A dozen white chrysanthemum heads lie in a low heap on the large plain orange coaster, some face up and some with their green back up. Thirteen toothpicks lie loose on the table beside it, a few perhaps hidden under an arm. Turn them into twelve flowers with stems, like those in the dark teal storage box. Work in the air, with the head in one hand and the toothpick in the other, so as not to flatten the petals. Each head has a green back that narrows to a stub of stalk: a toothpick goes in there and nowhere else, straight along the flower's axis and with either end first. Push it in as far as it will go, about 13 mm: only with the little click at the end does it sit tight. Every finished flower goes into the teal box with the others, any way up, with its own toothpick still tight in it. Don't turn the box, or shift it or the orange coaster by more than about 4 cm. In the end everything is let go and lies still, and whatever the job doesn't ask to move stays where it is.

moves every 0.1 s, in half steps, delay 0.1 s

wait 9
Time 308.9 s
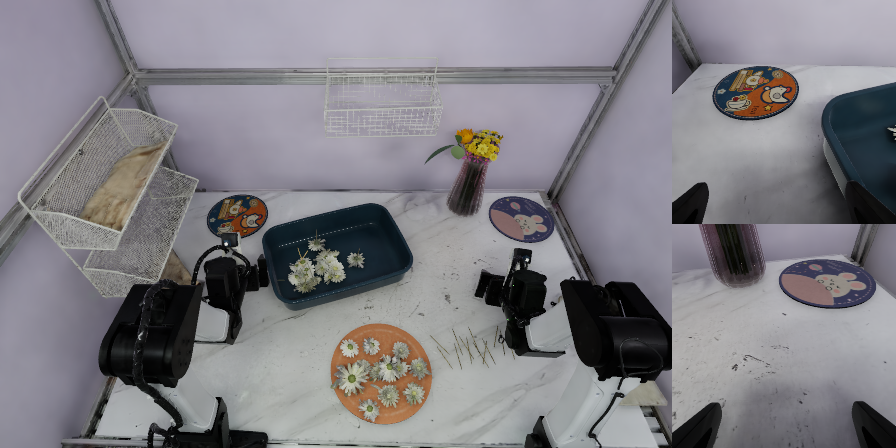C548 R600707387517544588598503480093 L440695396496537593600501504093

R486510475490496501474 L512514475490500503495
R471522450482492499474 L523528450480502503495
R459528428474488500486 L532538430472502506491
R460518442480488499500 L522526440476500506492
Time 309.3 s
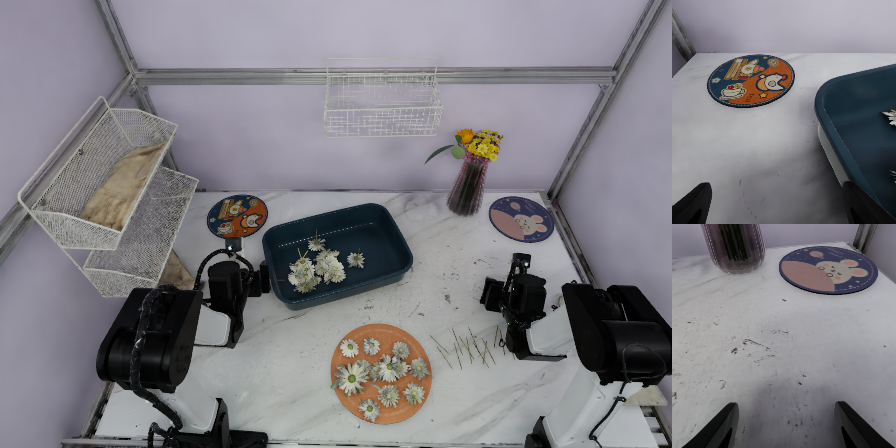C548 R598710381515551585598502481068 L443699390498544590600502501085

R458500445478484497473 L528518438474500508491
R456490439476482498473 L536516432470500508491
R447482425472478496485 L545512419467502510491
R458492437476482496500 L534514432468502508493
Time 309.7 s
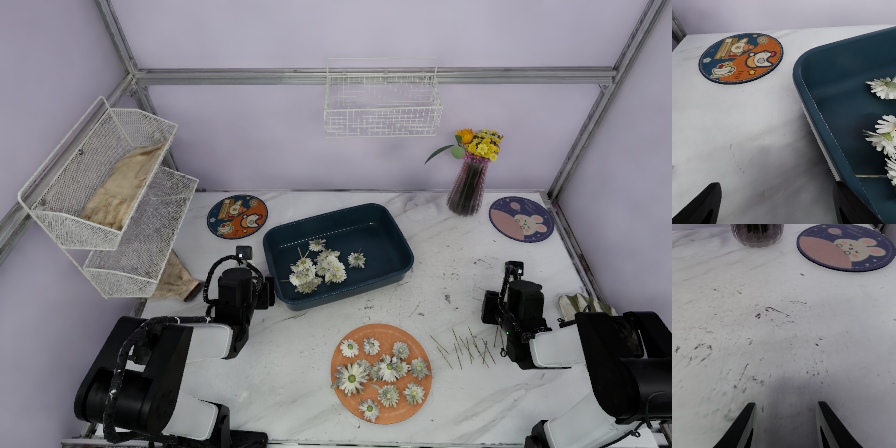C548 R591706374509557582599500488041 L449698381497552585600507500071

R457506427468480496473 L536516432470504506491
R457514417462478494474 L540510431472504506491
R450502409462474494486 L548496429476504507491
R462502430470480496500 L533490450482502505494
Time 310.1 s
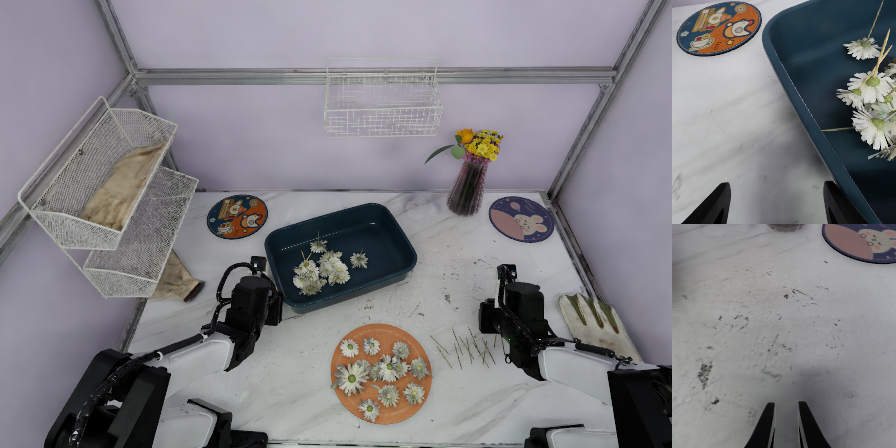C548 R584703364502566575600498499016 L456700370499563578599510493059

R462498434470480494500 L533490450482502503500
R458490435470478494500 L539486447482502503500
R450472431472472494500 L552478439484504503500
R446464439480470495500 L552474439486502503500
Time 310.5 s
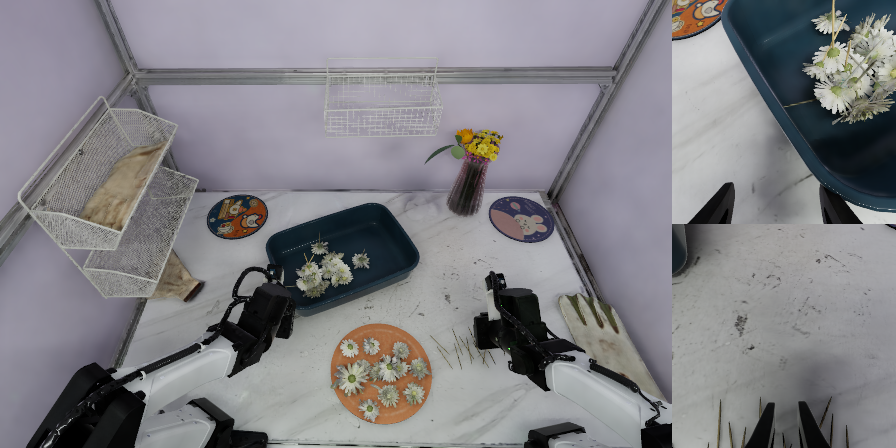C548 R578702354496575566599497510015 L466699361504570571598511484056

R444472443480470497500 L548474441486500501500
R440478446482470497500 L547474443488500501500
R455482461486476499500 L528478460490496503500
R464494464488480499500 L528482460490496505500
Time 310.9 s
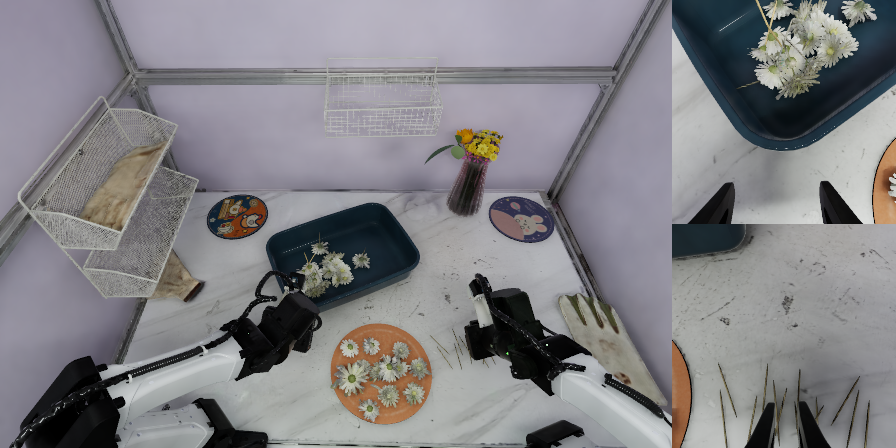C548 R568699347487580558597497526015 L477695352510575566597508476056

R468510464488482499500 L533484456488496505500
R461518458488478499500 L549482447488502505500
R470516466490482501500 L536482462492498502500
R480526467488486501500 L527486458490496507500
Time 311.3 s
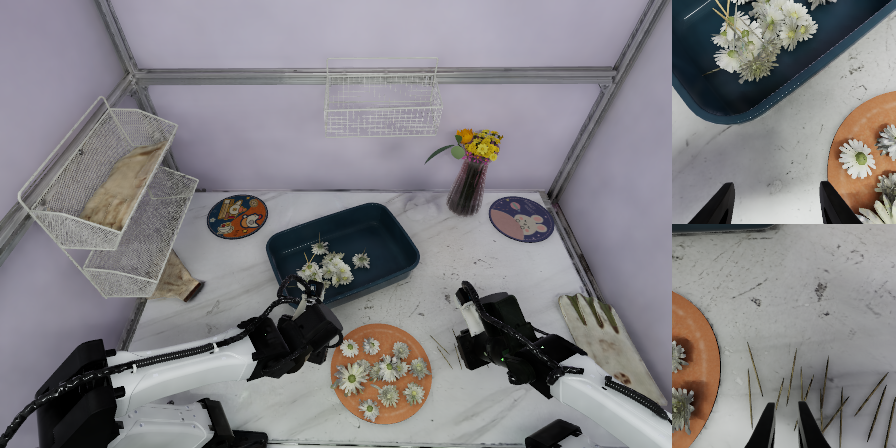C548 R563701342482583553594498535015 L486694344513579560595507471056

R484536465486488499500 L529488452487498509500
R480542461484486497500 L542486439485502509500
R484534469488488499500 L527486456488498507500
R489518483492492501500 L523492452484498507500
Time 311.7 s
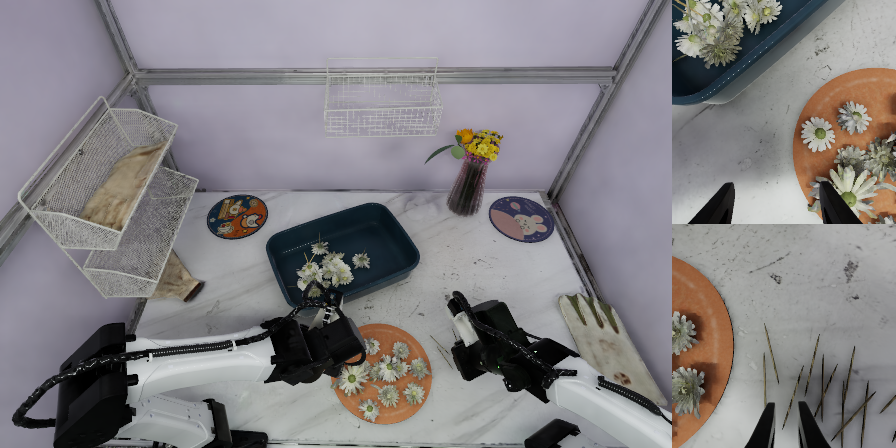C548 R561706337481587545591499541015 L494693336513583554594507467056

R494506492 L527494444481500509500
R494500496 L542494429477504509500
R494498498 L531494444480502507500
R496498498 L529494448482502505500
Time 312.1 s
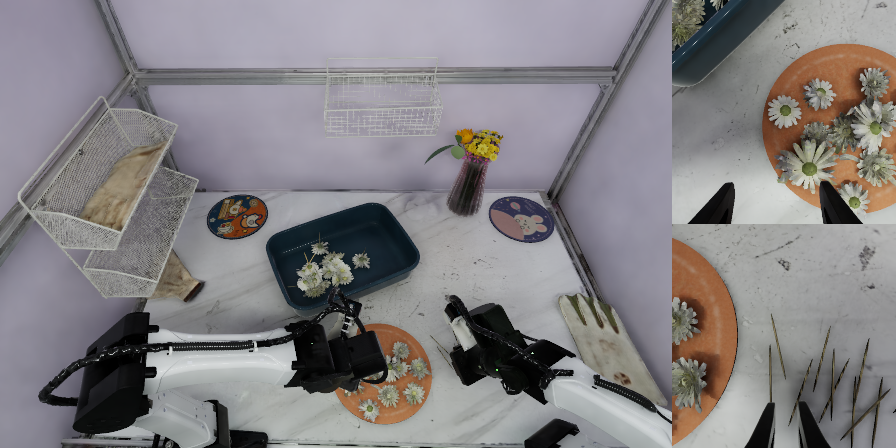C548 R561707336480588544591499542015 L502692327513588545593506463056

R496498498 L535494450482504505500
R496498498 L554492440482508503500
L547492451484506503500
L545500453484506505500
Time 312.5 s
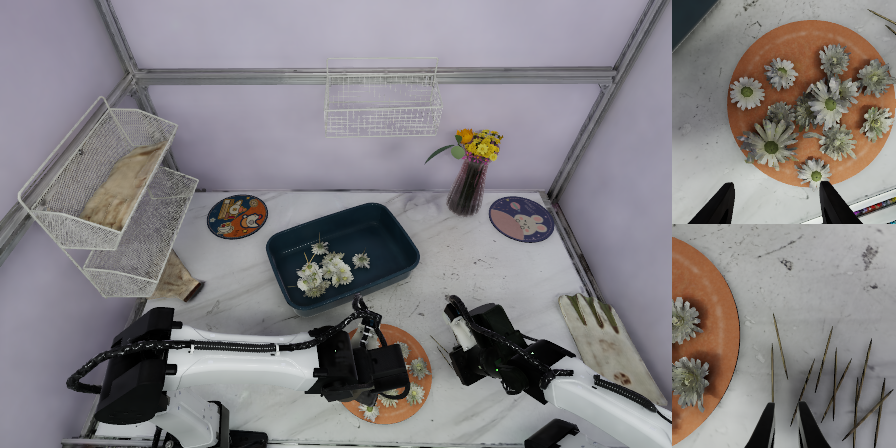C548 R561707336480588544591500542015 L510692319515592537591502458056

L543508455484506507500
L547512453484506507500
L539510457486506507500
L529514476488504507500
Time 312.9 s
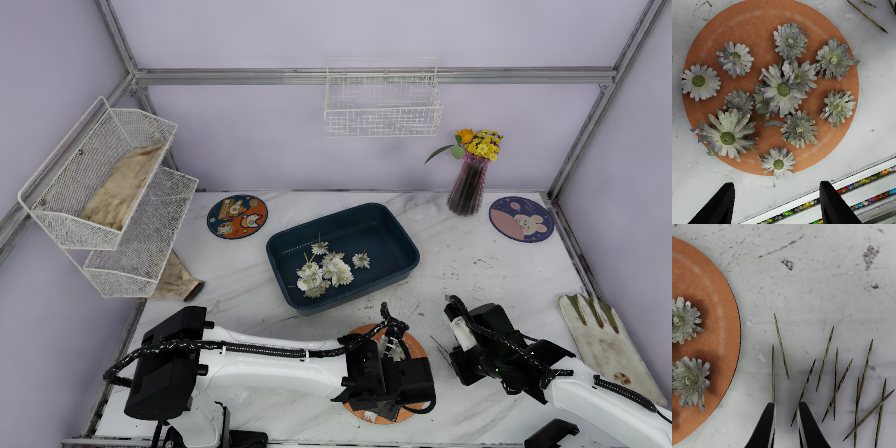C548 R561707336479588544591500542015 L518694313514594530589501454056

L517518491490502507500
L512522499492502506500
L512518503494502504500
L514514507
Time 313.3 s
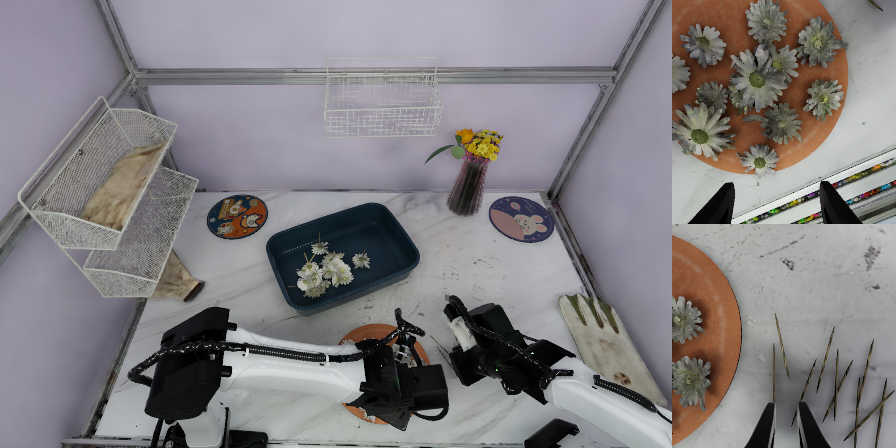C548 R561707336479588544590500543015 L521698311512596525588501453056

L515510509496502502500
L514510507
L514510507
L512508507498502502500
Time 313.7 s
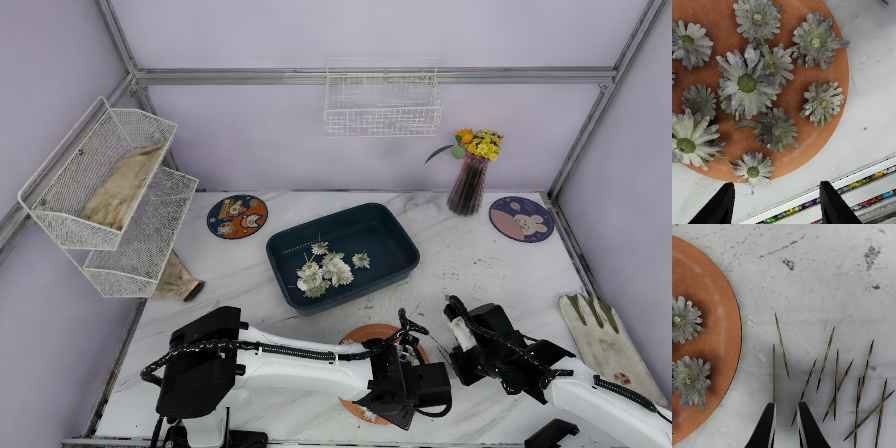C548 R561707336479588544590500543015 L522700311512597523588501453056

L508502507
L506498508
L504496506
L504496504
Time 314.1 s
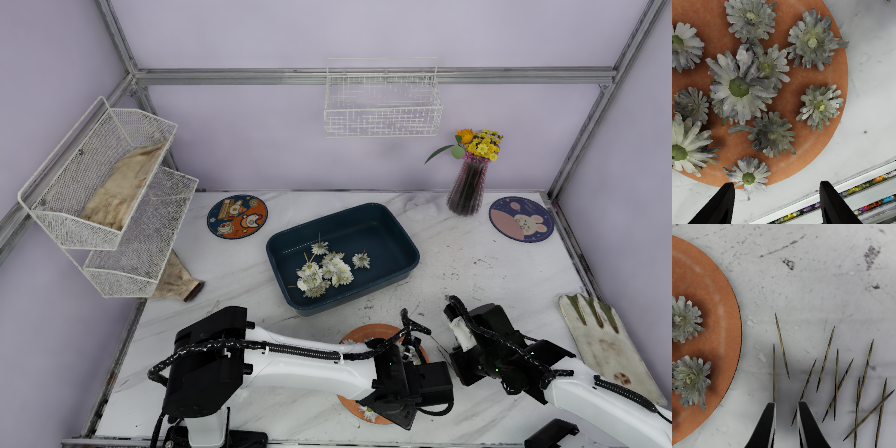C548 R561707336479588544590500543015 L523701312512597522588500452056

L502496506
L502496506
L500496504
L496498502
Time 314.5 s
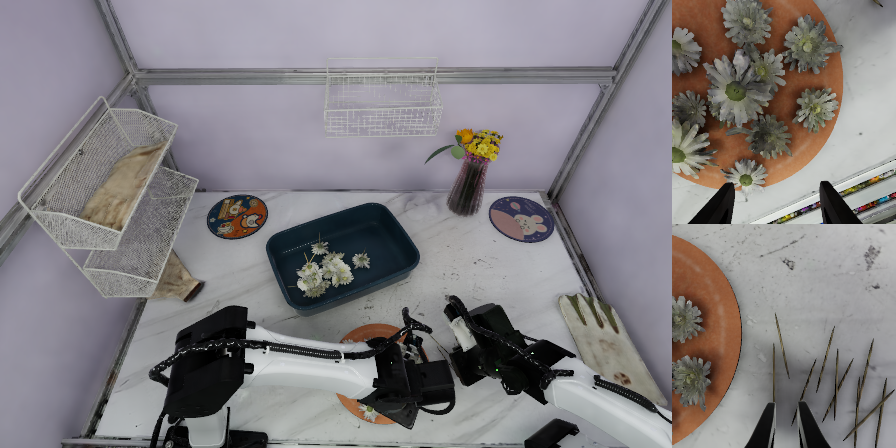C548 R561707336479588544590500543015 L524701312513597522588500452056

L494500500
L494502500
L496502500
hold
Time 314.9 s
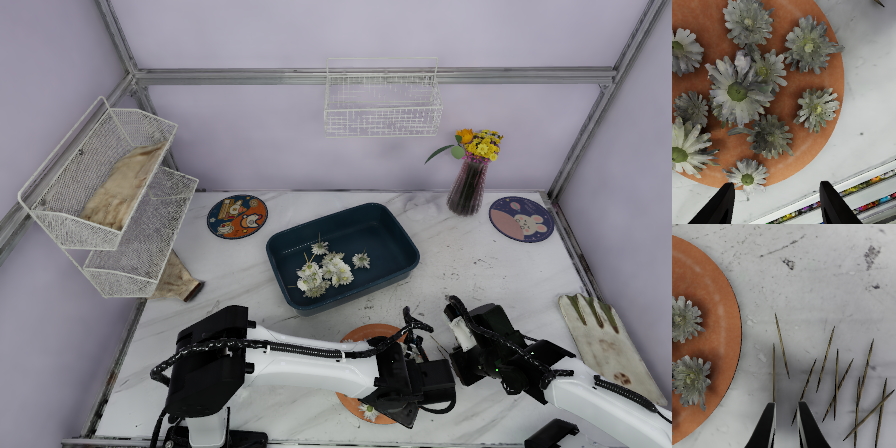C548 R561707336479588544590500543015 L524701312511597522588501452056

hold
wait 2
R528490500498514498500 L502524506484500505500
R558480500494528496500 L503550510469500512500
R554482501494526498500 L502548508471500510500
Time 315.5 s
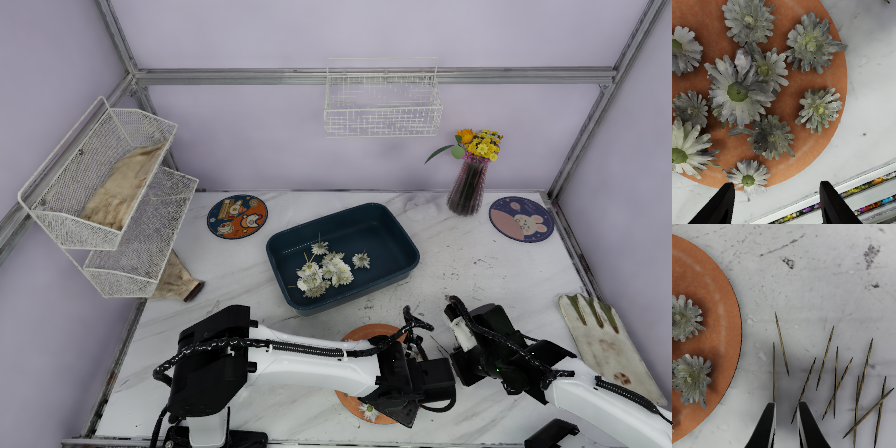C548 R564704337482587545593500537015 L524705315507598516589501454056

R561476506496530498500 L501540510469498512500
R565476508496532498500 L505526512469498512500
R559476510496530500500 L509516511475498510500
R565476516500534500500 L496524504483498509500
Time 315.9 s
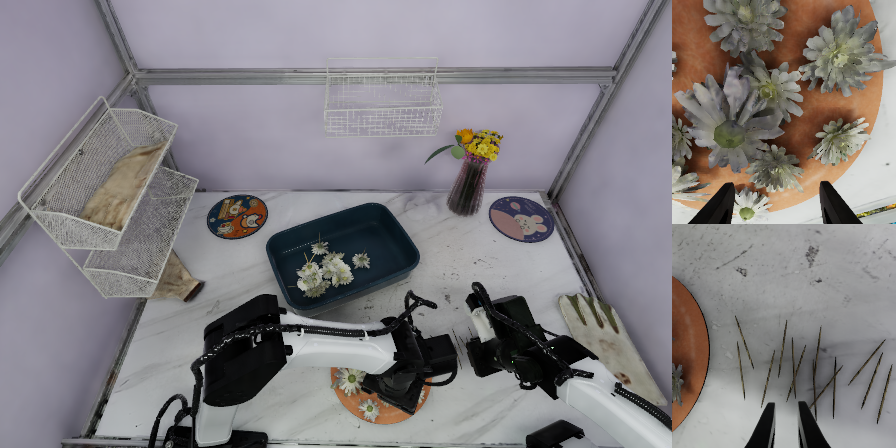C548 R572700339488587547597500524015 L526709319503600505590500456056

R571482518500534500500 L483526487488502507500
R563488514500530500500 L485522483490504505500
R555504519502530502500 L487520485492502504500
R543520519504526502500 L493518488494502502500
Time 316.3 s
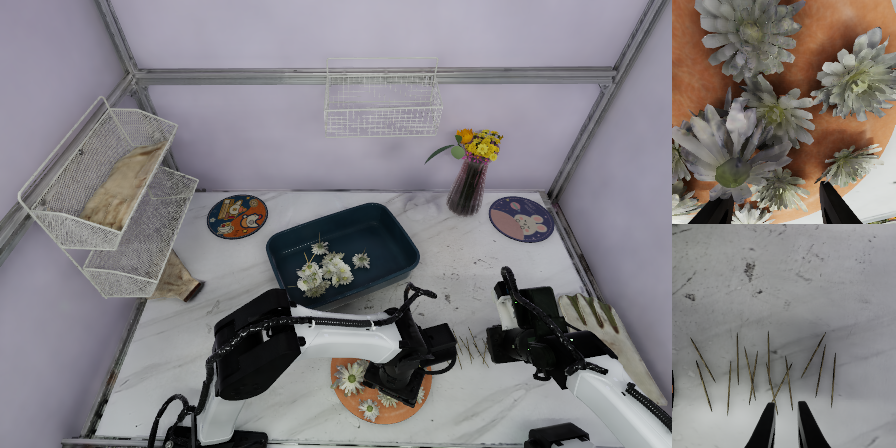C548 R582697342497587549600500507015 L525711319501600501590500456056

R541530521506528502500 L495516488
R533532516504524502500 L497514490
R524536506500520502500 L495514488
R520534505500518500500 L495512488
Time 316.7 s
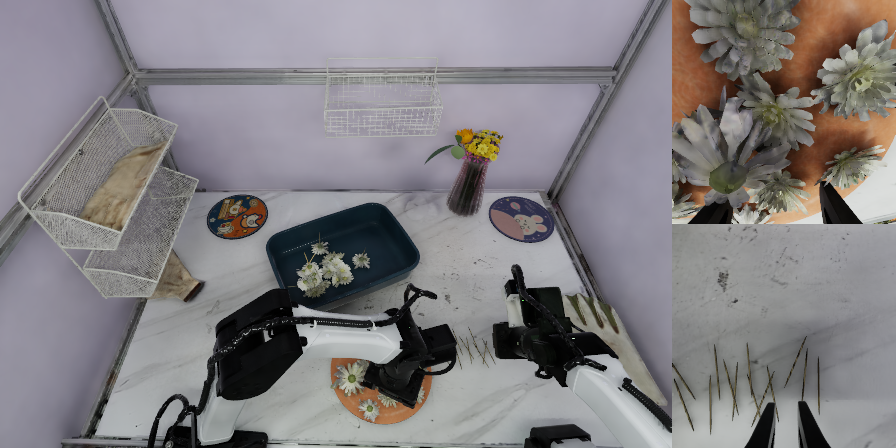C548 R586700344500586551600501499015 L525711319500600501590500456056

R520538501498518500500 L495512490
R520538497498518498500 L495512490
R520534497498516498500 L495512490
R520532497498516500500 L496510492
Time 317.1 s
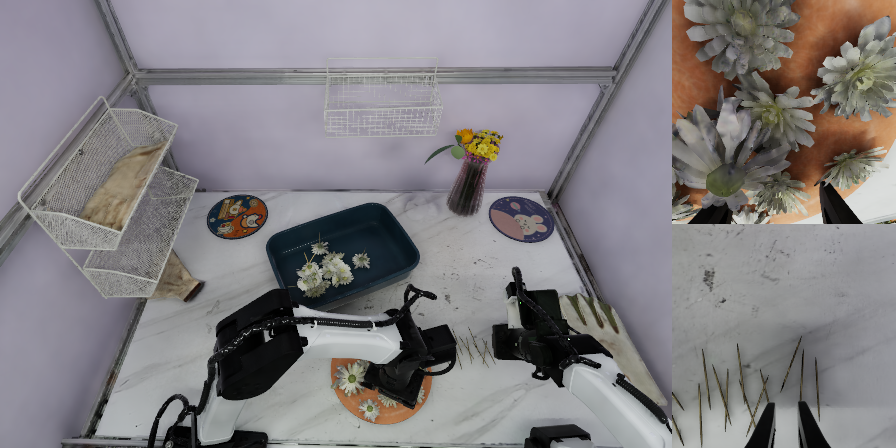C548 R587703344502586550600501494015 L524712319500600500590500456056

R518532497498516500500 L496506496
R518532495496516500500
R516526495498512498500
R514522495498510498500
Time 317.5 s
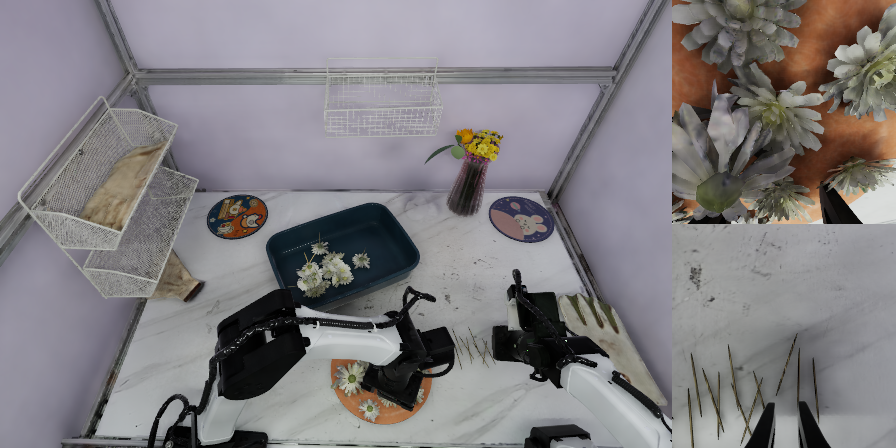C548 R588705344503587549600501491015 L524713318500600499590500456056

R514518495498510498500
R514518495498510498500
R512518493498510500500
R512518493498508500500
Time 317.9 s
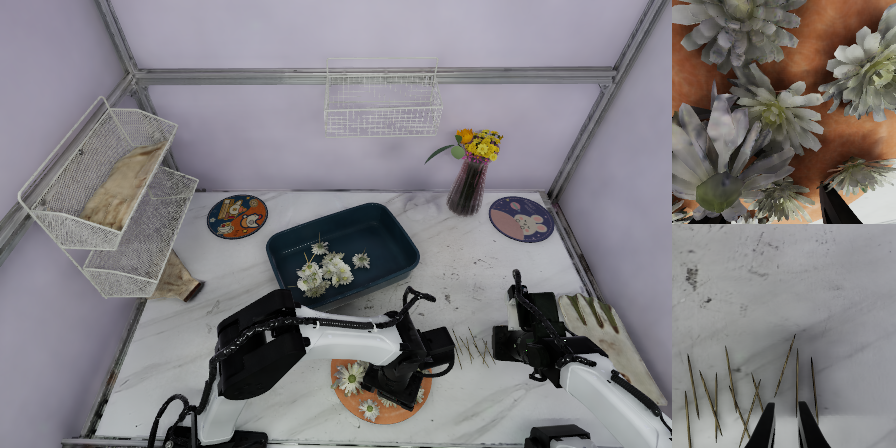C548 R588706344504587550599501490015 L524713318500600499590500456056

R510516493498506500500
R508510498
R504504500
hold
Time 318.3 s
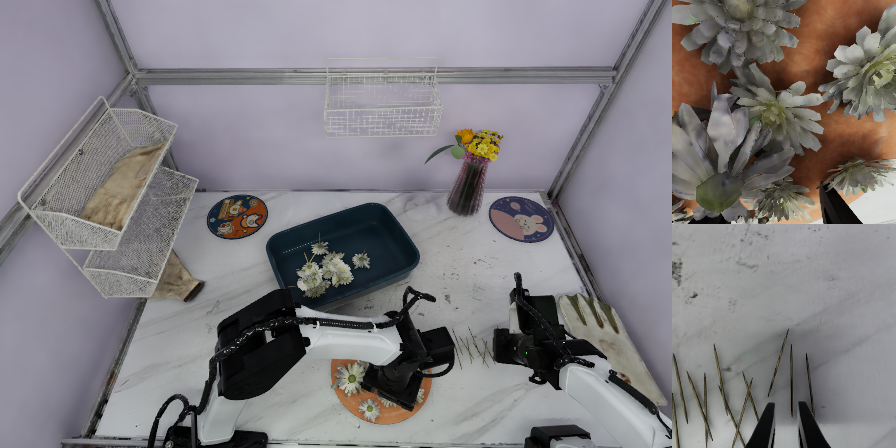C548 R589708343505587549599501487015 L524713318500600499590500456056

hold
hold
hold
R504510500502488500500 L500498500502500500495
R510522501504476500500 L502498500502500500495
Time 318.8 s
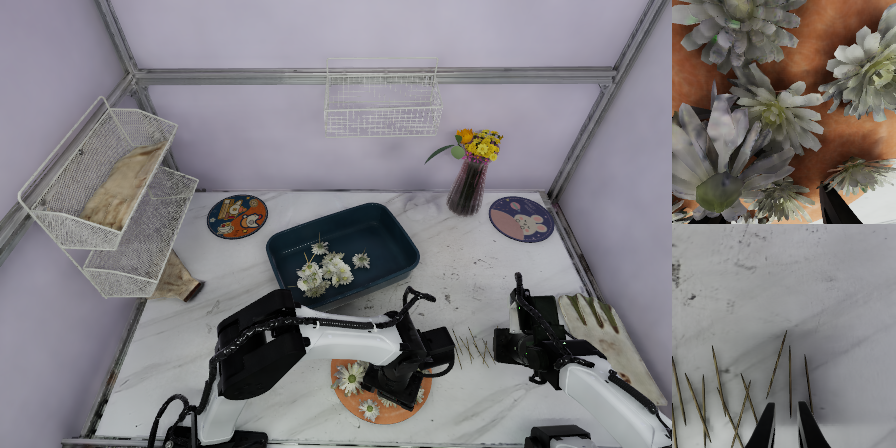C548 R590708343506587549599501487015 L524713318500600499590500456054

R516522499504476500500 L502498500502500500491
R512514501504476500500 L502498502502500500491
R506502506504478500500 L500498502502500500491
R502500506504482500500 L500498504502500500491
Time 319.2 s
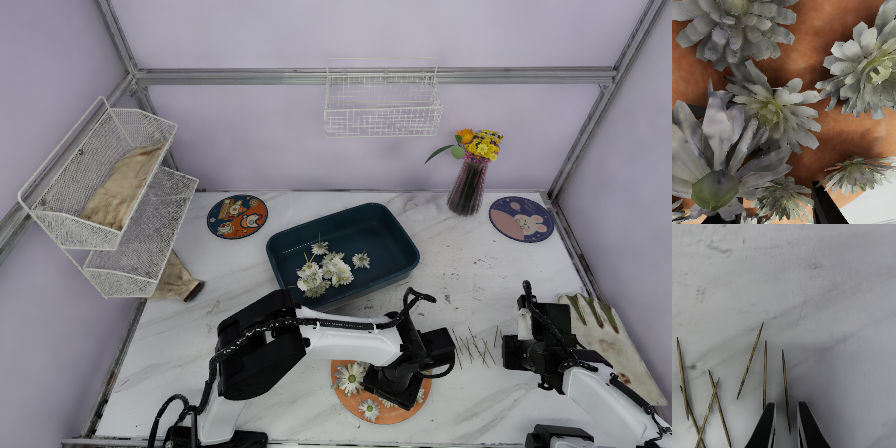C548 R595712342505587549600499491015 L524713318500600499590500456041

R496500504502484500500 L502498502502500500491
R490504503502486502500 L502498502500500500491
R488508503500488502500 L502498502500500498491
R488510501500490504500 L502498502500500498491
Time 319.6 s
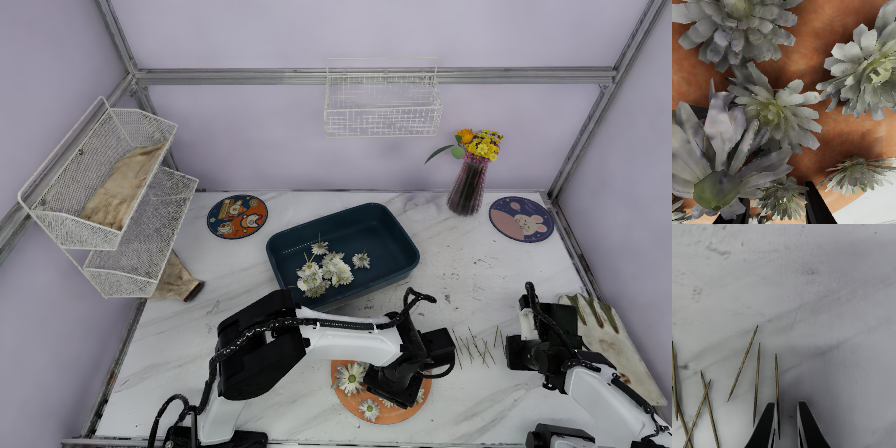C548 R596713342504587550600499494015 L524713318499600499590500456034

R490512501500492504500 L502498502500500498495
R490508499500492504500 L500498502500500500495
R490508497500492502500 L500498502500500500495
R488506497498492502500 L500498502500500500506
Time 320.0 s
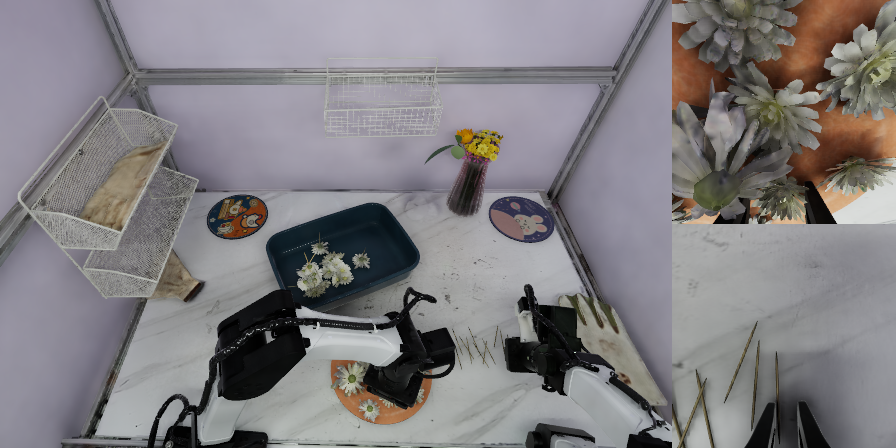C548 R596714342504586550600499494015 L524713318499600499590500456034

R488506495498494502500
R488506495498494502500
R490506495496494502500
R492506493496494502500
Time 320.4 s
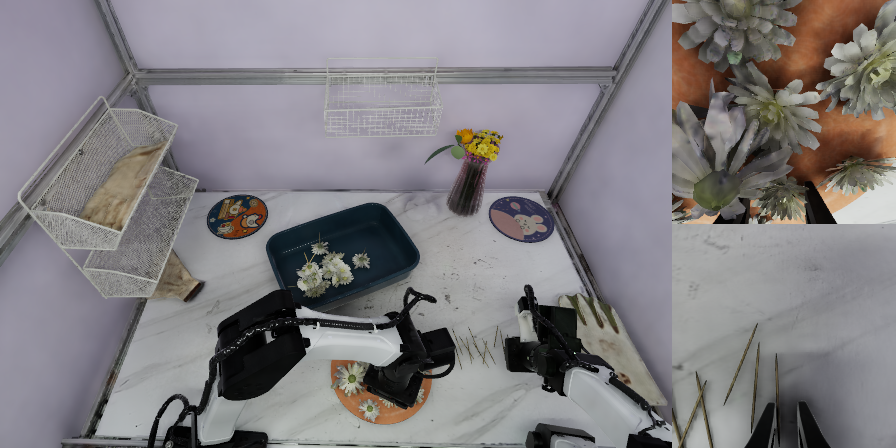C548 R596714342504586551600499494015 L524713318499600499590500456034

R492506493496494502500
R492506493496494502500
R490506493496494504500
R492506493496496504500
R494506492
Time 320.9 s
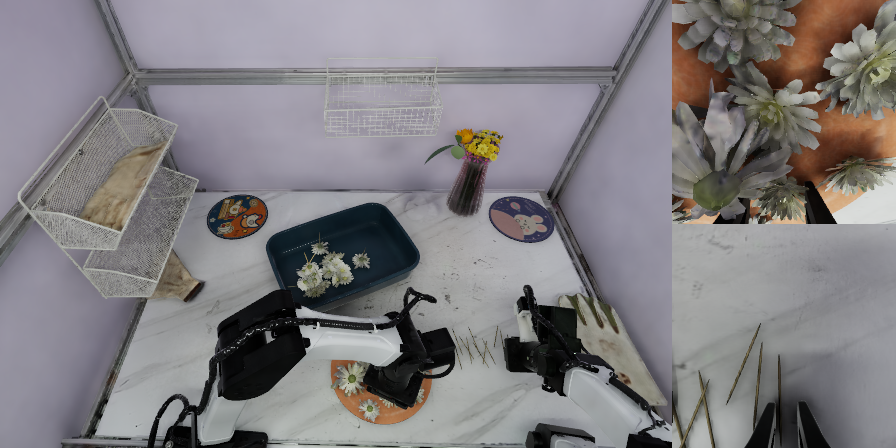C548 R595714342502586551600499496015 L524713318500600499590500456034

R496506492
R498506494
R500506494
R500506494
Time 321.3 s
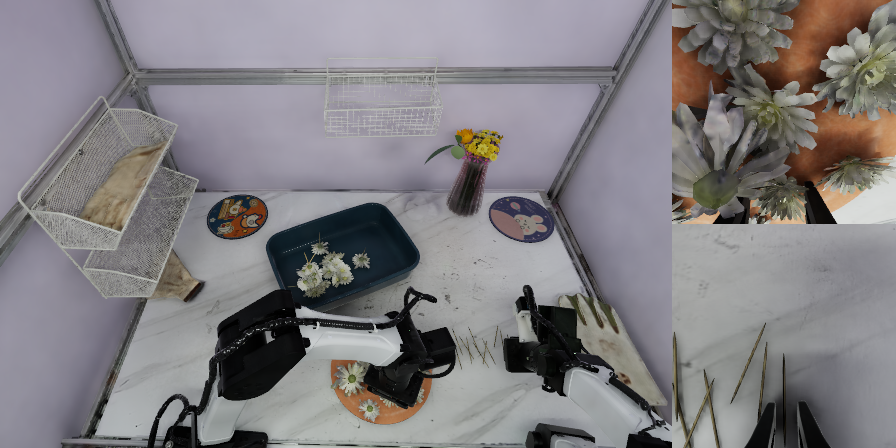C548 R595714342501586551600500497015 L524713318500600500590500456034

R500506494496500500485
R500506494496500500485
R504506494
R504504494
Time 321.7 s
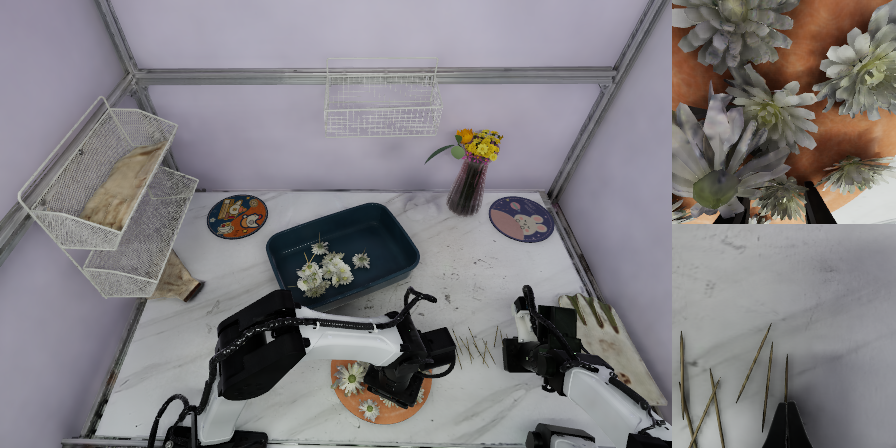C548 R594714342499586551600502498000 L524713318500600500590500456034

R506504494
R504504494
R503492486492502499500 L498474498
R500478476488502499500 L494448496498498502500
R491458483498488502500 L499432490486488493500
R482440493510472505500 L501426484473480486500
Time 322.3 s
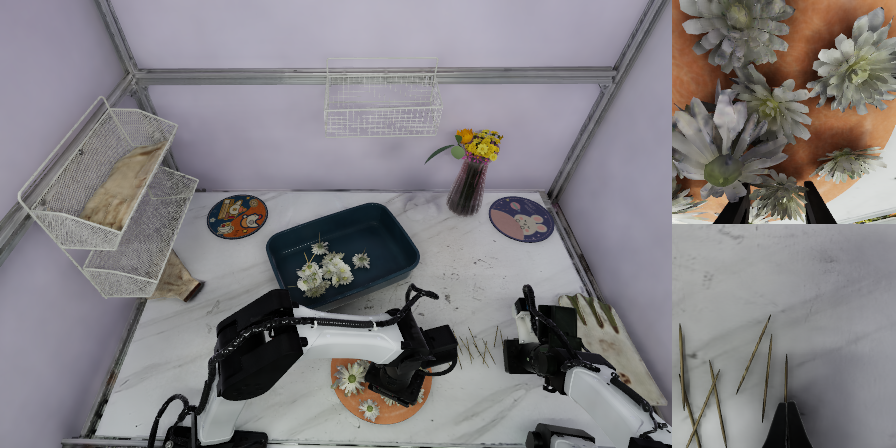C548 R594713338499589545600502500000 L526706318503600498590497457034

R472430508526460506500 L507434486465472478500
R467422520539452510500 L514442495458466477500
R457426519547448509500 L528450500458464475500
R451432513549444509500 L540452503458464473500
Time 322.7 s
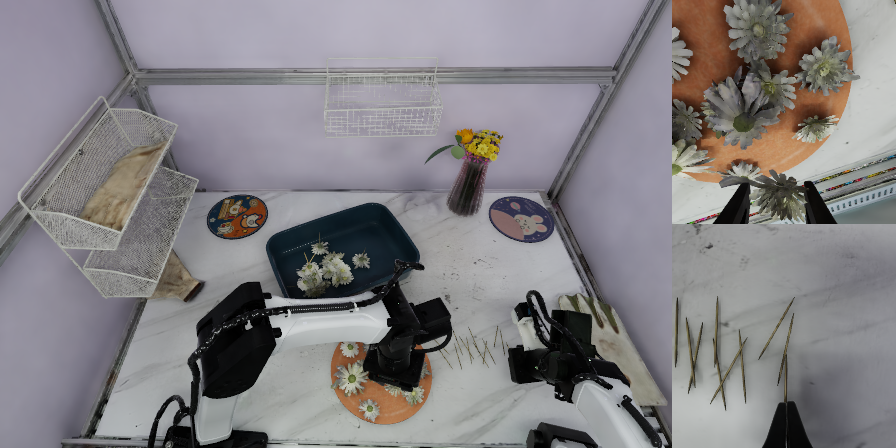C548 R591706336487583553598504518000 L527698320515598485594481473034

R444444506549442509500 L551456507458466471500
R442454498545442509500 L559458510458468469500
R441460494543444509500 L565464518460468466500
R439458494545444509500 L567472520460468468500
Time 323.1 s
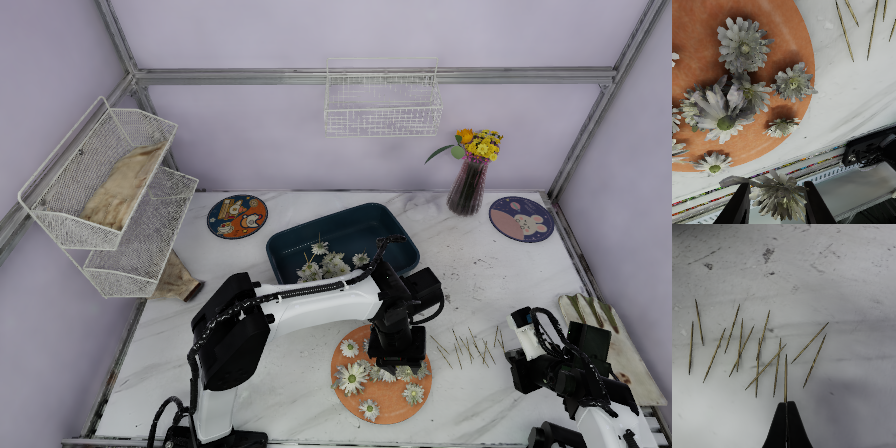C548 R585703334472575561592503538000 L533691324530592475594467491034

R441460492547446507500 L568482522458468471500
R443458492547446507500 L570488522458468471500
R447458491547448507500 L568490524458468471500
R449460493544450505500 L568488526460470470500
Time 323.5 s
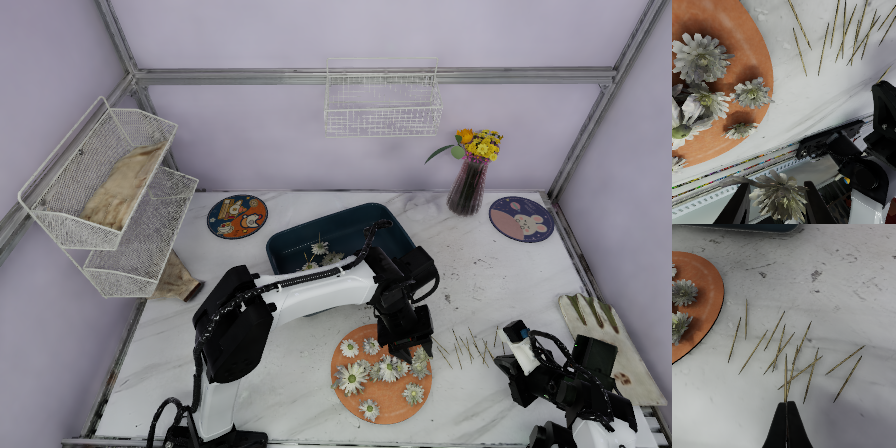C548 R578702330456565562582500558000 L541688329547582468588454512034

R449462491546450505500 L562492526460470474500
R447460491547450507500 L556498525461472478500
R449460493543454507500 L541502513469480484500
R454462495539458508500 L528506504477490489500
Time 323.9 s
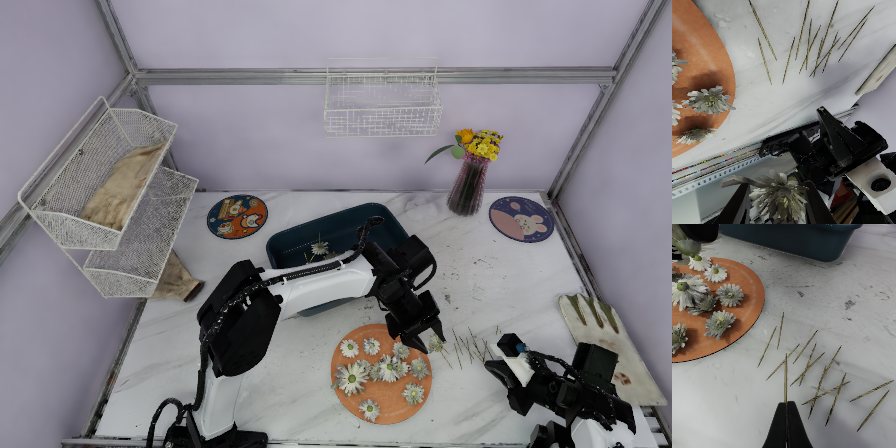C548 R572700328442556559568493573000 L548686334560572465580449531034

R460464499535464508500 L518508497484496493500
R466464502531470508500 L510514493486498495500
R470464506528476506500 L508516496488500497500
R473462512526480504500 L506518496488500497500
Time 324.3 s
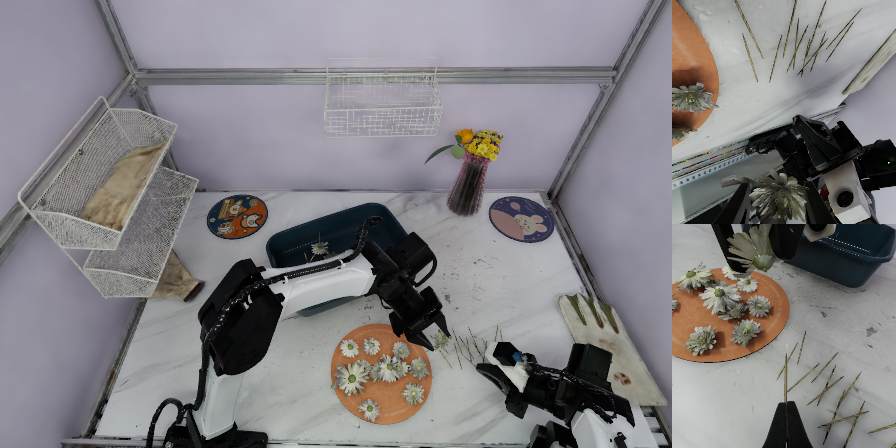C548 R567699326433550554557489581000 L549684334563569465578447534034

R475462516526482504500 L504518496490500499500
R479462517526484504500 L502514496494500500500
R485464517522488507500 L502506496
R489468517520492507500
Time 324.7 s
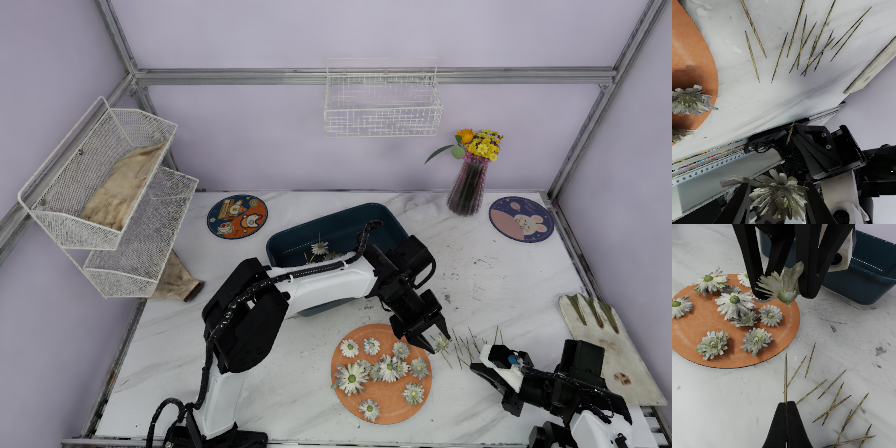C548 R565698326429548552551484585000 L550687333563568462578449537034

R491470515516494507500
R493472512514494507500
R493472512514496505500
R495472512514496505500
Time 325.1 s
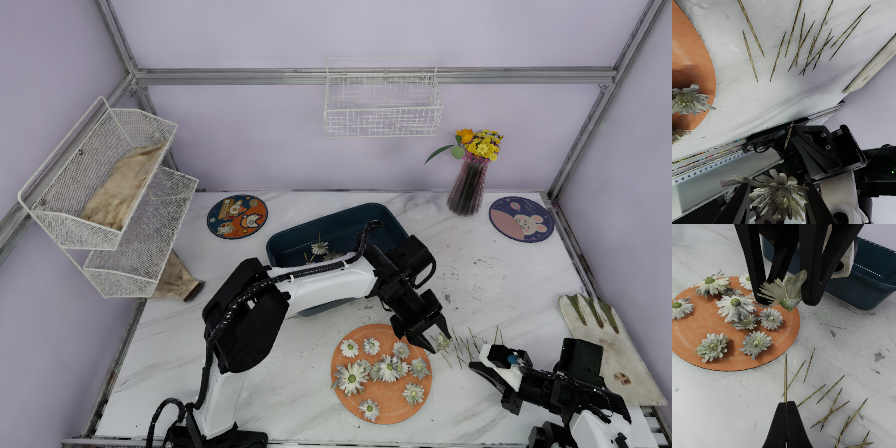C548 R564697327428546551550484585000 L550687333563567462577448537034

R495474510514496505500
R499480508510498503500
R500486506506498502500
R500492504
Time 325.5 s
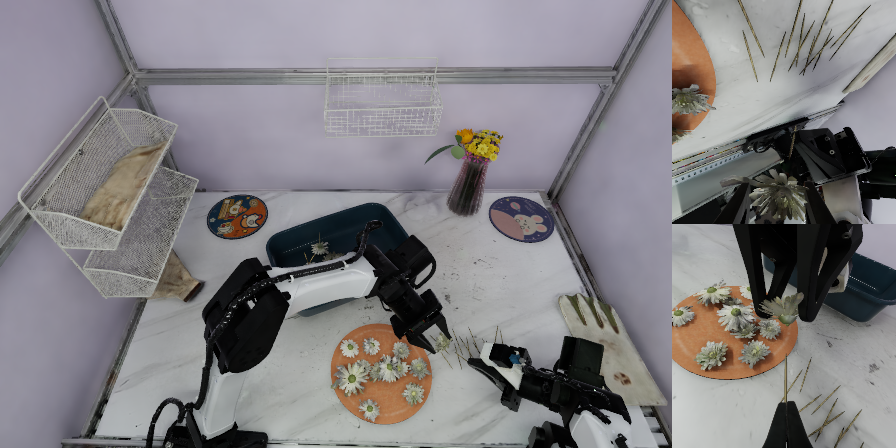C548 R563695327426542552549481585000 L550687333563567462577448537034

R502494504
R502496504
R502496504
R502496502
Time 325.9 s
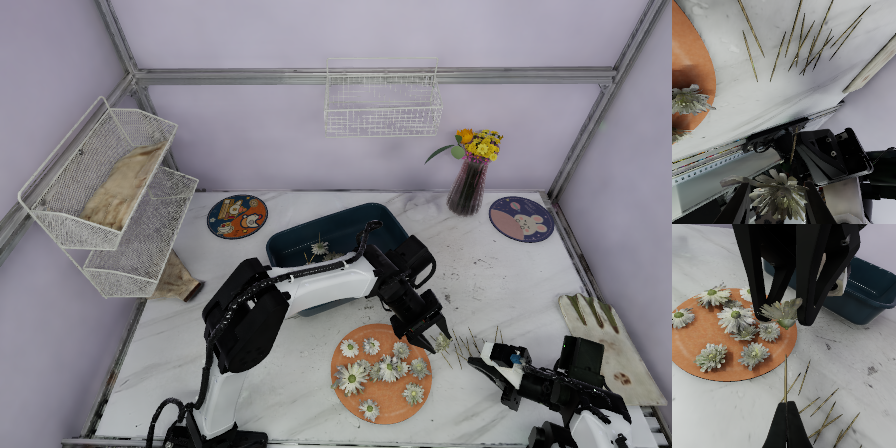C548 R563694328426542552549480585000 L550687333563567462577448537034

hold
hold
hold
R500504498
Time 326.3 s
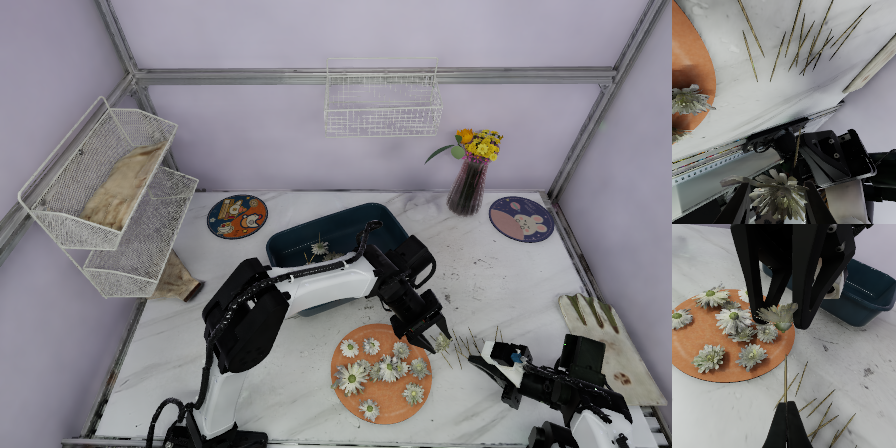C548 R563694328426541553549479585000 L550687333563568462578449537034

R500504498
R500504498
R500504498
R500504498
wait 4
R502504508508508494500
R502504508506508494500
R502508508504508496500
R504508508500506500500
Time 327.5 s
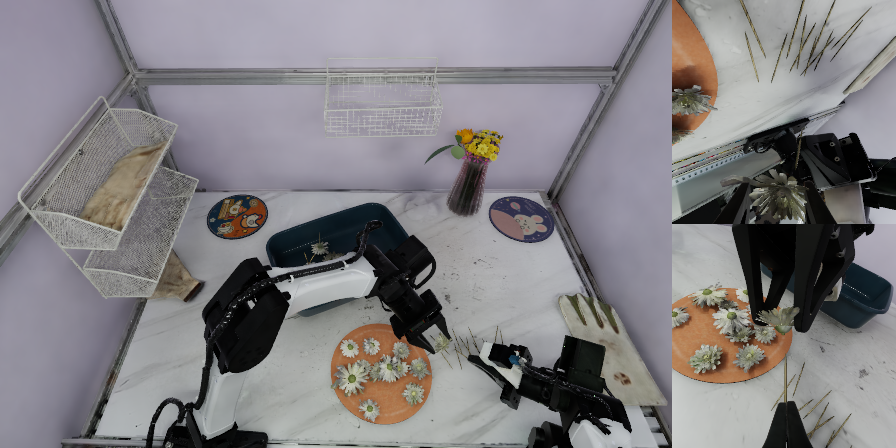C548 R563692329428541556549474583000 L550687333563568462578449537034

R504514504496506500500
R502512502
R502510502
R502508502
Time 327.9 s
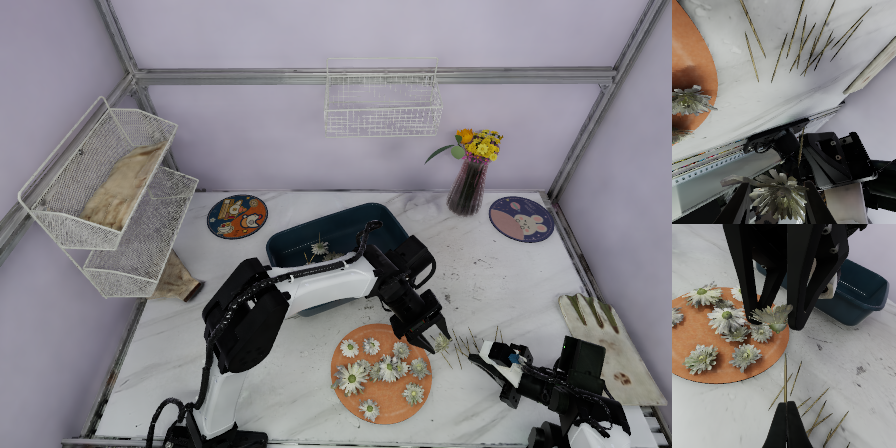C548 R564694329429542556551476583000 L550687333563568462578449537034

hold
hold
hold
hold
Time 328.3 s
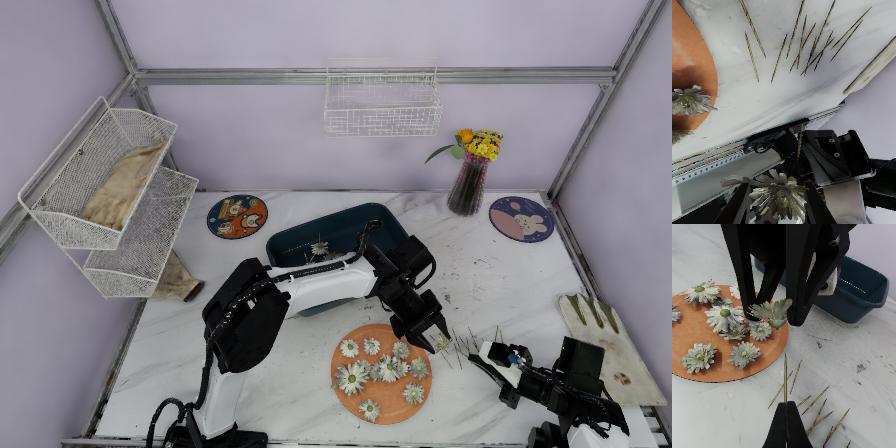C548 R564694329429542557552476582000 L550687333563568462578449537034

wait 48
R499494512494504500500
R497490520490506503500
R500486530488510501500
R506482536490514499500
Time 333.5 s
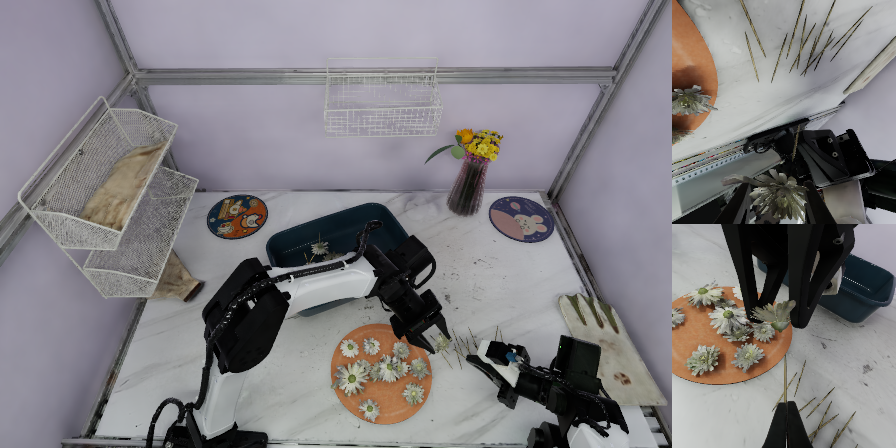C548 R562695329428544554551482584000 L550687333563568462578449537034

R510478535498514496500
R512476529504510496500
R509480523506508498500
R505484516506504498500
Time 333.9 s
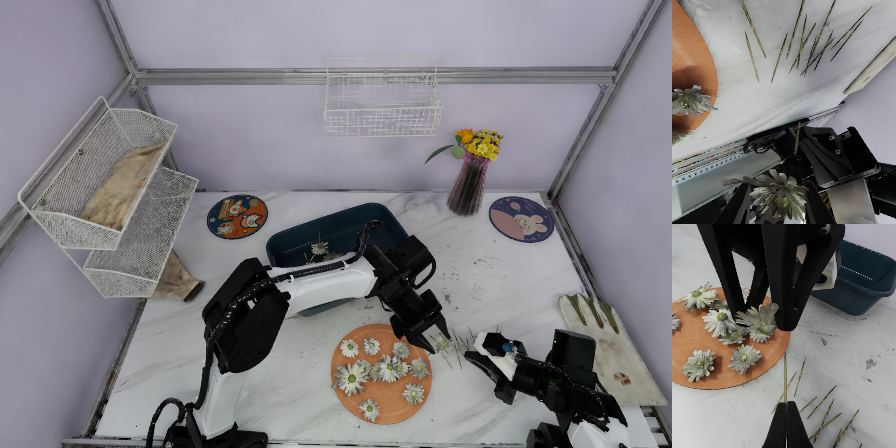C548 R562695331430546554554485583000 L550687333563568462578449537034

R501486512506502498500
R499488508506500496500
R496490506508500496500
R496494504508500496500
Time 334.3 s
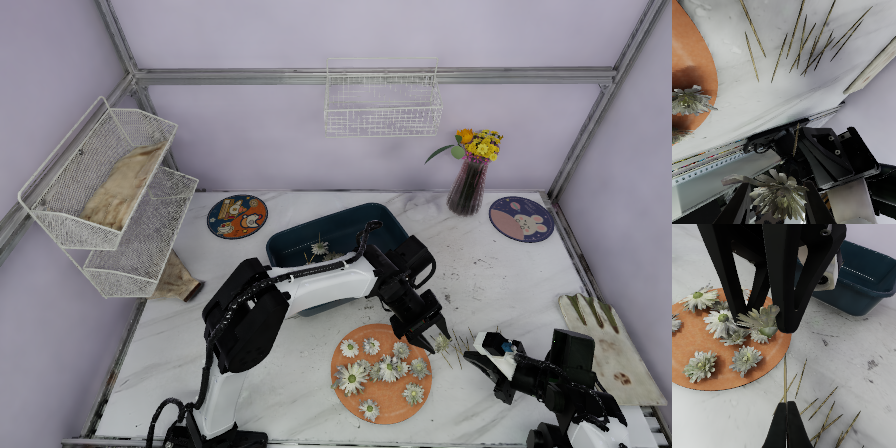C548 R562695331429546554553485583000 L550687333563568462578449537034

R500494506506500498500
R502498506
R502498508
R502496508
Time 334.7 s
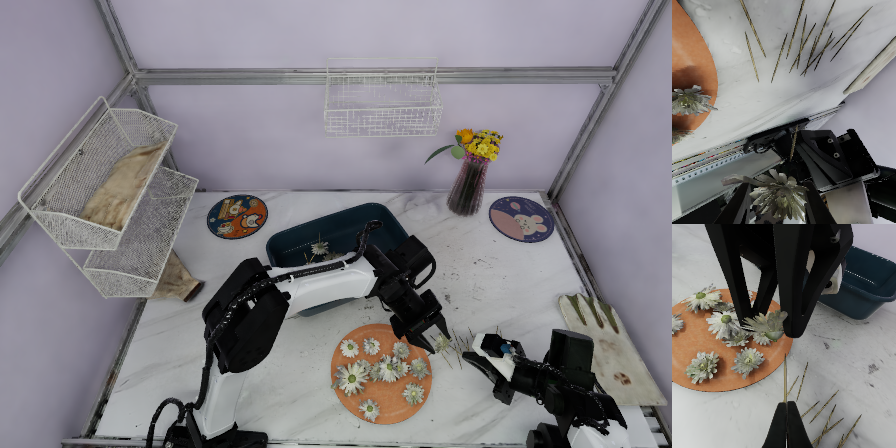C548 R561694330429545553552484584000 L550687333563568462578449537034

R502496508
R502496508
R502496508
R502498506
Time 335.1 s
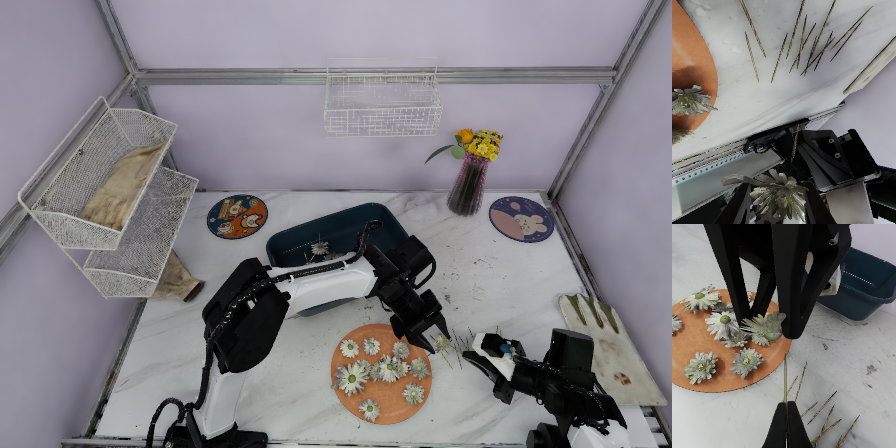C548 R561694331429545554553483583000 L550687333563568462578449537034

R502500504
hold
hold
hold
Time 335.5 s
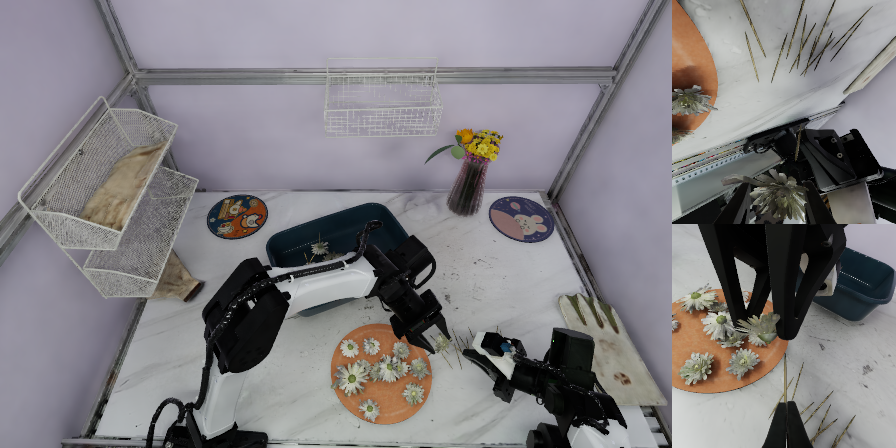C548 R562694332430545555553482583000 L550687333563568462578449537034

hold
R502502494508500496500
R503506488518502493500
R503506488516502493500
R503506492510500495500
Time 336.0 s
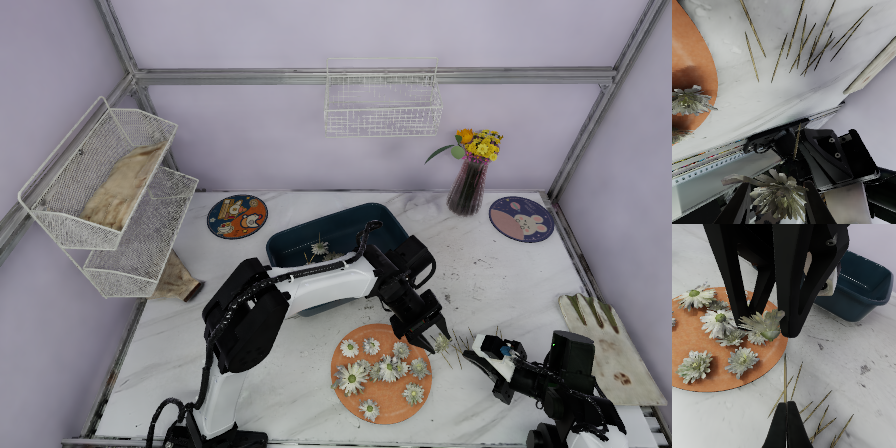C548 R562694331431542559553474581000 L550687333563568462578449537034

R502506496
R502508496
R502504496
R502504496
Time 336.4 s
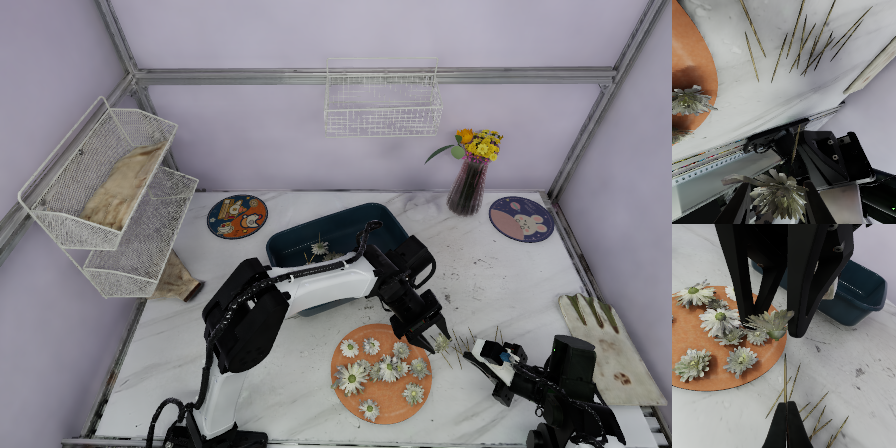C548 R562694330431542558552474581000 L550687333563568462578449537034

R502504496
hold
hold
hold
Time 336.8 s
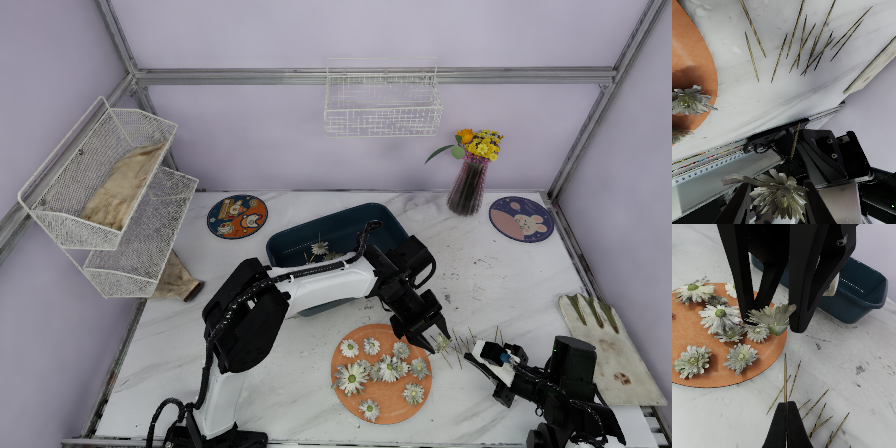C548 R562695330431543558552474581000 L550687333563568462578449537034

hold
hold
hold
hold
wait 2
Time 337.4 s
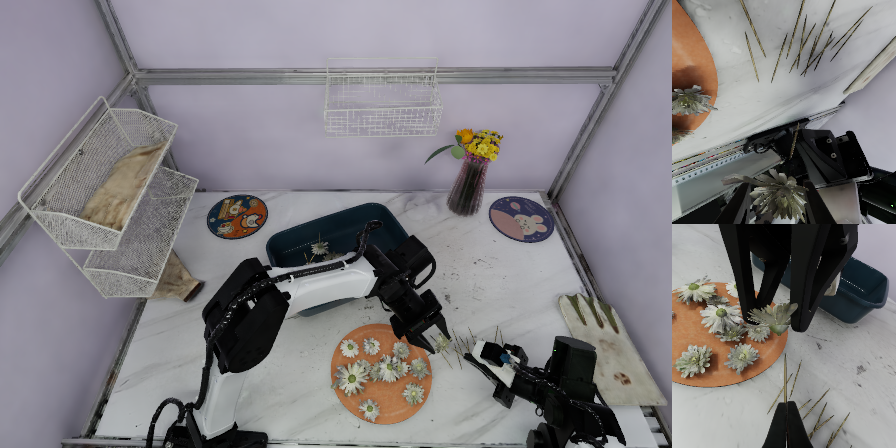C548 R562695330431543558552474581000 L550687333563568462578449537033

hold
hold
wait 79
R500472502504502500500
R502446502508502498500
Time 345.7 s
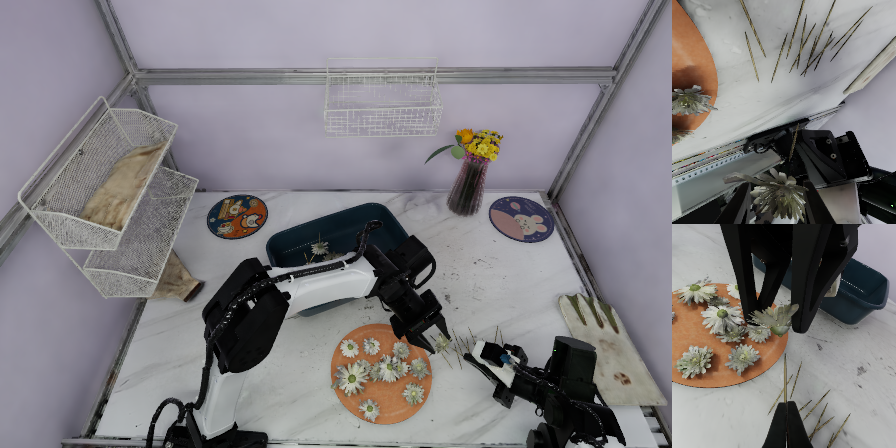C548 R562694330431543558552473581000 L550687333563568462578449537033

R505402510518502495500
R507372518527502490500
R507358520531504488500
R509360517533504488500
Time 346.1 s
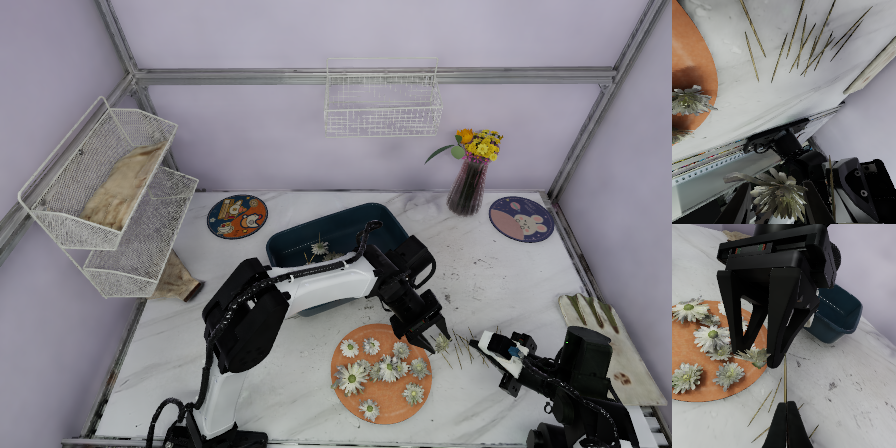C548 R562677333432536565551460576000 L550687333563568462578449537033

R509362517531504488500
R509364517531504488500
R509366519529504488500
R509366519531504486500
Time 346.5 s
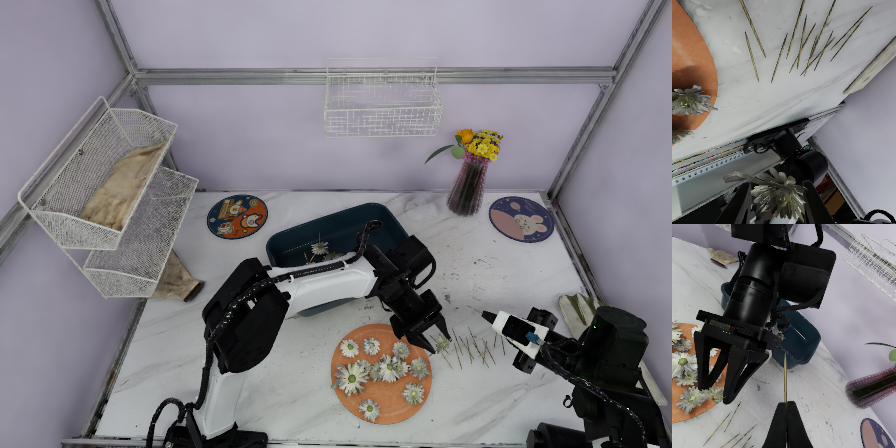C548 R563654335434526571549444566000 L550687333563568462578449537033

R509362521533504486500 L500500500498500500506
R509360521535504486500
R511358523537506486500 L500500500500500500506
R511356523539506486500
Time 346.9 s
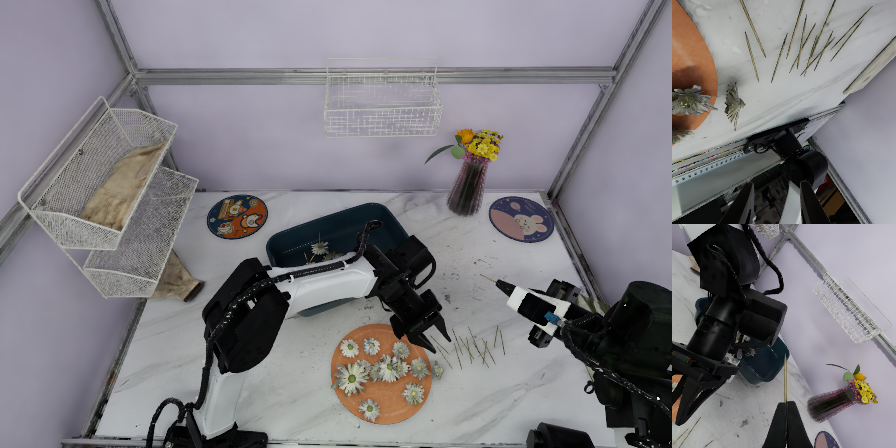C548 R564632337436517575546431555000 L550687333563568462578449537027

R511354523539506486500 L500500500500500500506
R509354521539506486500 L500500500500500500506
R509354521539506486500
R509354521539506486500 L500500500500500500506
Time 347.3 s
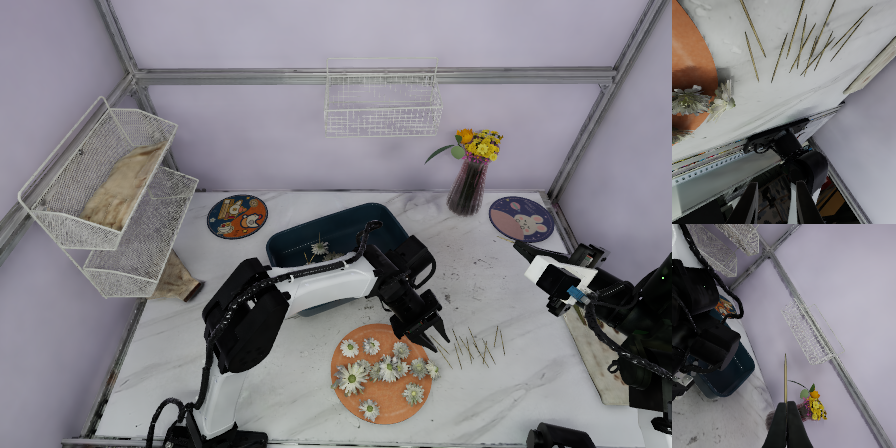C548 R565607340437505578542418539000 L550687333563568462578449537022

R509354521539504486500
R509356521539506486500 L500500500500500500506
R509358519539506488500 L500500500500500500506
R509358519537506488500
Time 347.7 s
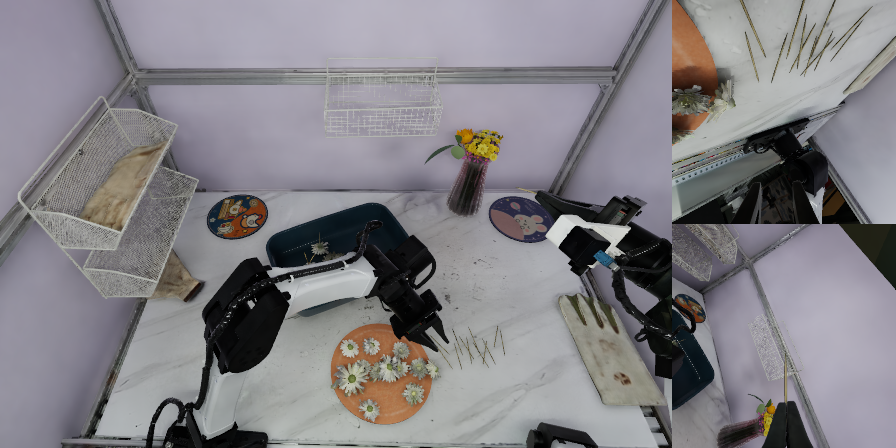C548 R566585343437494578537410523000 L550687333563568462578449537017

R509358517537506488500 L500500500500500500506
R509358519537506488500
R509364519535506490500 L500500500500500500506
R509366519533506490500 L500500500500500500506
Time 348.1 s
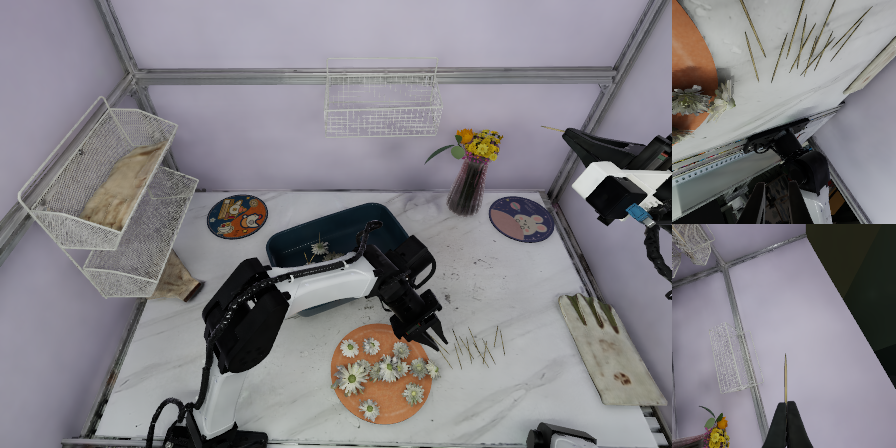C548 R567562345437483576531405505000 L550687333563568462578449537012

R509378519530506492500
R509392519526506492500 L500500500500500500506
R509412517520506495500
R507422518518504495500 L500500500500500500506
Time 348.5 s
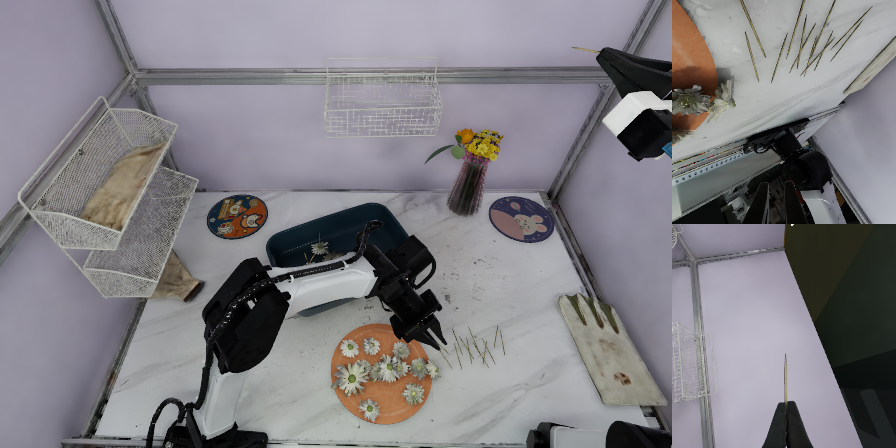C548 R568545348437475573527404490000 L550687333563568462578449537007

R505454510510504497500 L500500500500500500506
R502484506
R498510506492502502500 L500500500500500500506
R496512502494500502500
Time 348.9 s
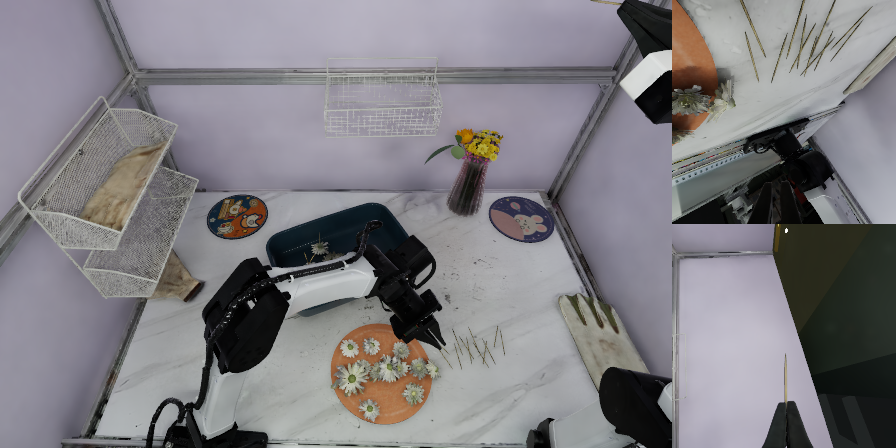C548 R568538348436472571525404484000 L550687333563568462578449537002

R492508499 L500500500500500500506
R490504493 L500500500500500500506
R487498487500498502500
R496498492
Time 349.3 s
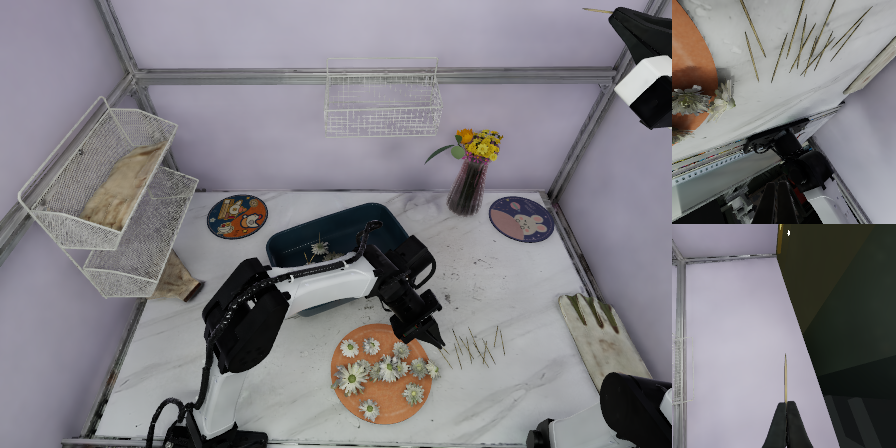C548 R566539347434472570525404486000 L550687333563568462578449537000

hold
hold
R500502506
R500502506
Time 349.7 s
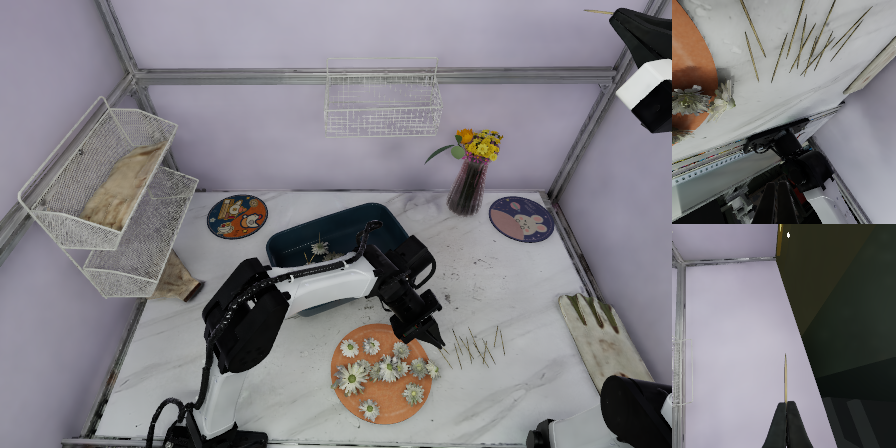C548 R565539346434472570525404485000 L550687333563568462578449537000

R502502506
R504502508
R506500506
R504500504
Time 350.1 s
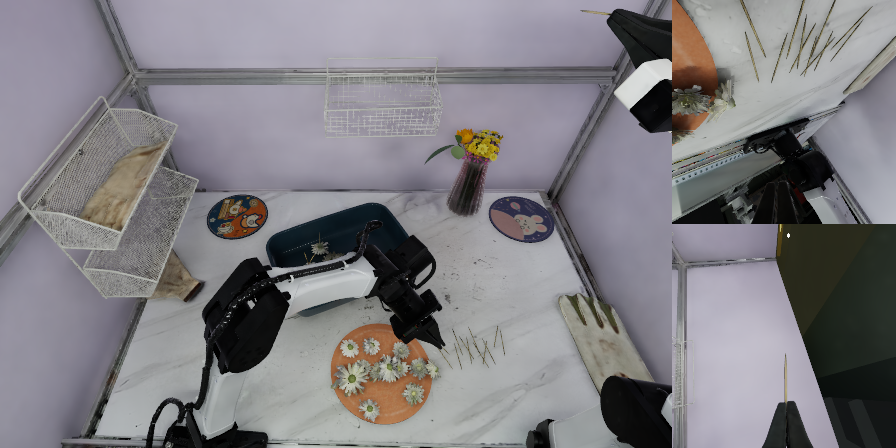C548 R565539347434472570526404487000 L550687333563568462578449537000

hold
hold
hold
hold
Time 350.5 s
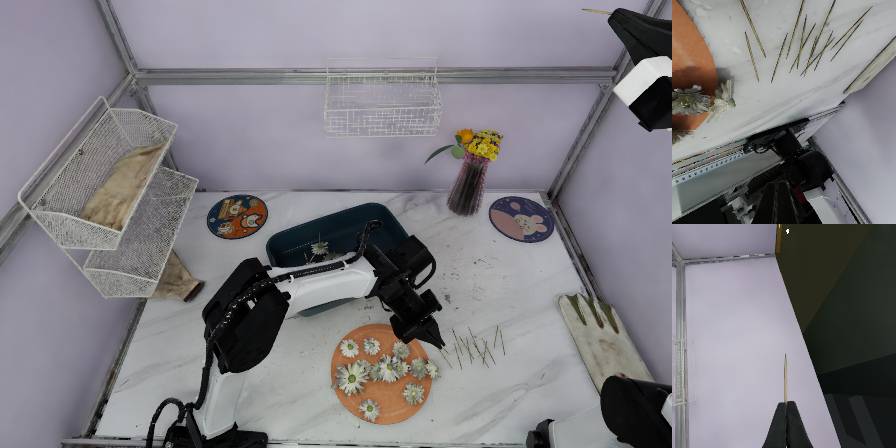C548 R566539347435472571526404487000 L550687333563568462578449537000

hold
R504526502492506502500 L473510510509502509500
R508552507484512505500 L445522519519504517500
R512558505482514505500 L433526524523506521500
R512560501484516505500 L428520529529504522500
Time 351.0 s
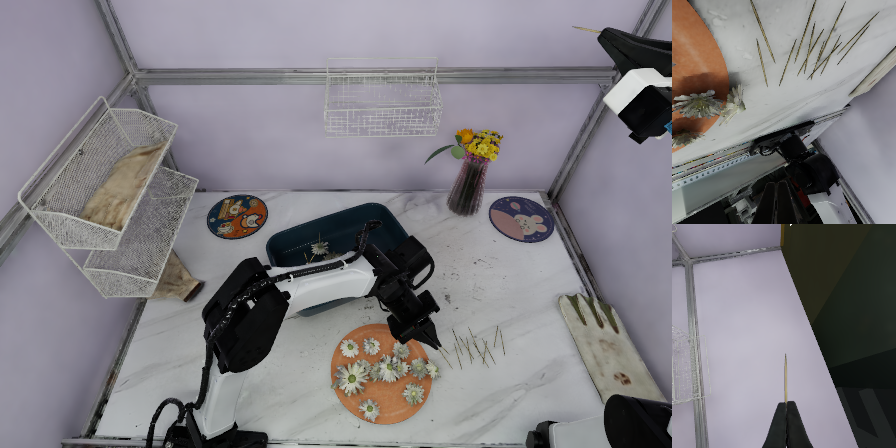C548 R566547348439477576529404495000 L546689335559572464581451534000

R514568505482514505500 L432512528533506522500
R515584513476514507500 L434506526535506522500
R513560513482512505500 L447504521529506518500
R511560511480512505500 L441508524529504520500
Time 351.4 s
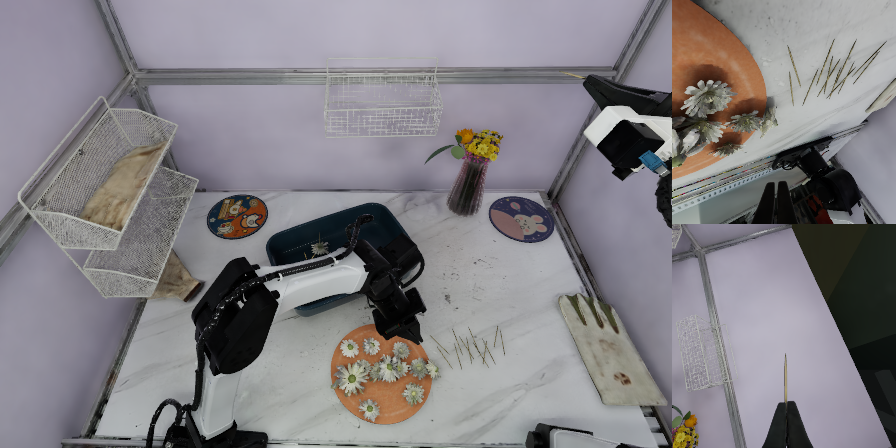C548 R568559348445485582533406505000 L538690338552581473585454525000

R511566509478512505500 L438512528531504522500
R513584509472514508500 L430512530536504524500
R513588509470514508500 L428510535538506524500
R512588507471516510500 L426508537540506524500
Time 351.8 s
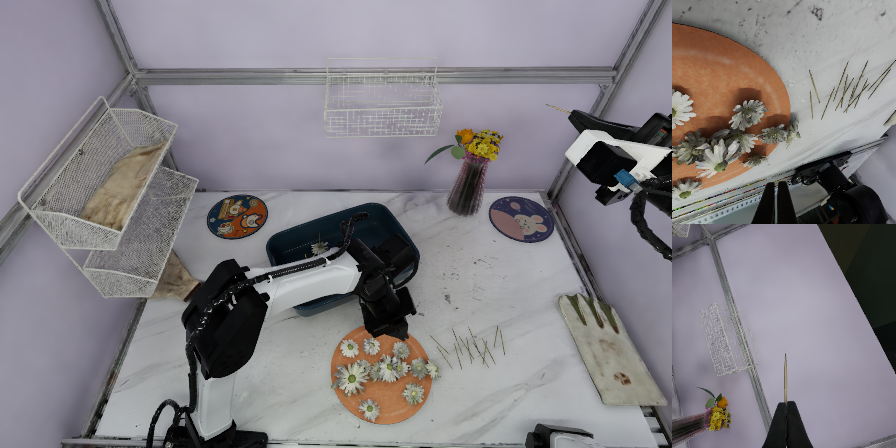C548 R569571349451494587537408515000 L531692341544588483590459518000

R513586509471514510500 L428508537540506524500
R513588509469514512500 L426510537540506526500
R513586509469514512500 L426508537538506526500
R510584507471514512500 L428508539538504526500
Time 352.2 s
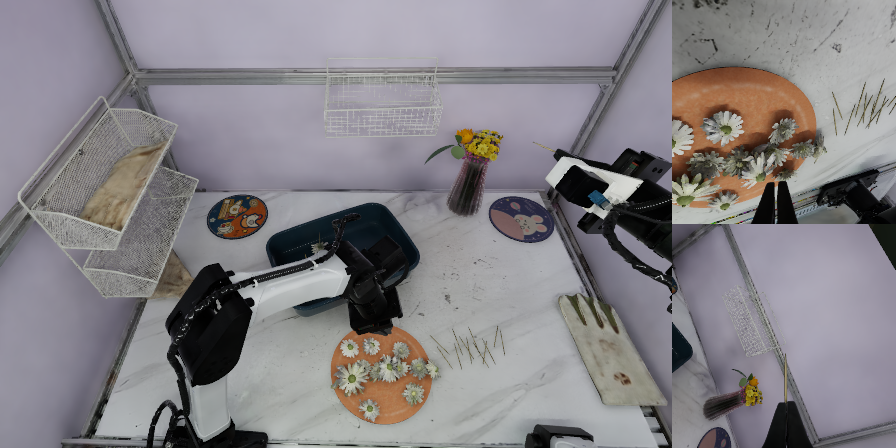C548 R571586350457507590542413527000 L523693345535594497594466509000

R510586507471514514500 L426508541538504526500
R510586505471514514500 L429508543540504524500
R510582505473514514500 L433504544539504522500
R508580507473512514500 L437504548541504521500
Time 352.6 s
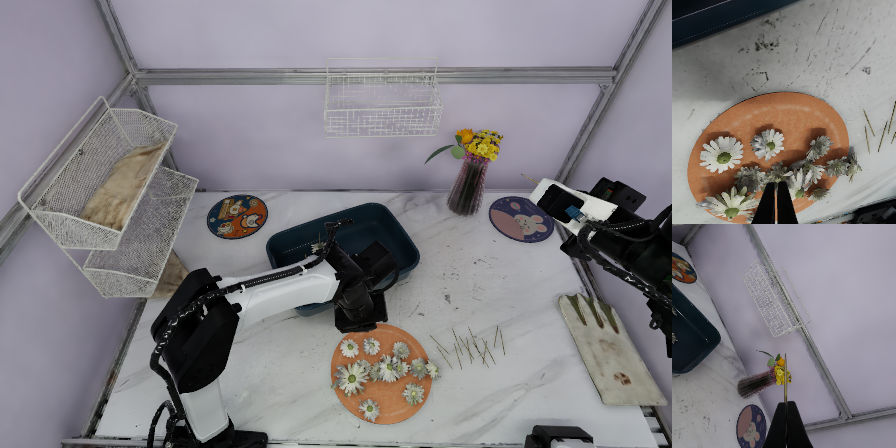C548 R573601351463521591549421537000 L513696348524596510597475503000

R506582508473512514500 L439502550541504521500
R506578508473512514500 L441502550541504521500
R504580506473512514500 L443504550541504519500
R504580506473512514500 L445506552541504519500
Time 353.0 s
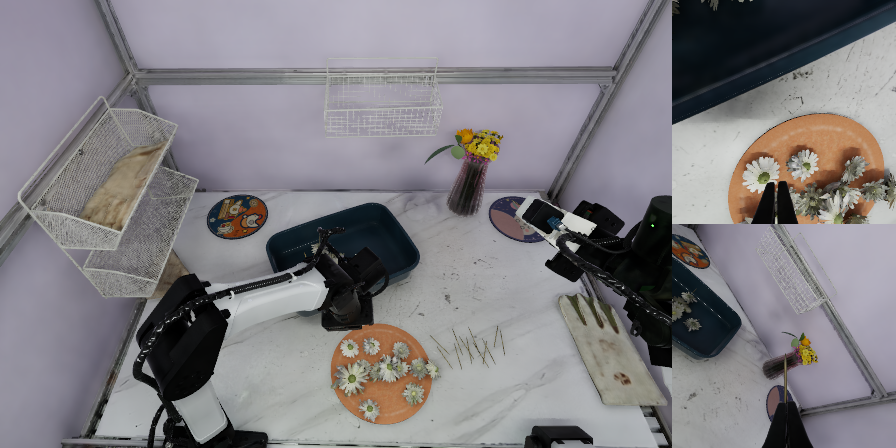C548 R574616352469533589555430545000 L505698352516596524599484497000

R504578504475510514500 L447506549539504520500
R504580506475512516500 L453506543533504518500
R504580506475512516500 L456508535529504516500
R502574506475510516500 L458508529523504517500
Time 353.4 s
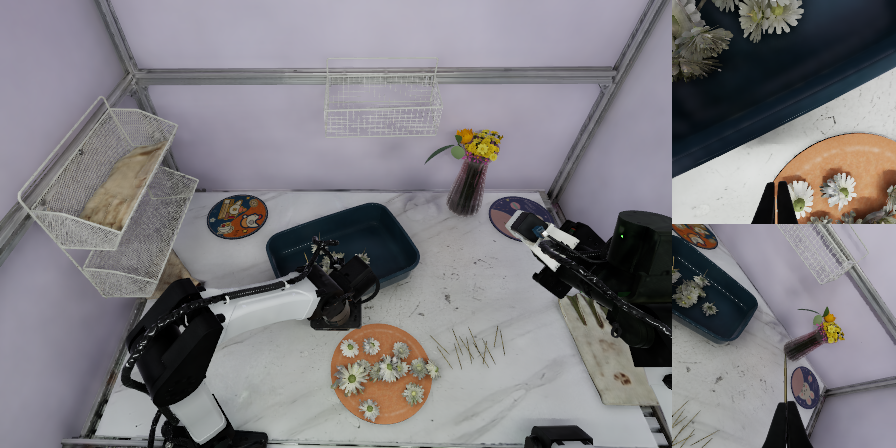C548 R576631352473546585562441551000 L499701356510593534599492493000

R500574506475510516500 L462502526519502513500
R501576508475510516500 L468496528514500507500
R501580508473510516500 L470490526512500505500
R503582510473512516500 L471490524510500503500
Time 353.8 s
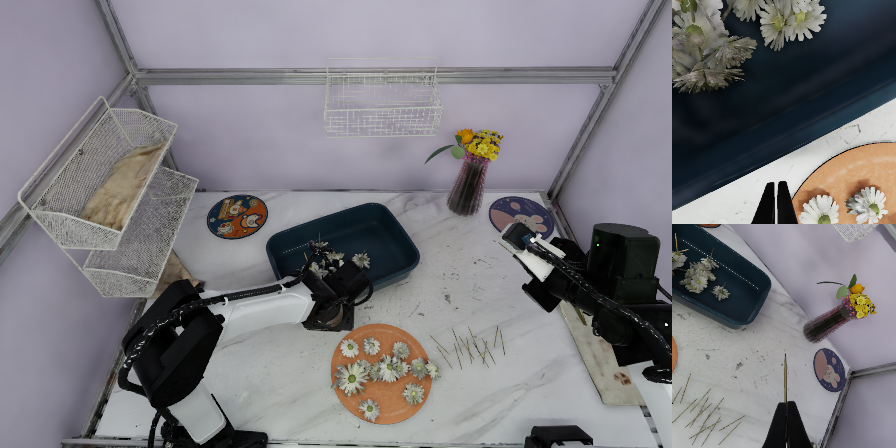C548 R577644352476557579568452555000 L495703358507593537600496492000

R505580512475512516500 L473490522510500503500
R505580514475514516500 L475492520508500503500
R505580516475514516500 L477494517508500503500
R505576520479514515500 L477494517508502503500
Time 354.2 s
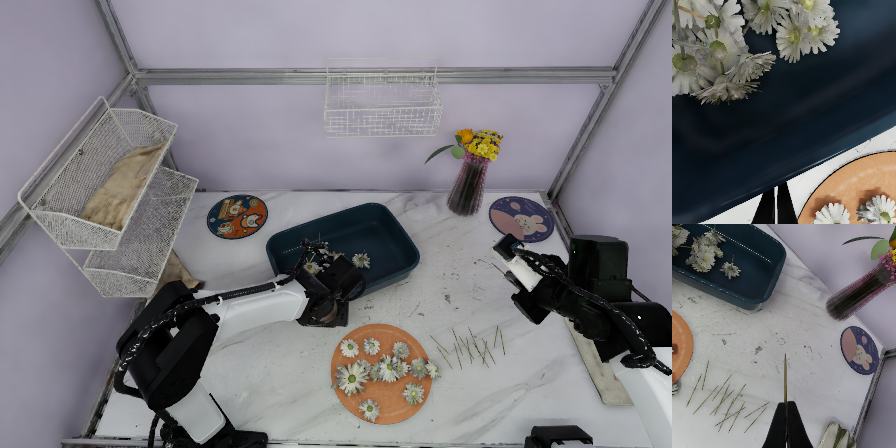C548 R577659352477569569574466558000 L492702360506592538600496492000

R505572522481514515500 L477494515508502503500
R507570522481514515500 L477494515506500504500
R507570522481514515500 L477494517506500504500
R505572522481512515500 L473494518506498504500
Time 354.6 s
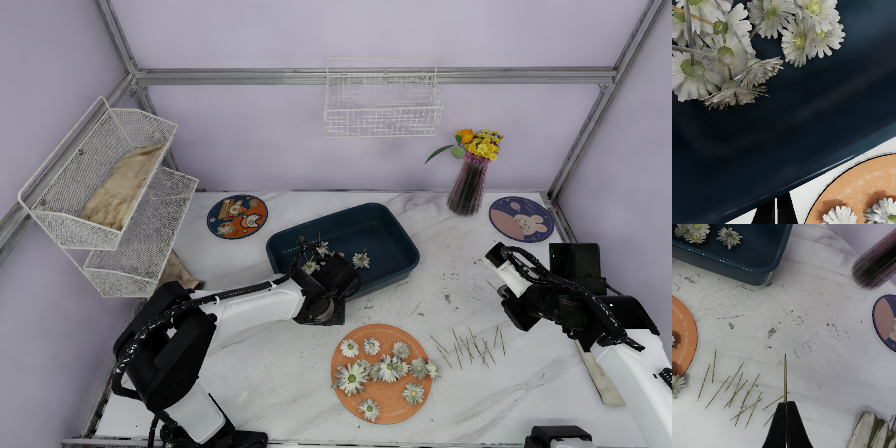C548 R579674353479578559579479557000 L491702361507592538600496491000

R503570518481512515500 L471496520506498504500
R501560518485510515500 L473496518508498505500
R499548518487508515500 L475496518508498505500
R499538516491506515500 L475496516508498505500
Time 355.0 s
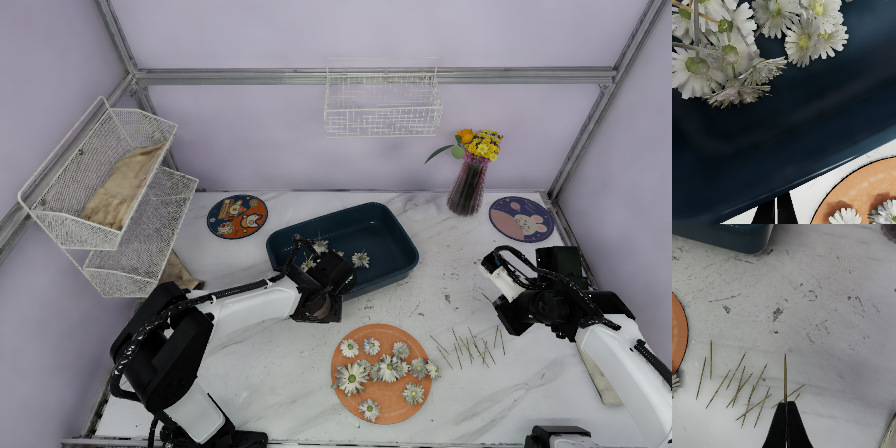C548 R580686353480585549583489554000 L489702362508592538599496491000

R497530516495506514500 L475496516508496505500
R495524512497504514500 L475498516508496505500
R491520511497502514500 L477498515508496505500
R491516513497502512500 L477498515506496506500
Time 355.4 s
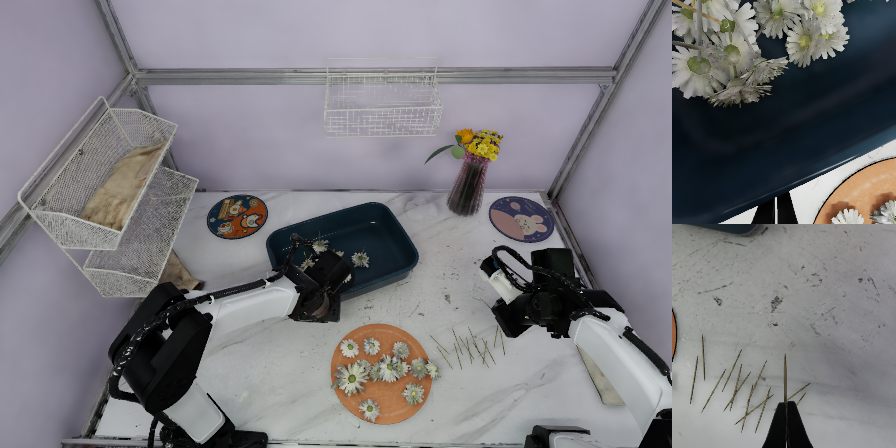C548 R581691353480587545585493552000 L489702362508592538599495491000

R491516511497502512500 L477498515506496506500
R493516510497502512500 L477498515506496506500
R493516508497502512500 L477498513508496505500
R493514508497500512500 L477498513508496507500
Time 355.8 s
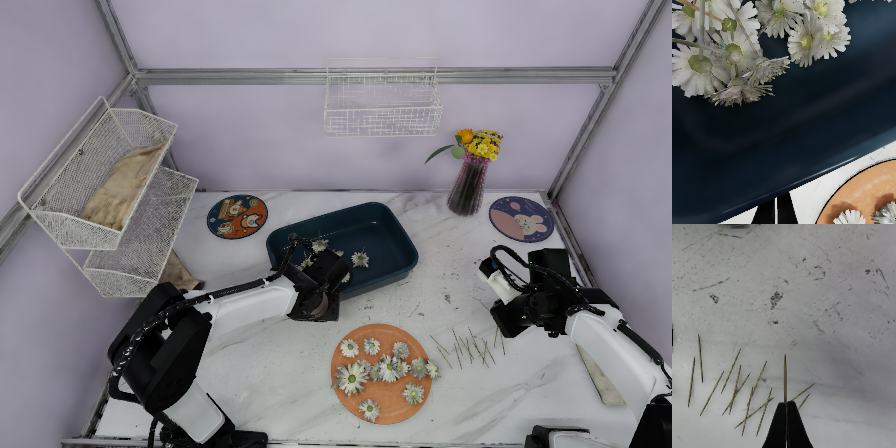C548 R581694354480589542586495550000 L488702362508592538599495491000

R493508508499500512500 L479498513508496507500
R491504509501500512500 L481496513508496507500
R491500509503498512500 L481496513508496507500
R489500509503498512500 L481496513508496507500
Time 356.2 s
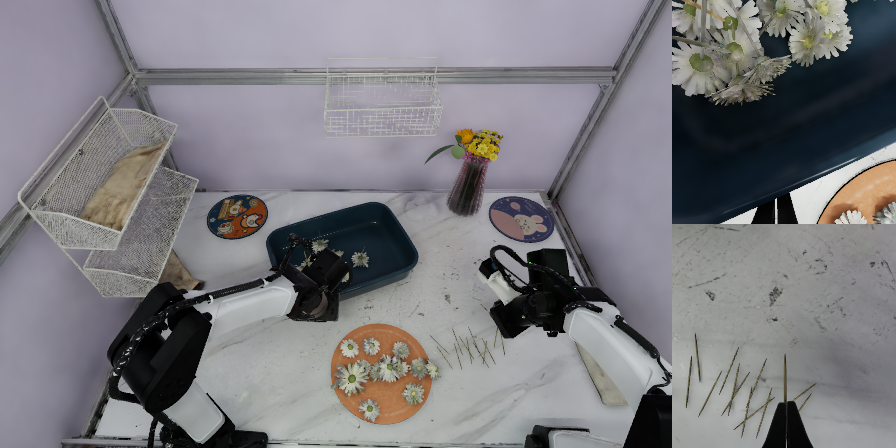C548 R582695354480589541587497550000 L488702362508592538599495491000

R490500507503498510500 L481496513508496505500
R490500507503498510500 L483496511506496506500
R492500506502498508500 L489496509504498504500
R492500504502498506500 L496498504
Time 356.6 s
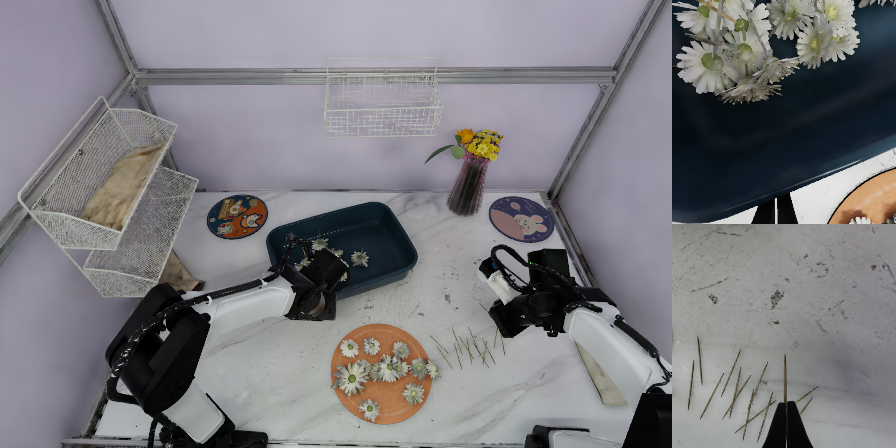C548 R581695354477588541587499550000 L486702364505591541600498493000

R494500502
hold
hold
hold
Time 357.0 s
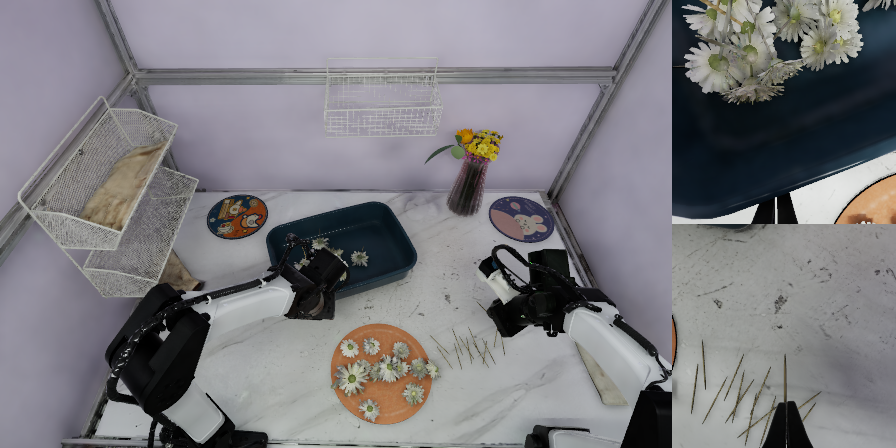C548 R580695355475587542586500551000 L485702364504591541600499493000

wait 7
L521496477500502498514
L537494452500504498508
L552492439498520500507
L554494432496534502500
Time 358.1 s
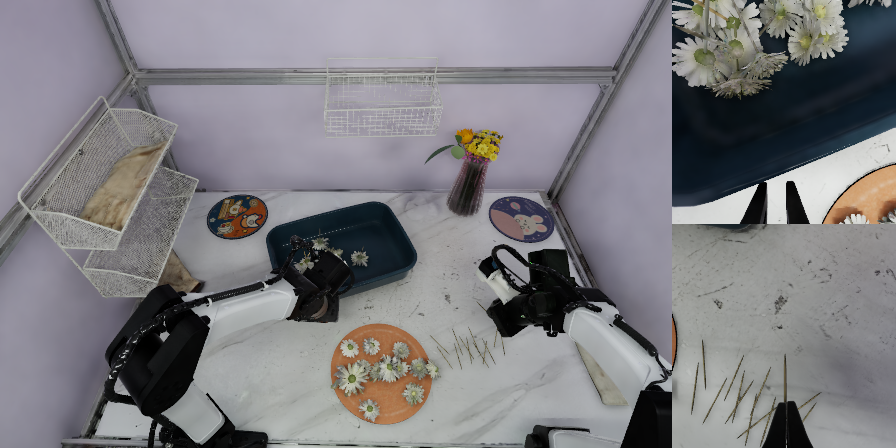C548 R580695355475587542586500551000 L491701360508590542599498488009

L550498441494542506509
L553500445494550506506
L561500446494556506509
L569496450494560504506
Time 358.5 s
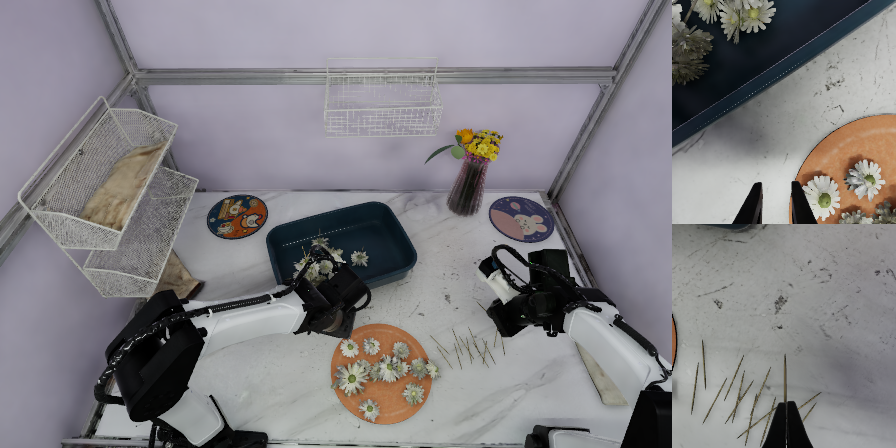C548 R580695355475587542586500551000 L500700352515591539593500463021

L575494453494560502510
L581492457494562502507
L581498457492562504509
L581502455492562506506
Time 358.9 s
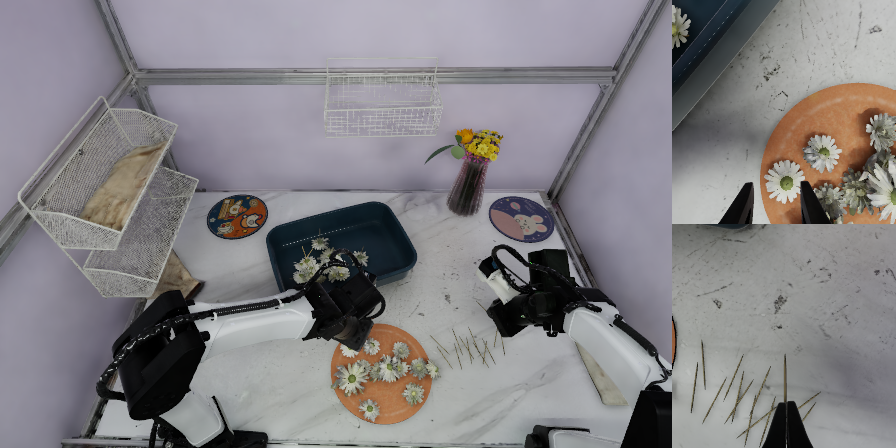C548 R580695355476587542586500551000 L509698347524591534581501441032

L577502453492562506509
L575502451490562507507
L573502451490562507510
L573504449490562507506
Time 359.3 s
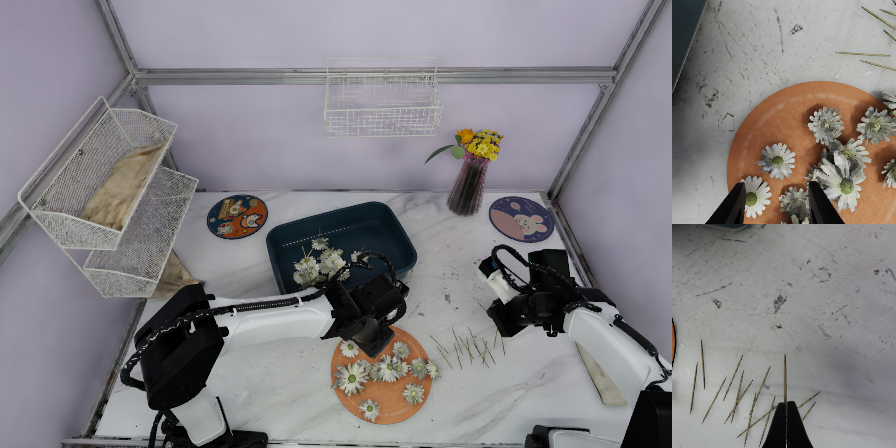C548 R580695355476587542586500551000 L521697343531592526561502421044

L571506447491562509509
L571506445491564509506
L571506445491562509500
L569506446490562507500
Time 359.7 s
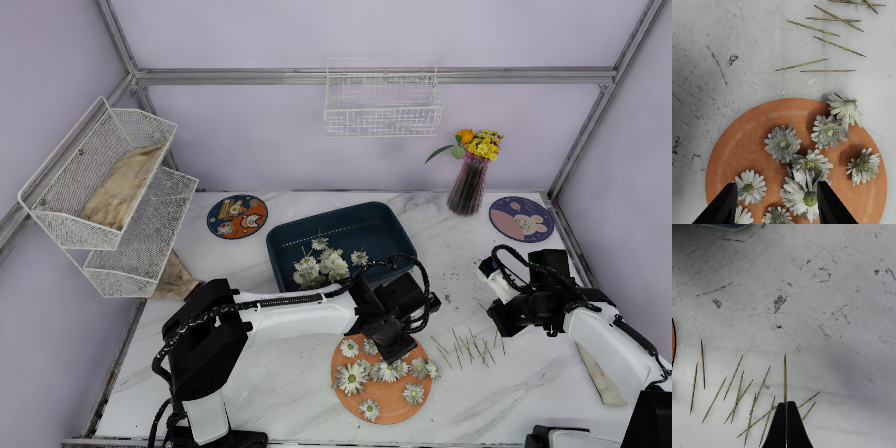C548 R580695355476587542586500551000 L532696339534592517537503407052

L563508448492556506500
L555510454492548504500
L546512459492540504500
L536512464492532504500
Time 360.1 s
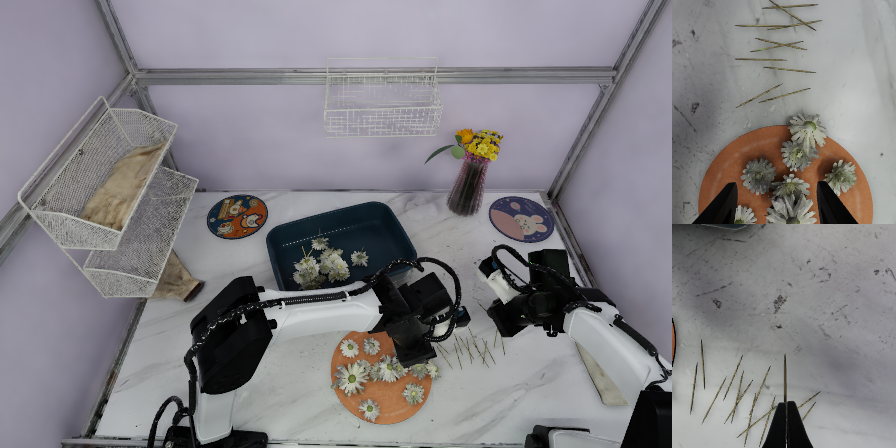C548 R580695355476587542586500551000 L542695335536593509515504401052

L528520468490528505500
L520526471490526505500
L518530473490524505500
L516528473490522505500
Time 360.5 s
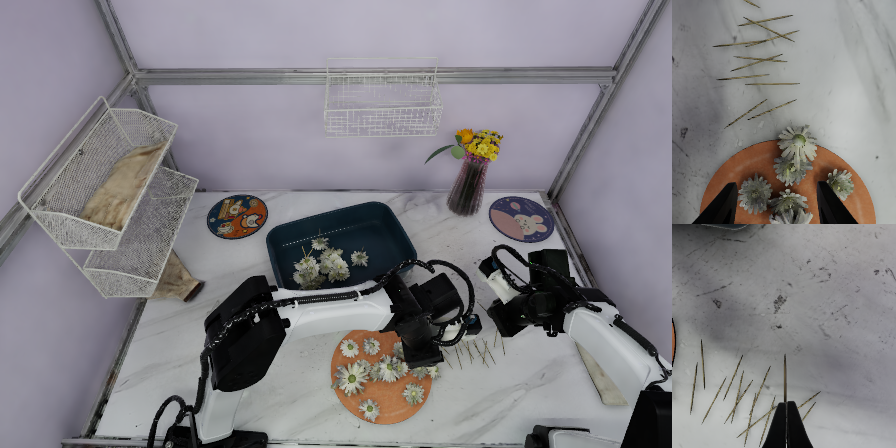C548 R580695355476587542586500551000 L545697334536593505504504400052

L518524475492520502500
L518522475492520502500
L516522475492518502500
L517518477490514503500
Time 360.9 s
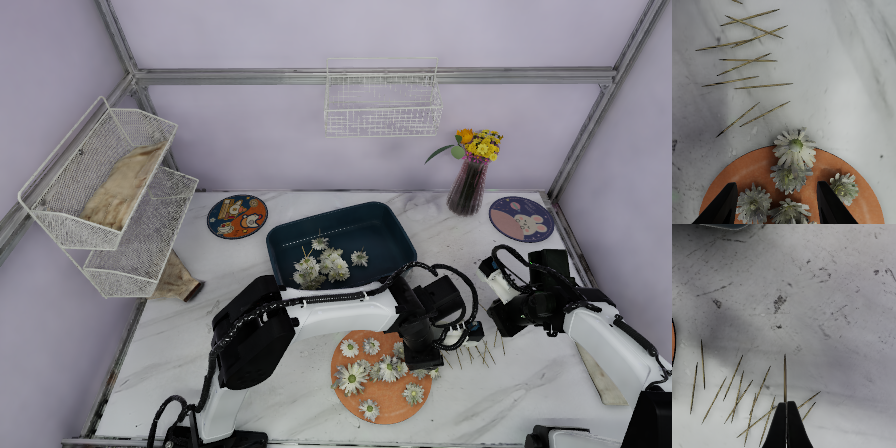C548 R580695355476587542586500551000 L546699333535594503498504400052

L513514477490512503500
L511510477490508501500
L509512477490508503500
L507512478490506503500
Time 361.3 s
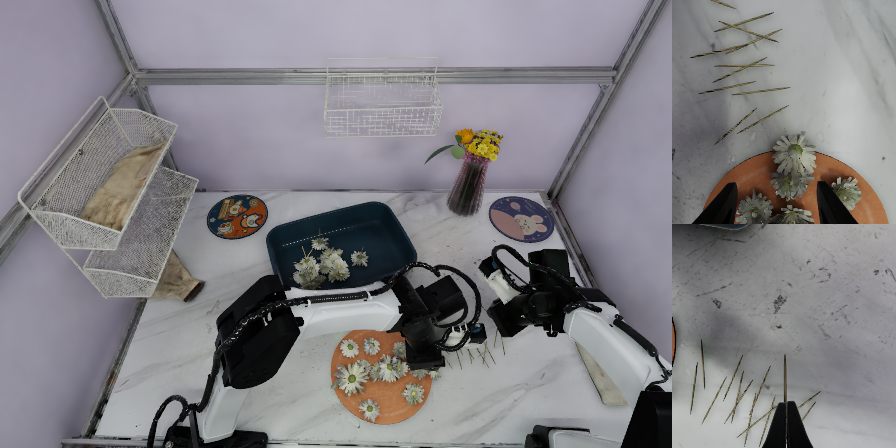C548 R580695355476587542586500551000 L547700333535594502495504400052

L507512478490506503500
L505512480492504502500
L503508484494504502500
L501502492
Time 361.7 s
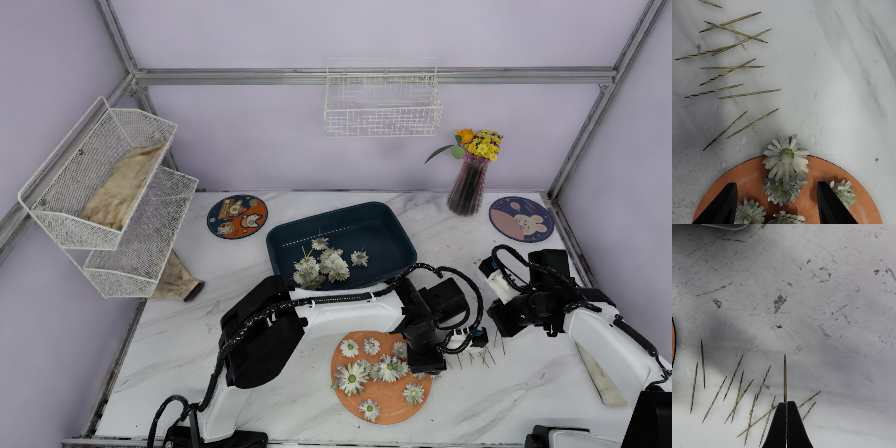C548 R580695355476587542586500551000 L547701331534594498493500400052

hold
hold
hold
hold
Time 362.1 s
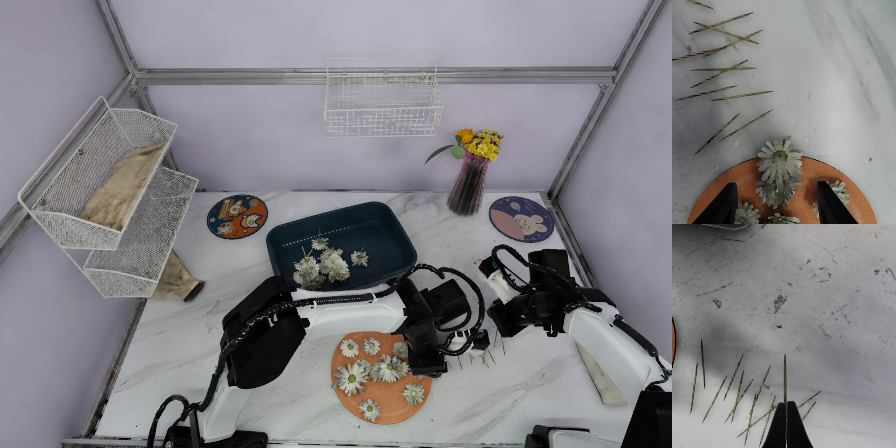C548 R580695355476587542586500551000 L547701330534594497492499400052

L502520502
L504534502502498498500
L506546502
L502540500
L502536500
L502532500
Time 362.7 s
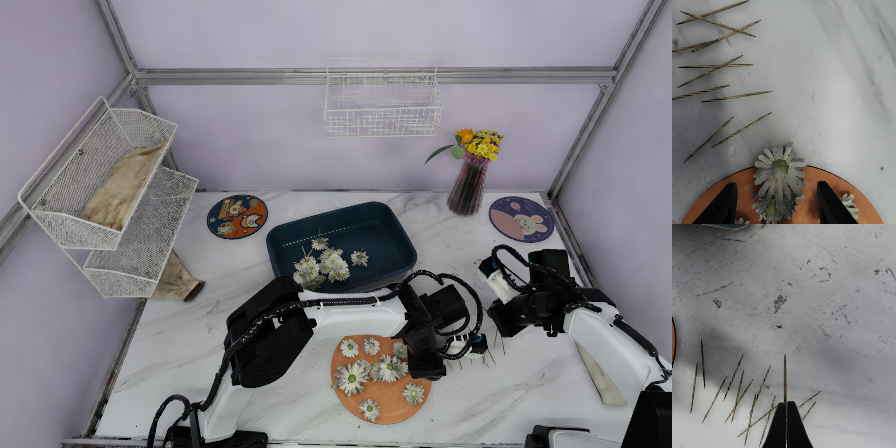C548 R580695355476587542586500551000 L548706330534594497492499400052

L500532498502498500500
L498528498
L498528498
L496528500500498502500
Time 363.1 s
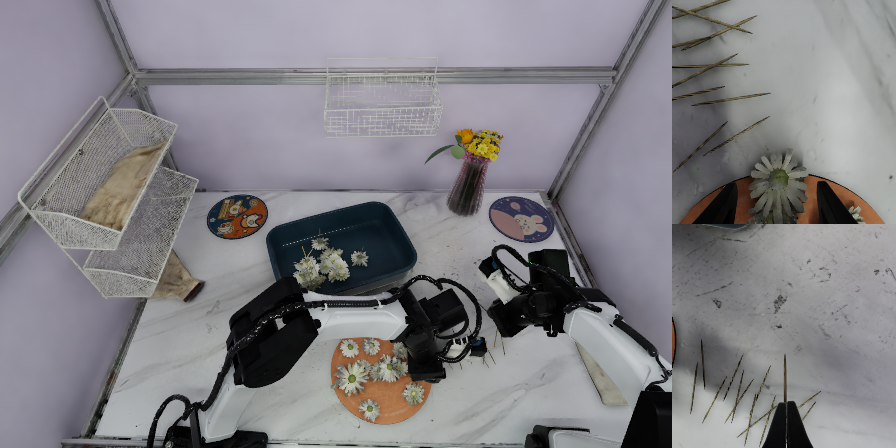C548 R580695355476587542586500551000 L548709330535594497492499400052

L496528500
L498526500
L502518502
L502514502
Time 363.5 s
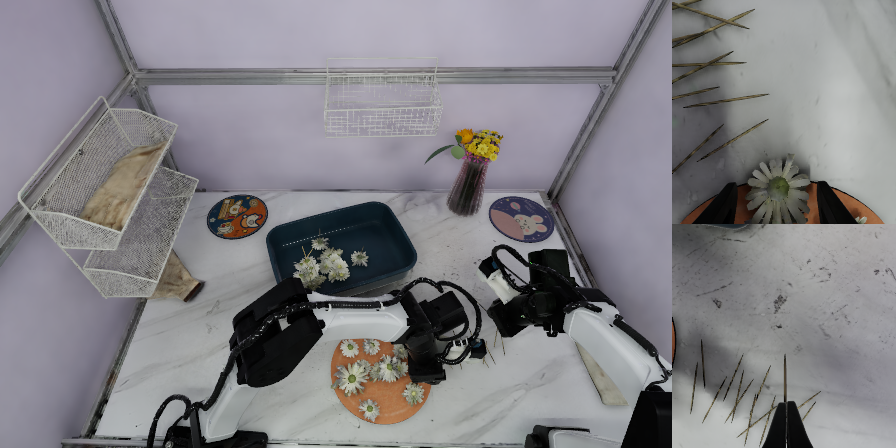C548 R580695355476587542586500551000 L548711330534594496492499400052

L502510502
L504504502
L504502502
L504502502
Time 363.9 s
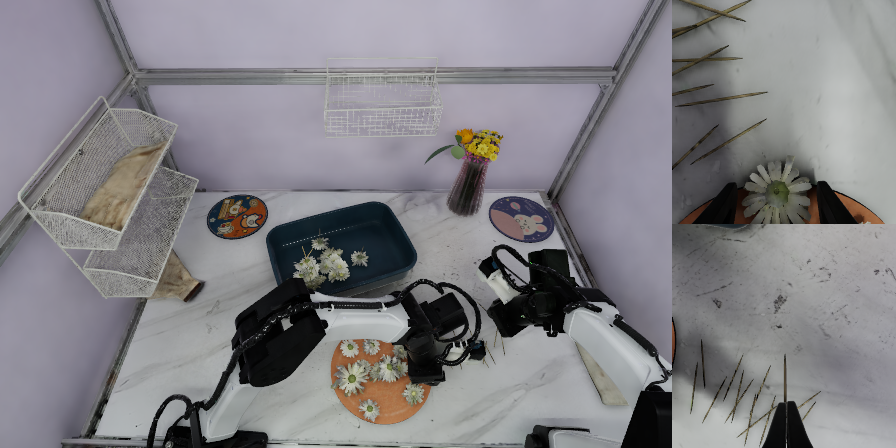C548 R580695355476587542586500551000 L548712330533594496492499400052

L504502502
L504502502
L502504502
L500504502
L498504502
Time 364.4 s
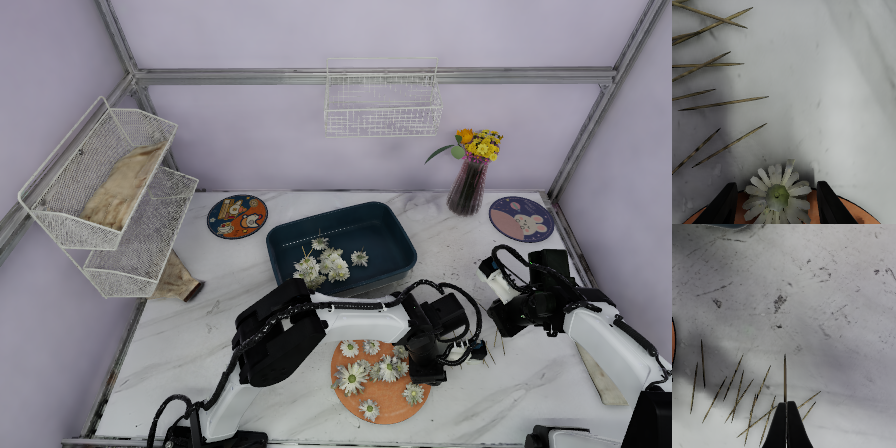C548 R580695355476587542586500551000 L549712330534594497492499400052

L496504502
L496504500
L496504500
L496504500
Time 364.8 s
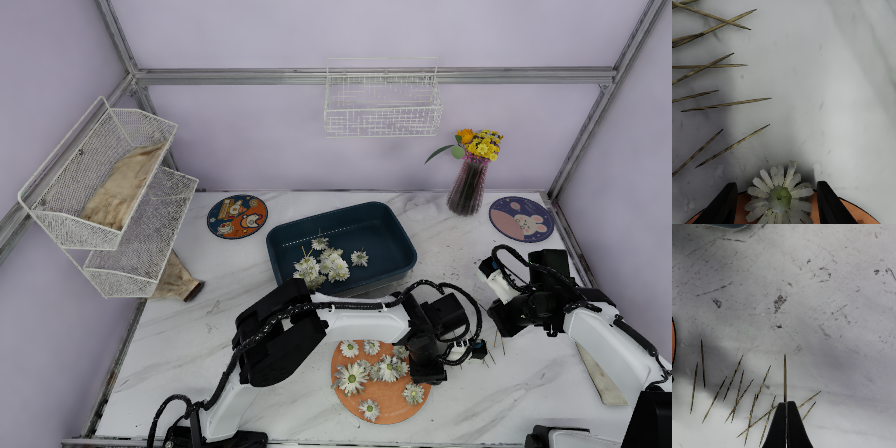C548 R580695355476587542586500551000 L549712330534594497493500400052

L496504500
L496502500
L496502498
L496502498
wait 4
L500498500502500498495
L500498500502500498495
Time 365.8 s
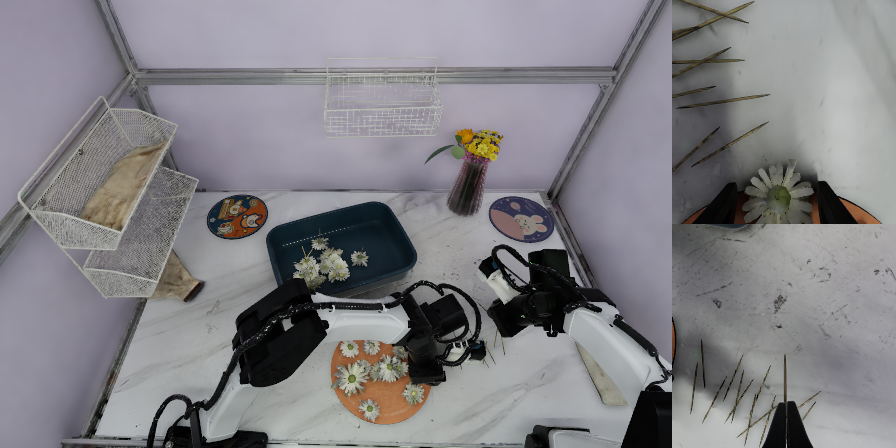C548 R580695355476587542586500551000 L549713330533594497493499400050

L502496500502500498491
L500494500500500500491
L500494500500500500491
L500494500500500500491
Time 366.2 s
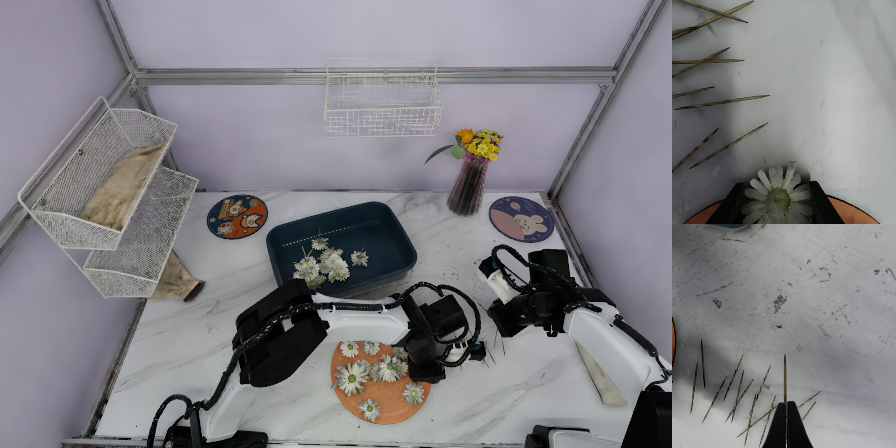C548 R580695355476587542586500551000 L549713330534594497493500400038

L500496500500500500491
L500496500500500500491
L500496500500500500491
L500496500500500500491
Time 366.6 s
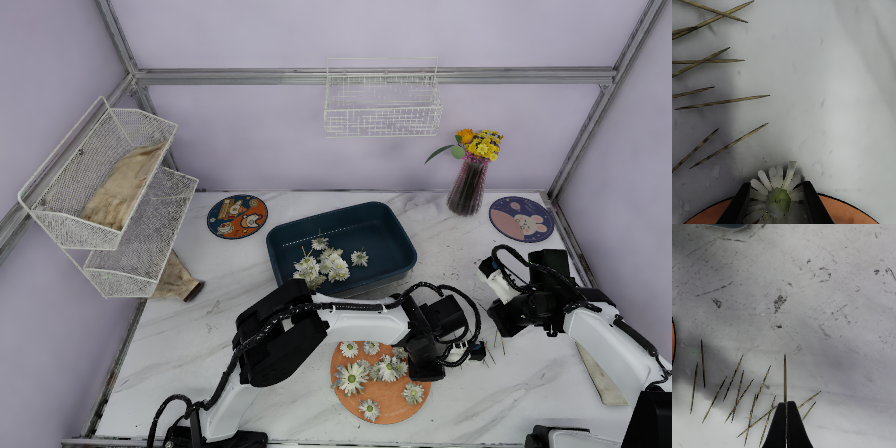C548 R580695355476587542586500551000 L549713330534594497493500400031

L500496500500500500495
L500496500500500500495
L500496500500500500495
L500496500500500500506
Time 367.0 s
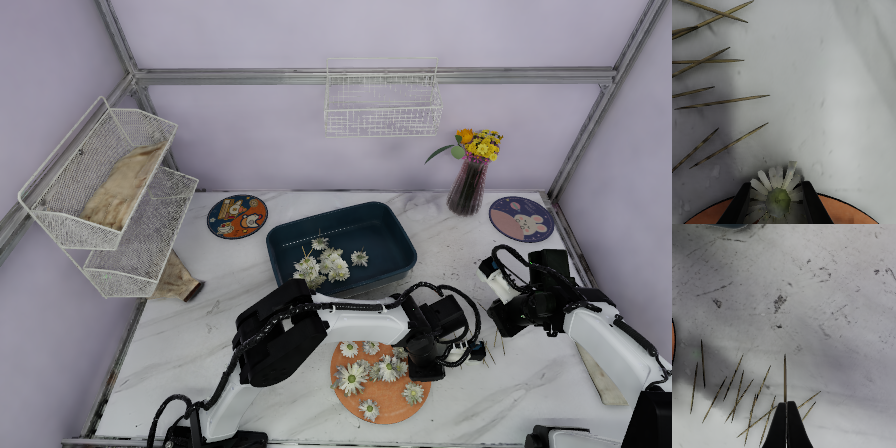C548 R580695355476587542586500551000 L549713330534594497493500400031

L500496500
L500496500
L500496502
L500496502
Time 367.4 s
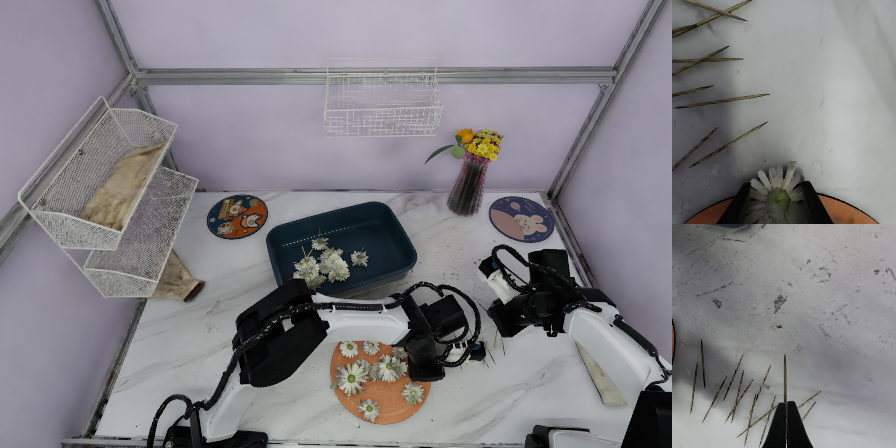C548 R580695355476587542586500551000 L549713330533594497493500400031

L502496502
L502496502
L502496502
L504496502
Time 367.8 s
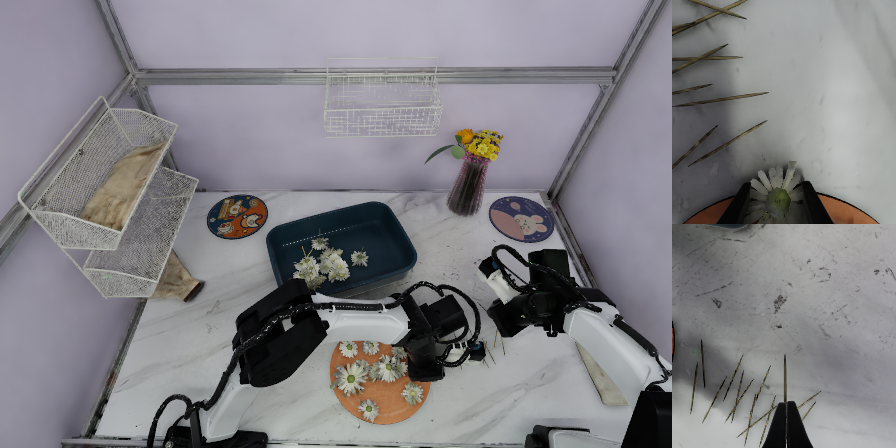C548 R580695355476587542586500551000 L549713330533594497493499400031

L504496502
L502496502
L504496502
L504496502
L504496502
L504496502
L502496502
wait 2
R477496479487496509500 L498476502502500498500
R453494459475492518500 L492454502504498500500
R453490459475494518500 L492450502
R444478467469490524500 L491450513520494501500
R440474472466490528500 L487460519534488504500
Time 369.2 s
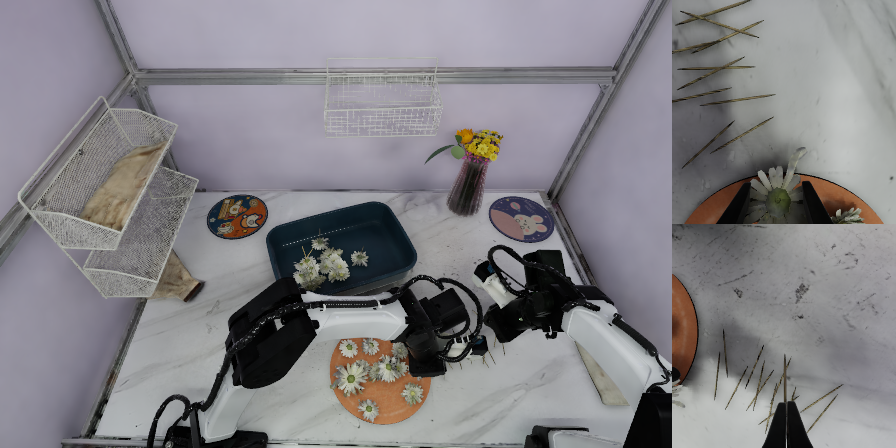C548 R576695349470590532585510553000 L549705331536593501494503400031

R432470474462488532500 L481468515544486505500
R428472466460488533500 L477470511551484507500
R427474462458488531500 L471474514554482505500
R427472462458490531500 L473474522558482500500
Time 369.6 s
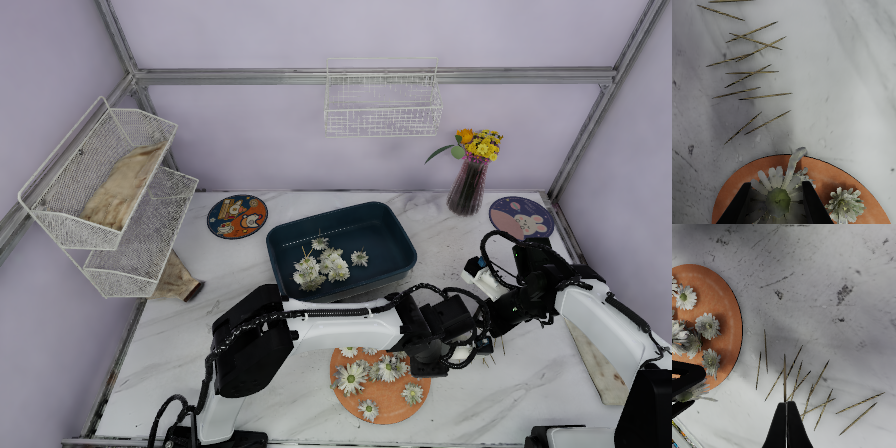C548 R567691347457589514579529554000 L547697331535591523497526403031

R427472462458492531500 L470474528560480498500
R427472462458492531500 L470472532560480494500
R428472464456494529500 L468474534561480490500
R428470466456494529500 L466476534561480488500
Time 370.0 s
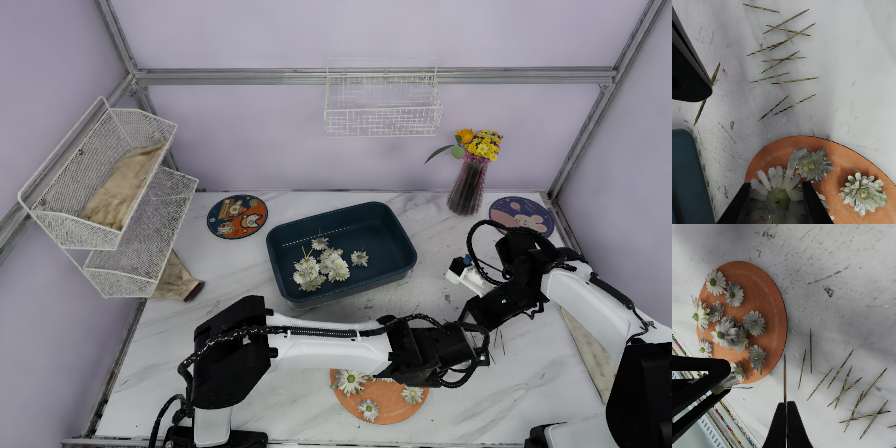C548 R557688343446584497571548551000 L542693332534580549503551414031

R430470466456496529500 L466478534563480486500
R430470464456496527500 L468474534563482486500
R432472464454496527500 L468474532563482484500
R432472466454496527500 L468472532561484482500
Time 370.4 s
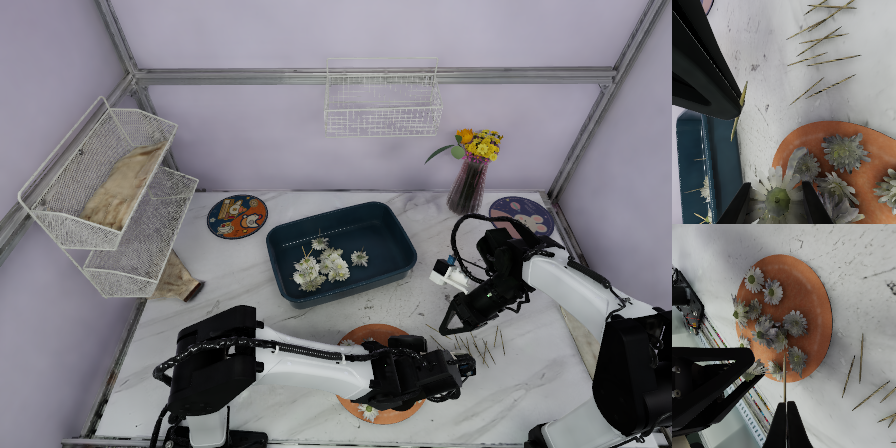C548 R548686339438576479564564543000 L536692335533562571510573432031

R436480466455496525500 L464476528559486482500
R442484468459496523500 L463476524553486485500
R456486475467498518500 L473476518541488487500
R469488478475500514500 L481478513533490490500
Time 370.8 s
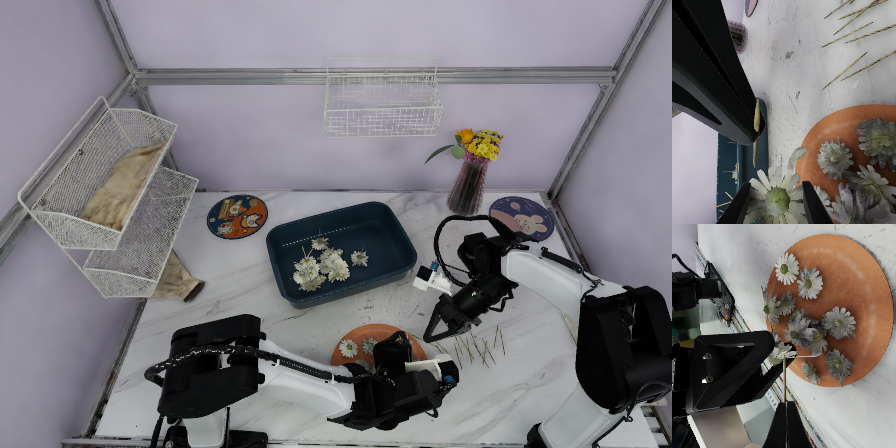C548 R540686334433565465556576533000 L530691338532542585515586451031

R477490479479502511500 L481488511526492492500
R481494479481500509500 L476500507522494499500
R485500477480500507500 L476508506518496501500
R486504475480500505500 L478510503516496503500
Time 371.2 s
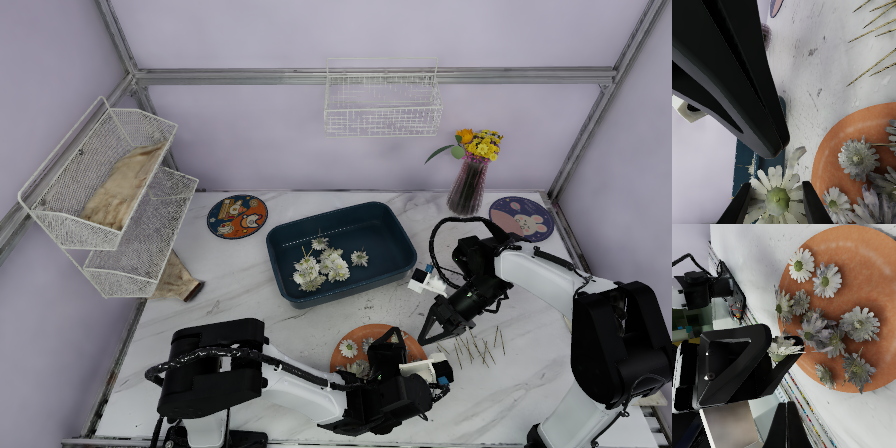C548 R538685333431562463554579531000 L528689339531533589518590461031

R488508473478500505500 L478514503514496503500
R486506473478500505500 L478518503514496505500
R489506479480500505500 L480520501512496505500
R489502483484500505500 L484522501508496505500
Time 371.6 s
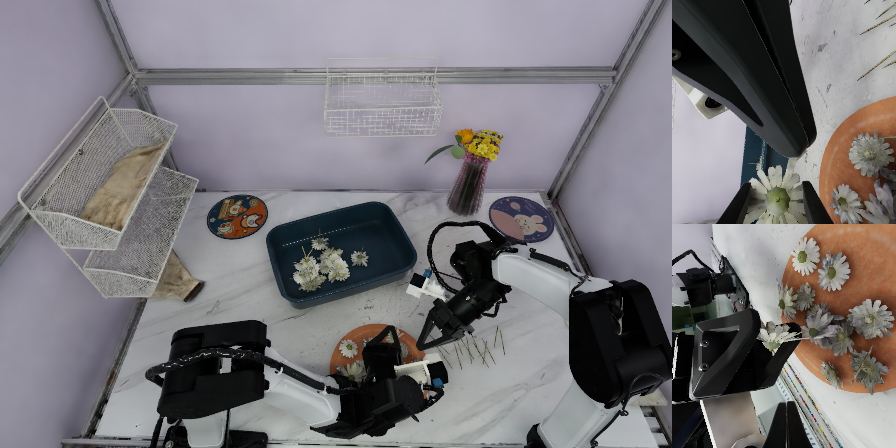C548 R537686331430560460553580527000 L526689340531528591518592466031

R491500487486500503500 L488520499506496506500
R491500489488500503500 L490520499504498506500
R493500488488500503500 L490524499504498506500
R493500488488500503500 L490524499502498506500
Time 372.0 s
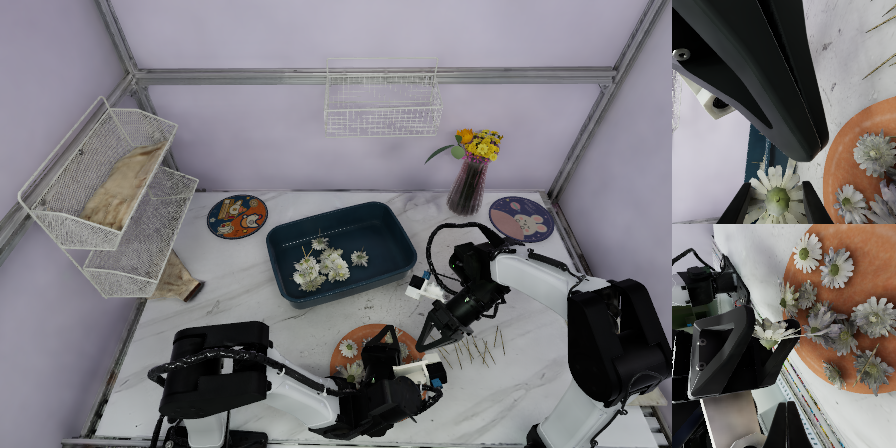C548 R537686331430559459553581527000 L526689340531526592519593468031

R495500488488500503500 L490522499502498506500
R497500490490500503500 L494510498
R500498494494500500500 L498504500
R500498496
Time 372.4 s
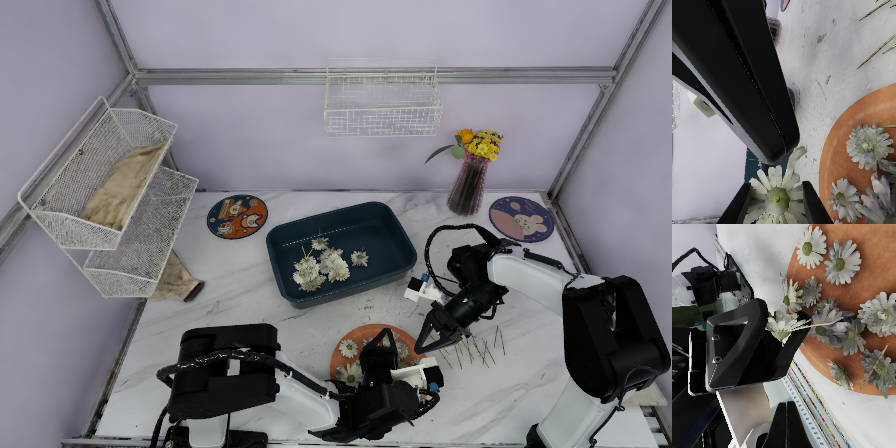C548 R536686329429556457552583522000 L524691340529526592517594469031

hold
hold
hold
hold
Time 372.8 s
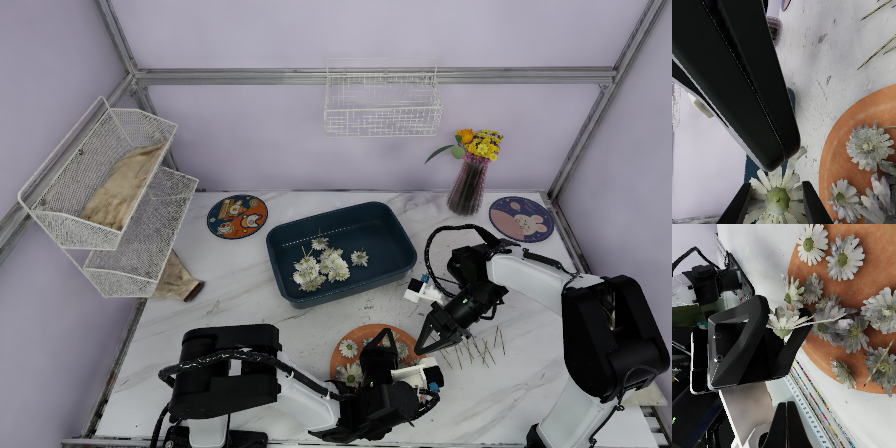C548 R536686329429556456552583522000 L524691340529525592517594469031

R506506508512504493514 L468502506500494502500
R513514513521508487506 L439502512498490502500
R517518515527510482500 L427500515498486500500
R517514515535512478500 L421484517500484496500
R517514515538514474500 L415480519499482492500
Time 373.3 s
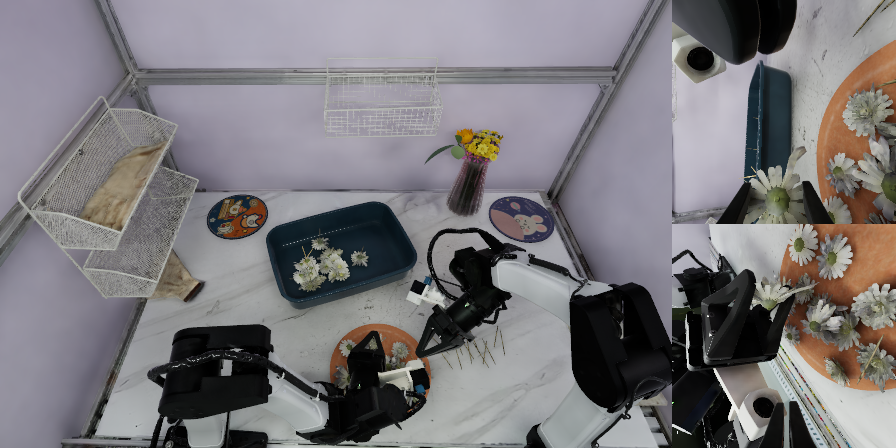C548 R538688329431562462557579525003 L516693340525527593515594469031

R515516513536514474500 L415486519500484494500
R513520519538518472500 L411488518500484494500
R514526527542522469500 L413488518500484494500
R512522529535520476500 L435490514500488496500
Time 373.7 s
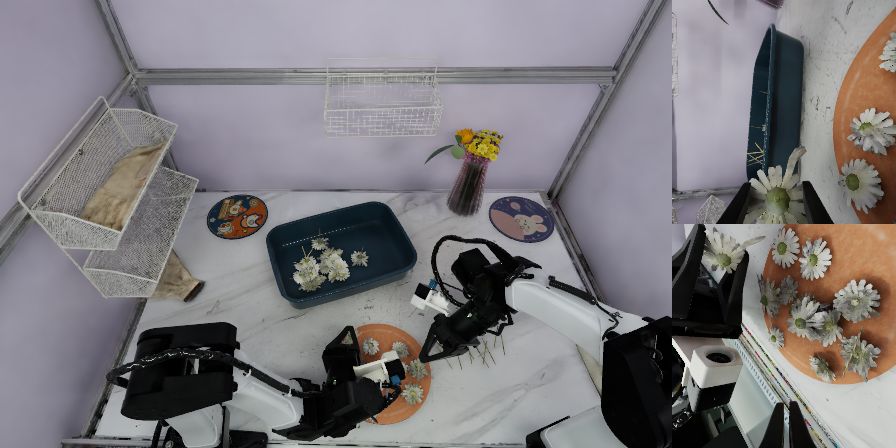C548 R539690326437574475566567532003 L502692343519526594518594470031

R511522541540524473505 L463490510500492496500
R511524553544526471505 L486494505
R511526547550528467505 L490496505
R511520547556532466500 L490496505
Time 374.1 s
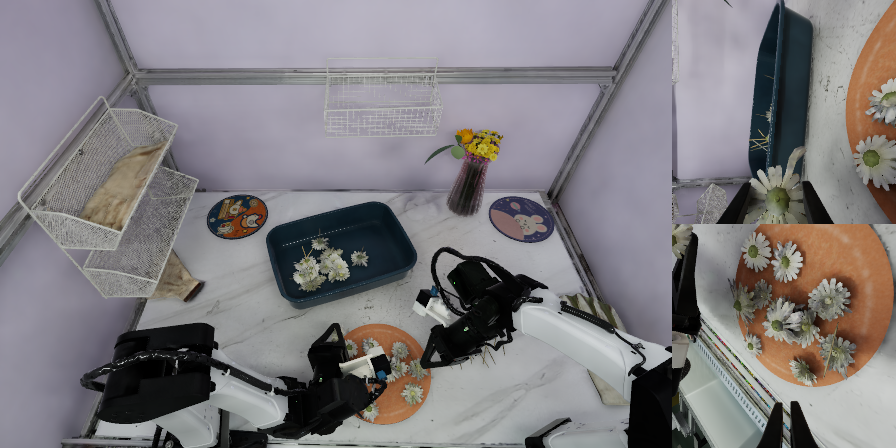C548 R540694326447584489576553536006 L498692343517526595519594471031

R509516548558534468500 L490496505
R509514552558536468500 L494494502
R510510556558538470500 L496496502
R510508558558538472500
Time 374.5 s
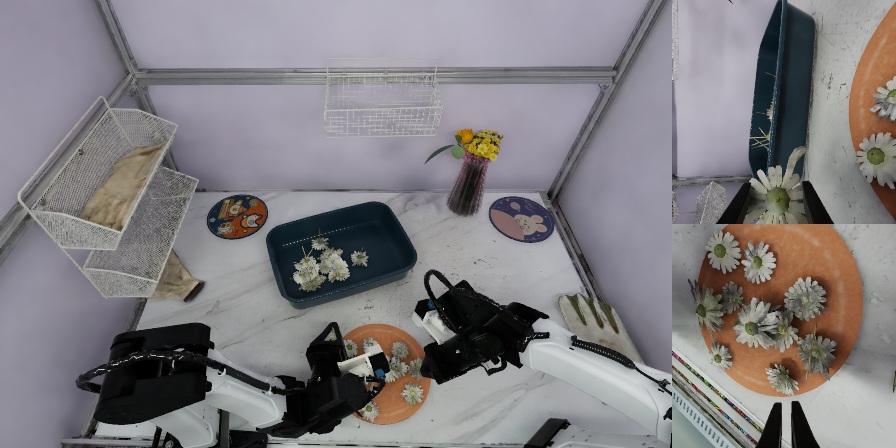C548 R541699324463592509586531540006 L497691344517526595520593471031

R508504556559536476505
R505500554559536478505
R501494550551530487505
R497488546544526493500
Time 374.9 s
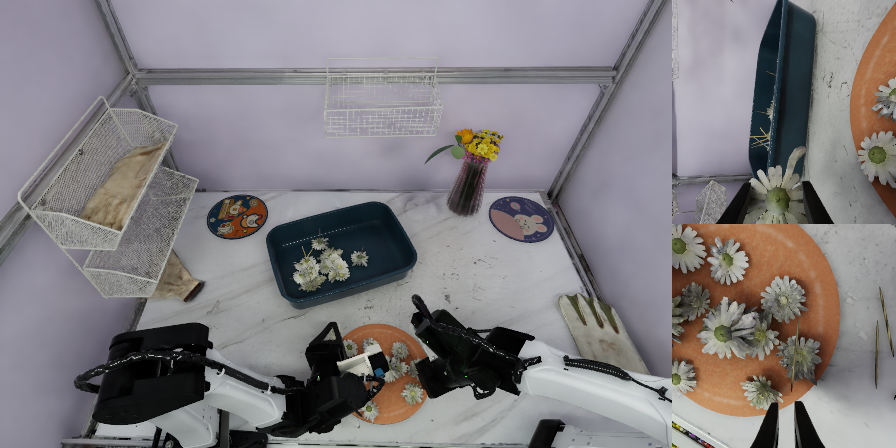C548 R541703323478594528592510539012 L497691344516526595520593471031

R497488542536522498500
R492490537532518498500
R492494531528516498500
R492492529526514500500
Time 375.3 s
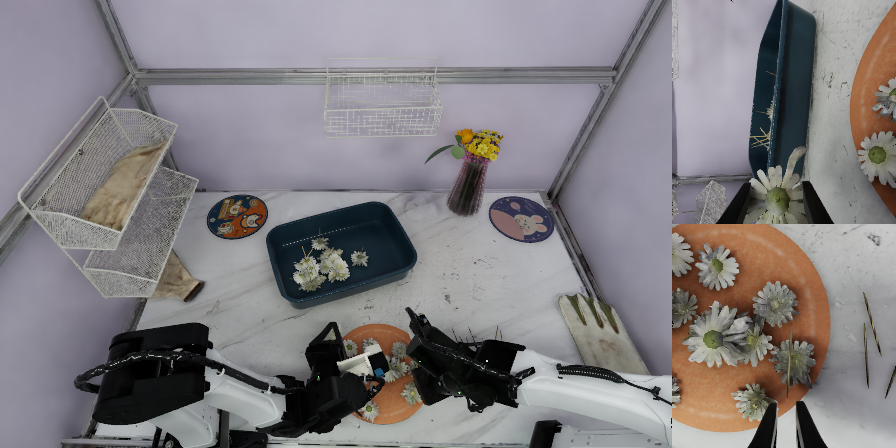C548 R541705323484592536593501537013 L497691344516526595520593471031

R492488533522514503500
R494484534520514505500
R492482535520512507500
R490480535521512509500
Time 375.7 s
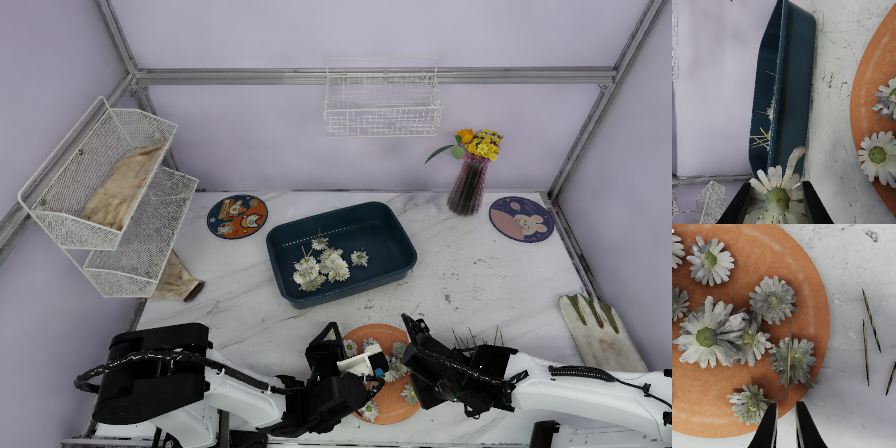C548 R542706323486592537593499536013 L497691344516526595520593471031

R490480533519510509500
R490480533519510509500
R492482529516508507500
R495486522512508505500
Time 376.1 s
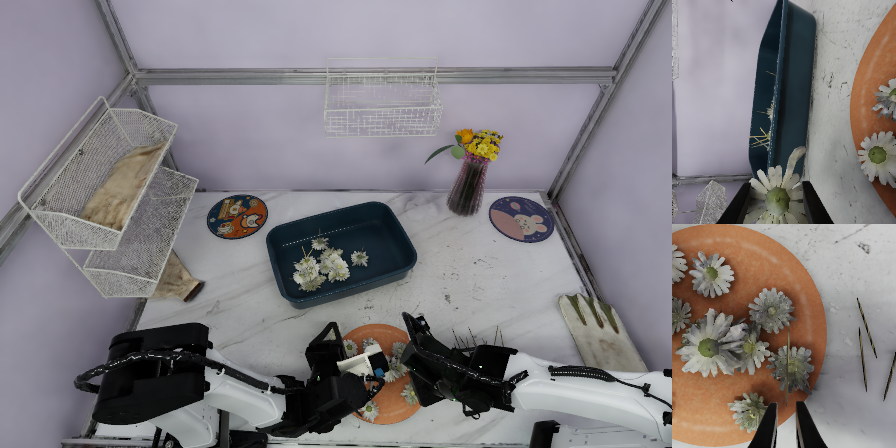C548 R541704326486589542594499533013 L497691344516526595521593471031

R497490514508504503500
R500494506
hold
hold
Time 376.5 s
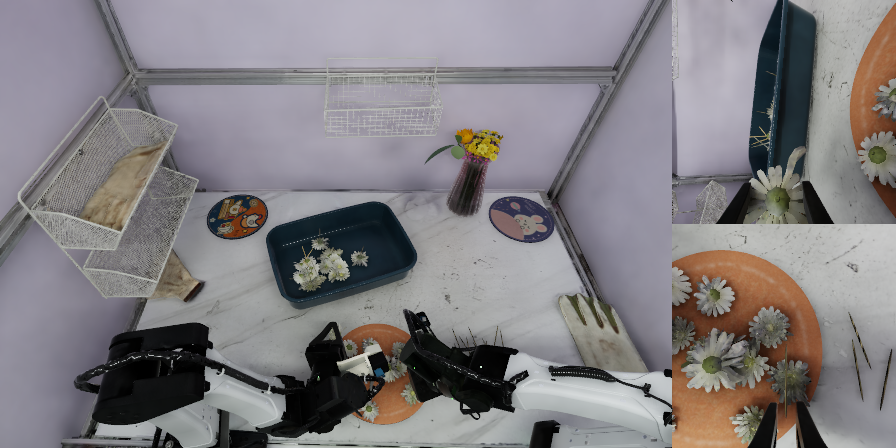C548 R540703328485587546595500531013 L497691344516526595521593471031

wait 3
R498512500
R496520502500500502500
R494524502
R492520502
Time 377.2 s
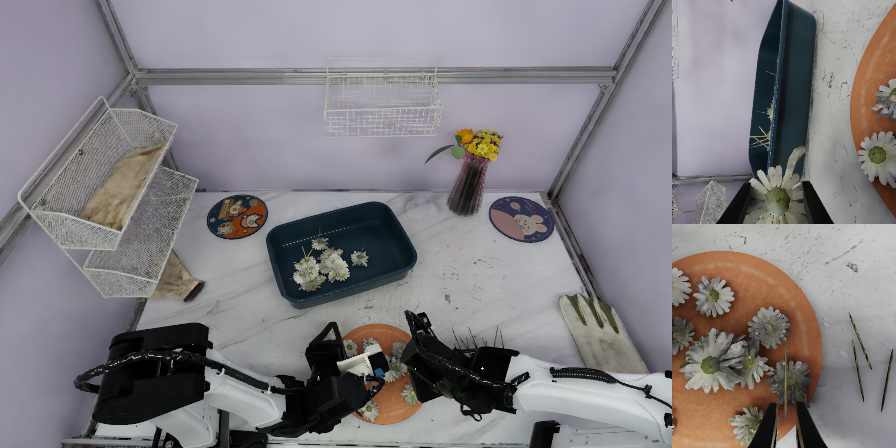C548 R541705328485587547595500531013 L497691344516526595521593471031

R492516502
R494516504
R498520502498502498500
R500520500
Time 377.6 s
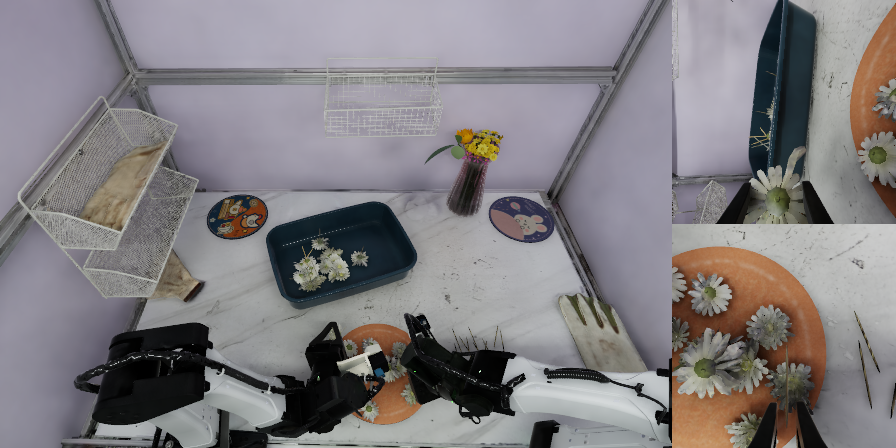C548 R540707328484587547595500531013 L497691344516526595521593471031

R500518498
R500514498
R500512498
R498508500
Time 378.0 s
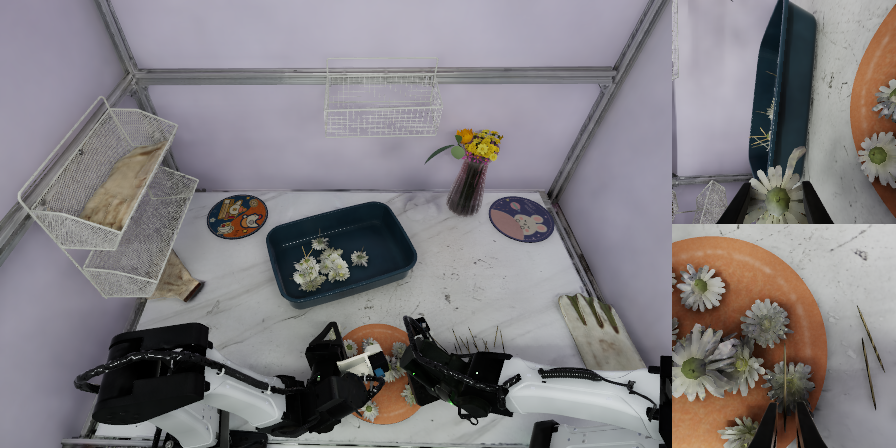C548 R541709328485587546595500531013 L497691344516526595521593471031

R498506500
R500506500
R500508500
R500506502
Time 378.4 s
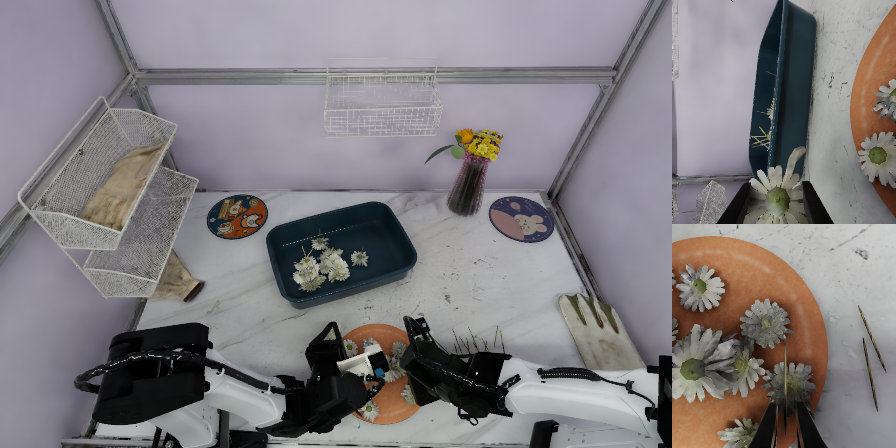C548 R541709328485587546595500531013 L497691344516526595521593471031

hold
hold
hold
hold
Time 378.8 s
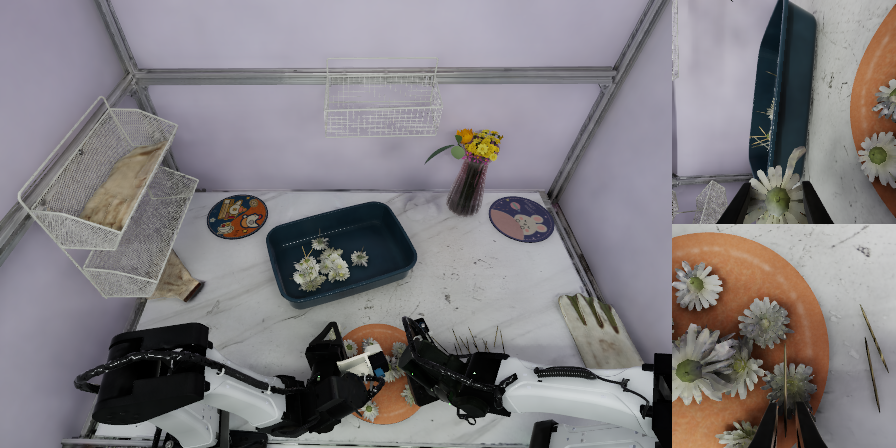C548 R541709328485587546595500530013 L497691344516526595521593471031

R500500500500498500488
R500500500500498498488
hold
hold
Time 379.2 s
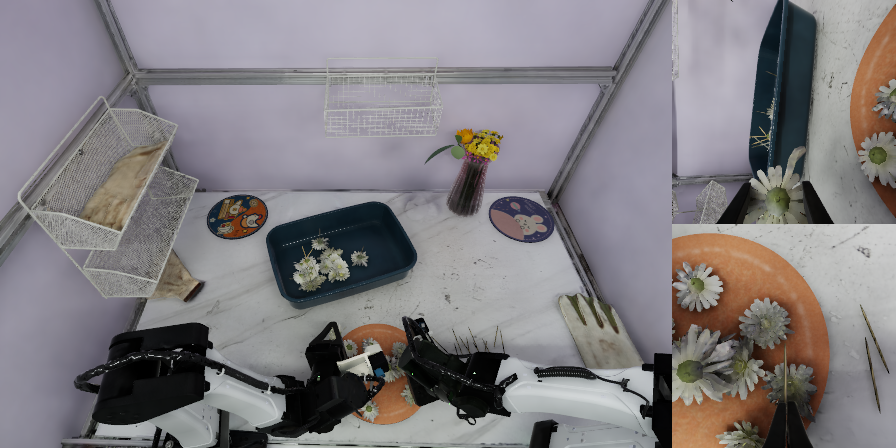C548 R540710328485588546595500530000 L497691344516526595521593471031

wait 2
R510484495498500496500
R517470491494500492500
R505454482482492501500
R488442475473484516500
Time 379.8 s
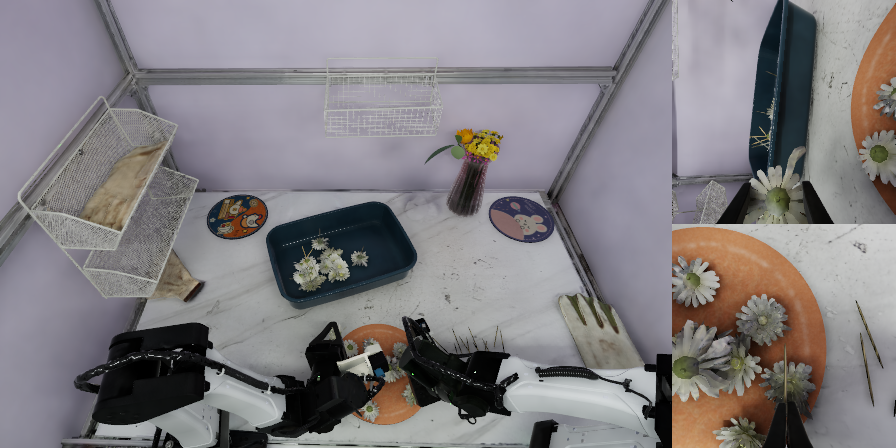C548 R542707327487589544595498531000 L497691344516526595521593471031

R485442477464478526500
R487446477458474531500
R489448481454470533500 L530494494499508492500
R485446481452468537500 L557488488499516484500
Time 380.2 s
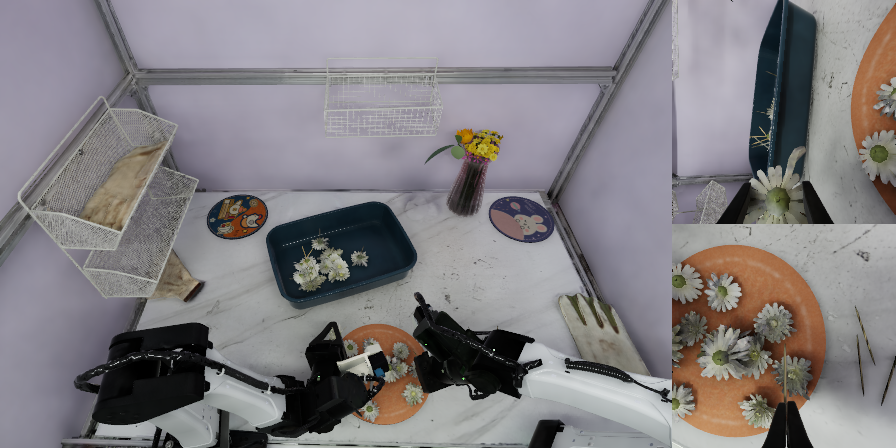C548 R542700328474592529593516534000 L497691344517526595521593471031

R485444483452468539500 L585490485499522484500
R483446485450466541500 L599498482499524486500
R483450487450468539500 L605508483500524494500
R483450491454470539500 L603512485502520496500
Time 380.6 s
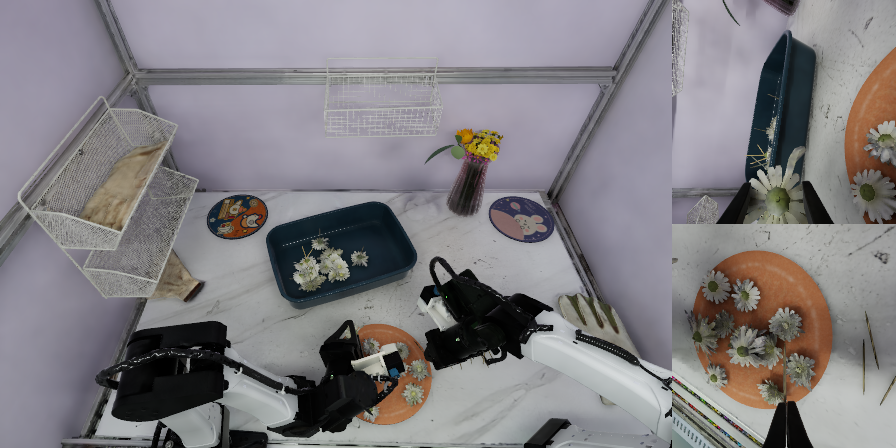C548 R543693332458591507586537534000 L509689343525524594526592470031

R483458485466474532500 L579512489502516498500
R483456481468476532500 L569512488502512500500
R483456477468478530500 L560512490502510502500
R485456483468482530500 L560514490502508502500
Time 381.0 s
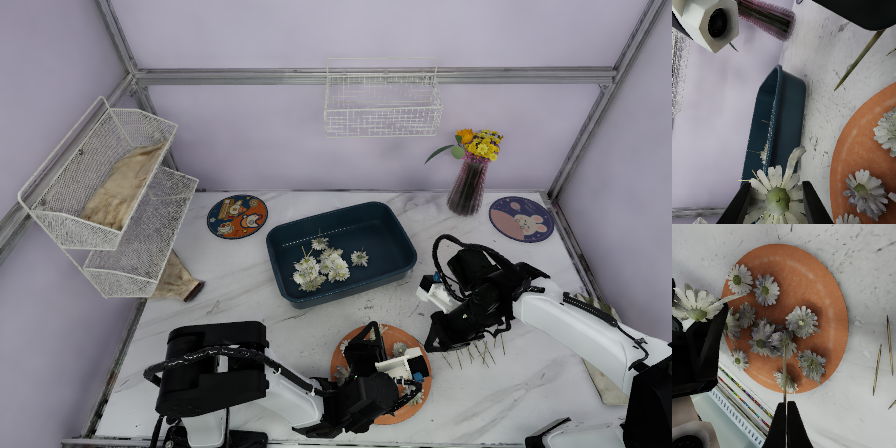C548 R542689333449585489578551535000 L521689343530522593526592470031

R487460483474486526500 L546518491502506504500
R485458479472484530500 L527518490500506504500
R481456481468482532500 L515516489500506504500
R481460485472486530500 L509514489500504504500
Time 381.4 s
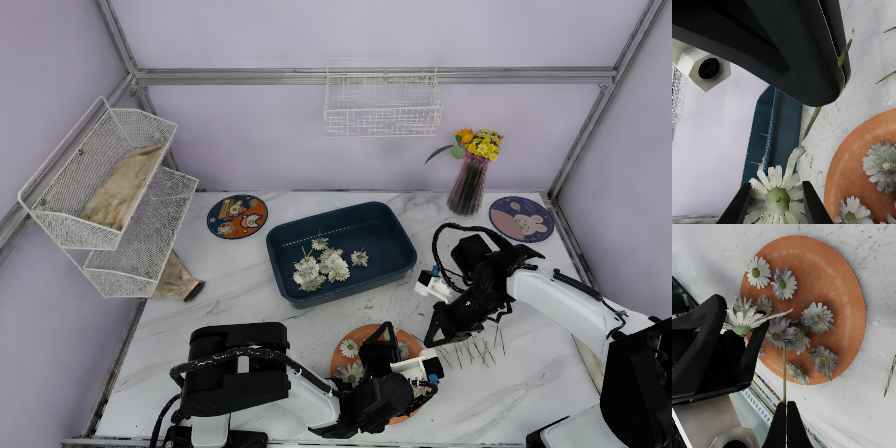C548 R542687334443579477571562533000 L525690343531521593526592471031

R483470479476488526500 L507514490498504504500
R484476469479492521500 L507516492498504504500
R484480469481494519500 L505516492498504504500
R484486473481494517500 L506516494498504504500
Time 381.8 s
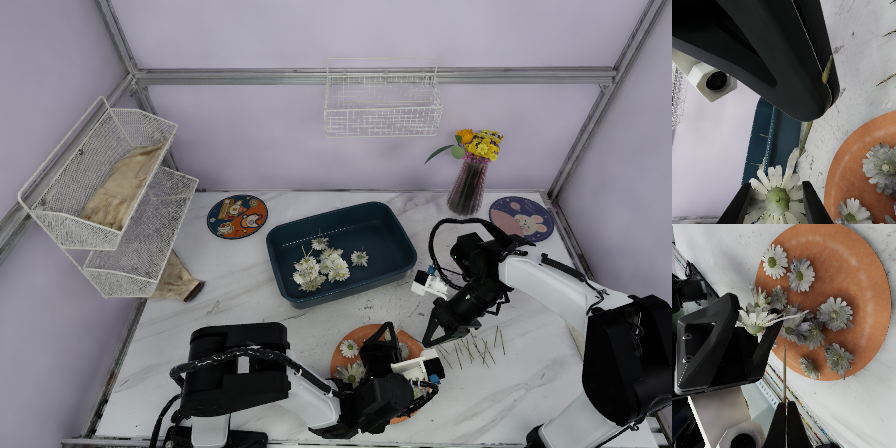C548 R541686333440573468566568532000 L526690342531521593525592471031

R484490473479496517500 L504512494
R486490475481496515500 L504506496
R487486479485498513500 L502504498
R489482479487500511500
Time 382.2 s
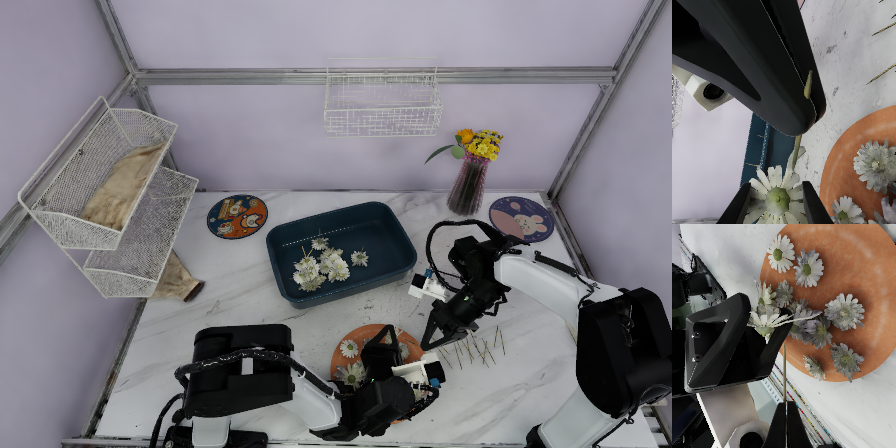C548 R540687332439570464563571532000 L526691342532521592524593470031

R491482481487502511500
R491482481487502511500
R491482481487502511500
R491486483489502509500
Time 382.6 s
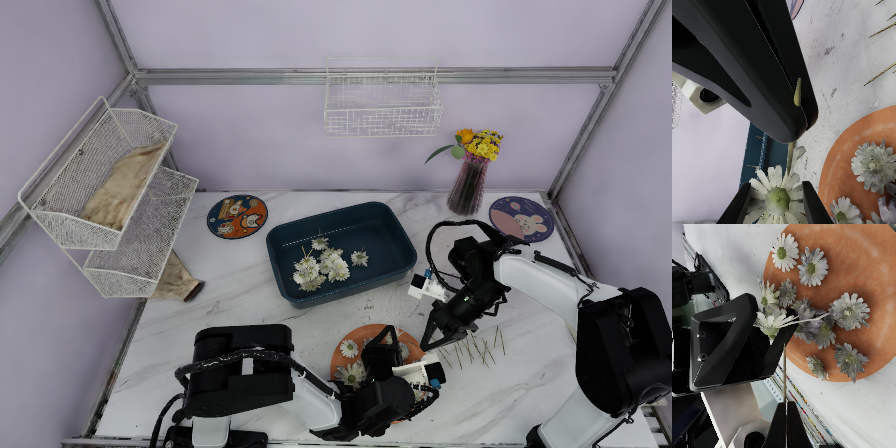C548 R539686331437568463562573530000 L527691342532522592524592470031

R495490486490500507500
R498494492494500502500
R500498496
hold
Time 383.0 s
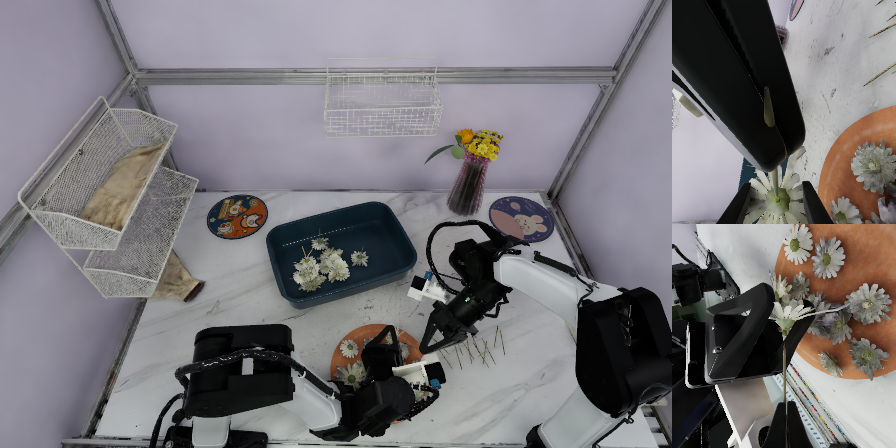C548 R538685329435565460560576527000 L527692342533522592524592470031

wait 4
R498502504
R496502504
R494502506502498500500
R493502510
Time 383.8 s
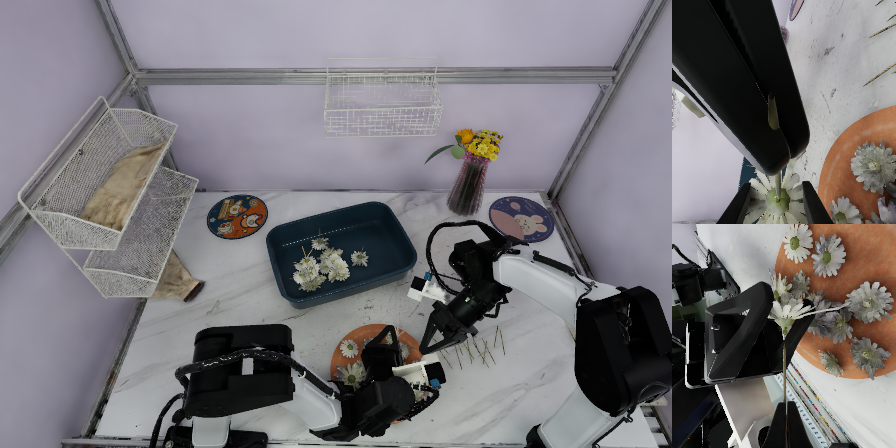C548 R538685329435565459560576526000 L527692342533522592524592470031

R491502513502498500500
R489500515
R487498517504496500500
R485496517504496502500
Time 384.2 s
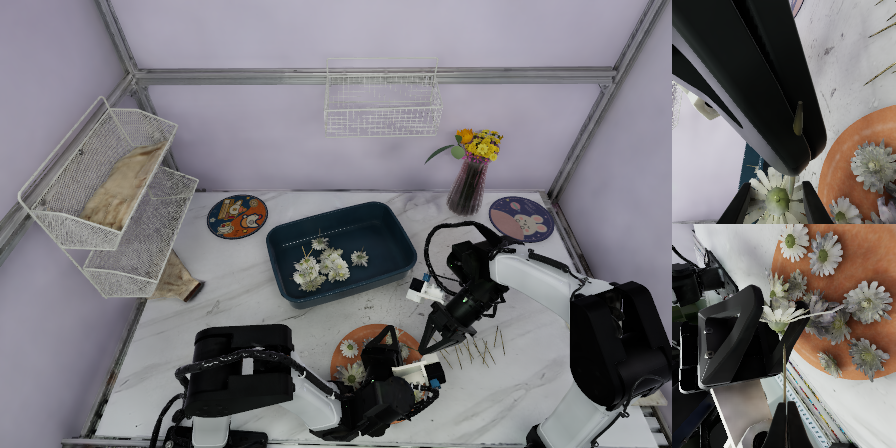C548 R538687330436564458560576525000 L526692342532522592524592470031

R487496515504496502500
R489496511
R491494511506496502500
R489494511506496502500
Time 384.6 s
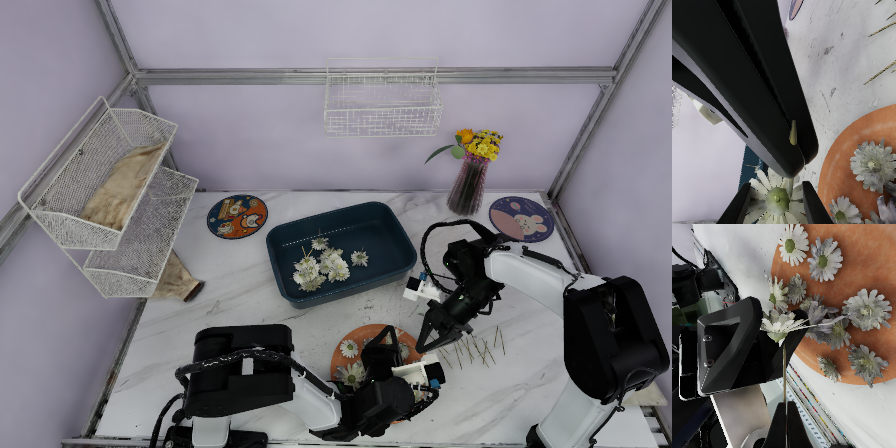C548 R537687330437564457560576525000 L526692342532522592524592470031

R489494511506496502500
R489496509
R491494509
R493494510
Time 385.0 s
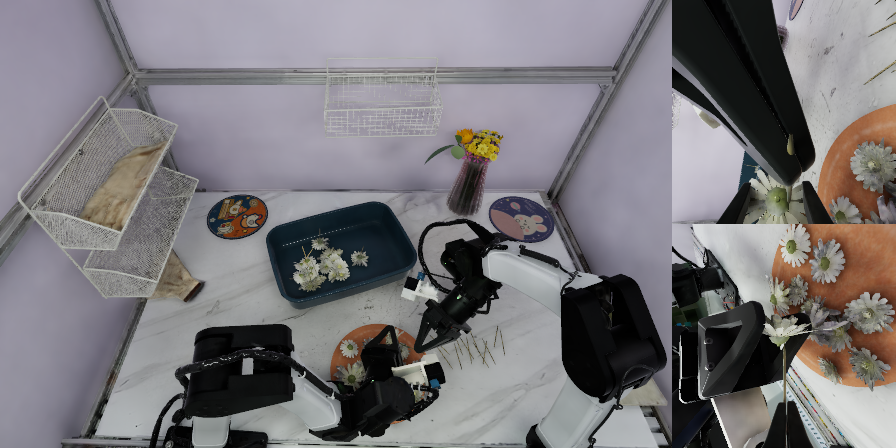C548 R536687331437564456560576525000 L526692342532522592524592470031

R493494510
R493494510
R495496508
R496498504
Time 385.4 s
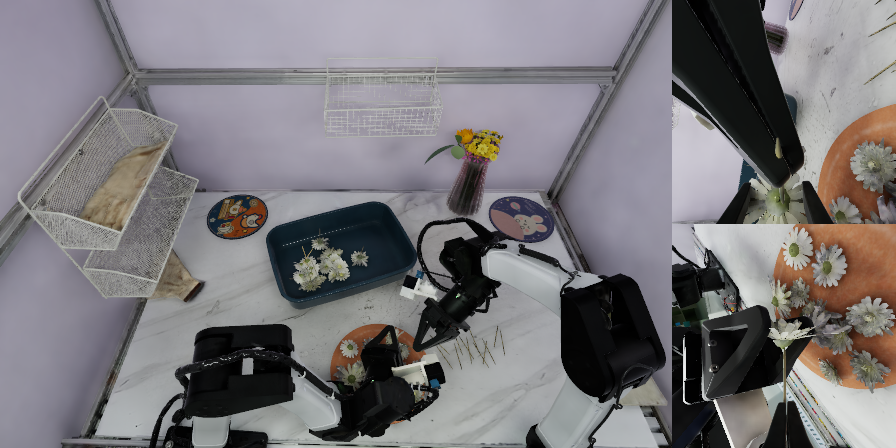C548 R536687331437565457559576527000 L526692342532522592524592470031

hold
hold
hold
hold
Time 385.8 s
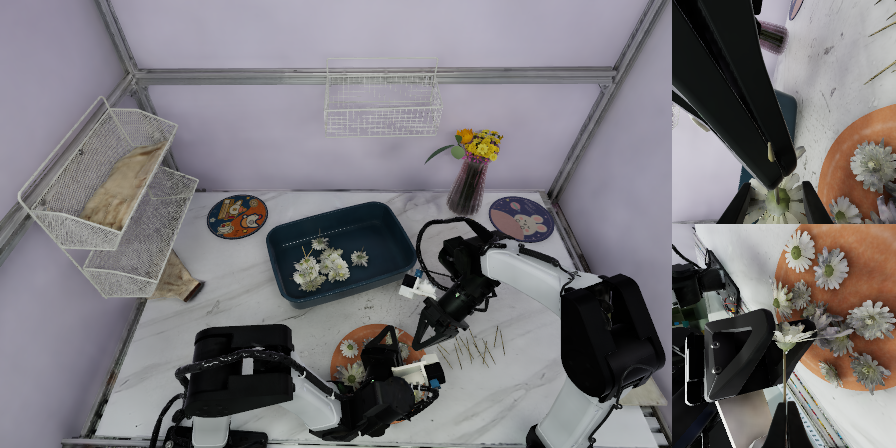C548 R535687332437565457559576528000 L526692342532522592524592470031

R498500502
R498502504
R495504510500498498500
R491506517
R487506521
R489508523500498500500 L506498498
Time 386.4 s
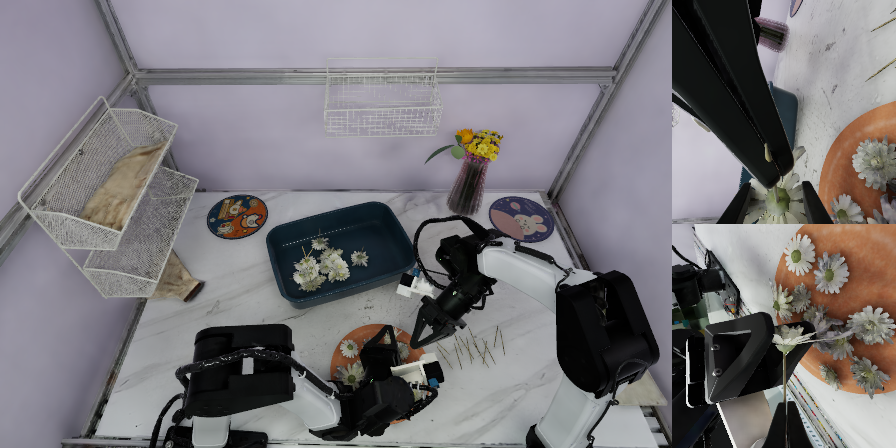C548 R534687333438564456559576527000 L525692342531522593523593471031

R491506521 L508496496
R491508523 L510496495
R492508525506500502500 L510496495
R492506525508500501500 L508496496
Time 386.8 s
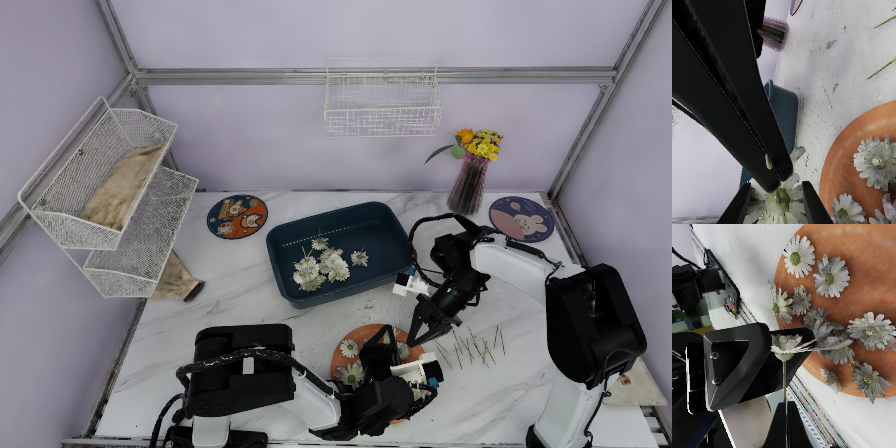C548 R533688334439564453560576525000 L525692342531522593523593471031

R490508529508500501500 L506496496
R486510533510498503500 L508496496
R486510535510500503500 L508496496
R488510535512500505500 L510494495
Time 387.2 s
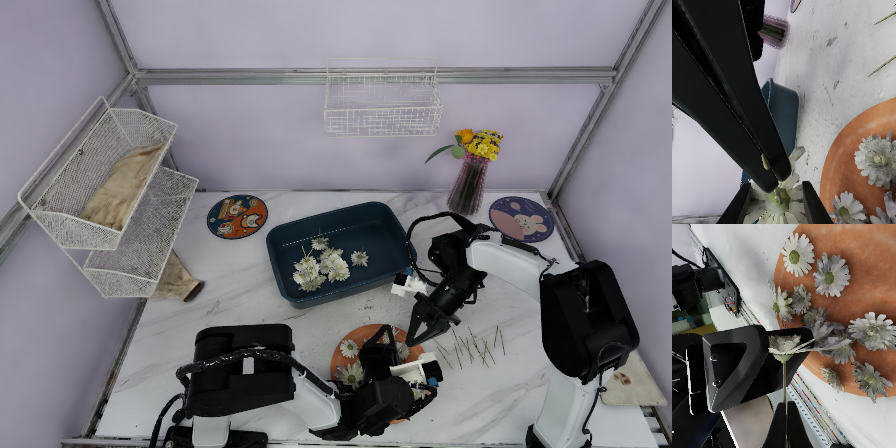C548 R533688334440563450561576523000 L525692342529522593522593471031

R490508533516500505500 L512494495
R490508533516500507500 L512494495500504496500
R490508533516500507500 L512492495500504496500
R490508533516500507500 L512492495500504496500
R490506533516500507500 L512492495500504496500
R490506533518500507500 L512494495500504496500
R490508533518500507500 L512494495500504496500
R495504516508500503500 L504496500500502498500
R500500502500500500500 L496500506500498500500
L496500506500498500520
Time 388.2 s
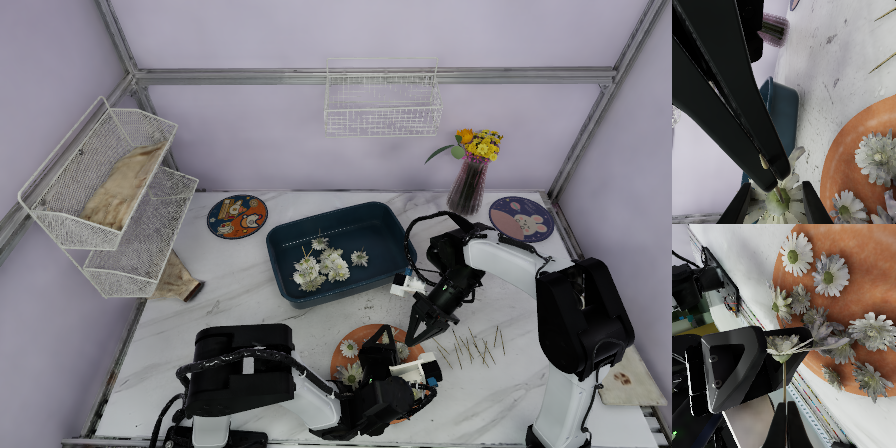C548 R533688334441563450561576523000 L525692342529522593522593471031

L496500504500498500520
L496500506500498500512
R502500494 L487502511502494504500
R503500492 L481502513502490504500
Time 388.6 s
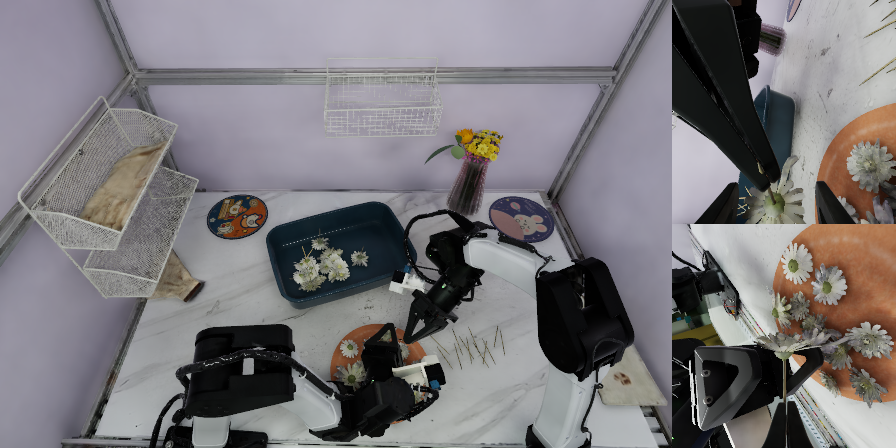C548 R532688336440564452560576525000 L527692341534522591523592469050

R503500492 L479502513502490506500
R495514516502504496500 L479502513502490506500
R485526543510508493500 L481504511502490506500
R484524569523516489500 L469508484497492508500
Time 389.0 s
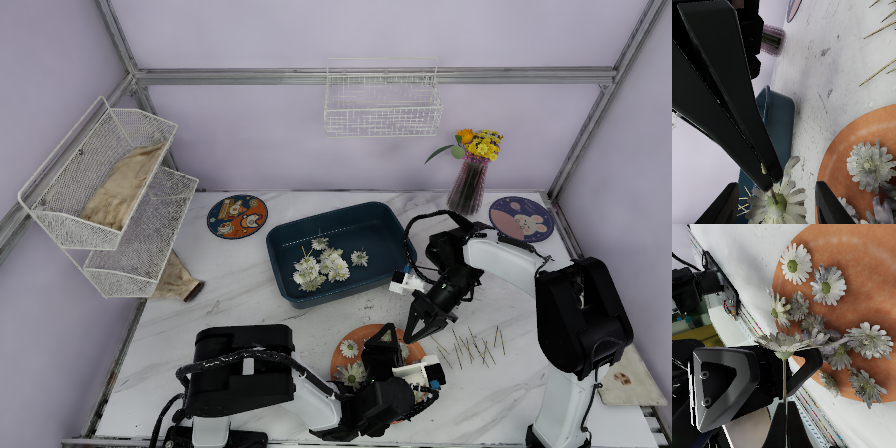C548 R531690338440565453561575524000 L526693341532523592522593470050

R488514589537522482500 L459514456491494509500
R494498595545524477500 L469510450478502497500
R498484598551526475500 L481508455467508484500
R500470602553526475500 L486512471458508477500
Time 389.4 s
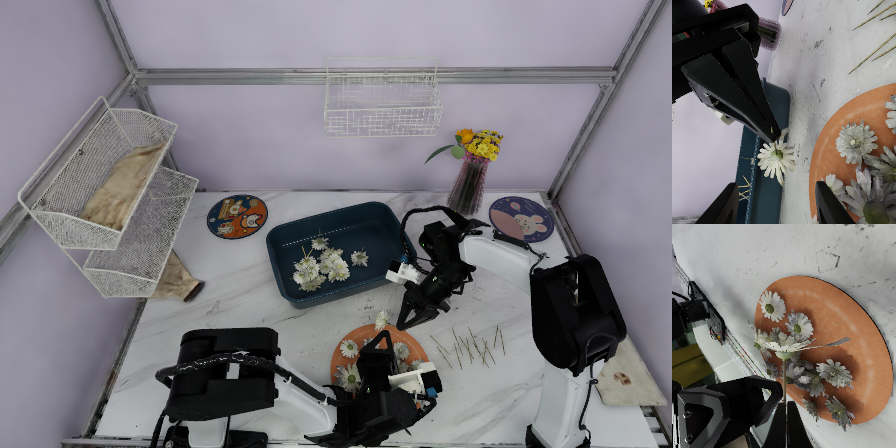C548 R530693348442575467570566529000 L524691336533528590525590463050

R505460606555526475500 L492518472454512475500
R505458610554524473500 L496522470452514473505
R507458612552524473500 L496524472452514471505
R508464588543518477500 L497524478463512480500
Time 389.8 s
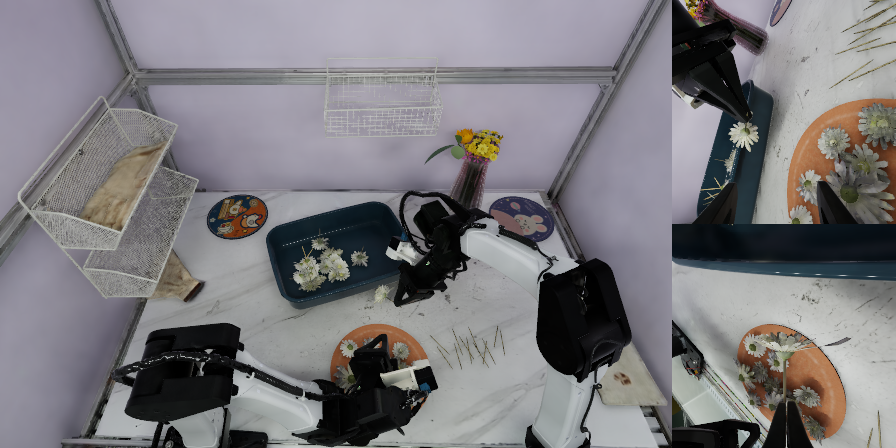C548 R530689362450586490579550535000 L523691332543539582536575445055

R508470590539518480500 L497526478463512482500
R510478596537516478500 L499528478463512482500
R506482596537516478500 L497526480465512484500
R504498602537512478500 L499522482467512482500
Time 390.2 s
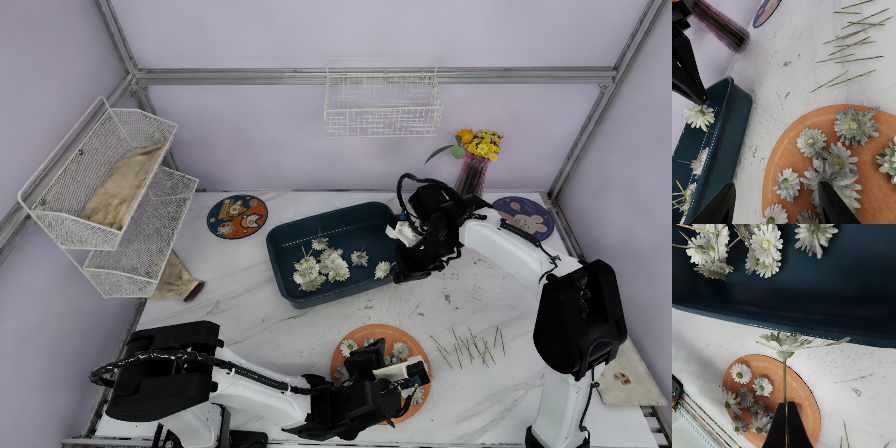C548 R530684374458591507585536538000 L523693331550547573541562433055

R505510604535512476500 L501520482467512480500
R503514612535510476500 L503518482467512480500
R503530608535508476500 L505514484466512476500
R502542598533504476500 L507512486466512474500
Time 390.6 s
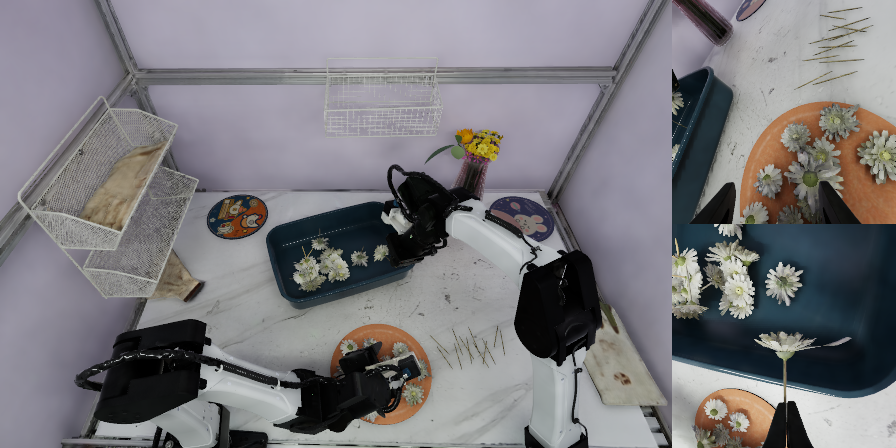C548 R530688386469593518589523538000 L522695330555553564543549424055

R503544584529502476500 L507510488470512476500
R503546578525500478500 L509508485470512476505
R502538570523500481500 L509506485472512476505
R502530562521498485500 L507504486474512476500
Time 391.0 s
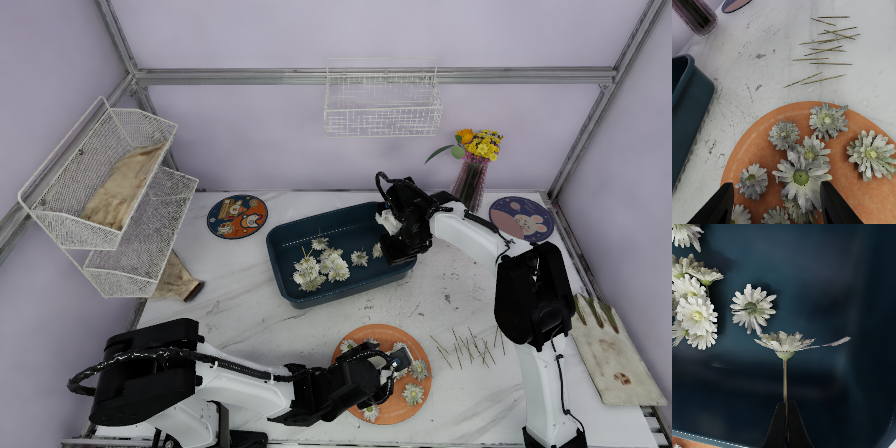C548 R530699394478595522591512540000 L522698330561556556545534417059

R501520554521498487500 L507502488479510479500
R501514548519500489500 L509500487481510481500
R501508546518500493500 L507498490483508483500
R501504544516502495500 L503500490485508485500
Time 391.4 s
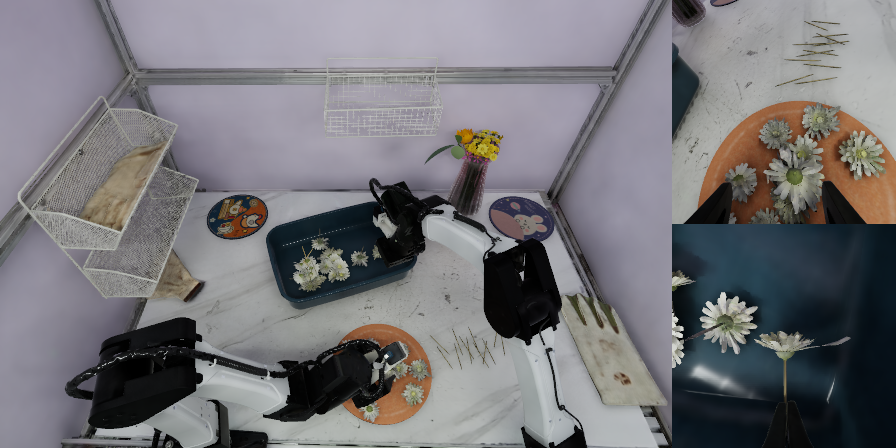C548 R530704398483596524590506542000 L522699330566556550545523414059

R501504542514502495500 L503500490487508487500
R503502542514502495500 L503498490487506487500
R505504540514502495500 L503498492489506487500
R508506538514504495500 L501498492489506489500
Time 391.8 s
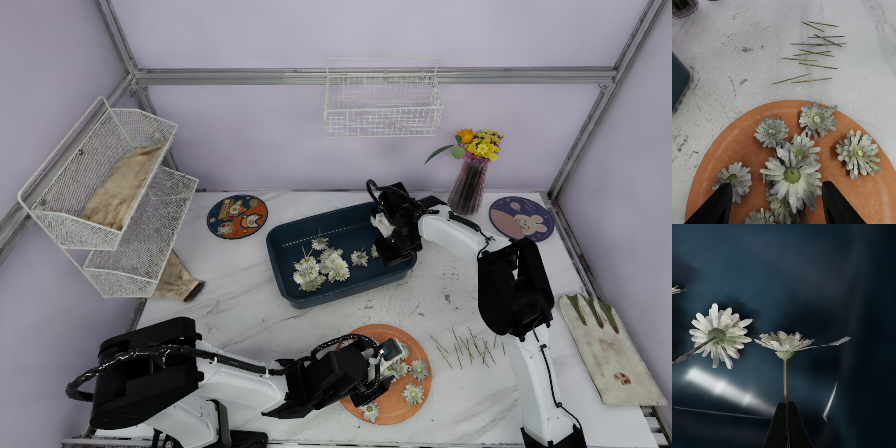C548 R530706400484596524590505543000 L522700330568557546545517412059

R508502536512504495500 L501500492491506491500
R508498536514504495500 L503496492493506490500
R506496532514504497500 L503496492496506492500
R508498528512504497500 L501496492496504494500
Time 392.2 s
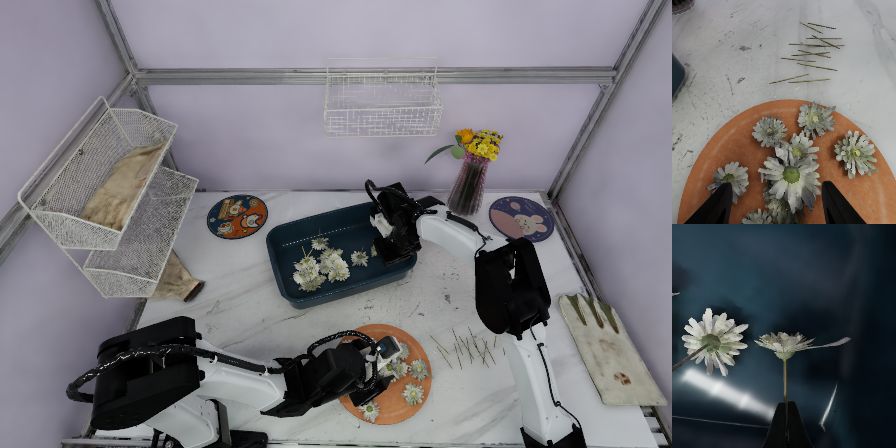C548 R530707401484596525590504543000 L522701330569557544545513412059

R508496528512504497500 L501496492498504494500
R508498526512504497500 L502496494498504494500
R505498522510504497500 L502496496
R505498516506502498500 L502494500
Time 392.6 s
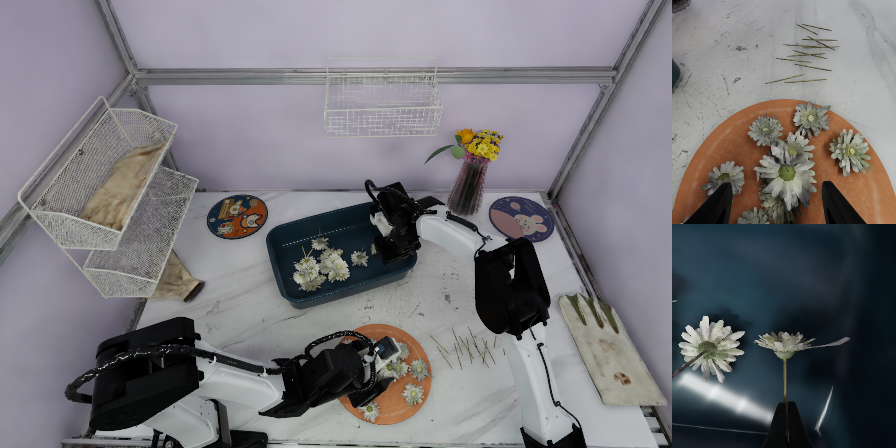C548 R530706403485595529590501543000 L522701329571556542544511411059

R504500508 L502496500
hold
hold
R498494502
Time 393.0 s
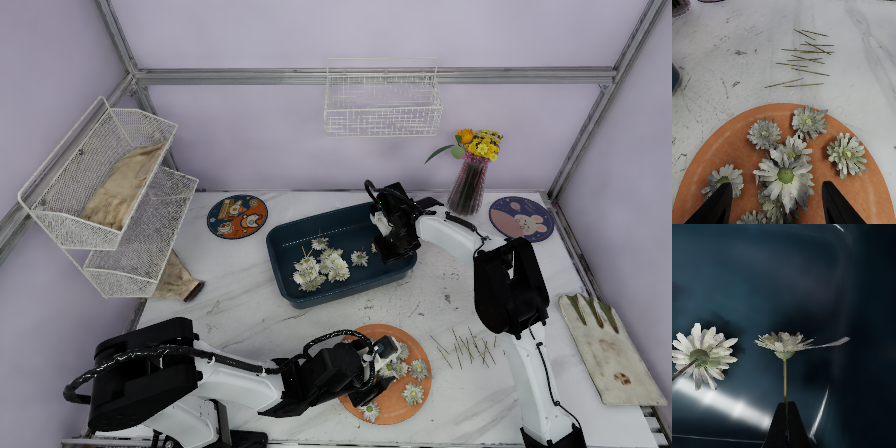C548 R530707404486595529591500542000 L522700329572555542544511411059

R498496502
hold
hold
R500502496
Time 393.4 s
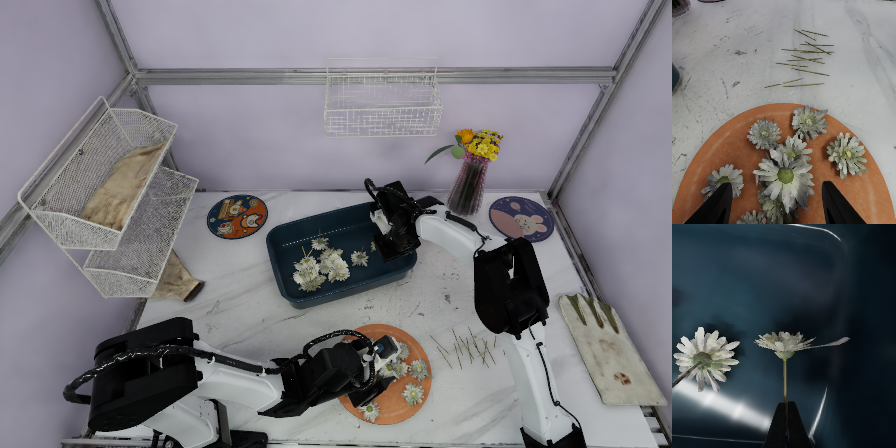C548 R530706404486594530591500542000 L522700329572555542544511411059

R500502496
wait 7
R500500498500500500514
R500500498500500500514
R500500498500500500511
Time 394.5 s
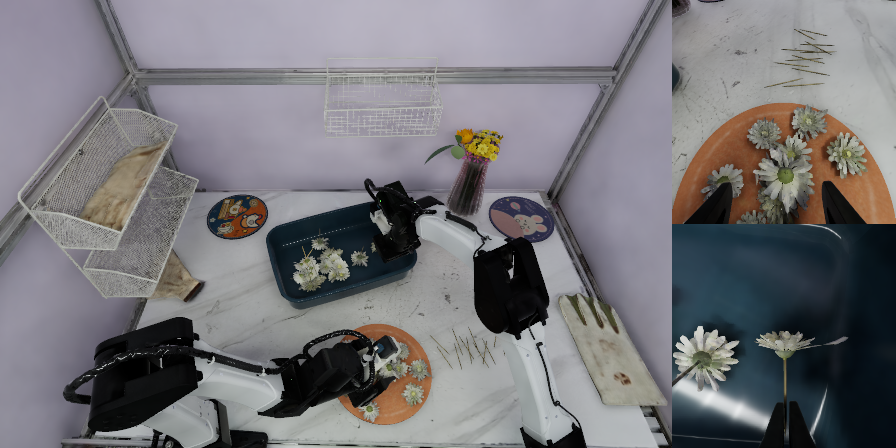C548 R530707404486594530591500542014 L522700329572555542544511411059

hold
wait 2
R503472490502498504500 L510512503502500500500
R505444480505496510500 L519520509504500496500
R505434478505496510500 L521520509504500496500
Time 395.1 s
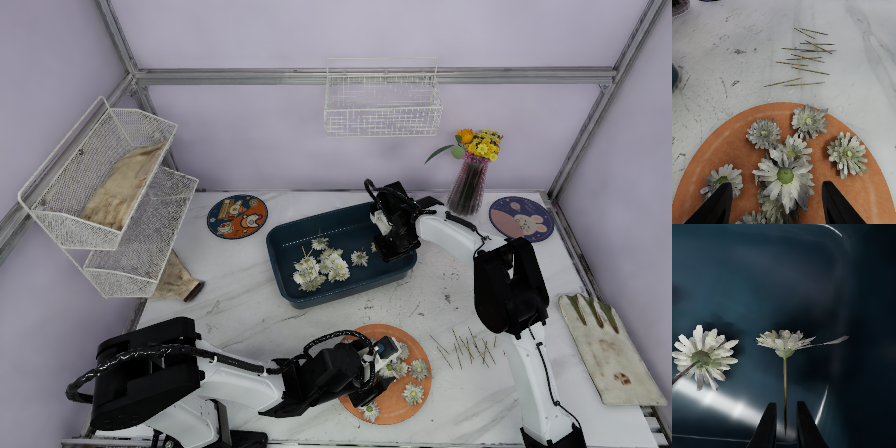C548 R531708402487595528590500543014 L522703329571556542543511411059

R501400482517494517500 L520512507504500494500
R501380486525494522500 L520502507505500492500
R505376480528492526500 L518506507504500494500
R500398494525494522500 L514504505504500496500
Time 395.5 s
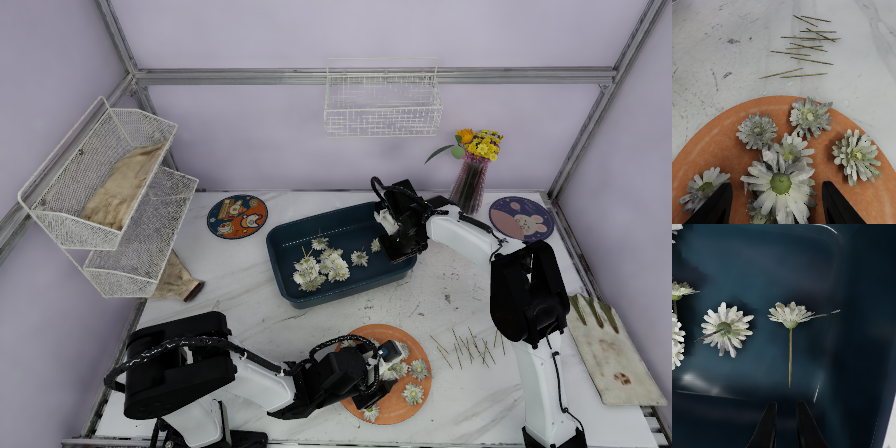C548 R532696397480593532589503545014 L524707330571557542544511411059

R505418482525494520500 L514498507504500496500
R511440459523494519500 L519494509504500494500
R520450441521496519500 L519496509504500494500
R518450441523496519500 L517498509
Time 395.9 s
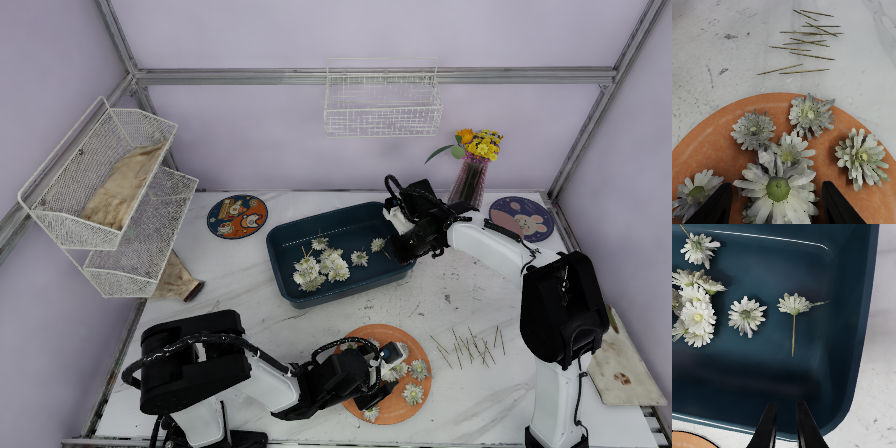C548 R536691389475589537588506547014 L524710330571557542544511411059

R513452445525496518500 L512494507504500496500
R512466441521496517500 L510494507
R507472455517496513500 L508494505
R505478454515498511500 L506494506
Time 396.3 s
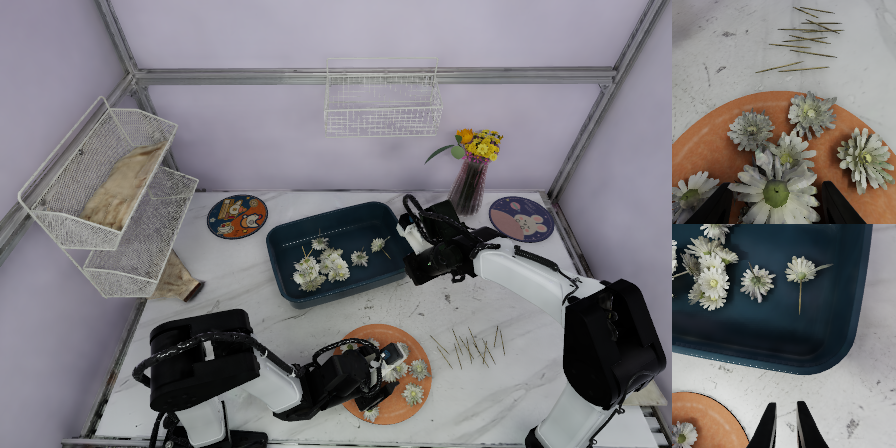C548 R541689377471586541588507548014 L525710330571556542544511411059

R507482449515500509500 L506494506
R514490433513502509500 L506494506
R507484445510502507500 L506494506
R507486449512502507500 L504494506
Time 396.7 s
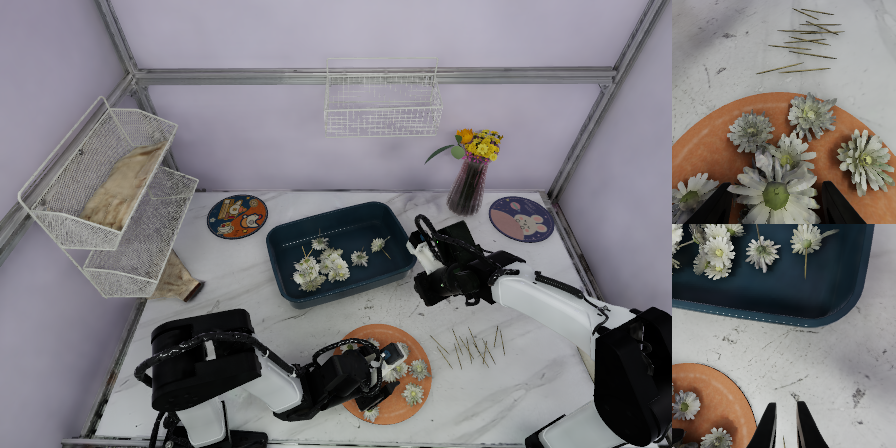C548 R544691366469585542587508548014 L525710330571556542544511411059

R509492447512504505500 L504494506
R520506431510506503500 L504494504
R515500447510506503500 L504496502
R515504455510506503500 L504496502
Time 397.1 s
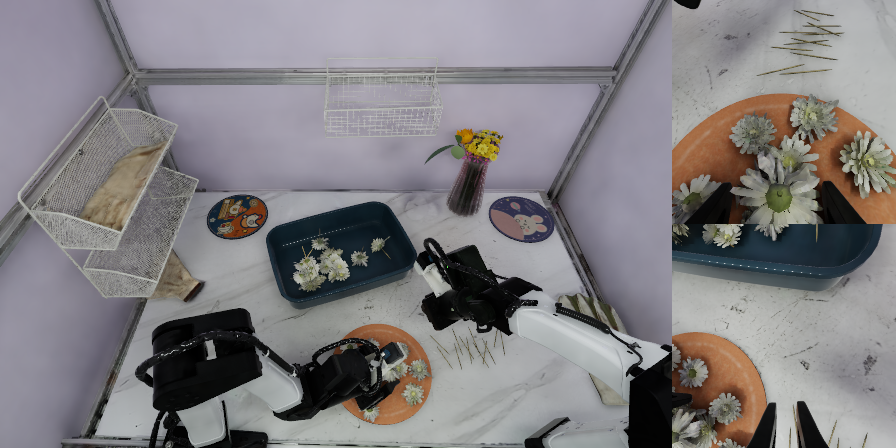C548 R547693354469585543587507549014 L525710331572556542544512411059

R517514457510506501500 L504496502
R525528444508506499500 L504496500
R518518461508506499500 L504496500
R516520475508508499500
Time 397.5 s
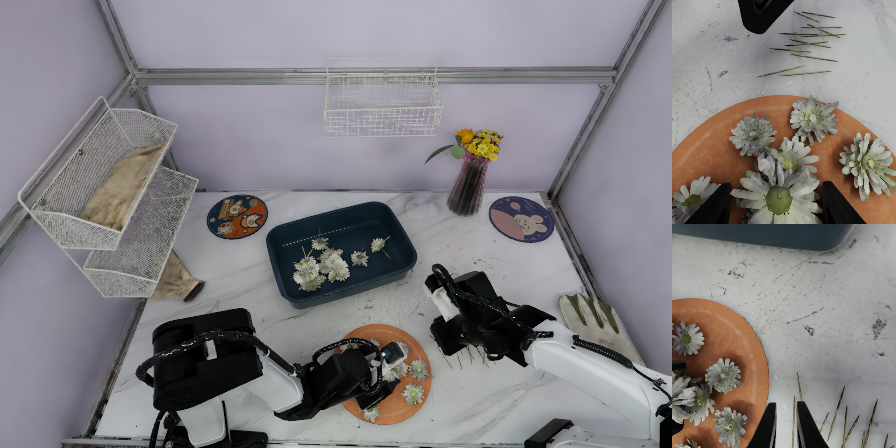C548 R551699345472586543588505548014 L526710331572555543544512411059

R515524483506508500500
R519532481506508498500
R515524485506506500500
R508512494508506501500
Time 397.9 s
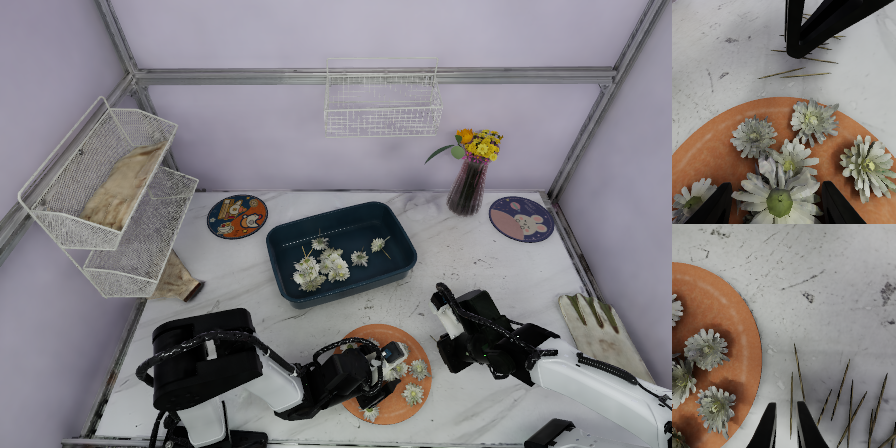C548 R555706340476588542589502546014 L526709331572555543544512411059

R504506500508506501500
R504506500508506501500
R504506500508504501500
R502504500506504502500
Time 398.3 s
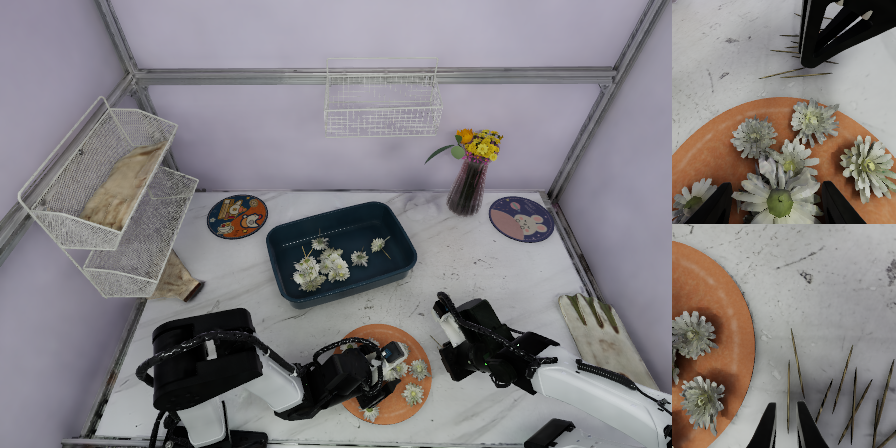C548 R556709338478588541589501545014 L526709331572555543544512411059

R500502502506504504500
R500502502506504504500
R502504500506504502500
R500500502506504502500
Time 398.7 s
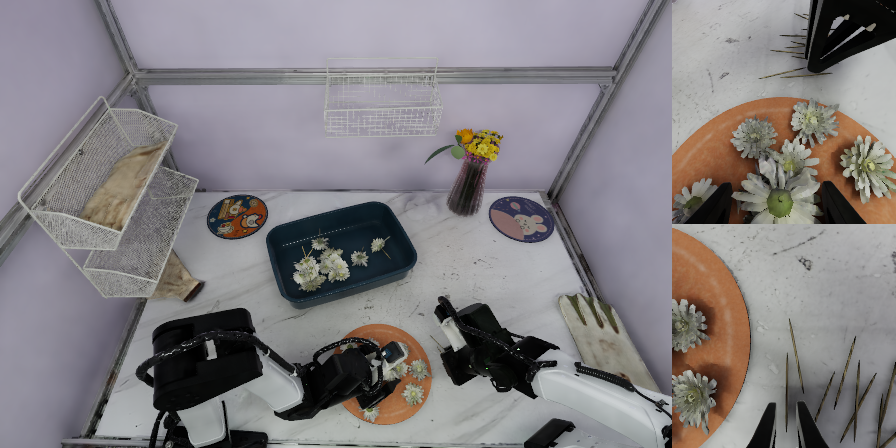C548 R557711336479589541589501545014 L526709331572555543544512411059

R498494506508504503500
R497490508508504503500
R497490508508504503500
R495490508508502503500
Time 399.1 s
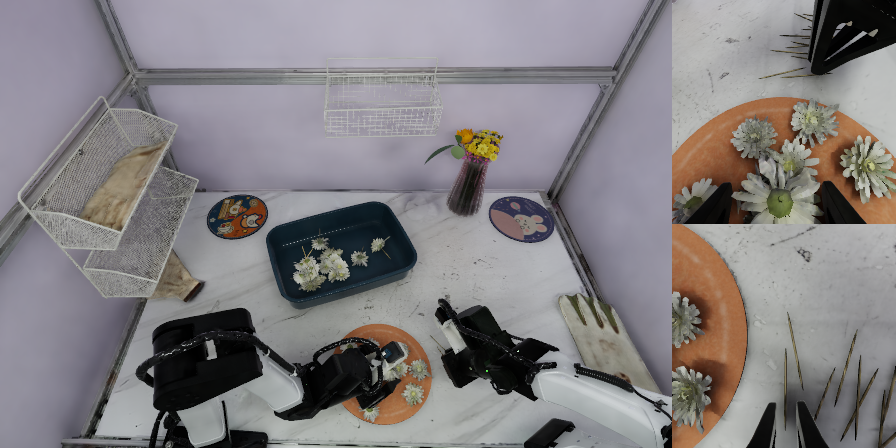C548 R558711336480589541590500544014 L526709331572555543544512411059

R495490508508502505500
R496492506506502504500
R498496504
hold
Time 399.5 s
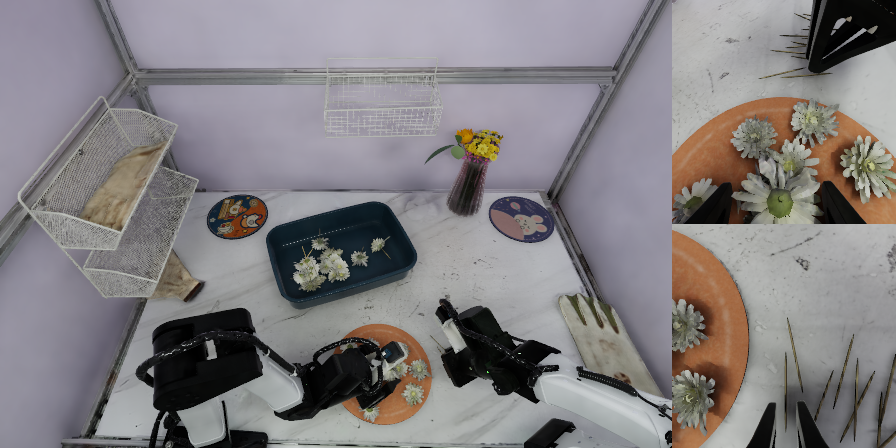C548 R557710337479587544590500543014 L526709331572555543544512411059

hold
hold
hold
hold
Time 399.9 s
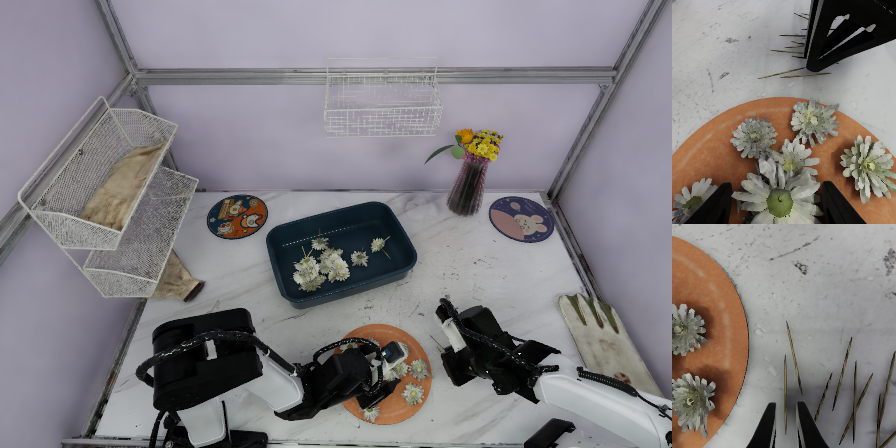C548 R557710337479587544590500543014 L526709331572555543544512411059

R498510502500500500487 L500500500500500502495
R498516504500500500487 L500500500500500500495
R498520504 L500500500500500500491
R498514504 L498500500500500500491
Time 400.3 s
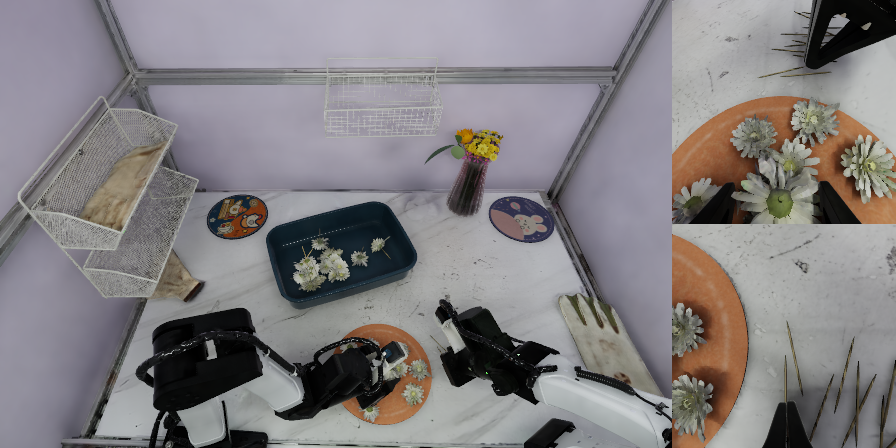C548 R557712337479587544590500543000 L526710331571555543544512411052

R498512504502500500512 L500500500500500500491
R498512504500500500512 L500500500500500500491
R500516500498500498510 L500500500500500500491
R500514500 L500500500500500500491
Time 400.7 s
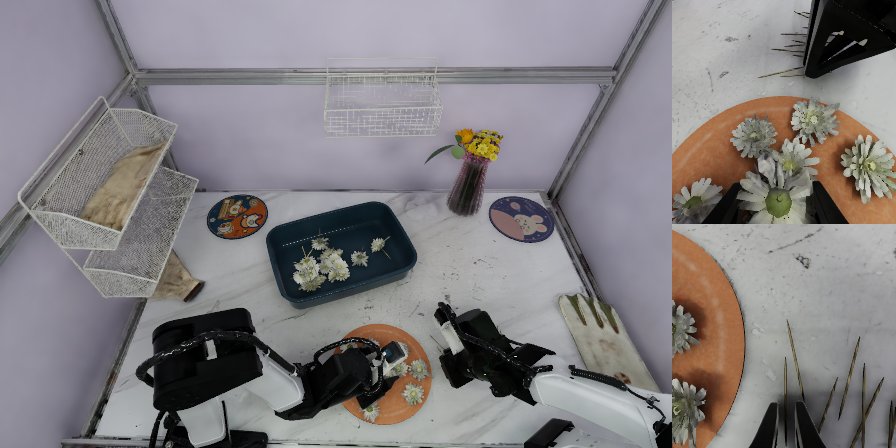C548 R557714337479587544590500543012 L526710331571555543544512411042

R502508500 L500500500500500500491
R502506498502500500500 L500500500500500500491
R504506496 L500500500500500500495
R504506496 L500500500500500500495
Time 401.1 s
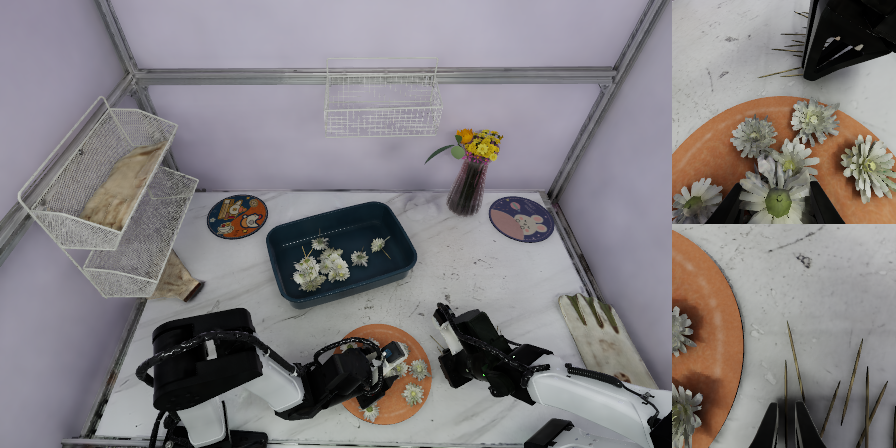C548 R557714338478586546590500543012 L526710331571555543544512411041

R504506494 L500500500500500500495
R504506494 L500500500500500500506
R506506494
R504506494
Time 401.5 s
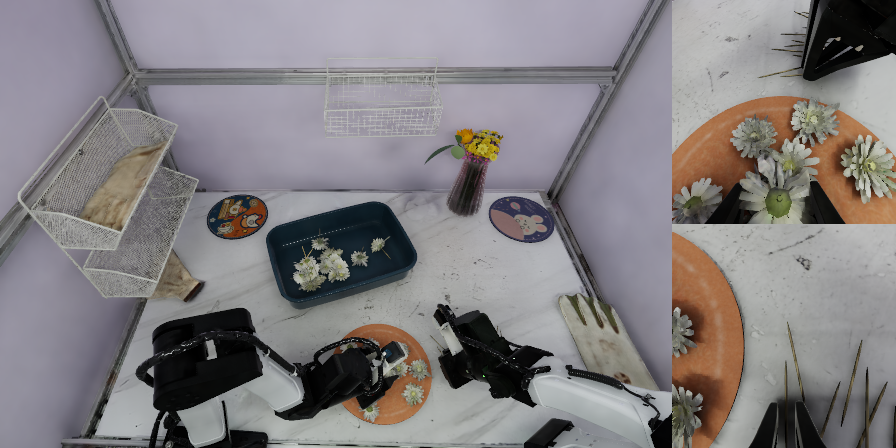C548 R557714338478586546590499543012 L526710331571555543544512411041

R504506494
R504506494
R504506494
R504506494
R504506494
R504506494
R504506494
R504506494
R504504494
R504506496
R504506496
R504504496
R504504496
R504506496
R504504496
R504504496
R504504496
R504504496
R502504496496500500489
R502504496498500500489
R502504496
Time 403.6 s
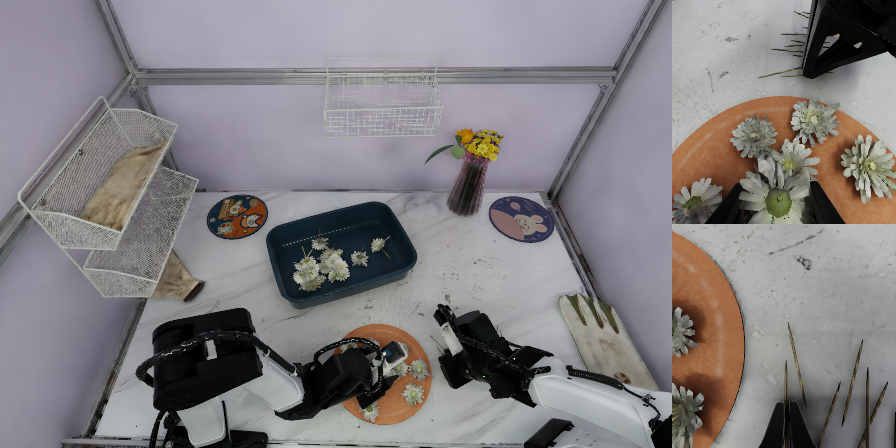C548 R556714338478586546590500543000 L526710331571555543544512411041

R502504496
R502504496
R502504496
R509494483492500495500 L477492491499500510500
R518484473485500491500 L455486481497498520500
R506462466476492502500 L449474487512494527500
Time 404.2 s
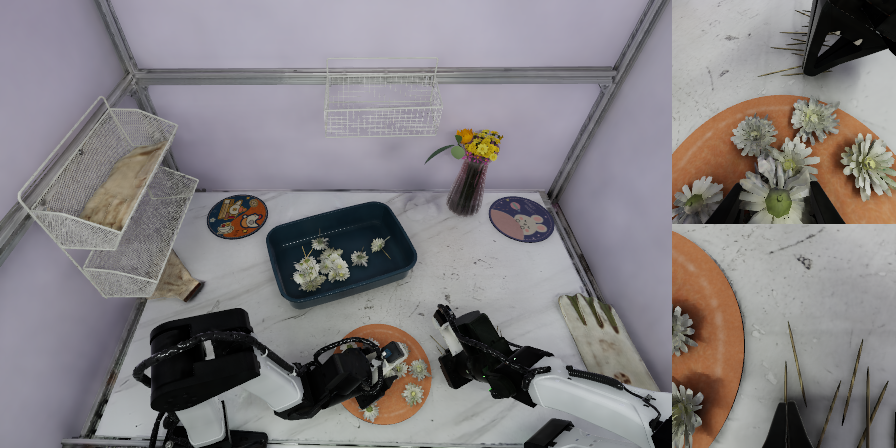C548 R557714337479587544590499543000 L524707331570557543544513411041

R490444467469482514500 L452476497524492535500
R473426482466476528500 L458490501535490546500
R456410501470472540500 L462488504541490550500
R445404512473470546500 L470474506545490547500
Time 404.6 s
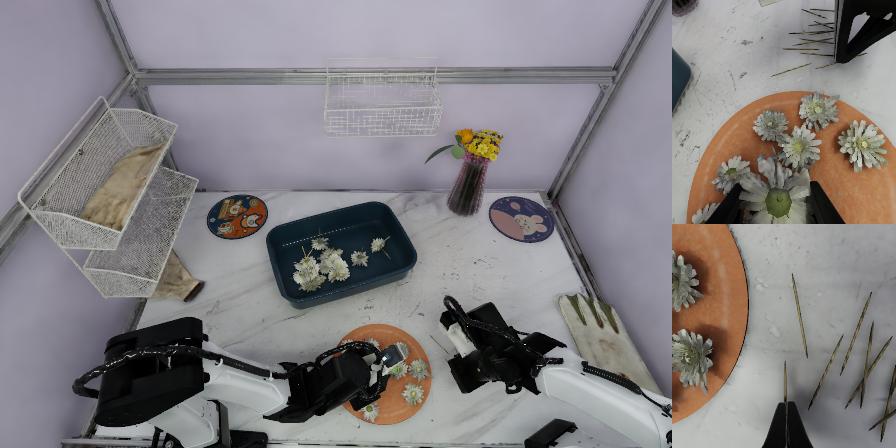C548 R560709330475594523588513545000 L520702329561559552543531415041

R440406510475468546500 L473466512547490545500
R440408508477468546500 L479464517547488543500
R440408508479468545500 L483462521547488541500
R440408510479470545500 L492468525547490541500
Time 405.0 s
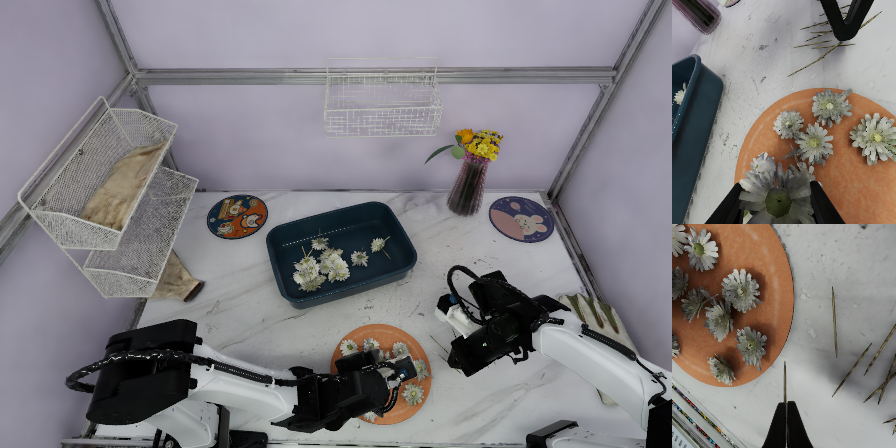C548 R554700330458591500579536549000 L520695329550556567538555426041

R440408510479472543500 L498476526545490543500
R440410510479474543500 L502484528545490545500
R442412510481476543500 L506484528543490543500
R455430511490482537500 L499490522532492532500
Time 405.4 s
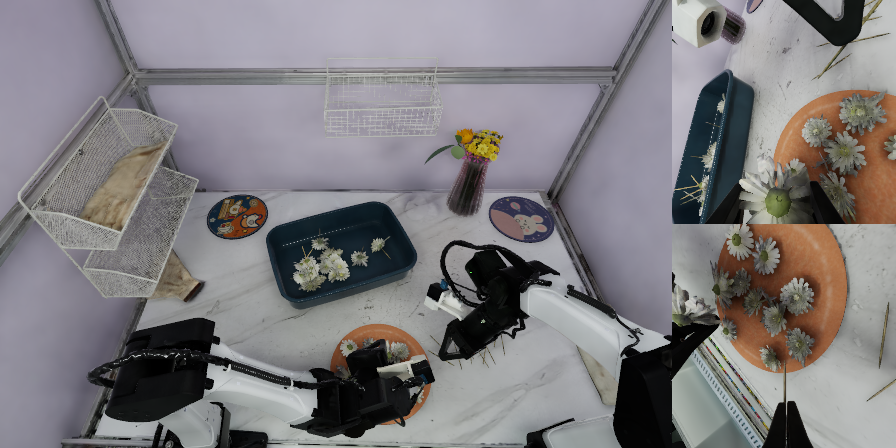C548 R548691330447582479567556549000 L523691333538548579529575440041

R455440513494484534500 L501494518530492532500
R455446517498484534500 L503494516528494530500
R453450523502484532500 L507496514526494528500
R461462518504488530500 L505498512524496525500
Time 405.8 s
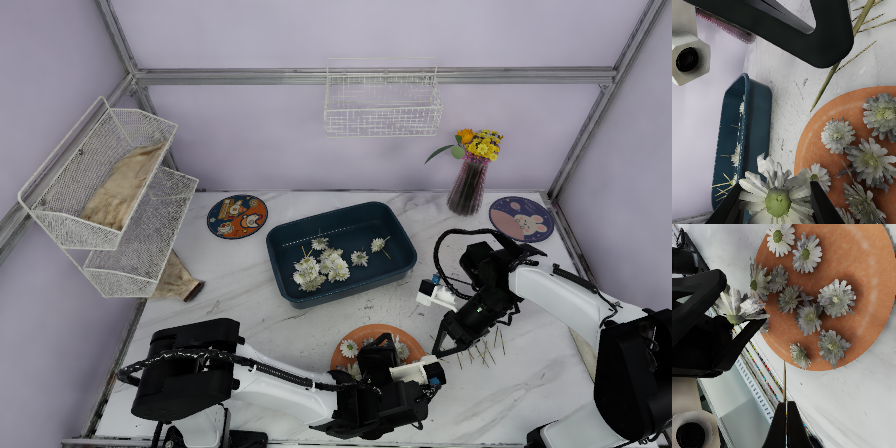C548 R544687329441574467558567547000 L525690335530542586521584451041

R469472512506490526500 L501498510519496521500
R470478508505492522500 L504500508517496519500
R472484508505492520500 L506498506515498515500
R474486506505494520500 L508498505515498513500
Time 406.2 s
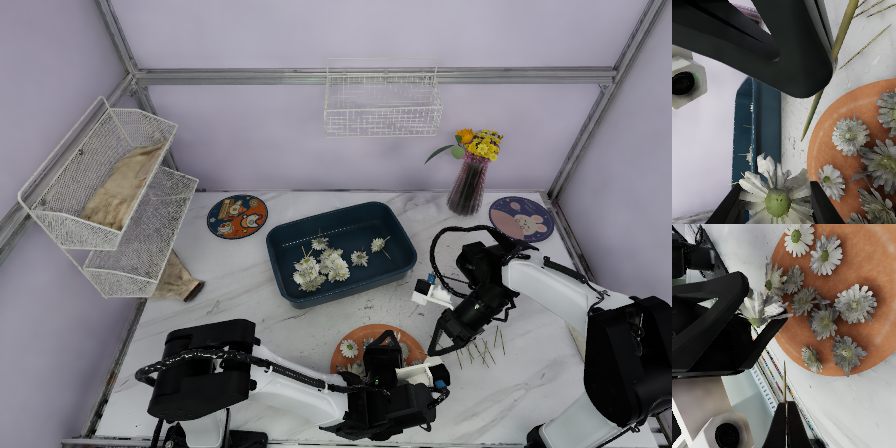C548 R542687328439569462552572546000 L526690337525538589514590458041

R476490504503494520500 L506498504513498513500
R476488506505496518500 L508498503511498509500
R479486509507496516500 L506498502508498505500
R479482513509498515500 L502500500506498506500
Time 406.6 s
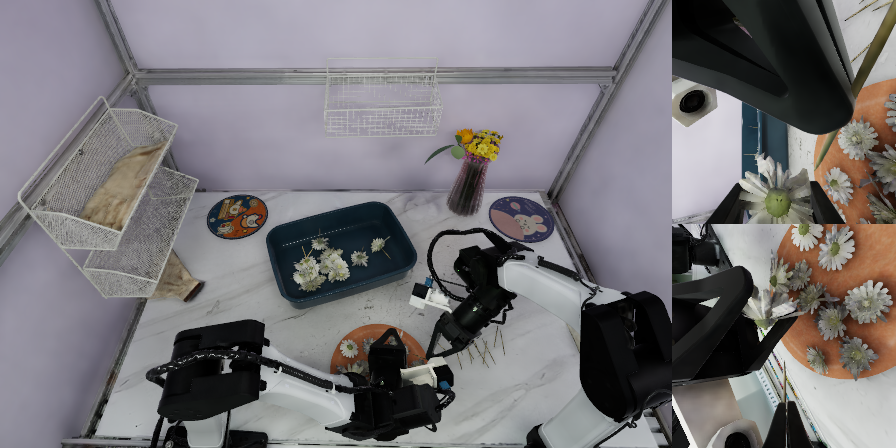C548 R542688326438567459550574545000 L526689337524536590511591461041

R481482515509498515500 L502502500504498504500
R481482515509498515500
R481484515509498513500 L500504498
R485484515509498511500 L500504498
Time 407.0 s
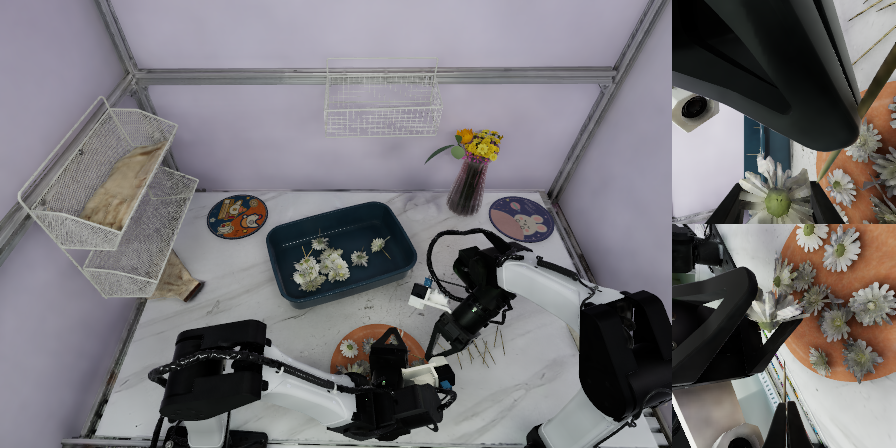C548 R541687326437566459548575546000 L527689337523535591510592462041

R487488515509500509500
R491490517508500505500
R495494512506500504500
R497496508
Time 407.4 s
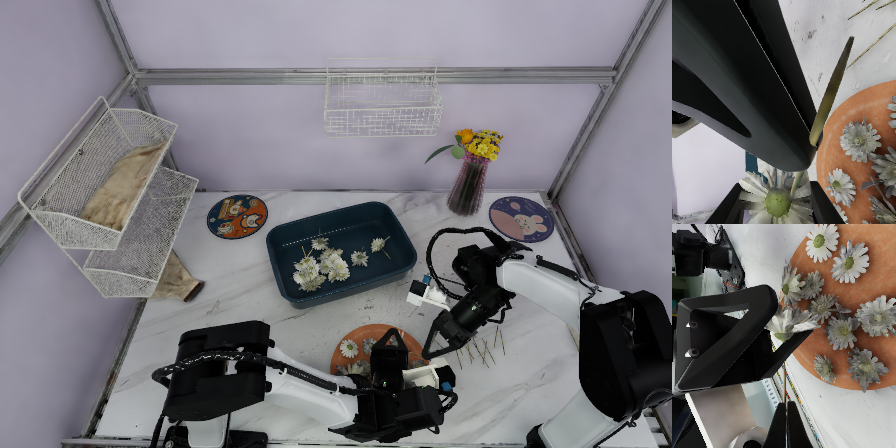C548 R539686328434564461545575548000 L527689337523534591510592463041

hold
hold
hold
hold
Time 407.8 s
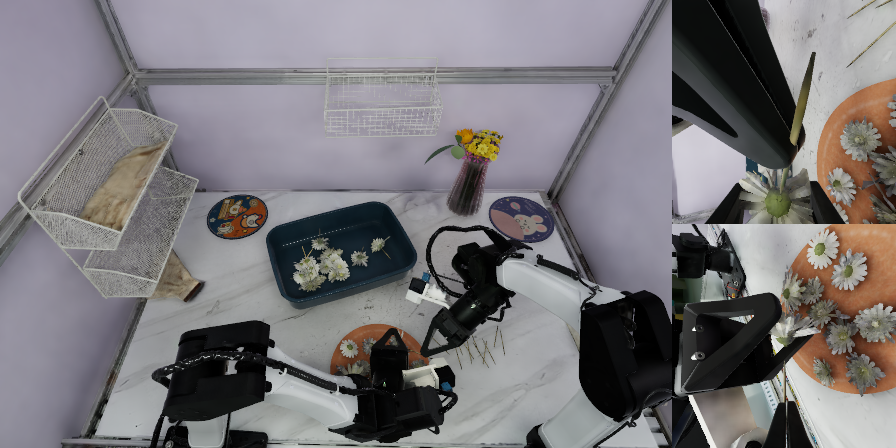C548 R539685328434564461545575549000 L527689337522534591509592463041

R506502500500516496500
R512502497502532494500
R510500495502530494500
R506496496500520496500
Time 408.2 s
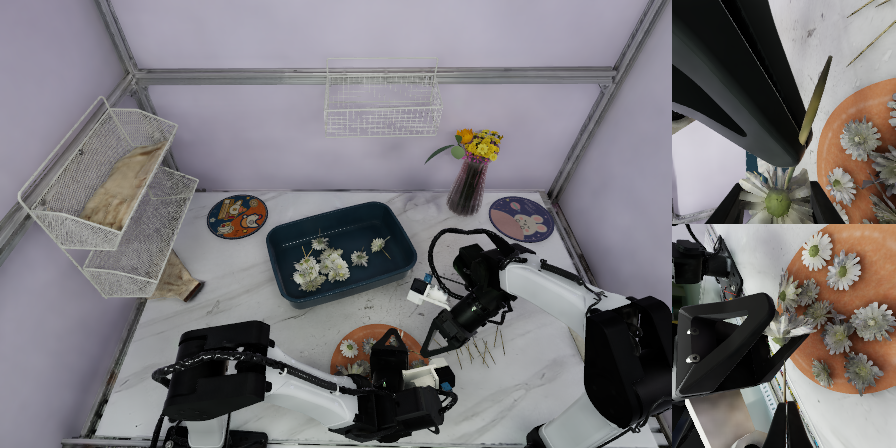C548 R539686327432566467549574546000 L527689337522534591509592463041

R496500506500510498500
R494506504496504496500
R494506502496502498500
R492504502496500498500
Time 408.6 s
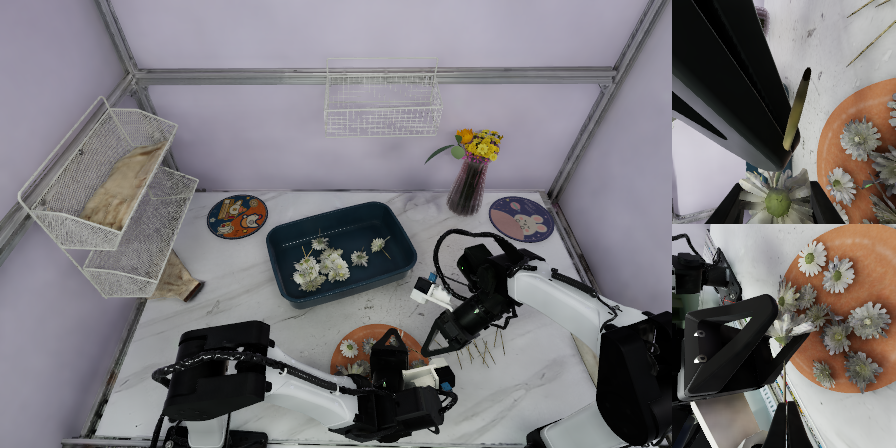C548 R539685328432566469551574545000 L527689337522534591509592463041

R494502502
R496500504
R498500504
hold
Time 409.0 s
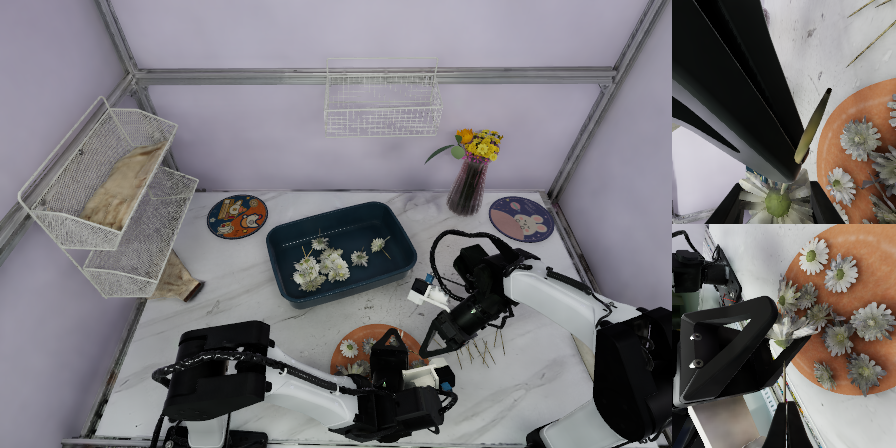C548 R538686328432566468550574545000 L527689337522534591510592463041

hold
R496500504
R496502506498500498500
R494504506
R492504506
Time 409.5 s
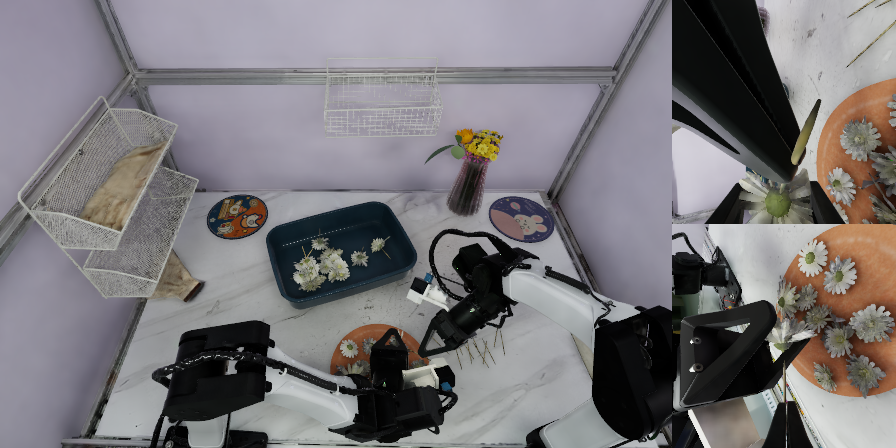C548 R537686329432566468551574545000 L527689337522534591510592463041

R492504504498498498500
R490502505
R492502506498496498500
R494502504
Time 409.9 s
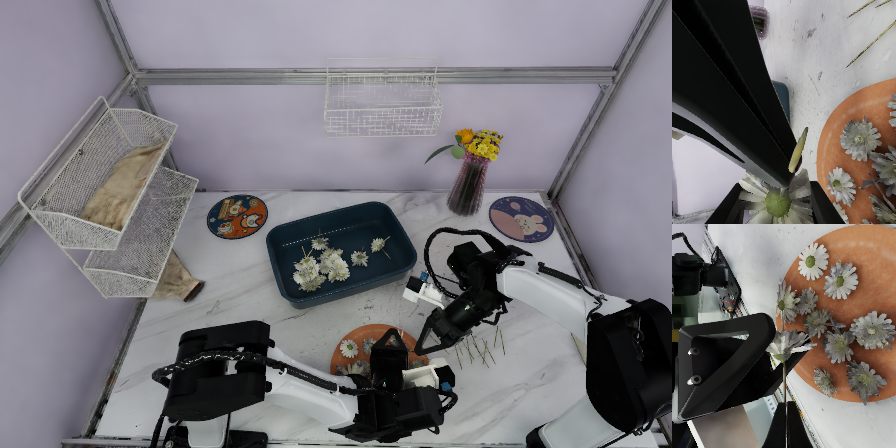C548 R536686330433566467550574545000 L527689337522534591510592463041

R496502504
R498502500
R496500500500496500500
R496500500
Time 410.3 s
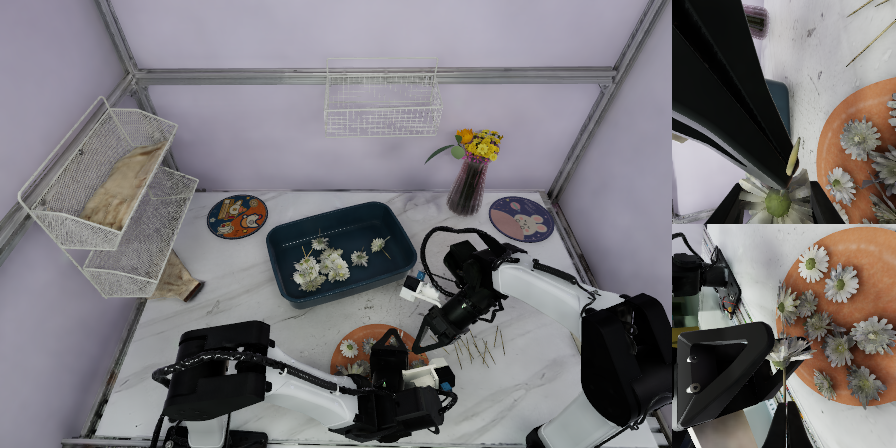C548 R535687330433566465550574544000 L526690337522534591509592463041

R494500502
R496500502
R496500502
hold
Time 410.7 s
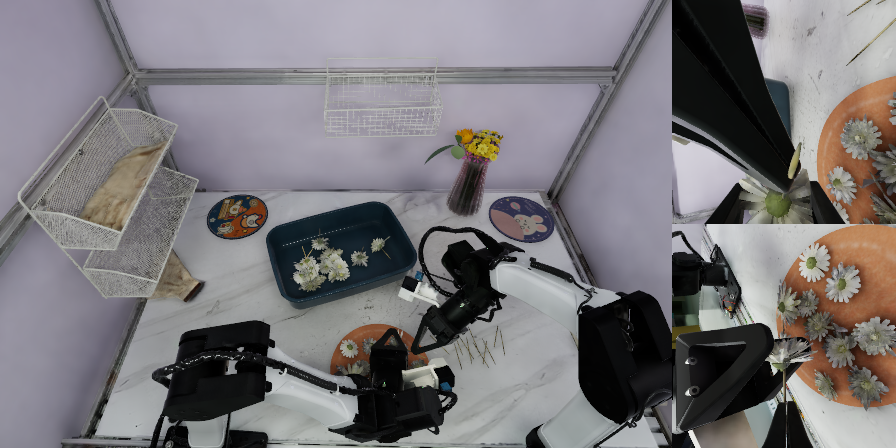C548 R535687330434566464550574544000 L526690337522534591509593463041

hold
hold
R496500502
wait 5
R495500508500498500500
R489500515502496500500
R485500521
R483500523
R489500519 L504500498
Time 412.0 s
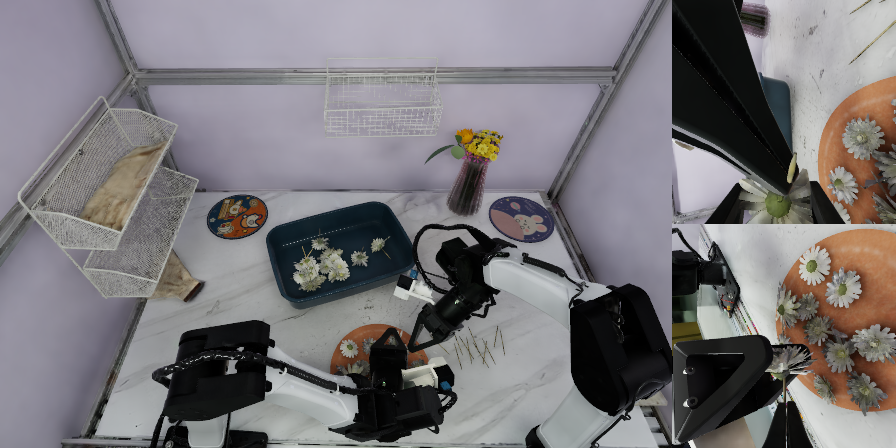C548 R533687332436567462551574544000 L526689338521534592509593464041

R487500521504498504500 L504500496
R485500523506498504500 L506500494
R484500527506498506500 L508500494
R482500529508498505500 L509500491
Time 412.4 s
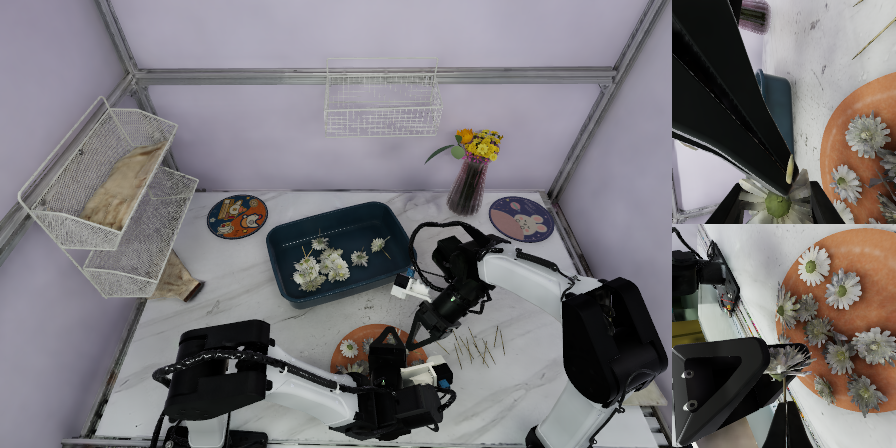C548 R532688332437566460551574543000 L525689339519533592508593464041

R482500531510498507500 L511500489498506496500
R480500533512500507500 L513500487498506496500
R482500531512500507500 L515498485498506496500
R484500529512502507500 L517498485498508494500
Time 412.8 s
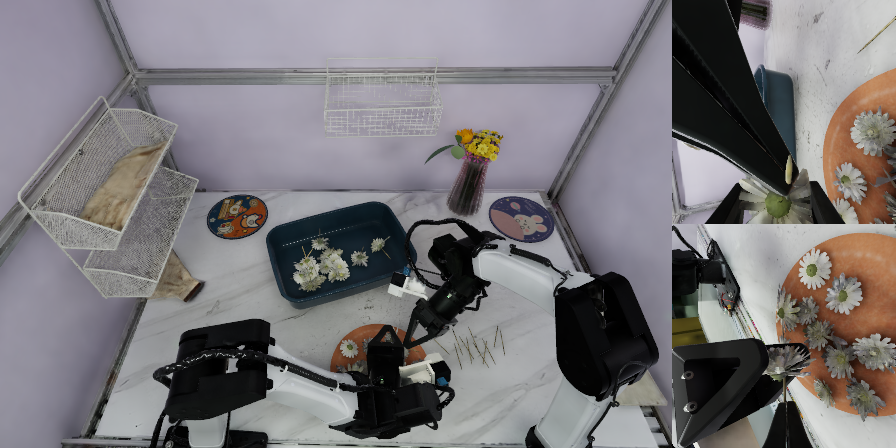C548 R531688333438566458550575544000 L524689339518533593509593466041

R486500529510502507500 L517498485496508494500
R486500529512502507500 L519498483496510496500
R486500527512502507500 L519498483496510496500
R486500527512502507500 L519498483496510496500
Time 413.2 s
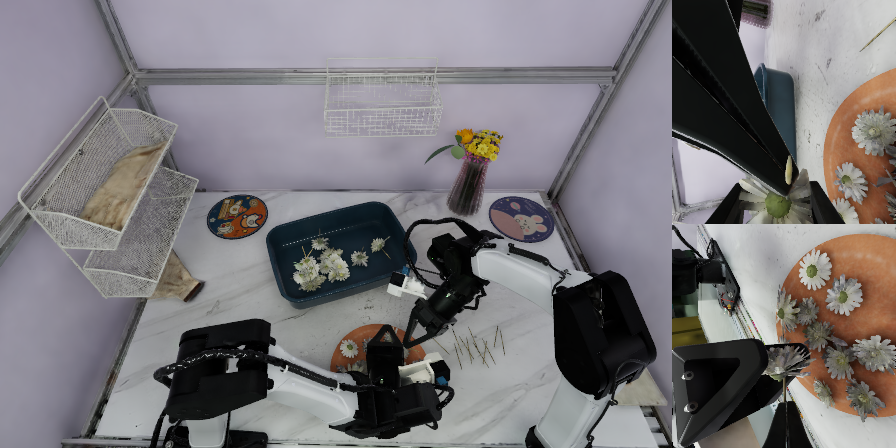C548 R531688333438566458550575543000 L524689340517532593509593466041

R486500527512502507500 L519498483496510496500
R486500527512502507500 L519498483496510496500
R493500514506502504500 L508500494498504498500
R500500500500500500500 L496500504500498500500
L498500504500498500520
L498502502500500500520
L498500502500500502512
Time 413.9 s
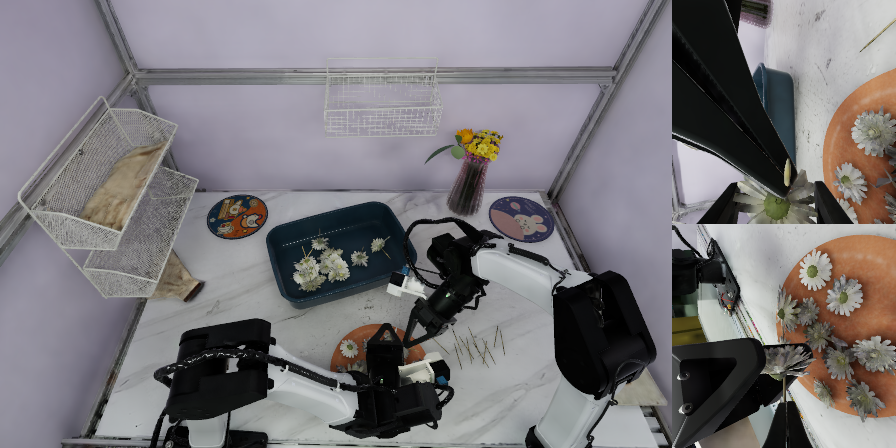C548 R530688334438567459549574545000 L524690340518533593511593465060

R504502500 L496500502
R506502498 L492502502502498506500
R506502498 L492500502502498508500
R495514520502504498500 L490502503502498508500
R485526543510506497500 L490502503502498508500
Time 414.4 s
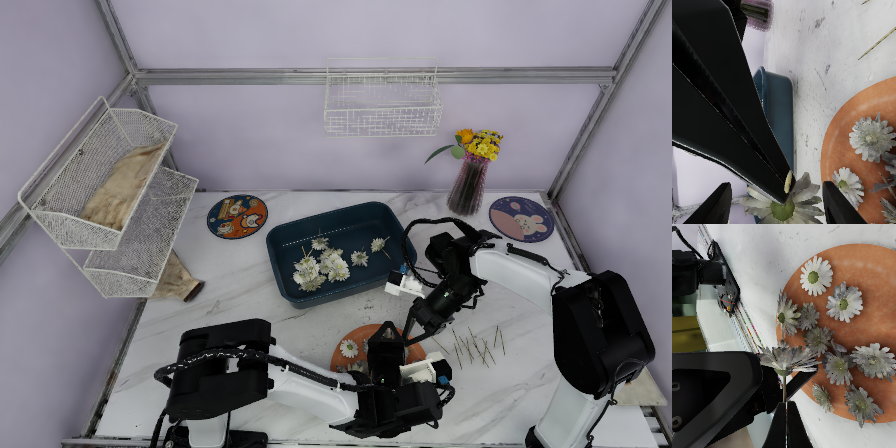C548 R530688334438567459549574546000 L525689340519533592512593464060

R484522571520508495500 L477500481499496510500
R492510593530510492500 L461496458497492510500
R498500596533512488500 L454492445497490510500
R504496598535512486500 L461494454490484501500
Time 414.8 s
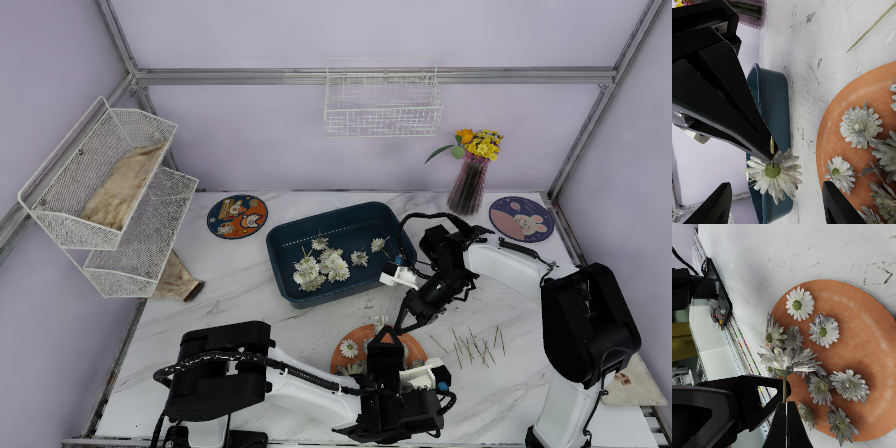C548 R527689347437571470551568553000 L523689333517537591508592461060

R508496600533514486500 L466498472484478495500
R511496604533514484500 L475504482479474489500
R509494606535516486500 L483514481475476488500
R509494608535514484500 L487520477473478488500
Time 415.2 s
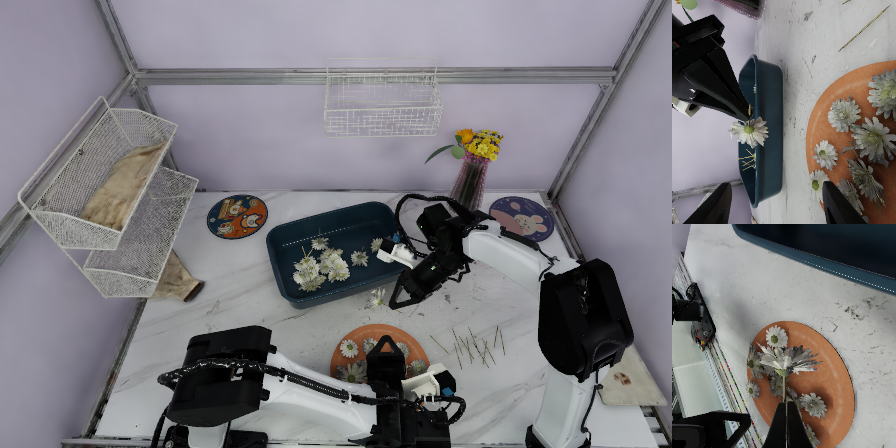C548 R526687359438576482555559559000 L523688330512542590518588456060

R509492606535516486500 L493520476471478486500
R509492612535516486500 L497520478471478484495
R511490612535516486500 L497520480471476484495
R511488614535516486500 L497522482471476484500
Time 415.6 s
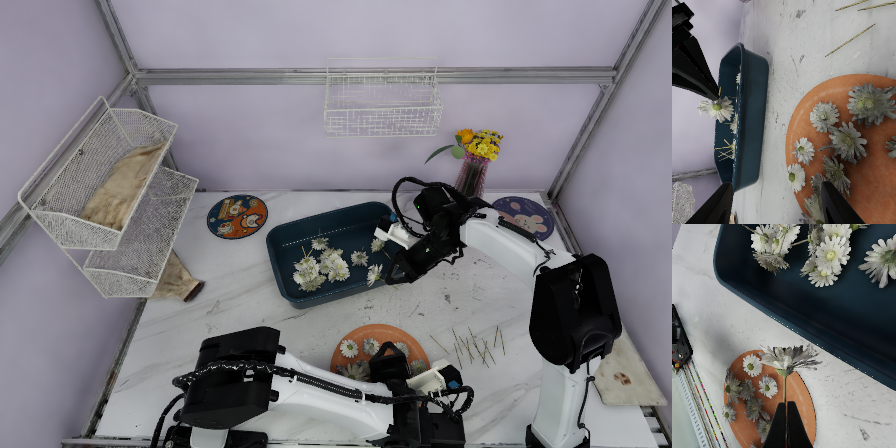C548 R525684373440580497560547565000 L525689327508553584532579447056

R511494585527514488500 L493520486479482491500
R509496586527514488500 L493518486479482491500
R504498592529514488500 L495518486477482491500
R497496610535516488500 L501518486475480488500
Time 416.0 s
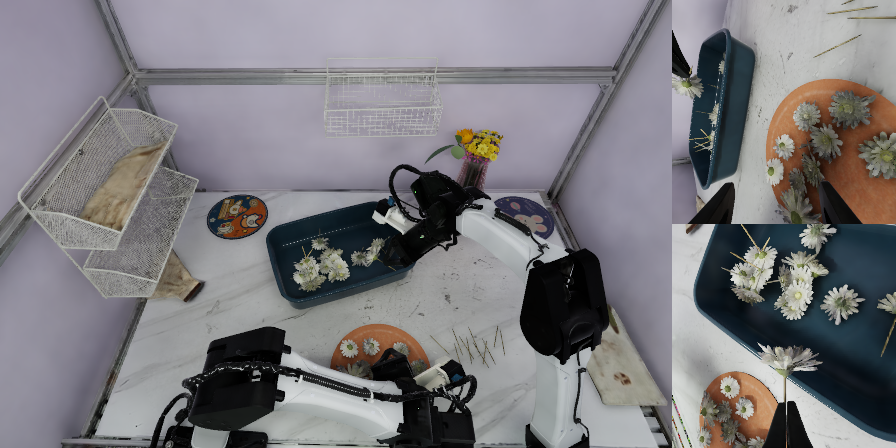C548 R525683384443582508563537568000 L527691324506561579542570443056

R500496590529514490500 L497516488479484491500
R498504590529516490500 L495518488479484491500
R494512597534516492500 L497518490477482491500
R489516611538518492500 L501518490475478488500
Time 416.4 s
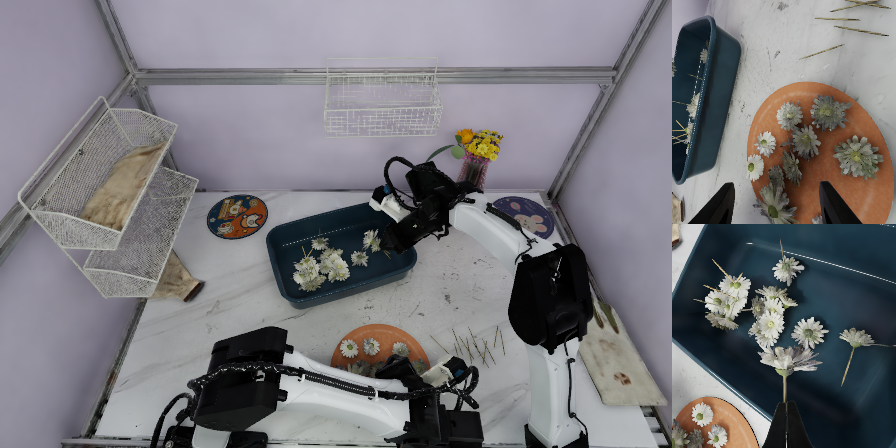C548 R524684395446582520567527569000 L529692322507568573551561439056

R490512593534514494500 L500516494479482491500
R481522585534514492500 L498518492477480489500
R477532580534514492500 L497518490475478490500
R473538580534514492500 L501518490473478488500
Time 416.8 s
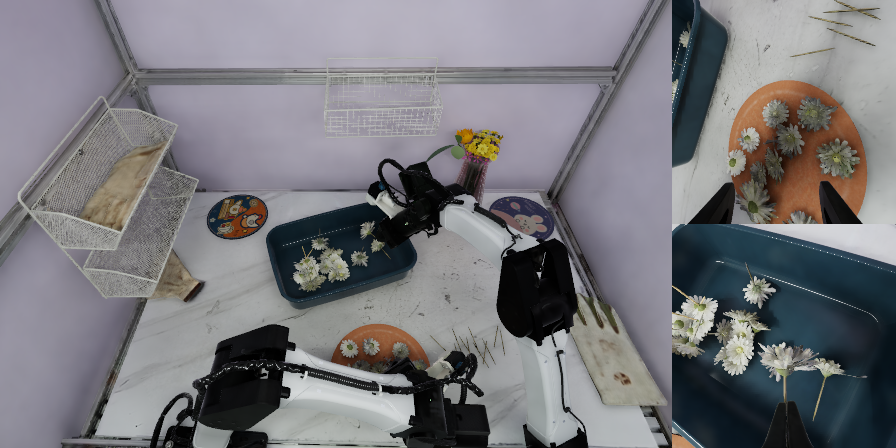C548 R521689405450581531570517569000 L531693320507575566561550438056

R473556574530516492500 L503518488471476484495
R478562568527516490500 L503522488469474484495
R484552557523514491500 L503520488471476486500
R487550549520514493500 L507520488471476484500
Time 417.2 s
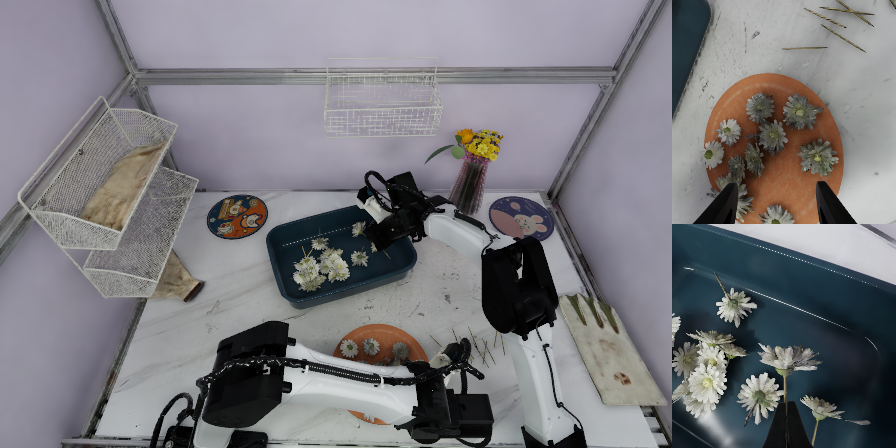C548 R517699412454580539572508569000 L533695319507582557571536440051

R489544545518512493500 L507522486471478484500
R491536545516512495500 L509522487471478484500
R494524538514510497500 L507518490479484487500
R496504534514510499500 L509518491477482485500
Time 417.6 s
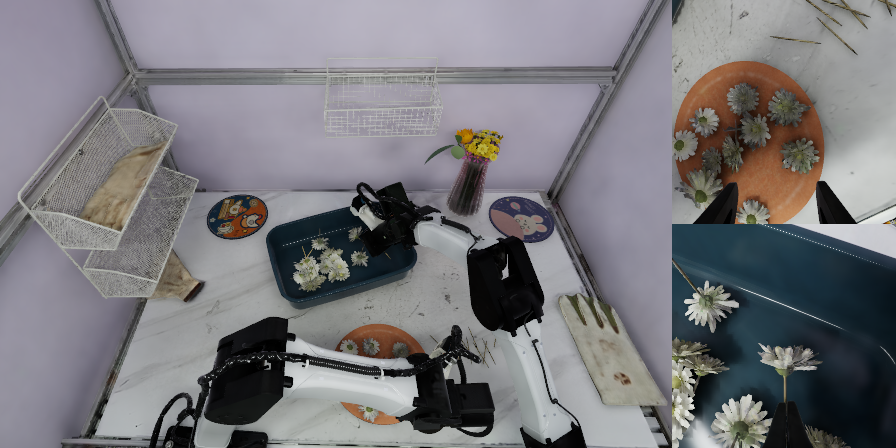C548 R515708414457581540573505568000 L535697317509588547579523443051

R496484532516510501500 L511520491475482482500
R496480530516510501500 L512524493473480482500
R498482528514508501500 L506520494479486487500
R498484524512508499500 L496520496481486491500
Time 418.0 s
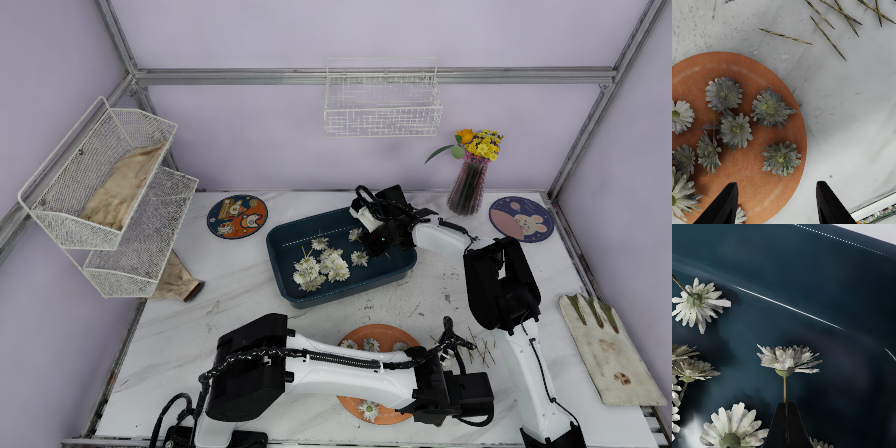C548 R515708416458580543574503567000 L538699317514591539585509448051

R497486520510506499500 L488522499484486493500
R497490514508506499500 L482524505482484493500
R499496508 L480520507482484493500
L486510505486488493500
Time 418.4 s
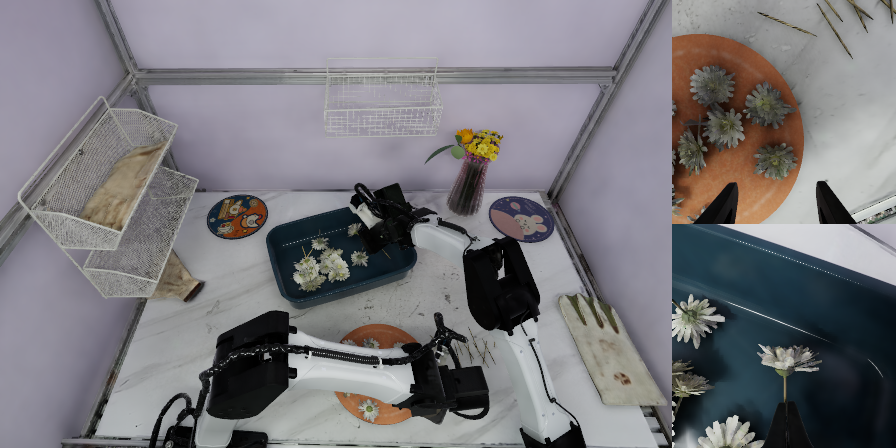C548 R515706419459578548576500565000 L537703317514593534588504453051

R502504500 L490500501492492495500
R502504498 L492494497494496494500
R502504496 L490492499496498496500
R502504496 L490492499
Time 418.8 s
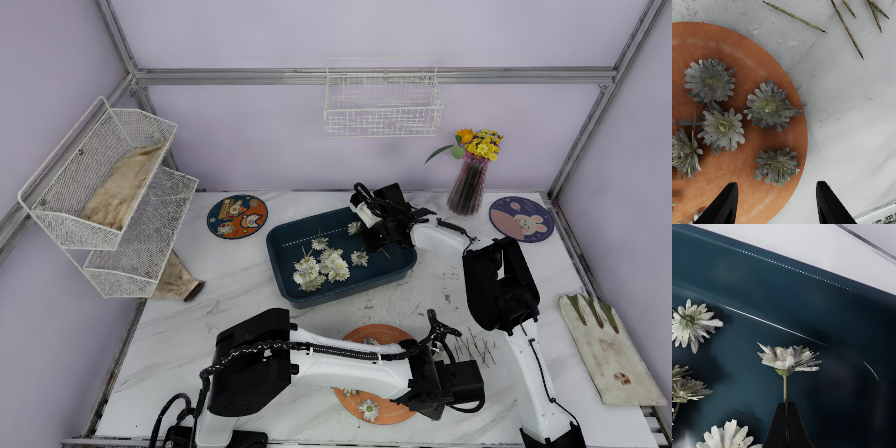C548 R515706419459577549576500565000 L537704317515594532589501455051

R502504496 L490490499
R502504496 L490490501
R502504496 L492494501
R502504496 L494498500
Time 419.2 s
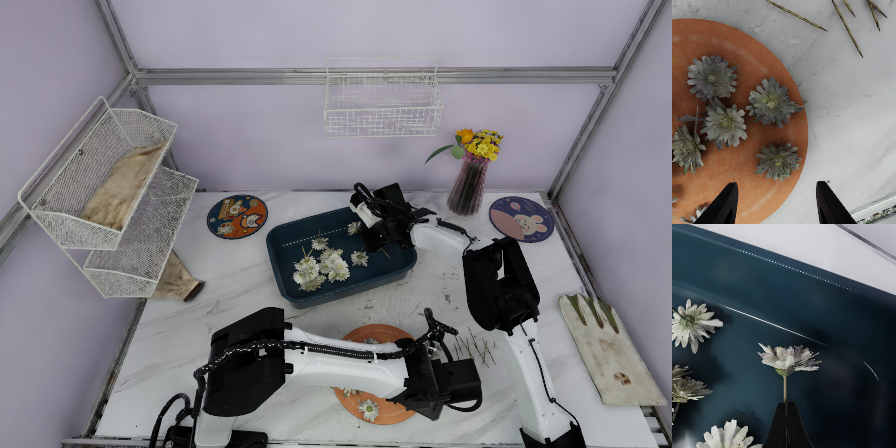C548 R515706419459577549576500565000 L536702317516594531589499455051

R502504496
R502504496
R502504496
R502504496
R502504496
R502504496
R502504498
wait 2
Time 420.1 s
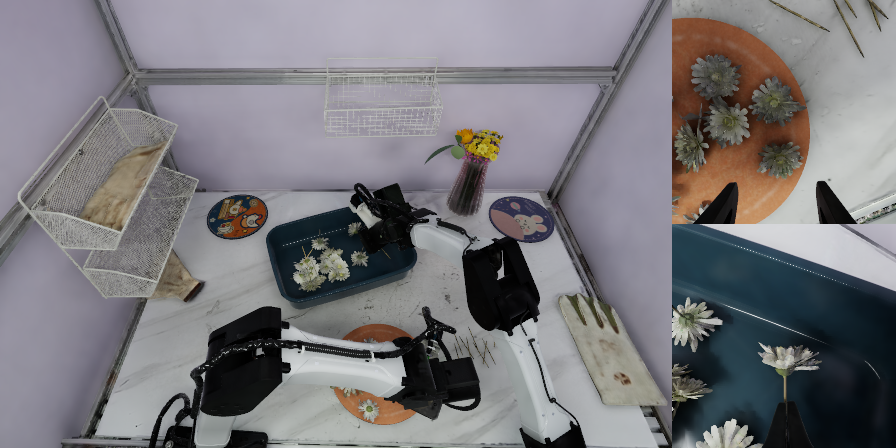C548 R515706419459578548576500565000 L536702317516594530590499455051

hold
R500500500498498500515
R500500500498498500515
R500500500500498502511
R498498502
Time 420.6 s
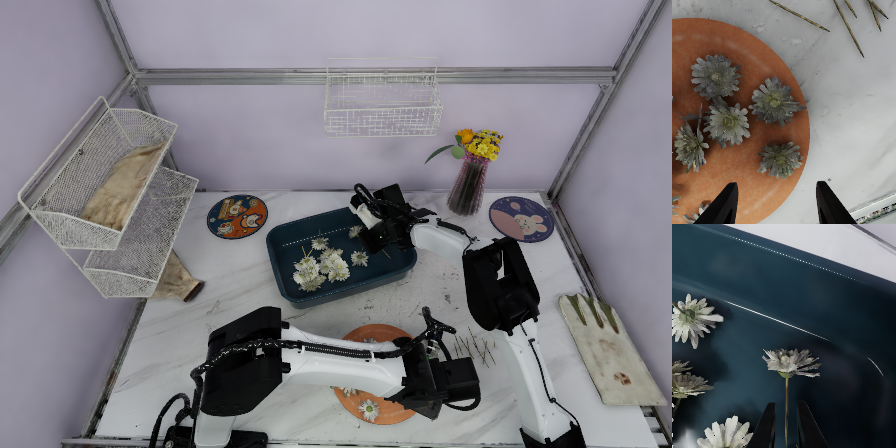C548 R515707418459578547576501565015 L536702317516594530590499455051

R498498504
R498498504
R504470498498506498500 L506524504
R508444494492512495500 L514548507
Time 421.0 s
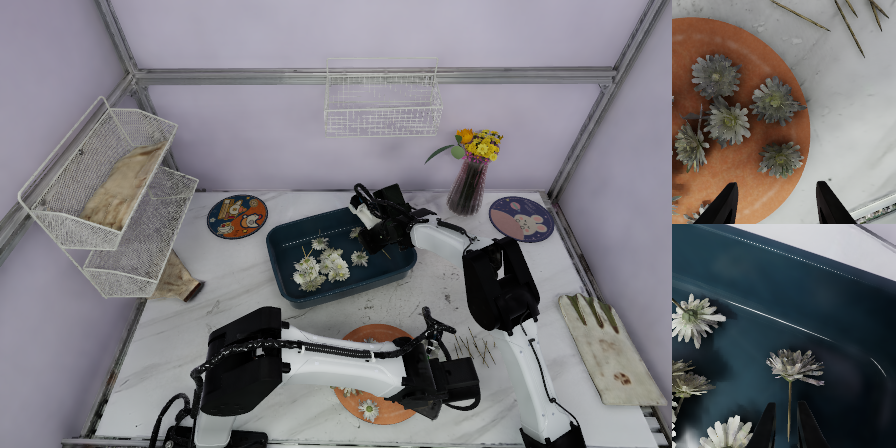C548 R515707418459578547576501565015 L536703317516594530590499455051

R521418489494518496500 L514554507
R535400486500524498500 L514554507
R549398475502526500500 L512544505
R541408479504522500500 L514528503
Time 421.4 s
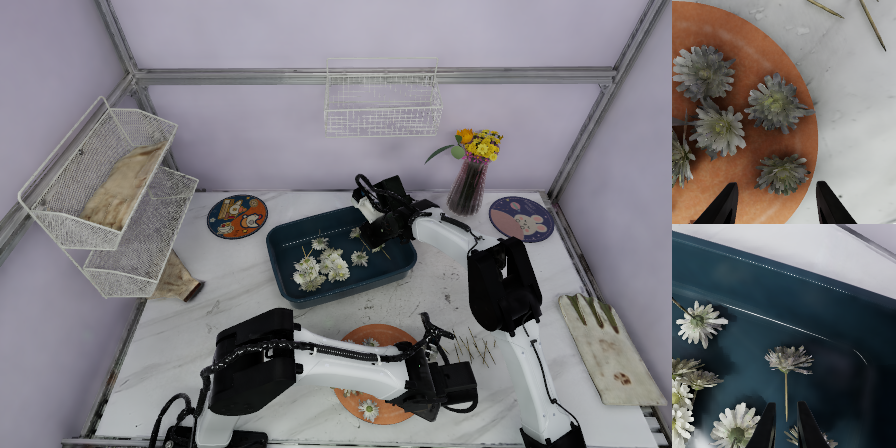C548 R518699416463581546580502560015 L536709318515594530590500456051

R548414473506522502500 L512526503
R557432458504522500500 L508528503
R571444445502524498500 L506530504500502502500
R577440449506526500500 L506526506
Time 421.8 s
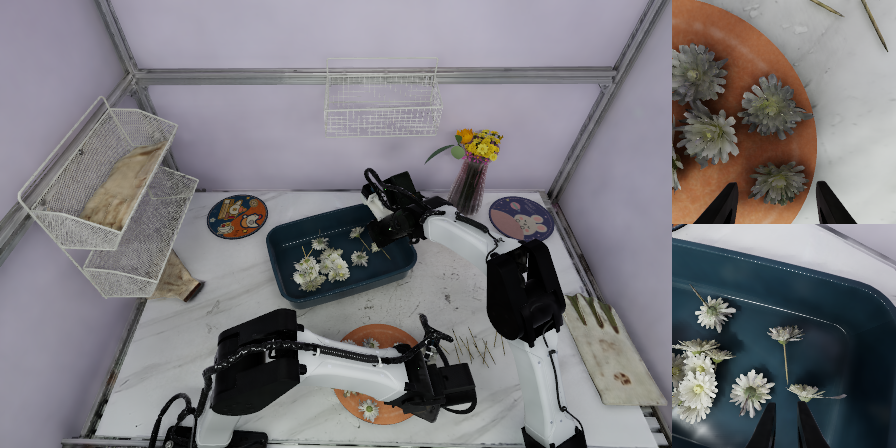C548 R523693408467582546584503554015 L536711318516594530590499456051

R579438455508528501500 L506520504
R579444453508528501500 L506514504
R557452474510522501500 L506512502
R556460472510522501500 L506512502
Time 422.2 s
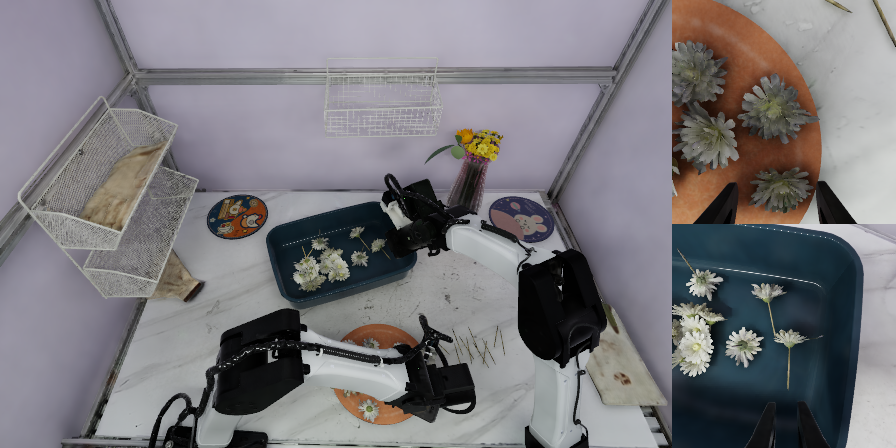C548 R534689398472583548589503546015 L536711318515594530590500457051

R560464466508522501500 L506512502
R575470449506524500500 L506512502
R560462468508522499500 L506512502
R558462470510522499500 L506512502
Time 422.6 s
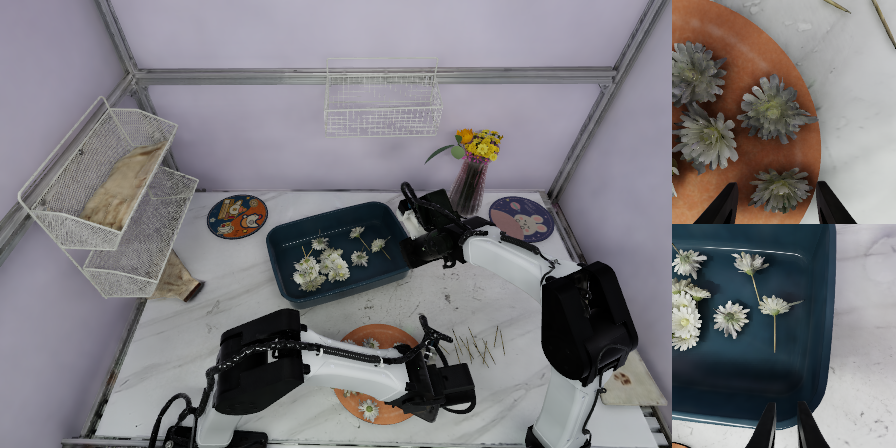C548 R542689391476584548592504539015 L536712318515594530590500456051

R560472464508522499500 L504510502
R575484445504524500500 L504504502
R560480462506522500500
R556478466508522499500
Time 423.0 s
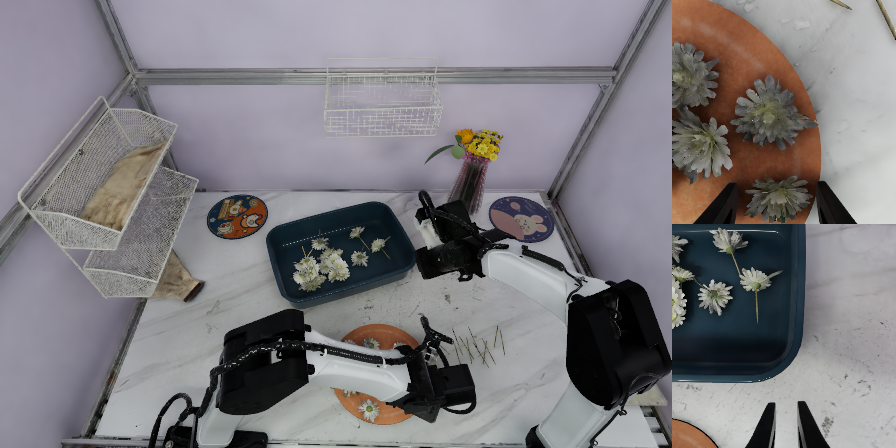C548 R551689383480585549595504532015 L537713319515594530589500455051

R558484460508522498500
R571496443504524498500
R558488462506520498500
R556488464508522498500
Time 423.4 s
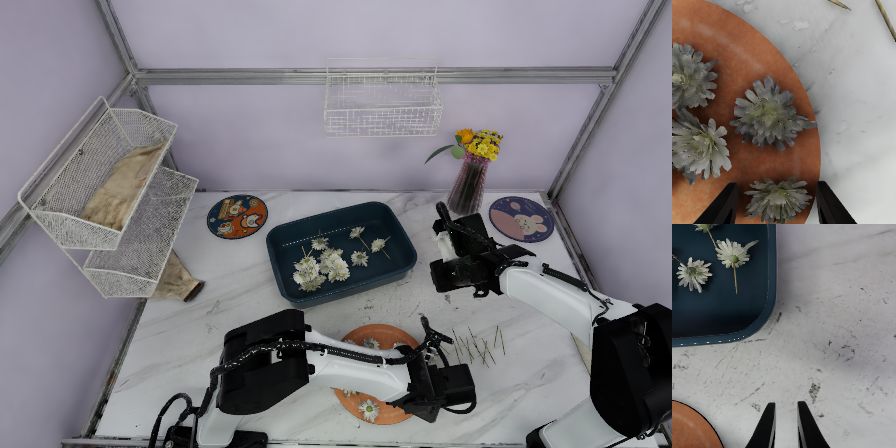C548 R558691375484585550597504524015 L537713319515594530589500455051

R557496458506522498500
R570508441504524498500
R556498462506520498500
R554500465506520498500
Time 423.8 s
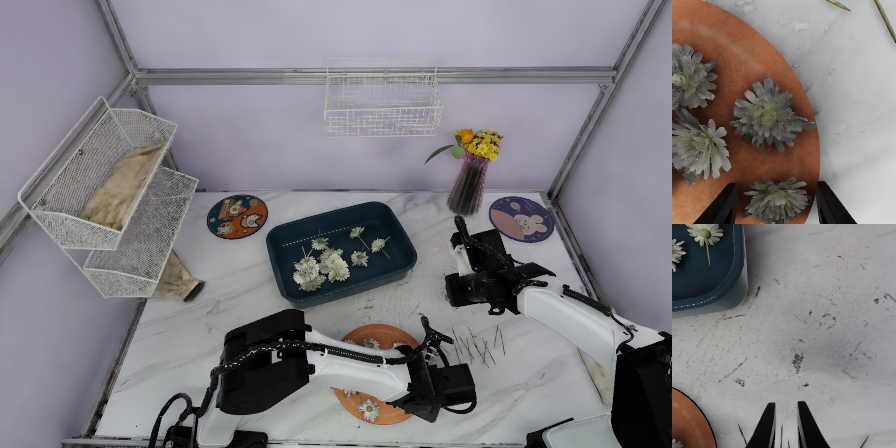C548 R566693367488586550599503517015 L537713319515594530589500455051

R556506460506520498500
R569516446504524496500
R571520445504526496500
R569522452506526496500
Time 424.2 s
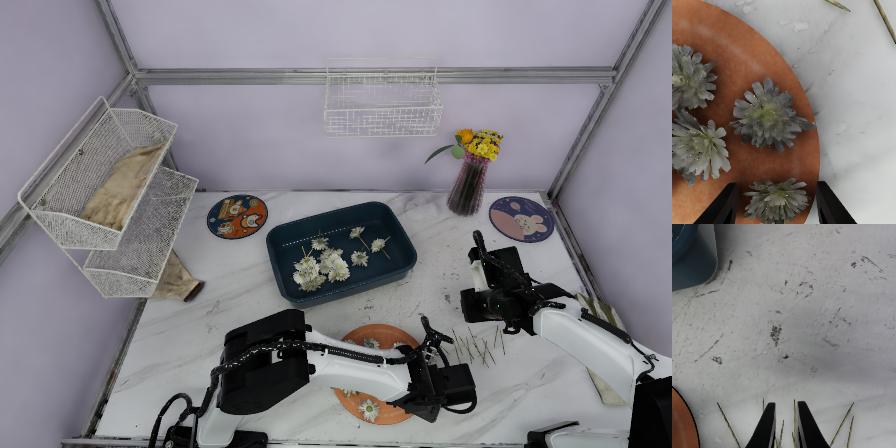C548 R573697359493587549600503509015 L537713319515594530589500455051

R565528454506524496500
R561530458506522496500
R554526469506520496500
R547522477506518496500
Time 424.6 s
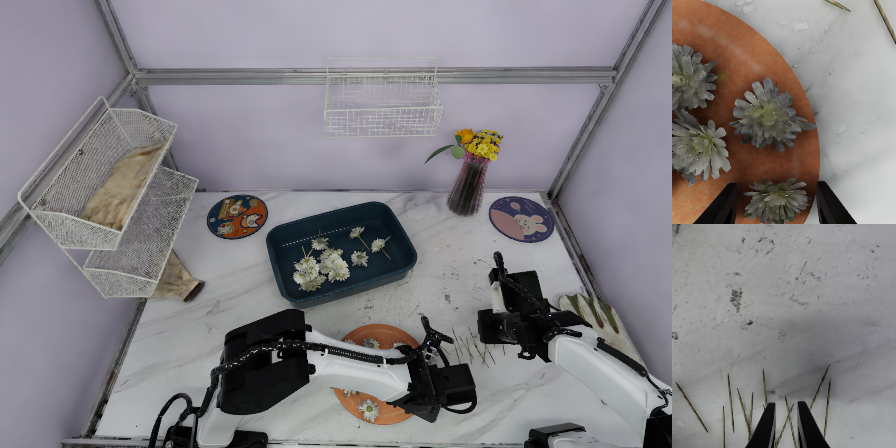C548 R582704350498588548600503499015 L537713319515594530589500455051

R537516484508514496500
R531510486508512496500
R527506490508510496500
R526502492508510496500
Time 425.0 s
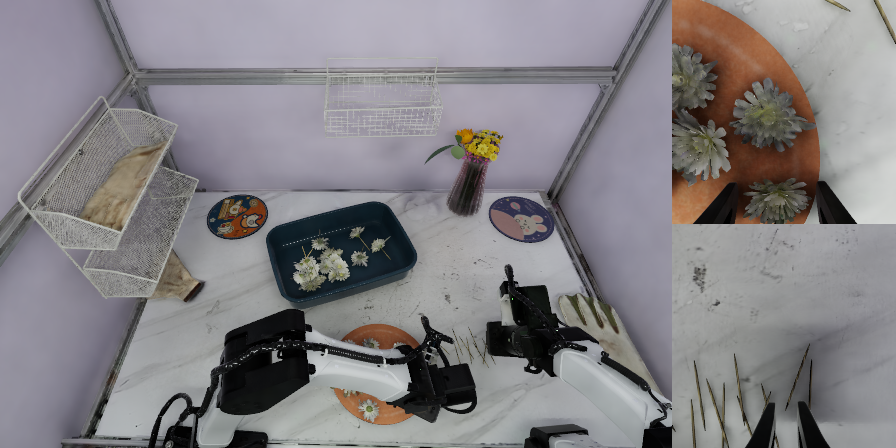C548 R587708346501588547600503493015 L537713319515594530589500455051

R524502494506508496500
R522502493506508496500
R520502495506506496500
R518504493506506496500
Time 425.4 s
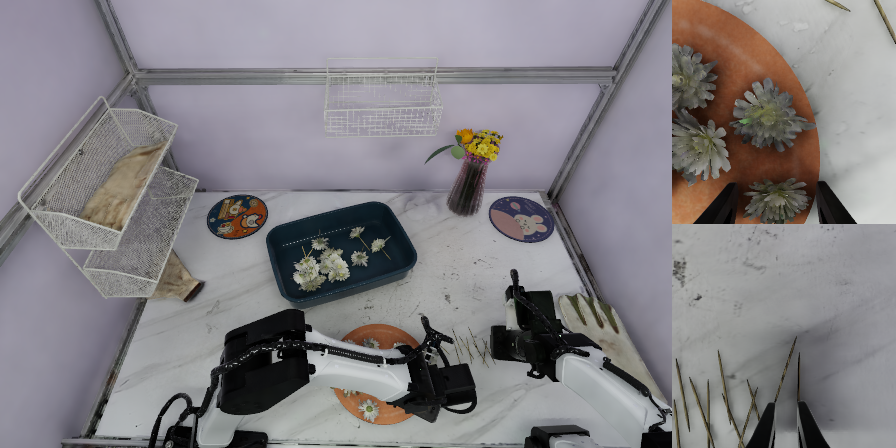C548 R588710345503588547599502490015 L537713319515594530589500455051

R518502493506506496500
R514498497506504496500
R512494501506502496500
R510494503506502496500
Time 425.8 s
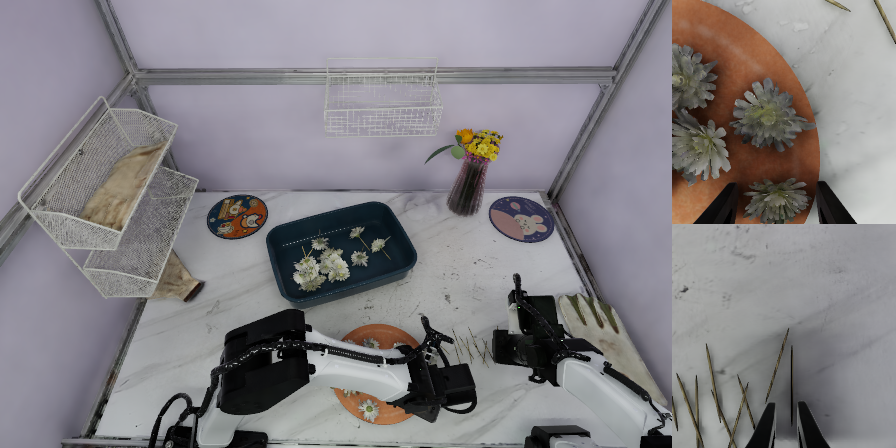C548 R589711343503588547599502488015 L537713319515594530589500455051

R510494503506502496500
R508494503506502496500
R508494501506502496500
R508494501504502496500
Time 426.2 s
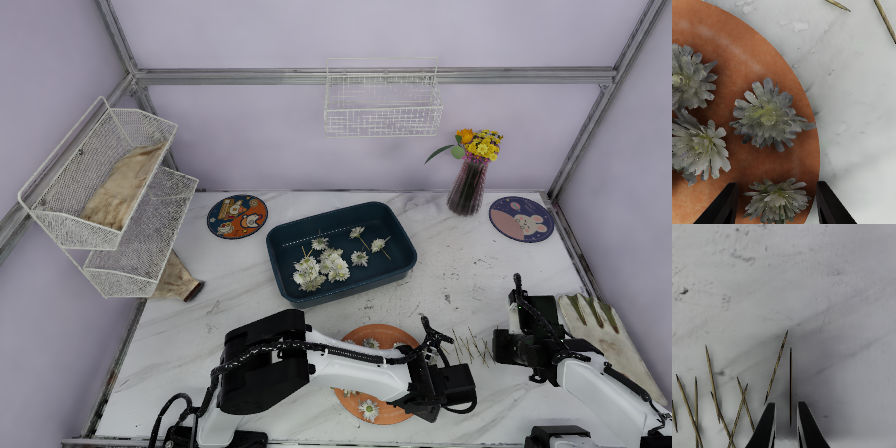C548 R590711344503588548599502489015 L537713319515594530589500455051

R508496501
R506498502
R504498500
hold
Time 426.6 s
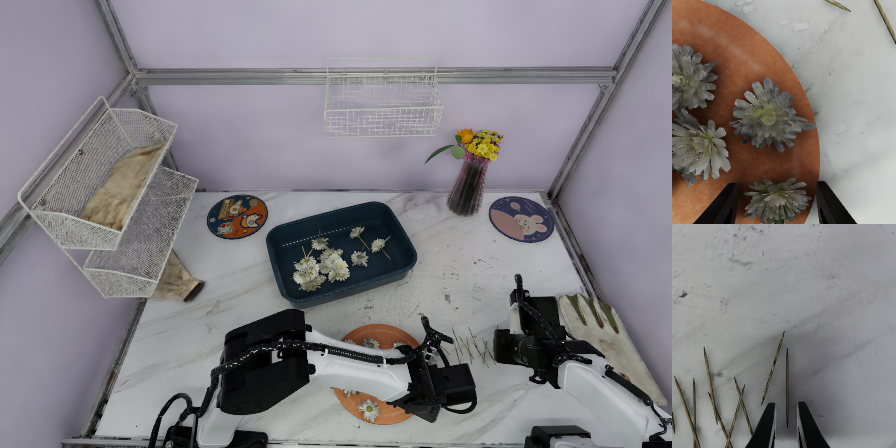C548 R590710344505587548599501488015 L537713319515594530589500455051

hold
hold
hold
R494508502500498500500 L500500500500500498495
R492516506502496500500 L500500498500500498495
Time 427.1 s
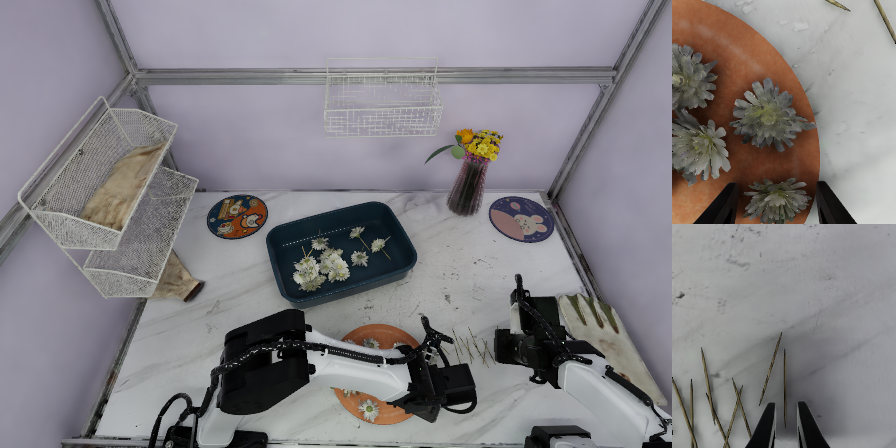C548 R591710344506587549599500488015 L537713319515594530589500455049

R490520507 L500500500500500500491
R490524503 L498500500500500500491
R490518503500496498500 L498500500502500500491
R492516502 L498500500502500500491
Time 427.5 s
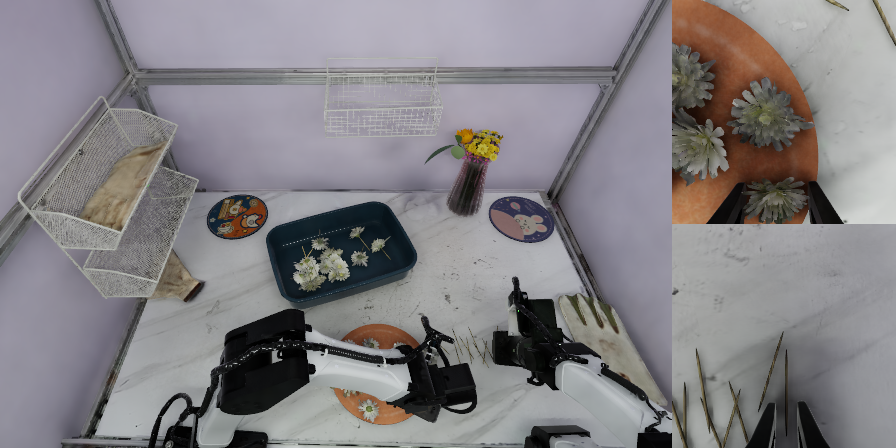C548 R590713344506587549599500489015 L537713318515594530589500455037

R494516500498500500500 L498500500500500500491
R500512498 L498500500502500500491
R504508496500504500500 L498500500500500500491
R504506496 L498500500500500500491
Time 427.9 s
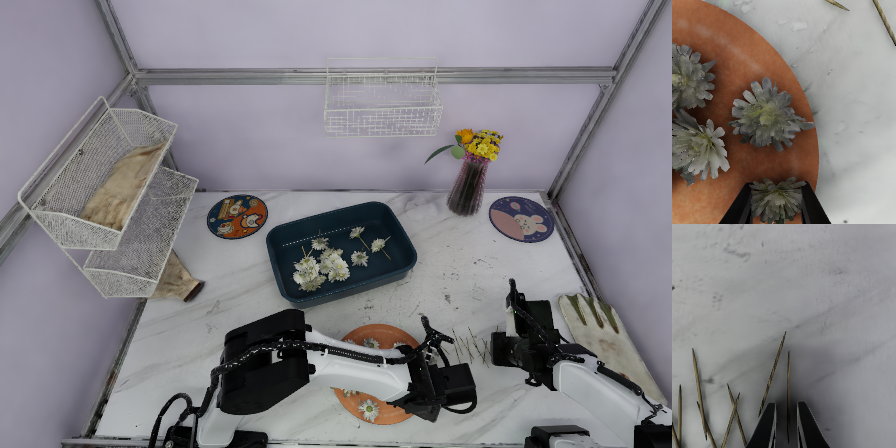C548 R590714344506587549599499489015 L537713319515594530589500455028

R502506496 L498500500500500500491
R500506496 L498500500500500500495
R500506496 L498500500500500500495
R500506496 L498500500500500500495
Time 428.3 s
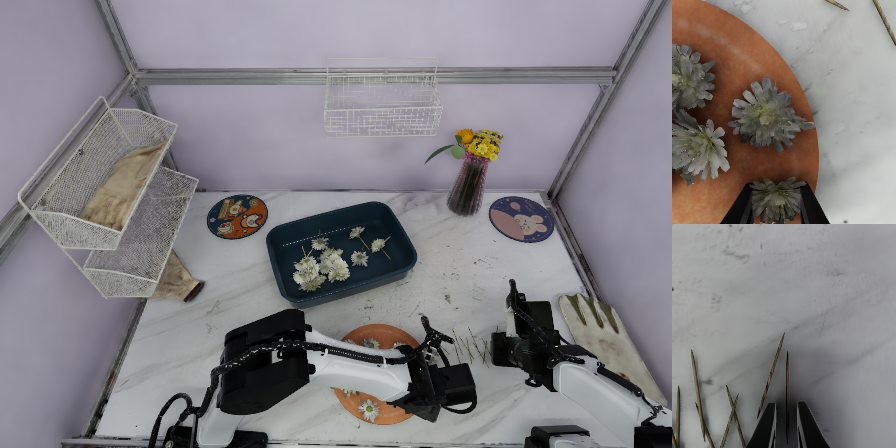C548 R590714344507586550599499489015 L537713319515594530589500455028

R500506496 L498500500500500500506
R500506496
R500506494
R500506494
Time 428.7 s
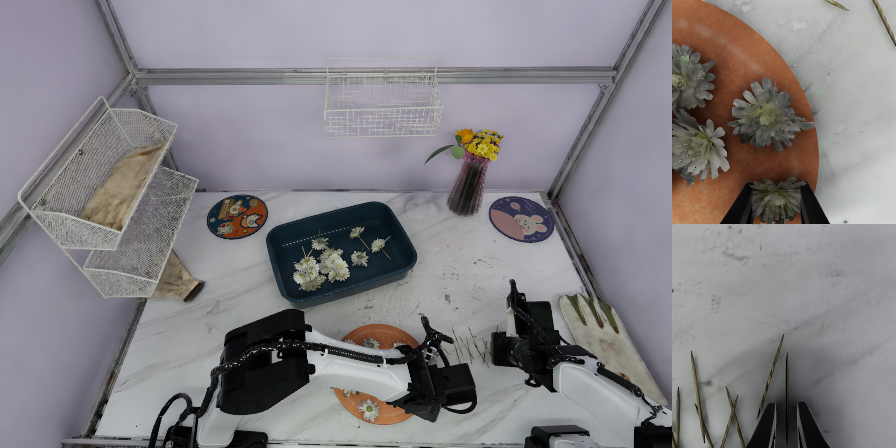C548 R590714345507586550599499488015 L537713319515594530589500455028

R500506494
R500506494
R500506494
R500506494
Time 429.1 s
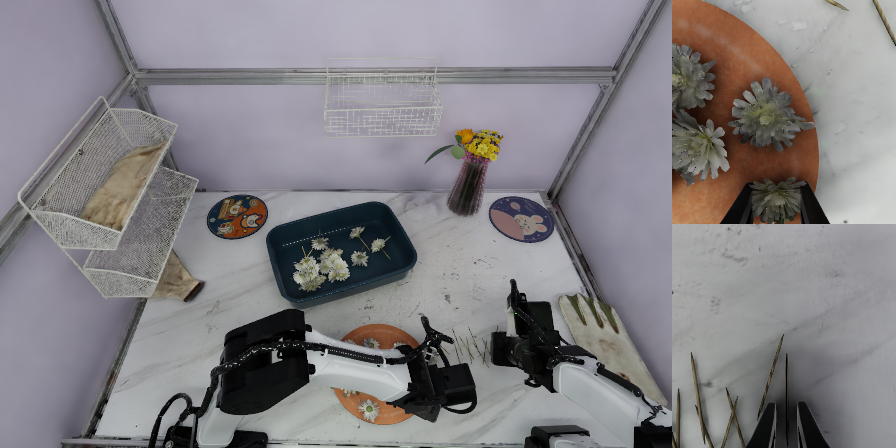C548 R590714345507586551599500487015 L537713319515594530589500455028

R500506494
R500506494
R500506494
R500506494
R500506494
R502504494498500500486
R502504494496500500486
R499506492
R498504492
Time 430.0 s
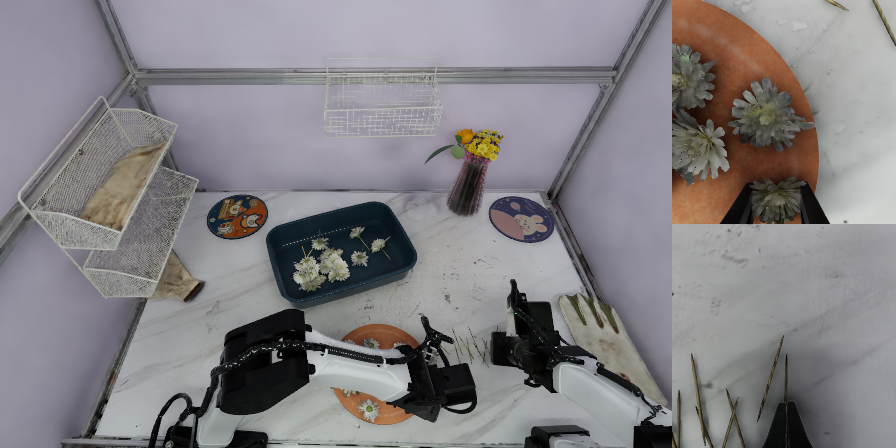C548 R590714345507586551599500487000 L537713319515594530589500455028

R499504492
R502504494
R501494482490500501500 L498474492500502498500
R498482470486498501500 L495448484498504496500
R485460477491484509500 L505432480489514487500
R471440490501470518500 L521416479482524473500
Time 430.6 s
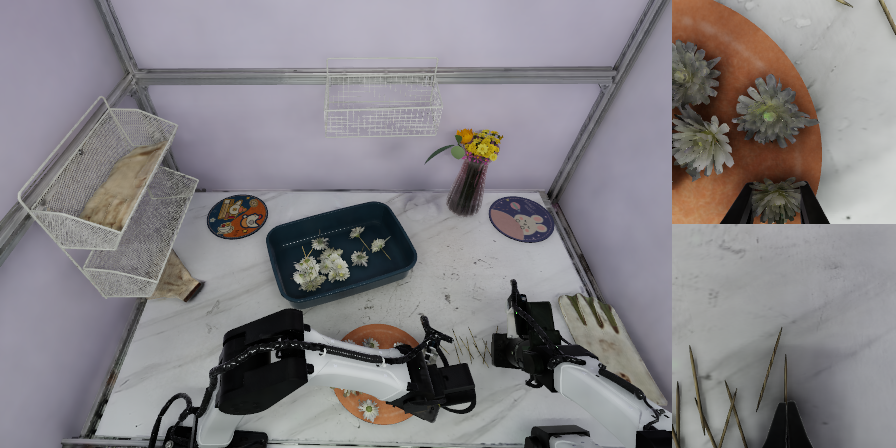C548 R591713341507589545599499488000 L536711318515595528589499455028

R458428505514458525500 L523414487478532463500
R447420519526450530500 L522420497475536457500
R437422524532446532500 L521428511475538455500
R431428522536444532500 L527430516475542453500
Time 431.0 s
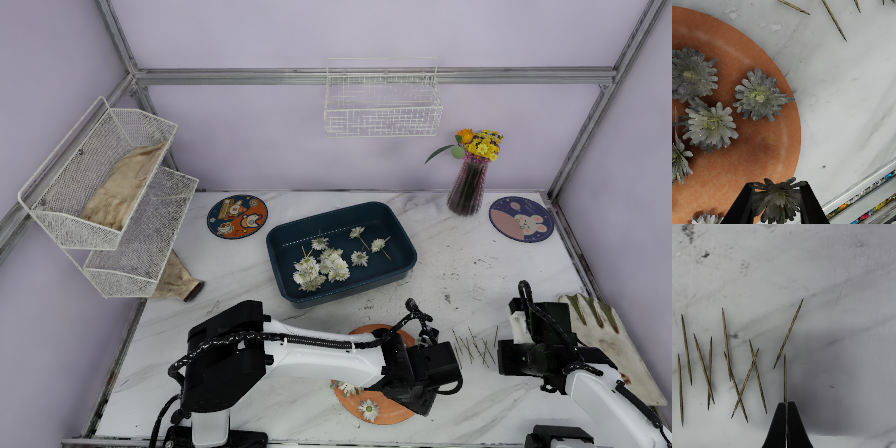C548 R586709337488589544599511503000 L534702317531594513581481445028

R429430522538444530500 L533434520475544449500
R429432520538444530500 L535434522477546447500
R429440517538446530500 L531438522477548445500
R431444512536446530500 L531438522476548443500
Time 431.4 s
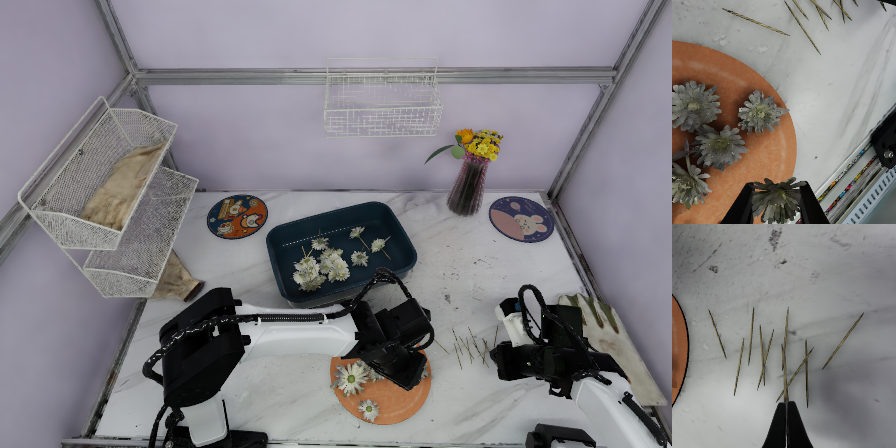C548 R578705336466582545593524526000 L534698323547588494568459439028

R430448508536446530500 L532436524476548441500
R430452504536446530500 L534438528478548441500
R430456500534448530500 L530446526476548443500
R430456500536448530500 L528452528474548443500
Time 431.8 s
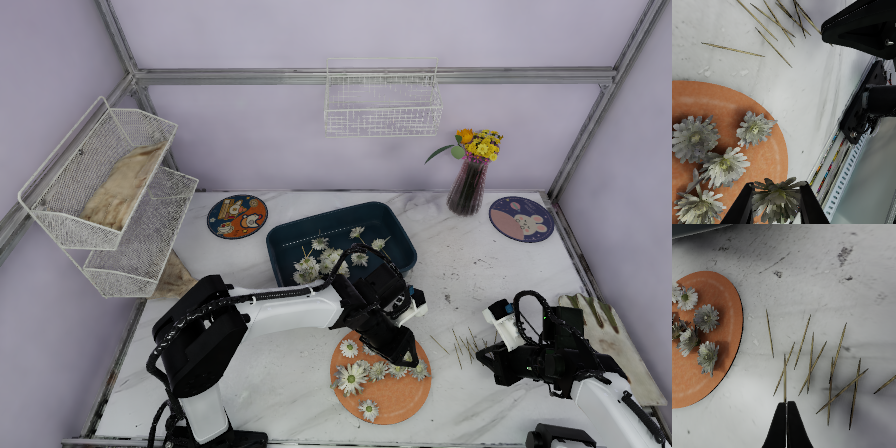C548 R569702333446573541581533548000 L534695330561574473547438437028

R432454504536450530500 L526450530472546444500
R434454508538450528500 L522448533472544444500
R439452512536454528500 L524452533479538449500
R447454515536460524500 L522454529485532455500
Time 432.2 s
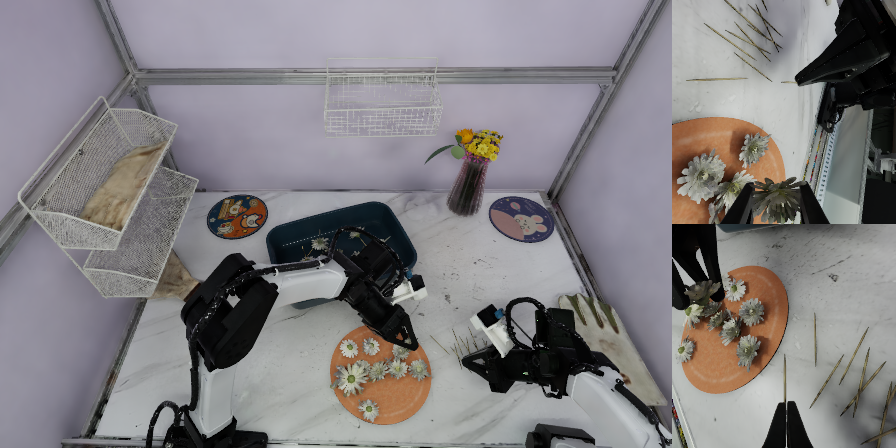C548 R560702330429564529564542565000 L537694339568555452522422442028

R455454519533468522500 L519456521490526463500
R463454520533474520500 L517458517492522466500
R471456524531480516500 L513464511494516474500
R474456526529482514500 L508470505495510480500
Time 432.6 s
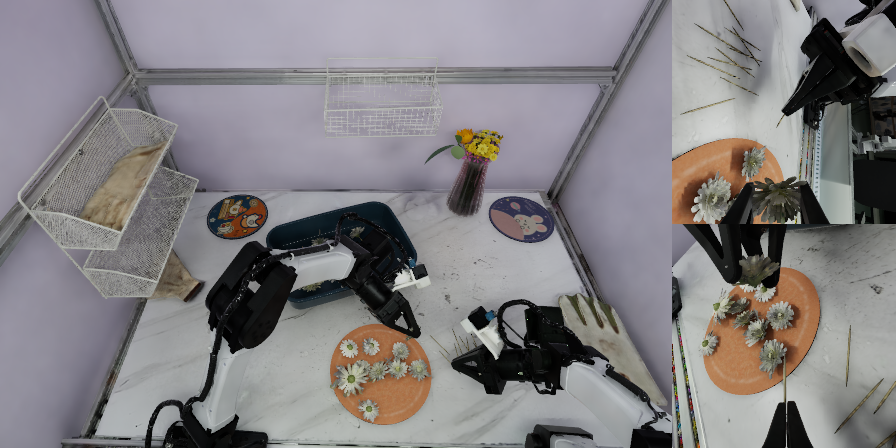C548 R556701329423559525556543571000 L538692342569546444509418443028

R474456528527482514500 L506472500497506484500
R472454530527482514500 L508474501497504486500
R472450536529482514500 L510474503499504486500
R470446540531482516500 L510476503499502488500
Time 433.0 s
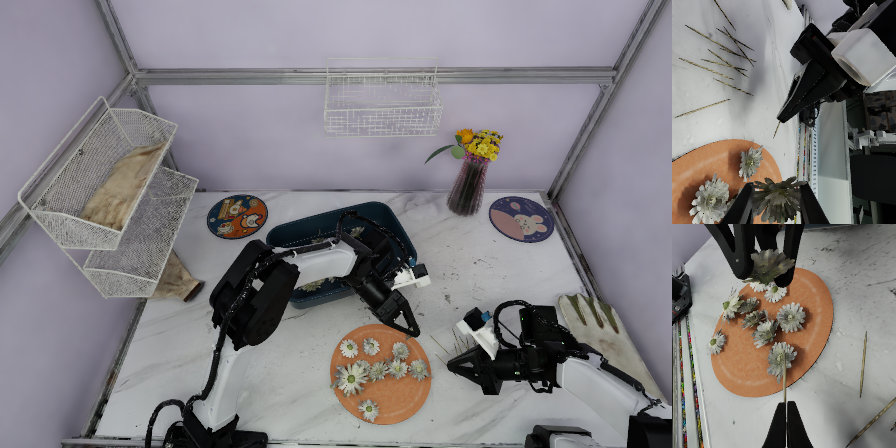C548 R554702328420557520550545574000 L538691341569544443506417444028

R475446542531484514500 L508480505499502490500
R480448537529488514500 L506486506499500492500
R484450535529490512500 L504492506
R486452533527490510500
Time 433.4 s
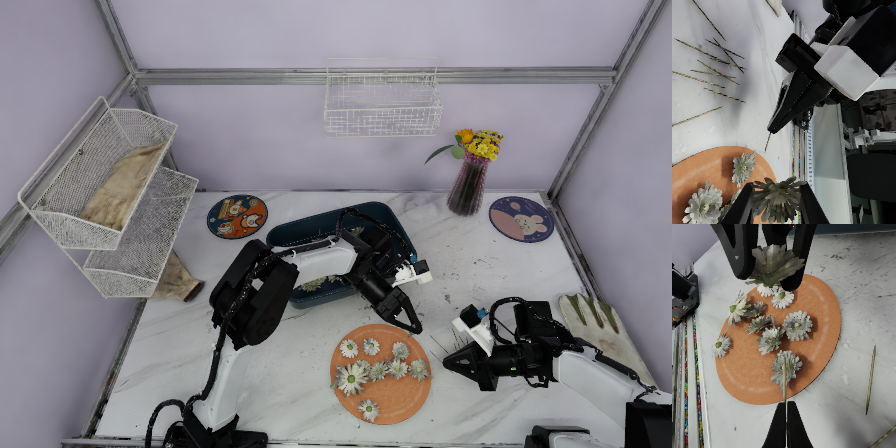C548 R552701330418555518547545576000 L539688342570541442502417445028

R486454531527492510500
R488454531527492510500
R490462525523494509500
R493472516516496507500
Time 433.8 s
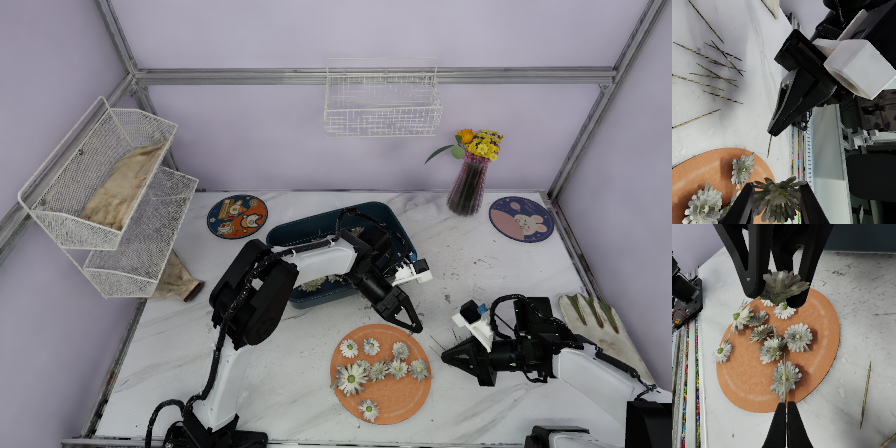C548 R551697332416551520544540580000 L539688342571540442501417444028

R497484508510498503500
R498492502
hold
hold
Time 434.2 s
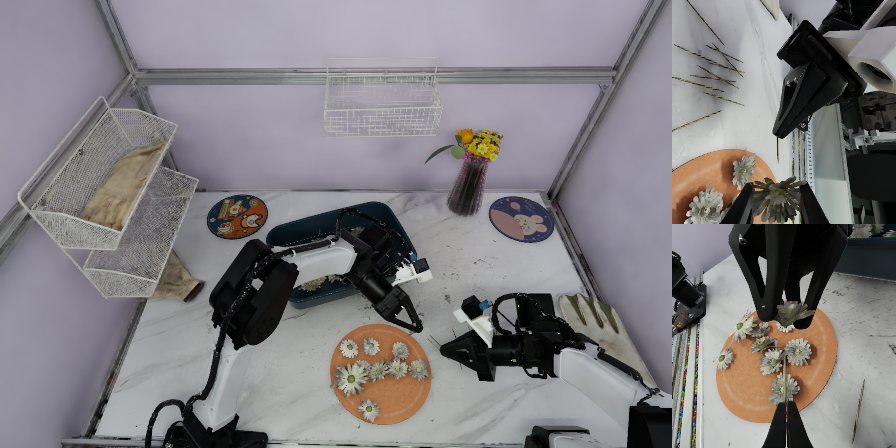C548 R551695334415548521542537583000 L539688342571540442501417444028

hold
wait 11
R502502504500504498500
R505500510500508496500
R503500510500506496500
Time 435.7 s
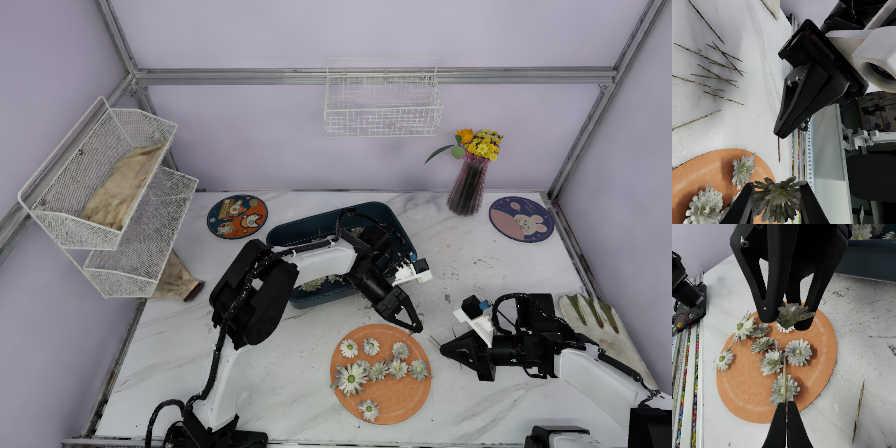C548 R551694334415549522543537582000 L539688342571540442502417444028

R502502508
R499502508502500498500
R495498510502498498500
R493496512
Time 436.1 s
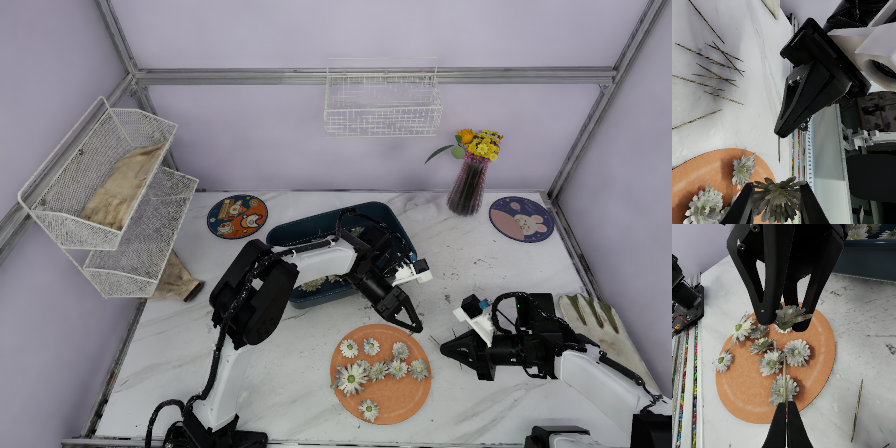C548 R550694334416549522543537582000 L539688342571540442502417444028

R493498512502496498500
R499502510
R501504508
R502504506
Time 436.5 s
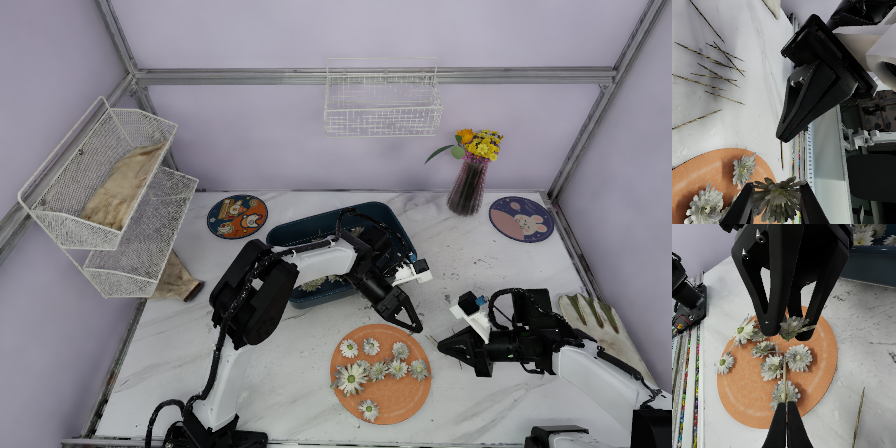C548 R549693335415549521542537583000 L539688342571541442502417444028

R502506506
R502506504
R502504504
R502502504
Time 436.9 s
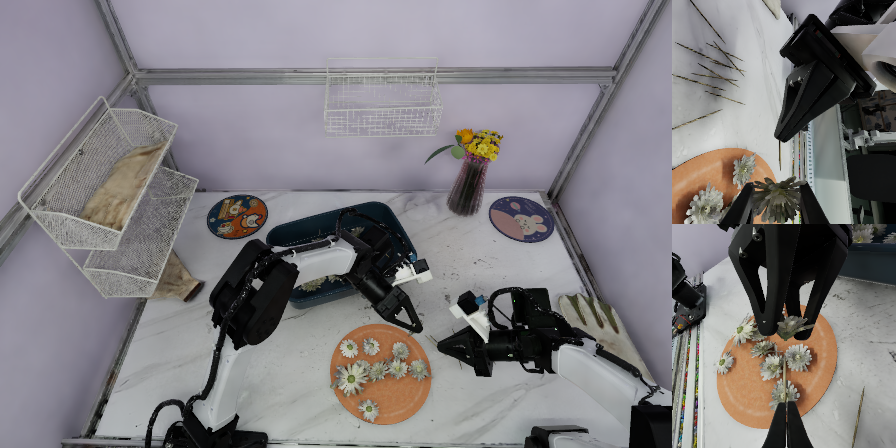C548 R549694335416550520542537583000 L539688342571541442502417444028

R500500504
hold
hold
hold
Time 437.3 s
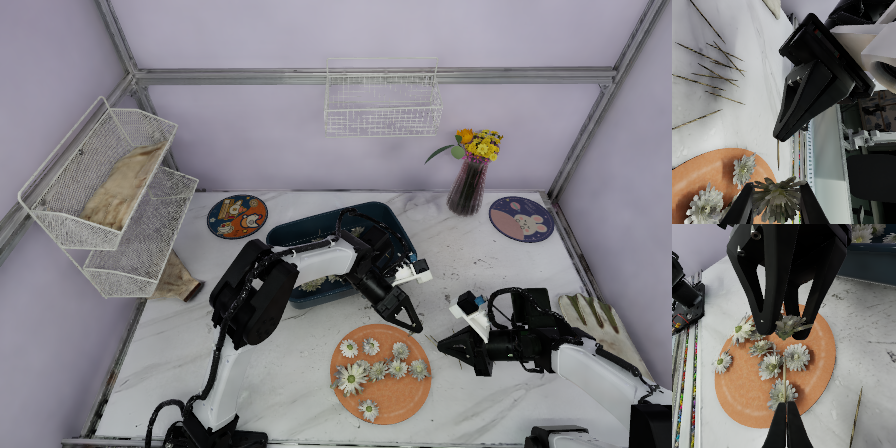C548 R549694335416550521542536583000 L539688342571541442502417444028

hold
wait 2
R500502500
R498504500496500500500
R498502500
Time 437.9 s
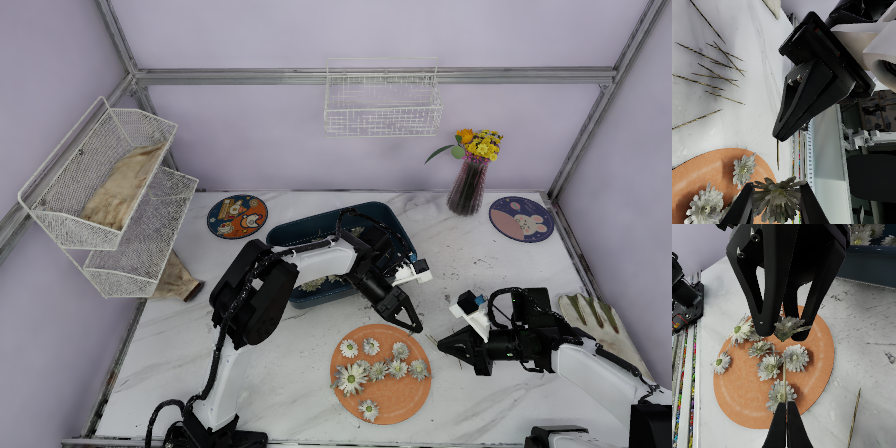C548 R549694336416550521542536583000 L539688342571541442502417444028

R496500502
R494498502498498500500
R492498502
R492496504498496500500
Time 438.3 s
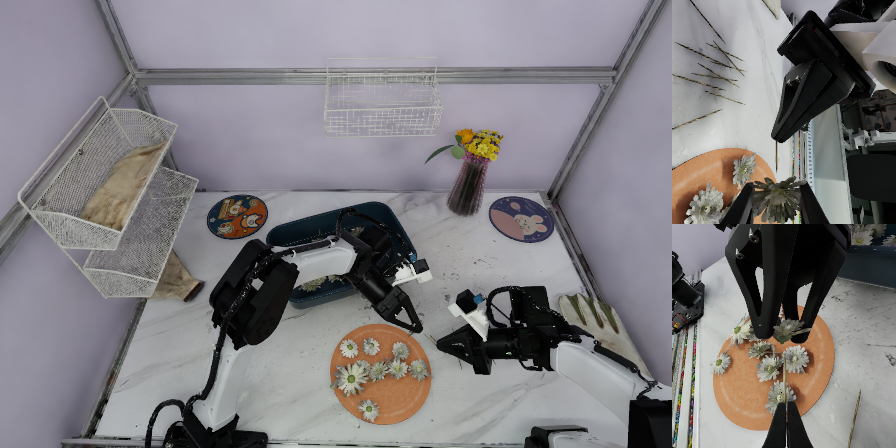C548 R549694336416550520541536584000 L539688342571541442502417444028

R492496504
R492496504498496500500
R492494504
R494494504
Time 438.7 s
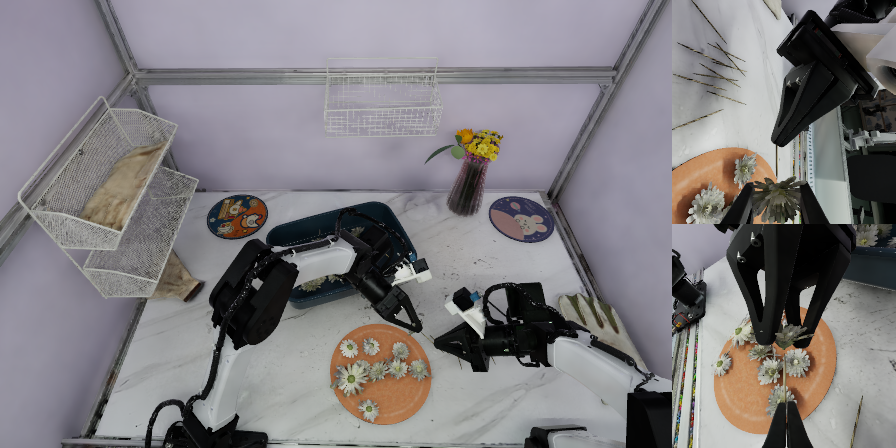C548 R547693337415550518539537584000 L539688343571541443502417444028

R494494506
R496494504500498500500
R494494504
R496496504
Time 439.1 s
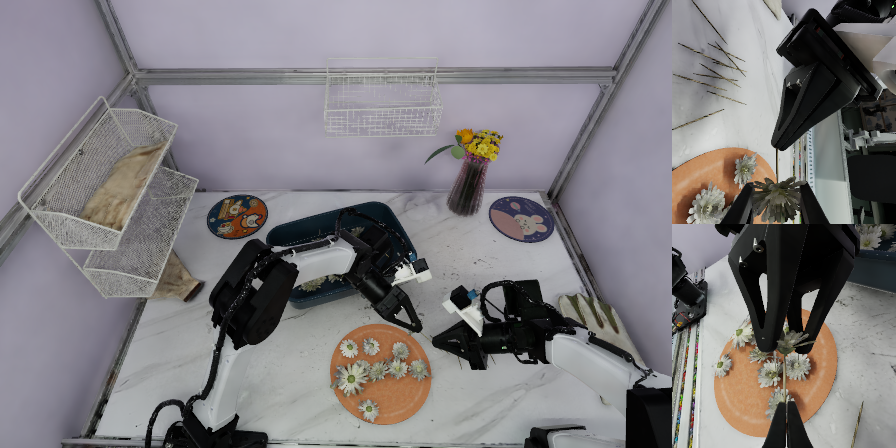C548 R547693337415551517538536585000 L539688343571541443502417444028

R496496502
R496496502
R498496502
hold
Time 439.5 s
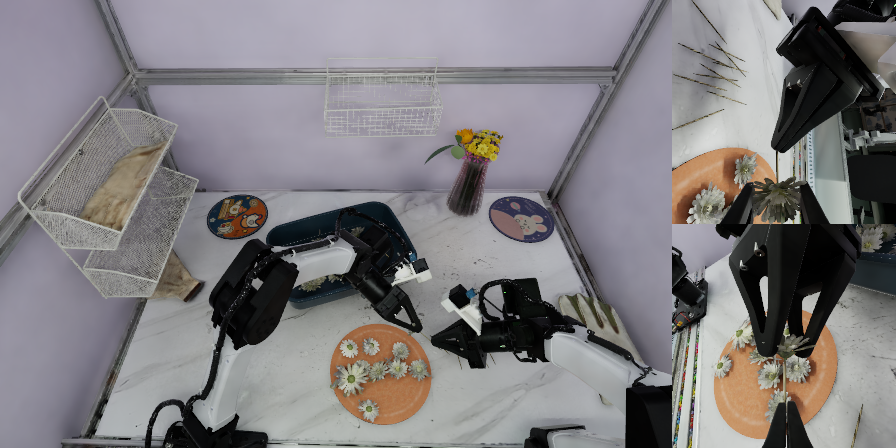C548 R546693338416551517538536585000 L539688343571541443502417444028

hold
R496496504498498502500
R494496506
R493492512500496502500
R491486517
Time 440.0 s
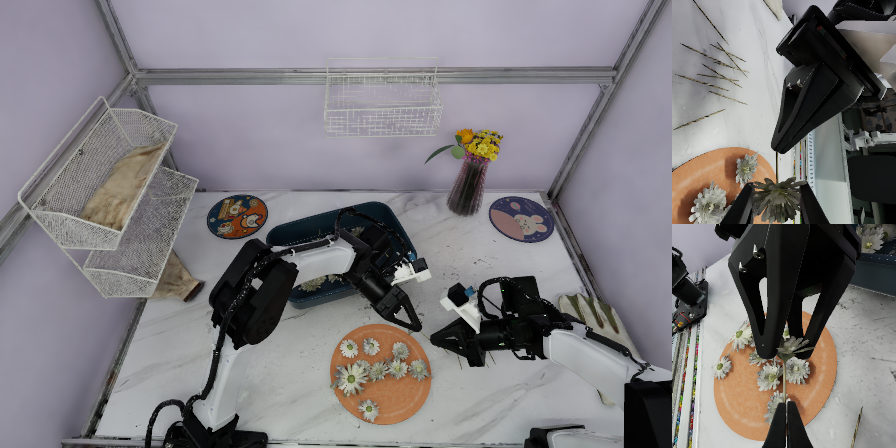C548 R546692339415551516538536585000 L539688343571541443503417444028

R489482521504496502500 L502498496
R488478525506494502500 L504498494
R488474531510494503500 L503498492
R490474533510496503500 L502500494
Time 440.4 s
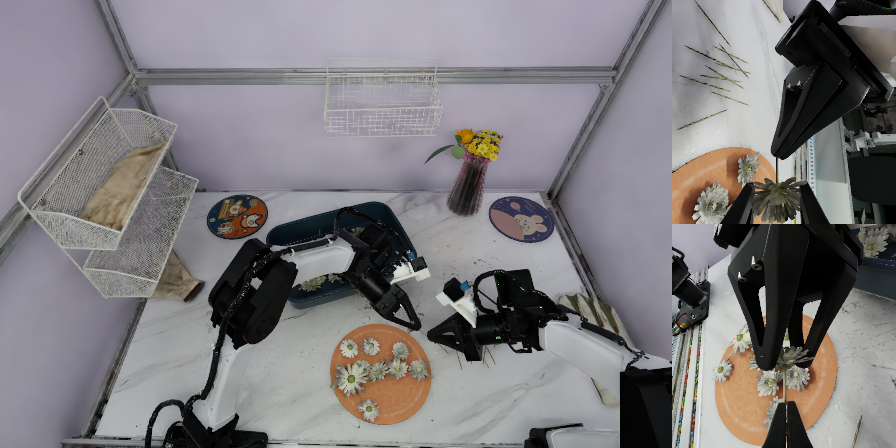C548 R544692340415552512536539585000 L539688344572541444503417444028

R490472531514496503500 L503498490
R492472527518496505500 L503498490
R492472527518496505500 L505498488
R492472525520496507500 L505498488
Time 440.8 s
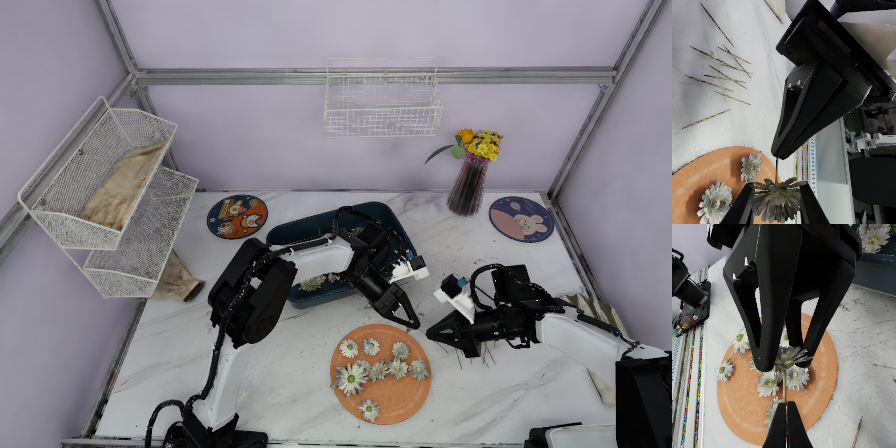C548 R544692341416553511536541584000 L538689344572541444503418443028

R492472525520496507500 L505498488
R492472525520496507500 L505498488
R492472525520496507500 L505498488
R492472525520496507500 L505498488
R497486514510500503500 L502500494
R502500502500502500500 L500500500500500500500
L500500500500500500520
L500500500500500500520
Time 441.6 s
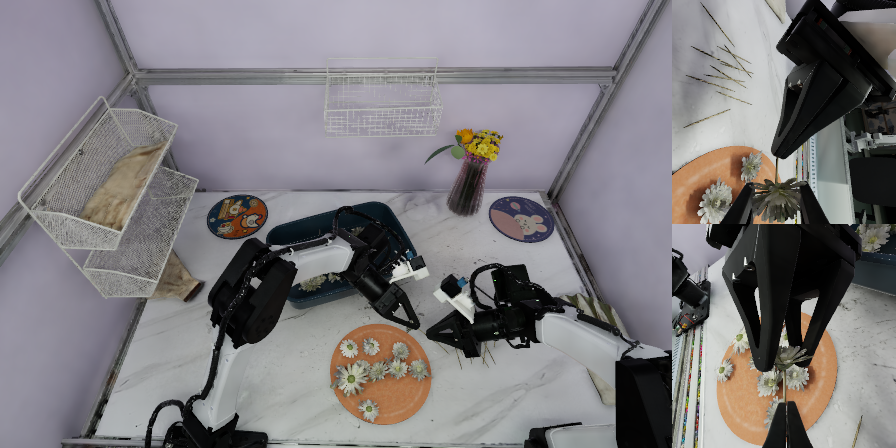C548 R544692341416553511536540584000 L538689344572541444504418444035

L500500500500500500512
R502504496 L499500508
R503506492494500498500 L497500512
R503506490494500498500 L497500510
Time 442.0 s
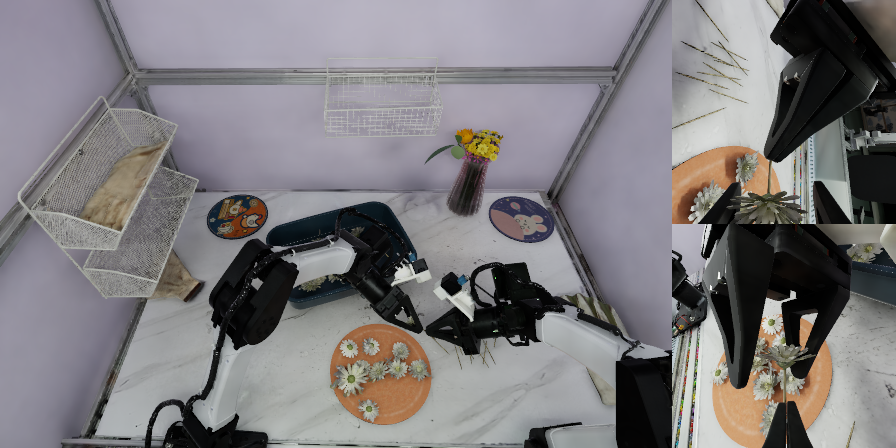C548 R544691342416552512536538585000 L539689343571541443503417444047

R525512482494504496500 L499500508
R546516473496506496500 L499500508
R550514505497514488500 L481494519502498502500
R540512532497518482500 L466488530504496506500
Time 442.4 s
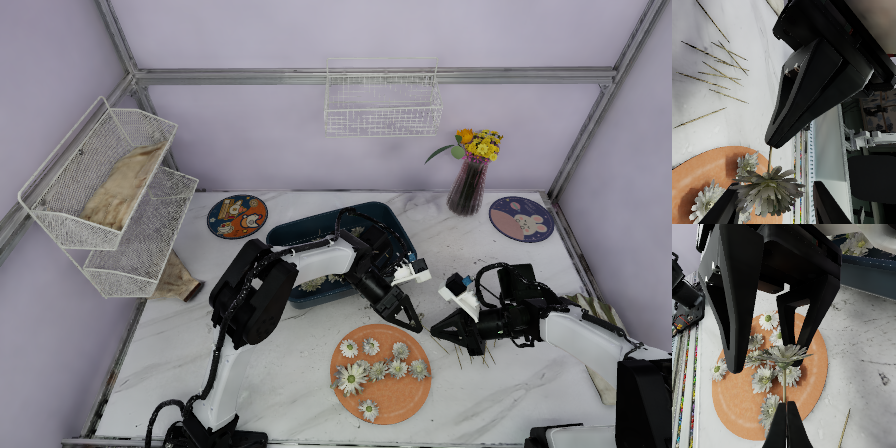C548 R549691343417554516541538583000 L538689343571542443504417444047

R525510553496520476500 L456484535506496506500
R515500575494524472500 L467492524511494515500
R505498586492528470500 L478504507516490525500
R499498584492528472500 L488508497520490529500
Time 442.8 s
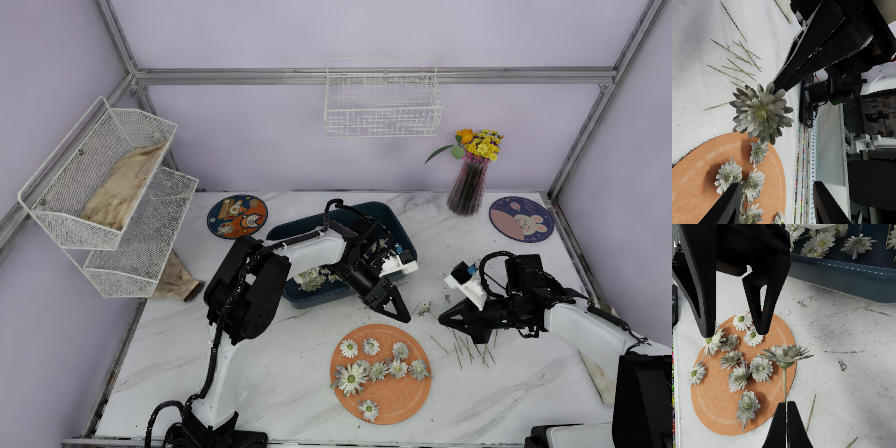C548 R551690354427564524554534577000 L532690348570548447514418444047

R497498586492530472500 L489504489520486531500
R500498588492530470500 L493494486524484531500
R498496588494528472500 L493494486524484531500
R500496588492528468500 L495496488524482535500
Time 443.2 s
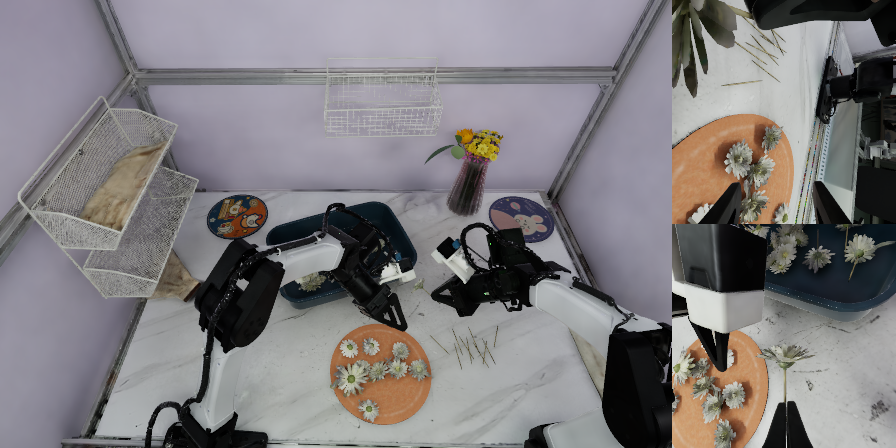C548 R549688366437571530565528571000 L530692345565560453527424441047

R501500584486530465500 L495500488524480537500
R504504568484526467500 L493500490522480533500
R502510566484526469500 L494498492522480533500
R502514564484526469500 L494496496524480531500
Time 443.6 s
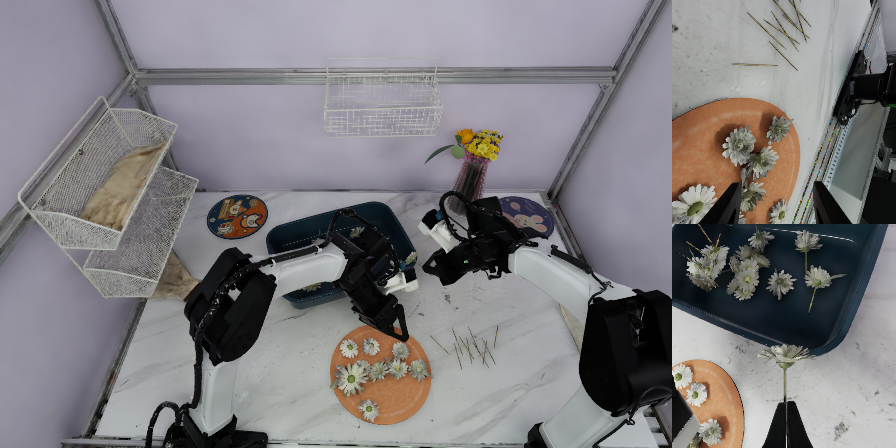C548 R547684380450580534575521563000 L530694341556573461544434439047

R495516572486526467500 L494496494524480533500
R499516548490520475500 L494492498521484523500
R493530541490518475500 L492492497519484523505
R484544539488520473500 L490494495518484525505
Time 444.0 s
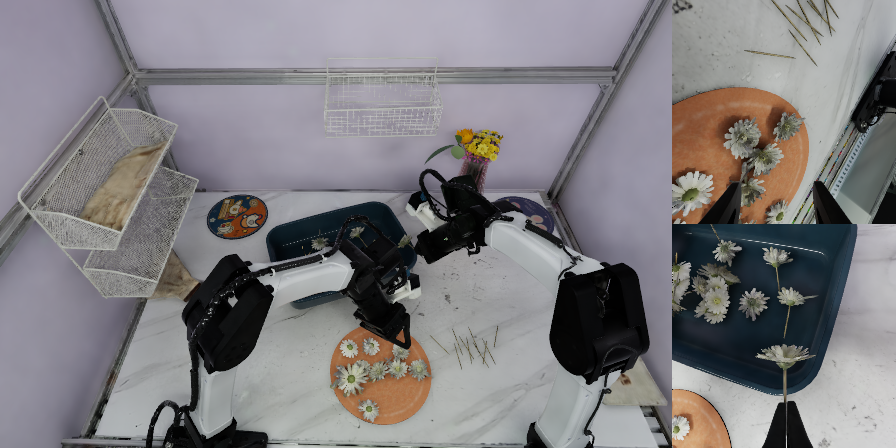C548 R544684390462586535582514555000 L530696339548582469556444438049

R467550556490520473500 L489494487520484527500
R459566545490518471500 L491494481520484531500
R466570526490518473500 L493490484522484531500
R475568514490518475500 L493488490522484527500
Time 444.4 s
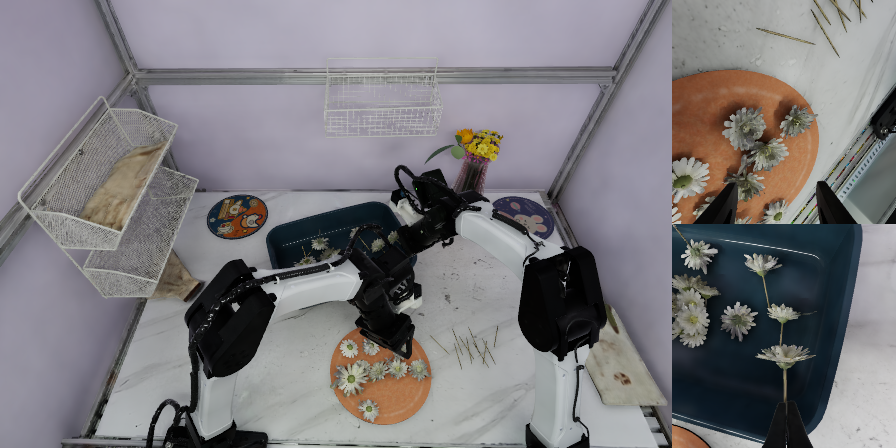C548 R536692398473590533586507550000 L529699334536590475566457439051

R483560509493516478500 L496486498522484525500
R489550511495514482500 L496490502521484523500
R493540510495510486500 L496492504519484523500
R495536508497508488500 L496498506517486521500
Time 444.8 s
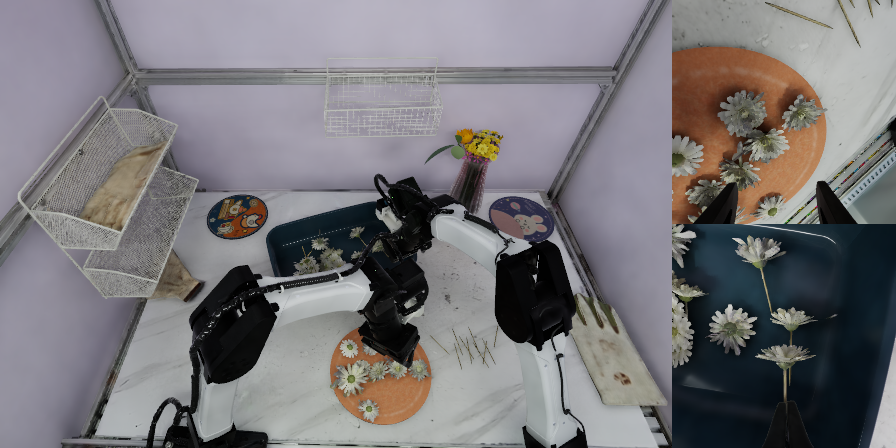C548 R531699399480593531589503545000 L529699331527595482573468440051

R494530506497506488500 L495500508515488519500
R498526502497504490500 L495506508515490519500
R500520502498504492500 L499508508515490519500
R506516500498504492500 L503508510515492519500
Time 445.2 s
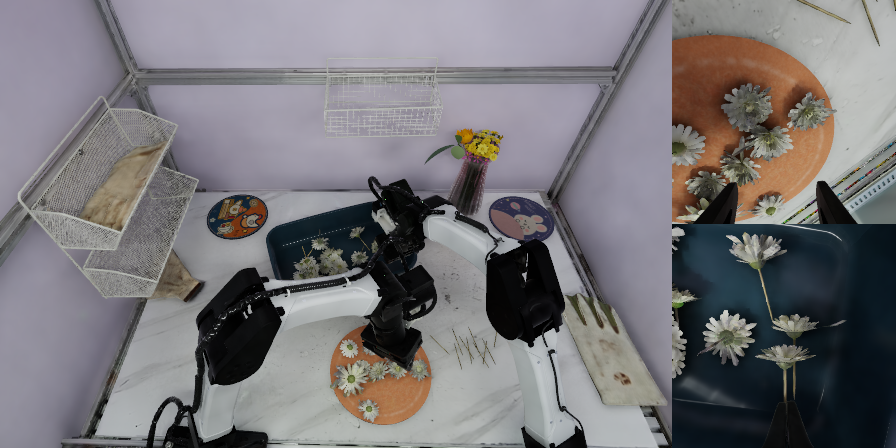C548 R530701400482594531590502544000 L529701330520597485578476442051

R506514502499504492500 L503508510515492519500
R506514502499502492500 L501506512515492517500
R506516502499502492500 L499500510515494513500
R504514500500502494500 L497494510513496509500
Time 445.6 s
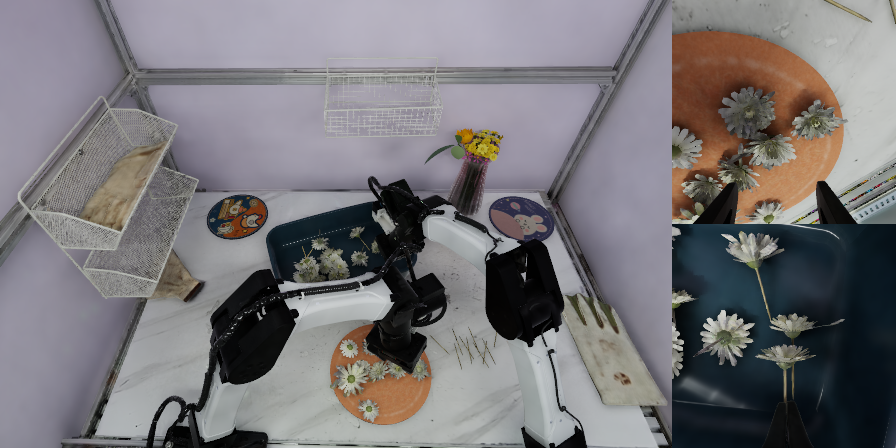C548 R531702400484594531590501543000 L529703330513598488581483444051

R502510498 L499490512512496505500
R502504500 L499490512510498503500
L501490512510498503500
L501490512510498503500
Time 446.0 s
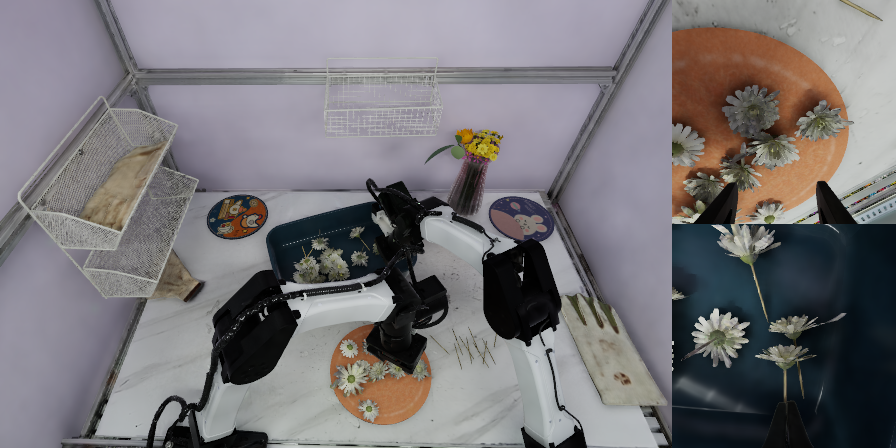C548 R531703400486594531590499543000 L529703330511599489582485444051

L503492510508498501500
L500496506506500502500
hold
hold
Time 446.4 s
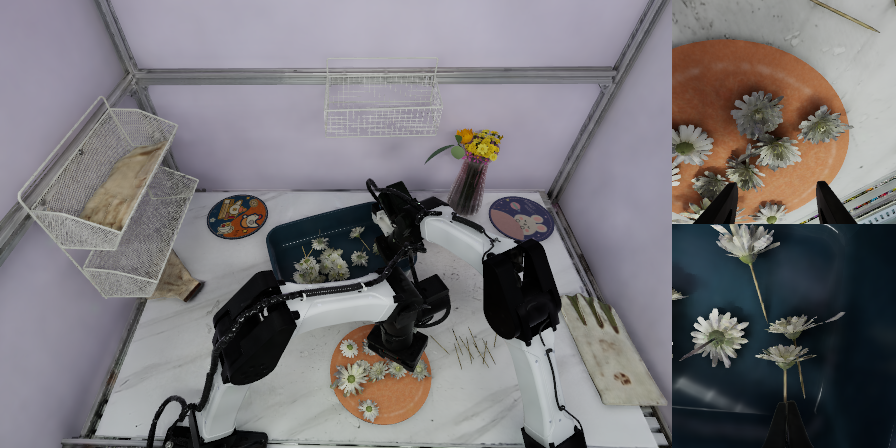C548 R531703400486594531590499543000 L529702331510599493582488444051

hold
hold
hold
R500502500498500500515
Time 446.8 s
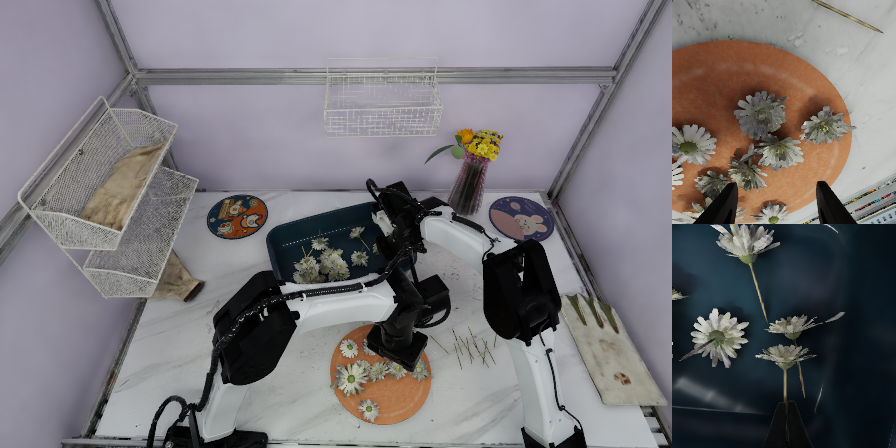C548 R531703400486594531590499543000 L529702332510599494582488444051

R500502498498500500515
R500502498498500500511
hold
R500494500
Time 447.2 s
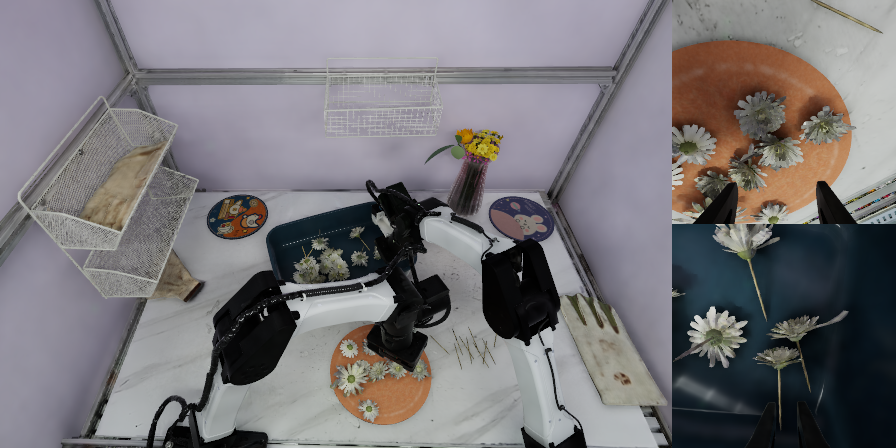C548 R531704400487594530590499543015 L529702332510599494582488444051

R500496500
R510466497504498506500 L502518498500500498506
R520440495509498511500 L504538500500500498506
R522434493511498513500 L504544498
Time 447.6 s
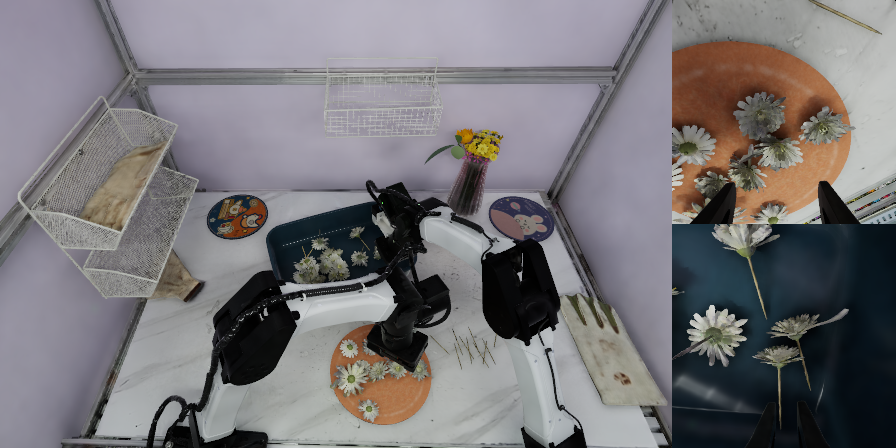C548 R531703399486595529590500543015 L530703332511599494582487444057

R525408490519498519500 L498546498
R526390494527498522500 L498542498498498502500
R524382493532496526500 L496538498
R514404501527494522500 L496530498
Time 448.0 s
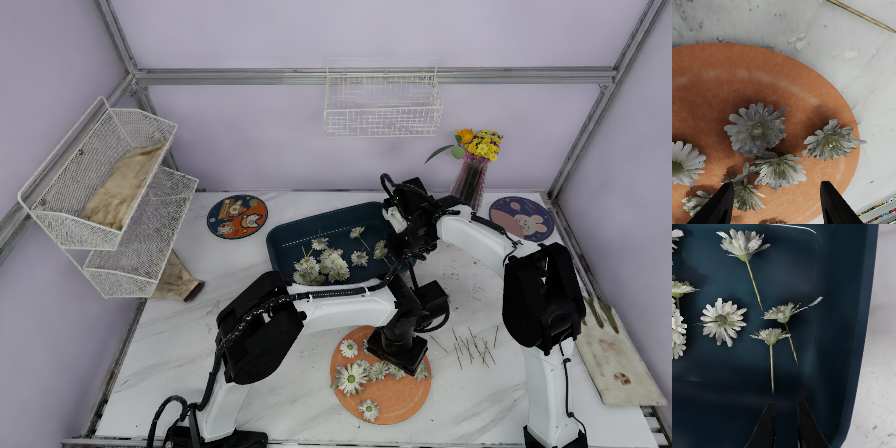C548 R537692396480591535591504541015 L530708332511599494582487444057

R521426485529496520500 L492530497
R530446464527498516500 L494530496498500502500
R541456445527500516500 L492532495
R537458450527502516500 L494528496
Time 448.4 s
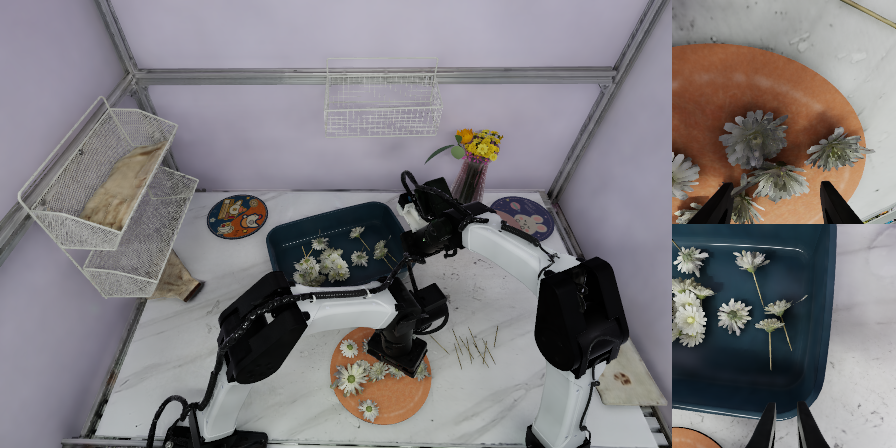C548 R542687389475587542591507540015 L530710332511599494582487444057

R533466454527504516500 L496524496
R531486448523506515500 L498522496
R521492459519506513500 L496520496
R523496458515508511500 L496518496
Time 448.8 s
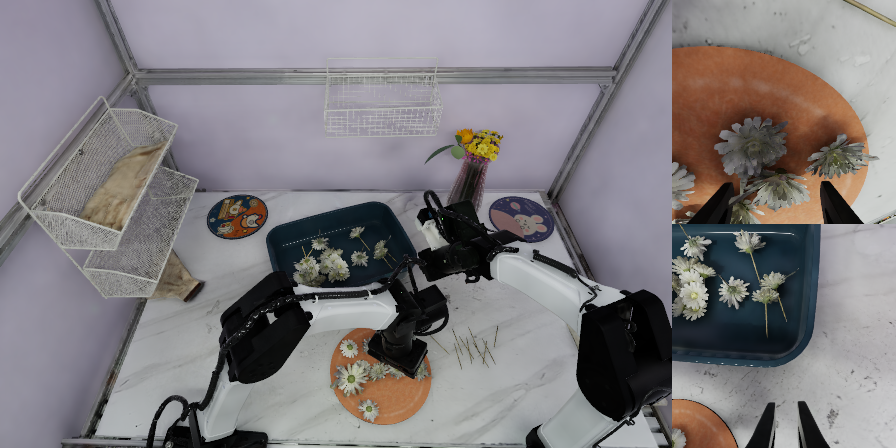C548 R549688378473584547592509538015 L530711332511599494582487444057

R525498458515510509500 L496516496
R535506446512514505500 L496514496
R529504456510512503500 L496514496
R529504458510514501500 L494512496
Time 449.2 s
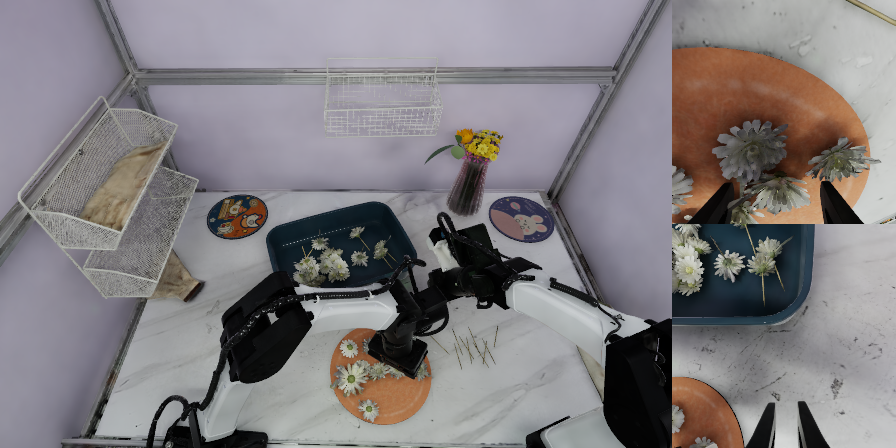C548 R553691368473583549593510534015 L530711332511599494582487444057

R533508454510516501500 L494510496
R538516439510518499500 L494508496
R533510452510516499500 L494508494
R531512454510516497500 L494506496
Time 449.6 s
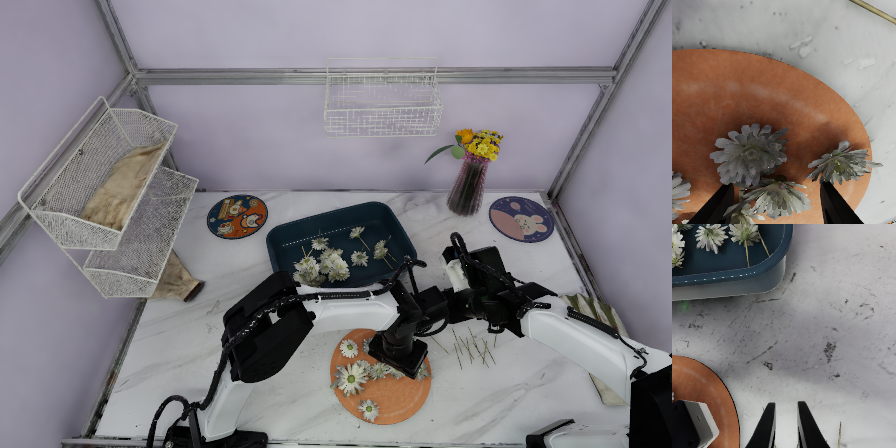C548 R559695359478583550596510527015 L530712332511599494582487444057

R529520450508518496500 L494506496
R534530436504520494500 L494504496
R529522448504518494500 L494504496
R525526452501518492500 L494504496
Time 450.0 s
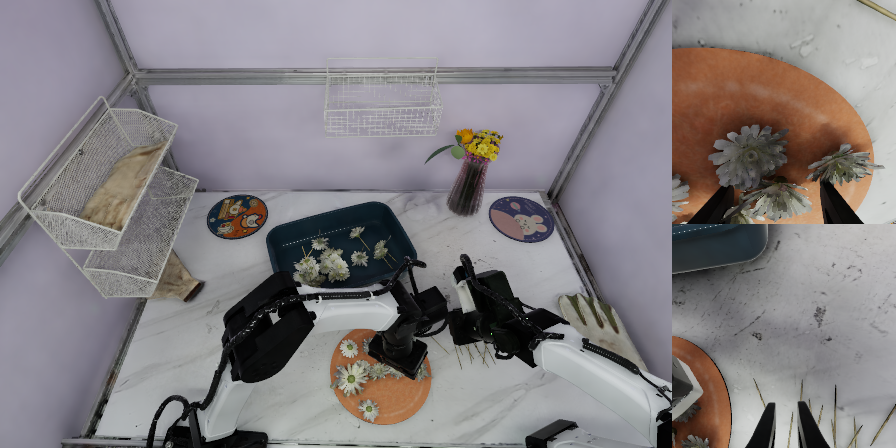C548 R562699350483584552598507520015 L530712332511599494582487444057

R519532455499518492500 L494504496
R519540451498518492500 L496502498
R519534459499518492500 L496502498
R516526469502516494500 L496502498
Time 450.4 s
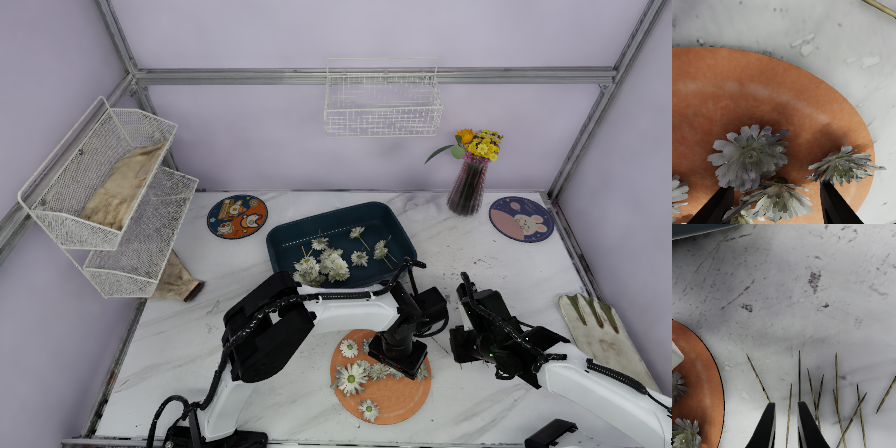C548 R563704343489586550599504514015 L530712332511599494582487444057

R512520475502514494500 L496502498
R513518479502512494500
R513516483502510494500
R513518483502508494500
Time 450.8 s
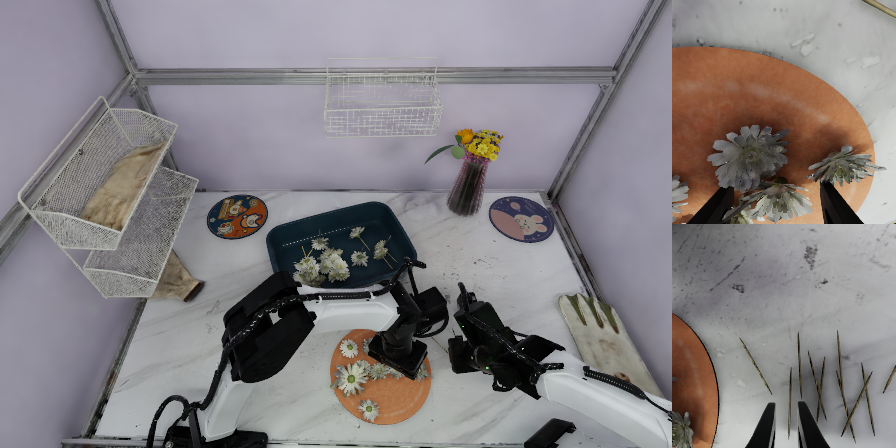C548 R563707340493586550599503510015 L530712332511599494582487444057

R511518483502508494500
R511520481500506494500
R511518485500506494500
R513516489502506496500
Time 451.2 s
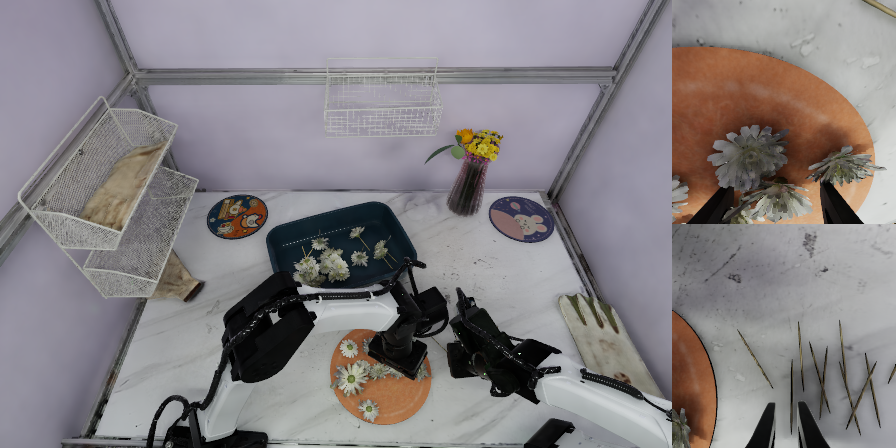C548 R563708338495587549600502508015 L530712332511599494582487444057

R513512491502504496500
R512510493
R510506495
R510504495
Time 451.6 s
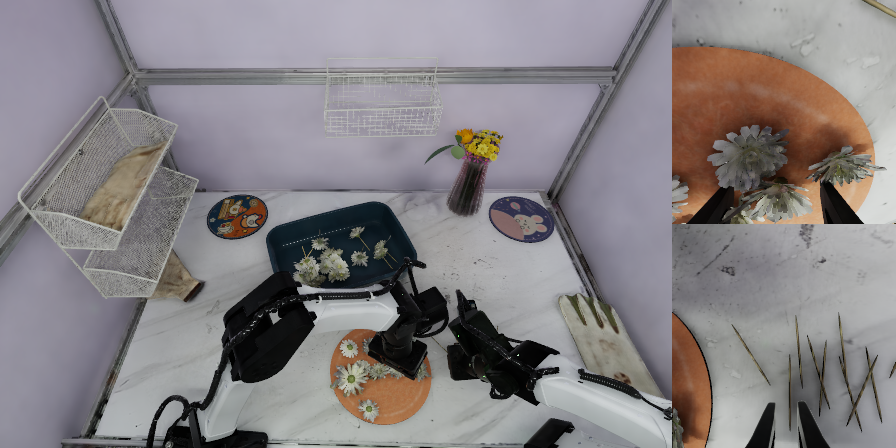C548 R564709337496587548600501507015 L530712332511599494582487444057

R508502498
R502498502
R500498504
hold
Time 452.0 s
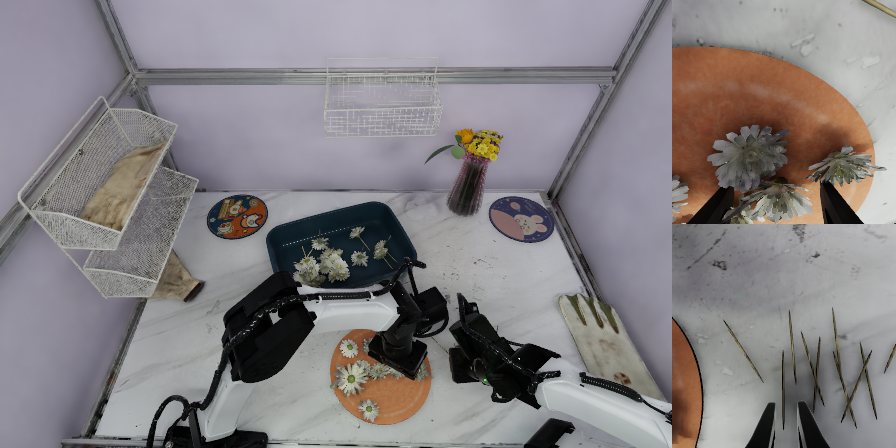C548 R565710336497587549600500506015 L530712332511599494582487444057

hold
R498498502
hold
hold
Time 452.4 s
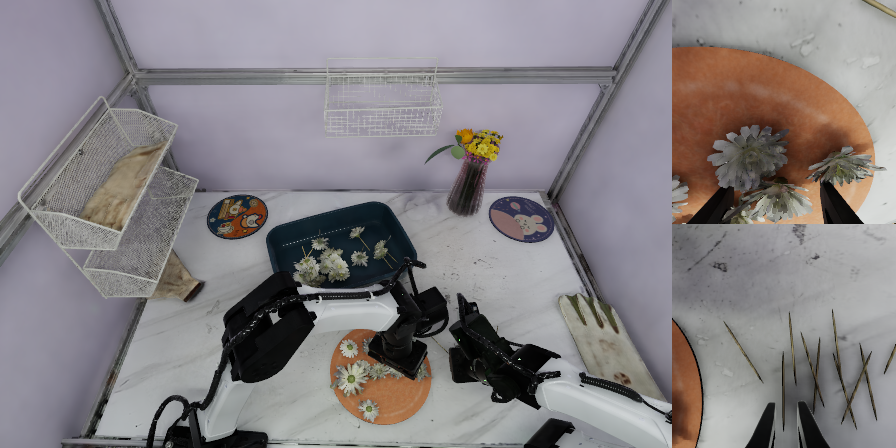C548 R565710337497587550600500506015 L530712332511599494582487444057

hold
R498508502 L498502498500500500495
R496514504502500502500 L498502498500500500495
R496514504 L498502498498500500491
R496516502 L498500496498500500491
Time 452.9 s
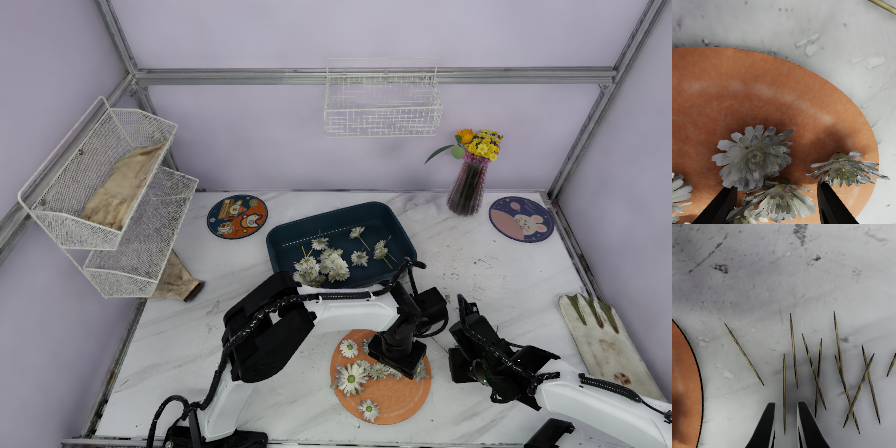C548 R565711337497586551600500506015 L530713332510599495582489444050

R496514500 L500500496498500500491
R498514498498500498500 L502500496498500498491
R500514498 L502500496498500498491
R502512498 L502498496498500498491
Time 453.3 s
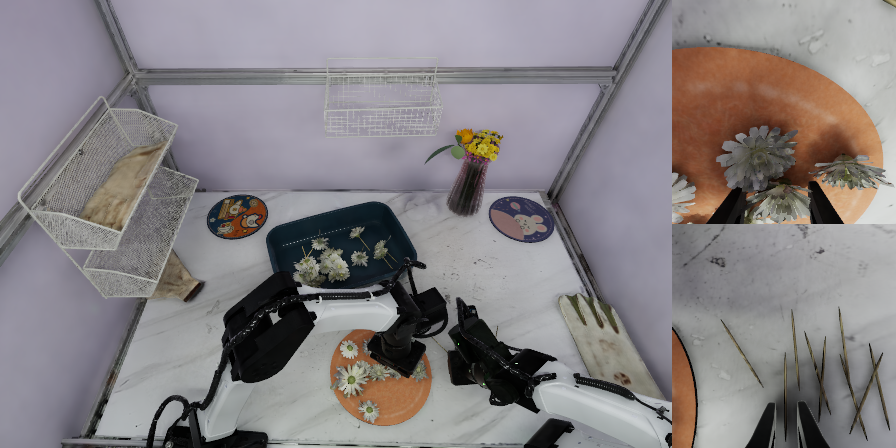C548 R564713337497586550600500506015 L529713332510599494582489444037

R504512496 L500498498498500500491
R504510494 L500498498498500500491
R502506496 L502498498498500498491
R502506496 L504498498498500498495
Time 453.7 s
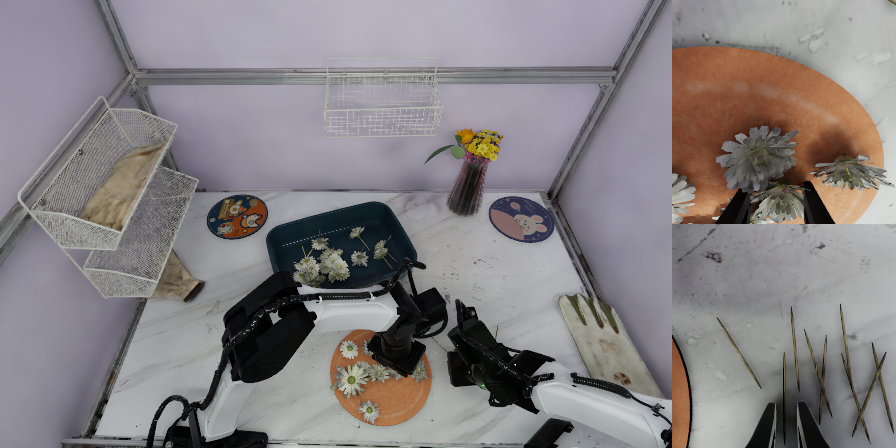C548 R565714337497586551600500506015 L529713332510599494582489444032

R502506496 L504498500498500498495
R502506496 L502498498498500498495
R502506496 L502498500500500498506
R502506496
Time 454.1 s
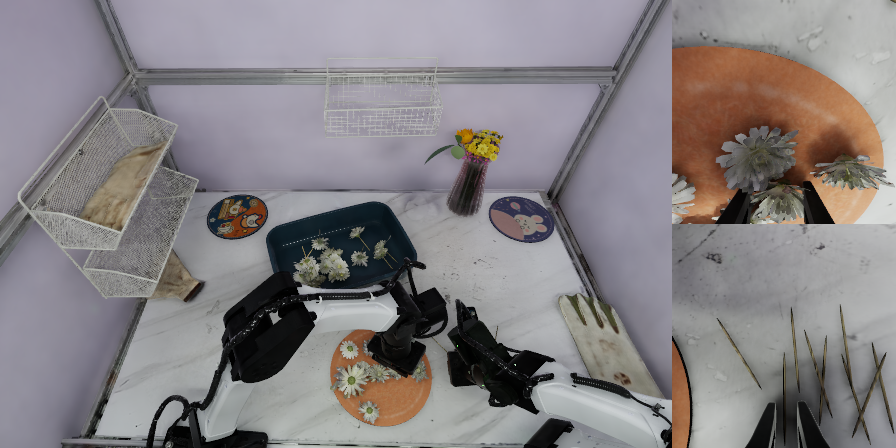C548 R565714337497586551600500506015 L529713332510599494582488444032

R502506496
R502506496
R502506494
R502506494
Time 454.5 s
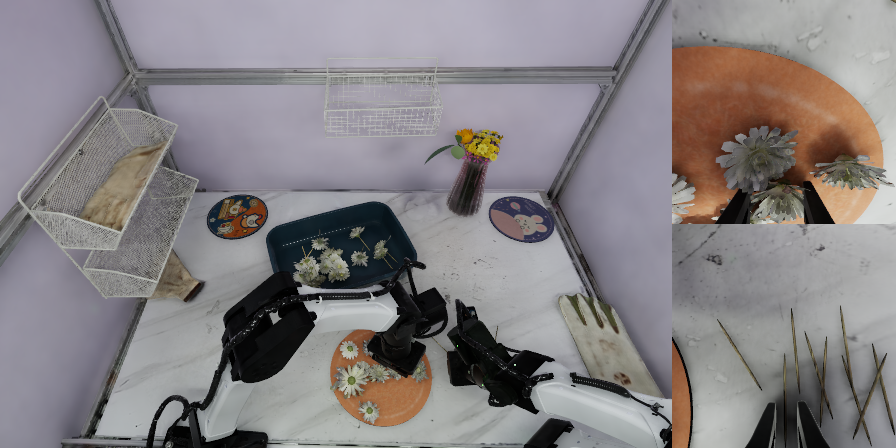C548 R564714337497586551600500506015 L529713332510599494582488444032

R504504494
R504504494
R502504494
R502504494
R502504494
R504504494
R502504494
R502504494
R502504494
R502504494
R502504494
R502504496
R502504496
R502504496
R502502496496500498486
R502502496498500498486
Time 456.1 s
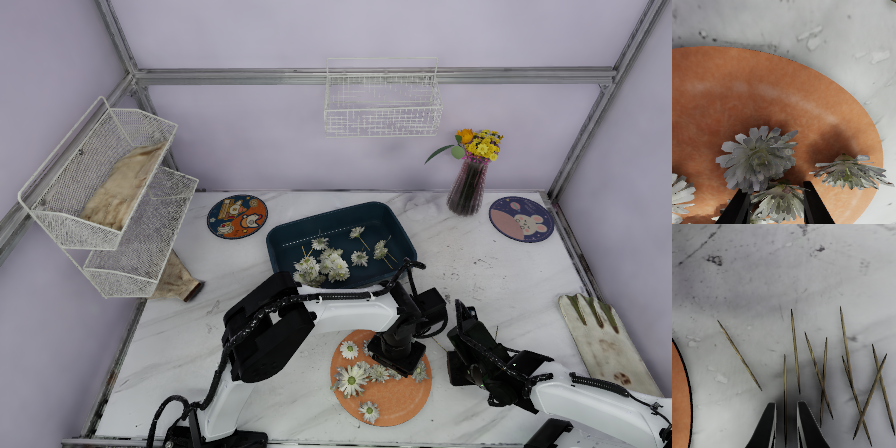C548 R564714337496586551600501506005 L529713332510599494582488444032

R504502498
R504502498
R504504498
R504502498
R504484498 L500472502498498498500
R504466498 L498444502496498494500
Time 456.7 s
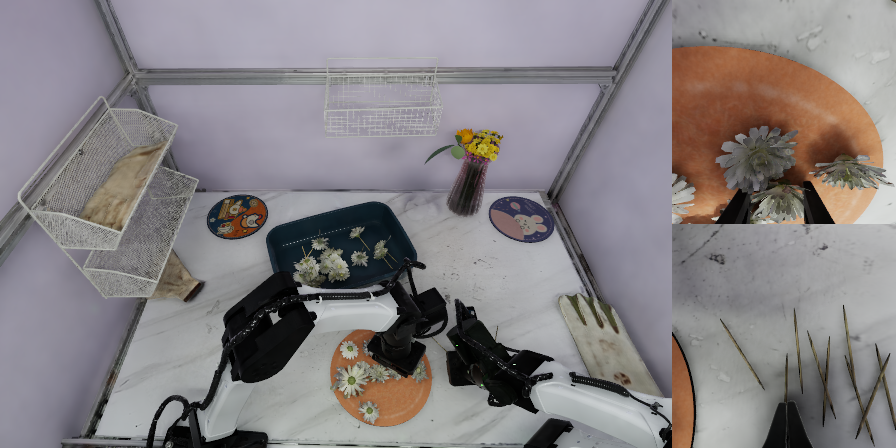C548 R564714337496586551600501506000 L529713332510599493582488444032

R496458496502484504500 L508424499487498481500
R484450501509468513500 L520406501482498465500
R471442514522458525500 L529390514479494451500
R467442520528452528500 L529386520478494443500
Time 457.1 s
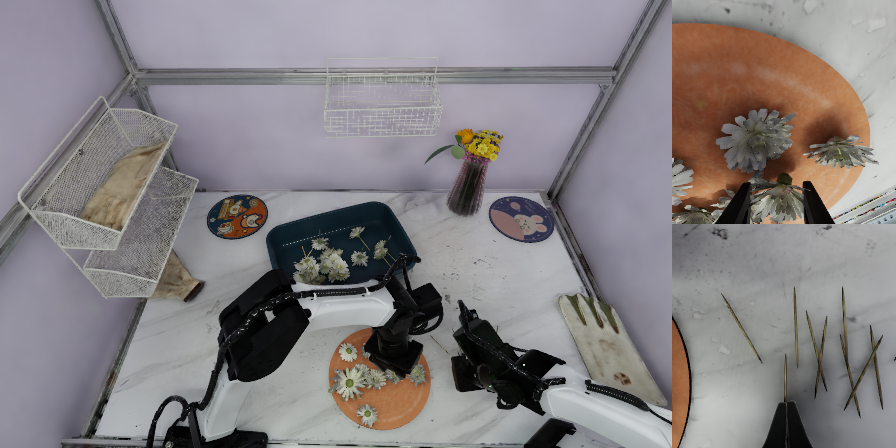C548 R565710333490588546599504515000 L529707329517597480583476449032

R467448518532448528500 L532398524476496441500
R465446520536444530500 L534408526476496441500
R463444524540444530500 L542418535478496439500
R462440526544444529500 L547420541480496437500
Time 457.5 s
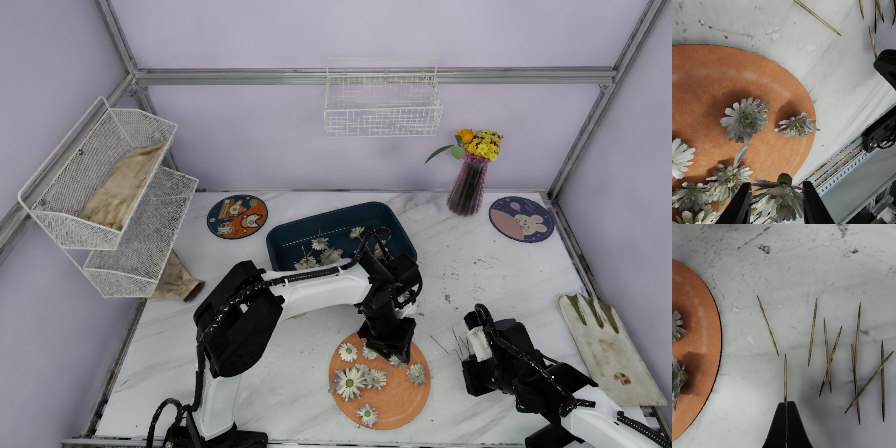C548 R565708331470583548593514534000 L530698332538586466578450462032

R454440529548442531500 L547424547482494439500
R452438529552442531500 L545430551484492441500
R448436527556440531500 L536446538491496454500
R446430529562440530500 L530460524498500468500
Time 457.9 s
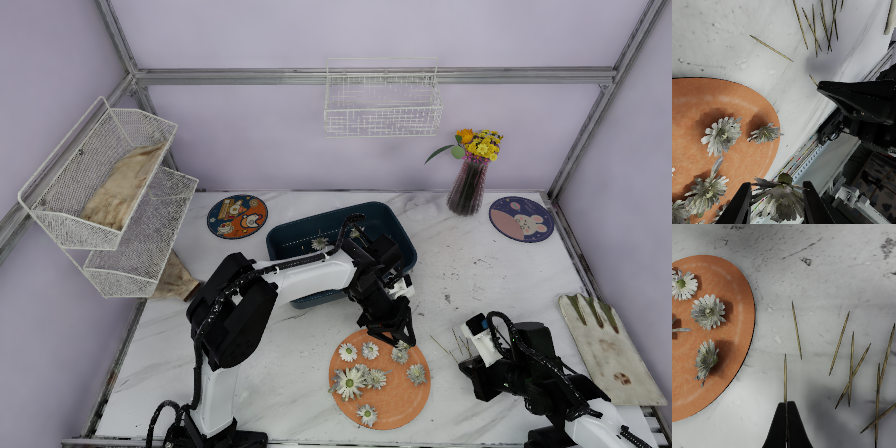C548 R561707330449573545581523554000 L534692338559570459566430474032

R450434529562442530500 L525470514505502480500
R456440527562442528500 L519476515507502486500
R459444525560444528500 L517478515509500487500
R461444520560444528500 L515480517509500489500
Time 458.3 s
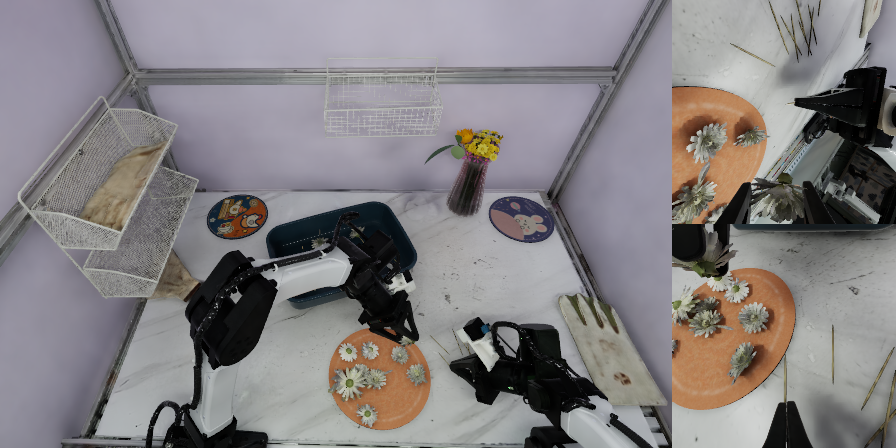C548 R556706330430560539563527573000 L535691338562566457562426476032

R469444524556458523500 L513482513509500491500
R476446528553462521500 L511484511508500494500
R480448531551464519500 L509484509506500496500
R482450535545466517500 L506486508504500496500
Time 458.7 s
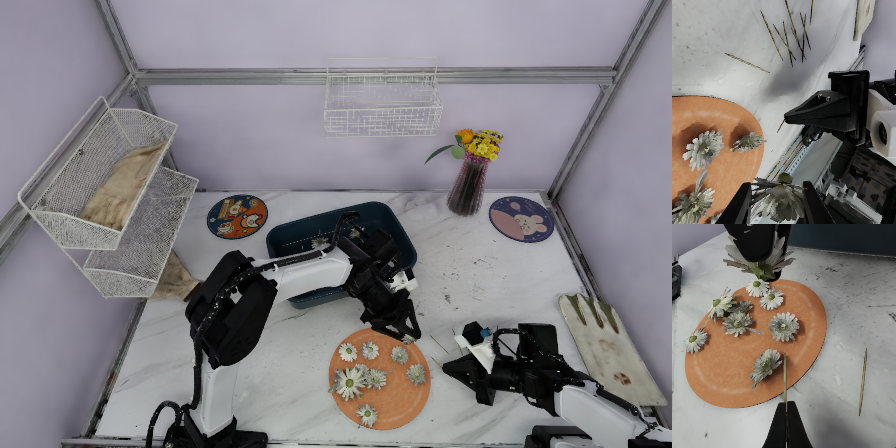C548 R552705328417548529545527585000 L536690339563565459561425474032

R481446541545470515500 L504488506
R481440545547474513500 L500494502
R485444543543482511500
R490454537537488508500
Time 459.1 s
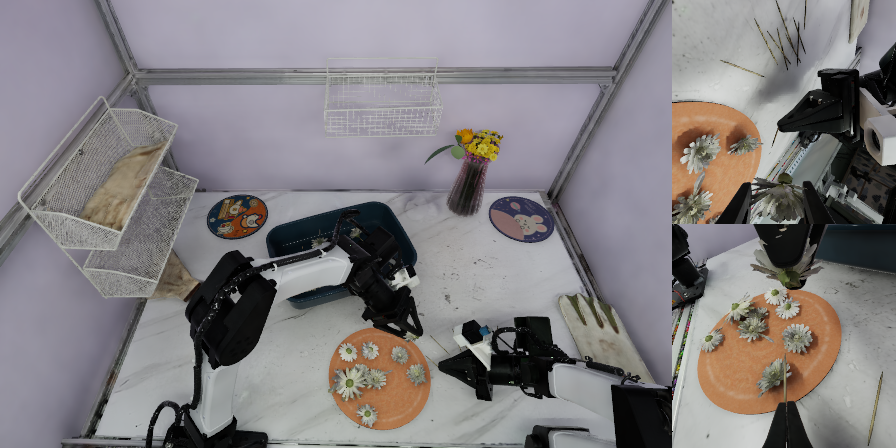C548 R550703330412542522535525590000 L537689340564565459560424473032

R494460532532490506500
R494462530532492504500
R496464530530494504500
R496466528528494504500
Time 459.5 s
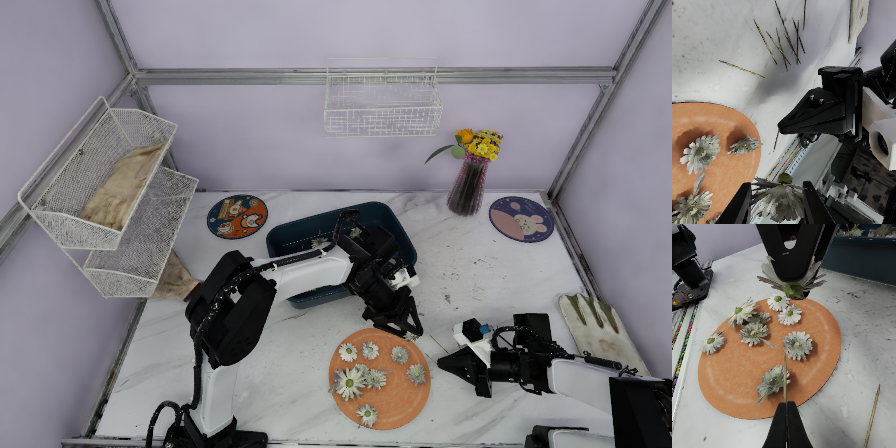C548 R550702330411540522532522592000 L537689340564565459559424473032

R498468528526496502500
R497474522520498503500
R499484512512498501500
R500494504
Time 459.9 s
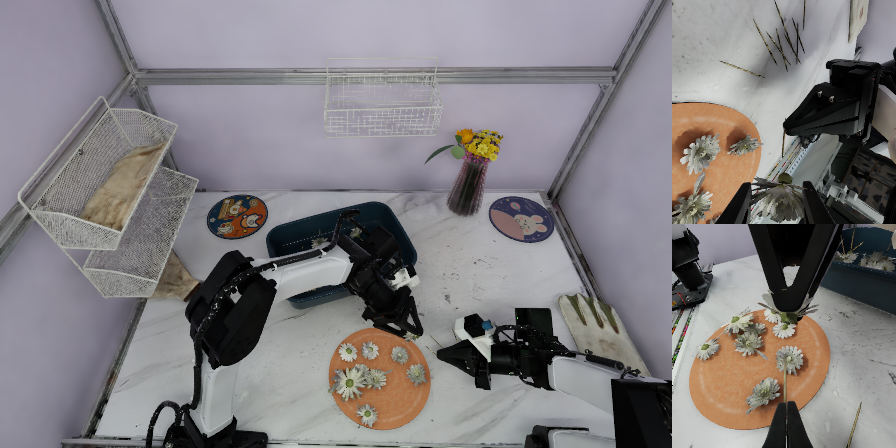C548 R549698333410536524530513594000 L537689340564565459559424473032

hold
hold
R500504498
R500504498
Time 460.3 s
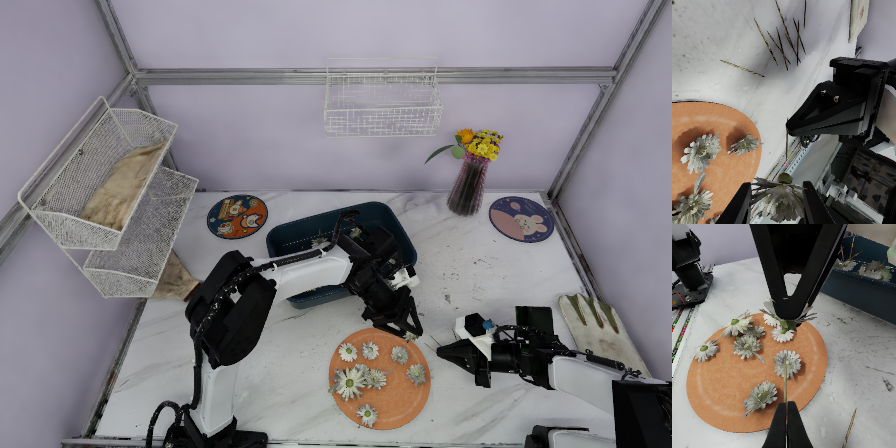C548 R549698334410536524530512595000 L537688340564565459559424473032

R500504498
R500504498
R500504498
R500504498
R500504498
R502504498
R502504498
R502504500
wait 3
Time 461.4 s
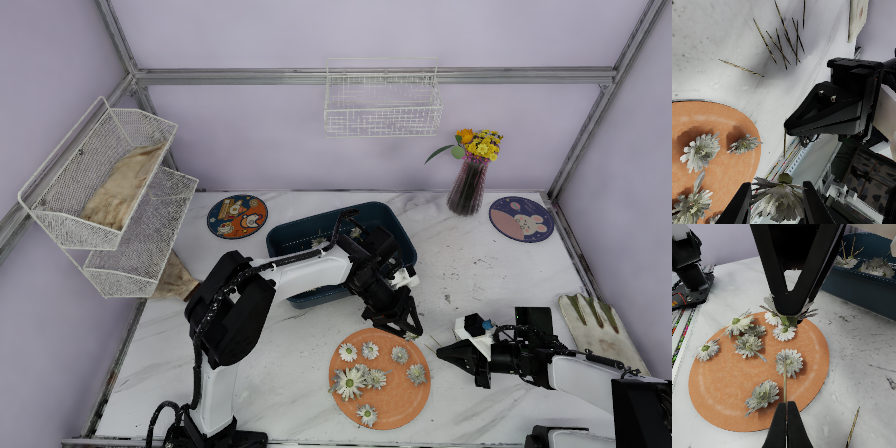C548 R549698333410536523530513595000 L537688340564565459559424473032

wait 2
R502492504499506492500
R502486506495512484500
R502484506497512484500
R500490506495508488500
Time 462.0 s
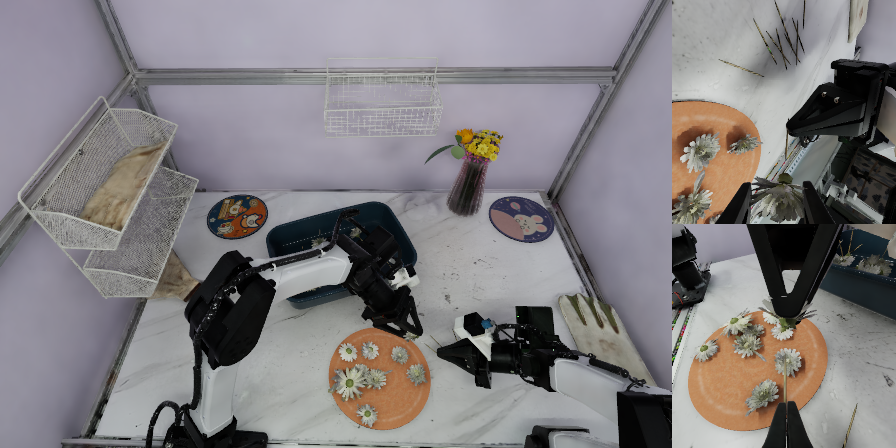C548 R549696334412540526533511594000 L537688340564565459559424473032

R498502504492504495500
R494504504494500496500
R492500506
R492496506500496498500
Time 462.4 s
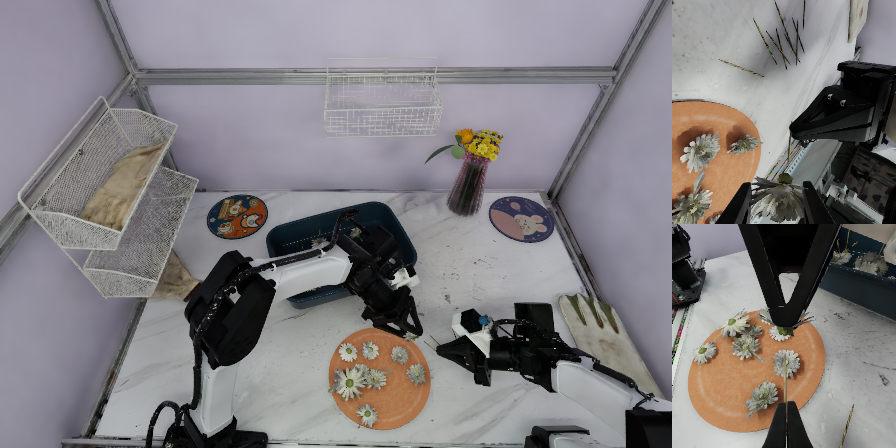C548 R549696334413542525533514593000 L537688340564565459559424473032

R494496506
R496496506
R498498502
hold
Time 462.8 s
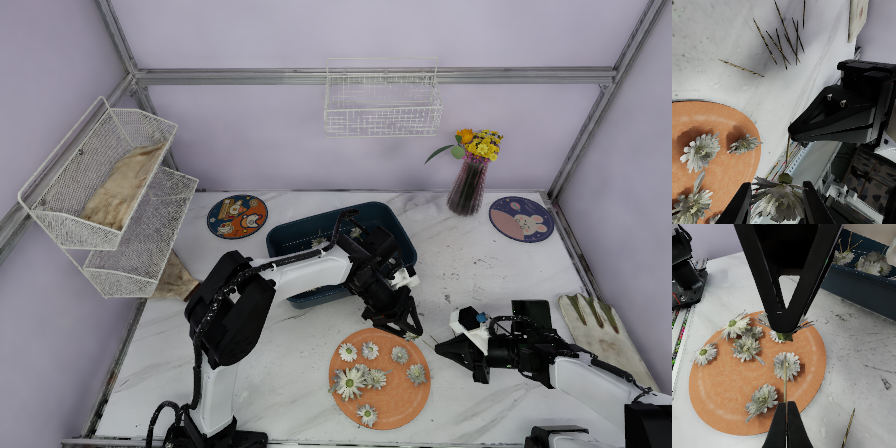C548 R548696334413542524533514593000 L537688340564565459559424473032

hold
R498498504
R498498504
hold
hold
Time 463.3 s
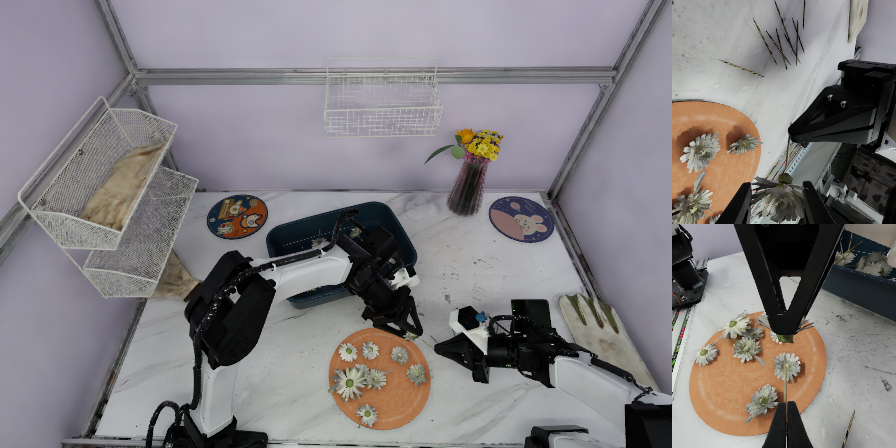C548 R548695335413543524532514594000 L537688340564565459559424473032

hold
R498500500
R496498500
R494496500504498500500
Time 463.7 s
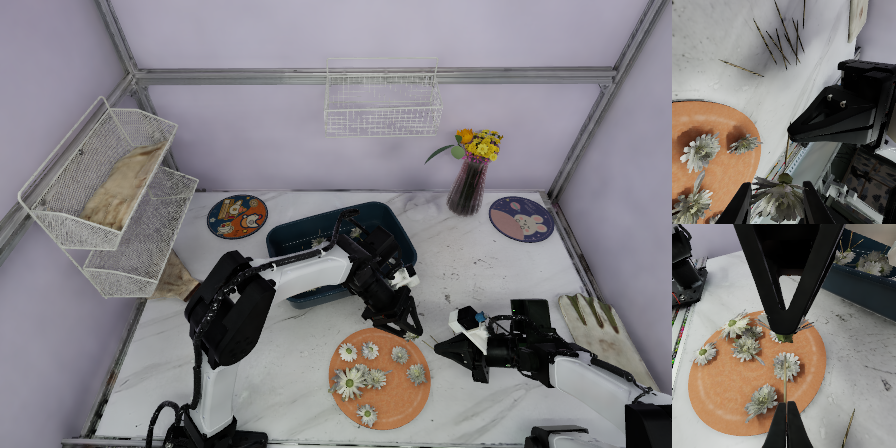C548 R548696334413543523532514594000 L537688340564565459559424473032

R494494502
R494492504504496500500
R492490506
R493488508
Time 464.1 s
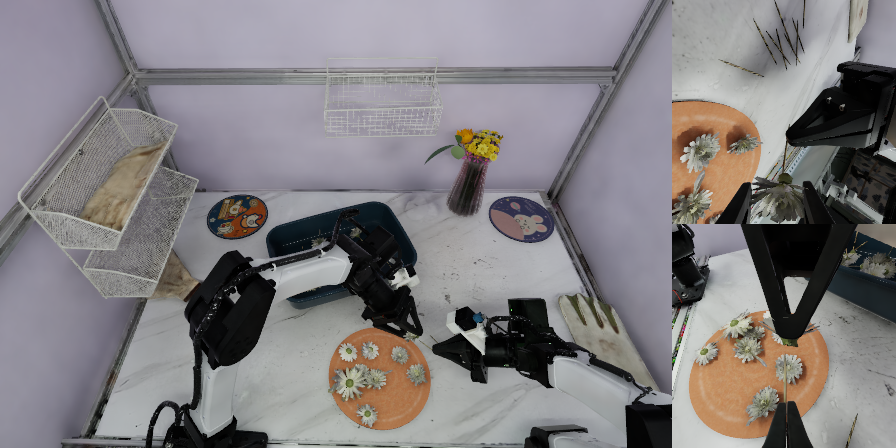C548 R547695335413543523530512595000 L537688340564565459559424473032

R492494504500496500500
R494496502
R494496502
R496496500500498502500
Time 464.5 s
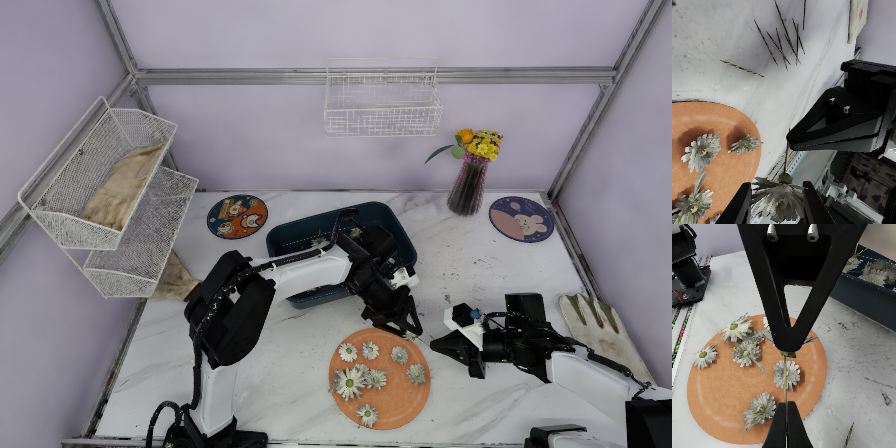C548 R546694336412543521529511595000 L537688340564565459560424473032

R496496500
R494496500500496502500
R494496500
R494496500
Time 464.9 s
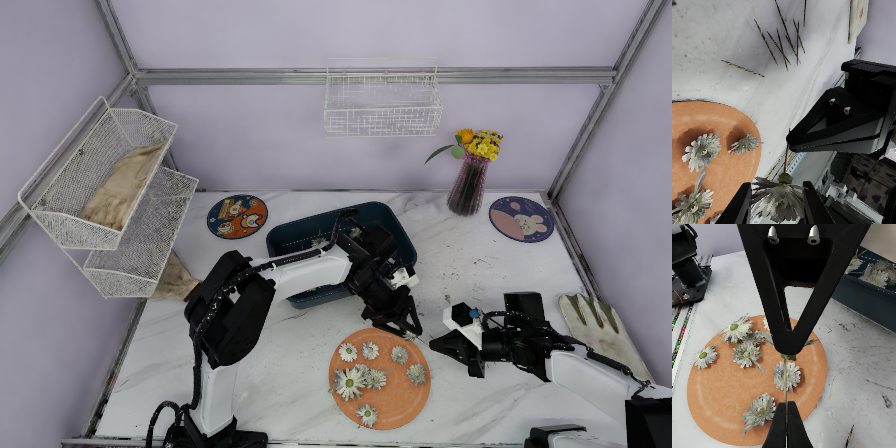C548 R545694336412543521528511595000 L537689340564565460560424473032

R496496498
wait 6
R496498500498498502500
R492498502498496502500
R490492507500494502500
R491486509502494502500
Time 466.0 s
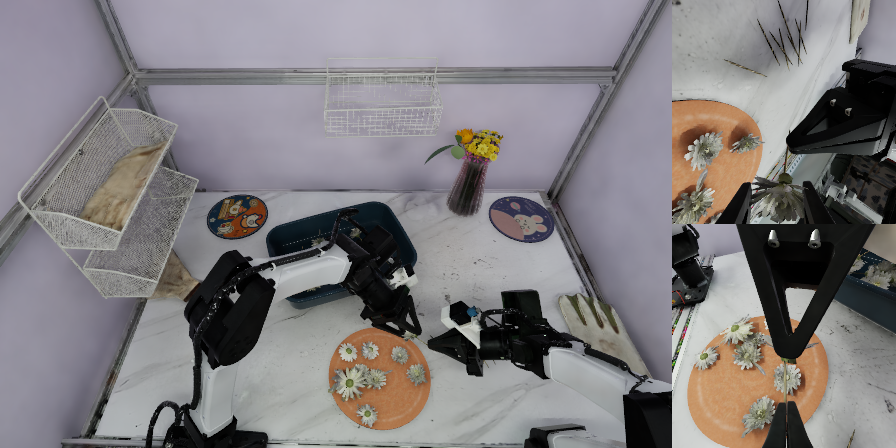C548 R544694337412543519527512596000 L536689341564565460560425474032

R489480511506494502500 L504498498
R489476513508494501500 L504498498
R487474515510494501500 L504500498
R489476517510494501500 L504502496
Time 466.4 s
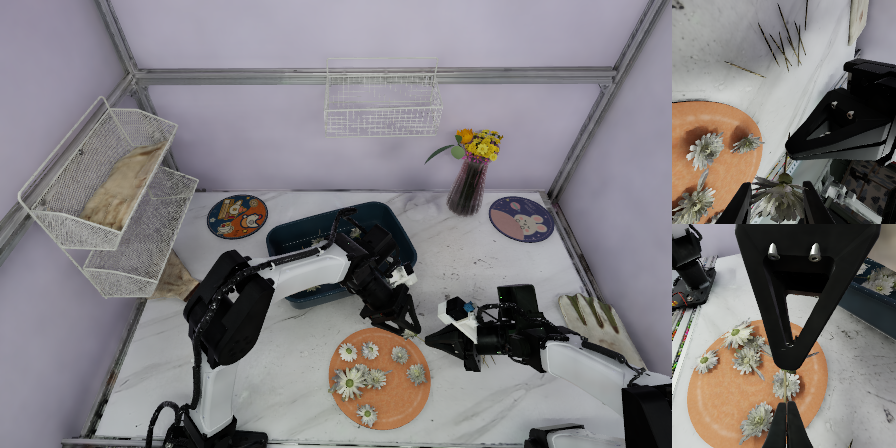C548 R543692338412544517525512596000 L536688341565565460560424474032

R491476515510494503500 L504502496
R491476513512496503500 L504502494
R493476510512496505500 L506502494
R493476510514496505500 L505502492
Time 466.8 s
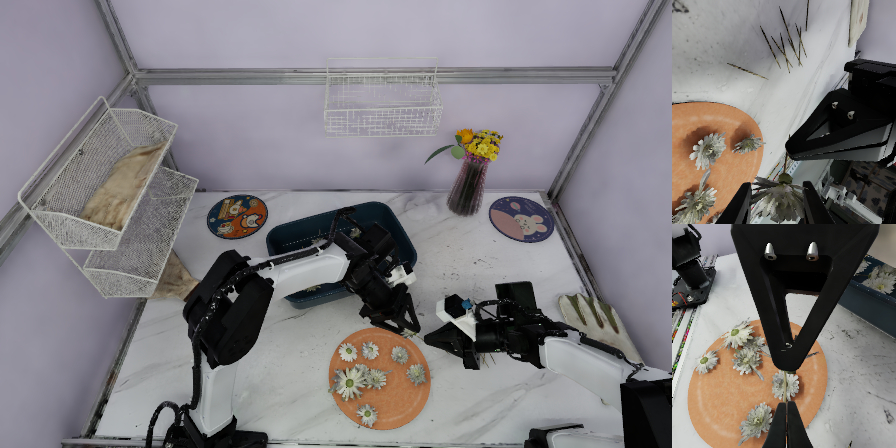C548 R543692338412545517525513596000 L536688341565565461560425474032

R493476510514496505500 L505502492
R493476510514496505500 L506502494
R493476510514496505500 L506502494
R493476510514496505500 L505502492
R499488508506500502500 L502502496
R502500504500502500500 L500500500500500500500
R502500504 L500500500500500500520
L500500498500500500520
L500502498500500500512
L496504498
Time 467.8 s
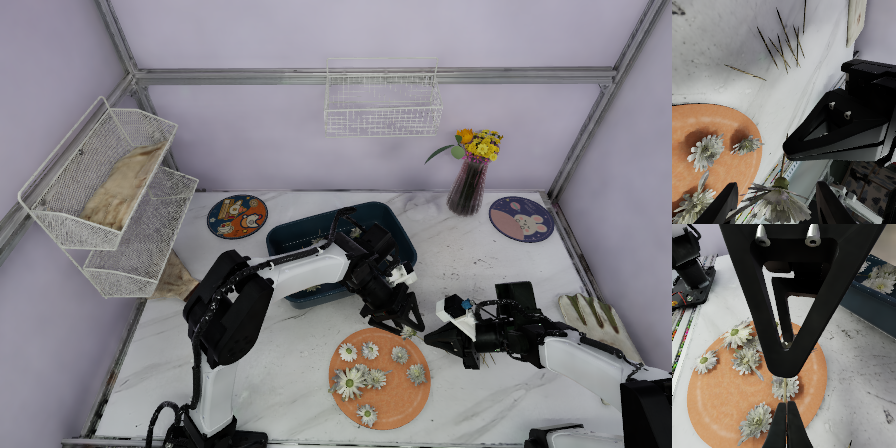C548 R543692338412545517525513596000 L537688341566564461559424473051

L494504498
L492506499
R515504515500504498500 L494506498
R526510530500508498500 L494506498
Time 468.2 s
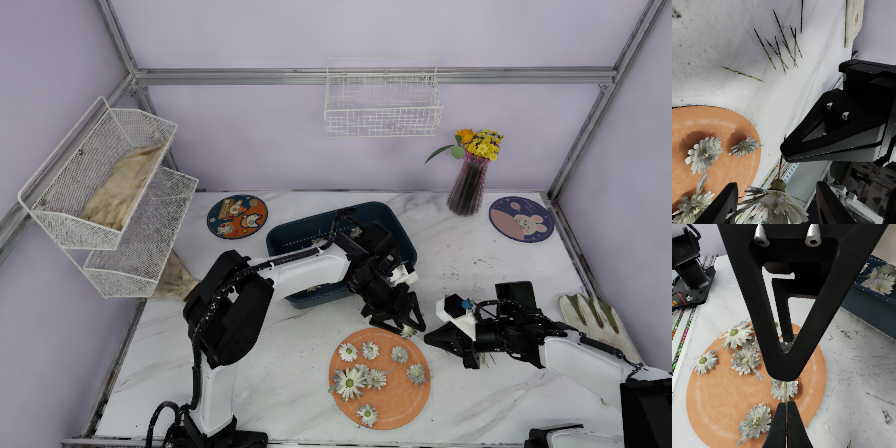C548 R543692339412545517525512596000 L537688341566564461559424473051

R522504557500516496500 L478494507502500504500
R511498573499524492500 L463484516506502502500
R500490588501530490500 L451474523510504499500
R501492576501530490500 L459474523510504499500
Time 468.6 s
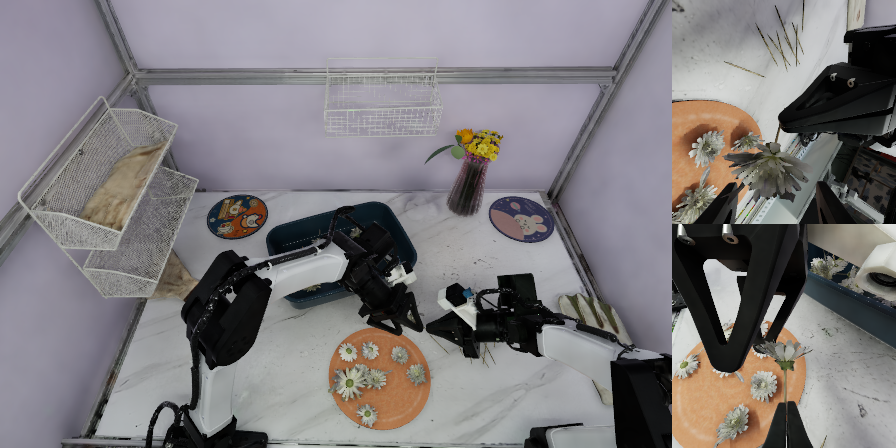C548 R545692348414546524533512594000 L533686342565565461559424471051

R495494578497536486500 L462486526522504497500
R489498585491544483500 L466496526534504492500
R491498577491540485500 L469504522532502494500
R493494585493542482500 L465512524538502494500
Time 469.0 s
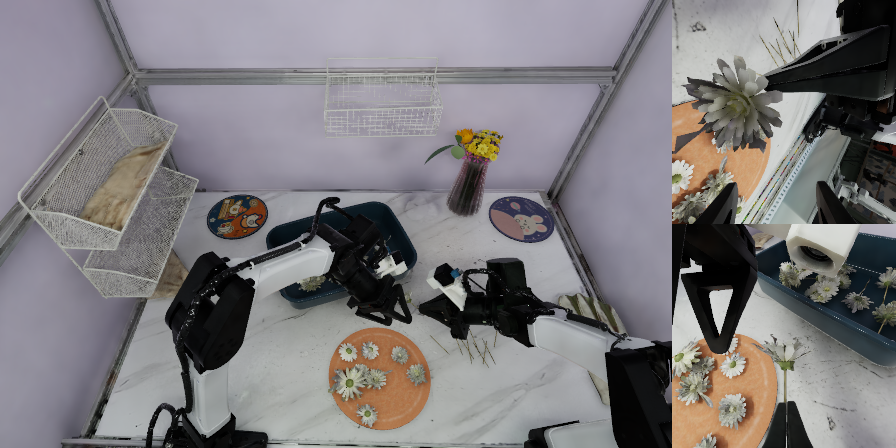C548 R541690358421551533545512588000 L528683344567566467555425463051

R496492588491546481500 L467518524542502493500
R493492587491544481500 L465522520540502493500
R491494587487546477500 L463520520546502491500
R495504586480548473500 L463518522551502489500
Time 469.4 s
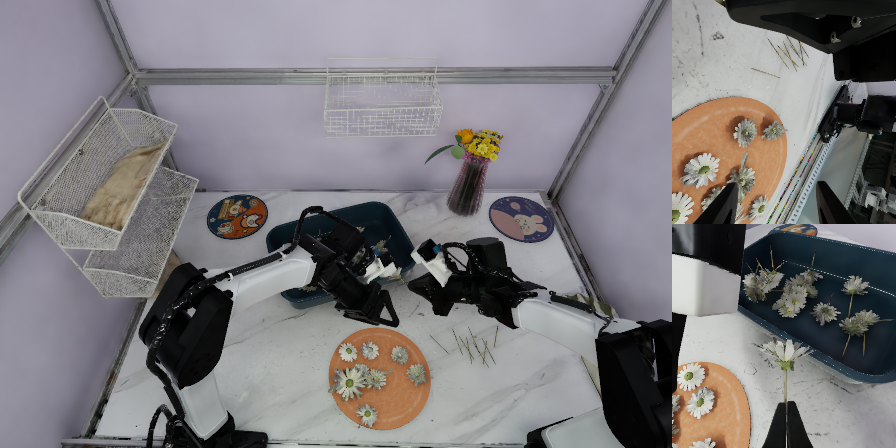C548 R537686371431557544560510580000 L522684344570568476551430450051

R500510570480542473500 L469518522546502491500
R502514570480540473500 L473516524546502491500
R506520570478538473500 L476516526548502491500
R502522570480534473500 L471520520546502493500
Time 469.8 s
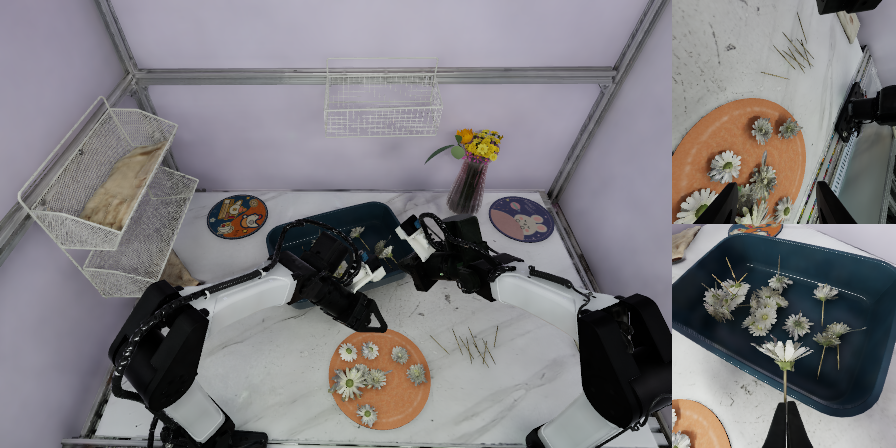C548 R532684383444567549572510569000 L517687343573567487546438437051

R498530570480532473500 L471518520548502491500
R498538568480532473500 L471516524549502489500
R498542566482530475500 L471516522548500491500
R498552562480528475500 L471516520548502491500
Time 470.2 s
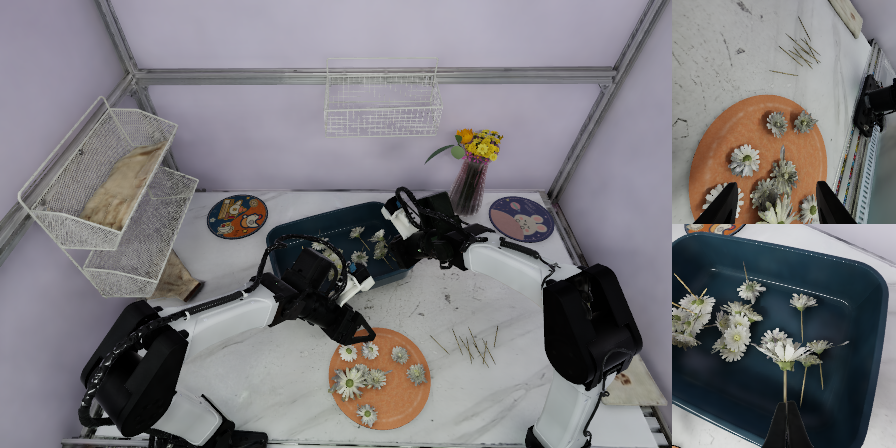C548 R528687396456574550580507560000 L511690342576565497542449425051

R498560558480528473500 L471514520550502491500
R497558554480524475500 L473516520548502491500
R497562552482522475500 L469518518550502491500
R499564550483522477500 L469518520554502491500
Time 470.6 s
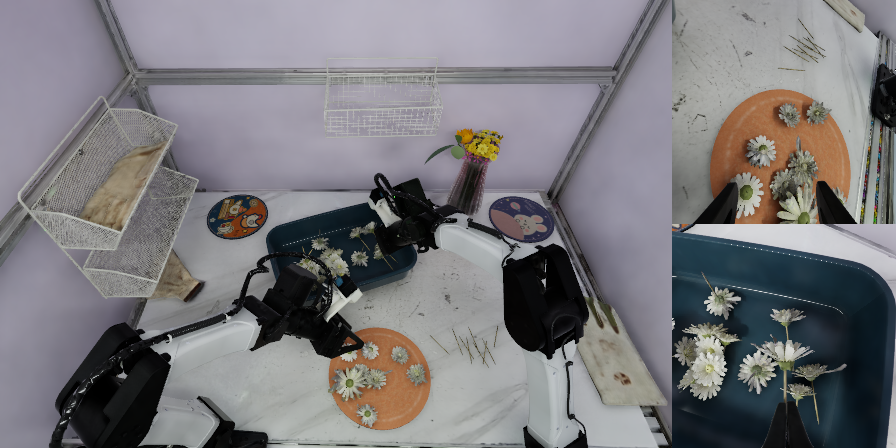C548 R523693407466581547585505552000 L506693340579561507537462415051

R503554542485520479500 L473514520548502491500
R504550536487516483500 L477510523550502491500
R506544528489514485500 L482506527549502489500
R506540528493512486500 L481506523547500489500
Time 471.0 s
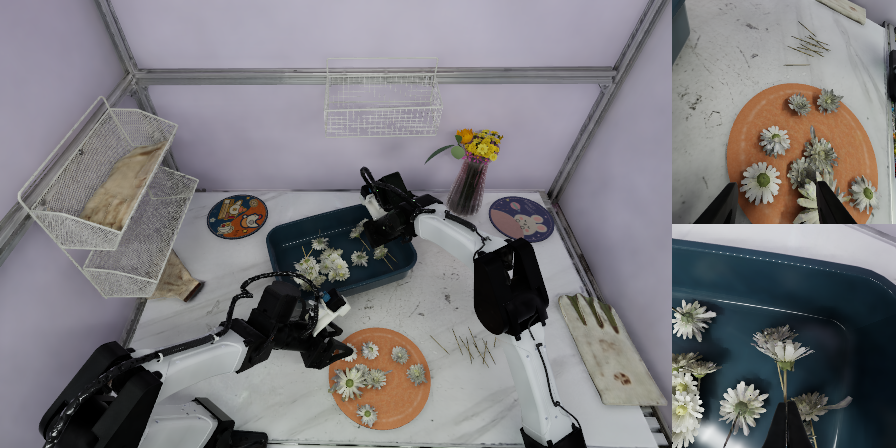C548 R520699415472585545588504547000 L501697340582556516534477409051

R509536517493510486500 L487500523538500492500
R512534503493506488500 L497498522532500492500
R514530495493506488500 L503502522528500494500
R516528493495506488500 L503514514522500497500
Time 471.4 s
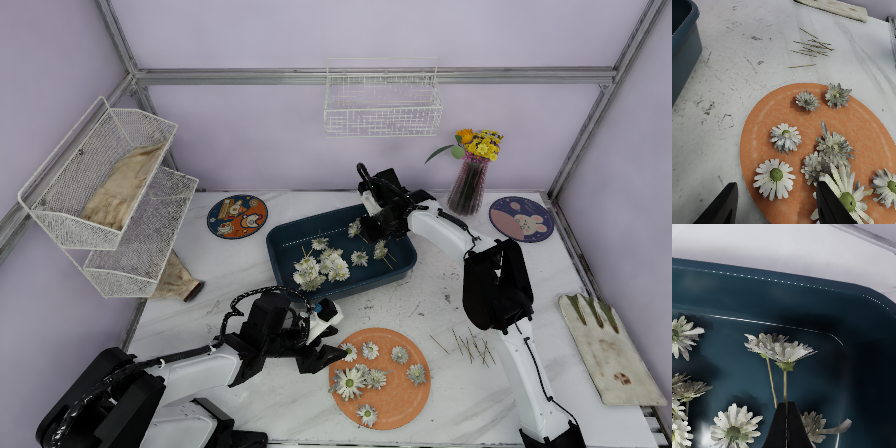C548 R519700419474585545589503545000 L500698340584550522532489406051

R514526493495504488500 L501520510518500499500
R514526493495504490500 L501518512516498499500
R514526493495504490500 L503516512516498499500
R512526493495504490500 L503518512516498499500
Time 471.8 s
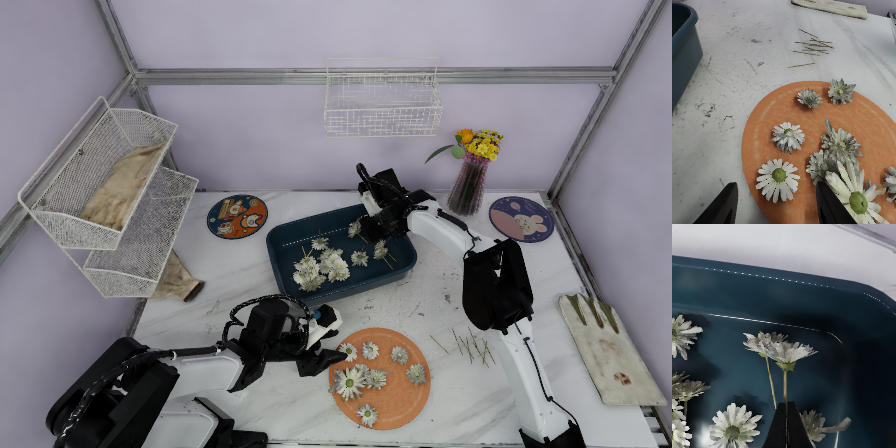C548 R520700418475586546590502544000 L500701340585548523530493405051

R512524493496504492500 L503514510514498499500
R508518494496502494500 L501508512512496499500
R506512494 L501500512510496499500
R502508494 L499502510508496501500
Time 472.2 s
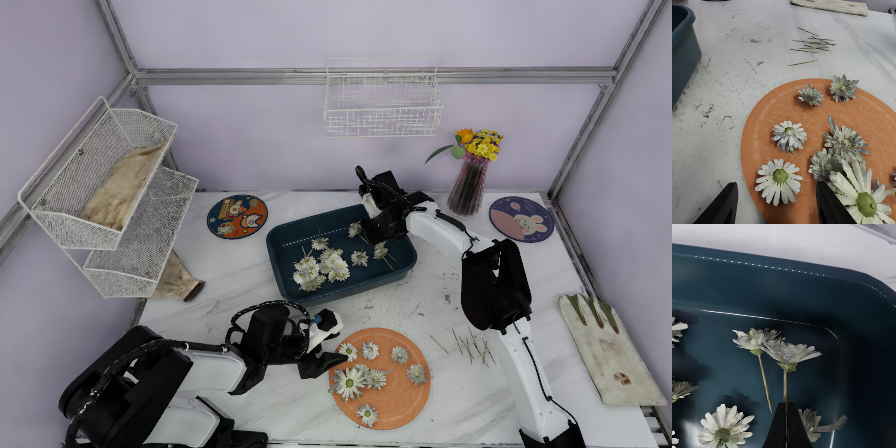C548 R521703418480587545590499543000 L500702341585546525530496405051

R498504496 L499506508506496502500
R496502498 L497508508504496502500
R496498500 L496508506
R496492504 L498506504
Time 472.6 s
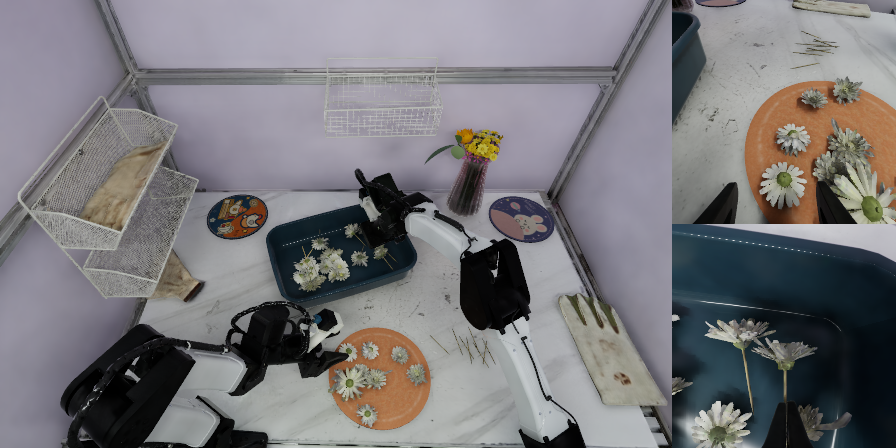C548 R522704417481588543590499543000 L500703341585546526531498405051

R498490504
R498490504
R498490504
R498490504
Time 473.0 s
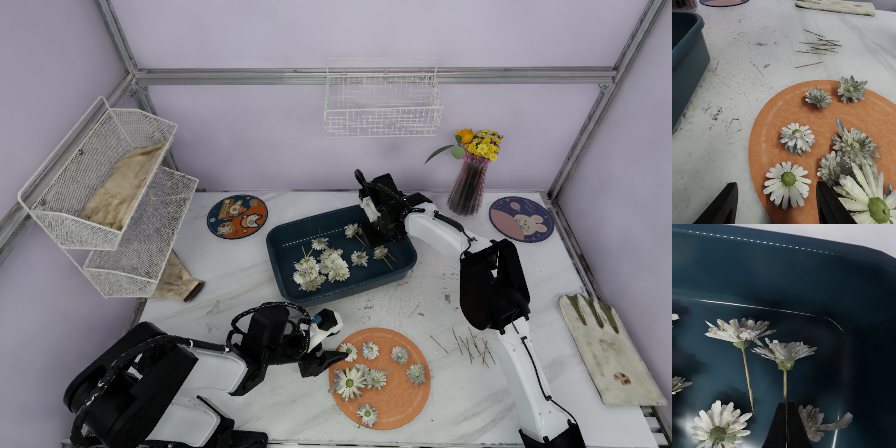C548 R522705417481588543590499543000 L500703342584546528532499405051

R498490506
R498490506
R498490506
R498490504
R500492504
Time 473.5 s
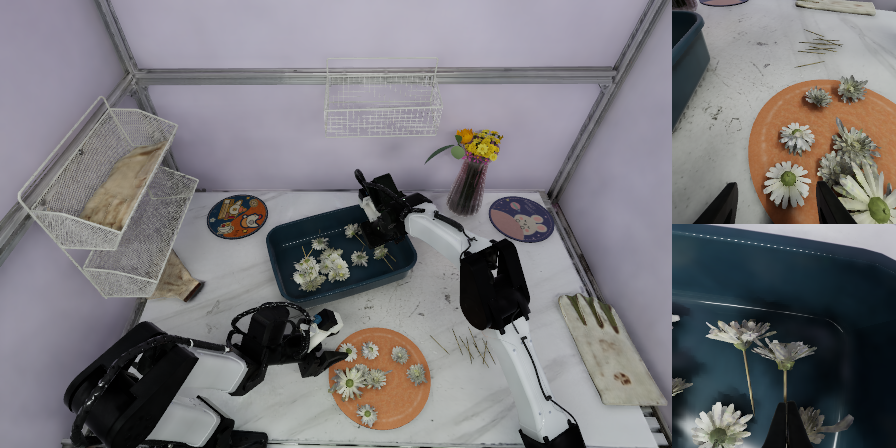C548 R521704417480588544590499543000 L500703342584546528532499405051

R500492502
R500492502
R500492502
R502494502
R500494502
R500494502
R500494502
R500494502
R500494502
R500494502500500502514
R500494500500500502514
R500494500500500500511
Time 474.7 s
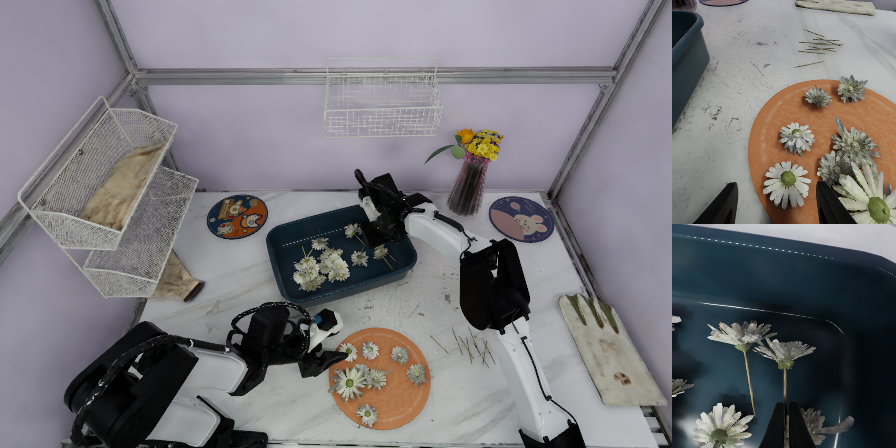C548 R521704417480588544590499543014 L500703342584546528532499405051

R500494500
R500494500
R502494502
R504466502 L506510506500498506500
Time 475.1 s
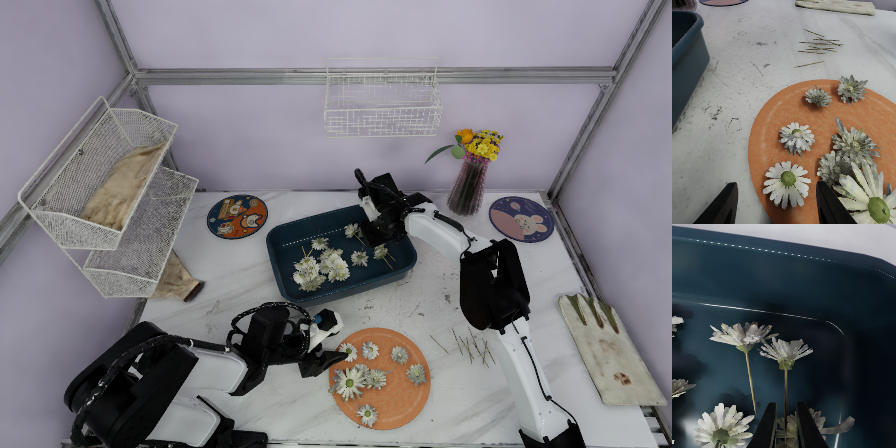C548 R521704418479587544590500543014 L500703342584546528532499405051

R506438504500498500500 L515518511501496512500
R504438504 L515516515503494512500
R513448477498496498500 L515508521505494510500
R527466450492494497500 L515504521505496510500
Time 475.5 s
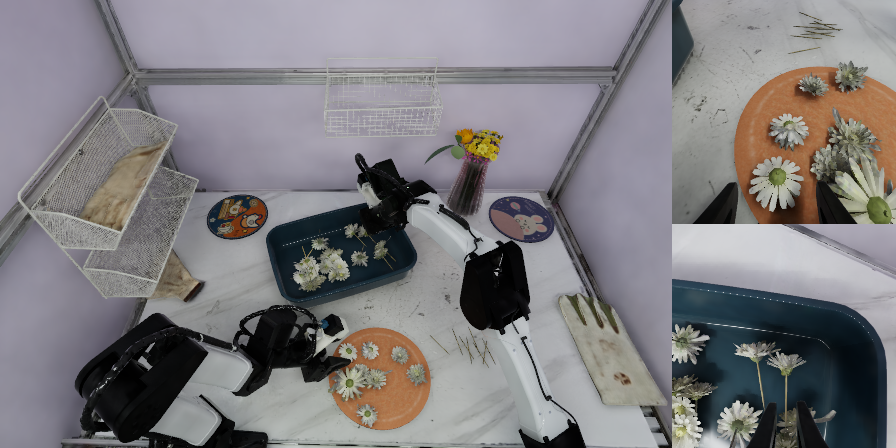C548 R520691420477584548590500544014 L502707340582552526531498405051

R534468434492492495500 L519506515503498510500
R538462427498490498500 L519504517504498506500
R539466425504490502500 L517500519506496500500
R536480432508492503500 L513496523508494498500
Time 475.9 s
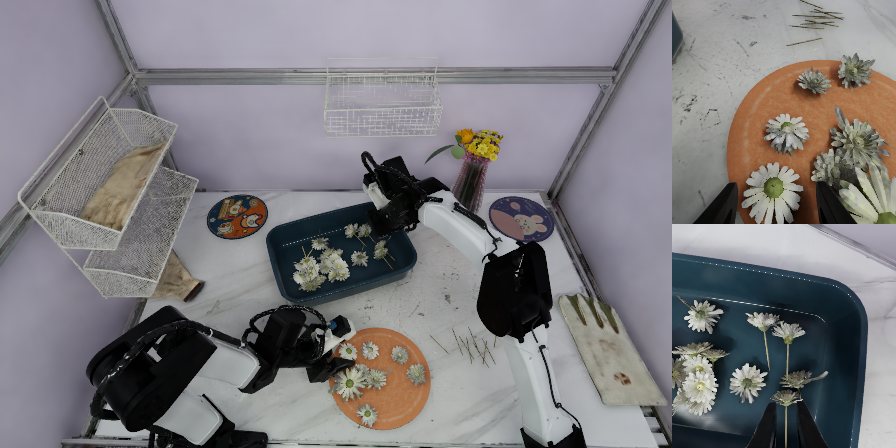C548 R526685405477587544588500547014 L504711340579557523530498405051

R532492438508492503500 L513492521510496495500
R530500442506492502500 L509492517508496496500
R532508436502492500500 L505500512504496498500
R527510450 L503500510
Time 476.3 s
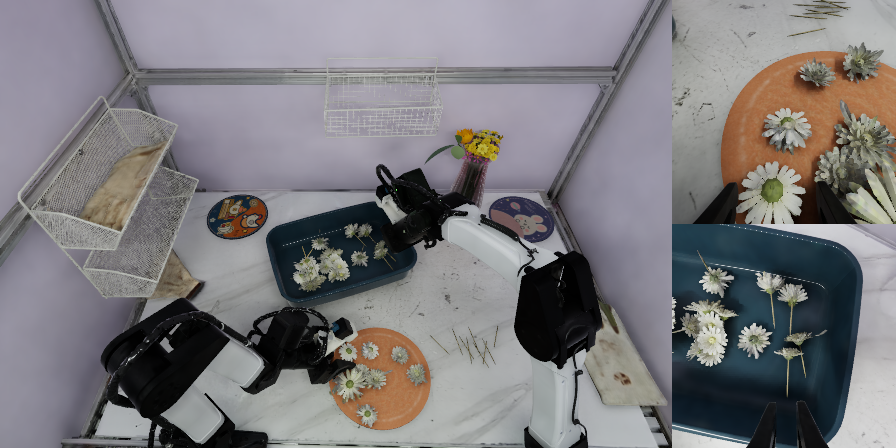C548 R531683395475586544587500549014 L504712340579557524530499405051

R525510444 L502498508
R524510438500494500500 L501498508
R529516422498494498500 L500498506
R520510439500494498500 L498498506
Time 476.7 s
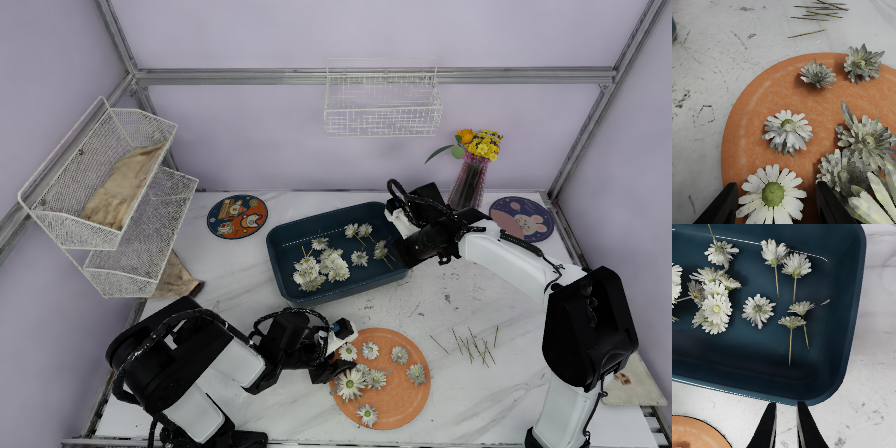C548 R537683383475587543586500551014 L505712340579556524530499405051

R516510435500494500500 L498498506
R516514431500492500500 L498498506
R519518415498492498500 L500498506
R510514433500492498500 L500498504
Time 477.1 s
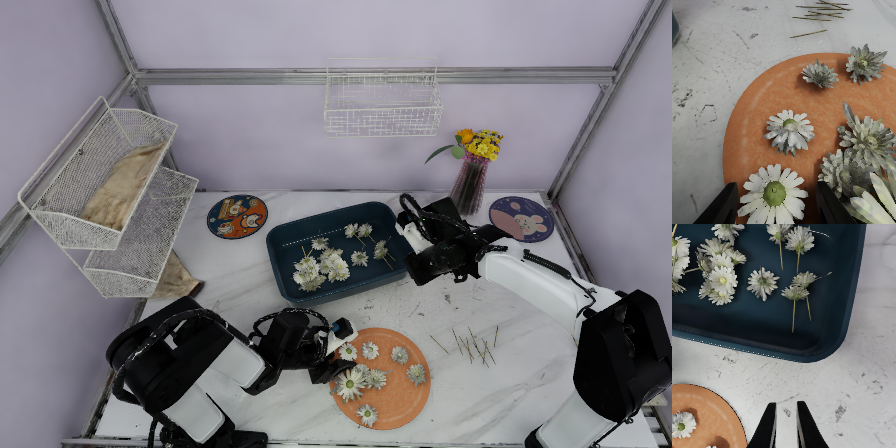C548 R541683373474587543586500552014 L504712341579556526531499405051

R508522437502490500500
R514538433502492500500
R520548429502490500500
R522556436502490500500
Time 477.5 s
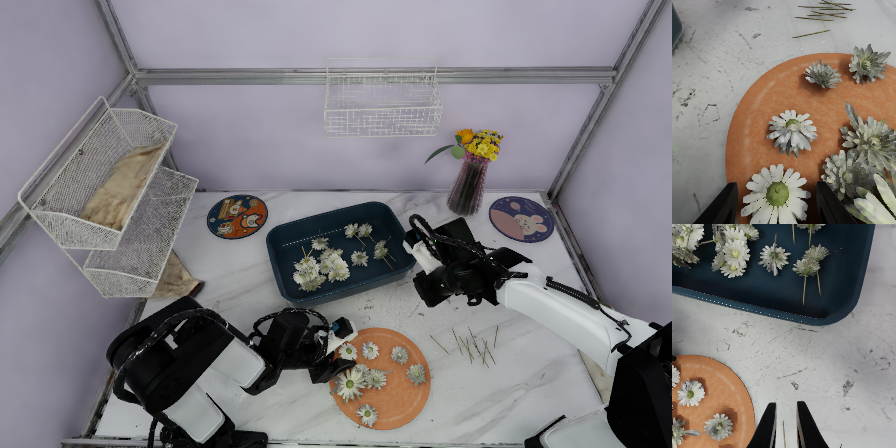C548 R544686362473586543584500554014 L504712341579556526532500405051

R523562452504490502500
R527572458504490502500
R530578462500492500500
R530570470500494500500
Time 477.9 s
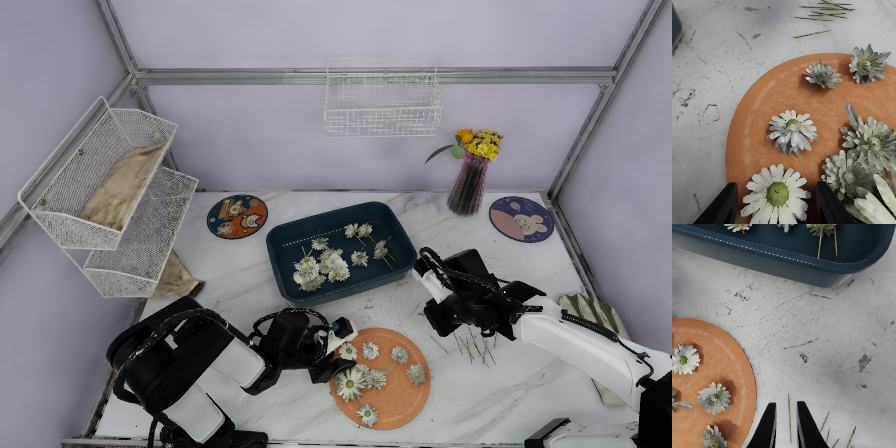C548 R549695353471586542582500557014 L504712341579556526532500405051

R525560476502494500500
R519550481502494500500
R515544483500494500500
R511538487
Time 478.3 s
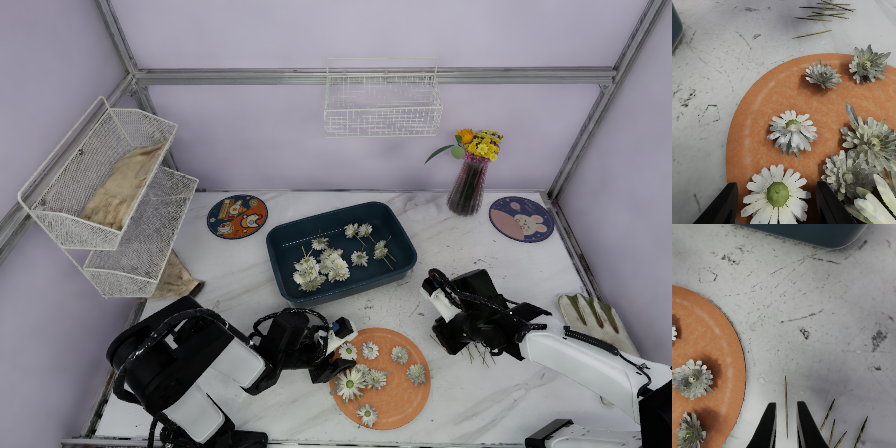C548 R552702349471586541581499558014 L504712341579556526532500405051

R511536485
R511534485
R511530485498496498500
R511528485
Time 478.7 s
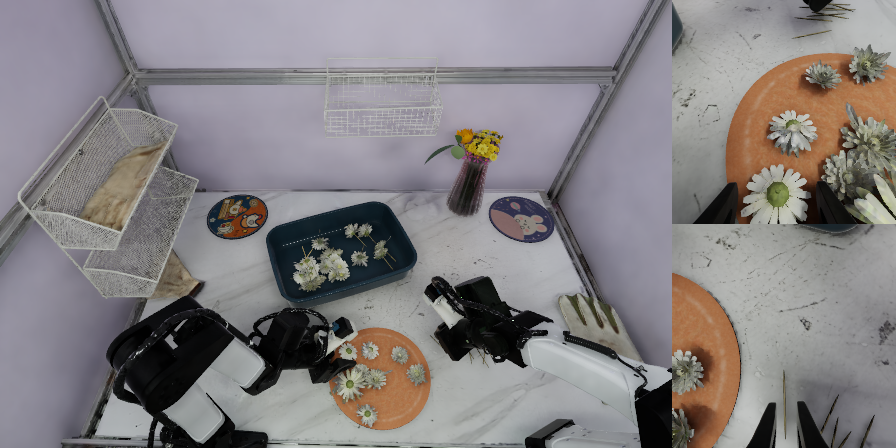C548 R554705348471586541581499559014 L504712341579556526532500405051

R511530485
R511532483
R509530485
R507524488
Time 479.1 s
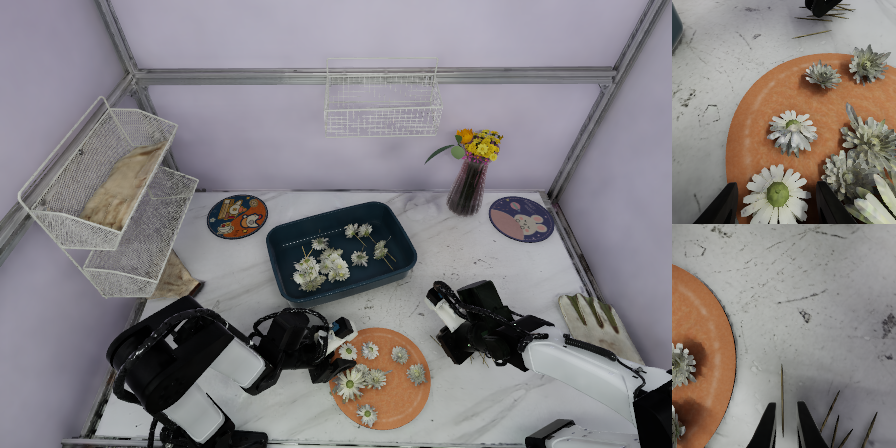C548 R555708347471586541581499559014 L504712341579556526532500405051

R505518490
R505518490
R503518490
R503520490
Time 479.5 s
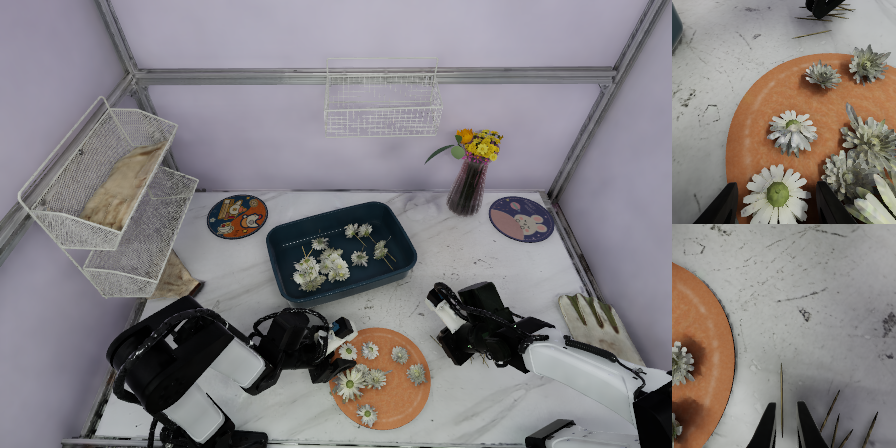C548 R555708347470586542580499559014 L504712341579556526532500405051

R503516490
R502510494
R502506498
R502506498
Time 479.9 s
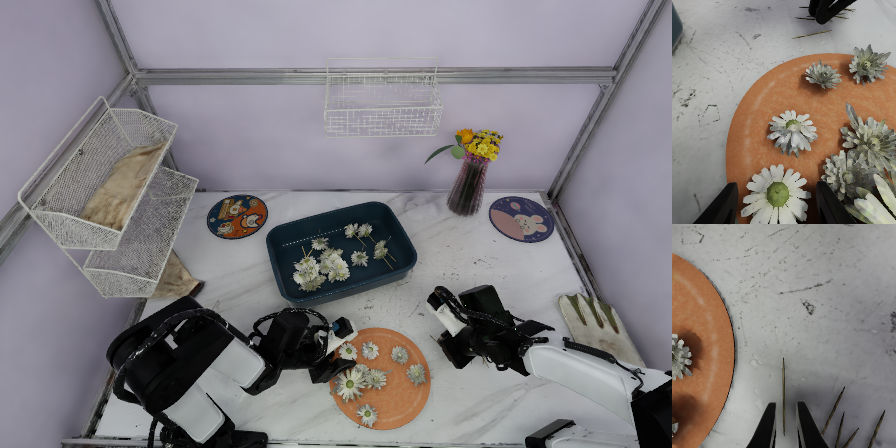C548 R555709346470586541580499560014 L504712341579556526532500405051

R502506498
R500506498
hold
hold
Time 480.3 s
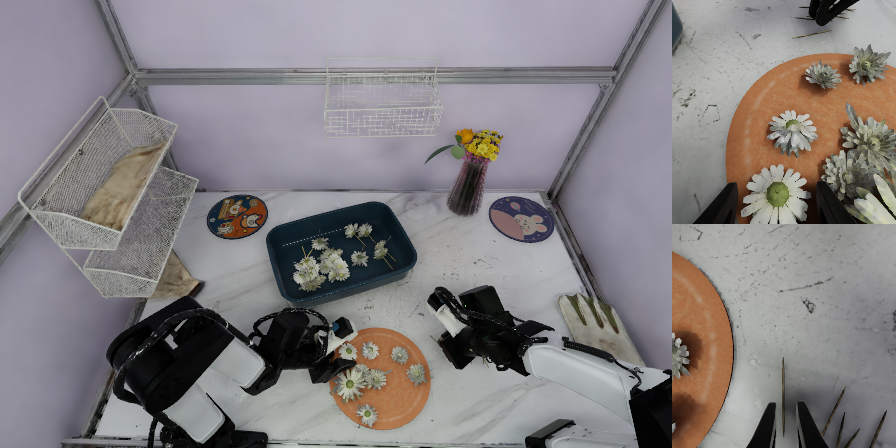C548 R556710346471587540580499560014 L504712341579556526532500405051

hold
hold
R496508500 L500500500500500500495
R492516501498498500500 L500500500500500500495
R492520501 L500500500500500500491
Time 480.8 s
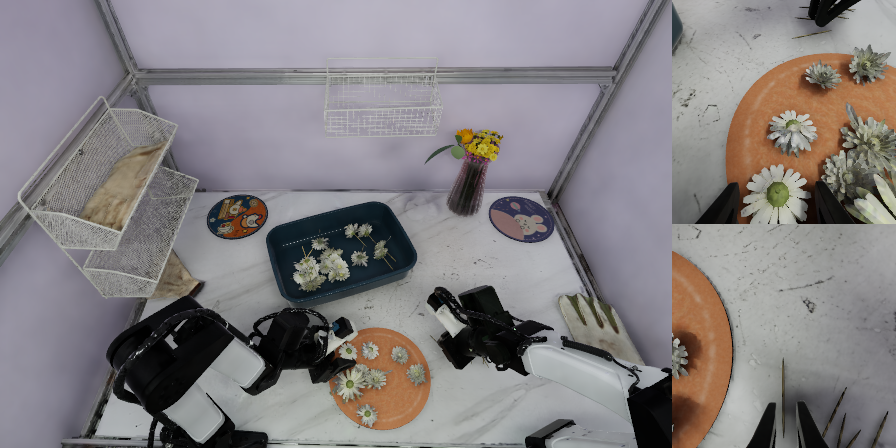C548 R556711346471587540580500560014 L504712341579556526532500405047

R494520496 L500500500500500500491
R492514495500498500500 L500500500500500500491
R492512495 L500500500500500500491
R494510496 L500500500500500500491
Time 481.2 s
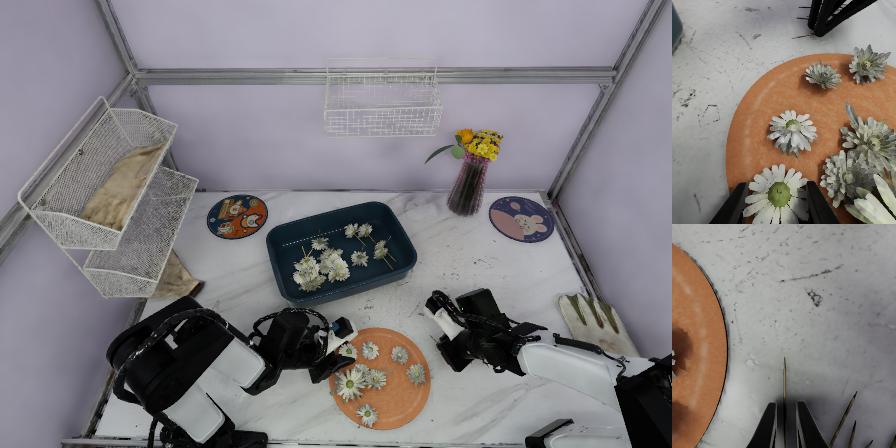C548 R555714345471587539579500561014 L504712341579556526532500405033

R502506498 L500500500500500500491
R508504498500502500500 L500500500500500500491
R508504496 L500500500500500500491
R506504494 L500500500500500500491
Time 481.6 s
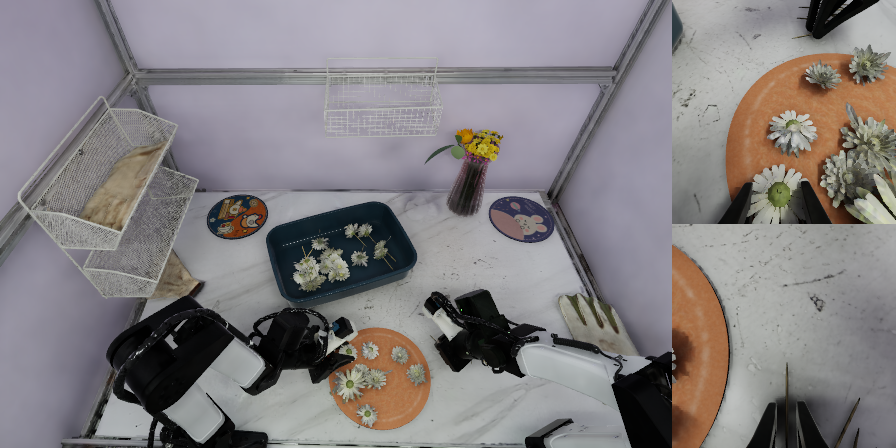C548 R555714346470587540579500561014 L504712341579556526532500405029

R505504492 L500500500500500500495
R505506492 L500500500500500500495
R505504492 L500500500500500500495
R505504492 L500500500500500500506
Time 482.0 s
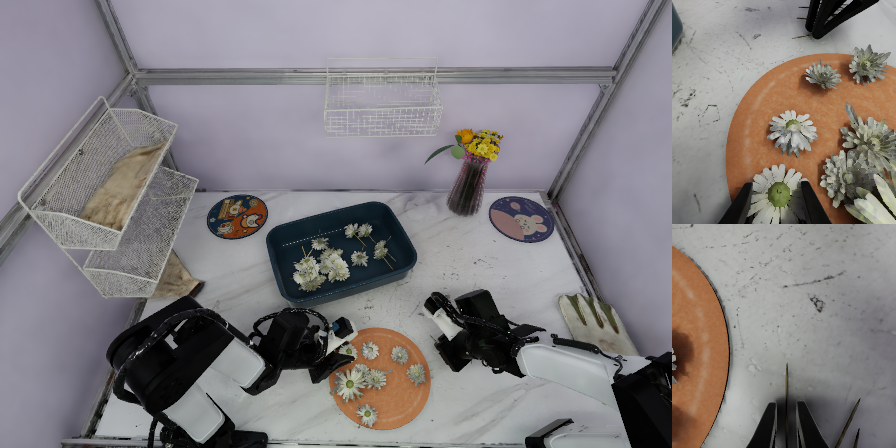C548 R555714346470586540579499561014 L504712341579556526532500405029

R505504492
R505504492
R506504494
R506504494
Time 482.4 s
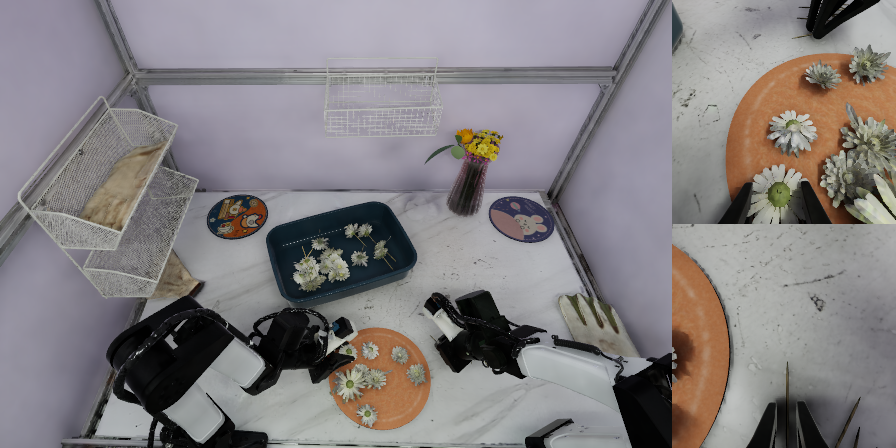C548 R555714346470586540579499561014 L504712341579556526532500405029

R504504494
R504504496
R504504496
R504504496
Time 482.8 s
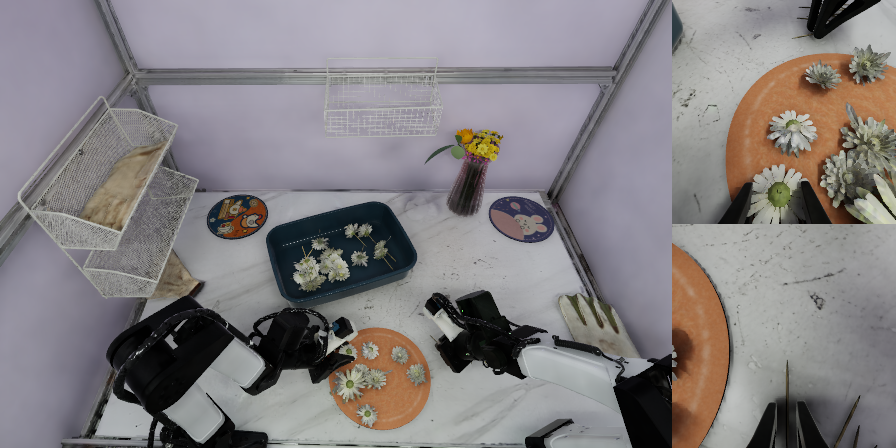C548 R555714345470586540579500561014 L504712341579556526532500405030

R504504496
R502504496
R502504498
R502504498
R502504498
R502504498
R502504498
R502504498
R502504498
R502504498
R502504498
R502504498500500500487
R502504498500500500487
R502504498
R502504498
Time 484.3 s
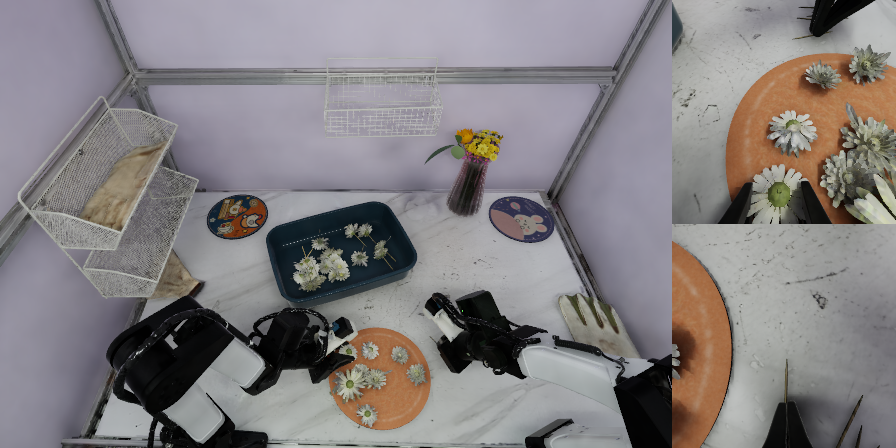C548 R555714345469586539579500561000 L504712341579556526532500405030

R502502498
hold
R509494485494502496500 L481490489494500506500
R514484471486502493500 L461480478489500513500
R508462463472500502500 L451468489503492520500
R496444462461498512500 L448476503516484527500
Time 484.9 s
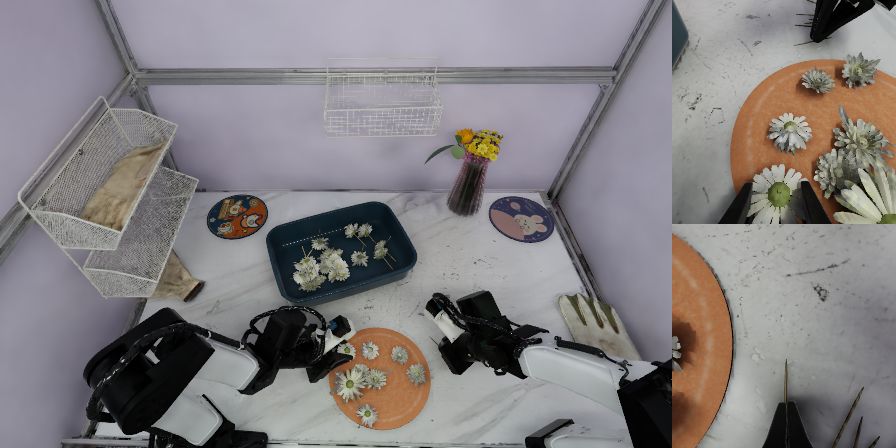C548 R557713342472590534580502560000 L502705340579554528532502405030

R479428479459498521500 L461482511526478530500
R458416495462496530500 L471474514532474532500
R446416499464496532500 L489468513540472532500
R442420498464496534500 L497464518546468529500
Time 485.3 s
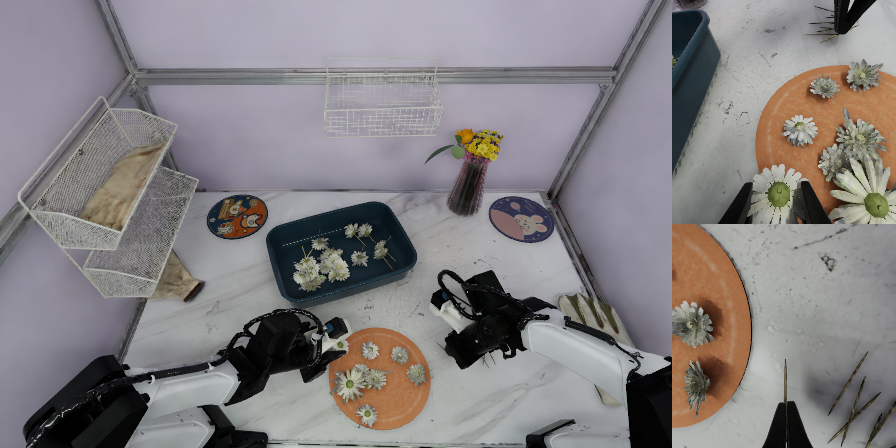C548 R556705339467594512581522555000 L500699339572555542537521409029

R439422494464496534500 L511466523550466527500
R438424496464498534500 L518460529554462523500
R434424496464498534500 L526458534557460520500
R432426494462498534500 L530452536561460516500
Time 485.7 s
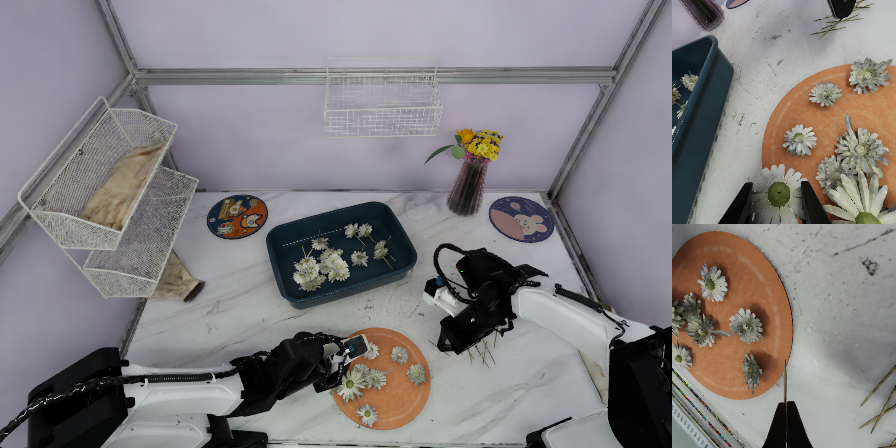C548 R550698337458590490577541548000 L506697336562553558537545419029

R430426494462500534500 L530452534563460514500
R430426494462500534500 L532450530563462514500
R432428496466502534500 L534450526561466514500
R430430496468500534500 L535452522557468514500
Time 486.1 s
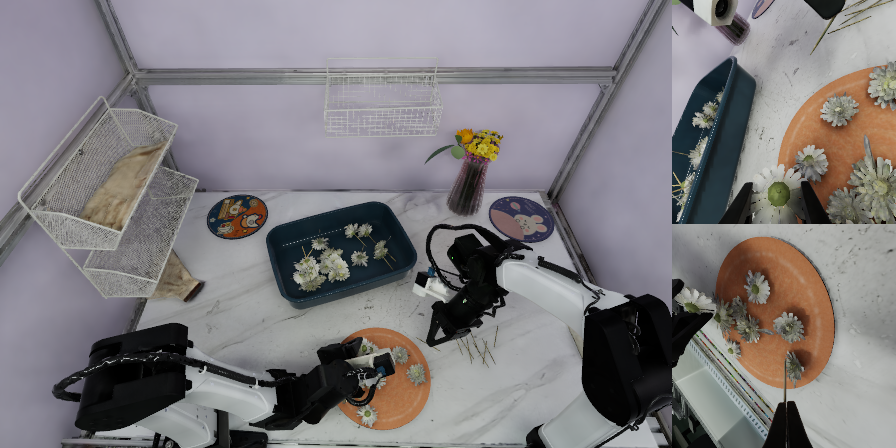C548 R543692337448581472573559536000 L513696337550541576537570438029

R430440494470500534500 L533462516551472515500
R434446494476500532500 L529472512543476515500
R441454494480500529500 L521478511535478514500
R451462493488500525500 L507480512524482506500
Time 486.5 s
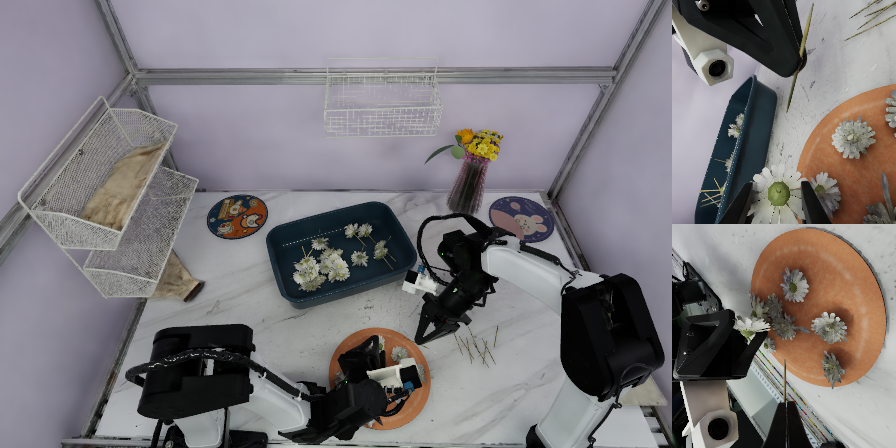C548 R537688335442570459567570524000 L520694337541529586533584456029

R459468493491500523500 L499480510516486503500
R465474492495500520500 L493484508512488501500
R467480492495500518500 L494490506508490501500
R469486490495498516500 L496494504506492502500
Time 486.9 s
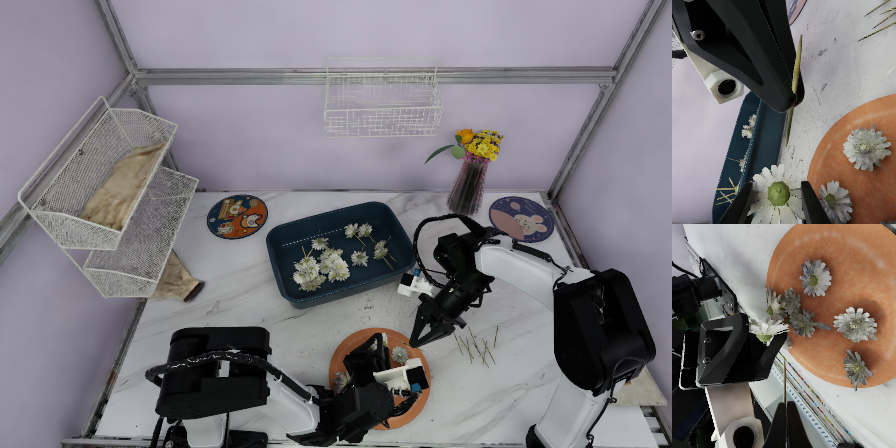C548 R534687333438565455564574519000 L521692338539524589534586462029

R471490488493498516500 L496496504504492502500
R475488492497498514500 L496498504504494502500
R478486495501500514500 L498498502
R478482499503500514500
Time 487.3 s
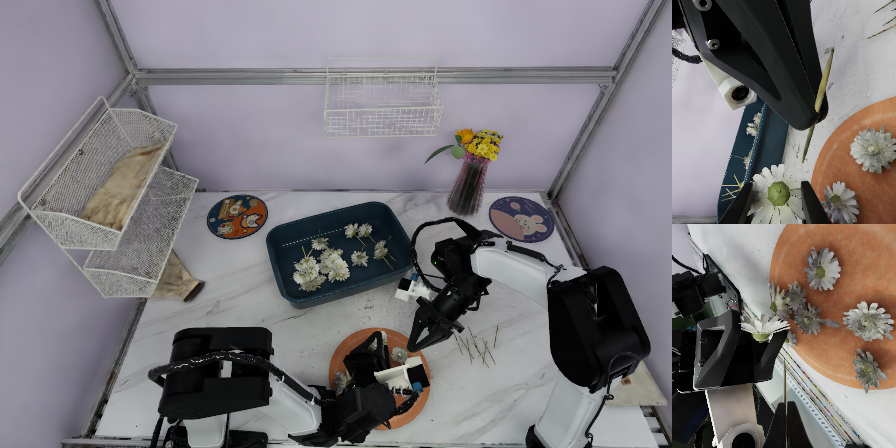C548 R533688331438562452564576516000 L520692338536522591534587465029

R478482501505500514500
R478480503507498514500
R478480503507498514500
R480482505507500514500
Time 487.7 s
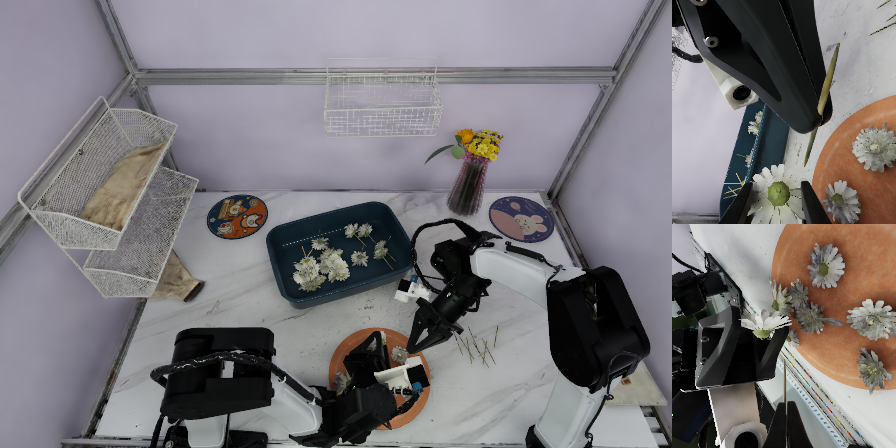C548 R532687330437561451562577515000 L520692338535522591534587465029

R487486509507500510500
R491488509508500507500
R497492508506500506500
R496492506506498504500
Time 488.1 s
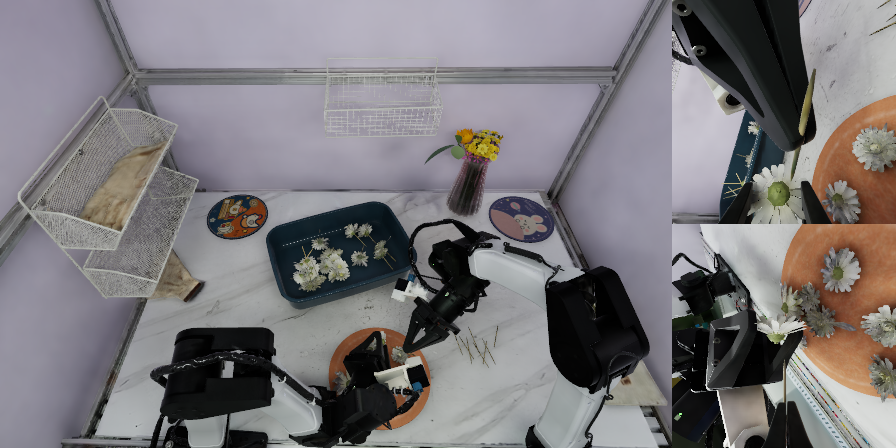C548 R531686331435558452559579515000 L520692338535522591534587465029

R498494504506498502500
R500494504
R500496502
hold
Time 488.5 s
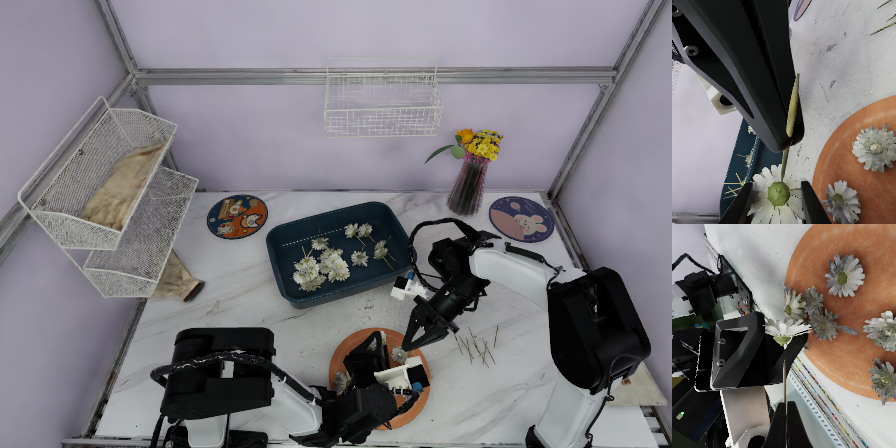C548 R530685331434559453558579517000 L520692338535522591534587465029

hold
hold
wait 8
R500502500
R498500498
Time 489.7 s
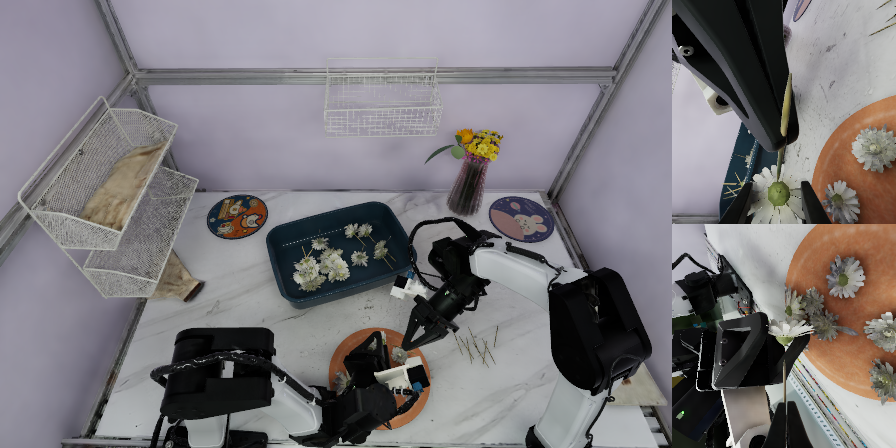C548 R530685331434559453558579518000 L520692338535522591534587465029

R494502500500498500500
R492504504
R490506507
R492508506496498498500
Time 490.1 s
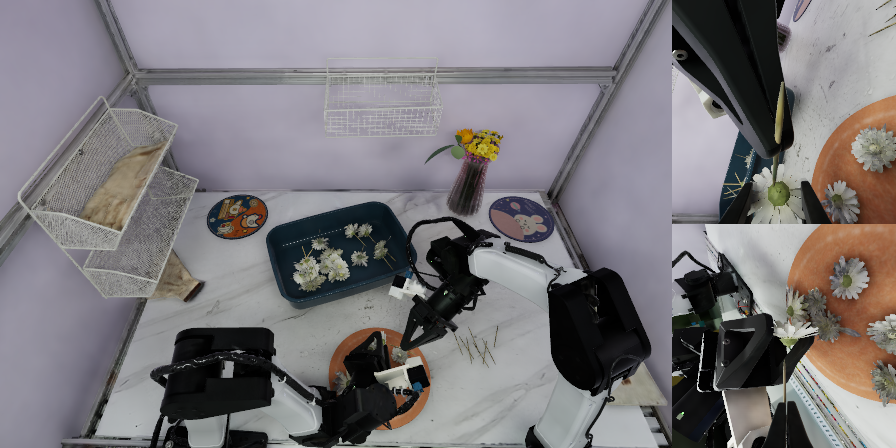C548 R529685331435559453558579520000 L520692338536522591534587465029

R492512506
R491516509494498498500
R494518504492498497500
R494518502492498497500
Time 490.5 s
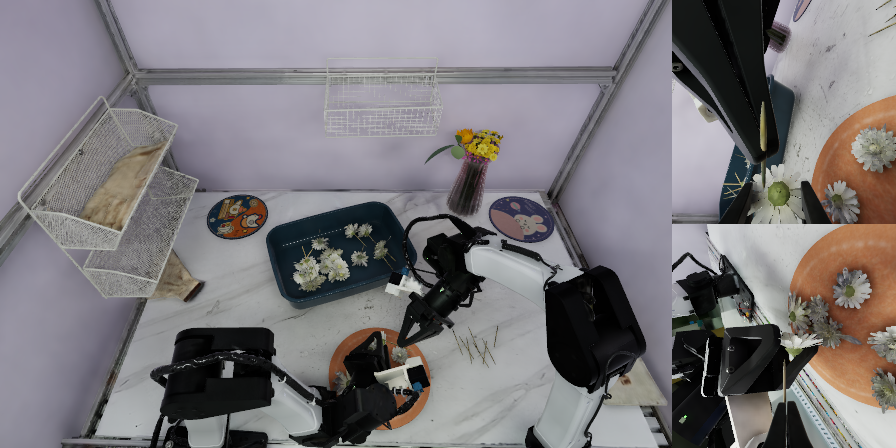C548 R528685333435560453557579521000 L520692338536522591534587465029

R496516502494498496500
R496514500494498496500
R496516500492500497500
R496516500492500497500
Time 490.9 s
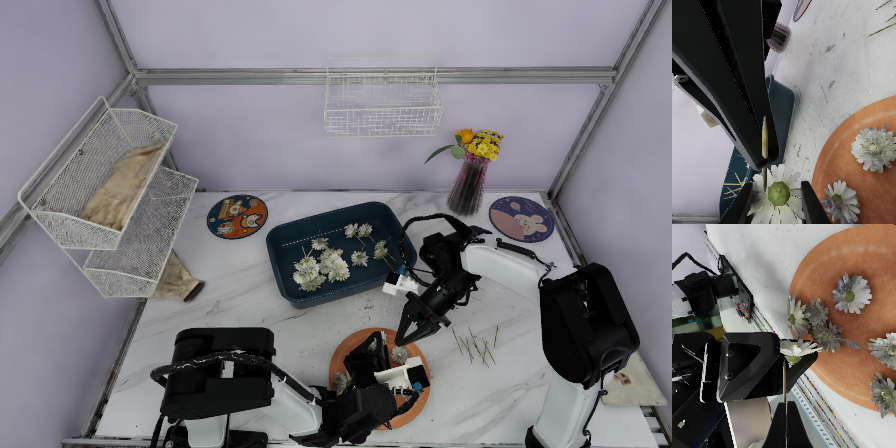C548 R527685333436560452557579522000 L520692338536522591534587465029

R498516498492500497500
R496516500492500497500
R498514500492500499500
R498514500492500499500
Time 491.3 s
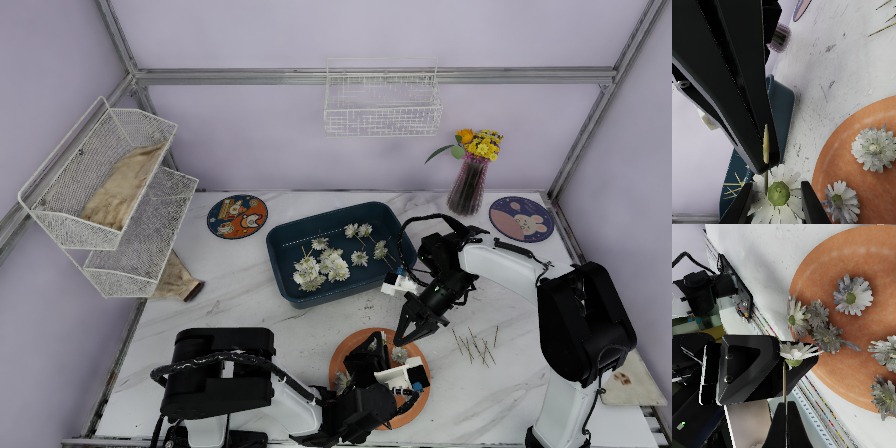C548 R526686334436560452557579522000 L520692338536522591534587465029

R500514498492500499500
R500514498492500497500
R500512498494500498500
R502510496 L500496500
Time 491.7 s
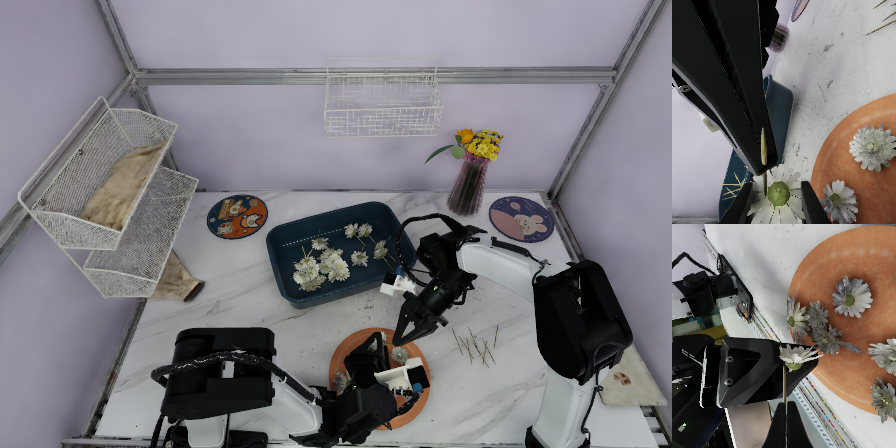C548 R526687334436559451557579521000 L520692338536523590533588465029

R502506496 L500494502
R502506496 L500494502
R502506496 L500494502
R502506496 L500494502
R502506496 L500494502
R502506496 L500494502
R502504496 L500494502
R502504498 L500494502
R504506498 L500494502
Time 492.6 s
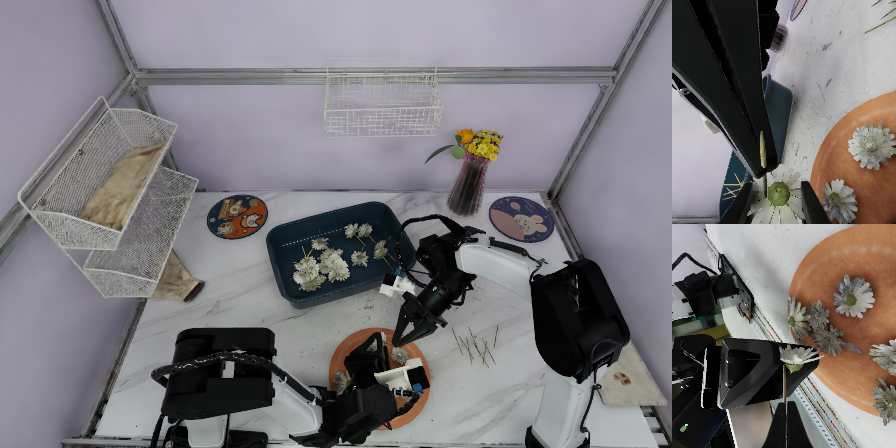C548 R526687334436558450557580519000 L520693338536523590532588465029

R504504498 L500494502
R504504498 L500494500
R504504500 L500494502
R504504502 L498494502
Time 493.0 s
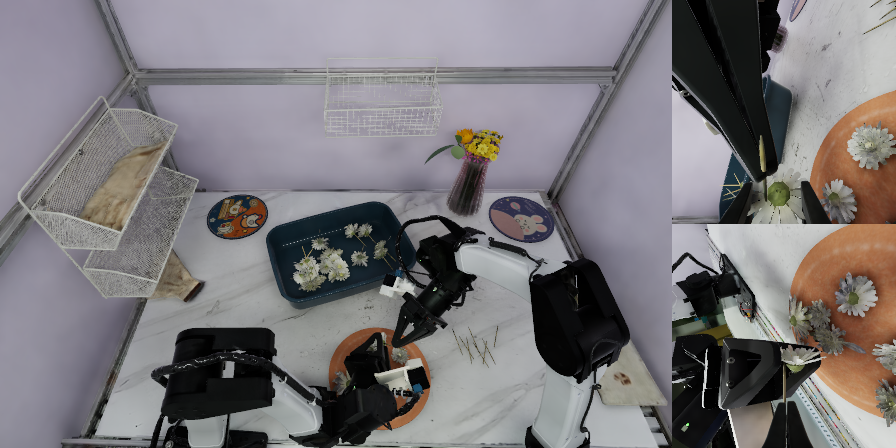C548 R526687333435557450556580518000 L520692338536523590532588465029

R504504502 L498494502
R504502504
R504502506
R504502506
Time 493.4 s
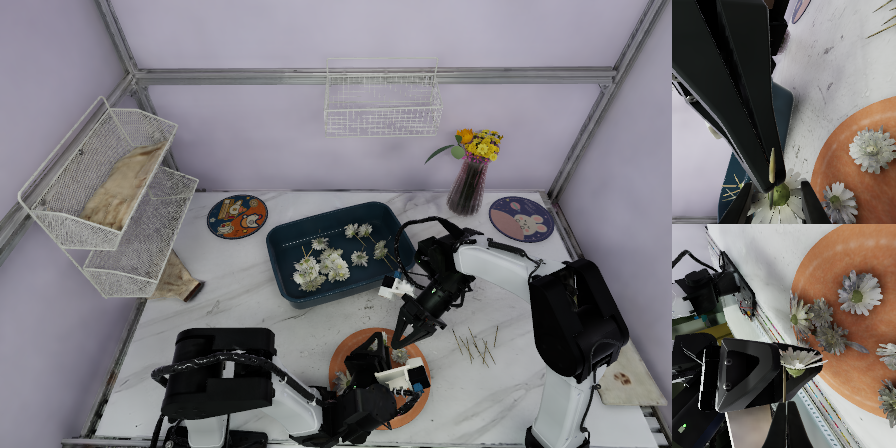C548 R525687332436557449557580519000 L521692338537522590534587465029

R502502504
R502502504
R498496502504498500500
R492490501506496500500
R500488500506498500500
R508484501506502502500
R514482497506504502500
R515478491506504502500
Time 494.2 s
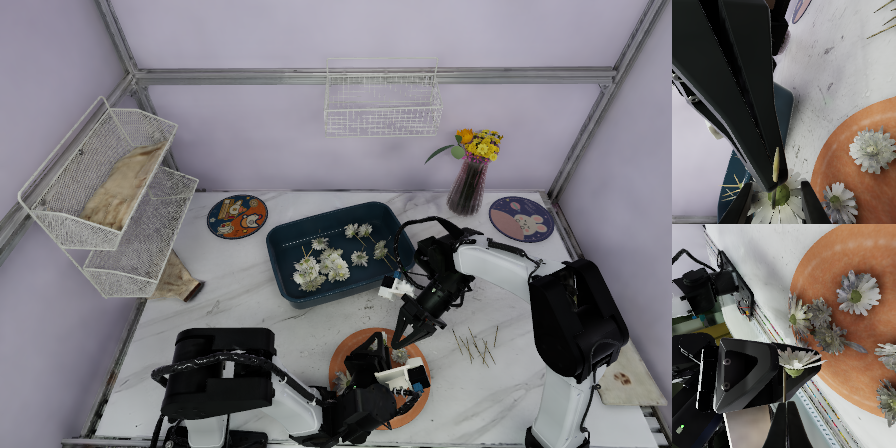C548 R525687332436558449557580520000 L521692338536522590535587465029

R521476487506506502500
R523476485504506502500 L496506500
R529484490500512496500 L494508500
R528488498498516494500 L494510500
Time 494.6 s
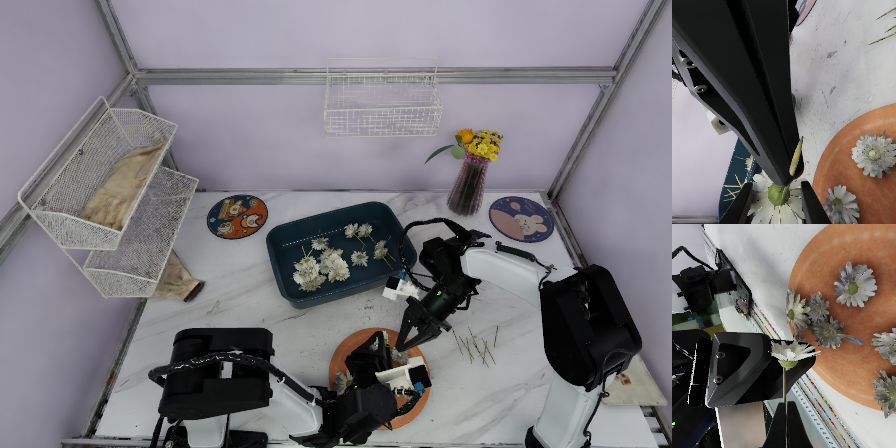C548 R530688331438562452561576521000 L520690338535521591537587466029

R516480503496518498500 L502514498498504504500
R506476502496514502500 L502514498496504504500
R492470501499510508500 L502514496496506504500
R484466499499506512500 L502514496496506504500
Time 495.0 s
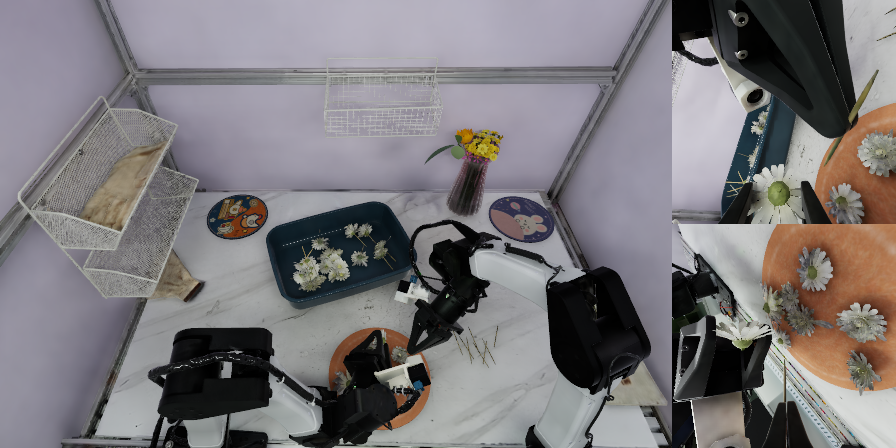C548 R534690331440565453566573517000 L520690338535521592537587466029

R478466497499504514500 L504512498498506504500
R472466498501502514500 L504508498
R470466500501502514500 L504506498
R466466502499500514500 L502504500
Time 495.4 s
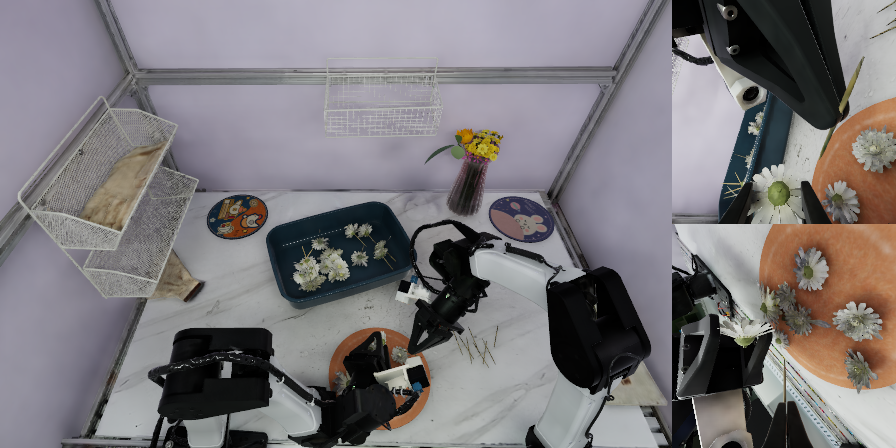C548 R534690331441566453567572517000 L520691338536522591535587465029

R468466504501502514500
R472466506499504516500
R476468504499504514500
R476468504499504514500
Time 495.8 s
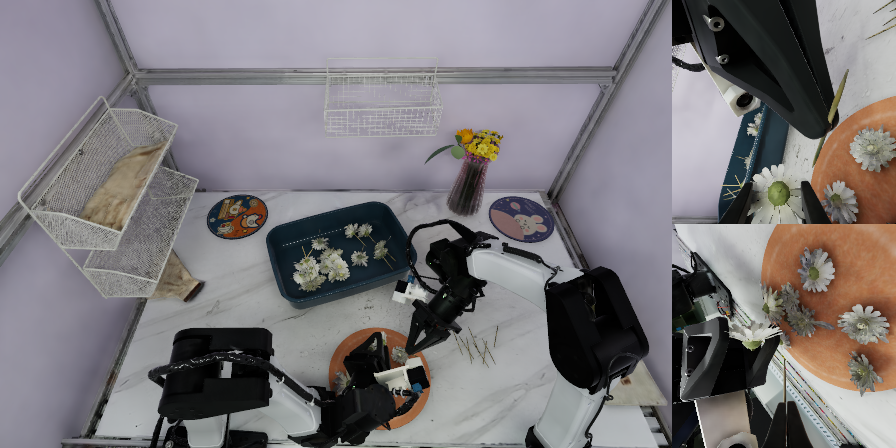C548 R533690331442566453566572519000 L520691338537522590534587465029

R476468504499504514500
R476468504499504514500
R476470502497504514500
R480474499497504514500
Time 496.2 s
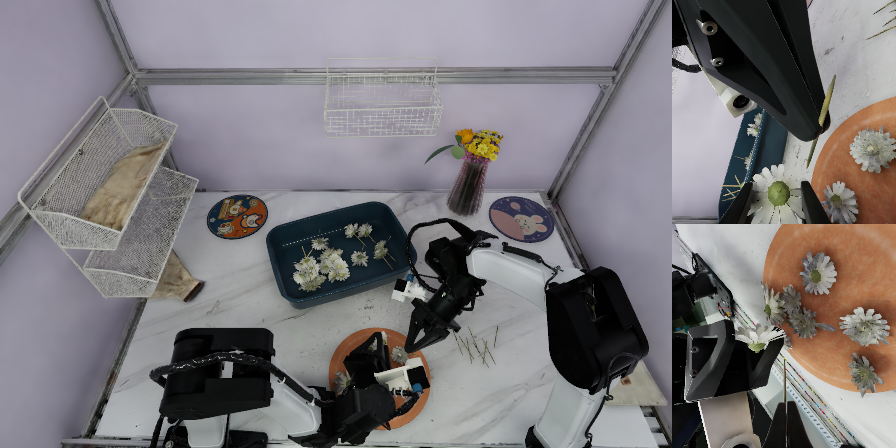C548 R532689332441566453566573519000 L520692338537522590534587465029

R486478497497504512500
R492484497497502508500
R496488498
R498492498
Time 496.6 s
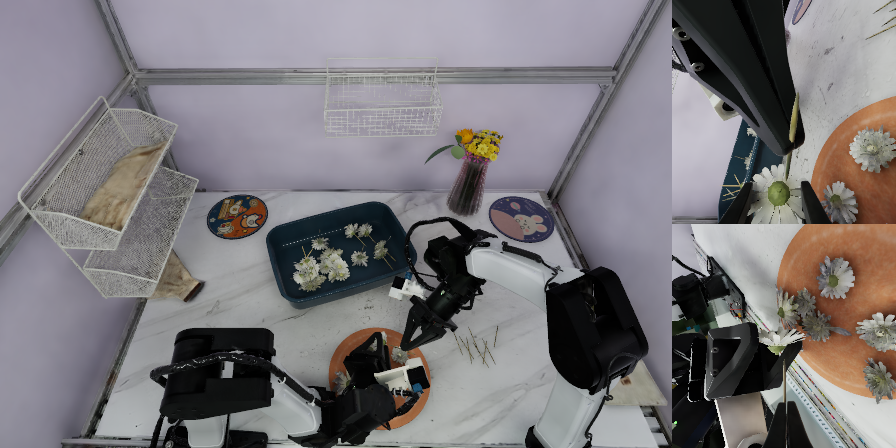C548 R530686331437562453562576517000 L520692338537522590534587465029

R500496498
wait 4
R500502500
R498504502
R496504502
R496506504
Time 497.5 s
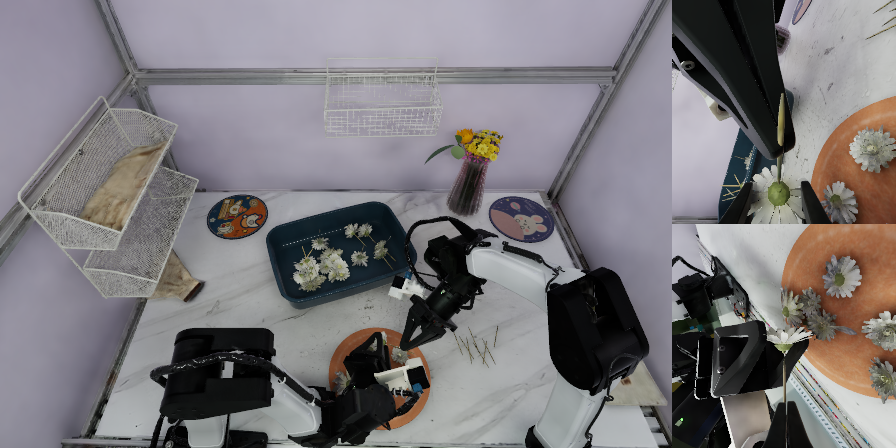C548 R529686331437561452562577517000 L520692338537522590534587465029

R496506506
R496506506
R496506506
R498506506
R498506506
R498506506
R498508504
R498508504
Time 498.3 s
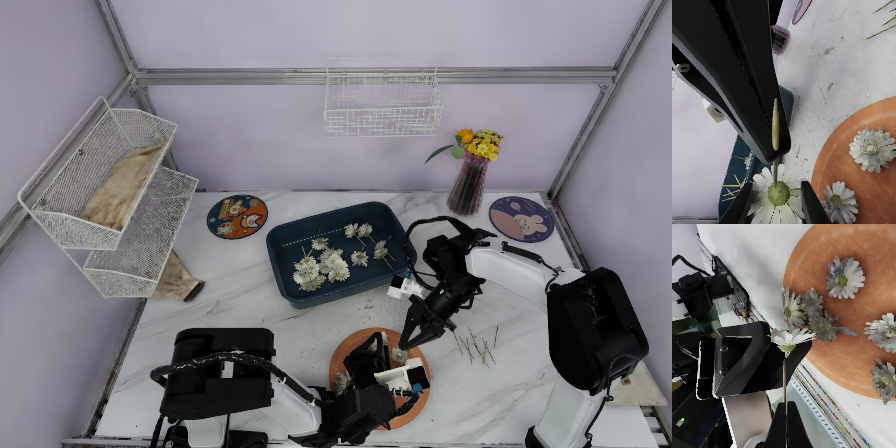C548 R529685331437561453562577517000 L520692338537522590534587465029

R498508504
R500508502
R500506502
R500506500
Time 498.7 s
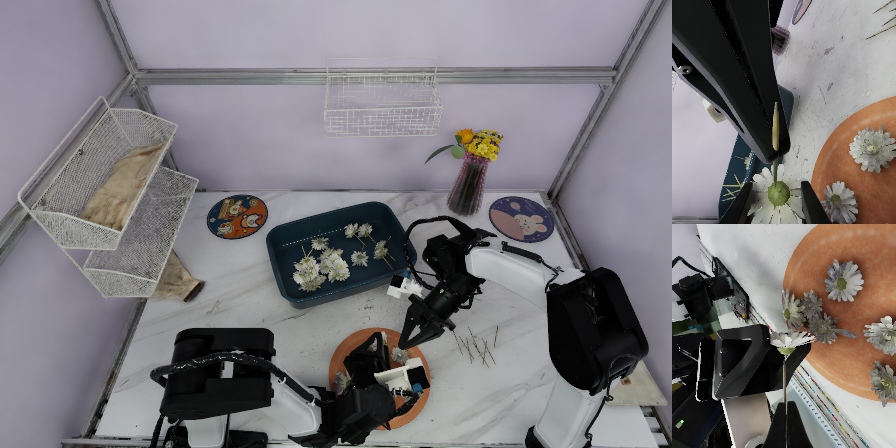C548 R529686332437562453562577517000 L520692338537522590534587465029

R500504500
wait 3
R500502500
R500502502
R498502502
R498502502500498500500
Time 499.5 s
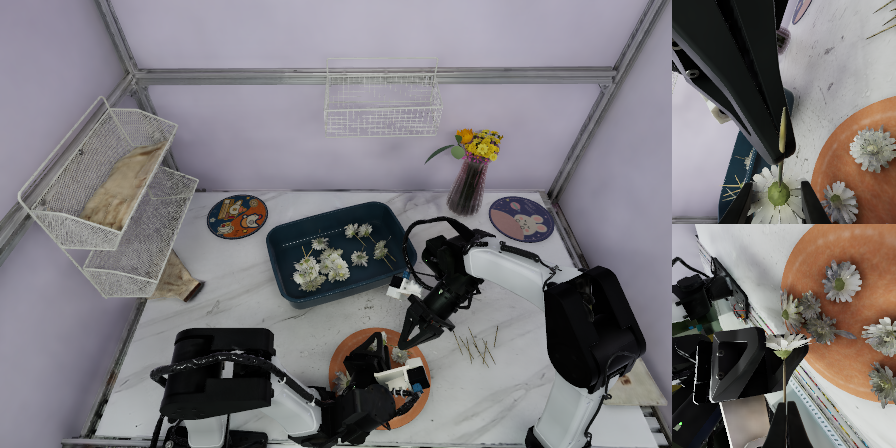C548 R529687332437561453562577517000 L520692338537522590534587465029

R496502504
R496502504
R496502502500498500500
R496502502
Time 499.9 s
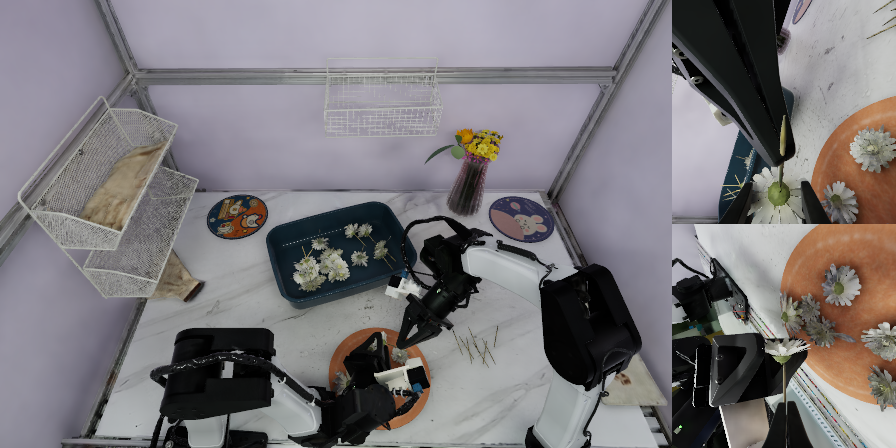C548 R528687332437561452562577517000 L520692338537522590534587465029

R496502502500496500500
R496502502
R496502500
R498502498 L504500496
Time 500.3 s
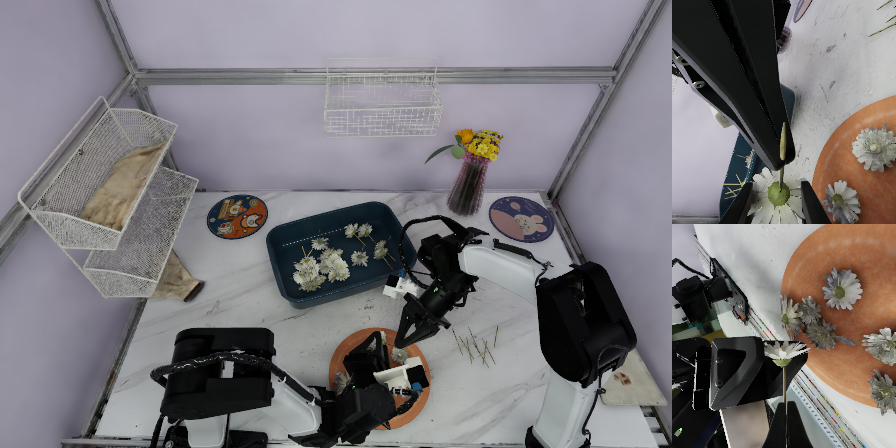C548 R527687333438561451562577517000 L520692338536522591534587465029

L504500496
L504500496
L504498498
hold
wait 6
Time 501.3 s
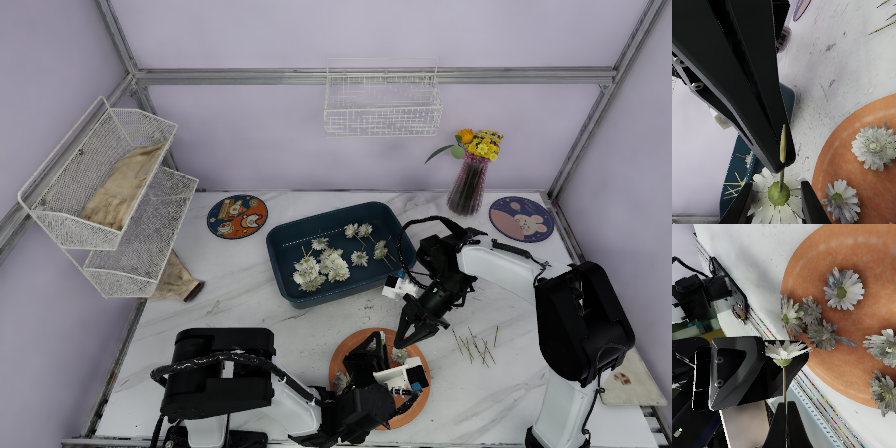C548 R527688333438561451562577518000 L520692338536522591534587465029

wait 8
R496502504
R494504506498498498500
R489508513
R487510517
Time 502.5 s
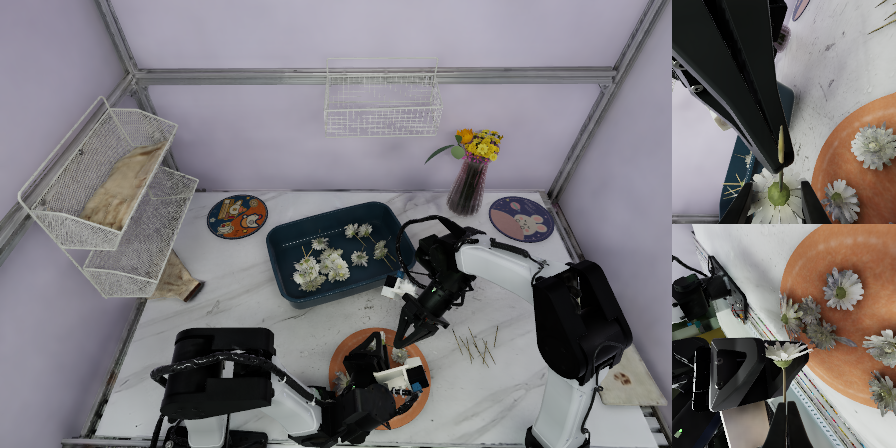C548 R526688333439561449563576517000 L520692338535523591533588465029

R483510521 L502496500
R481512523504498504500 L504494500
R483512523 L502496500
R481514523504498504500 L504496498
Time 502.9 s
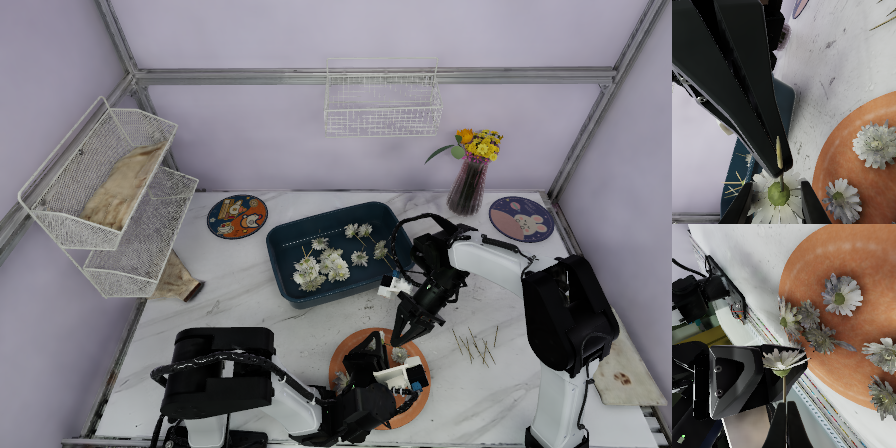C548 R525689335441561447564576515000 L519692339534523591533588466029

R481514523506498506500 L506494496
R480514527508498505500 L506494496
R480518529510498507500 L508494496
R478518531512500507500 L508494496498502494500
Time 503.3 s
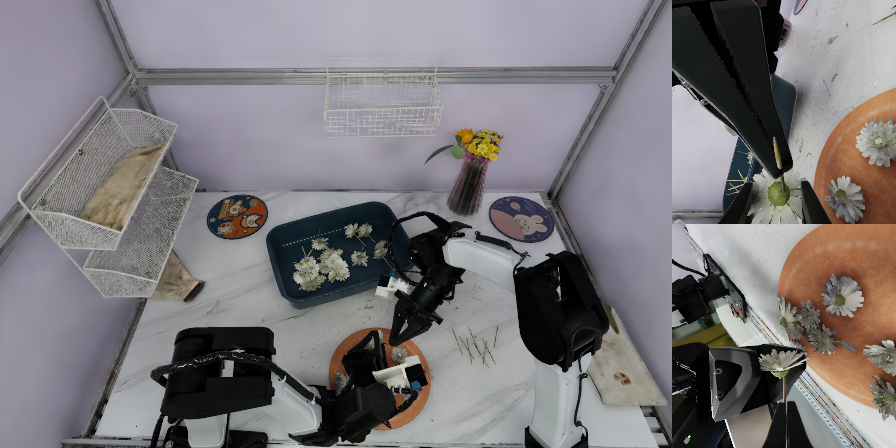C548 R524689335442560444565575513000 L519692339533522592533588467029

R480518531515500509500 L510494495498504494500
R480516531517500509500 L512494493498504494500
R482514531517500509500 L512492493499504492500
R482514531517500509500 L512492493499504492500
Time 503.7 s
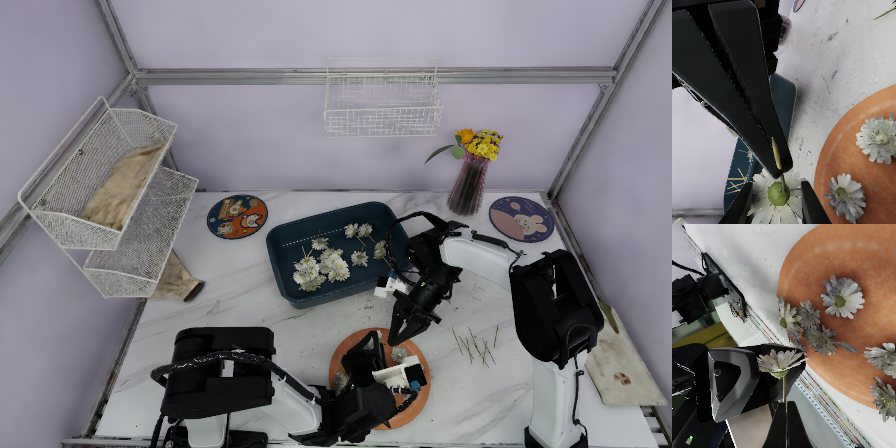C548 R524689335443560444565575513000 L518693339532523592532589467029

R482514529517500509500 L514492493498504492500
R482514529517502509500 L514492493498504492500
R482514529517502509500 L514492493498504492500
R482514529517502509500 L514492493498506492500
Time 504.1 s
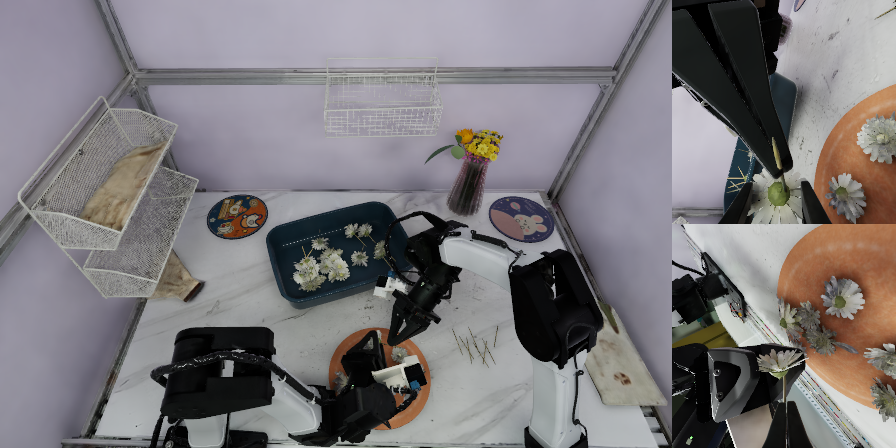C548 R524689335443560444565575514000 L518693339532523592532589467029

R493508516508502505500 L506496500500502496500
R502500502500502500500 L496500504500498500500
L498500504500498500520
R500502504 L498500504500498500520
R498502506 L494502504500498502512
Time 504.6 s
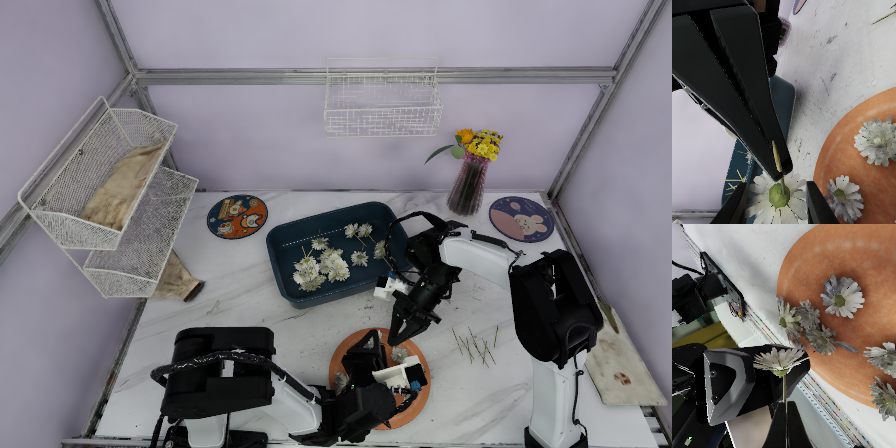C548 R524690335443560444565575514000 L520692339535522591535587465048

R500502504 L482510507501494510500
L477516509501492514500
L475516510503492514500
R498506530506504500500 L477514509503494512500
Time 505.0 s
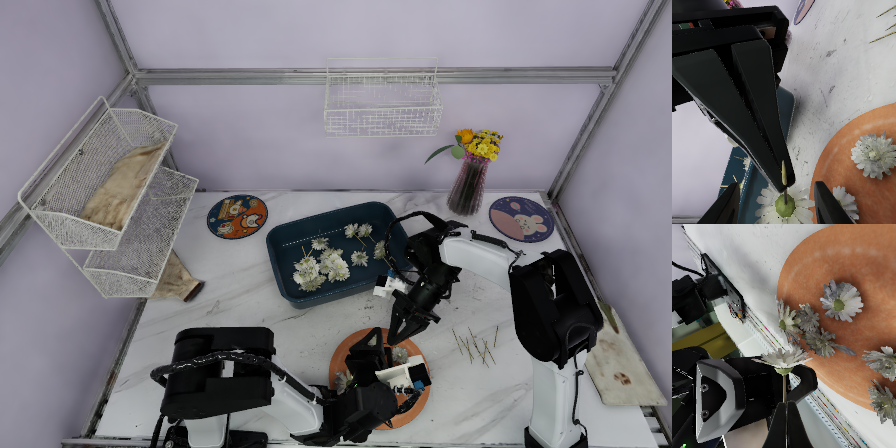C548 R524690336443560444565575515000 L521691339536523590535586464048

R494510559512506499500 L480510507503494510500
R493508585524510498500 L467518486497494516500
R498504596532514496500 L458520467489492521500
R504500590532516494500 L453522457485492521500
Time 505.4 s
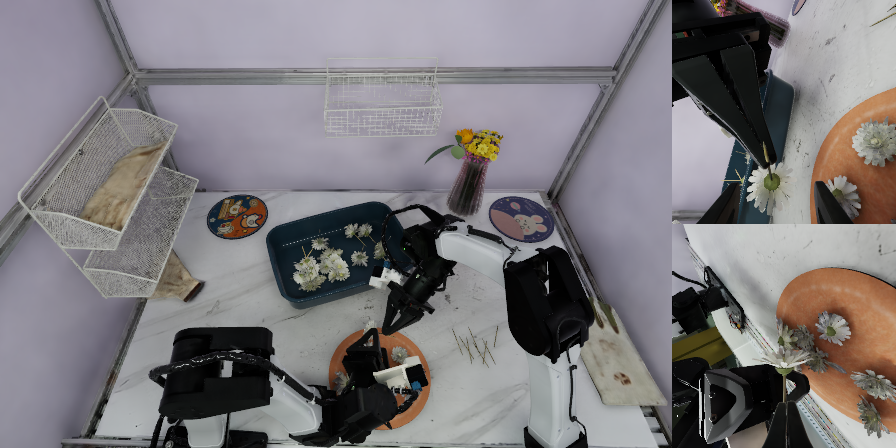C548 R522690345441565452564574520000 L517693338532526591531588464048

R506494594536516492500 L461522460475494520500
R508490598539518489500 L470524474467492520500
R509492586533516490500 L475524484467492518500
R512488589535520488500 L483524479461494516500
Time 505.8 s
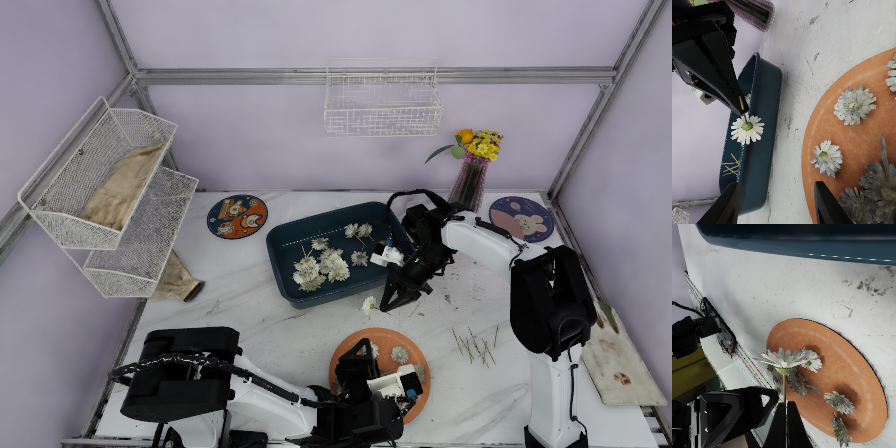C548 R522689357440573468568568529000 L514693333528538588527585455048

R512484595537520488500 L483528477455494517500
R512482587535520488500 L489522479459494515500
R510478596539520486500 L493518476457494511500
R510478602541520483500 L493520478453492511500
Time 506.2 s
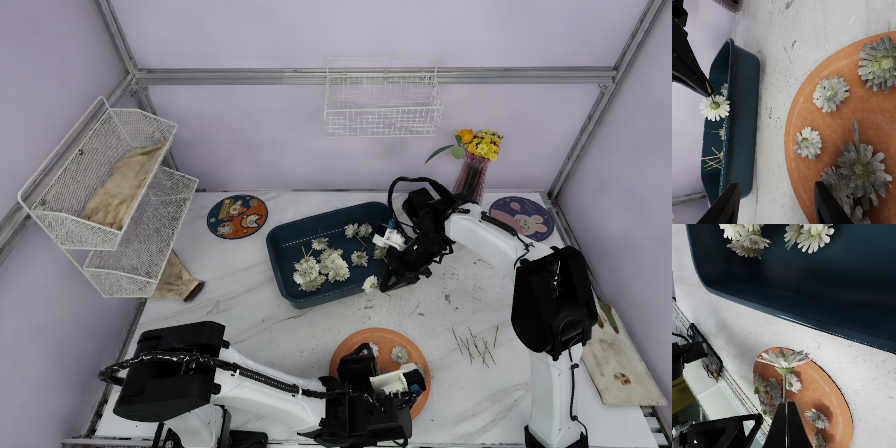C548 R523687370444581486574557534000 L514695330523557579524576439048

R510478592537518486500 L495518480458494509500
R508486598537520484500 L499518480456494509500
R508498600535522480500 L497522478454494509500
R508500598533520482500 L499520482456494509500
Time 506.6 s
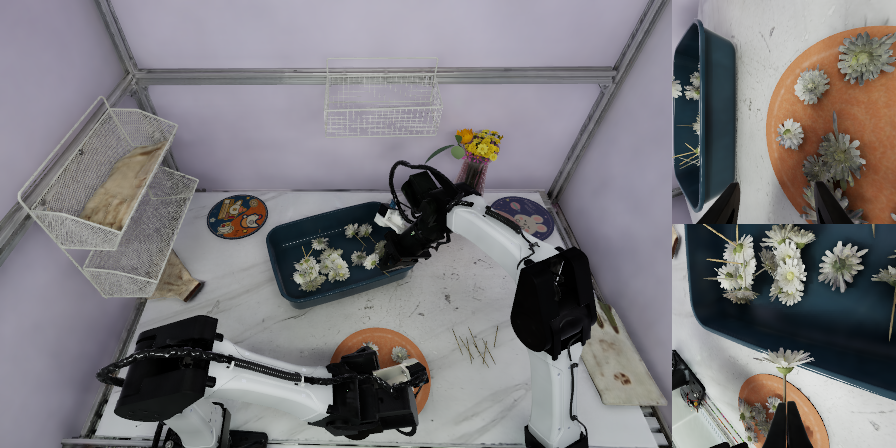C548 R523684380449586502580547538000 L514695328519569569525565428048

R507504606537522480500 L501522480455494511500
R503508606539522480500 L501528478453496513500
R498510600537522482500 L501530480457496513500
R494524597539522478500 L501530480453496513500
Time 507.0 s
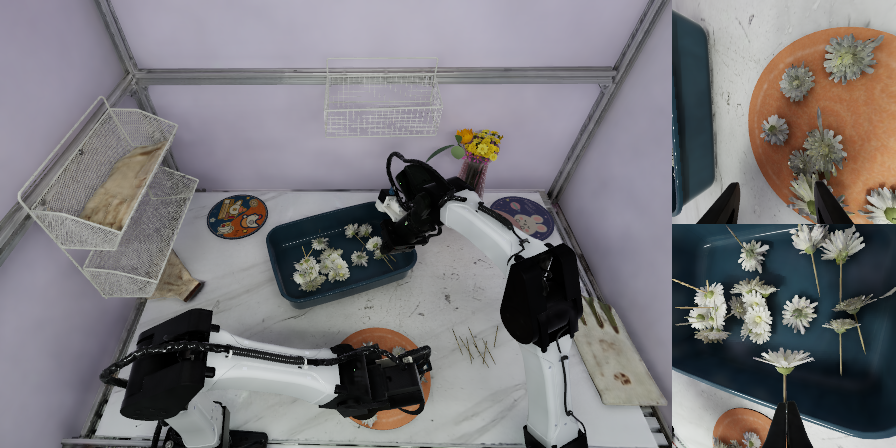C548 R524686393458589518587533537000 L515696328515582556527551418048

R490534597541526475500 L503528480449496513500
R491526581537522480500 L503524484457496511500
R489532573535522478500 L503524484459498511505
R490532567533522478500 L501524480461500512505
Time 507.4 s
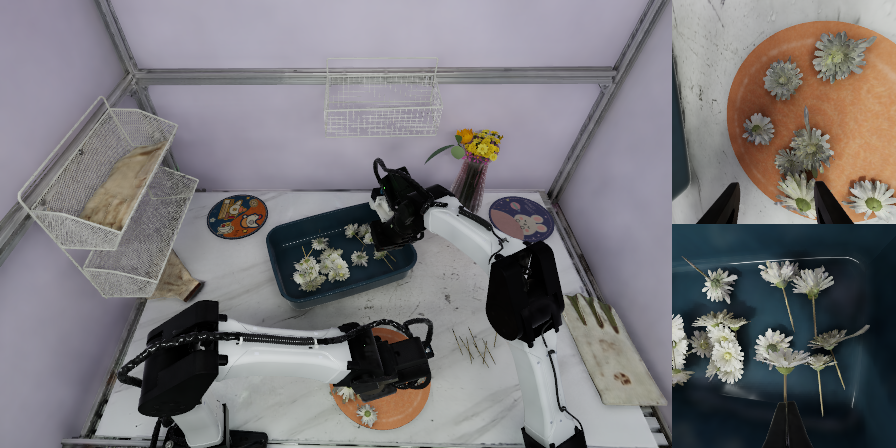C548 R522694402472590533593516534000 L516698327510592538530534411052

R492534563531520478500 L505522484463500512500
R492534557525518482500 L505520484463500510500
R493522555523516489500 L501520482465502510500
R495508552522514495500 L499520480467502510500
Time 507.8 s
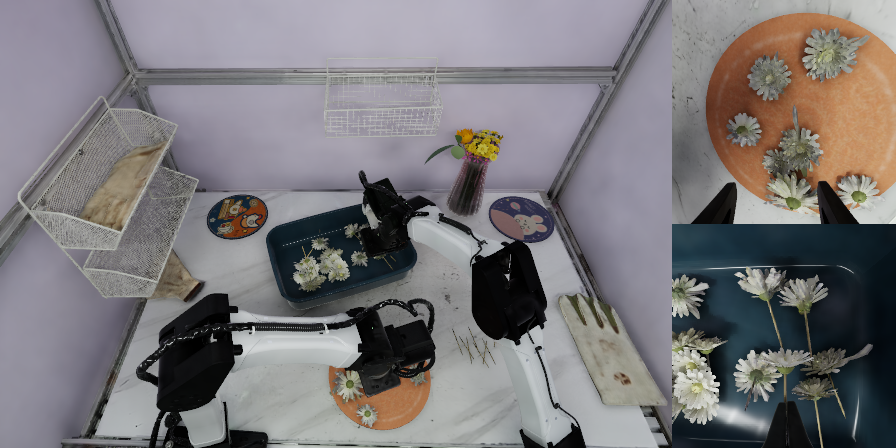C548 R521702405482591538595505531000 L516699327507596526531522408053

R495500548520512497500 L499518480471502510500
R493496543518510497500 L499516480473502510500
R492498539516510497500 L499514482476504507500
R492496533514508499500 L501516488472502508500
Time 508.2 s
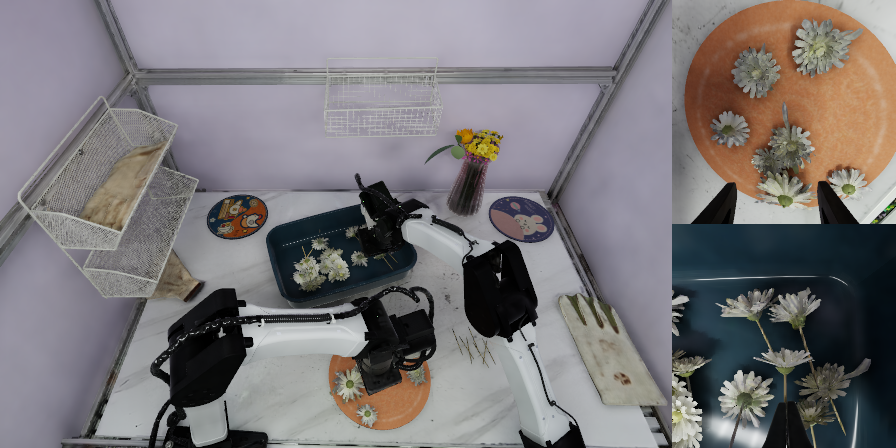C548 R520704409486590542596502529000 L516700326505599516532514406053

R496492526512508501500 L506518494468500508500
R496490524512508501500 L510520497466498508500
R496486524512508503500 L506518494472500508500
R496486524512508503500 L499514486480504507500
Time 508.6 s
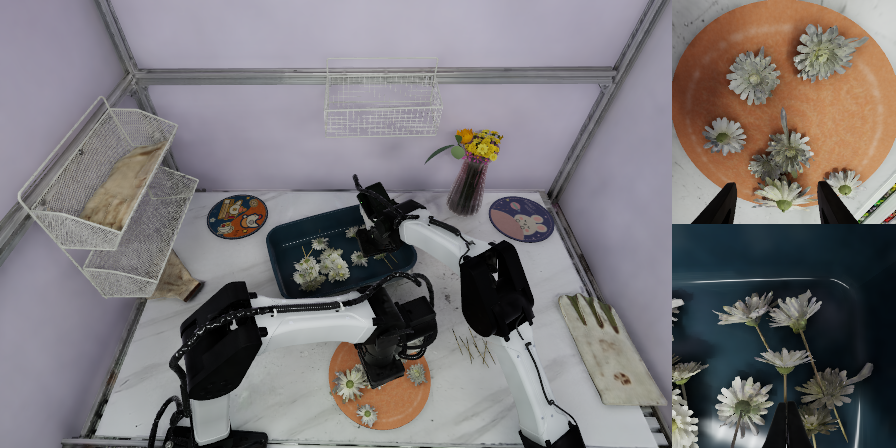C548 R520705409487590542596501528000 L518701328503600506534505406053

R496486524512506503500 L497510482486504505500
R495488520510506501500 L499508484488504505500
R497492514508504501500 L501508488490504505500
R499496508 L501508488490504505500
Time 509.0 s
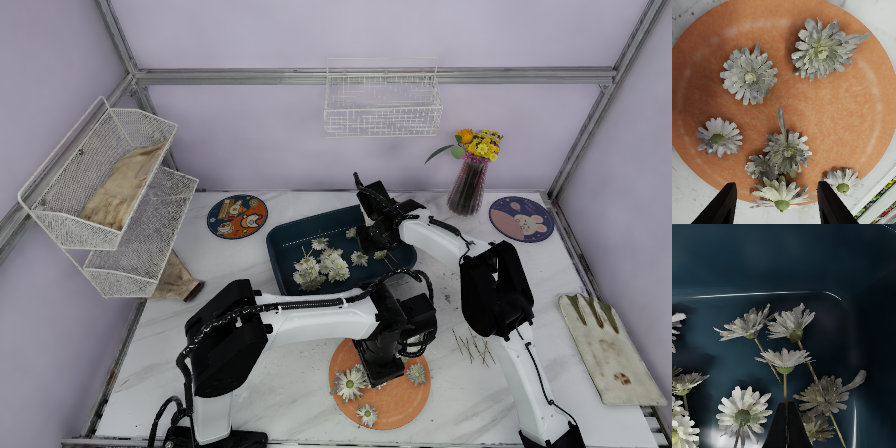C548 R520703412487587547597500526000 L517702327502600503534502406053

R500502500 L501508492492504502500
R502504498 L500506494
R502506494 L500502496
R502506494
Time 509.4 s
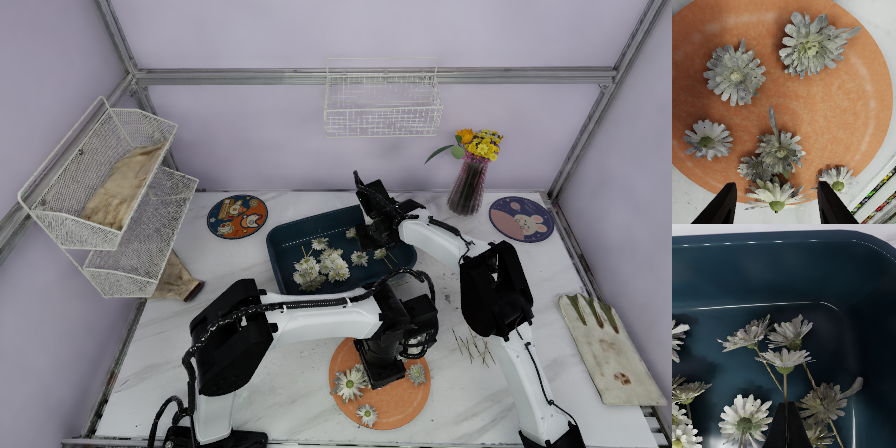C548 R520702413487587548597501525000 L518703326500600499532499405053

R502506494
R502506494
R502506494
R502506496
R502504496
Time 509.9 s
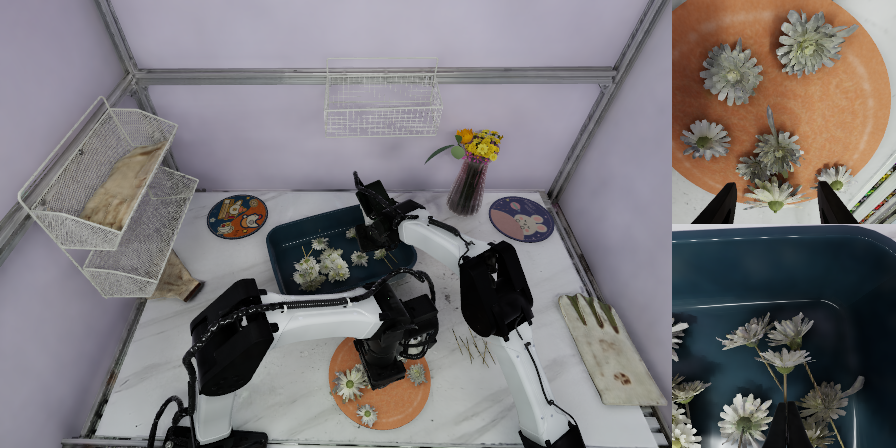C548 R520703413487587548597500525000 L518703326500600499532499405053

hold
hold
hold
R500496500
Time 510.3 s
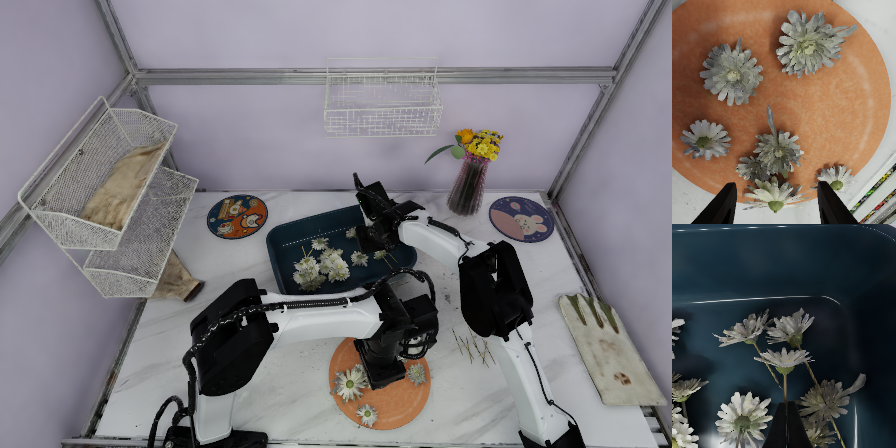C548 R520704412487587547597500525000 L518703326500600499532499405053

R500496500
R500496500500500500514
R500496500500500500511
R500496500500500500508
hold
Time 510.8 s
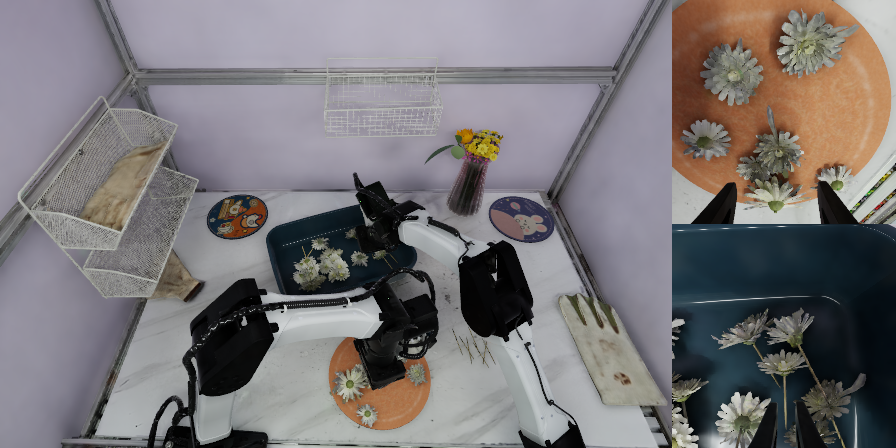C548 R520704412487587547597500525012 L518703326500600499532499405053

R500496500
hold
R500466500 L502520496
R500436500 L505542492502502500500
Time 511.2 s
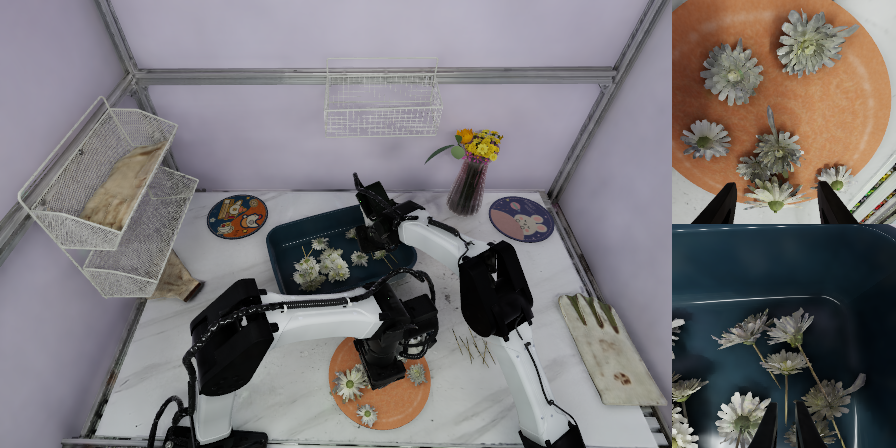C548 R520704412488588547597500525012 L518703326501600499532499405053

R498432502 L503544490
R513428487 L497544486
R536438464 L497534486500504502500
R549432451 L499530484
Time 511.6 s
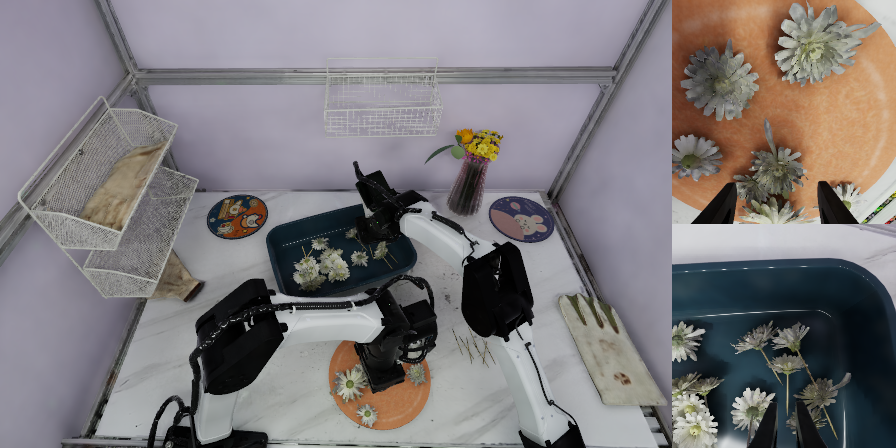C548 R520696411488588546597500525012 L518708326501600499532499405053

R559422446504502502500 L495530486
R559424446510500505500 L491530487
R559444452512500507500 L491528489
R557458458512500507500 L494520494
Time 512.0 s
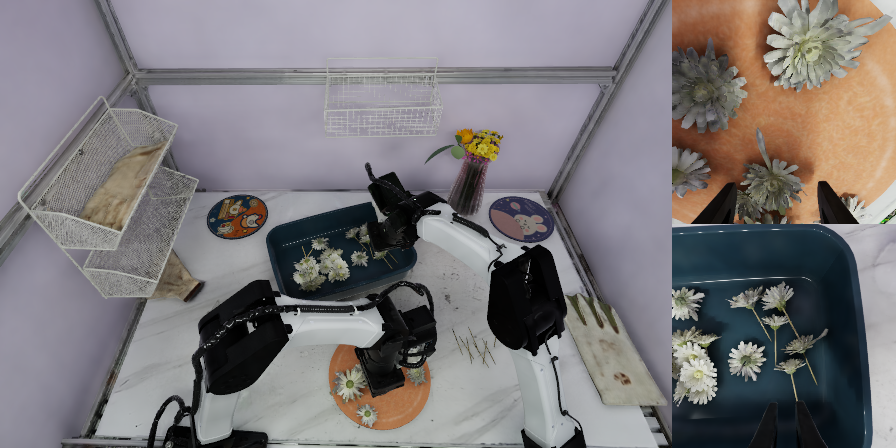C548 R529688399489589545597500525012 L518711325501600499531499405053

R554470461512500507500 L496516498500500502500
R553476453510498505500 L496512502
R538474468510498505500 L494510500
R538474470510498505500 L496508498
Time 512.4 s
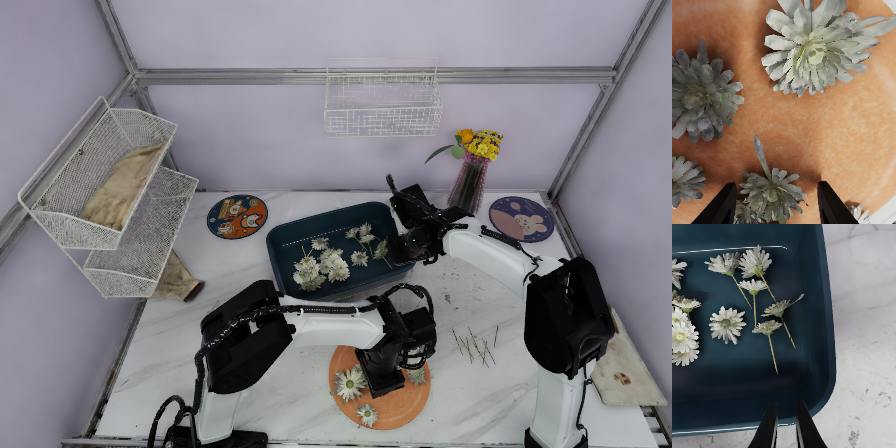C548 R538688389490588546597499524012 L518712325501600499531499405053

R542478463508498505500 L496506498
R553488447506498506500 L496506498
R542484461506498506500 L496506498
R538486464508498505500 L496506498
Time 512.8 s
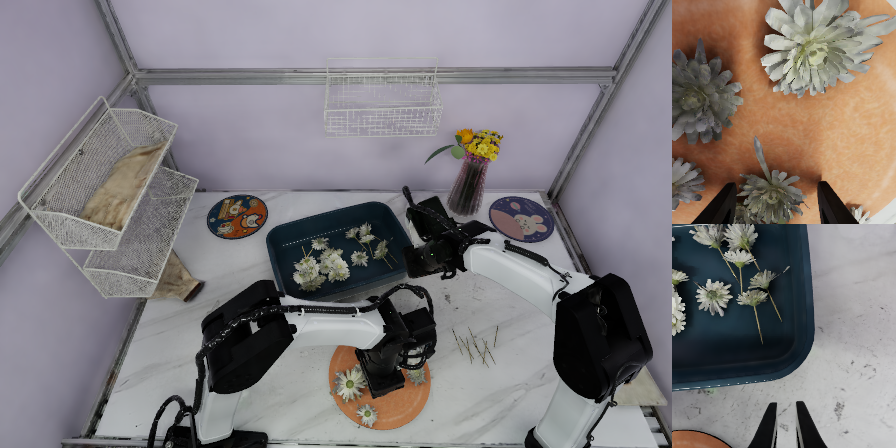C548 R546688380490588546597499523012 L518712325501600499531499405053

R540490461508498505500 L494506498
R551500445504498504500 L494506498
R540494459506498504500 L494506498
R538494462508496505500 L494504498
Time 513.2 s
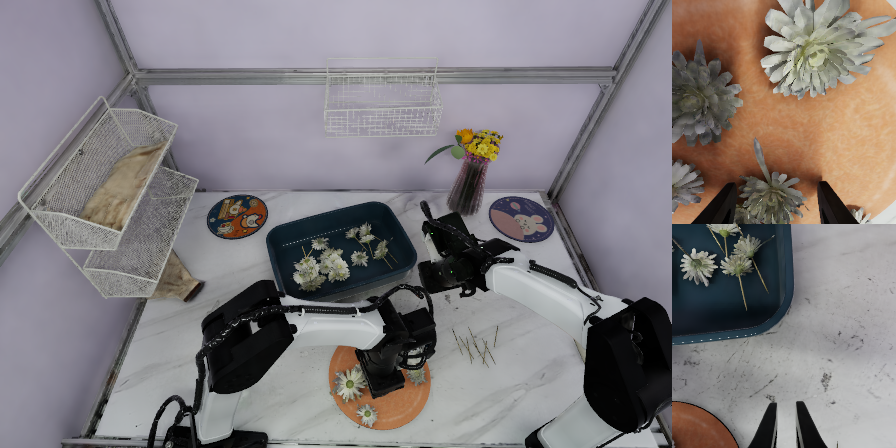C548 R553689372490588546597499522012 L518713325501600499531499405053

R539500457506496504500 L496502498
R550508443504496504500
R536500462506496504500
R536504462506496504500
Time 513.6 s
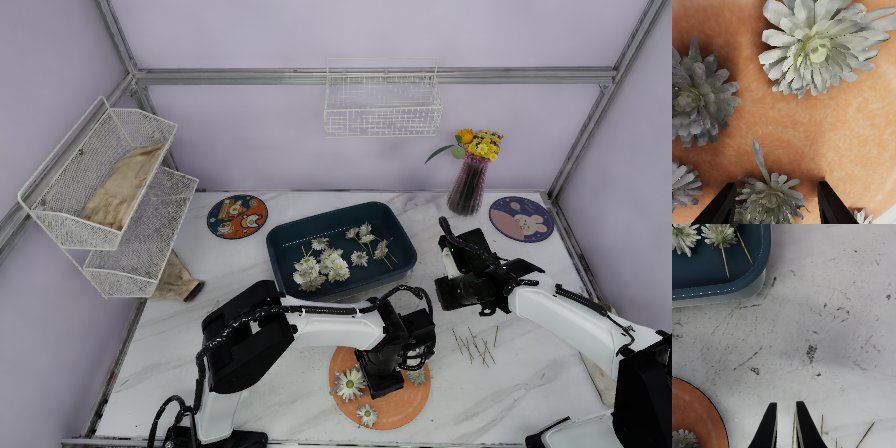C548 R560691363490588546597499522012 L518713325500600499531499405053

R537510458506496504500
R548520443504496504500
R534510462504496504500
R530514468506494504500
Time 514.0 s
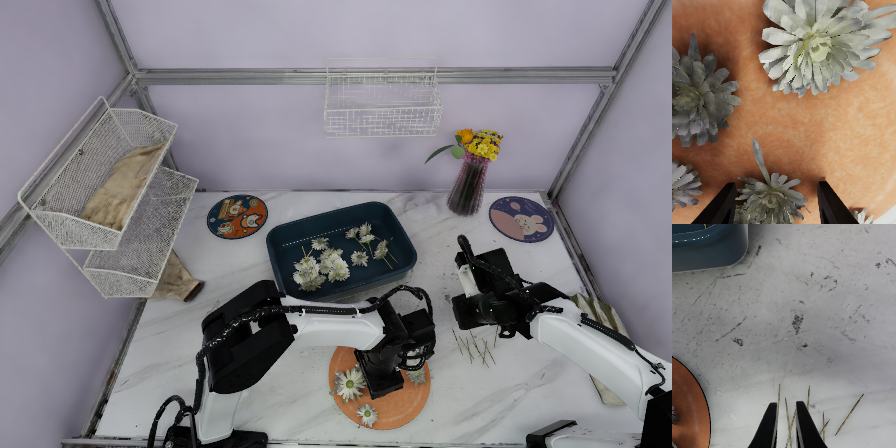C548 R568694354490588547598499522012 L518713325500600499531499405053

R532526466506494504500
R543540451504496504500
R543540453506496504500
R534534468506496504500
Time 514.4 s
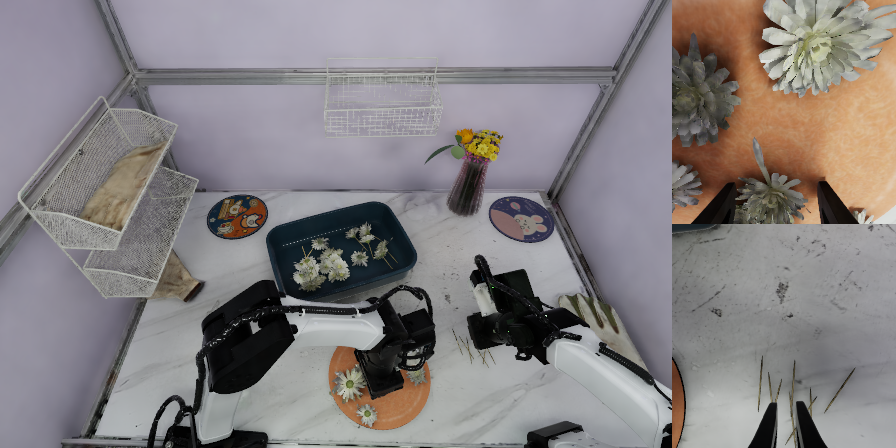C548 R575701347490588547598500521012 L518713325500600499531499405053

R527530476506494504500
R517524485506494504500
R513518489506494504500
R509514491506494504500
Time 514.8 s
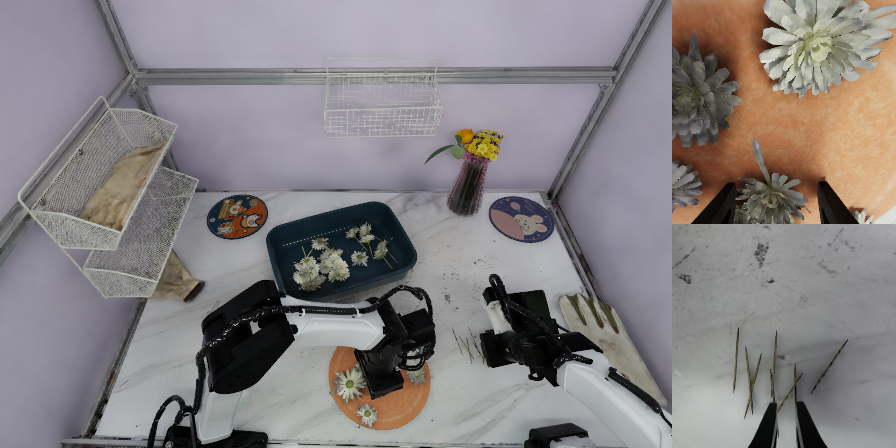C548 R580706342491588546598500520012 L518713325500600499531499405053

R508510494506496502500
R506508496506496502500
R504508496506496502500
R506508498504498504500
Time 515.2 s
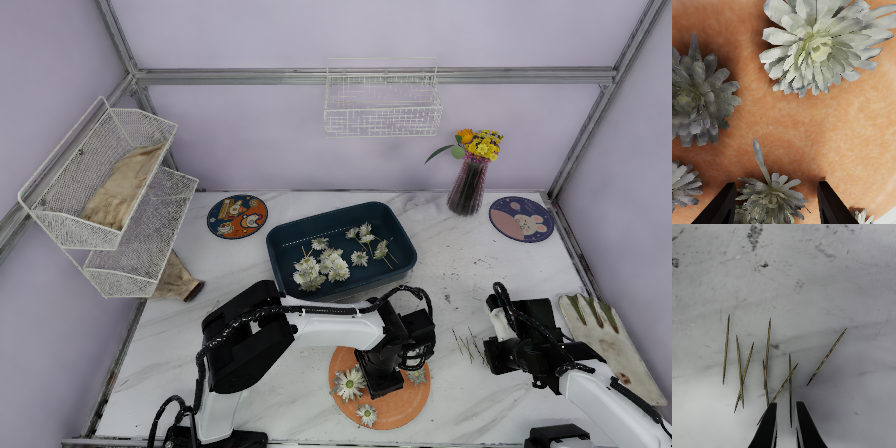C548 R581708340491588547598499520012 L518713325500600499531499405053

R506508496504498504500
R506508496504498504500
R502504498506496504500
R498500502506496504500
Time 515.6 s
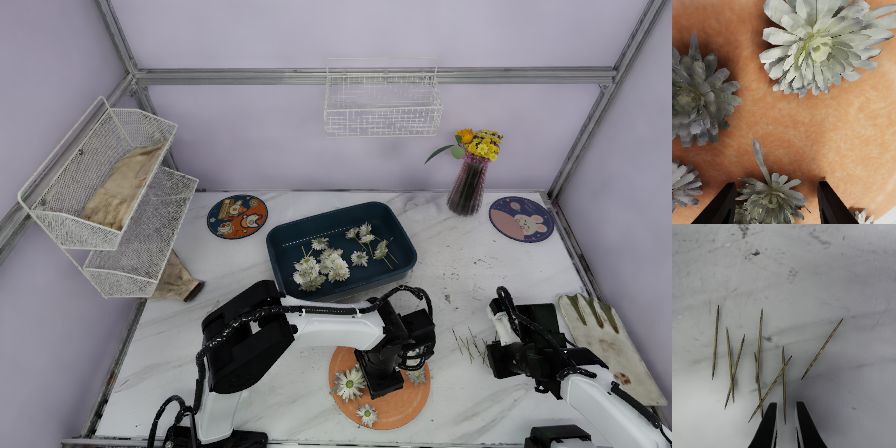C548 R583710338491588546598500519012 L518713325500600499531499405053

R496498504506496504500
R496498506504496504500
R496498504504496502500
R496498504
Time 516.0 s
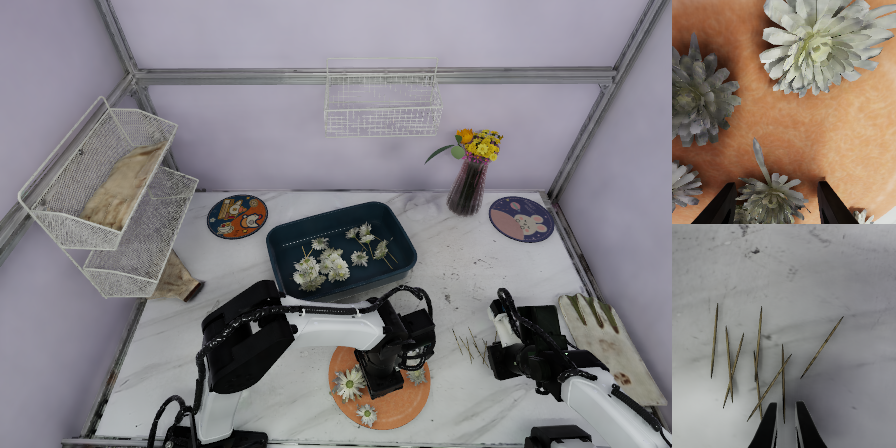C548 R583710339491588547598500520012 L518713325500600499531499405053

R496498502
hold
hold
hold
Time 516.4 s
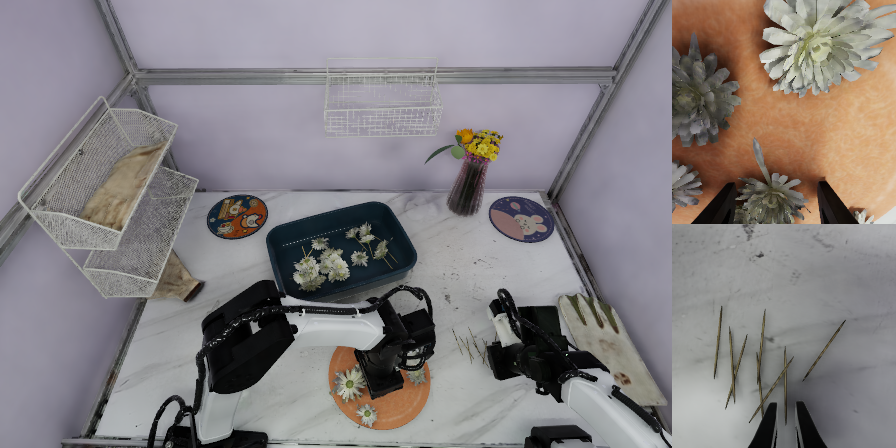C548 R582710339489587548598500521012 L518713325500600499531499405053

hold
hold
R498510502 L500500500500498500495
R496516506500498500500 L500500500500498500495
R496518506 L502500500500498500491
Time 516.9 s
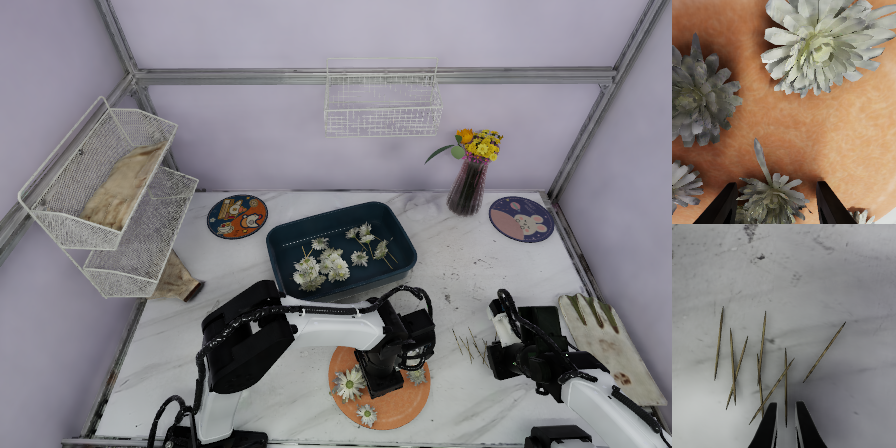C548 R582711339489587548598500521012 L518713325500600500531500405049

R494516504 L502500500500498500491
R492514504502496500500 L502498500500498500491
R494514500 L502498500500498500491
R496514498498498500500 L502500500500498500491
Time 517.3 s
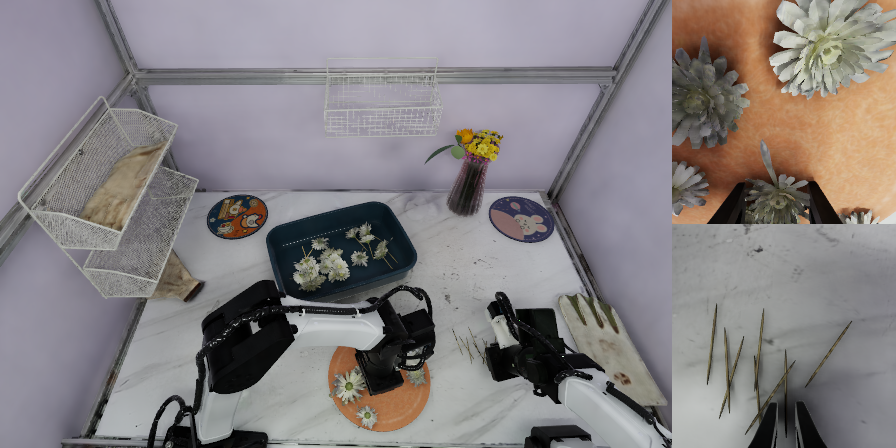C548 R582713339489587548598500522012 L518713325500600500531500405036

R500508500500500500500 L502498500500500498491
R504504500 L502500500500500498491
R504504498 L502500500500500498491
R502504496 L502500500500500500491
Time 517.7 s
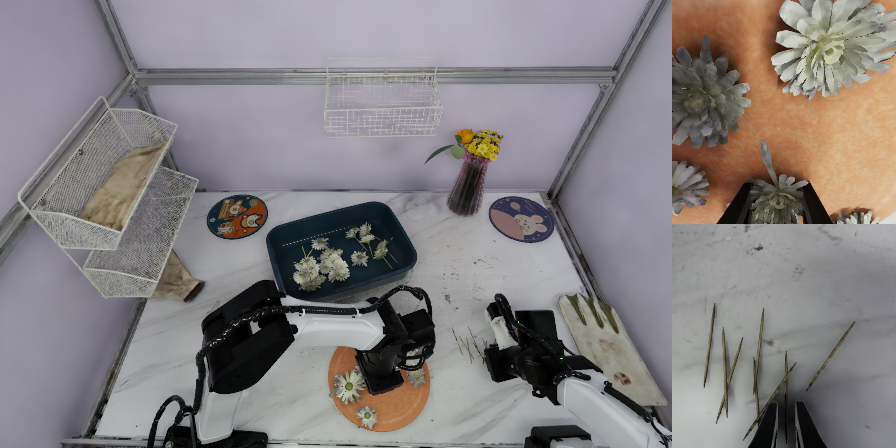C548 R582714340489586549598500522012 L518713325500600500532500405030

R500504496 L500500500500500500495
R500504496 L500500500500500500495
R500504496 L500498500500500500495
R500504496 L502500500500500500506
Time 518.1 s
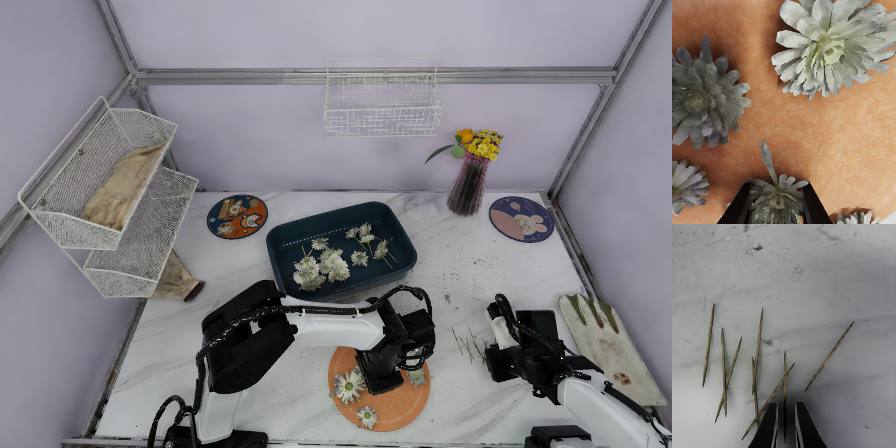C548 R582714340489586549598500522012 L518713325500600500532500405030

R500504496 L500500500
R500504496
R500504496
R500504496
R500504496
R500504496
R500504496
R500504496
R500504496
R500504496
R500504496
R502504496
R502504496
R502504496
R500504496
R500502496
R500502496
R502502496
R502504496
R500504496498502500488
R500504496498502500488
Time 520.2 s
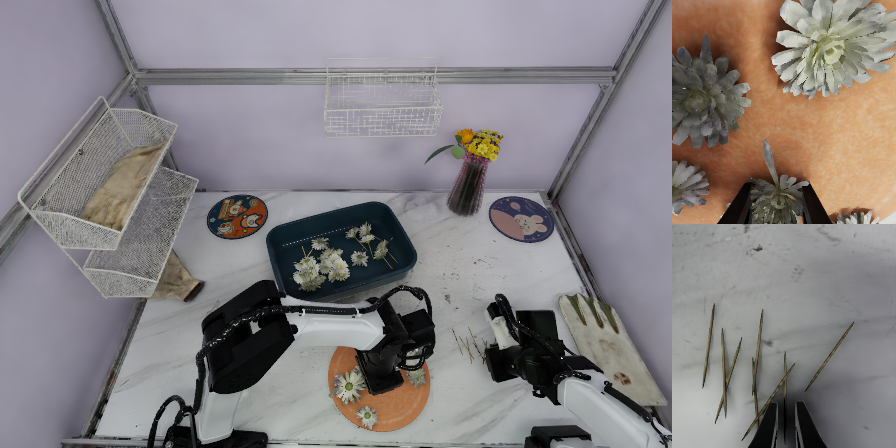C548 R582714340488586549597501523002 L518713325500600500532500405030

R502502496
R504502496
R504502496
R504504496
R503492486492502499500 L500472500498500498500
R504480474488502499500 L500446502
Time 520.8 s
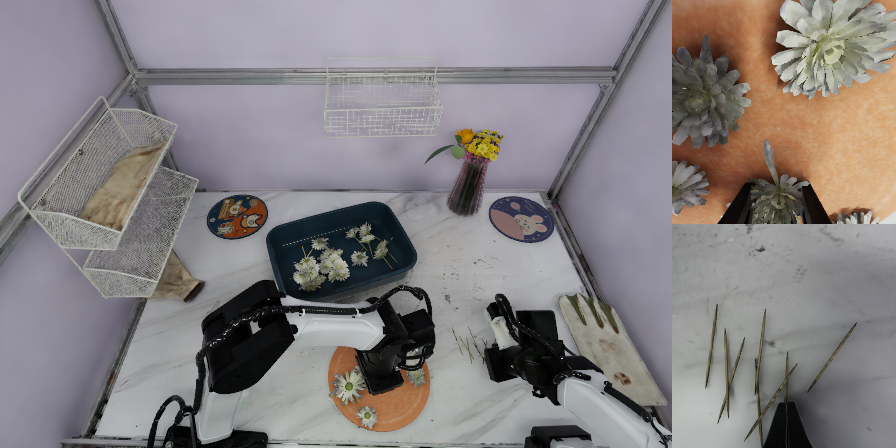C548 R582714340488586549598501522000 L517713325500600500532500405030

R489456481494488506500 L512428497489500483500
R473432492503474518500 L524416494482500465500
R461420512518462525500 L530420500475498453500
R452412527530454532500 L532428506471498450500
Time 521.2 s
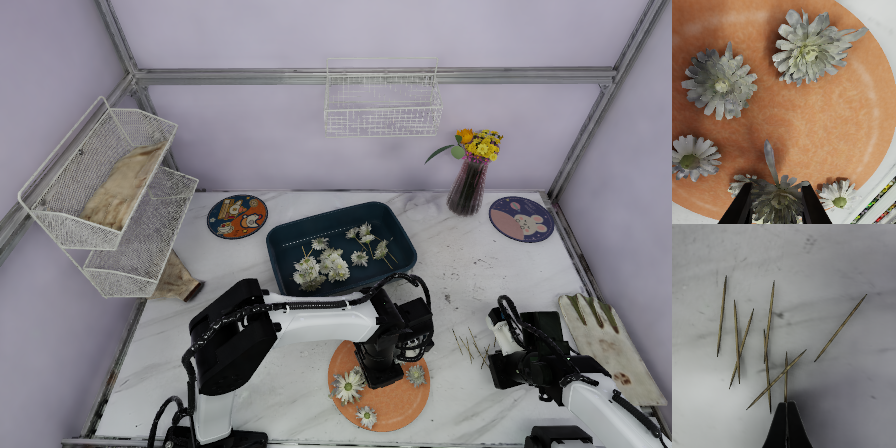C548 R581711334483589542596507526000 L518703325510599493534490406030

R440420526534448536500 L539444512471500448500
R431428522536444538500 L547452517470502444500
R427432523538444538500 L558456522472502442500
R427436523540444536500 L566454526474502438500
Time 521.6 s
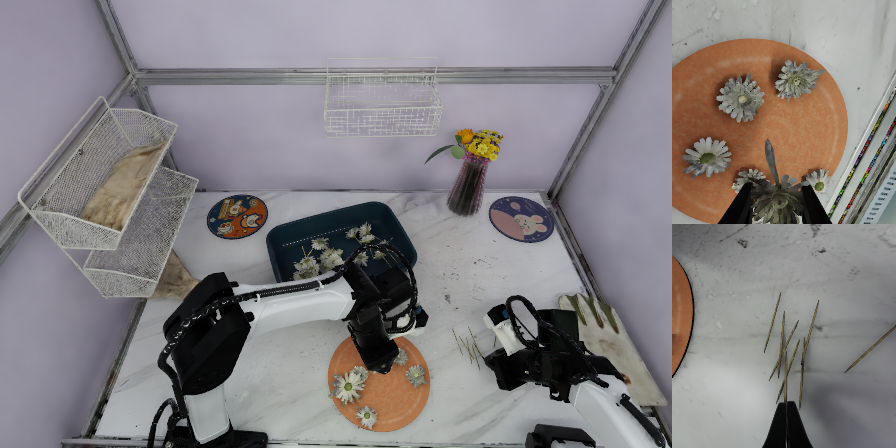C548 R574706333460581542587519545000 L522697329531593480535469411030

R427442521540446536500 L570456530476504435500
R427448519540446536500 L570460532478504435500
R429452519540448536500 L568466534478504437500
R433452518540450534500 L564474532478504441500
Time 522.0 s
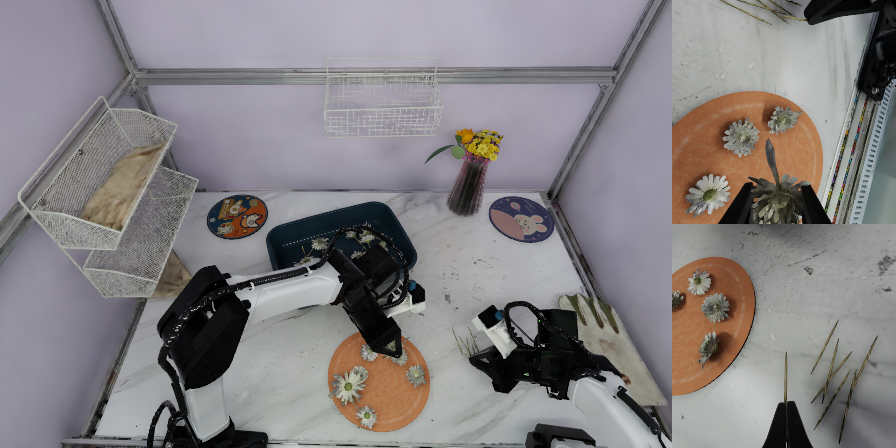C548 R566704332439571537572528564000 L529692335555578471527451417029

R449452521538462528500 L552482523483506455500
R451452521536466526500 L545484521483504459500
R455456521534468524500 L541484521486502463500
R455460519529470522500 L538486524486500465500
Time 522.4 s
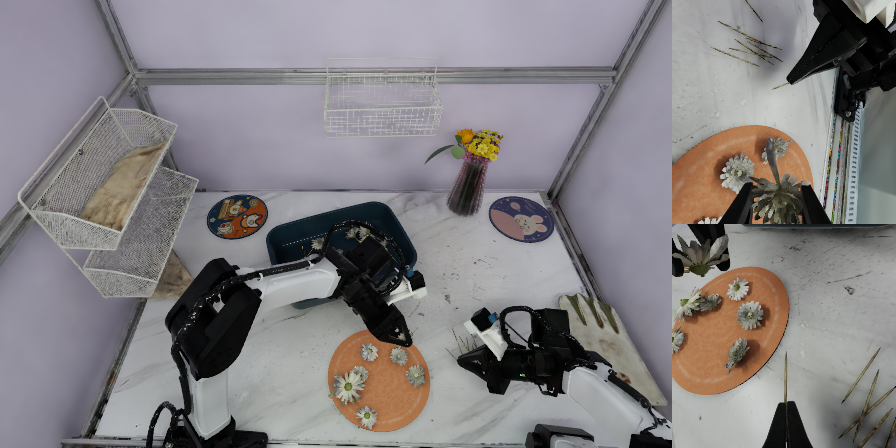C548 R559704332428562531558532575000 L534691339568565465518440422029

R465462518527476518500 L529490518488500473500
R469458522527480516500 L527492514491502477500
R471458524525482516500 L525494512491502479500
R472458526523480517500 L521498515489500479500
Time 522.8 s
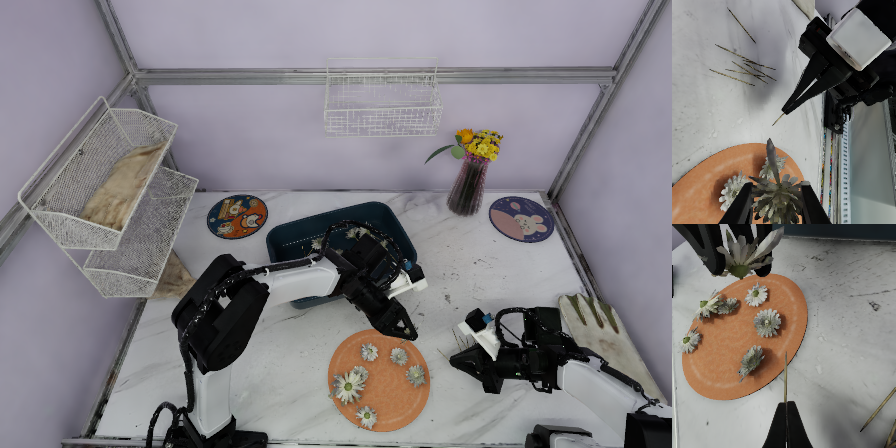C548 R556703331422557526551533579000 L537690341574557463514434426029

R470458528523480517500 L519500517489500479500
R470454532523482517500 L519500517489500479500
R474448536527484514500 L517498513493502482500
R482446537527488512500 L515498509497502484500
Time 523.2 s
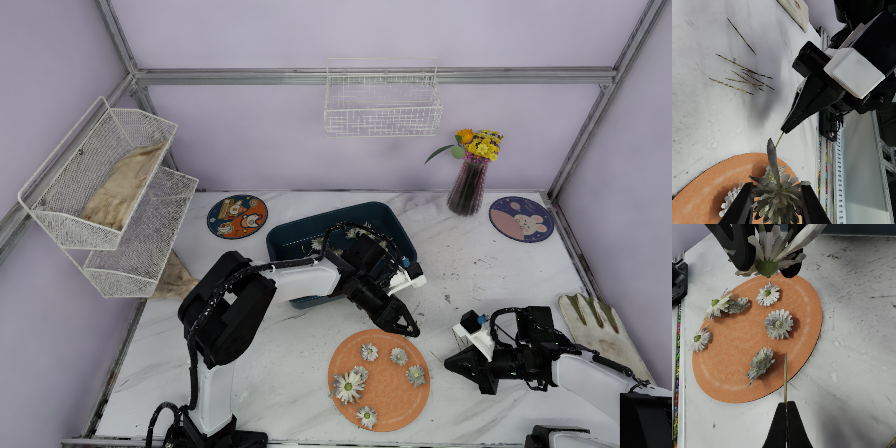C548 R553704331419555521545536582000 L538691343577551461512429430029

R486450535527490512500 L510496505499502488500
R488454531525492510500 L508496505499502488500
R488456529523492511500 L508498505499502490500
R488456529523492511500 L506498504499504490506
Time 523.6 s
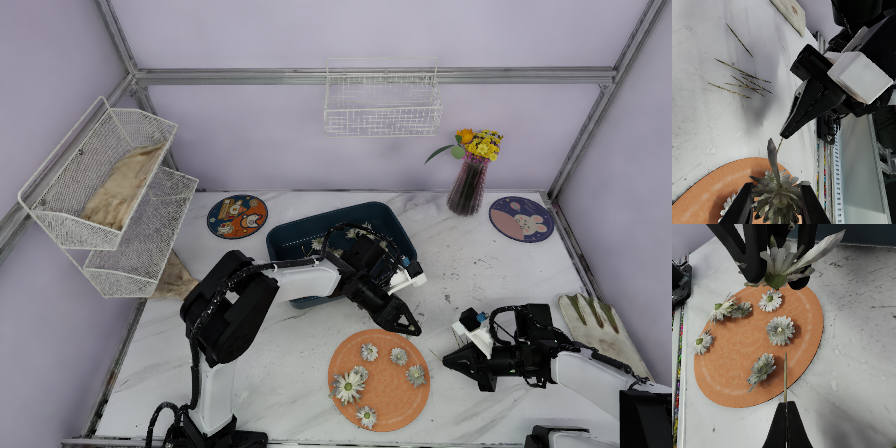C548 R553703332418553521544535583000 L539691343578548461510428431029

R490462527521492509500 L506500504499502492500
R493474516514494505500
R496488506508498503500
hold
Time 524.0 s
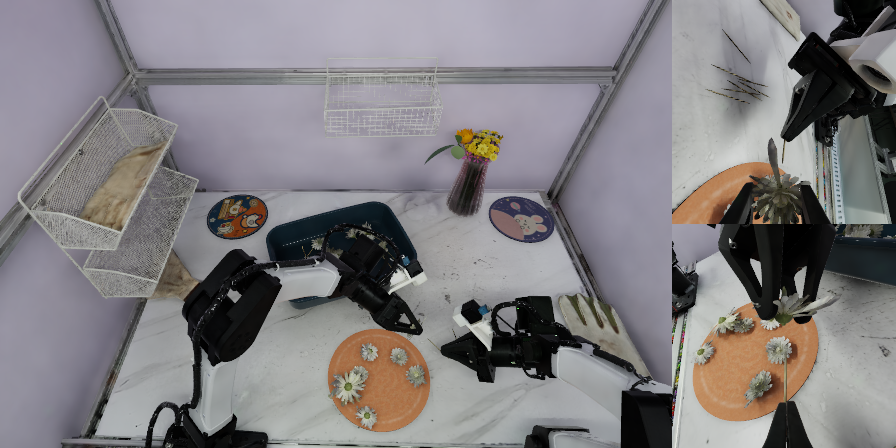C548 R552698335416548523540529587000 L540691343580546460507428431029

hold
R500504498
R502504496
R502504496
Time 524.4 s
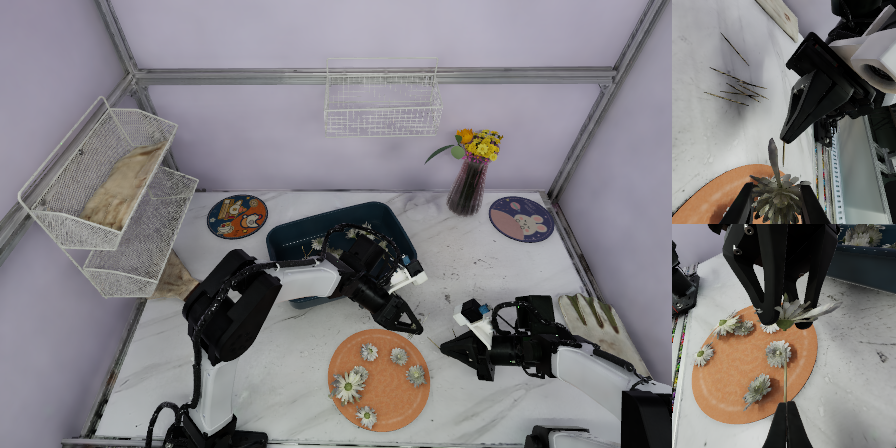C548 R551697336415547524540527588000 L540690343580545460506428431029

R502506496
R502506496
R502506496
R502506496
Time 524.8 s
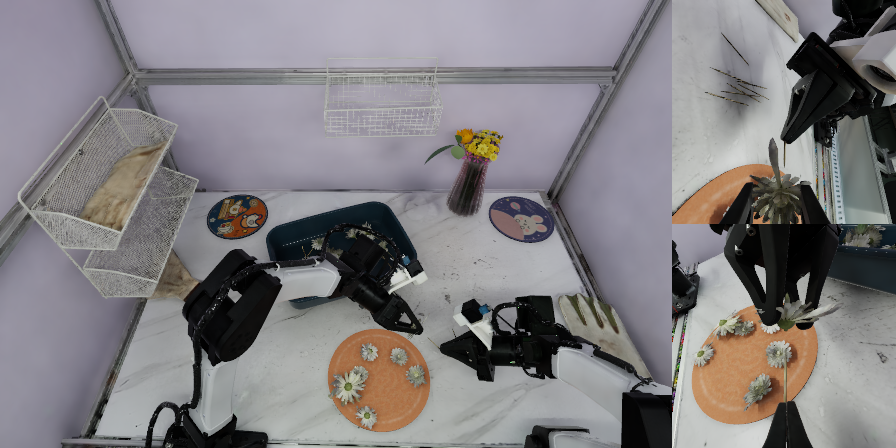C548 R551697335415547524540527588000 L540690343580545460506428431029

R502504498
hold
hold
hold
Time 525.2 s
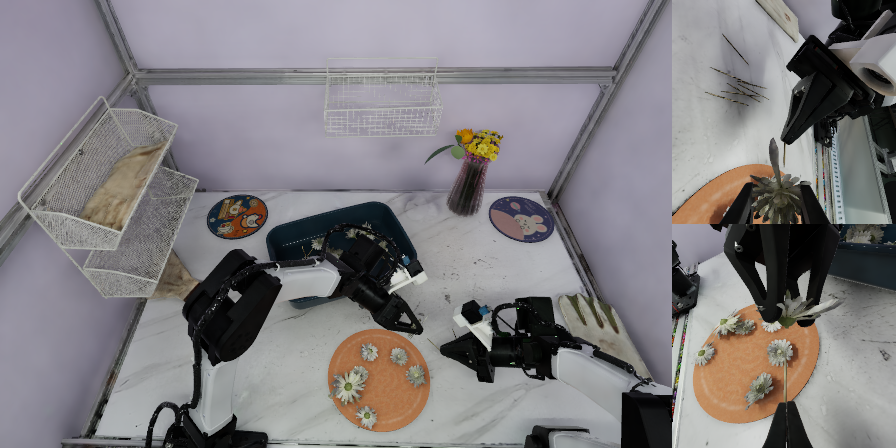C548 R551698335415548524540528587000 L540690343580545460506428431028

R500498504498504494500
R501494508495510490500
R501494508498508492500
R501496508498506494500
R499500508496502494500
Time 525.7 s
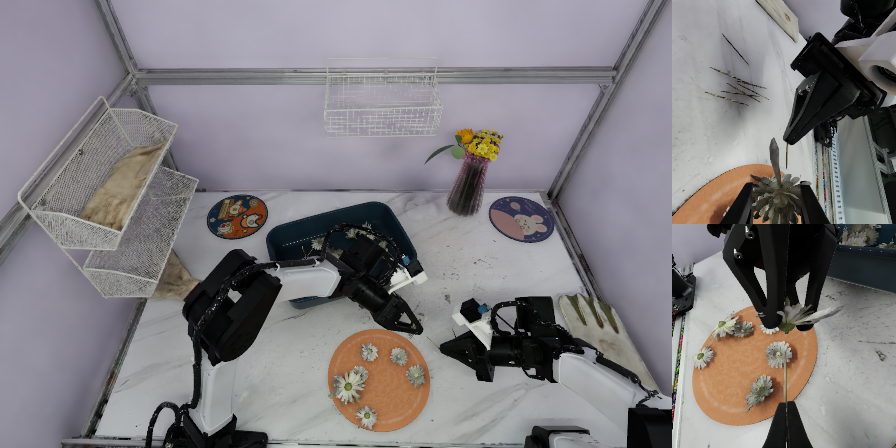C548 R551696335417549526543528586000 L540690343580545460506428431028

R495498508498498496500
R491496511
R493494514500496496500
R495492516
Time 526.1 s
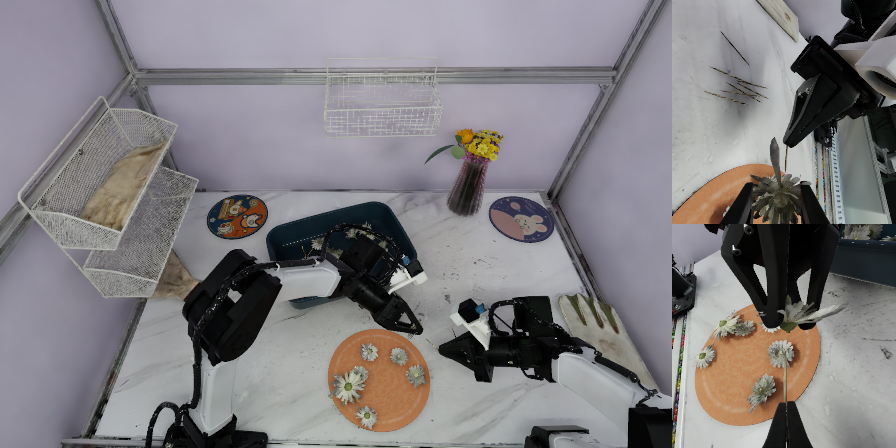C548 R550697335417550523542530586000 L540690343580545460507428431028

R499492516
R499494512
R499496510
R499496510
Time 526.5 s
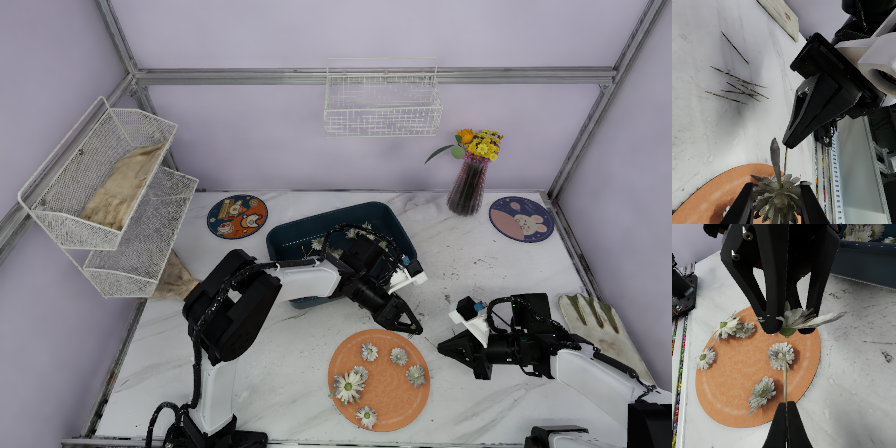C548 R550696335417551523542530586000 L540690343580545460507428431028

R501496510
R500498506
hold
hold
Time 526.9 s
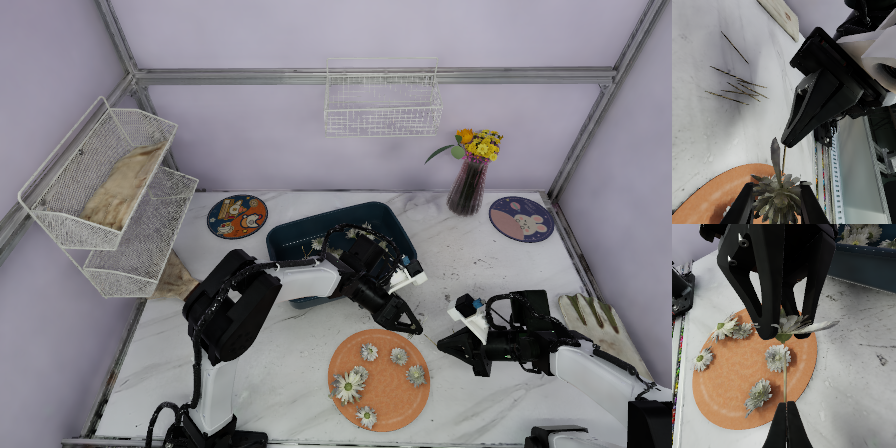C548 R550696337418552523542528586000 L540691343580545460507428431028

L500500500500500502506
hold
hold
hold
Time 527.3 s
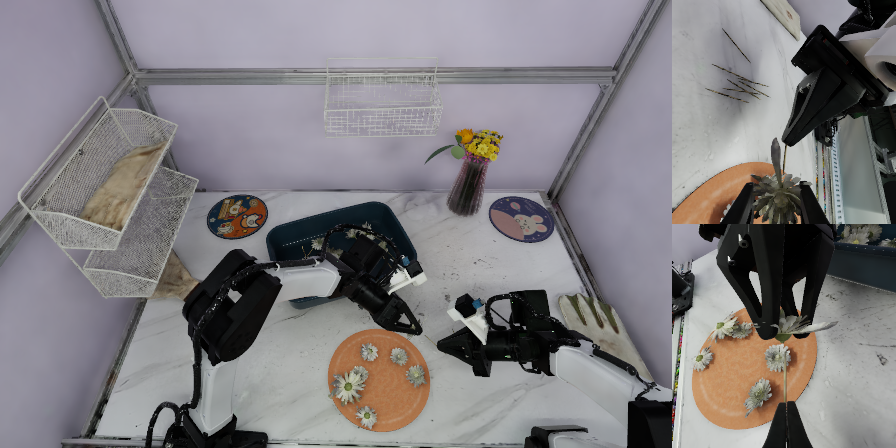C548 R550696337418552523542528586000 L539691343579546460508428432028

L502496502
L502496502
R498502500 L502496502
R498504500 L502494502
R496502502500498500500 L502494502
R496500504 L502496502
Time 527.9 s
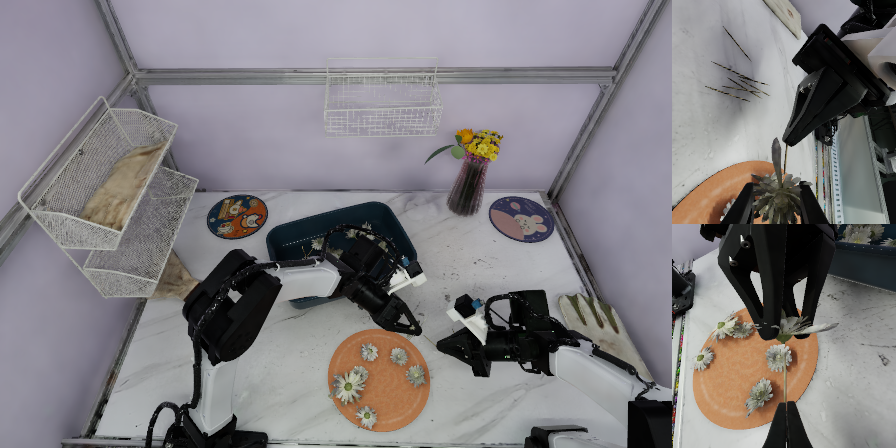C548 R549696336417552522542529586000 L539691343579546460508427432028

R494498506 L502496502
R495494508502498500500 L502496502
R495492510502496500500 L502496502
R493492512 L502496502
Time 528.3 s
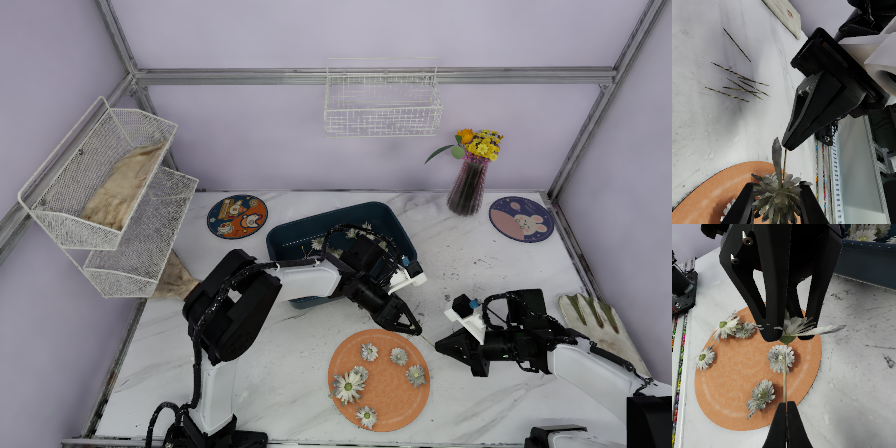C548 R548696337417552521540529587000 L539691343579546460508428431027

R493494508502496502500
R492494506
R494494506
R492492506504496502500
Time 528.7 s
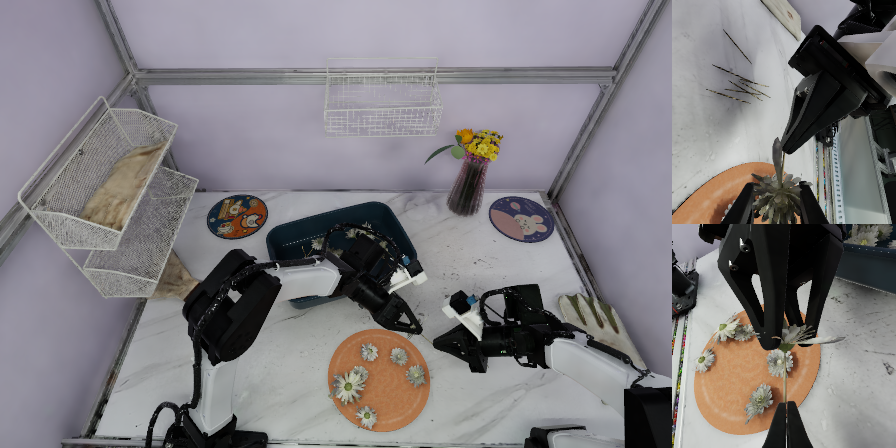C548 R548696338417552519539529587000 L540691344579547460508428431027

R492492506
R492494506
R494494504
R494494504502496502500
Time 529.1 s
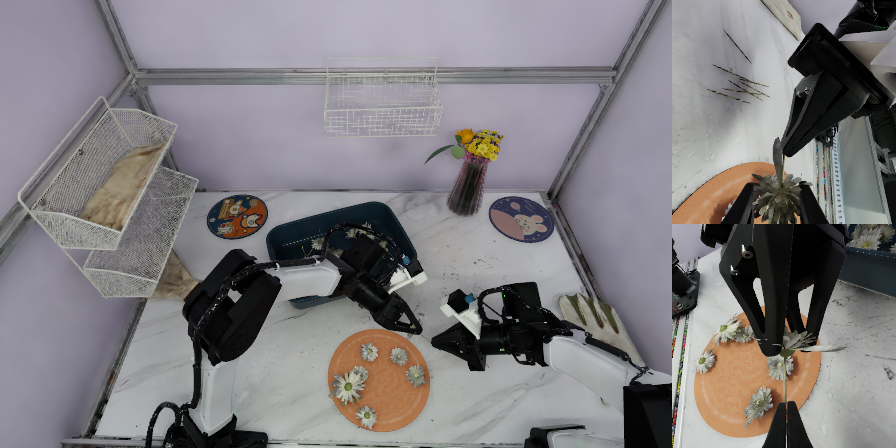C548 R547695338417552519538529588000 L540691344579547460508428431027

R494494504
R496494504
R496496502
R498496500
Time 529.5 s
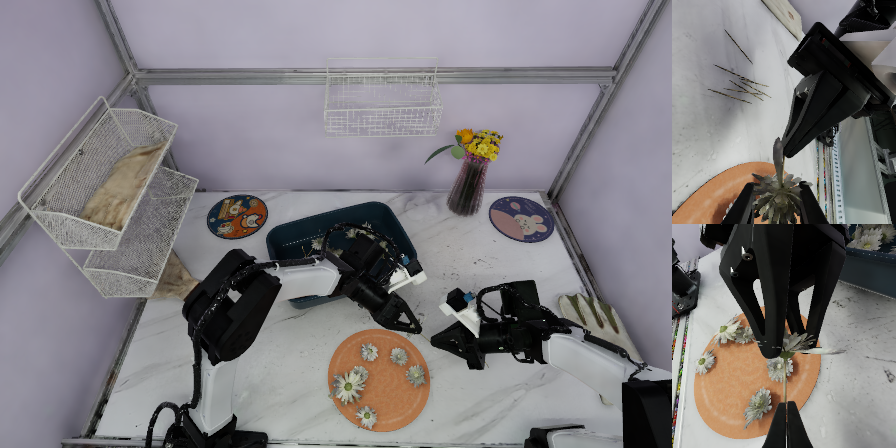C548 R547695339417552518538529588000 L539691344579547461508428431027

R498496500
R498496500
R498496500
R498496500
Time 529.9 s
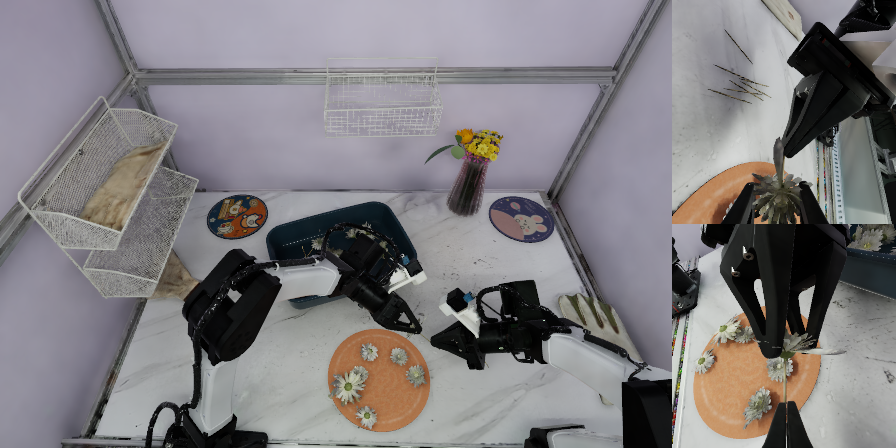C548 R547695339417552518537529588000 L539691344579547461508428431027

R498496500
R498496500
R498496500
R498496500
R498496500
R498496500 L500500500500500498506
R498496500
R498496500
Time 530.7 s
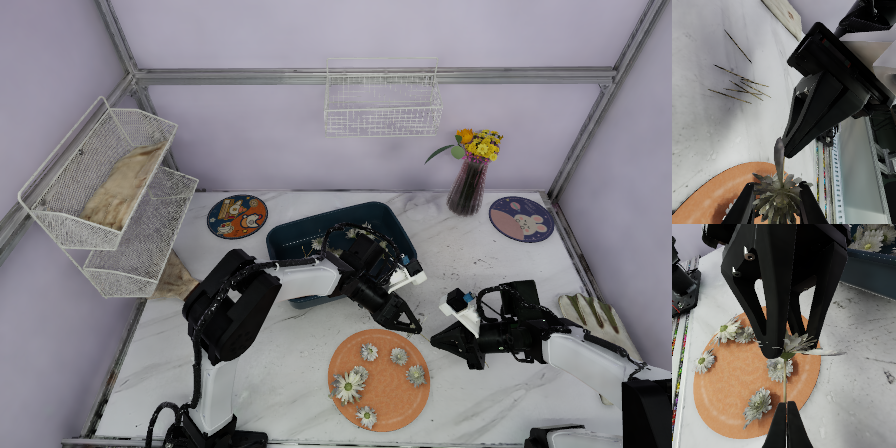C548 R546695339417552518537528589000 L539691344579546461508428431027

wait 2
R494492506
R493488512502498502500
R489486519504496502500
R487484519504496502500 L500504496
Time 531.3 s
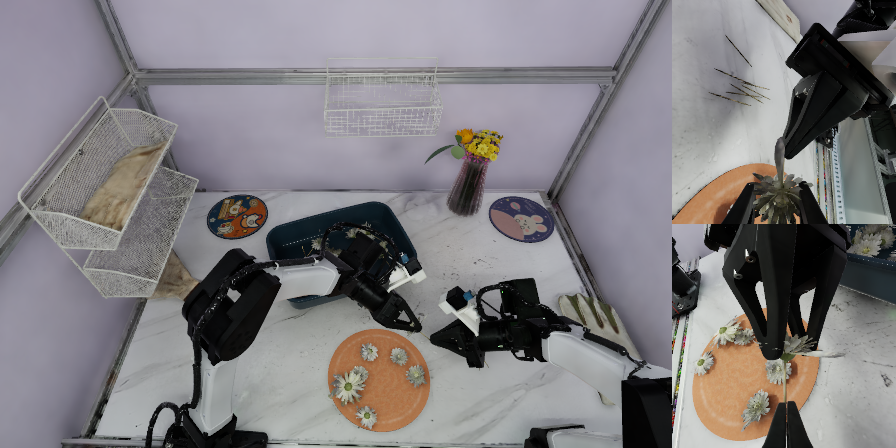C548 R546694340416552518536528589000 L539690345580545461507428430026

R485482521506494502500 L500504494
R487482523506496500500 L498506492
R486476527508496499500 L499504492
R484472531512494501500 L501504490
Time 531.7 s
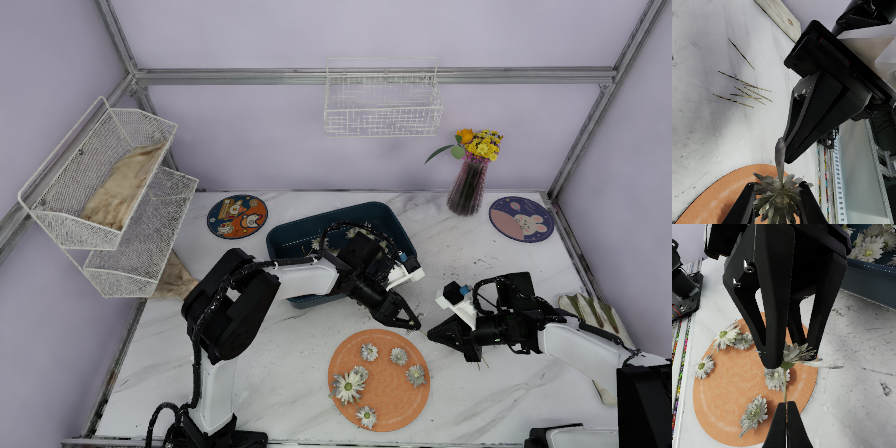C548 R545694341416552515535530589000 L539690346581545462507428431026

R486472527514496501500 L503504486
R488472525516496503500 L503504484
R487472523516496503500 L505504482
R487472523516496503500 L505504482
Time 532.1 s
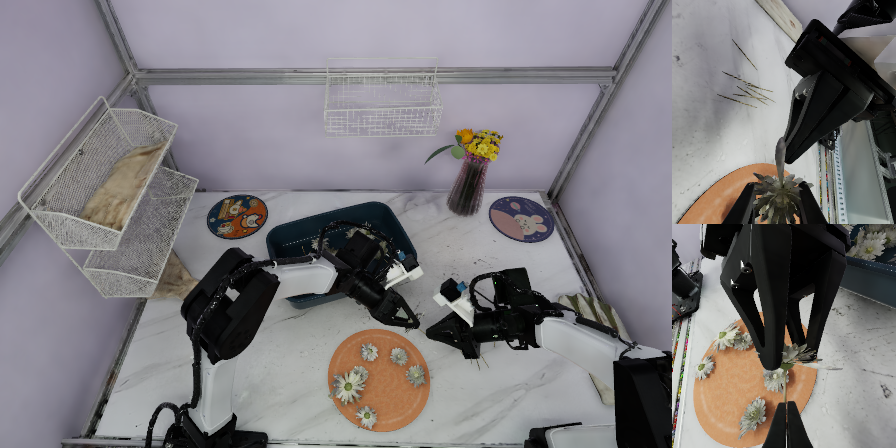C548 R545694342417553514535531588000 L539690346581545463508428431026

R487472523516496503500 L505504482
R487472523518496505500 L505504482
R489472523518496505500 L505504482
R489472523518496505500 L505504482
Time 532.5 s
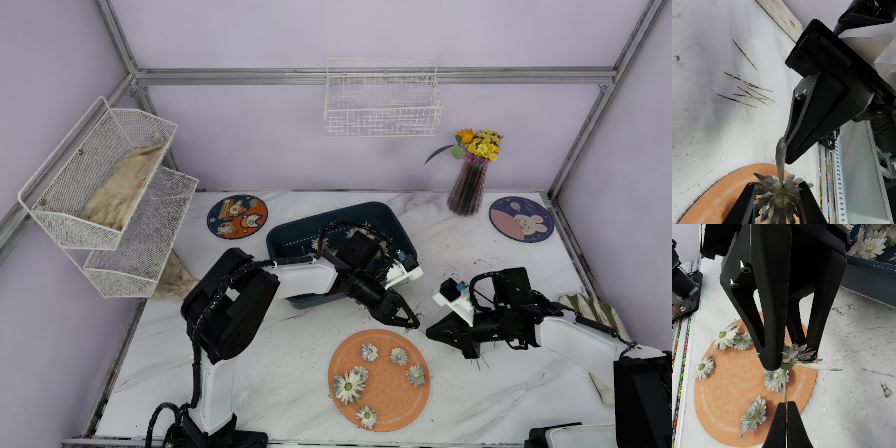C548 R545694342417554514535531588000 L539690346581545463508428431026

R497486512508500501500 L501502492500502502500
R504500504500502500500 L500500500500500500500
R504500504 L500500500500500500520
R502500504 L500500498500500500520
R502500504 L500500498500500500512
R504502506
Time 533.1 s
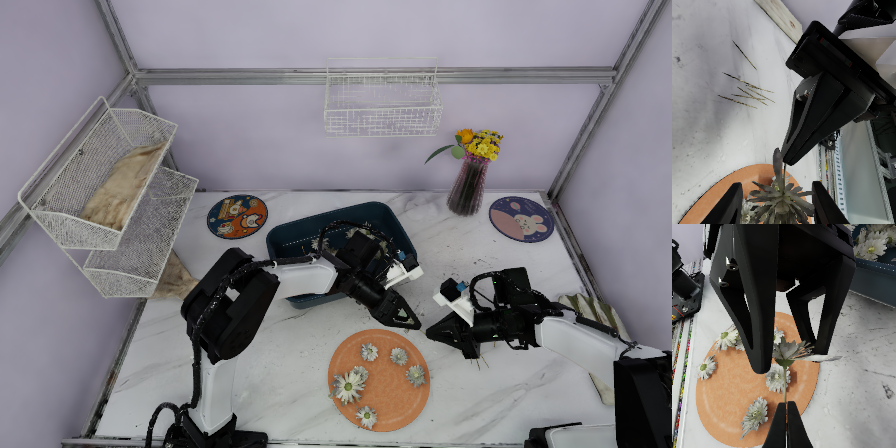C548 R544693342416552514534531589000 L539690346581545463508429430045

R506506504
R508508503500504494500
R523498515500506494500
R540488524499508492500
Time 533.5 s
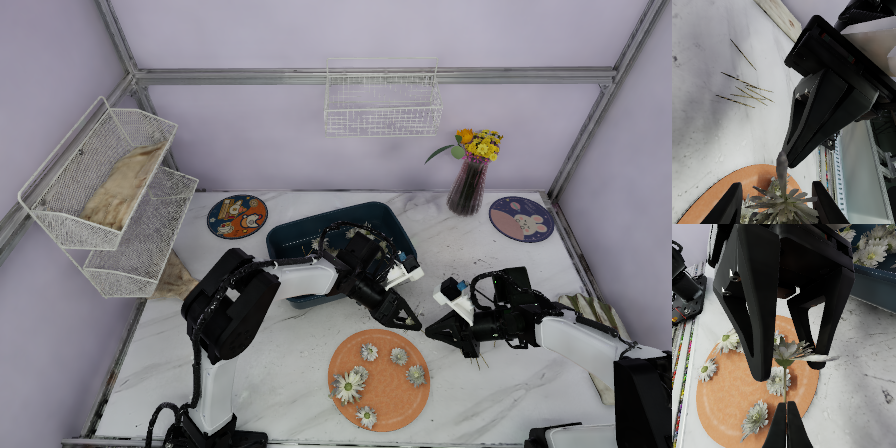C548 R544692342415552514533531589000 L539690346581545463507429430045

R533486552499518488500 L482494507502498504500
R518494565499524486500 L465486510504498506500
R505506574495528482500 L453478513506496508500
R502510566495526484500 L455472515508496505500
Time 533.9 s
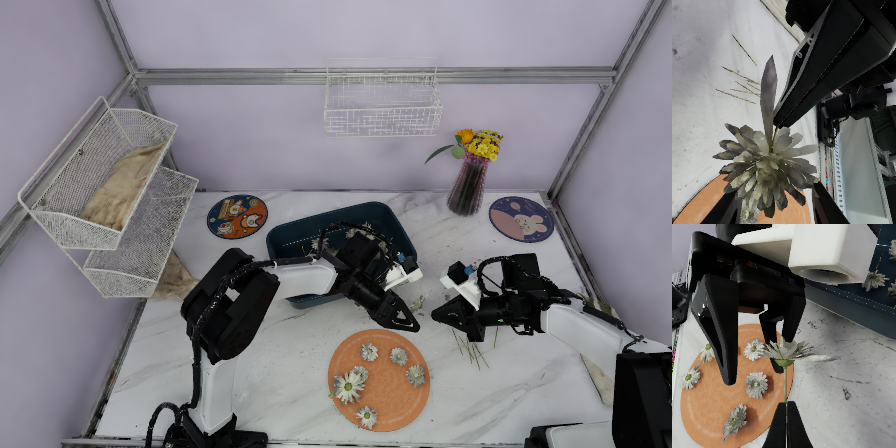C548 R547688352419554522542527587000 L536691346580546462509428431045

R497508578495532480500 L468484504519492511500
R491508585494538476500 L479504491525486518500
R489510583493540476500 L485516487527484522500
R490506591494542476500 L495514484530482524500
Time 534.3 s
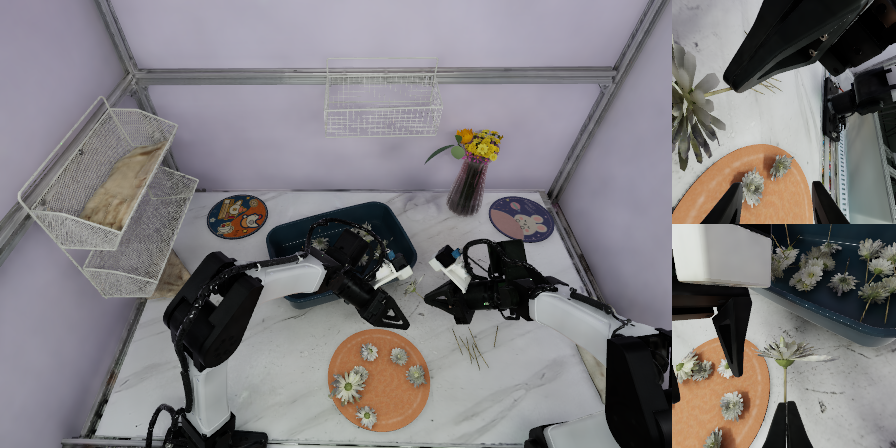C548 R544688364427561531555525580000 L532691344577556470518435426045

R494506597496544474500 L501508488534480524500
R492502599496544474500 L501508488534478524500
R490504599494542472500 L501508486536476526500
R492508599490544471500 L501510488538474526500
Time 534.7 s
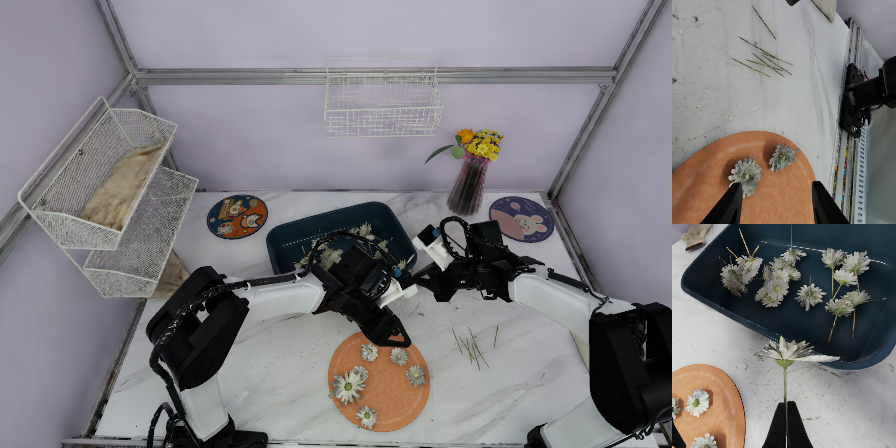C548 R539686379439568540568519571000 L532693337571568482529448420045

R499514580488538473500 L500508496534474524500
R503524572486536471500 L500508498536474524500
R502528570484536471500 L500508500536474524500
R499530572486534471500 L500508496536476524500
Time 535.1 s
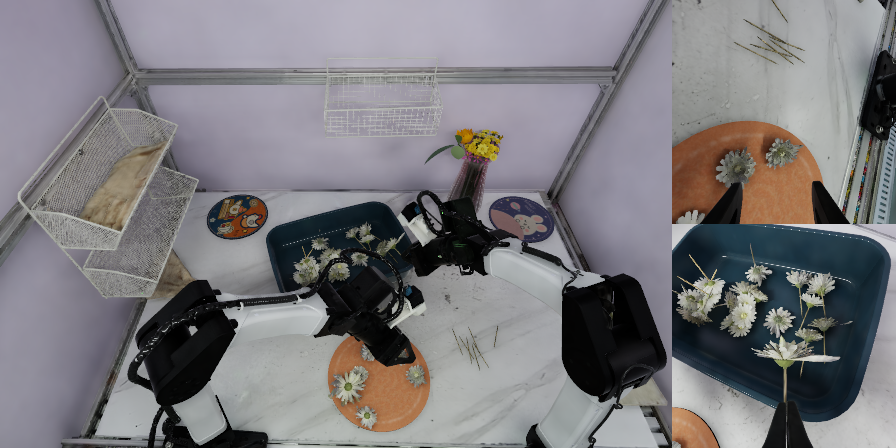C548 R535686390450574544577515562000 L533696332564577494539462416045

R495536572488532473500 L501508492536476524500
R496542568488530473500 L502510494538476524500
R494546570488530473500 L501510492538478526500
R498554564488528475500 L506514504536478524505
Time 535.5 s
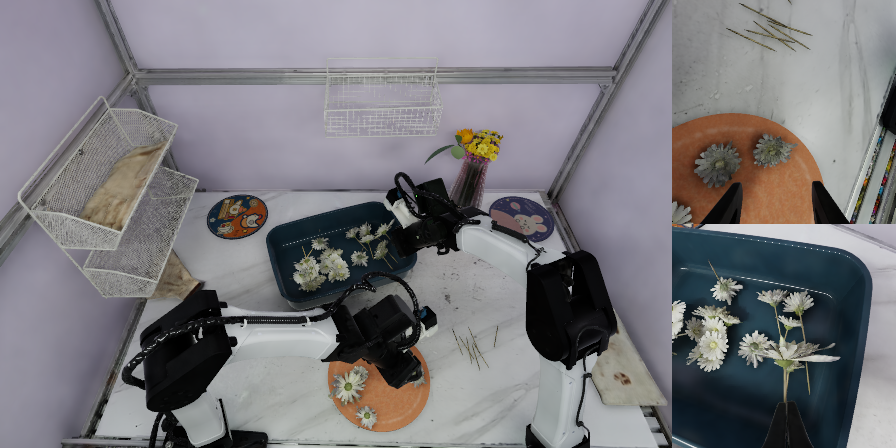C548 R531689404462580546584509553000 L535698324555583508545479413045

R501556550489526477500 L511518519533480522505
R506554538489524477500 L516520529529480520500
R510546527491520479500 L512516529525482516500
R509538523493518482500 L506504526519486511500
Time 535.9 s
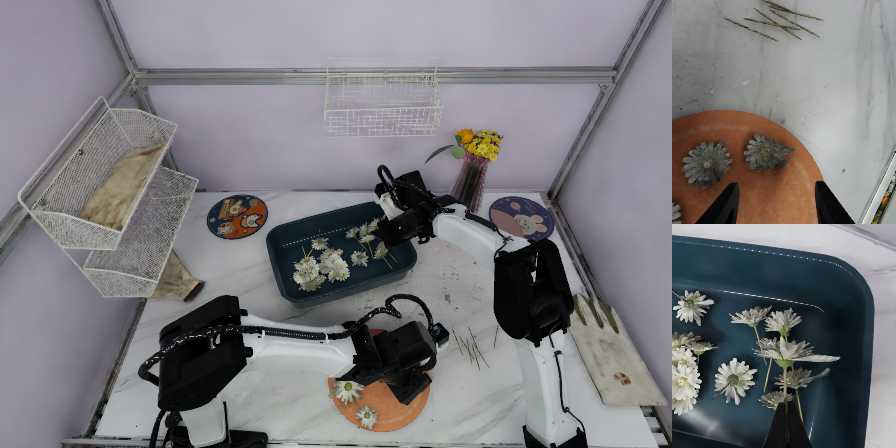C548 R527695412470584545588506547000 L538703323546587520551493414050

R511534517495514486500 L502494524514490507500
R511532515495512488500 L500490524512490503500
R511532513495512488500 L501490520510492503500
R511528513497512488500 L501492518510494503500
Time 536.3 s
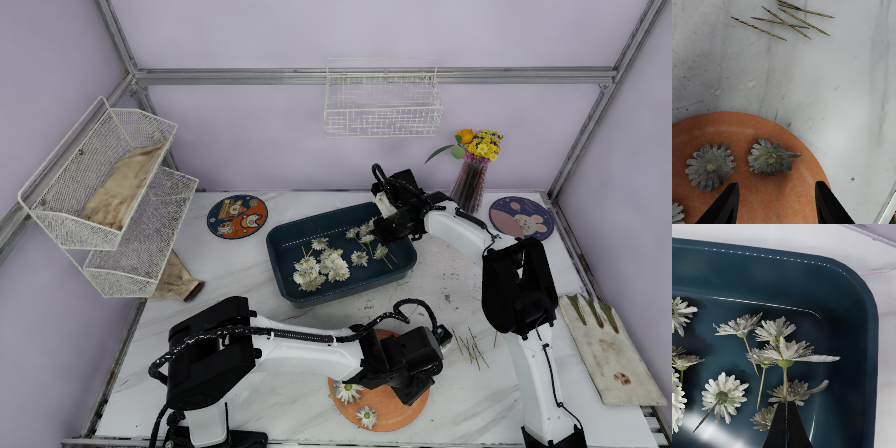C548 R527698415473585545589504544000 L538703324544587523552496415050

R509528513497510488500 L503492518508494501500
R509526511497510488500 L503494514508496501500
R507526510497510490500 L501498508504496502500
R510524505497510490500 L498500504
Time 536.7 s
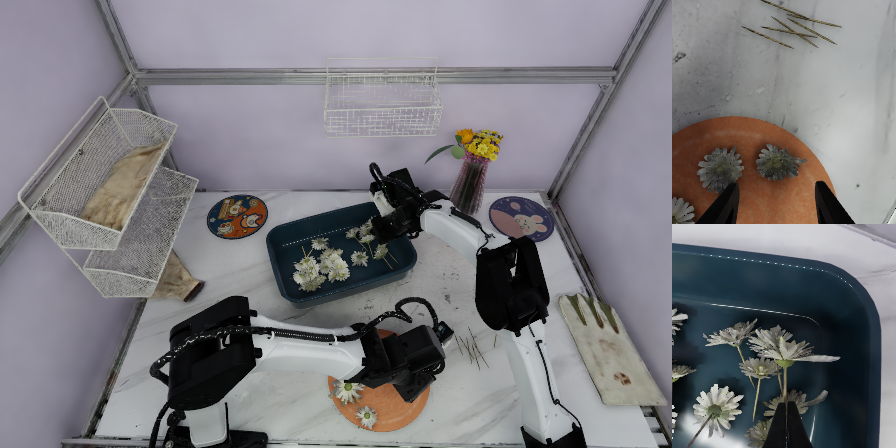C548 R526699417475586545590504543000 L538702326543586527554500416050

R512522501497508490500
R512518501497508490500
R512516501499508490500
R512516501499508490500
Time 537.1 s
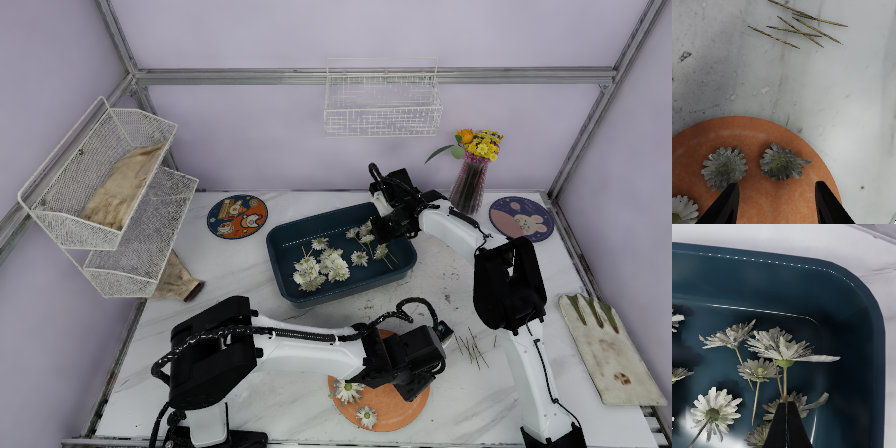C548 R526700417475586545590504543000 L538702327542587528555500416050

R512518499499508490500
R510518499498506492500
R508514498498504494500
R506508498
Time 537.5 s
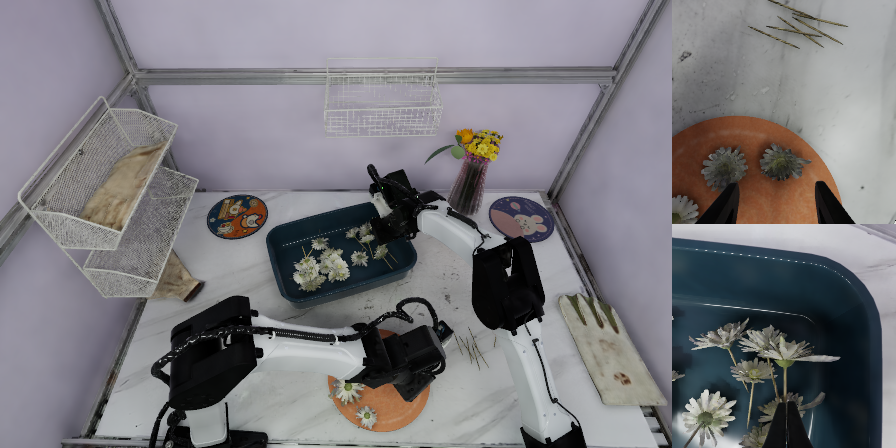C548 R528702417480587545592500540000 L538702327542587528555500417050

hold
R500496500
R498496500
R498496500
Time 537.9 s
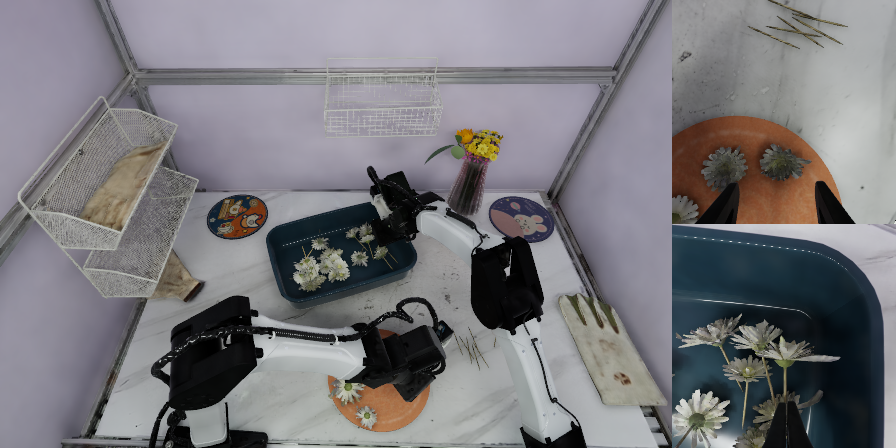C548 R528703417481587545592500540000 L538702326542587527555500416050

R498496500
R498496500
R498496500
R498496500
R498496500
R498496500
R498496500
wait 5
R500498500500500500514
R500498500500500500514
R500498502502500500511
hold
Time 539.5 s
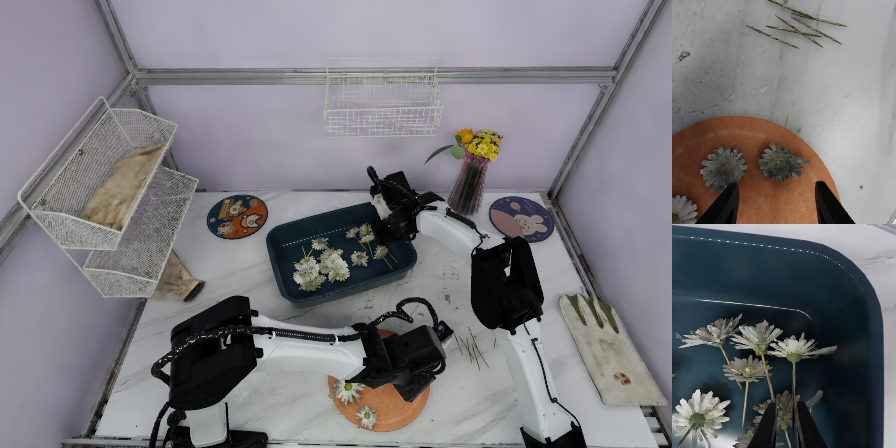C548 R528702417481587545592500540014 L538702326542587527555500416050

hold
hold
R502468500500506500500 L502520508
R504438502500510498500 L505540516500496498500
R504440502500510498500 L503540514
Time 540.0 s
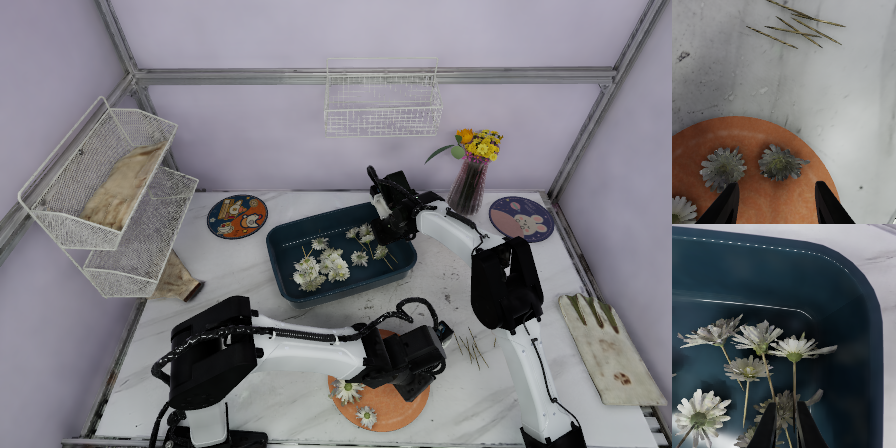C548 R527696418481586546592500539014 L539704327543586527555499416050

R519442485502516496500 L497544510
R542462459498522494500 L493540510
R551458447496524492500 L493538510500496502500
R561444446504526496500 L491538513
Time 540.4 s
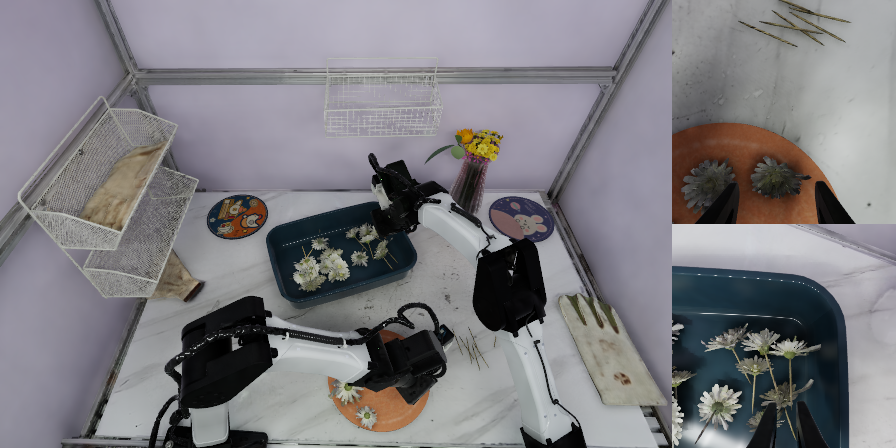C548 R530693414486588546595498533014 L540708327543586527555499416050

R567440450512528499500 L489536513
R567458450512526501500 L487532515
R567472454512528501500 L491528511
R565482458512528501500 L494522504498498502500
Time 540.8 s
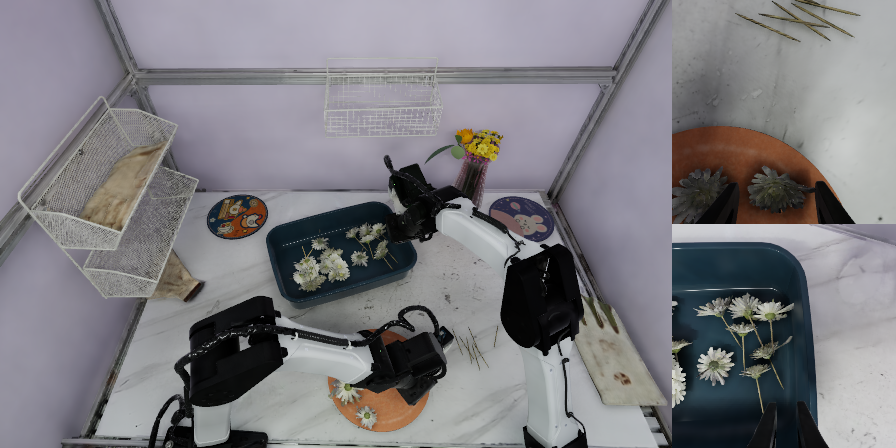C548 R538686404491586549597497523014 L540710328543586528555499417050

R569490450510528499500 L498518500500500502500
R554488469508522501500 L498514500
R556488468508522501500 L498512502
R562492466510524501500 L496512504
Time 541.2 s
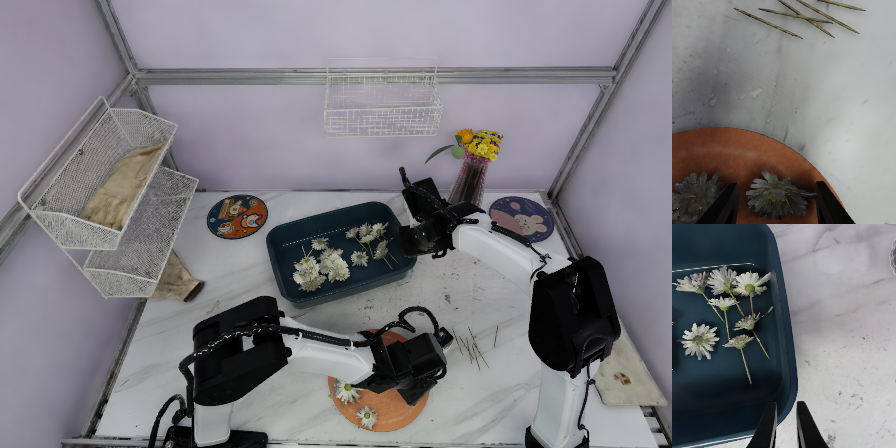C548 R546686395495586551599497514014 L540711328542586527555499417050

R575504445506528500500 L496510504
R576504441506530500500 L496510504
R575504445508530501500 L494510504
R575508445506530502500 L494510504
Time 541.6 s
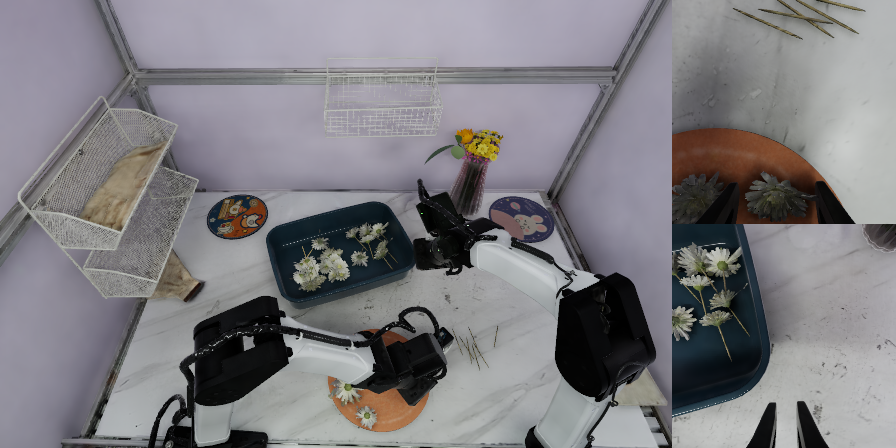C548 R554687385500586551600497505014 L541712328543586528555499417050

R577514443506530500500 L494508502
R575516443506530500500 L492508501
R573518443506530500500 L492508501
R573520443506530502500 L494506500
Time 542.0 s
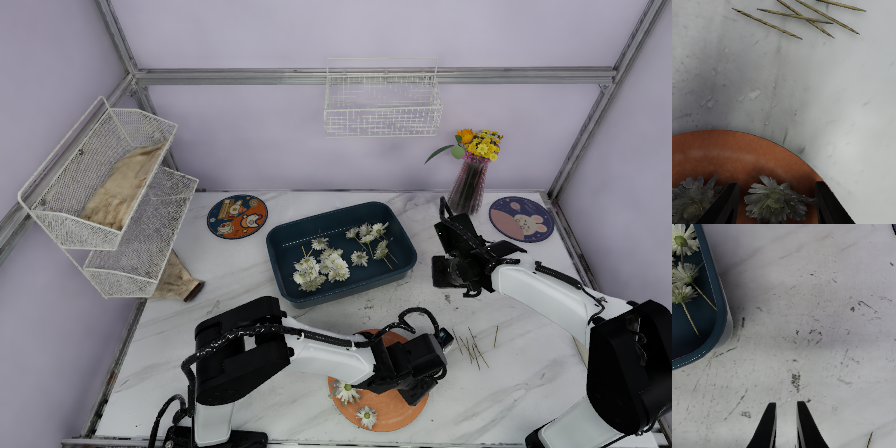C548 R563690374506586551600497494014 L540712328542586527555499417050

R573524445506530502500
R571526445504530502500
R569534448504530502500
R567540448504530502500
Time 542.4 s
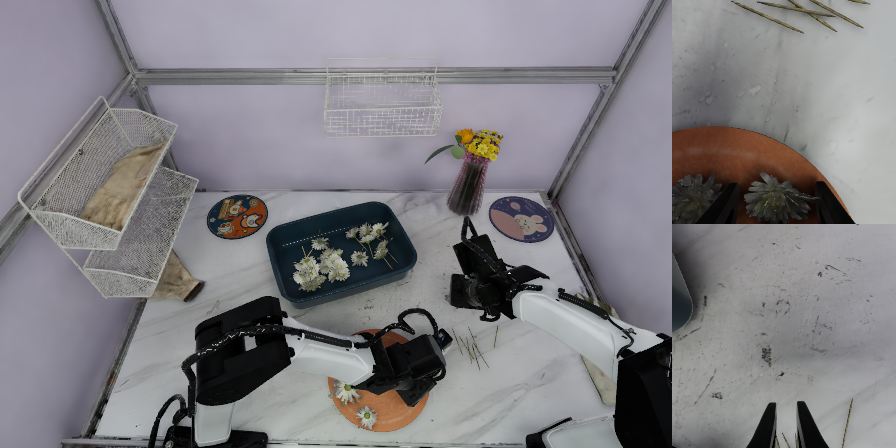C548 R572694364510586550598499482014 L540713327542586527555499417050

R563542450504528502500
R559542456504526502500
R552540465504524500500
R546538471504522500500
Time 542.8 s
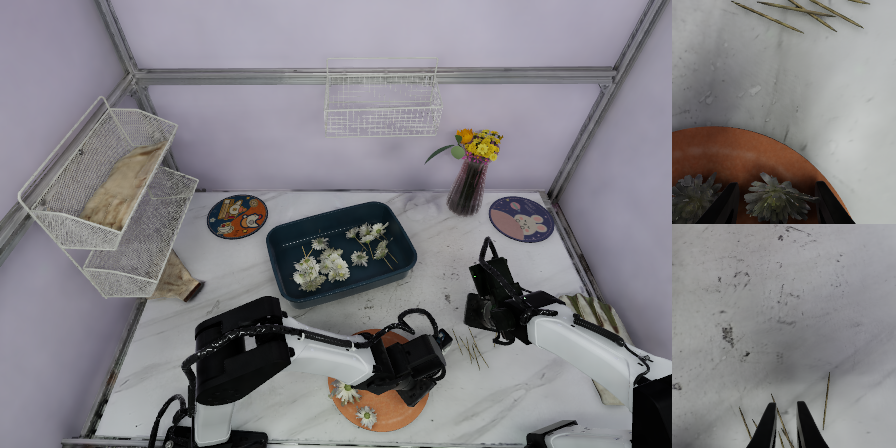C548 R580701356514587548596501471014 L540713328542586527555499417050

R537532478502520500500
R533526482502518500500
R531520484504516498500
R529520484502514498500
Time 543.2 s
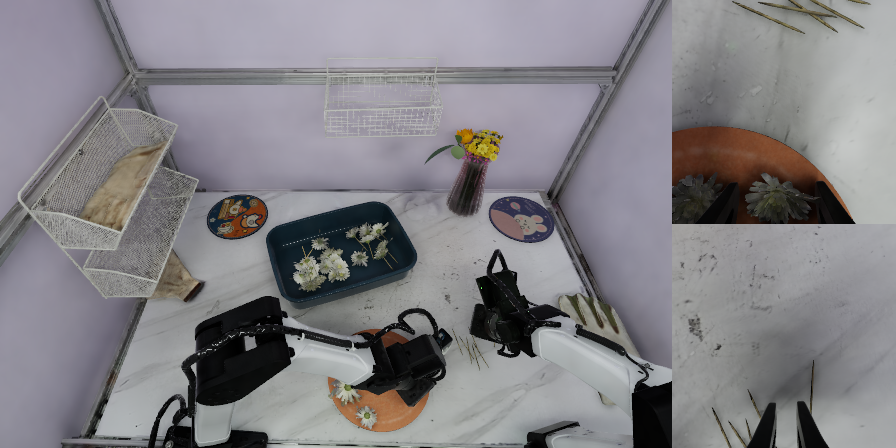C548 R583706352516587546594501465014 L540713328542586528556500417050

R527518484502512498500
R527516486502512498500
R525516484502510496500
R525516484500510496500
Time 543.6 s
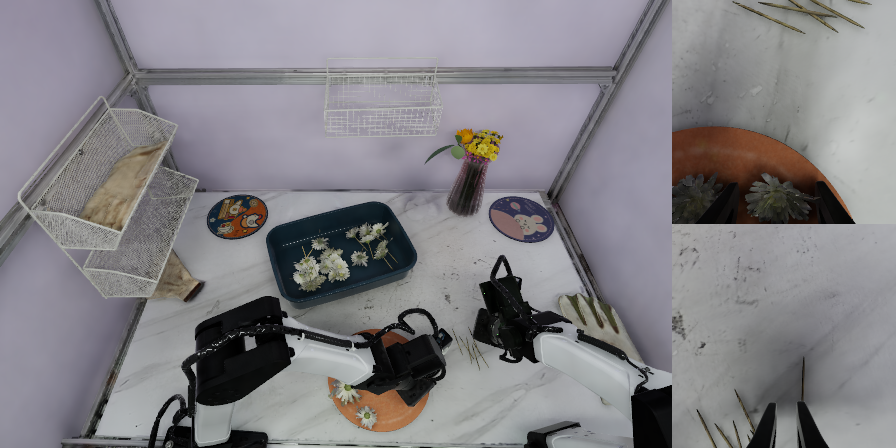C548 R585708351517587546593502463014 L540713328542586528556500417050

R523516485500510496500
R523512489500510498500
R521510489502510496500
R518508493502508496500
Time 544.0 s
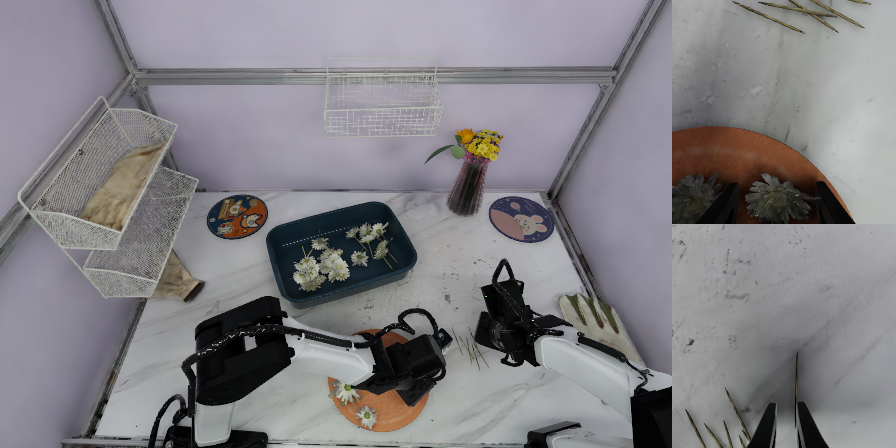C548 R586709350517587545592501462014 L540713328542586528556500417050

R516508493502506496500
R516508493500506496500
R515508491500506496500
R514506493500506496500
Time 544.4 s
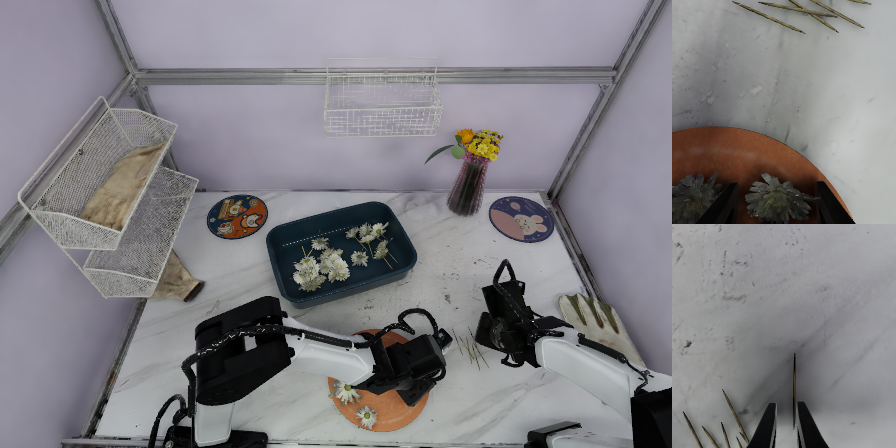C548 R587709349518587545592501461014 L540713328542586528556500417050

R512502495
R506500500
hold
hold
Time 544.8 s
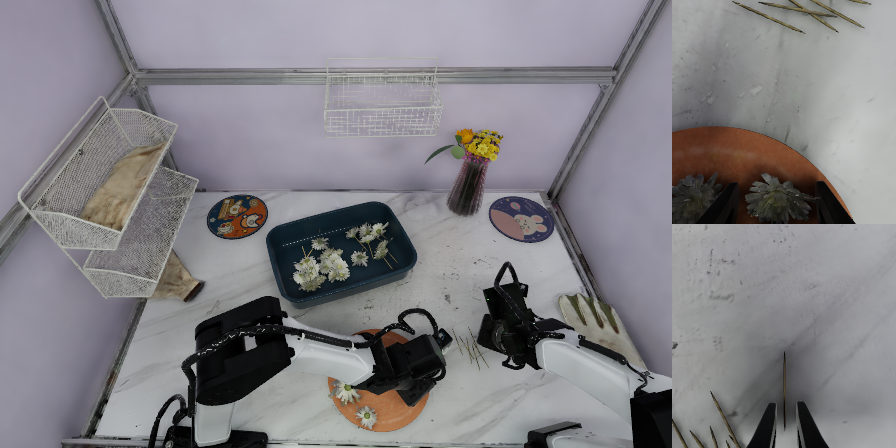C548 R588710349520587545591500459014 L540713328542586528556500417050

hold
hold
R496510500 L500500500500500500495
R492518501500496500500 L500500500500500500495
R490522503 L500500500500500500491
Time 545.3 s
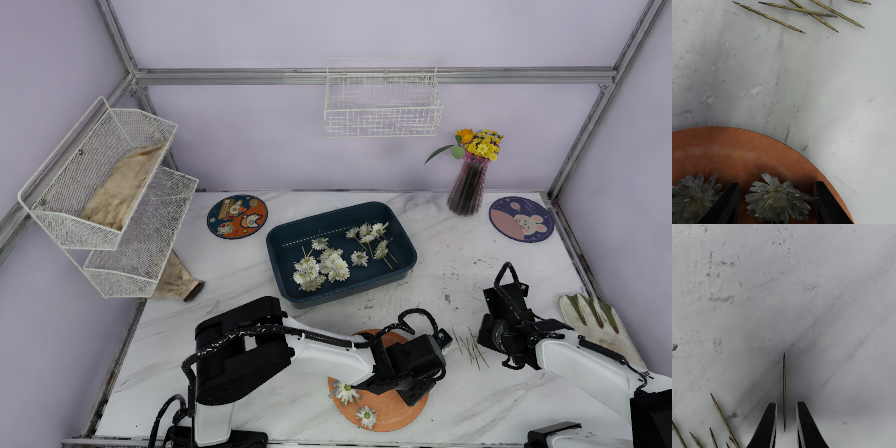C548 R588710349521586546591501458014 L540713328542586528556500417045

R492520502 L500500500500500500491
R490516503 L500500500500500500491
R488514501498496500500 L500500500498500500491
R490516497 L500500500500500500491
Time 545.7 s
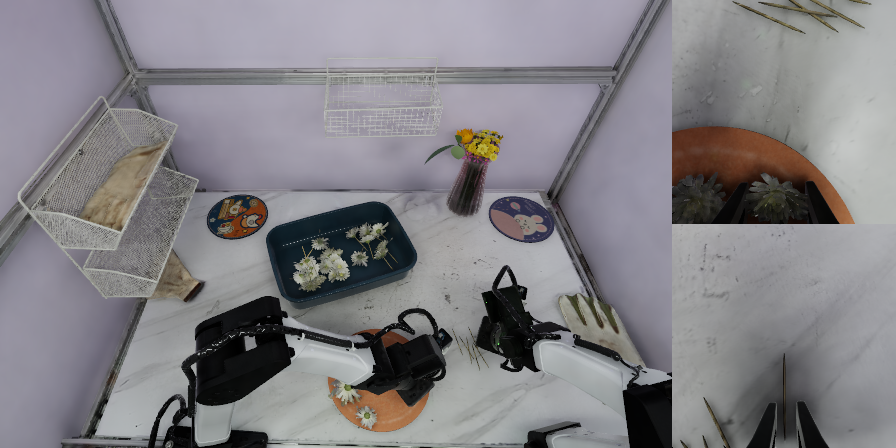C548 R588712349520586546591501459014 L540713328542586528556500417033

R492518497496496498500 L500500500500500500491
R498512494 L500500500500500500491
R502508496500500500500 L500500500500500500491
R502506496 L500500500500500500491
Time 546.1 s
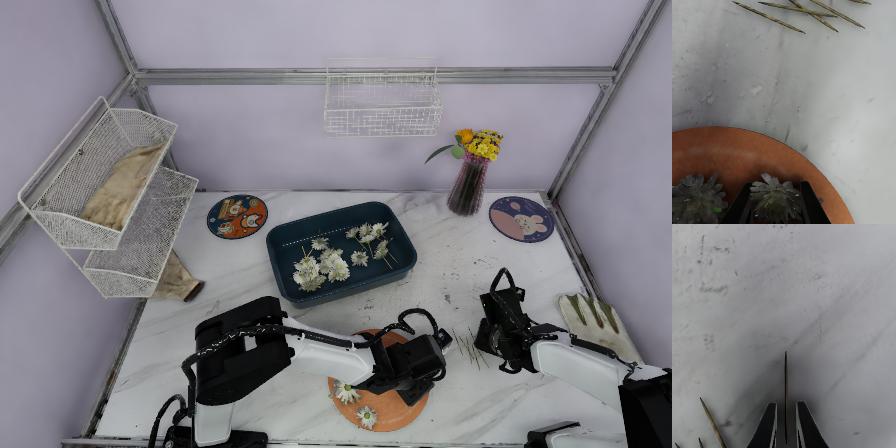C548 R588714349521586546591500459014 L540713328542586528556500417029

R500506494 L500500500500500500495
R498506494 L500500500500500500495
R498506494 L500500500498500500495
R498506492 L500500500500500500506
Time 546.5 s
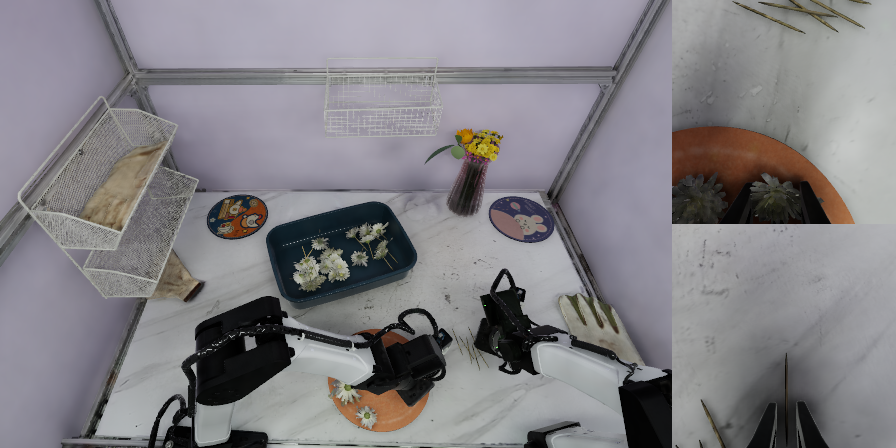C548 R588714349521586547591501459014 L540713328542586528556500417029

R498506492
R499506492
R500506494
R500506494
R500506494
R500504494
R500504494
R500504494
R500504494
R500504494
R500504494
R500504494
R500504494
R500504494
R500504494
R500504494
R498504494
R498504496
R500504496
R500502496
R500502496498500500487
R500502496498500500487
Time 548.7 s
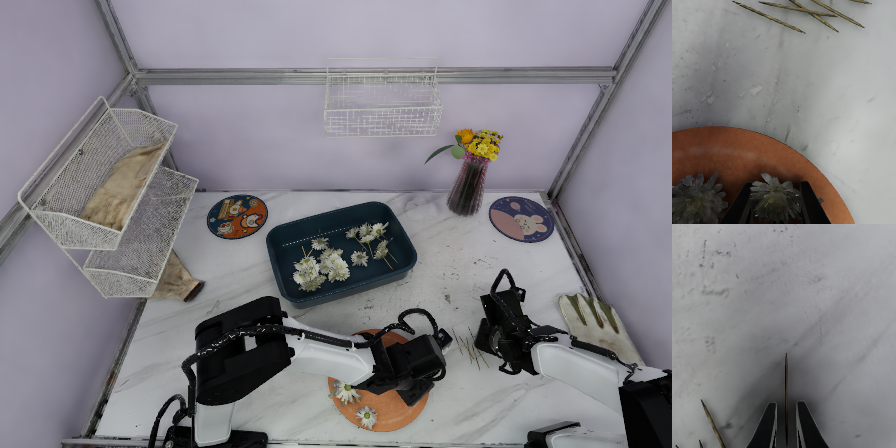C548 R588714349520586547591501459002 L540713328542586528556500417029

R502504498
R502504498
hold
R500502498
R501486492494500498500 L492476493498502502500
R503470486492500499500 L483452483496504502500
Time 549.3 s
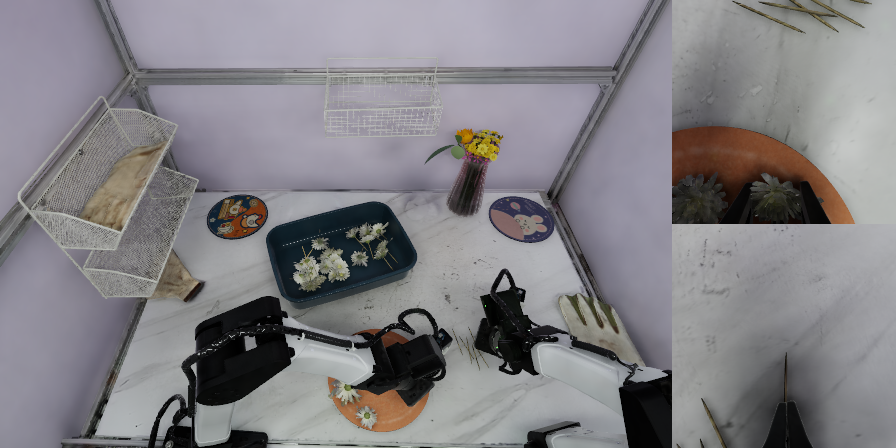C548 R588714349520586547591501459000 L540713328542587528556500417029

R491454489496484504500 L484436473482512495500
R478440501507470514500 L490420467469518484500
R465430516519458521500 L500414474460524474500
R458426527528452524500 L501416486456528471500
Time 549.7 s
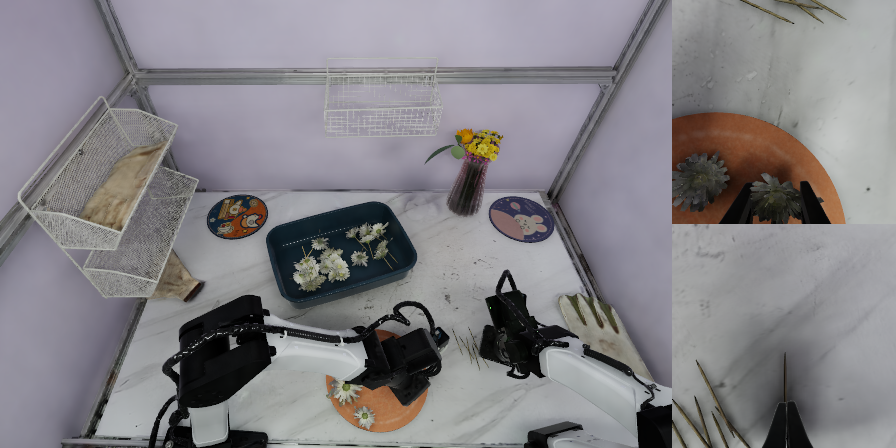C548 R586711342512590541595502468000 L537706325545588516552489415029

R449432525532446524500 L502422496454532471500
R445442519534444524500 L506422500452534467500
R443450514533444522500 L512422505452536463500
R443450514536444524500 L515424509451536461500
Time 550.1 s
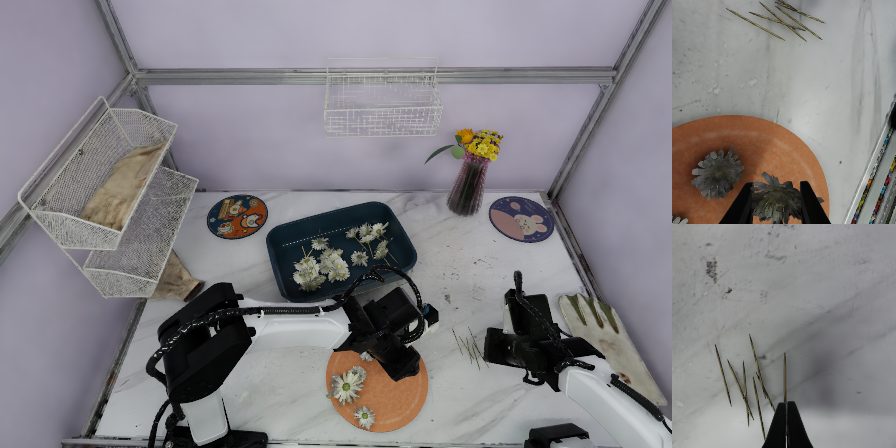C548 R580706340490587548598516490000 L535699330555583493543464417029

R441448516538444524500 L515436511452536463500
R443446516540442524500 L513450511450536465500
R443448514542444523500 L509458513450534467500
R447448513541444521500 L509456519452532467500
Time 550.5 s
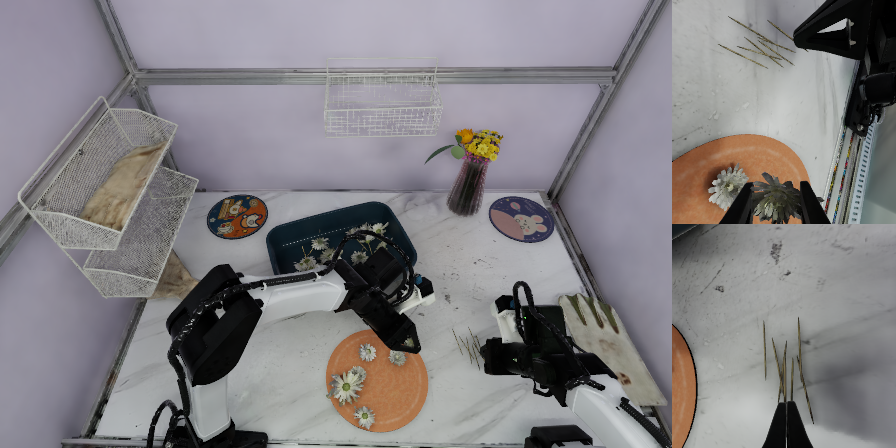C548 R572704336465580548594530518000 L537693338564569466527438426029

R445448514543444521500 L514454529458528465500
R445446516544444523500 L516454537464526464500
R443444514546444523500 L511460517474522472500
R441442514548444523500 L504464496483516477500
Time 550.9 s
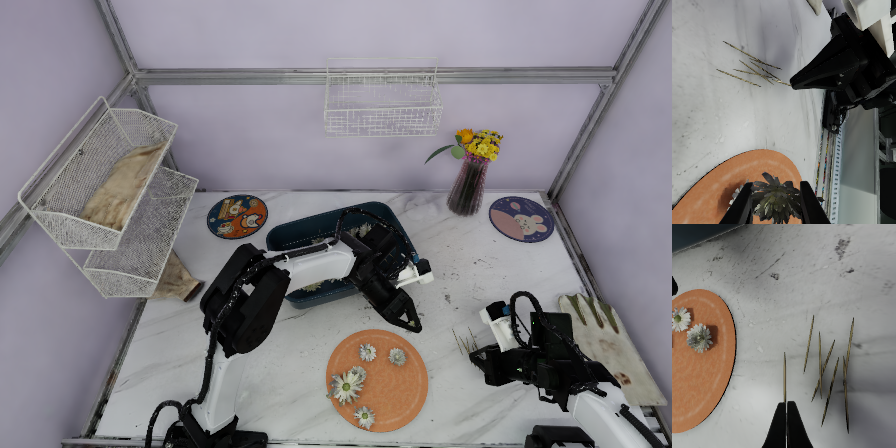C548 R566703333447572544584538539000 L540691347568556453515427434029

R441442514550442523500 L499468478487512485500
R445444516550444523500 L501470480491508487500
R459448521545458519500 L503472484493508488500
R463450524543462517500 L503474488495506488500
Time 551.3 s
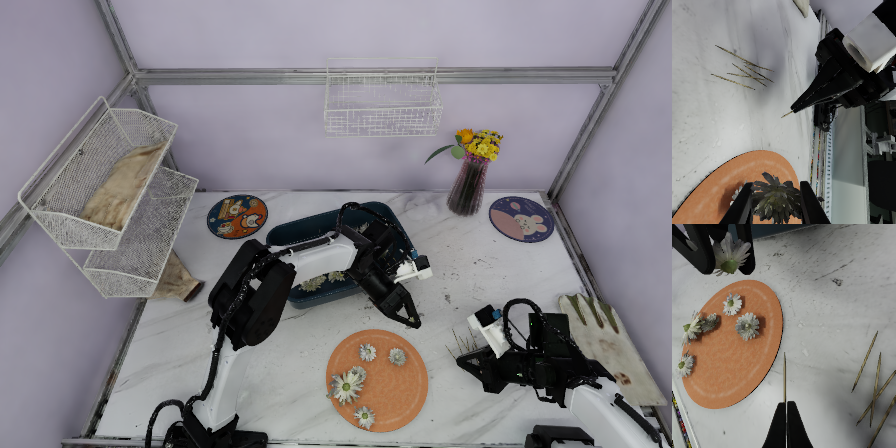C548 R558701330429562533567544560000 L539690346568553449511424436029

R468452526541466515500 L503476492497504490500
R470454528539470514500 L504482496499502492500
R474452536539474512500 L502486498
R477450542539478510500 L502488500
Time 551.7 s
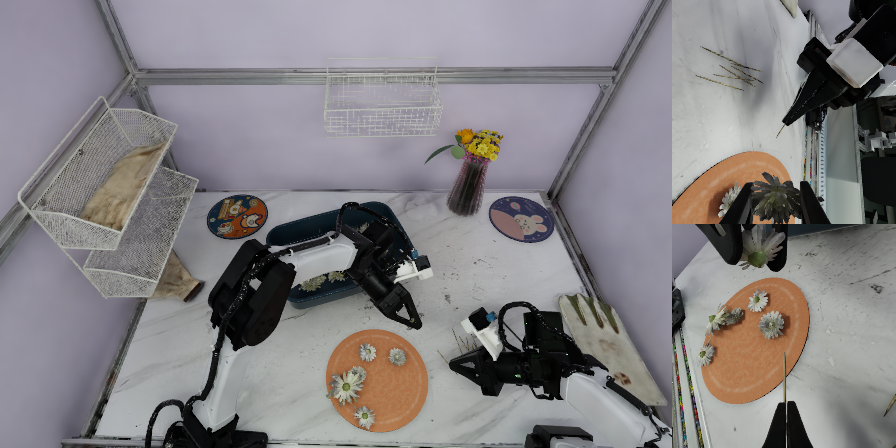C548 R555702328421556525556547569000 L539688345569549447507422438029

R477446548539480510500 L502490502
R477444552539480510500 L500492502
R477444552537482510500 L500492502
R483448549537486508500 L500492502
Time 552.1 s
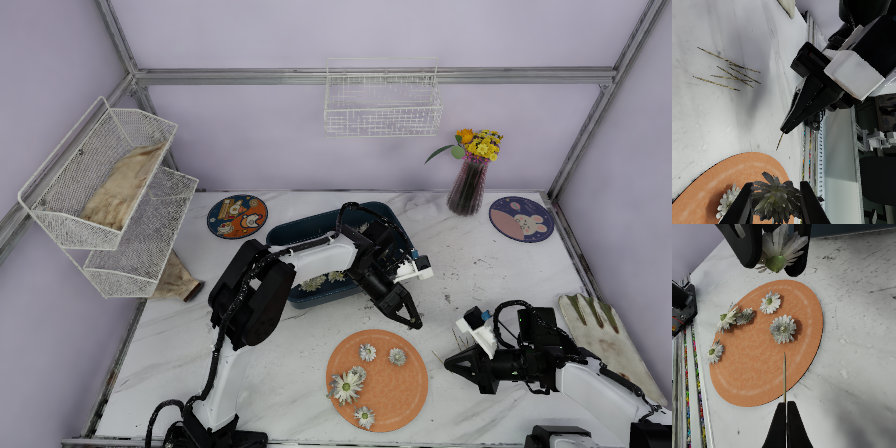C548 R552700329418553521550547573000 L539688345569549447507422438029

R487450545534490506500 L500494502
R491452543532492504500 L500496502
R493454541532494504500
R493456541530494504500
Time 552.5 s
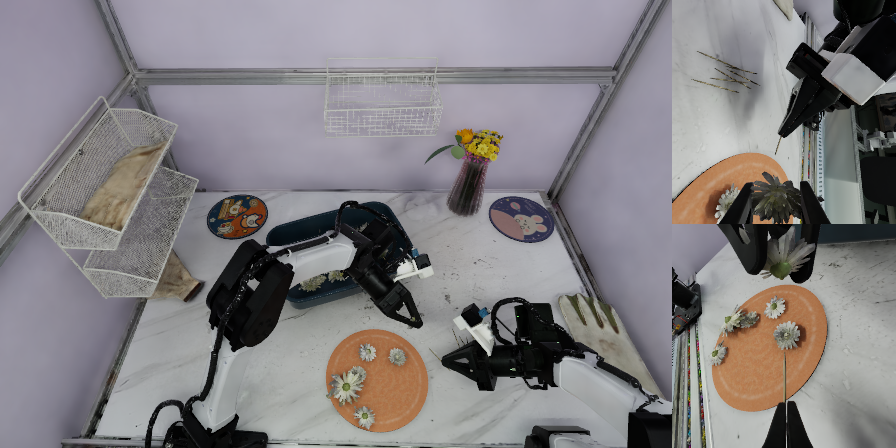C548 R552699330417552521548546575000 L539687345570549447506422437029

R492458539530494504500
R494462534526496504500
R496474524520496503500
R499486514512498501500
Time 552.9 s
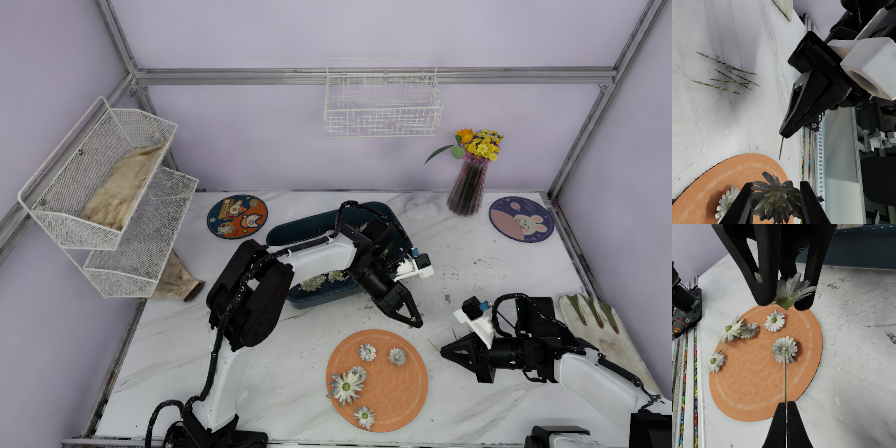C548 R551695334416549524546539580000 L539687345570548447506423437029

R499492508508500499500
R500496504
hold
hold
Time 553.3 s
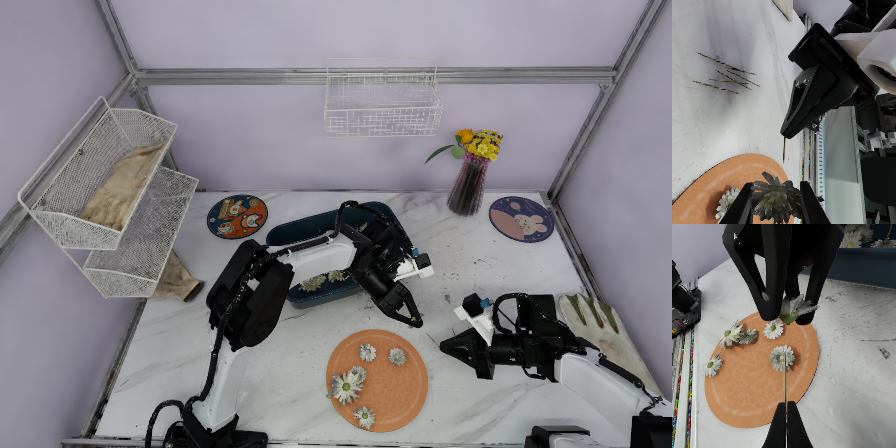C548 R551694335416547526545535582000 L539687345570548447506423437029

R502504498
R502504498
R502504498
R502504498
R502504498
R502504498
R502506498
R502506498
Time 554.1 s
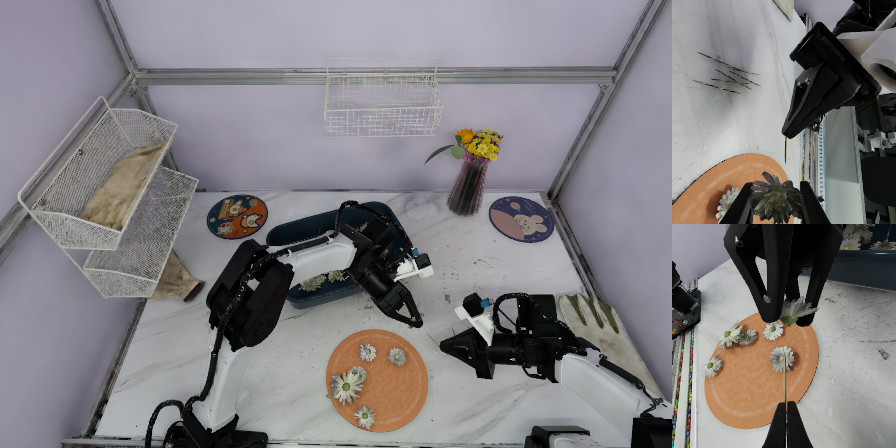C548 R551694335416547526545536582000 L539687345570549447507423437029

R502506498
R502506498
R502504498
R502504498
R498502506498502496500
R497498512498502494500
R497496516500504494500
R495490520502502494500
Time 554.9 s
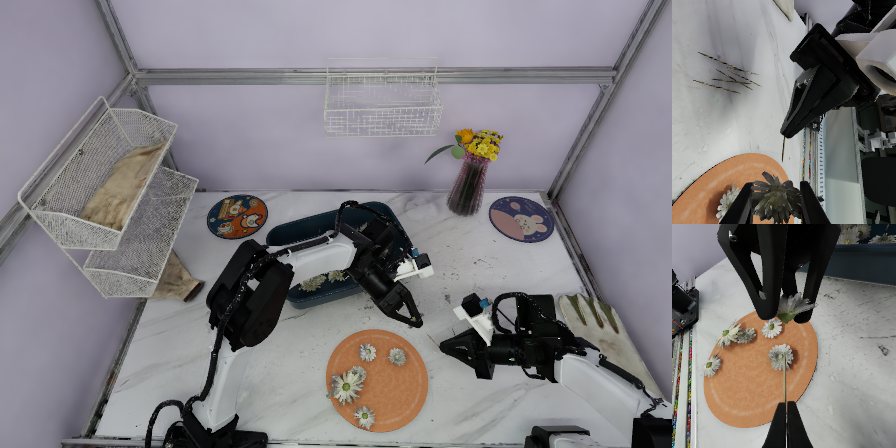C548 R550695335417550525547537580000 L539687345570549447507423437029

R497488520
R497488518
R493488514502498500500
R489488513502496500500
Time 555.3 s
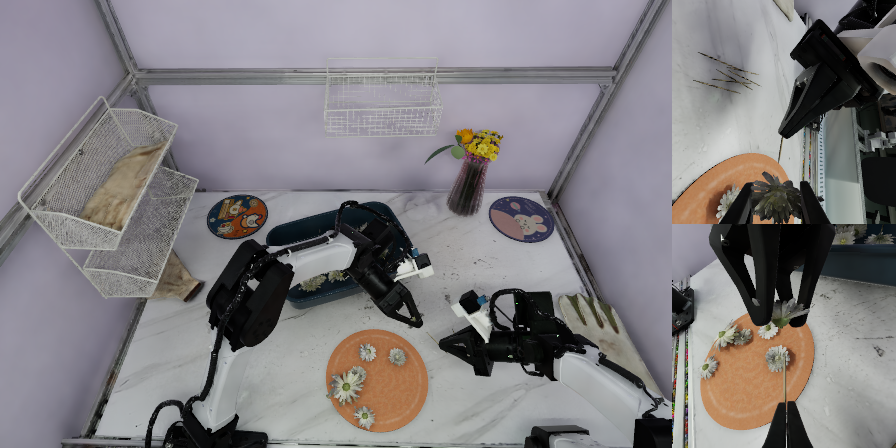C548 R550694336418551526548536580000 L539687345570549447507423437029

R487486515504494500500
R487486517504494500500
R491488515504496500500
R495490512
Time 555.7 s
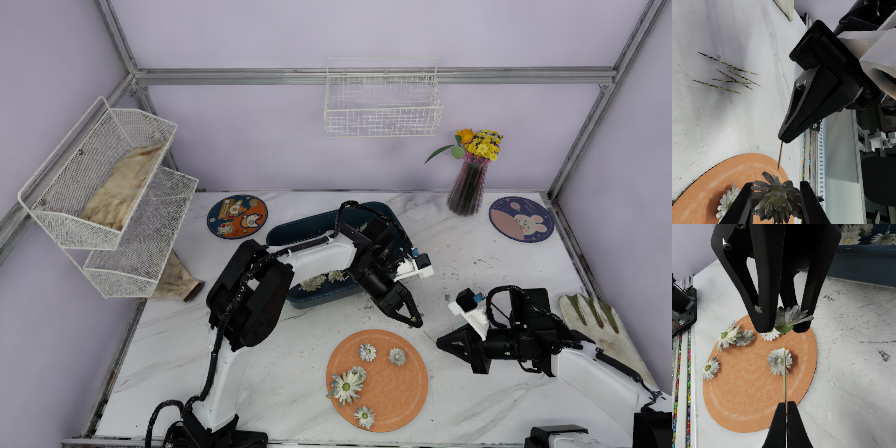C548 R549694337417551524546537581000 L539687345570549447507423437029

R497490512
R497490512
R497490512
R497490508
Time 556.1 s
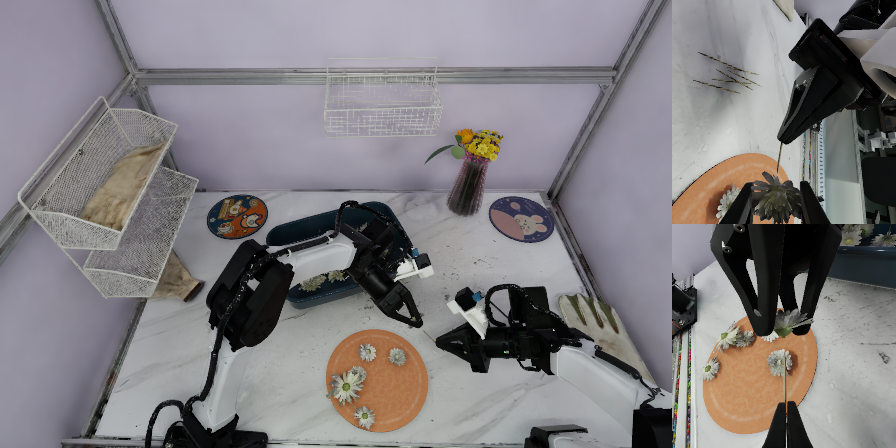C548 R549693338417551524546537581000 L539687345570549447507423437029

R496494506
R498498504
hold
hold
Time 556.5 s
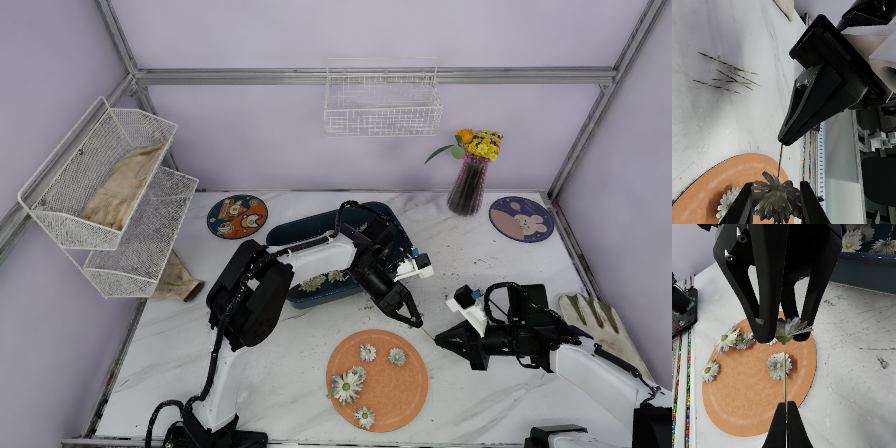C548 R548693338417551524545536582000 L539687345570549447507423437029

hold
hold
hold
hold
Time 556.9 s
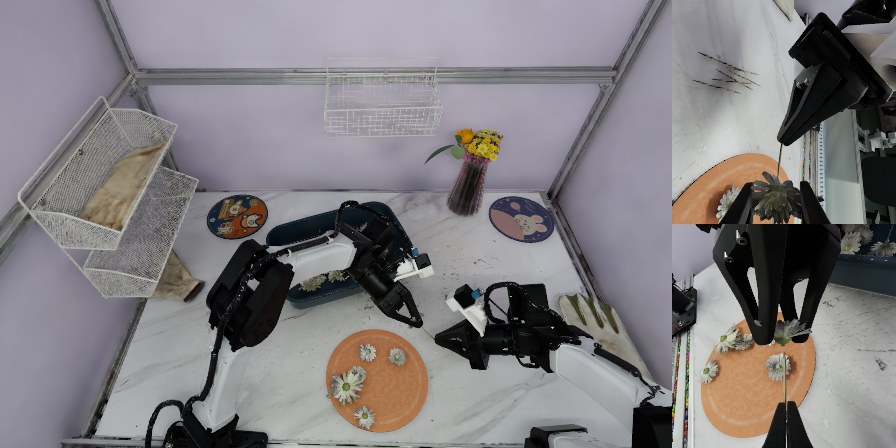C548 R548692339417551524545535582000 L539687345570549447507423437029

hold
R498498500
R496498500500498500500
R494496502
R492496504500496500500
R492496504
R490496505500494500500
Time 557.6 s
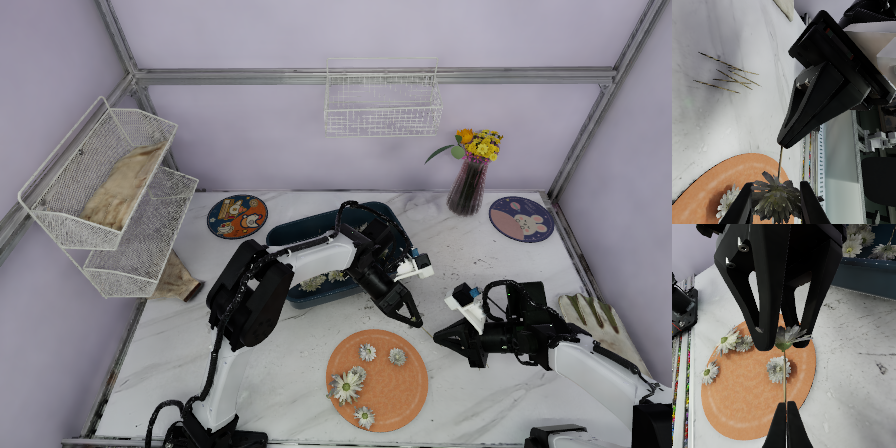C548 R547692339417551523544535582000 L539687345570549447507423437029

R492496504
R492496504
R494496500
R494494502502496500500
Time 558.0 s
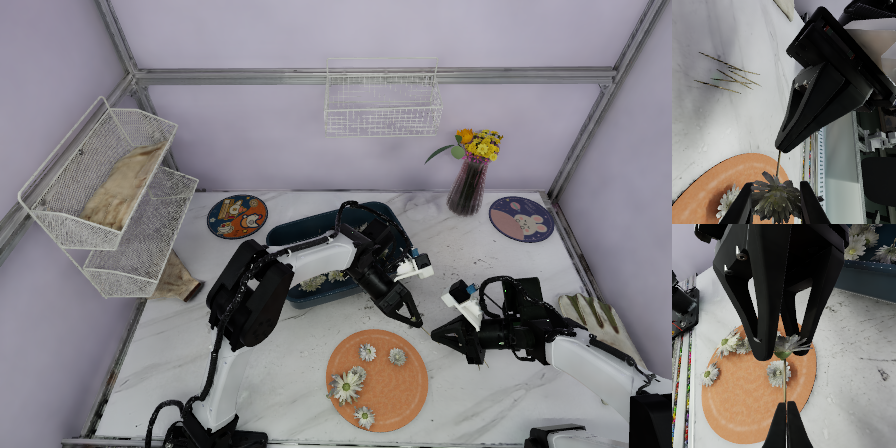C548 R546692340417551521543535583000 L539687345570549447507423437029

R494494502
R494494502
R492492502502496502500
R492492502
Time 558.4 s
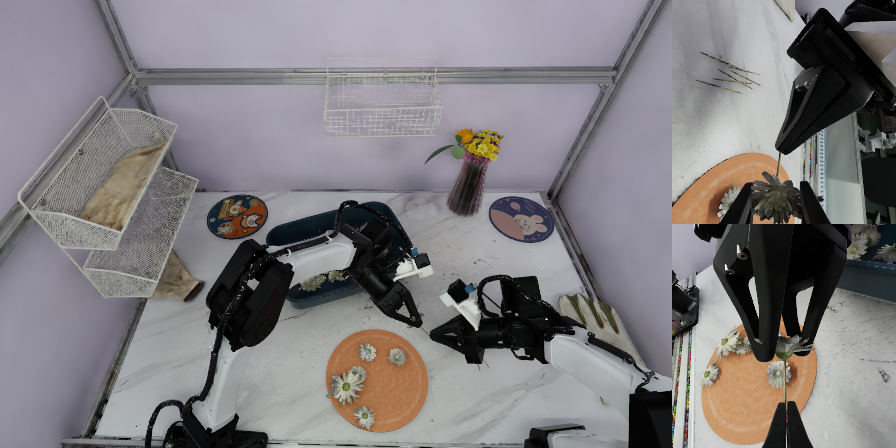C548 R546692340417552521543536583000 L539687345570549448507423437029

R494492502
R494492502
R494492502
R494492502
R496490502
R496490502
R496490502
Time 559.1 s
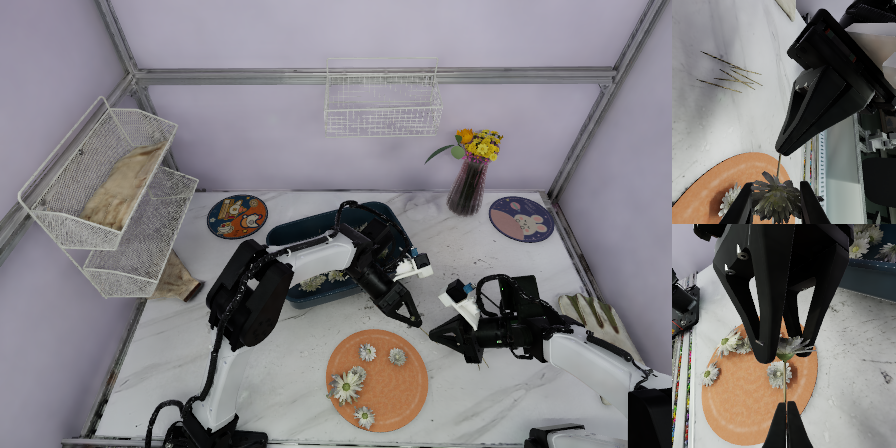C548 R546692340417552520543536583000 L539687345570549448507423437029

R496492502
R496492502
R496494500 L502498498
hold
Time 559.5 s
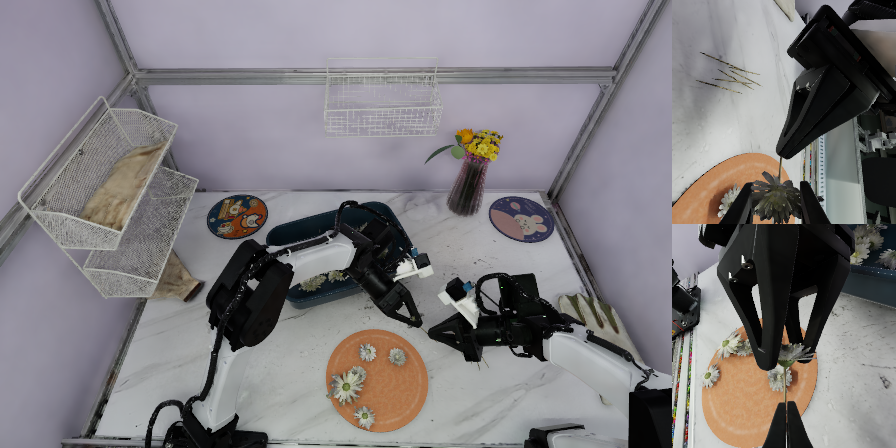C548 R545691341417551520542535584000 L539687345570549448507423437029

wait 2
R498496506500498502500
R495492512
R491488519502496502500
R492482525504496500500
R490480527508496499500 L504500496
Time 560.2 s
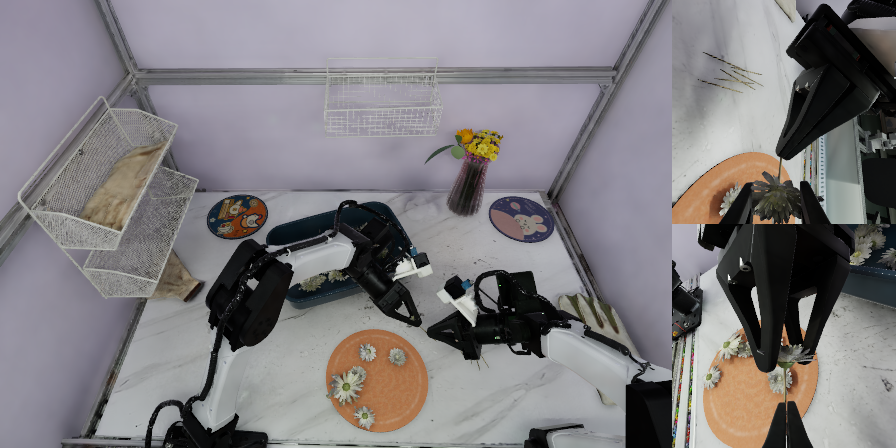C548 R544691342416552518541538583000 L539687346570549448508423437029

R490476529510496501500 L504500494
R490474531514496501500 L505500492
R488472533514496501500 L505500490
R488468535516494501500 L507500488
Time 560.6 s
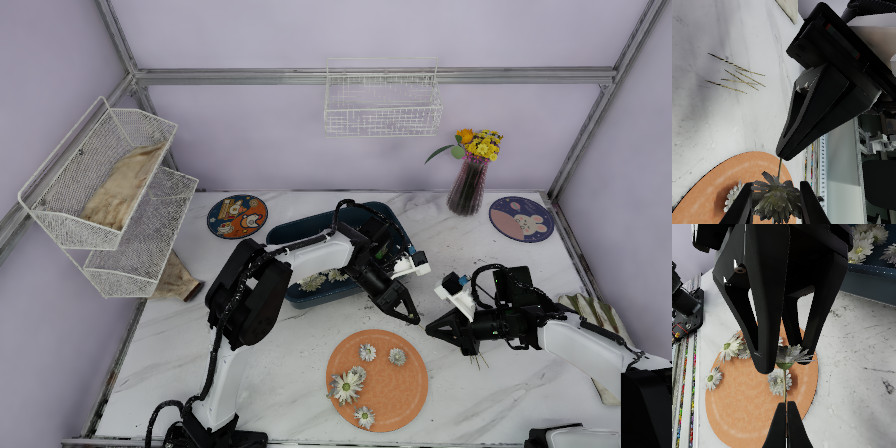C548 R544691343416552516541540582000 L538687347571549449508423437029

R486466537520494503500 L507498486
R488466535522496503500 L509498483
R490466533522496503500 L509500481498506500500
R490468533522496503500 L511500481498506500500
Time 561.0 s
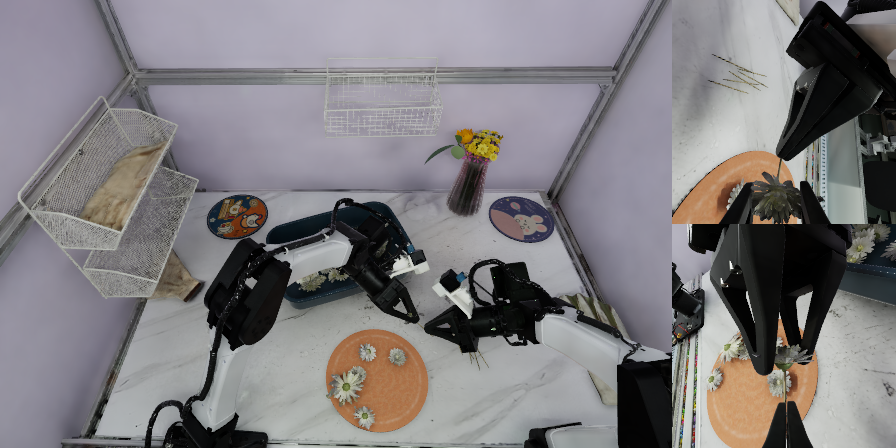C548 R543691344417553515540541582000 L538687348571549450509423437029

R490466533522496503500 L511500481498506500500
R490468531524496502500 L511500481498506500500
R490468531524496504500 L511500481498506500500
R490468531524496504500 L511500481498506500500
R490468531524496504500 L511500481498506498500
R486460535526494504500 L511500481498506498500
R485452541530494504500 L511500481498506498500
R485452541528494504500 L511500481498506498500
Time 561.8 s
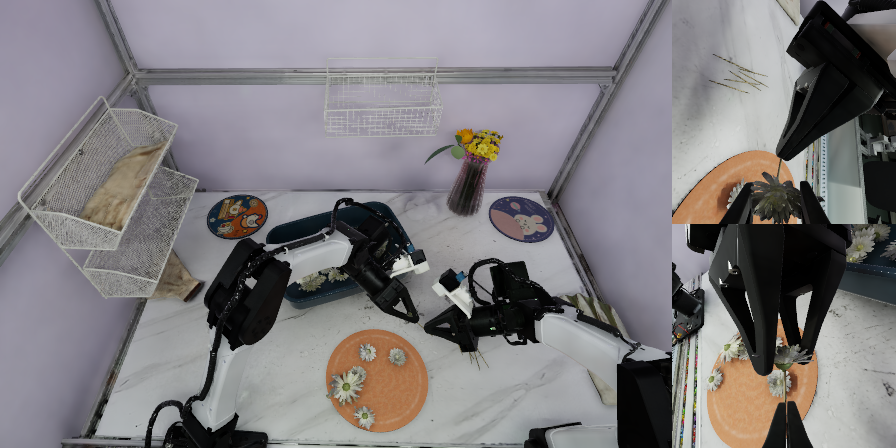C548 R543691344417554514540541582000 L538687348571550450509423437029

R484452539528494506500 L511500479498506498500
R486454537528494506500 L511500477498506498500
R486454537528494506500 L513502477498508500500
R486454537528494506500 L513502477498508500500
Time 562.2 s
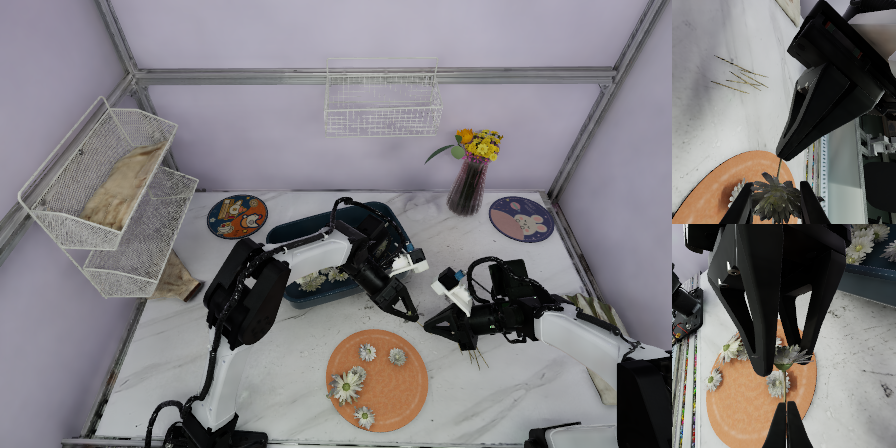C548 R543690344417554514541541582000 L538687348571550450509423436029

R486456537528494506500 L513502477498508500500
R486456535528494506500 L512504475496508498500
R486458535528494506500 L512504475496508498500
R486458535528494506500 L512504475496508498500
R482450539531494508500 L512504475496508498500
R481444543533492508500 L512504475496508498500
R481444543533492508500 L512504475496508498500
R481444543533492508500 L512504475496508498500
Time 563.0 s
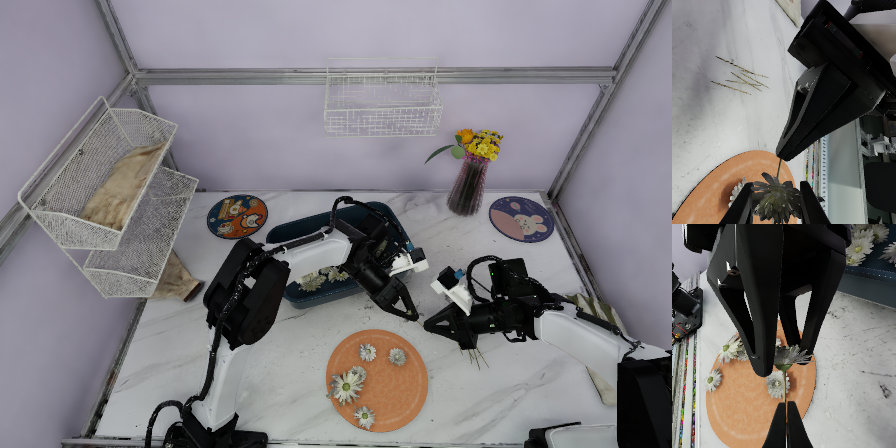C548 R543690345417555514541540582000 L538687349571550451510423436029

R481444541533492508500 L512506473496508498500
R480444539533492510500 L512506473496508498500
R480446539535492510500 L512506473496508498500
R480446539535492510500 L512506473496508498500
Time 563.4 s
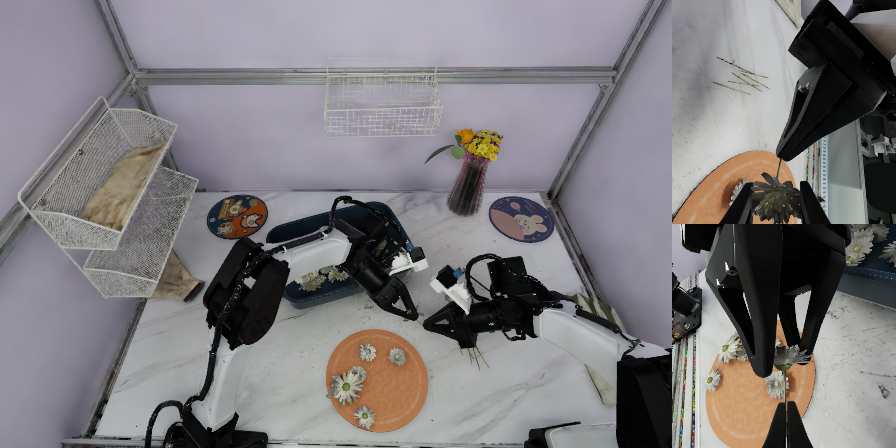C548 R543690345418555514541540582000 L537686349571550451510424436029

R482446539535492510500 L512506471496508498500
R482446539533492510500 L512506471496508498500
R481440541535492512500 L512506473496508498500
R479436543537492512500 L512506473496508498500
R477432546537492512500 L512506471496508498500
R475428548539490512500 L512506471496508498500
R475428546539490512500 L512506471496508498500
R477432546537492512500 L514508469496508500500
R477434542537492512500 L514512467494510500500
R479436541537492512500 L516514467494510500500
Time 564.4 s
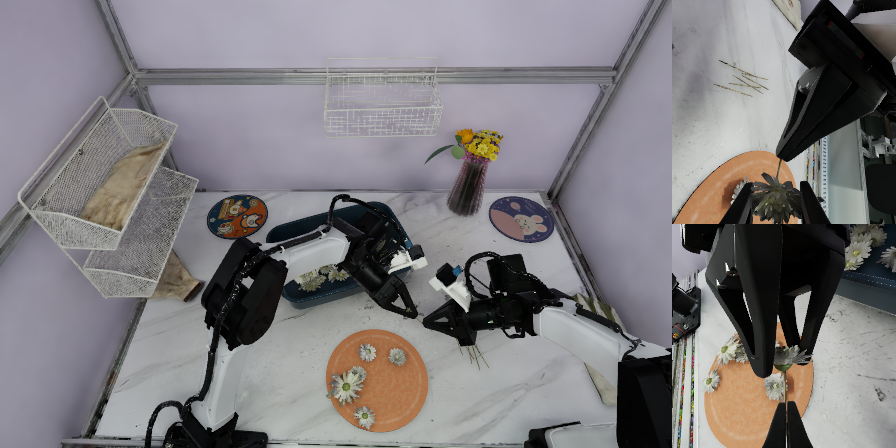C548 R543689346418556514541539583000 L537686349572550451510424436029

R479436541537492514500 L516512467494510500500
R479436541537492514500 L516512467494510500500
R479436541537492514500 L516512467494510500500
R479434541537492514500 L516512467494510500500
R475428546539490514500 L516512467494510500500
R471420550541488513500 L516512467494510500500
R471420550541488513500 L516512467494510500500
R471422550541488515500 L516514467494510500500
R471424546543488515500 L516514465494510500500
R471424546543488517500 L516516463494510500500
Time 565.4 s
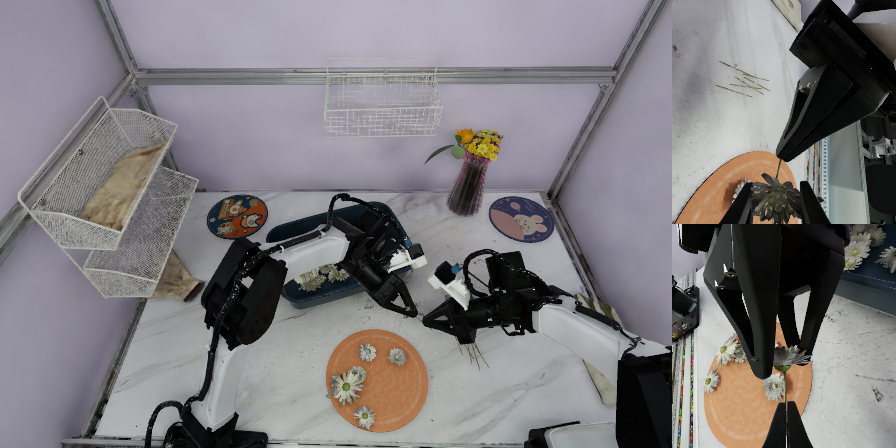C548 R543688346419557514541539582000 L537685350572550452510424435029

R471424546543488517500 L516516463494510500500
R471424546541488517500 L516516463494510500500
R471424546541488517500 L516516463494510500500
R471424546543488517500 L516516463494510500500
R469418548543488517500 L516516463494510500500
R469414550545488517500 L516516463494510500500
R467410552547488517500 L516514463494510500500
R465408554547488517500 L516516463494510500500
R467408552547488519500 L516518461492510501500
R467410550545488519500 L518518461492512502500
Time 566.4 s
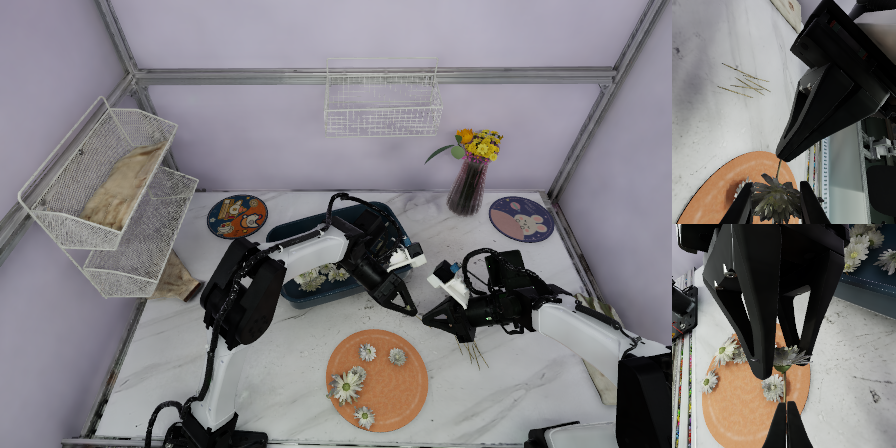C548 R542688347420557515542537583000 L537685351573550453510425435029

R467412548545488519500 L517518459492512502500
R467412548545488519500 L517518459492512502500
R469412548545488519500 L517520459492512502500
R469412548545488519500 L517520459492512502500
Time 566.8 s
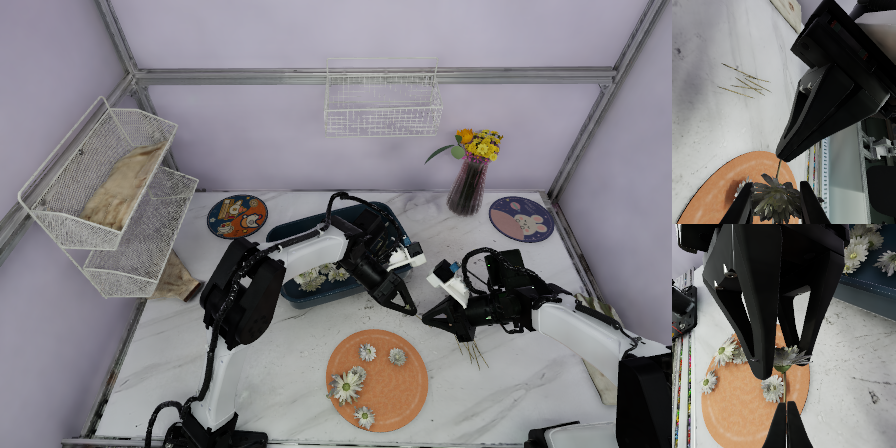C548 R542688347420558515542537583000 L537685351572550453510425435029

R469412548545488519500 L517520459492512501500
R469412548545488519500 L517520459492512501500
R463404552547486521500 L517520459492512501500
R459396555549484521500 L517520459492512501500
R459398555549484521500 L517520459492512502500
R461398553549484521500 L517520457492512502500
R461400551550484523500 L519520457492512502500
R461400551550484523500 L519522455492512502500
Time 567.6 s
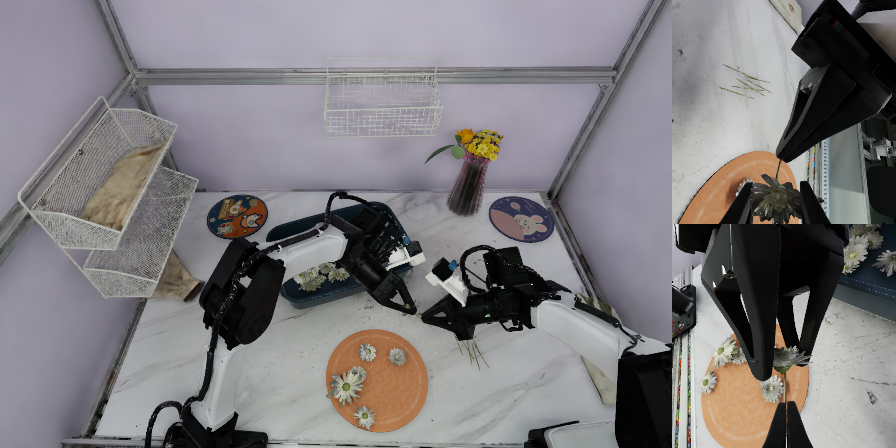C548 R542687348420559514542537583000 L537684351573550453510425435029

R461402551550484525500 L519522455492512502500
R461402551550484525500 L519522455492512502500
R461402551550484525500 L519522455492512502500
R461402551550484525500 L519522455492512502500
R457394553552484525500 L519522455492512502500
R453386557556482525500 L519522455492512502500
R453386557554482525500 L519522455492512502500
R455386555554482527500 L519522455492512502500
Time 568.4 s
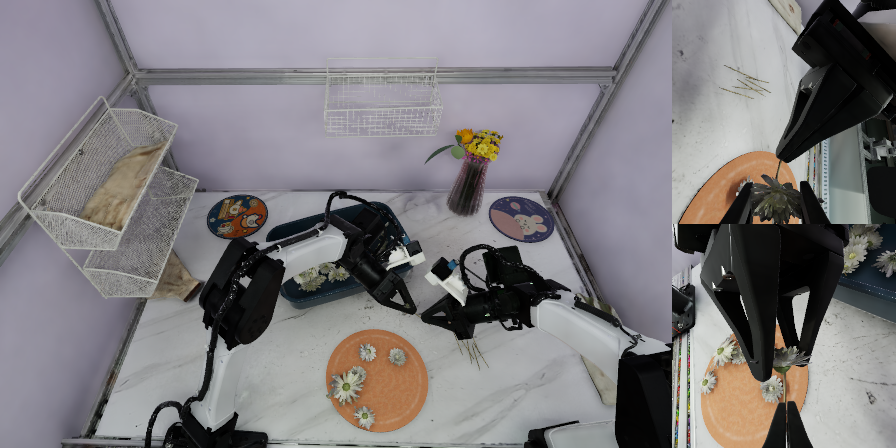C548 R542687348421559514542536583000 L536684351573550453510425435029

R455390553554482527500 L521524453492512502500
R455390553554482527500 L521526453492514502500
R457390553554482527500 L521526451490514503500
R457390553554482527500 L521526451490514503500
R455390553554482527500 L521526451492514502500
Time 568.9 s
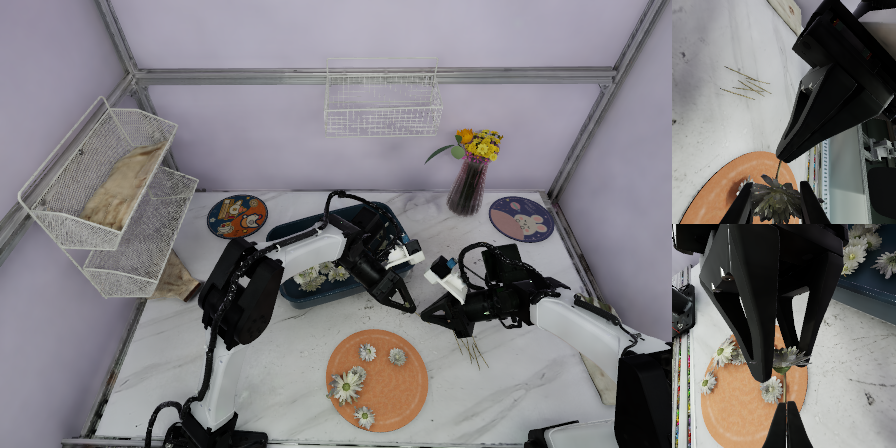C548 R542687348421560514542536583000 L536684352573550454510425435029

R455390553554482527500 L521526453492514502500
R465408544546486523500 L517524459492512502500
R474426538535490518500 L516520465494510502500
R480438531529492514500 L512518469494508502500
R484450525523494513500 L510514475496506502500
R489462521519496509500 L509510481
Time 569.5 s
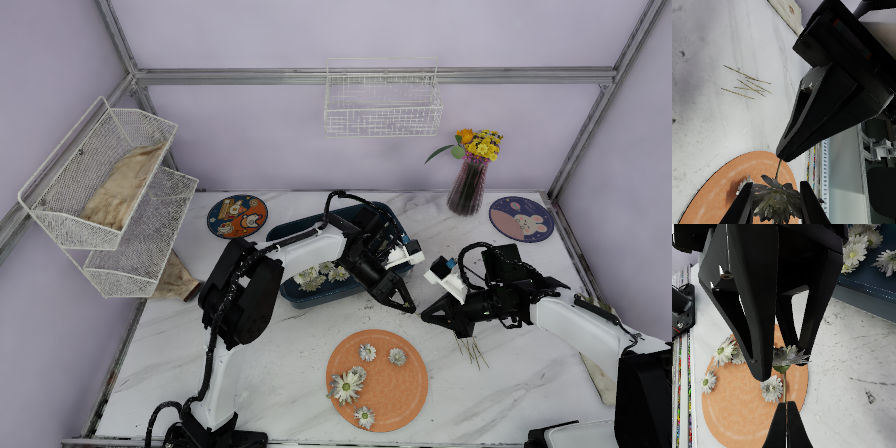C548 R542687348421560514543537583000 L536684351573550453510425435029

R493476514512498505500 L507508488498504500500
R497486512508498503500 L506504494500502500500
R501494508504500502500 L504500500
R501494508 L504500498502500498520
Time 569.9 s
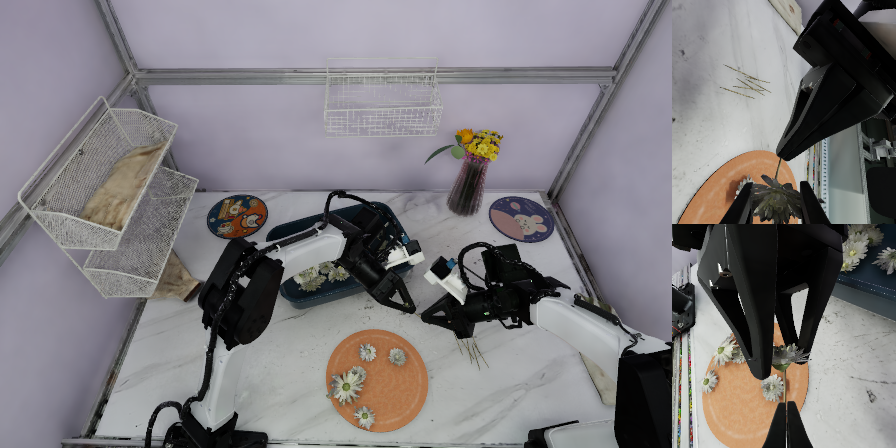C548 R542687348421560513543537582000 L536684351573550453510425435029

R501494508 L504500498502500498520
R501494510 L504500498502502498513
R502500504
R504504498 L499498510
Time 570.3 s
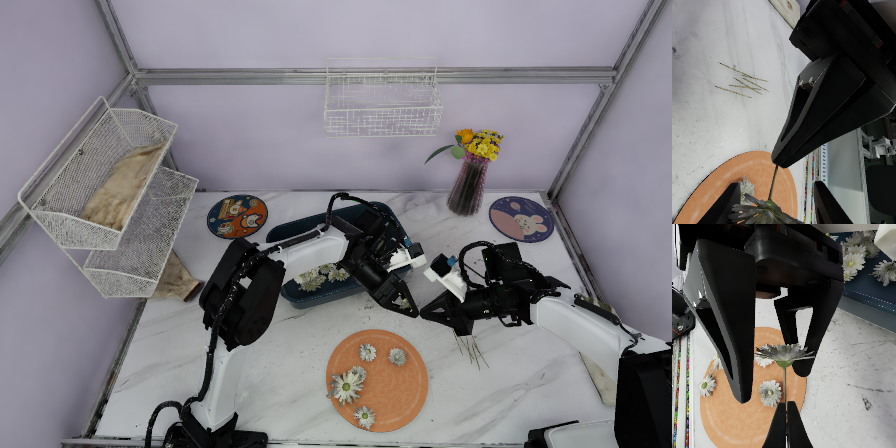C548 R541685350420558515541535584000 L537684350572550452509424435048

R506508496 L499498510
R527516486 L499498510
R549526475496498496500 L499498508
R555530481 L475486516
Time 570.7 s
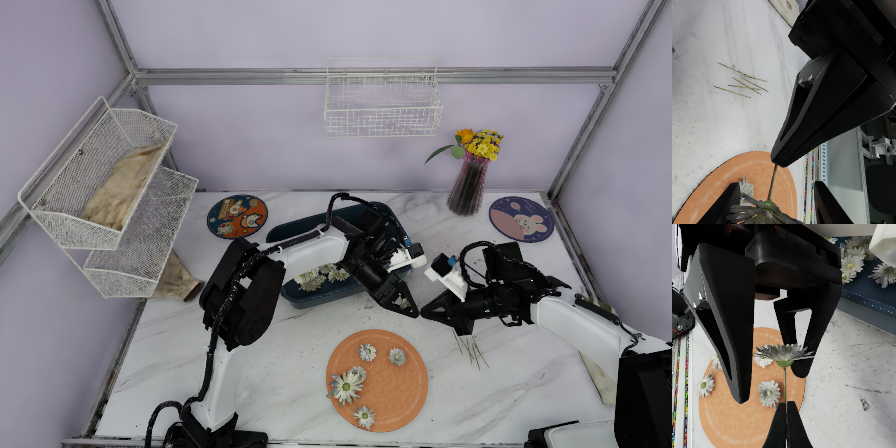C548 R544685350420558516542534584000 L537684350572550452509425435048

R547534485494500496500 L449474525
R527532484492498497500 L445472525
R503524512496504494500 L451486513505492510500
R484516537497508490500 L461502490507490518500
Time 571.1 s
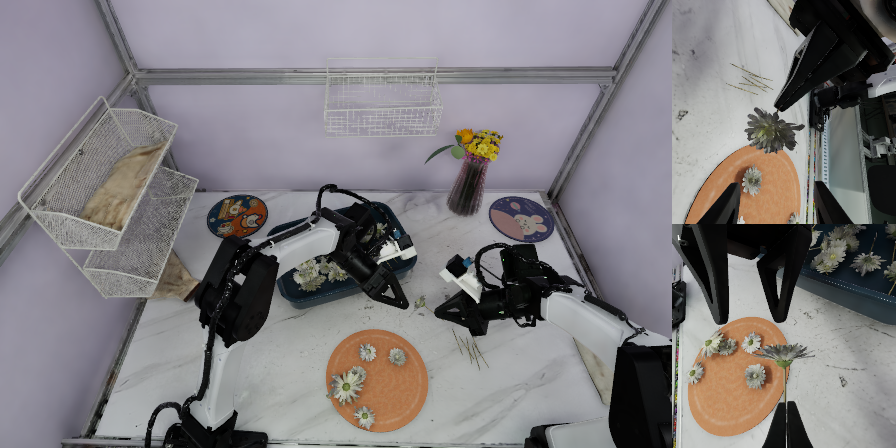C548 R549688351421559518544533584000 L530682355574550455511425434048

R474512566501516488500 L465514482512486525500
R480508561503516488500 L473518490511486523500
R476506570503520486500 L475526490512482527500
R473506574501522482500 L471534484510478533500
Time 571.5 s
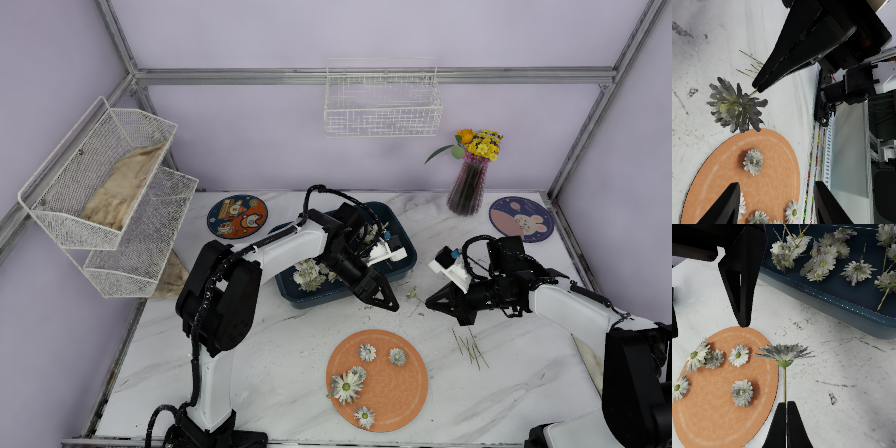C548 R545688359424561522548530583000 L526682352572557460519429432048

R467506576499522482500 L467534480510478535500
R465506580499526480500 L467530480512476537500
R467510582499530480500 L465530482512472539500
R471512576499530480500 L467534484511474539500
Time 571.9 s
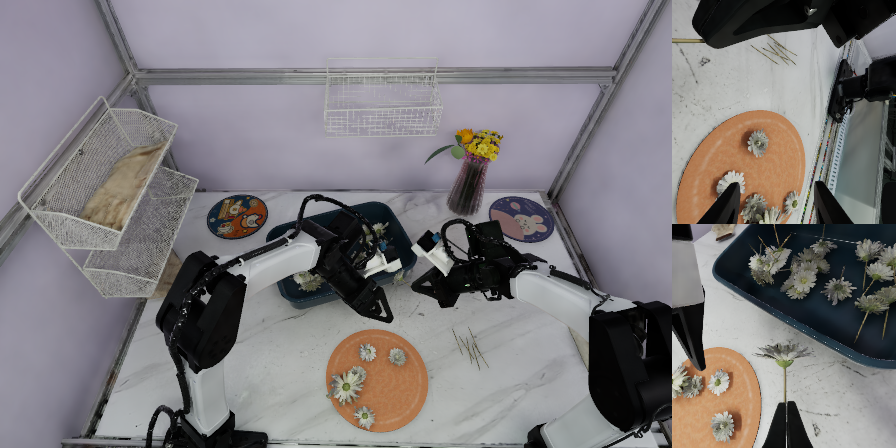C548 R538687370430566527555526579000 L521685346565569468535436432048

R471510578499532480500 L467534484513472541500
R473508582501534480500 L467536488513472541500
R473506582501534482500 L465536488512472539500
R471510582503536482500 L463534488512470539500
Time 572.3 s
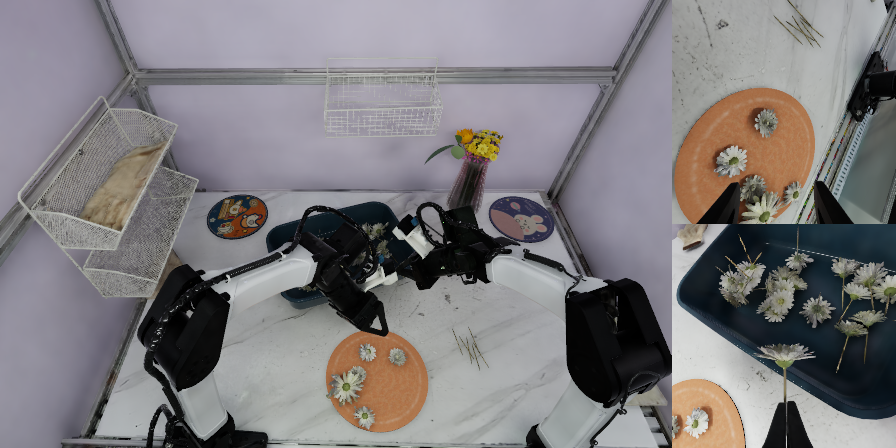C548 R530687381438571534565522573000 L518688341555580477551445433048

R471512584503538480500 L459534489513470541500
R473512580503536480500 L461532486511472539500
R473516580503538482500 L461532486511472539500
R475522578501540480500 L457534485509472540500
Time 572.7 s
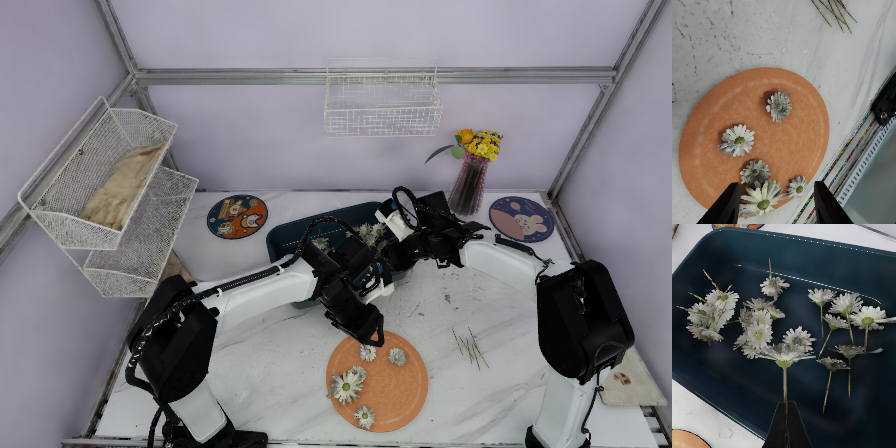C548 R523686393447573543574515565000 L515690337545588485564457436048

R477530574501540480500 L455534483509474540500
R472542570501542480500 L455532481511474539500
R474552564501542480500 L457530481511474541500
R478552558501540482500 L457528483511474539500
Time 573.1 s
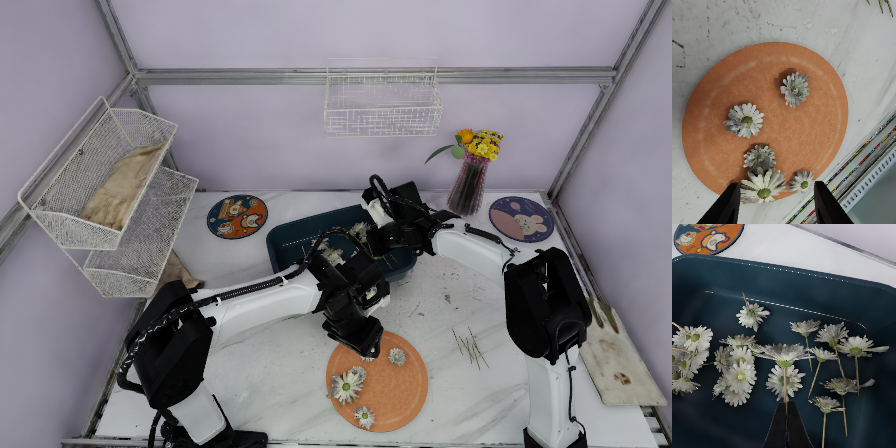C548 R514690406459575552584509553000 L512694332531595491575470441048

R481556549501538484500 L459530487510474537496
R486554539501536484500 L461530490510476535500
R490548535501532486500 L463532492510478535500
R494542526501528488500 L466532494508480534500
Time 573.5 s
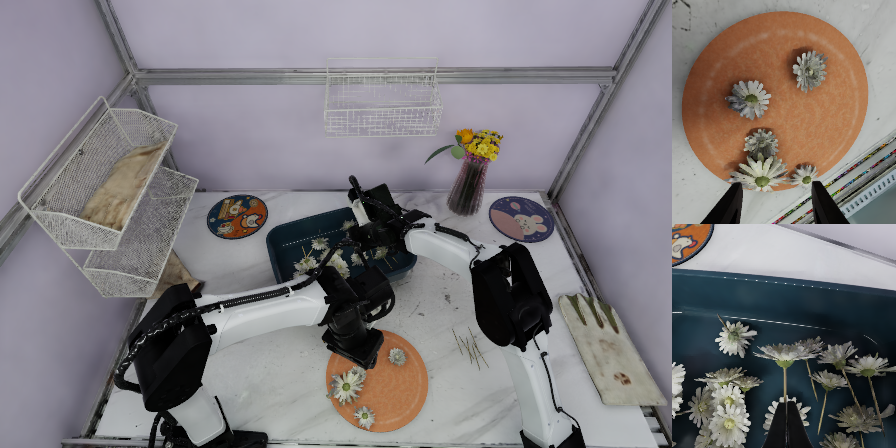C548 R509696411468576556590506544000 L510695329522597494581479445045

R499536522501524488500 L474534502508482532500
R503532520501520490500 L480534505508484530500
R503530518501518490500 L487528509508486526500
R503530514501516492500 L491522513509486523500
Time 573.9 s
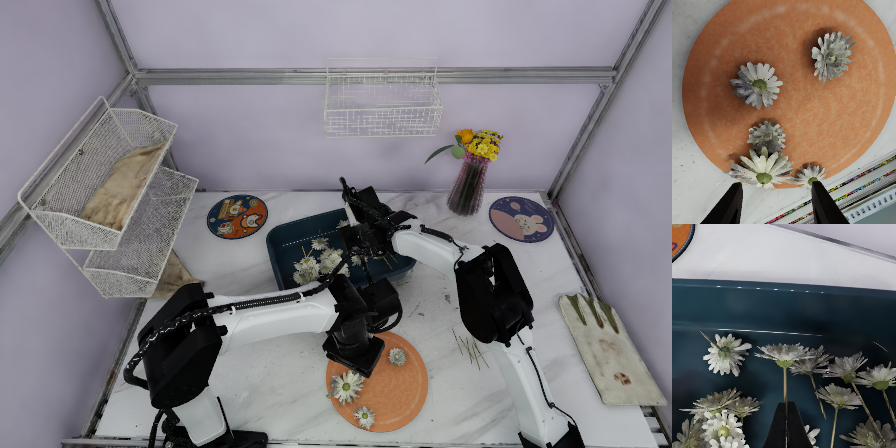C548 R506699414472577558592504538000 L509699327513599495585487449045

R503530512501514492500 L493518512509488521500
R501530510501512492500 L493520512509488521500
R499528512501512492500 L491522511509490521500
R503522510501512492500 L487520511509490519500
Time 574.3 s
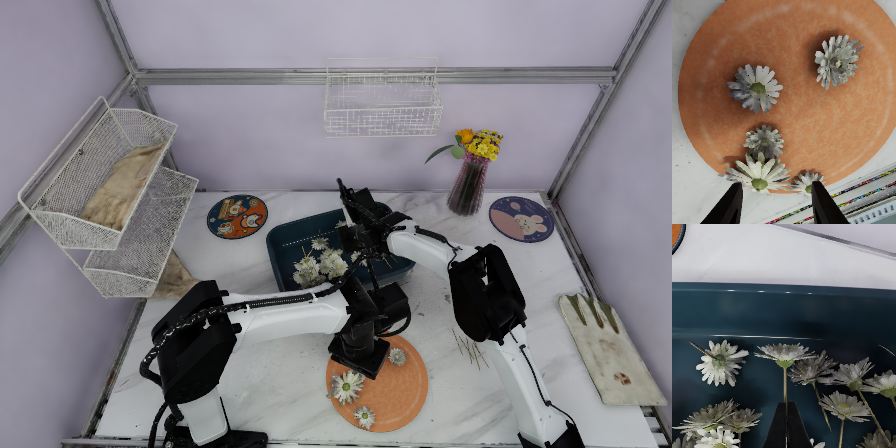C548 R505701416474577559593504536000 L511700327508600496587491452045

R506520506501510492500 L485516511509492517500
R510518503499510490500 L485512513509494515500
R510518503499510492500 L485510513509494513500
R510518503499510492500 L485510513509496513500
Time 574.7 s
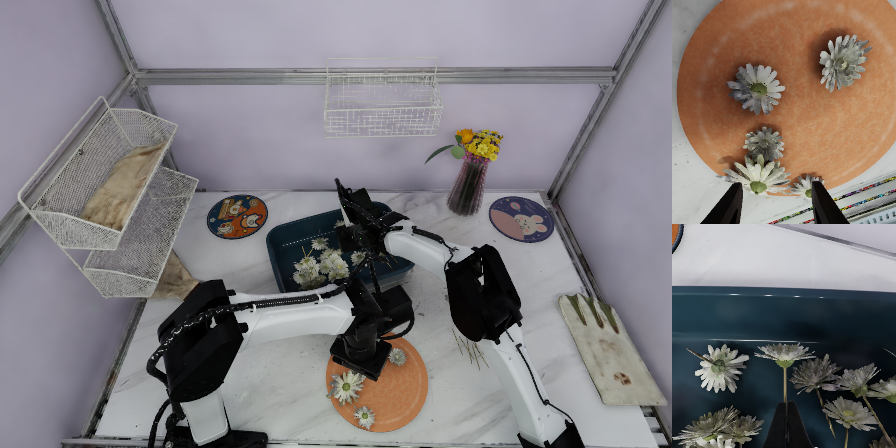C548 R504701417474577559593504536000 L511701327507600497588493453045

R512520499499508492500 L485512511509496513500
R510518499499508492500 L487510509507496512500
R506512500500506494500 L490506507504498508500
R504508500 L494500506
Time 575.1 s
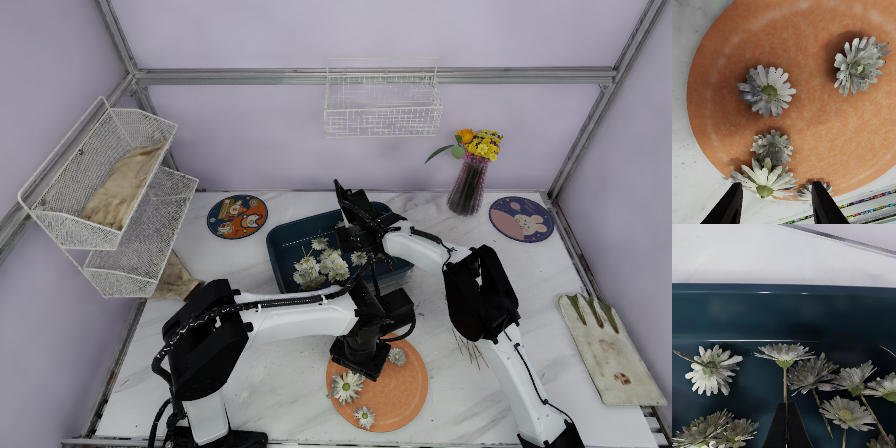C548 R506703417479577560595501532000 L509702328502600500589498454045

R502504500 L498498504
hold
hold
hold
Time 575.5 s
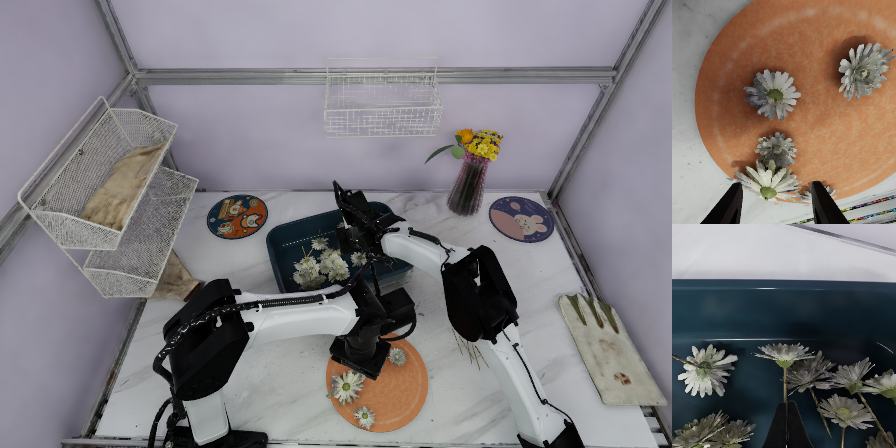C548 R506704417480577560595500531000 L509702328501600501589499454045

hold
R500500500500498500514
R500500500500498500510
R500500500500498500507
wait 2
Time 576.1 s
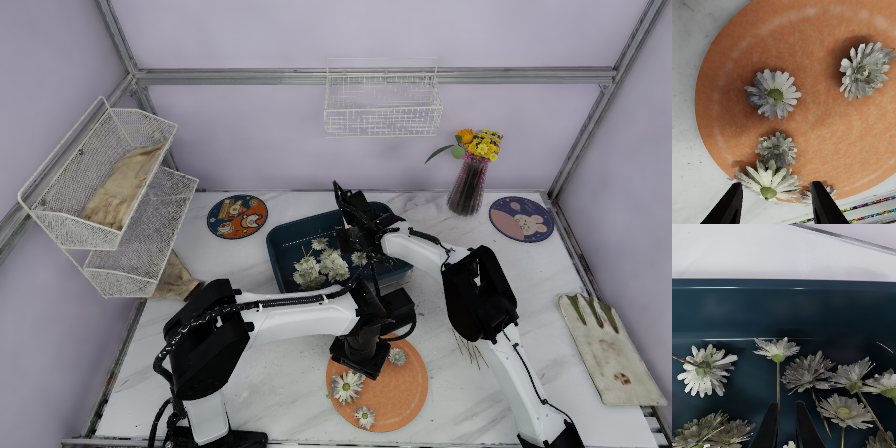C548 R506704417480577560595500531011 L509702328501600501589499454045

hold
R506474494496504498500 L498524502500496500500
R511448489492508495500 L495548508498494500500
R521422481496514496500 L490554507498494502500
R530410474500518500500 L488550507498494502500
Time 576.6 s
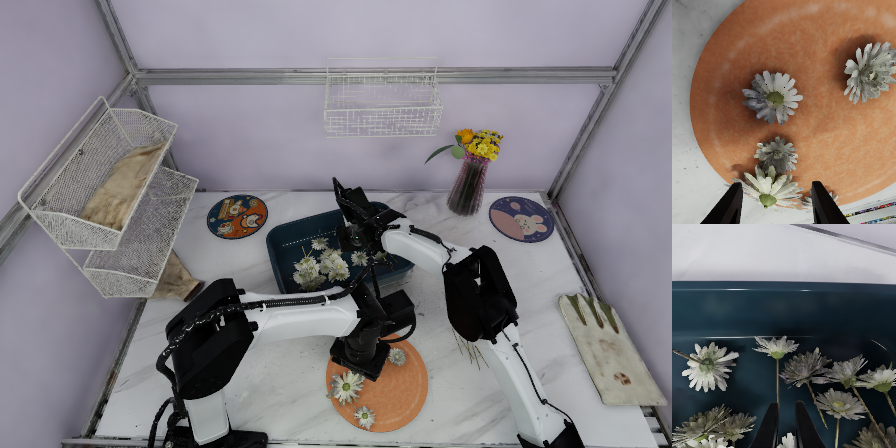C548 R506698417482578559595500530011 L508707329499600500589501455045

R542416461500520500500 L492536506
R555414450502522504500 L496526506500496498500
R565410446508524505500 L494526504
R570420441508524505500 L494524500
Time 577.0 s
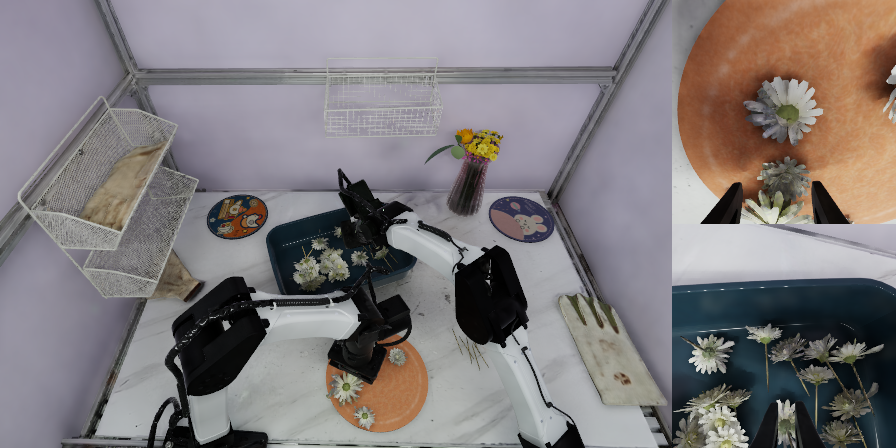C548 R513693409488581557598499522011 L507711329499600500590501456045

R569434446510522505500 L498520496
R565446450510522507500 L502514496
R569456446508522505500 L506512494500502498500
R550456467510518507500 L506508494
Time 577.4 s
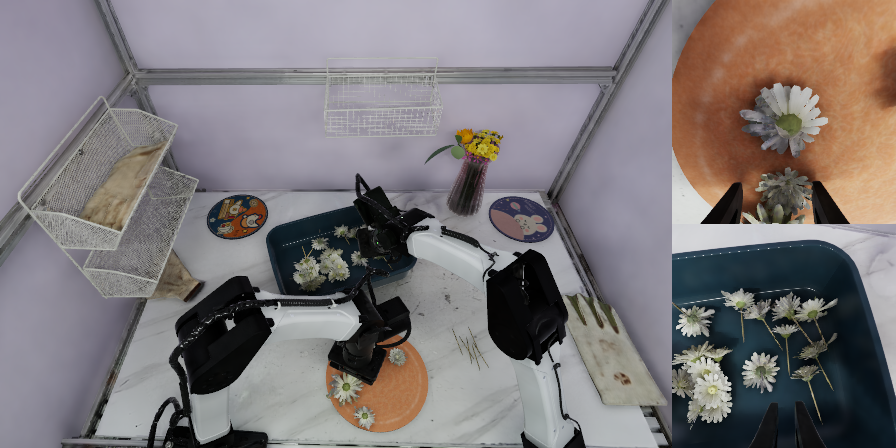C548 R523690398493583556599498514011 L507712329499600500590501456045

R550456467510520507500 L504506496
R554460463510520507500 L502506496
R569466446508522503500 L500506494
R554464463508518503500 L500506494
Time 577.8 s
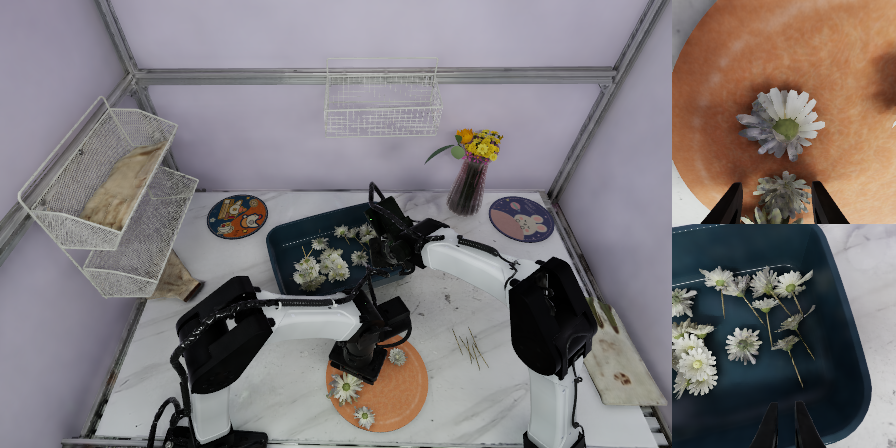C548 R530690389497584555600498508011 L508712330500600500590500456045

R554464465510520505500 L498506494
R559474458508520505500 L498506494
R576484441506522504500 L498502496
R560478462508518503500
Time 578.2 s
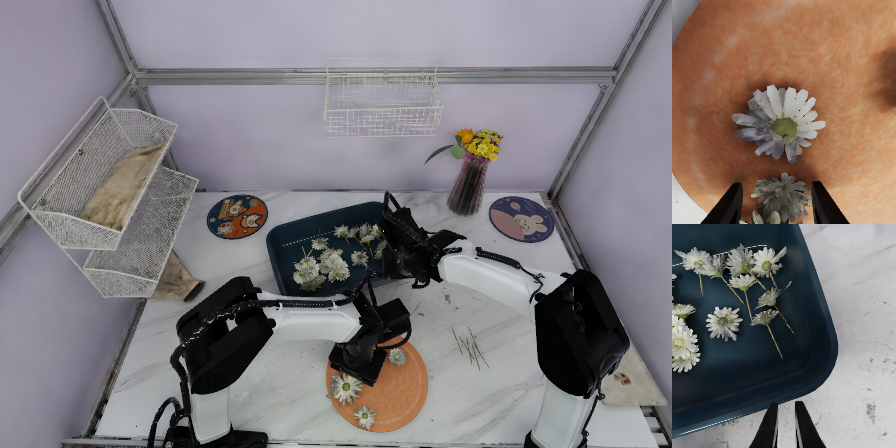C548 R538690381500584554600499502011 L508713329500600500590500456045

R556476466510520503500
R560484462508522503500
R573496443504524502500
R560488460506520504500
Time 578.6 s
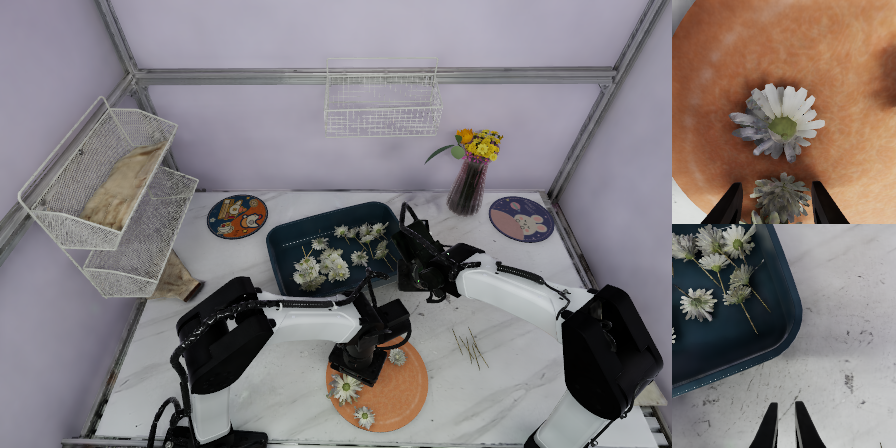C548 R545691373503584553600499495011 L508713329500600500590500456045

R560488462508520503500
R563498456506520502500
R574508441504522502500
R574510439504524502500
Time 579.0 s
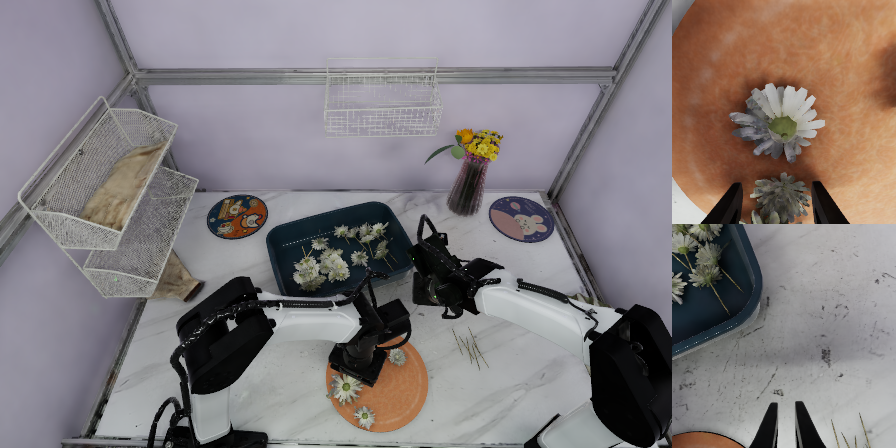C548 R553693365506585552599500488011 L508713329500600500590500456045

R574510441504524502500
R573514443504524502500
R575524443504524502500
R573530443504524502500
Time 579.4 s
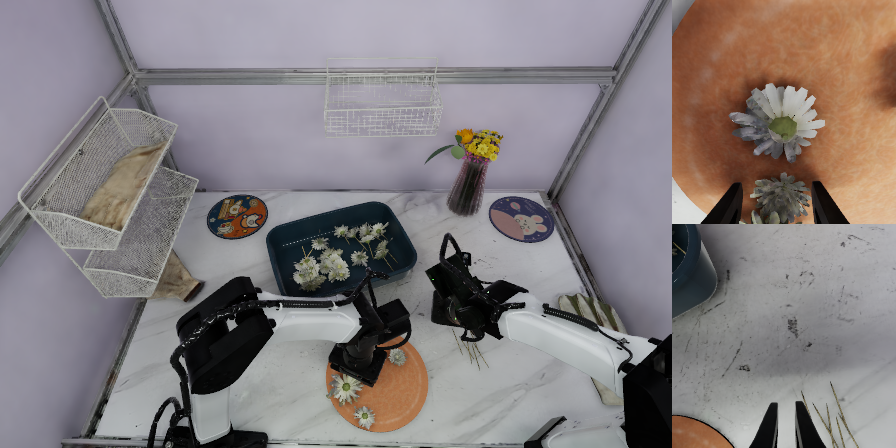C548 R563697356510586550598500480011 L508713329500600500590500456045

R567530448504522502500
R559530458506522502500
R552526467506520502500
R546524473506518502500
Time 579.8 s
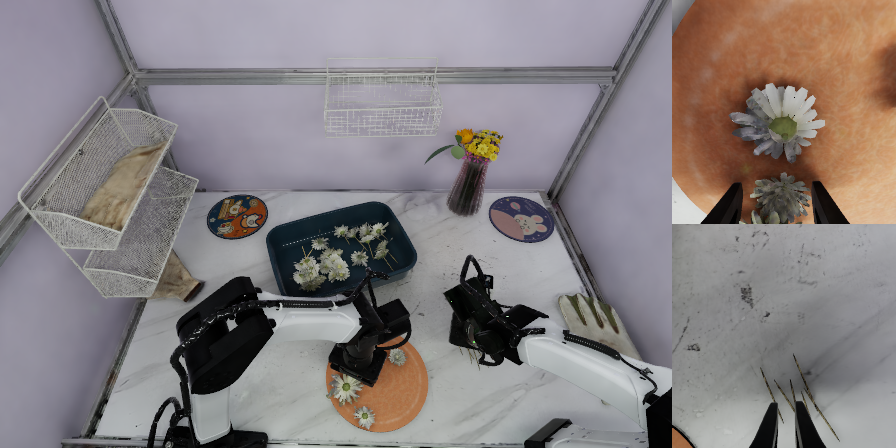C548 R571704347514587547596500472011 L508713329500600500590500456045

R539518480506516500500
R533512484508514499500
R527510486508512499500
R527508488508512499500
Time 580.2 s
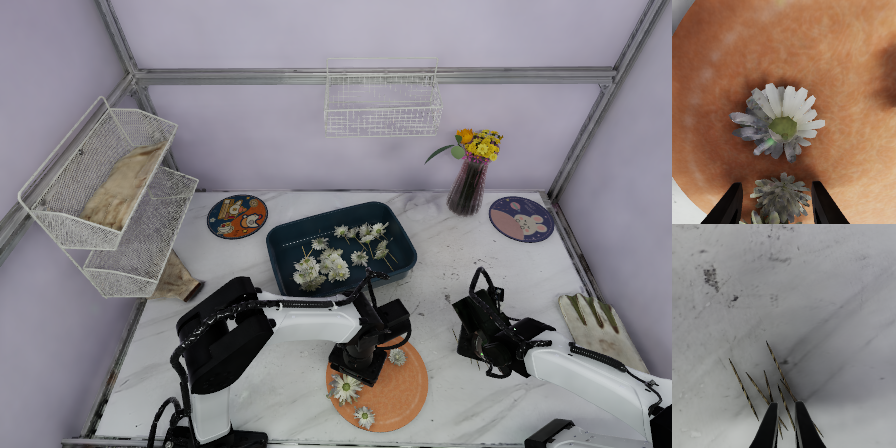C548 R575707343516588545595500468011 L508713329500600500590500456045

R525506490508510499500
R526504492508510499500
R526504492506510500500
R524506493506510500500
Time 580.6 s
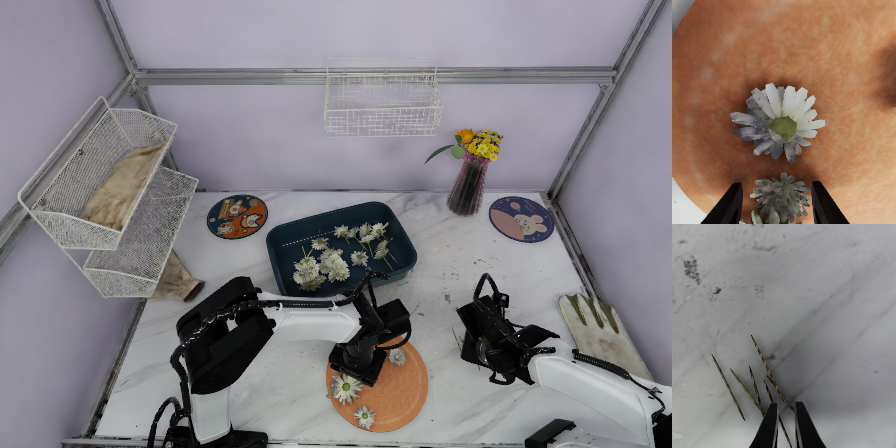C548 R577709341517588544594500465011 L508713329500600500590500456045

R522506493506508500500
R516502493506508500500
R514498497506506500500
R512496499506506500500
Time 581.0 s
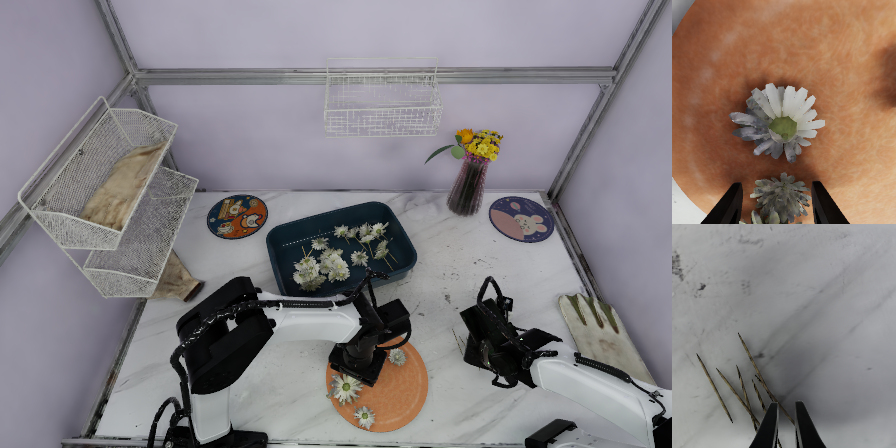C548 R579710340518588544593499464011 L508713329500600500590500456045

R512496499506506500500
R512496499506506500500
R512496499506506500500
R510498499506504500500
R508498499
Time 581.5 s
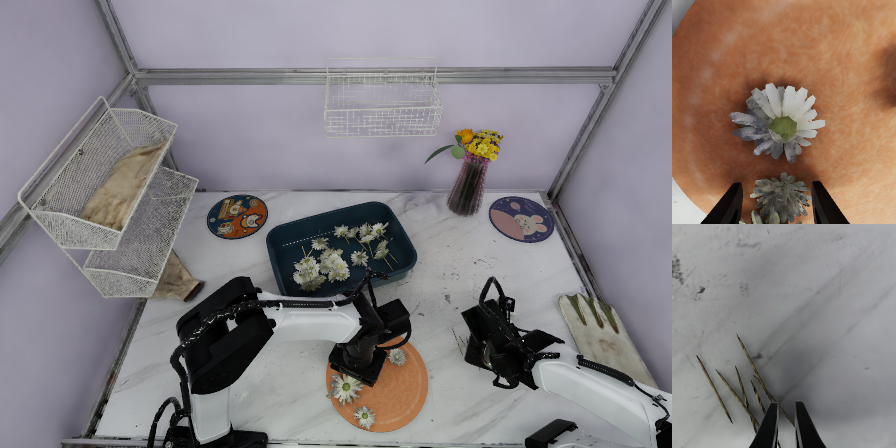C548 R579710340518587545593501462011 L508713329500600500590500456045

R506500502
hold
hold
hold
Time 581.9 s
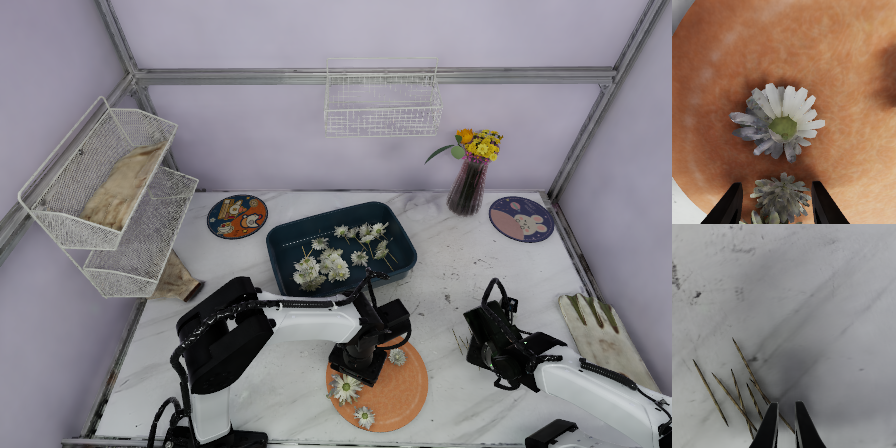C548 R580710340518587546592501462011 L508713329500600500590500456045

hold
hold
R490502499500482500500 L500500500500500500495
R482502497498466500500 L500500500500500500495
R480504495498450500500 L500500500500500500491
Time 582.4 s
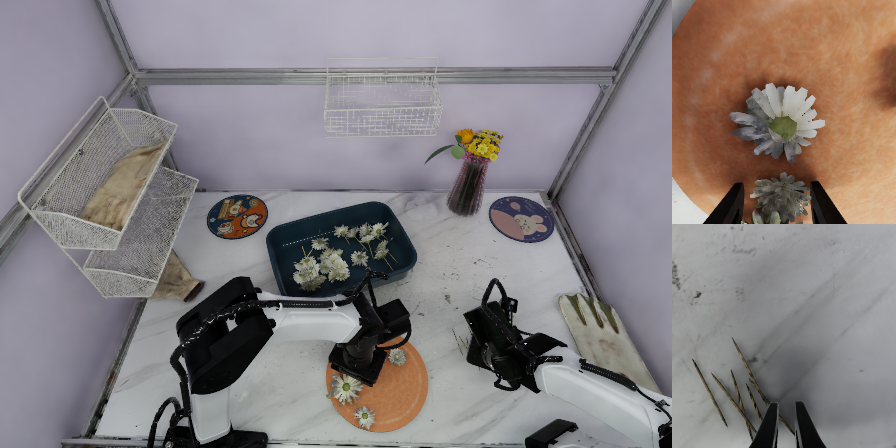C548 R580710340517586547594500465011 L508713329500600500590500456040

R478504493498442502500 L500500500500500500491
R477506491498436502500 L500500500500500500491
R473504490498430502500 L500500500500500500491
R469502492498428502500 L500500500500500500491
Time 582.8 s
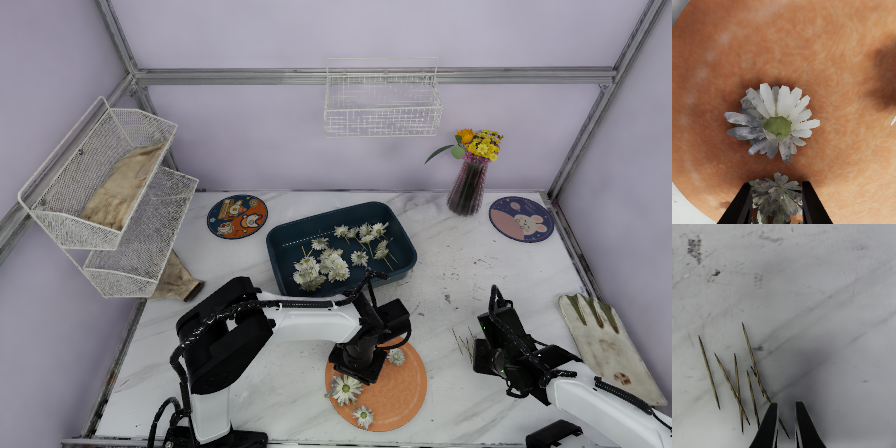C548 R580711338505587550600499491011 L508713329500600500590500456026

R468502494500426502500 L500500500500500500491
R474506496498432502500 L500500500500500500491
R478510495498440502500 L500500500500500500491
R482510497498448502500 L500500500500500500491
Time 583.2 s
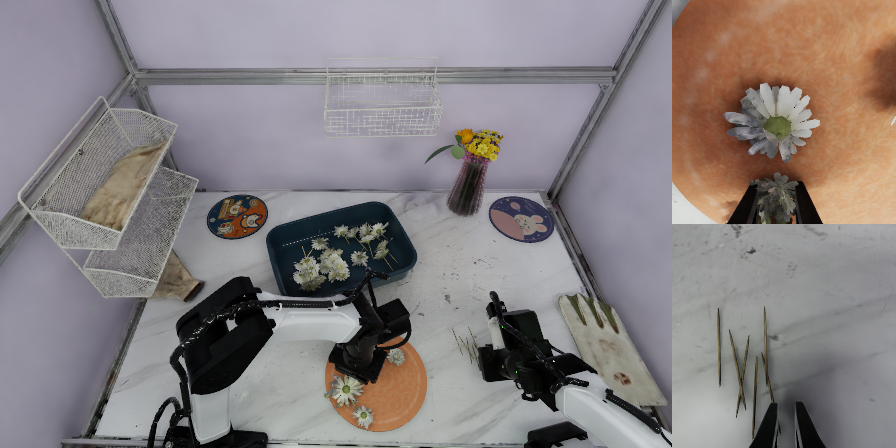C548 R581712338496587549599498513011 L508713329500600500590500456021

R478510497500460504500 L500500500500500500495
R476510500500470506500 L500500500500500500495
R476510500500478506500 L500500500500500500495
R478510499499484508500 L500500500500500500506
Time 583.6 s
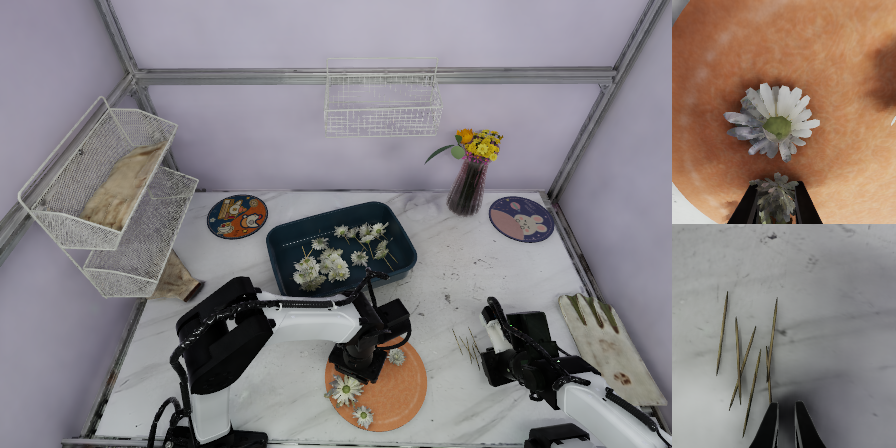C548 R580713338491587548597496525011 L508713329500600500590500456021

R480508497501488508500
R484506495501490508500
R485506491498490506500
R485506489496492506500
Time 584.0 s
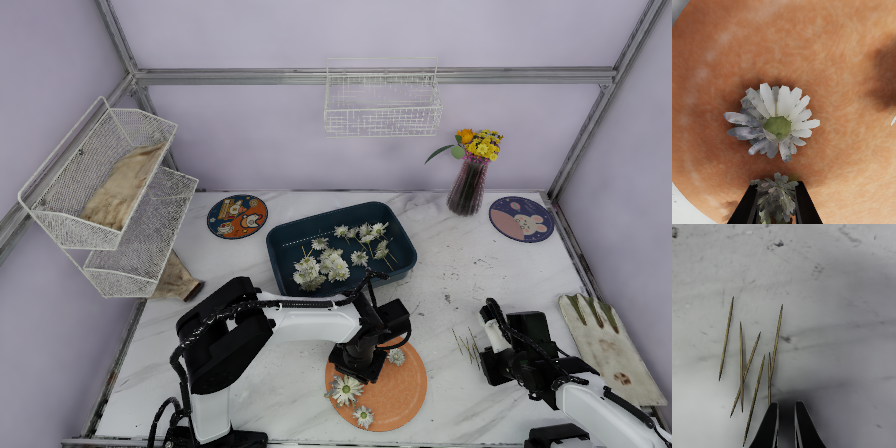C548 R580714338489586549596497527011 L508713329500600500590500456022

R485506489496492506500
R485506489496492506500
R487506491496492506500
R489506491496494504500
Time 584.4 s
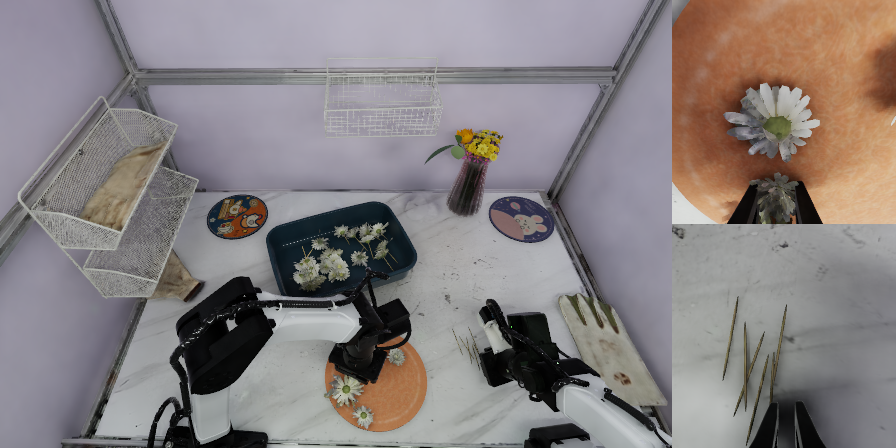C548 R579714338487586549596498529011 L508713329500600500590500456022

R494506492
R498506492
R500506494
R500506494
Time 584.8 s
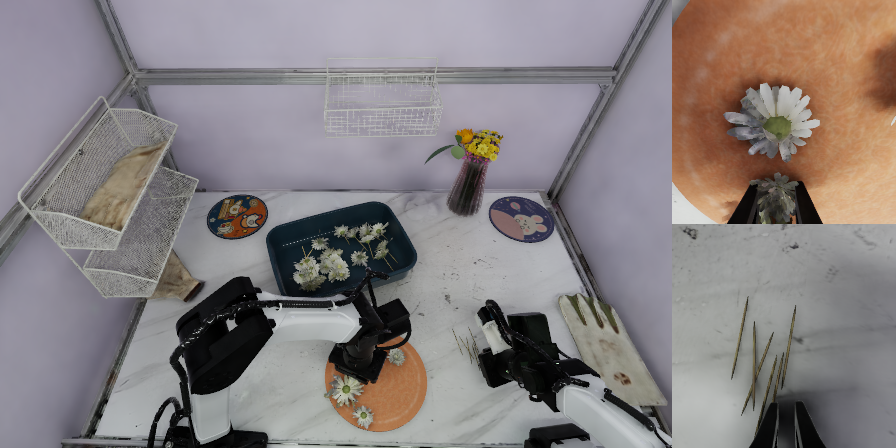C548 R578714338485586549595499531011 L508713329500600500590500456022

R502506494
R502504494
R502504494
R502506494
R502504496
R504504496
R502504496
R502504496
R502504496
R502504496
R502504496
R502502496
R498482502498510498500
R493460508498518498500
R475460522500522500500
R466460540506524502500
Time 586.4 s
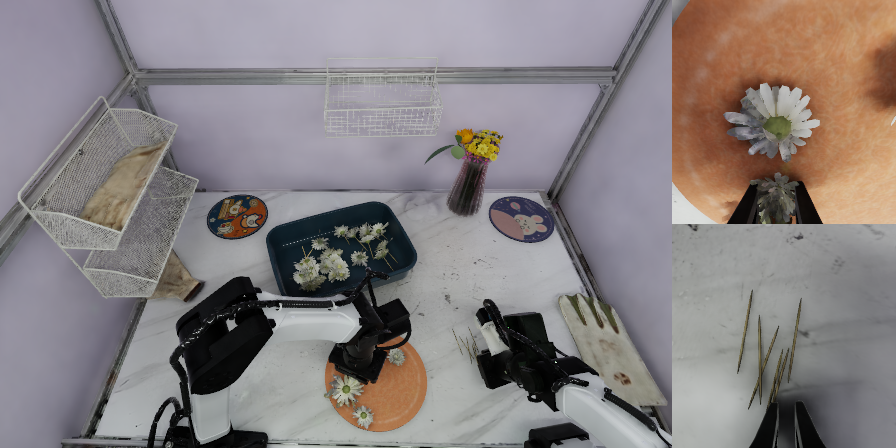C548 R576714335487589544596500528011 L508713329500600500590500456022

R464458562514524503500
R466454572520524505500
R476454568524520506500
R476460560522516507500
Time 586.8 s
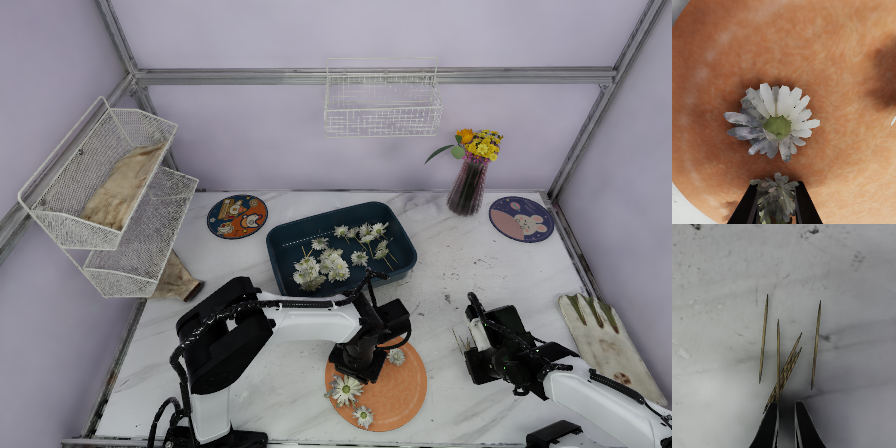C548 R572714337492591541598499521011 L508713329500600500590500456022

R474462558522514507500
R470462558520510507500
R469464556520510507500
R469466554518510507500
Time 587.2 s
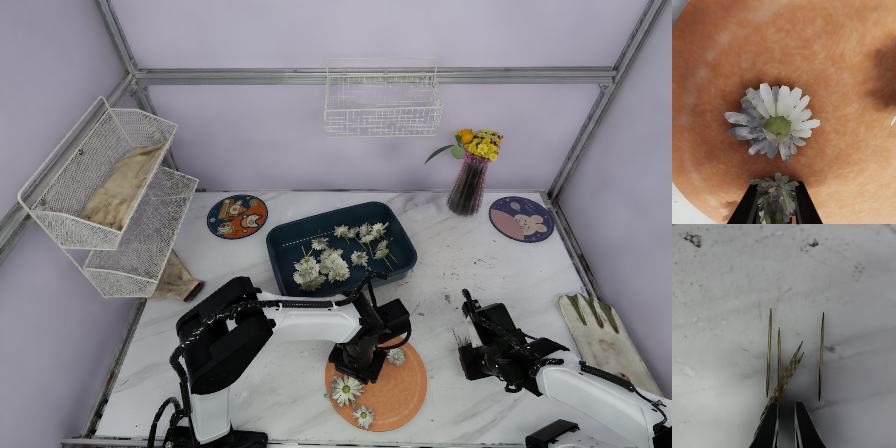C548 R570714339494591542598498518011 L508713329500600500590500456022

R467466552518508507500
R469468550518508507500
R475468546519506509500
R479468543517506509500
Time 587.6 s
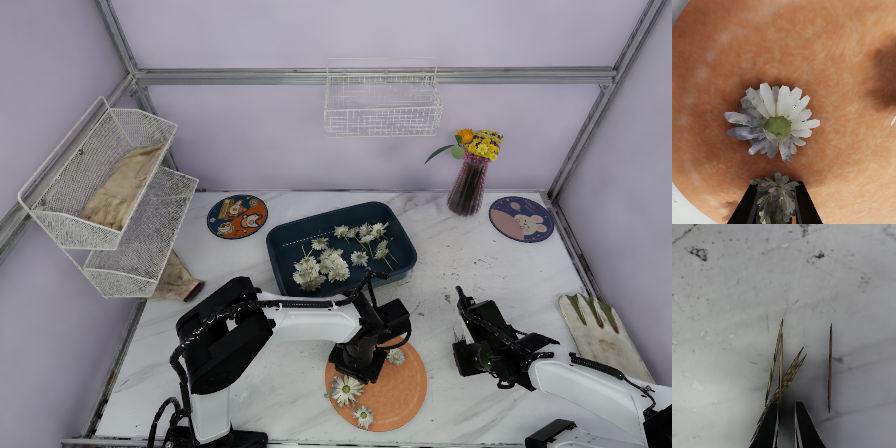C548 R568714341495590543599497516011 L508713329500600500590500456022

R480468539516504507500
R480468539516504507500
R480468539516504507500
R480468539516502507500
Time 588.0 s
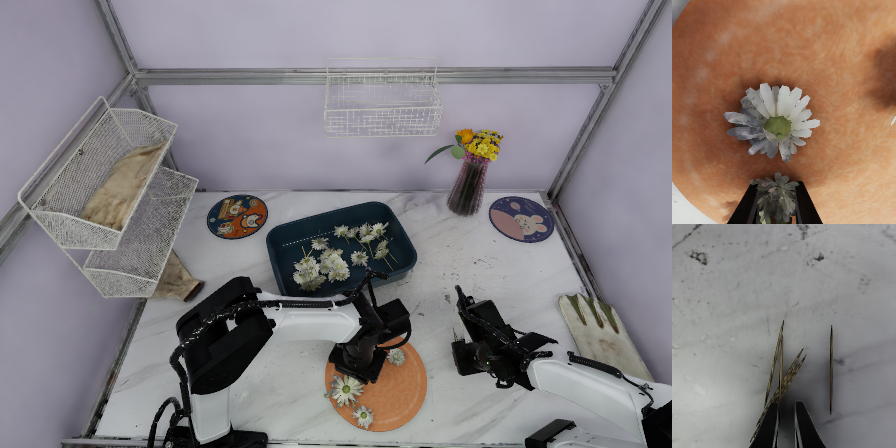C548 R568714341496590543599498515011 L508713329500600500590500456022

R482468537516502507500
R484470535516502507500
R490476527512502505500
R495484516508502503500
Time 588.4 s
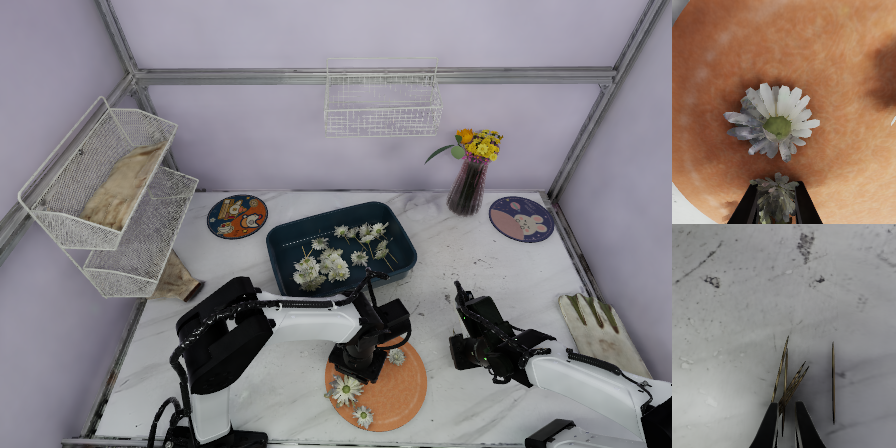C548 R566711345494588548599499514011 L508713329500600500590500456021

R499492508
hold
hold
hold
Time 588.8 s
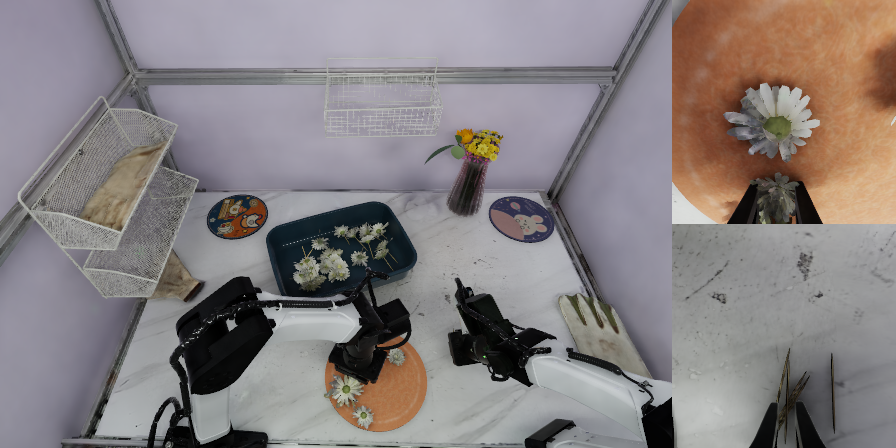C548 R566710346494587549599500513011 L508713329500600500590500456021

hold
R502502504502516500500
R505504510502534502500
R495510508502542502500
R490516507498542500500
R494516502498532500500
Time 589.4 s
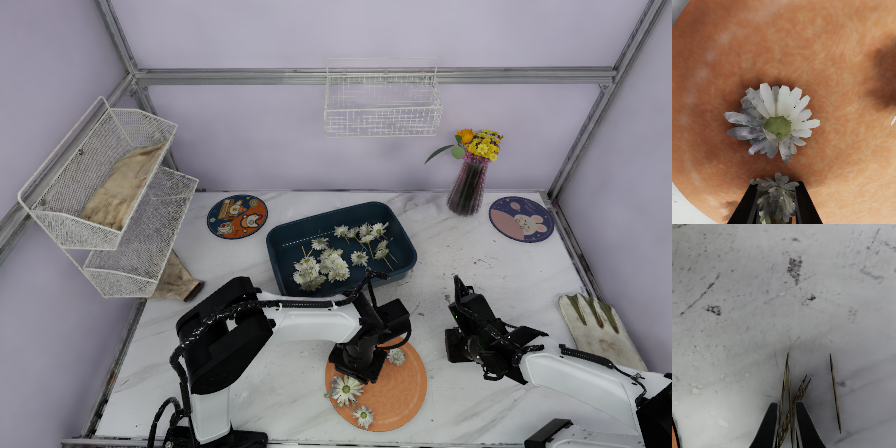C548 R564711347500586550600500500011 L508713329500600500590500456021

R504516500498524500500
R514520495498516498500
R513524491498508496500
R511526489496504494500
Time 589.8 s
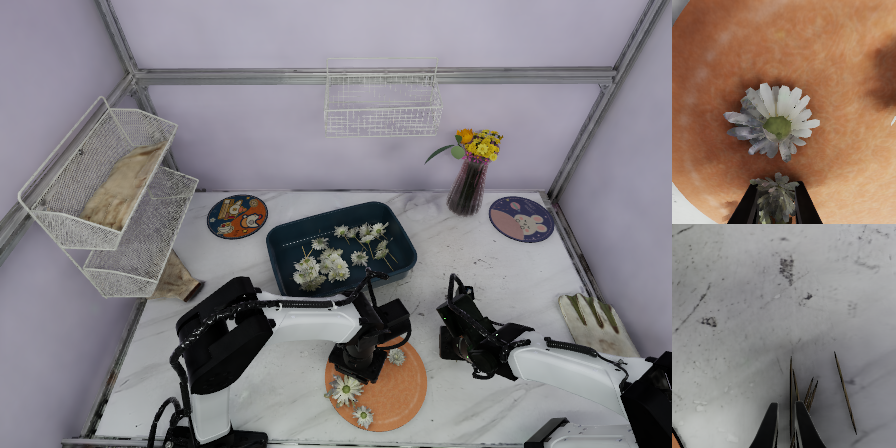C548 R563711348503586551600502491011 L508713329500600500590500456021

R511530485494502494500
R511528483494502494500
R509524485496500494500
R509522485496500494500
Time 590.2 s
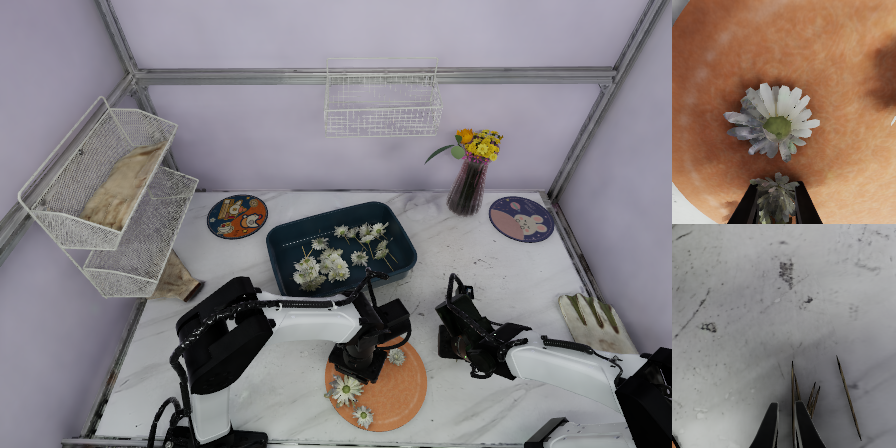C548 R563711349503585552599503490011 L508713329500600500590500456021

R511522483494500494500
R515524483492500495500
R515524481492500495500
R515524481492500493500
R513524481492500493500
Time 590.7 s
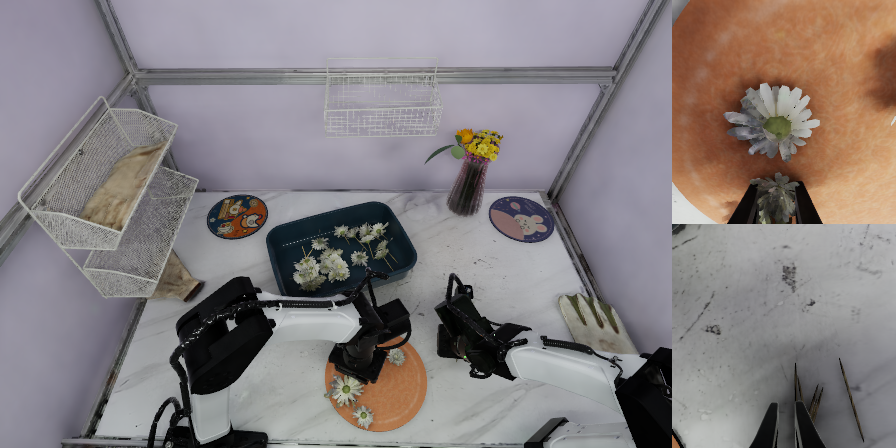C548 R562711349503585552599503490011 L508713329500600500590500456021

R513522483494500494500
R511516487496500494500
R508508494
R504504496
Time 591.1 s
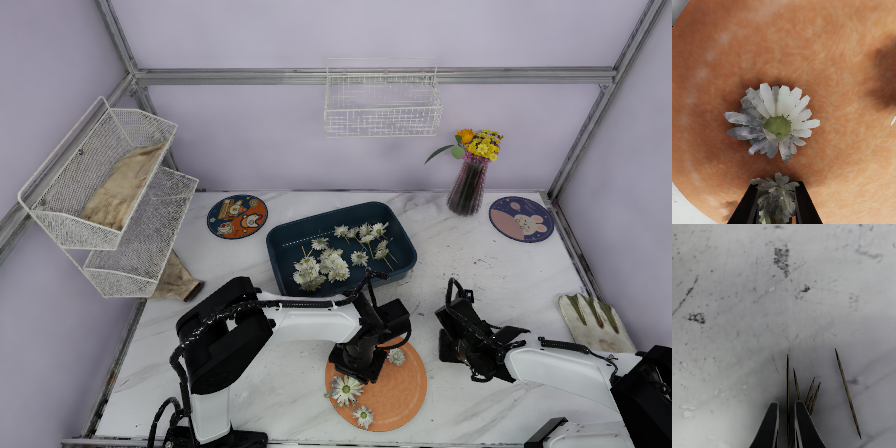C548 R564714347505586550599500490011 L508713329500600500590500456021

R502504496
R502504496
R502504496
R502504496
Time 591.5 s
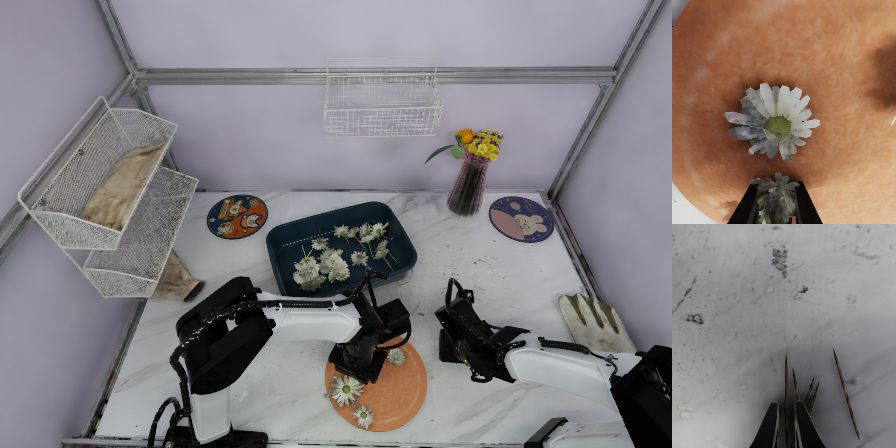C548 R564714347505586551599500490011 L508713329500600500590500456021

R500504496
R500504496
R500504496
R500504496
R500504496
R500504496
R500504496
R500504496
R500504496496500500489
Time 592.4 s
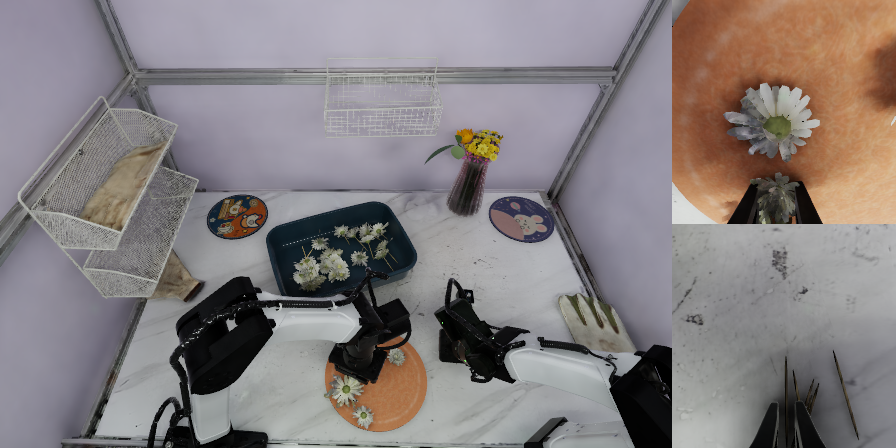C548 R564714347506586551599500490011 L508713329500600500590500456021

R500504496496500500489
R502502496
R502502494
R502504494
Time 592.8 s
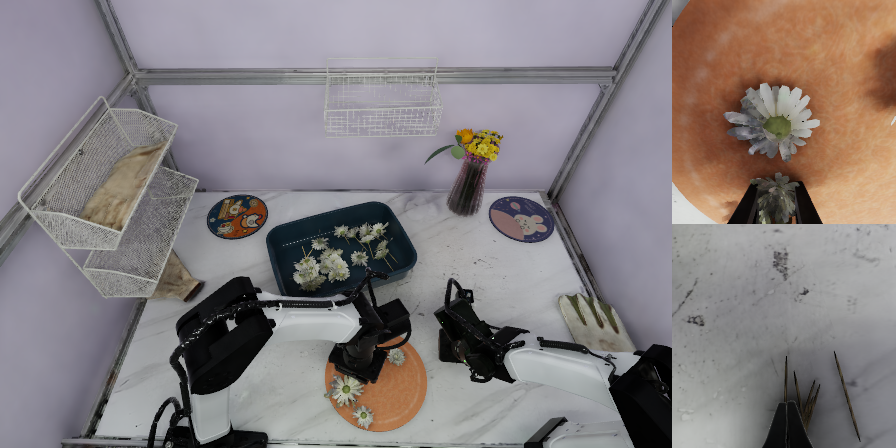C548 R564714347505586551599500490000 L508713329500600500590500456021

R502504494
R503490492 L496496498498500502500
R505476488492500499500 L494490496498500504500
R497460490494486506500 L498470500498500500500
R486448497501472514500 L506448502500500498500
R476442506509460523500 L520432503497508480500
R473440512516454527500 L530428500492514464500
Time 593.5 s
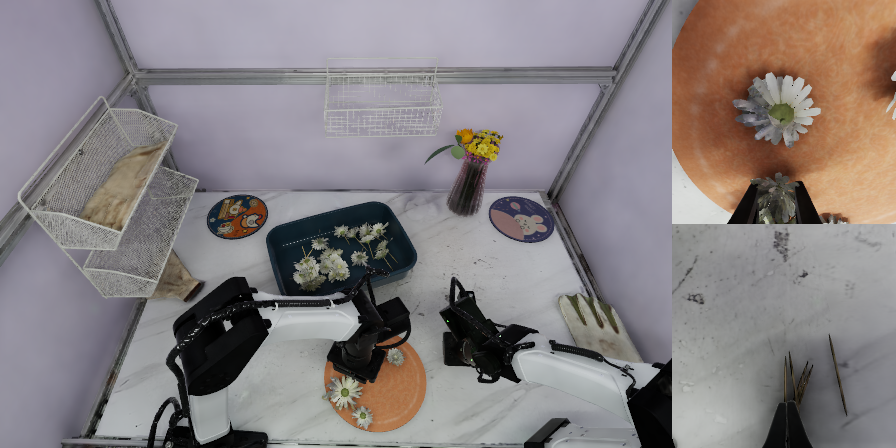C548 R564710344499589546600503498000 L508708329501600499590499456021

R472448504516450527500 L532434500487520455500
R472452496516448527500 L532442506485522453500
R467454492518448527500 L543458513485524451500
R465452492520448527500 L553464517487526447500
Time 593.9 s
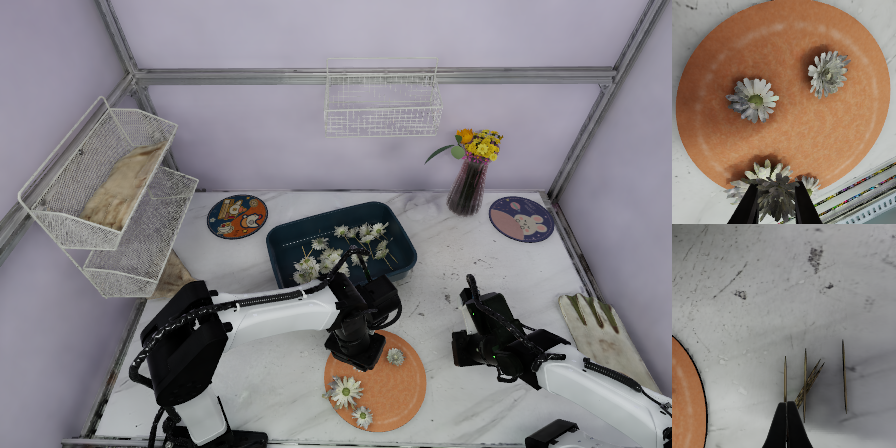C548 R563706342479586546597515517000 L511698330522597493584477450021

R463456490522446527500 L564470522488528443500
R463456488524446529500 L570468524490528439500
R465460484524446529500 L574468527490528437500
R463458484526446528500 L574472527492528436500
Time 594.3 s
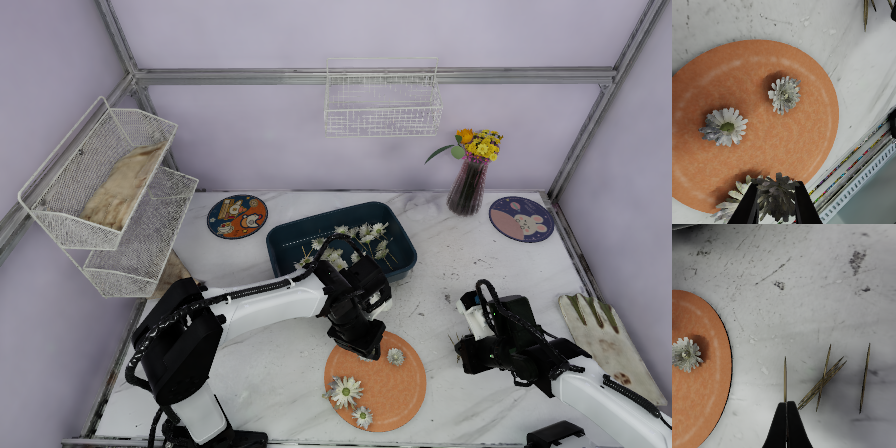C548 R561704338460581542589525537000 L518694333544588483570454445021

R463458484528448528500 L574480527490528440500
R465460482528448528500 L572488526490528442500
R465460484528448528500 L570490526488526443500
R467458486528450528500 L570482530490526440500
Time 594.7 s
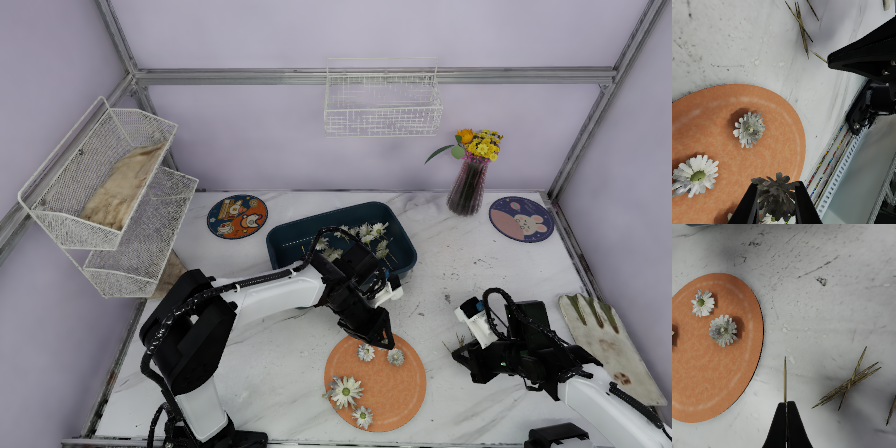C548 R558702334442574535576533555000 L525693337561574473552436443021

R472462494525460522500 L556480525495520452500
R474464500525466518500 L552480525497518456500
R474464508525470516500 L550476525499516458500
R479466513523474517500 L550480529497514460500
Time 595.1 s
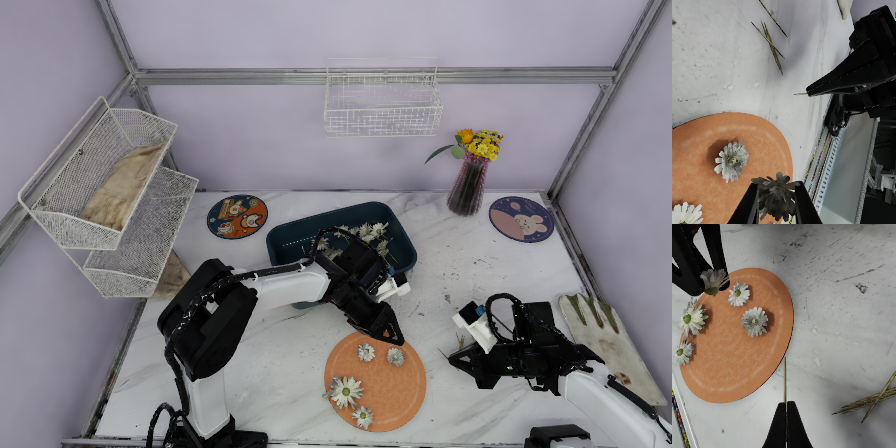C548 R555701331432568527564538567000 L531693339571561465536425444021

R485464517523480515500 L540484526500512468500
R483460523525482512500 L534486524500510472500
R482456529525484512500 L532486524500510474500
R480456533523484511500 L532488526500510474500
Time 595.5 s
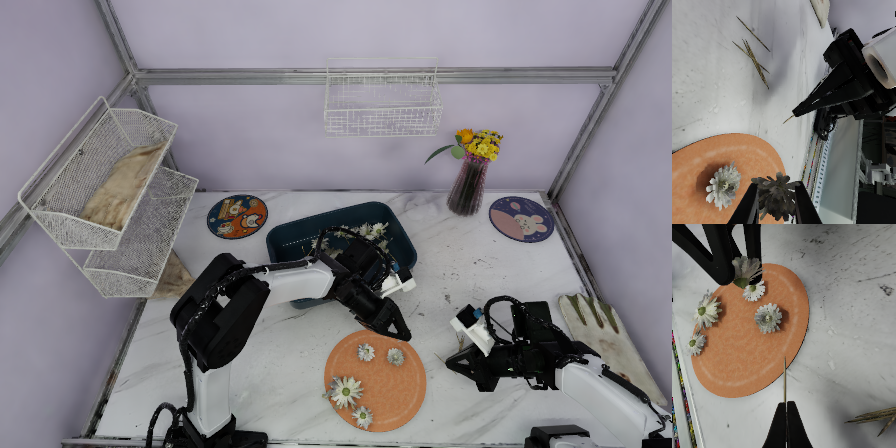C548 R554702330427565522557540571000 L534692341575554461528421445021

R480456537523484511500 L530494526498508474500
R480456537525486510500 L530494524498508474500
R482458533525488510500 L525494520499508478500
R484460529525490510500 L521492519501506482500
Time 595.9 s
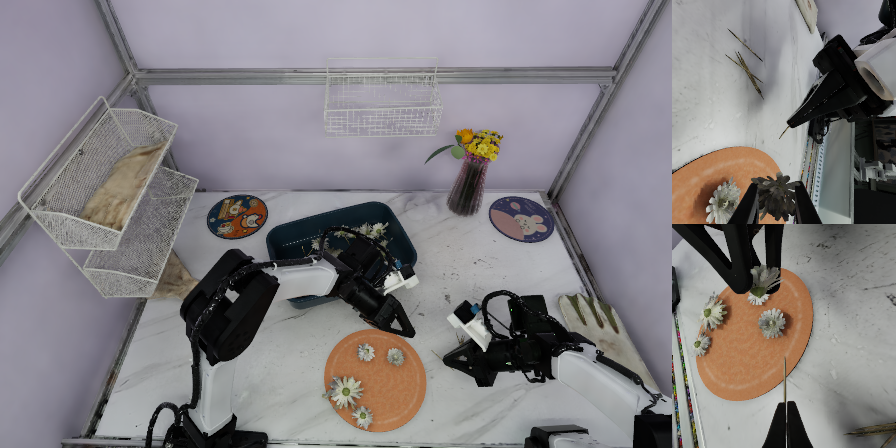C548 R553701331425564518554542573000 L537693342577548457521418447021

R488460529525490508500 L517490517503504484500
R488460531525492508500 L515490515503504486500
R490460531525494508500 L513492515503504486500
R490462529522494507500 L511494515503504488500
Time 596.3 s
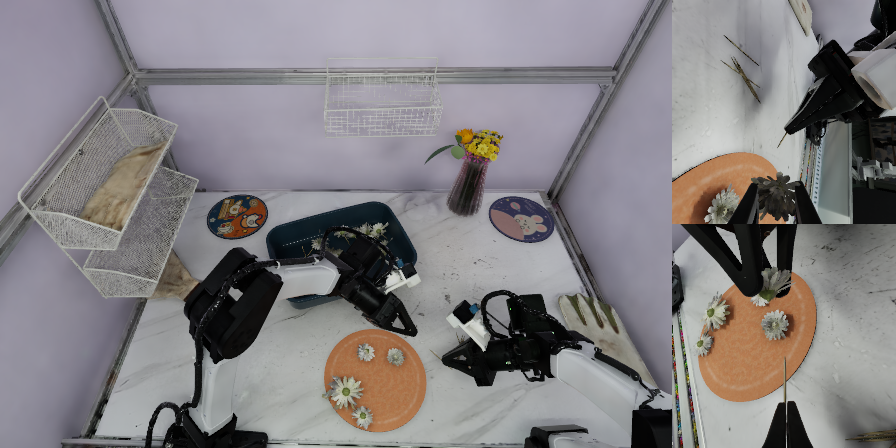C548 R552700332424562519552541575000 L537692343578545457518418446021

R492466527520494507500 L509496513503502490500
R493474518516496505500 L506496508502502494500
R497486508510498503500 L504496502
R500496502
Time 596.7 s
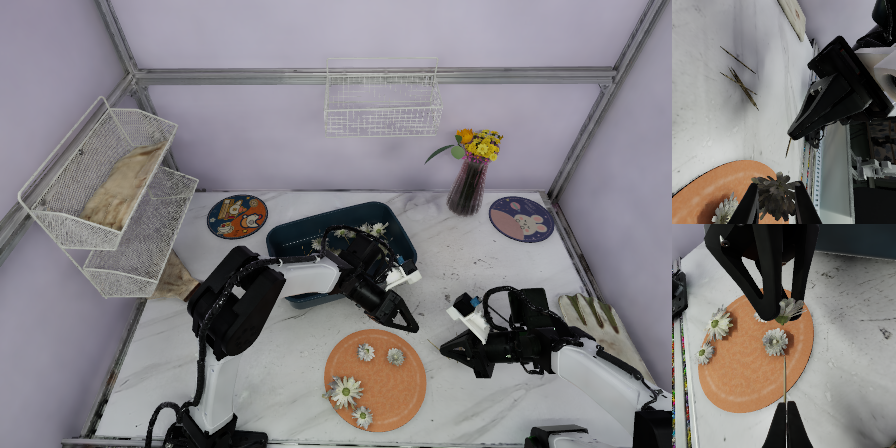C548 R551696335422558522549536579000 L538692344579543457515417446021

hold
R502504496
R502506496
R502506496
R502506496
R502506496
R502506496
R502506496
R502506496
R502504498
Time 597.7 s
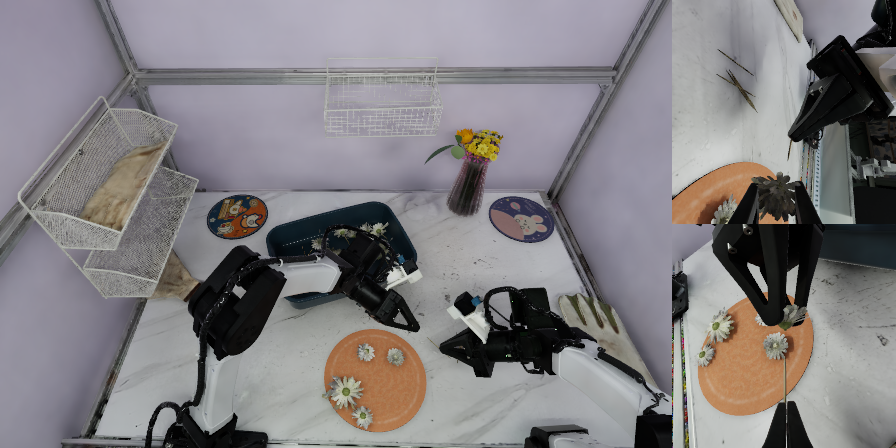C548 R551696335422558522549535580000 L539692344579543456514417445021

hold
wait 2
R498500502494510494500
R496498506489518489500
R496498506491518489500
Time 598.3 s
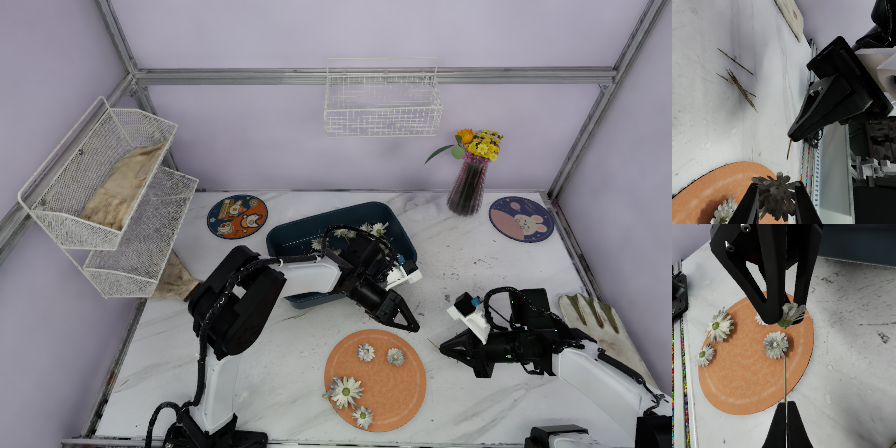C548 R550696335423559523551536578000 L538692344579543456515417446021

R501502508493514490500
R501502512496508494500
R497500514
R493496514500500496500
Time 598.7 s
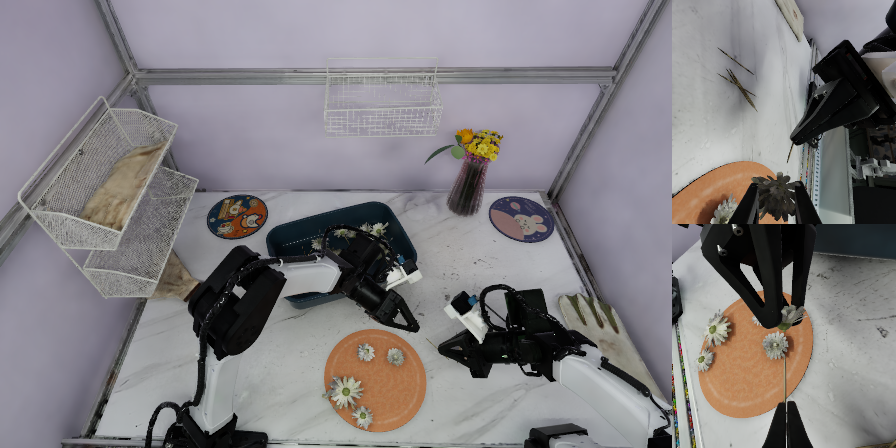C548 R550696334425562523554538575000 L538692344579543456515417446021

R491494517502498496500
R493490518
R495488520
R499488518506502498500
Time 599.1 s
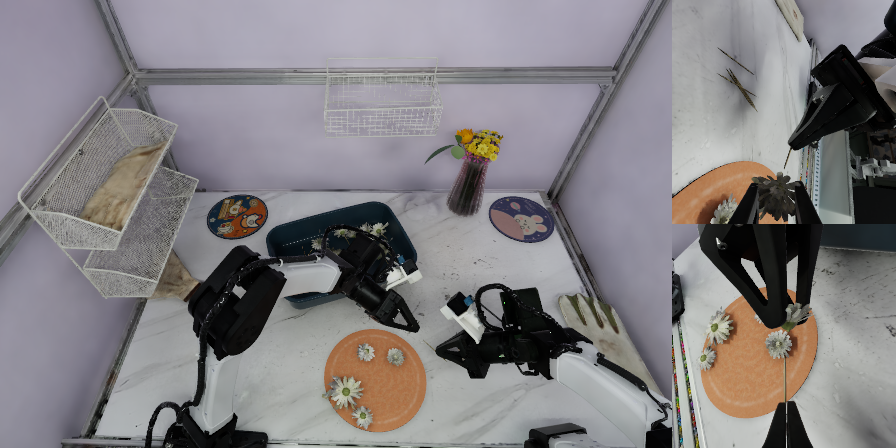C548 R549696334425563521554538575000 L538692344579543456515417446021

R499490518
R499490518
R499490518
R499490516
R499494512
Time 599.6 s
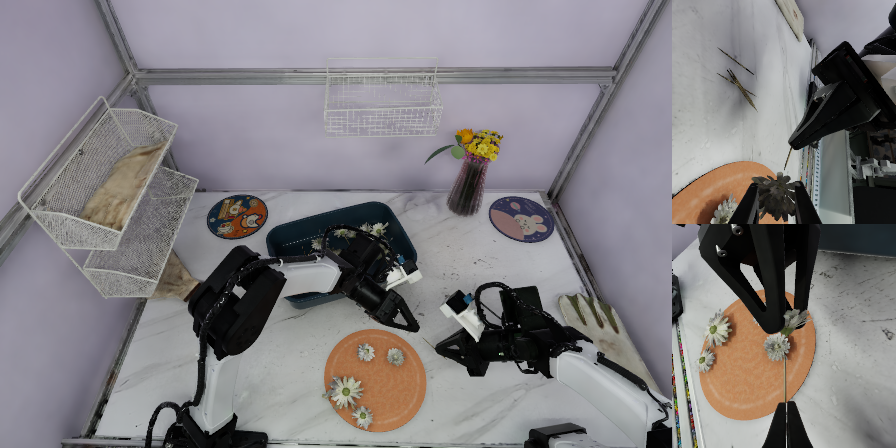C548 R549695336426563523554537576000 L538692344579543456515417446021

R500498506
hold
hold
hold
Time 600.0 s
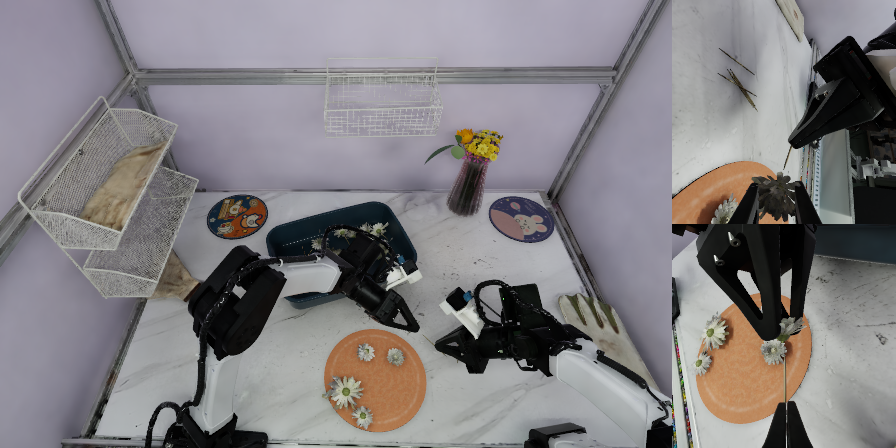C548 R549695337426563523555536576000 L538692344579543456515417446021

hold
R498500500
R498502498498498500500
R496502500
R494500500
R492498502498496500500
R492496504
R492496506498496500500
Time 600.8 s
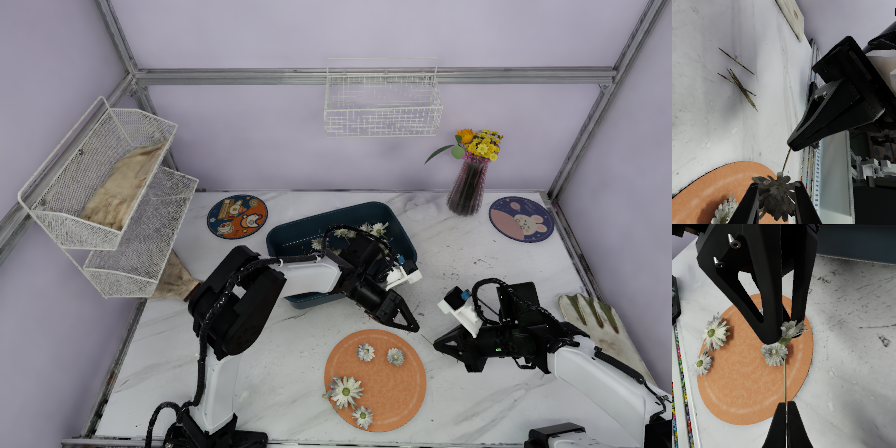C548 R548695337426563522554537576000 L538692344579543456515417446021

R492498502
R492498502498494500500
R492500501
R492498501
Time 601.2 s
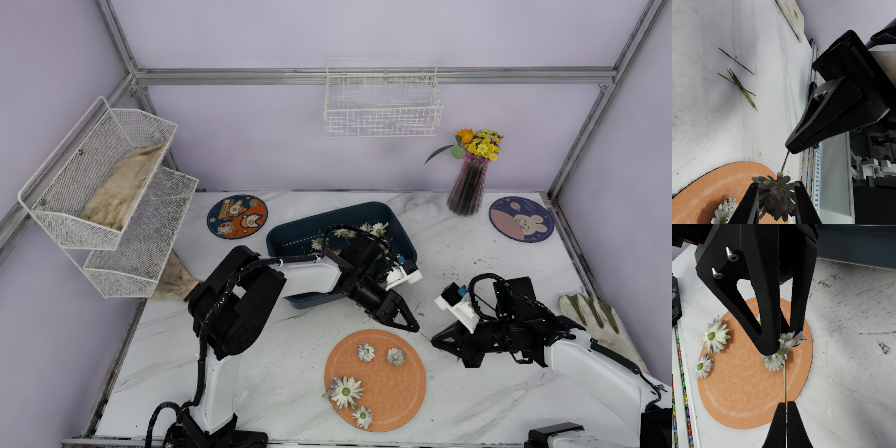C548 R547694339426564521553537576000 L538692344579543456515417446021

R492500497
R494500498
R494500500498496500500
R496498502
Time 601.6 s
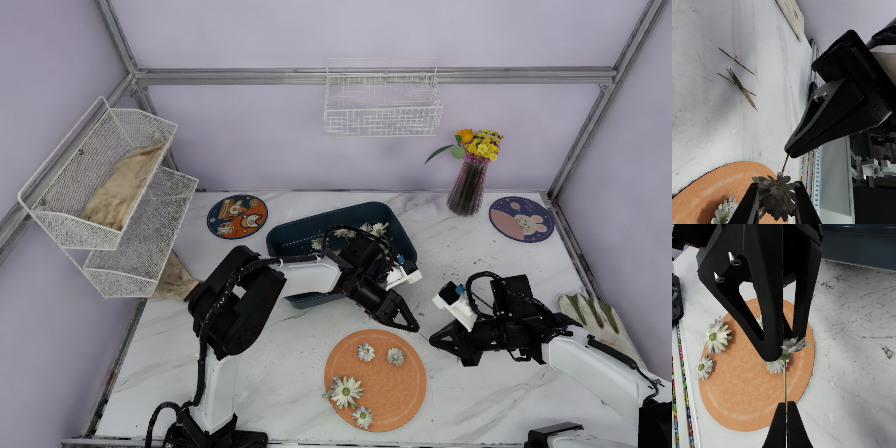C548 R546694339425564520552537577000 L538692344579543456515417446021

R494498500
R496498498
R496498498
hold
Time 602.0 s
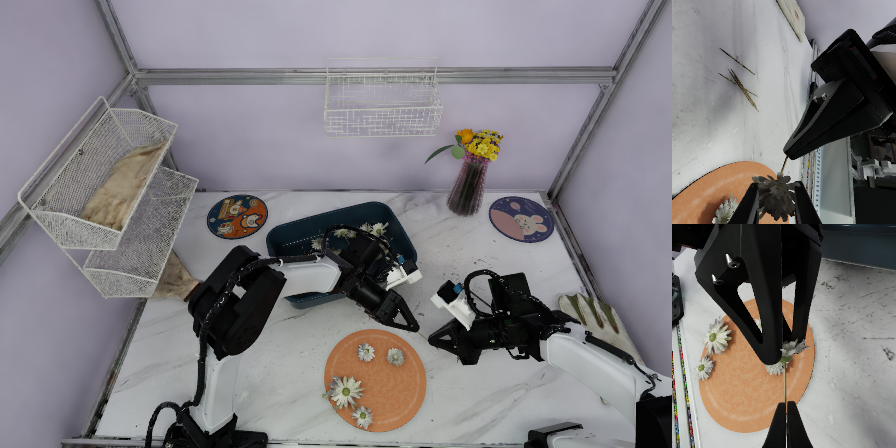C548 R545695339425564519552538577000 L538692345579543457515418445021

hold
R498498498
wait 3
R496494506
R493490512502496502500
R491488521
R490486525504496502500
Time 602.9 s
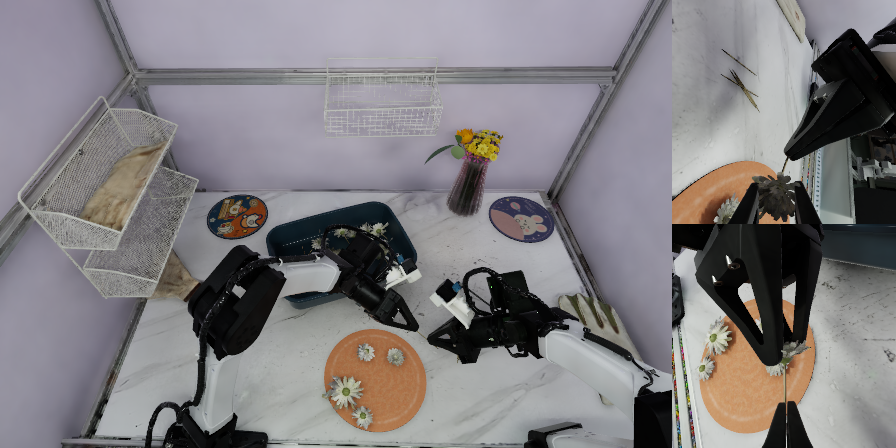C548 R545694340426565517551539577000 L538692345580543458516418446021

R490482525506496502500 L502500496
R488480529508496501500 L504500494
R492482525508498503500 L504500494
R494482526510498503500 L501502492
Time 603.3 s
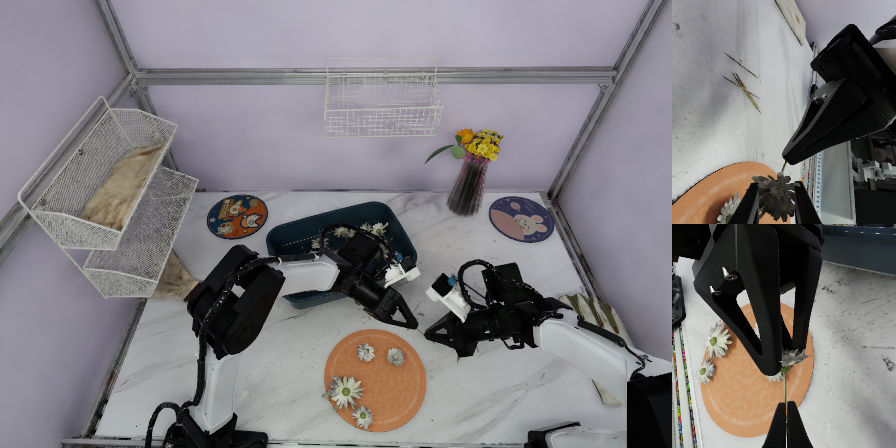C548 R544694342426566514551540576000 L538692346580543458516418445021

R492480531512498503500 L501502492
R490476533514498505500 L501502492
R488474537516498505500 L501500492
R487470541518498505500 L501500490
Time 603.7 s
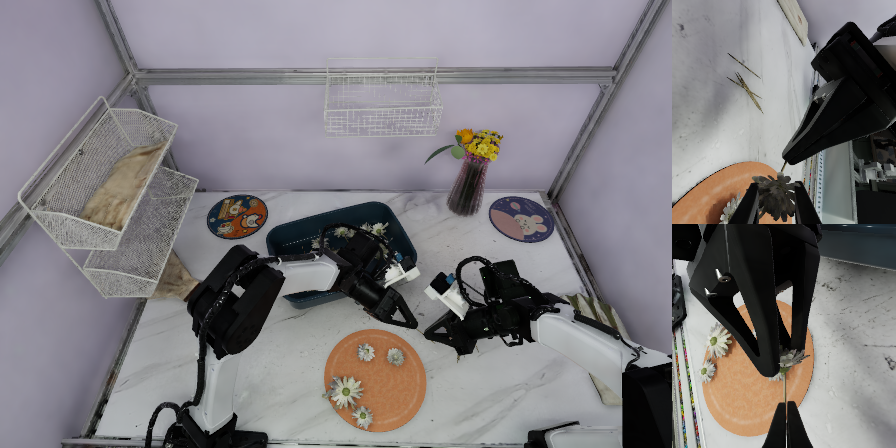C548 R544694342426566513551542575000 L538692346580544459516418445021

R485468545520498505500 L501500490
R487468543520498507500 L503498490
R489468541523498509500 L503498488
R488468539523498509500 L503498486
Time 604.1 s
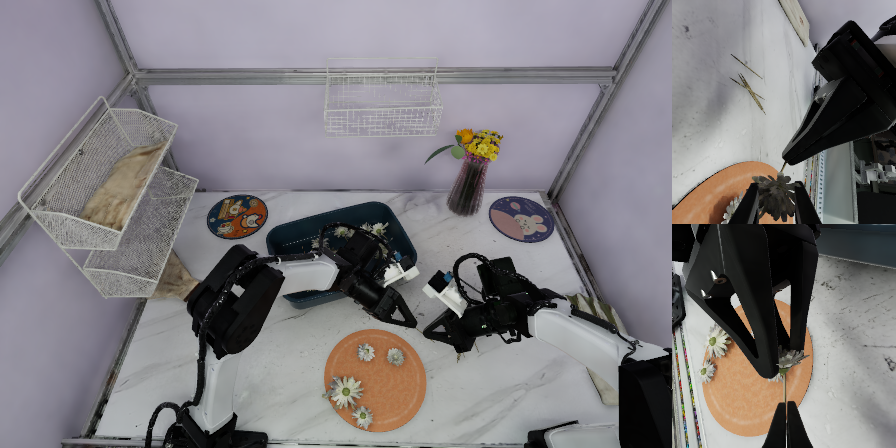C548 R543694343427567511551543575000 L538692347580544459517418445021

R488468539525498508500 L503498486
R488466539525498508500 L503498486
R488468539525498508500 L505498486
R488468539525498508500 L503498486
R488466539525498508500 L503498486
R495484520512498503500 L502500494498502498500
R500500500500500500500 L500502500500500500500
L500502500500500500520
L500500500500500500520
L500502500500500500512
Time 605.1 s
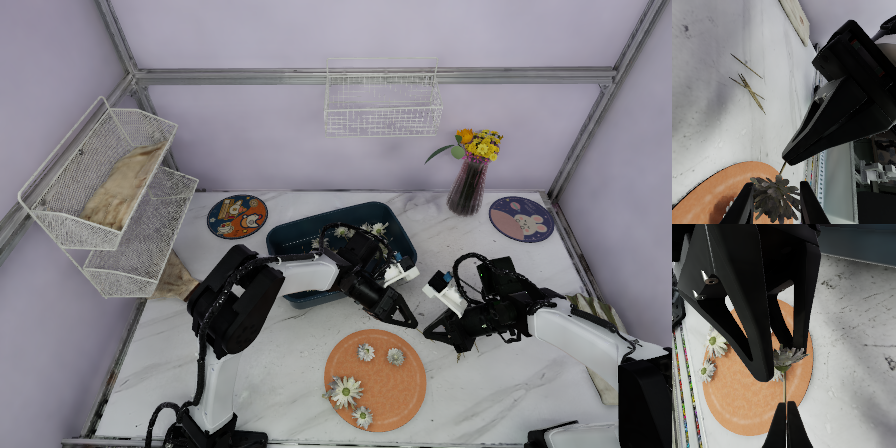C548 R543694343427568511551542575000 L538692346579544459517418445040

L496500506
L497500508
L497500508
R517508491 L497500508
R533514480 L496500506
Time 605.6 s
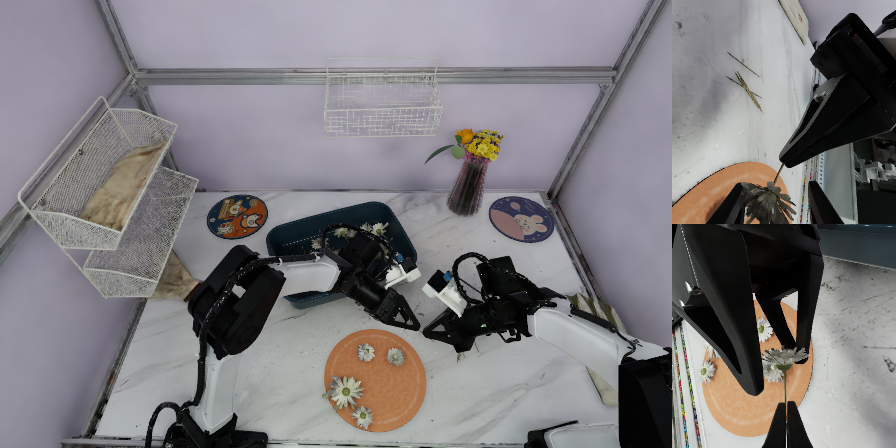C548 R543694343427568511551542575000 L538692346579544458517418445040

R535514488504502498500 L469490514506500498500
R532516494504504496500 L445478521512504495500
R520512495 L443476520512504495500
R505506520503508492500 L447476513522506497500
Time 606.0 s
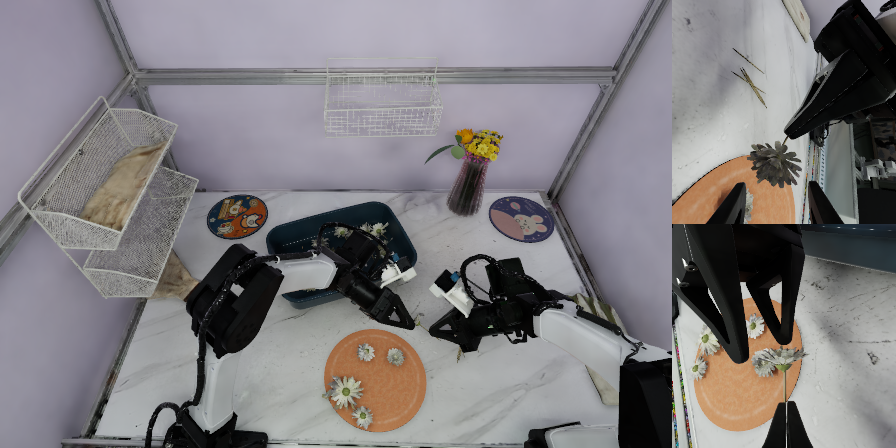C548 R547695344427567515552539576000 L533693349579545459518419445040

R495500546507514488500 L460474501532508496500
R487494573511520483500 L462476496540508495500
R488494569511520485500 L466484496536506498500
R487492573509520483500 L464496498538504498500
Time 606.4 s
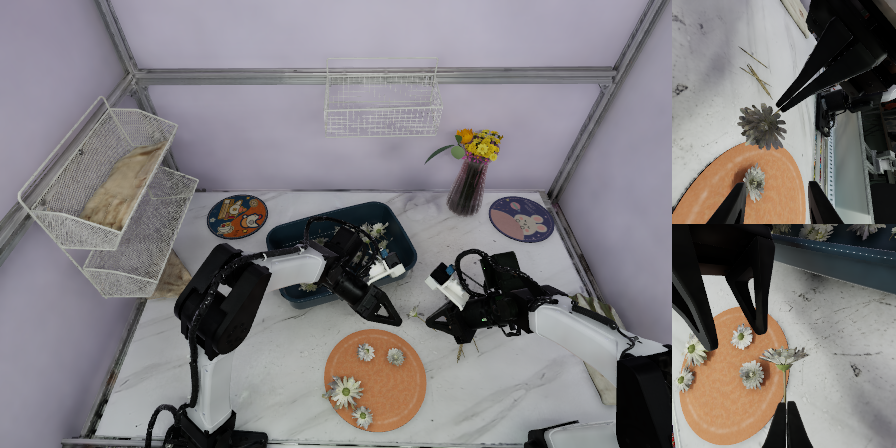C548 R544693352431569522557532576000 L528691348579547461513425435040

R483494575507522480500 L462502504544502495500
R481494577505520480500 L462500506544502495500
R479490581507520480500 L467494510550502491505
R483490581507520480500 L471492512551500489505
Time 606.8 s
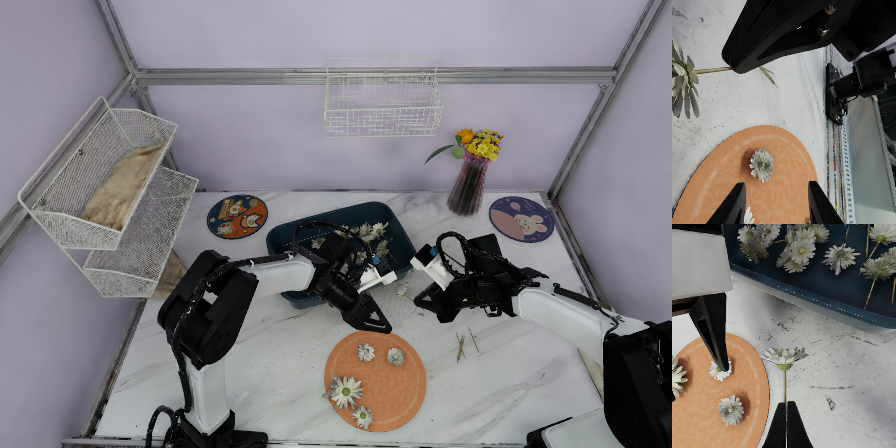C548 R540690363438573529563524574000 L523692346579551466510435425042

R481490583507518480500 L468496508553500489500
R479492583503518478500 L468498508555500488500
R481496581498518476500 L469496512557498488500
R486502569494516476500 L473496514555498488500
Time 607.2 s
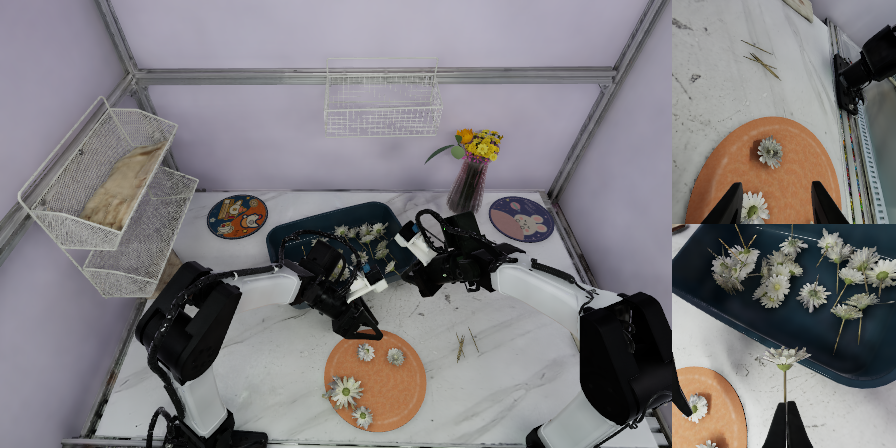C548 R533686378445575536568515572000 L518694344581553474506449414045

R488510565493516476500 L475494514553496489500
R488518563493514476500 L477494515553496487500
R486520569493514476500 L473494514553496487500
R495522544493512480500 L481490517545496489500
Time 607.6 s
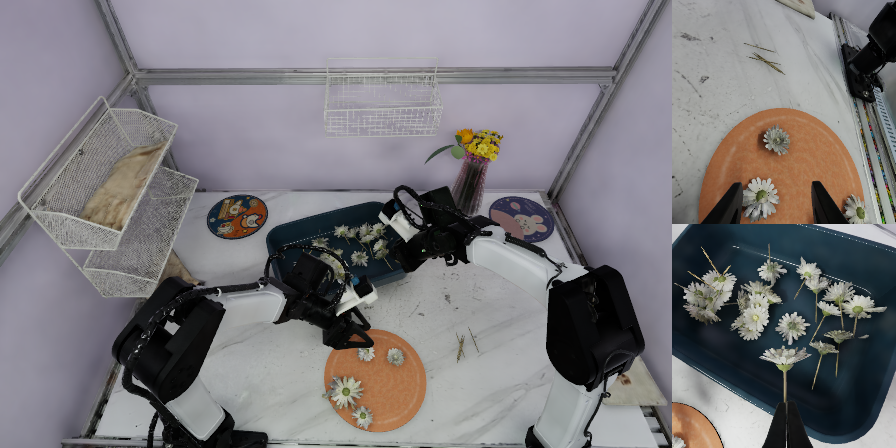C548 R527684391452579539571509570000 L514696342584553484504465406045

R497532542493512482500 L483492519545494489500
R495544546491510483500 L485496517547492487500
R484552563493510482500 L479502511549492487500
R491548547493510484500 L483494517541492489500
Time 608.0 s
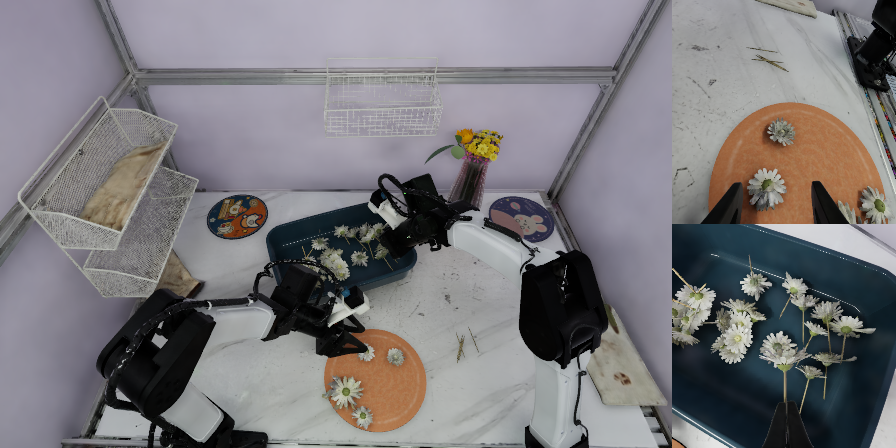C548 R523687401457581541573505568000 L511699340586551491503479402045

R496556532491510485500 L495500518539494489505
R502554526491508485500 L501508514536494492505
R498554532493508484500 L502522504532494494500
R502556526491508485500 L502524504526494496500
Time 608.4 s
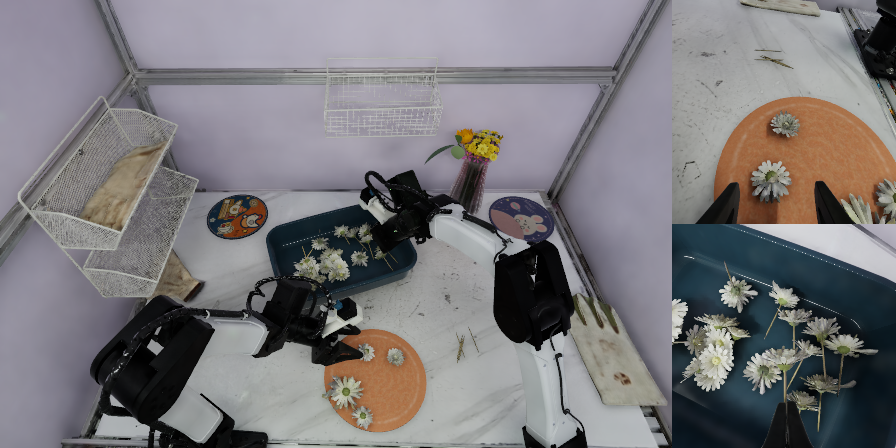C548 R520694408462583540575502567000 L509702339587548498503490401049

R505552518491508487500 L505510510522494497500
R507544512491506489500 L503496518520494495500
R509538509493506490500 L503490518518494495500
R507534510493506490500 L501494514514494497500
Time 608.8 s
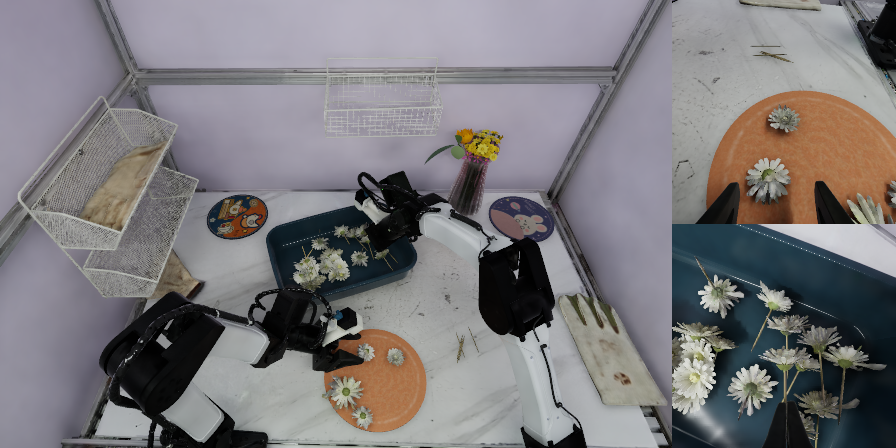C548 R519698411464585539575501566000 L510703339588547501504495400049

R506534508493506490500 L497498510510494499500
R506534508493506490500 L497500508508496501500
R508536503493506490500 L498500506506496502500
R508534501493506490500 L498498506
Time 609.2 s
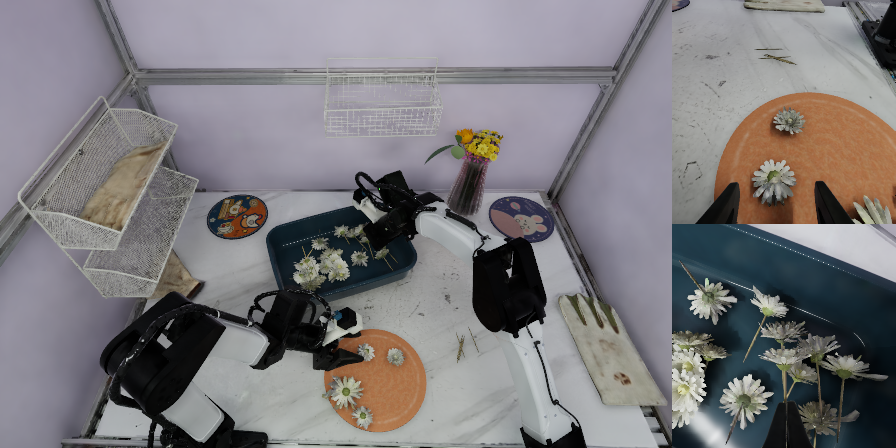C548 R519700413465585540575501566000 L510703340588547503505497400049

R510530499494506492500
R510526497494504492500
R512522495494504492500 L500496500
R512522495494504492500 L500494500
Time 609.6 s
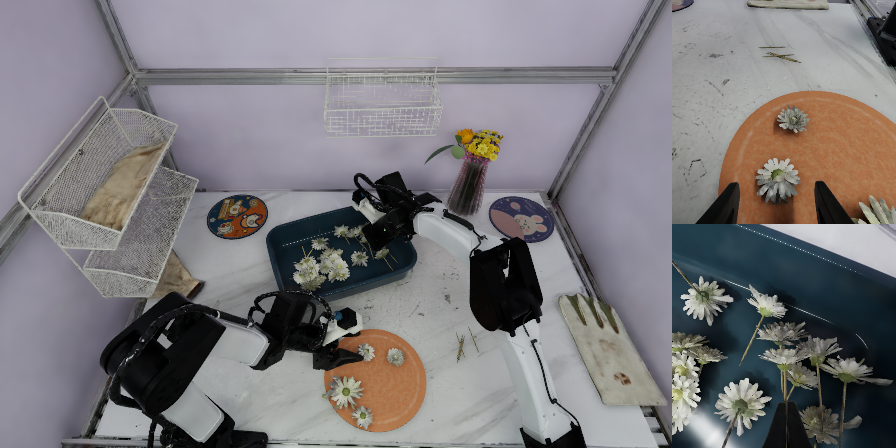C548 R518701414465585539575500566000 L510703340588547505506499400049

R512522495494504492500 L500496500
R512524495494504492500 L502496500
R510522495496504494500
R508514496496504496500
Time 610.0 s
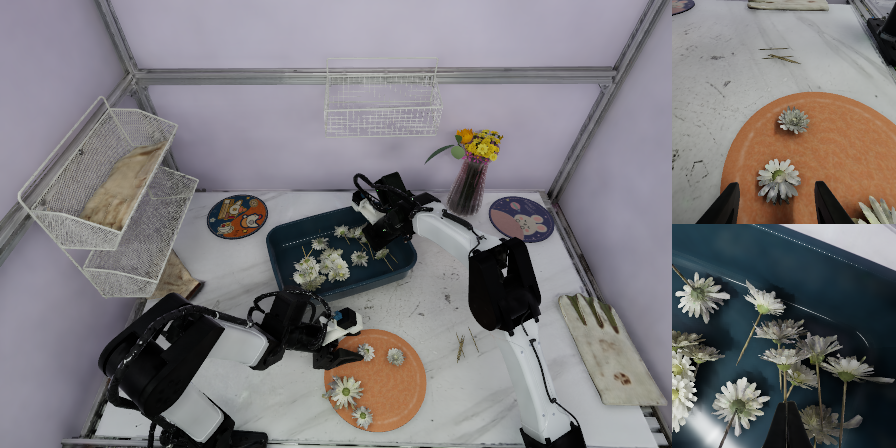C548 R519703413467587538576500565000 L510703340588547505506499400049

R504506498
R502504498
hold
hold
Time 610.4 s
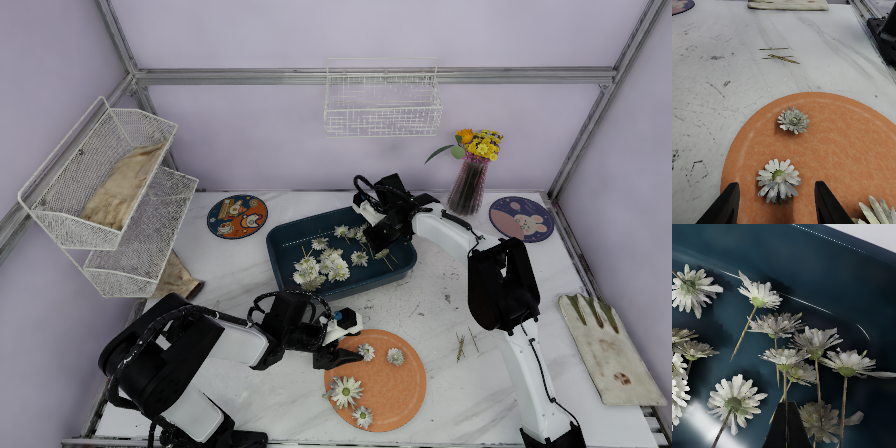C548 R520703413469587538577500564000 L510703340588547505506499400049

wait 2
R500500500500500500514
R500500500502500500510
R500500500502500500507
hold
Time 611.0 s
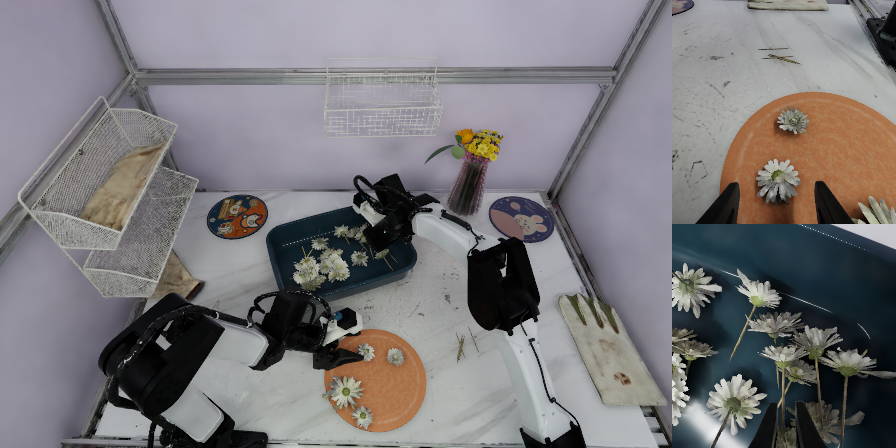C548 R520703413469587538577500564011 L510703340588547505506499400049

hold
hold
hold
R498468502502502502500 L508506505504500496500
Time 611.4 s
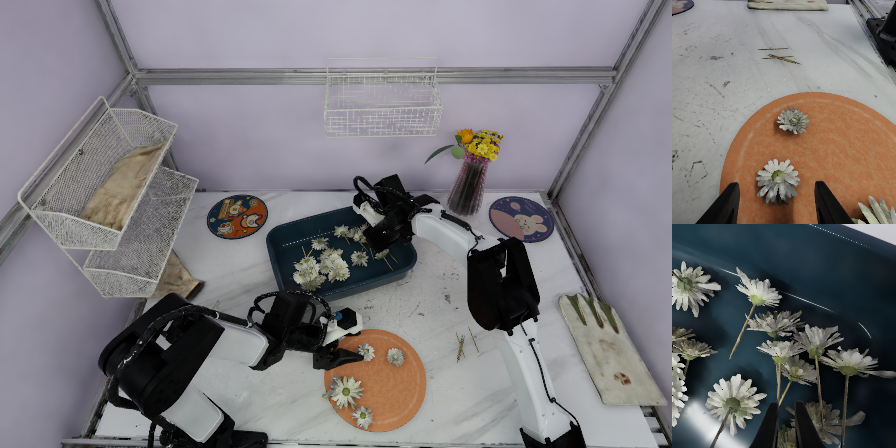C548 R520704413469588537577500564011 L510703340588547505506499400049

R498434504502504502500 L519512513508500494500
R498424504502506502500 L519514513508498494500
R513412491504508504500 L515520511
R532420468502512504500 L513518509504496498500
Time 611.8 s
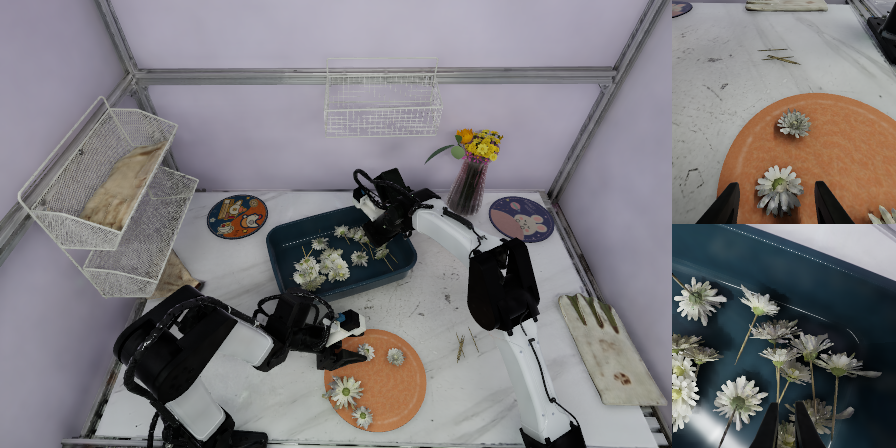C548 R519697415469586540578500562011 L513705341589545505505502400049

R547416451502514502500 L508526507
R555410444508514505500 L508528505
R557412444512514507500 L508524507498498502500
R555430446515514509500 L508518507
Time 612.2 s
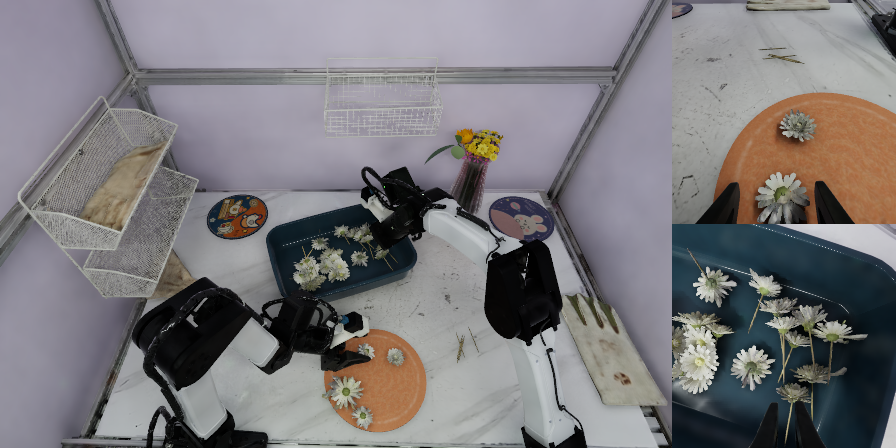C548 R526691403471587539581501559011 L514708341589545505505502400049

R553446451515514509500 L504518504
R557458452512516507500 L502520502498498502500
R559464450510516505500 L498524496496498504500
R546462467510512505500 L498522496494498504500
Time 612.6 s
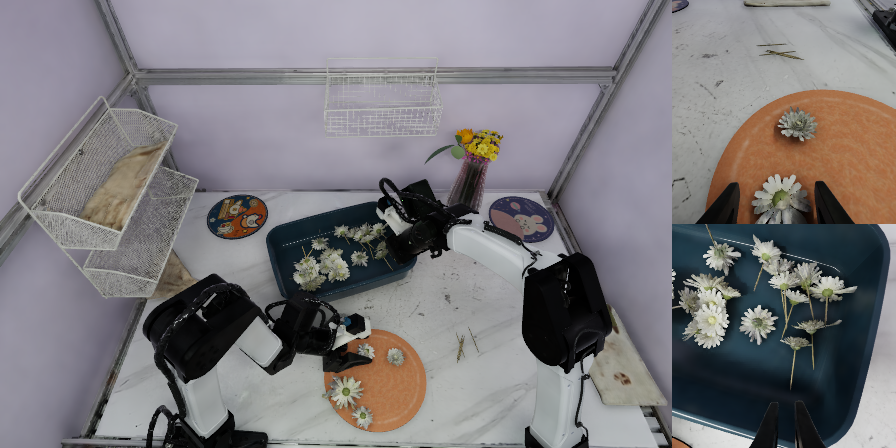C548 R533689391472587541584501554011 L515710341589545505504501400049

R546466465510512505500 L496518498496498504500
R550474461510512505500 L496516500
R559484444508514503500 L496514500
R548478461508512503500 L496514500
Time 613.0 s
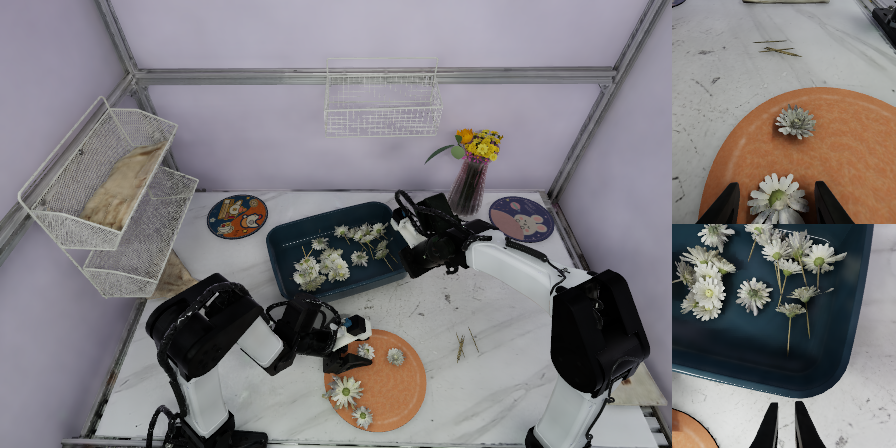C548 R540689381474587542586502550011 L515710341589546504504501400049

R544478463510512503500 L496514500
R546484461510512503500 L496512500
R555496444506514504500 L498506500
R546490461506512504500
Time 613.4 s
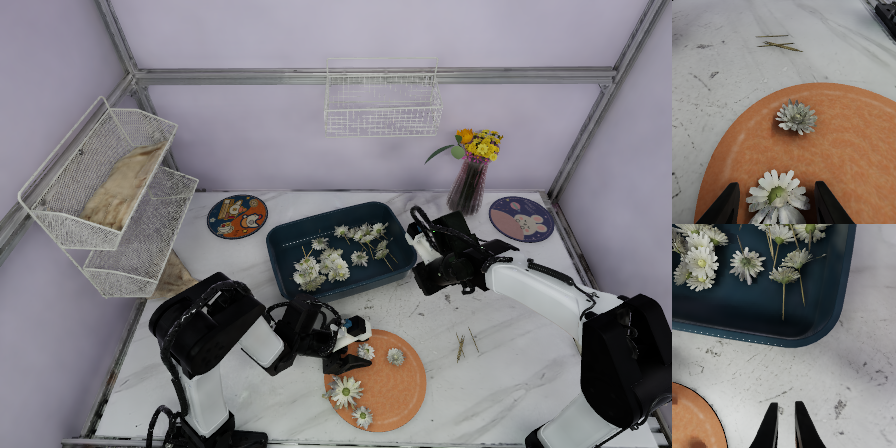C548 R547691372476587544588501547011 L515712341588547504505500400049

R542492465508512503500
R544500461508510503500
R553510445506512502500
R542500463506510502500
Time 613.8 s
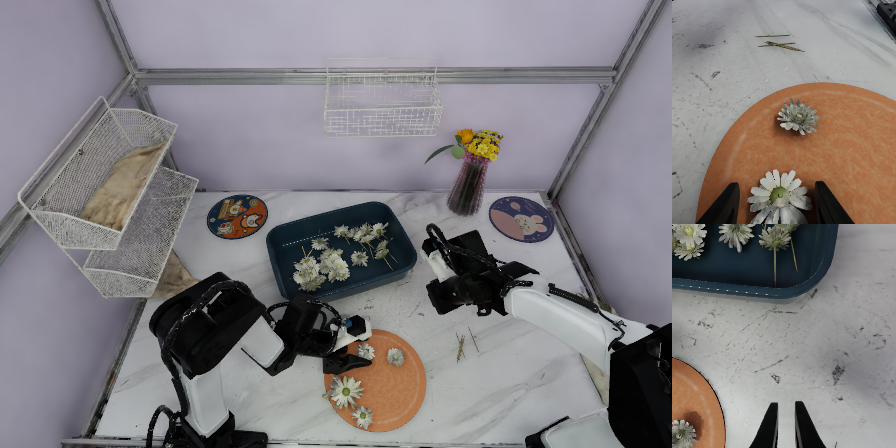C548 R554694363477587544590502543011 L515712341588547505505500400049

R538504470508510501500
R542514467508512501500
R551528451506512500500
R540514467506510502500
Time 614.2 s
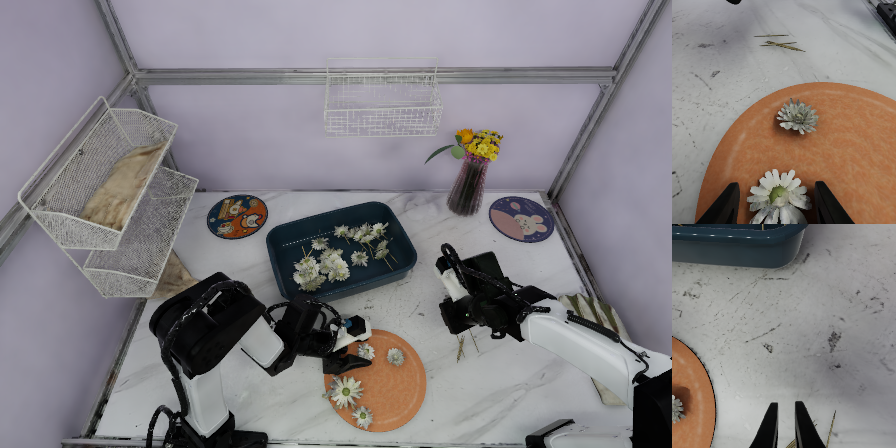C548 R560699354479587545592501539011 L514712341588547505505500400049

R533512478508510501500
R531516484506510502500
R533526478504510500500
R529520482504508500500
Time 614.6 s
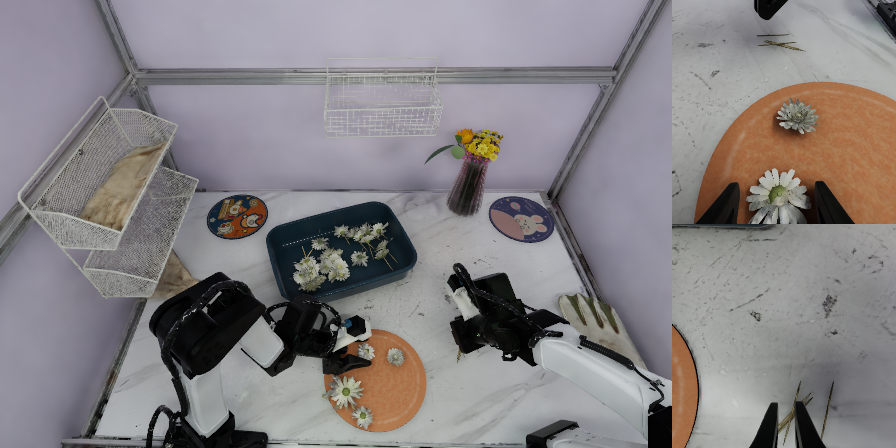C548 R565704348482587545593501536011 L514712341588547505505500400049

R523512489506508502500
R520506495506506502500
R518504497506506502500
R514502497506504502500
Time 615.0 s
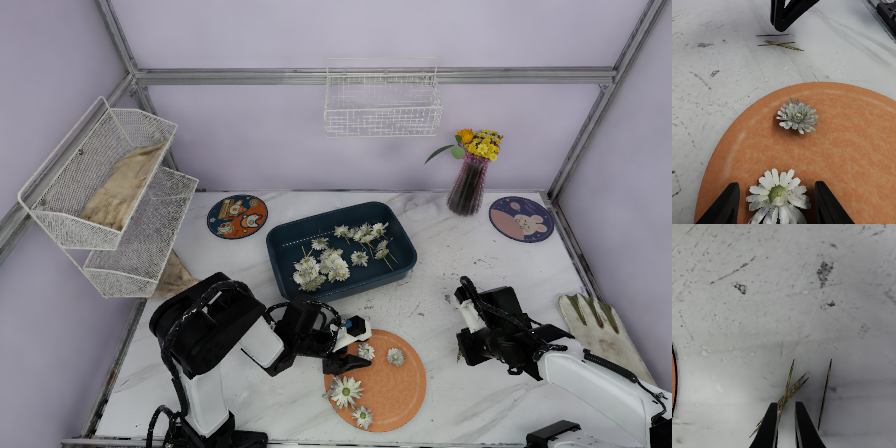C548 R567708345483588545594501534011 L514712341588547505505500400049

R514502497506504500500
R512500497506504500500
R514500499504504500500
R514500499504504500500
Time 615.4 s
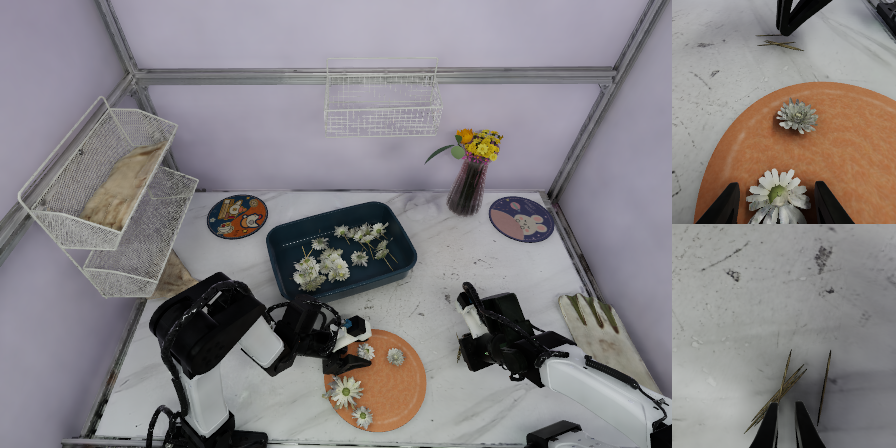C548 R568710343484588545594501533011 L514712341588547505505500400049

R512498501504504500500
R508494503506502502500
R506492506506502502500
R506490508506502502500
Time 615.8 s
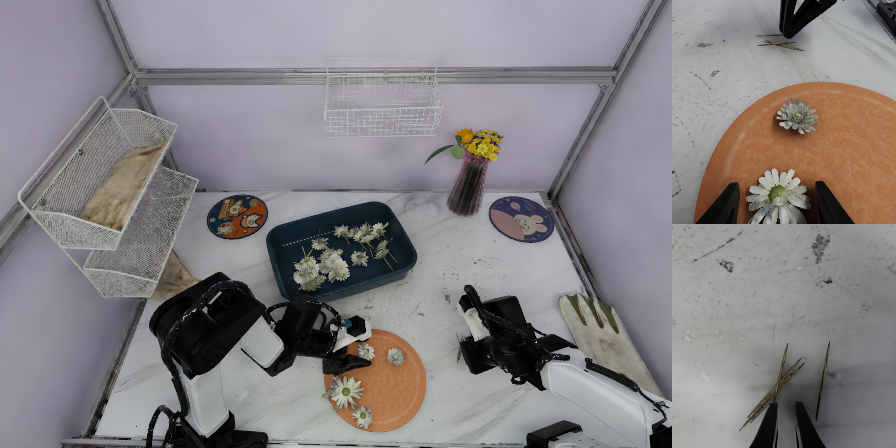C548 R569711342484588545595501532011 L514712341588547505505500400049

R504490508
R504490506
R502492506
R502494504
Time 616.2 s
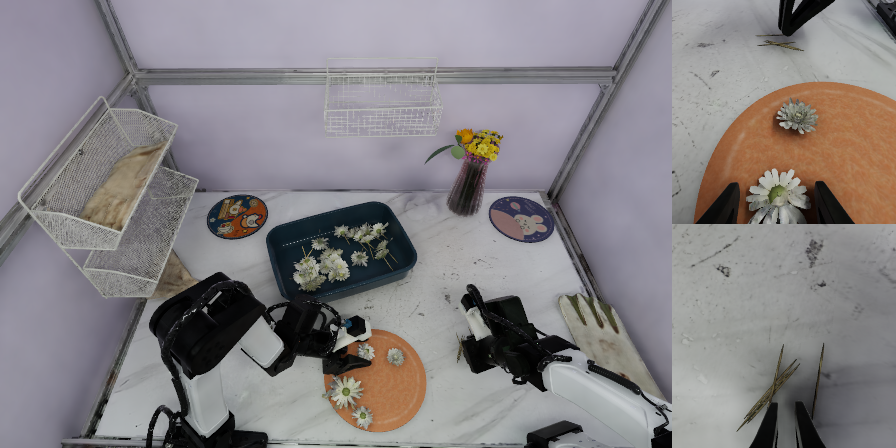C548 R570710343484587547595501531011 L514712341588547505505500400049

hold
hold
hold
hold
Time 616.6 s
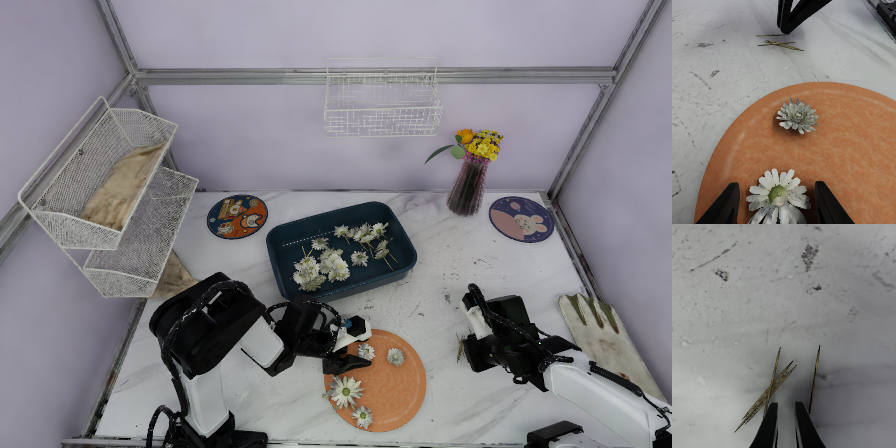C548 R570710343484587547595500531011 L514712341588547505505500400049

R486492525502516500500 L500502500500500500495
R475486548504532500500 L500502500500500500495
R475482552504532500500 L500500500500500500491
R472482558506534504500 L500500500500500500491
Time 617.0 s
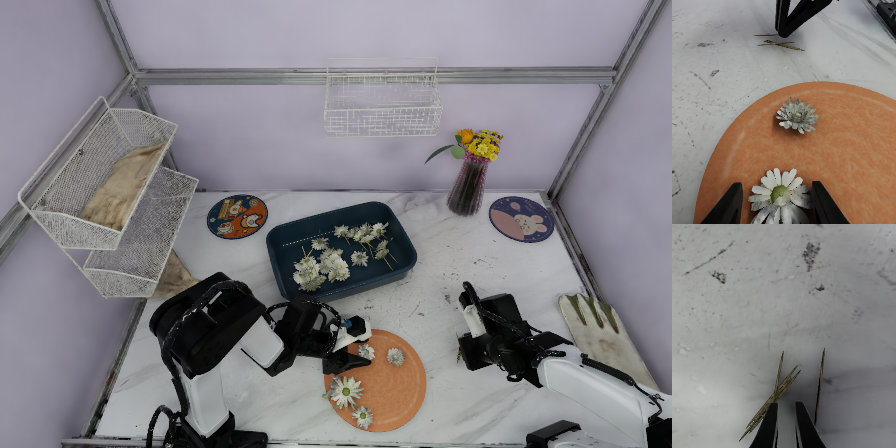C548 R567710346488588546597500525011 L514712341588547505505500400042

R473488552506534504500 L500500500500500500491
R474496538504528504500 L500500500500500500491
R487504521502520502500 L500500500500500500491
R501506510502516500500 L500500500500500500491
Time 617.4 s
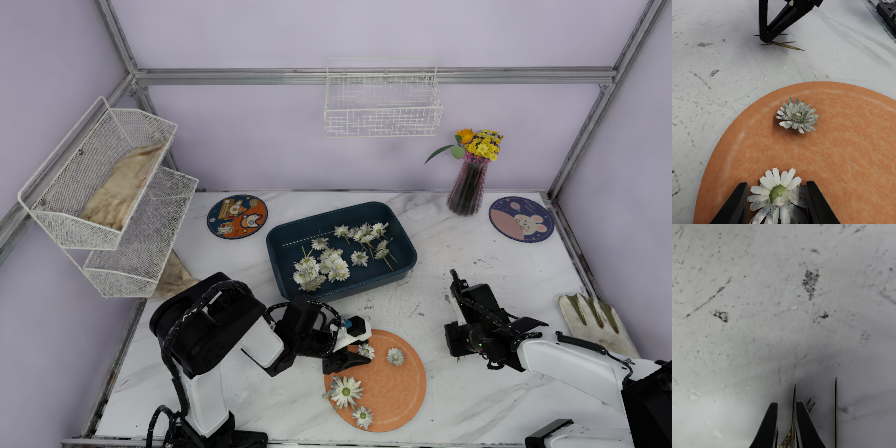C548 R564711351493587548599500514011 L514712341588547505505500400036

R502506508502510500500 L500500500500500500491
R500510504502508500500 L500500500500500500506
R500514502
R500520500
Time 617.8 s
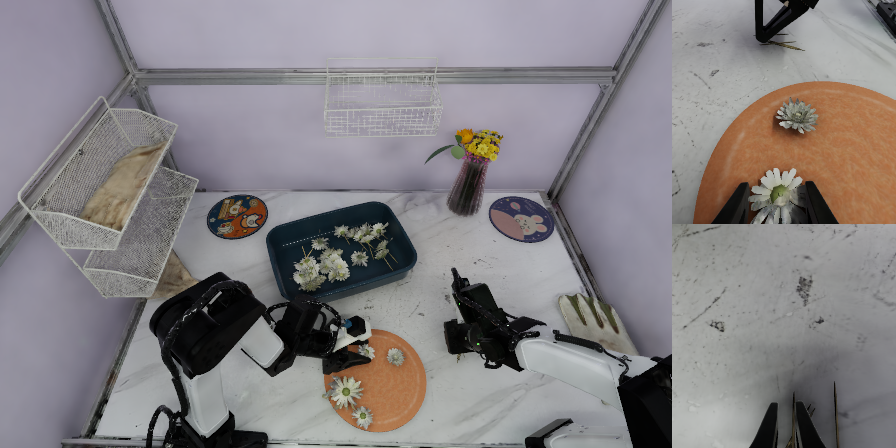C548 R564711352493586550599501511011 L514712341588547505505500400035

R502524498498504496500
R502522498
R500520496
R506514498
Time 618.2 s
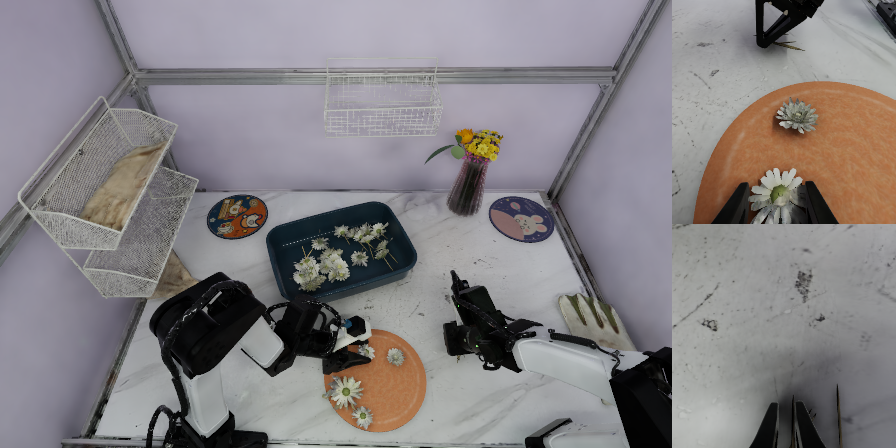C548 R565713352494587550599500511011 L514712341588547505505500400035

R510508497500506500500
R510508497500506500500
R506508496
R506508496
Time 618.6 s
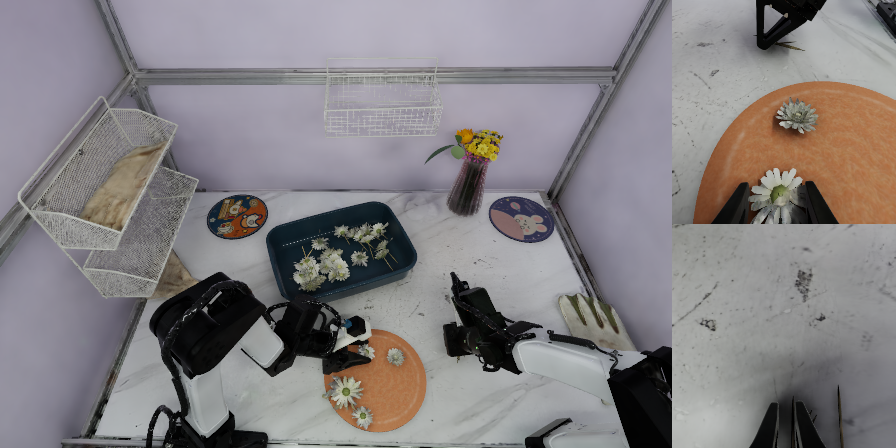C548 R565713352494586550599501511011 L514712341588547505505500400035

R506508496
R506506496
R506506496
R506506496
R506506496
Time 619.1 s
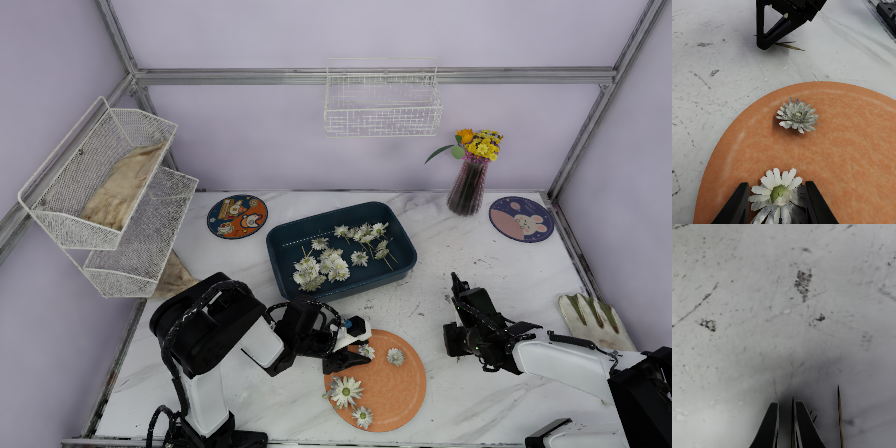C548 R565713352494586551599501510011 L514712341588547505505500400035

R506506496
R504506496
R504504496
R502504496
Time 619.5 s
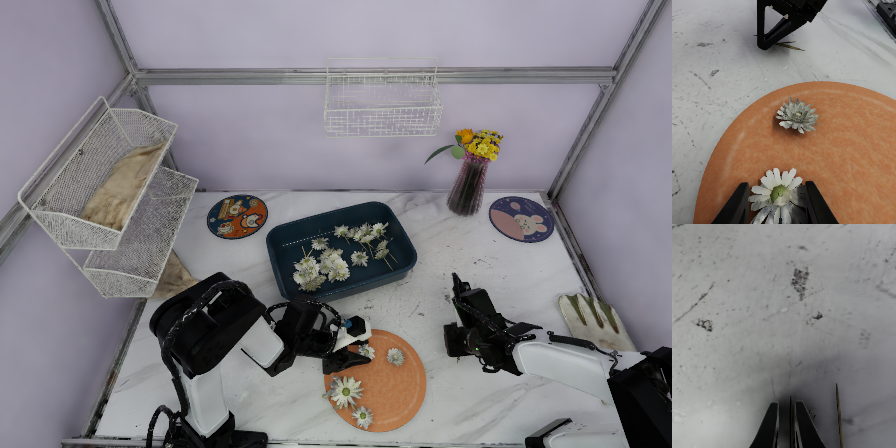C548 R565714352495586551600501509011 L514712341588547505505500400035

R502504496
R502504498
R502504496
R502504496
R502504496
R502504496
R502504498
R502504498
R502504496
R502504496496500498489
R502504496496500498489
R502504496
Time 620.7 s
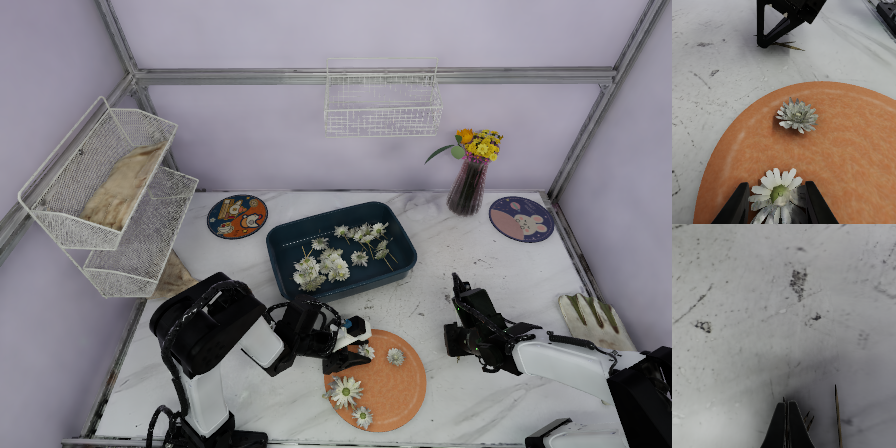C548 R565714352495586551600501509001 L514712341588547505505500400035

R502504496
R502504496
R500504494
R500490498
R500476502
R490468503498498500500
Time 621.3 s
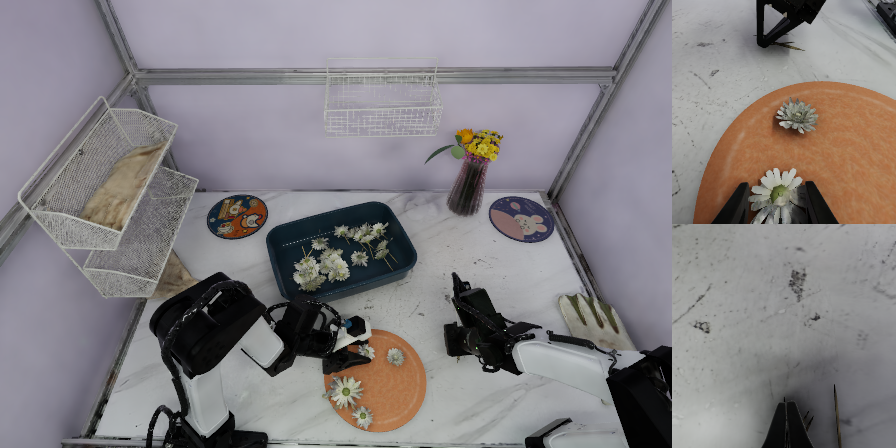C548 R566714351496587549600500508001 L514712341588547505505500400035

R479458509504496502500
R467464512506498504500
R457468517508500505500
R449474521512500507500
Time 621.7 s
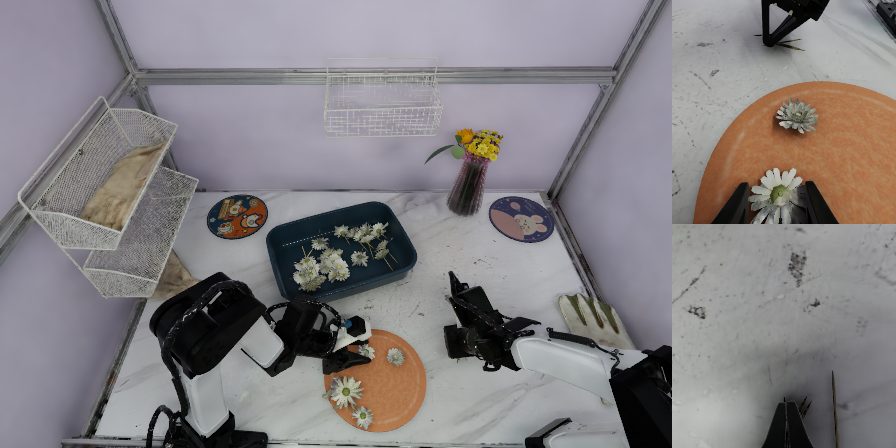C548 R564713349498589545600498510001 L514712341588547505505500400035

R447482523512500507500
R461490518510500507500
R471496514506500508500
R475496512505498510514
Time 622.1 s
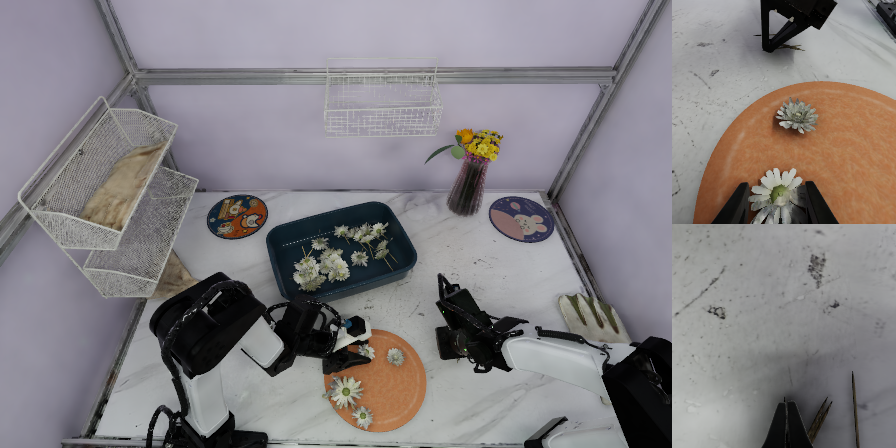C548 R561714350500588547600496509001 L514712341588547505505500400036

R478496505502498508510
R480496503502496508507
R480496501501496508500
R482496501501496508500
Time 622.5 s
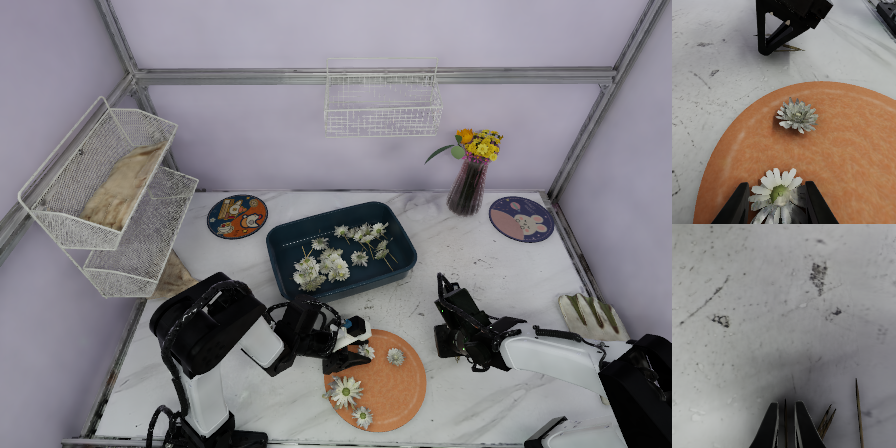C548 R561714350499588548600496508011 L514712341588547505505500400036

R482496501501496508500
R483482491502498508500
R489466483502498506500
R496466476502500506500
R503470480504502504500
R505480482506504504500
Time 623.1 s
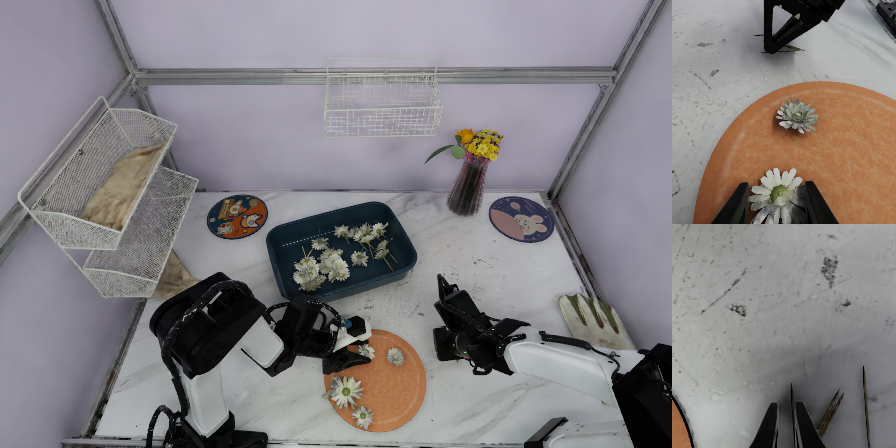C548 R559711347496588548599499510011 L514712341588547505505500400036

R507488482
R509486485506504502500
R507482492508504501500
R506482498508504501500
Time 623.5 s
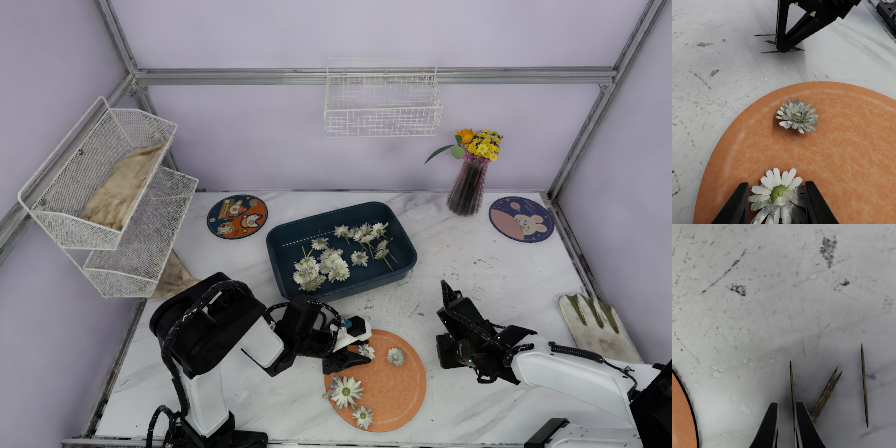C548 R560711343495589546599500510011 L514712341588547505505500400036

R504482504508504501500
R504484508508504499500
R505482510508504499500
R503482510510504499500
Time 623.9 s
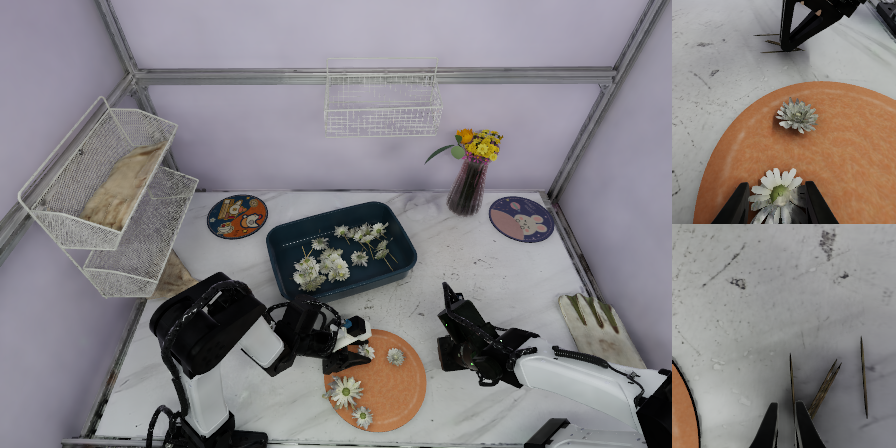C548 R560711342495589546600500510011 L514712341588547505505500400036

R503482512510504501500
R503484512510504501500
R503488510506502500500
R502494506
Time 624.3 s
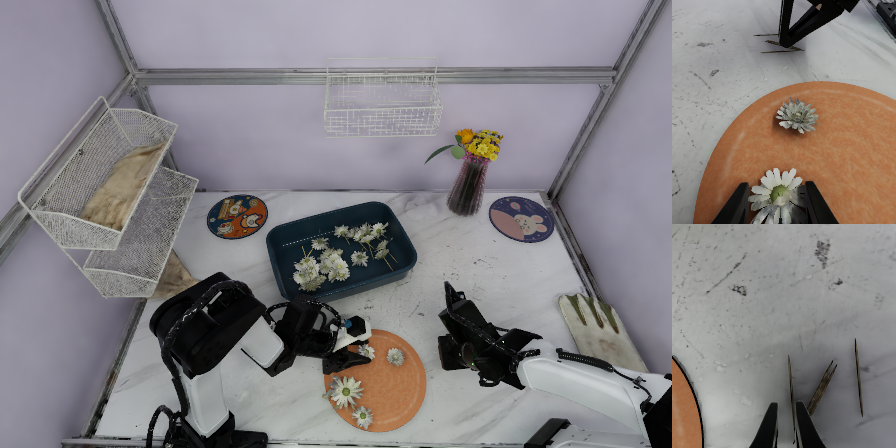C548 R560710343496587549600500509011 L514712341588547505505500400036

R500498504
R500498504
R498498504
R498498502
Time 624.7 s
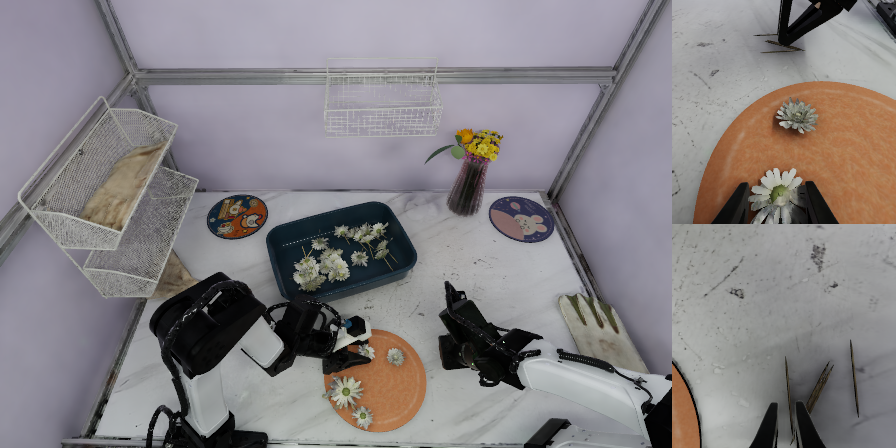C548 R561710343496587549600499508011 L514712341588547505505500400036

hold
hold
R498498502
R498498502
R498498502
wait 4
R498504504502494502500
R498508506504486504500
R502514502502484502500
R508520494500484500500
R503520492498488500500
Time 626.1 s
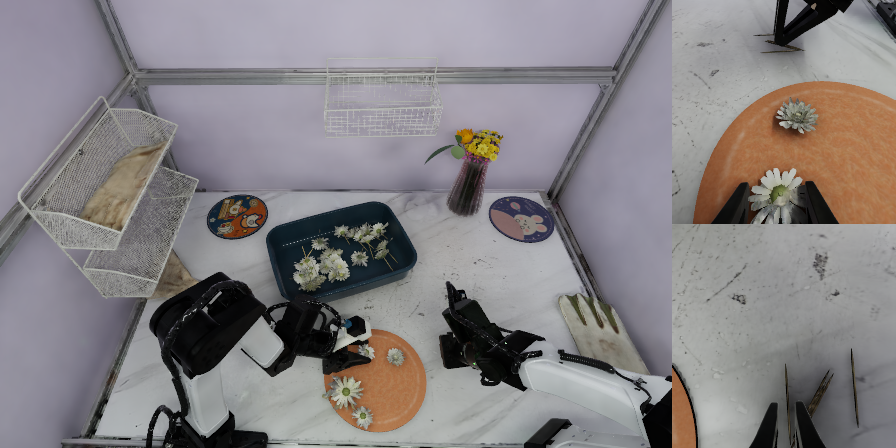C548 R561710344494586551599499512011 L514712341588547505505500400036

R499522490496490500500
R499522490494492500500
R499524490494494500500
R503528488492496499500
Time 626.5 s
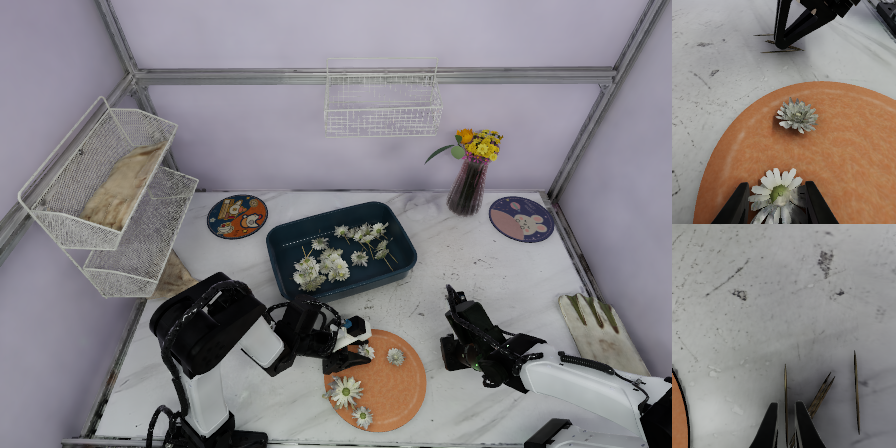C548 R561712344493586551599500515011 L514712341588547505505500400036

R501524486494496498500
R501518484496496500500
R501514486
R501512486
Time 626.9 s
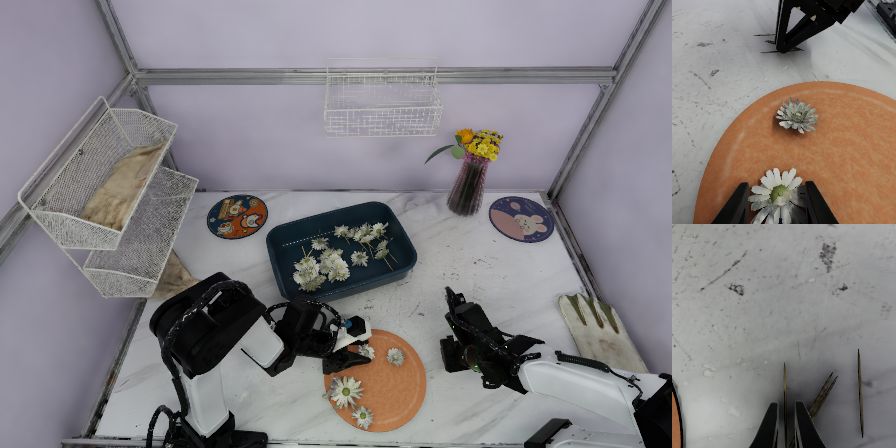C548 R562713344493586550599499515011 L514712341588547505505500400036

R499508490
R499508490
R499508490
R499508490
R499508490
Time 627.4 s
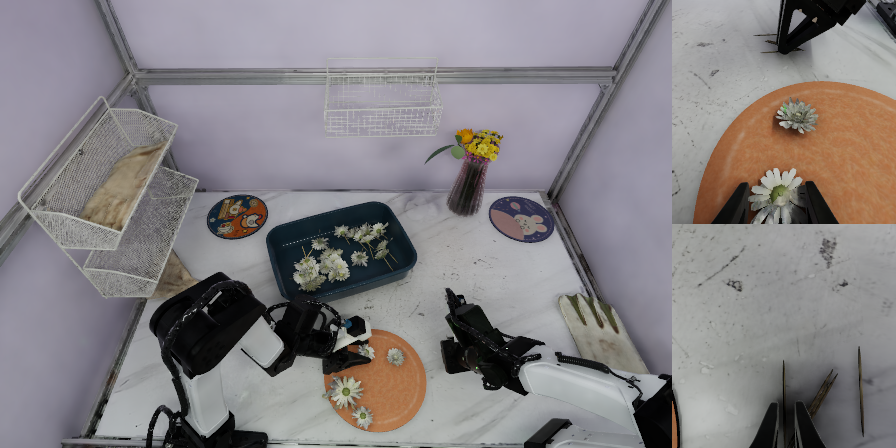C548 R562714343493586550599499515011 L514712341588547505505500400036

R500506494
R500504496
R500504496
R500504496
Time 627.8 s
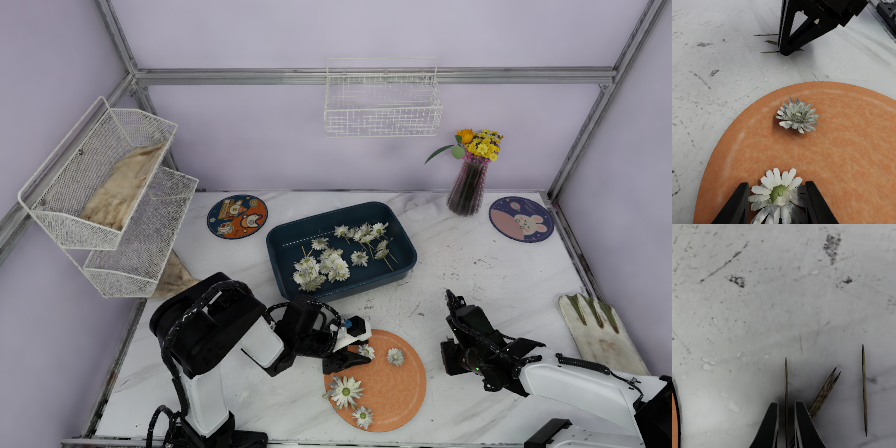C548 R561714343492586550599500517011 L514712341588547505505500400036

R502504496
R502504496
R502504496
R502504496
R502504496
R502504496
R502504496
R504504498
R504504498
R502504498
R502504496
R502504496
R502504496
R502504496
R502504498498500500489
R504504498498500500489
R504502496
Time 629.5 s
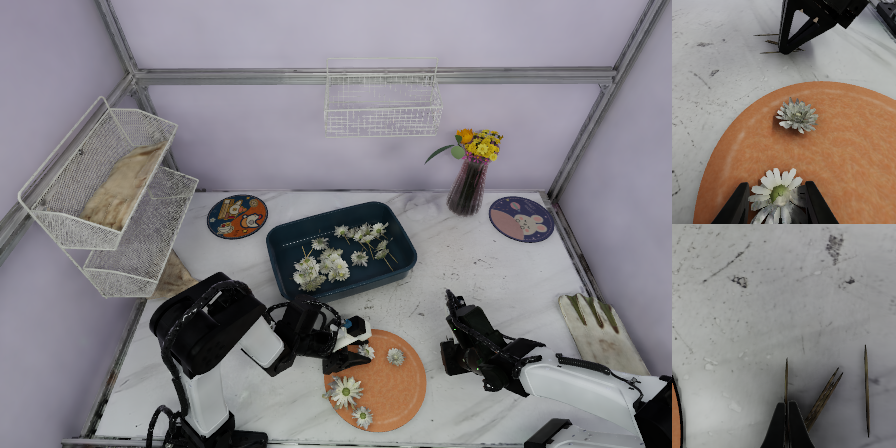C548 R561714343491586550599501517000 L514712341588547505505500400036

R502502496
R504502496
R504502496
R509492483492500495500 L498500496498500502500
R518482471485500491500 L496498494494500502500
R506460468476502504500 L484478499500500502500
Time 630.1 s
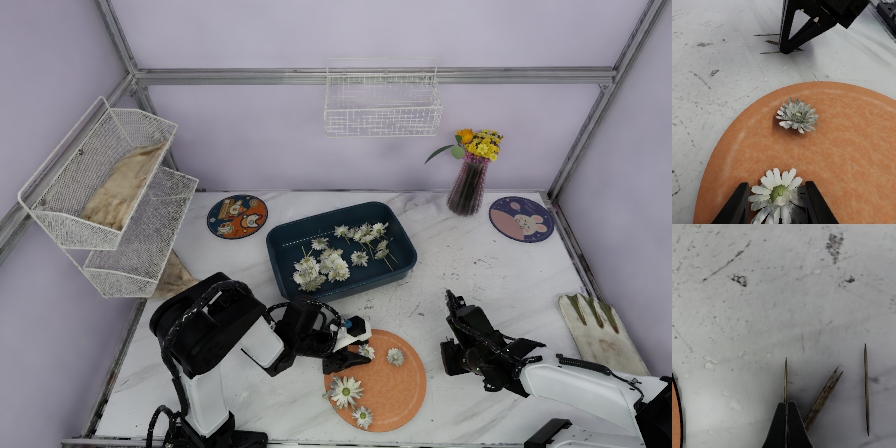C548 R562714341492587548599500517000 L514712341588547505505500400036

R490440471469504520500 L470456502504500500500
R467422486470510534500 L466446504522496499500
R452412497473516544500 L466450506536492502500
R440412500475516546500 L472464500542490505500
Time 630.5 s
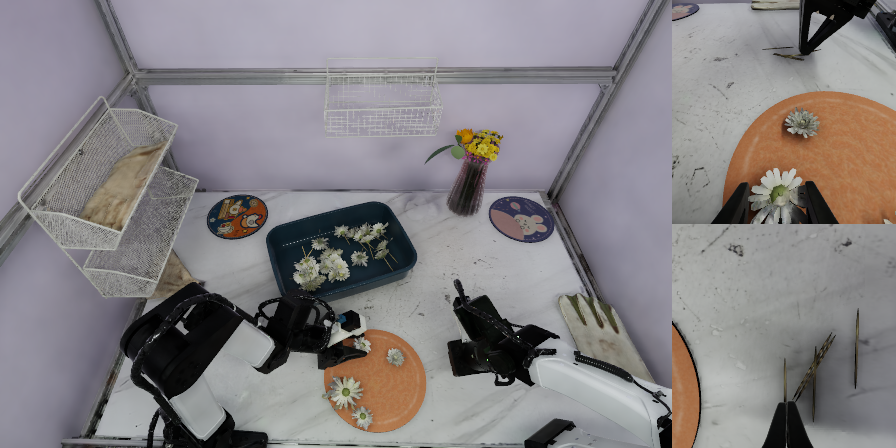C548 R560706336484594531598514511000 L510703342589545512508511401036

R436416498475518546500 L478462507549486507500
R434422496475518546500 L497452512554486503500
R432424496473518546500 L511442517558484500500
R430424496473518546500 L525442518560482496500
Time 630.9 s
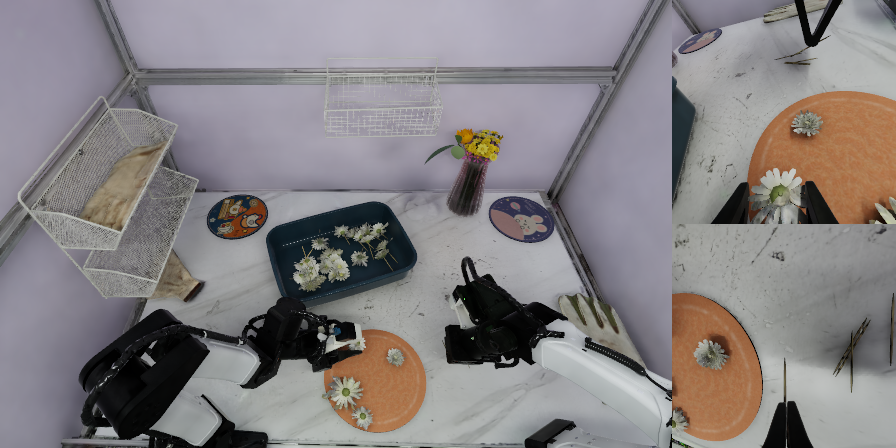C548 R553698334469593519595531502000 L510698341587542524511531406036

R426422499475516546500 L531438520562480492500
R424422499475516546500 L535442520563480490500
R422422501477516546500 L535444522565480490500
R424424501477516546500 L537456516562480492500
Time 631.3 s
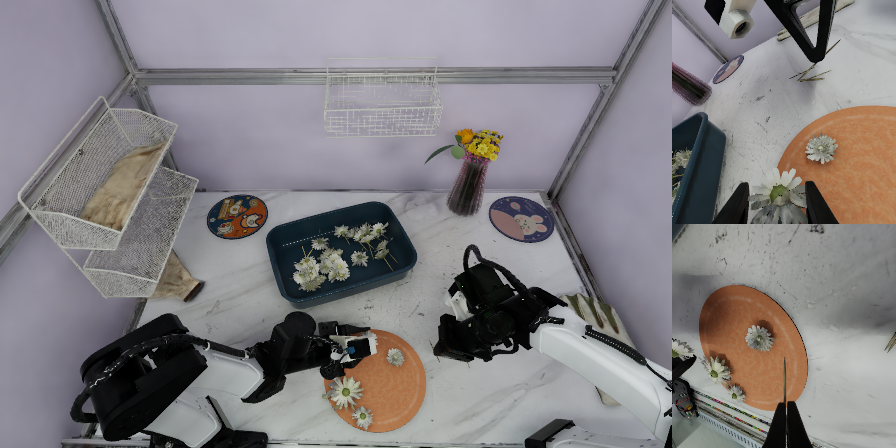C548 R545691332454588508588547488000 L517693339587533537514555418036

R426426499477516544500 L537460512560482492500
R426430499479514543500 L535466508554486495500
R428436501482512539500 L531470510546488495500
R434440506488510537500 L527466510540490493500
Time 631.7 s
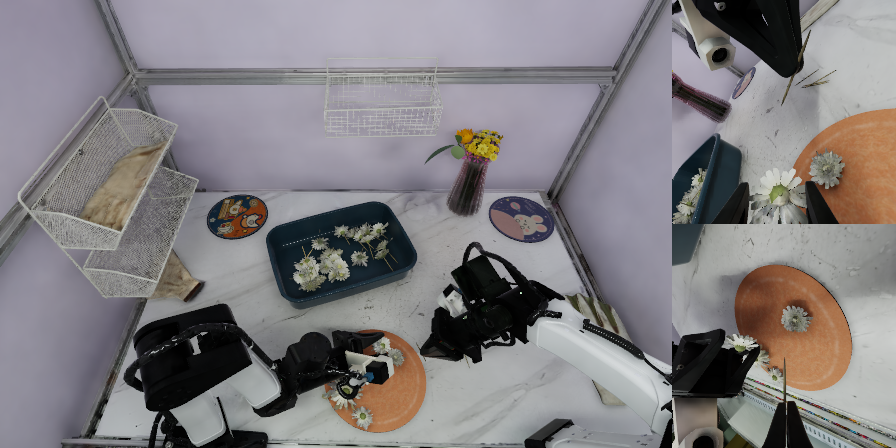C548 R538687329441581499578557472000 L522695337585527544512572432036

R440450510496508530500 L521460515529490490500
R451460511500506526500 L513460515519492491500
R456468509501504522500 L507462516513492489500
R462476506501502518500 L505468512509494491500
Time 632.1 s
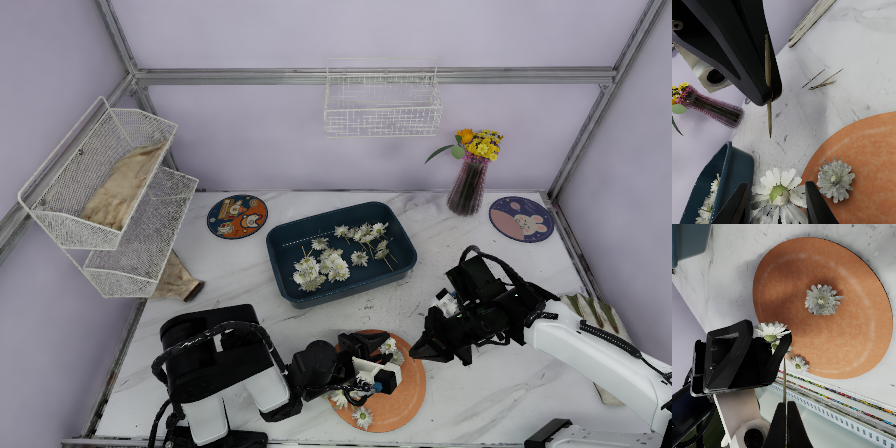C548 R532684327434575496571561466000 L524694337584523548514578439036

R464480506503502518500 L505472510507496492500
R466480506505502518500 L506474508505496492500
R468480508505502516500 L506476508505498492500
R471474512507502516500 L504482504504498494500
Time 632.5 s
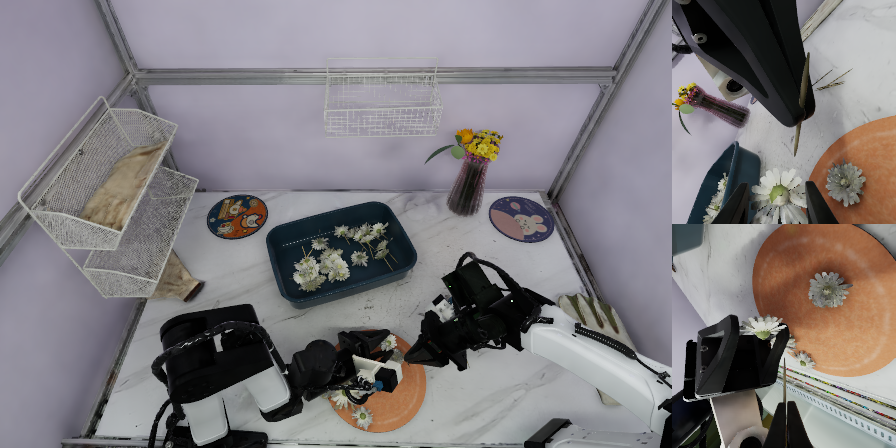C548 R530686325432573494569561462000 L525692338584519550517579442036

R473468516511500513500 L502490502
R477470515511500513500
R479470515511498511500
R481470515511498511500
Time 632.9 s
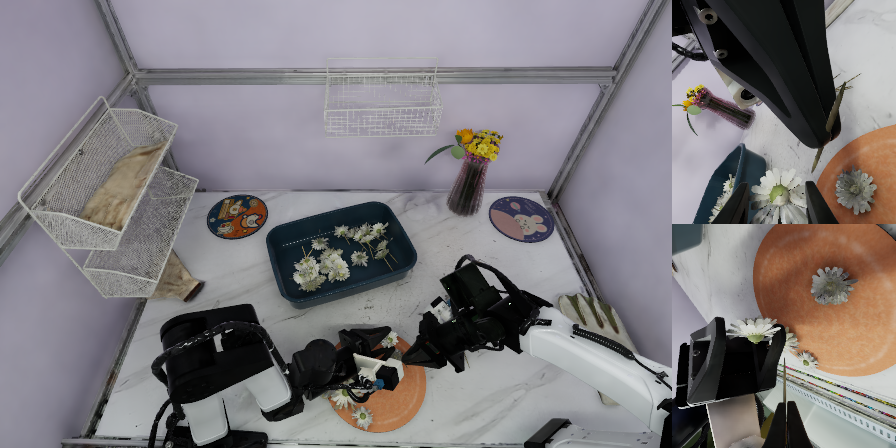C548 R530686325431572494568562461000 L525691339584518551518580442036

R481470515511498511500
R483472515511498509500
R487476513508500507500
R491478511508500505500
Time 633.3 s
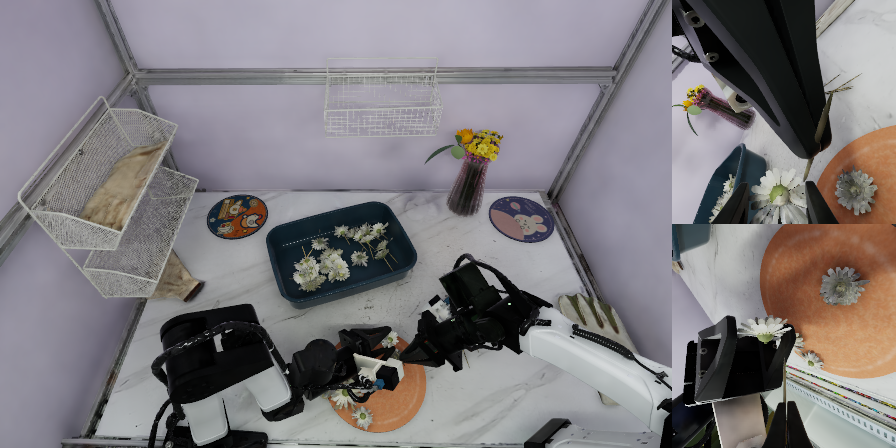C548 R528685326429570495567565463000 L525690338584518551518580442036

R495482508506500504500
R496488504
R500496502
hold
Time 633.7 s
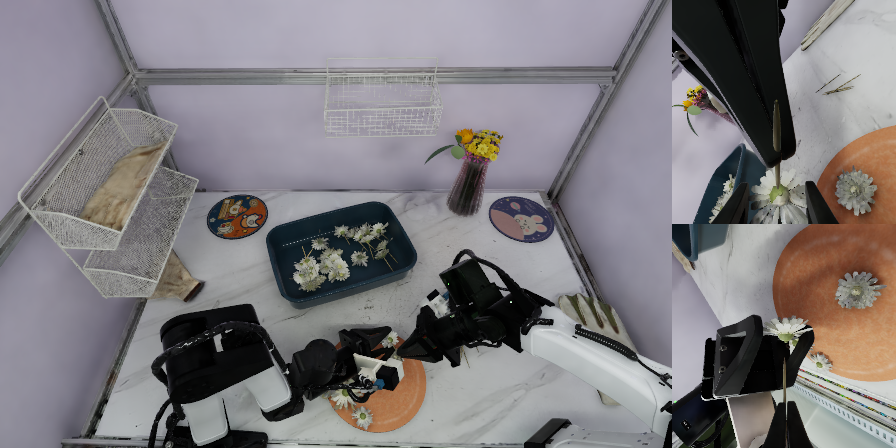C548 R527682327428569497565567465000 L525690338584518551518580442036

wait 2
R503508490502494504500
R505514484504490506500
R505518480506486508500
R507520484504490504500
R505516492502494502500
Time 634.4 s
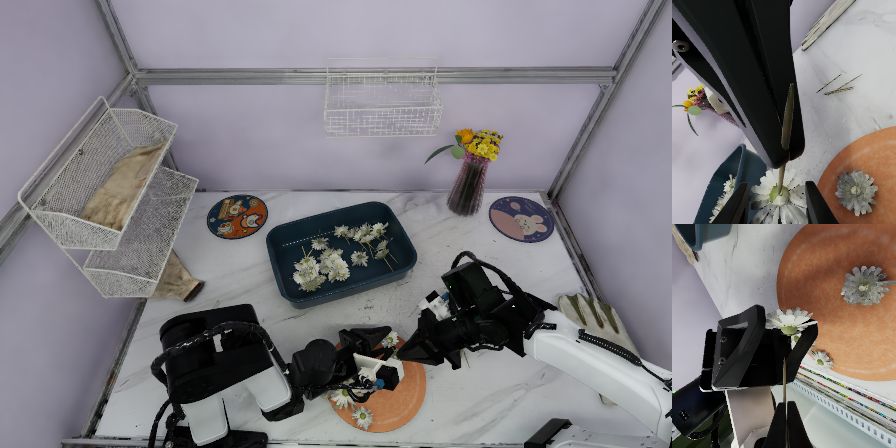C548 R527682325426567495564570469000 L525690338584517551518580443036

R504512502
R504512508500500500500
R507512510
R507512516
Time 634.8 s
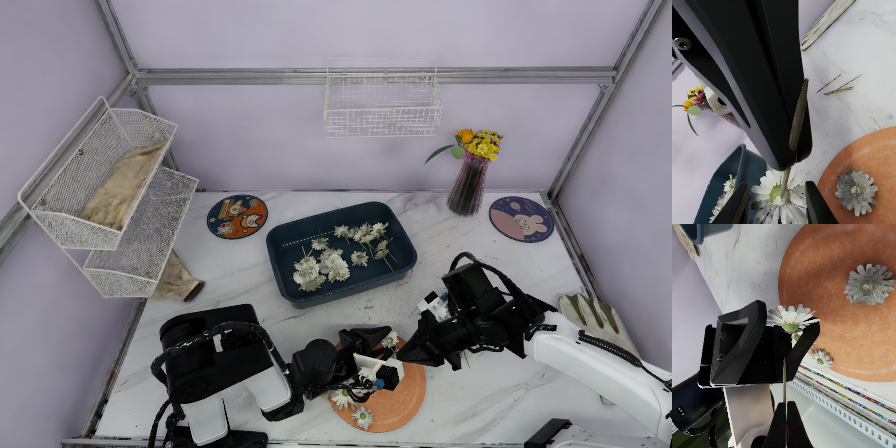C548 R527682326425566496564571470000 L525690338584517551518580443036

R505510518498504498500
R503510514
R503506512
R503506510
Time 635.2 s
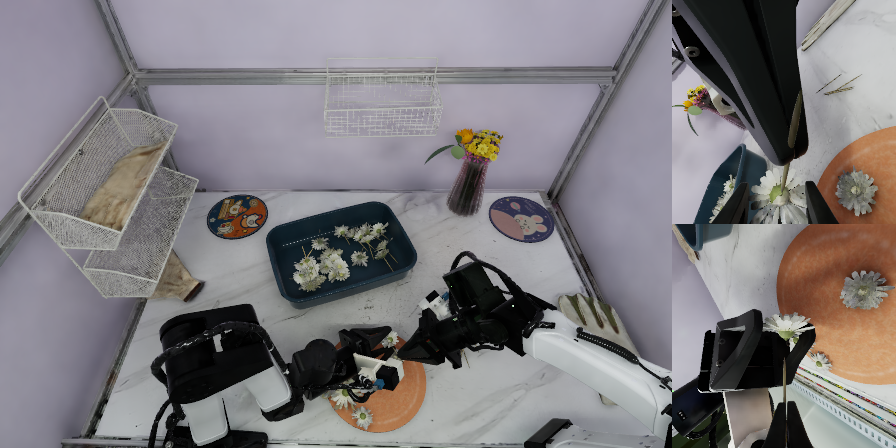C548 R527683327425566496564571469000 L525690338584517551518580443036

R503506510
R503506510
R503506510
R501504508
R500502504
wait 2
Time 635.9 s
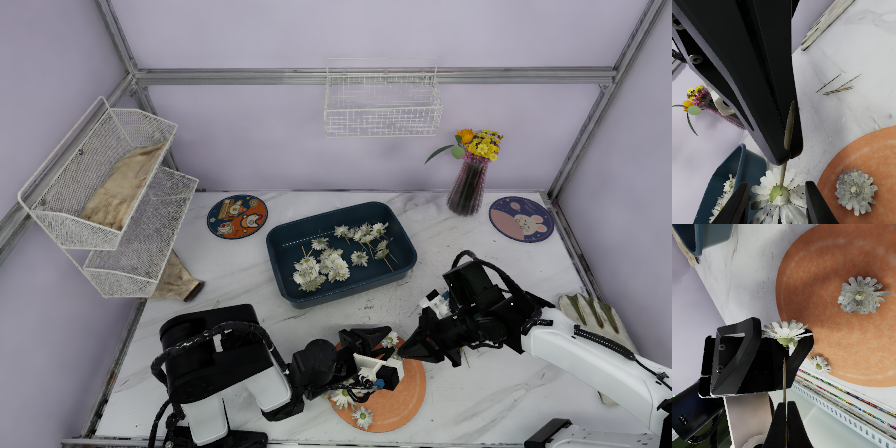C548 R528683328425566496564570468000 L525690338584518551518580442036

hold
R500502502
R500504504
R498504506
R498504506498500498500
R497504508
R497506508496500498500
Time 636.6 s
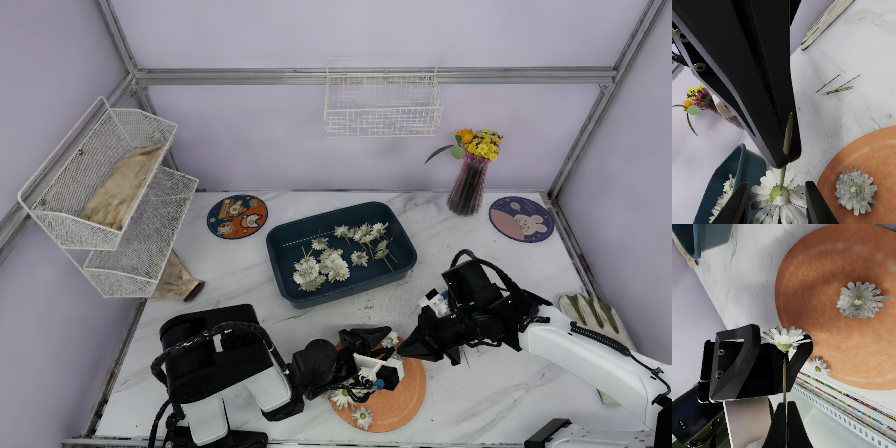C548 R527684329426567496564570468000 L525690339584518551518580443036

R498506506
R498506506
R498504504496500498500
R498504504
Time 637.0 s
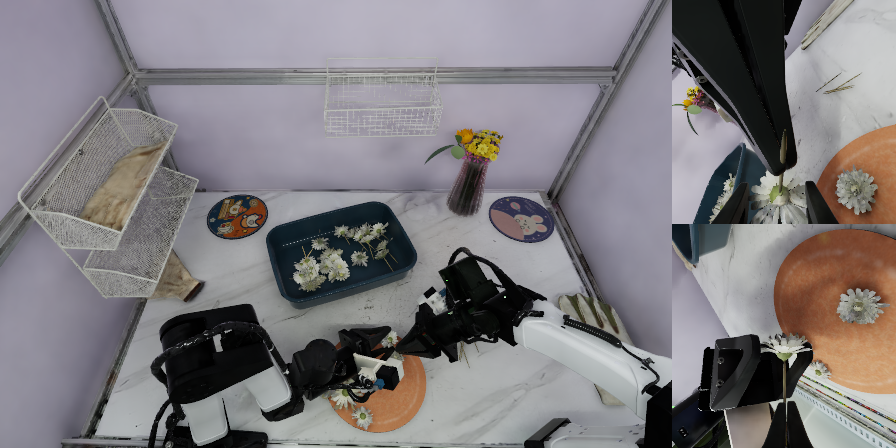C548 R527685331426567495565568467000 L525691339584518551518580443036

R498502502
R498502500
hold
R498502500
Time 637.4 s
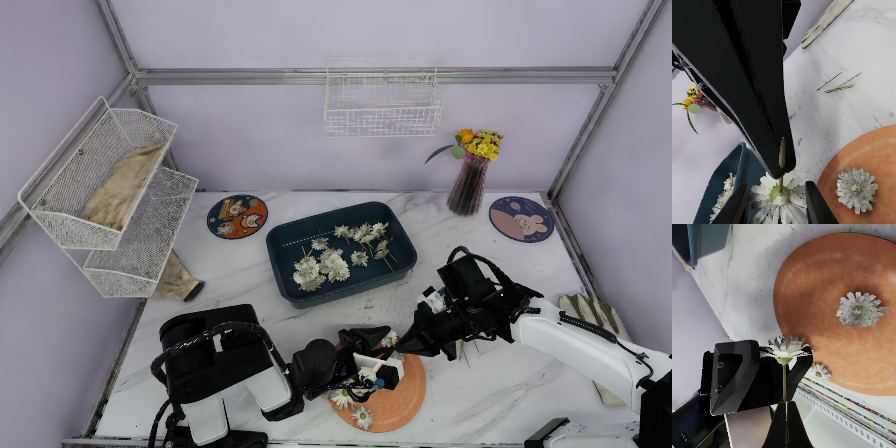C548 R527685331426568495565568466000 L525691339584518552518580443036

hold
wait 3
R498506506496500498500
R497512514494502496500
R495516520492502497500
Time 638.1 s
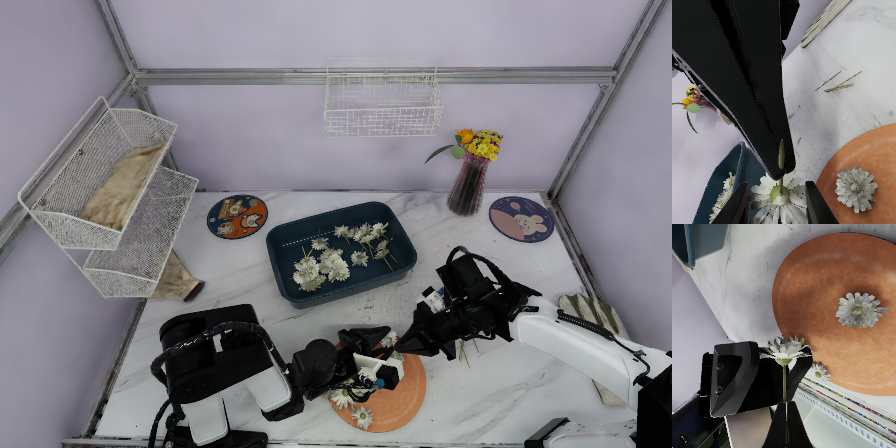C548 R526686332427568493565567464000 L525691339583519552518580442036

R496518524494504496500 L502494496
R497512518 L504490494502504496500
R499512520500504496500 L506488494502506496500
R499514520500504496500 L506488494502506496500
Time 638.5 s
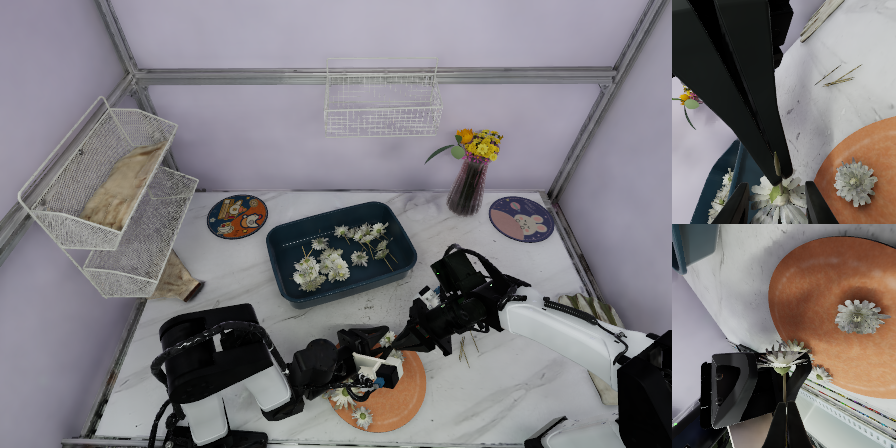C548 R526688333427568490566565461000 L524692340582520553518580442036

R500516524500504494500 L506488494502504496500
R500518526500504494500 L507488492502506496500
R500518528502506494500 L507486490504506494500
R500520532504506494500 L509482491504506494500
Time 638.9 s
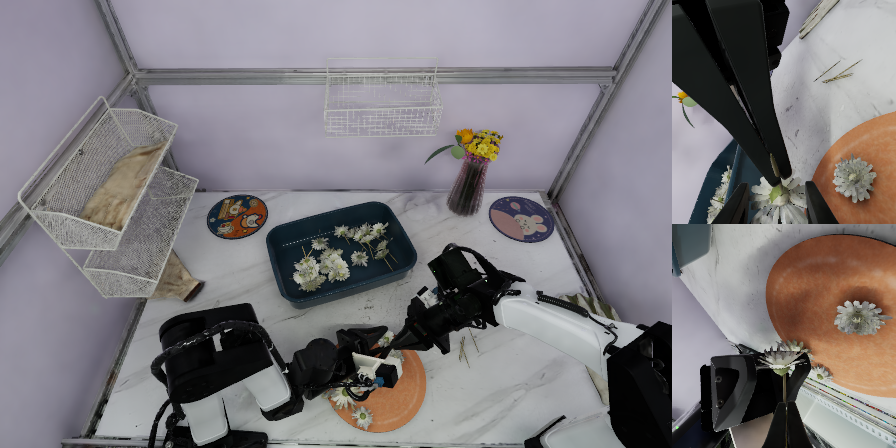C548 R525689334428568487566562458000 L523693340582522554517580442036

R502516530506506494500 L511480489503506492500
R502514530508506494500 L511478491503506492500
R504512530510506493500 L513476489503508490500
R504512530512506495500 L513476489503508490500
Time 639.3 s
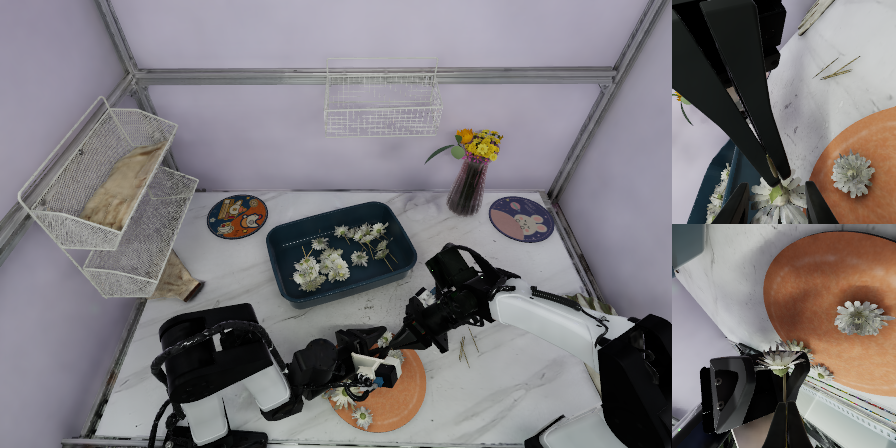C548 R524689334428567485566561457000 L523694340581523554517580442036

R504512528512506495500 L513476489503508490500
R504512528512506495500 L513476489503508490500
R504512528512506495500 L513476489503508490500
R504512528512506495500 L513476489503508492500
R501506512506502498500 L506488496502504496500
R498500496500498500500 L498500504500498500500
L498500504500498500520
L498500504500498500520
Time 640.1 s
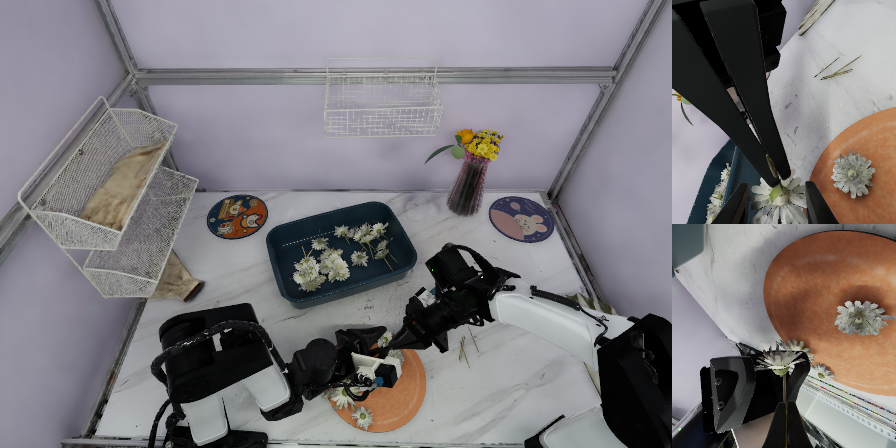C548 R524689334427567485566562457000 L524693340582521553517579442049

L496502504500498500512
R502506498 L491512513498492506500
R502506496 L489516515499492508500
R502506498 L487518515499490508500
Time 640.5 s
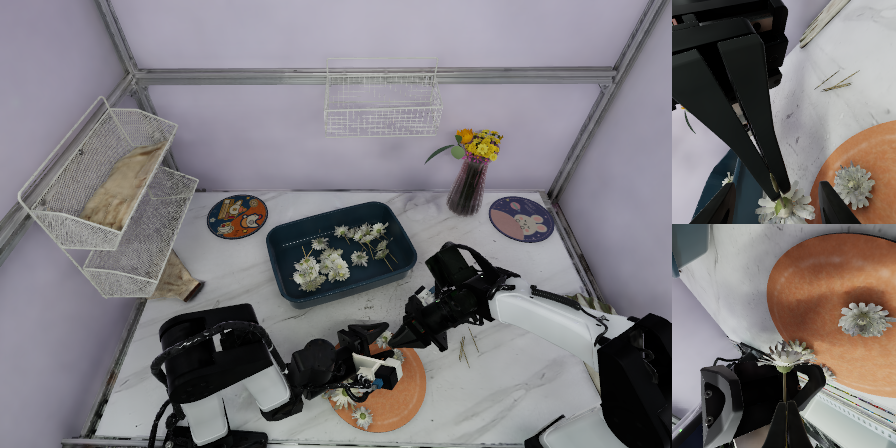C548 R524689335427567485566562458000 L524691339584519551518579442055

R523500511504504494500 L489518511499492508500
R544496523509506491500 L493516508499494508500
R549494545523508487500 L467516492495490508500
R546490561535510482500 L442514478492484506500
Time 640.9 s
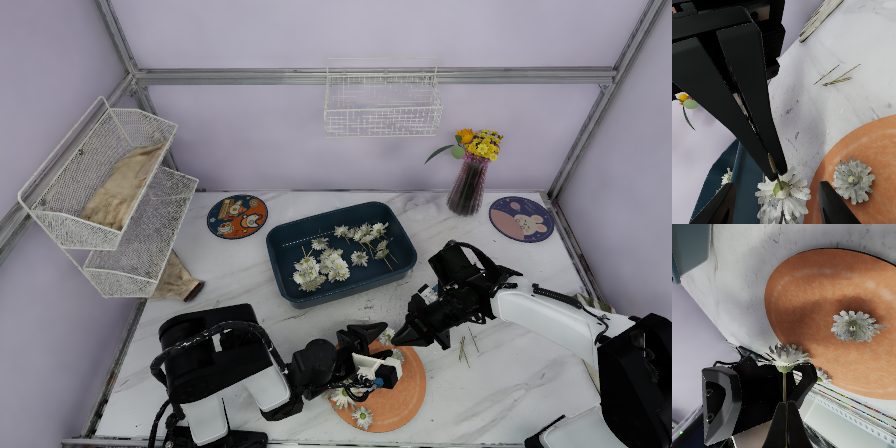C548 R528689338429570490567562458000 L523693340582522554517579442055

R529488546531506486500 L442510476492486504500
R519482551537506484500 L457522485484476501500
R514480559545508481500 L472534500476464502500
R511478575553508477500 L478540499468456500500
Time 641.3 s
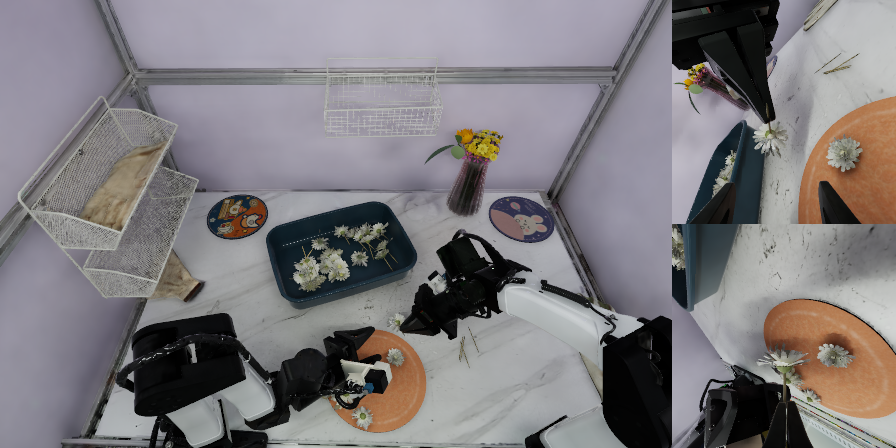C548 R532690345435576502571561464000 L517693336576524560523576440055

R511474585558508472500 L484534503466450498500
R508476590556502468500 L488522507466448494500
R510478594554500467500 L489522509466446494500
R508484600548496463500 L483528509466446496500
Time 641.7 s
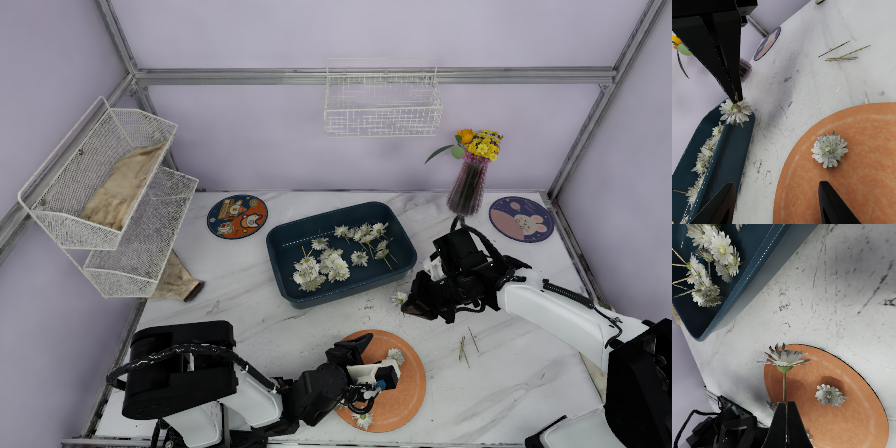C548 R533686357446581523579558479000 L518695335564532570538565434055

R508492602544492459500 L480532507466448498500
R507494574530492470500 L478528505476460500500
R511496571526488466500 L478526503476462500496
R515500573522486463500 L480524501476460498500
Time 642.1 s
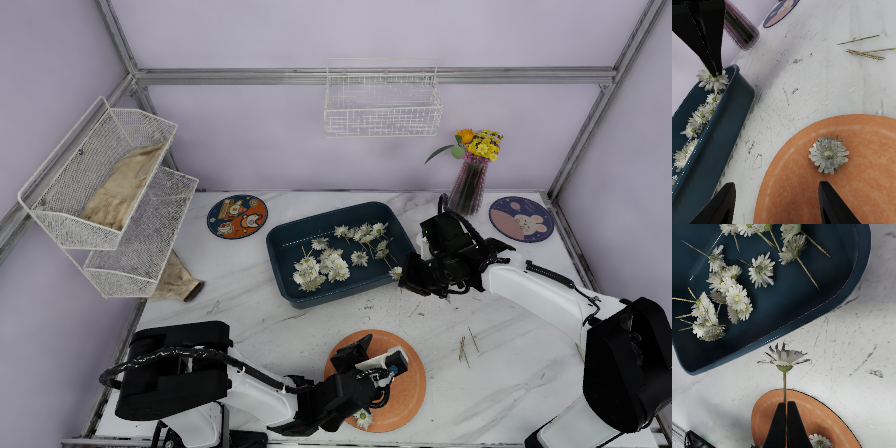C548 R533686370458584534587548491000 L518697336550541576553554435053

R514510587519482455500 L488518501472456496500
R518522587513478451500 L490518499470454496500
R519522553506484462500 L480526499476464502500
R517532543502482462500 L476534500478464503500
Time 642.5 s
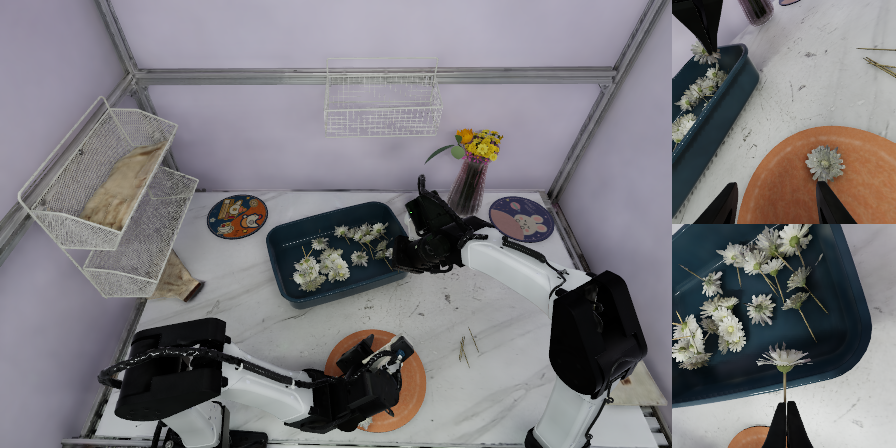C548 R532687385470587539595531504000 L521695336540548578569540440051

R513540541499480460500 L476534502476462504500
R505550554499476456500 L492524502474458498500
R505562552495476456500 L500516504472456494500
R509566542493480460500 L492522502470454496500
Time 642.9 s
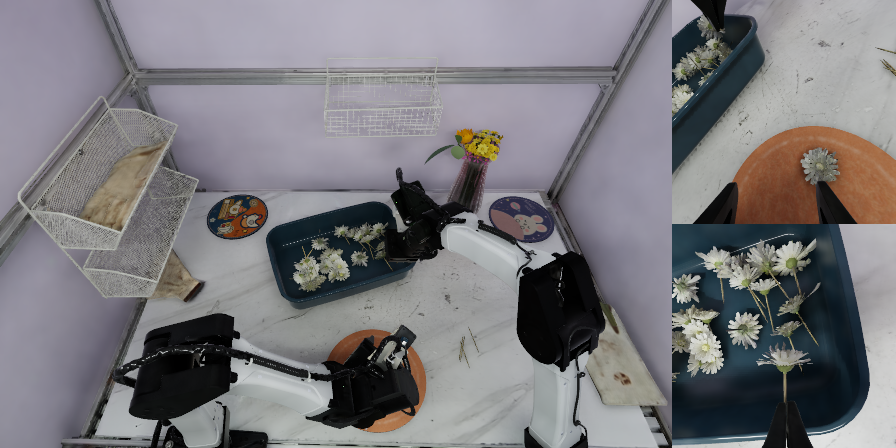C548 R532695396483592536598512515000 L524695336528557577583527451051

R508560536494482466500 L484532499466454500500
R507540518494488476500 L476538496474466506500
R508522503497492484500 L468542494470464508500
R508506494497496490500 L463544492469462510500
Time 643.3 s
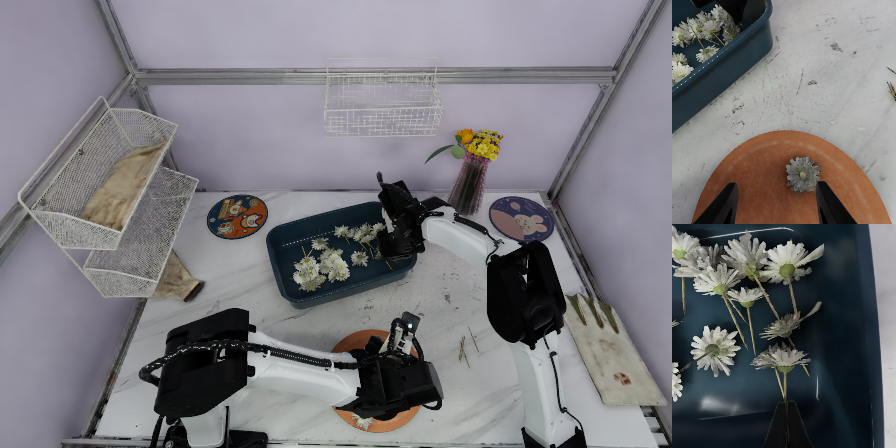C548 R532701400490594534598503521000 L524696336519565574591518461051

R505504492498500492500 L476536494464458506500
R505502492498500494500 L482534493462454502500
R504502494 L481534491460454503500
R502504494 L479536491460452503500
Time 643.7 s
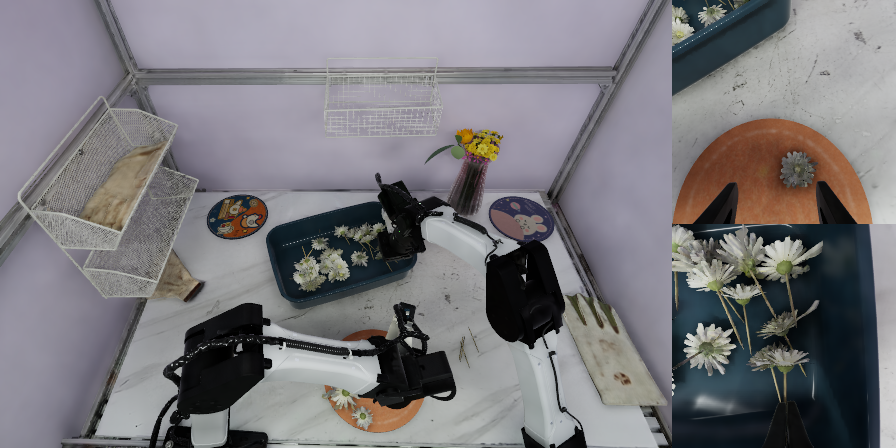C548 R533701399492594533598501521000 L527697337508577563598505481051

R500502496 L479536489458454503500
L479536487458454505500
L481534485458454505500
L481534485458456505500
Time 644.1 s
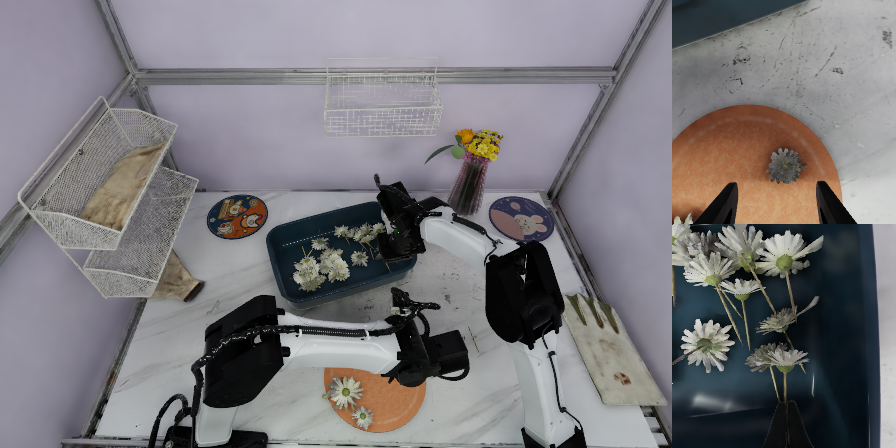C548 R533701399492594533598500522000 L529697337502586551600498500051

L481534483458456505500
L481534483458456505500
L483532483458456505500
L485532481458456503500
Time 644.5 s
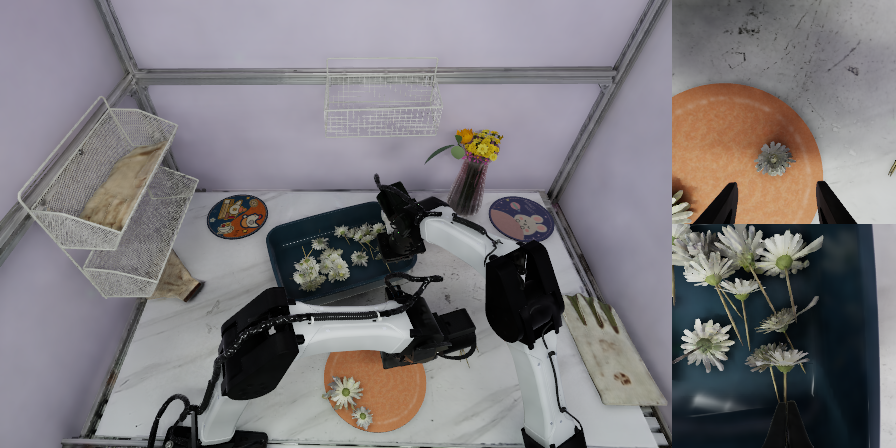C548 R533701399493594533598500522000 L531698338499594535597493522051

L483530485464464504500
L483530489470470506500
L486528493474476508500
L486526495479480509500
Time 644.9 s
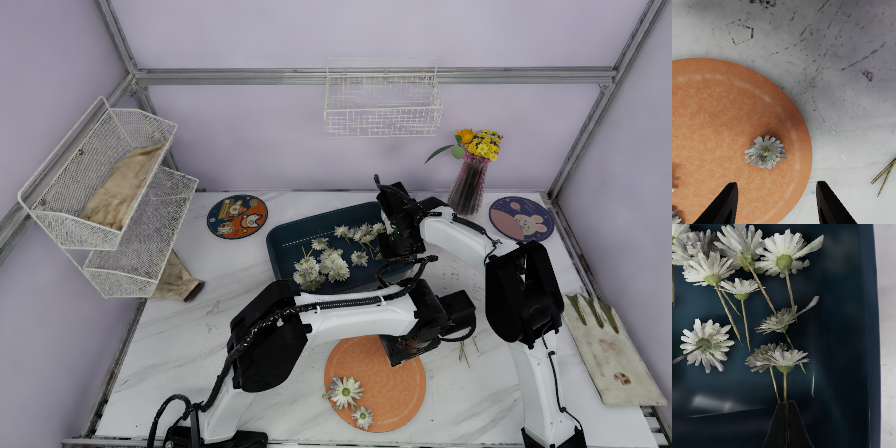C548 R533701399493594533598500522000 L532699338499597523592492538051

L484526493485488511500
L479526489489492513500
L477524487491496515500
L477524489491498515500
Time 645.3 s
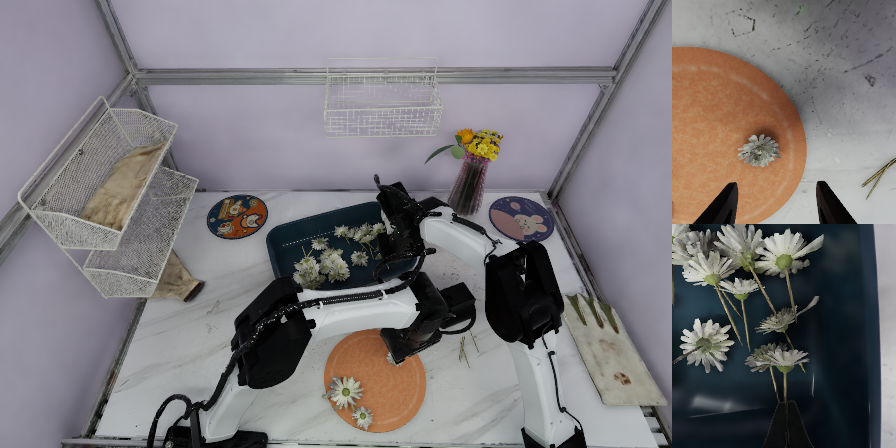C548 R533701399493594533598500522000 L533699339500598520590491543051

L477524489491498515500
L477524489491500515500
L479522491493500512500
L486512495497500508500
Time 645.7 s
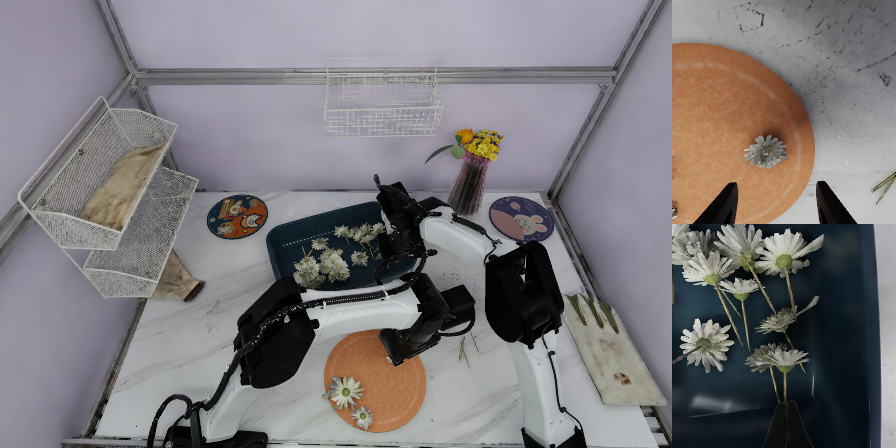C548 R533701399493594533598500522000 L531702337496599517590497544051

L492504499
L494502500
hold
hold
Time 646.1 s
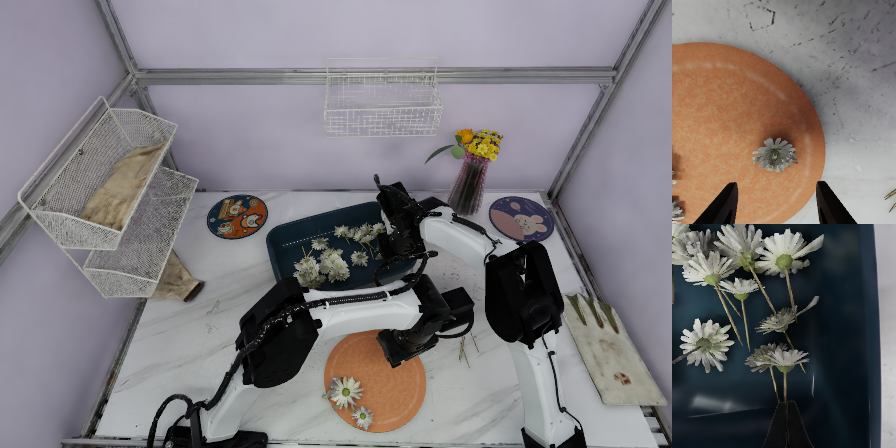C548 R533701399493594533598500522000 L530702337494599516590498544051

hold
hold
R500500500500500500514
R500500500500500500510
R500500500500500500507
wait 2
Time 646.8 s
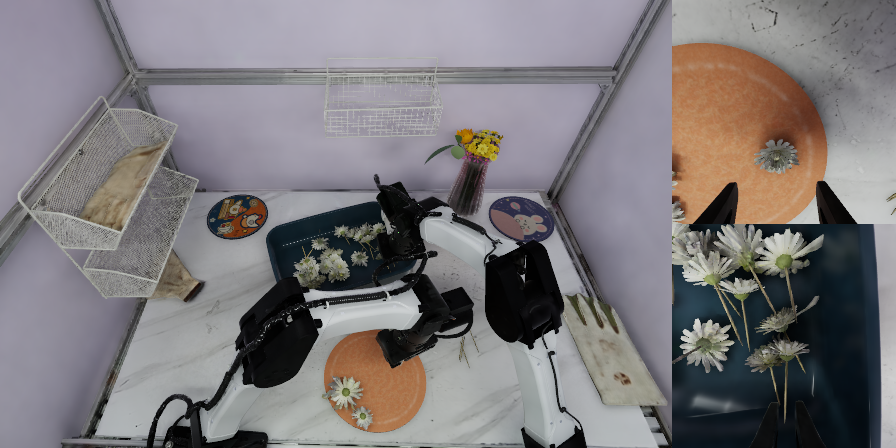C548 R533701399493594533598500522011 L530702337493599516590499544051

hold
R506472494496500500500 L502510498494488494495
R509442487492500501500 L501524492485478491495
R509442485492500501500 L501524492483478491500
R525438486494498504500 L506520494485476489500
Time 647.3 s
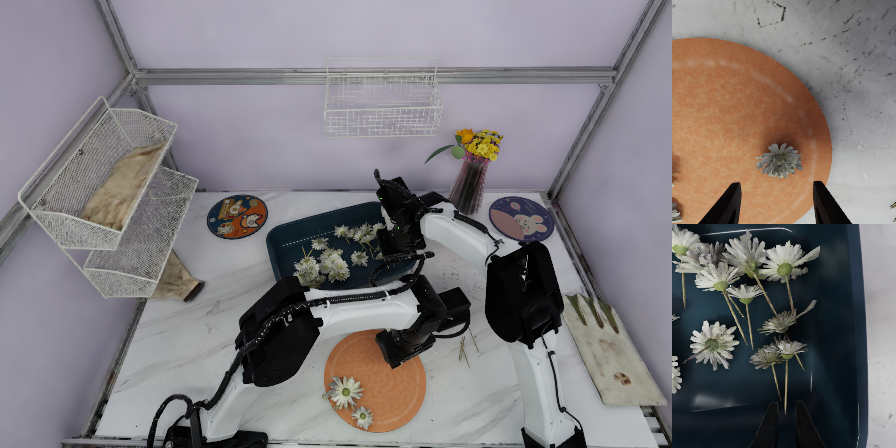C548 R532694400492594534598501521011 L529705337494599511587500550047

R543444481496496506500 L510516493485478489500
R557426486501494508500 L508518494485476489500
R571418476511496511500 L504522496485476489500
R573422455515496513500 L502528500485476491500
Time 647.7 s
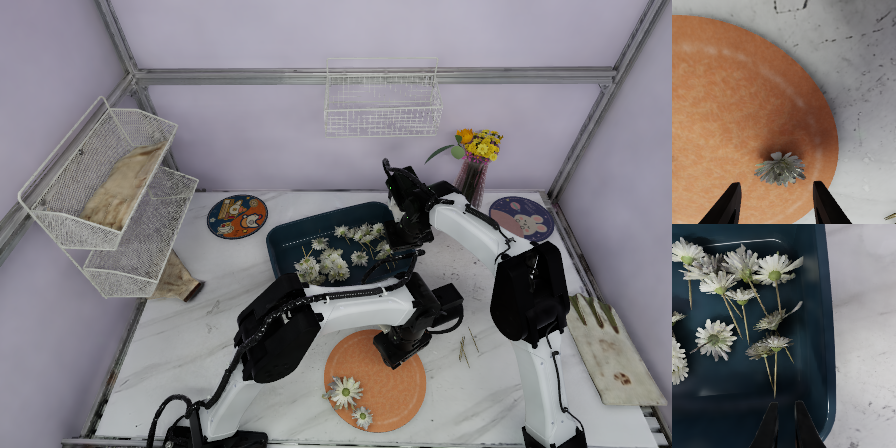C548 R539689400490594533598503521011 L529708337497600505581499559047

R561442448515496511500 L502524500487480491500
R547462447515496511500 L506518500492486493500
R541482447515496509500 L506518496494492494500
R544496433510496507500 L506516494496494496500
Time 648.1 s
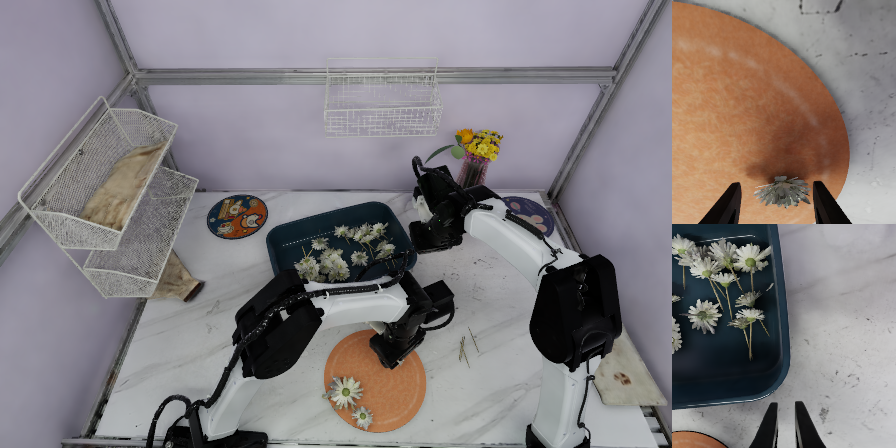C548 R549685389488593535598505521011 L528711338499600501576500564047

R533488452510498507500 L506514494
R531484454512498507500 L508510496
R533488450514498507500 L510506497
R542500431510498505500 L508508498
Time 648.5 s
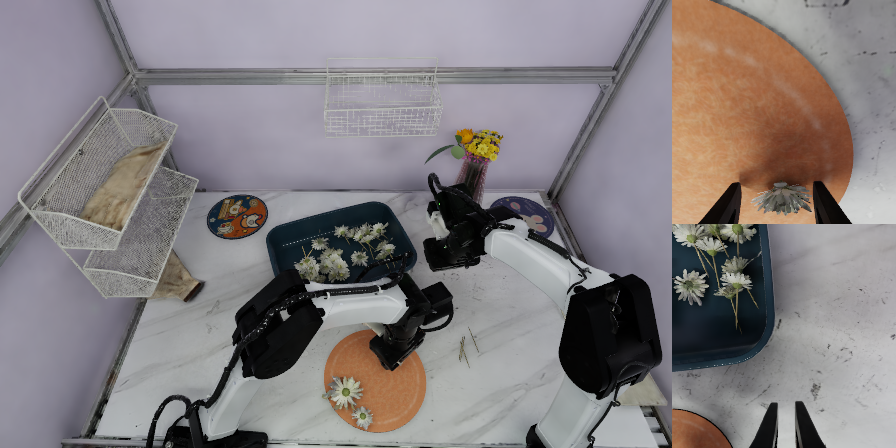C548 R555687380487592537598506520011 L528712338500600501576499565047

R537496444508498505500 L508506498
R533496448510500505500 L510504497
R535500444510500503500 L510500497
R542508427508500503500 L510500497
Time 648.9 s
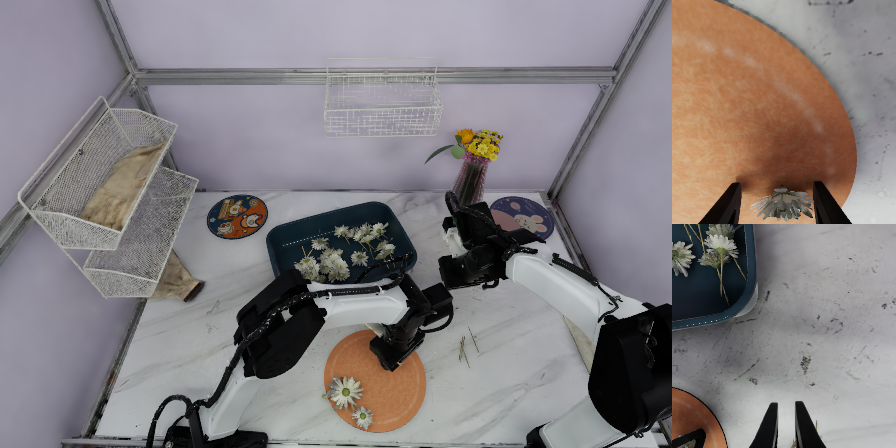C548 R562689370487592538598506519011 L528713338499600501576500565047

R534502442508498503500 L510500497
R535502444508500503500 L510498497
R534508440510500503500 L508496499
R541516425508502501500 L506496500
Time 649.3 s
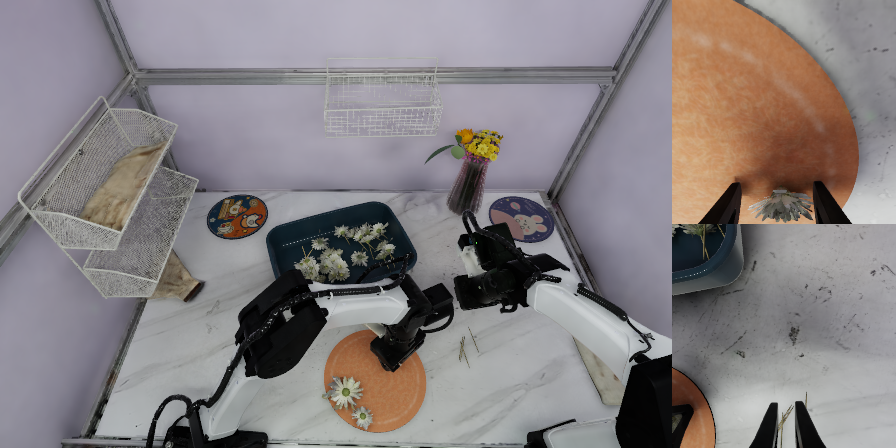C548 R568690360488591540598505518011 L529713337500600500575500566047

R534510440508502501500
R529516444510502501500
R526530438510502499500
R529542426510504497500
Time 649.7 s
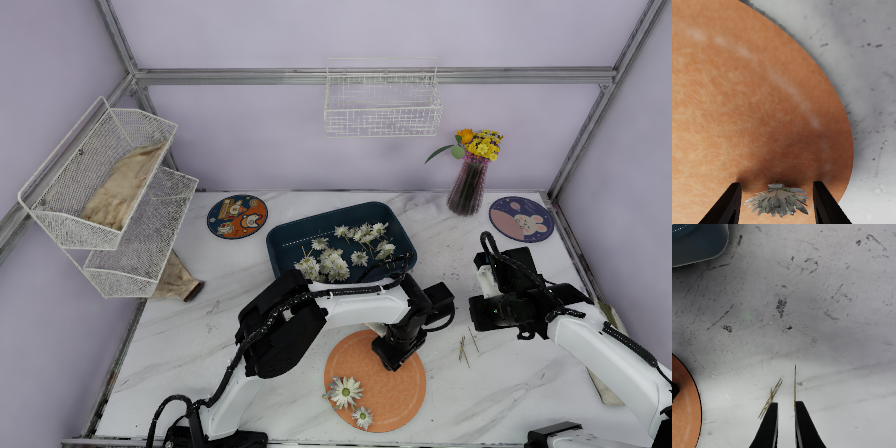C548 R573693349489590543599505515011 L529713337501600500575500566047

R508548443514506497500
R490548467516508497500
R479548481514510499500
R484532493514510501500
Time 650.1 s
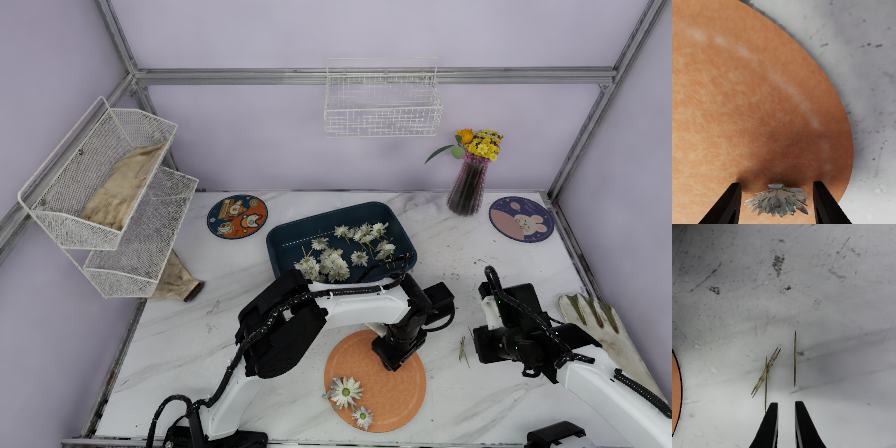C548 R572702340490589544599503516011 L529713337501600500575500566047

R492520501514512501500
R492516502512510501500
R492518499510508499500
R494520494506506500500
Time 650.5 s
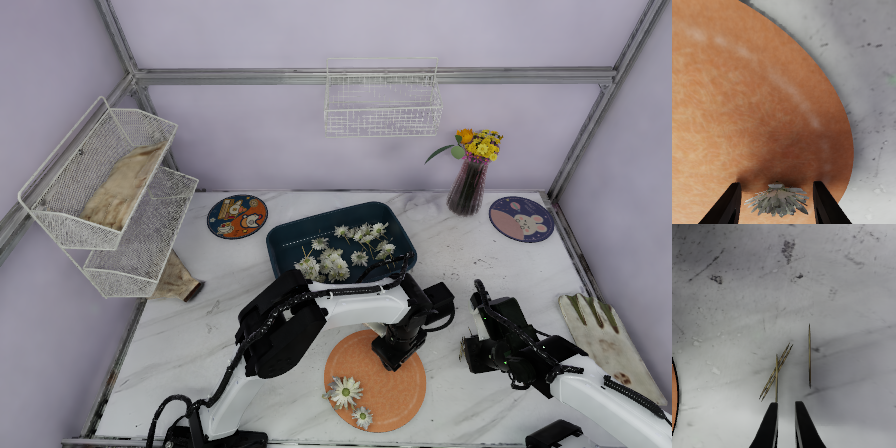C548 R570705339492587548599502514011 L529713337501600500575500566047

R498520494504506500500
R498520494504506500500
R498520492504504500500
R498522492
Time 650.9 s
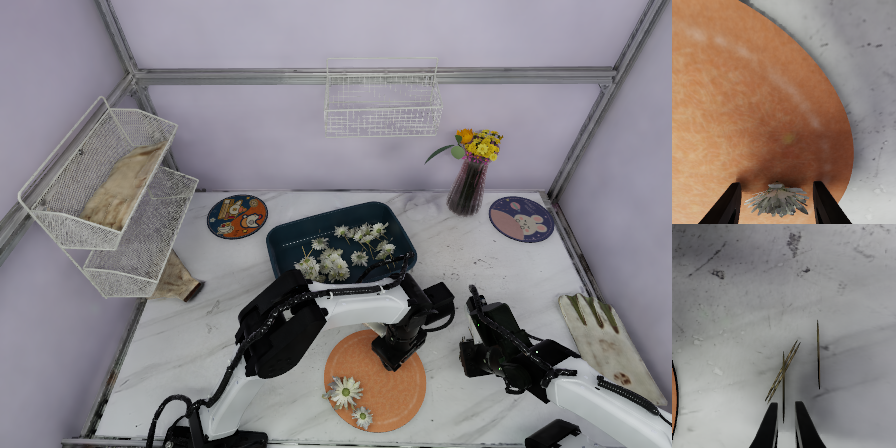C548 R568708338492587548599501513011 L529713337501600500575500566047

R500518494
R502514496
R504508498504504500500
R506506498
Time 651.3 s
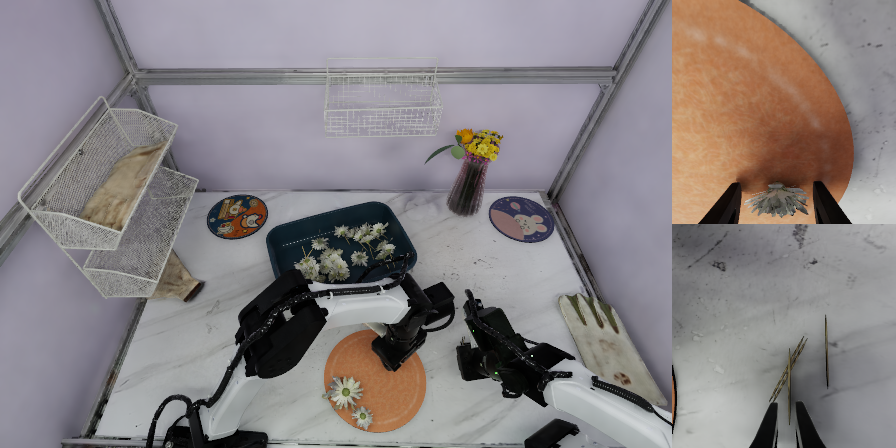C548 R567709338492587548599501513011 L529713337501600500575500566047

R506506498
R506508498
R504506498
hold
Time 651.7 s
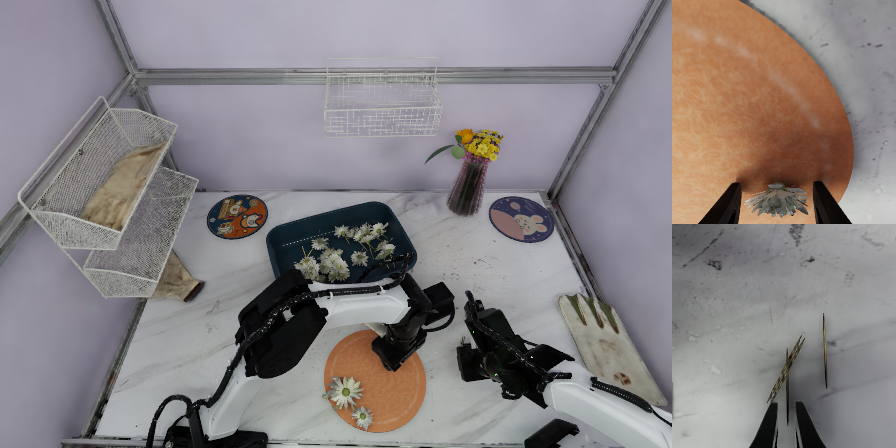C548 R568710337494587548599501512011 L529713337501600500575500566047

hold
R500496502
hold
hold
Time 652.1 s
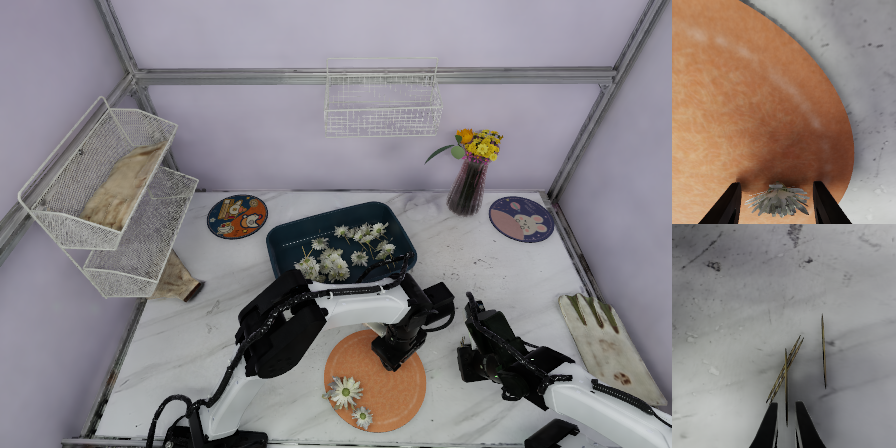C548 R568710337493586550599501512011 L529713337501600500575500566047

hold
hold
R506496506500502498500 L500500500500500500495
R513492511 L500500500500500500495
R513498511 L500500500502500500491
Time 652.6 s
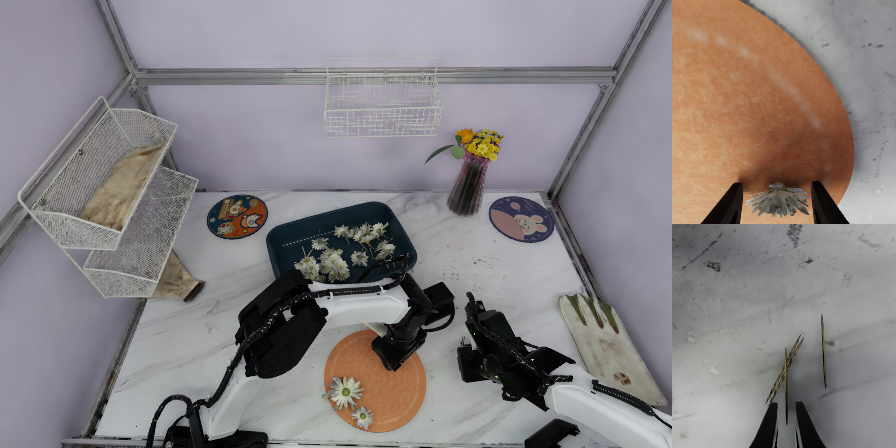C548 R568710338494587550599501511011 L529713337501600500575500566042

R509504509 L500500500500500500491
R500508506502498500500 L500500500500500500491
R498512504 L500500502500500500491
R500516502 L500500500500500500491
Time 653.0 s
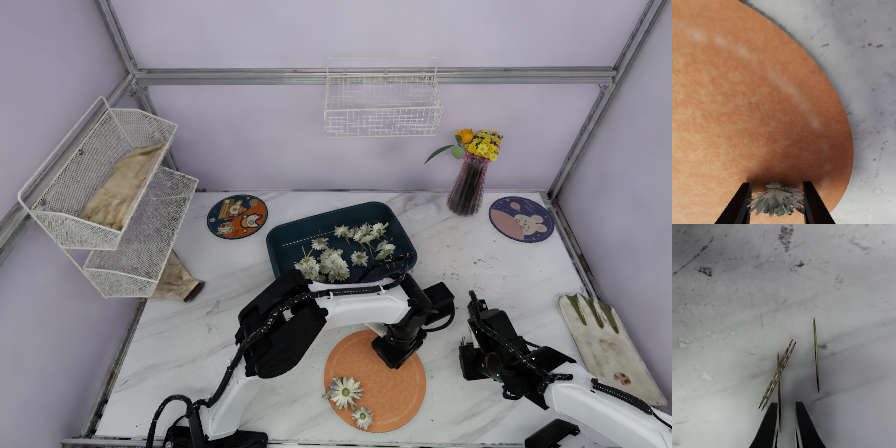C548 R570711338494586551600501510011 L529713337501600500575500566029

R500516502 L500500500500500500491
R500514502 L500500500500500500491
R500514500498498498500 L500500500500500500491
R496512498498496498500 L500500500500500500495
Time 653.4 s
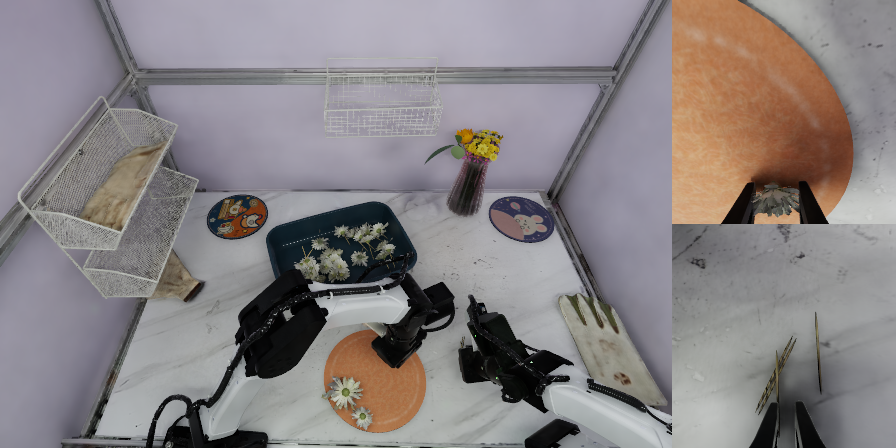C548 R570713338494586551600501510011 L529713337501600500575500566026

R492512495498494498500 L500500500500500500495
R494508494498494498500 L500500500500500500495
R496506494 L500500500500500500506
R498504498
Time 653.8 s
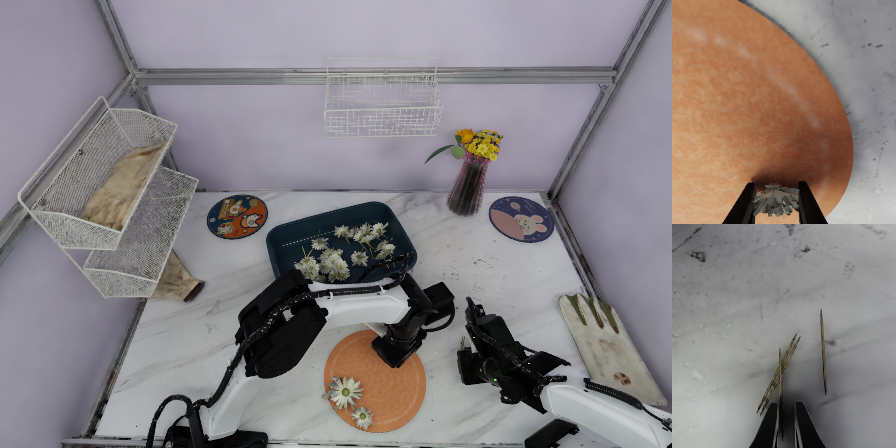C548 R569714338494586550599500511011 L529713337501600500575500566026

R500504498
R500504498
R500504498
R500504498
R500504496
R500504496
R502504496
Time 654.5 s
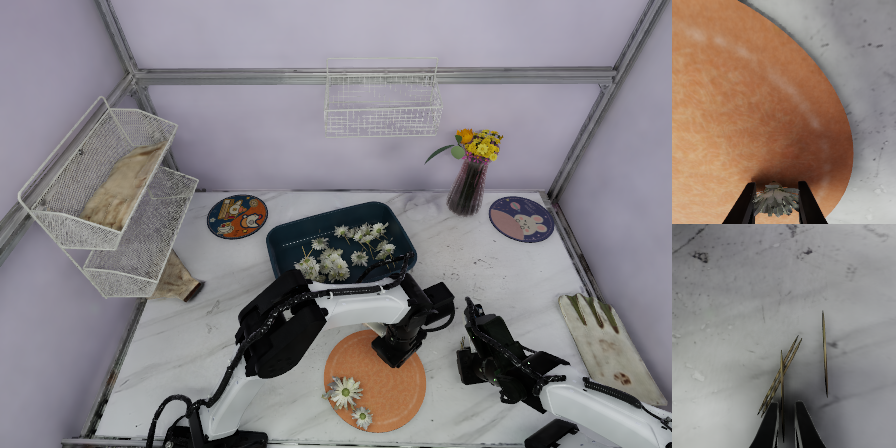C548 R569714338494586551599500512011 L529713337501600500575500566026

R502504496
R502504494
R502504494
R502504494
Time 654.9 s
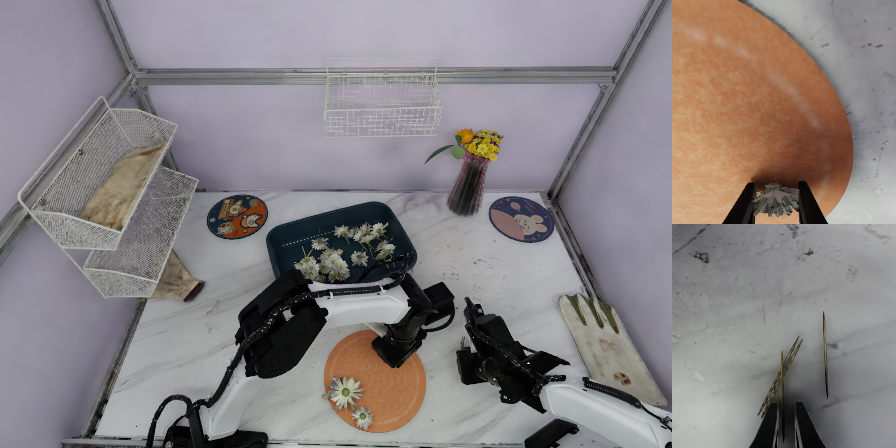C548 R569714338494586551599500513011 L529713337501600500575500566026

R502504494
R502504494
R502504494
R502504494
R502504496
R502504496
R502504496
R502504496
R502504496
R502504496
R502504496
R502502496
R502502496498500500489
R502502496498500500489
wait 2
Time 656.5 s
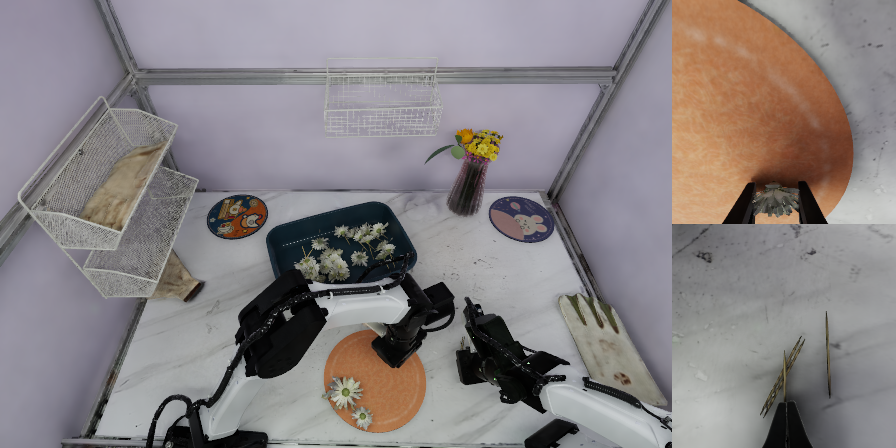C548 R568714338493586550599501513000 L529713337501600500575500566026

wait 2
R502484498 L496496498
R502466496 L494490498500500502500
R494456496504484506500 L498470498500502500500
R482446501515470513500 L500448498500504496500
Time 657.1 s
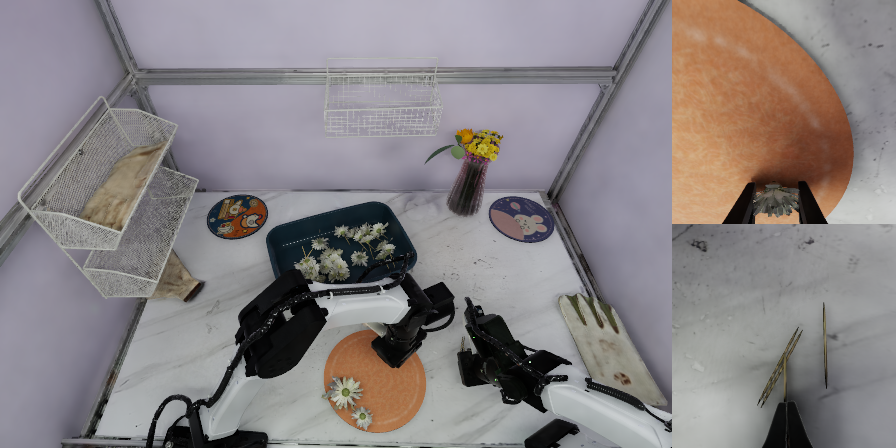C548 R570713335494589545599499514000 L529712337500600499575500566026

R471438518527458520500 L516442503501514482500
R466436528536452524500 L528442502502524468500
R464442530540450524500 L526438500501532456500
R460444533546448523500 L518438499499536448500
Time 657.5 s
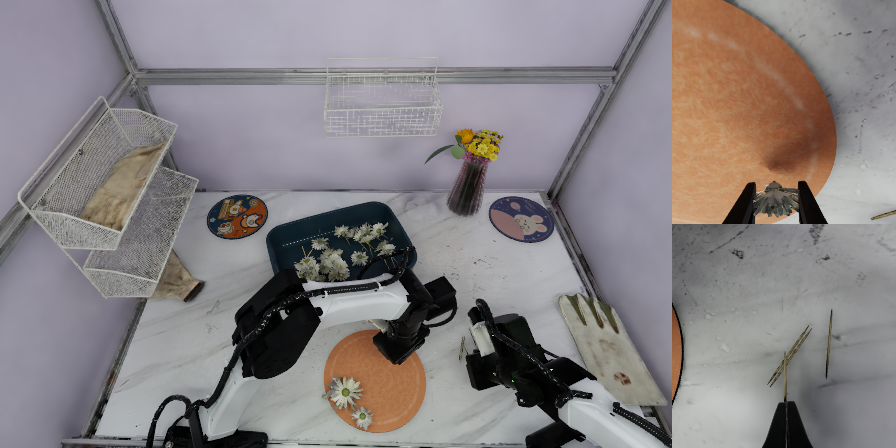C548 R569708334479584549595507530000 L531707337508600499580494560026

R452440539552446525500 L514442499499538446500
R449436547558446524500 L520444501498540444500
R449438551562446524500 L528446500500542442500
R449438551566446524500 L532444500500544440500
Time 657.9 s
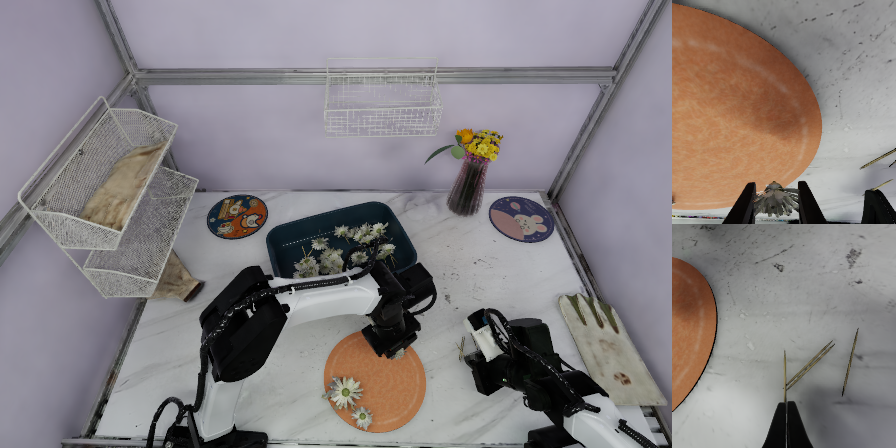C548 R565707335460575553586511550000 L530702337527596493586479547026

R453440549568444524500 L534444502502544440500
R455442547570444524500 L536442502502546438500
R459442545570442522500 L538444504504546438500
R459440543573442521500 L538446506504546438500
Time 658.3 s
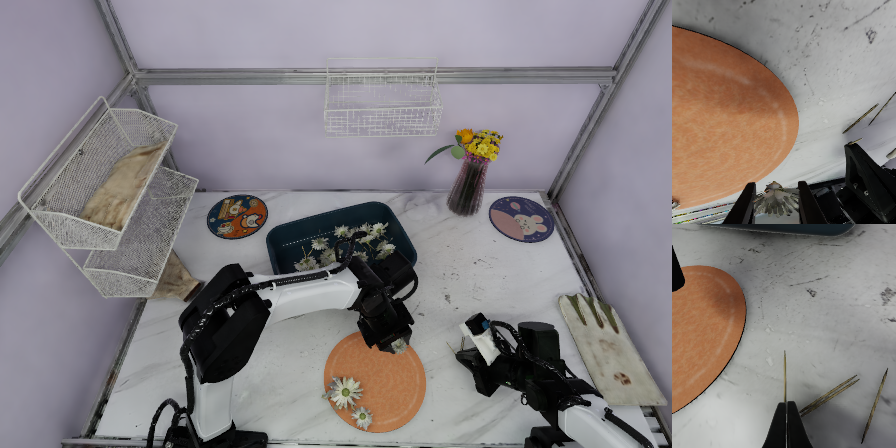C548 R561709337441562551572513568000 L532698339546588484586461533026

R458440539571442522500 L538448506504544436500
R460444533568444522500 L538450506504544436500
R470442530559458516500 L532460500503534450500
R474442530555462517500 L530468500503536450500
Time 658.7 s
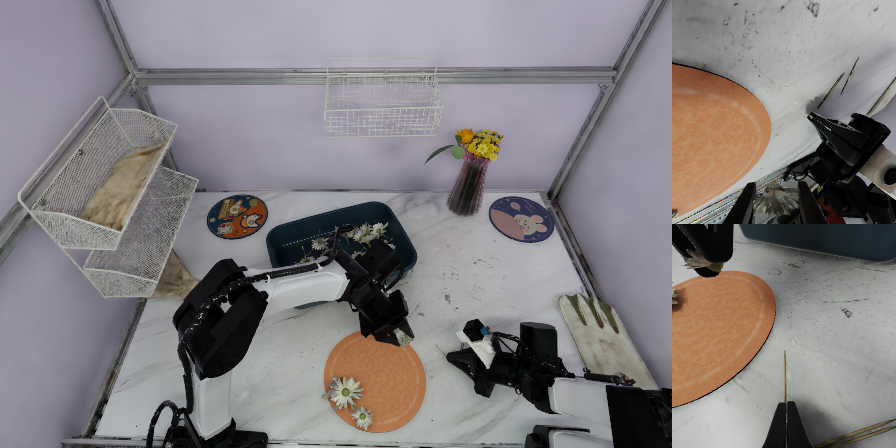C548 R557711336424549542554513583000 L535694341561575475579442519026

R478446531551466515500 L528478500501536452500
R484454531543472513500 L522486503499530458500
R486450535543476511500 L520484507502526464500
R486446537543480509500 L522478507504522466500
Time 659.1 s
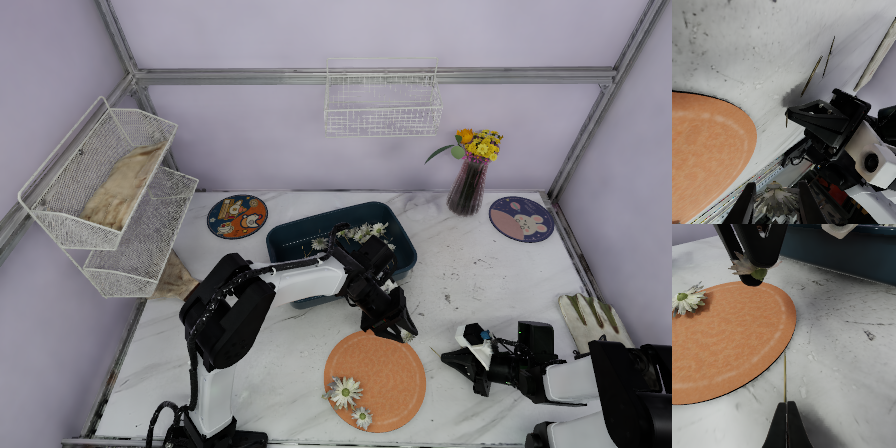C548 R554710336416541536543509590000 L536695342567566466572432512026

R484448537539480508500 L525476510504520466500
R484450533536482506500 L523474515504518466500
R488456531532486506500 L521474513504514472500
R489462523528488504500 L519472509504510476500
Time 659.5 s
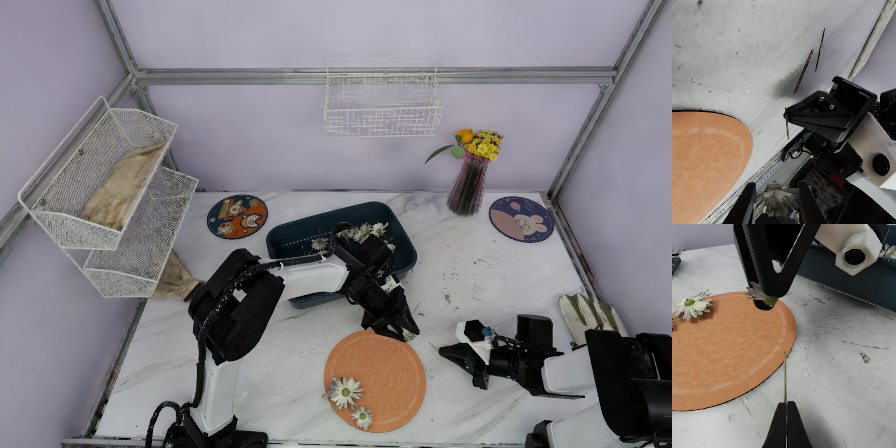C548 R553707339413537534538504592000 L537696343570560461567427508026

R493466520524490504500 L516472505505508480500
R493466522526492502500 L514474503505506482500
R495468522524492502500 L514474505505506482500
R495468522522494503500 L512476505505506484500
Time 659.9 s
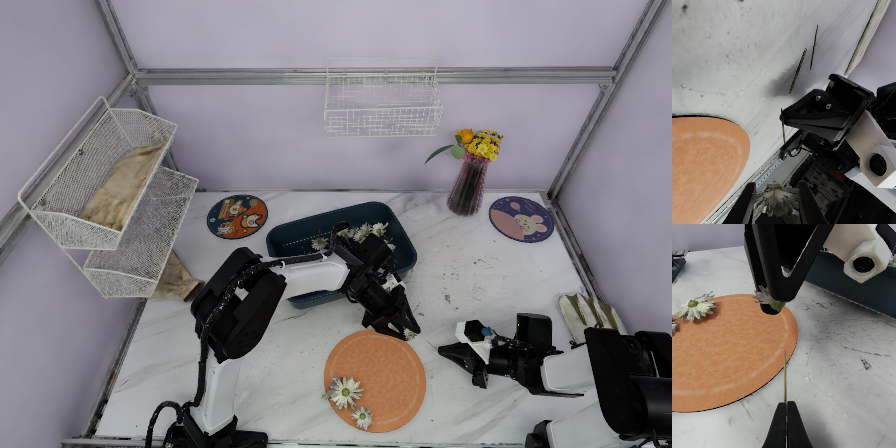C548 R552706339413535533536502593000 L538695343571558460565425506026

R495472520520494503500 L510480505503504486500
R497478514516496501500 L508484505503502490500
R499488508510498501500 L504490502502502494500
R500494504 L502496500
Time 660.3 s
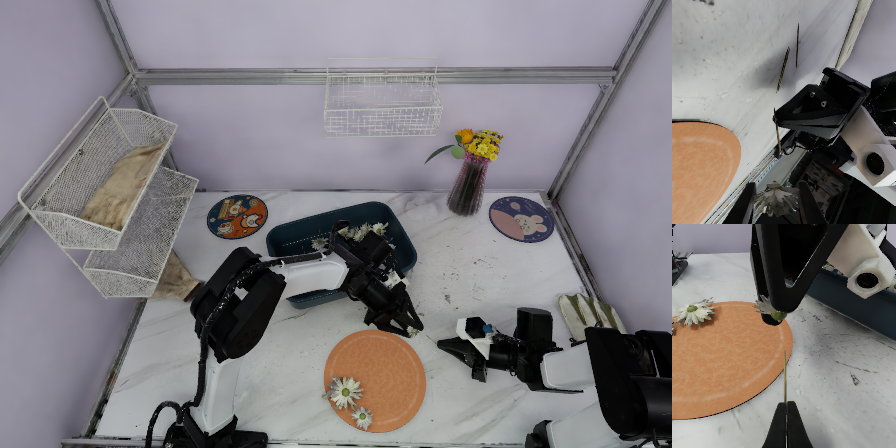C548 R552703341411532534534496594000 L540692344573554459561421504026

R500496502
hold
hold
hold
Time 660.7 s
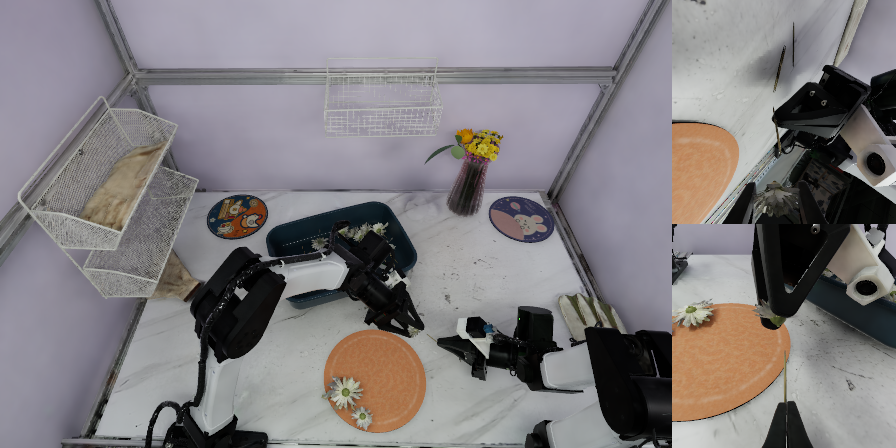C548 R552703342411531534534493594000 L540692344574554459560420504026

hold
R497504490490510495500
R495506484481516491500
R497510480477522489500
R503520488475520492500
R508528494476516494500
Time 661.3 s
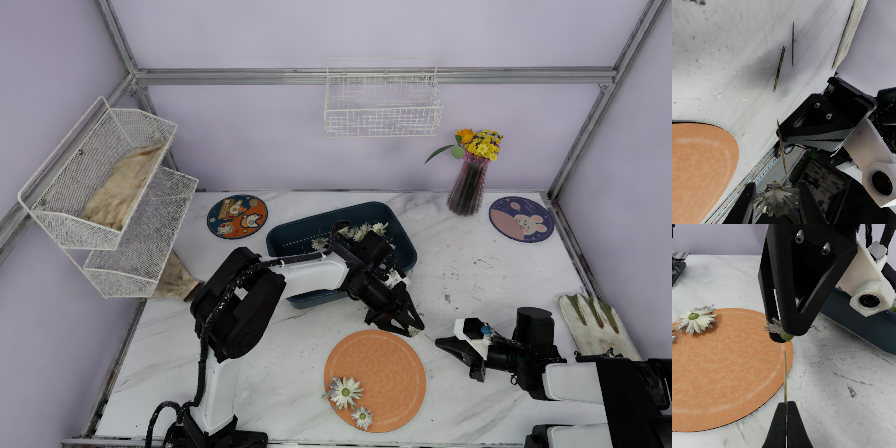C548 R550700340413533537537493593000 L540692344574554459560420504026

R504524500482510495500
R498516502488504495500
R496512504492502495500
R497508508494502496500
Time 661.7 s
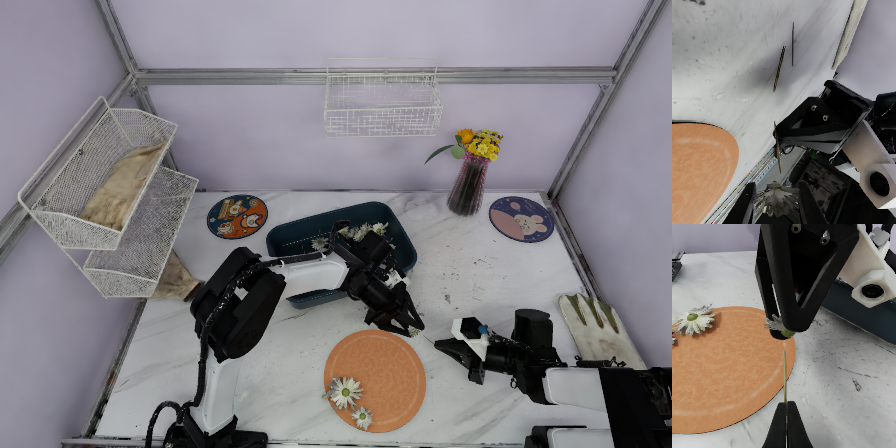C548 R549701339414535536538496593000 L540692344574554459560420504026

R501506512494504496500
R503508510494506496500
R505508510494506496500
R504510508494506496500
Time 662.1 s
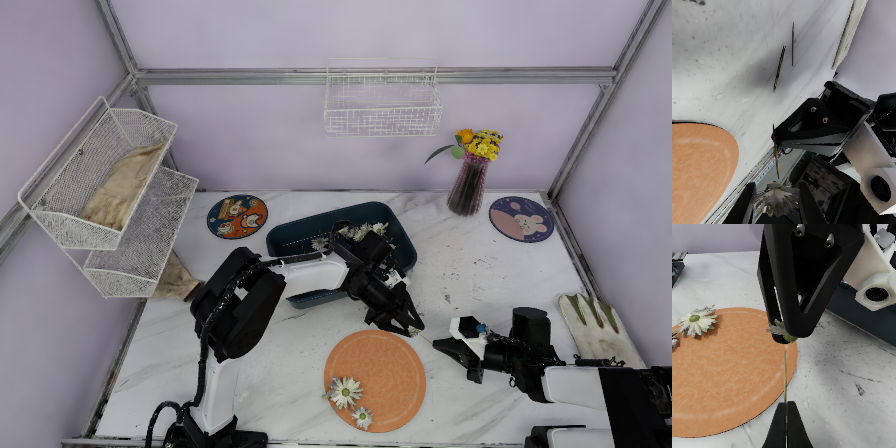C548 R549700339413535536537497593000 L540692344574554459560420504026

R504510508494506496500
R504510508494506496500
R504508508496504496500
R504506506
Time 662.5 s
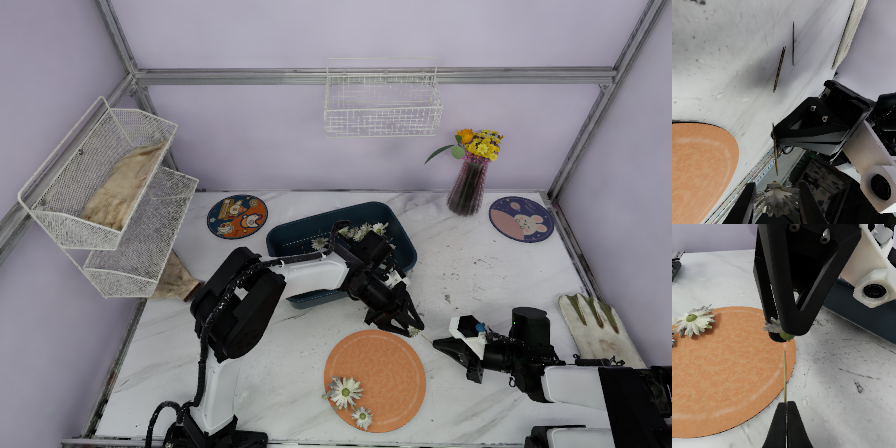C548 R549701340414537537539497592000 L540692344574554459560420504026

R502504502
hold
hold
hold
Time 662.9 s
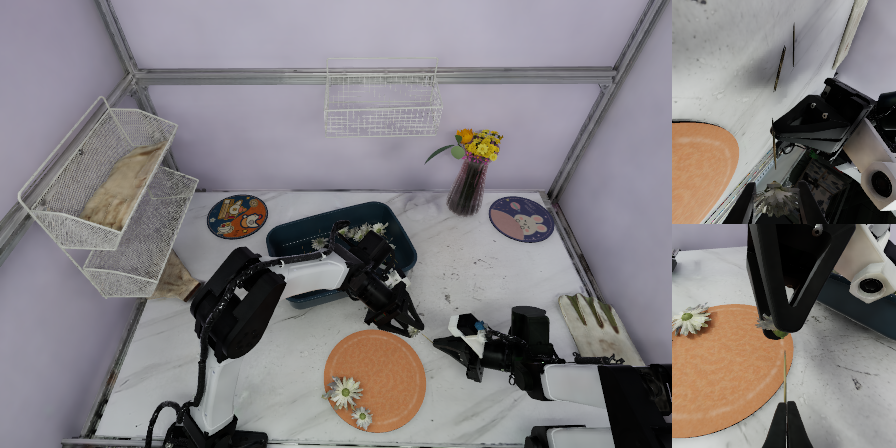C548 R549701340415538537539498592000 L540692343574554459560420504026

hold
R498502500
R496502500498498500500
R496500500
R494494502502498500500
R494492504504496500500
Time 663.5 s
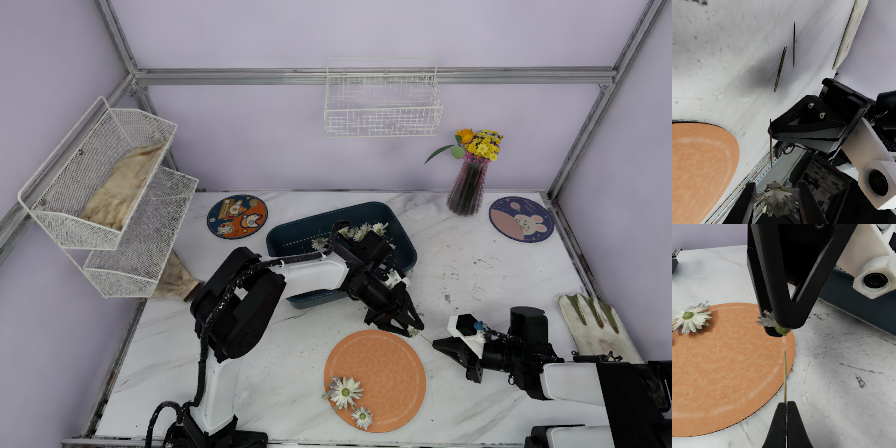C548 R549702340415538536539500592000 L540692344573554459561420504026

R492490504506496500500
R492488506506496500500
R490488505506494500500
R492488506506496500500
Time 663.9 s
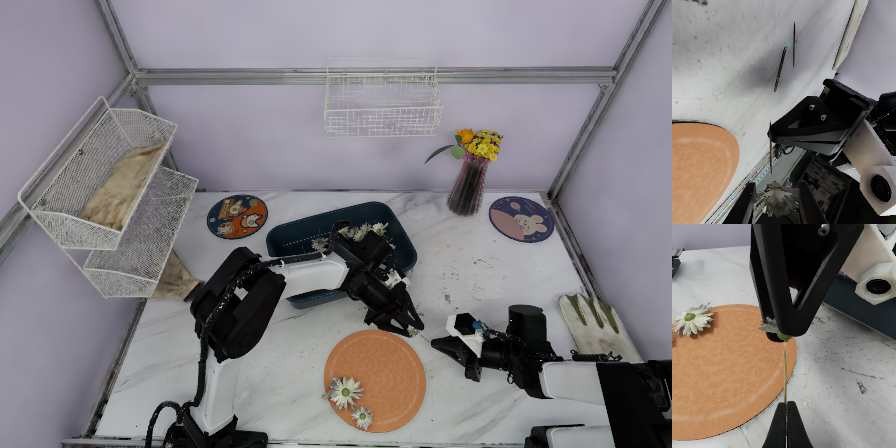C548 R548701340414538535537499593000 L540692344573554459561420504026

R492488506506496502500
R492488504506496502500
R490486507508494501500
R490486507508494501500
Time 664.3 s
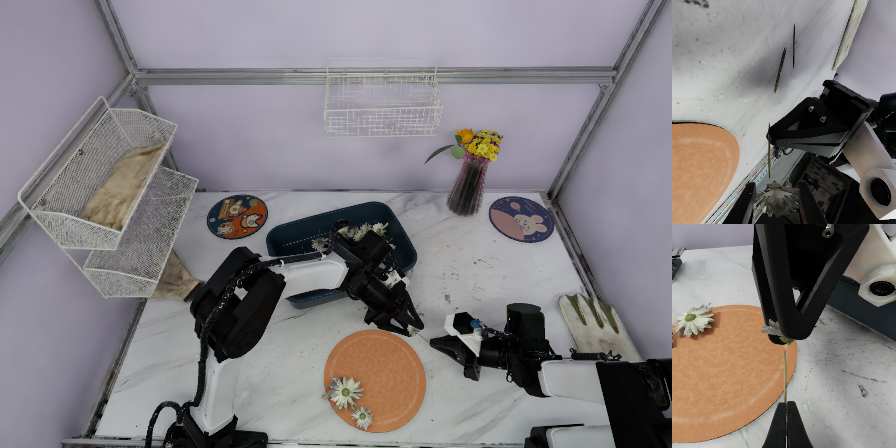C548 R547701340414538534536499593000 L539692344574554459560420504026

R492484506508496501500
R492486506508496501500
R494486506508496501500
R494486506508496501500
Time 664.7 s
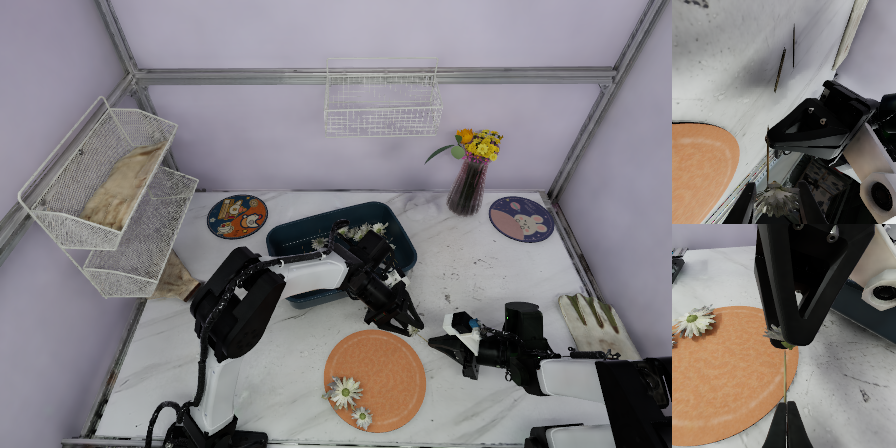C548 R546701341414538533535498594000 L539692344574554459560420504026

R494486506508496501500
R496488506506498502500
R496488504506498502500
R496488504506498502500
R498490504506498502500
R498490504506498502500
R498490504506498502500
R498490504
R498492504
R498492504
R498492502
R498492502
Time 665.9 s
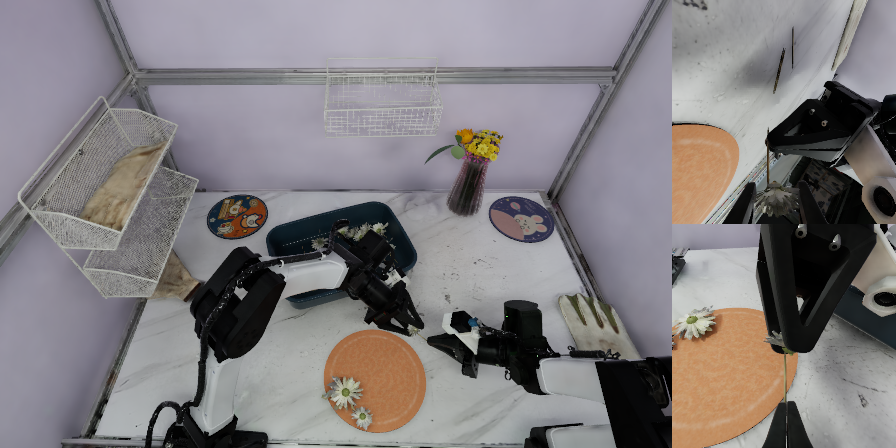C548 R546700341413538533534497594000 L540692344574554459560420504026

R498494502
R498494502
R498496500
R500496500
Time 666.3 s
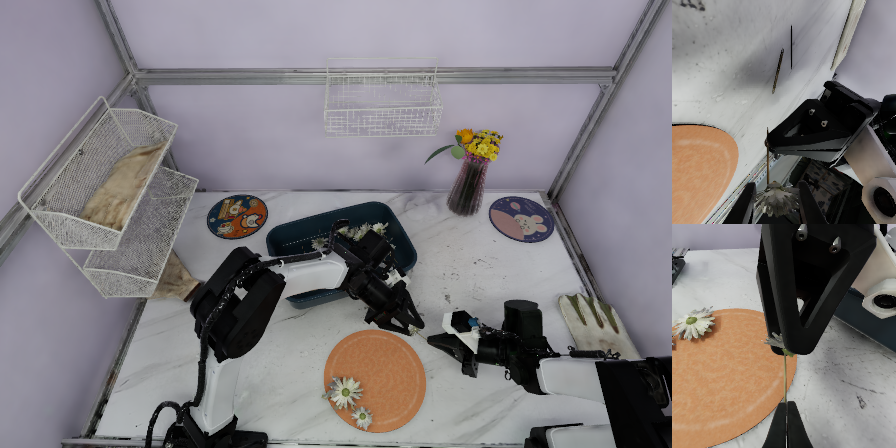C548 R546700341413537533534496594000 L540692344574554459560420503026

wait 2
L498502498
L498502498
L496502500
L496502500
L498502500
hold
R502508496496502500500
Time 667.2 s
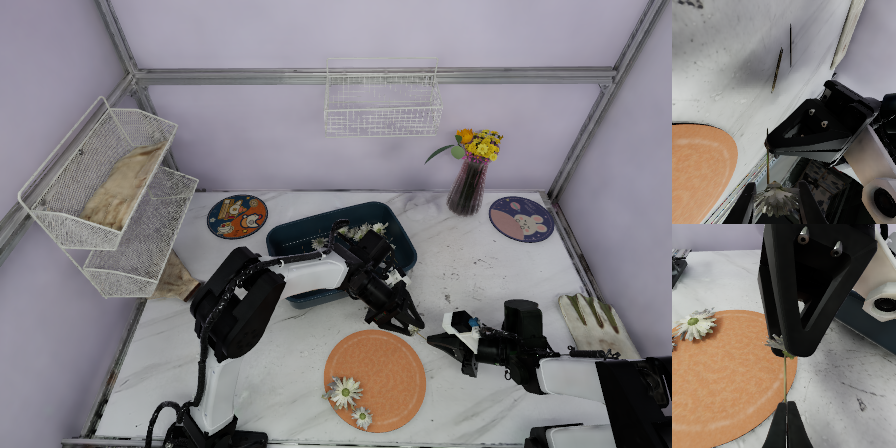C548 R546699341413536533533495594000 L540692344574553459560420504026

R503516490492502499500 L498504500
R505518490492504499500 L498504500
R509522489490504499500 L498504500
R511524487490506499500 L498504500
R515526487488508499500
R517530485486510499500
R519534485486510499500
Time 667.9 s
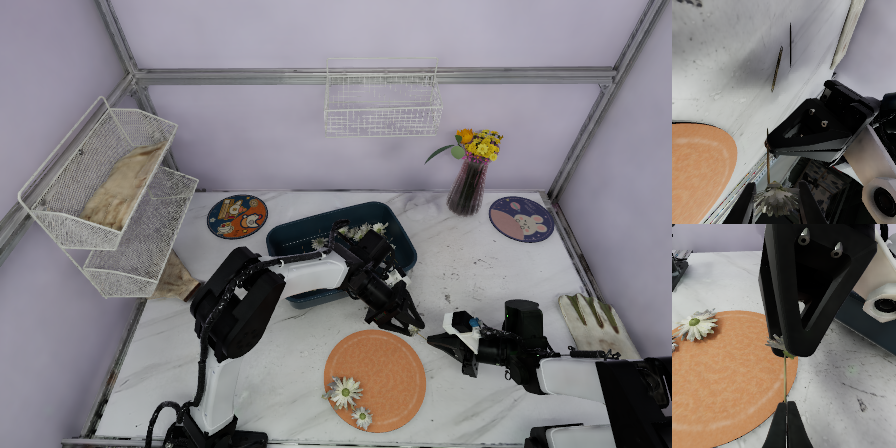C548 R546699341412536532533496594000 L540692344574553459560420504026

R527536484482514501500
R533540486480518503500
R533540486478518503500 L496504500
R521536489482514501500
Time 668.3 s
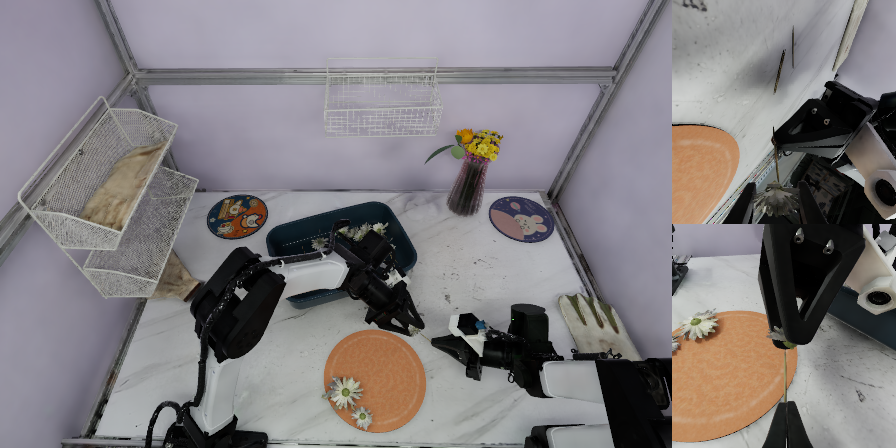C548 R550699342413533537538496593000 L539693344572556459563422504026

R505536480478506499500 L506492502
R496534476478504499500 L510488503503500492500
R495532478480502497500 L510488505503500492500
R495528482480502497500 L510488503503500492500
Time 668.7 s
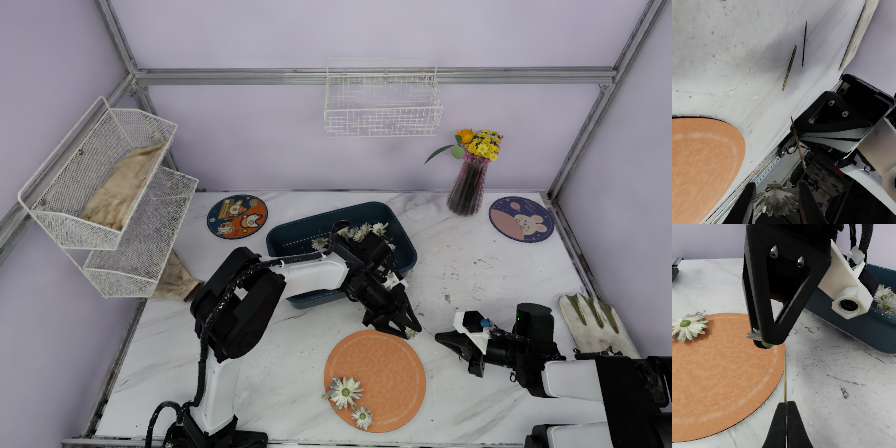C548 R550698342413532538538494592000 L538694343572556459563423505026

R493526484482500497500 L508488503502500494500
R497526486482502497500 L506490502
R499528486480504497500 L504492498
R499530486480504497500 L504492498
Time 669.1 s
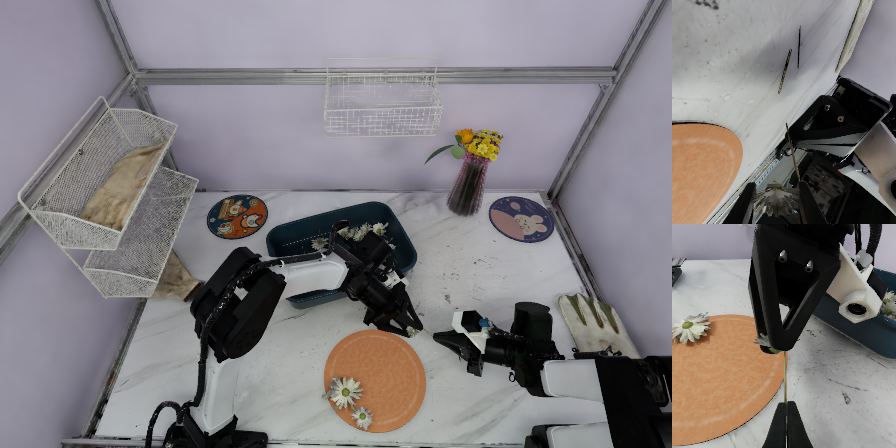C548 R549698342413531537537494593000 L539693344573555460562422505026

R499530486480504497500 L502492498
R499530484480504497500 L502494500
R501530486480504497500 L500496500
R503530486482506497500
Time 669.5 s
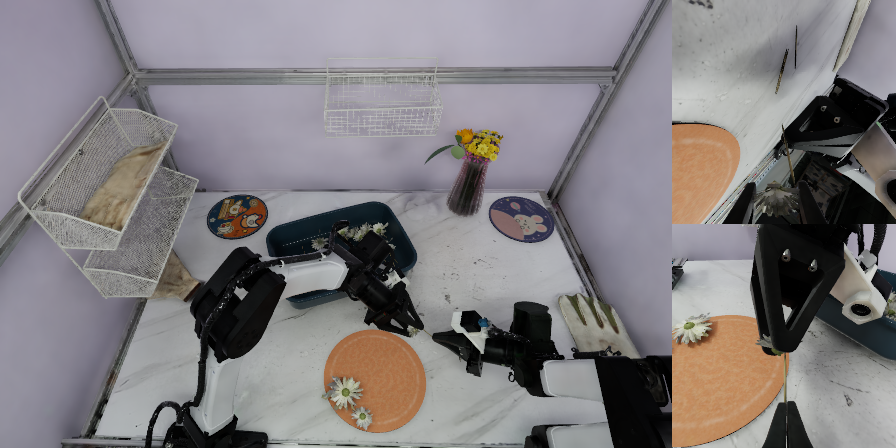C548 R548698342412531536536495593000 L539693344574554460561421505026

R505530488482506497500
R503526490486504497500
R503522490490504497500
R503518490492502497500 L502496500
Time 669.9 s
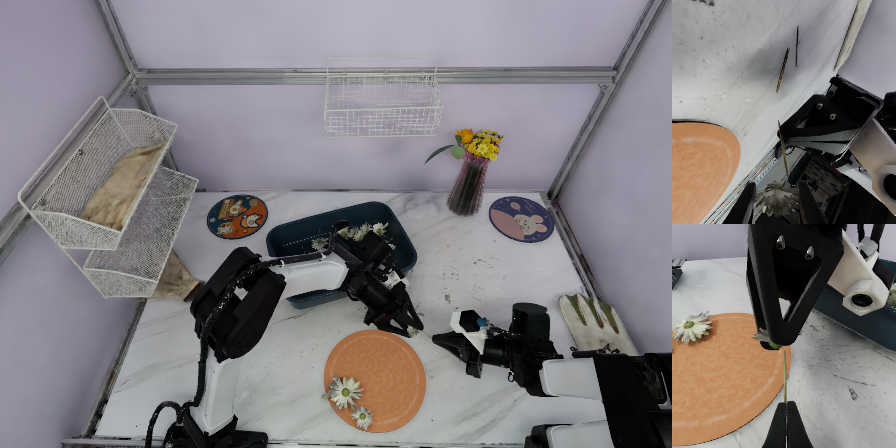C548 R549701341413535536539500592000 L539693344573554459561421505026

R501510490 L502496502
L500496502
R500494504
R500492504
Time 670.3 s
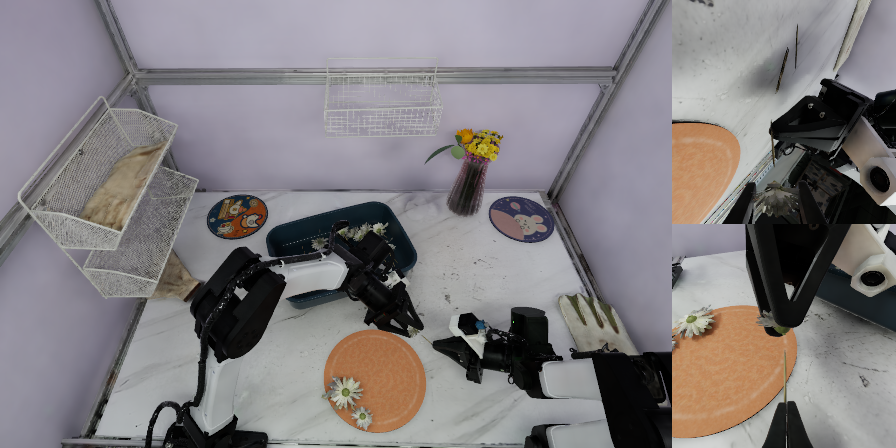C548 R549702340414536535539504592000 L539693344573554459561421505026

R500492504506498500500
R498492504506498500500
R498492506
R500492506
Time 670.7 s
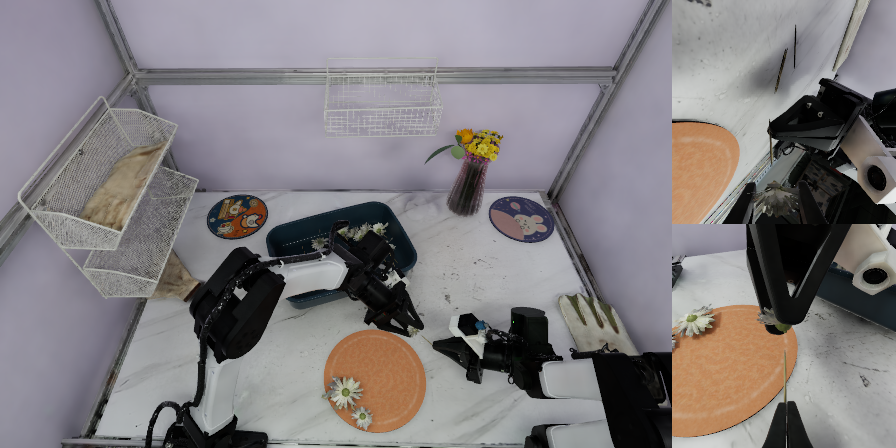C548 R549703340414537535539503592000 L539692344574554460561421505026

R500492506
R498494504
R498494504
R500496504
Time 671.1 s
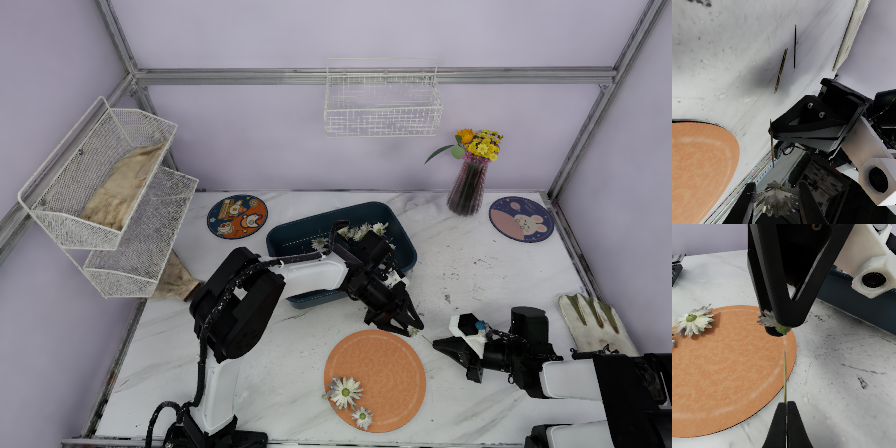C548 R549702340414536535538501592000 L539692344574554460561421505026

R500496504
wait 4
R498498498
R496496500502498502500
R494494500
R494492500
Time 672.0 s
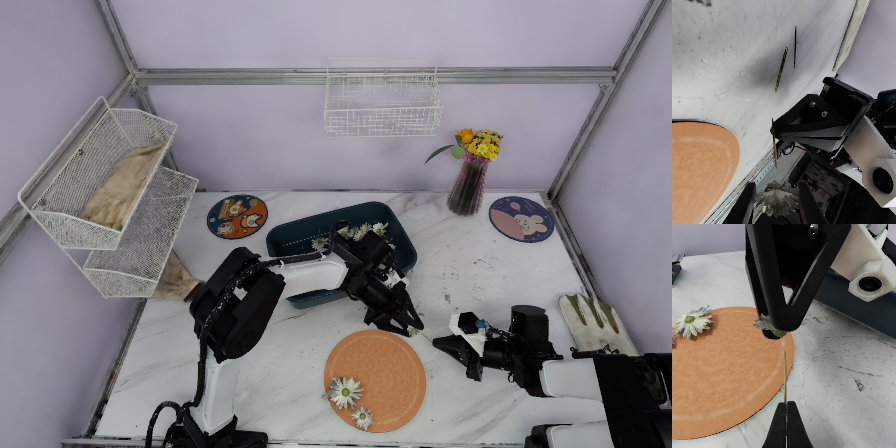C548 R549701341414536535538501592000 L539692344574554459561421505026

R492492501504496502500
R492492502
R494492502
R494492502
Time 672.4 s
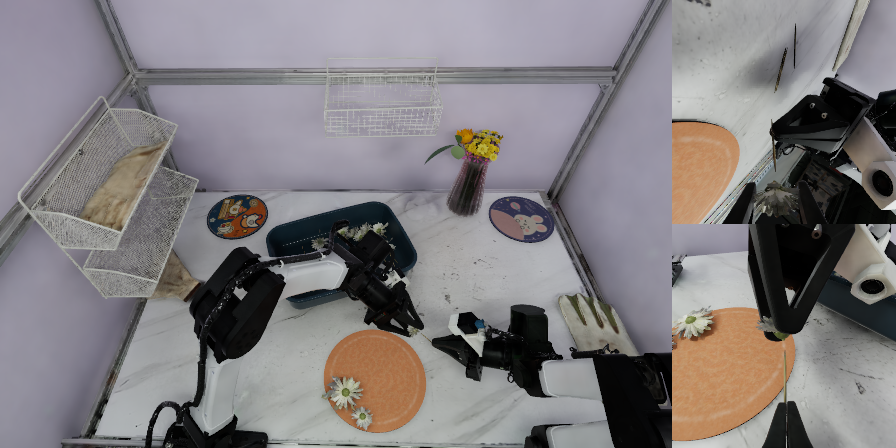C548 R548701341413536535537500593000 L539692344574554459561421505026

R496494500
R496496500
R496496500
R498496500
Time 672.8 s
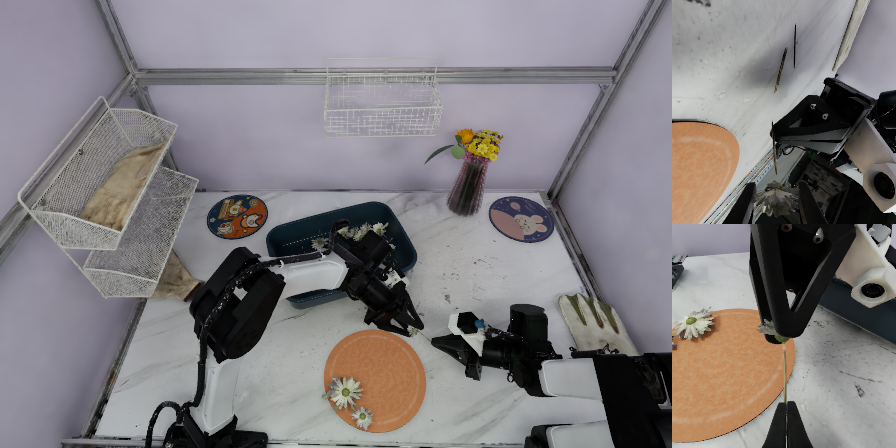C548 R548701341413535535537499593000 L539692344574554459561421505026

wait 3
R502498502
R504498502500502500500
R498496500500500500500
R494496498502498500500
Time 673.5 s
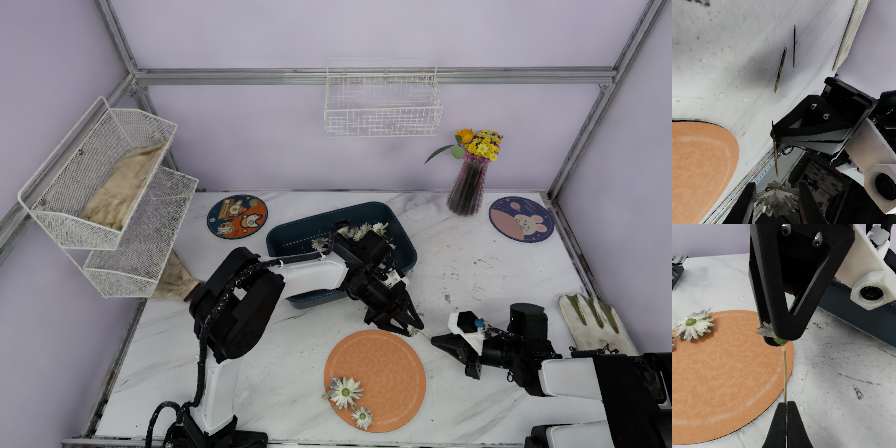C548 R548700341413535535537499593000 L539692344574554459561421505026

R494494500
R492492501504496500500
R494494502
R496494500
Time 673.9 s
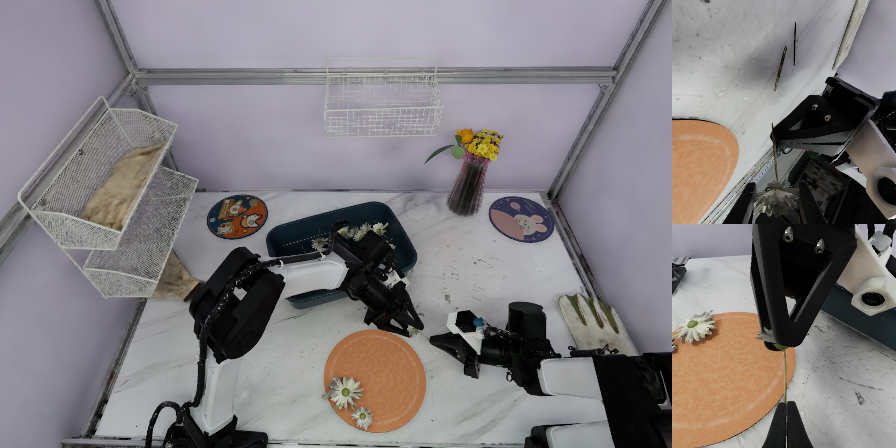C548 R547699341412534534535498594000 L539692343573554459561421505026

R496496500
R496496500502498500500
R496496500
R496498500
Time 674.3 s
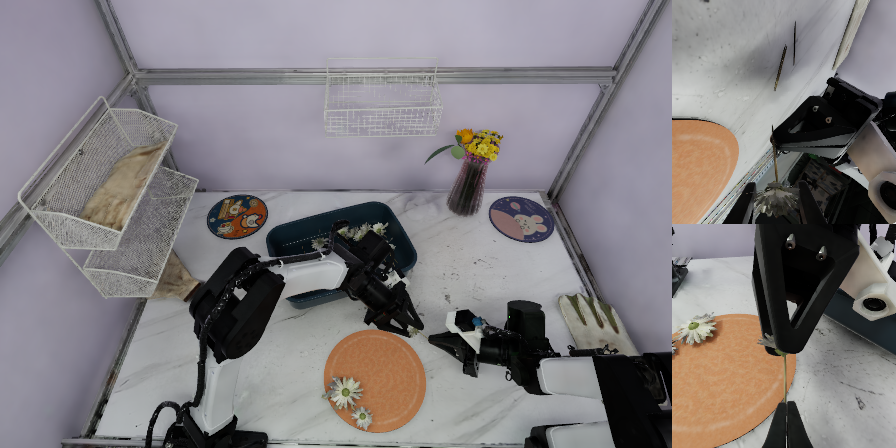C548 R546699341412534533535498594000 L539692343573554459561421505026

R496498500
R496498500
hold
hold
hold
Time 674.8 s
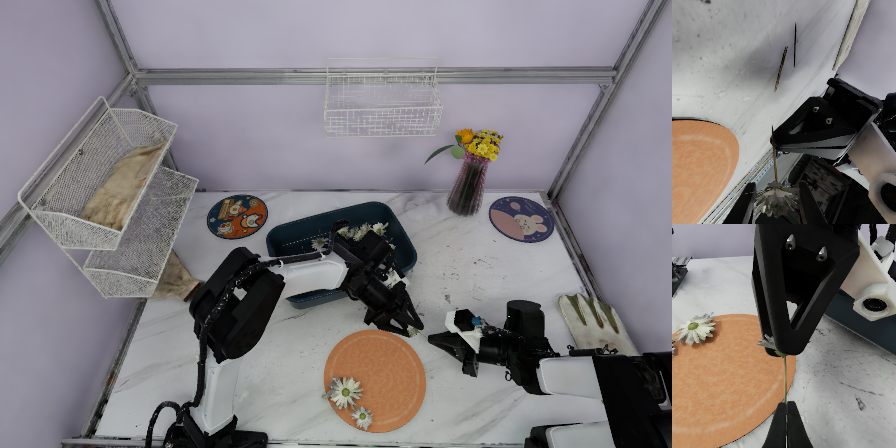C548 R546699342412534533535498594000 L539692344573554459561421505026

hold
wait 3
R496490504504496500500
R492484506506494500500
R489480511508494499500
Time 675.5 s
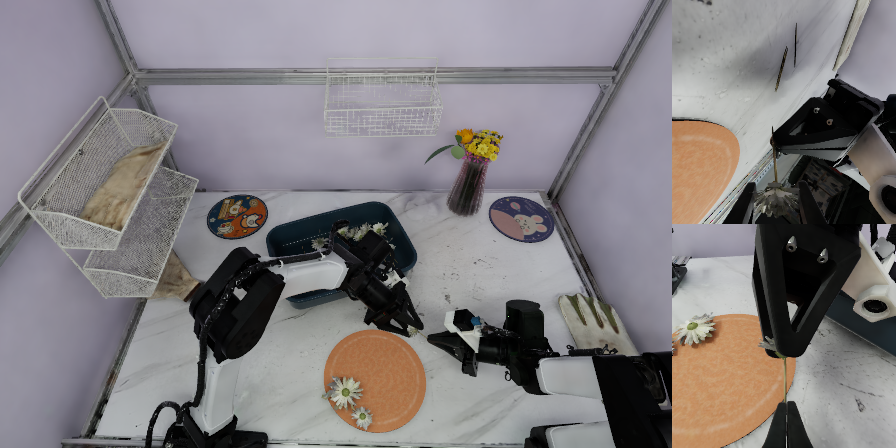C548 R545698343412534533534496594000 L539692344574554460561421504026

R491480509508494499500
R489476511510492501500
R487470511514492501500 L500504498
R487472509514492503500 L500502496
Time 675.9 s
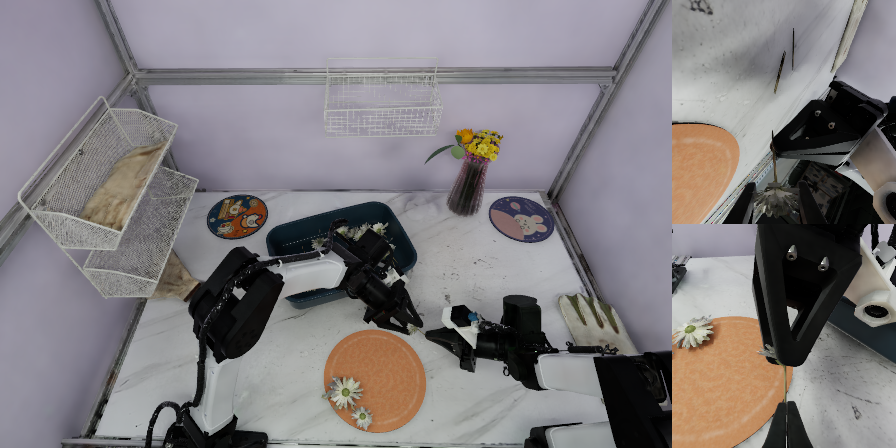C548 R545697344412535533534496594000 L539692345574554461560420505026

R488472507514492503500 L502504494
R490474505514492505500 L501504492
R490472507514492505500 L503504492
R490472507514492505500 L503504492
R490472507514492505500 L503504492
R490472505514492505500 L503504492
R490472505514492505500 L503504492
R496486504506496502500 L502502496
R504500502500502500500 L500502500500500500500
L500502500500500500520
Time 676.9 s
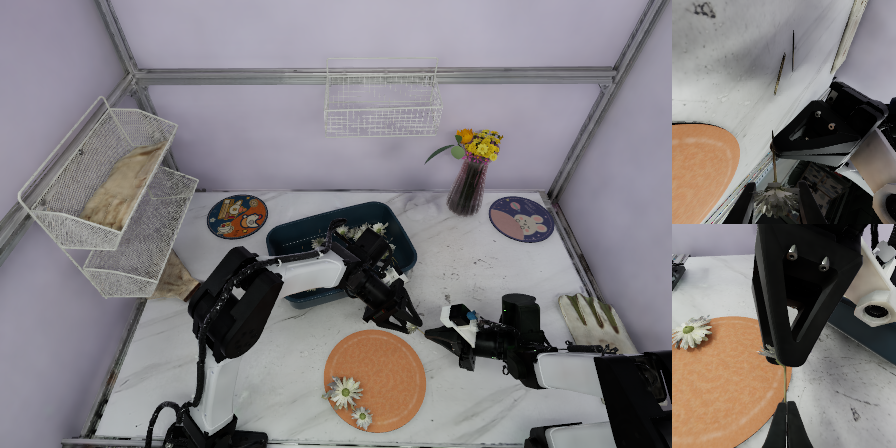C548 R545697344412536533534496594000 L539692345574554461561421505026

L500502500500500500520
L500502496498500500512
R504504504 L498502494
R506506504 L496502492
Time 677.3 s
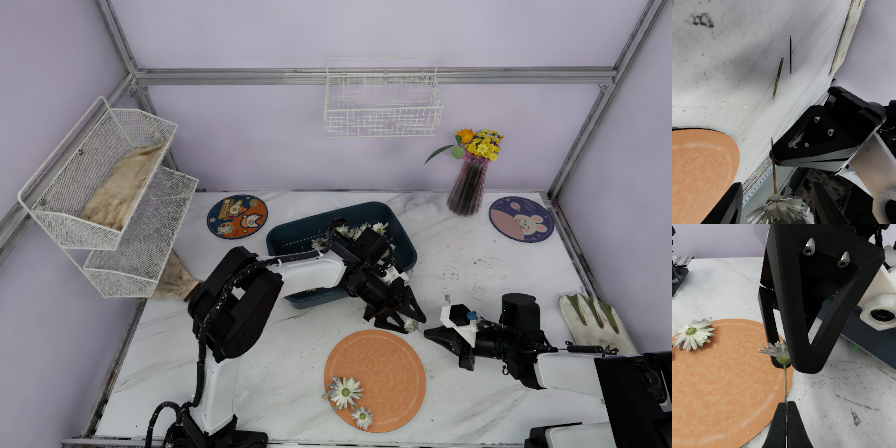C548 R544697344412534532532495594000 L539691346575554462560420504045

R506506504 L496502492
R514512497496502498500 L496502492
R517518489 L496502492
R523520489 L472488502504506500500
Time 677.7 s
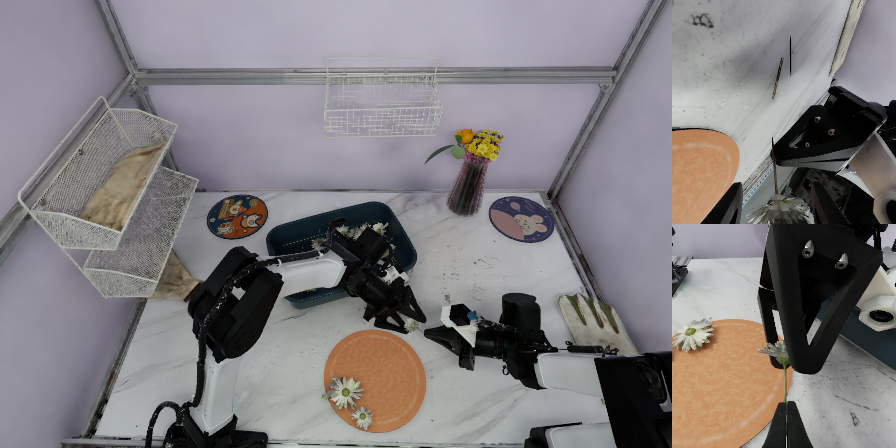C548 R545697344412534533533495594000 L539692346575554462560420504045

R527522486494500498500 L449472513512510495500
R519522485494500498500 L455470511512510493500
R514520505490504495500 L452470509525512488506
R507518524487508491500 L454476497535518484506
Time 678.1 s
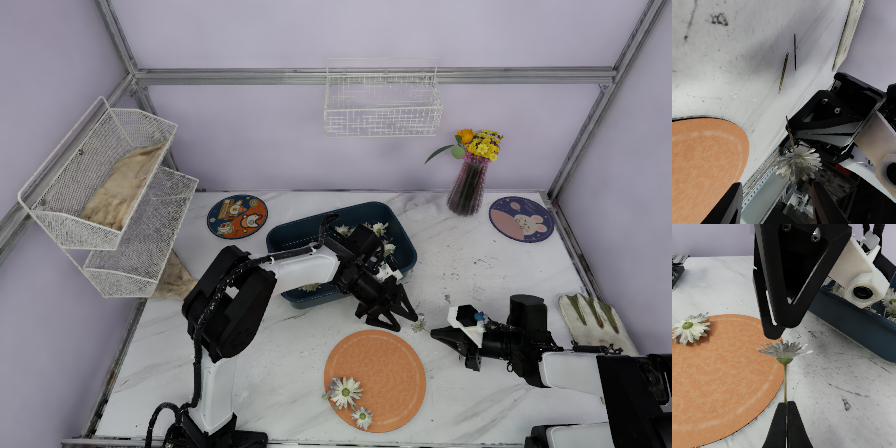C548 R548697344412534534534495594000 L533690348574555462559419498047

R503514552481520483500 L455486485545524479507
R501512576475530478500 L455494483549524479500
R500516560475528480500 L467498492539518484500
R500520558468534476500 L472500494543518481500
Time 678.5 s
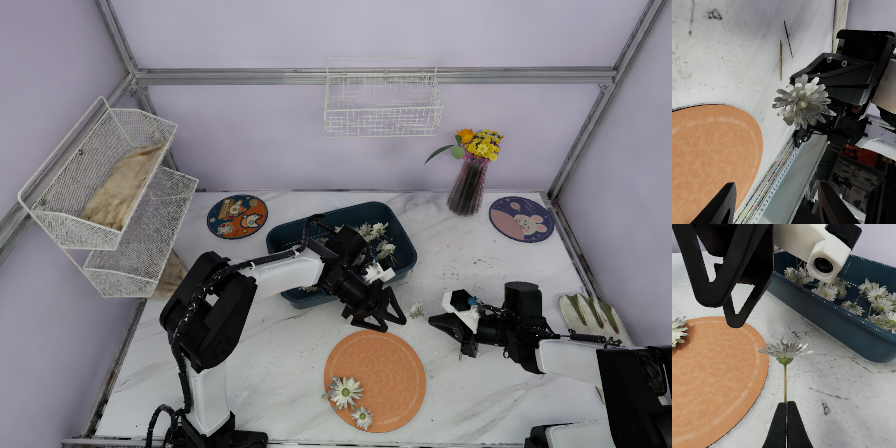C548 R547695354417541539541496591000 L526689344575556464551417478054

R498524556462540470500 L470500494549520479500
R490516567458544465500 L461506486555522479506
R493510577458548463500 L461504486559522476506
R501516574455550461500 L465504486561524476506
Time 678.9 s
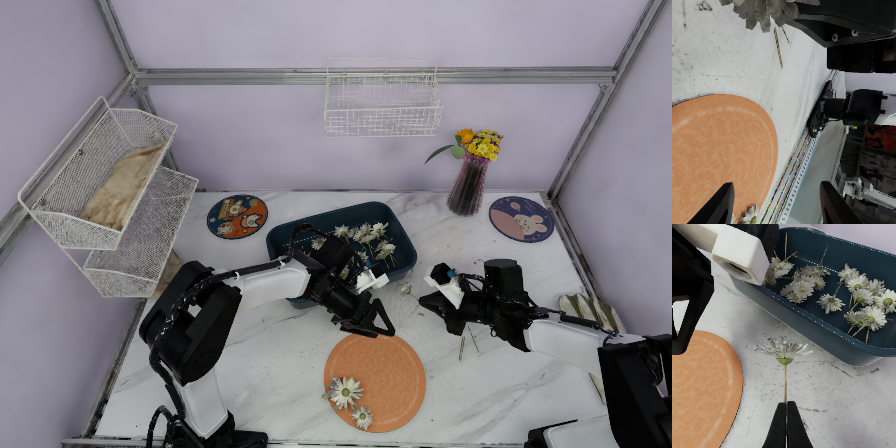C548 R542691365429554545553501585000 L520690339576556467541419458059

R504522568451552459500 L465506488561524476500
R506526566451550457500 L465508488561524476505
R506526564453548457500 L465510486561524476500
R510532561455546459500 L465510484561524476505
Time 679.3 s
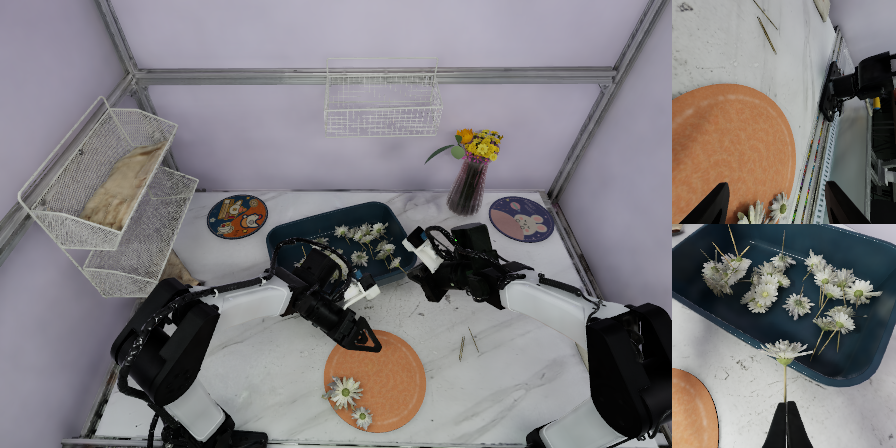C548 R537687379447571547569505572000 L514692334578555471527428435065

R512540559455544459500 L467508486561524476500
R510552558455542461500 L467508486559524476500
R508558556457540461500 L467508484559524476500
R505568550462536464500 L467510482555524479500
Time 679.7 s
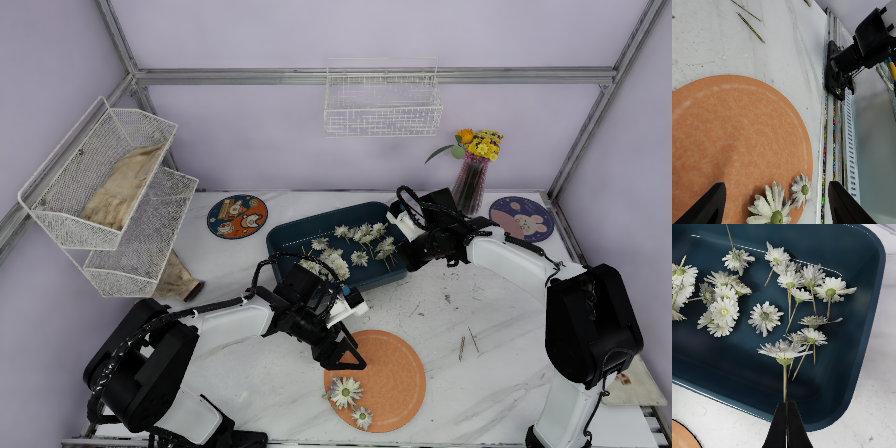C548 R534688394465584542582505557000 L507695330580554475512444418068

R503572548466534468500 L467508480553524479500
R510564525472526474500 L479504489541518481500
R511560523477520477500 L481504487541520481500
R511556519481516479500 L483502485539520480500
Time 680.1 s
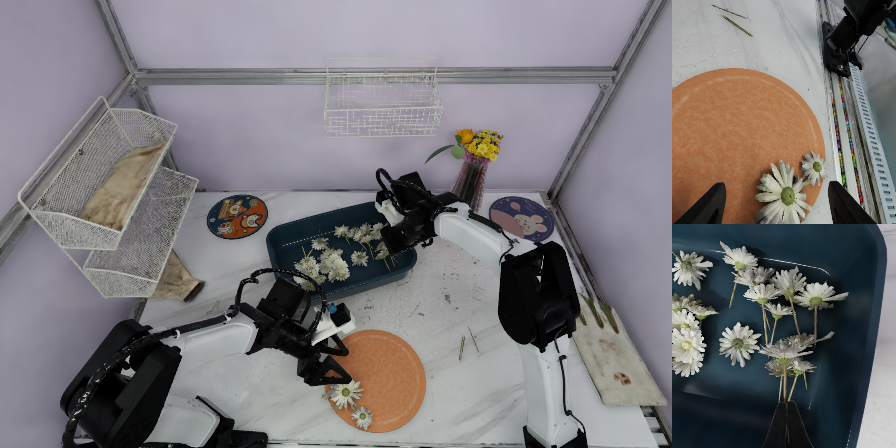C548 R531695402477591535588504546000 L502697326582554479501462408068

R506548526485514483500 L481502485537518482500
R509544509487510485500 L481502483541520479500
R514538493489506485500 L483502485541520479500
R515530487491504487500 L485504485537518480500
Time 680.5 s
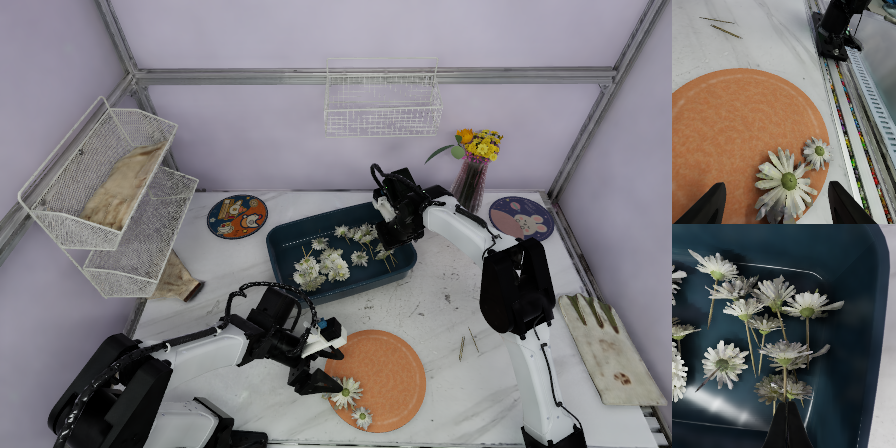C548 R530698407481592533591504542000 L498699323584552481492478403068

R513524489493502488500 L493504488531516482500
R511524491493502488500 L501504490525514484500
R511524491495502488500 L505504492521512487500
R510522493495500490500 L505506492519512489500
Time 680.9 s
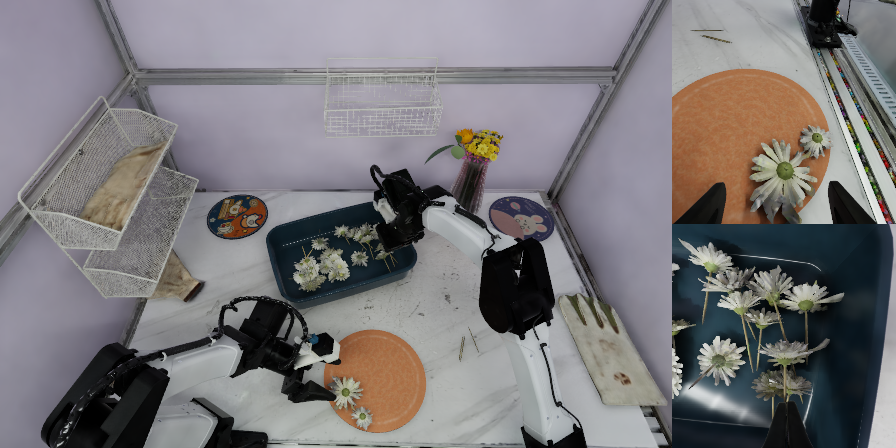C548 R531699406483593532591502541000 L497701322585550482485490402068

R508518496496500492500 L505506492517510489500
R506512498 L507508490515512489500
R504508498 L505506490511510491500
R504506496 L506502494508508494500
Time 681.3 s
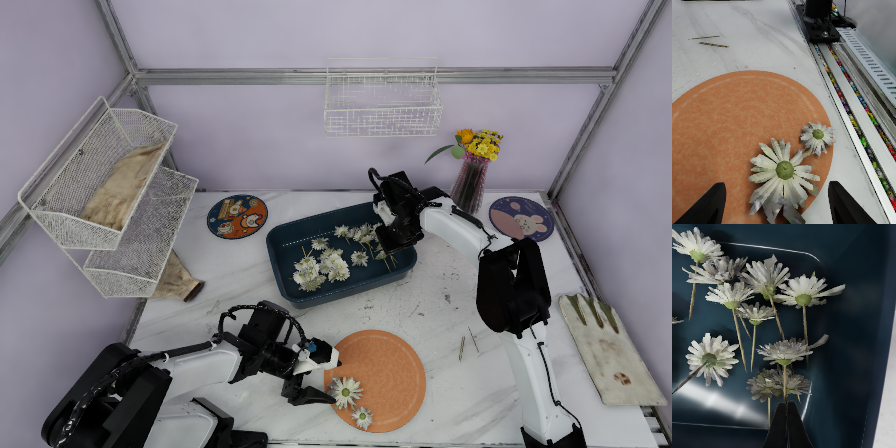C548 R531701406486594531591500541000 L497703321586549483482497402068

R502504496 L506498496504506494500
R502504498 L504498494502504494500
R502504498 L504498494502504494500
R500504498 L503498492500504496500
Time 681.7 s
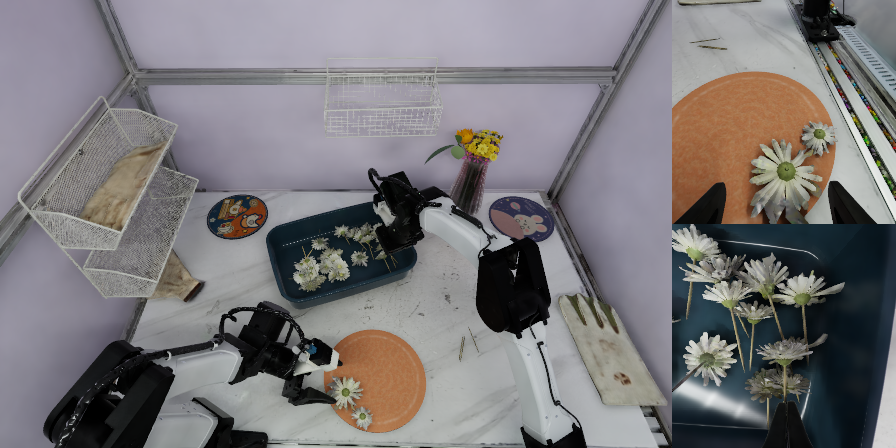C548 R532701406486594531591500541000 L497703321586548483481499402068

L504498494
L502498496
hold
hold
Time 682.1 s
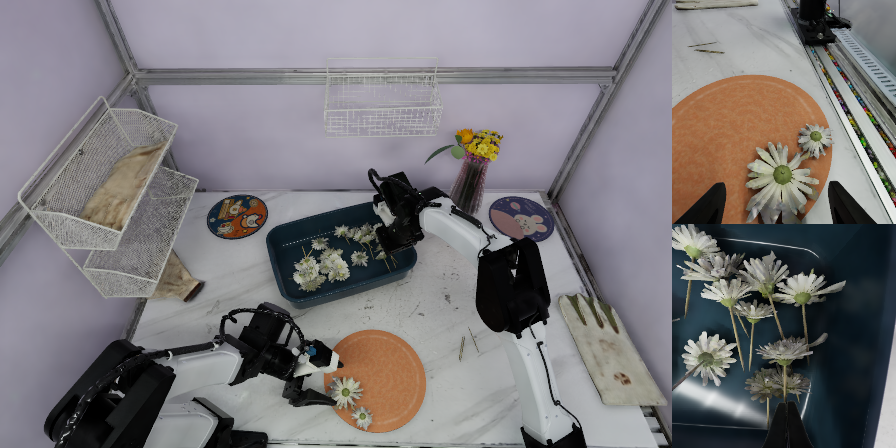C548 R532701406487594530591500541000 L498703320586547482480499402068

hold
hold
R500498500500500502514
R500498500500500502510
R500498500500500502507
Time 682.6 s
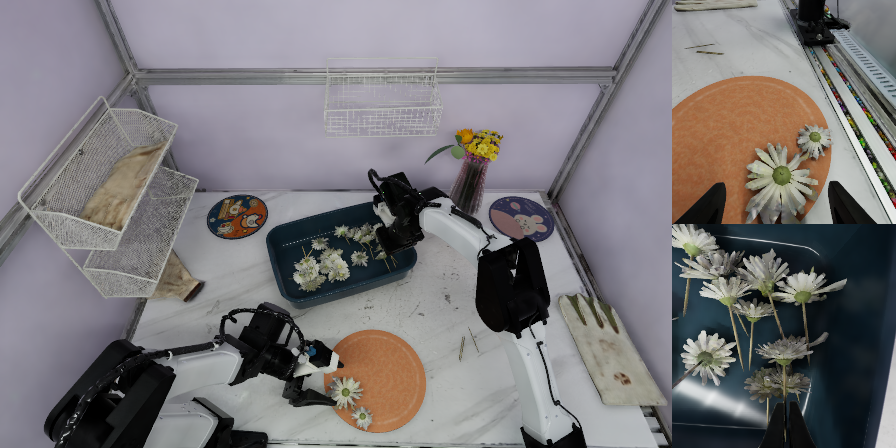C548 R532702405487595530591500541012 L498702320587547482479499402068

R498496502
R498496504
R498496504
R500466506506506502500 L513510509508498496506
R501436508508512501500 L527518518513496491506
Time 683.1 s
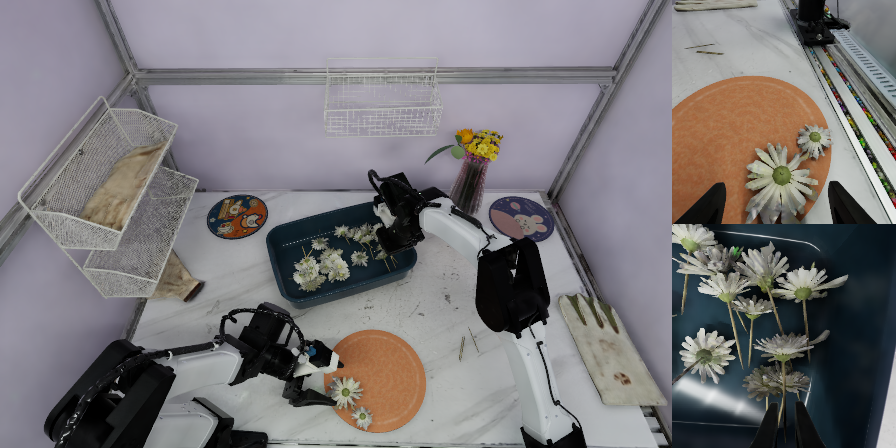C548 R532702405487595529591500541011 L498703320587546482479500402071

R501432508508512501500 L527516518514496493500
R508414494516520505500 L525512518512496495500
R516412473520526507500 L521508521512494495500
R520410463520528507500 L515516513506494500500
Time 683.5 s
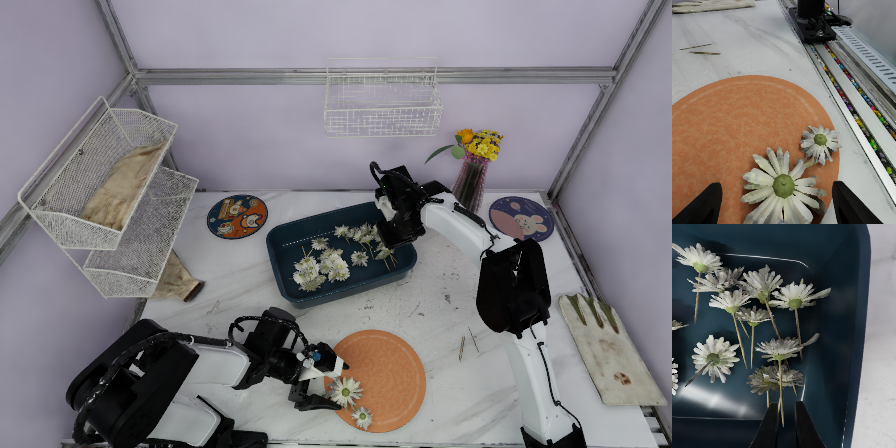C548 R534697403489594531594499535011 L501706320588545482478503402074

R522406461529528510500 L508520507502494502500
R523418456531530510500 L508514507504494502500
R532442442527530508500 L508514505502496502500
R532454442523530509500 L506514504
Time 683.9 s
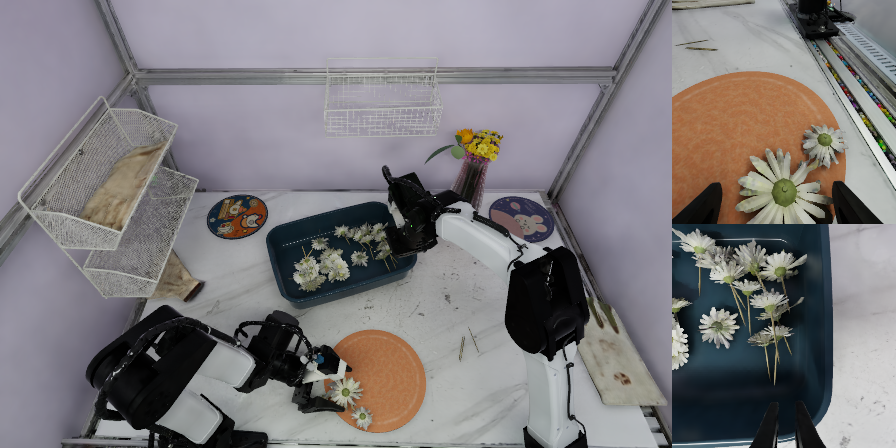C548 R538689392492592538597498525011 L502710319587545481478501402074

R531462444522530507500 L504516504500496504500
R534466442520530507500 L502514502498496506500
R525466458518526507500 L502512502498496506500
R525468454518526507500 L502508504500496504500
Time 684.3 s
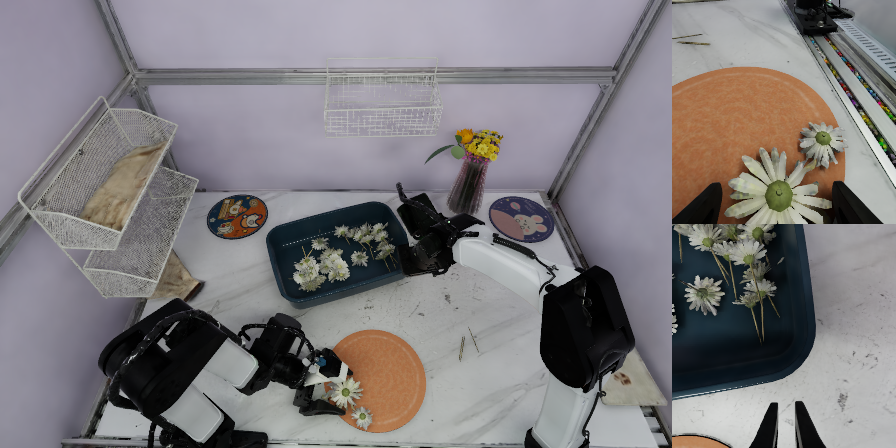C548 R544689380497591541599497514011 L502711318587546480478500403074

R527472450518528505500 L502508506500496504500
R534478434516530505500 L502506508502494504500
R527474450516526505500 L501504508502494504500
R529476452516526505500 L500504506502496502500
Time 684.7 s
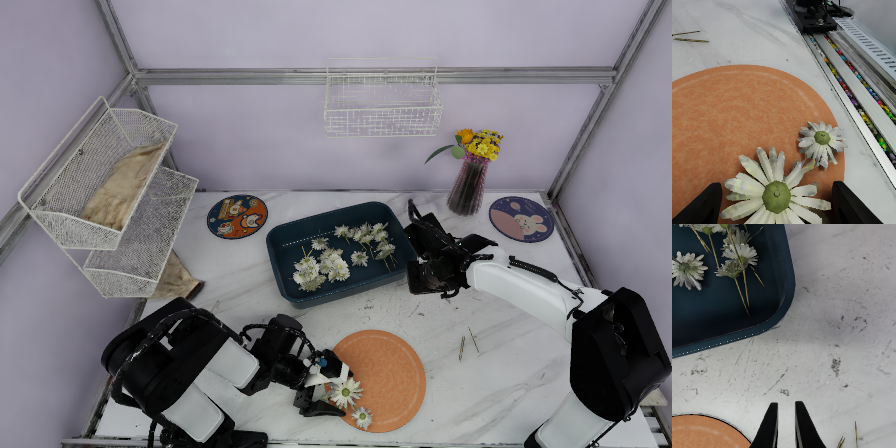C548 R548689369501590543600497505011 L503712318586546480478499403074

R531482446516528505500 L500504506
R536490430516530505500 L500502506
R538494427516532505500 L500502504
R540500431516534505500
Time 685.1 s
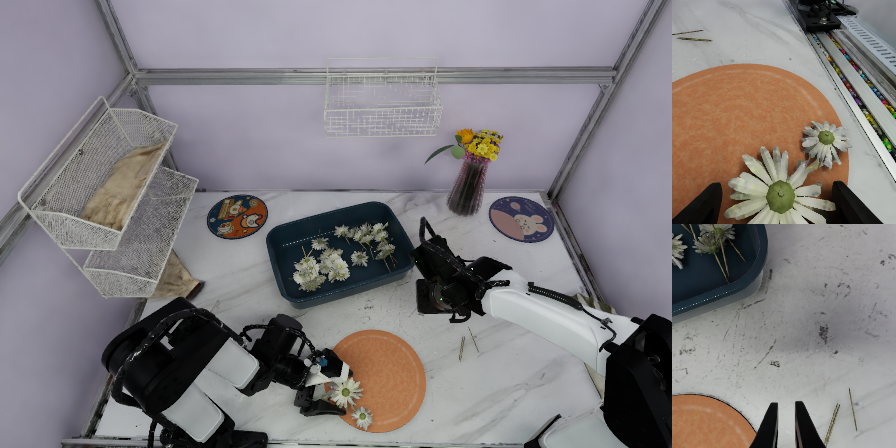C548 R552690358504589546600498495011 L503712319586547481479500402074

R540508437514534505500
R540524441512532505500
R541534445512532505500
R537534454512530505500
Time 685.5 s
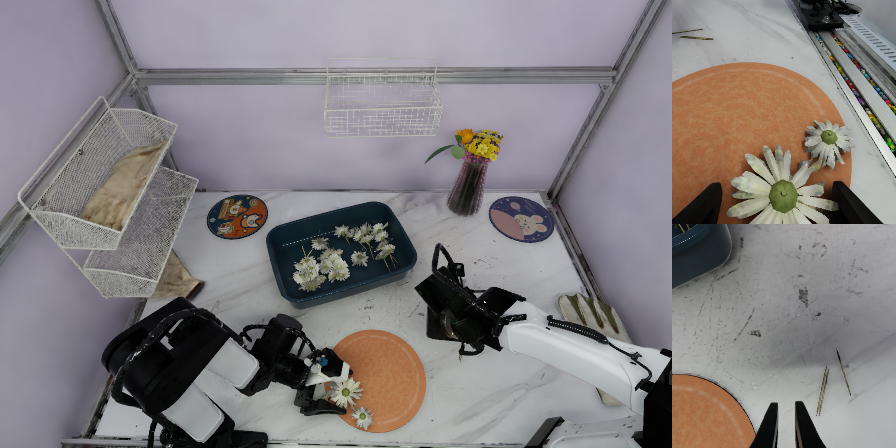C548 R557696346509588546599498484011 L503712319586547482480500402074

R532534466514528505500
R527530476514526507500
R525528482514524505500
R519518489514520505500
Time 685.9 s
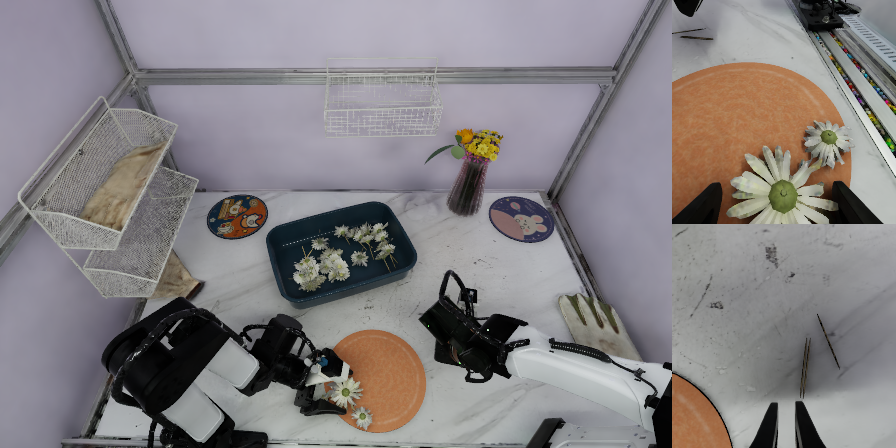C548 R562705338514589544597498474011 L503712319586547482480500402074

R516510495514518505500
R514506497512514505500
R512504499512512503500
R512502499510510501500
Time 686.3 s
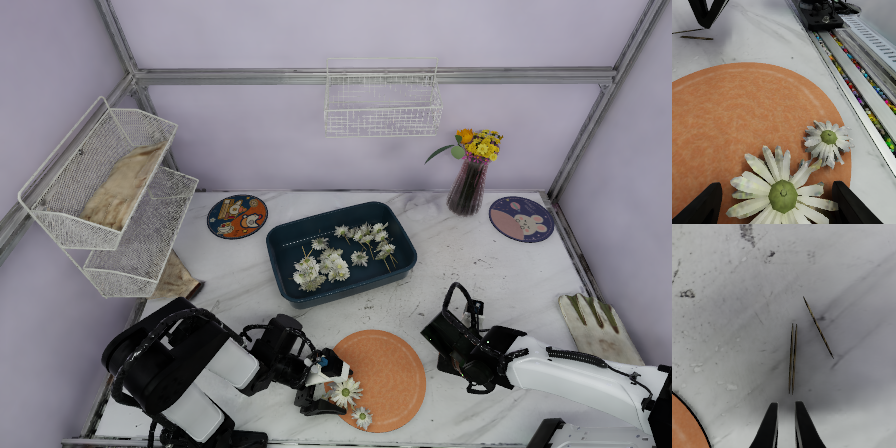C548 R564708336515589544595499470011 L503712319586547482480500402074

R512502499510510501500
R512502499510510501500
R514504497510510499500
R512502497510508499500
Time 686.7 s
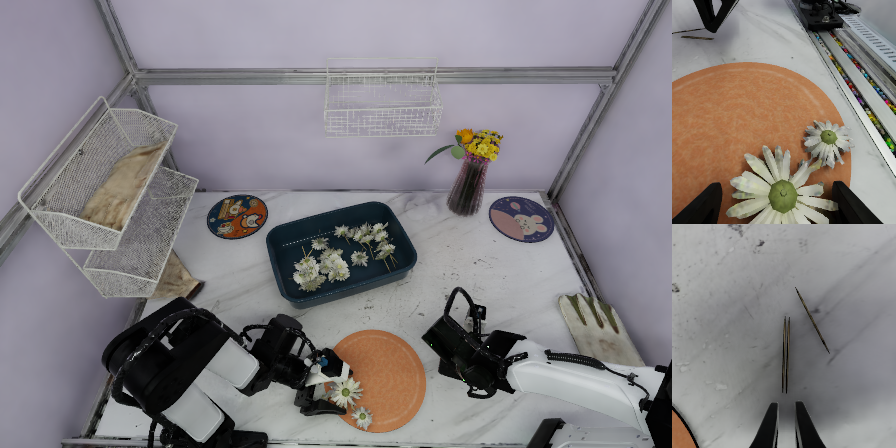C548 R565711334516589543595499467011 L503712319586547482480500402074

R510498501510508499500
R508494505510508501500
R508490507510506501500
R508492507510506499500
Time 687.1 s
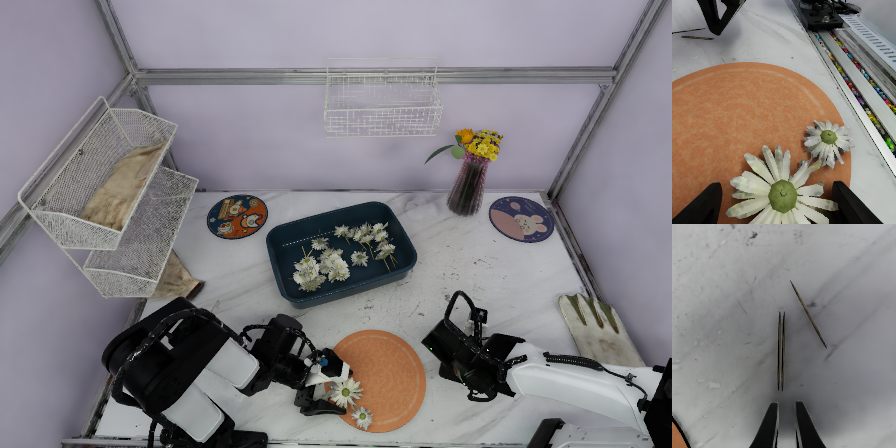C548 R565711334516589543594499466011 L503712319586547482480500402074

R508492507510506499500
R508492505510506499500
R506492506508504499500
R504492504506502500500
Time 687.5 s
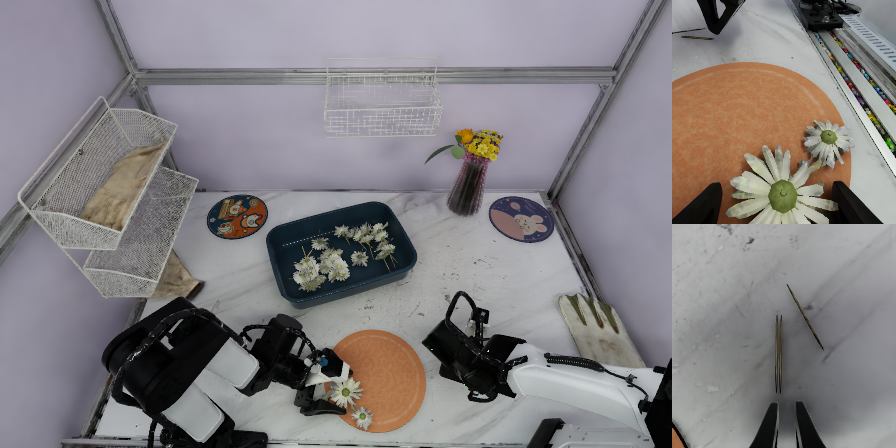C548 R566711334517587545594500465011 L503712319586547482480500402074

R502496504
hold
hold
hold
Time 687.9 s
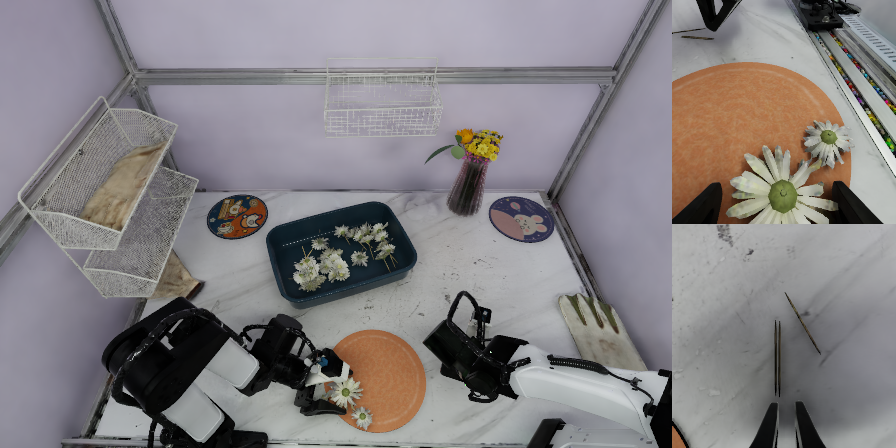C548 R566710335518586547593500464011 L503712319586547482480500402074

hold
R498506498 L500500500500500500495
R498512498 L500500500500500500495
R498518498 L500500500500500500491
R498520500 L500500500500500500491
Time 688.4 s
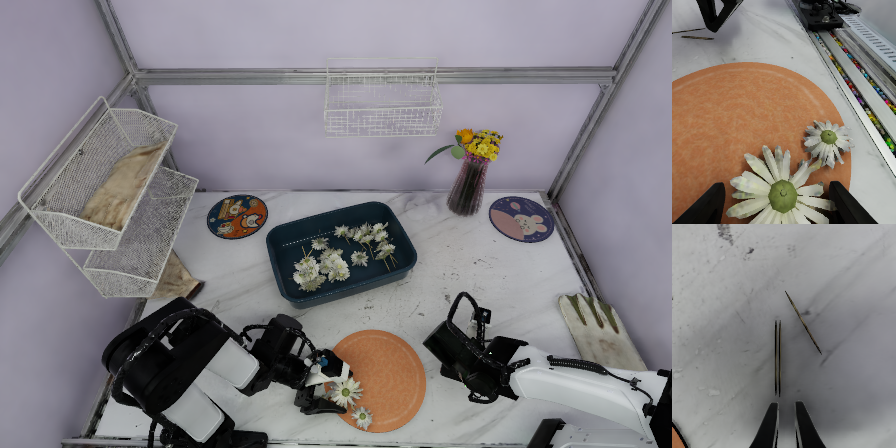C548 R566711334517586547593501464011 L503712319586547482480500402067

R496518500498502498500 L500500500500500500491
R496516500 L500500500500500500491
R496512500 L500500500500500500491
R498508500 L500500500500500500491
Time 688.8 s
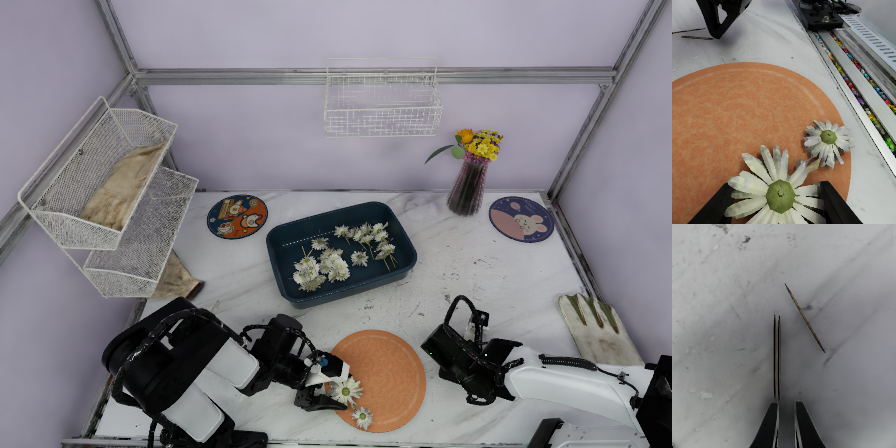C548 R566713334518587547593500464011 L503712319586547482480500402054

R500506498 L500500500500500500491
R502504498 L500500500500500500491
R502504498 L500500500500500500491
R502504498 L500500500500500500491
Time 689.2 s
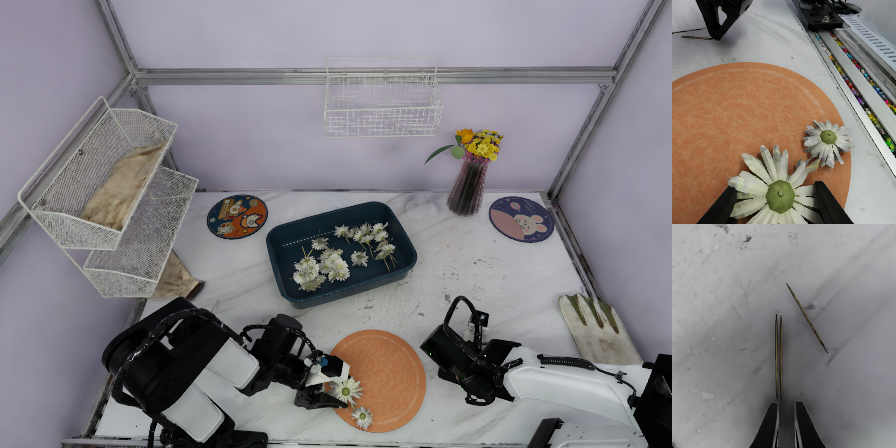C548 R565713334518586547593500464011 L503712319586547482480500402048

L500500500500500500495
L500500500500500500495
L500500500500500500495
L500500500500500500506
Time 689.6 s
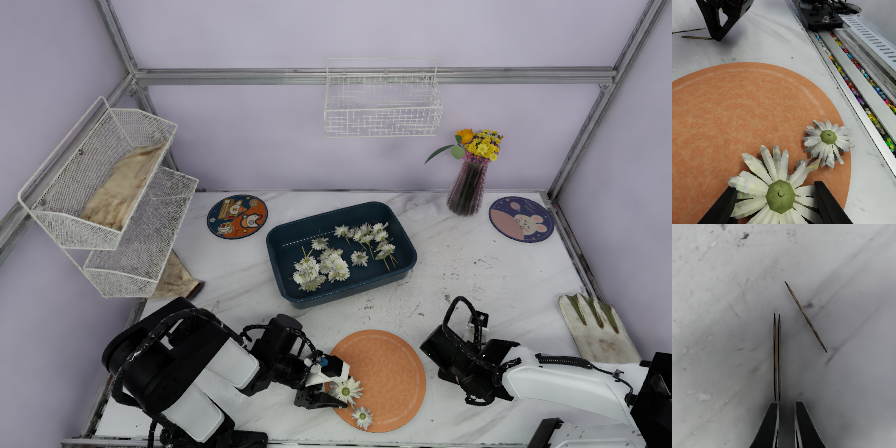C548 R566714334519587546593500463011 L503712319586547482480500402048

R506502504
R510504507498504500500
R510504507
R509504509
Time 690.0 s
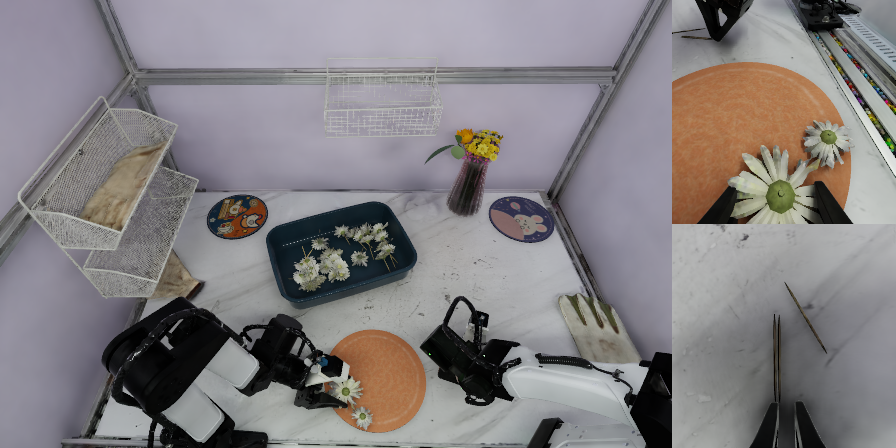C548 R566714335519586547593500462011 L503712319586547482480500402048

R504504508
R503502512
R499500514496496500500
R499500508496496500500
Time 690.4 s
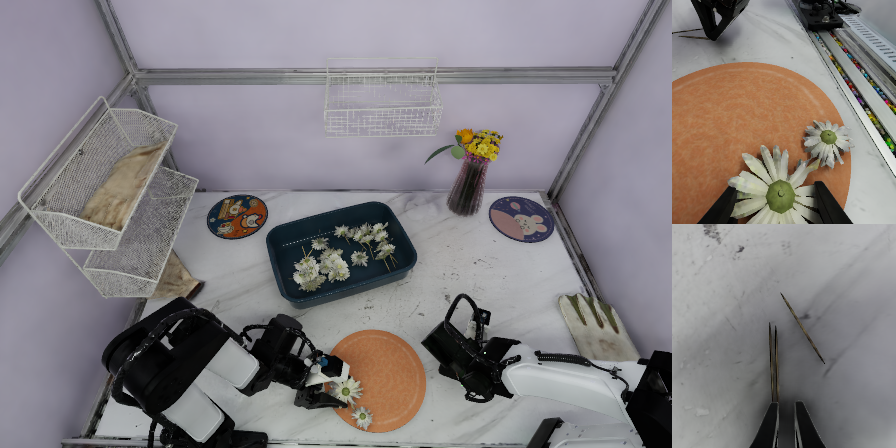C548 R567714337520586548592500461011 L503712319586547482480500402048

R496502504496494502500
R496502500494494502500
R496502500494494502500
R496502500496496504500
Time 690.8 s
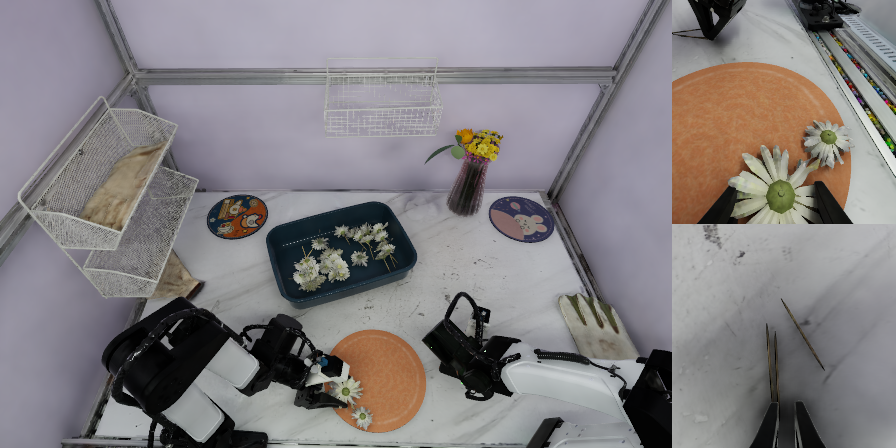C548 R567714337520585548593499462011 L503712319586547482480500402048

R496502498496496504500
R496502498496496504500
R496502498496498504500
R496502496
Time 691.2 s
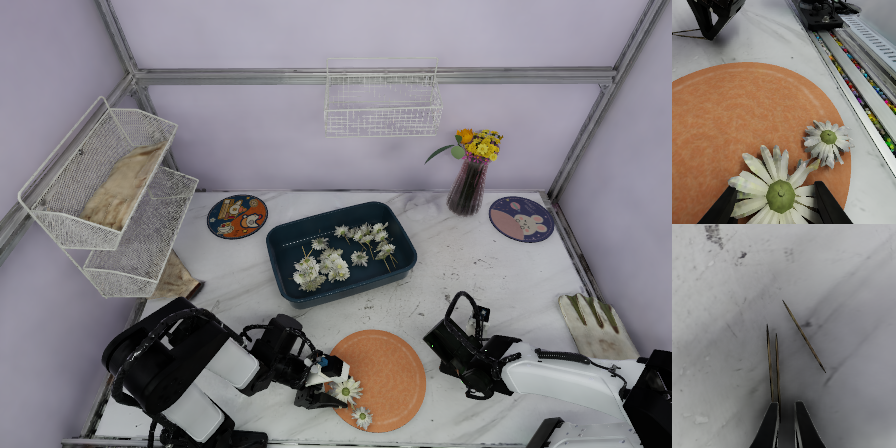C548 R567714338519586548593500463011 L503712319586547482479500402048

R496502496
R496502496
R498502496
hold
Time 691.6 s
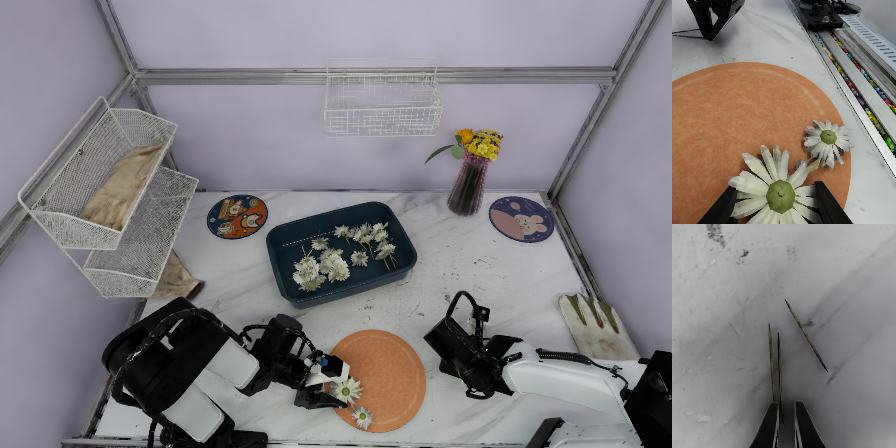C548 R567714338518586547593501463011 L503712319586547482479500402048

hold
hold
hold
hold
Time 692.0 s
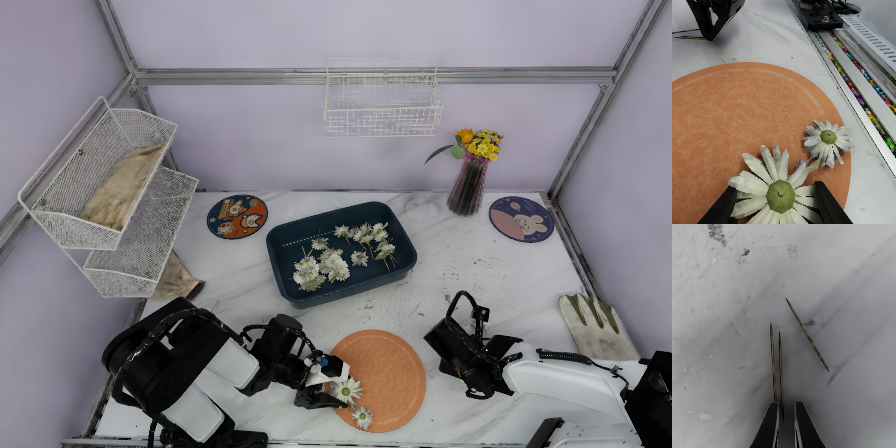C548 R567714338518586547593501463011 L503712319586547482479500402048

R502500506
R503500512
R503498516
R503498518
R501498522
R499498520
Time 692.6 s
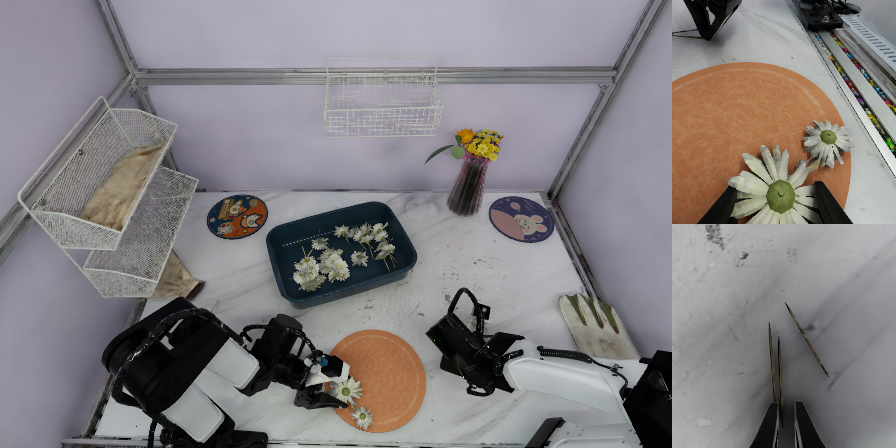C548 R567714339517587546593501463011 L503712319586547482479500402048

R499500516
R501500510
R501502508
R502502508
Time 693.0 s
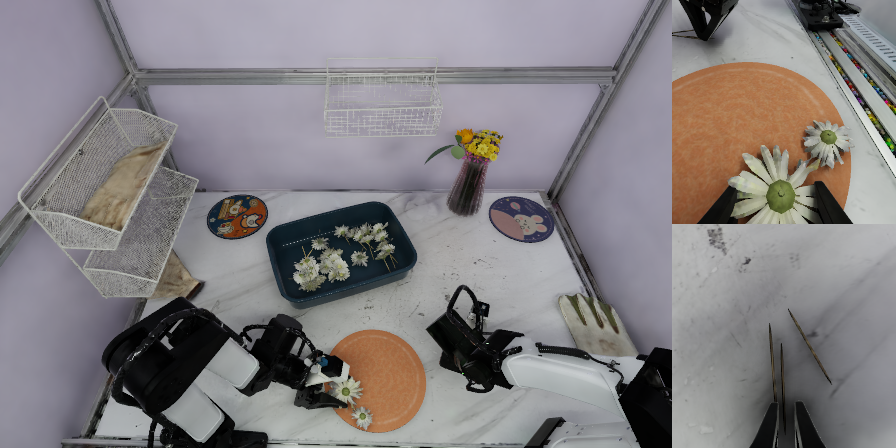C548 R567714340517587546593501463011 L503712319586547482479500402048

R502500508
R502502508
R502502506
R502502506
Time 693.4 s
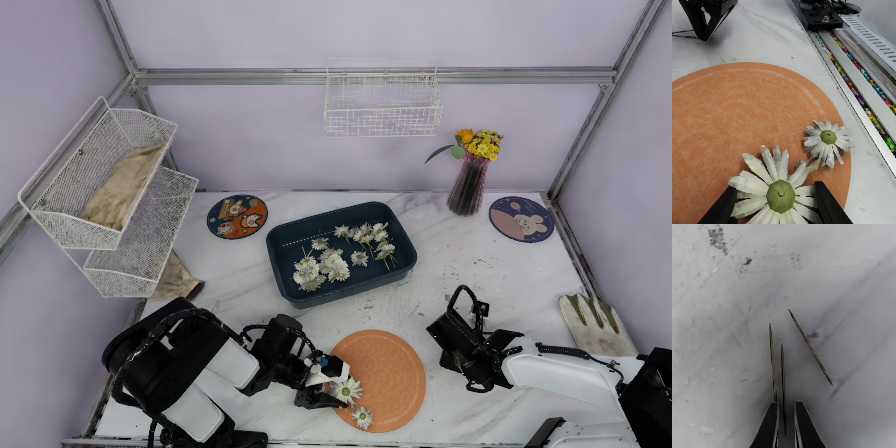C548 R567714340517587546593501464011 L503712319586547482479500402048

R502502506
R502502504
R502502504
R504502502
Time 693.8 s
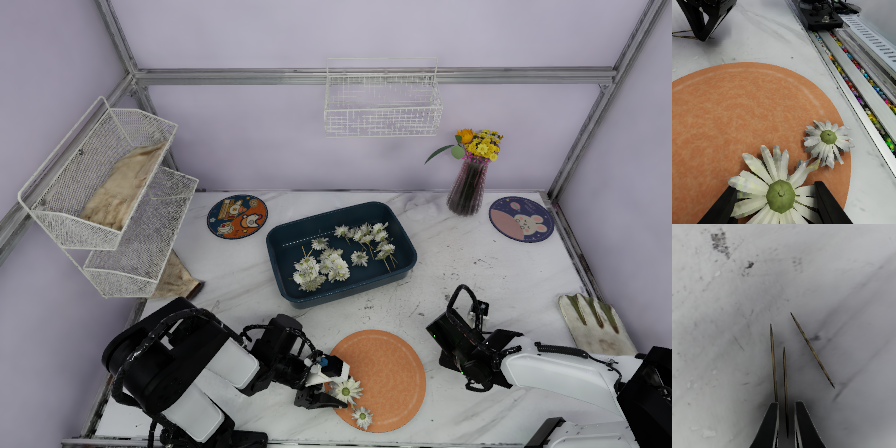C548 R567714341517587547593501464011 L503712319586547482479500402048

hold
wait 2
R504502500498500498489
R504502500498500498489
hold
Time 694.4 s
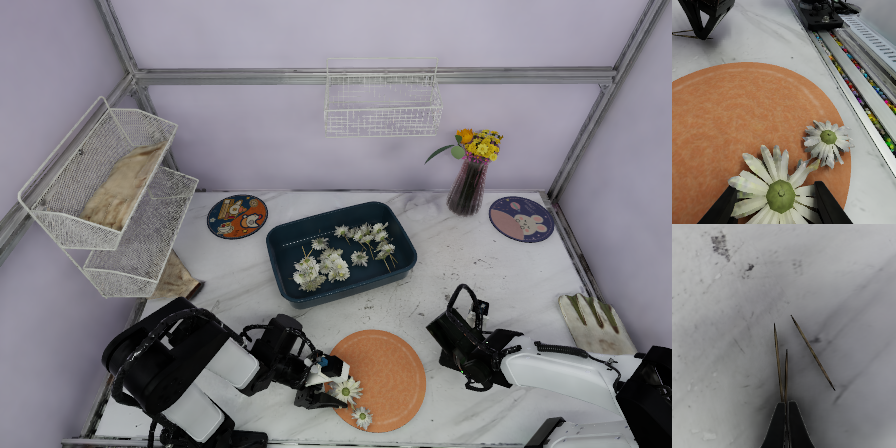C548 R567714341517587547593502463000 L503712319586547482479500402048

R502502496
R502502496
R502502496
R509488485494500492500 L496500494496500504500
R518474475487500489500 L491500491492500506500
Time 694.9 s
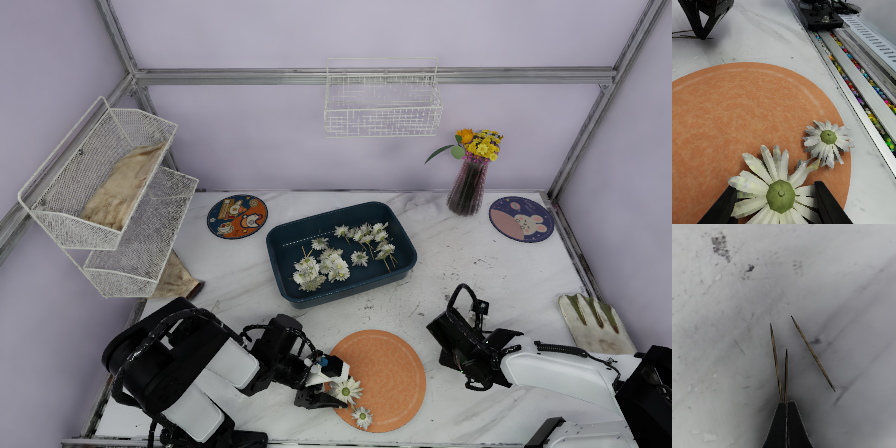C548 R567714341517587547593501463000 L503712319586547482479500402048

R504450472480500505500 L475482492494500506500
R486428475477502523500 L460462497496500504500
R461408490481504541500 L474426526514498495500
R448404497481506547500 L493402549527498486500
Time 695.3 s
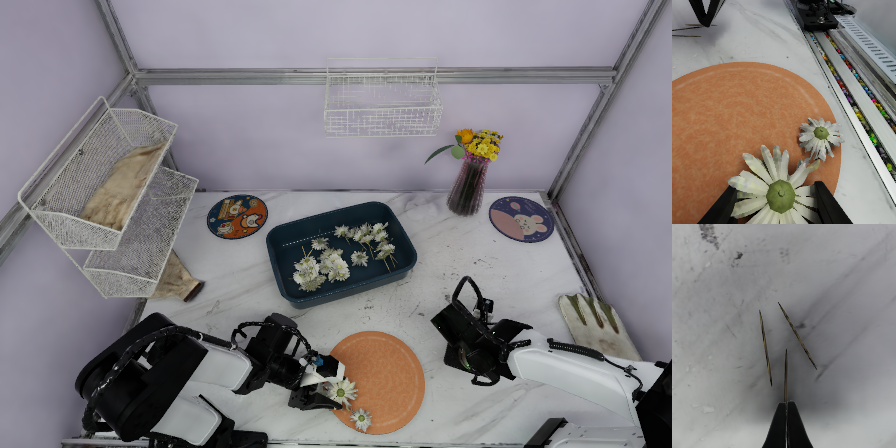C548 R566706338511592537592504461000 L499707320586548484481501402048

R447420493483504543500 L521414553529498486500
R451434491484504537500 L537436554527498486500
R457442491486506533500 L550452557525496486500
R466450496492506527500 L546458555525494488500
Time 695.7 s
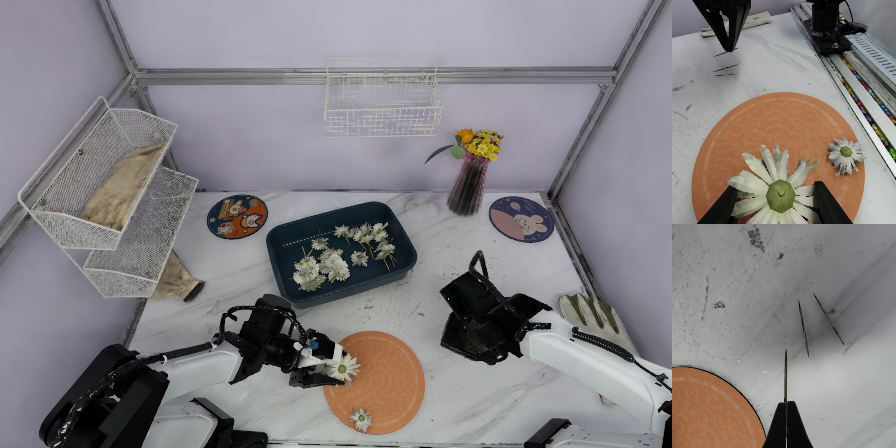C548 R559697338494596528589517459000 L503697326590543489481515403048

R464448502494508526500 L556450567531490486500
R462448504494508526500 L567446572535488482500
R456442507492508531500 L577446577539488480500
R464448508496508526500 L565450572535488482500
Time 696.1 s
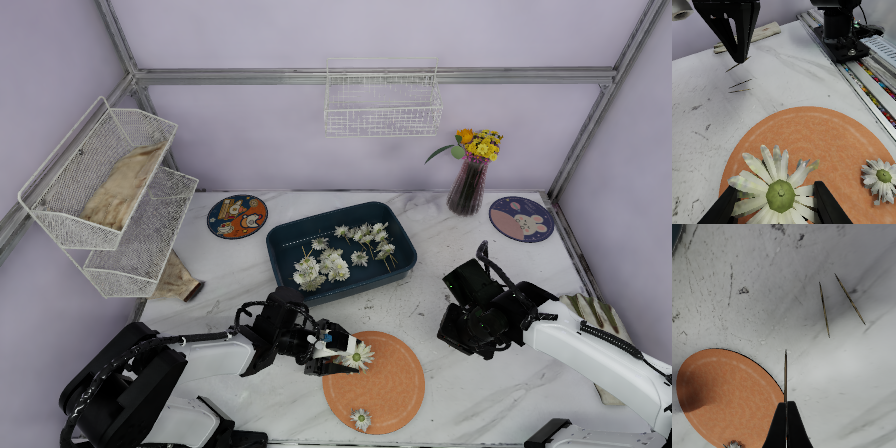C548 R553690338481596522585527455000 L512694333592539494482527405048

R458444509494508528500 L569452574541486477500
R451438511492508533500 L577458575547486475500
R453438515494508530500 L572466568543488477500
R449436513494508532500 L575462571549486475500
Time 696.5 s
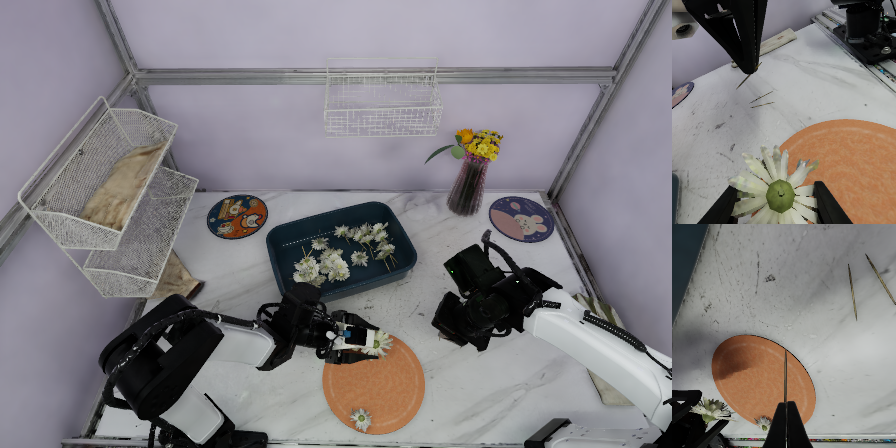C548 R548684340471594519580535452000 L521695338594535499485538409048

R450444505494508530500 L573452574550486473500
R450446505494508528500 L573454570550488473500
R462456504497506520500 L550456555541488477500
R468470502499506516500 L541454550537488480500
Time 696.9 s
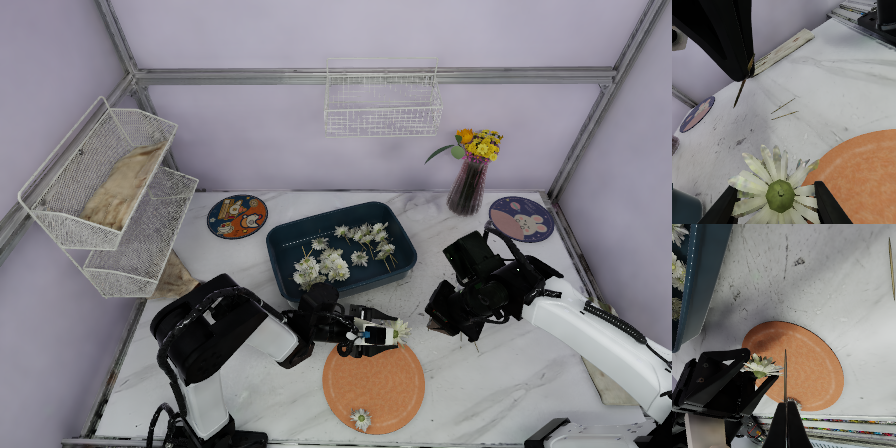C548 R542679341461591516574541447000 L531694345596527506490554416048

R472482500499504514500 L537456546533490482500
R472486498501504514500 L539464546531492482500
R470490500503502514500 L533470540527492484500
R472492500503502512500 L526472534523492487500
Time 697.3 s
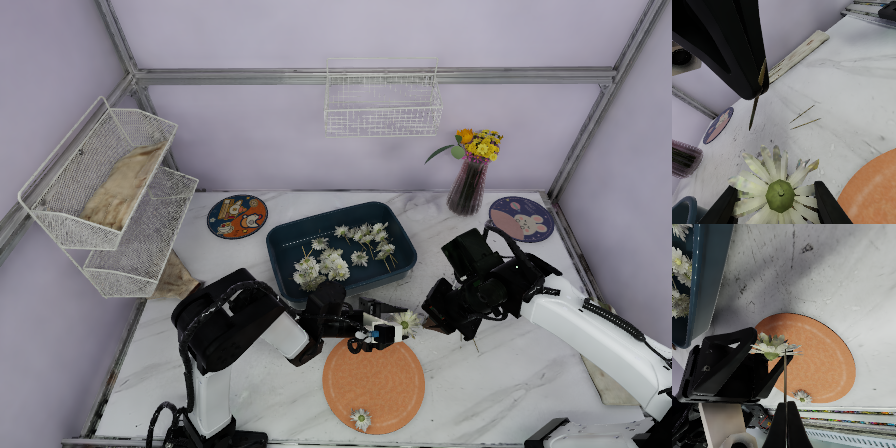C548 R540679340457589514571543444000 L536693349597521510494563423048

R476494500503500510500 L524468533521492487500
R476492502505500510500 L524468533521492489500
R478494501505500510500 L524472533519492489500
R478496501505500510500 L522476529519492489500
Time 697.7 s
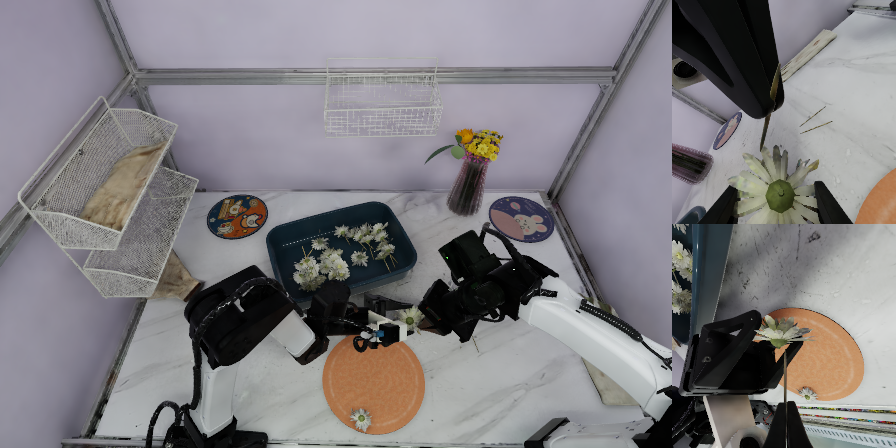C548 R538680340455588513570544444000 L538692350598518511496567426048

R480492503504502508500 L518478527515492491500
R482490503504500508500 L511478523515492491500
R484488503506500506500 L509474521515492491500
R488490505506500506500 L507476520515492491500
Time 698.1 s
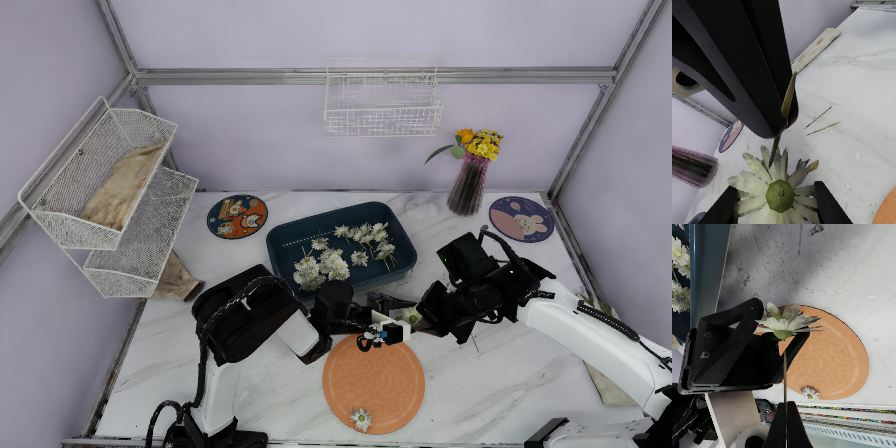C548 R537680339453588513569545443000 L540692351598516512497570429048

R488490505506500506500 L507478520511492491500
R490490503506500504500 L505480520510492493500
R490490503504500504500 L505482520510492493500
R494490502 L505482518508494494500
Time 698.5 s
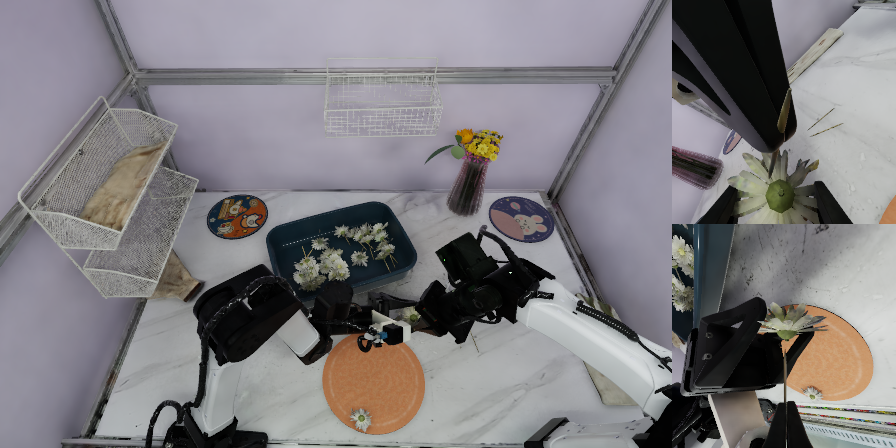C548 R536680340452587514568546444000 L540691352598515513499572430048

R498492502 L505484516508494494500
R500492502 L503488512506496496500
R500492500 L502492508
R500494500 L500496504
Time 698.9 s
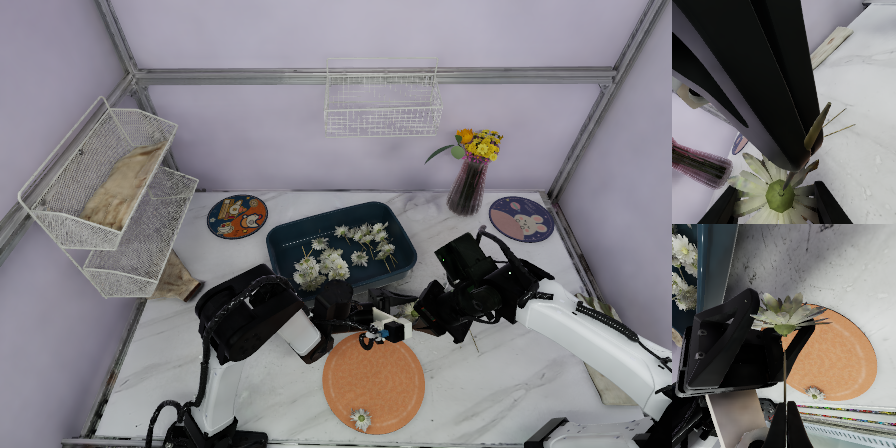C548 R536680340452587514568547444000 L540689353598512515502574433048

R500496500
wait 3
R503502492502492504500
R505504484502486508500
R507508480502482508500
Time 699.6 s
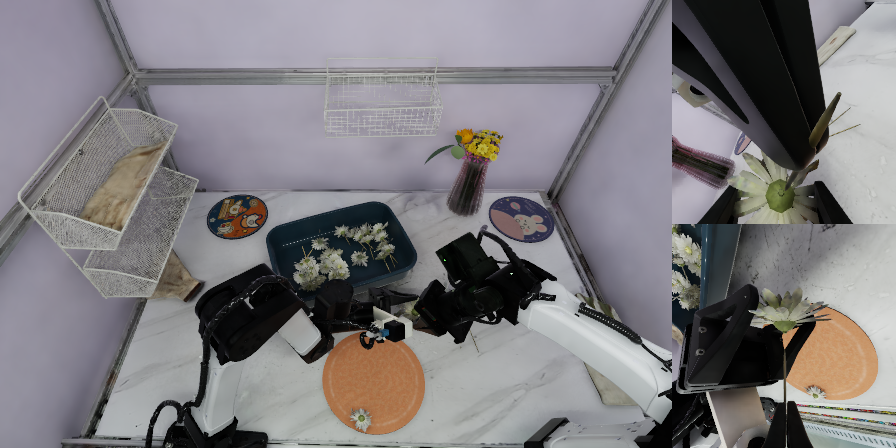C548 R536679339450585514568549446000 L541689353598512516502574433048

R505508486500486506500
R504506498500492504500
R504504508
R505504514500500500500
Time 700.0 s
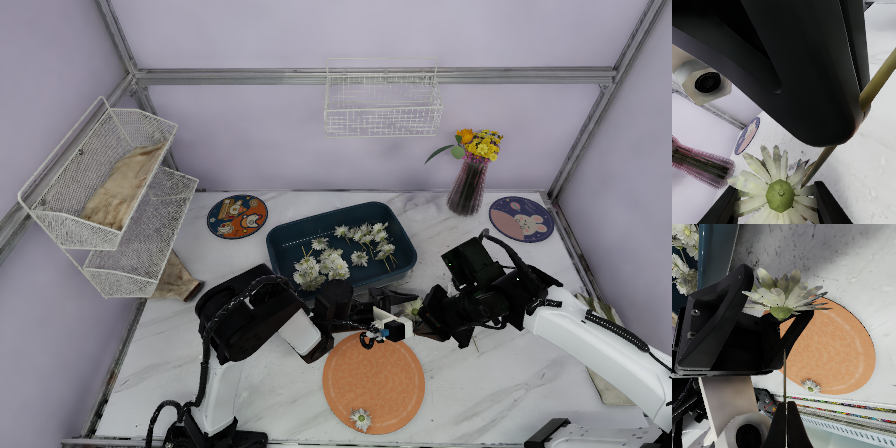C548 R536679337447584512569551449000 L541689353598512516502574433048

R505504516
R505504520
R506502524500502500500
R503500522
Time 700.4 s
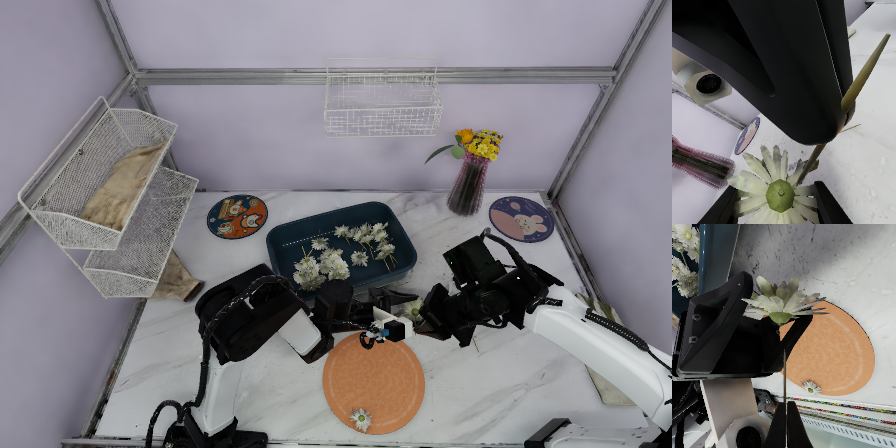C548 R537680338448584513569550448000 L541689353598512516502574433048

R501498516
R499496514
R499498514
R499498512
R499498512
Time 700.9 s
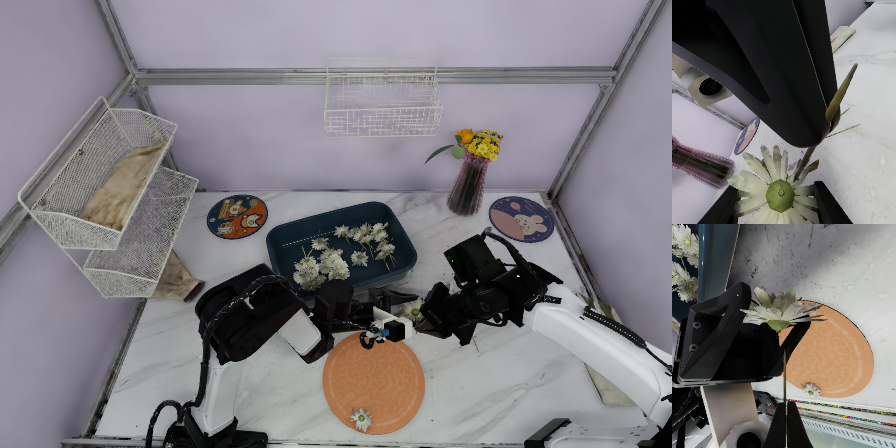C548 R537680339448584513568550447000 L541689353598512516502574433048

R499498510
R498498506
R498498504
hold
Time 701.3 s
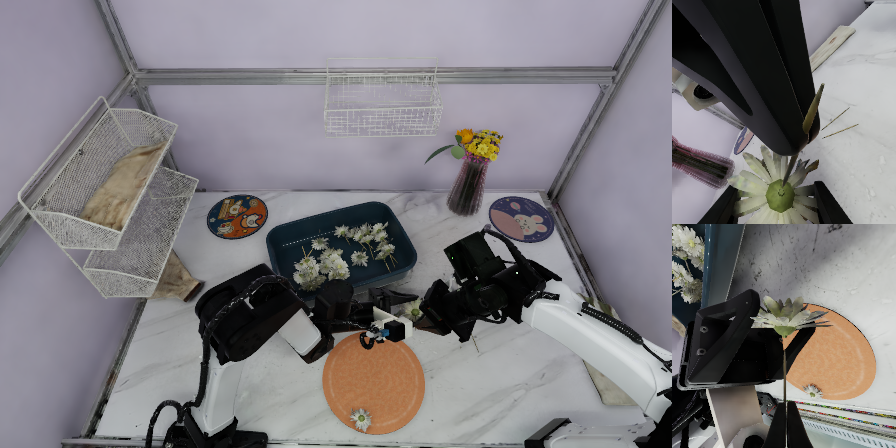C548 R537679340447584513569551448000 L541689353598512516502574433048

hold
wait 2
R502502502
R502506504498502498500
R502506506
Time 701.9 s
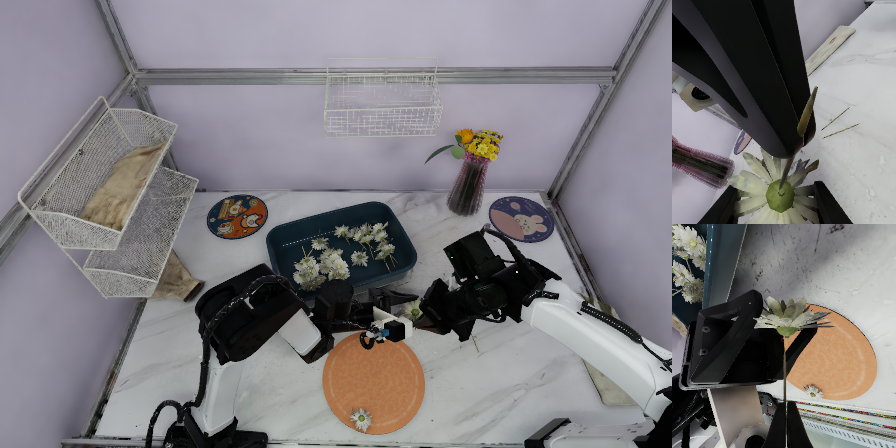C548 R537679341447584513569551448000 L541689353598512516502574433048

R502506506496502498500
R502506508
R502506508496502498500
R502506506
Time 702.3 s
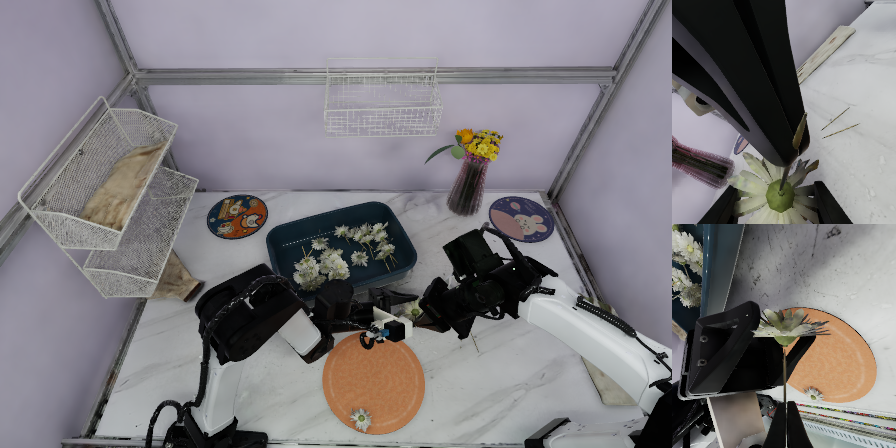C548 R537681342448585512568550446000 L541689353598512516502574433048

R502504506496502498500
R502504504
R502504502
R502506500
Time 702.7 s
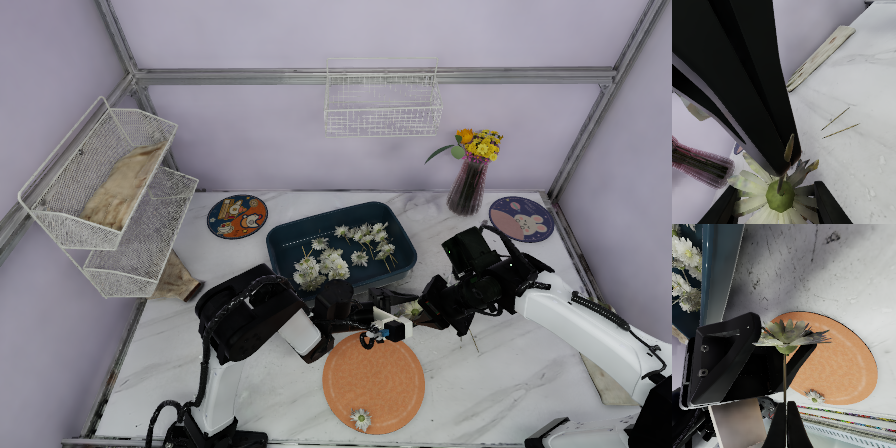C548 R537681344449585512568549445000 L541689353598512516502574433048

R502506500
R500506500498502498500
R500504502
R502504502
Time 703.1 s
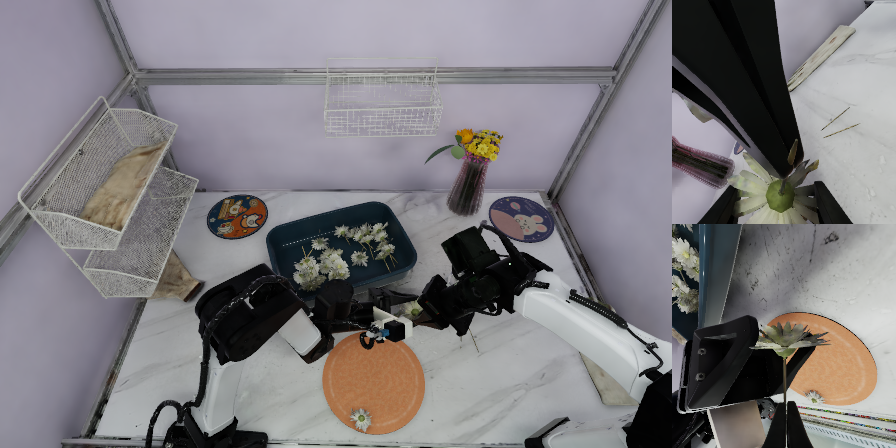C548 R537682344449585511568548445000 L541689354598512516502574433048

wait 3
R502504504
R500504506498502498500
R503508512496504498500
R505508518496506496500
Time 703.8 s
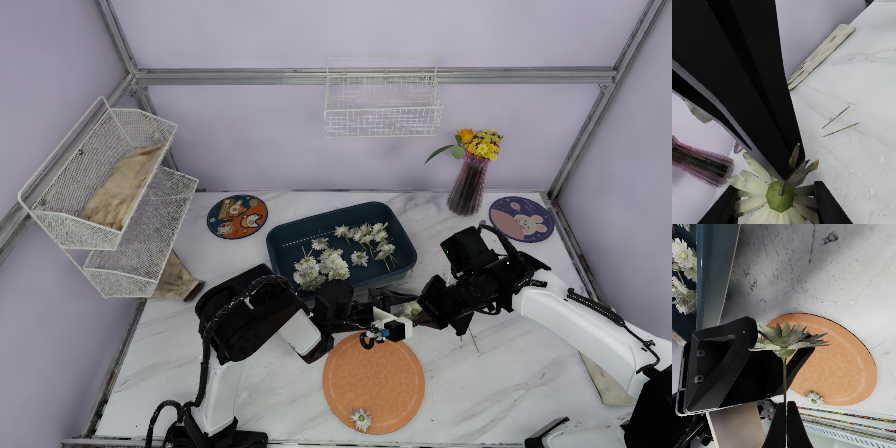C548 R537682344449585511568548444000 L540689354598513517502574433048

R507510522496506496500 L502498496
R509512523496508496500 L502496494
R509510519498506496500 L503494492
R509510523500506496500 L505494490502506498500
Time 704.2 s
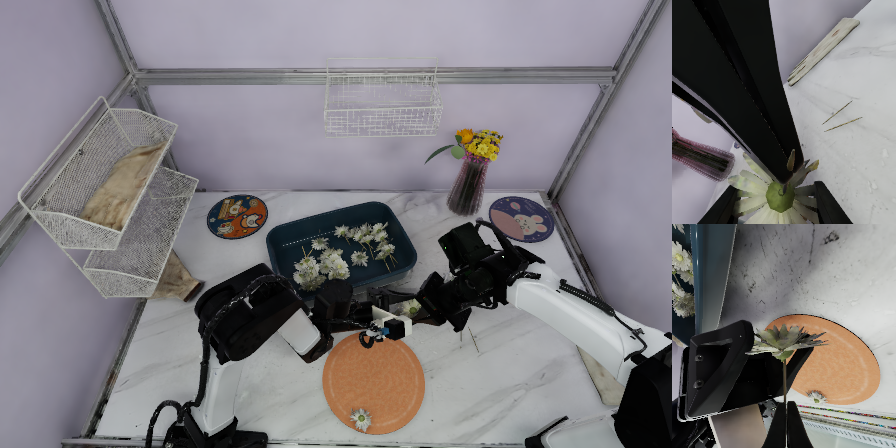C548 R537683346449586508567545442000 L540690355597514518502573432048

R510510525502506494500 L505492490502506496500
R509508523502506496500 L505494492
R510510529504508496500 L505492492
R512512533504508494500 L505492492
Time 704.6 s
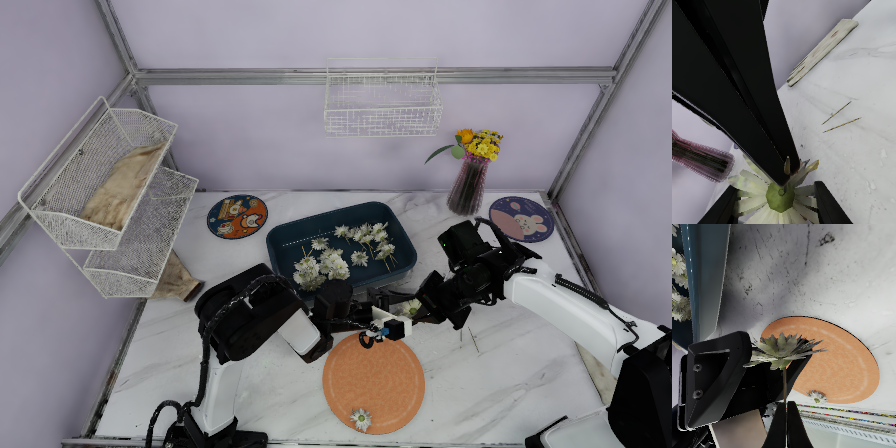C548 R537684346449586505567544440000 L540690355597514518502573432048

R512512537504508494500 L504494494
R512512535506508494500 L504492494
R512510535510508493500 L505492492
R512508533512508493500 L505490492
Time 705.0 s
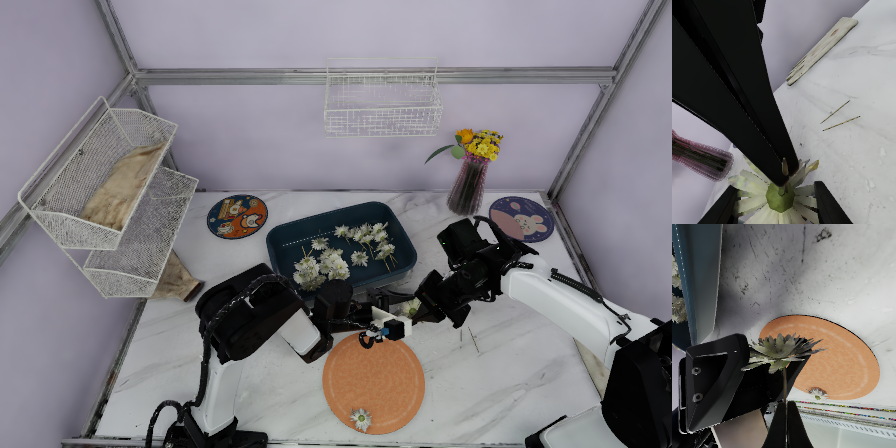C548 R537684347448586503566542438000 L540691355597514518502573432048

R512508535512508493500 L505488492
R512508535514508493500 L505488492
R512508535514508493500 L505488492
R512508533512508493500 L505490492
R512508535514508493500 L504490494
R505504516506504496500 L500496500500502498500
R498500498500498500500 L496502506500498502500
R498500498 L496502506500498502520
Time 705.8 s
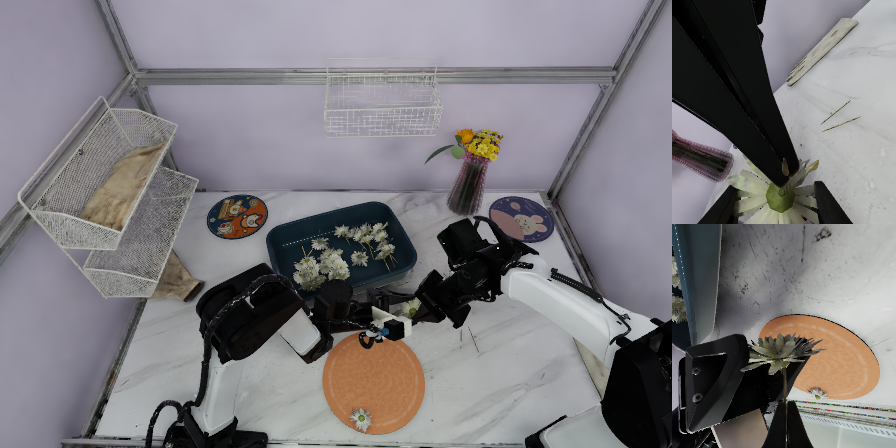C548 R537684346448586502566541438000 L540690354598513517502573432047

L497502508500496502520
R498502504 L495504512500494502512
R500504502 L488518531497486508500
R502504500 L481528545493478512500
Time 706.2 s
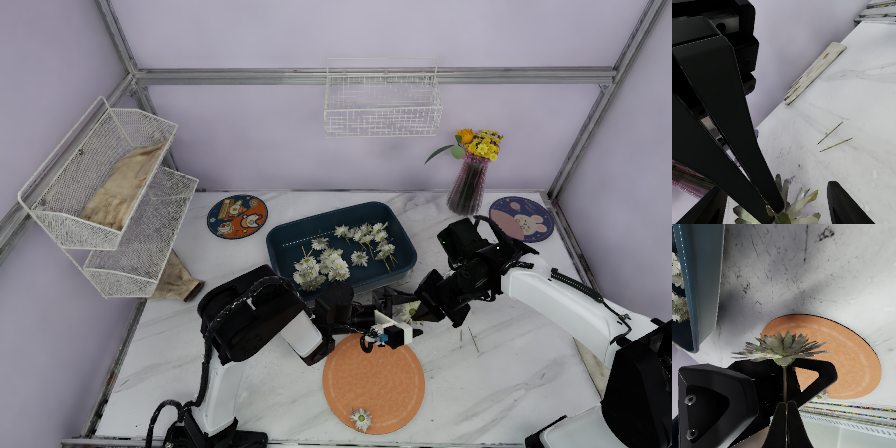C548 R537684347448585503566542438000 L542686349599507508500576435067

R502504498 L481534549491476515500
R521510511505502492500 L483534545491476515500
R542516525511506487500 L485532541491478515500
R544514537521508481500 L461526520491488513500
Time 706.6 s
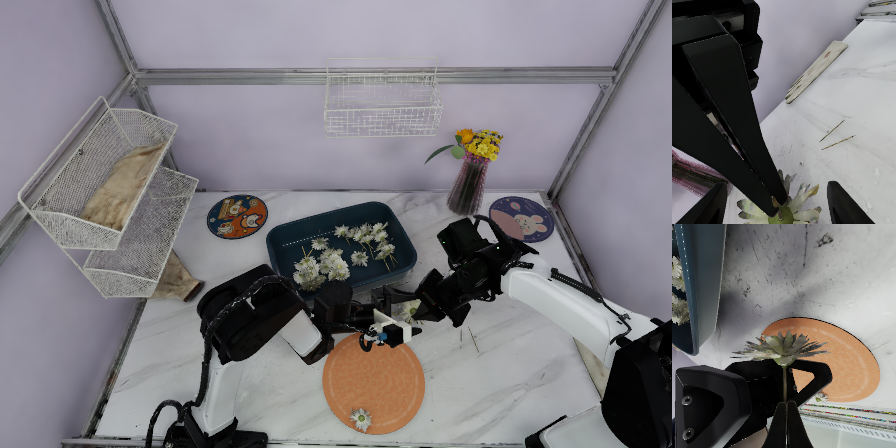C548 R540684349451587507566542438000 L540688352599511513501574433067

R539512544526510474500 L438516496493498510500
R526510532525508476500 L435506482495504508500
R518506529526508474500 L441516460489512511500
R510500525526508474500 L452534443481518515500
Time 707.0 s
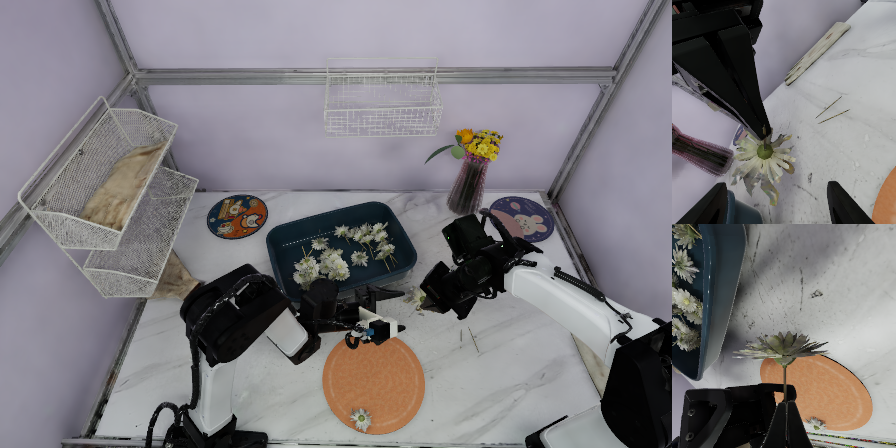C548 R543685355460590518568542440000 L532689353598514515500573431067

R506498524528510474500 L450556431473520522500
R504494530532512470500 L447552423468524526495
R504490538538514466500 L445542415464530530495
R506490530530514474500 L460528434471524522500
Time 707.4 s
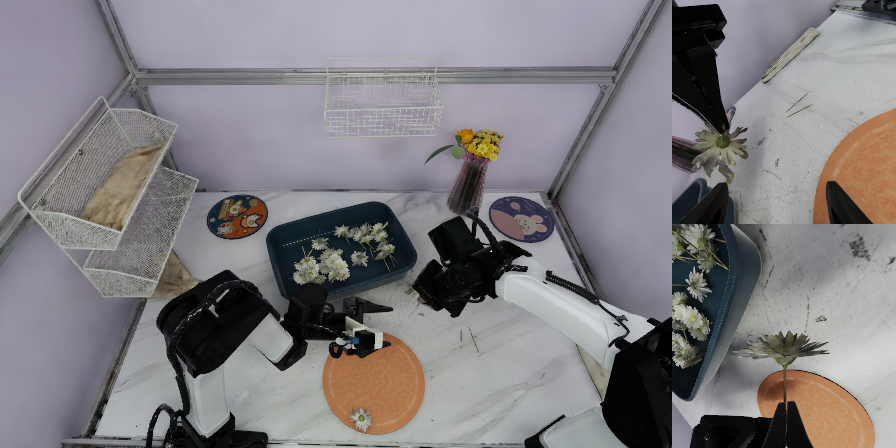C548 R542686359474591531574540446000 L524693344597525505487563424062

R504486538532514470500 L459534424467528524500
R505486548534514466500 L452550413460532531500
R492484559537512458500 L444550401456538535500
R484480569539510455500 L441542395454540535500
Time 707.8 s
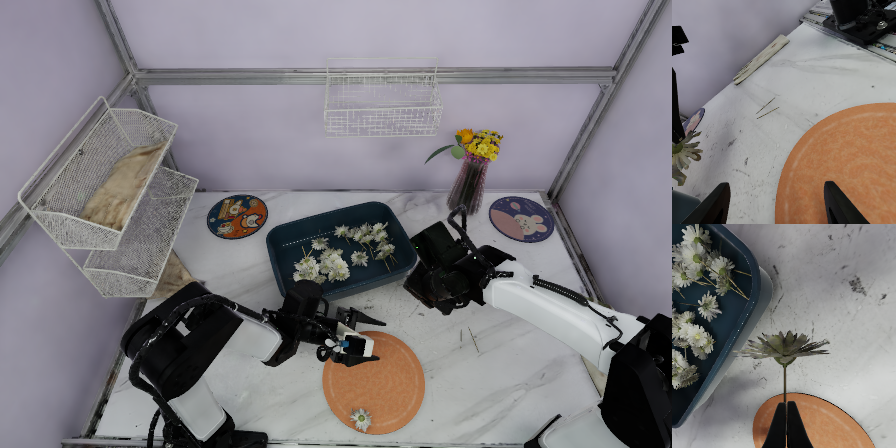C548 R540685364489589544579534450000 L518695336593535490472551419062

R477486578529504454500 L447536395456542535495
R471492582519498455500 L447532395456544533495
R482496561510496463500 L457524415463534524500
R491514551494492466500 L461518420467532522500
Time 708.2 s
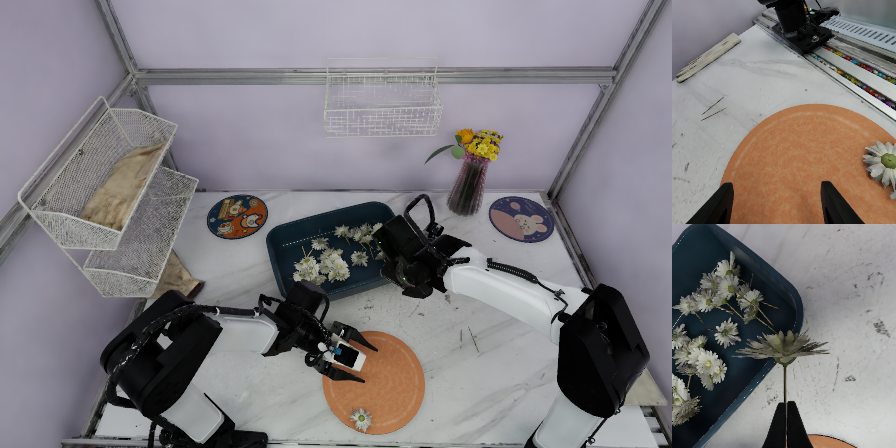C548 R533684377504584554585525454000 L513699325583546469452533419058

R495528544482490467500 L463516426469532520500
R493532549478490471500 L468510434471530516500
R496542536471490478500 L466514432469528518495
R509544521467490482500 L463514426467528518495
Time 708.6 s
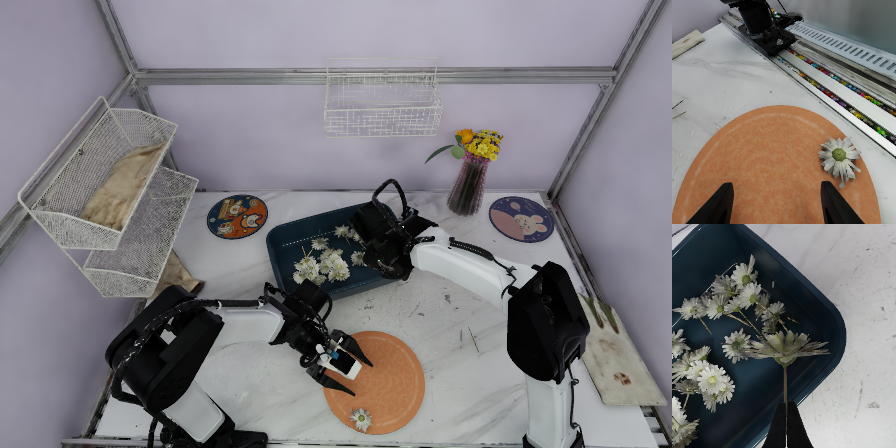C548 R528688386511587549590512458000 L509701320575550456440522423055

R507540514467490488500 L467512428469526516500
R506534500471492492500 L474506440473522512500
R504532494476492494500 L483502451475518510500
R502528494480494495500 L492498464478516507500
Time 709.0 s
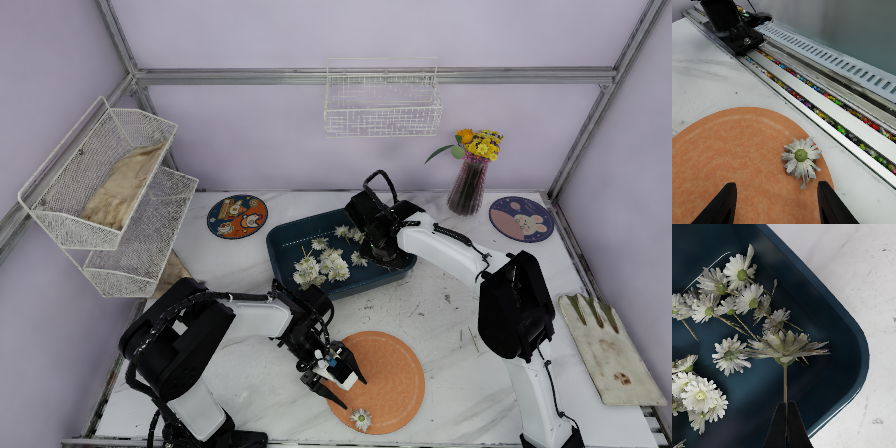C548 R527692390512591540592505460000 L505703314567551446432513428053

R502524498484496497500 L496496470478514507500
R504524500486498497500 L496496470478514507500
R506522500486498497500 L494496470478512507500
R504522502488500497500 L494496470478512507500
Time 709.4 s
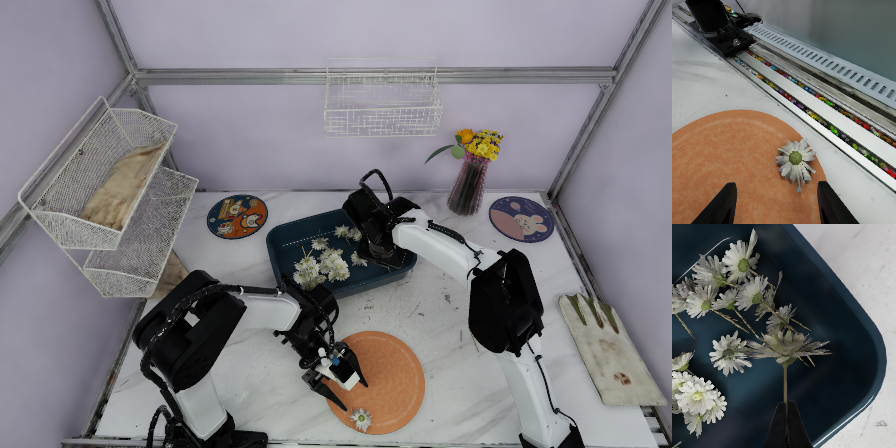C548 R526694392511593536592503462000 L506704314562551441428509432053

R504522502488500497500 L494496470478510507500
R506520498490500497500 L494496472480508507500
R508516494490500497500 L494496472482506507500
R509512491492500497500 L492496474482506505500
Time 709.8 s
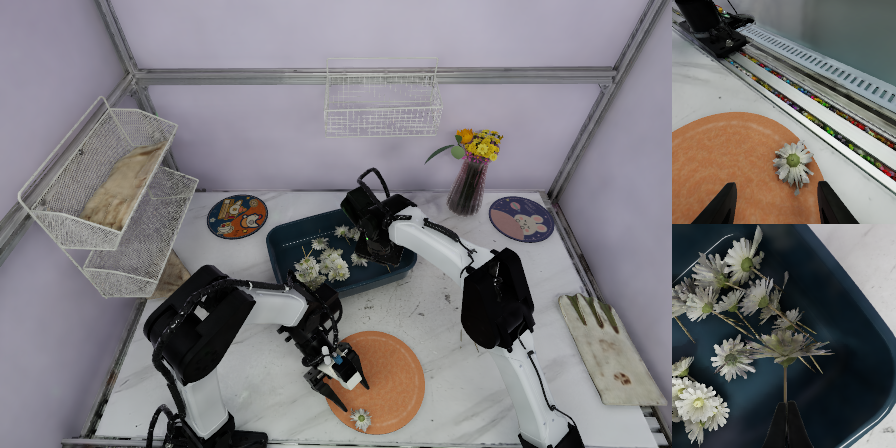C548 R525696393511593534593503462000 L506704313560551438426506434053

R509510491492500497500 L493496476484504505500
R511512491492500497500 L493496476484504505500
R509512491492500497500 L493496476484502505500
R510512493494500496500 L495496480484502503500
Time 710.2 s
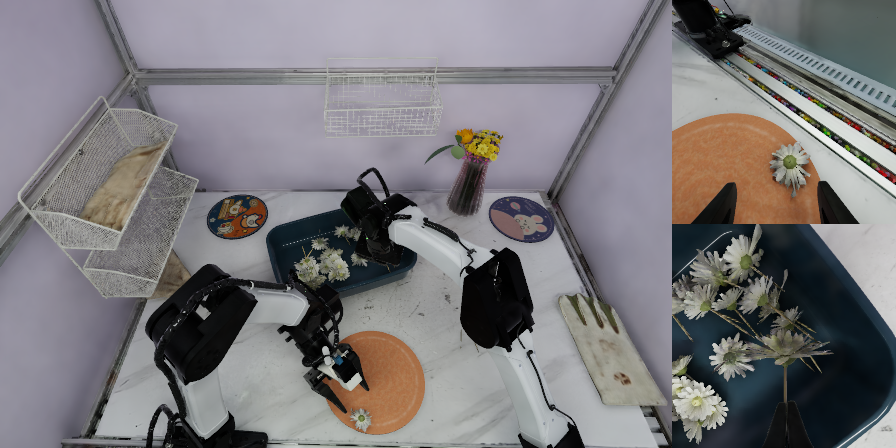C548 R525696393512594533593502463000 L506704312558550436425504435053

R506508494 L497496486488502503500
R504504496 L499496492494500500500
R502504496 L502496496
L500496500
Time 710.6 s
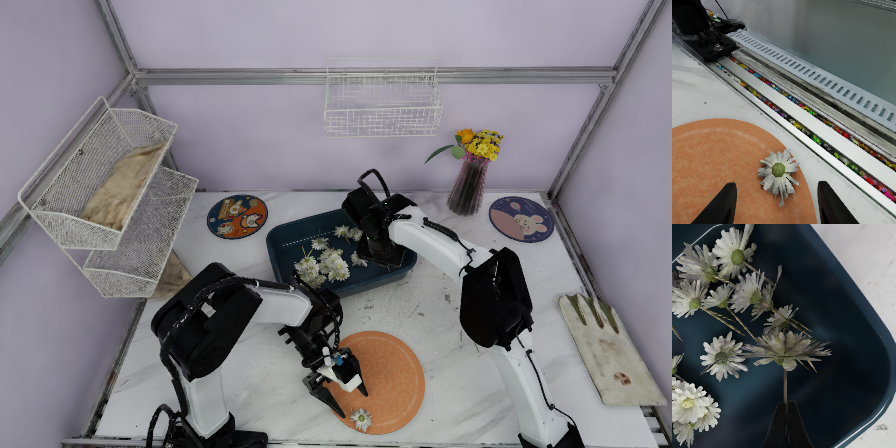C548 R526697393513594531593500463000 L506703310557548433424500435053

hold
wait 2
R500502498500500500514
R500502498500500500513
R500502500500500500510
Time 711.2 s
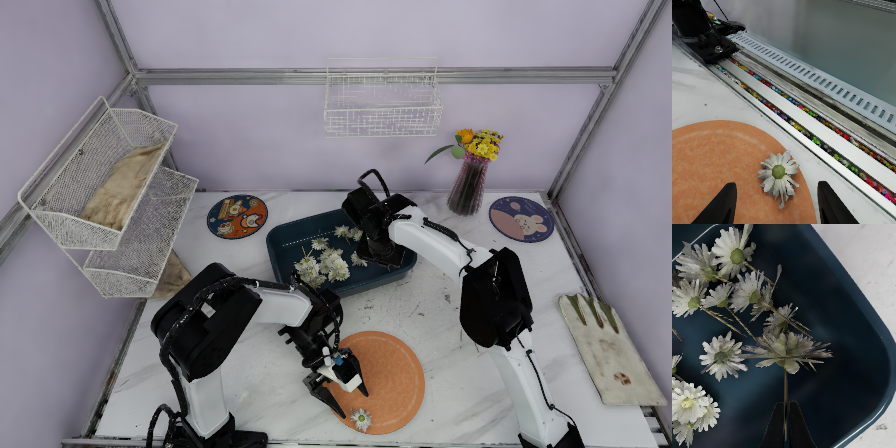C548 R526697392513594531593500463013 L506703310557548433424500435053

hold
hold
hold
R509472491 L508518496500500500495
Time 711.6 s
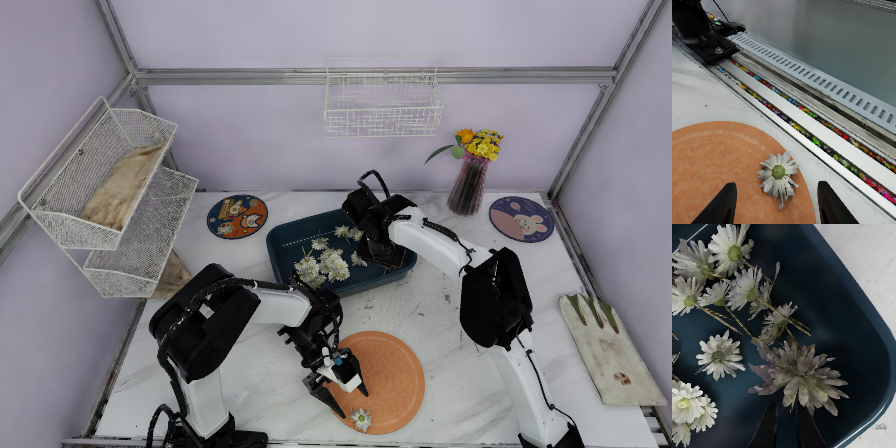C548 R526697392513594531593500463013 L506703310557548433424500435053

R519446481504500500500 L517534491502498498495
R523440479 L518536493
R530416466508498501500 L517534491
R535402458514496503500 L516530495498498500500
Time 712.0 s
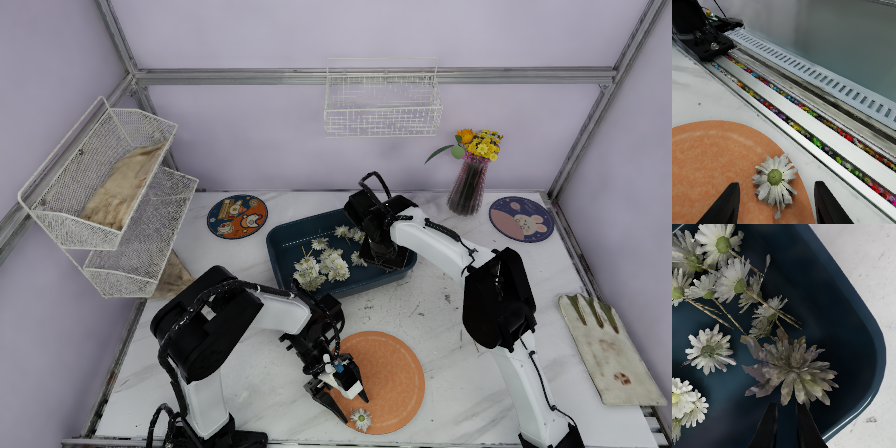C548 R528695389514595529593498463013 L507706308558548434425502434049

R541402449516496501500 L513528491
R545410449520496503500 L509526489
R545422451522496503500 L509524489496500502500
R549436451520496501500 L507522492
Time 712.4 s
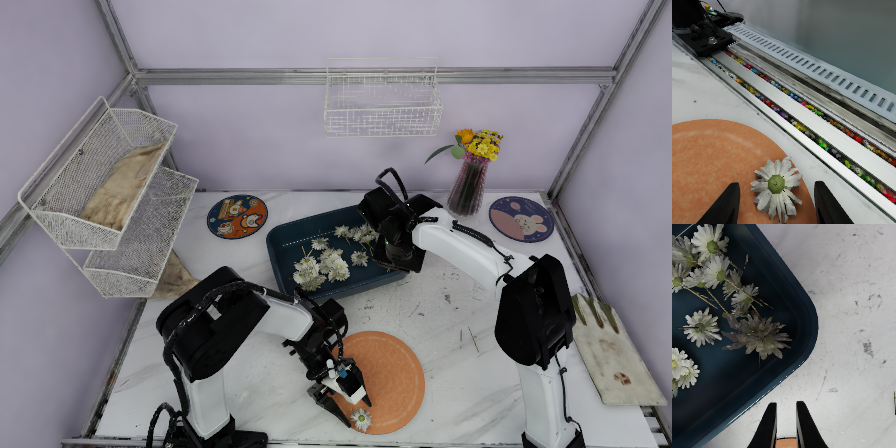C548 R537685377513594532594499465013 L508710307558548435425501434049

R551454455524496502500 L508520494
R553470457526496504500 L508516496
R550480465526498504500 L508514498496502502500
R541494477526498504500 L506512496
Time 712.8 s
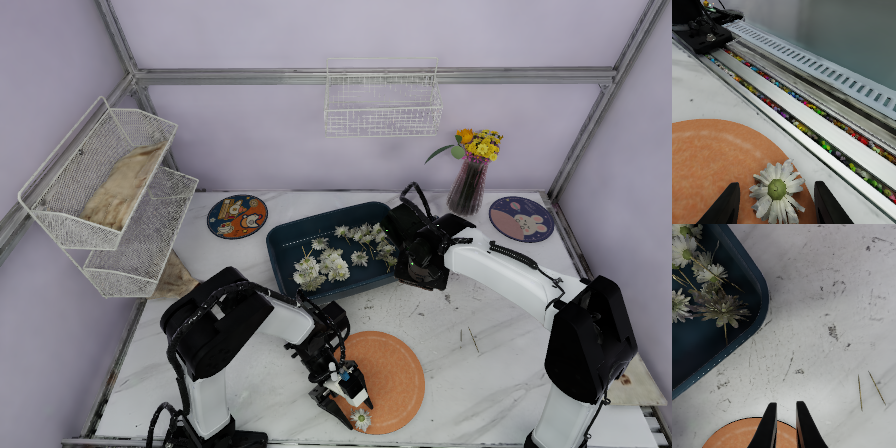C548 R546684367512593536594500467013 L509711306558548435425501434049

R535508486528498504500 L506510498
R539524484524498502500 L506506500
R539528484522498503500 L506506500
R535526490522498503500 L506506500
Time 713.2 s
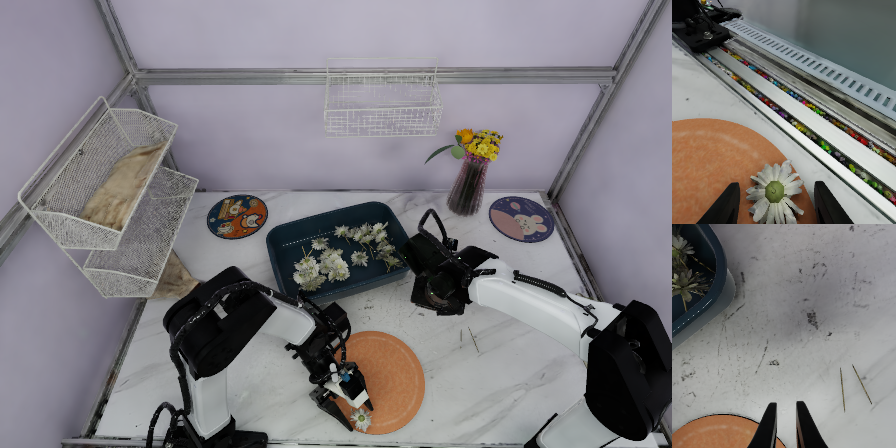C548 R553692359512591539595501469013 L509711306558548434425500434049

R535528488522498503500 L506506500
R526516496522498501500 L506504502
R526516496520498501500 L506500502
R524514498520500501500 L504500502
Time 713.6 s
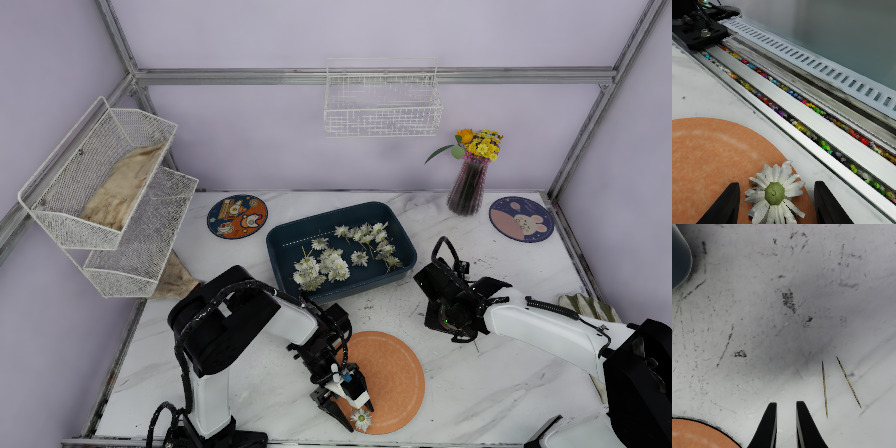C548 R559701353512590542596501471013 L509712306557548433424499435049

R528518494518500501500
R524512498516500501500
R518504505516500501500
R513496509516500501500
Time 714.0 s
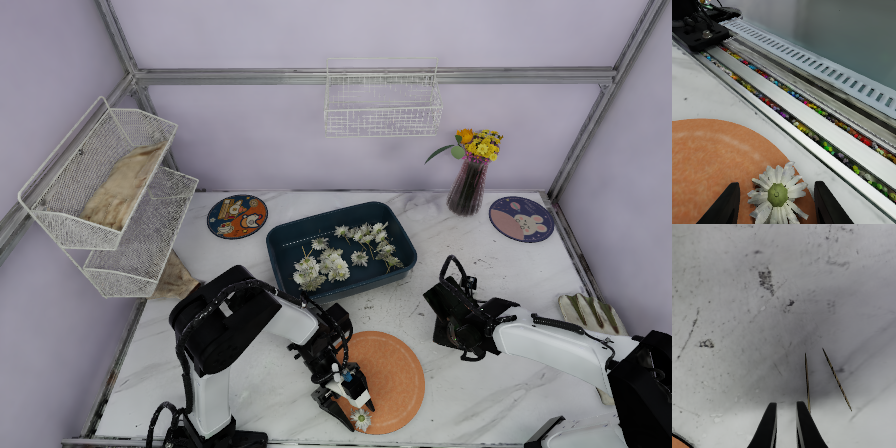C548 R563708349513590542596500472013 L509712306557548433424499435049

R510496507514500501500
R510494507514502501500
R511492509512502499500
R511492509512502499500
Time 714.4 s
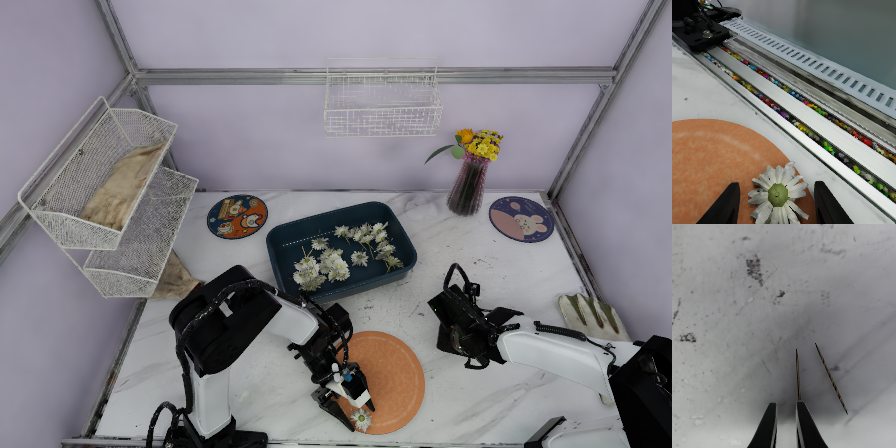C548 R565710347513589543596500472013 L509712306557548433424499435049

R511490509512502499500
R510492507512502499500
R509490509512502499500
R507486514512502501500
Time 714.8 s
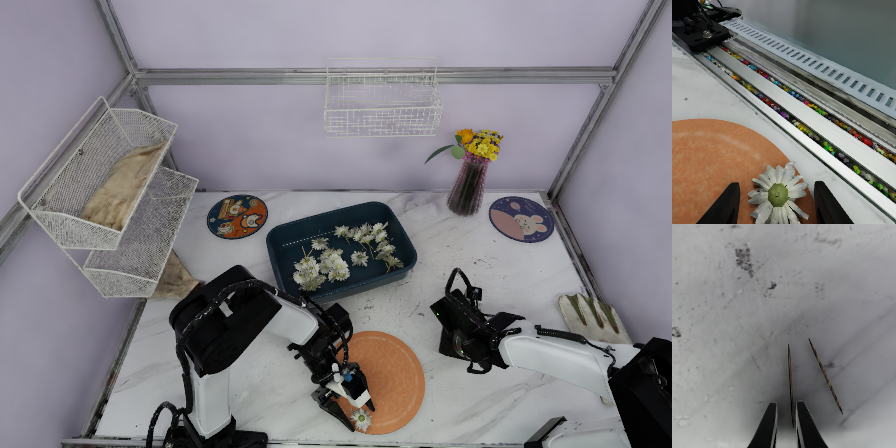C548 R566712346513589543596499472013 L509712306557548433424499435049

R503482516512502501500
R503480516512502501500
R501480516512502501500
R501482514512502501500
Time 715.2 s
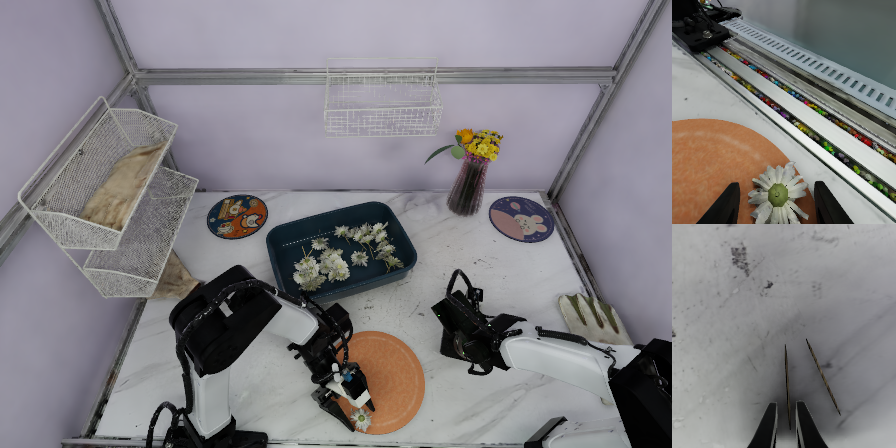C548 R567712346513589544596499472013 L509712306557548433424499435049

R501484512510502499500
R502492508506502500500
R502496504
hold
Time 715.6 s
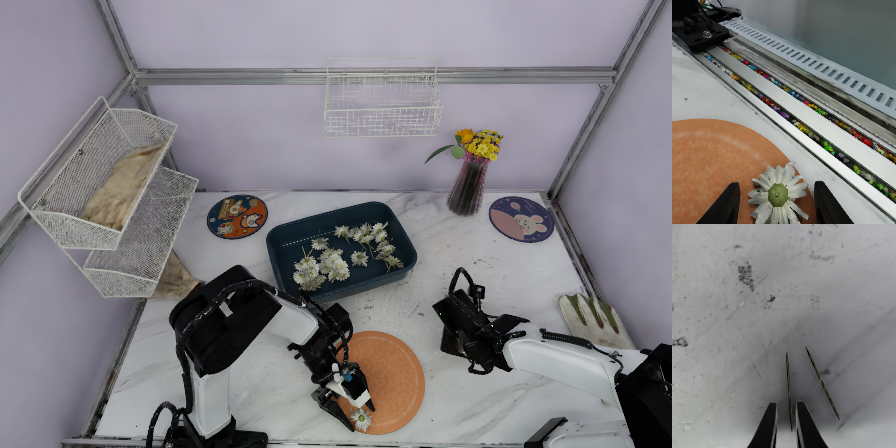C548 R567710347513587547596501472013 L509712306557548433424499435049

hold
hold
R498510502500496500500 L500500500500500500495
R498518506500492500500 L500500500500500500495
R498522506500490500500 L500500500500500500491
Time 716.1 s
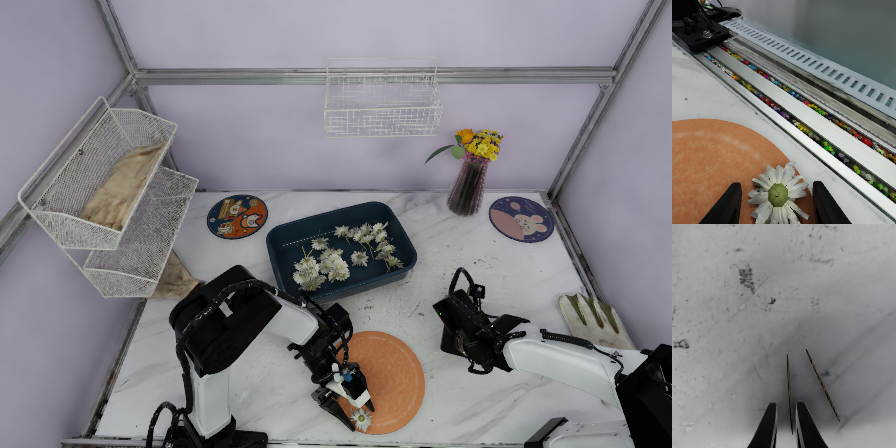C548 R567710348513587548596501472013 L509712306557548433424499435044

R502522504498490498500 L500500500500500500491
R502522500498490498500 L500500500500500500491
R500522496496492500500 L500500500500500500491
R498524494494494500500 L500500500500500500491
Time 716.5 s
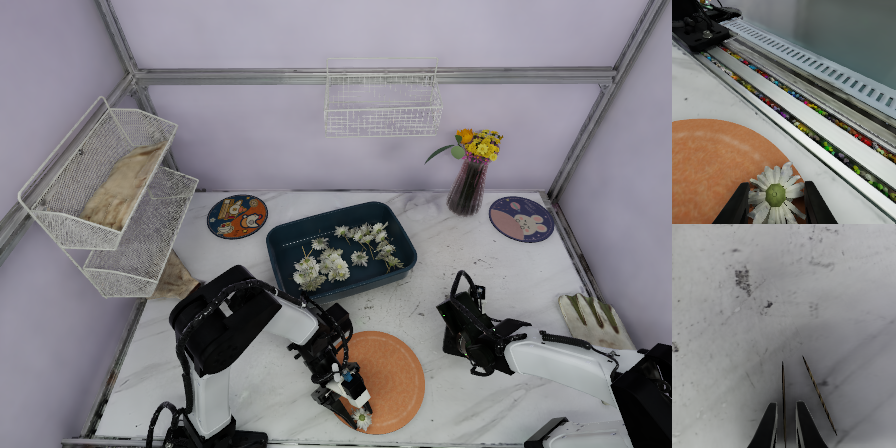C548 R569712348513586550597499475013 L510712306557548433424499435032

R494518494496494502500 L500500500500500500491
R490514493496494502500 L500500500500500500491
R490512493496494502500 L500500500500500500495
R490508495496496504500 L500500500500500500495
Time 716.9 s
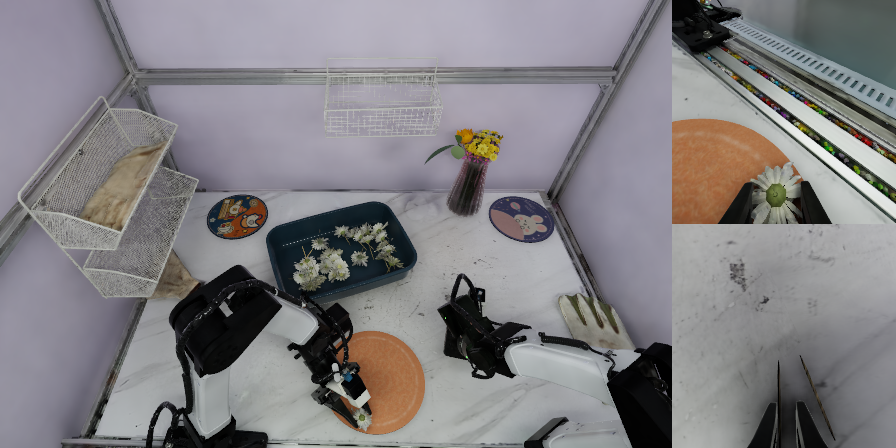C548 R569713348513586550597499476013 L510712306557548433424499435029

R490506495496496504500 L500500500500500500495
R492508495496496502500 L500500500500500500506
R490508493496496502500
R492508495496496502500
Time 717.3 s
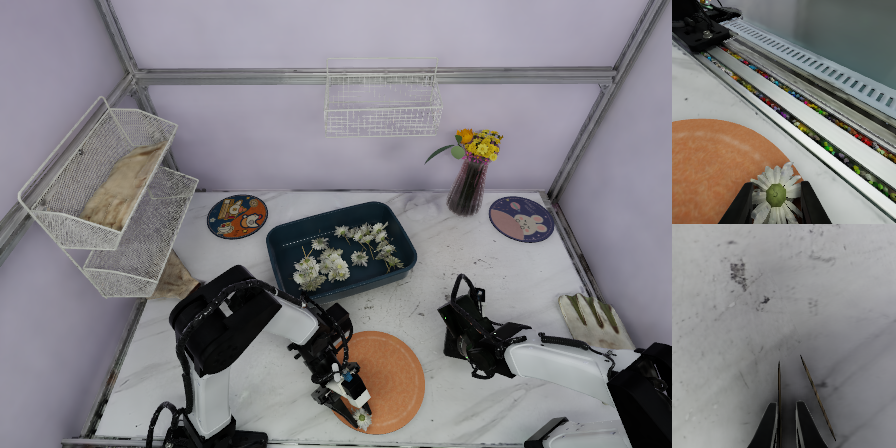C548 R569714348513586550597499476013 L510712306557548433424499435030

R494506494
R496506496
R498506496
R498506496
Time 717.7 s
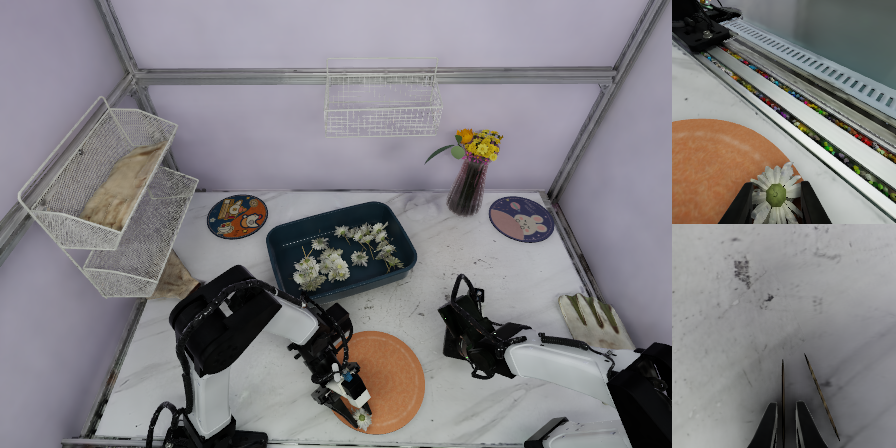C548 R568714348511586550597501477013 L510712306557548433424499435030

R500506496
R502504494
R502504494
R502504494
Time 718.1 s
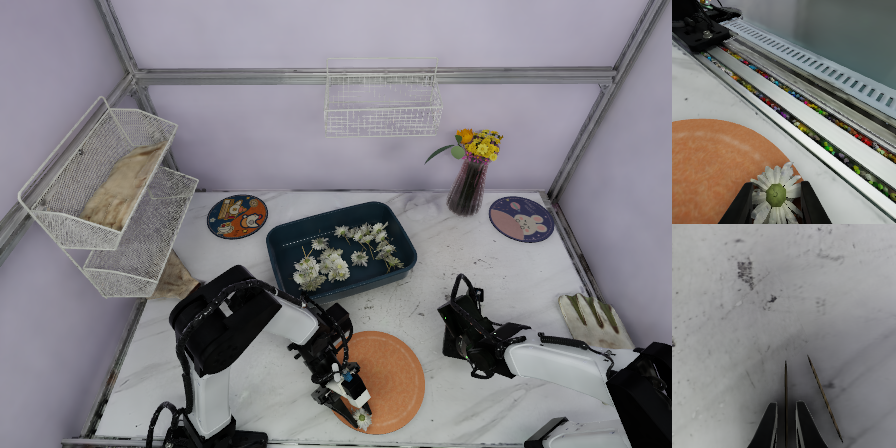C548 R568714348511586550597501477013 L510712306557548433424499435030

R502504494
R502504494
R502504494
R504504494496500500487
R504504494496500500487
R504504494
R506504494
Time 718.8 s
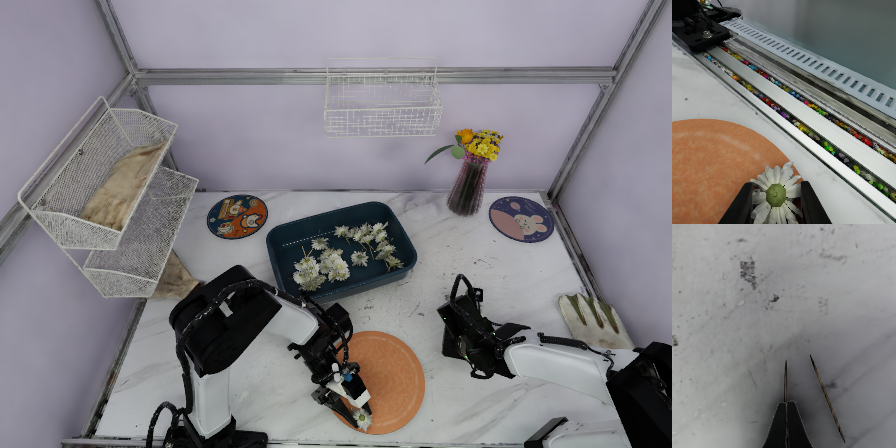C548 R567714348510586550597501478000 L510712306557548433424499435030

R506504494
R504504496
R509492485494500496500 L498494498498500500500
R515480477488500493500 L494488496496500502500
R504462474484504507500 L487472511500498500500
R493444480484506525500 L480454525504496498500
R476428496491512541500 L485438545515488489500
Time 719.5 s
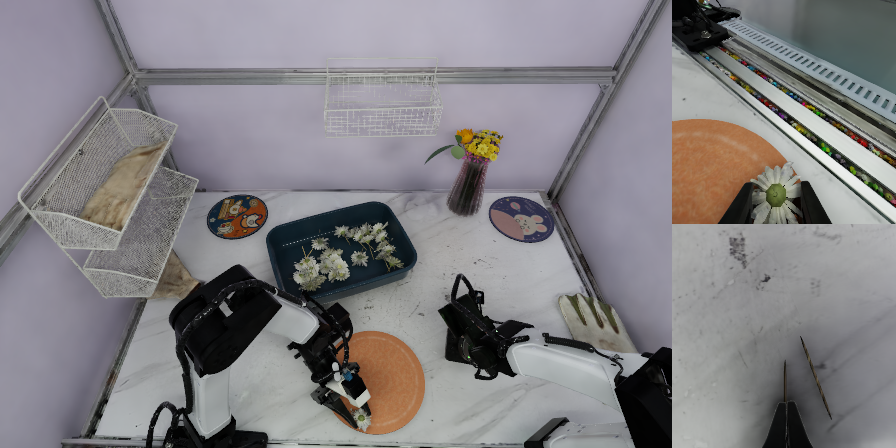C548 R569713343510591540598499478000 L509710307557548433425498434030

R463416512499518550500 L490428557527480480500
R449416519503520554500 L504432562535474478500
R445418517503520554500 L514442567537472478500
R443420518503522554500 L531456572537468480500
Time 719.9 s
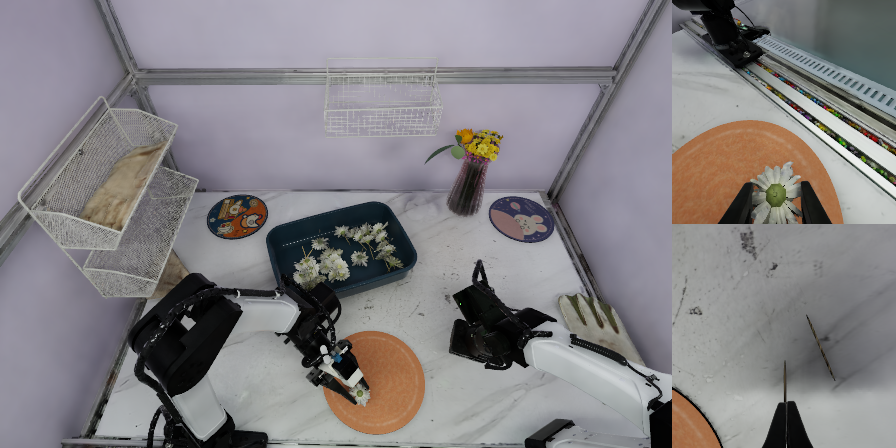C548 R564705341492594533594518470000 L509698316570548447433517428030

R441416520505522554500 L541462580539466478500
R439416524506522556500 L547468581543462477500
R439414524508522556500 L551466585545460475500
R439414524506522556500 L554464587546458471500
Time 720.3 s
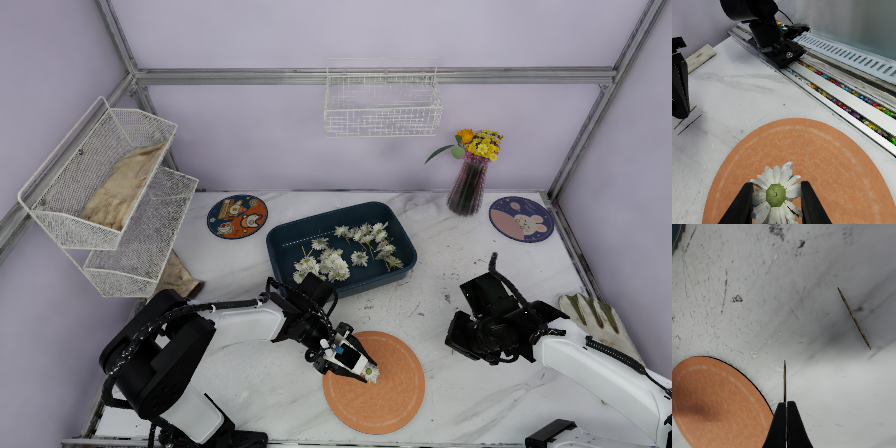C548 R557698339474592529585536461000 L515694325582547466447535423030

R437414522506522556500 L558458587548458469500
R435410524508522556500 L556454587548456467500
R433408524508522556500 L556450589550454465500
R430406528512522557500 L554458589548452465500
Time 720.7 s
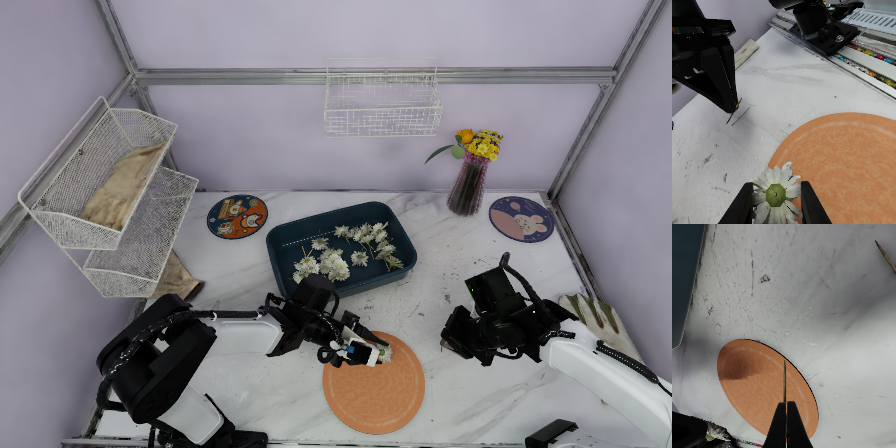C548 R550692337456586526569551448000 L524691335591539490467557425030

R428402535514522557500 L550464587548450465500
R442414536517516545500 L534462570536460472500
R446422533517514543500 L528460566538460472500
R450430533516514539500 L526458560536460470500
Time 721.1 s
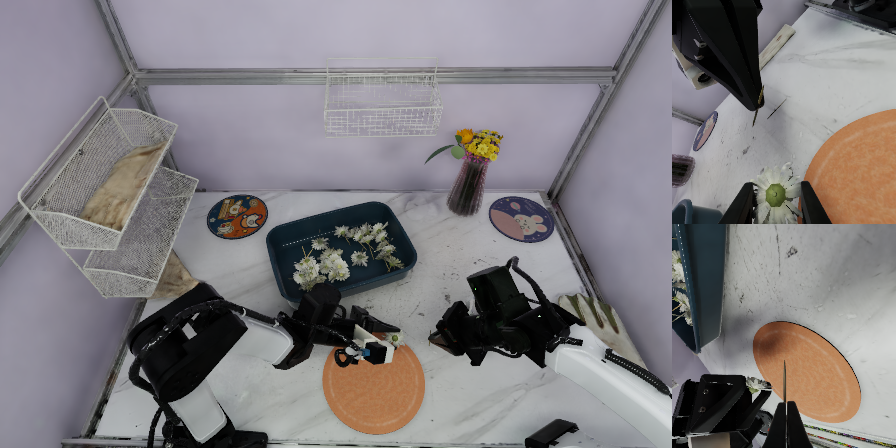C548 R544687337445579528556559442000 L529691341595532507482569430030

R450434529518512539500 L525472555534462474500
R455448525516510533500 L519476549529466478500
R461458522516508527500 L513466547525470478500
R465460524517506523500 L511460543523474479500
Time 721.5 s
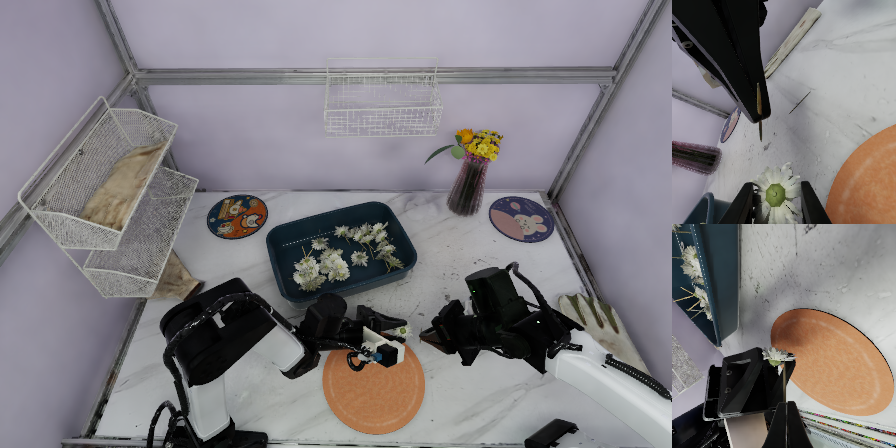C548 R539685337438573529547564439000 L533693345595526520493577436030

R467462524517506521500 L511464539521478481500
R469462524517506521500 L512466535519480483500
R469464524517506521500 L512466535519480483500
R471464524517506519500 L512464533517482485500
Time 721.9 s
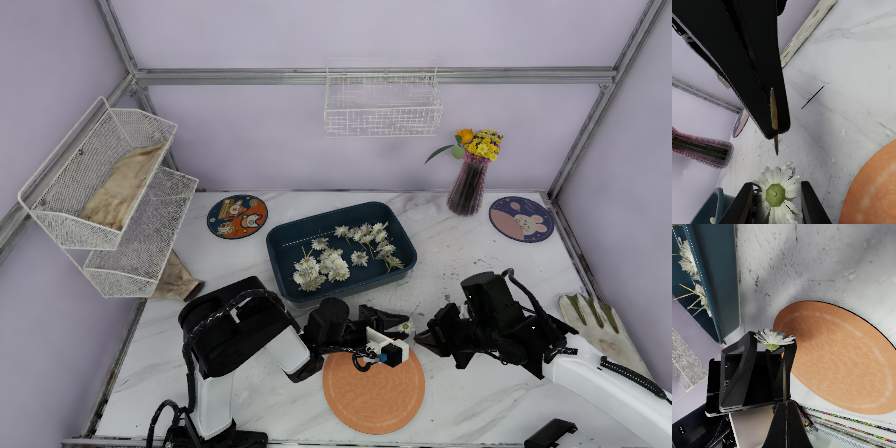C548 R537687336436571529543564437000 L535694347594522526498580439030

R476460526517504517500 L506464530515484485500
R478456527519504517500 L502464526513486487500
R482456529519504515500 L499466522511488487500
R484458527519504513500 L499468520511488489500
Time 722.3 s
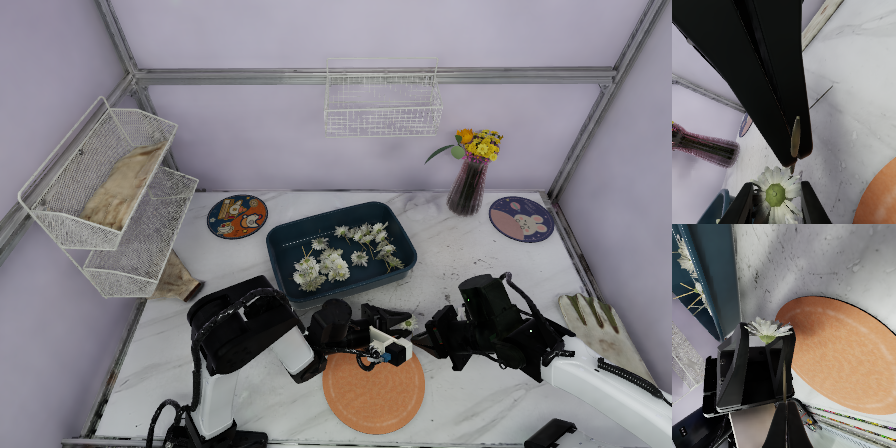C548 R536687336434570529541565436000 L536693348594520528501581441030

R484460527519502513500 L499470518509490489500
R484460525519502511500 L499470518509490489500
R485462523519502511500 L499474516509492491500
R489466519517502509500 L499480512506494494500
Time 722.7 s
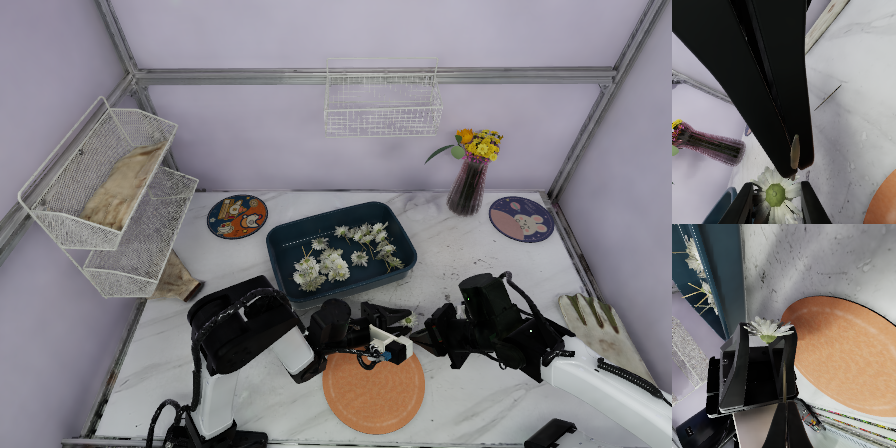C548 R534685337433567531539568438000 L536691350594516531505582443030

R493474518512502507500 L501488508504496496500
R497484512508502503500 L500494504
R499492508
R500496504
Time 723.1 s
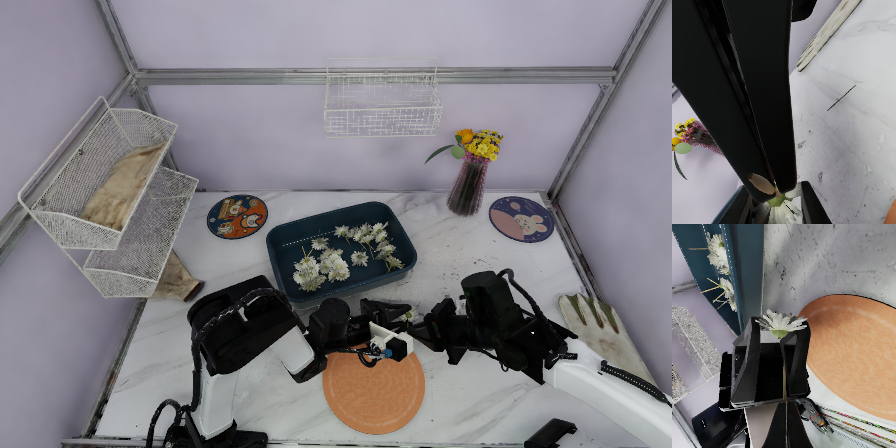C548 R533682339431563534537572441000 L536689351593513533508583445030

L500504498
L500504498
L500504498
L500504498
L500504498
hold
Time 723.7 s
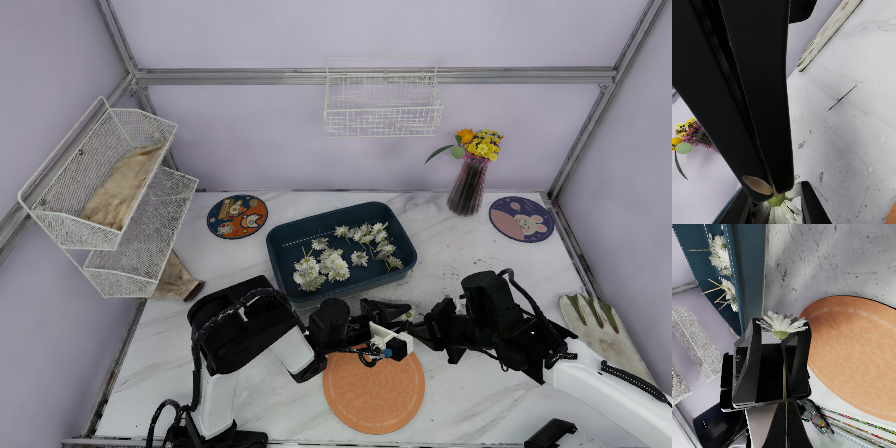C548 R533682339431563535537572441000 L536689351593513533508583445029

hold
hold
hold
hold
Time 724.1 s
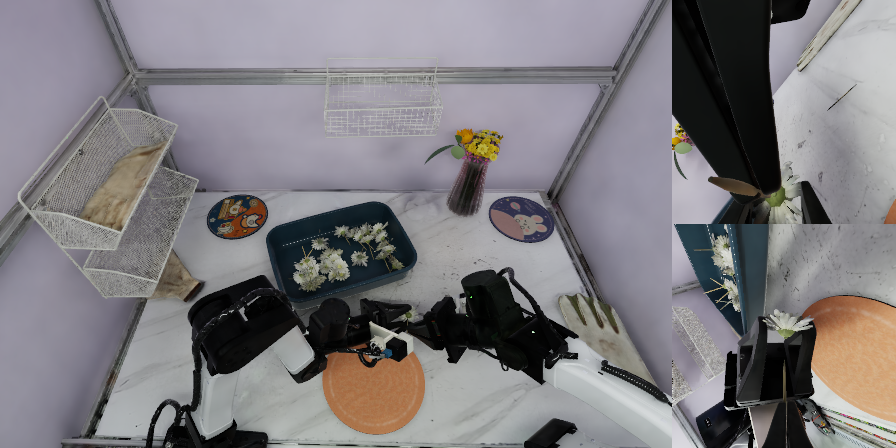C548 R533681339431563535536573442000 L536690351593514533507583445029

R502504498
hold
R502504498
R502510494496496502500
R503516490494490504500
R504514494494492502500
R504514494494492502500
R504514500496496500500
R504510506
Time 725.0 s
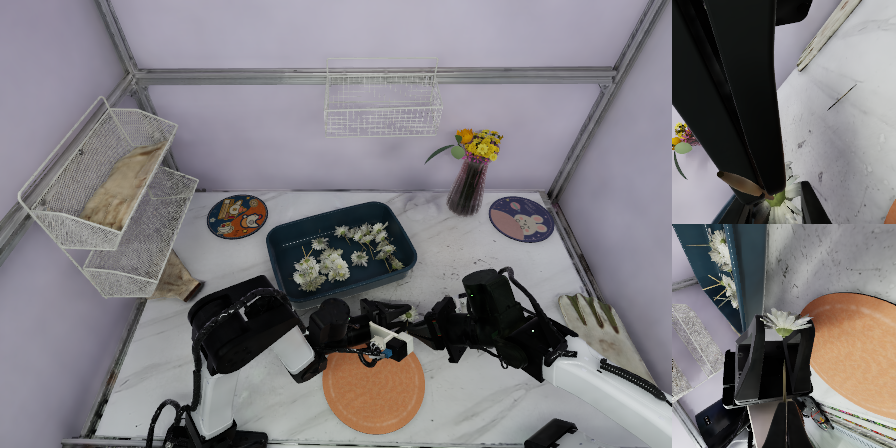C548 R533682339429562533537572441000 L536690351593514533507583445029

R504508508498500500500
R505502512
R505496516500500502500
R505496514
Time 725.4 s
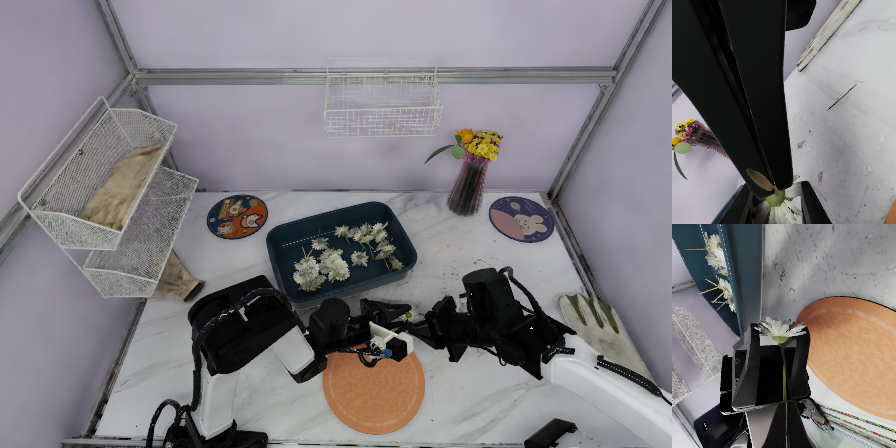C548 R534682341430563533536571440000 L536690351593514533507583445029

R502498506
hold
hold
R498502500
R496502502
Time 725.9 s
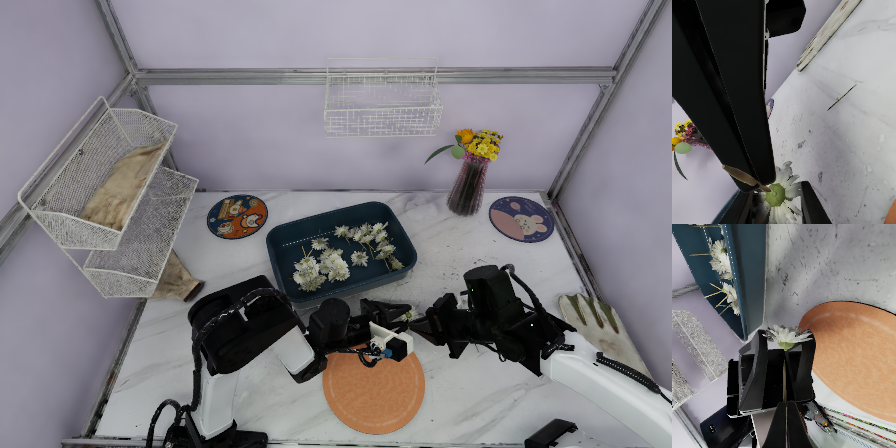C548 R534682341430563533536572440000 L536690351593514533507583445029

R498504506498498500500
R501504510
R501502512498502498500
R503504512
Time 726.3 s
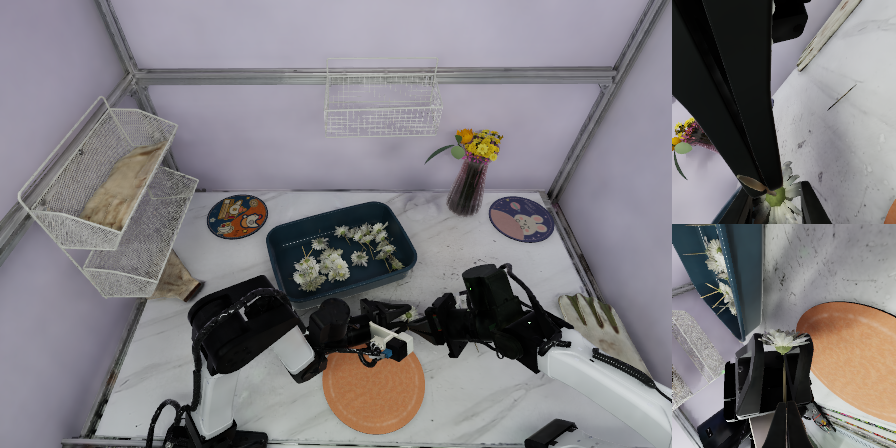C548 R534683342430564532536570439000 L536690351593514533507583445029

R501504510
R502508508498502498500
R502506508
R503504510
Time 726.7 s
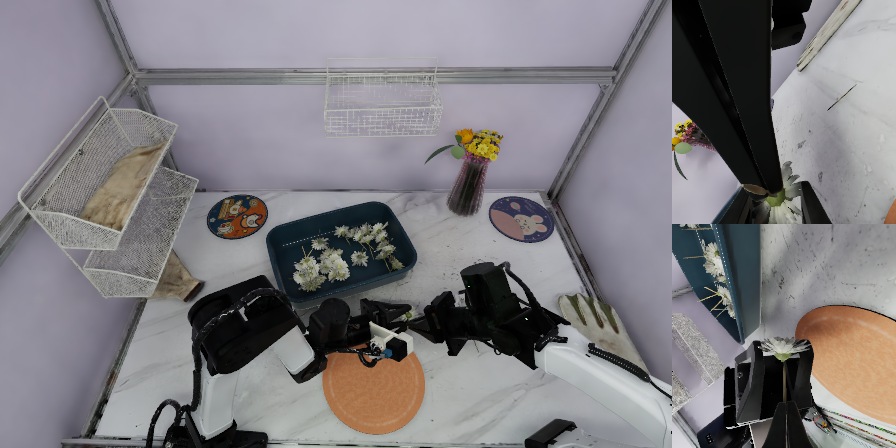C548 R534684343431565531536569438000 L536690351593514533507583445029

R503502510498502500500
R503502510
R501502510
R501502508
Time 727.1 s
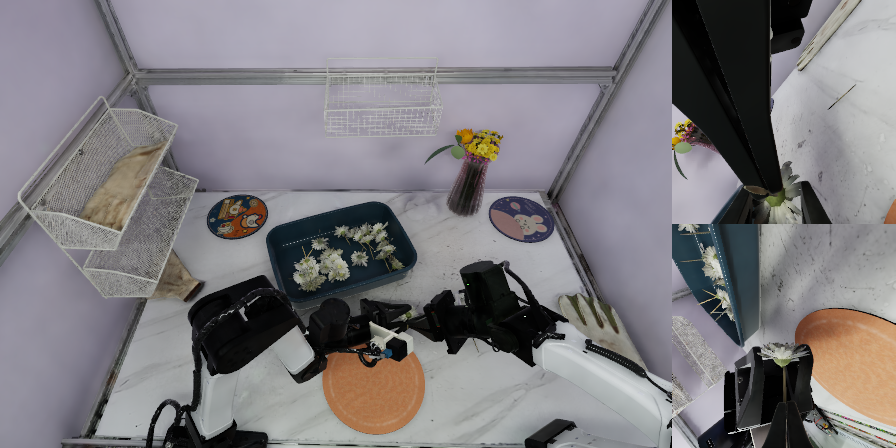C548 R534684344431565531536568437000 L536690351593514533507583445029

R501502508
R500500506
R502500506
R502500508
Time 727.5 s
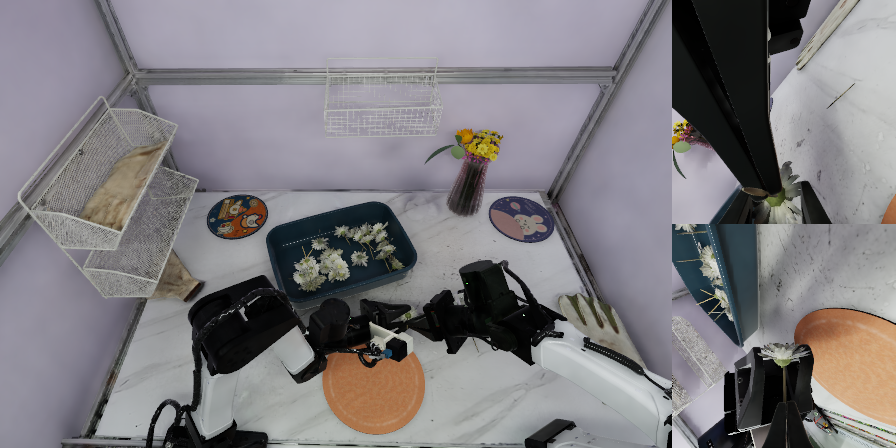C548 R534685344431565531536568436000 L536690351593514534507583445029

R502500506
R502500506
R500500506
R500498506
R500498506
R500498504
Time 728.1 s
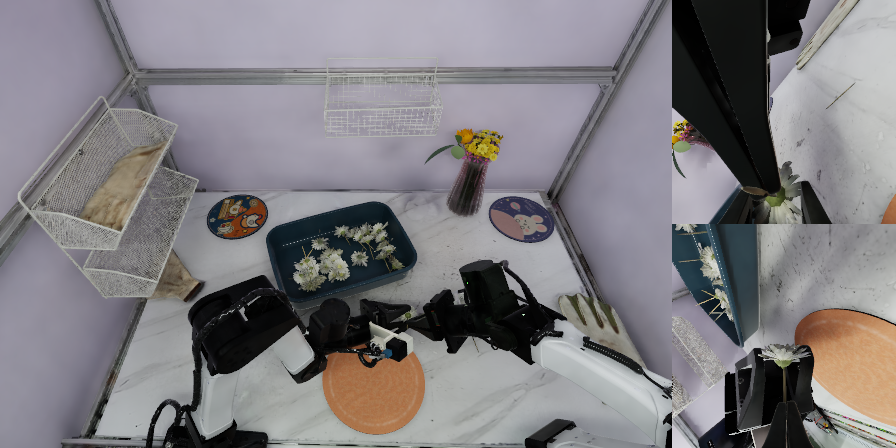C548 R534684344431565531536568437000 L536690351593514534507583445029

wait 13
R502506506498502498500
R505512512494504496500
R507518518492506495500
R511524519490506495500 L502496496
R517528521490508493500 L504496494
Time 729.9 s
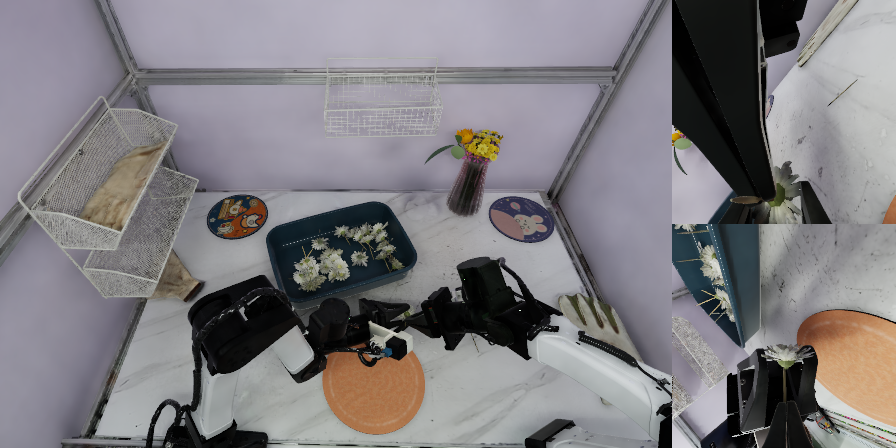C548 R533685346430565528536567435000 L536690352592515535508583445029

R521530521491512491500 L504494494
R521528515491510491500 L500496498
R517522511494508492500 L498498506
R517522513492508495500 L496498506
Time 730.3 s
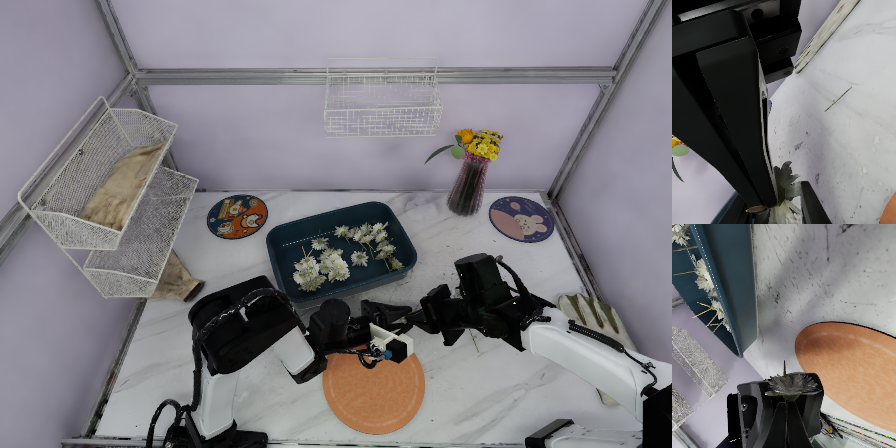C548 R534688349432568529535564432000 L537690350594514532507583445029

R517522513492508495500 L496498506
R517520509494506494500 L496500506
R516518507494506492500 L498498504
R516518505496506492500
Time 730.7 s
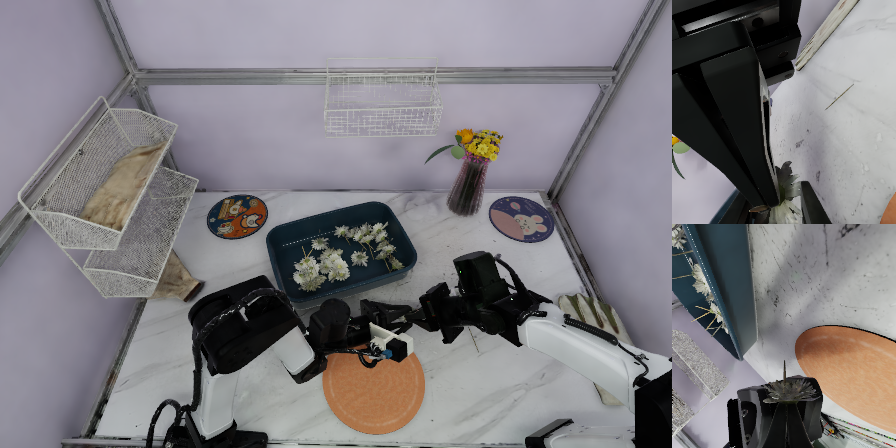C548 R534688350432568528535563431000 L536690351593514533507583445029

R516518505496506492500
R518518503496506492500
R518518503496506492500
R518516501496506492500
R516516501496506492500
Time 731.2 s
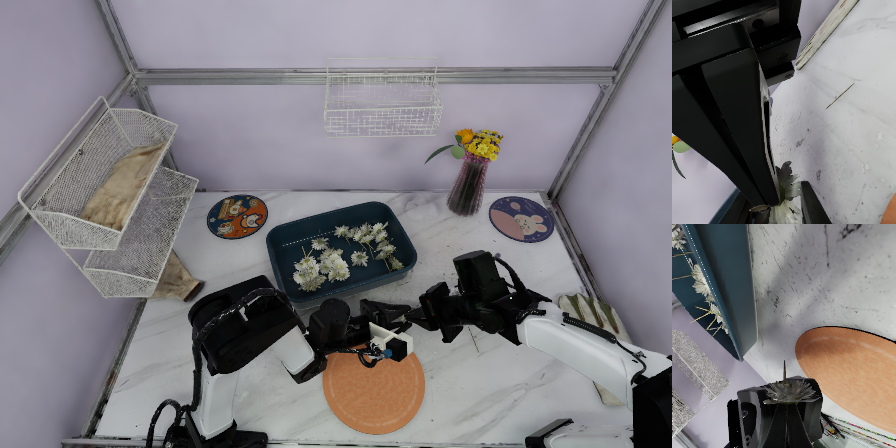C548 R534689350432568528535563431000 L536690351593514533507583445029

R516514501496506492500
R514514501496506494500
R514514501498506494500
R512514501498506494500 L500496500
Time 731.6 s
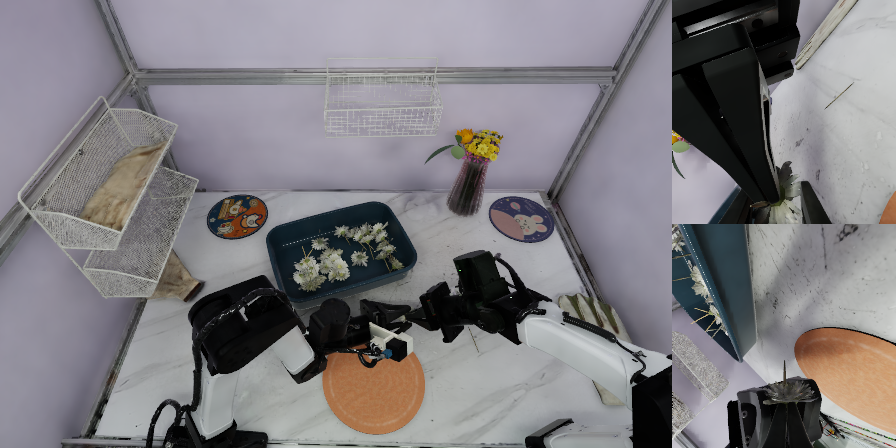C548 R535689350432568528535563430000 L536690351593515533507583445029

R512514499498506494500
R504504496500502496500 L500496500
R497496490504500496500
R495494488
R495492484506498498500
R495490482
R493488478504496502500
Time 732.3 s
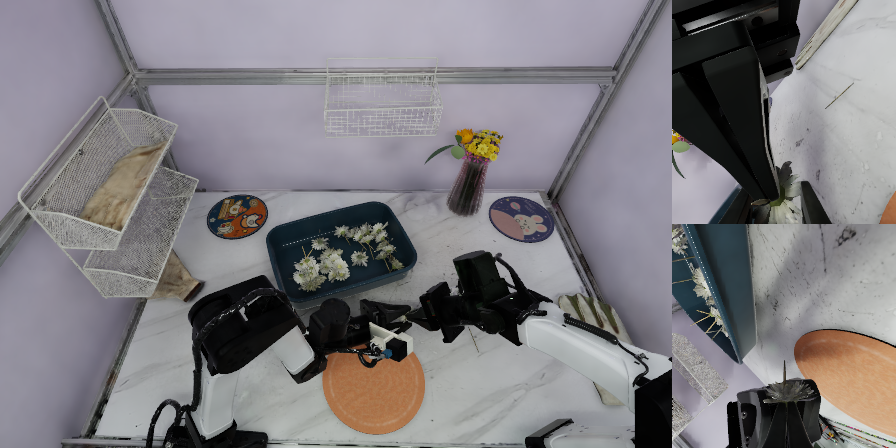C548 R535688350434569529536563431000 L536690351593514533507583445029

R491490477504494502500
R488490473504492504500
R484492473502492506500
R482492471500490506500
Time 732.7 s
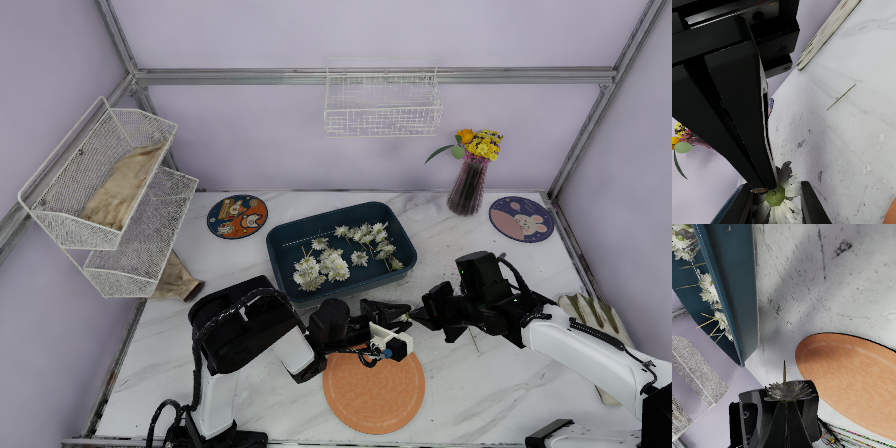C548 R537688350436570532535564432000 L536690351593514533507583445029

R480492473501490508500
R482492475501490508500
R482492475499490508500
R480492475499490508500
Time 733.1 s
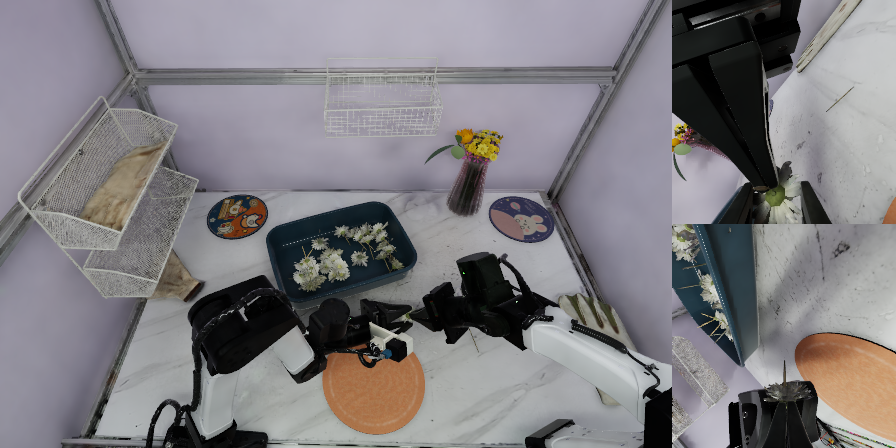C548 R537687350436569533535565432000 L536690350594513532507583445029

R481494477498490506500 L498504504
R483494479498490506500 L498504504
R485494485496492506500 L498504504
R487494489498494506500 L498506502
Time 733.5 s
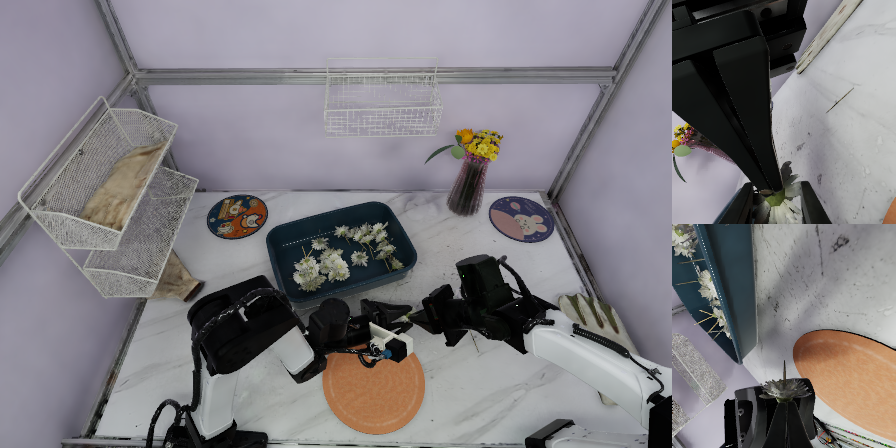C548 R536687349436569533536565433000 L537689350594513532507583445029

R487494489498494506500 L498506504
R489494491498494506500 L498506502
R489494491498494506500 L498504504
R490494493496494506500 L498504504
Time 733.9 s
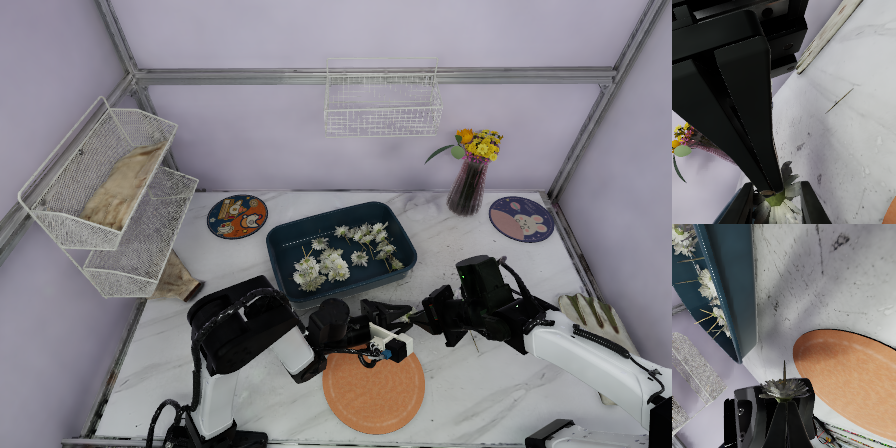C548 R536688348435569532536565433000 L536689350594513532507583445029

R492494493498496506500 L498504504
R492494493498496506500 L500504502
R492494493498496504500 L500504502
R492494495498496504500 L500504504
R492494495498496504500 L498504504
R492492493500496504500 L498504504
R491490489500494504500 L500504504
R491488487502494504500 L500504504
R491488483502494504500 L500506504
R491488481502492506500 L500508504
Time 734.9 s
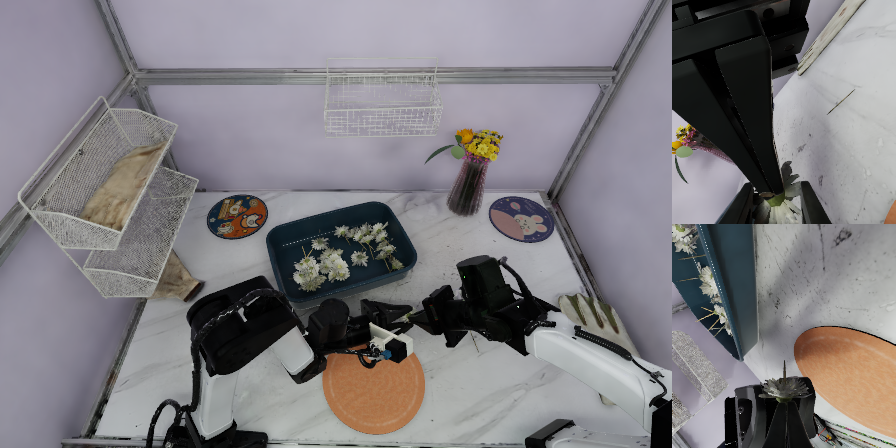C548 R536687348435568533536566434000 L537688350594512531507584446029

R489488481502492506500 L500510504
R489488481502492504500 L498512506498496504500
R487488481502492506500 L497514508498496506500
R487490481502492504500 L497516508496496506500
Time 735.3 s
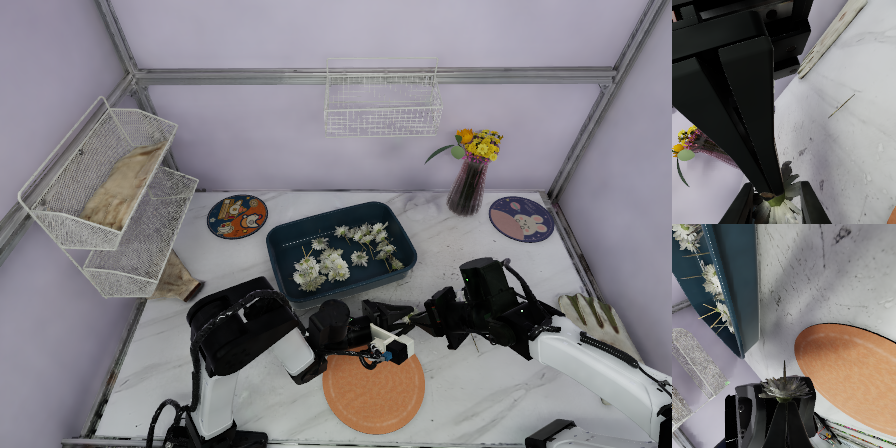C548 R536686347434567534535567435000 L537687349595511531508584446029

R487492483500492504500 L497518510496496506500
R487494485500492504500 L495522510496496506500
R487496485500492502500 L495522512497494508500
R487496485500492502500 L495522512497494508500
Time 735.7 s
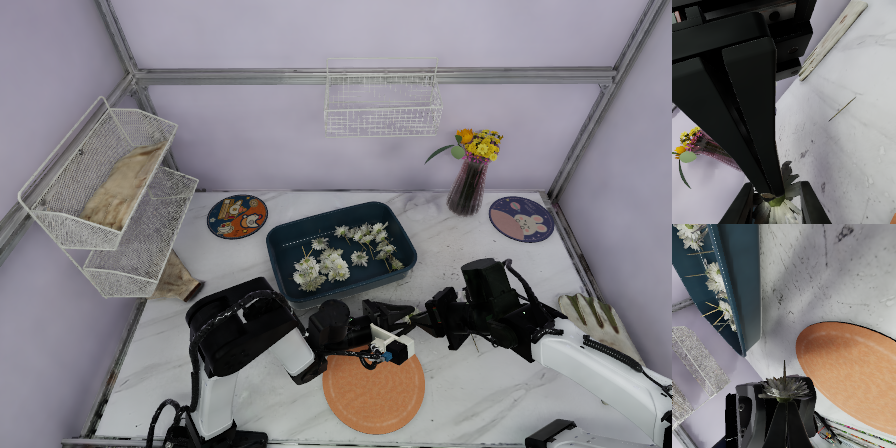C548 R536685346434566534535568436000 L537687348595510530508584446029

R487496485500492502500 L495522512497494508500
R487496485500492502500 L495522512497494508500
R487496485500492502500 L495522512497494508500
R489492485500492504500 L495522512497494508500
R491488485502494504500 L495524512497494508500
R493484482504494506500 L495524512497494508500
R493482482504494506500 L493524514495494508500
R493482484504494506500 L493528516495494508500
R493482486504494506500 L491530519495492510500
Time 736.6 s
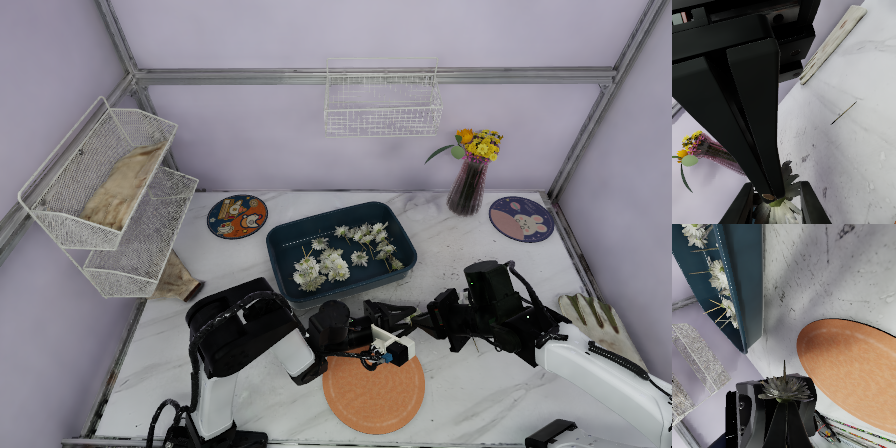C548 R537684345433565536534570437000 L538685347595508529509584447029

R493486486504494504500 L489534521493492512500
R493488486502494504500 L489538521493490512500
R491490489502494504500 L489540523493490512500
R491492491500494504500 L489542523491490515500
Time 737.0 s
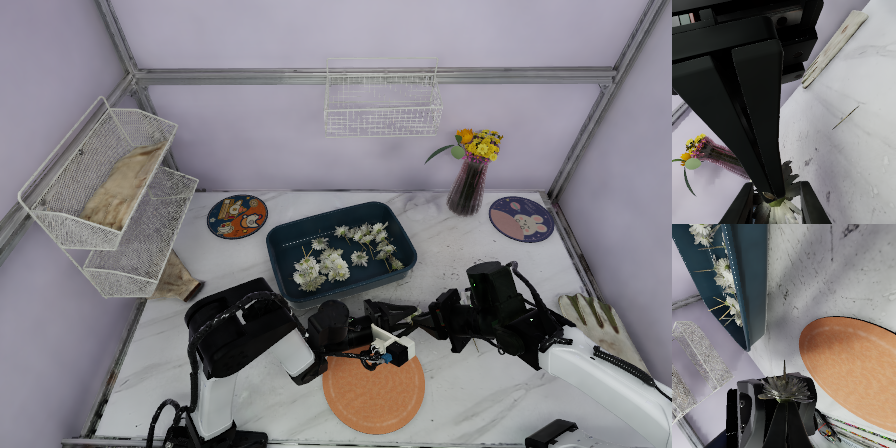C548 R537683345432564537534571438000 L538684347596507528509585448029

R491494491500494504500 L489542523491490515500
R491494491500494502500 L489544523491490515500
R491494491500494502500 L489544523491490515500
R491494491500494502500 L489542523491490515500
R489490483502492504500 L489544523491490515500
R487488477502490504500 L489542523491490515500
R484486473504490506500 L489542523491490515500
R482484469504488506500 L488544527491488515500
R482482467506486506500 L488546529491486515500
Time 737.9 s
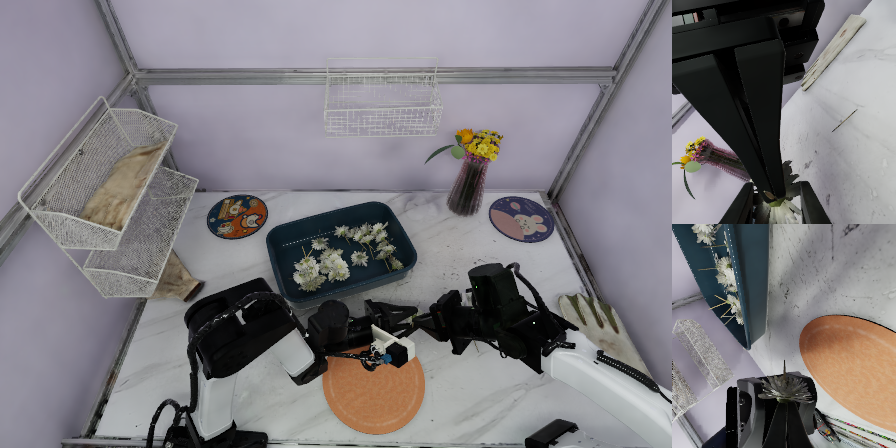C548 R537682344432563538534572440000 L539684346596506526509585448029

R480482465504486506500 L486546531491484515500
R476480463504484508500 L484548535491484517500
R474482462504482508500 L484552537489482517500
R474484464501482508500 L482554539489482519500
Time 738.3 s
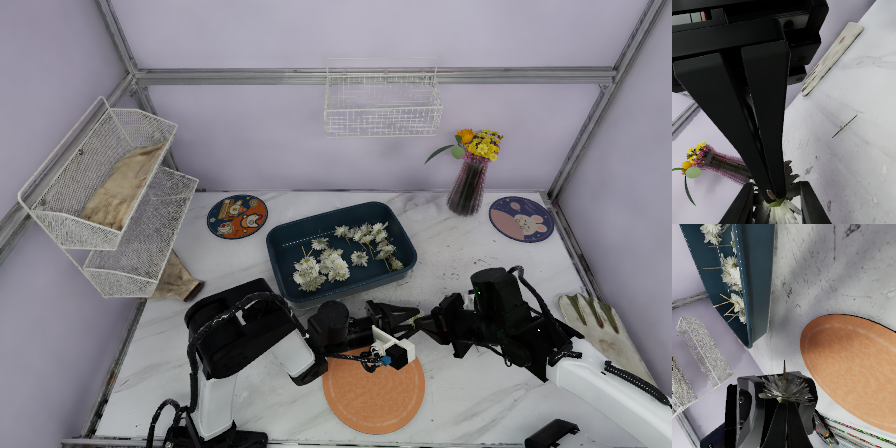C548 R537681342433562540534574442000 L539683345597505524509585448029

R474484466499482510500 L483554541489480519500
R472484468499482510500 L481554543489478519500
R472484468499482510500 L481556543489478519500
R472484470499482510500 L481556545489478519500
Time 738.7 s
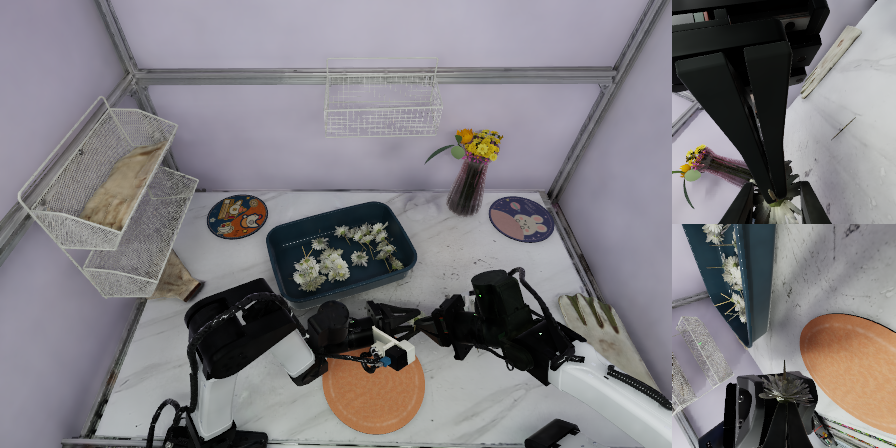C548 R538681342433562541534575443000 L539683344597504523508585448029

R472484470499482510500 L481554545489478519500
R472484472499482510500 L481554545489478519500
R472484470499482510500 L481554545489478519500
R473490478495484508500 L481554545489478519500
R475494486492484506500 L481554545489478519500
R473498492490486505500 L481554545489478519500
R472500498488486505500 L481552545489478519500
R472494502488488505500 L483544545493478514500
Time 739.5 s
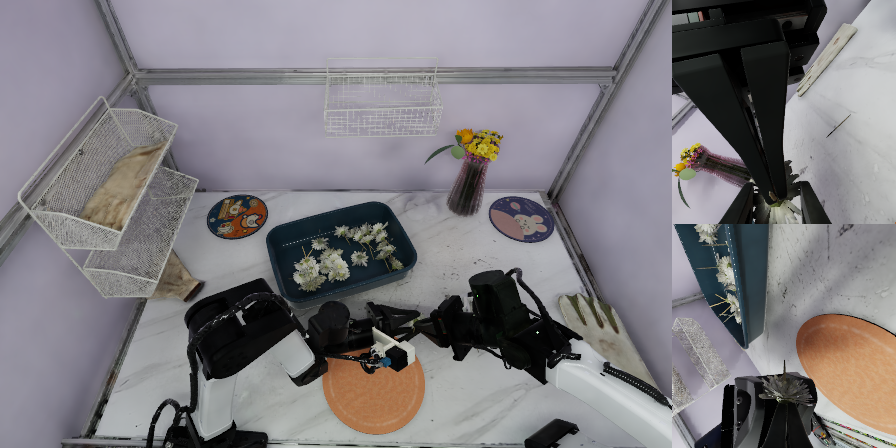C548 R537684342434564538536572441000 L539685345597508524506584446029

R474492504490488507500 L485536543495480512500
R476488502492488506500 L486532539495482510500
R478490501492488506500 L488530533495484510500
R478492503492490506500 L490528531497486508500
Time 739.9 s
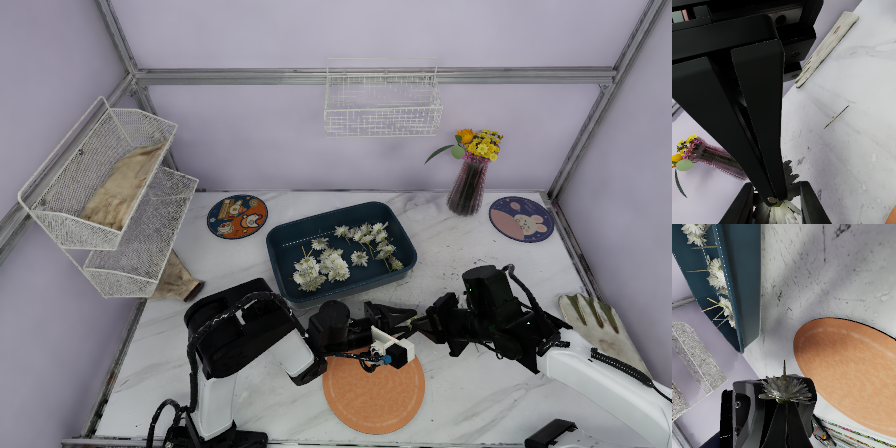C548 R536685344435566536536570438000 L538687346596510527506584446029

R478492503492490506500 L490526529497488508500
R480490499494490506500 L492522525496488506500
R482486497496490506500 L493520522496490506500
R484486497496490506500 L493520522498490506500
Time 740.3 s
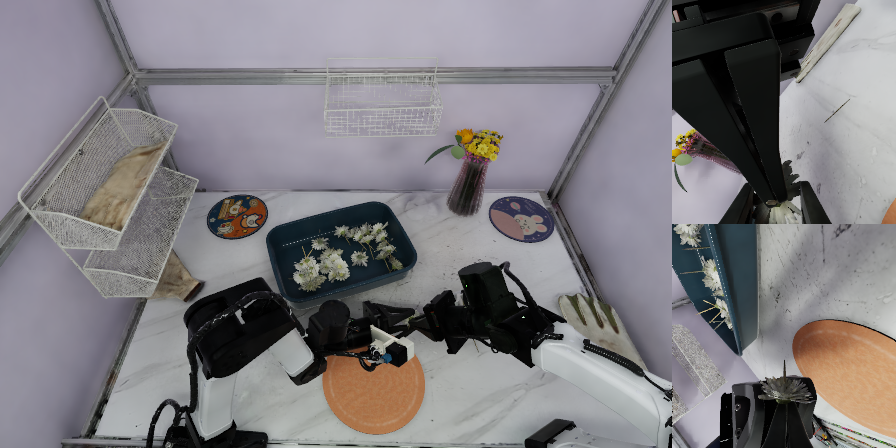C548 R536686345435567535537568437000 L537687347595512529506584445029

R484486497496490506500 L495520522498490506500
R484484497496492506500 L495518522498492506500
R484484495498492506500 L495518520498492506500
R484484495498492506500 L495518520498492506500
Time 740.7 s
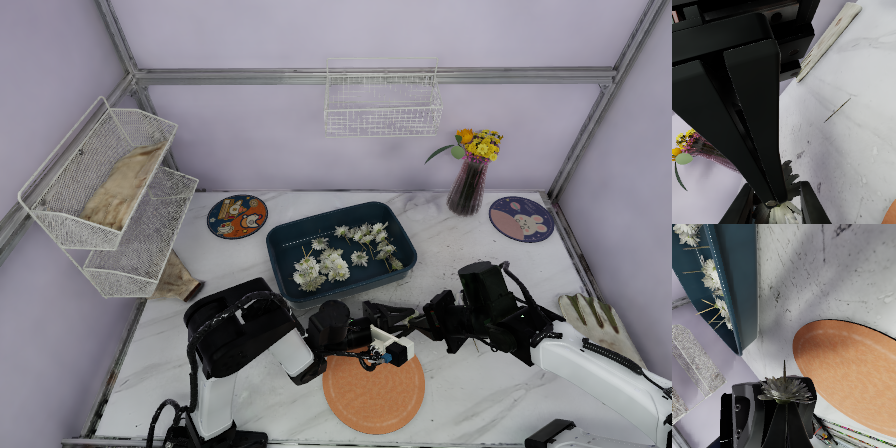C548 R536686345434567534537568436000 L537687347595512529506584445029

R484484495498492506500 L495518520498492506500
R486490501496492506500 L495518520498492506500
R486494507494494504500 L495518520498492506500
R487498511492494504500 L495518520498492506500
R487500515492496502500 L495516518498492504500
R489496511494496502500 L497514516498494504500
R487496509496494502500 L499510514
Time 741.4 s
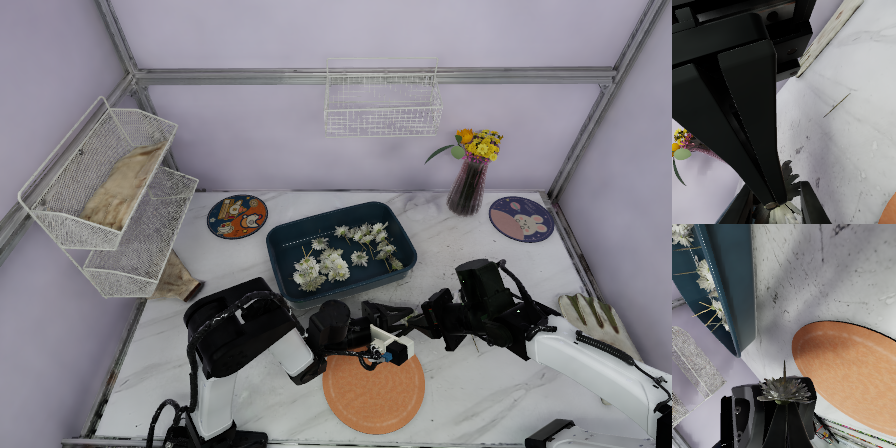C548 R535687347434568531537566434000 L537689349594514532507583445029

R482498507496494500500 L501508510
R480498507496494500500 L501508510
R480496505496492502500 L501506508
R478494503496492502500 L502504504
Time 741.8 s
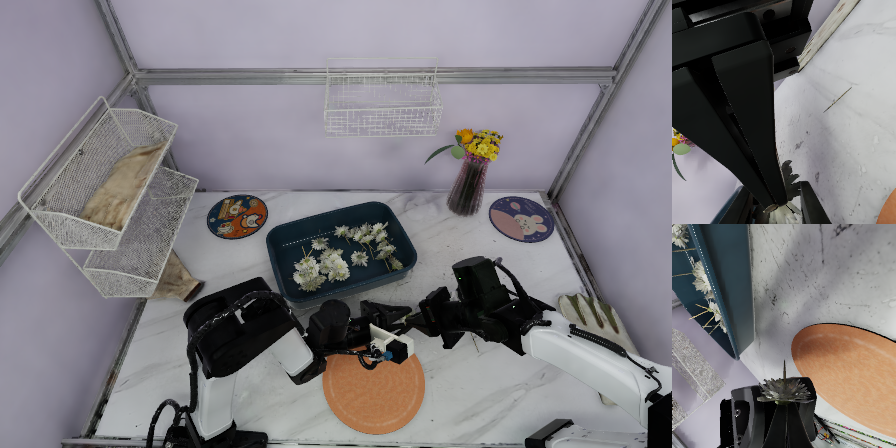C548 R534688347434569530537564433000 L536689350593515533507583445029

R478494501498492502500 L504502504
R478494499498492502500 L504502502
R480492497498492502500 L506500500
R480492497498492502500 L506500500
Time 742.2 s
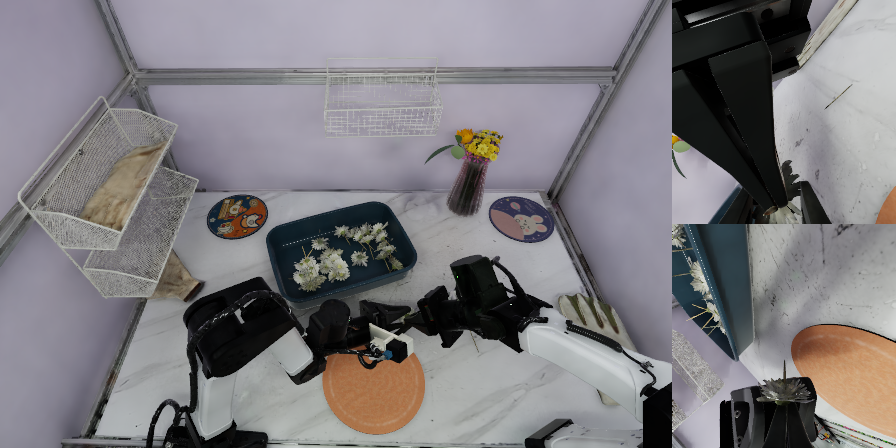C548 R534689348435570529538564433000 L536690350593515534507583444029

R480492499498492502500 L506500500
R480492499500492502500 L506500500
R482492497500492502500 L506500500
R482490497500492502500 L506500500
R482490497500492502500 L506500500
R480490495500492502500 L506500500
R477488491500490504500 L506498500
R475486490502490504500 L506500500
R475484488502488504500 L506500500
R473484486502488504500 L506498500
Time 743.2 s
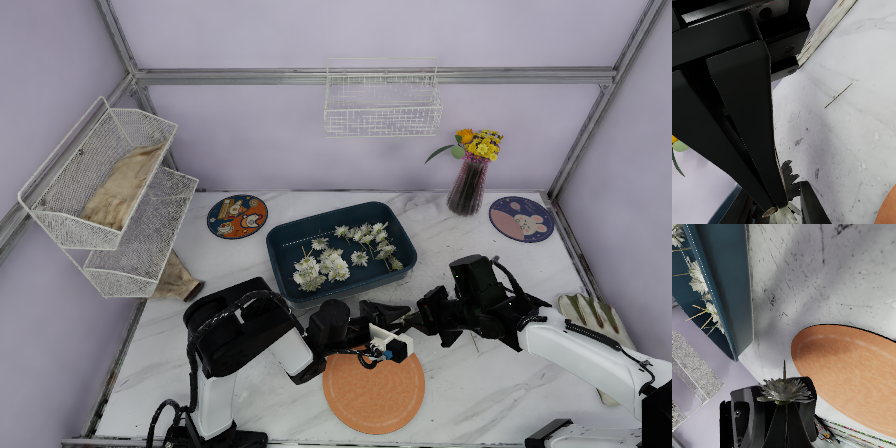C548 R534689348435570529538563433000 L536690350593516534506583444029

R471482482502486504500 L506498500
R473482484502486504500 L508498499
R473480484502486506500 L508498499
R473480484502486506500 L508496499
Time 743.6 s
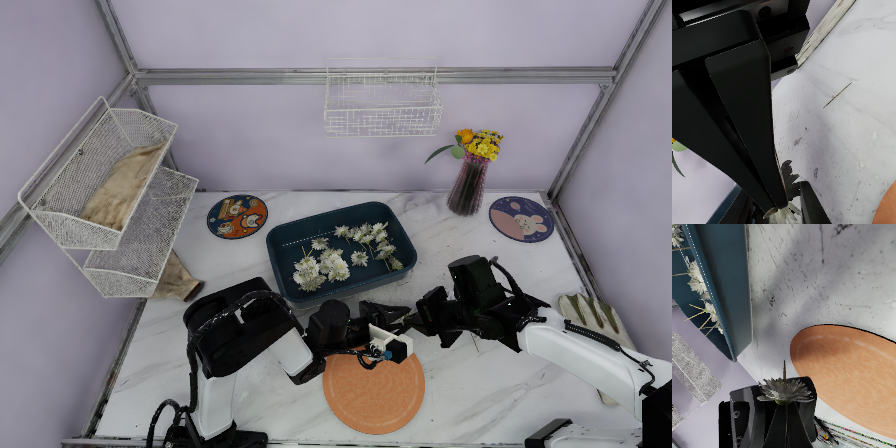C548 R534689348435570529539563433000 L536690350593516534506583444029

R473480484502486506500 L508496499
R473480484502486506500 L508496501
R473480484502486506500 L508496501
R473480484502486506500 L508496501
R473480484502486506500 L508496499502504496500
R483482491504486506500 L508496499
R492484497506486506500 L508496501
R492484497506486506500 L508496501
R498486500506488506500 L508496501
R502490504506490506500 L508498501
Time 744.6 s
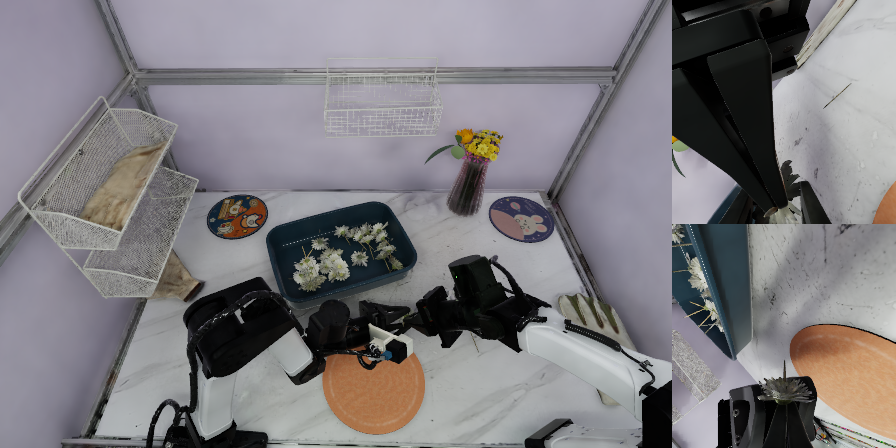C548 R534689348434570529540564435000 L536690350593515534507583444029

R506492506506492504500 L508498501
R506494506504494502500 L508500499
R511498509506496500500 L508502499
R513500511 L506504500
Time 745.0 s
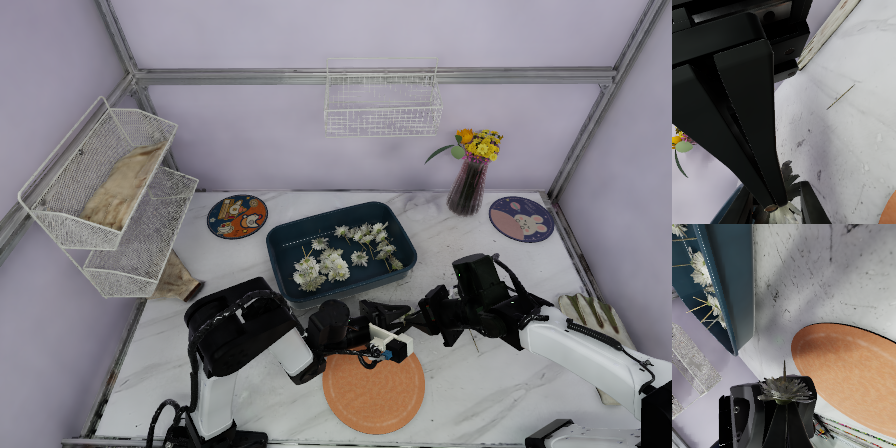C548 R534688348432568528540566436000 L536689350593514534508583445029

R511500511 L504504498
R511502511 L502504498498502502508
R513504511 L500506496
R511504511 L500506498498502502514
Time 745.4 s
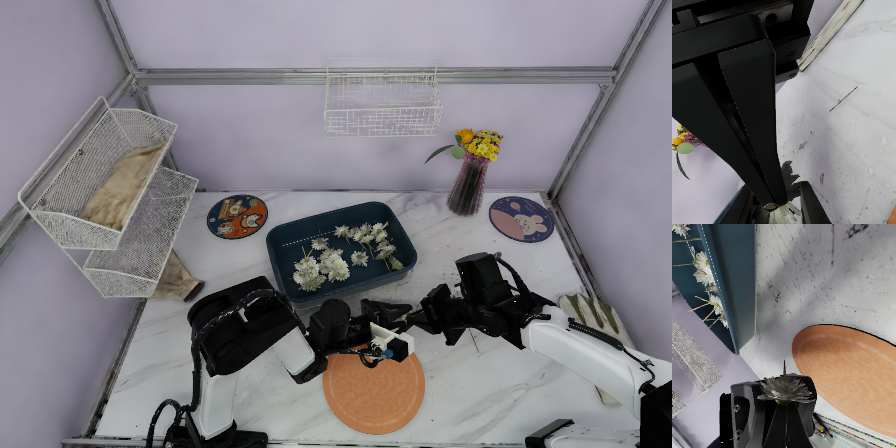C548 R535687348431567527540566437000 L537689351593513534508584446029

R511504511 L498508498498502502508
R511506513504502496500 L498508498
R517512521505508490500 L498506498
R522512525507510488500 L498506496
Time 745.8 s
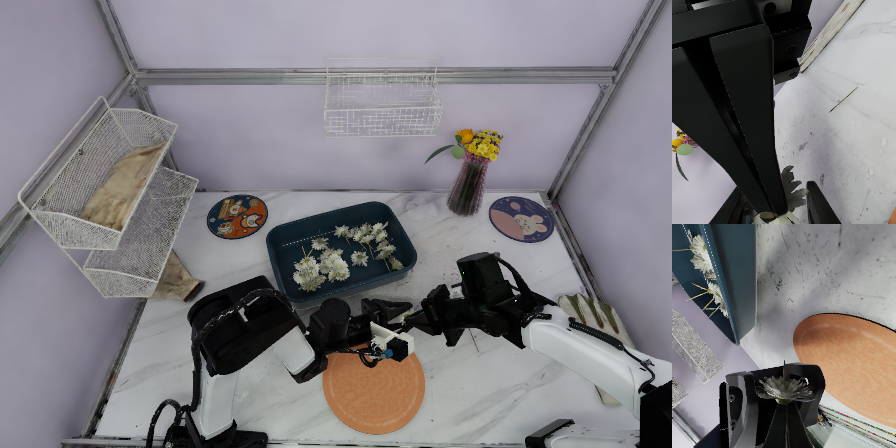C548 R533686346428565523540567437000 L537689351594513533508583445038

R522514525507510488500 L498506498
R522514525507510488500 L498506498
R519512523505510488500 L498506496
R517512521505510488500 L498504496
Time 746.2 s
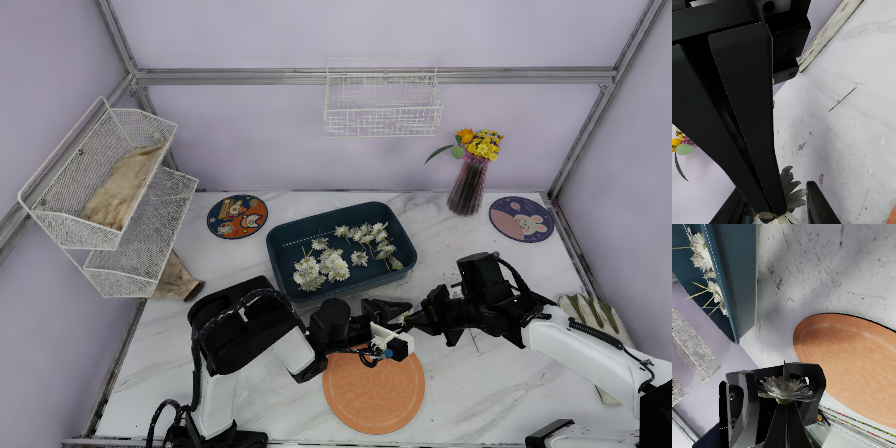C548 R533687346428565523541567438000 L537689351593513533507583445037

R515510519505510490500 L498504498
R515506519503510492500
R513504517504508494500
R509502511502506496500
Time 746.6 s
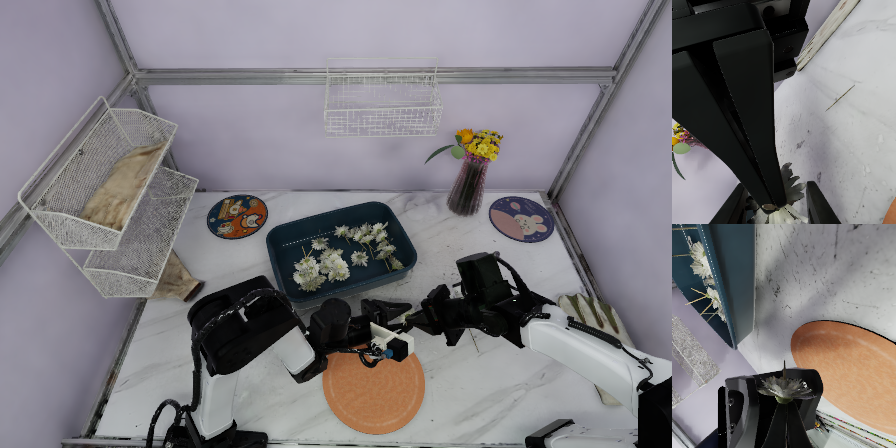C548 R535688348431567526542567438000 L537690351593514533507583445037

R504498508
R498496502
R494492496 L502494498
R492492497500496506500 L502494500
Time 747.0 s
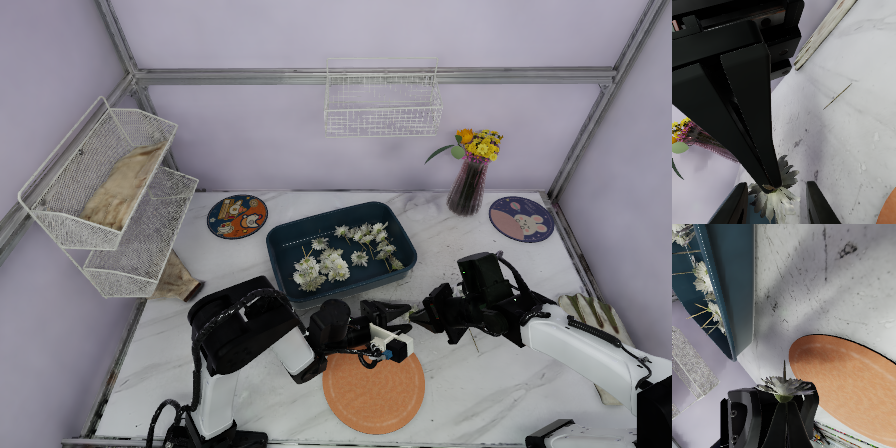C548 R537689350434569529542566437000 L536691350593515533506583444037

R492492497500496506500 L502492500
R492492495500496504500 L502494500
R492494495 L502494500
R494494496 L502494500
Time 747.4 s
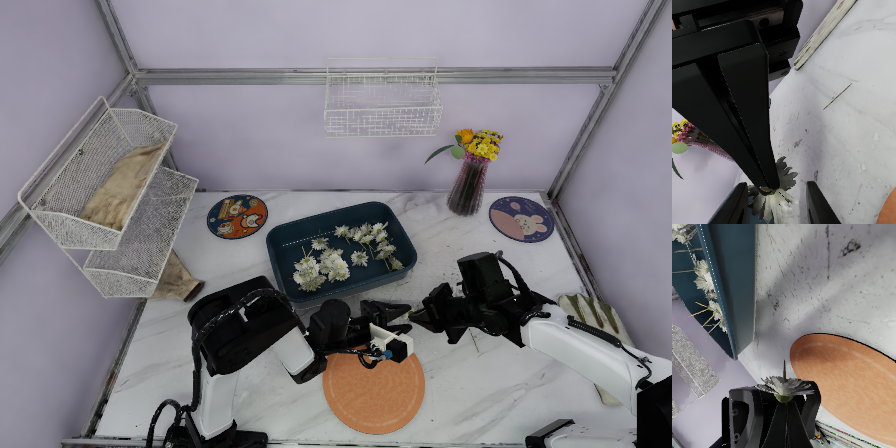C548 R536689350433569529541566438000 L536690350593515533506583444037

R496496496 L502494500
L502496500
hold
hold
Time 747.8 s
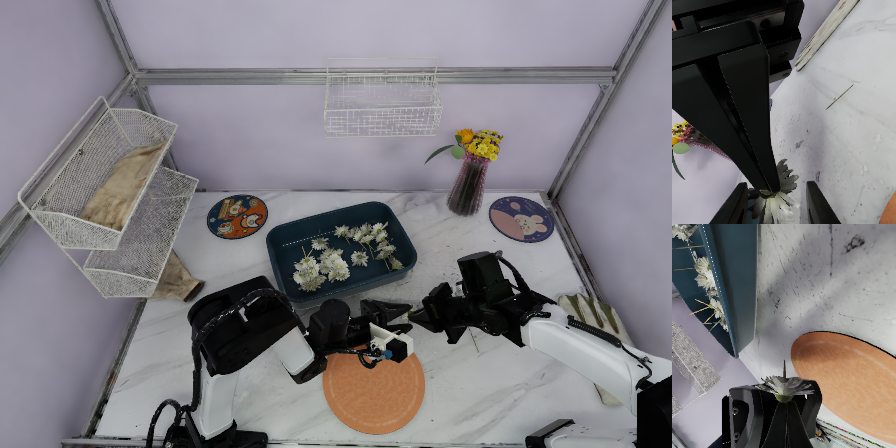C548 R536688349432568528541567438000 L536690350593514533507583445037

R498496494496494504500 L498498502496498500505
R497496490493488508500 L498498504492498499505
R495492486489482513500 L496498506488496499500
R497496484487478513500 L496496506484496497500
R497496482485474515500 L496494506482496497500
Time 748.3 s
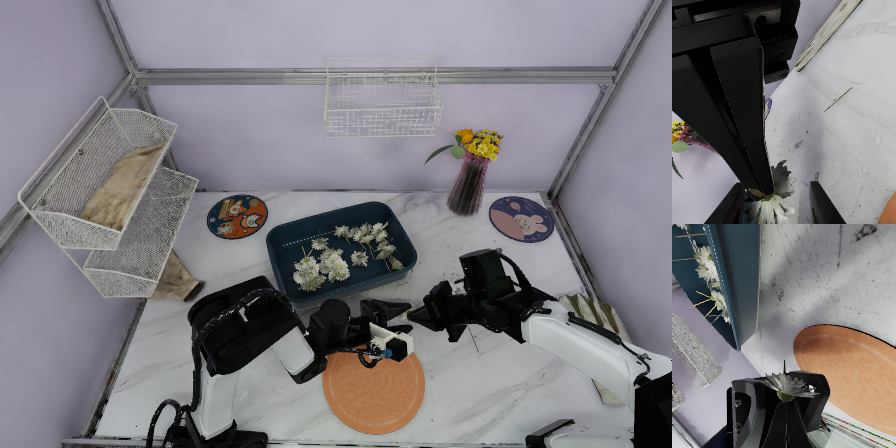C548 R535687349428565523541567438000 L536690350593514533508581442042

R499494482483472515500 L497490508480494497500
R499492482483472517500 L497488508480494497500
R499490480483472517500 L497486508480494497500
R499490478483472519500 L497486508478494497500
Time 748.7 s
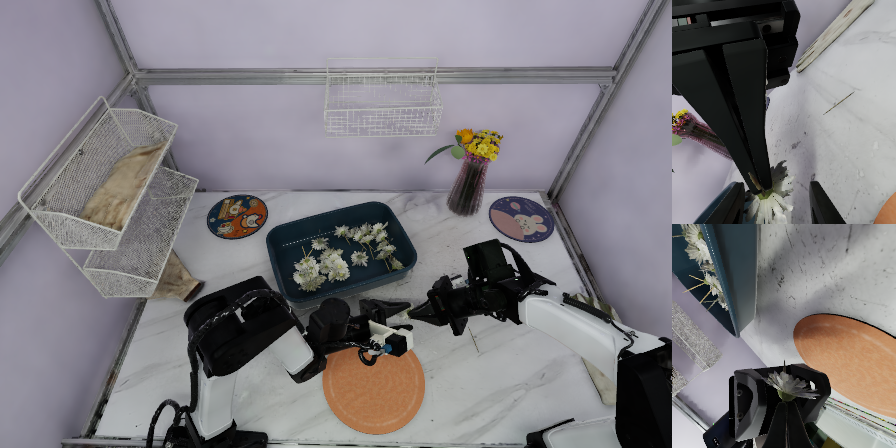C548 R536685349422561511543566438000 L536689350593515533511576436042

R499490478481472519500 L497488510478494497500
R499490478481472519500 L497488510478494495500
R498488476481472519500 L497488510478494495500
R498488474479472521500 L497488508478494497500
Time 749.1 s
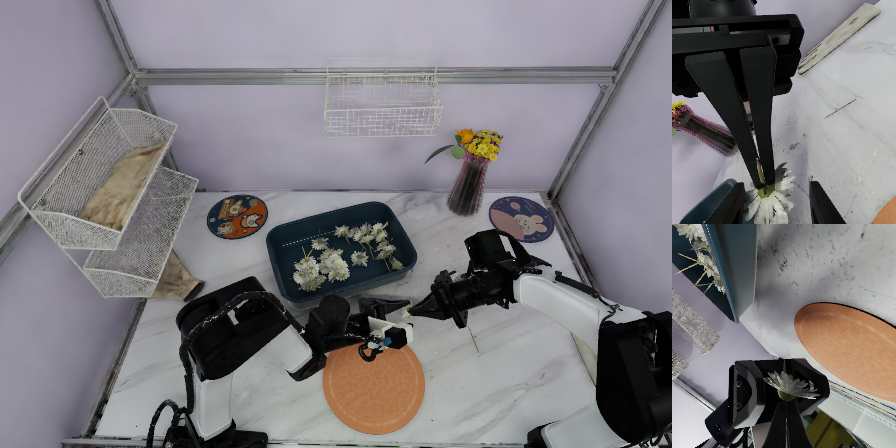C548 R536684350417556498546565440000 L536688351593515533514570430042

R498484472477472521500 L497486510478494497500
R498484474477474521500 L499486510480494497500
R498484474479476521500 L499488508482494495500
R498484476481480521500 L499488508484496497500
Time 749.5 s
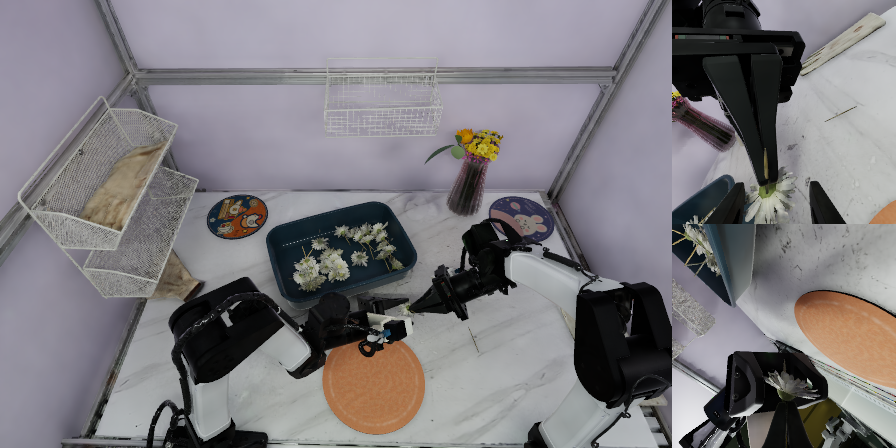C548 R536683351415550485548565442000 L536686351593516534517563424042

R499484480481482519500 L499486508484496497500
R497486486485486517500 L499484508488496497500
R497490490487490515500 L498484506490496499500
R497492488489494513500 L500486504494498498500
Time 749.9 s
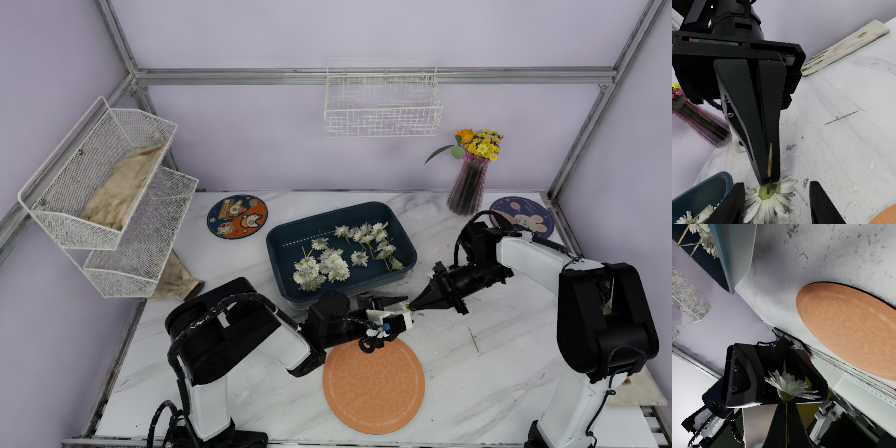C548 R536682352414545477550567445000 L535686352593516534519558421042

R499492488489498511500 L500488504
R499492488489500509500 L500488504
R499492488486500507500 L500488504
R499494488484500507500 L500488504
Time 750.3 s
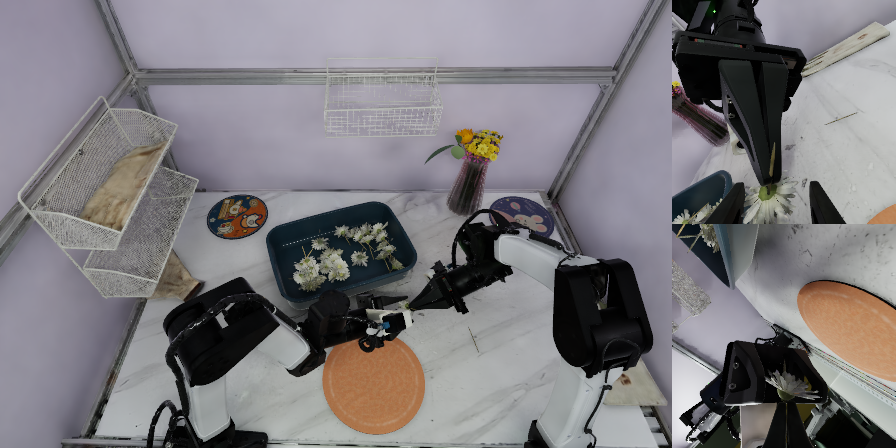C548 R535682352413544476550569447000 L535685352593517534519557420042

R499494488484502507500 L500490504
R499496488486502505500 L500494504
R499498490490500503500 L498496504
R501502492492500501500
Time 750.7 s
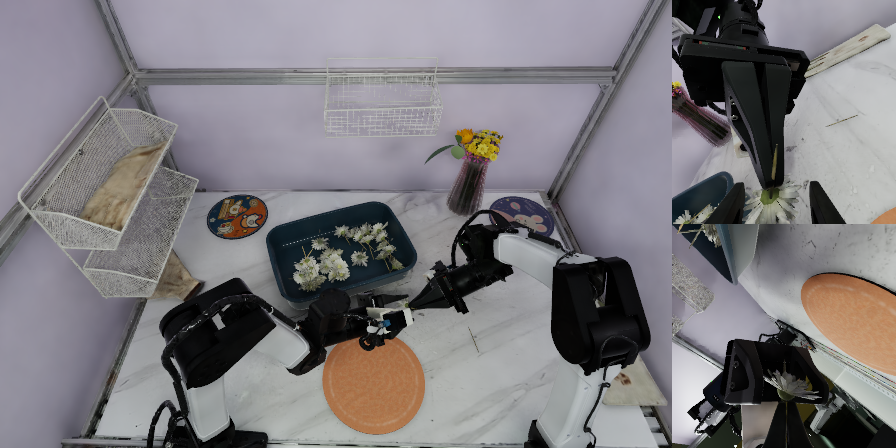C548 R535681351412540474547568443000 L536684352592517534519557420042

R502504494
R502506498 L500494500
R502506498 L500494500
R502506500 L500496500
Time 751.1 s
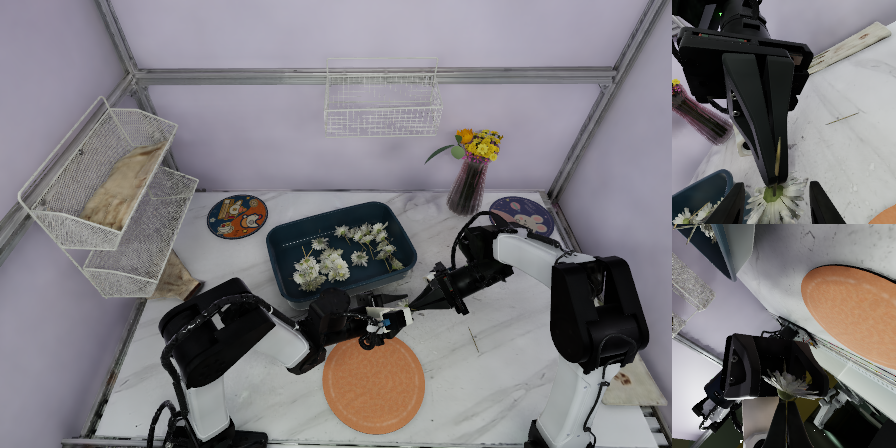C548 R535681350412539473547567442000 L535685353592517534519556420042

R502506500
R502506500
R502504500
R502504498
R502504498 L502496500
R502504498
R502504498
R502504498
R502504498
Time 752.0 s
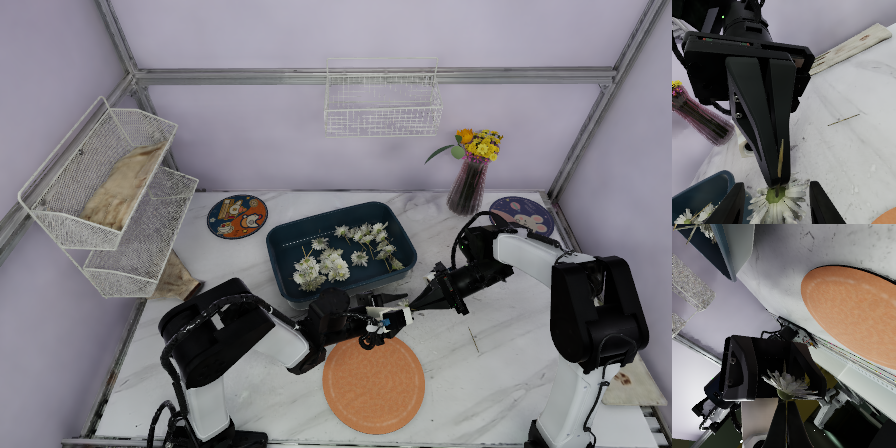C548 R535681350412539473547567442000 L535684353592517535520557420042

hold
hold
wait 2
L502498498486494493500
L502494498473490484500
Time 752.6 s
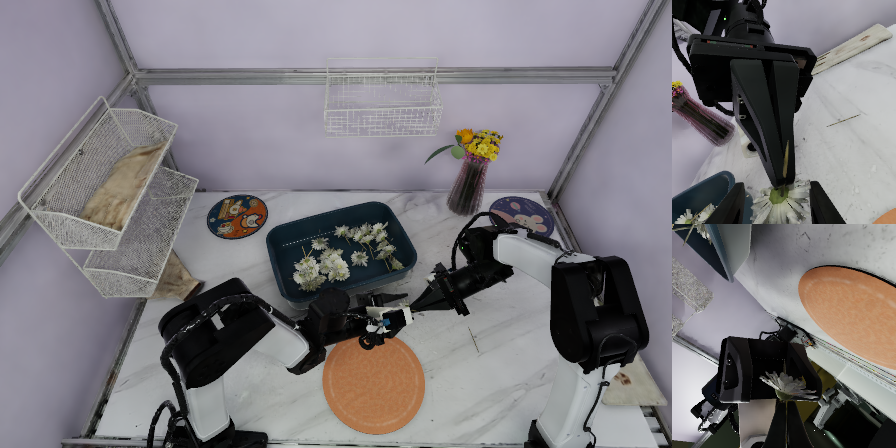C548 R535681350412539473547566442000 L535684353592517535520556419042

L502498496467488482500
L502504494467488484500
L498508496475490490500
L496514498484494495500
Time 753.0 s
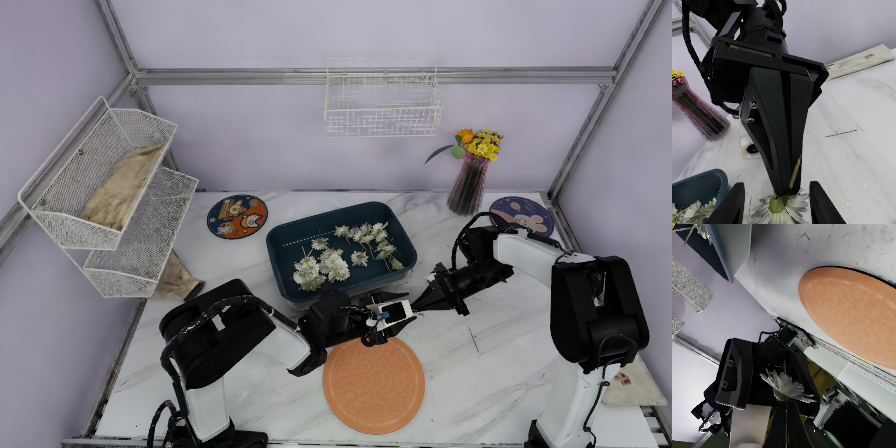C548 R535682350412539473547566442000 L536682352592513536528543414042

L494518498490494499495
L494518498492496501495
L494520498494496502491
L494518500496496502491
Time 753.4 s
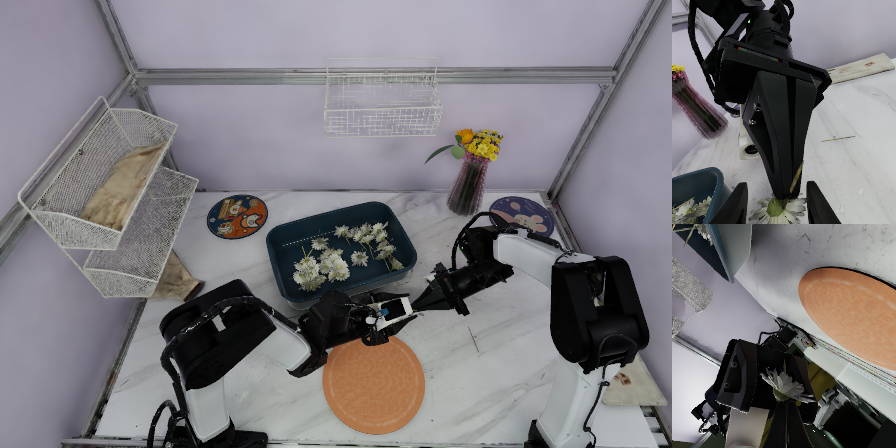C548 R535682350412539474547566442000 L536682352592513536529539413035

L494518502496496502491
L494516502498496502491
L494516502498498504491
L496514500498498504491
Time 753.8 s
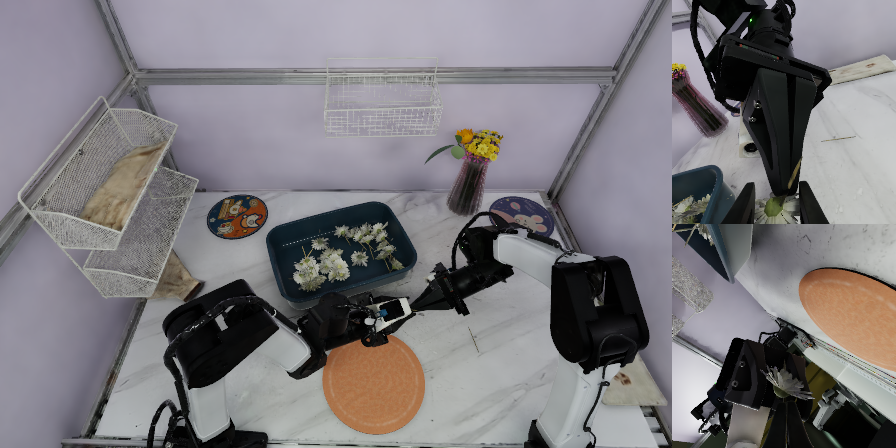C548 R535682350412539474547566442000 L536683352592512537530539413026

L498510500498500504491
L500510500498500504495
L500508500498500504495
L500508500498500504495
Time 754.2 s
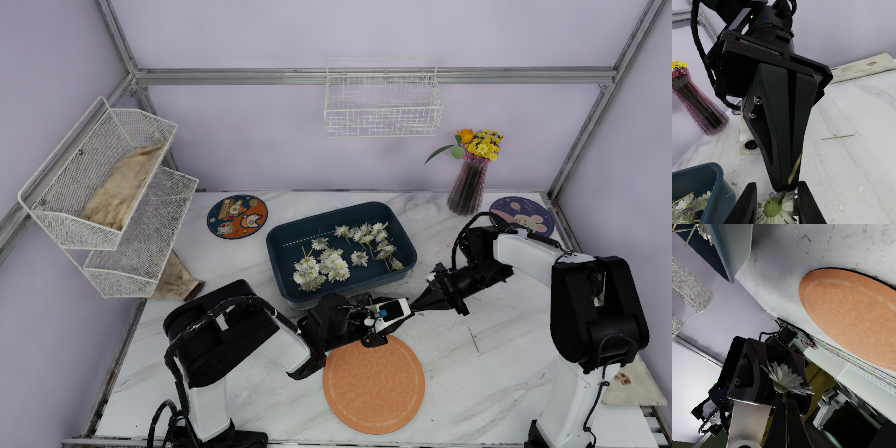C548 R535682350412539474547566442000 L536683352592513538530539413025

L500508500498500504506
L500506498
hold
hold
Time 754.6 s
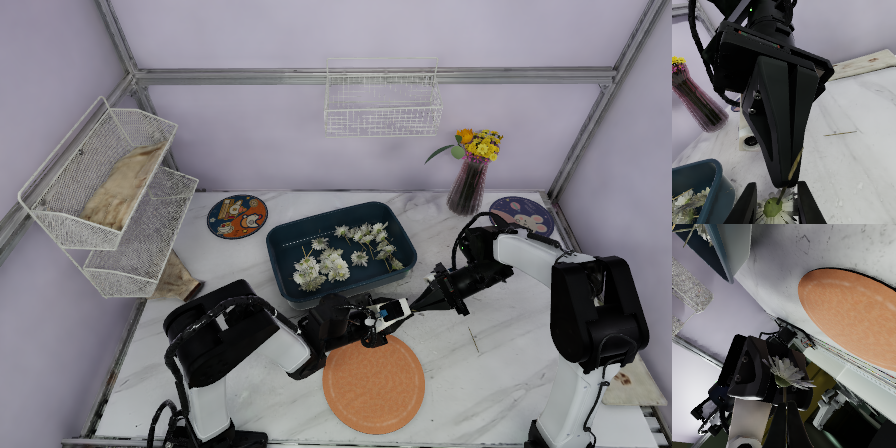C548 R536682350412540474547566442000 L535684352591515538531538413025

hold
hold
L502496498
L502496498
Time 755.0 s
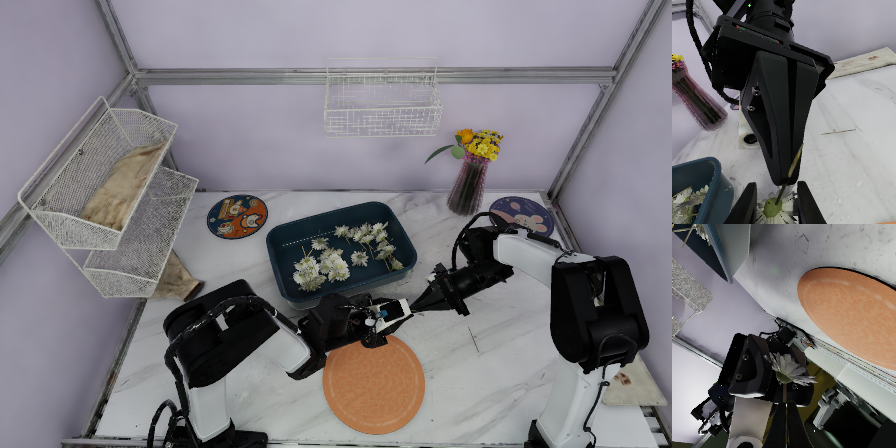C548 R536682350412540473548566442000 L535685352591516538530538413025

L502494498
L502492498
L502492500
L502492500
L502492500
L502492500
L502492500
L502492500
L502492500
L502492500
L502492500
L502494500
L502494500
L500494500
L502494500
L502494500
R496502500502498502500 L500496500
R492504497504498502500 L498498498502498498500
R490512495506496504500 L494502494504496498506
R489518491506496506500 L491508491504494500500
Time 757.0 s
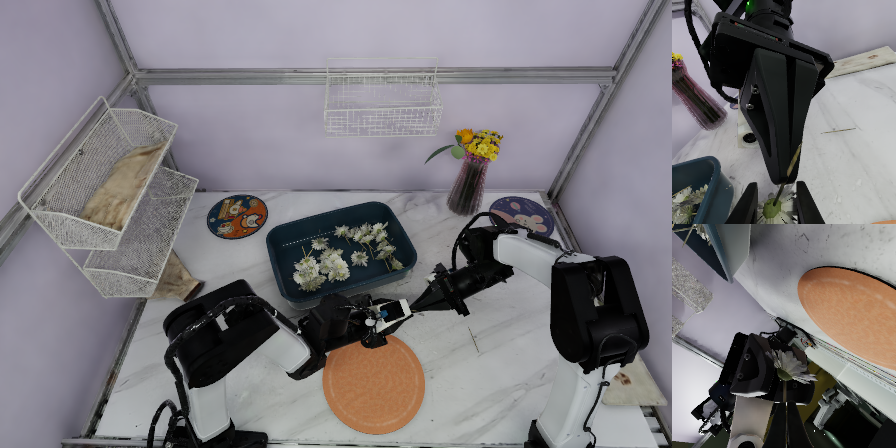C548 R535682350412539474547566442000 L535685352591516539531538413023

R485526485508494505500 L487516483506494502500
R483530481508494507500 L485520481506494502500
R483532479510492507500 L483524479506492502500
R483532479512492507500 L483526479504492502500
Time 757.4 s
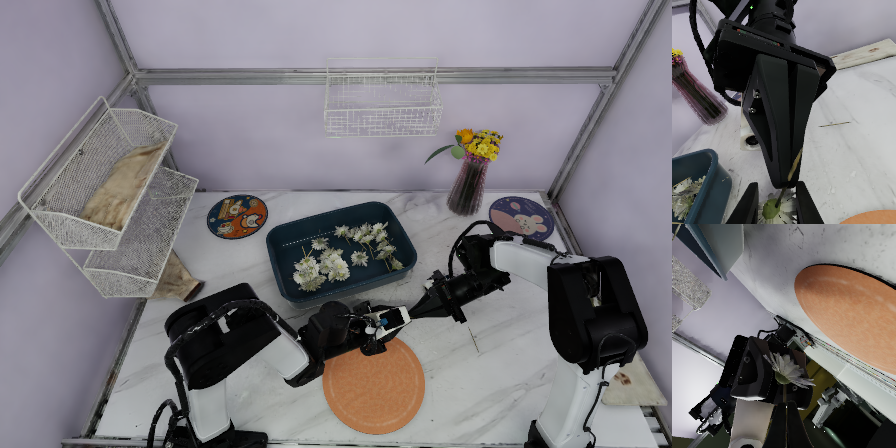C548 R533686346411536472545568442000 L534688348589517542532541414023

R483534479512492507500 L481530479504492502500
R483536479512492507500 L481534481504492504500
R483536479512492507500 L481534481504492504506
R483536479510492507500 L481532481504492504500
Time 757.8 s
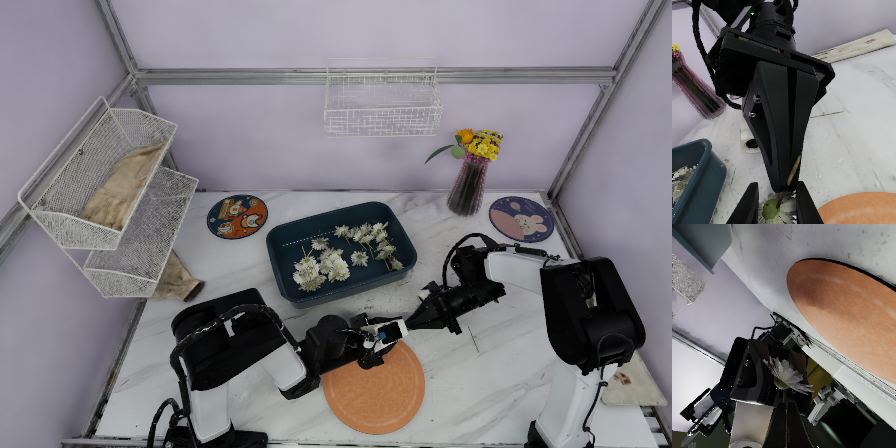C548 R532690343411534470545570444000 L532691345588519543533542416022

R485534479508492507500 L481534483502492504500
R485532481508492505500 L483532485502492504500
R487526487506494506500 L485526491502494504500
R489526489504494506500 L485526491500496504500
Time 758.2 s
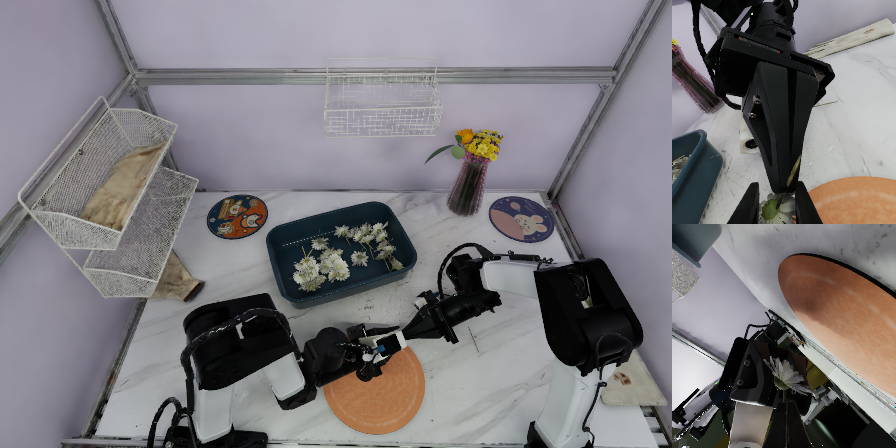C548 R530693340411533469545572447000 L530695342587520546534545417022

R489524489502494506500 L485526491500496504500
R489526487502494504500 L487528489
R491526485500494502500 L487530487498498506500
R491522485 L487530489498498506506
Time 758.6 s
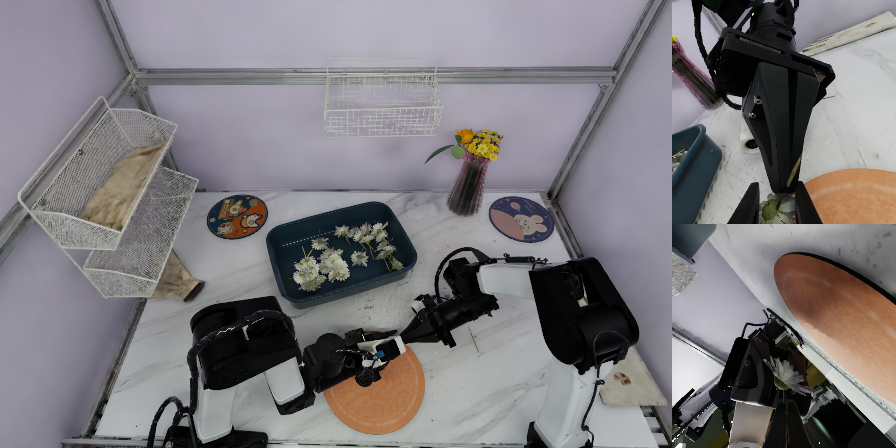C548 R529695339411531468544573448000 L530696341586521547534545418021

R493522484 L487530489498498506500
R493518488 L489528491498500506500
R494514492 L490524495
R494512494 L490520497
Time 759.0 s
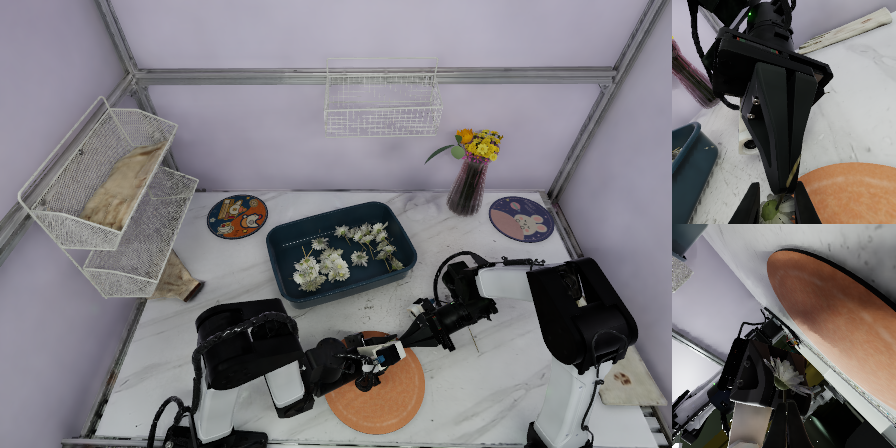C548 R529696338411531468545573449000 L529698340586522547533546418021

R494512494 L490520497
R494512494 L490520497
R496510494 L490520499
R498508494 L492516499
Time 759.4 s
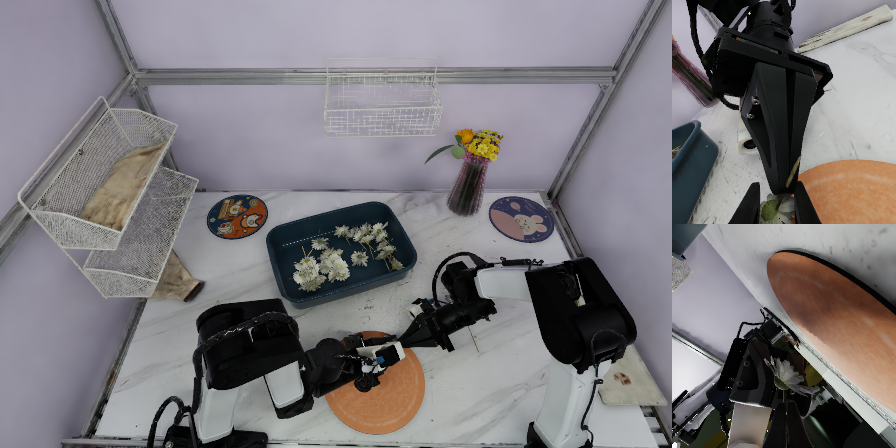C548 R528697338411531467545574450000 L529699339585522547533546418020

R500502496 L494512498
L496508500
L496508500498498502506
L496508500
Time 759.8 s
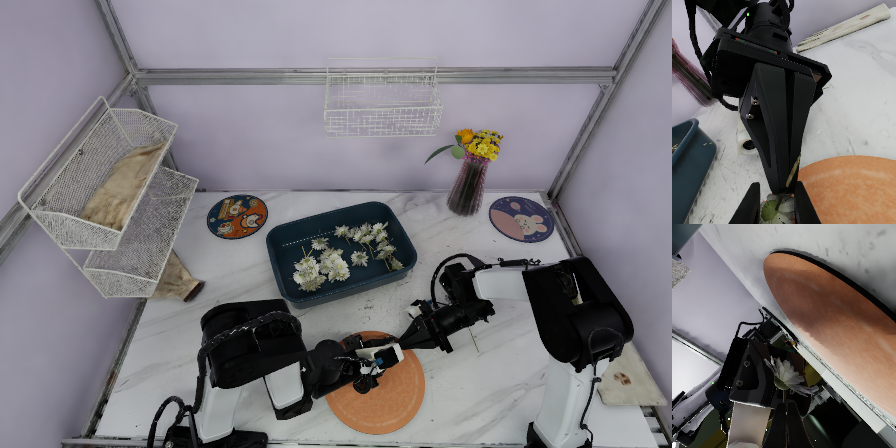C548 R528698337411531467545574450000 L529699339586522547533546418020

L498508500
L498508500
L498506500
L498506502
L498506502
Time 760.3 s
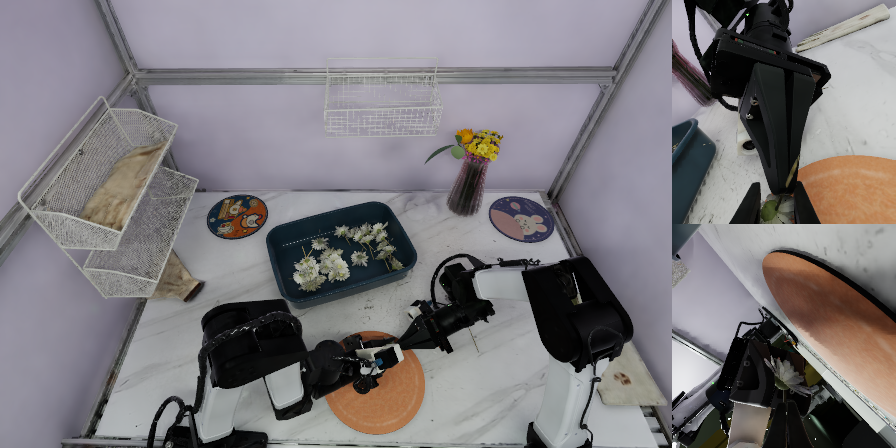C548 R528698337411531466545574449000 L529699339586522546533546417020

L496506502
L496506502
L496506502
L496506502
L496506502
L496506502
L498506502
L498506500
L498506500
R506496498498500502500 L498506500
R512492495 L498506500
R515488491496500500500 L498506500
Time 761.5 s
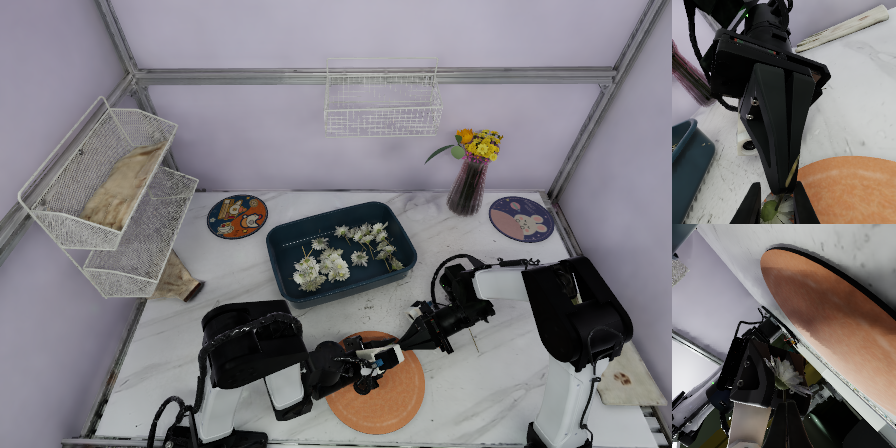C548 R529698336411531466545574450000 L529699338586522546533546417019

R515484489 L496506504
R517480489 L494506506
R519476489 L493508510
R521472487 L489510513498494504500
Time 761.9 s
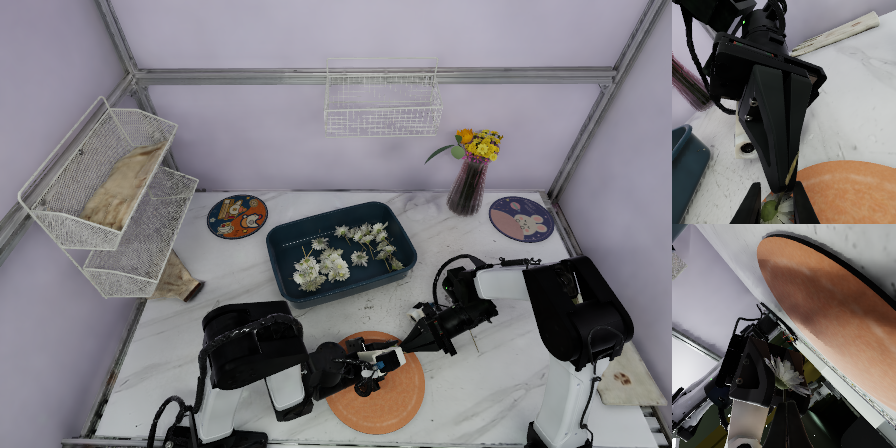C548 R530697335411530465545574449000 L530698337588521543531545416019

R523468487 L487512515498492504500
R523466489500502498500 L483514517498490506500
R523468491 L481518519499488508500
R520472493 L477524521497488510506
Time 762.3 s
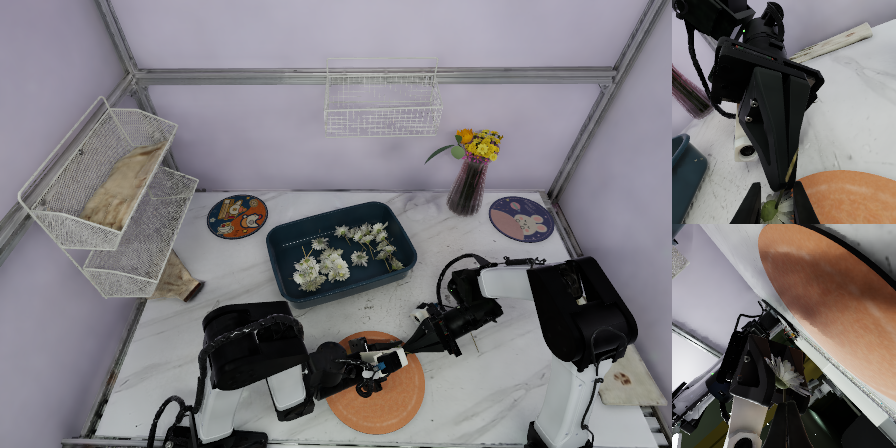C548 R532695334411529465544574449000 L532696336589518541530545416019

R516478493 L473530522497486512500
R514480495 L471532524495486512500
R512482495 L471532524495484514500
R512482495 L472532526495484514500
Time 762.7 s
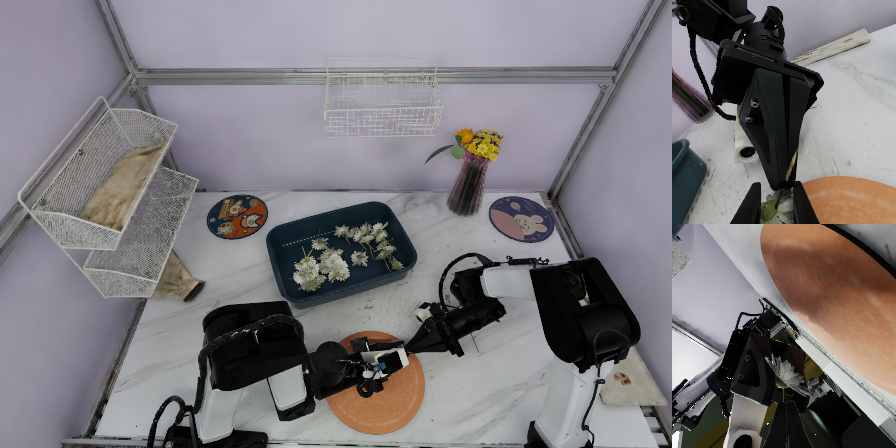C548 R532694334411529465544574449000 L532696335590517540529545416019

R512482495 L470534526495484514500
R512482495 L470534526495484514500
R512482495 L470534526495484514500
R502490504502502496500 L470534526495484514500
R495498510504502498500 L470534526495484514500
R491502515 L470534526495484514500
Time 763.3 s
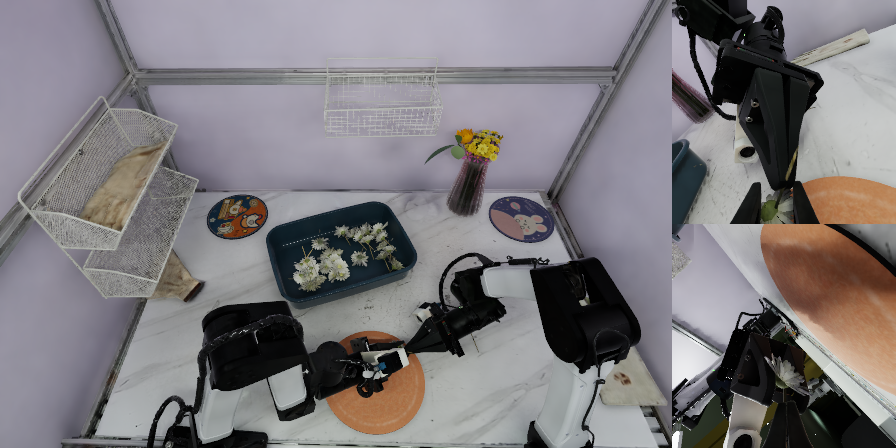C548 R532695334411529465544574449000 L532696335590517541529545416019

R487506515 L471532524497484514500
R485508517 L475530522497486512500
R485510517 L477528519497488512500
R489508515 L481526515497490510500
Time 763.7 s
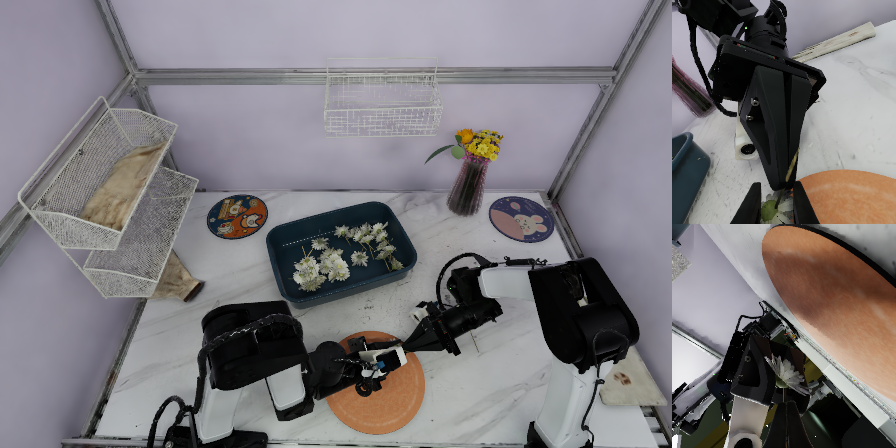C548 R531696335411530466544574450000 L530697337588519543531545416019

R489510513 L485522513497492510500
R489510513500502498500 L489520509497494508500
R489510511 L490516507498494506509
R490508507496500498500 L492512506498496504500
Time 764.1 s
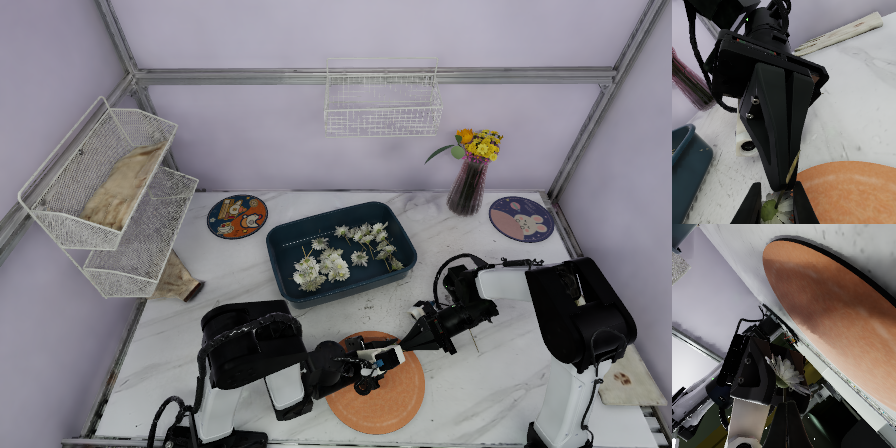C548 R529697336411531466544574450000 L529699338587522545532545417019

R492504506 L496508504498498504533
R496502506 L498506504498498502533
R496498506 L502502498500502500519
R497500508 L523468487505510488500
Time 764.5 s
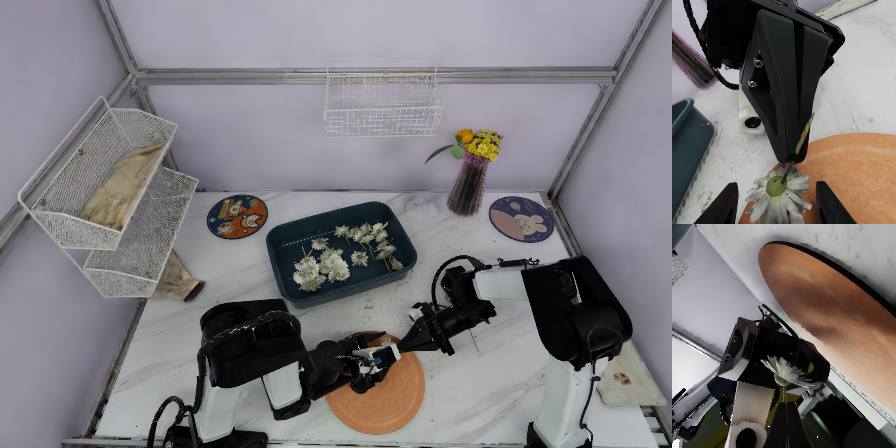C548 R529697336411529466544573448000 L525706340580532550533545417052

R497502508 L529454484509512481500
R497502508 L527454488509512481500
R496504506 L527454490509510481500
R498504504 L524458493507508484500
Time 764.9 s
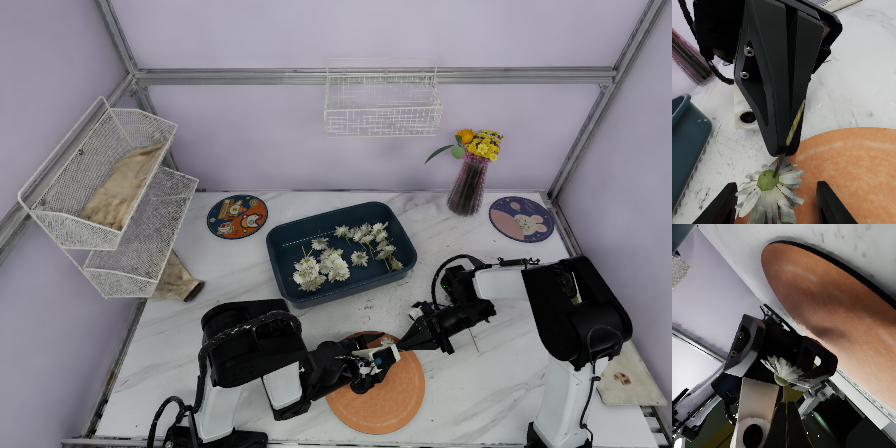C548 R529697337411529466544573448000 L526704340582529549533545417052

R498504504 L516470493505506488500
R500504504 L506482498504504494500
R500506502 L502490500
R500506500 L500496500
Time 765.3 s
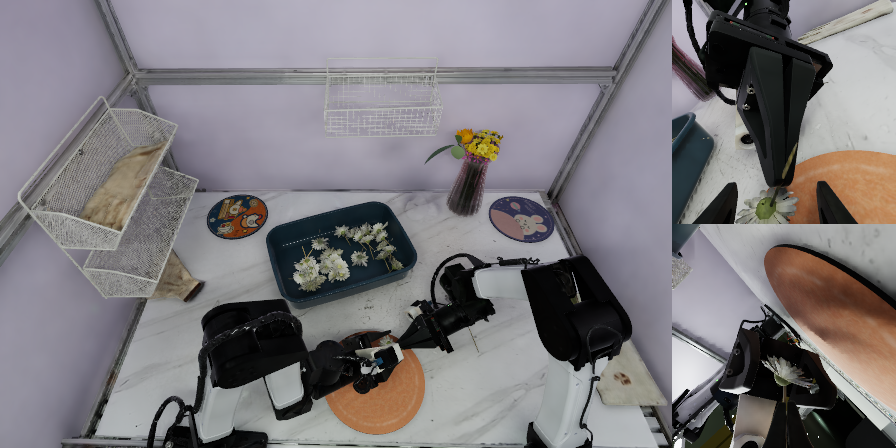C548 R528697337411529466544573448000 L528700339585524547533545417052

R502504498
R502504498
R502504498
hold
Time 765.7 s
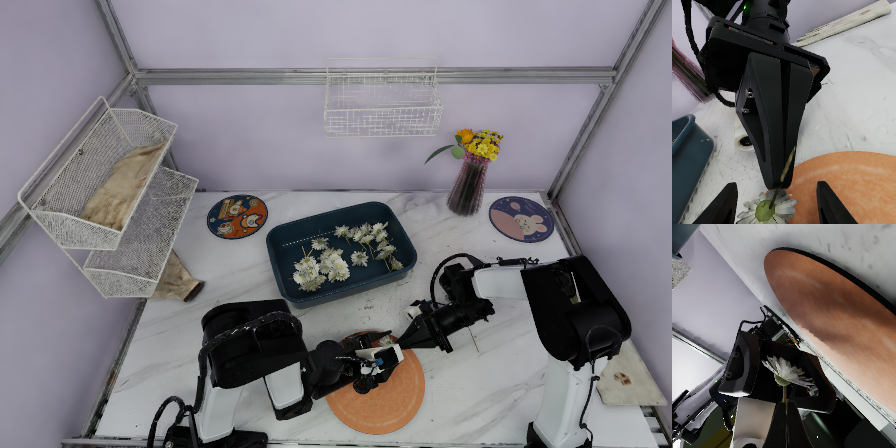C548 R528697337411530466544573448000 L528700339585524547533545417052

hold
hold
hold
L498504502
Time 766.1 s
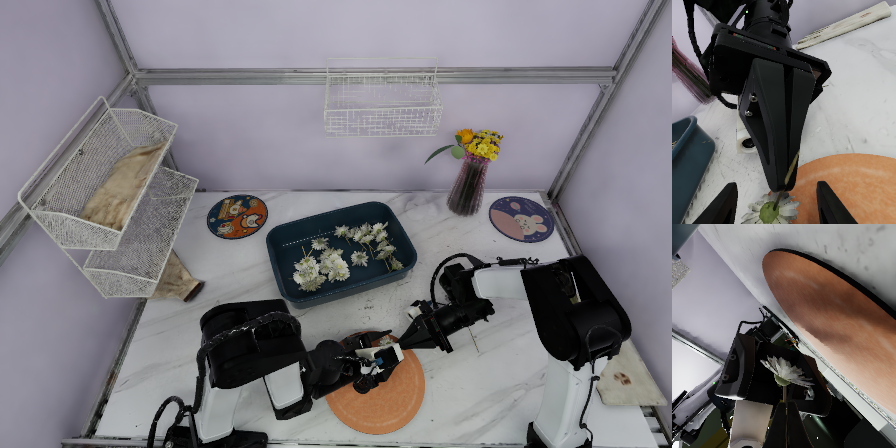C548 R528698337411530466545573449000 L528700339585523547533545417052

L498504502
L498504502
L498504500
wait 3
L494508502492496501500
L492512506486494499500
L488516507482492499500
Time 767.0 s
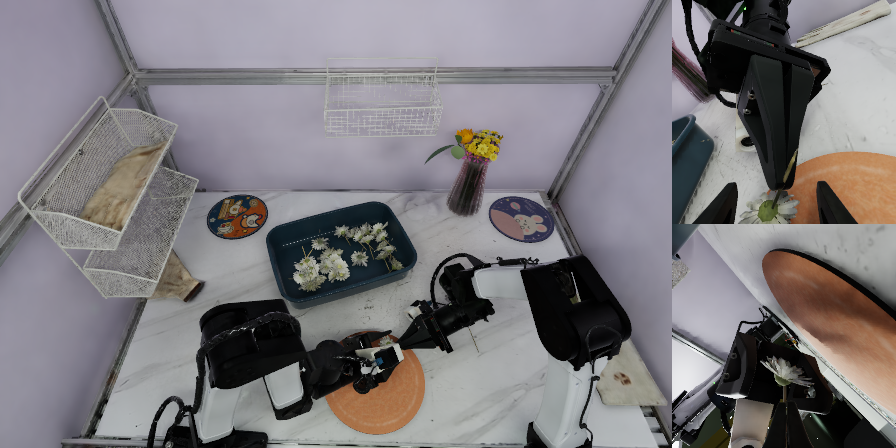C548 R528698337411530466545573449000 L528700339585525547533544417052

L488518507480490499500
L487516511478488497500
L485514513474486498500
L485508513478486495495
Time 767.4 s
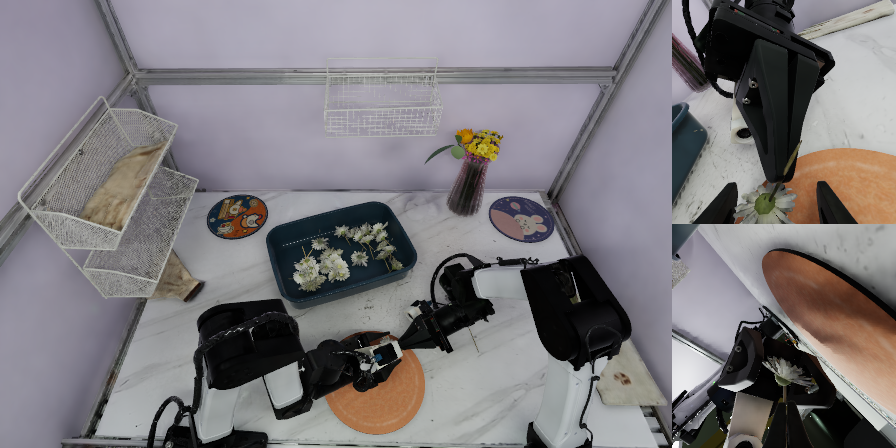C548 R528698337411530466545573449000 L527702339584528547536536414052

L487502513482488495495
L491504511488492497492
L491506509492494499495
L492506506494494498500
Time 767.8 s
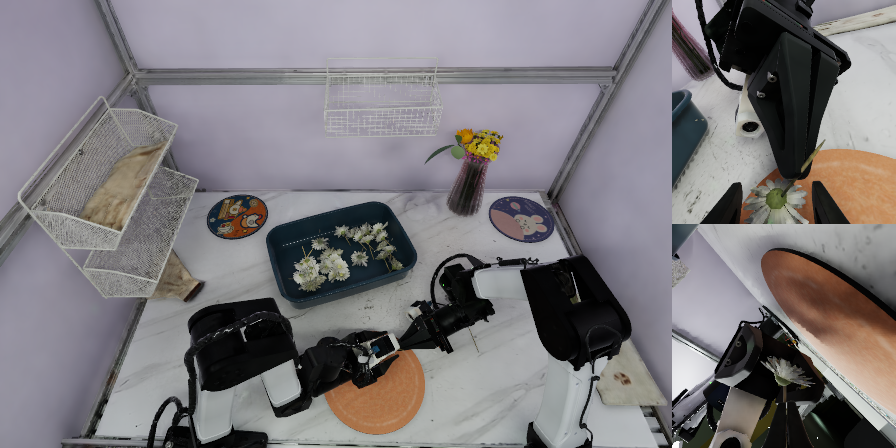C548 R528698337411530466545573448000 L526702341582530548540531413043

L494504504
L494504504
L494504504
L494504502498498500495
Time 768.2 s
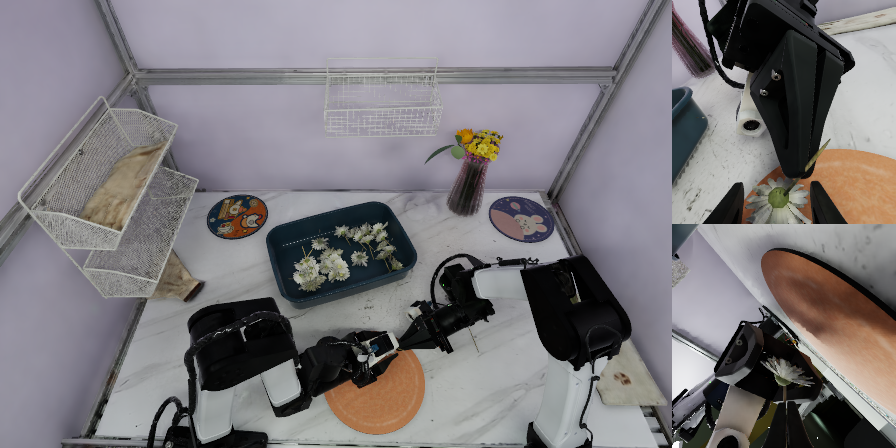C548 R528698337411530466545573448000 L526702341582530549541529413042

L494504502498498500495
L496504502500498502491
L496504502500498502491
L498502502500498502491
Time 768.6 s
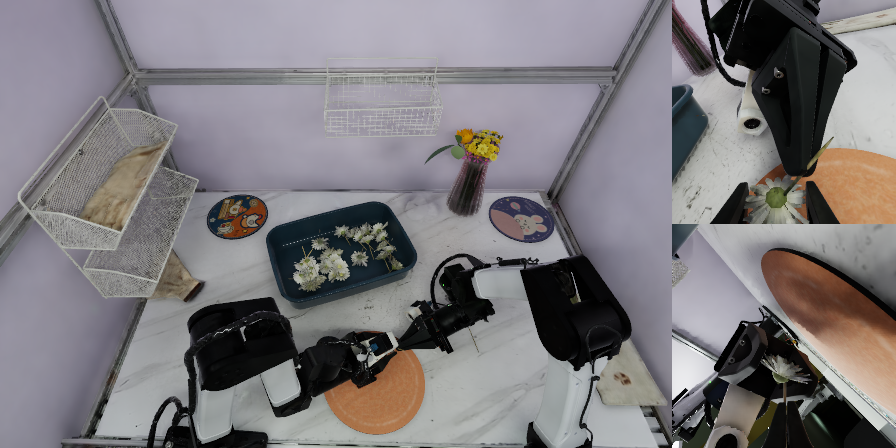C548 R528698337411530466545573449000 L526702341582530549541529413033

L498502502500500502491
L498502500500500502491
L498502500500500500491
L500500500500500500495
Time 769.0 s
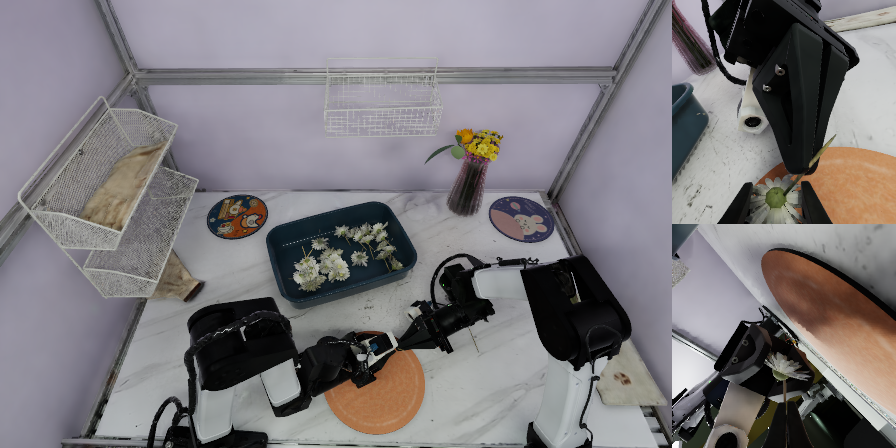C548 R528698337411530466545573449000 L526702341582531549541529414030

L500500500500500500495
L502498500500500500495
L502498500500500500506
hold
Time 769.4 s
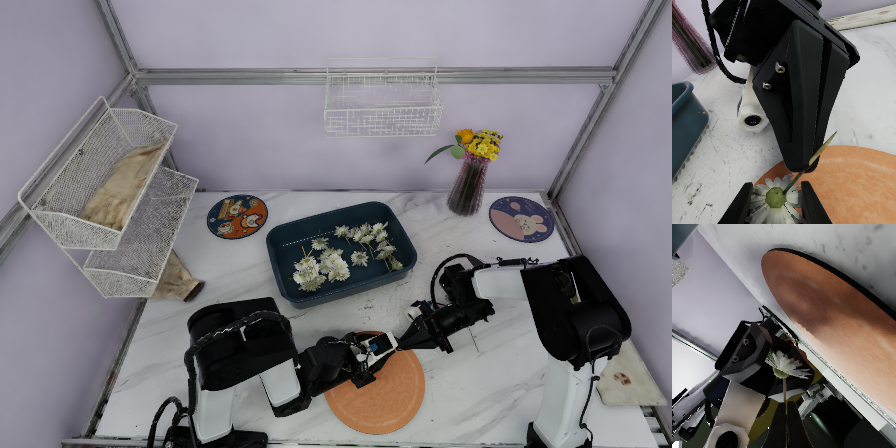C548 R528698337411530466545573449000 L525703341581531549541529414030

hold
L502496500
L502496500
L502496500
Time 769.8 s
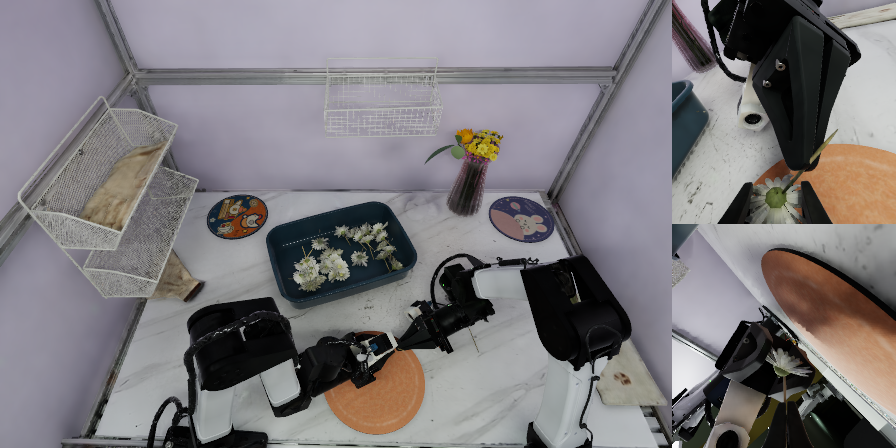C548 R528698337411530466545573449000 L525703341581531549541529414030

L502496500
L502496500
L502496500
L502496500
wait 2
R502498500
R504496500500502498500
R508490499500504496500
R510482497499504492500
R510474495501504490500
R512470493501504488500
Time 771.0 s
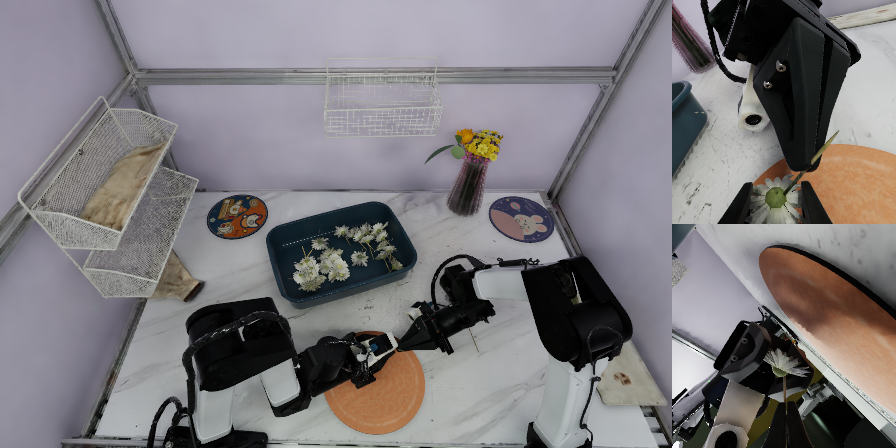C548 R529697336411531466545573449000 L525703341582531549541528413030

R513466489499506486500
R515466485497508486500
R515464483495510486500
R515462483495510488500
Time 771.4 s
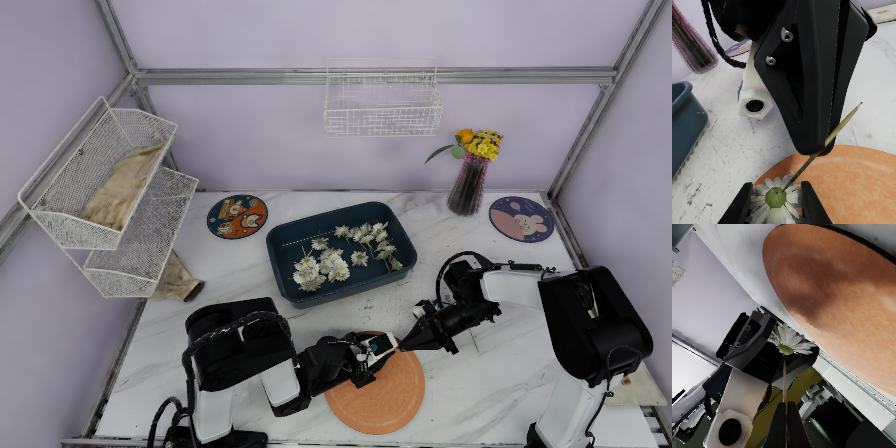C548 R530693334412536468548571448000 L525703341581531549541529413030

R515462485495510490500
R515462485495510490500
R511464483498508492500
R509464481500508494500
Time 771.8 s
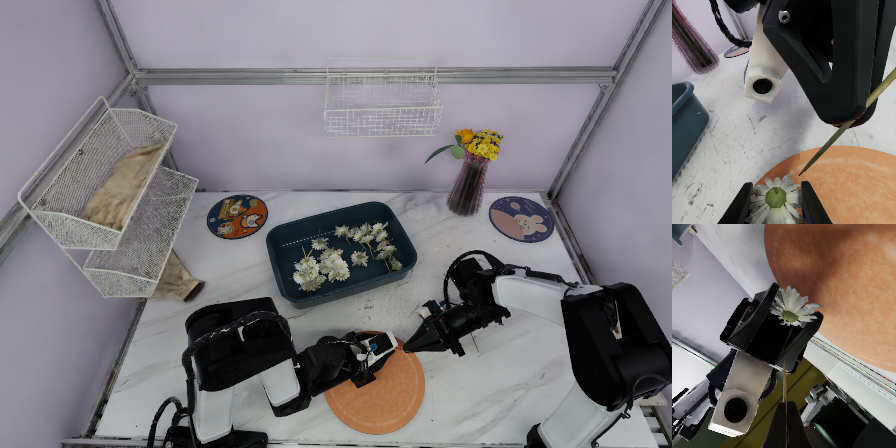C548 R531687331412538470548569446000 L525702341581531549541529414030

R507474488500506494500
R506484494500504496500
R504492500
R502494502
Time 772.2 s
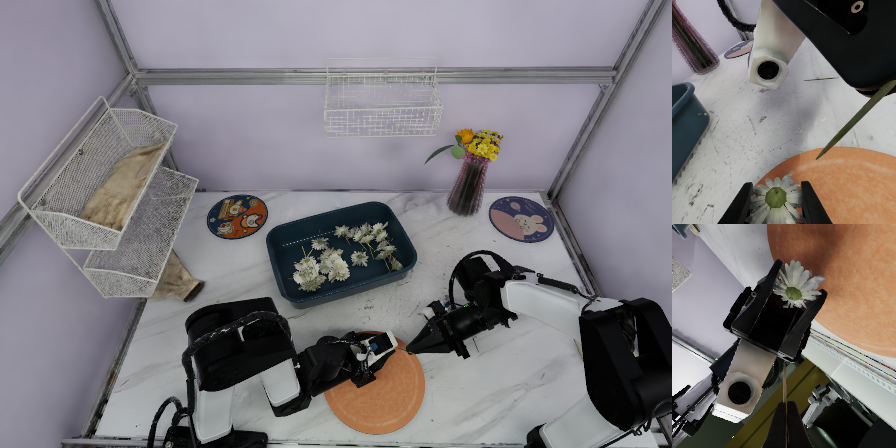C548 R532685329412538472548568445000 L525702341581531549541529414030

R502494502
R502494502
R502492502
R502492502
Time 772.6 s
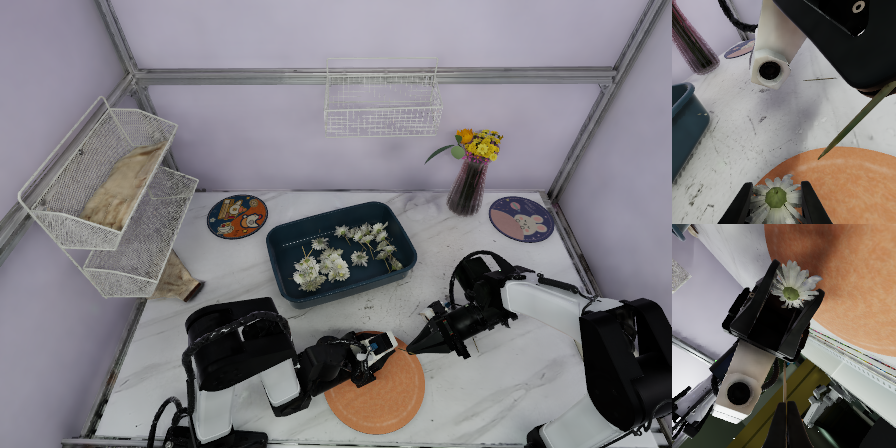C548 R532685329412539472548568444000 L525702341581531549541529414030

R500494502
hold
hold
hold
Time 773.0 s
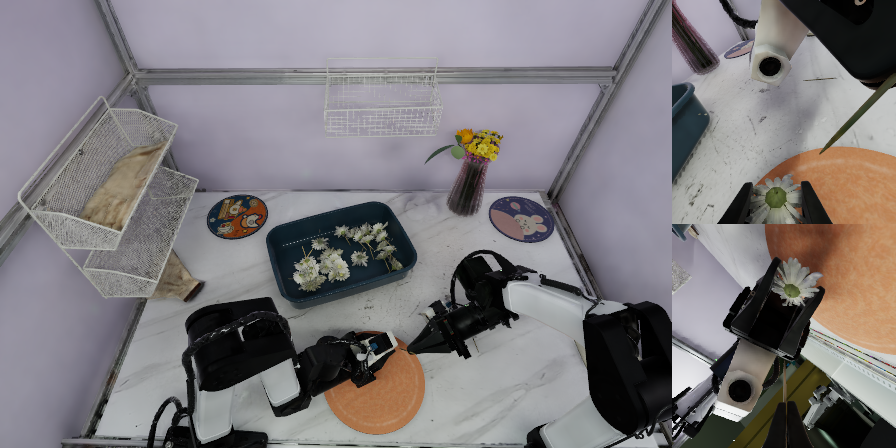C548 R532684329413540472548567444000 L525702341581531549541529414030

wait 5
R490482503495494488500 L496490496510514501500
R482466503487486477500 L492476493518530503500
R473458516490484475500 L486470495524536502500
R471474514489484477500 L483470489526538502500
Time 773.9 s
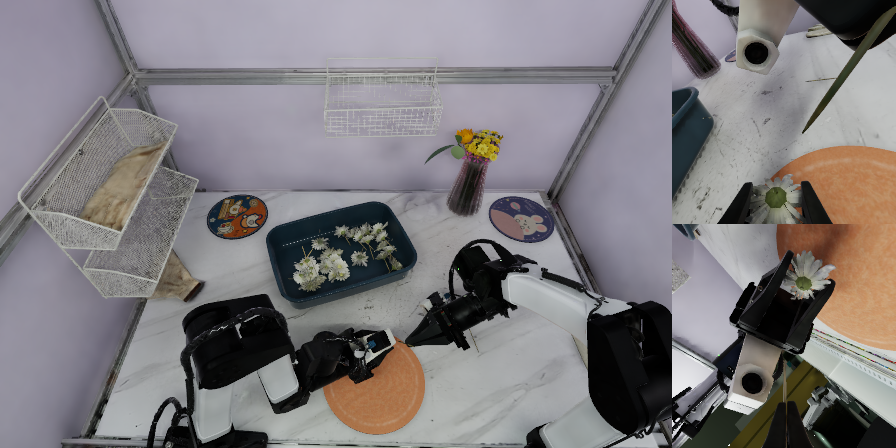C548 R529677333416545470554567449000 L524700344584528547537534413030

R478494507487488479500 L487480483522536505500
R484504505487490483500 L489488481518532507500
R488512503487492485500 L491486483516528505500
R490520503489492489500 L489492485512522505500
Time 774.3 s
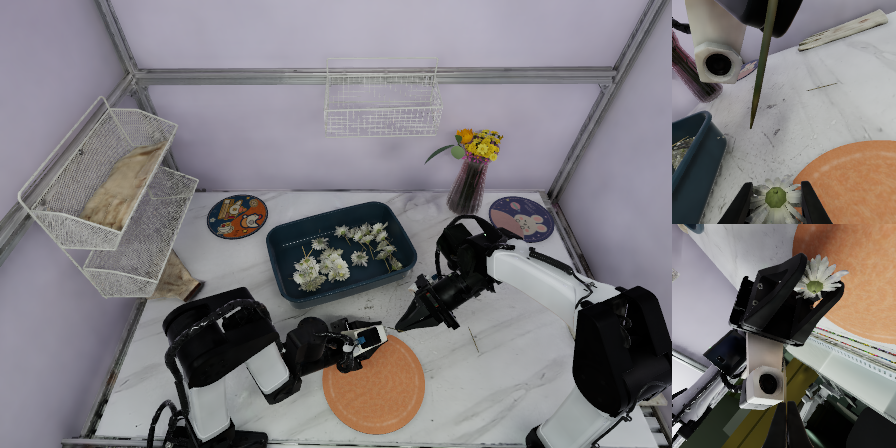C548 R526674336421550465561562451000 L522695345589523540527543414030

R490528501489494491500 L487500487508518507500
R490528501491494491500 L487502487506516508500
R490526501494494492500 L487502489506516506500
R488524505494494492500 L487502489506514506500
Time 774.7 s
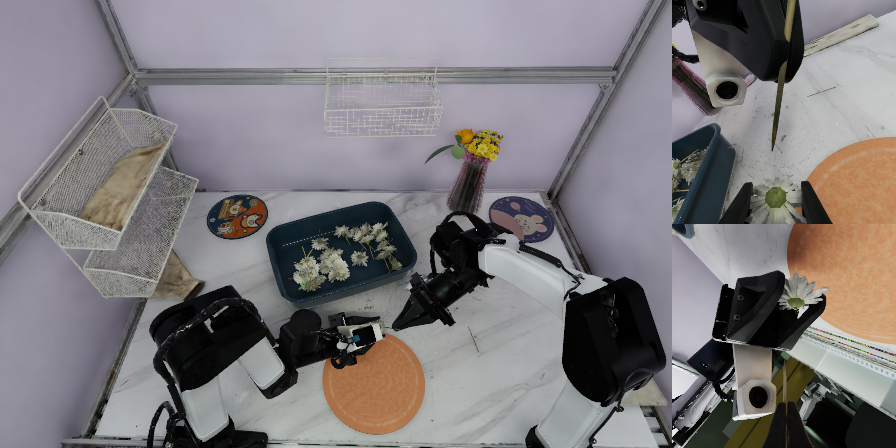C548 R525676337423552463564559451000 L520692347591521537523548415030

R490524505494494494500 L489504489504514506500
R492522501494496494500 L493506486502512506500
R496518496494496496500 L495508484500510506500
R496516494494496496500 L497510484498508506500
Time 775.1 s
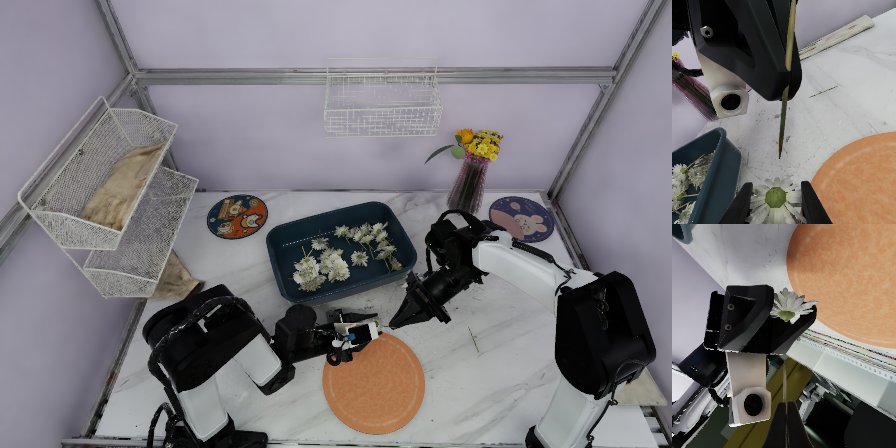C548 R524677338424553462565558451000 L519692347592520535520551416030

R498516494494496496500 L497510484498506504500
R498514496494496496500 L497508486498506504500
R498512496 L497510486498506504500
R498508496 L497510488496504504500
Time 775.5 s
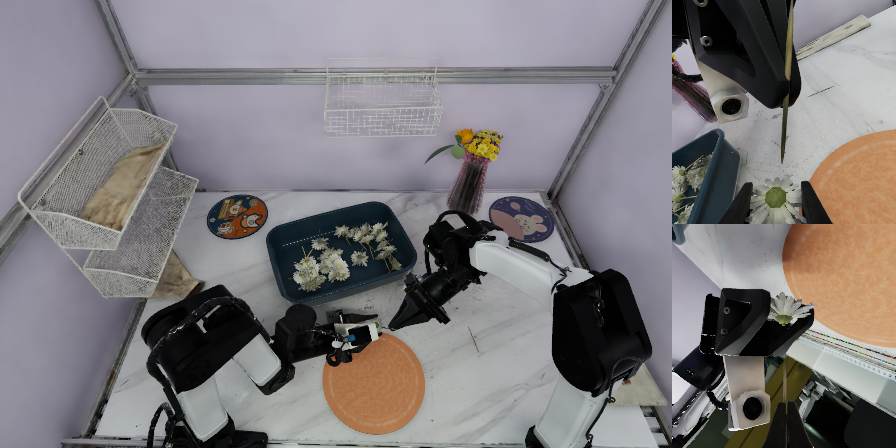C548 R524678338425553460566556450000 L519692346592521533519551416030

L497508490
L498506494
L500504496
hold
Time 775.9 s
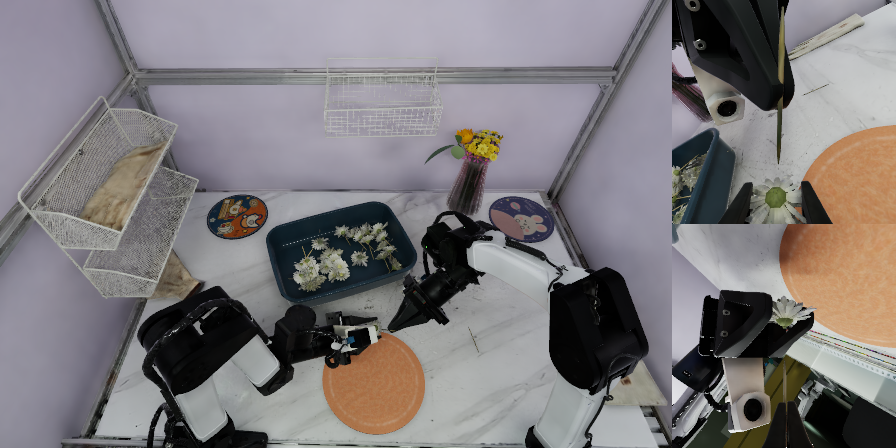C548 R523679338426553459567556451000 L519693345592523532517550415030

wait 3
R504508508498502500500
R507512514494502502500
R509516515492502502500
R509512515494502504500
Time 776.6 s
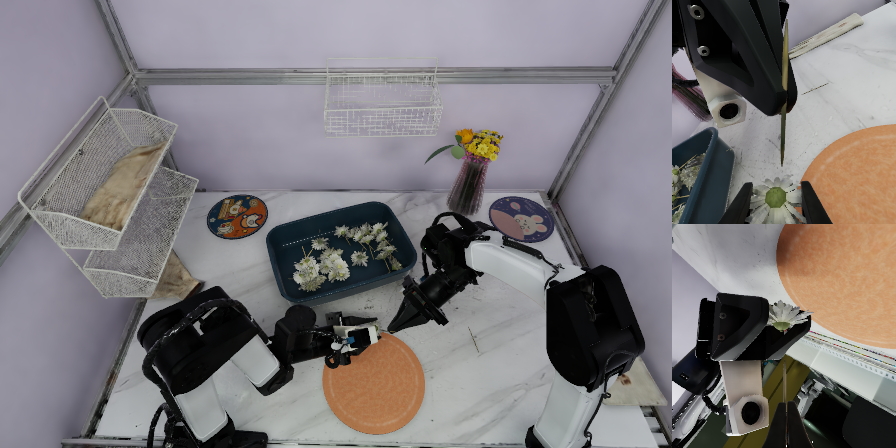C548 R523681338427552457568554450000 L519693345592523532517550415030

R505500512
R500492506498502504500
R492490506498500504500
R488492507498498504500
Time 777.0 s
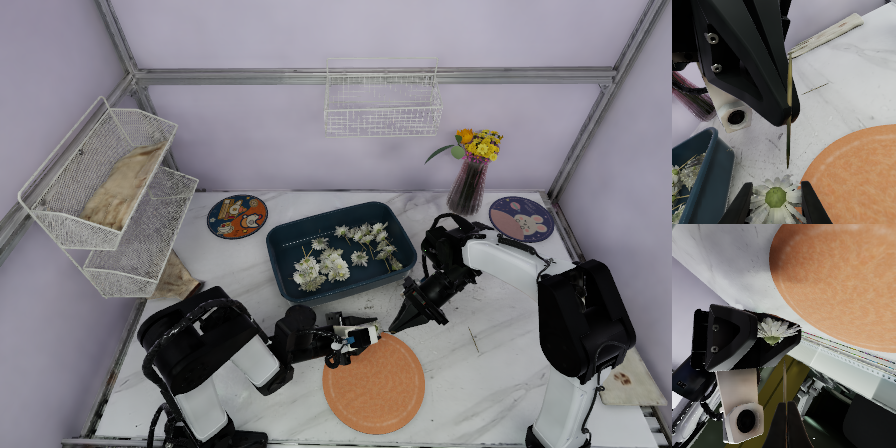C548 R524682339427552457568553449000 L519693345592523532517550415030

R488496507
R488498503
R490496501
R492494501
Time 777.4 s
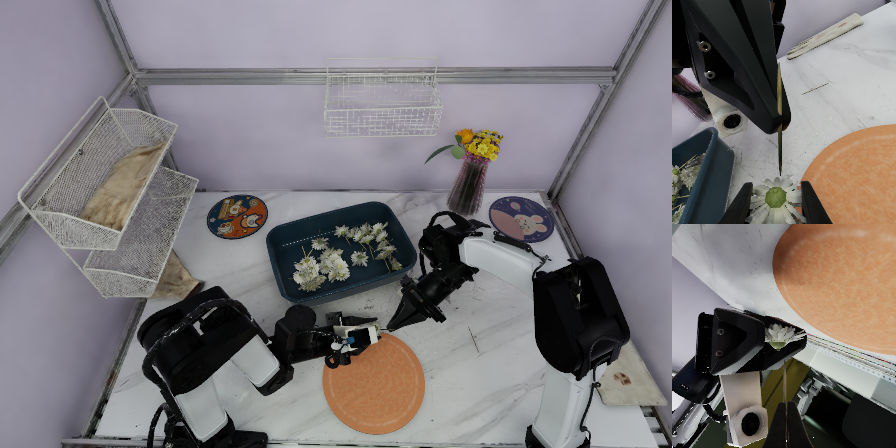C548 R523683340427552456568553450000 L519693345592523532517550415030

R494494502
R494492502
R494492502
R494492504
R494492502
R496494502
R496496502
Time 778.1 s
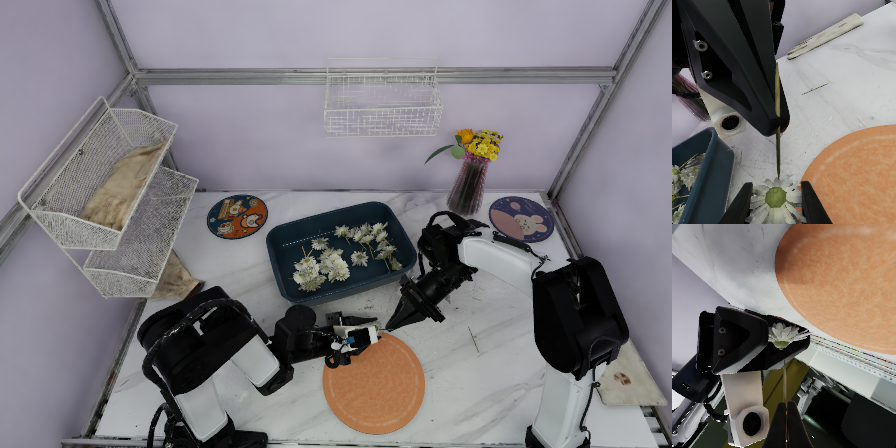C548 R523682340426551456568554450000 L519693345592523532517550415030

hold
hold
hold
hold
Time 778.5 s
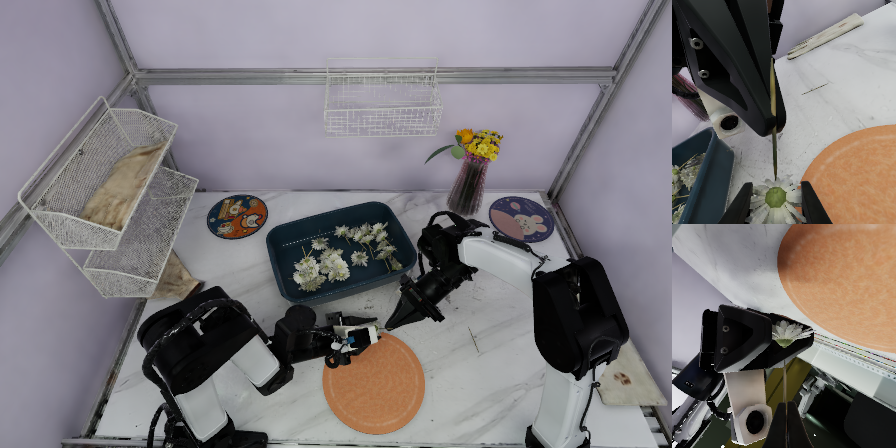C548 R522682340426550456567554449000 L519693345592523532517550415030

hold
R502504504
R504504506
R500506506
R498506502500498500500
R498508502
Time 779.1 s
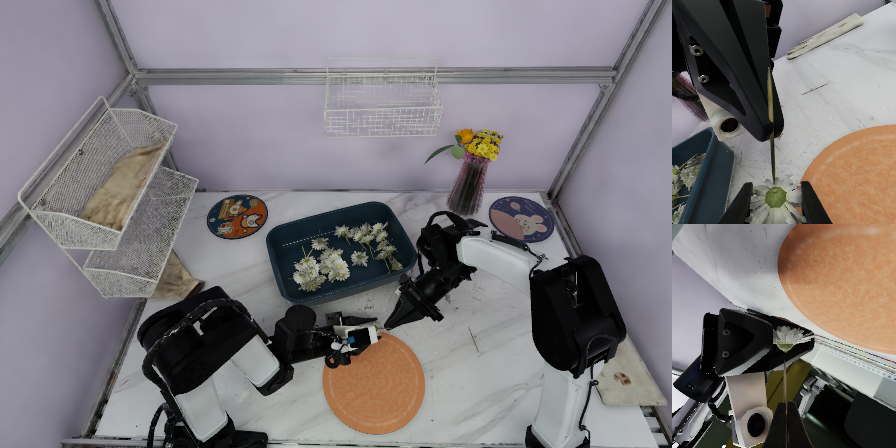C548 R522683341426550456567554449000 L519693345592523532517550415030

R498510504498498500500
R498510504
R496508504
R498506500
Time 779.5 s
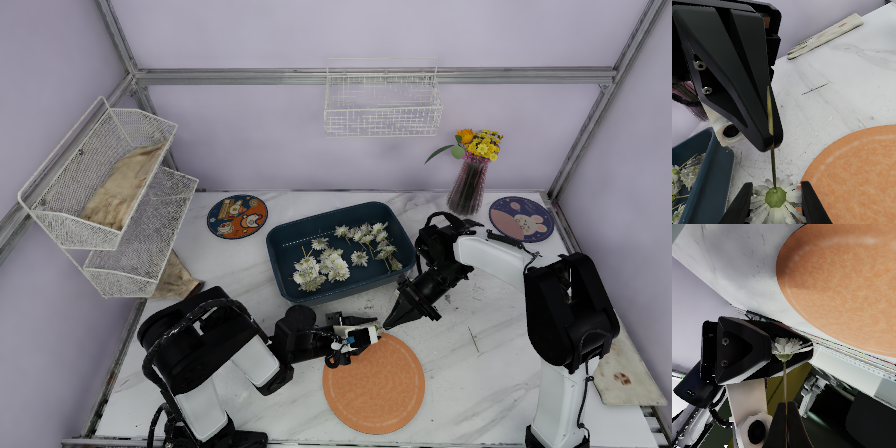C548 R521684342426550455567552448000 L519693345592523532517550415030

R498504500500498500500
hold
R498504500
R498504500
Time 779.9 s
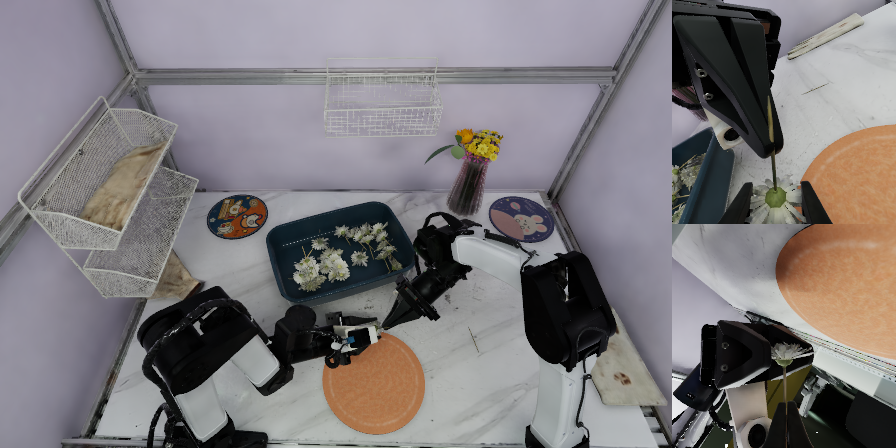C548 R521685342426550454567552448000 L519693346592523532517550415030

R498506500
R498504500
R500504500
hold
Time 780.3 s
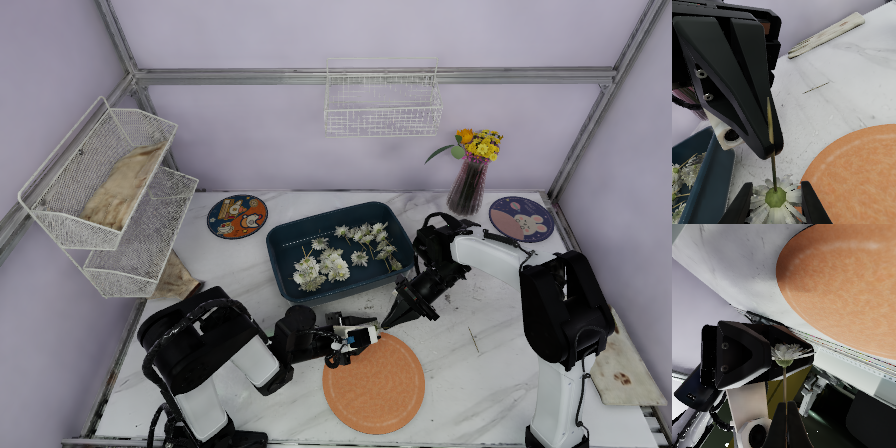C548 R521685342426550454567552448000 L519693346592523533517550415030

R500504498
R500504498
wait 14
R502506500500498498500
R500508502
R500510502498498498500
R500510502 L500496500
R498508504498498498500 L500492500
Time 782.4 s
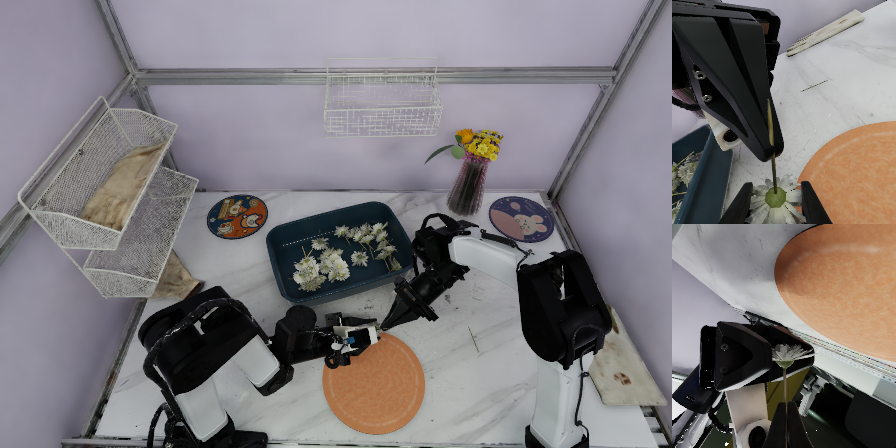C548 R521686342427549453568552448000 L519694345591525532517549415030

R498506504 L502490500
R498508506 L502488500504502496500
R498508506498498498500 L502486502506502494500
R496508506 L502484502506502494500
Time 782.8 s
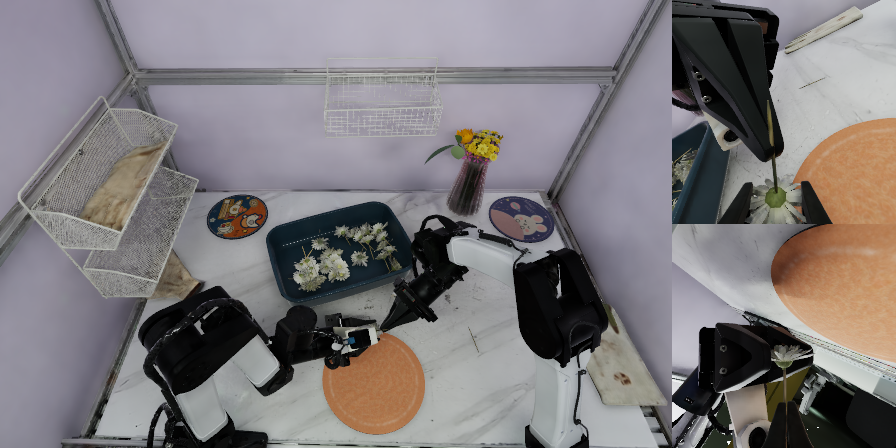C548 R520687342427549452568551447000 L518695345591526532516549414030

R497510508 L504484500506502494500
R497508508 L504480500506502494500
R499510508500498496500 L504480500506502494500
R499512508 L504480502506502494500
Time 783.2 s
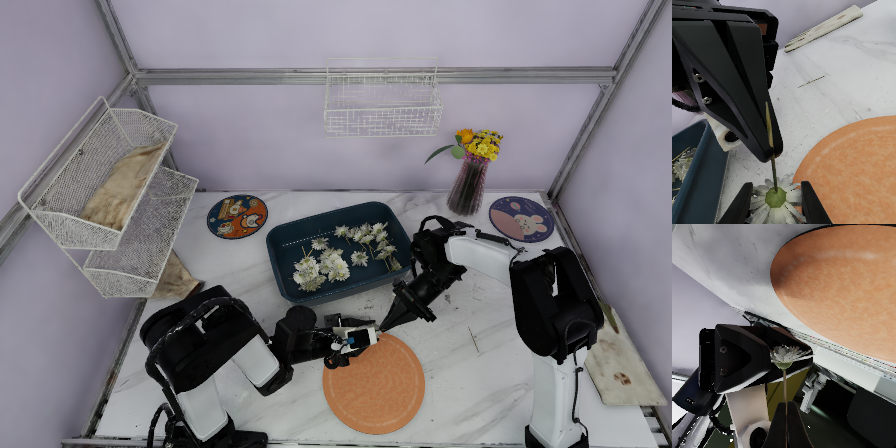C548 R520688342427548452568550446000 L518695345592525531516549414030

R498514506 L502488504
R498514506 L502488504
R500514504 L502488502
R500512504 L502488502
R500512504 L504488502
R500514504502498496500 L504490502
R500514504502498496500 L504490502
R500514506502498496500 L502490502
R500514504502498494500 L502490502
R502508504502500498500 L502496502
R504500504500502500500 L500500500500500500500
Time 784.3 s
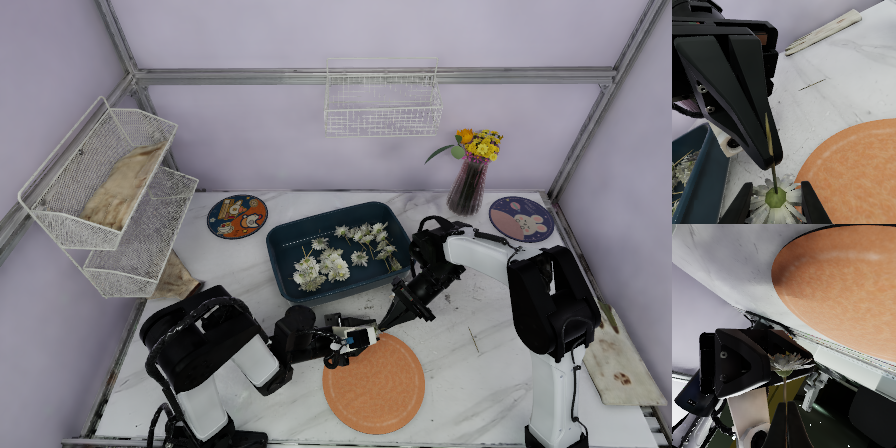C548 R520688343426547451567550445000 L518695345592524532516549415030

R504502504 L500500500500500500520
R504504504 L500504500498500500520
R504506504 L500508500498500502512
R506504500 L494532498491498511500
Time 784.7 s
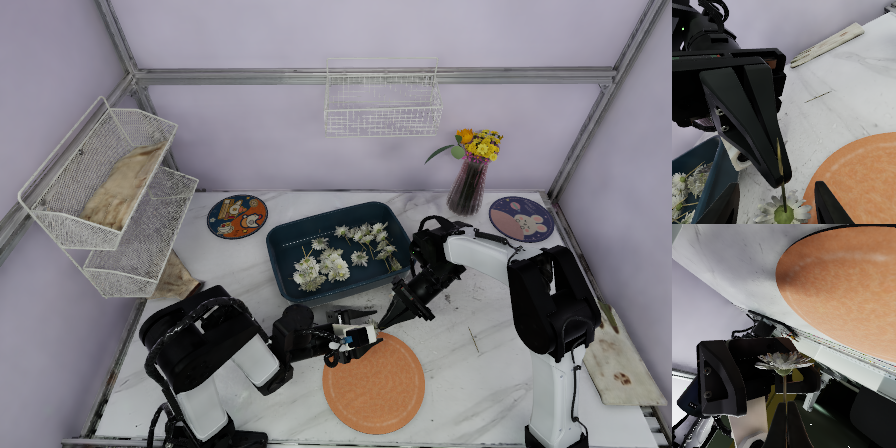C548 R519688343425546452567551446000 L520687346594513532520555419049

R506502498 L488562495481496521500
R506500498 L484582493476496528500
R515480483494500496500 L484586493474496528500
R526458470492500497500 L484584493476496528500
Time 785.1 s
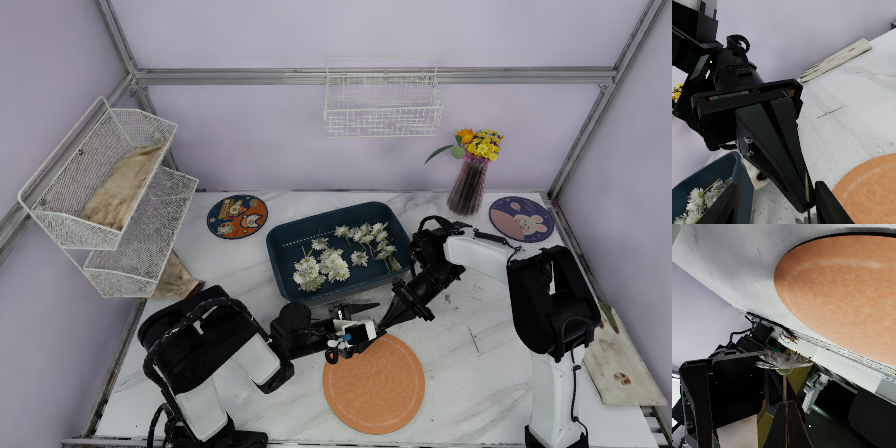C548 R520688343426547452567550446000 L520685346594510532521556420049

R531450478500498494500 L457586483470494530505
R532444494511498491500 L432584474466494532505
R526448506518498493500 L434570476468494528500
R522454537529498488500 L437578480460486531505
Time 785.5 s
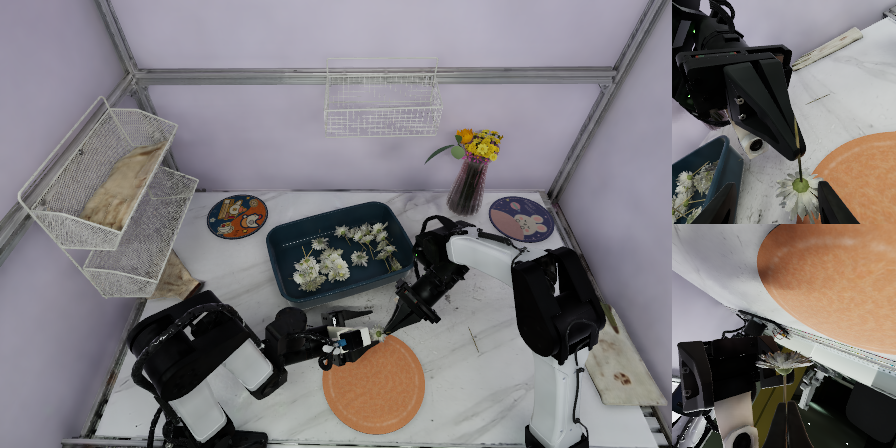C548 R523686341429550450571547447000 L514689344592518533520552417054

R520466563539494484500 L446586475450480531505
R515474581549492479500 L450572471444472532507
R514484587551492475500 L454554471442464532500
R516502587548492471500 L462540470440458532507
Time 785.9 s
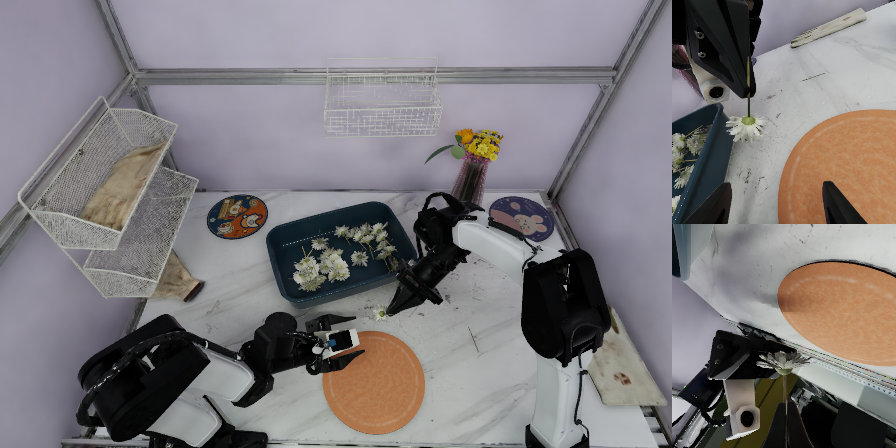C548 R524681351435566461576552461000 L508691340588529538525540412062

R516512589548492469500 L464542472436454534505
R514510597550492469500 L467542478436450534507
R512506601554492471500 L465540480436448534500
R506500602554490473500 L471538478440450530507
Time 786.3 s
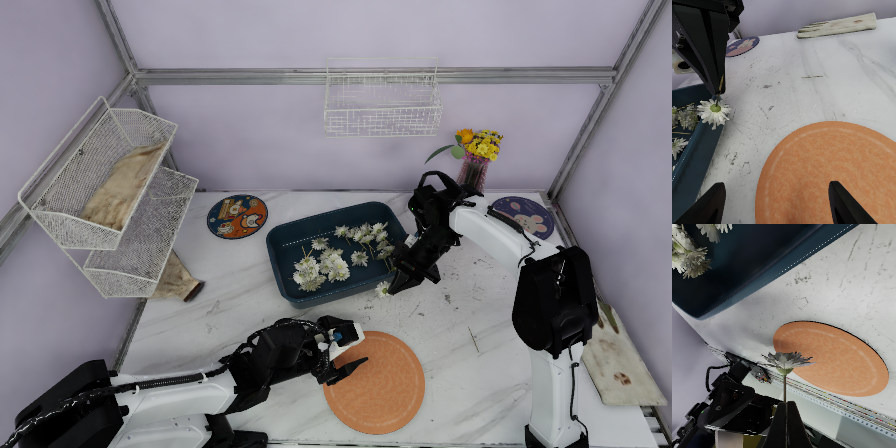C548 R526683365447581475585547474000 L509687335580542542537520409071

R504500602554488473500 L474530476447456525505
R503500606554488473500 L479536483453460523507
R505500610556488472500 L480540493457462521505
R505500610556490472500 L478540501469470520500
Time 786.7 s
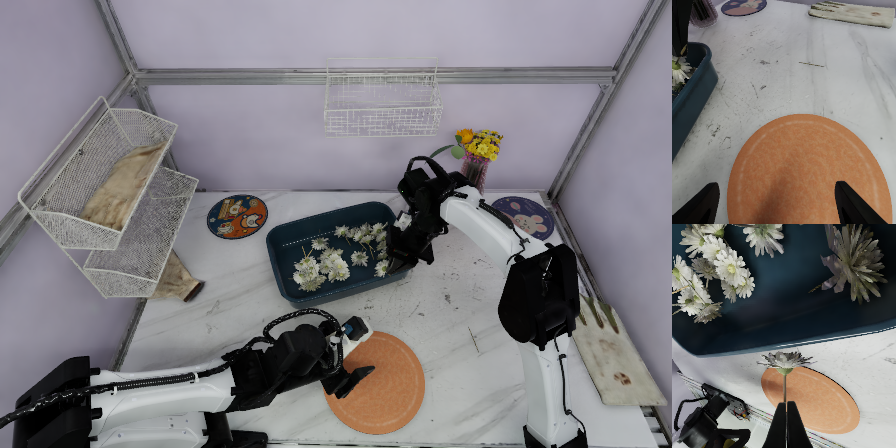C548 R527685378460591493591539490000 L510687331571555543551503414080

R505500614557490474500 L478534501479480517500
R502496596547492481500 L478526501489488515500
R498498598547492483500 L482518501493492512500
R497498604551492483500 L484514501495494512500
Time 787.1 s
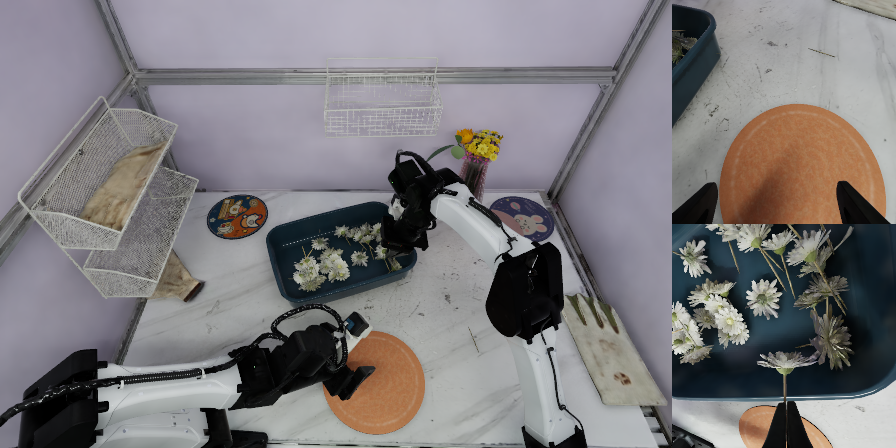C548 R528687391471595509596529501000 L509690331567560544556498417080

R494494591545492485500 L484514501495496512500
R490500595551492483500 L486514499497498512500
R488504599555492483500 L490514499497498510500
R487500585547494487500 L492512499499498508500
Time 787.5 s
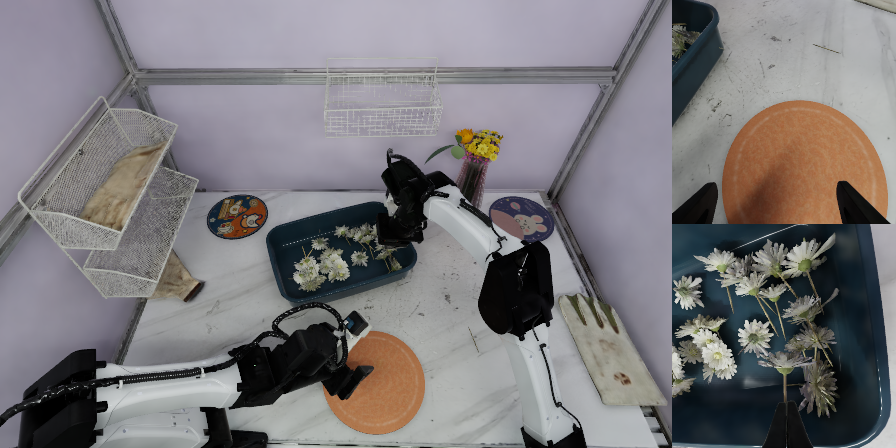C548 R527690401478594525598520510000 L508691331564563544558499418080

R492518571541494485500 L496506498
R496524562535494484500
R496528556533494484500
R493514551529494488500 L502496500
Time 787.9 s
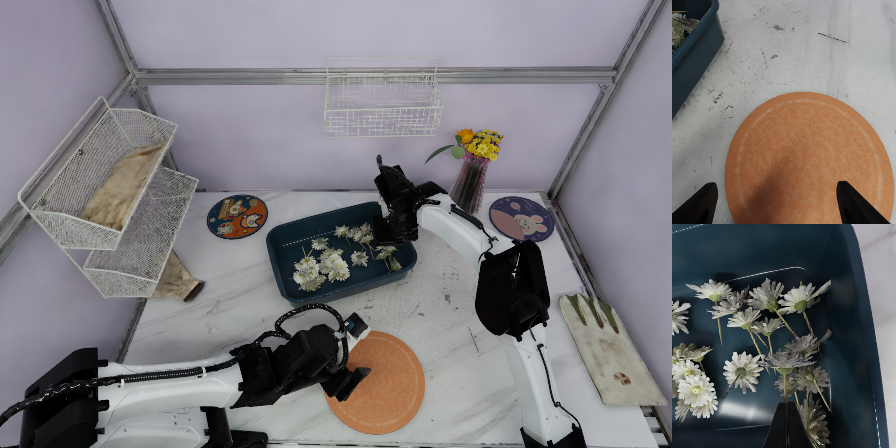C548 R527696407485592536598510516000 L507692331562565544558500419080

R493508547526496492500 L502496500
R495504544524498494500 L502496500
R497504540520500497500
R496506536518500497500
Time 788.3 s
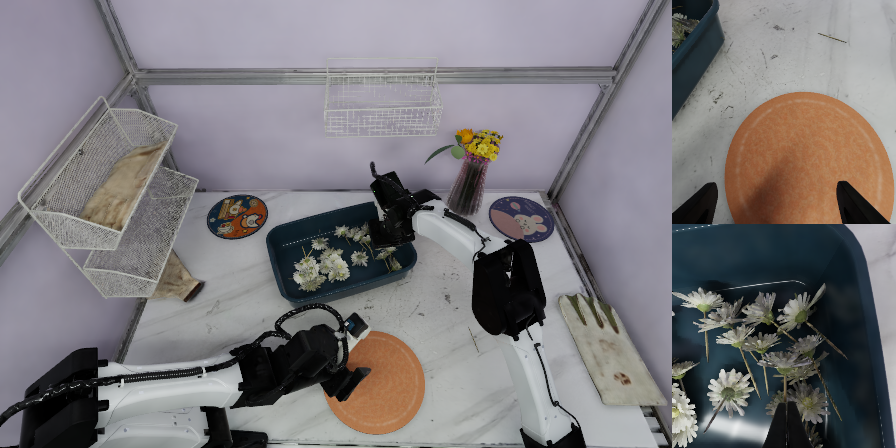C548 R527699410488590541598505519000 L507692331562565544558500419080

R496506534516500497500
R496506534516500497500
R498506534516500497500
R498504532514502497500
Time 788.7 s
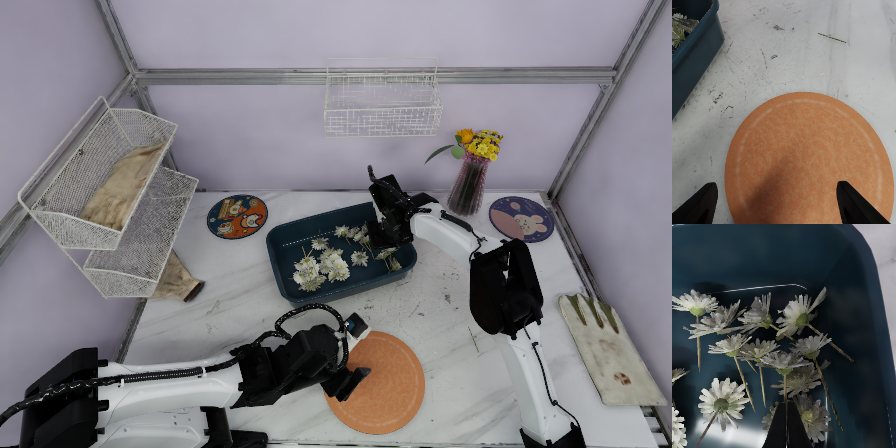C548 R527702411488590542598503521000 L507692331562565544558500419080

R500498530514502497500
R500494528514504499500
R498490528514504499500
R498488526512504499500
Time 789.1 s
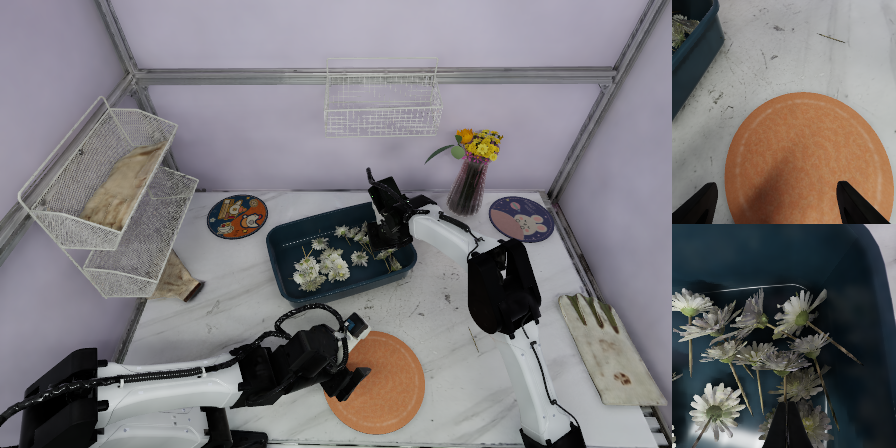C548 R527703412489590543598502521000 L507692331562565544558500419080

R498490526512504499500
R498488524512502501500
R497486520510502501500
R499486516508502501500
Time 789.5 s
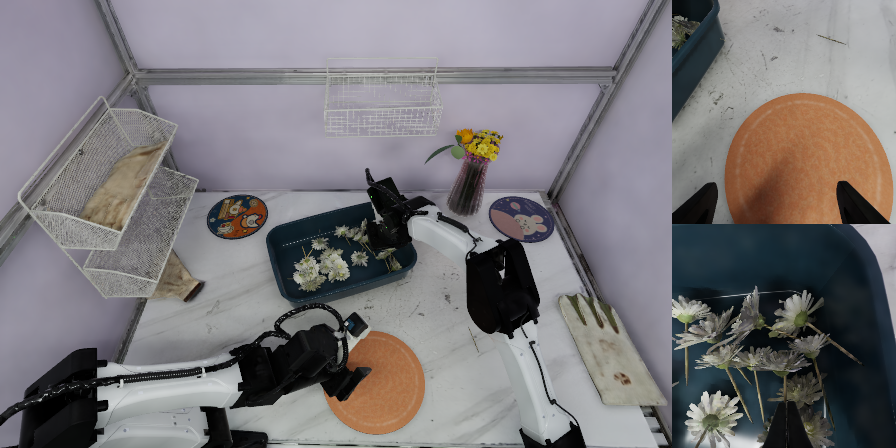C548 R527703414490588547598500520000 L507692331562564545558500419080

R499490508
R498492504
R498492502
R498494498
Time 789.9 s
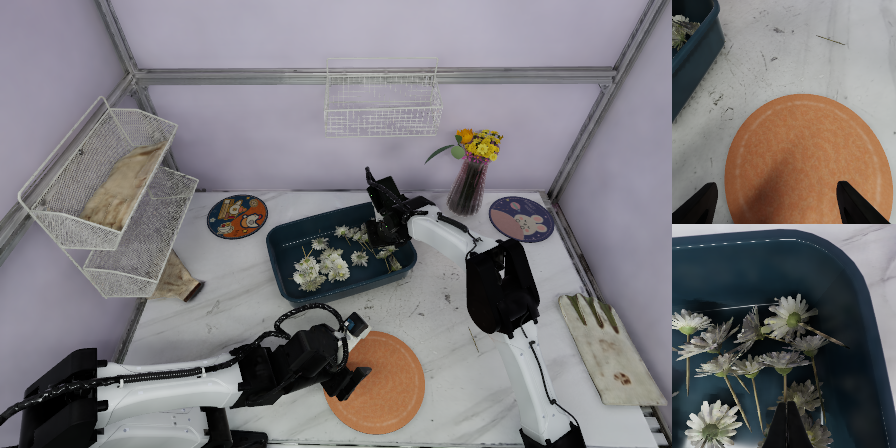C548 R527702416491587549598500520000 L507691331562564545558500419080

hold
R500502494
R500502494
R500502494
R500502494
R500502494
R500502494
R500502494
R500502496
R500502496
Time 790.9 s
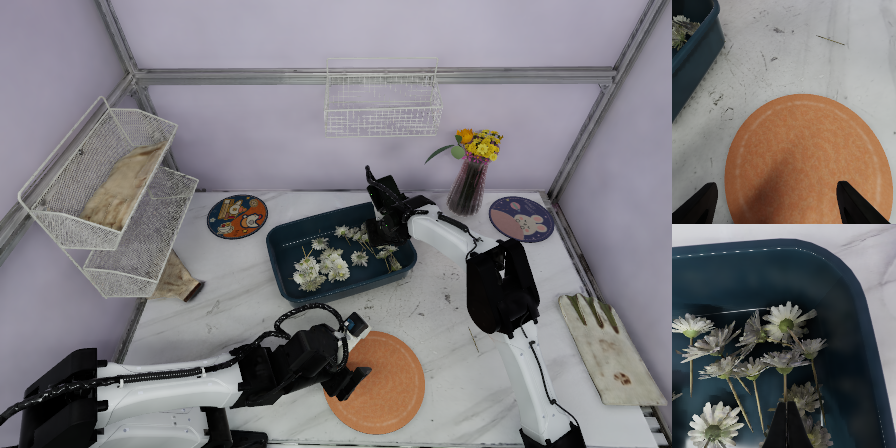C548 R527702416490587549598500520000 L507691331562564545558500419080

hold
hold
hold
hold
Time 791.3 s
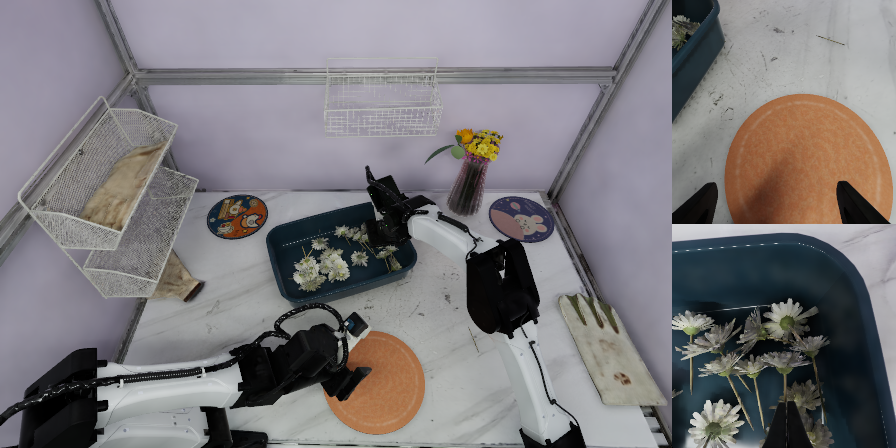C548 R527702415490587548598500520000 L507691331562564545558500419080

R500500500500500500514
R500500500500500500514
R500500500500500500511
hold
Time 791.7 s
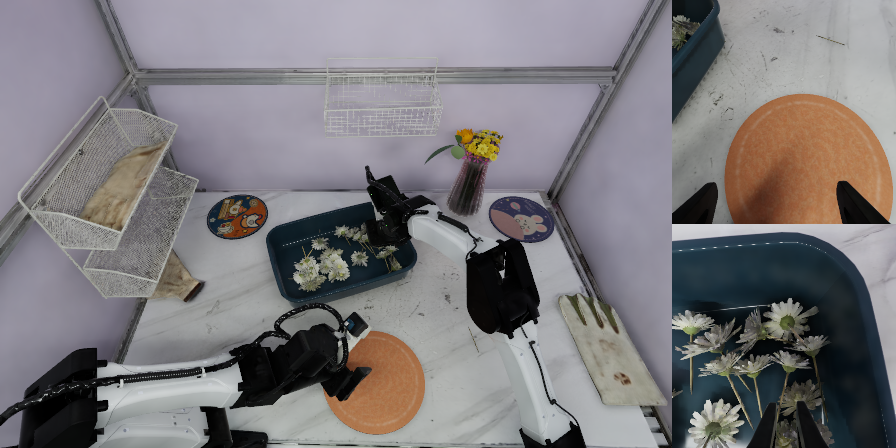C548 R527702415490587548598500520014 L507691331562564545558500419080

hold
hold
R506472500498500500508
R510444497496498498508
R509412477498496500512
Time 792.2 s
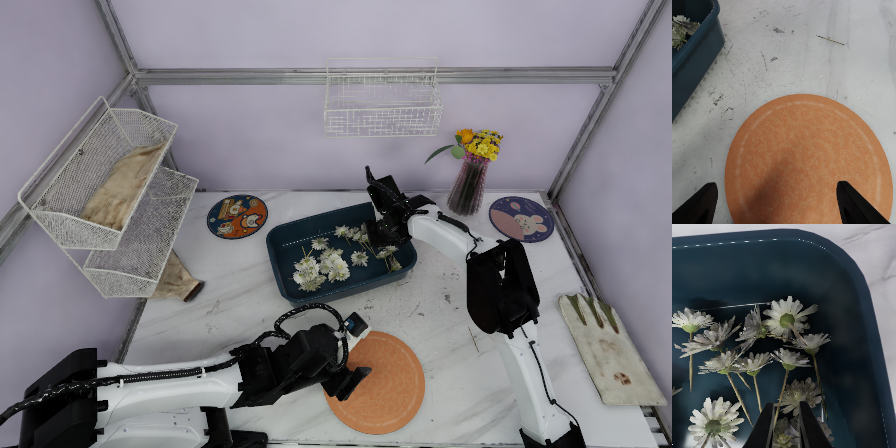C548 R527700415490588547598500520021 L507691331562564545558500419080

R505398456502494502508
R515420423504492502512
R518426411508492503508
R509436427512492505500
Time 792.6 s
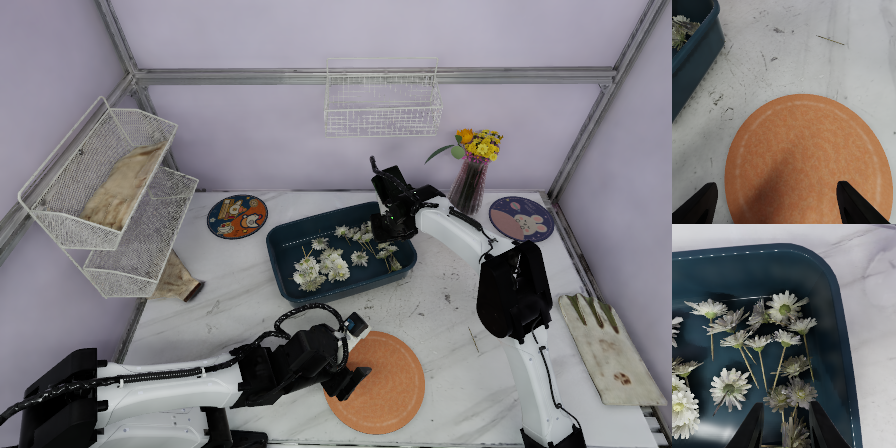C548 R531691405490589544598500521036 L507691331562564545558500419080

R500450440516490507508
R502466442514492505508
R509478427508492503500
R503472454510494503500
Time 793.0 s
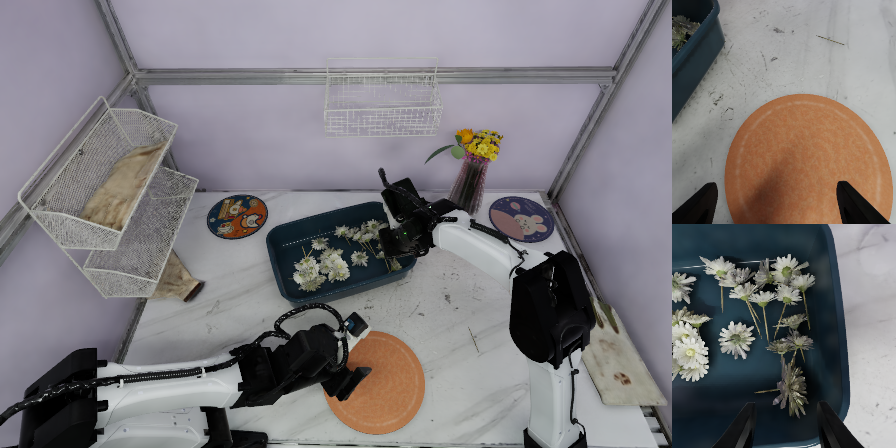C548 R533689392489589544597500524043 L507691331562564545558500419080

R503468454512494505508
R507472447512494505508
R513480425508494503500
R507476449508496503500
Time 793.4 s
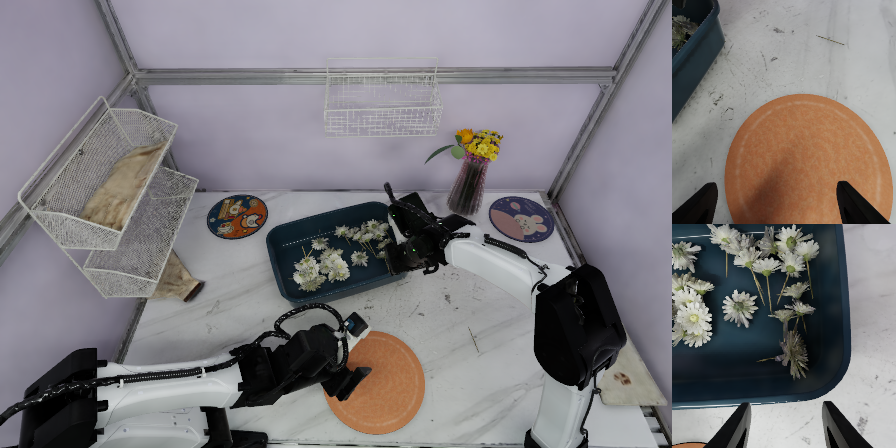C548 R535688382487589544596500527050 L507691331562564545558500419080

R505474452510496503508
R511480445508498503508
R519490423506498502500
R521484419506498502508
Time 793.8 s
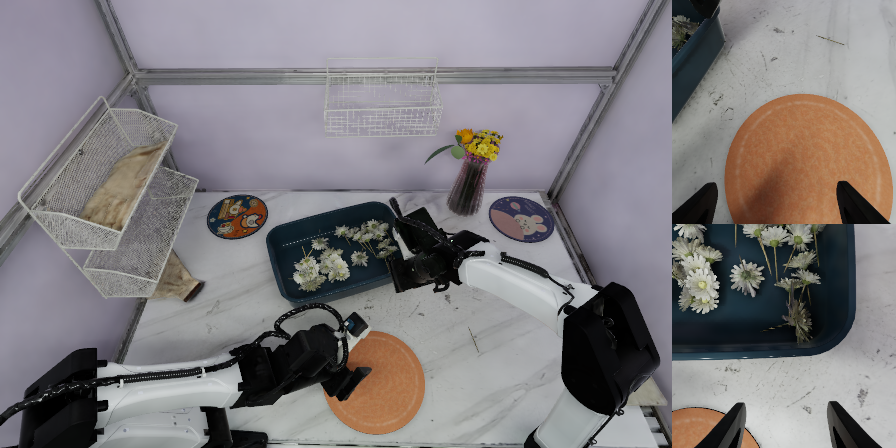C548 R537688371486589543595501530058 L507691331562564545558500419080

R521482421508498501508
R519486427508500501505
R522490430506500500508
R520494441506502500508
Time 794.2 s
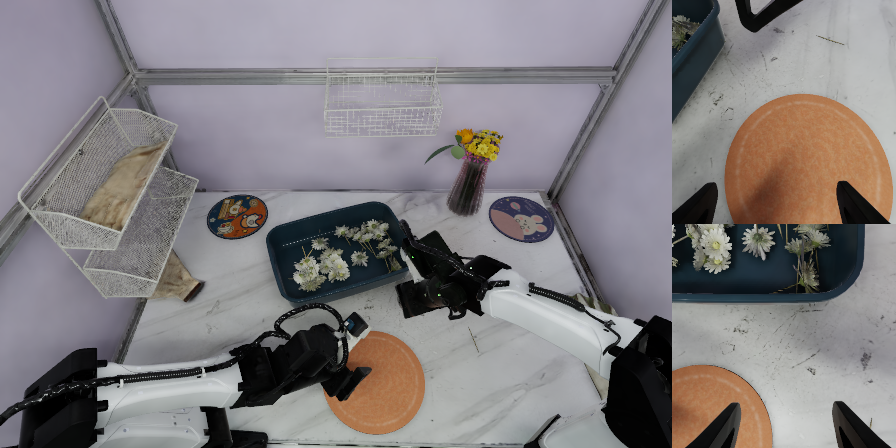C548 R539687358483588544594501534069 L507691331562564545558500419080

R521494451
R519498457504502498500
R516498473
R515498477504502498508
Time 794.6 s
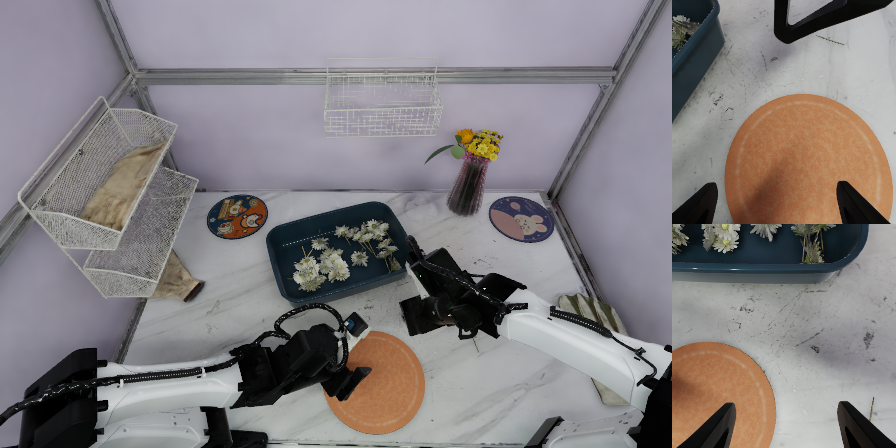C548 R541686351482588544594501535072 L507691331562564545558500419080

R515498479504502498508
R515498477
R513496477
R513496479
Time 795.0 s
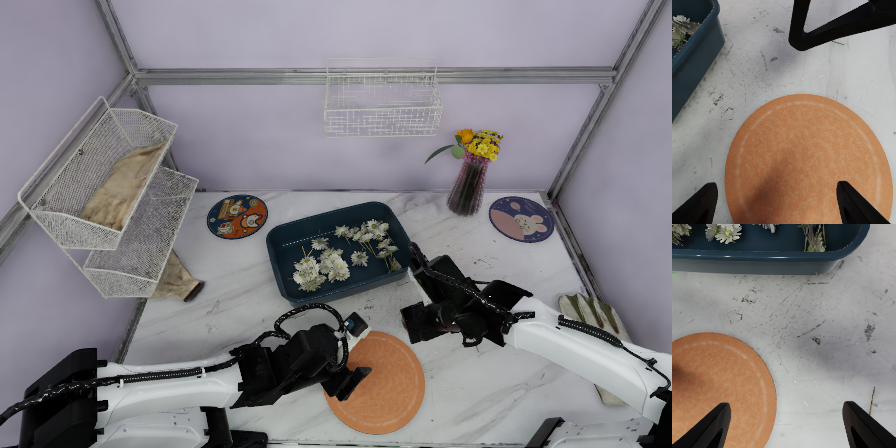C548 R541686348482588544593501536080 L507691331562564545558500419080

R513498479
R515498479504502500500
R513500485
R511498491
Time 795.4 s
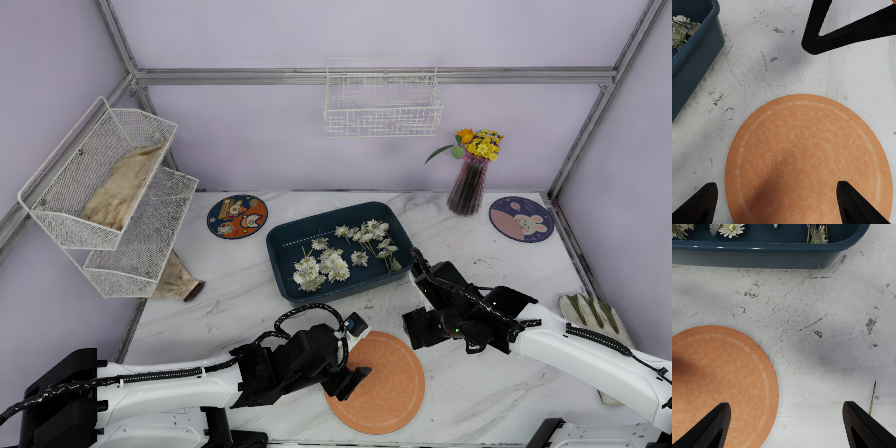C548 R542686345481588545593502536080 L507691331562564545558500419080

R508498498
R508498498
R508498498
R508498498
R506498498
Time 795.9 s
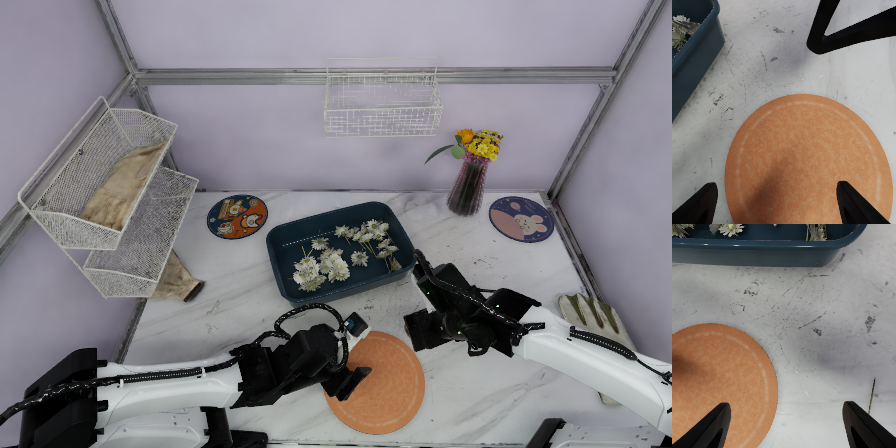C548 R543686345481587545593501536080 L507691331562564545558500419080

R506500500
R504500500
hold
hold
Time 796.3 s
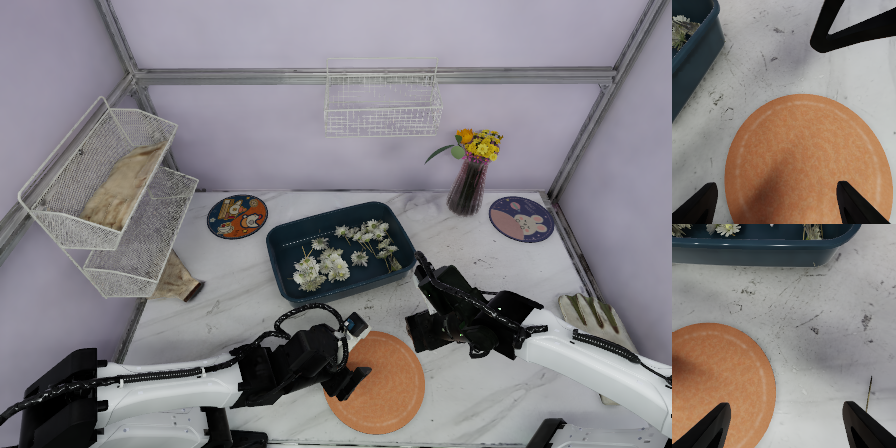C548 R543686344482587546594500535080 L507691331562564545558500419080

hold
hold
hold
hold
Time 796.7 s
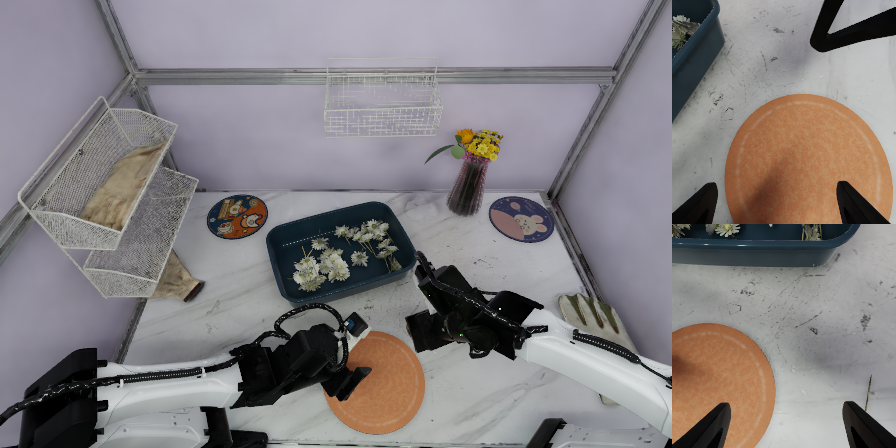C548 R543686344482587546594500535080 L507691331562564545558500419080

hold
hold
hold
hold
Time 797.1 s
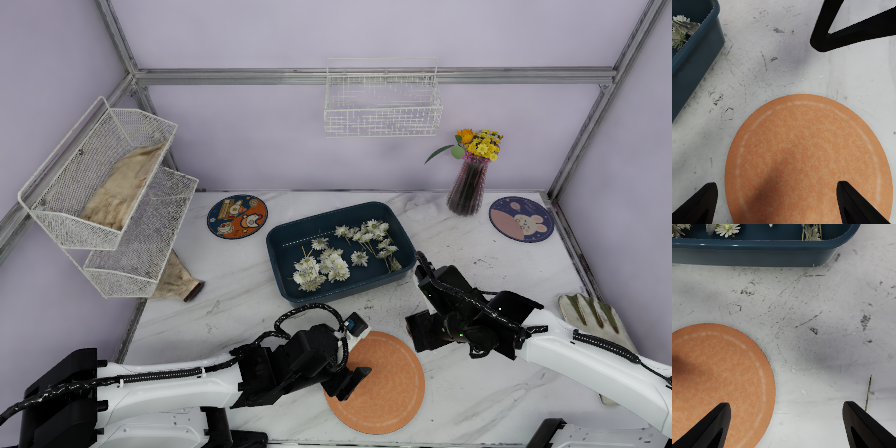C548 R543686344482587546594500535080 L507691331562564545558500419080

hold
hold
hold
hold
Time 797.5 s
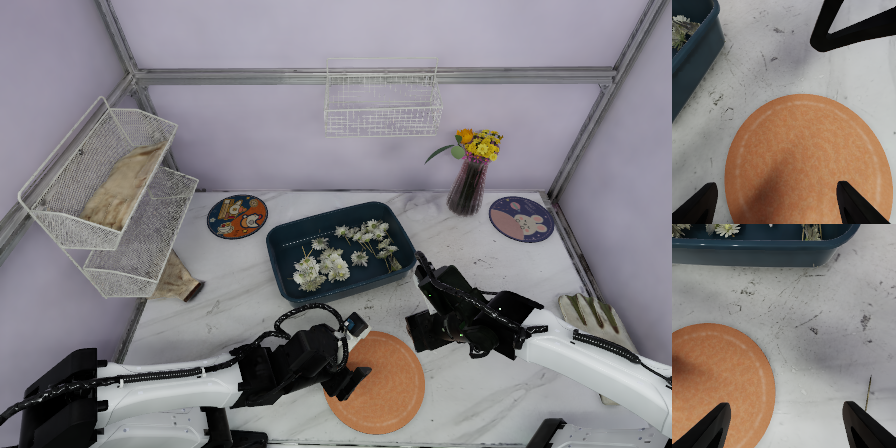C548 R543686344482587546594500535080 L507691331562564545558500419080

done
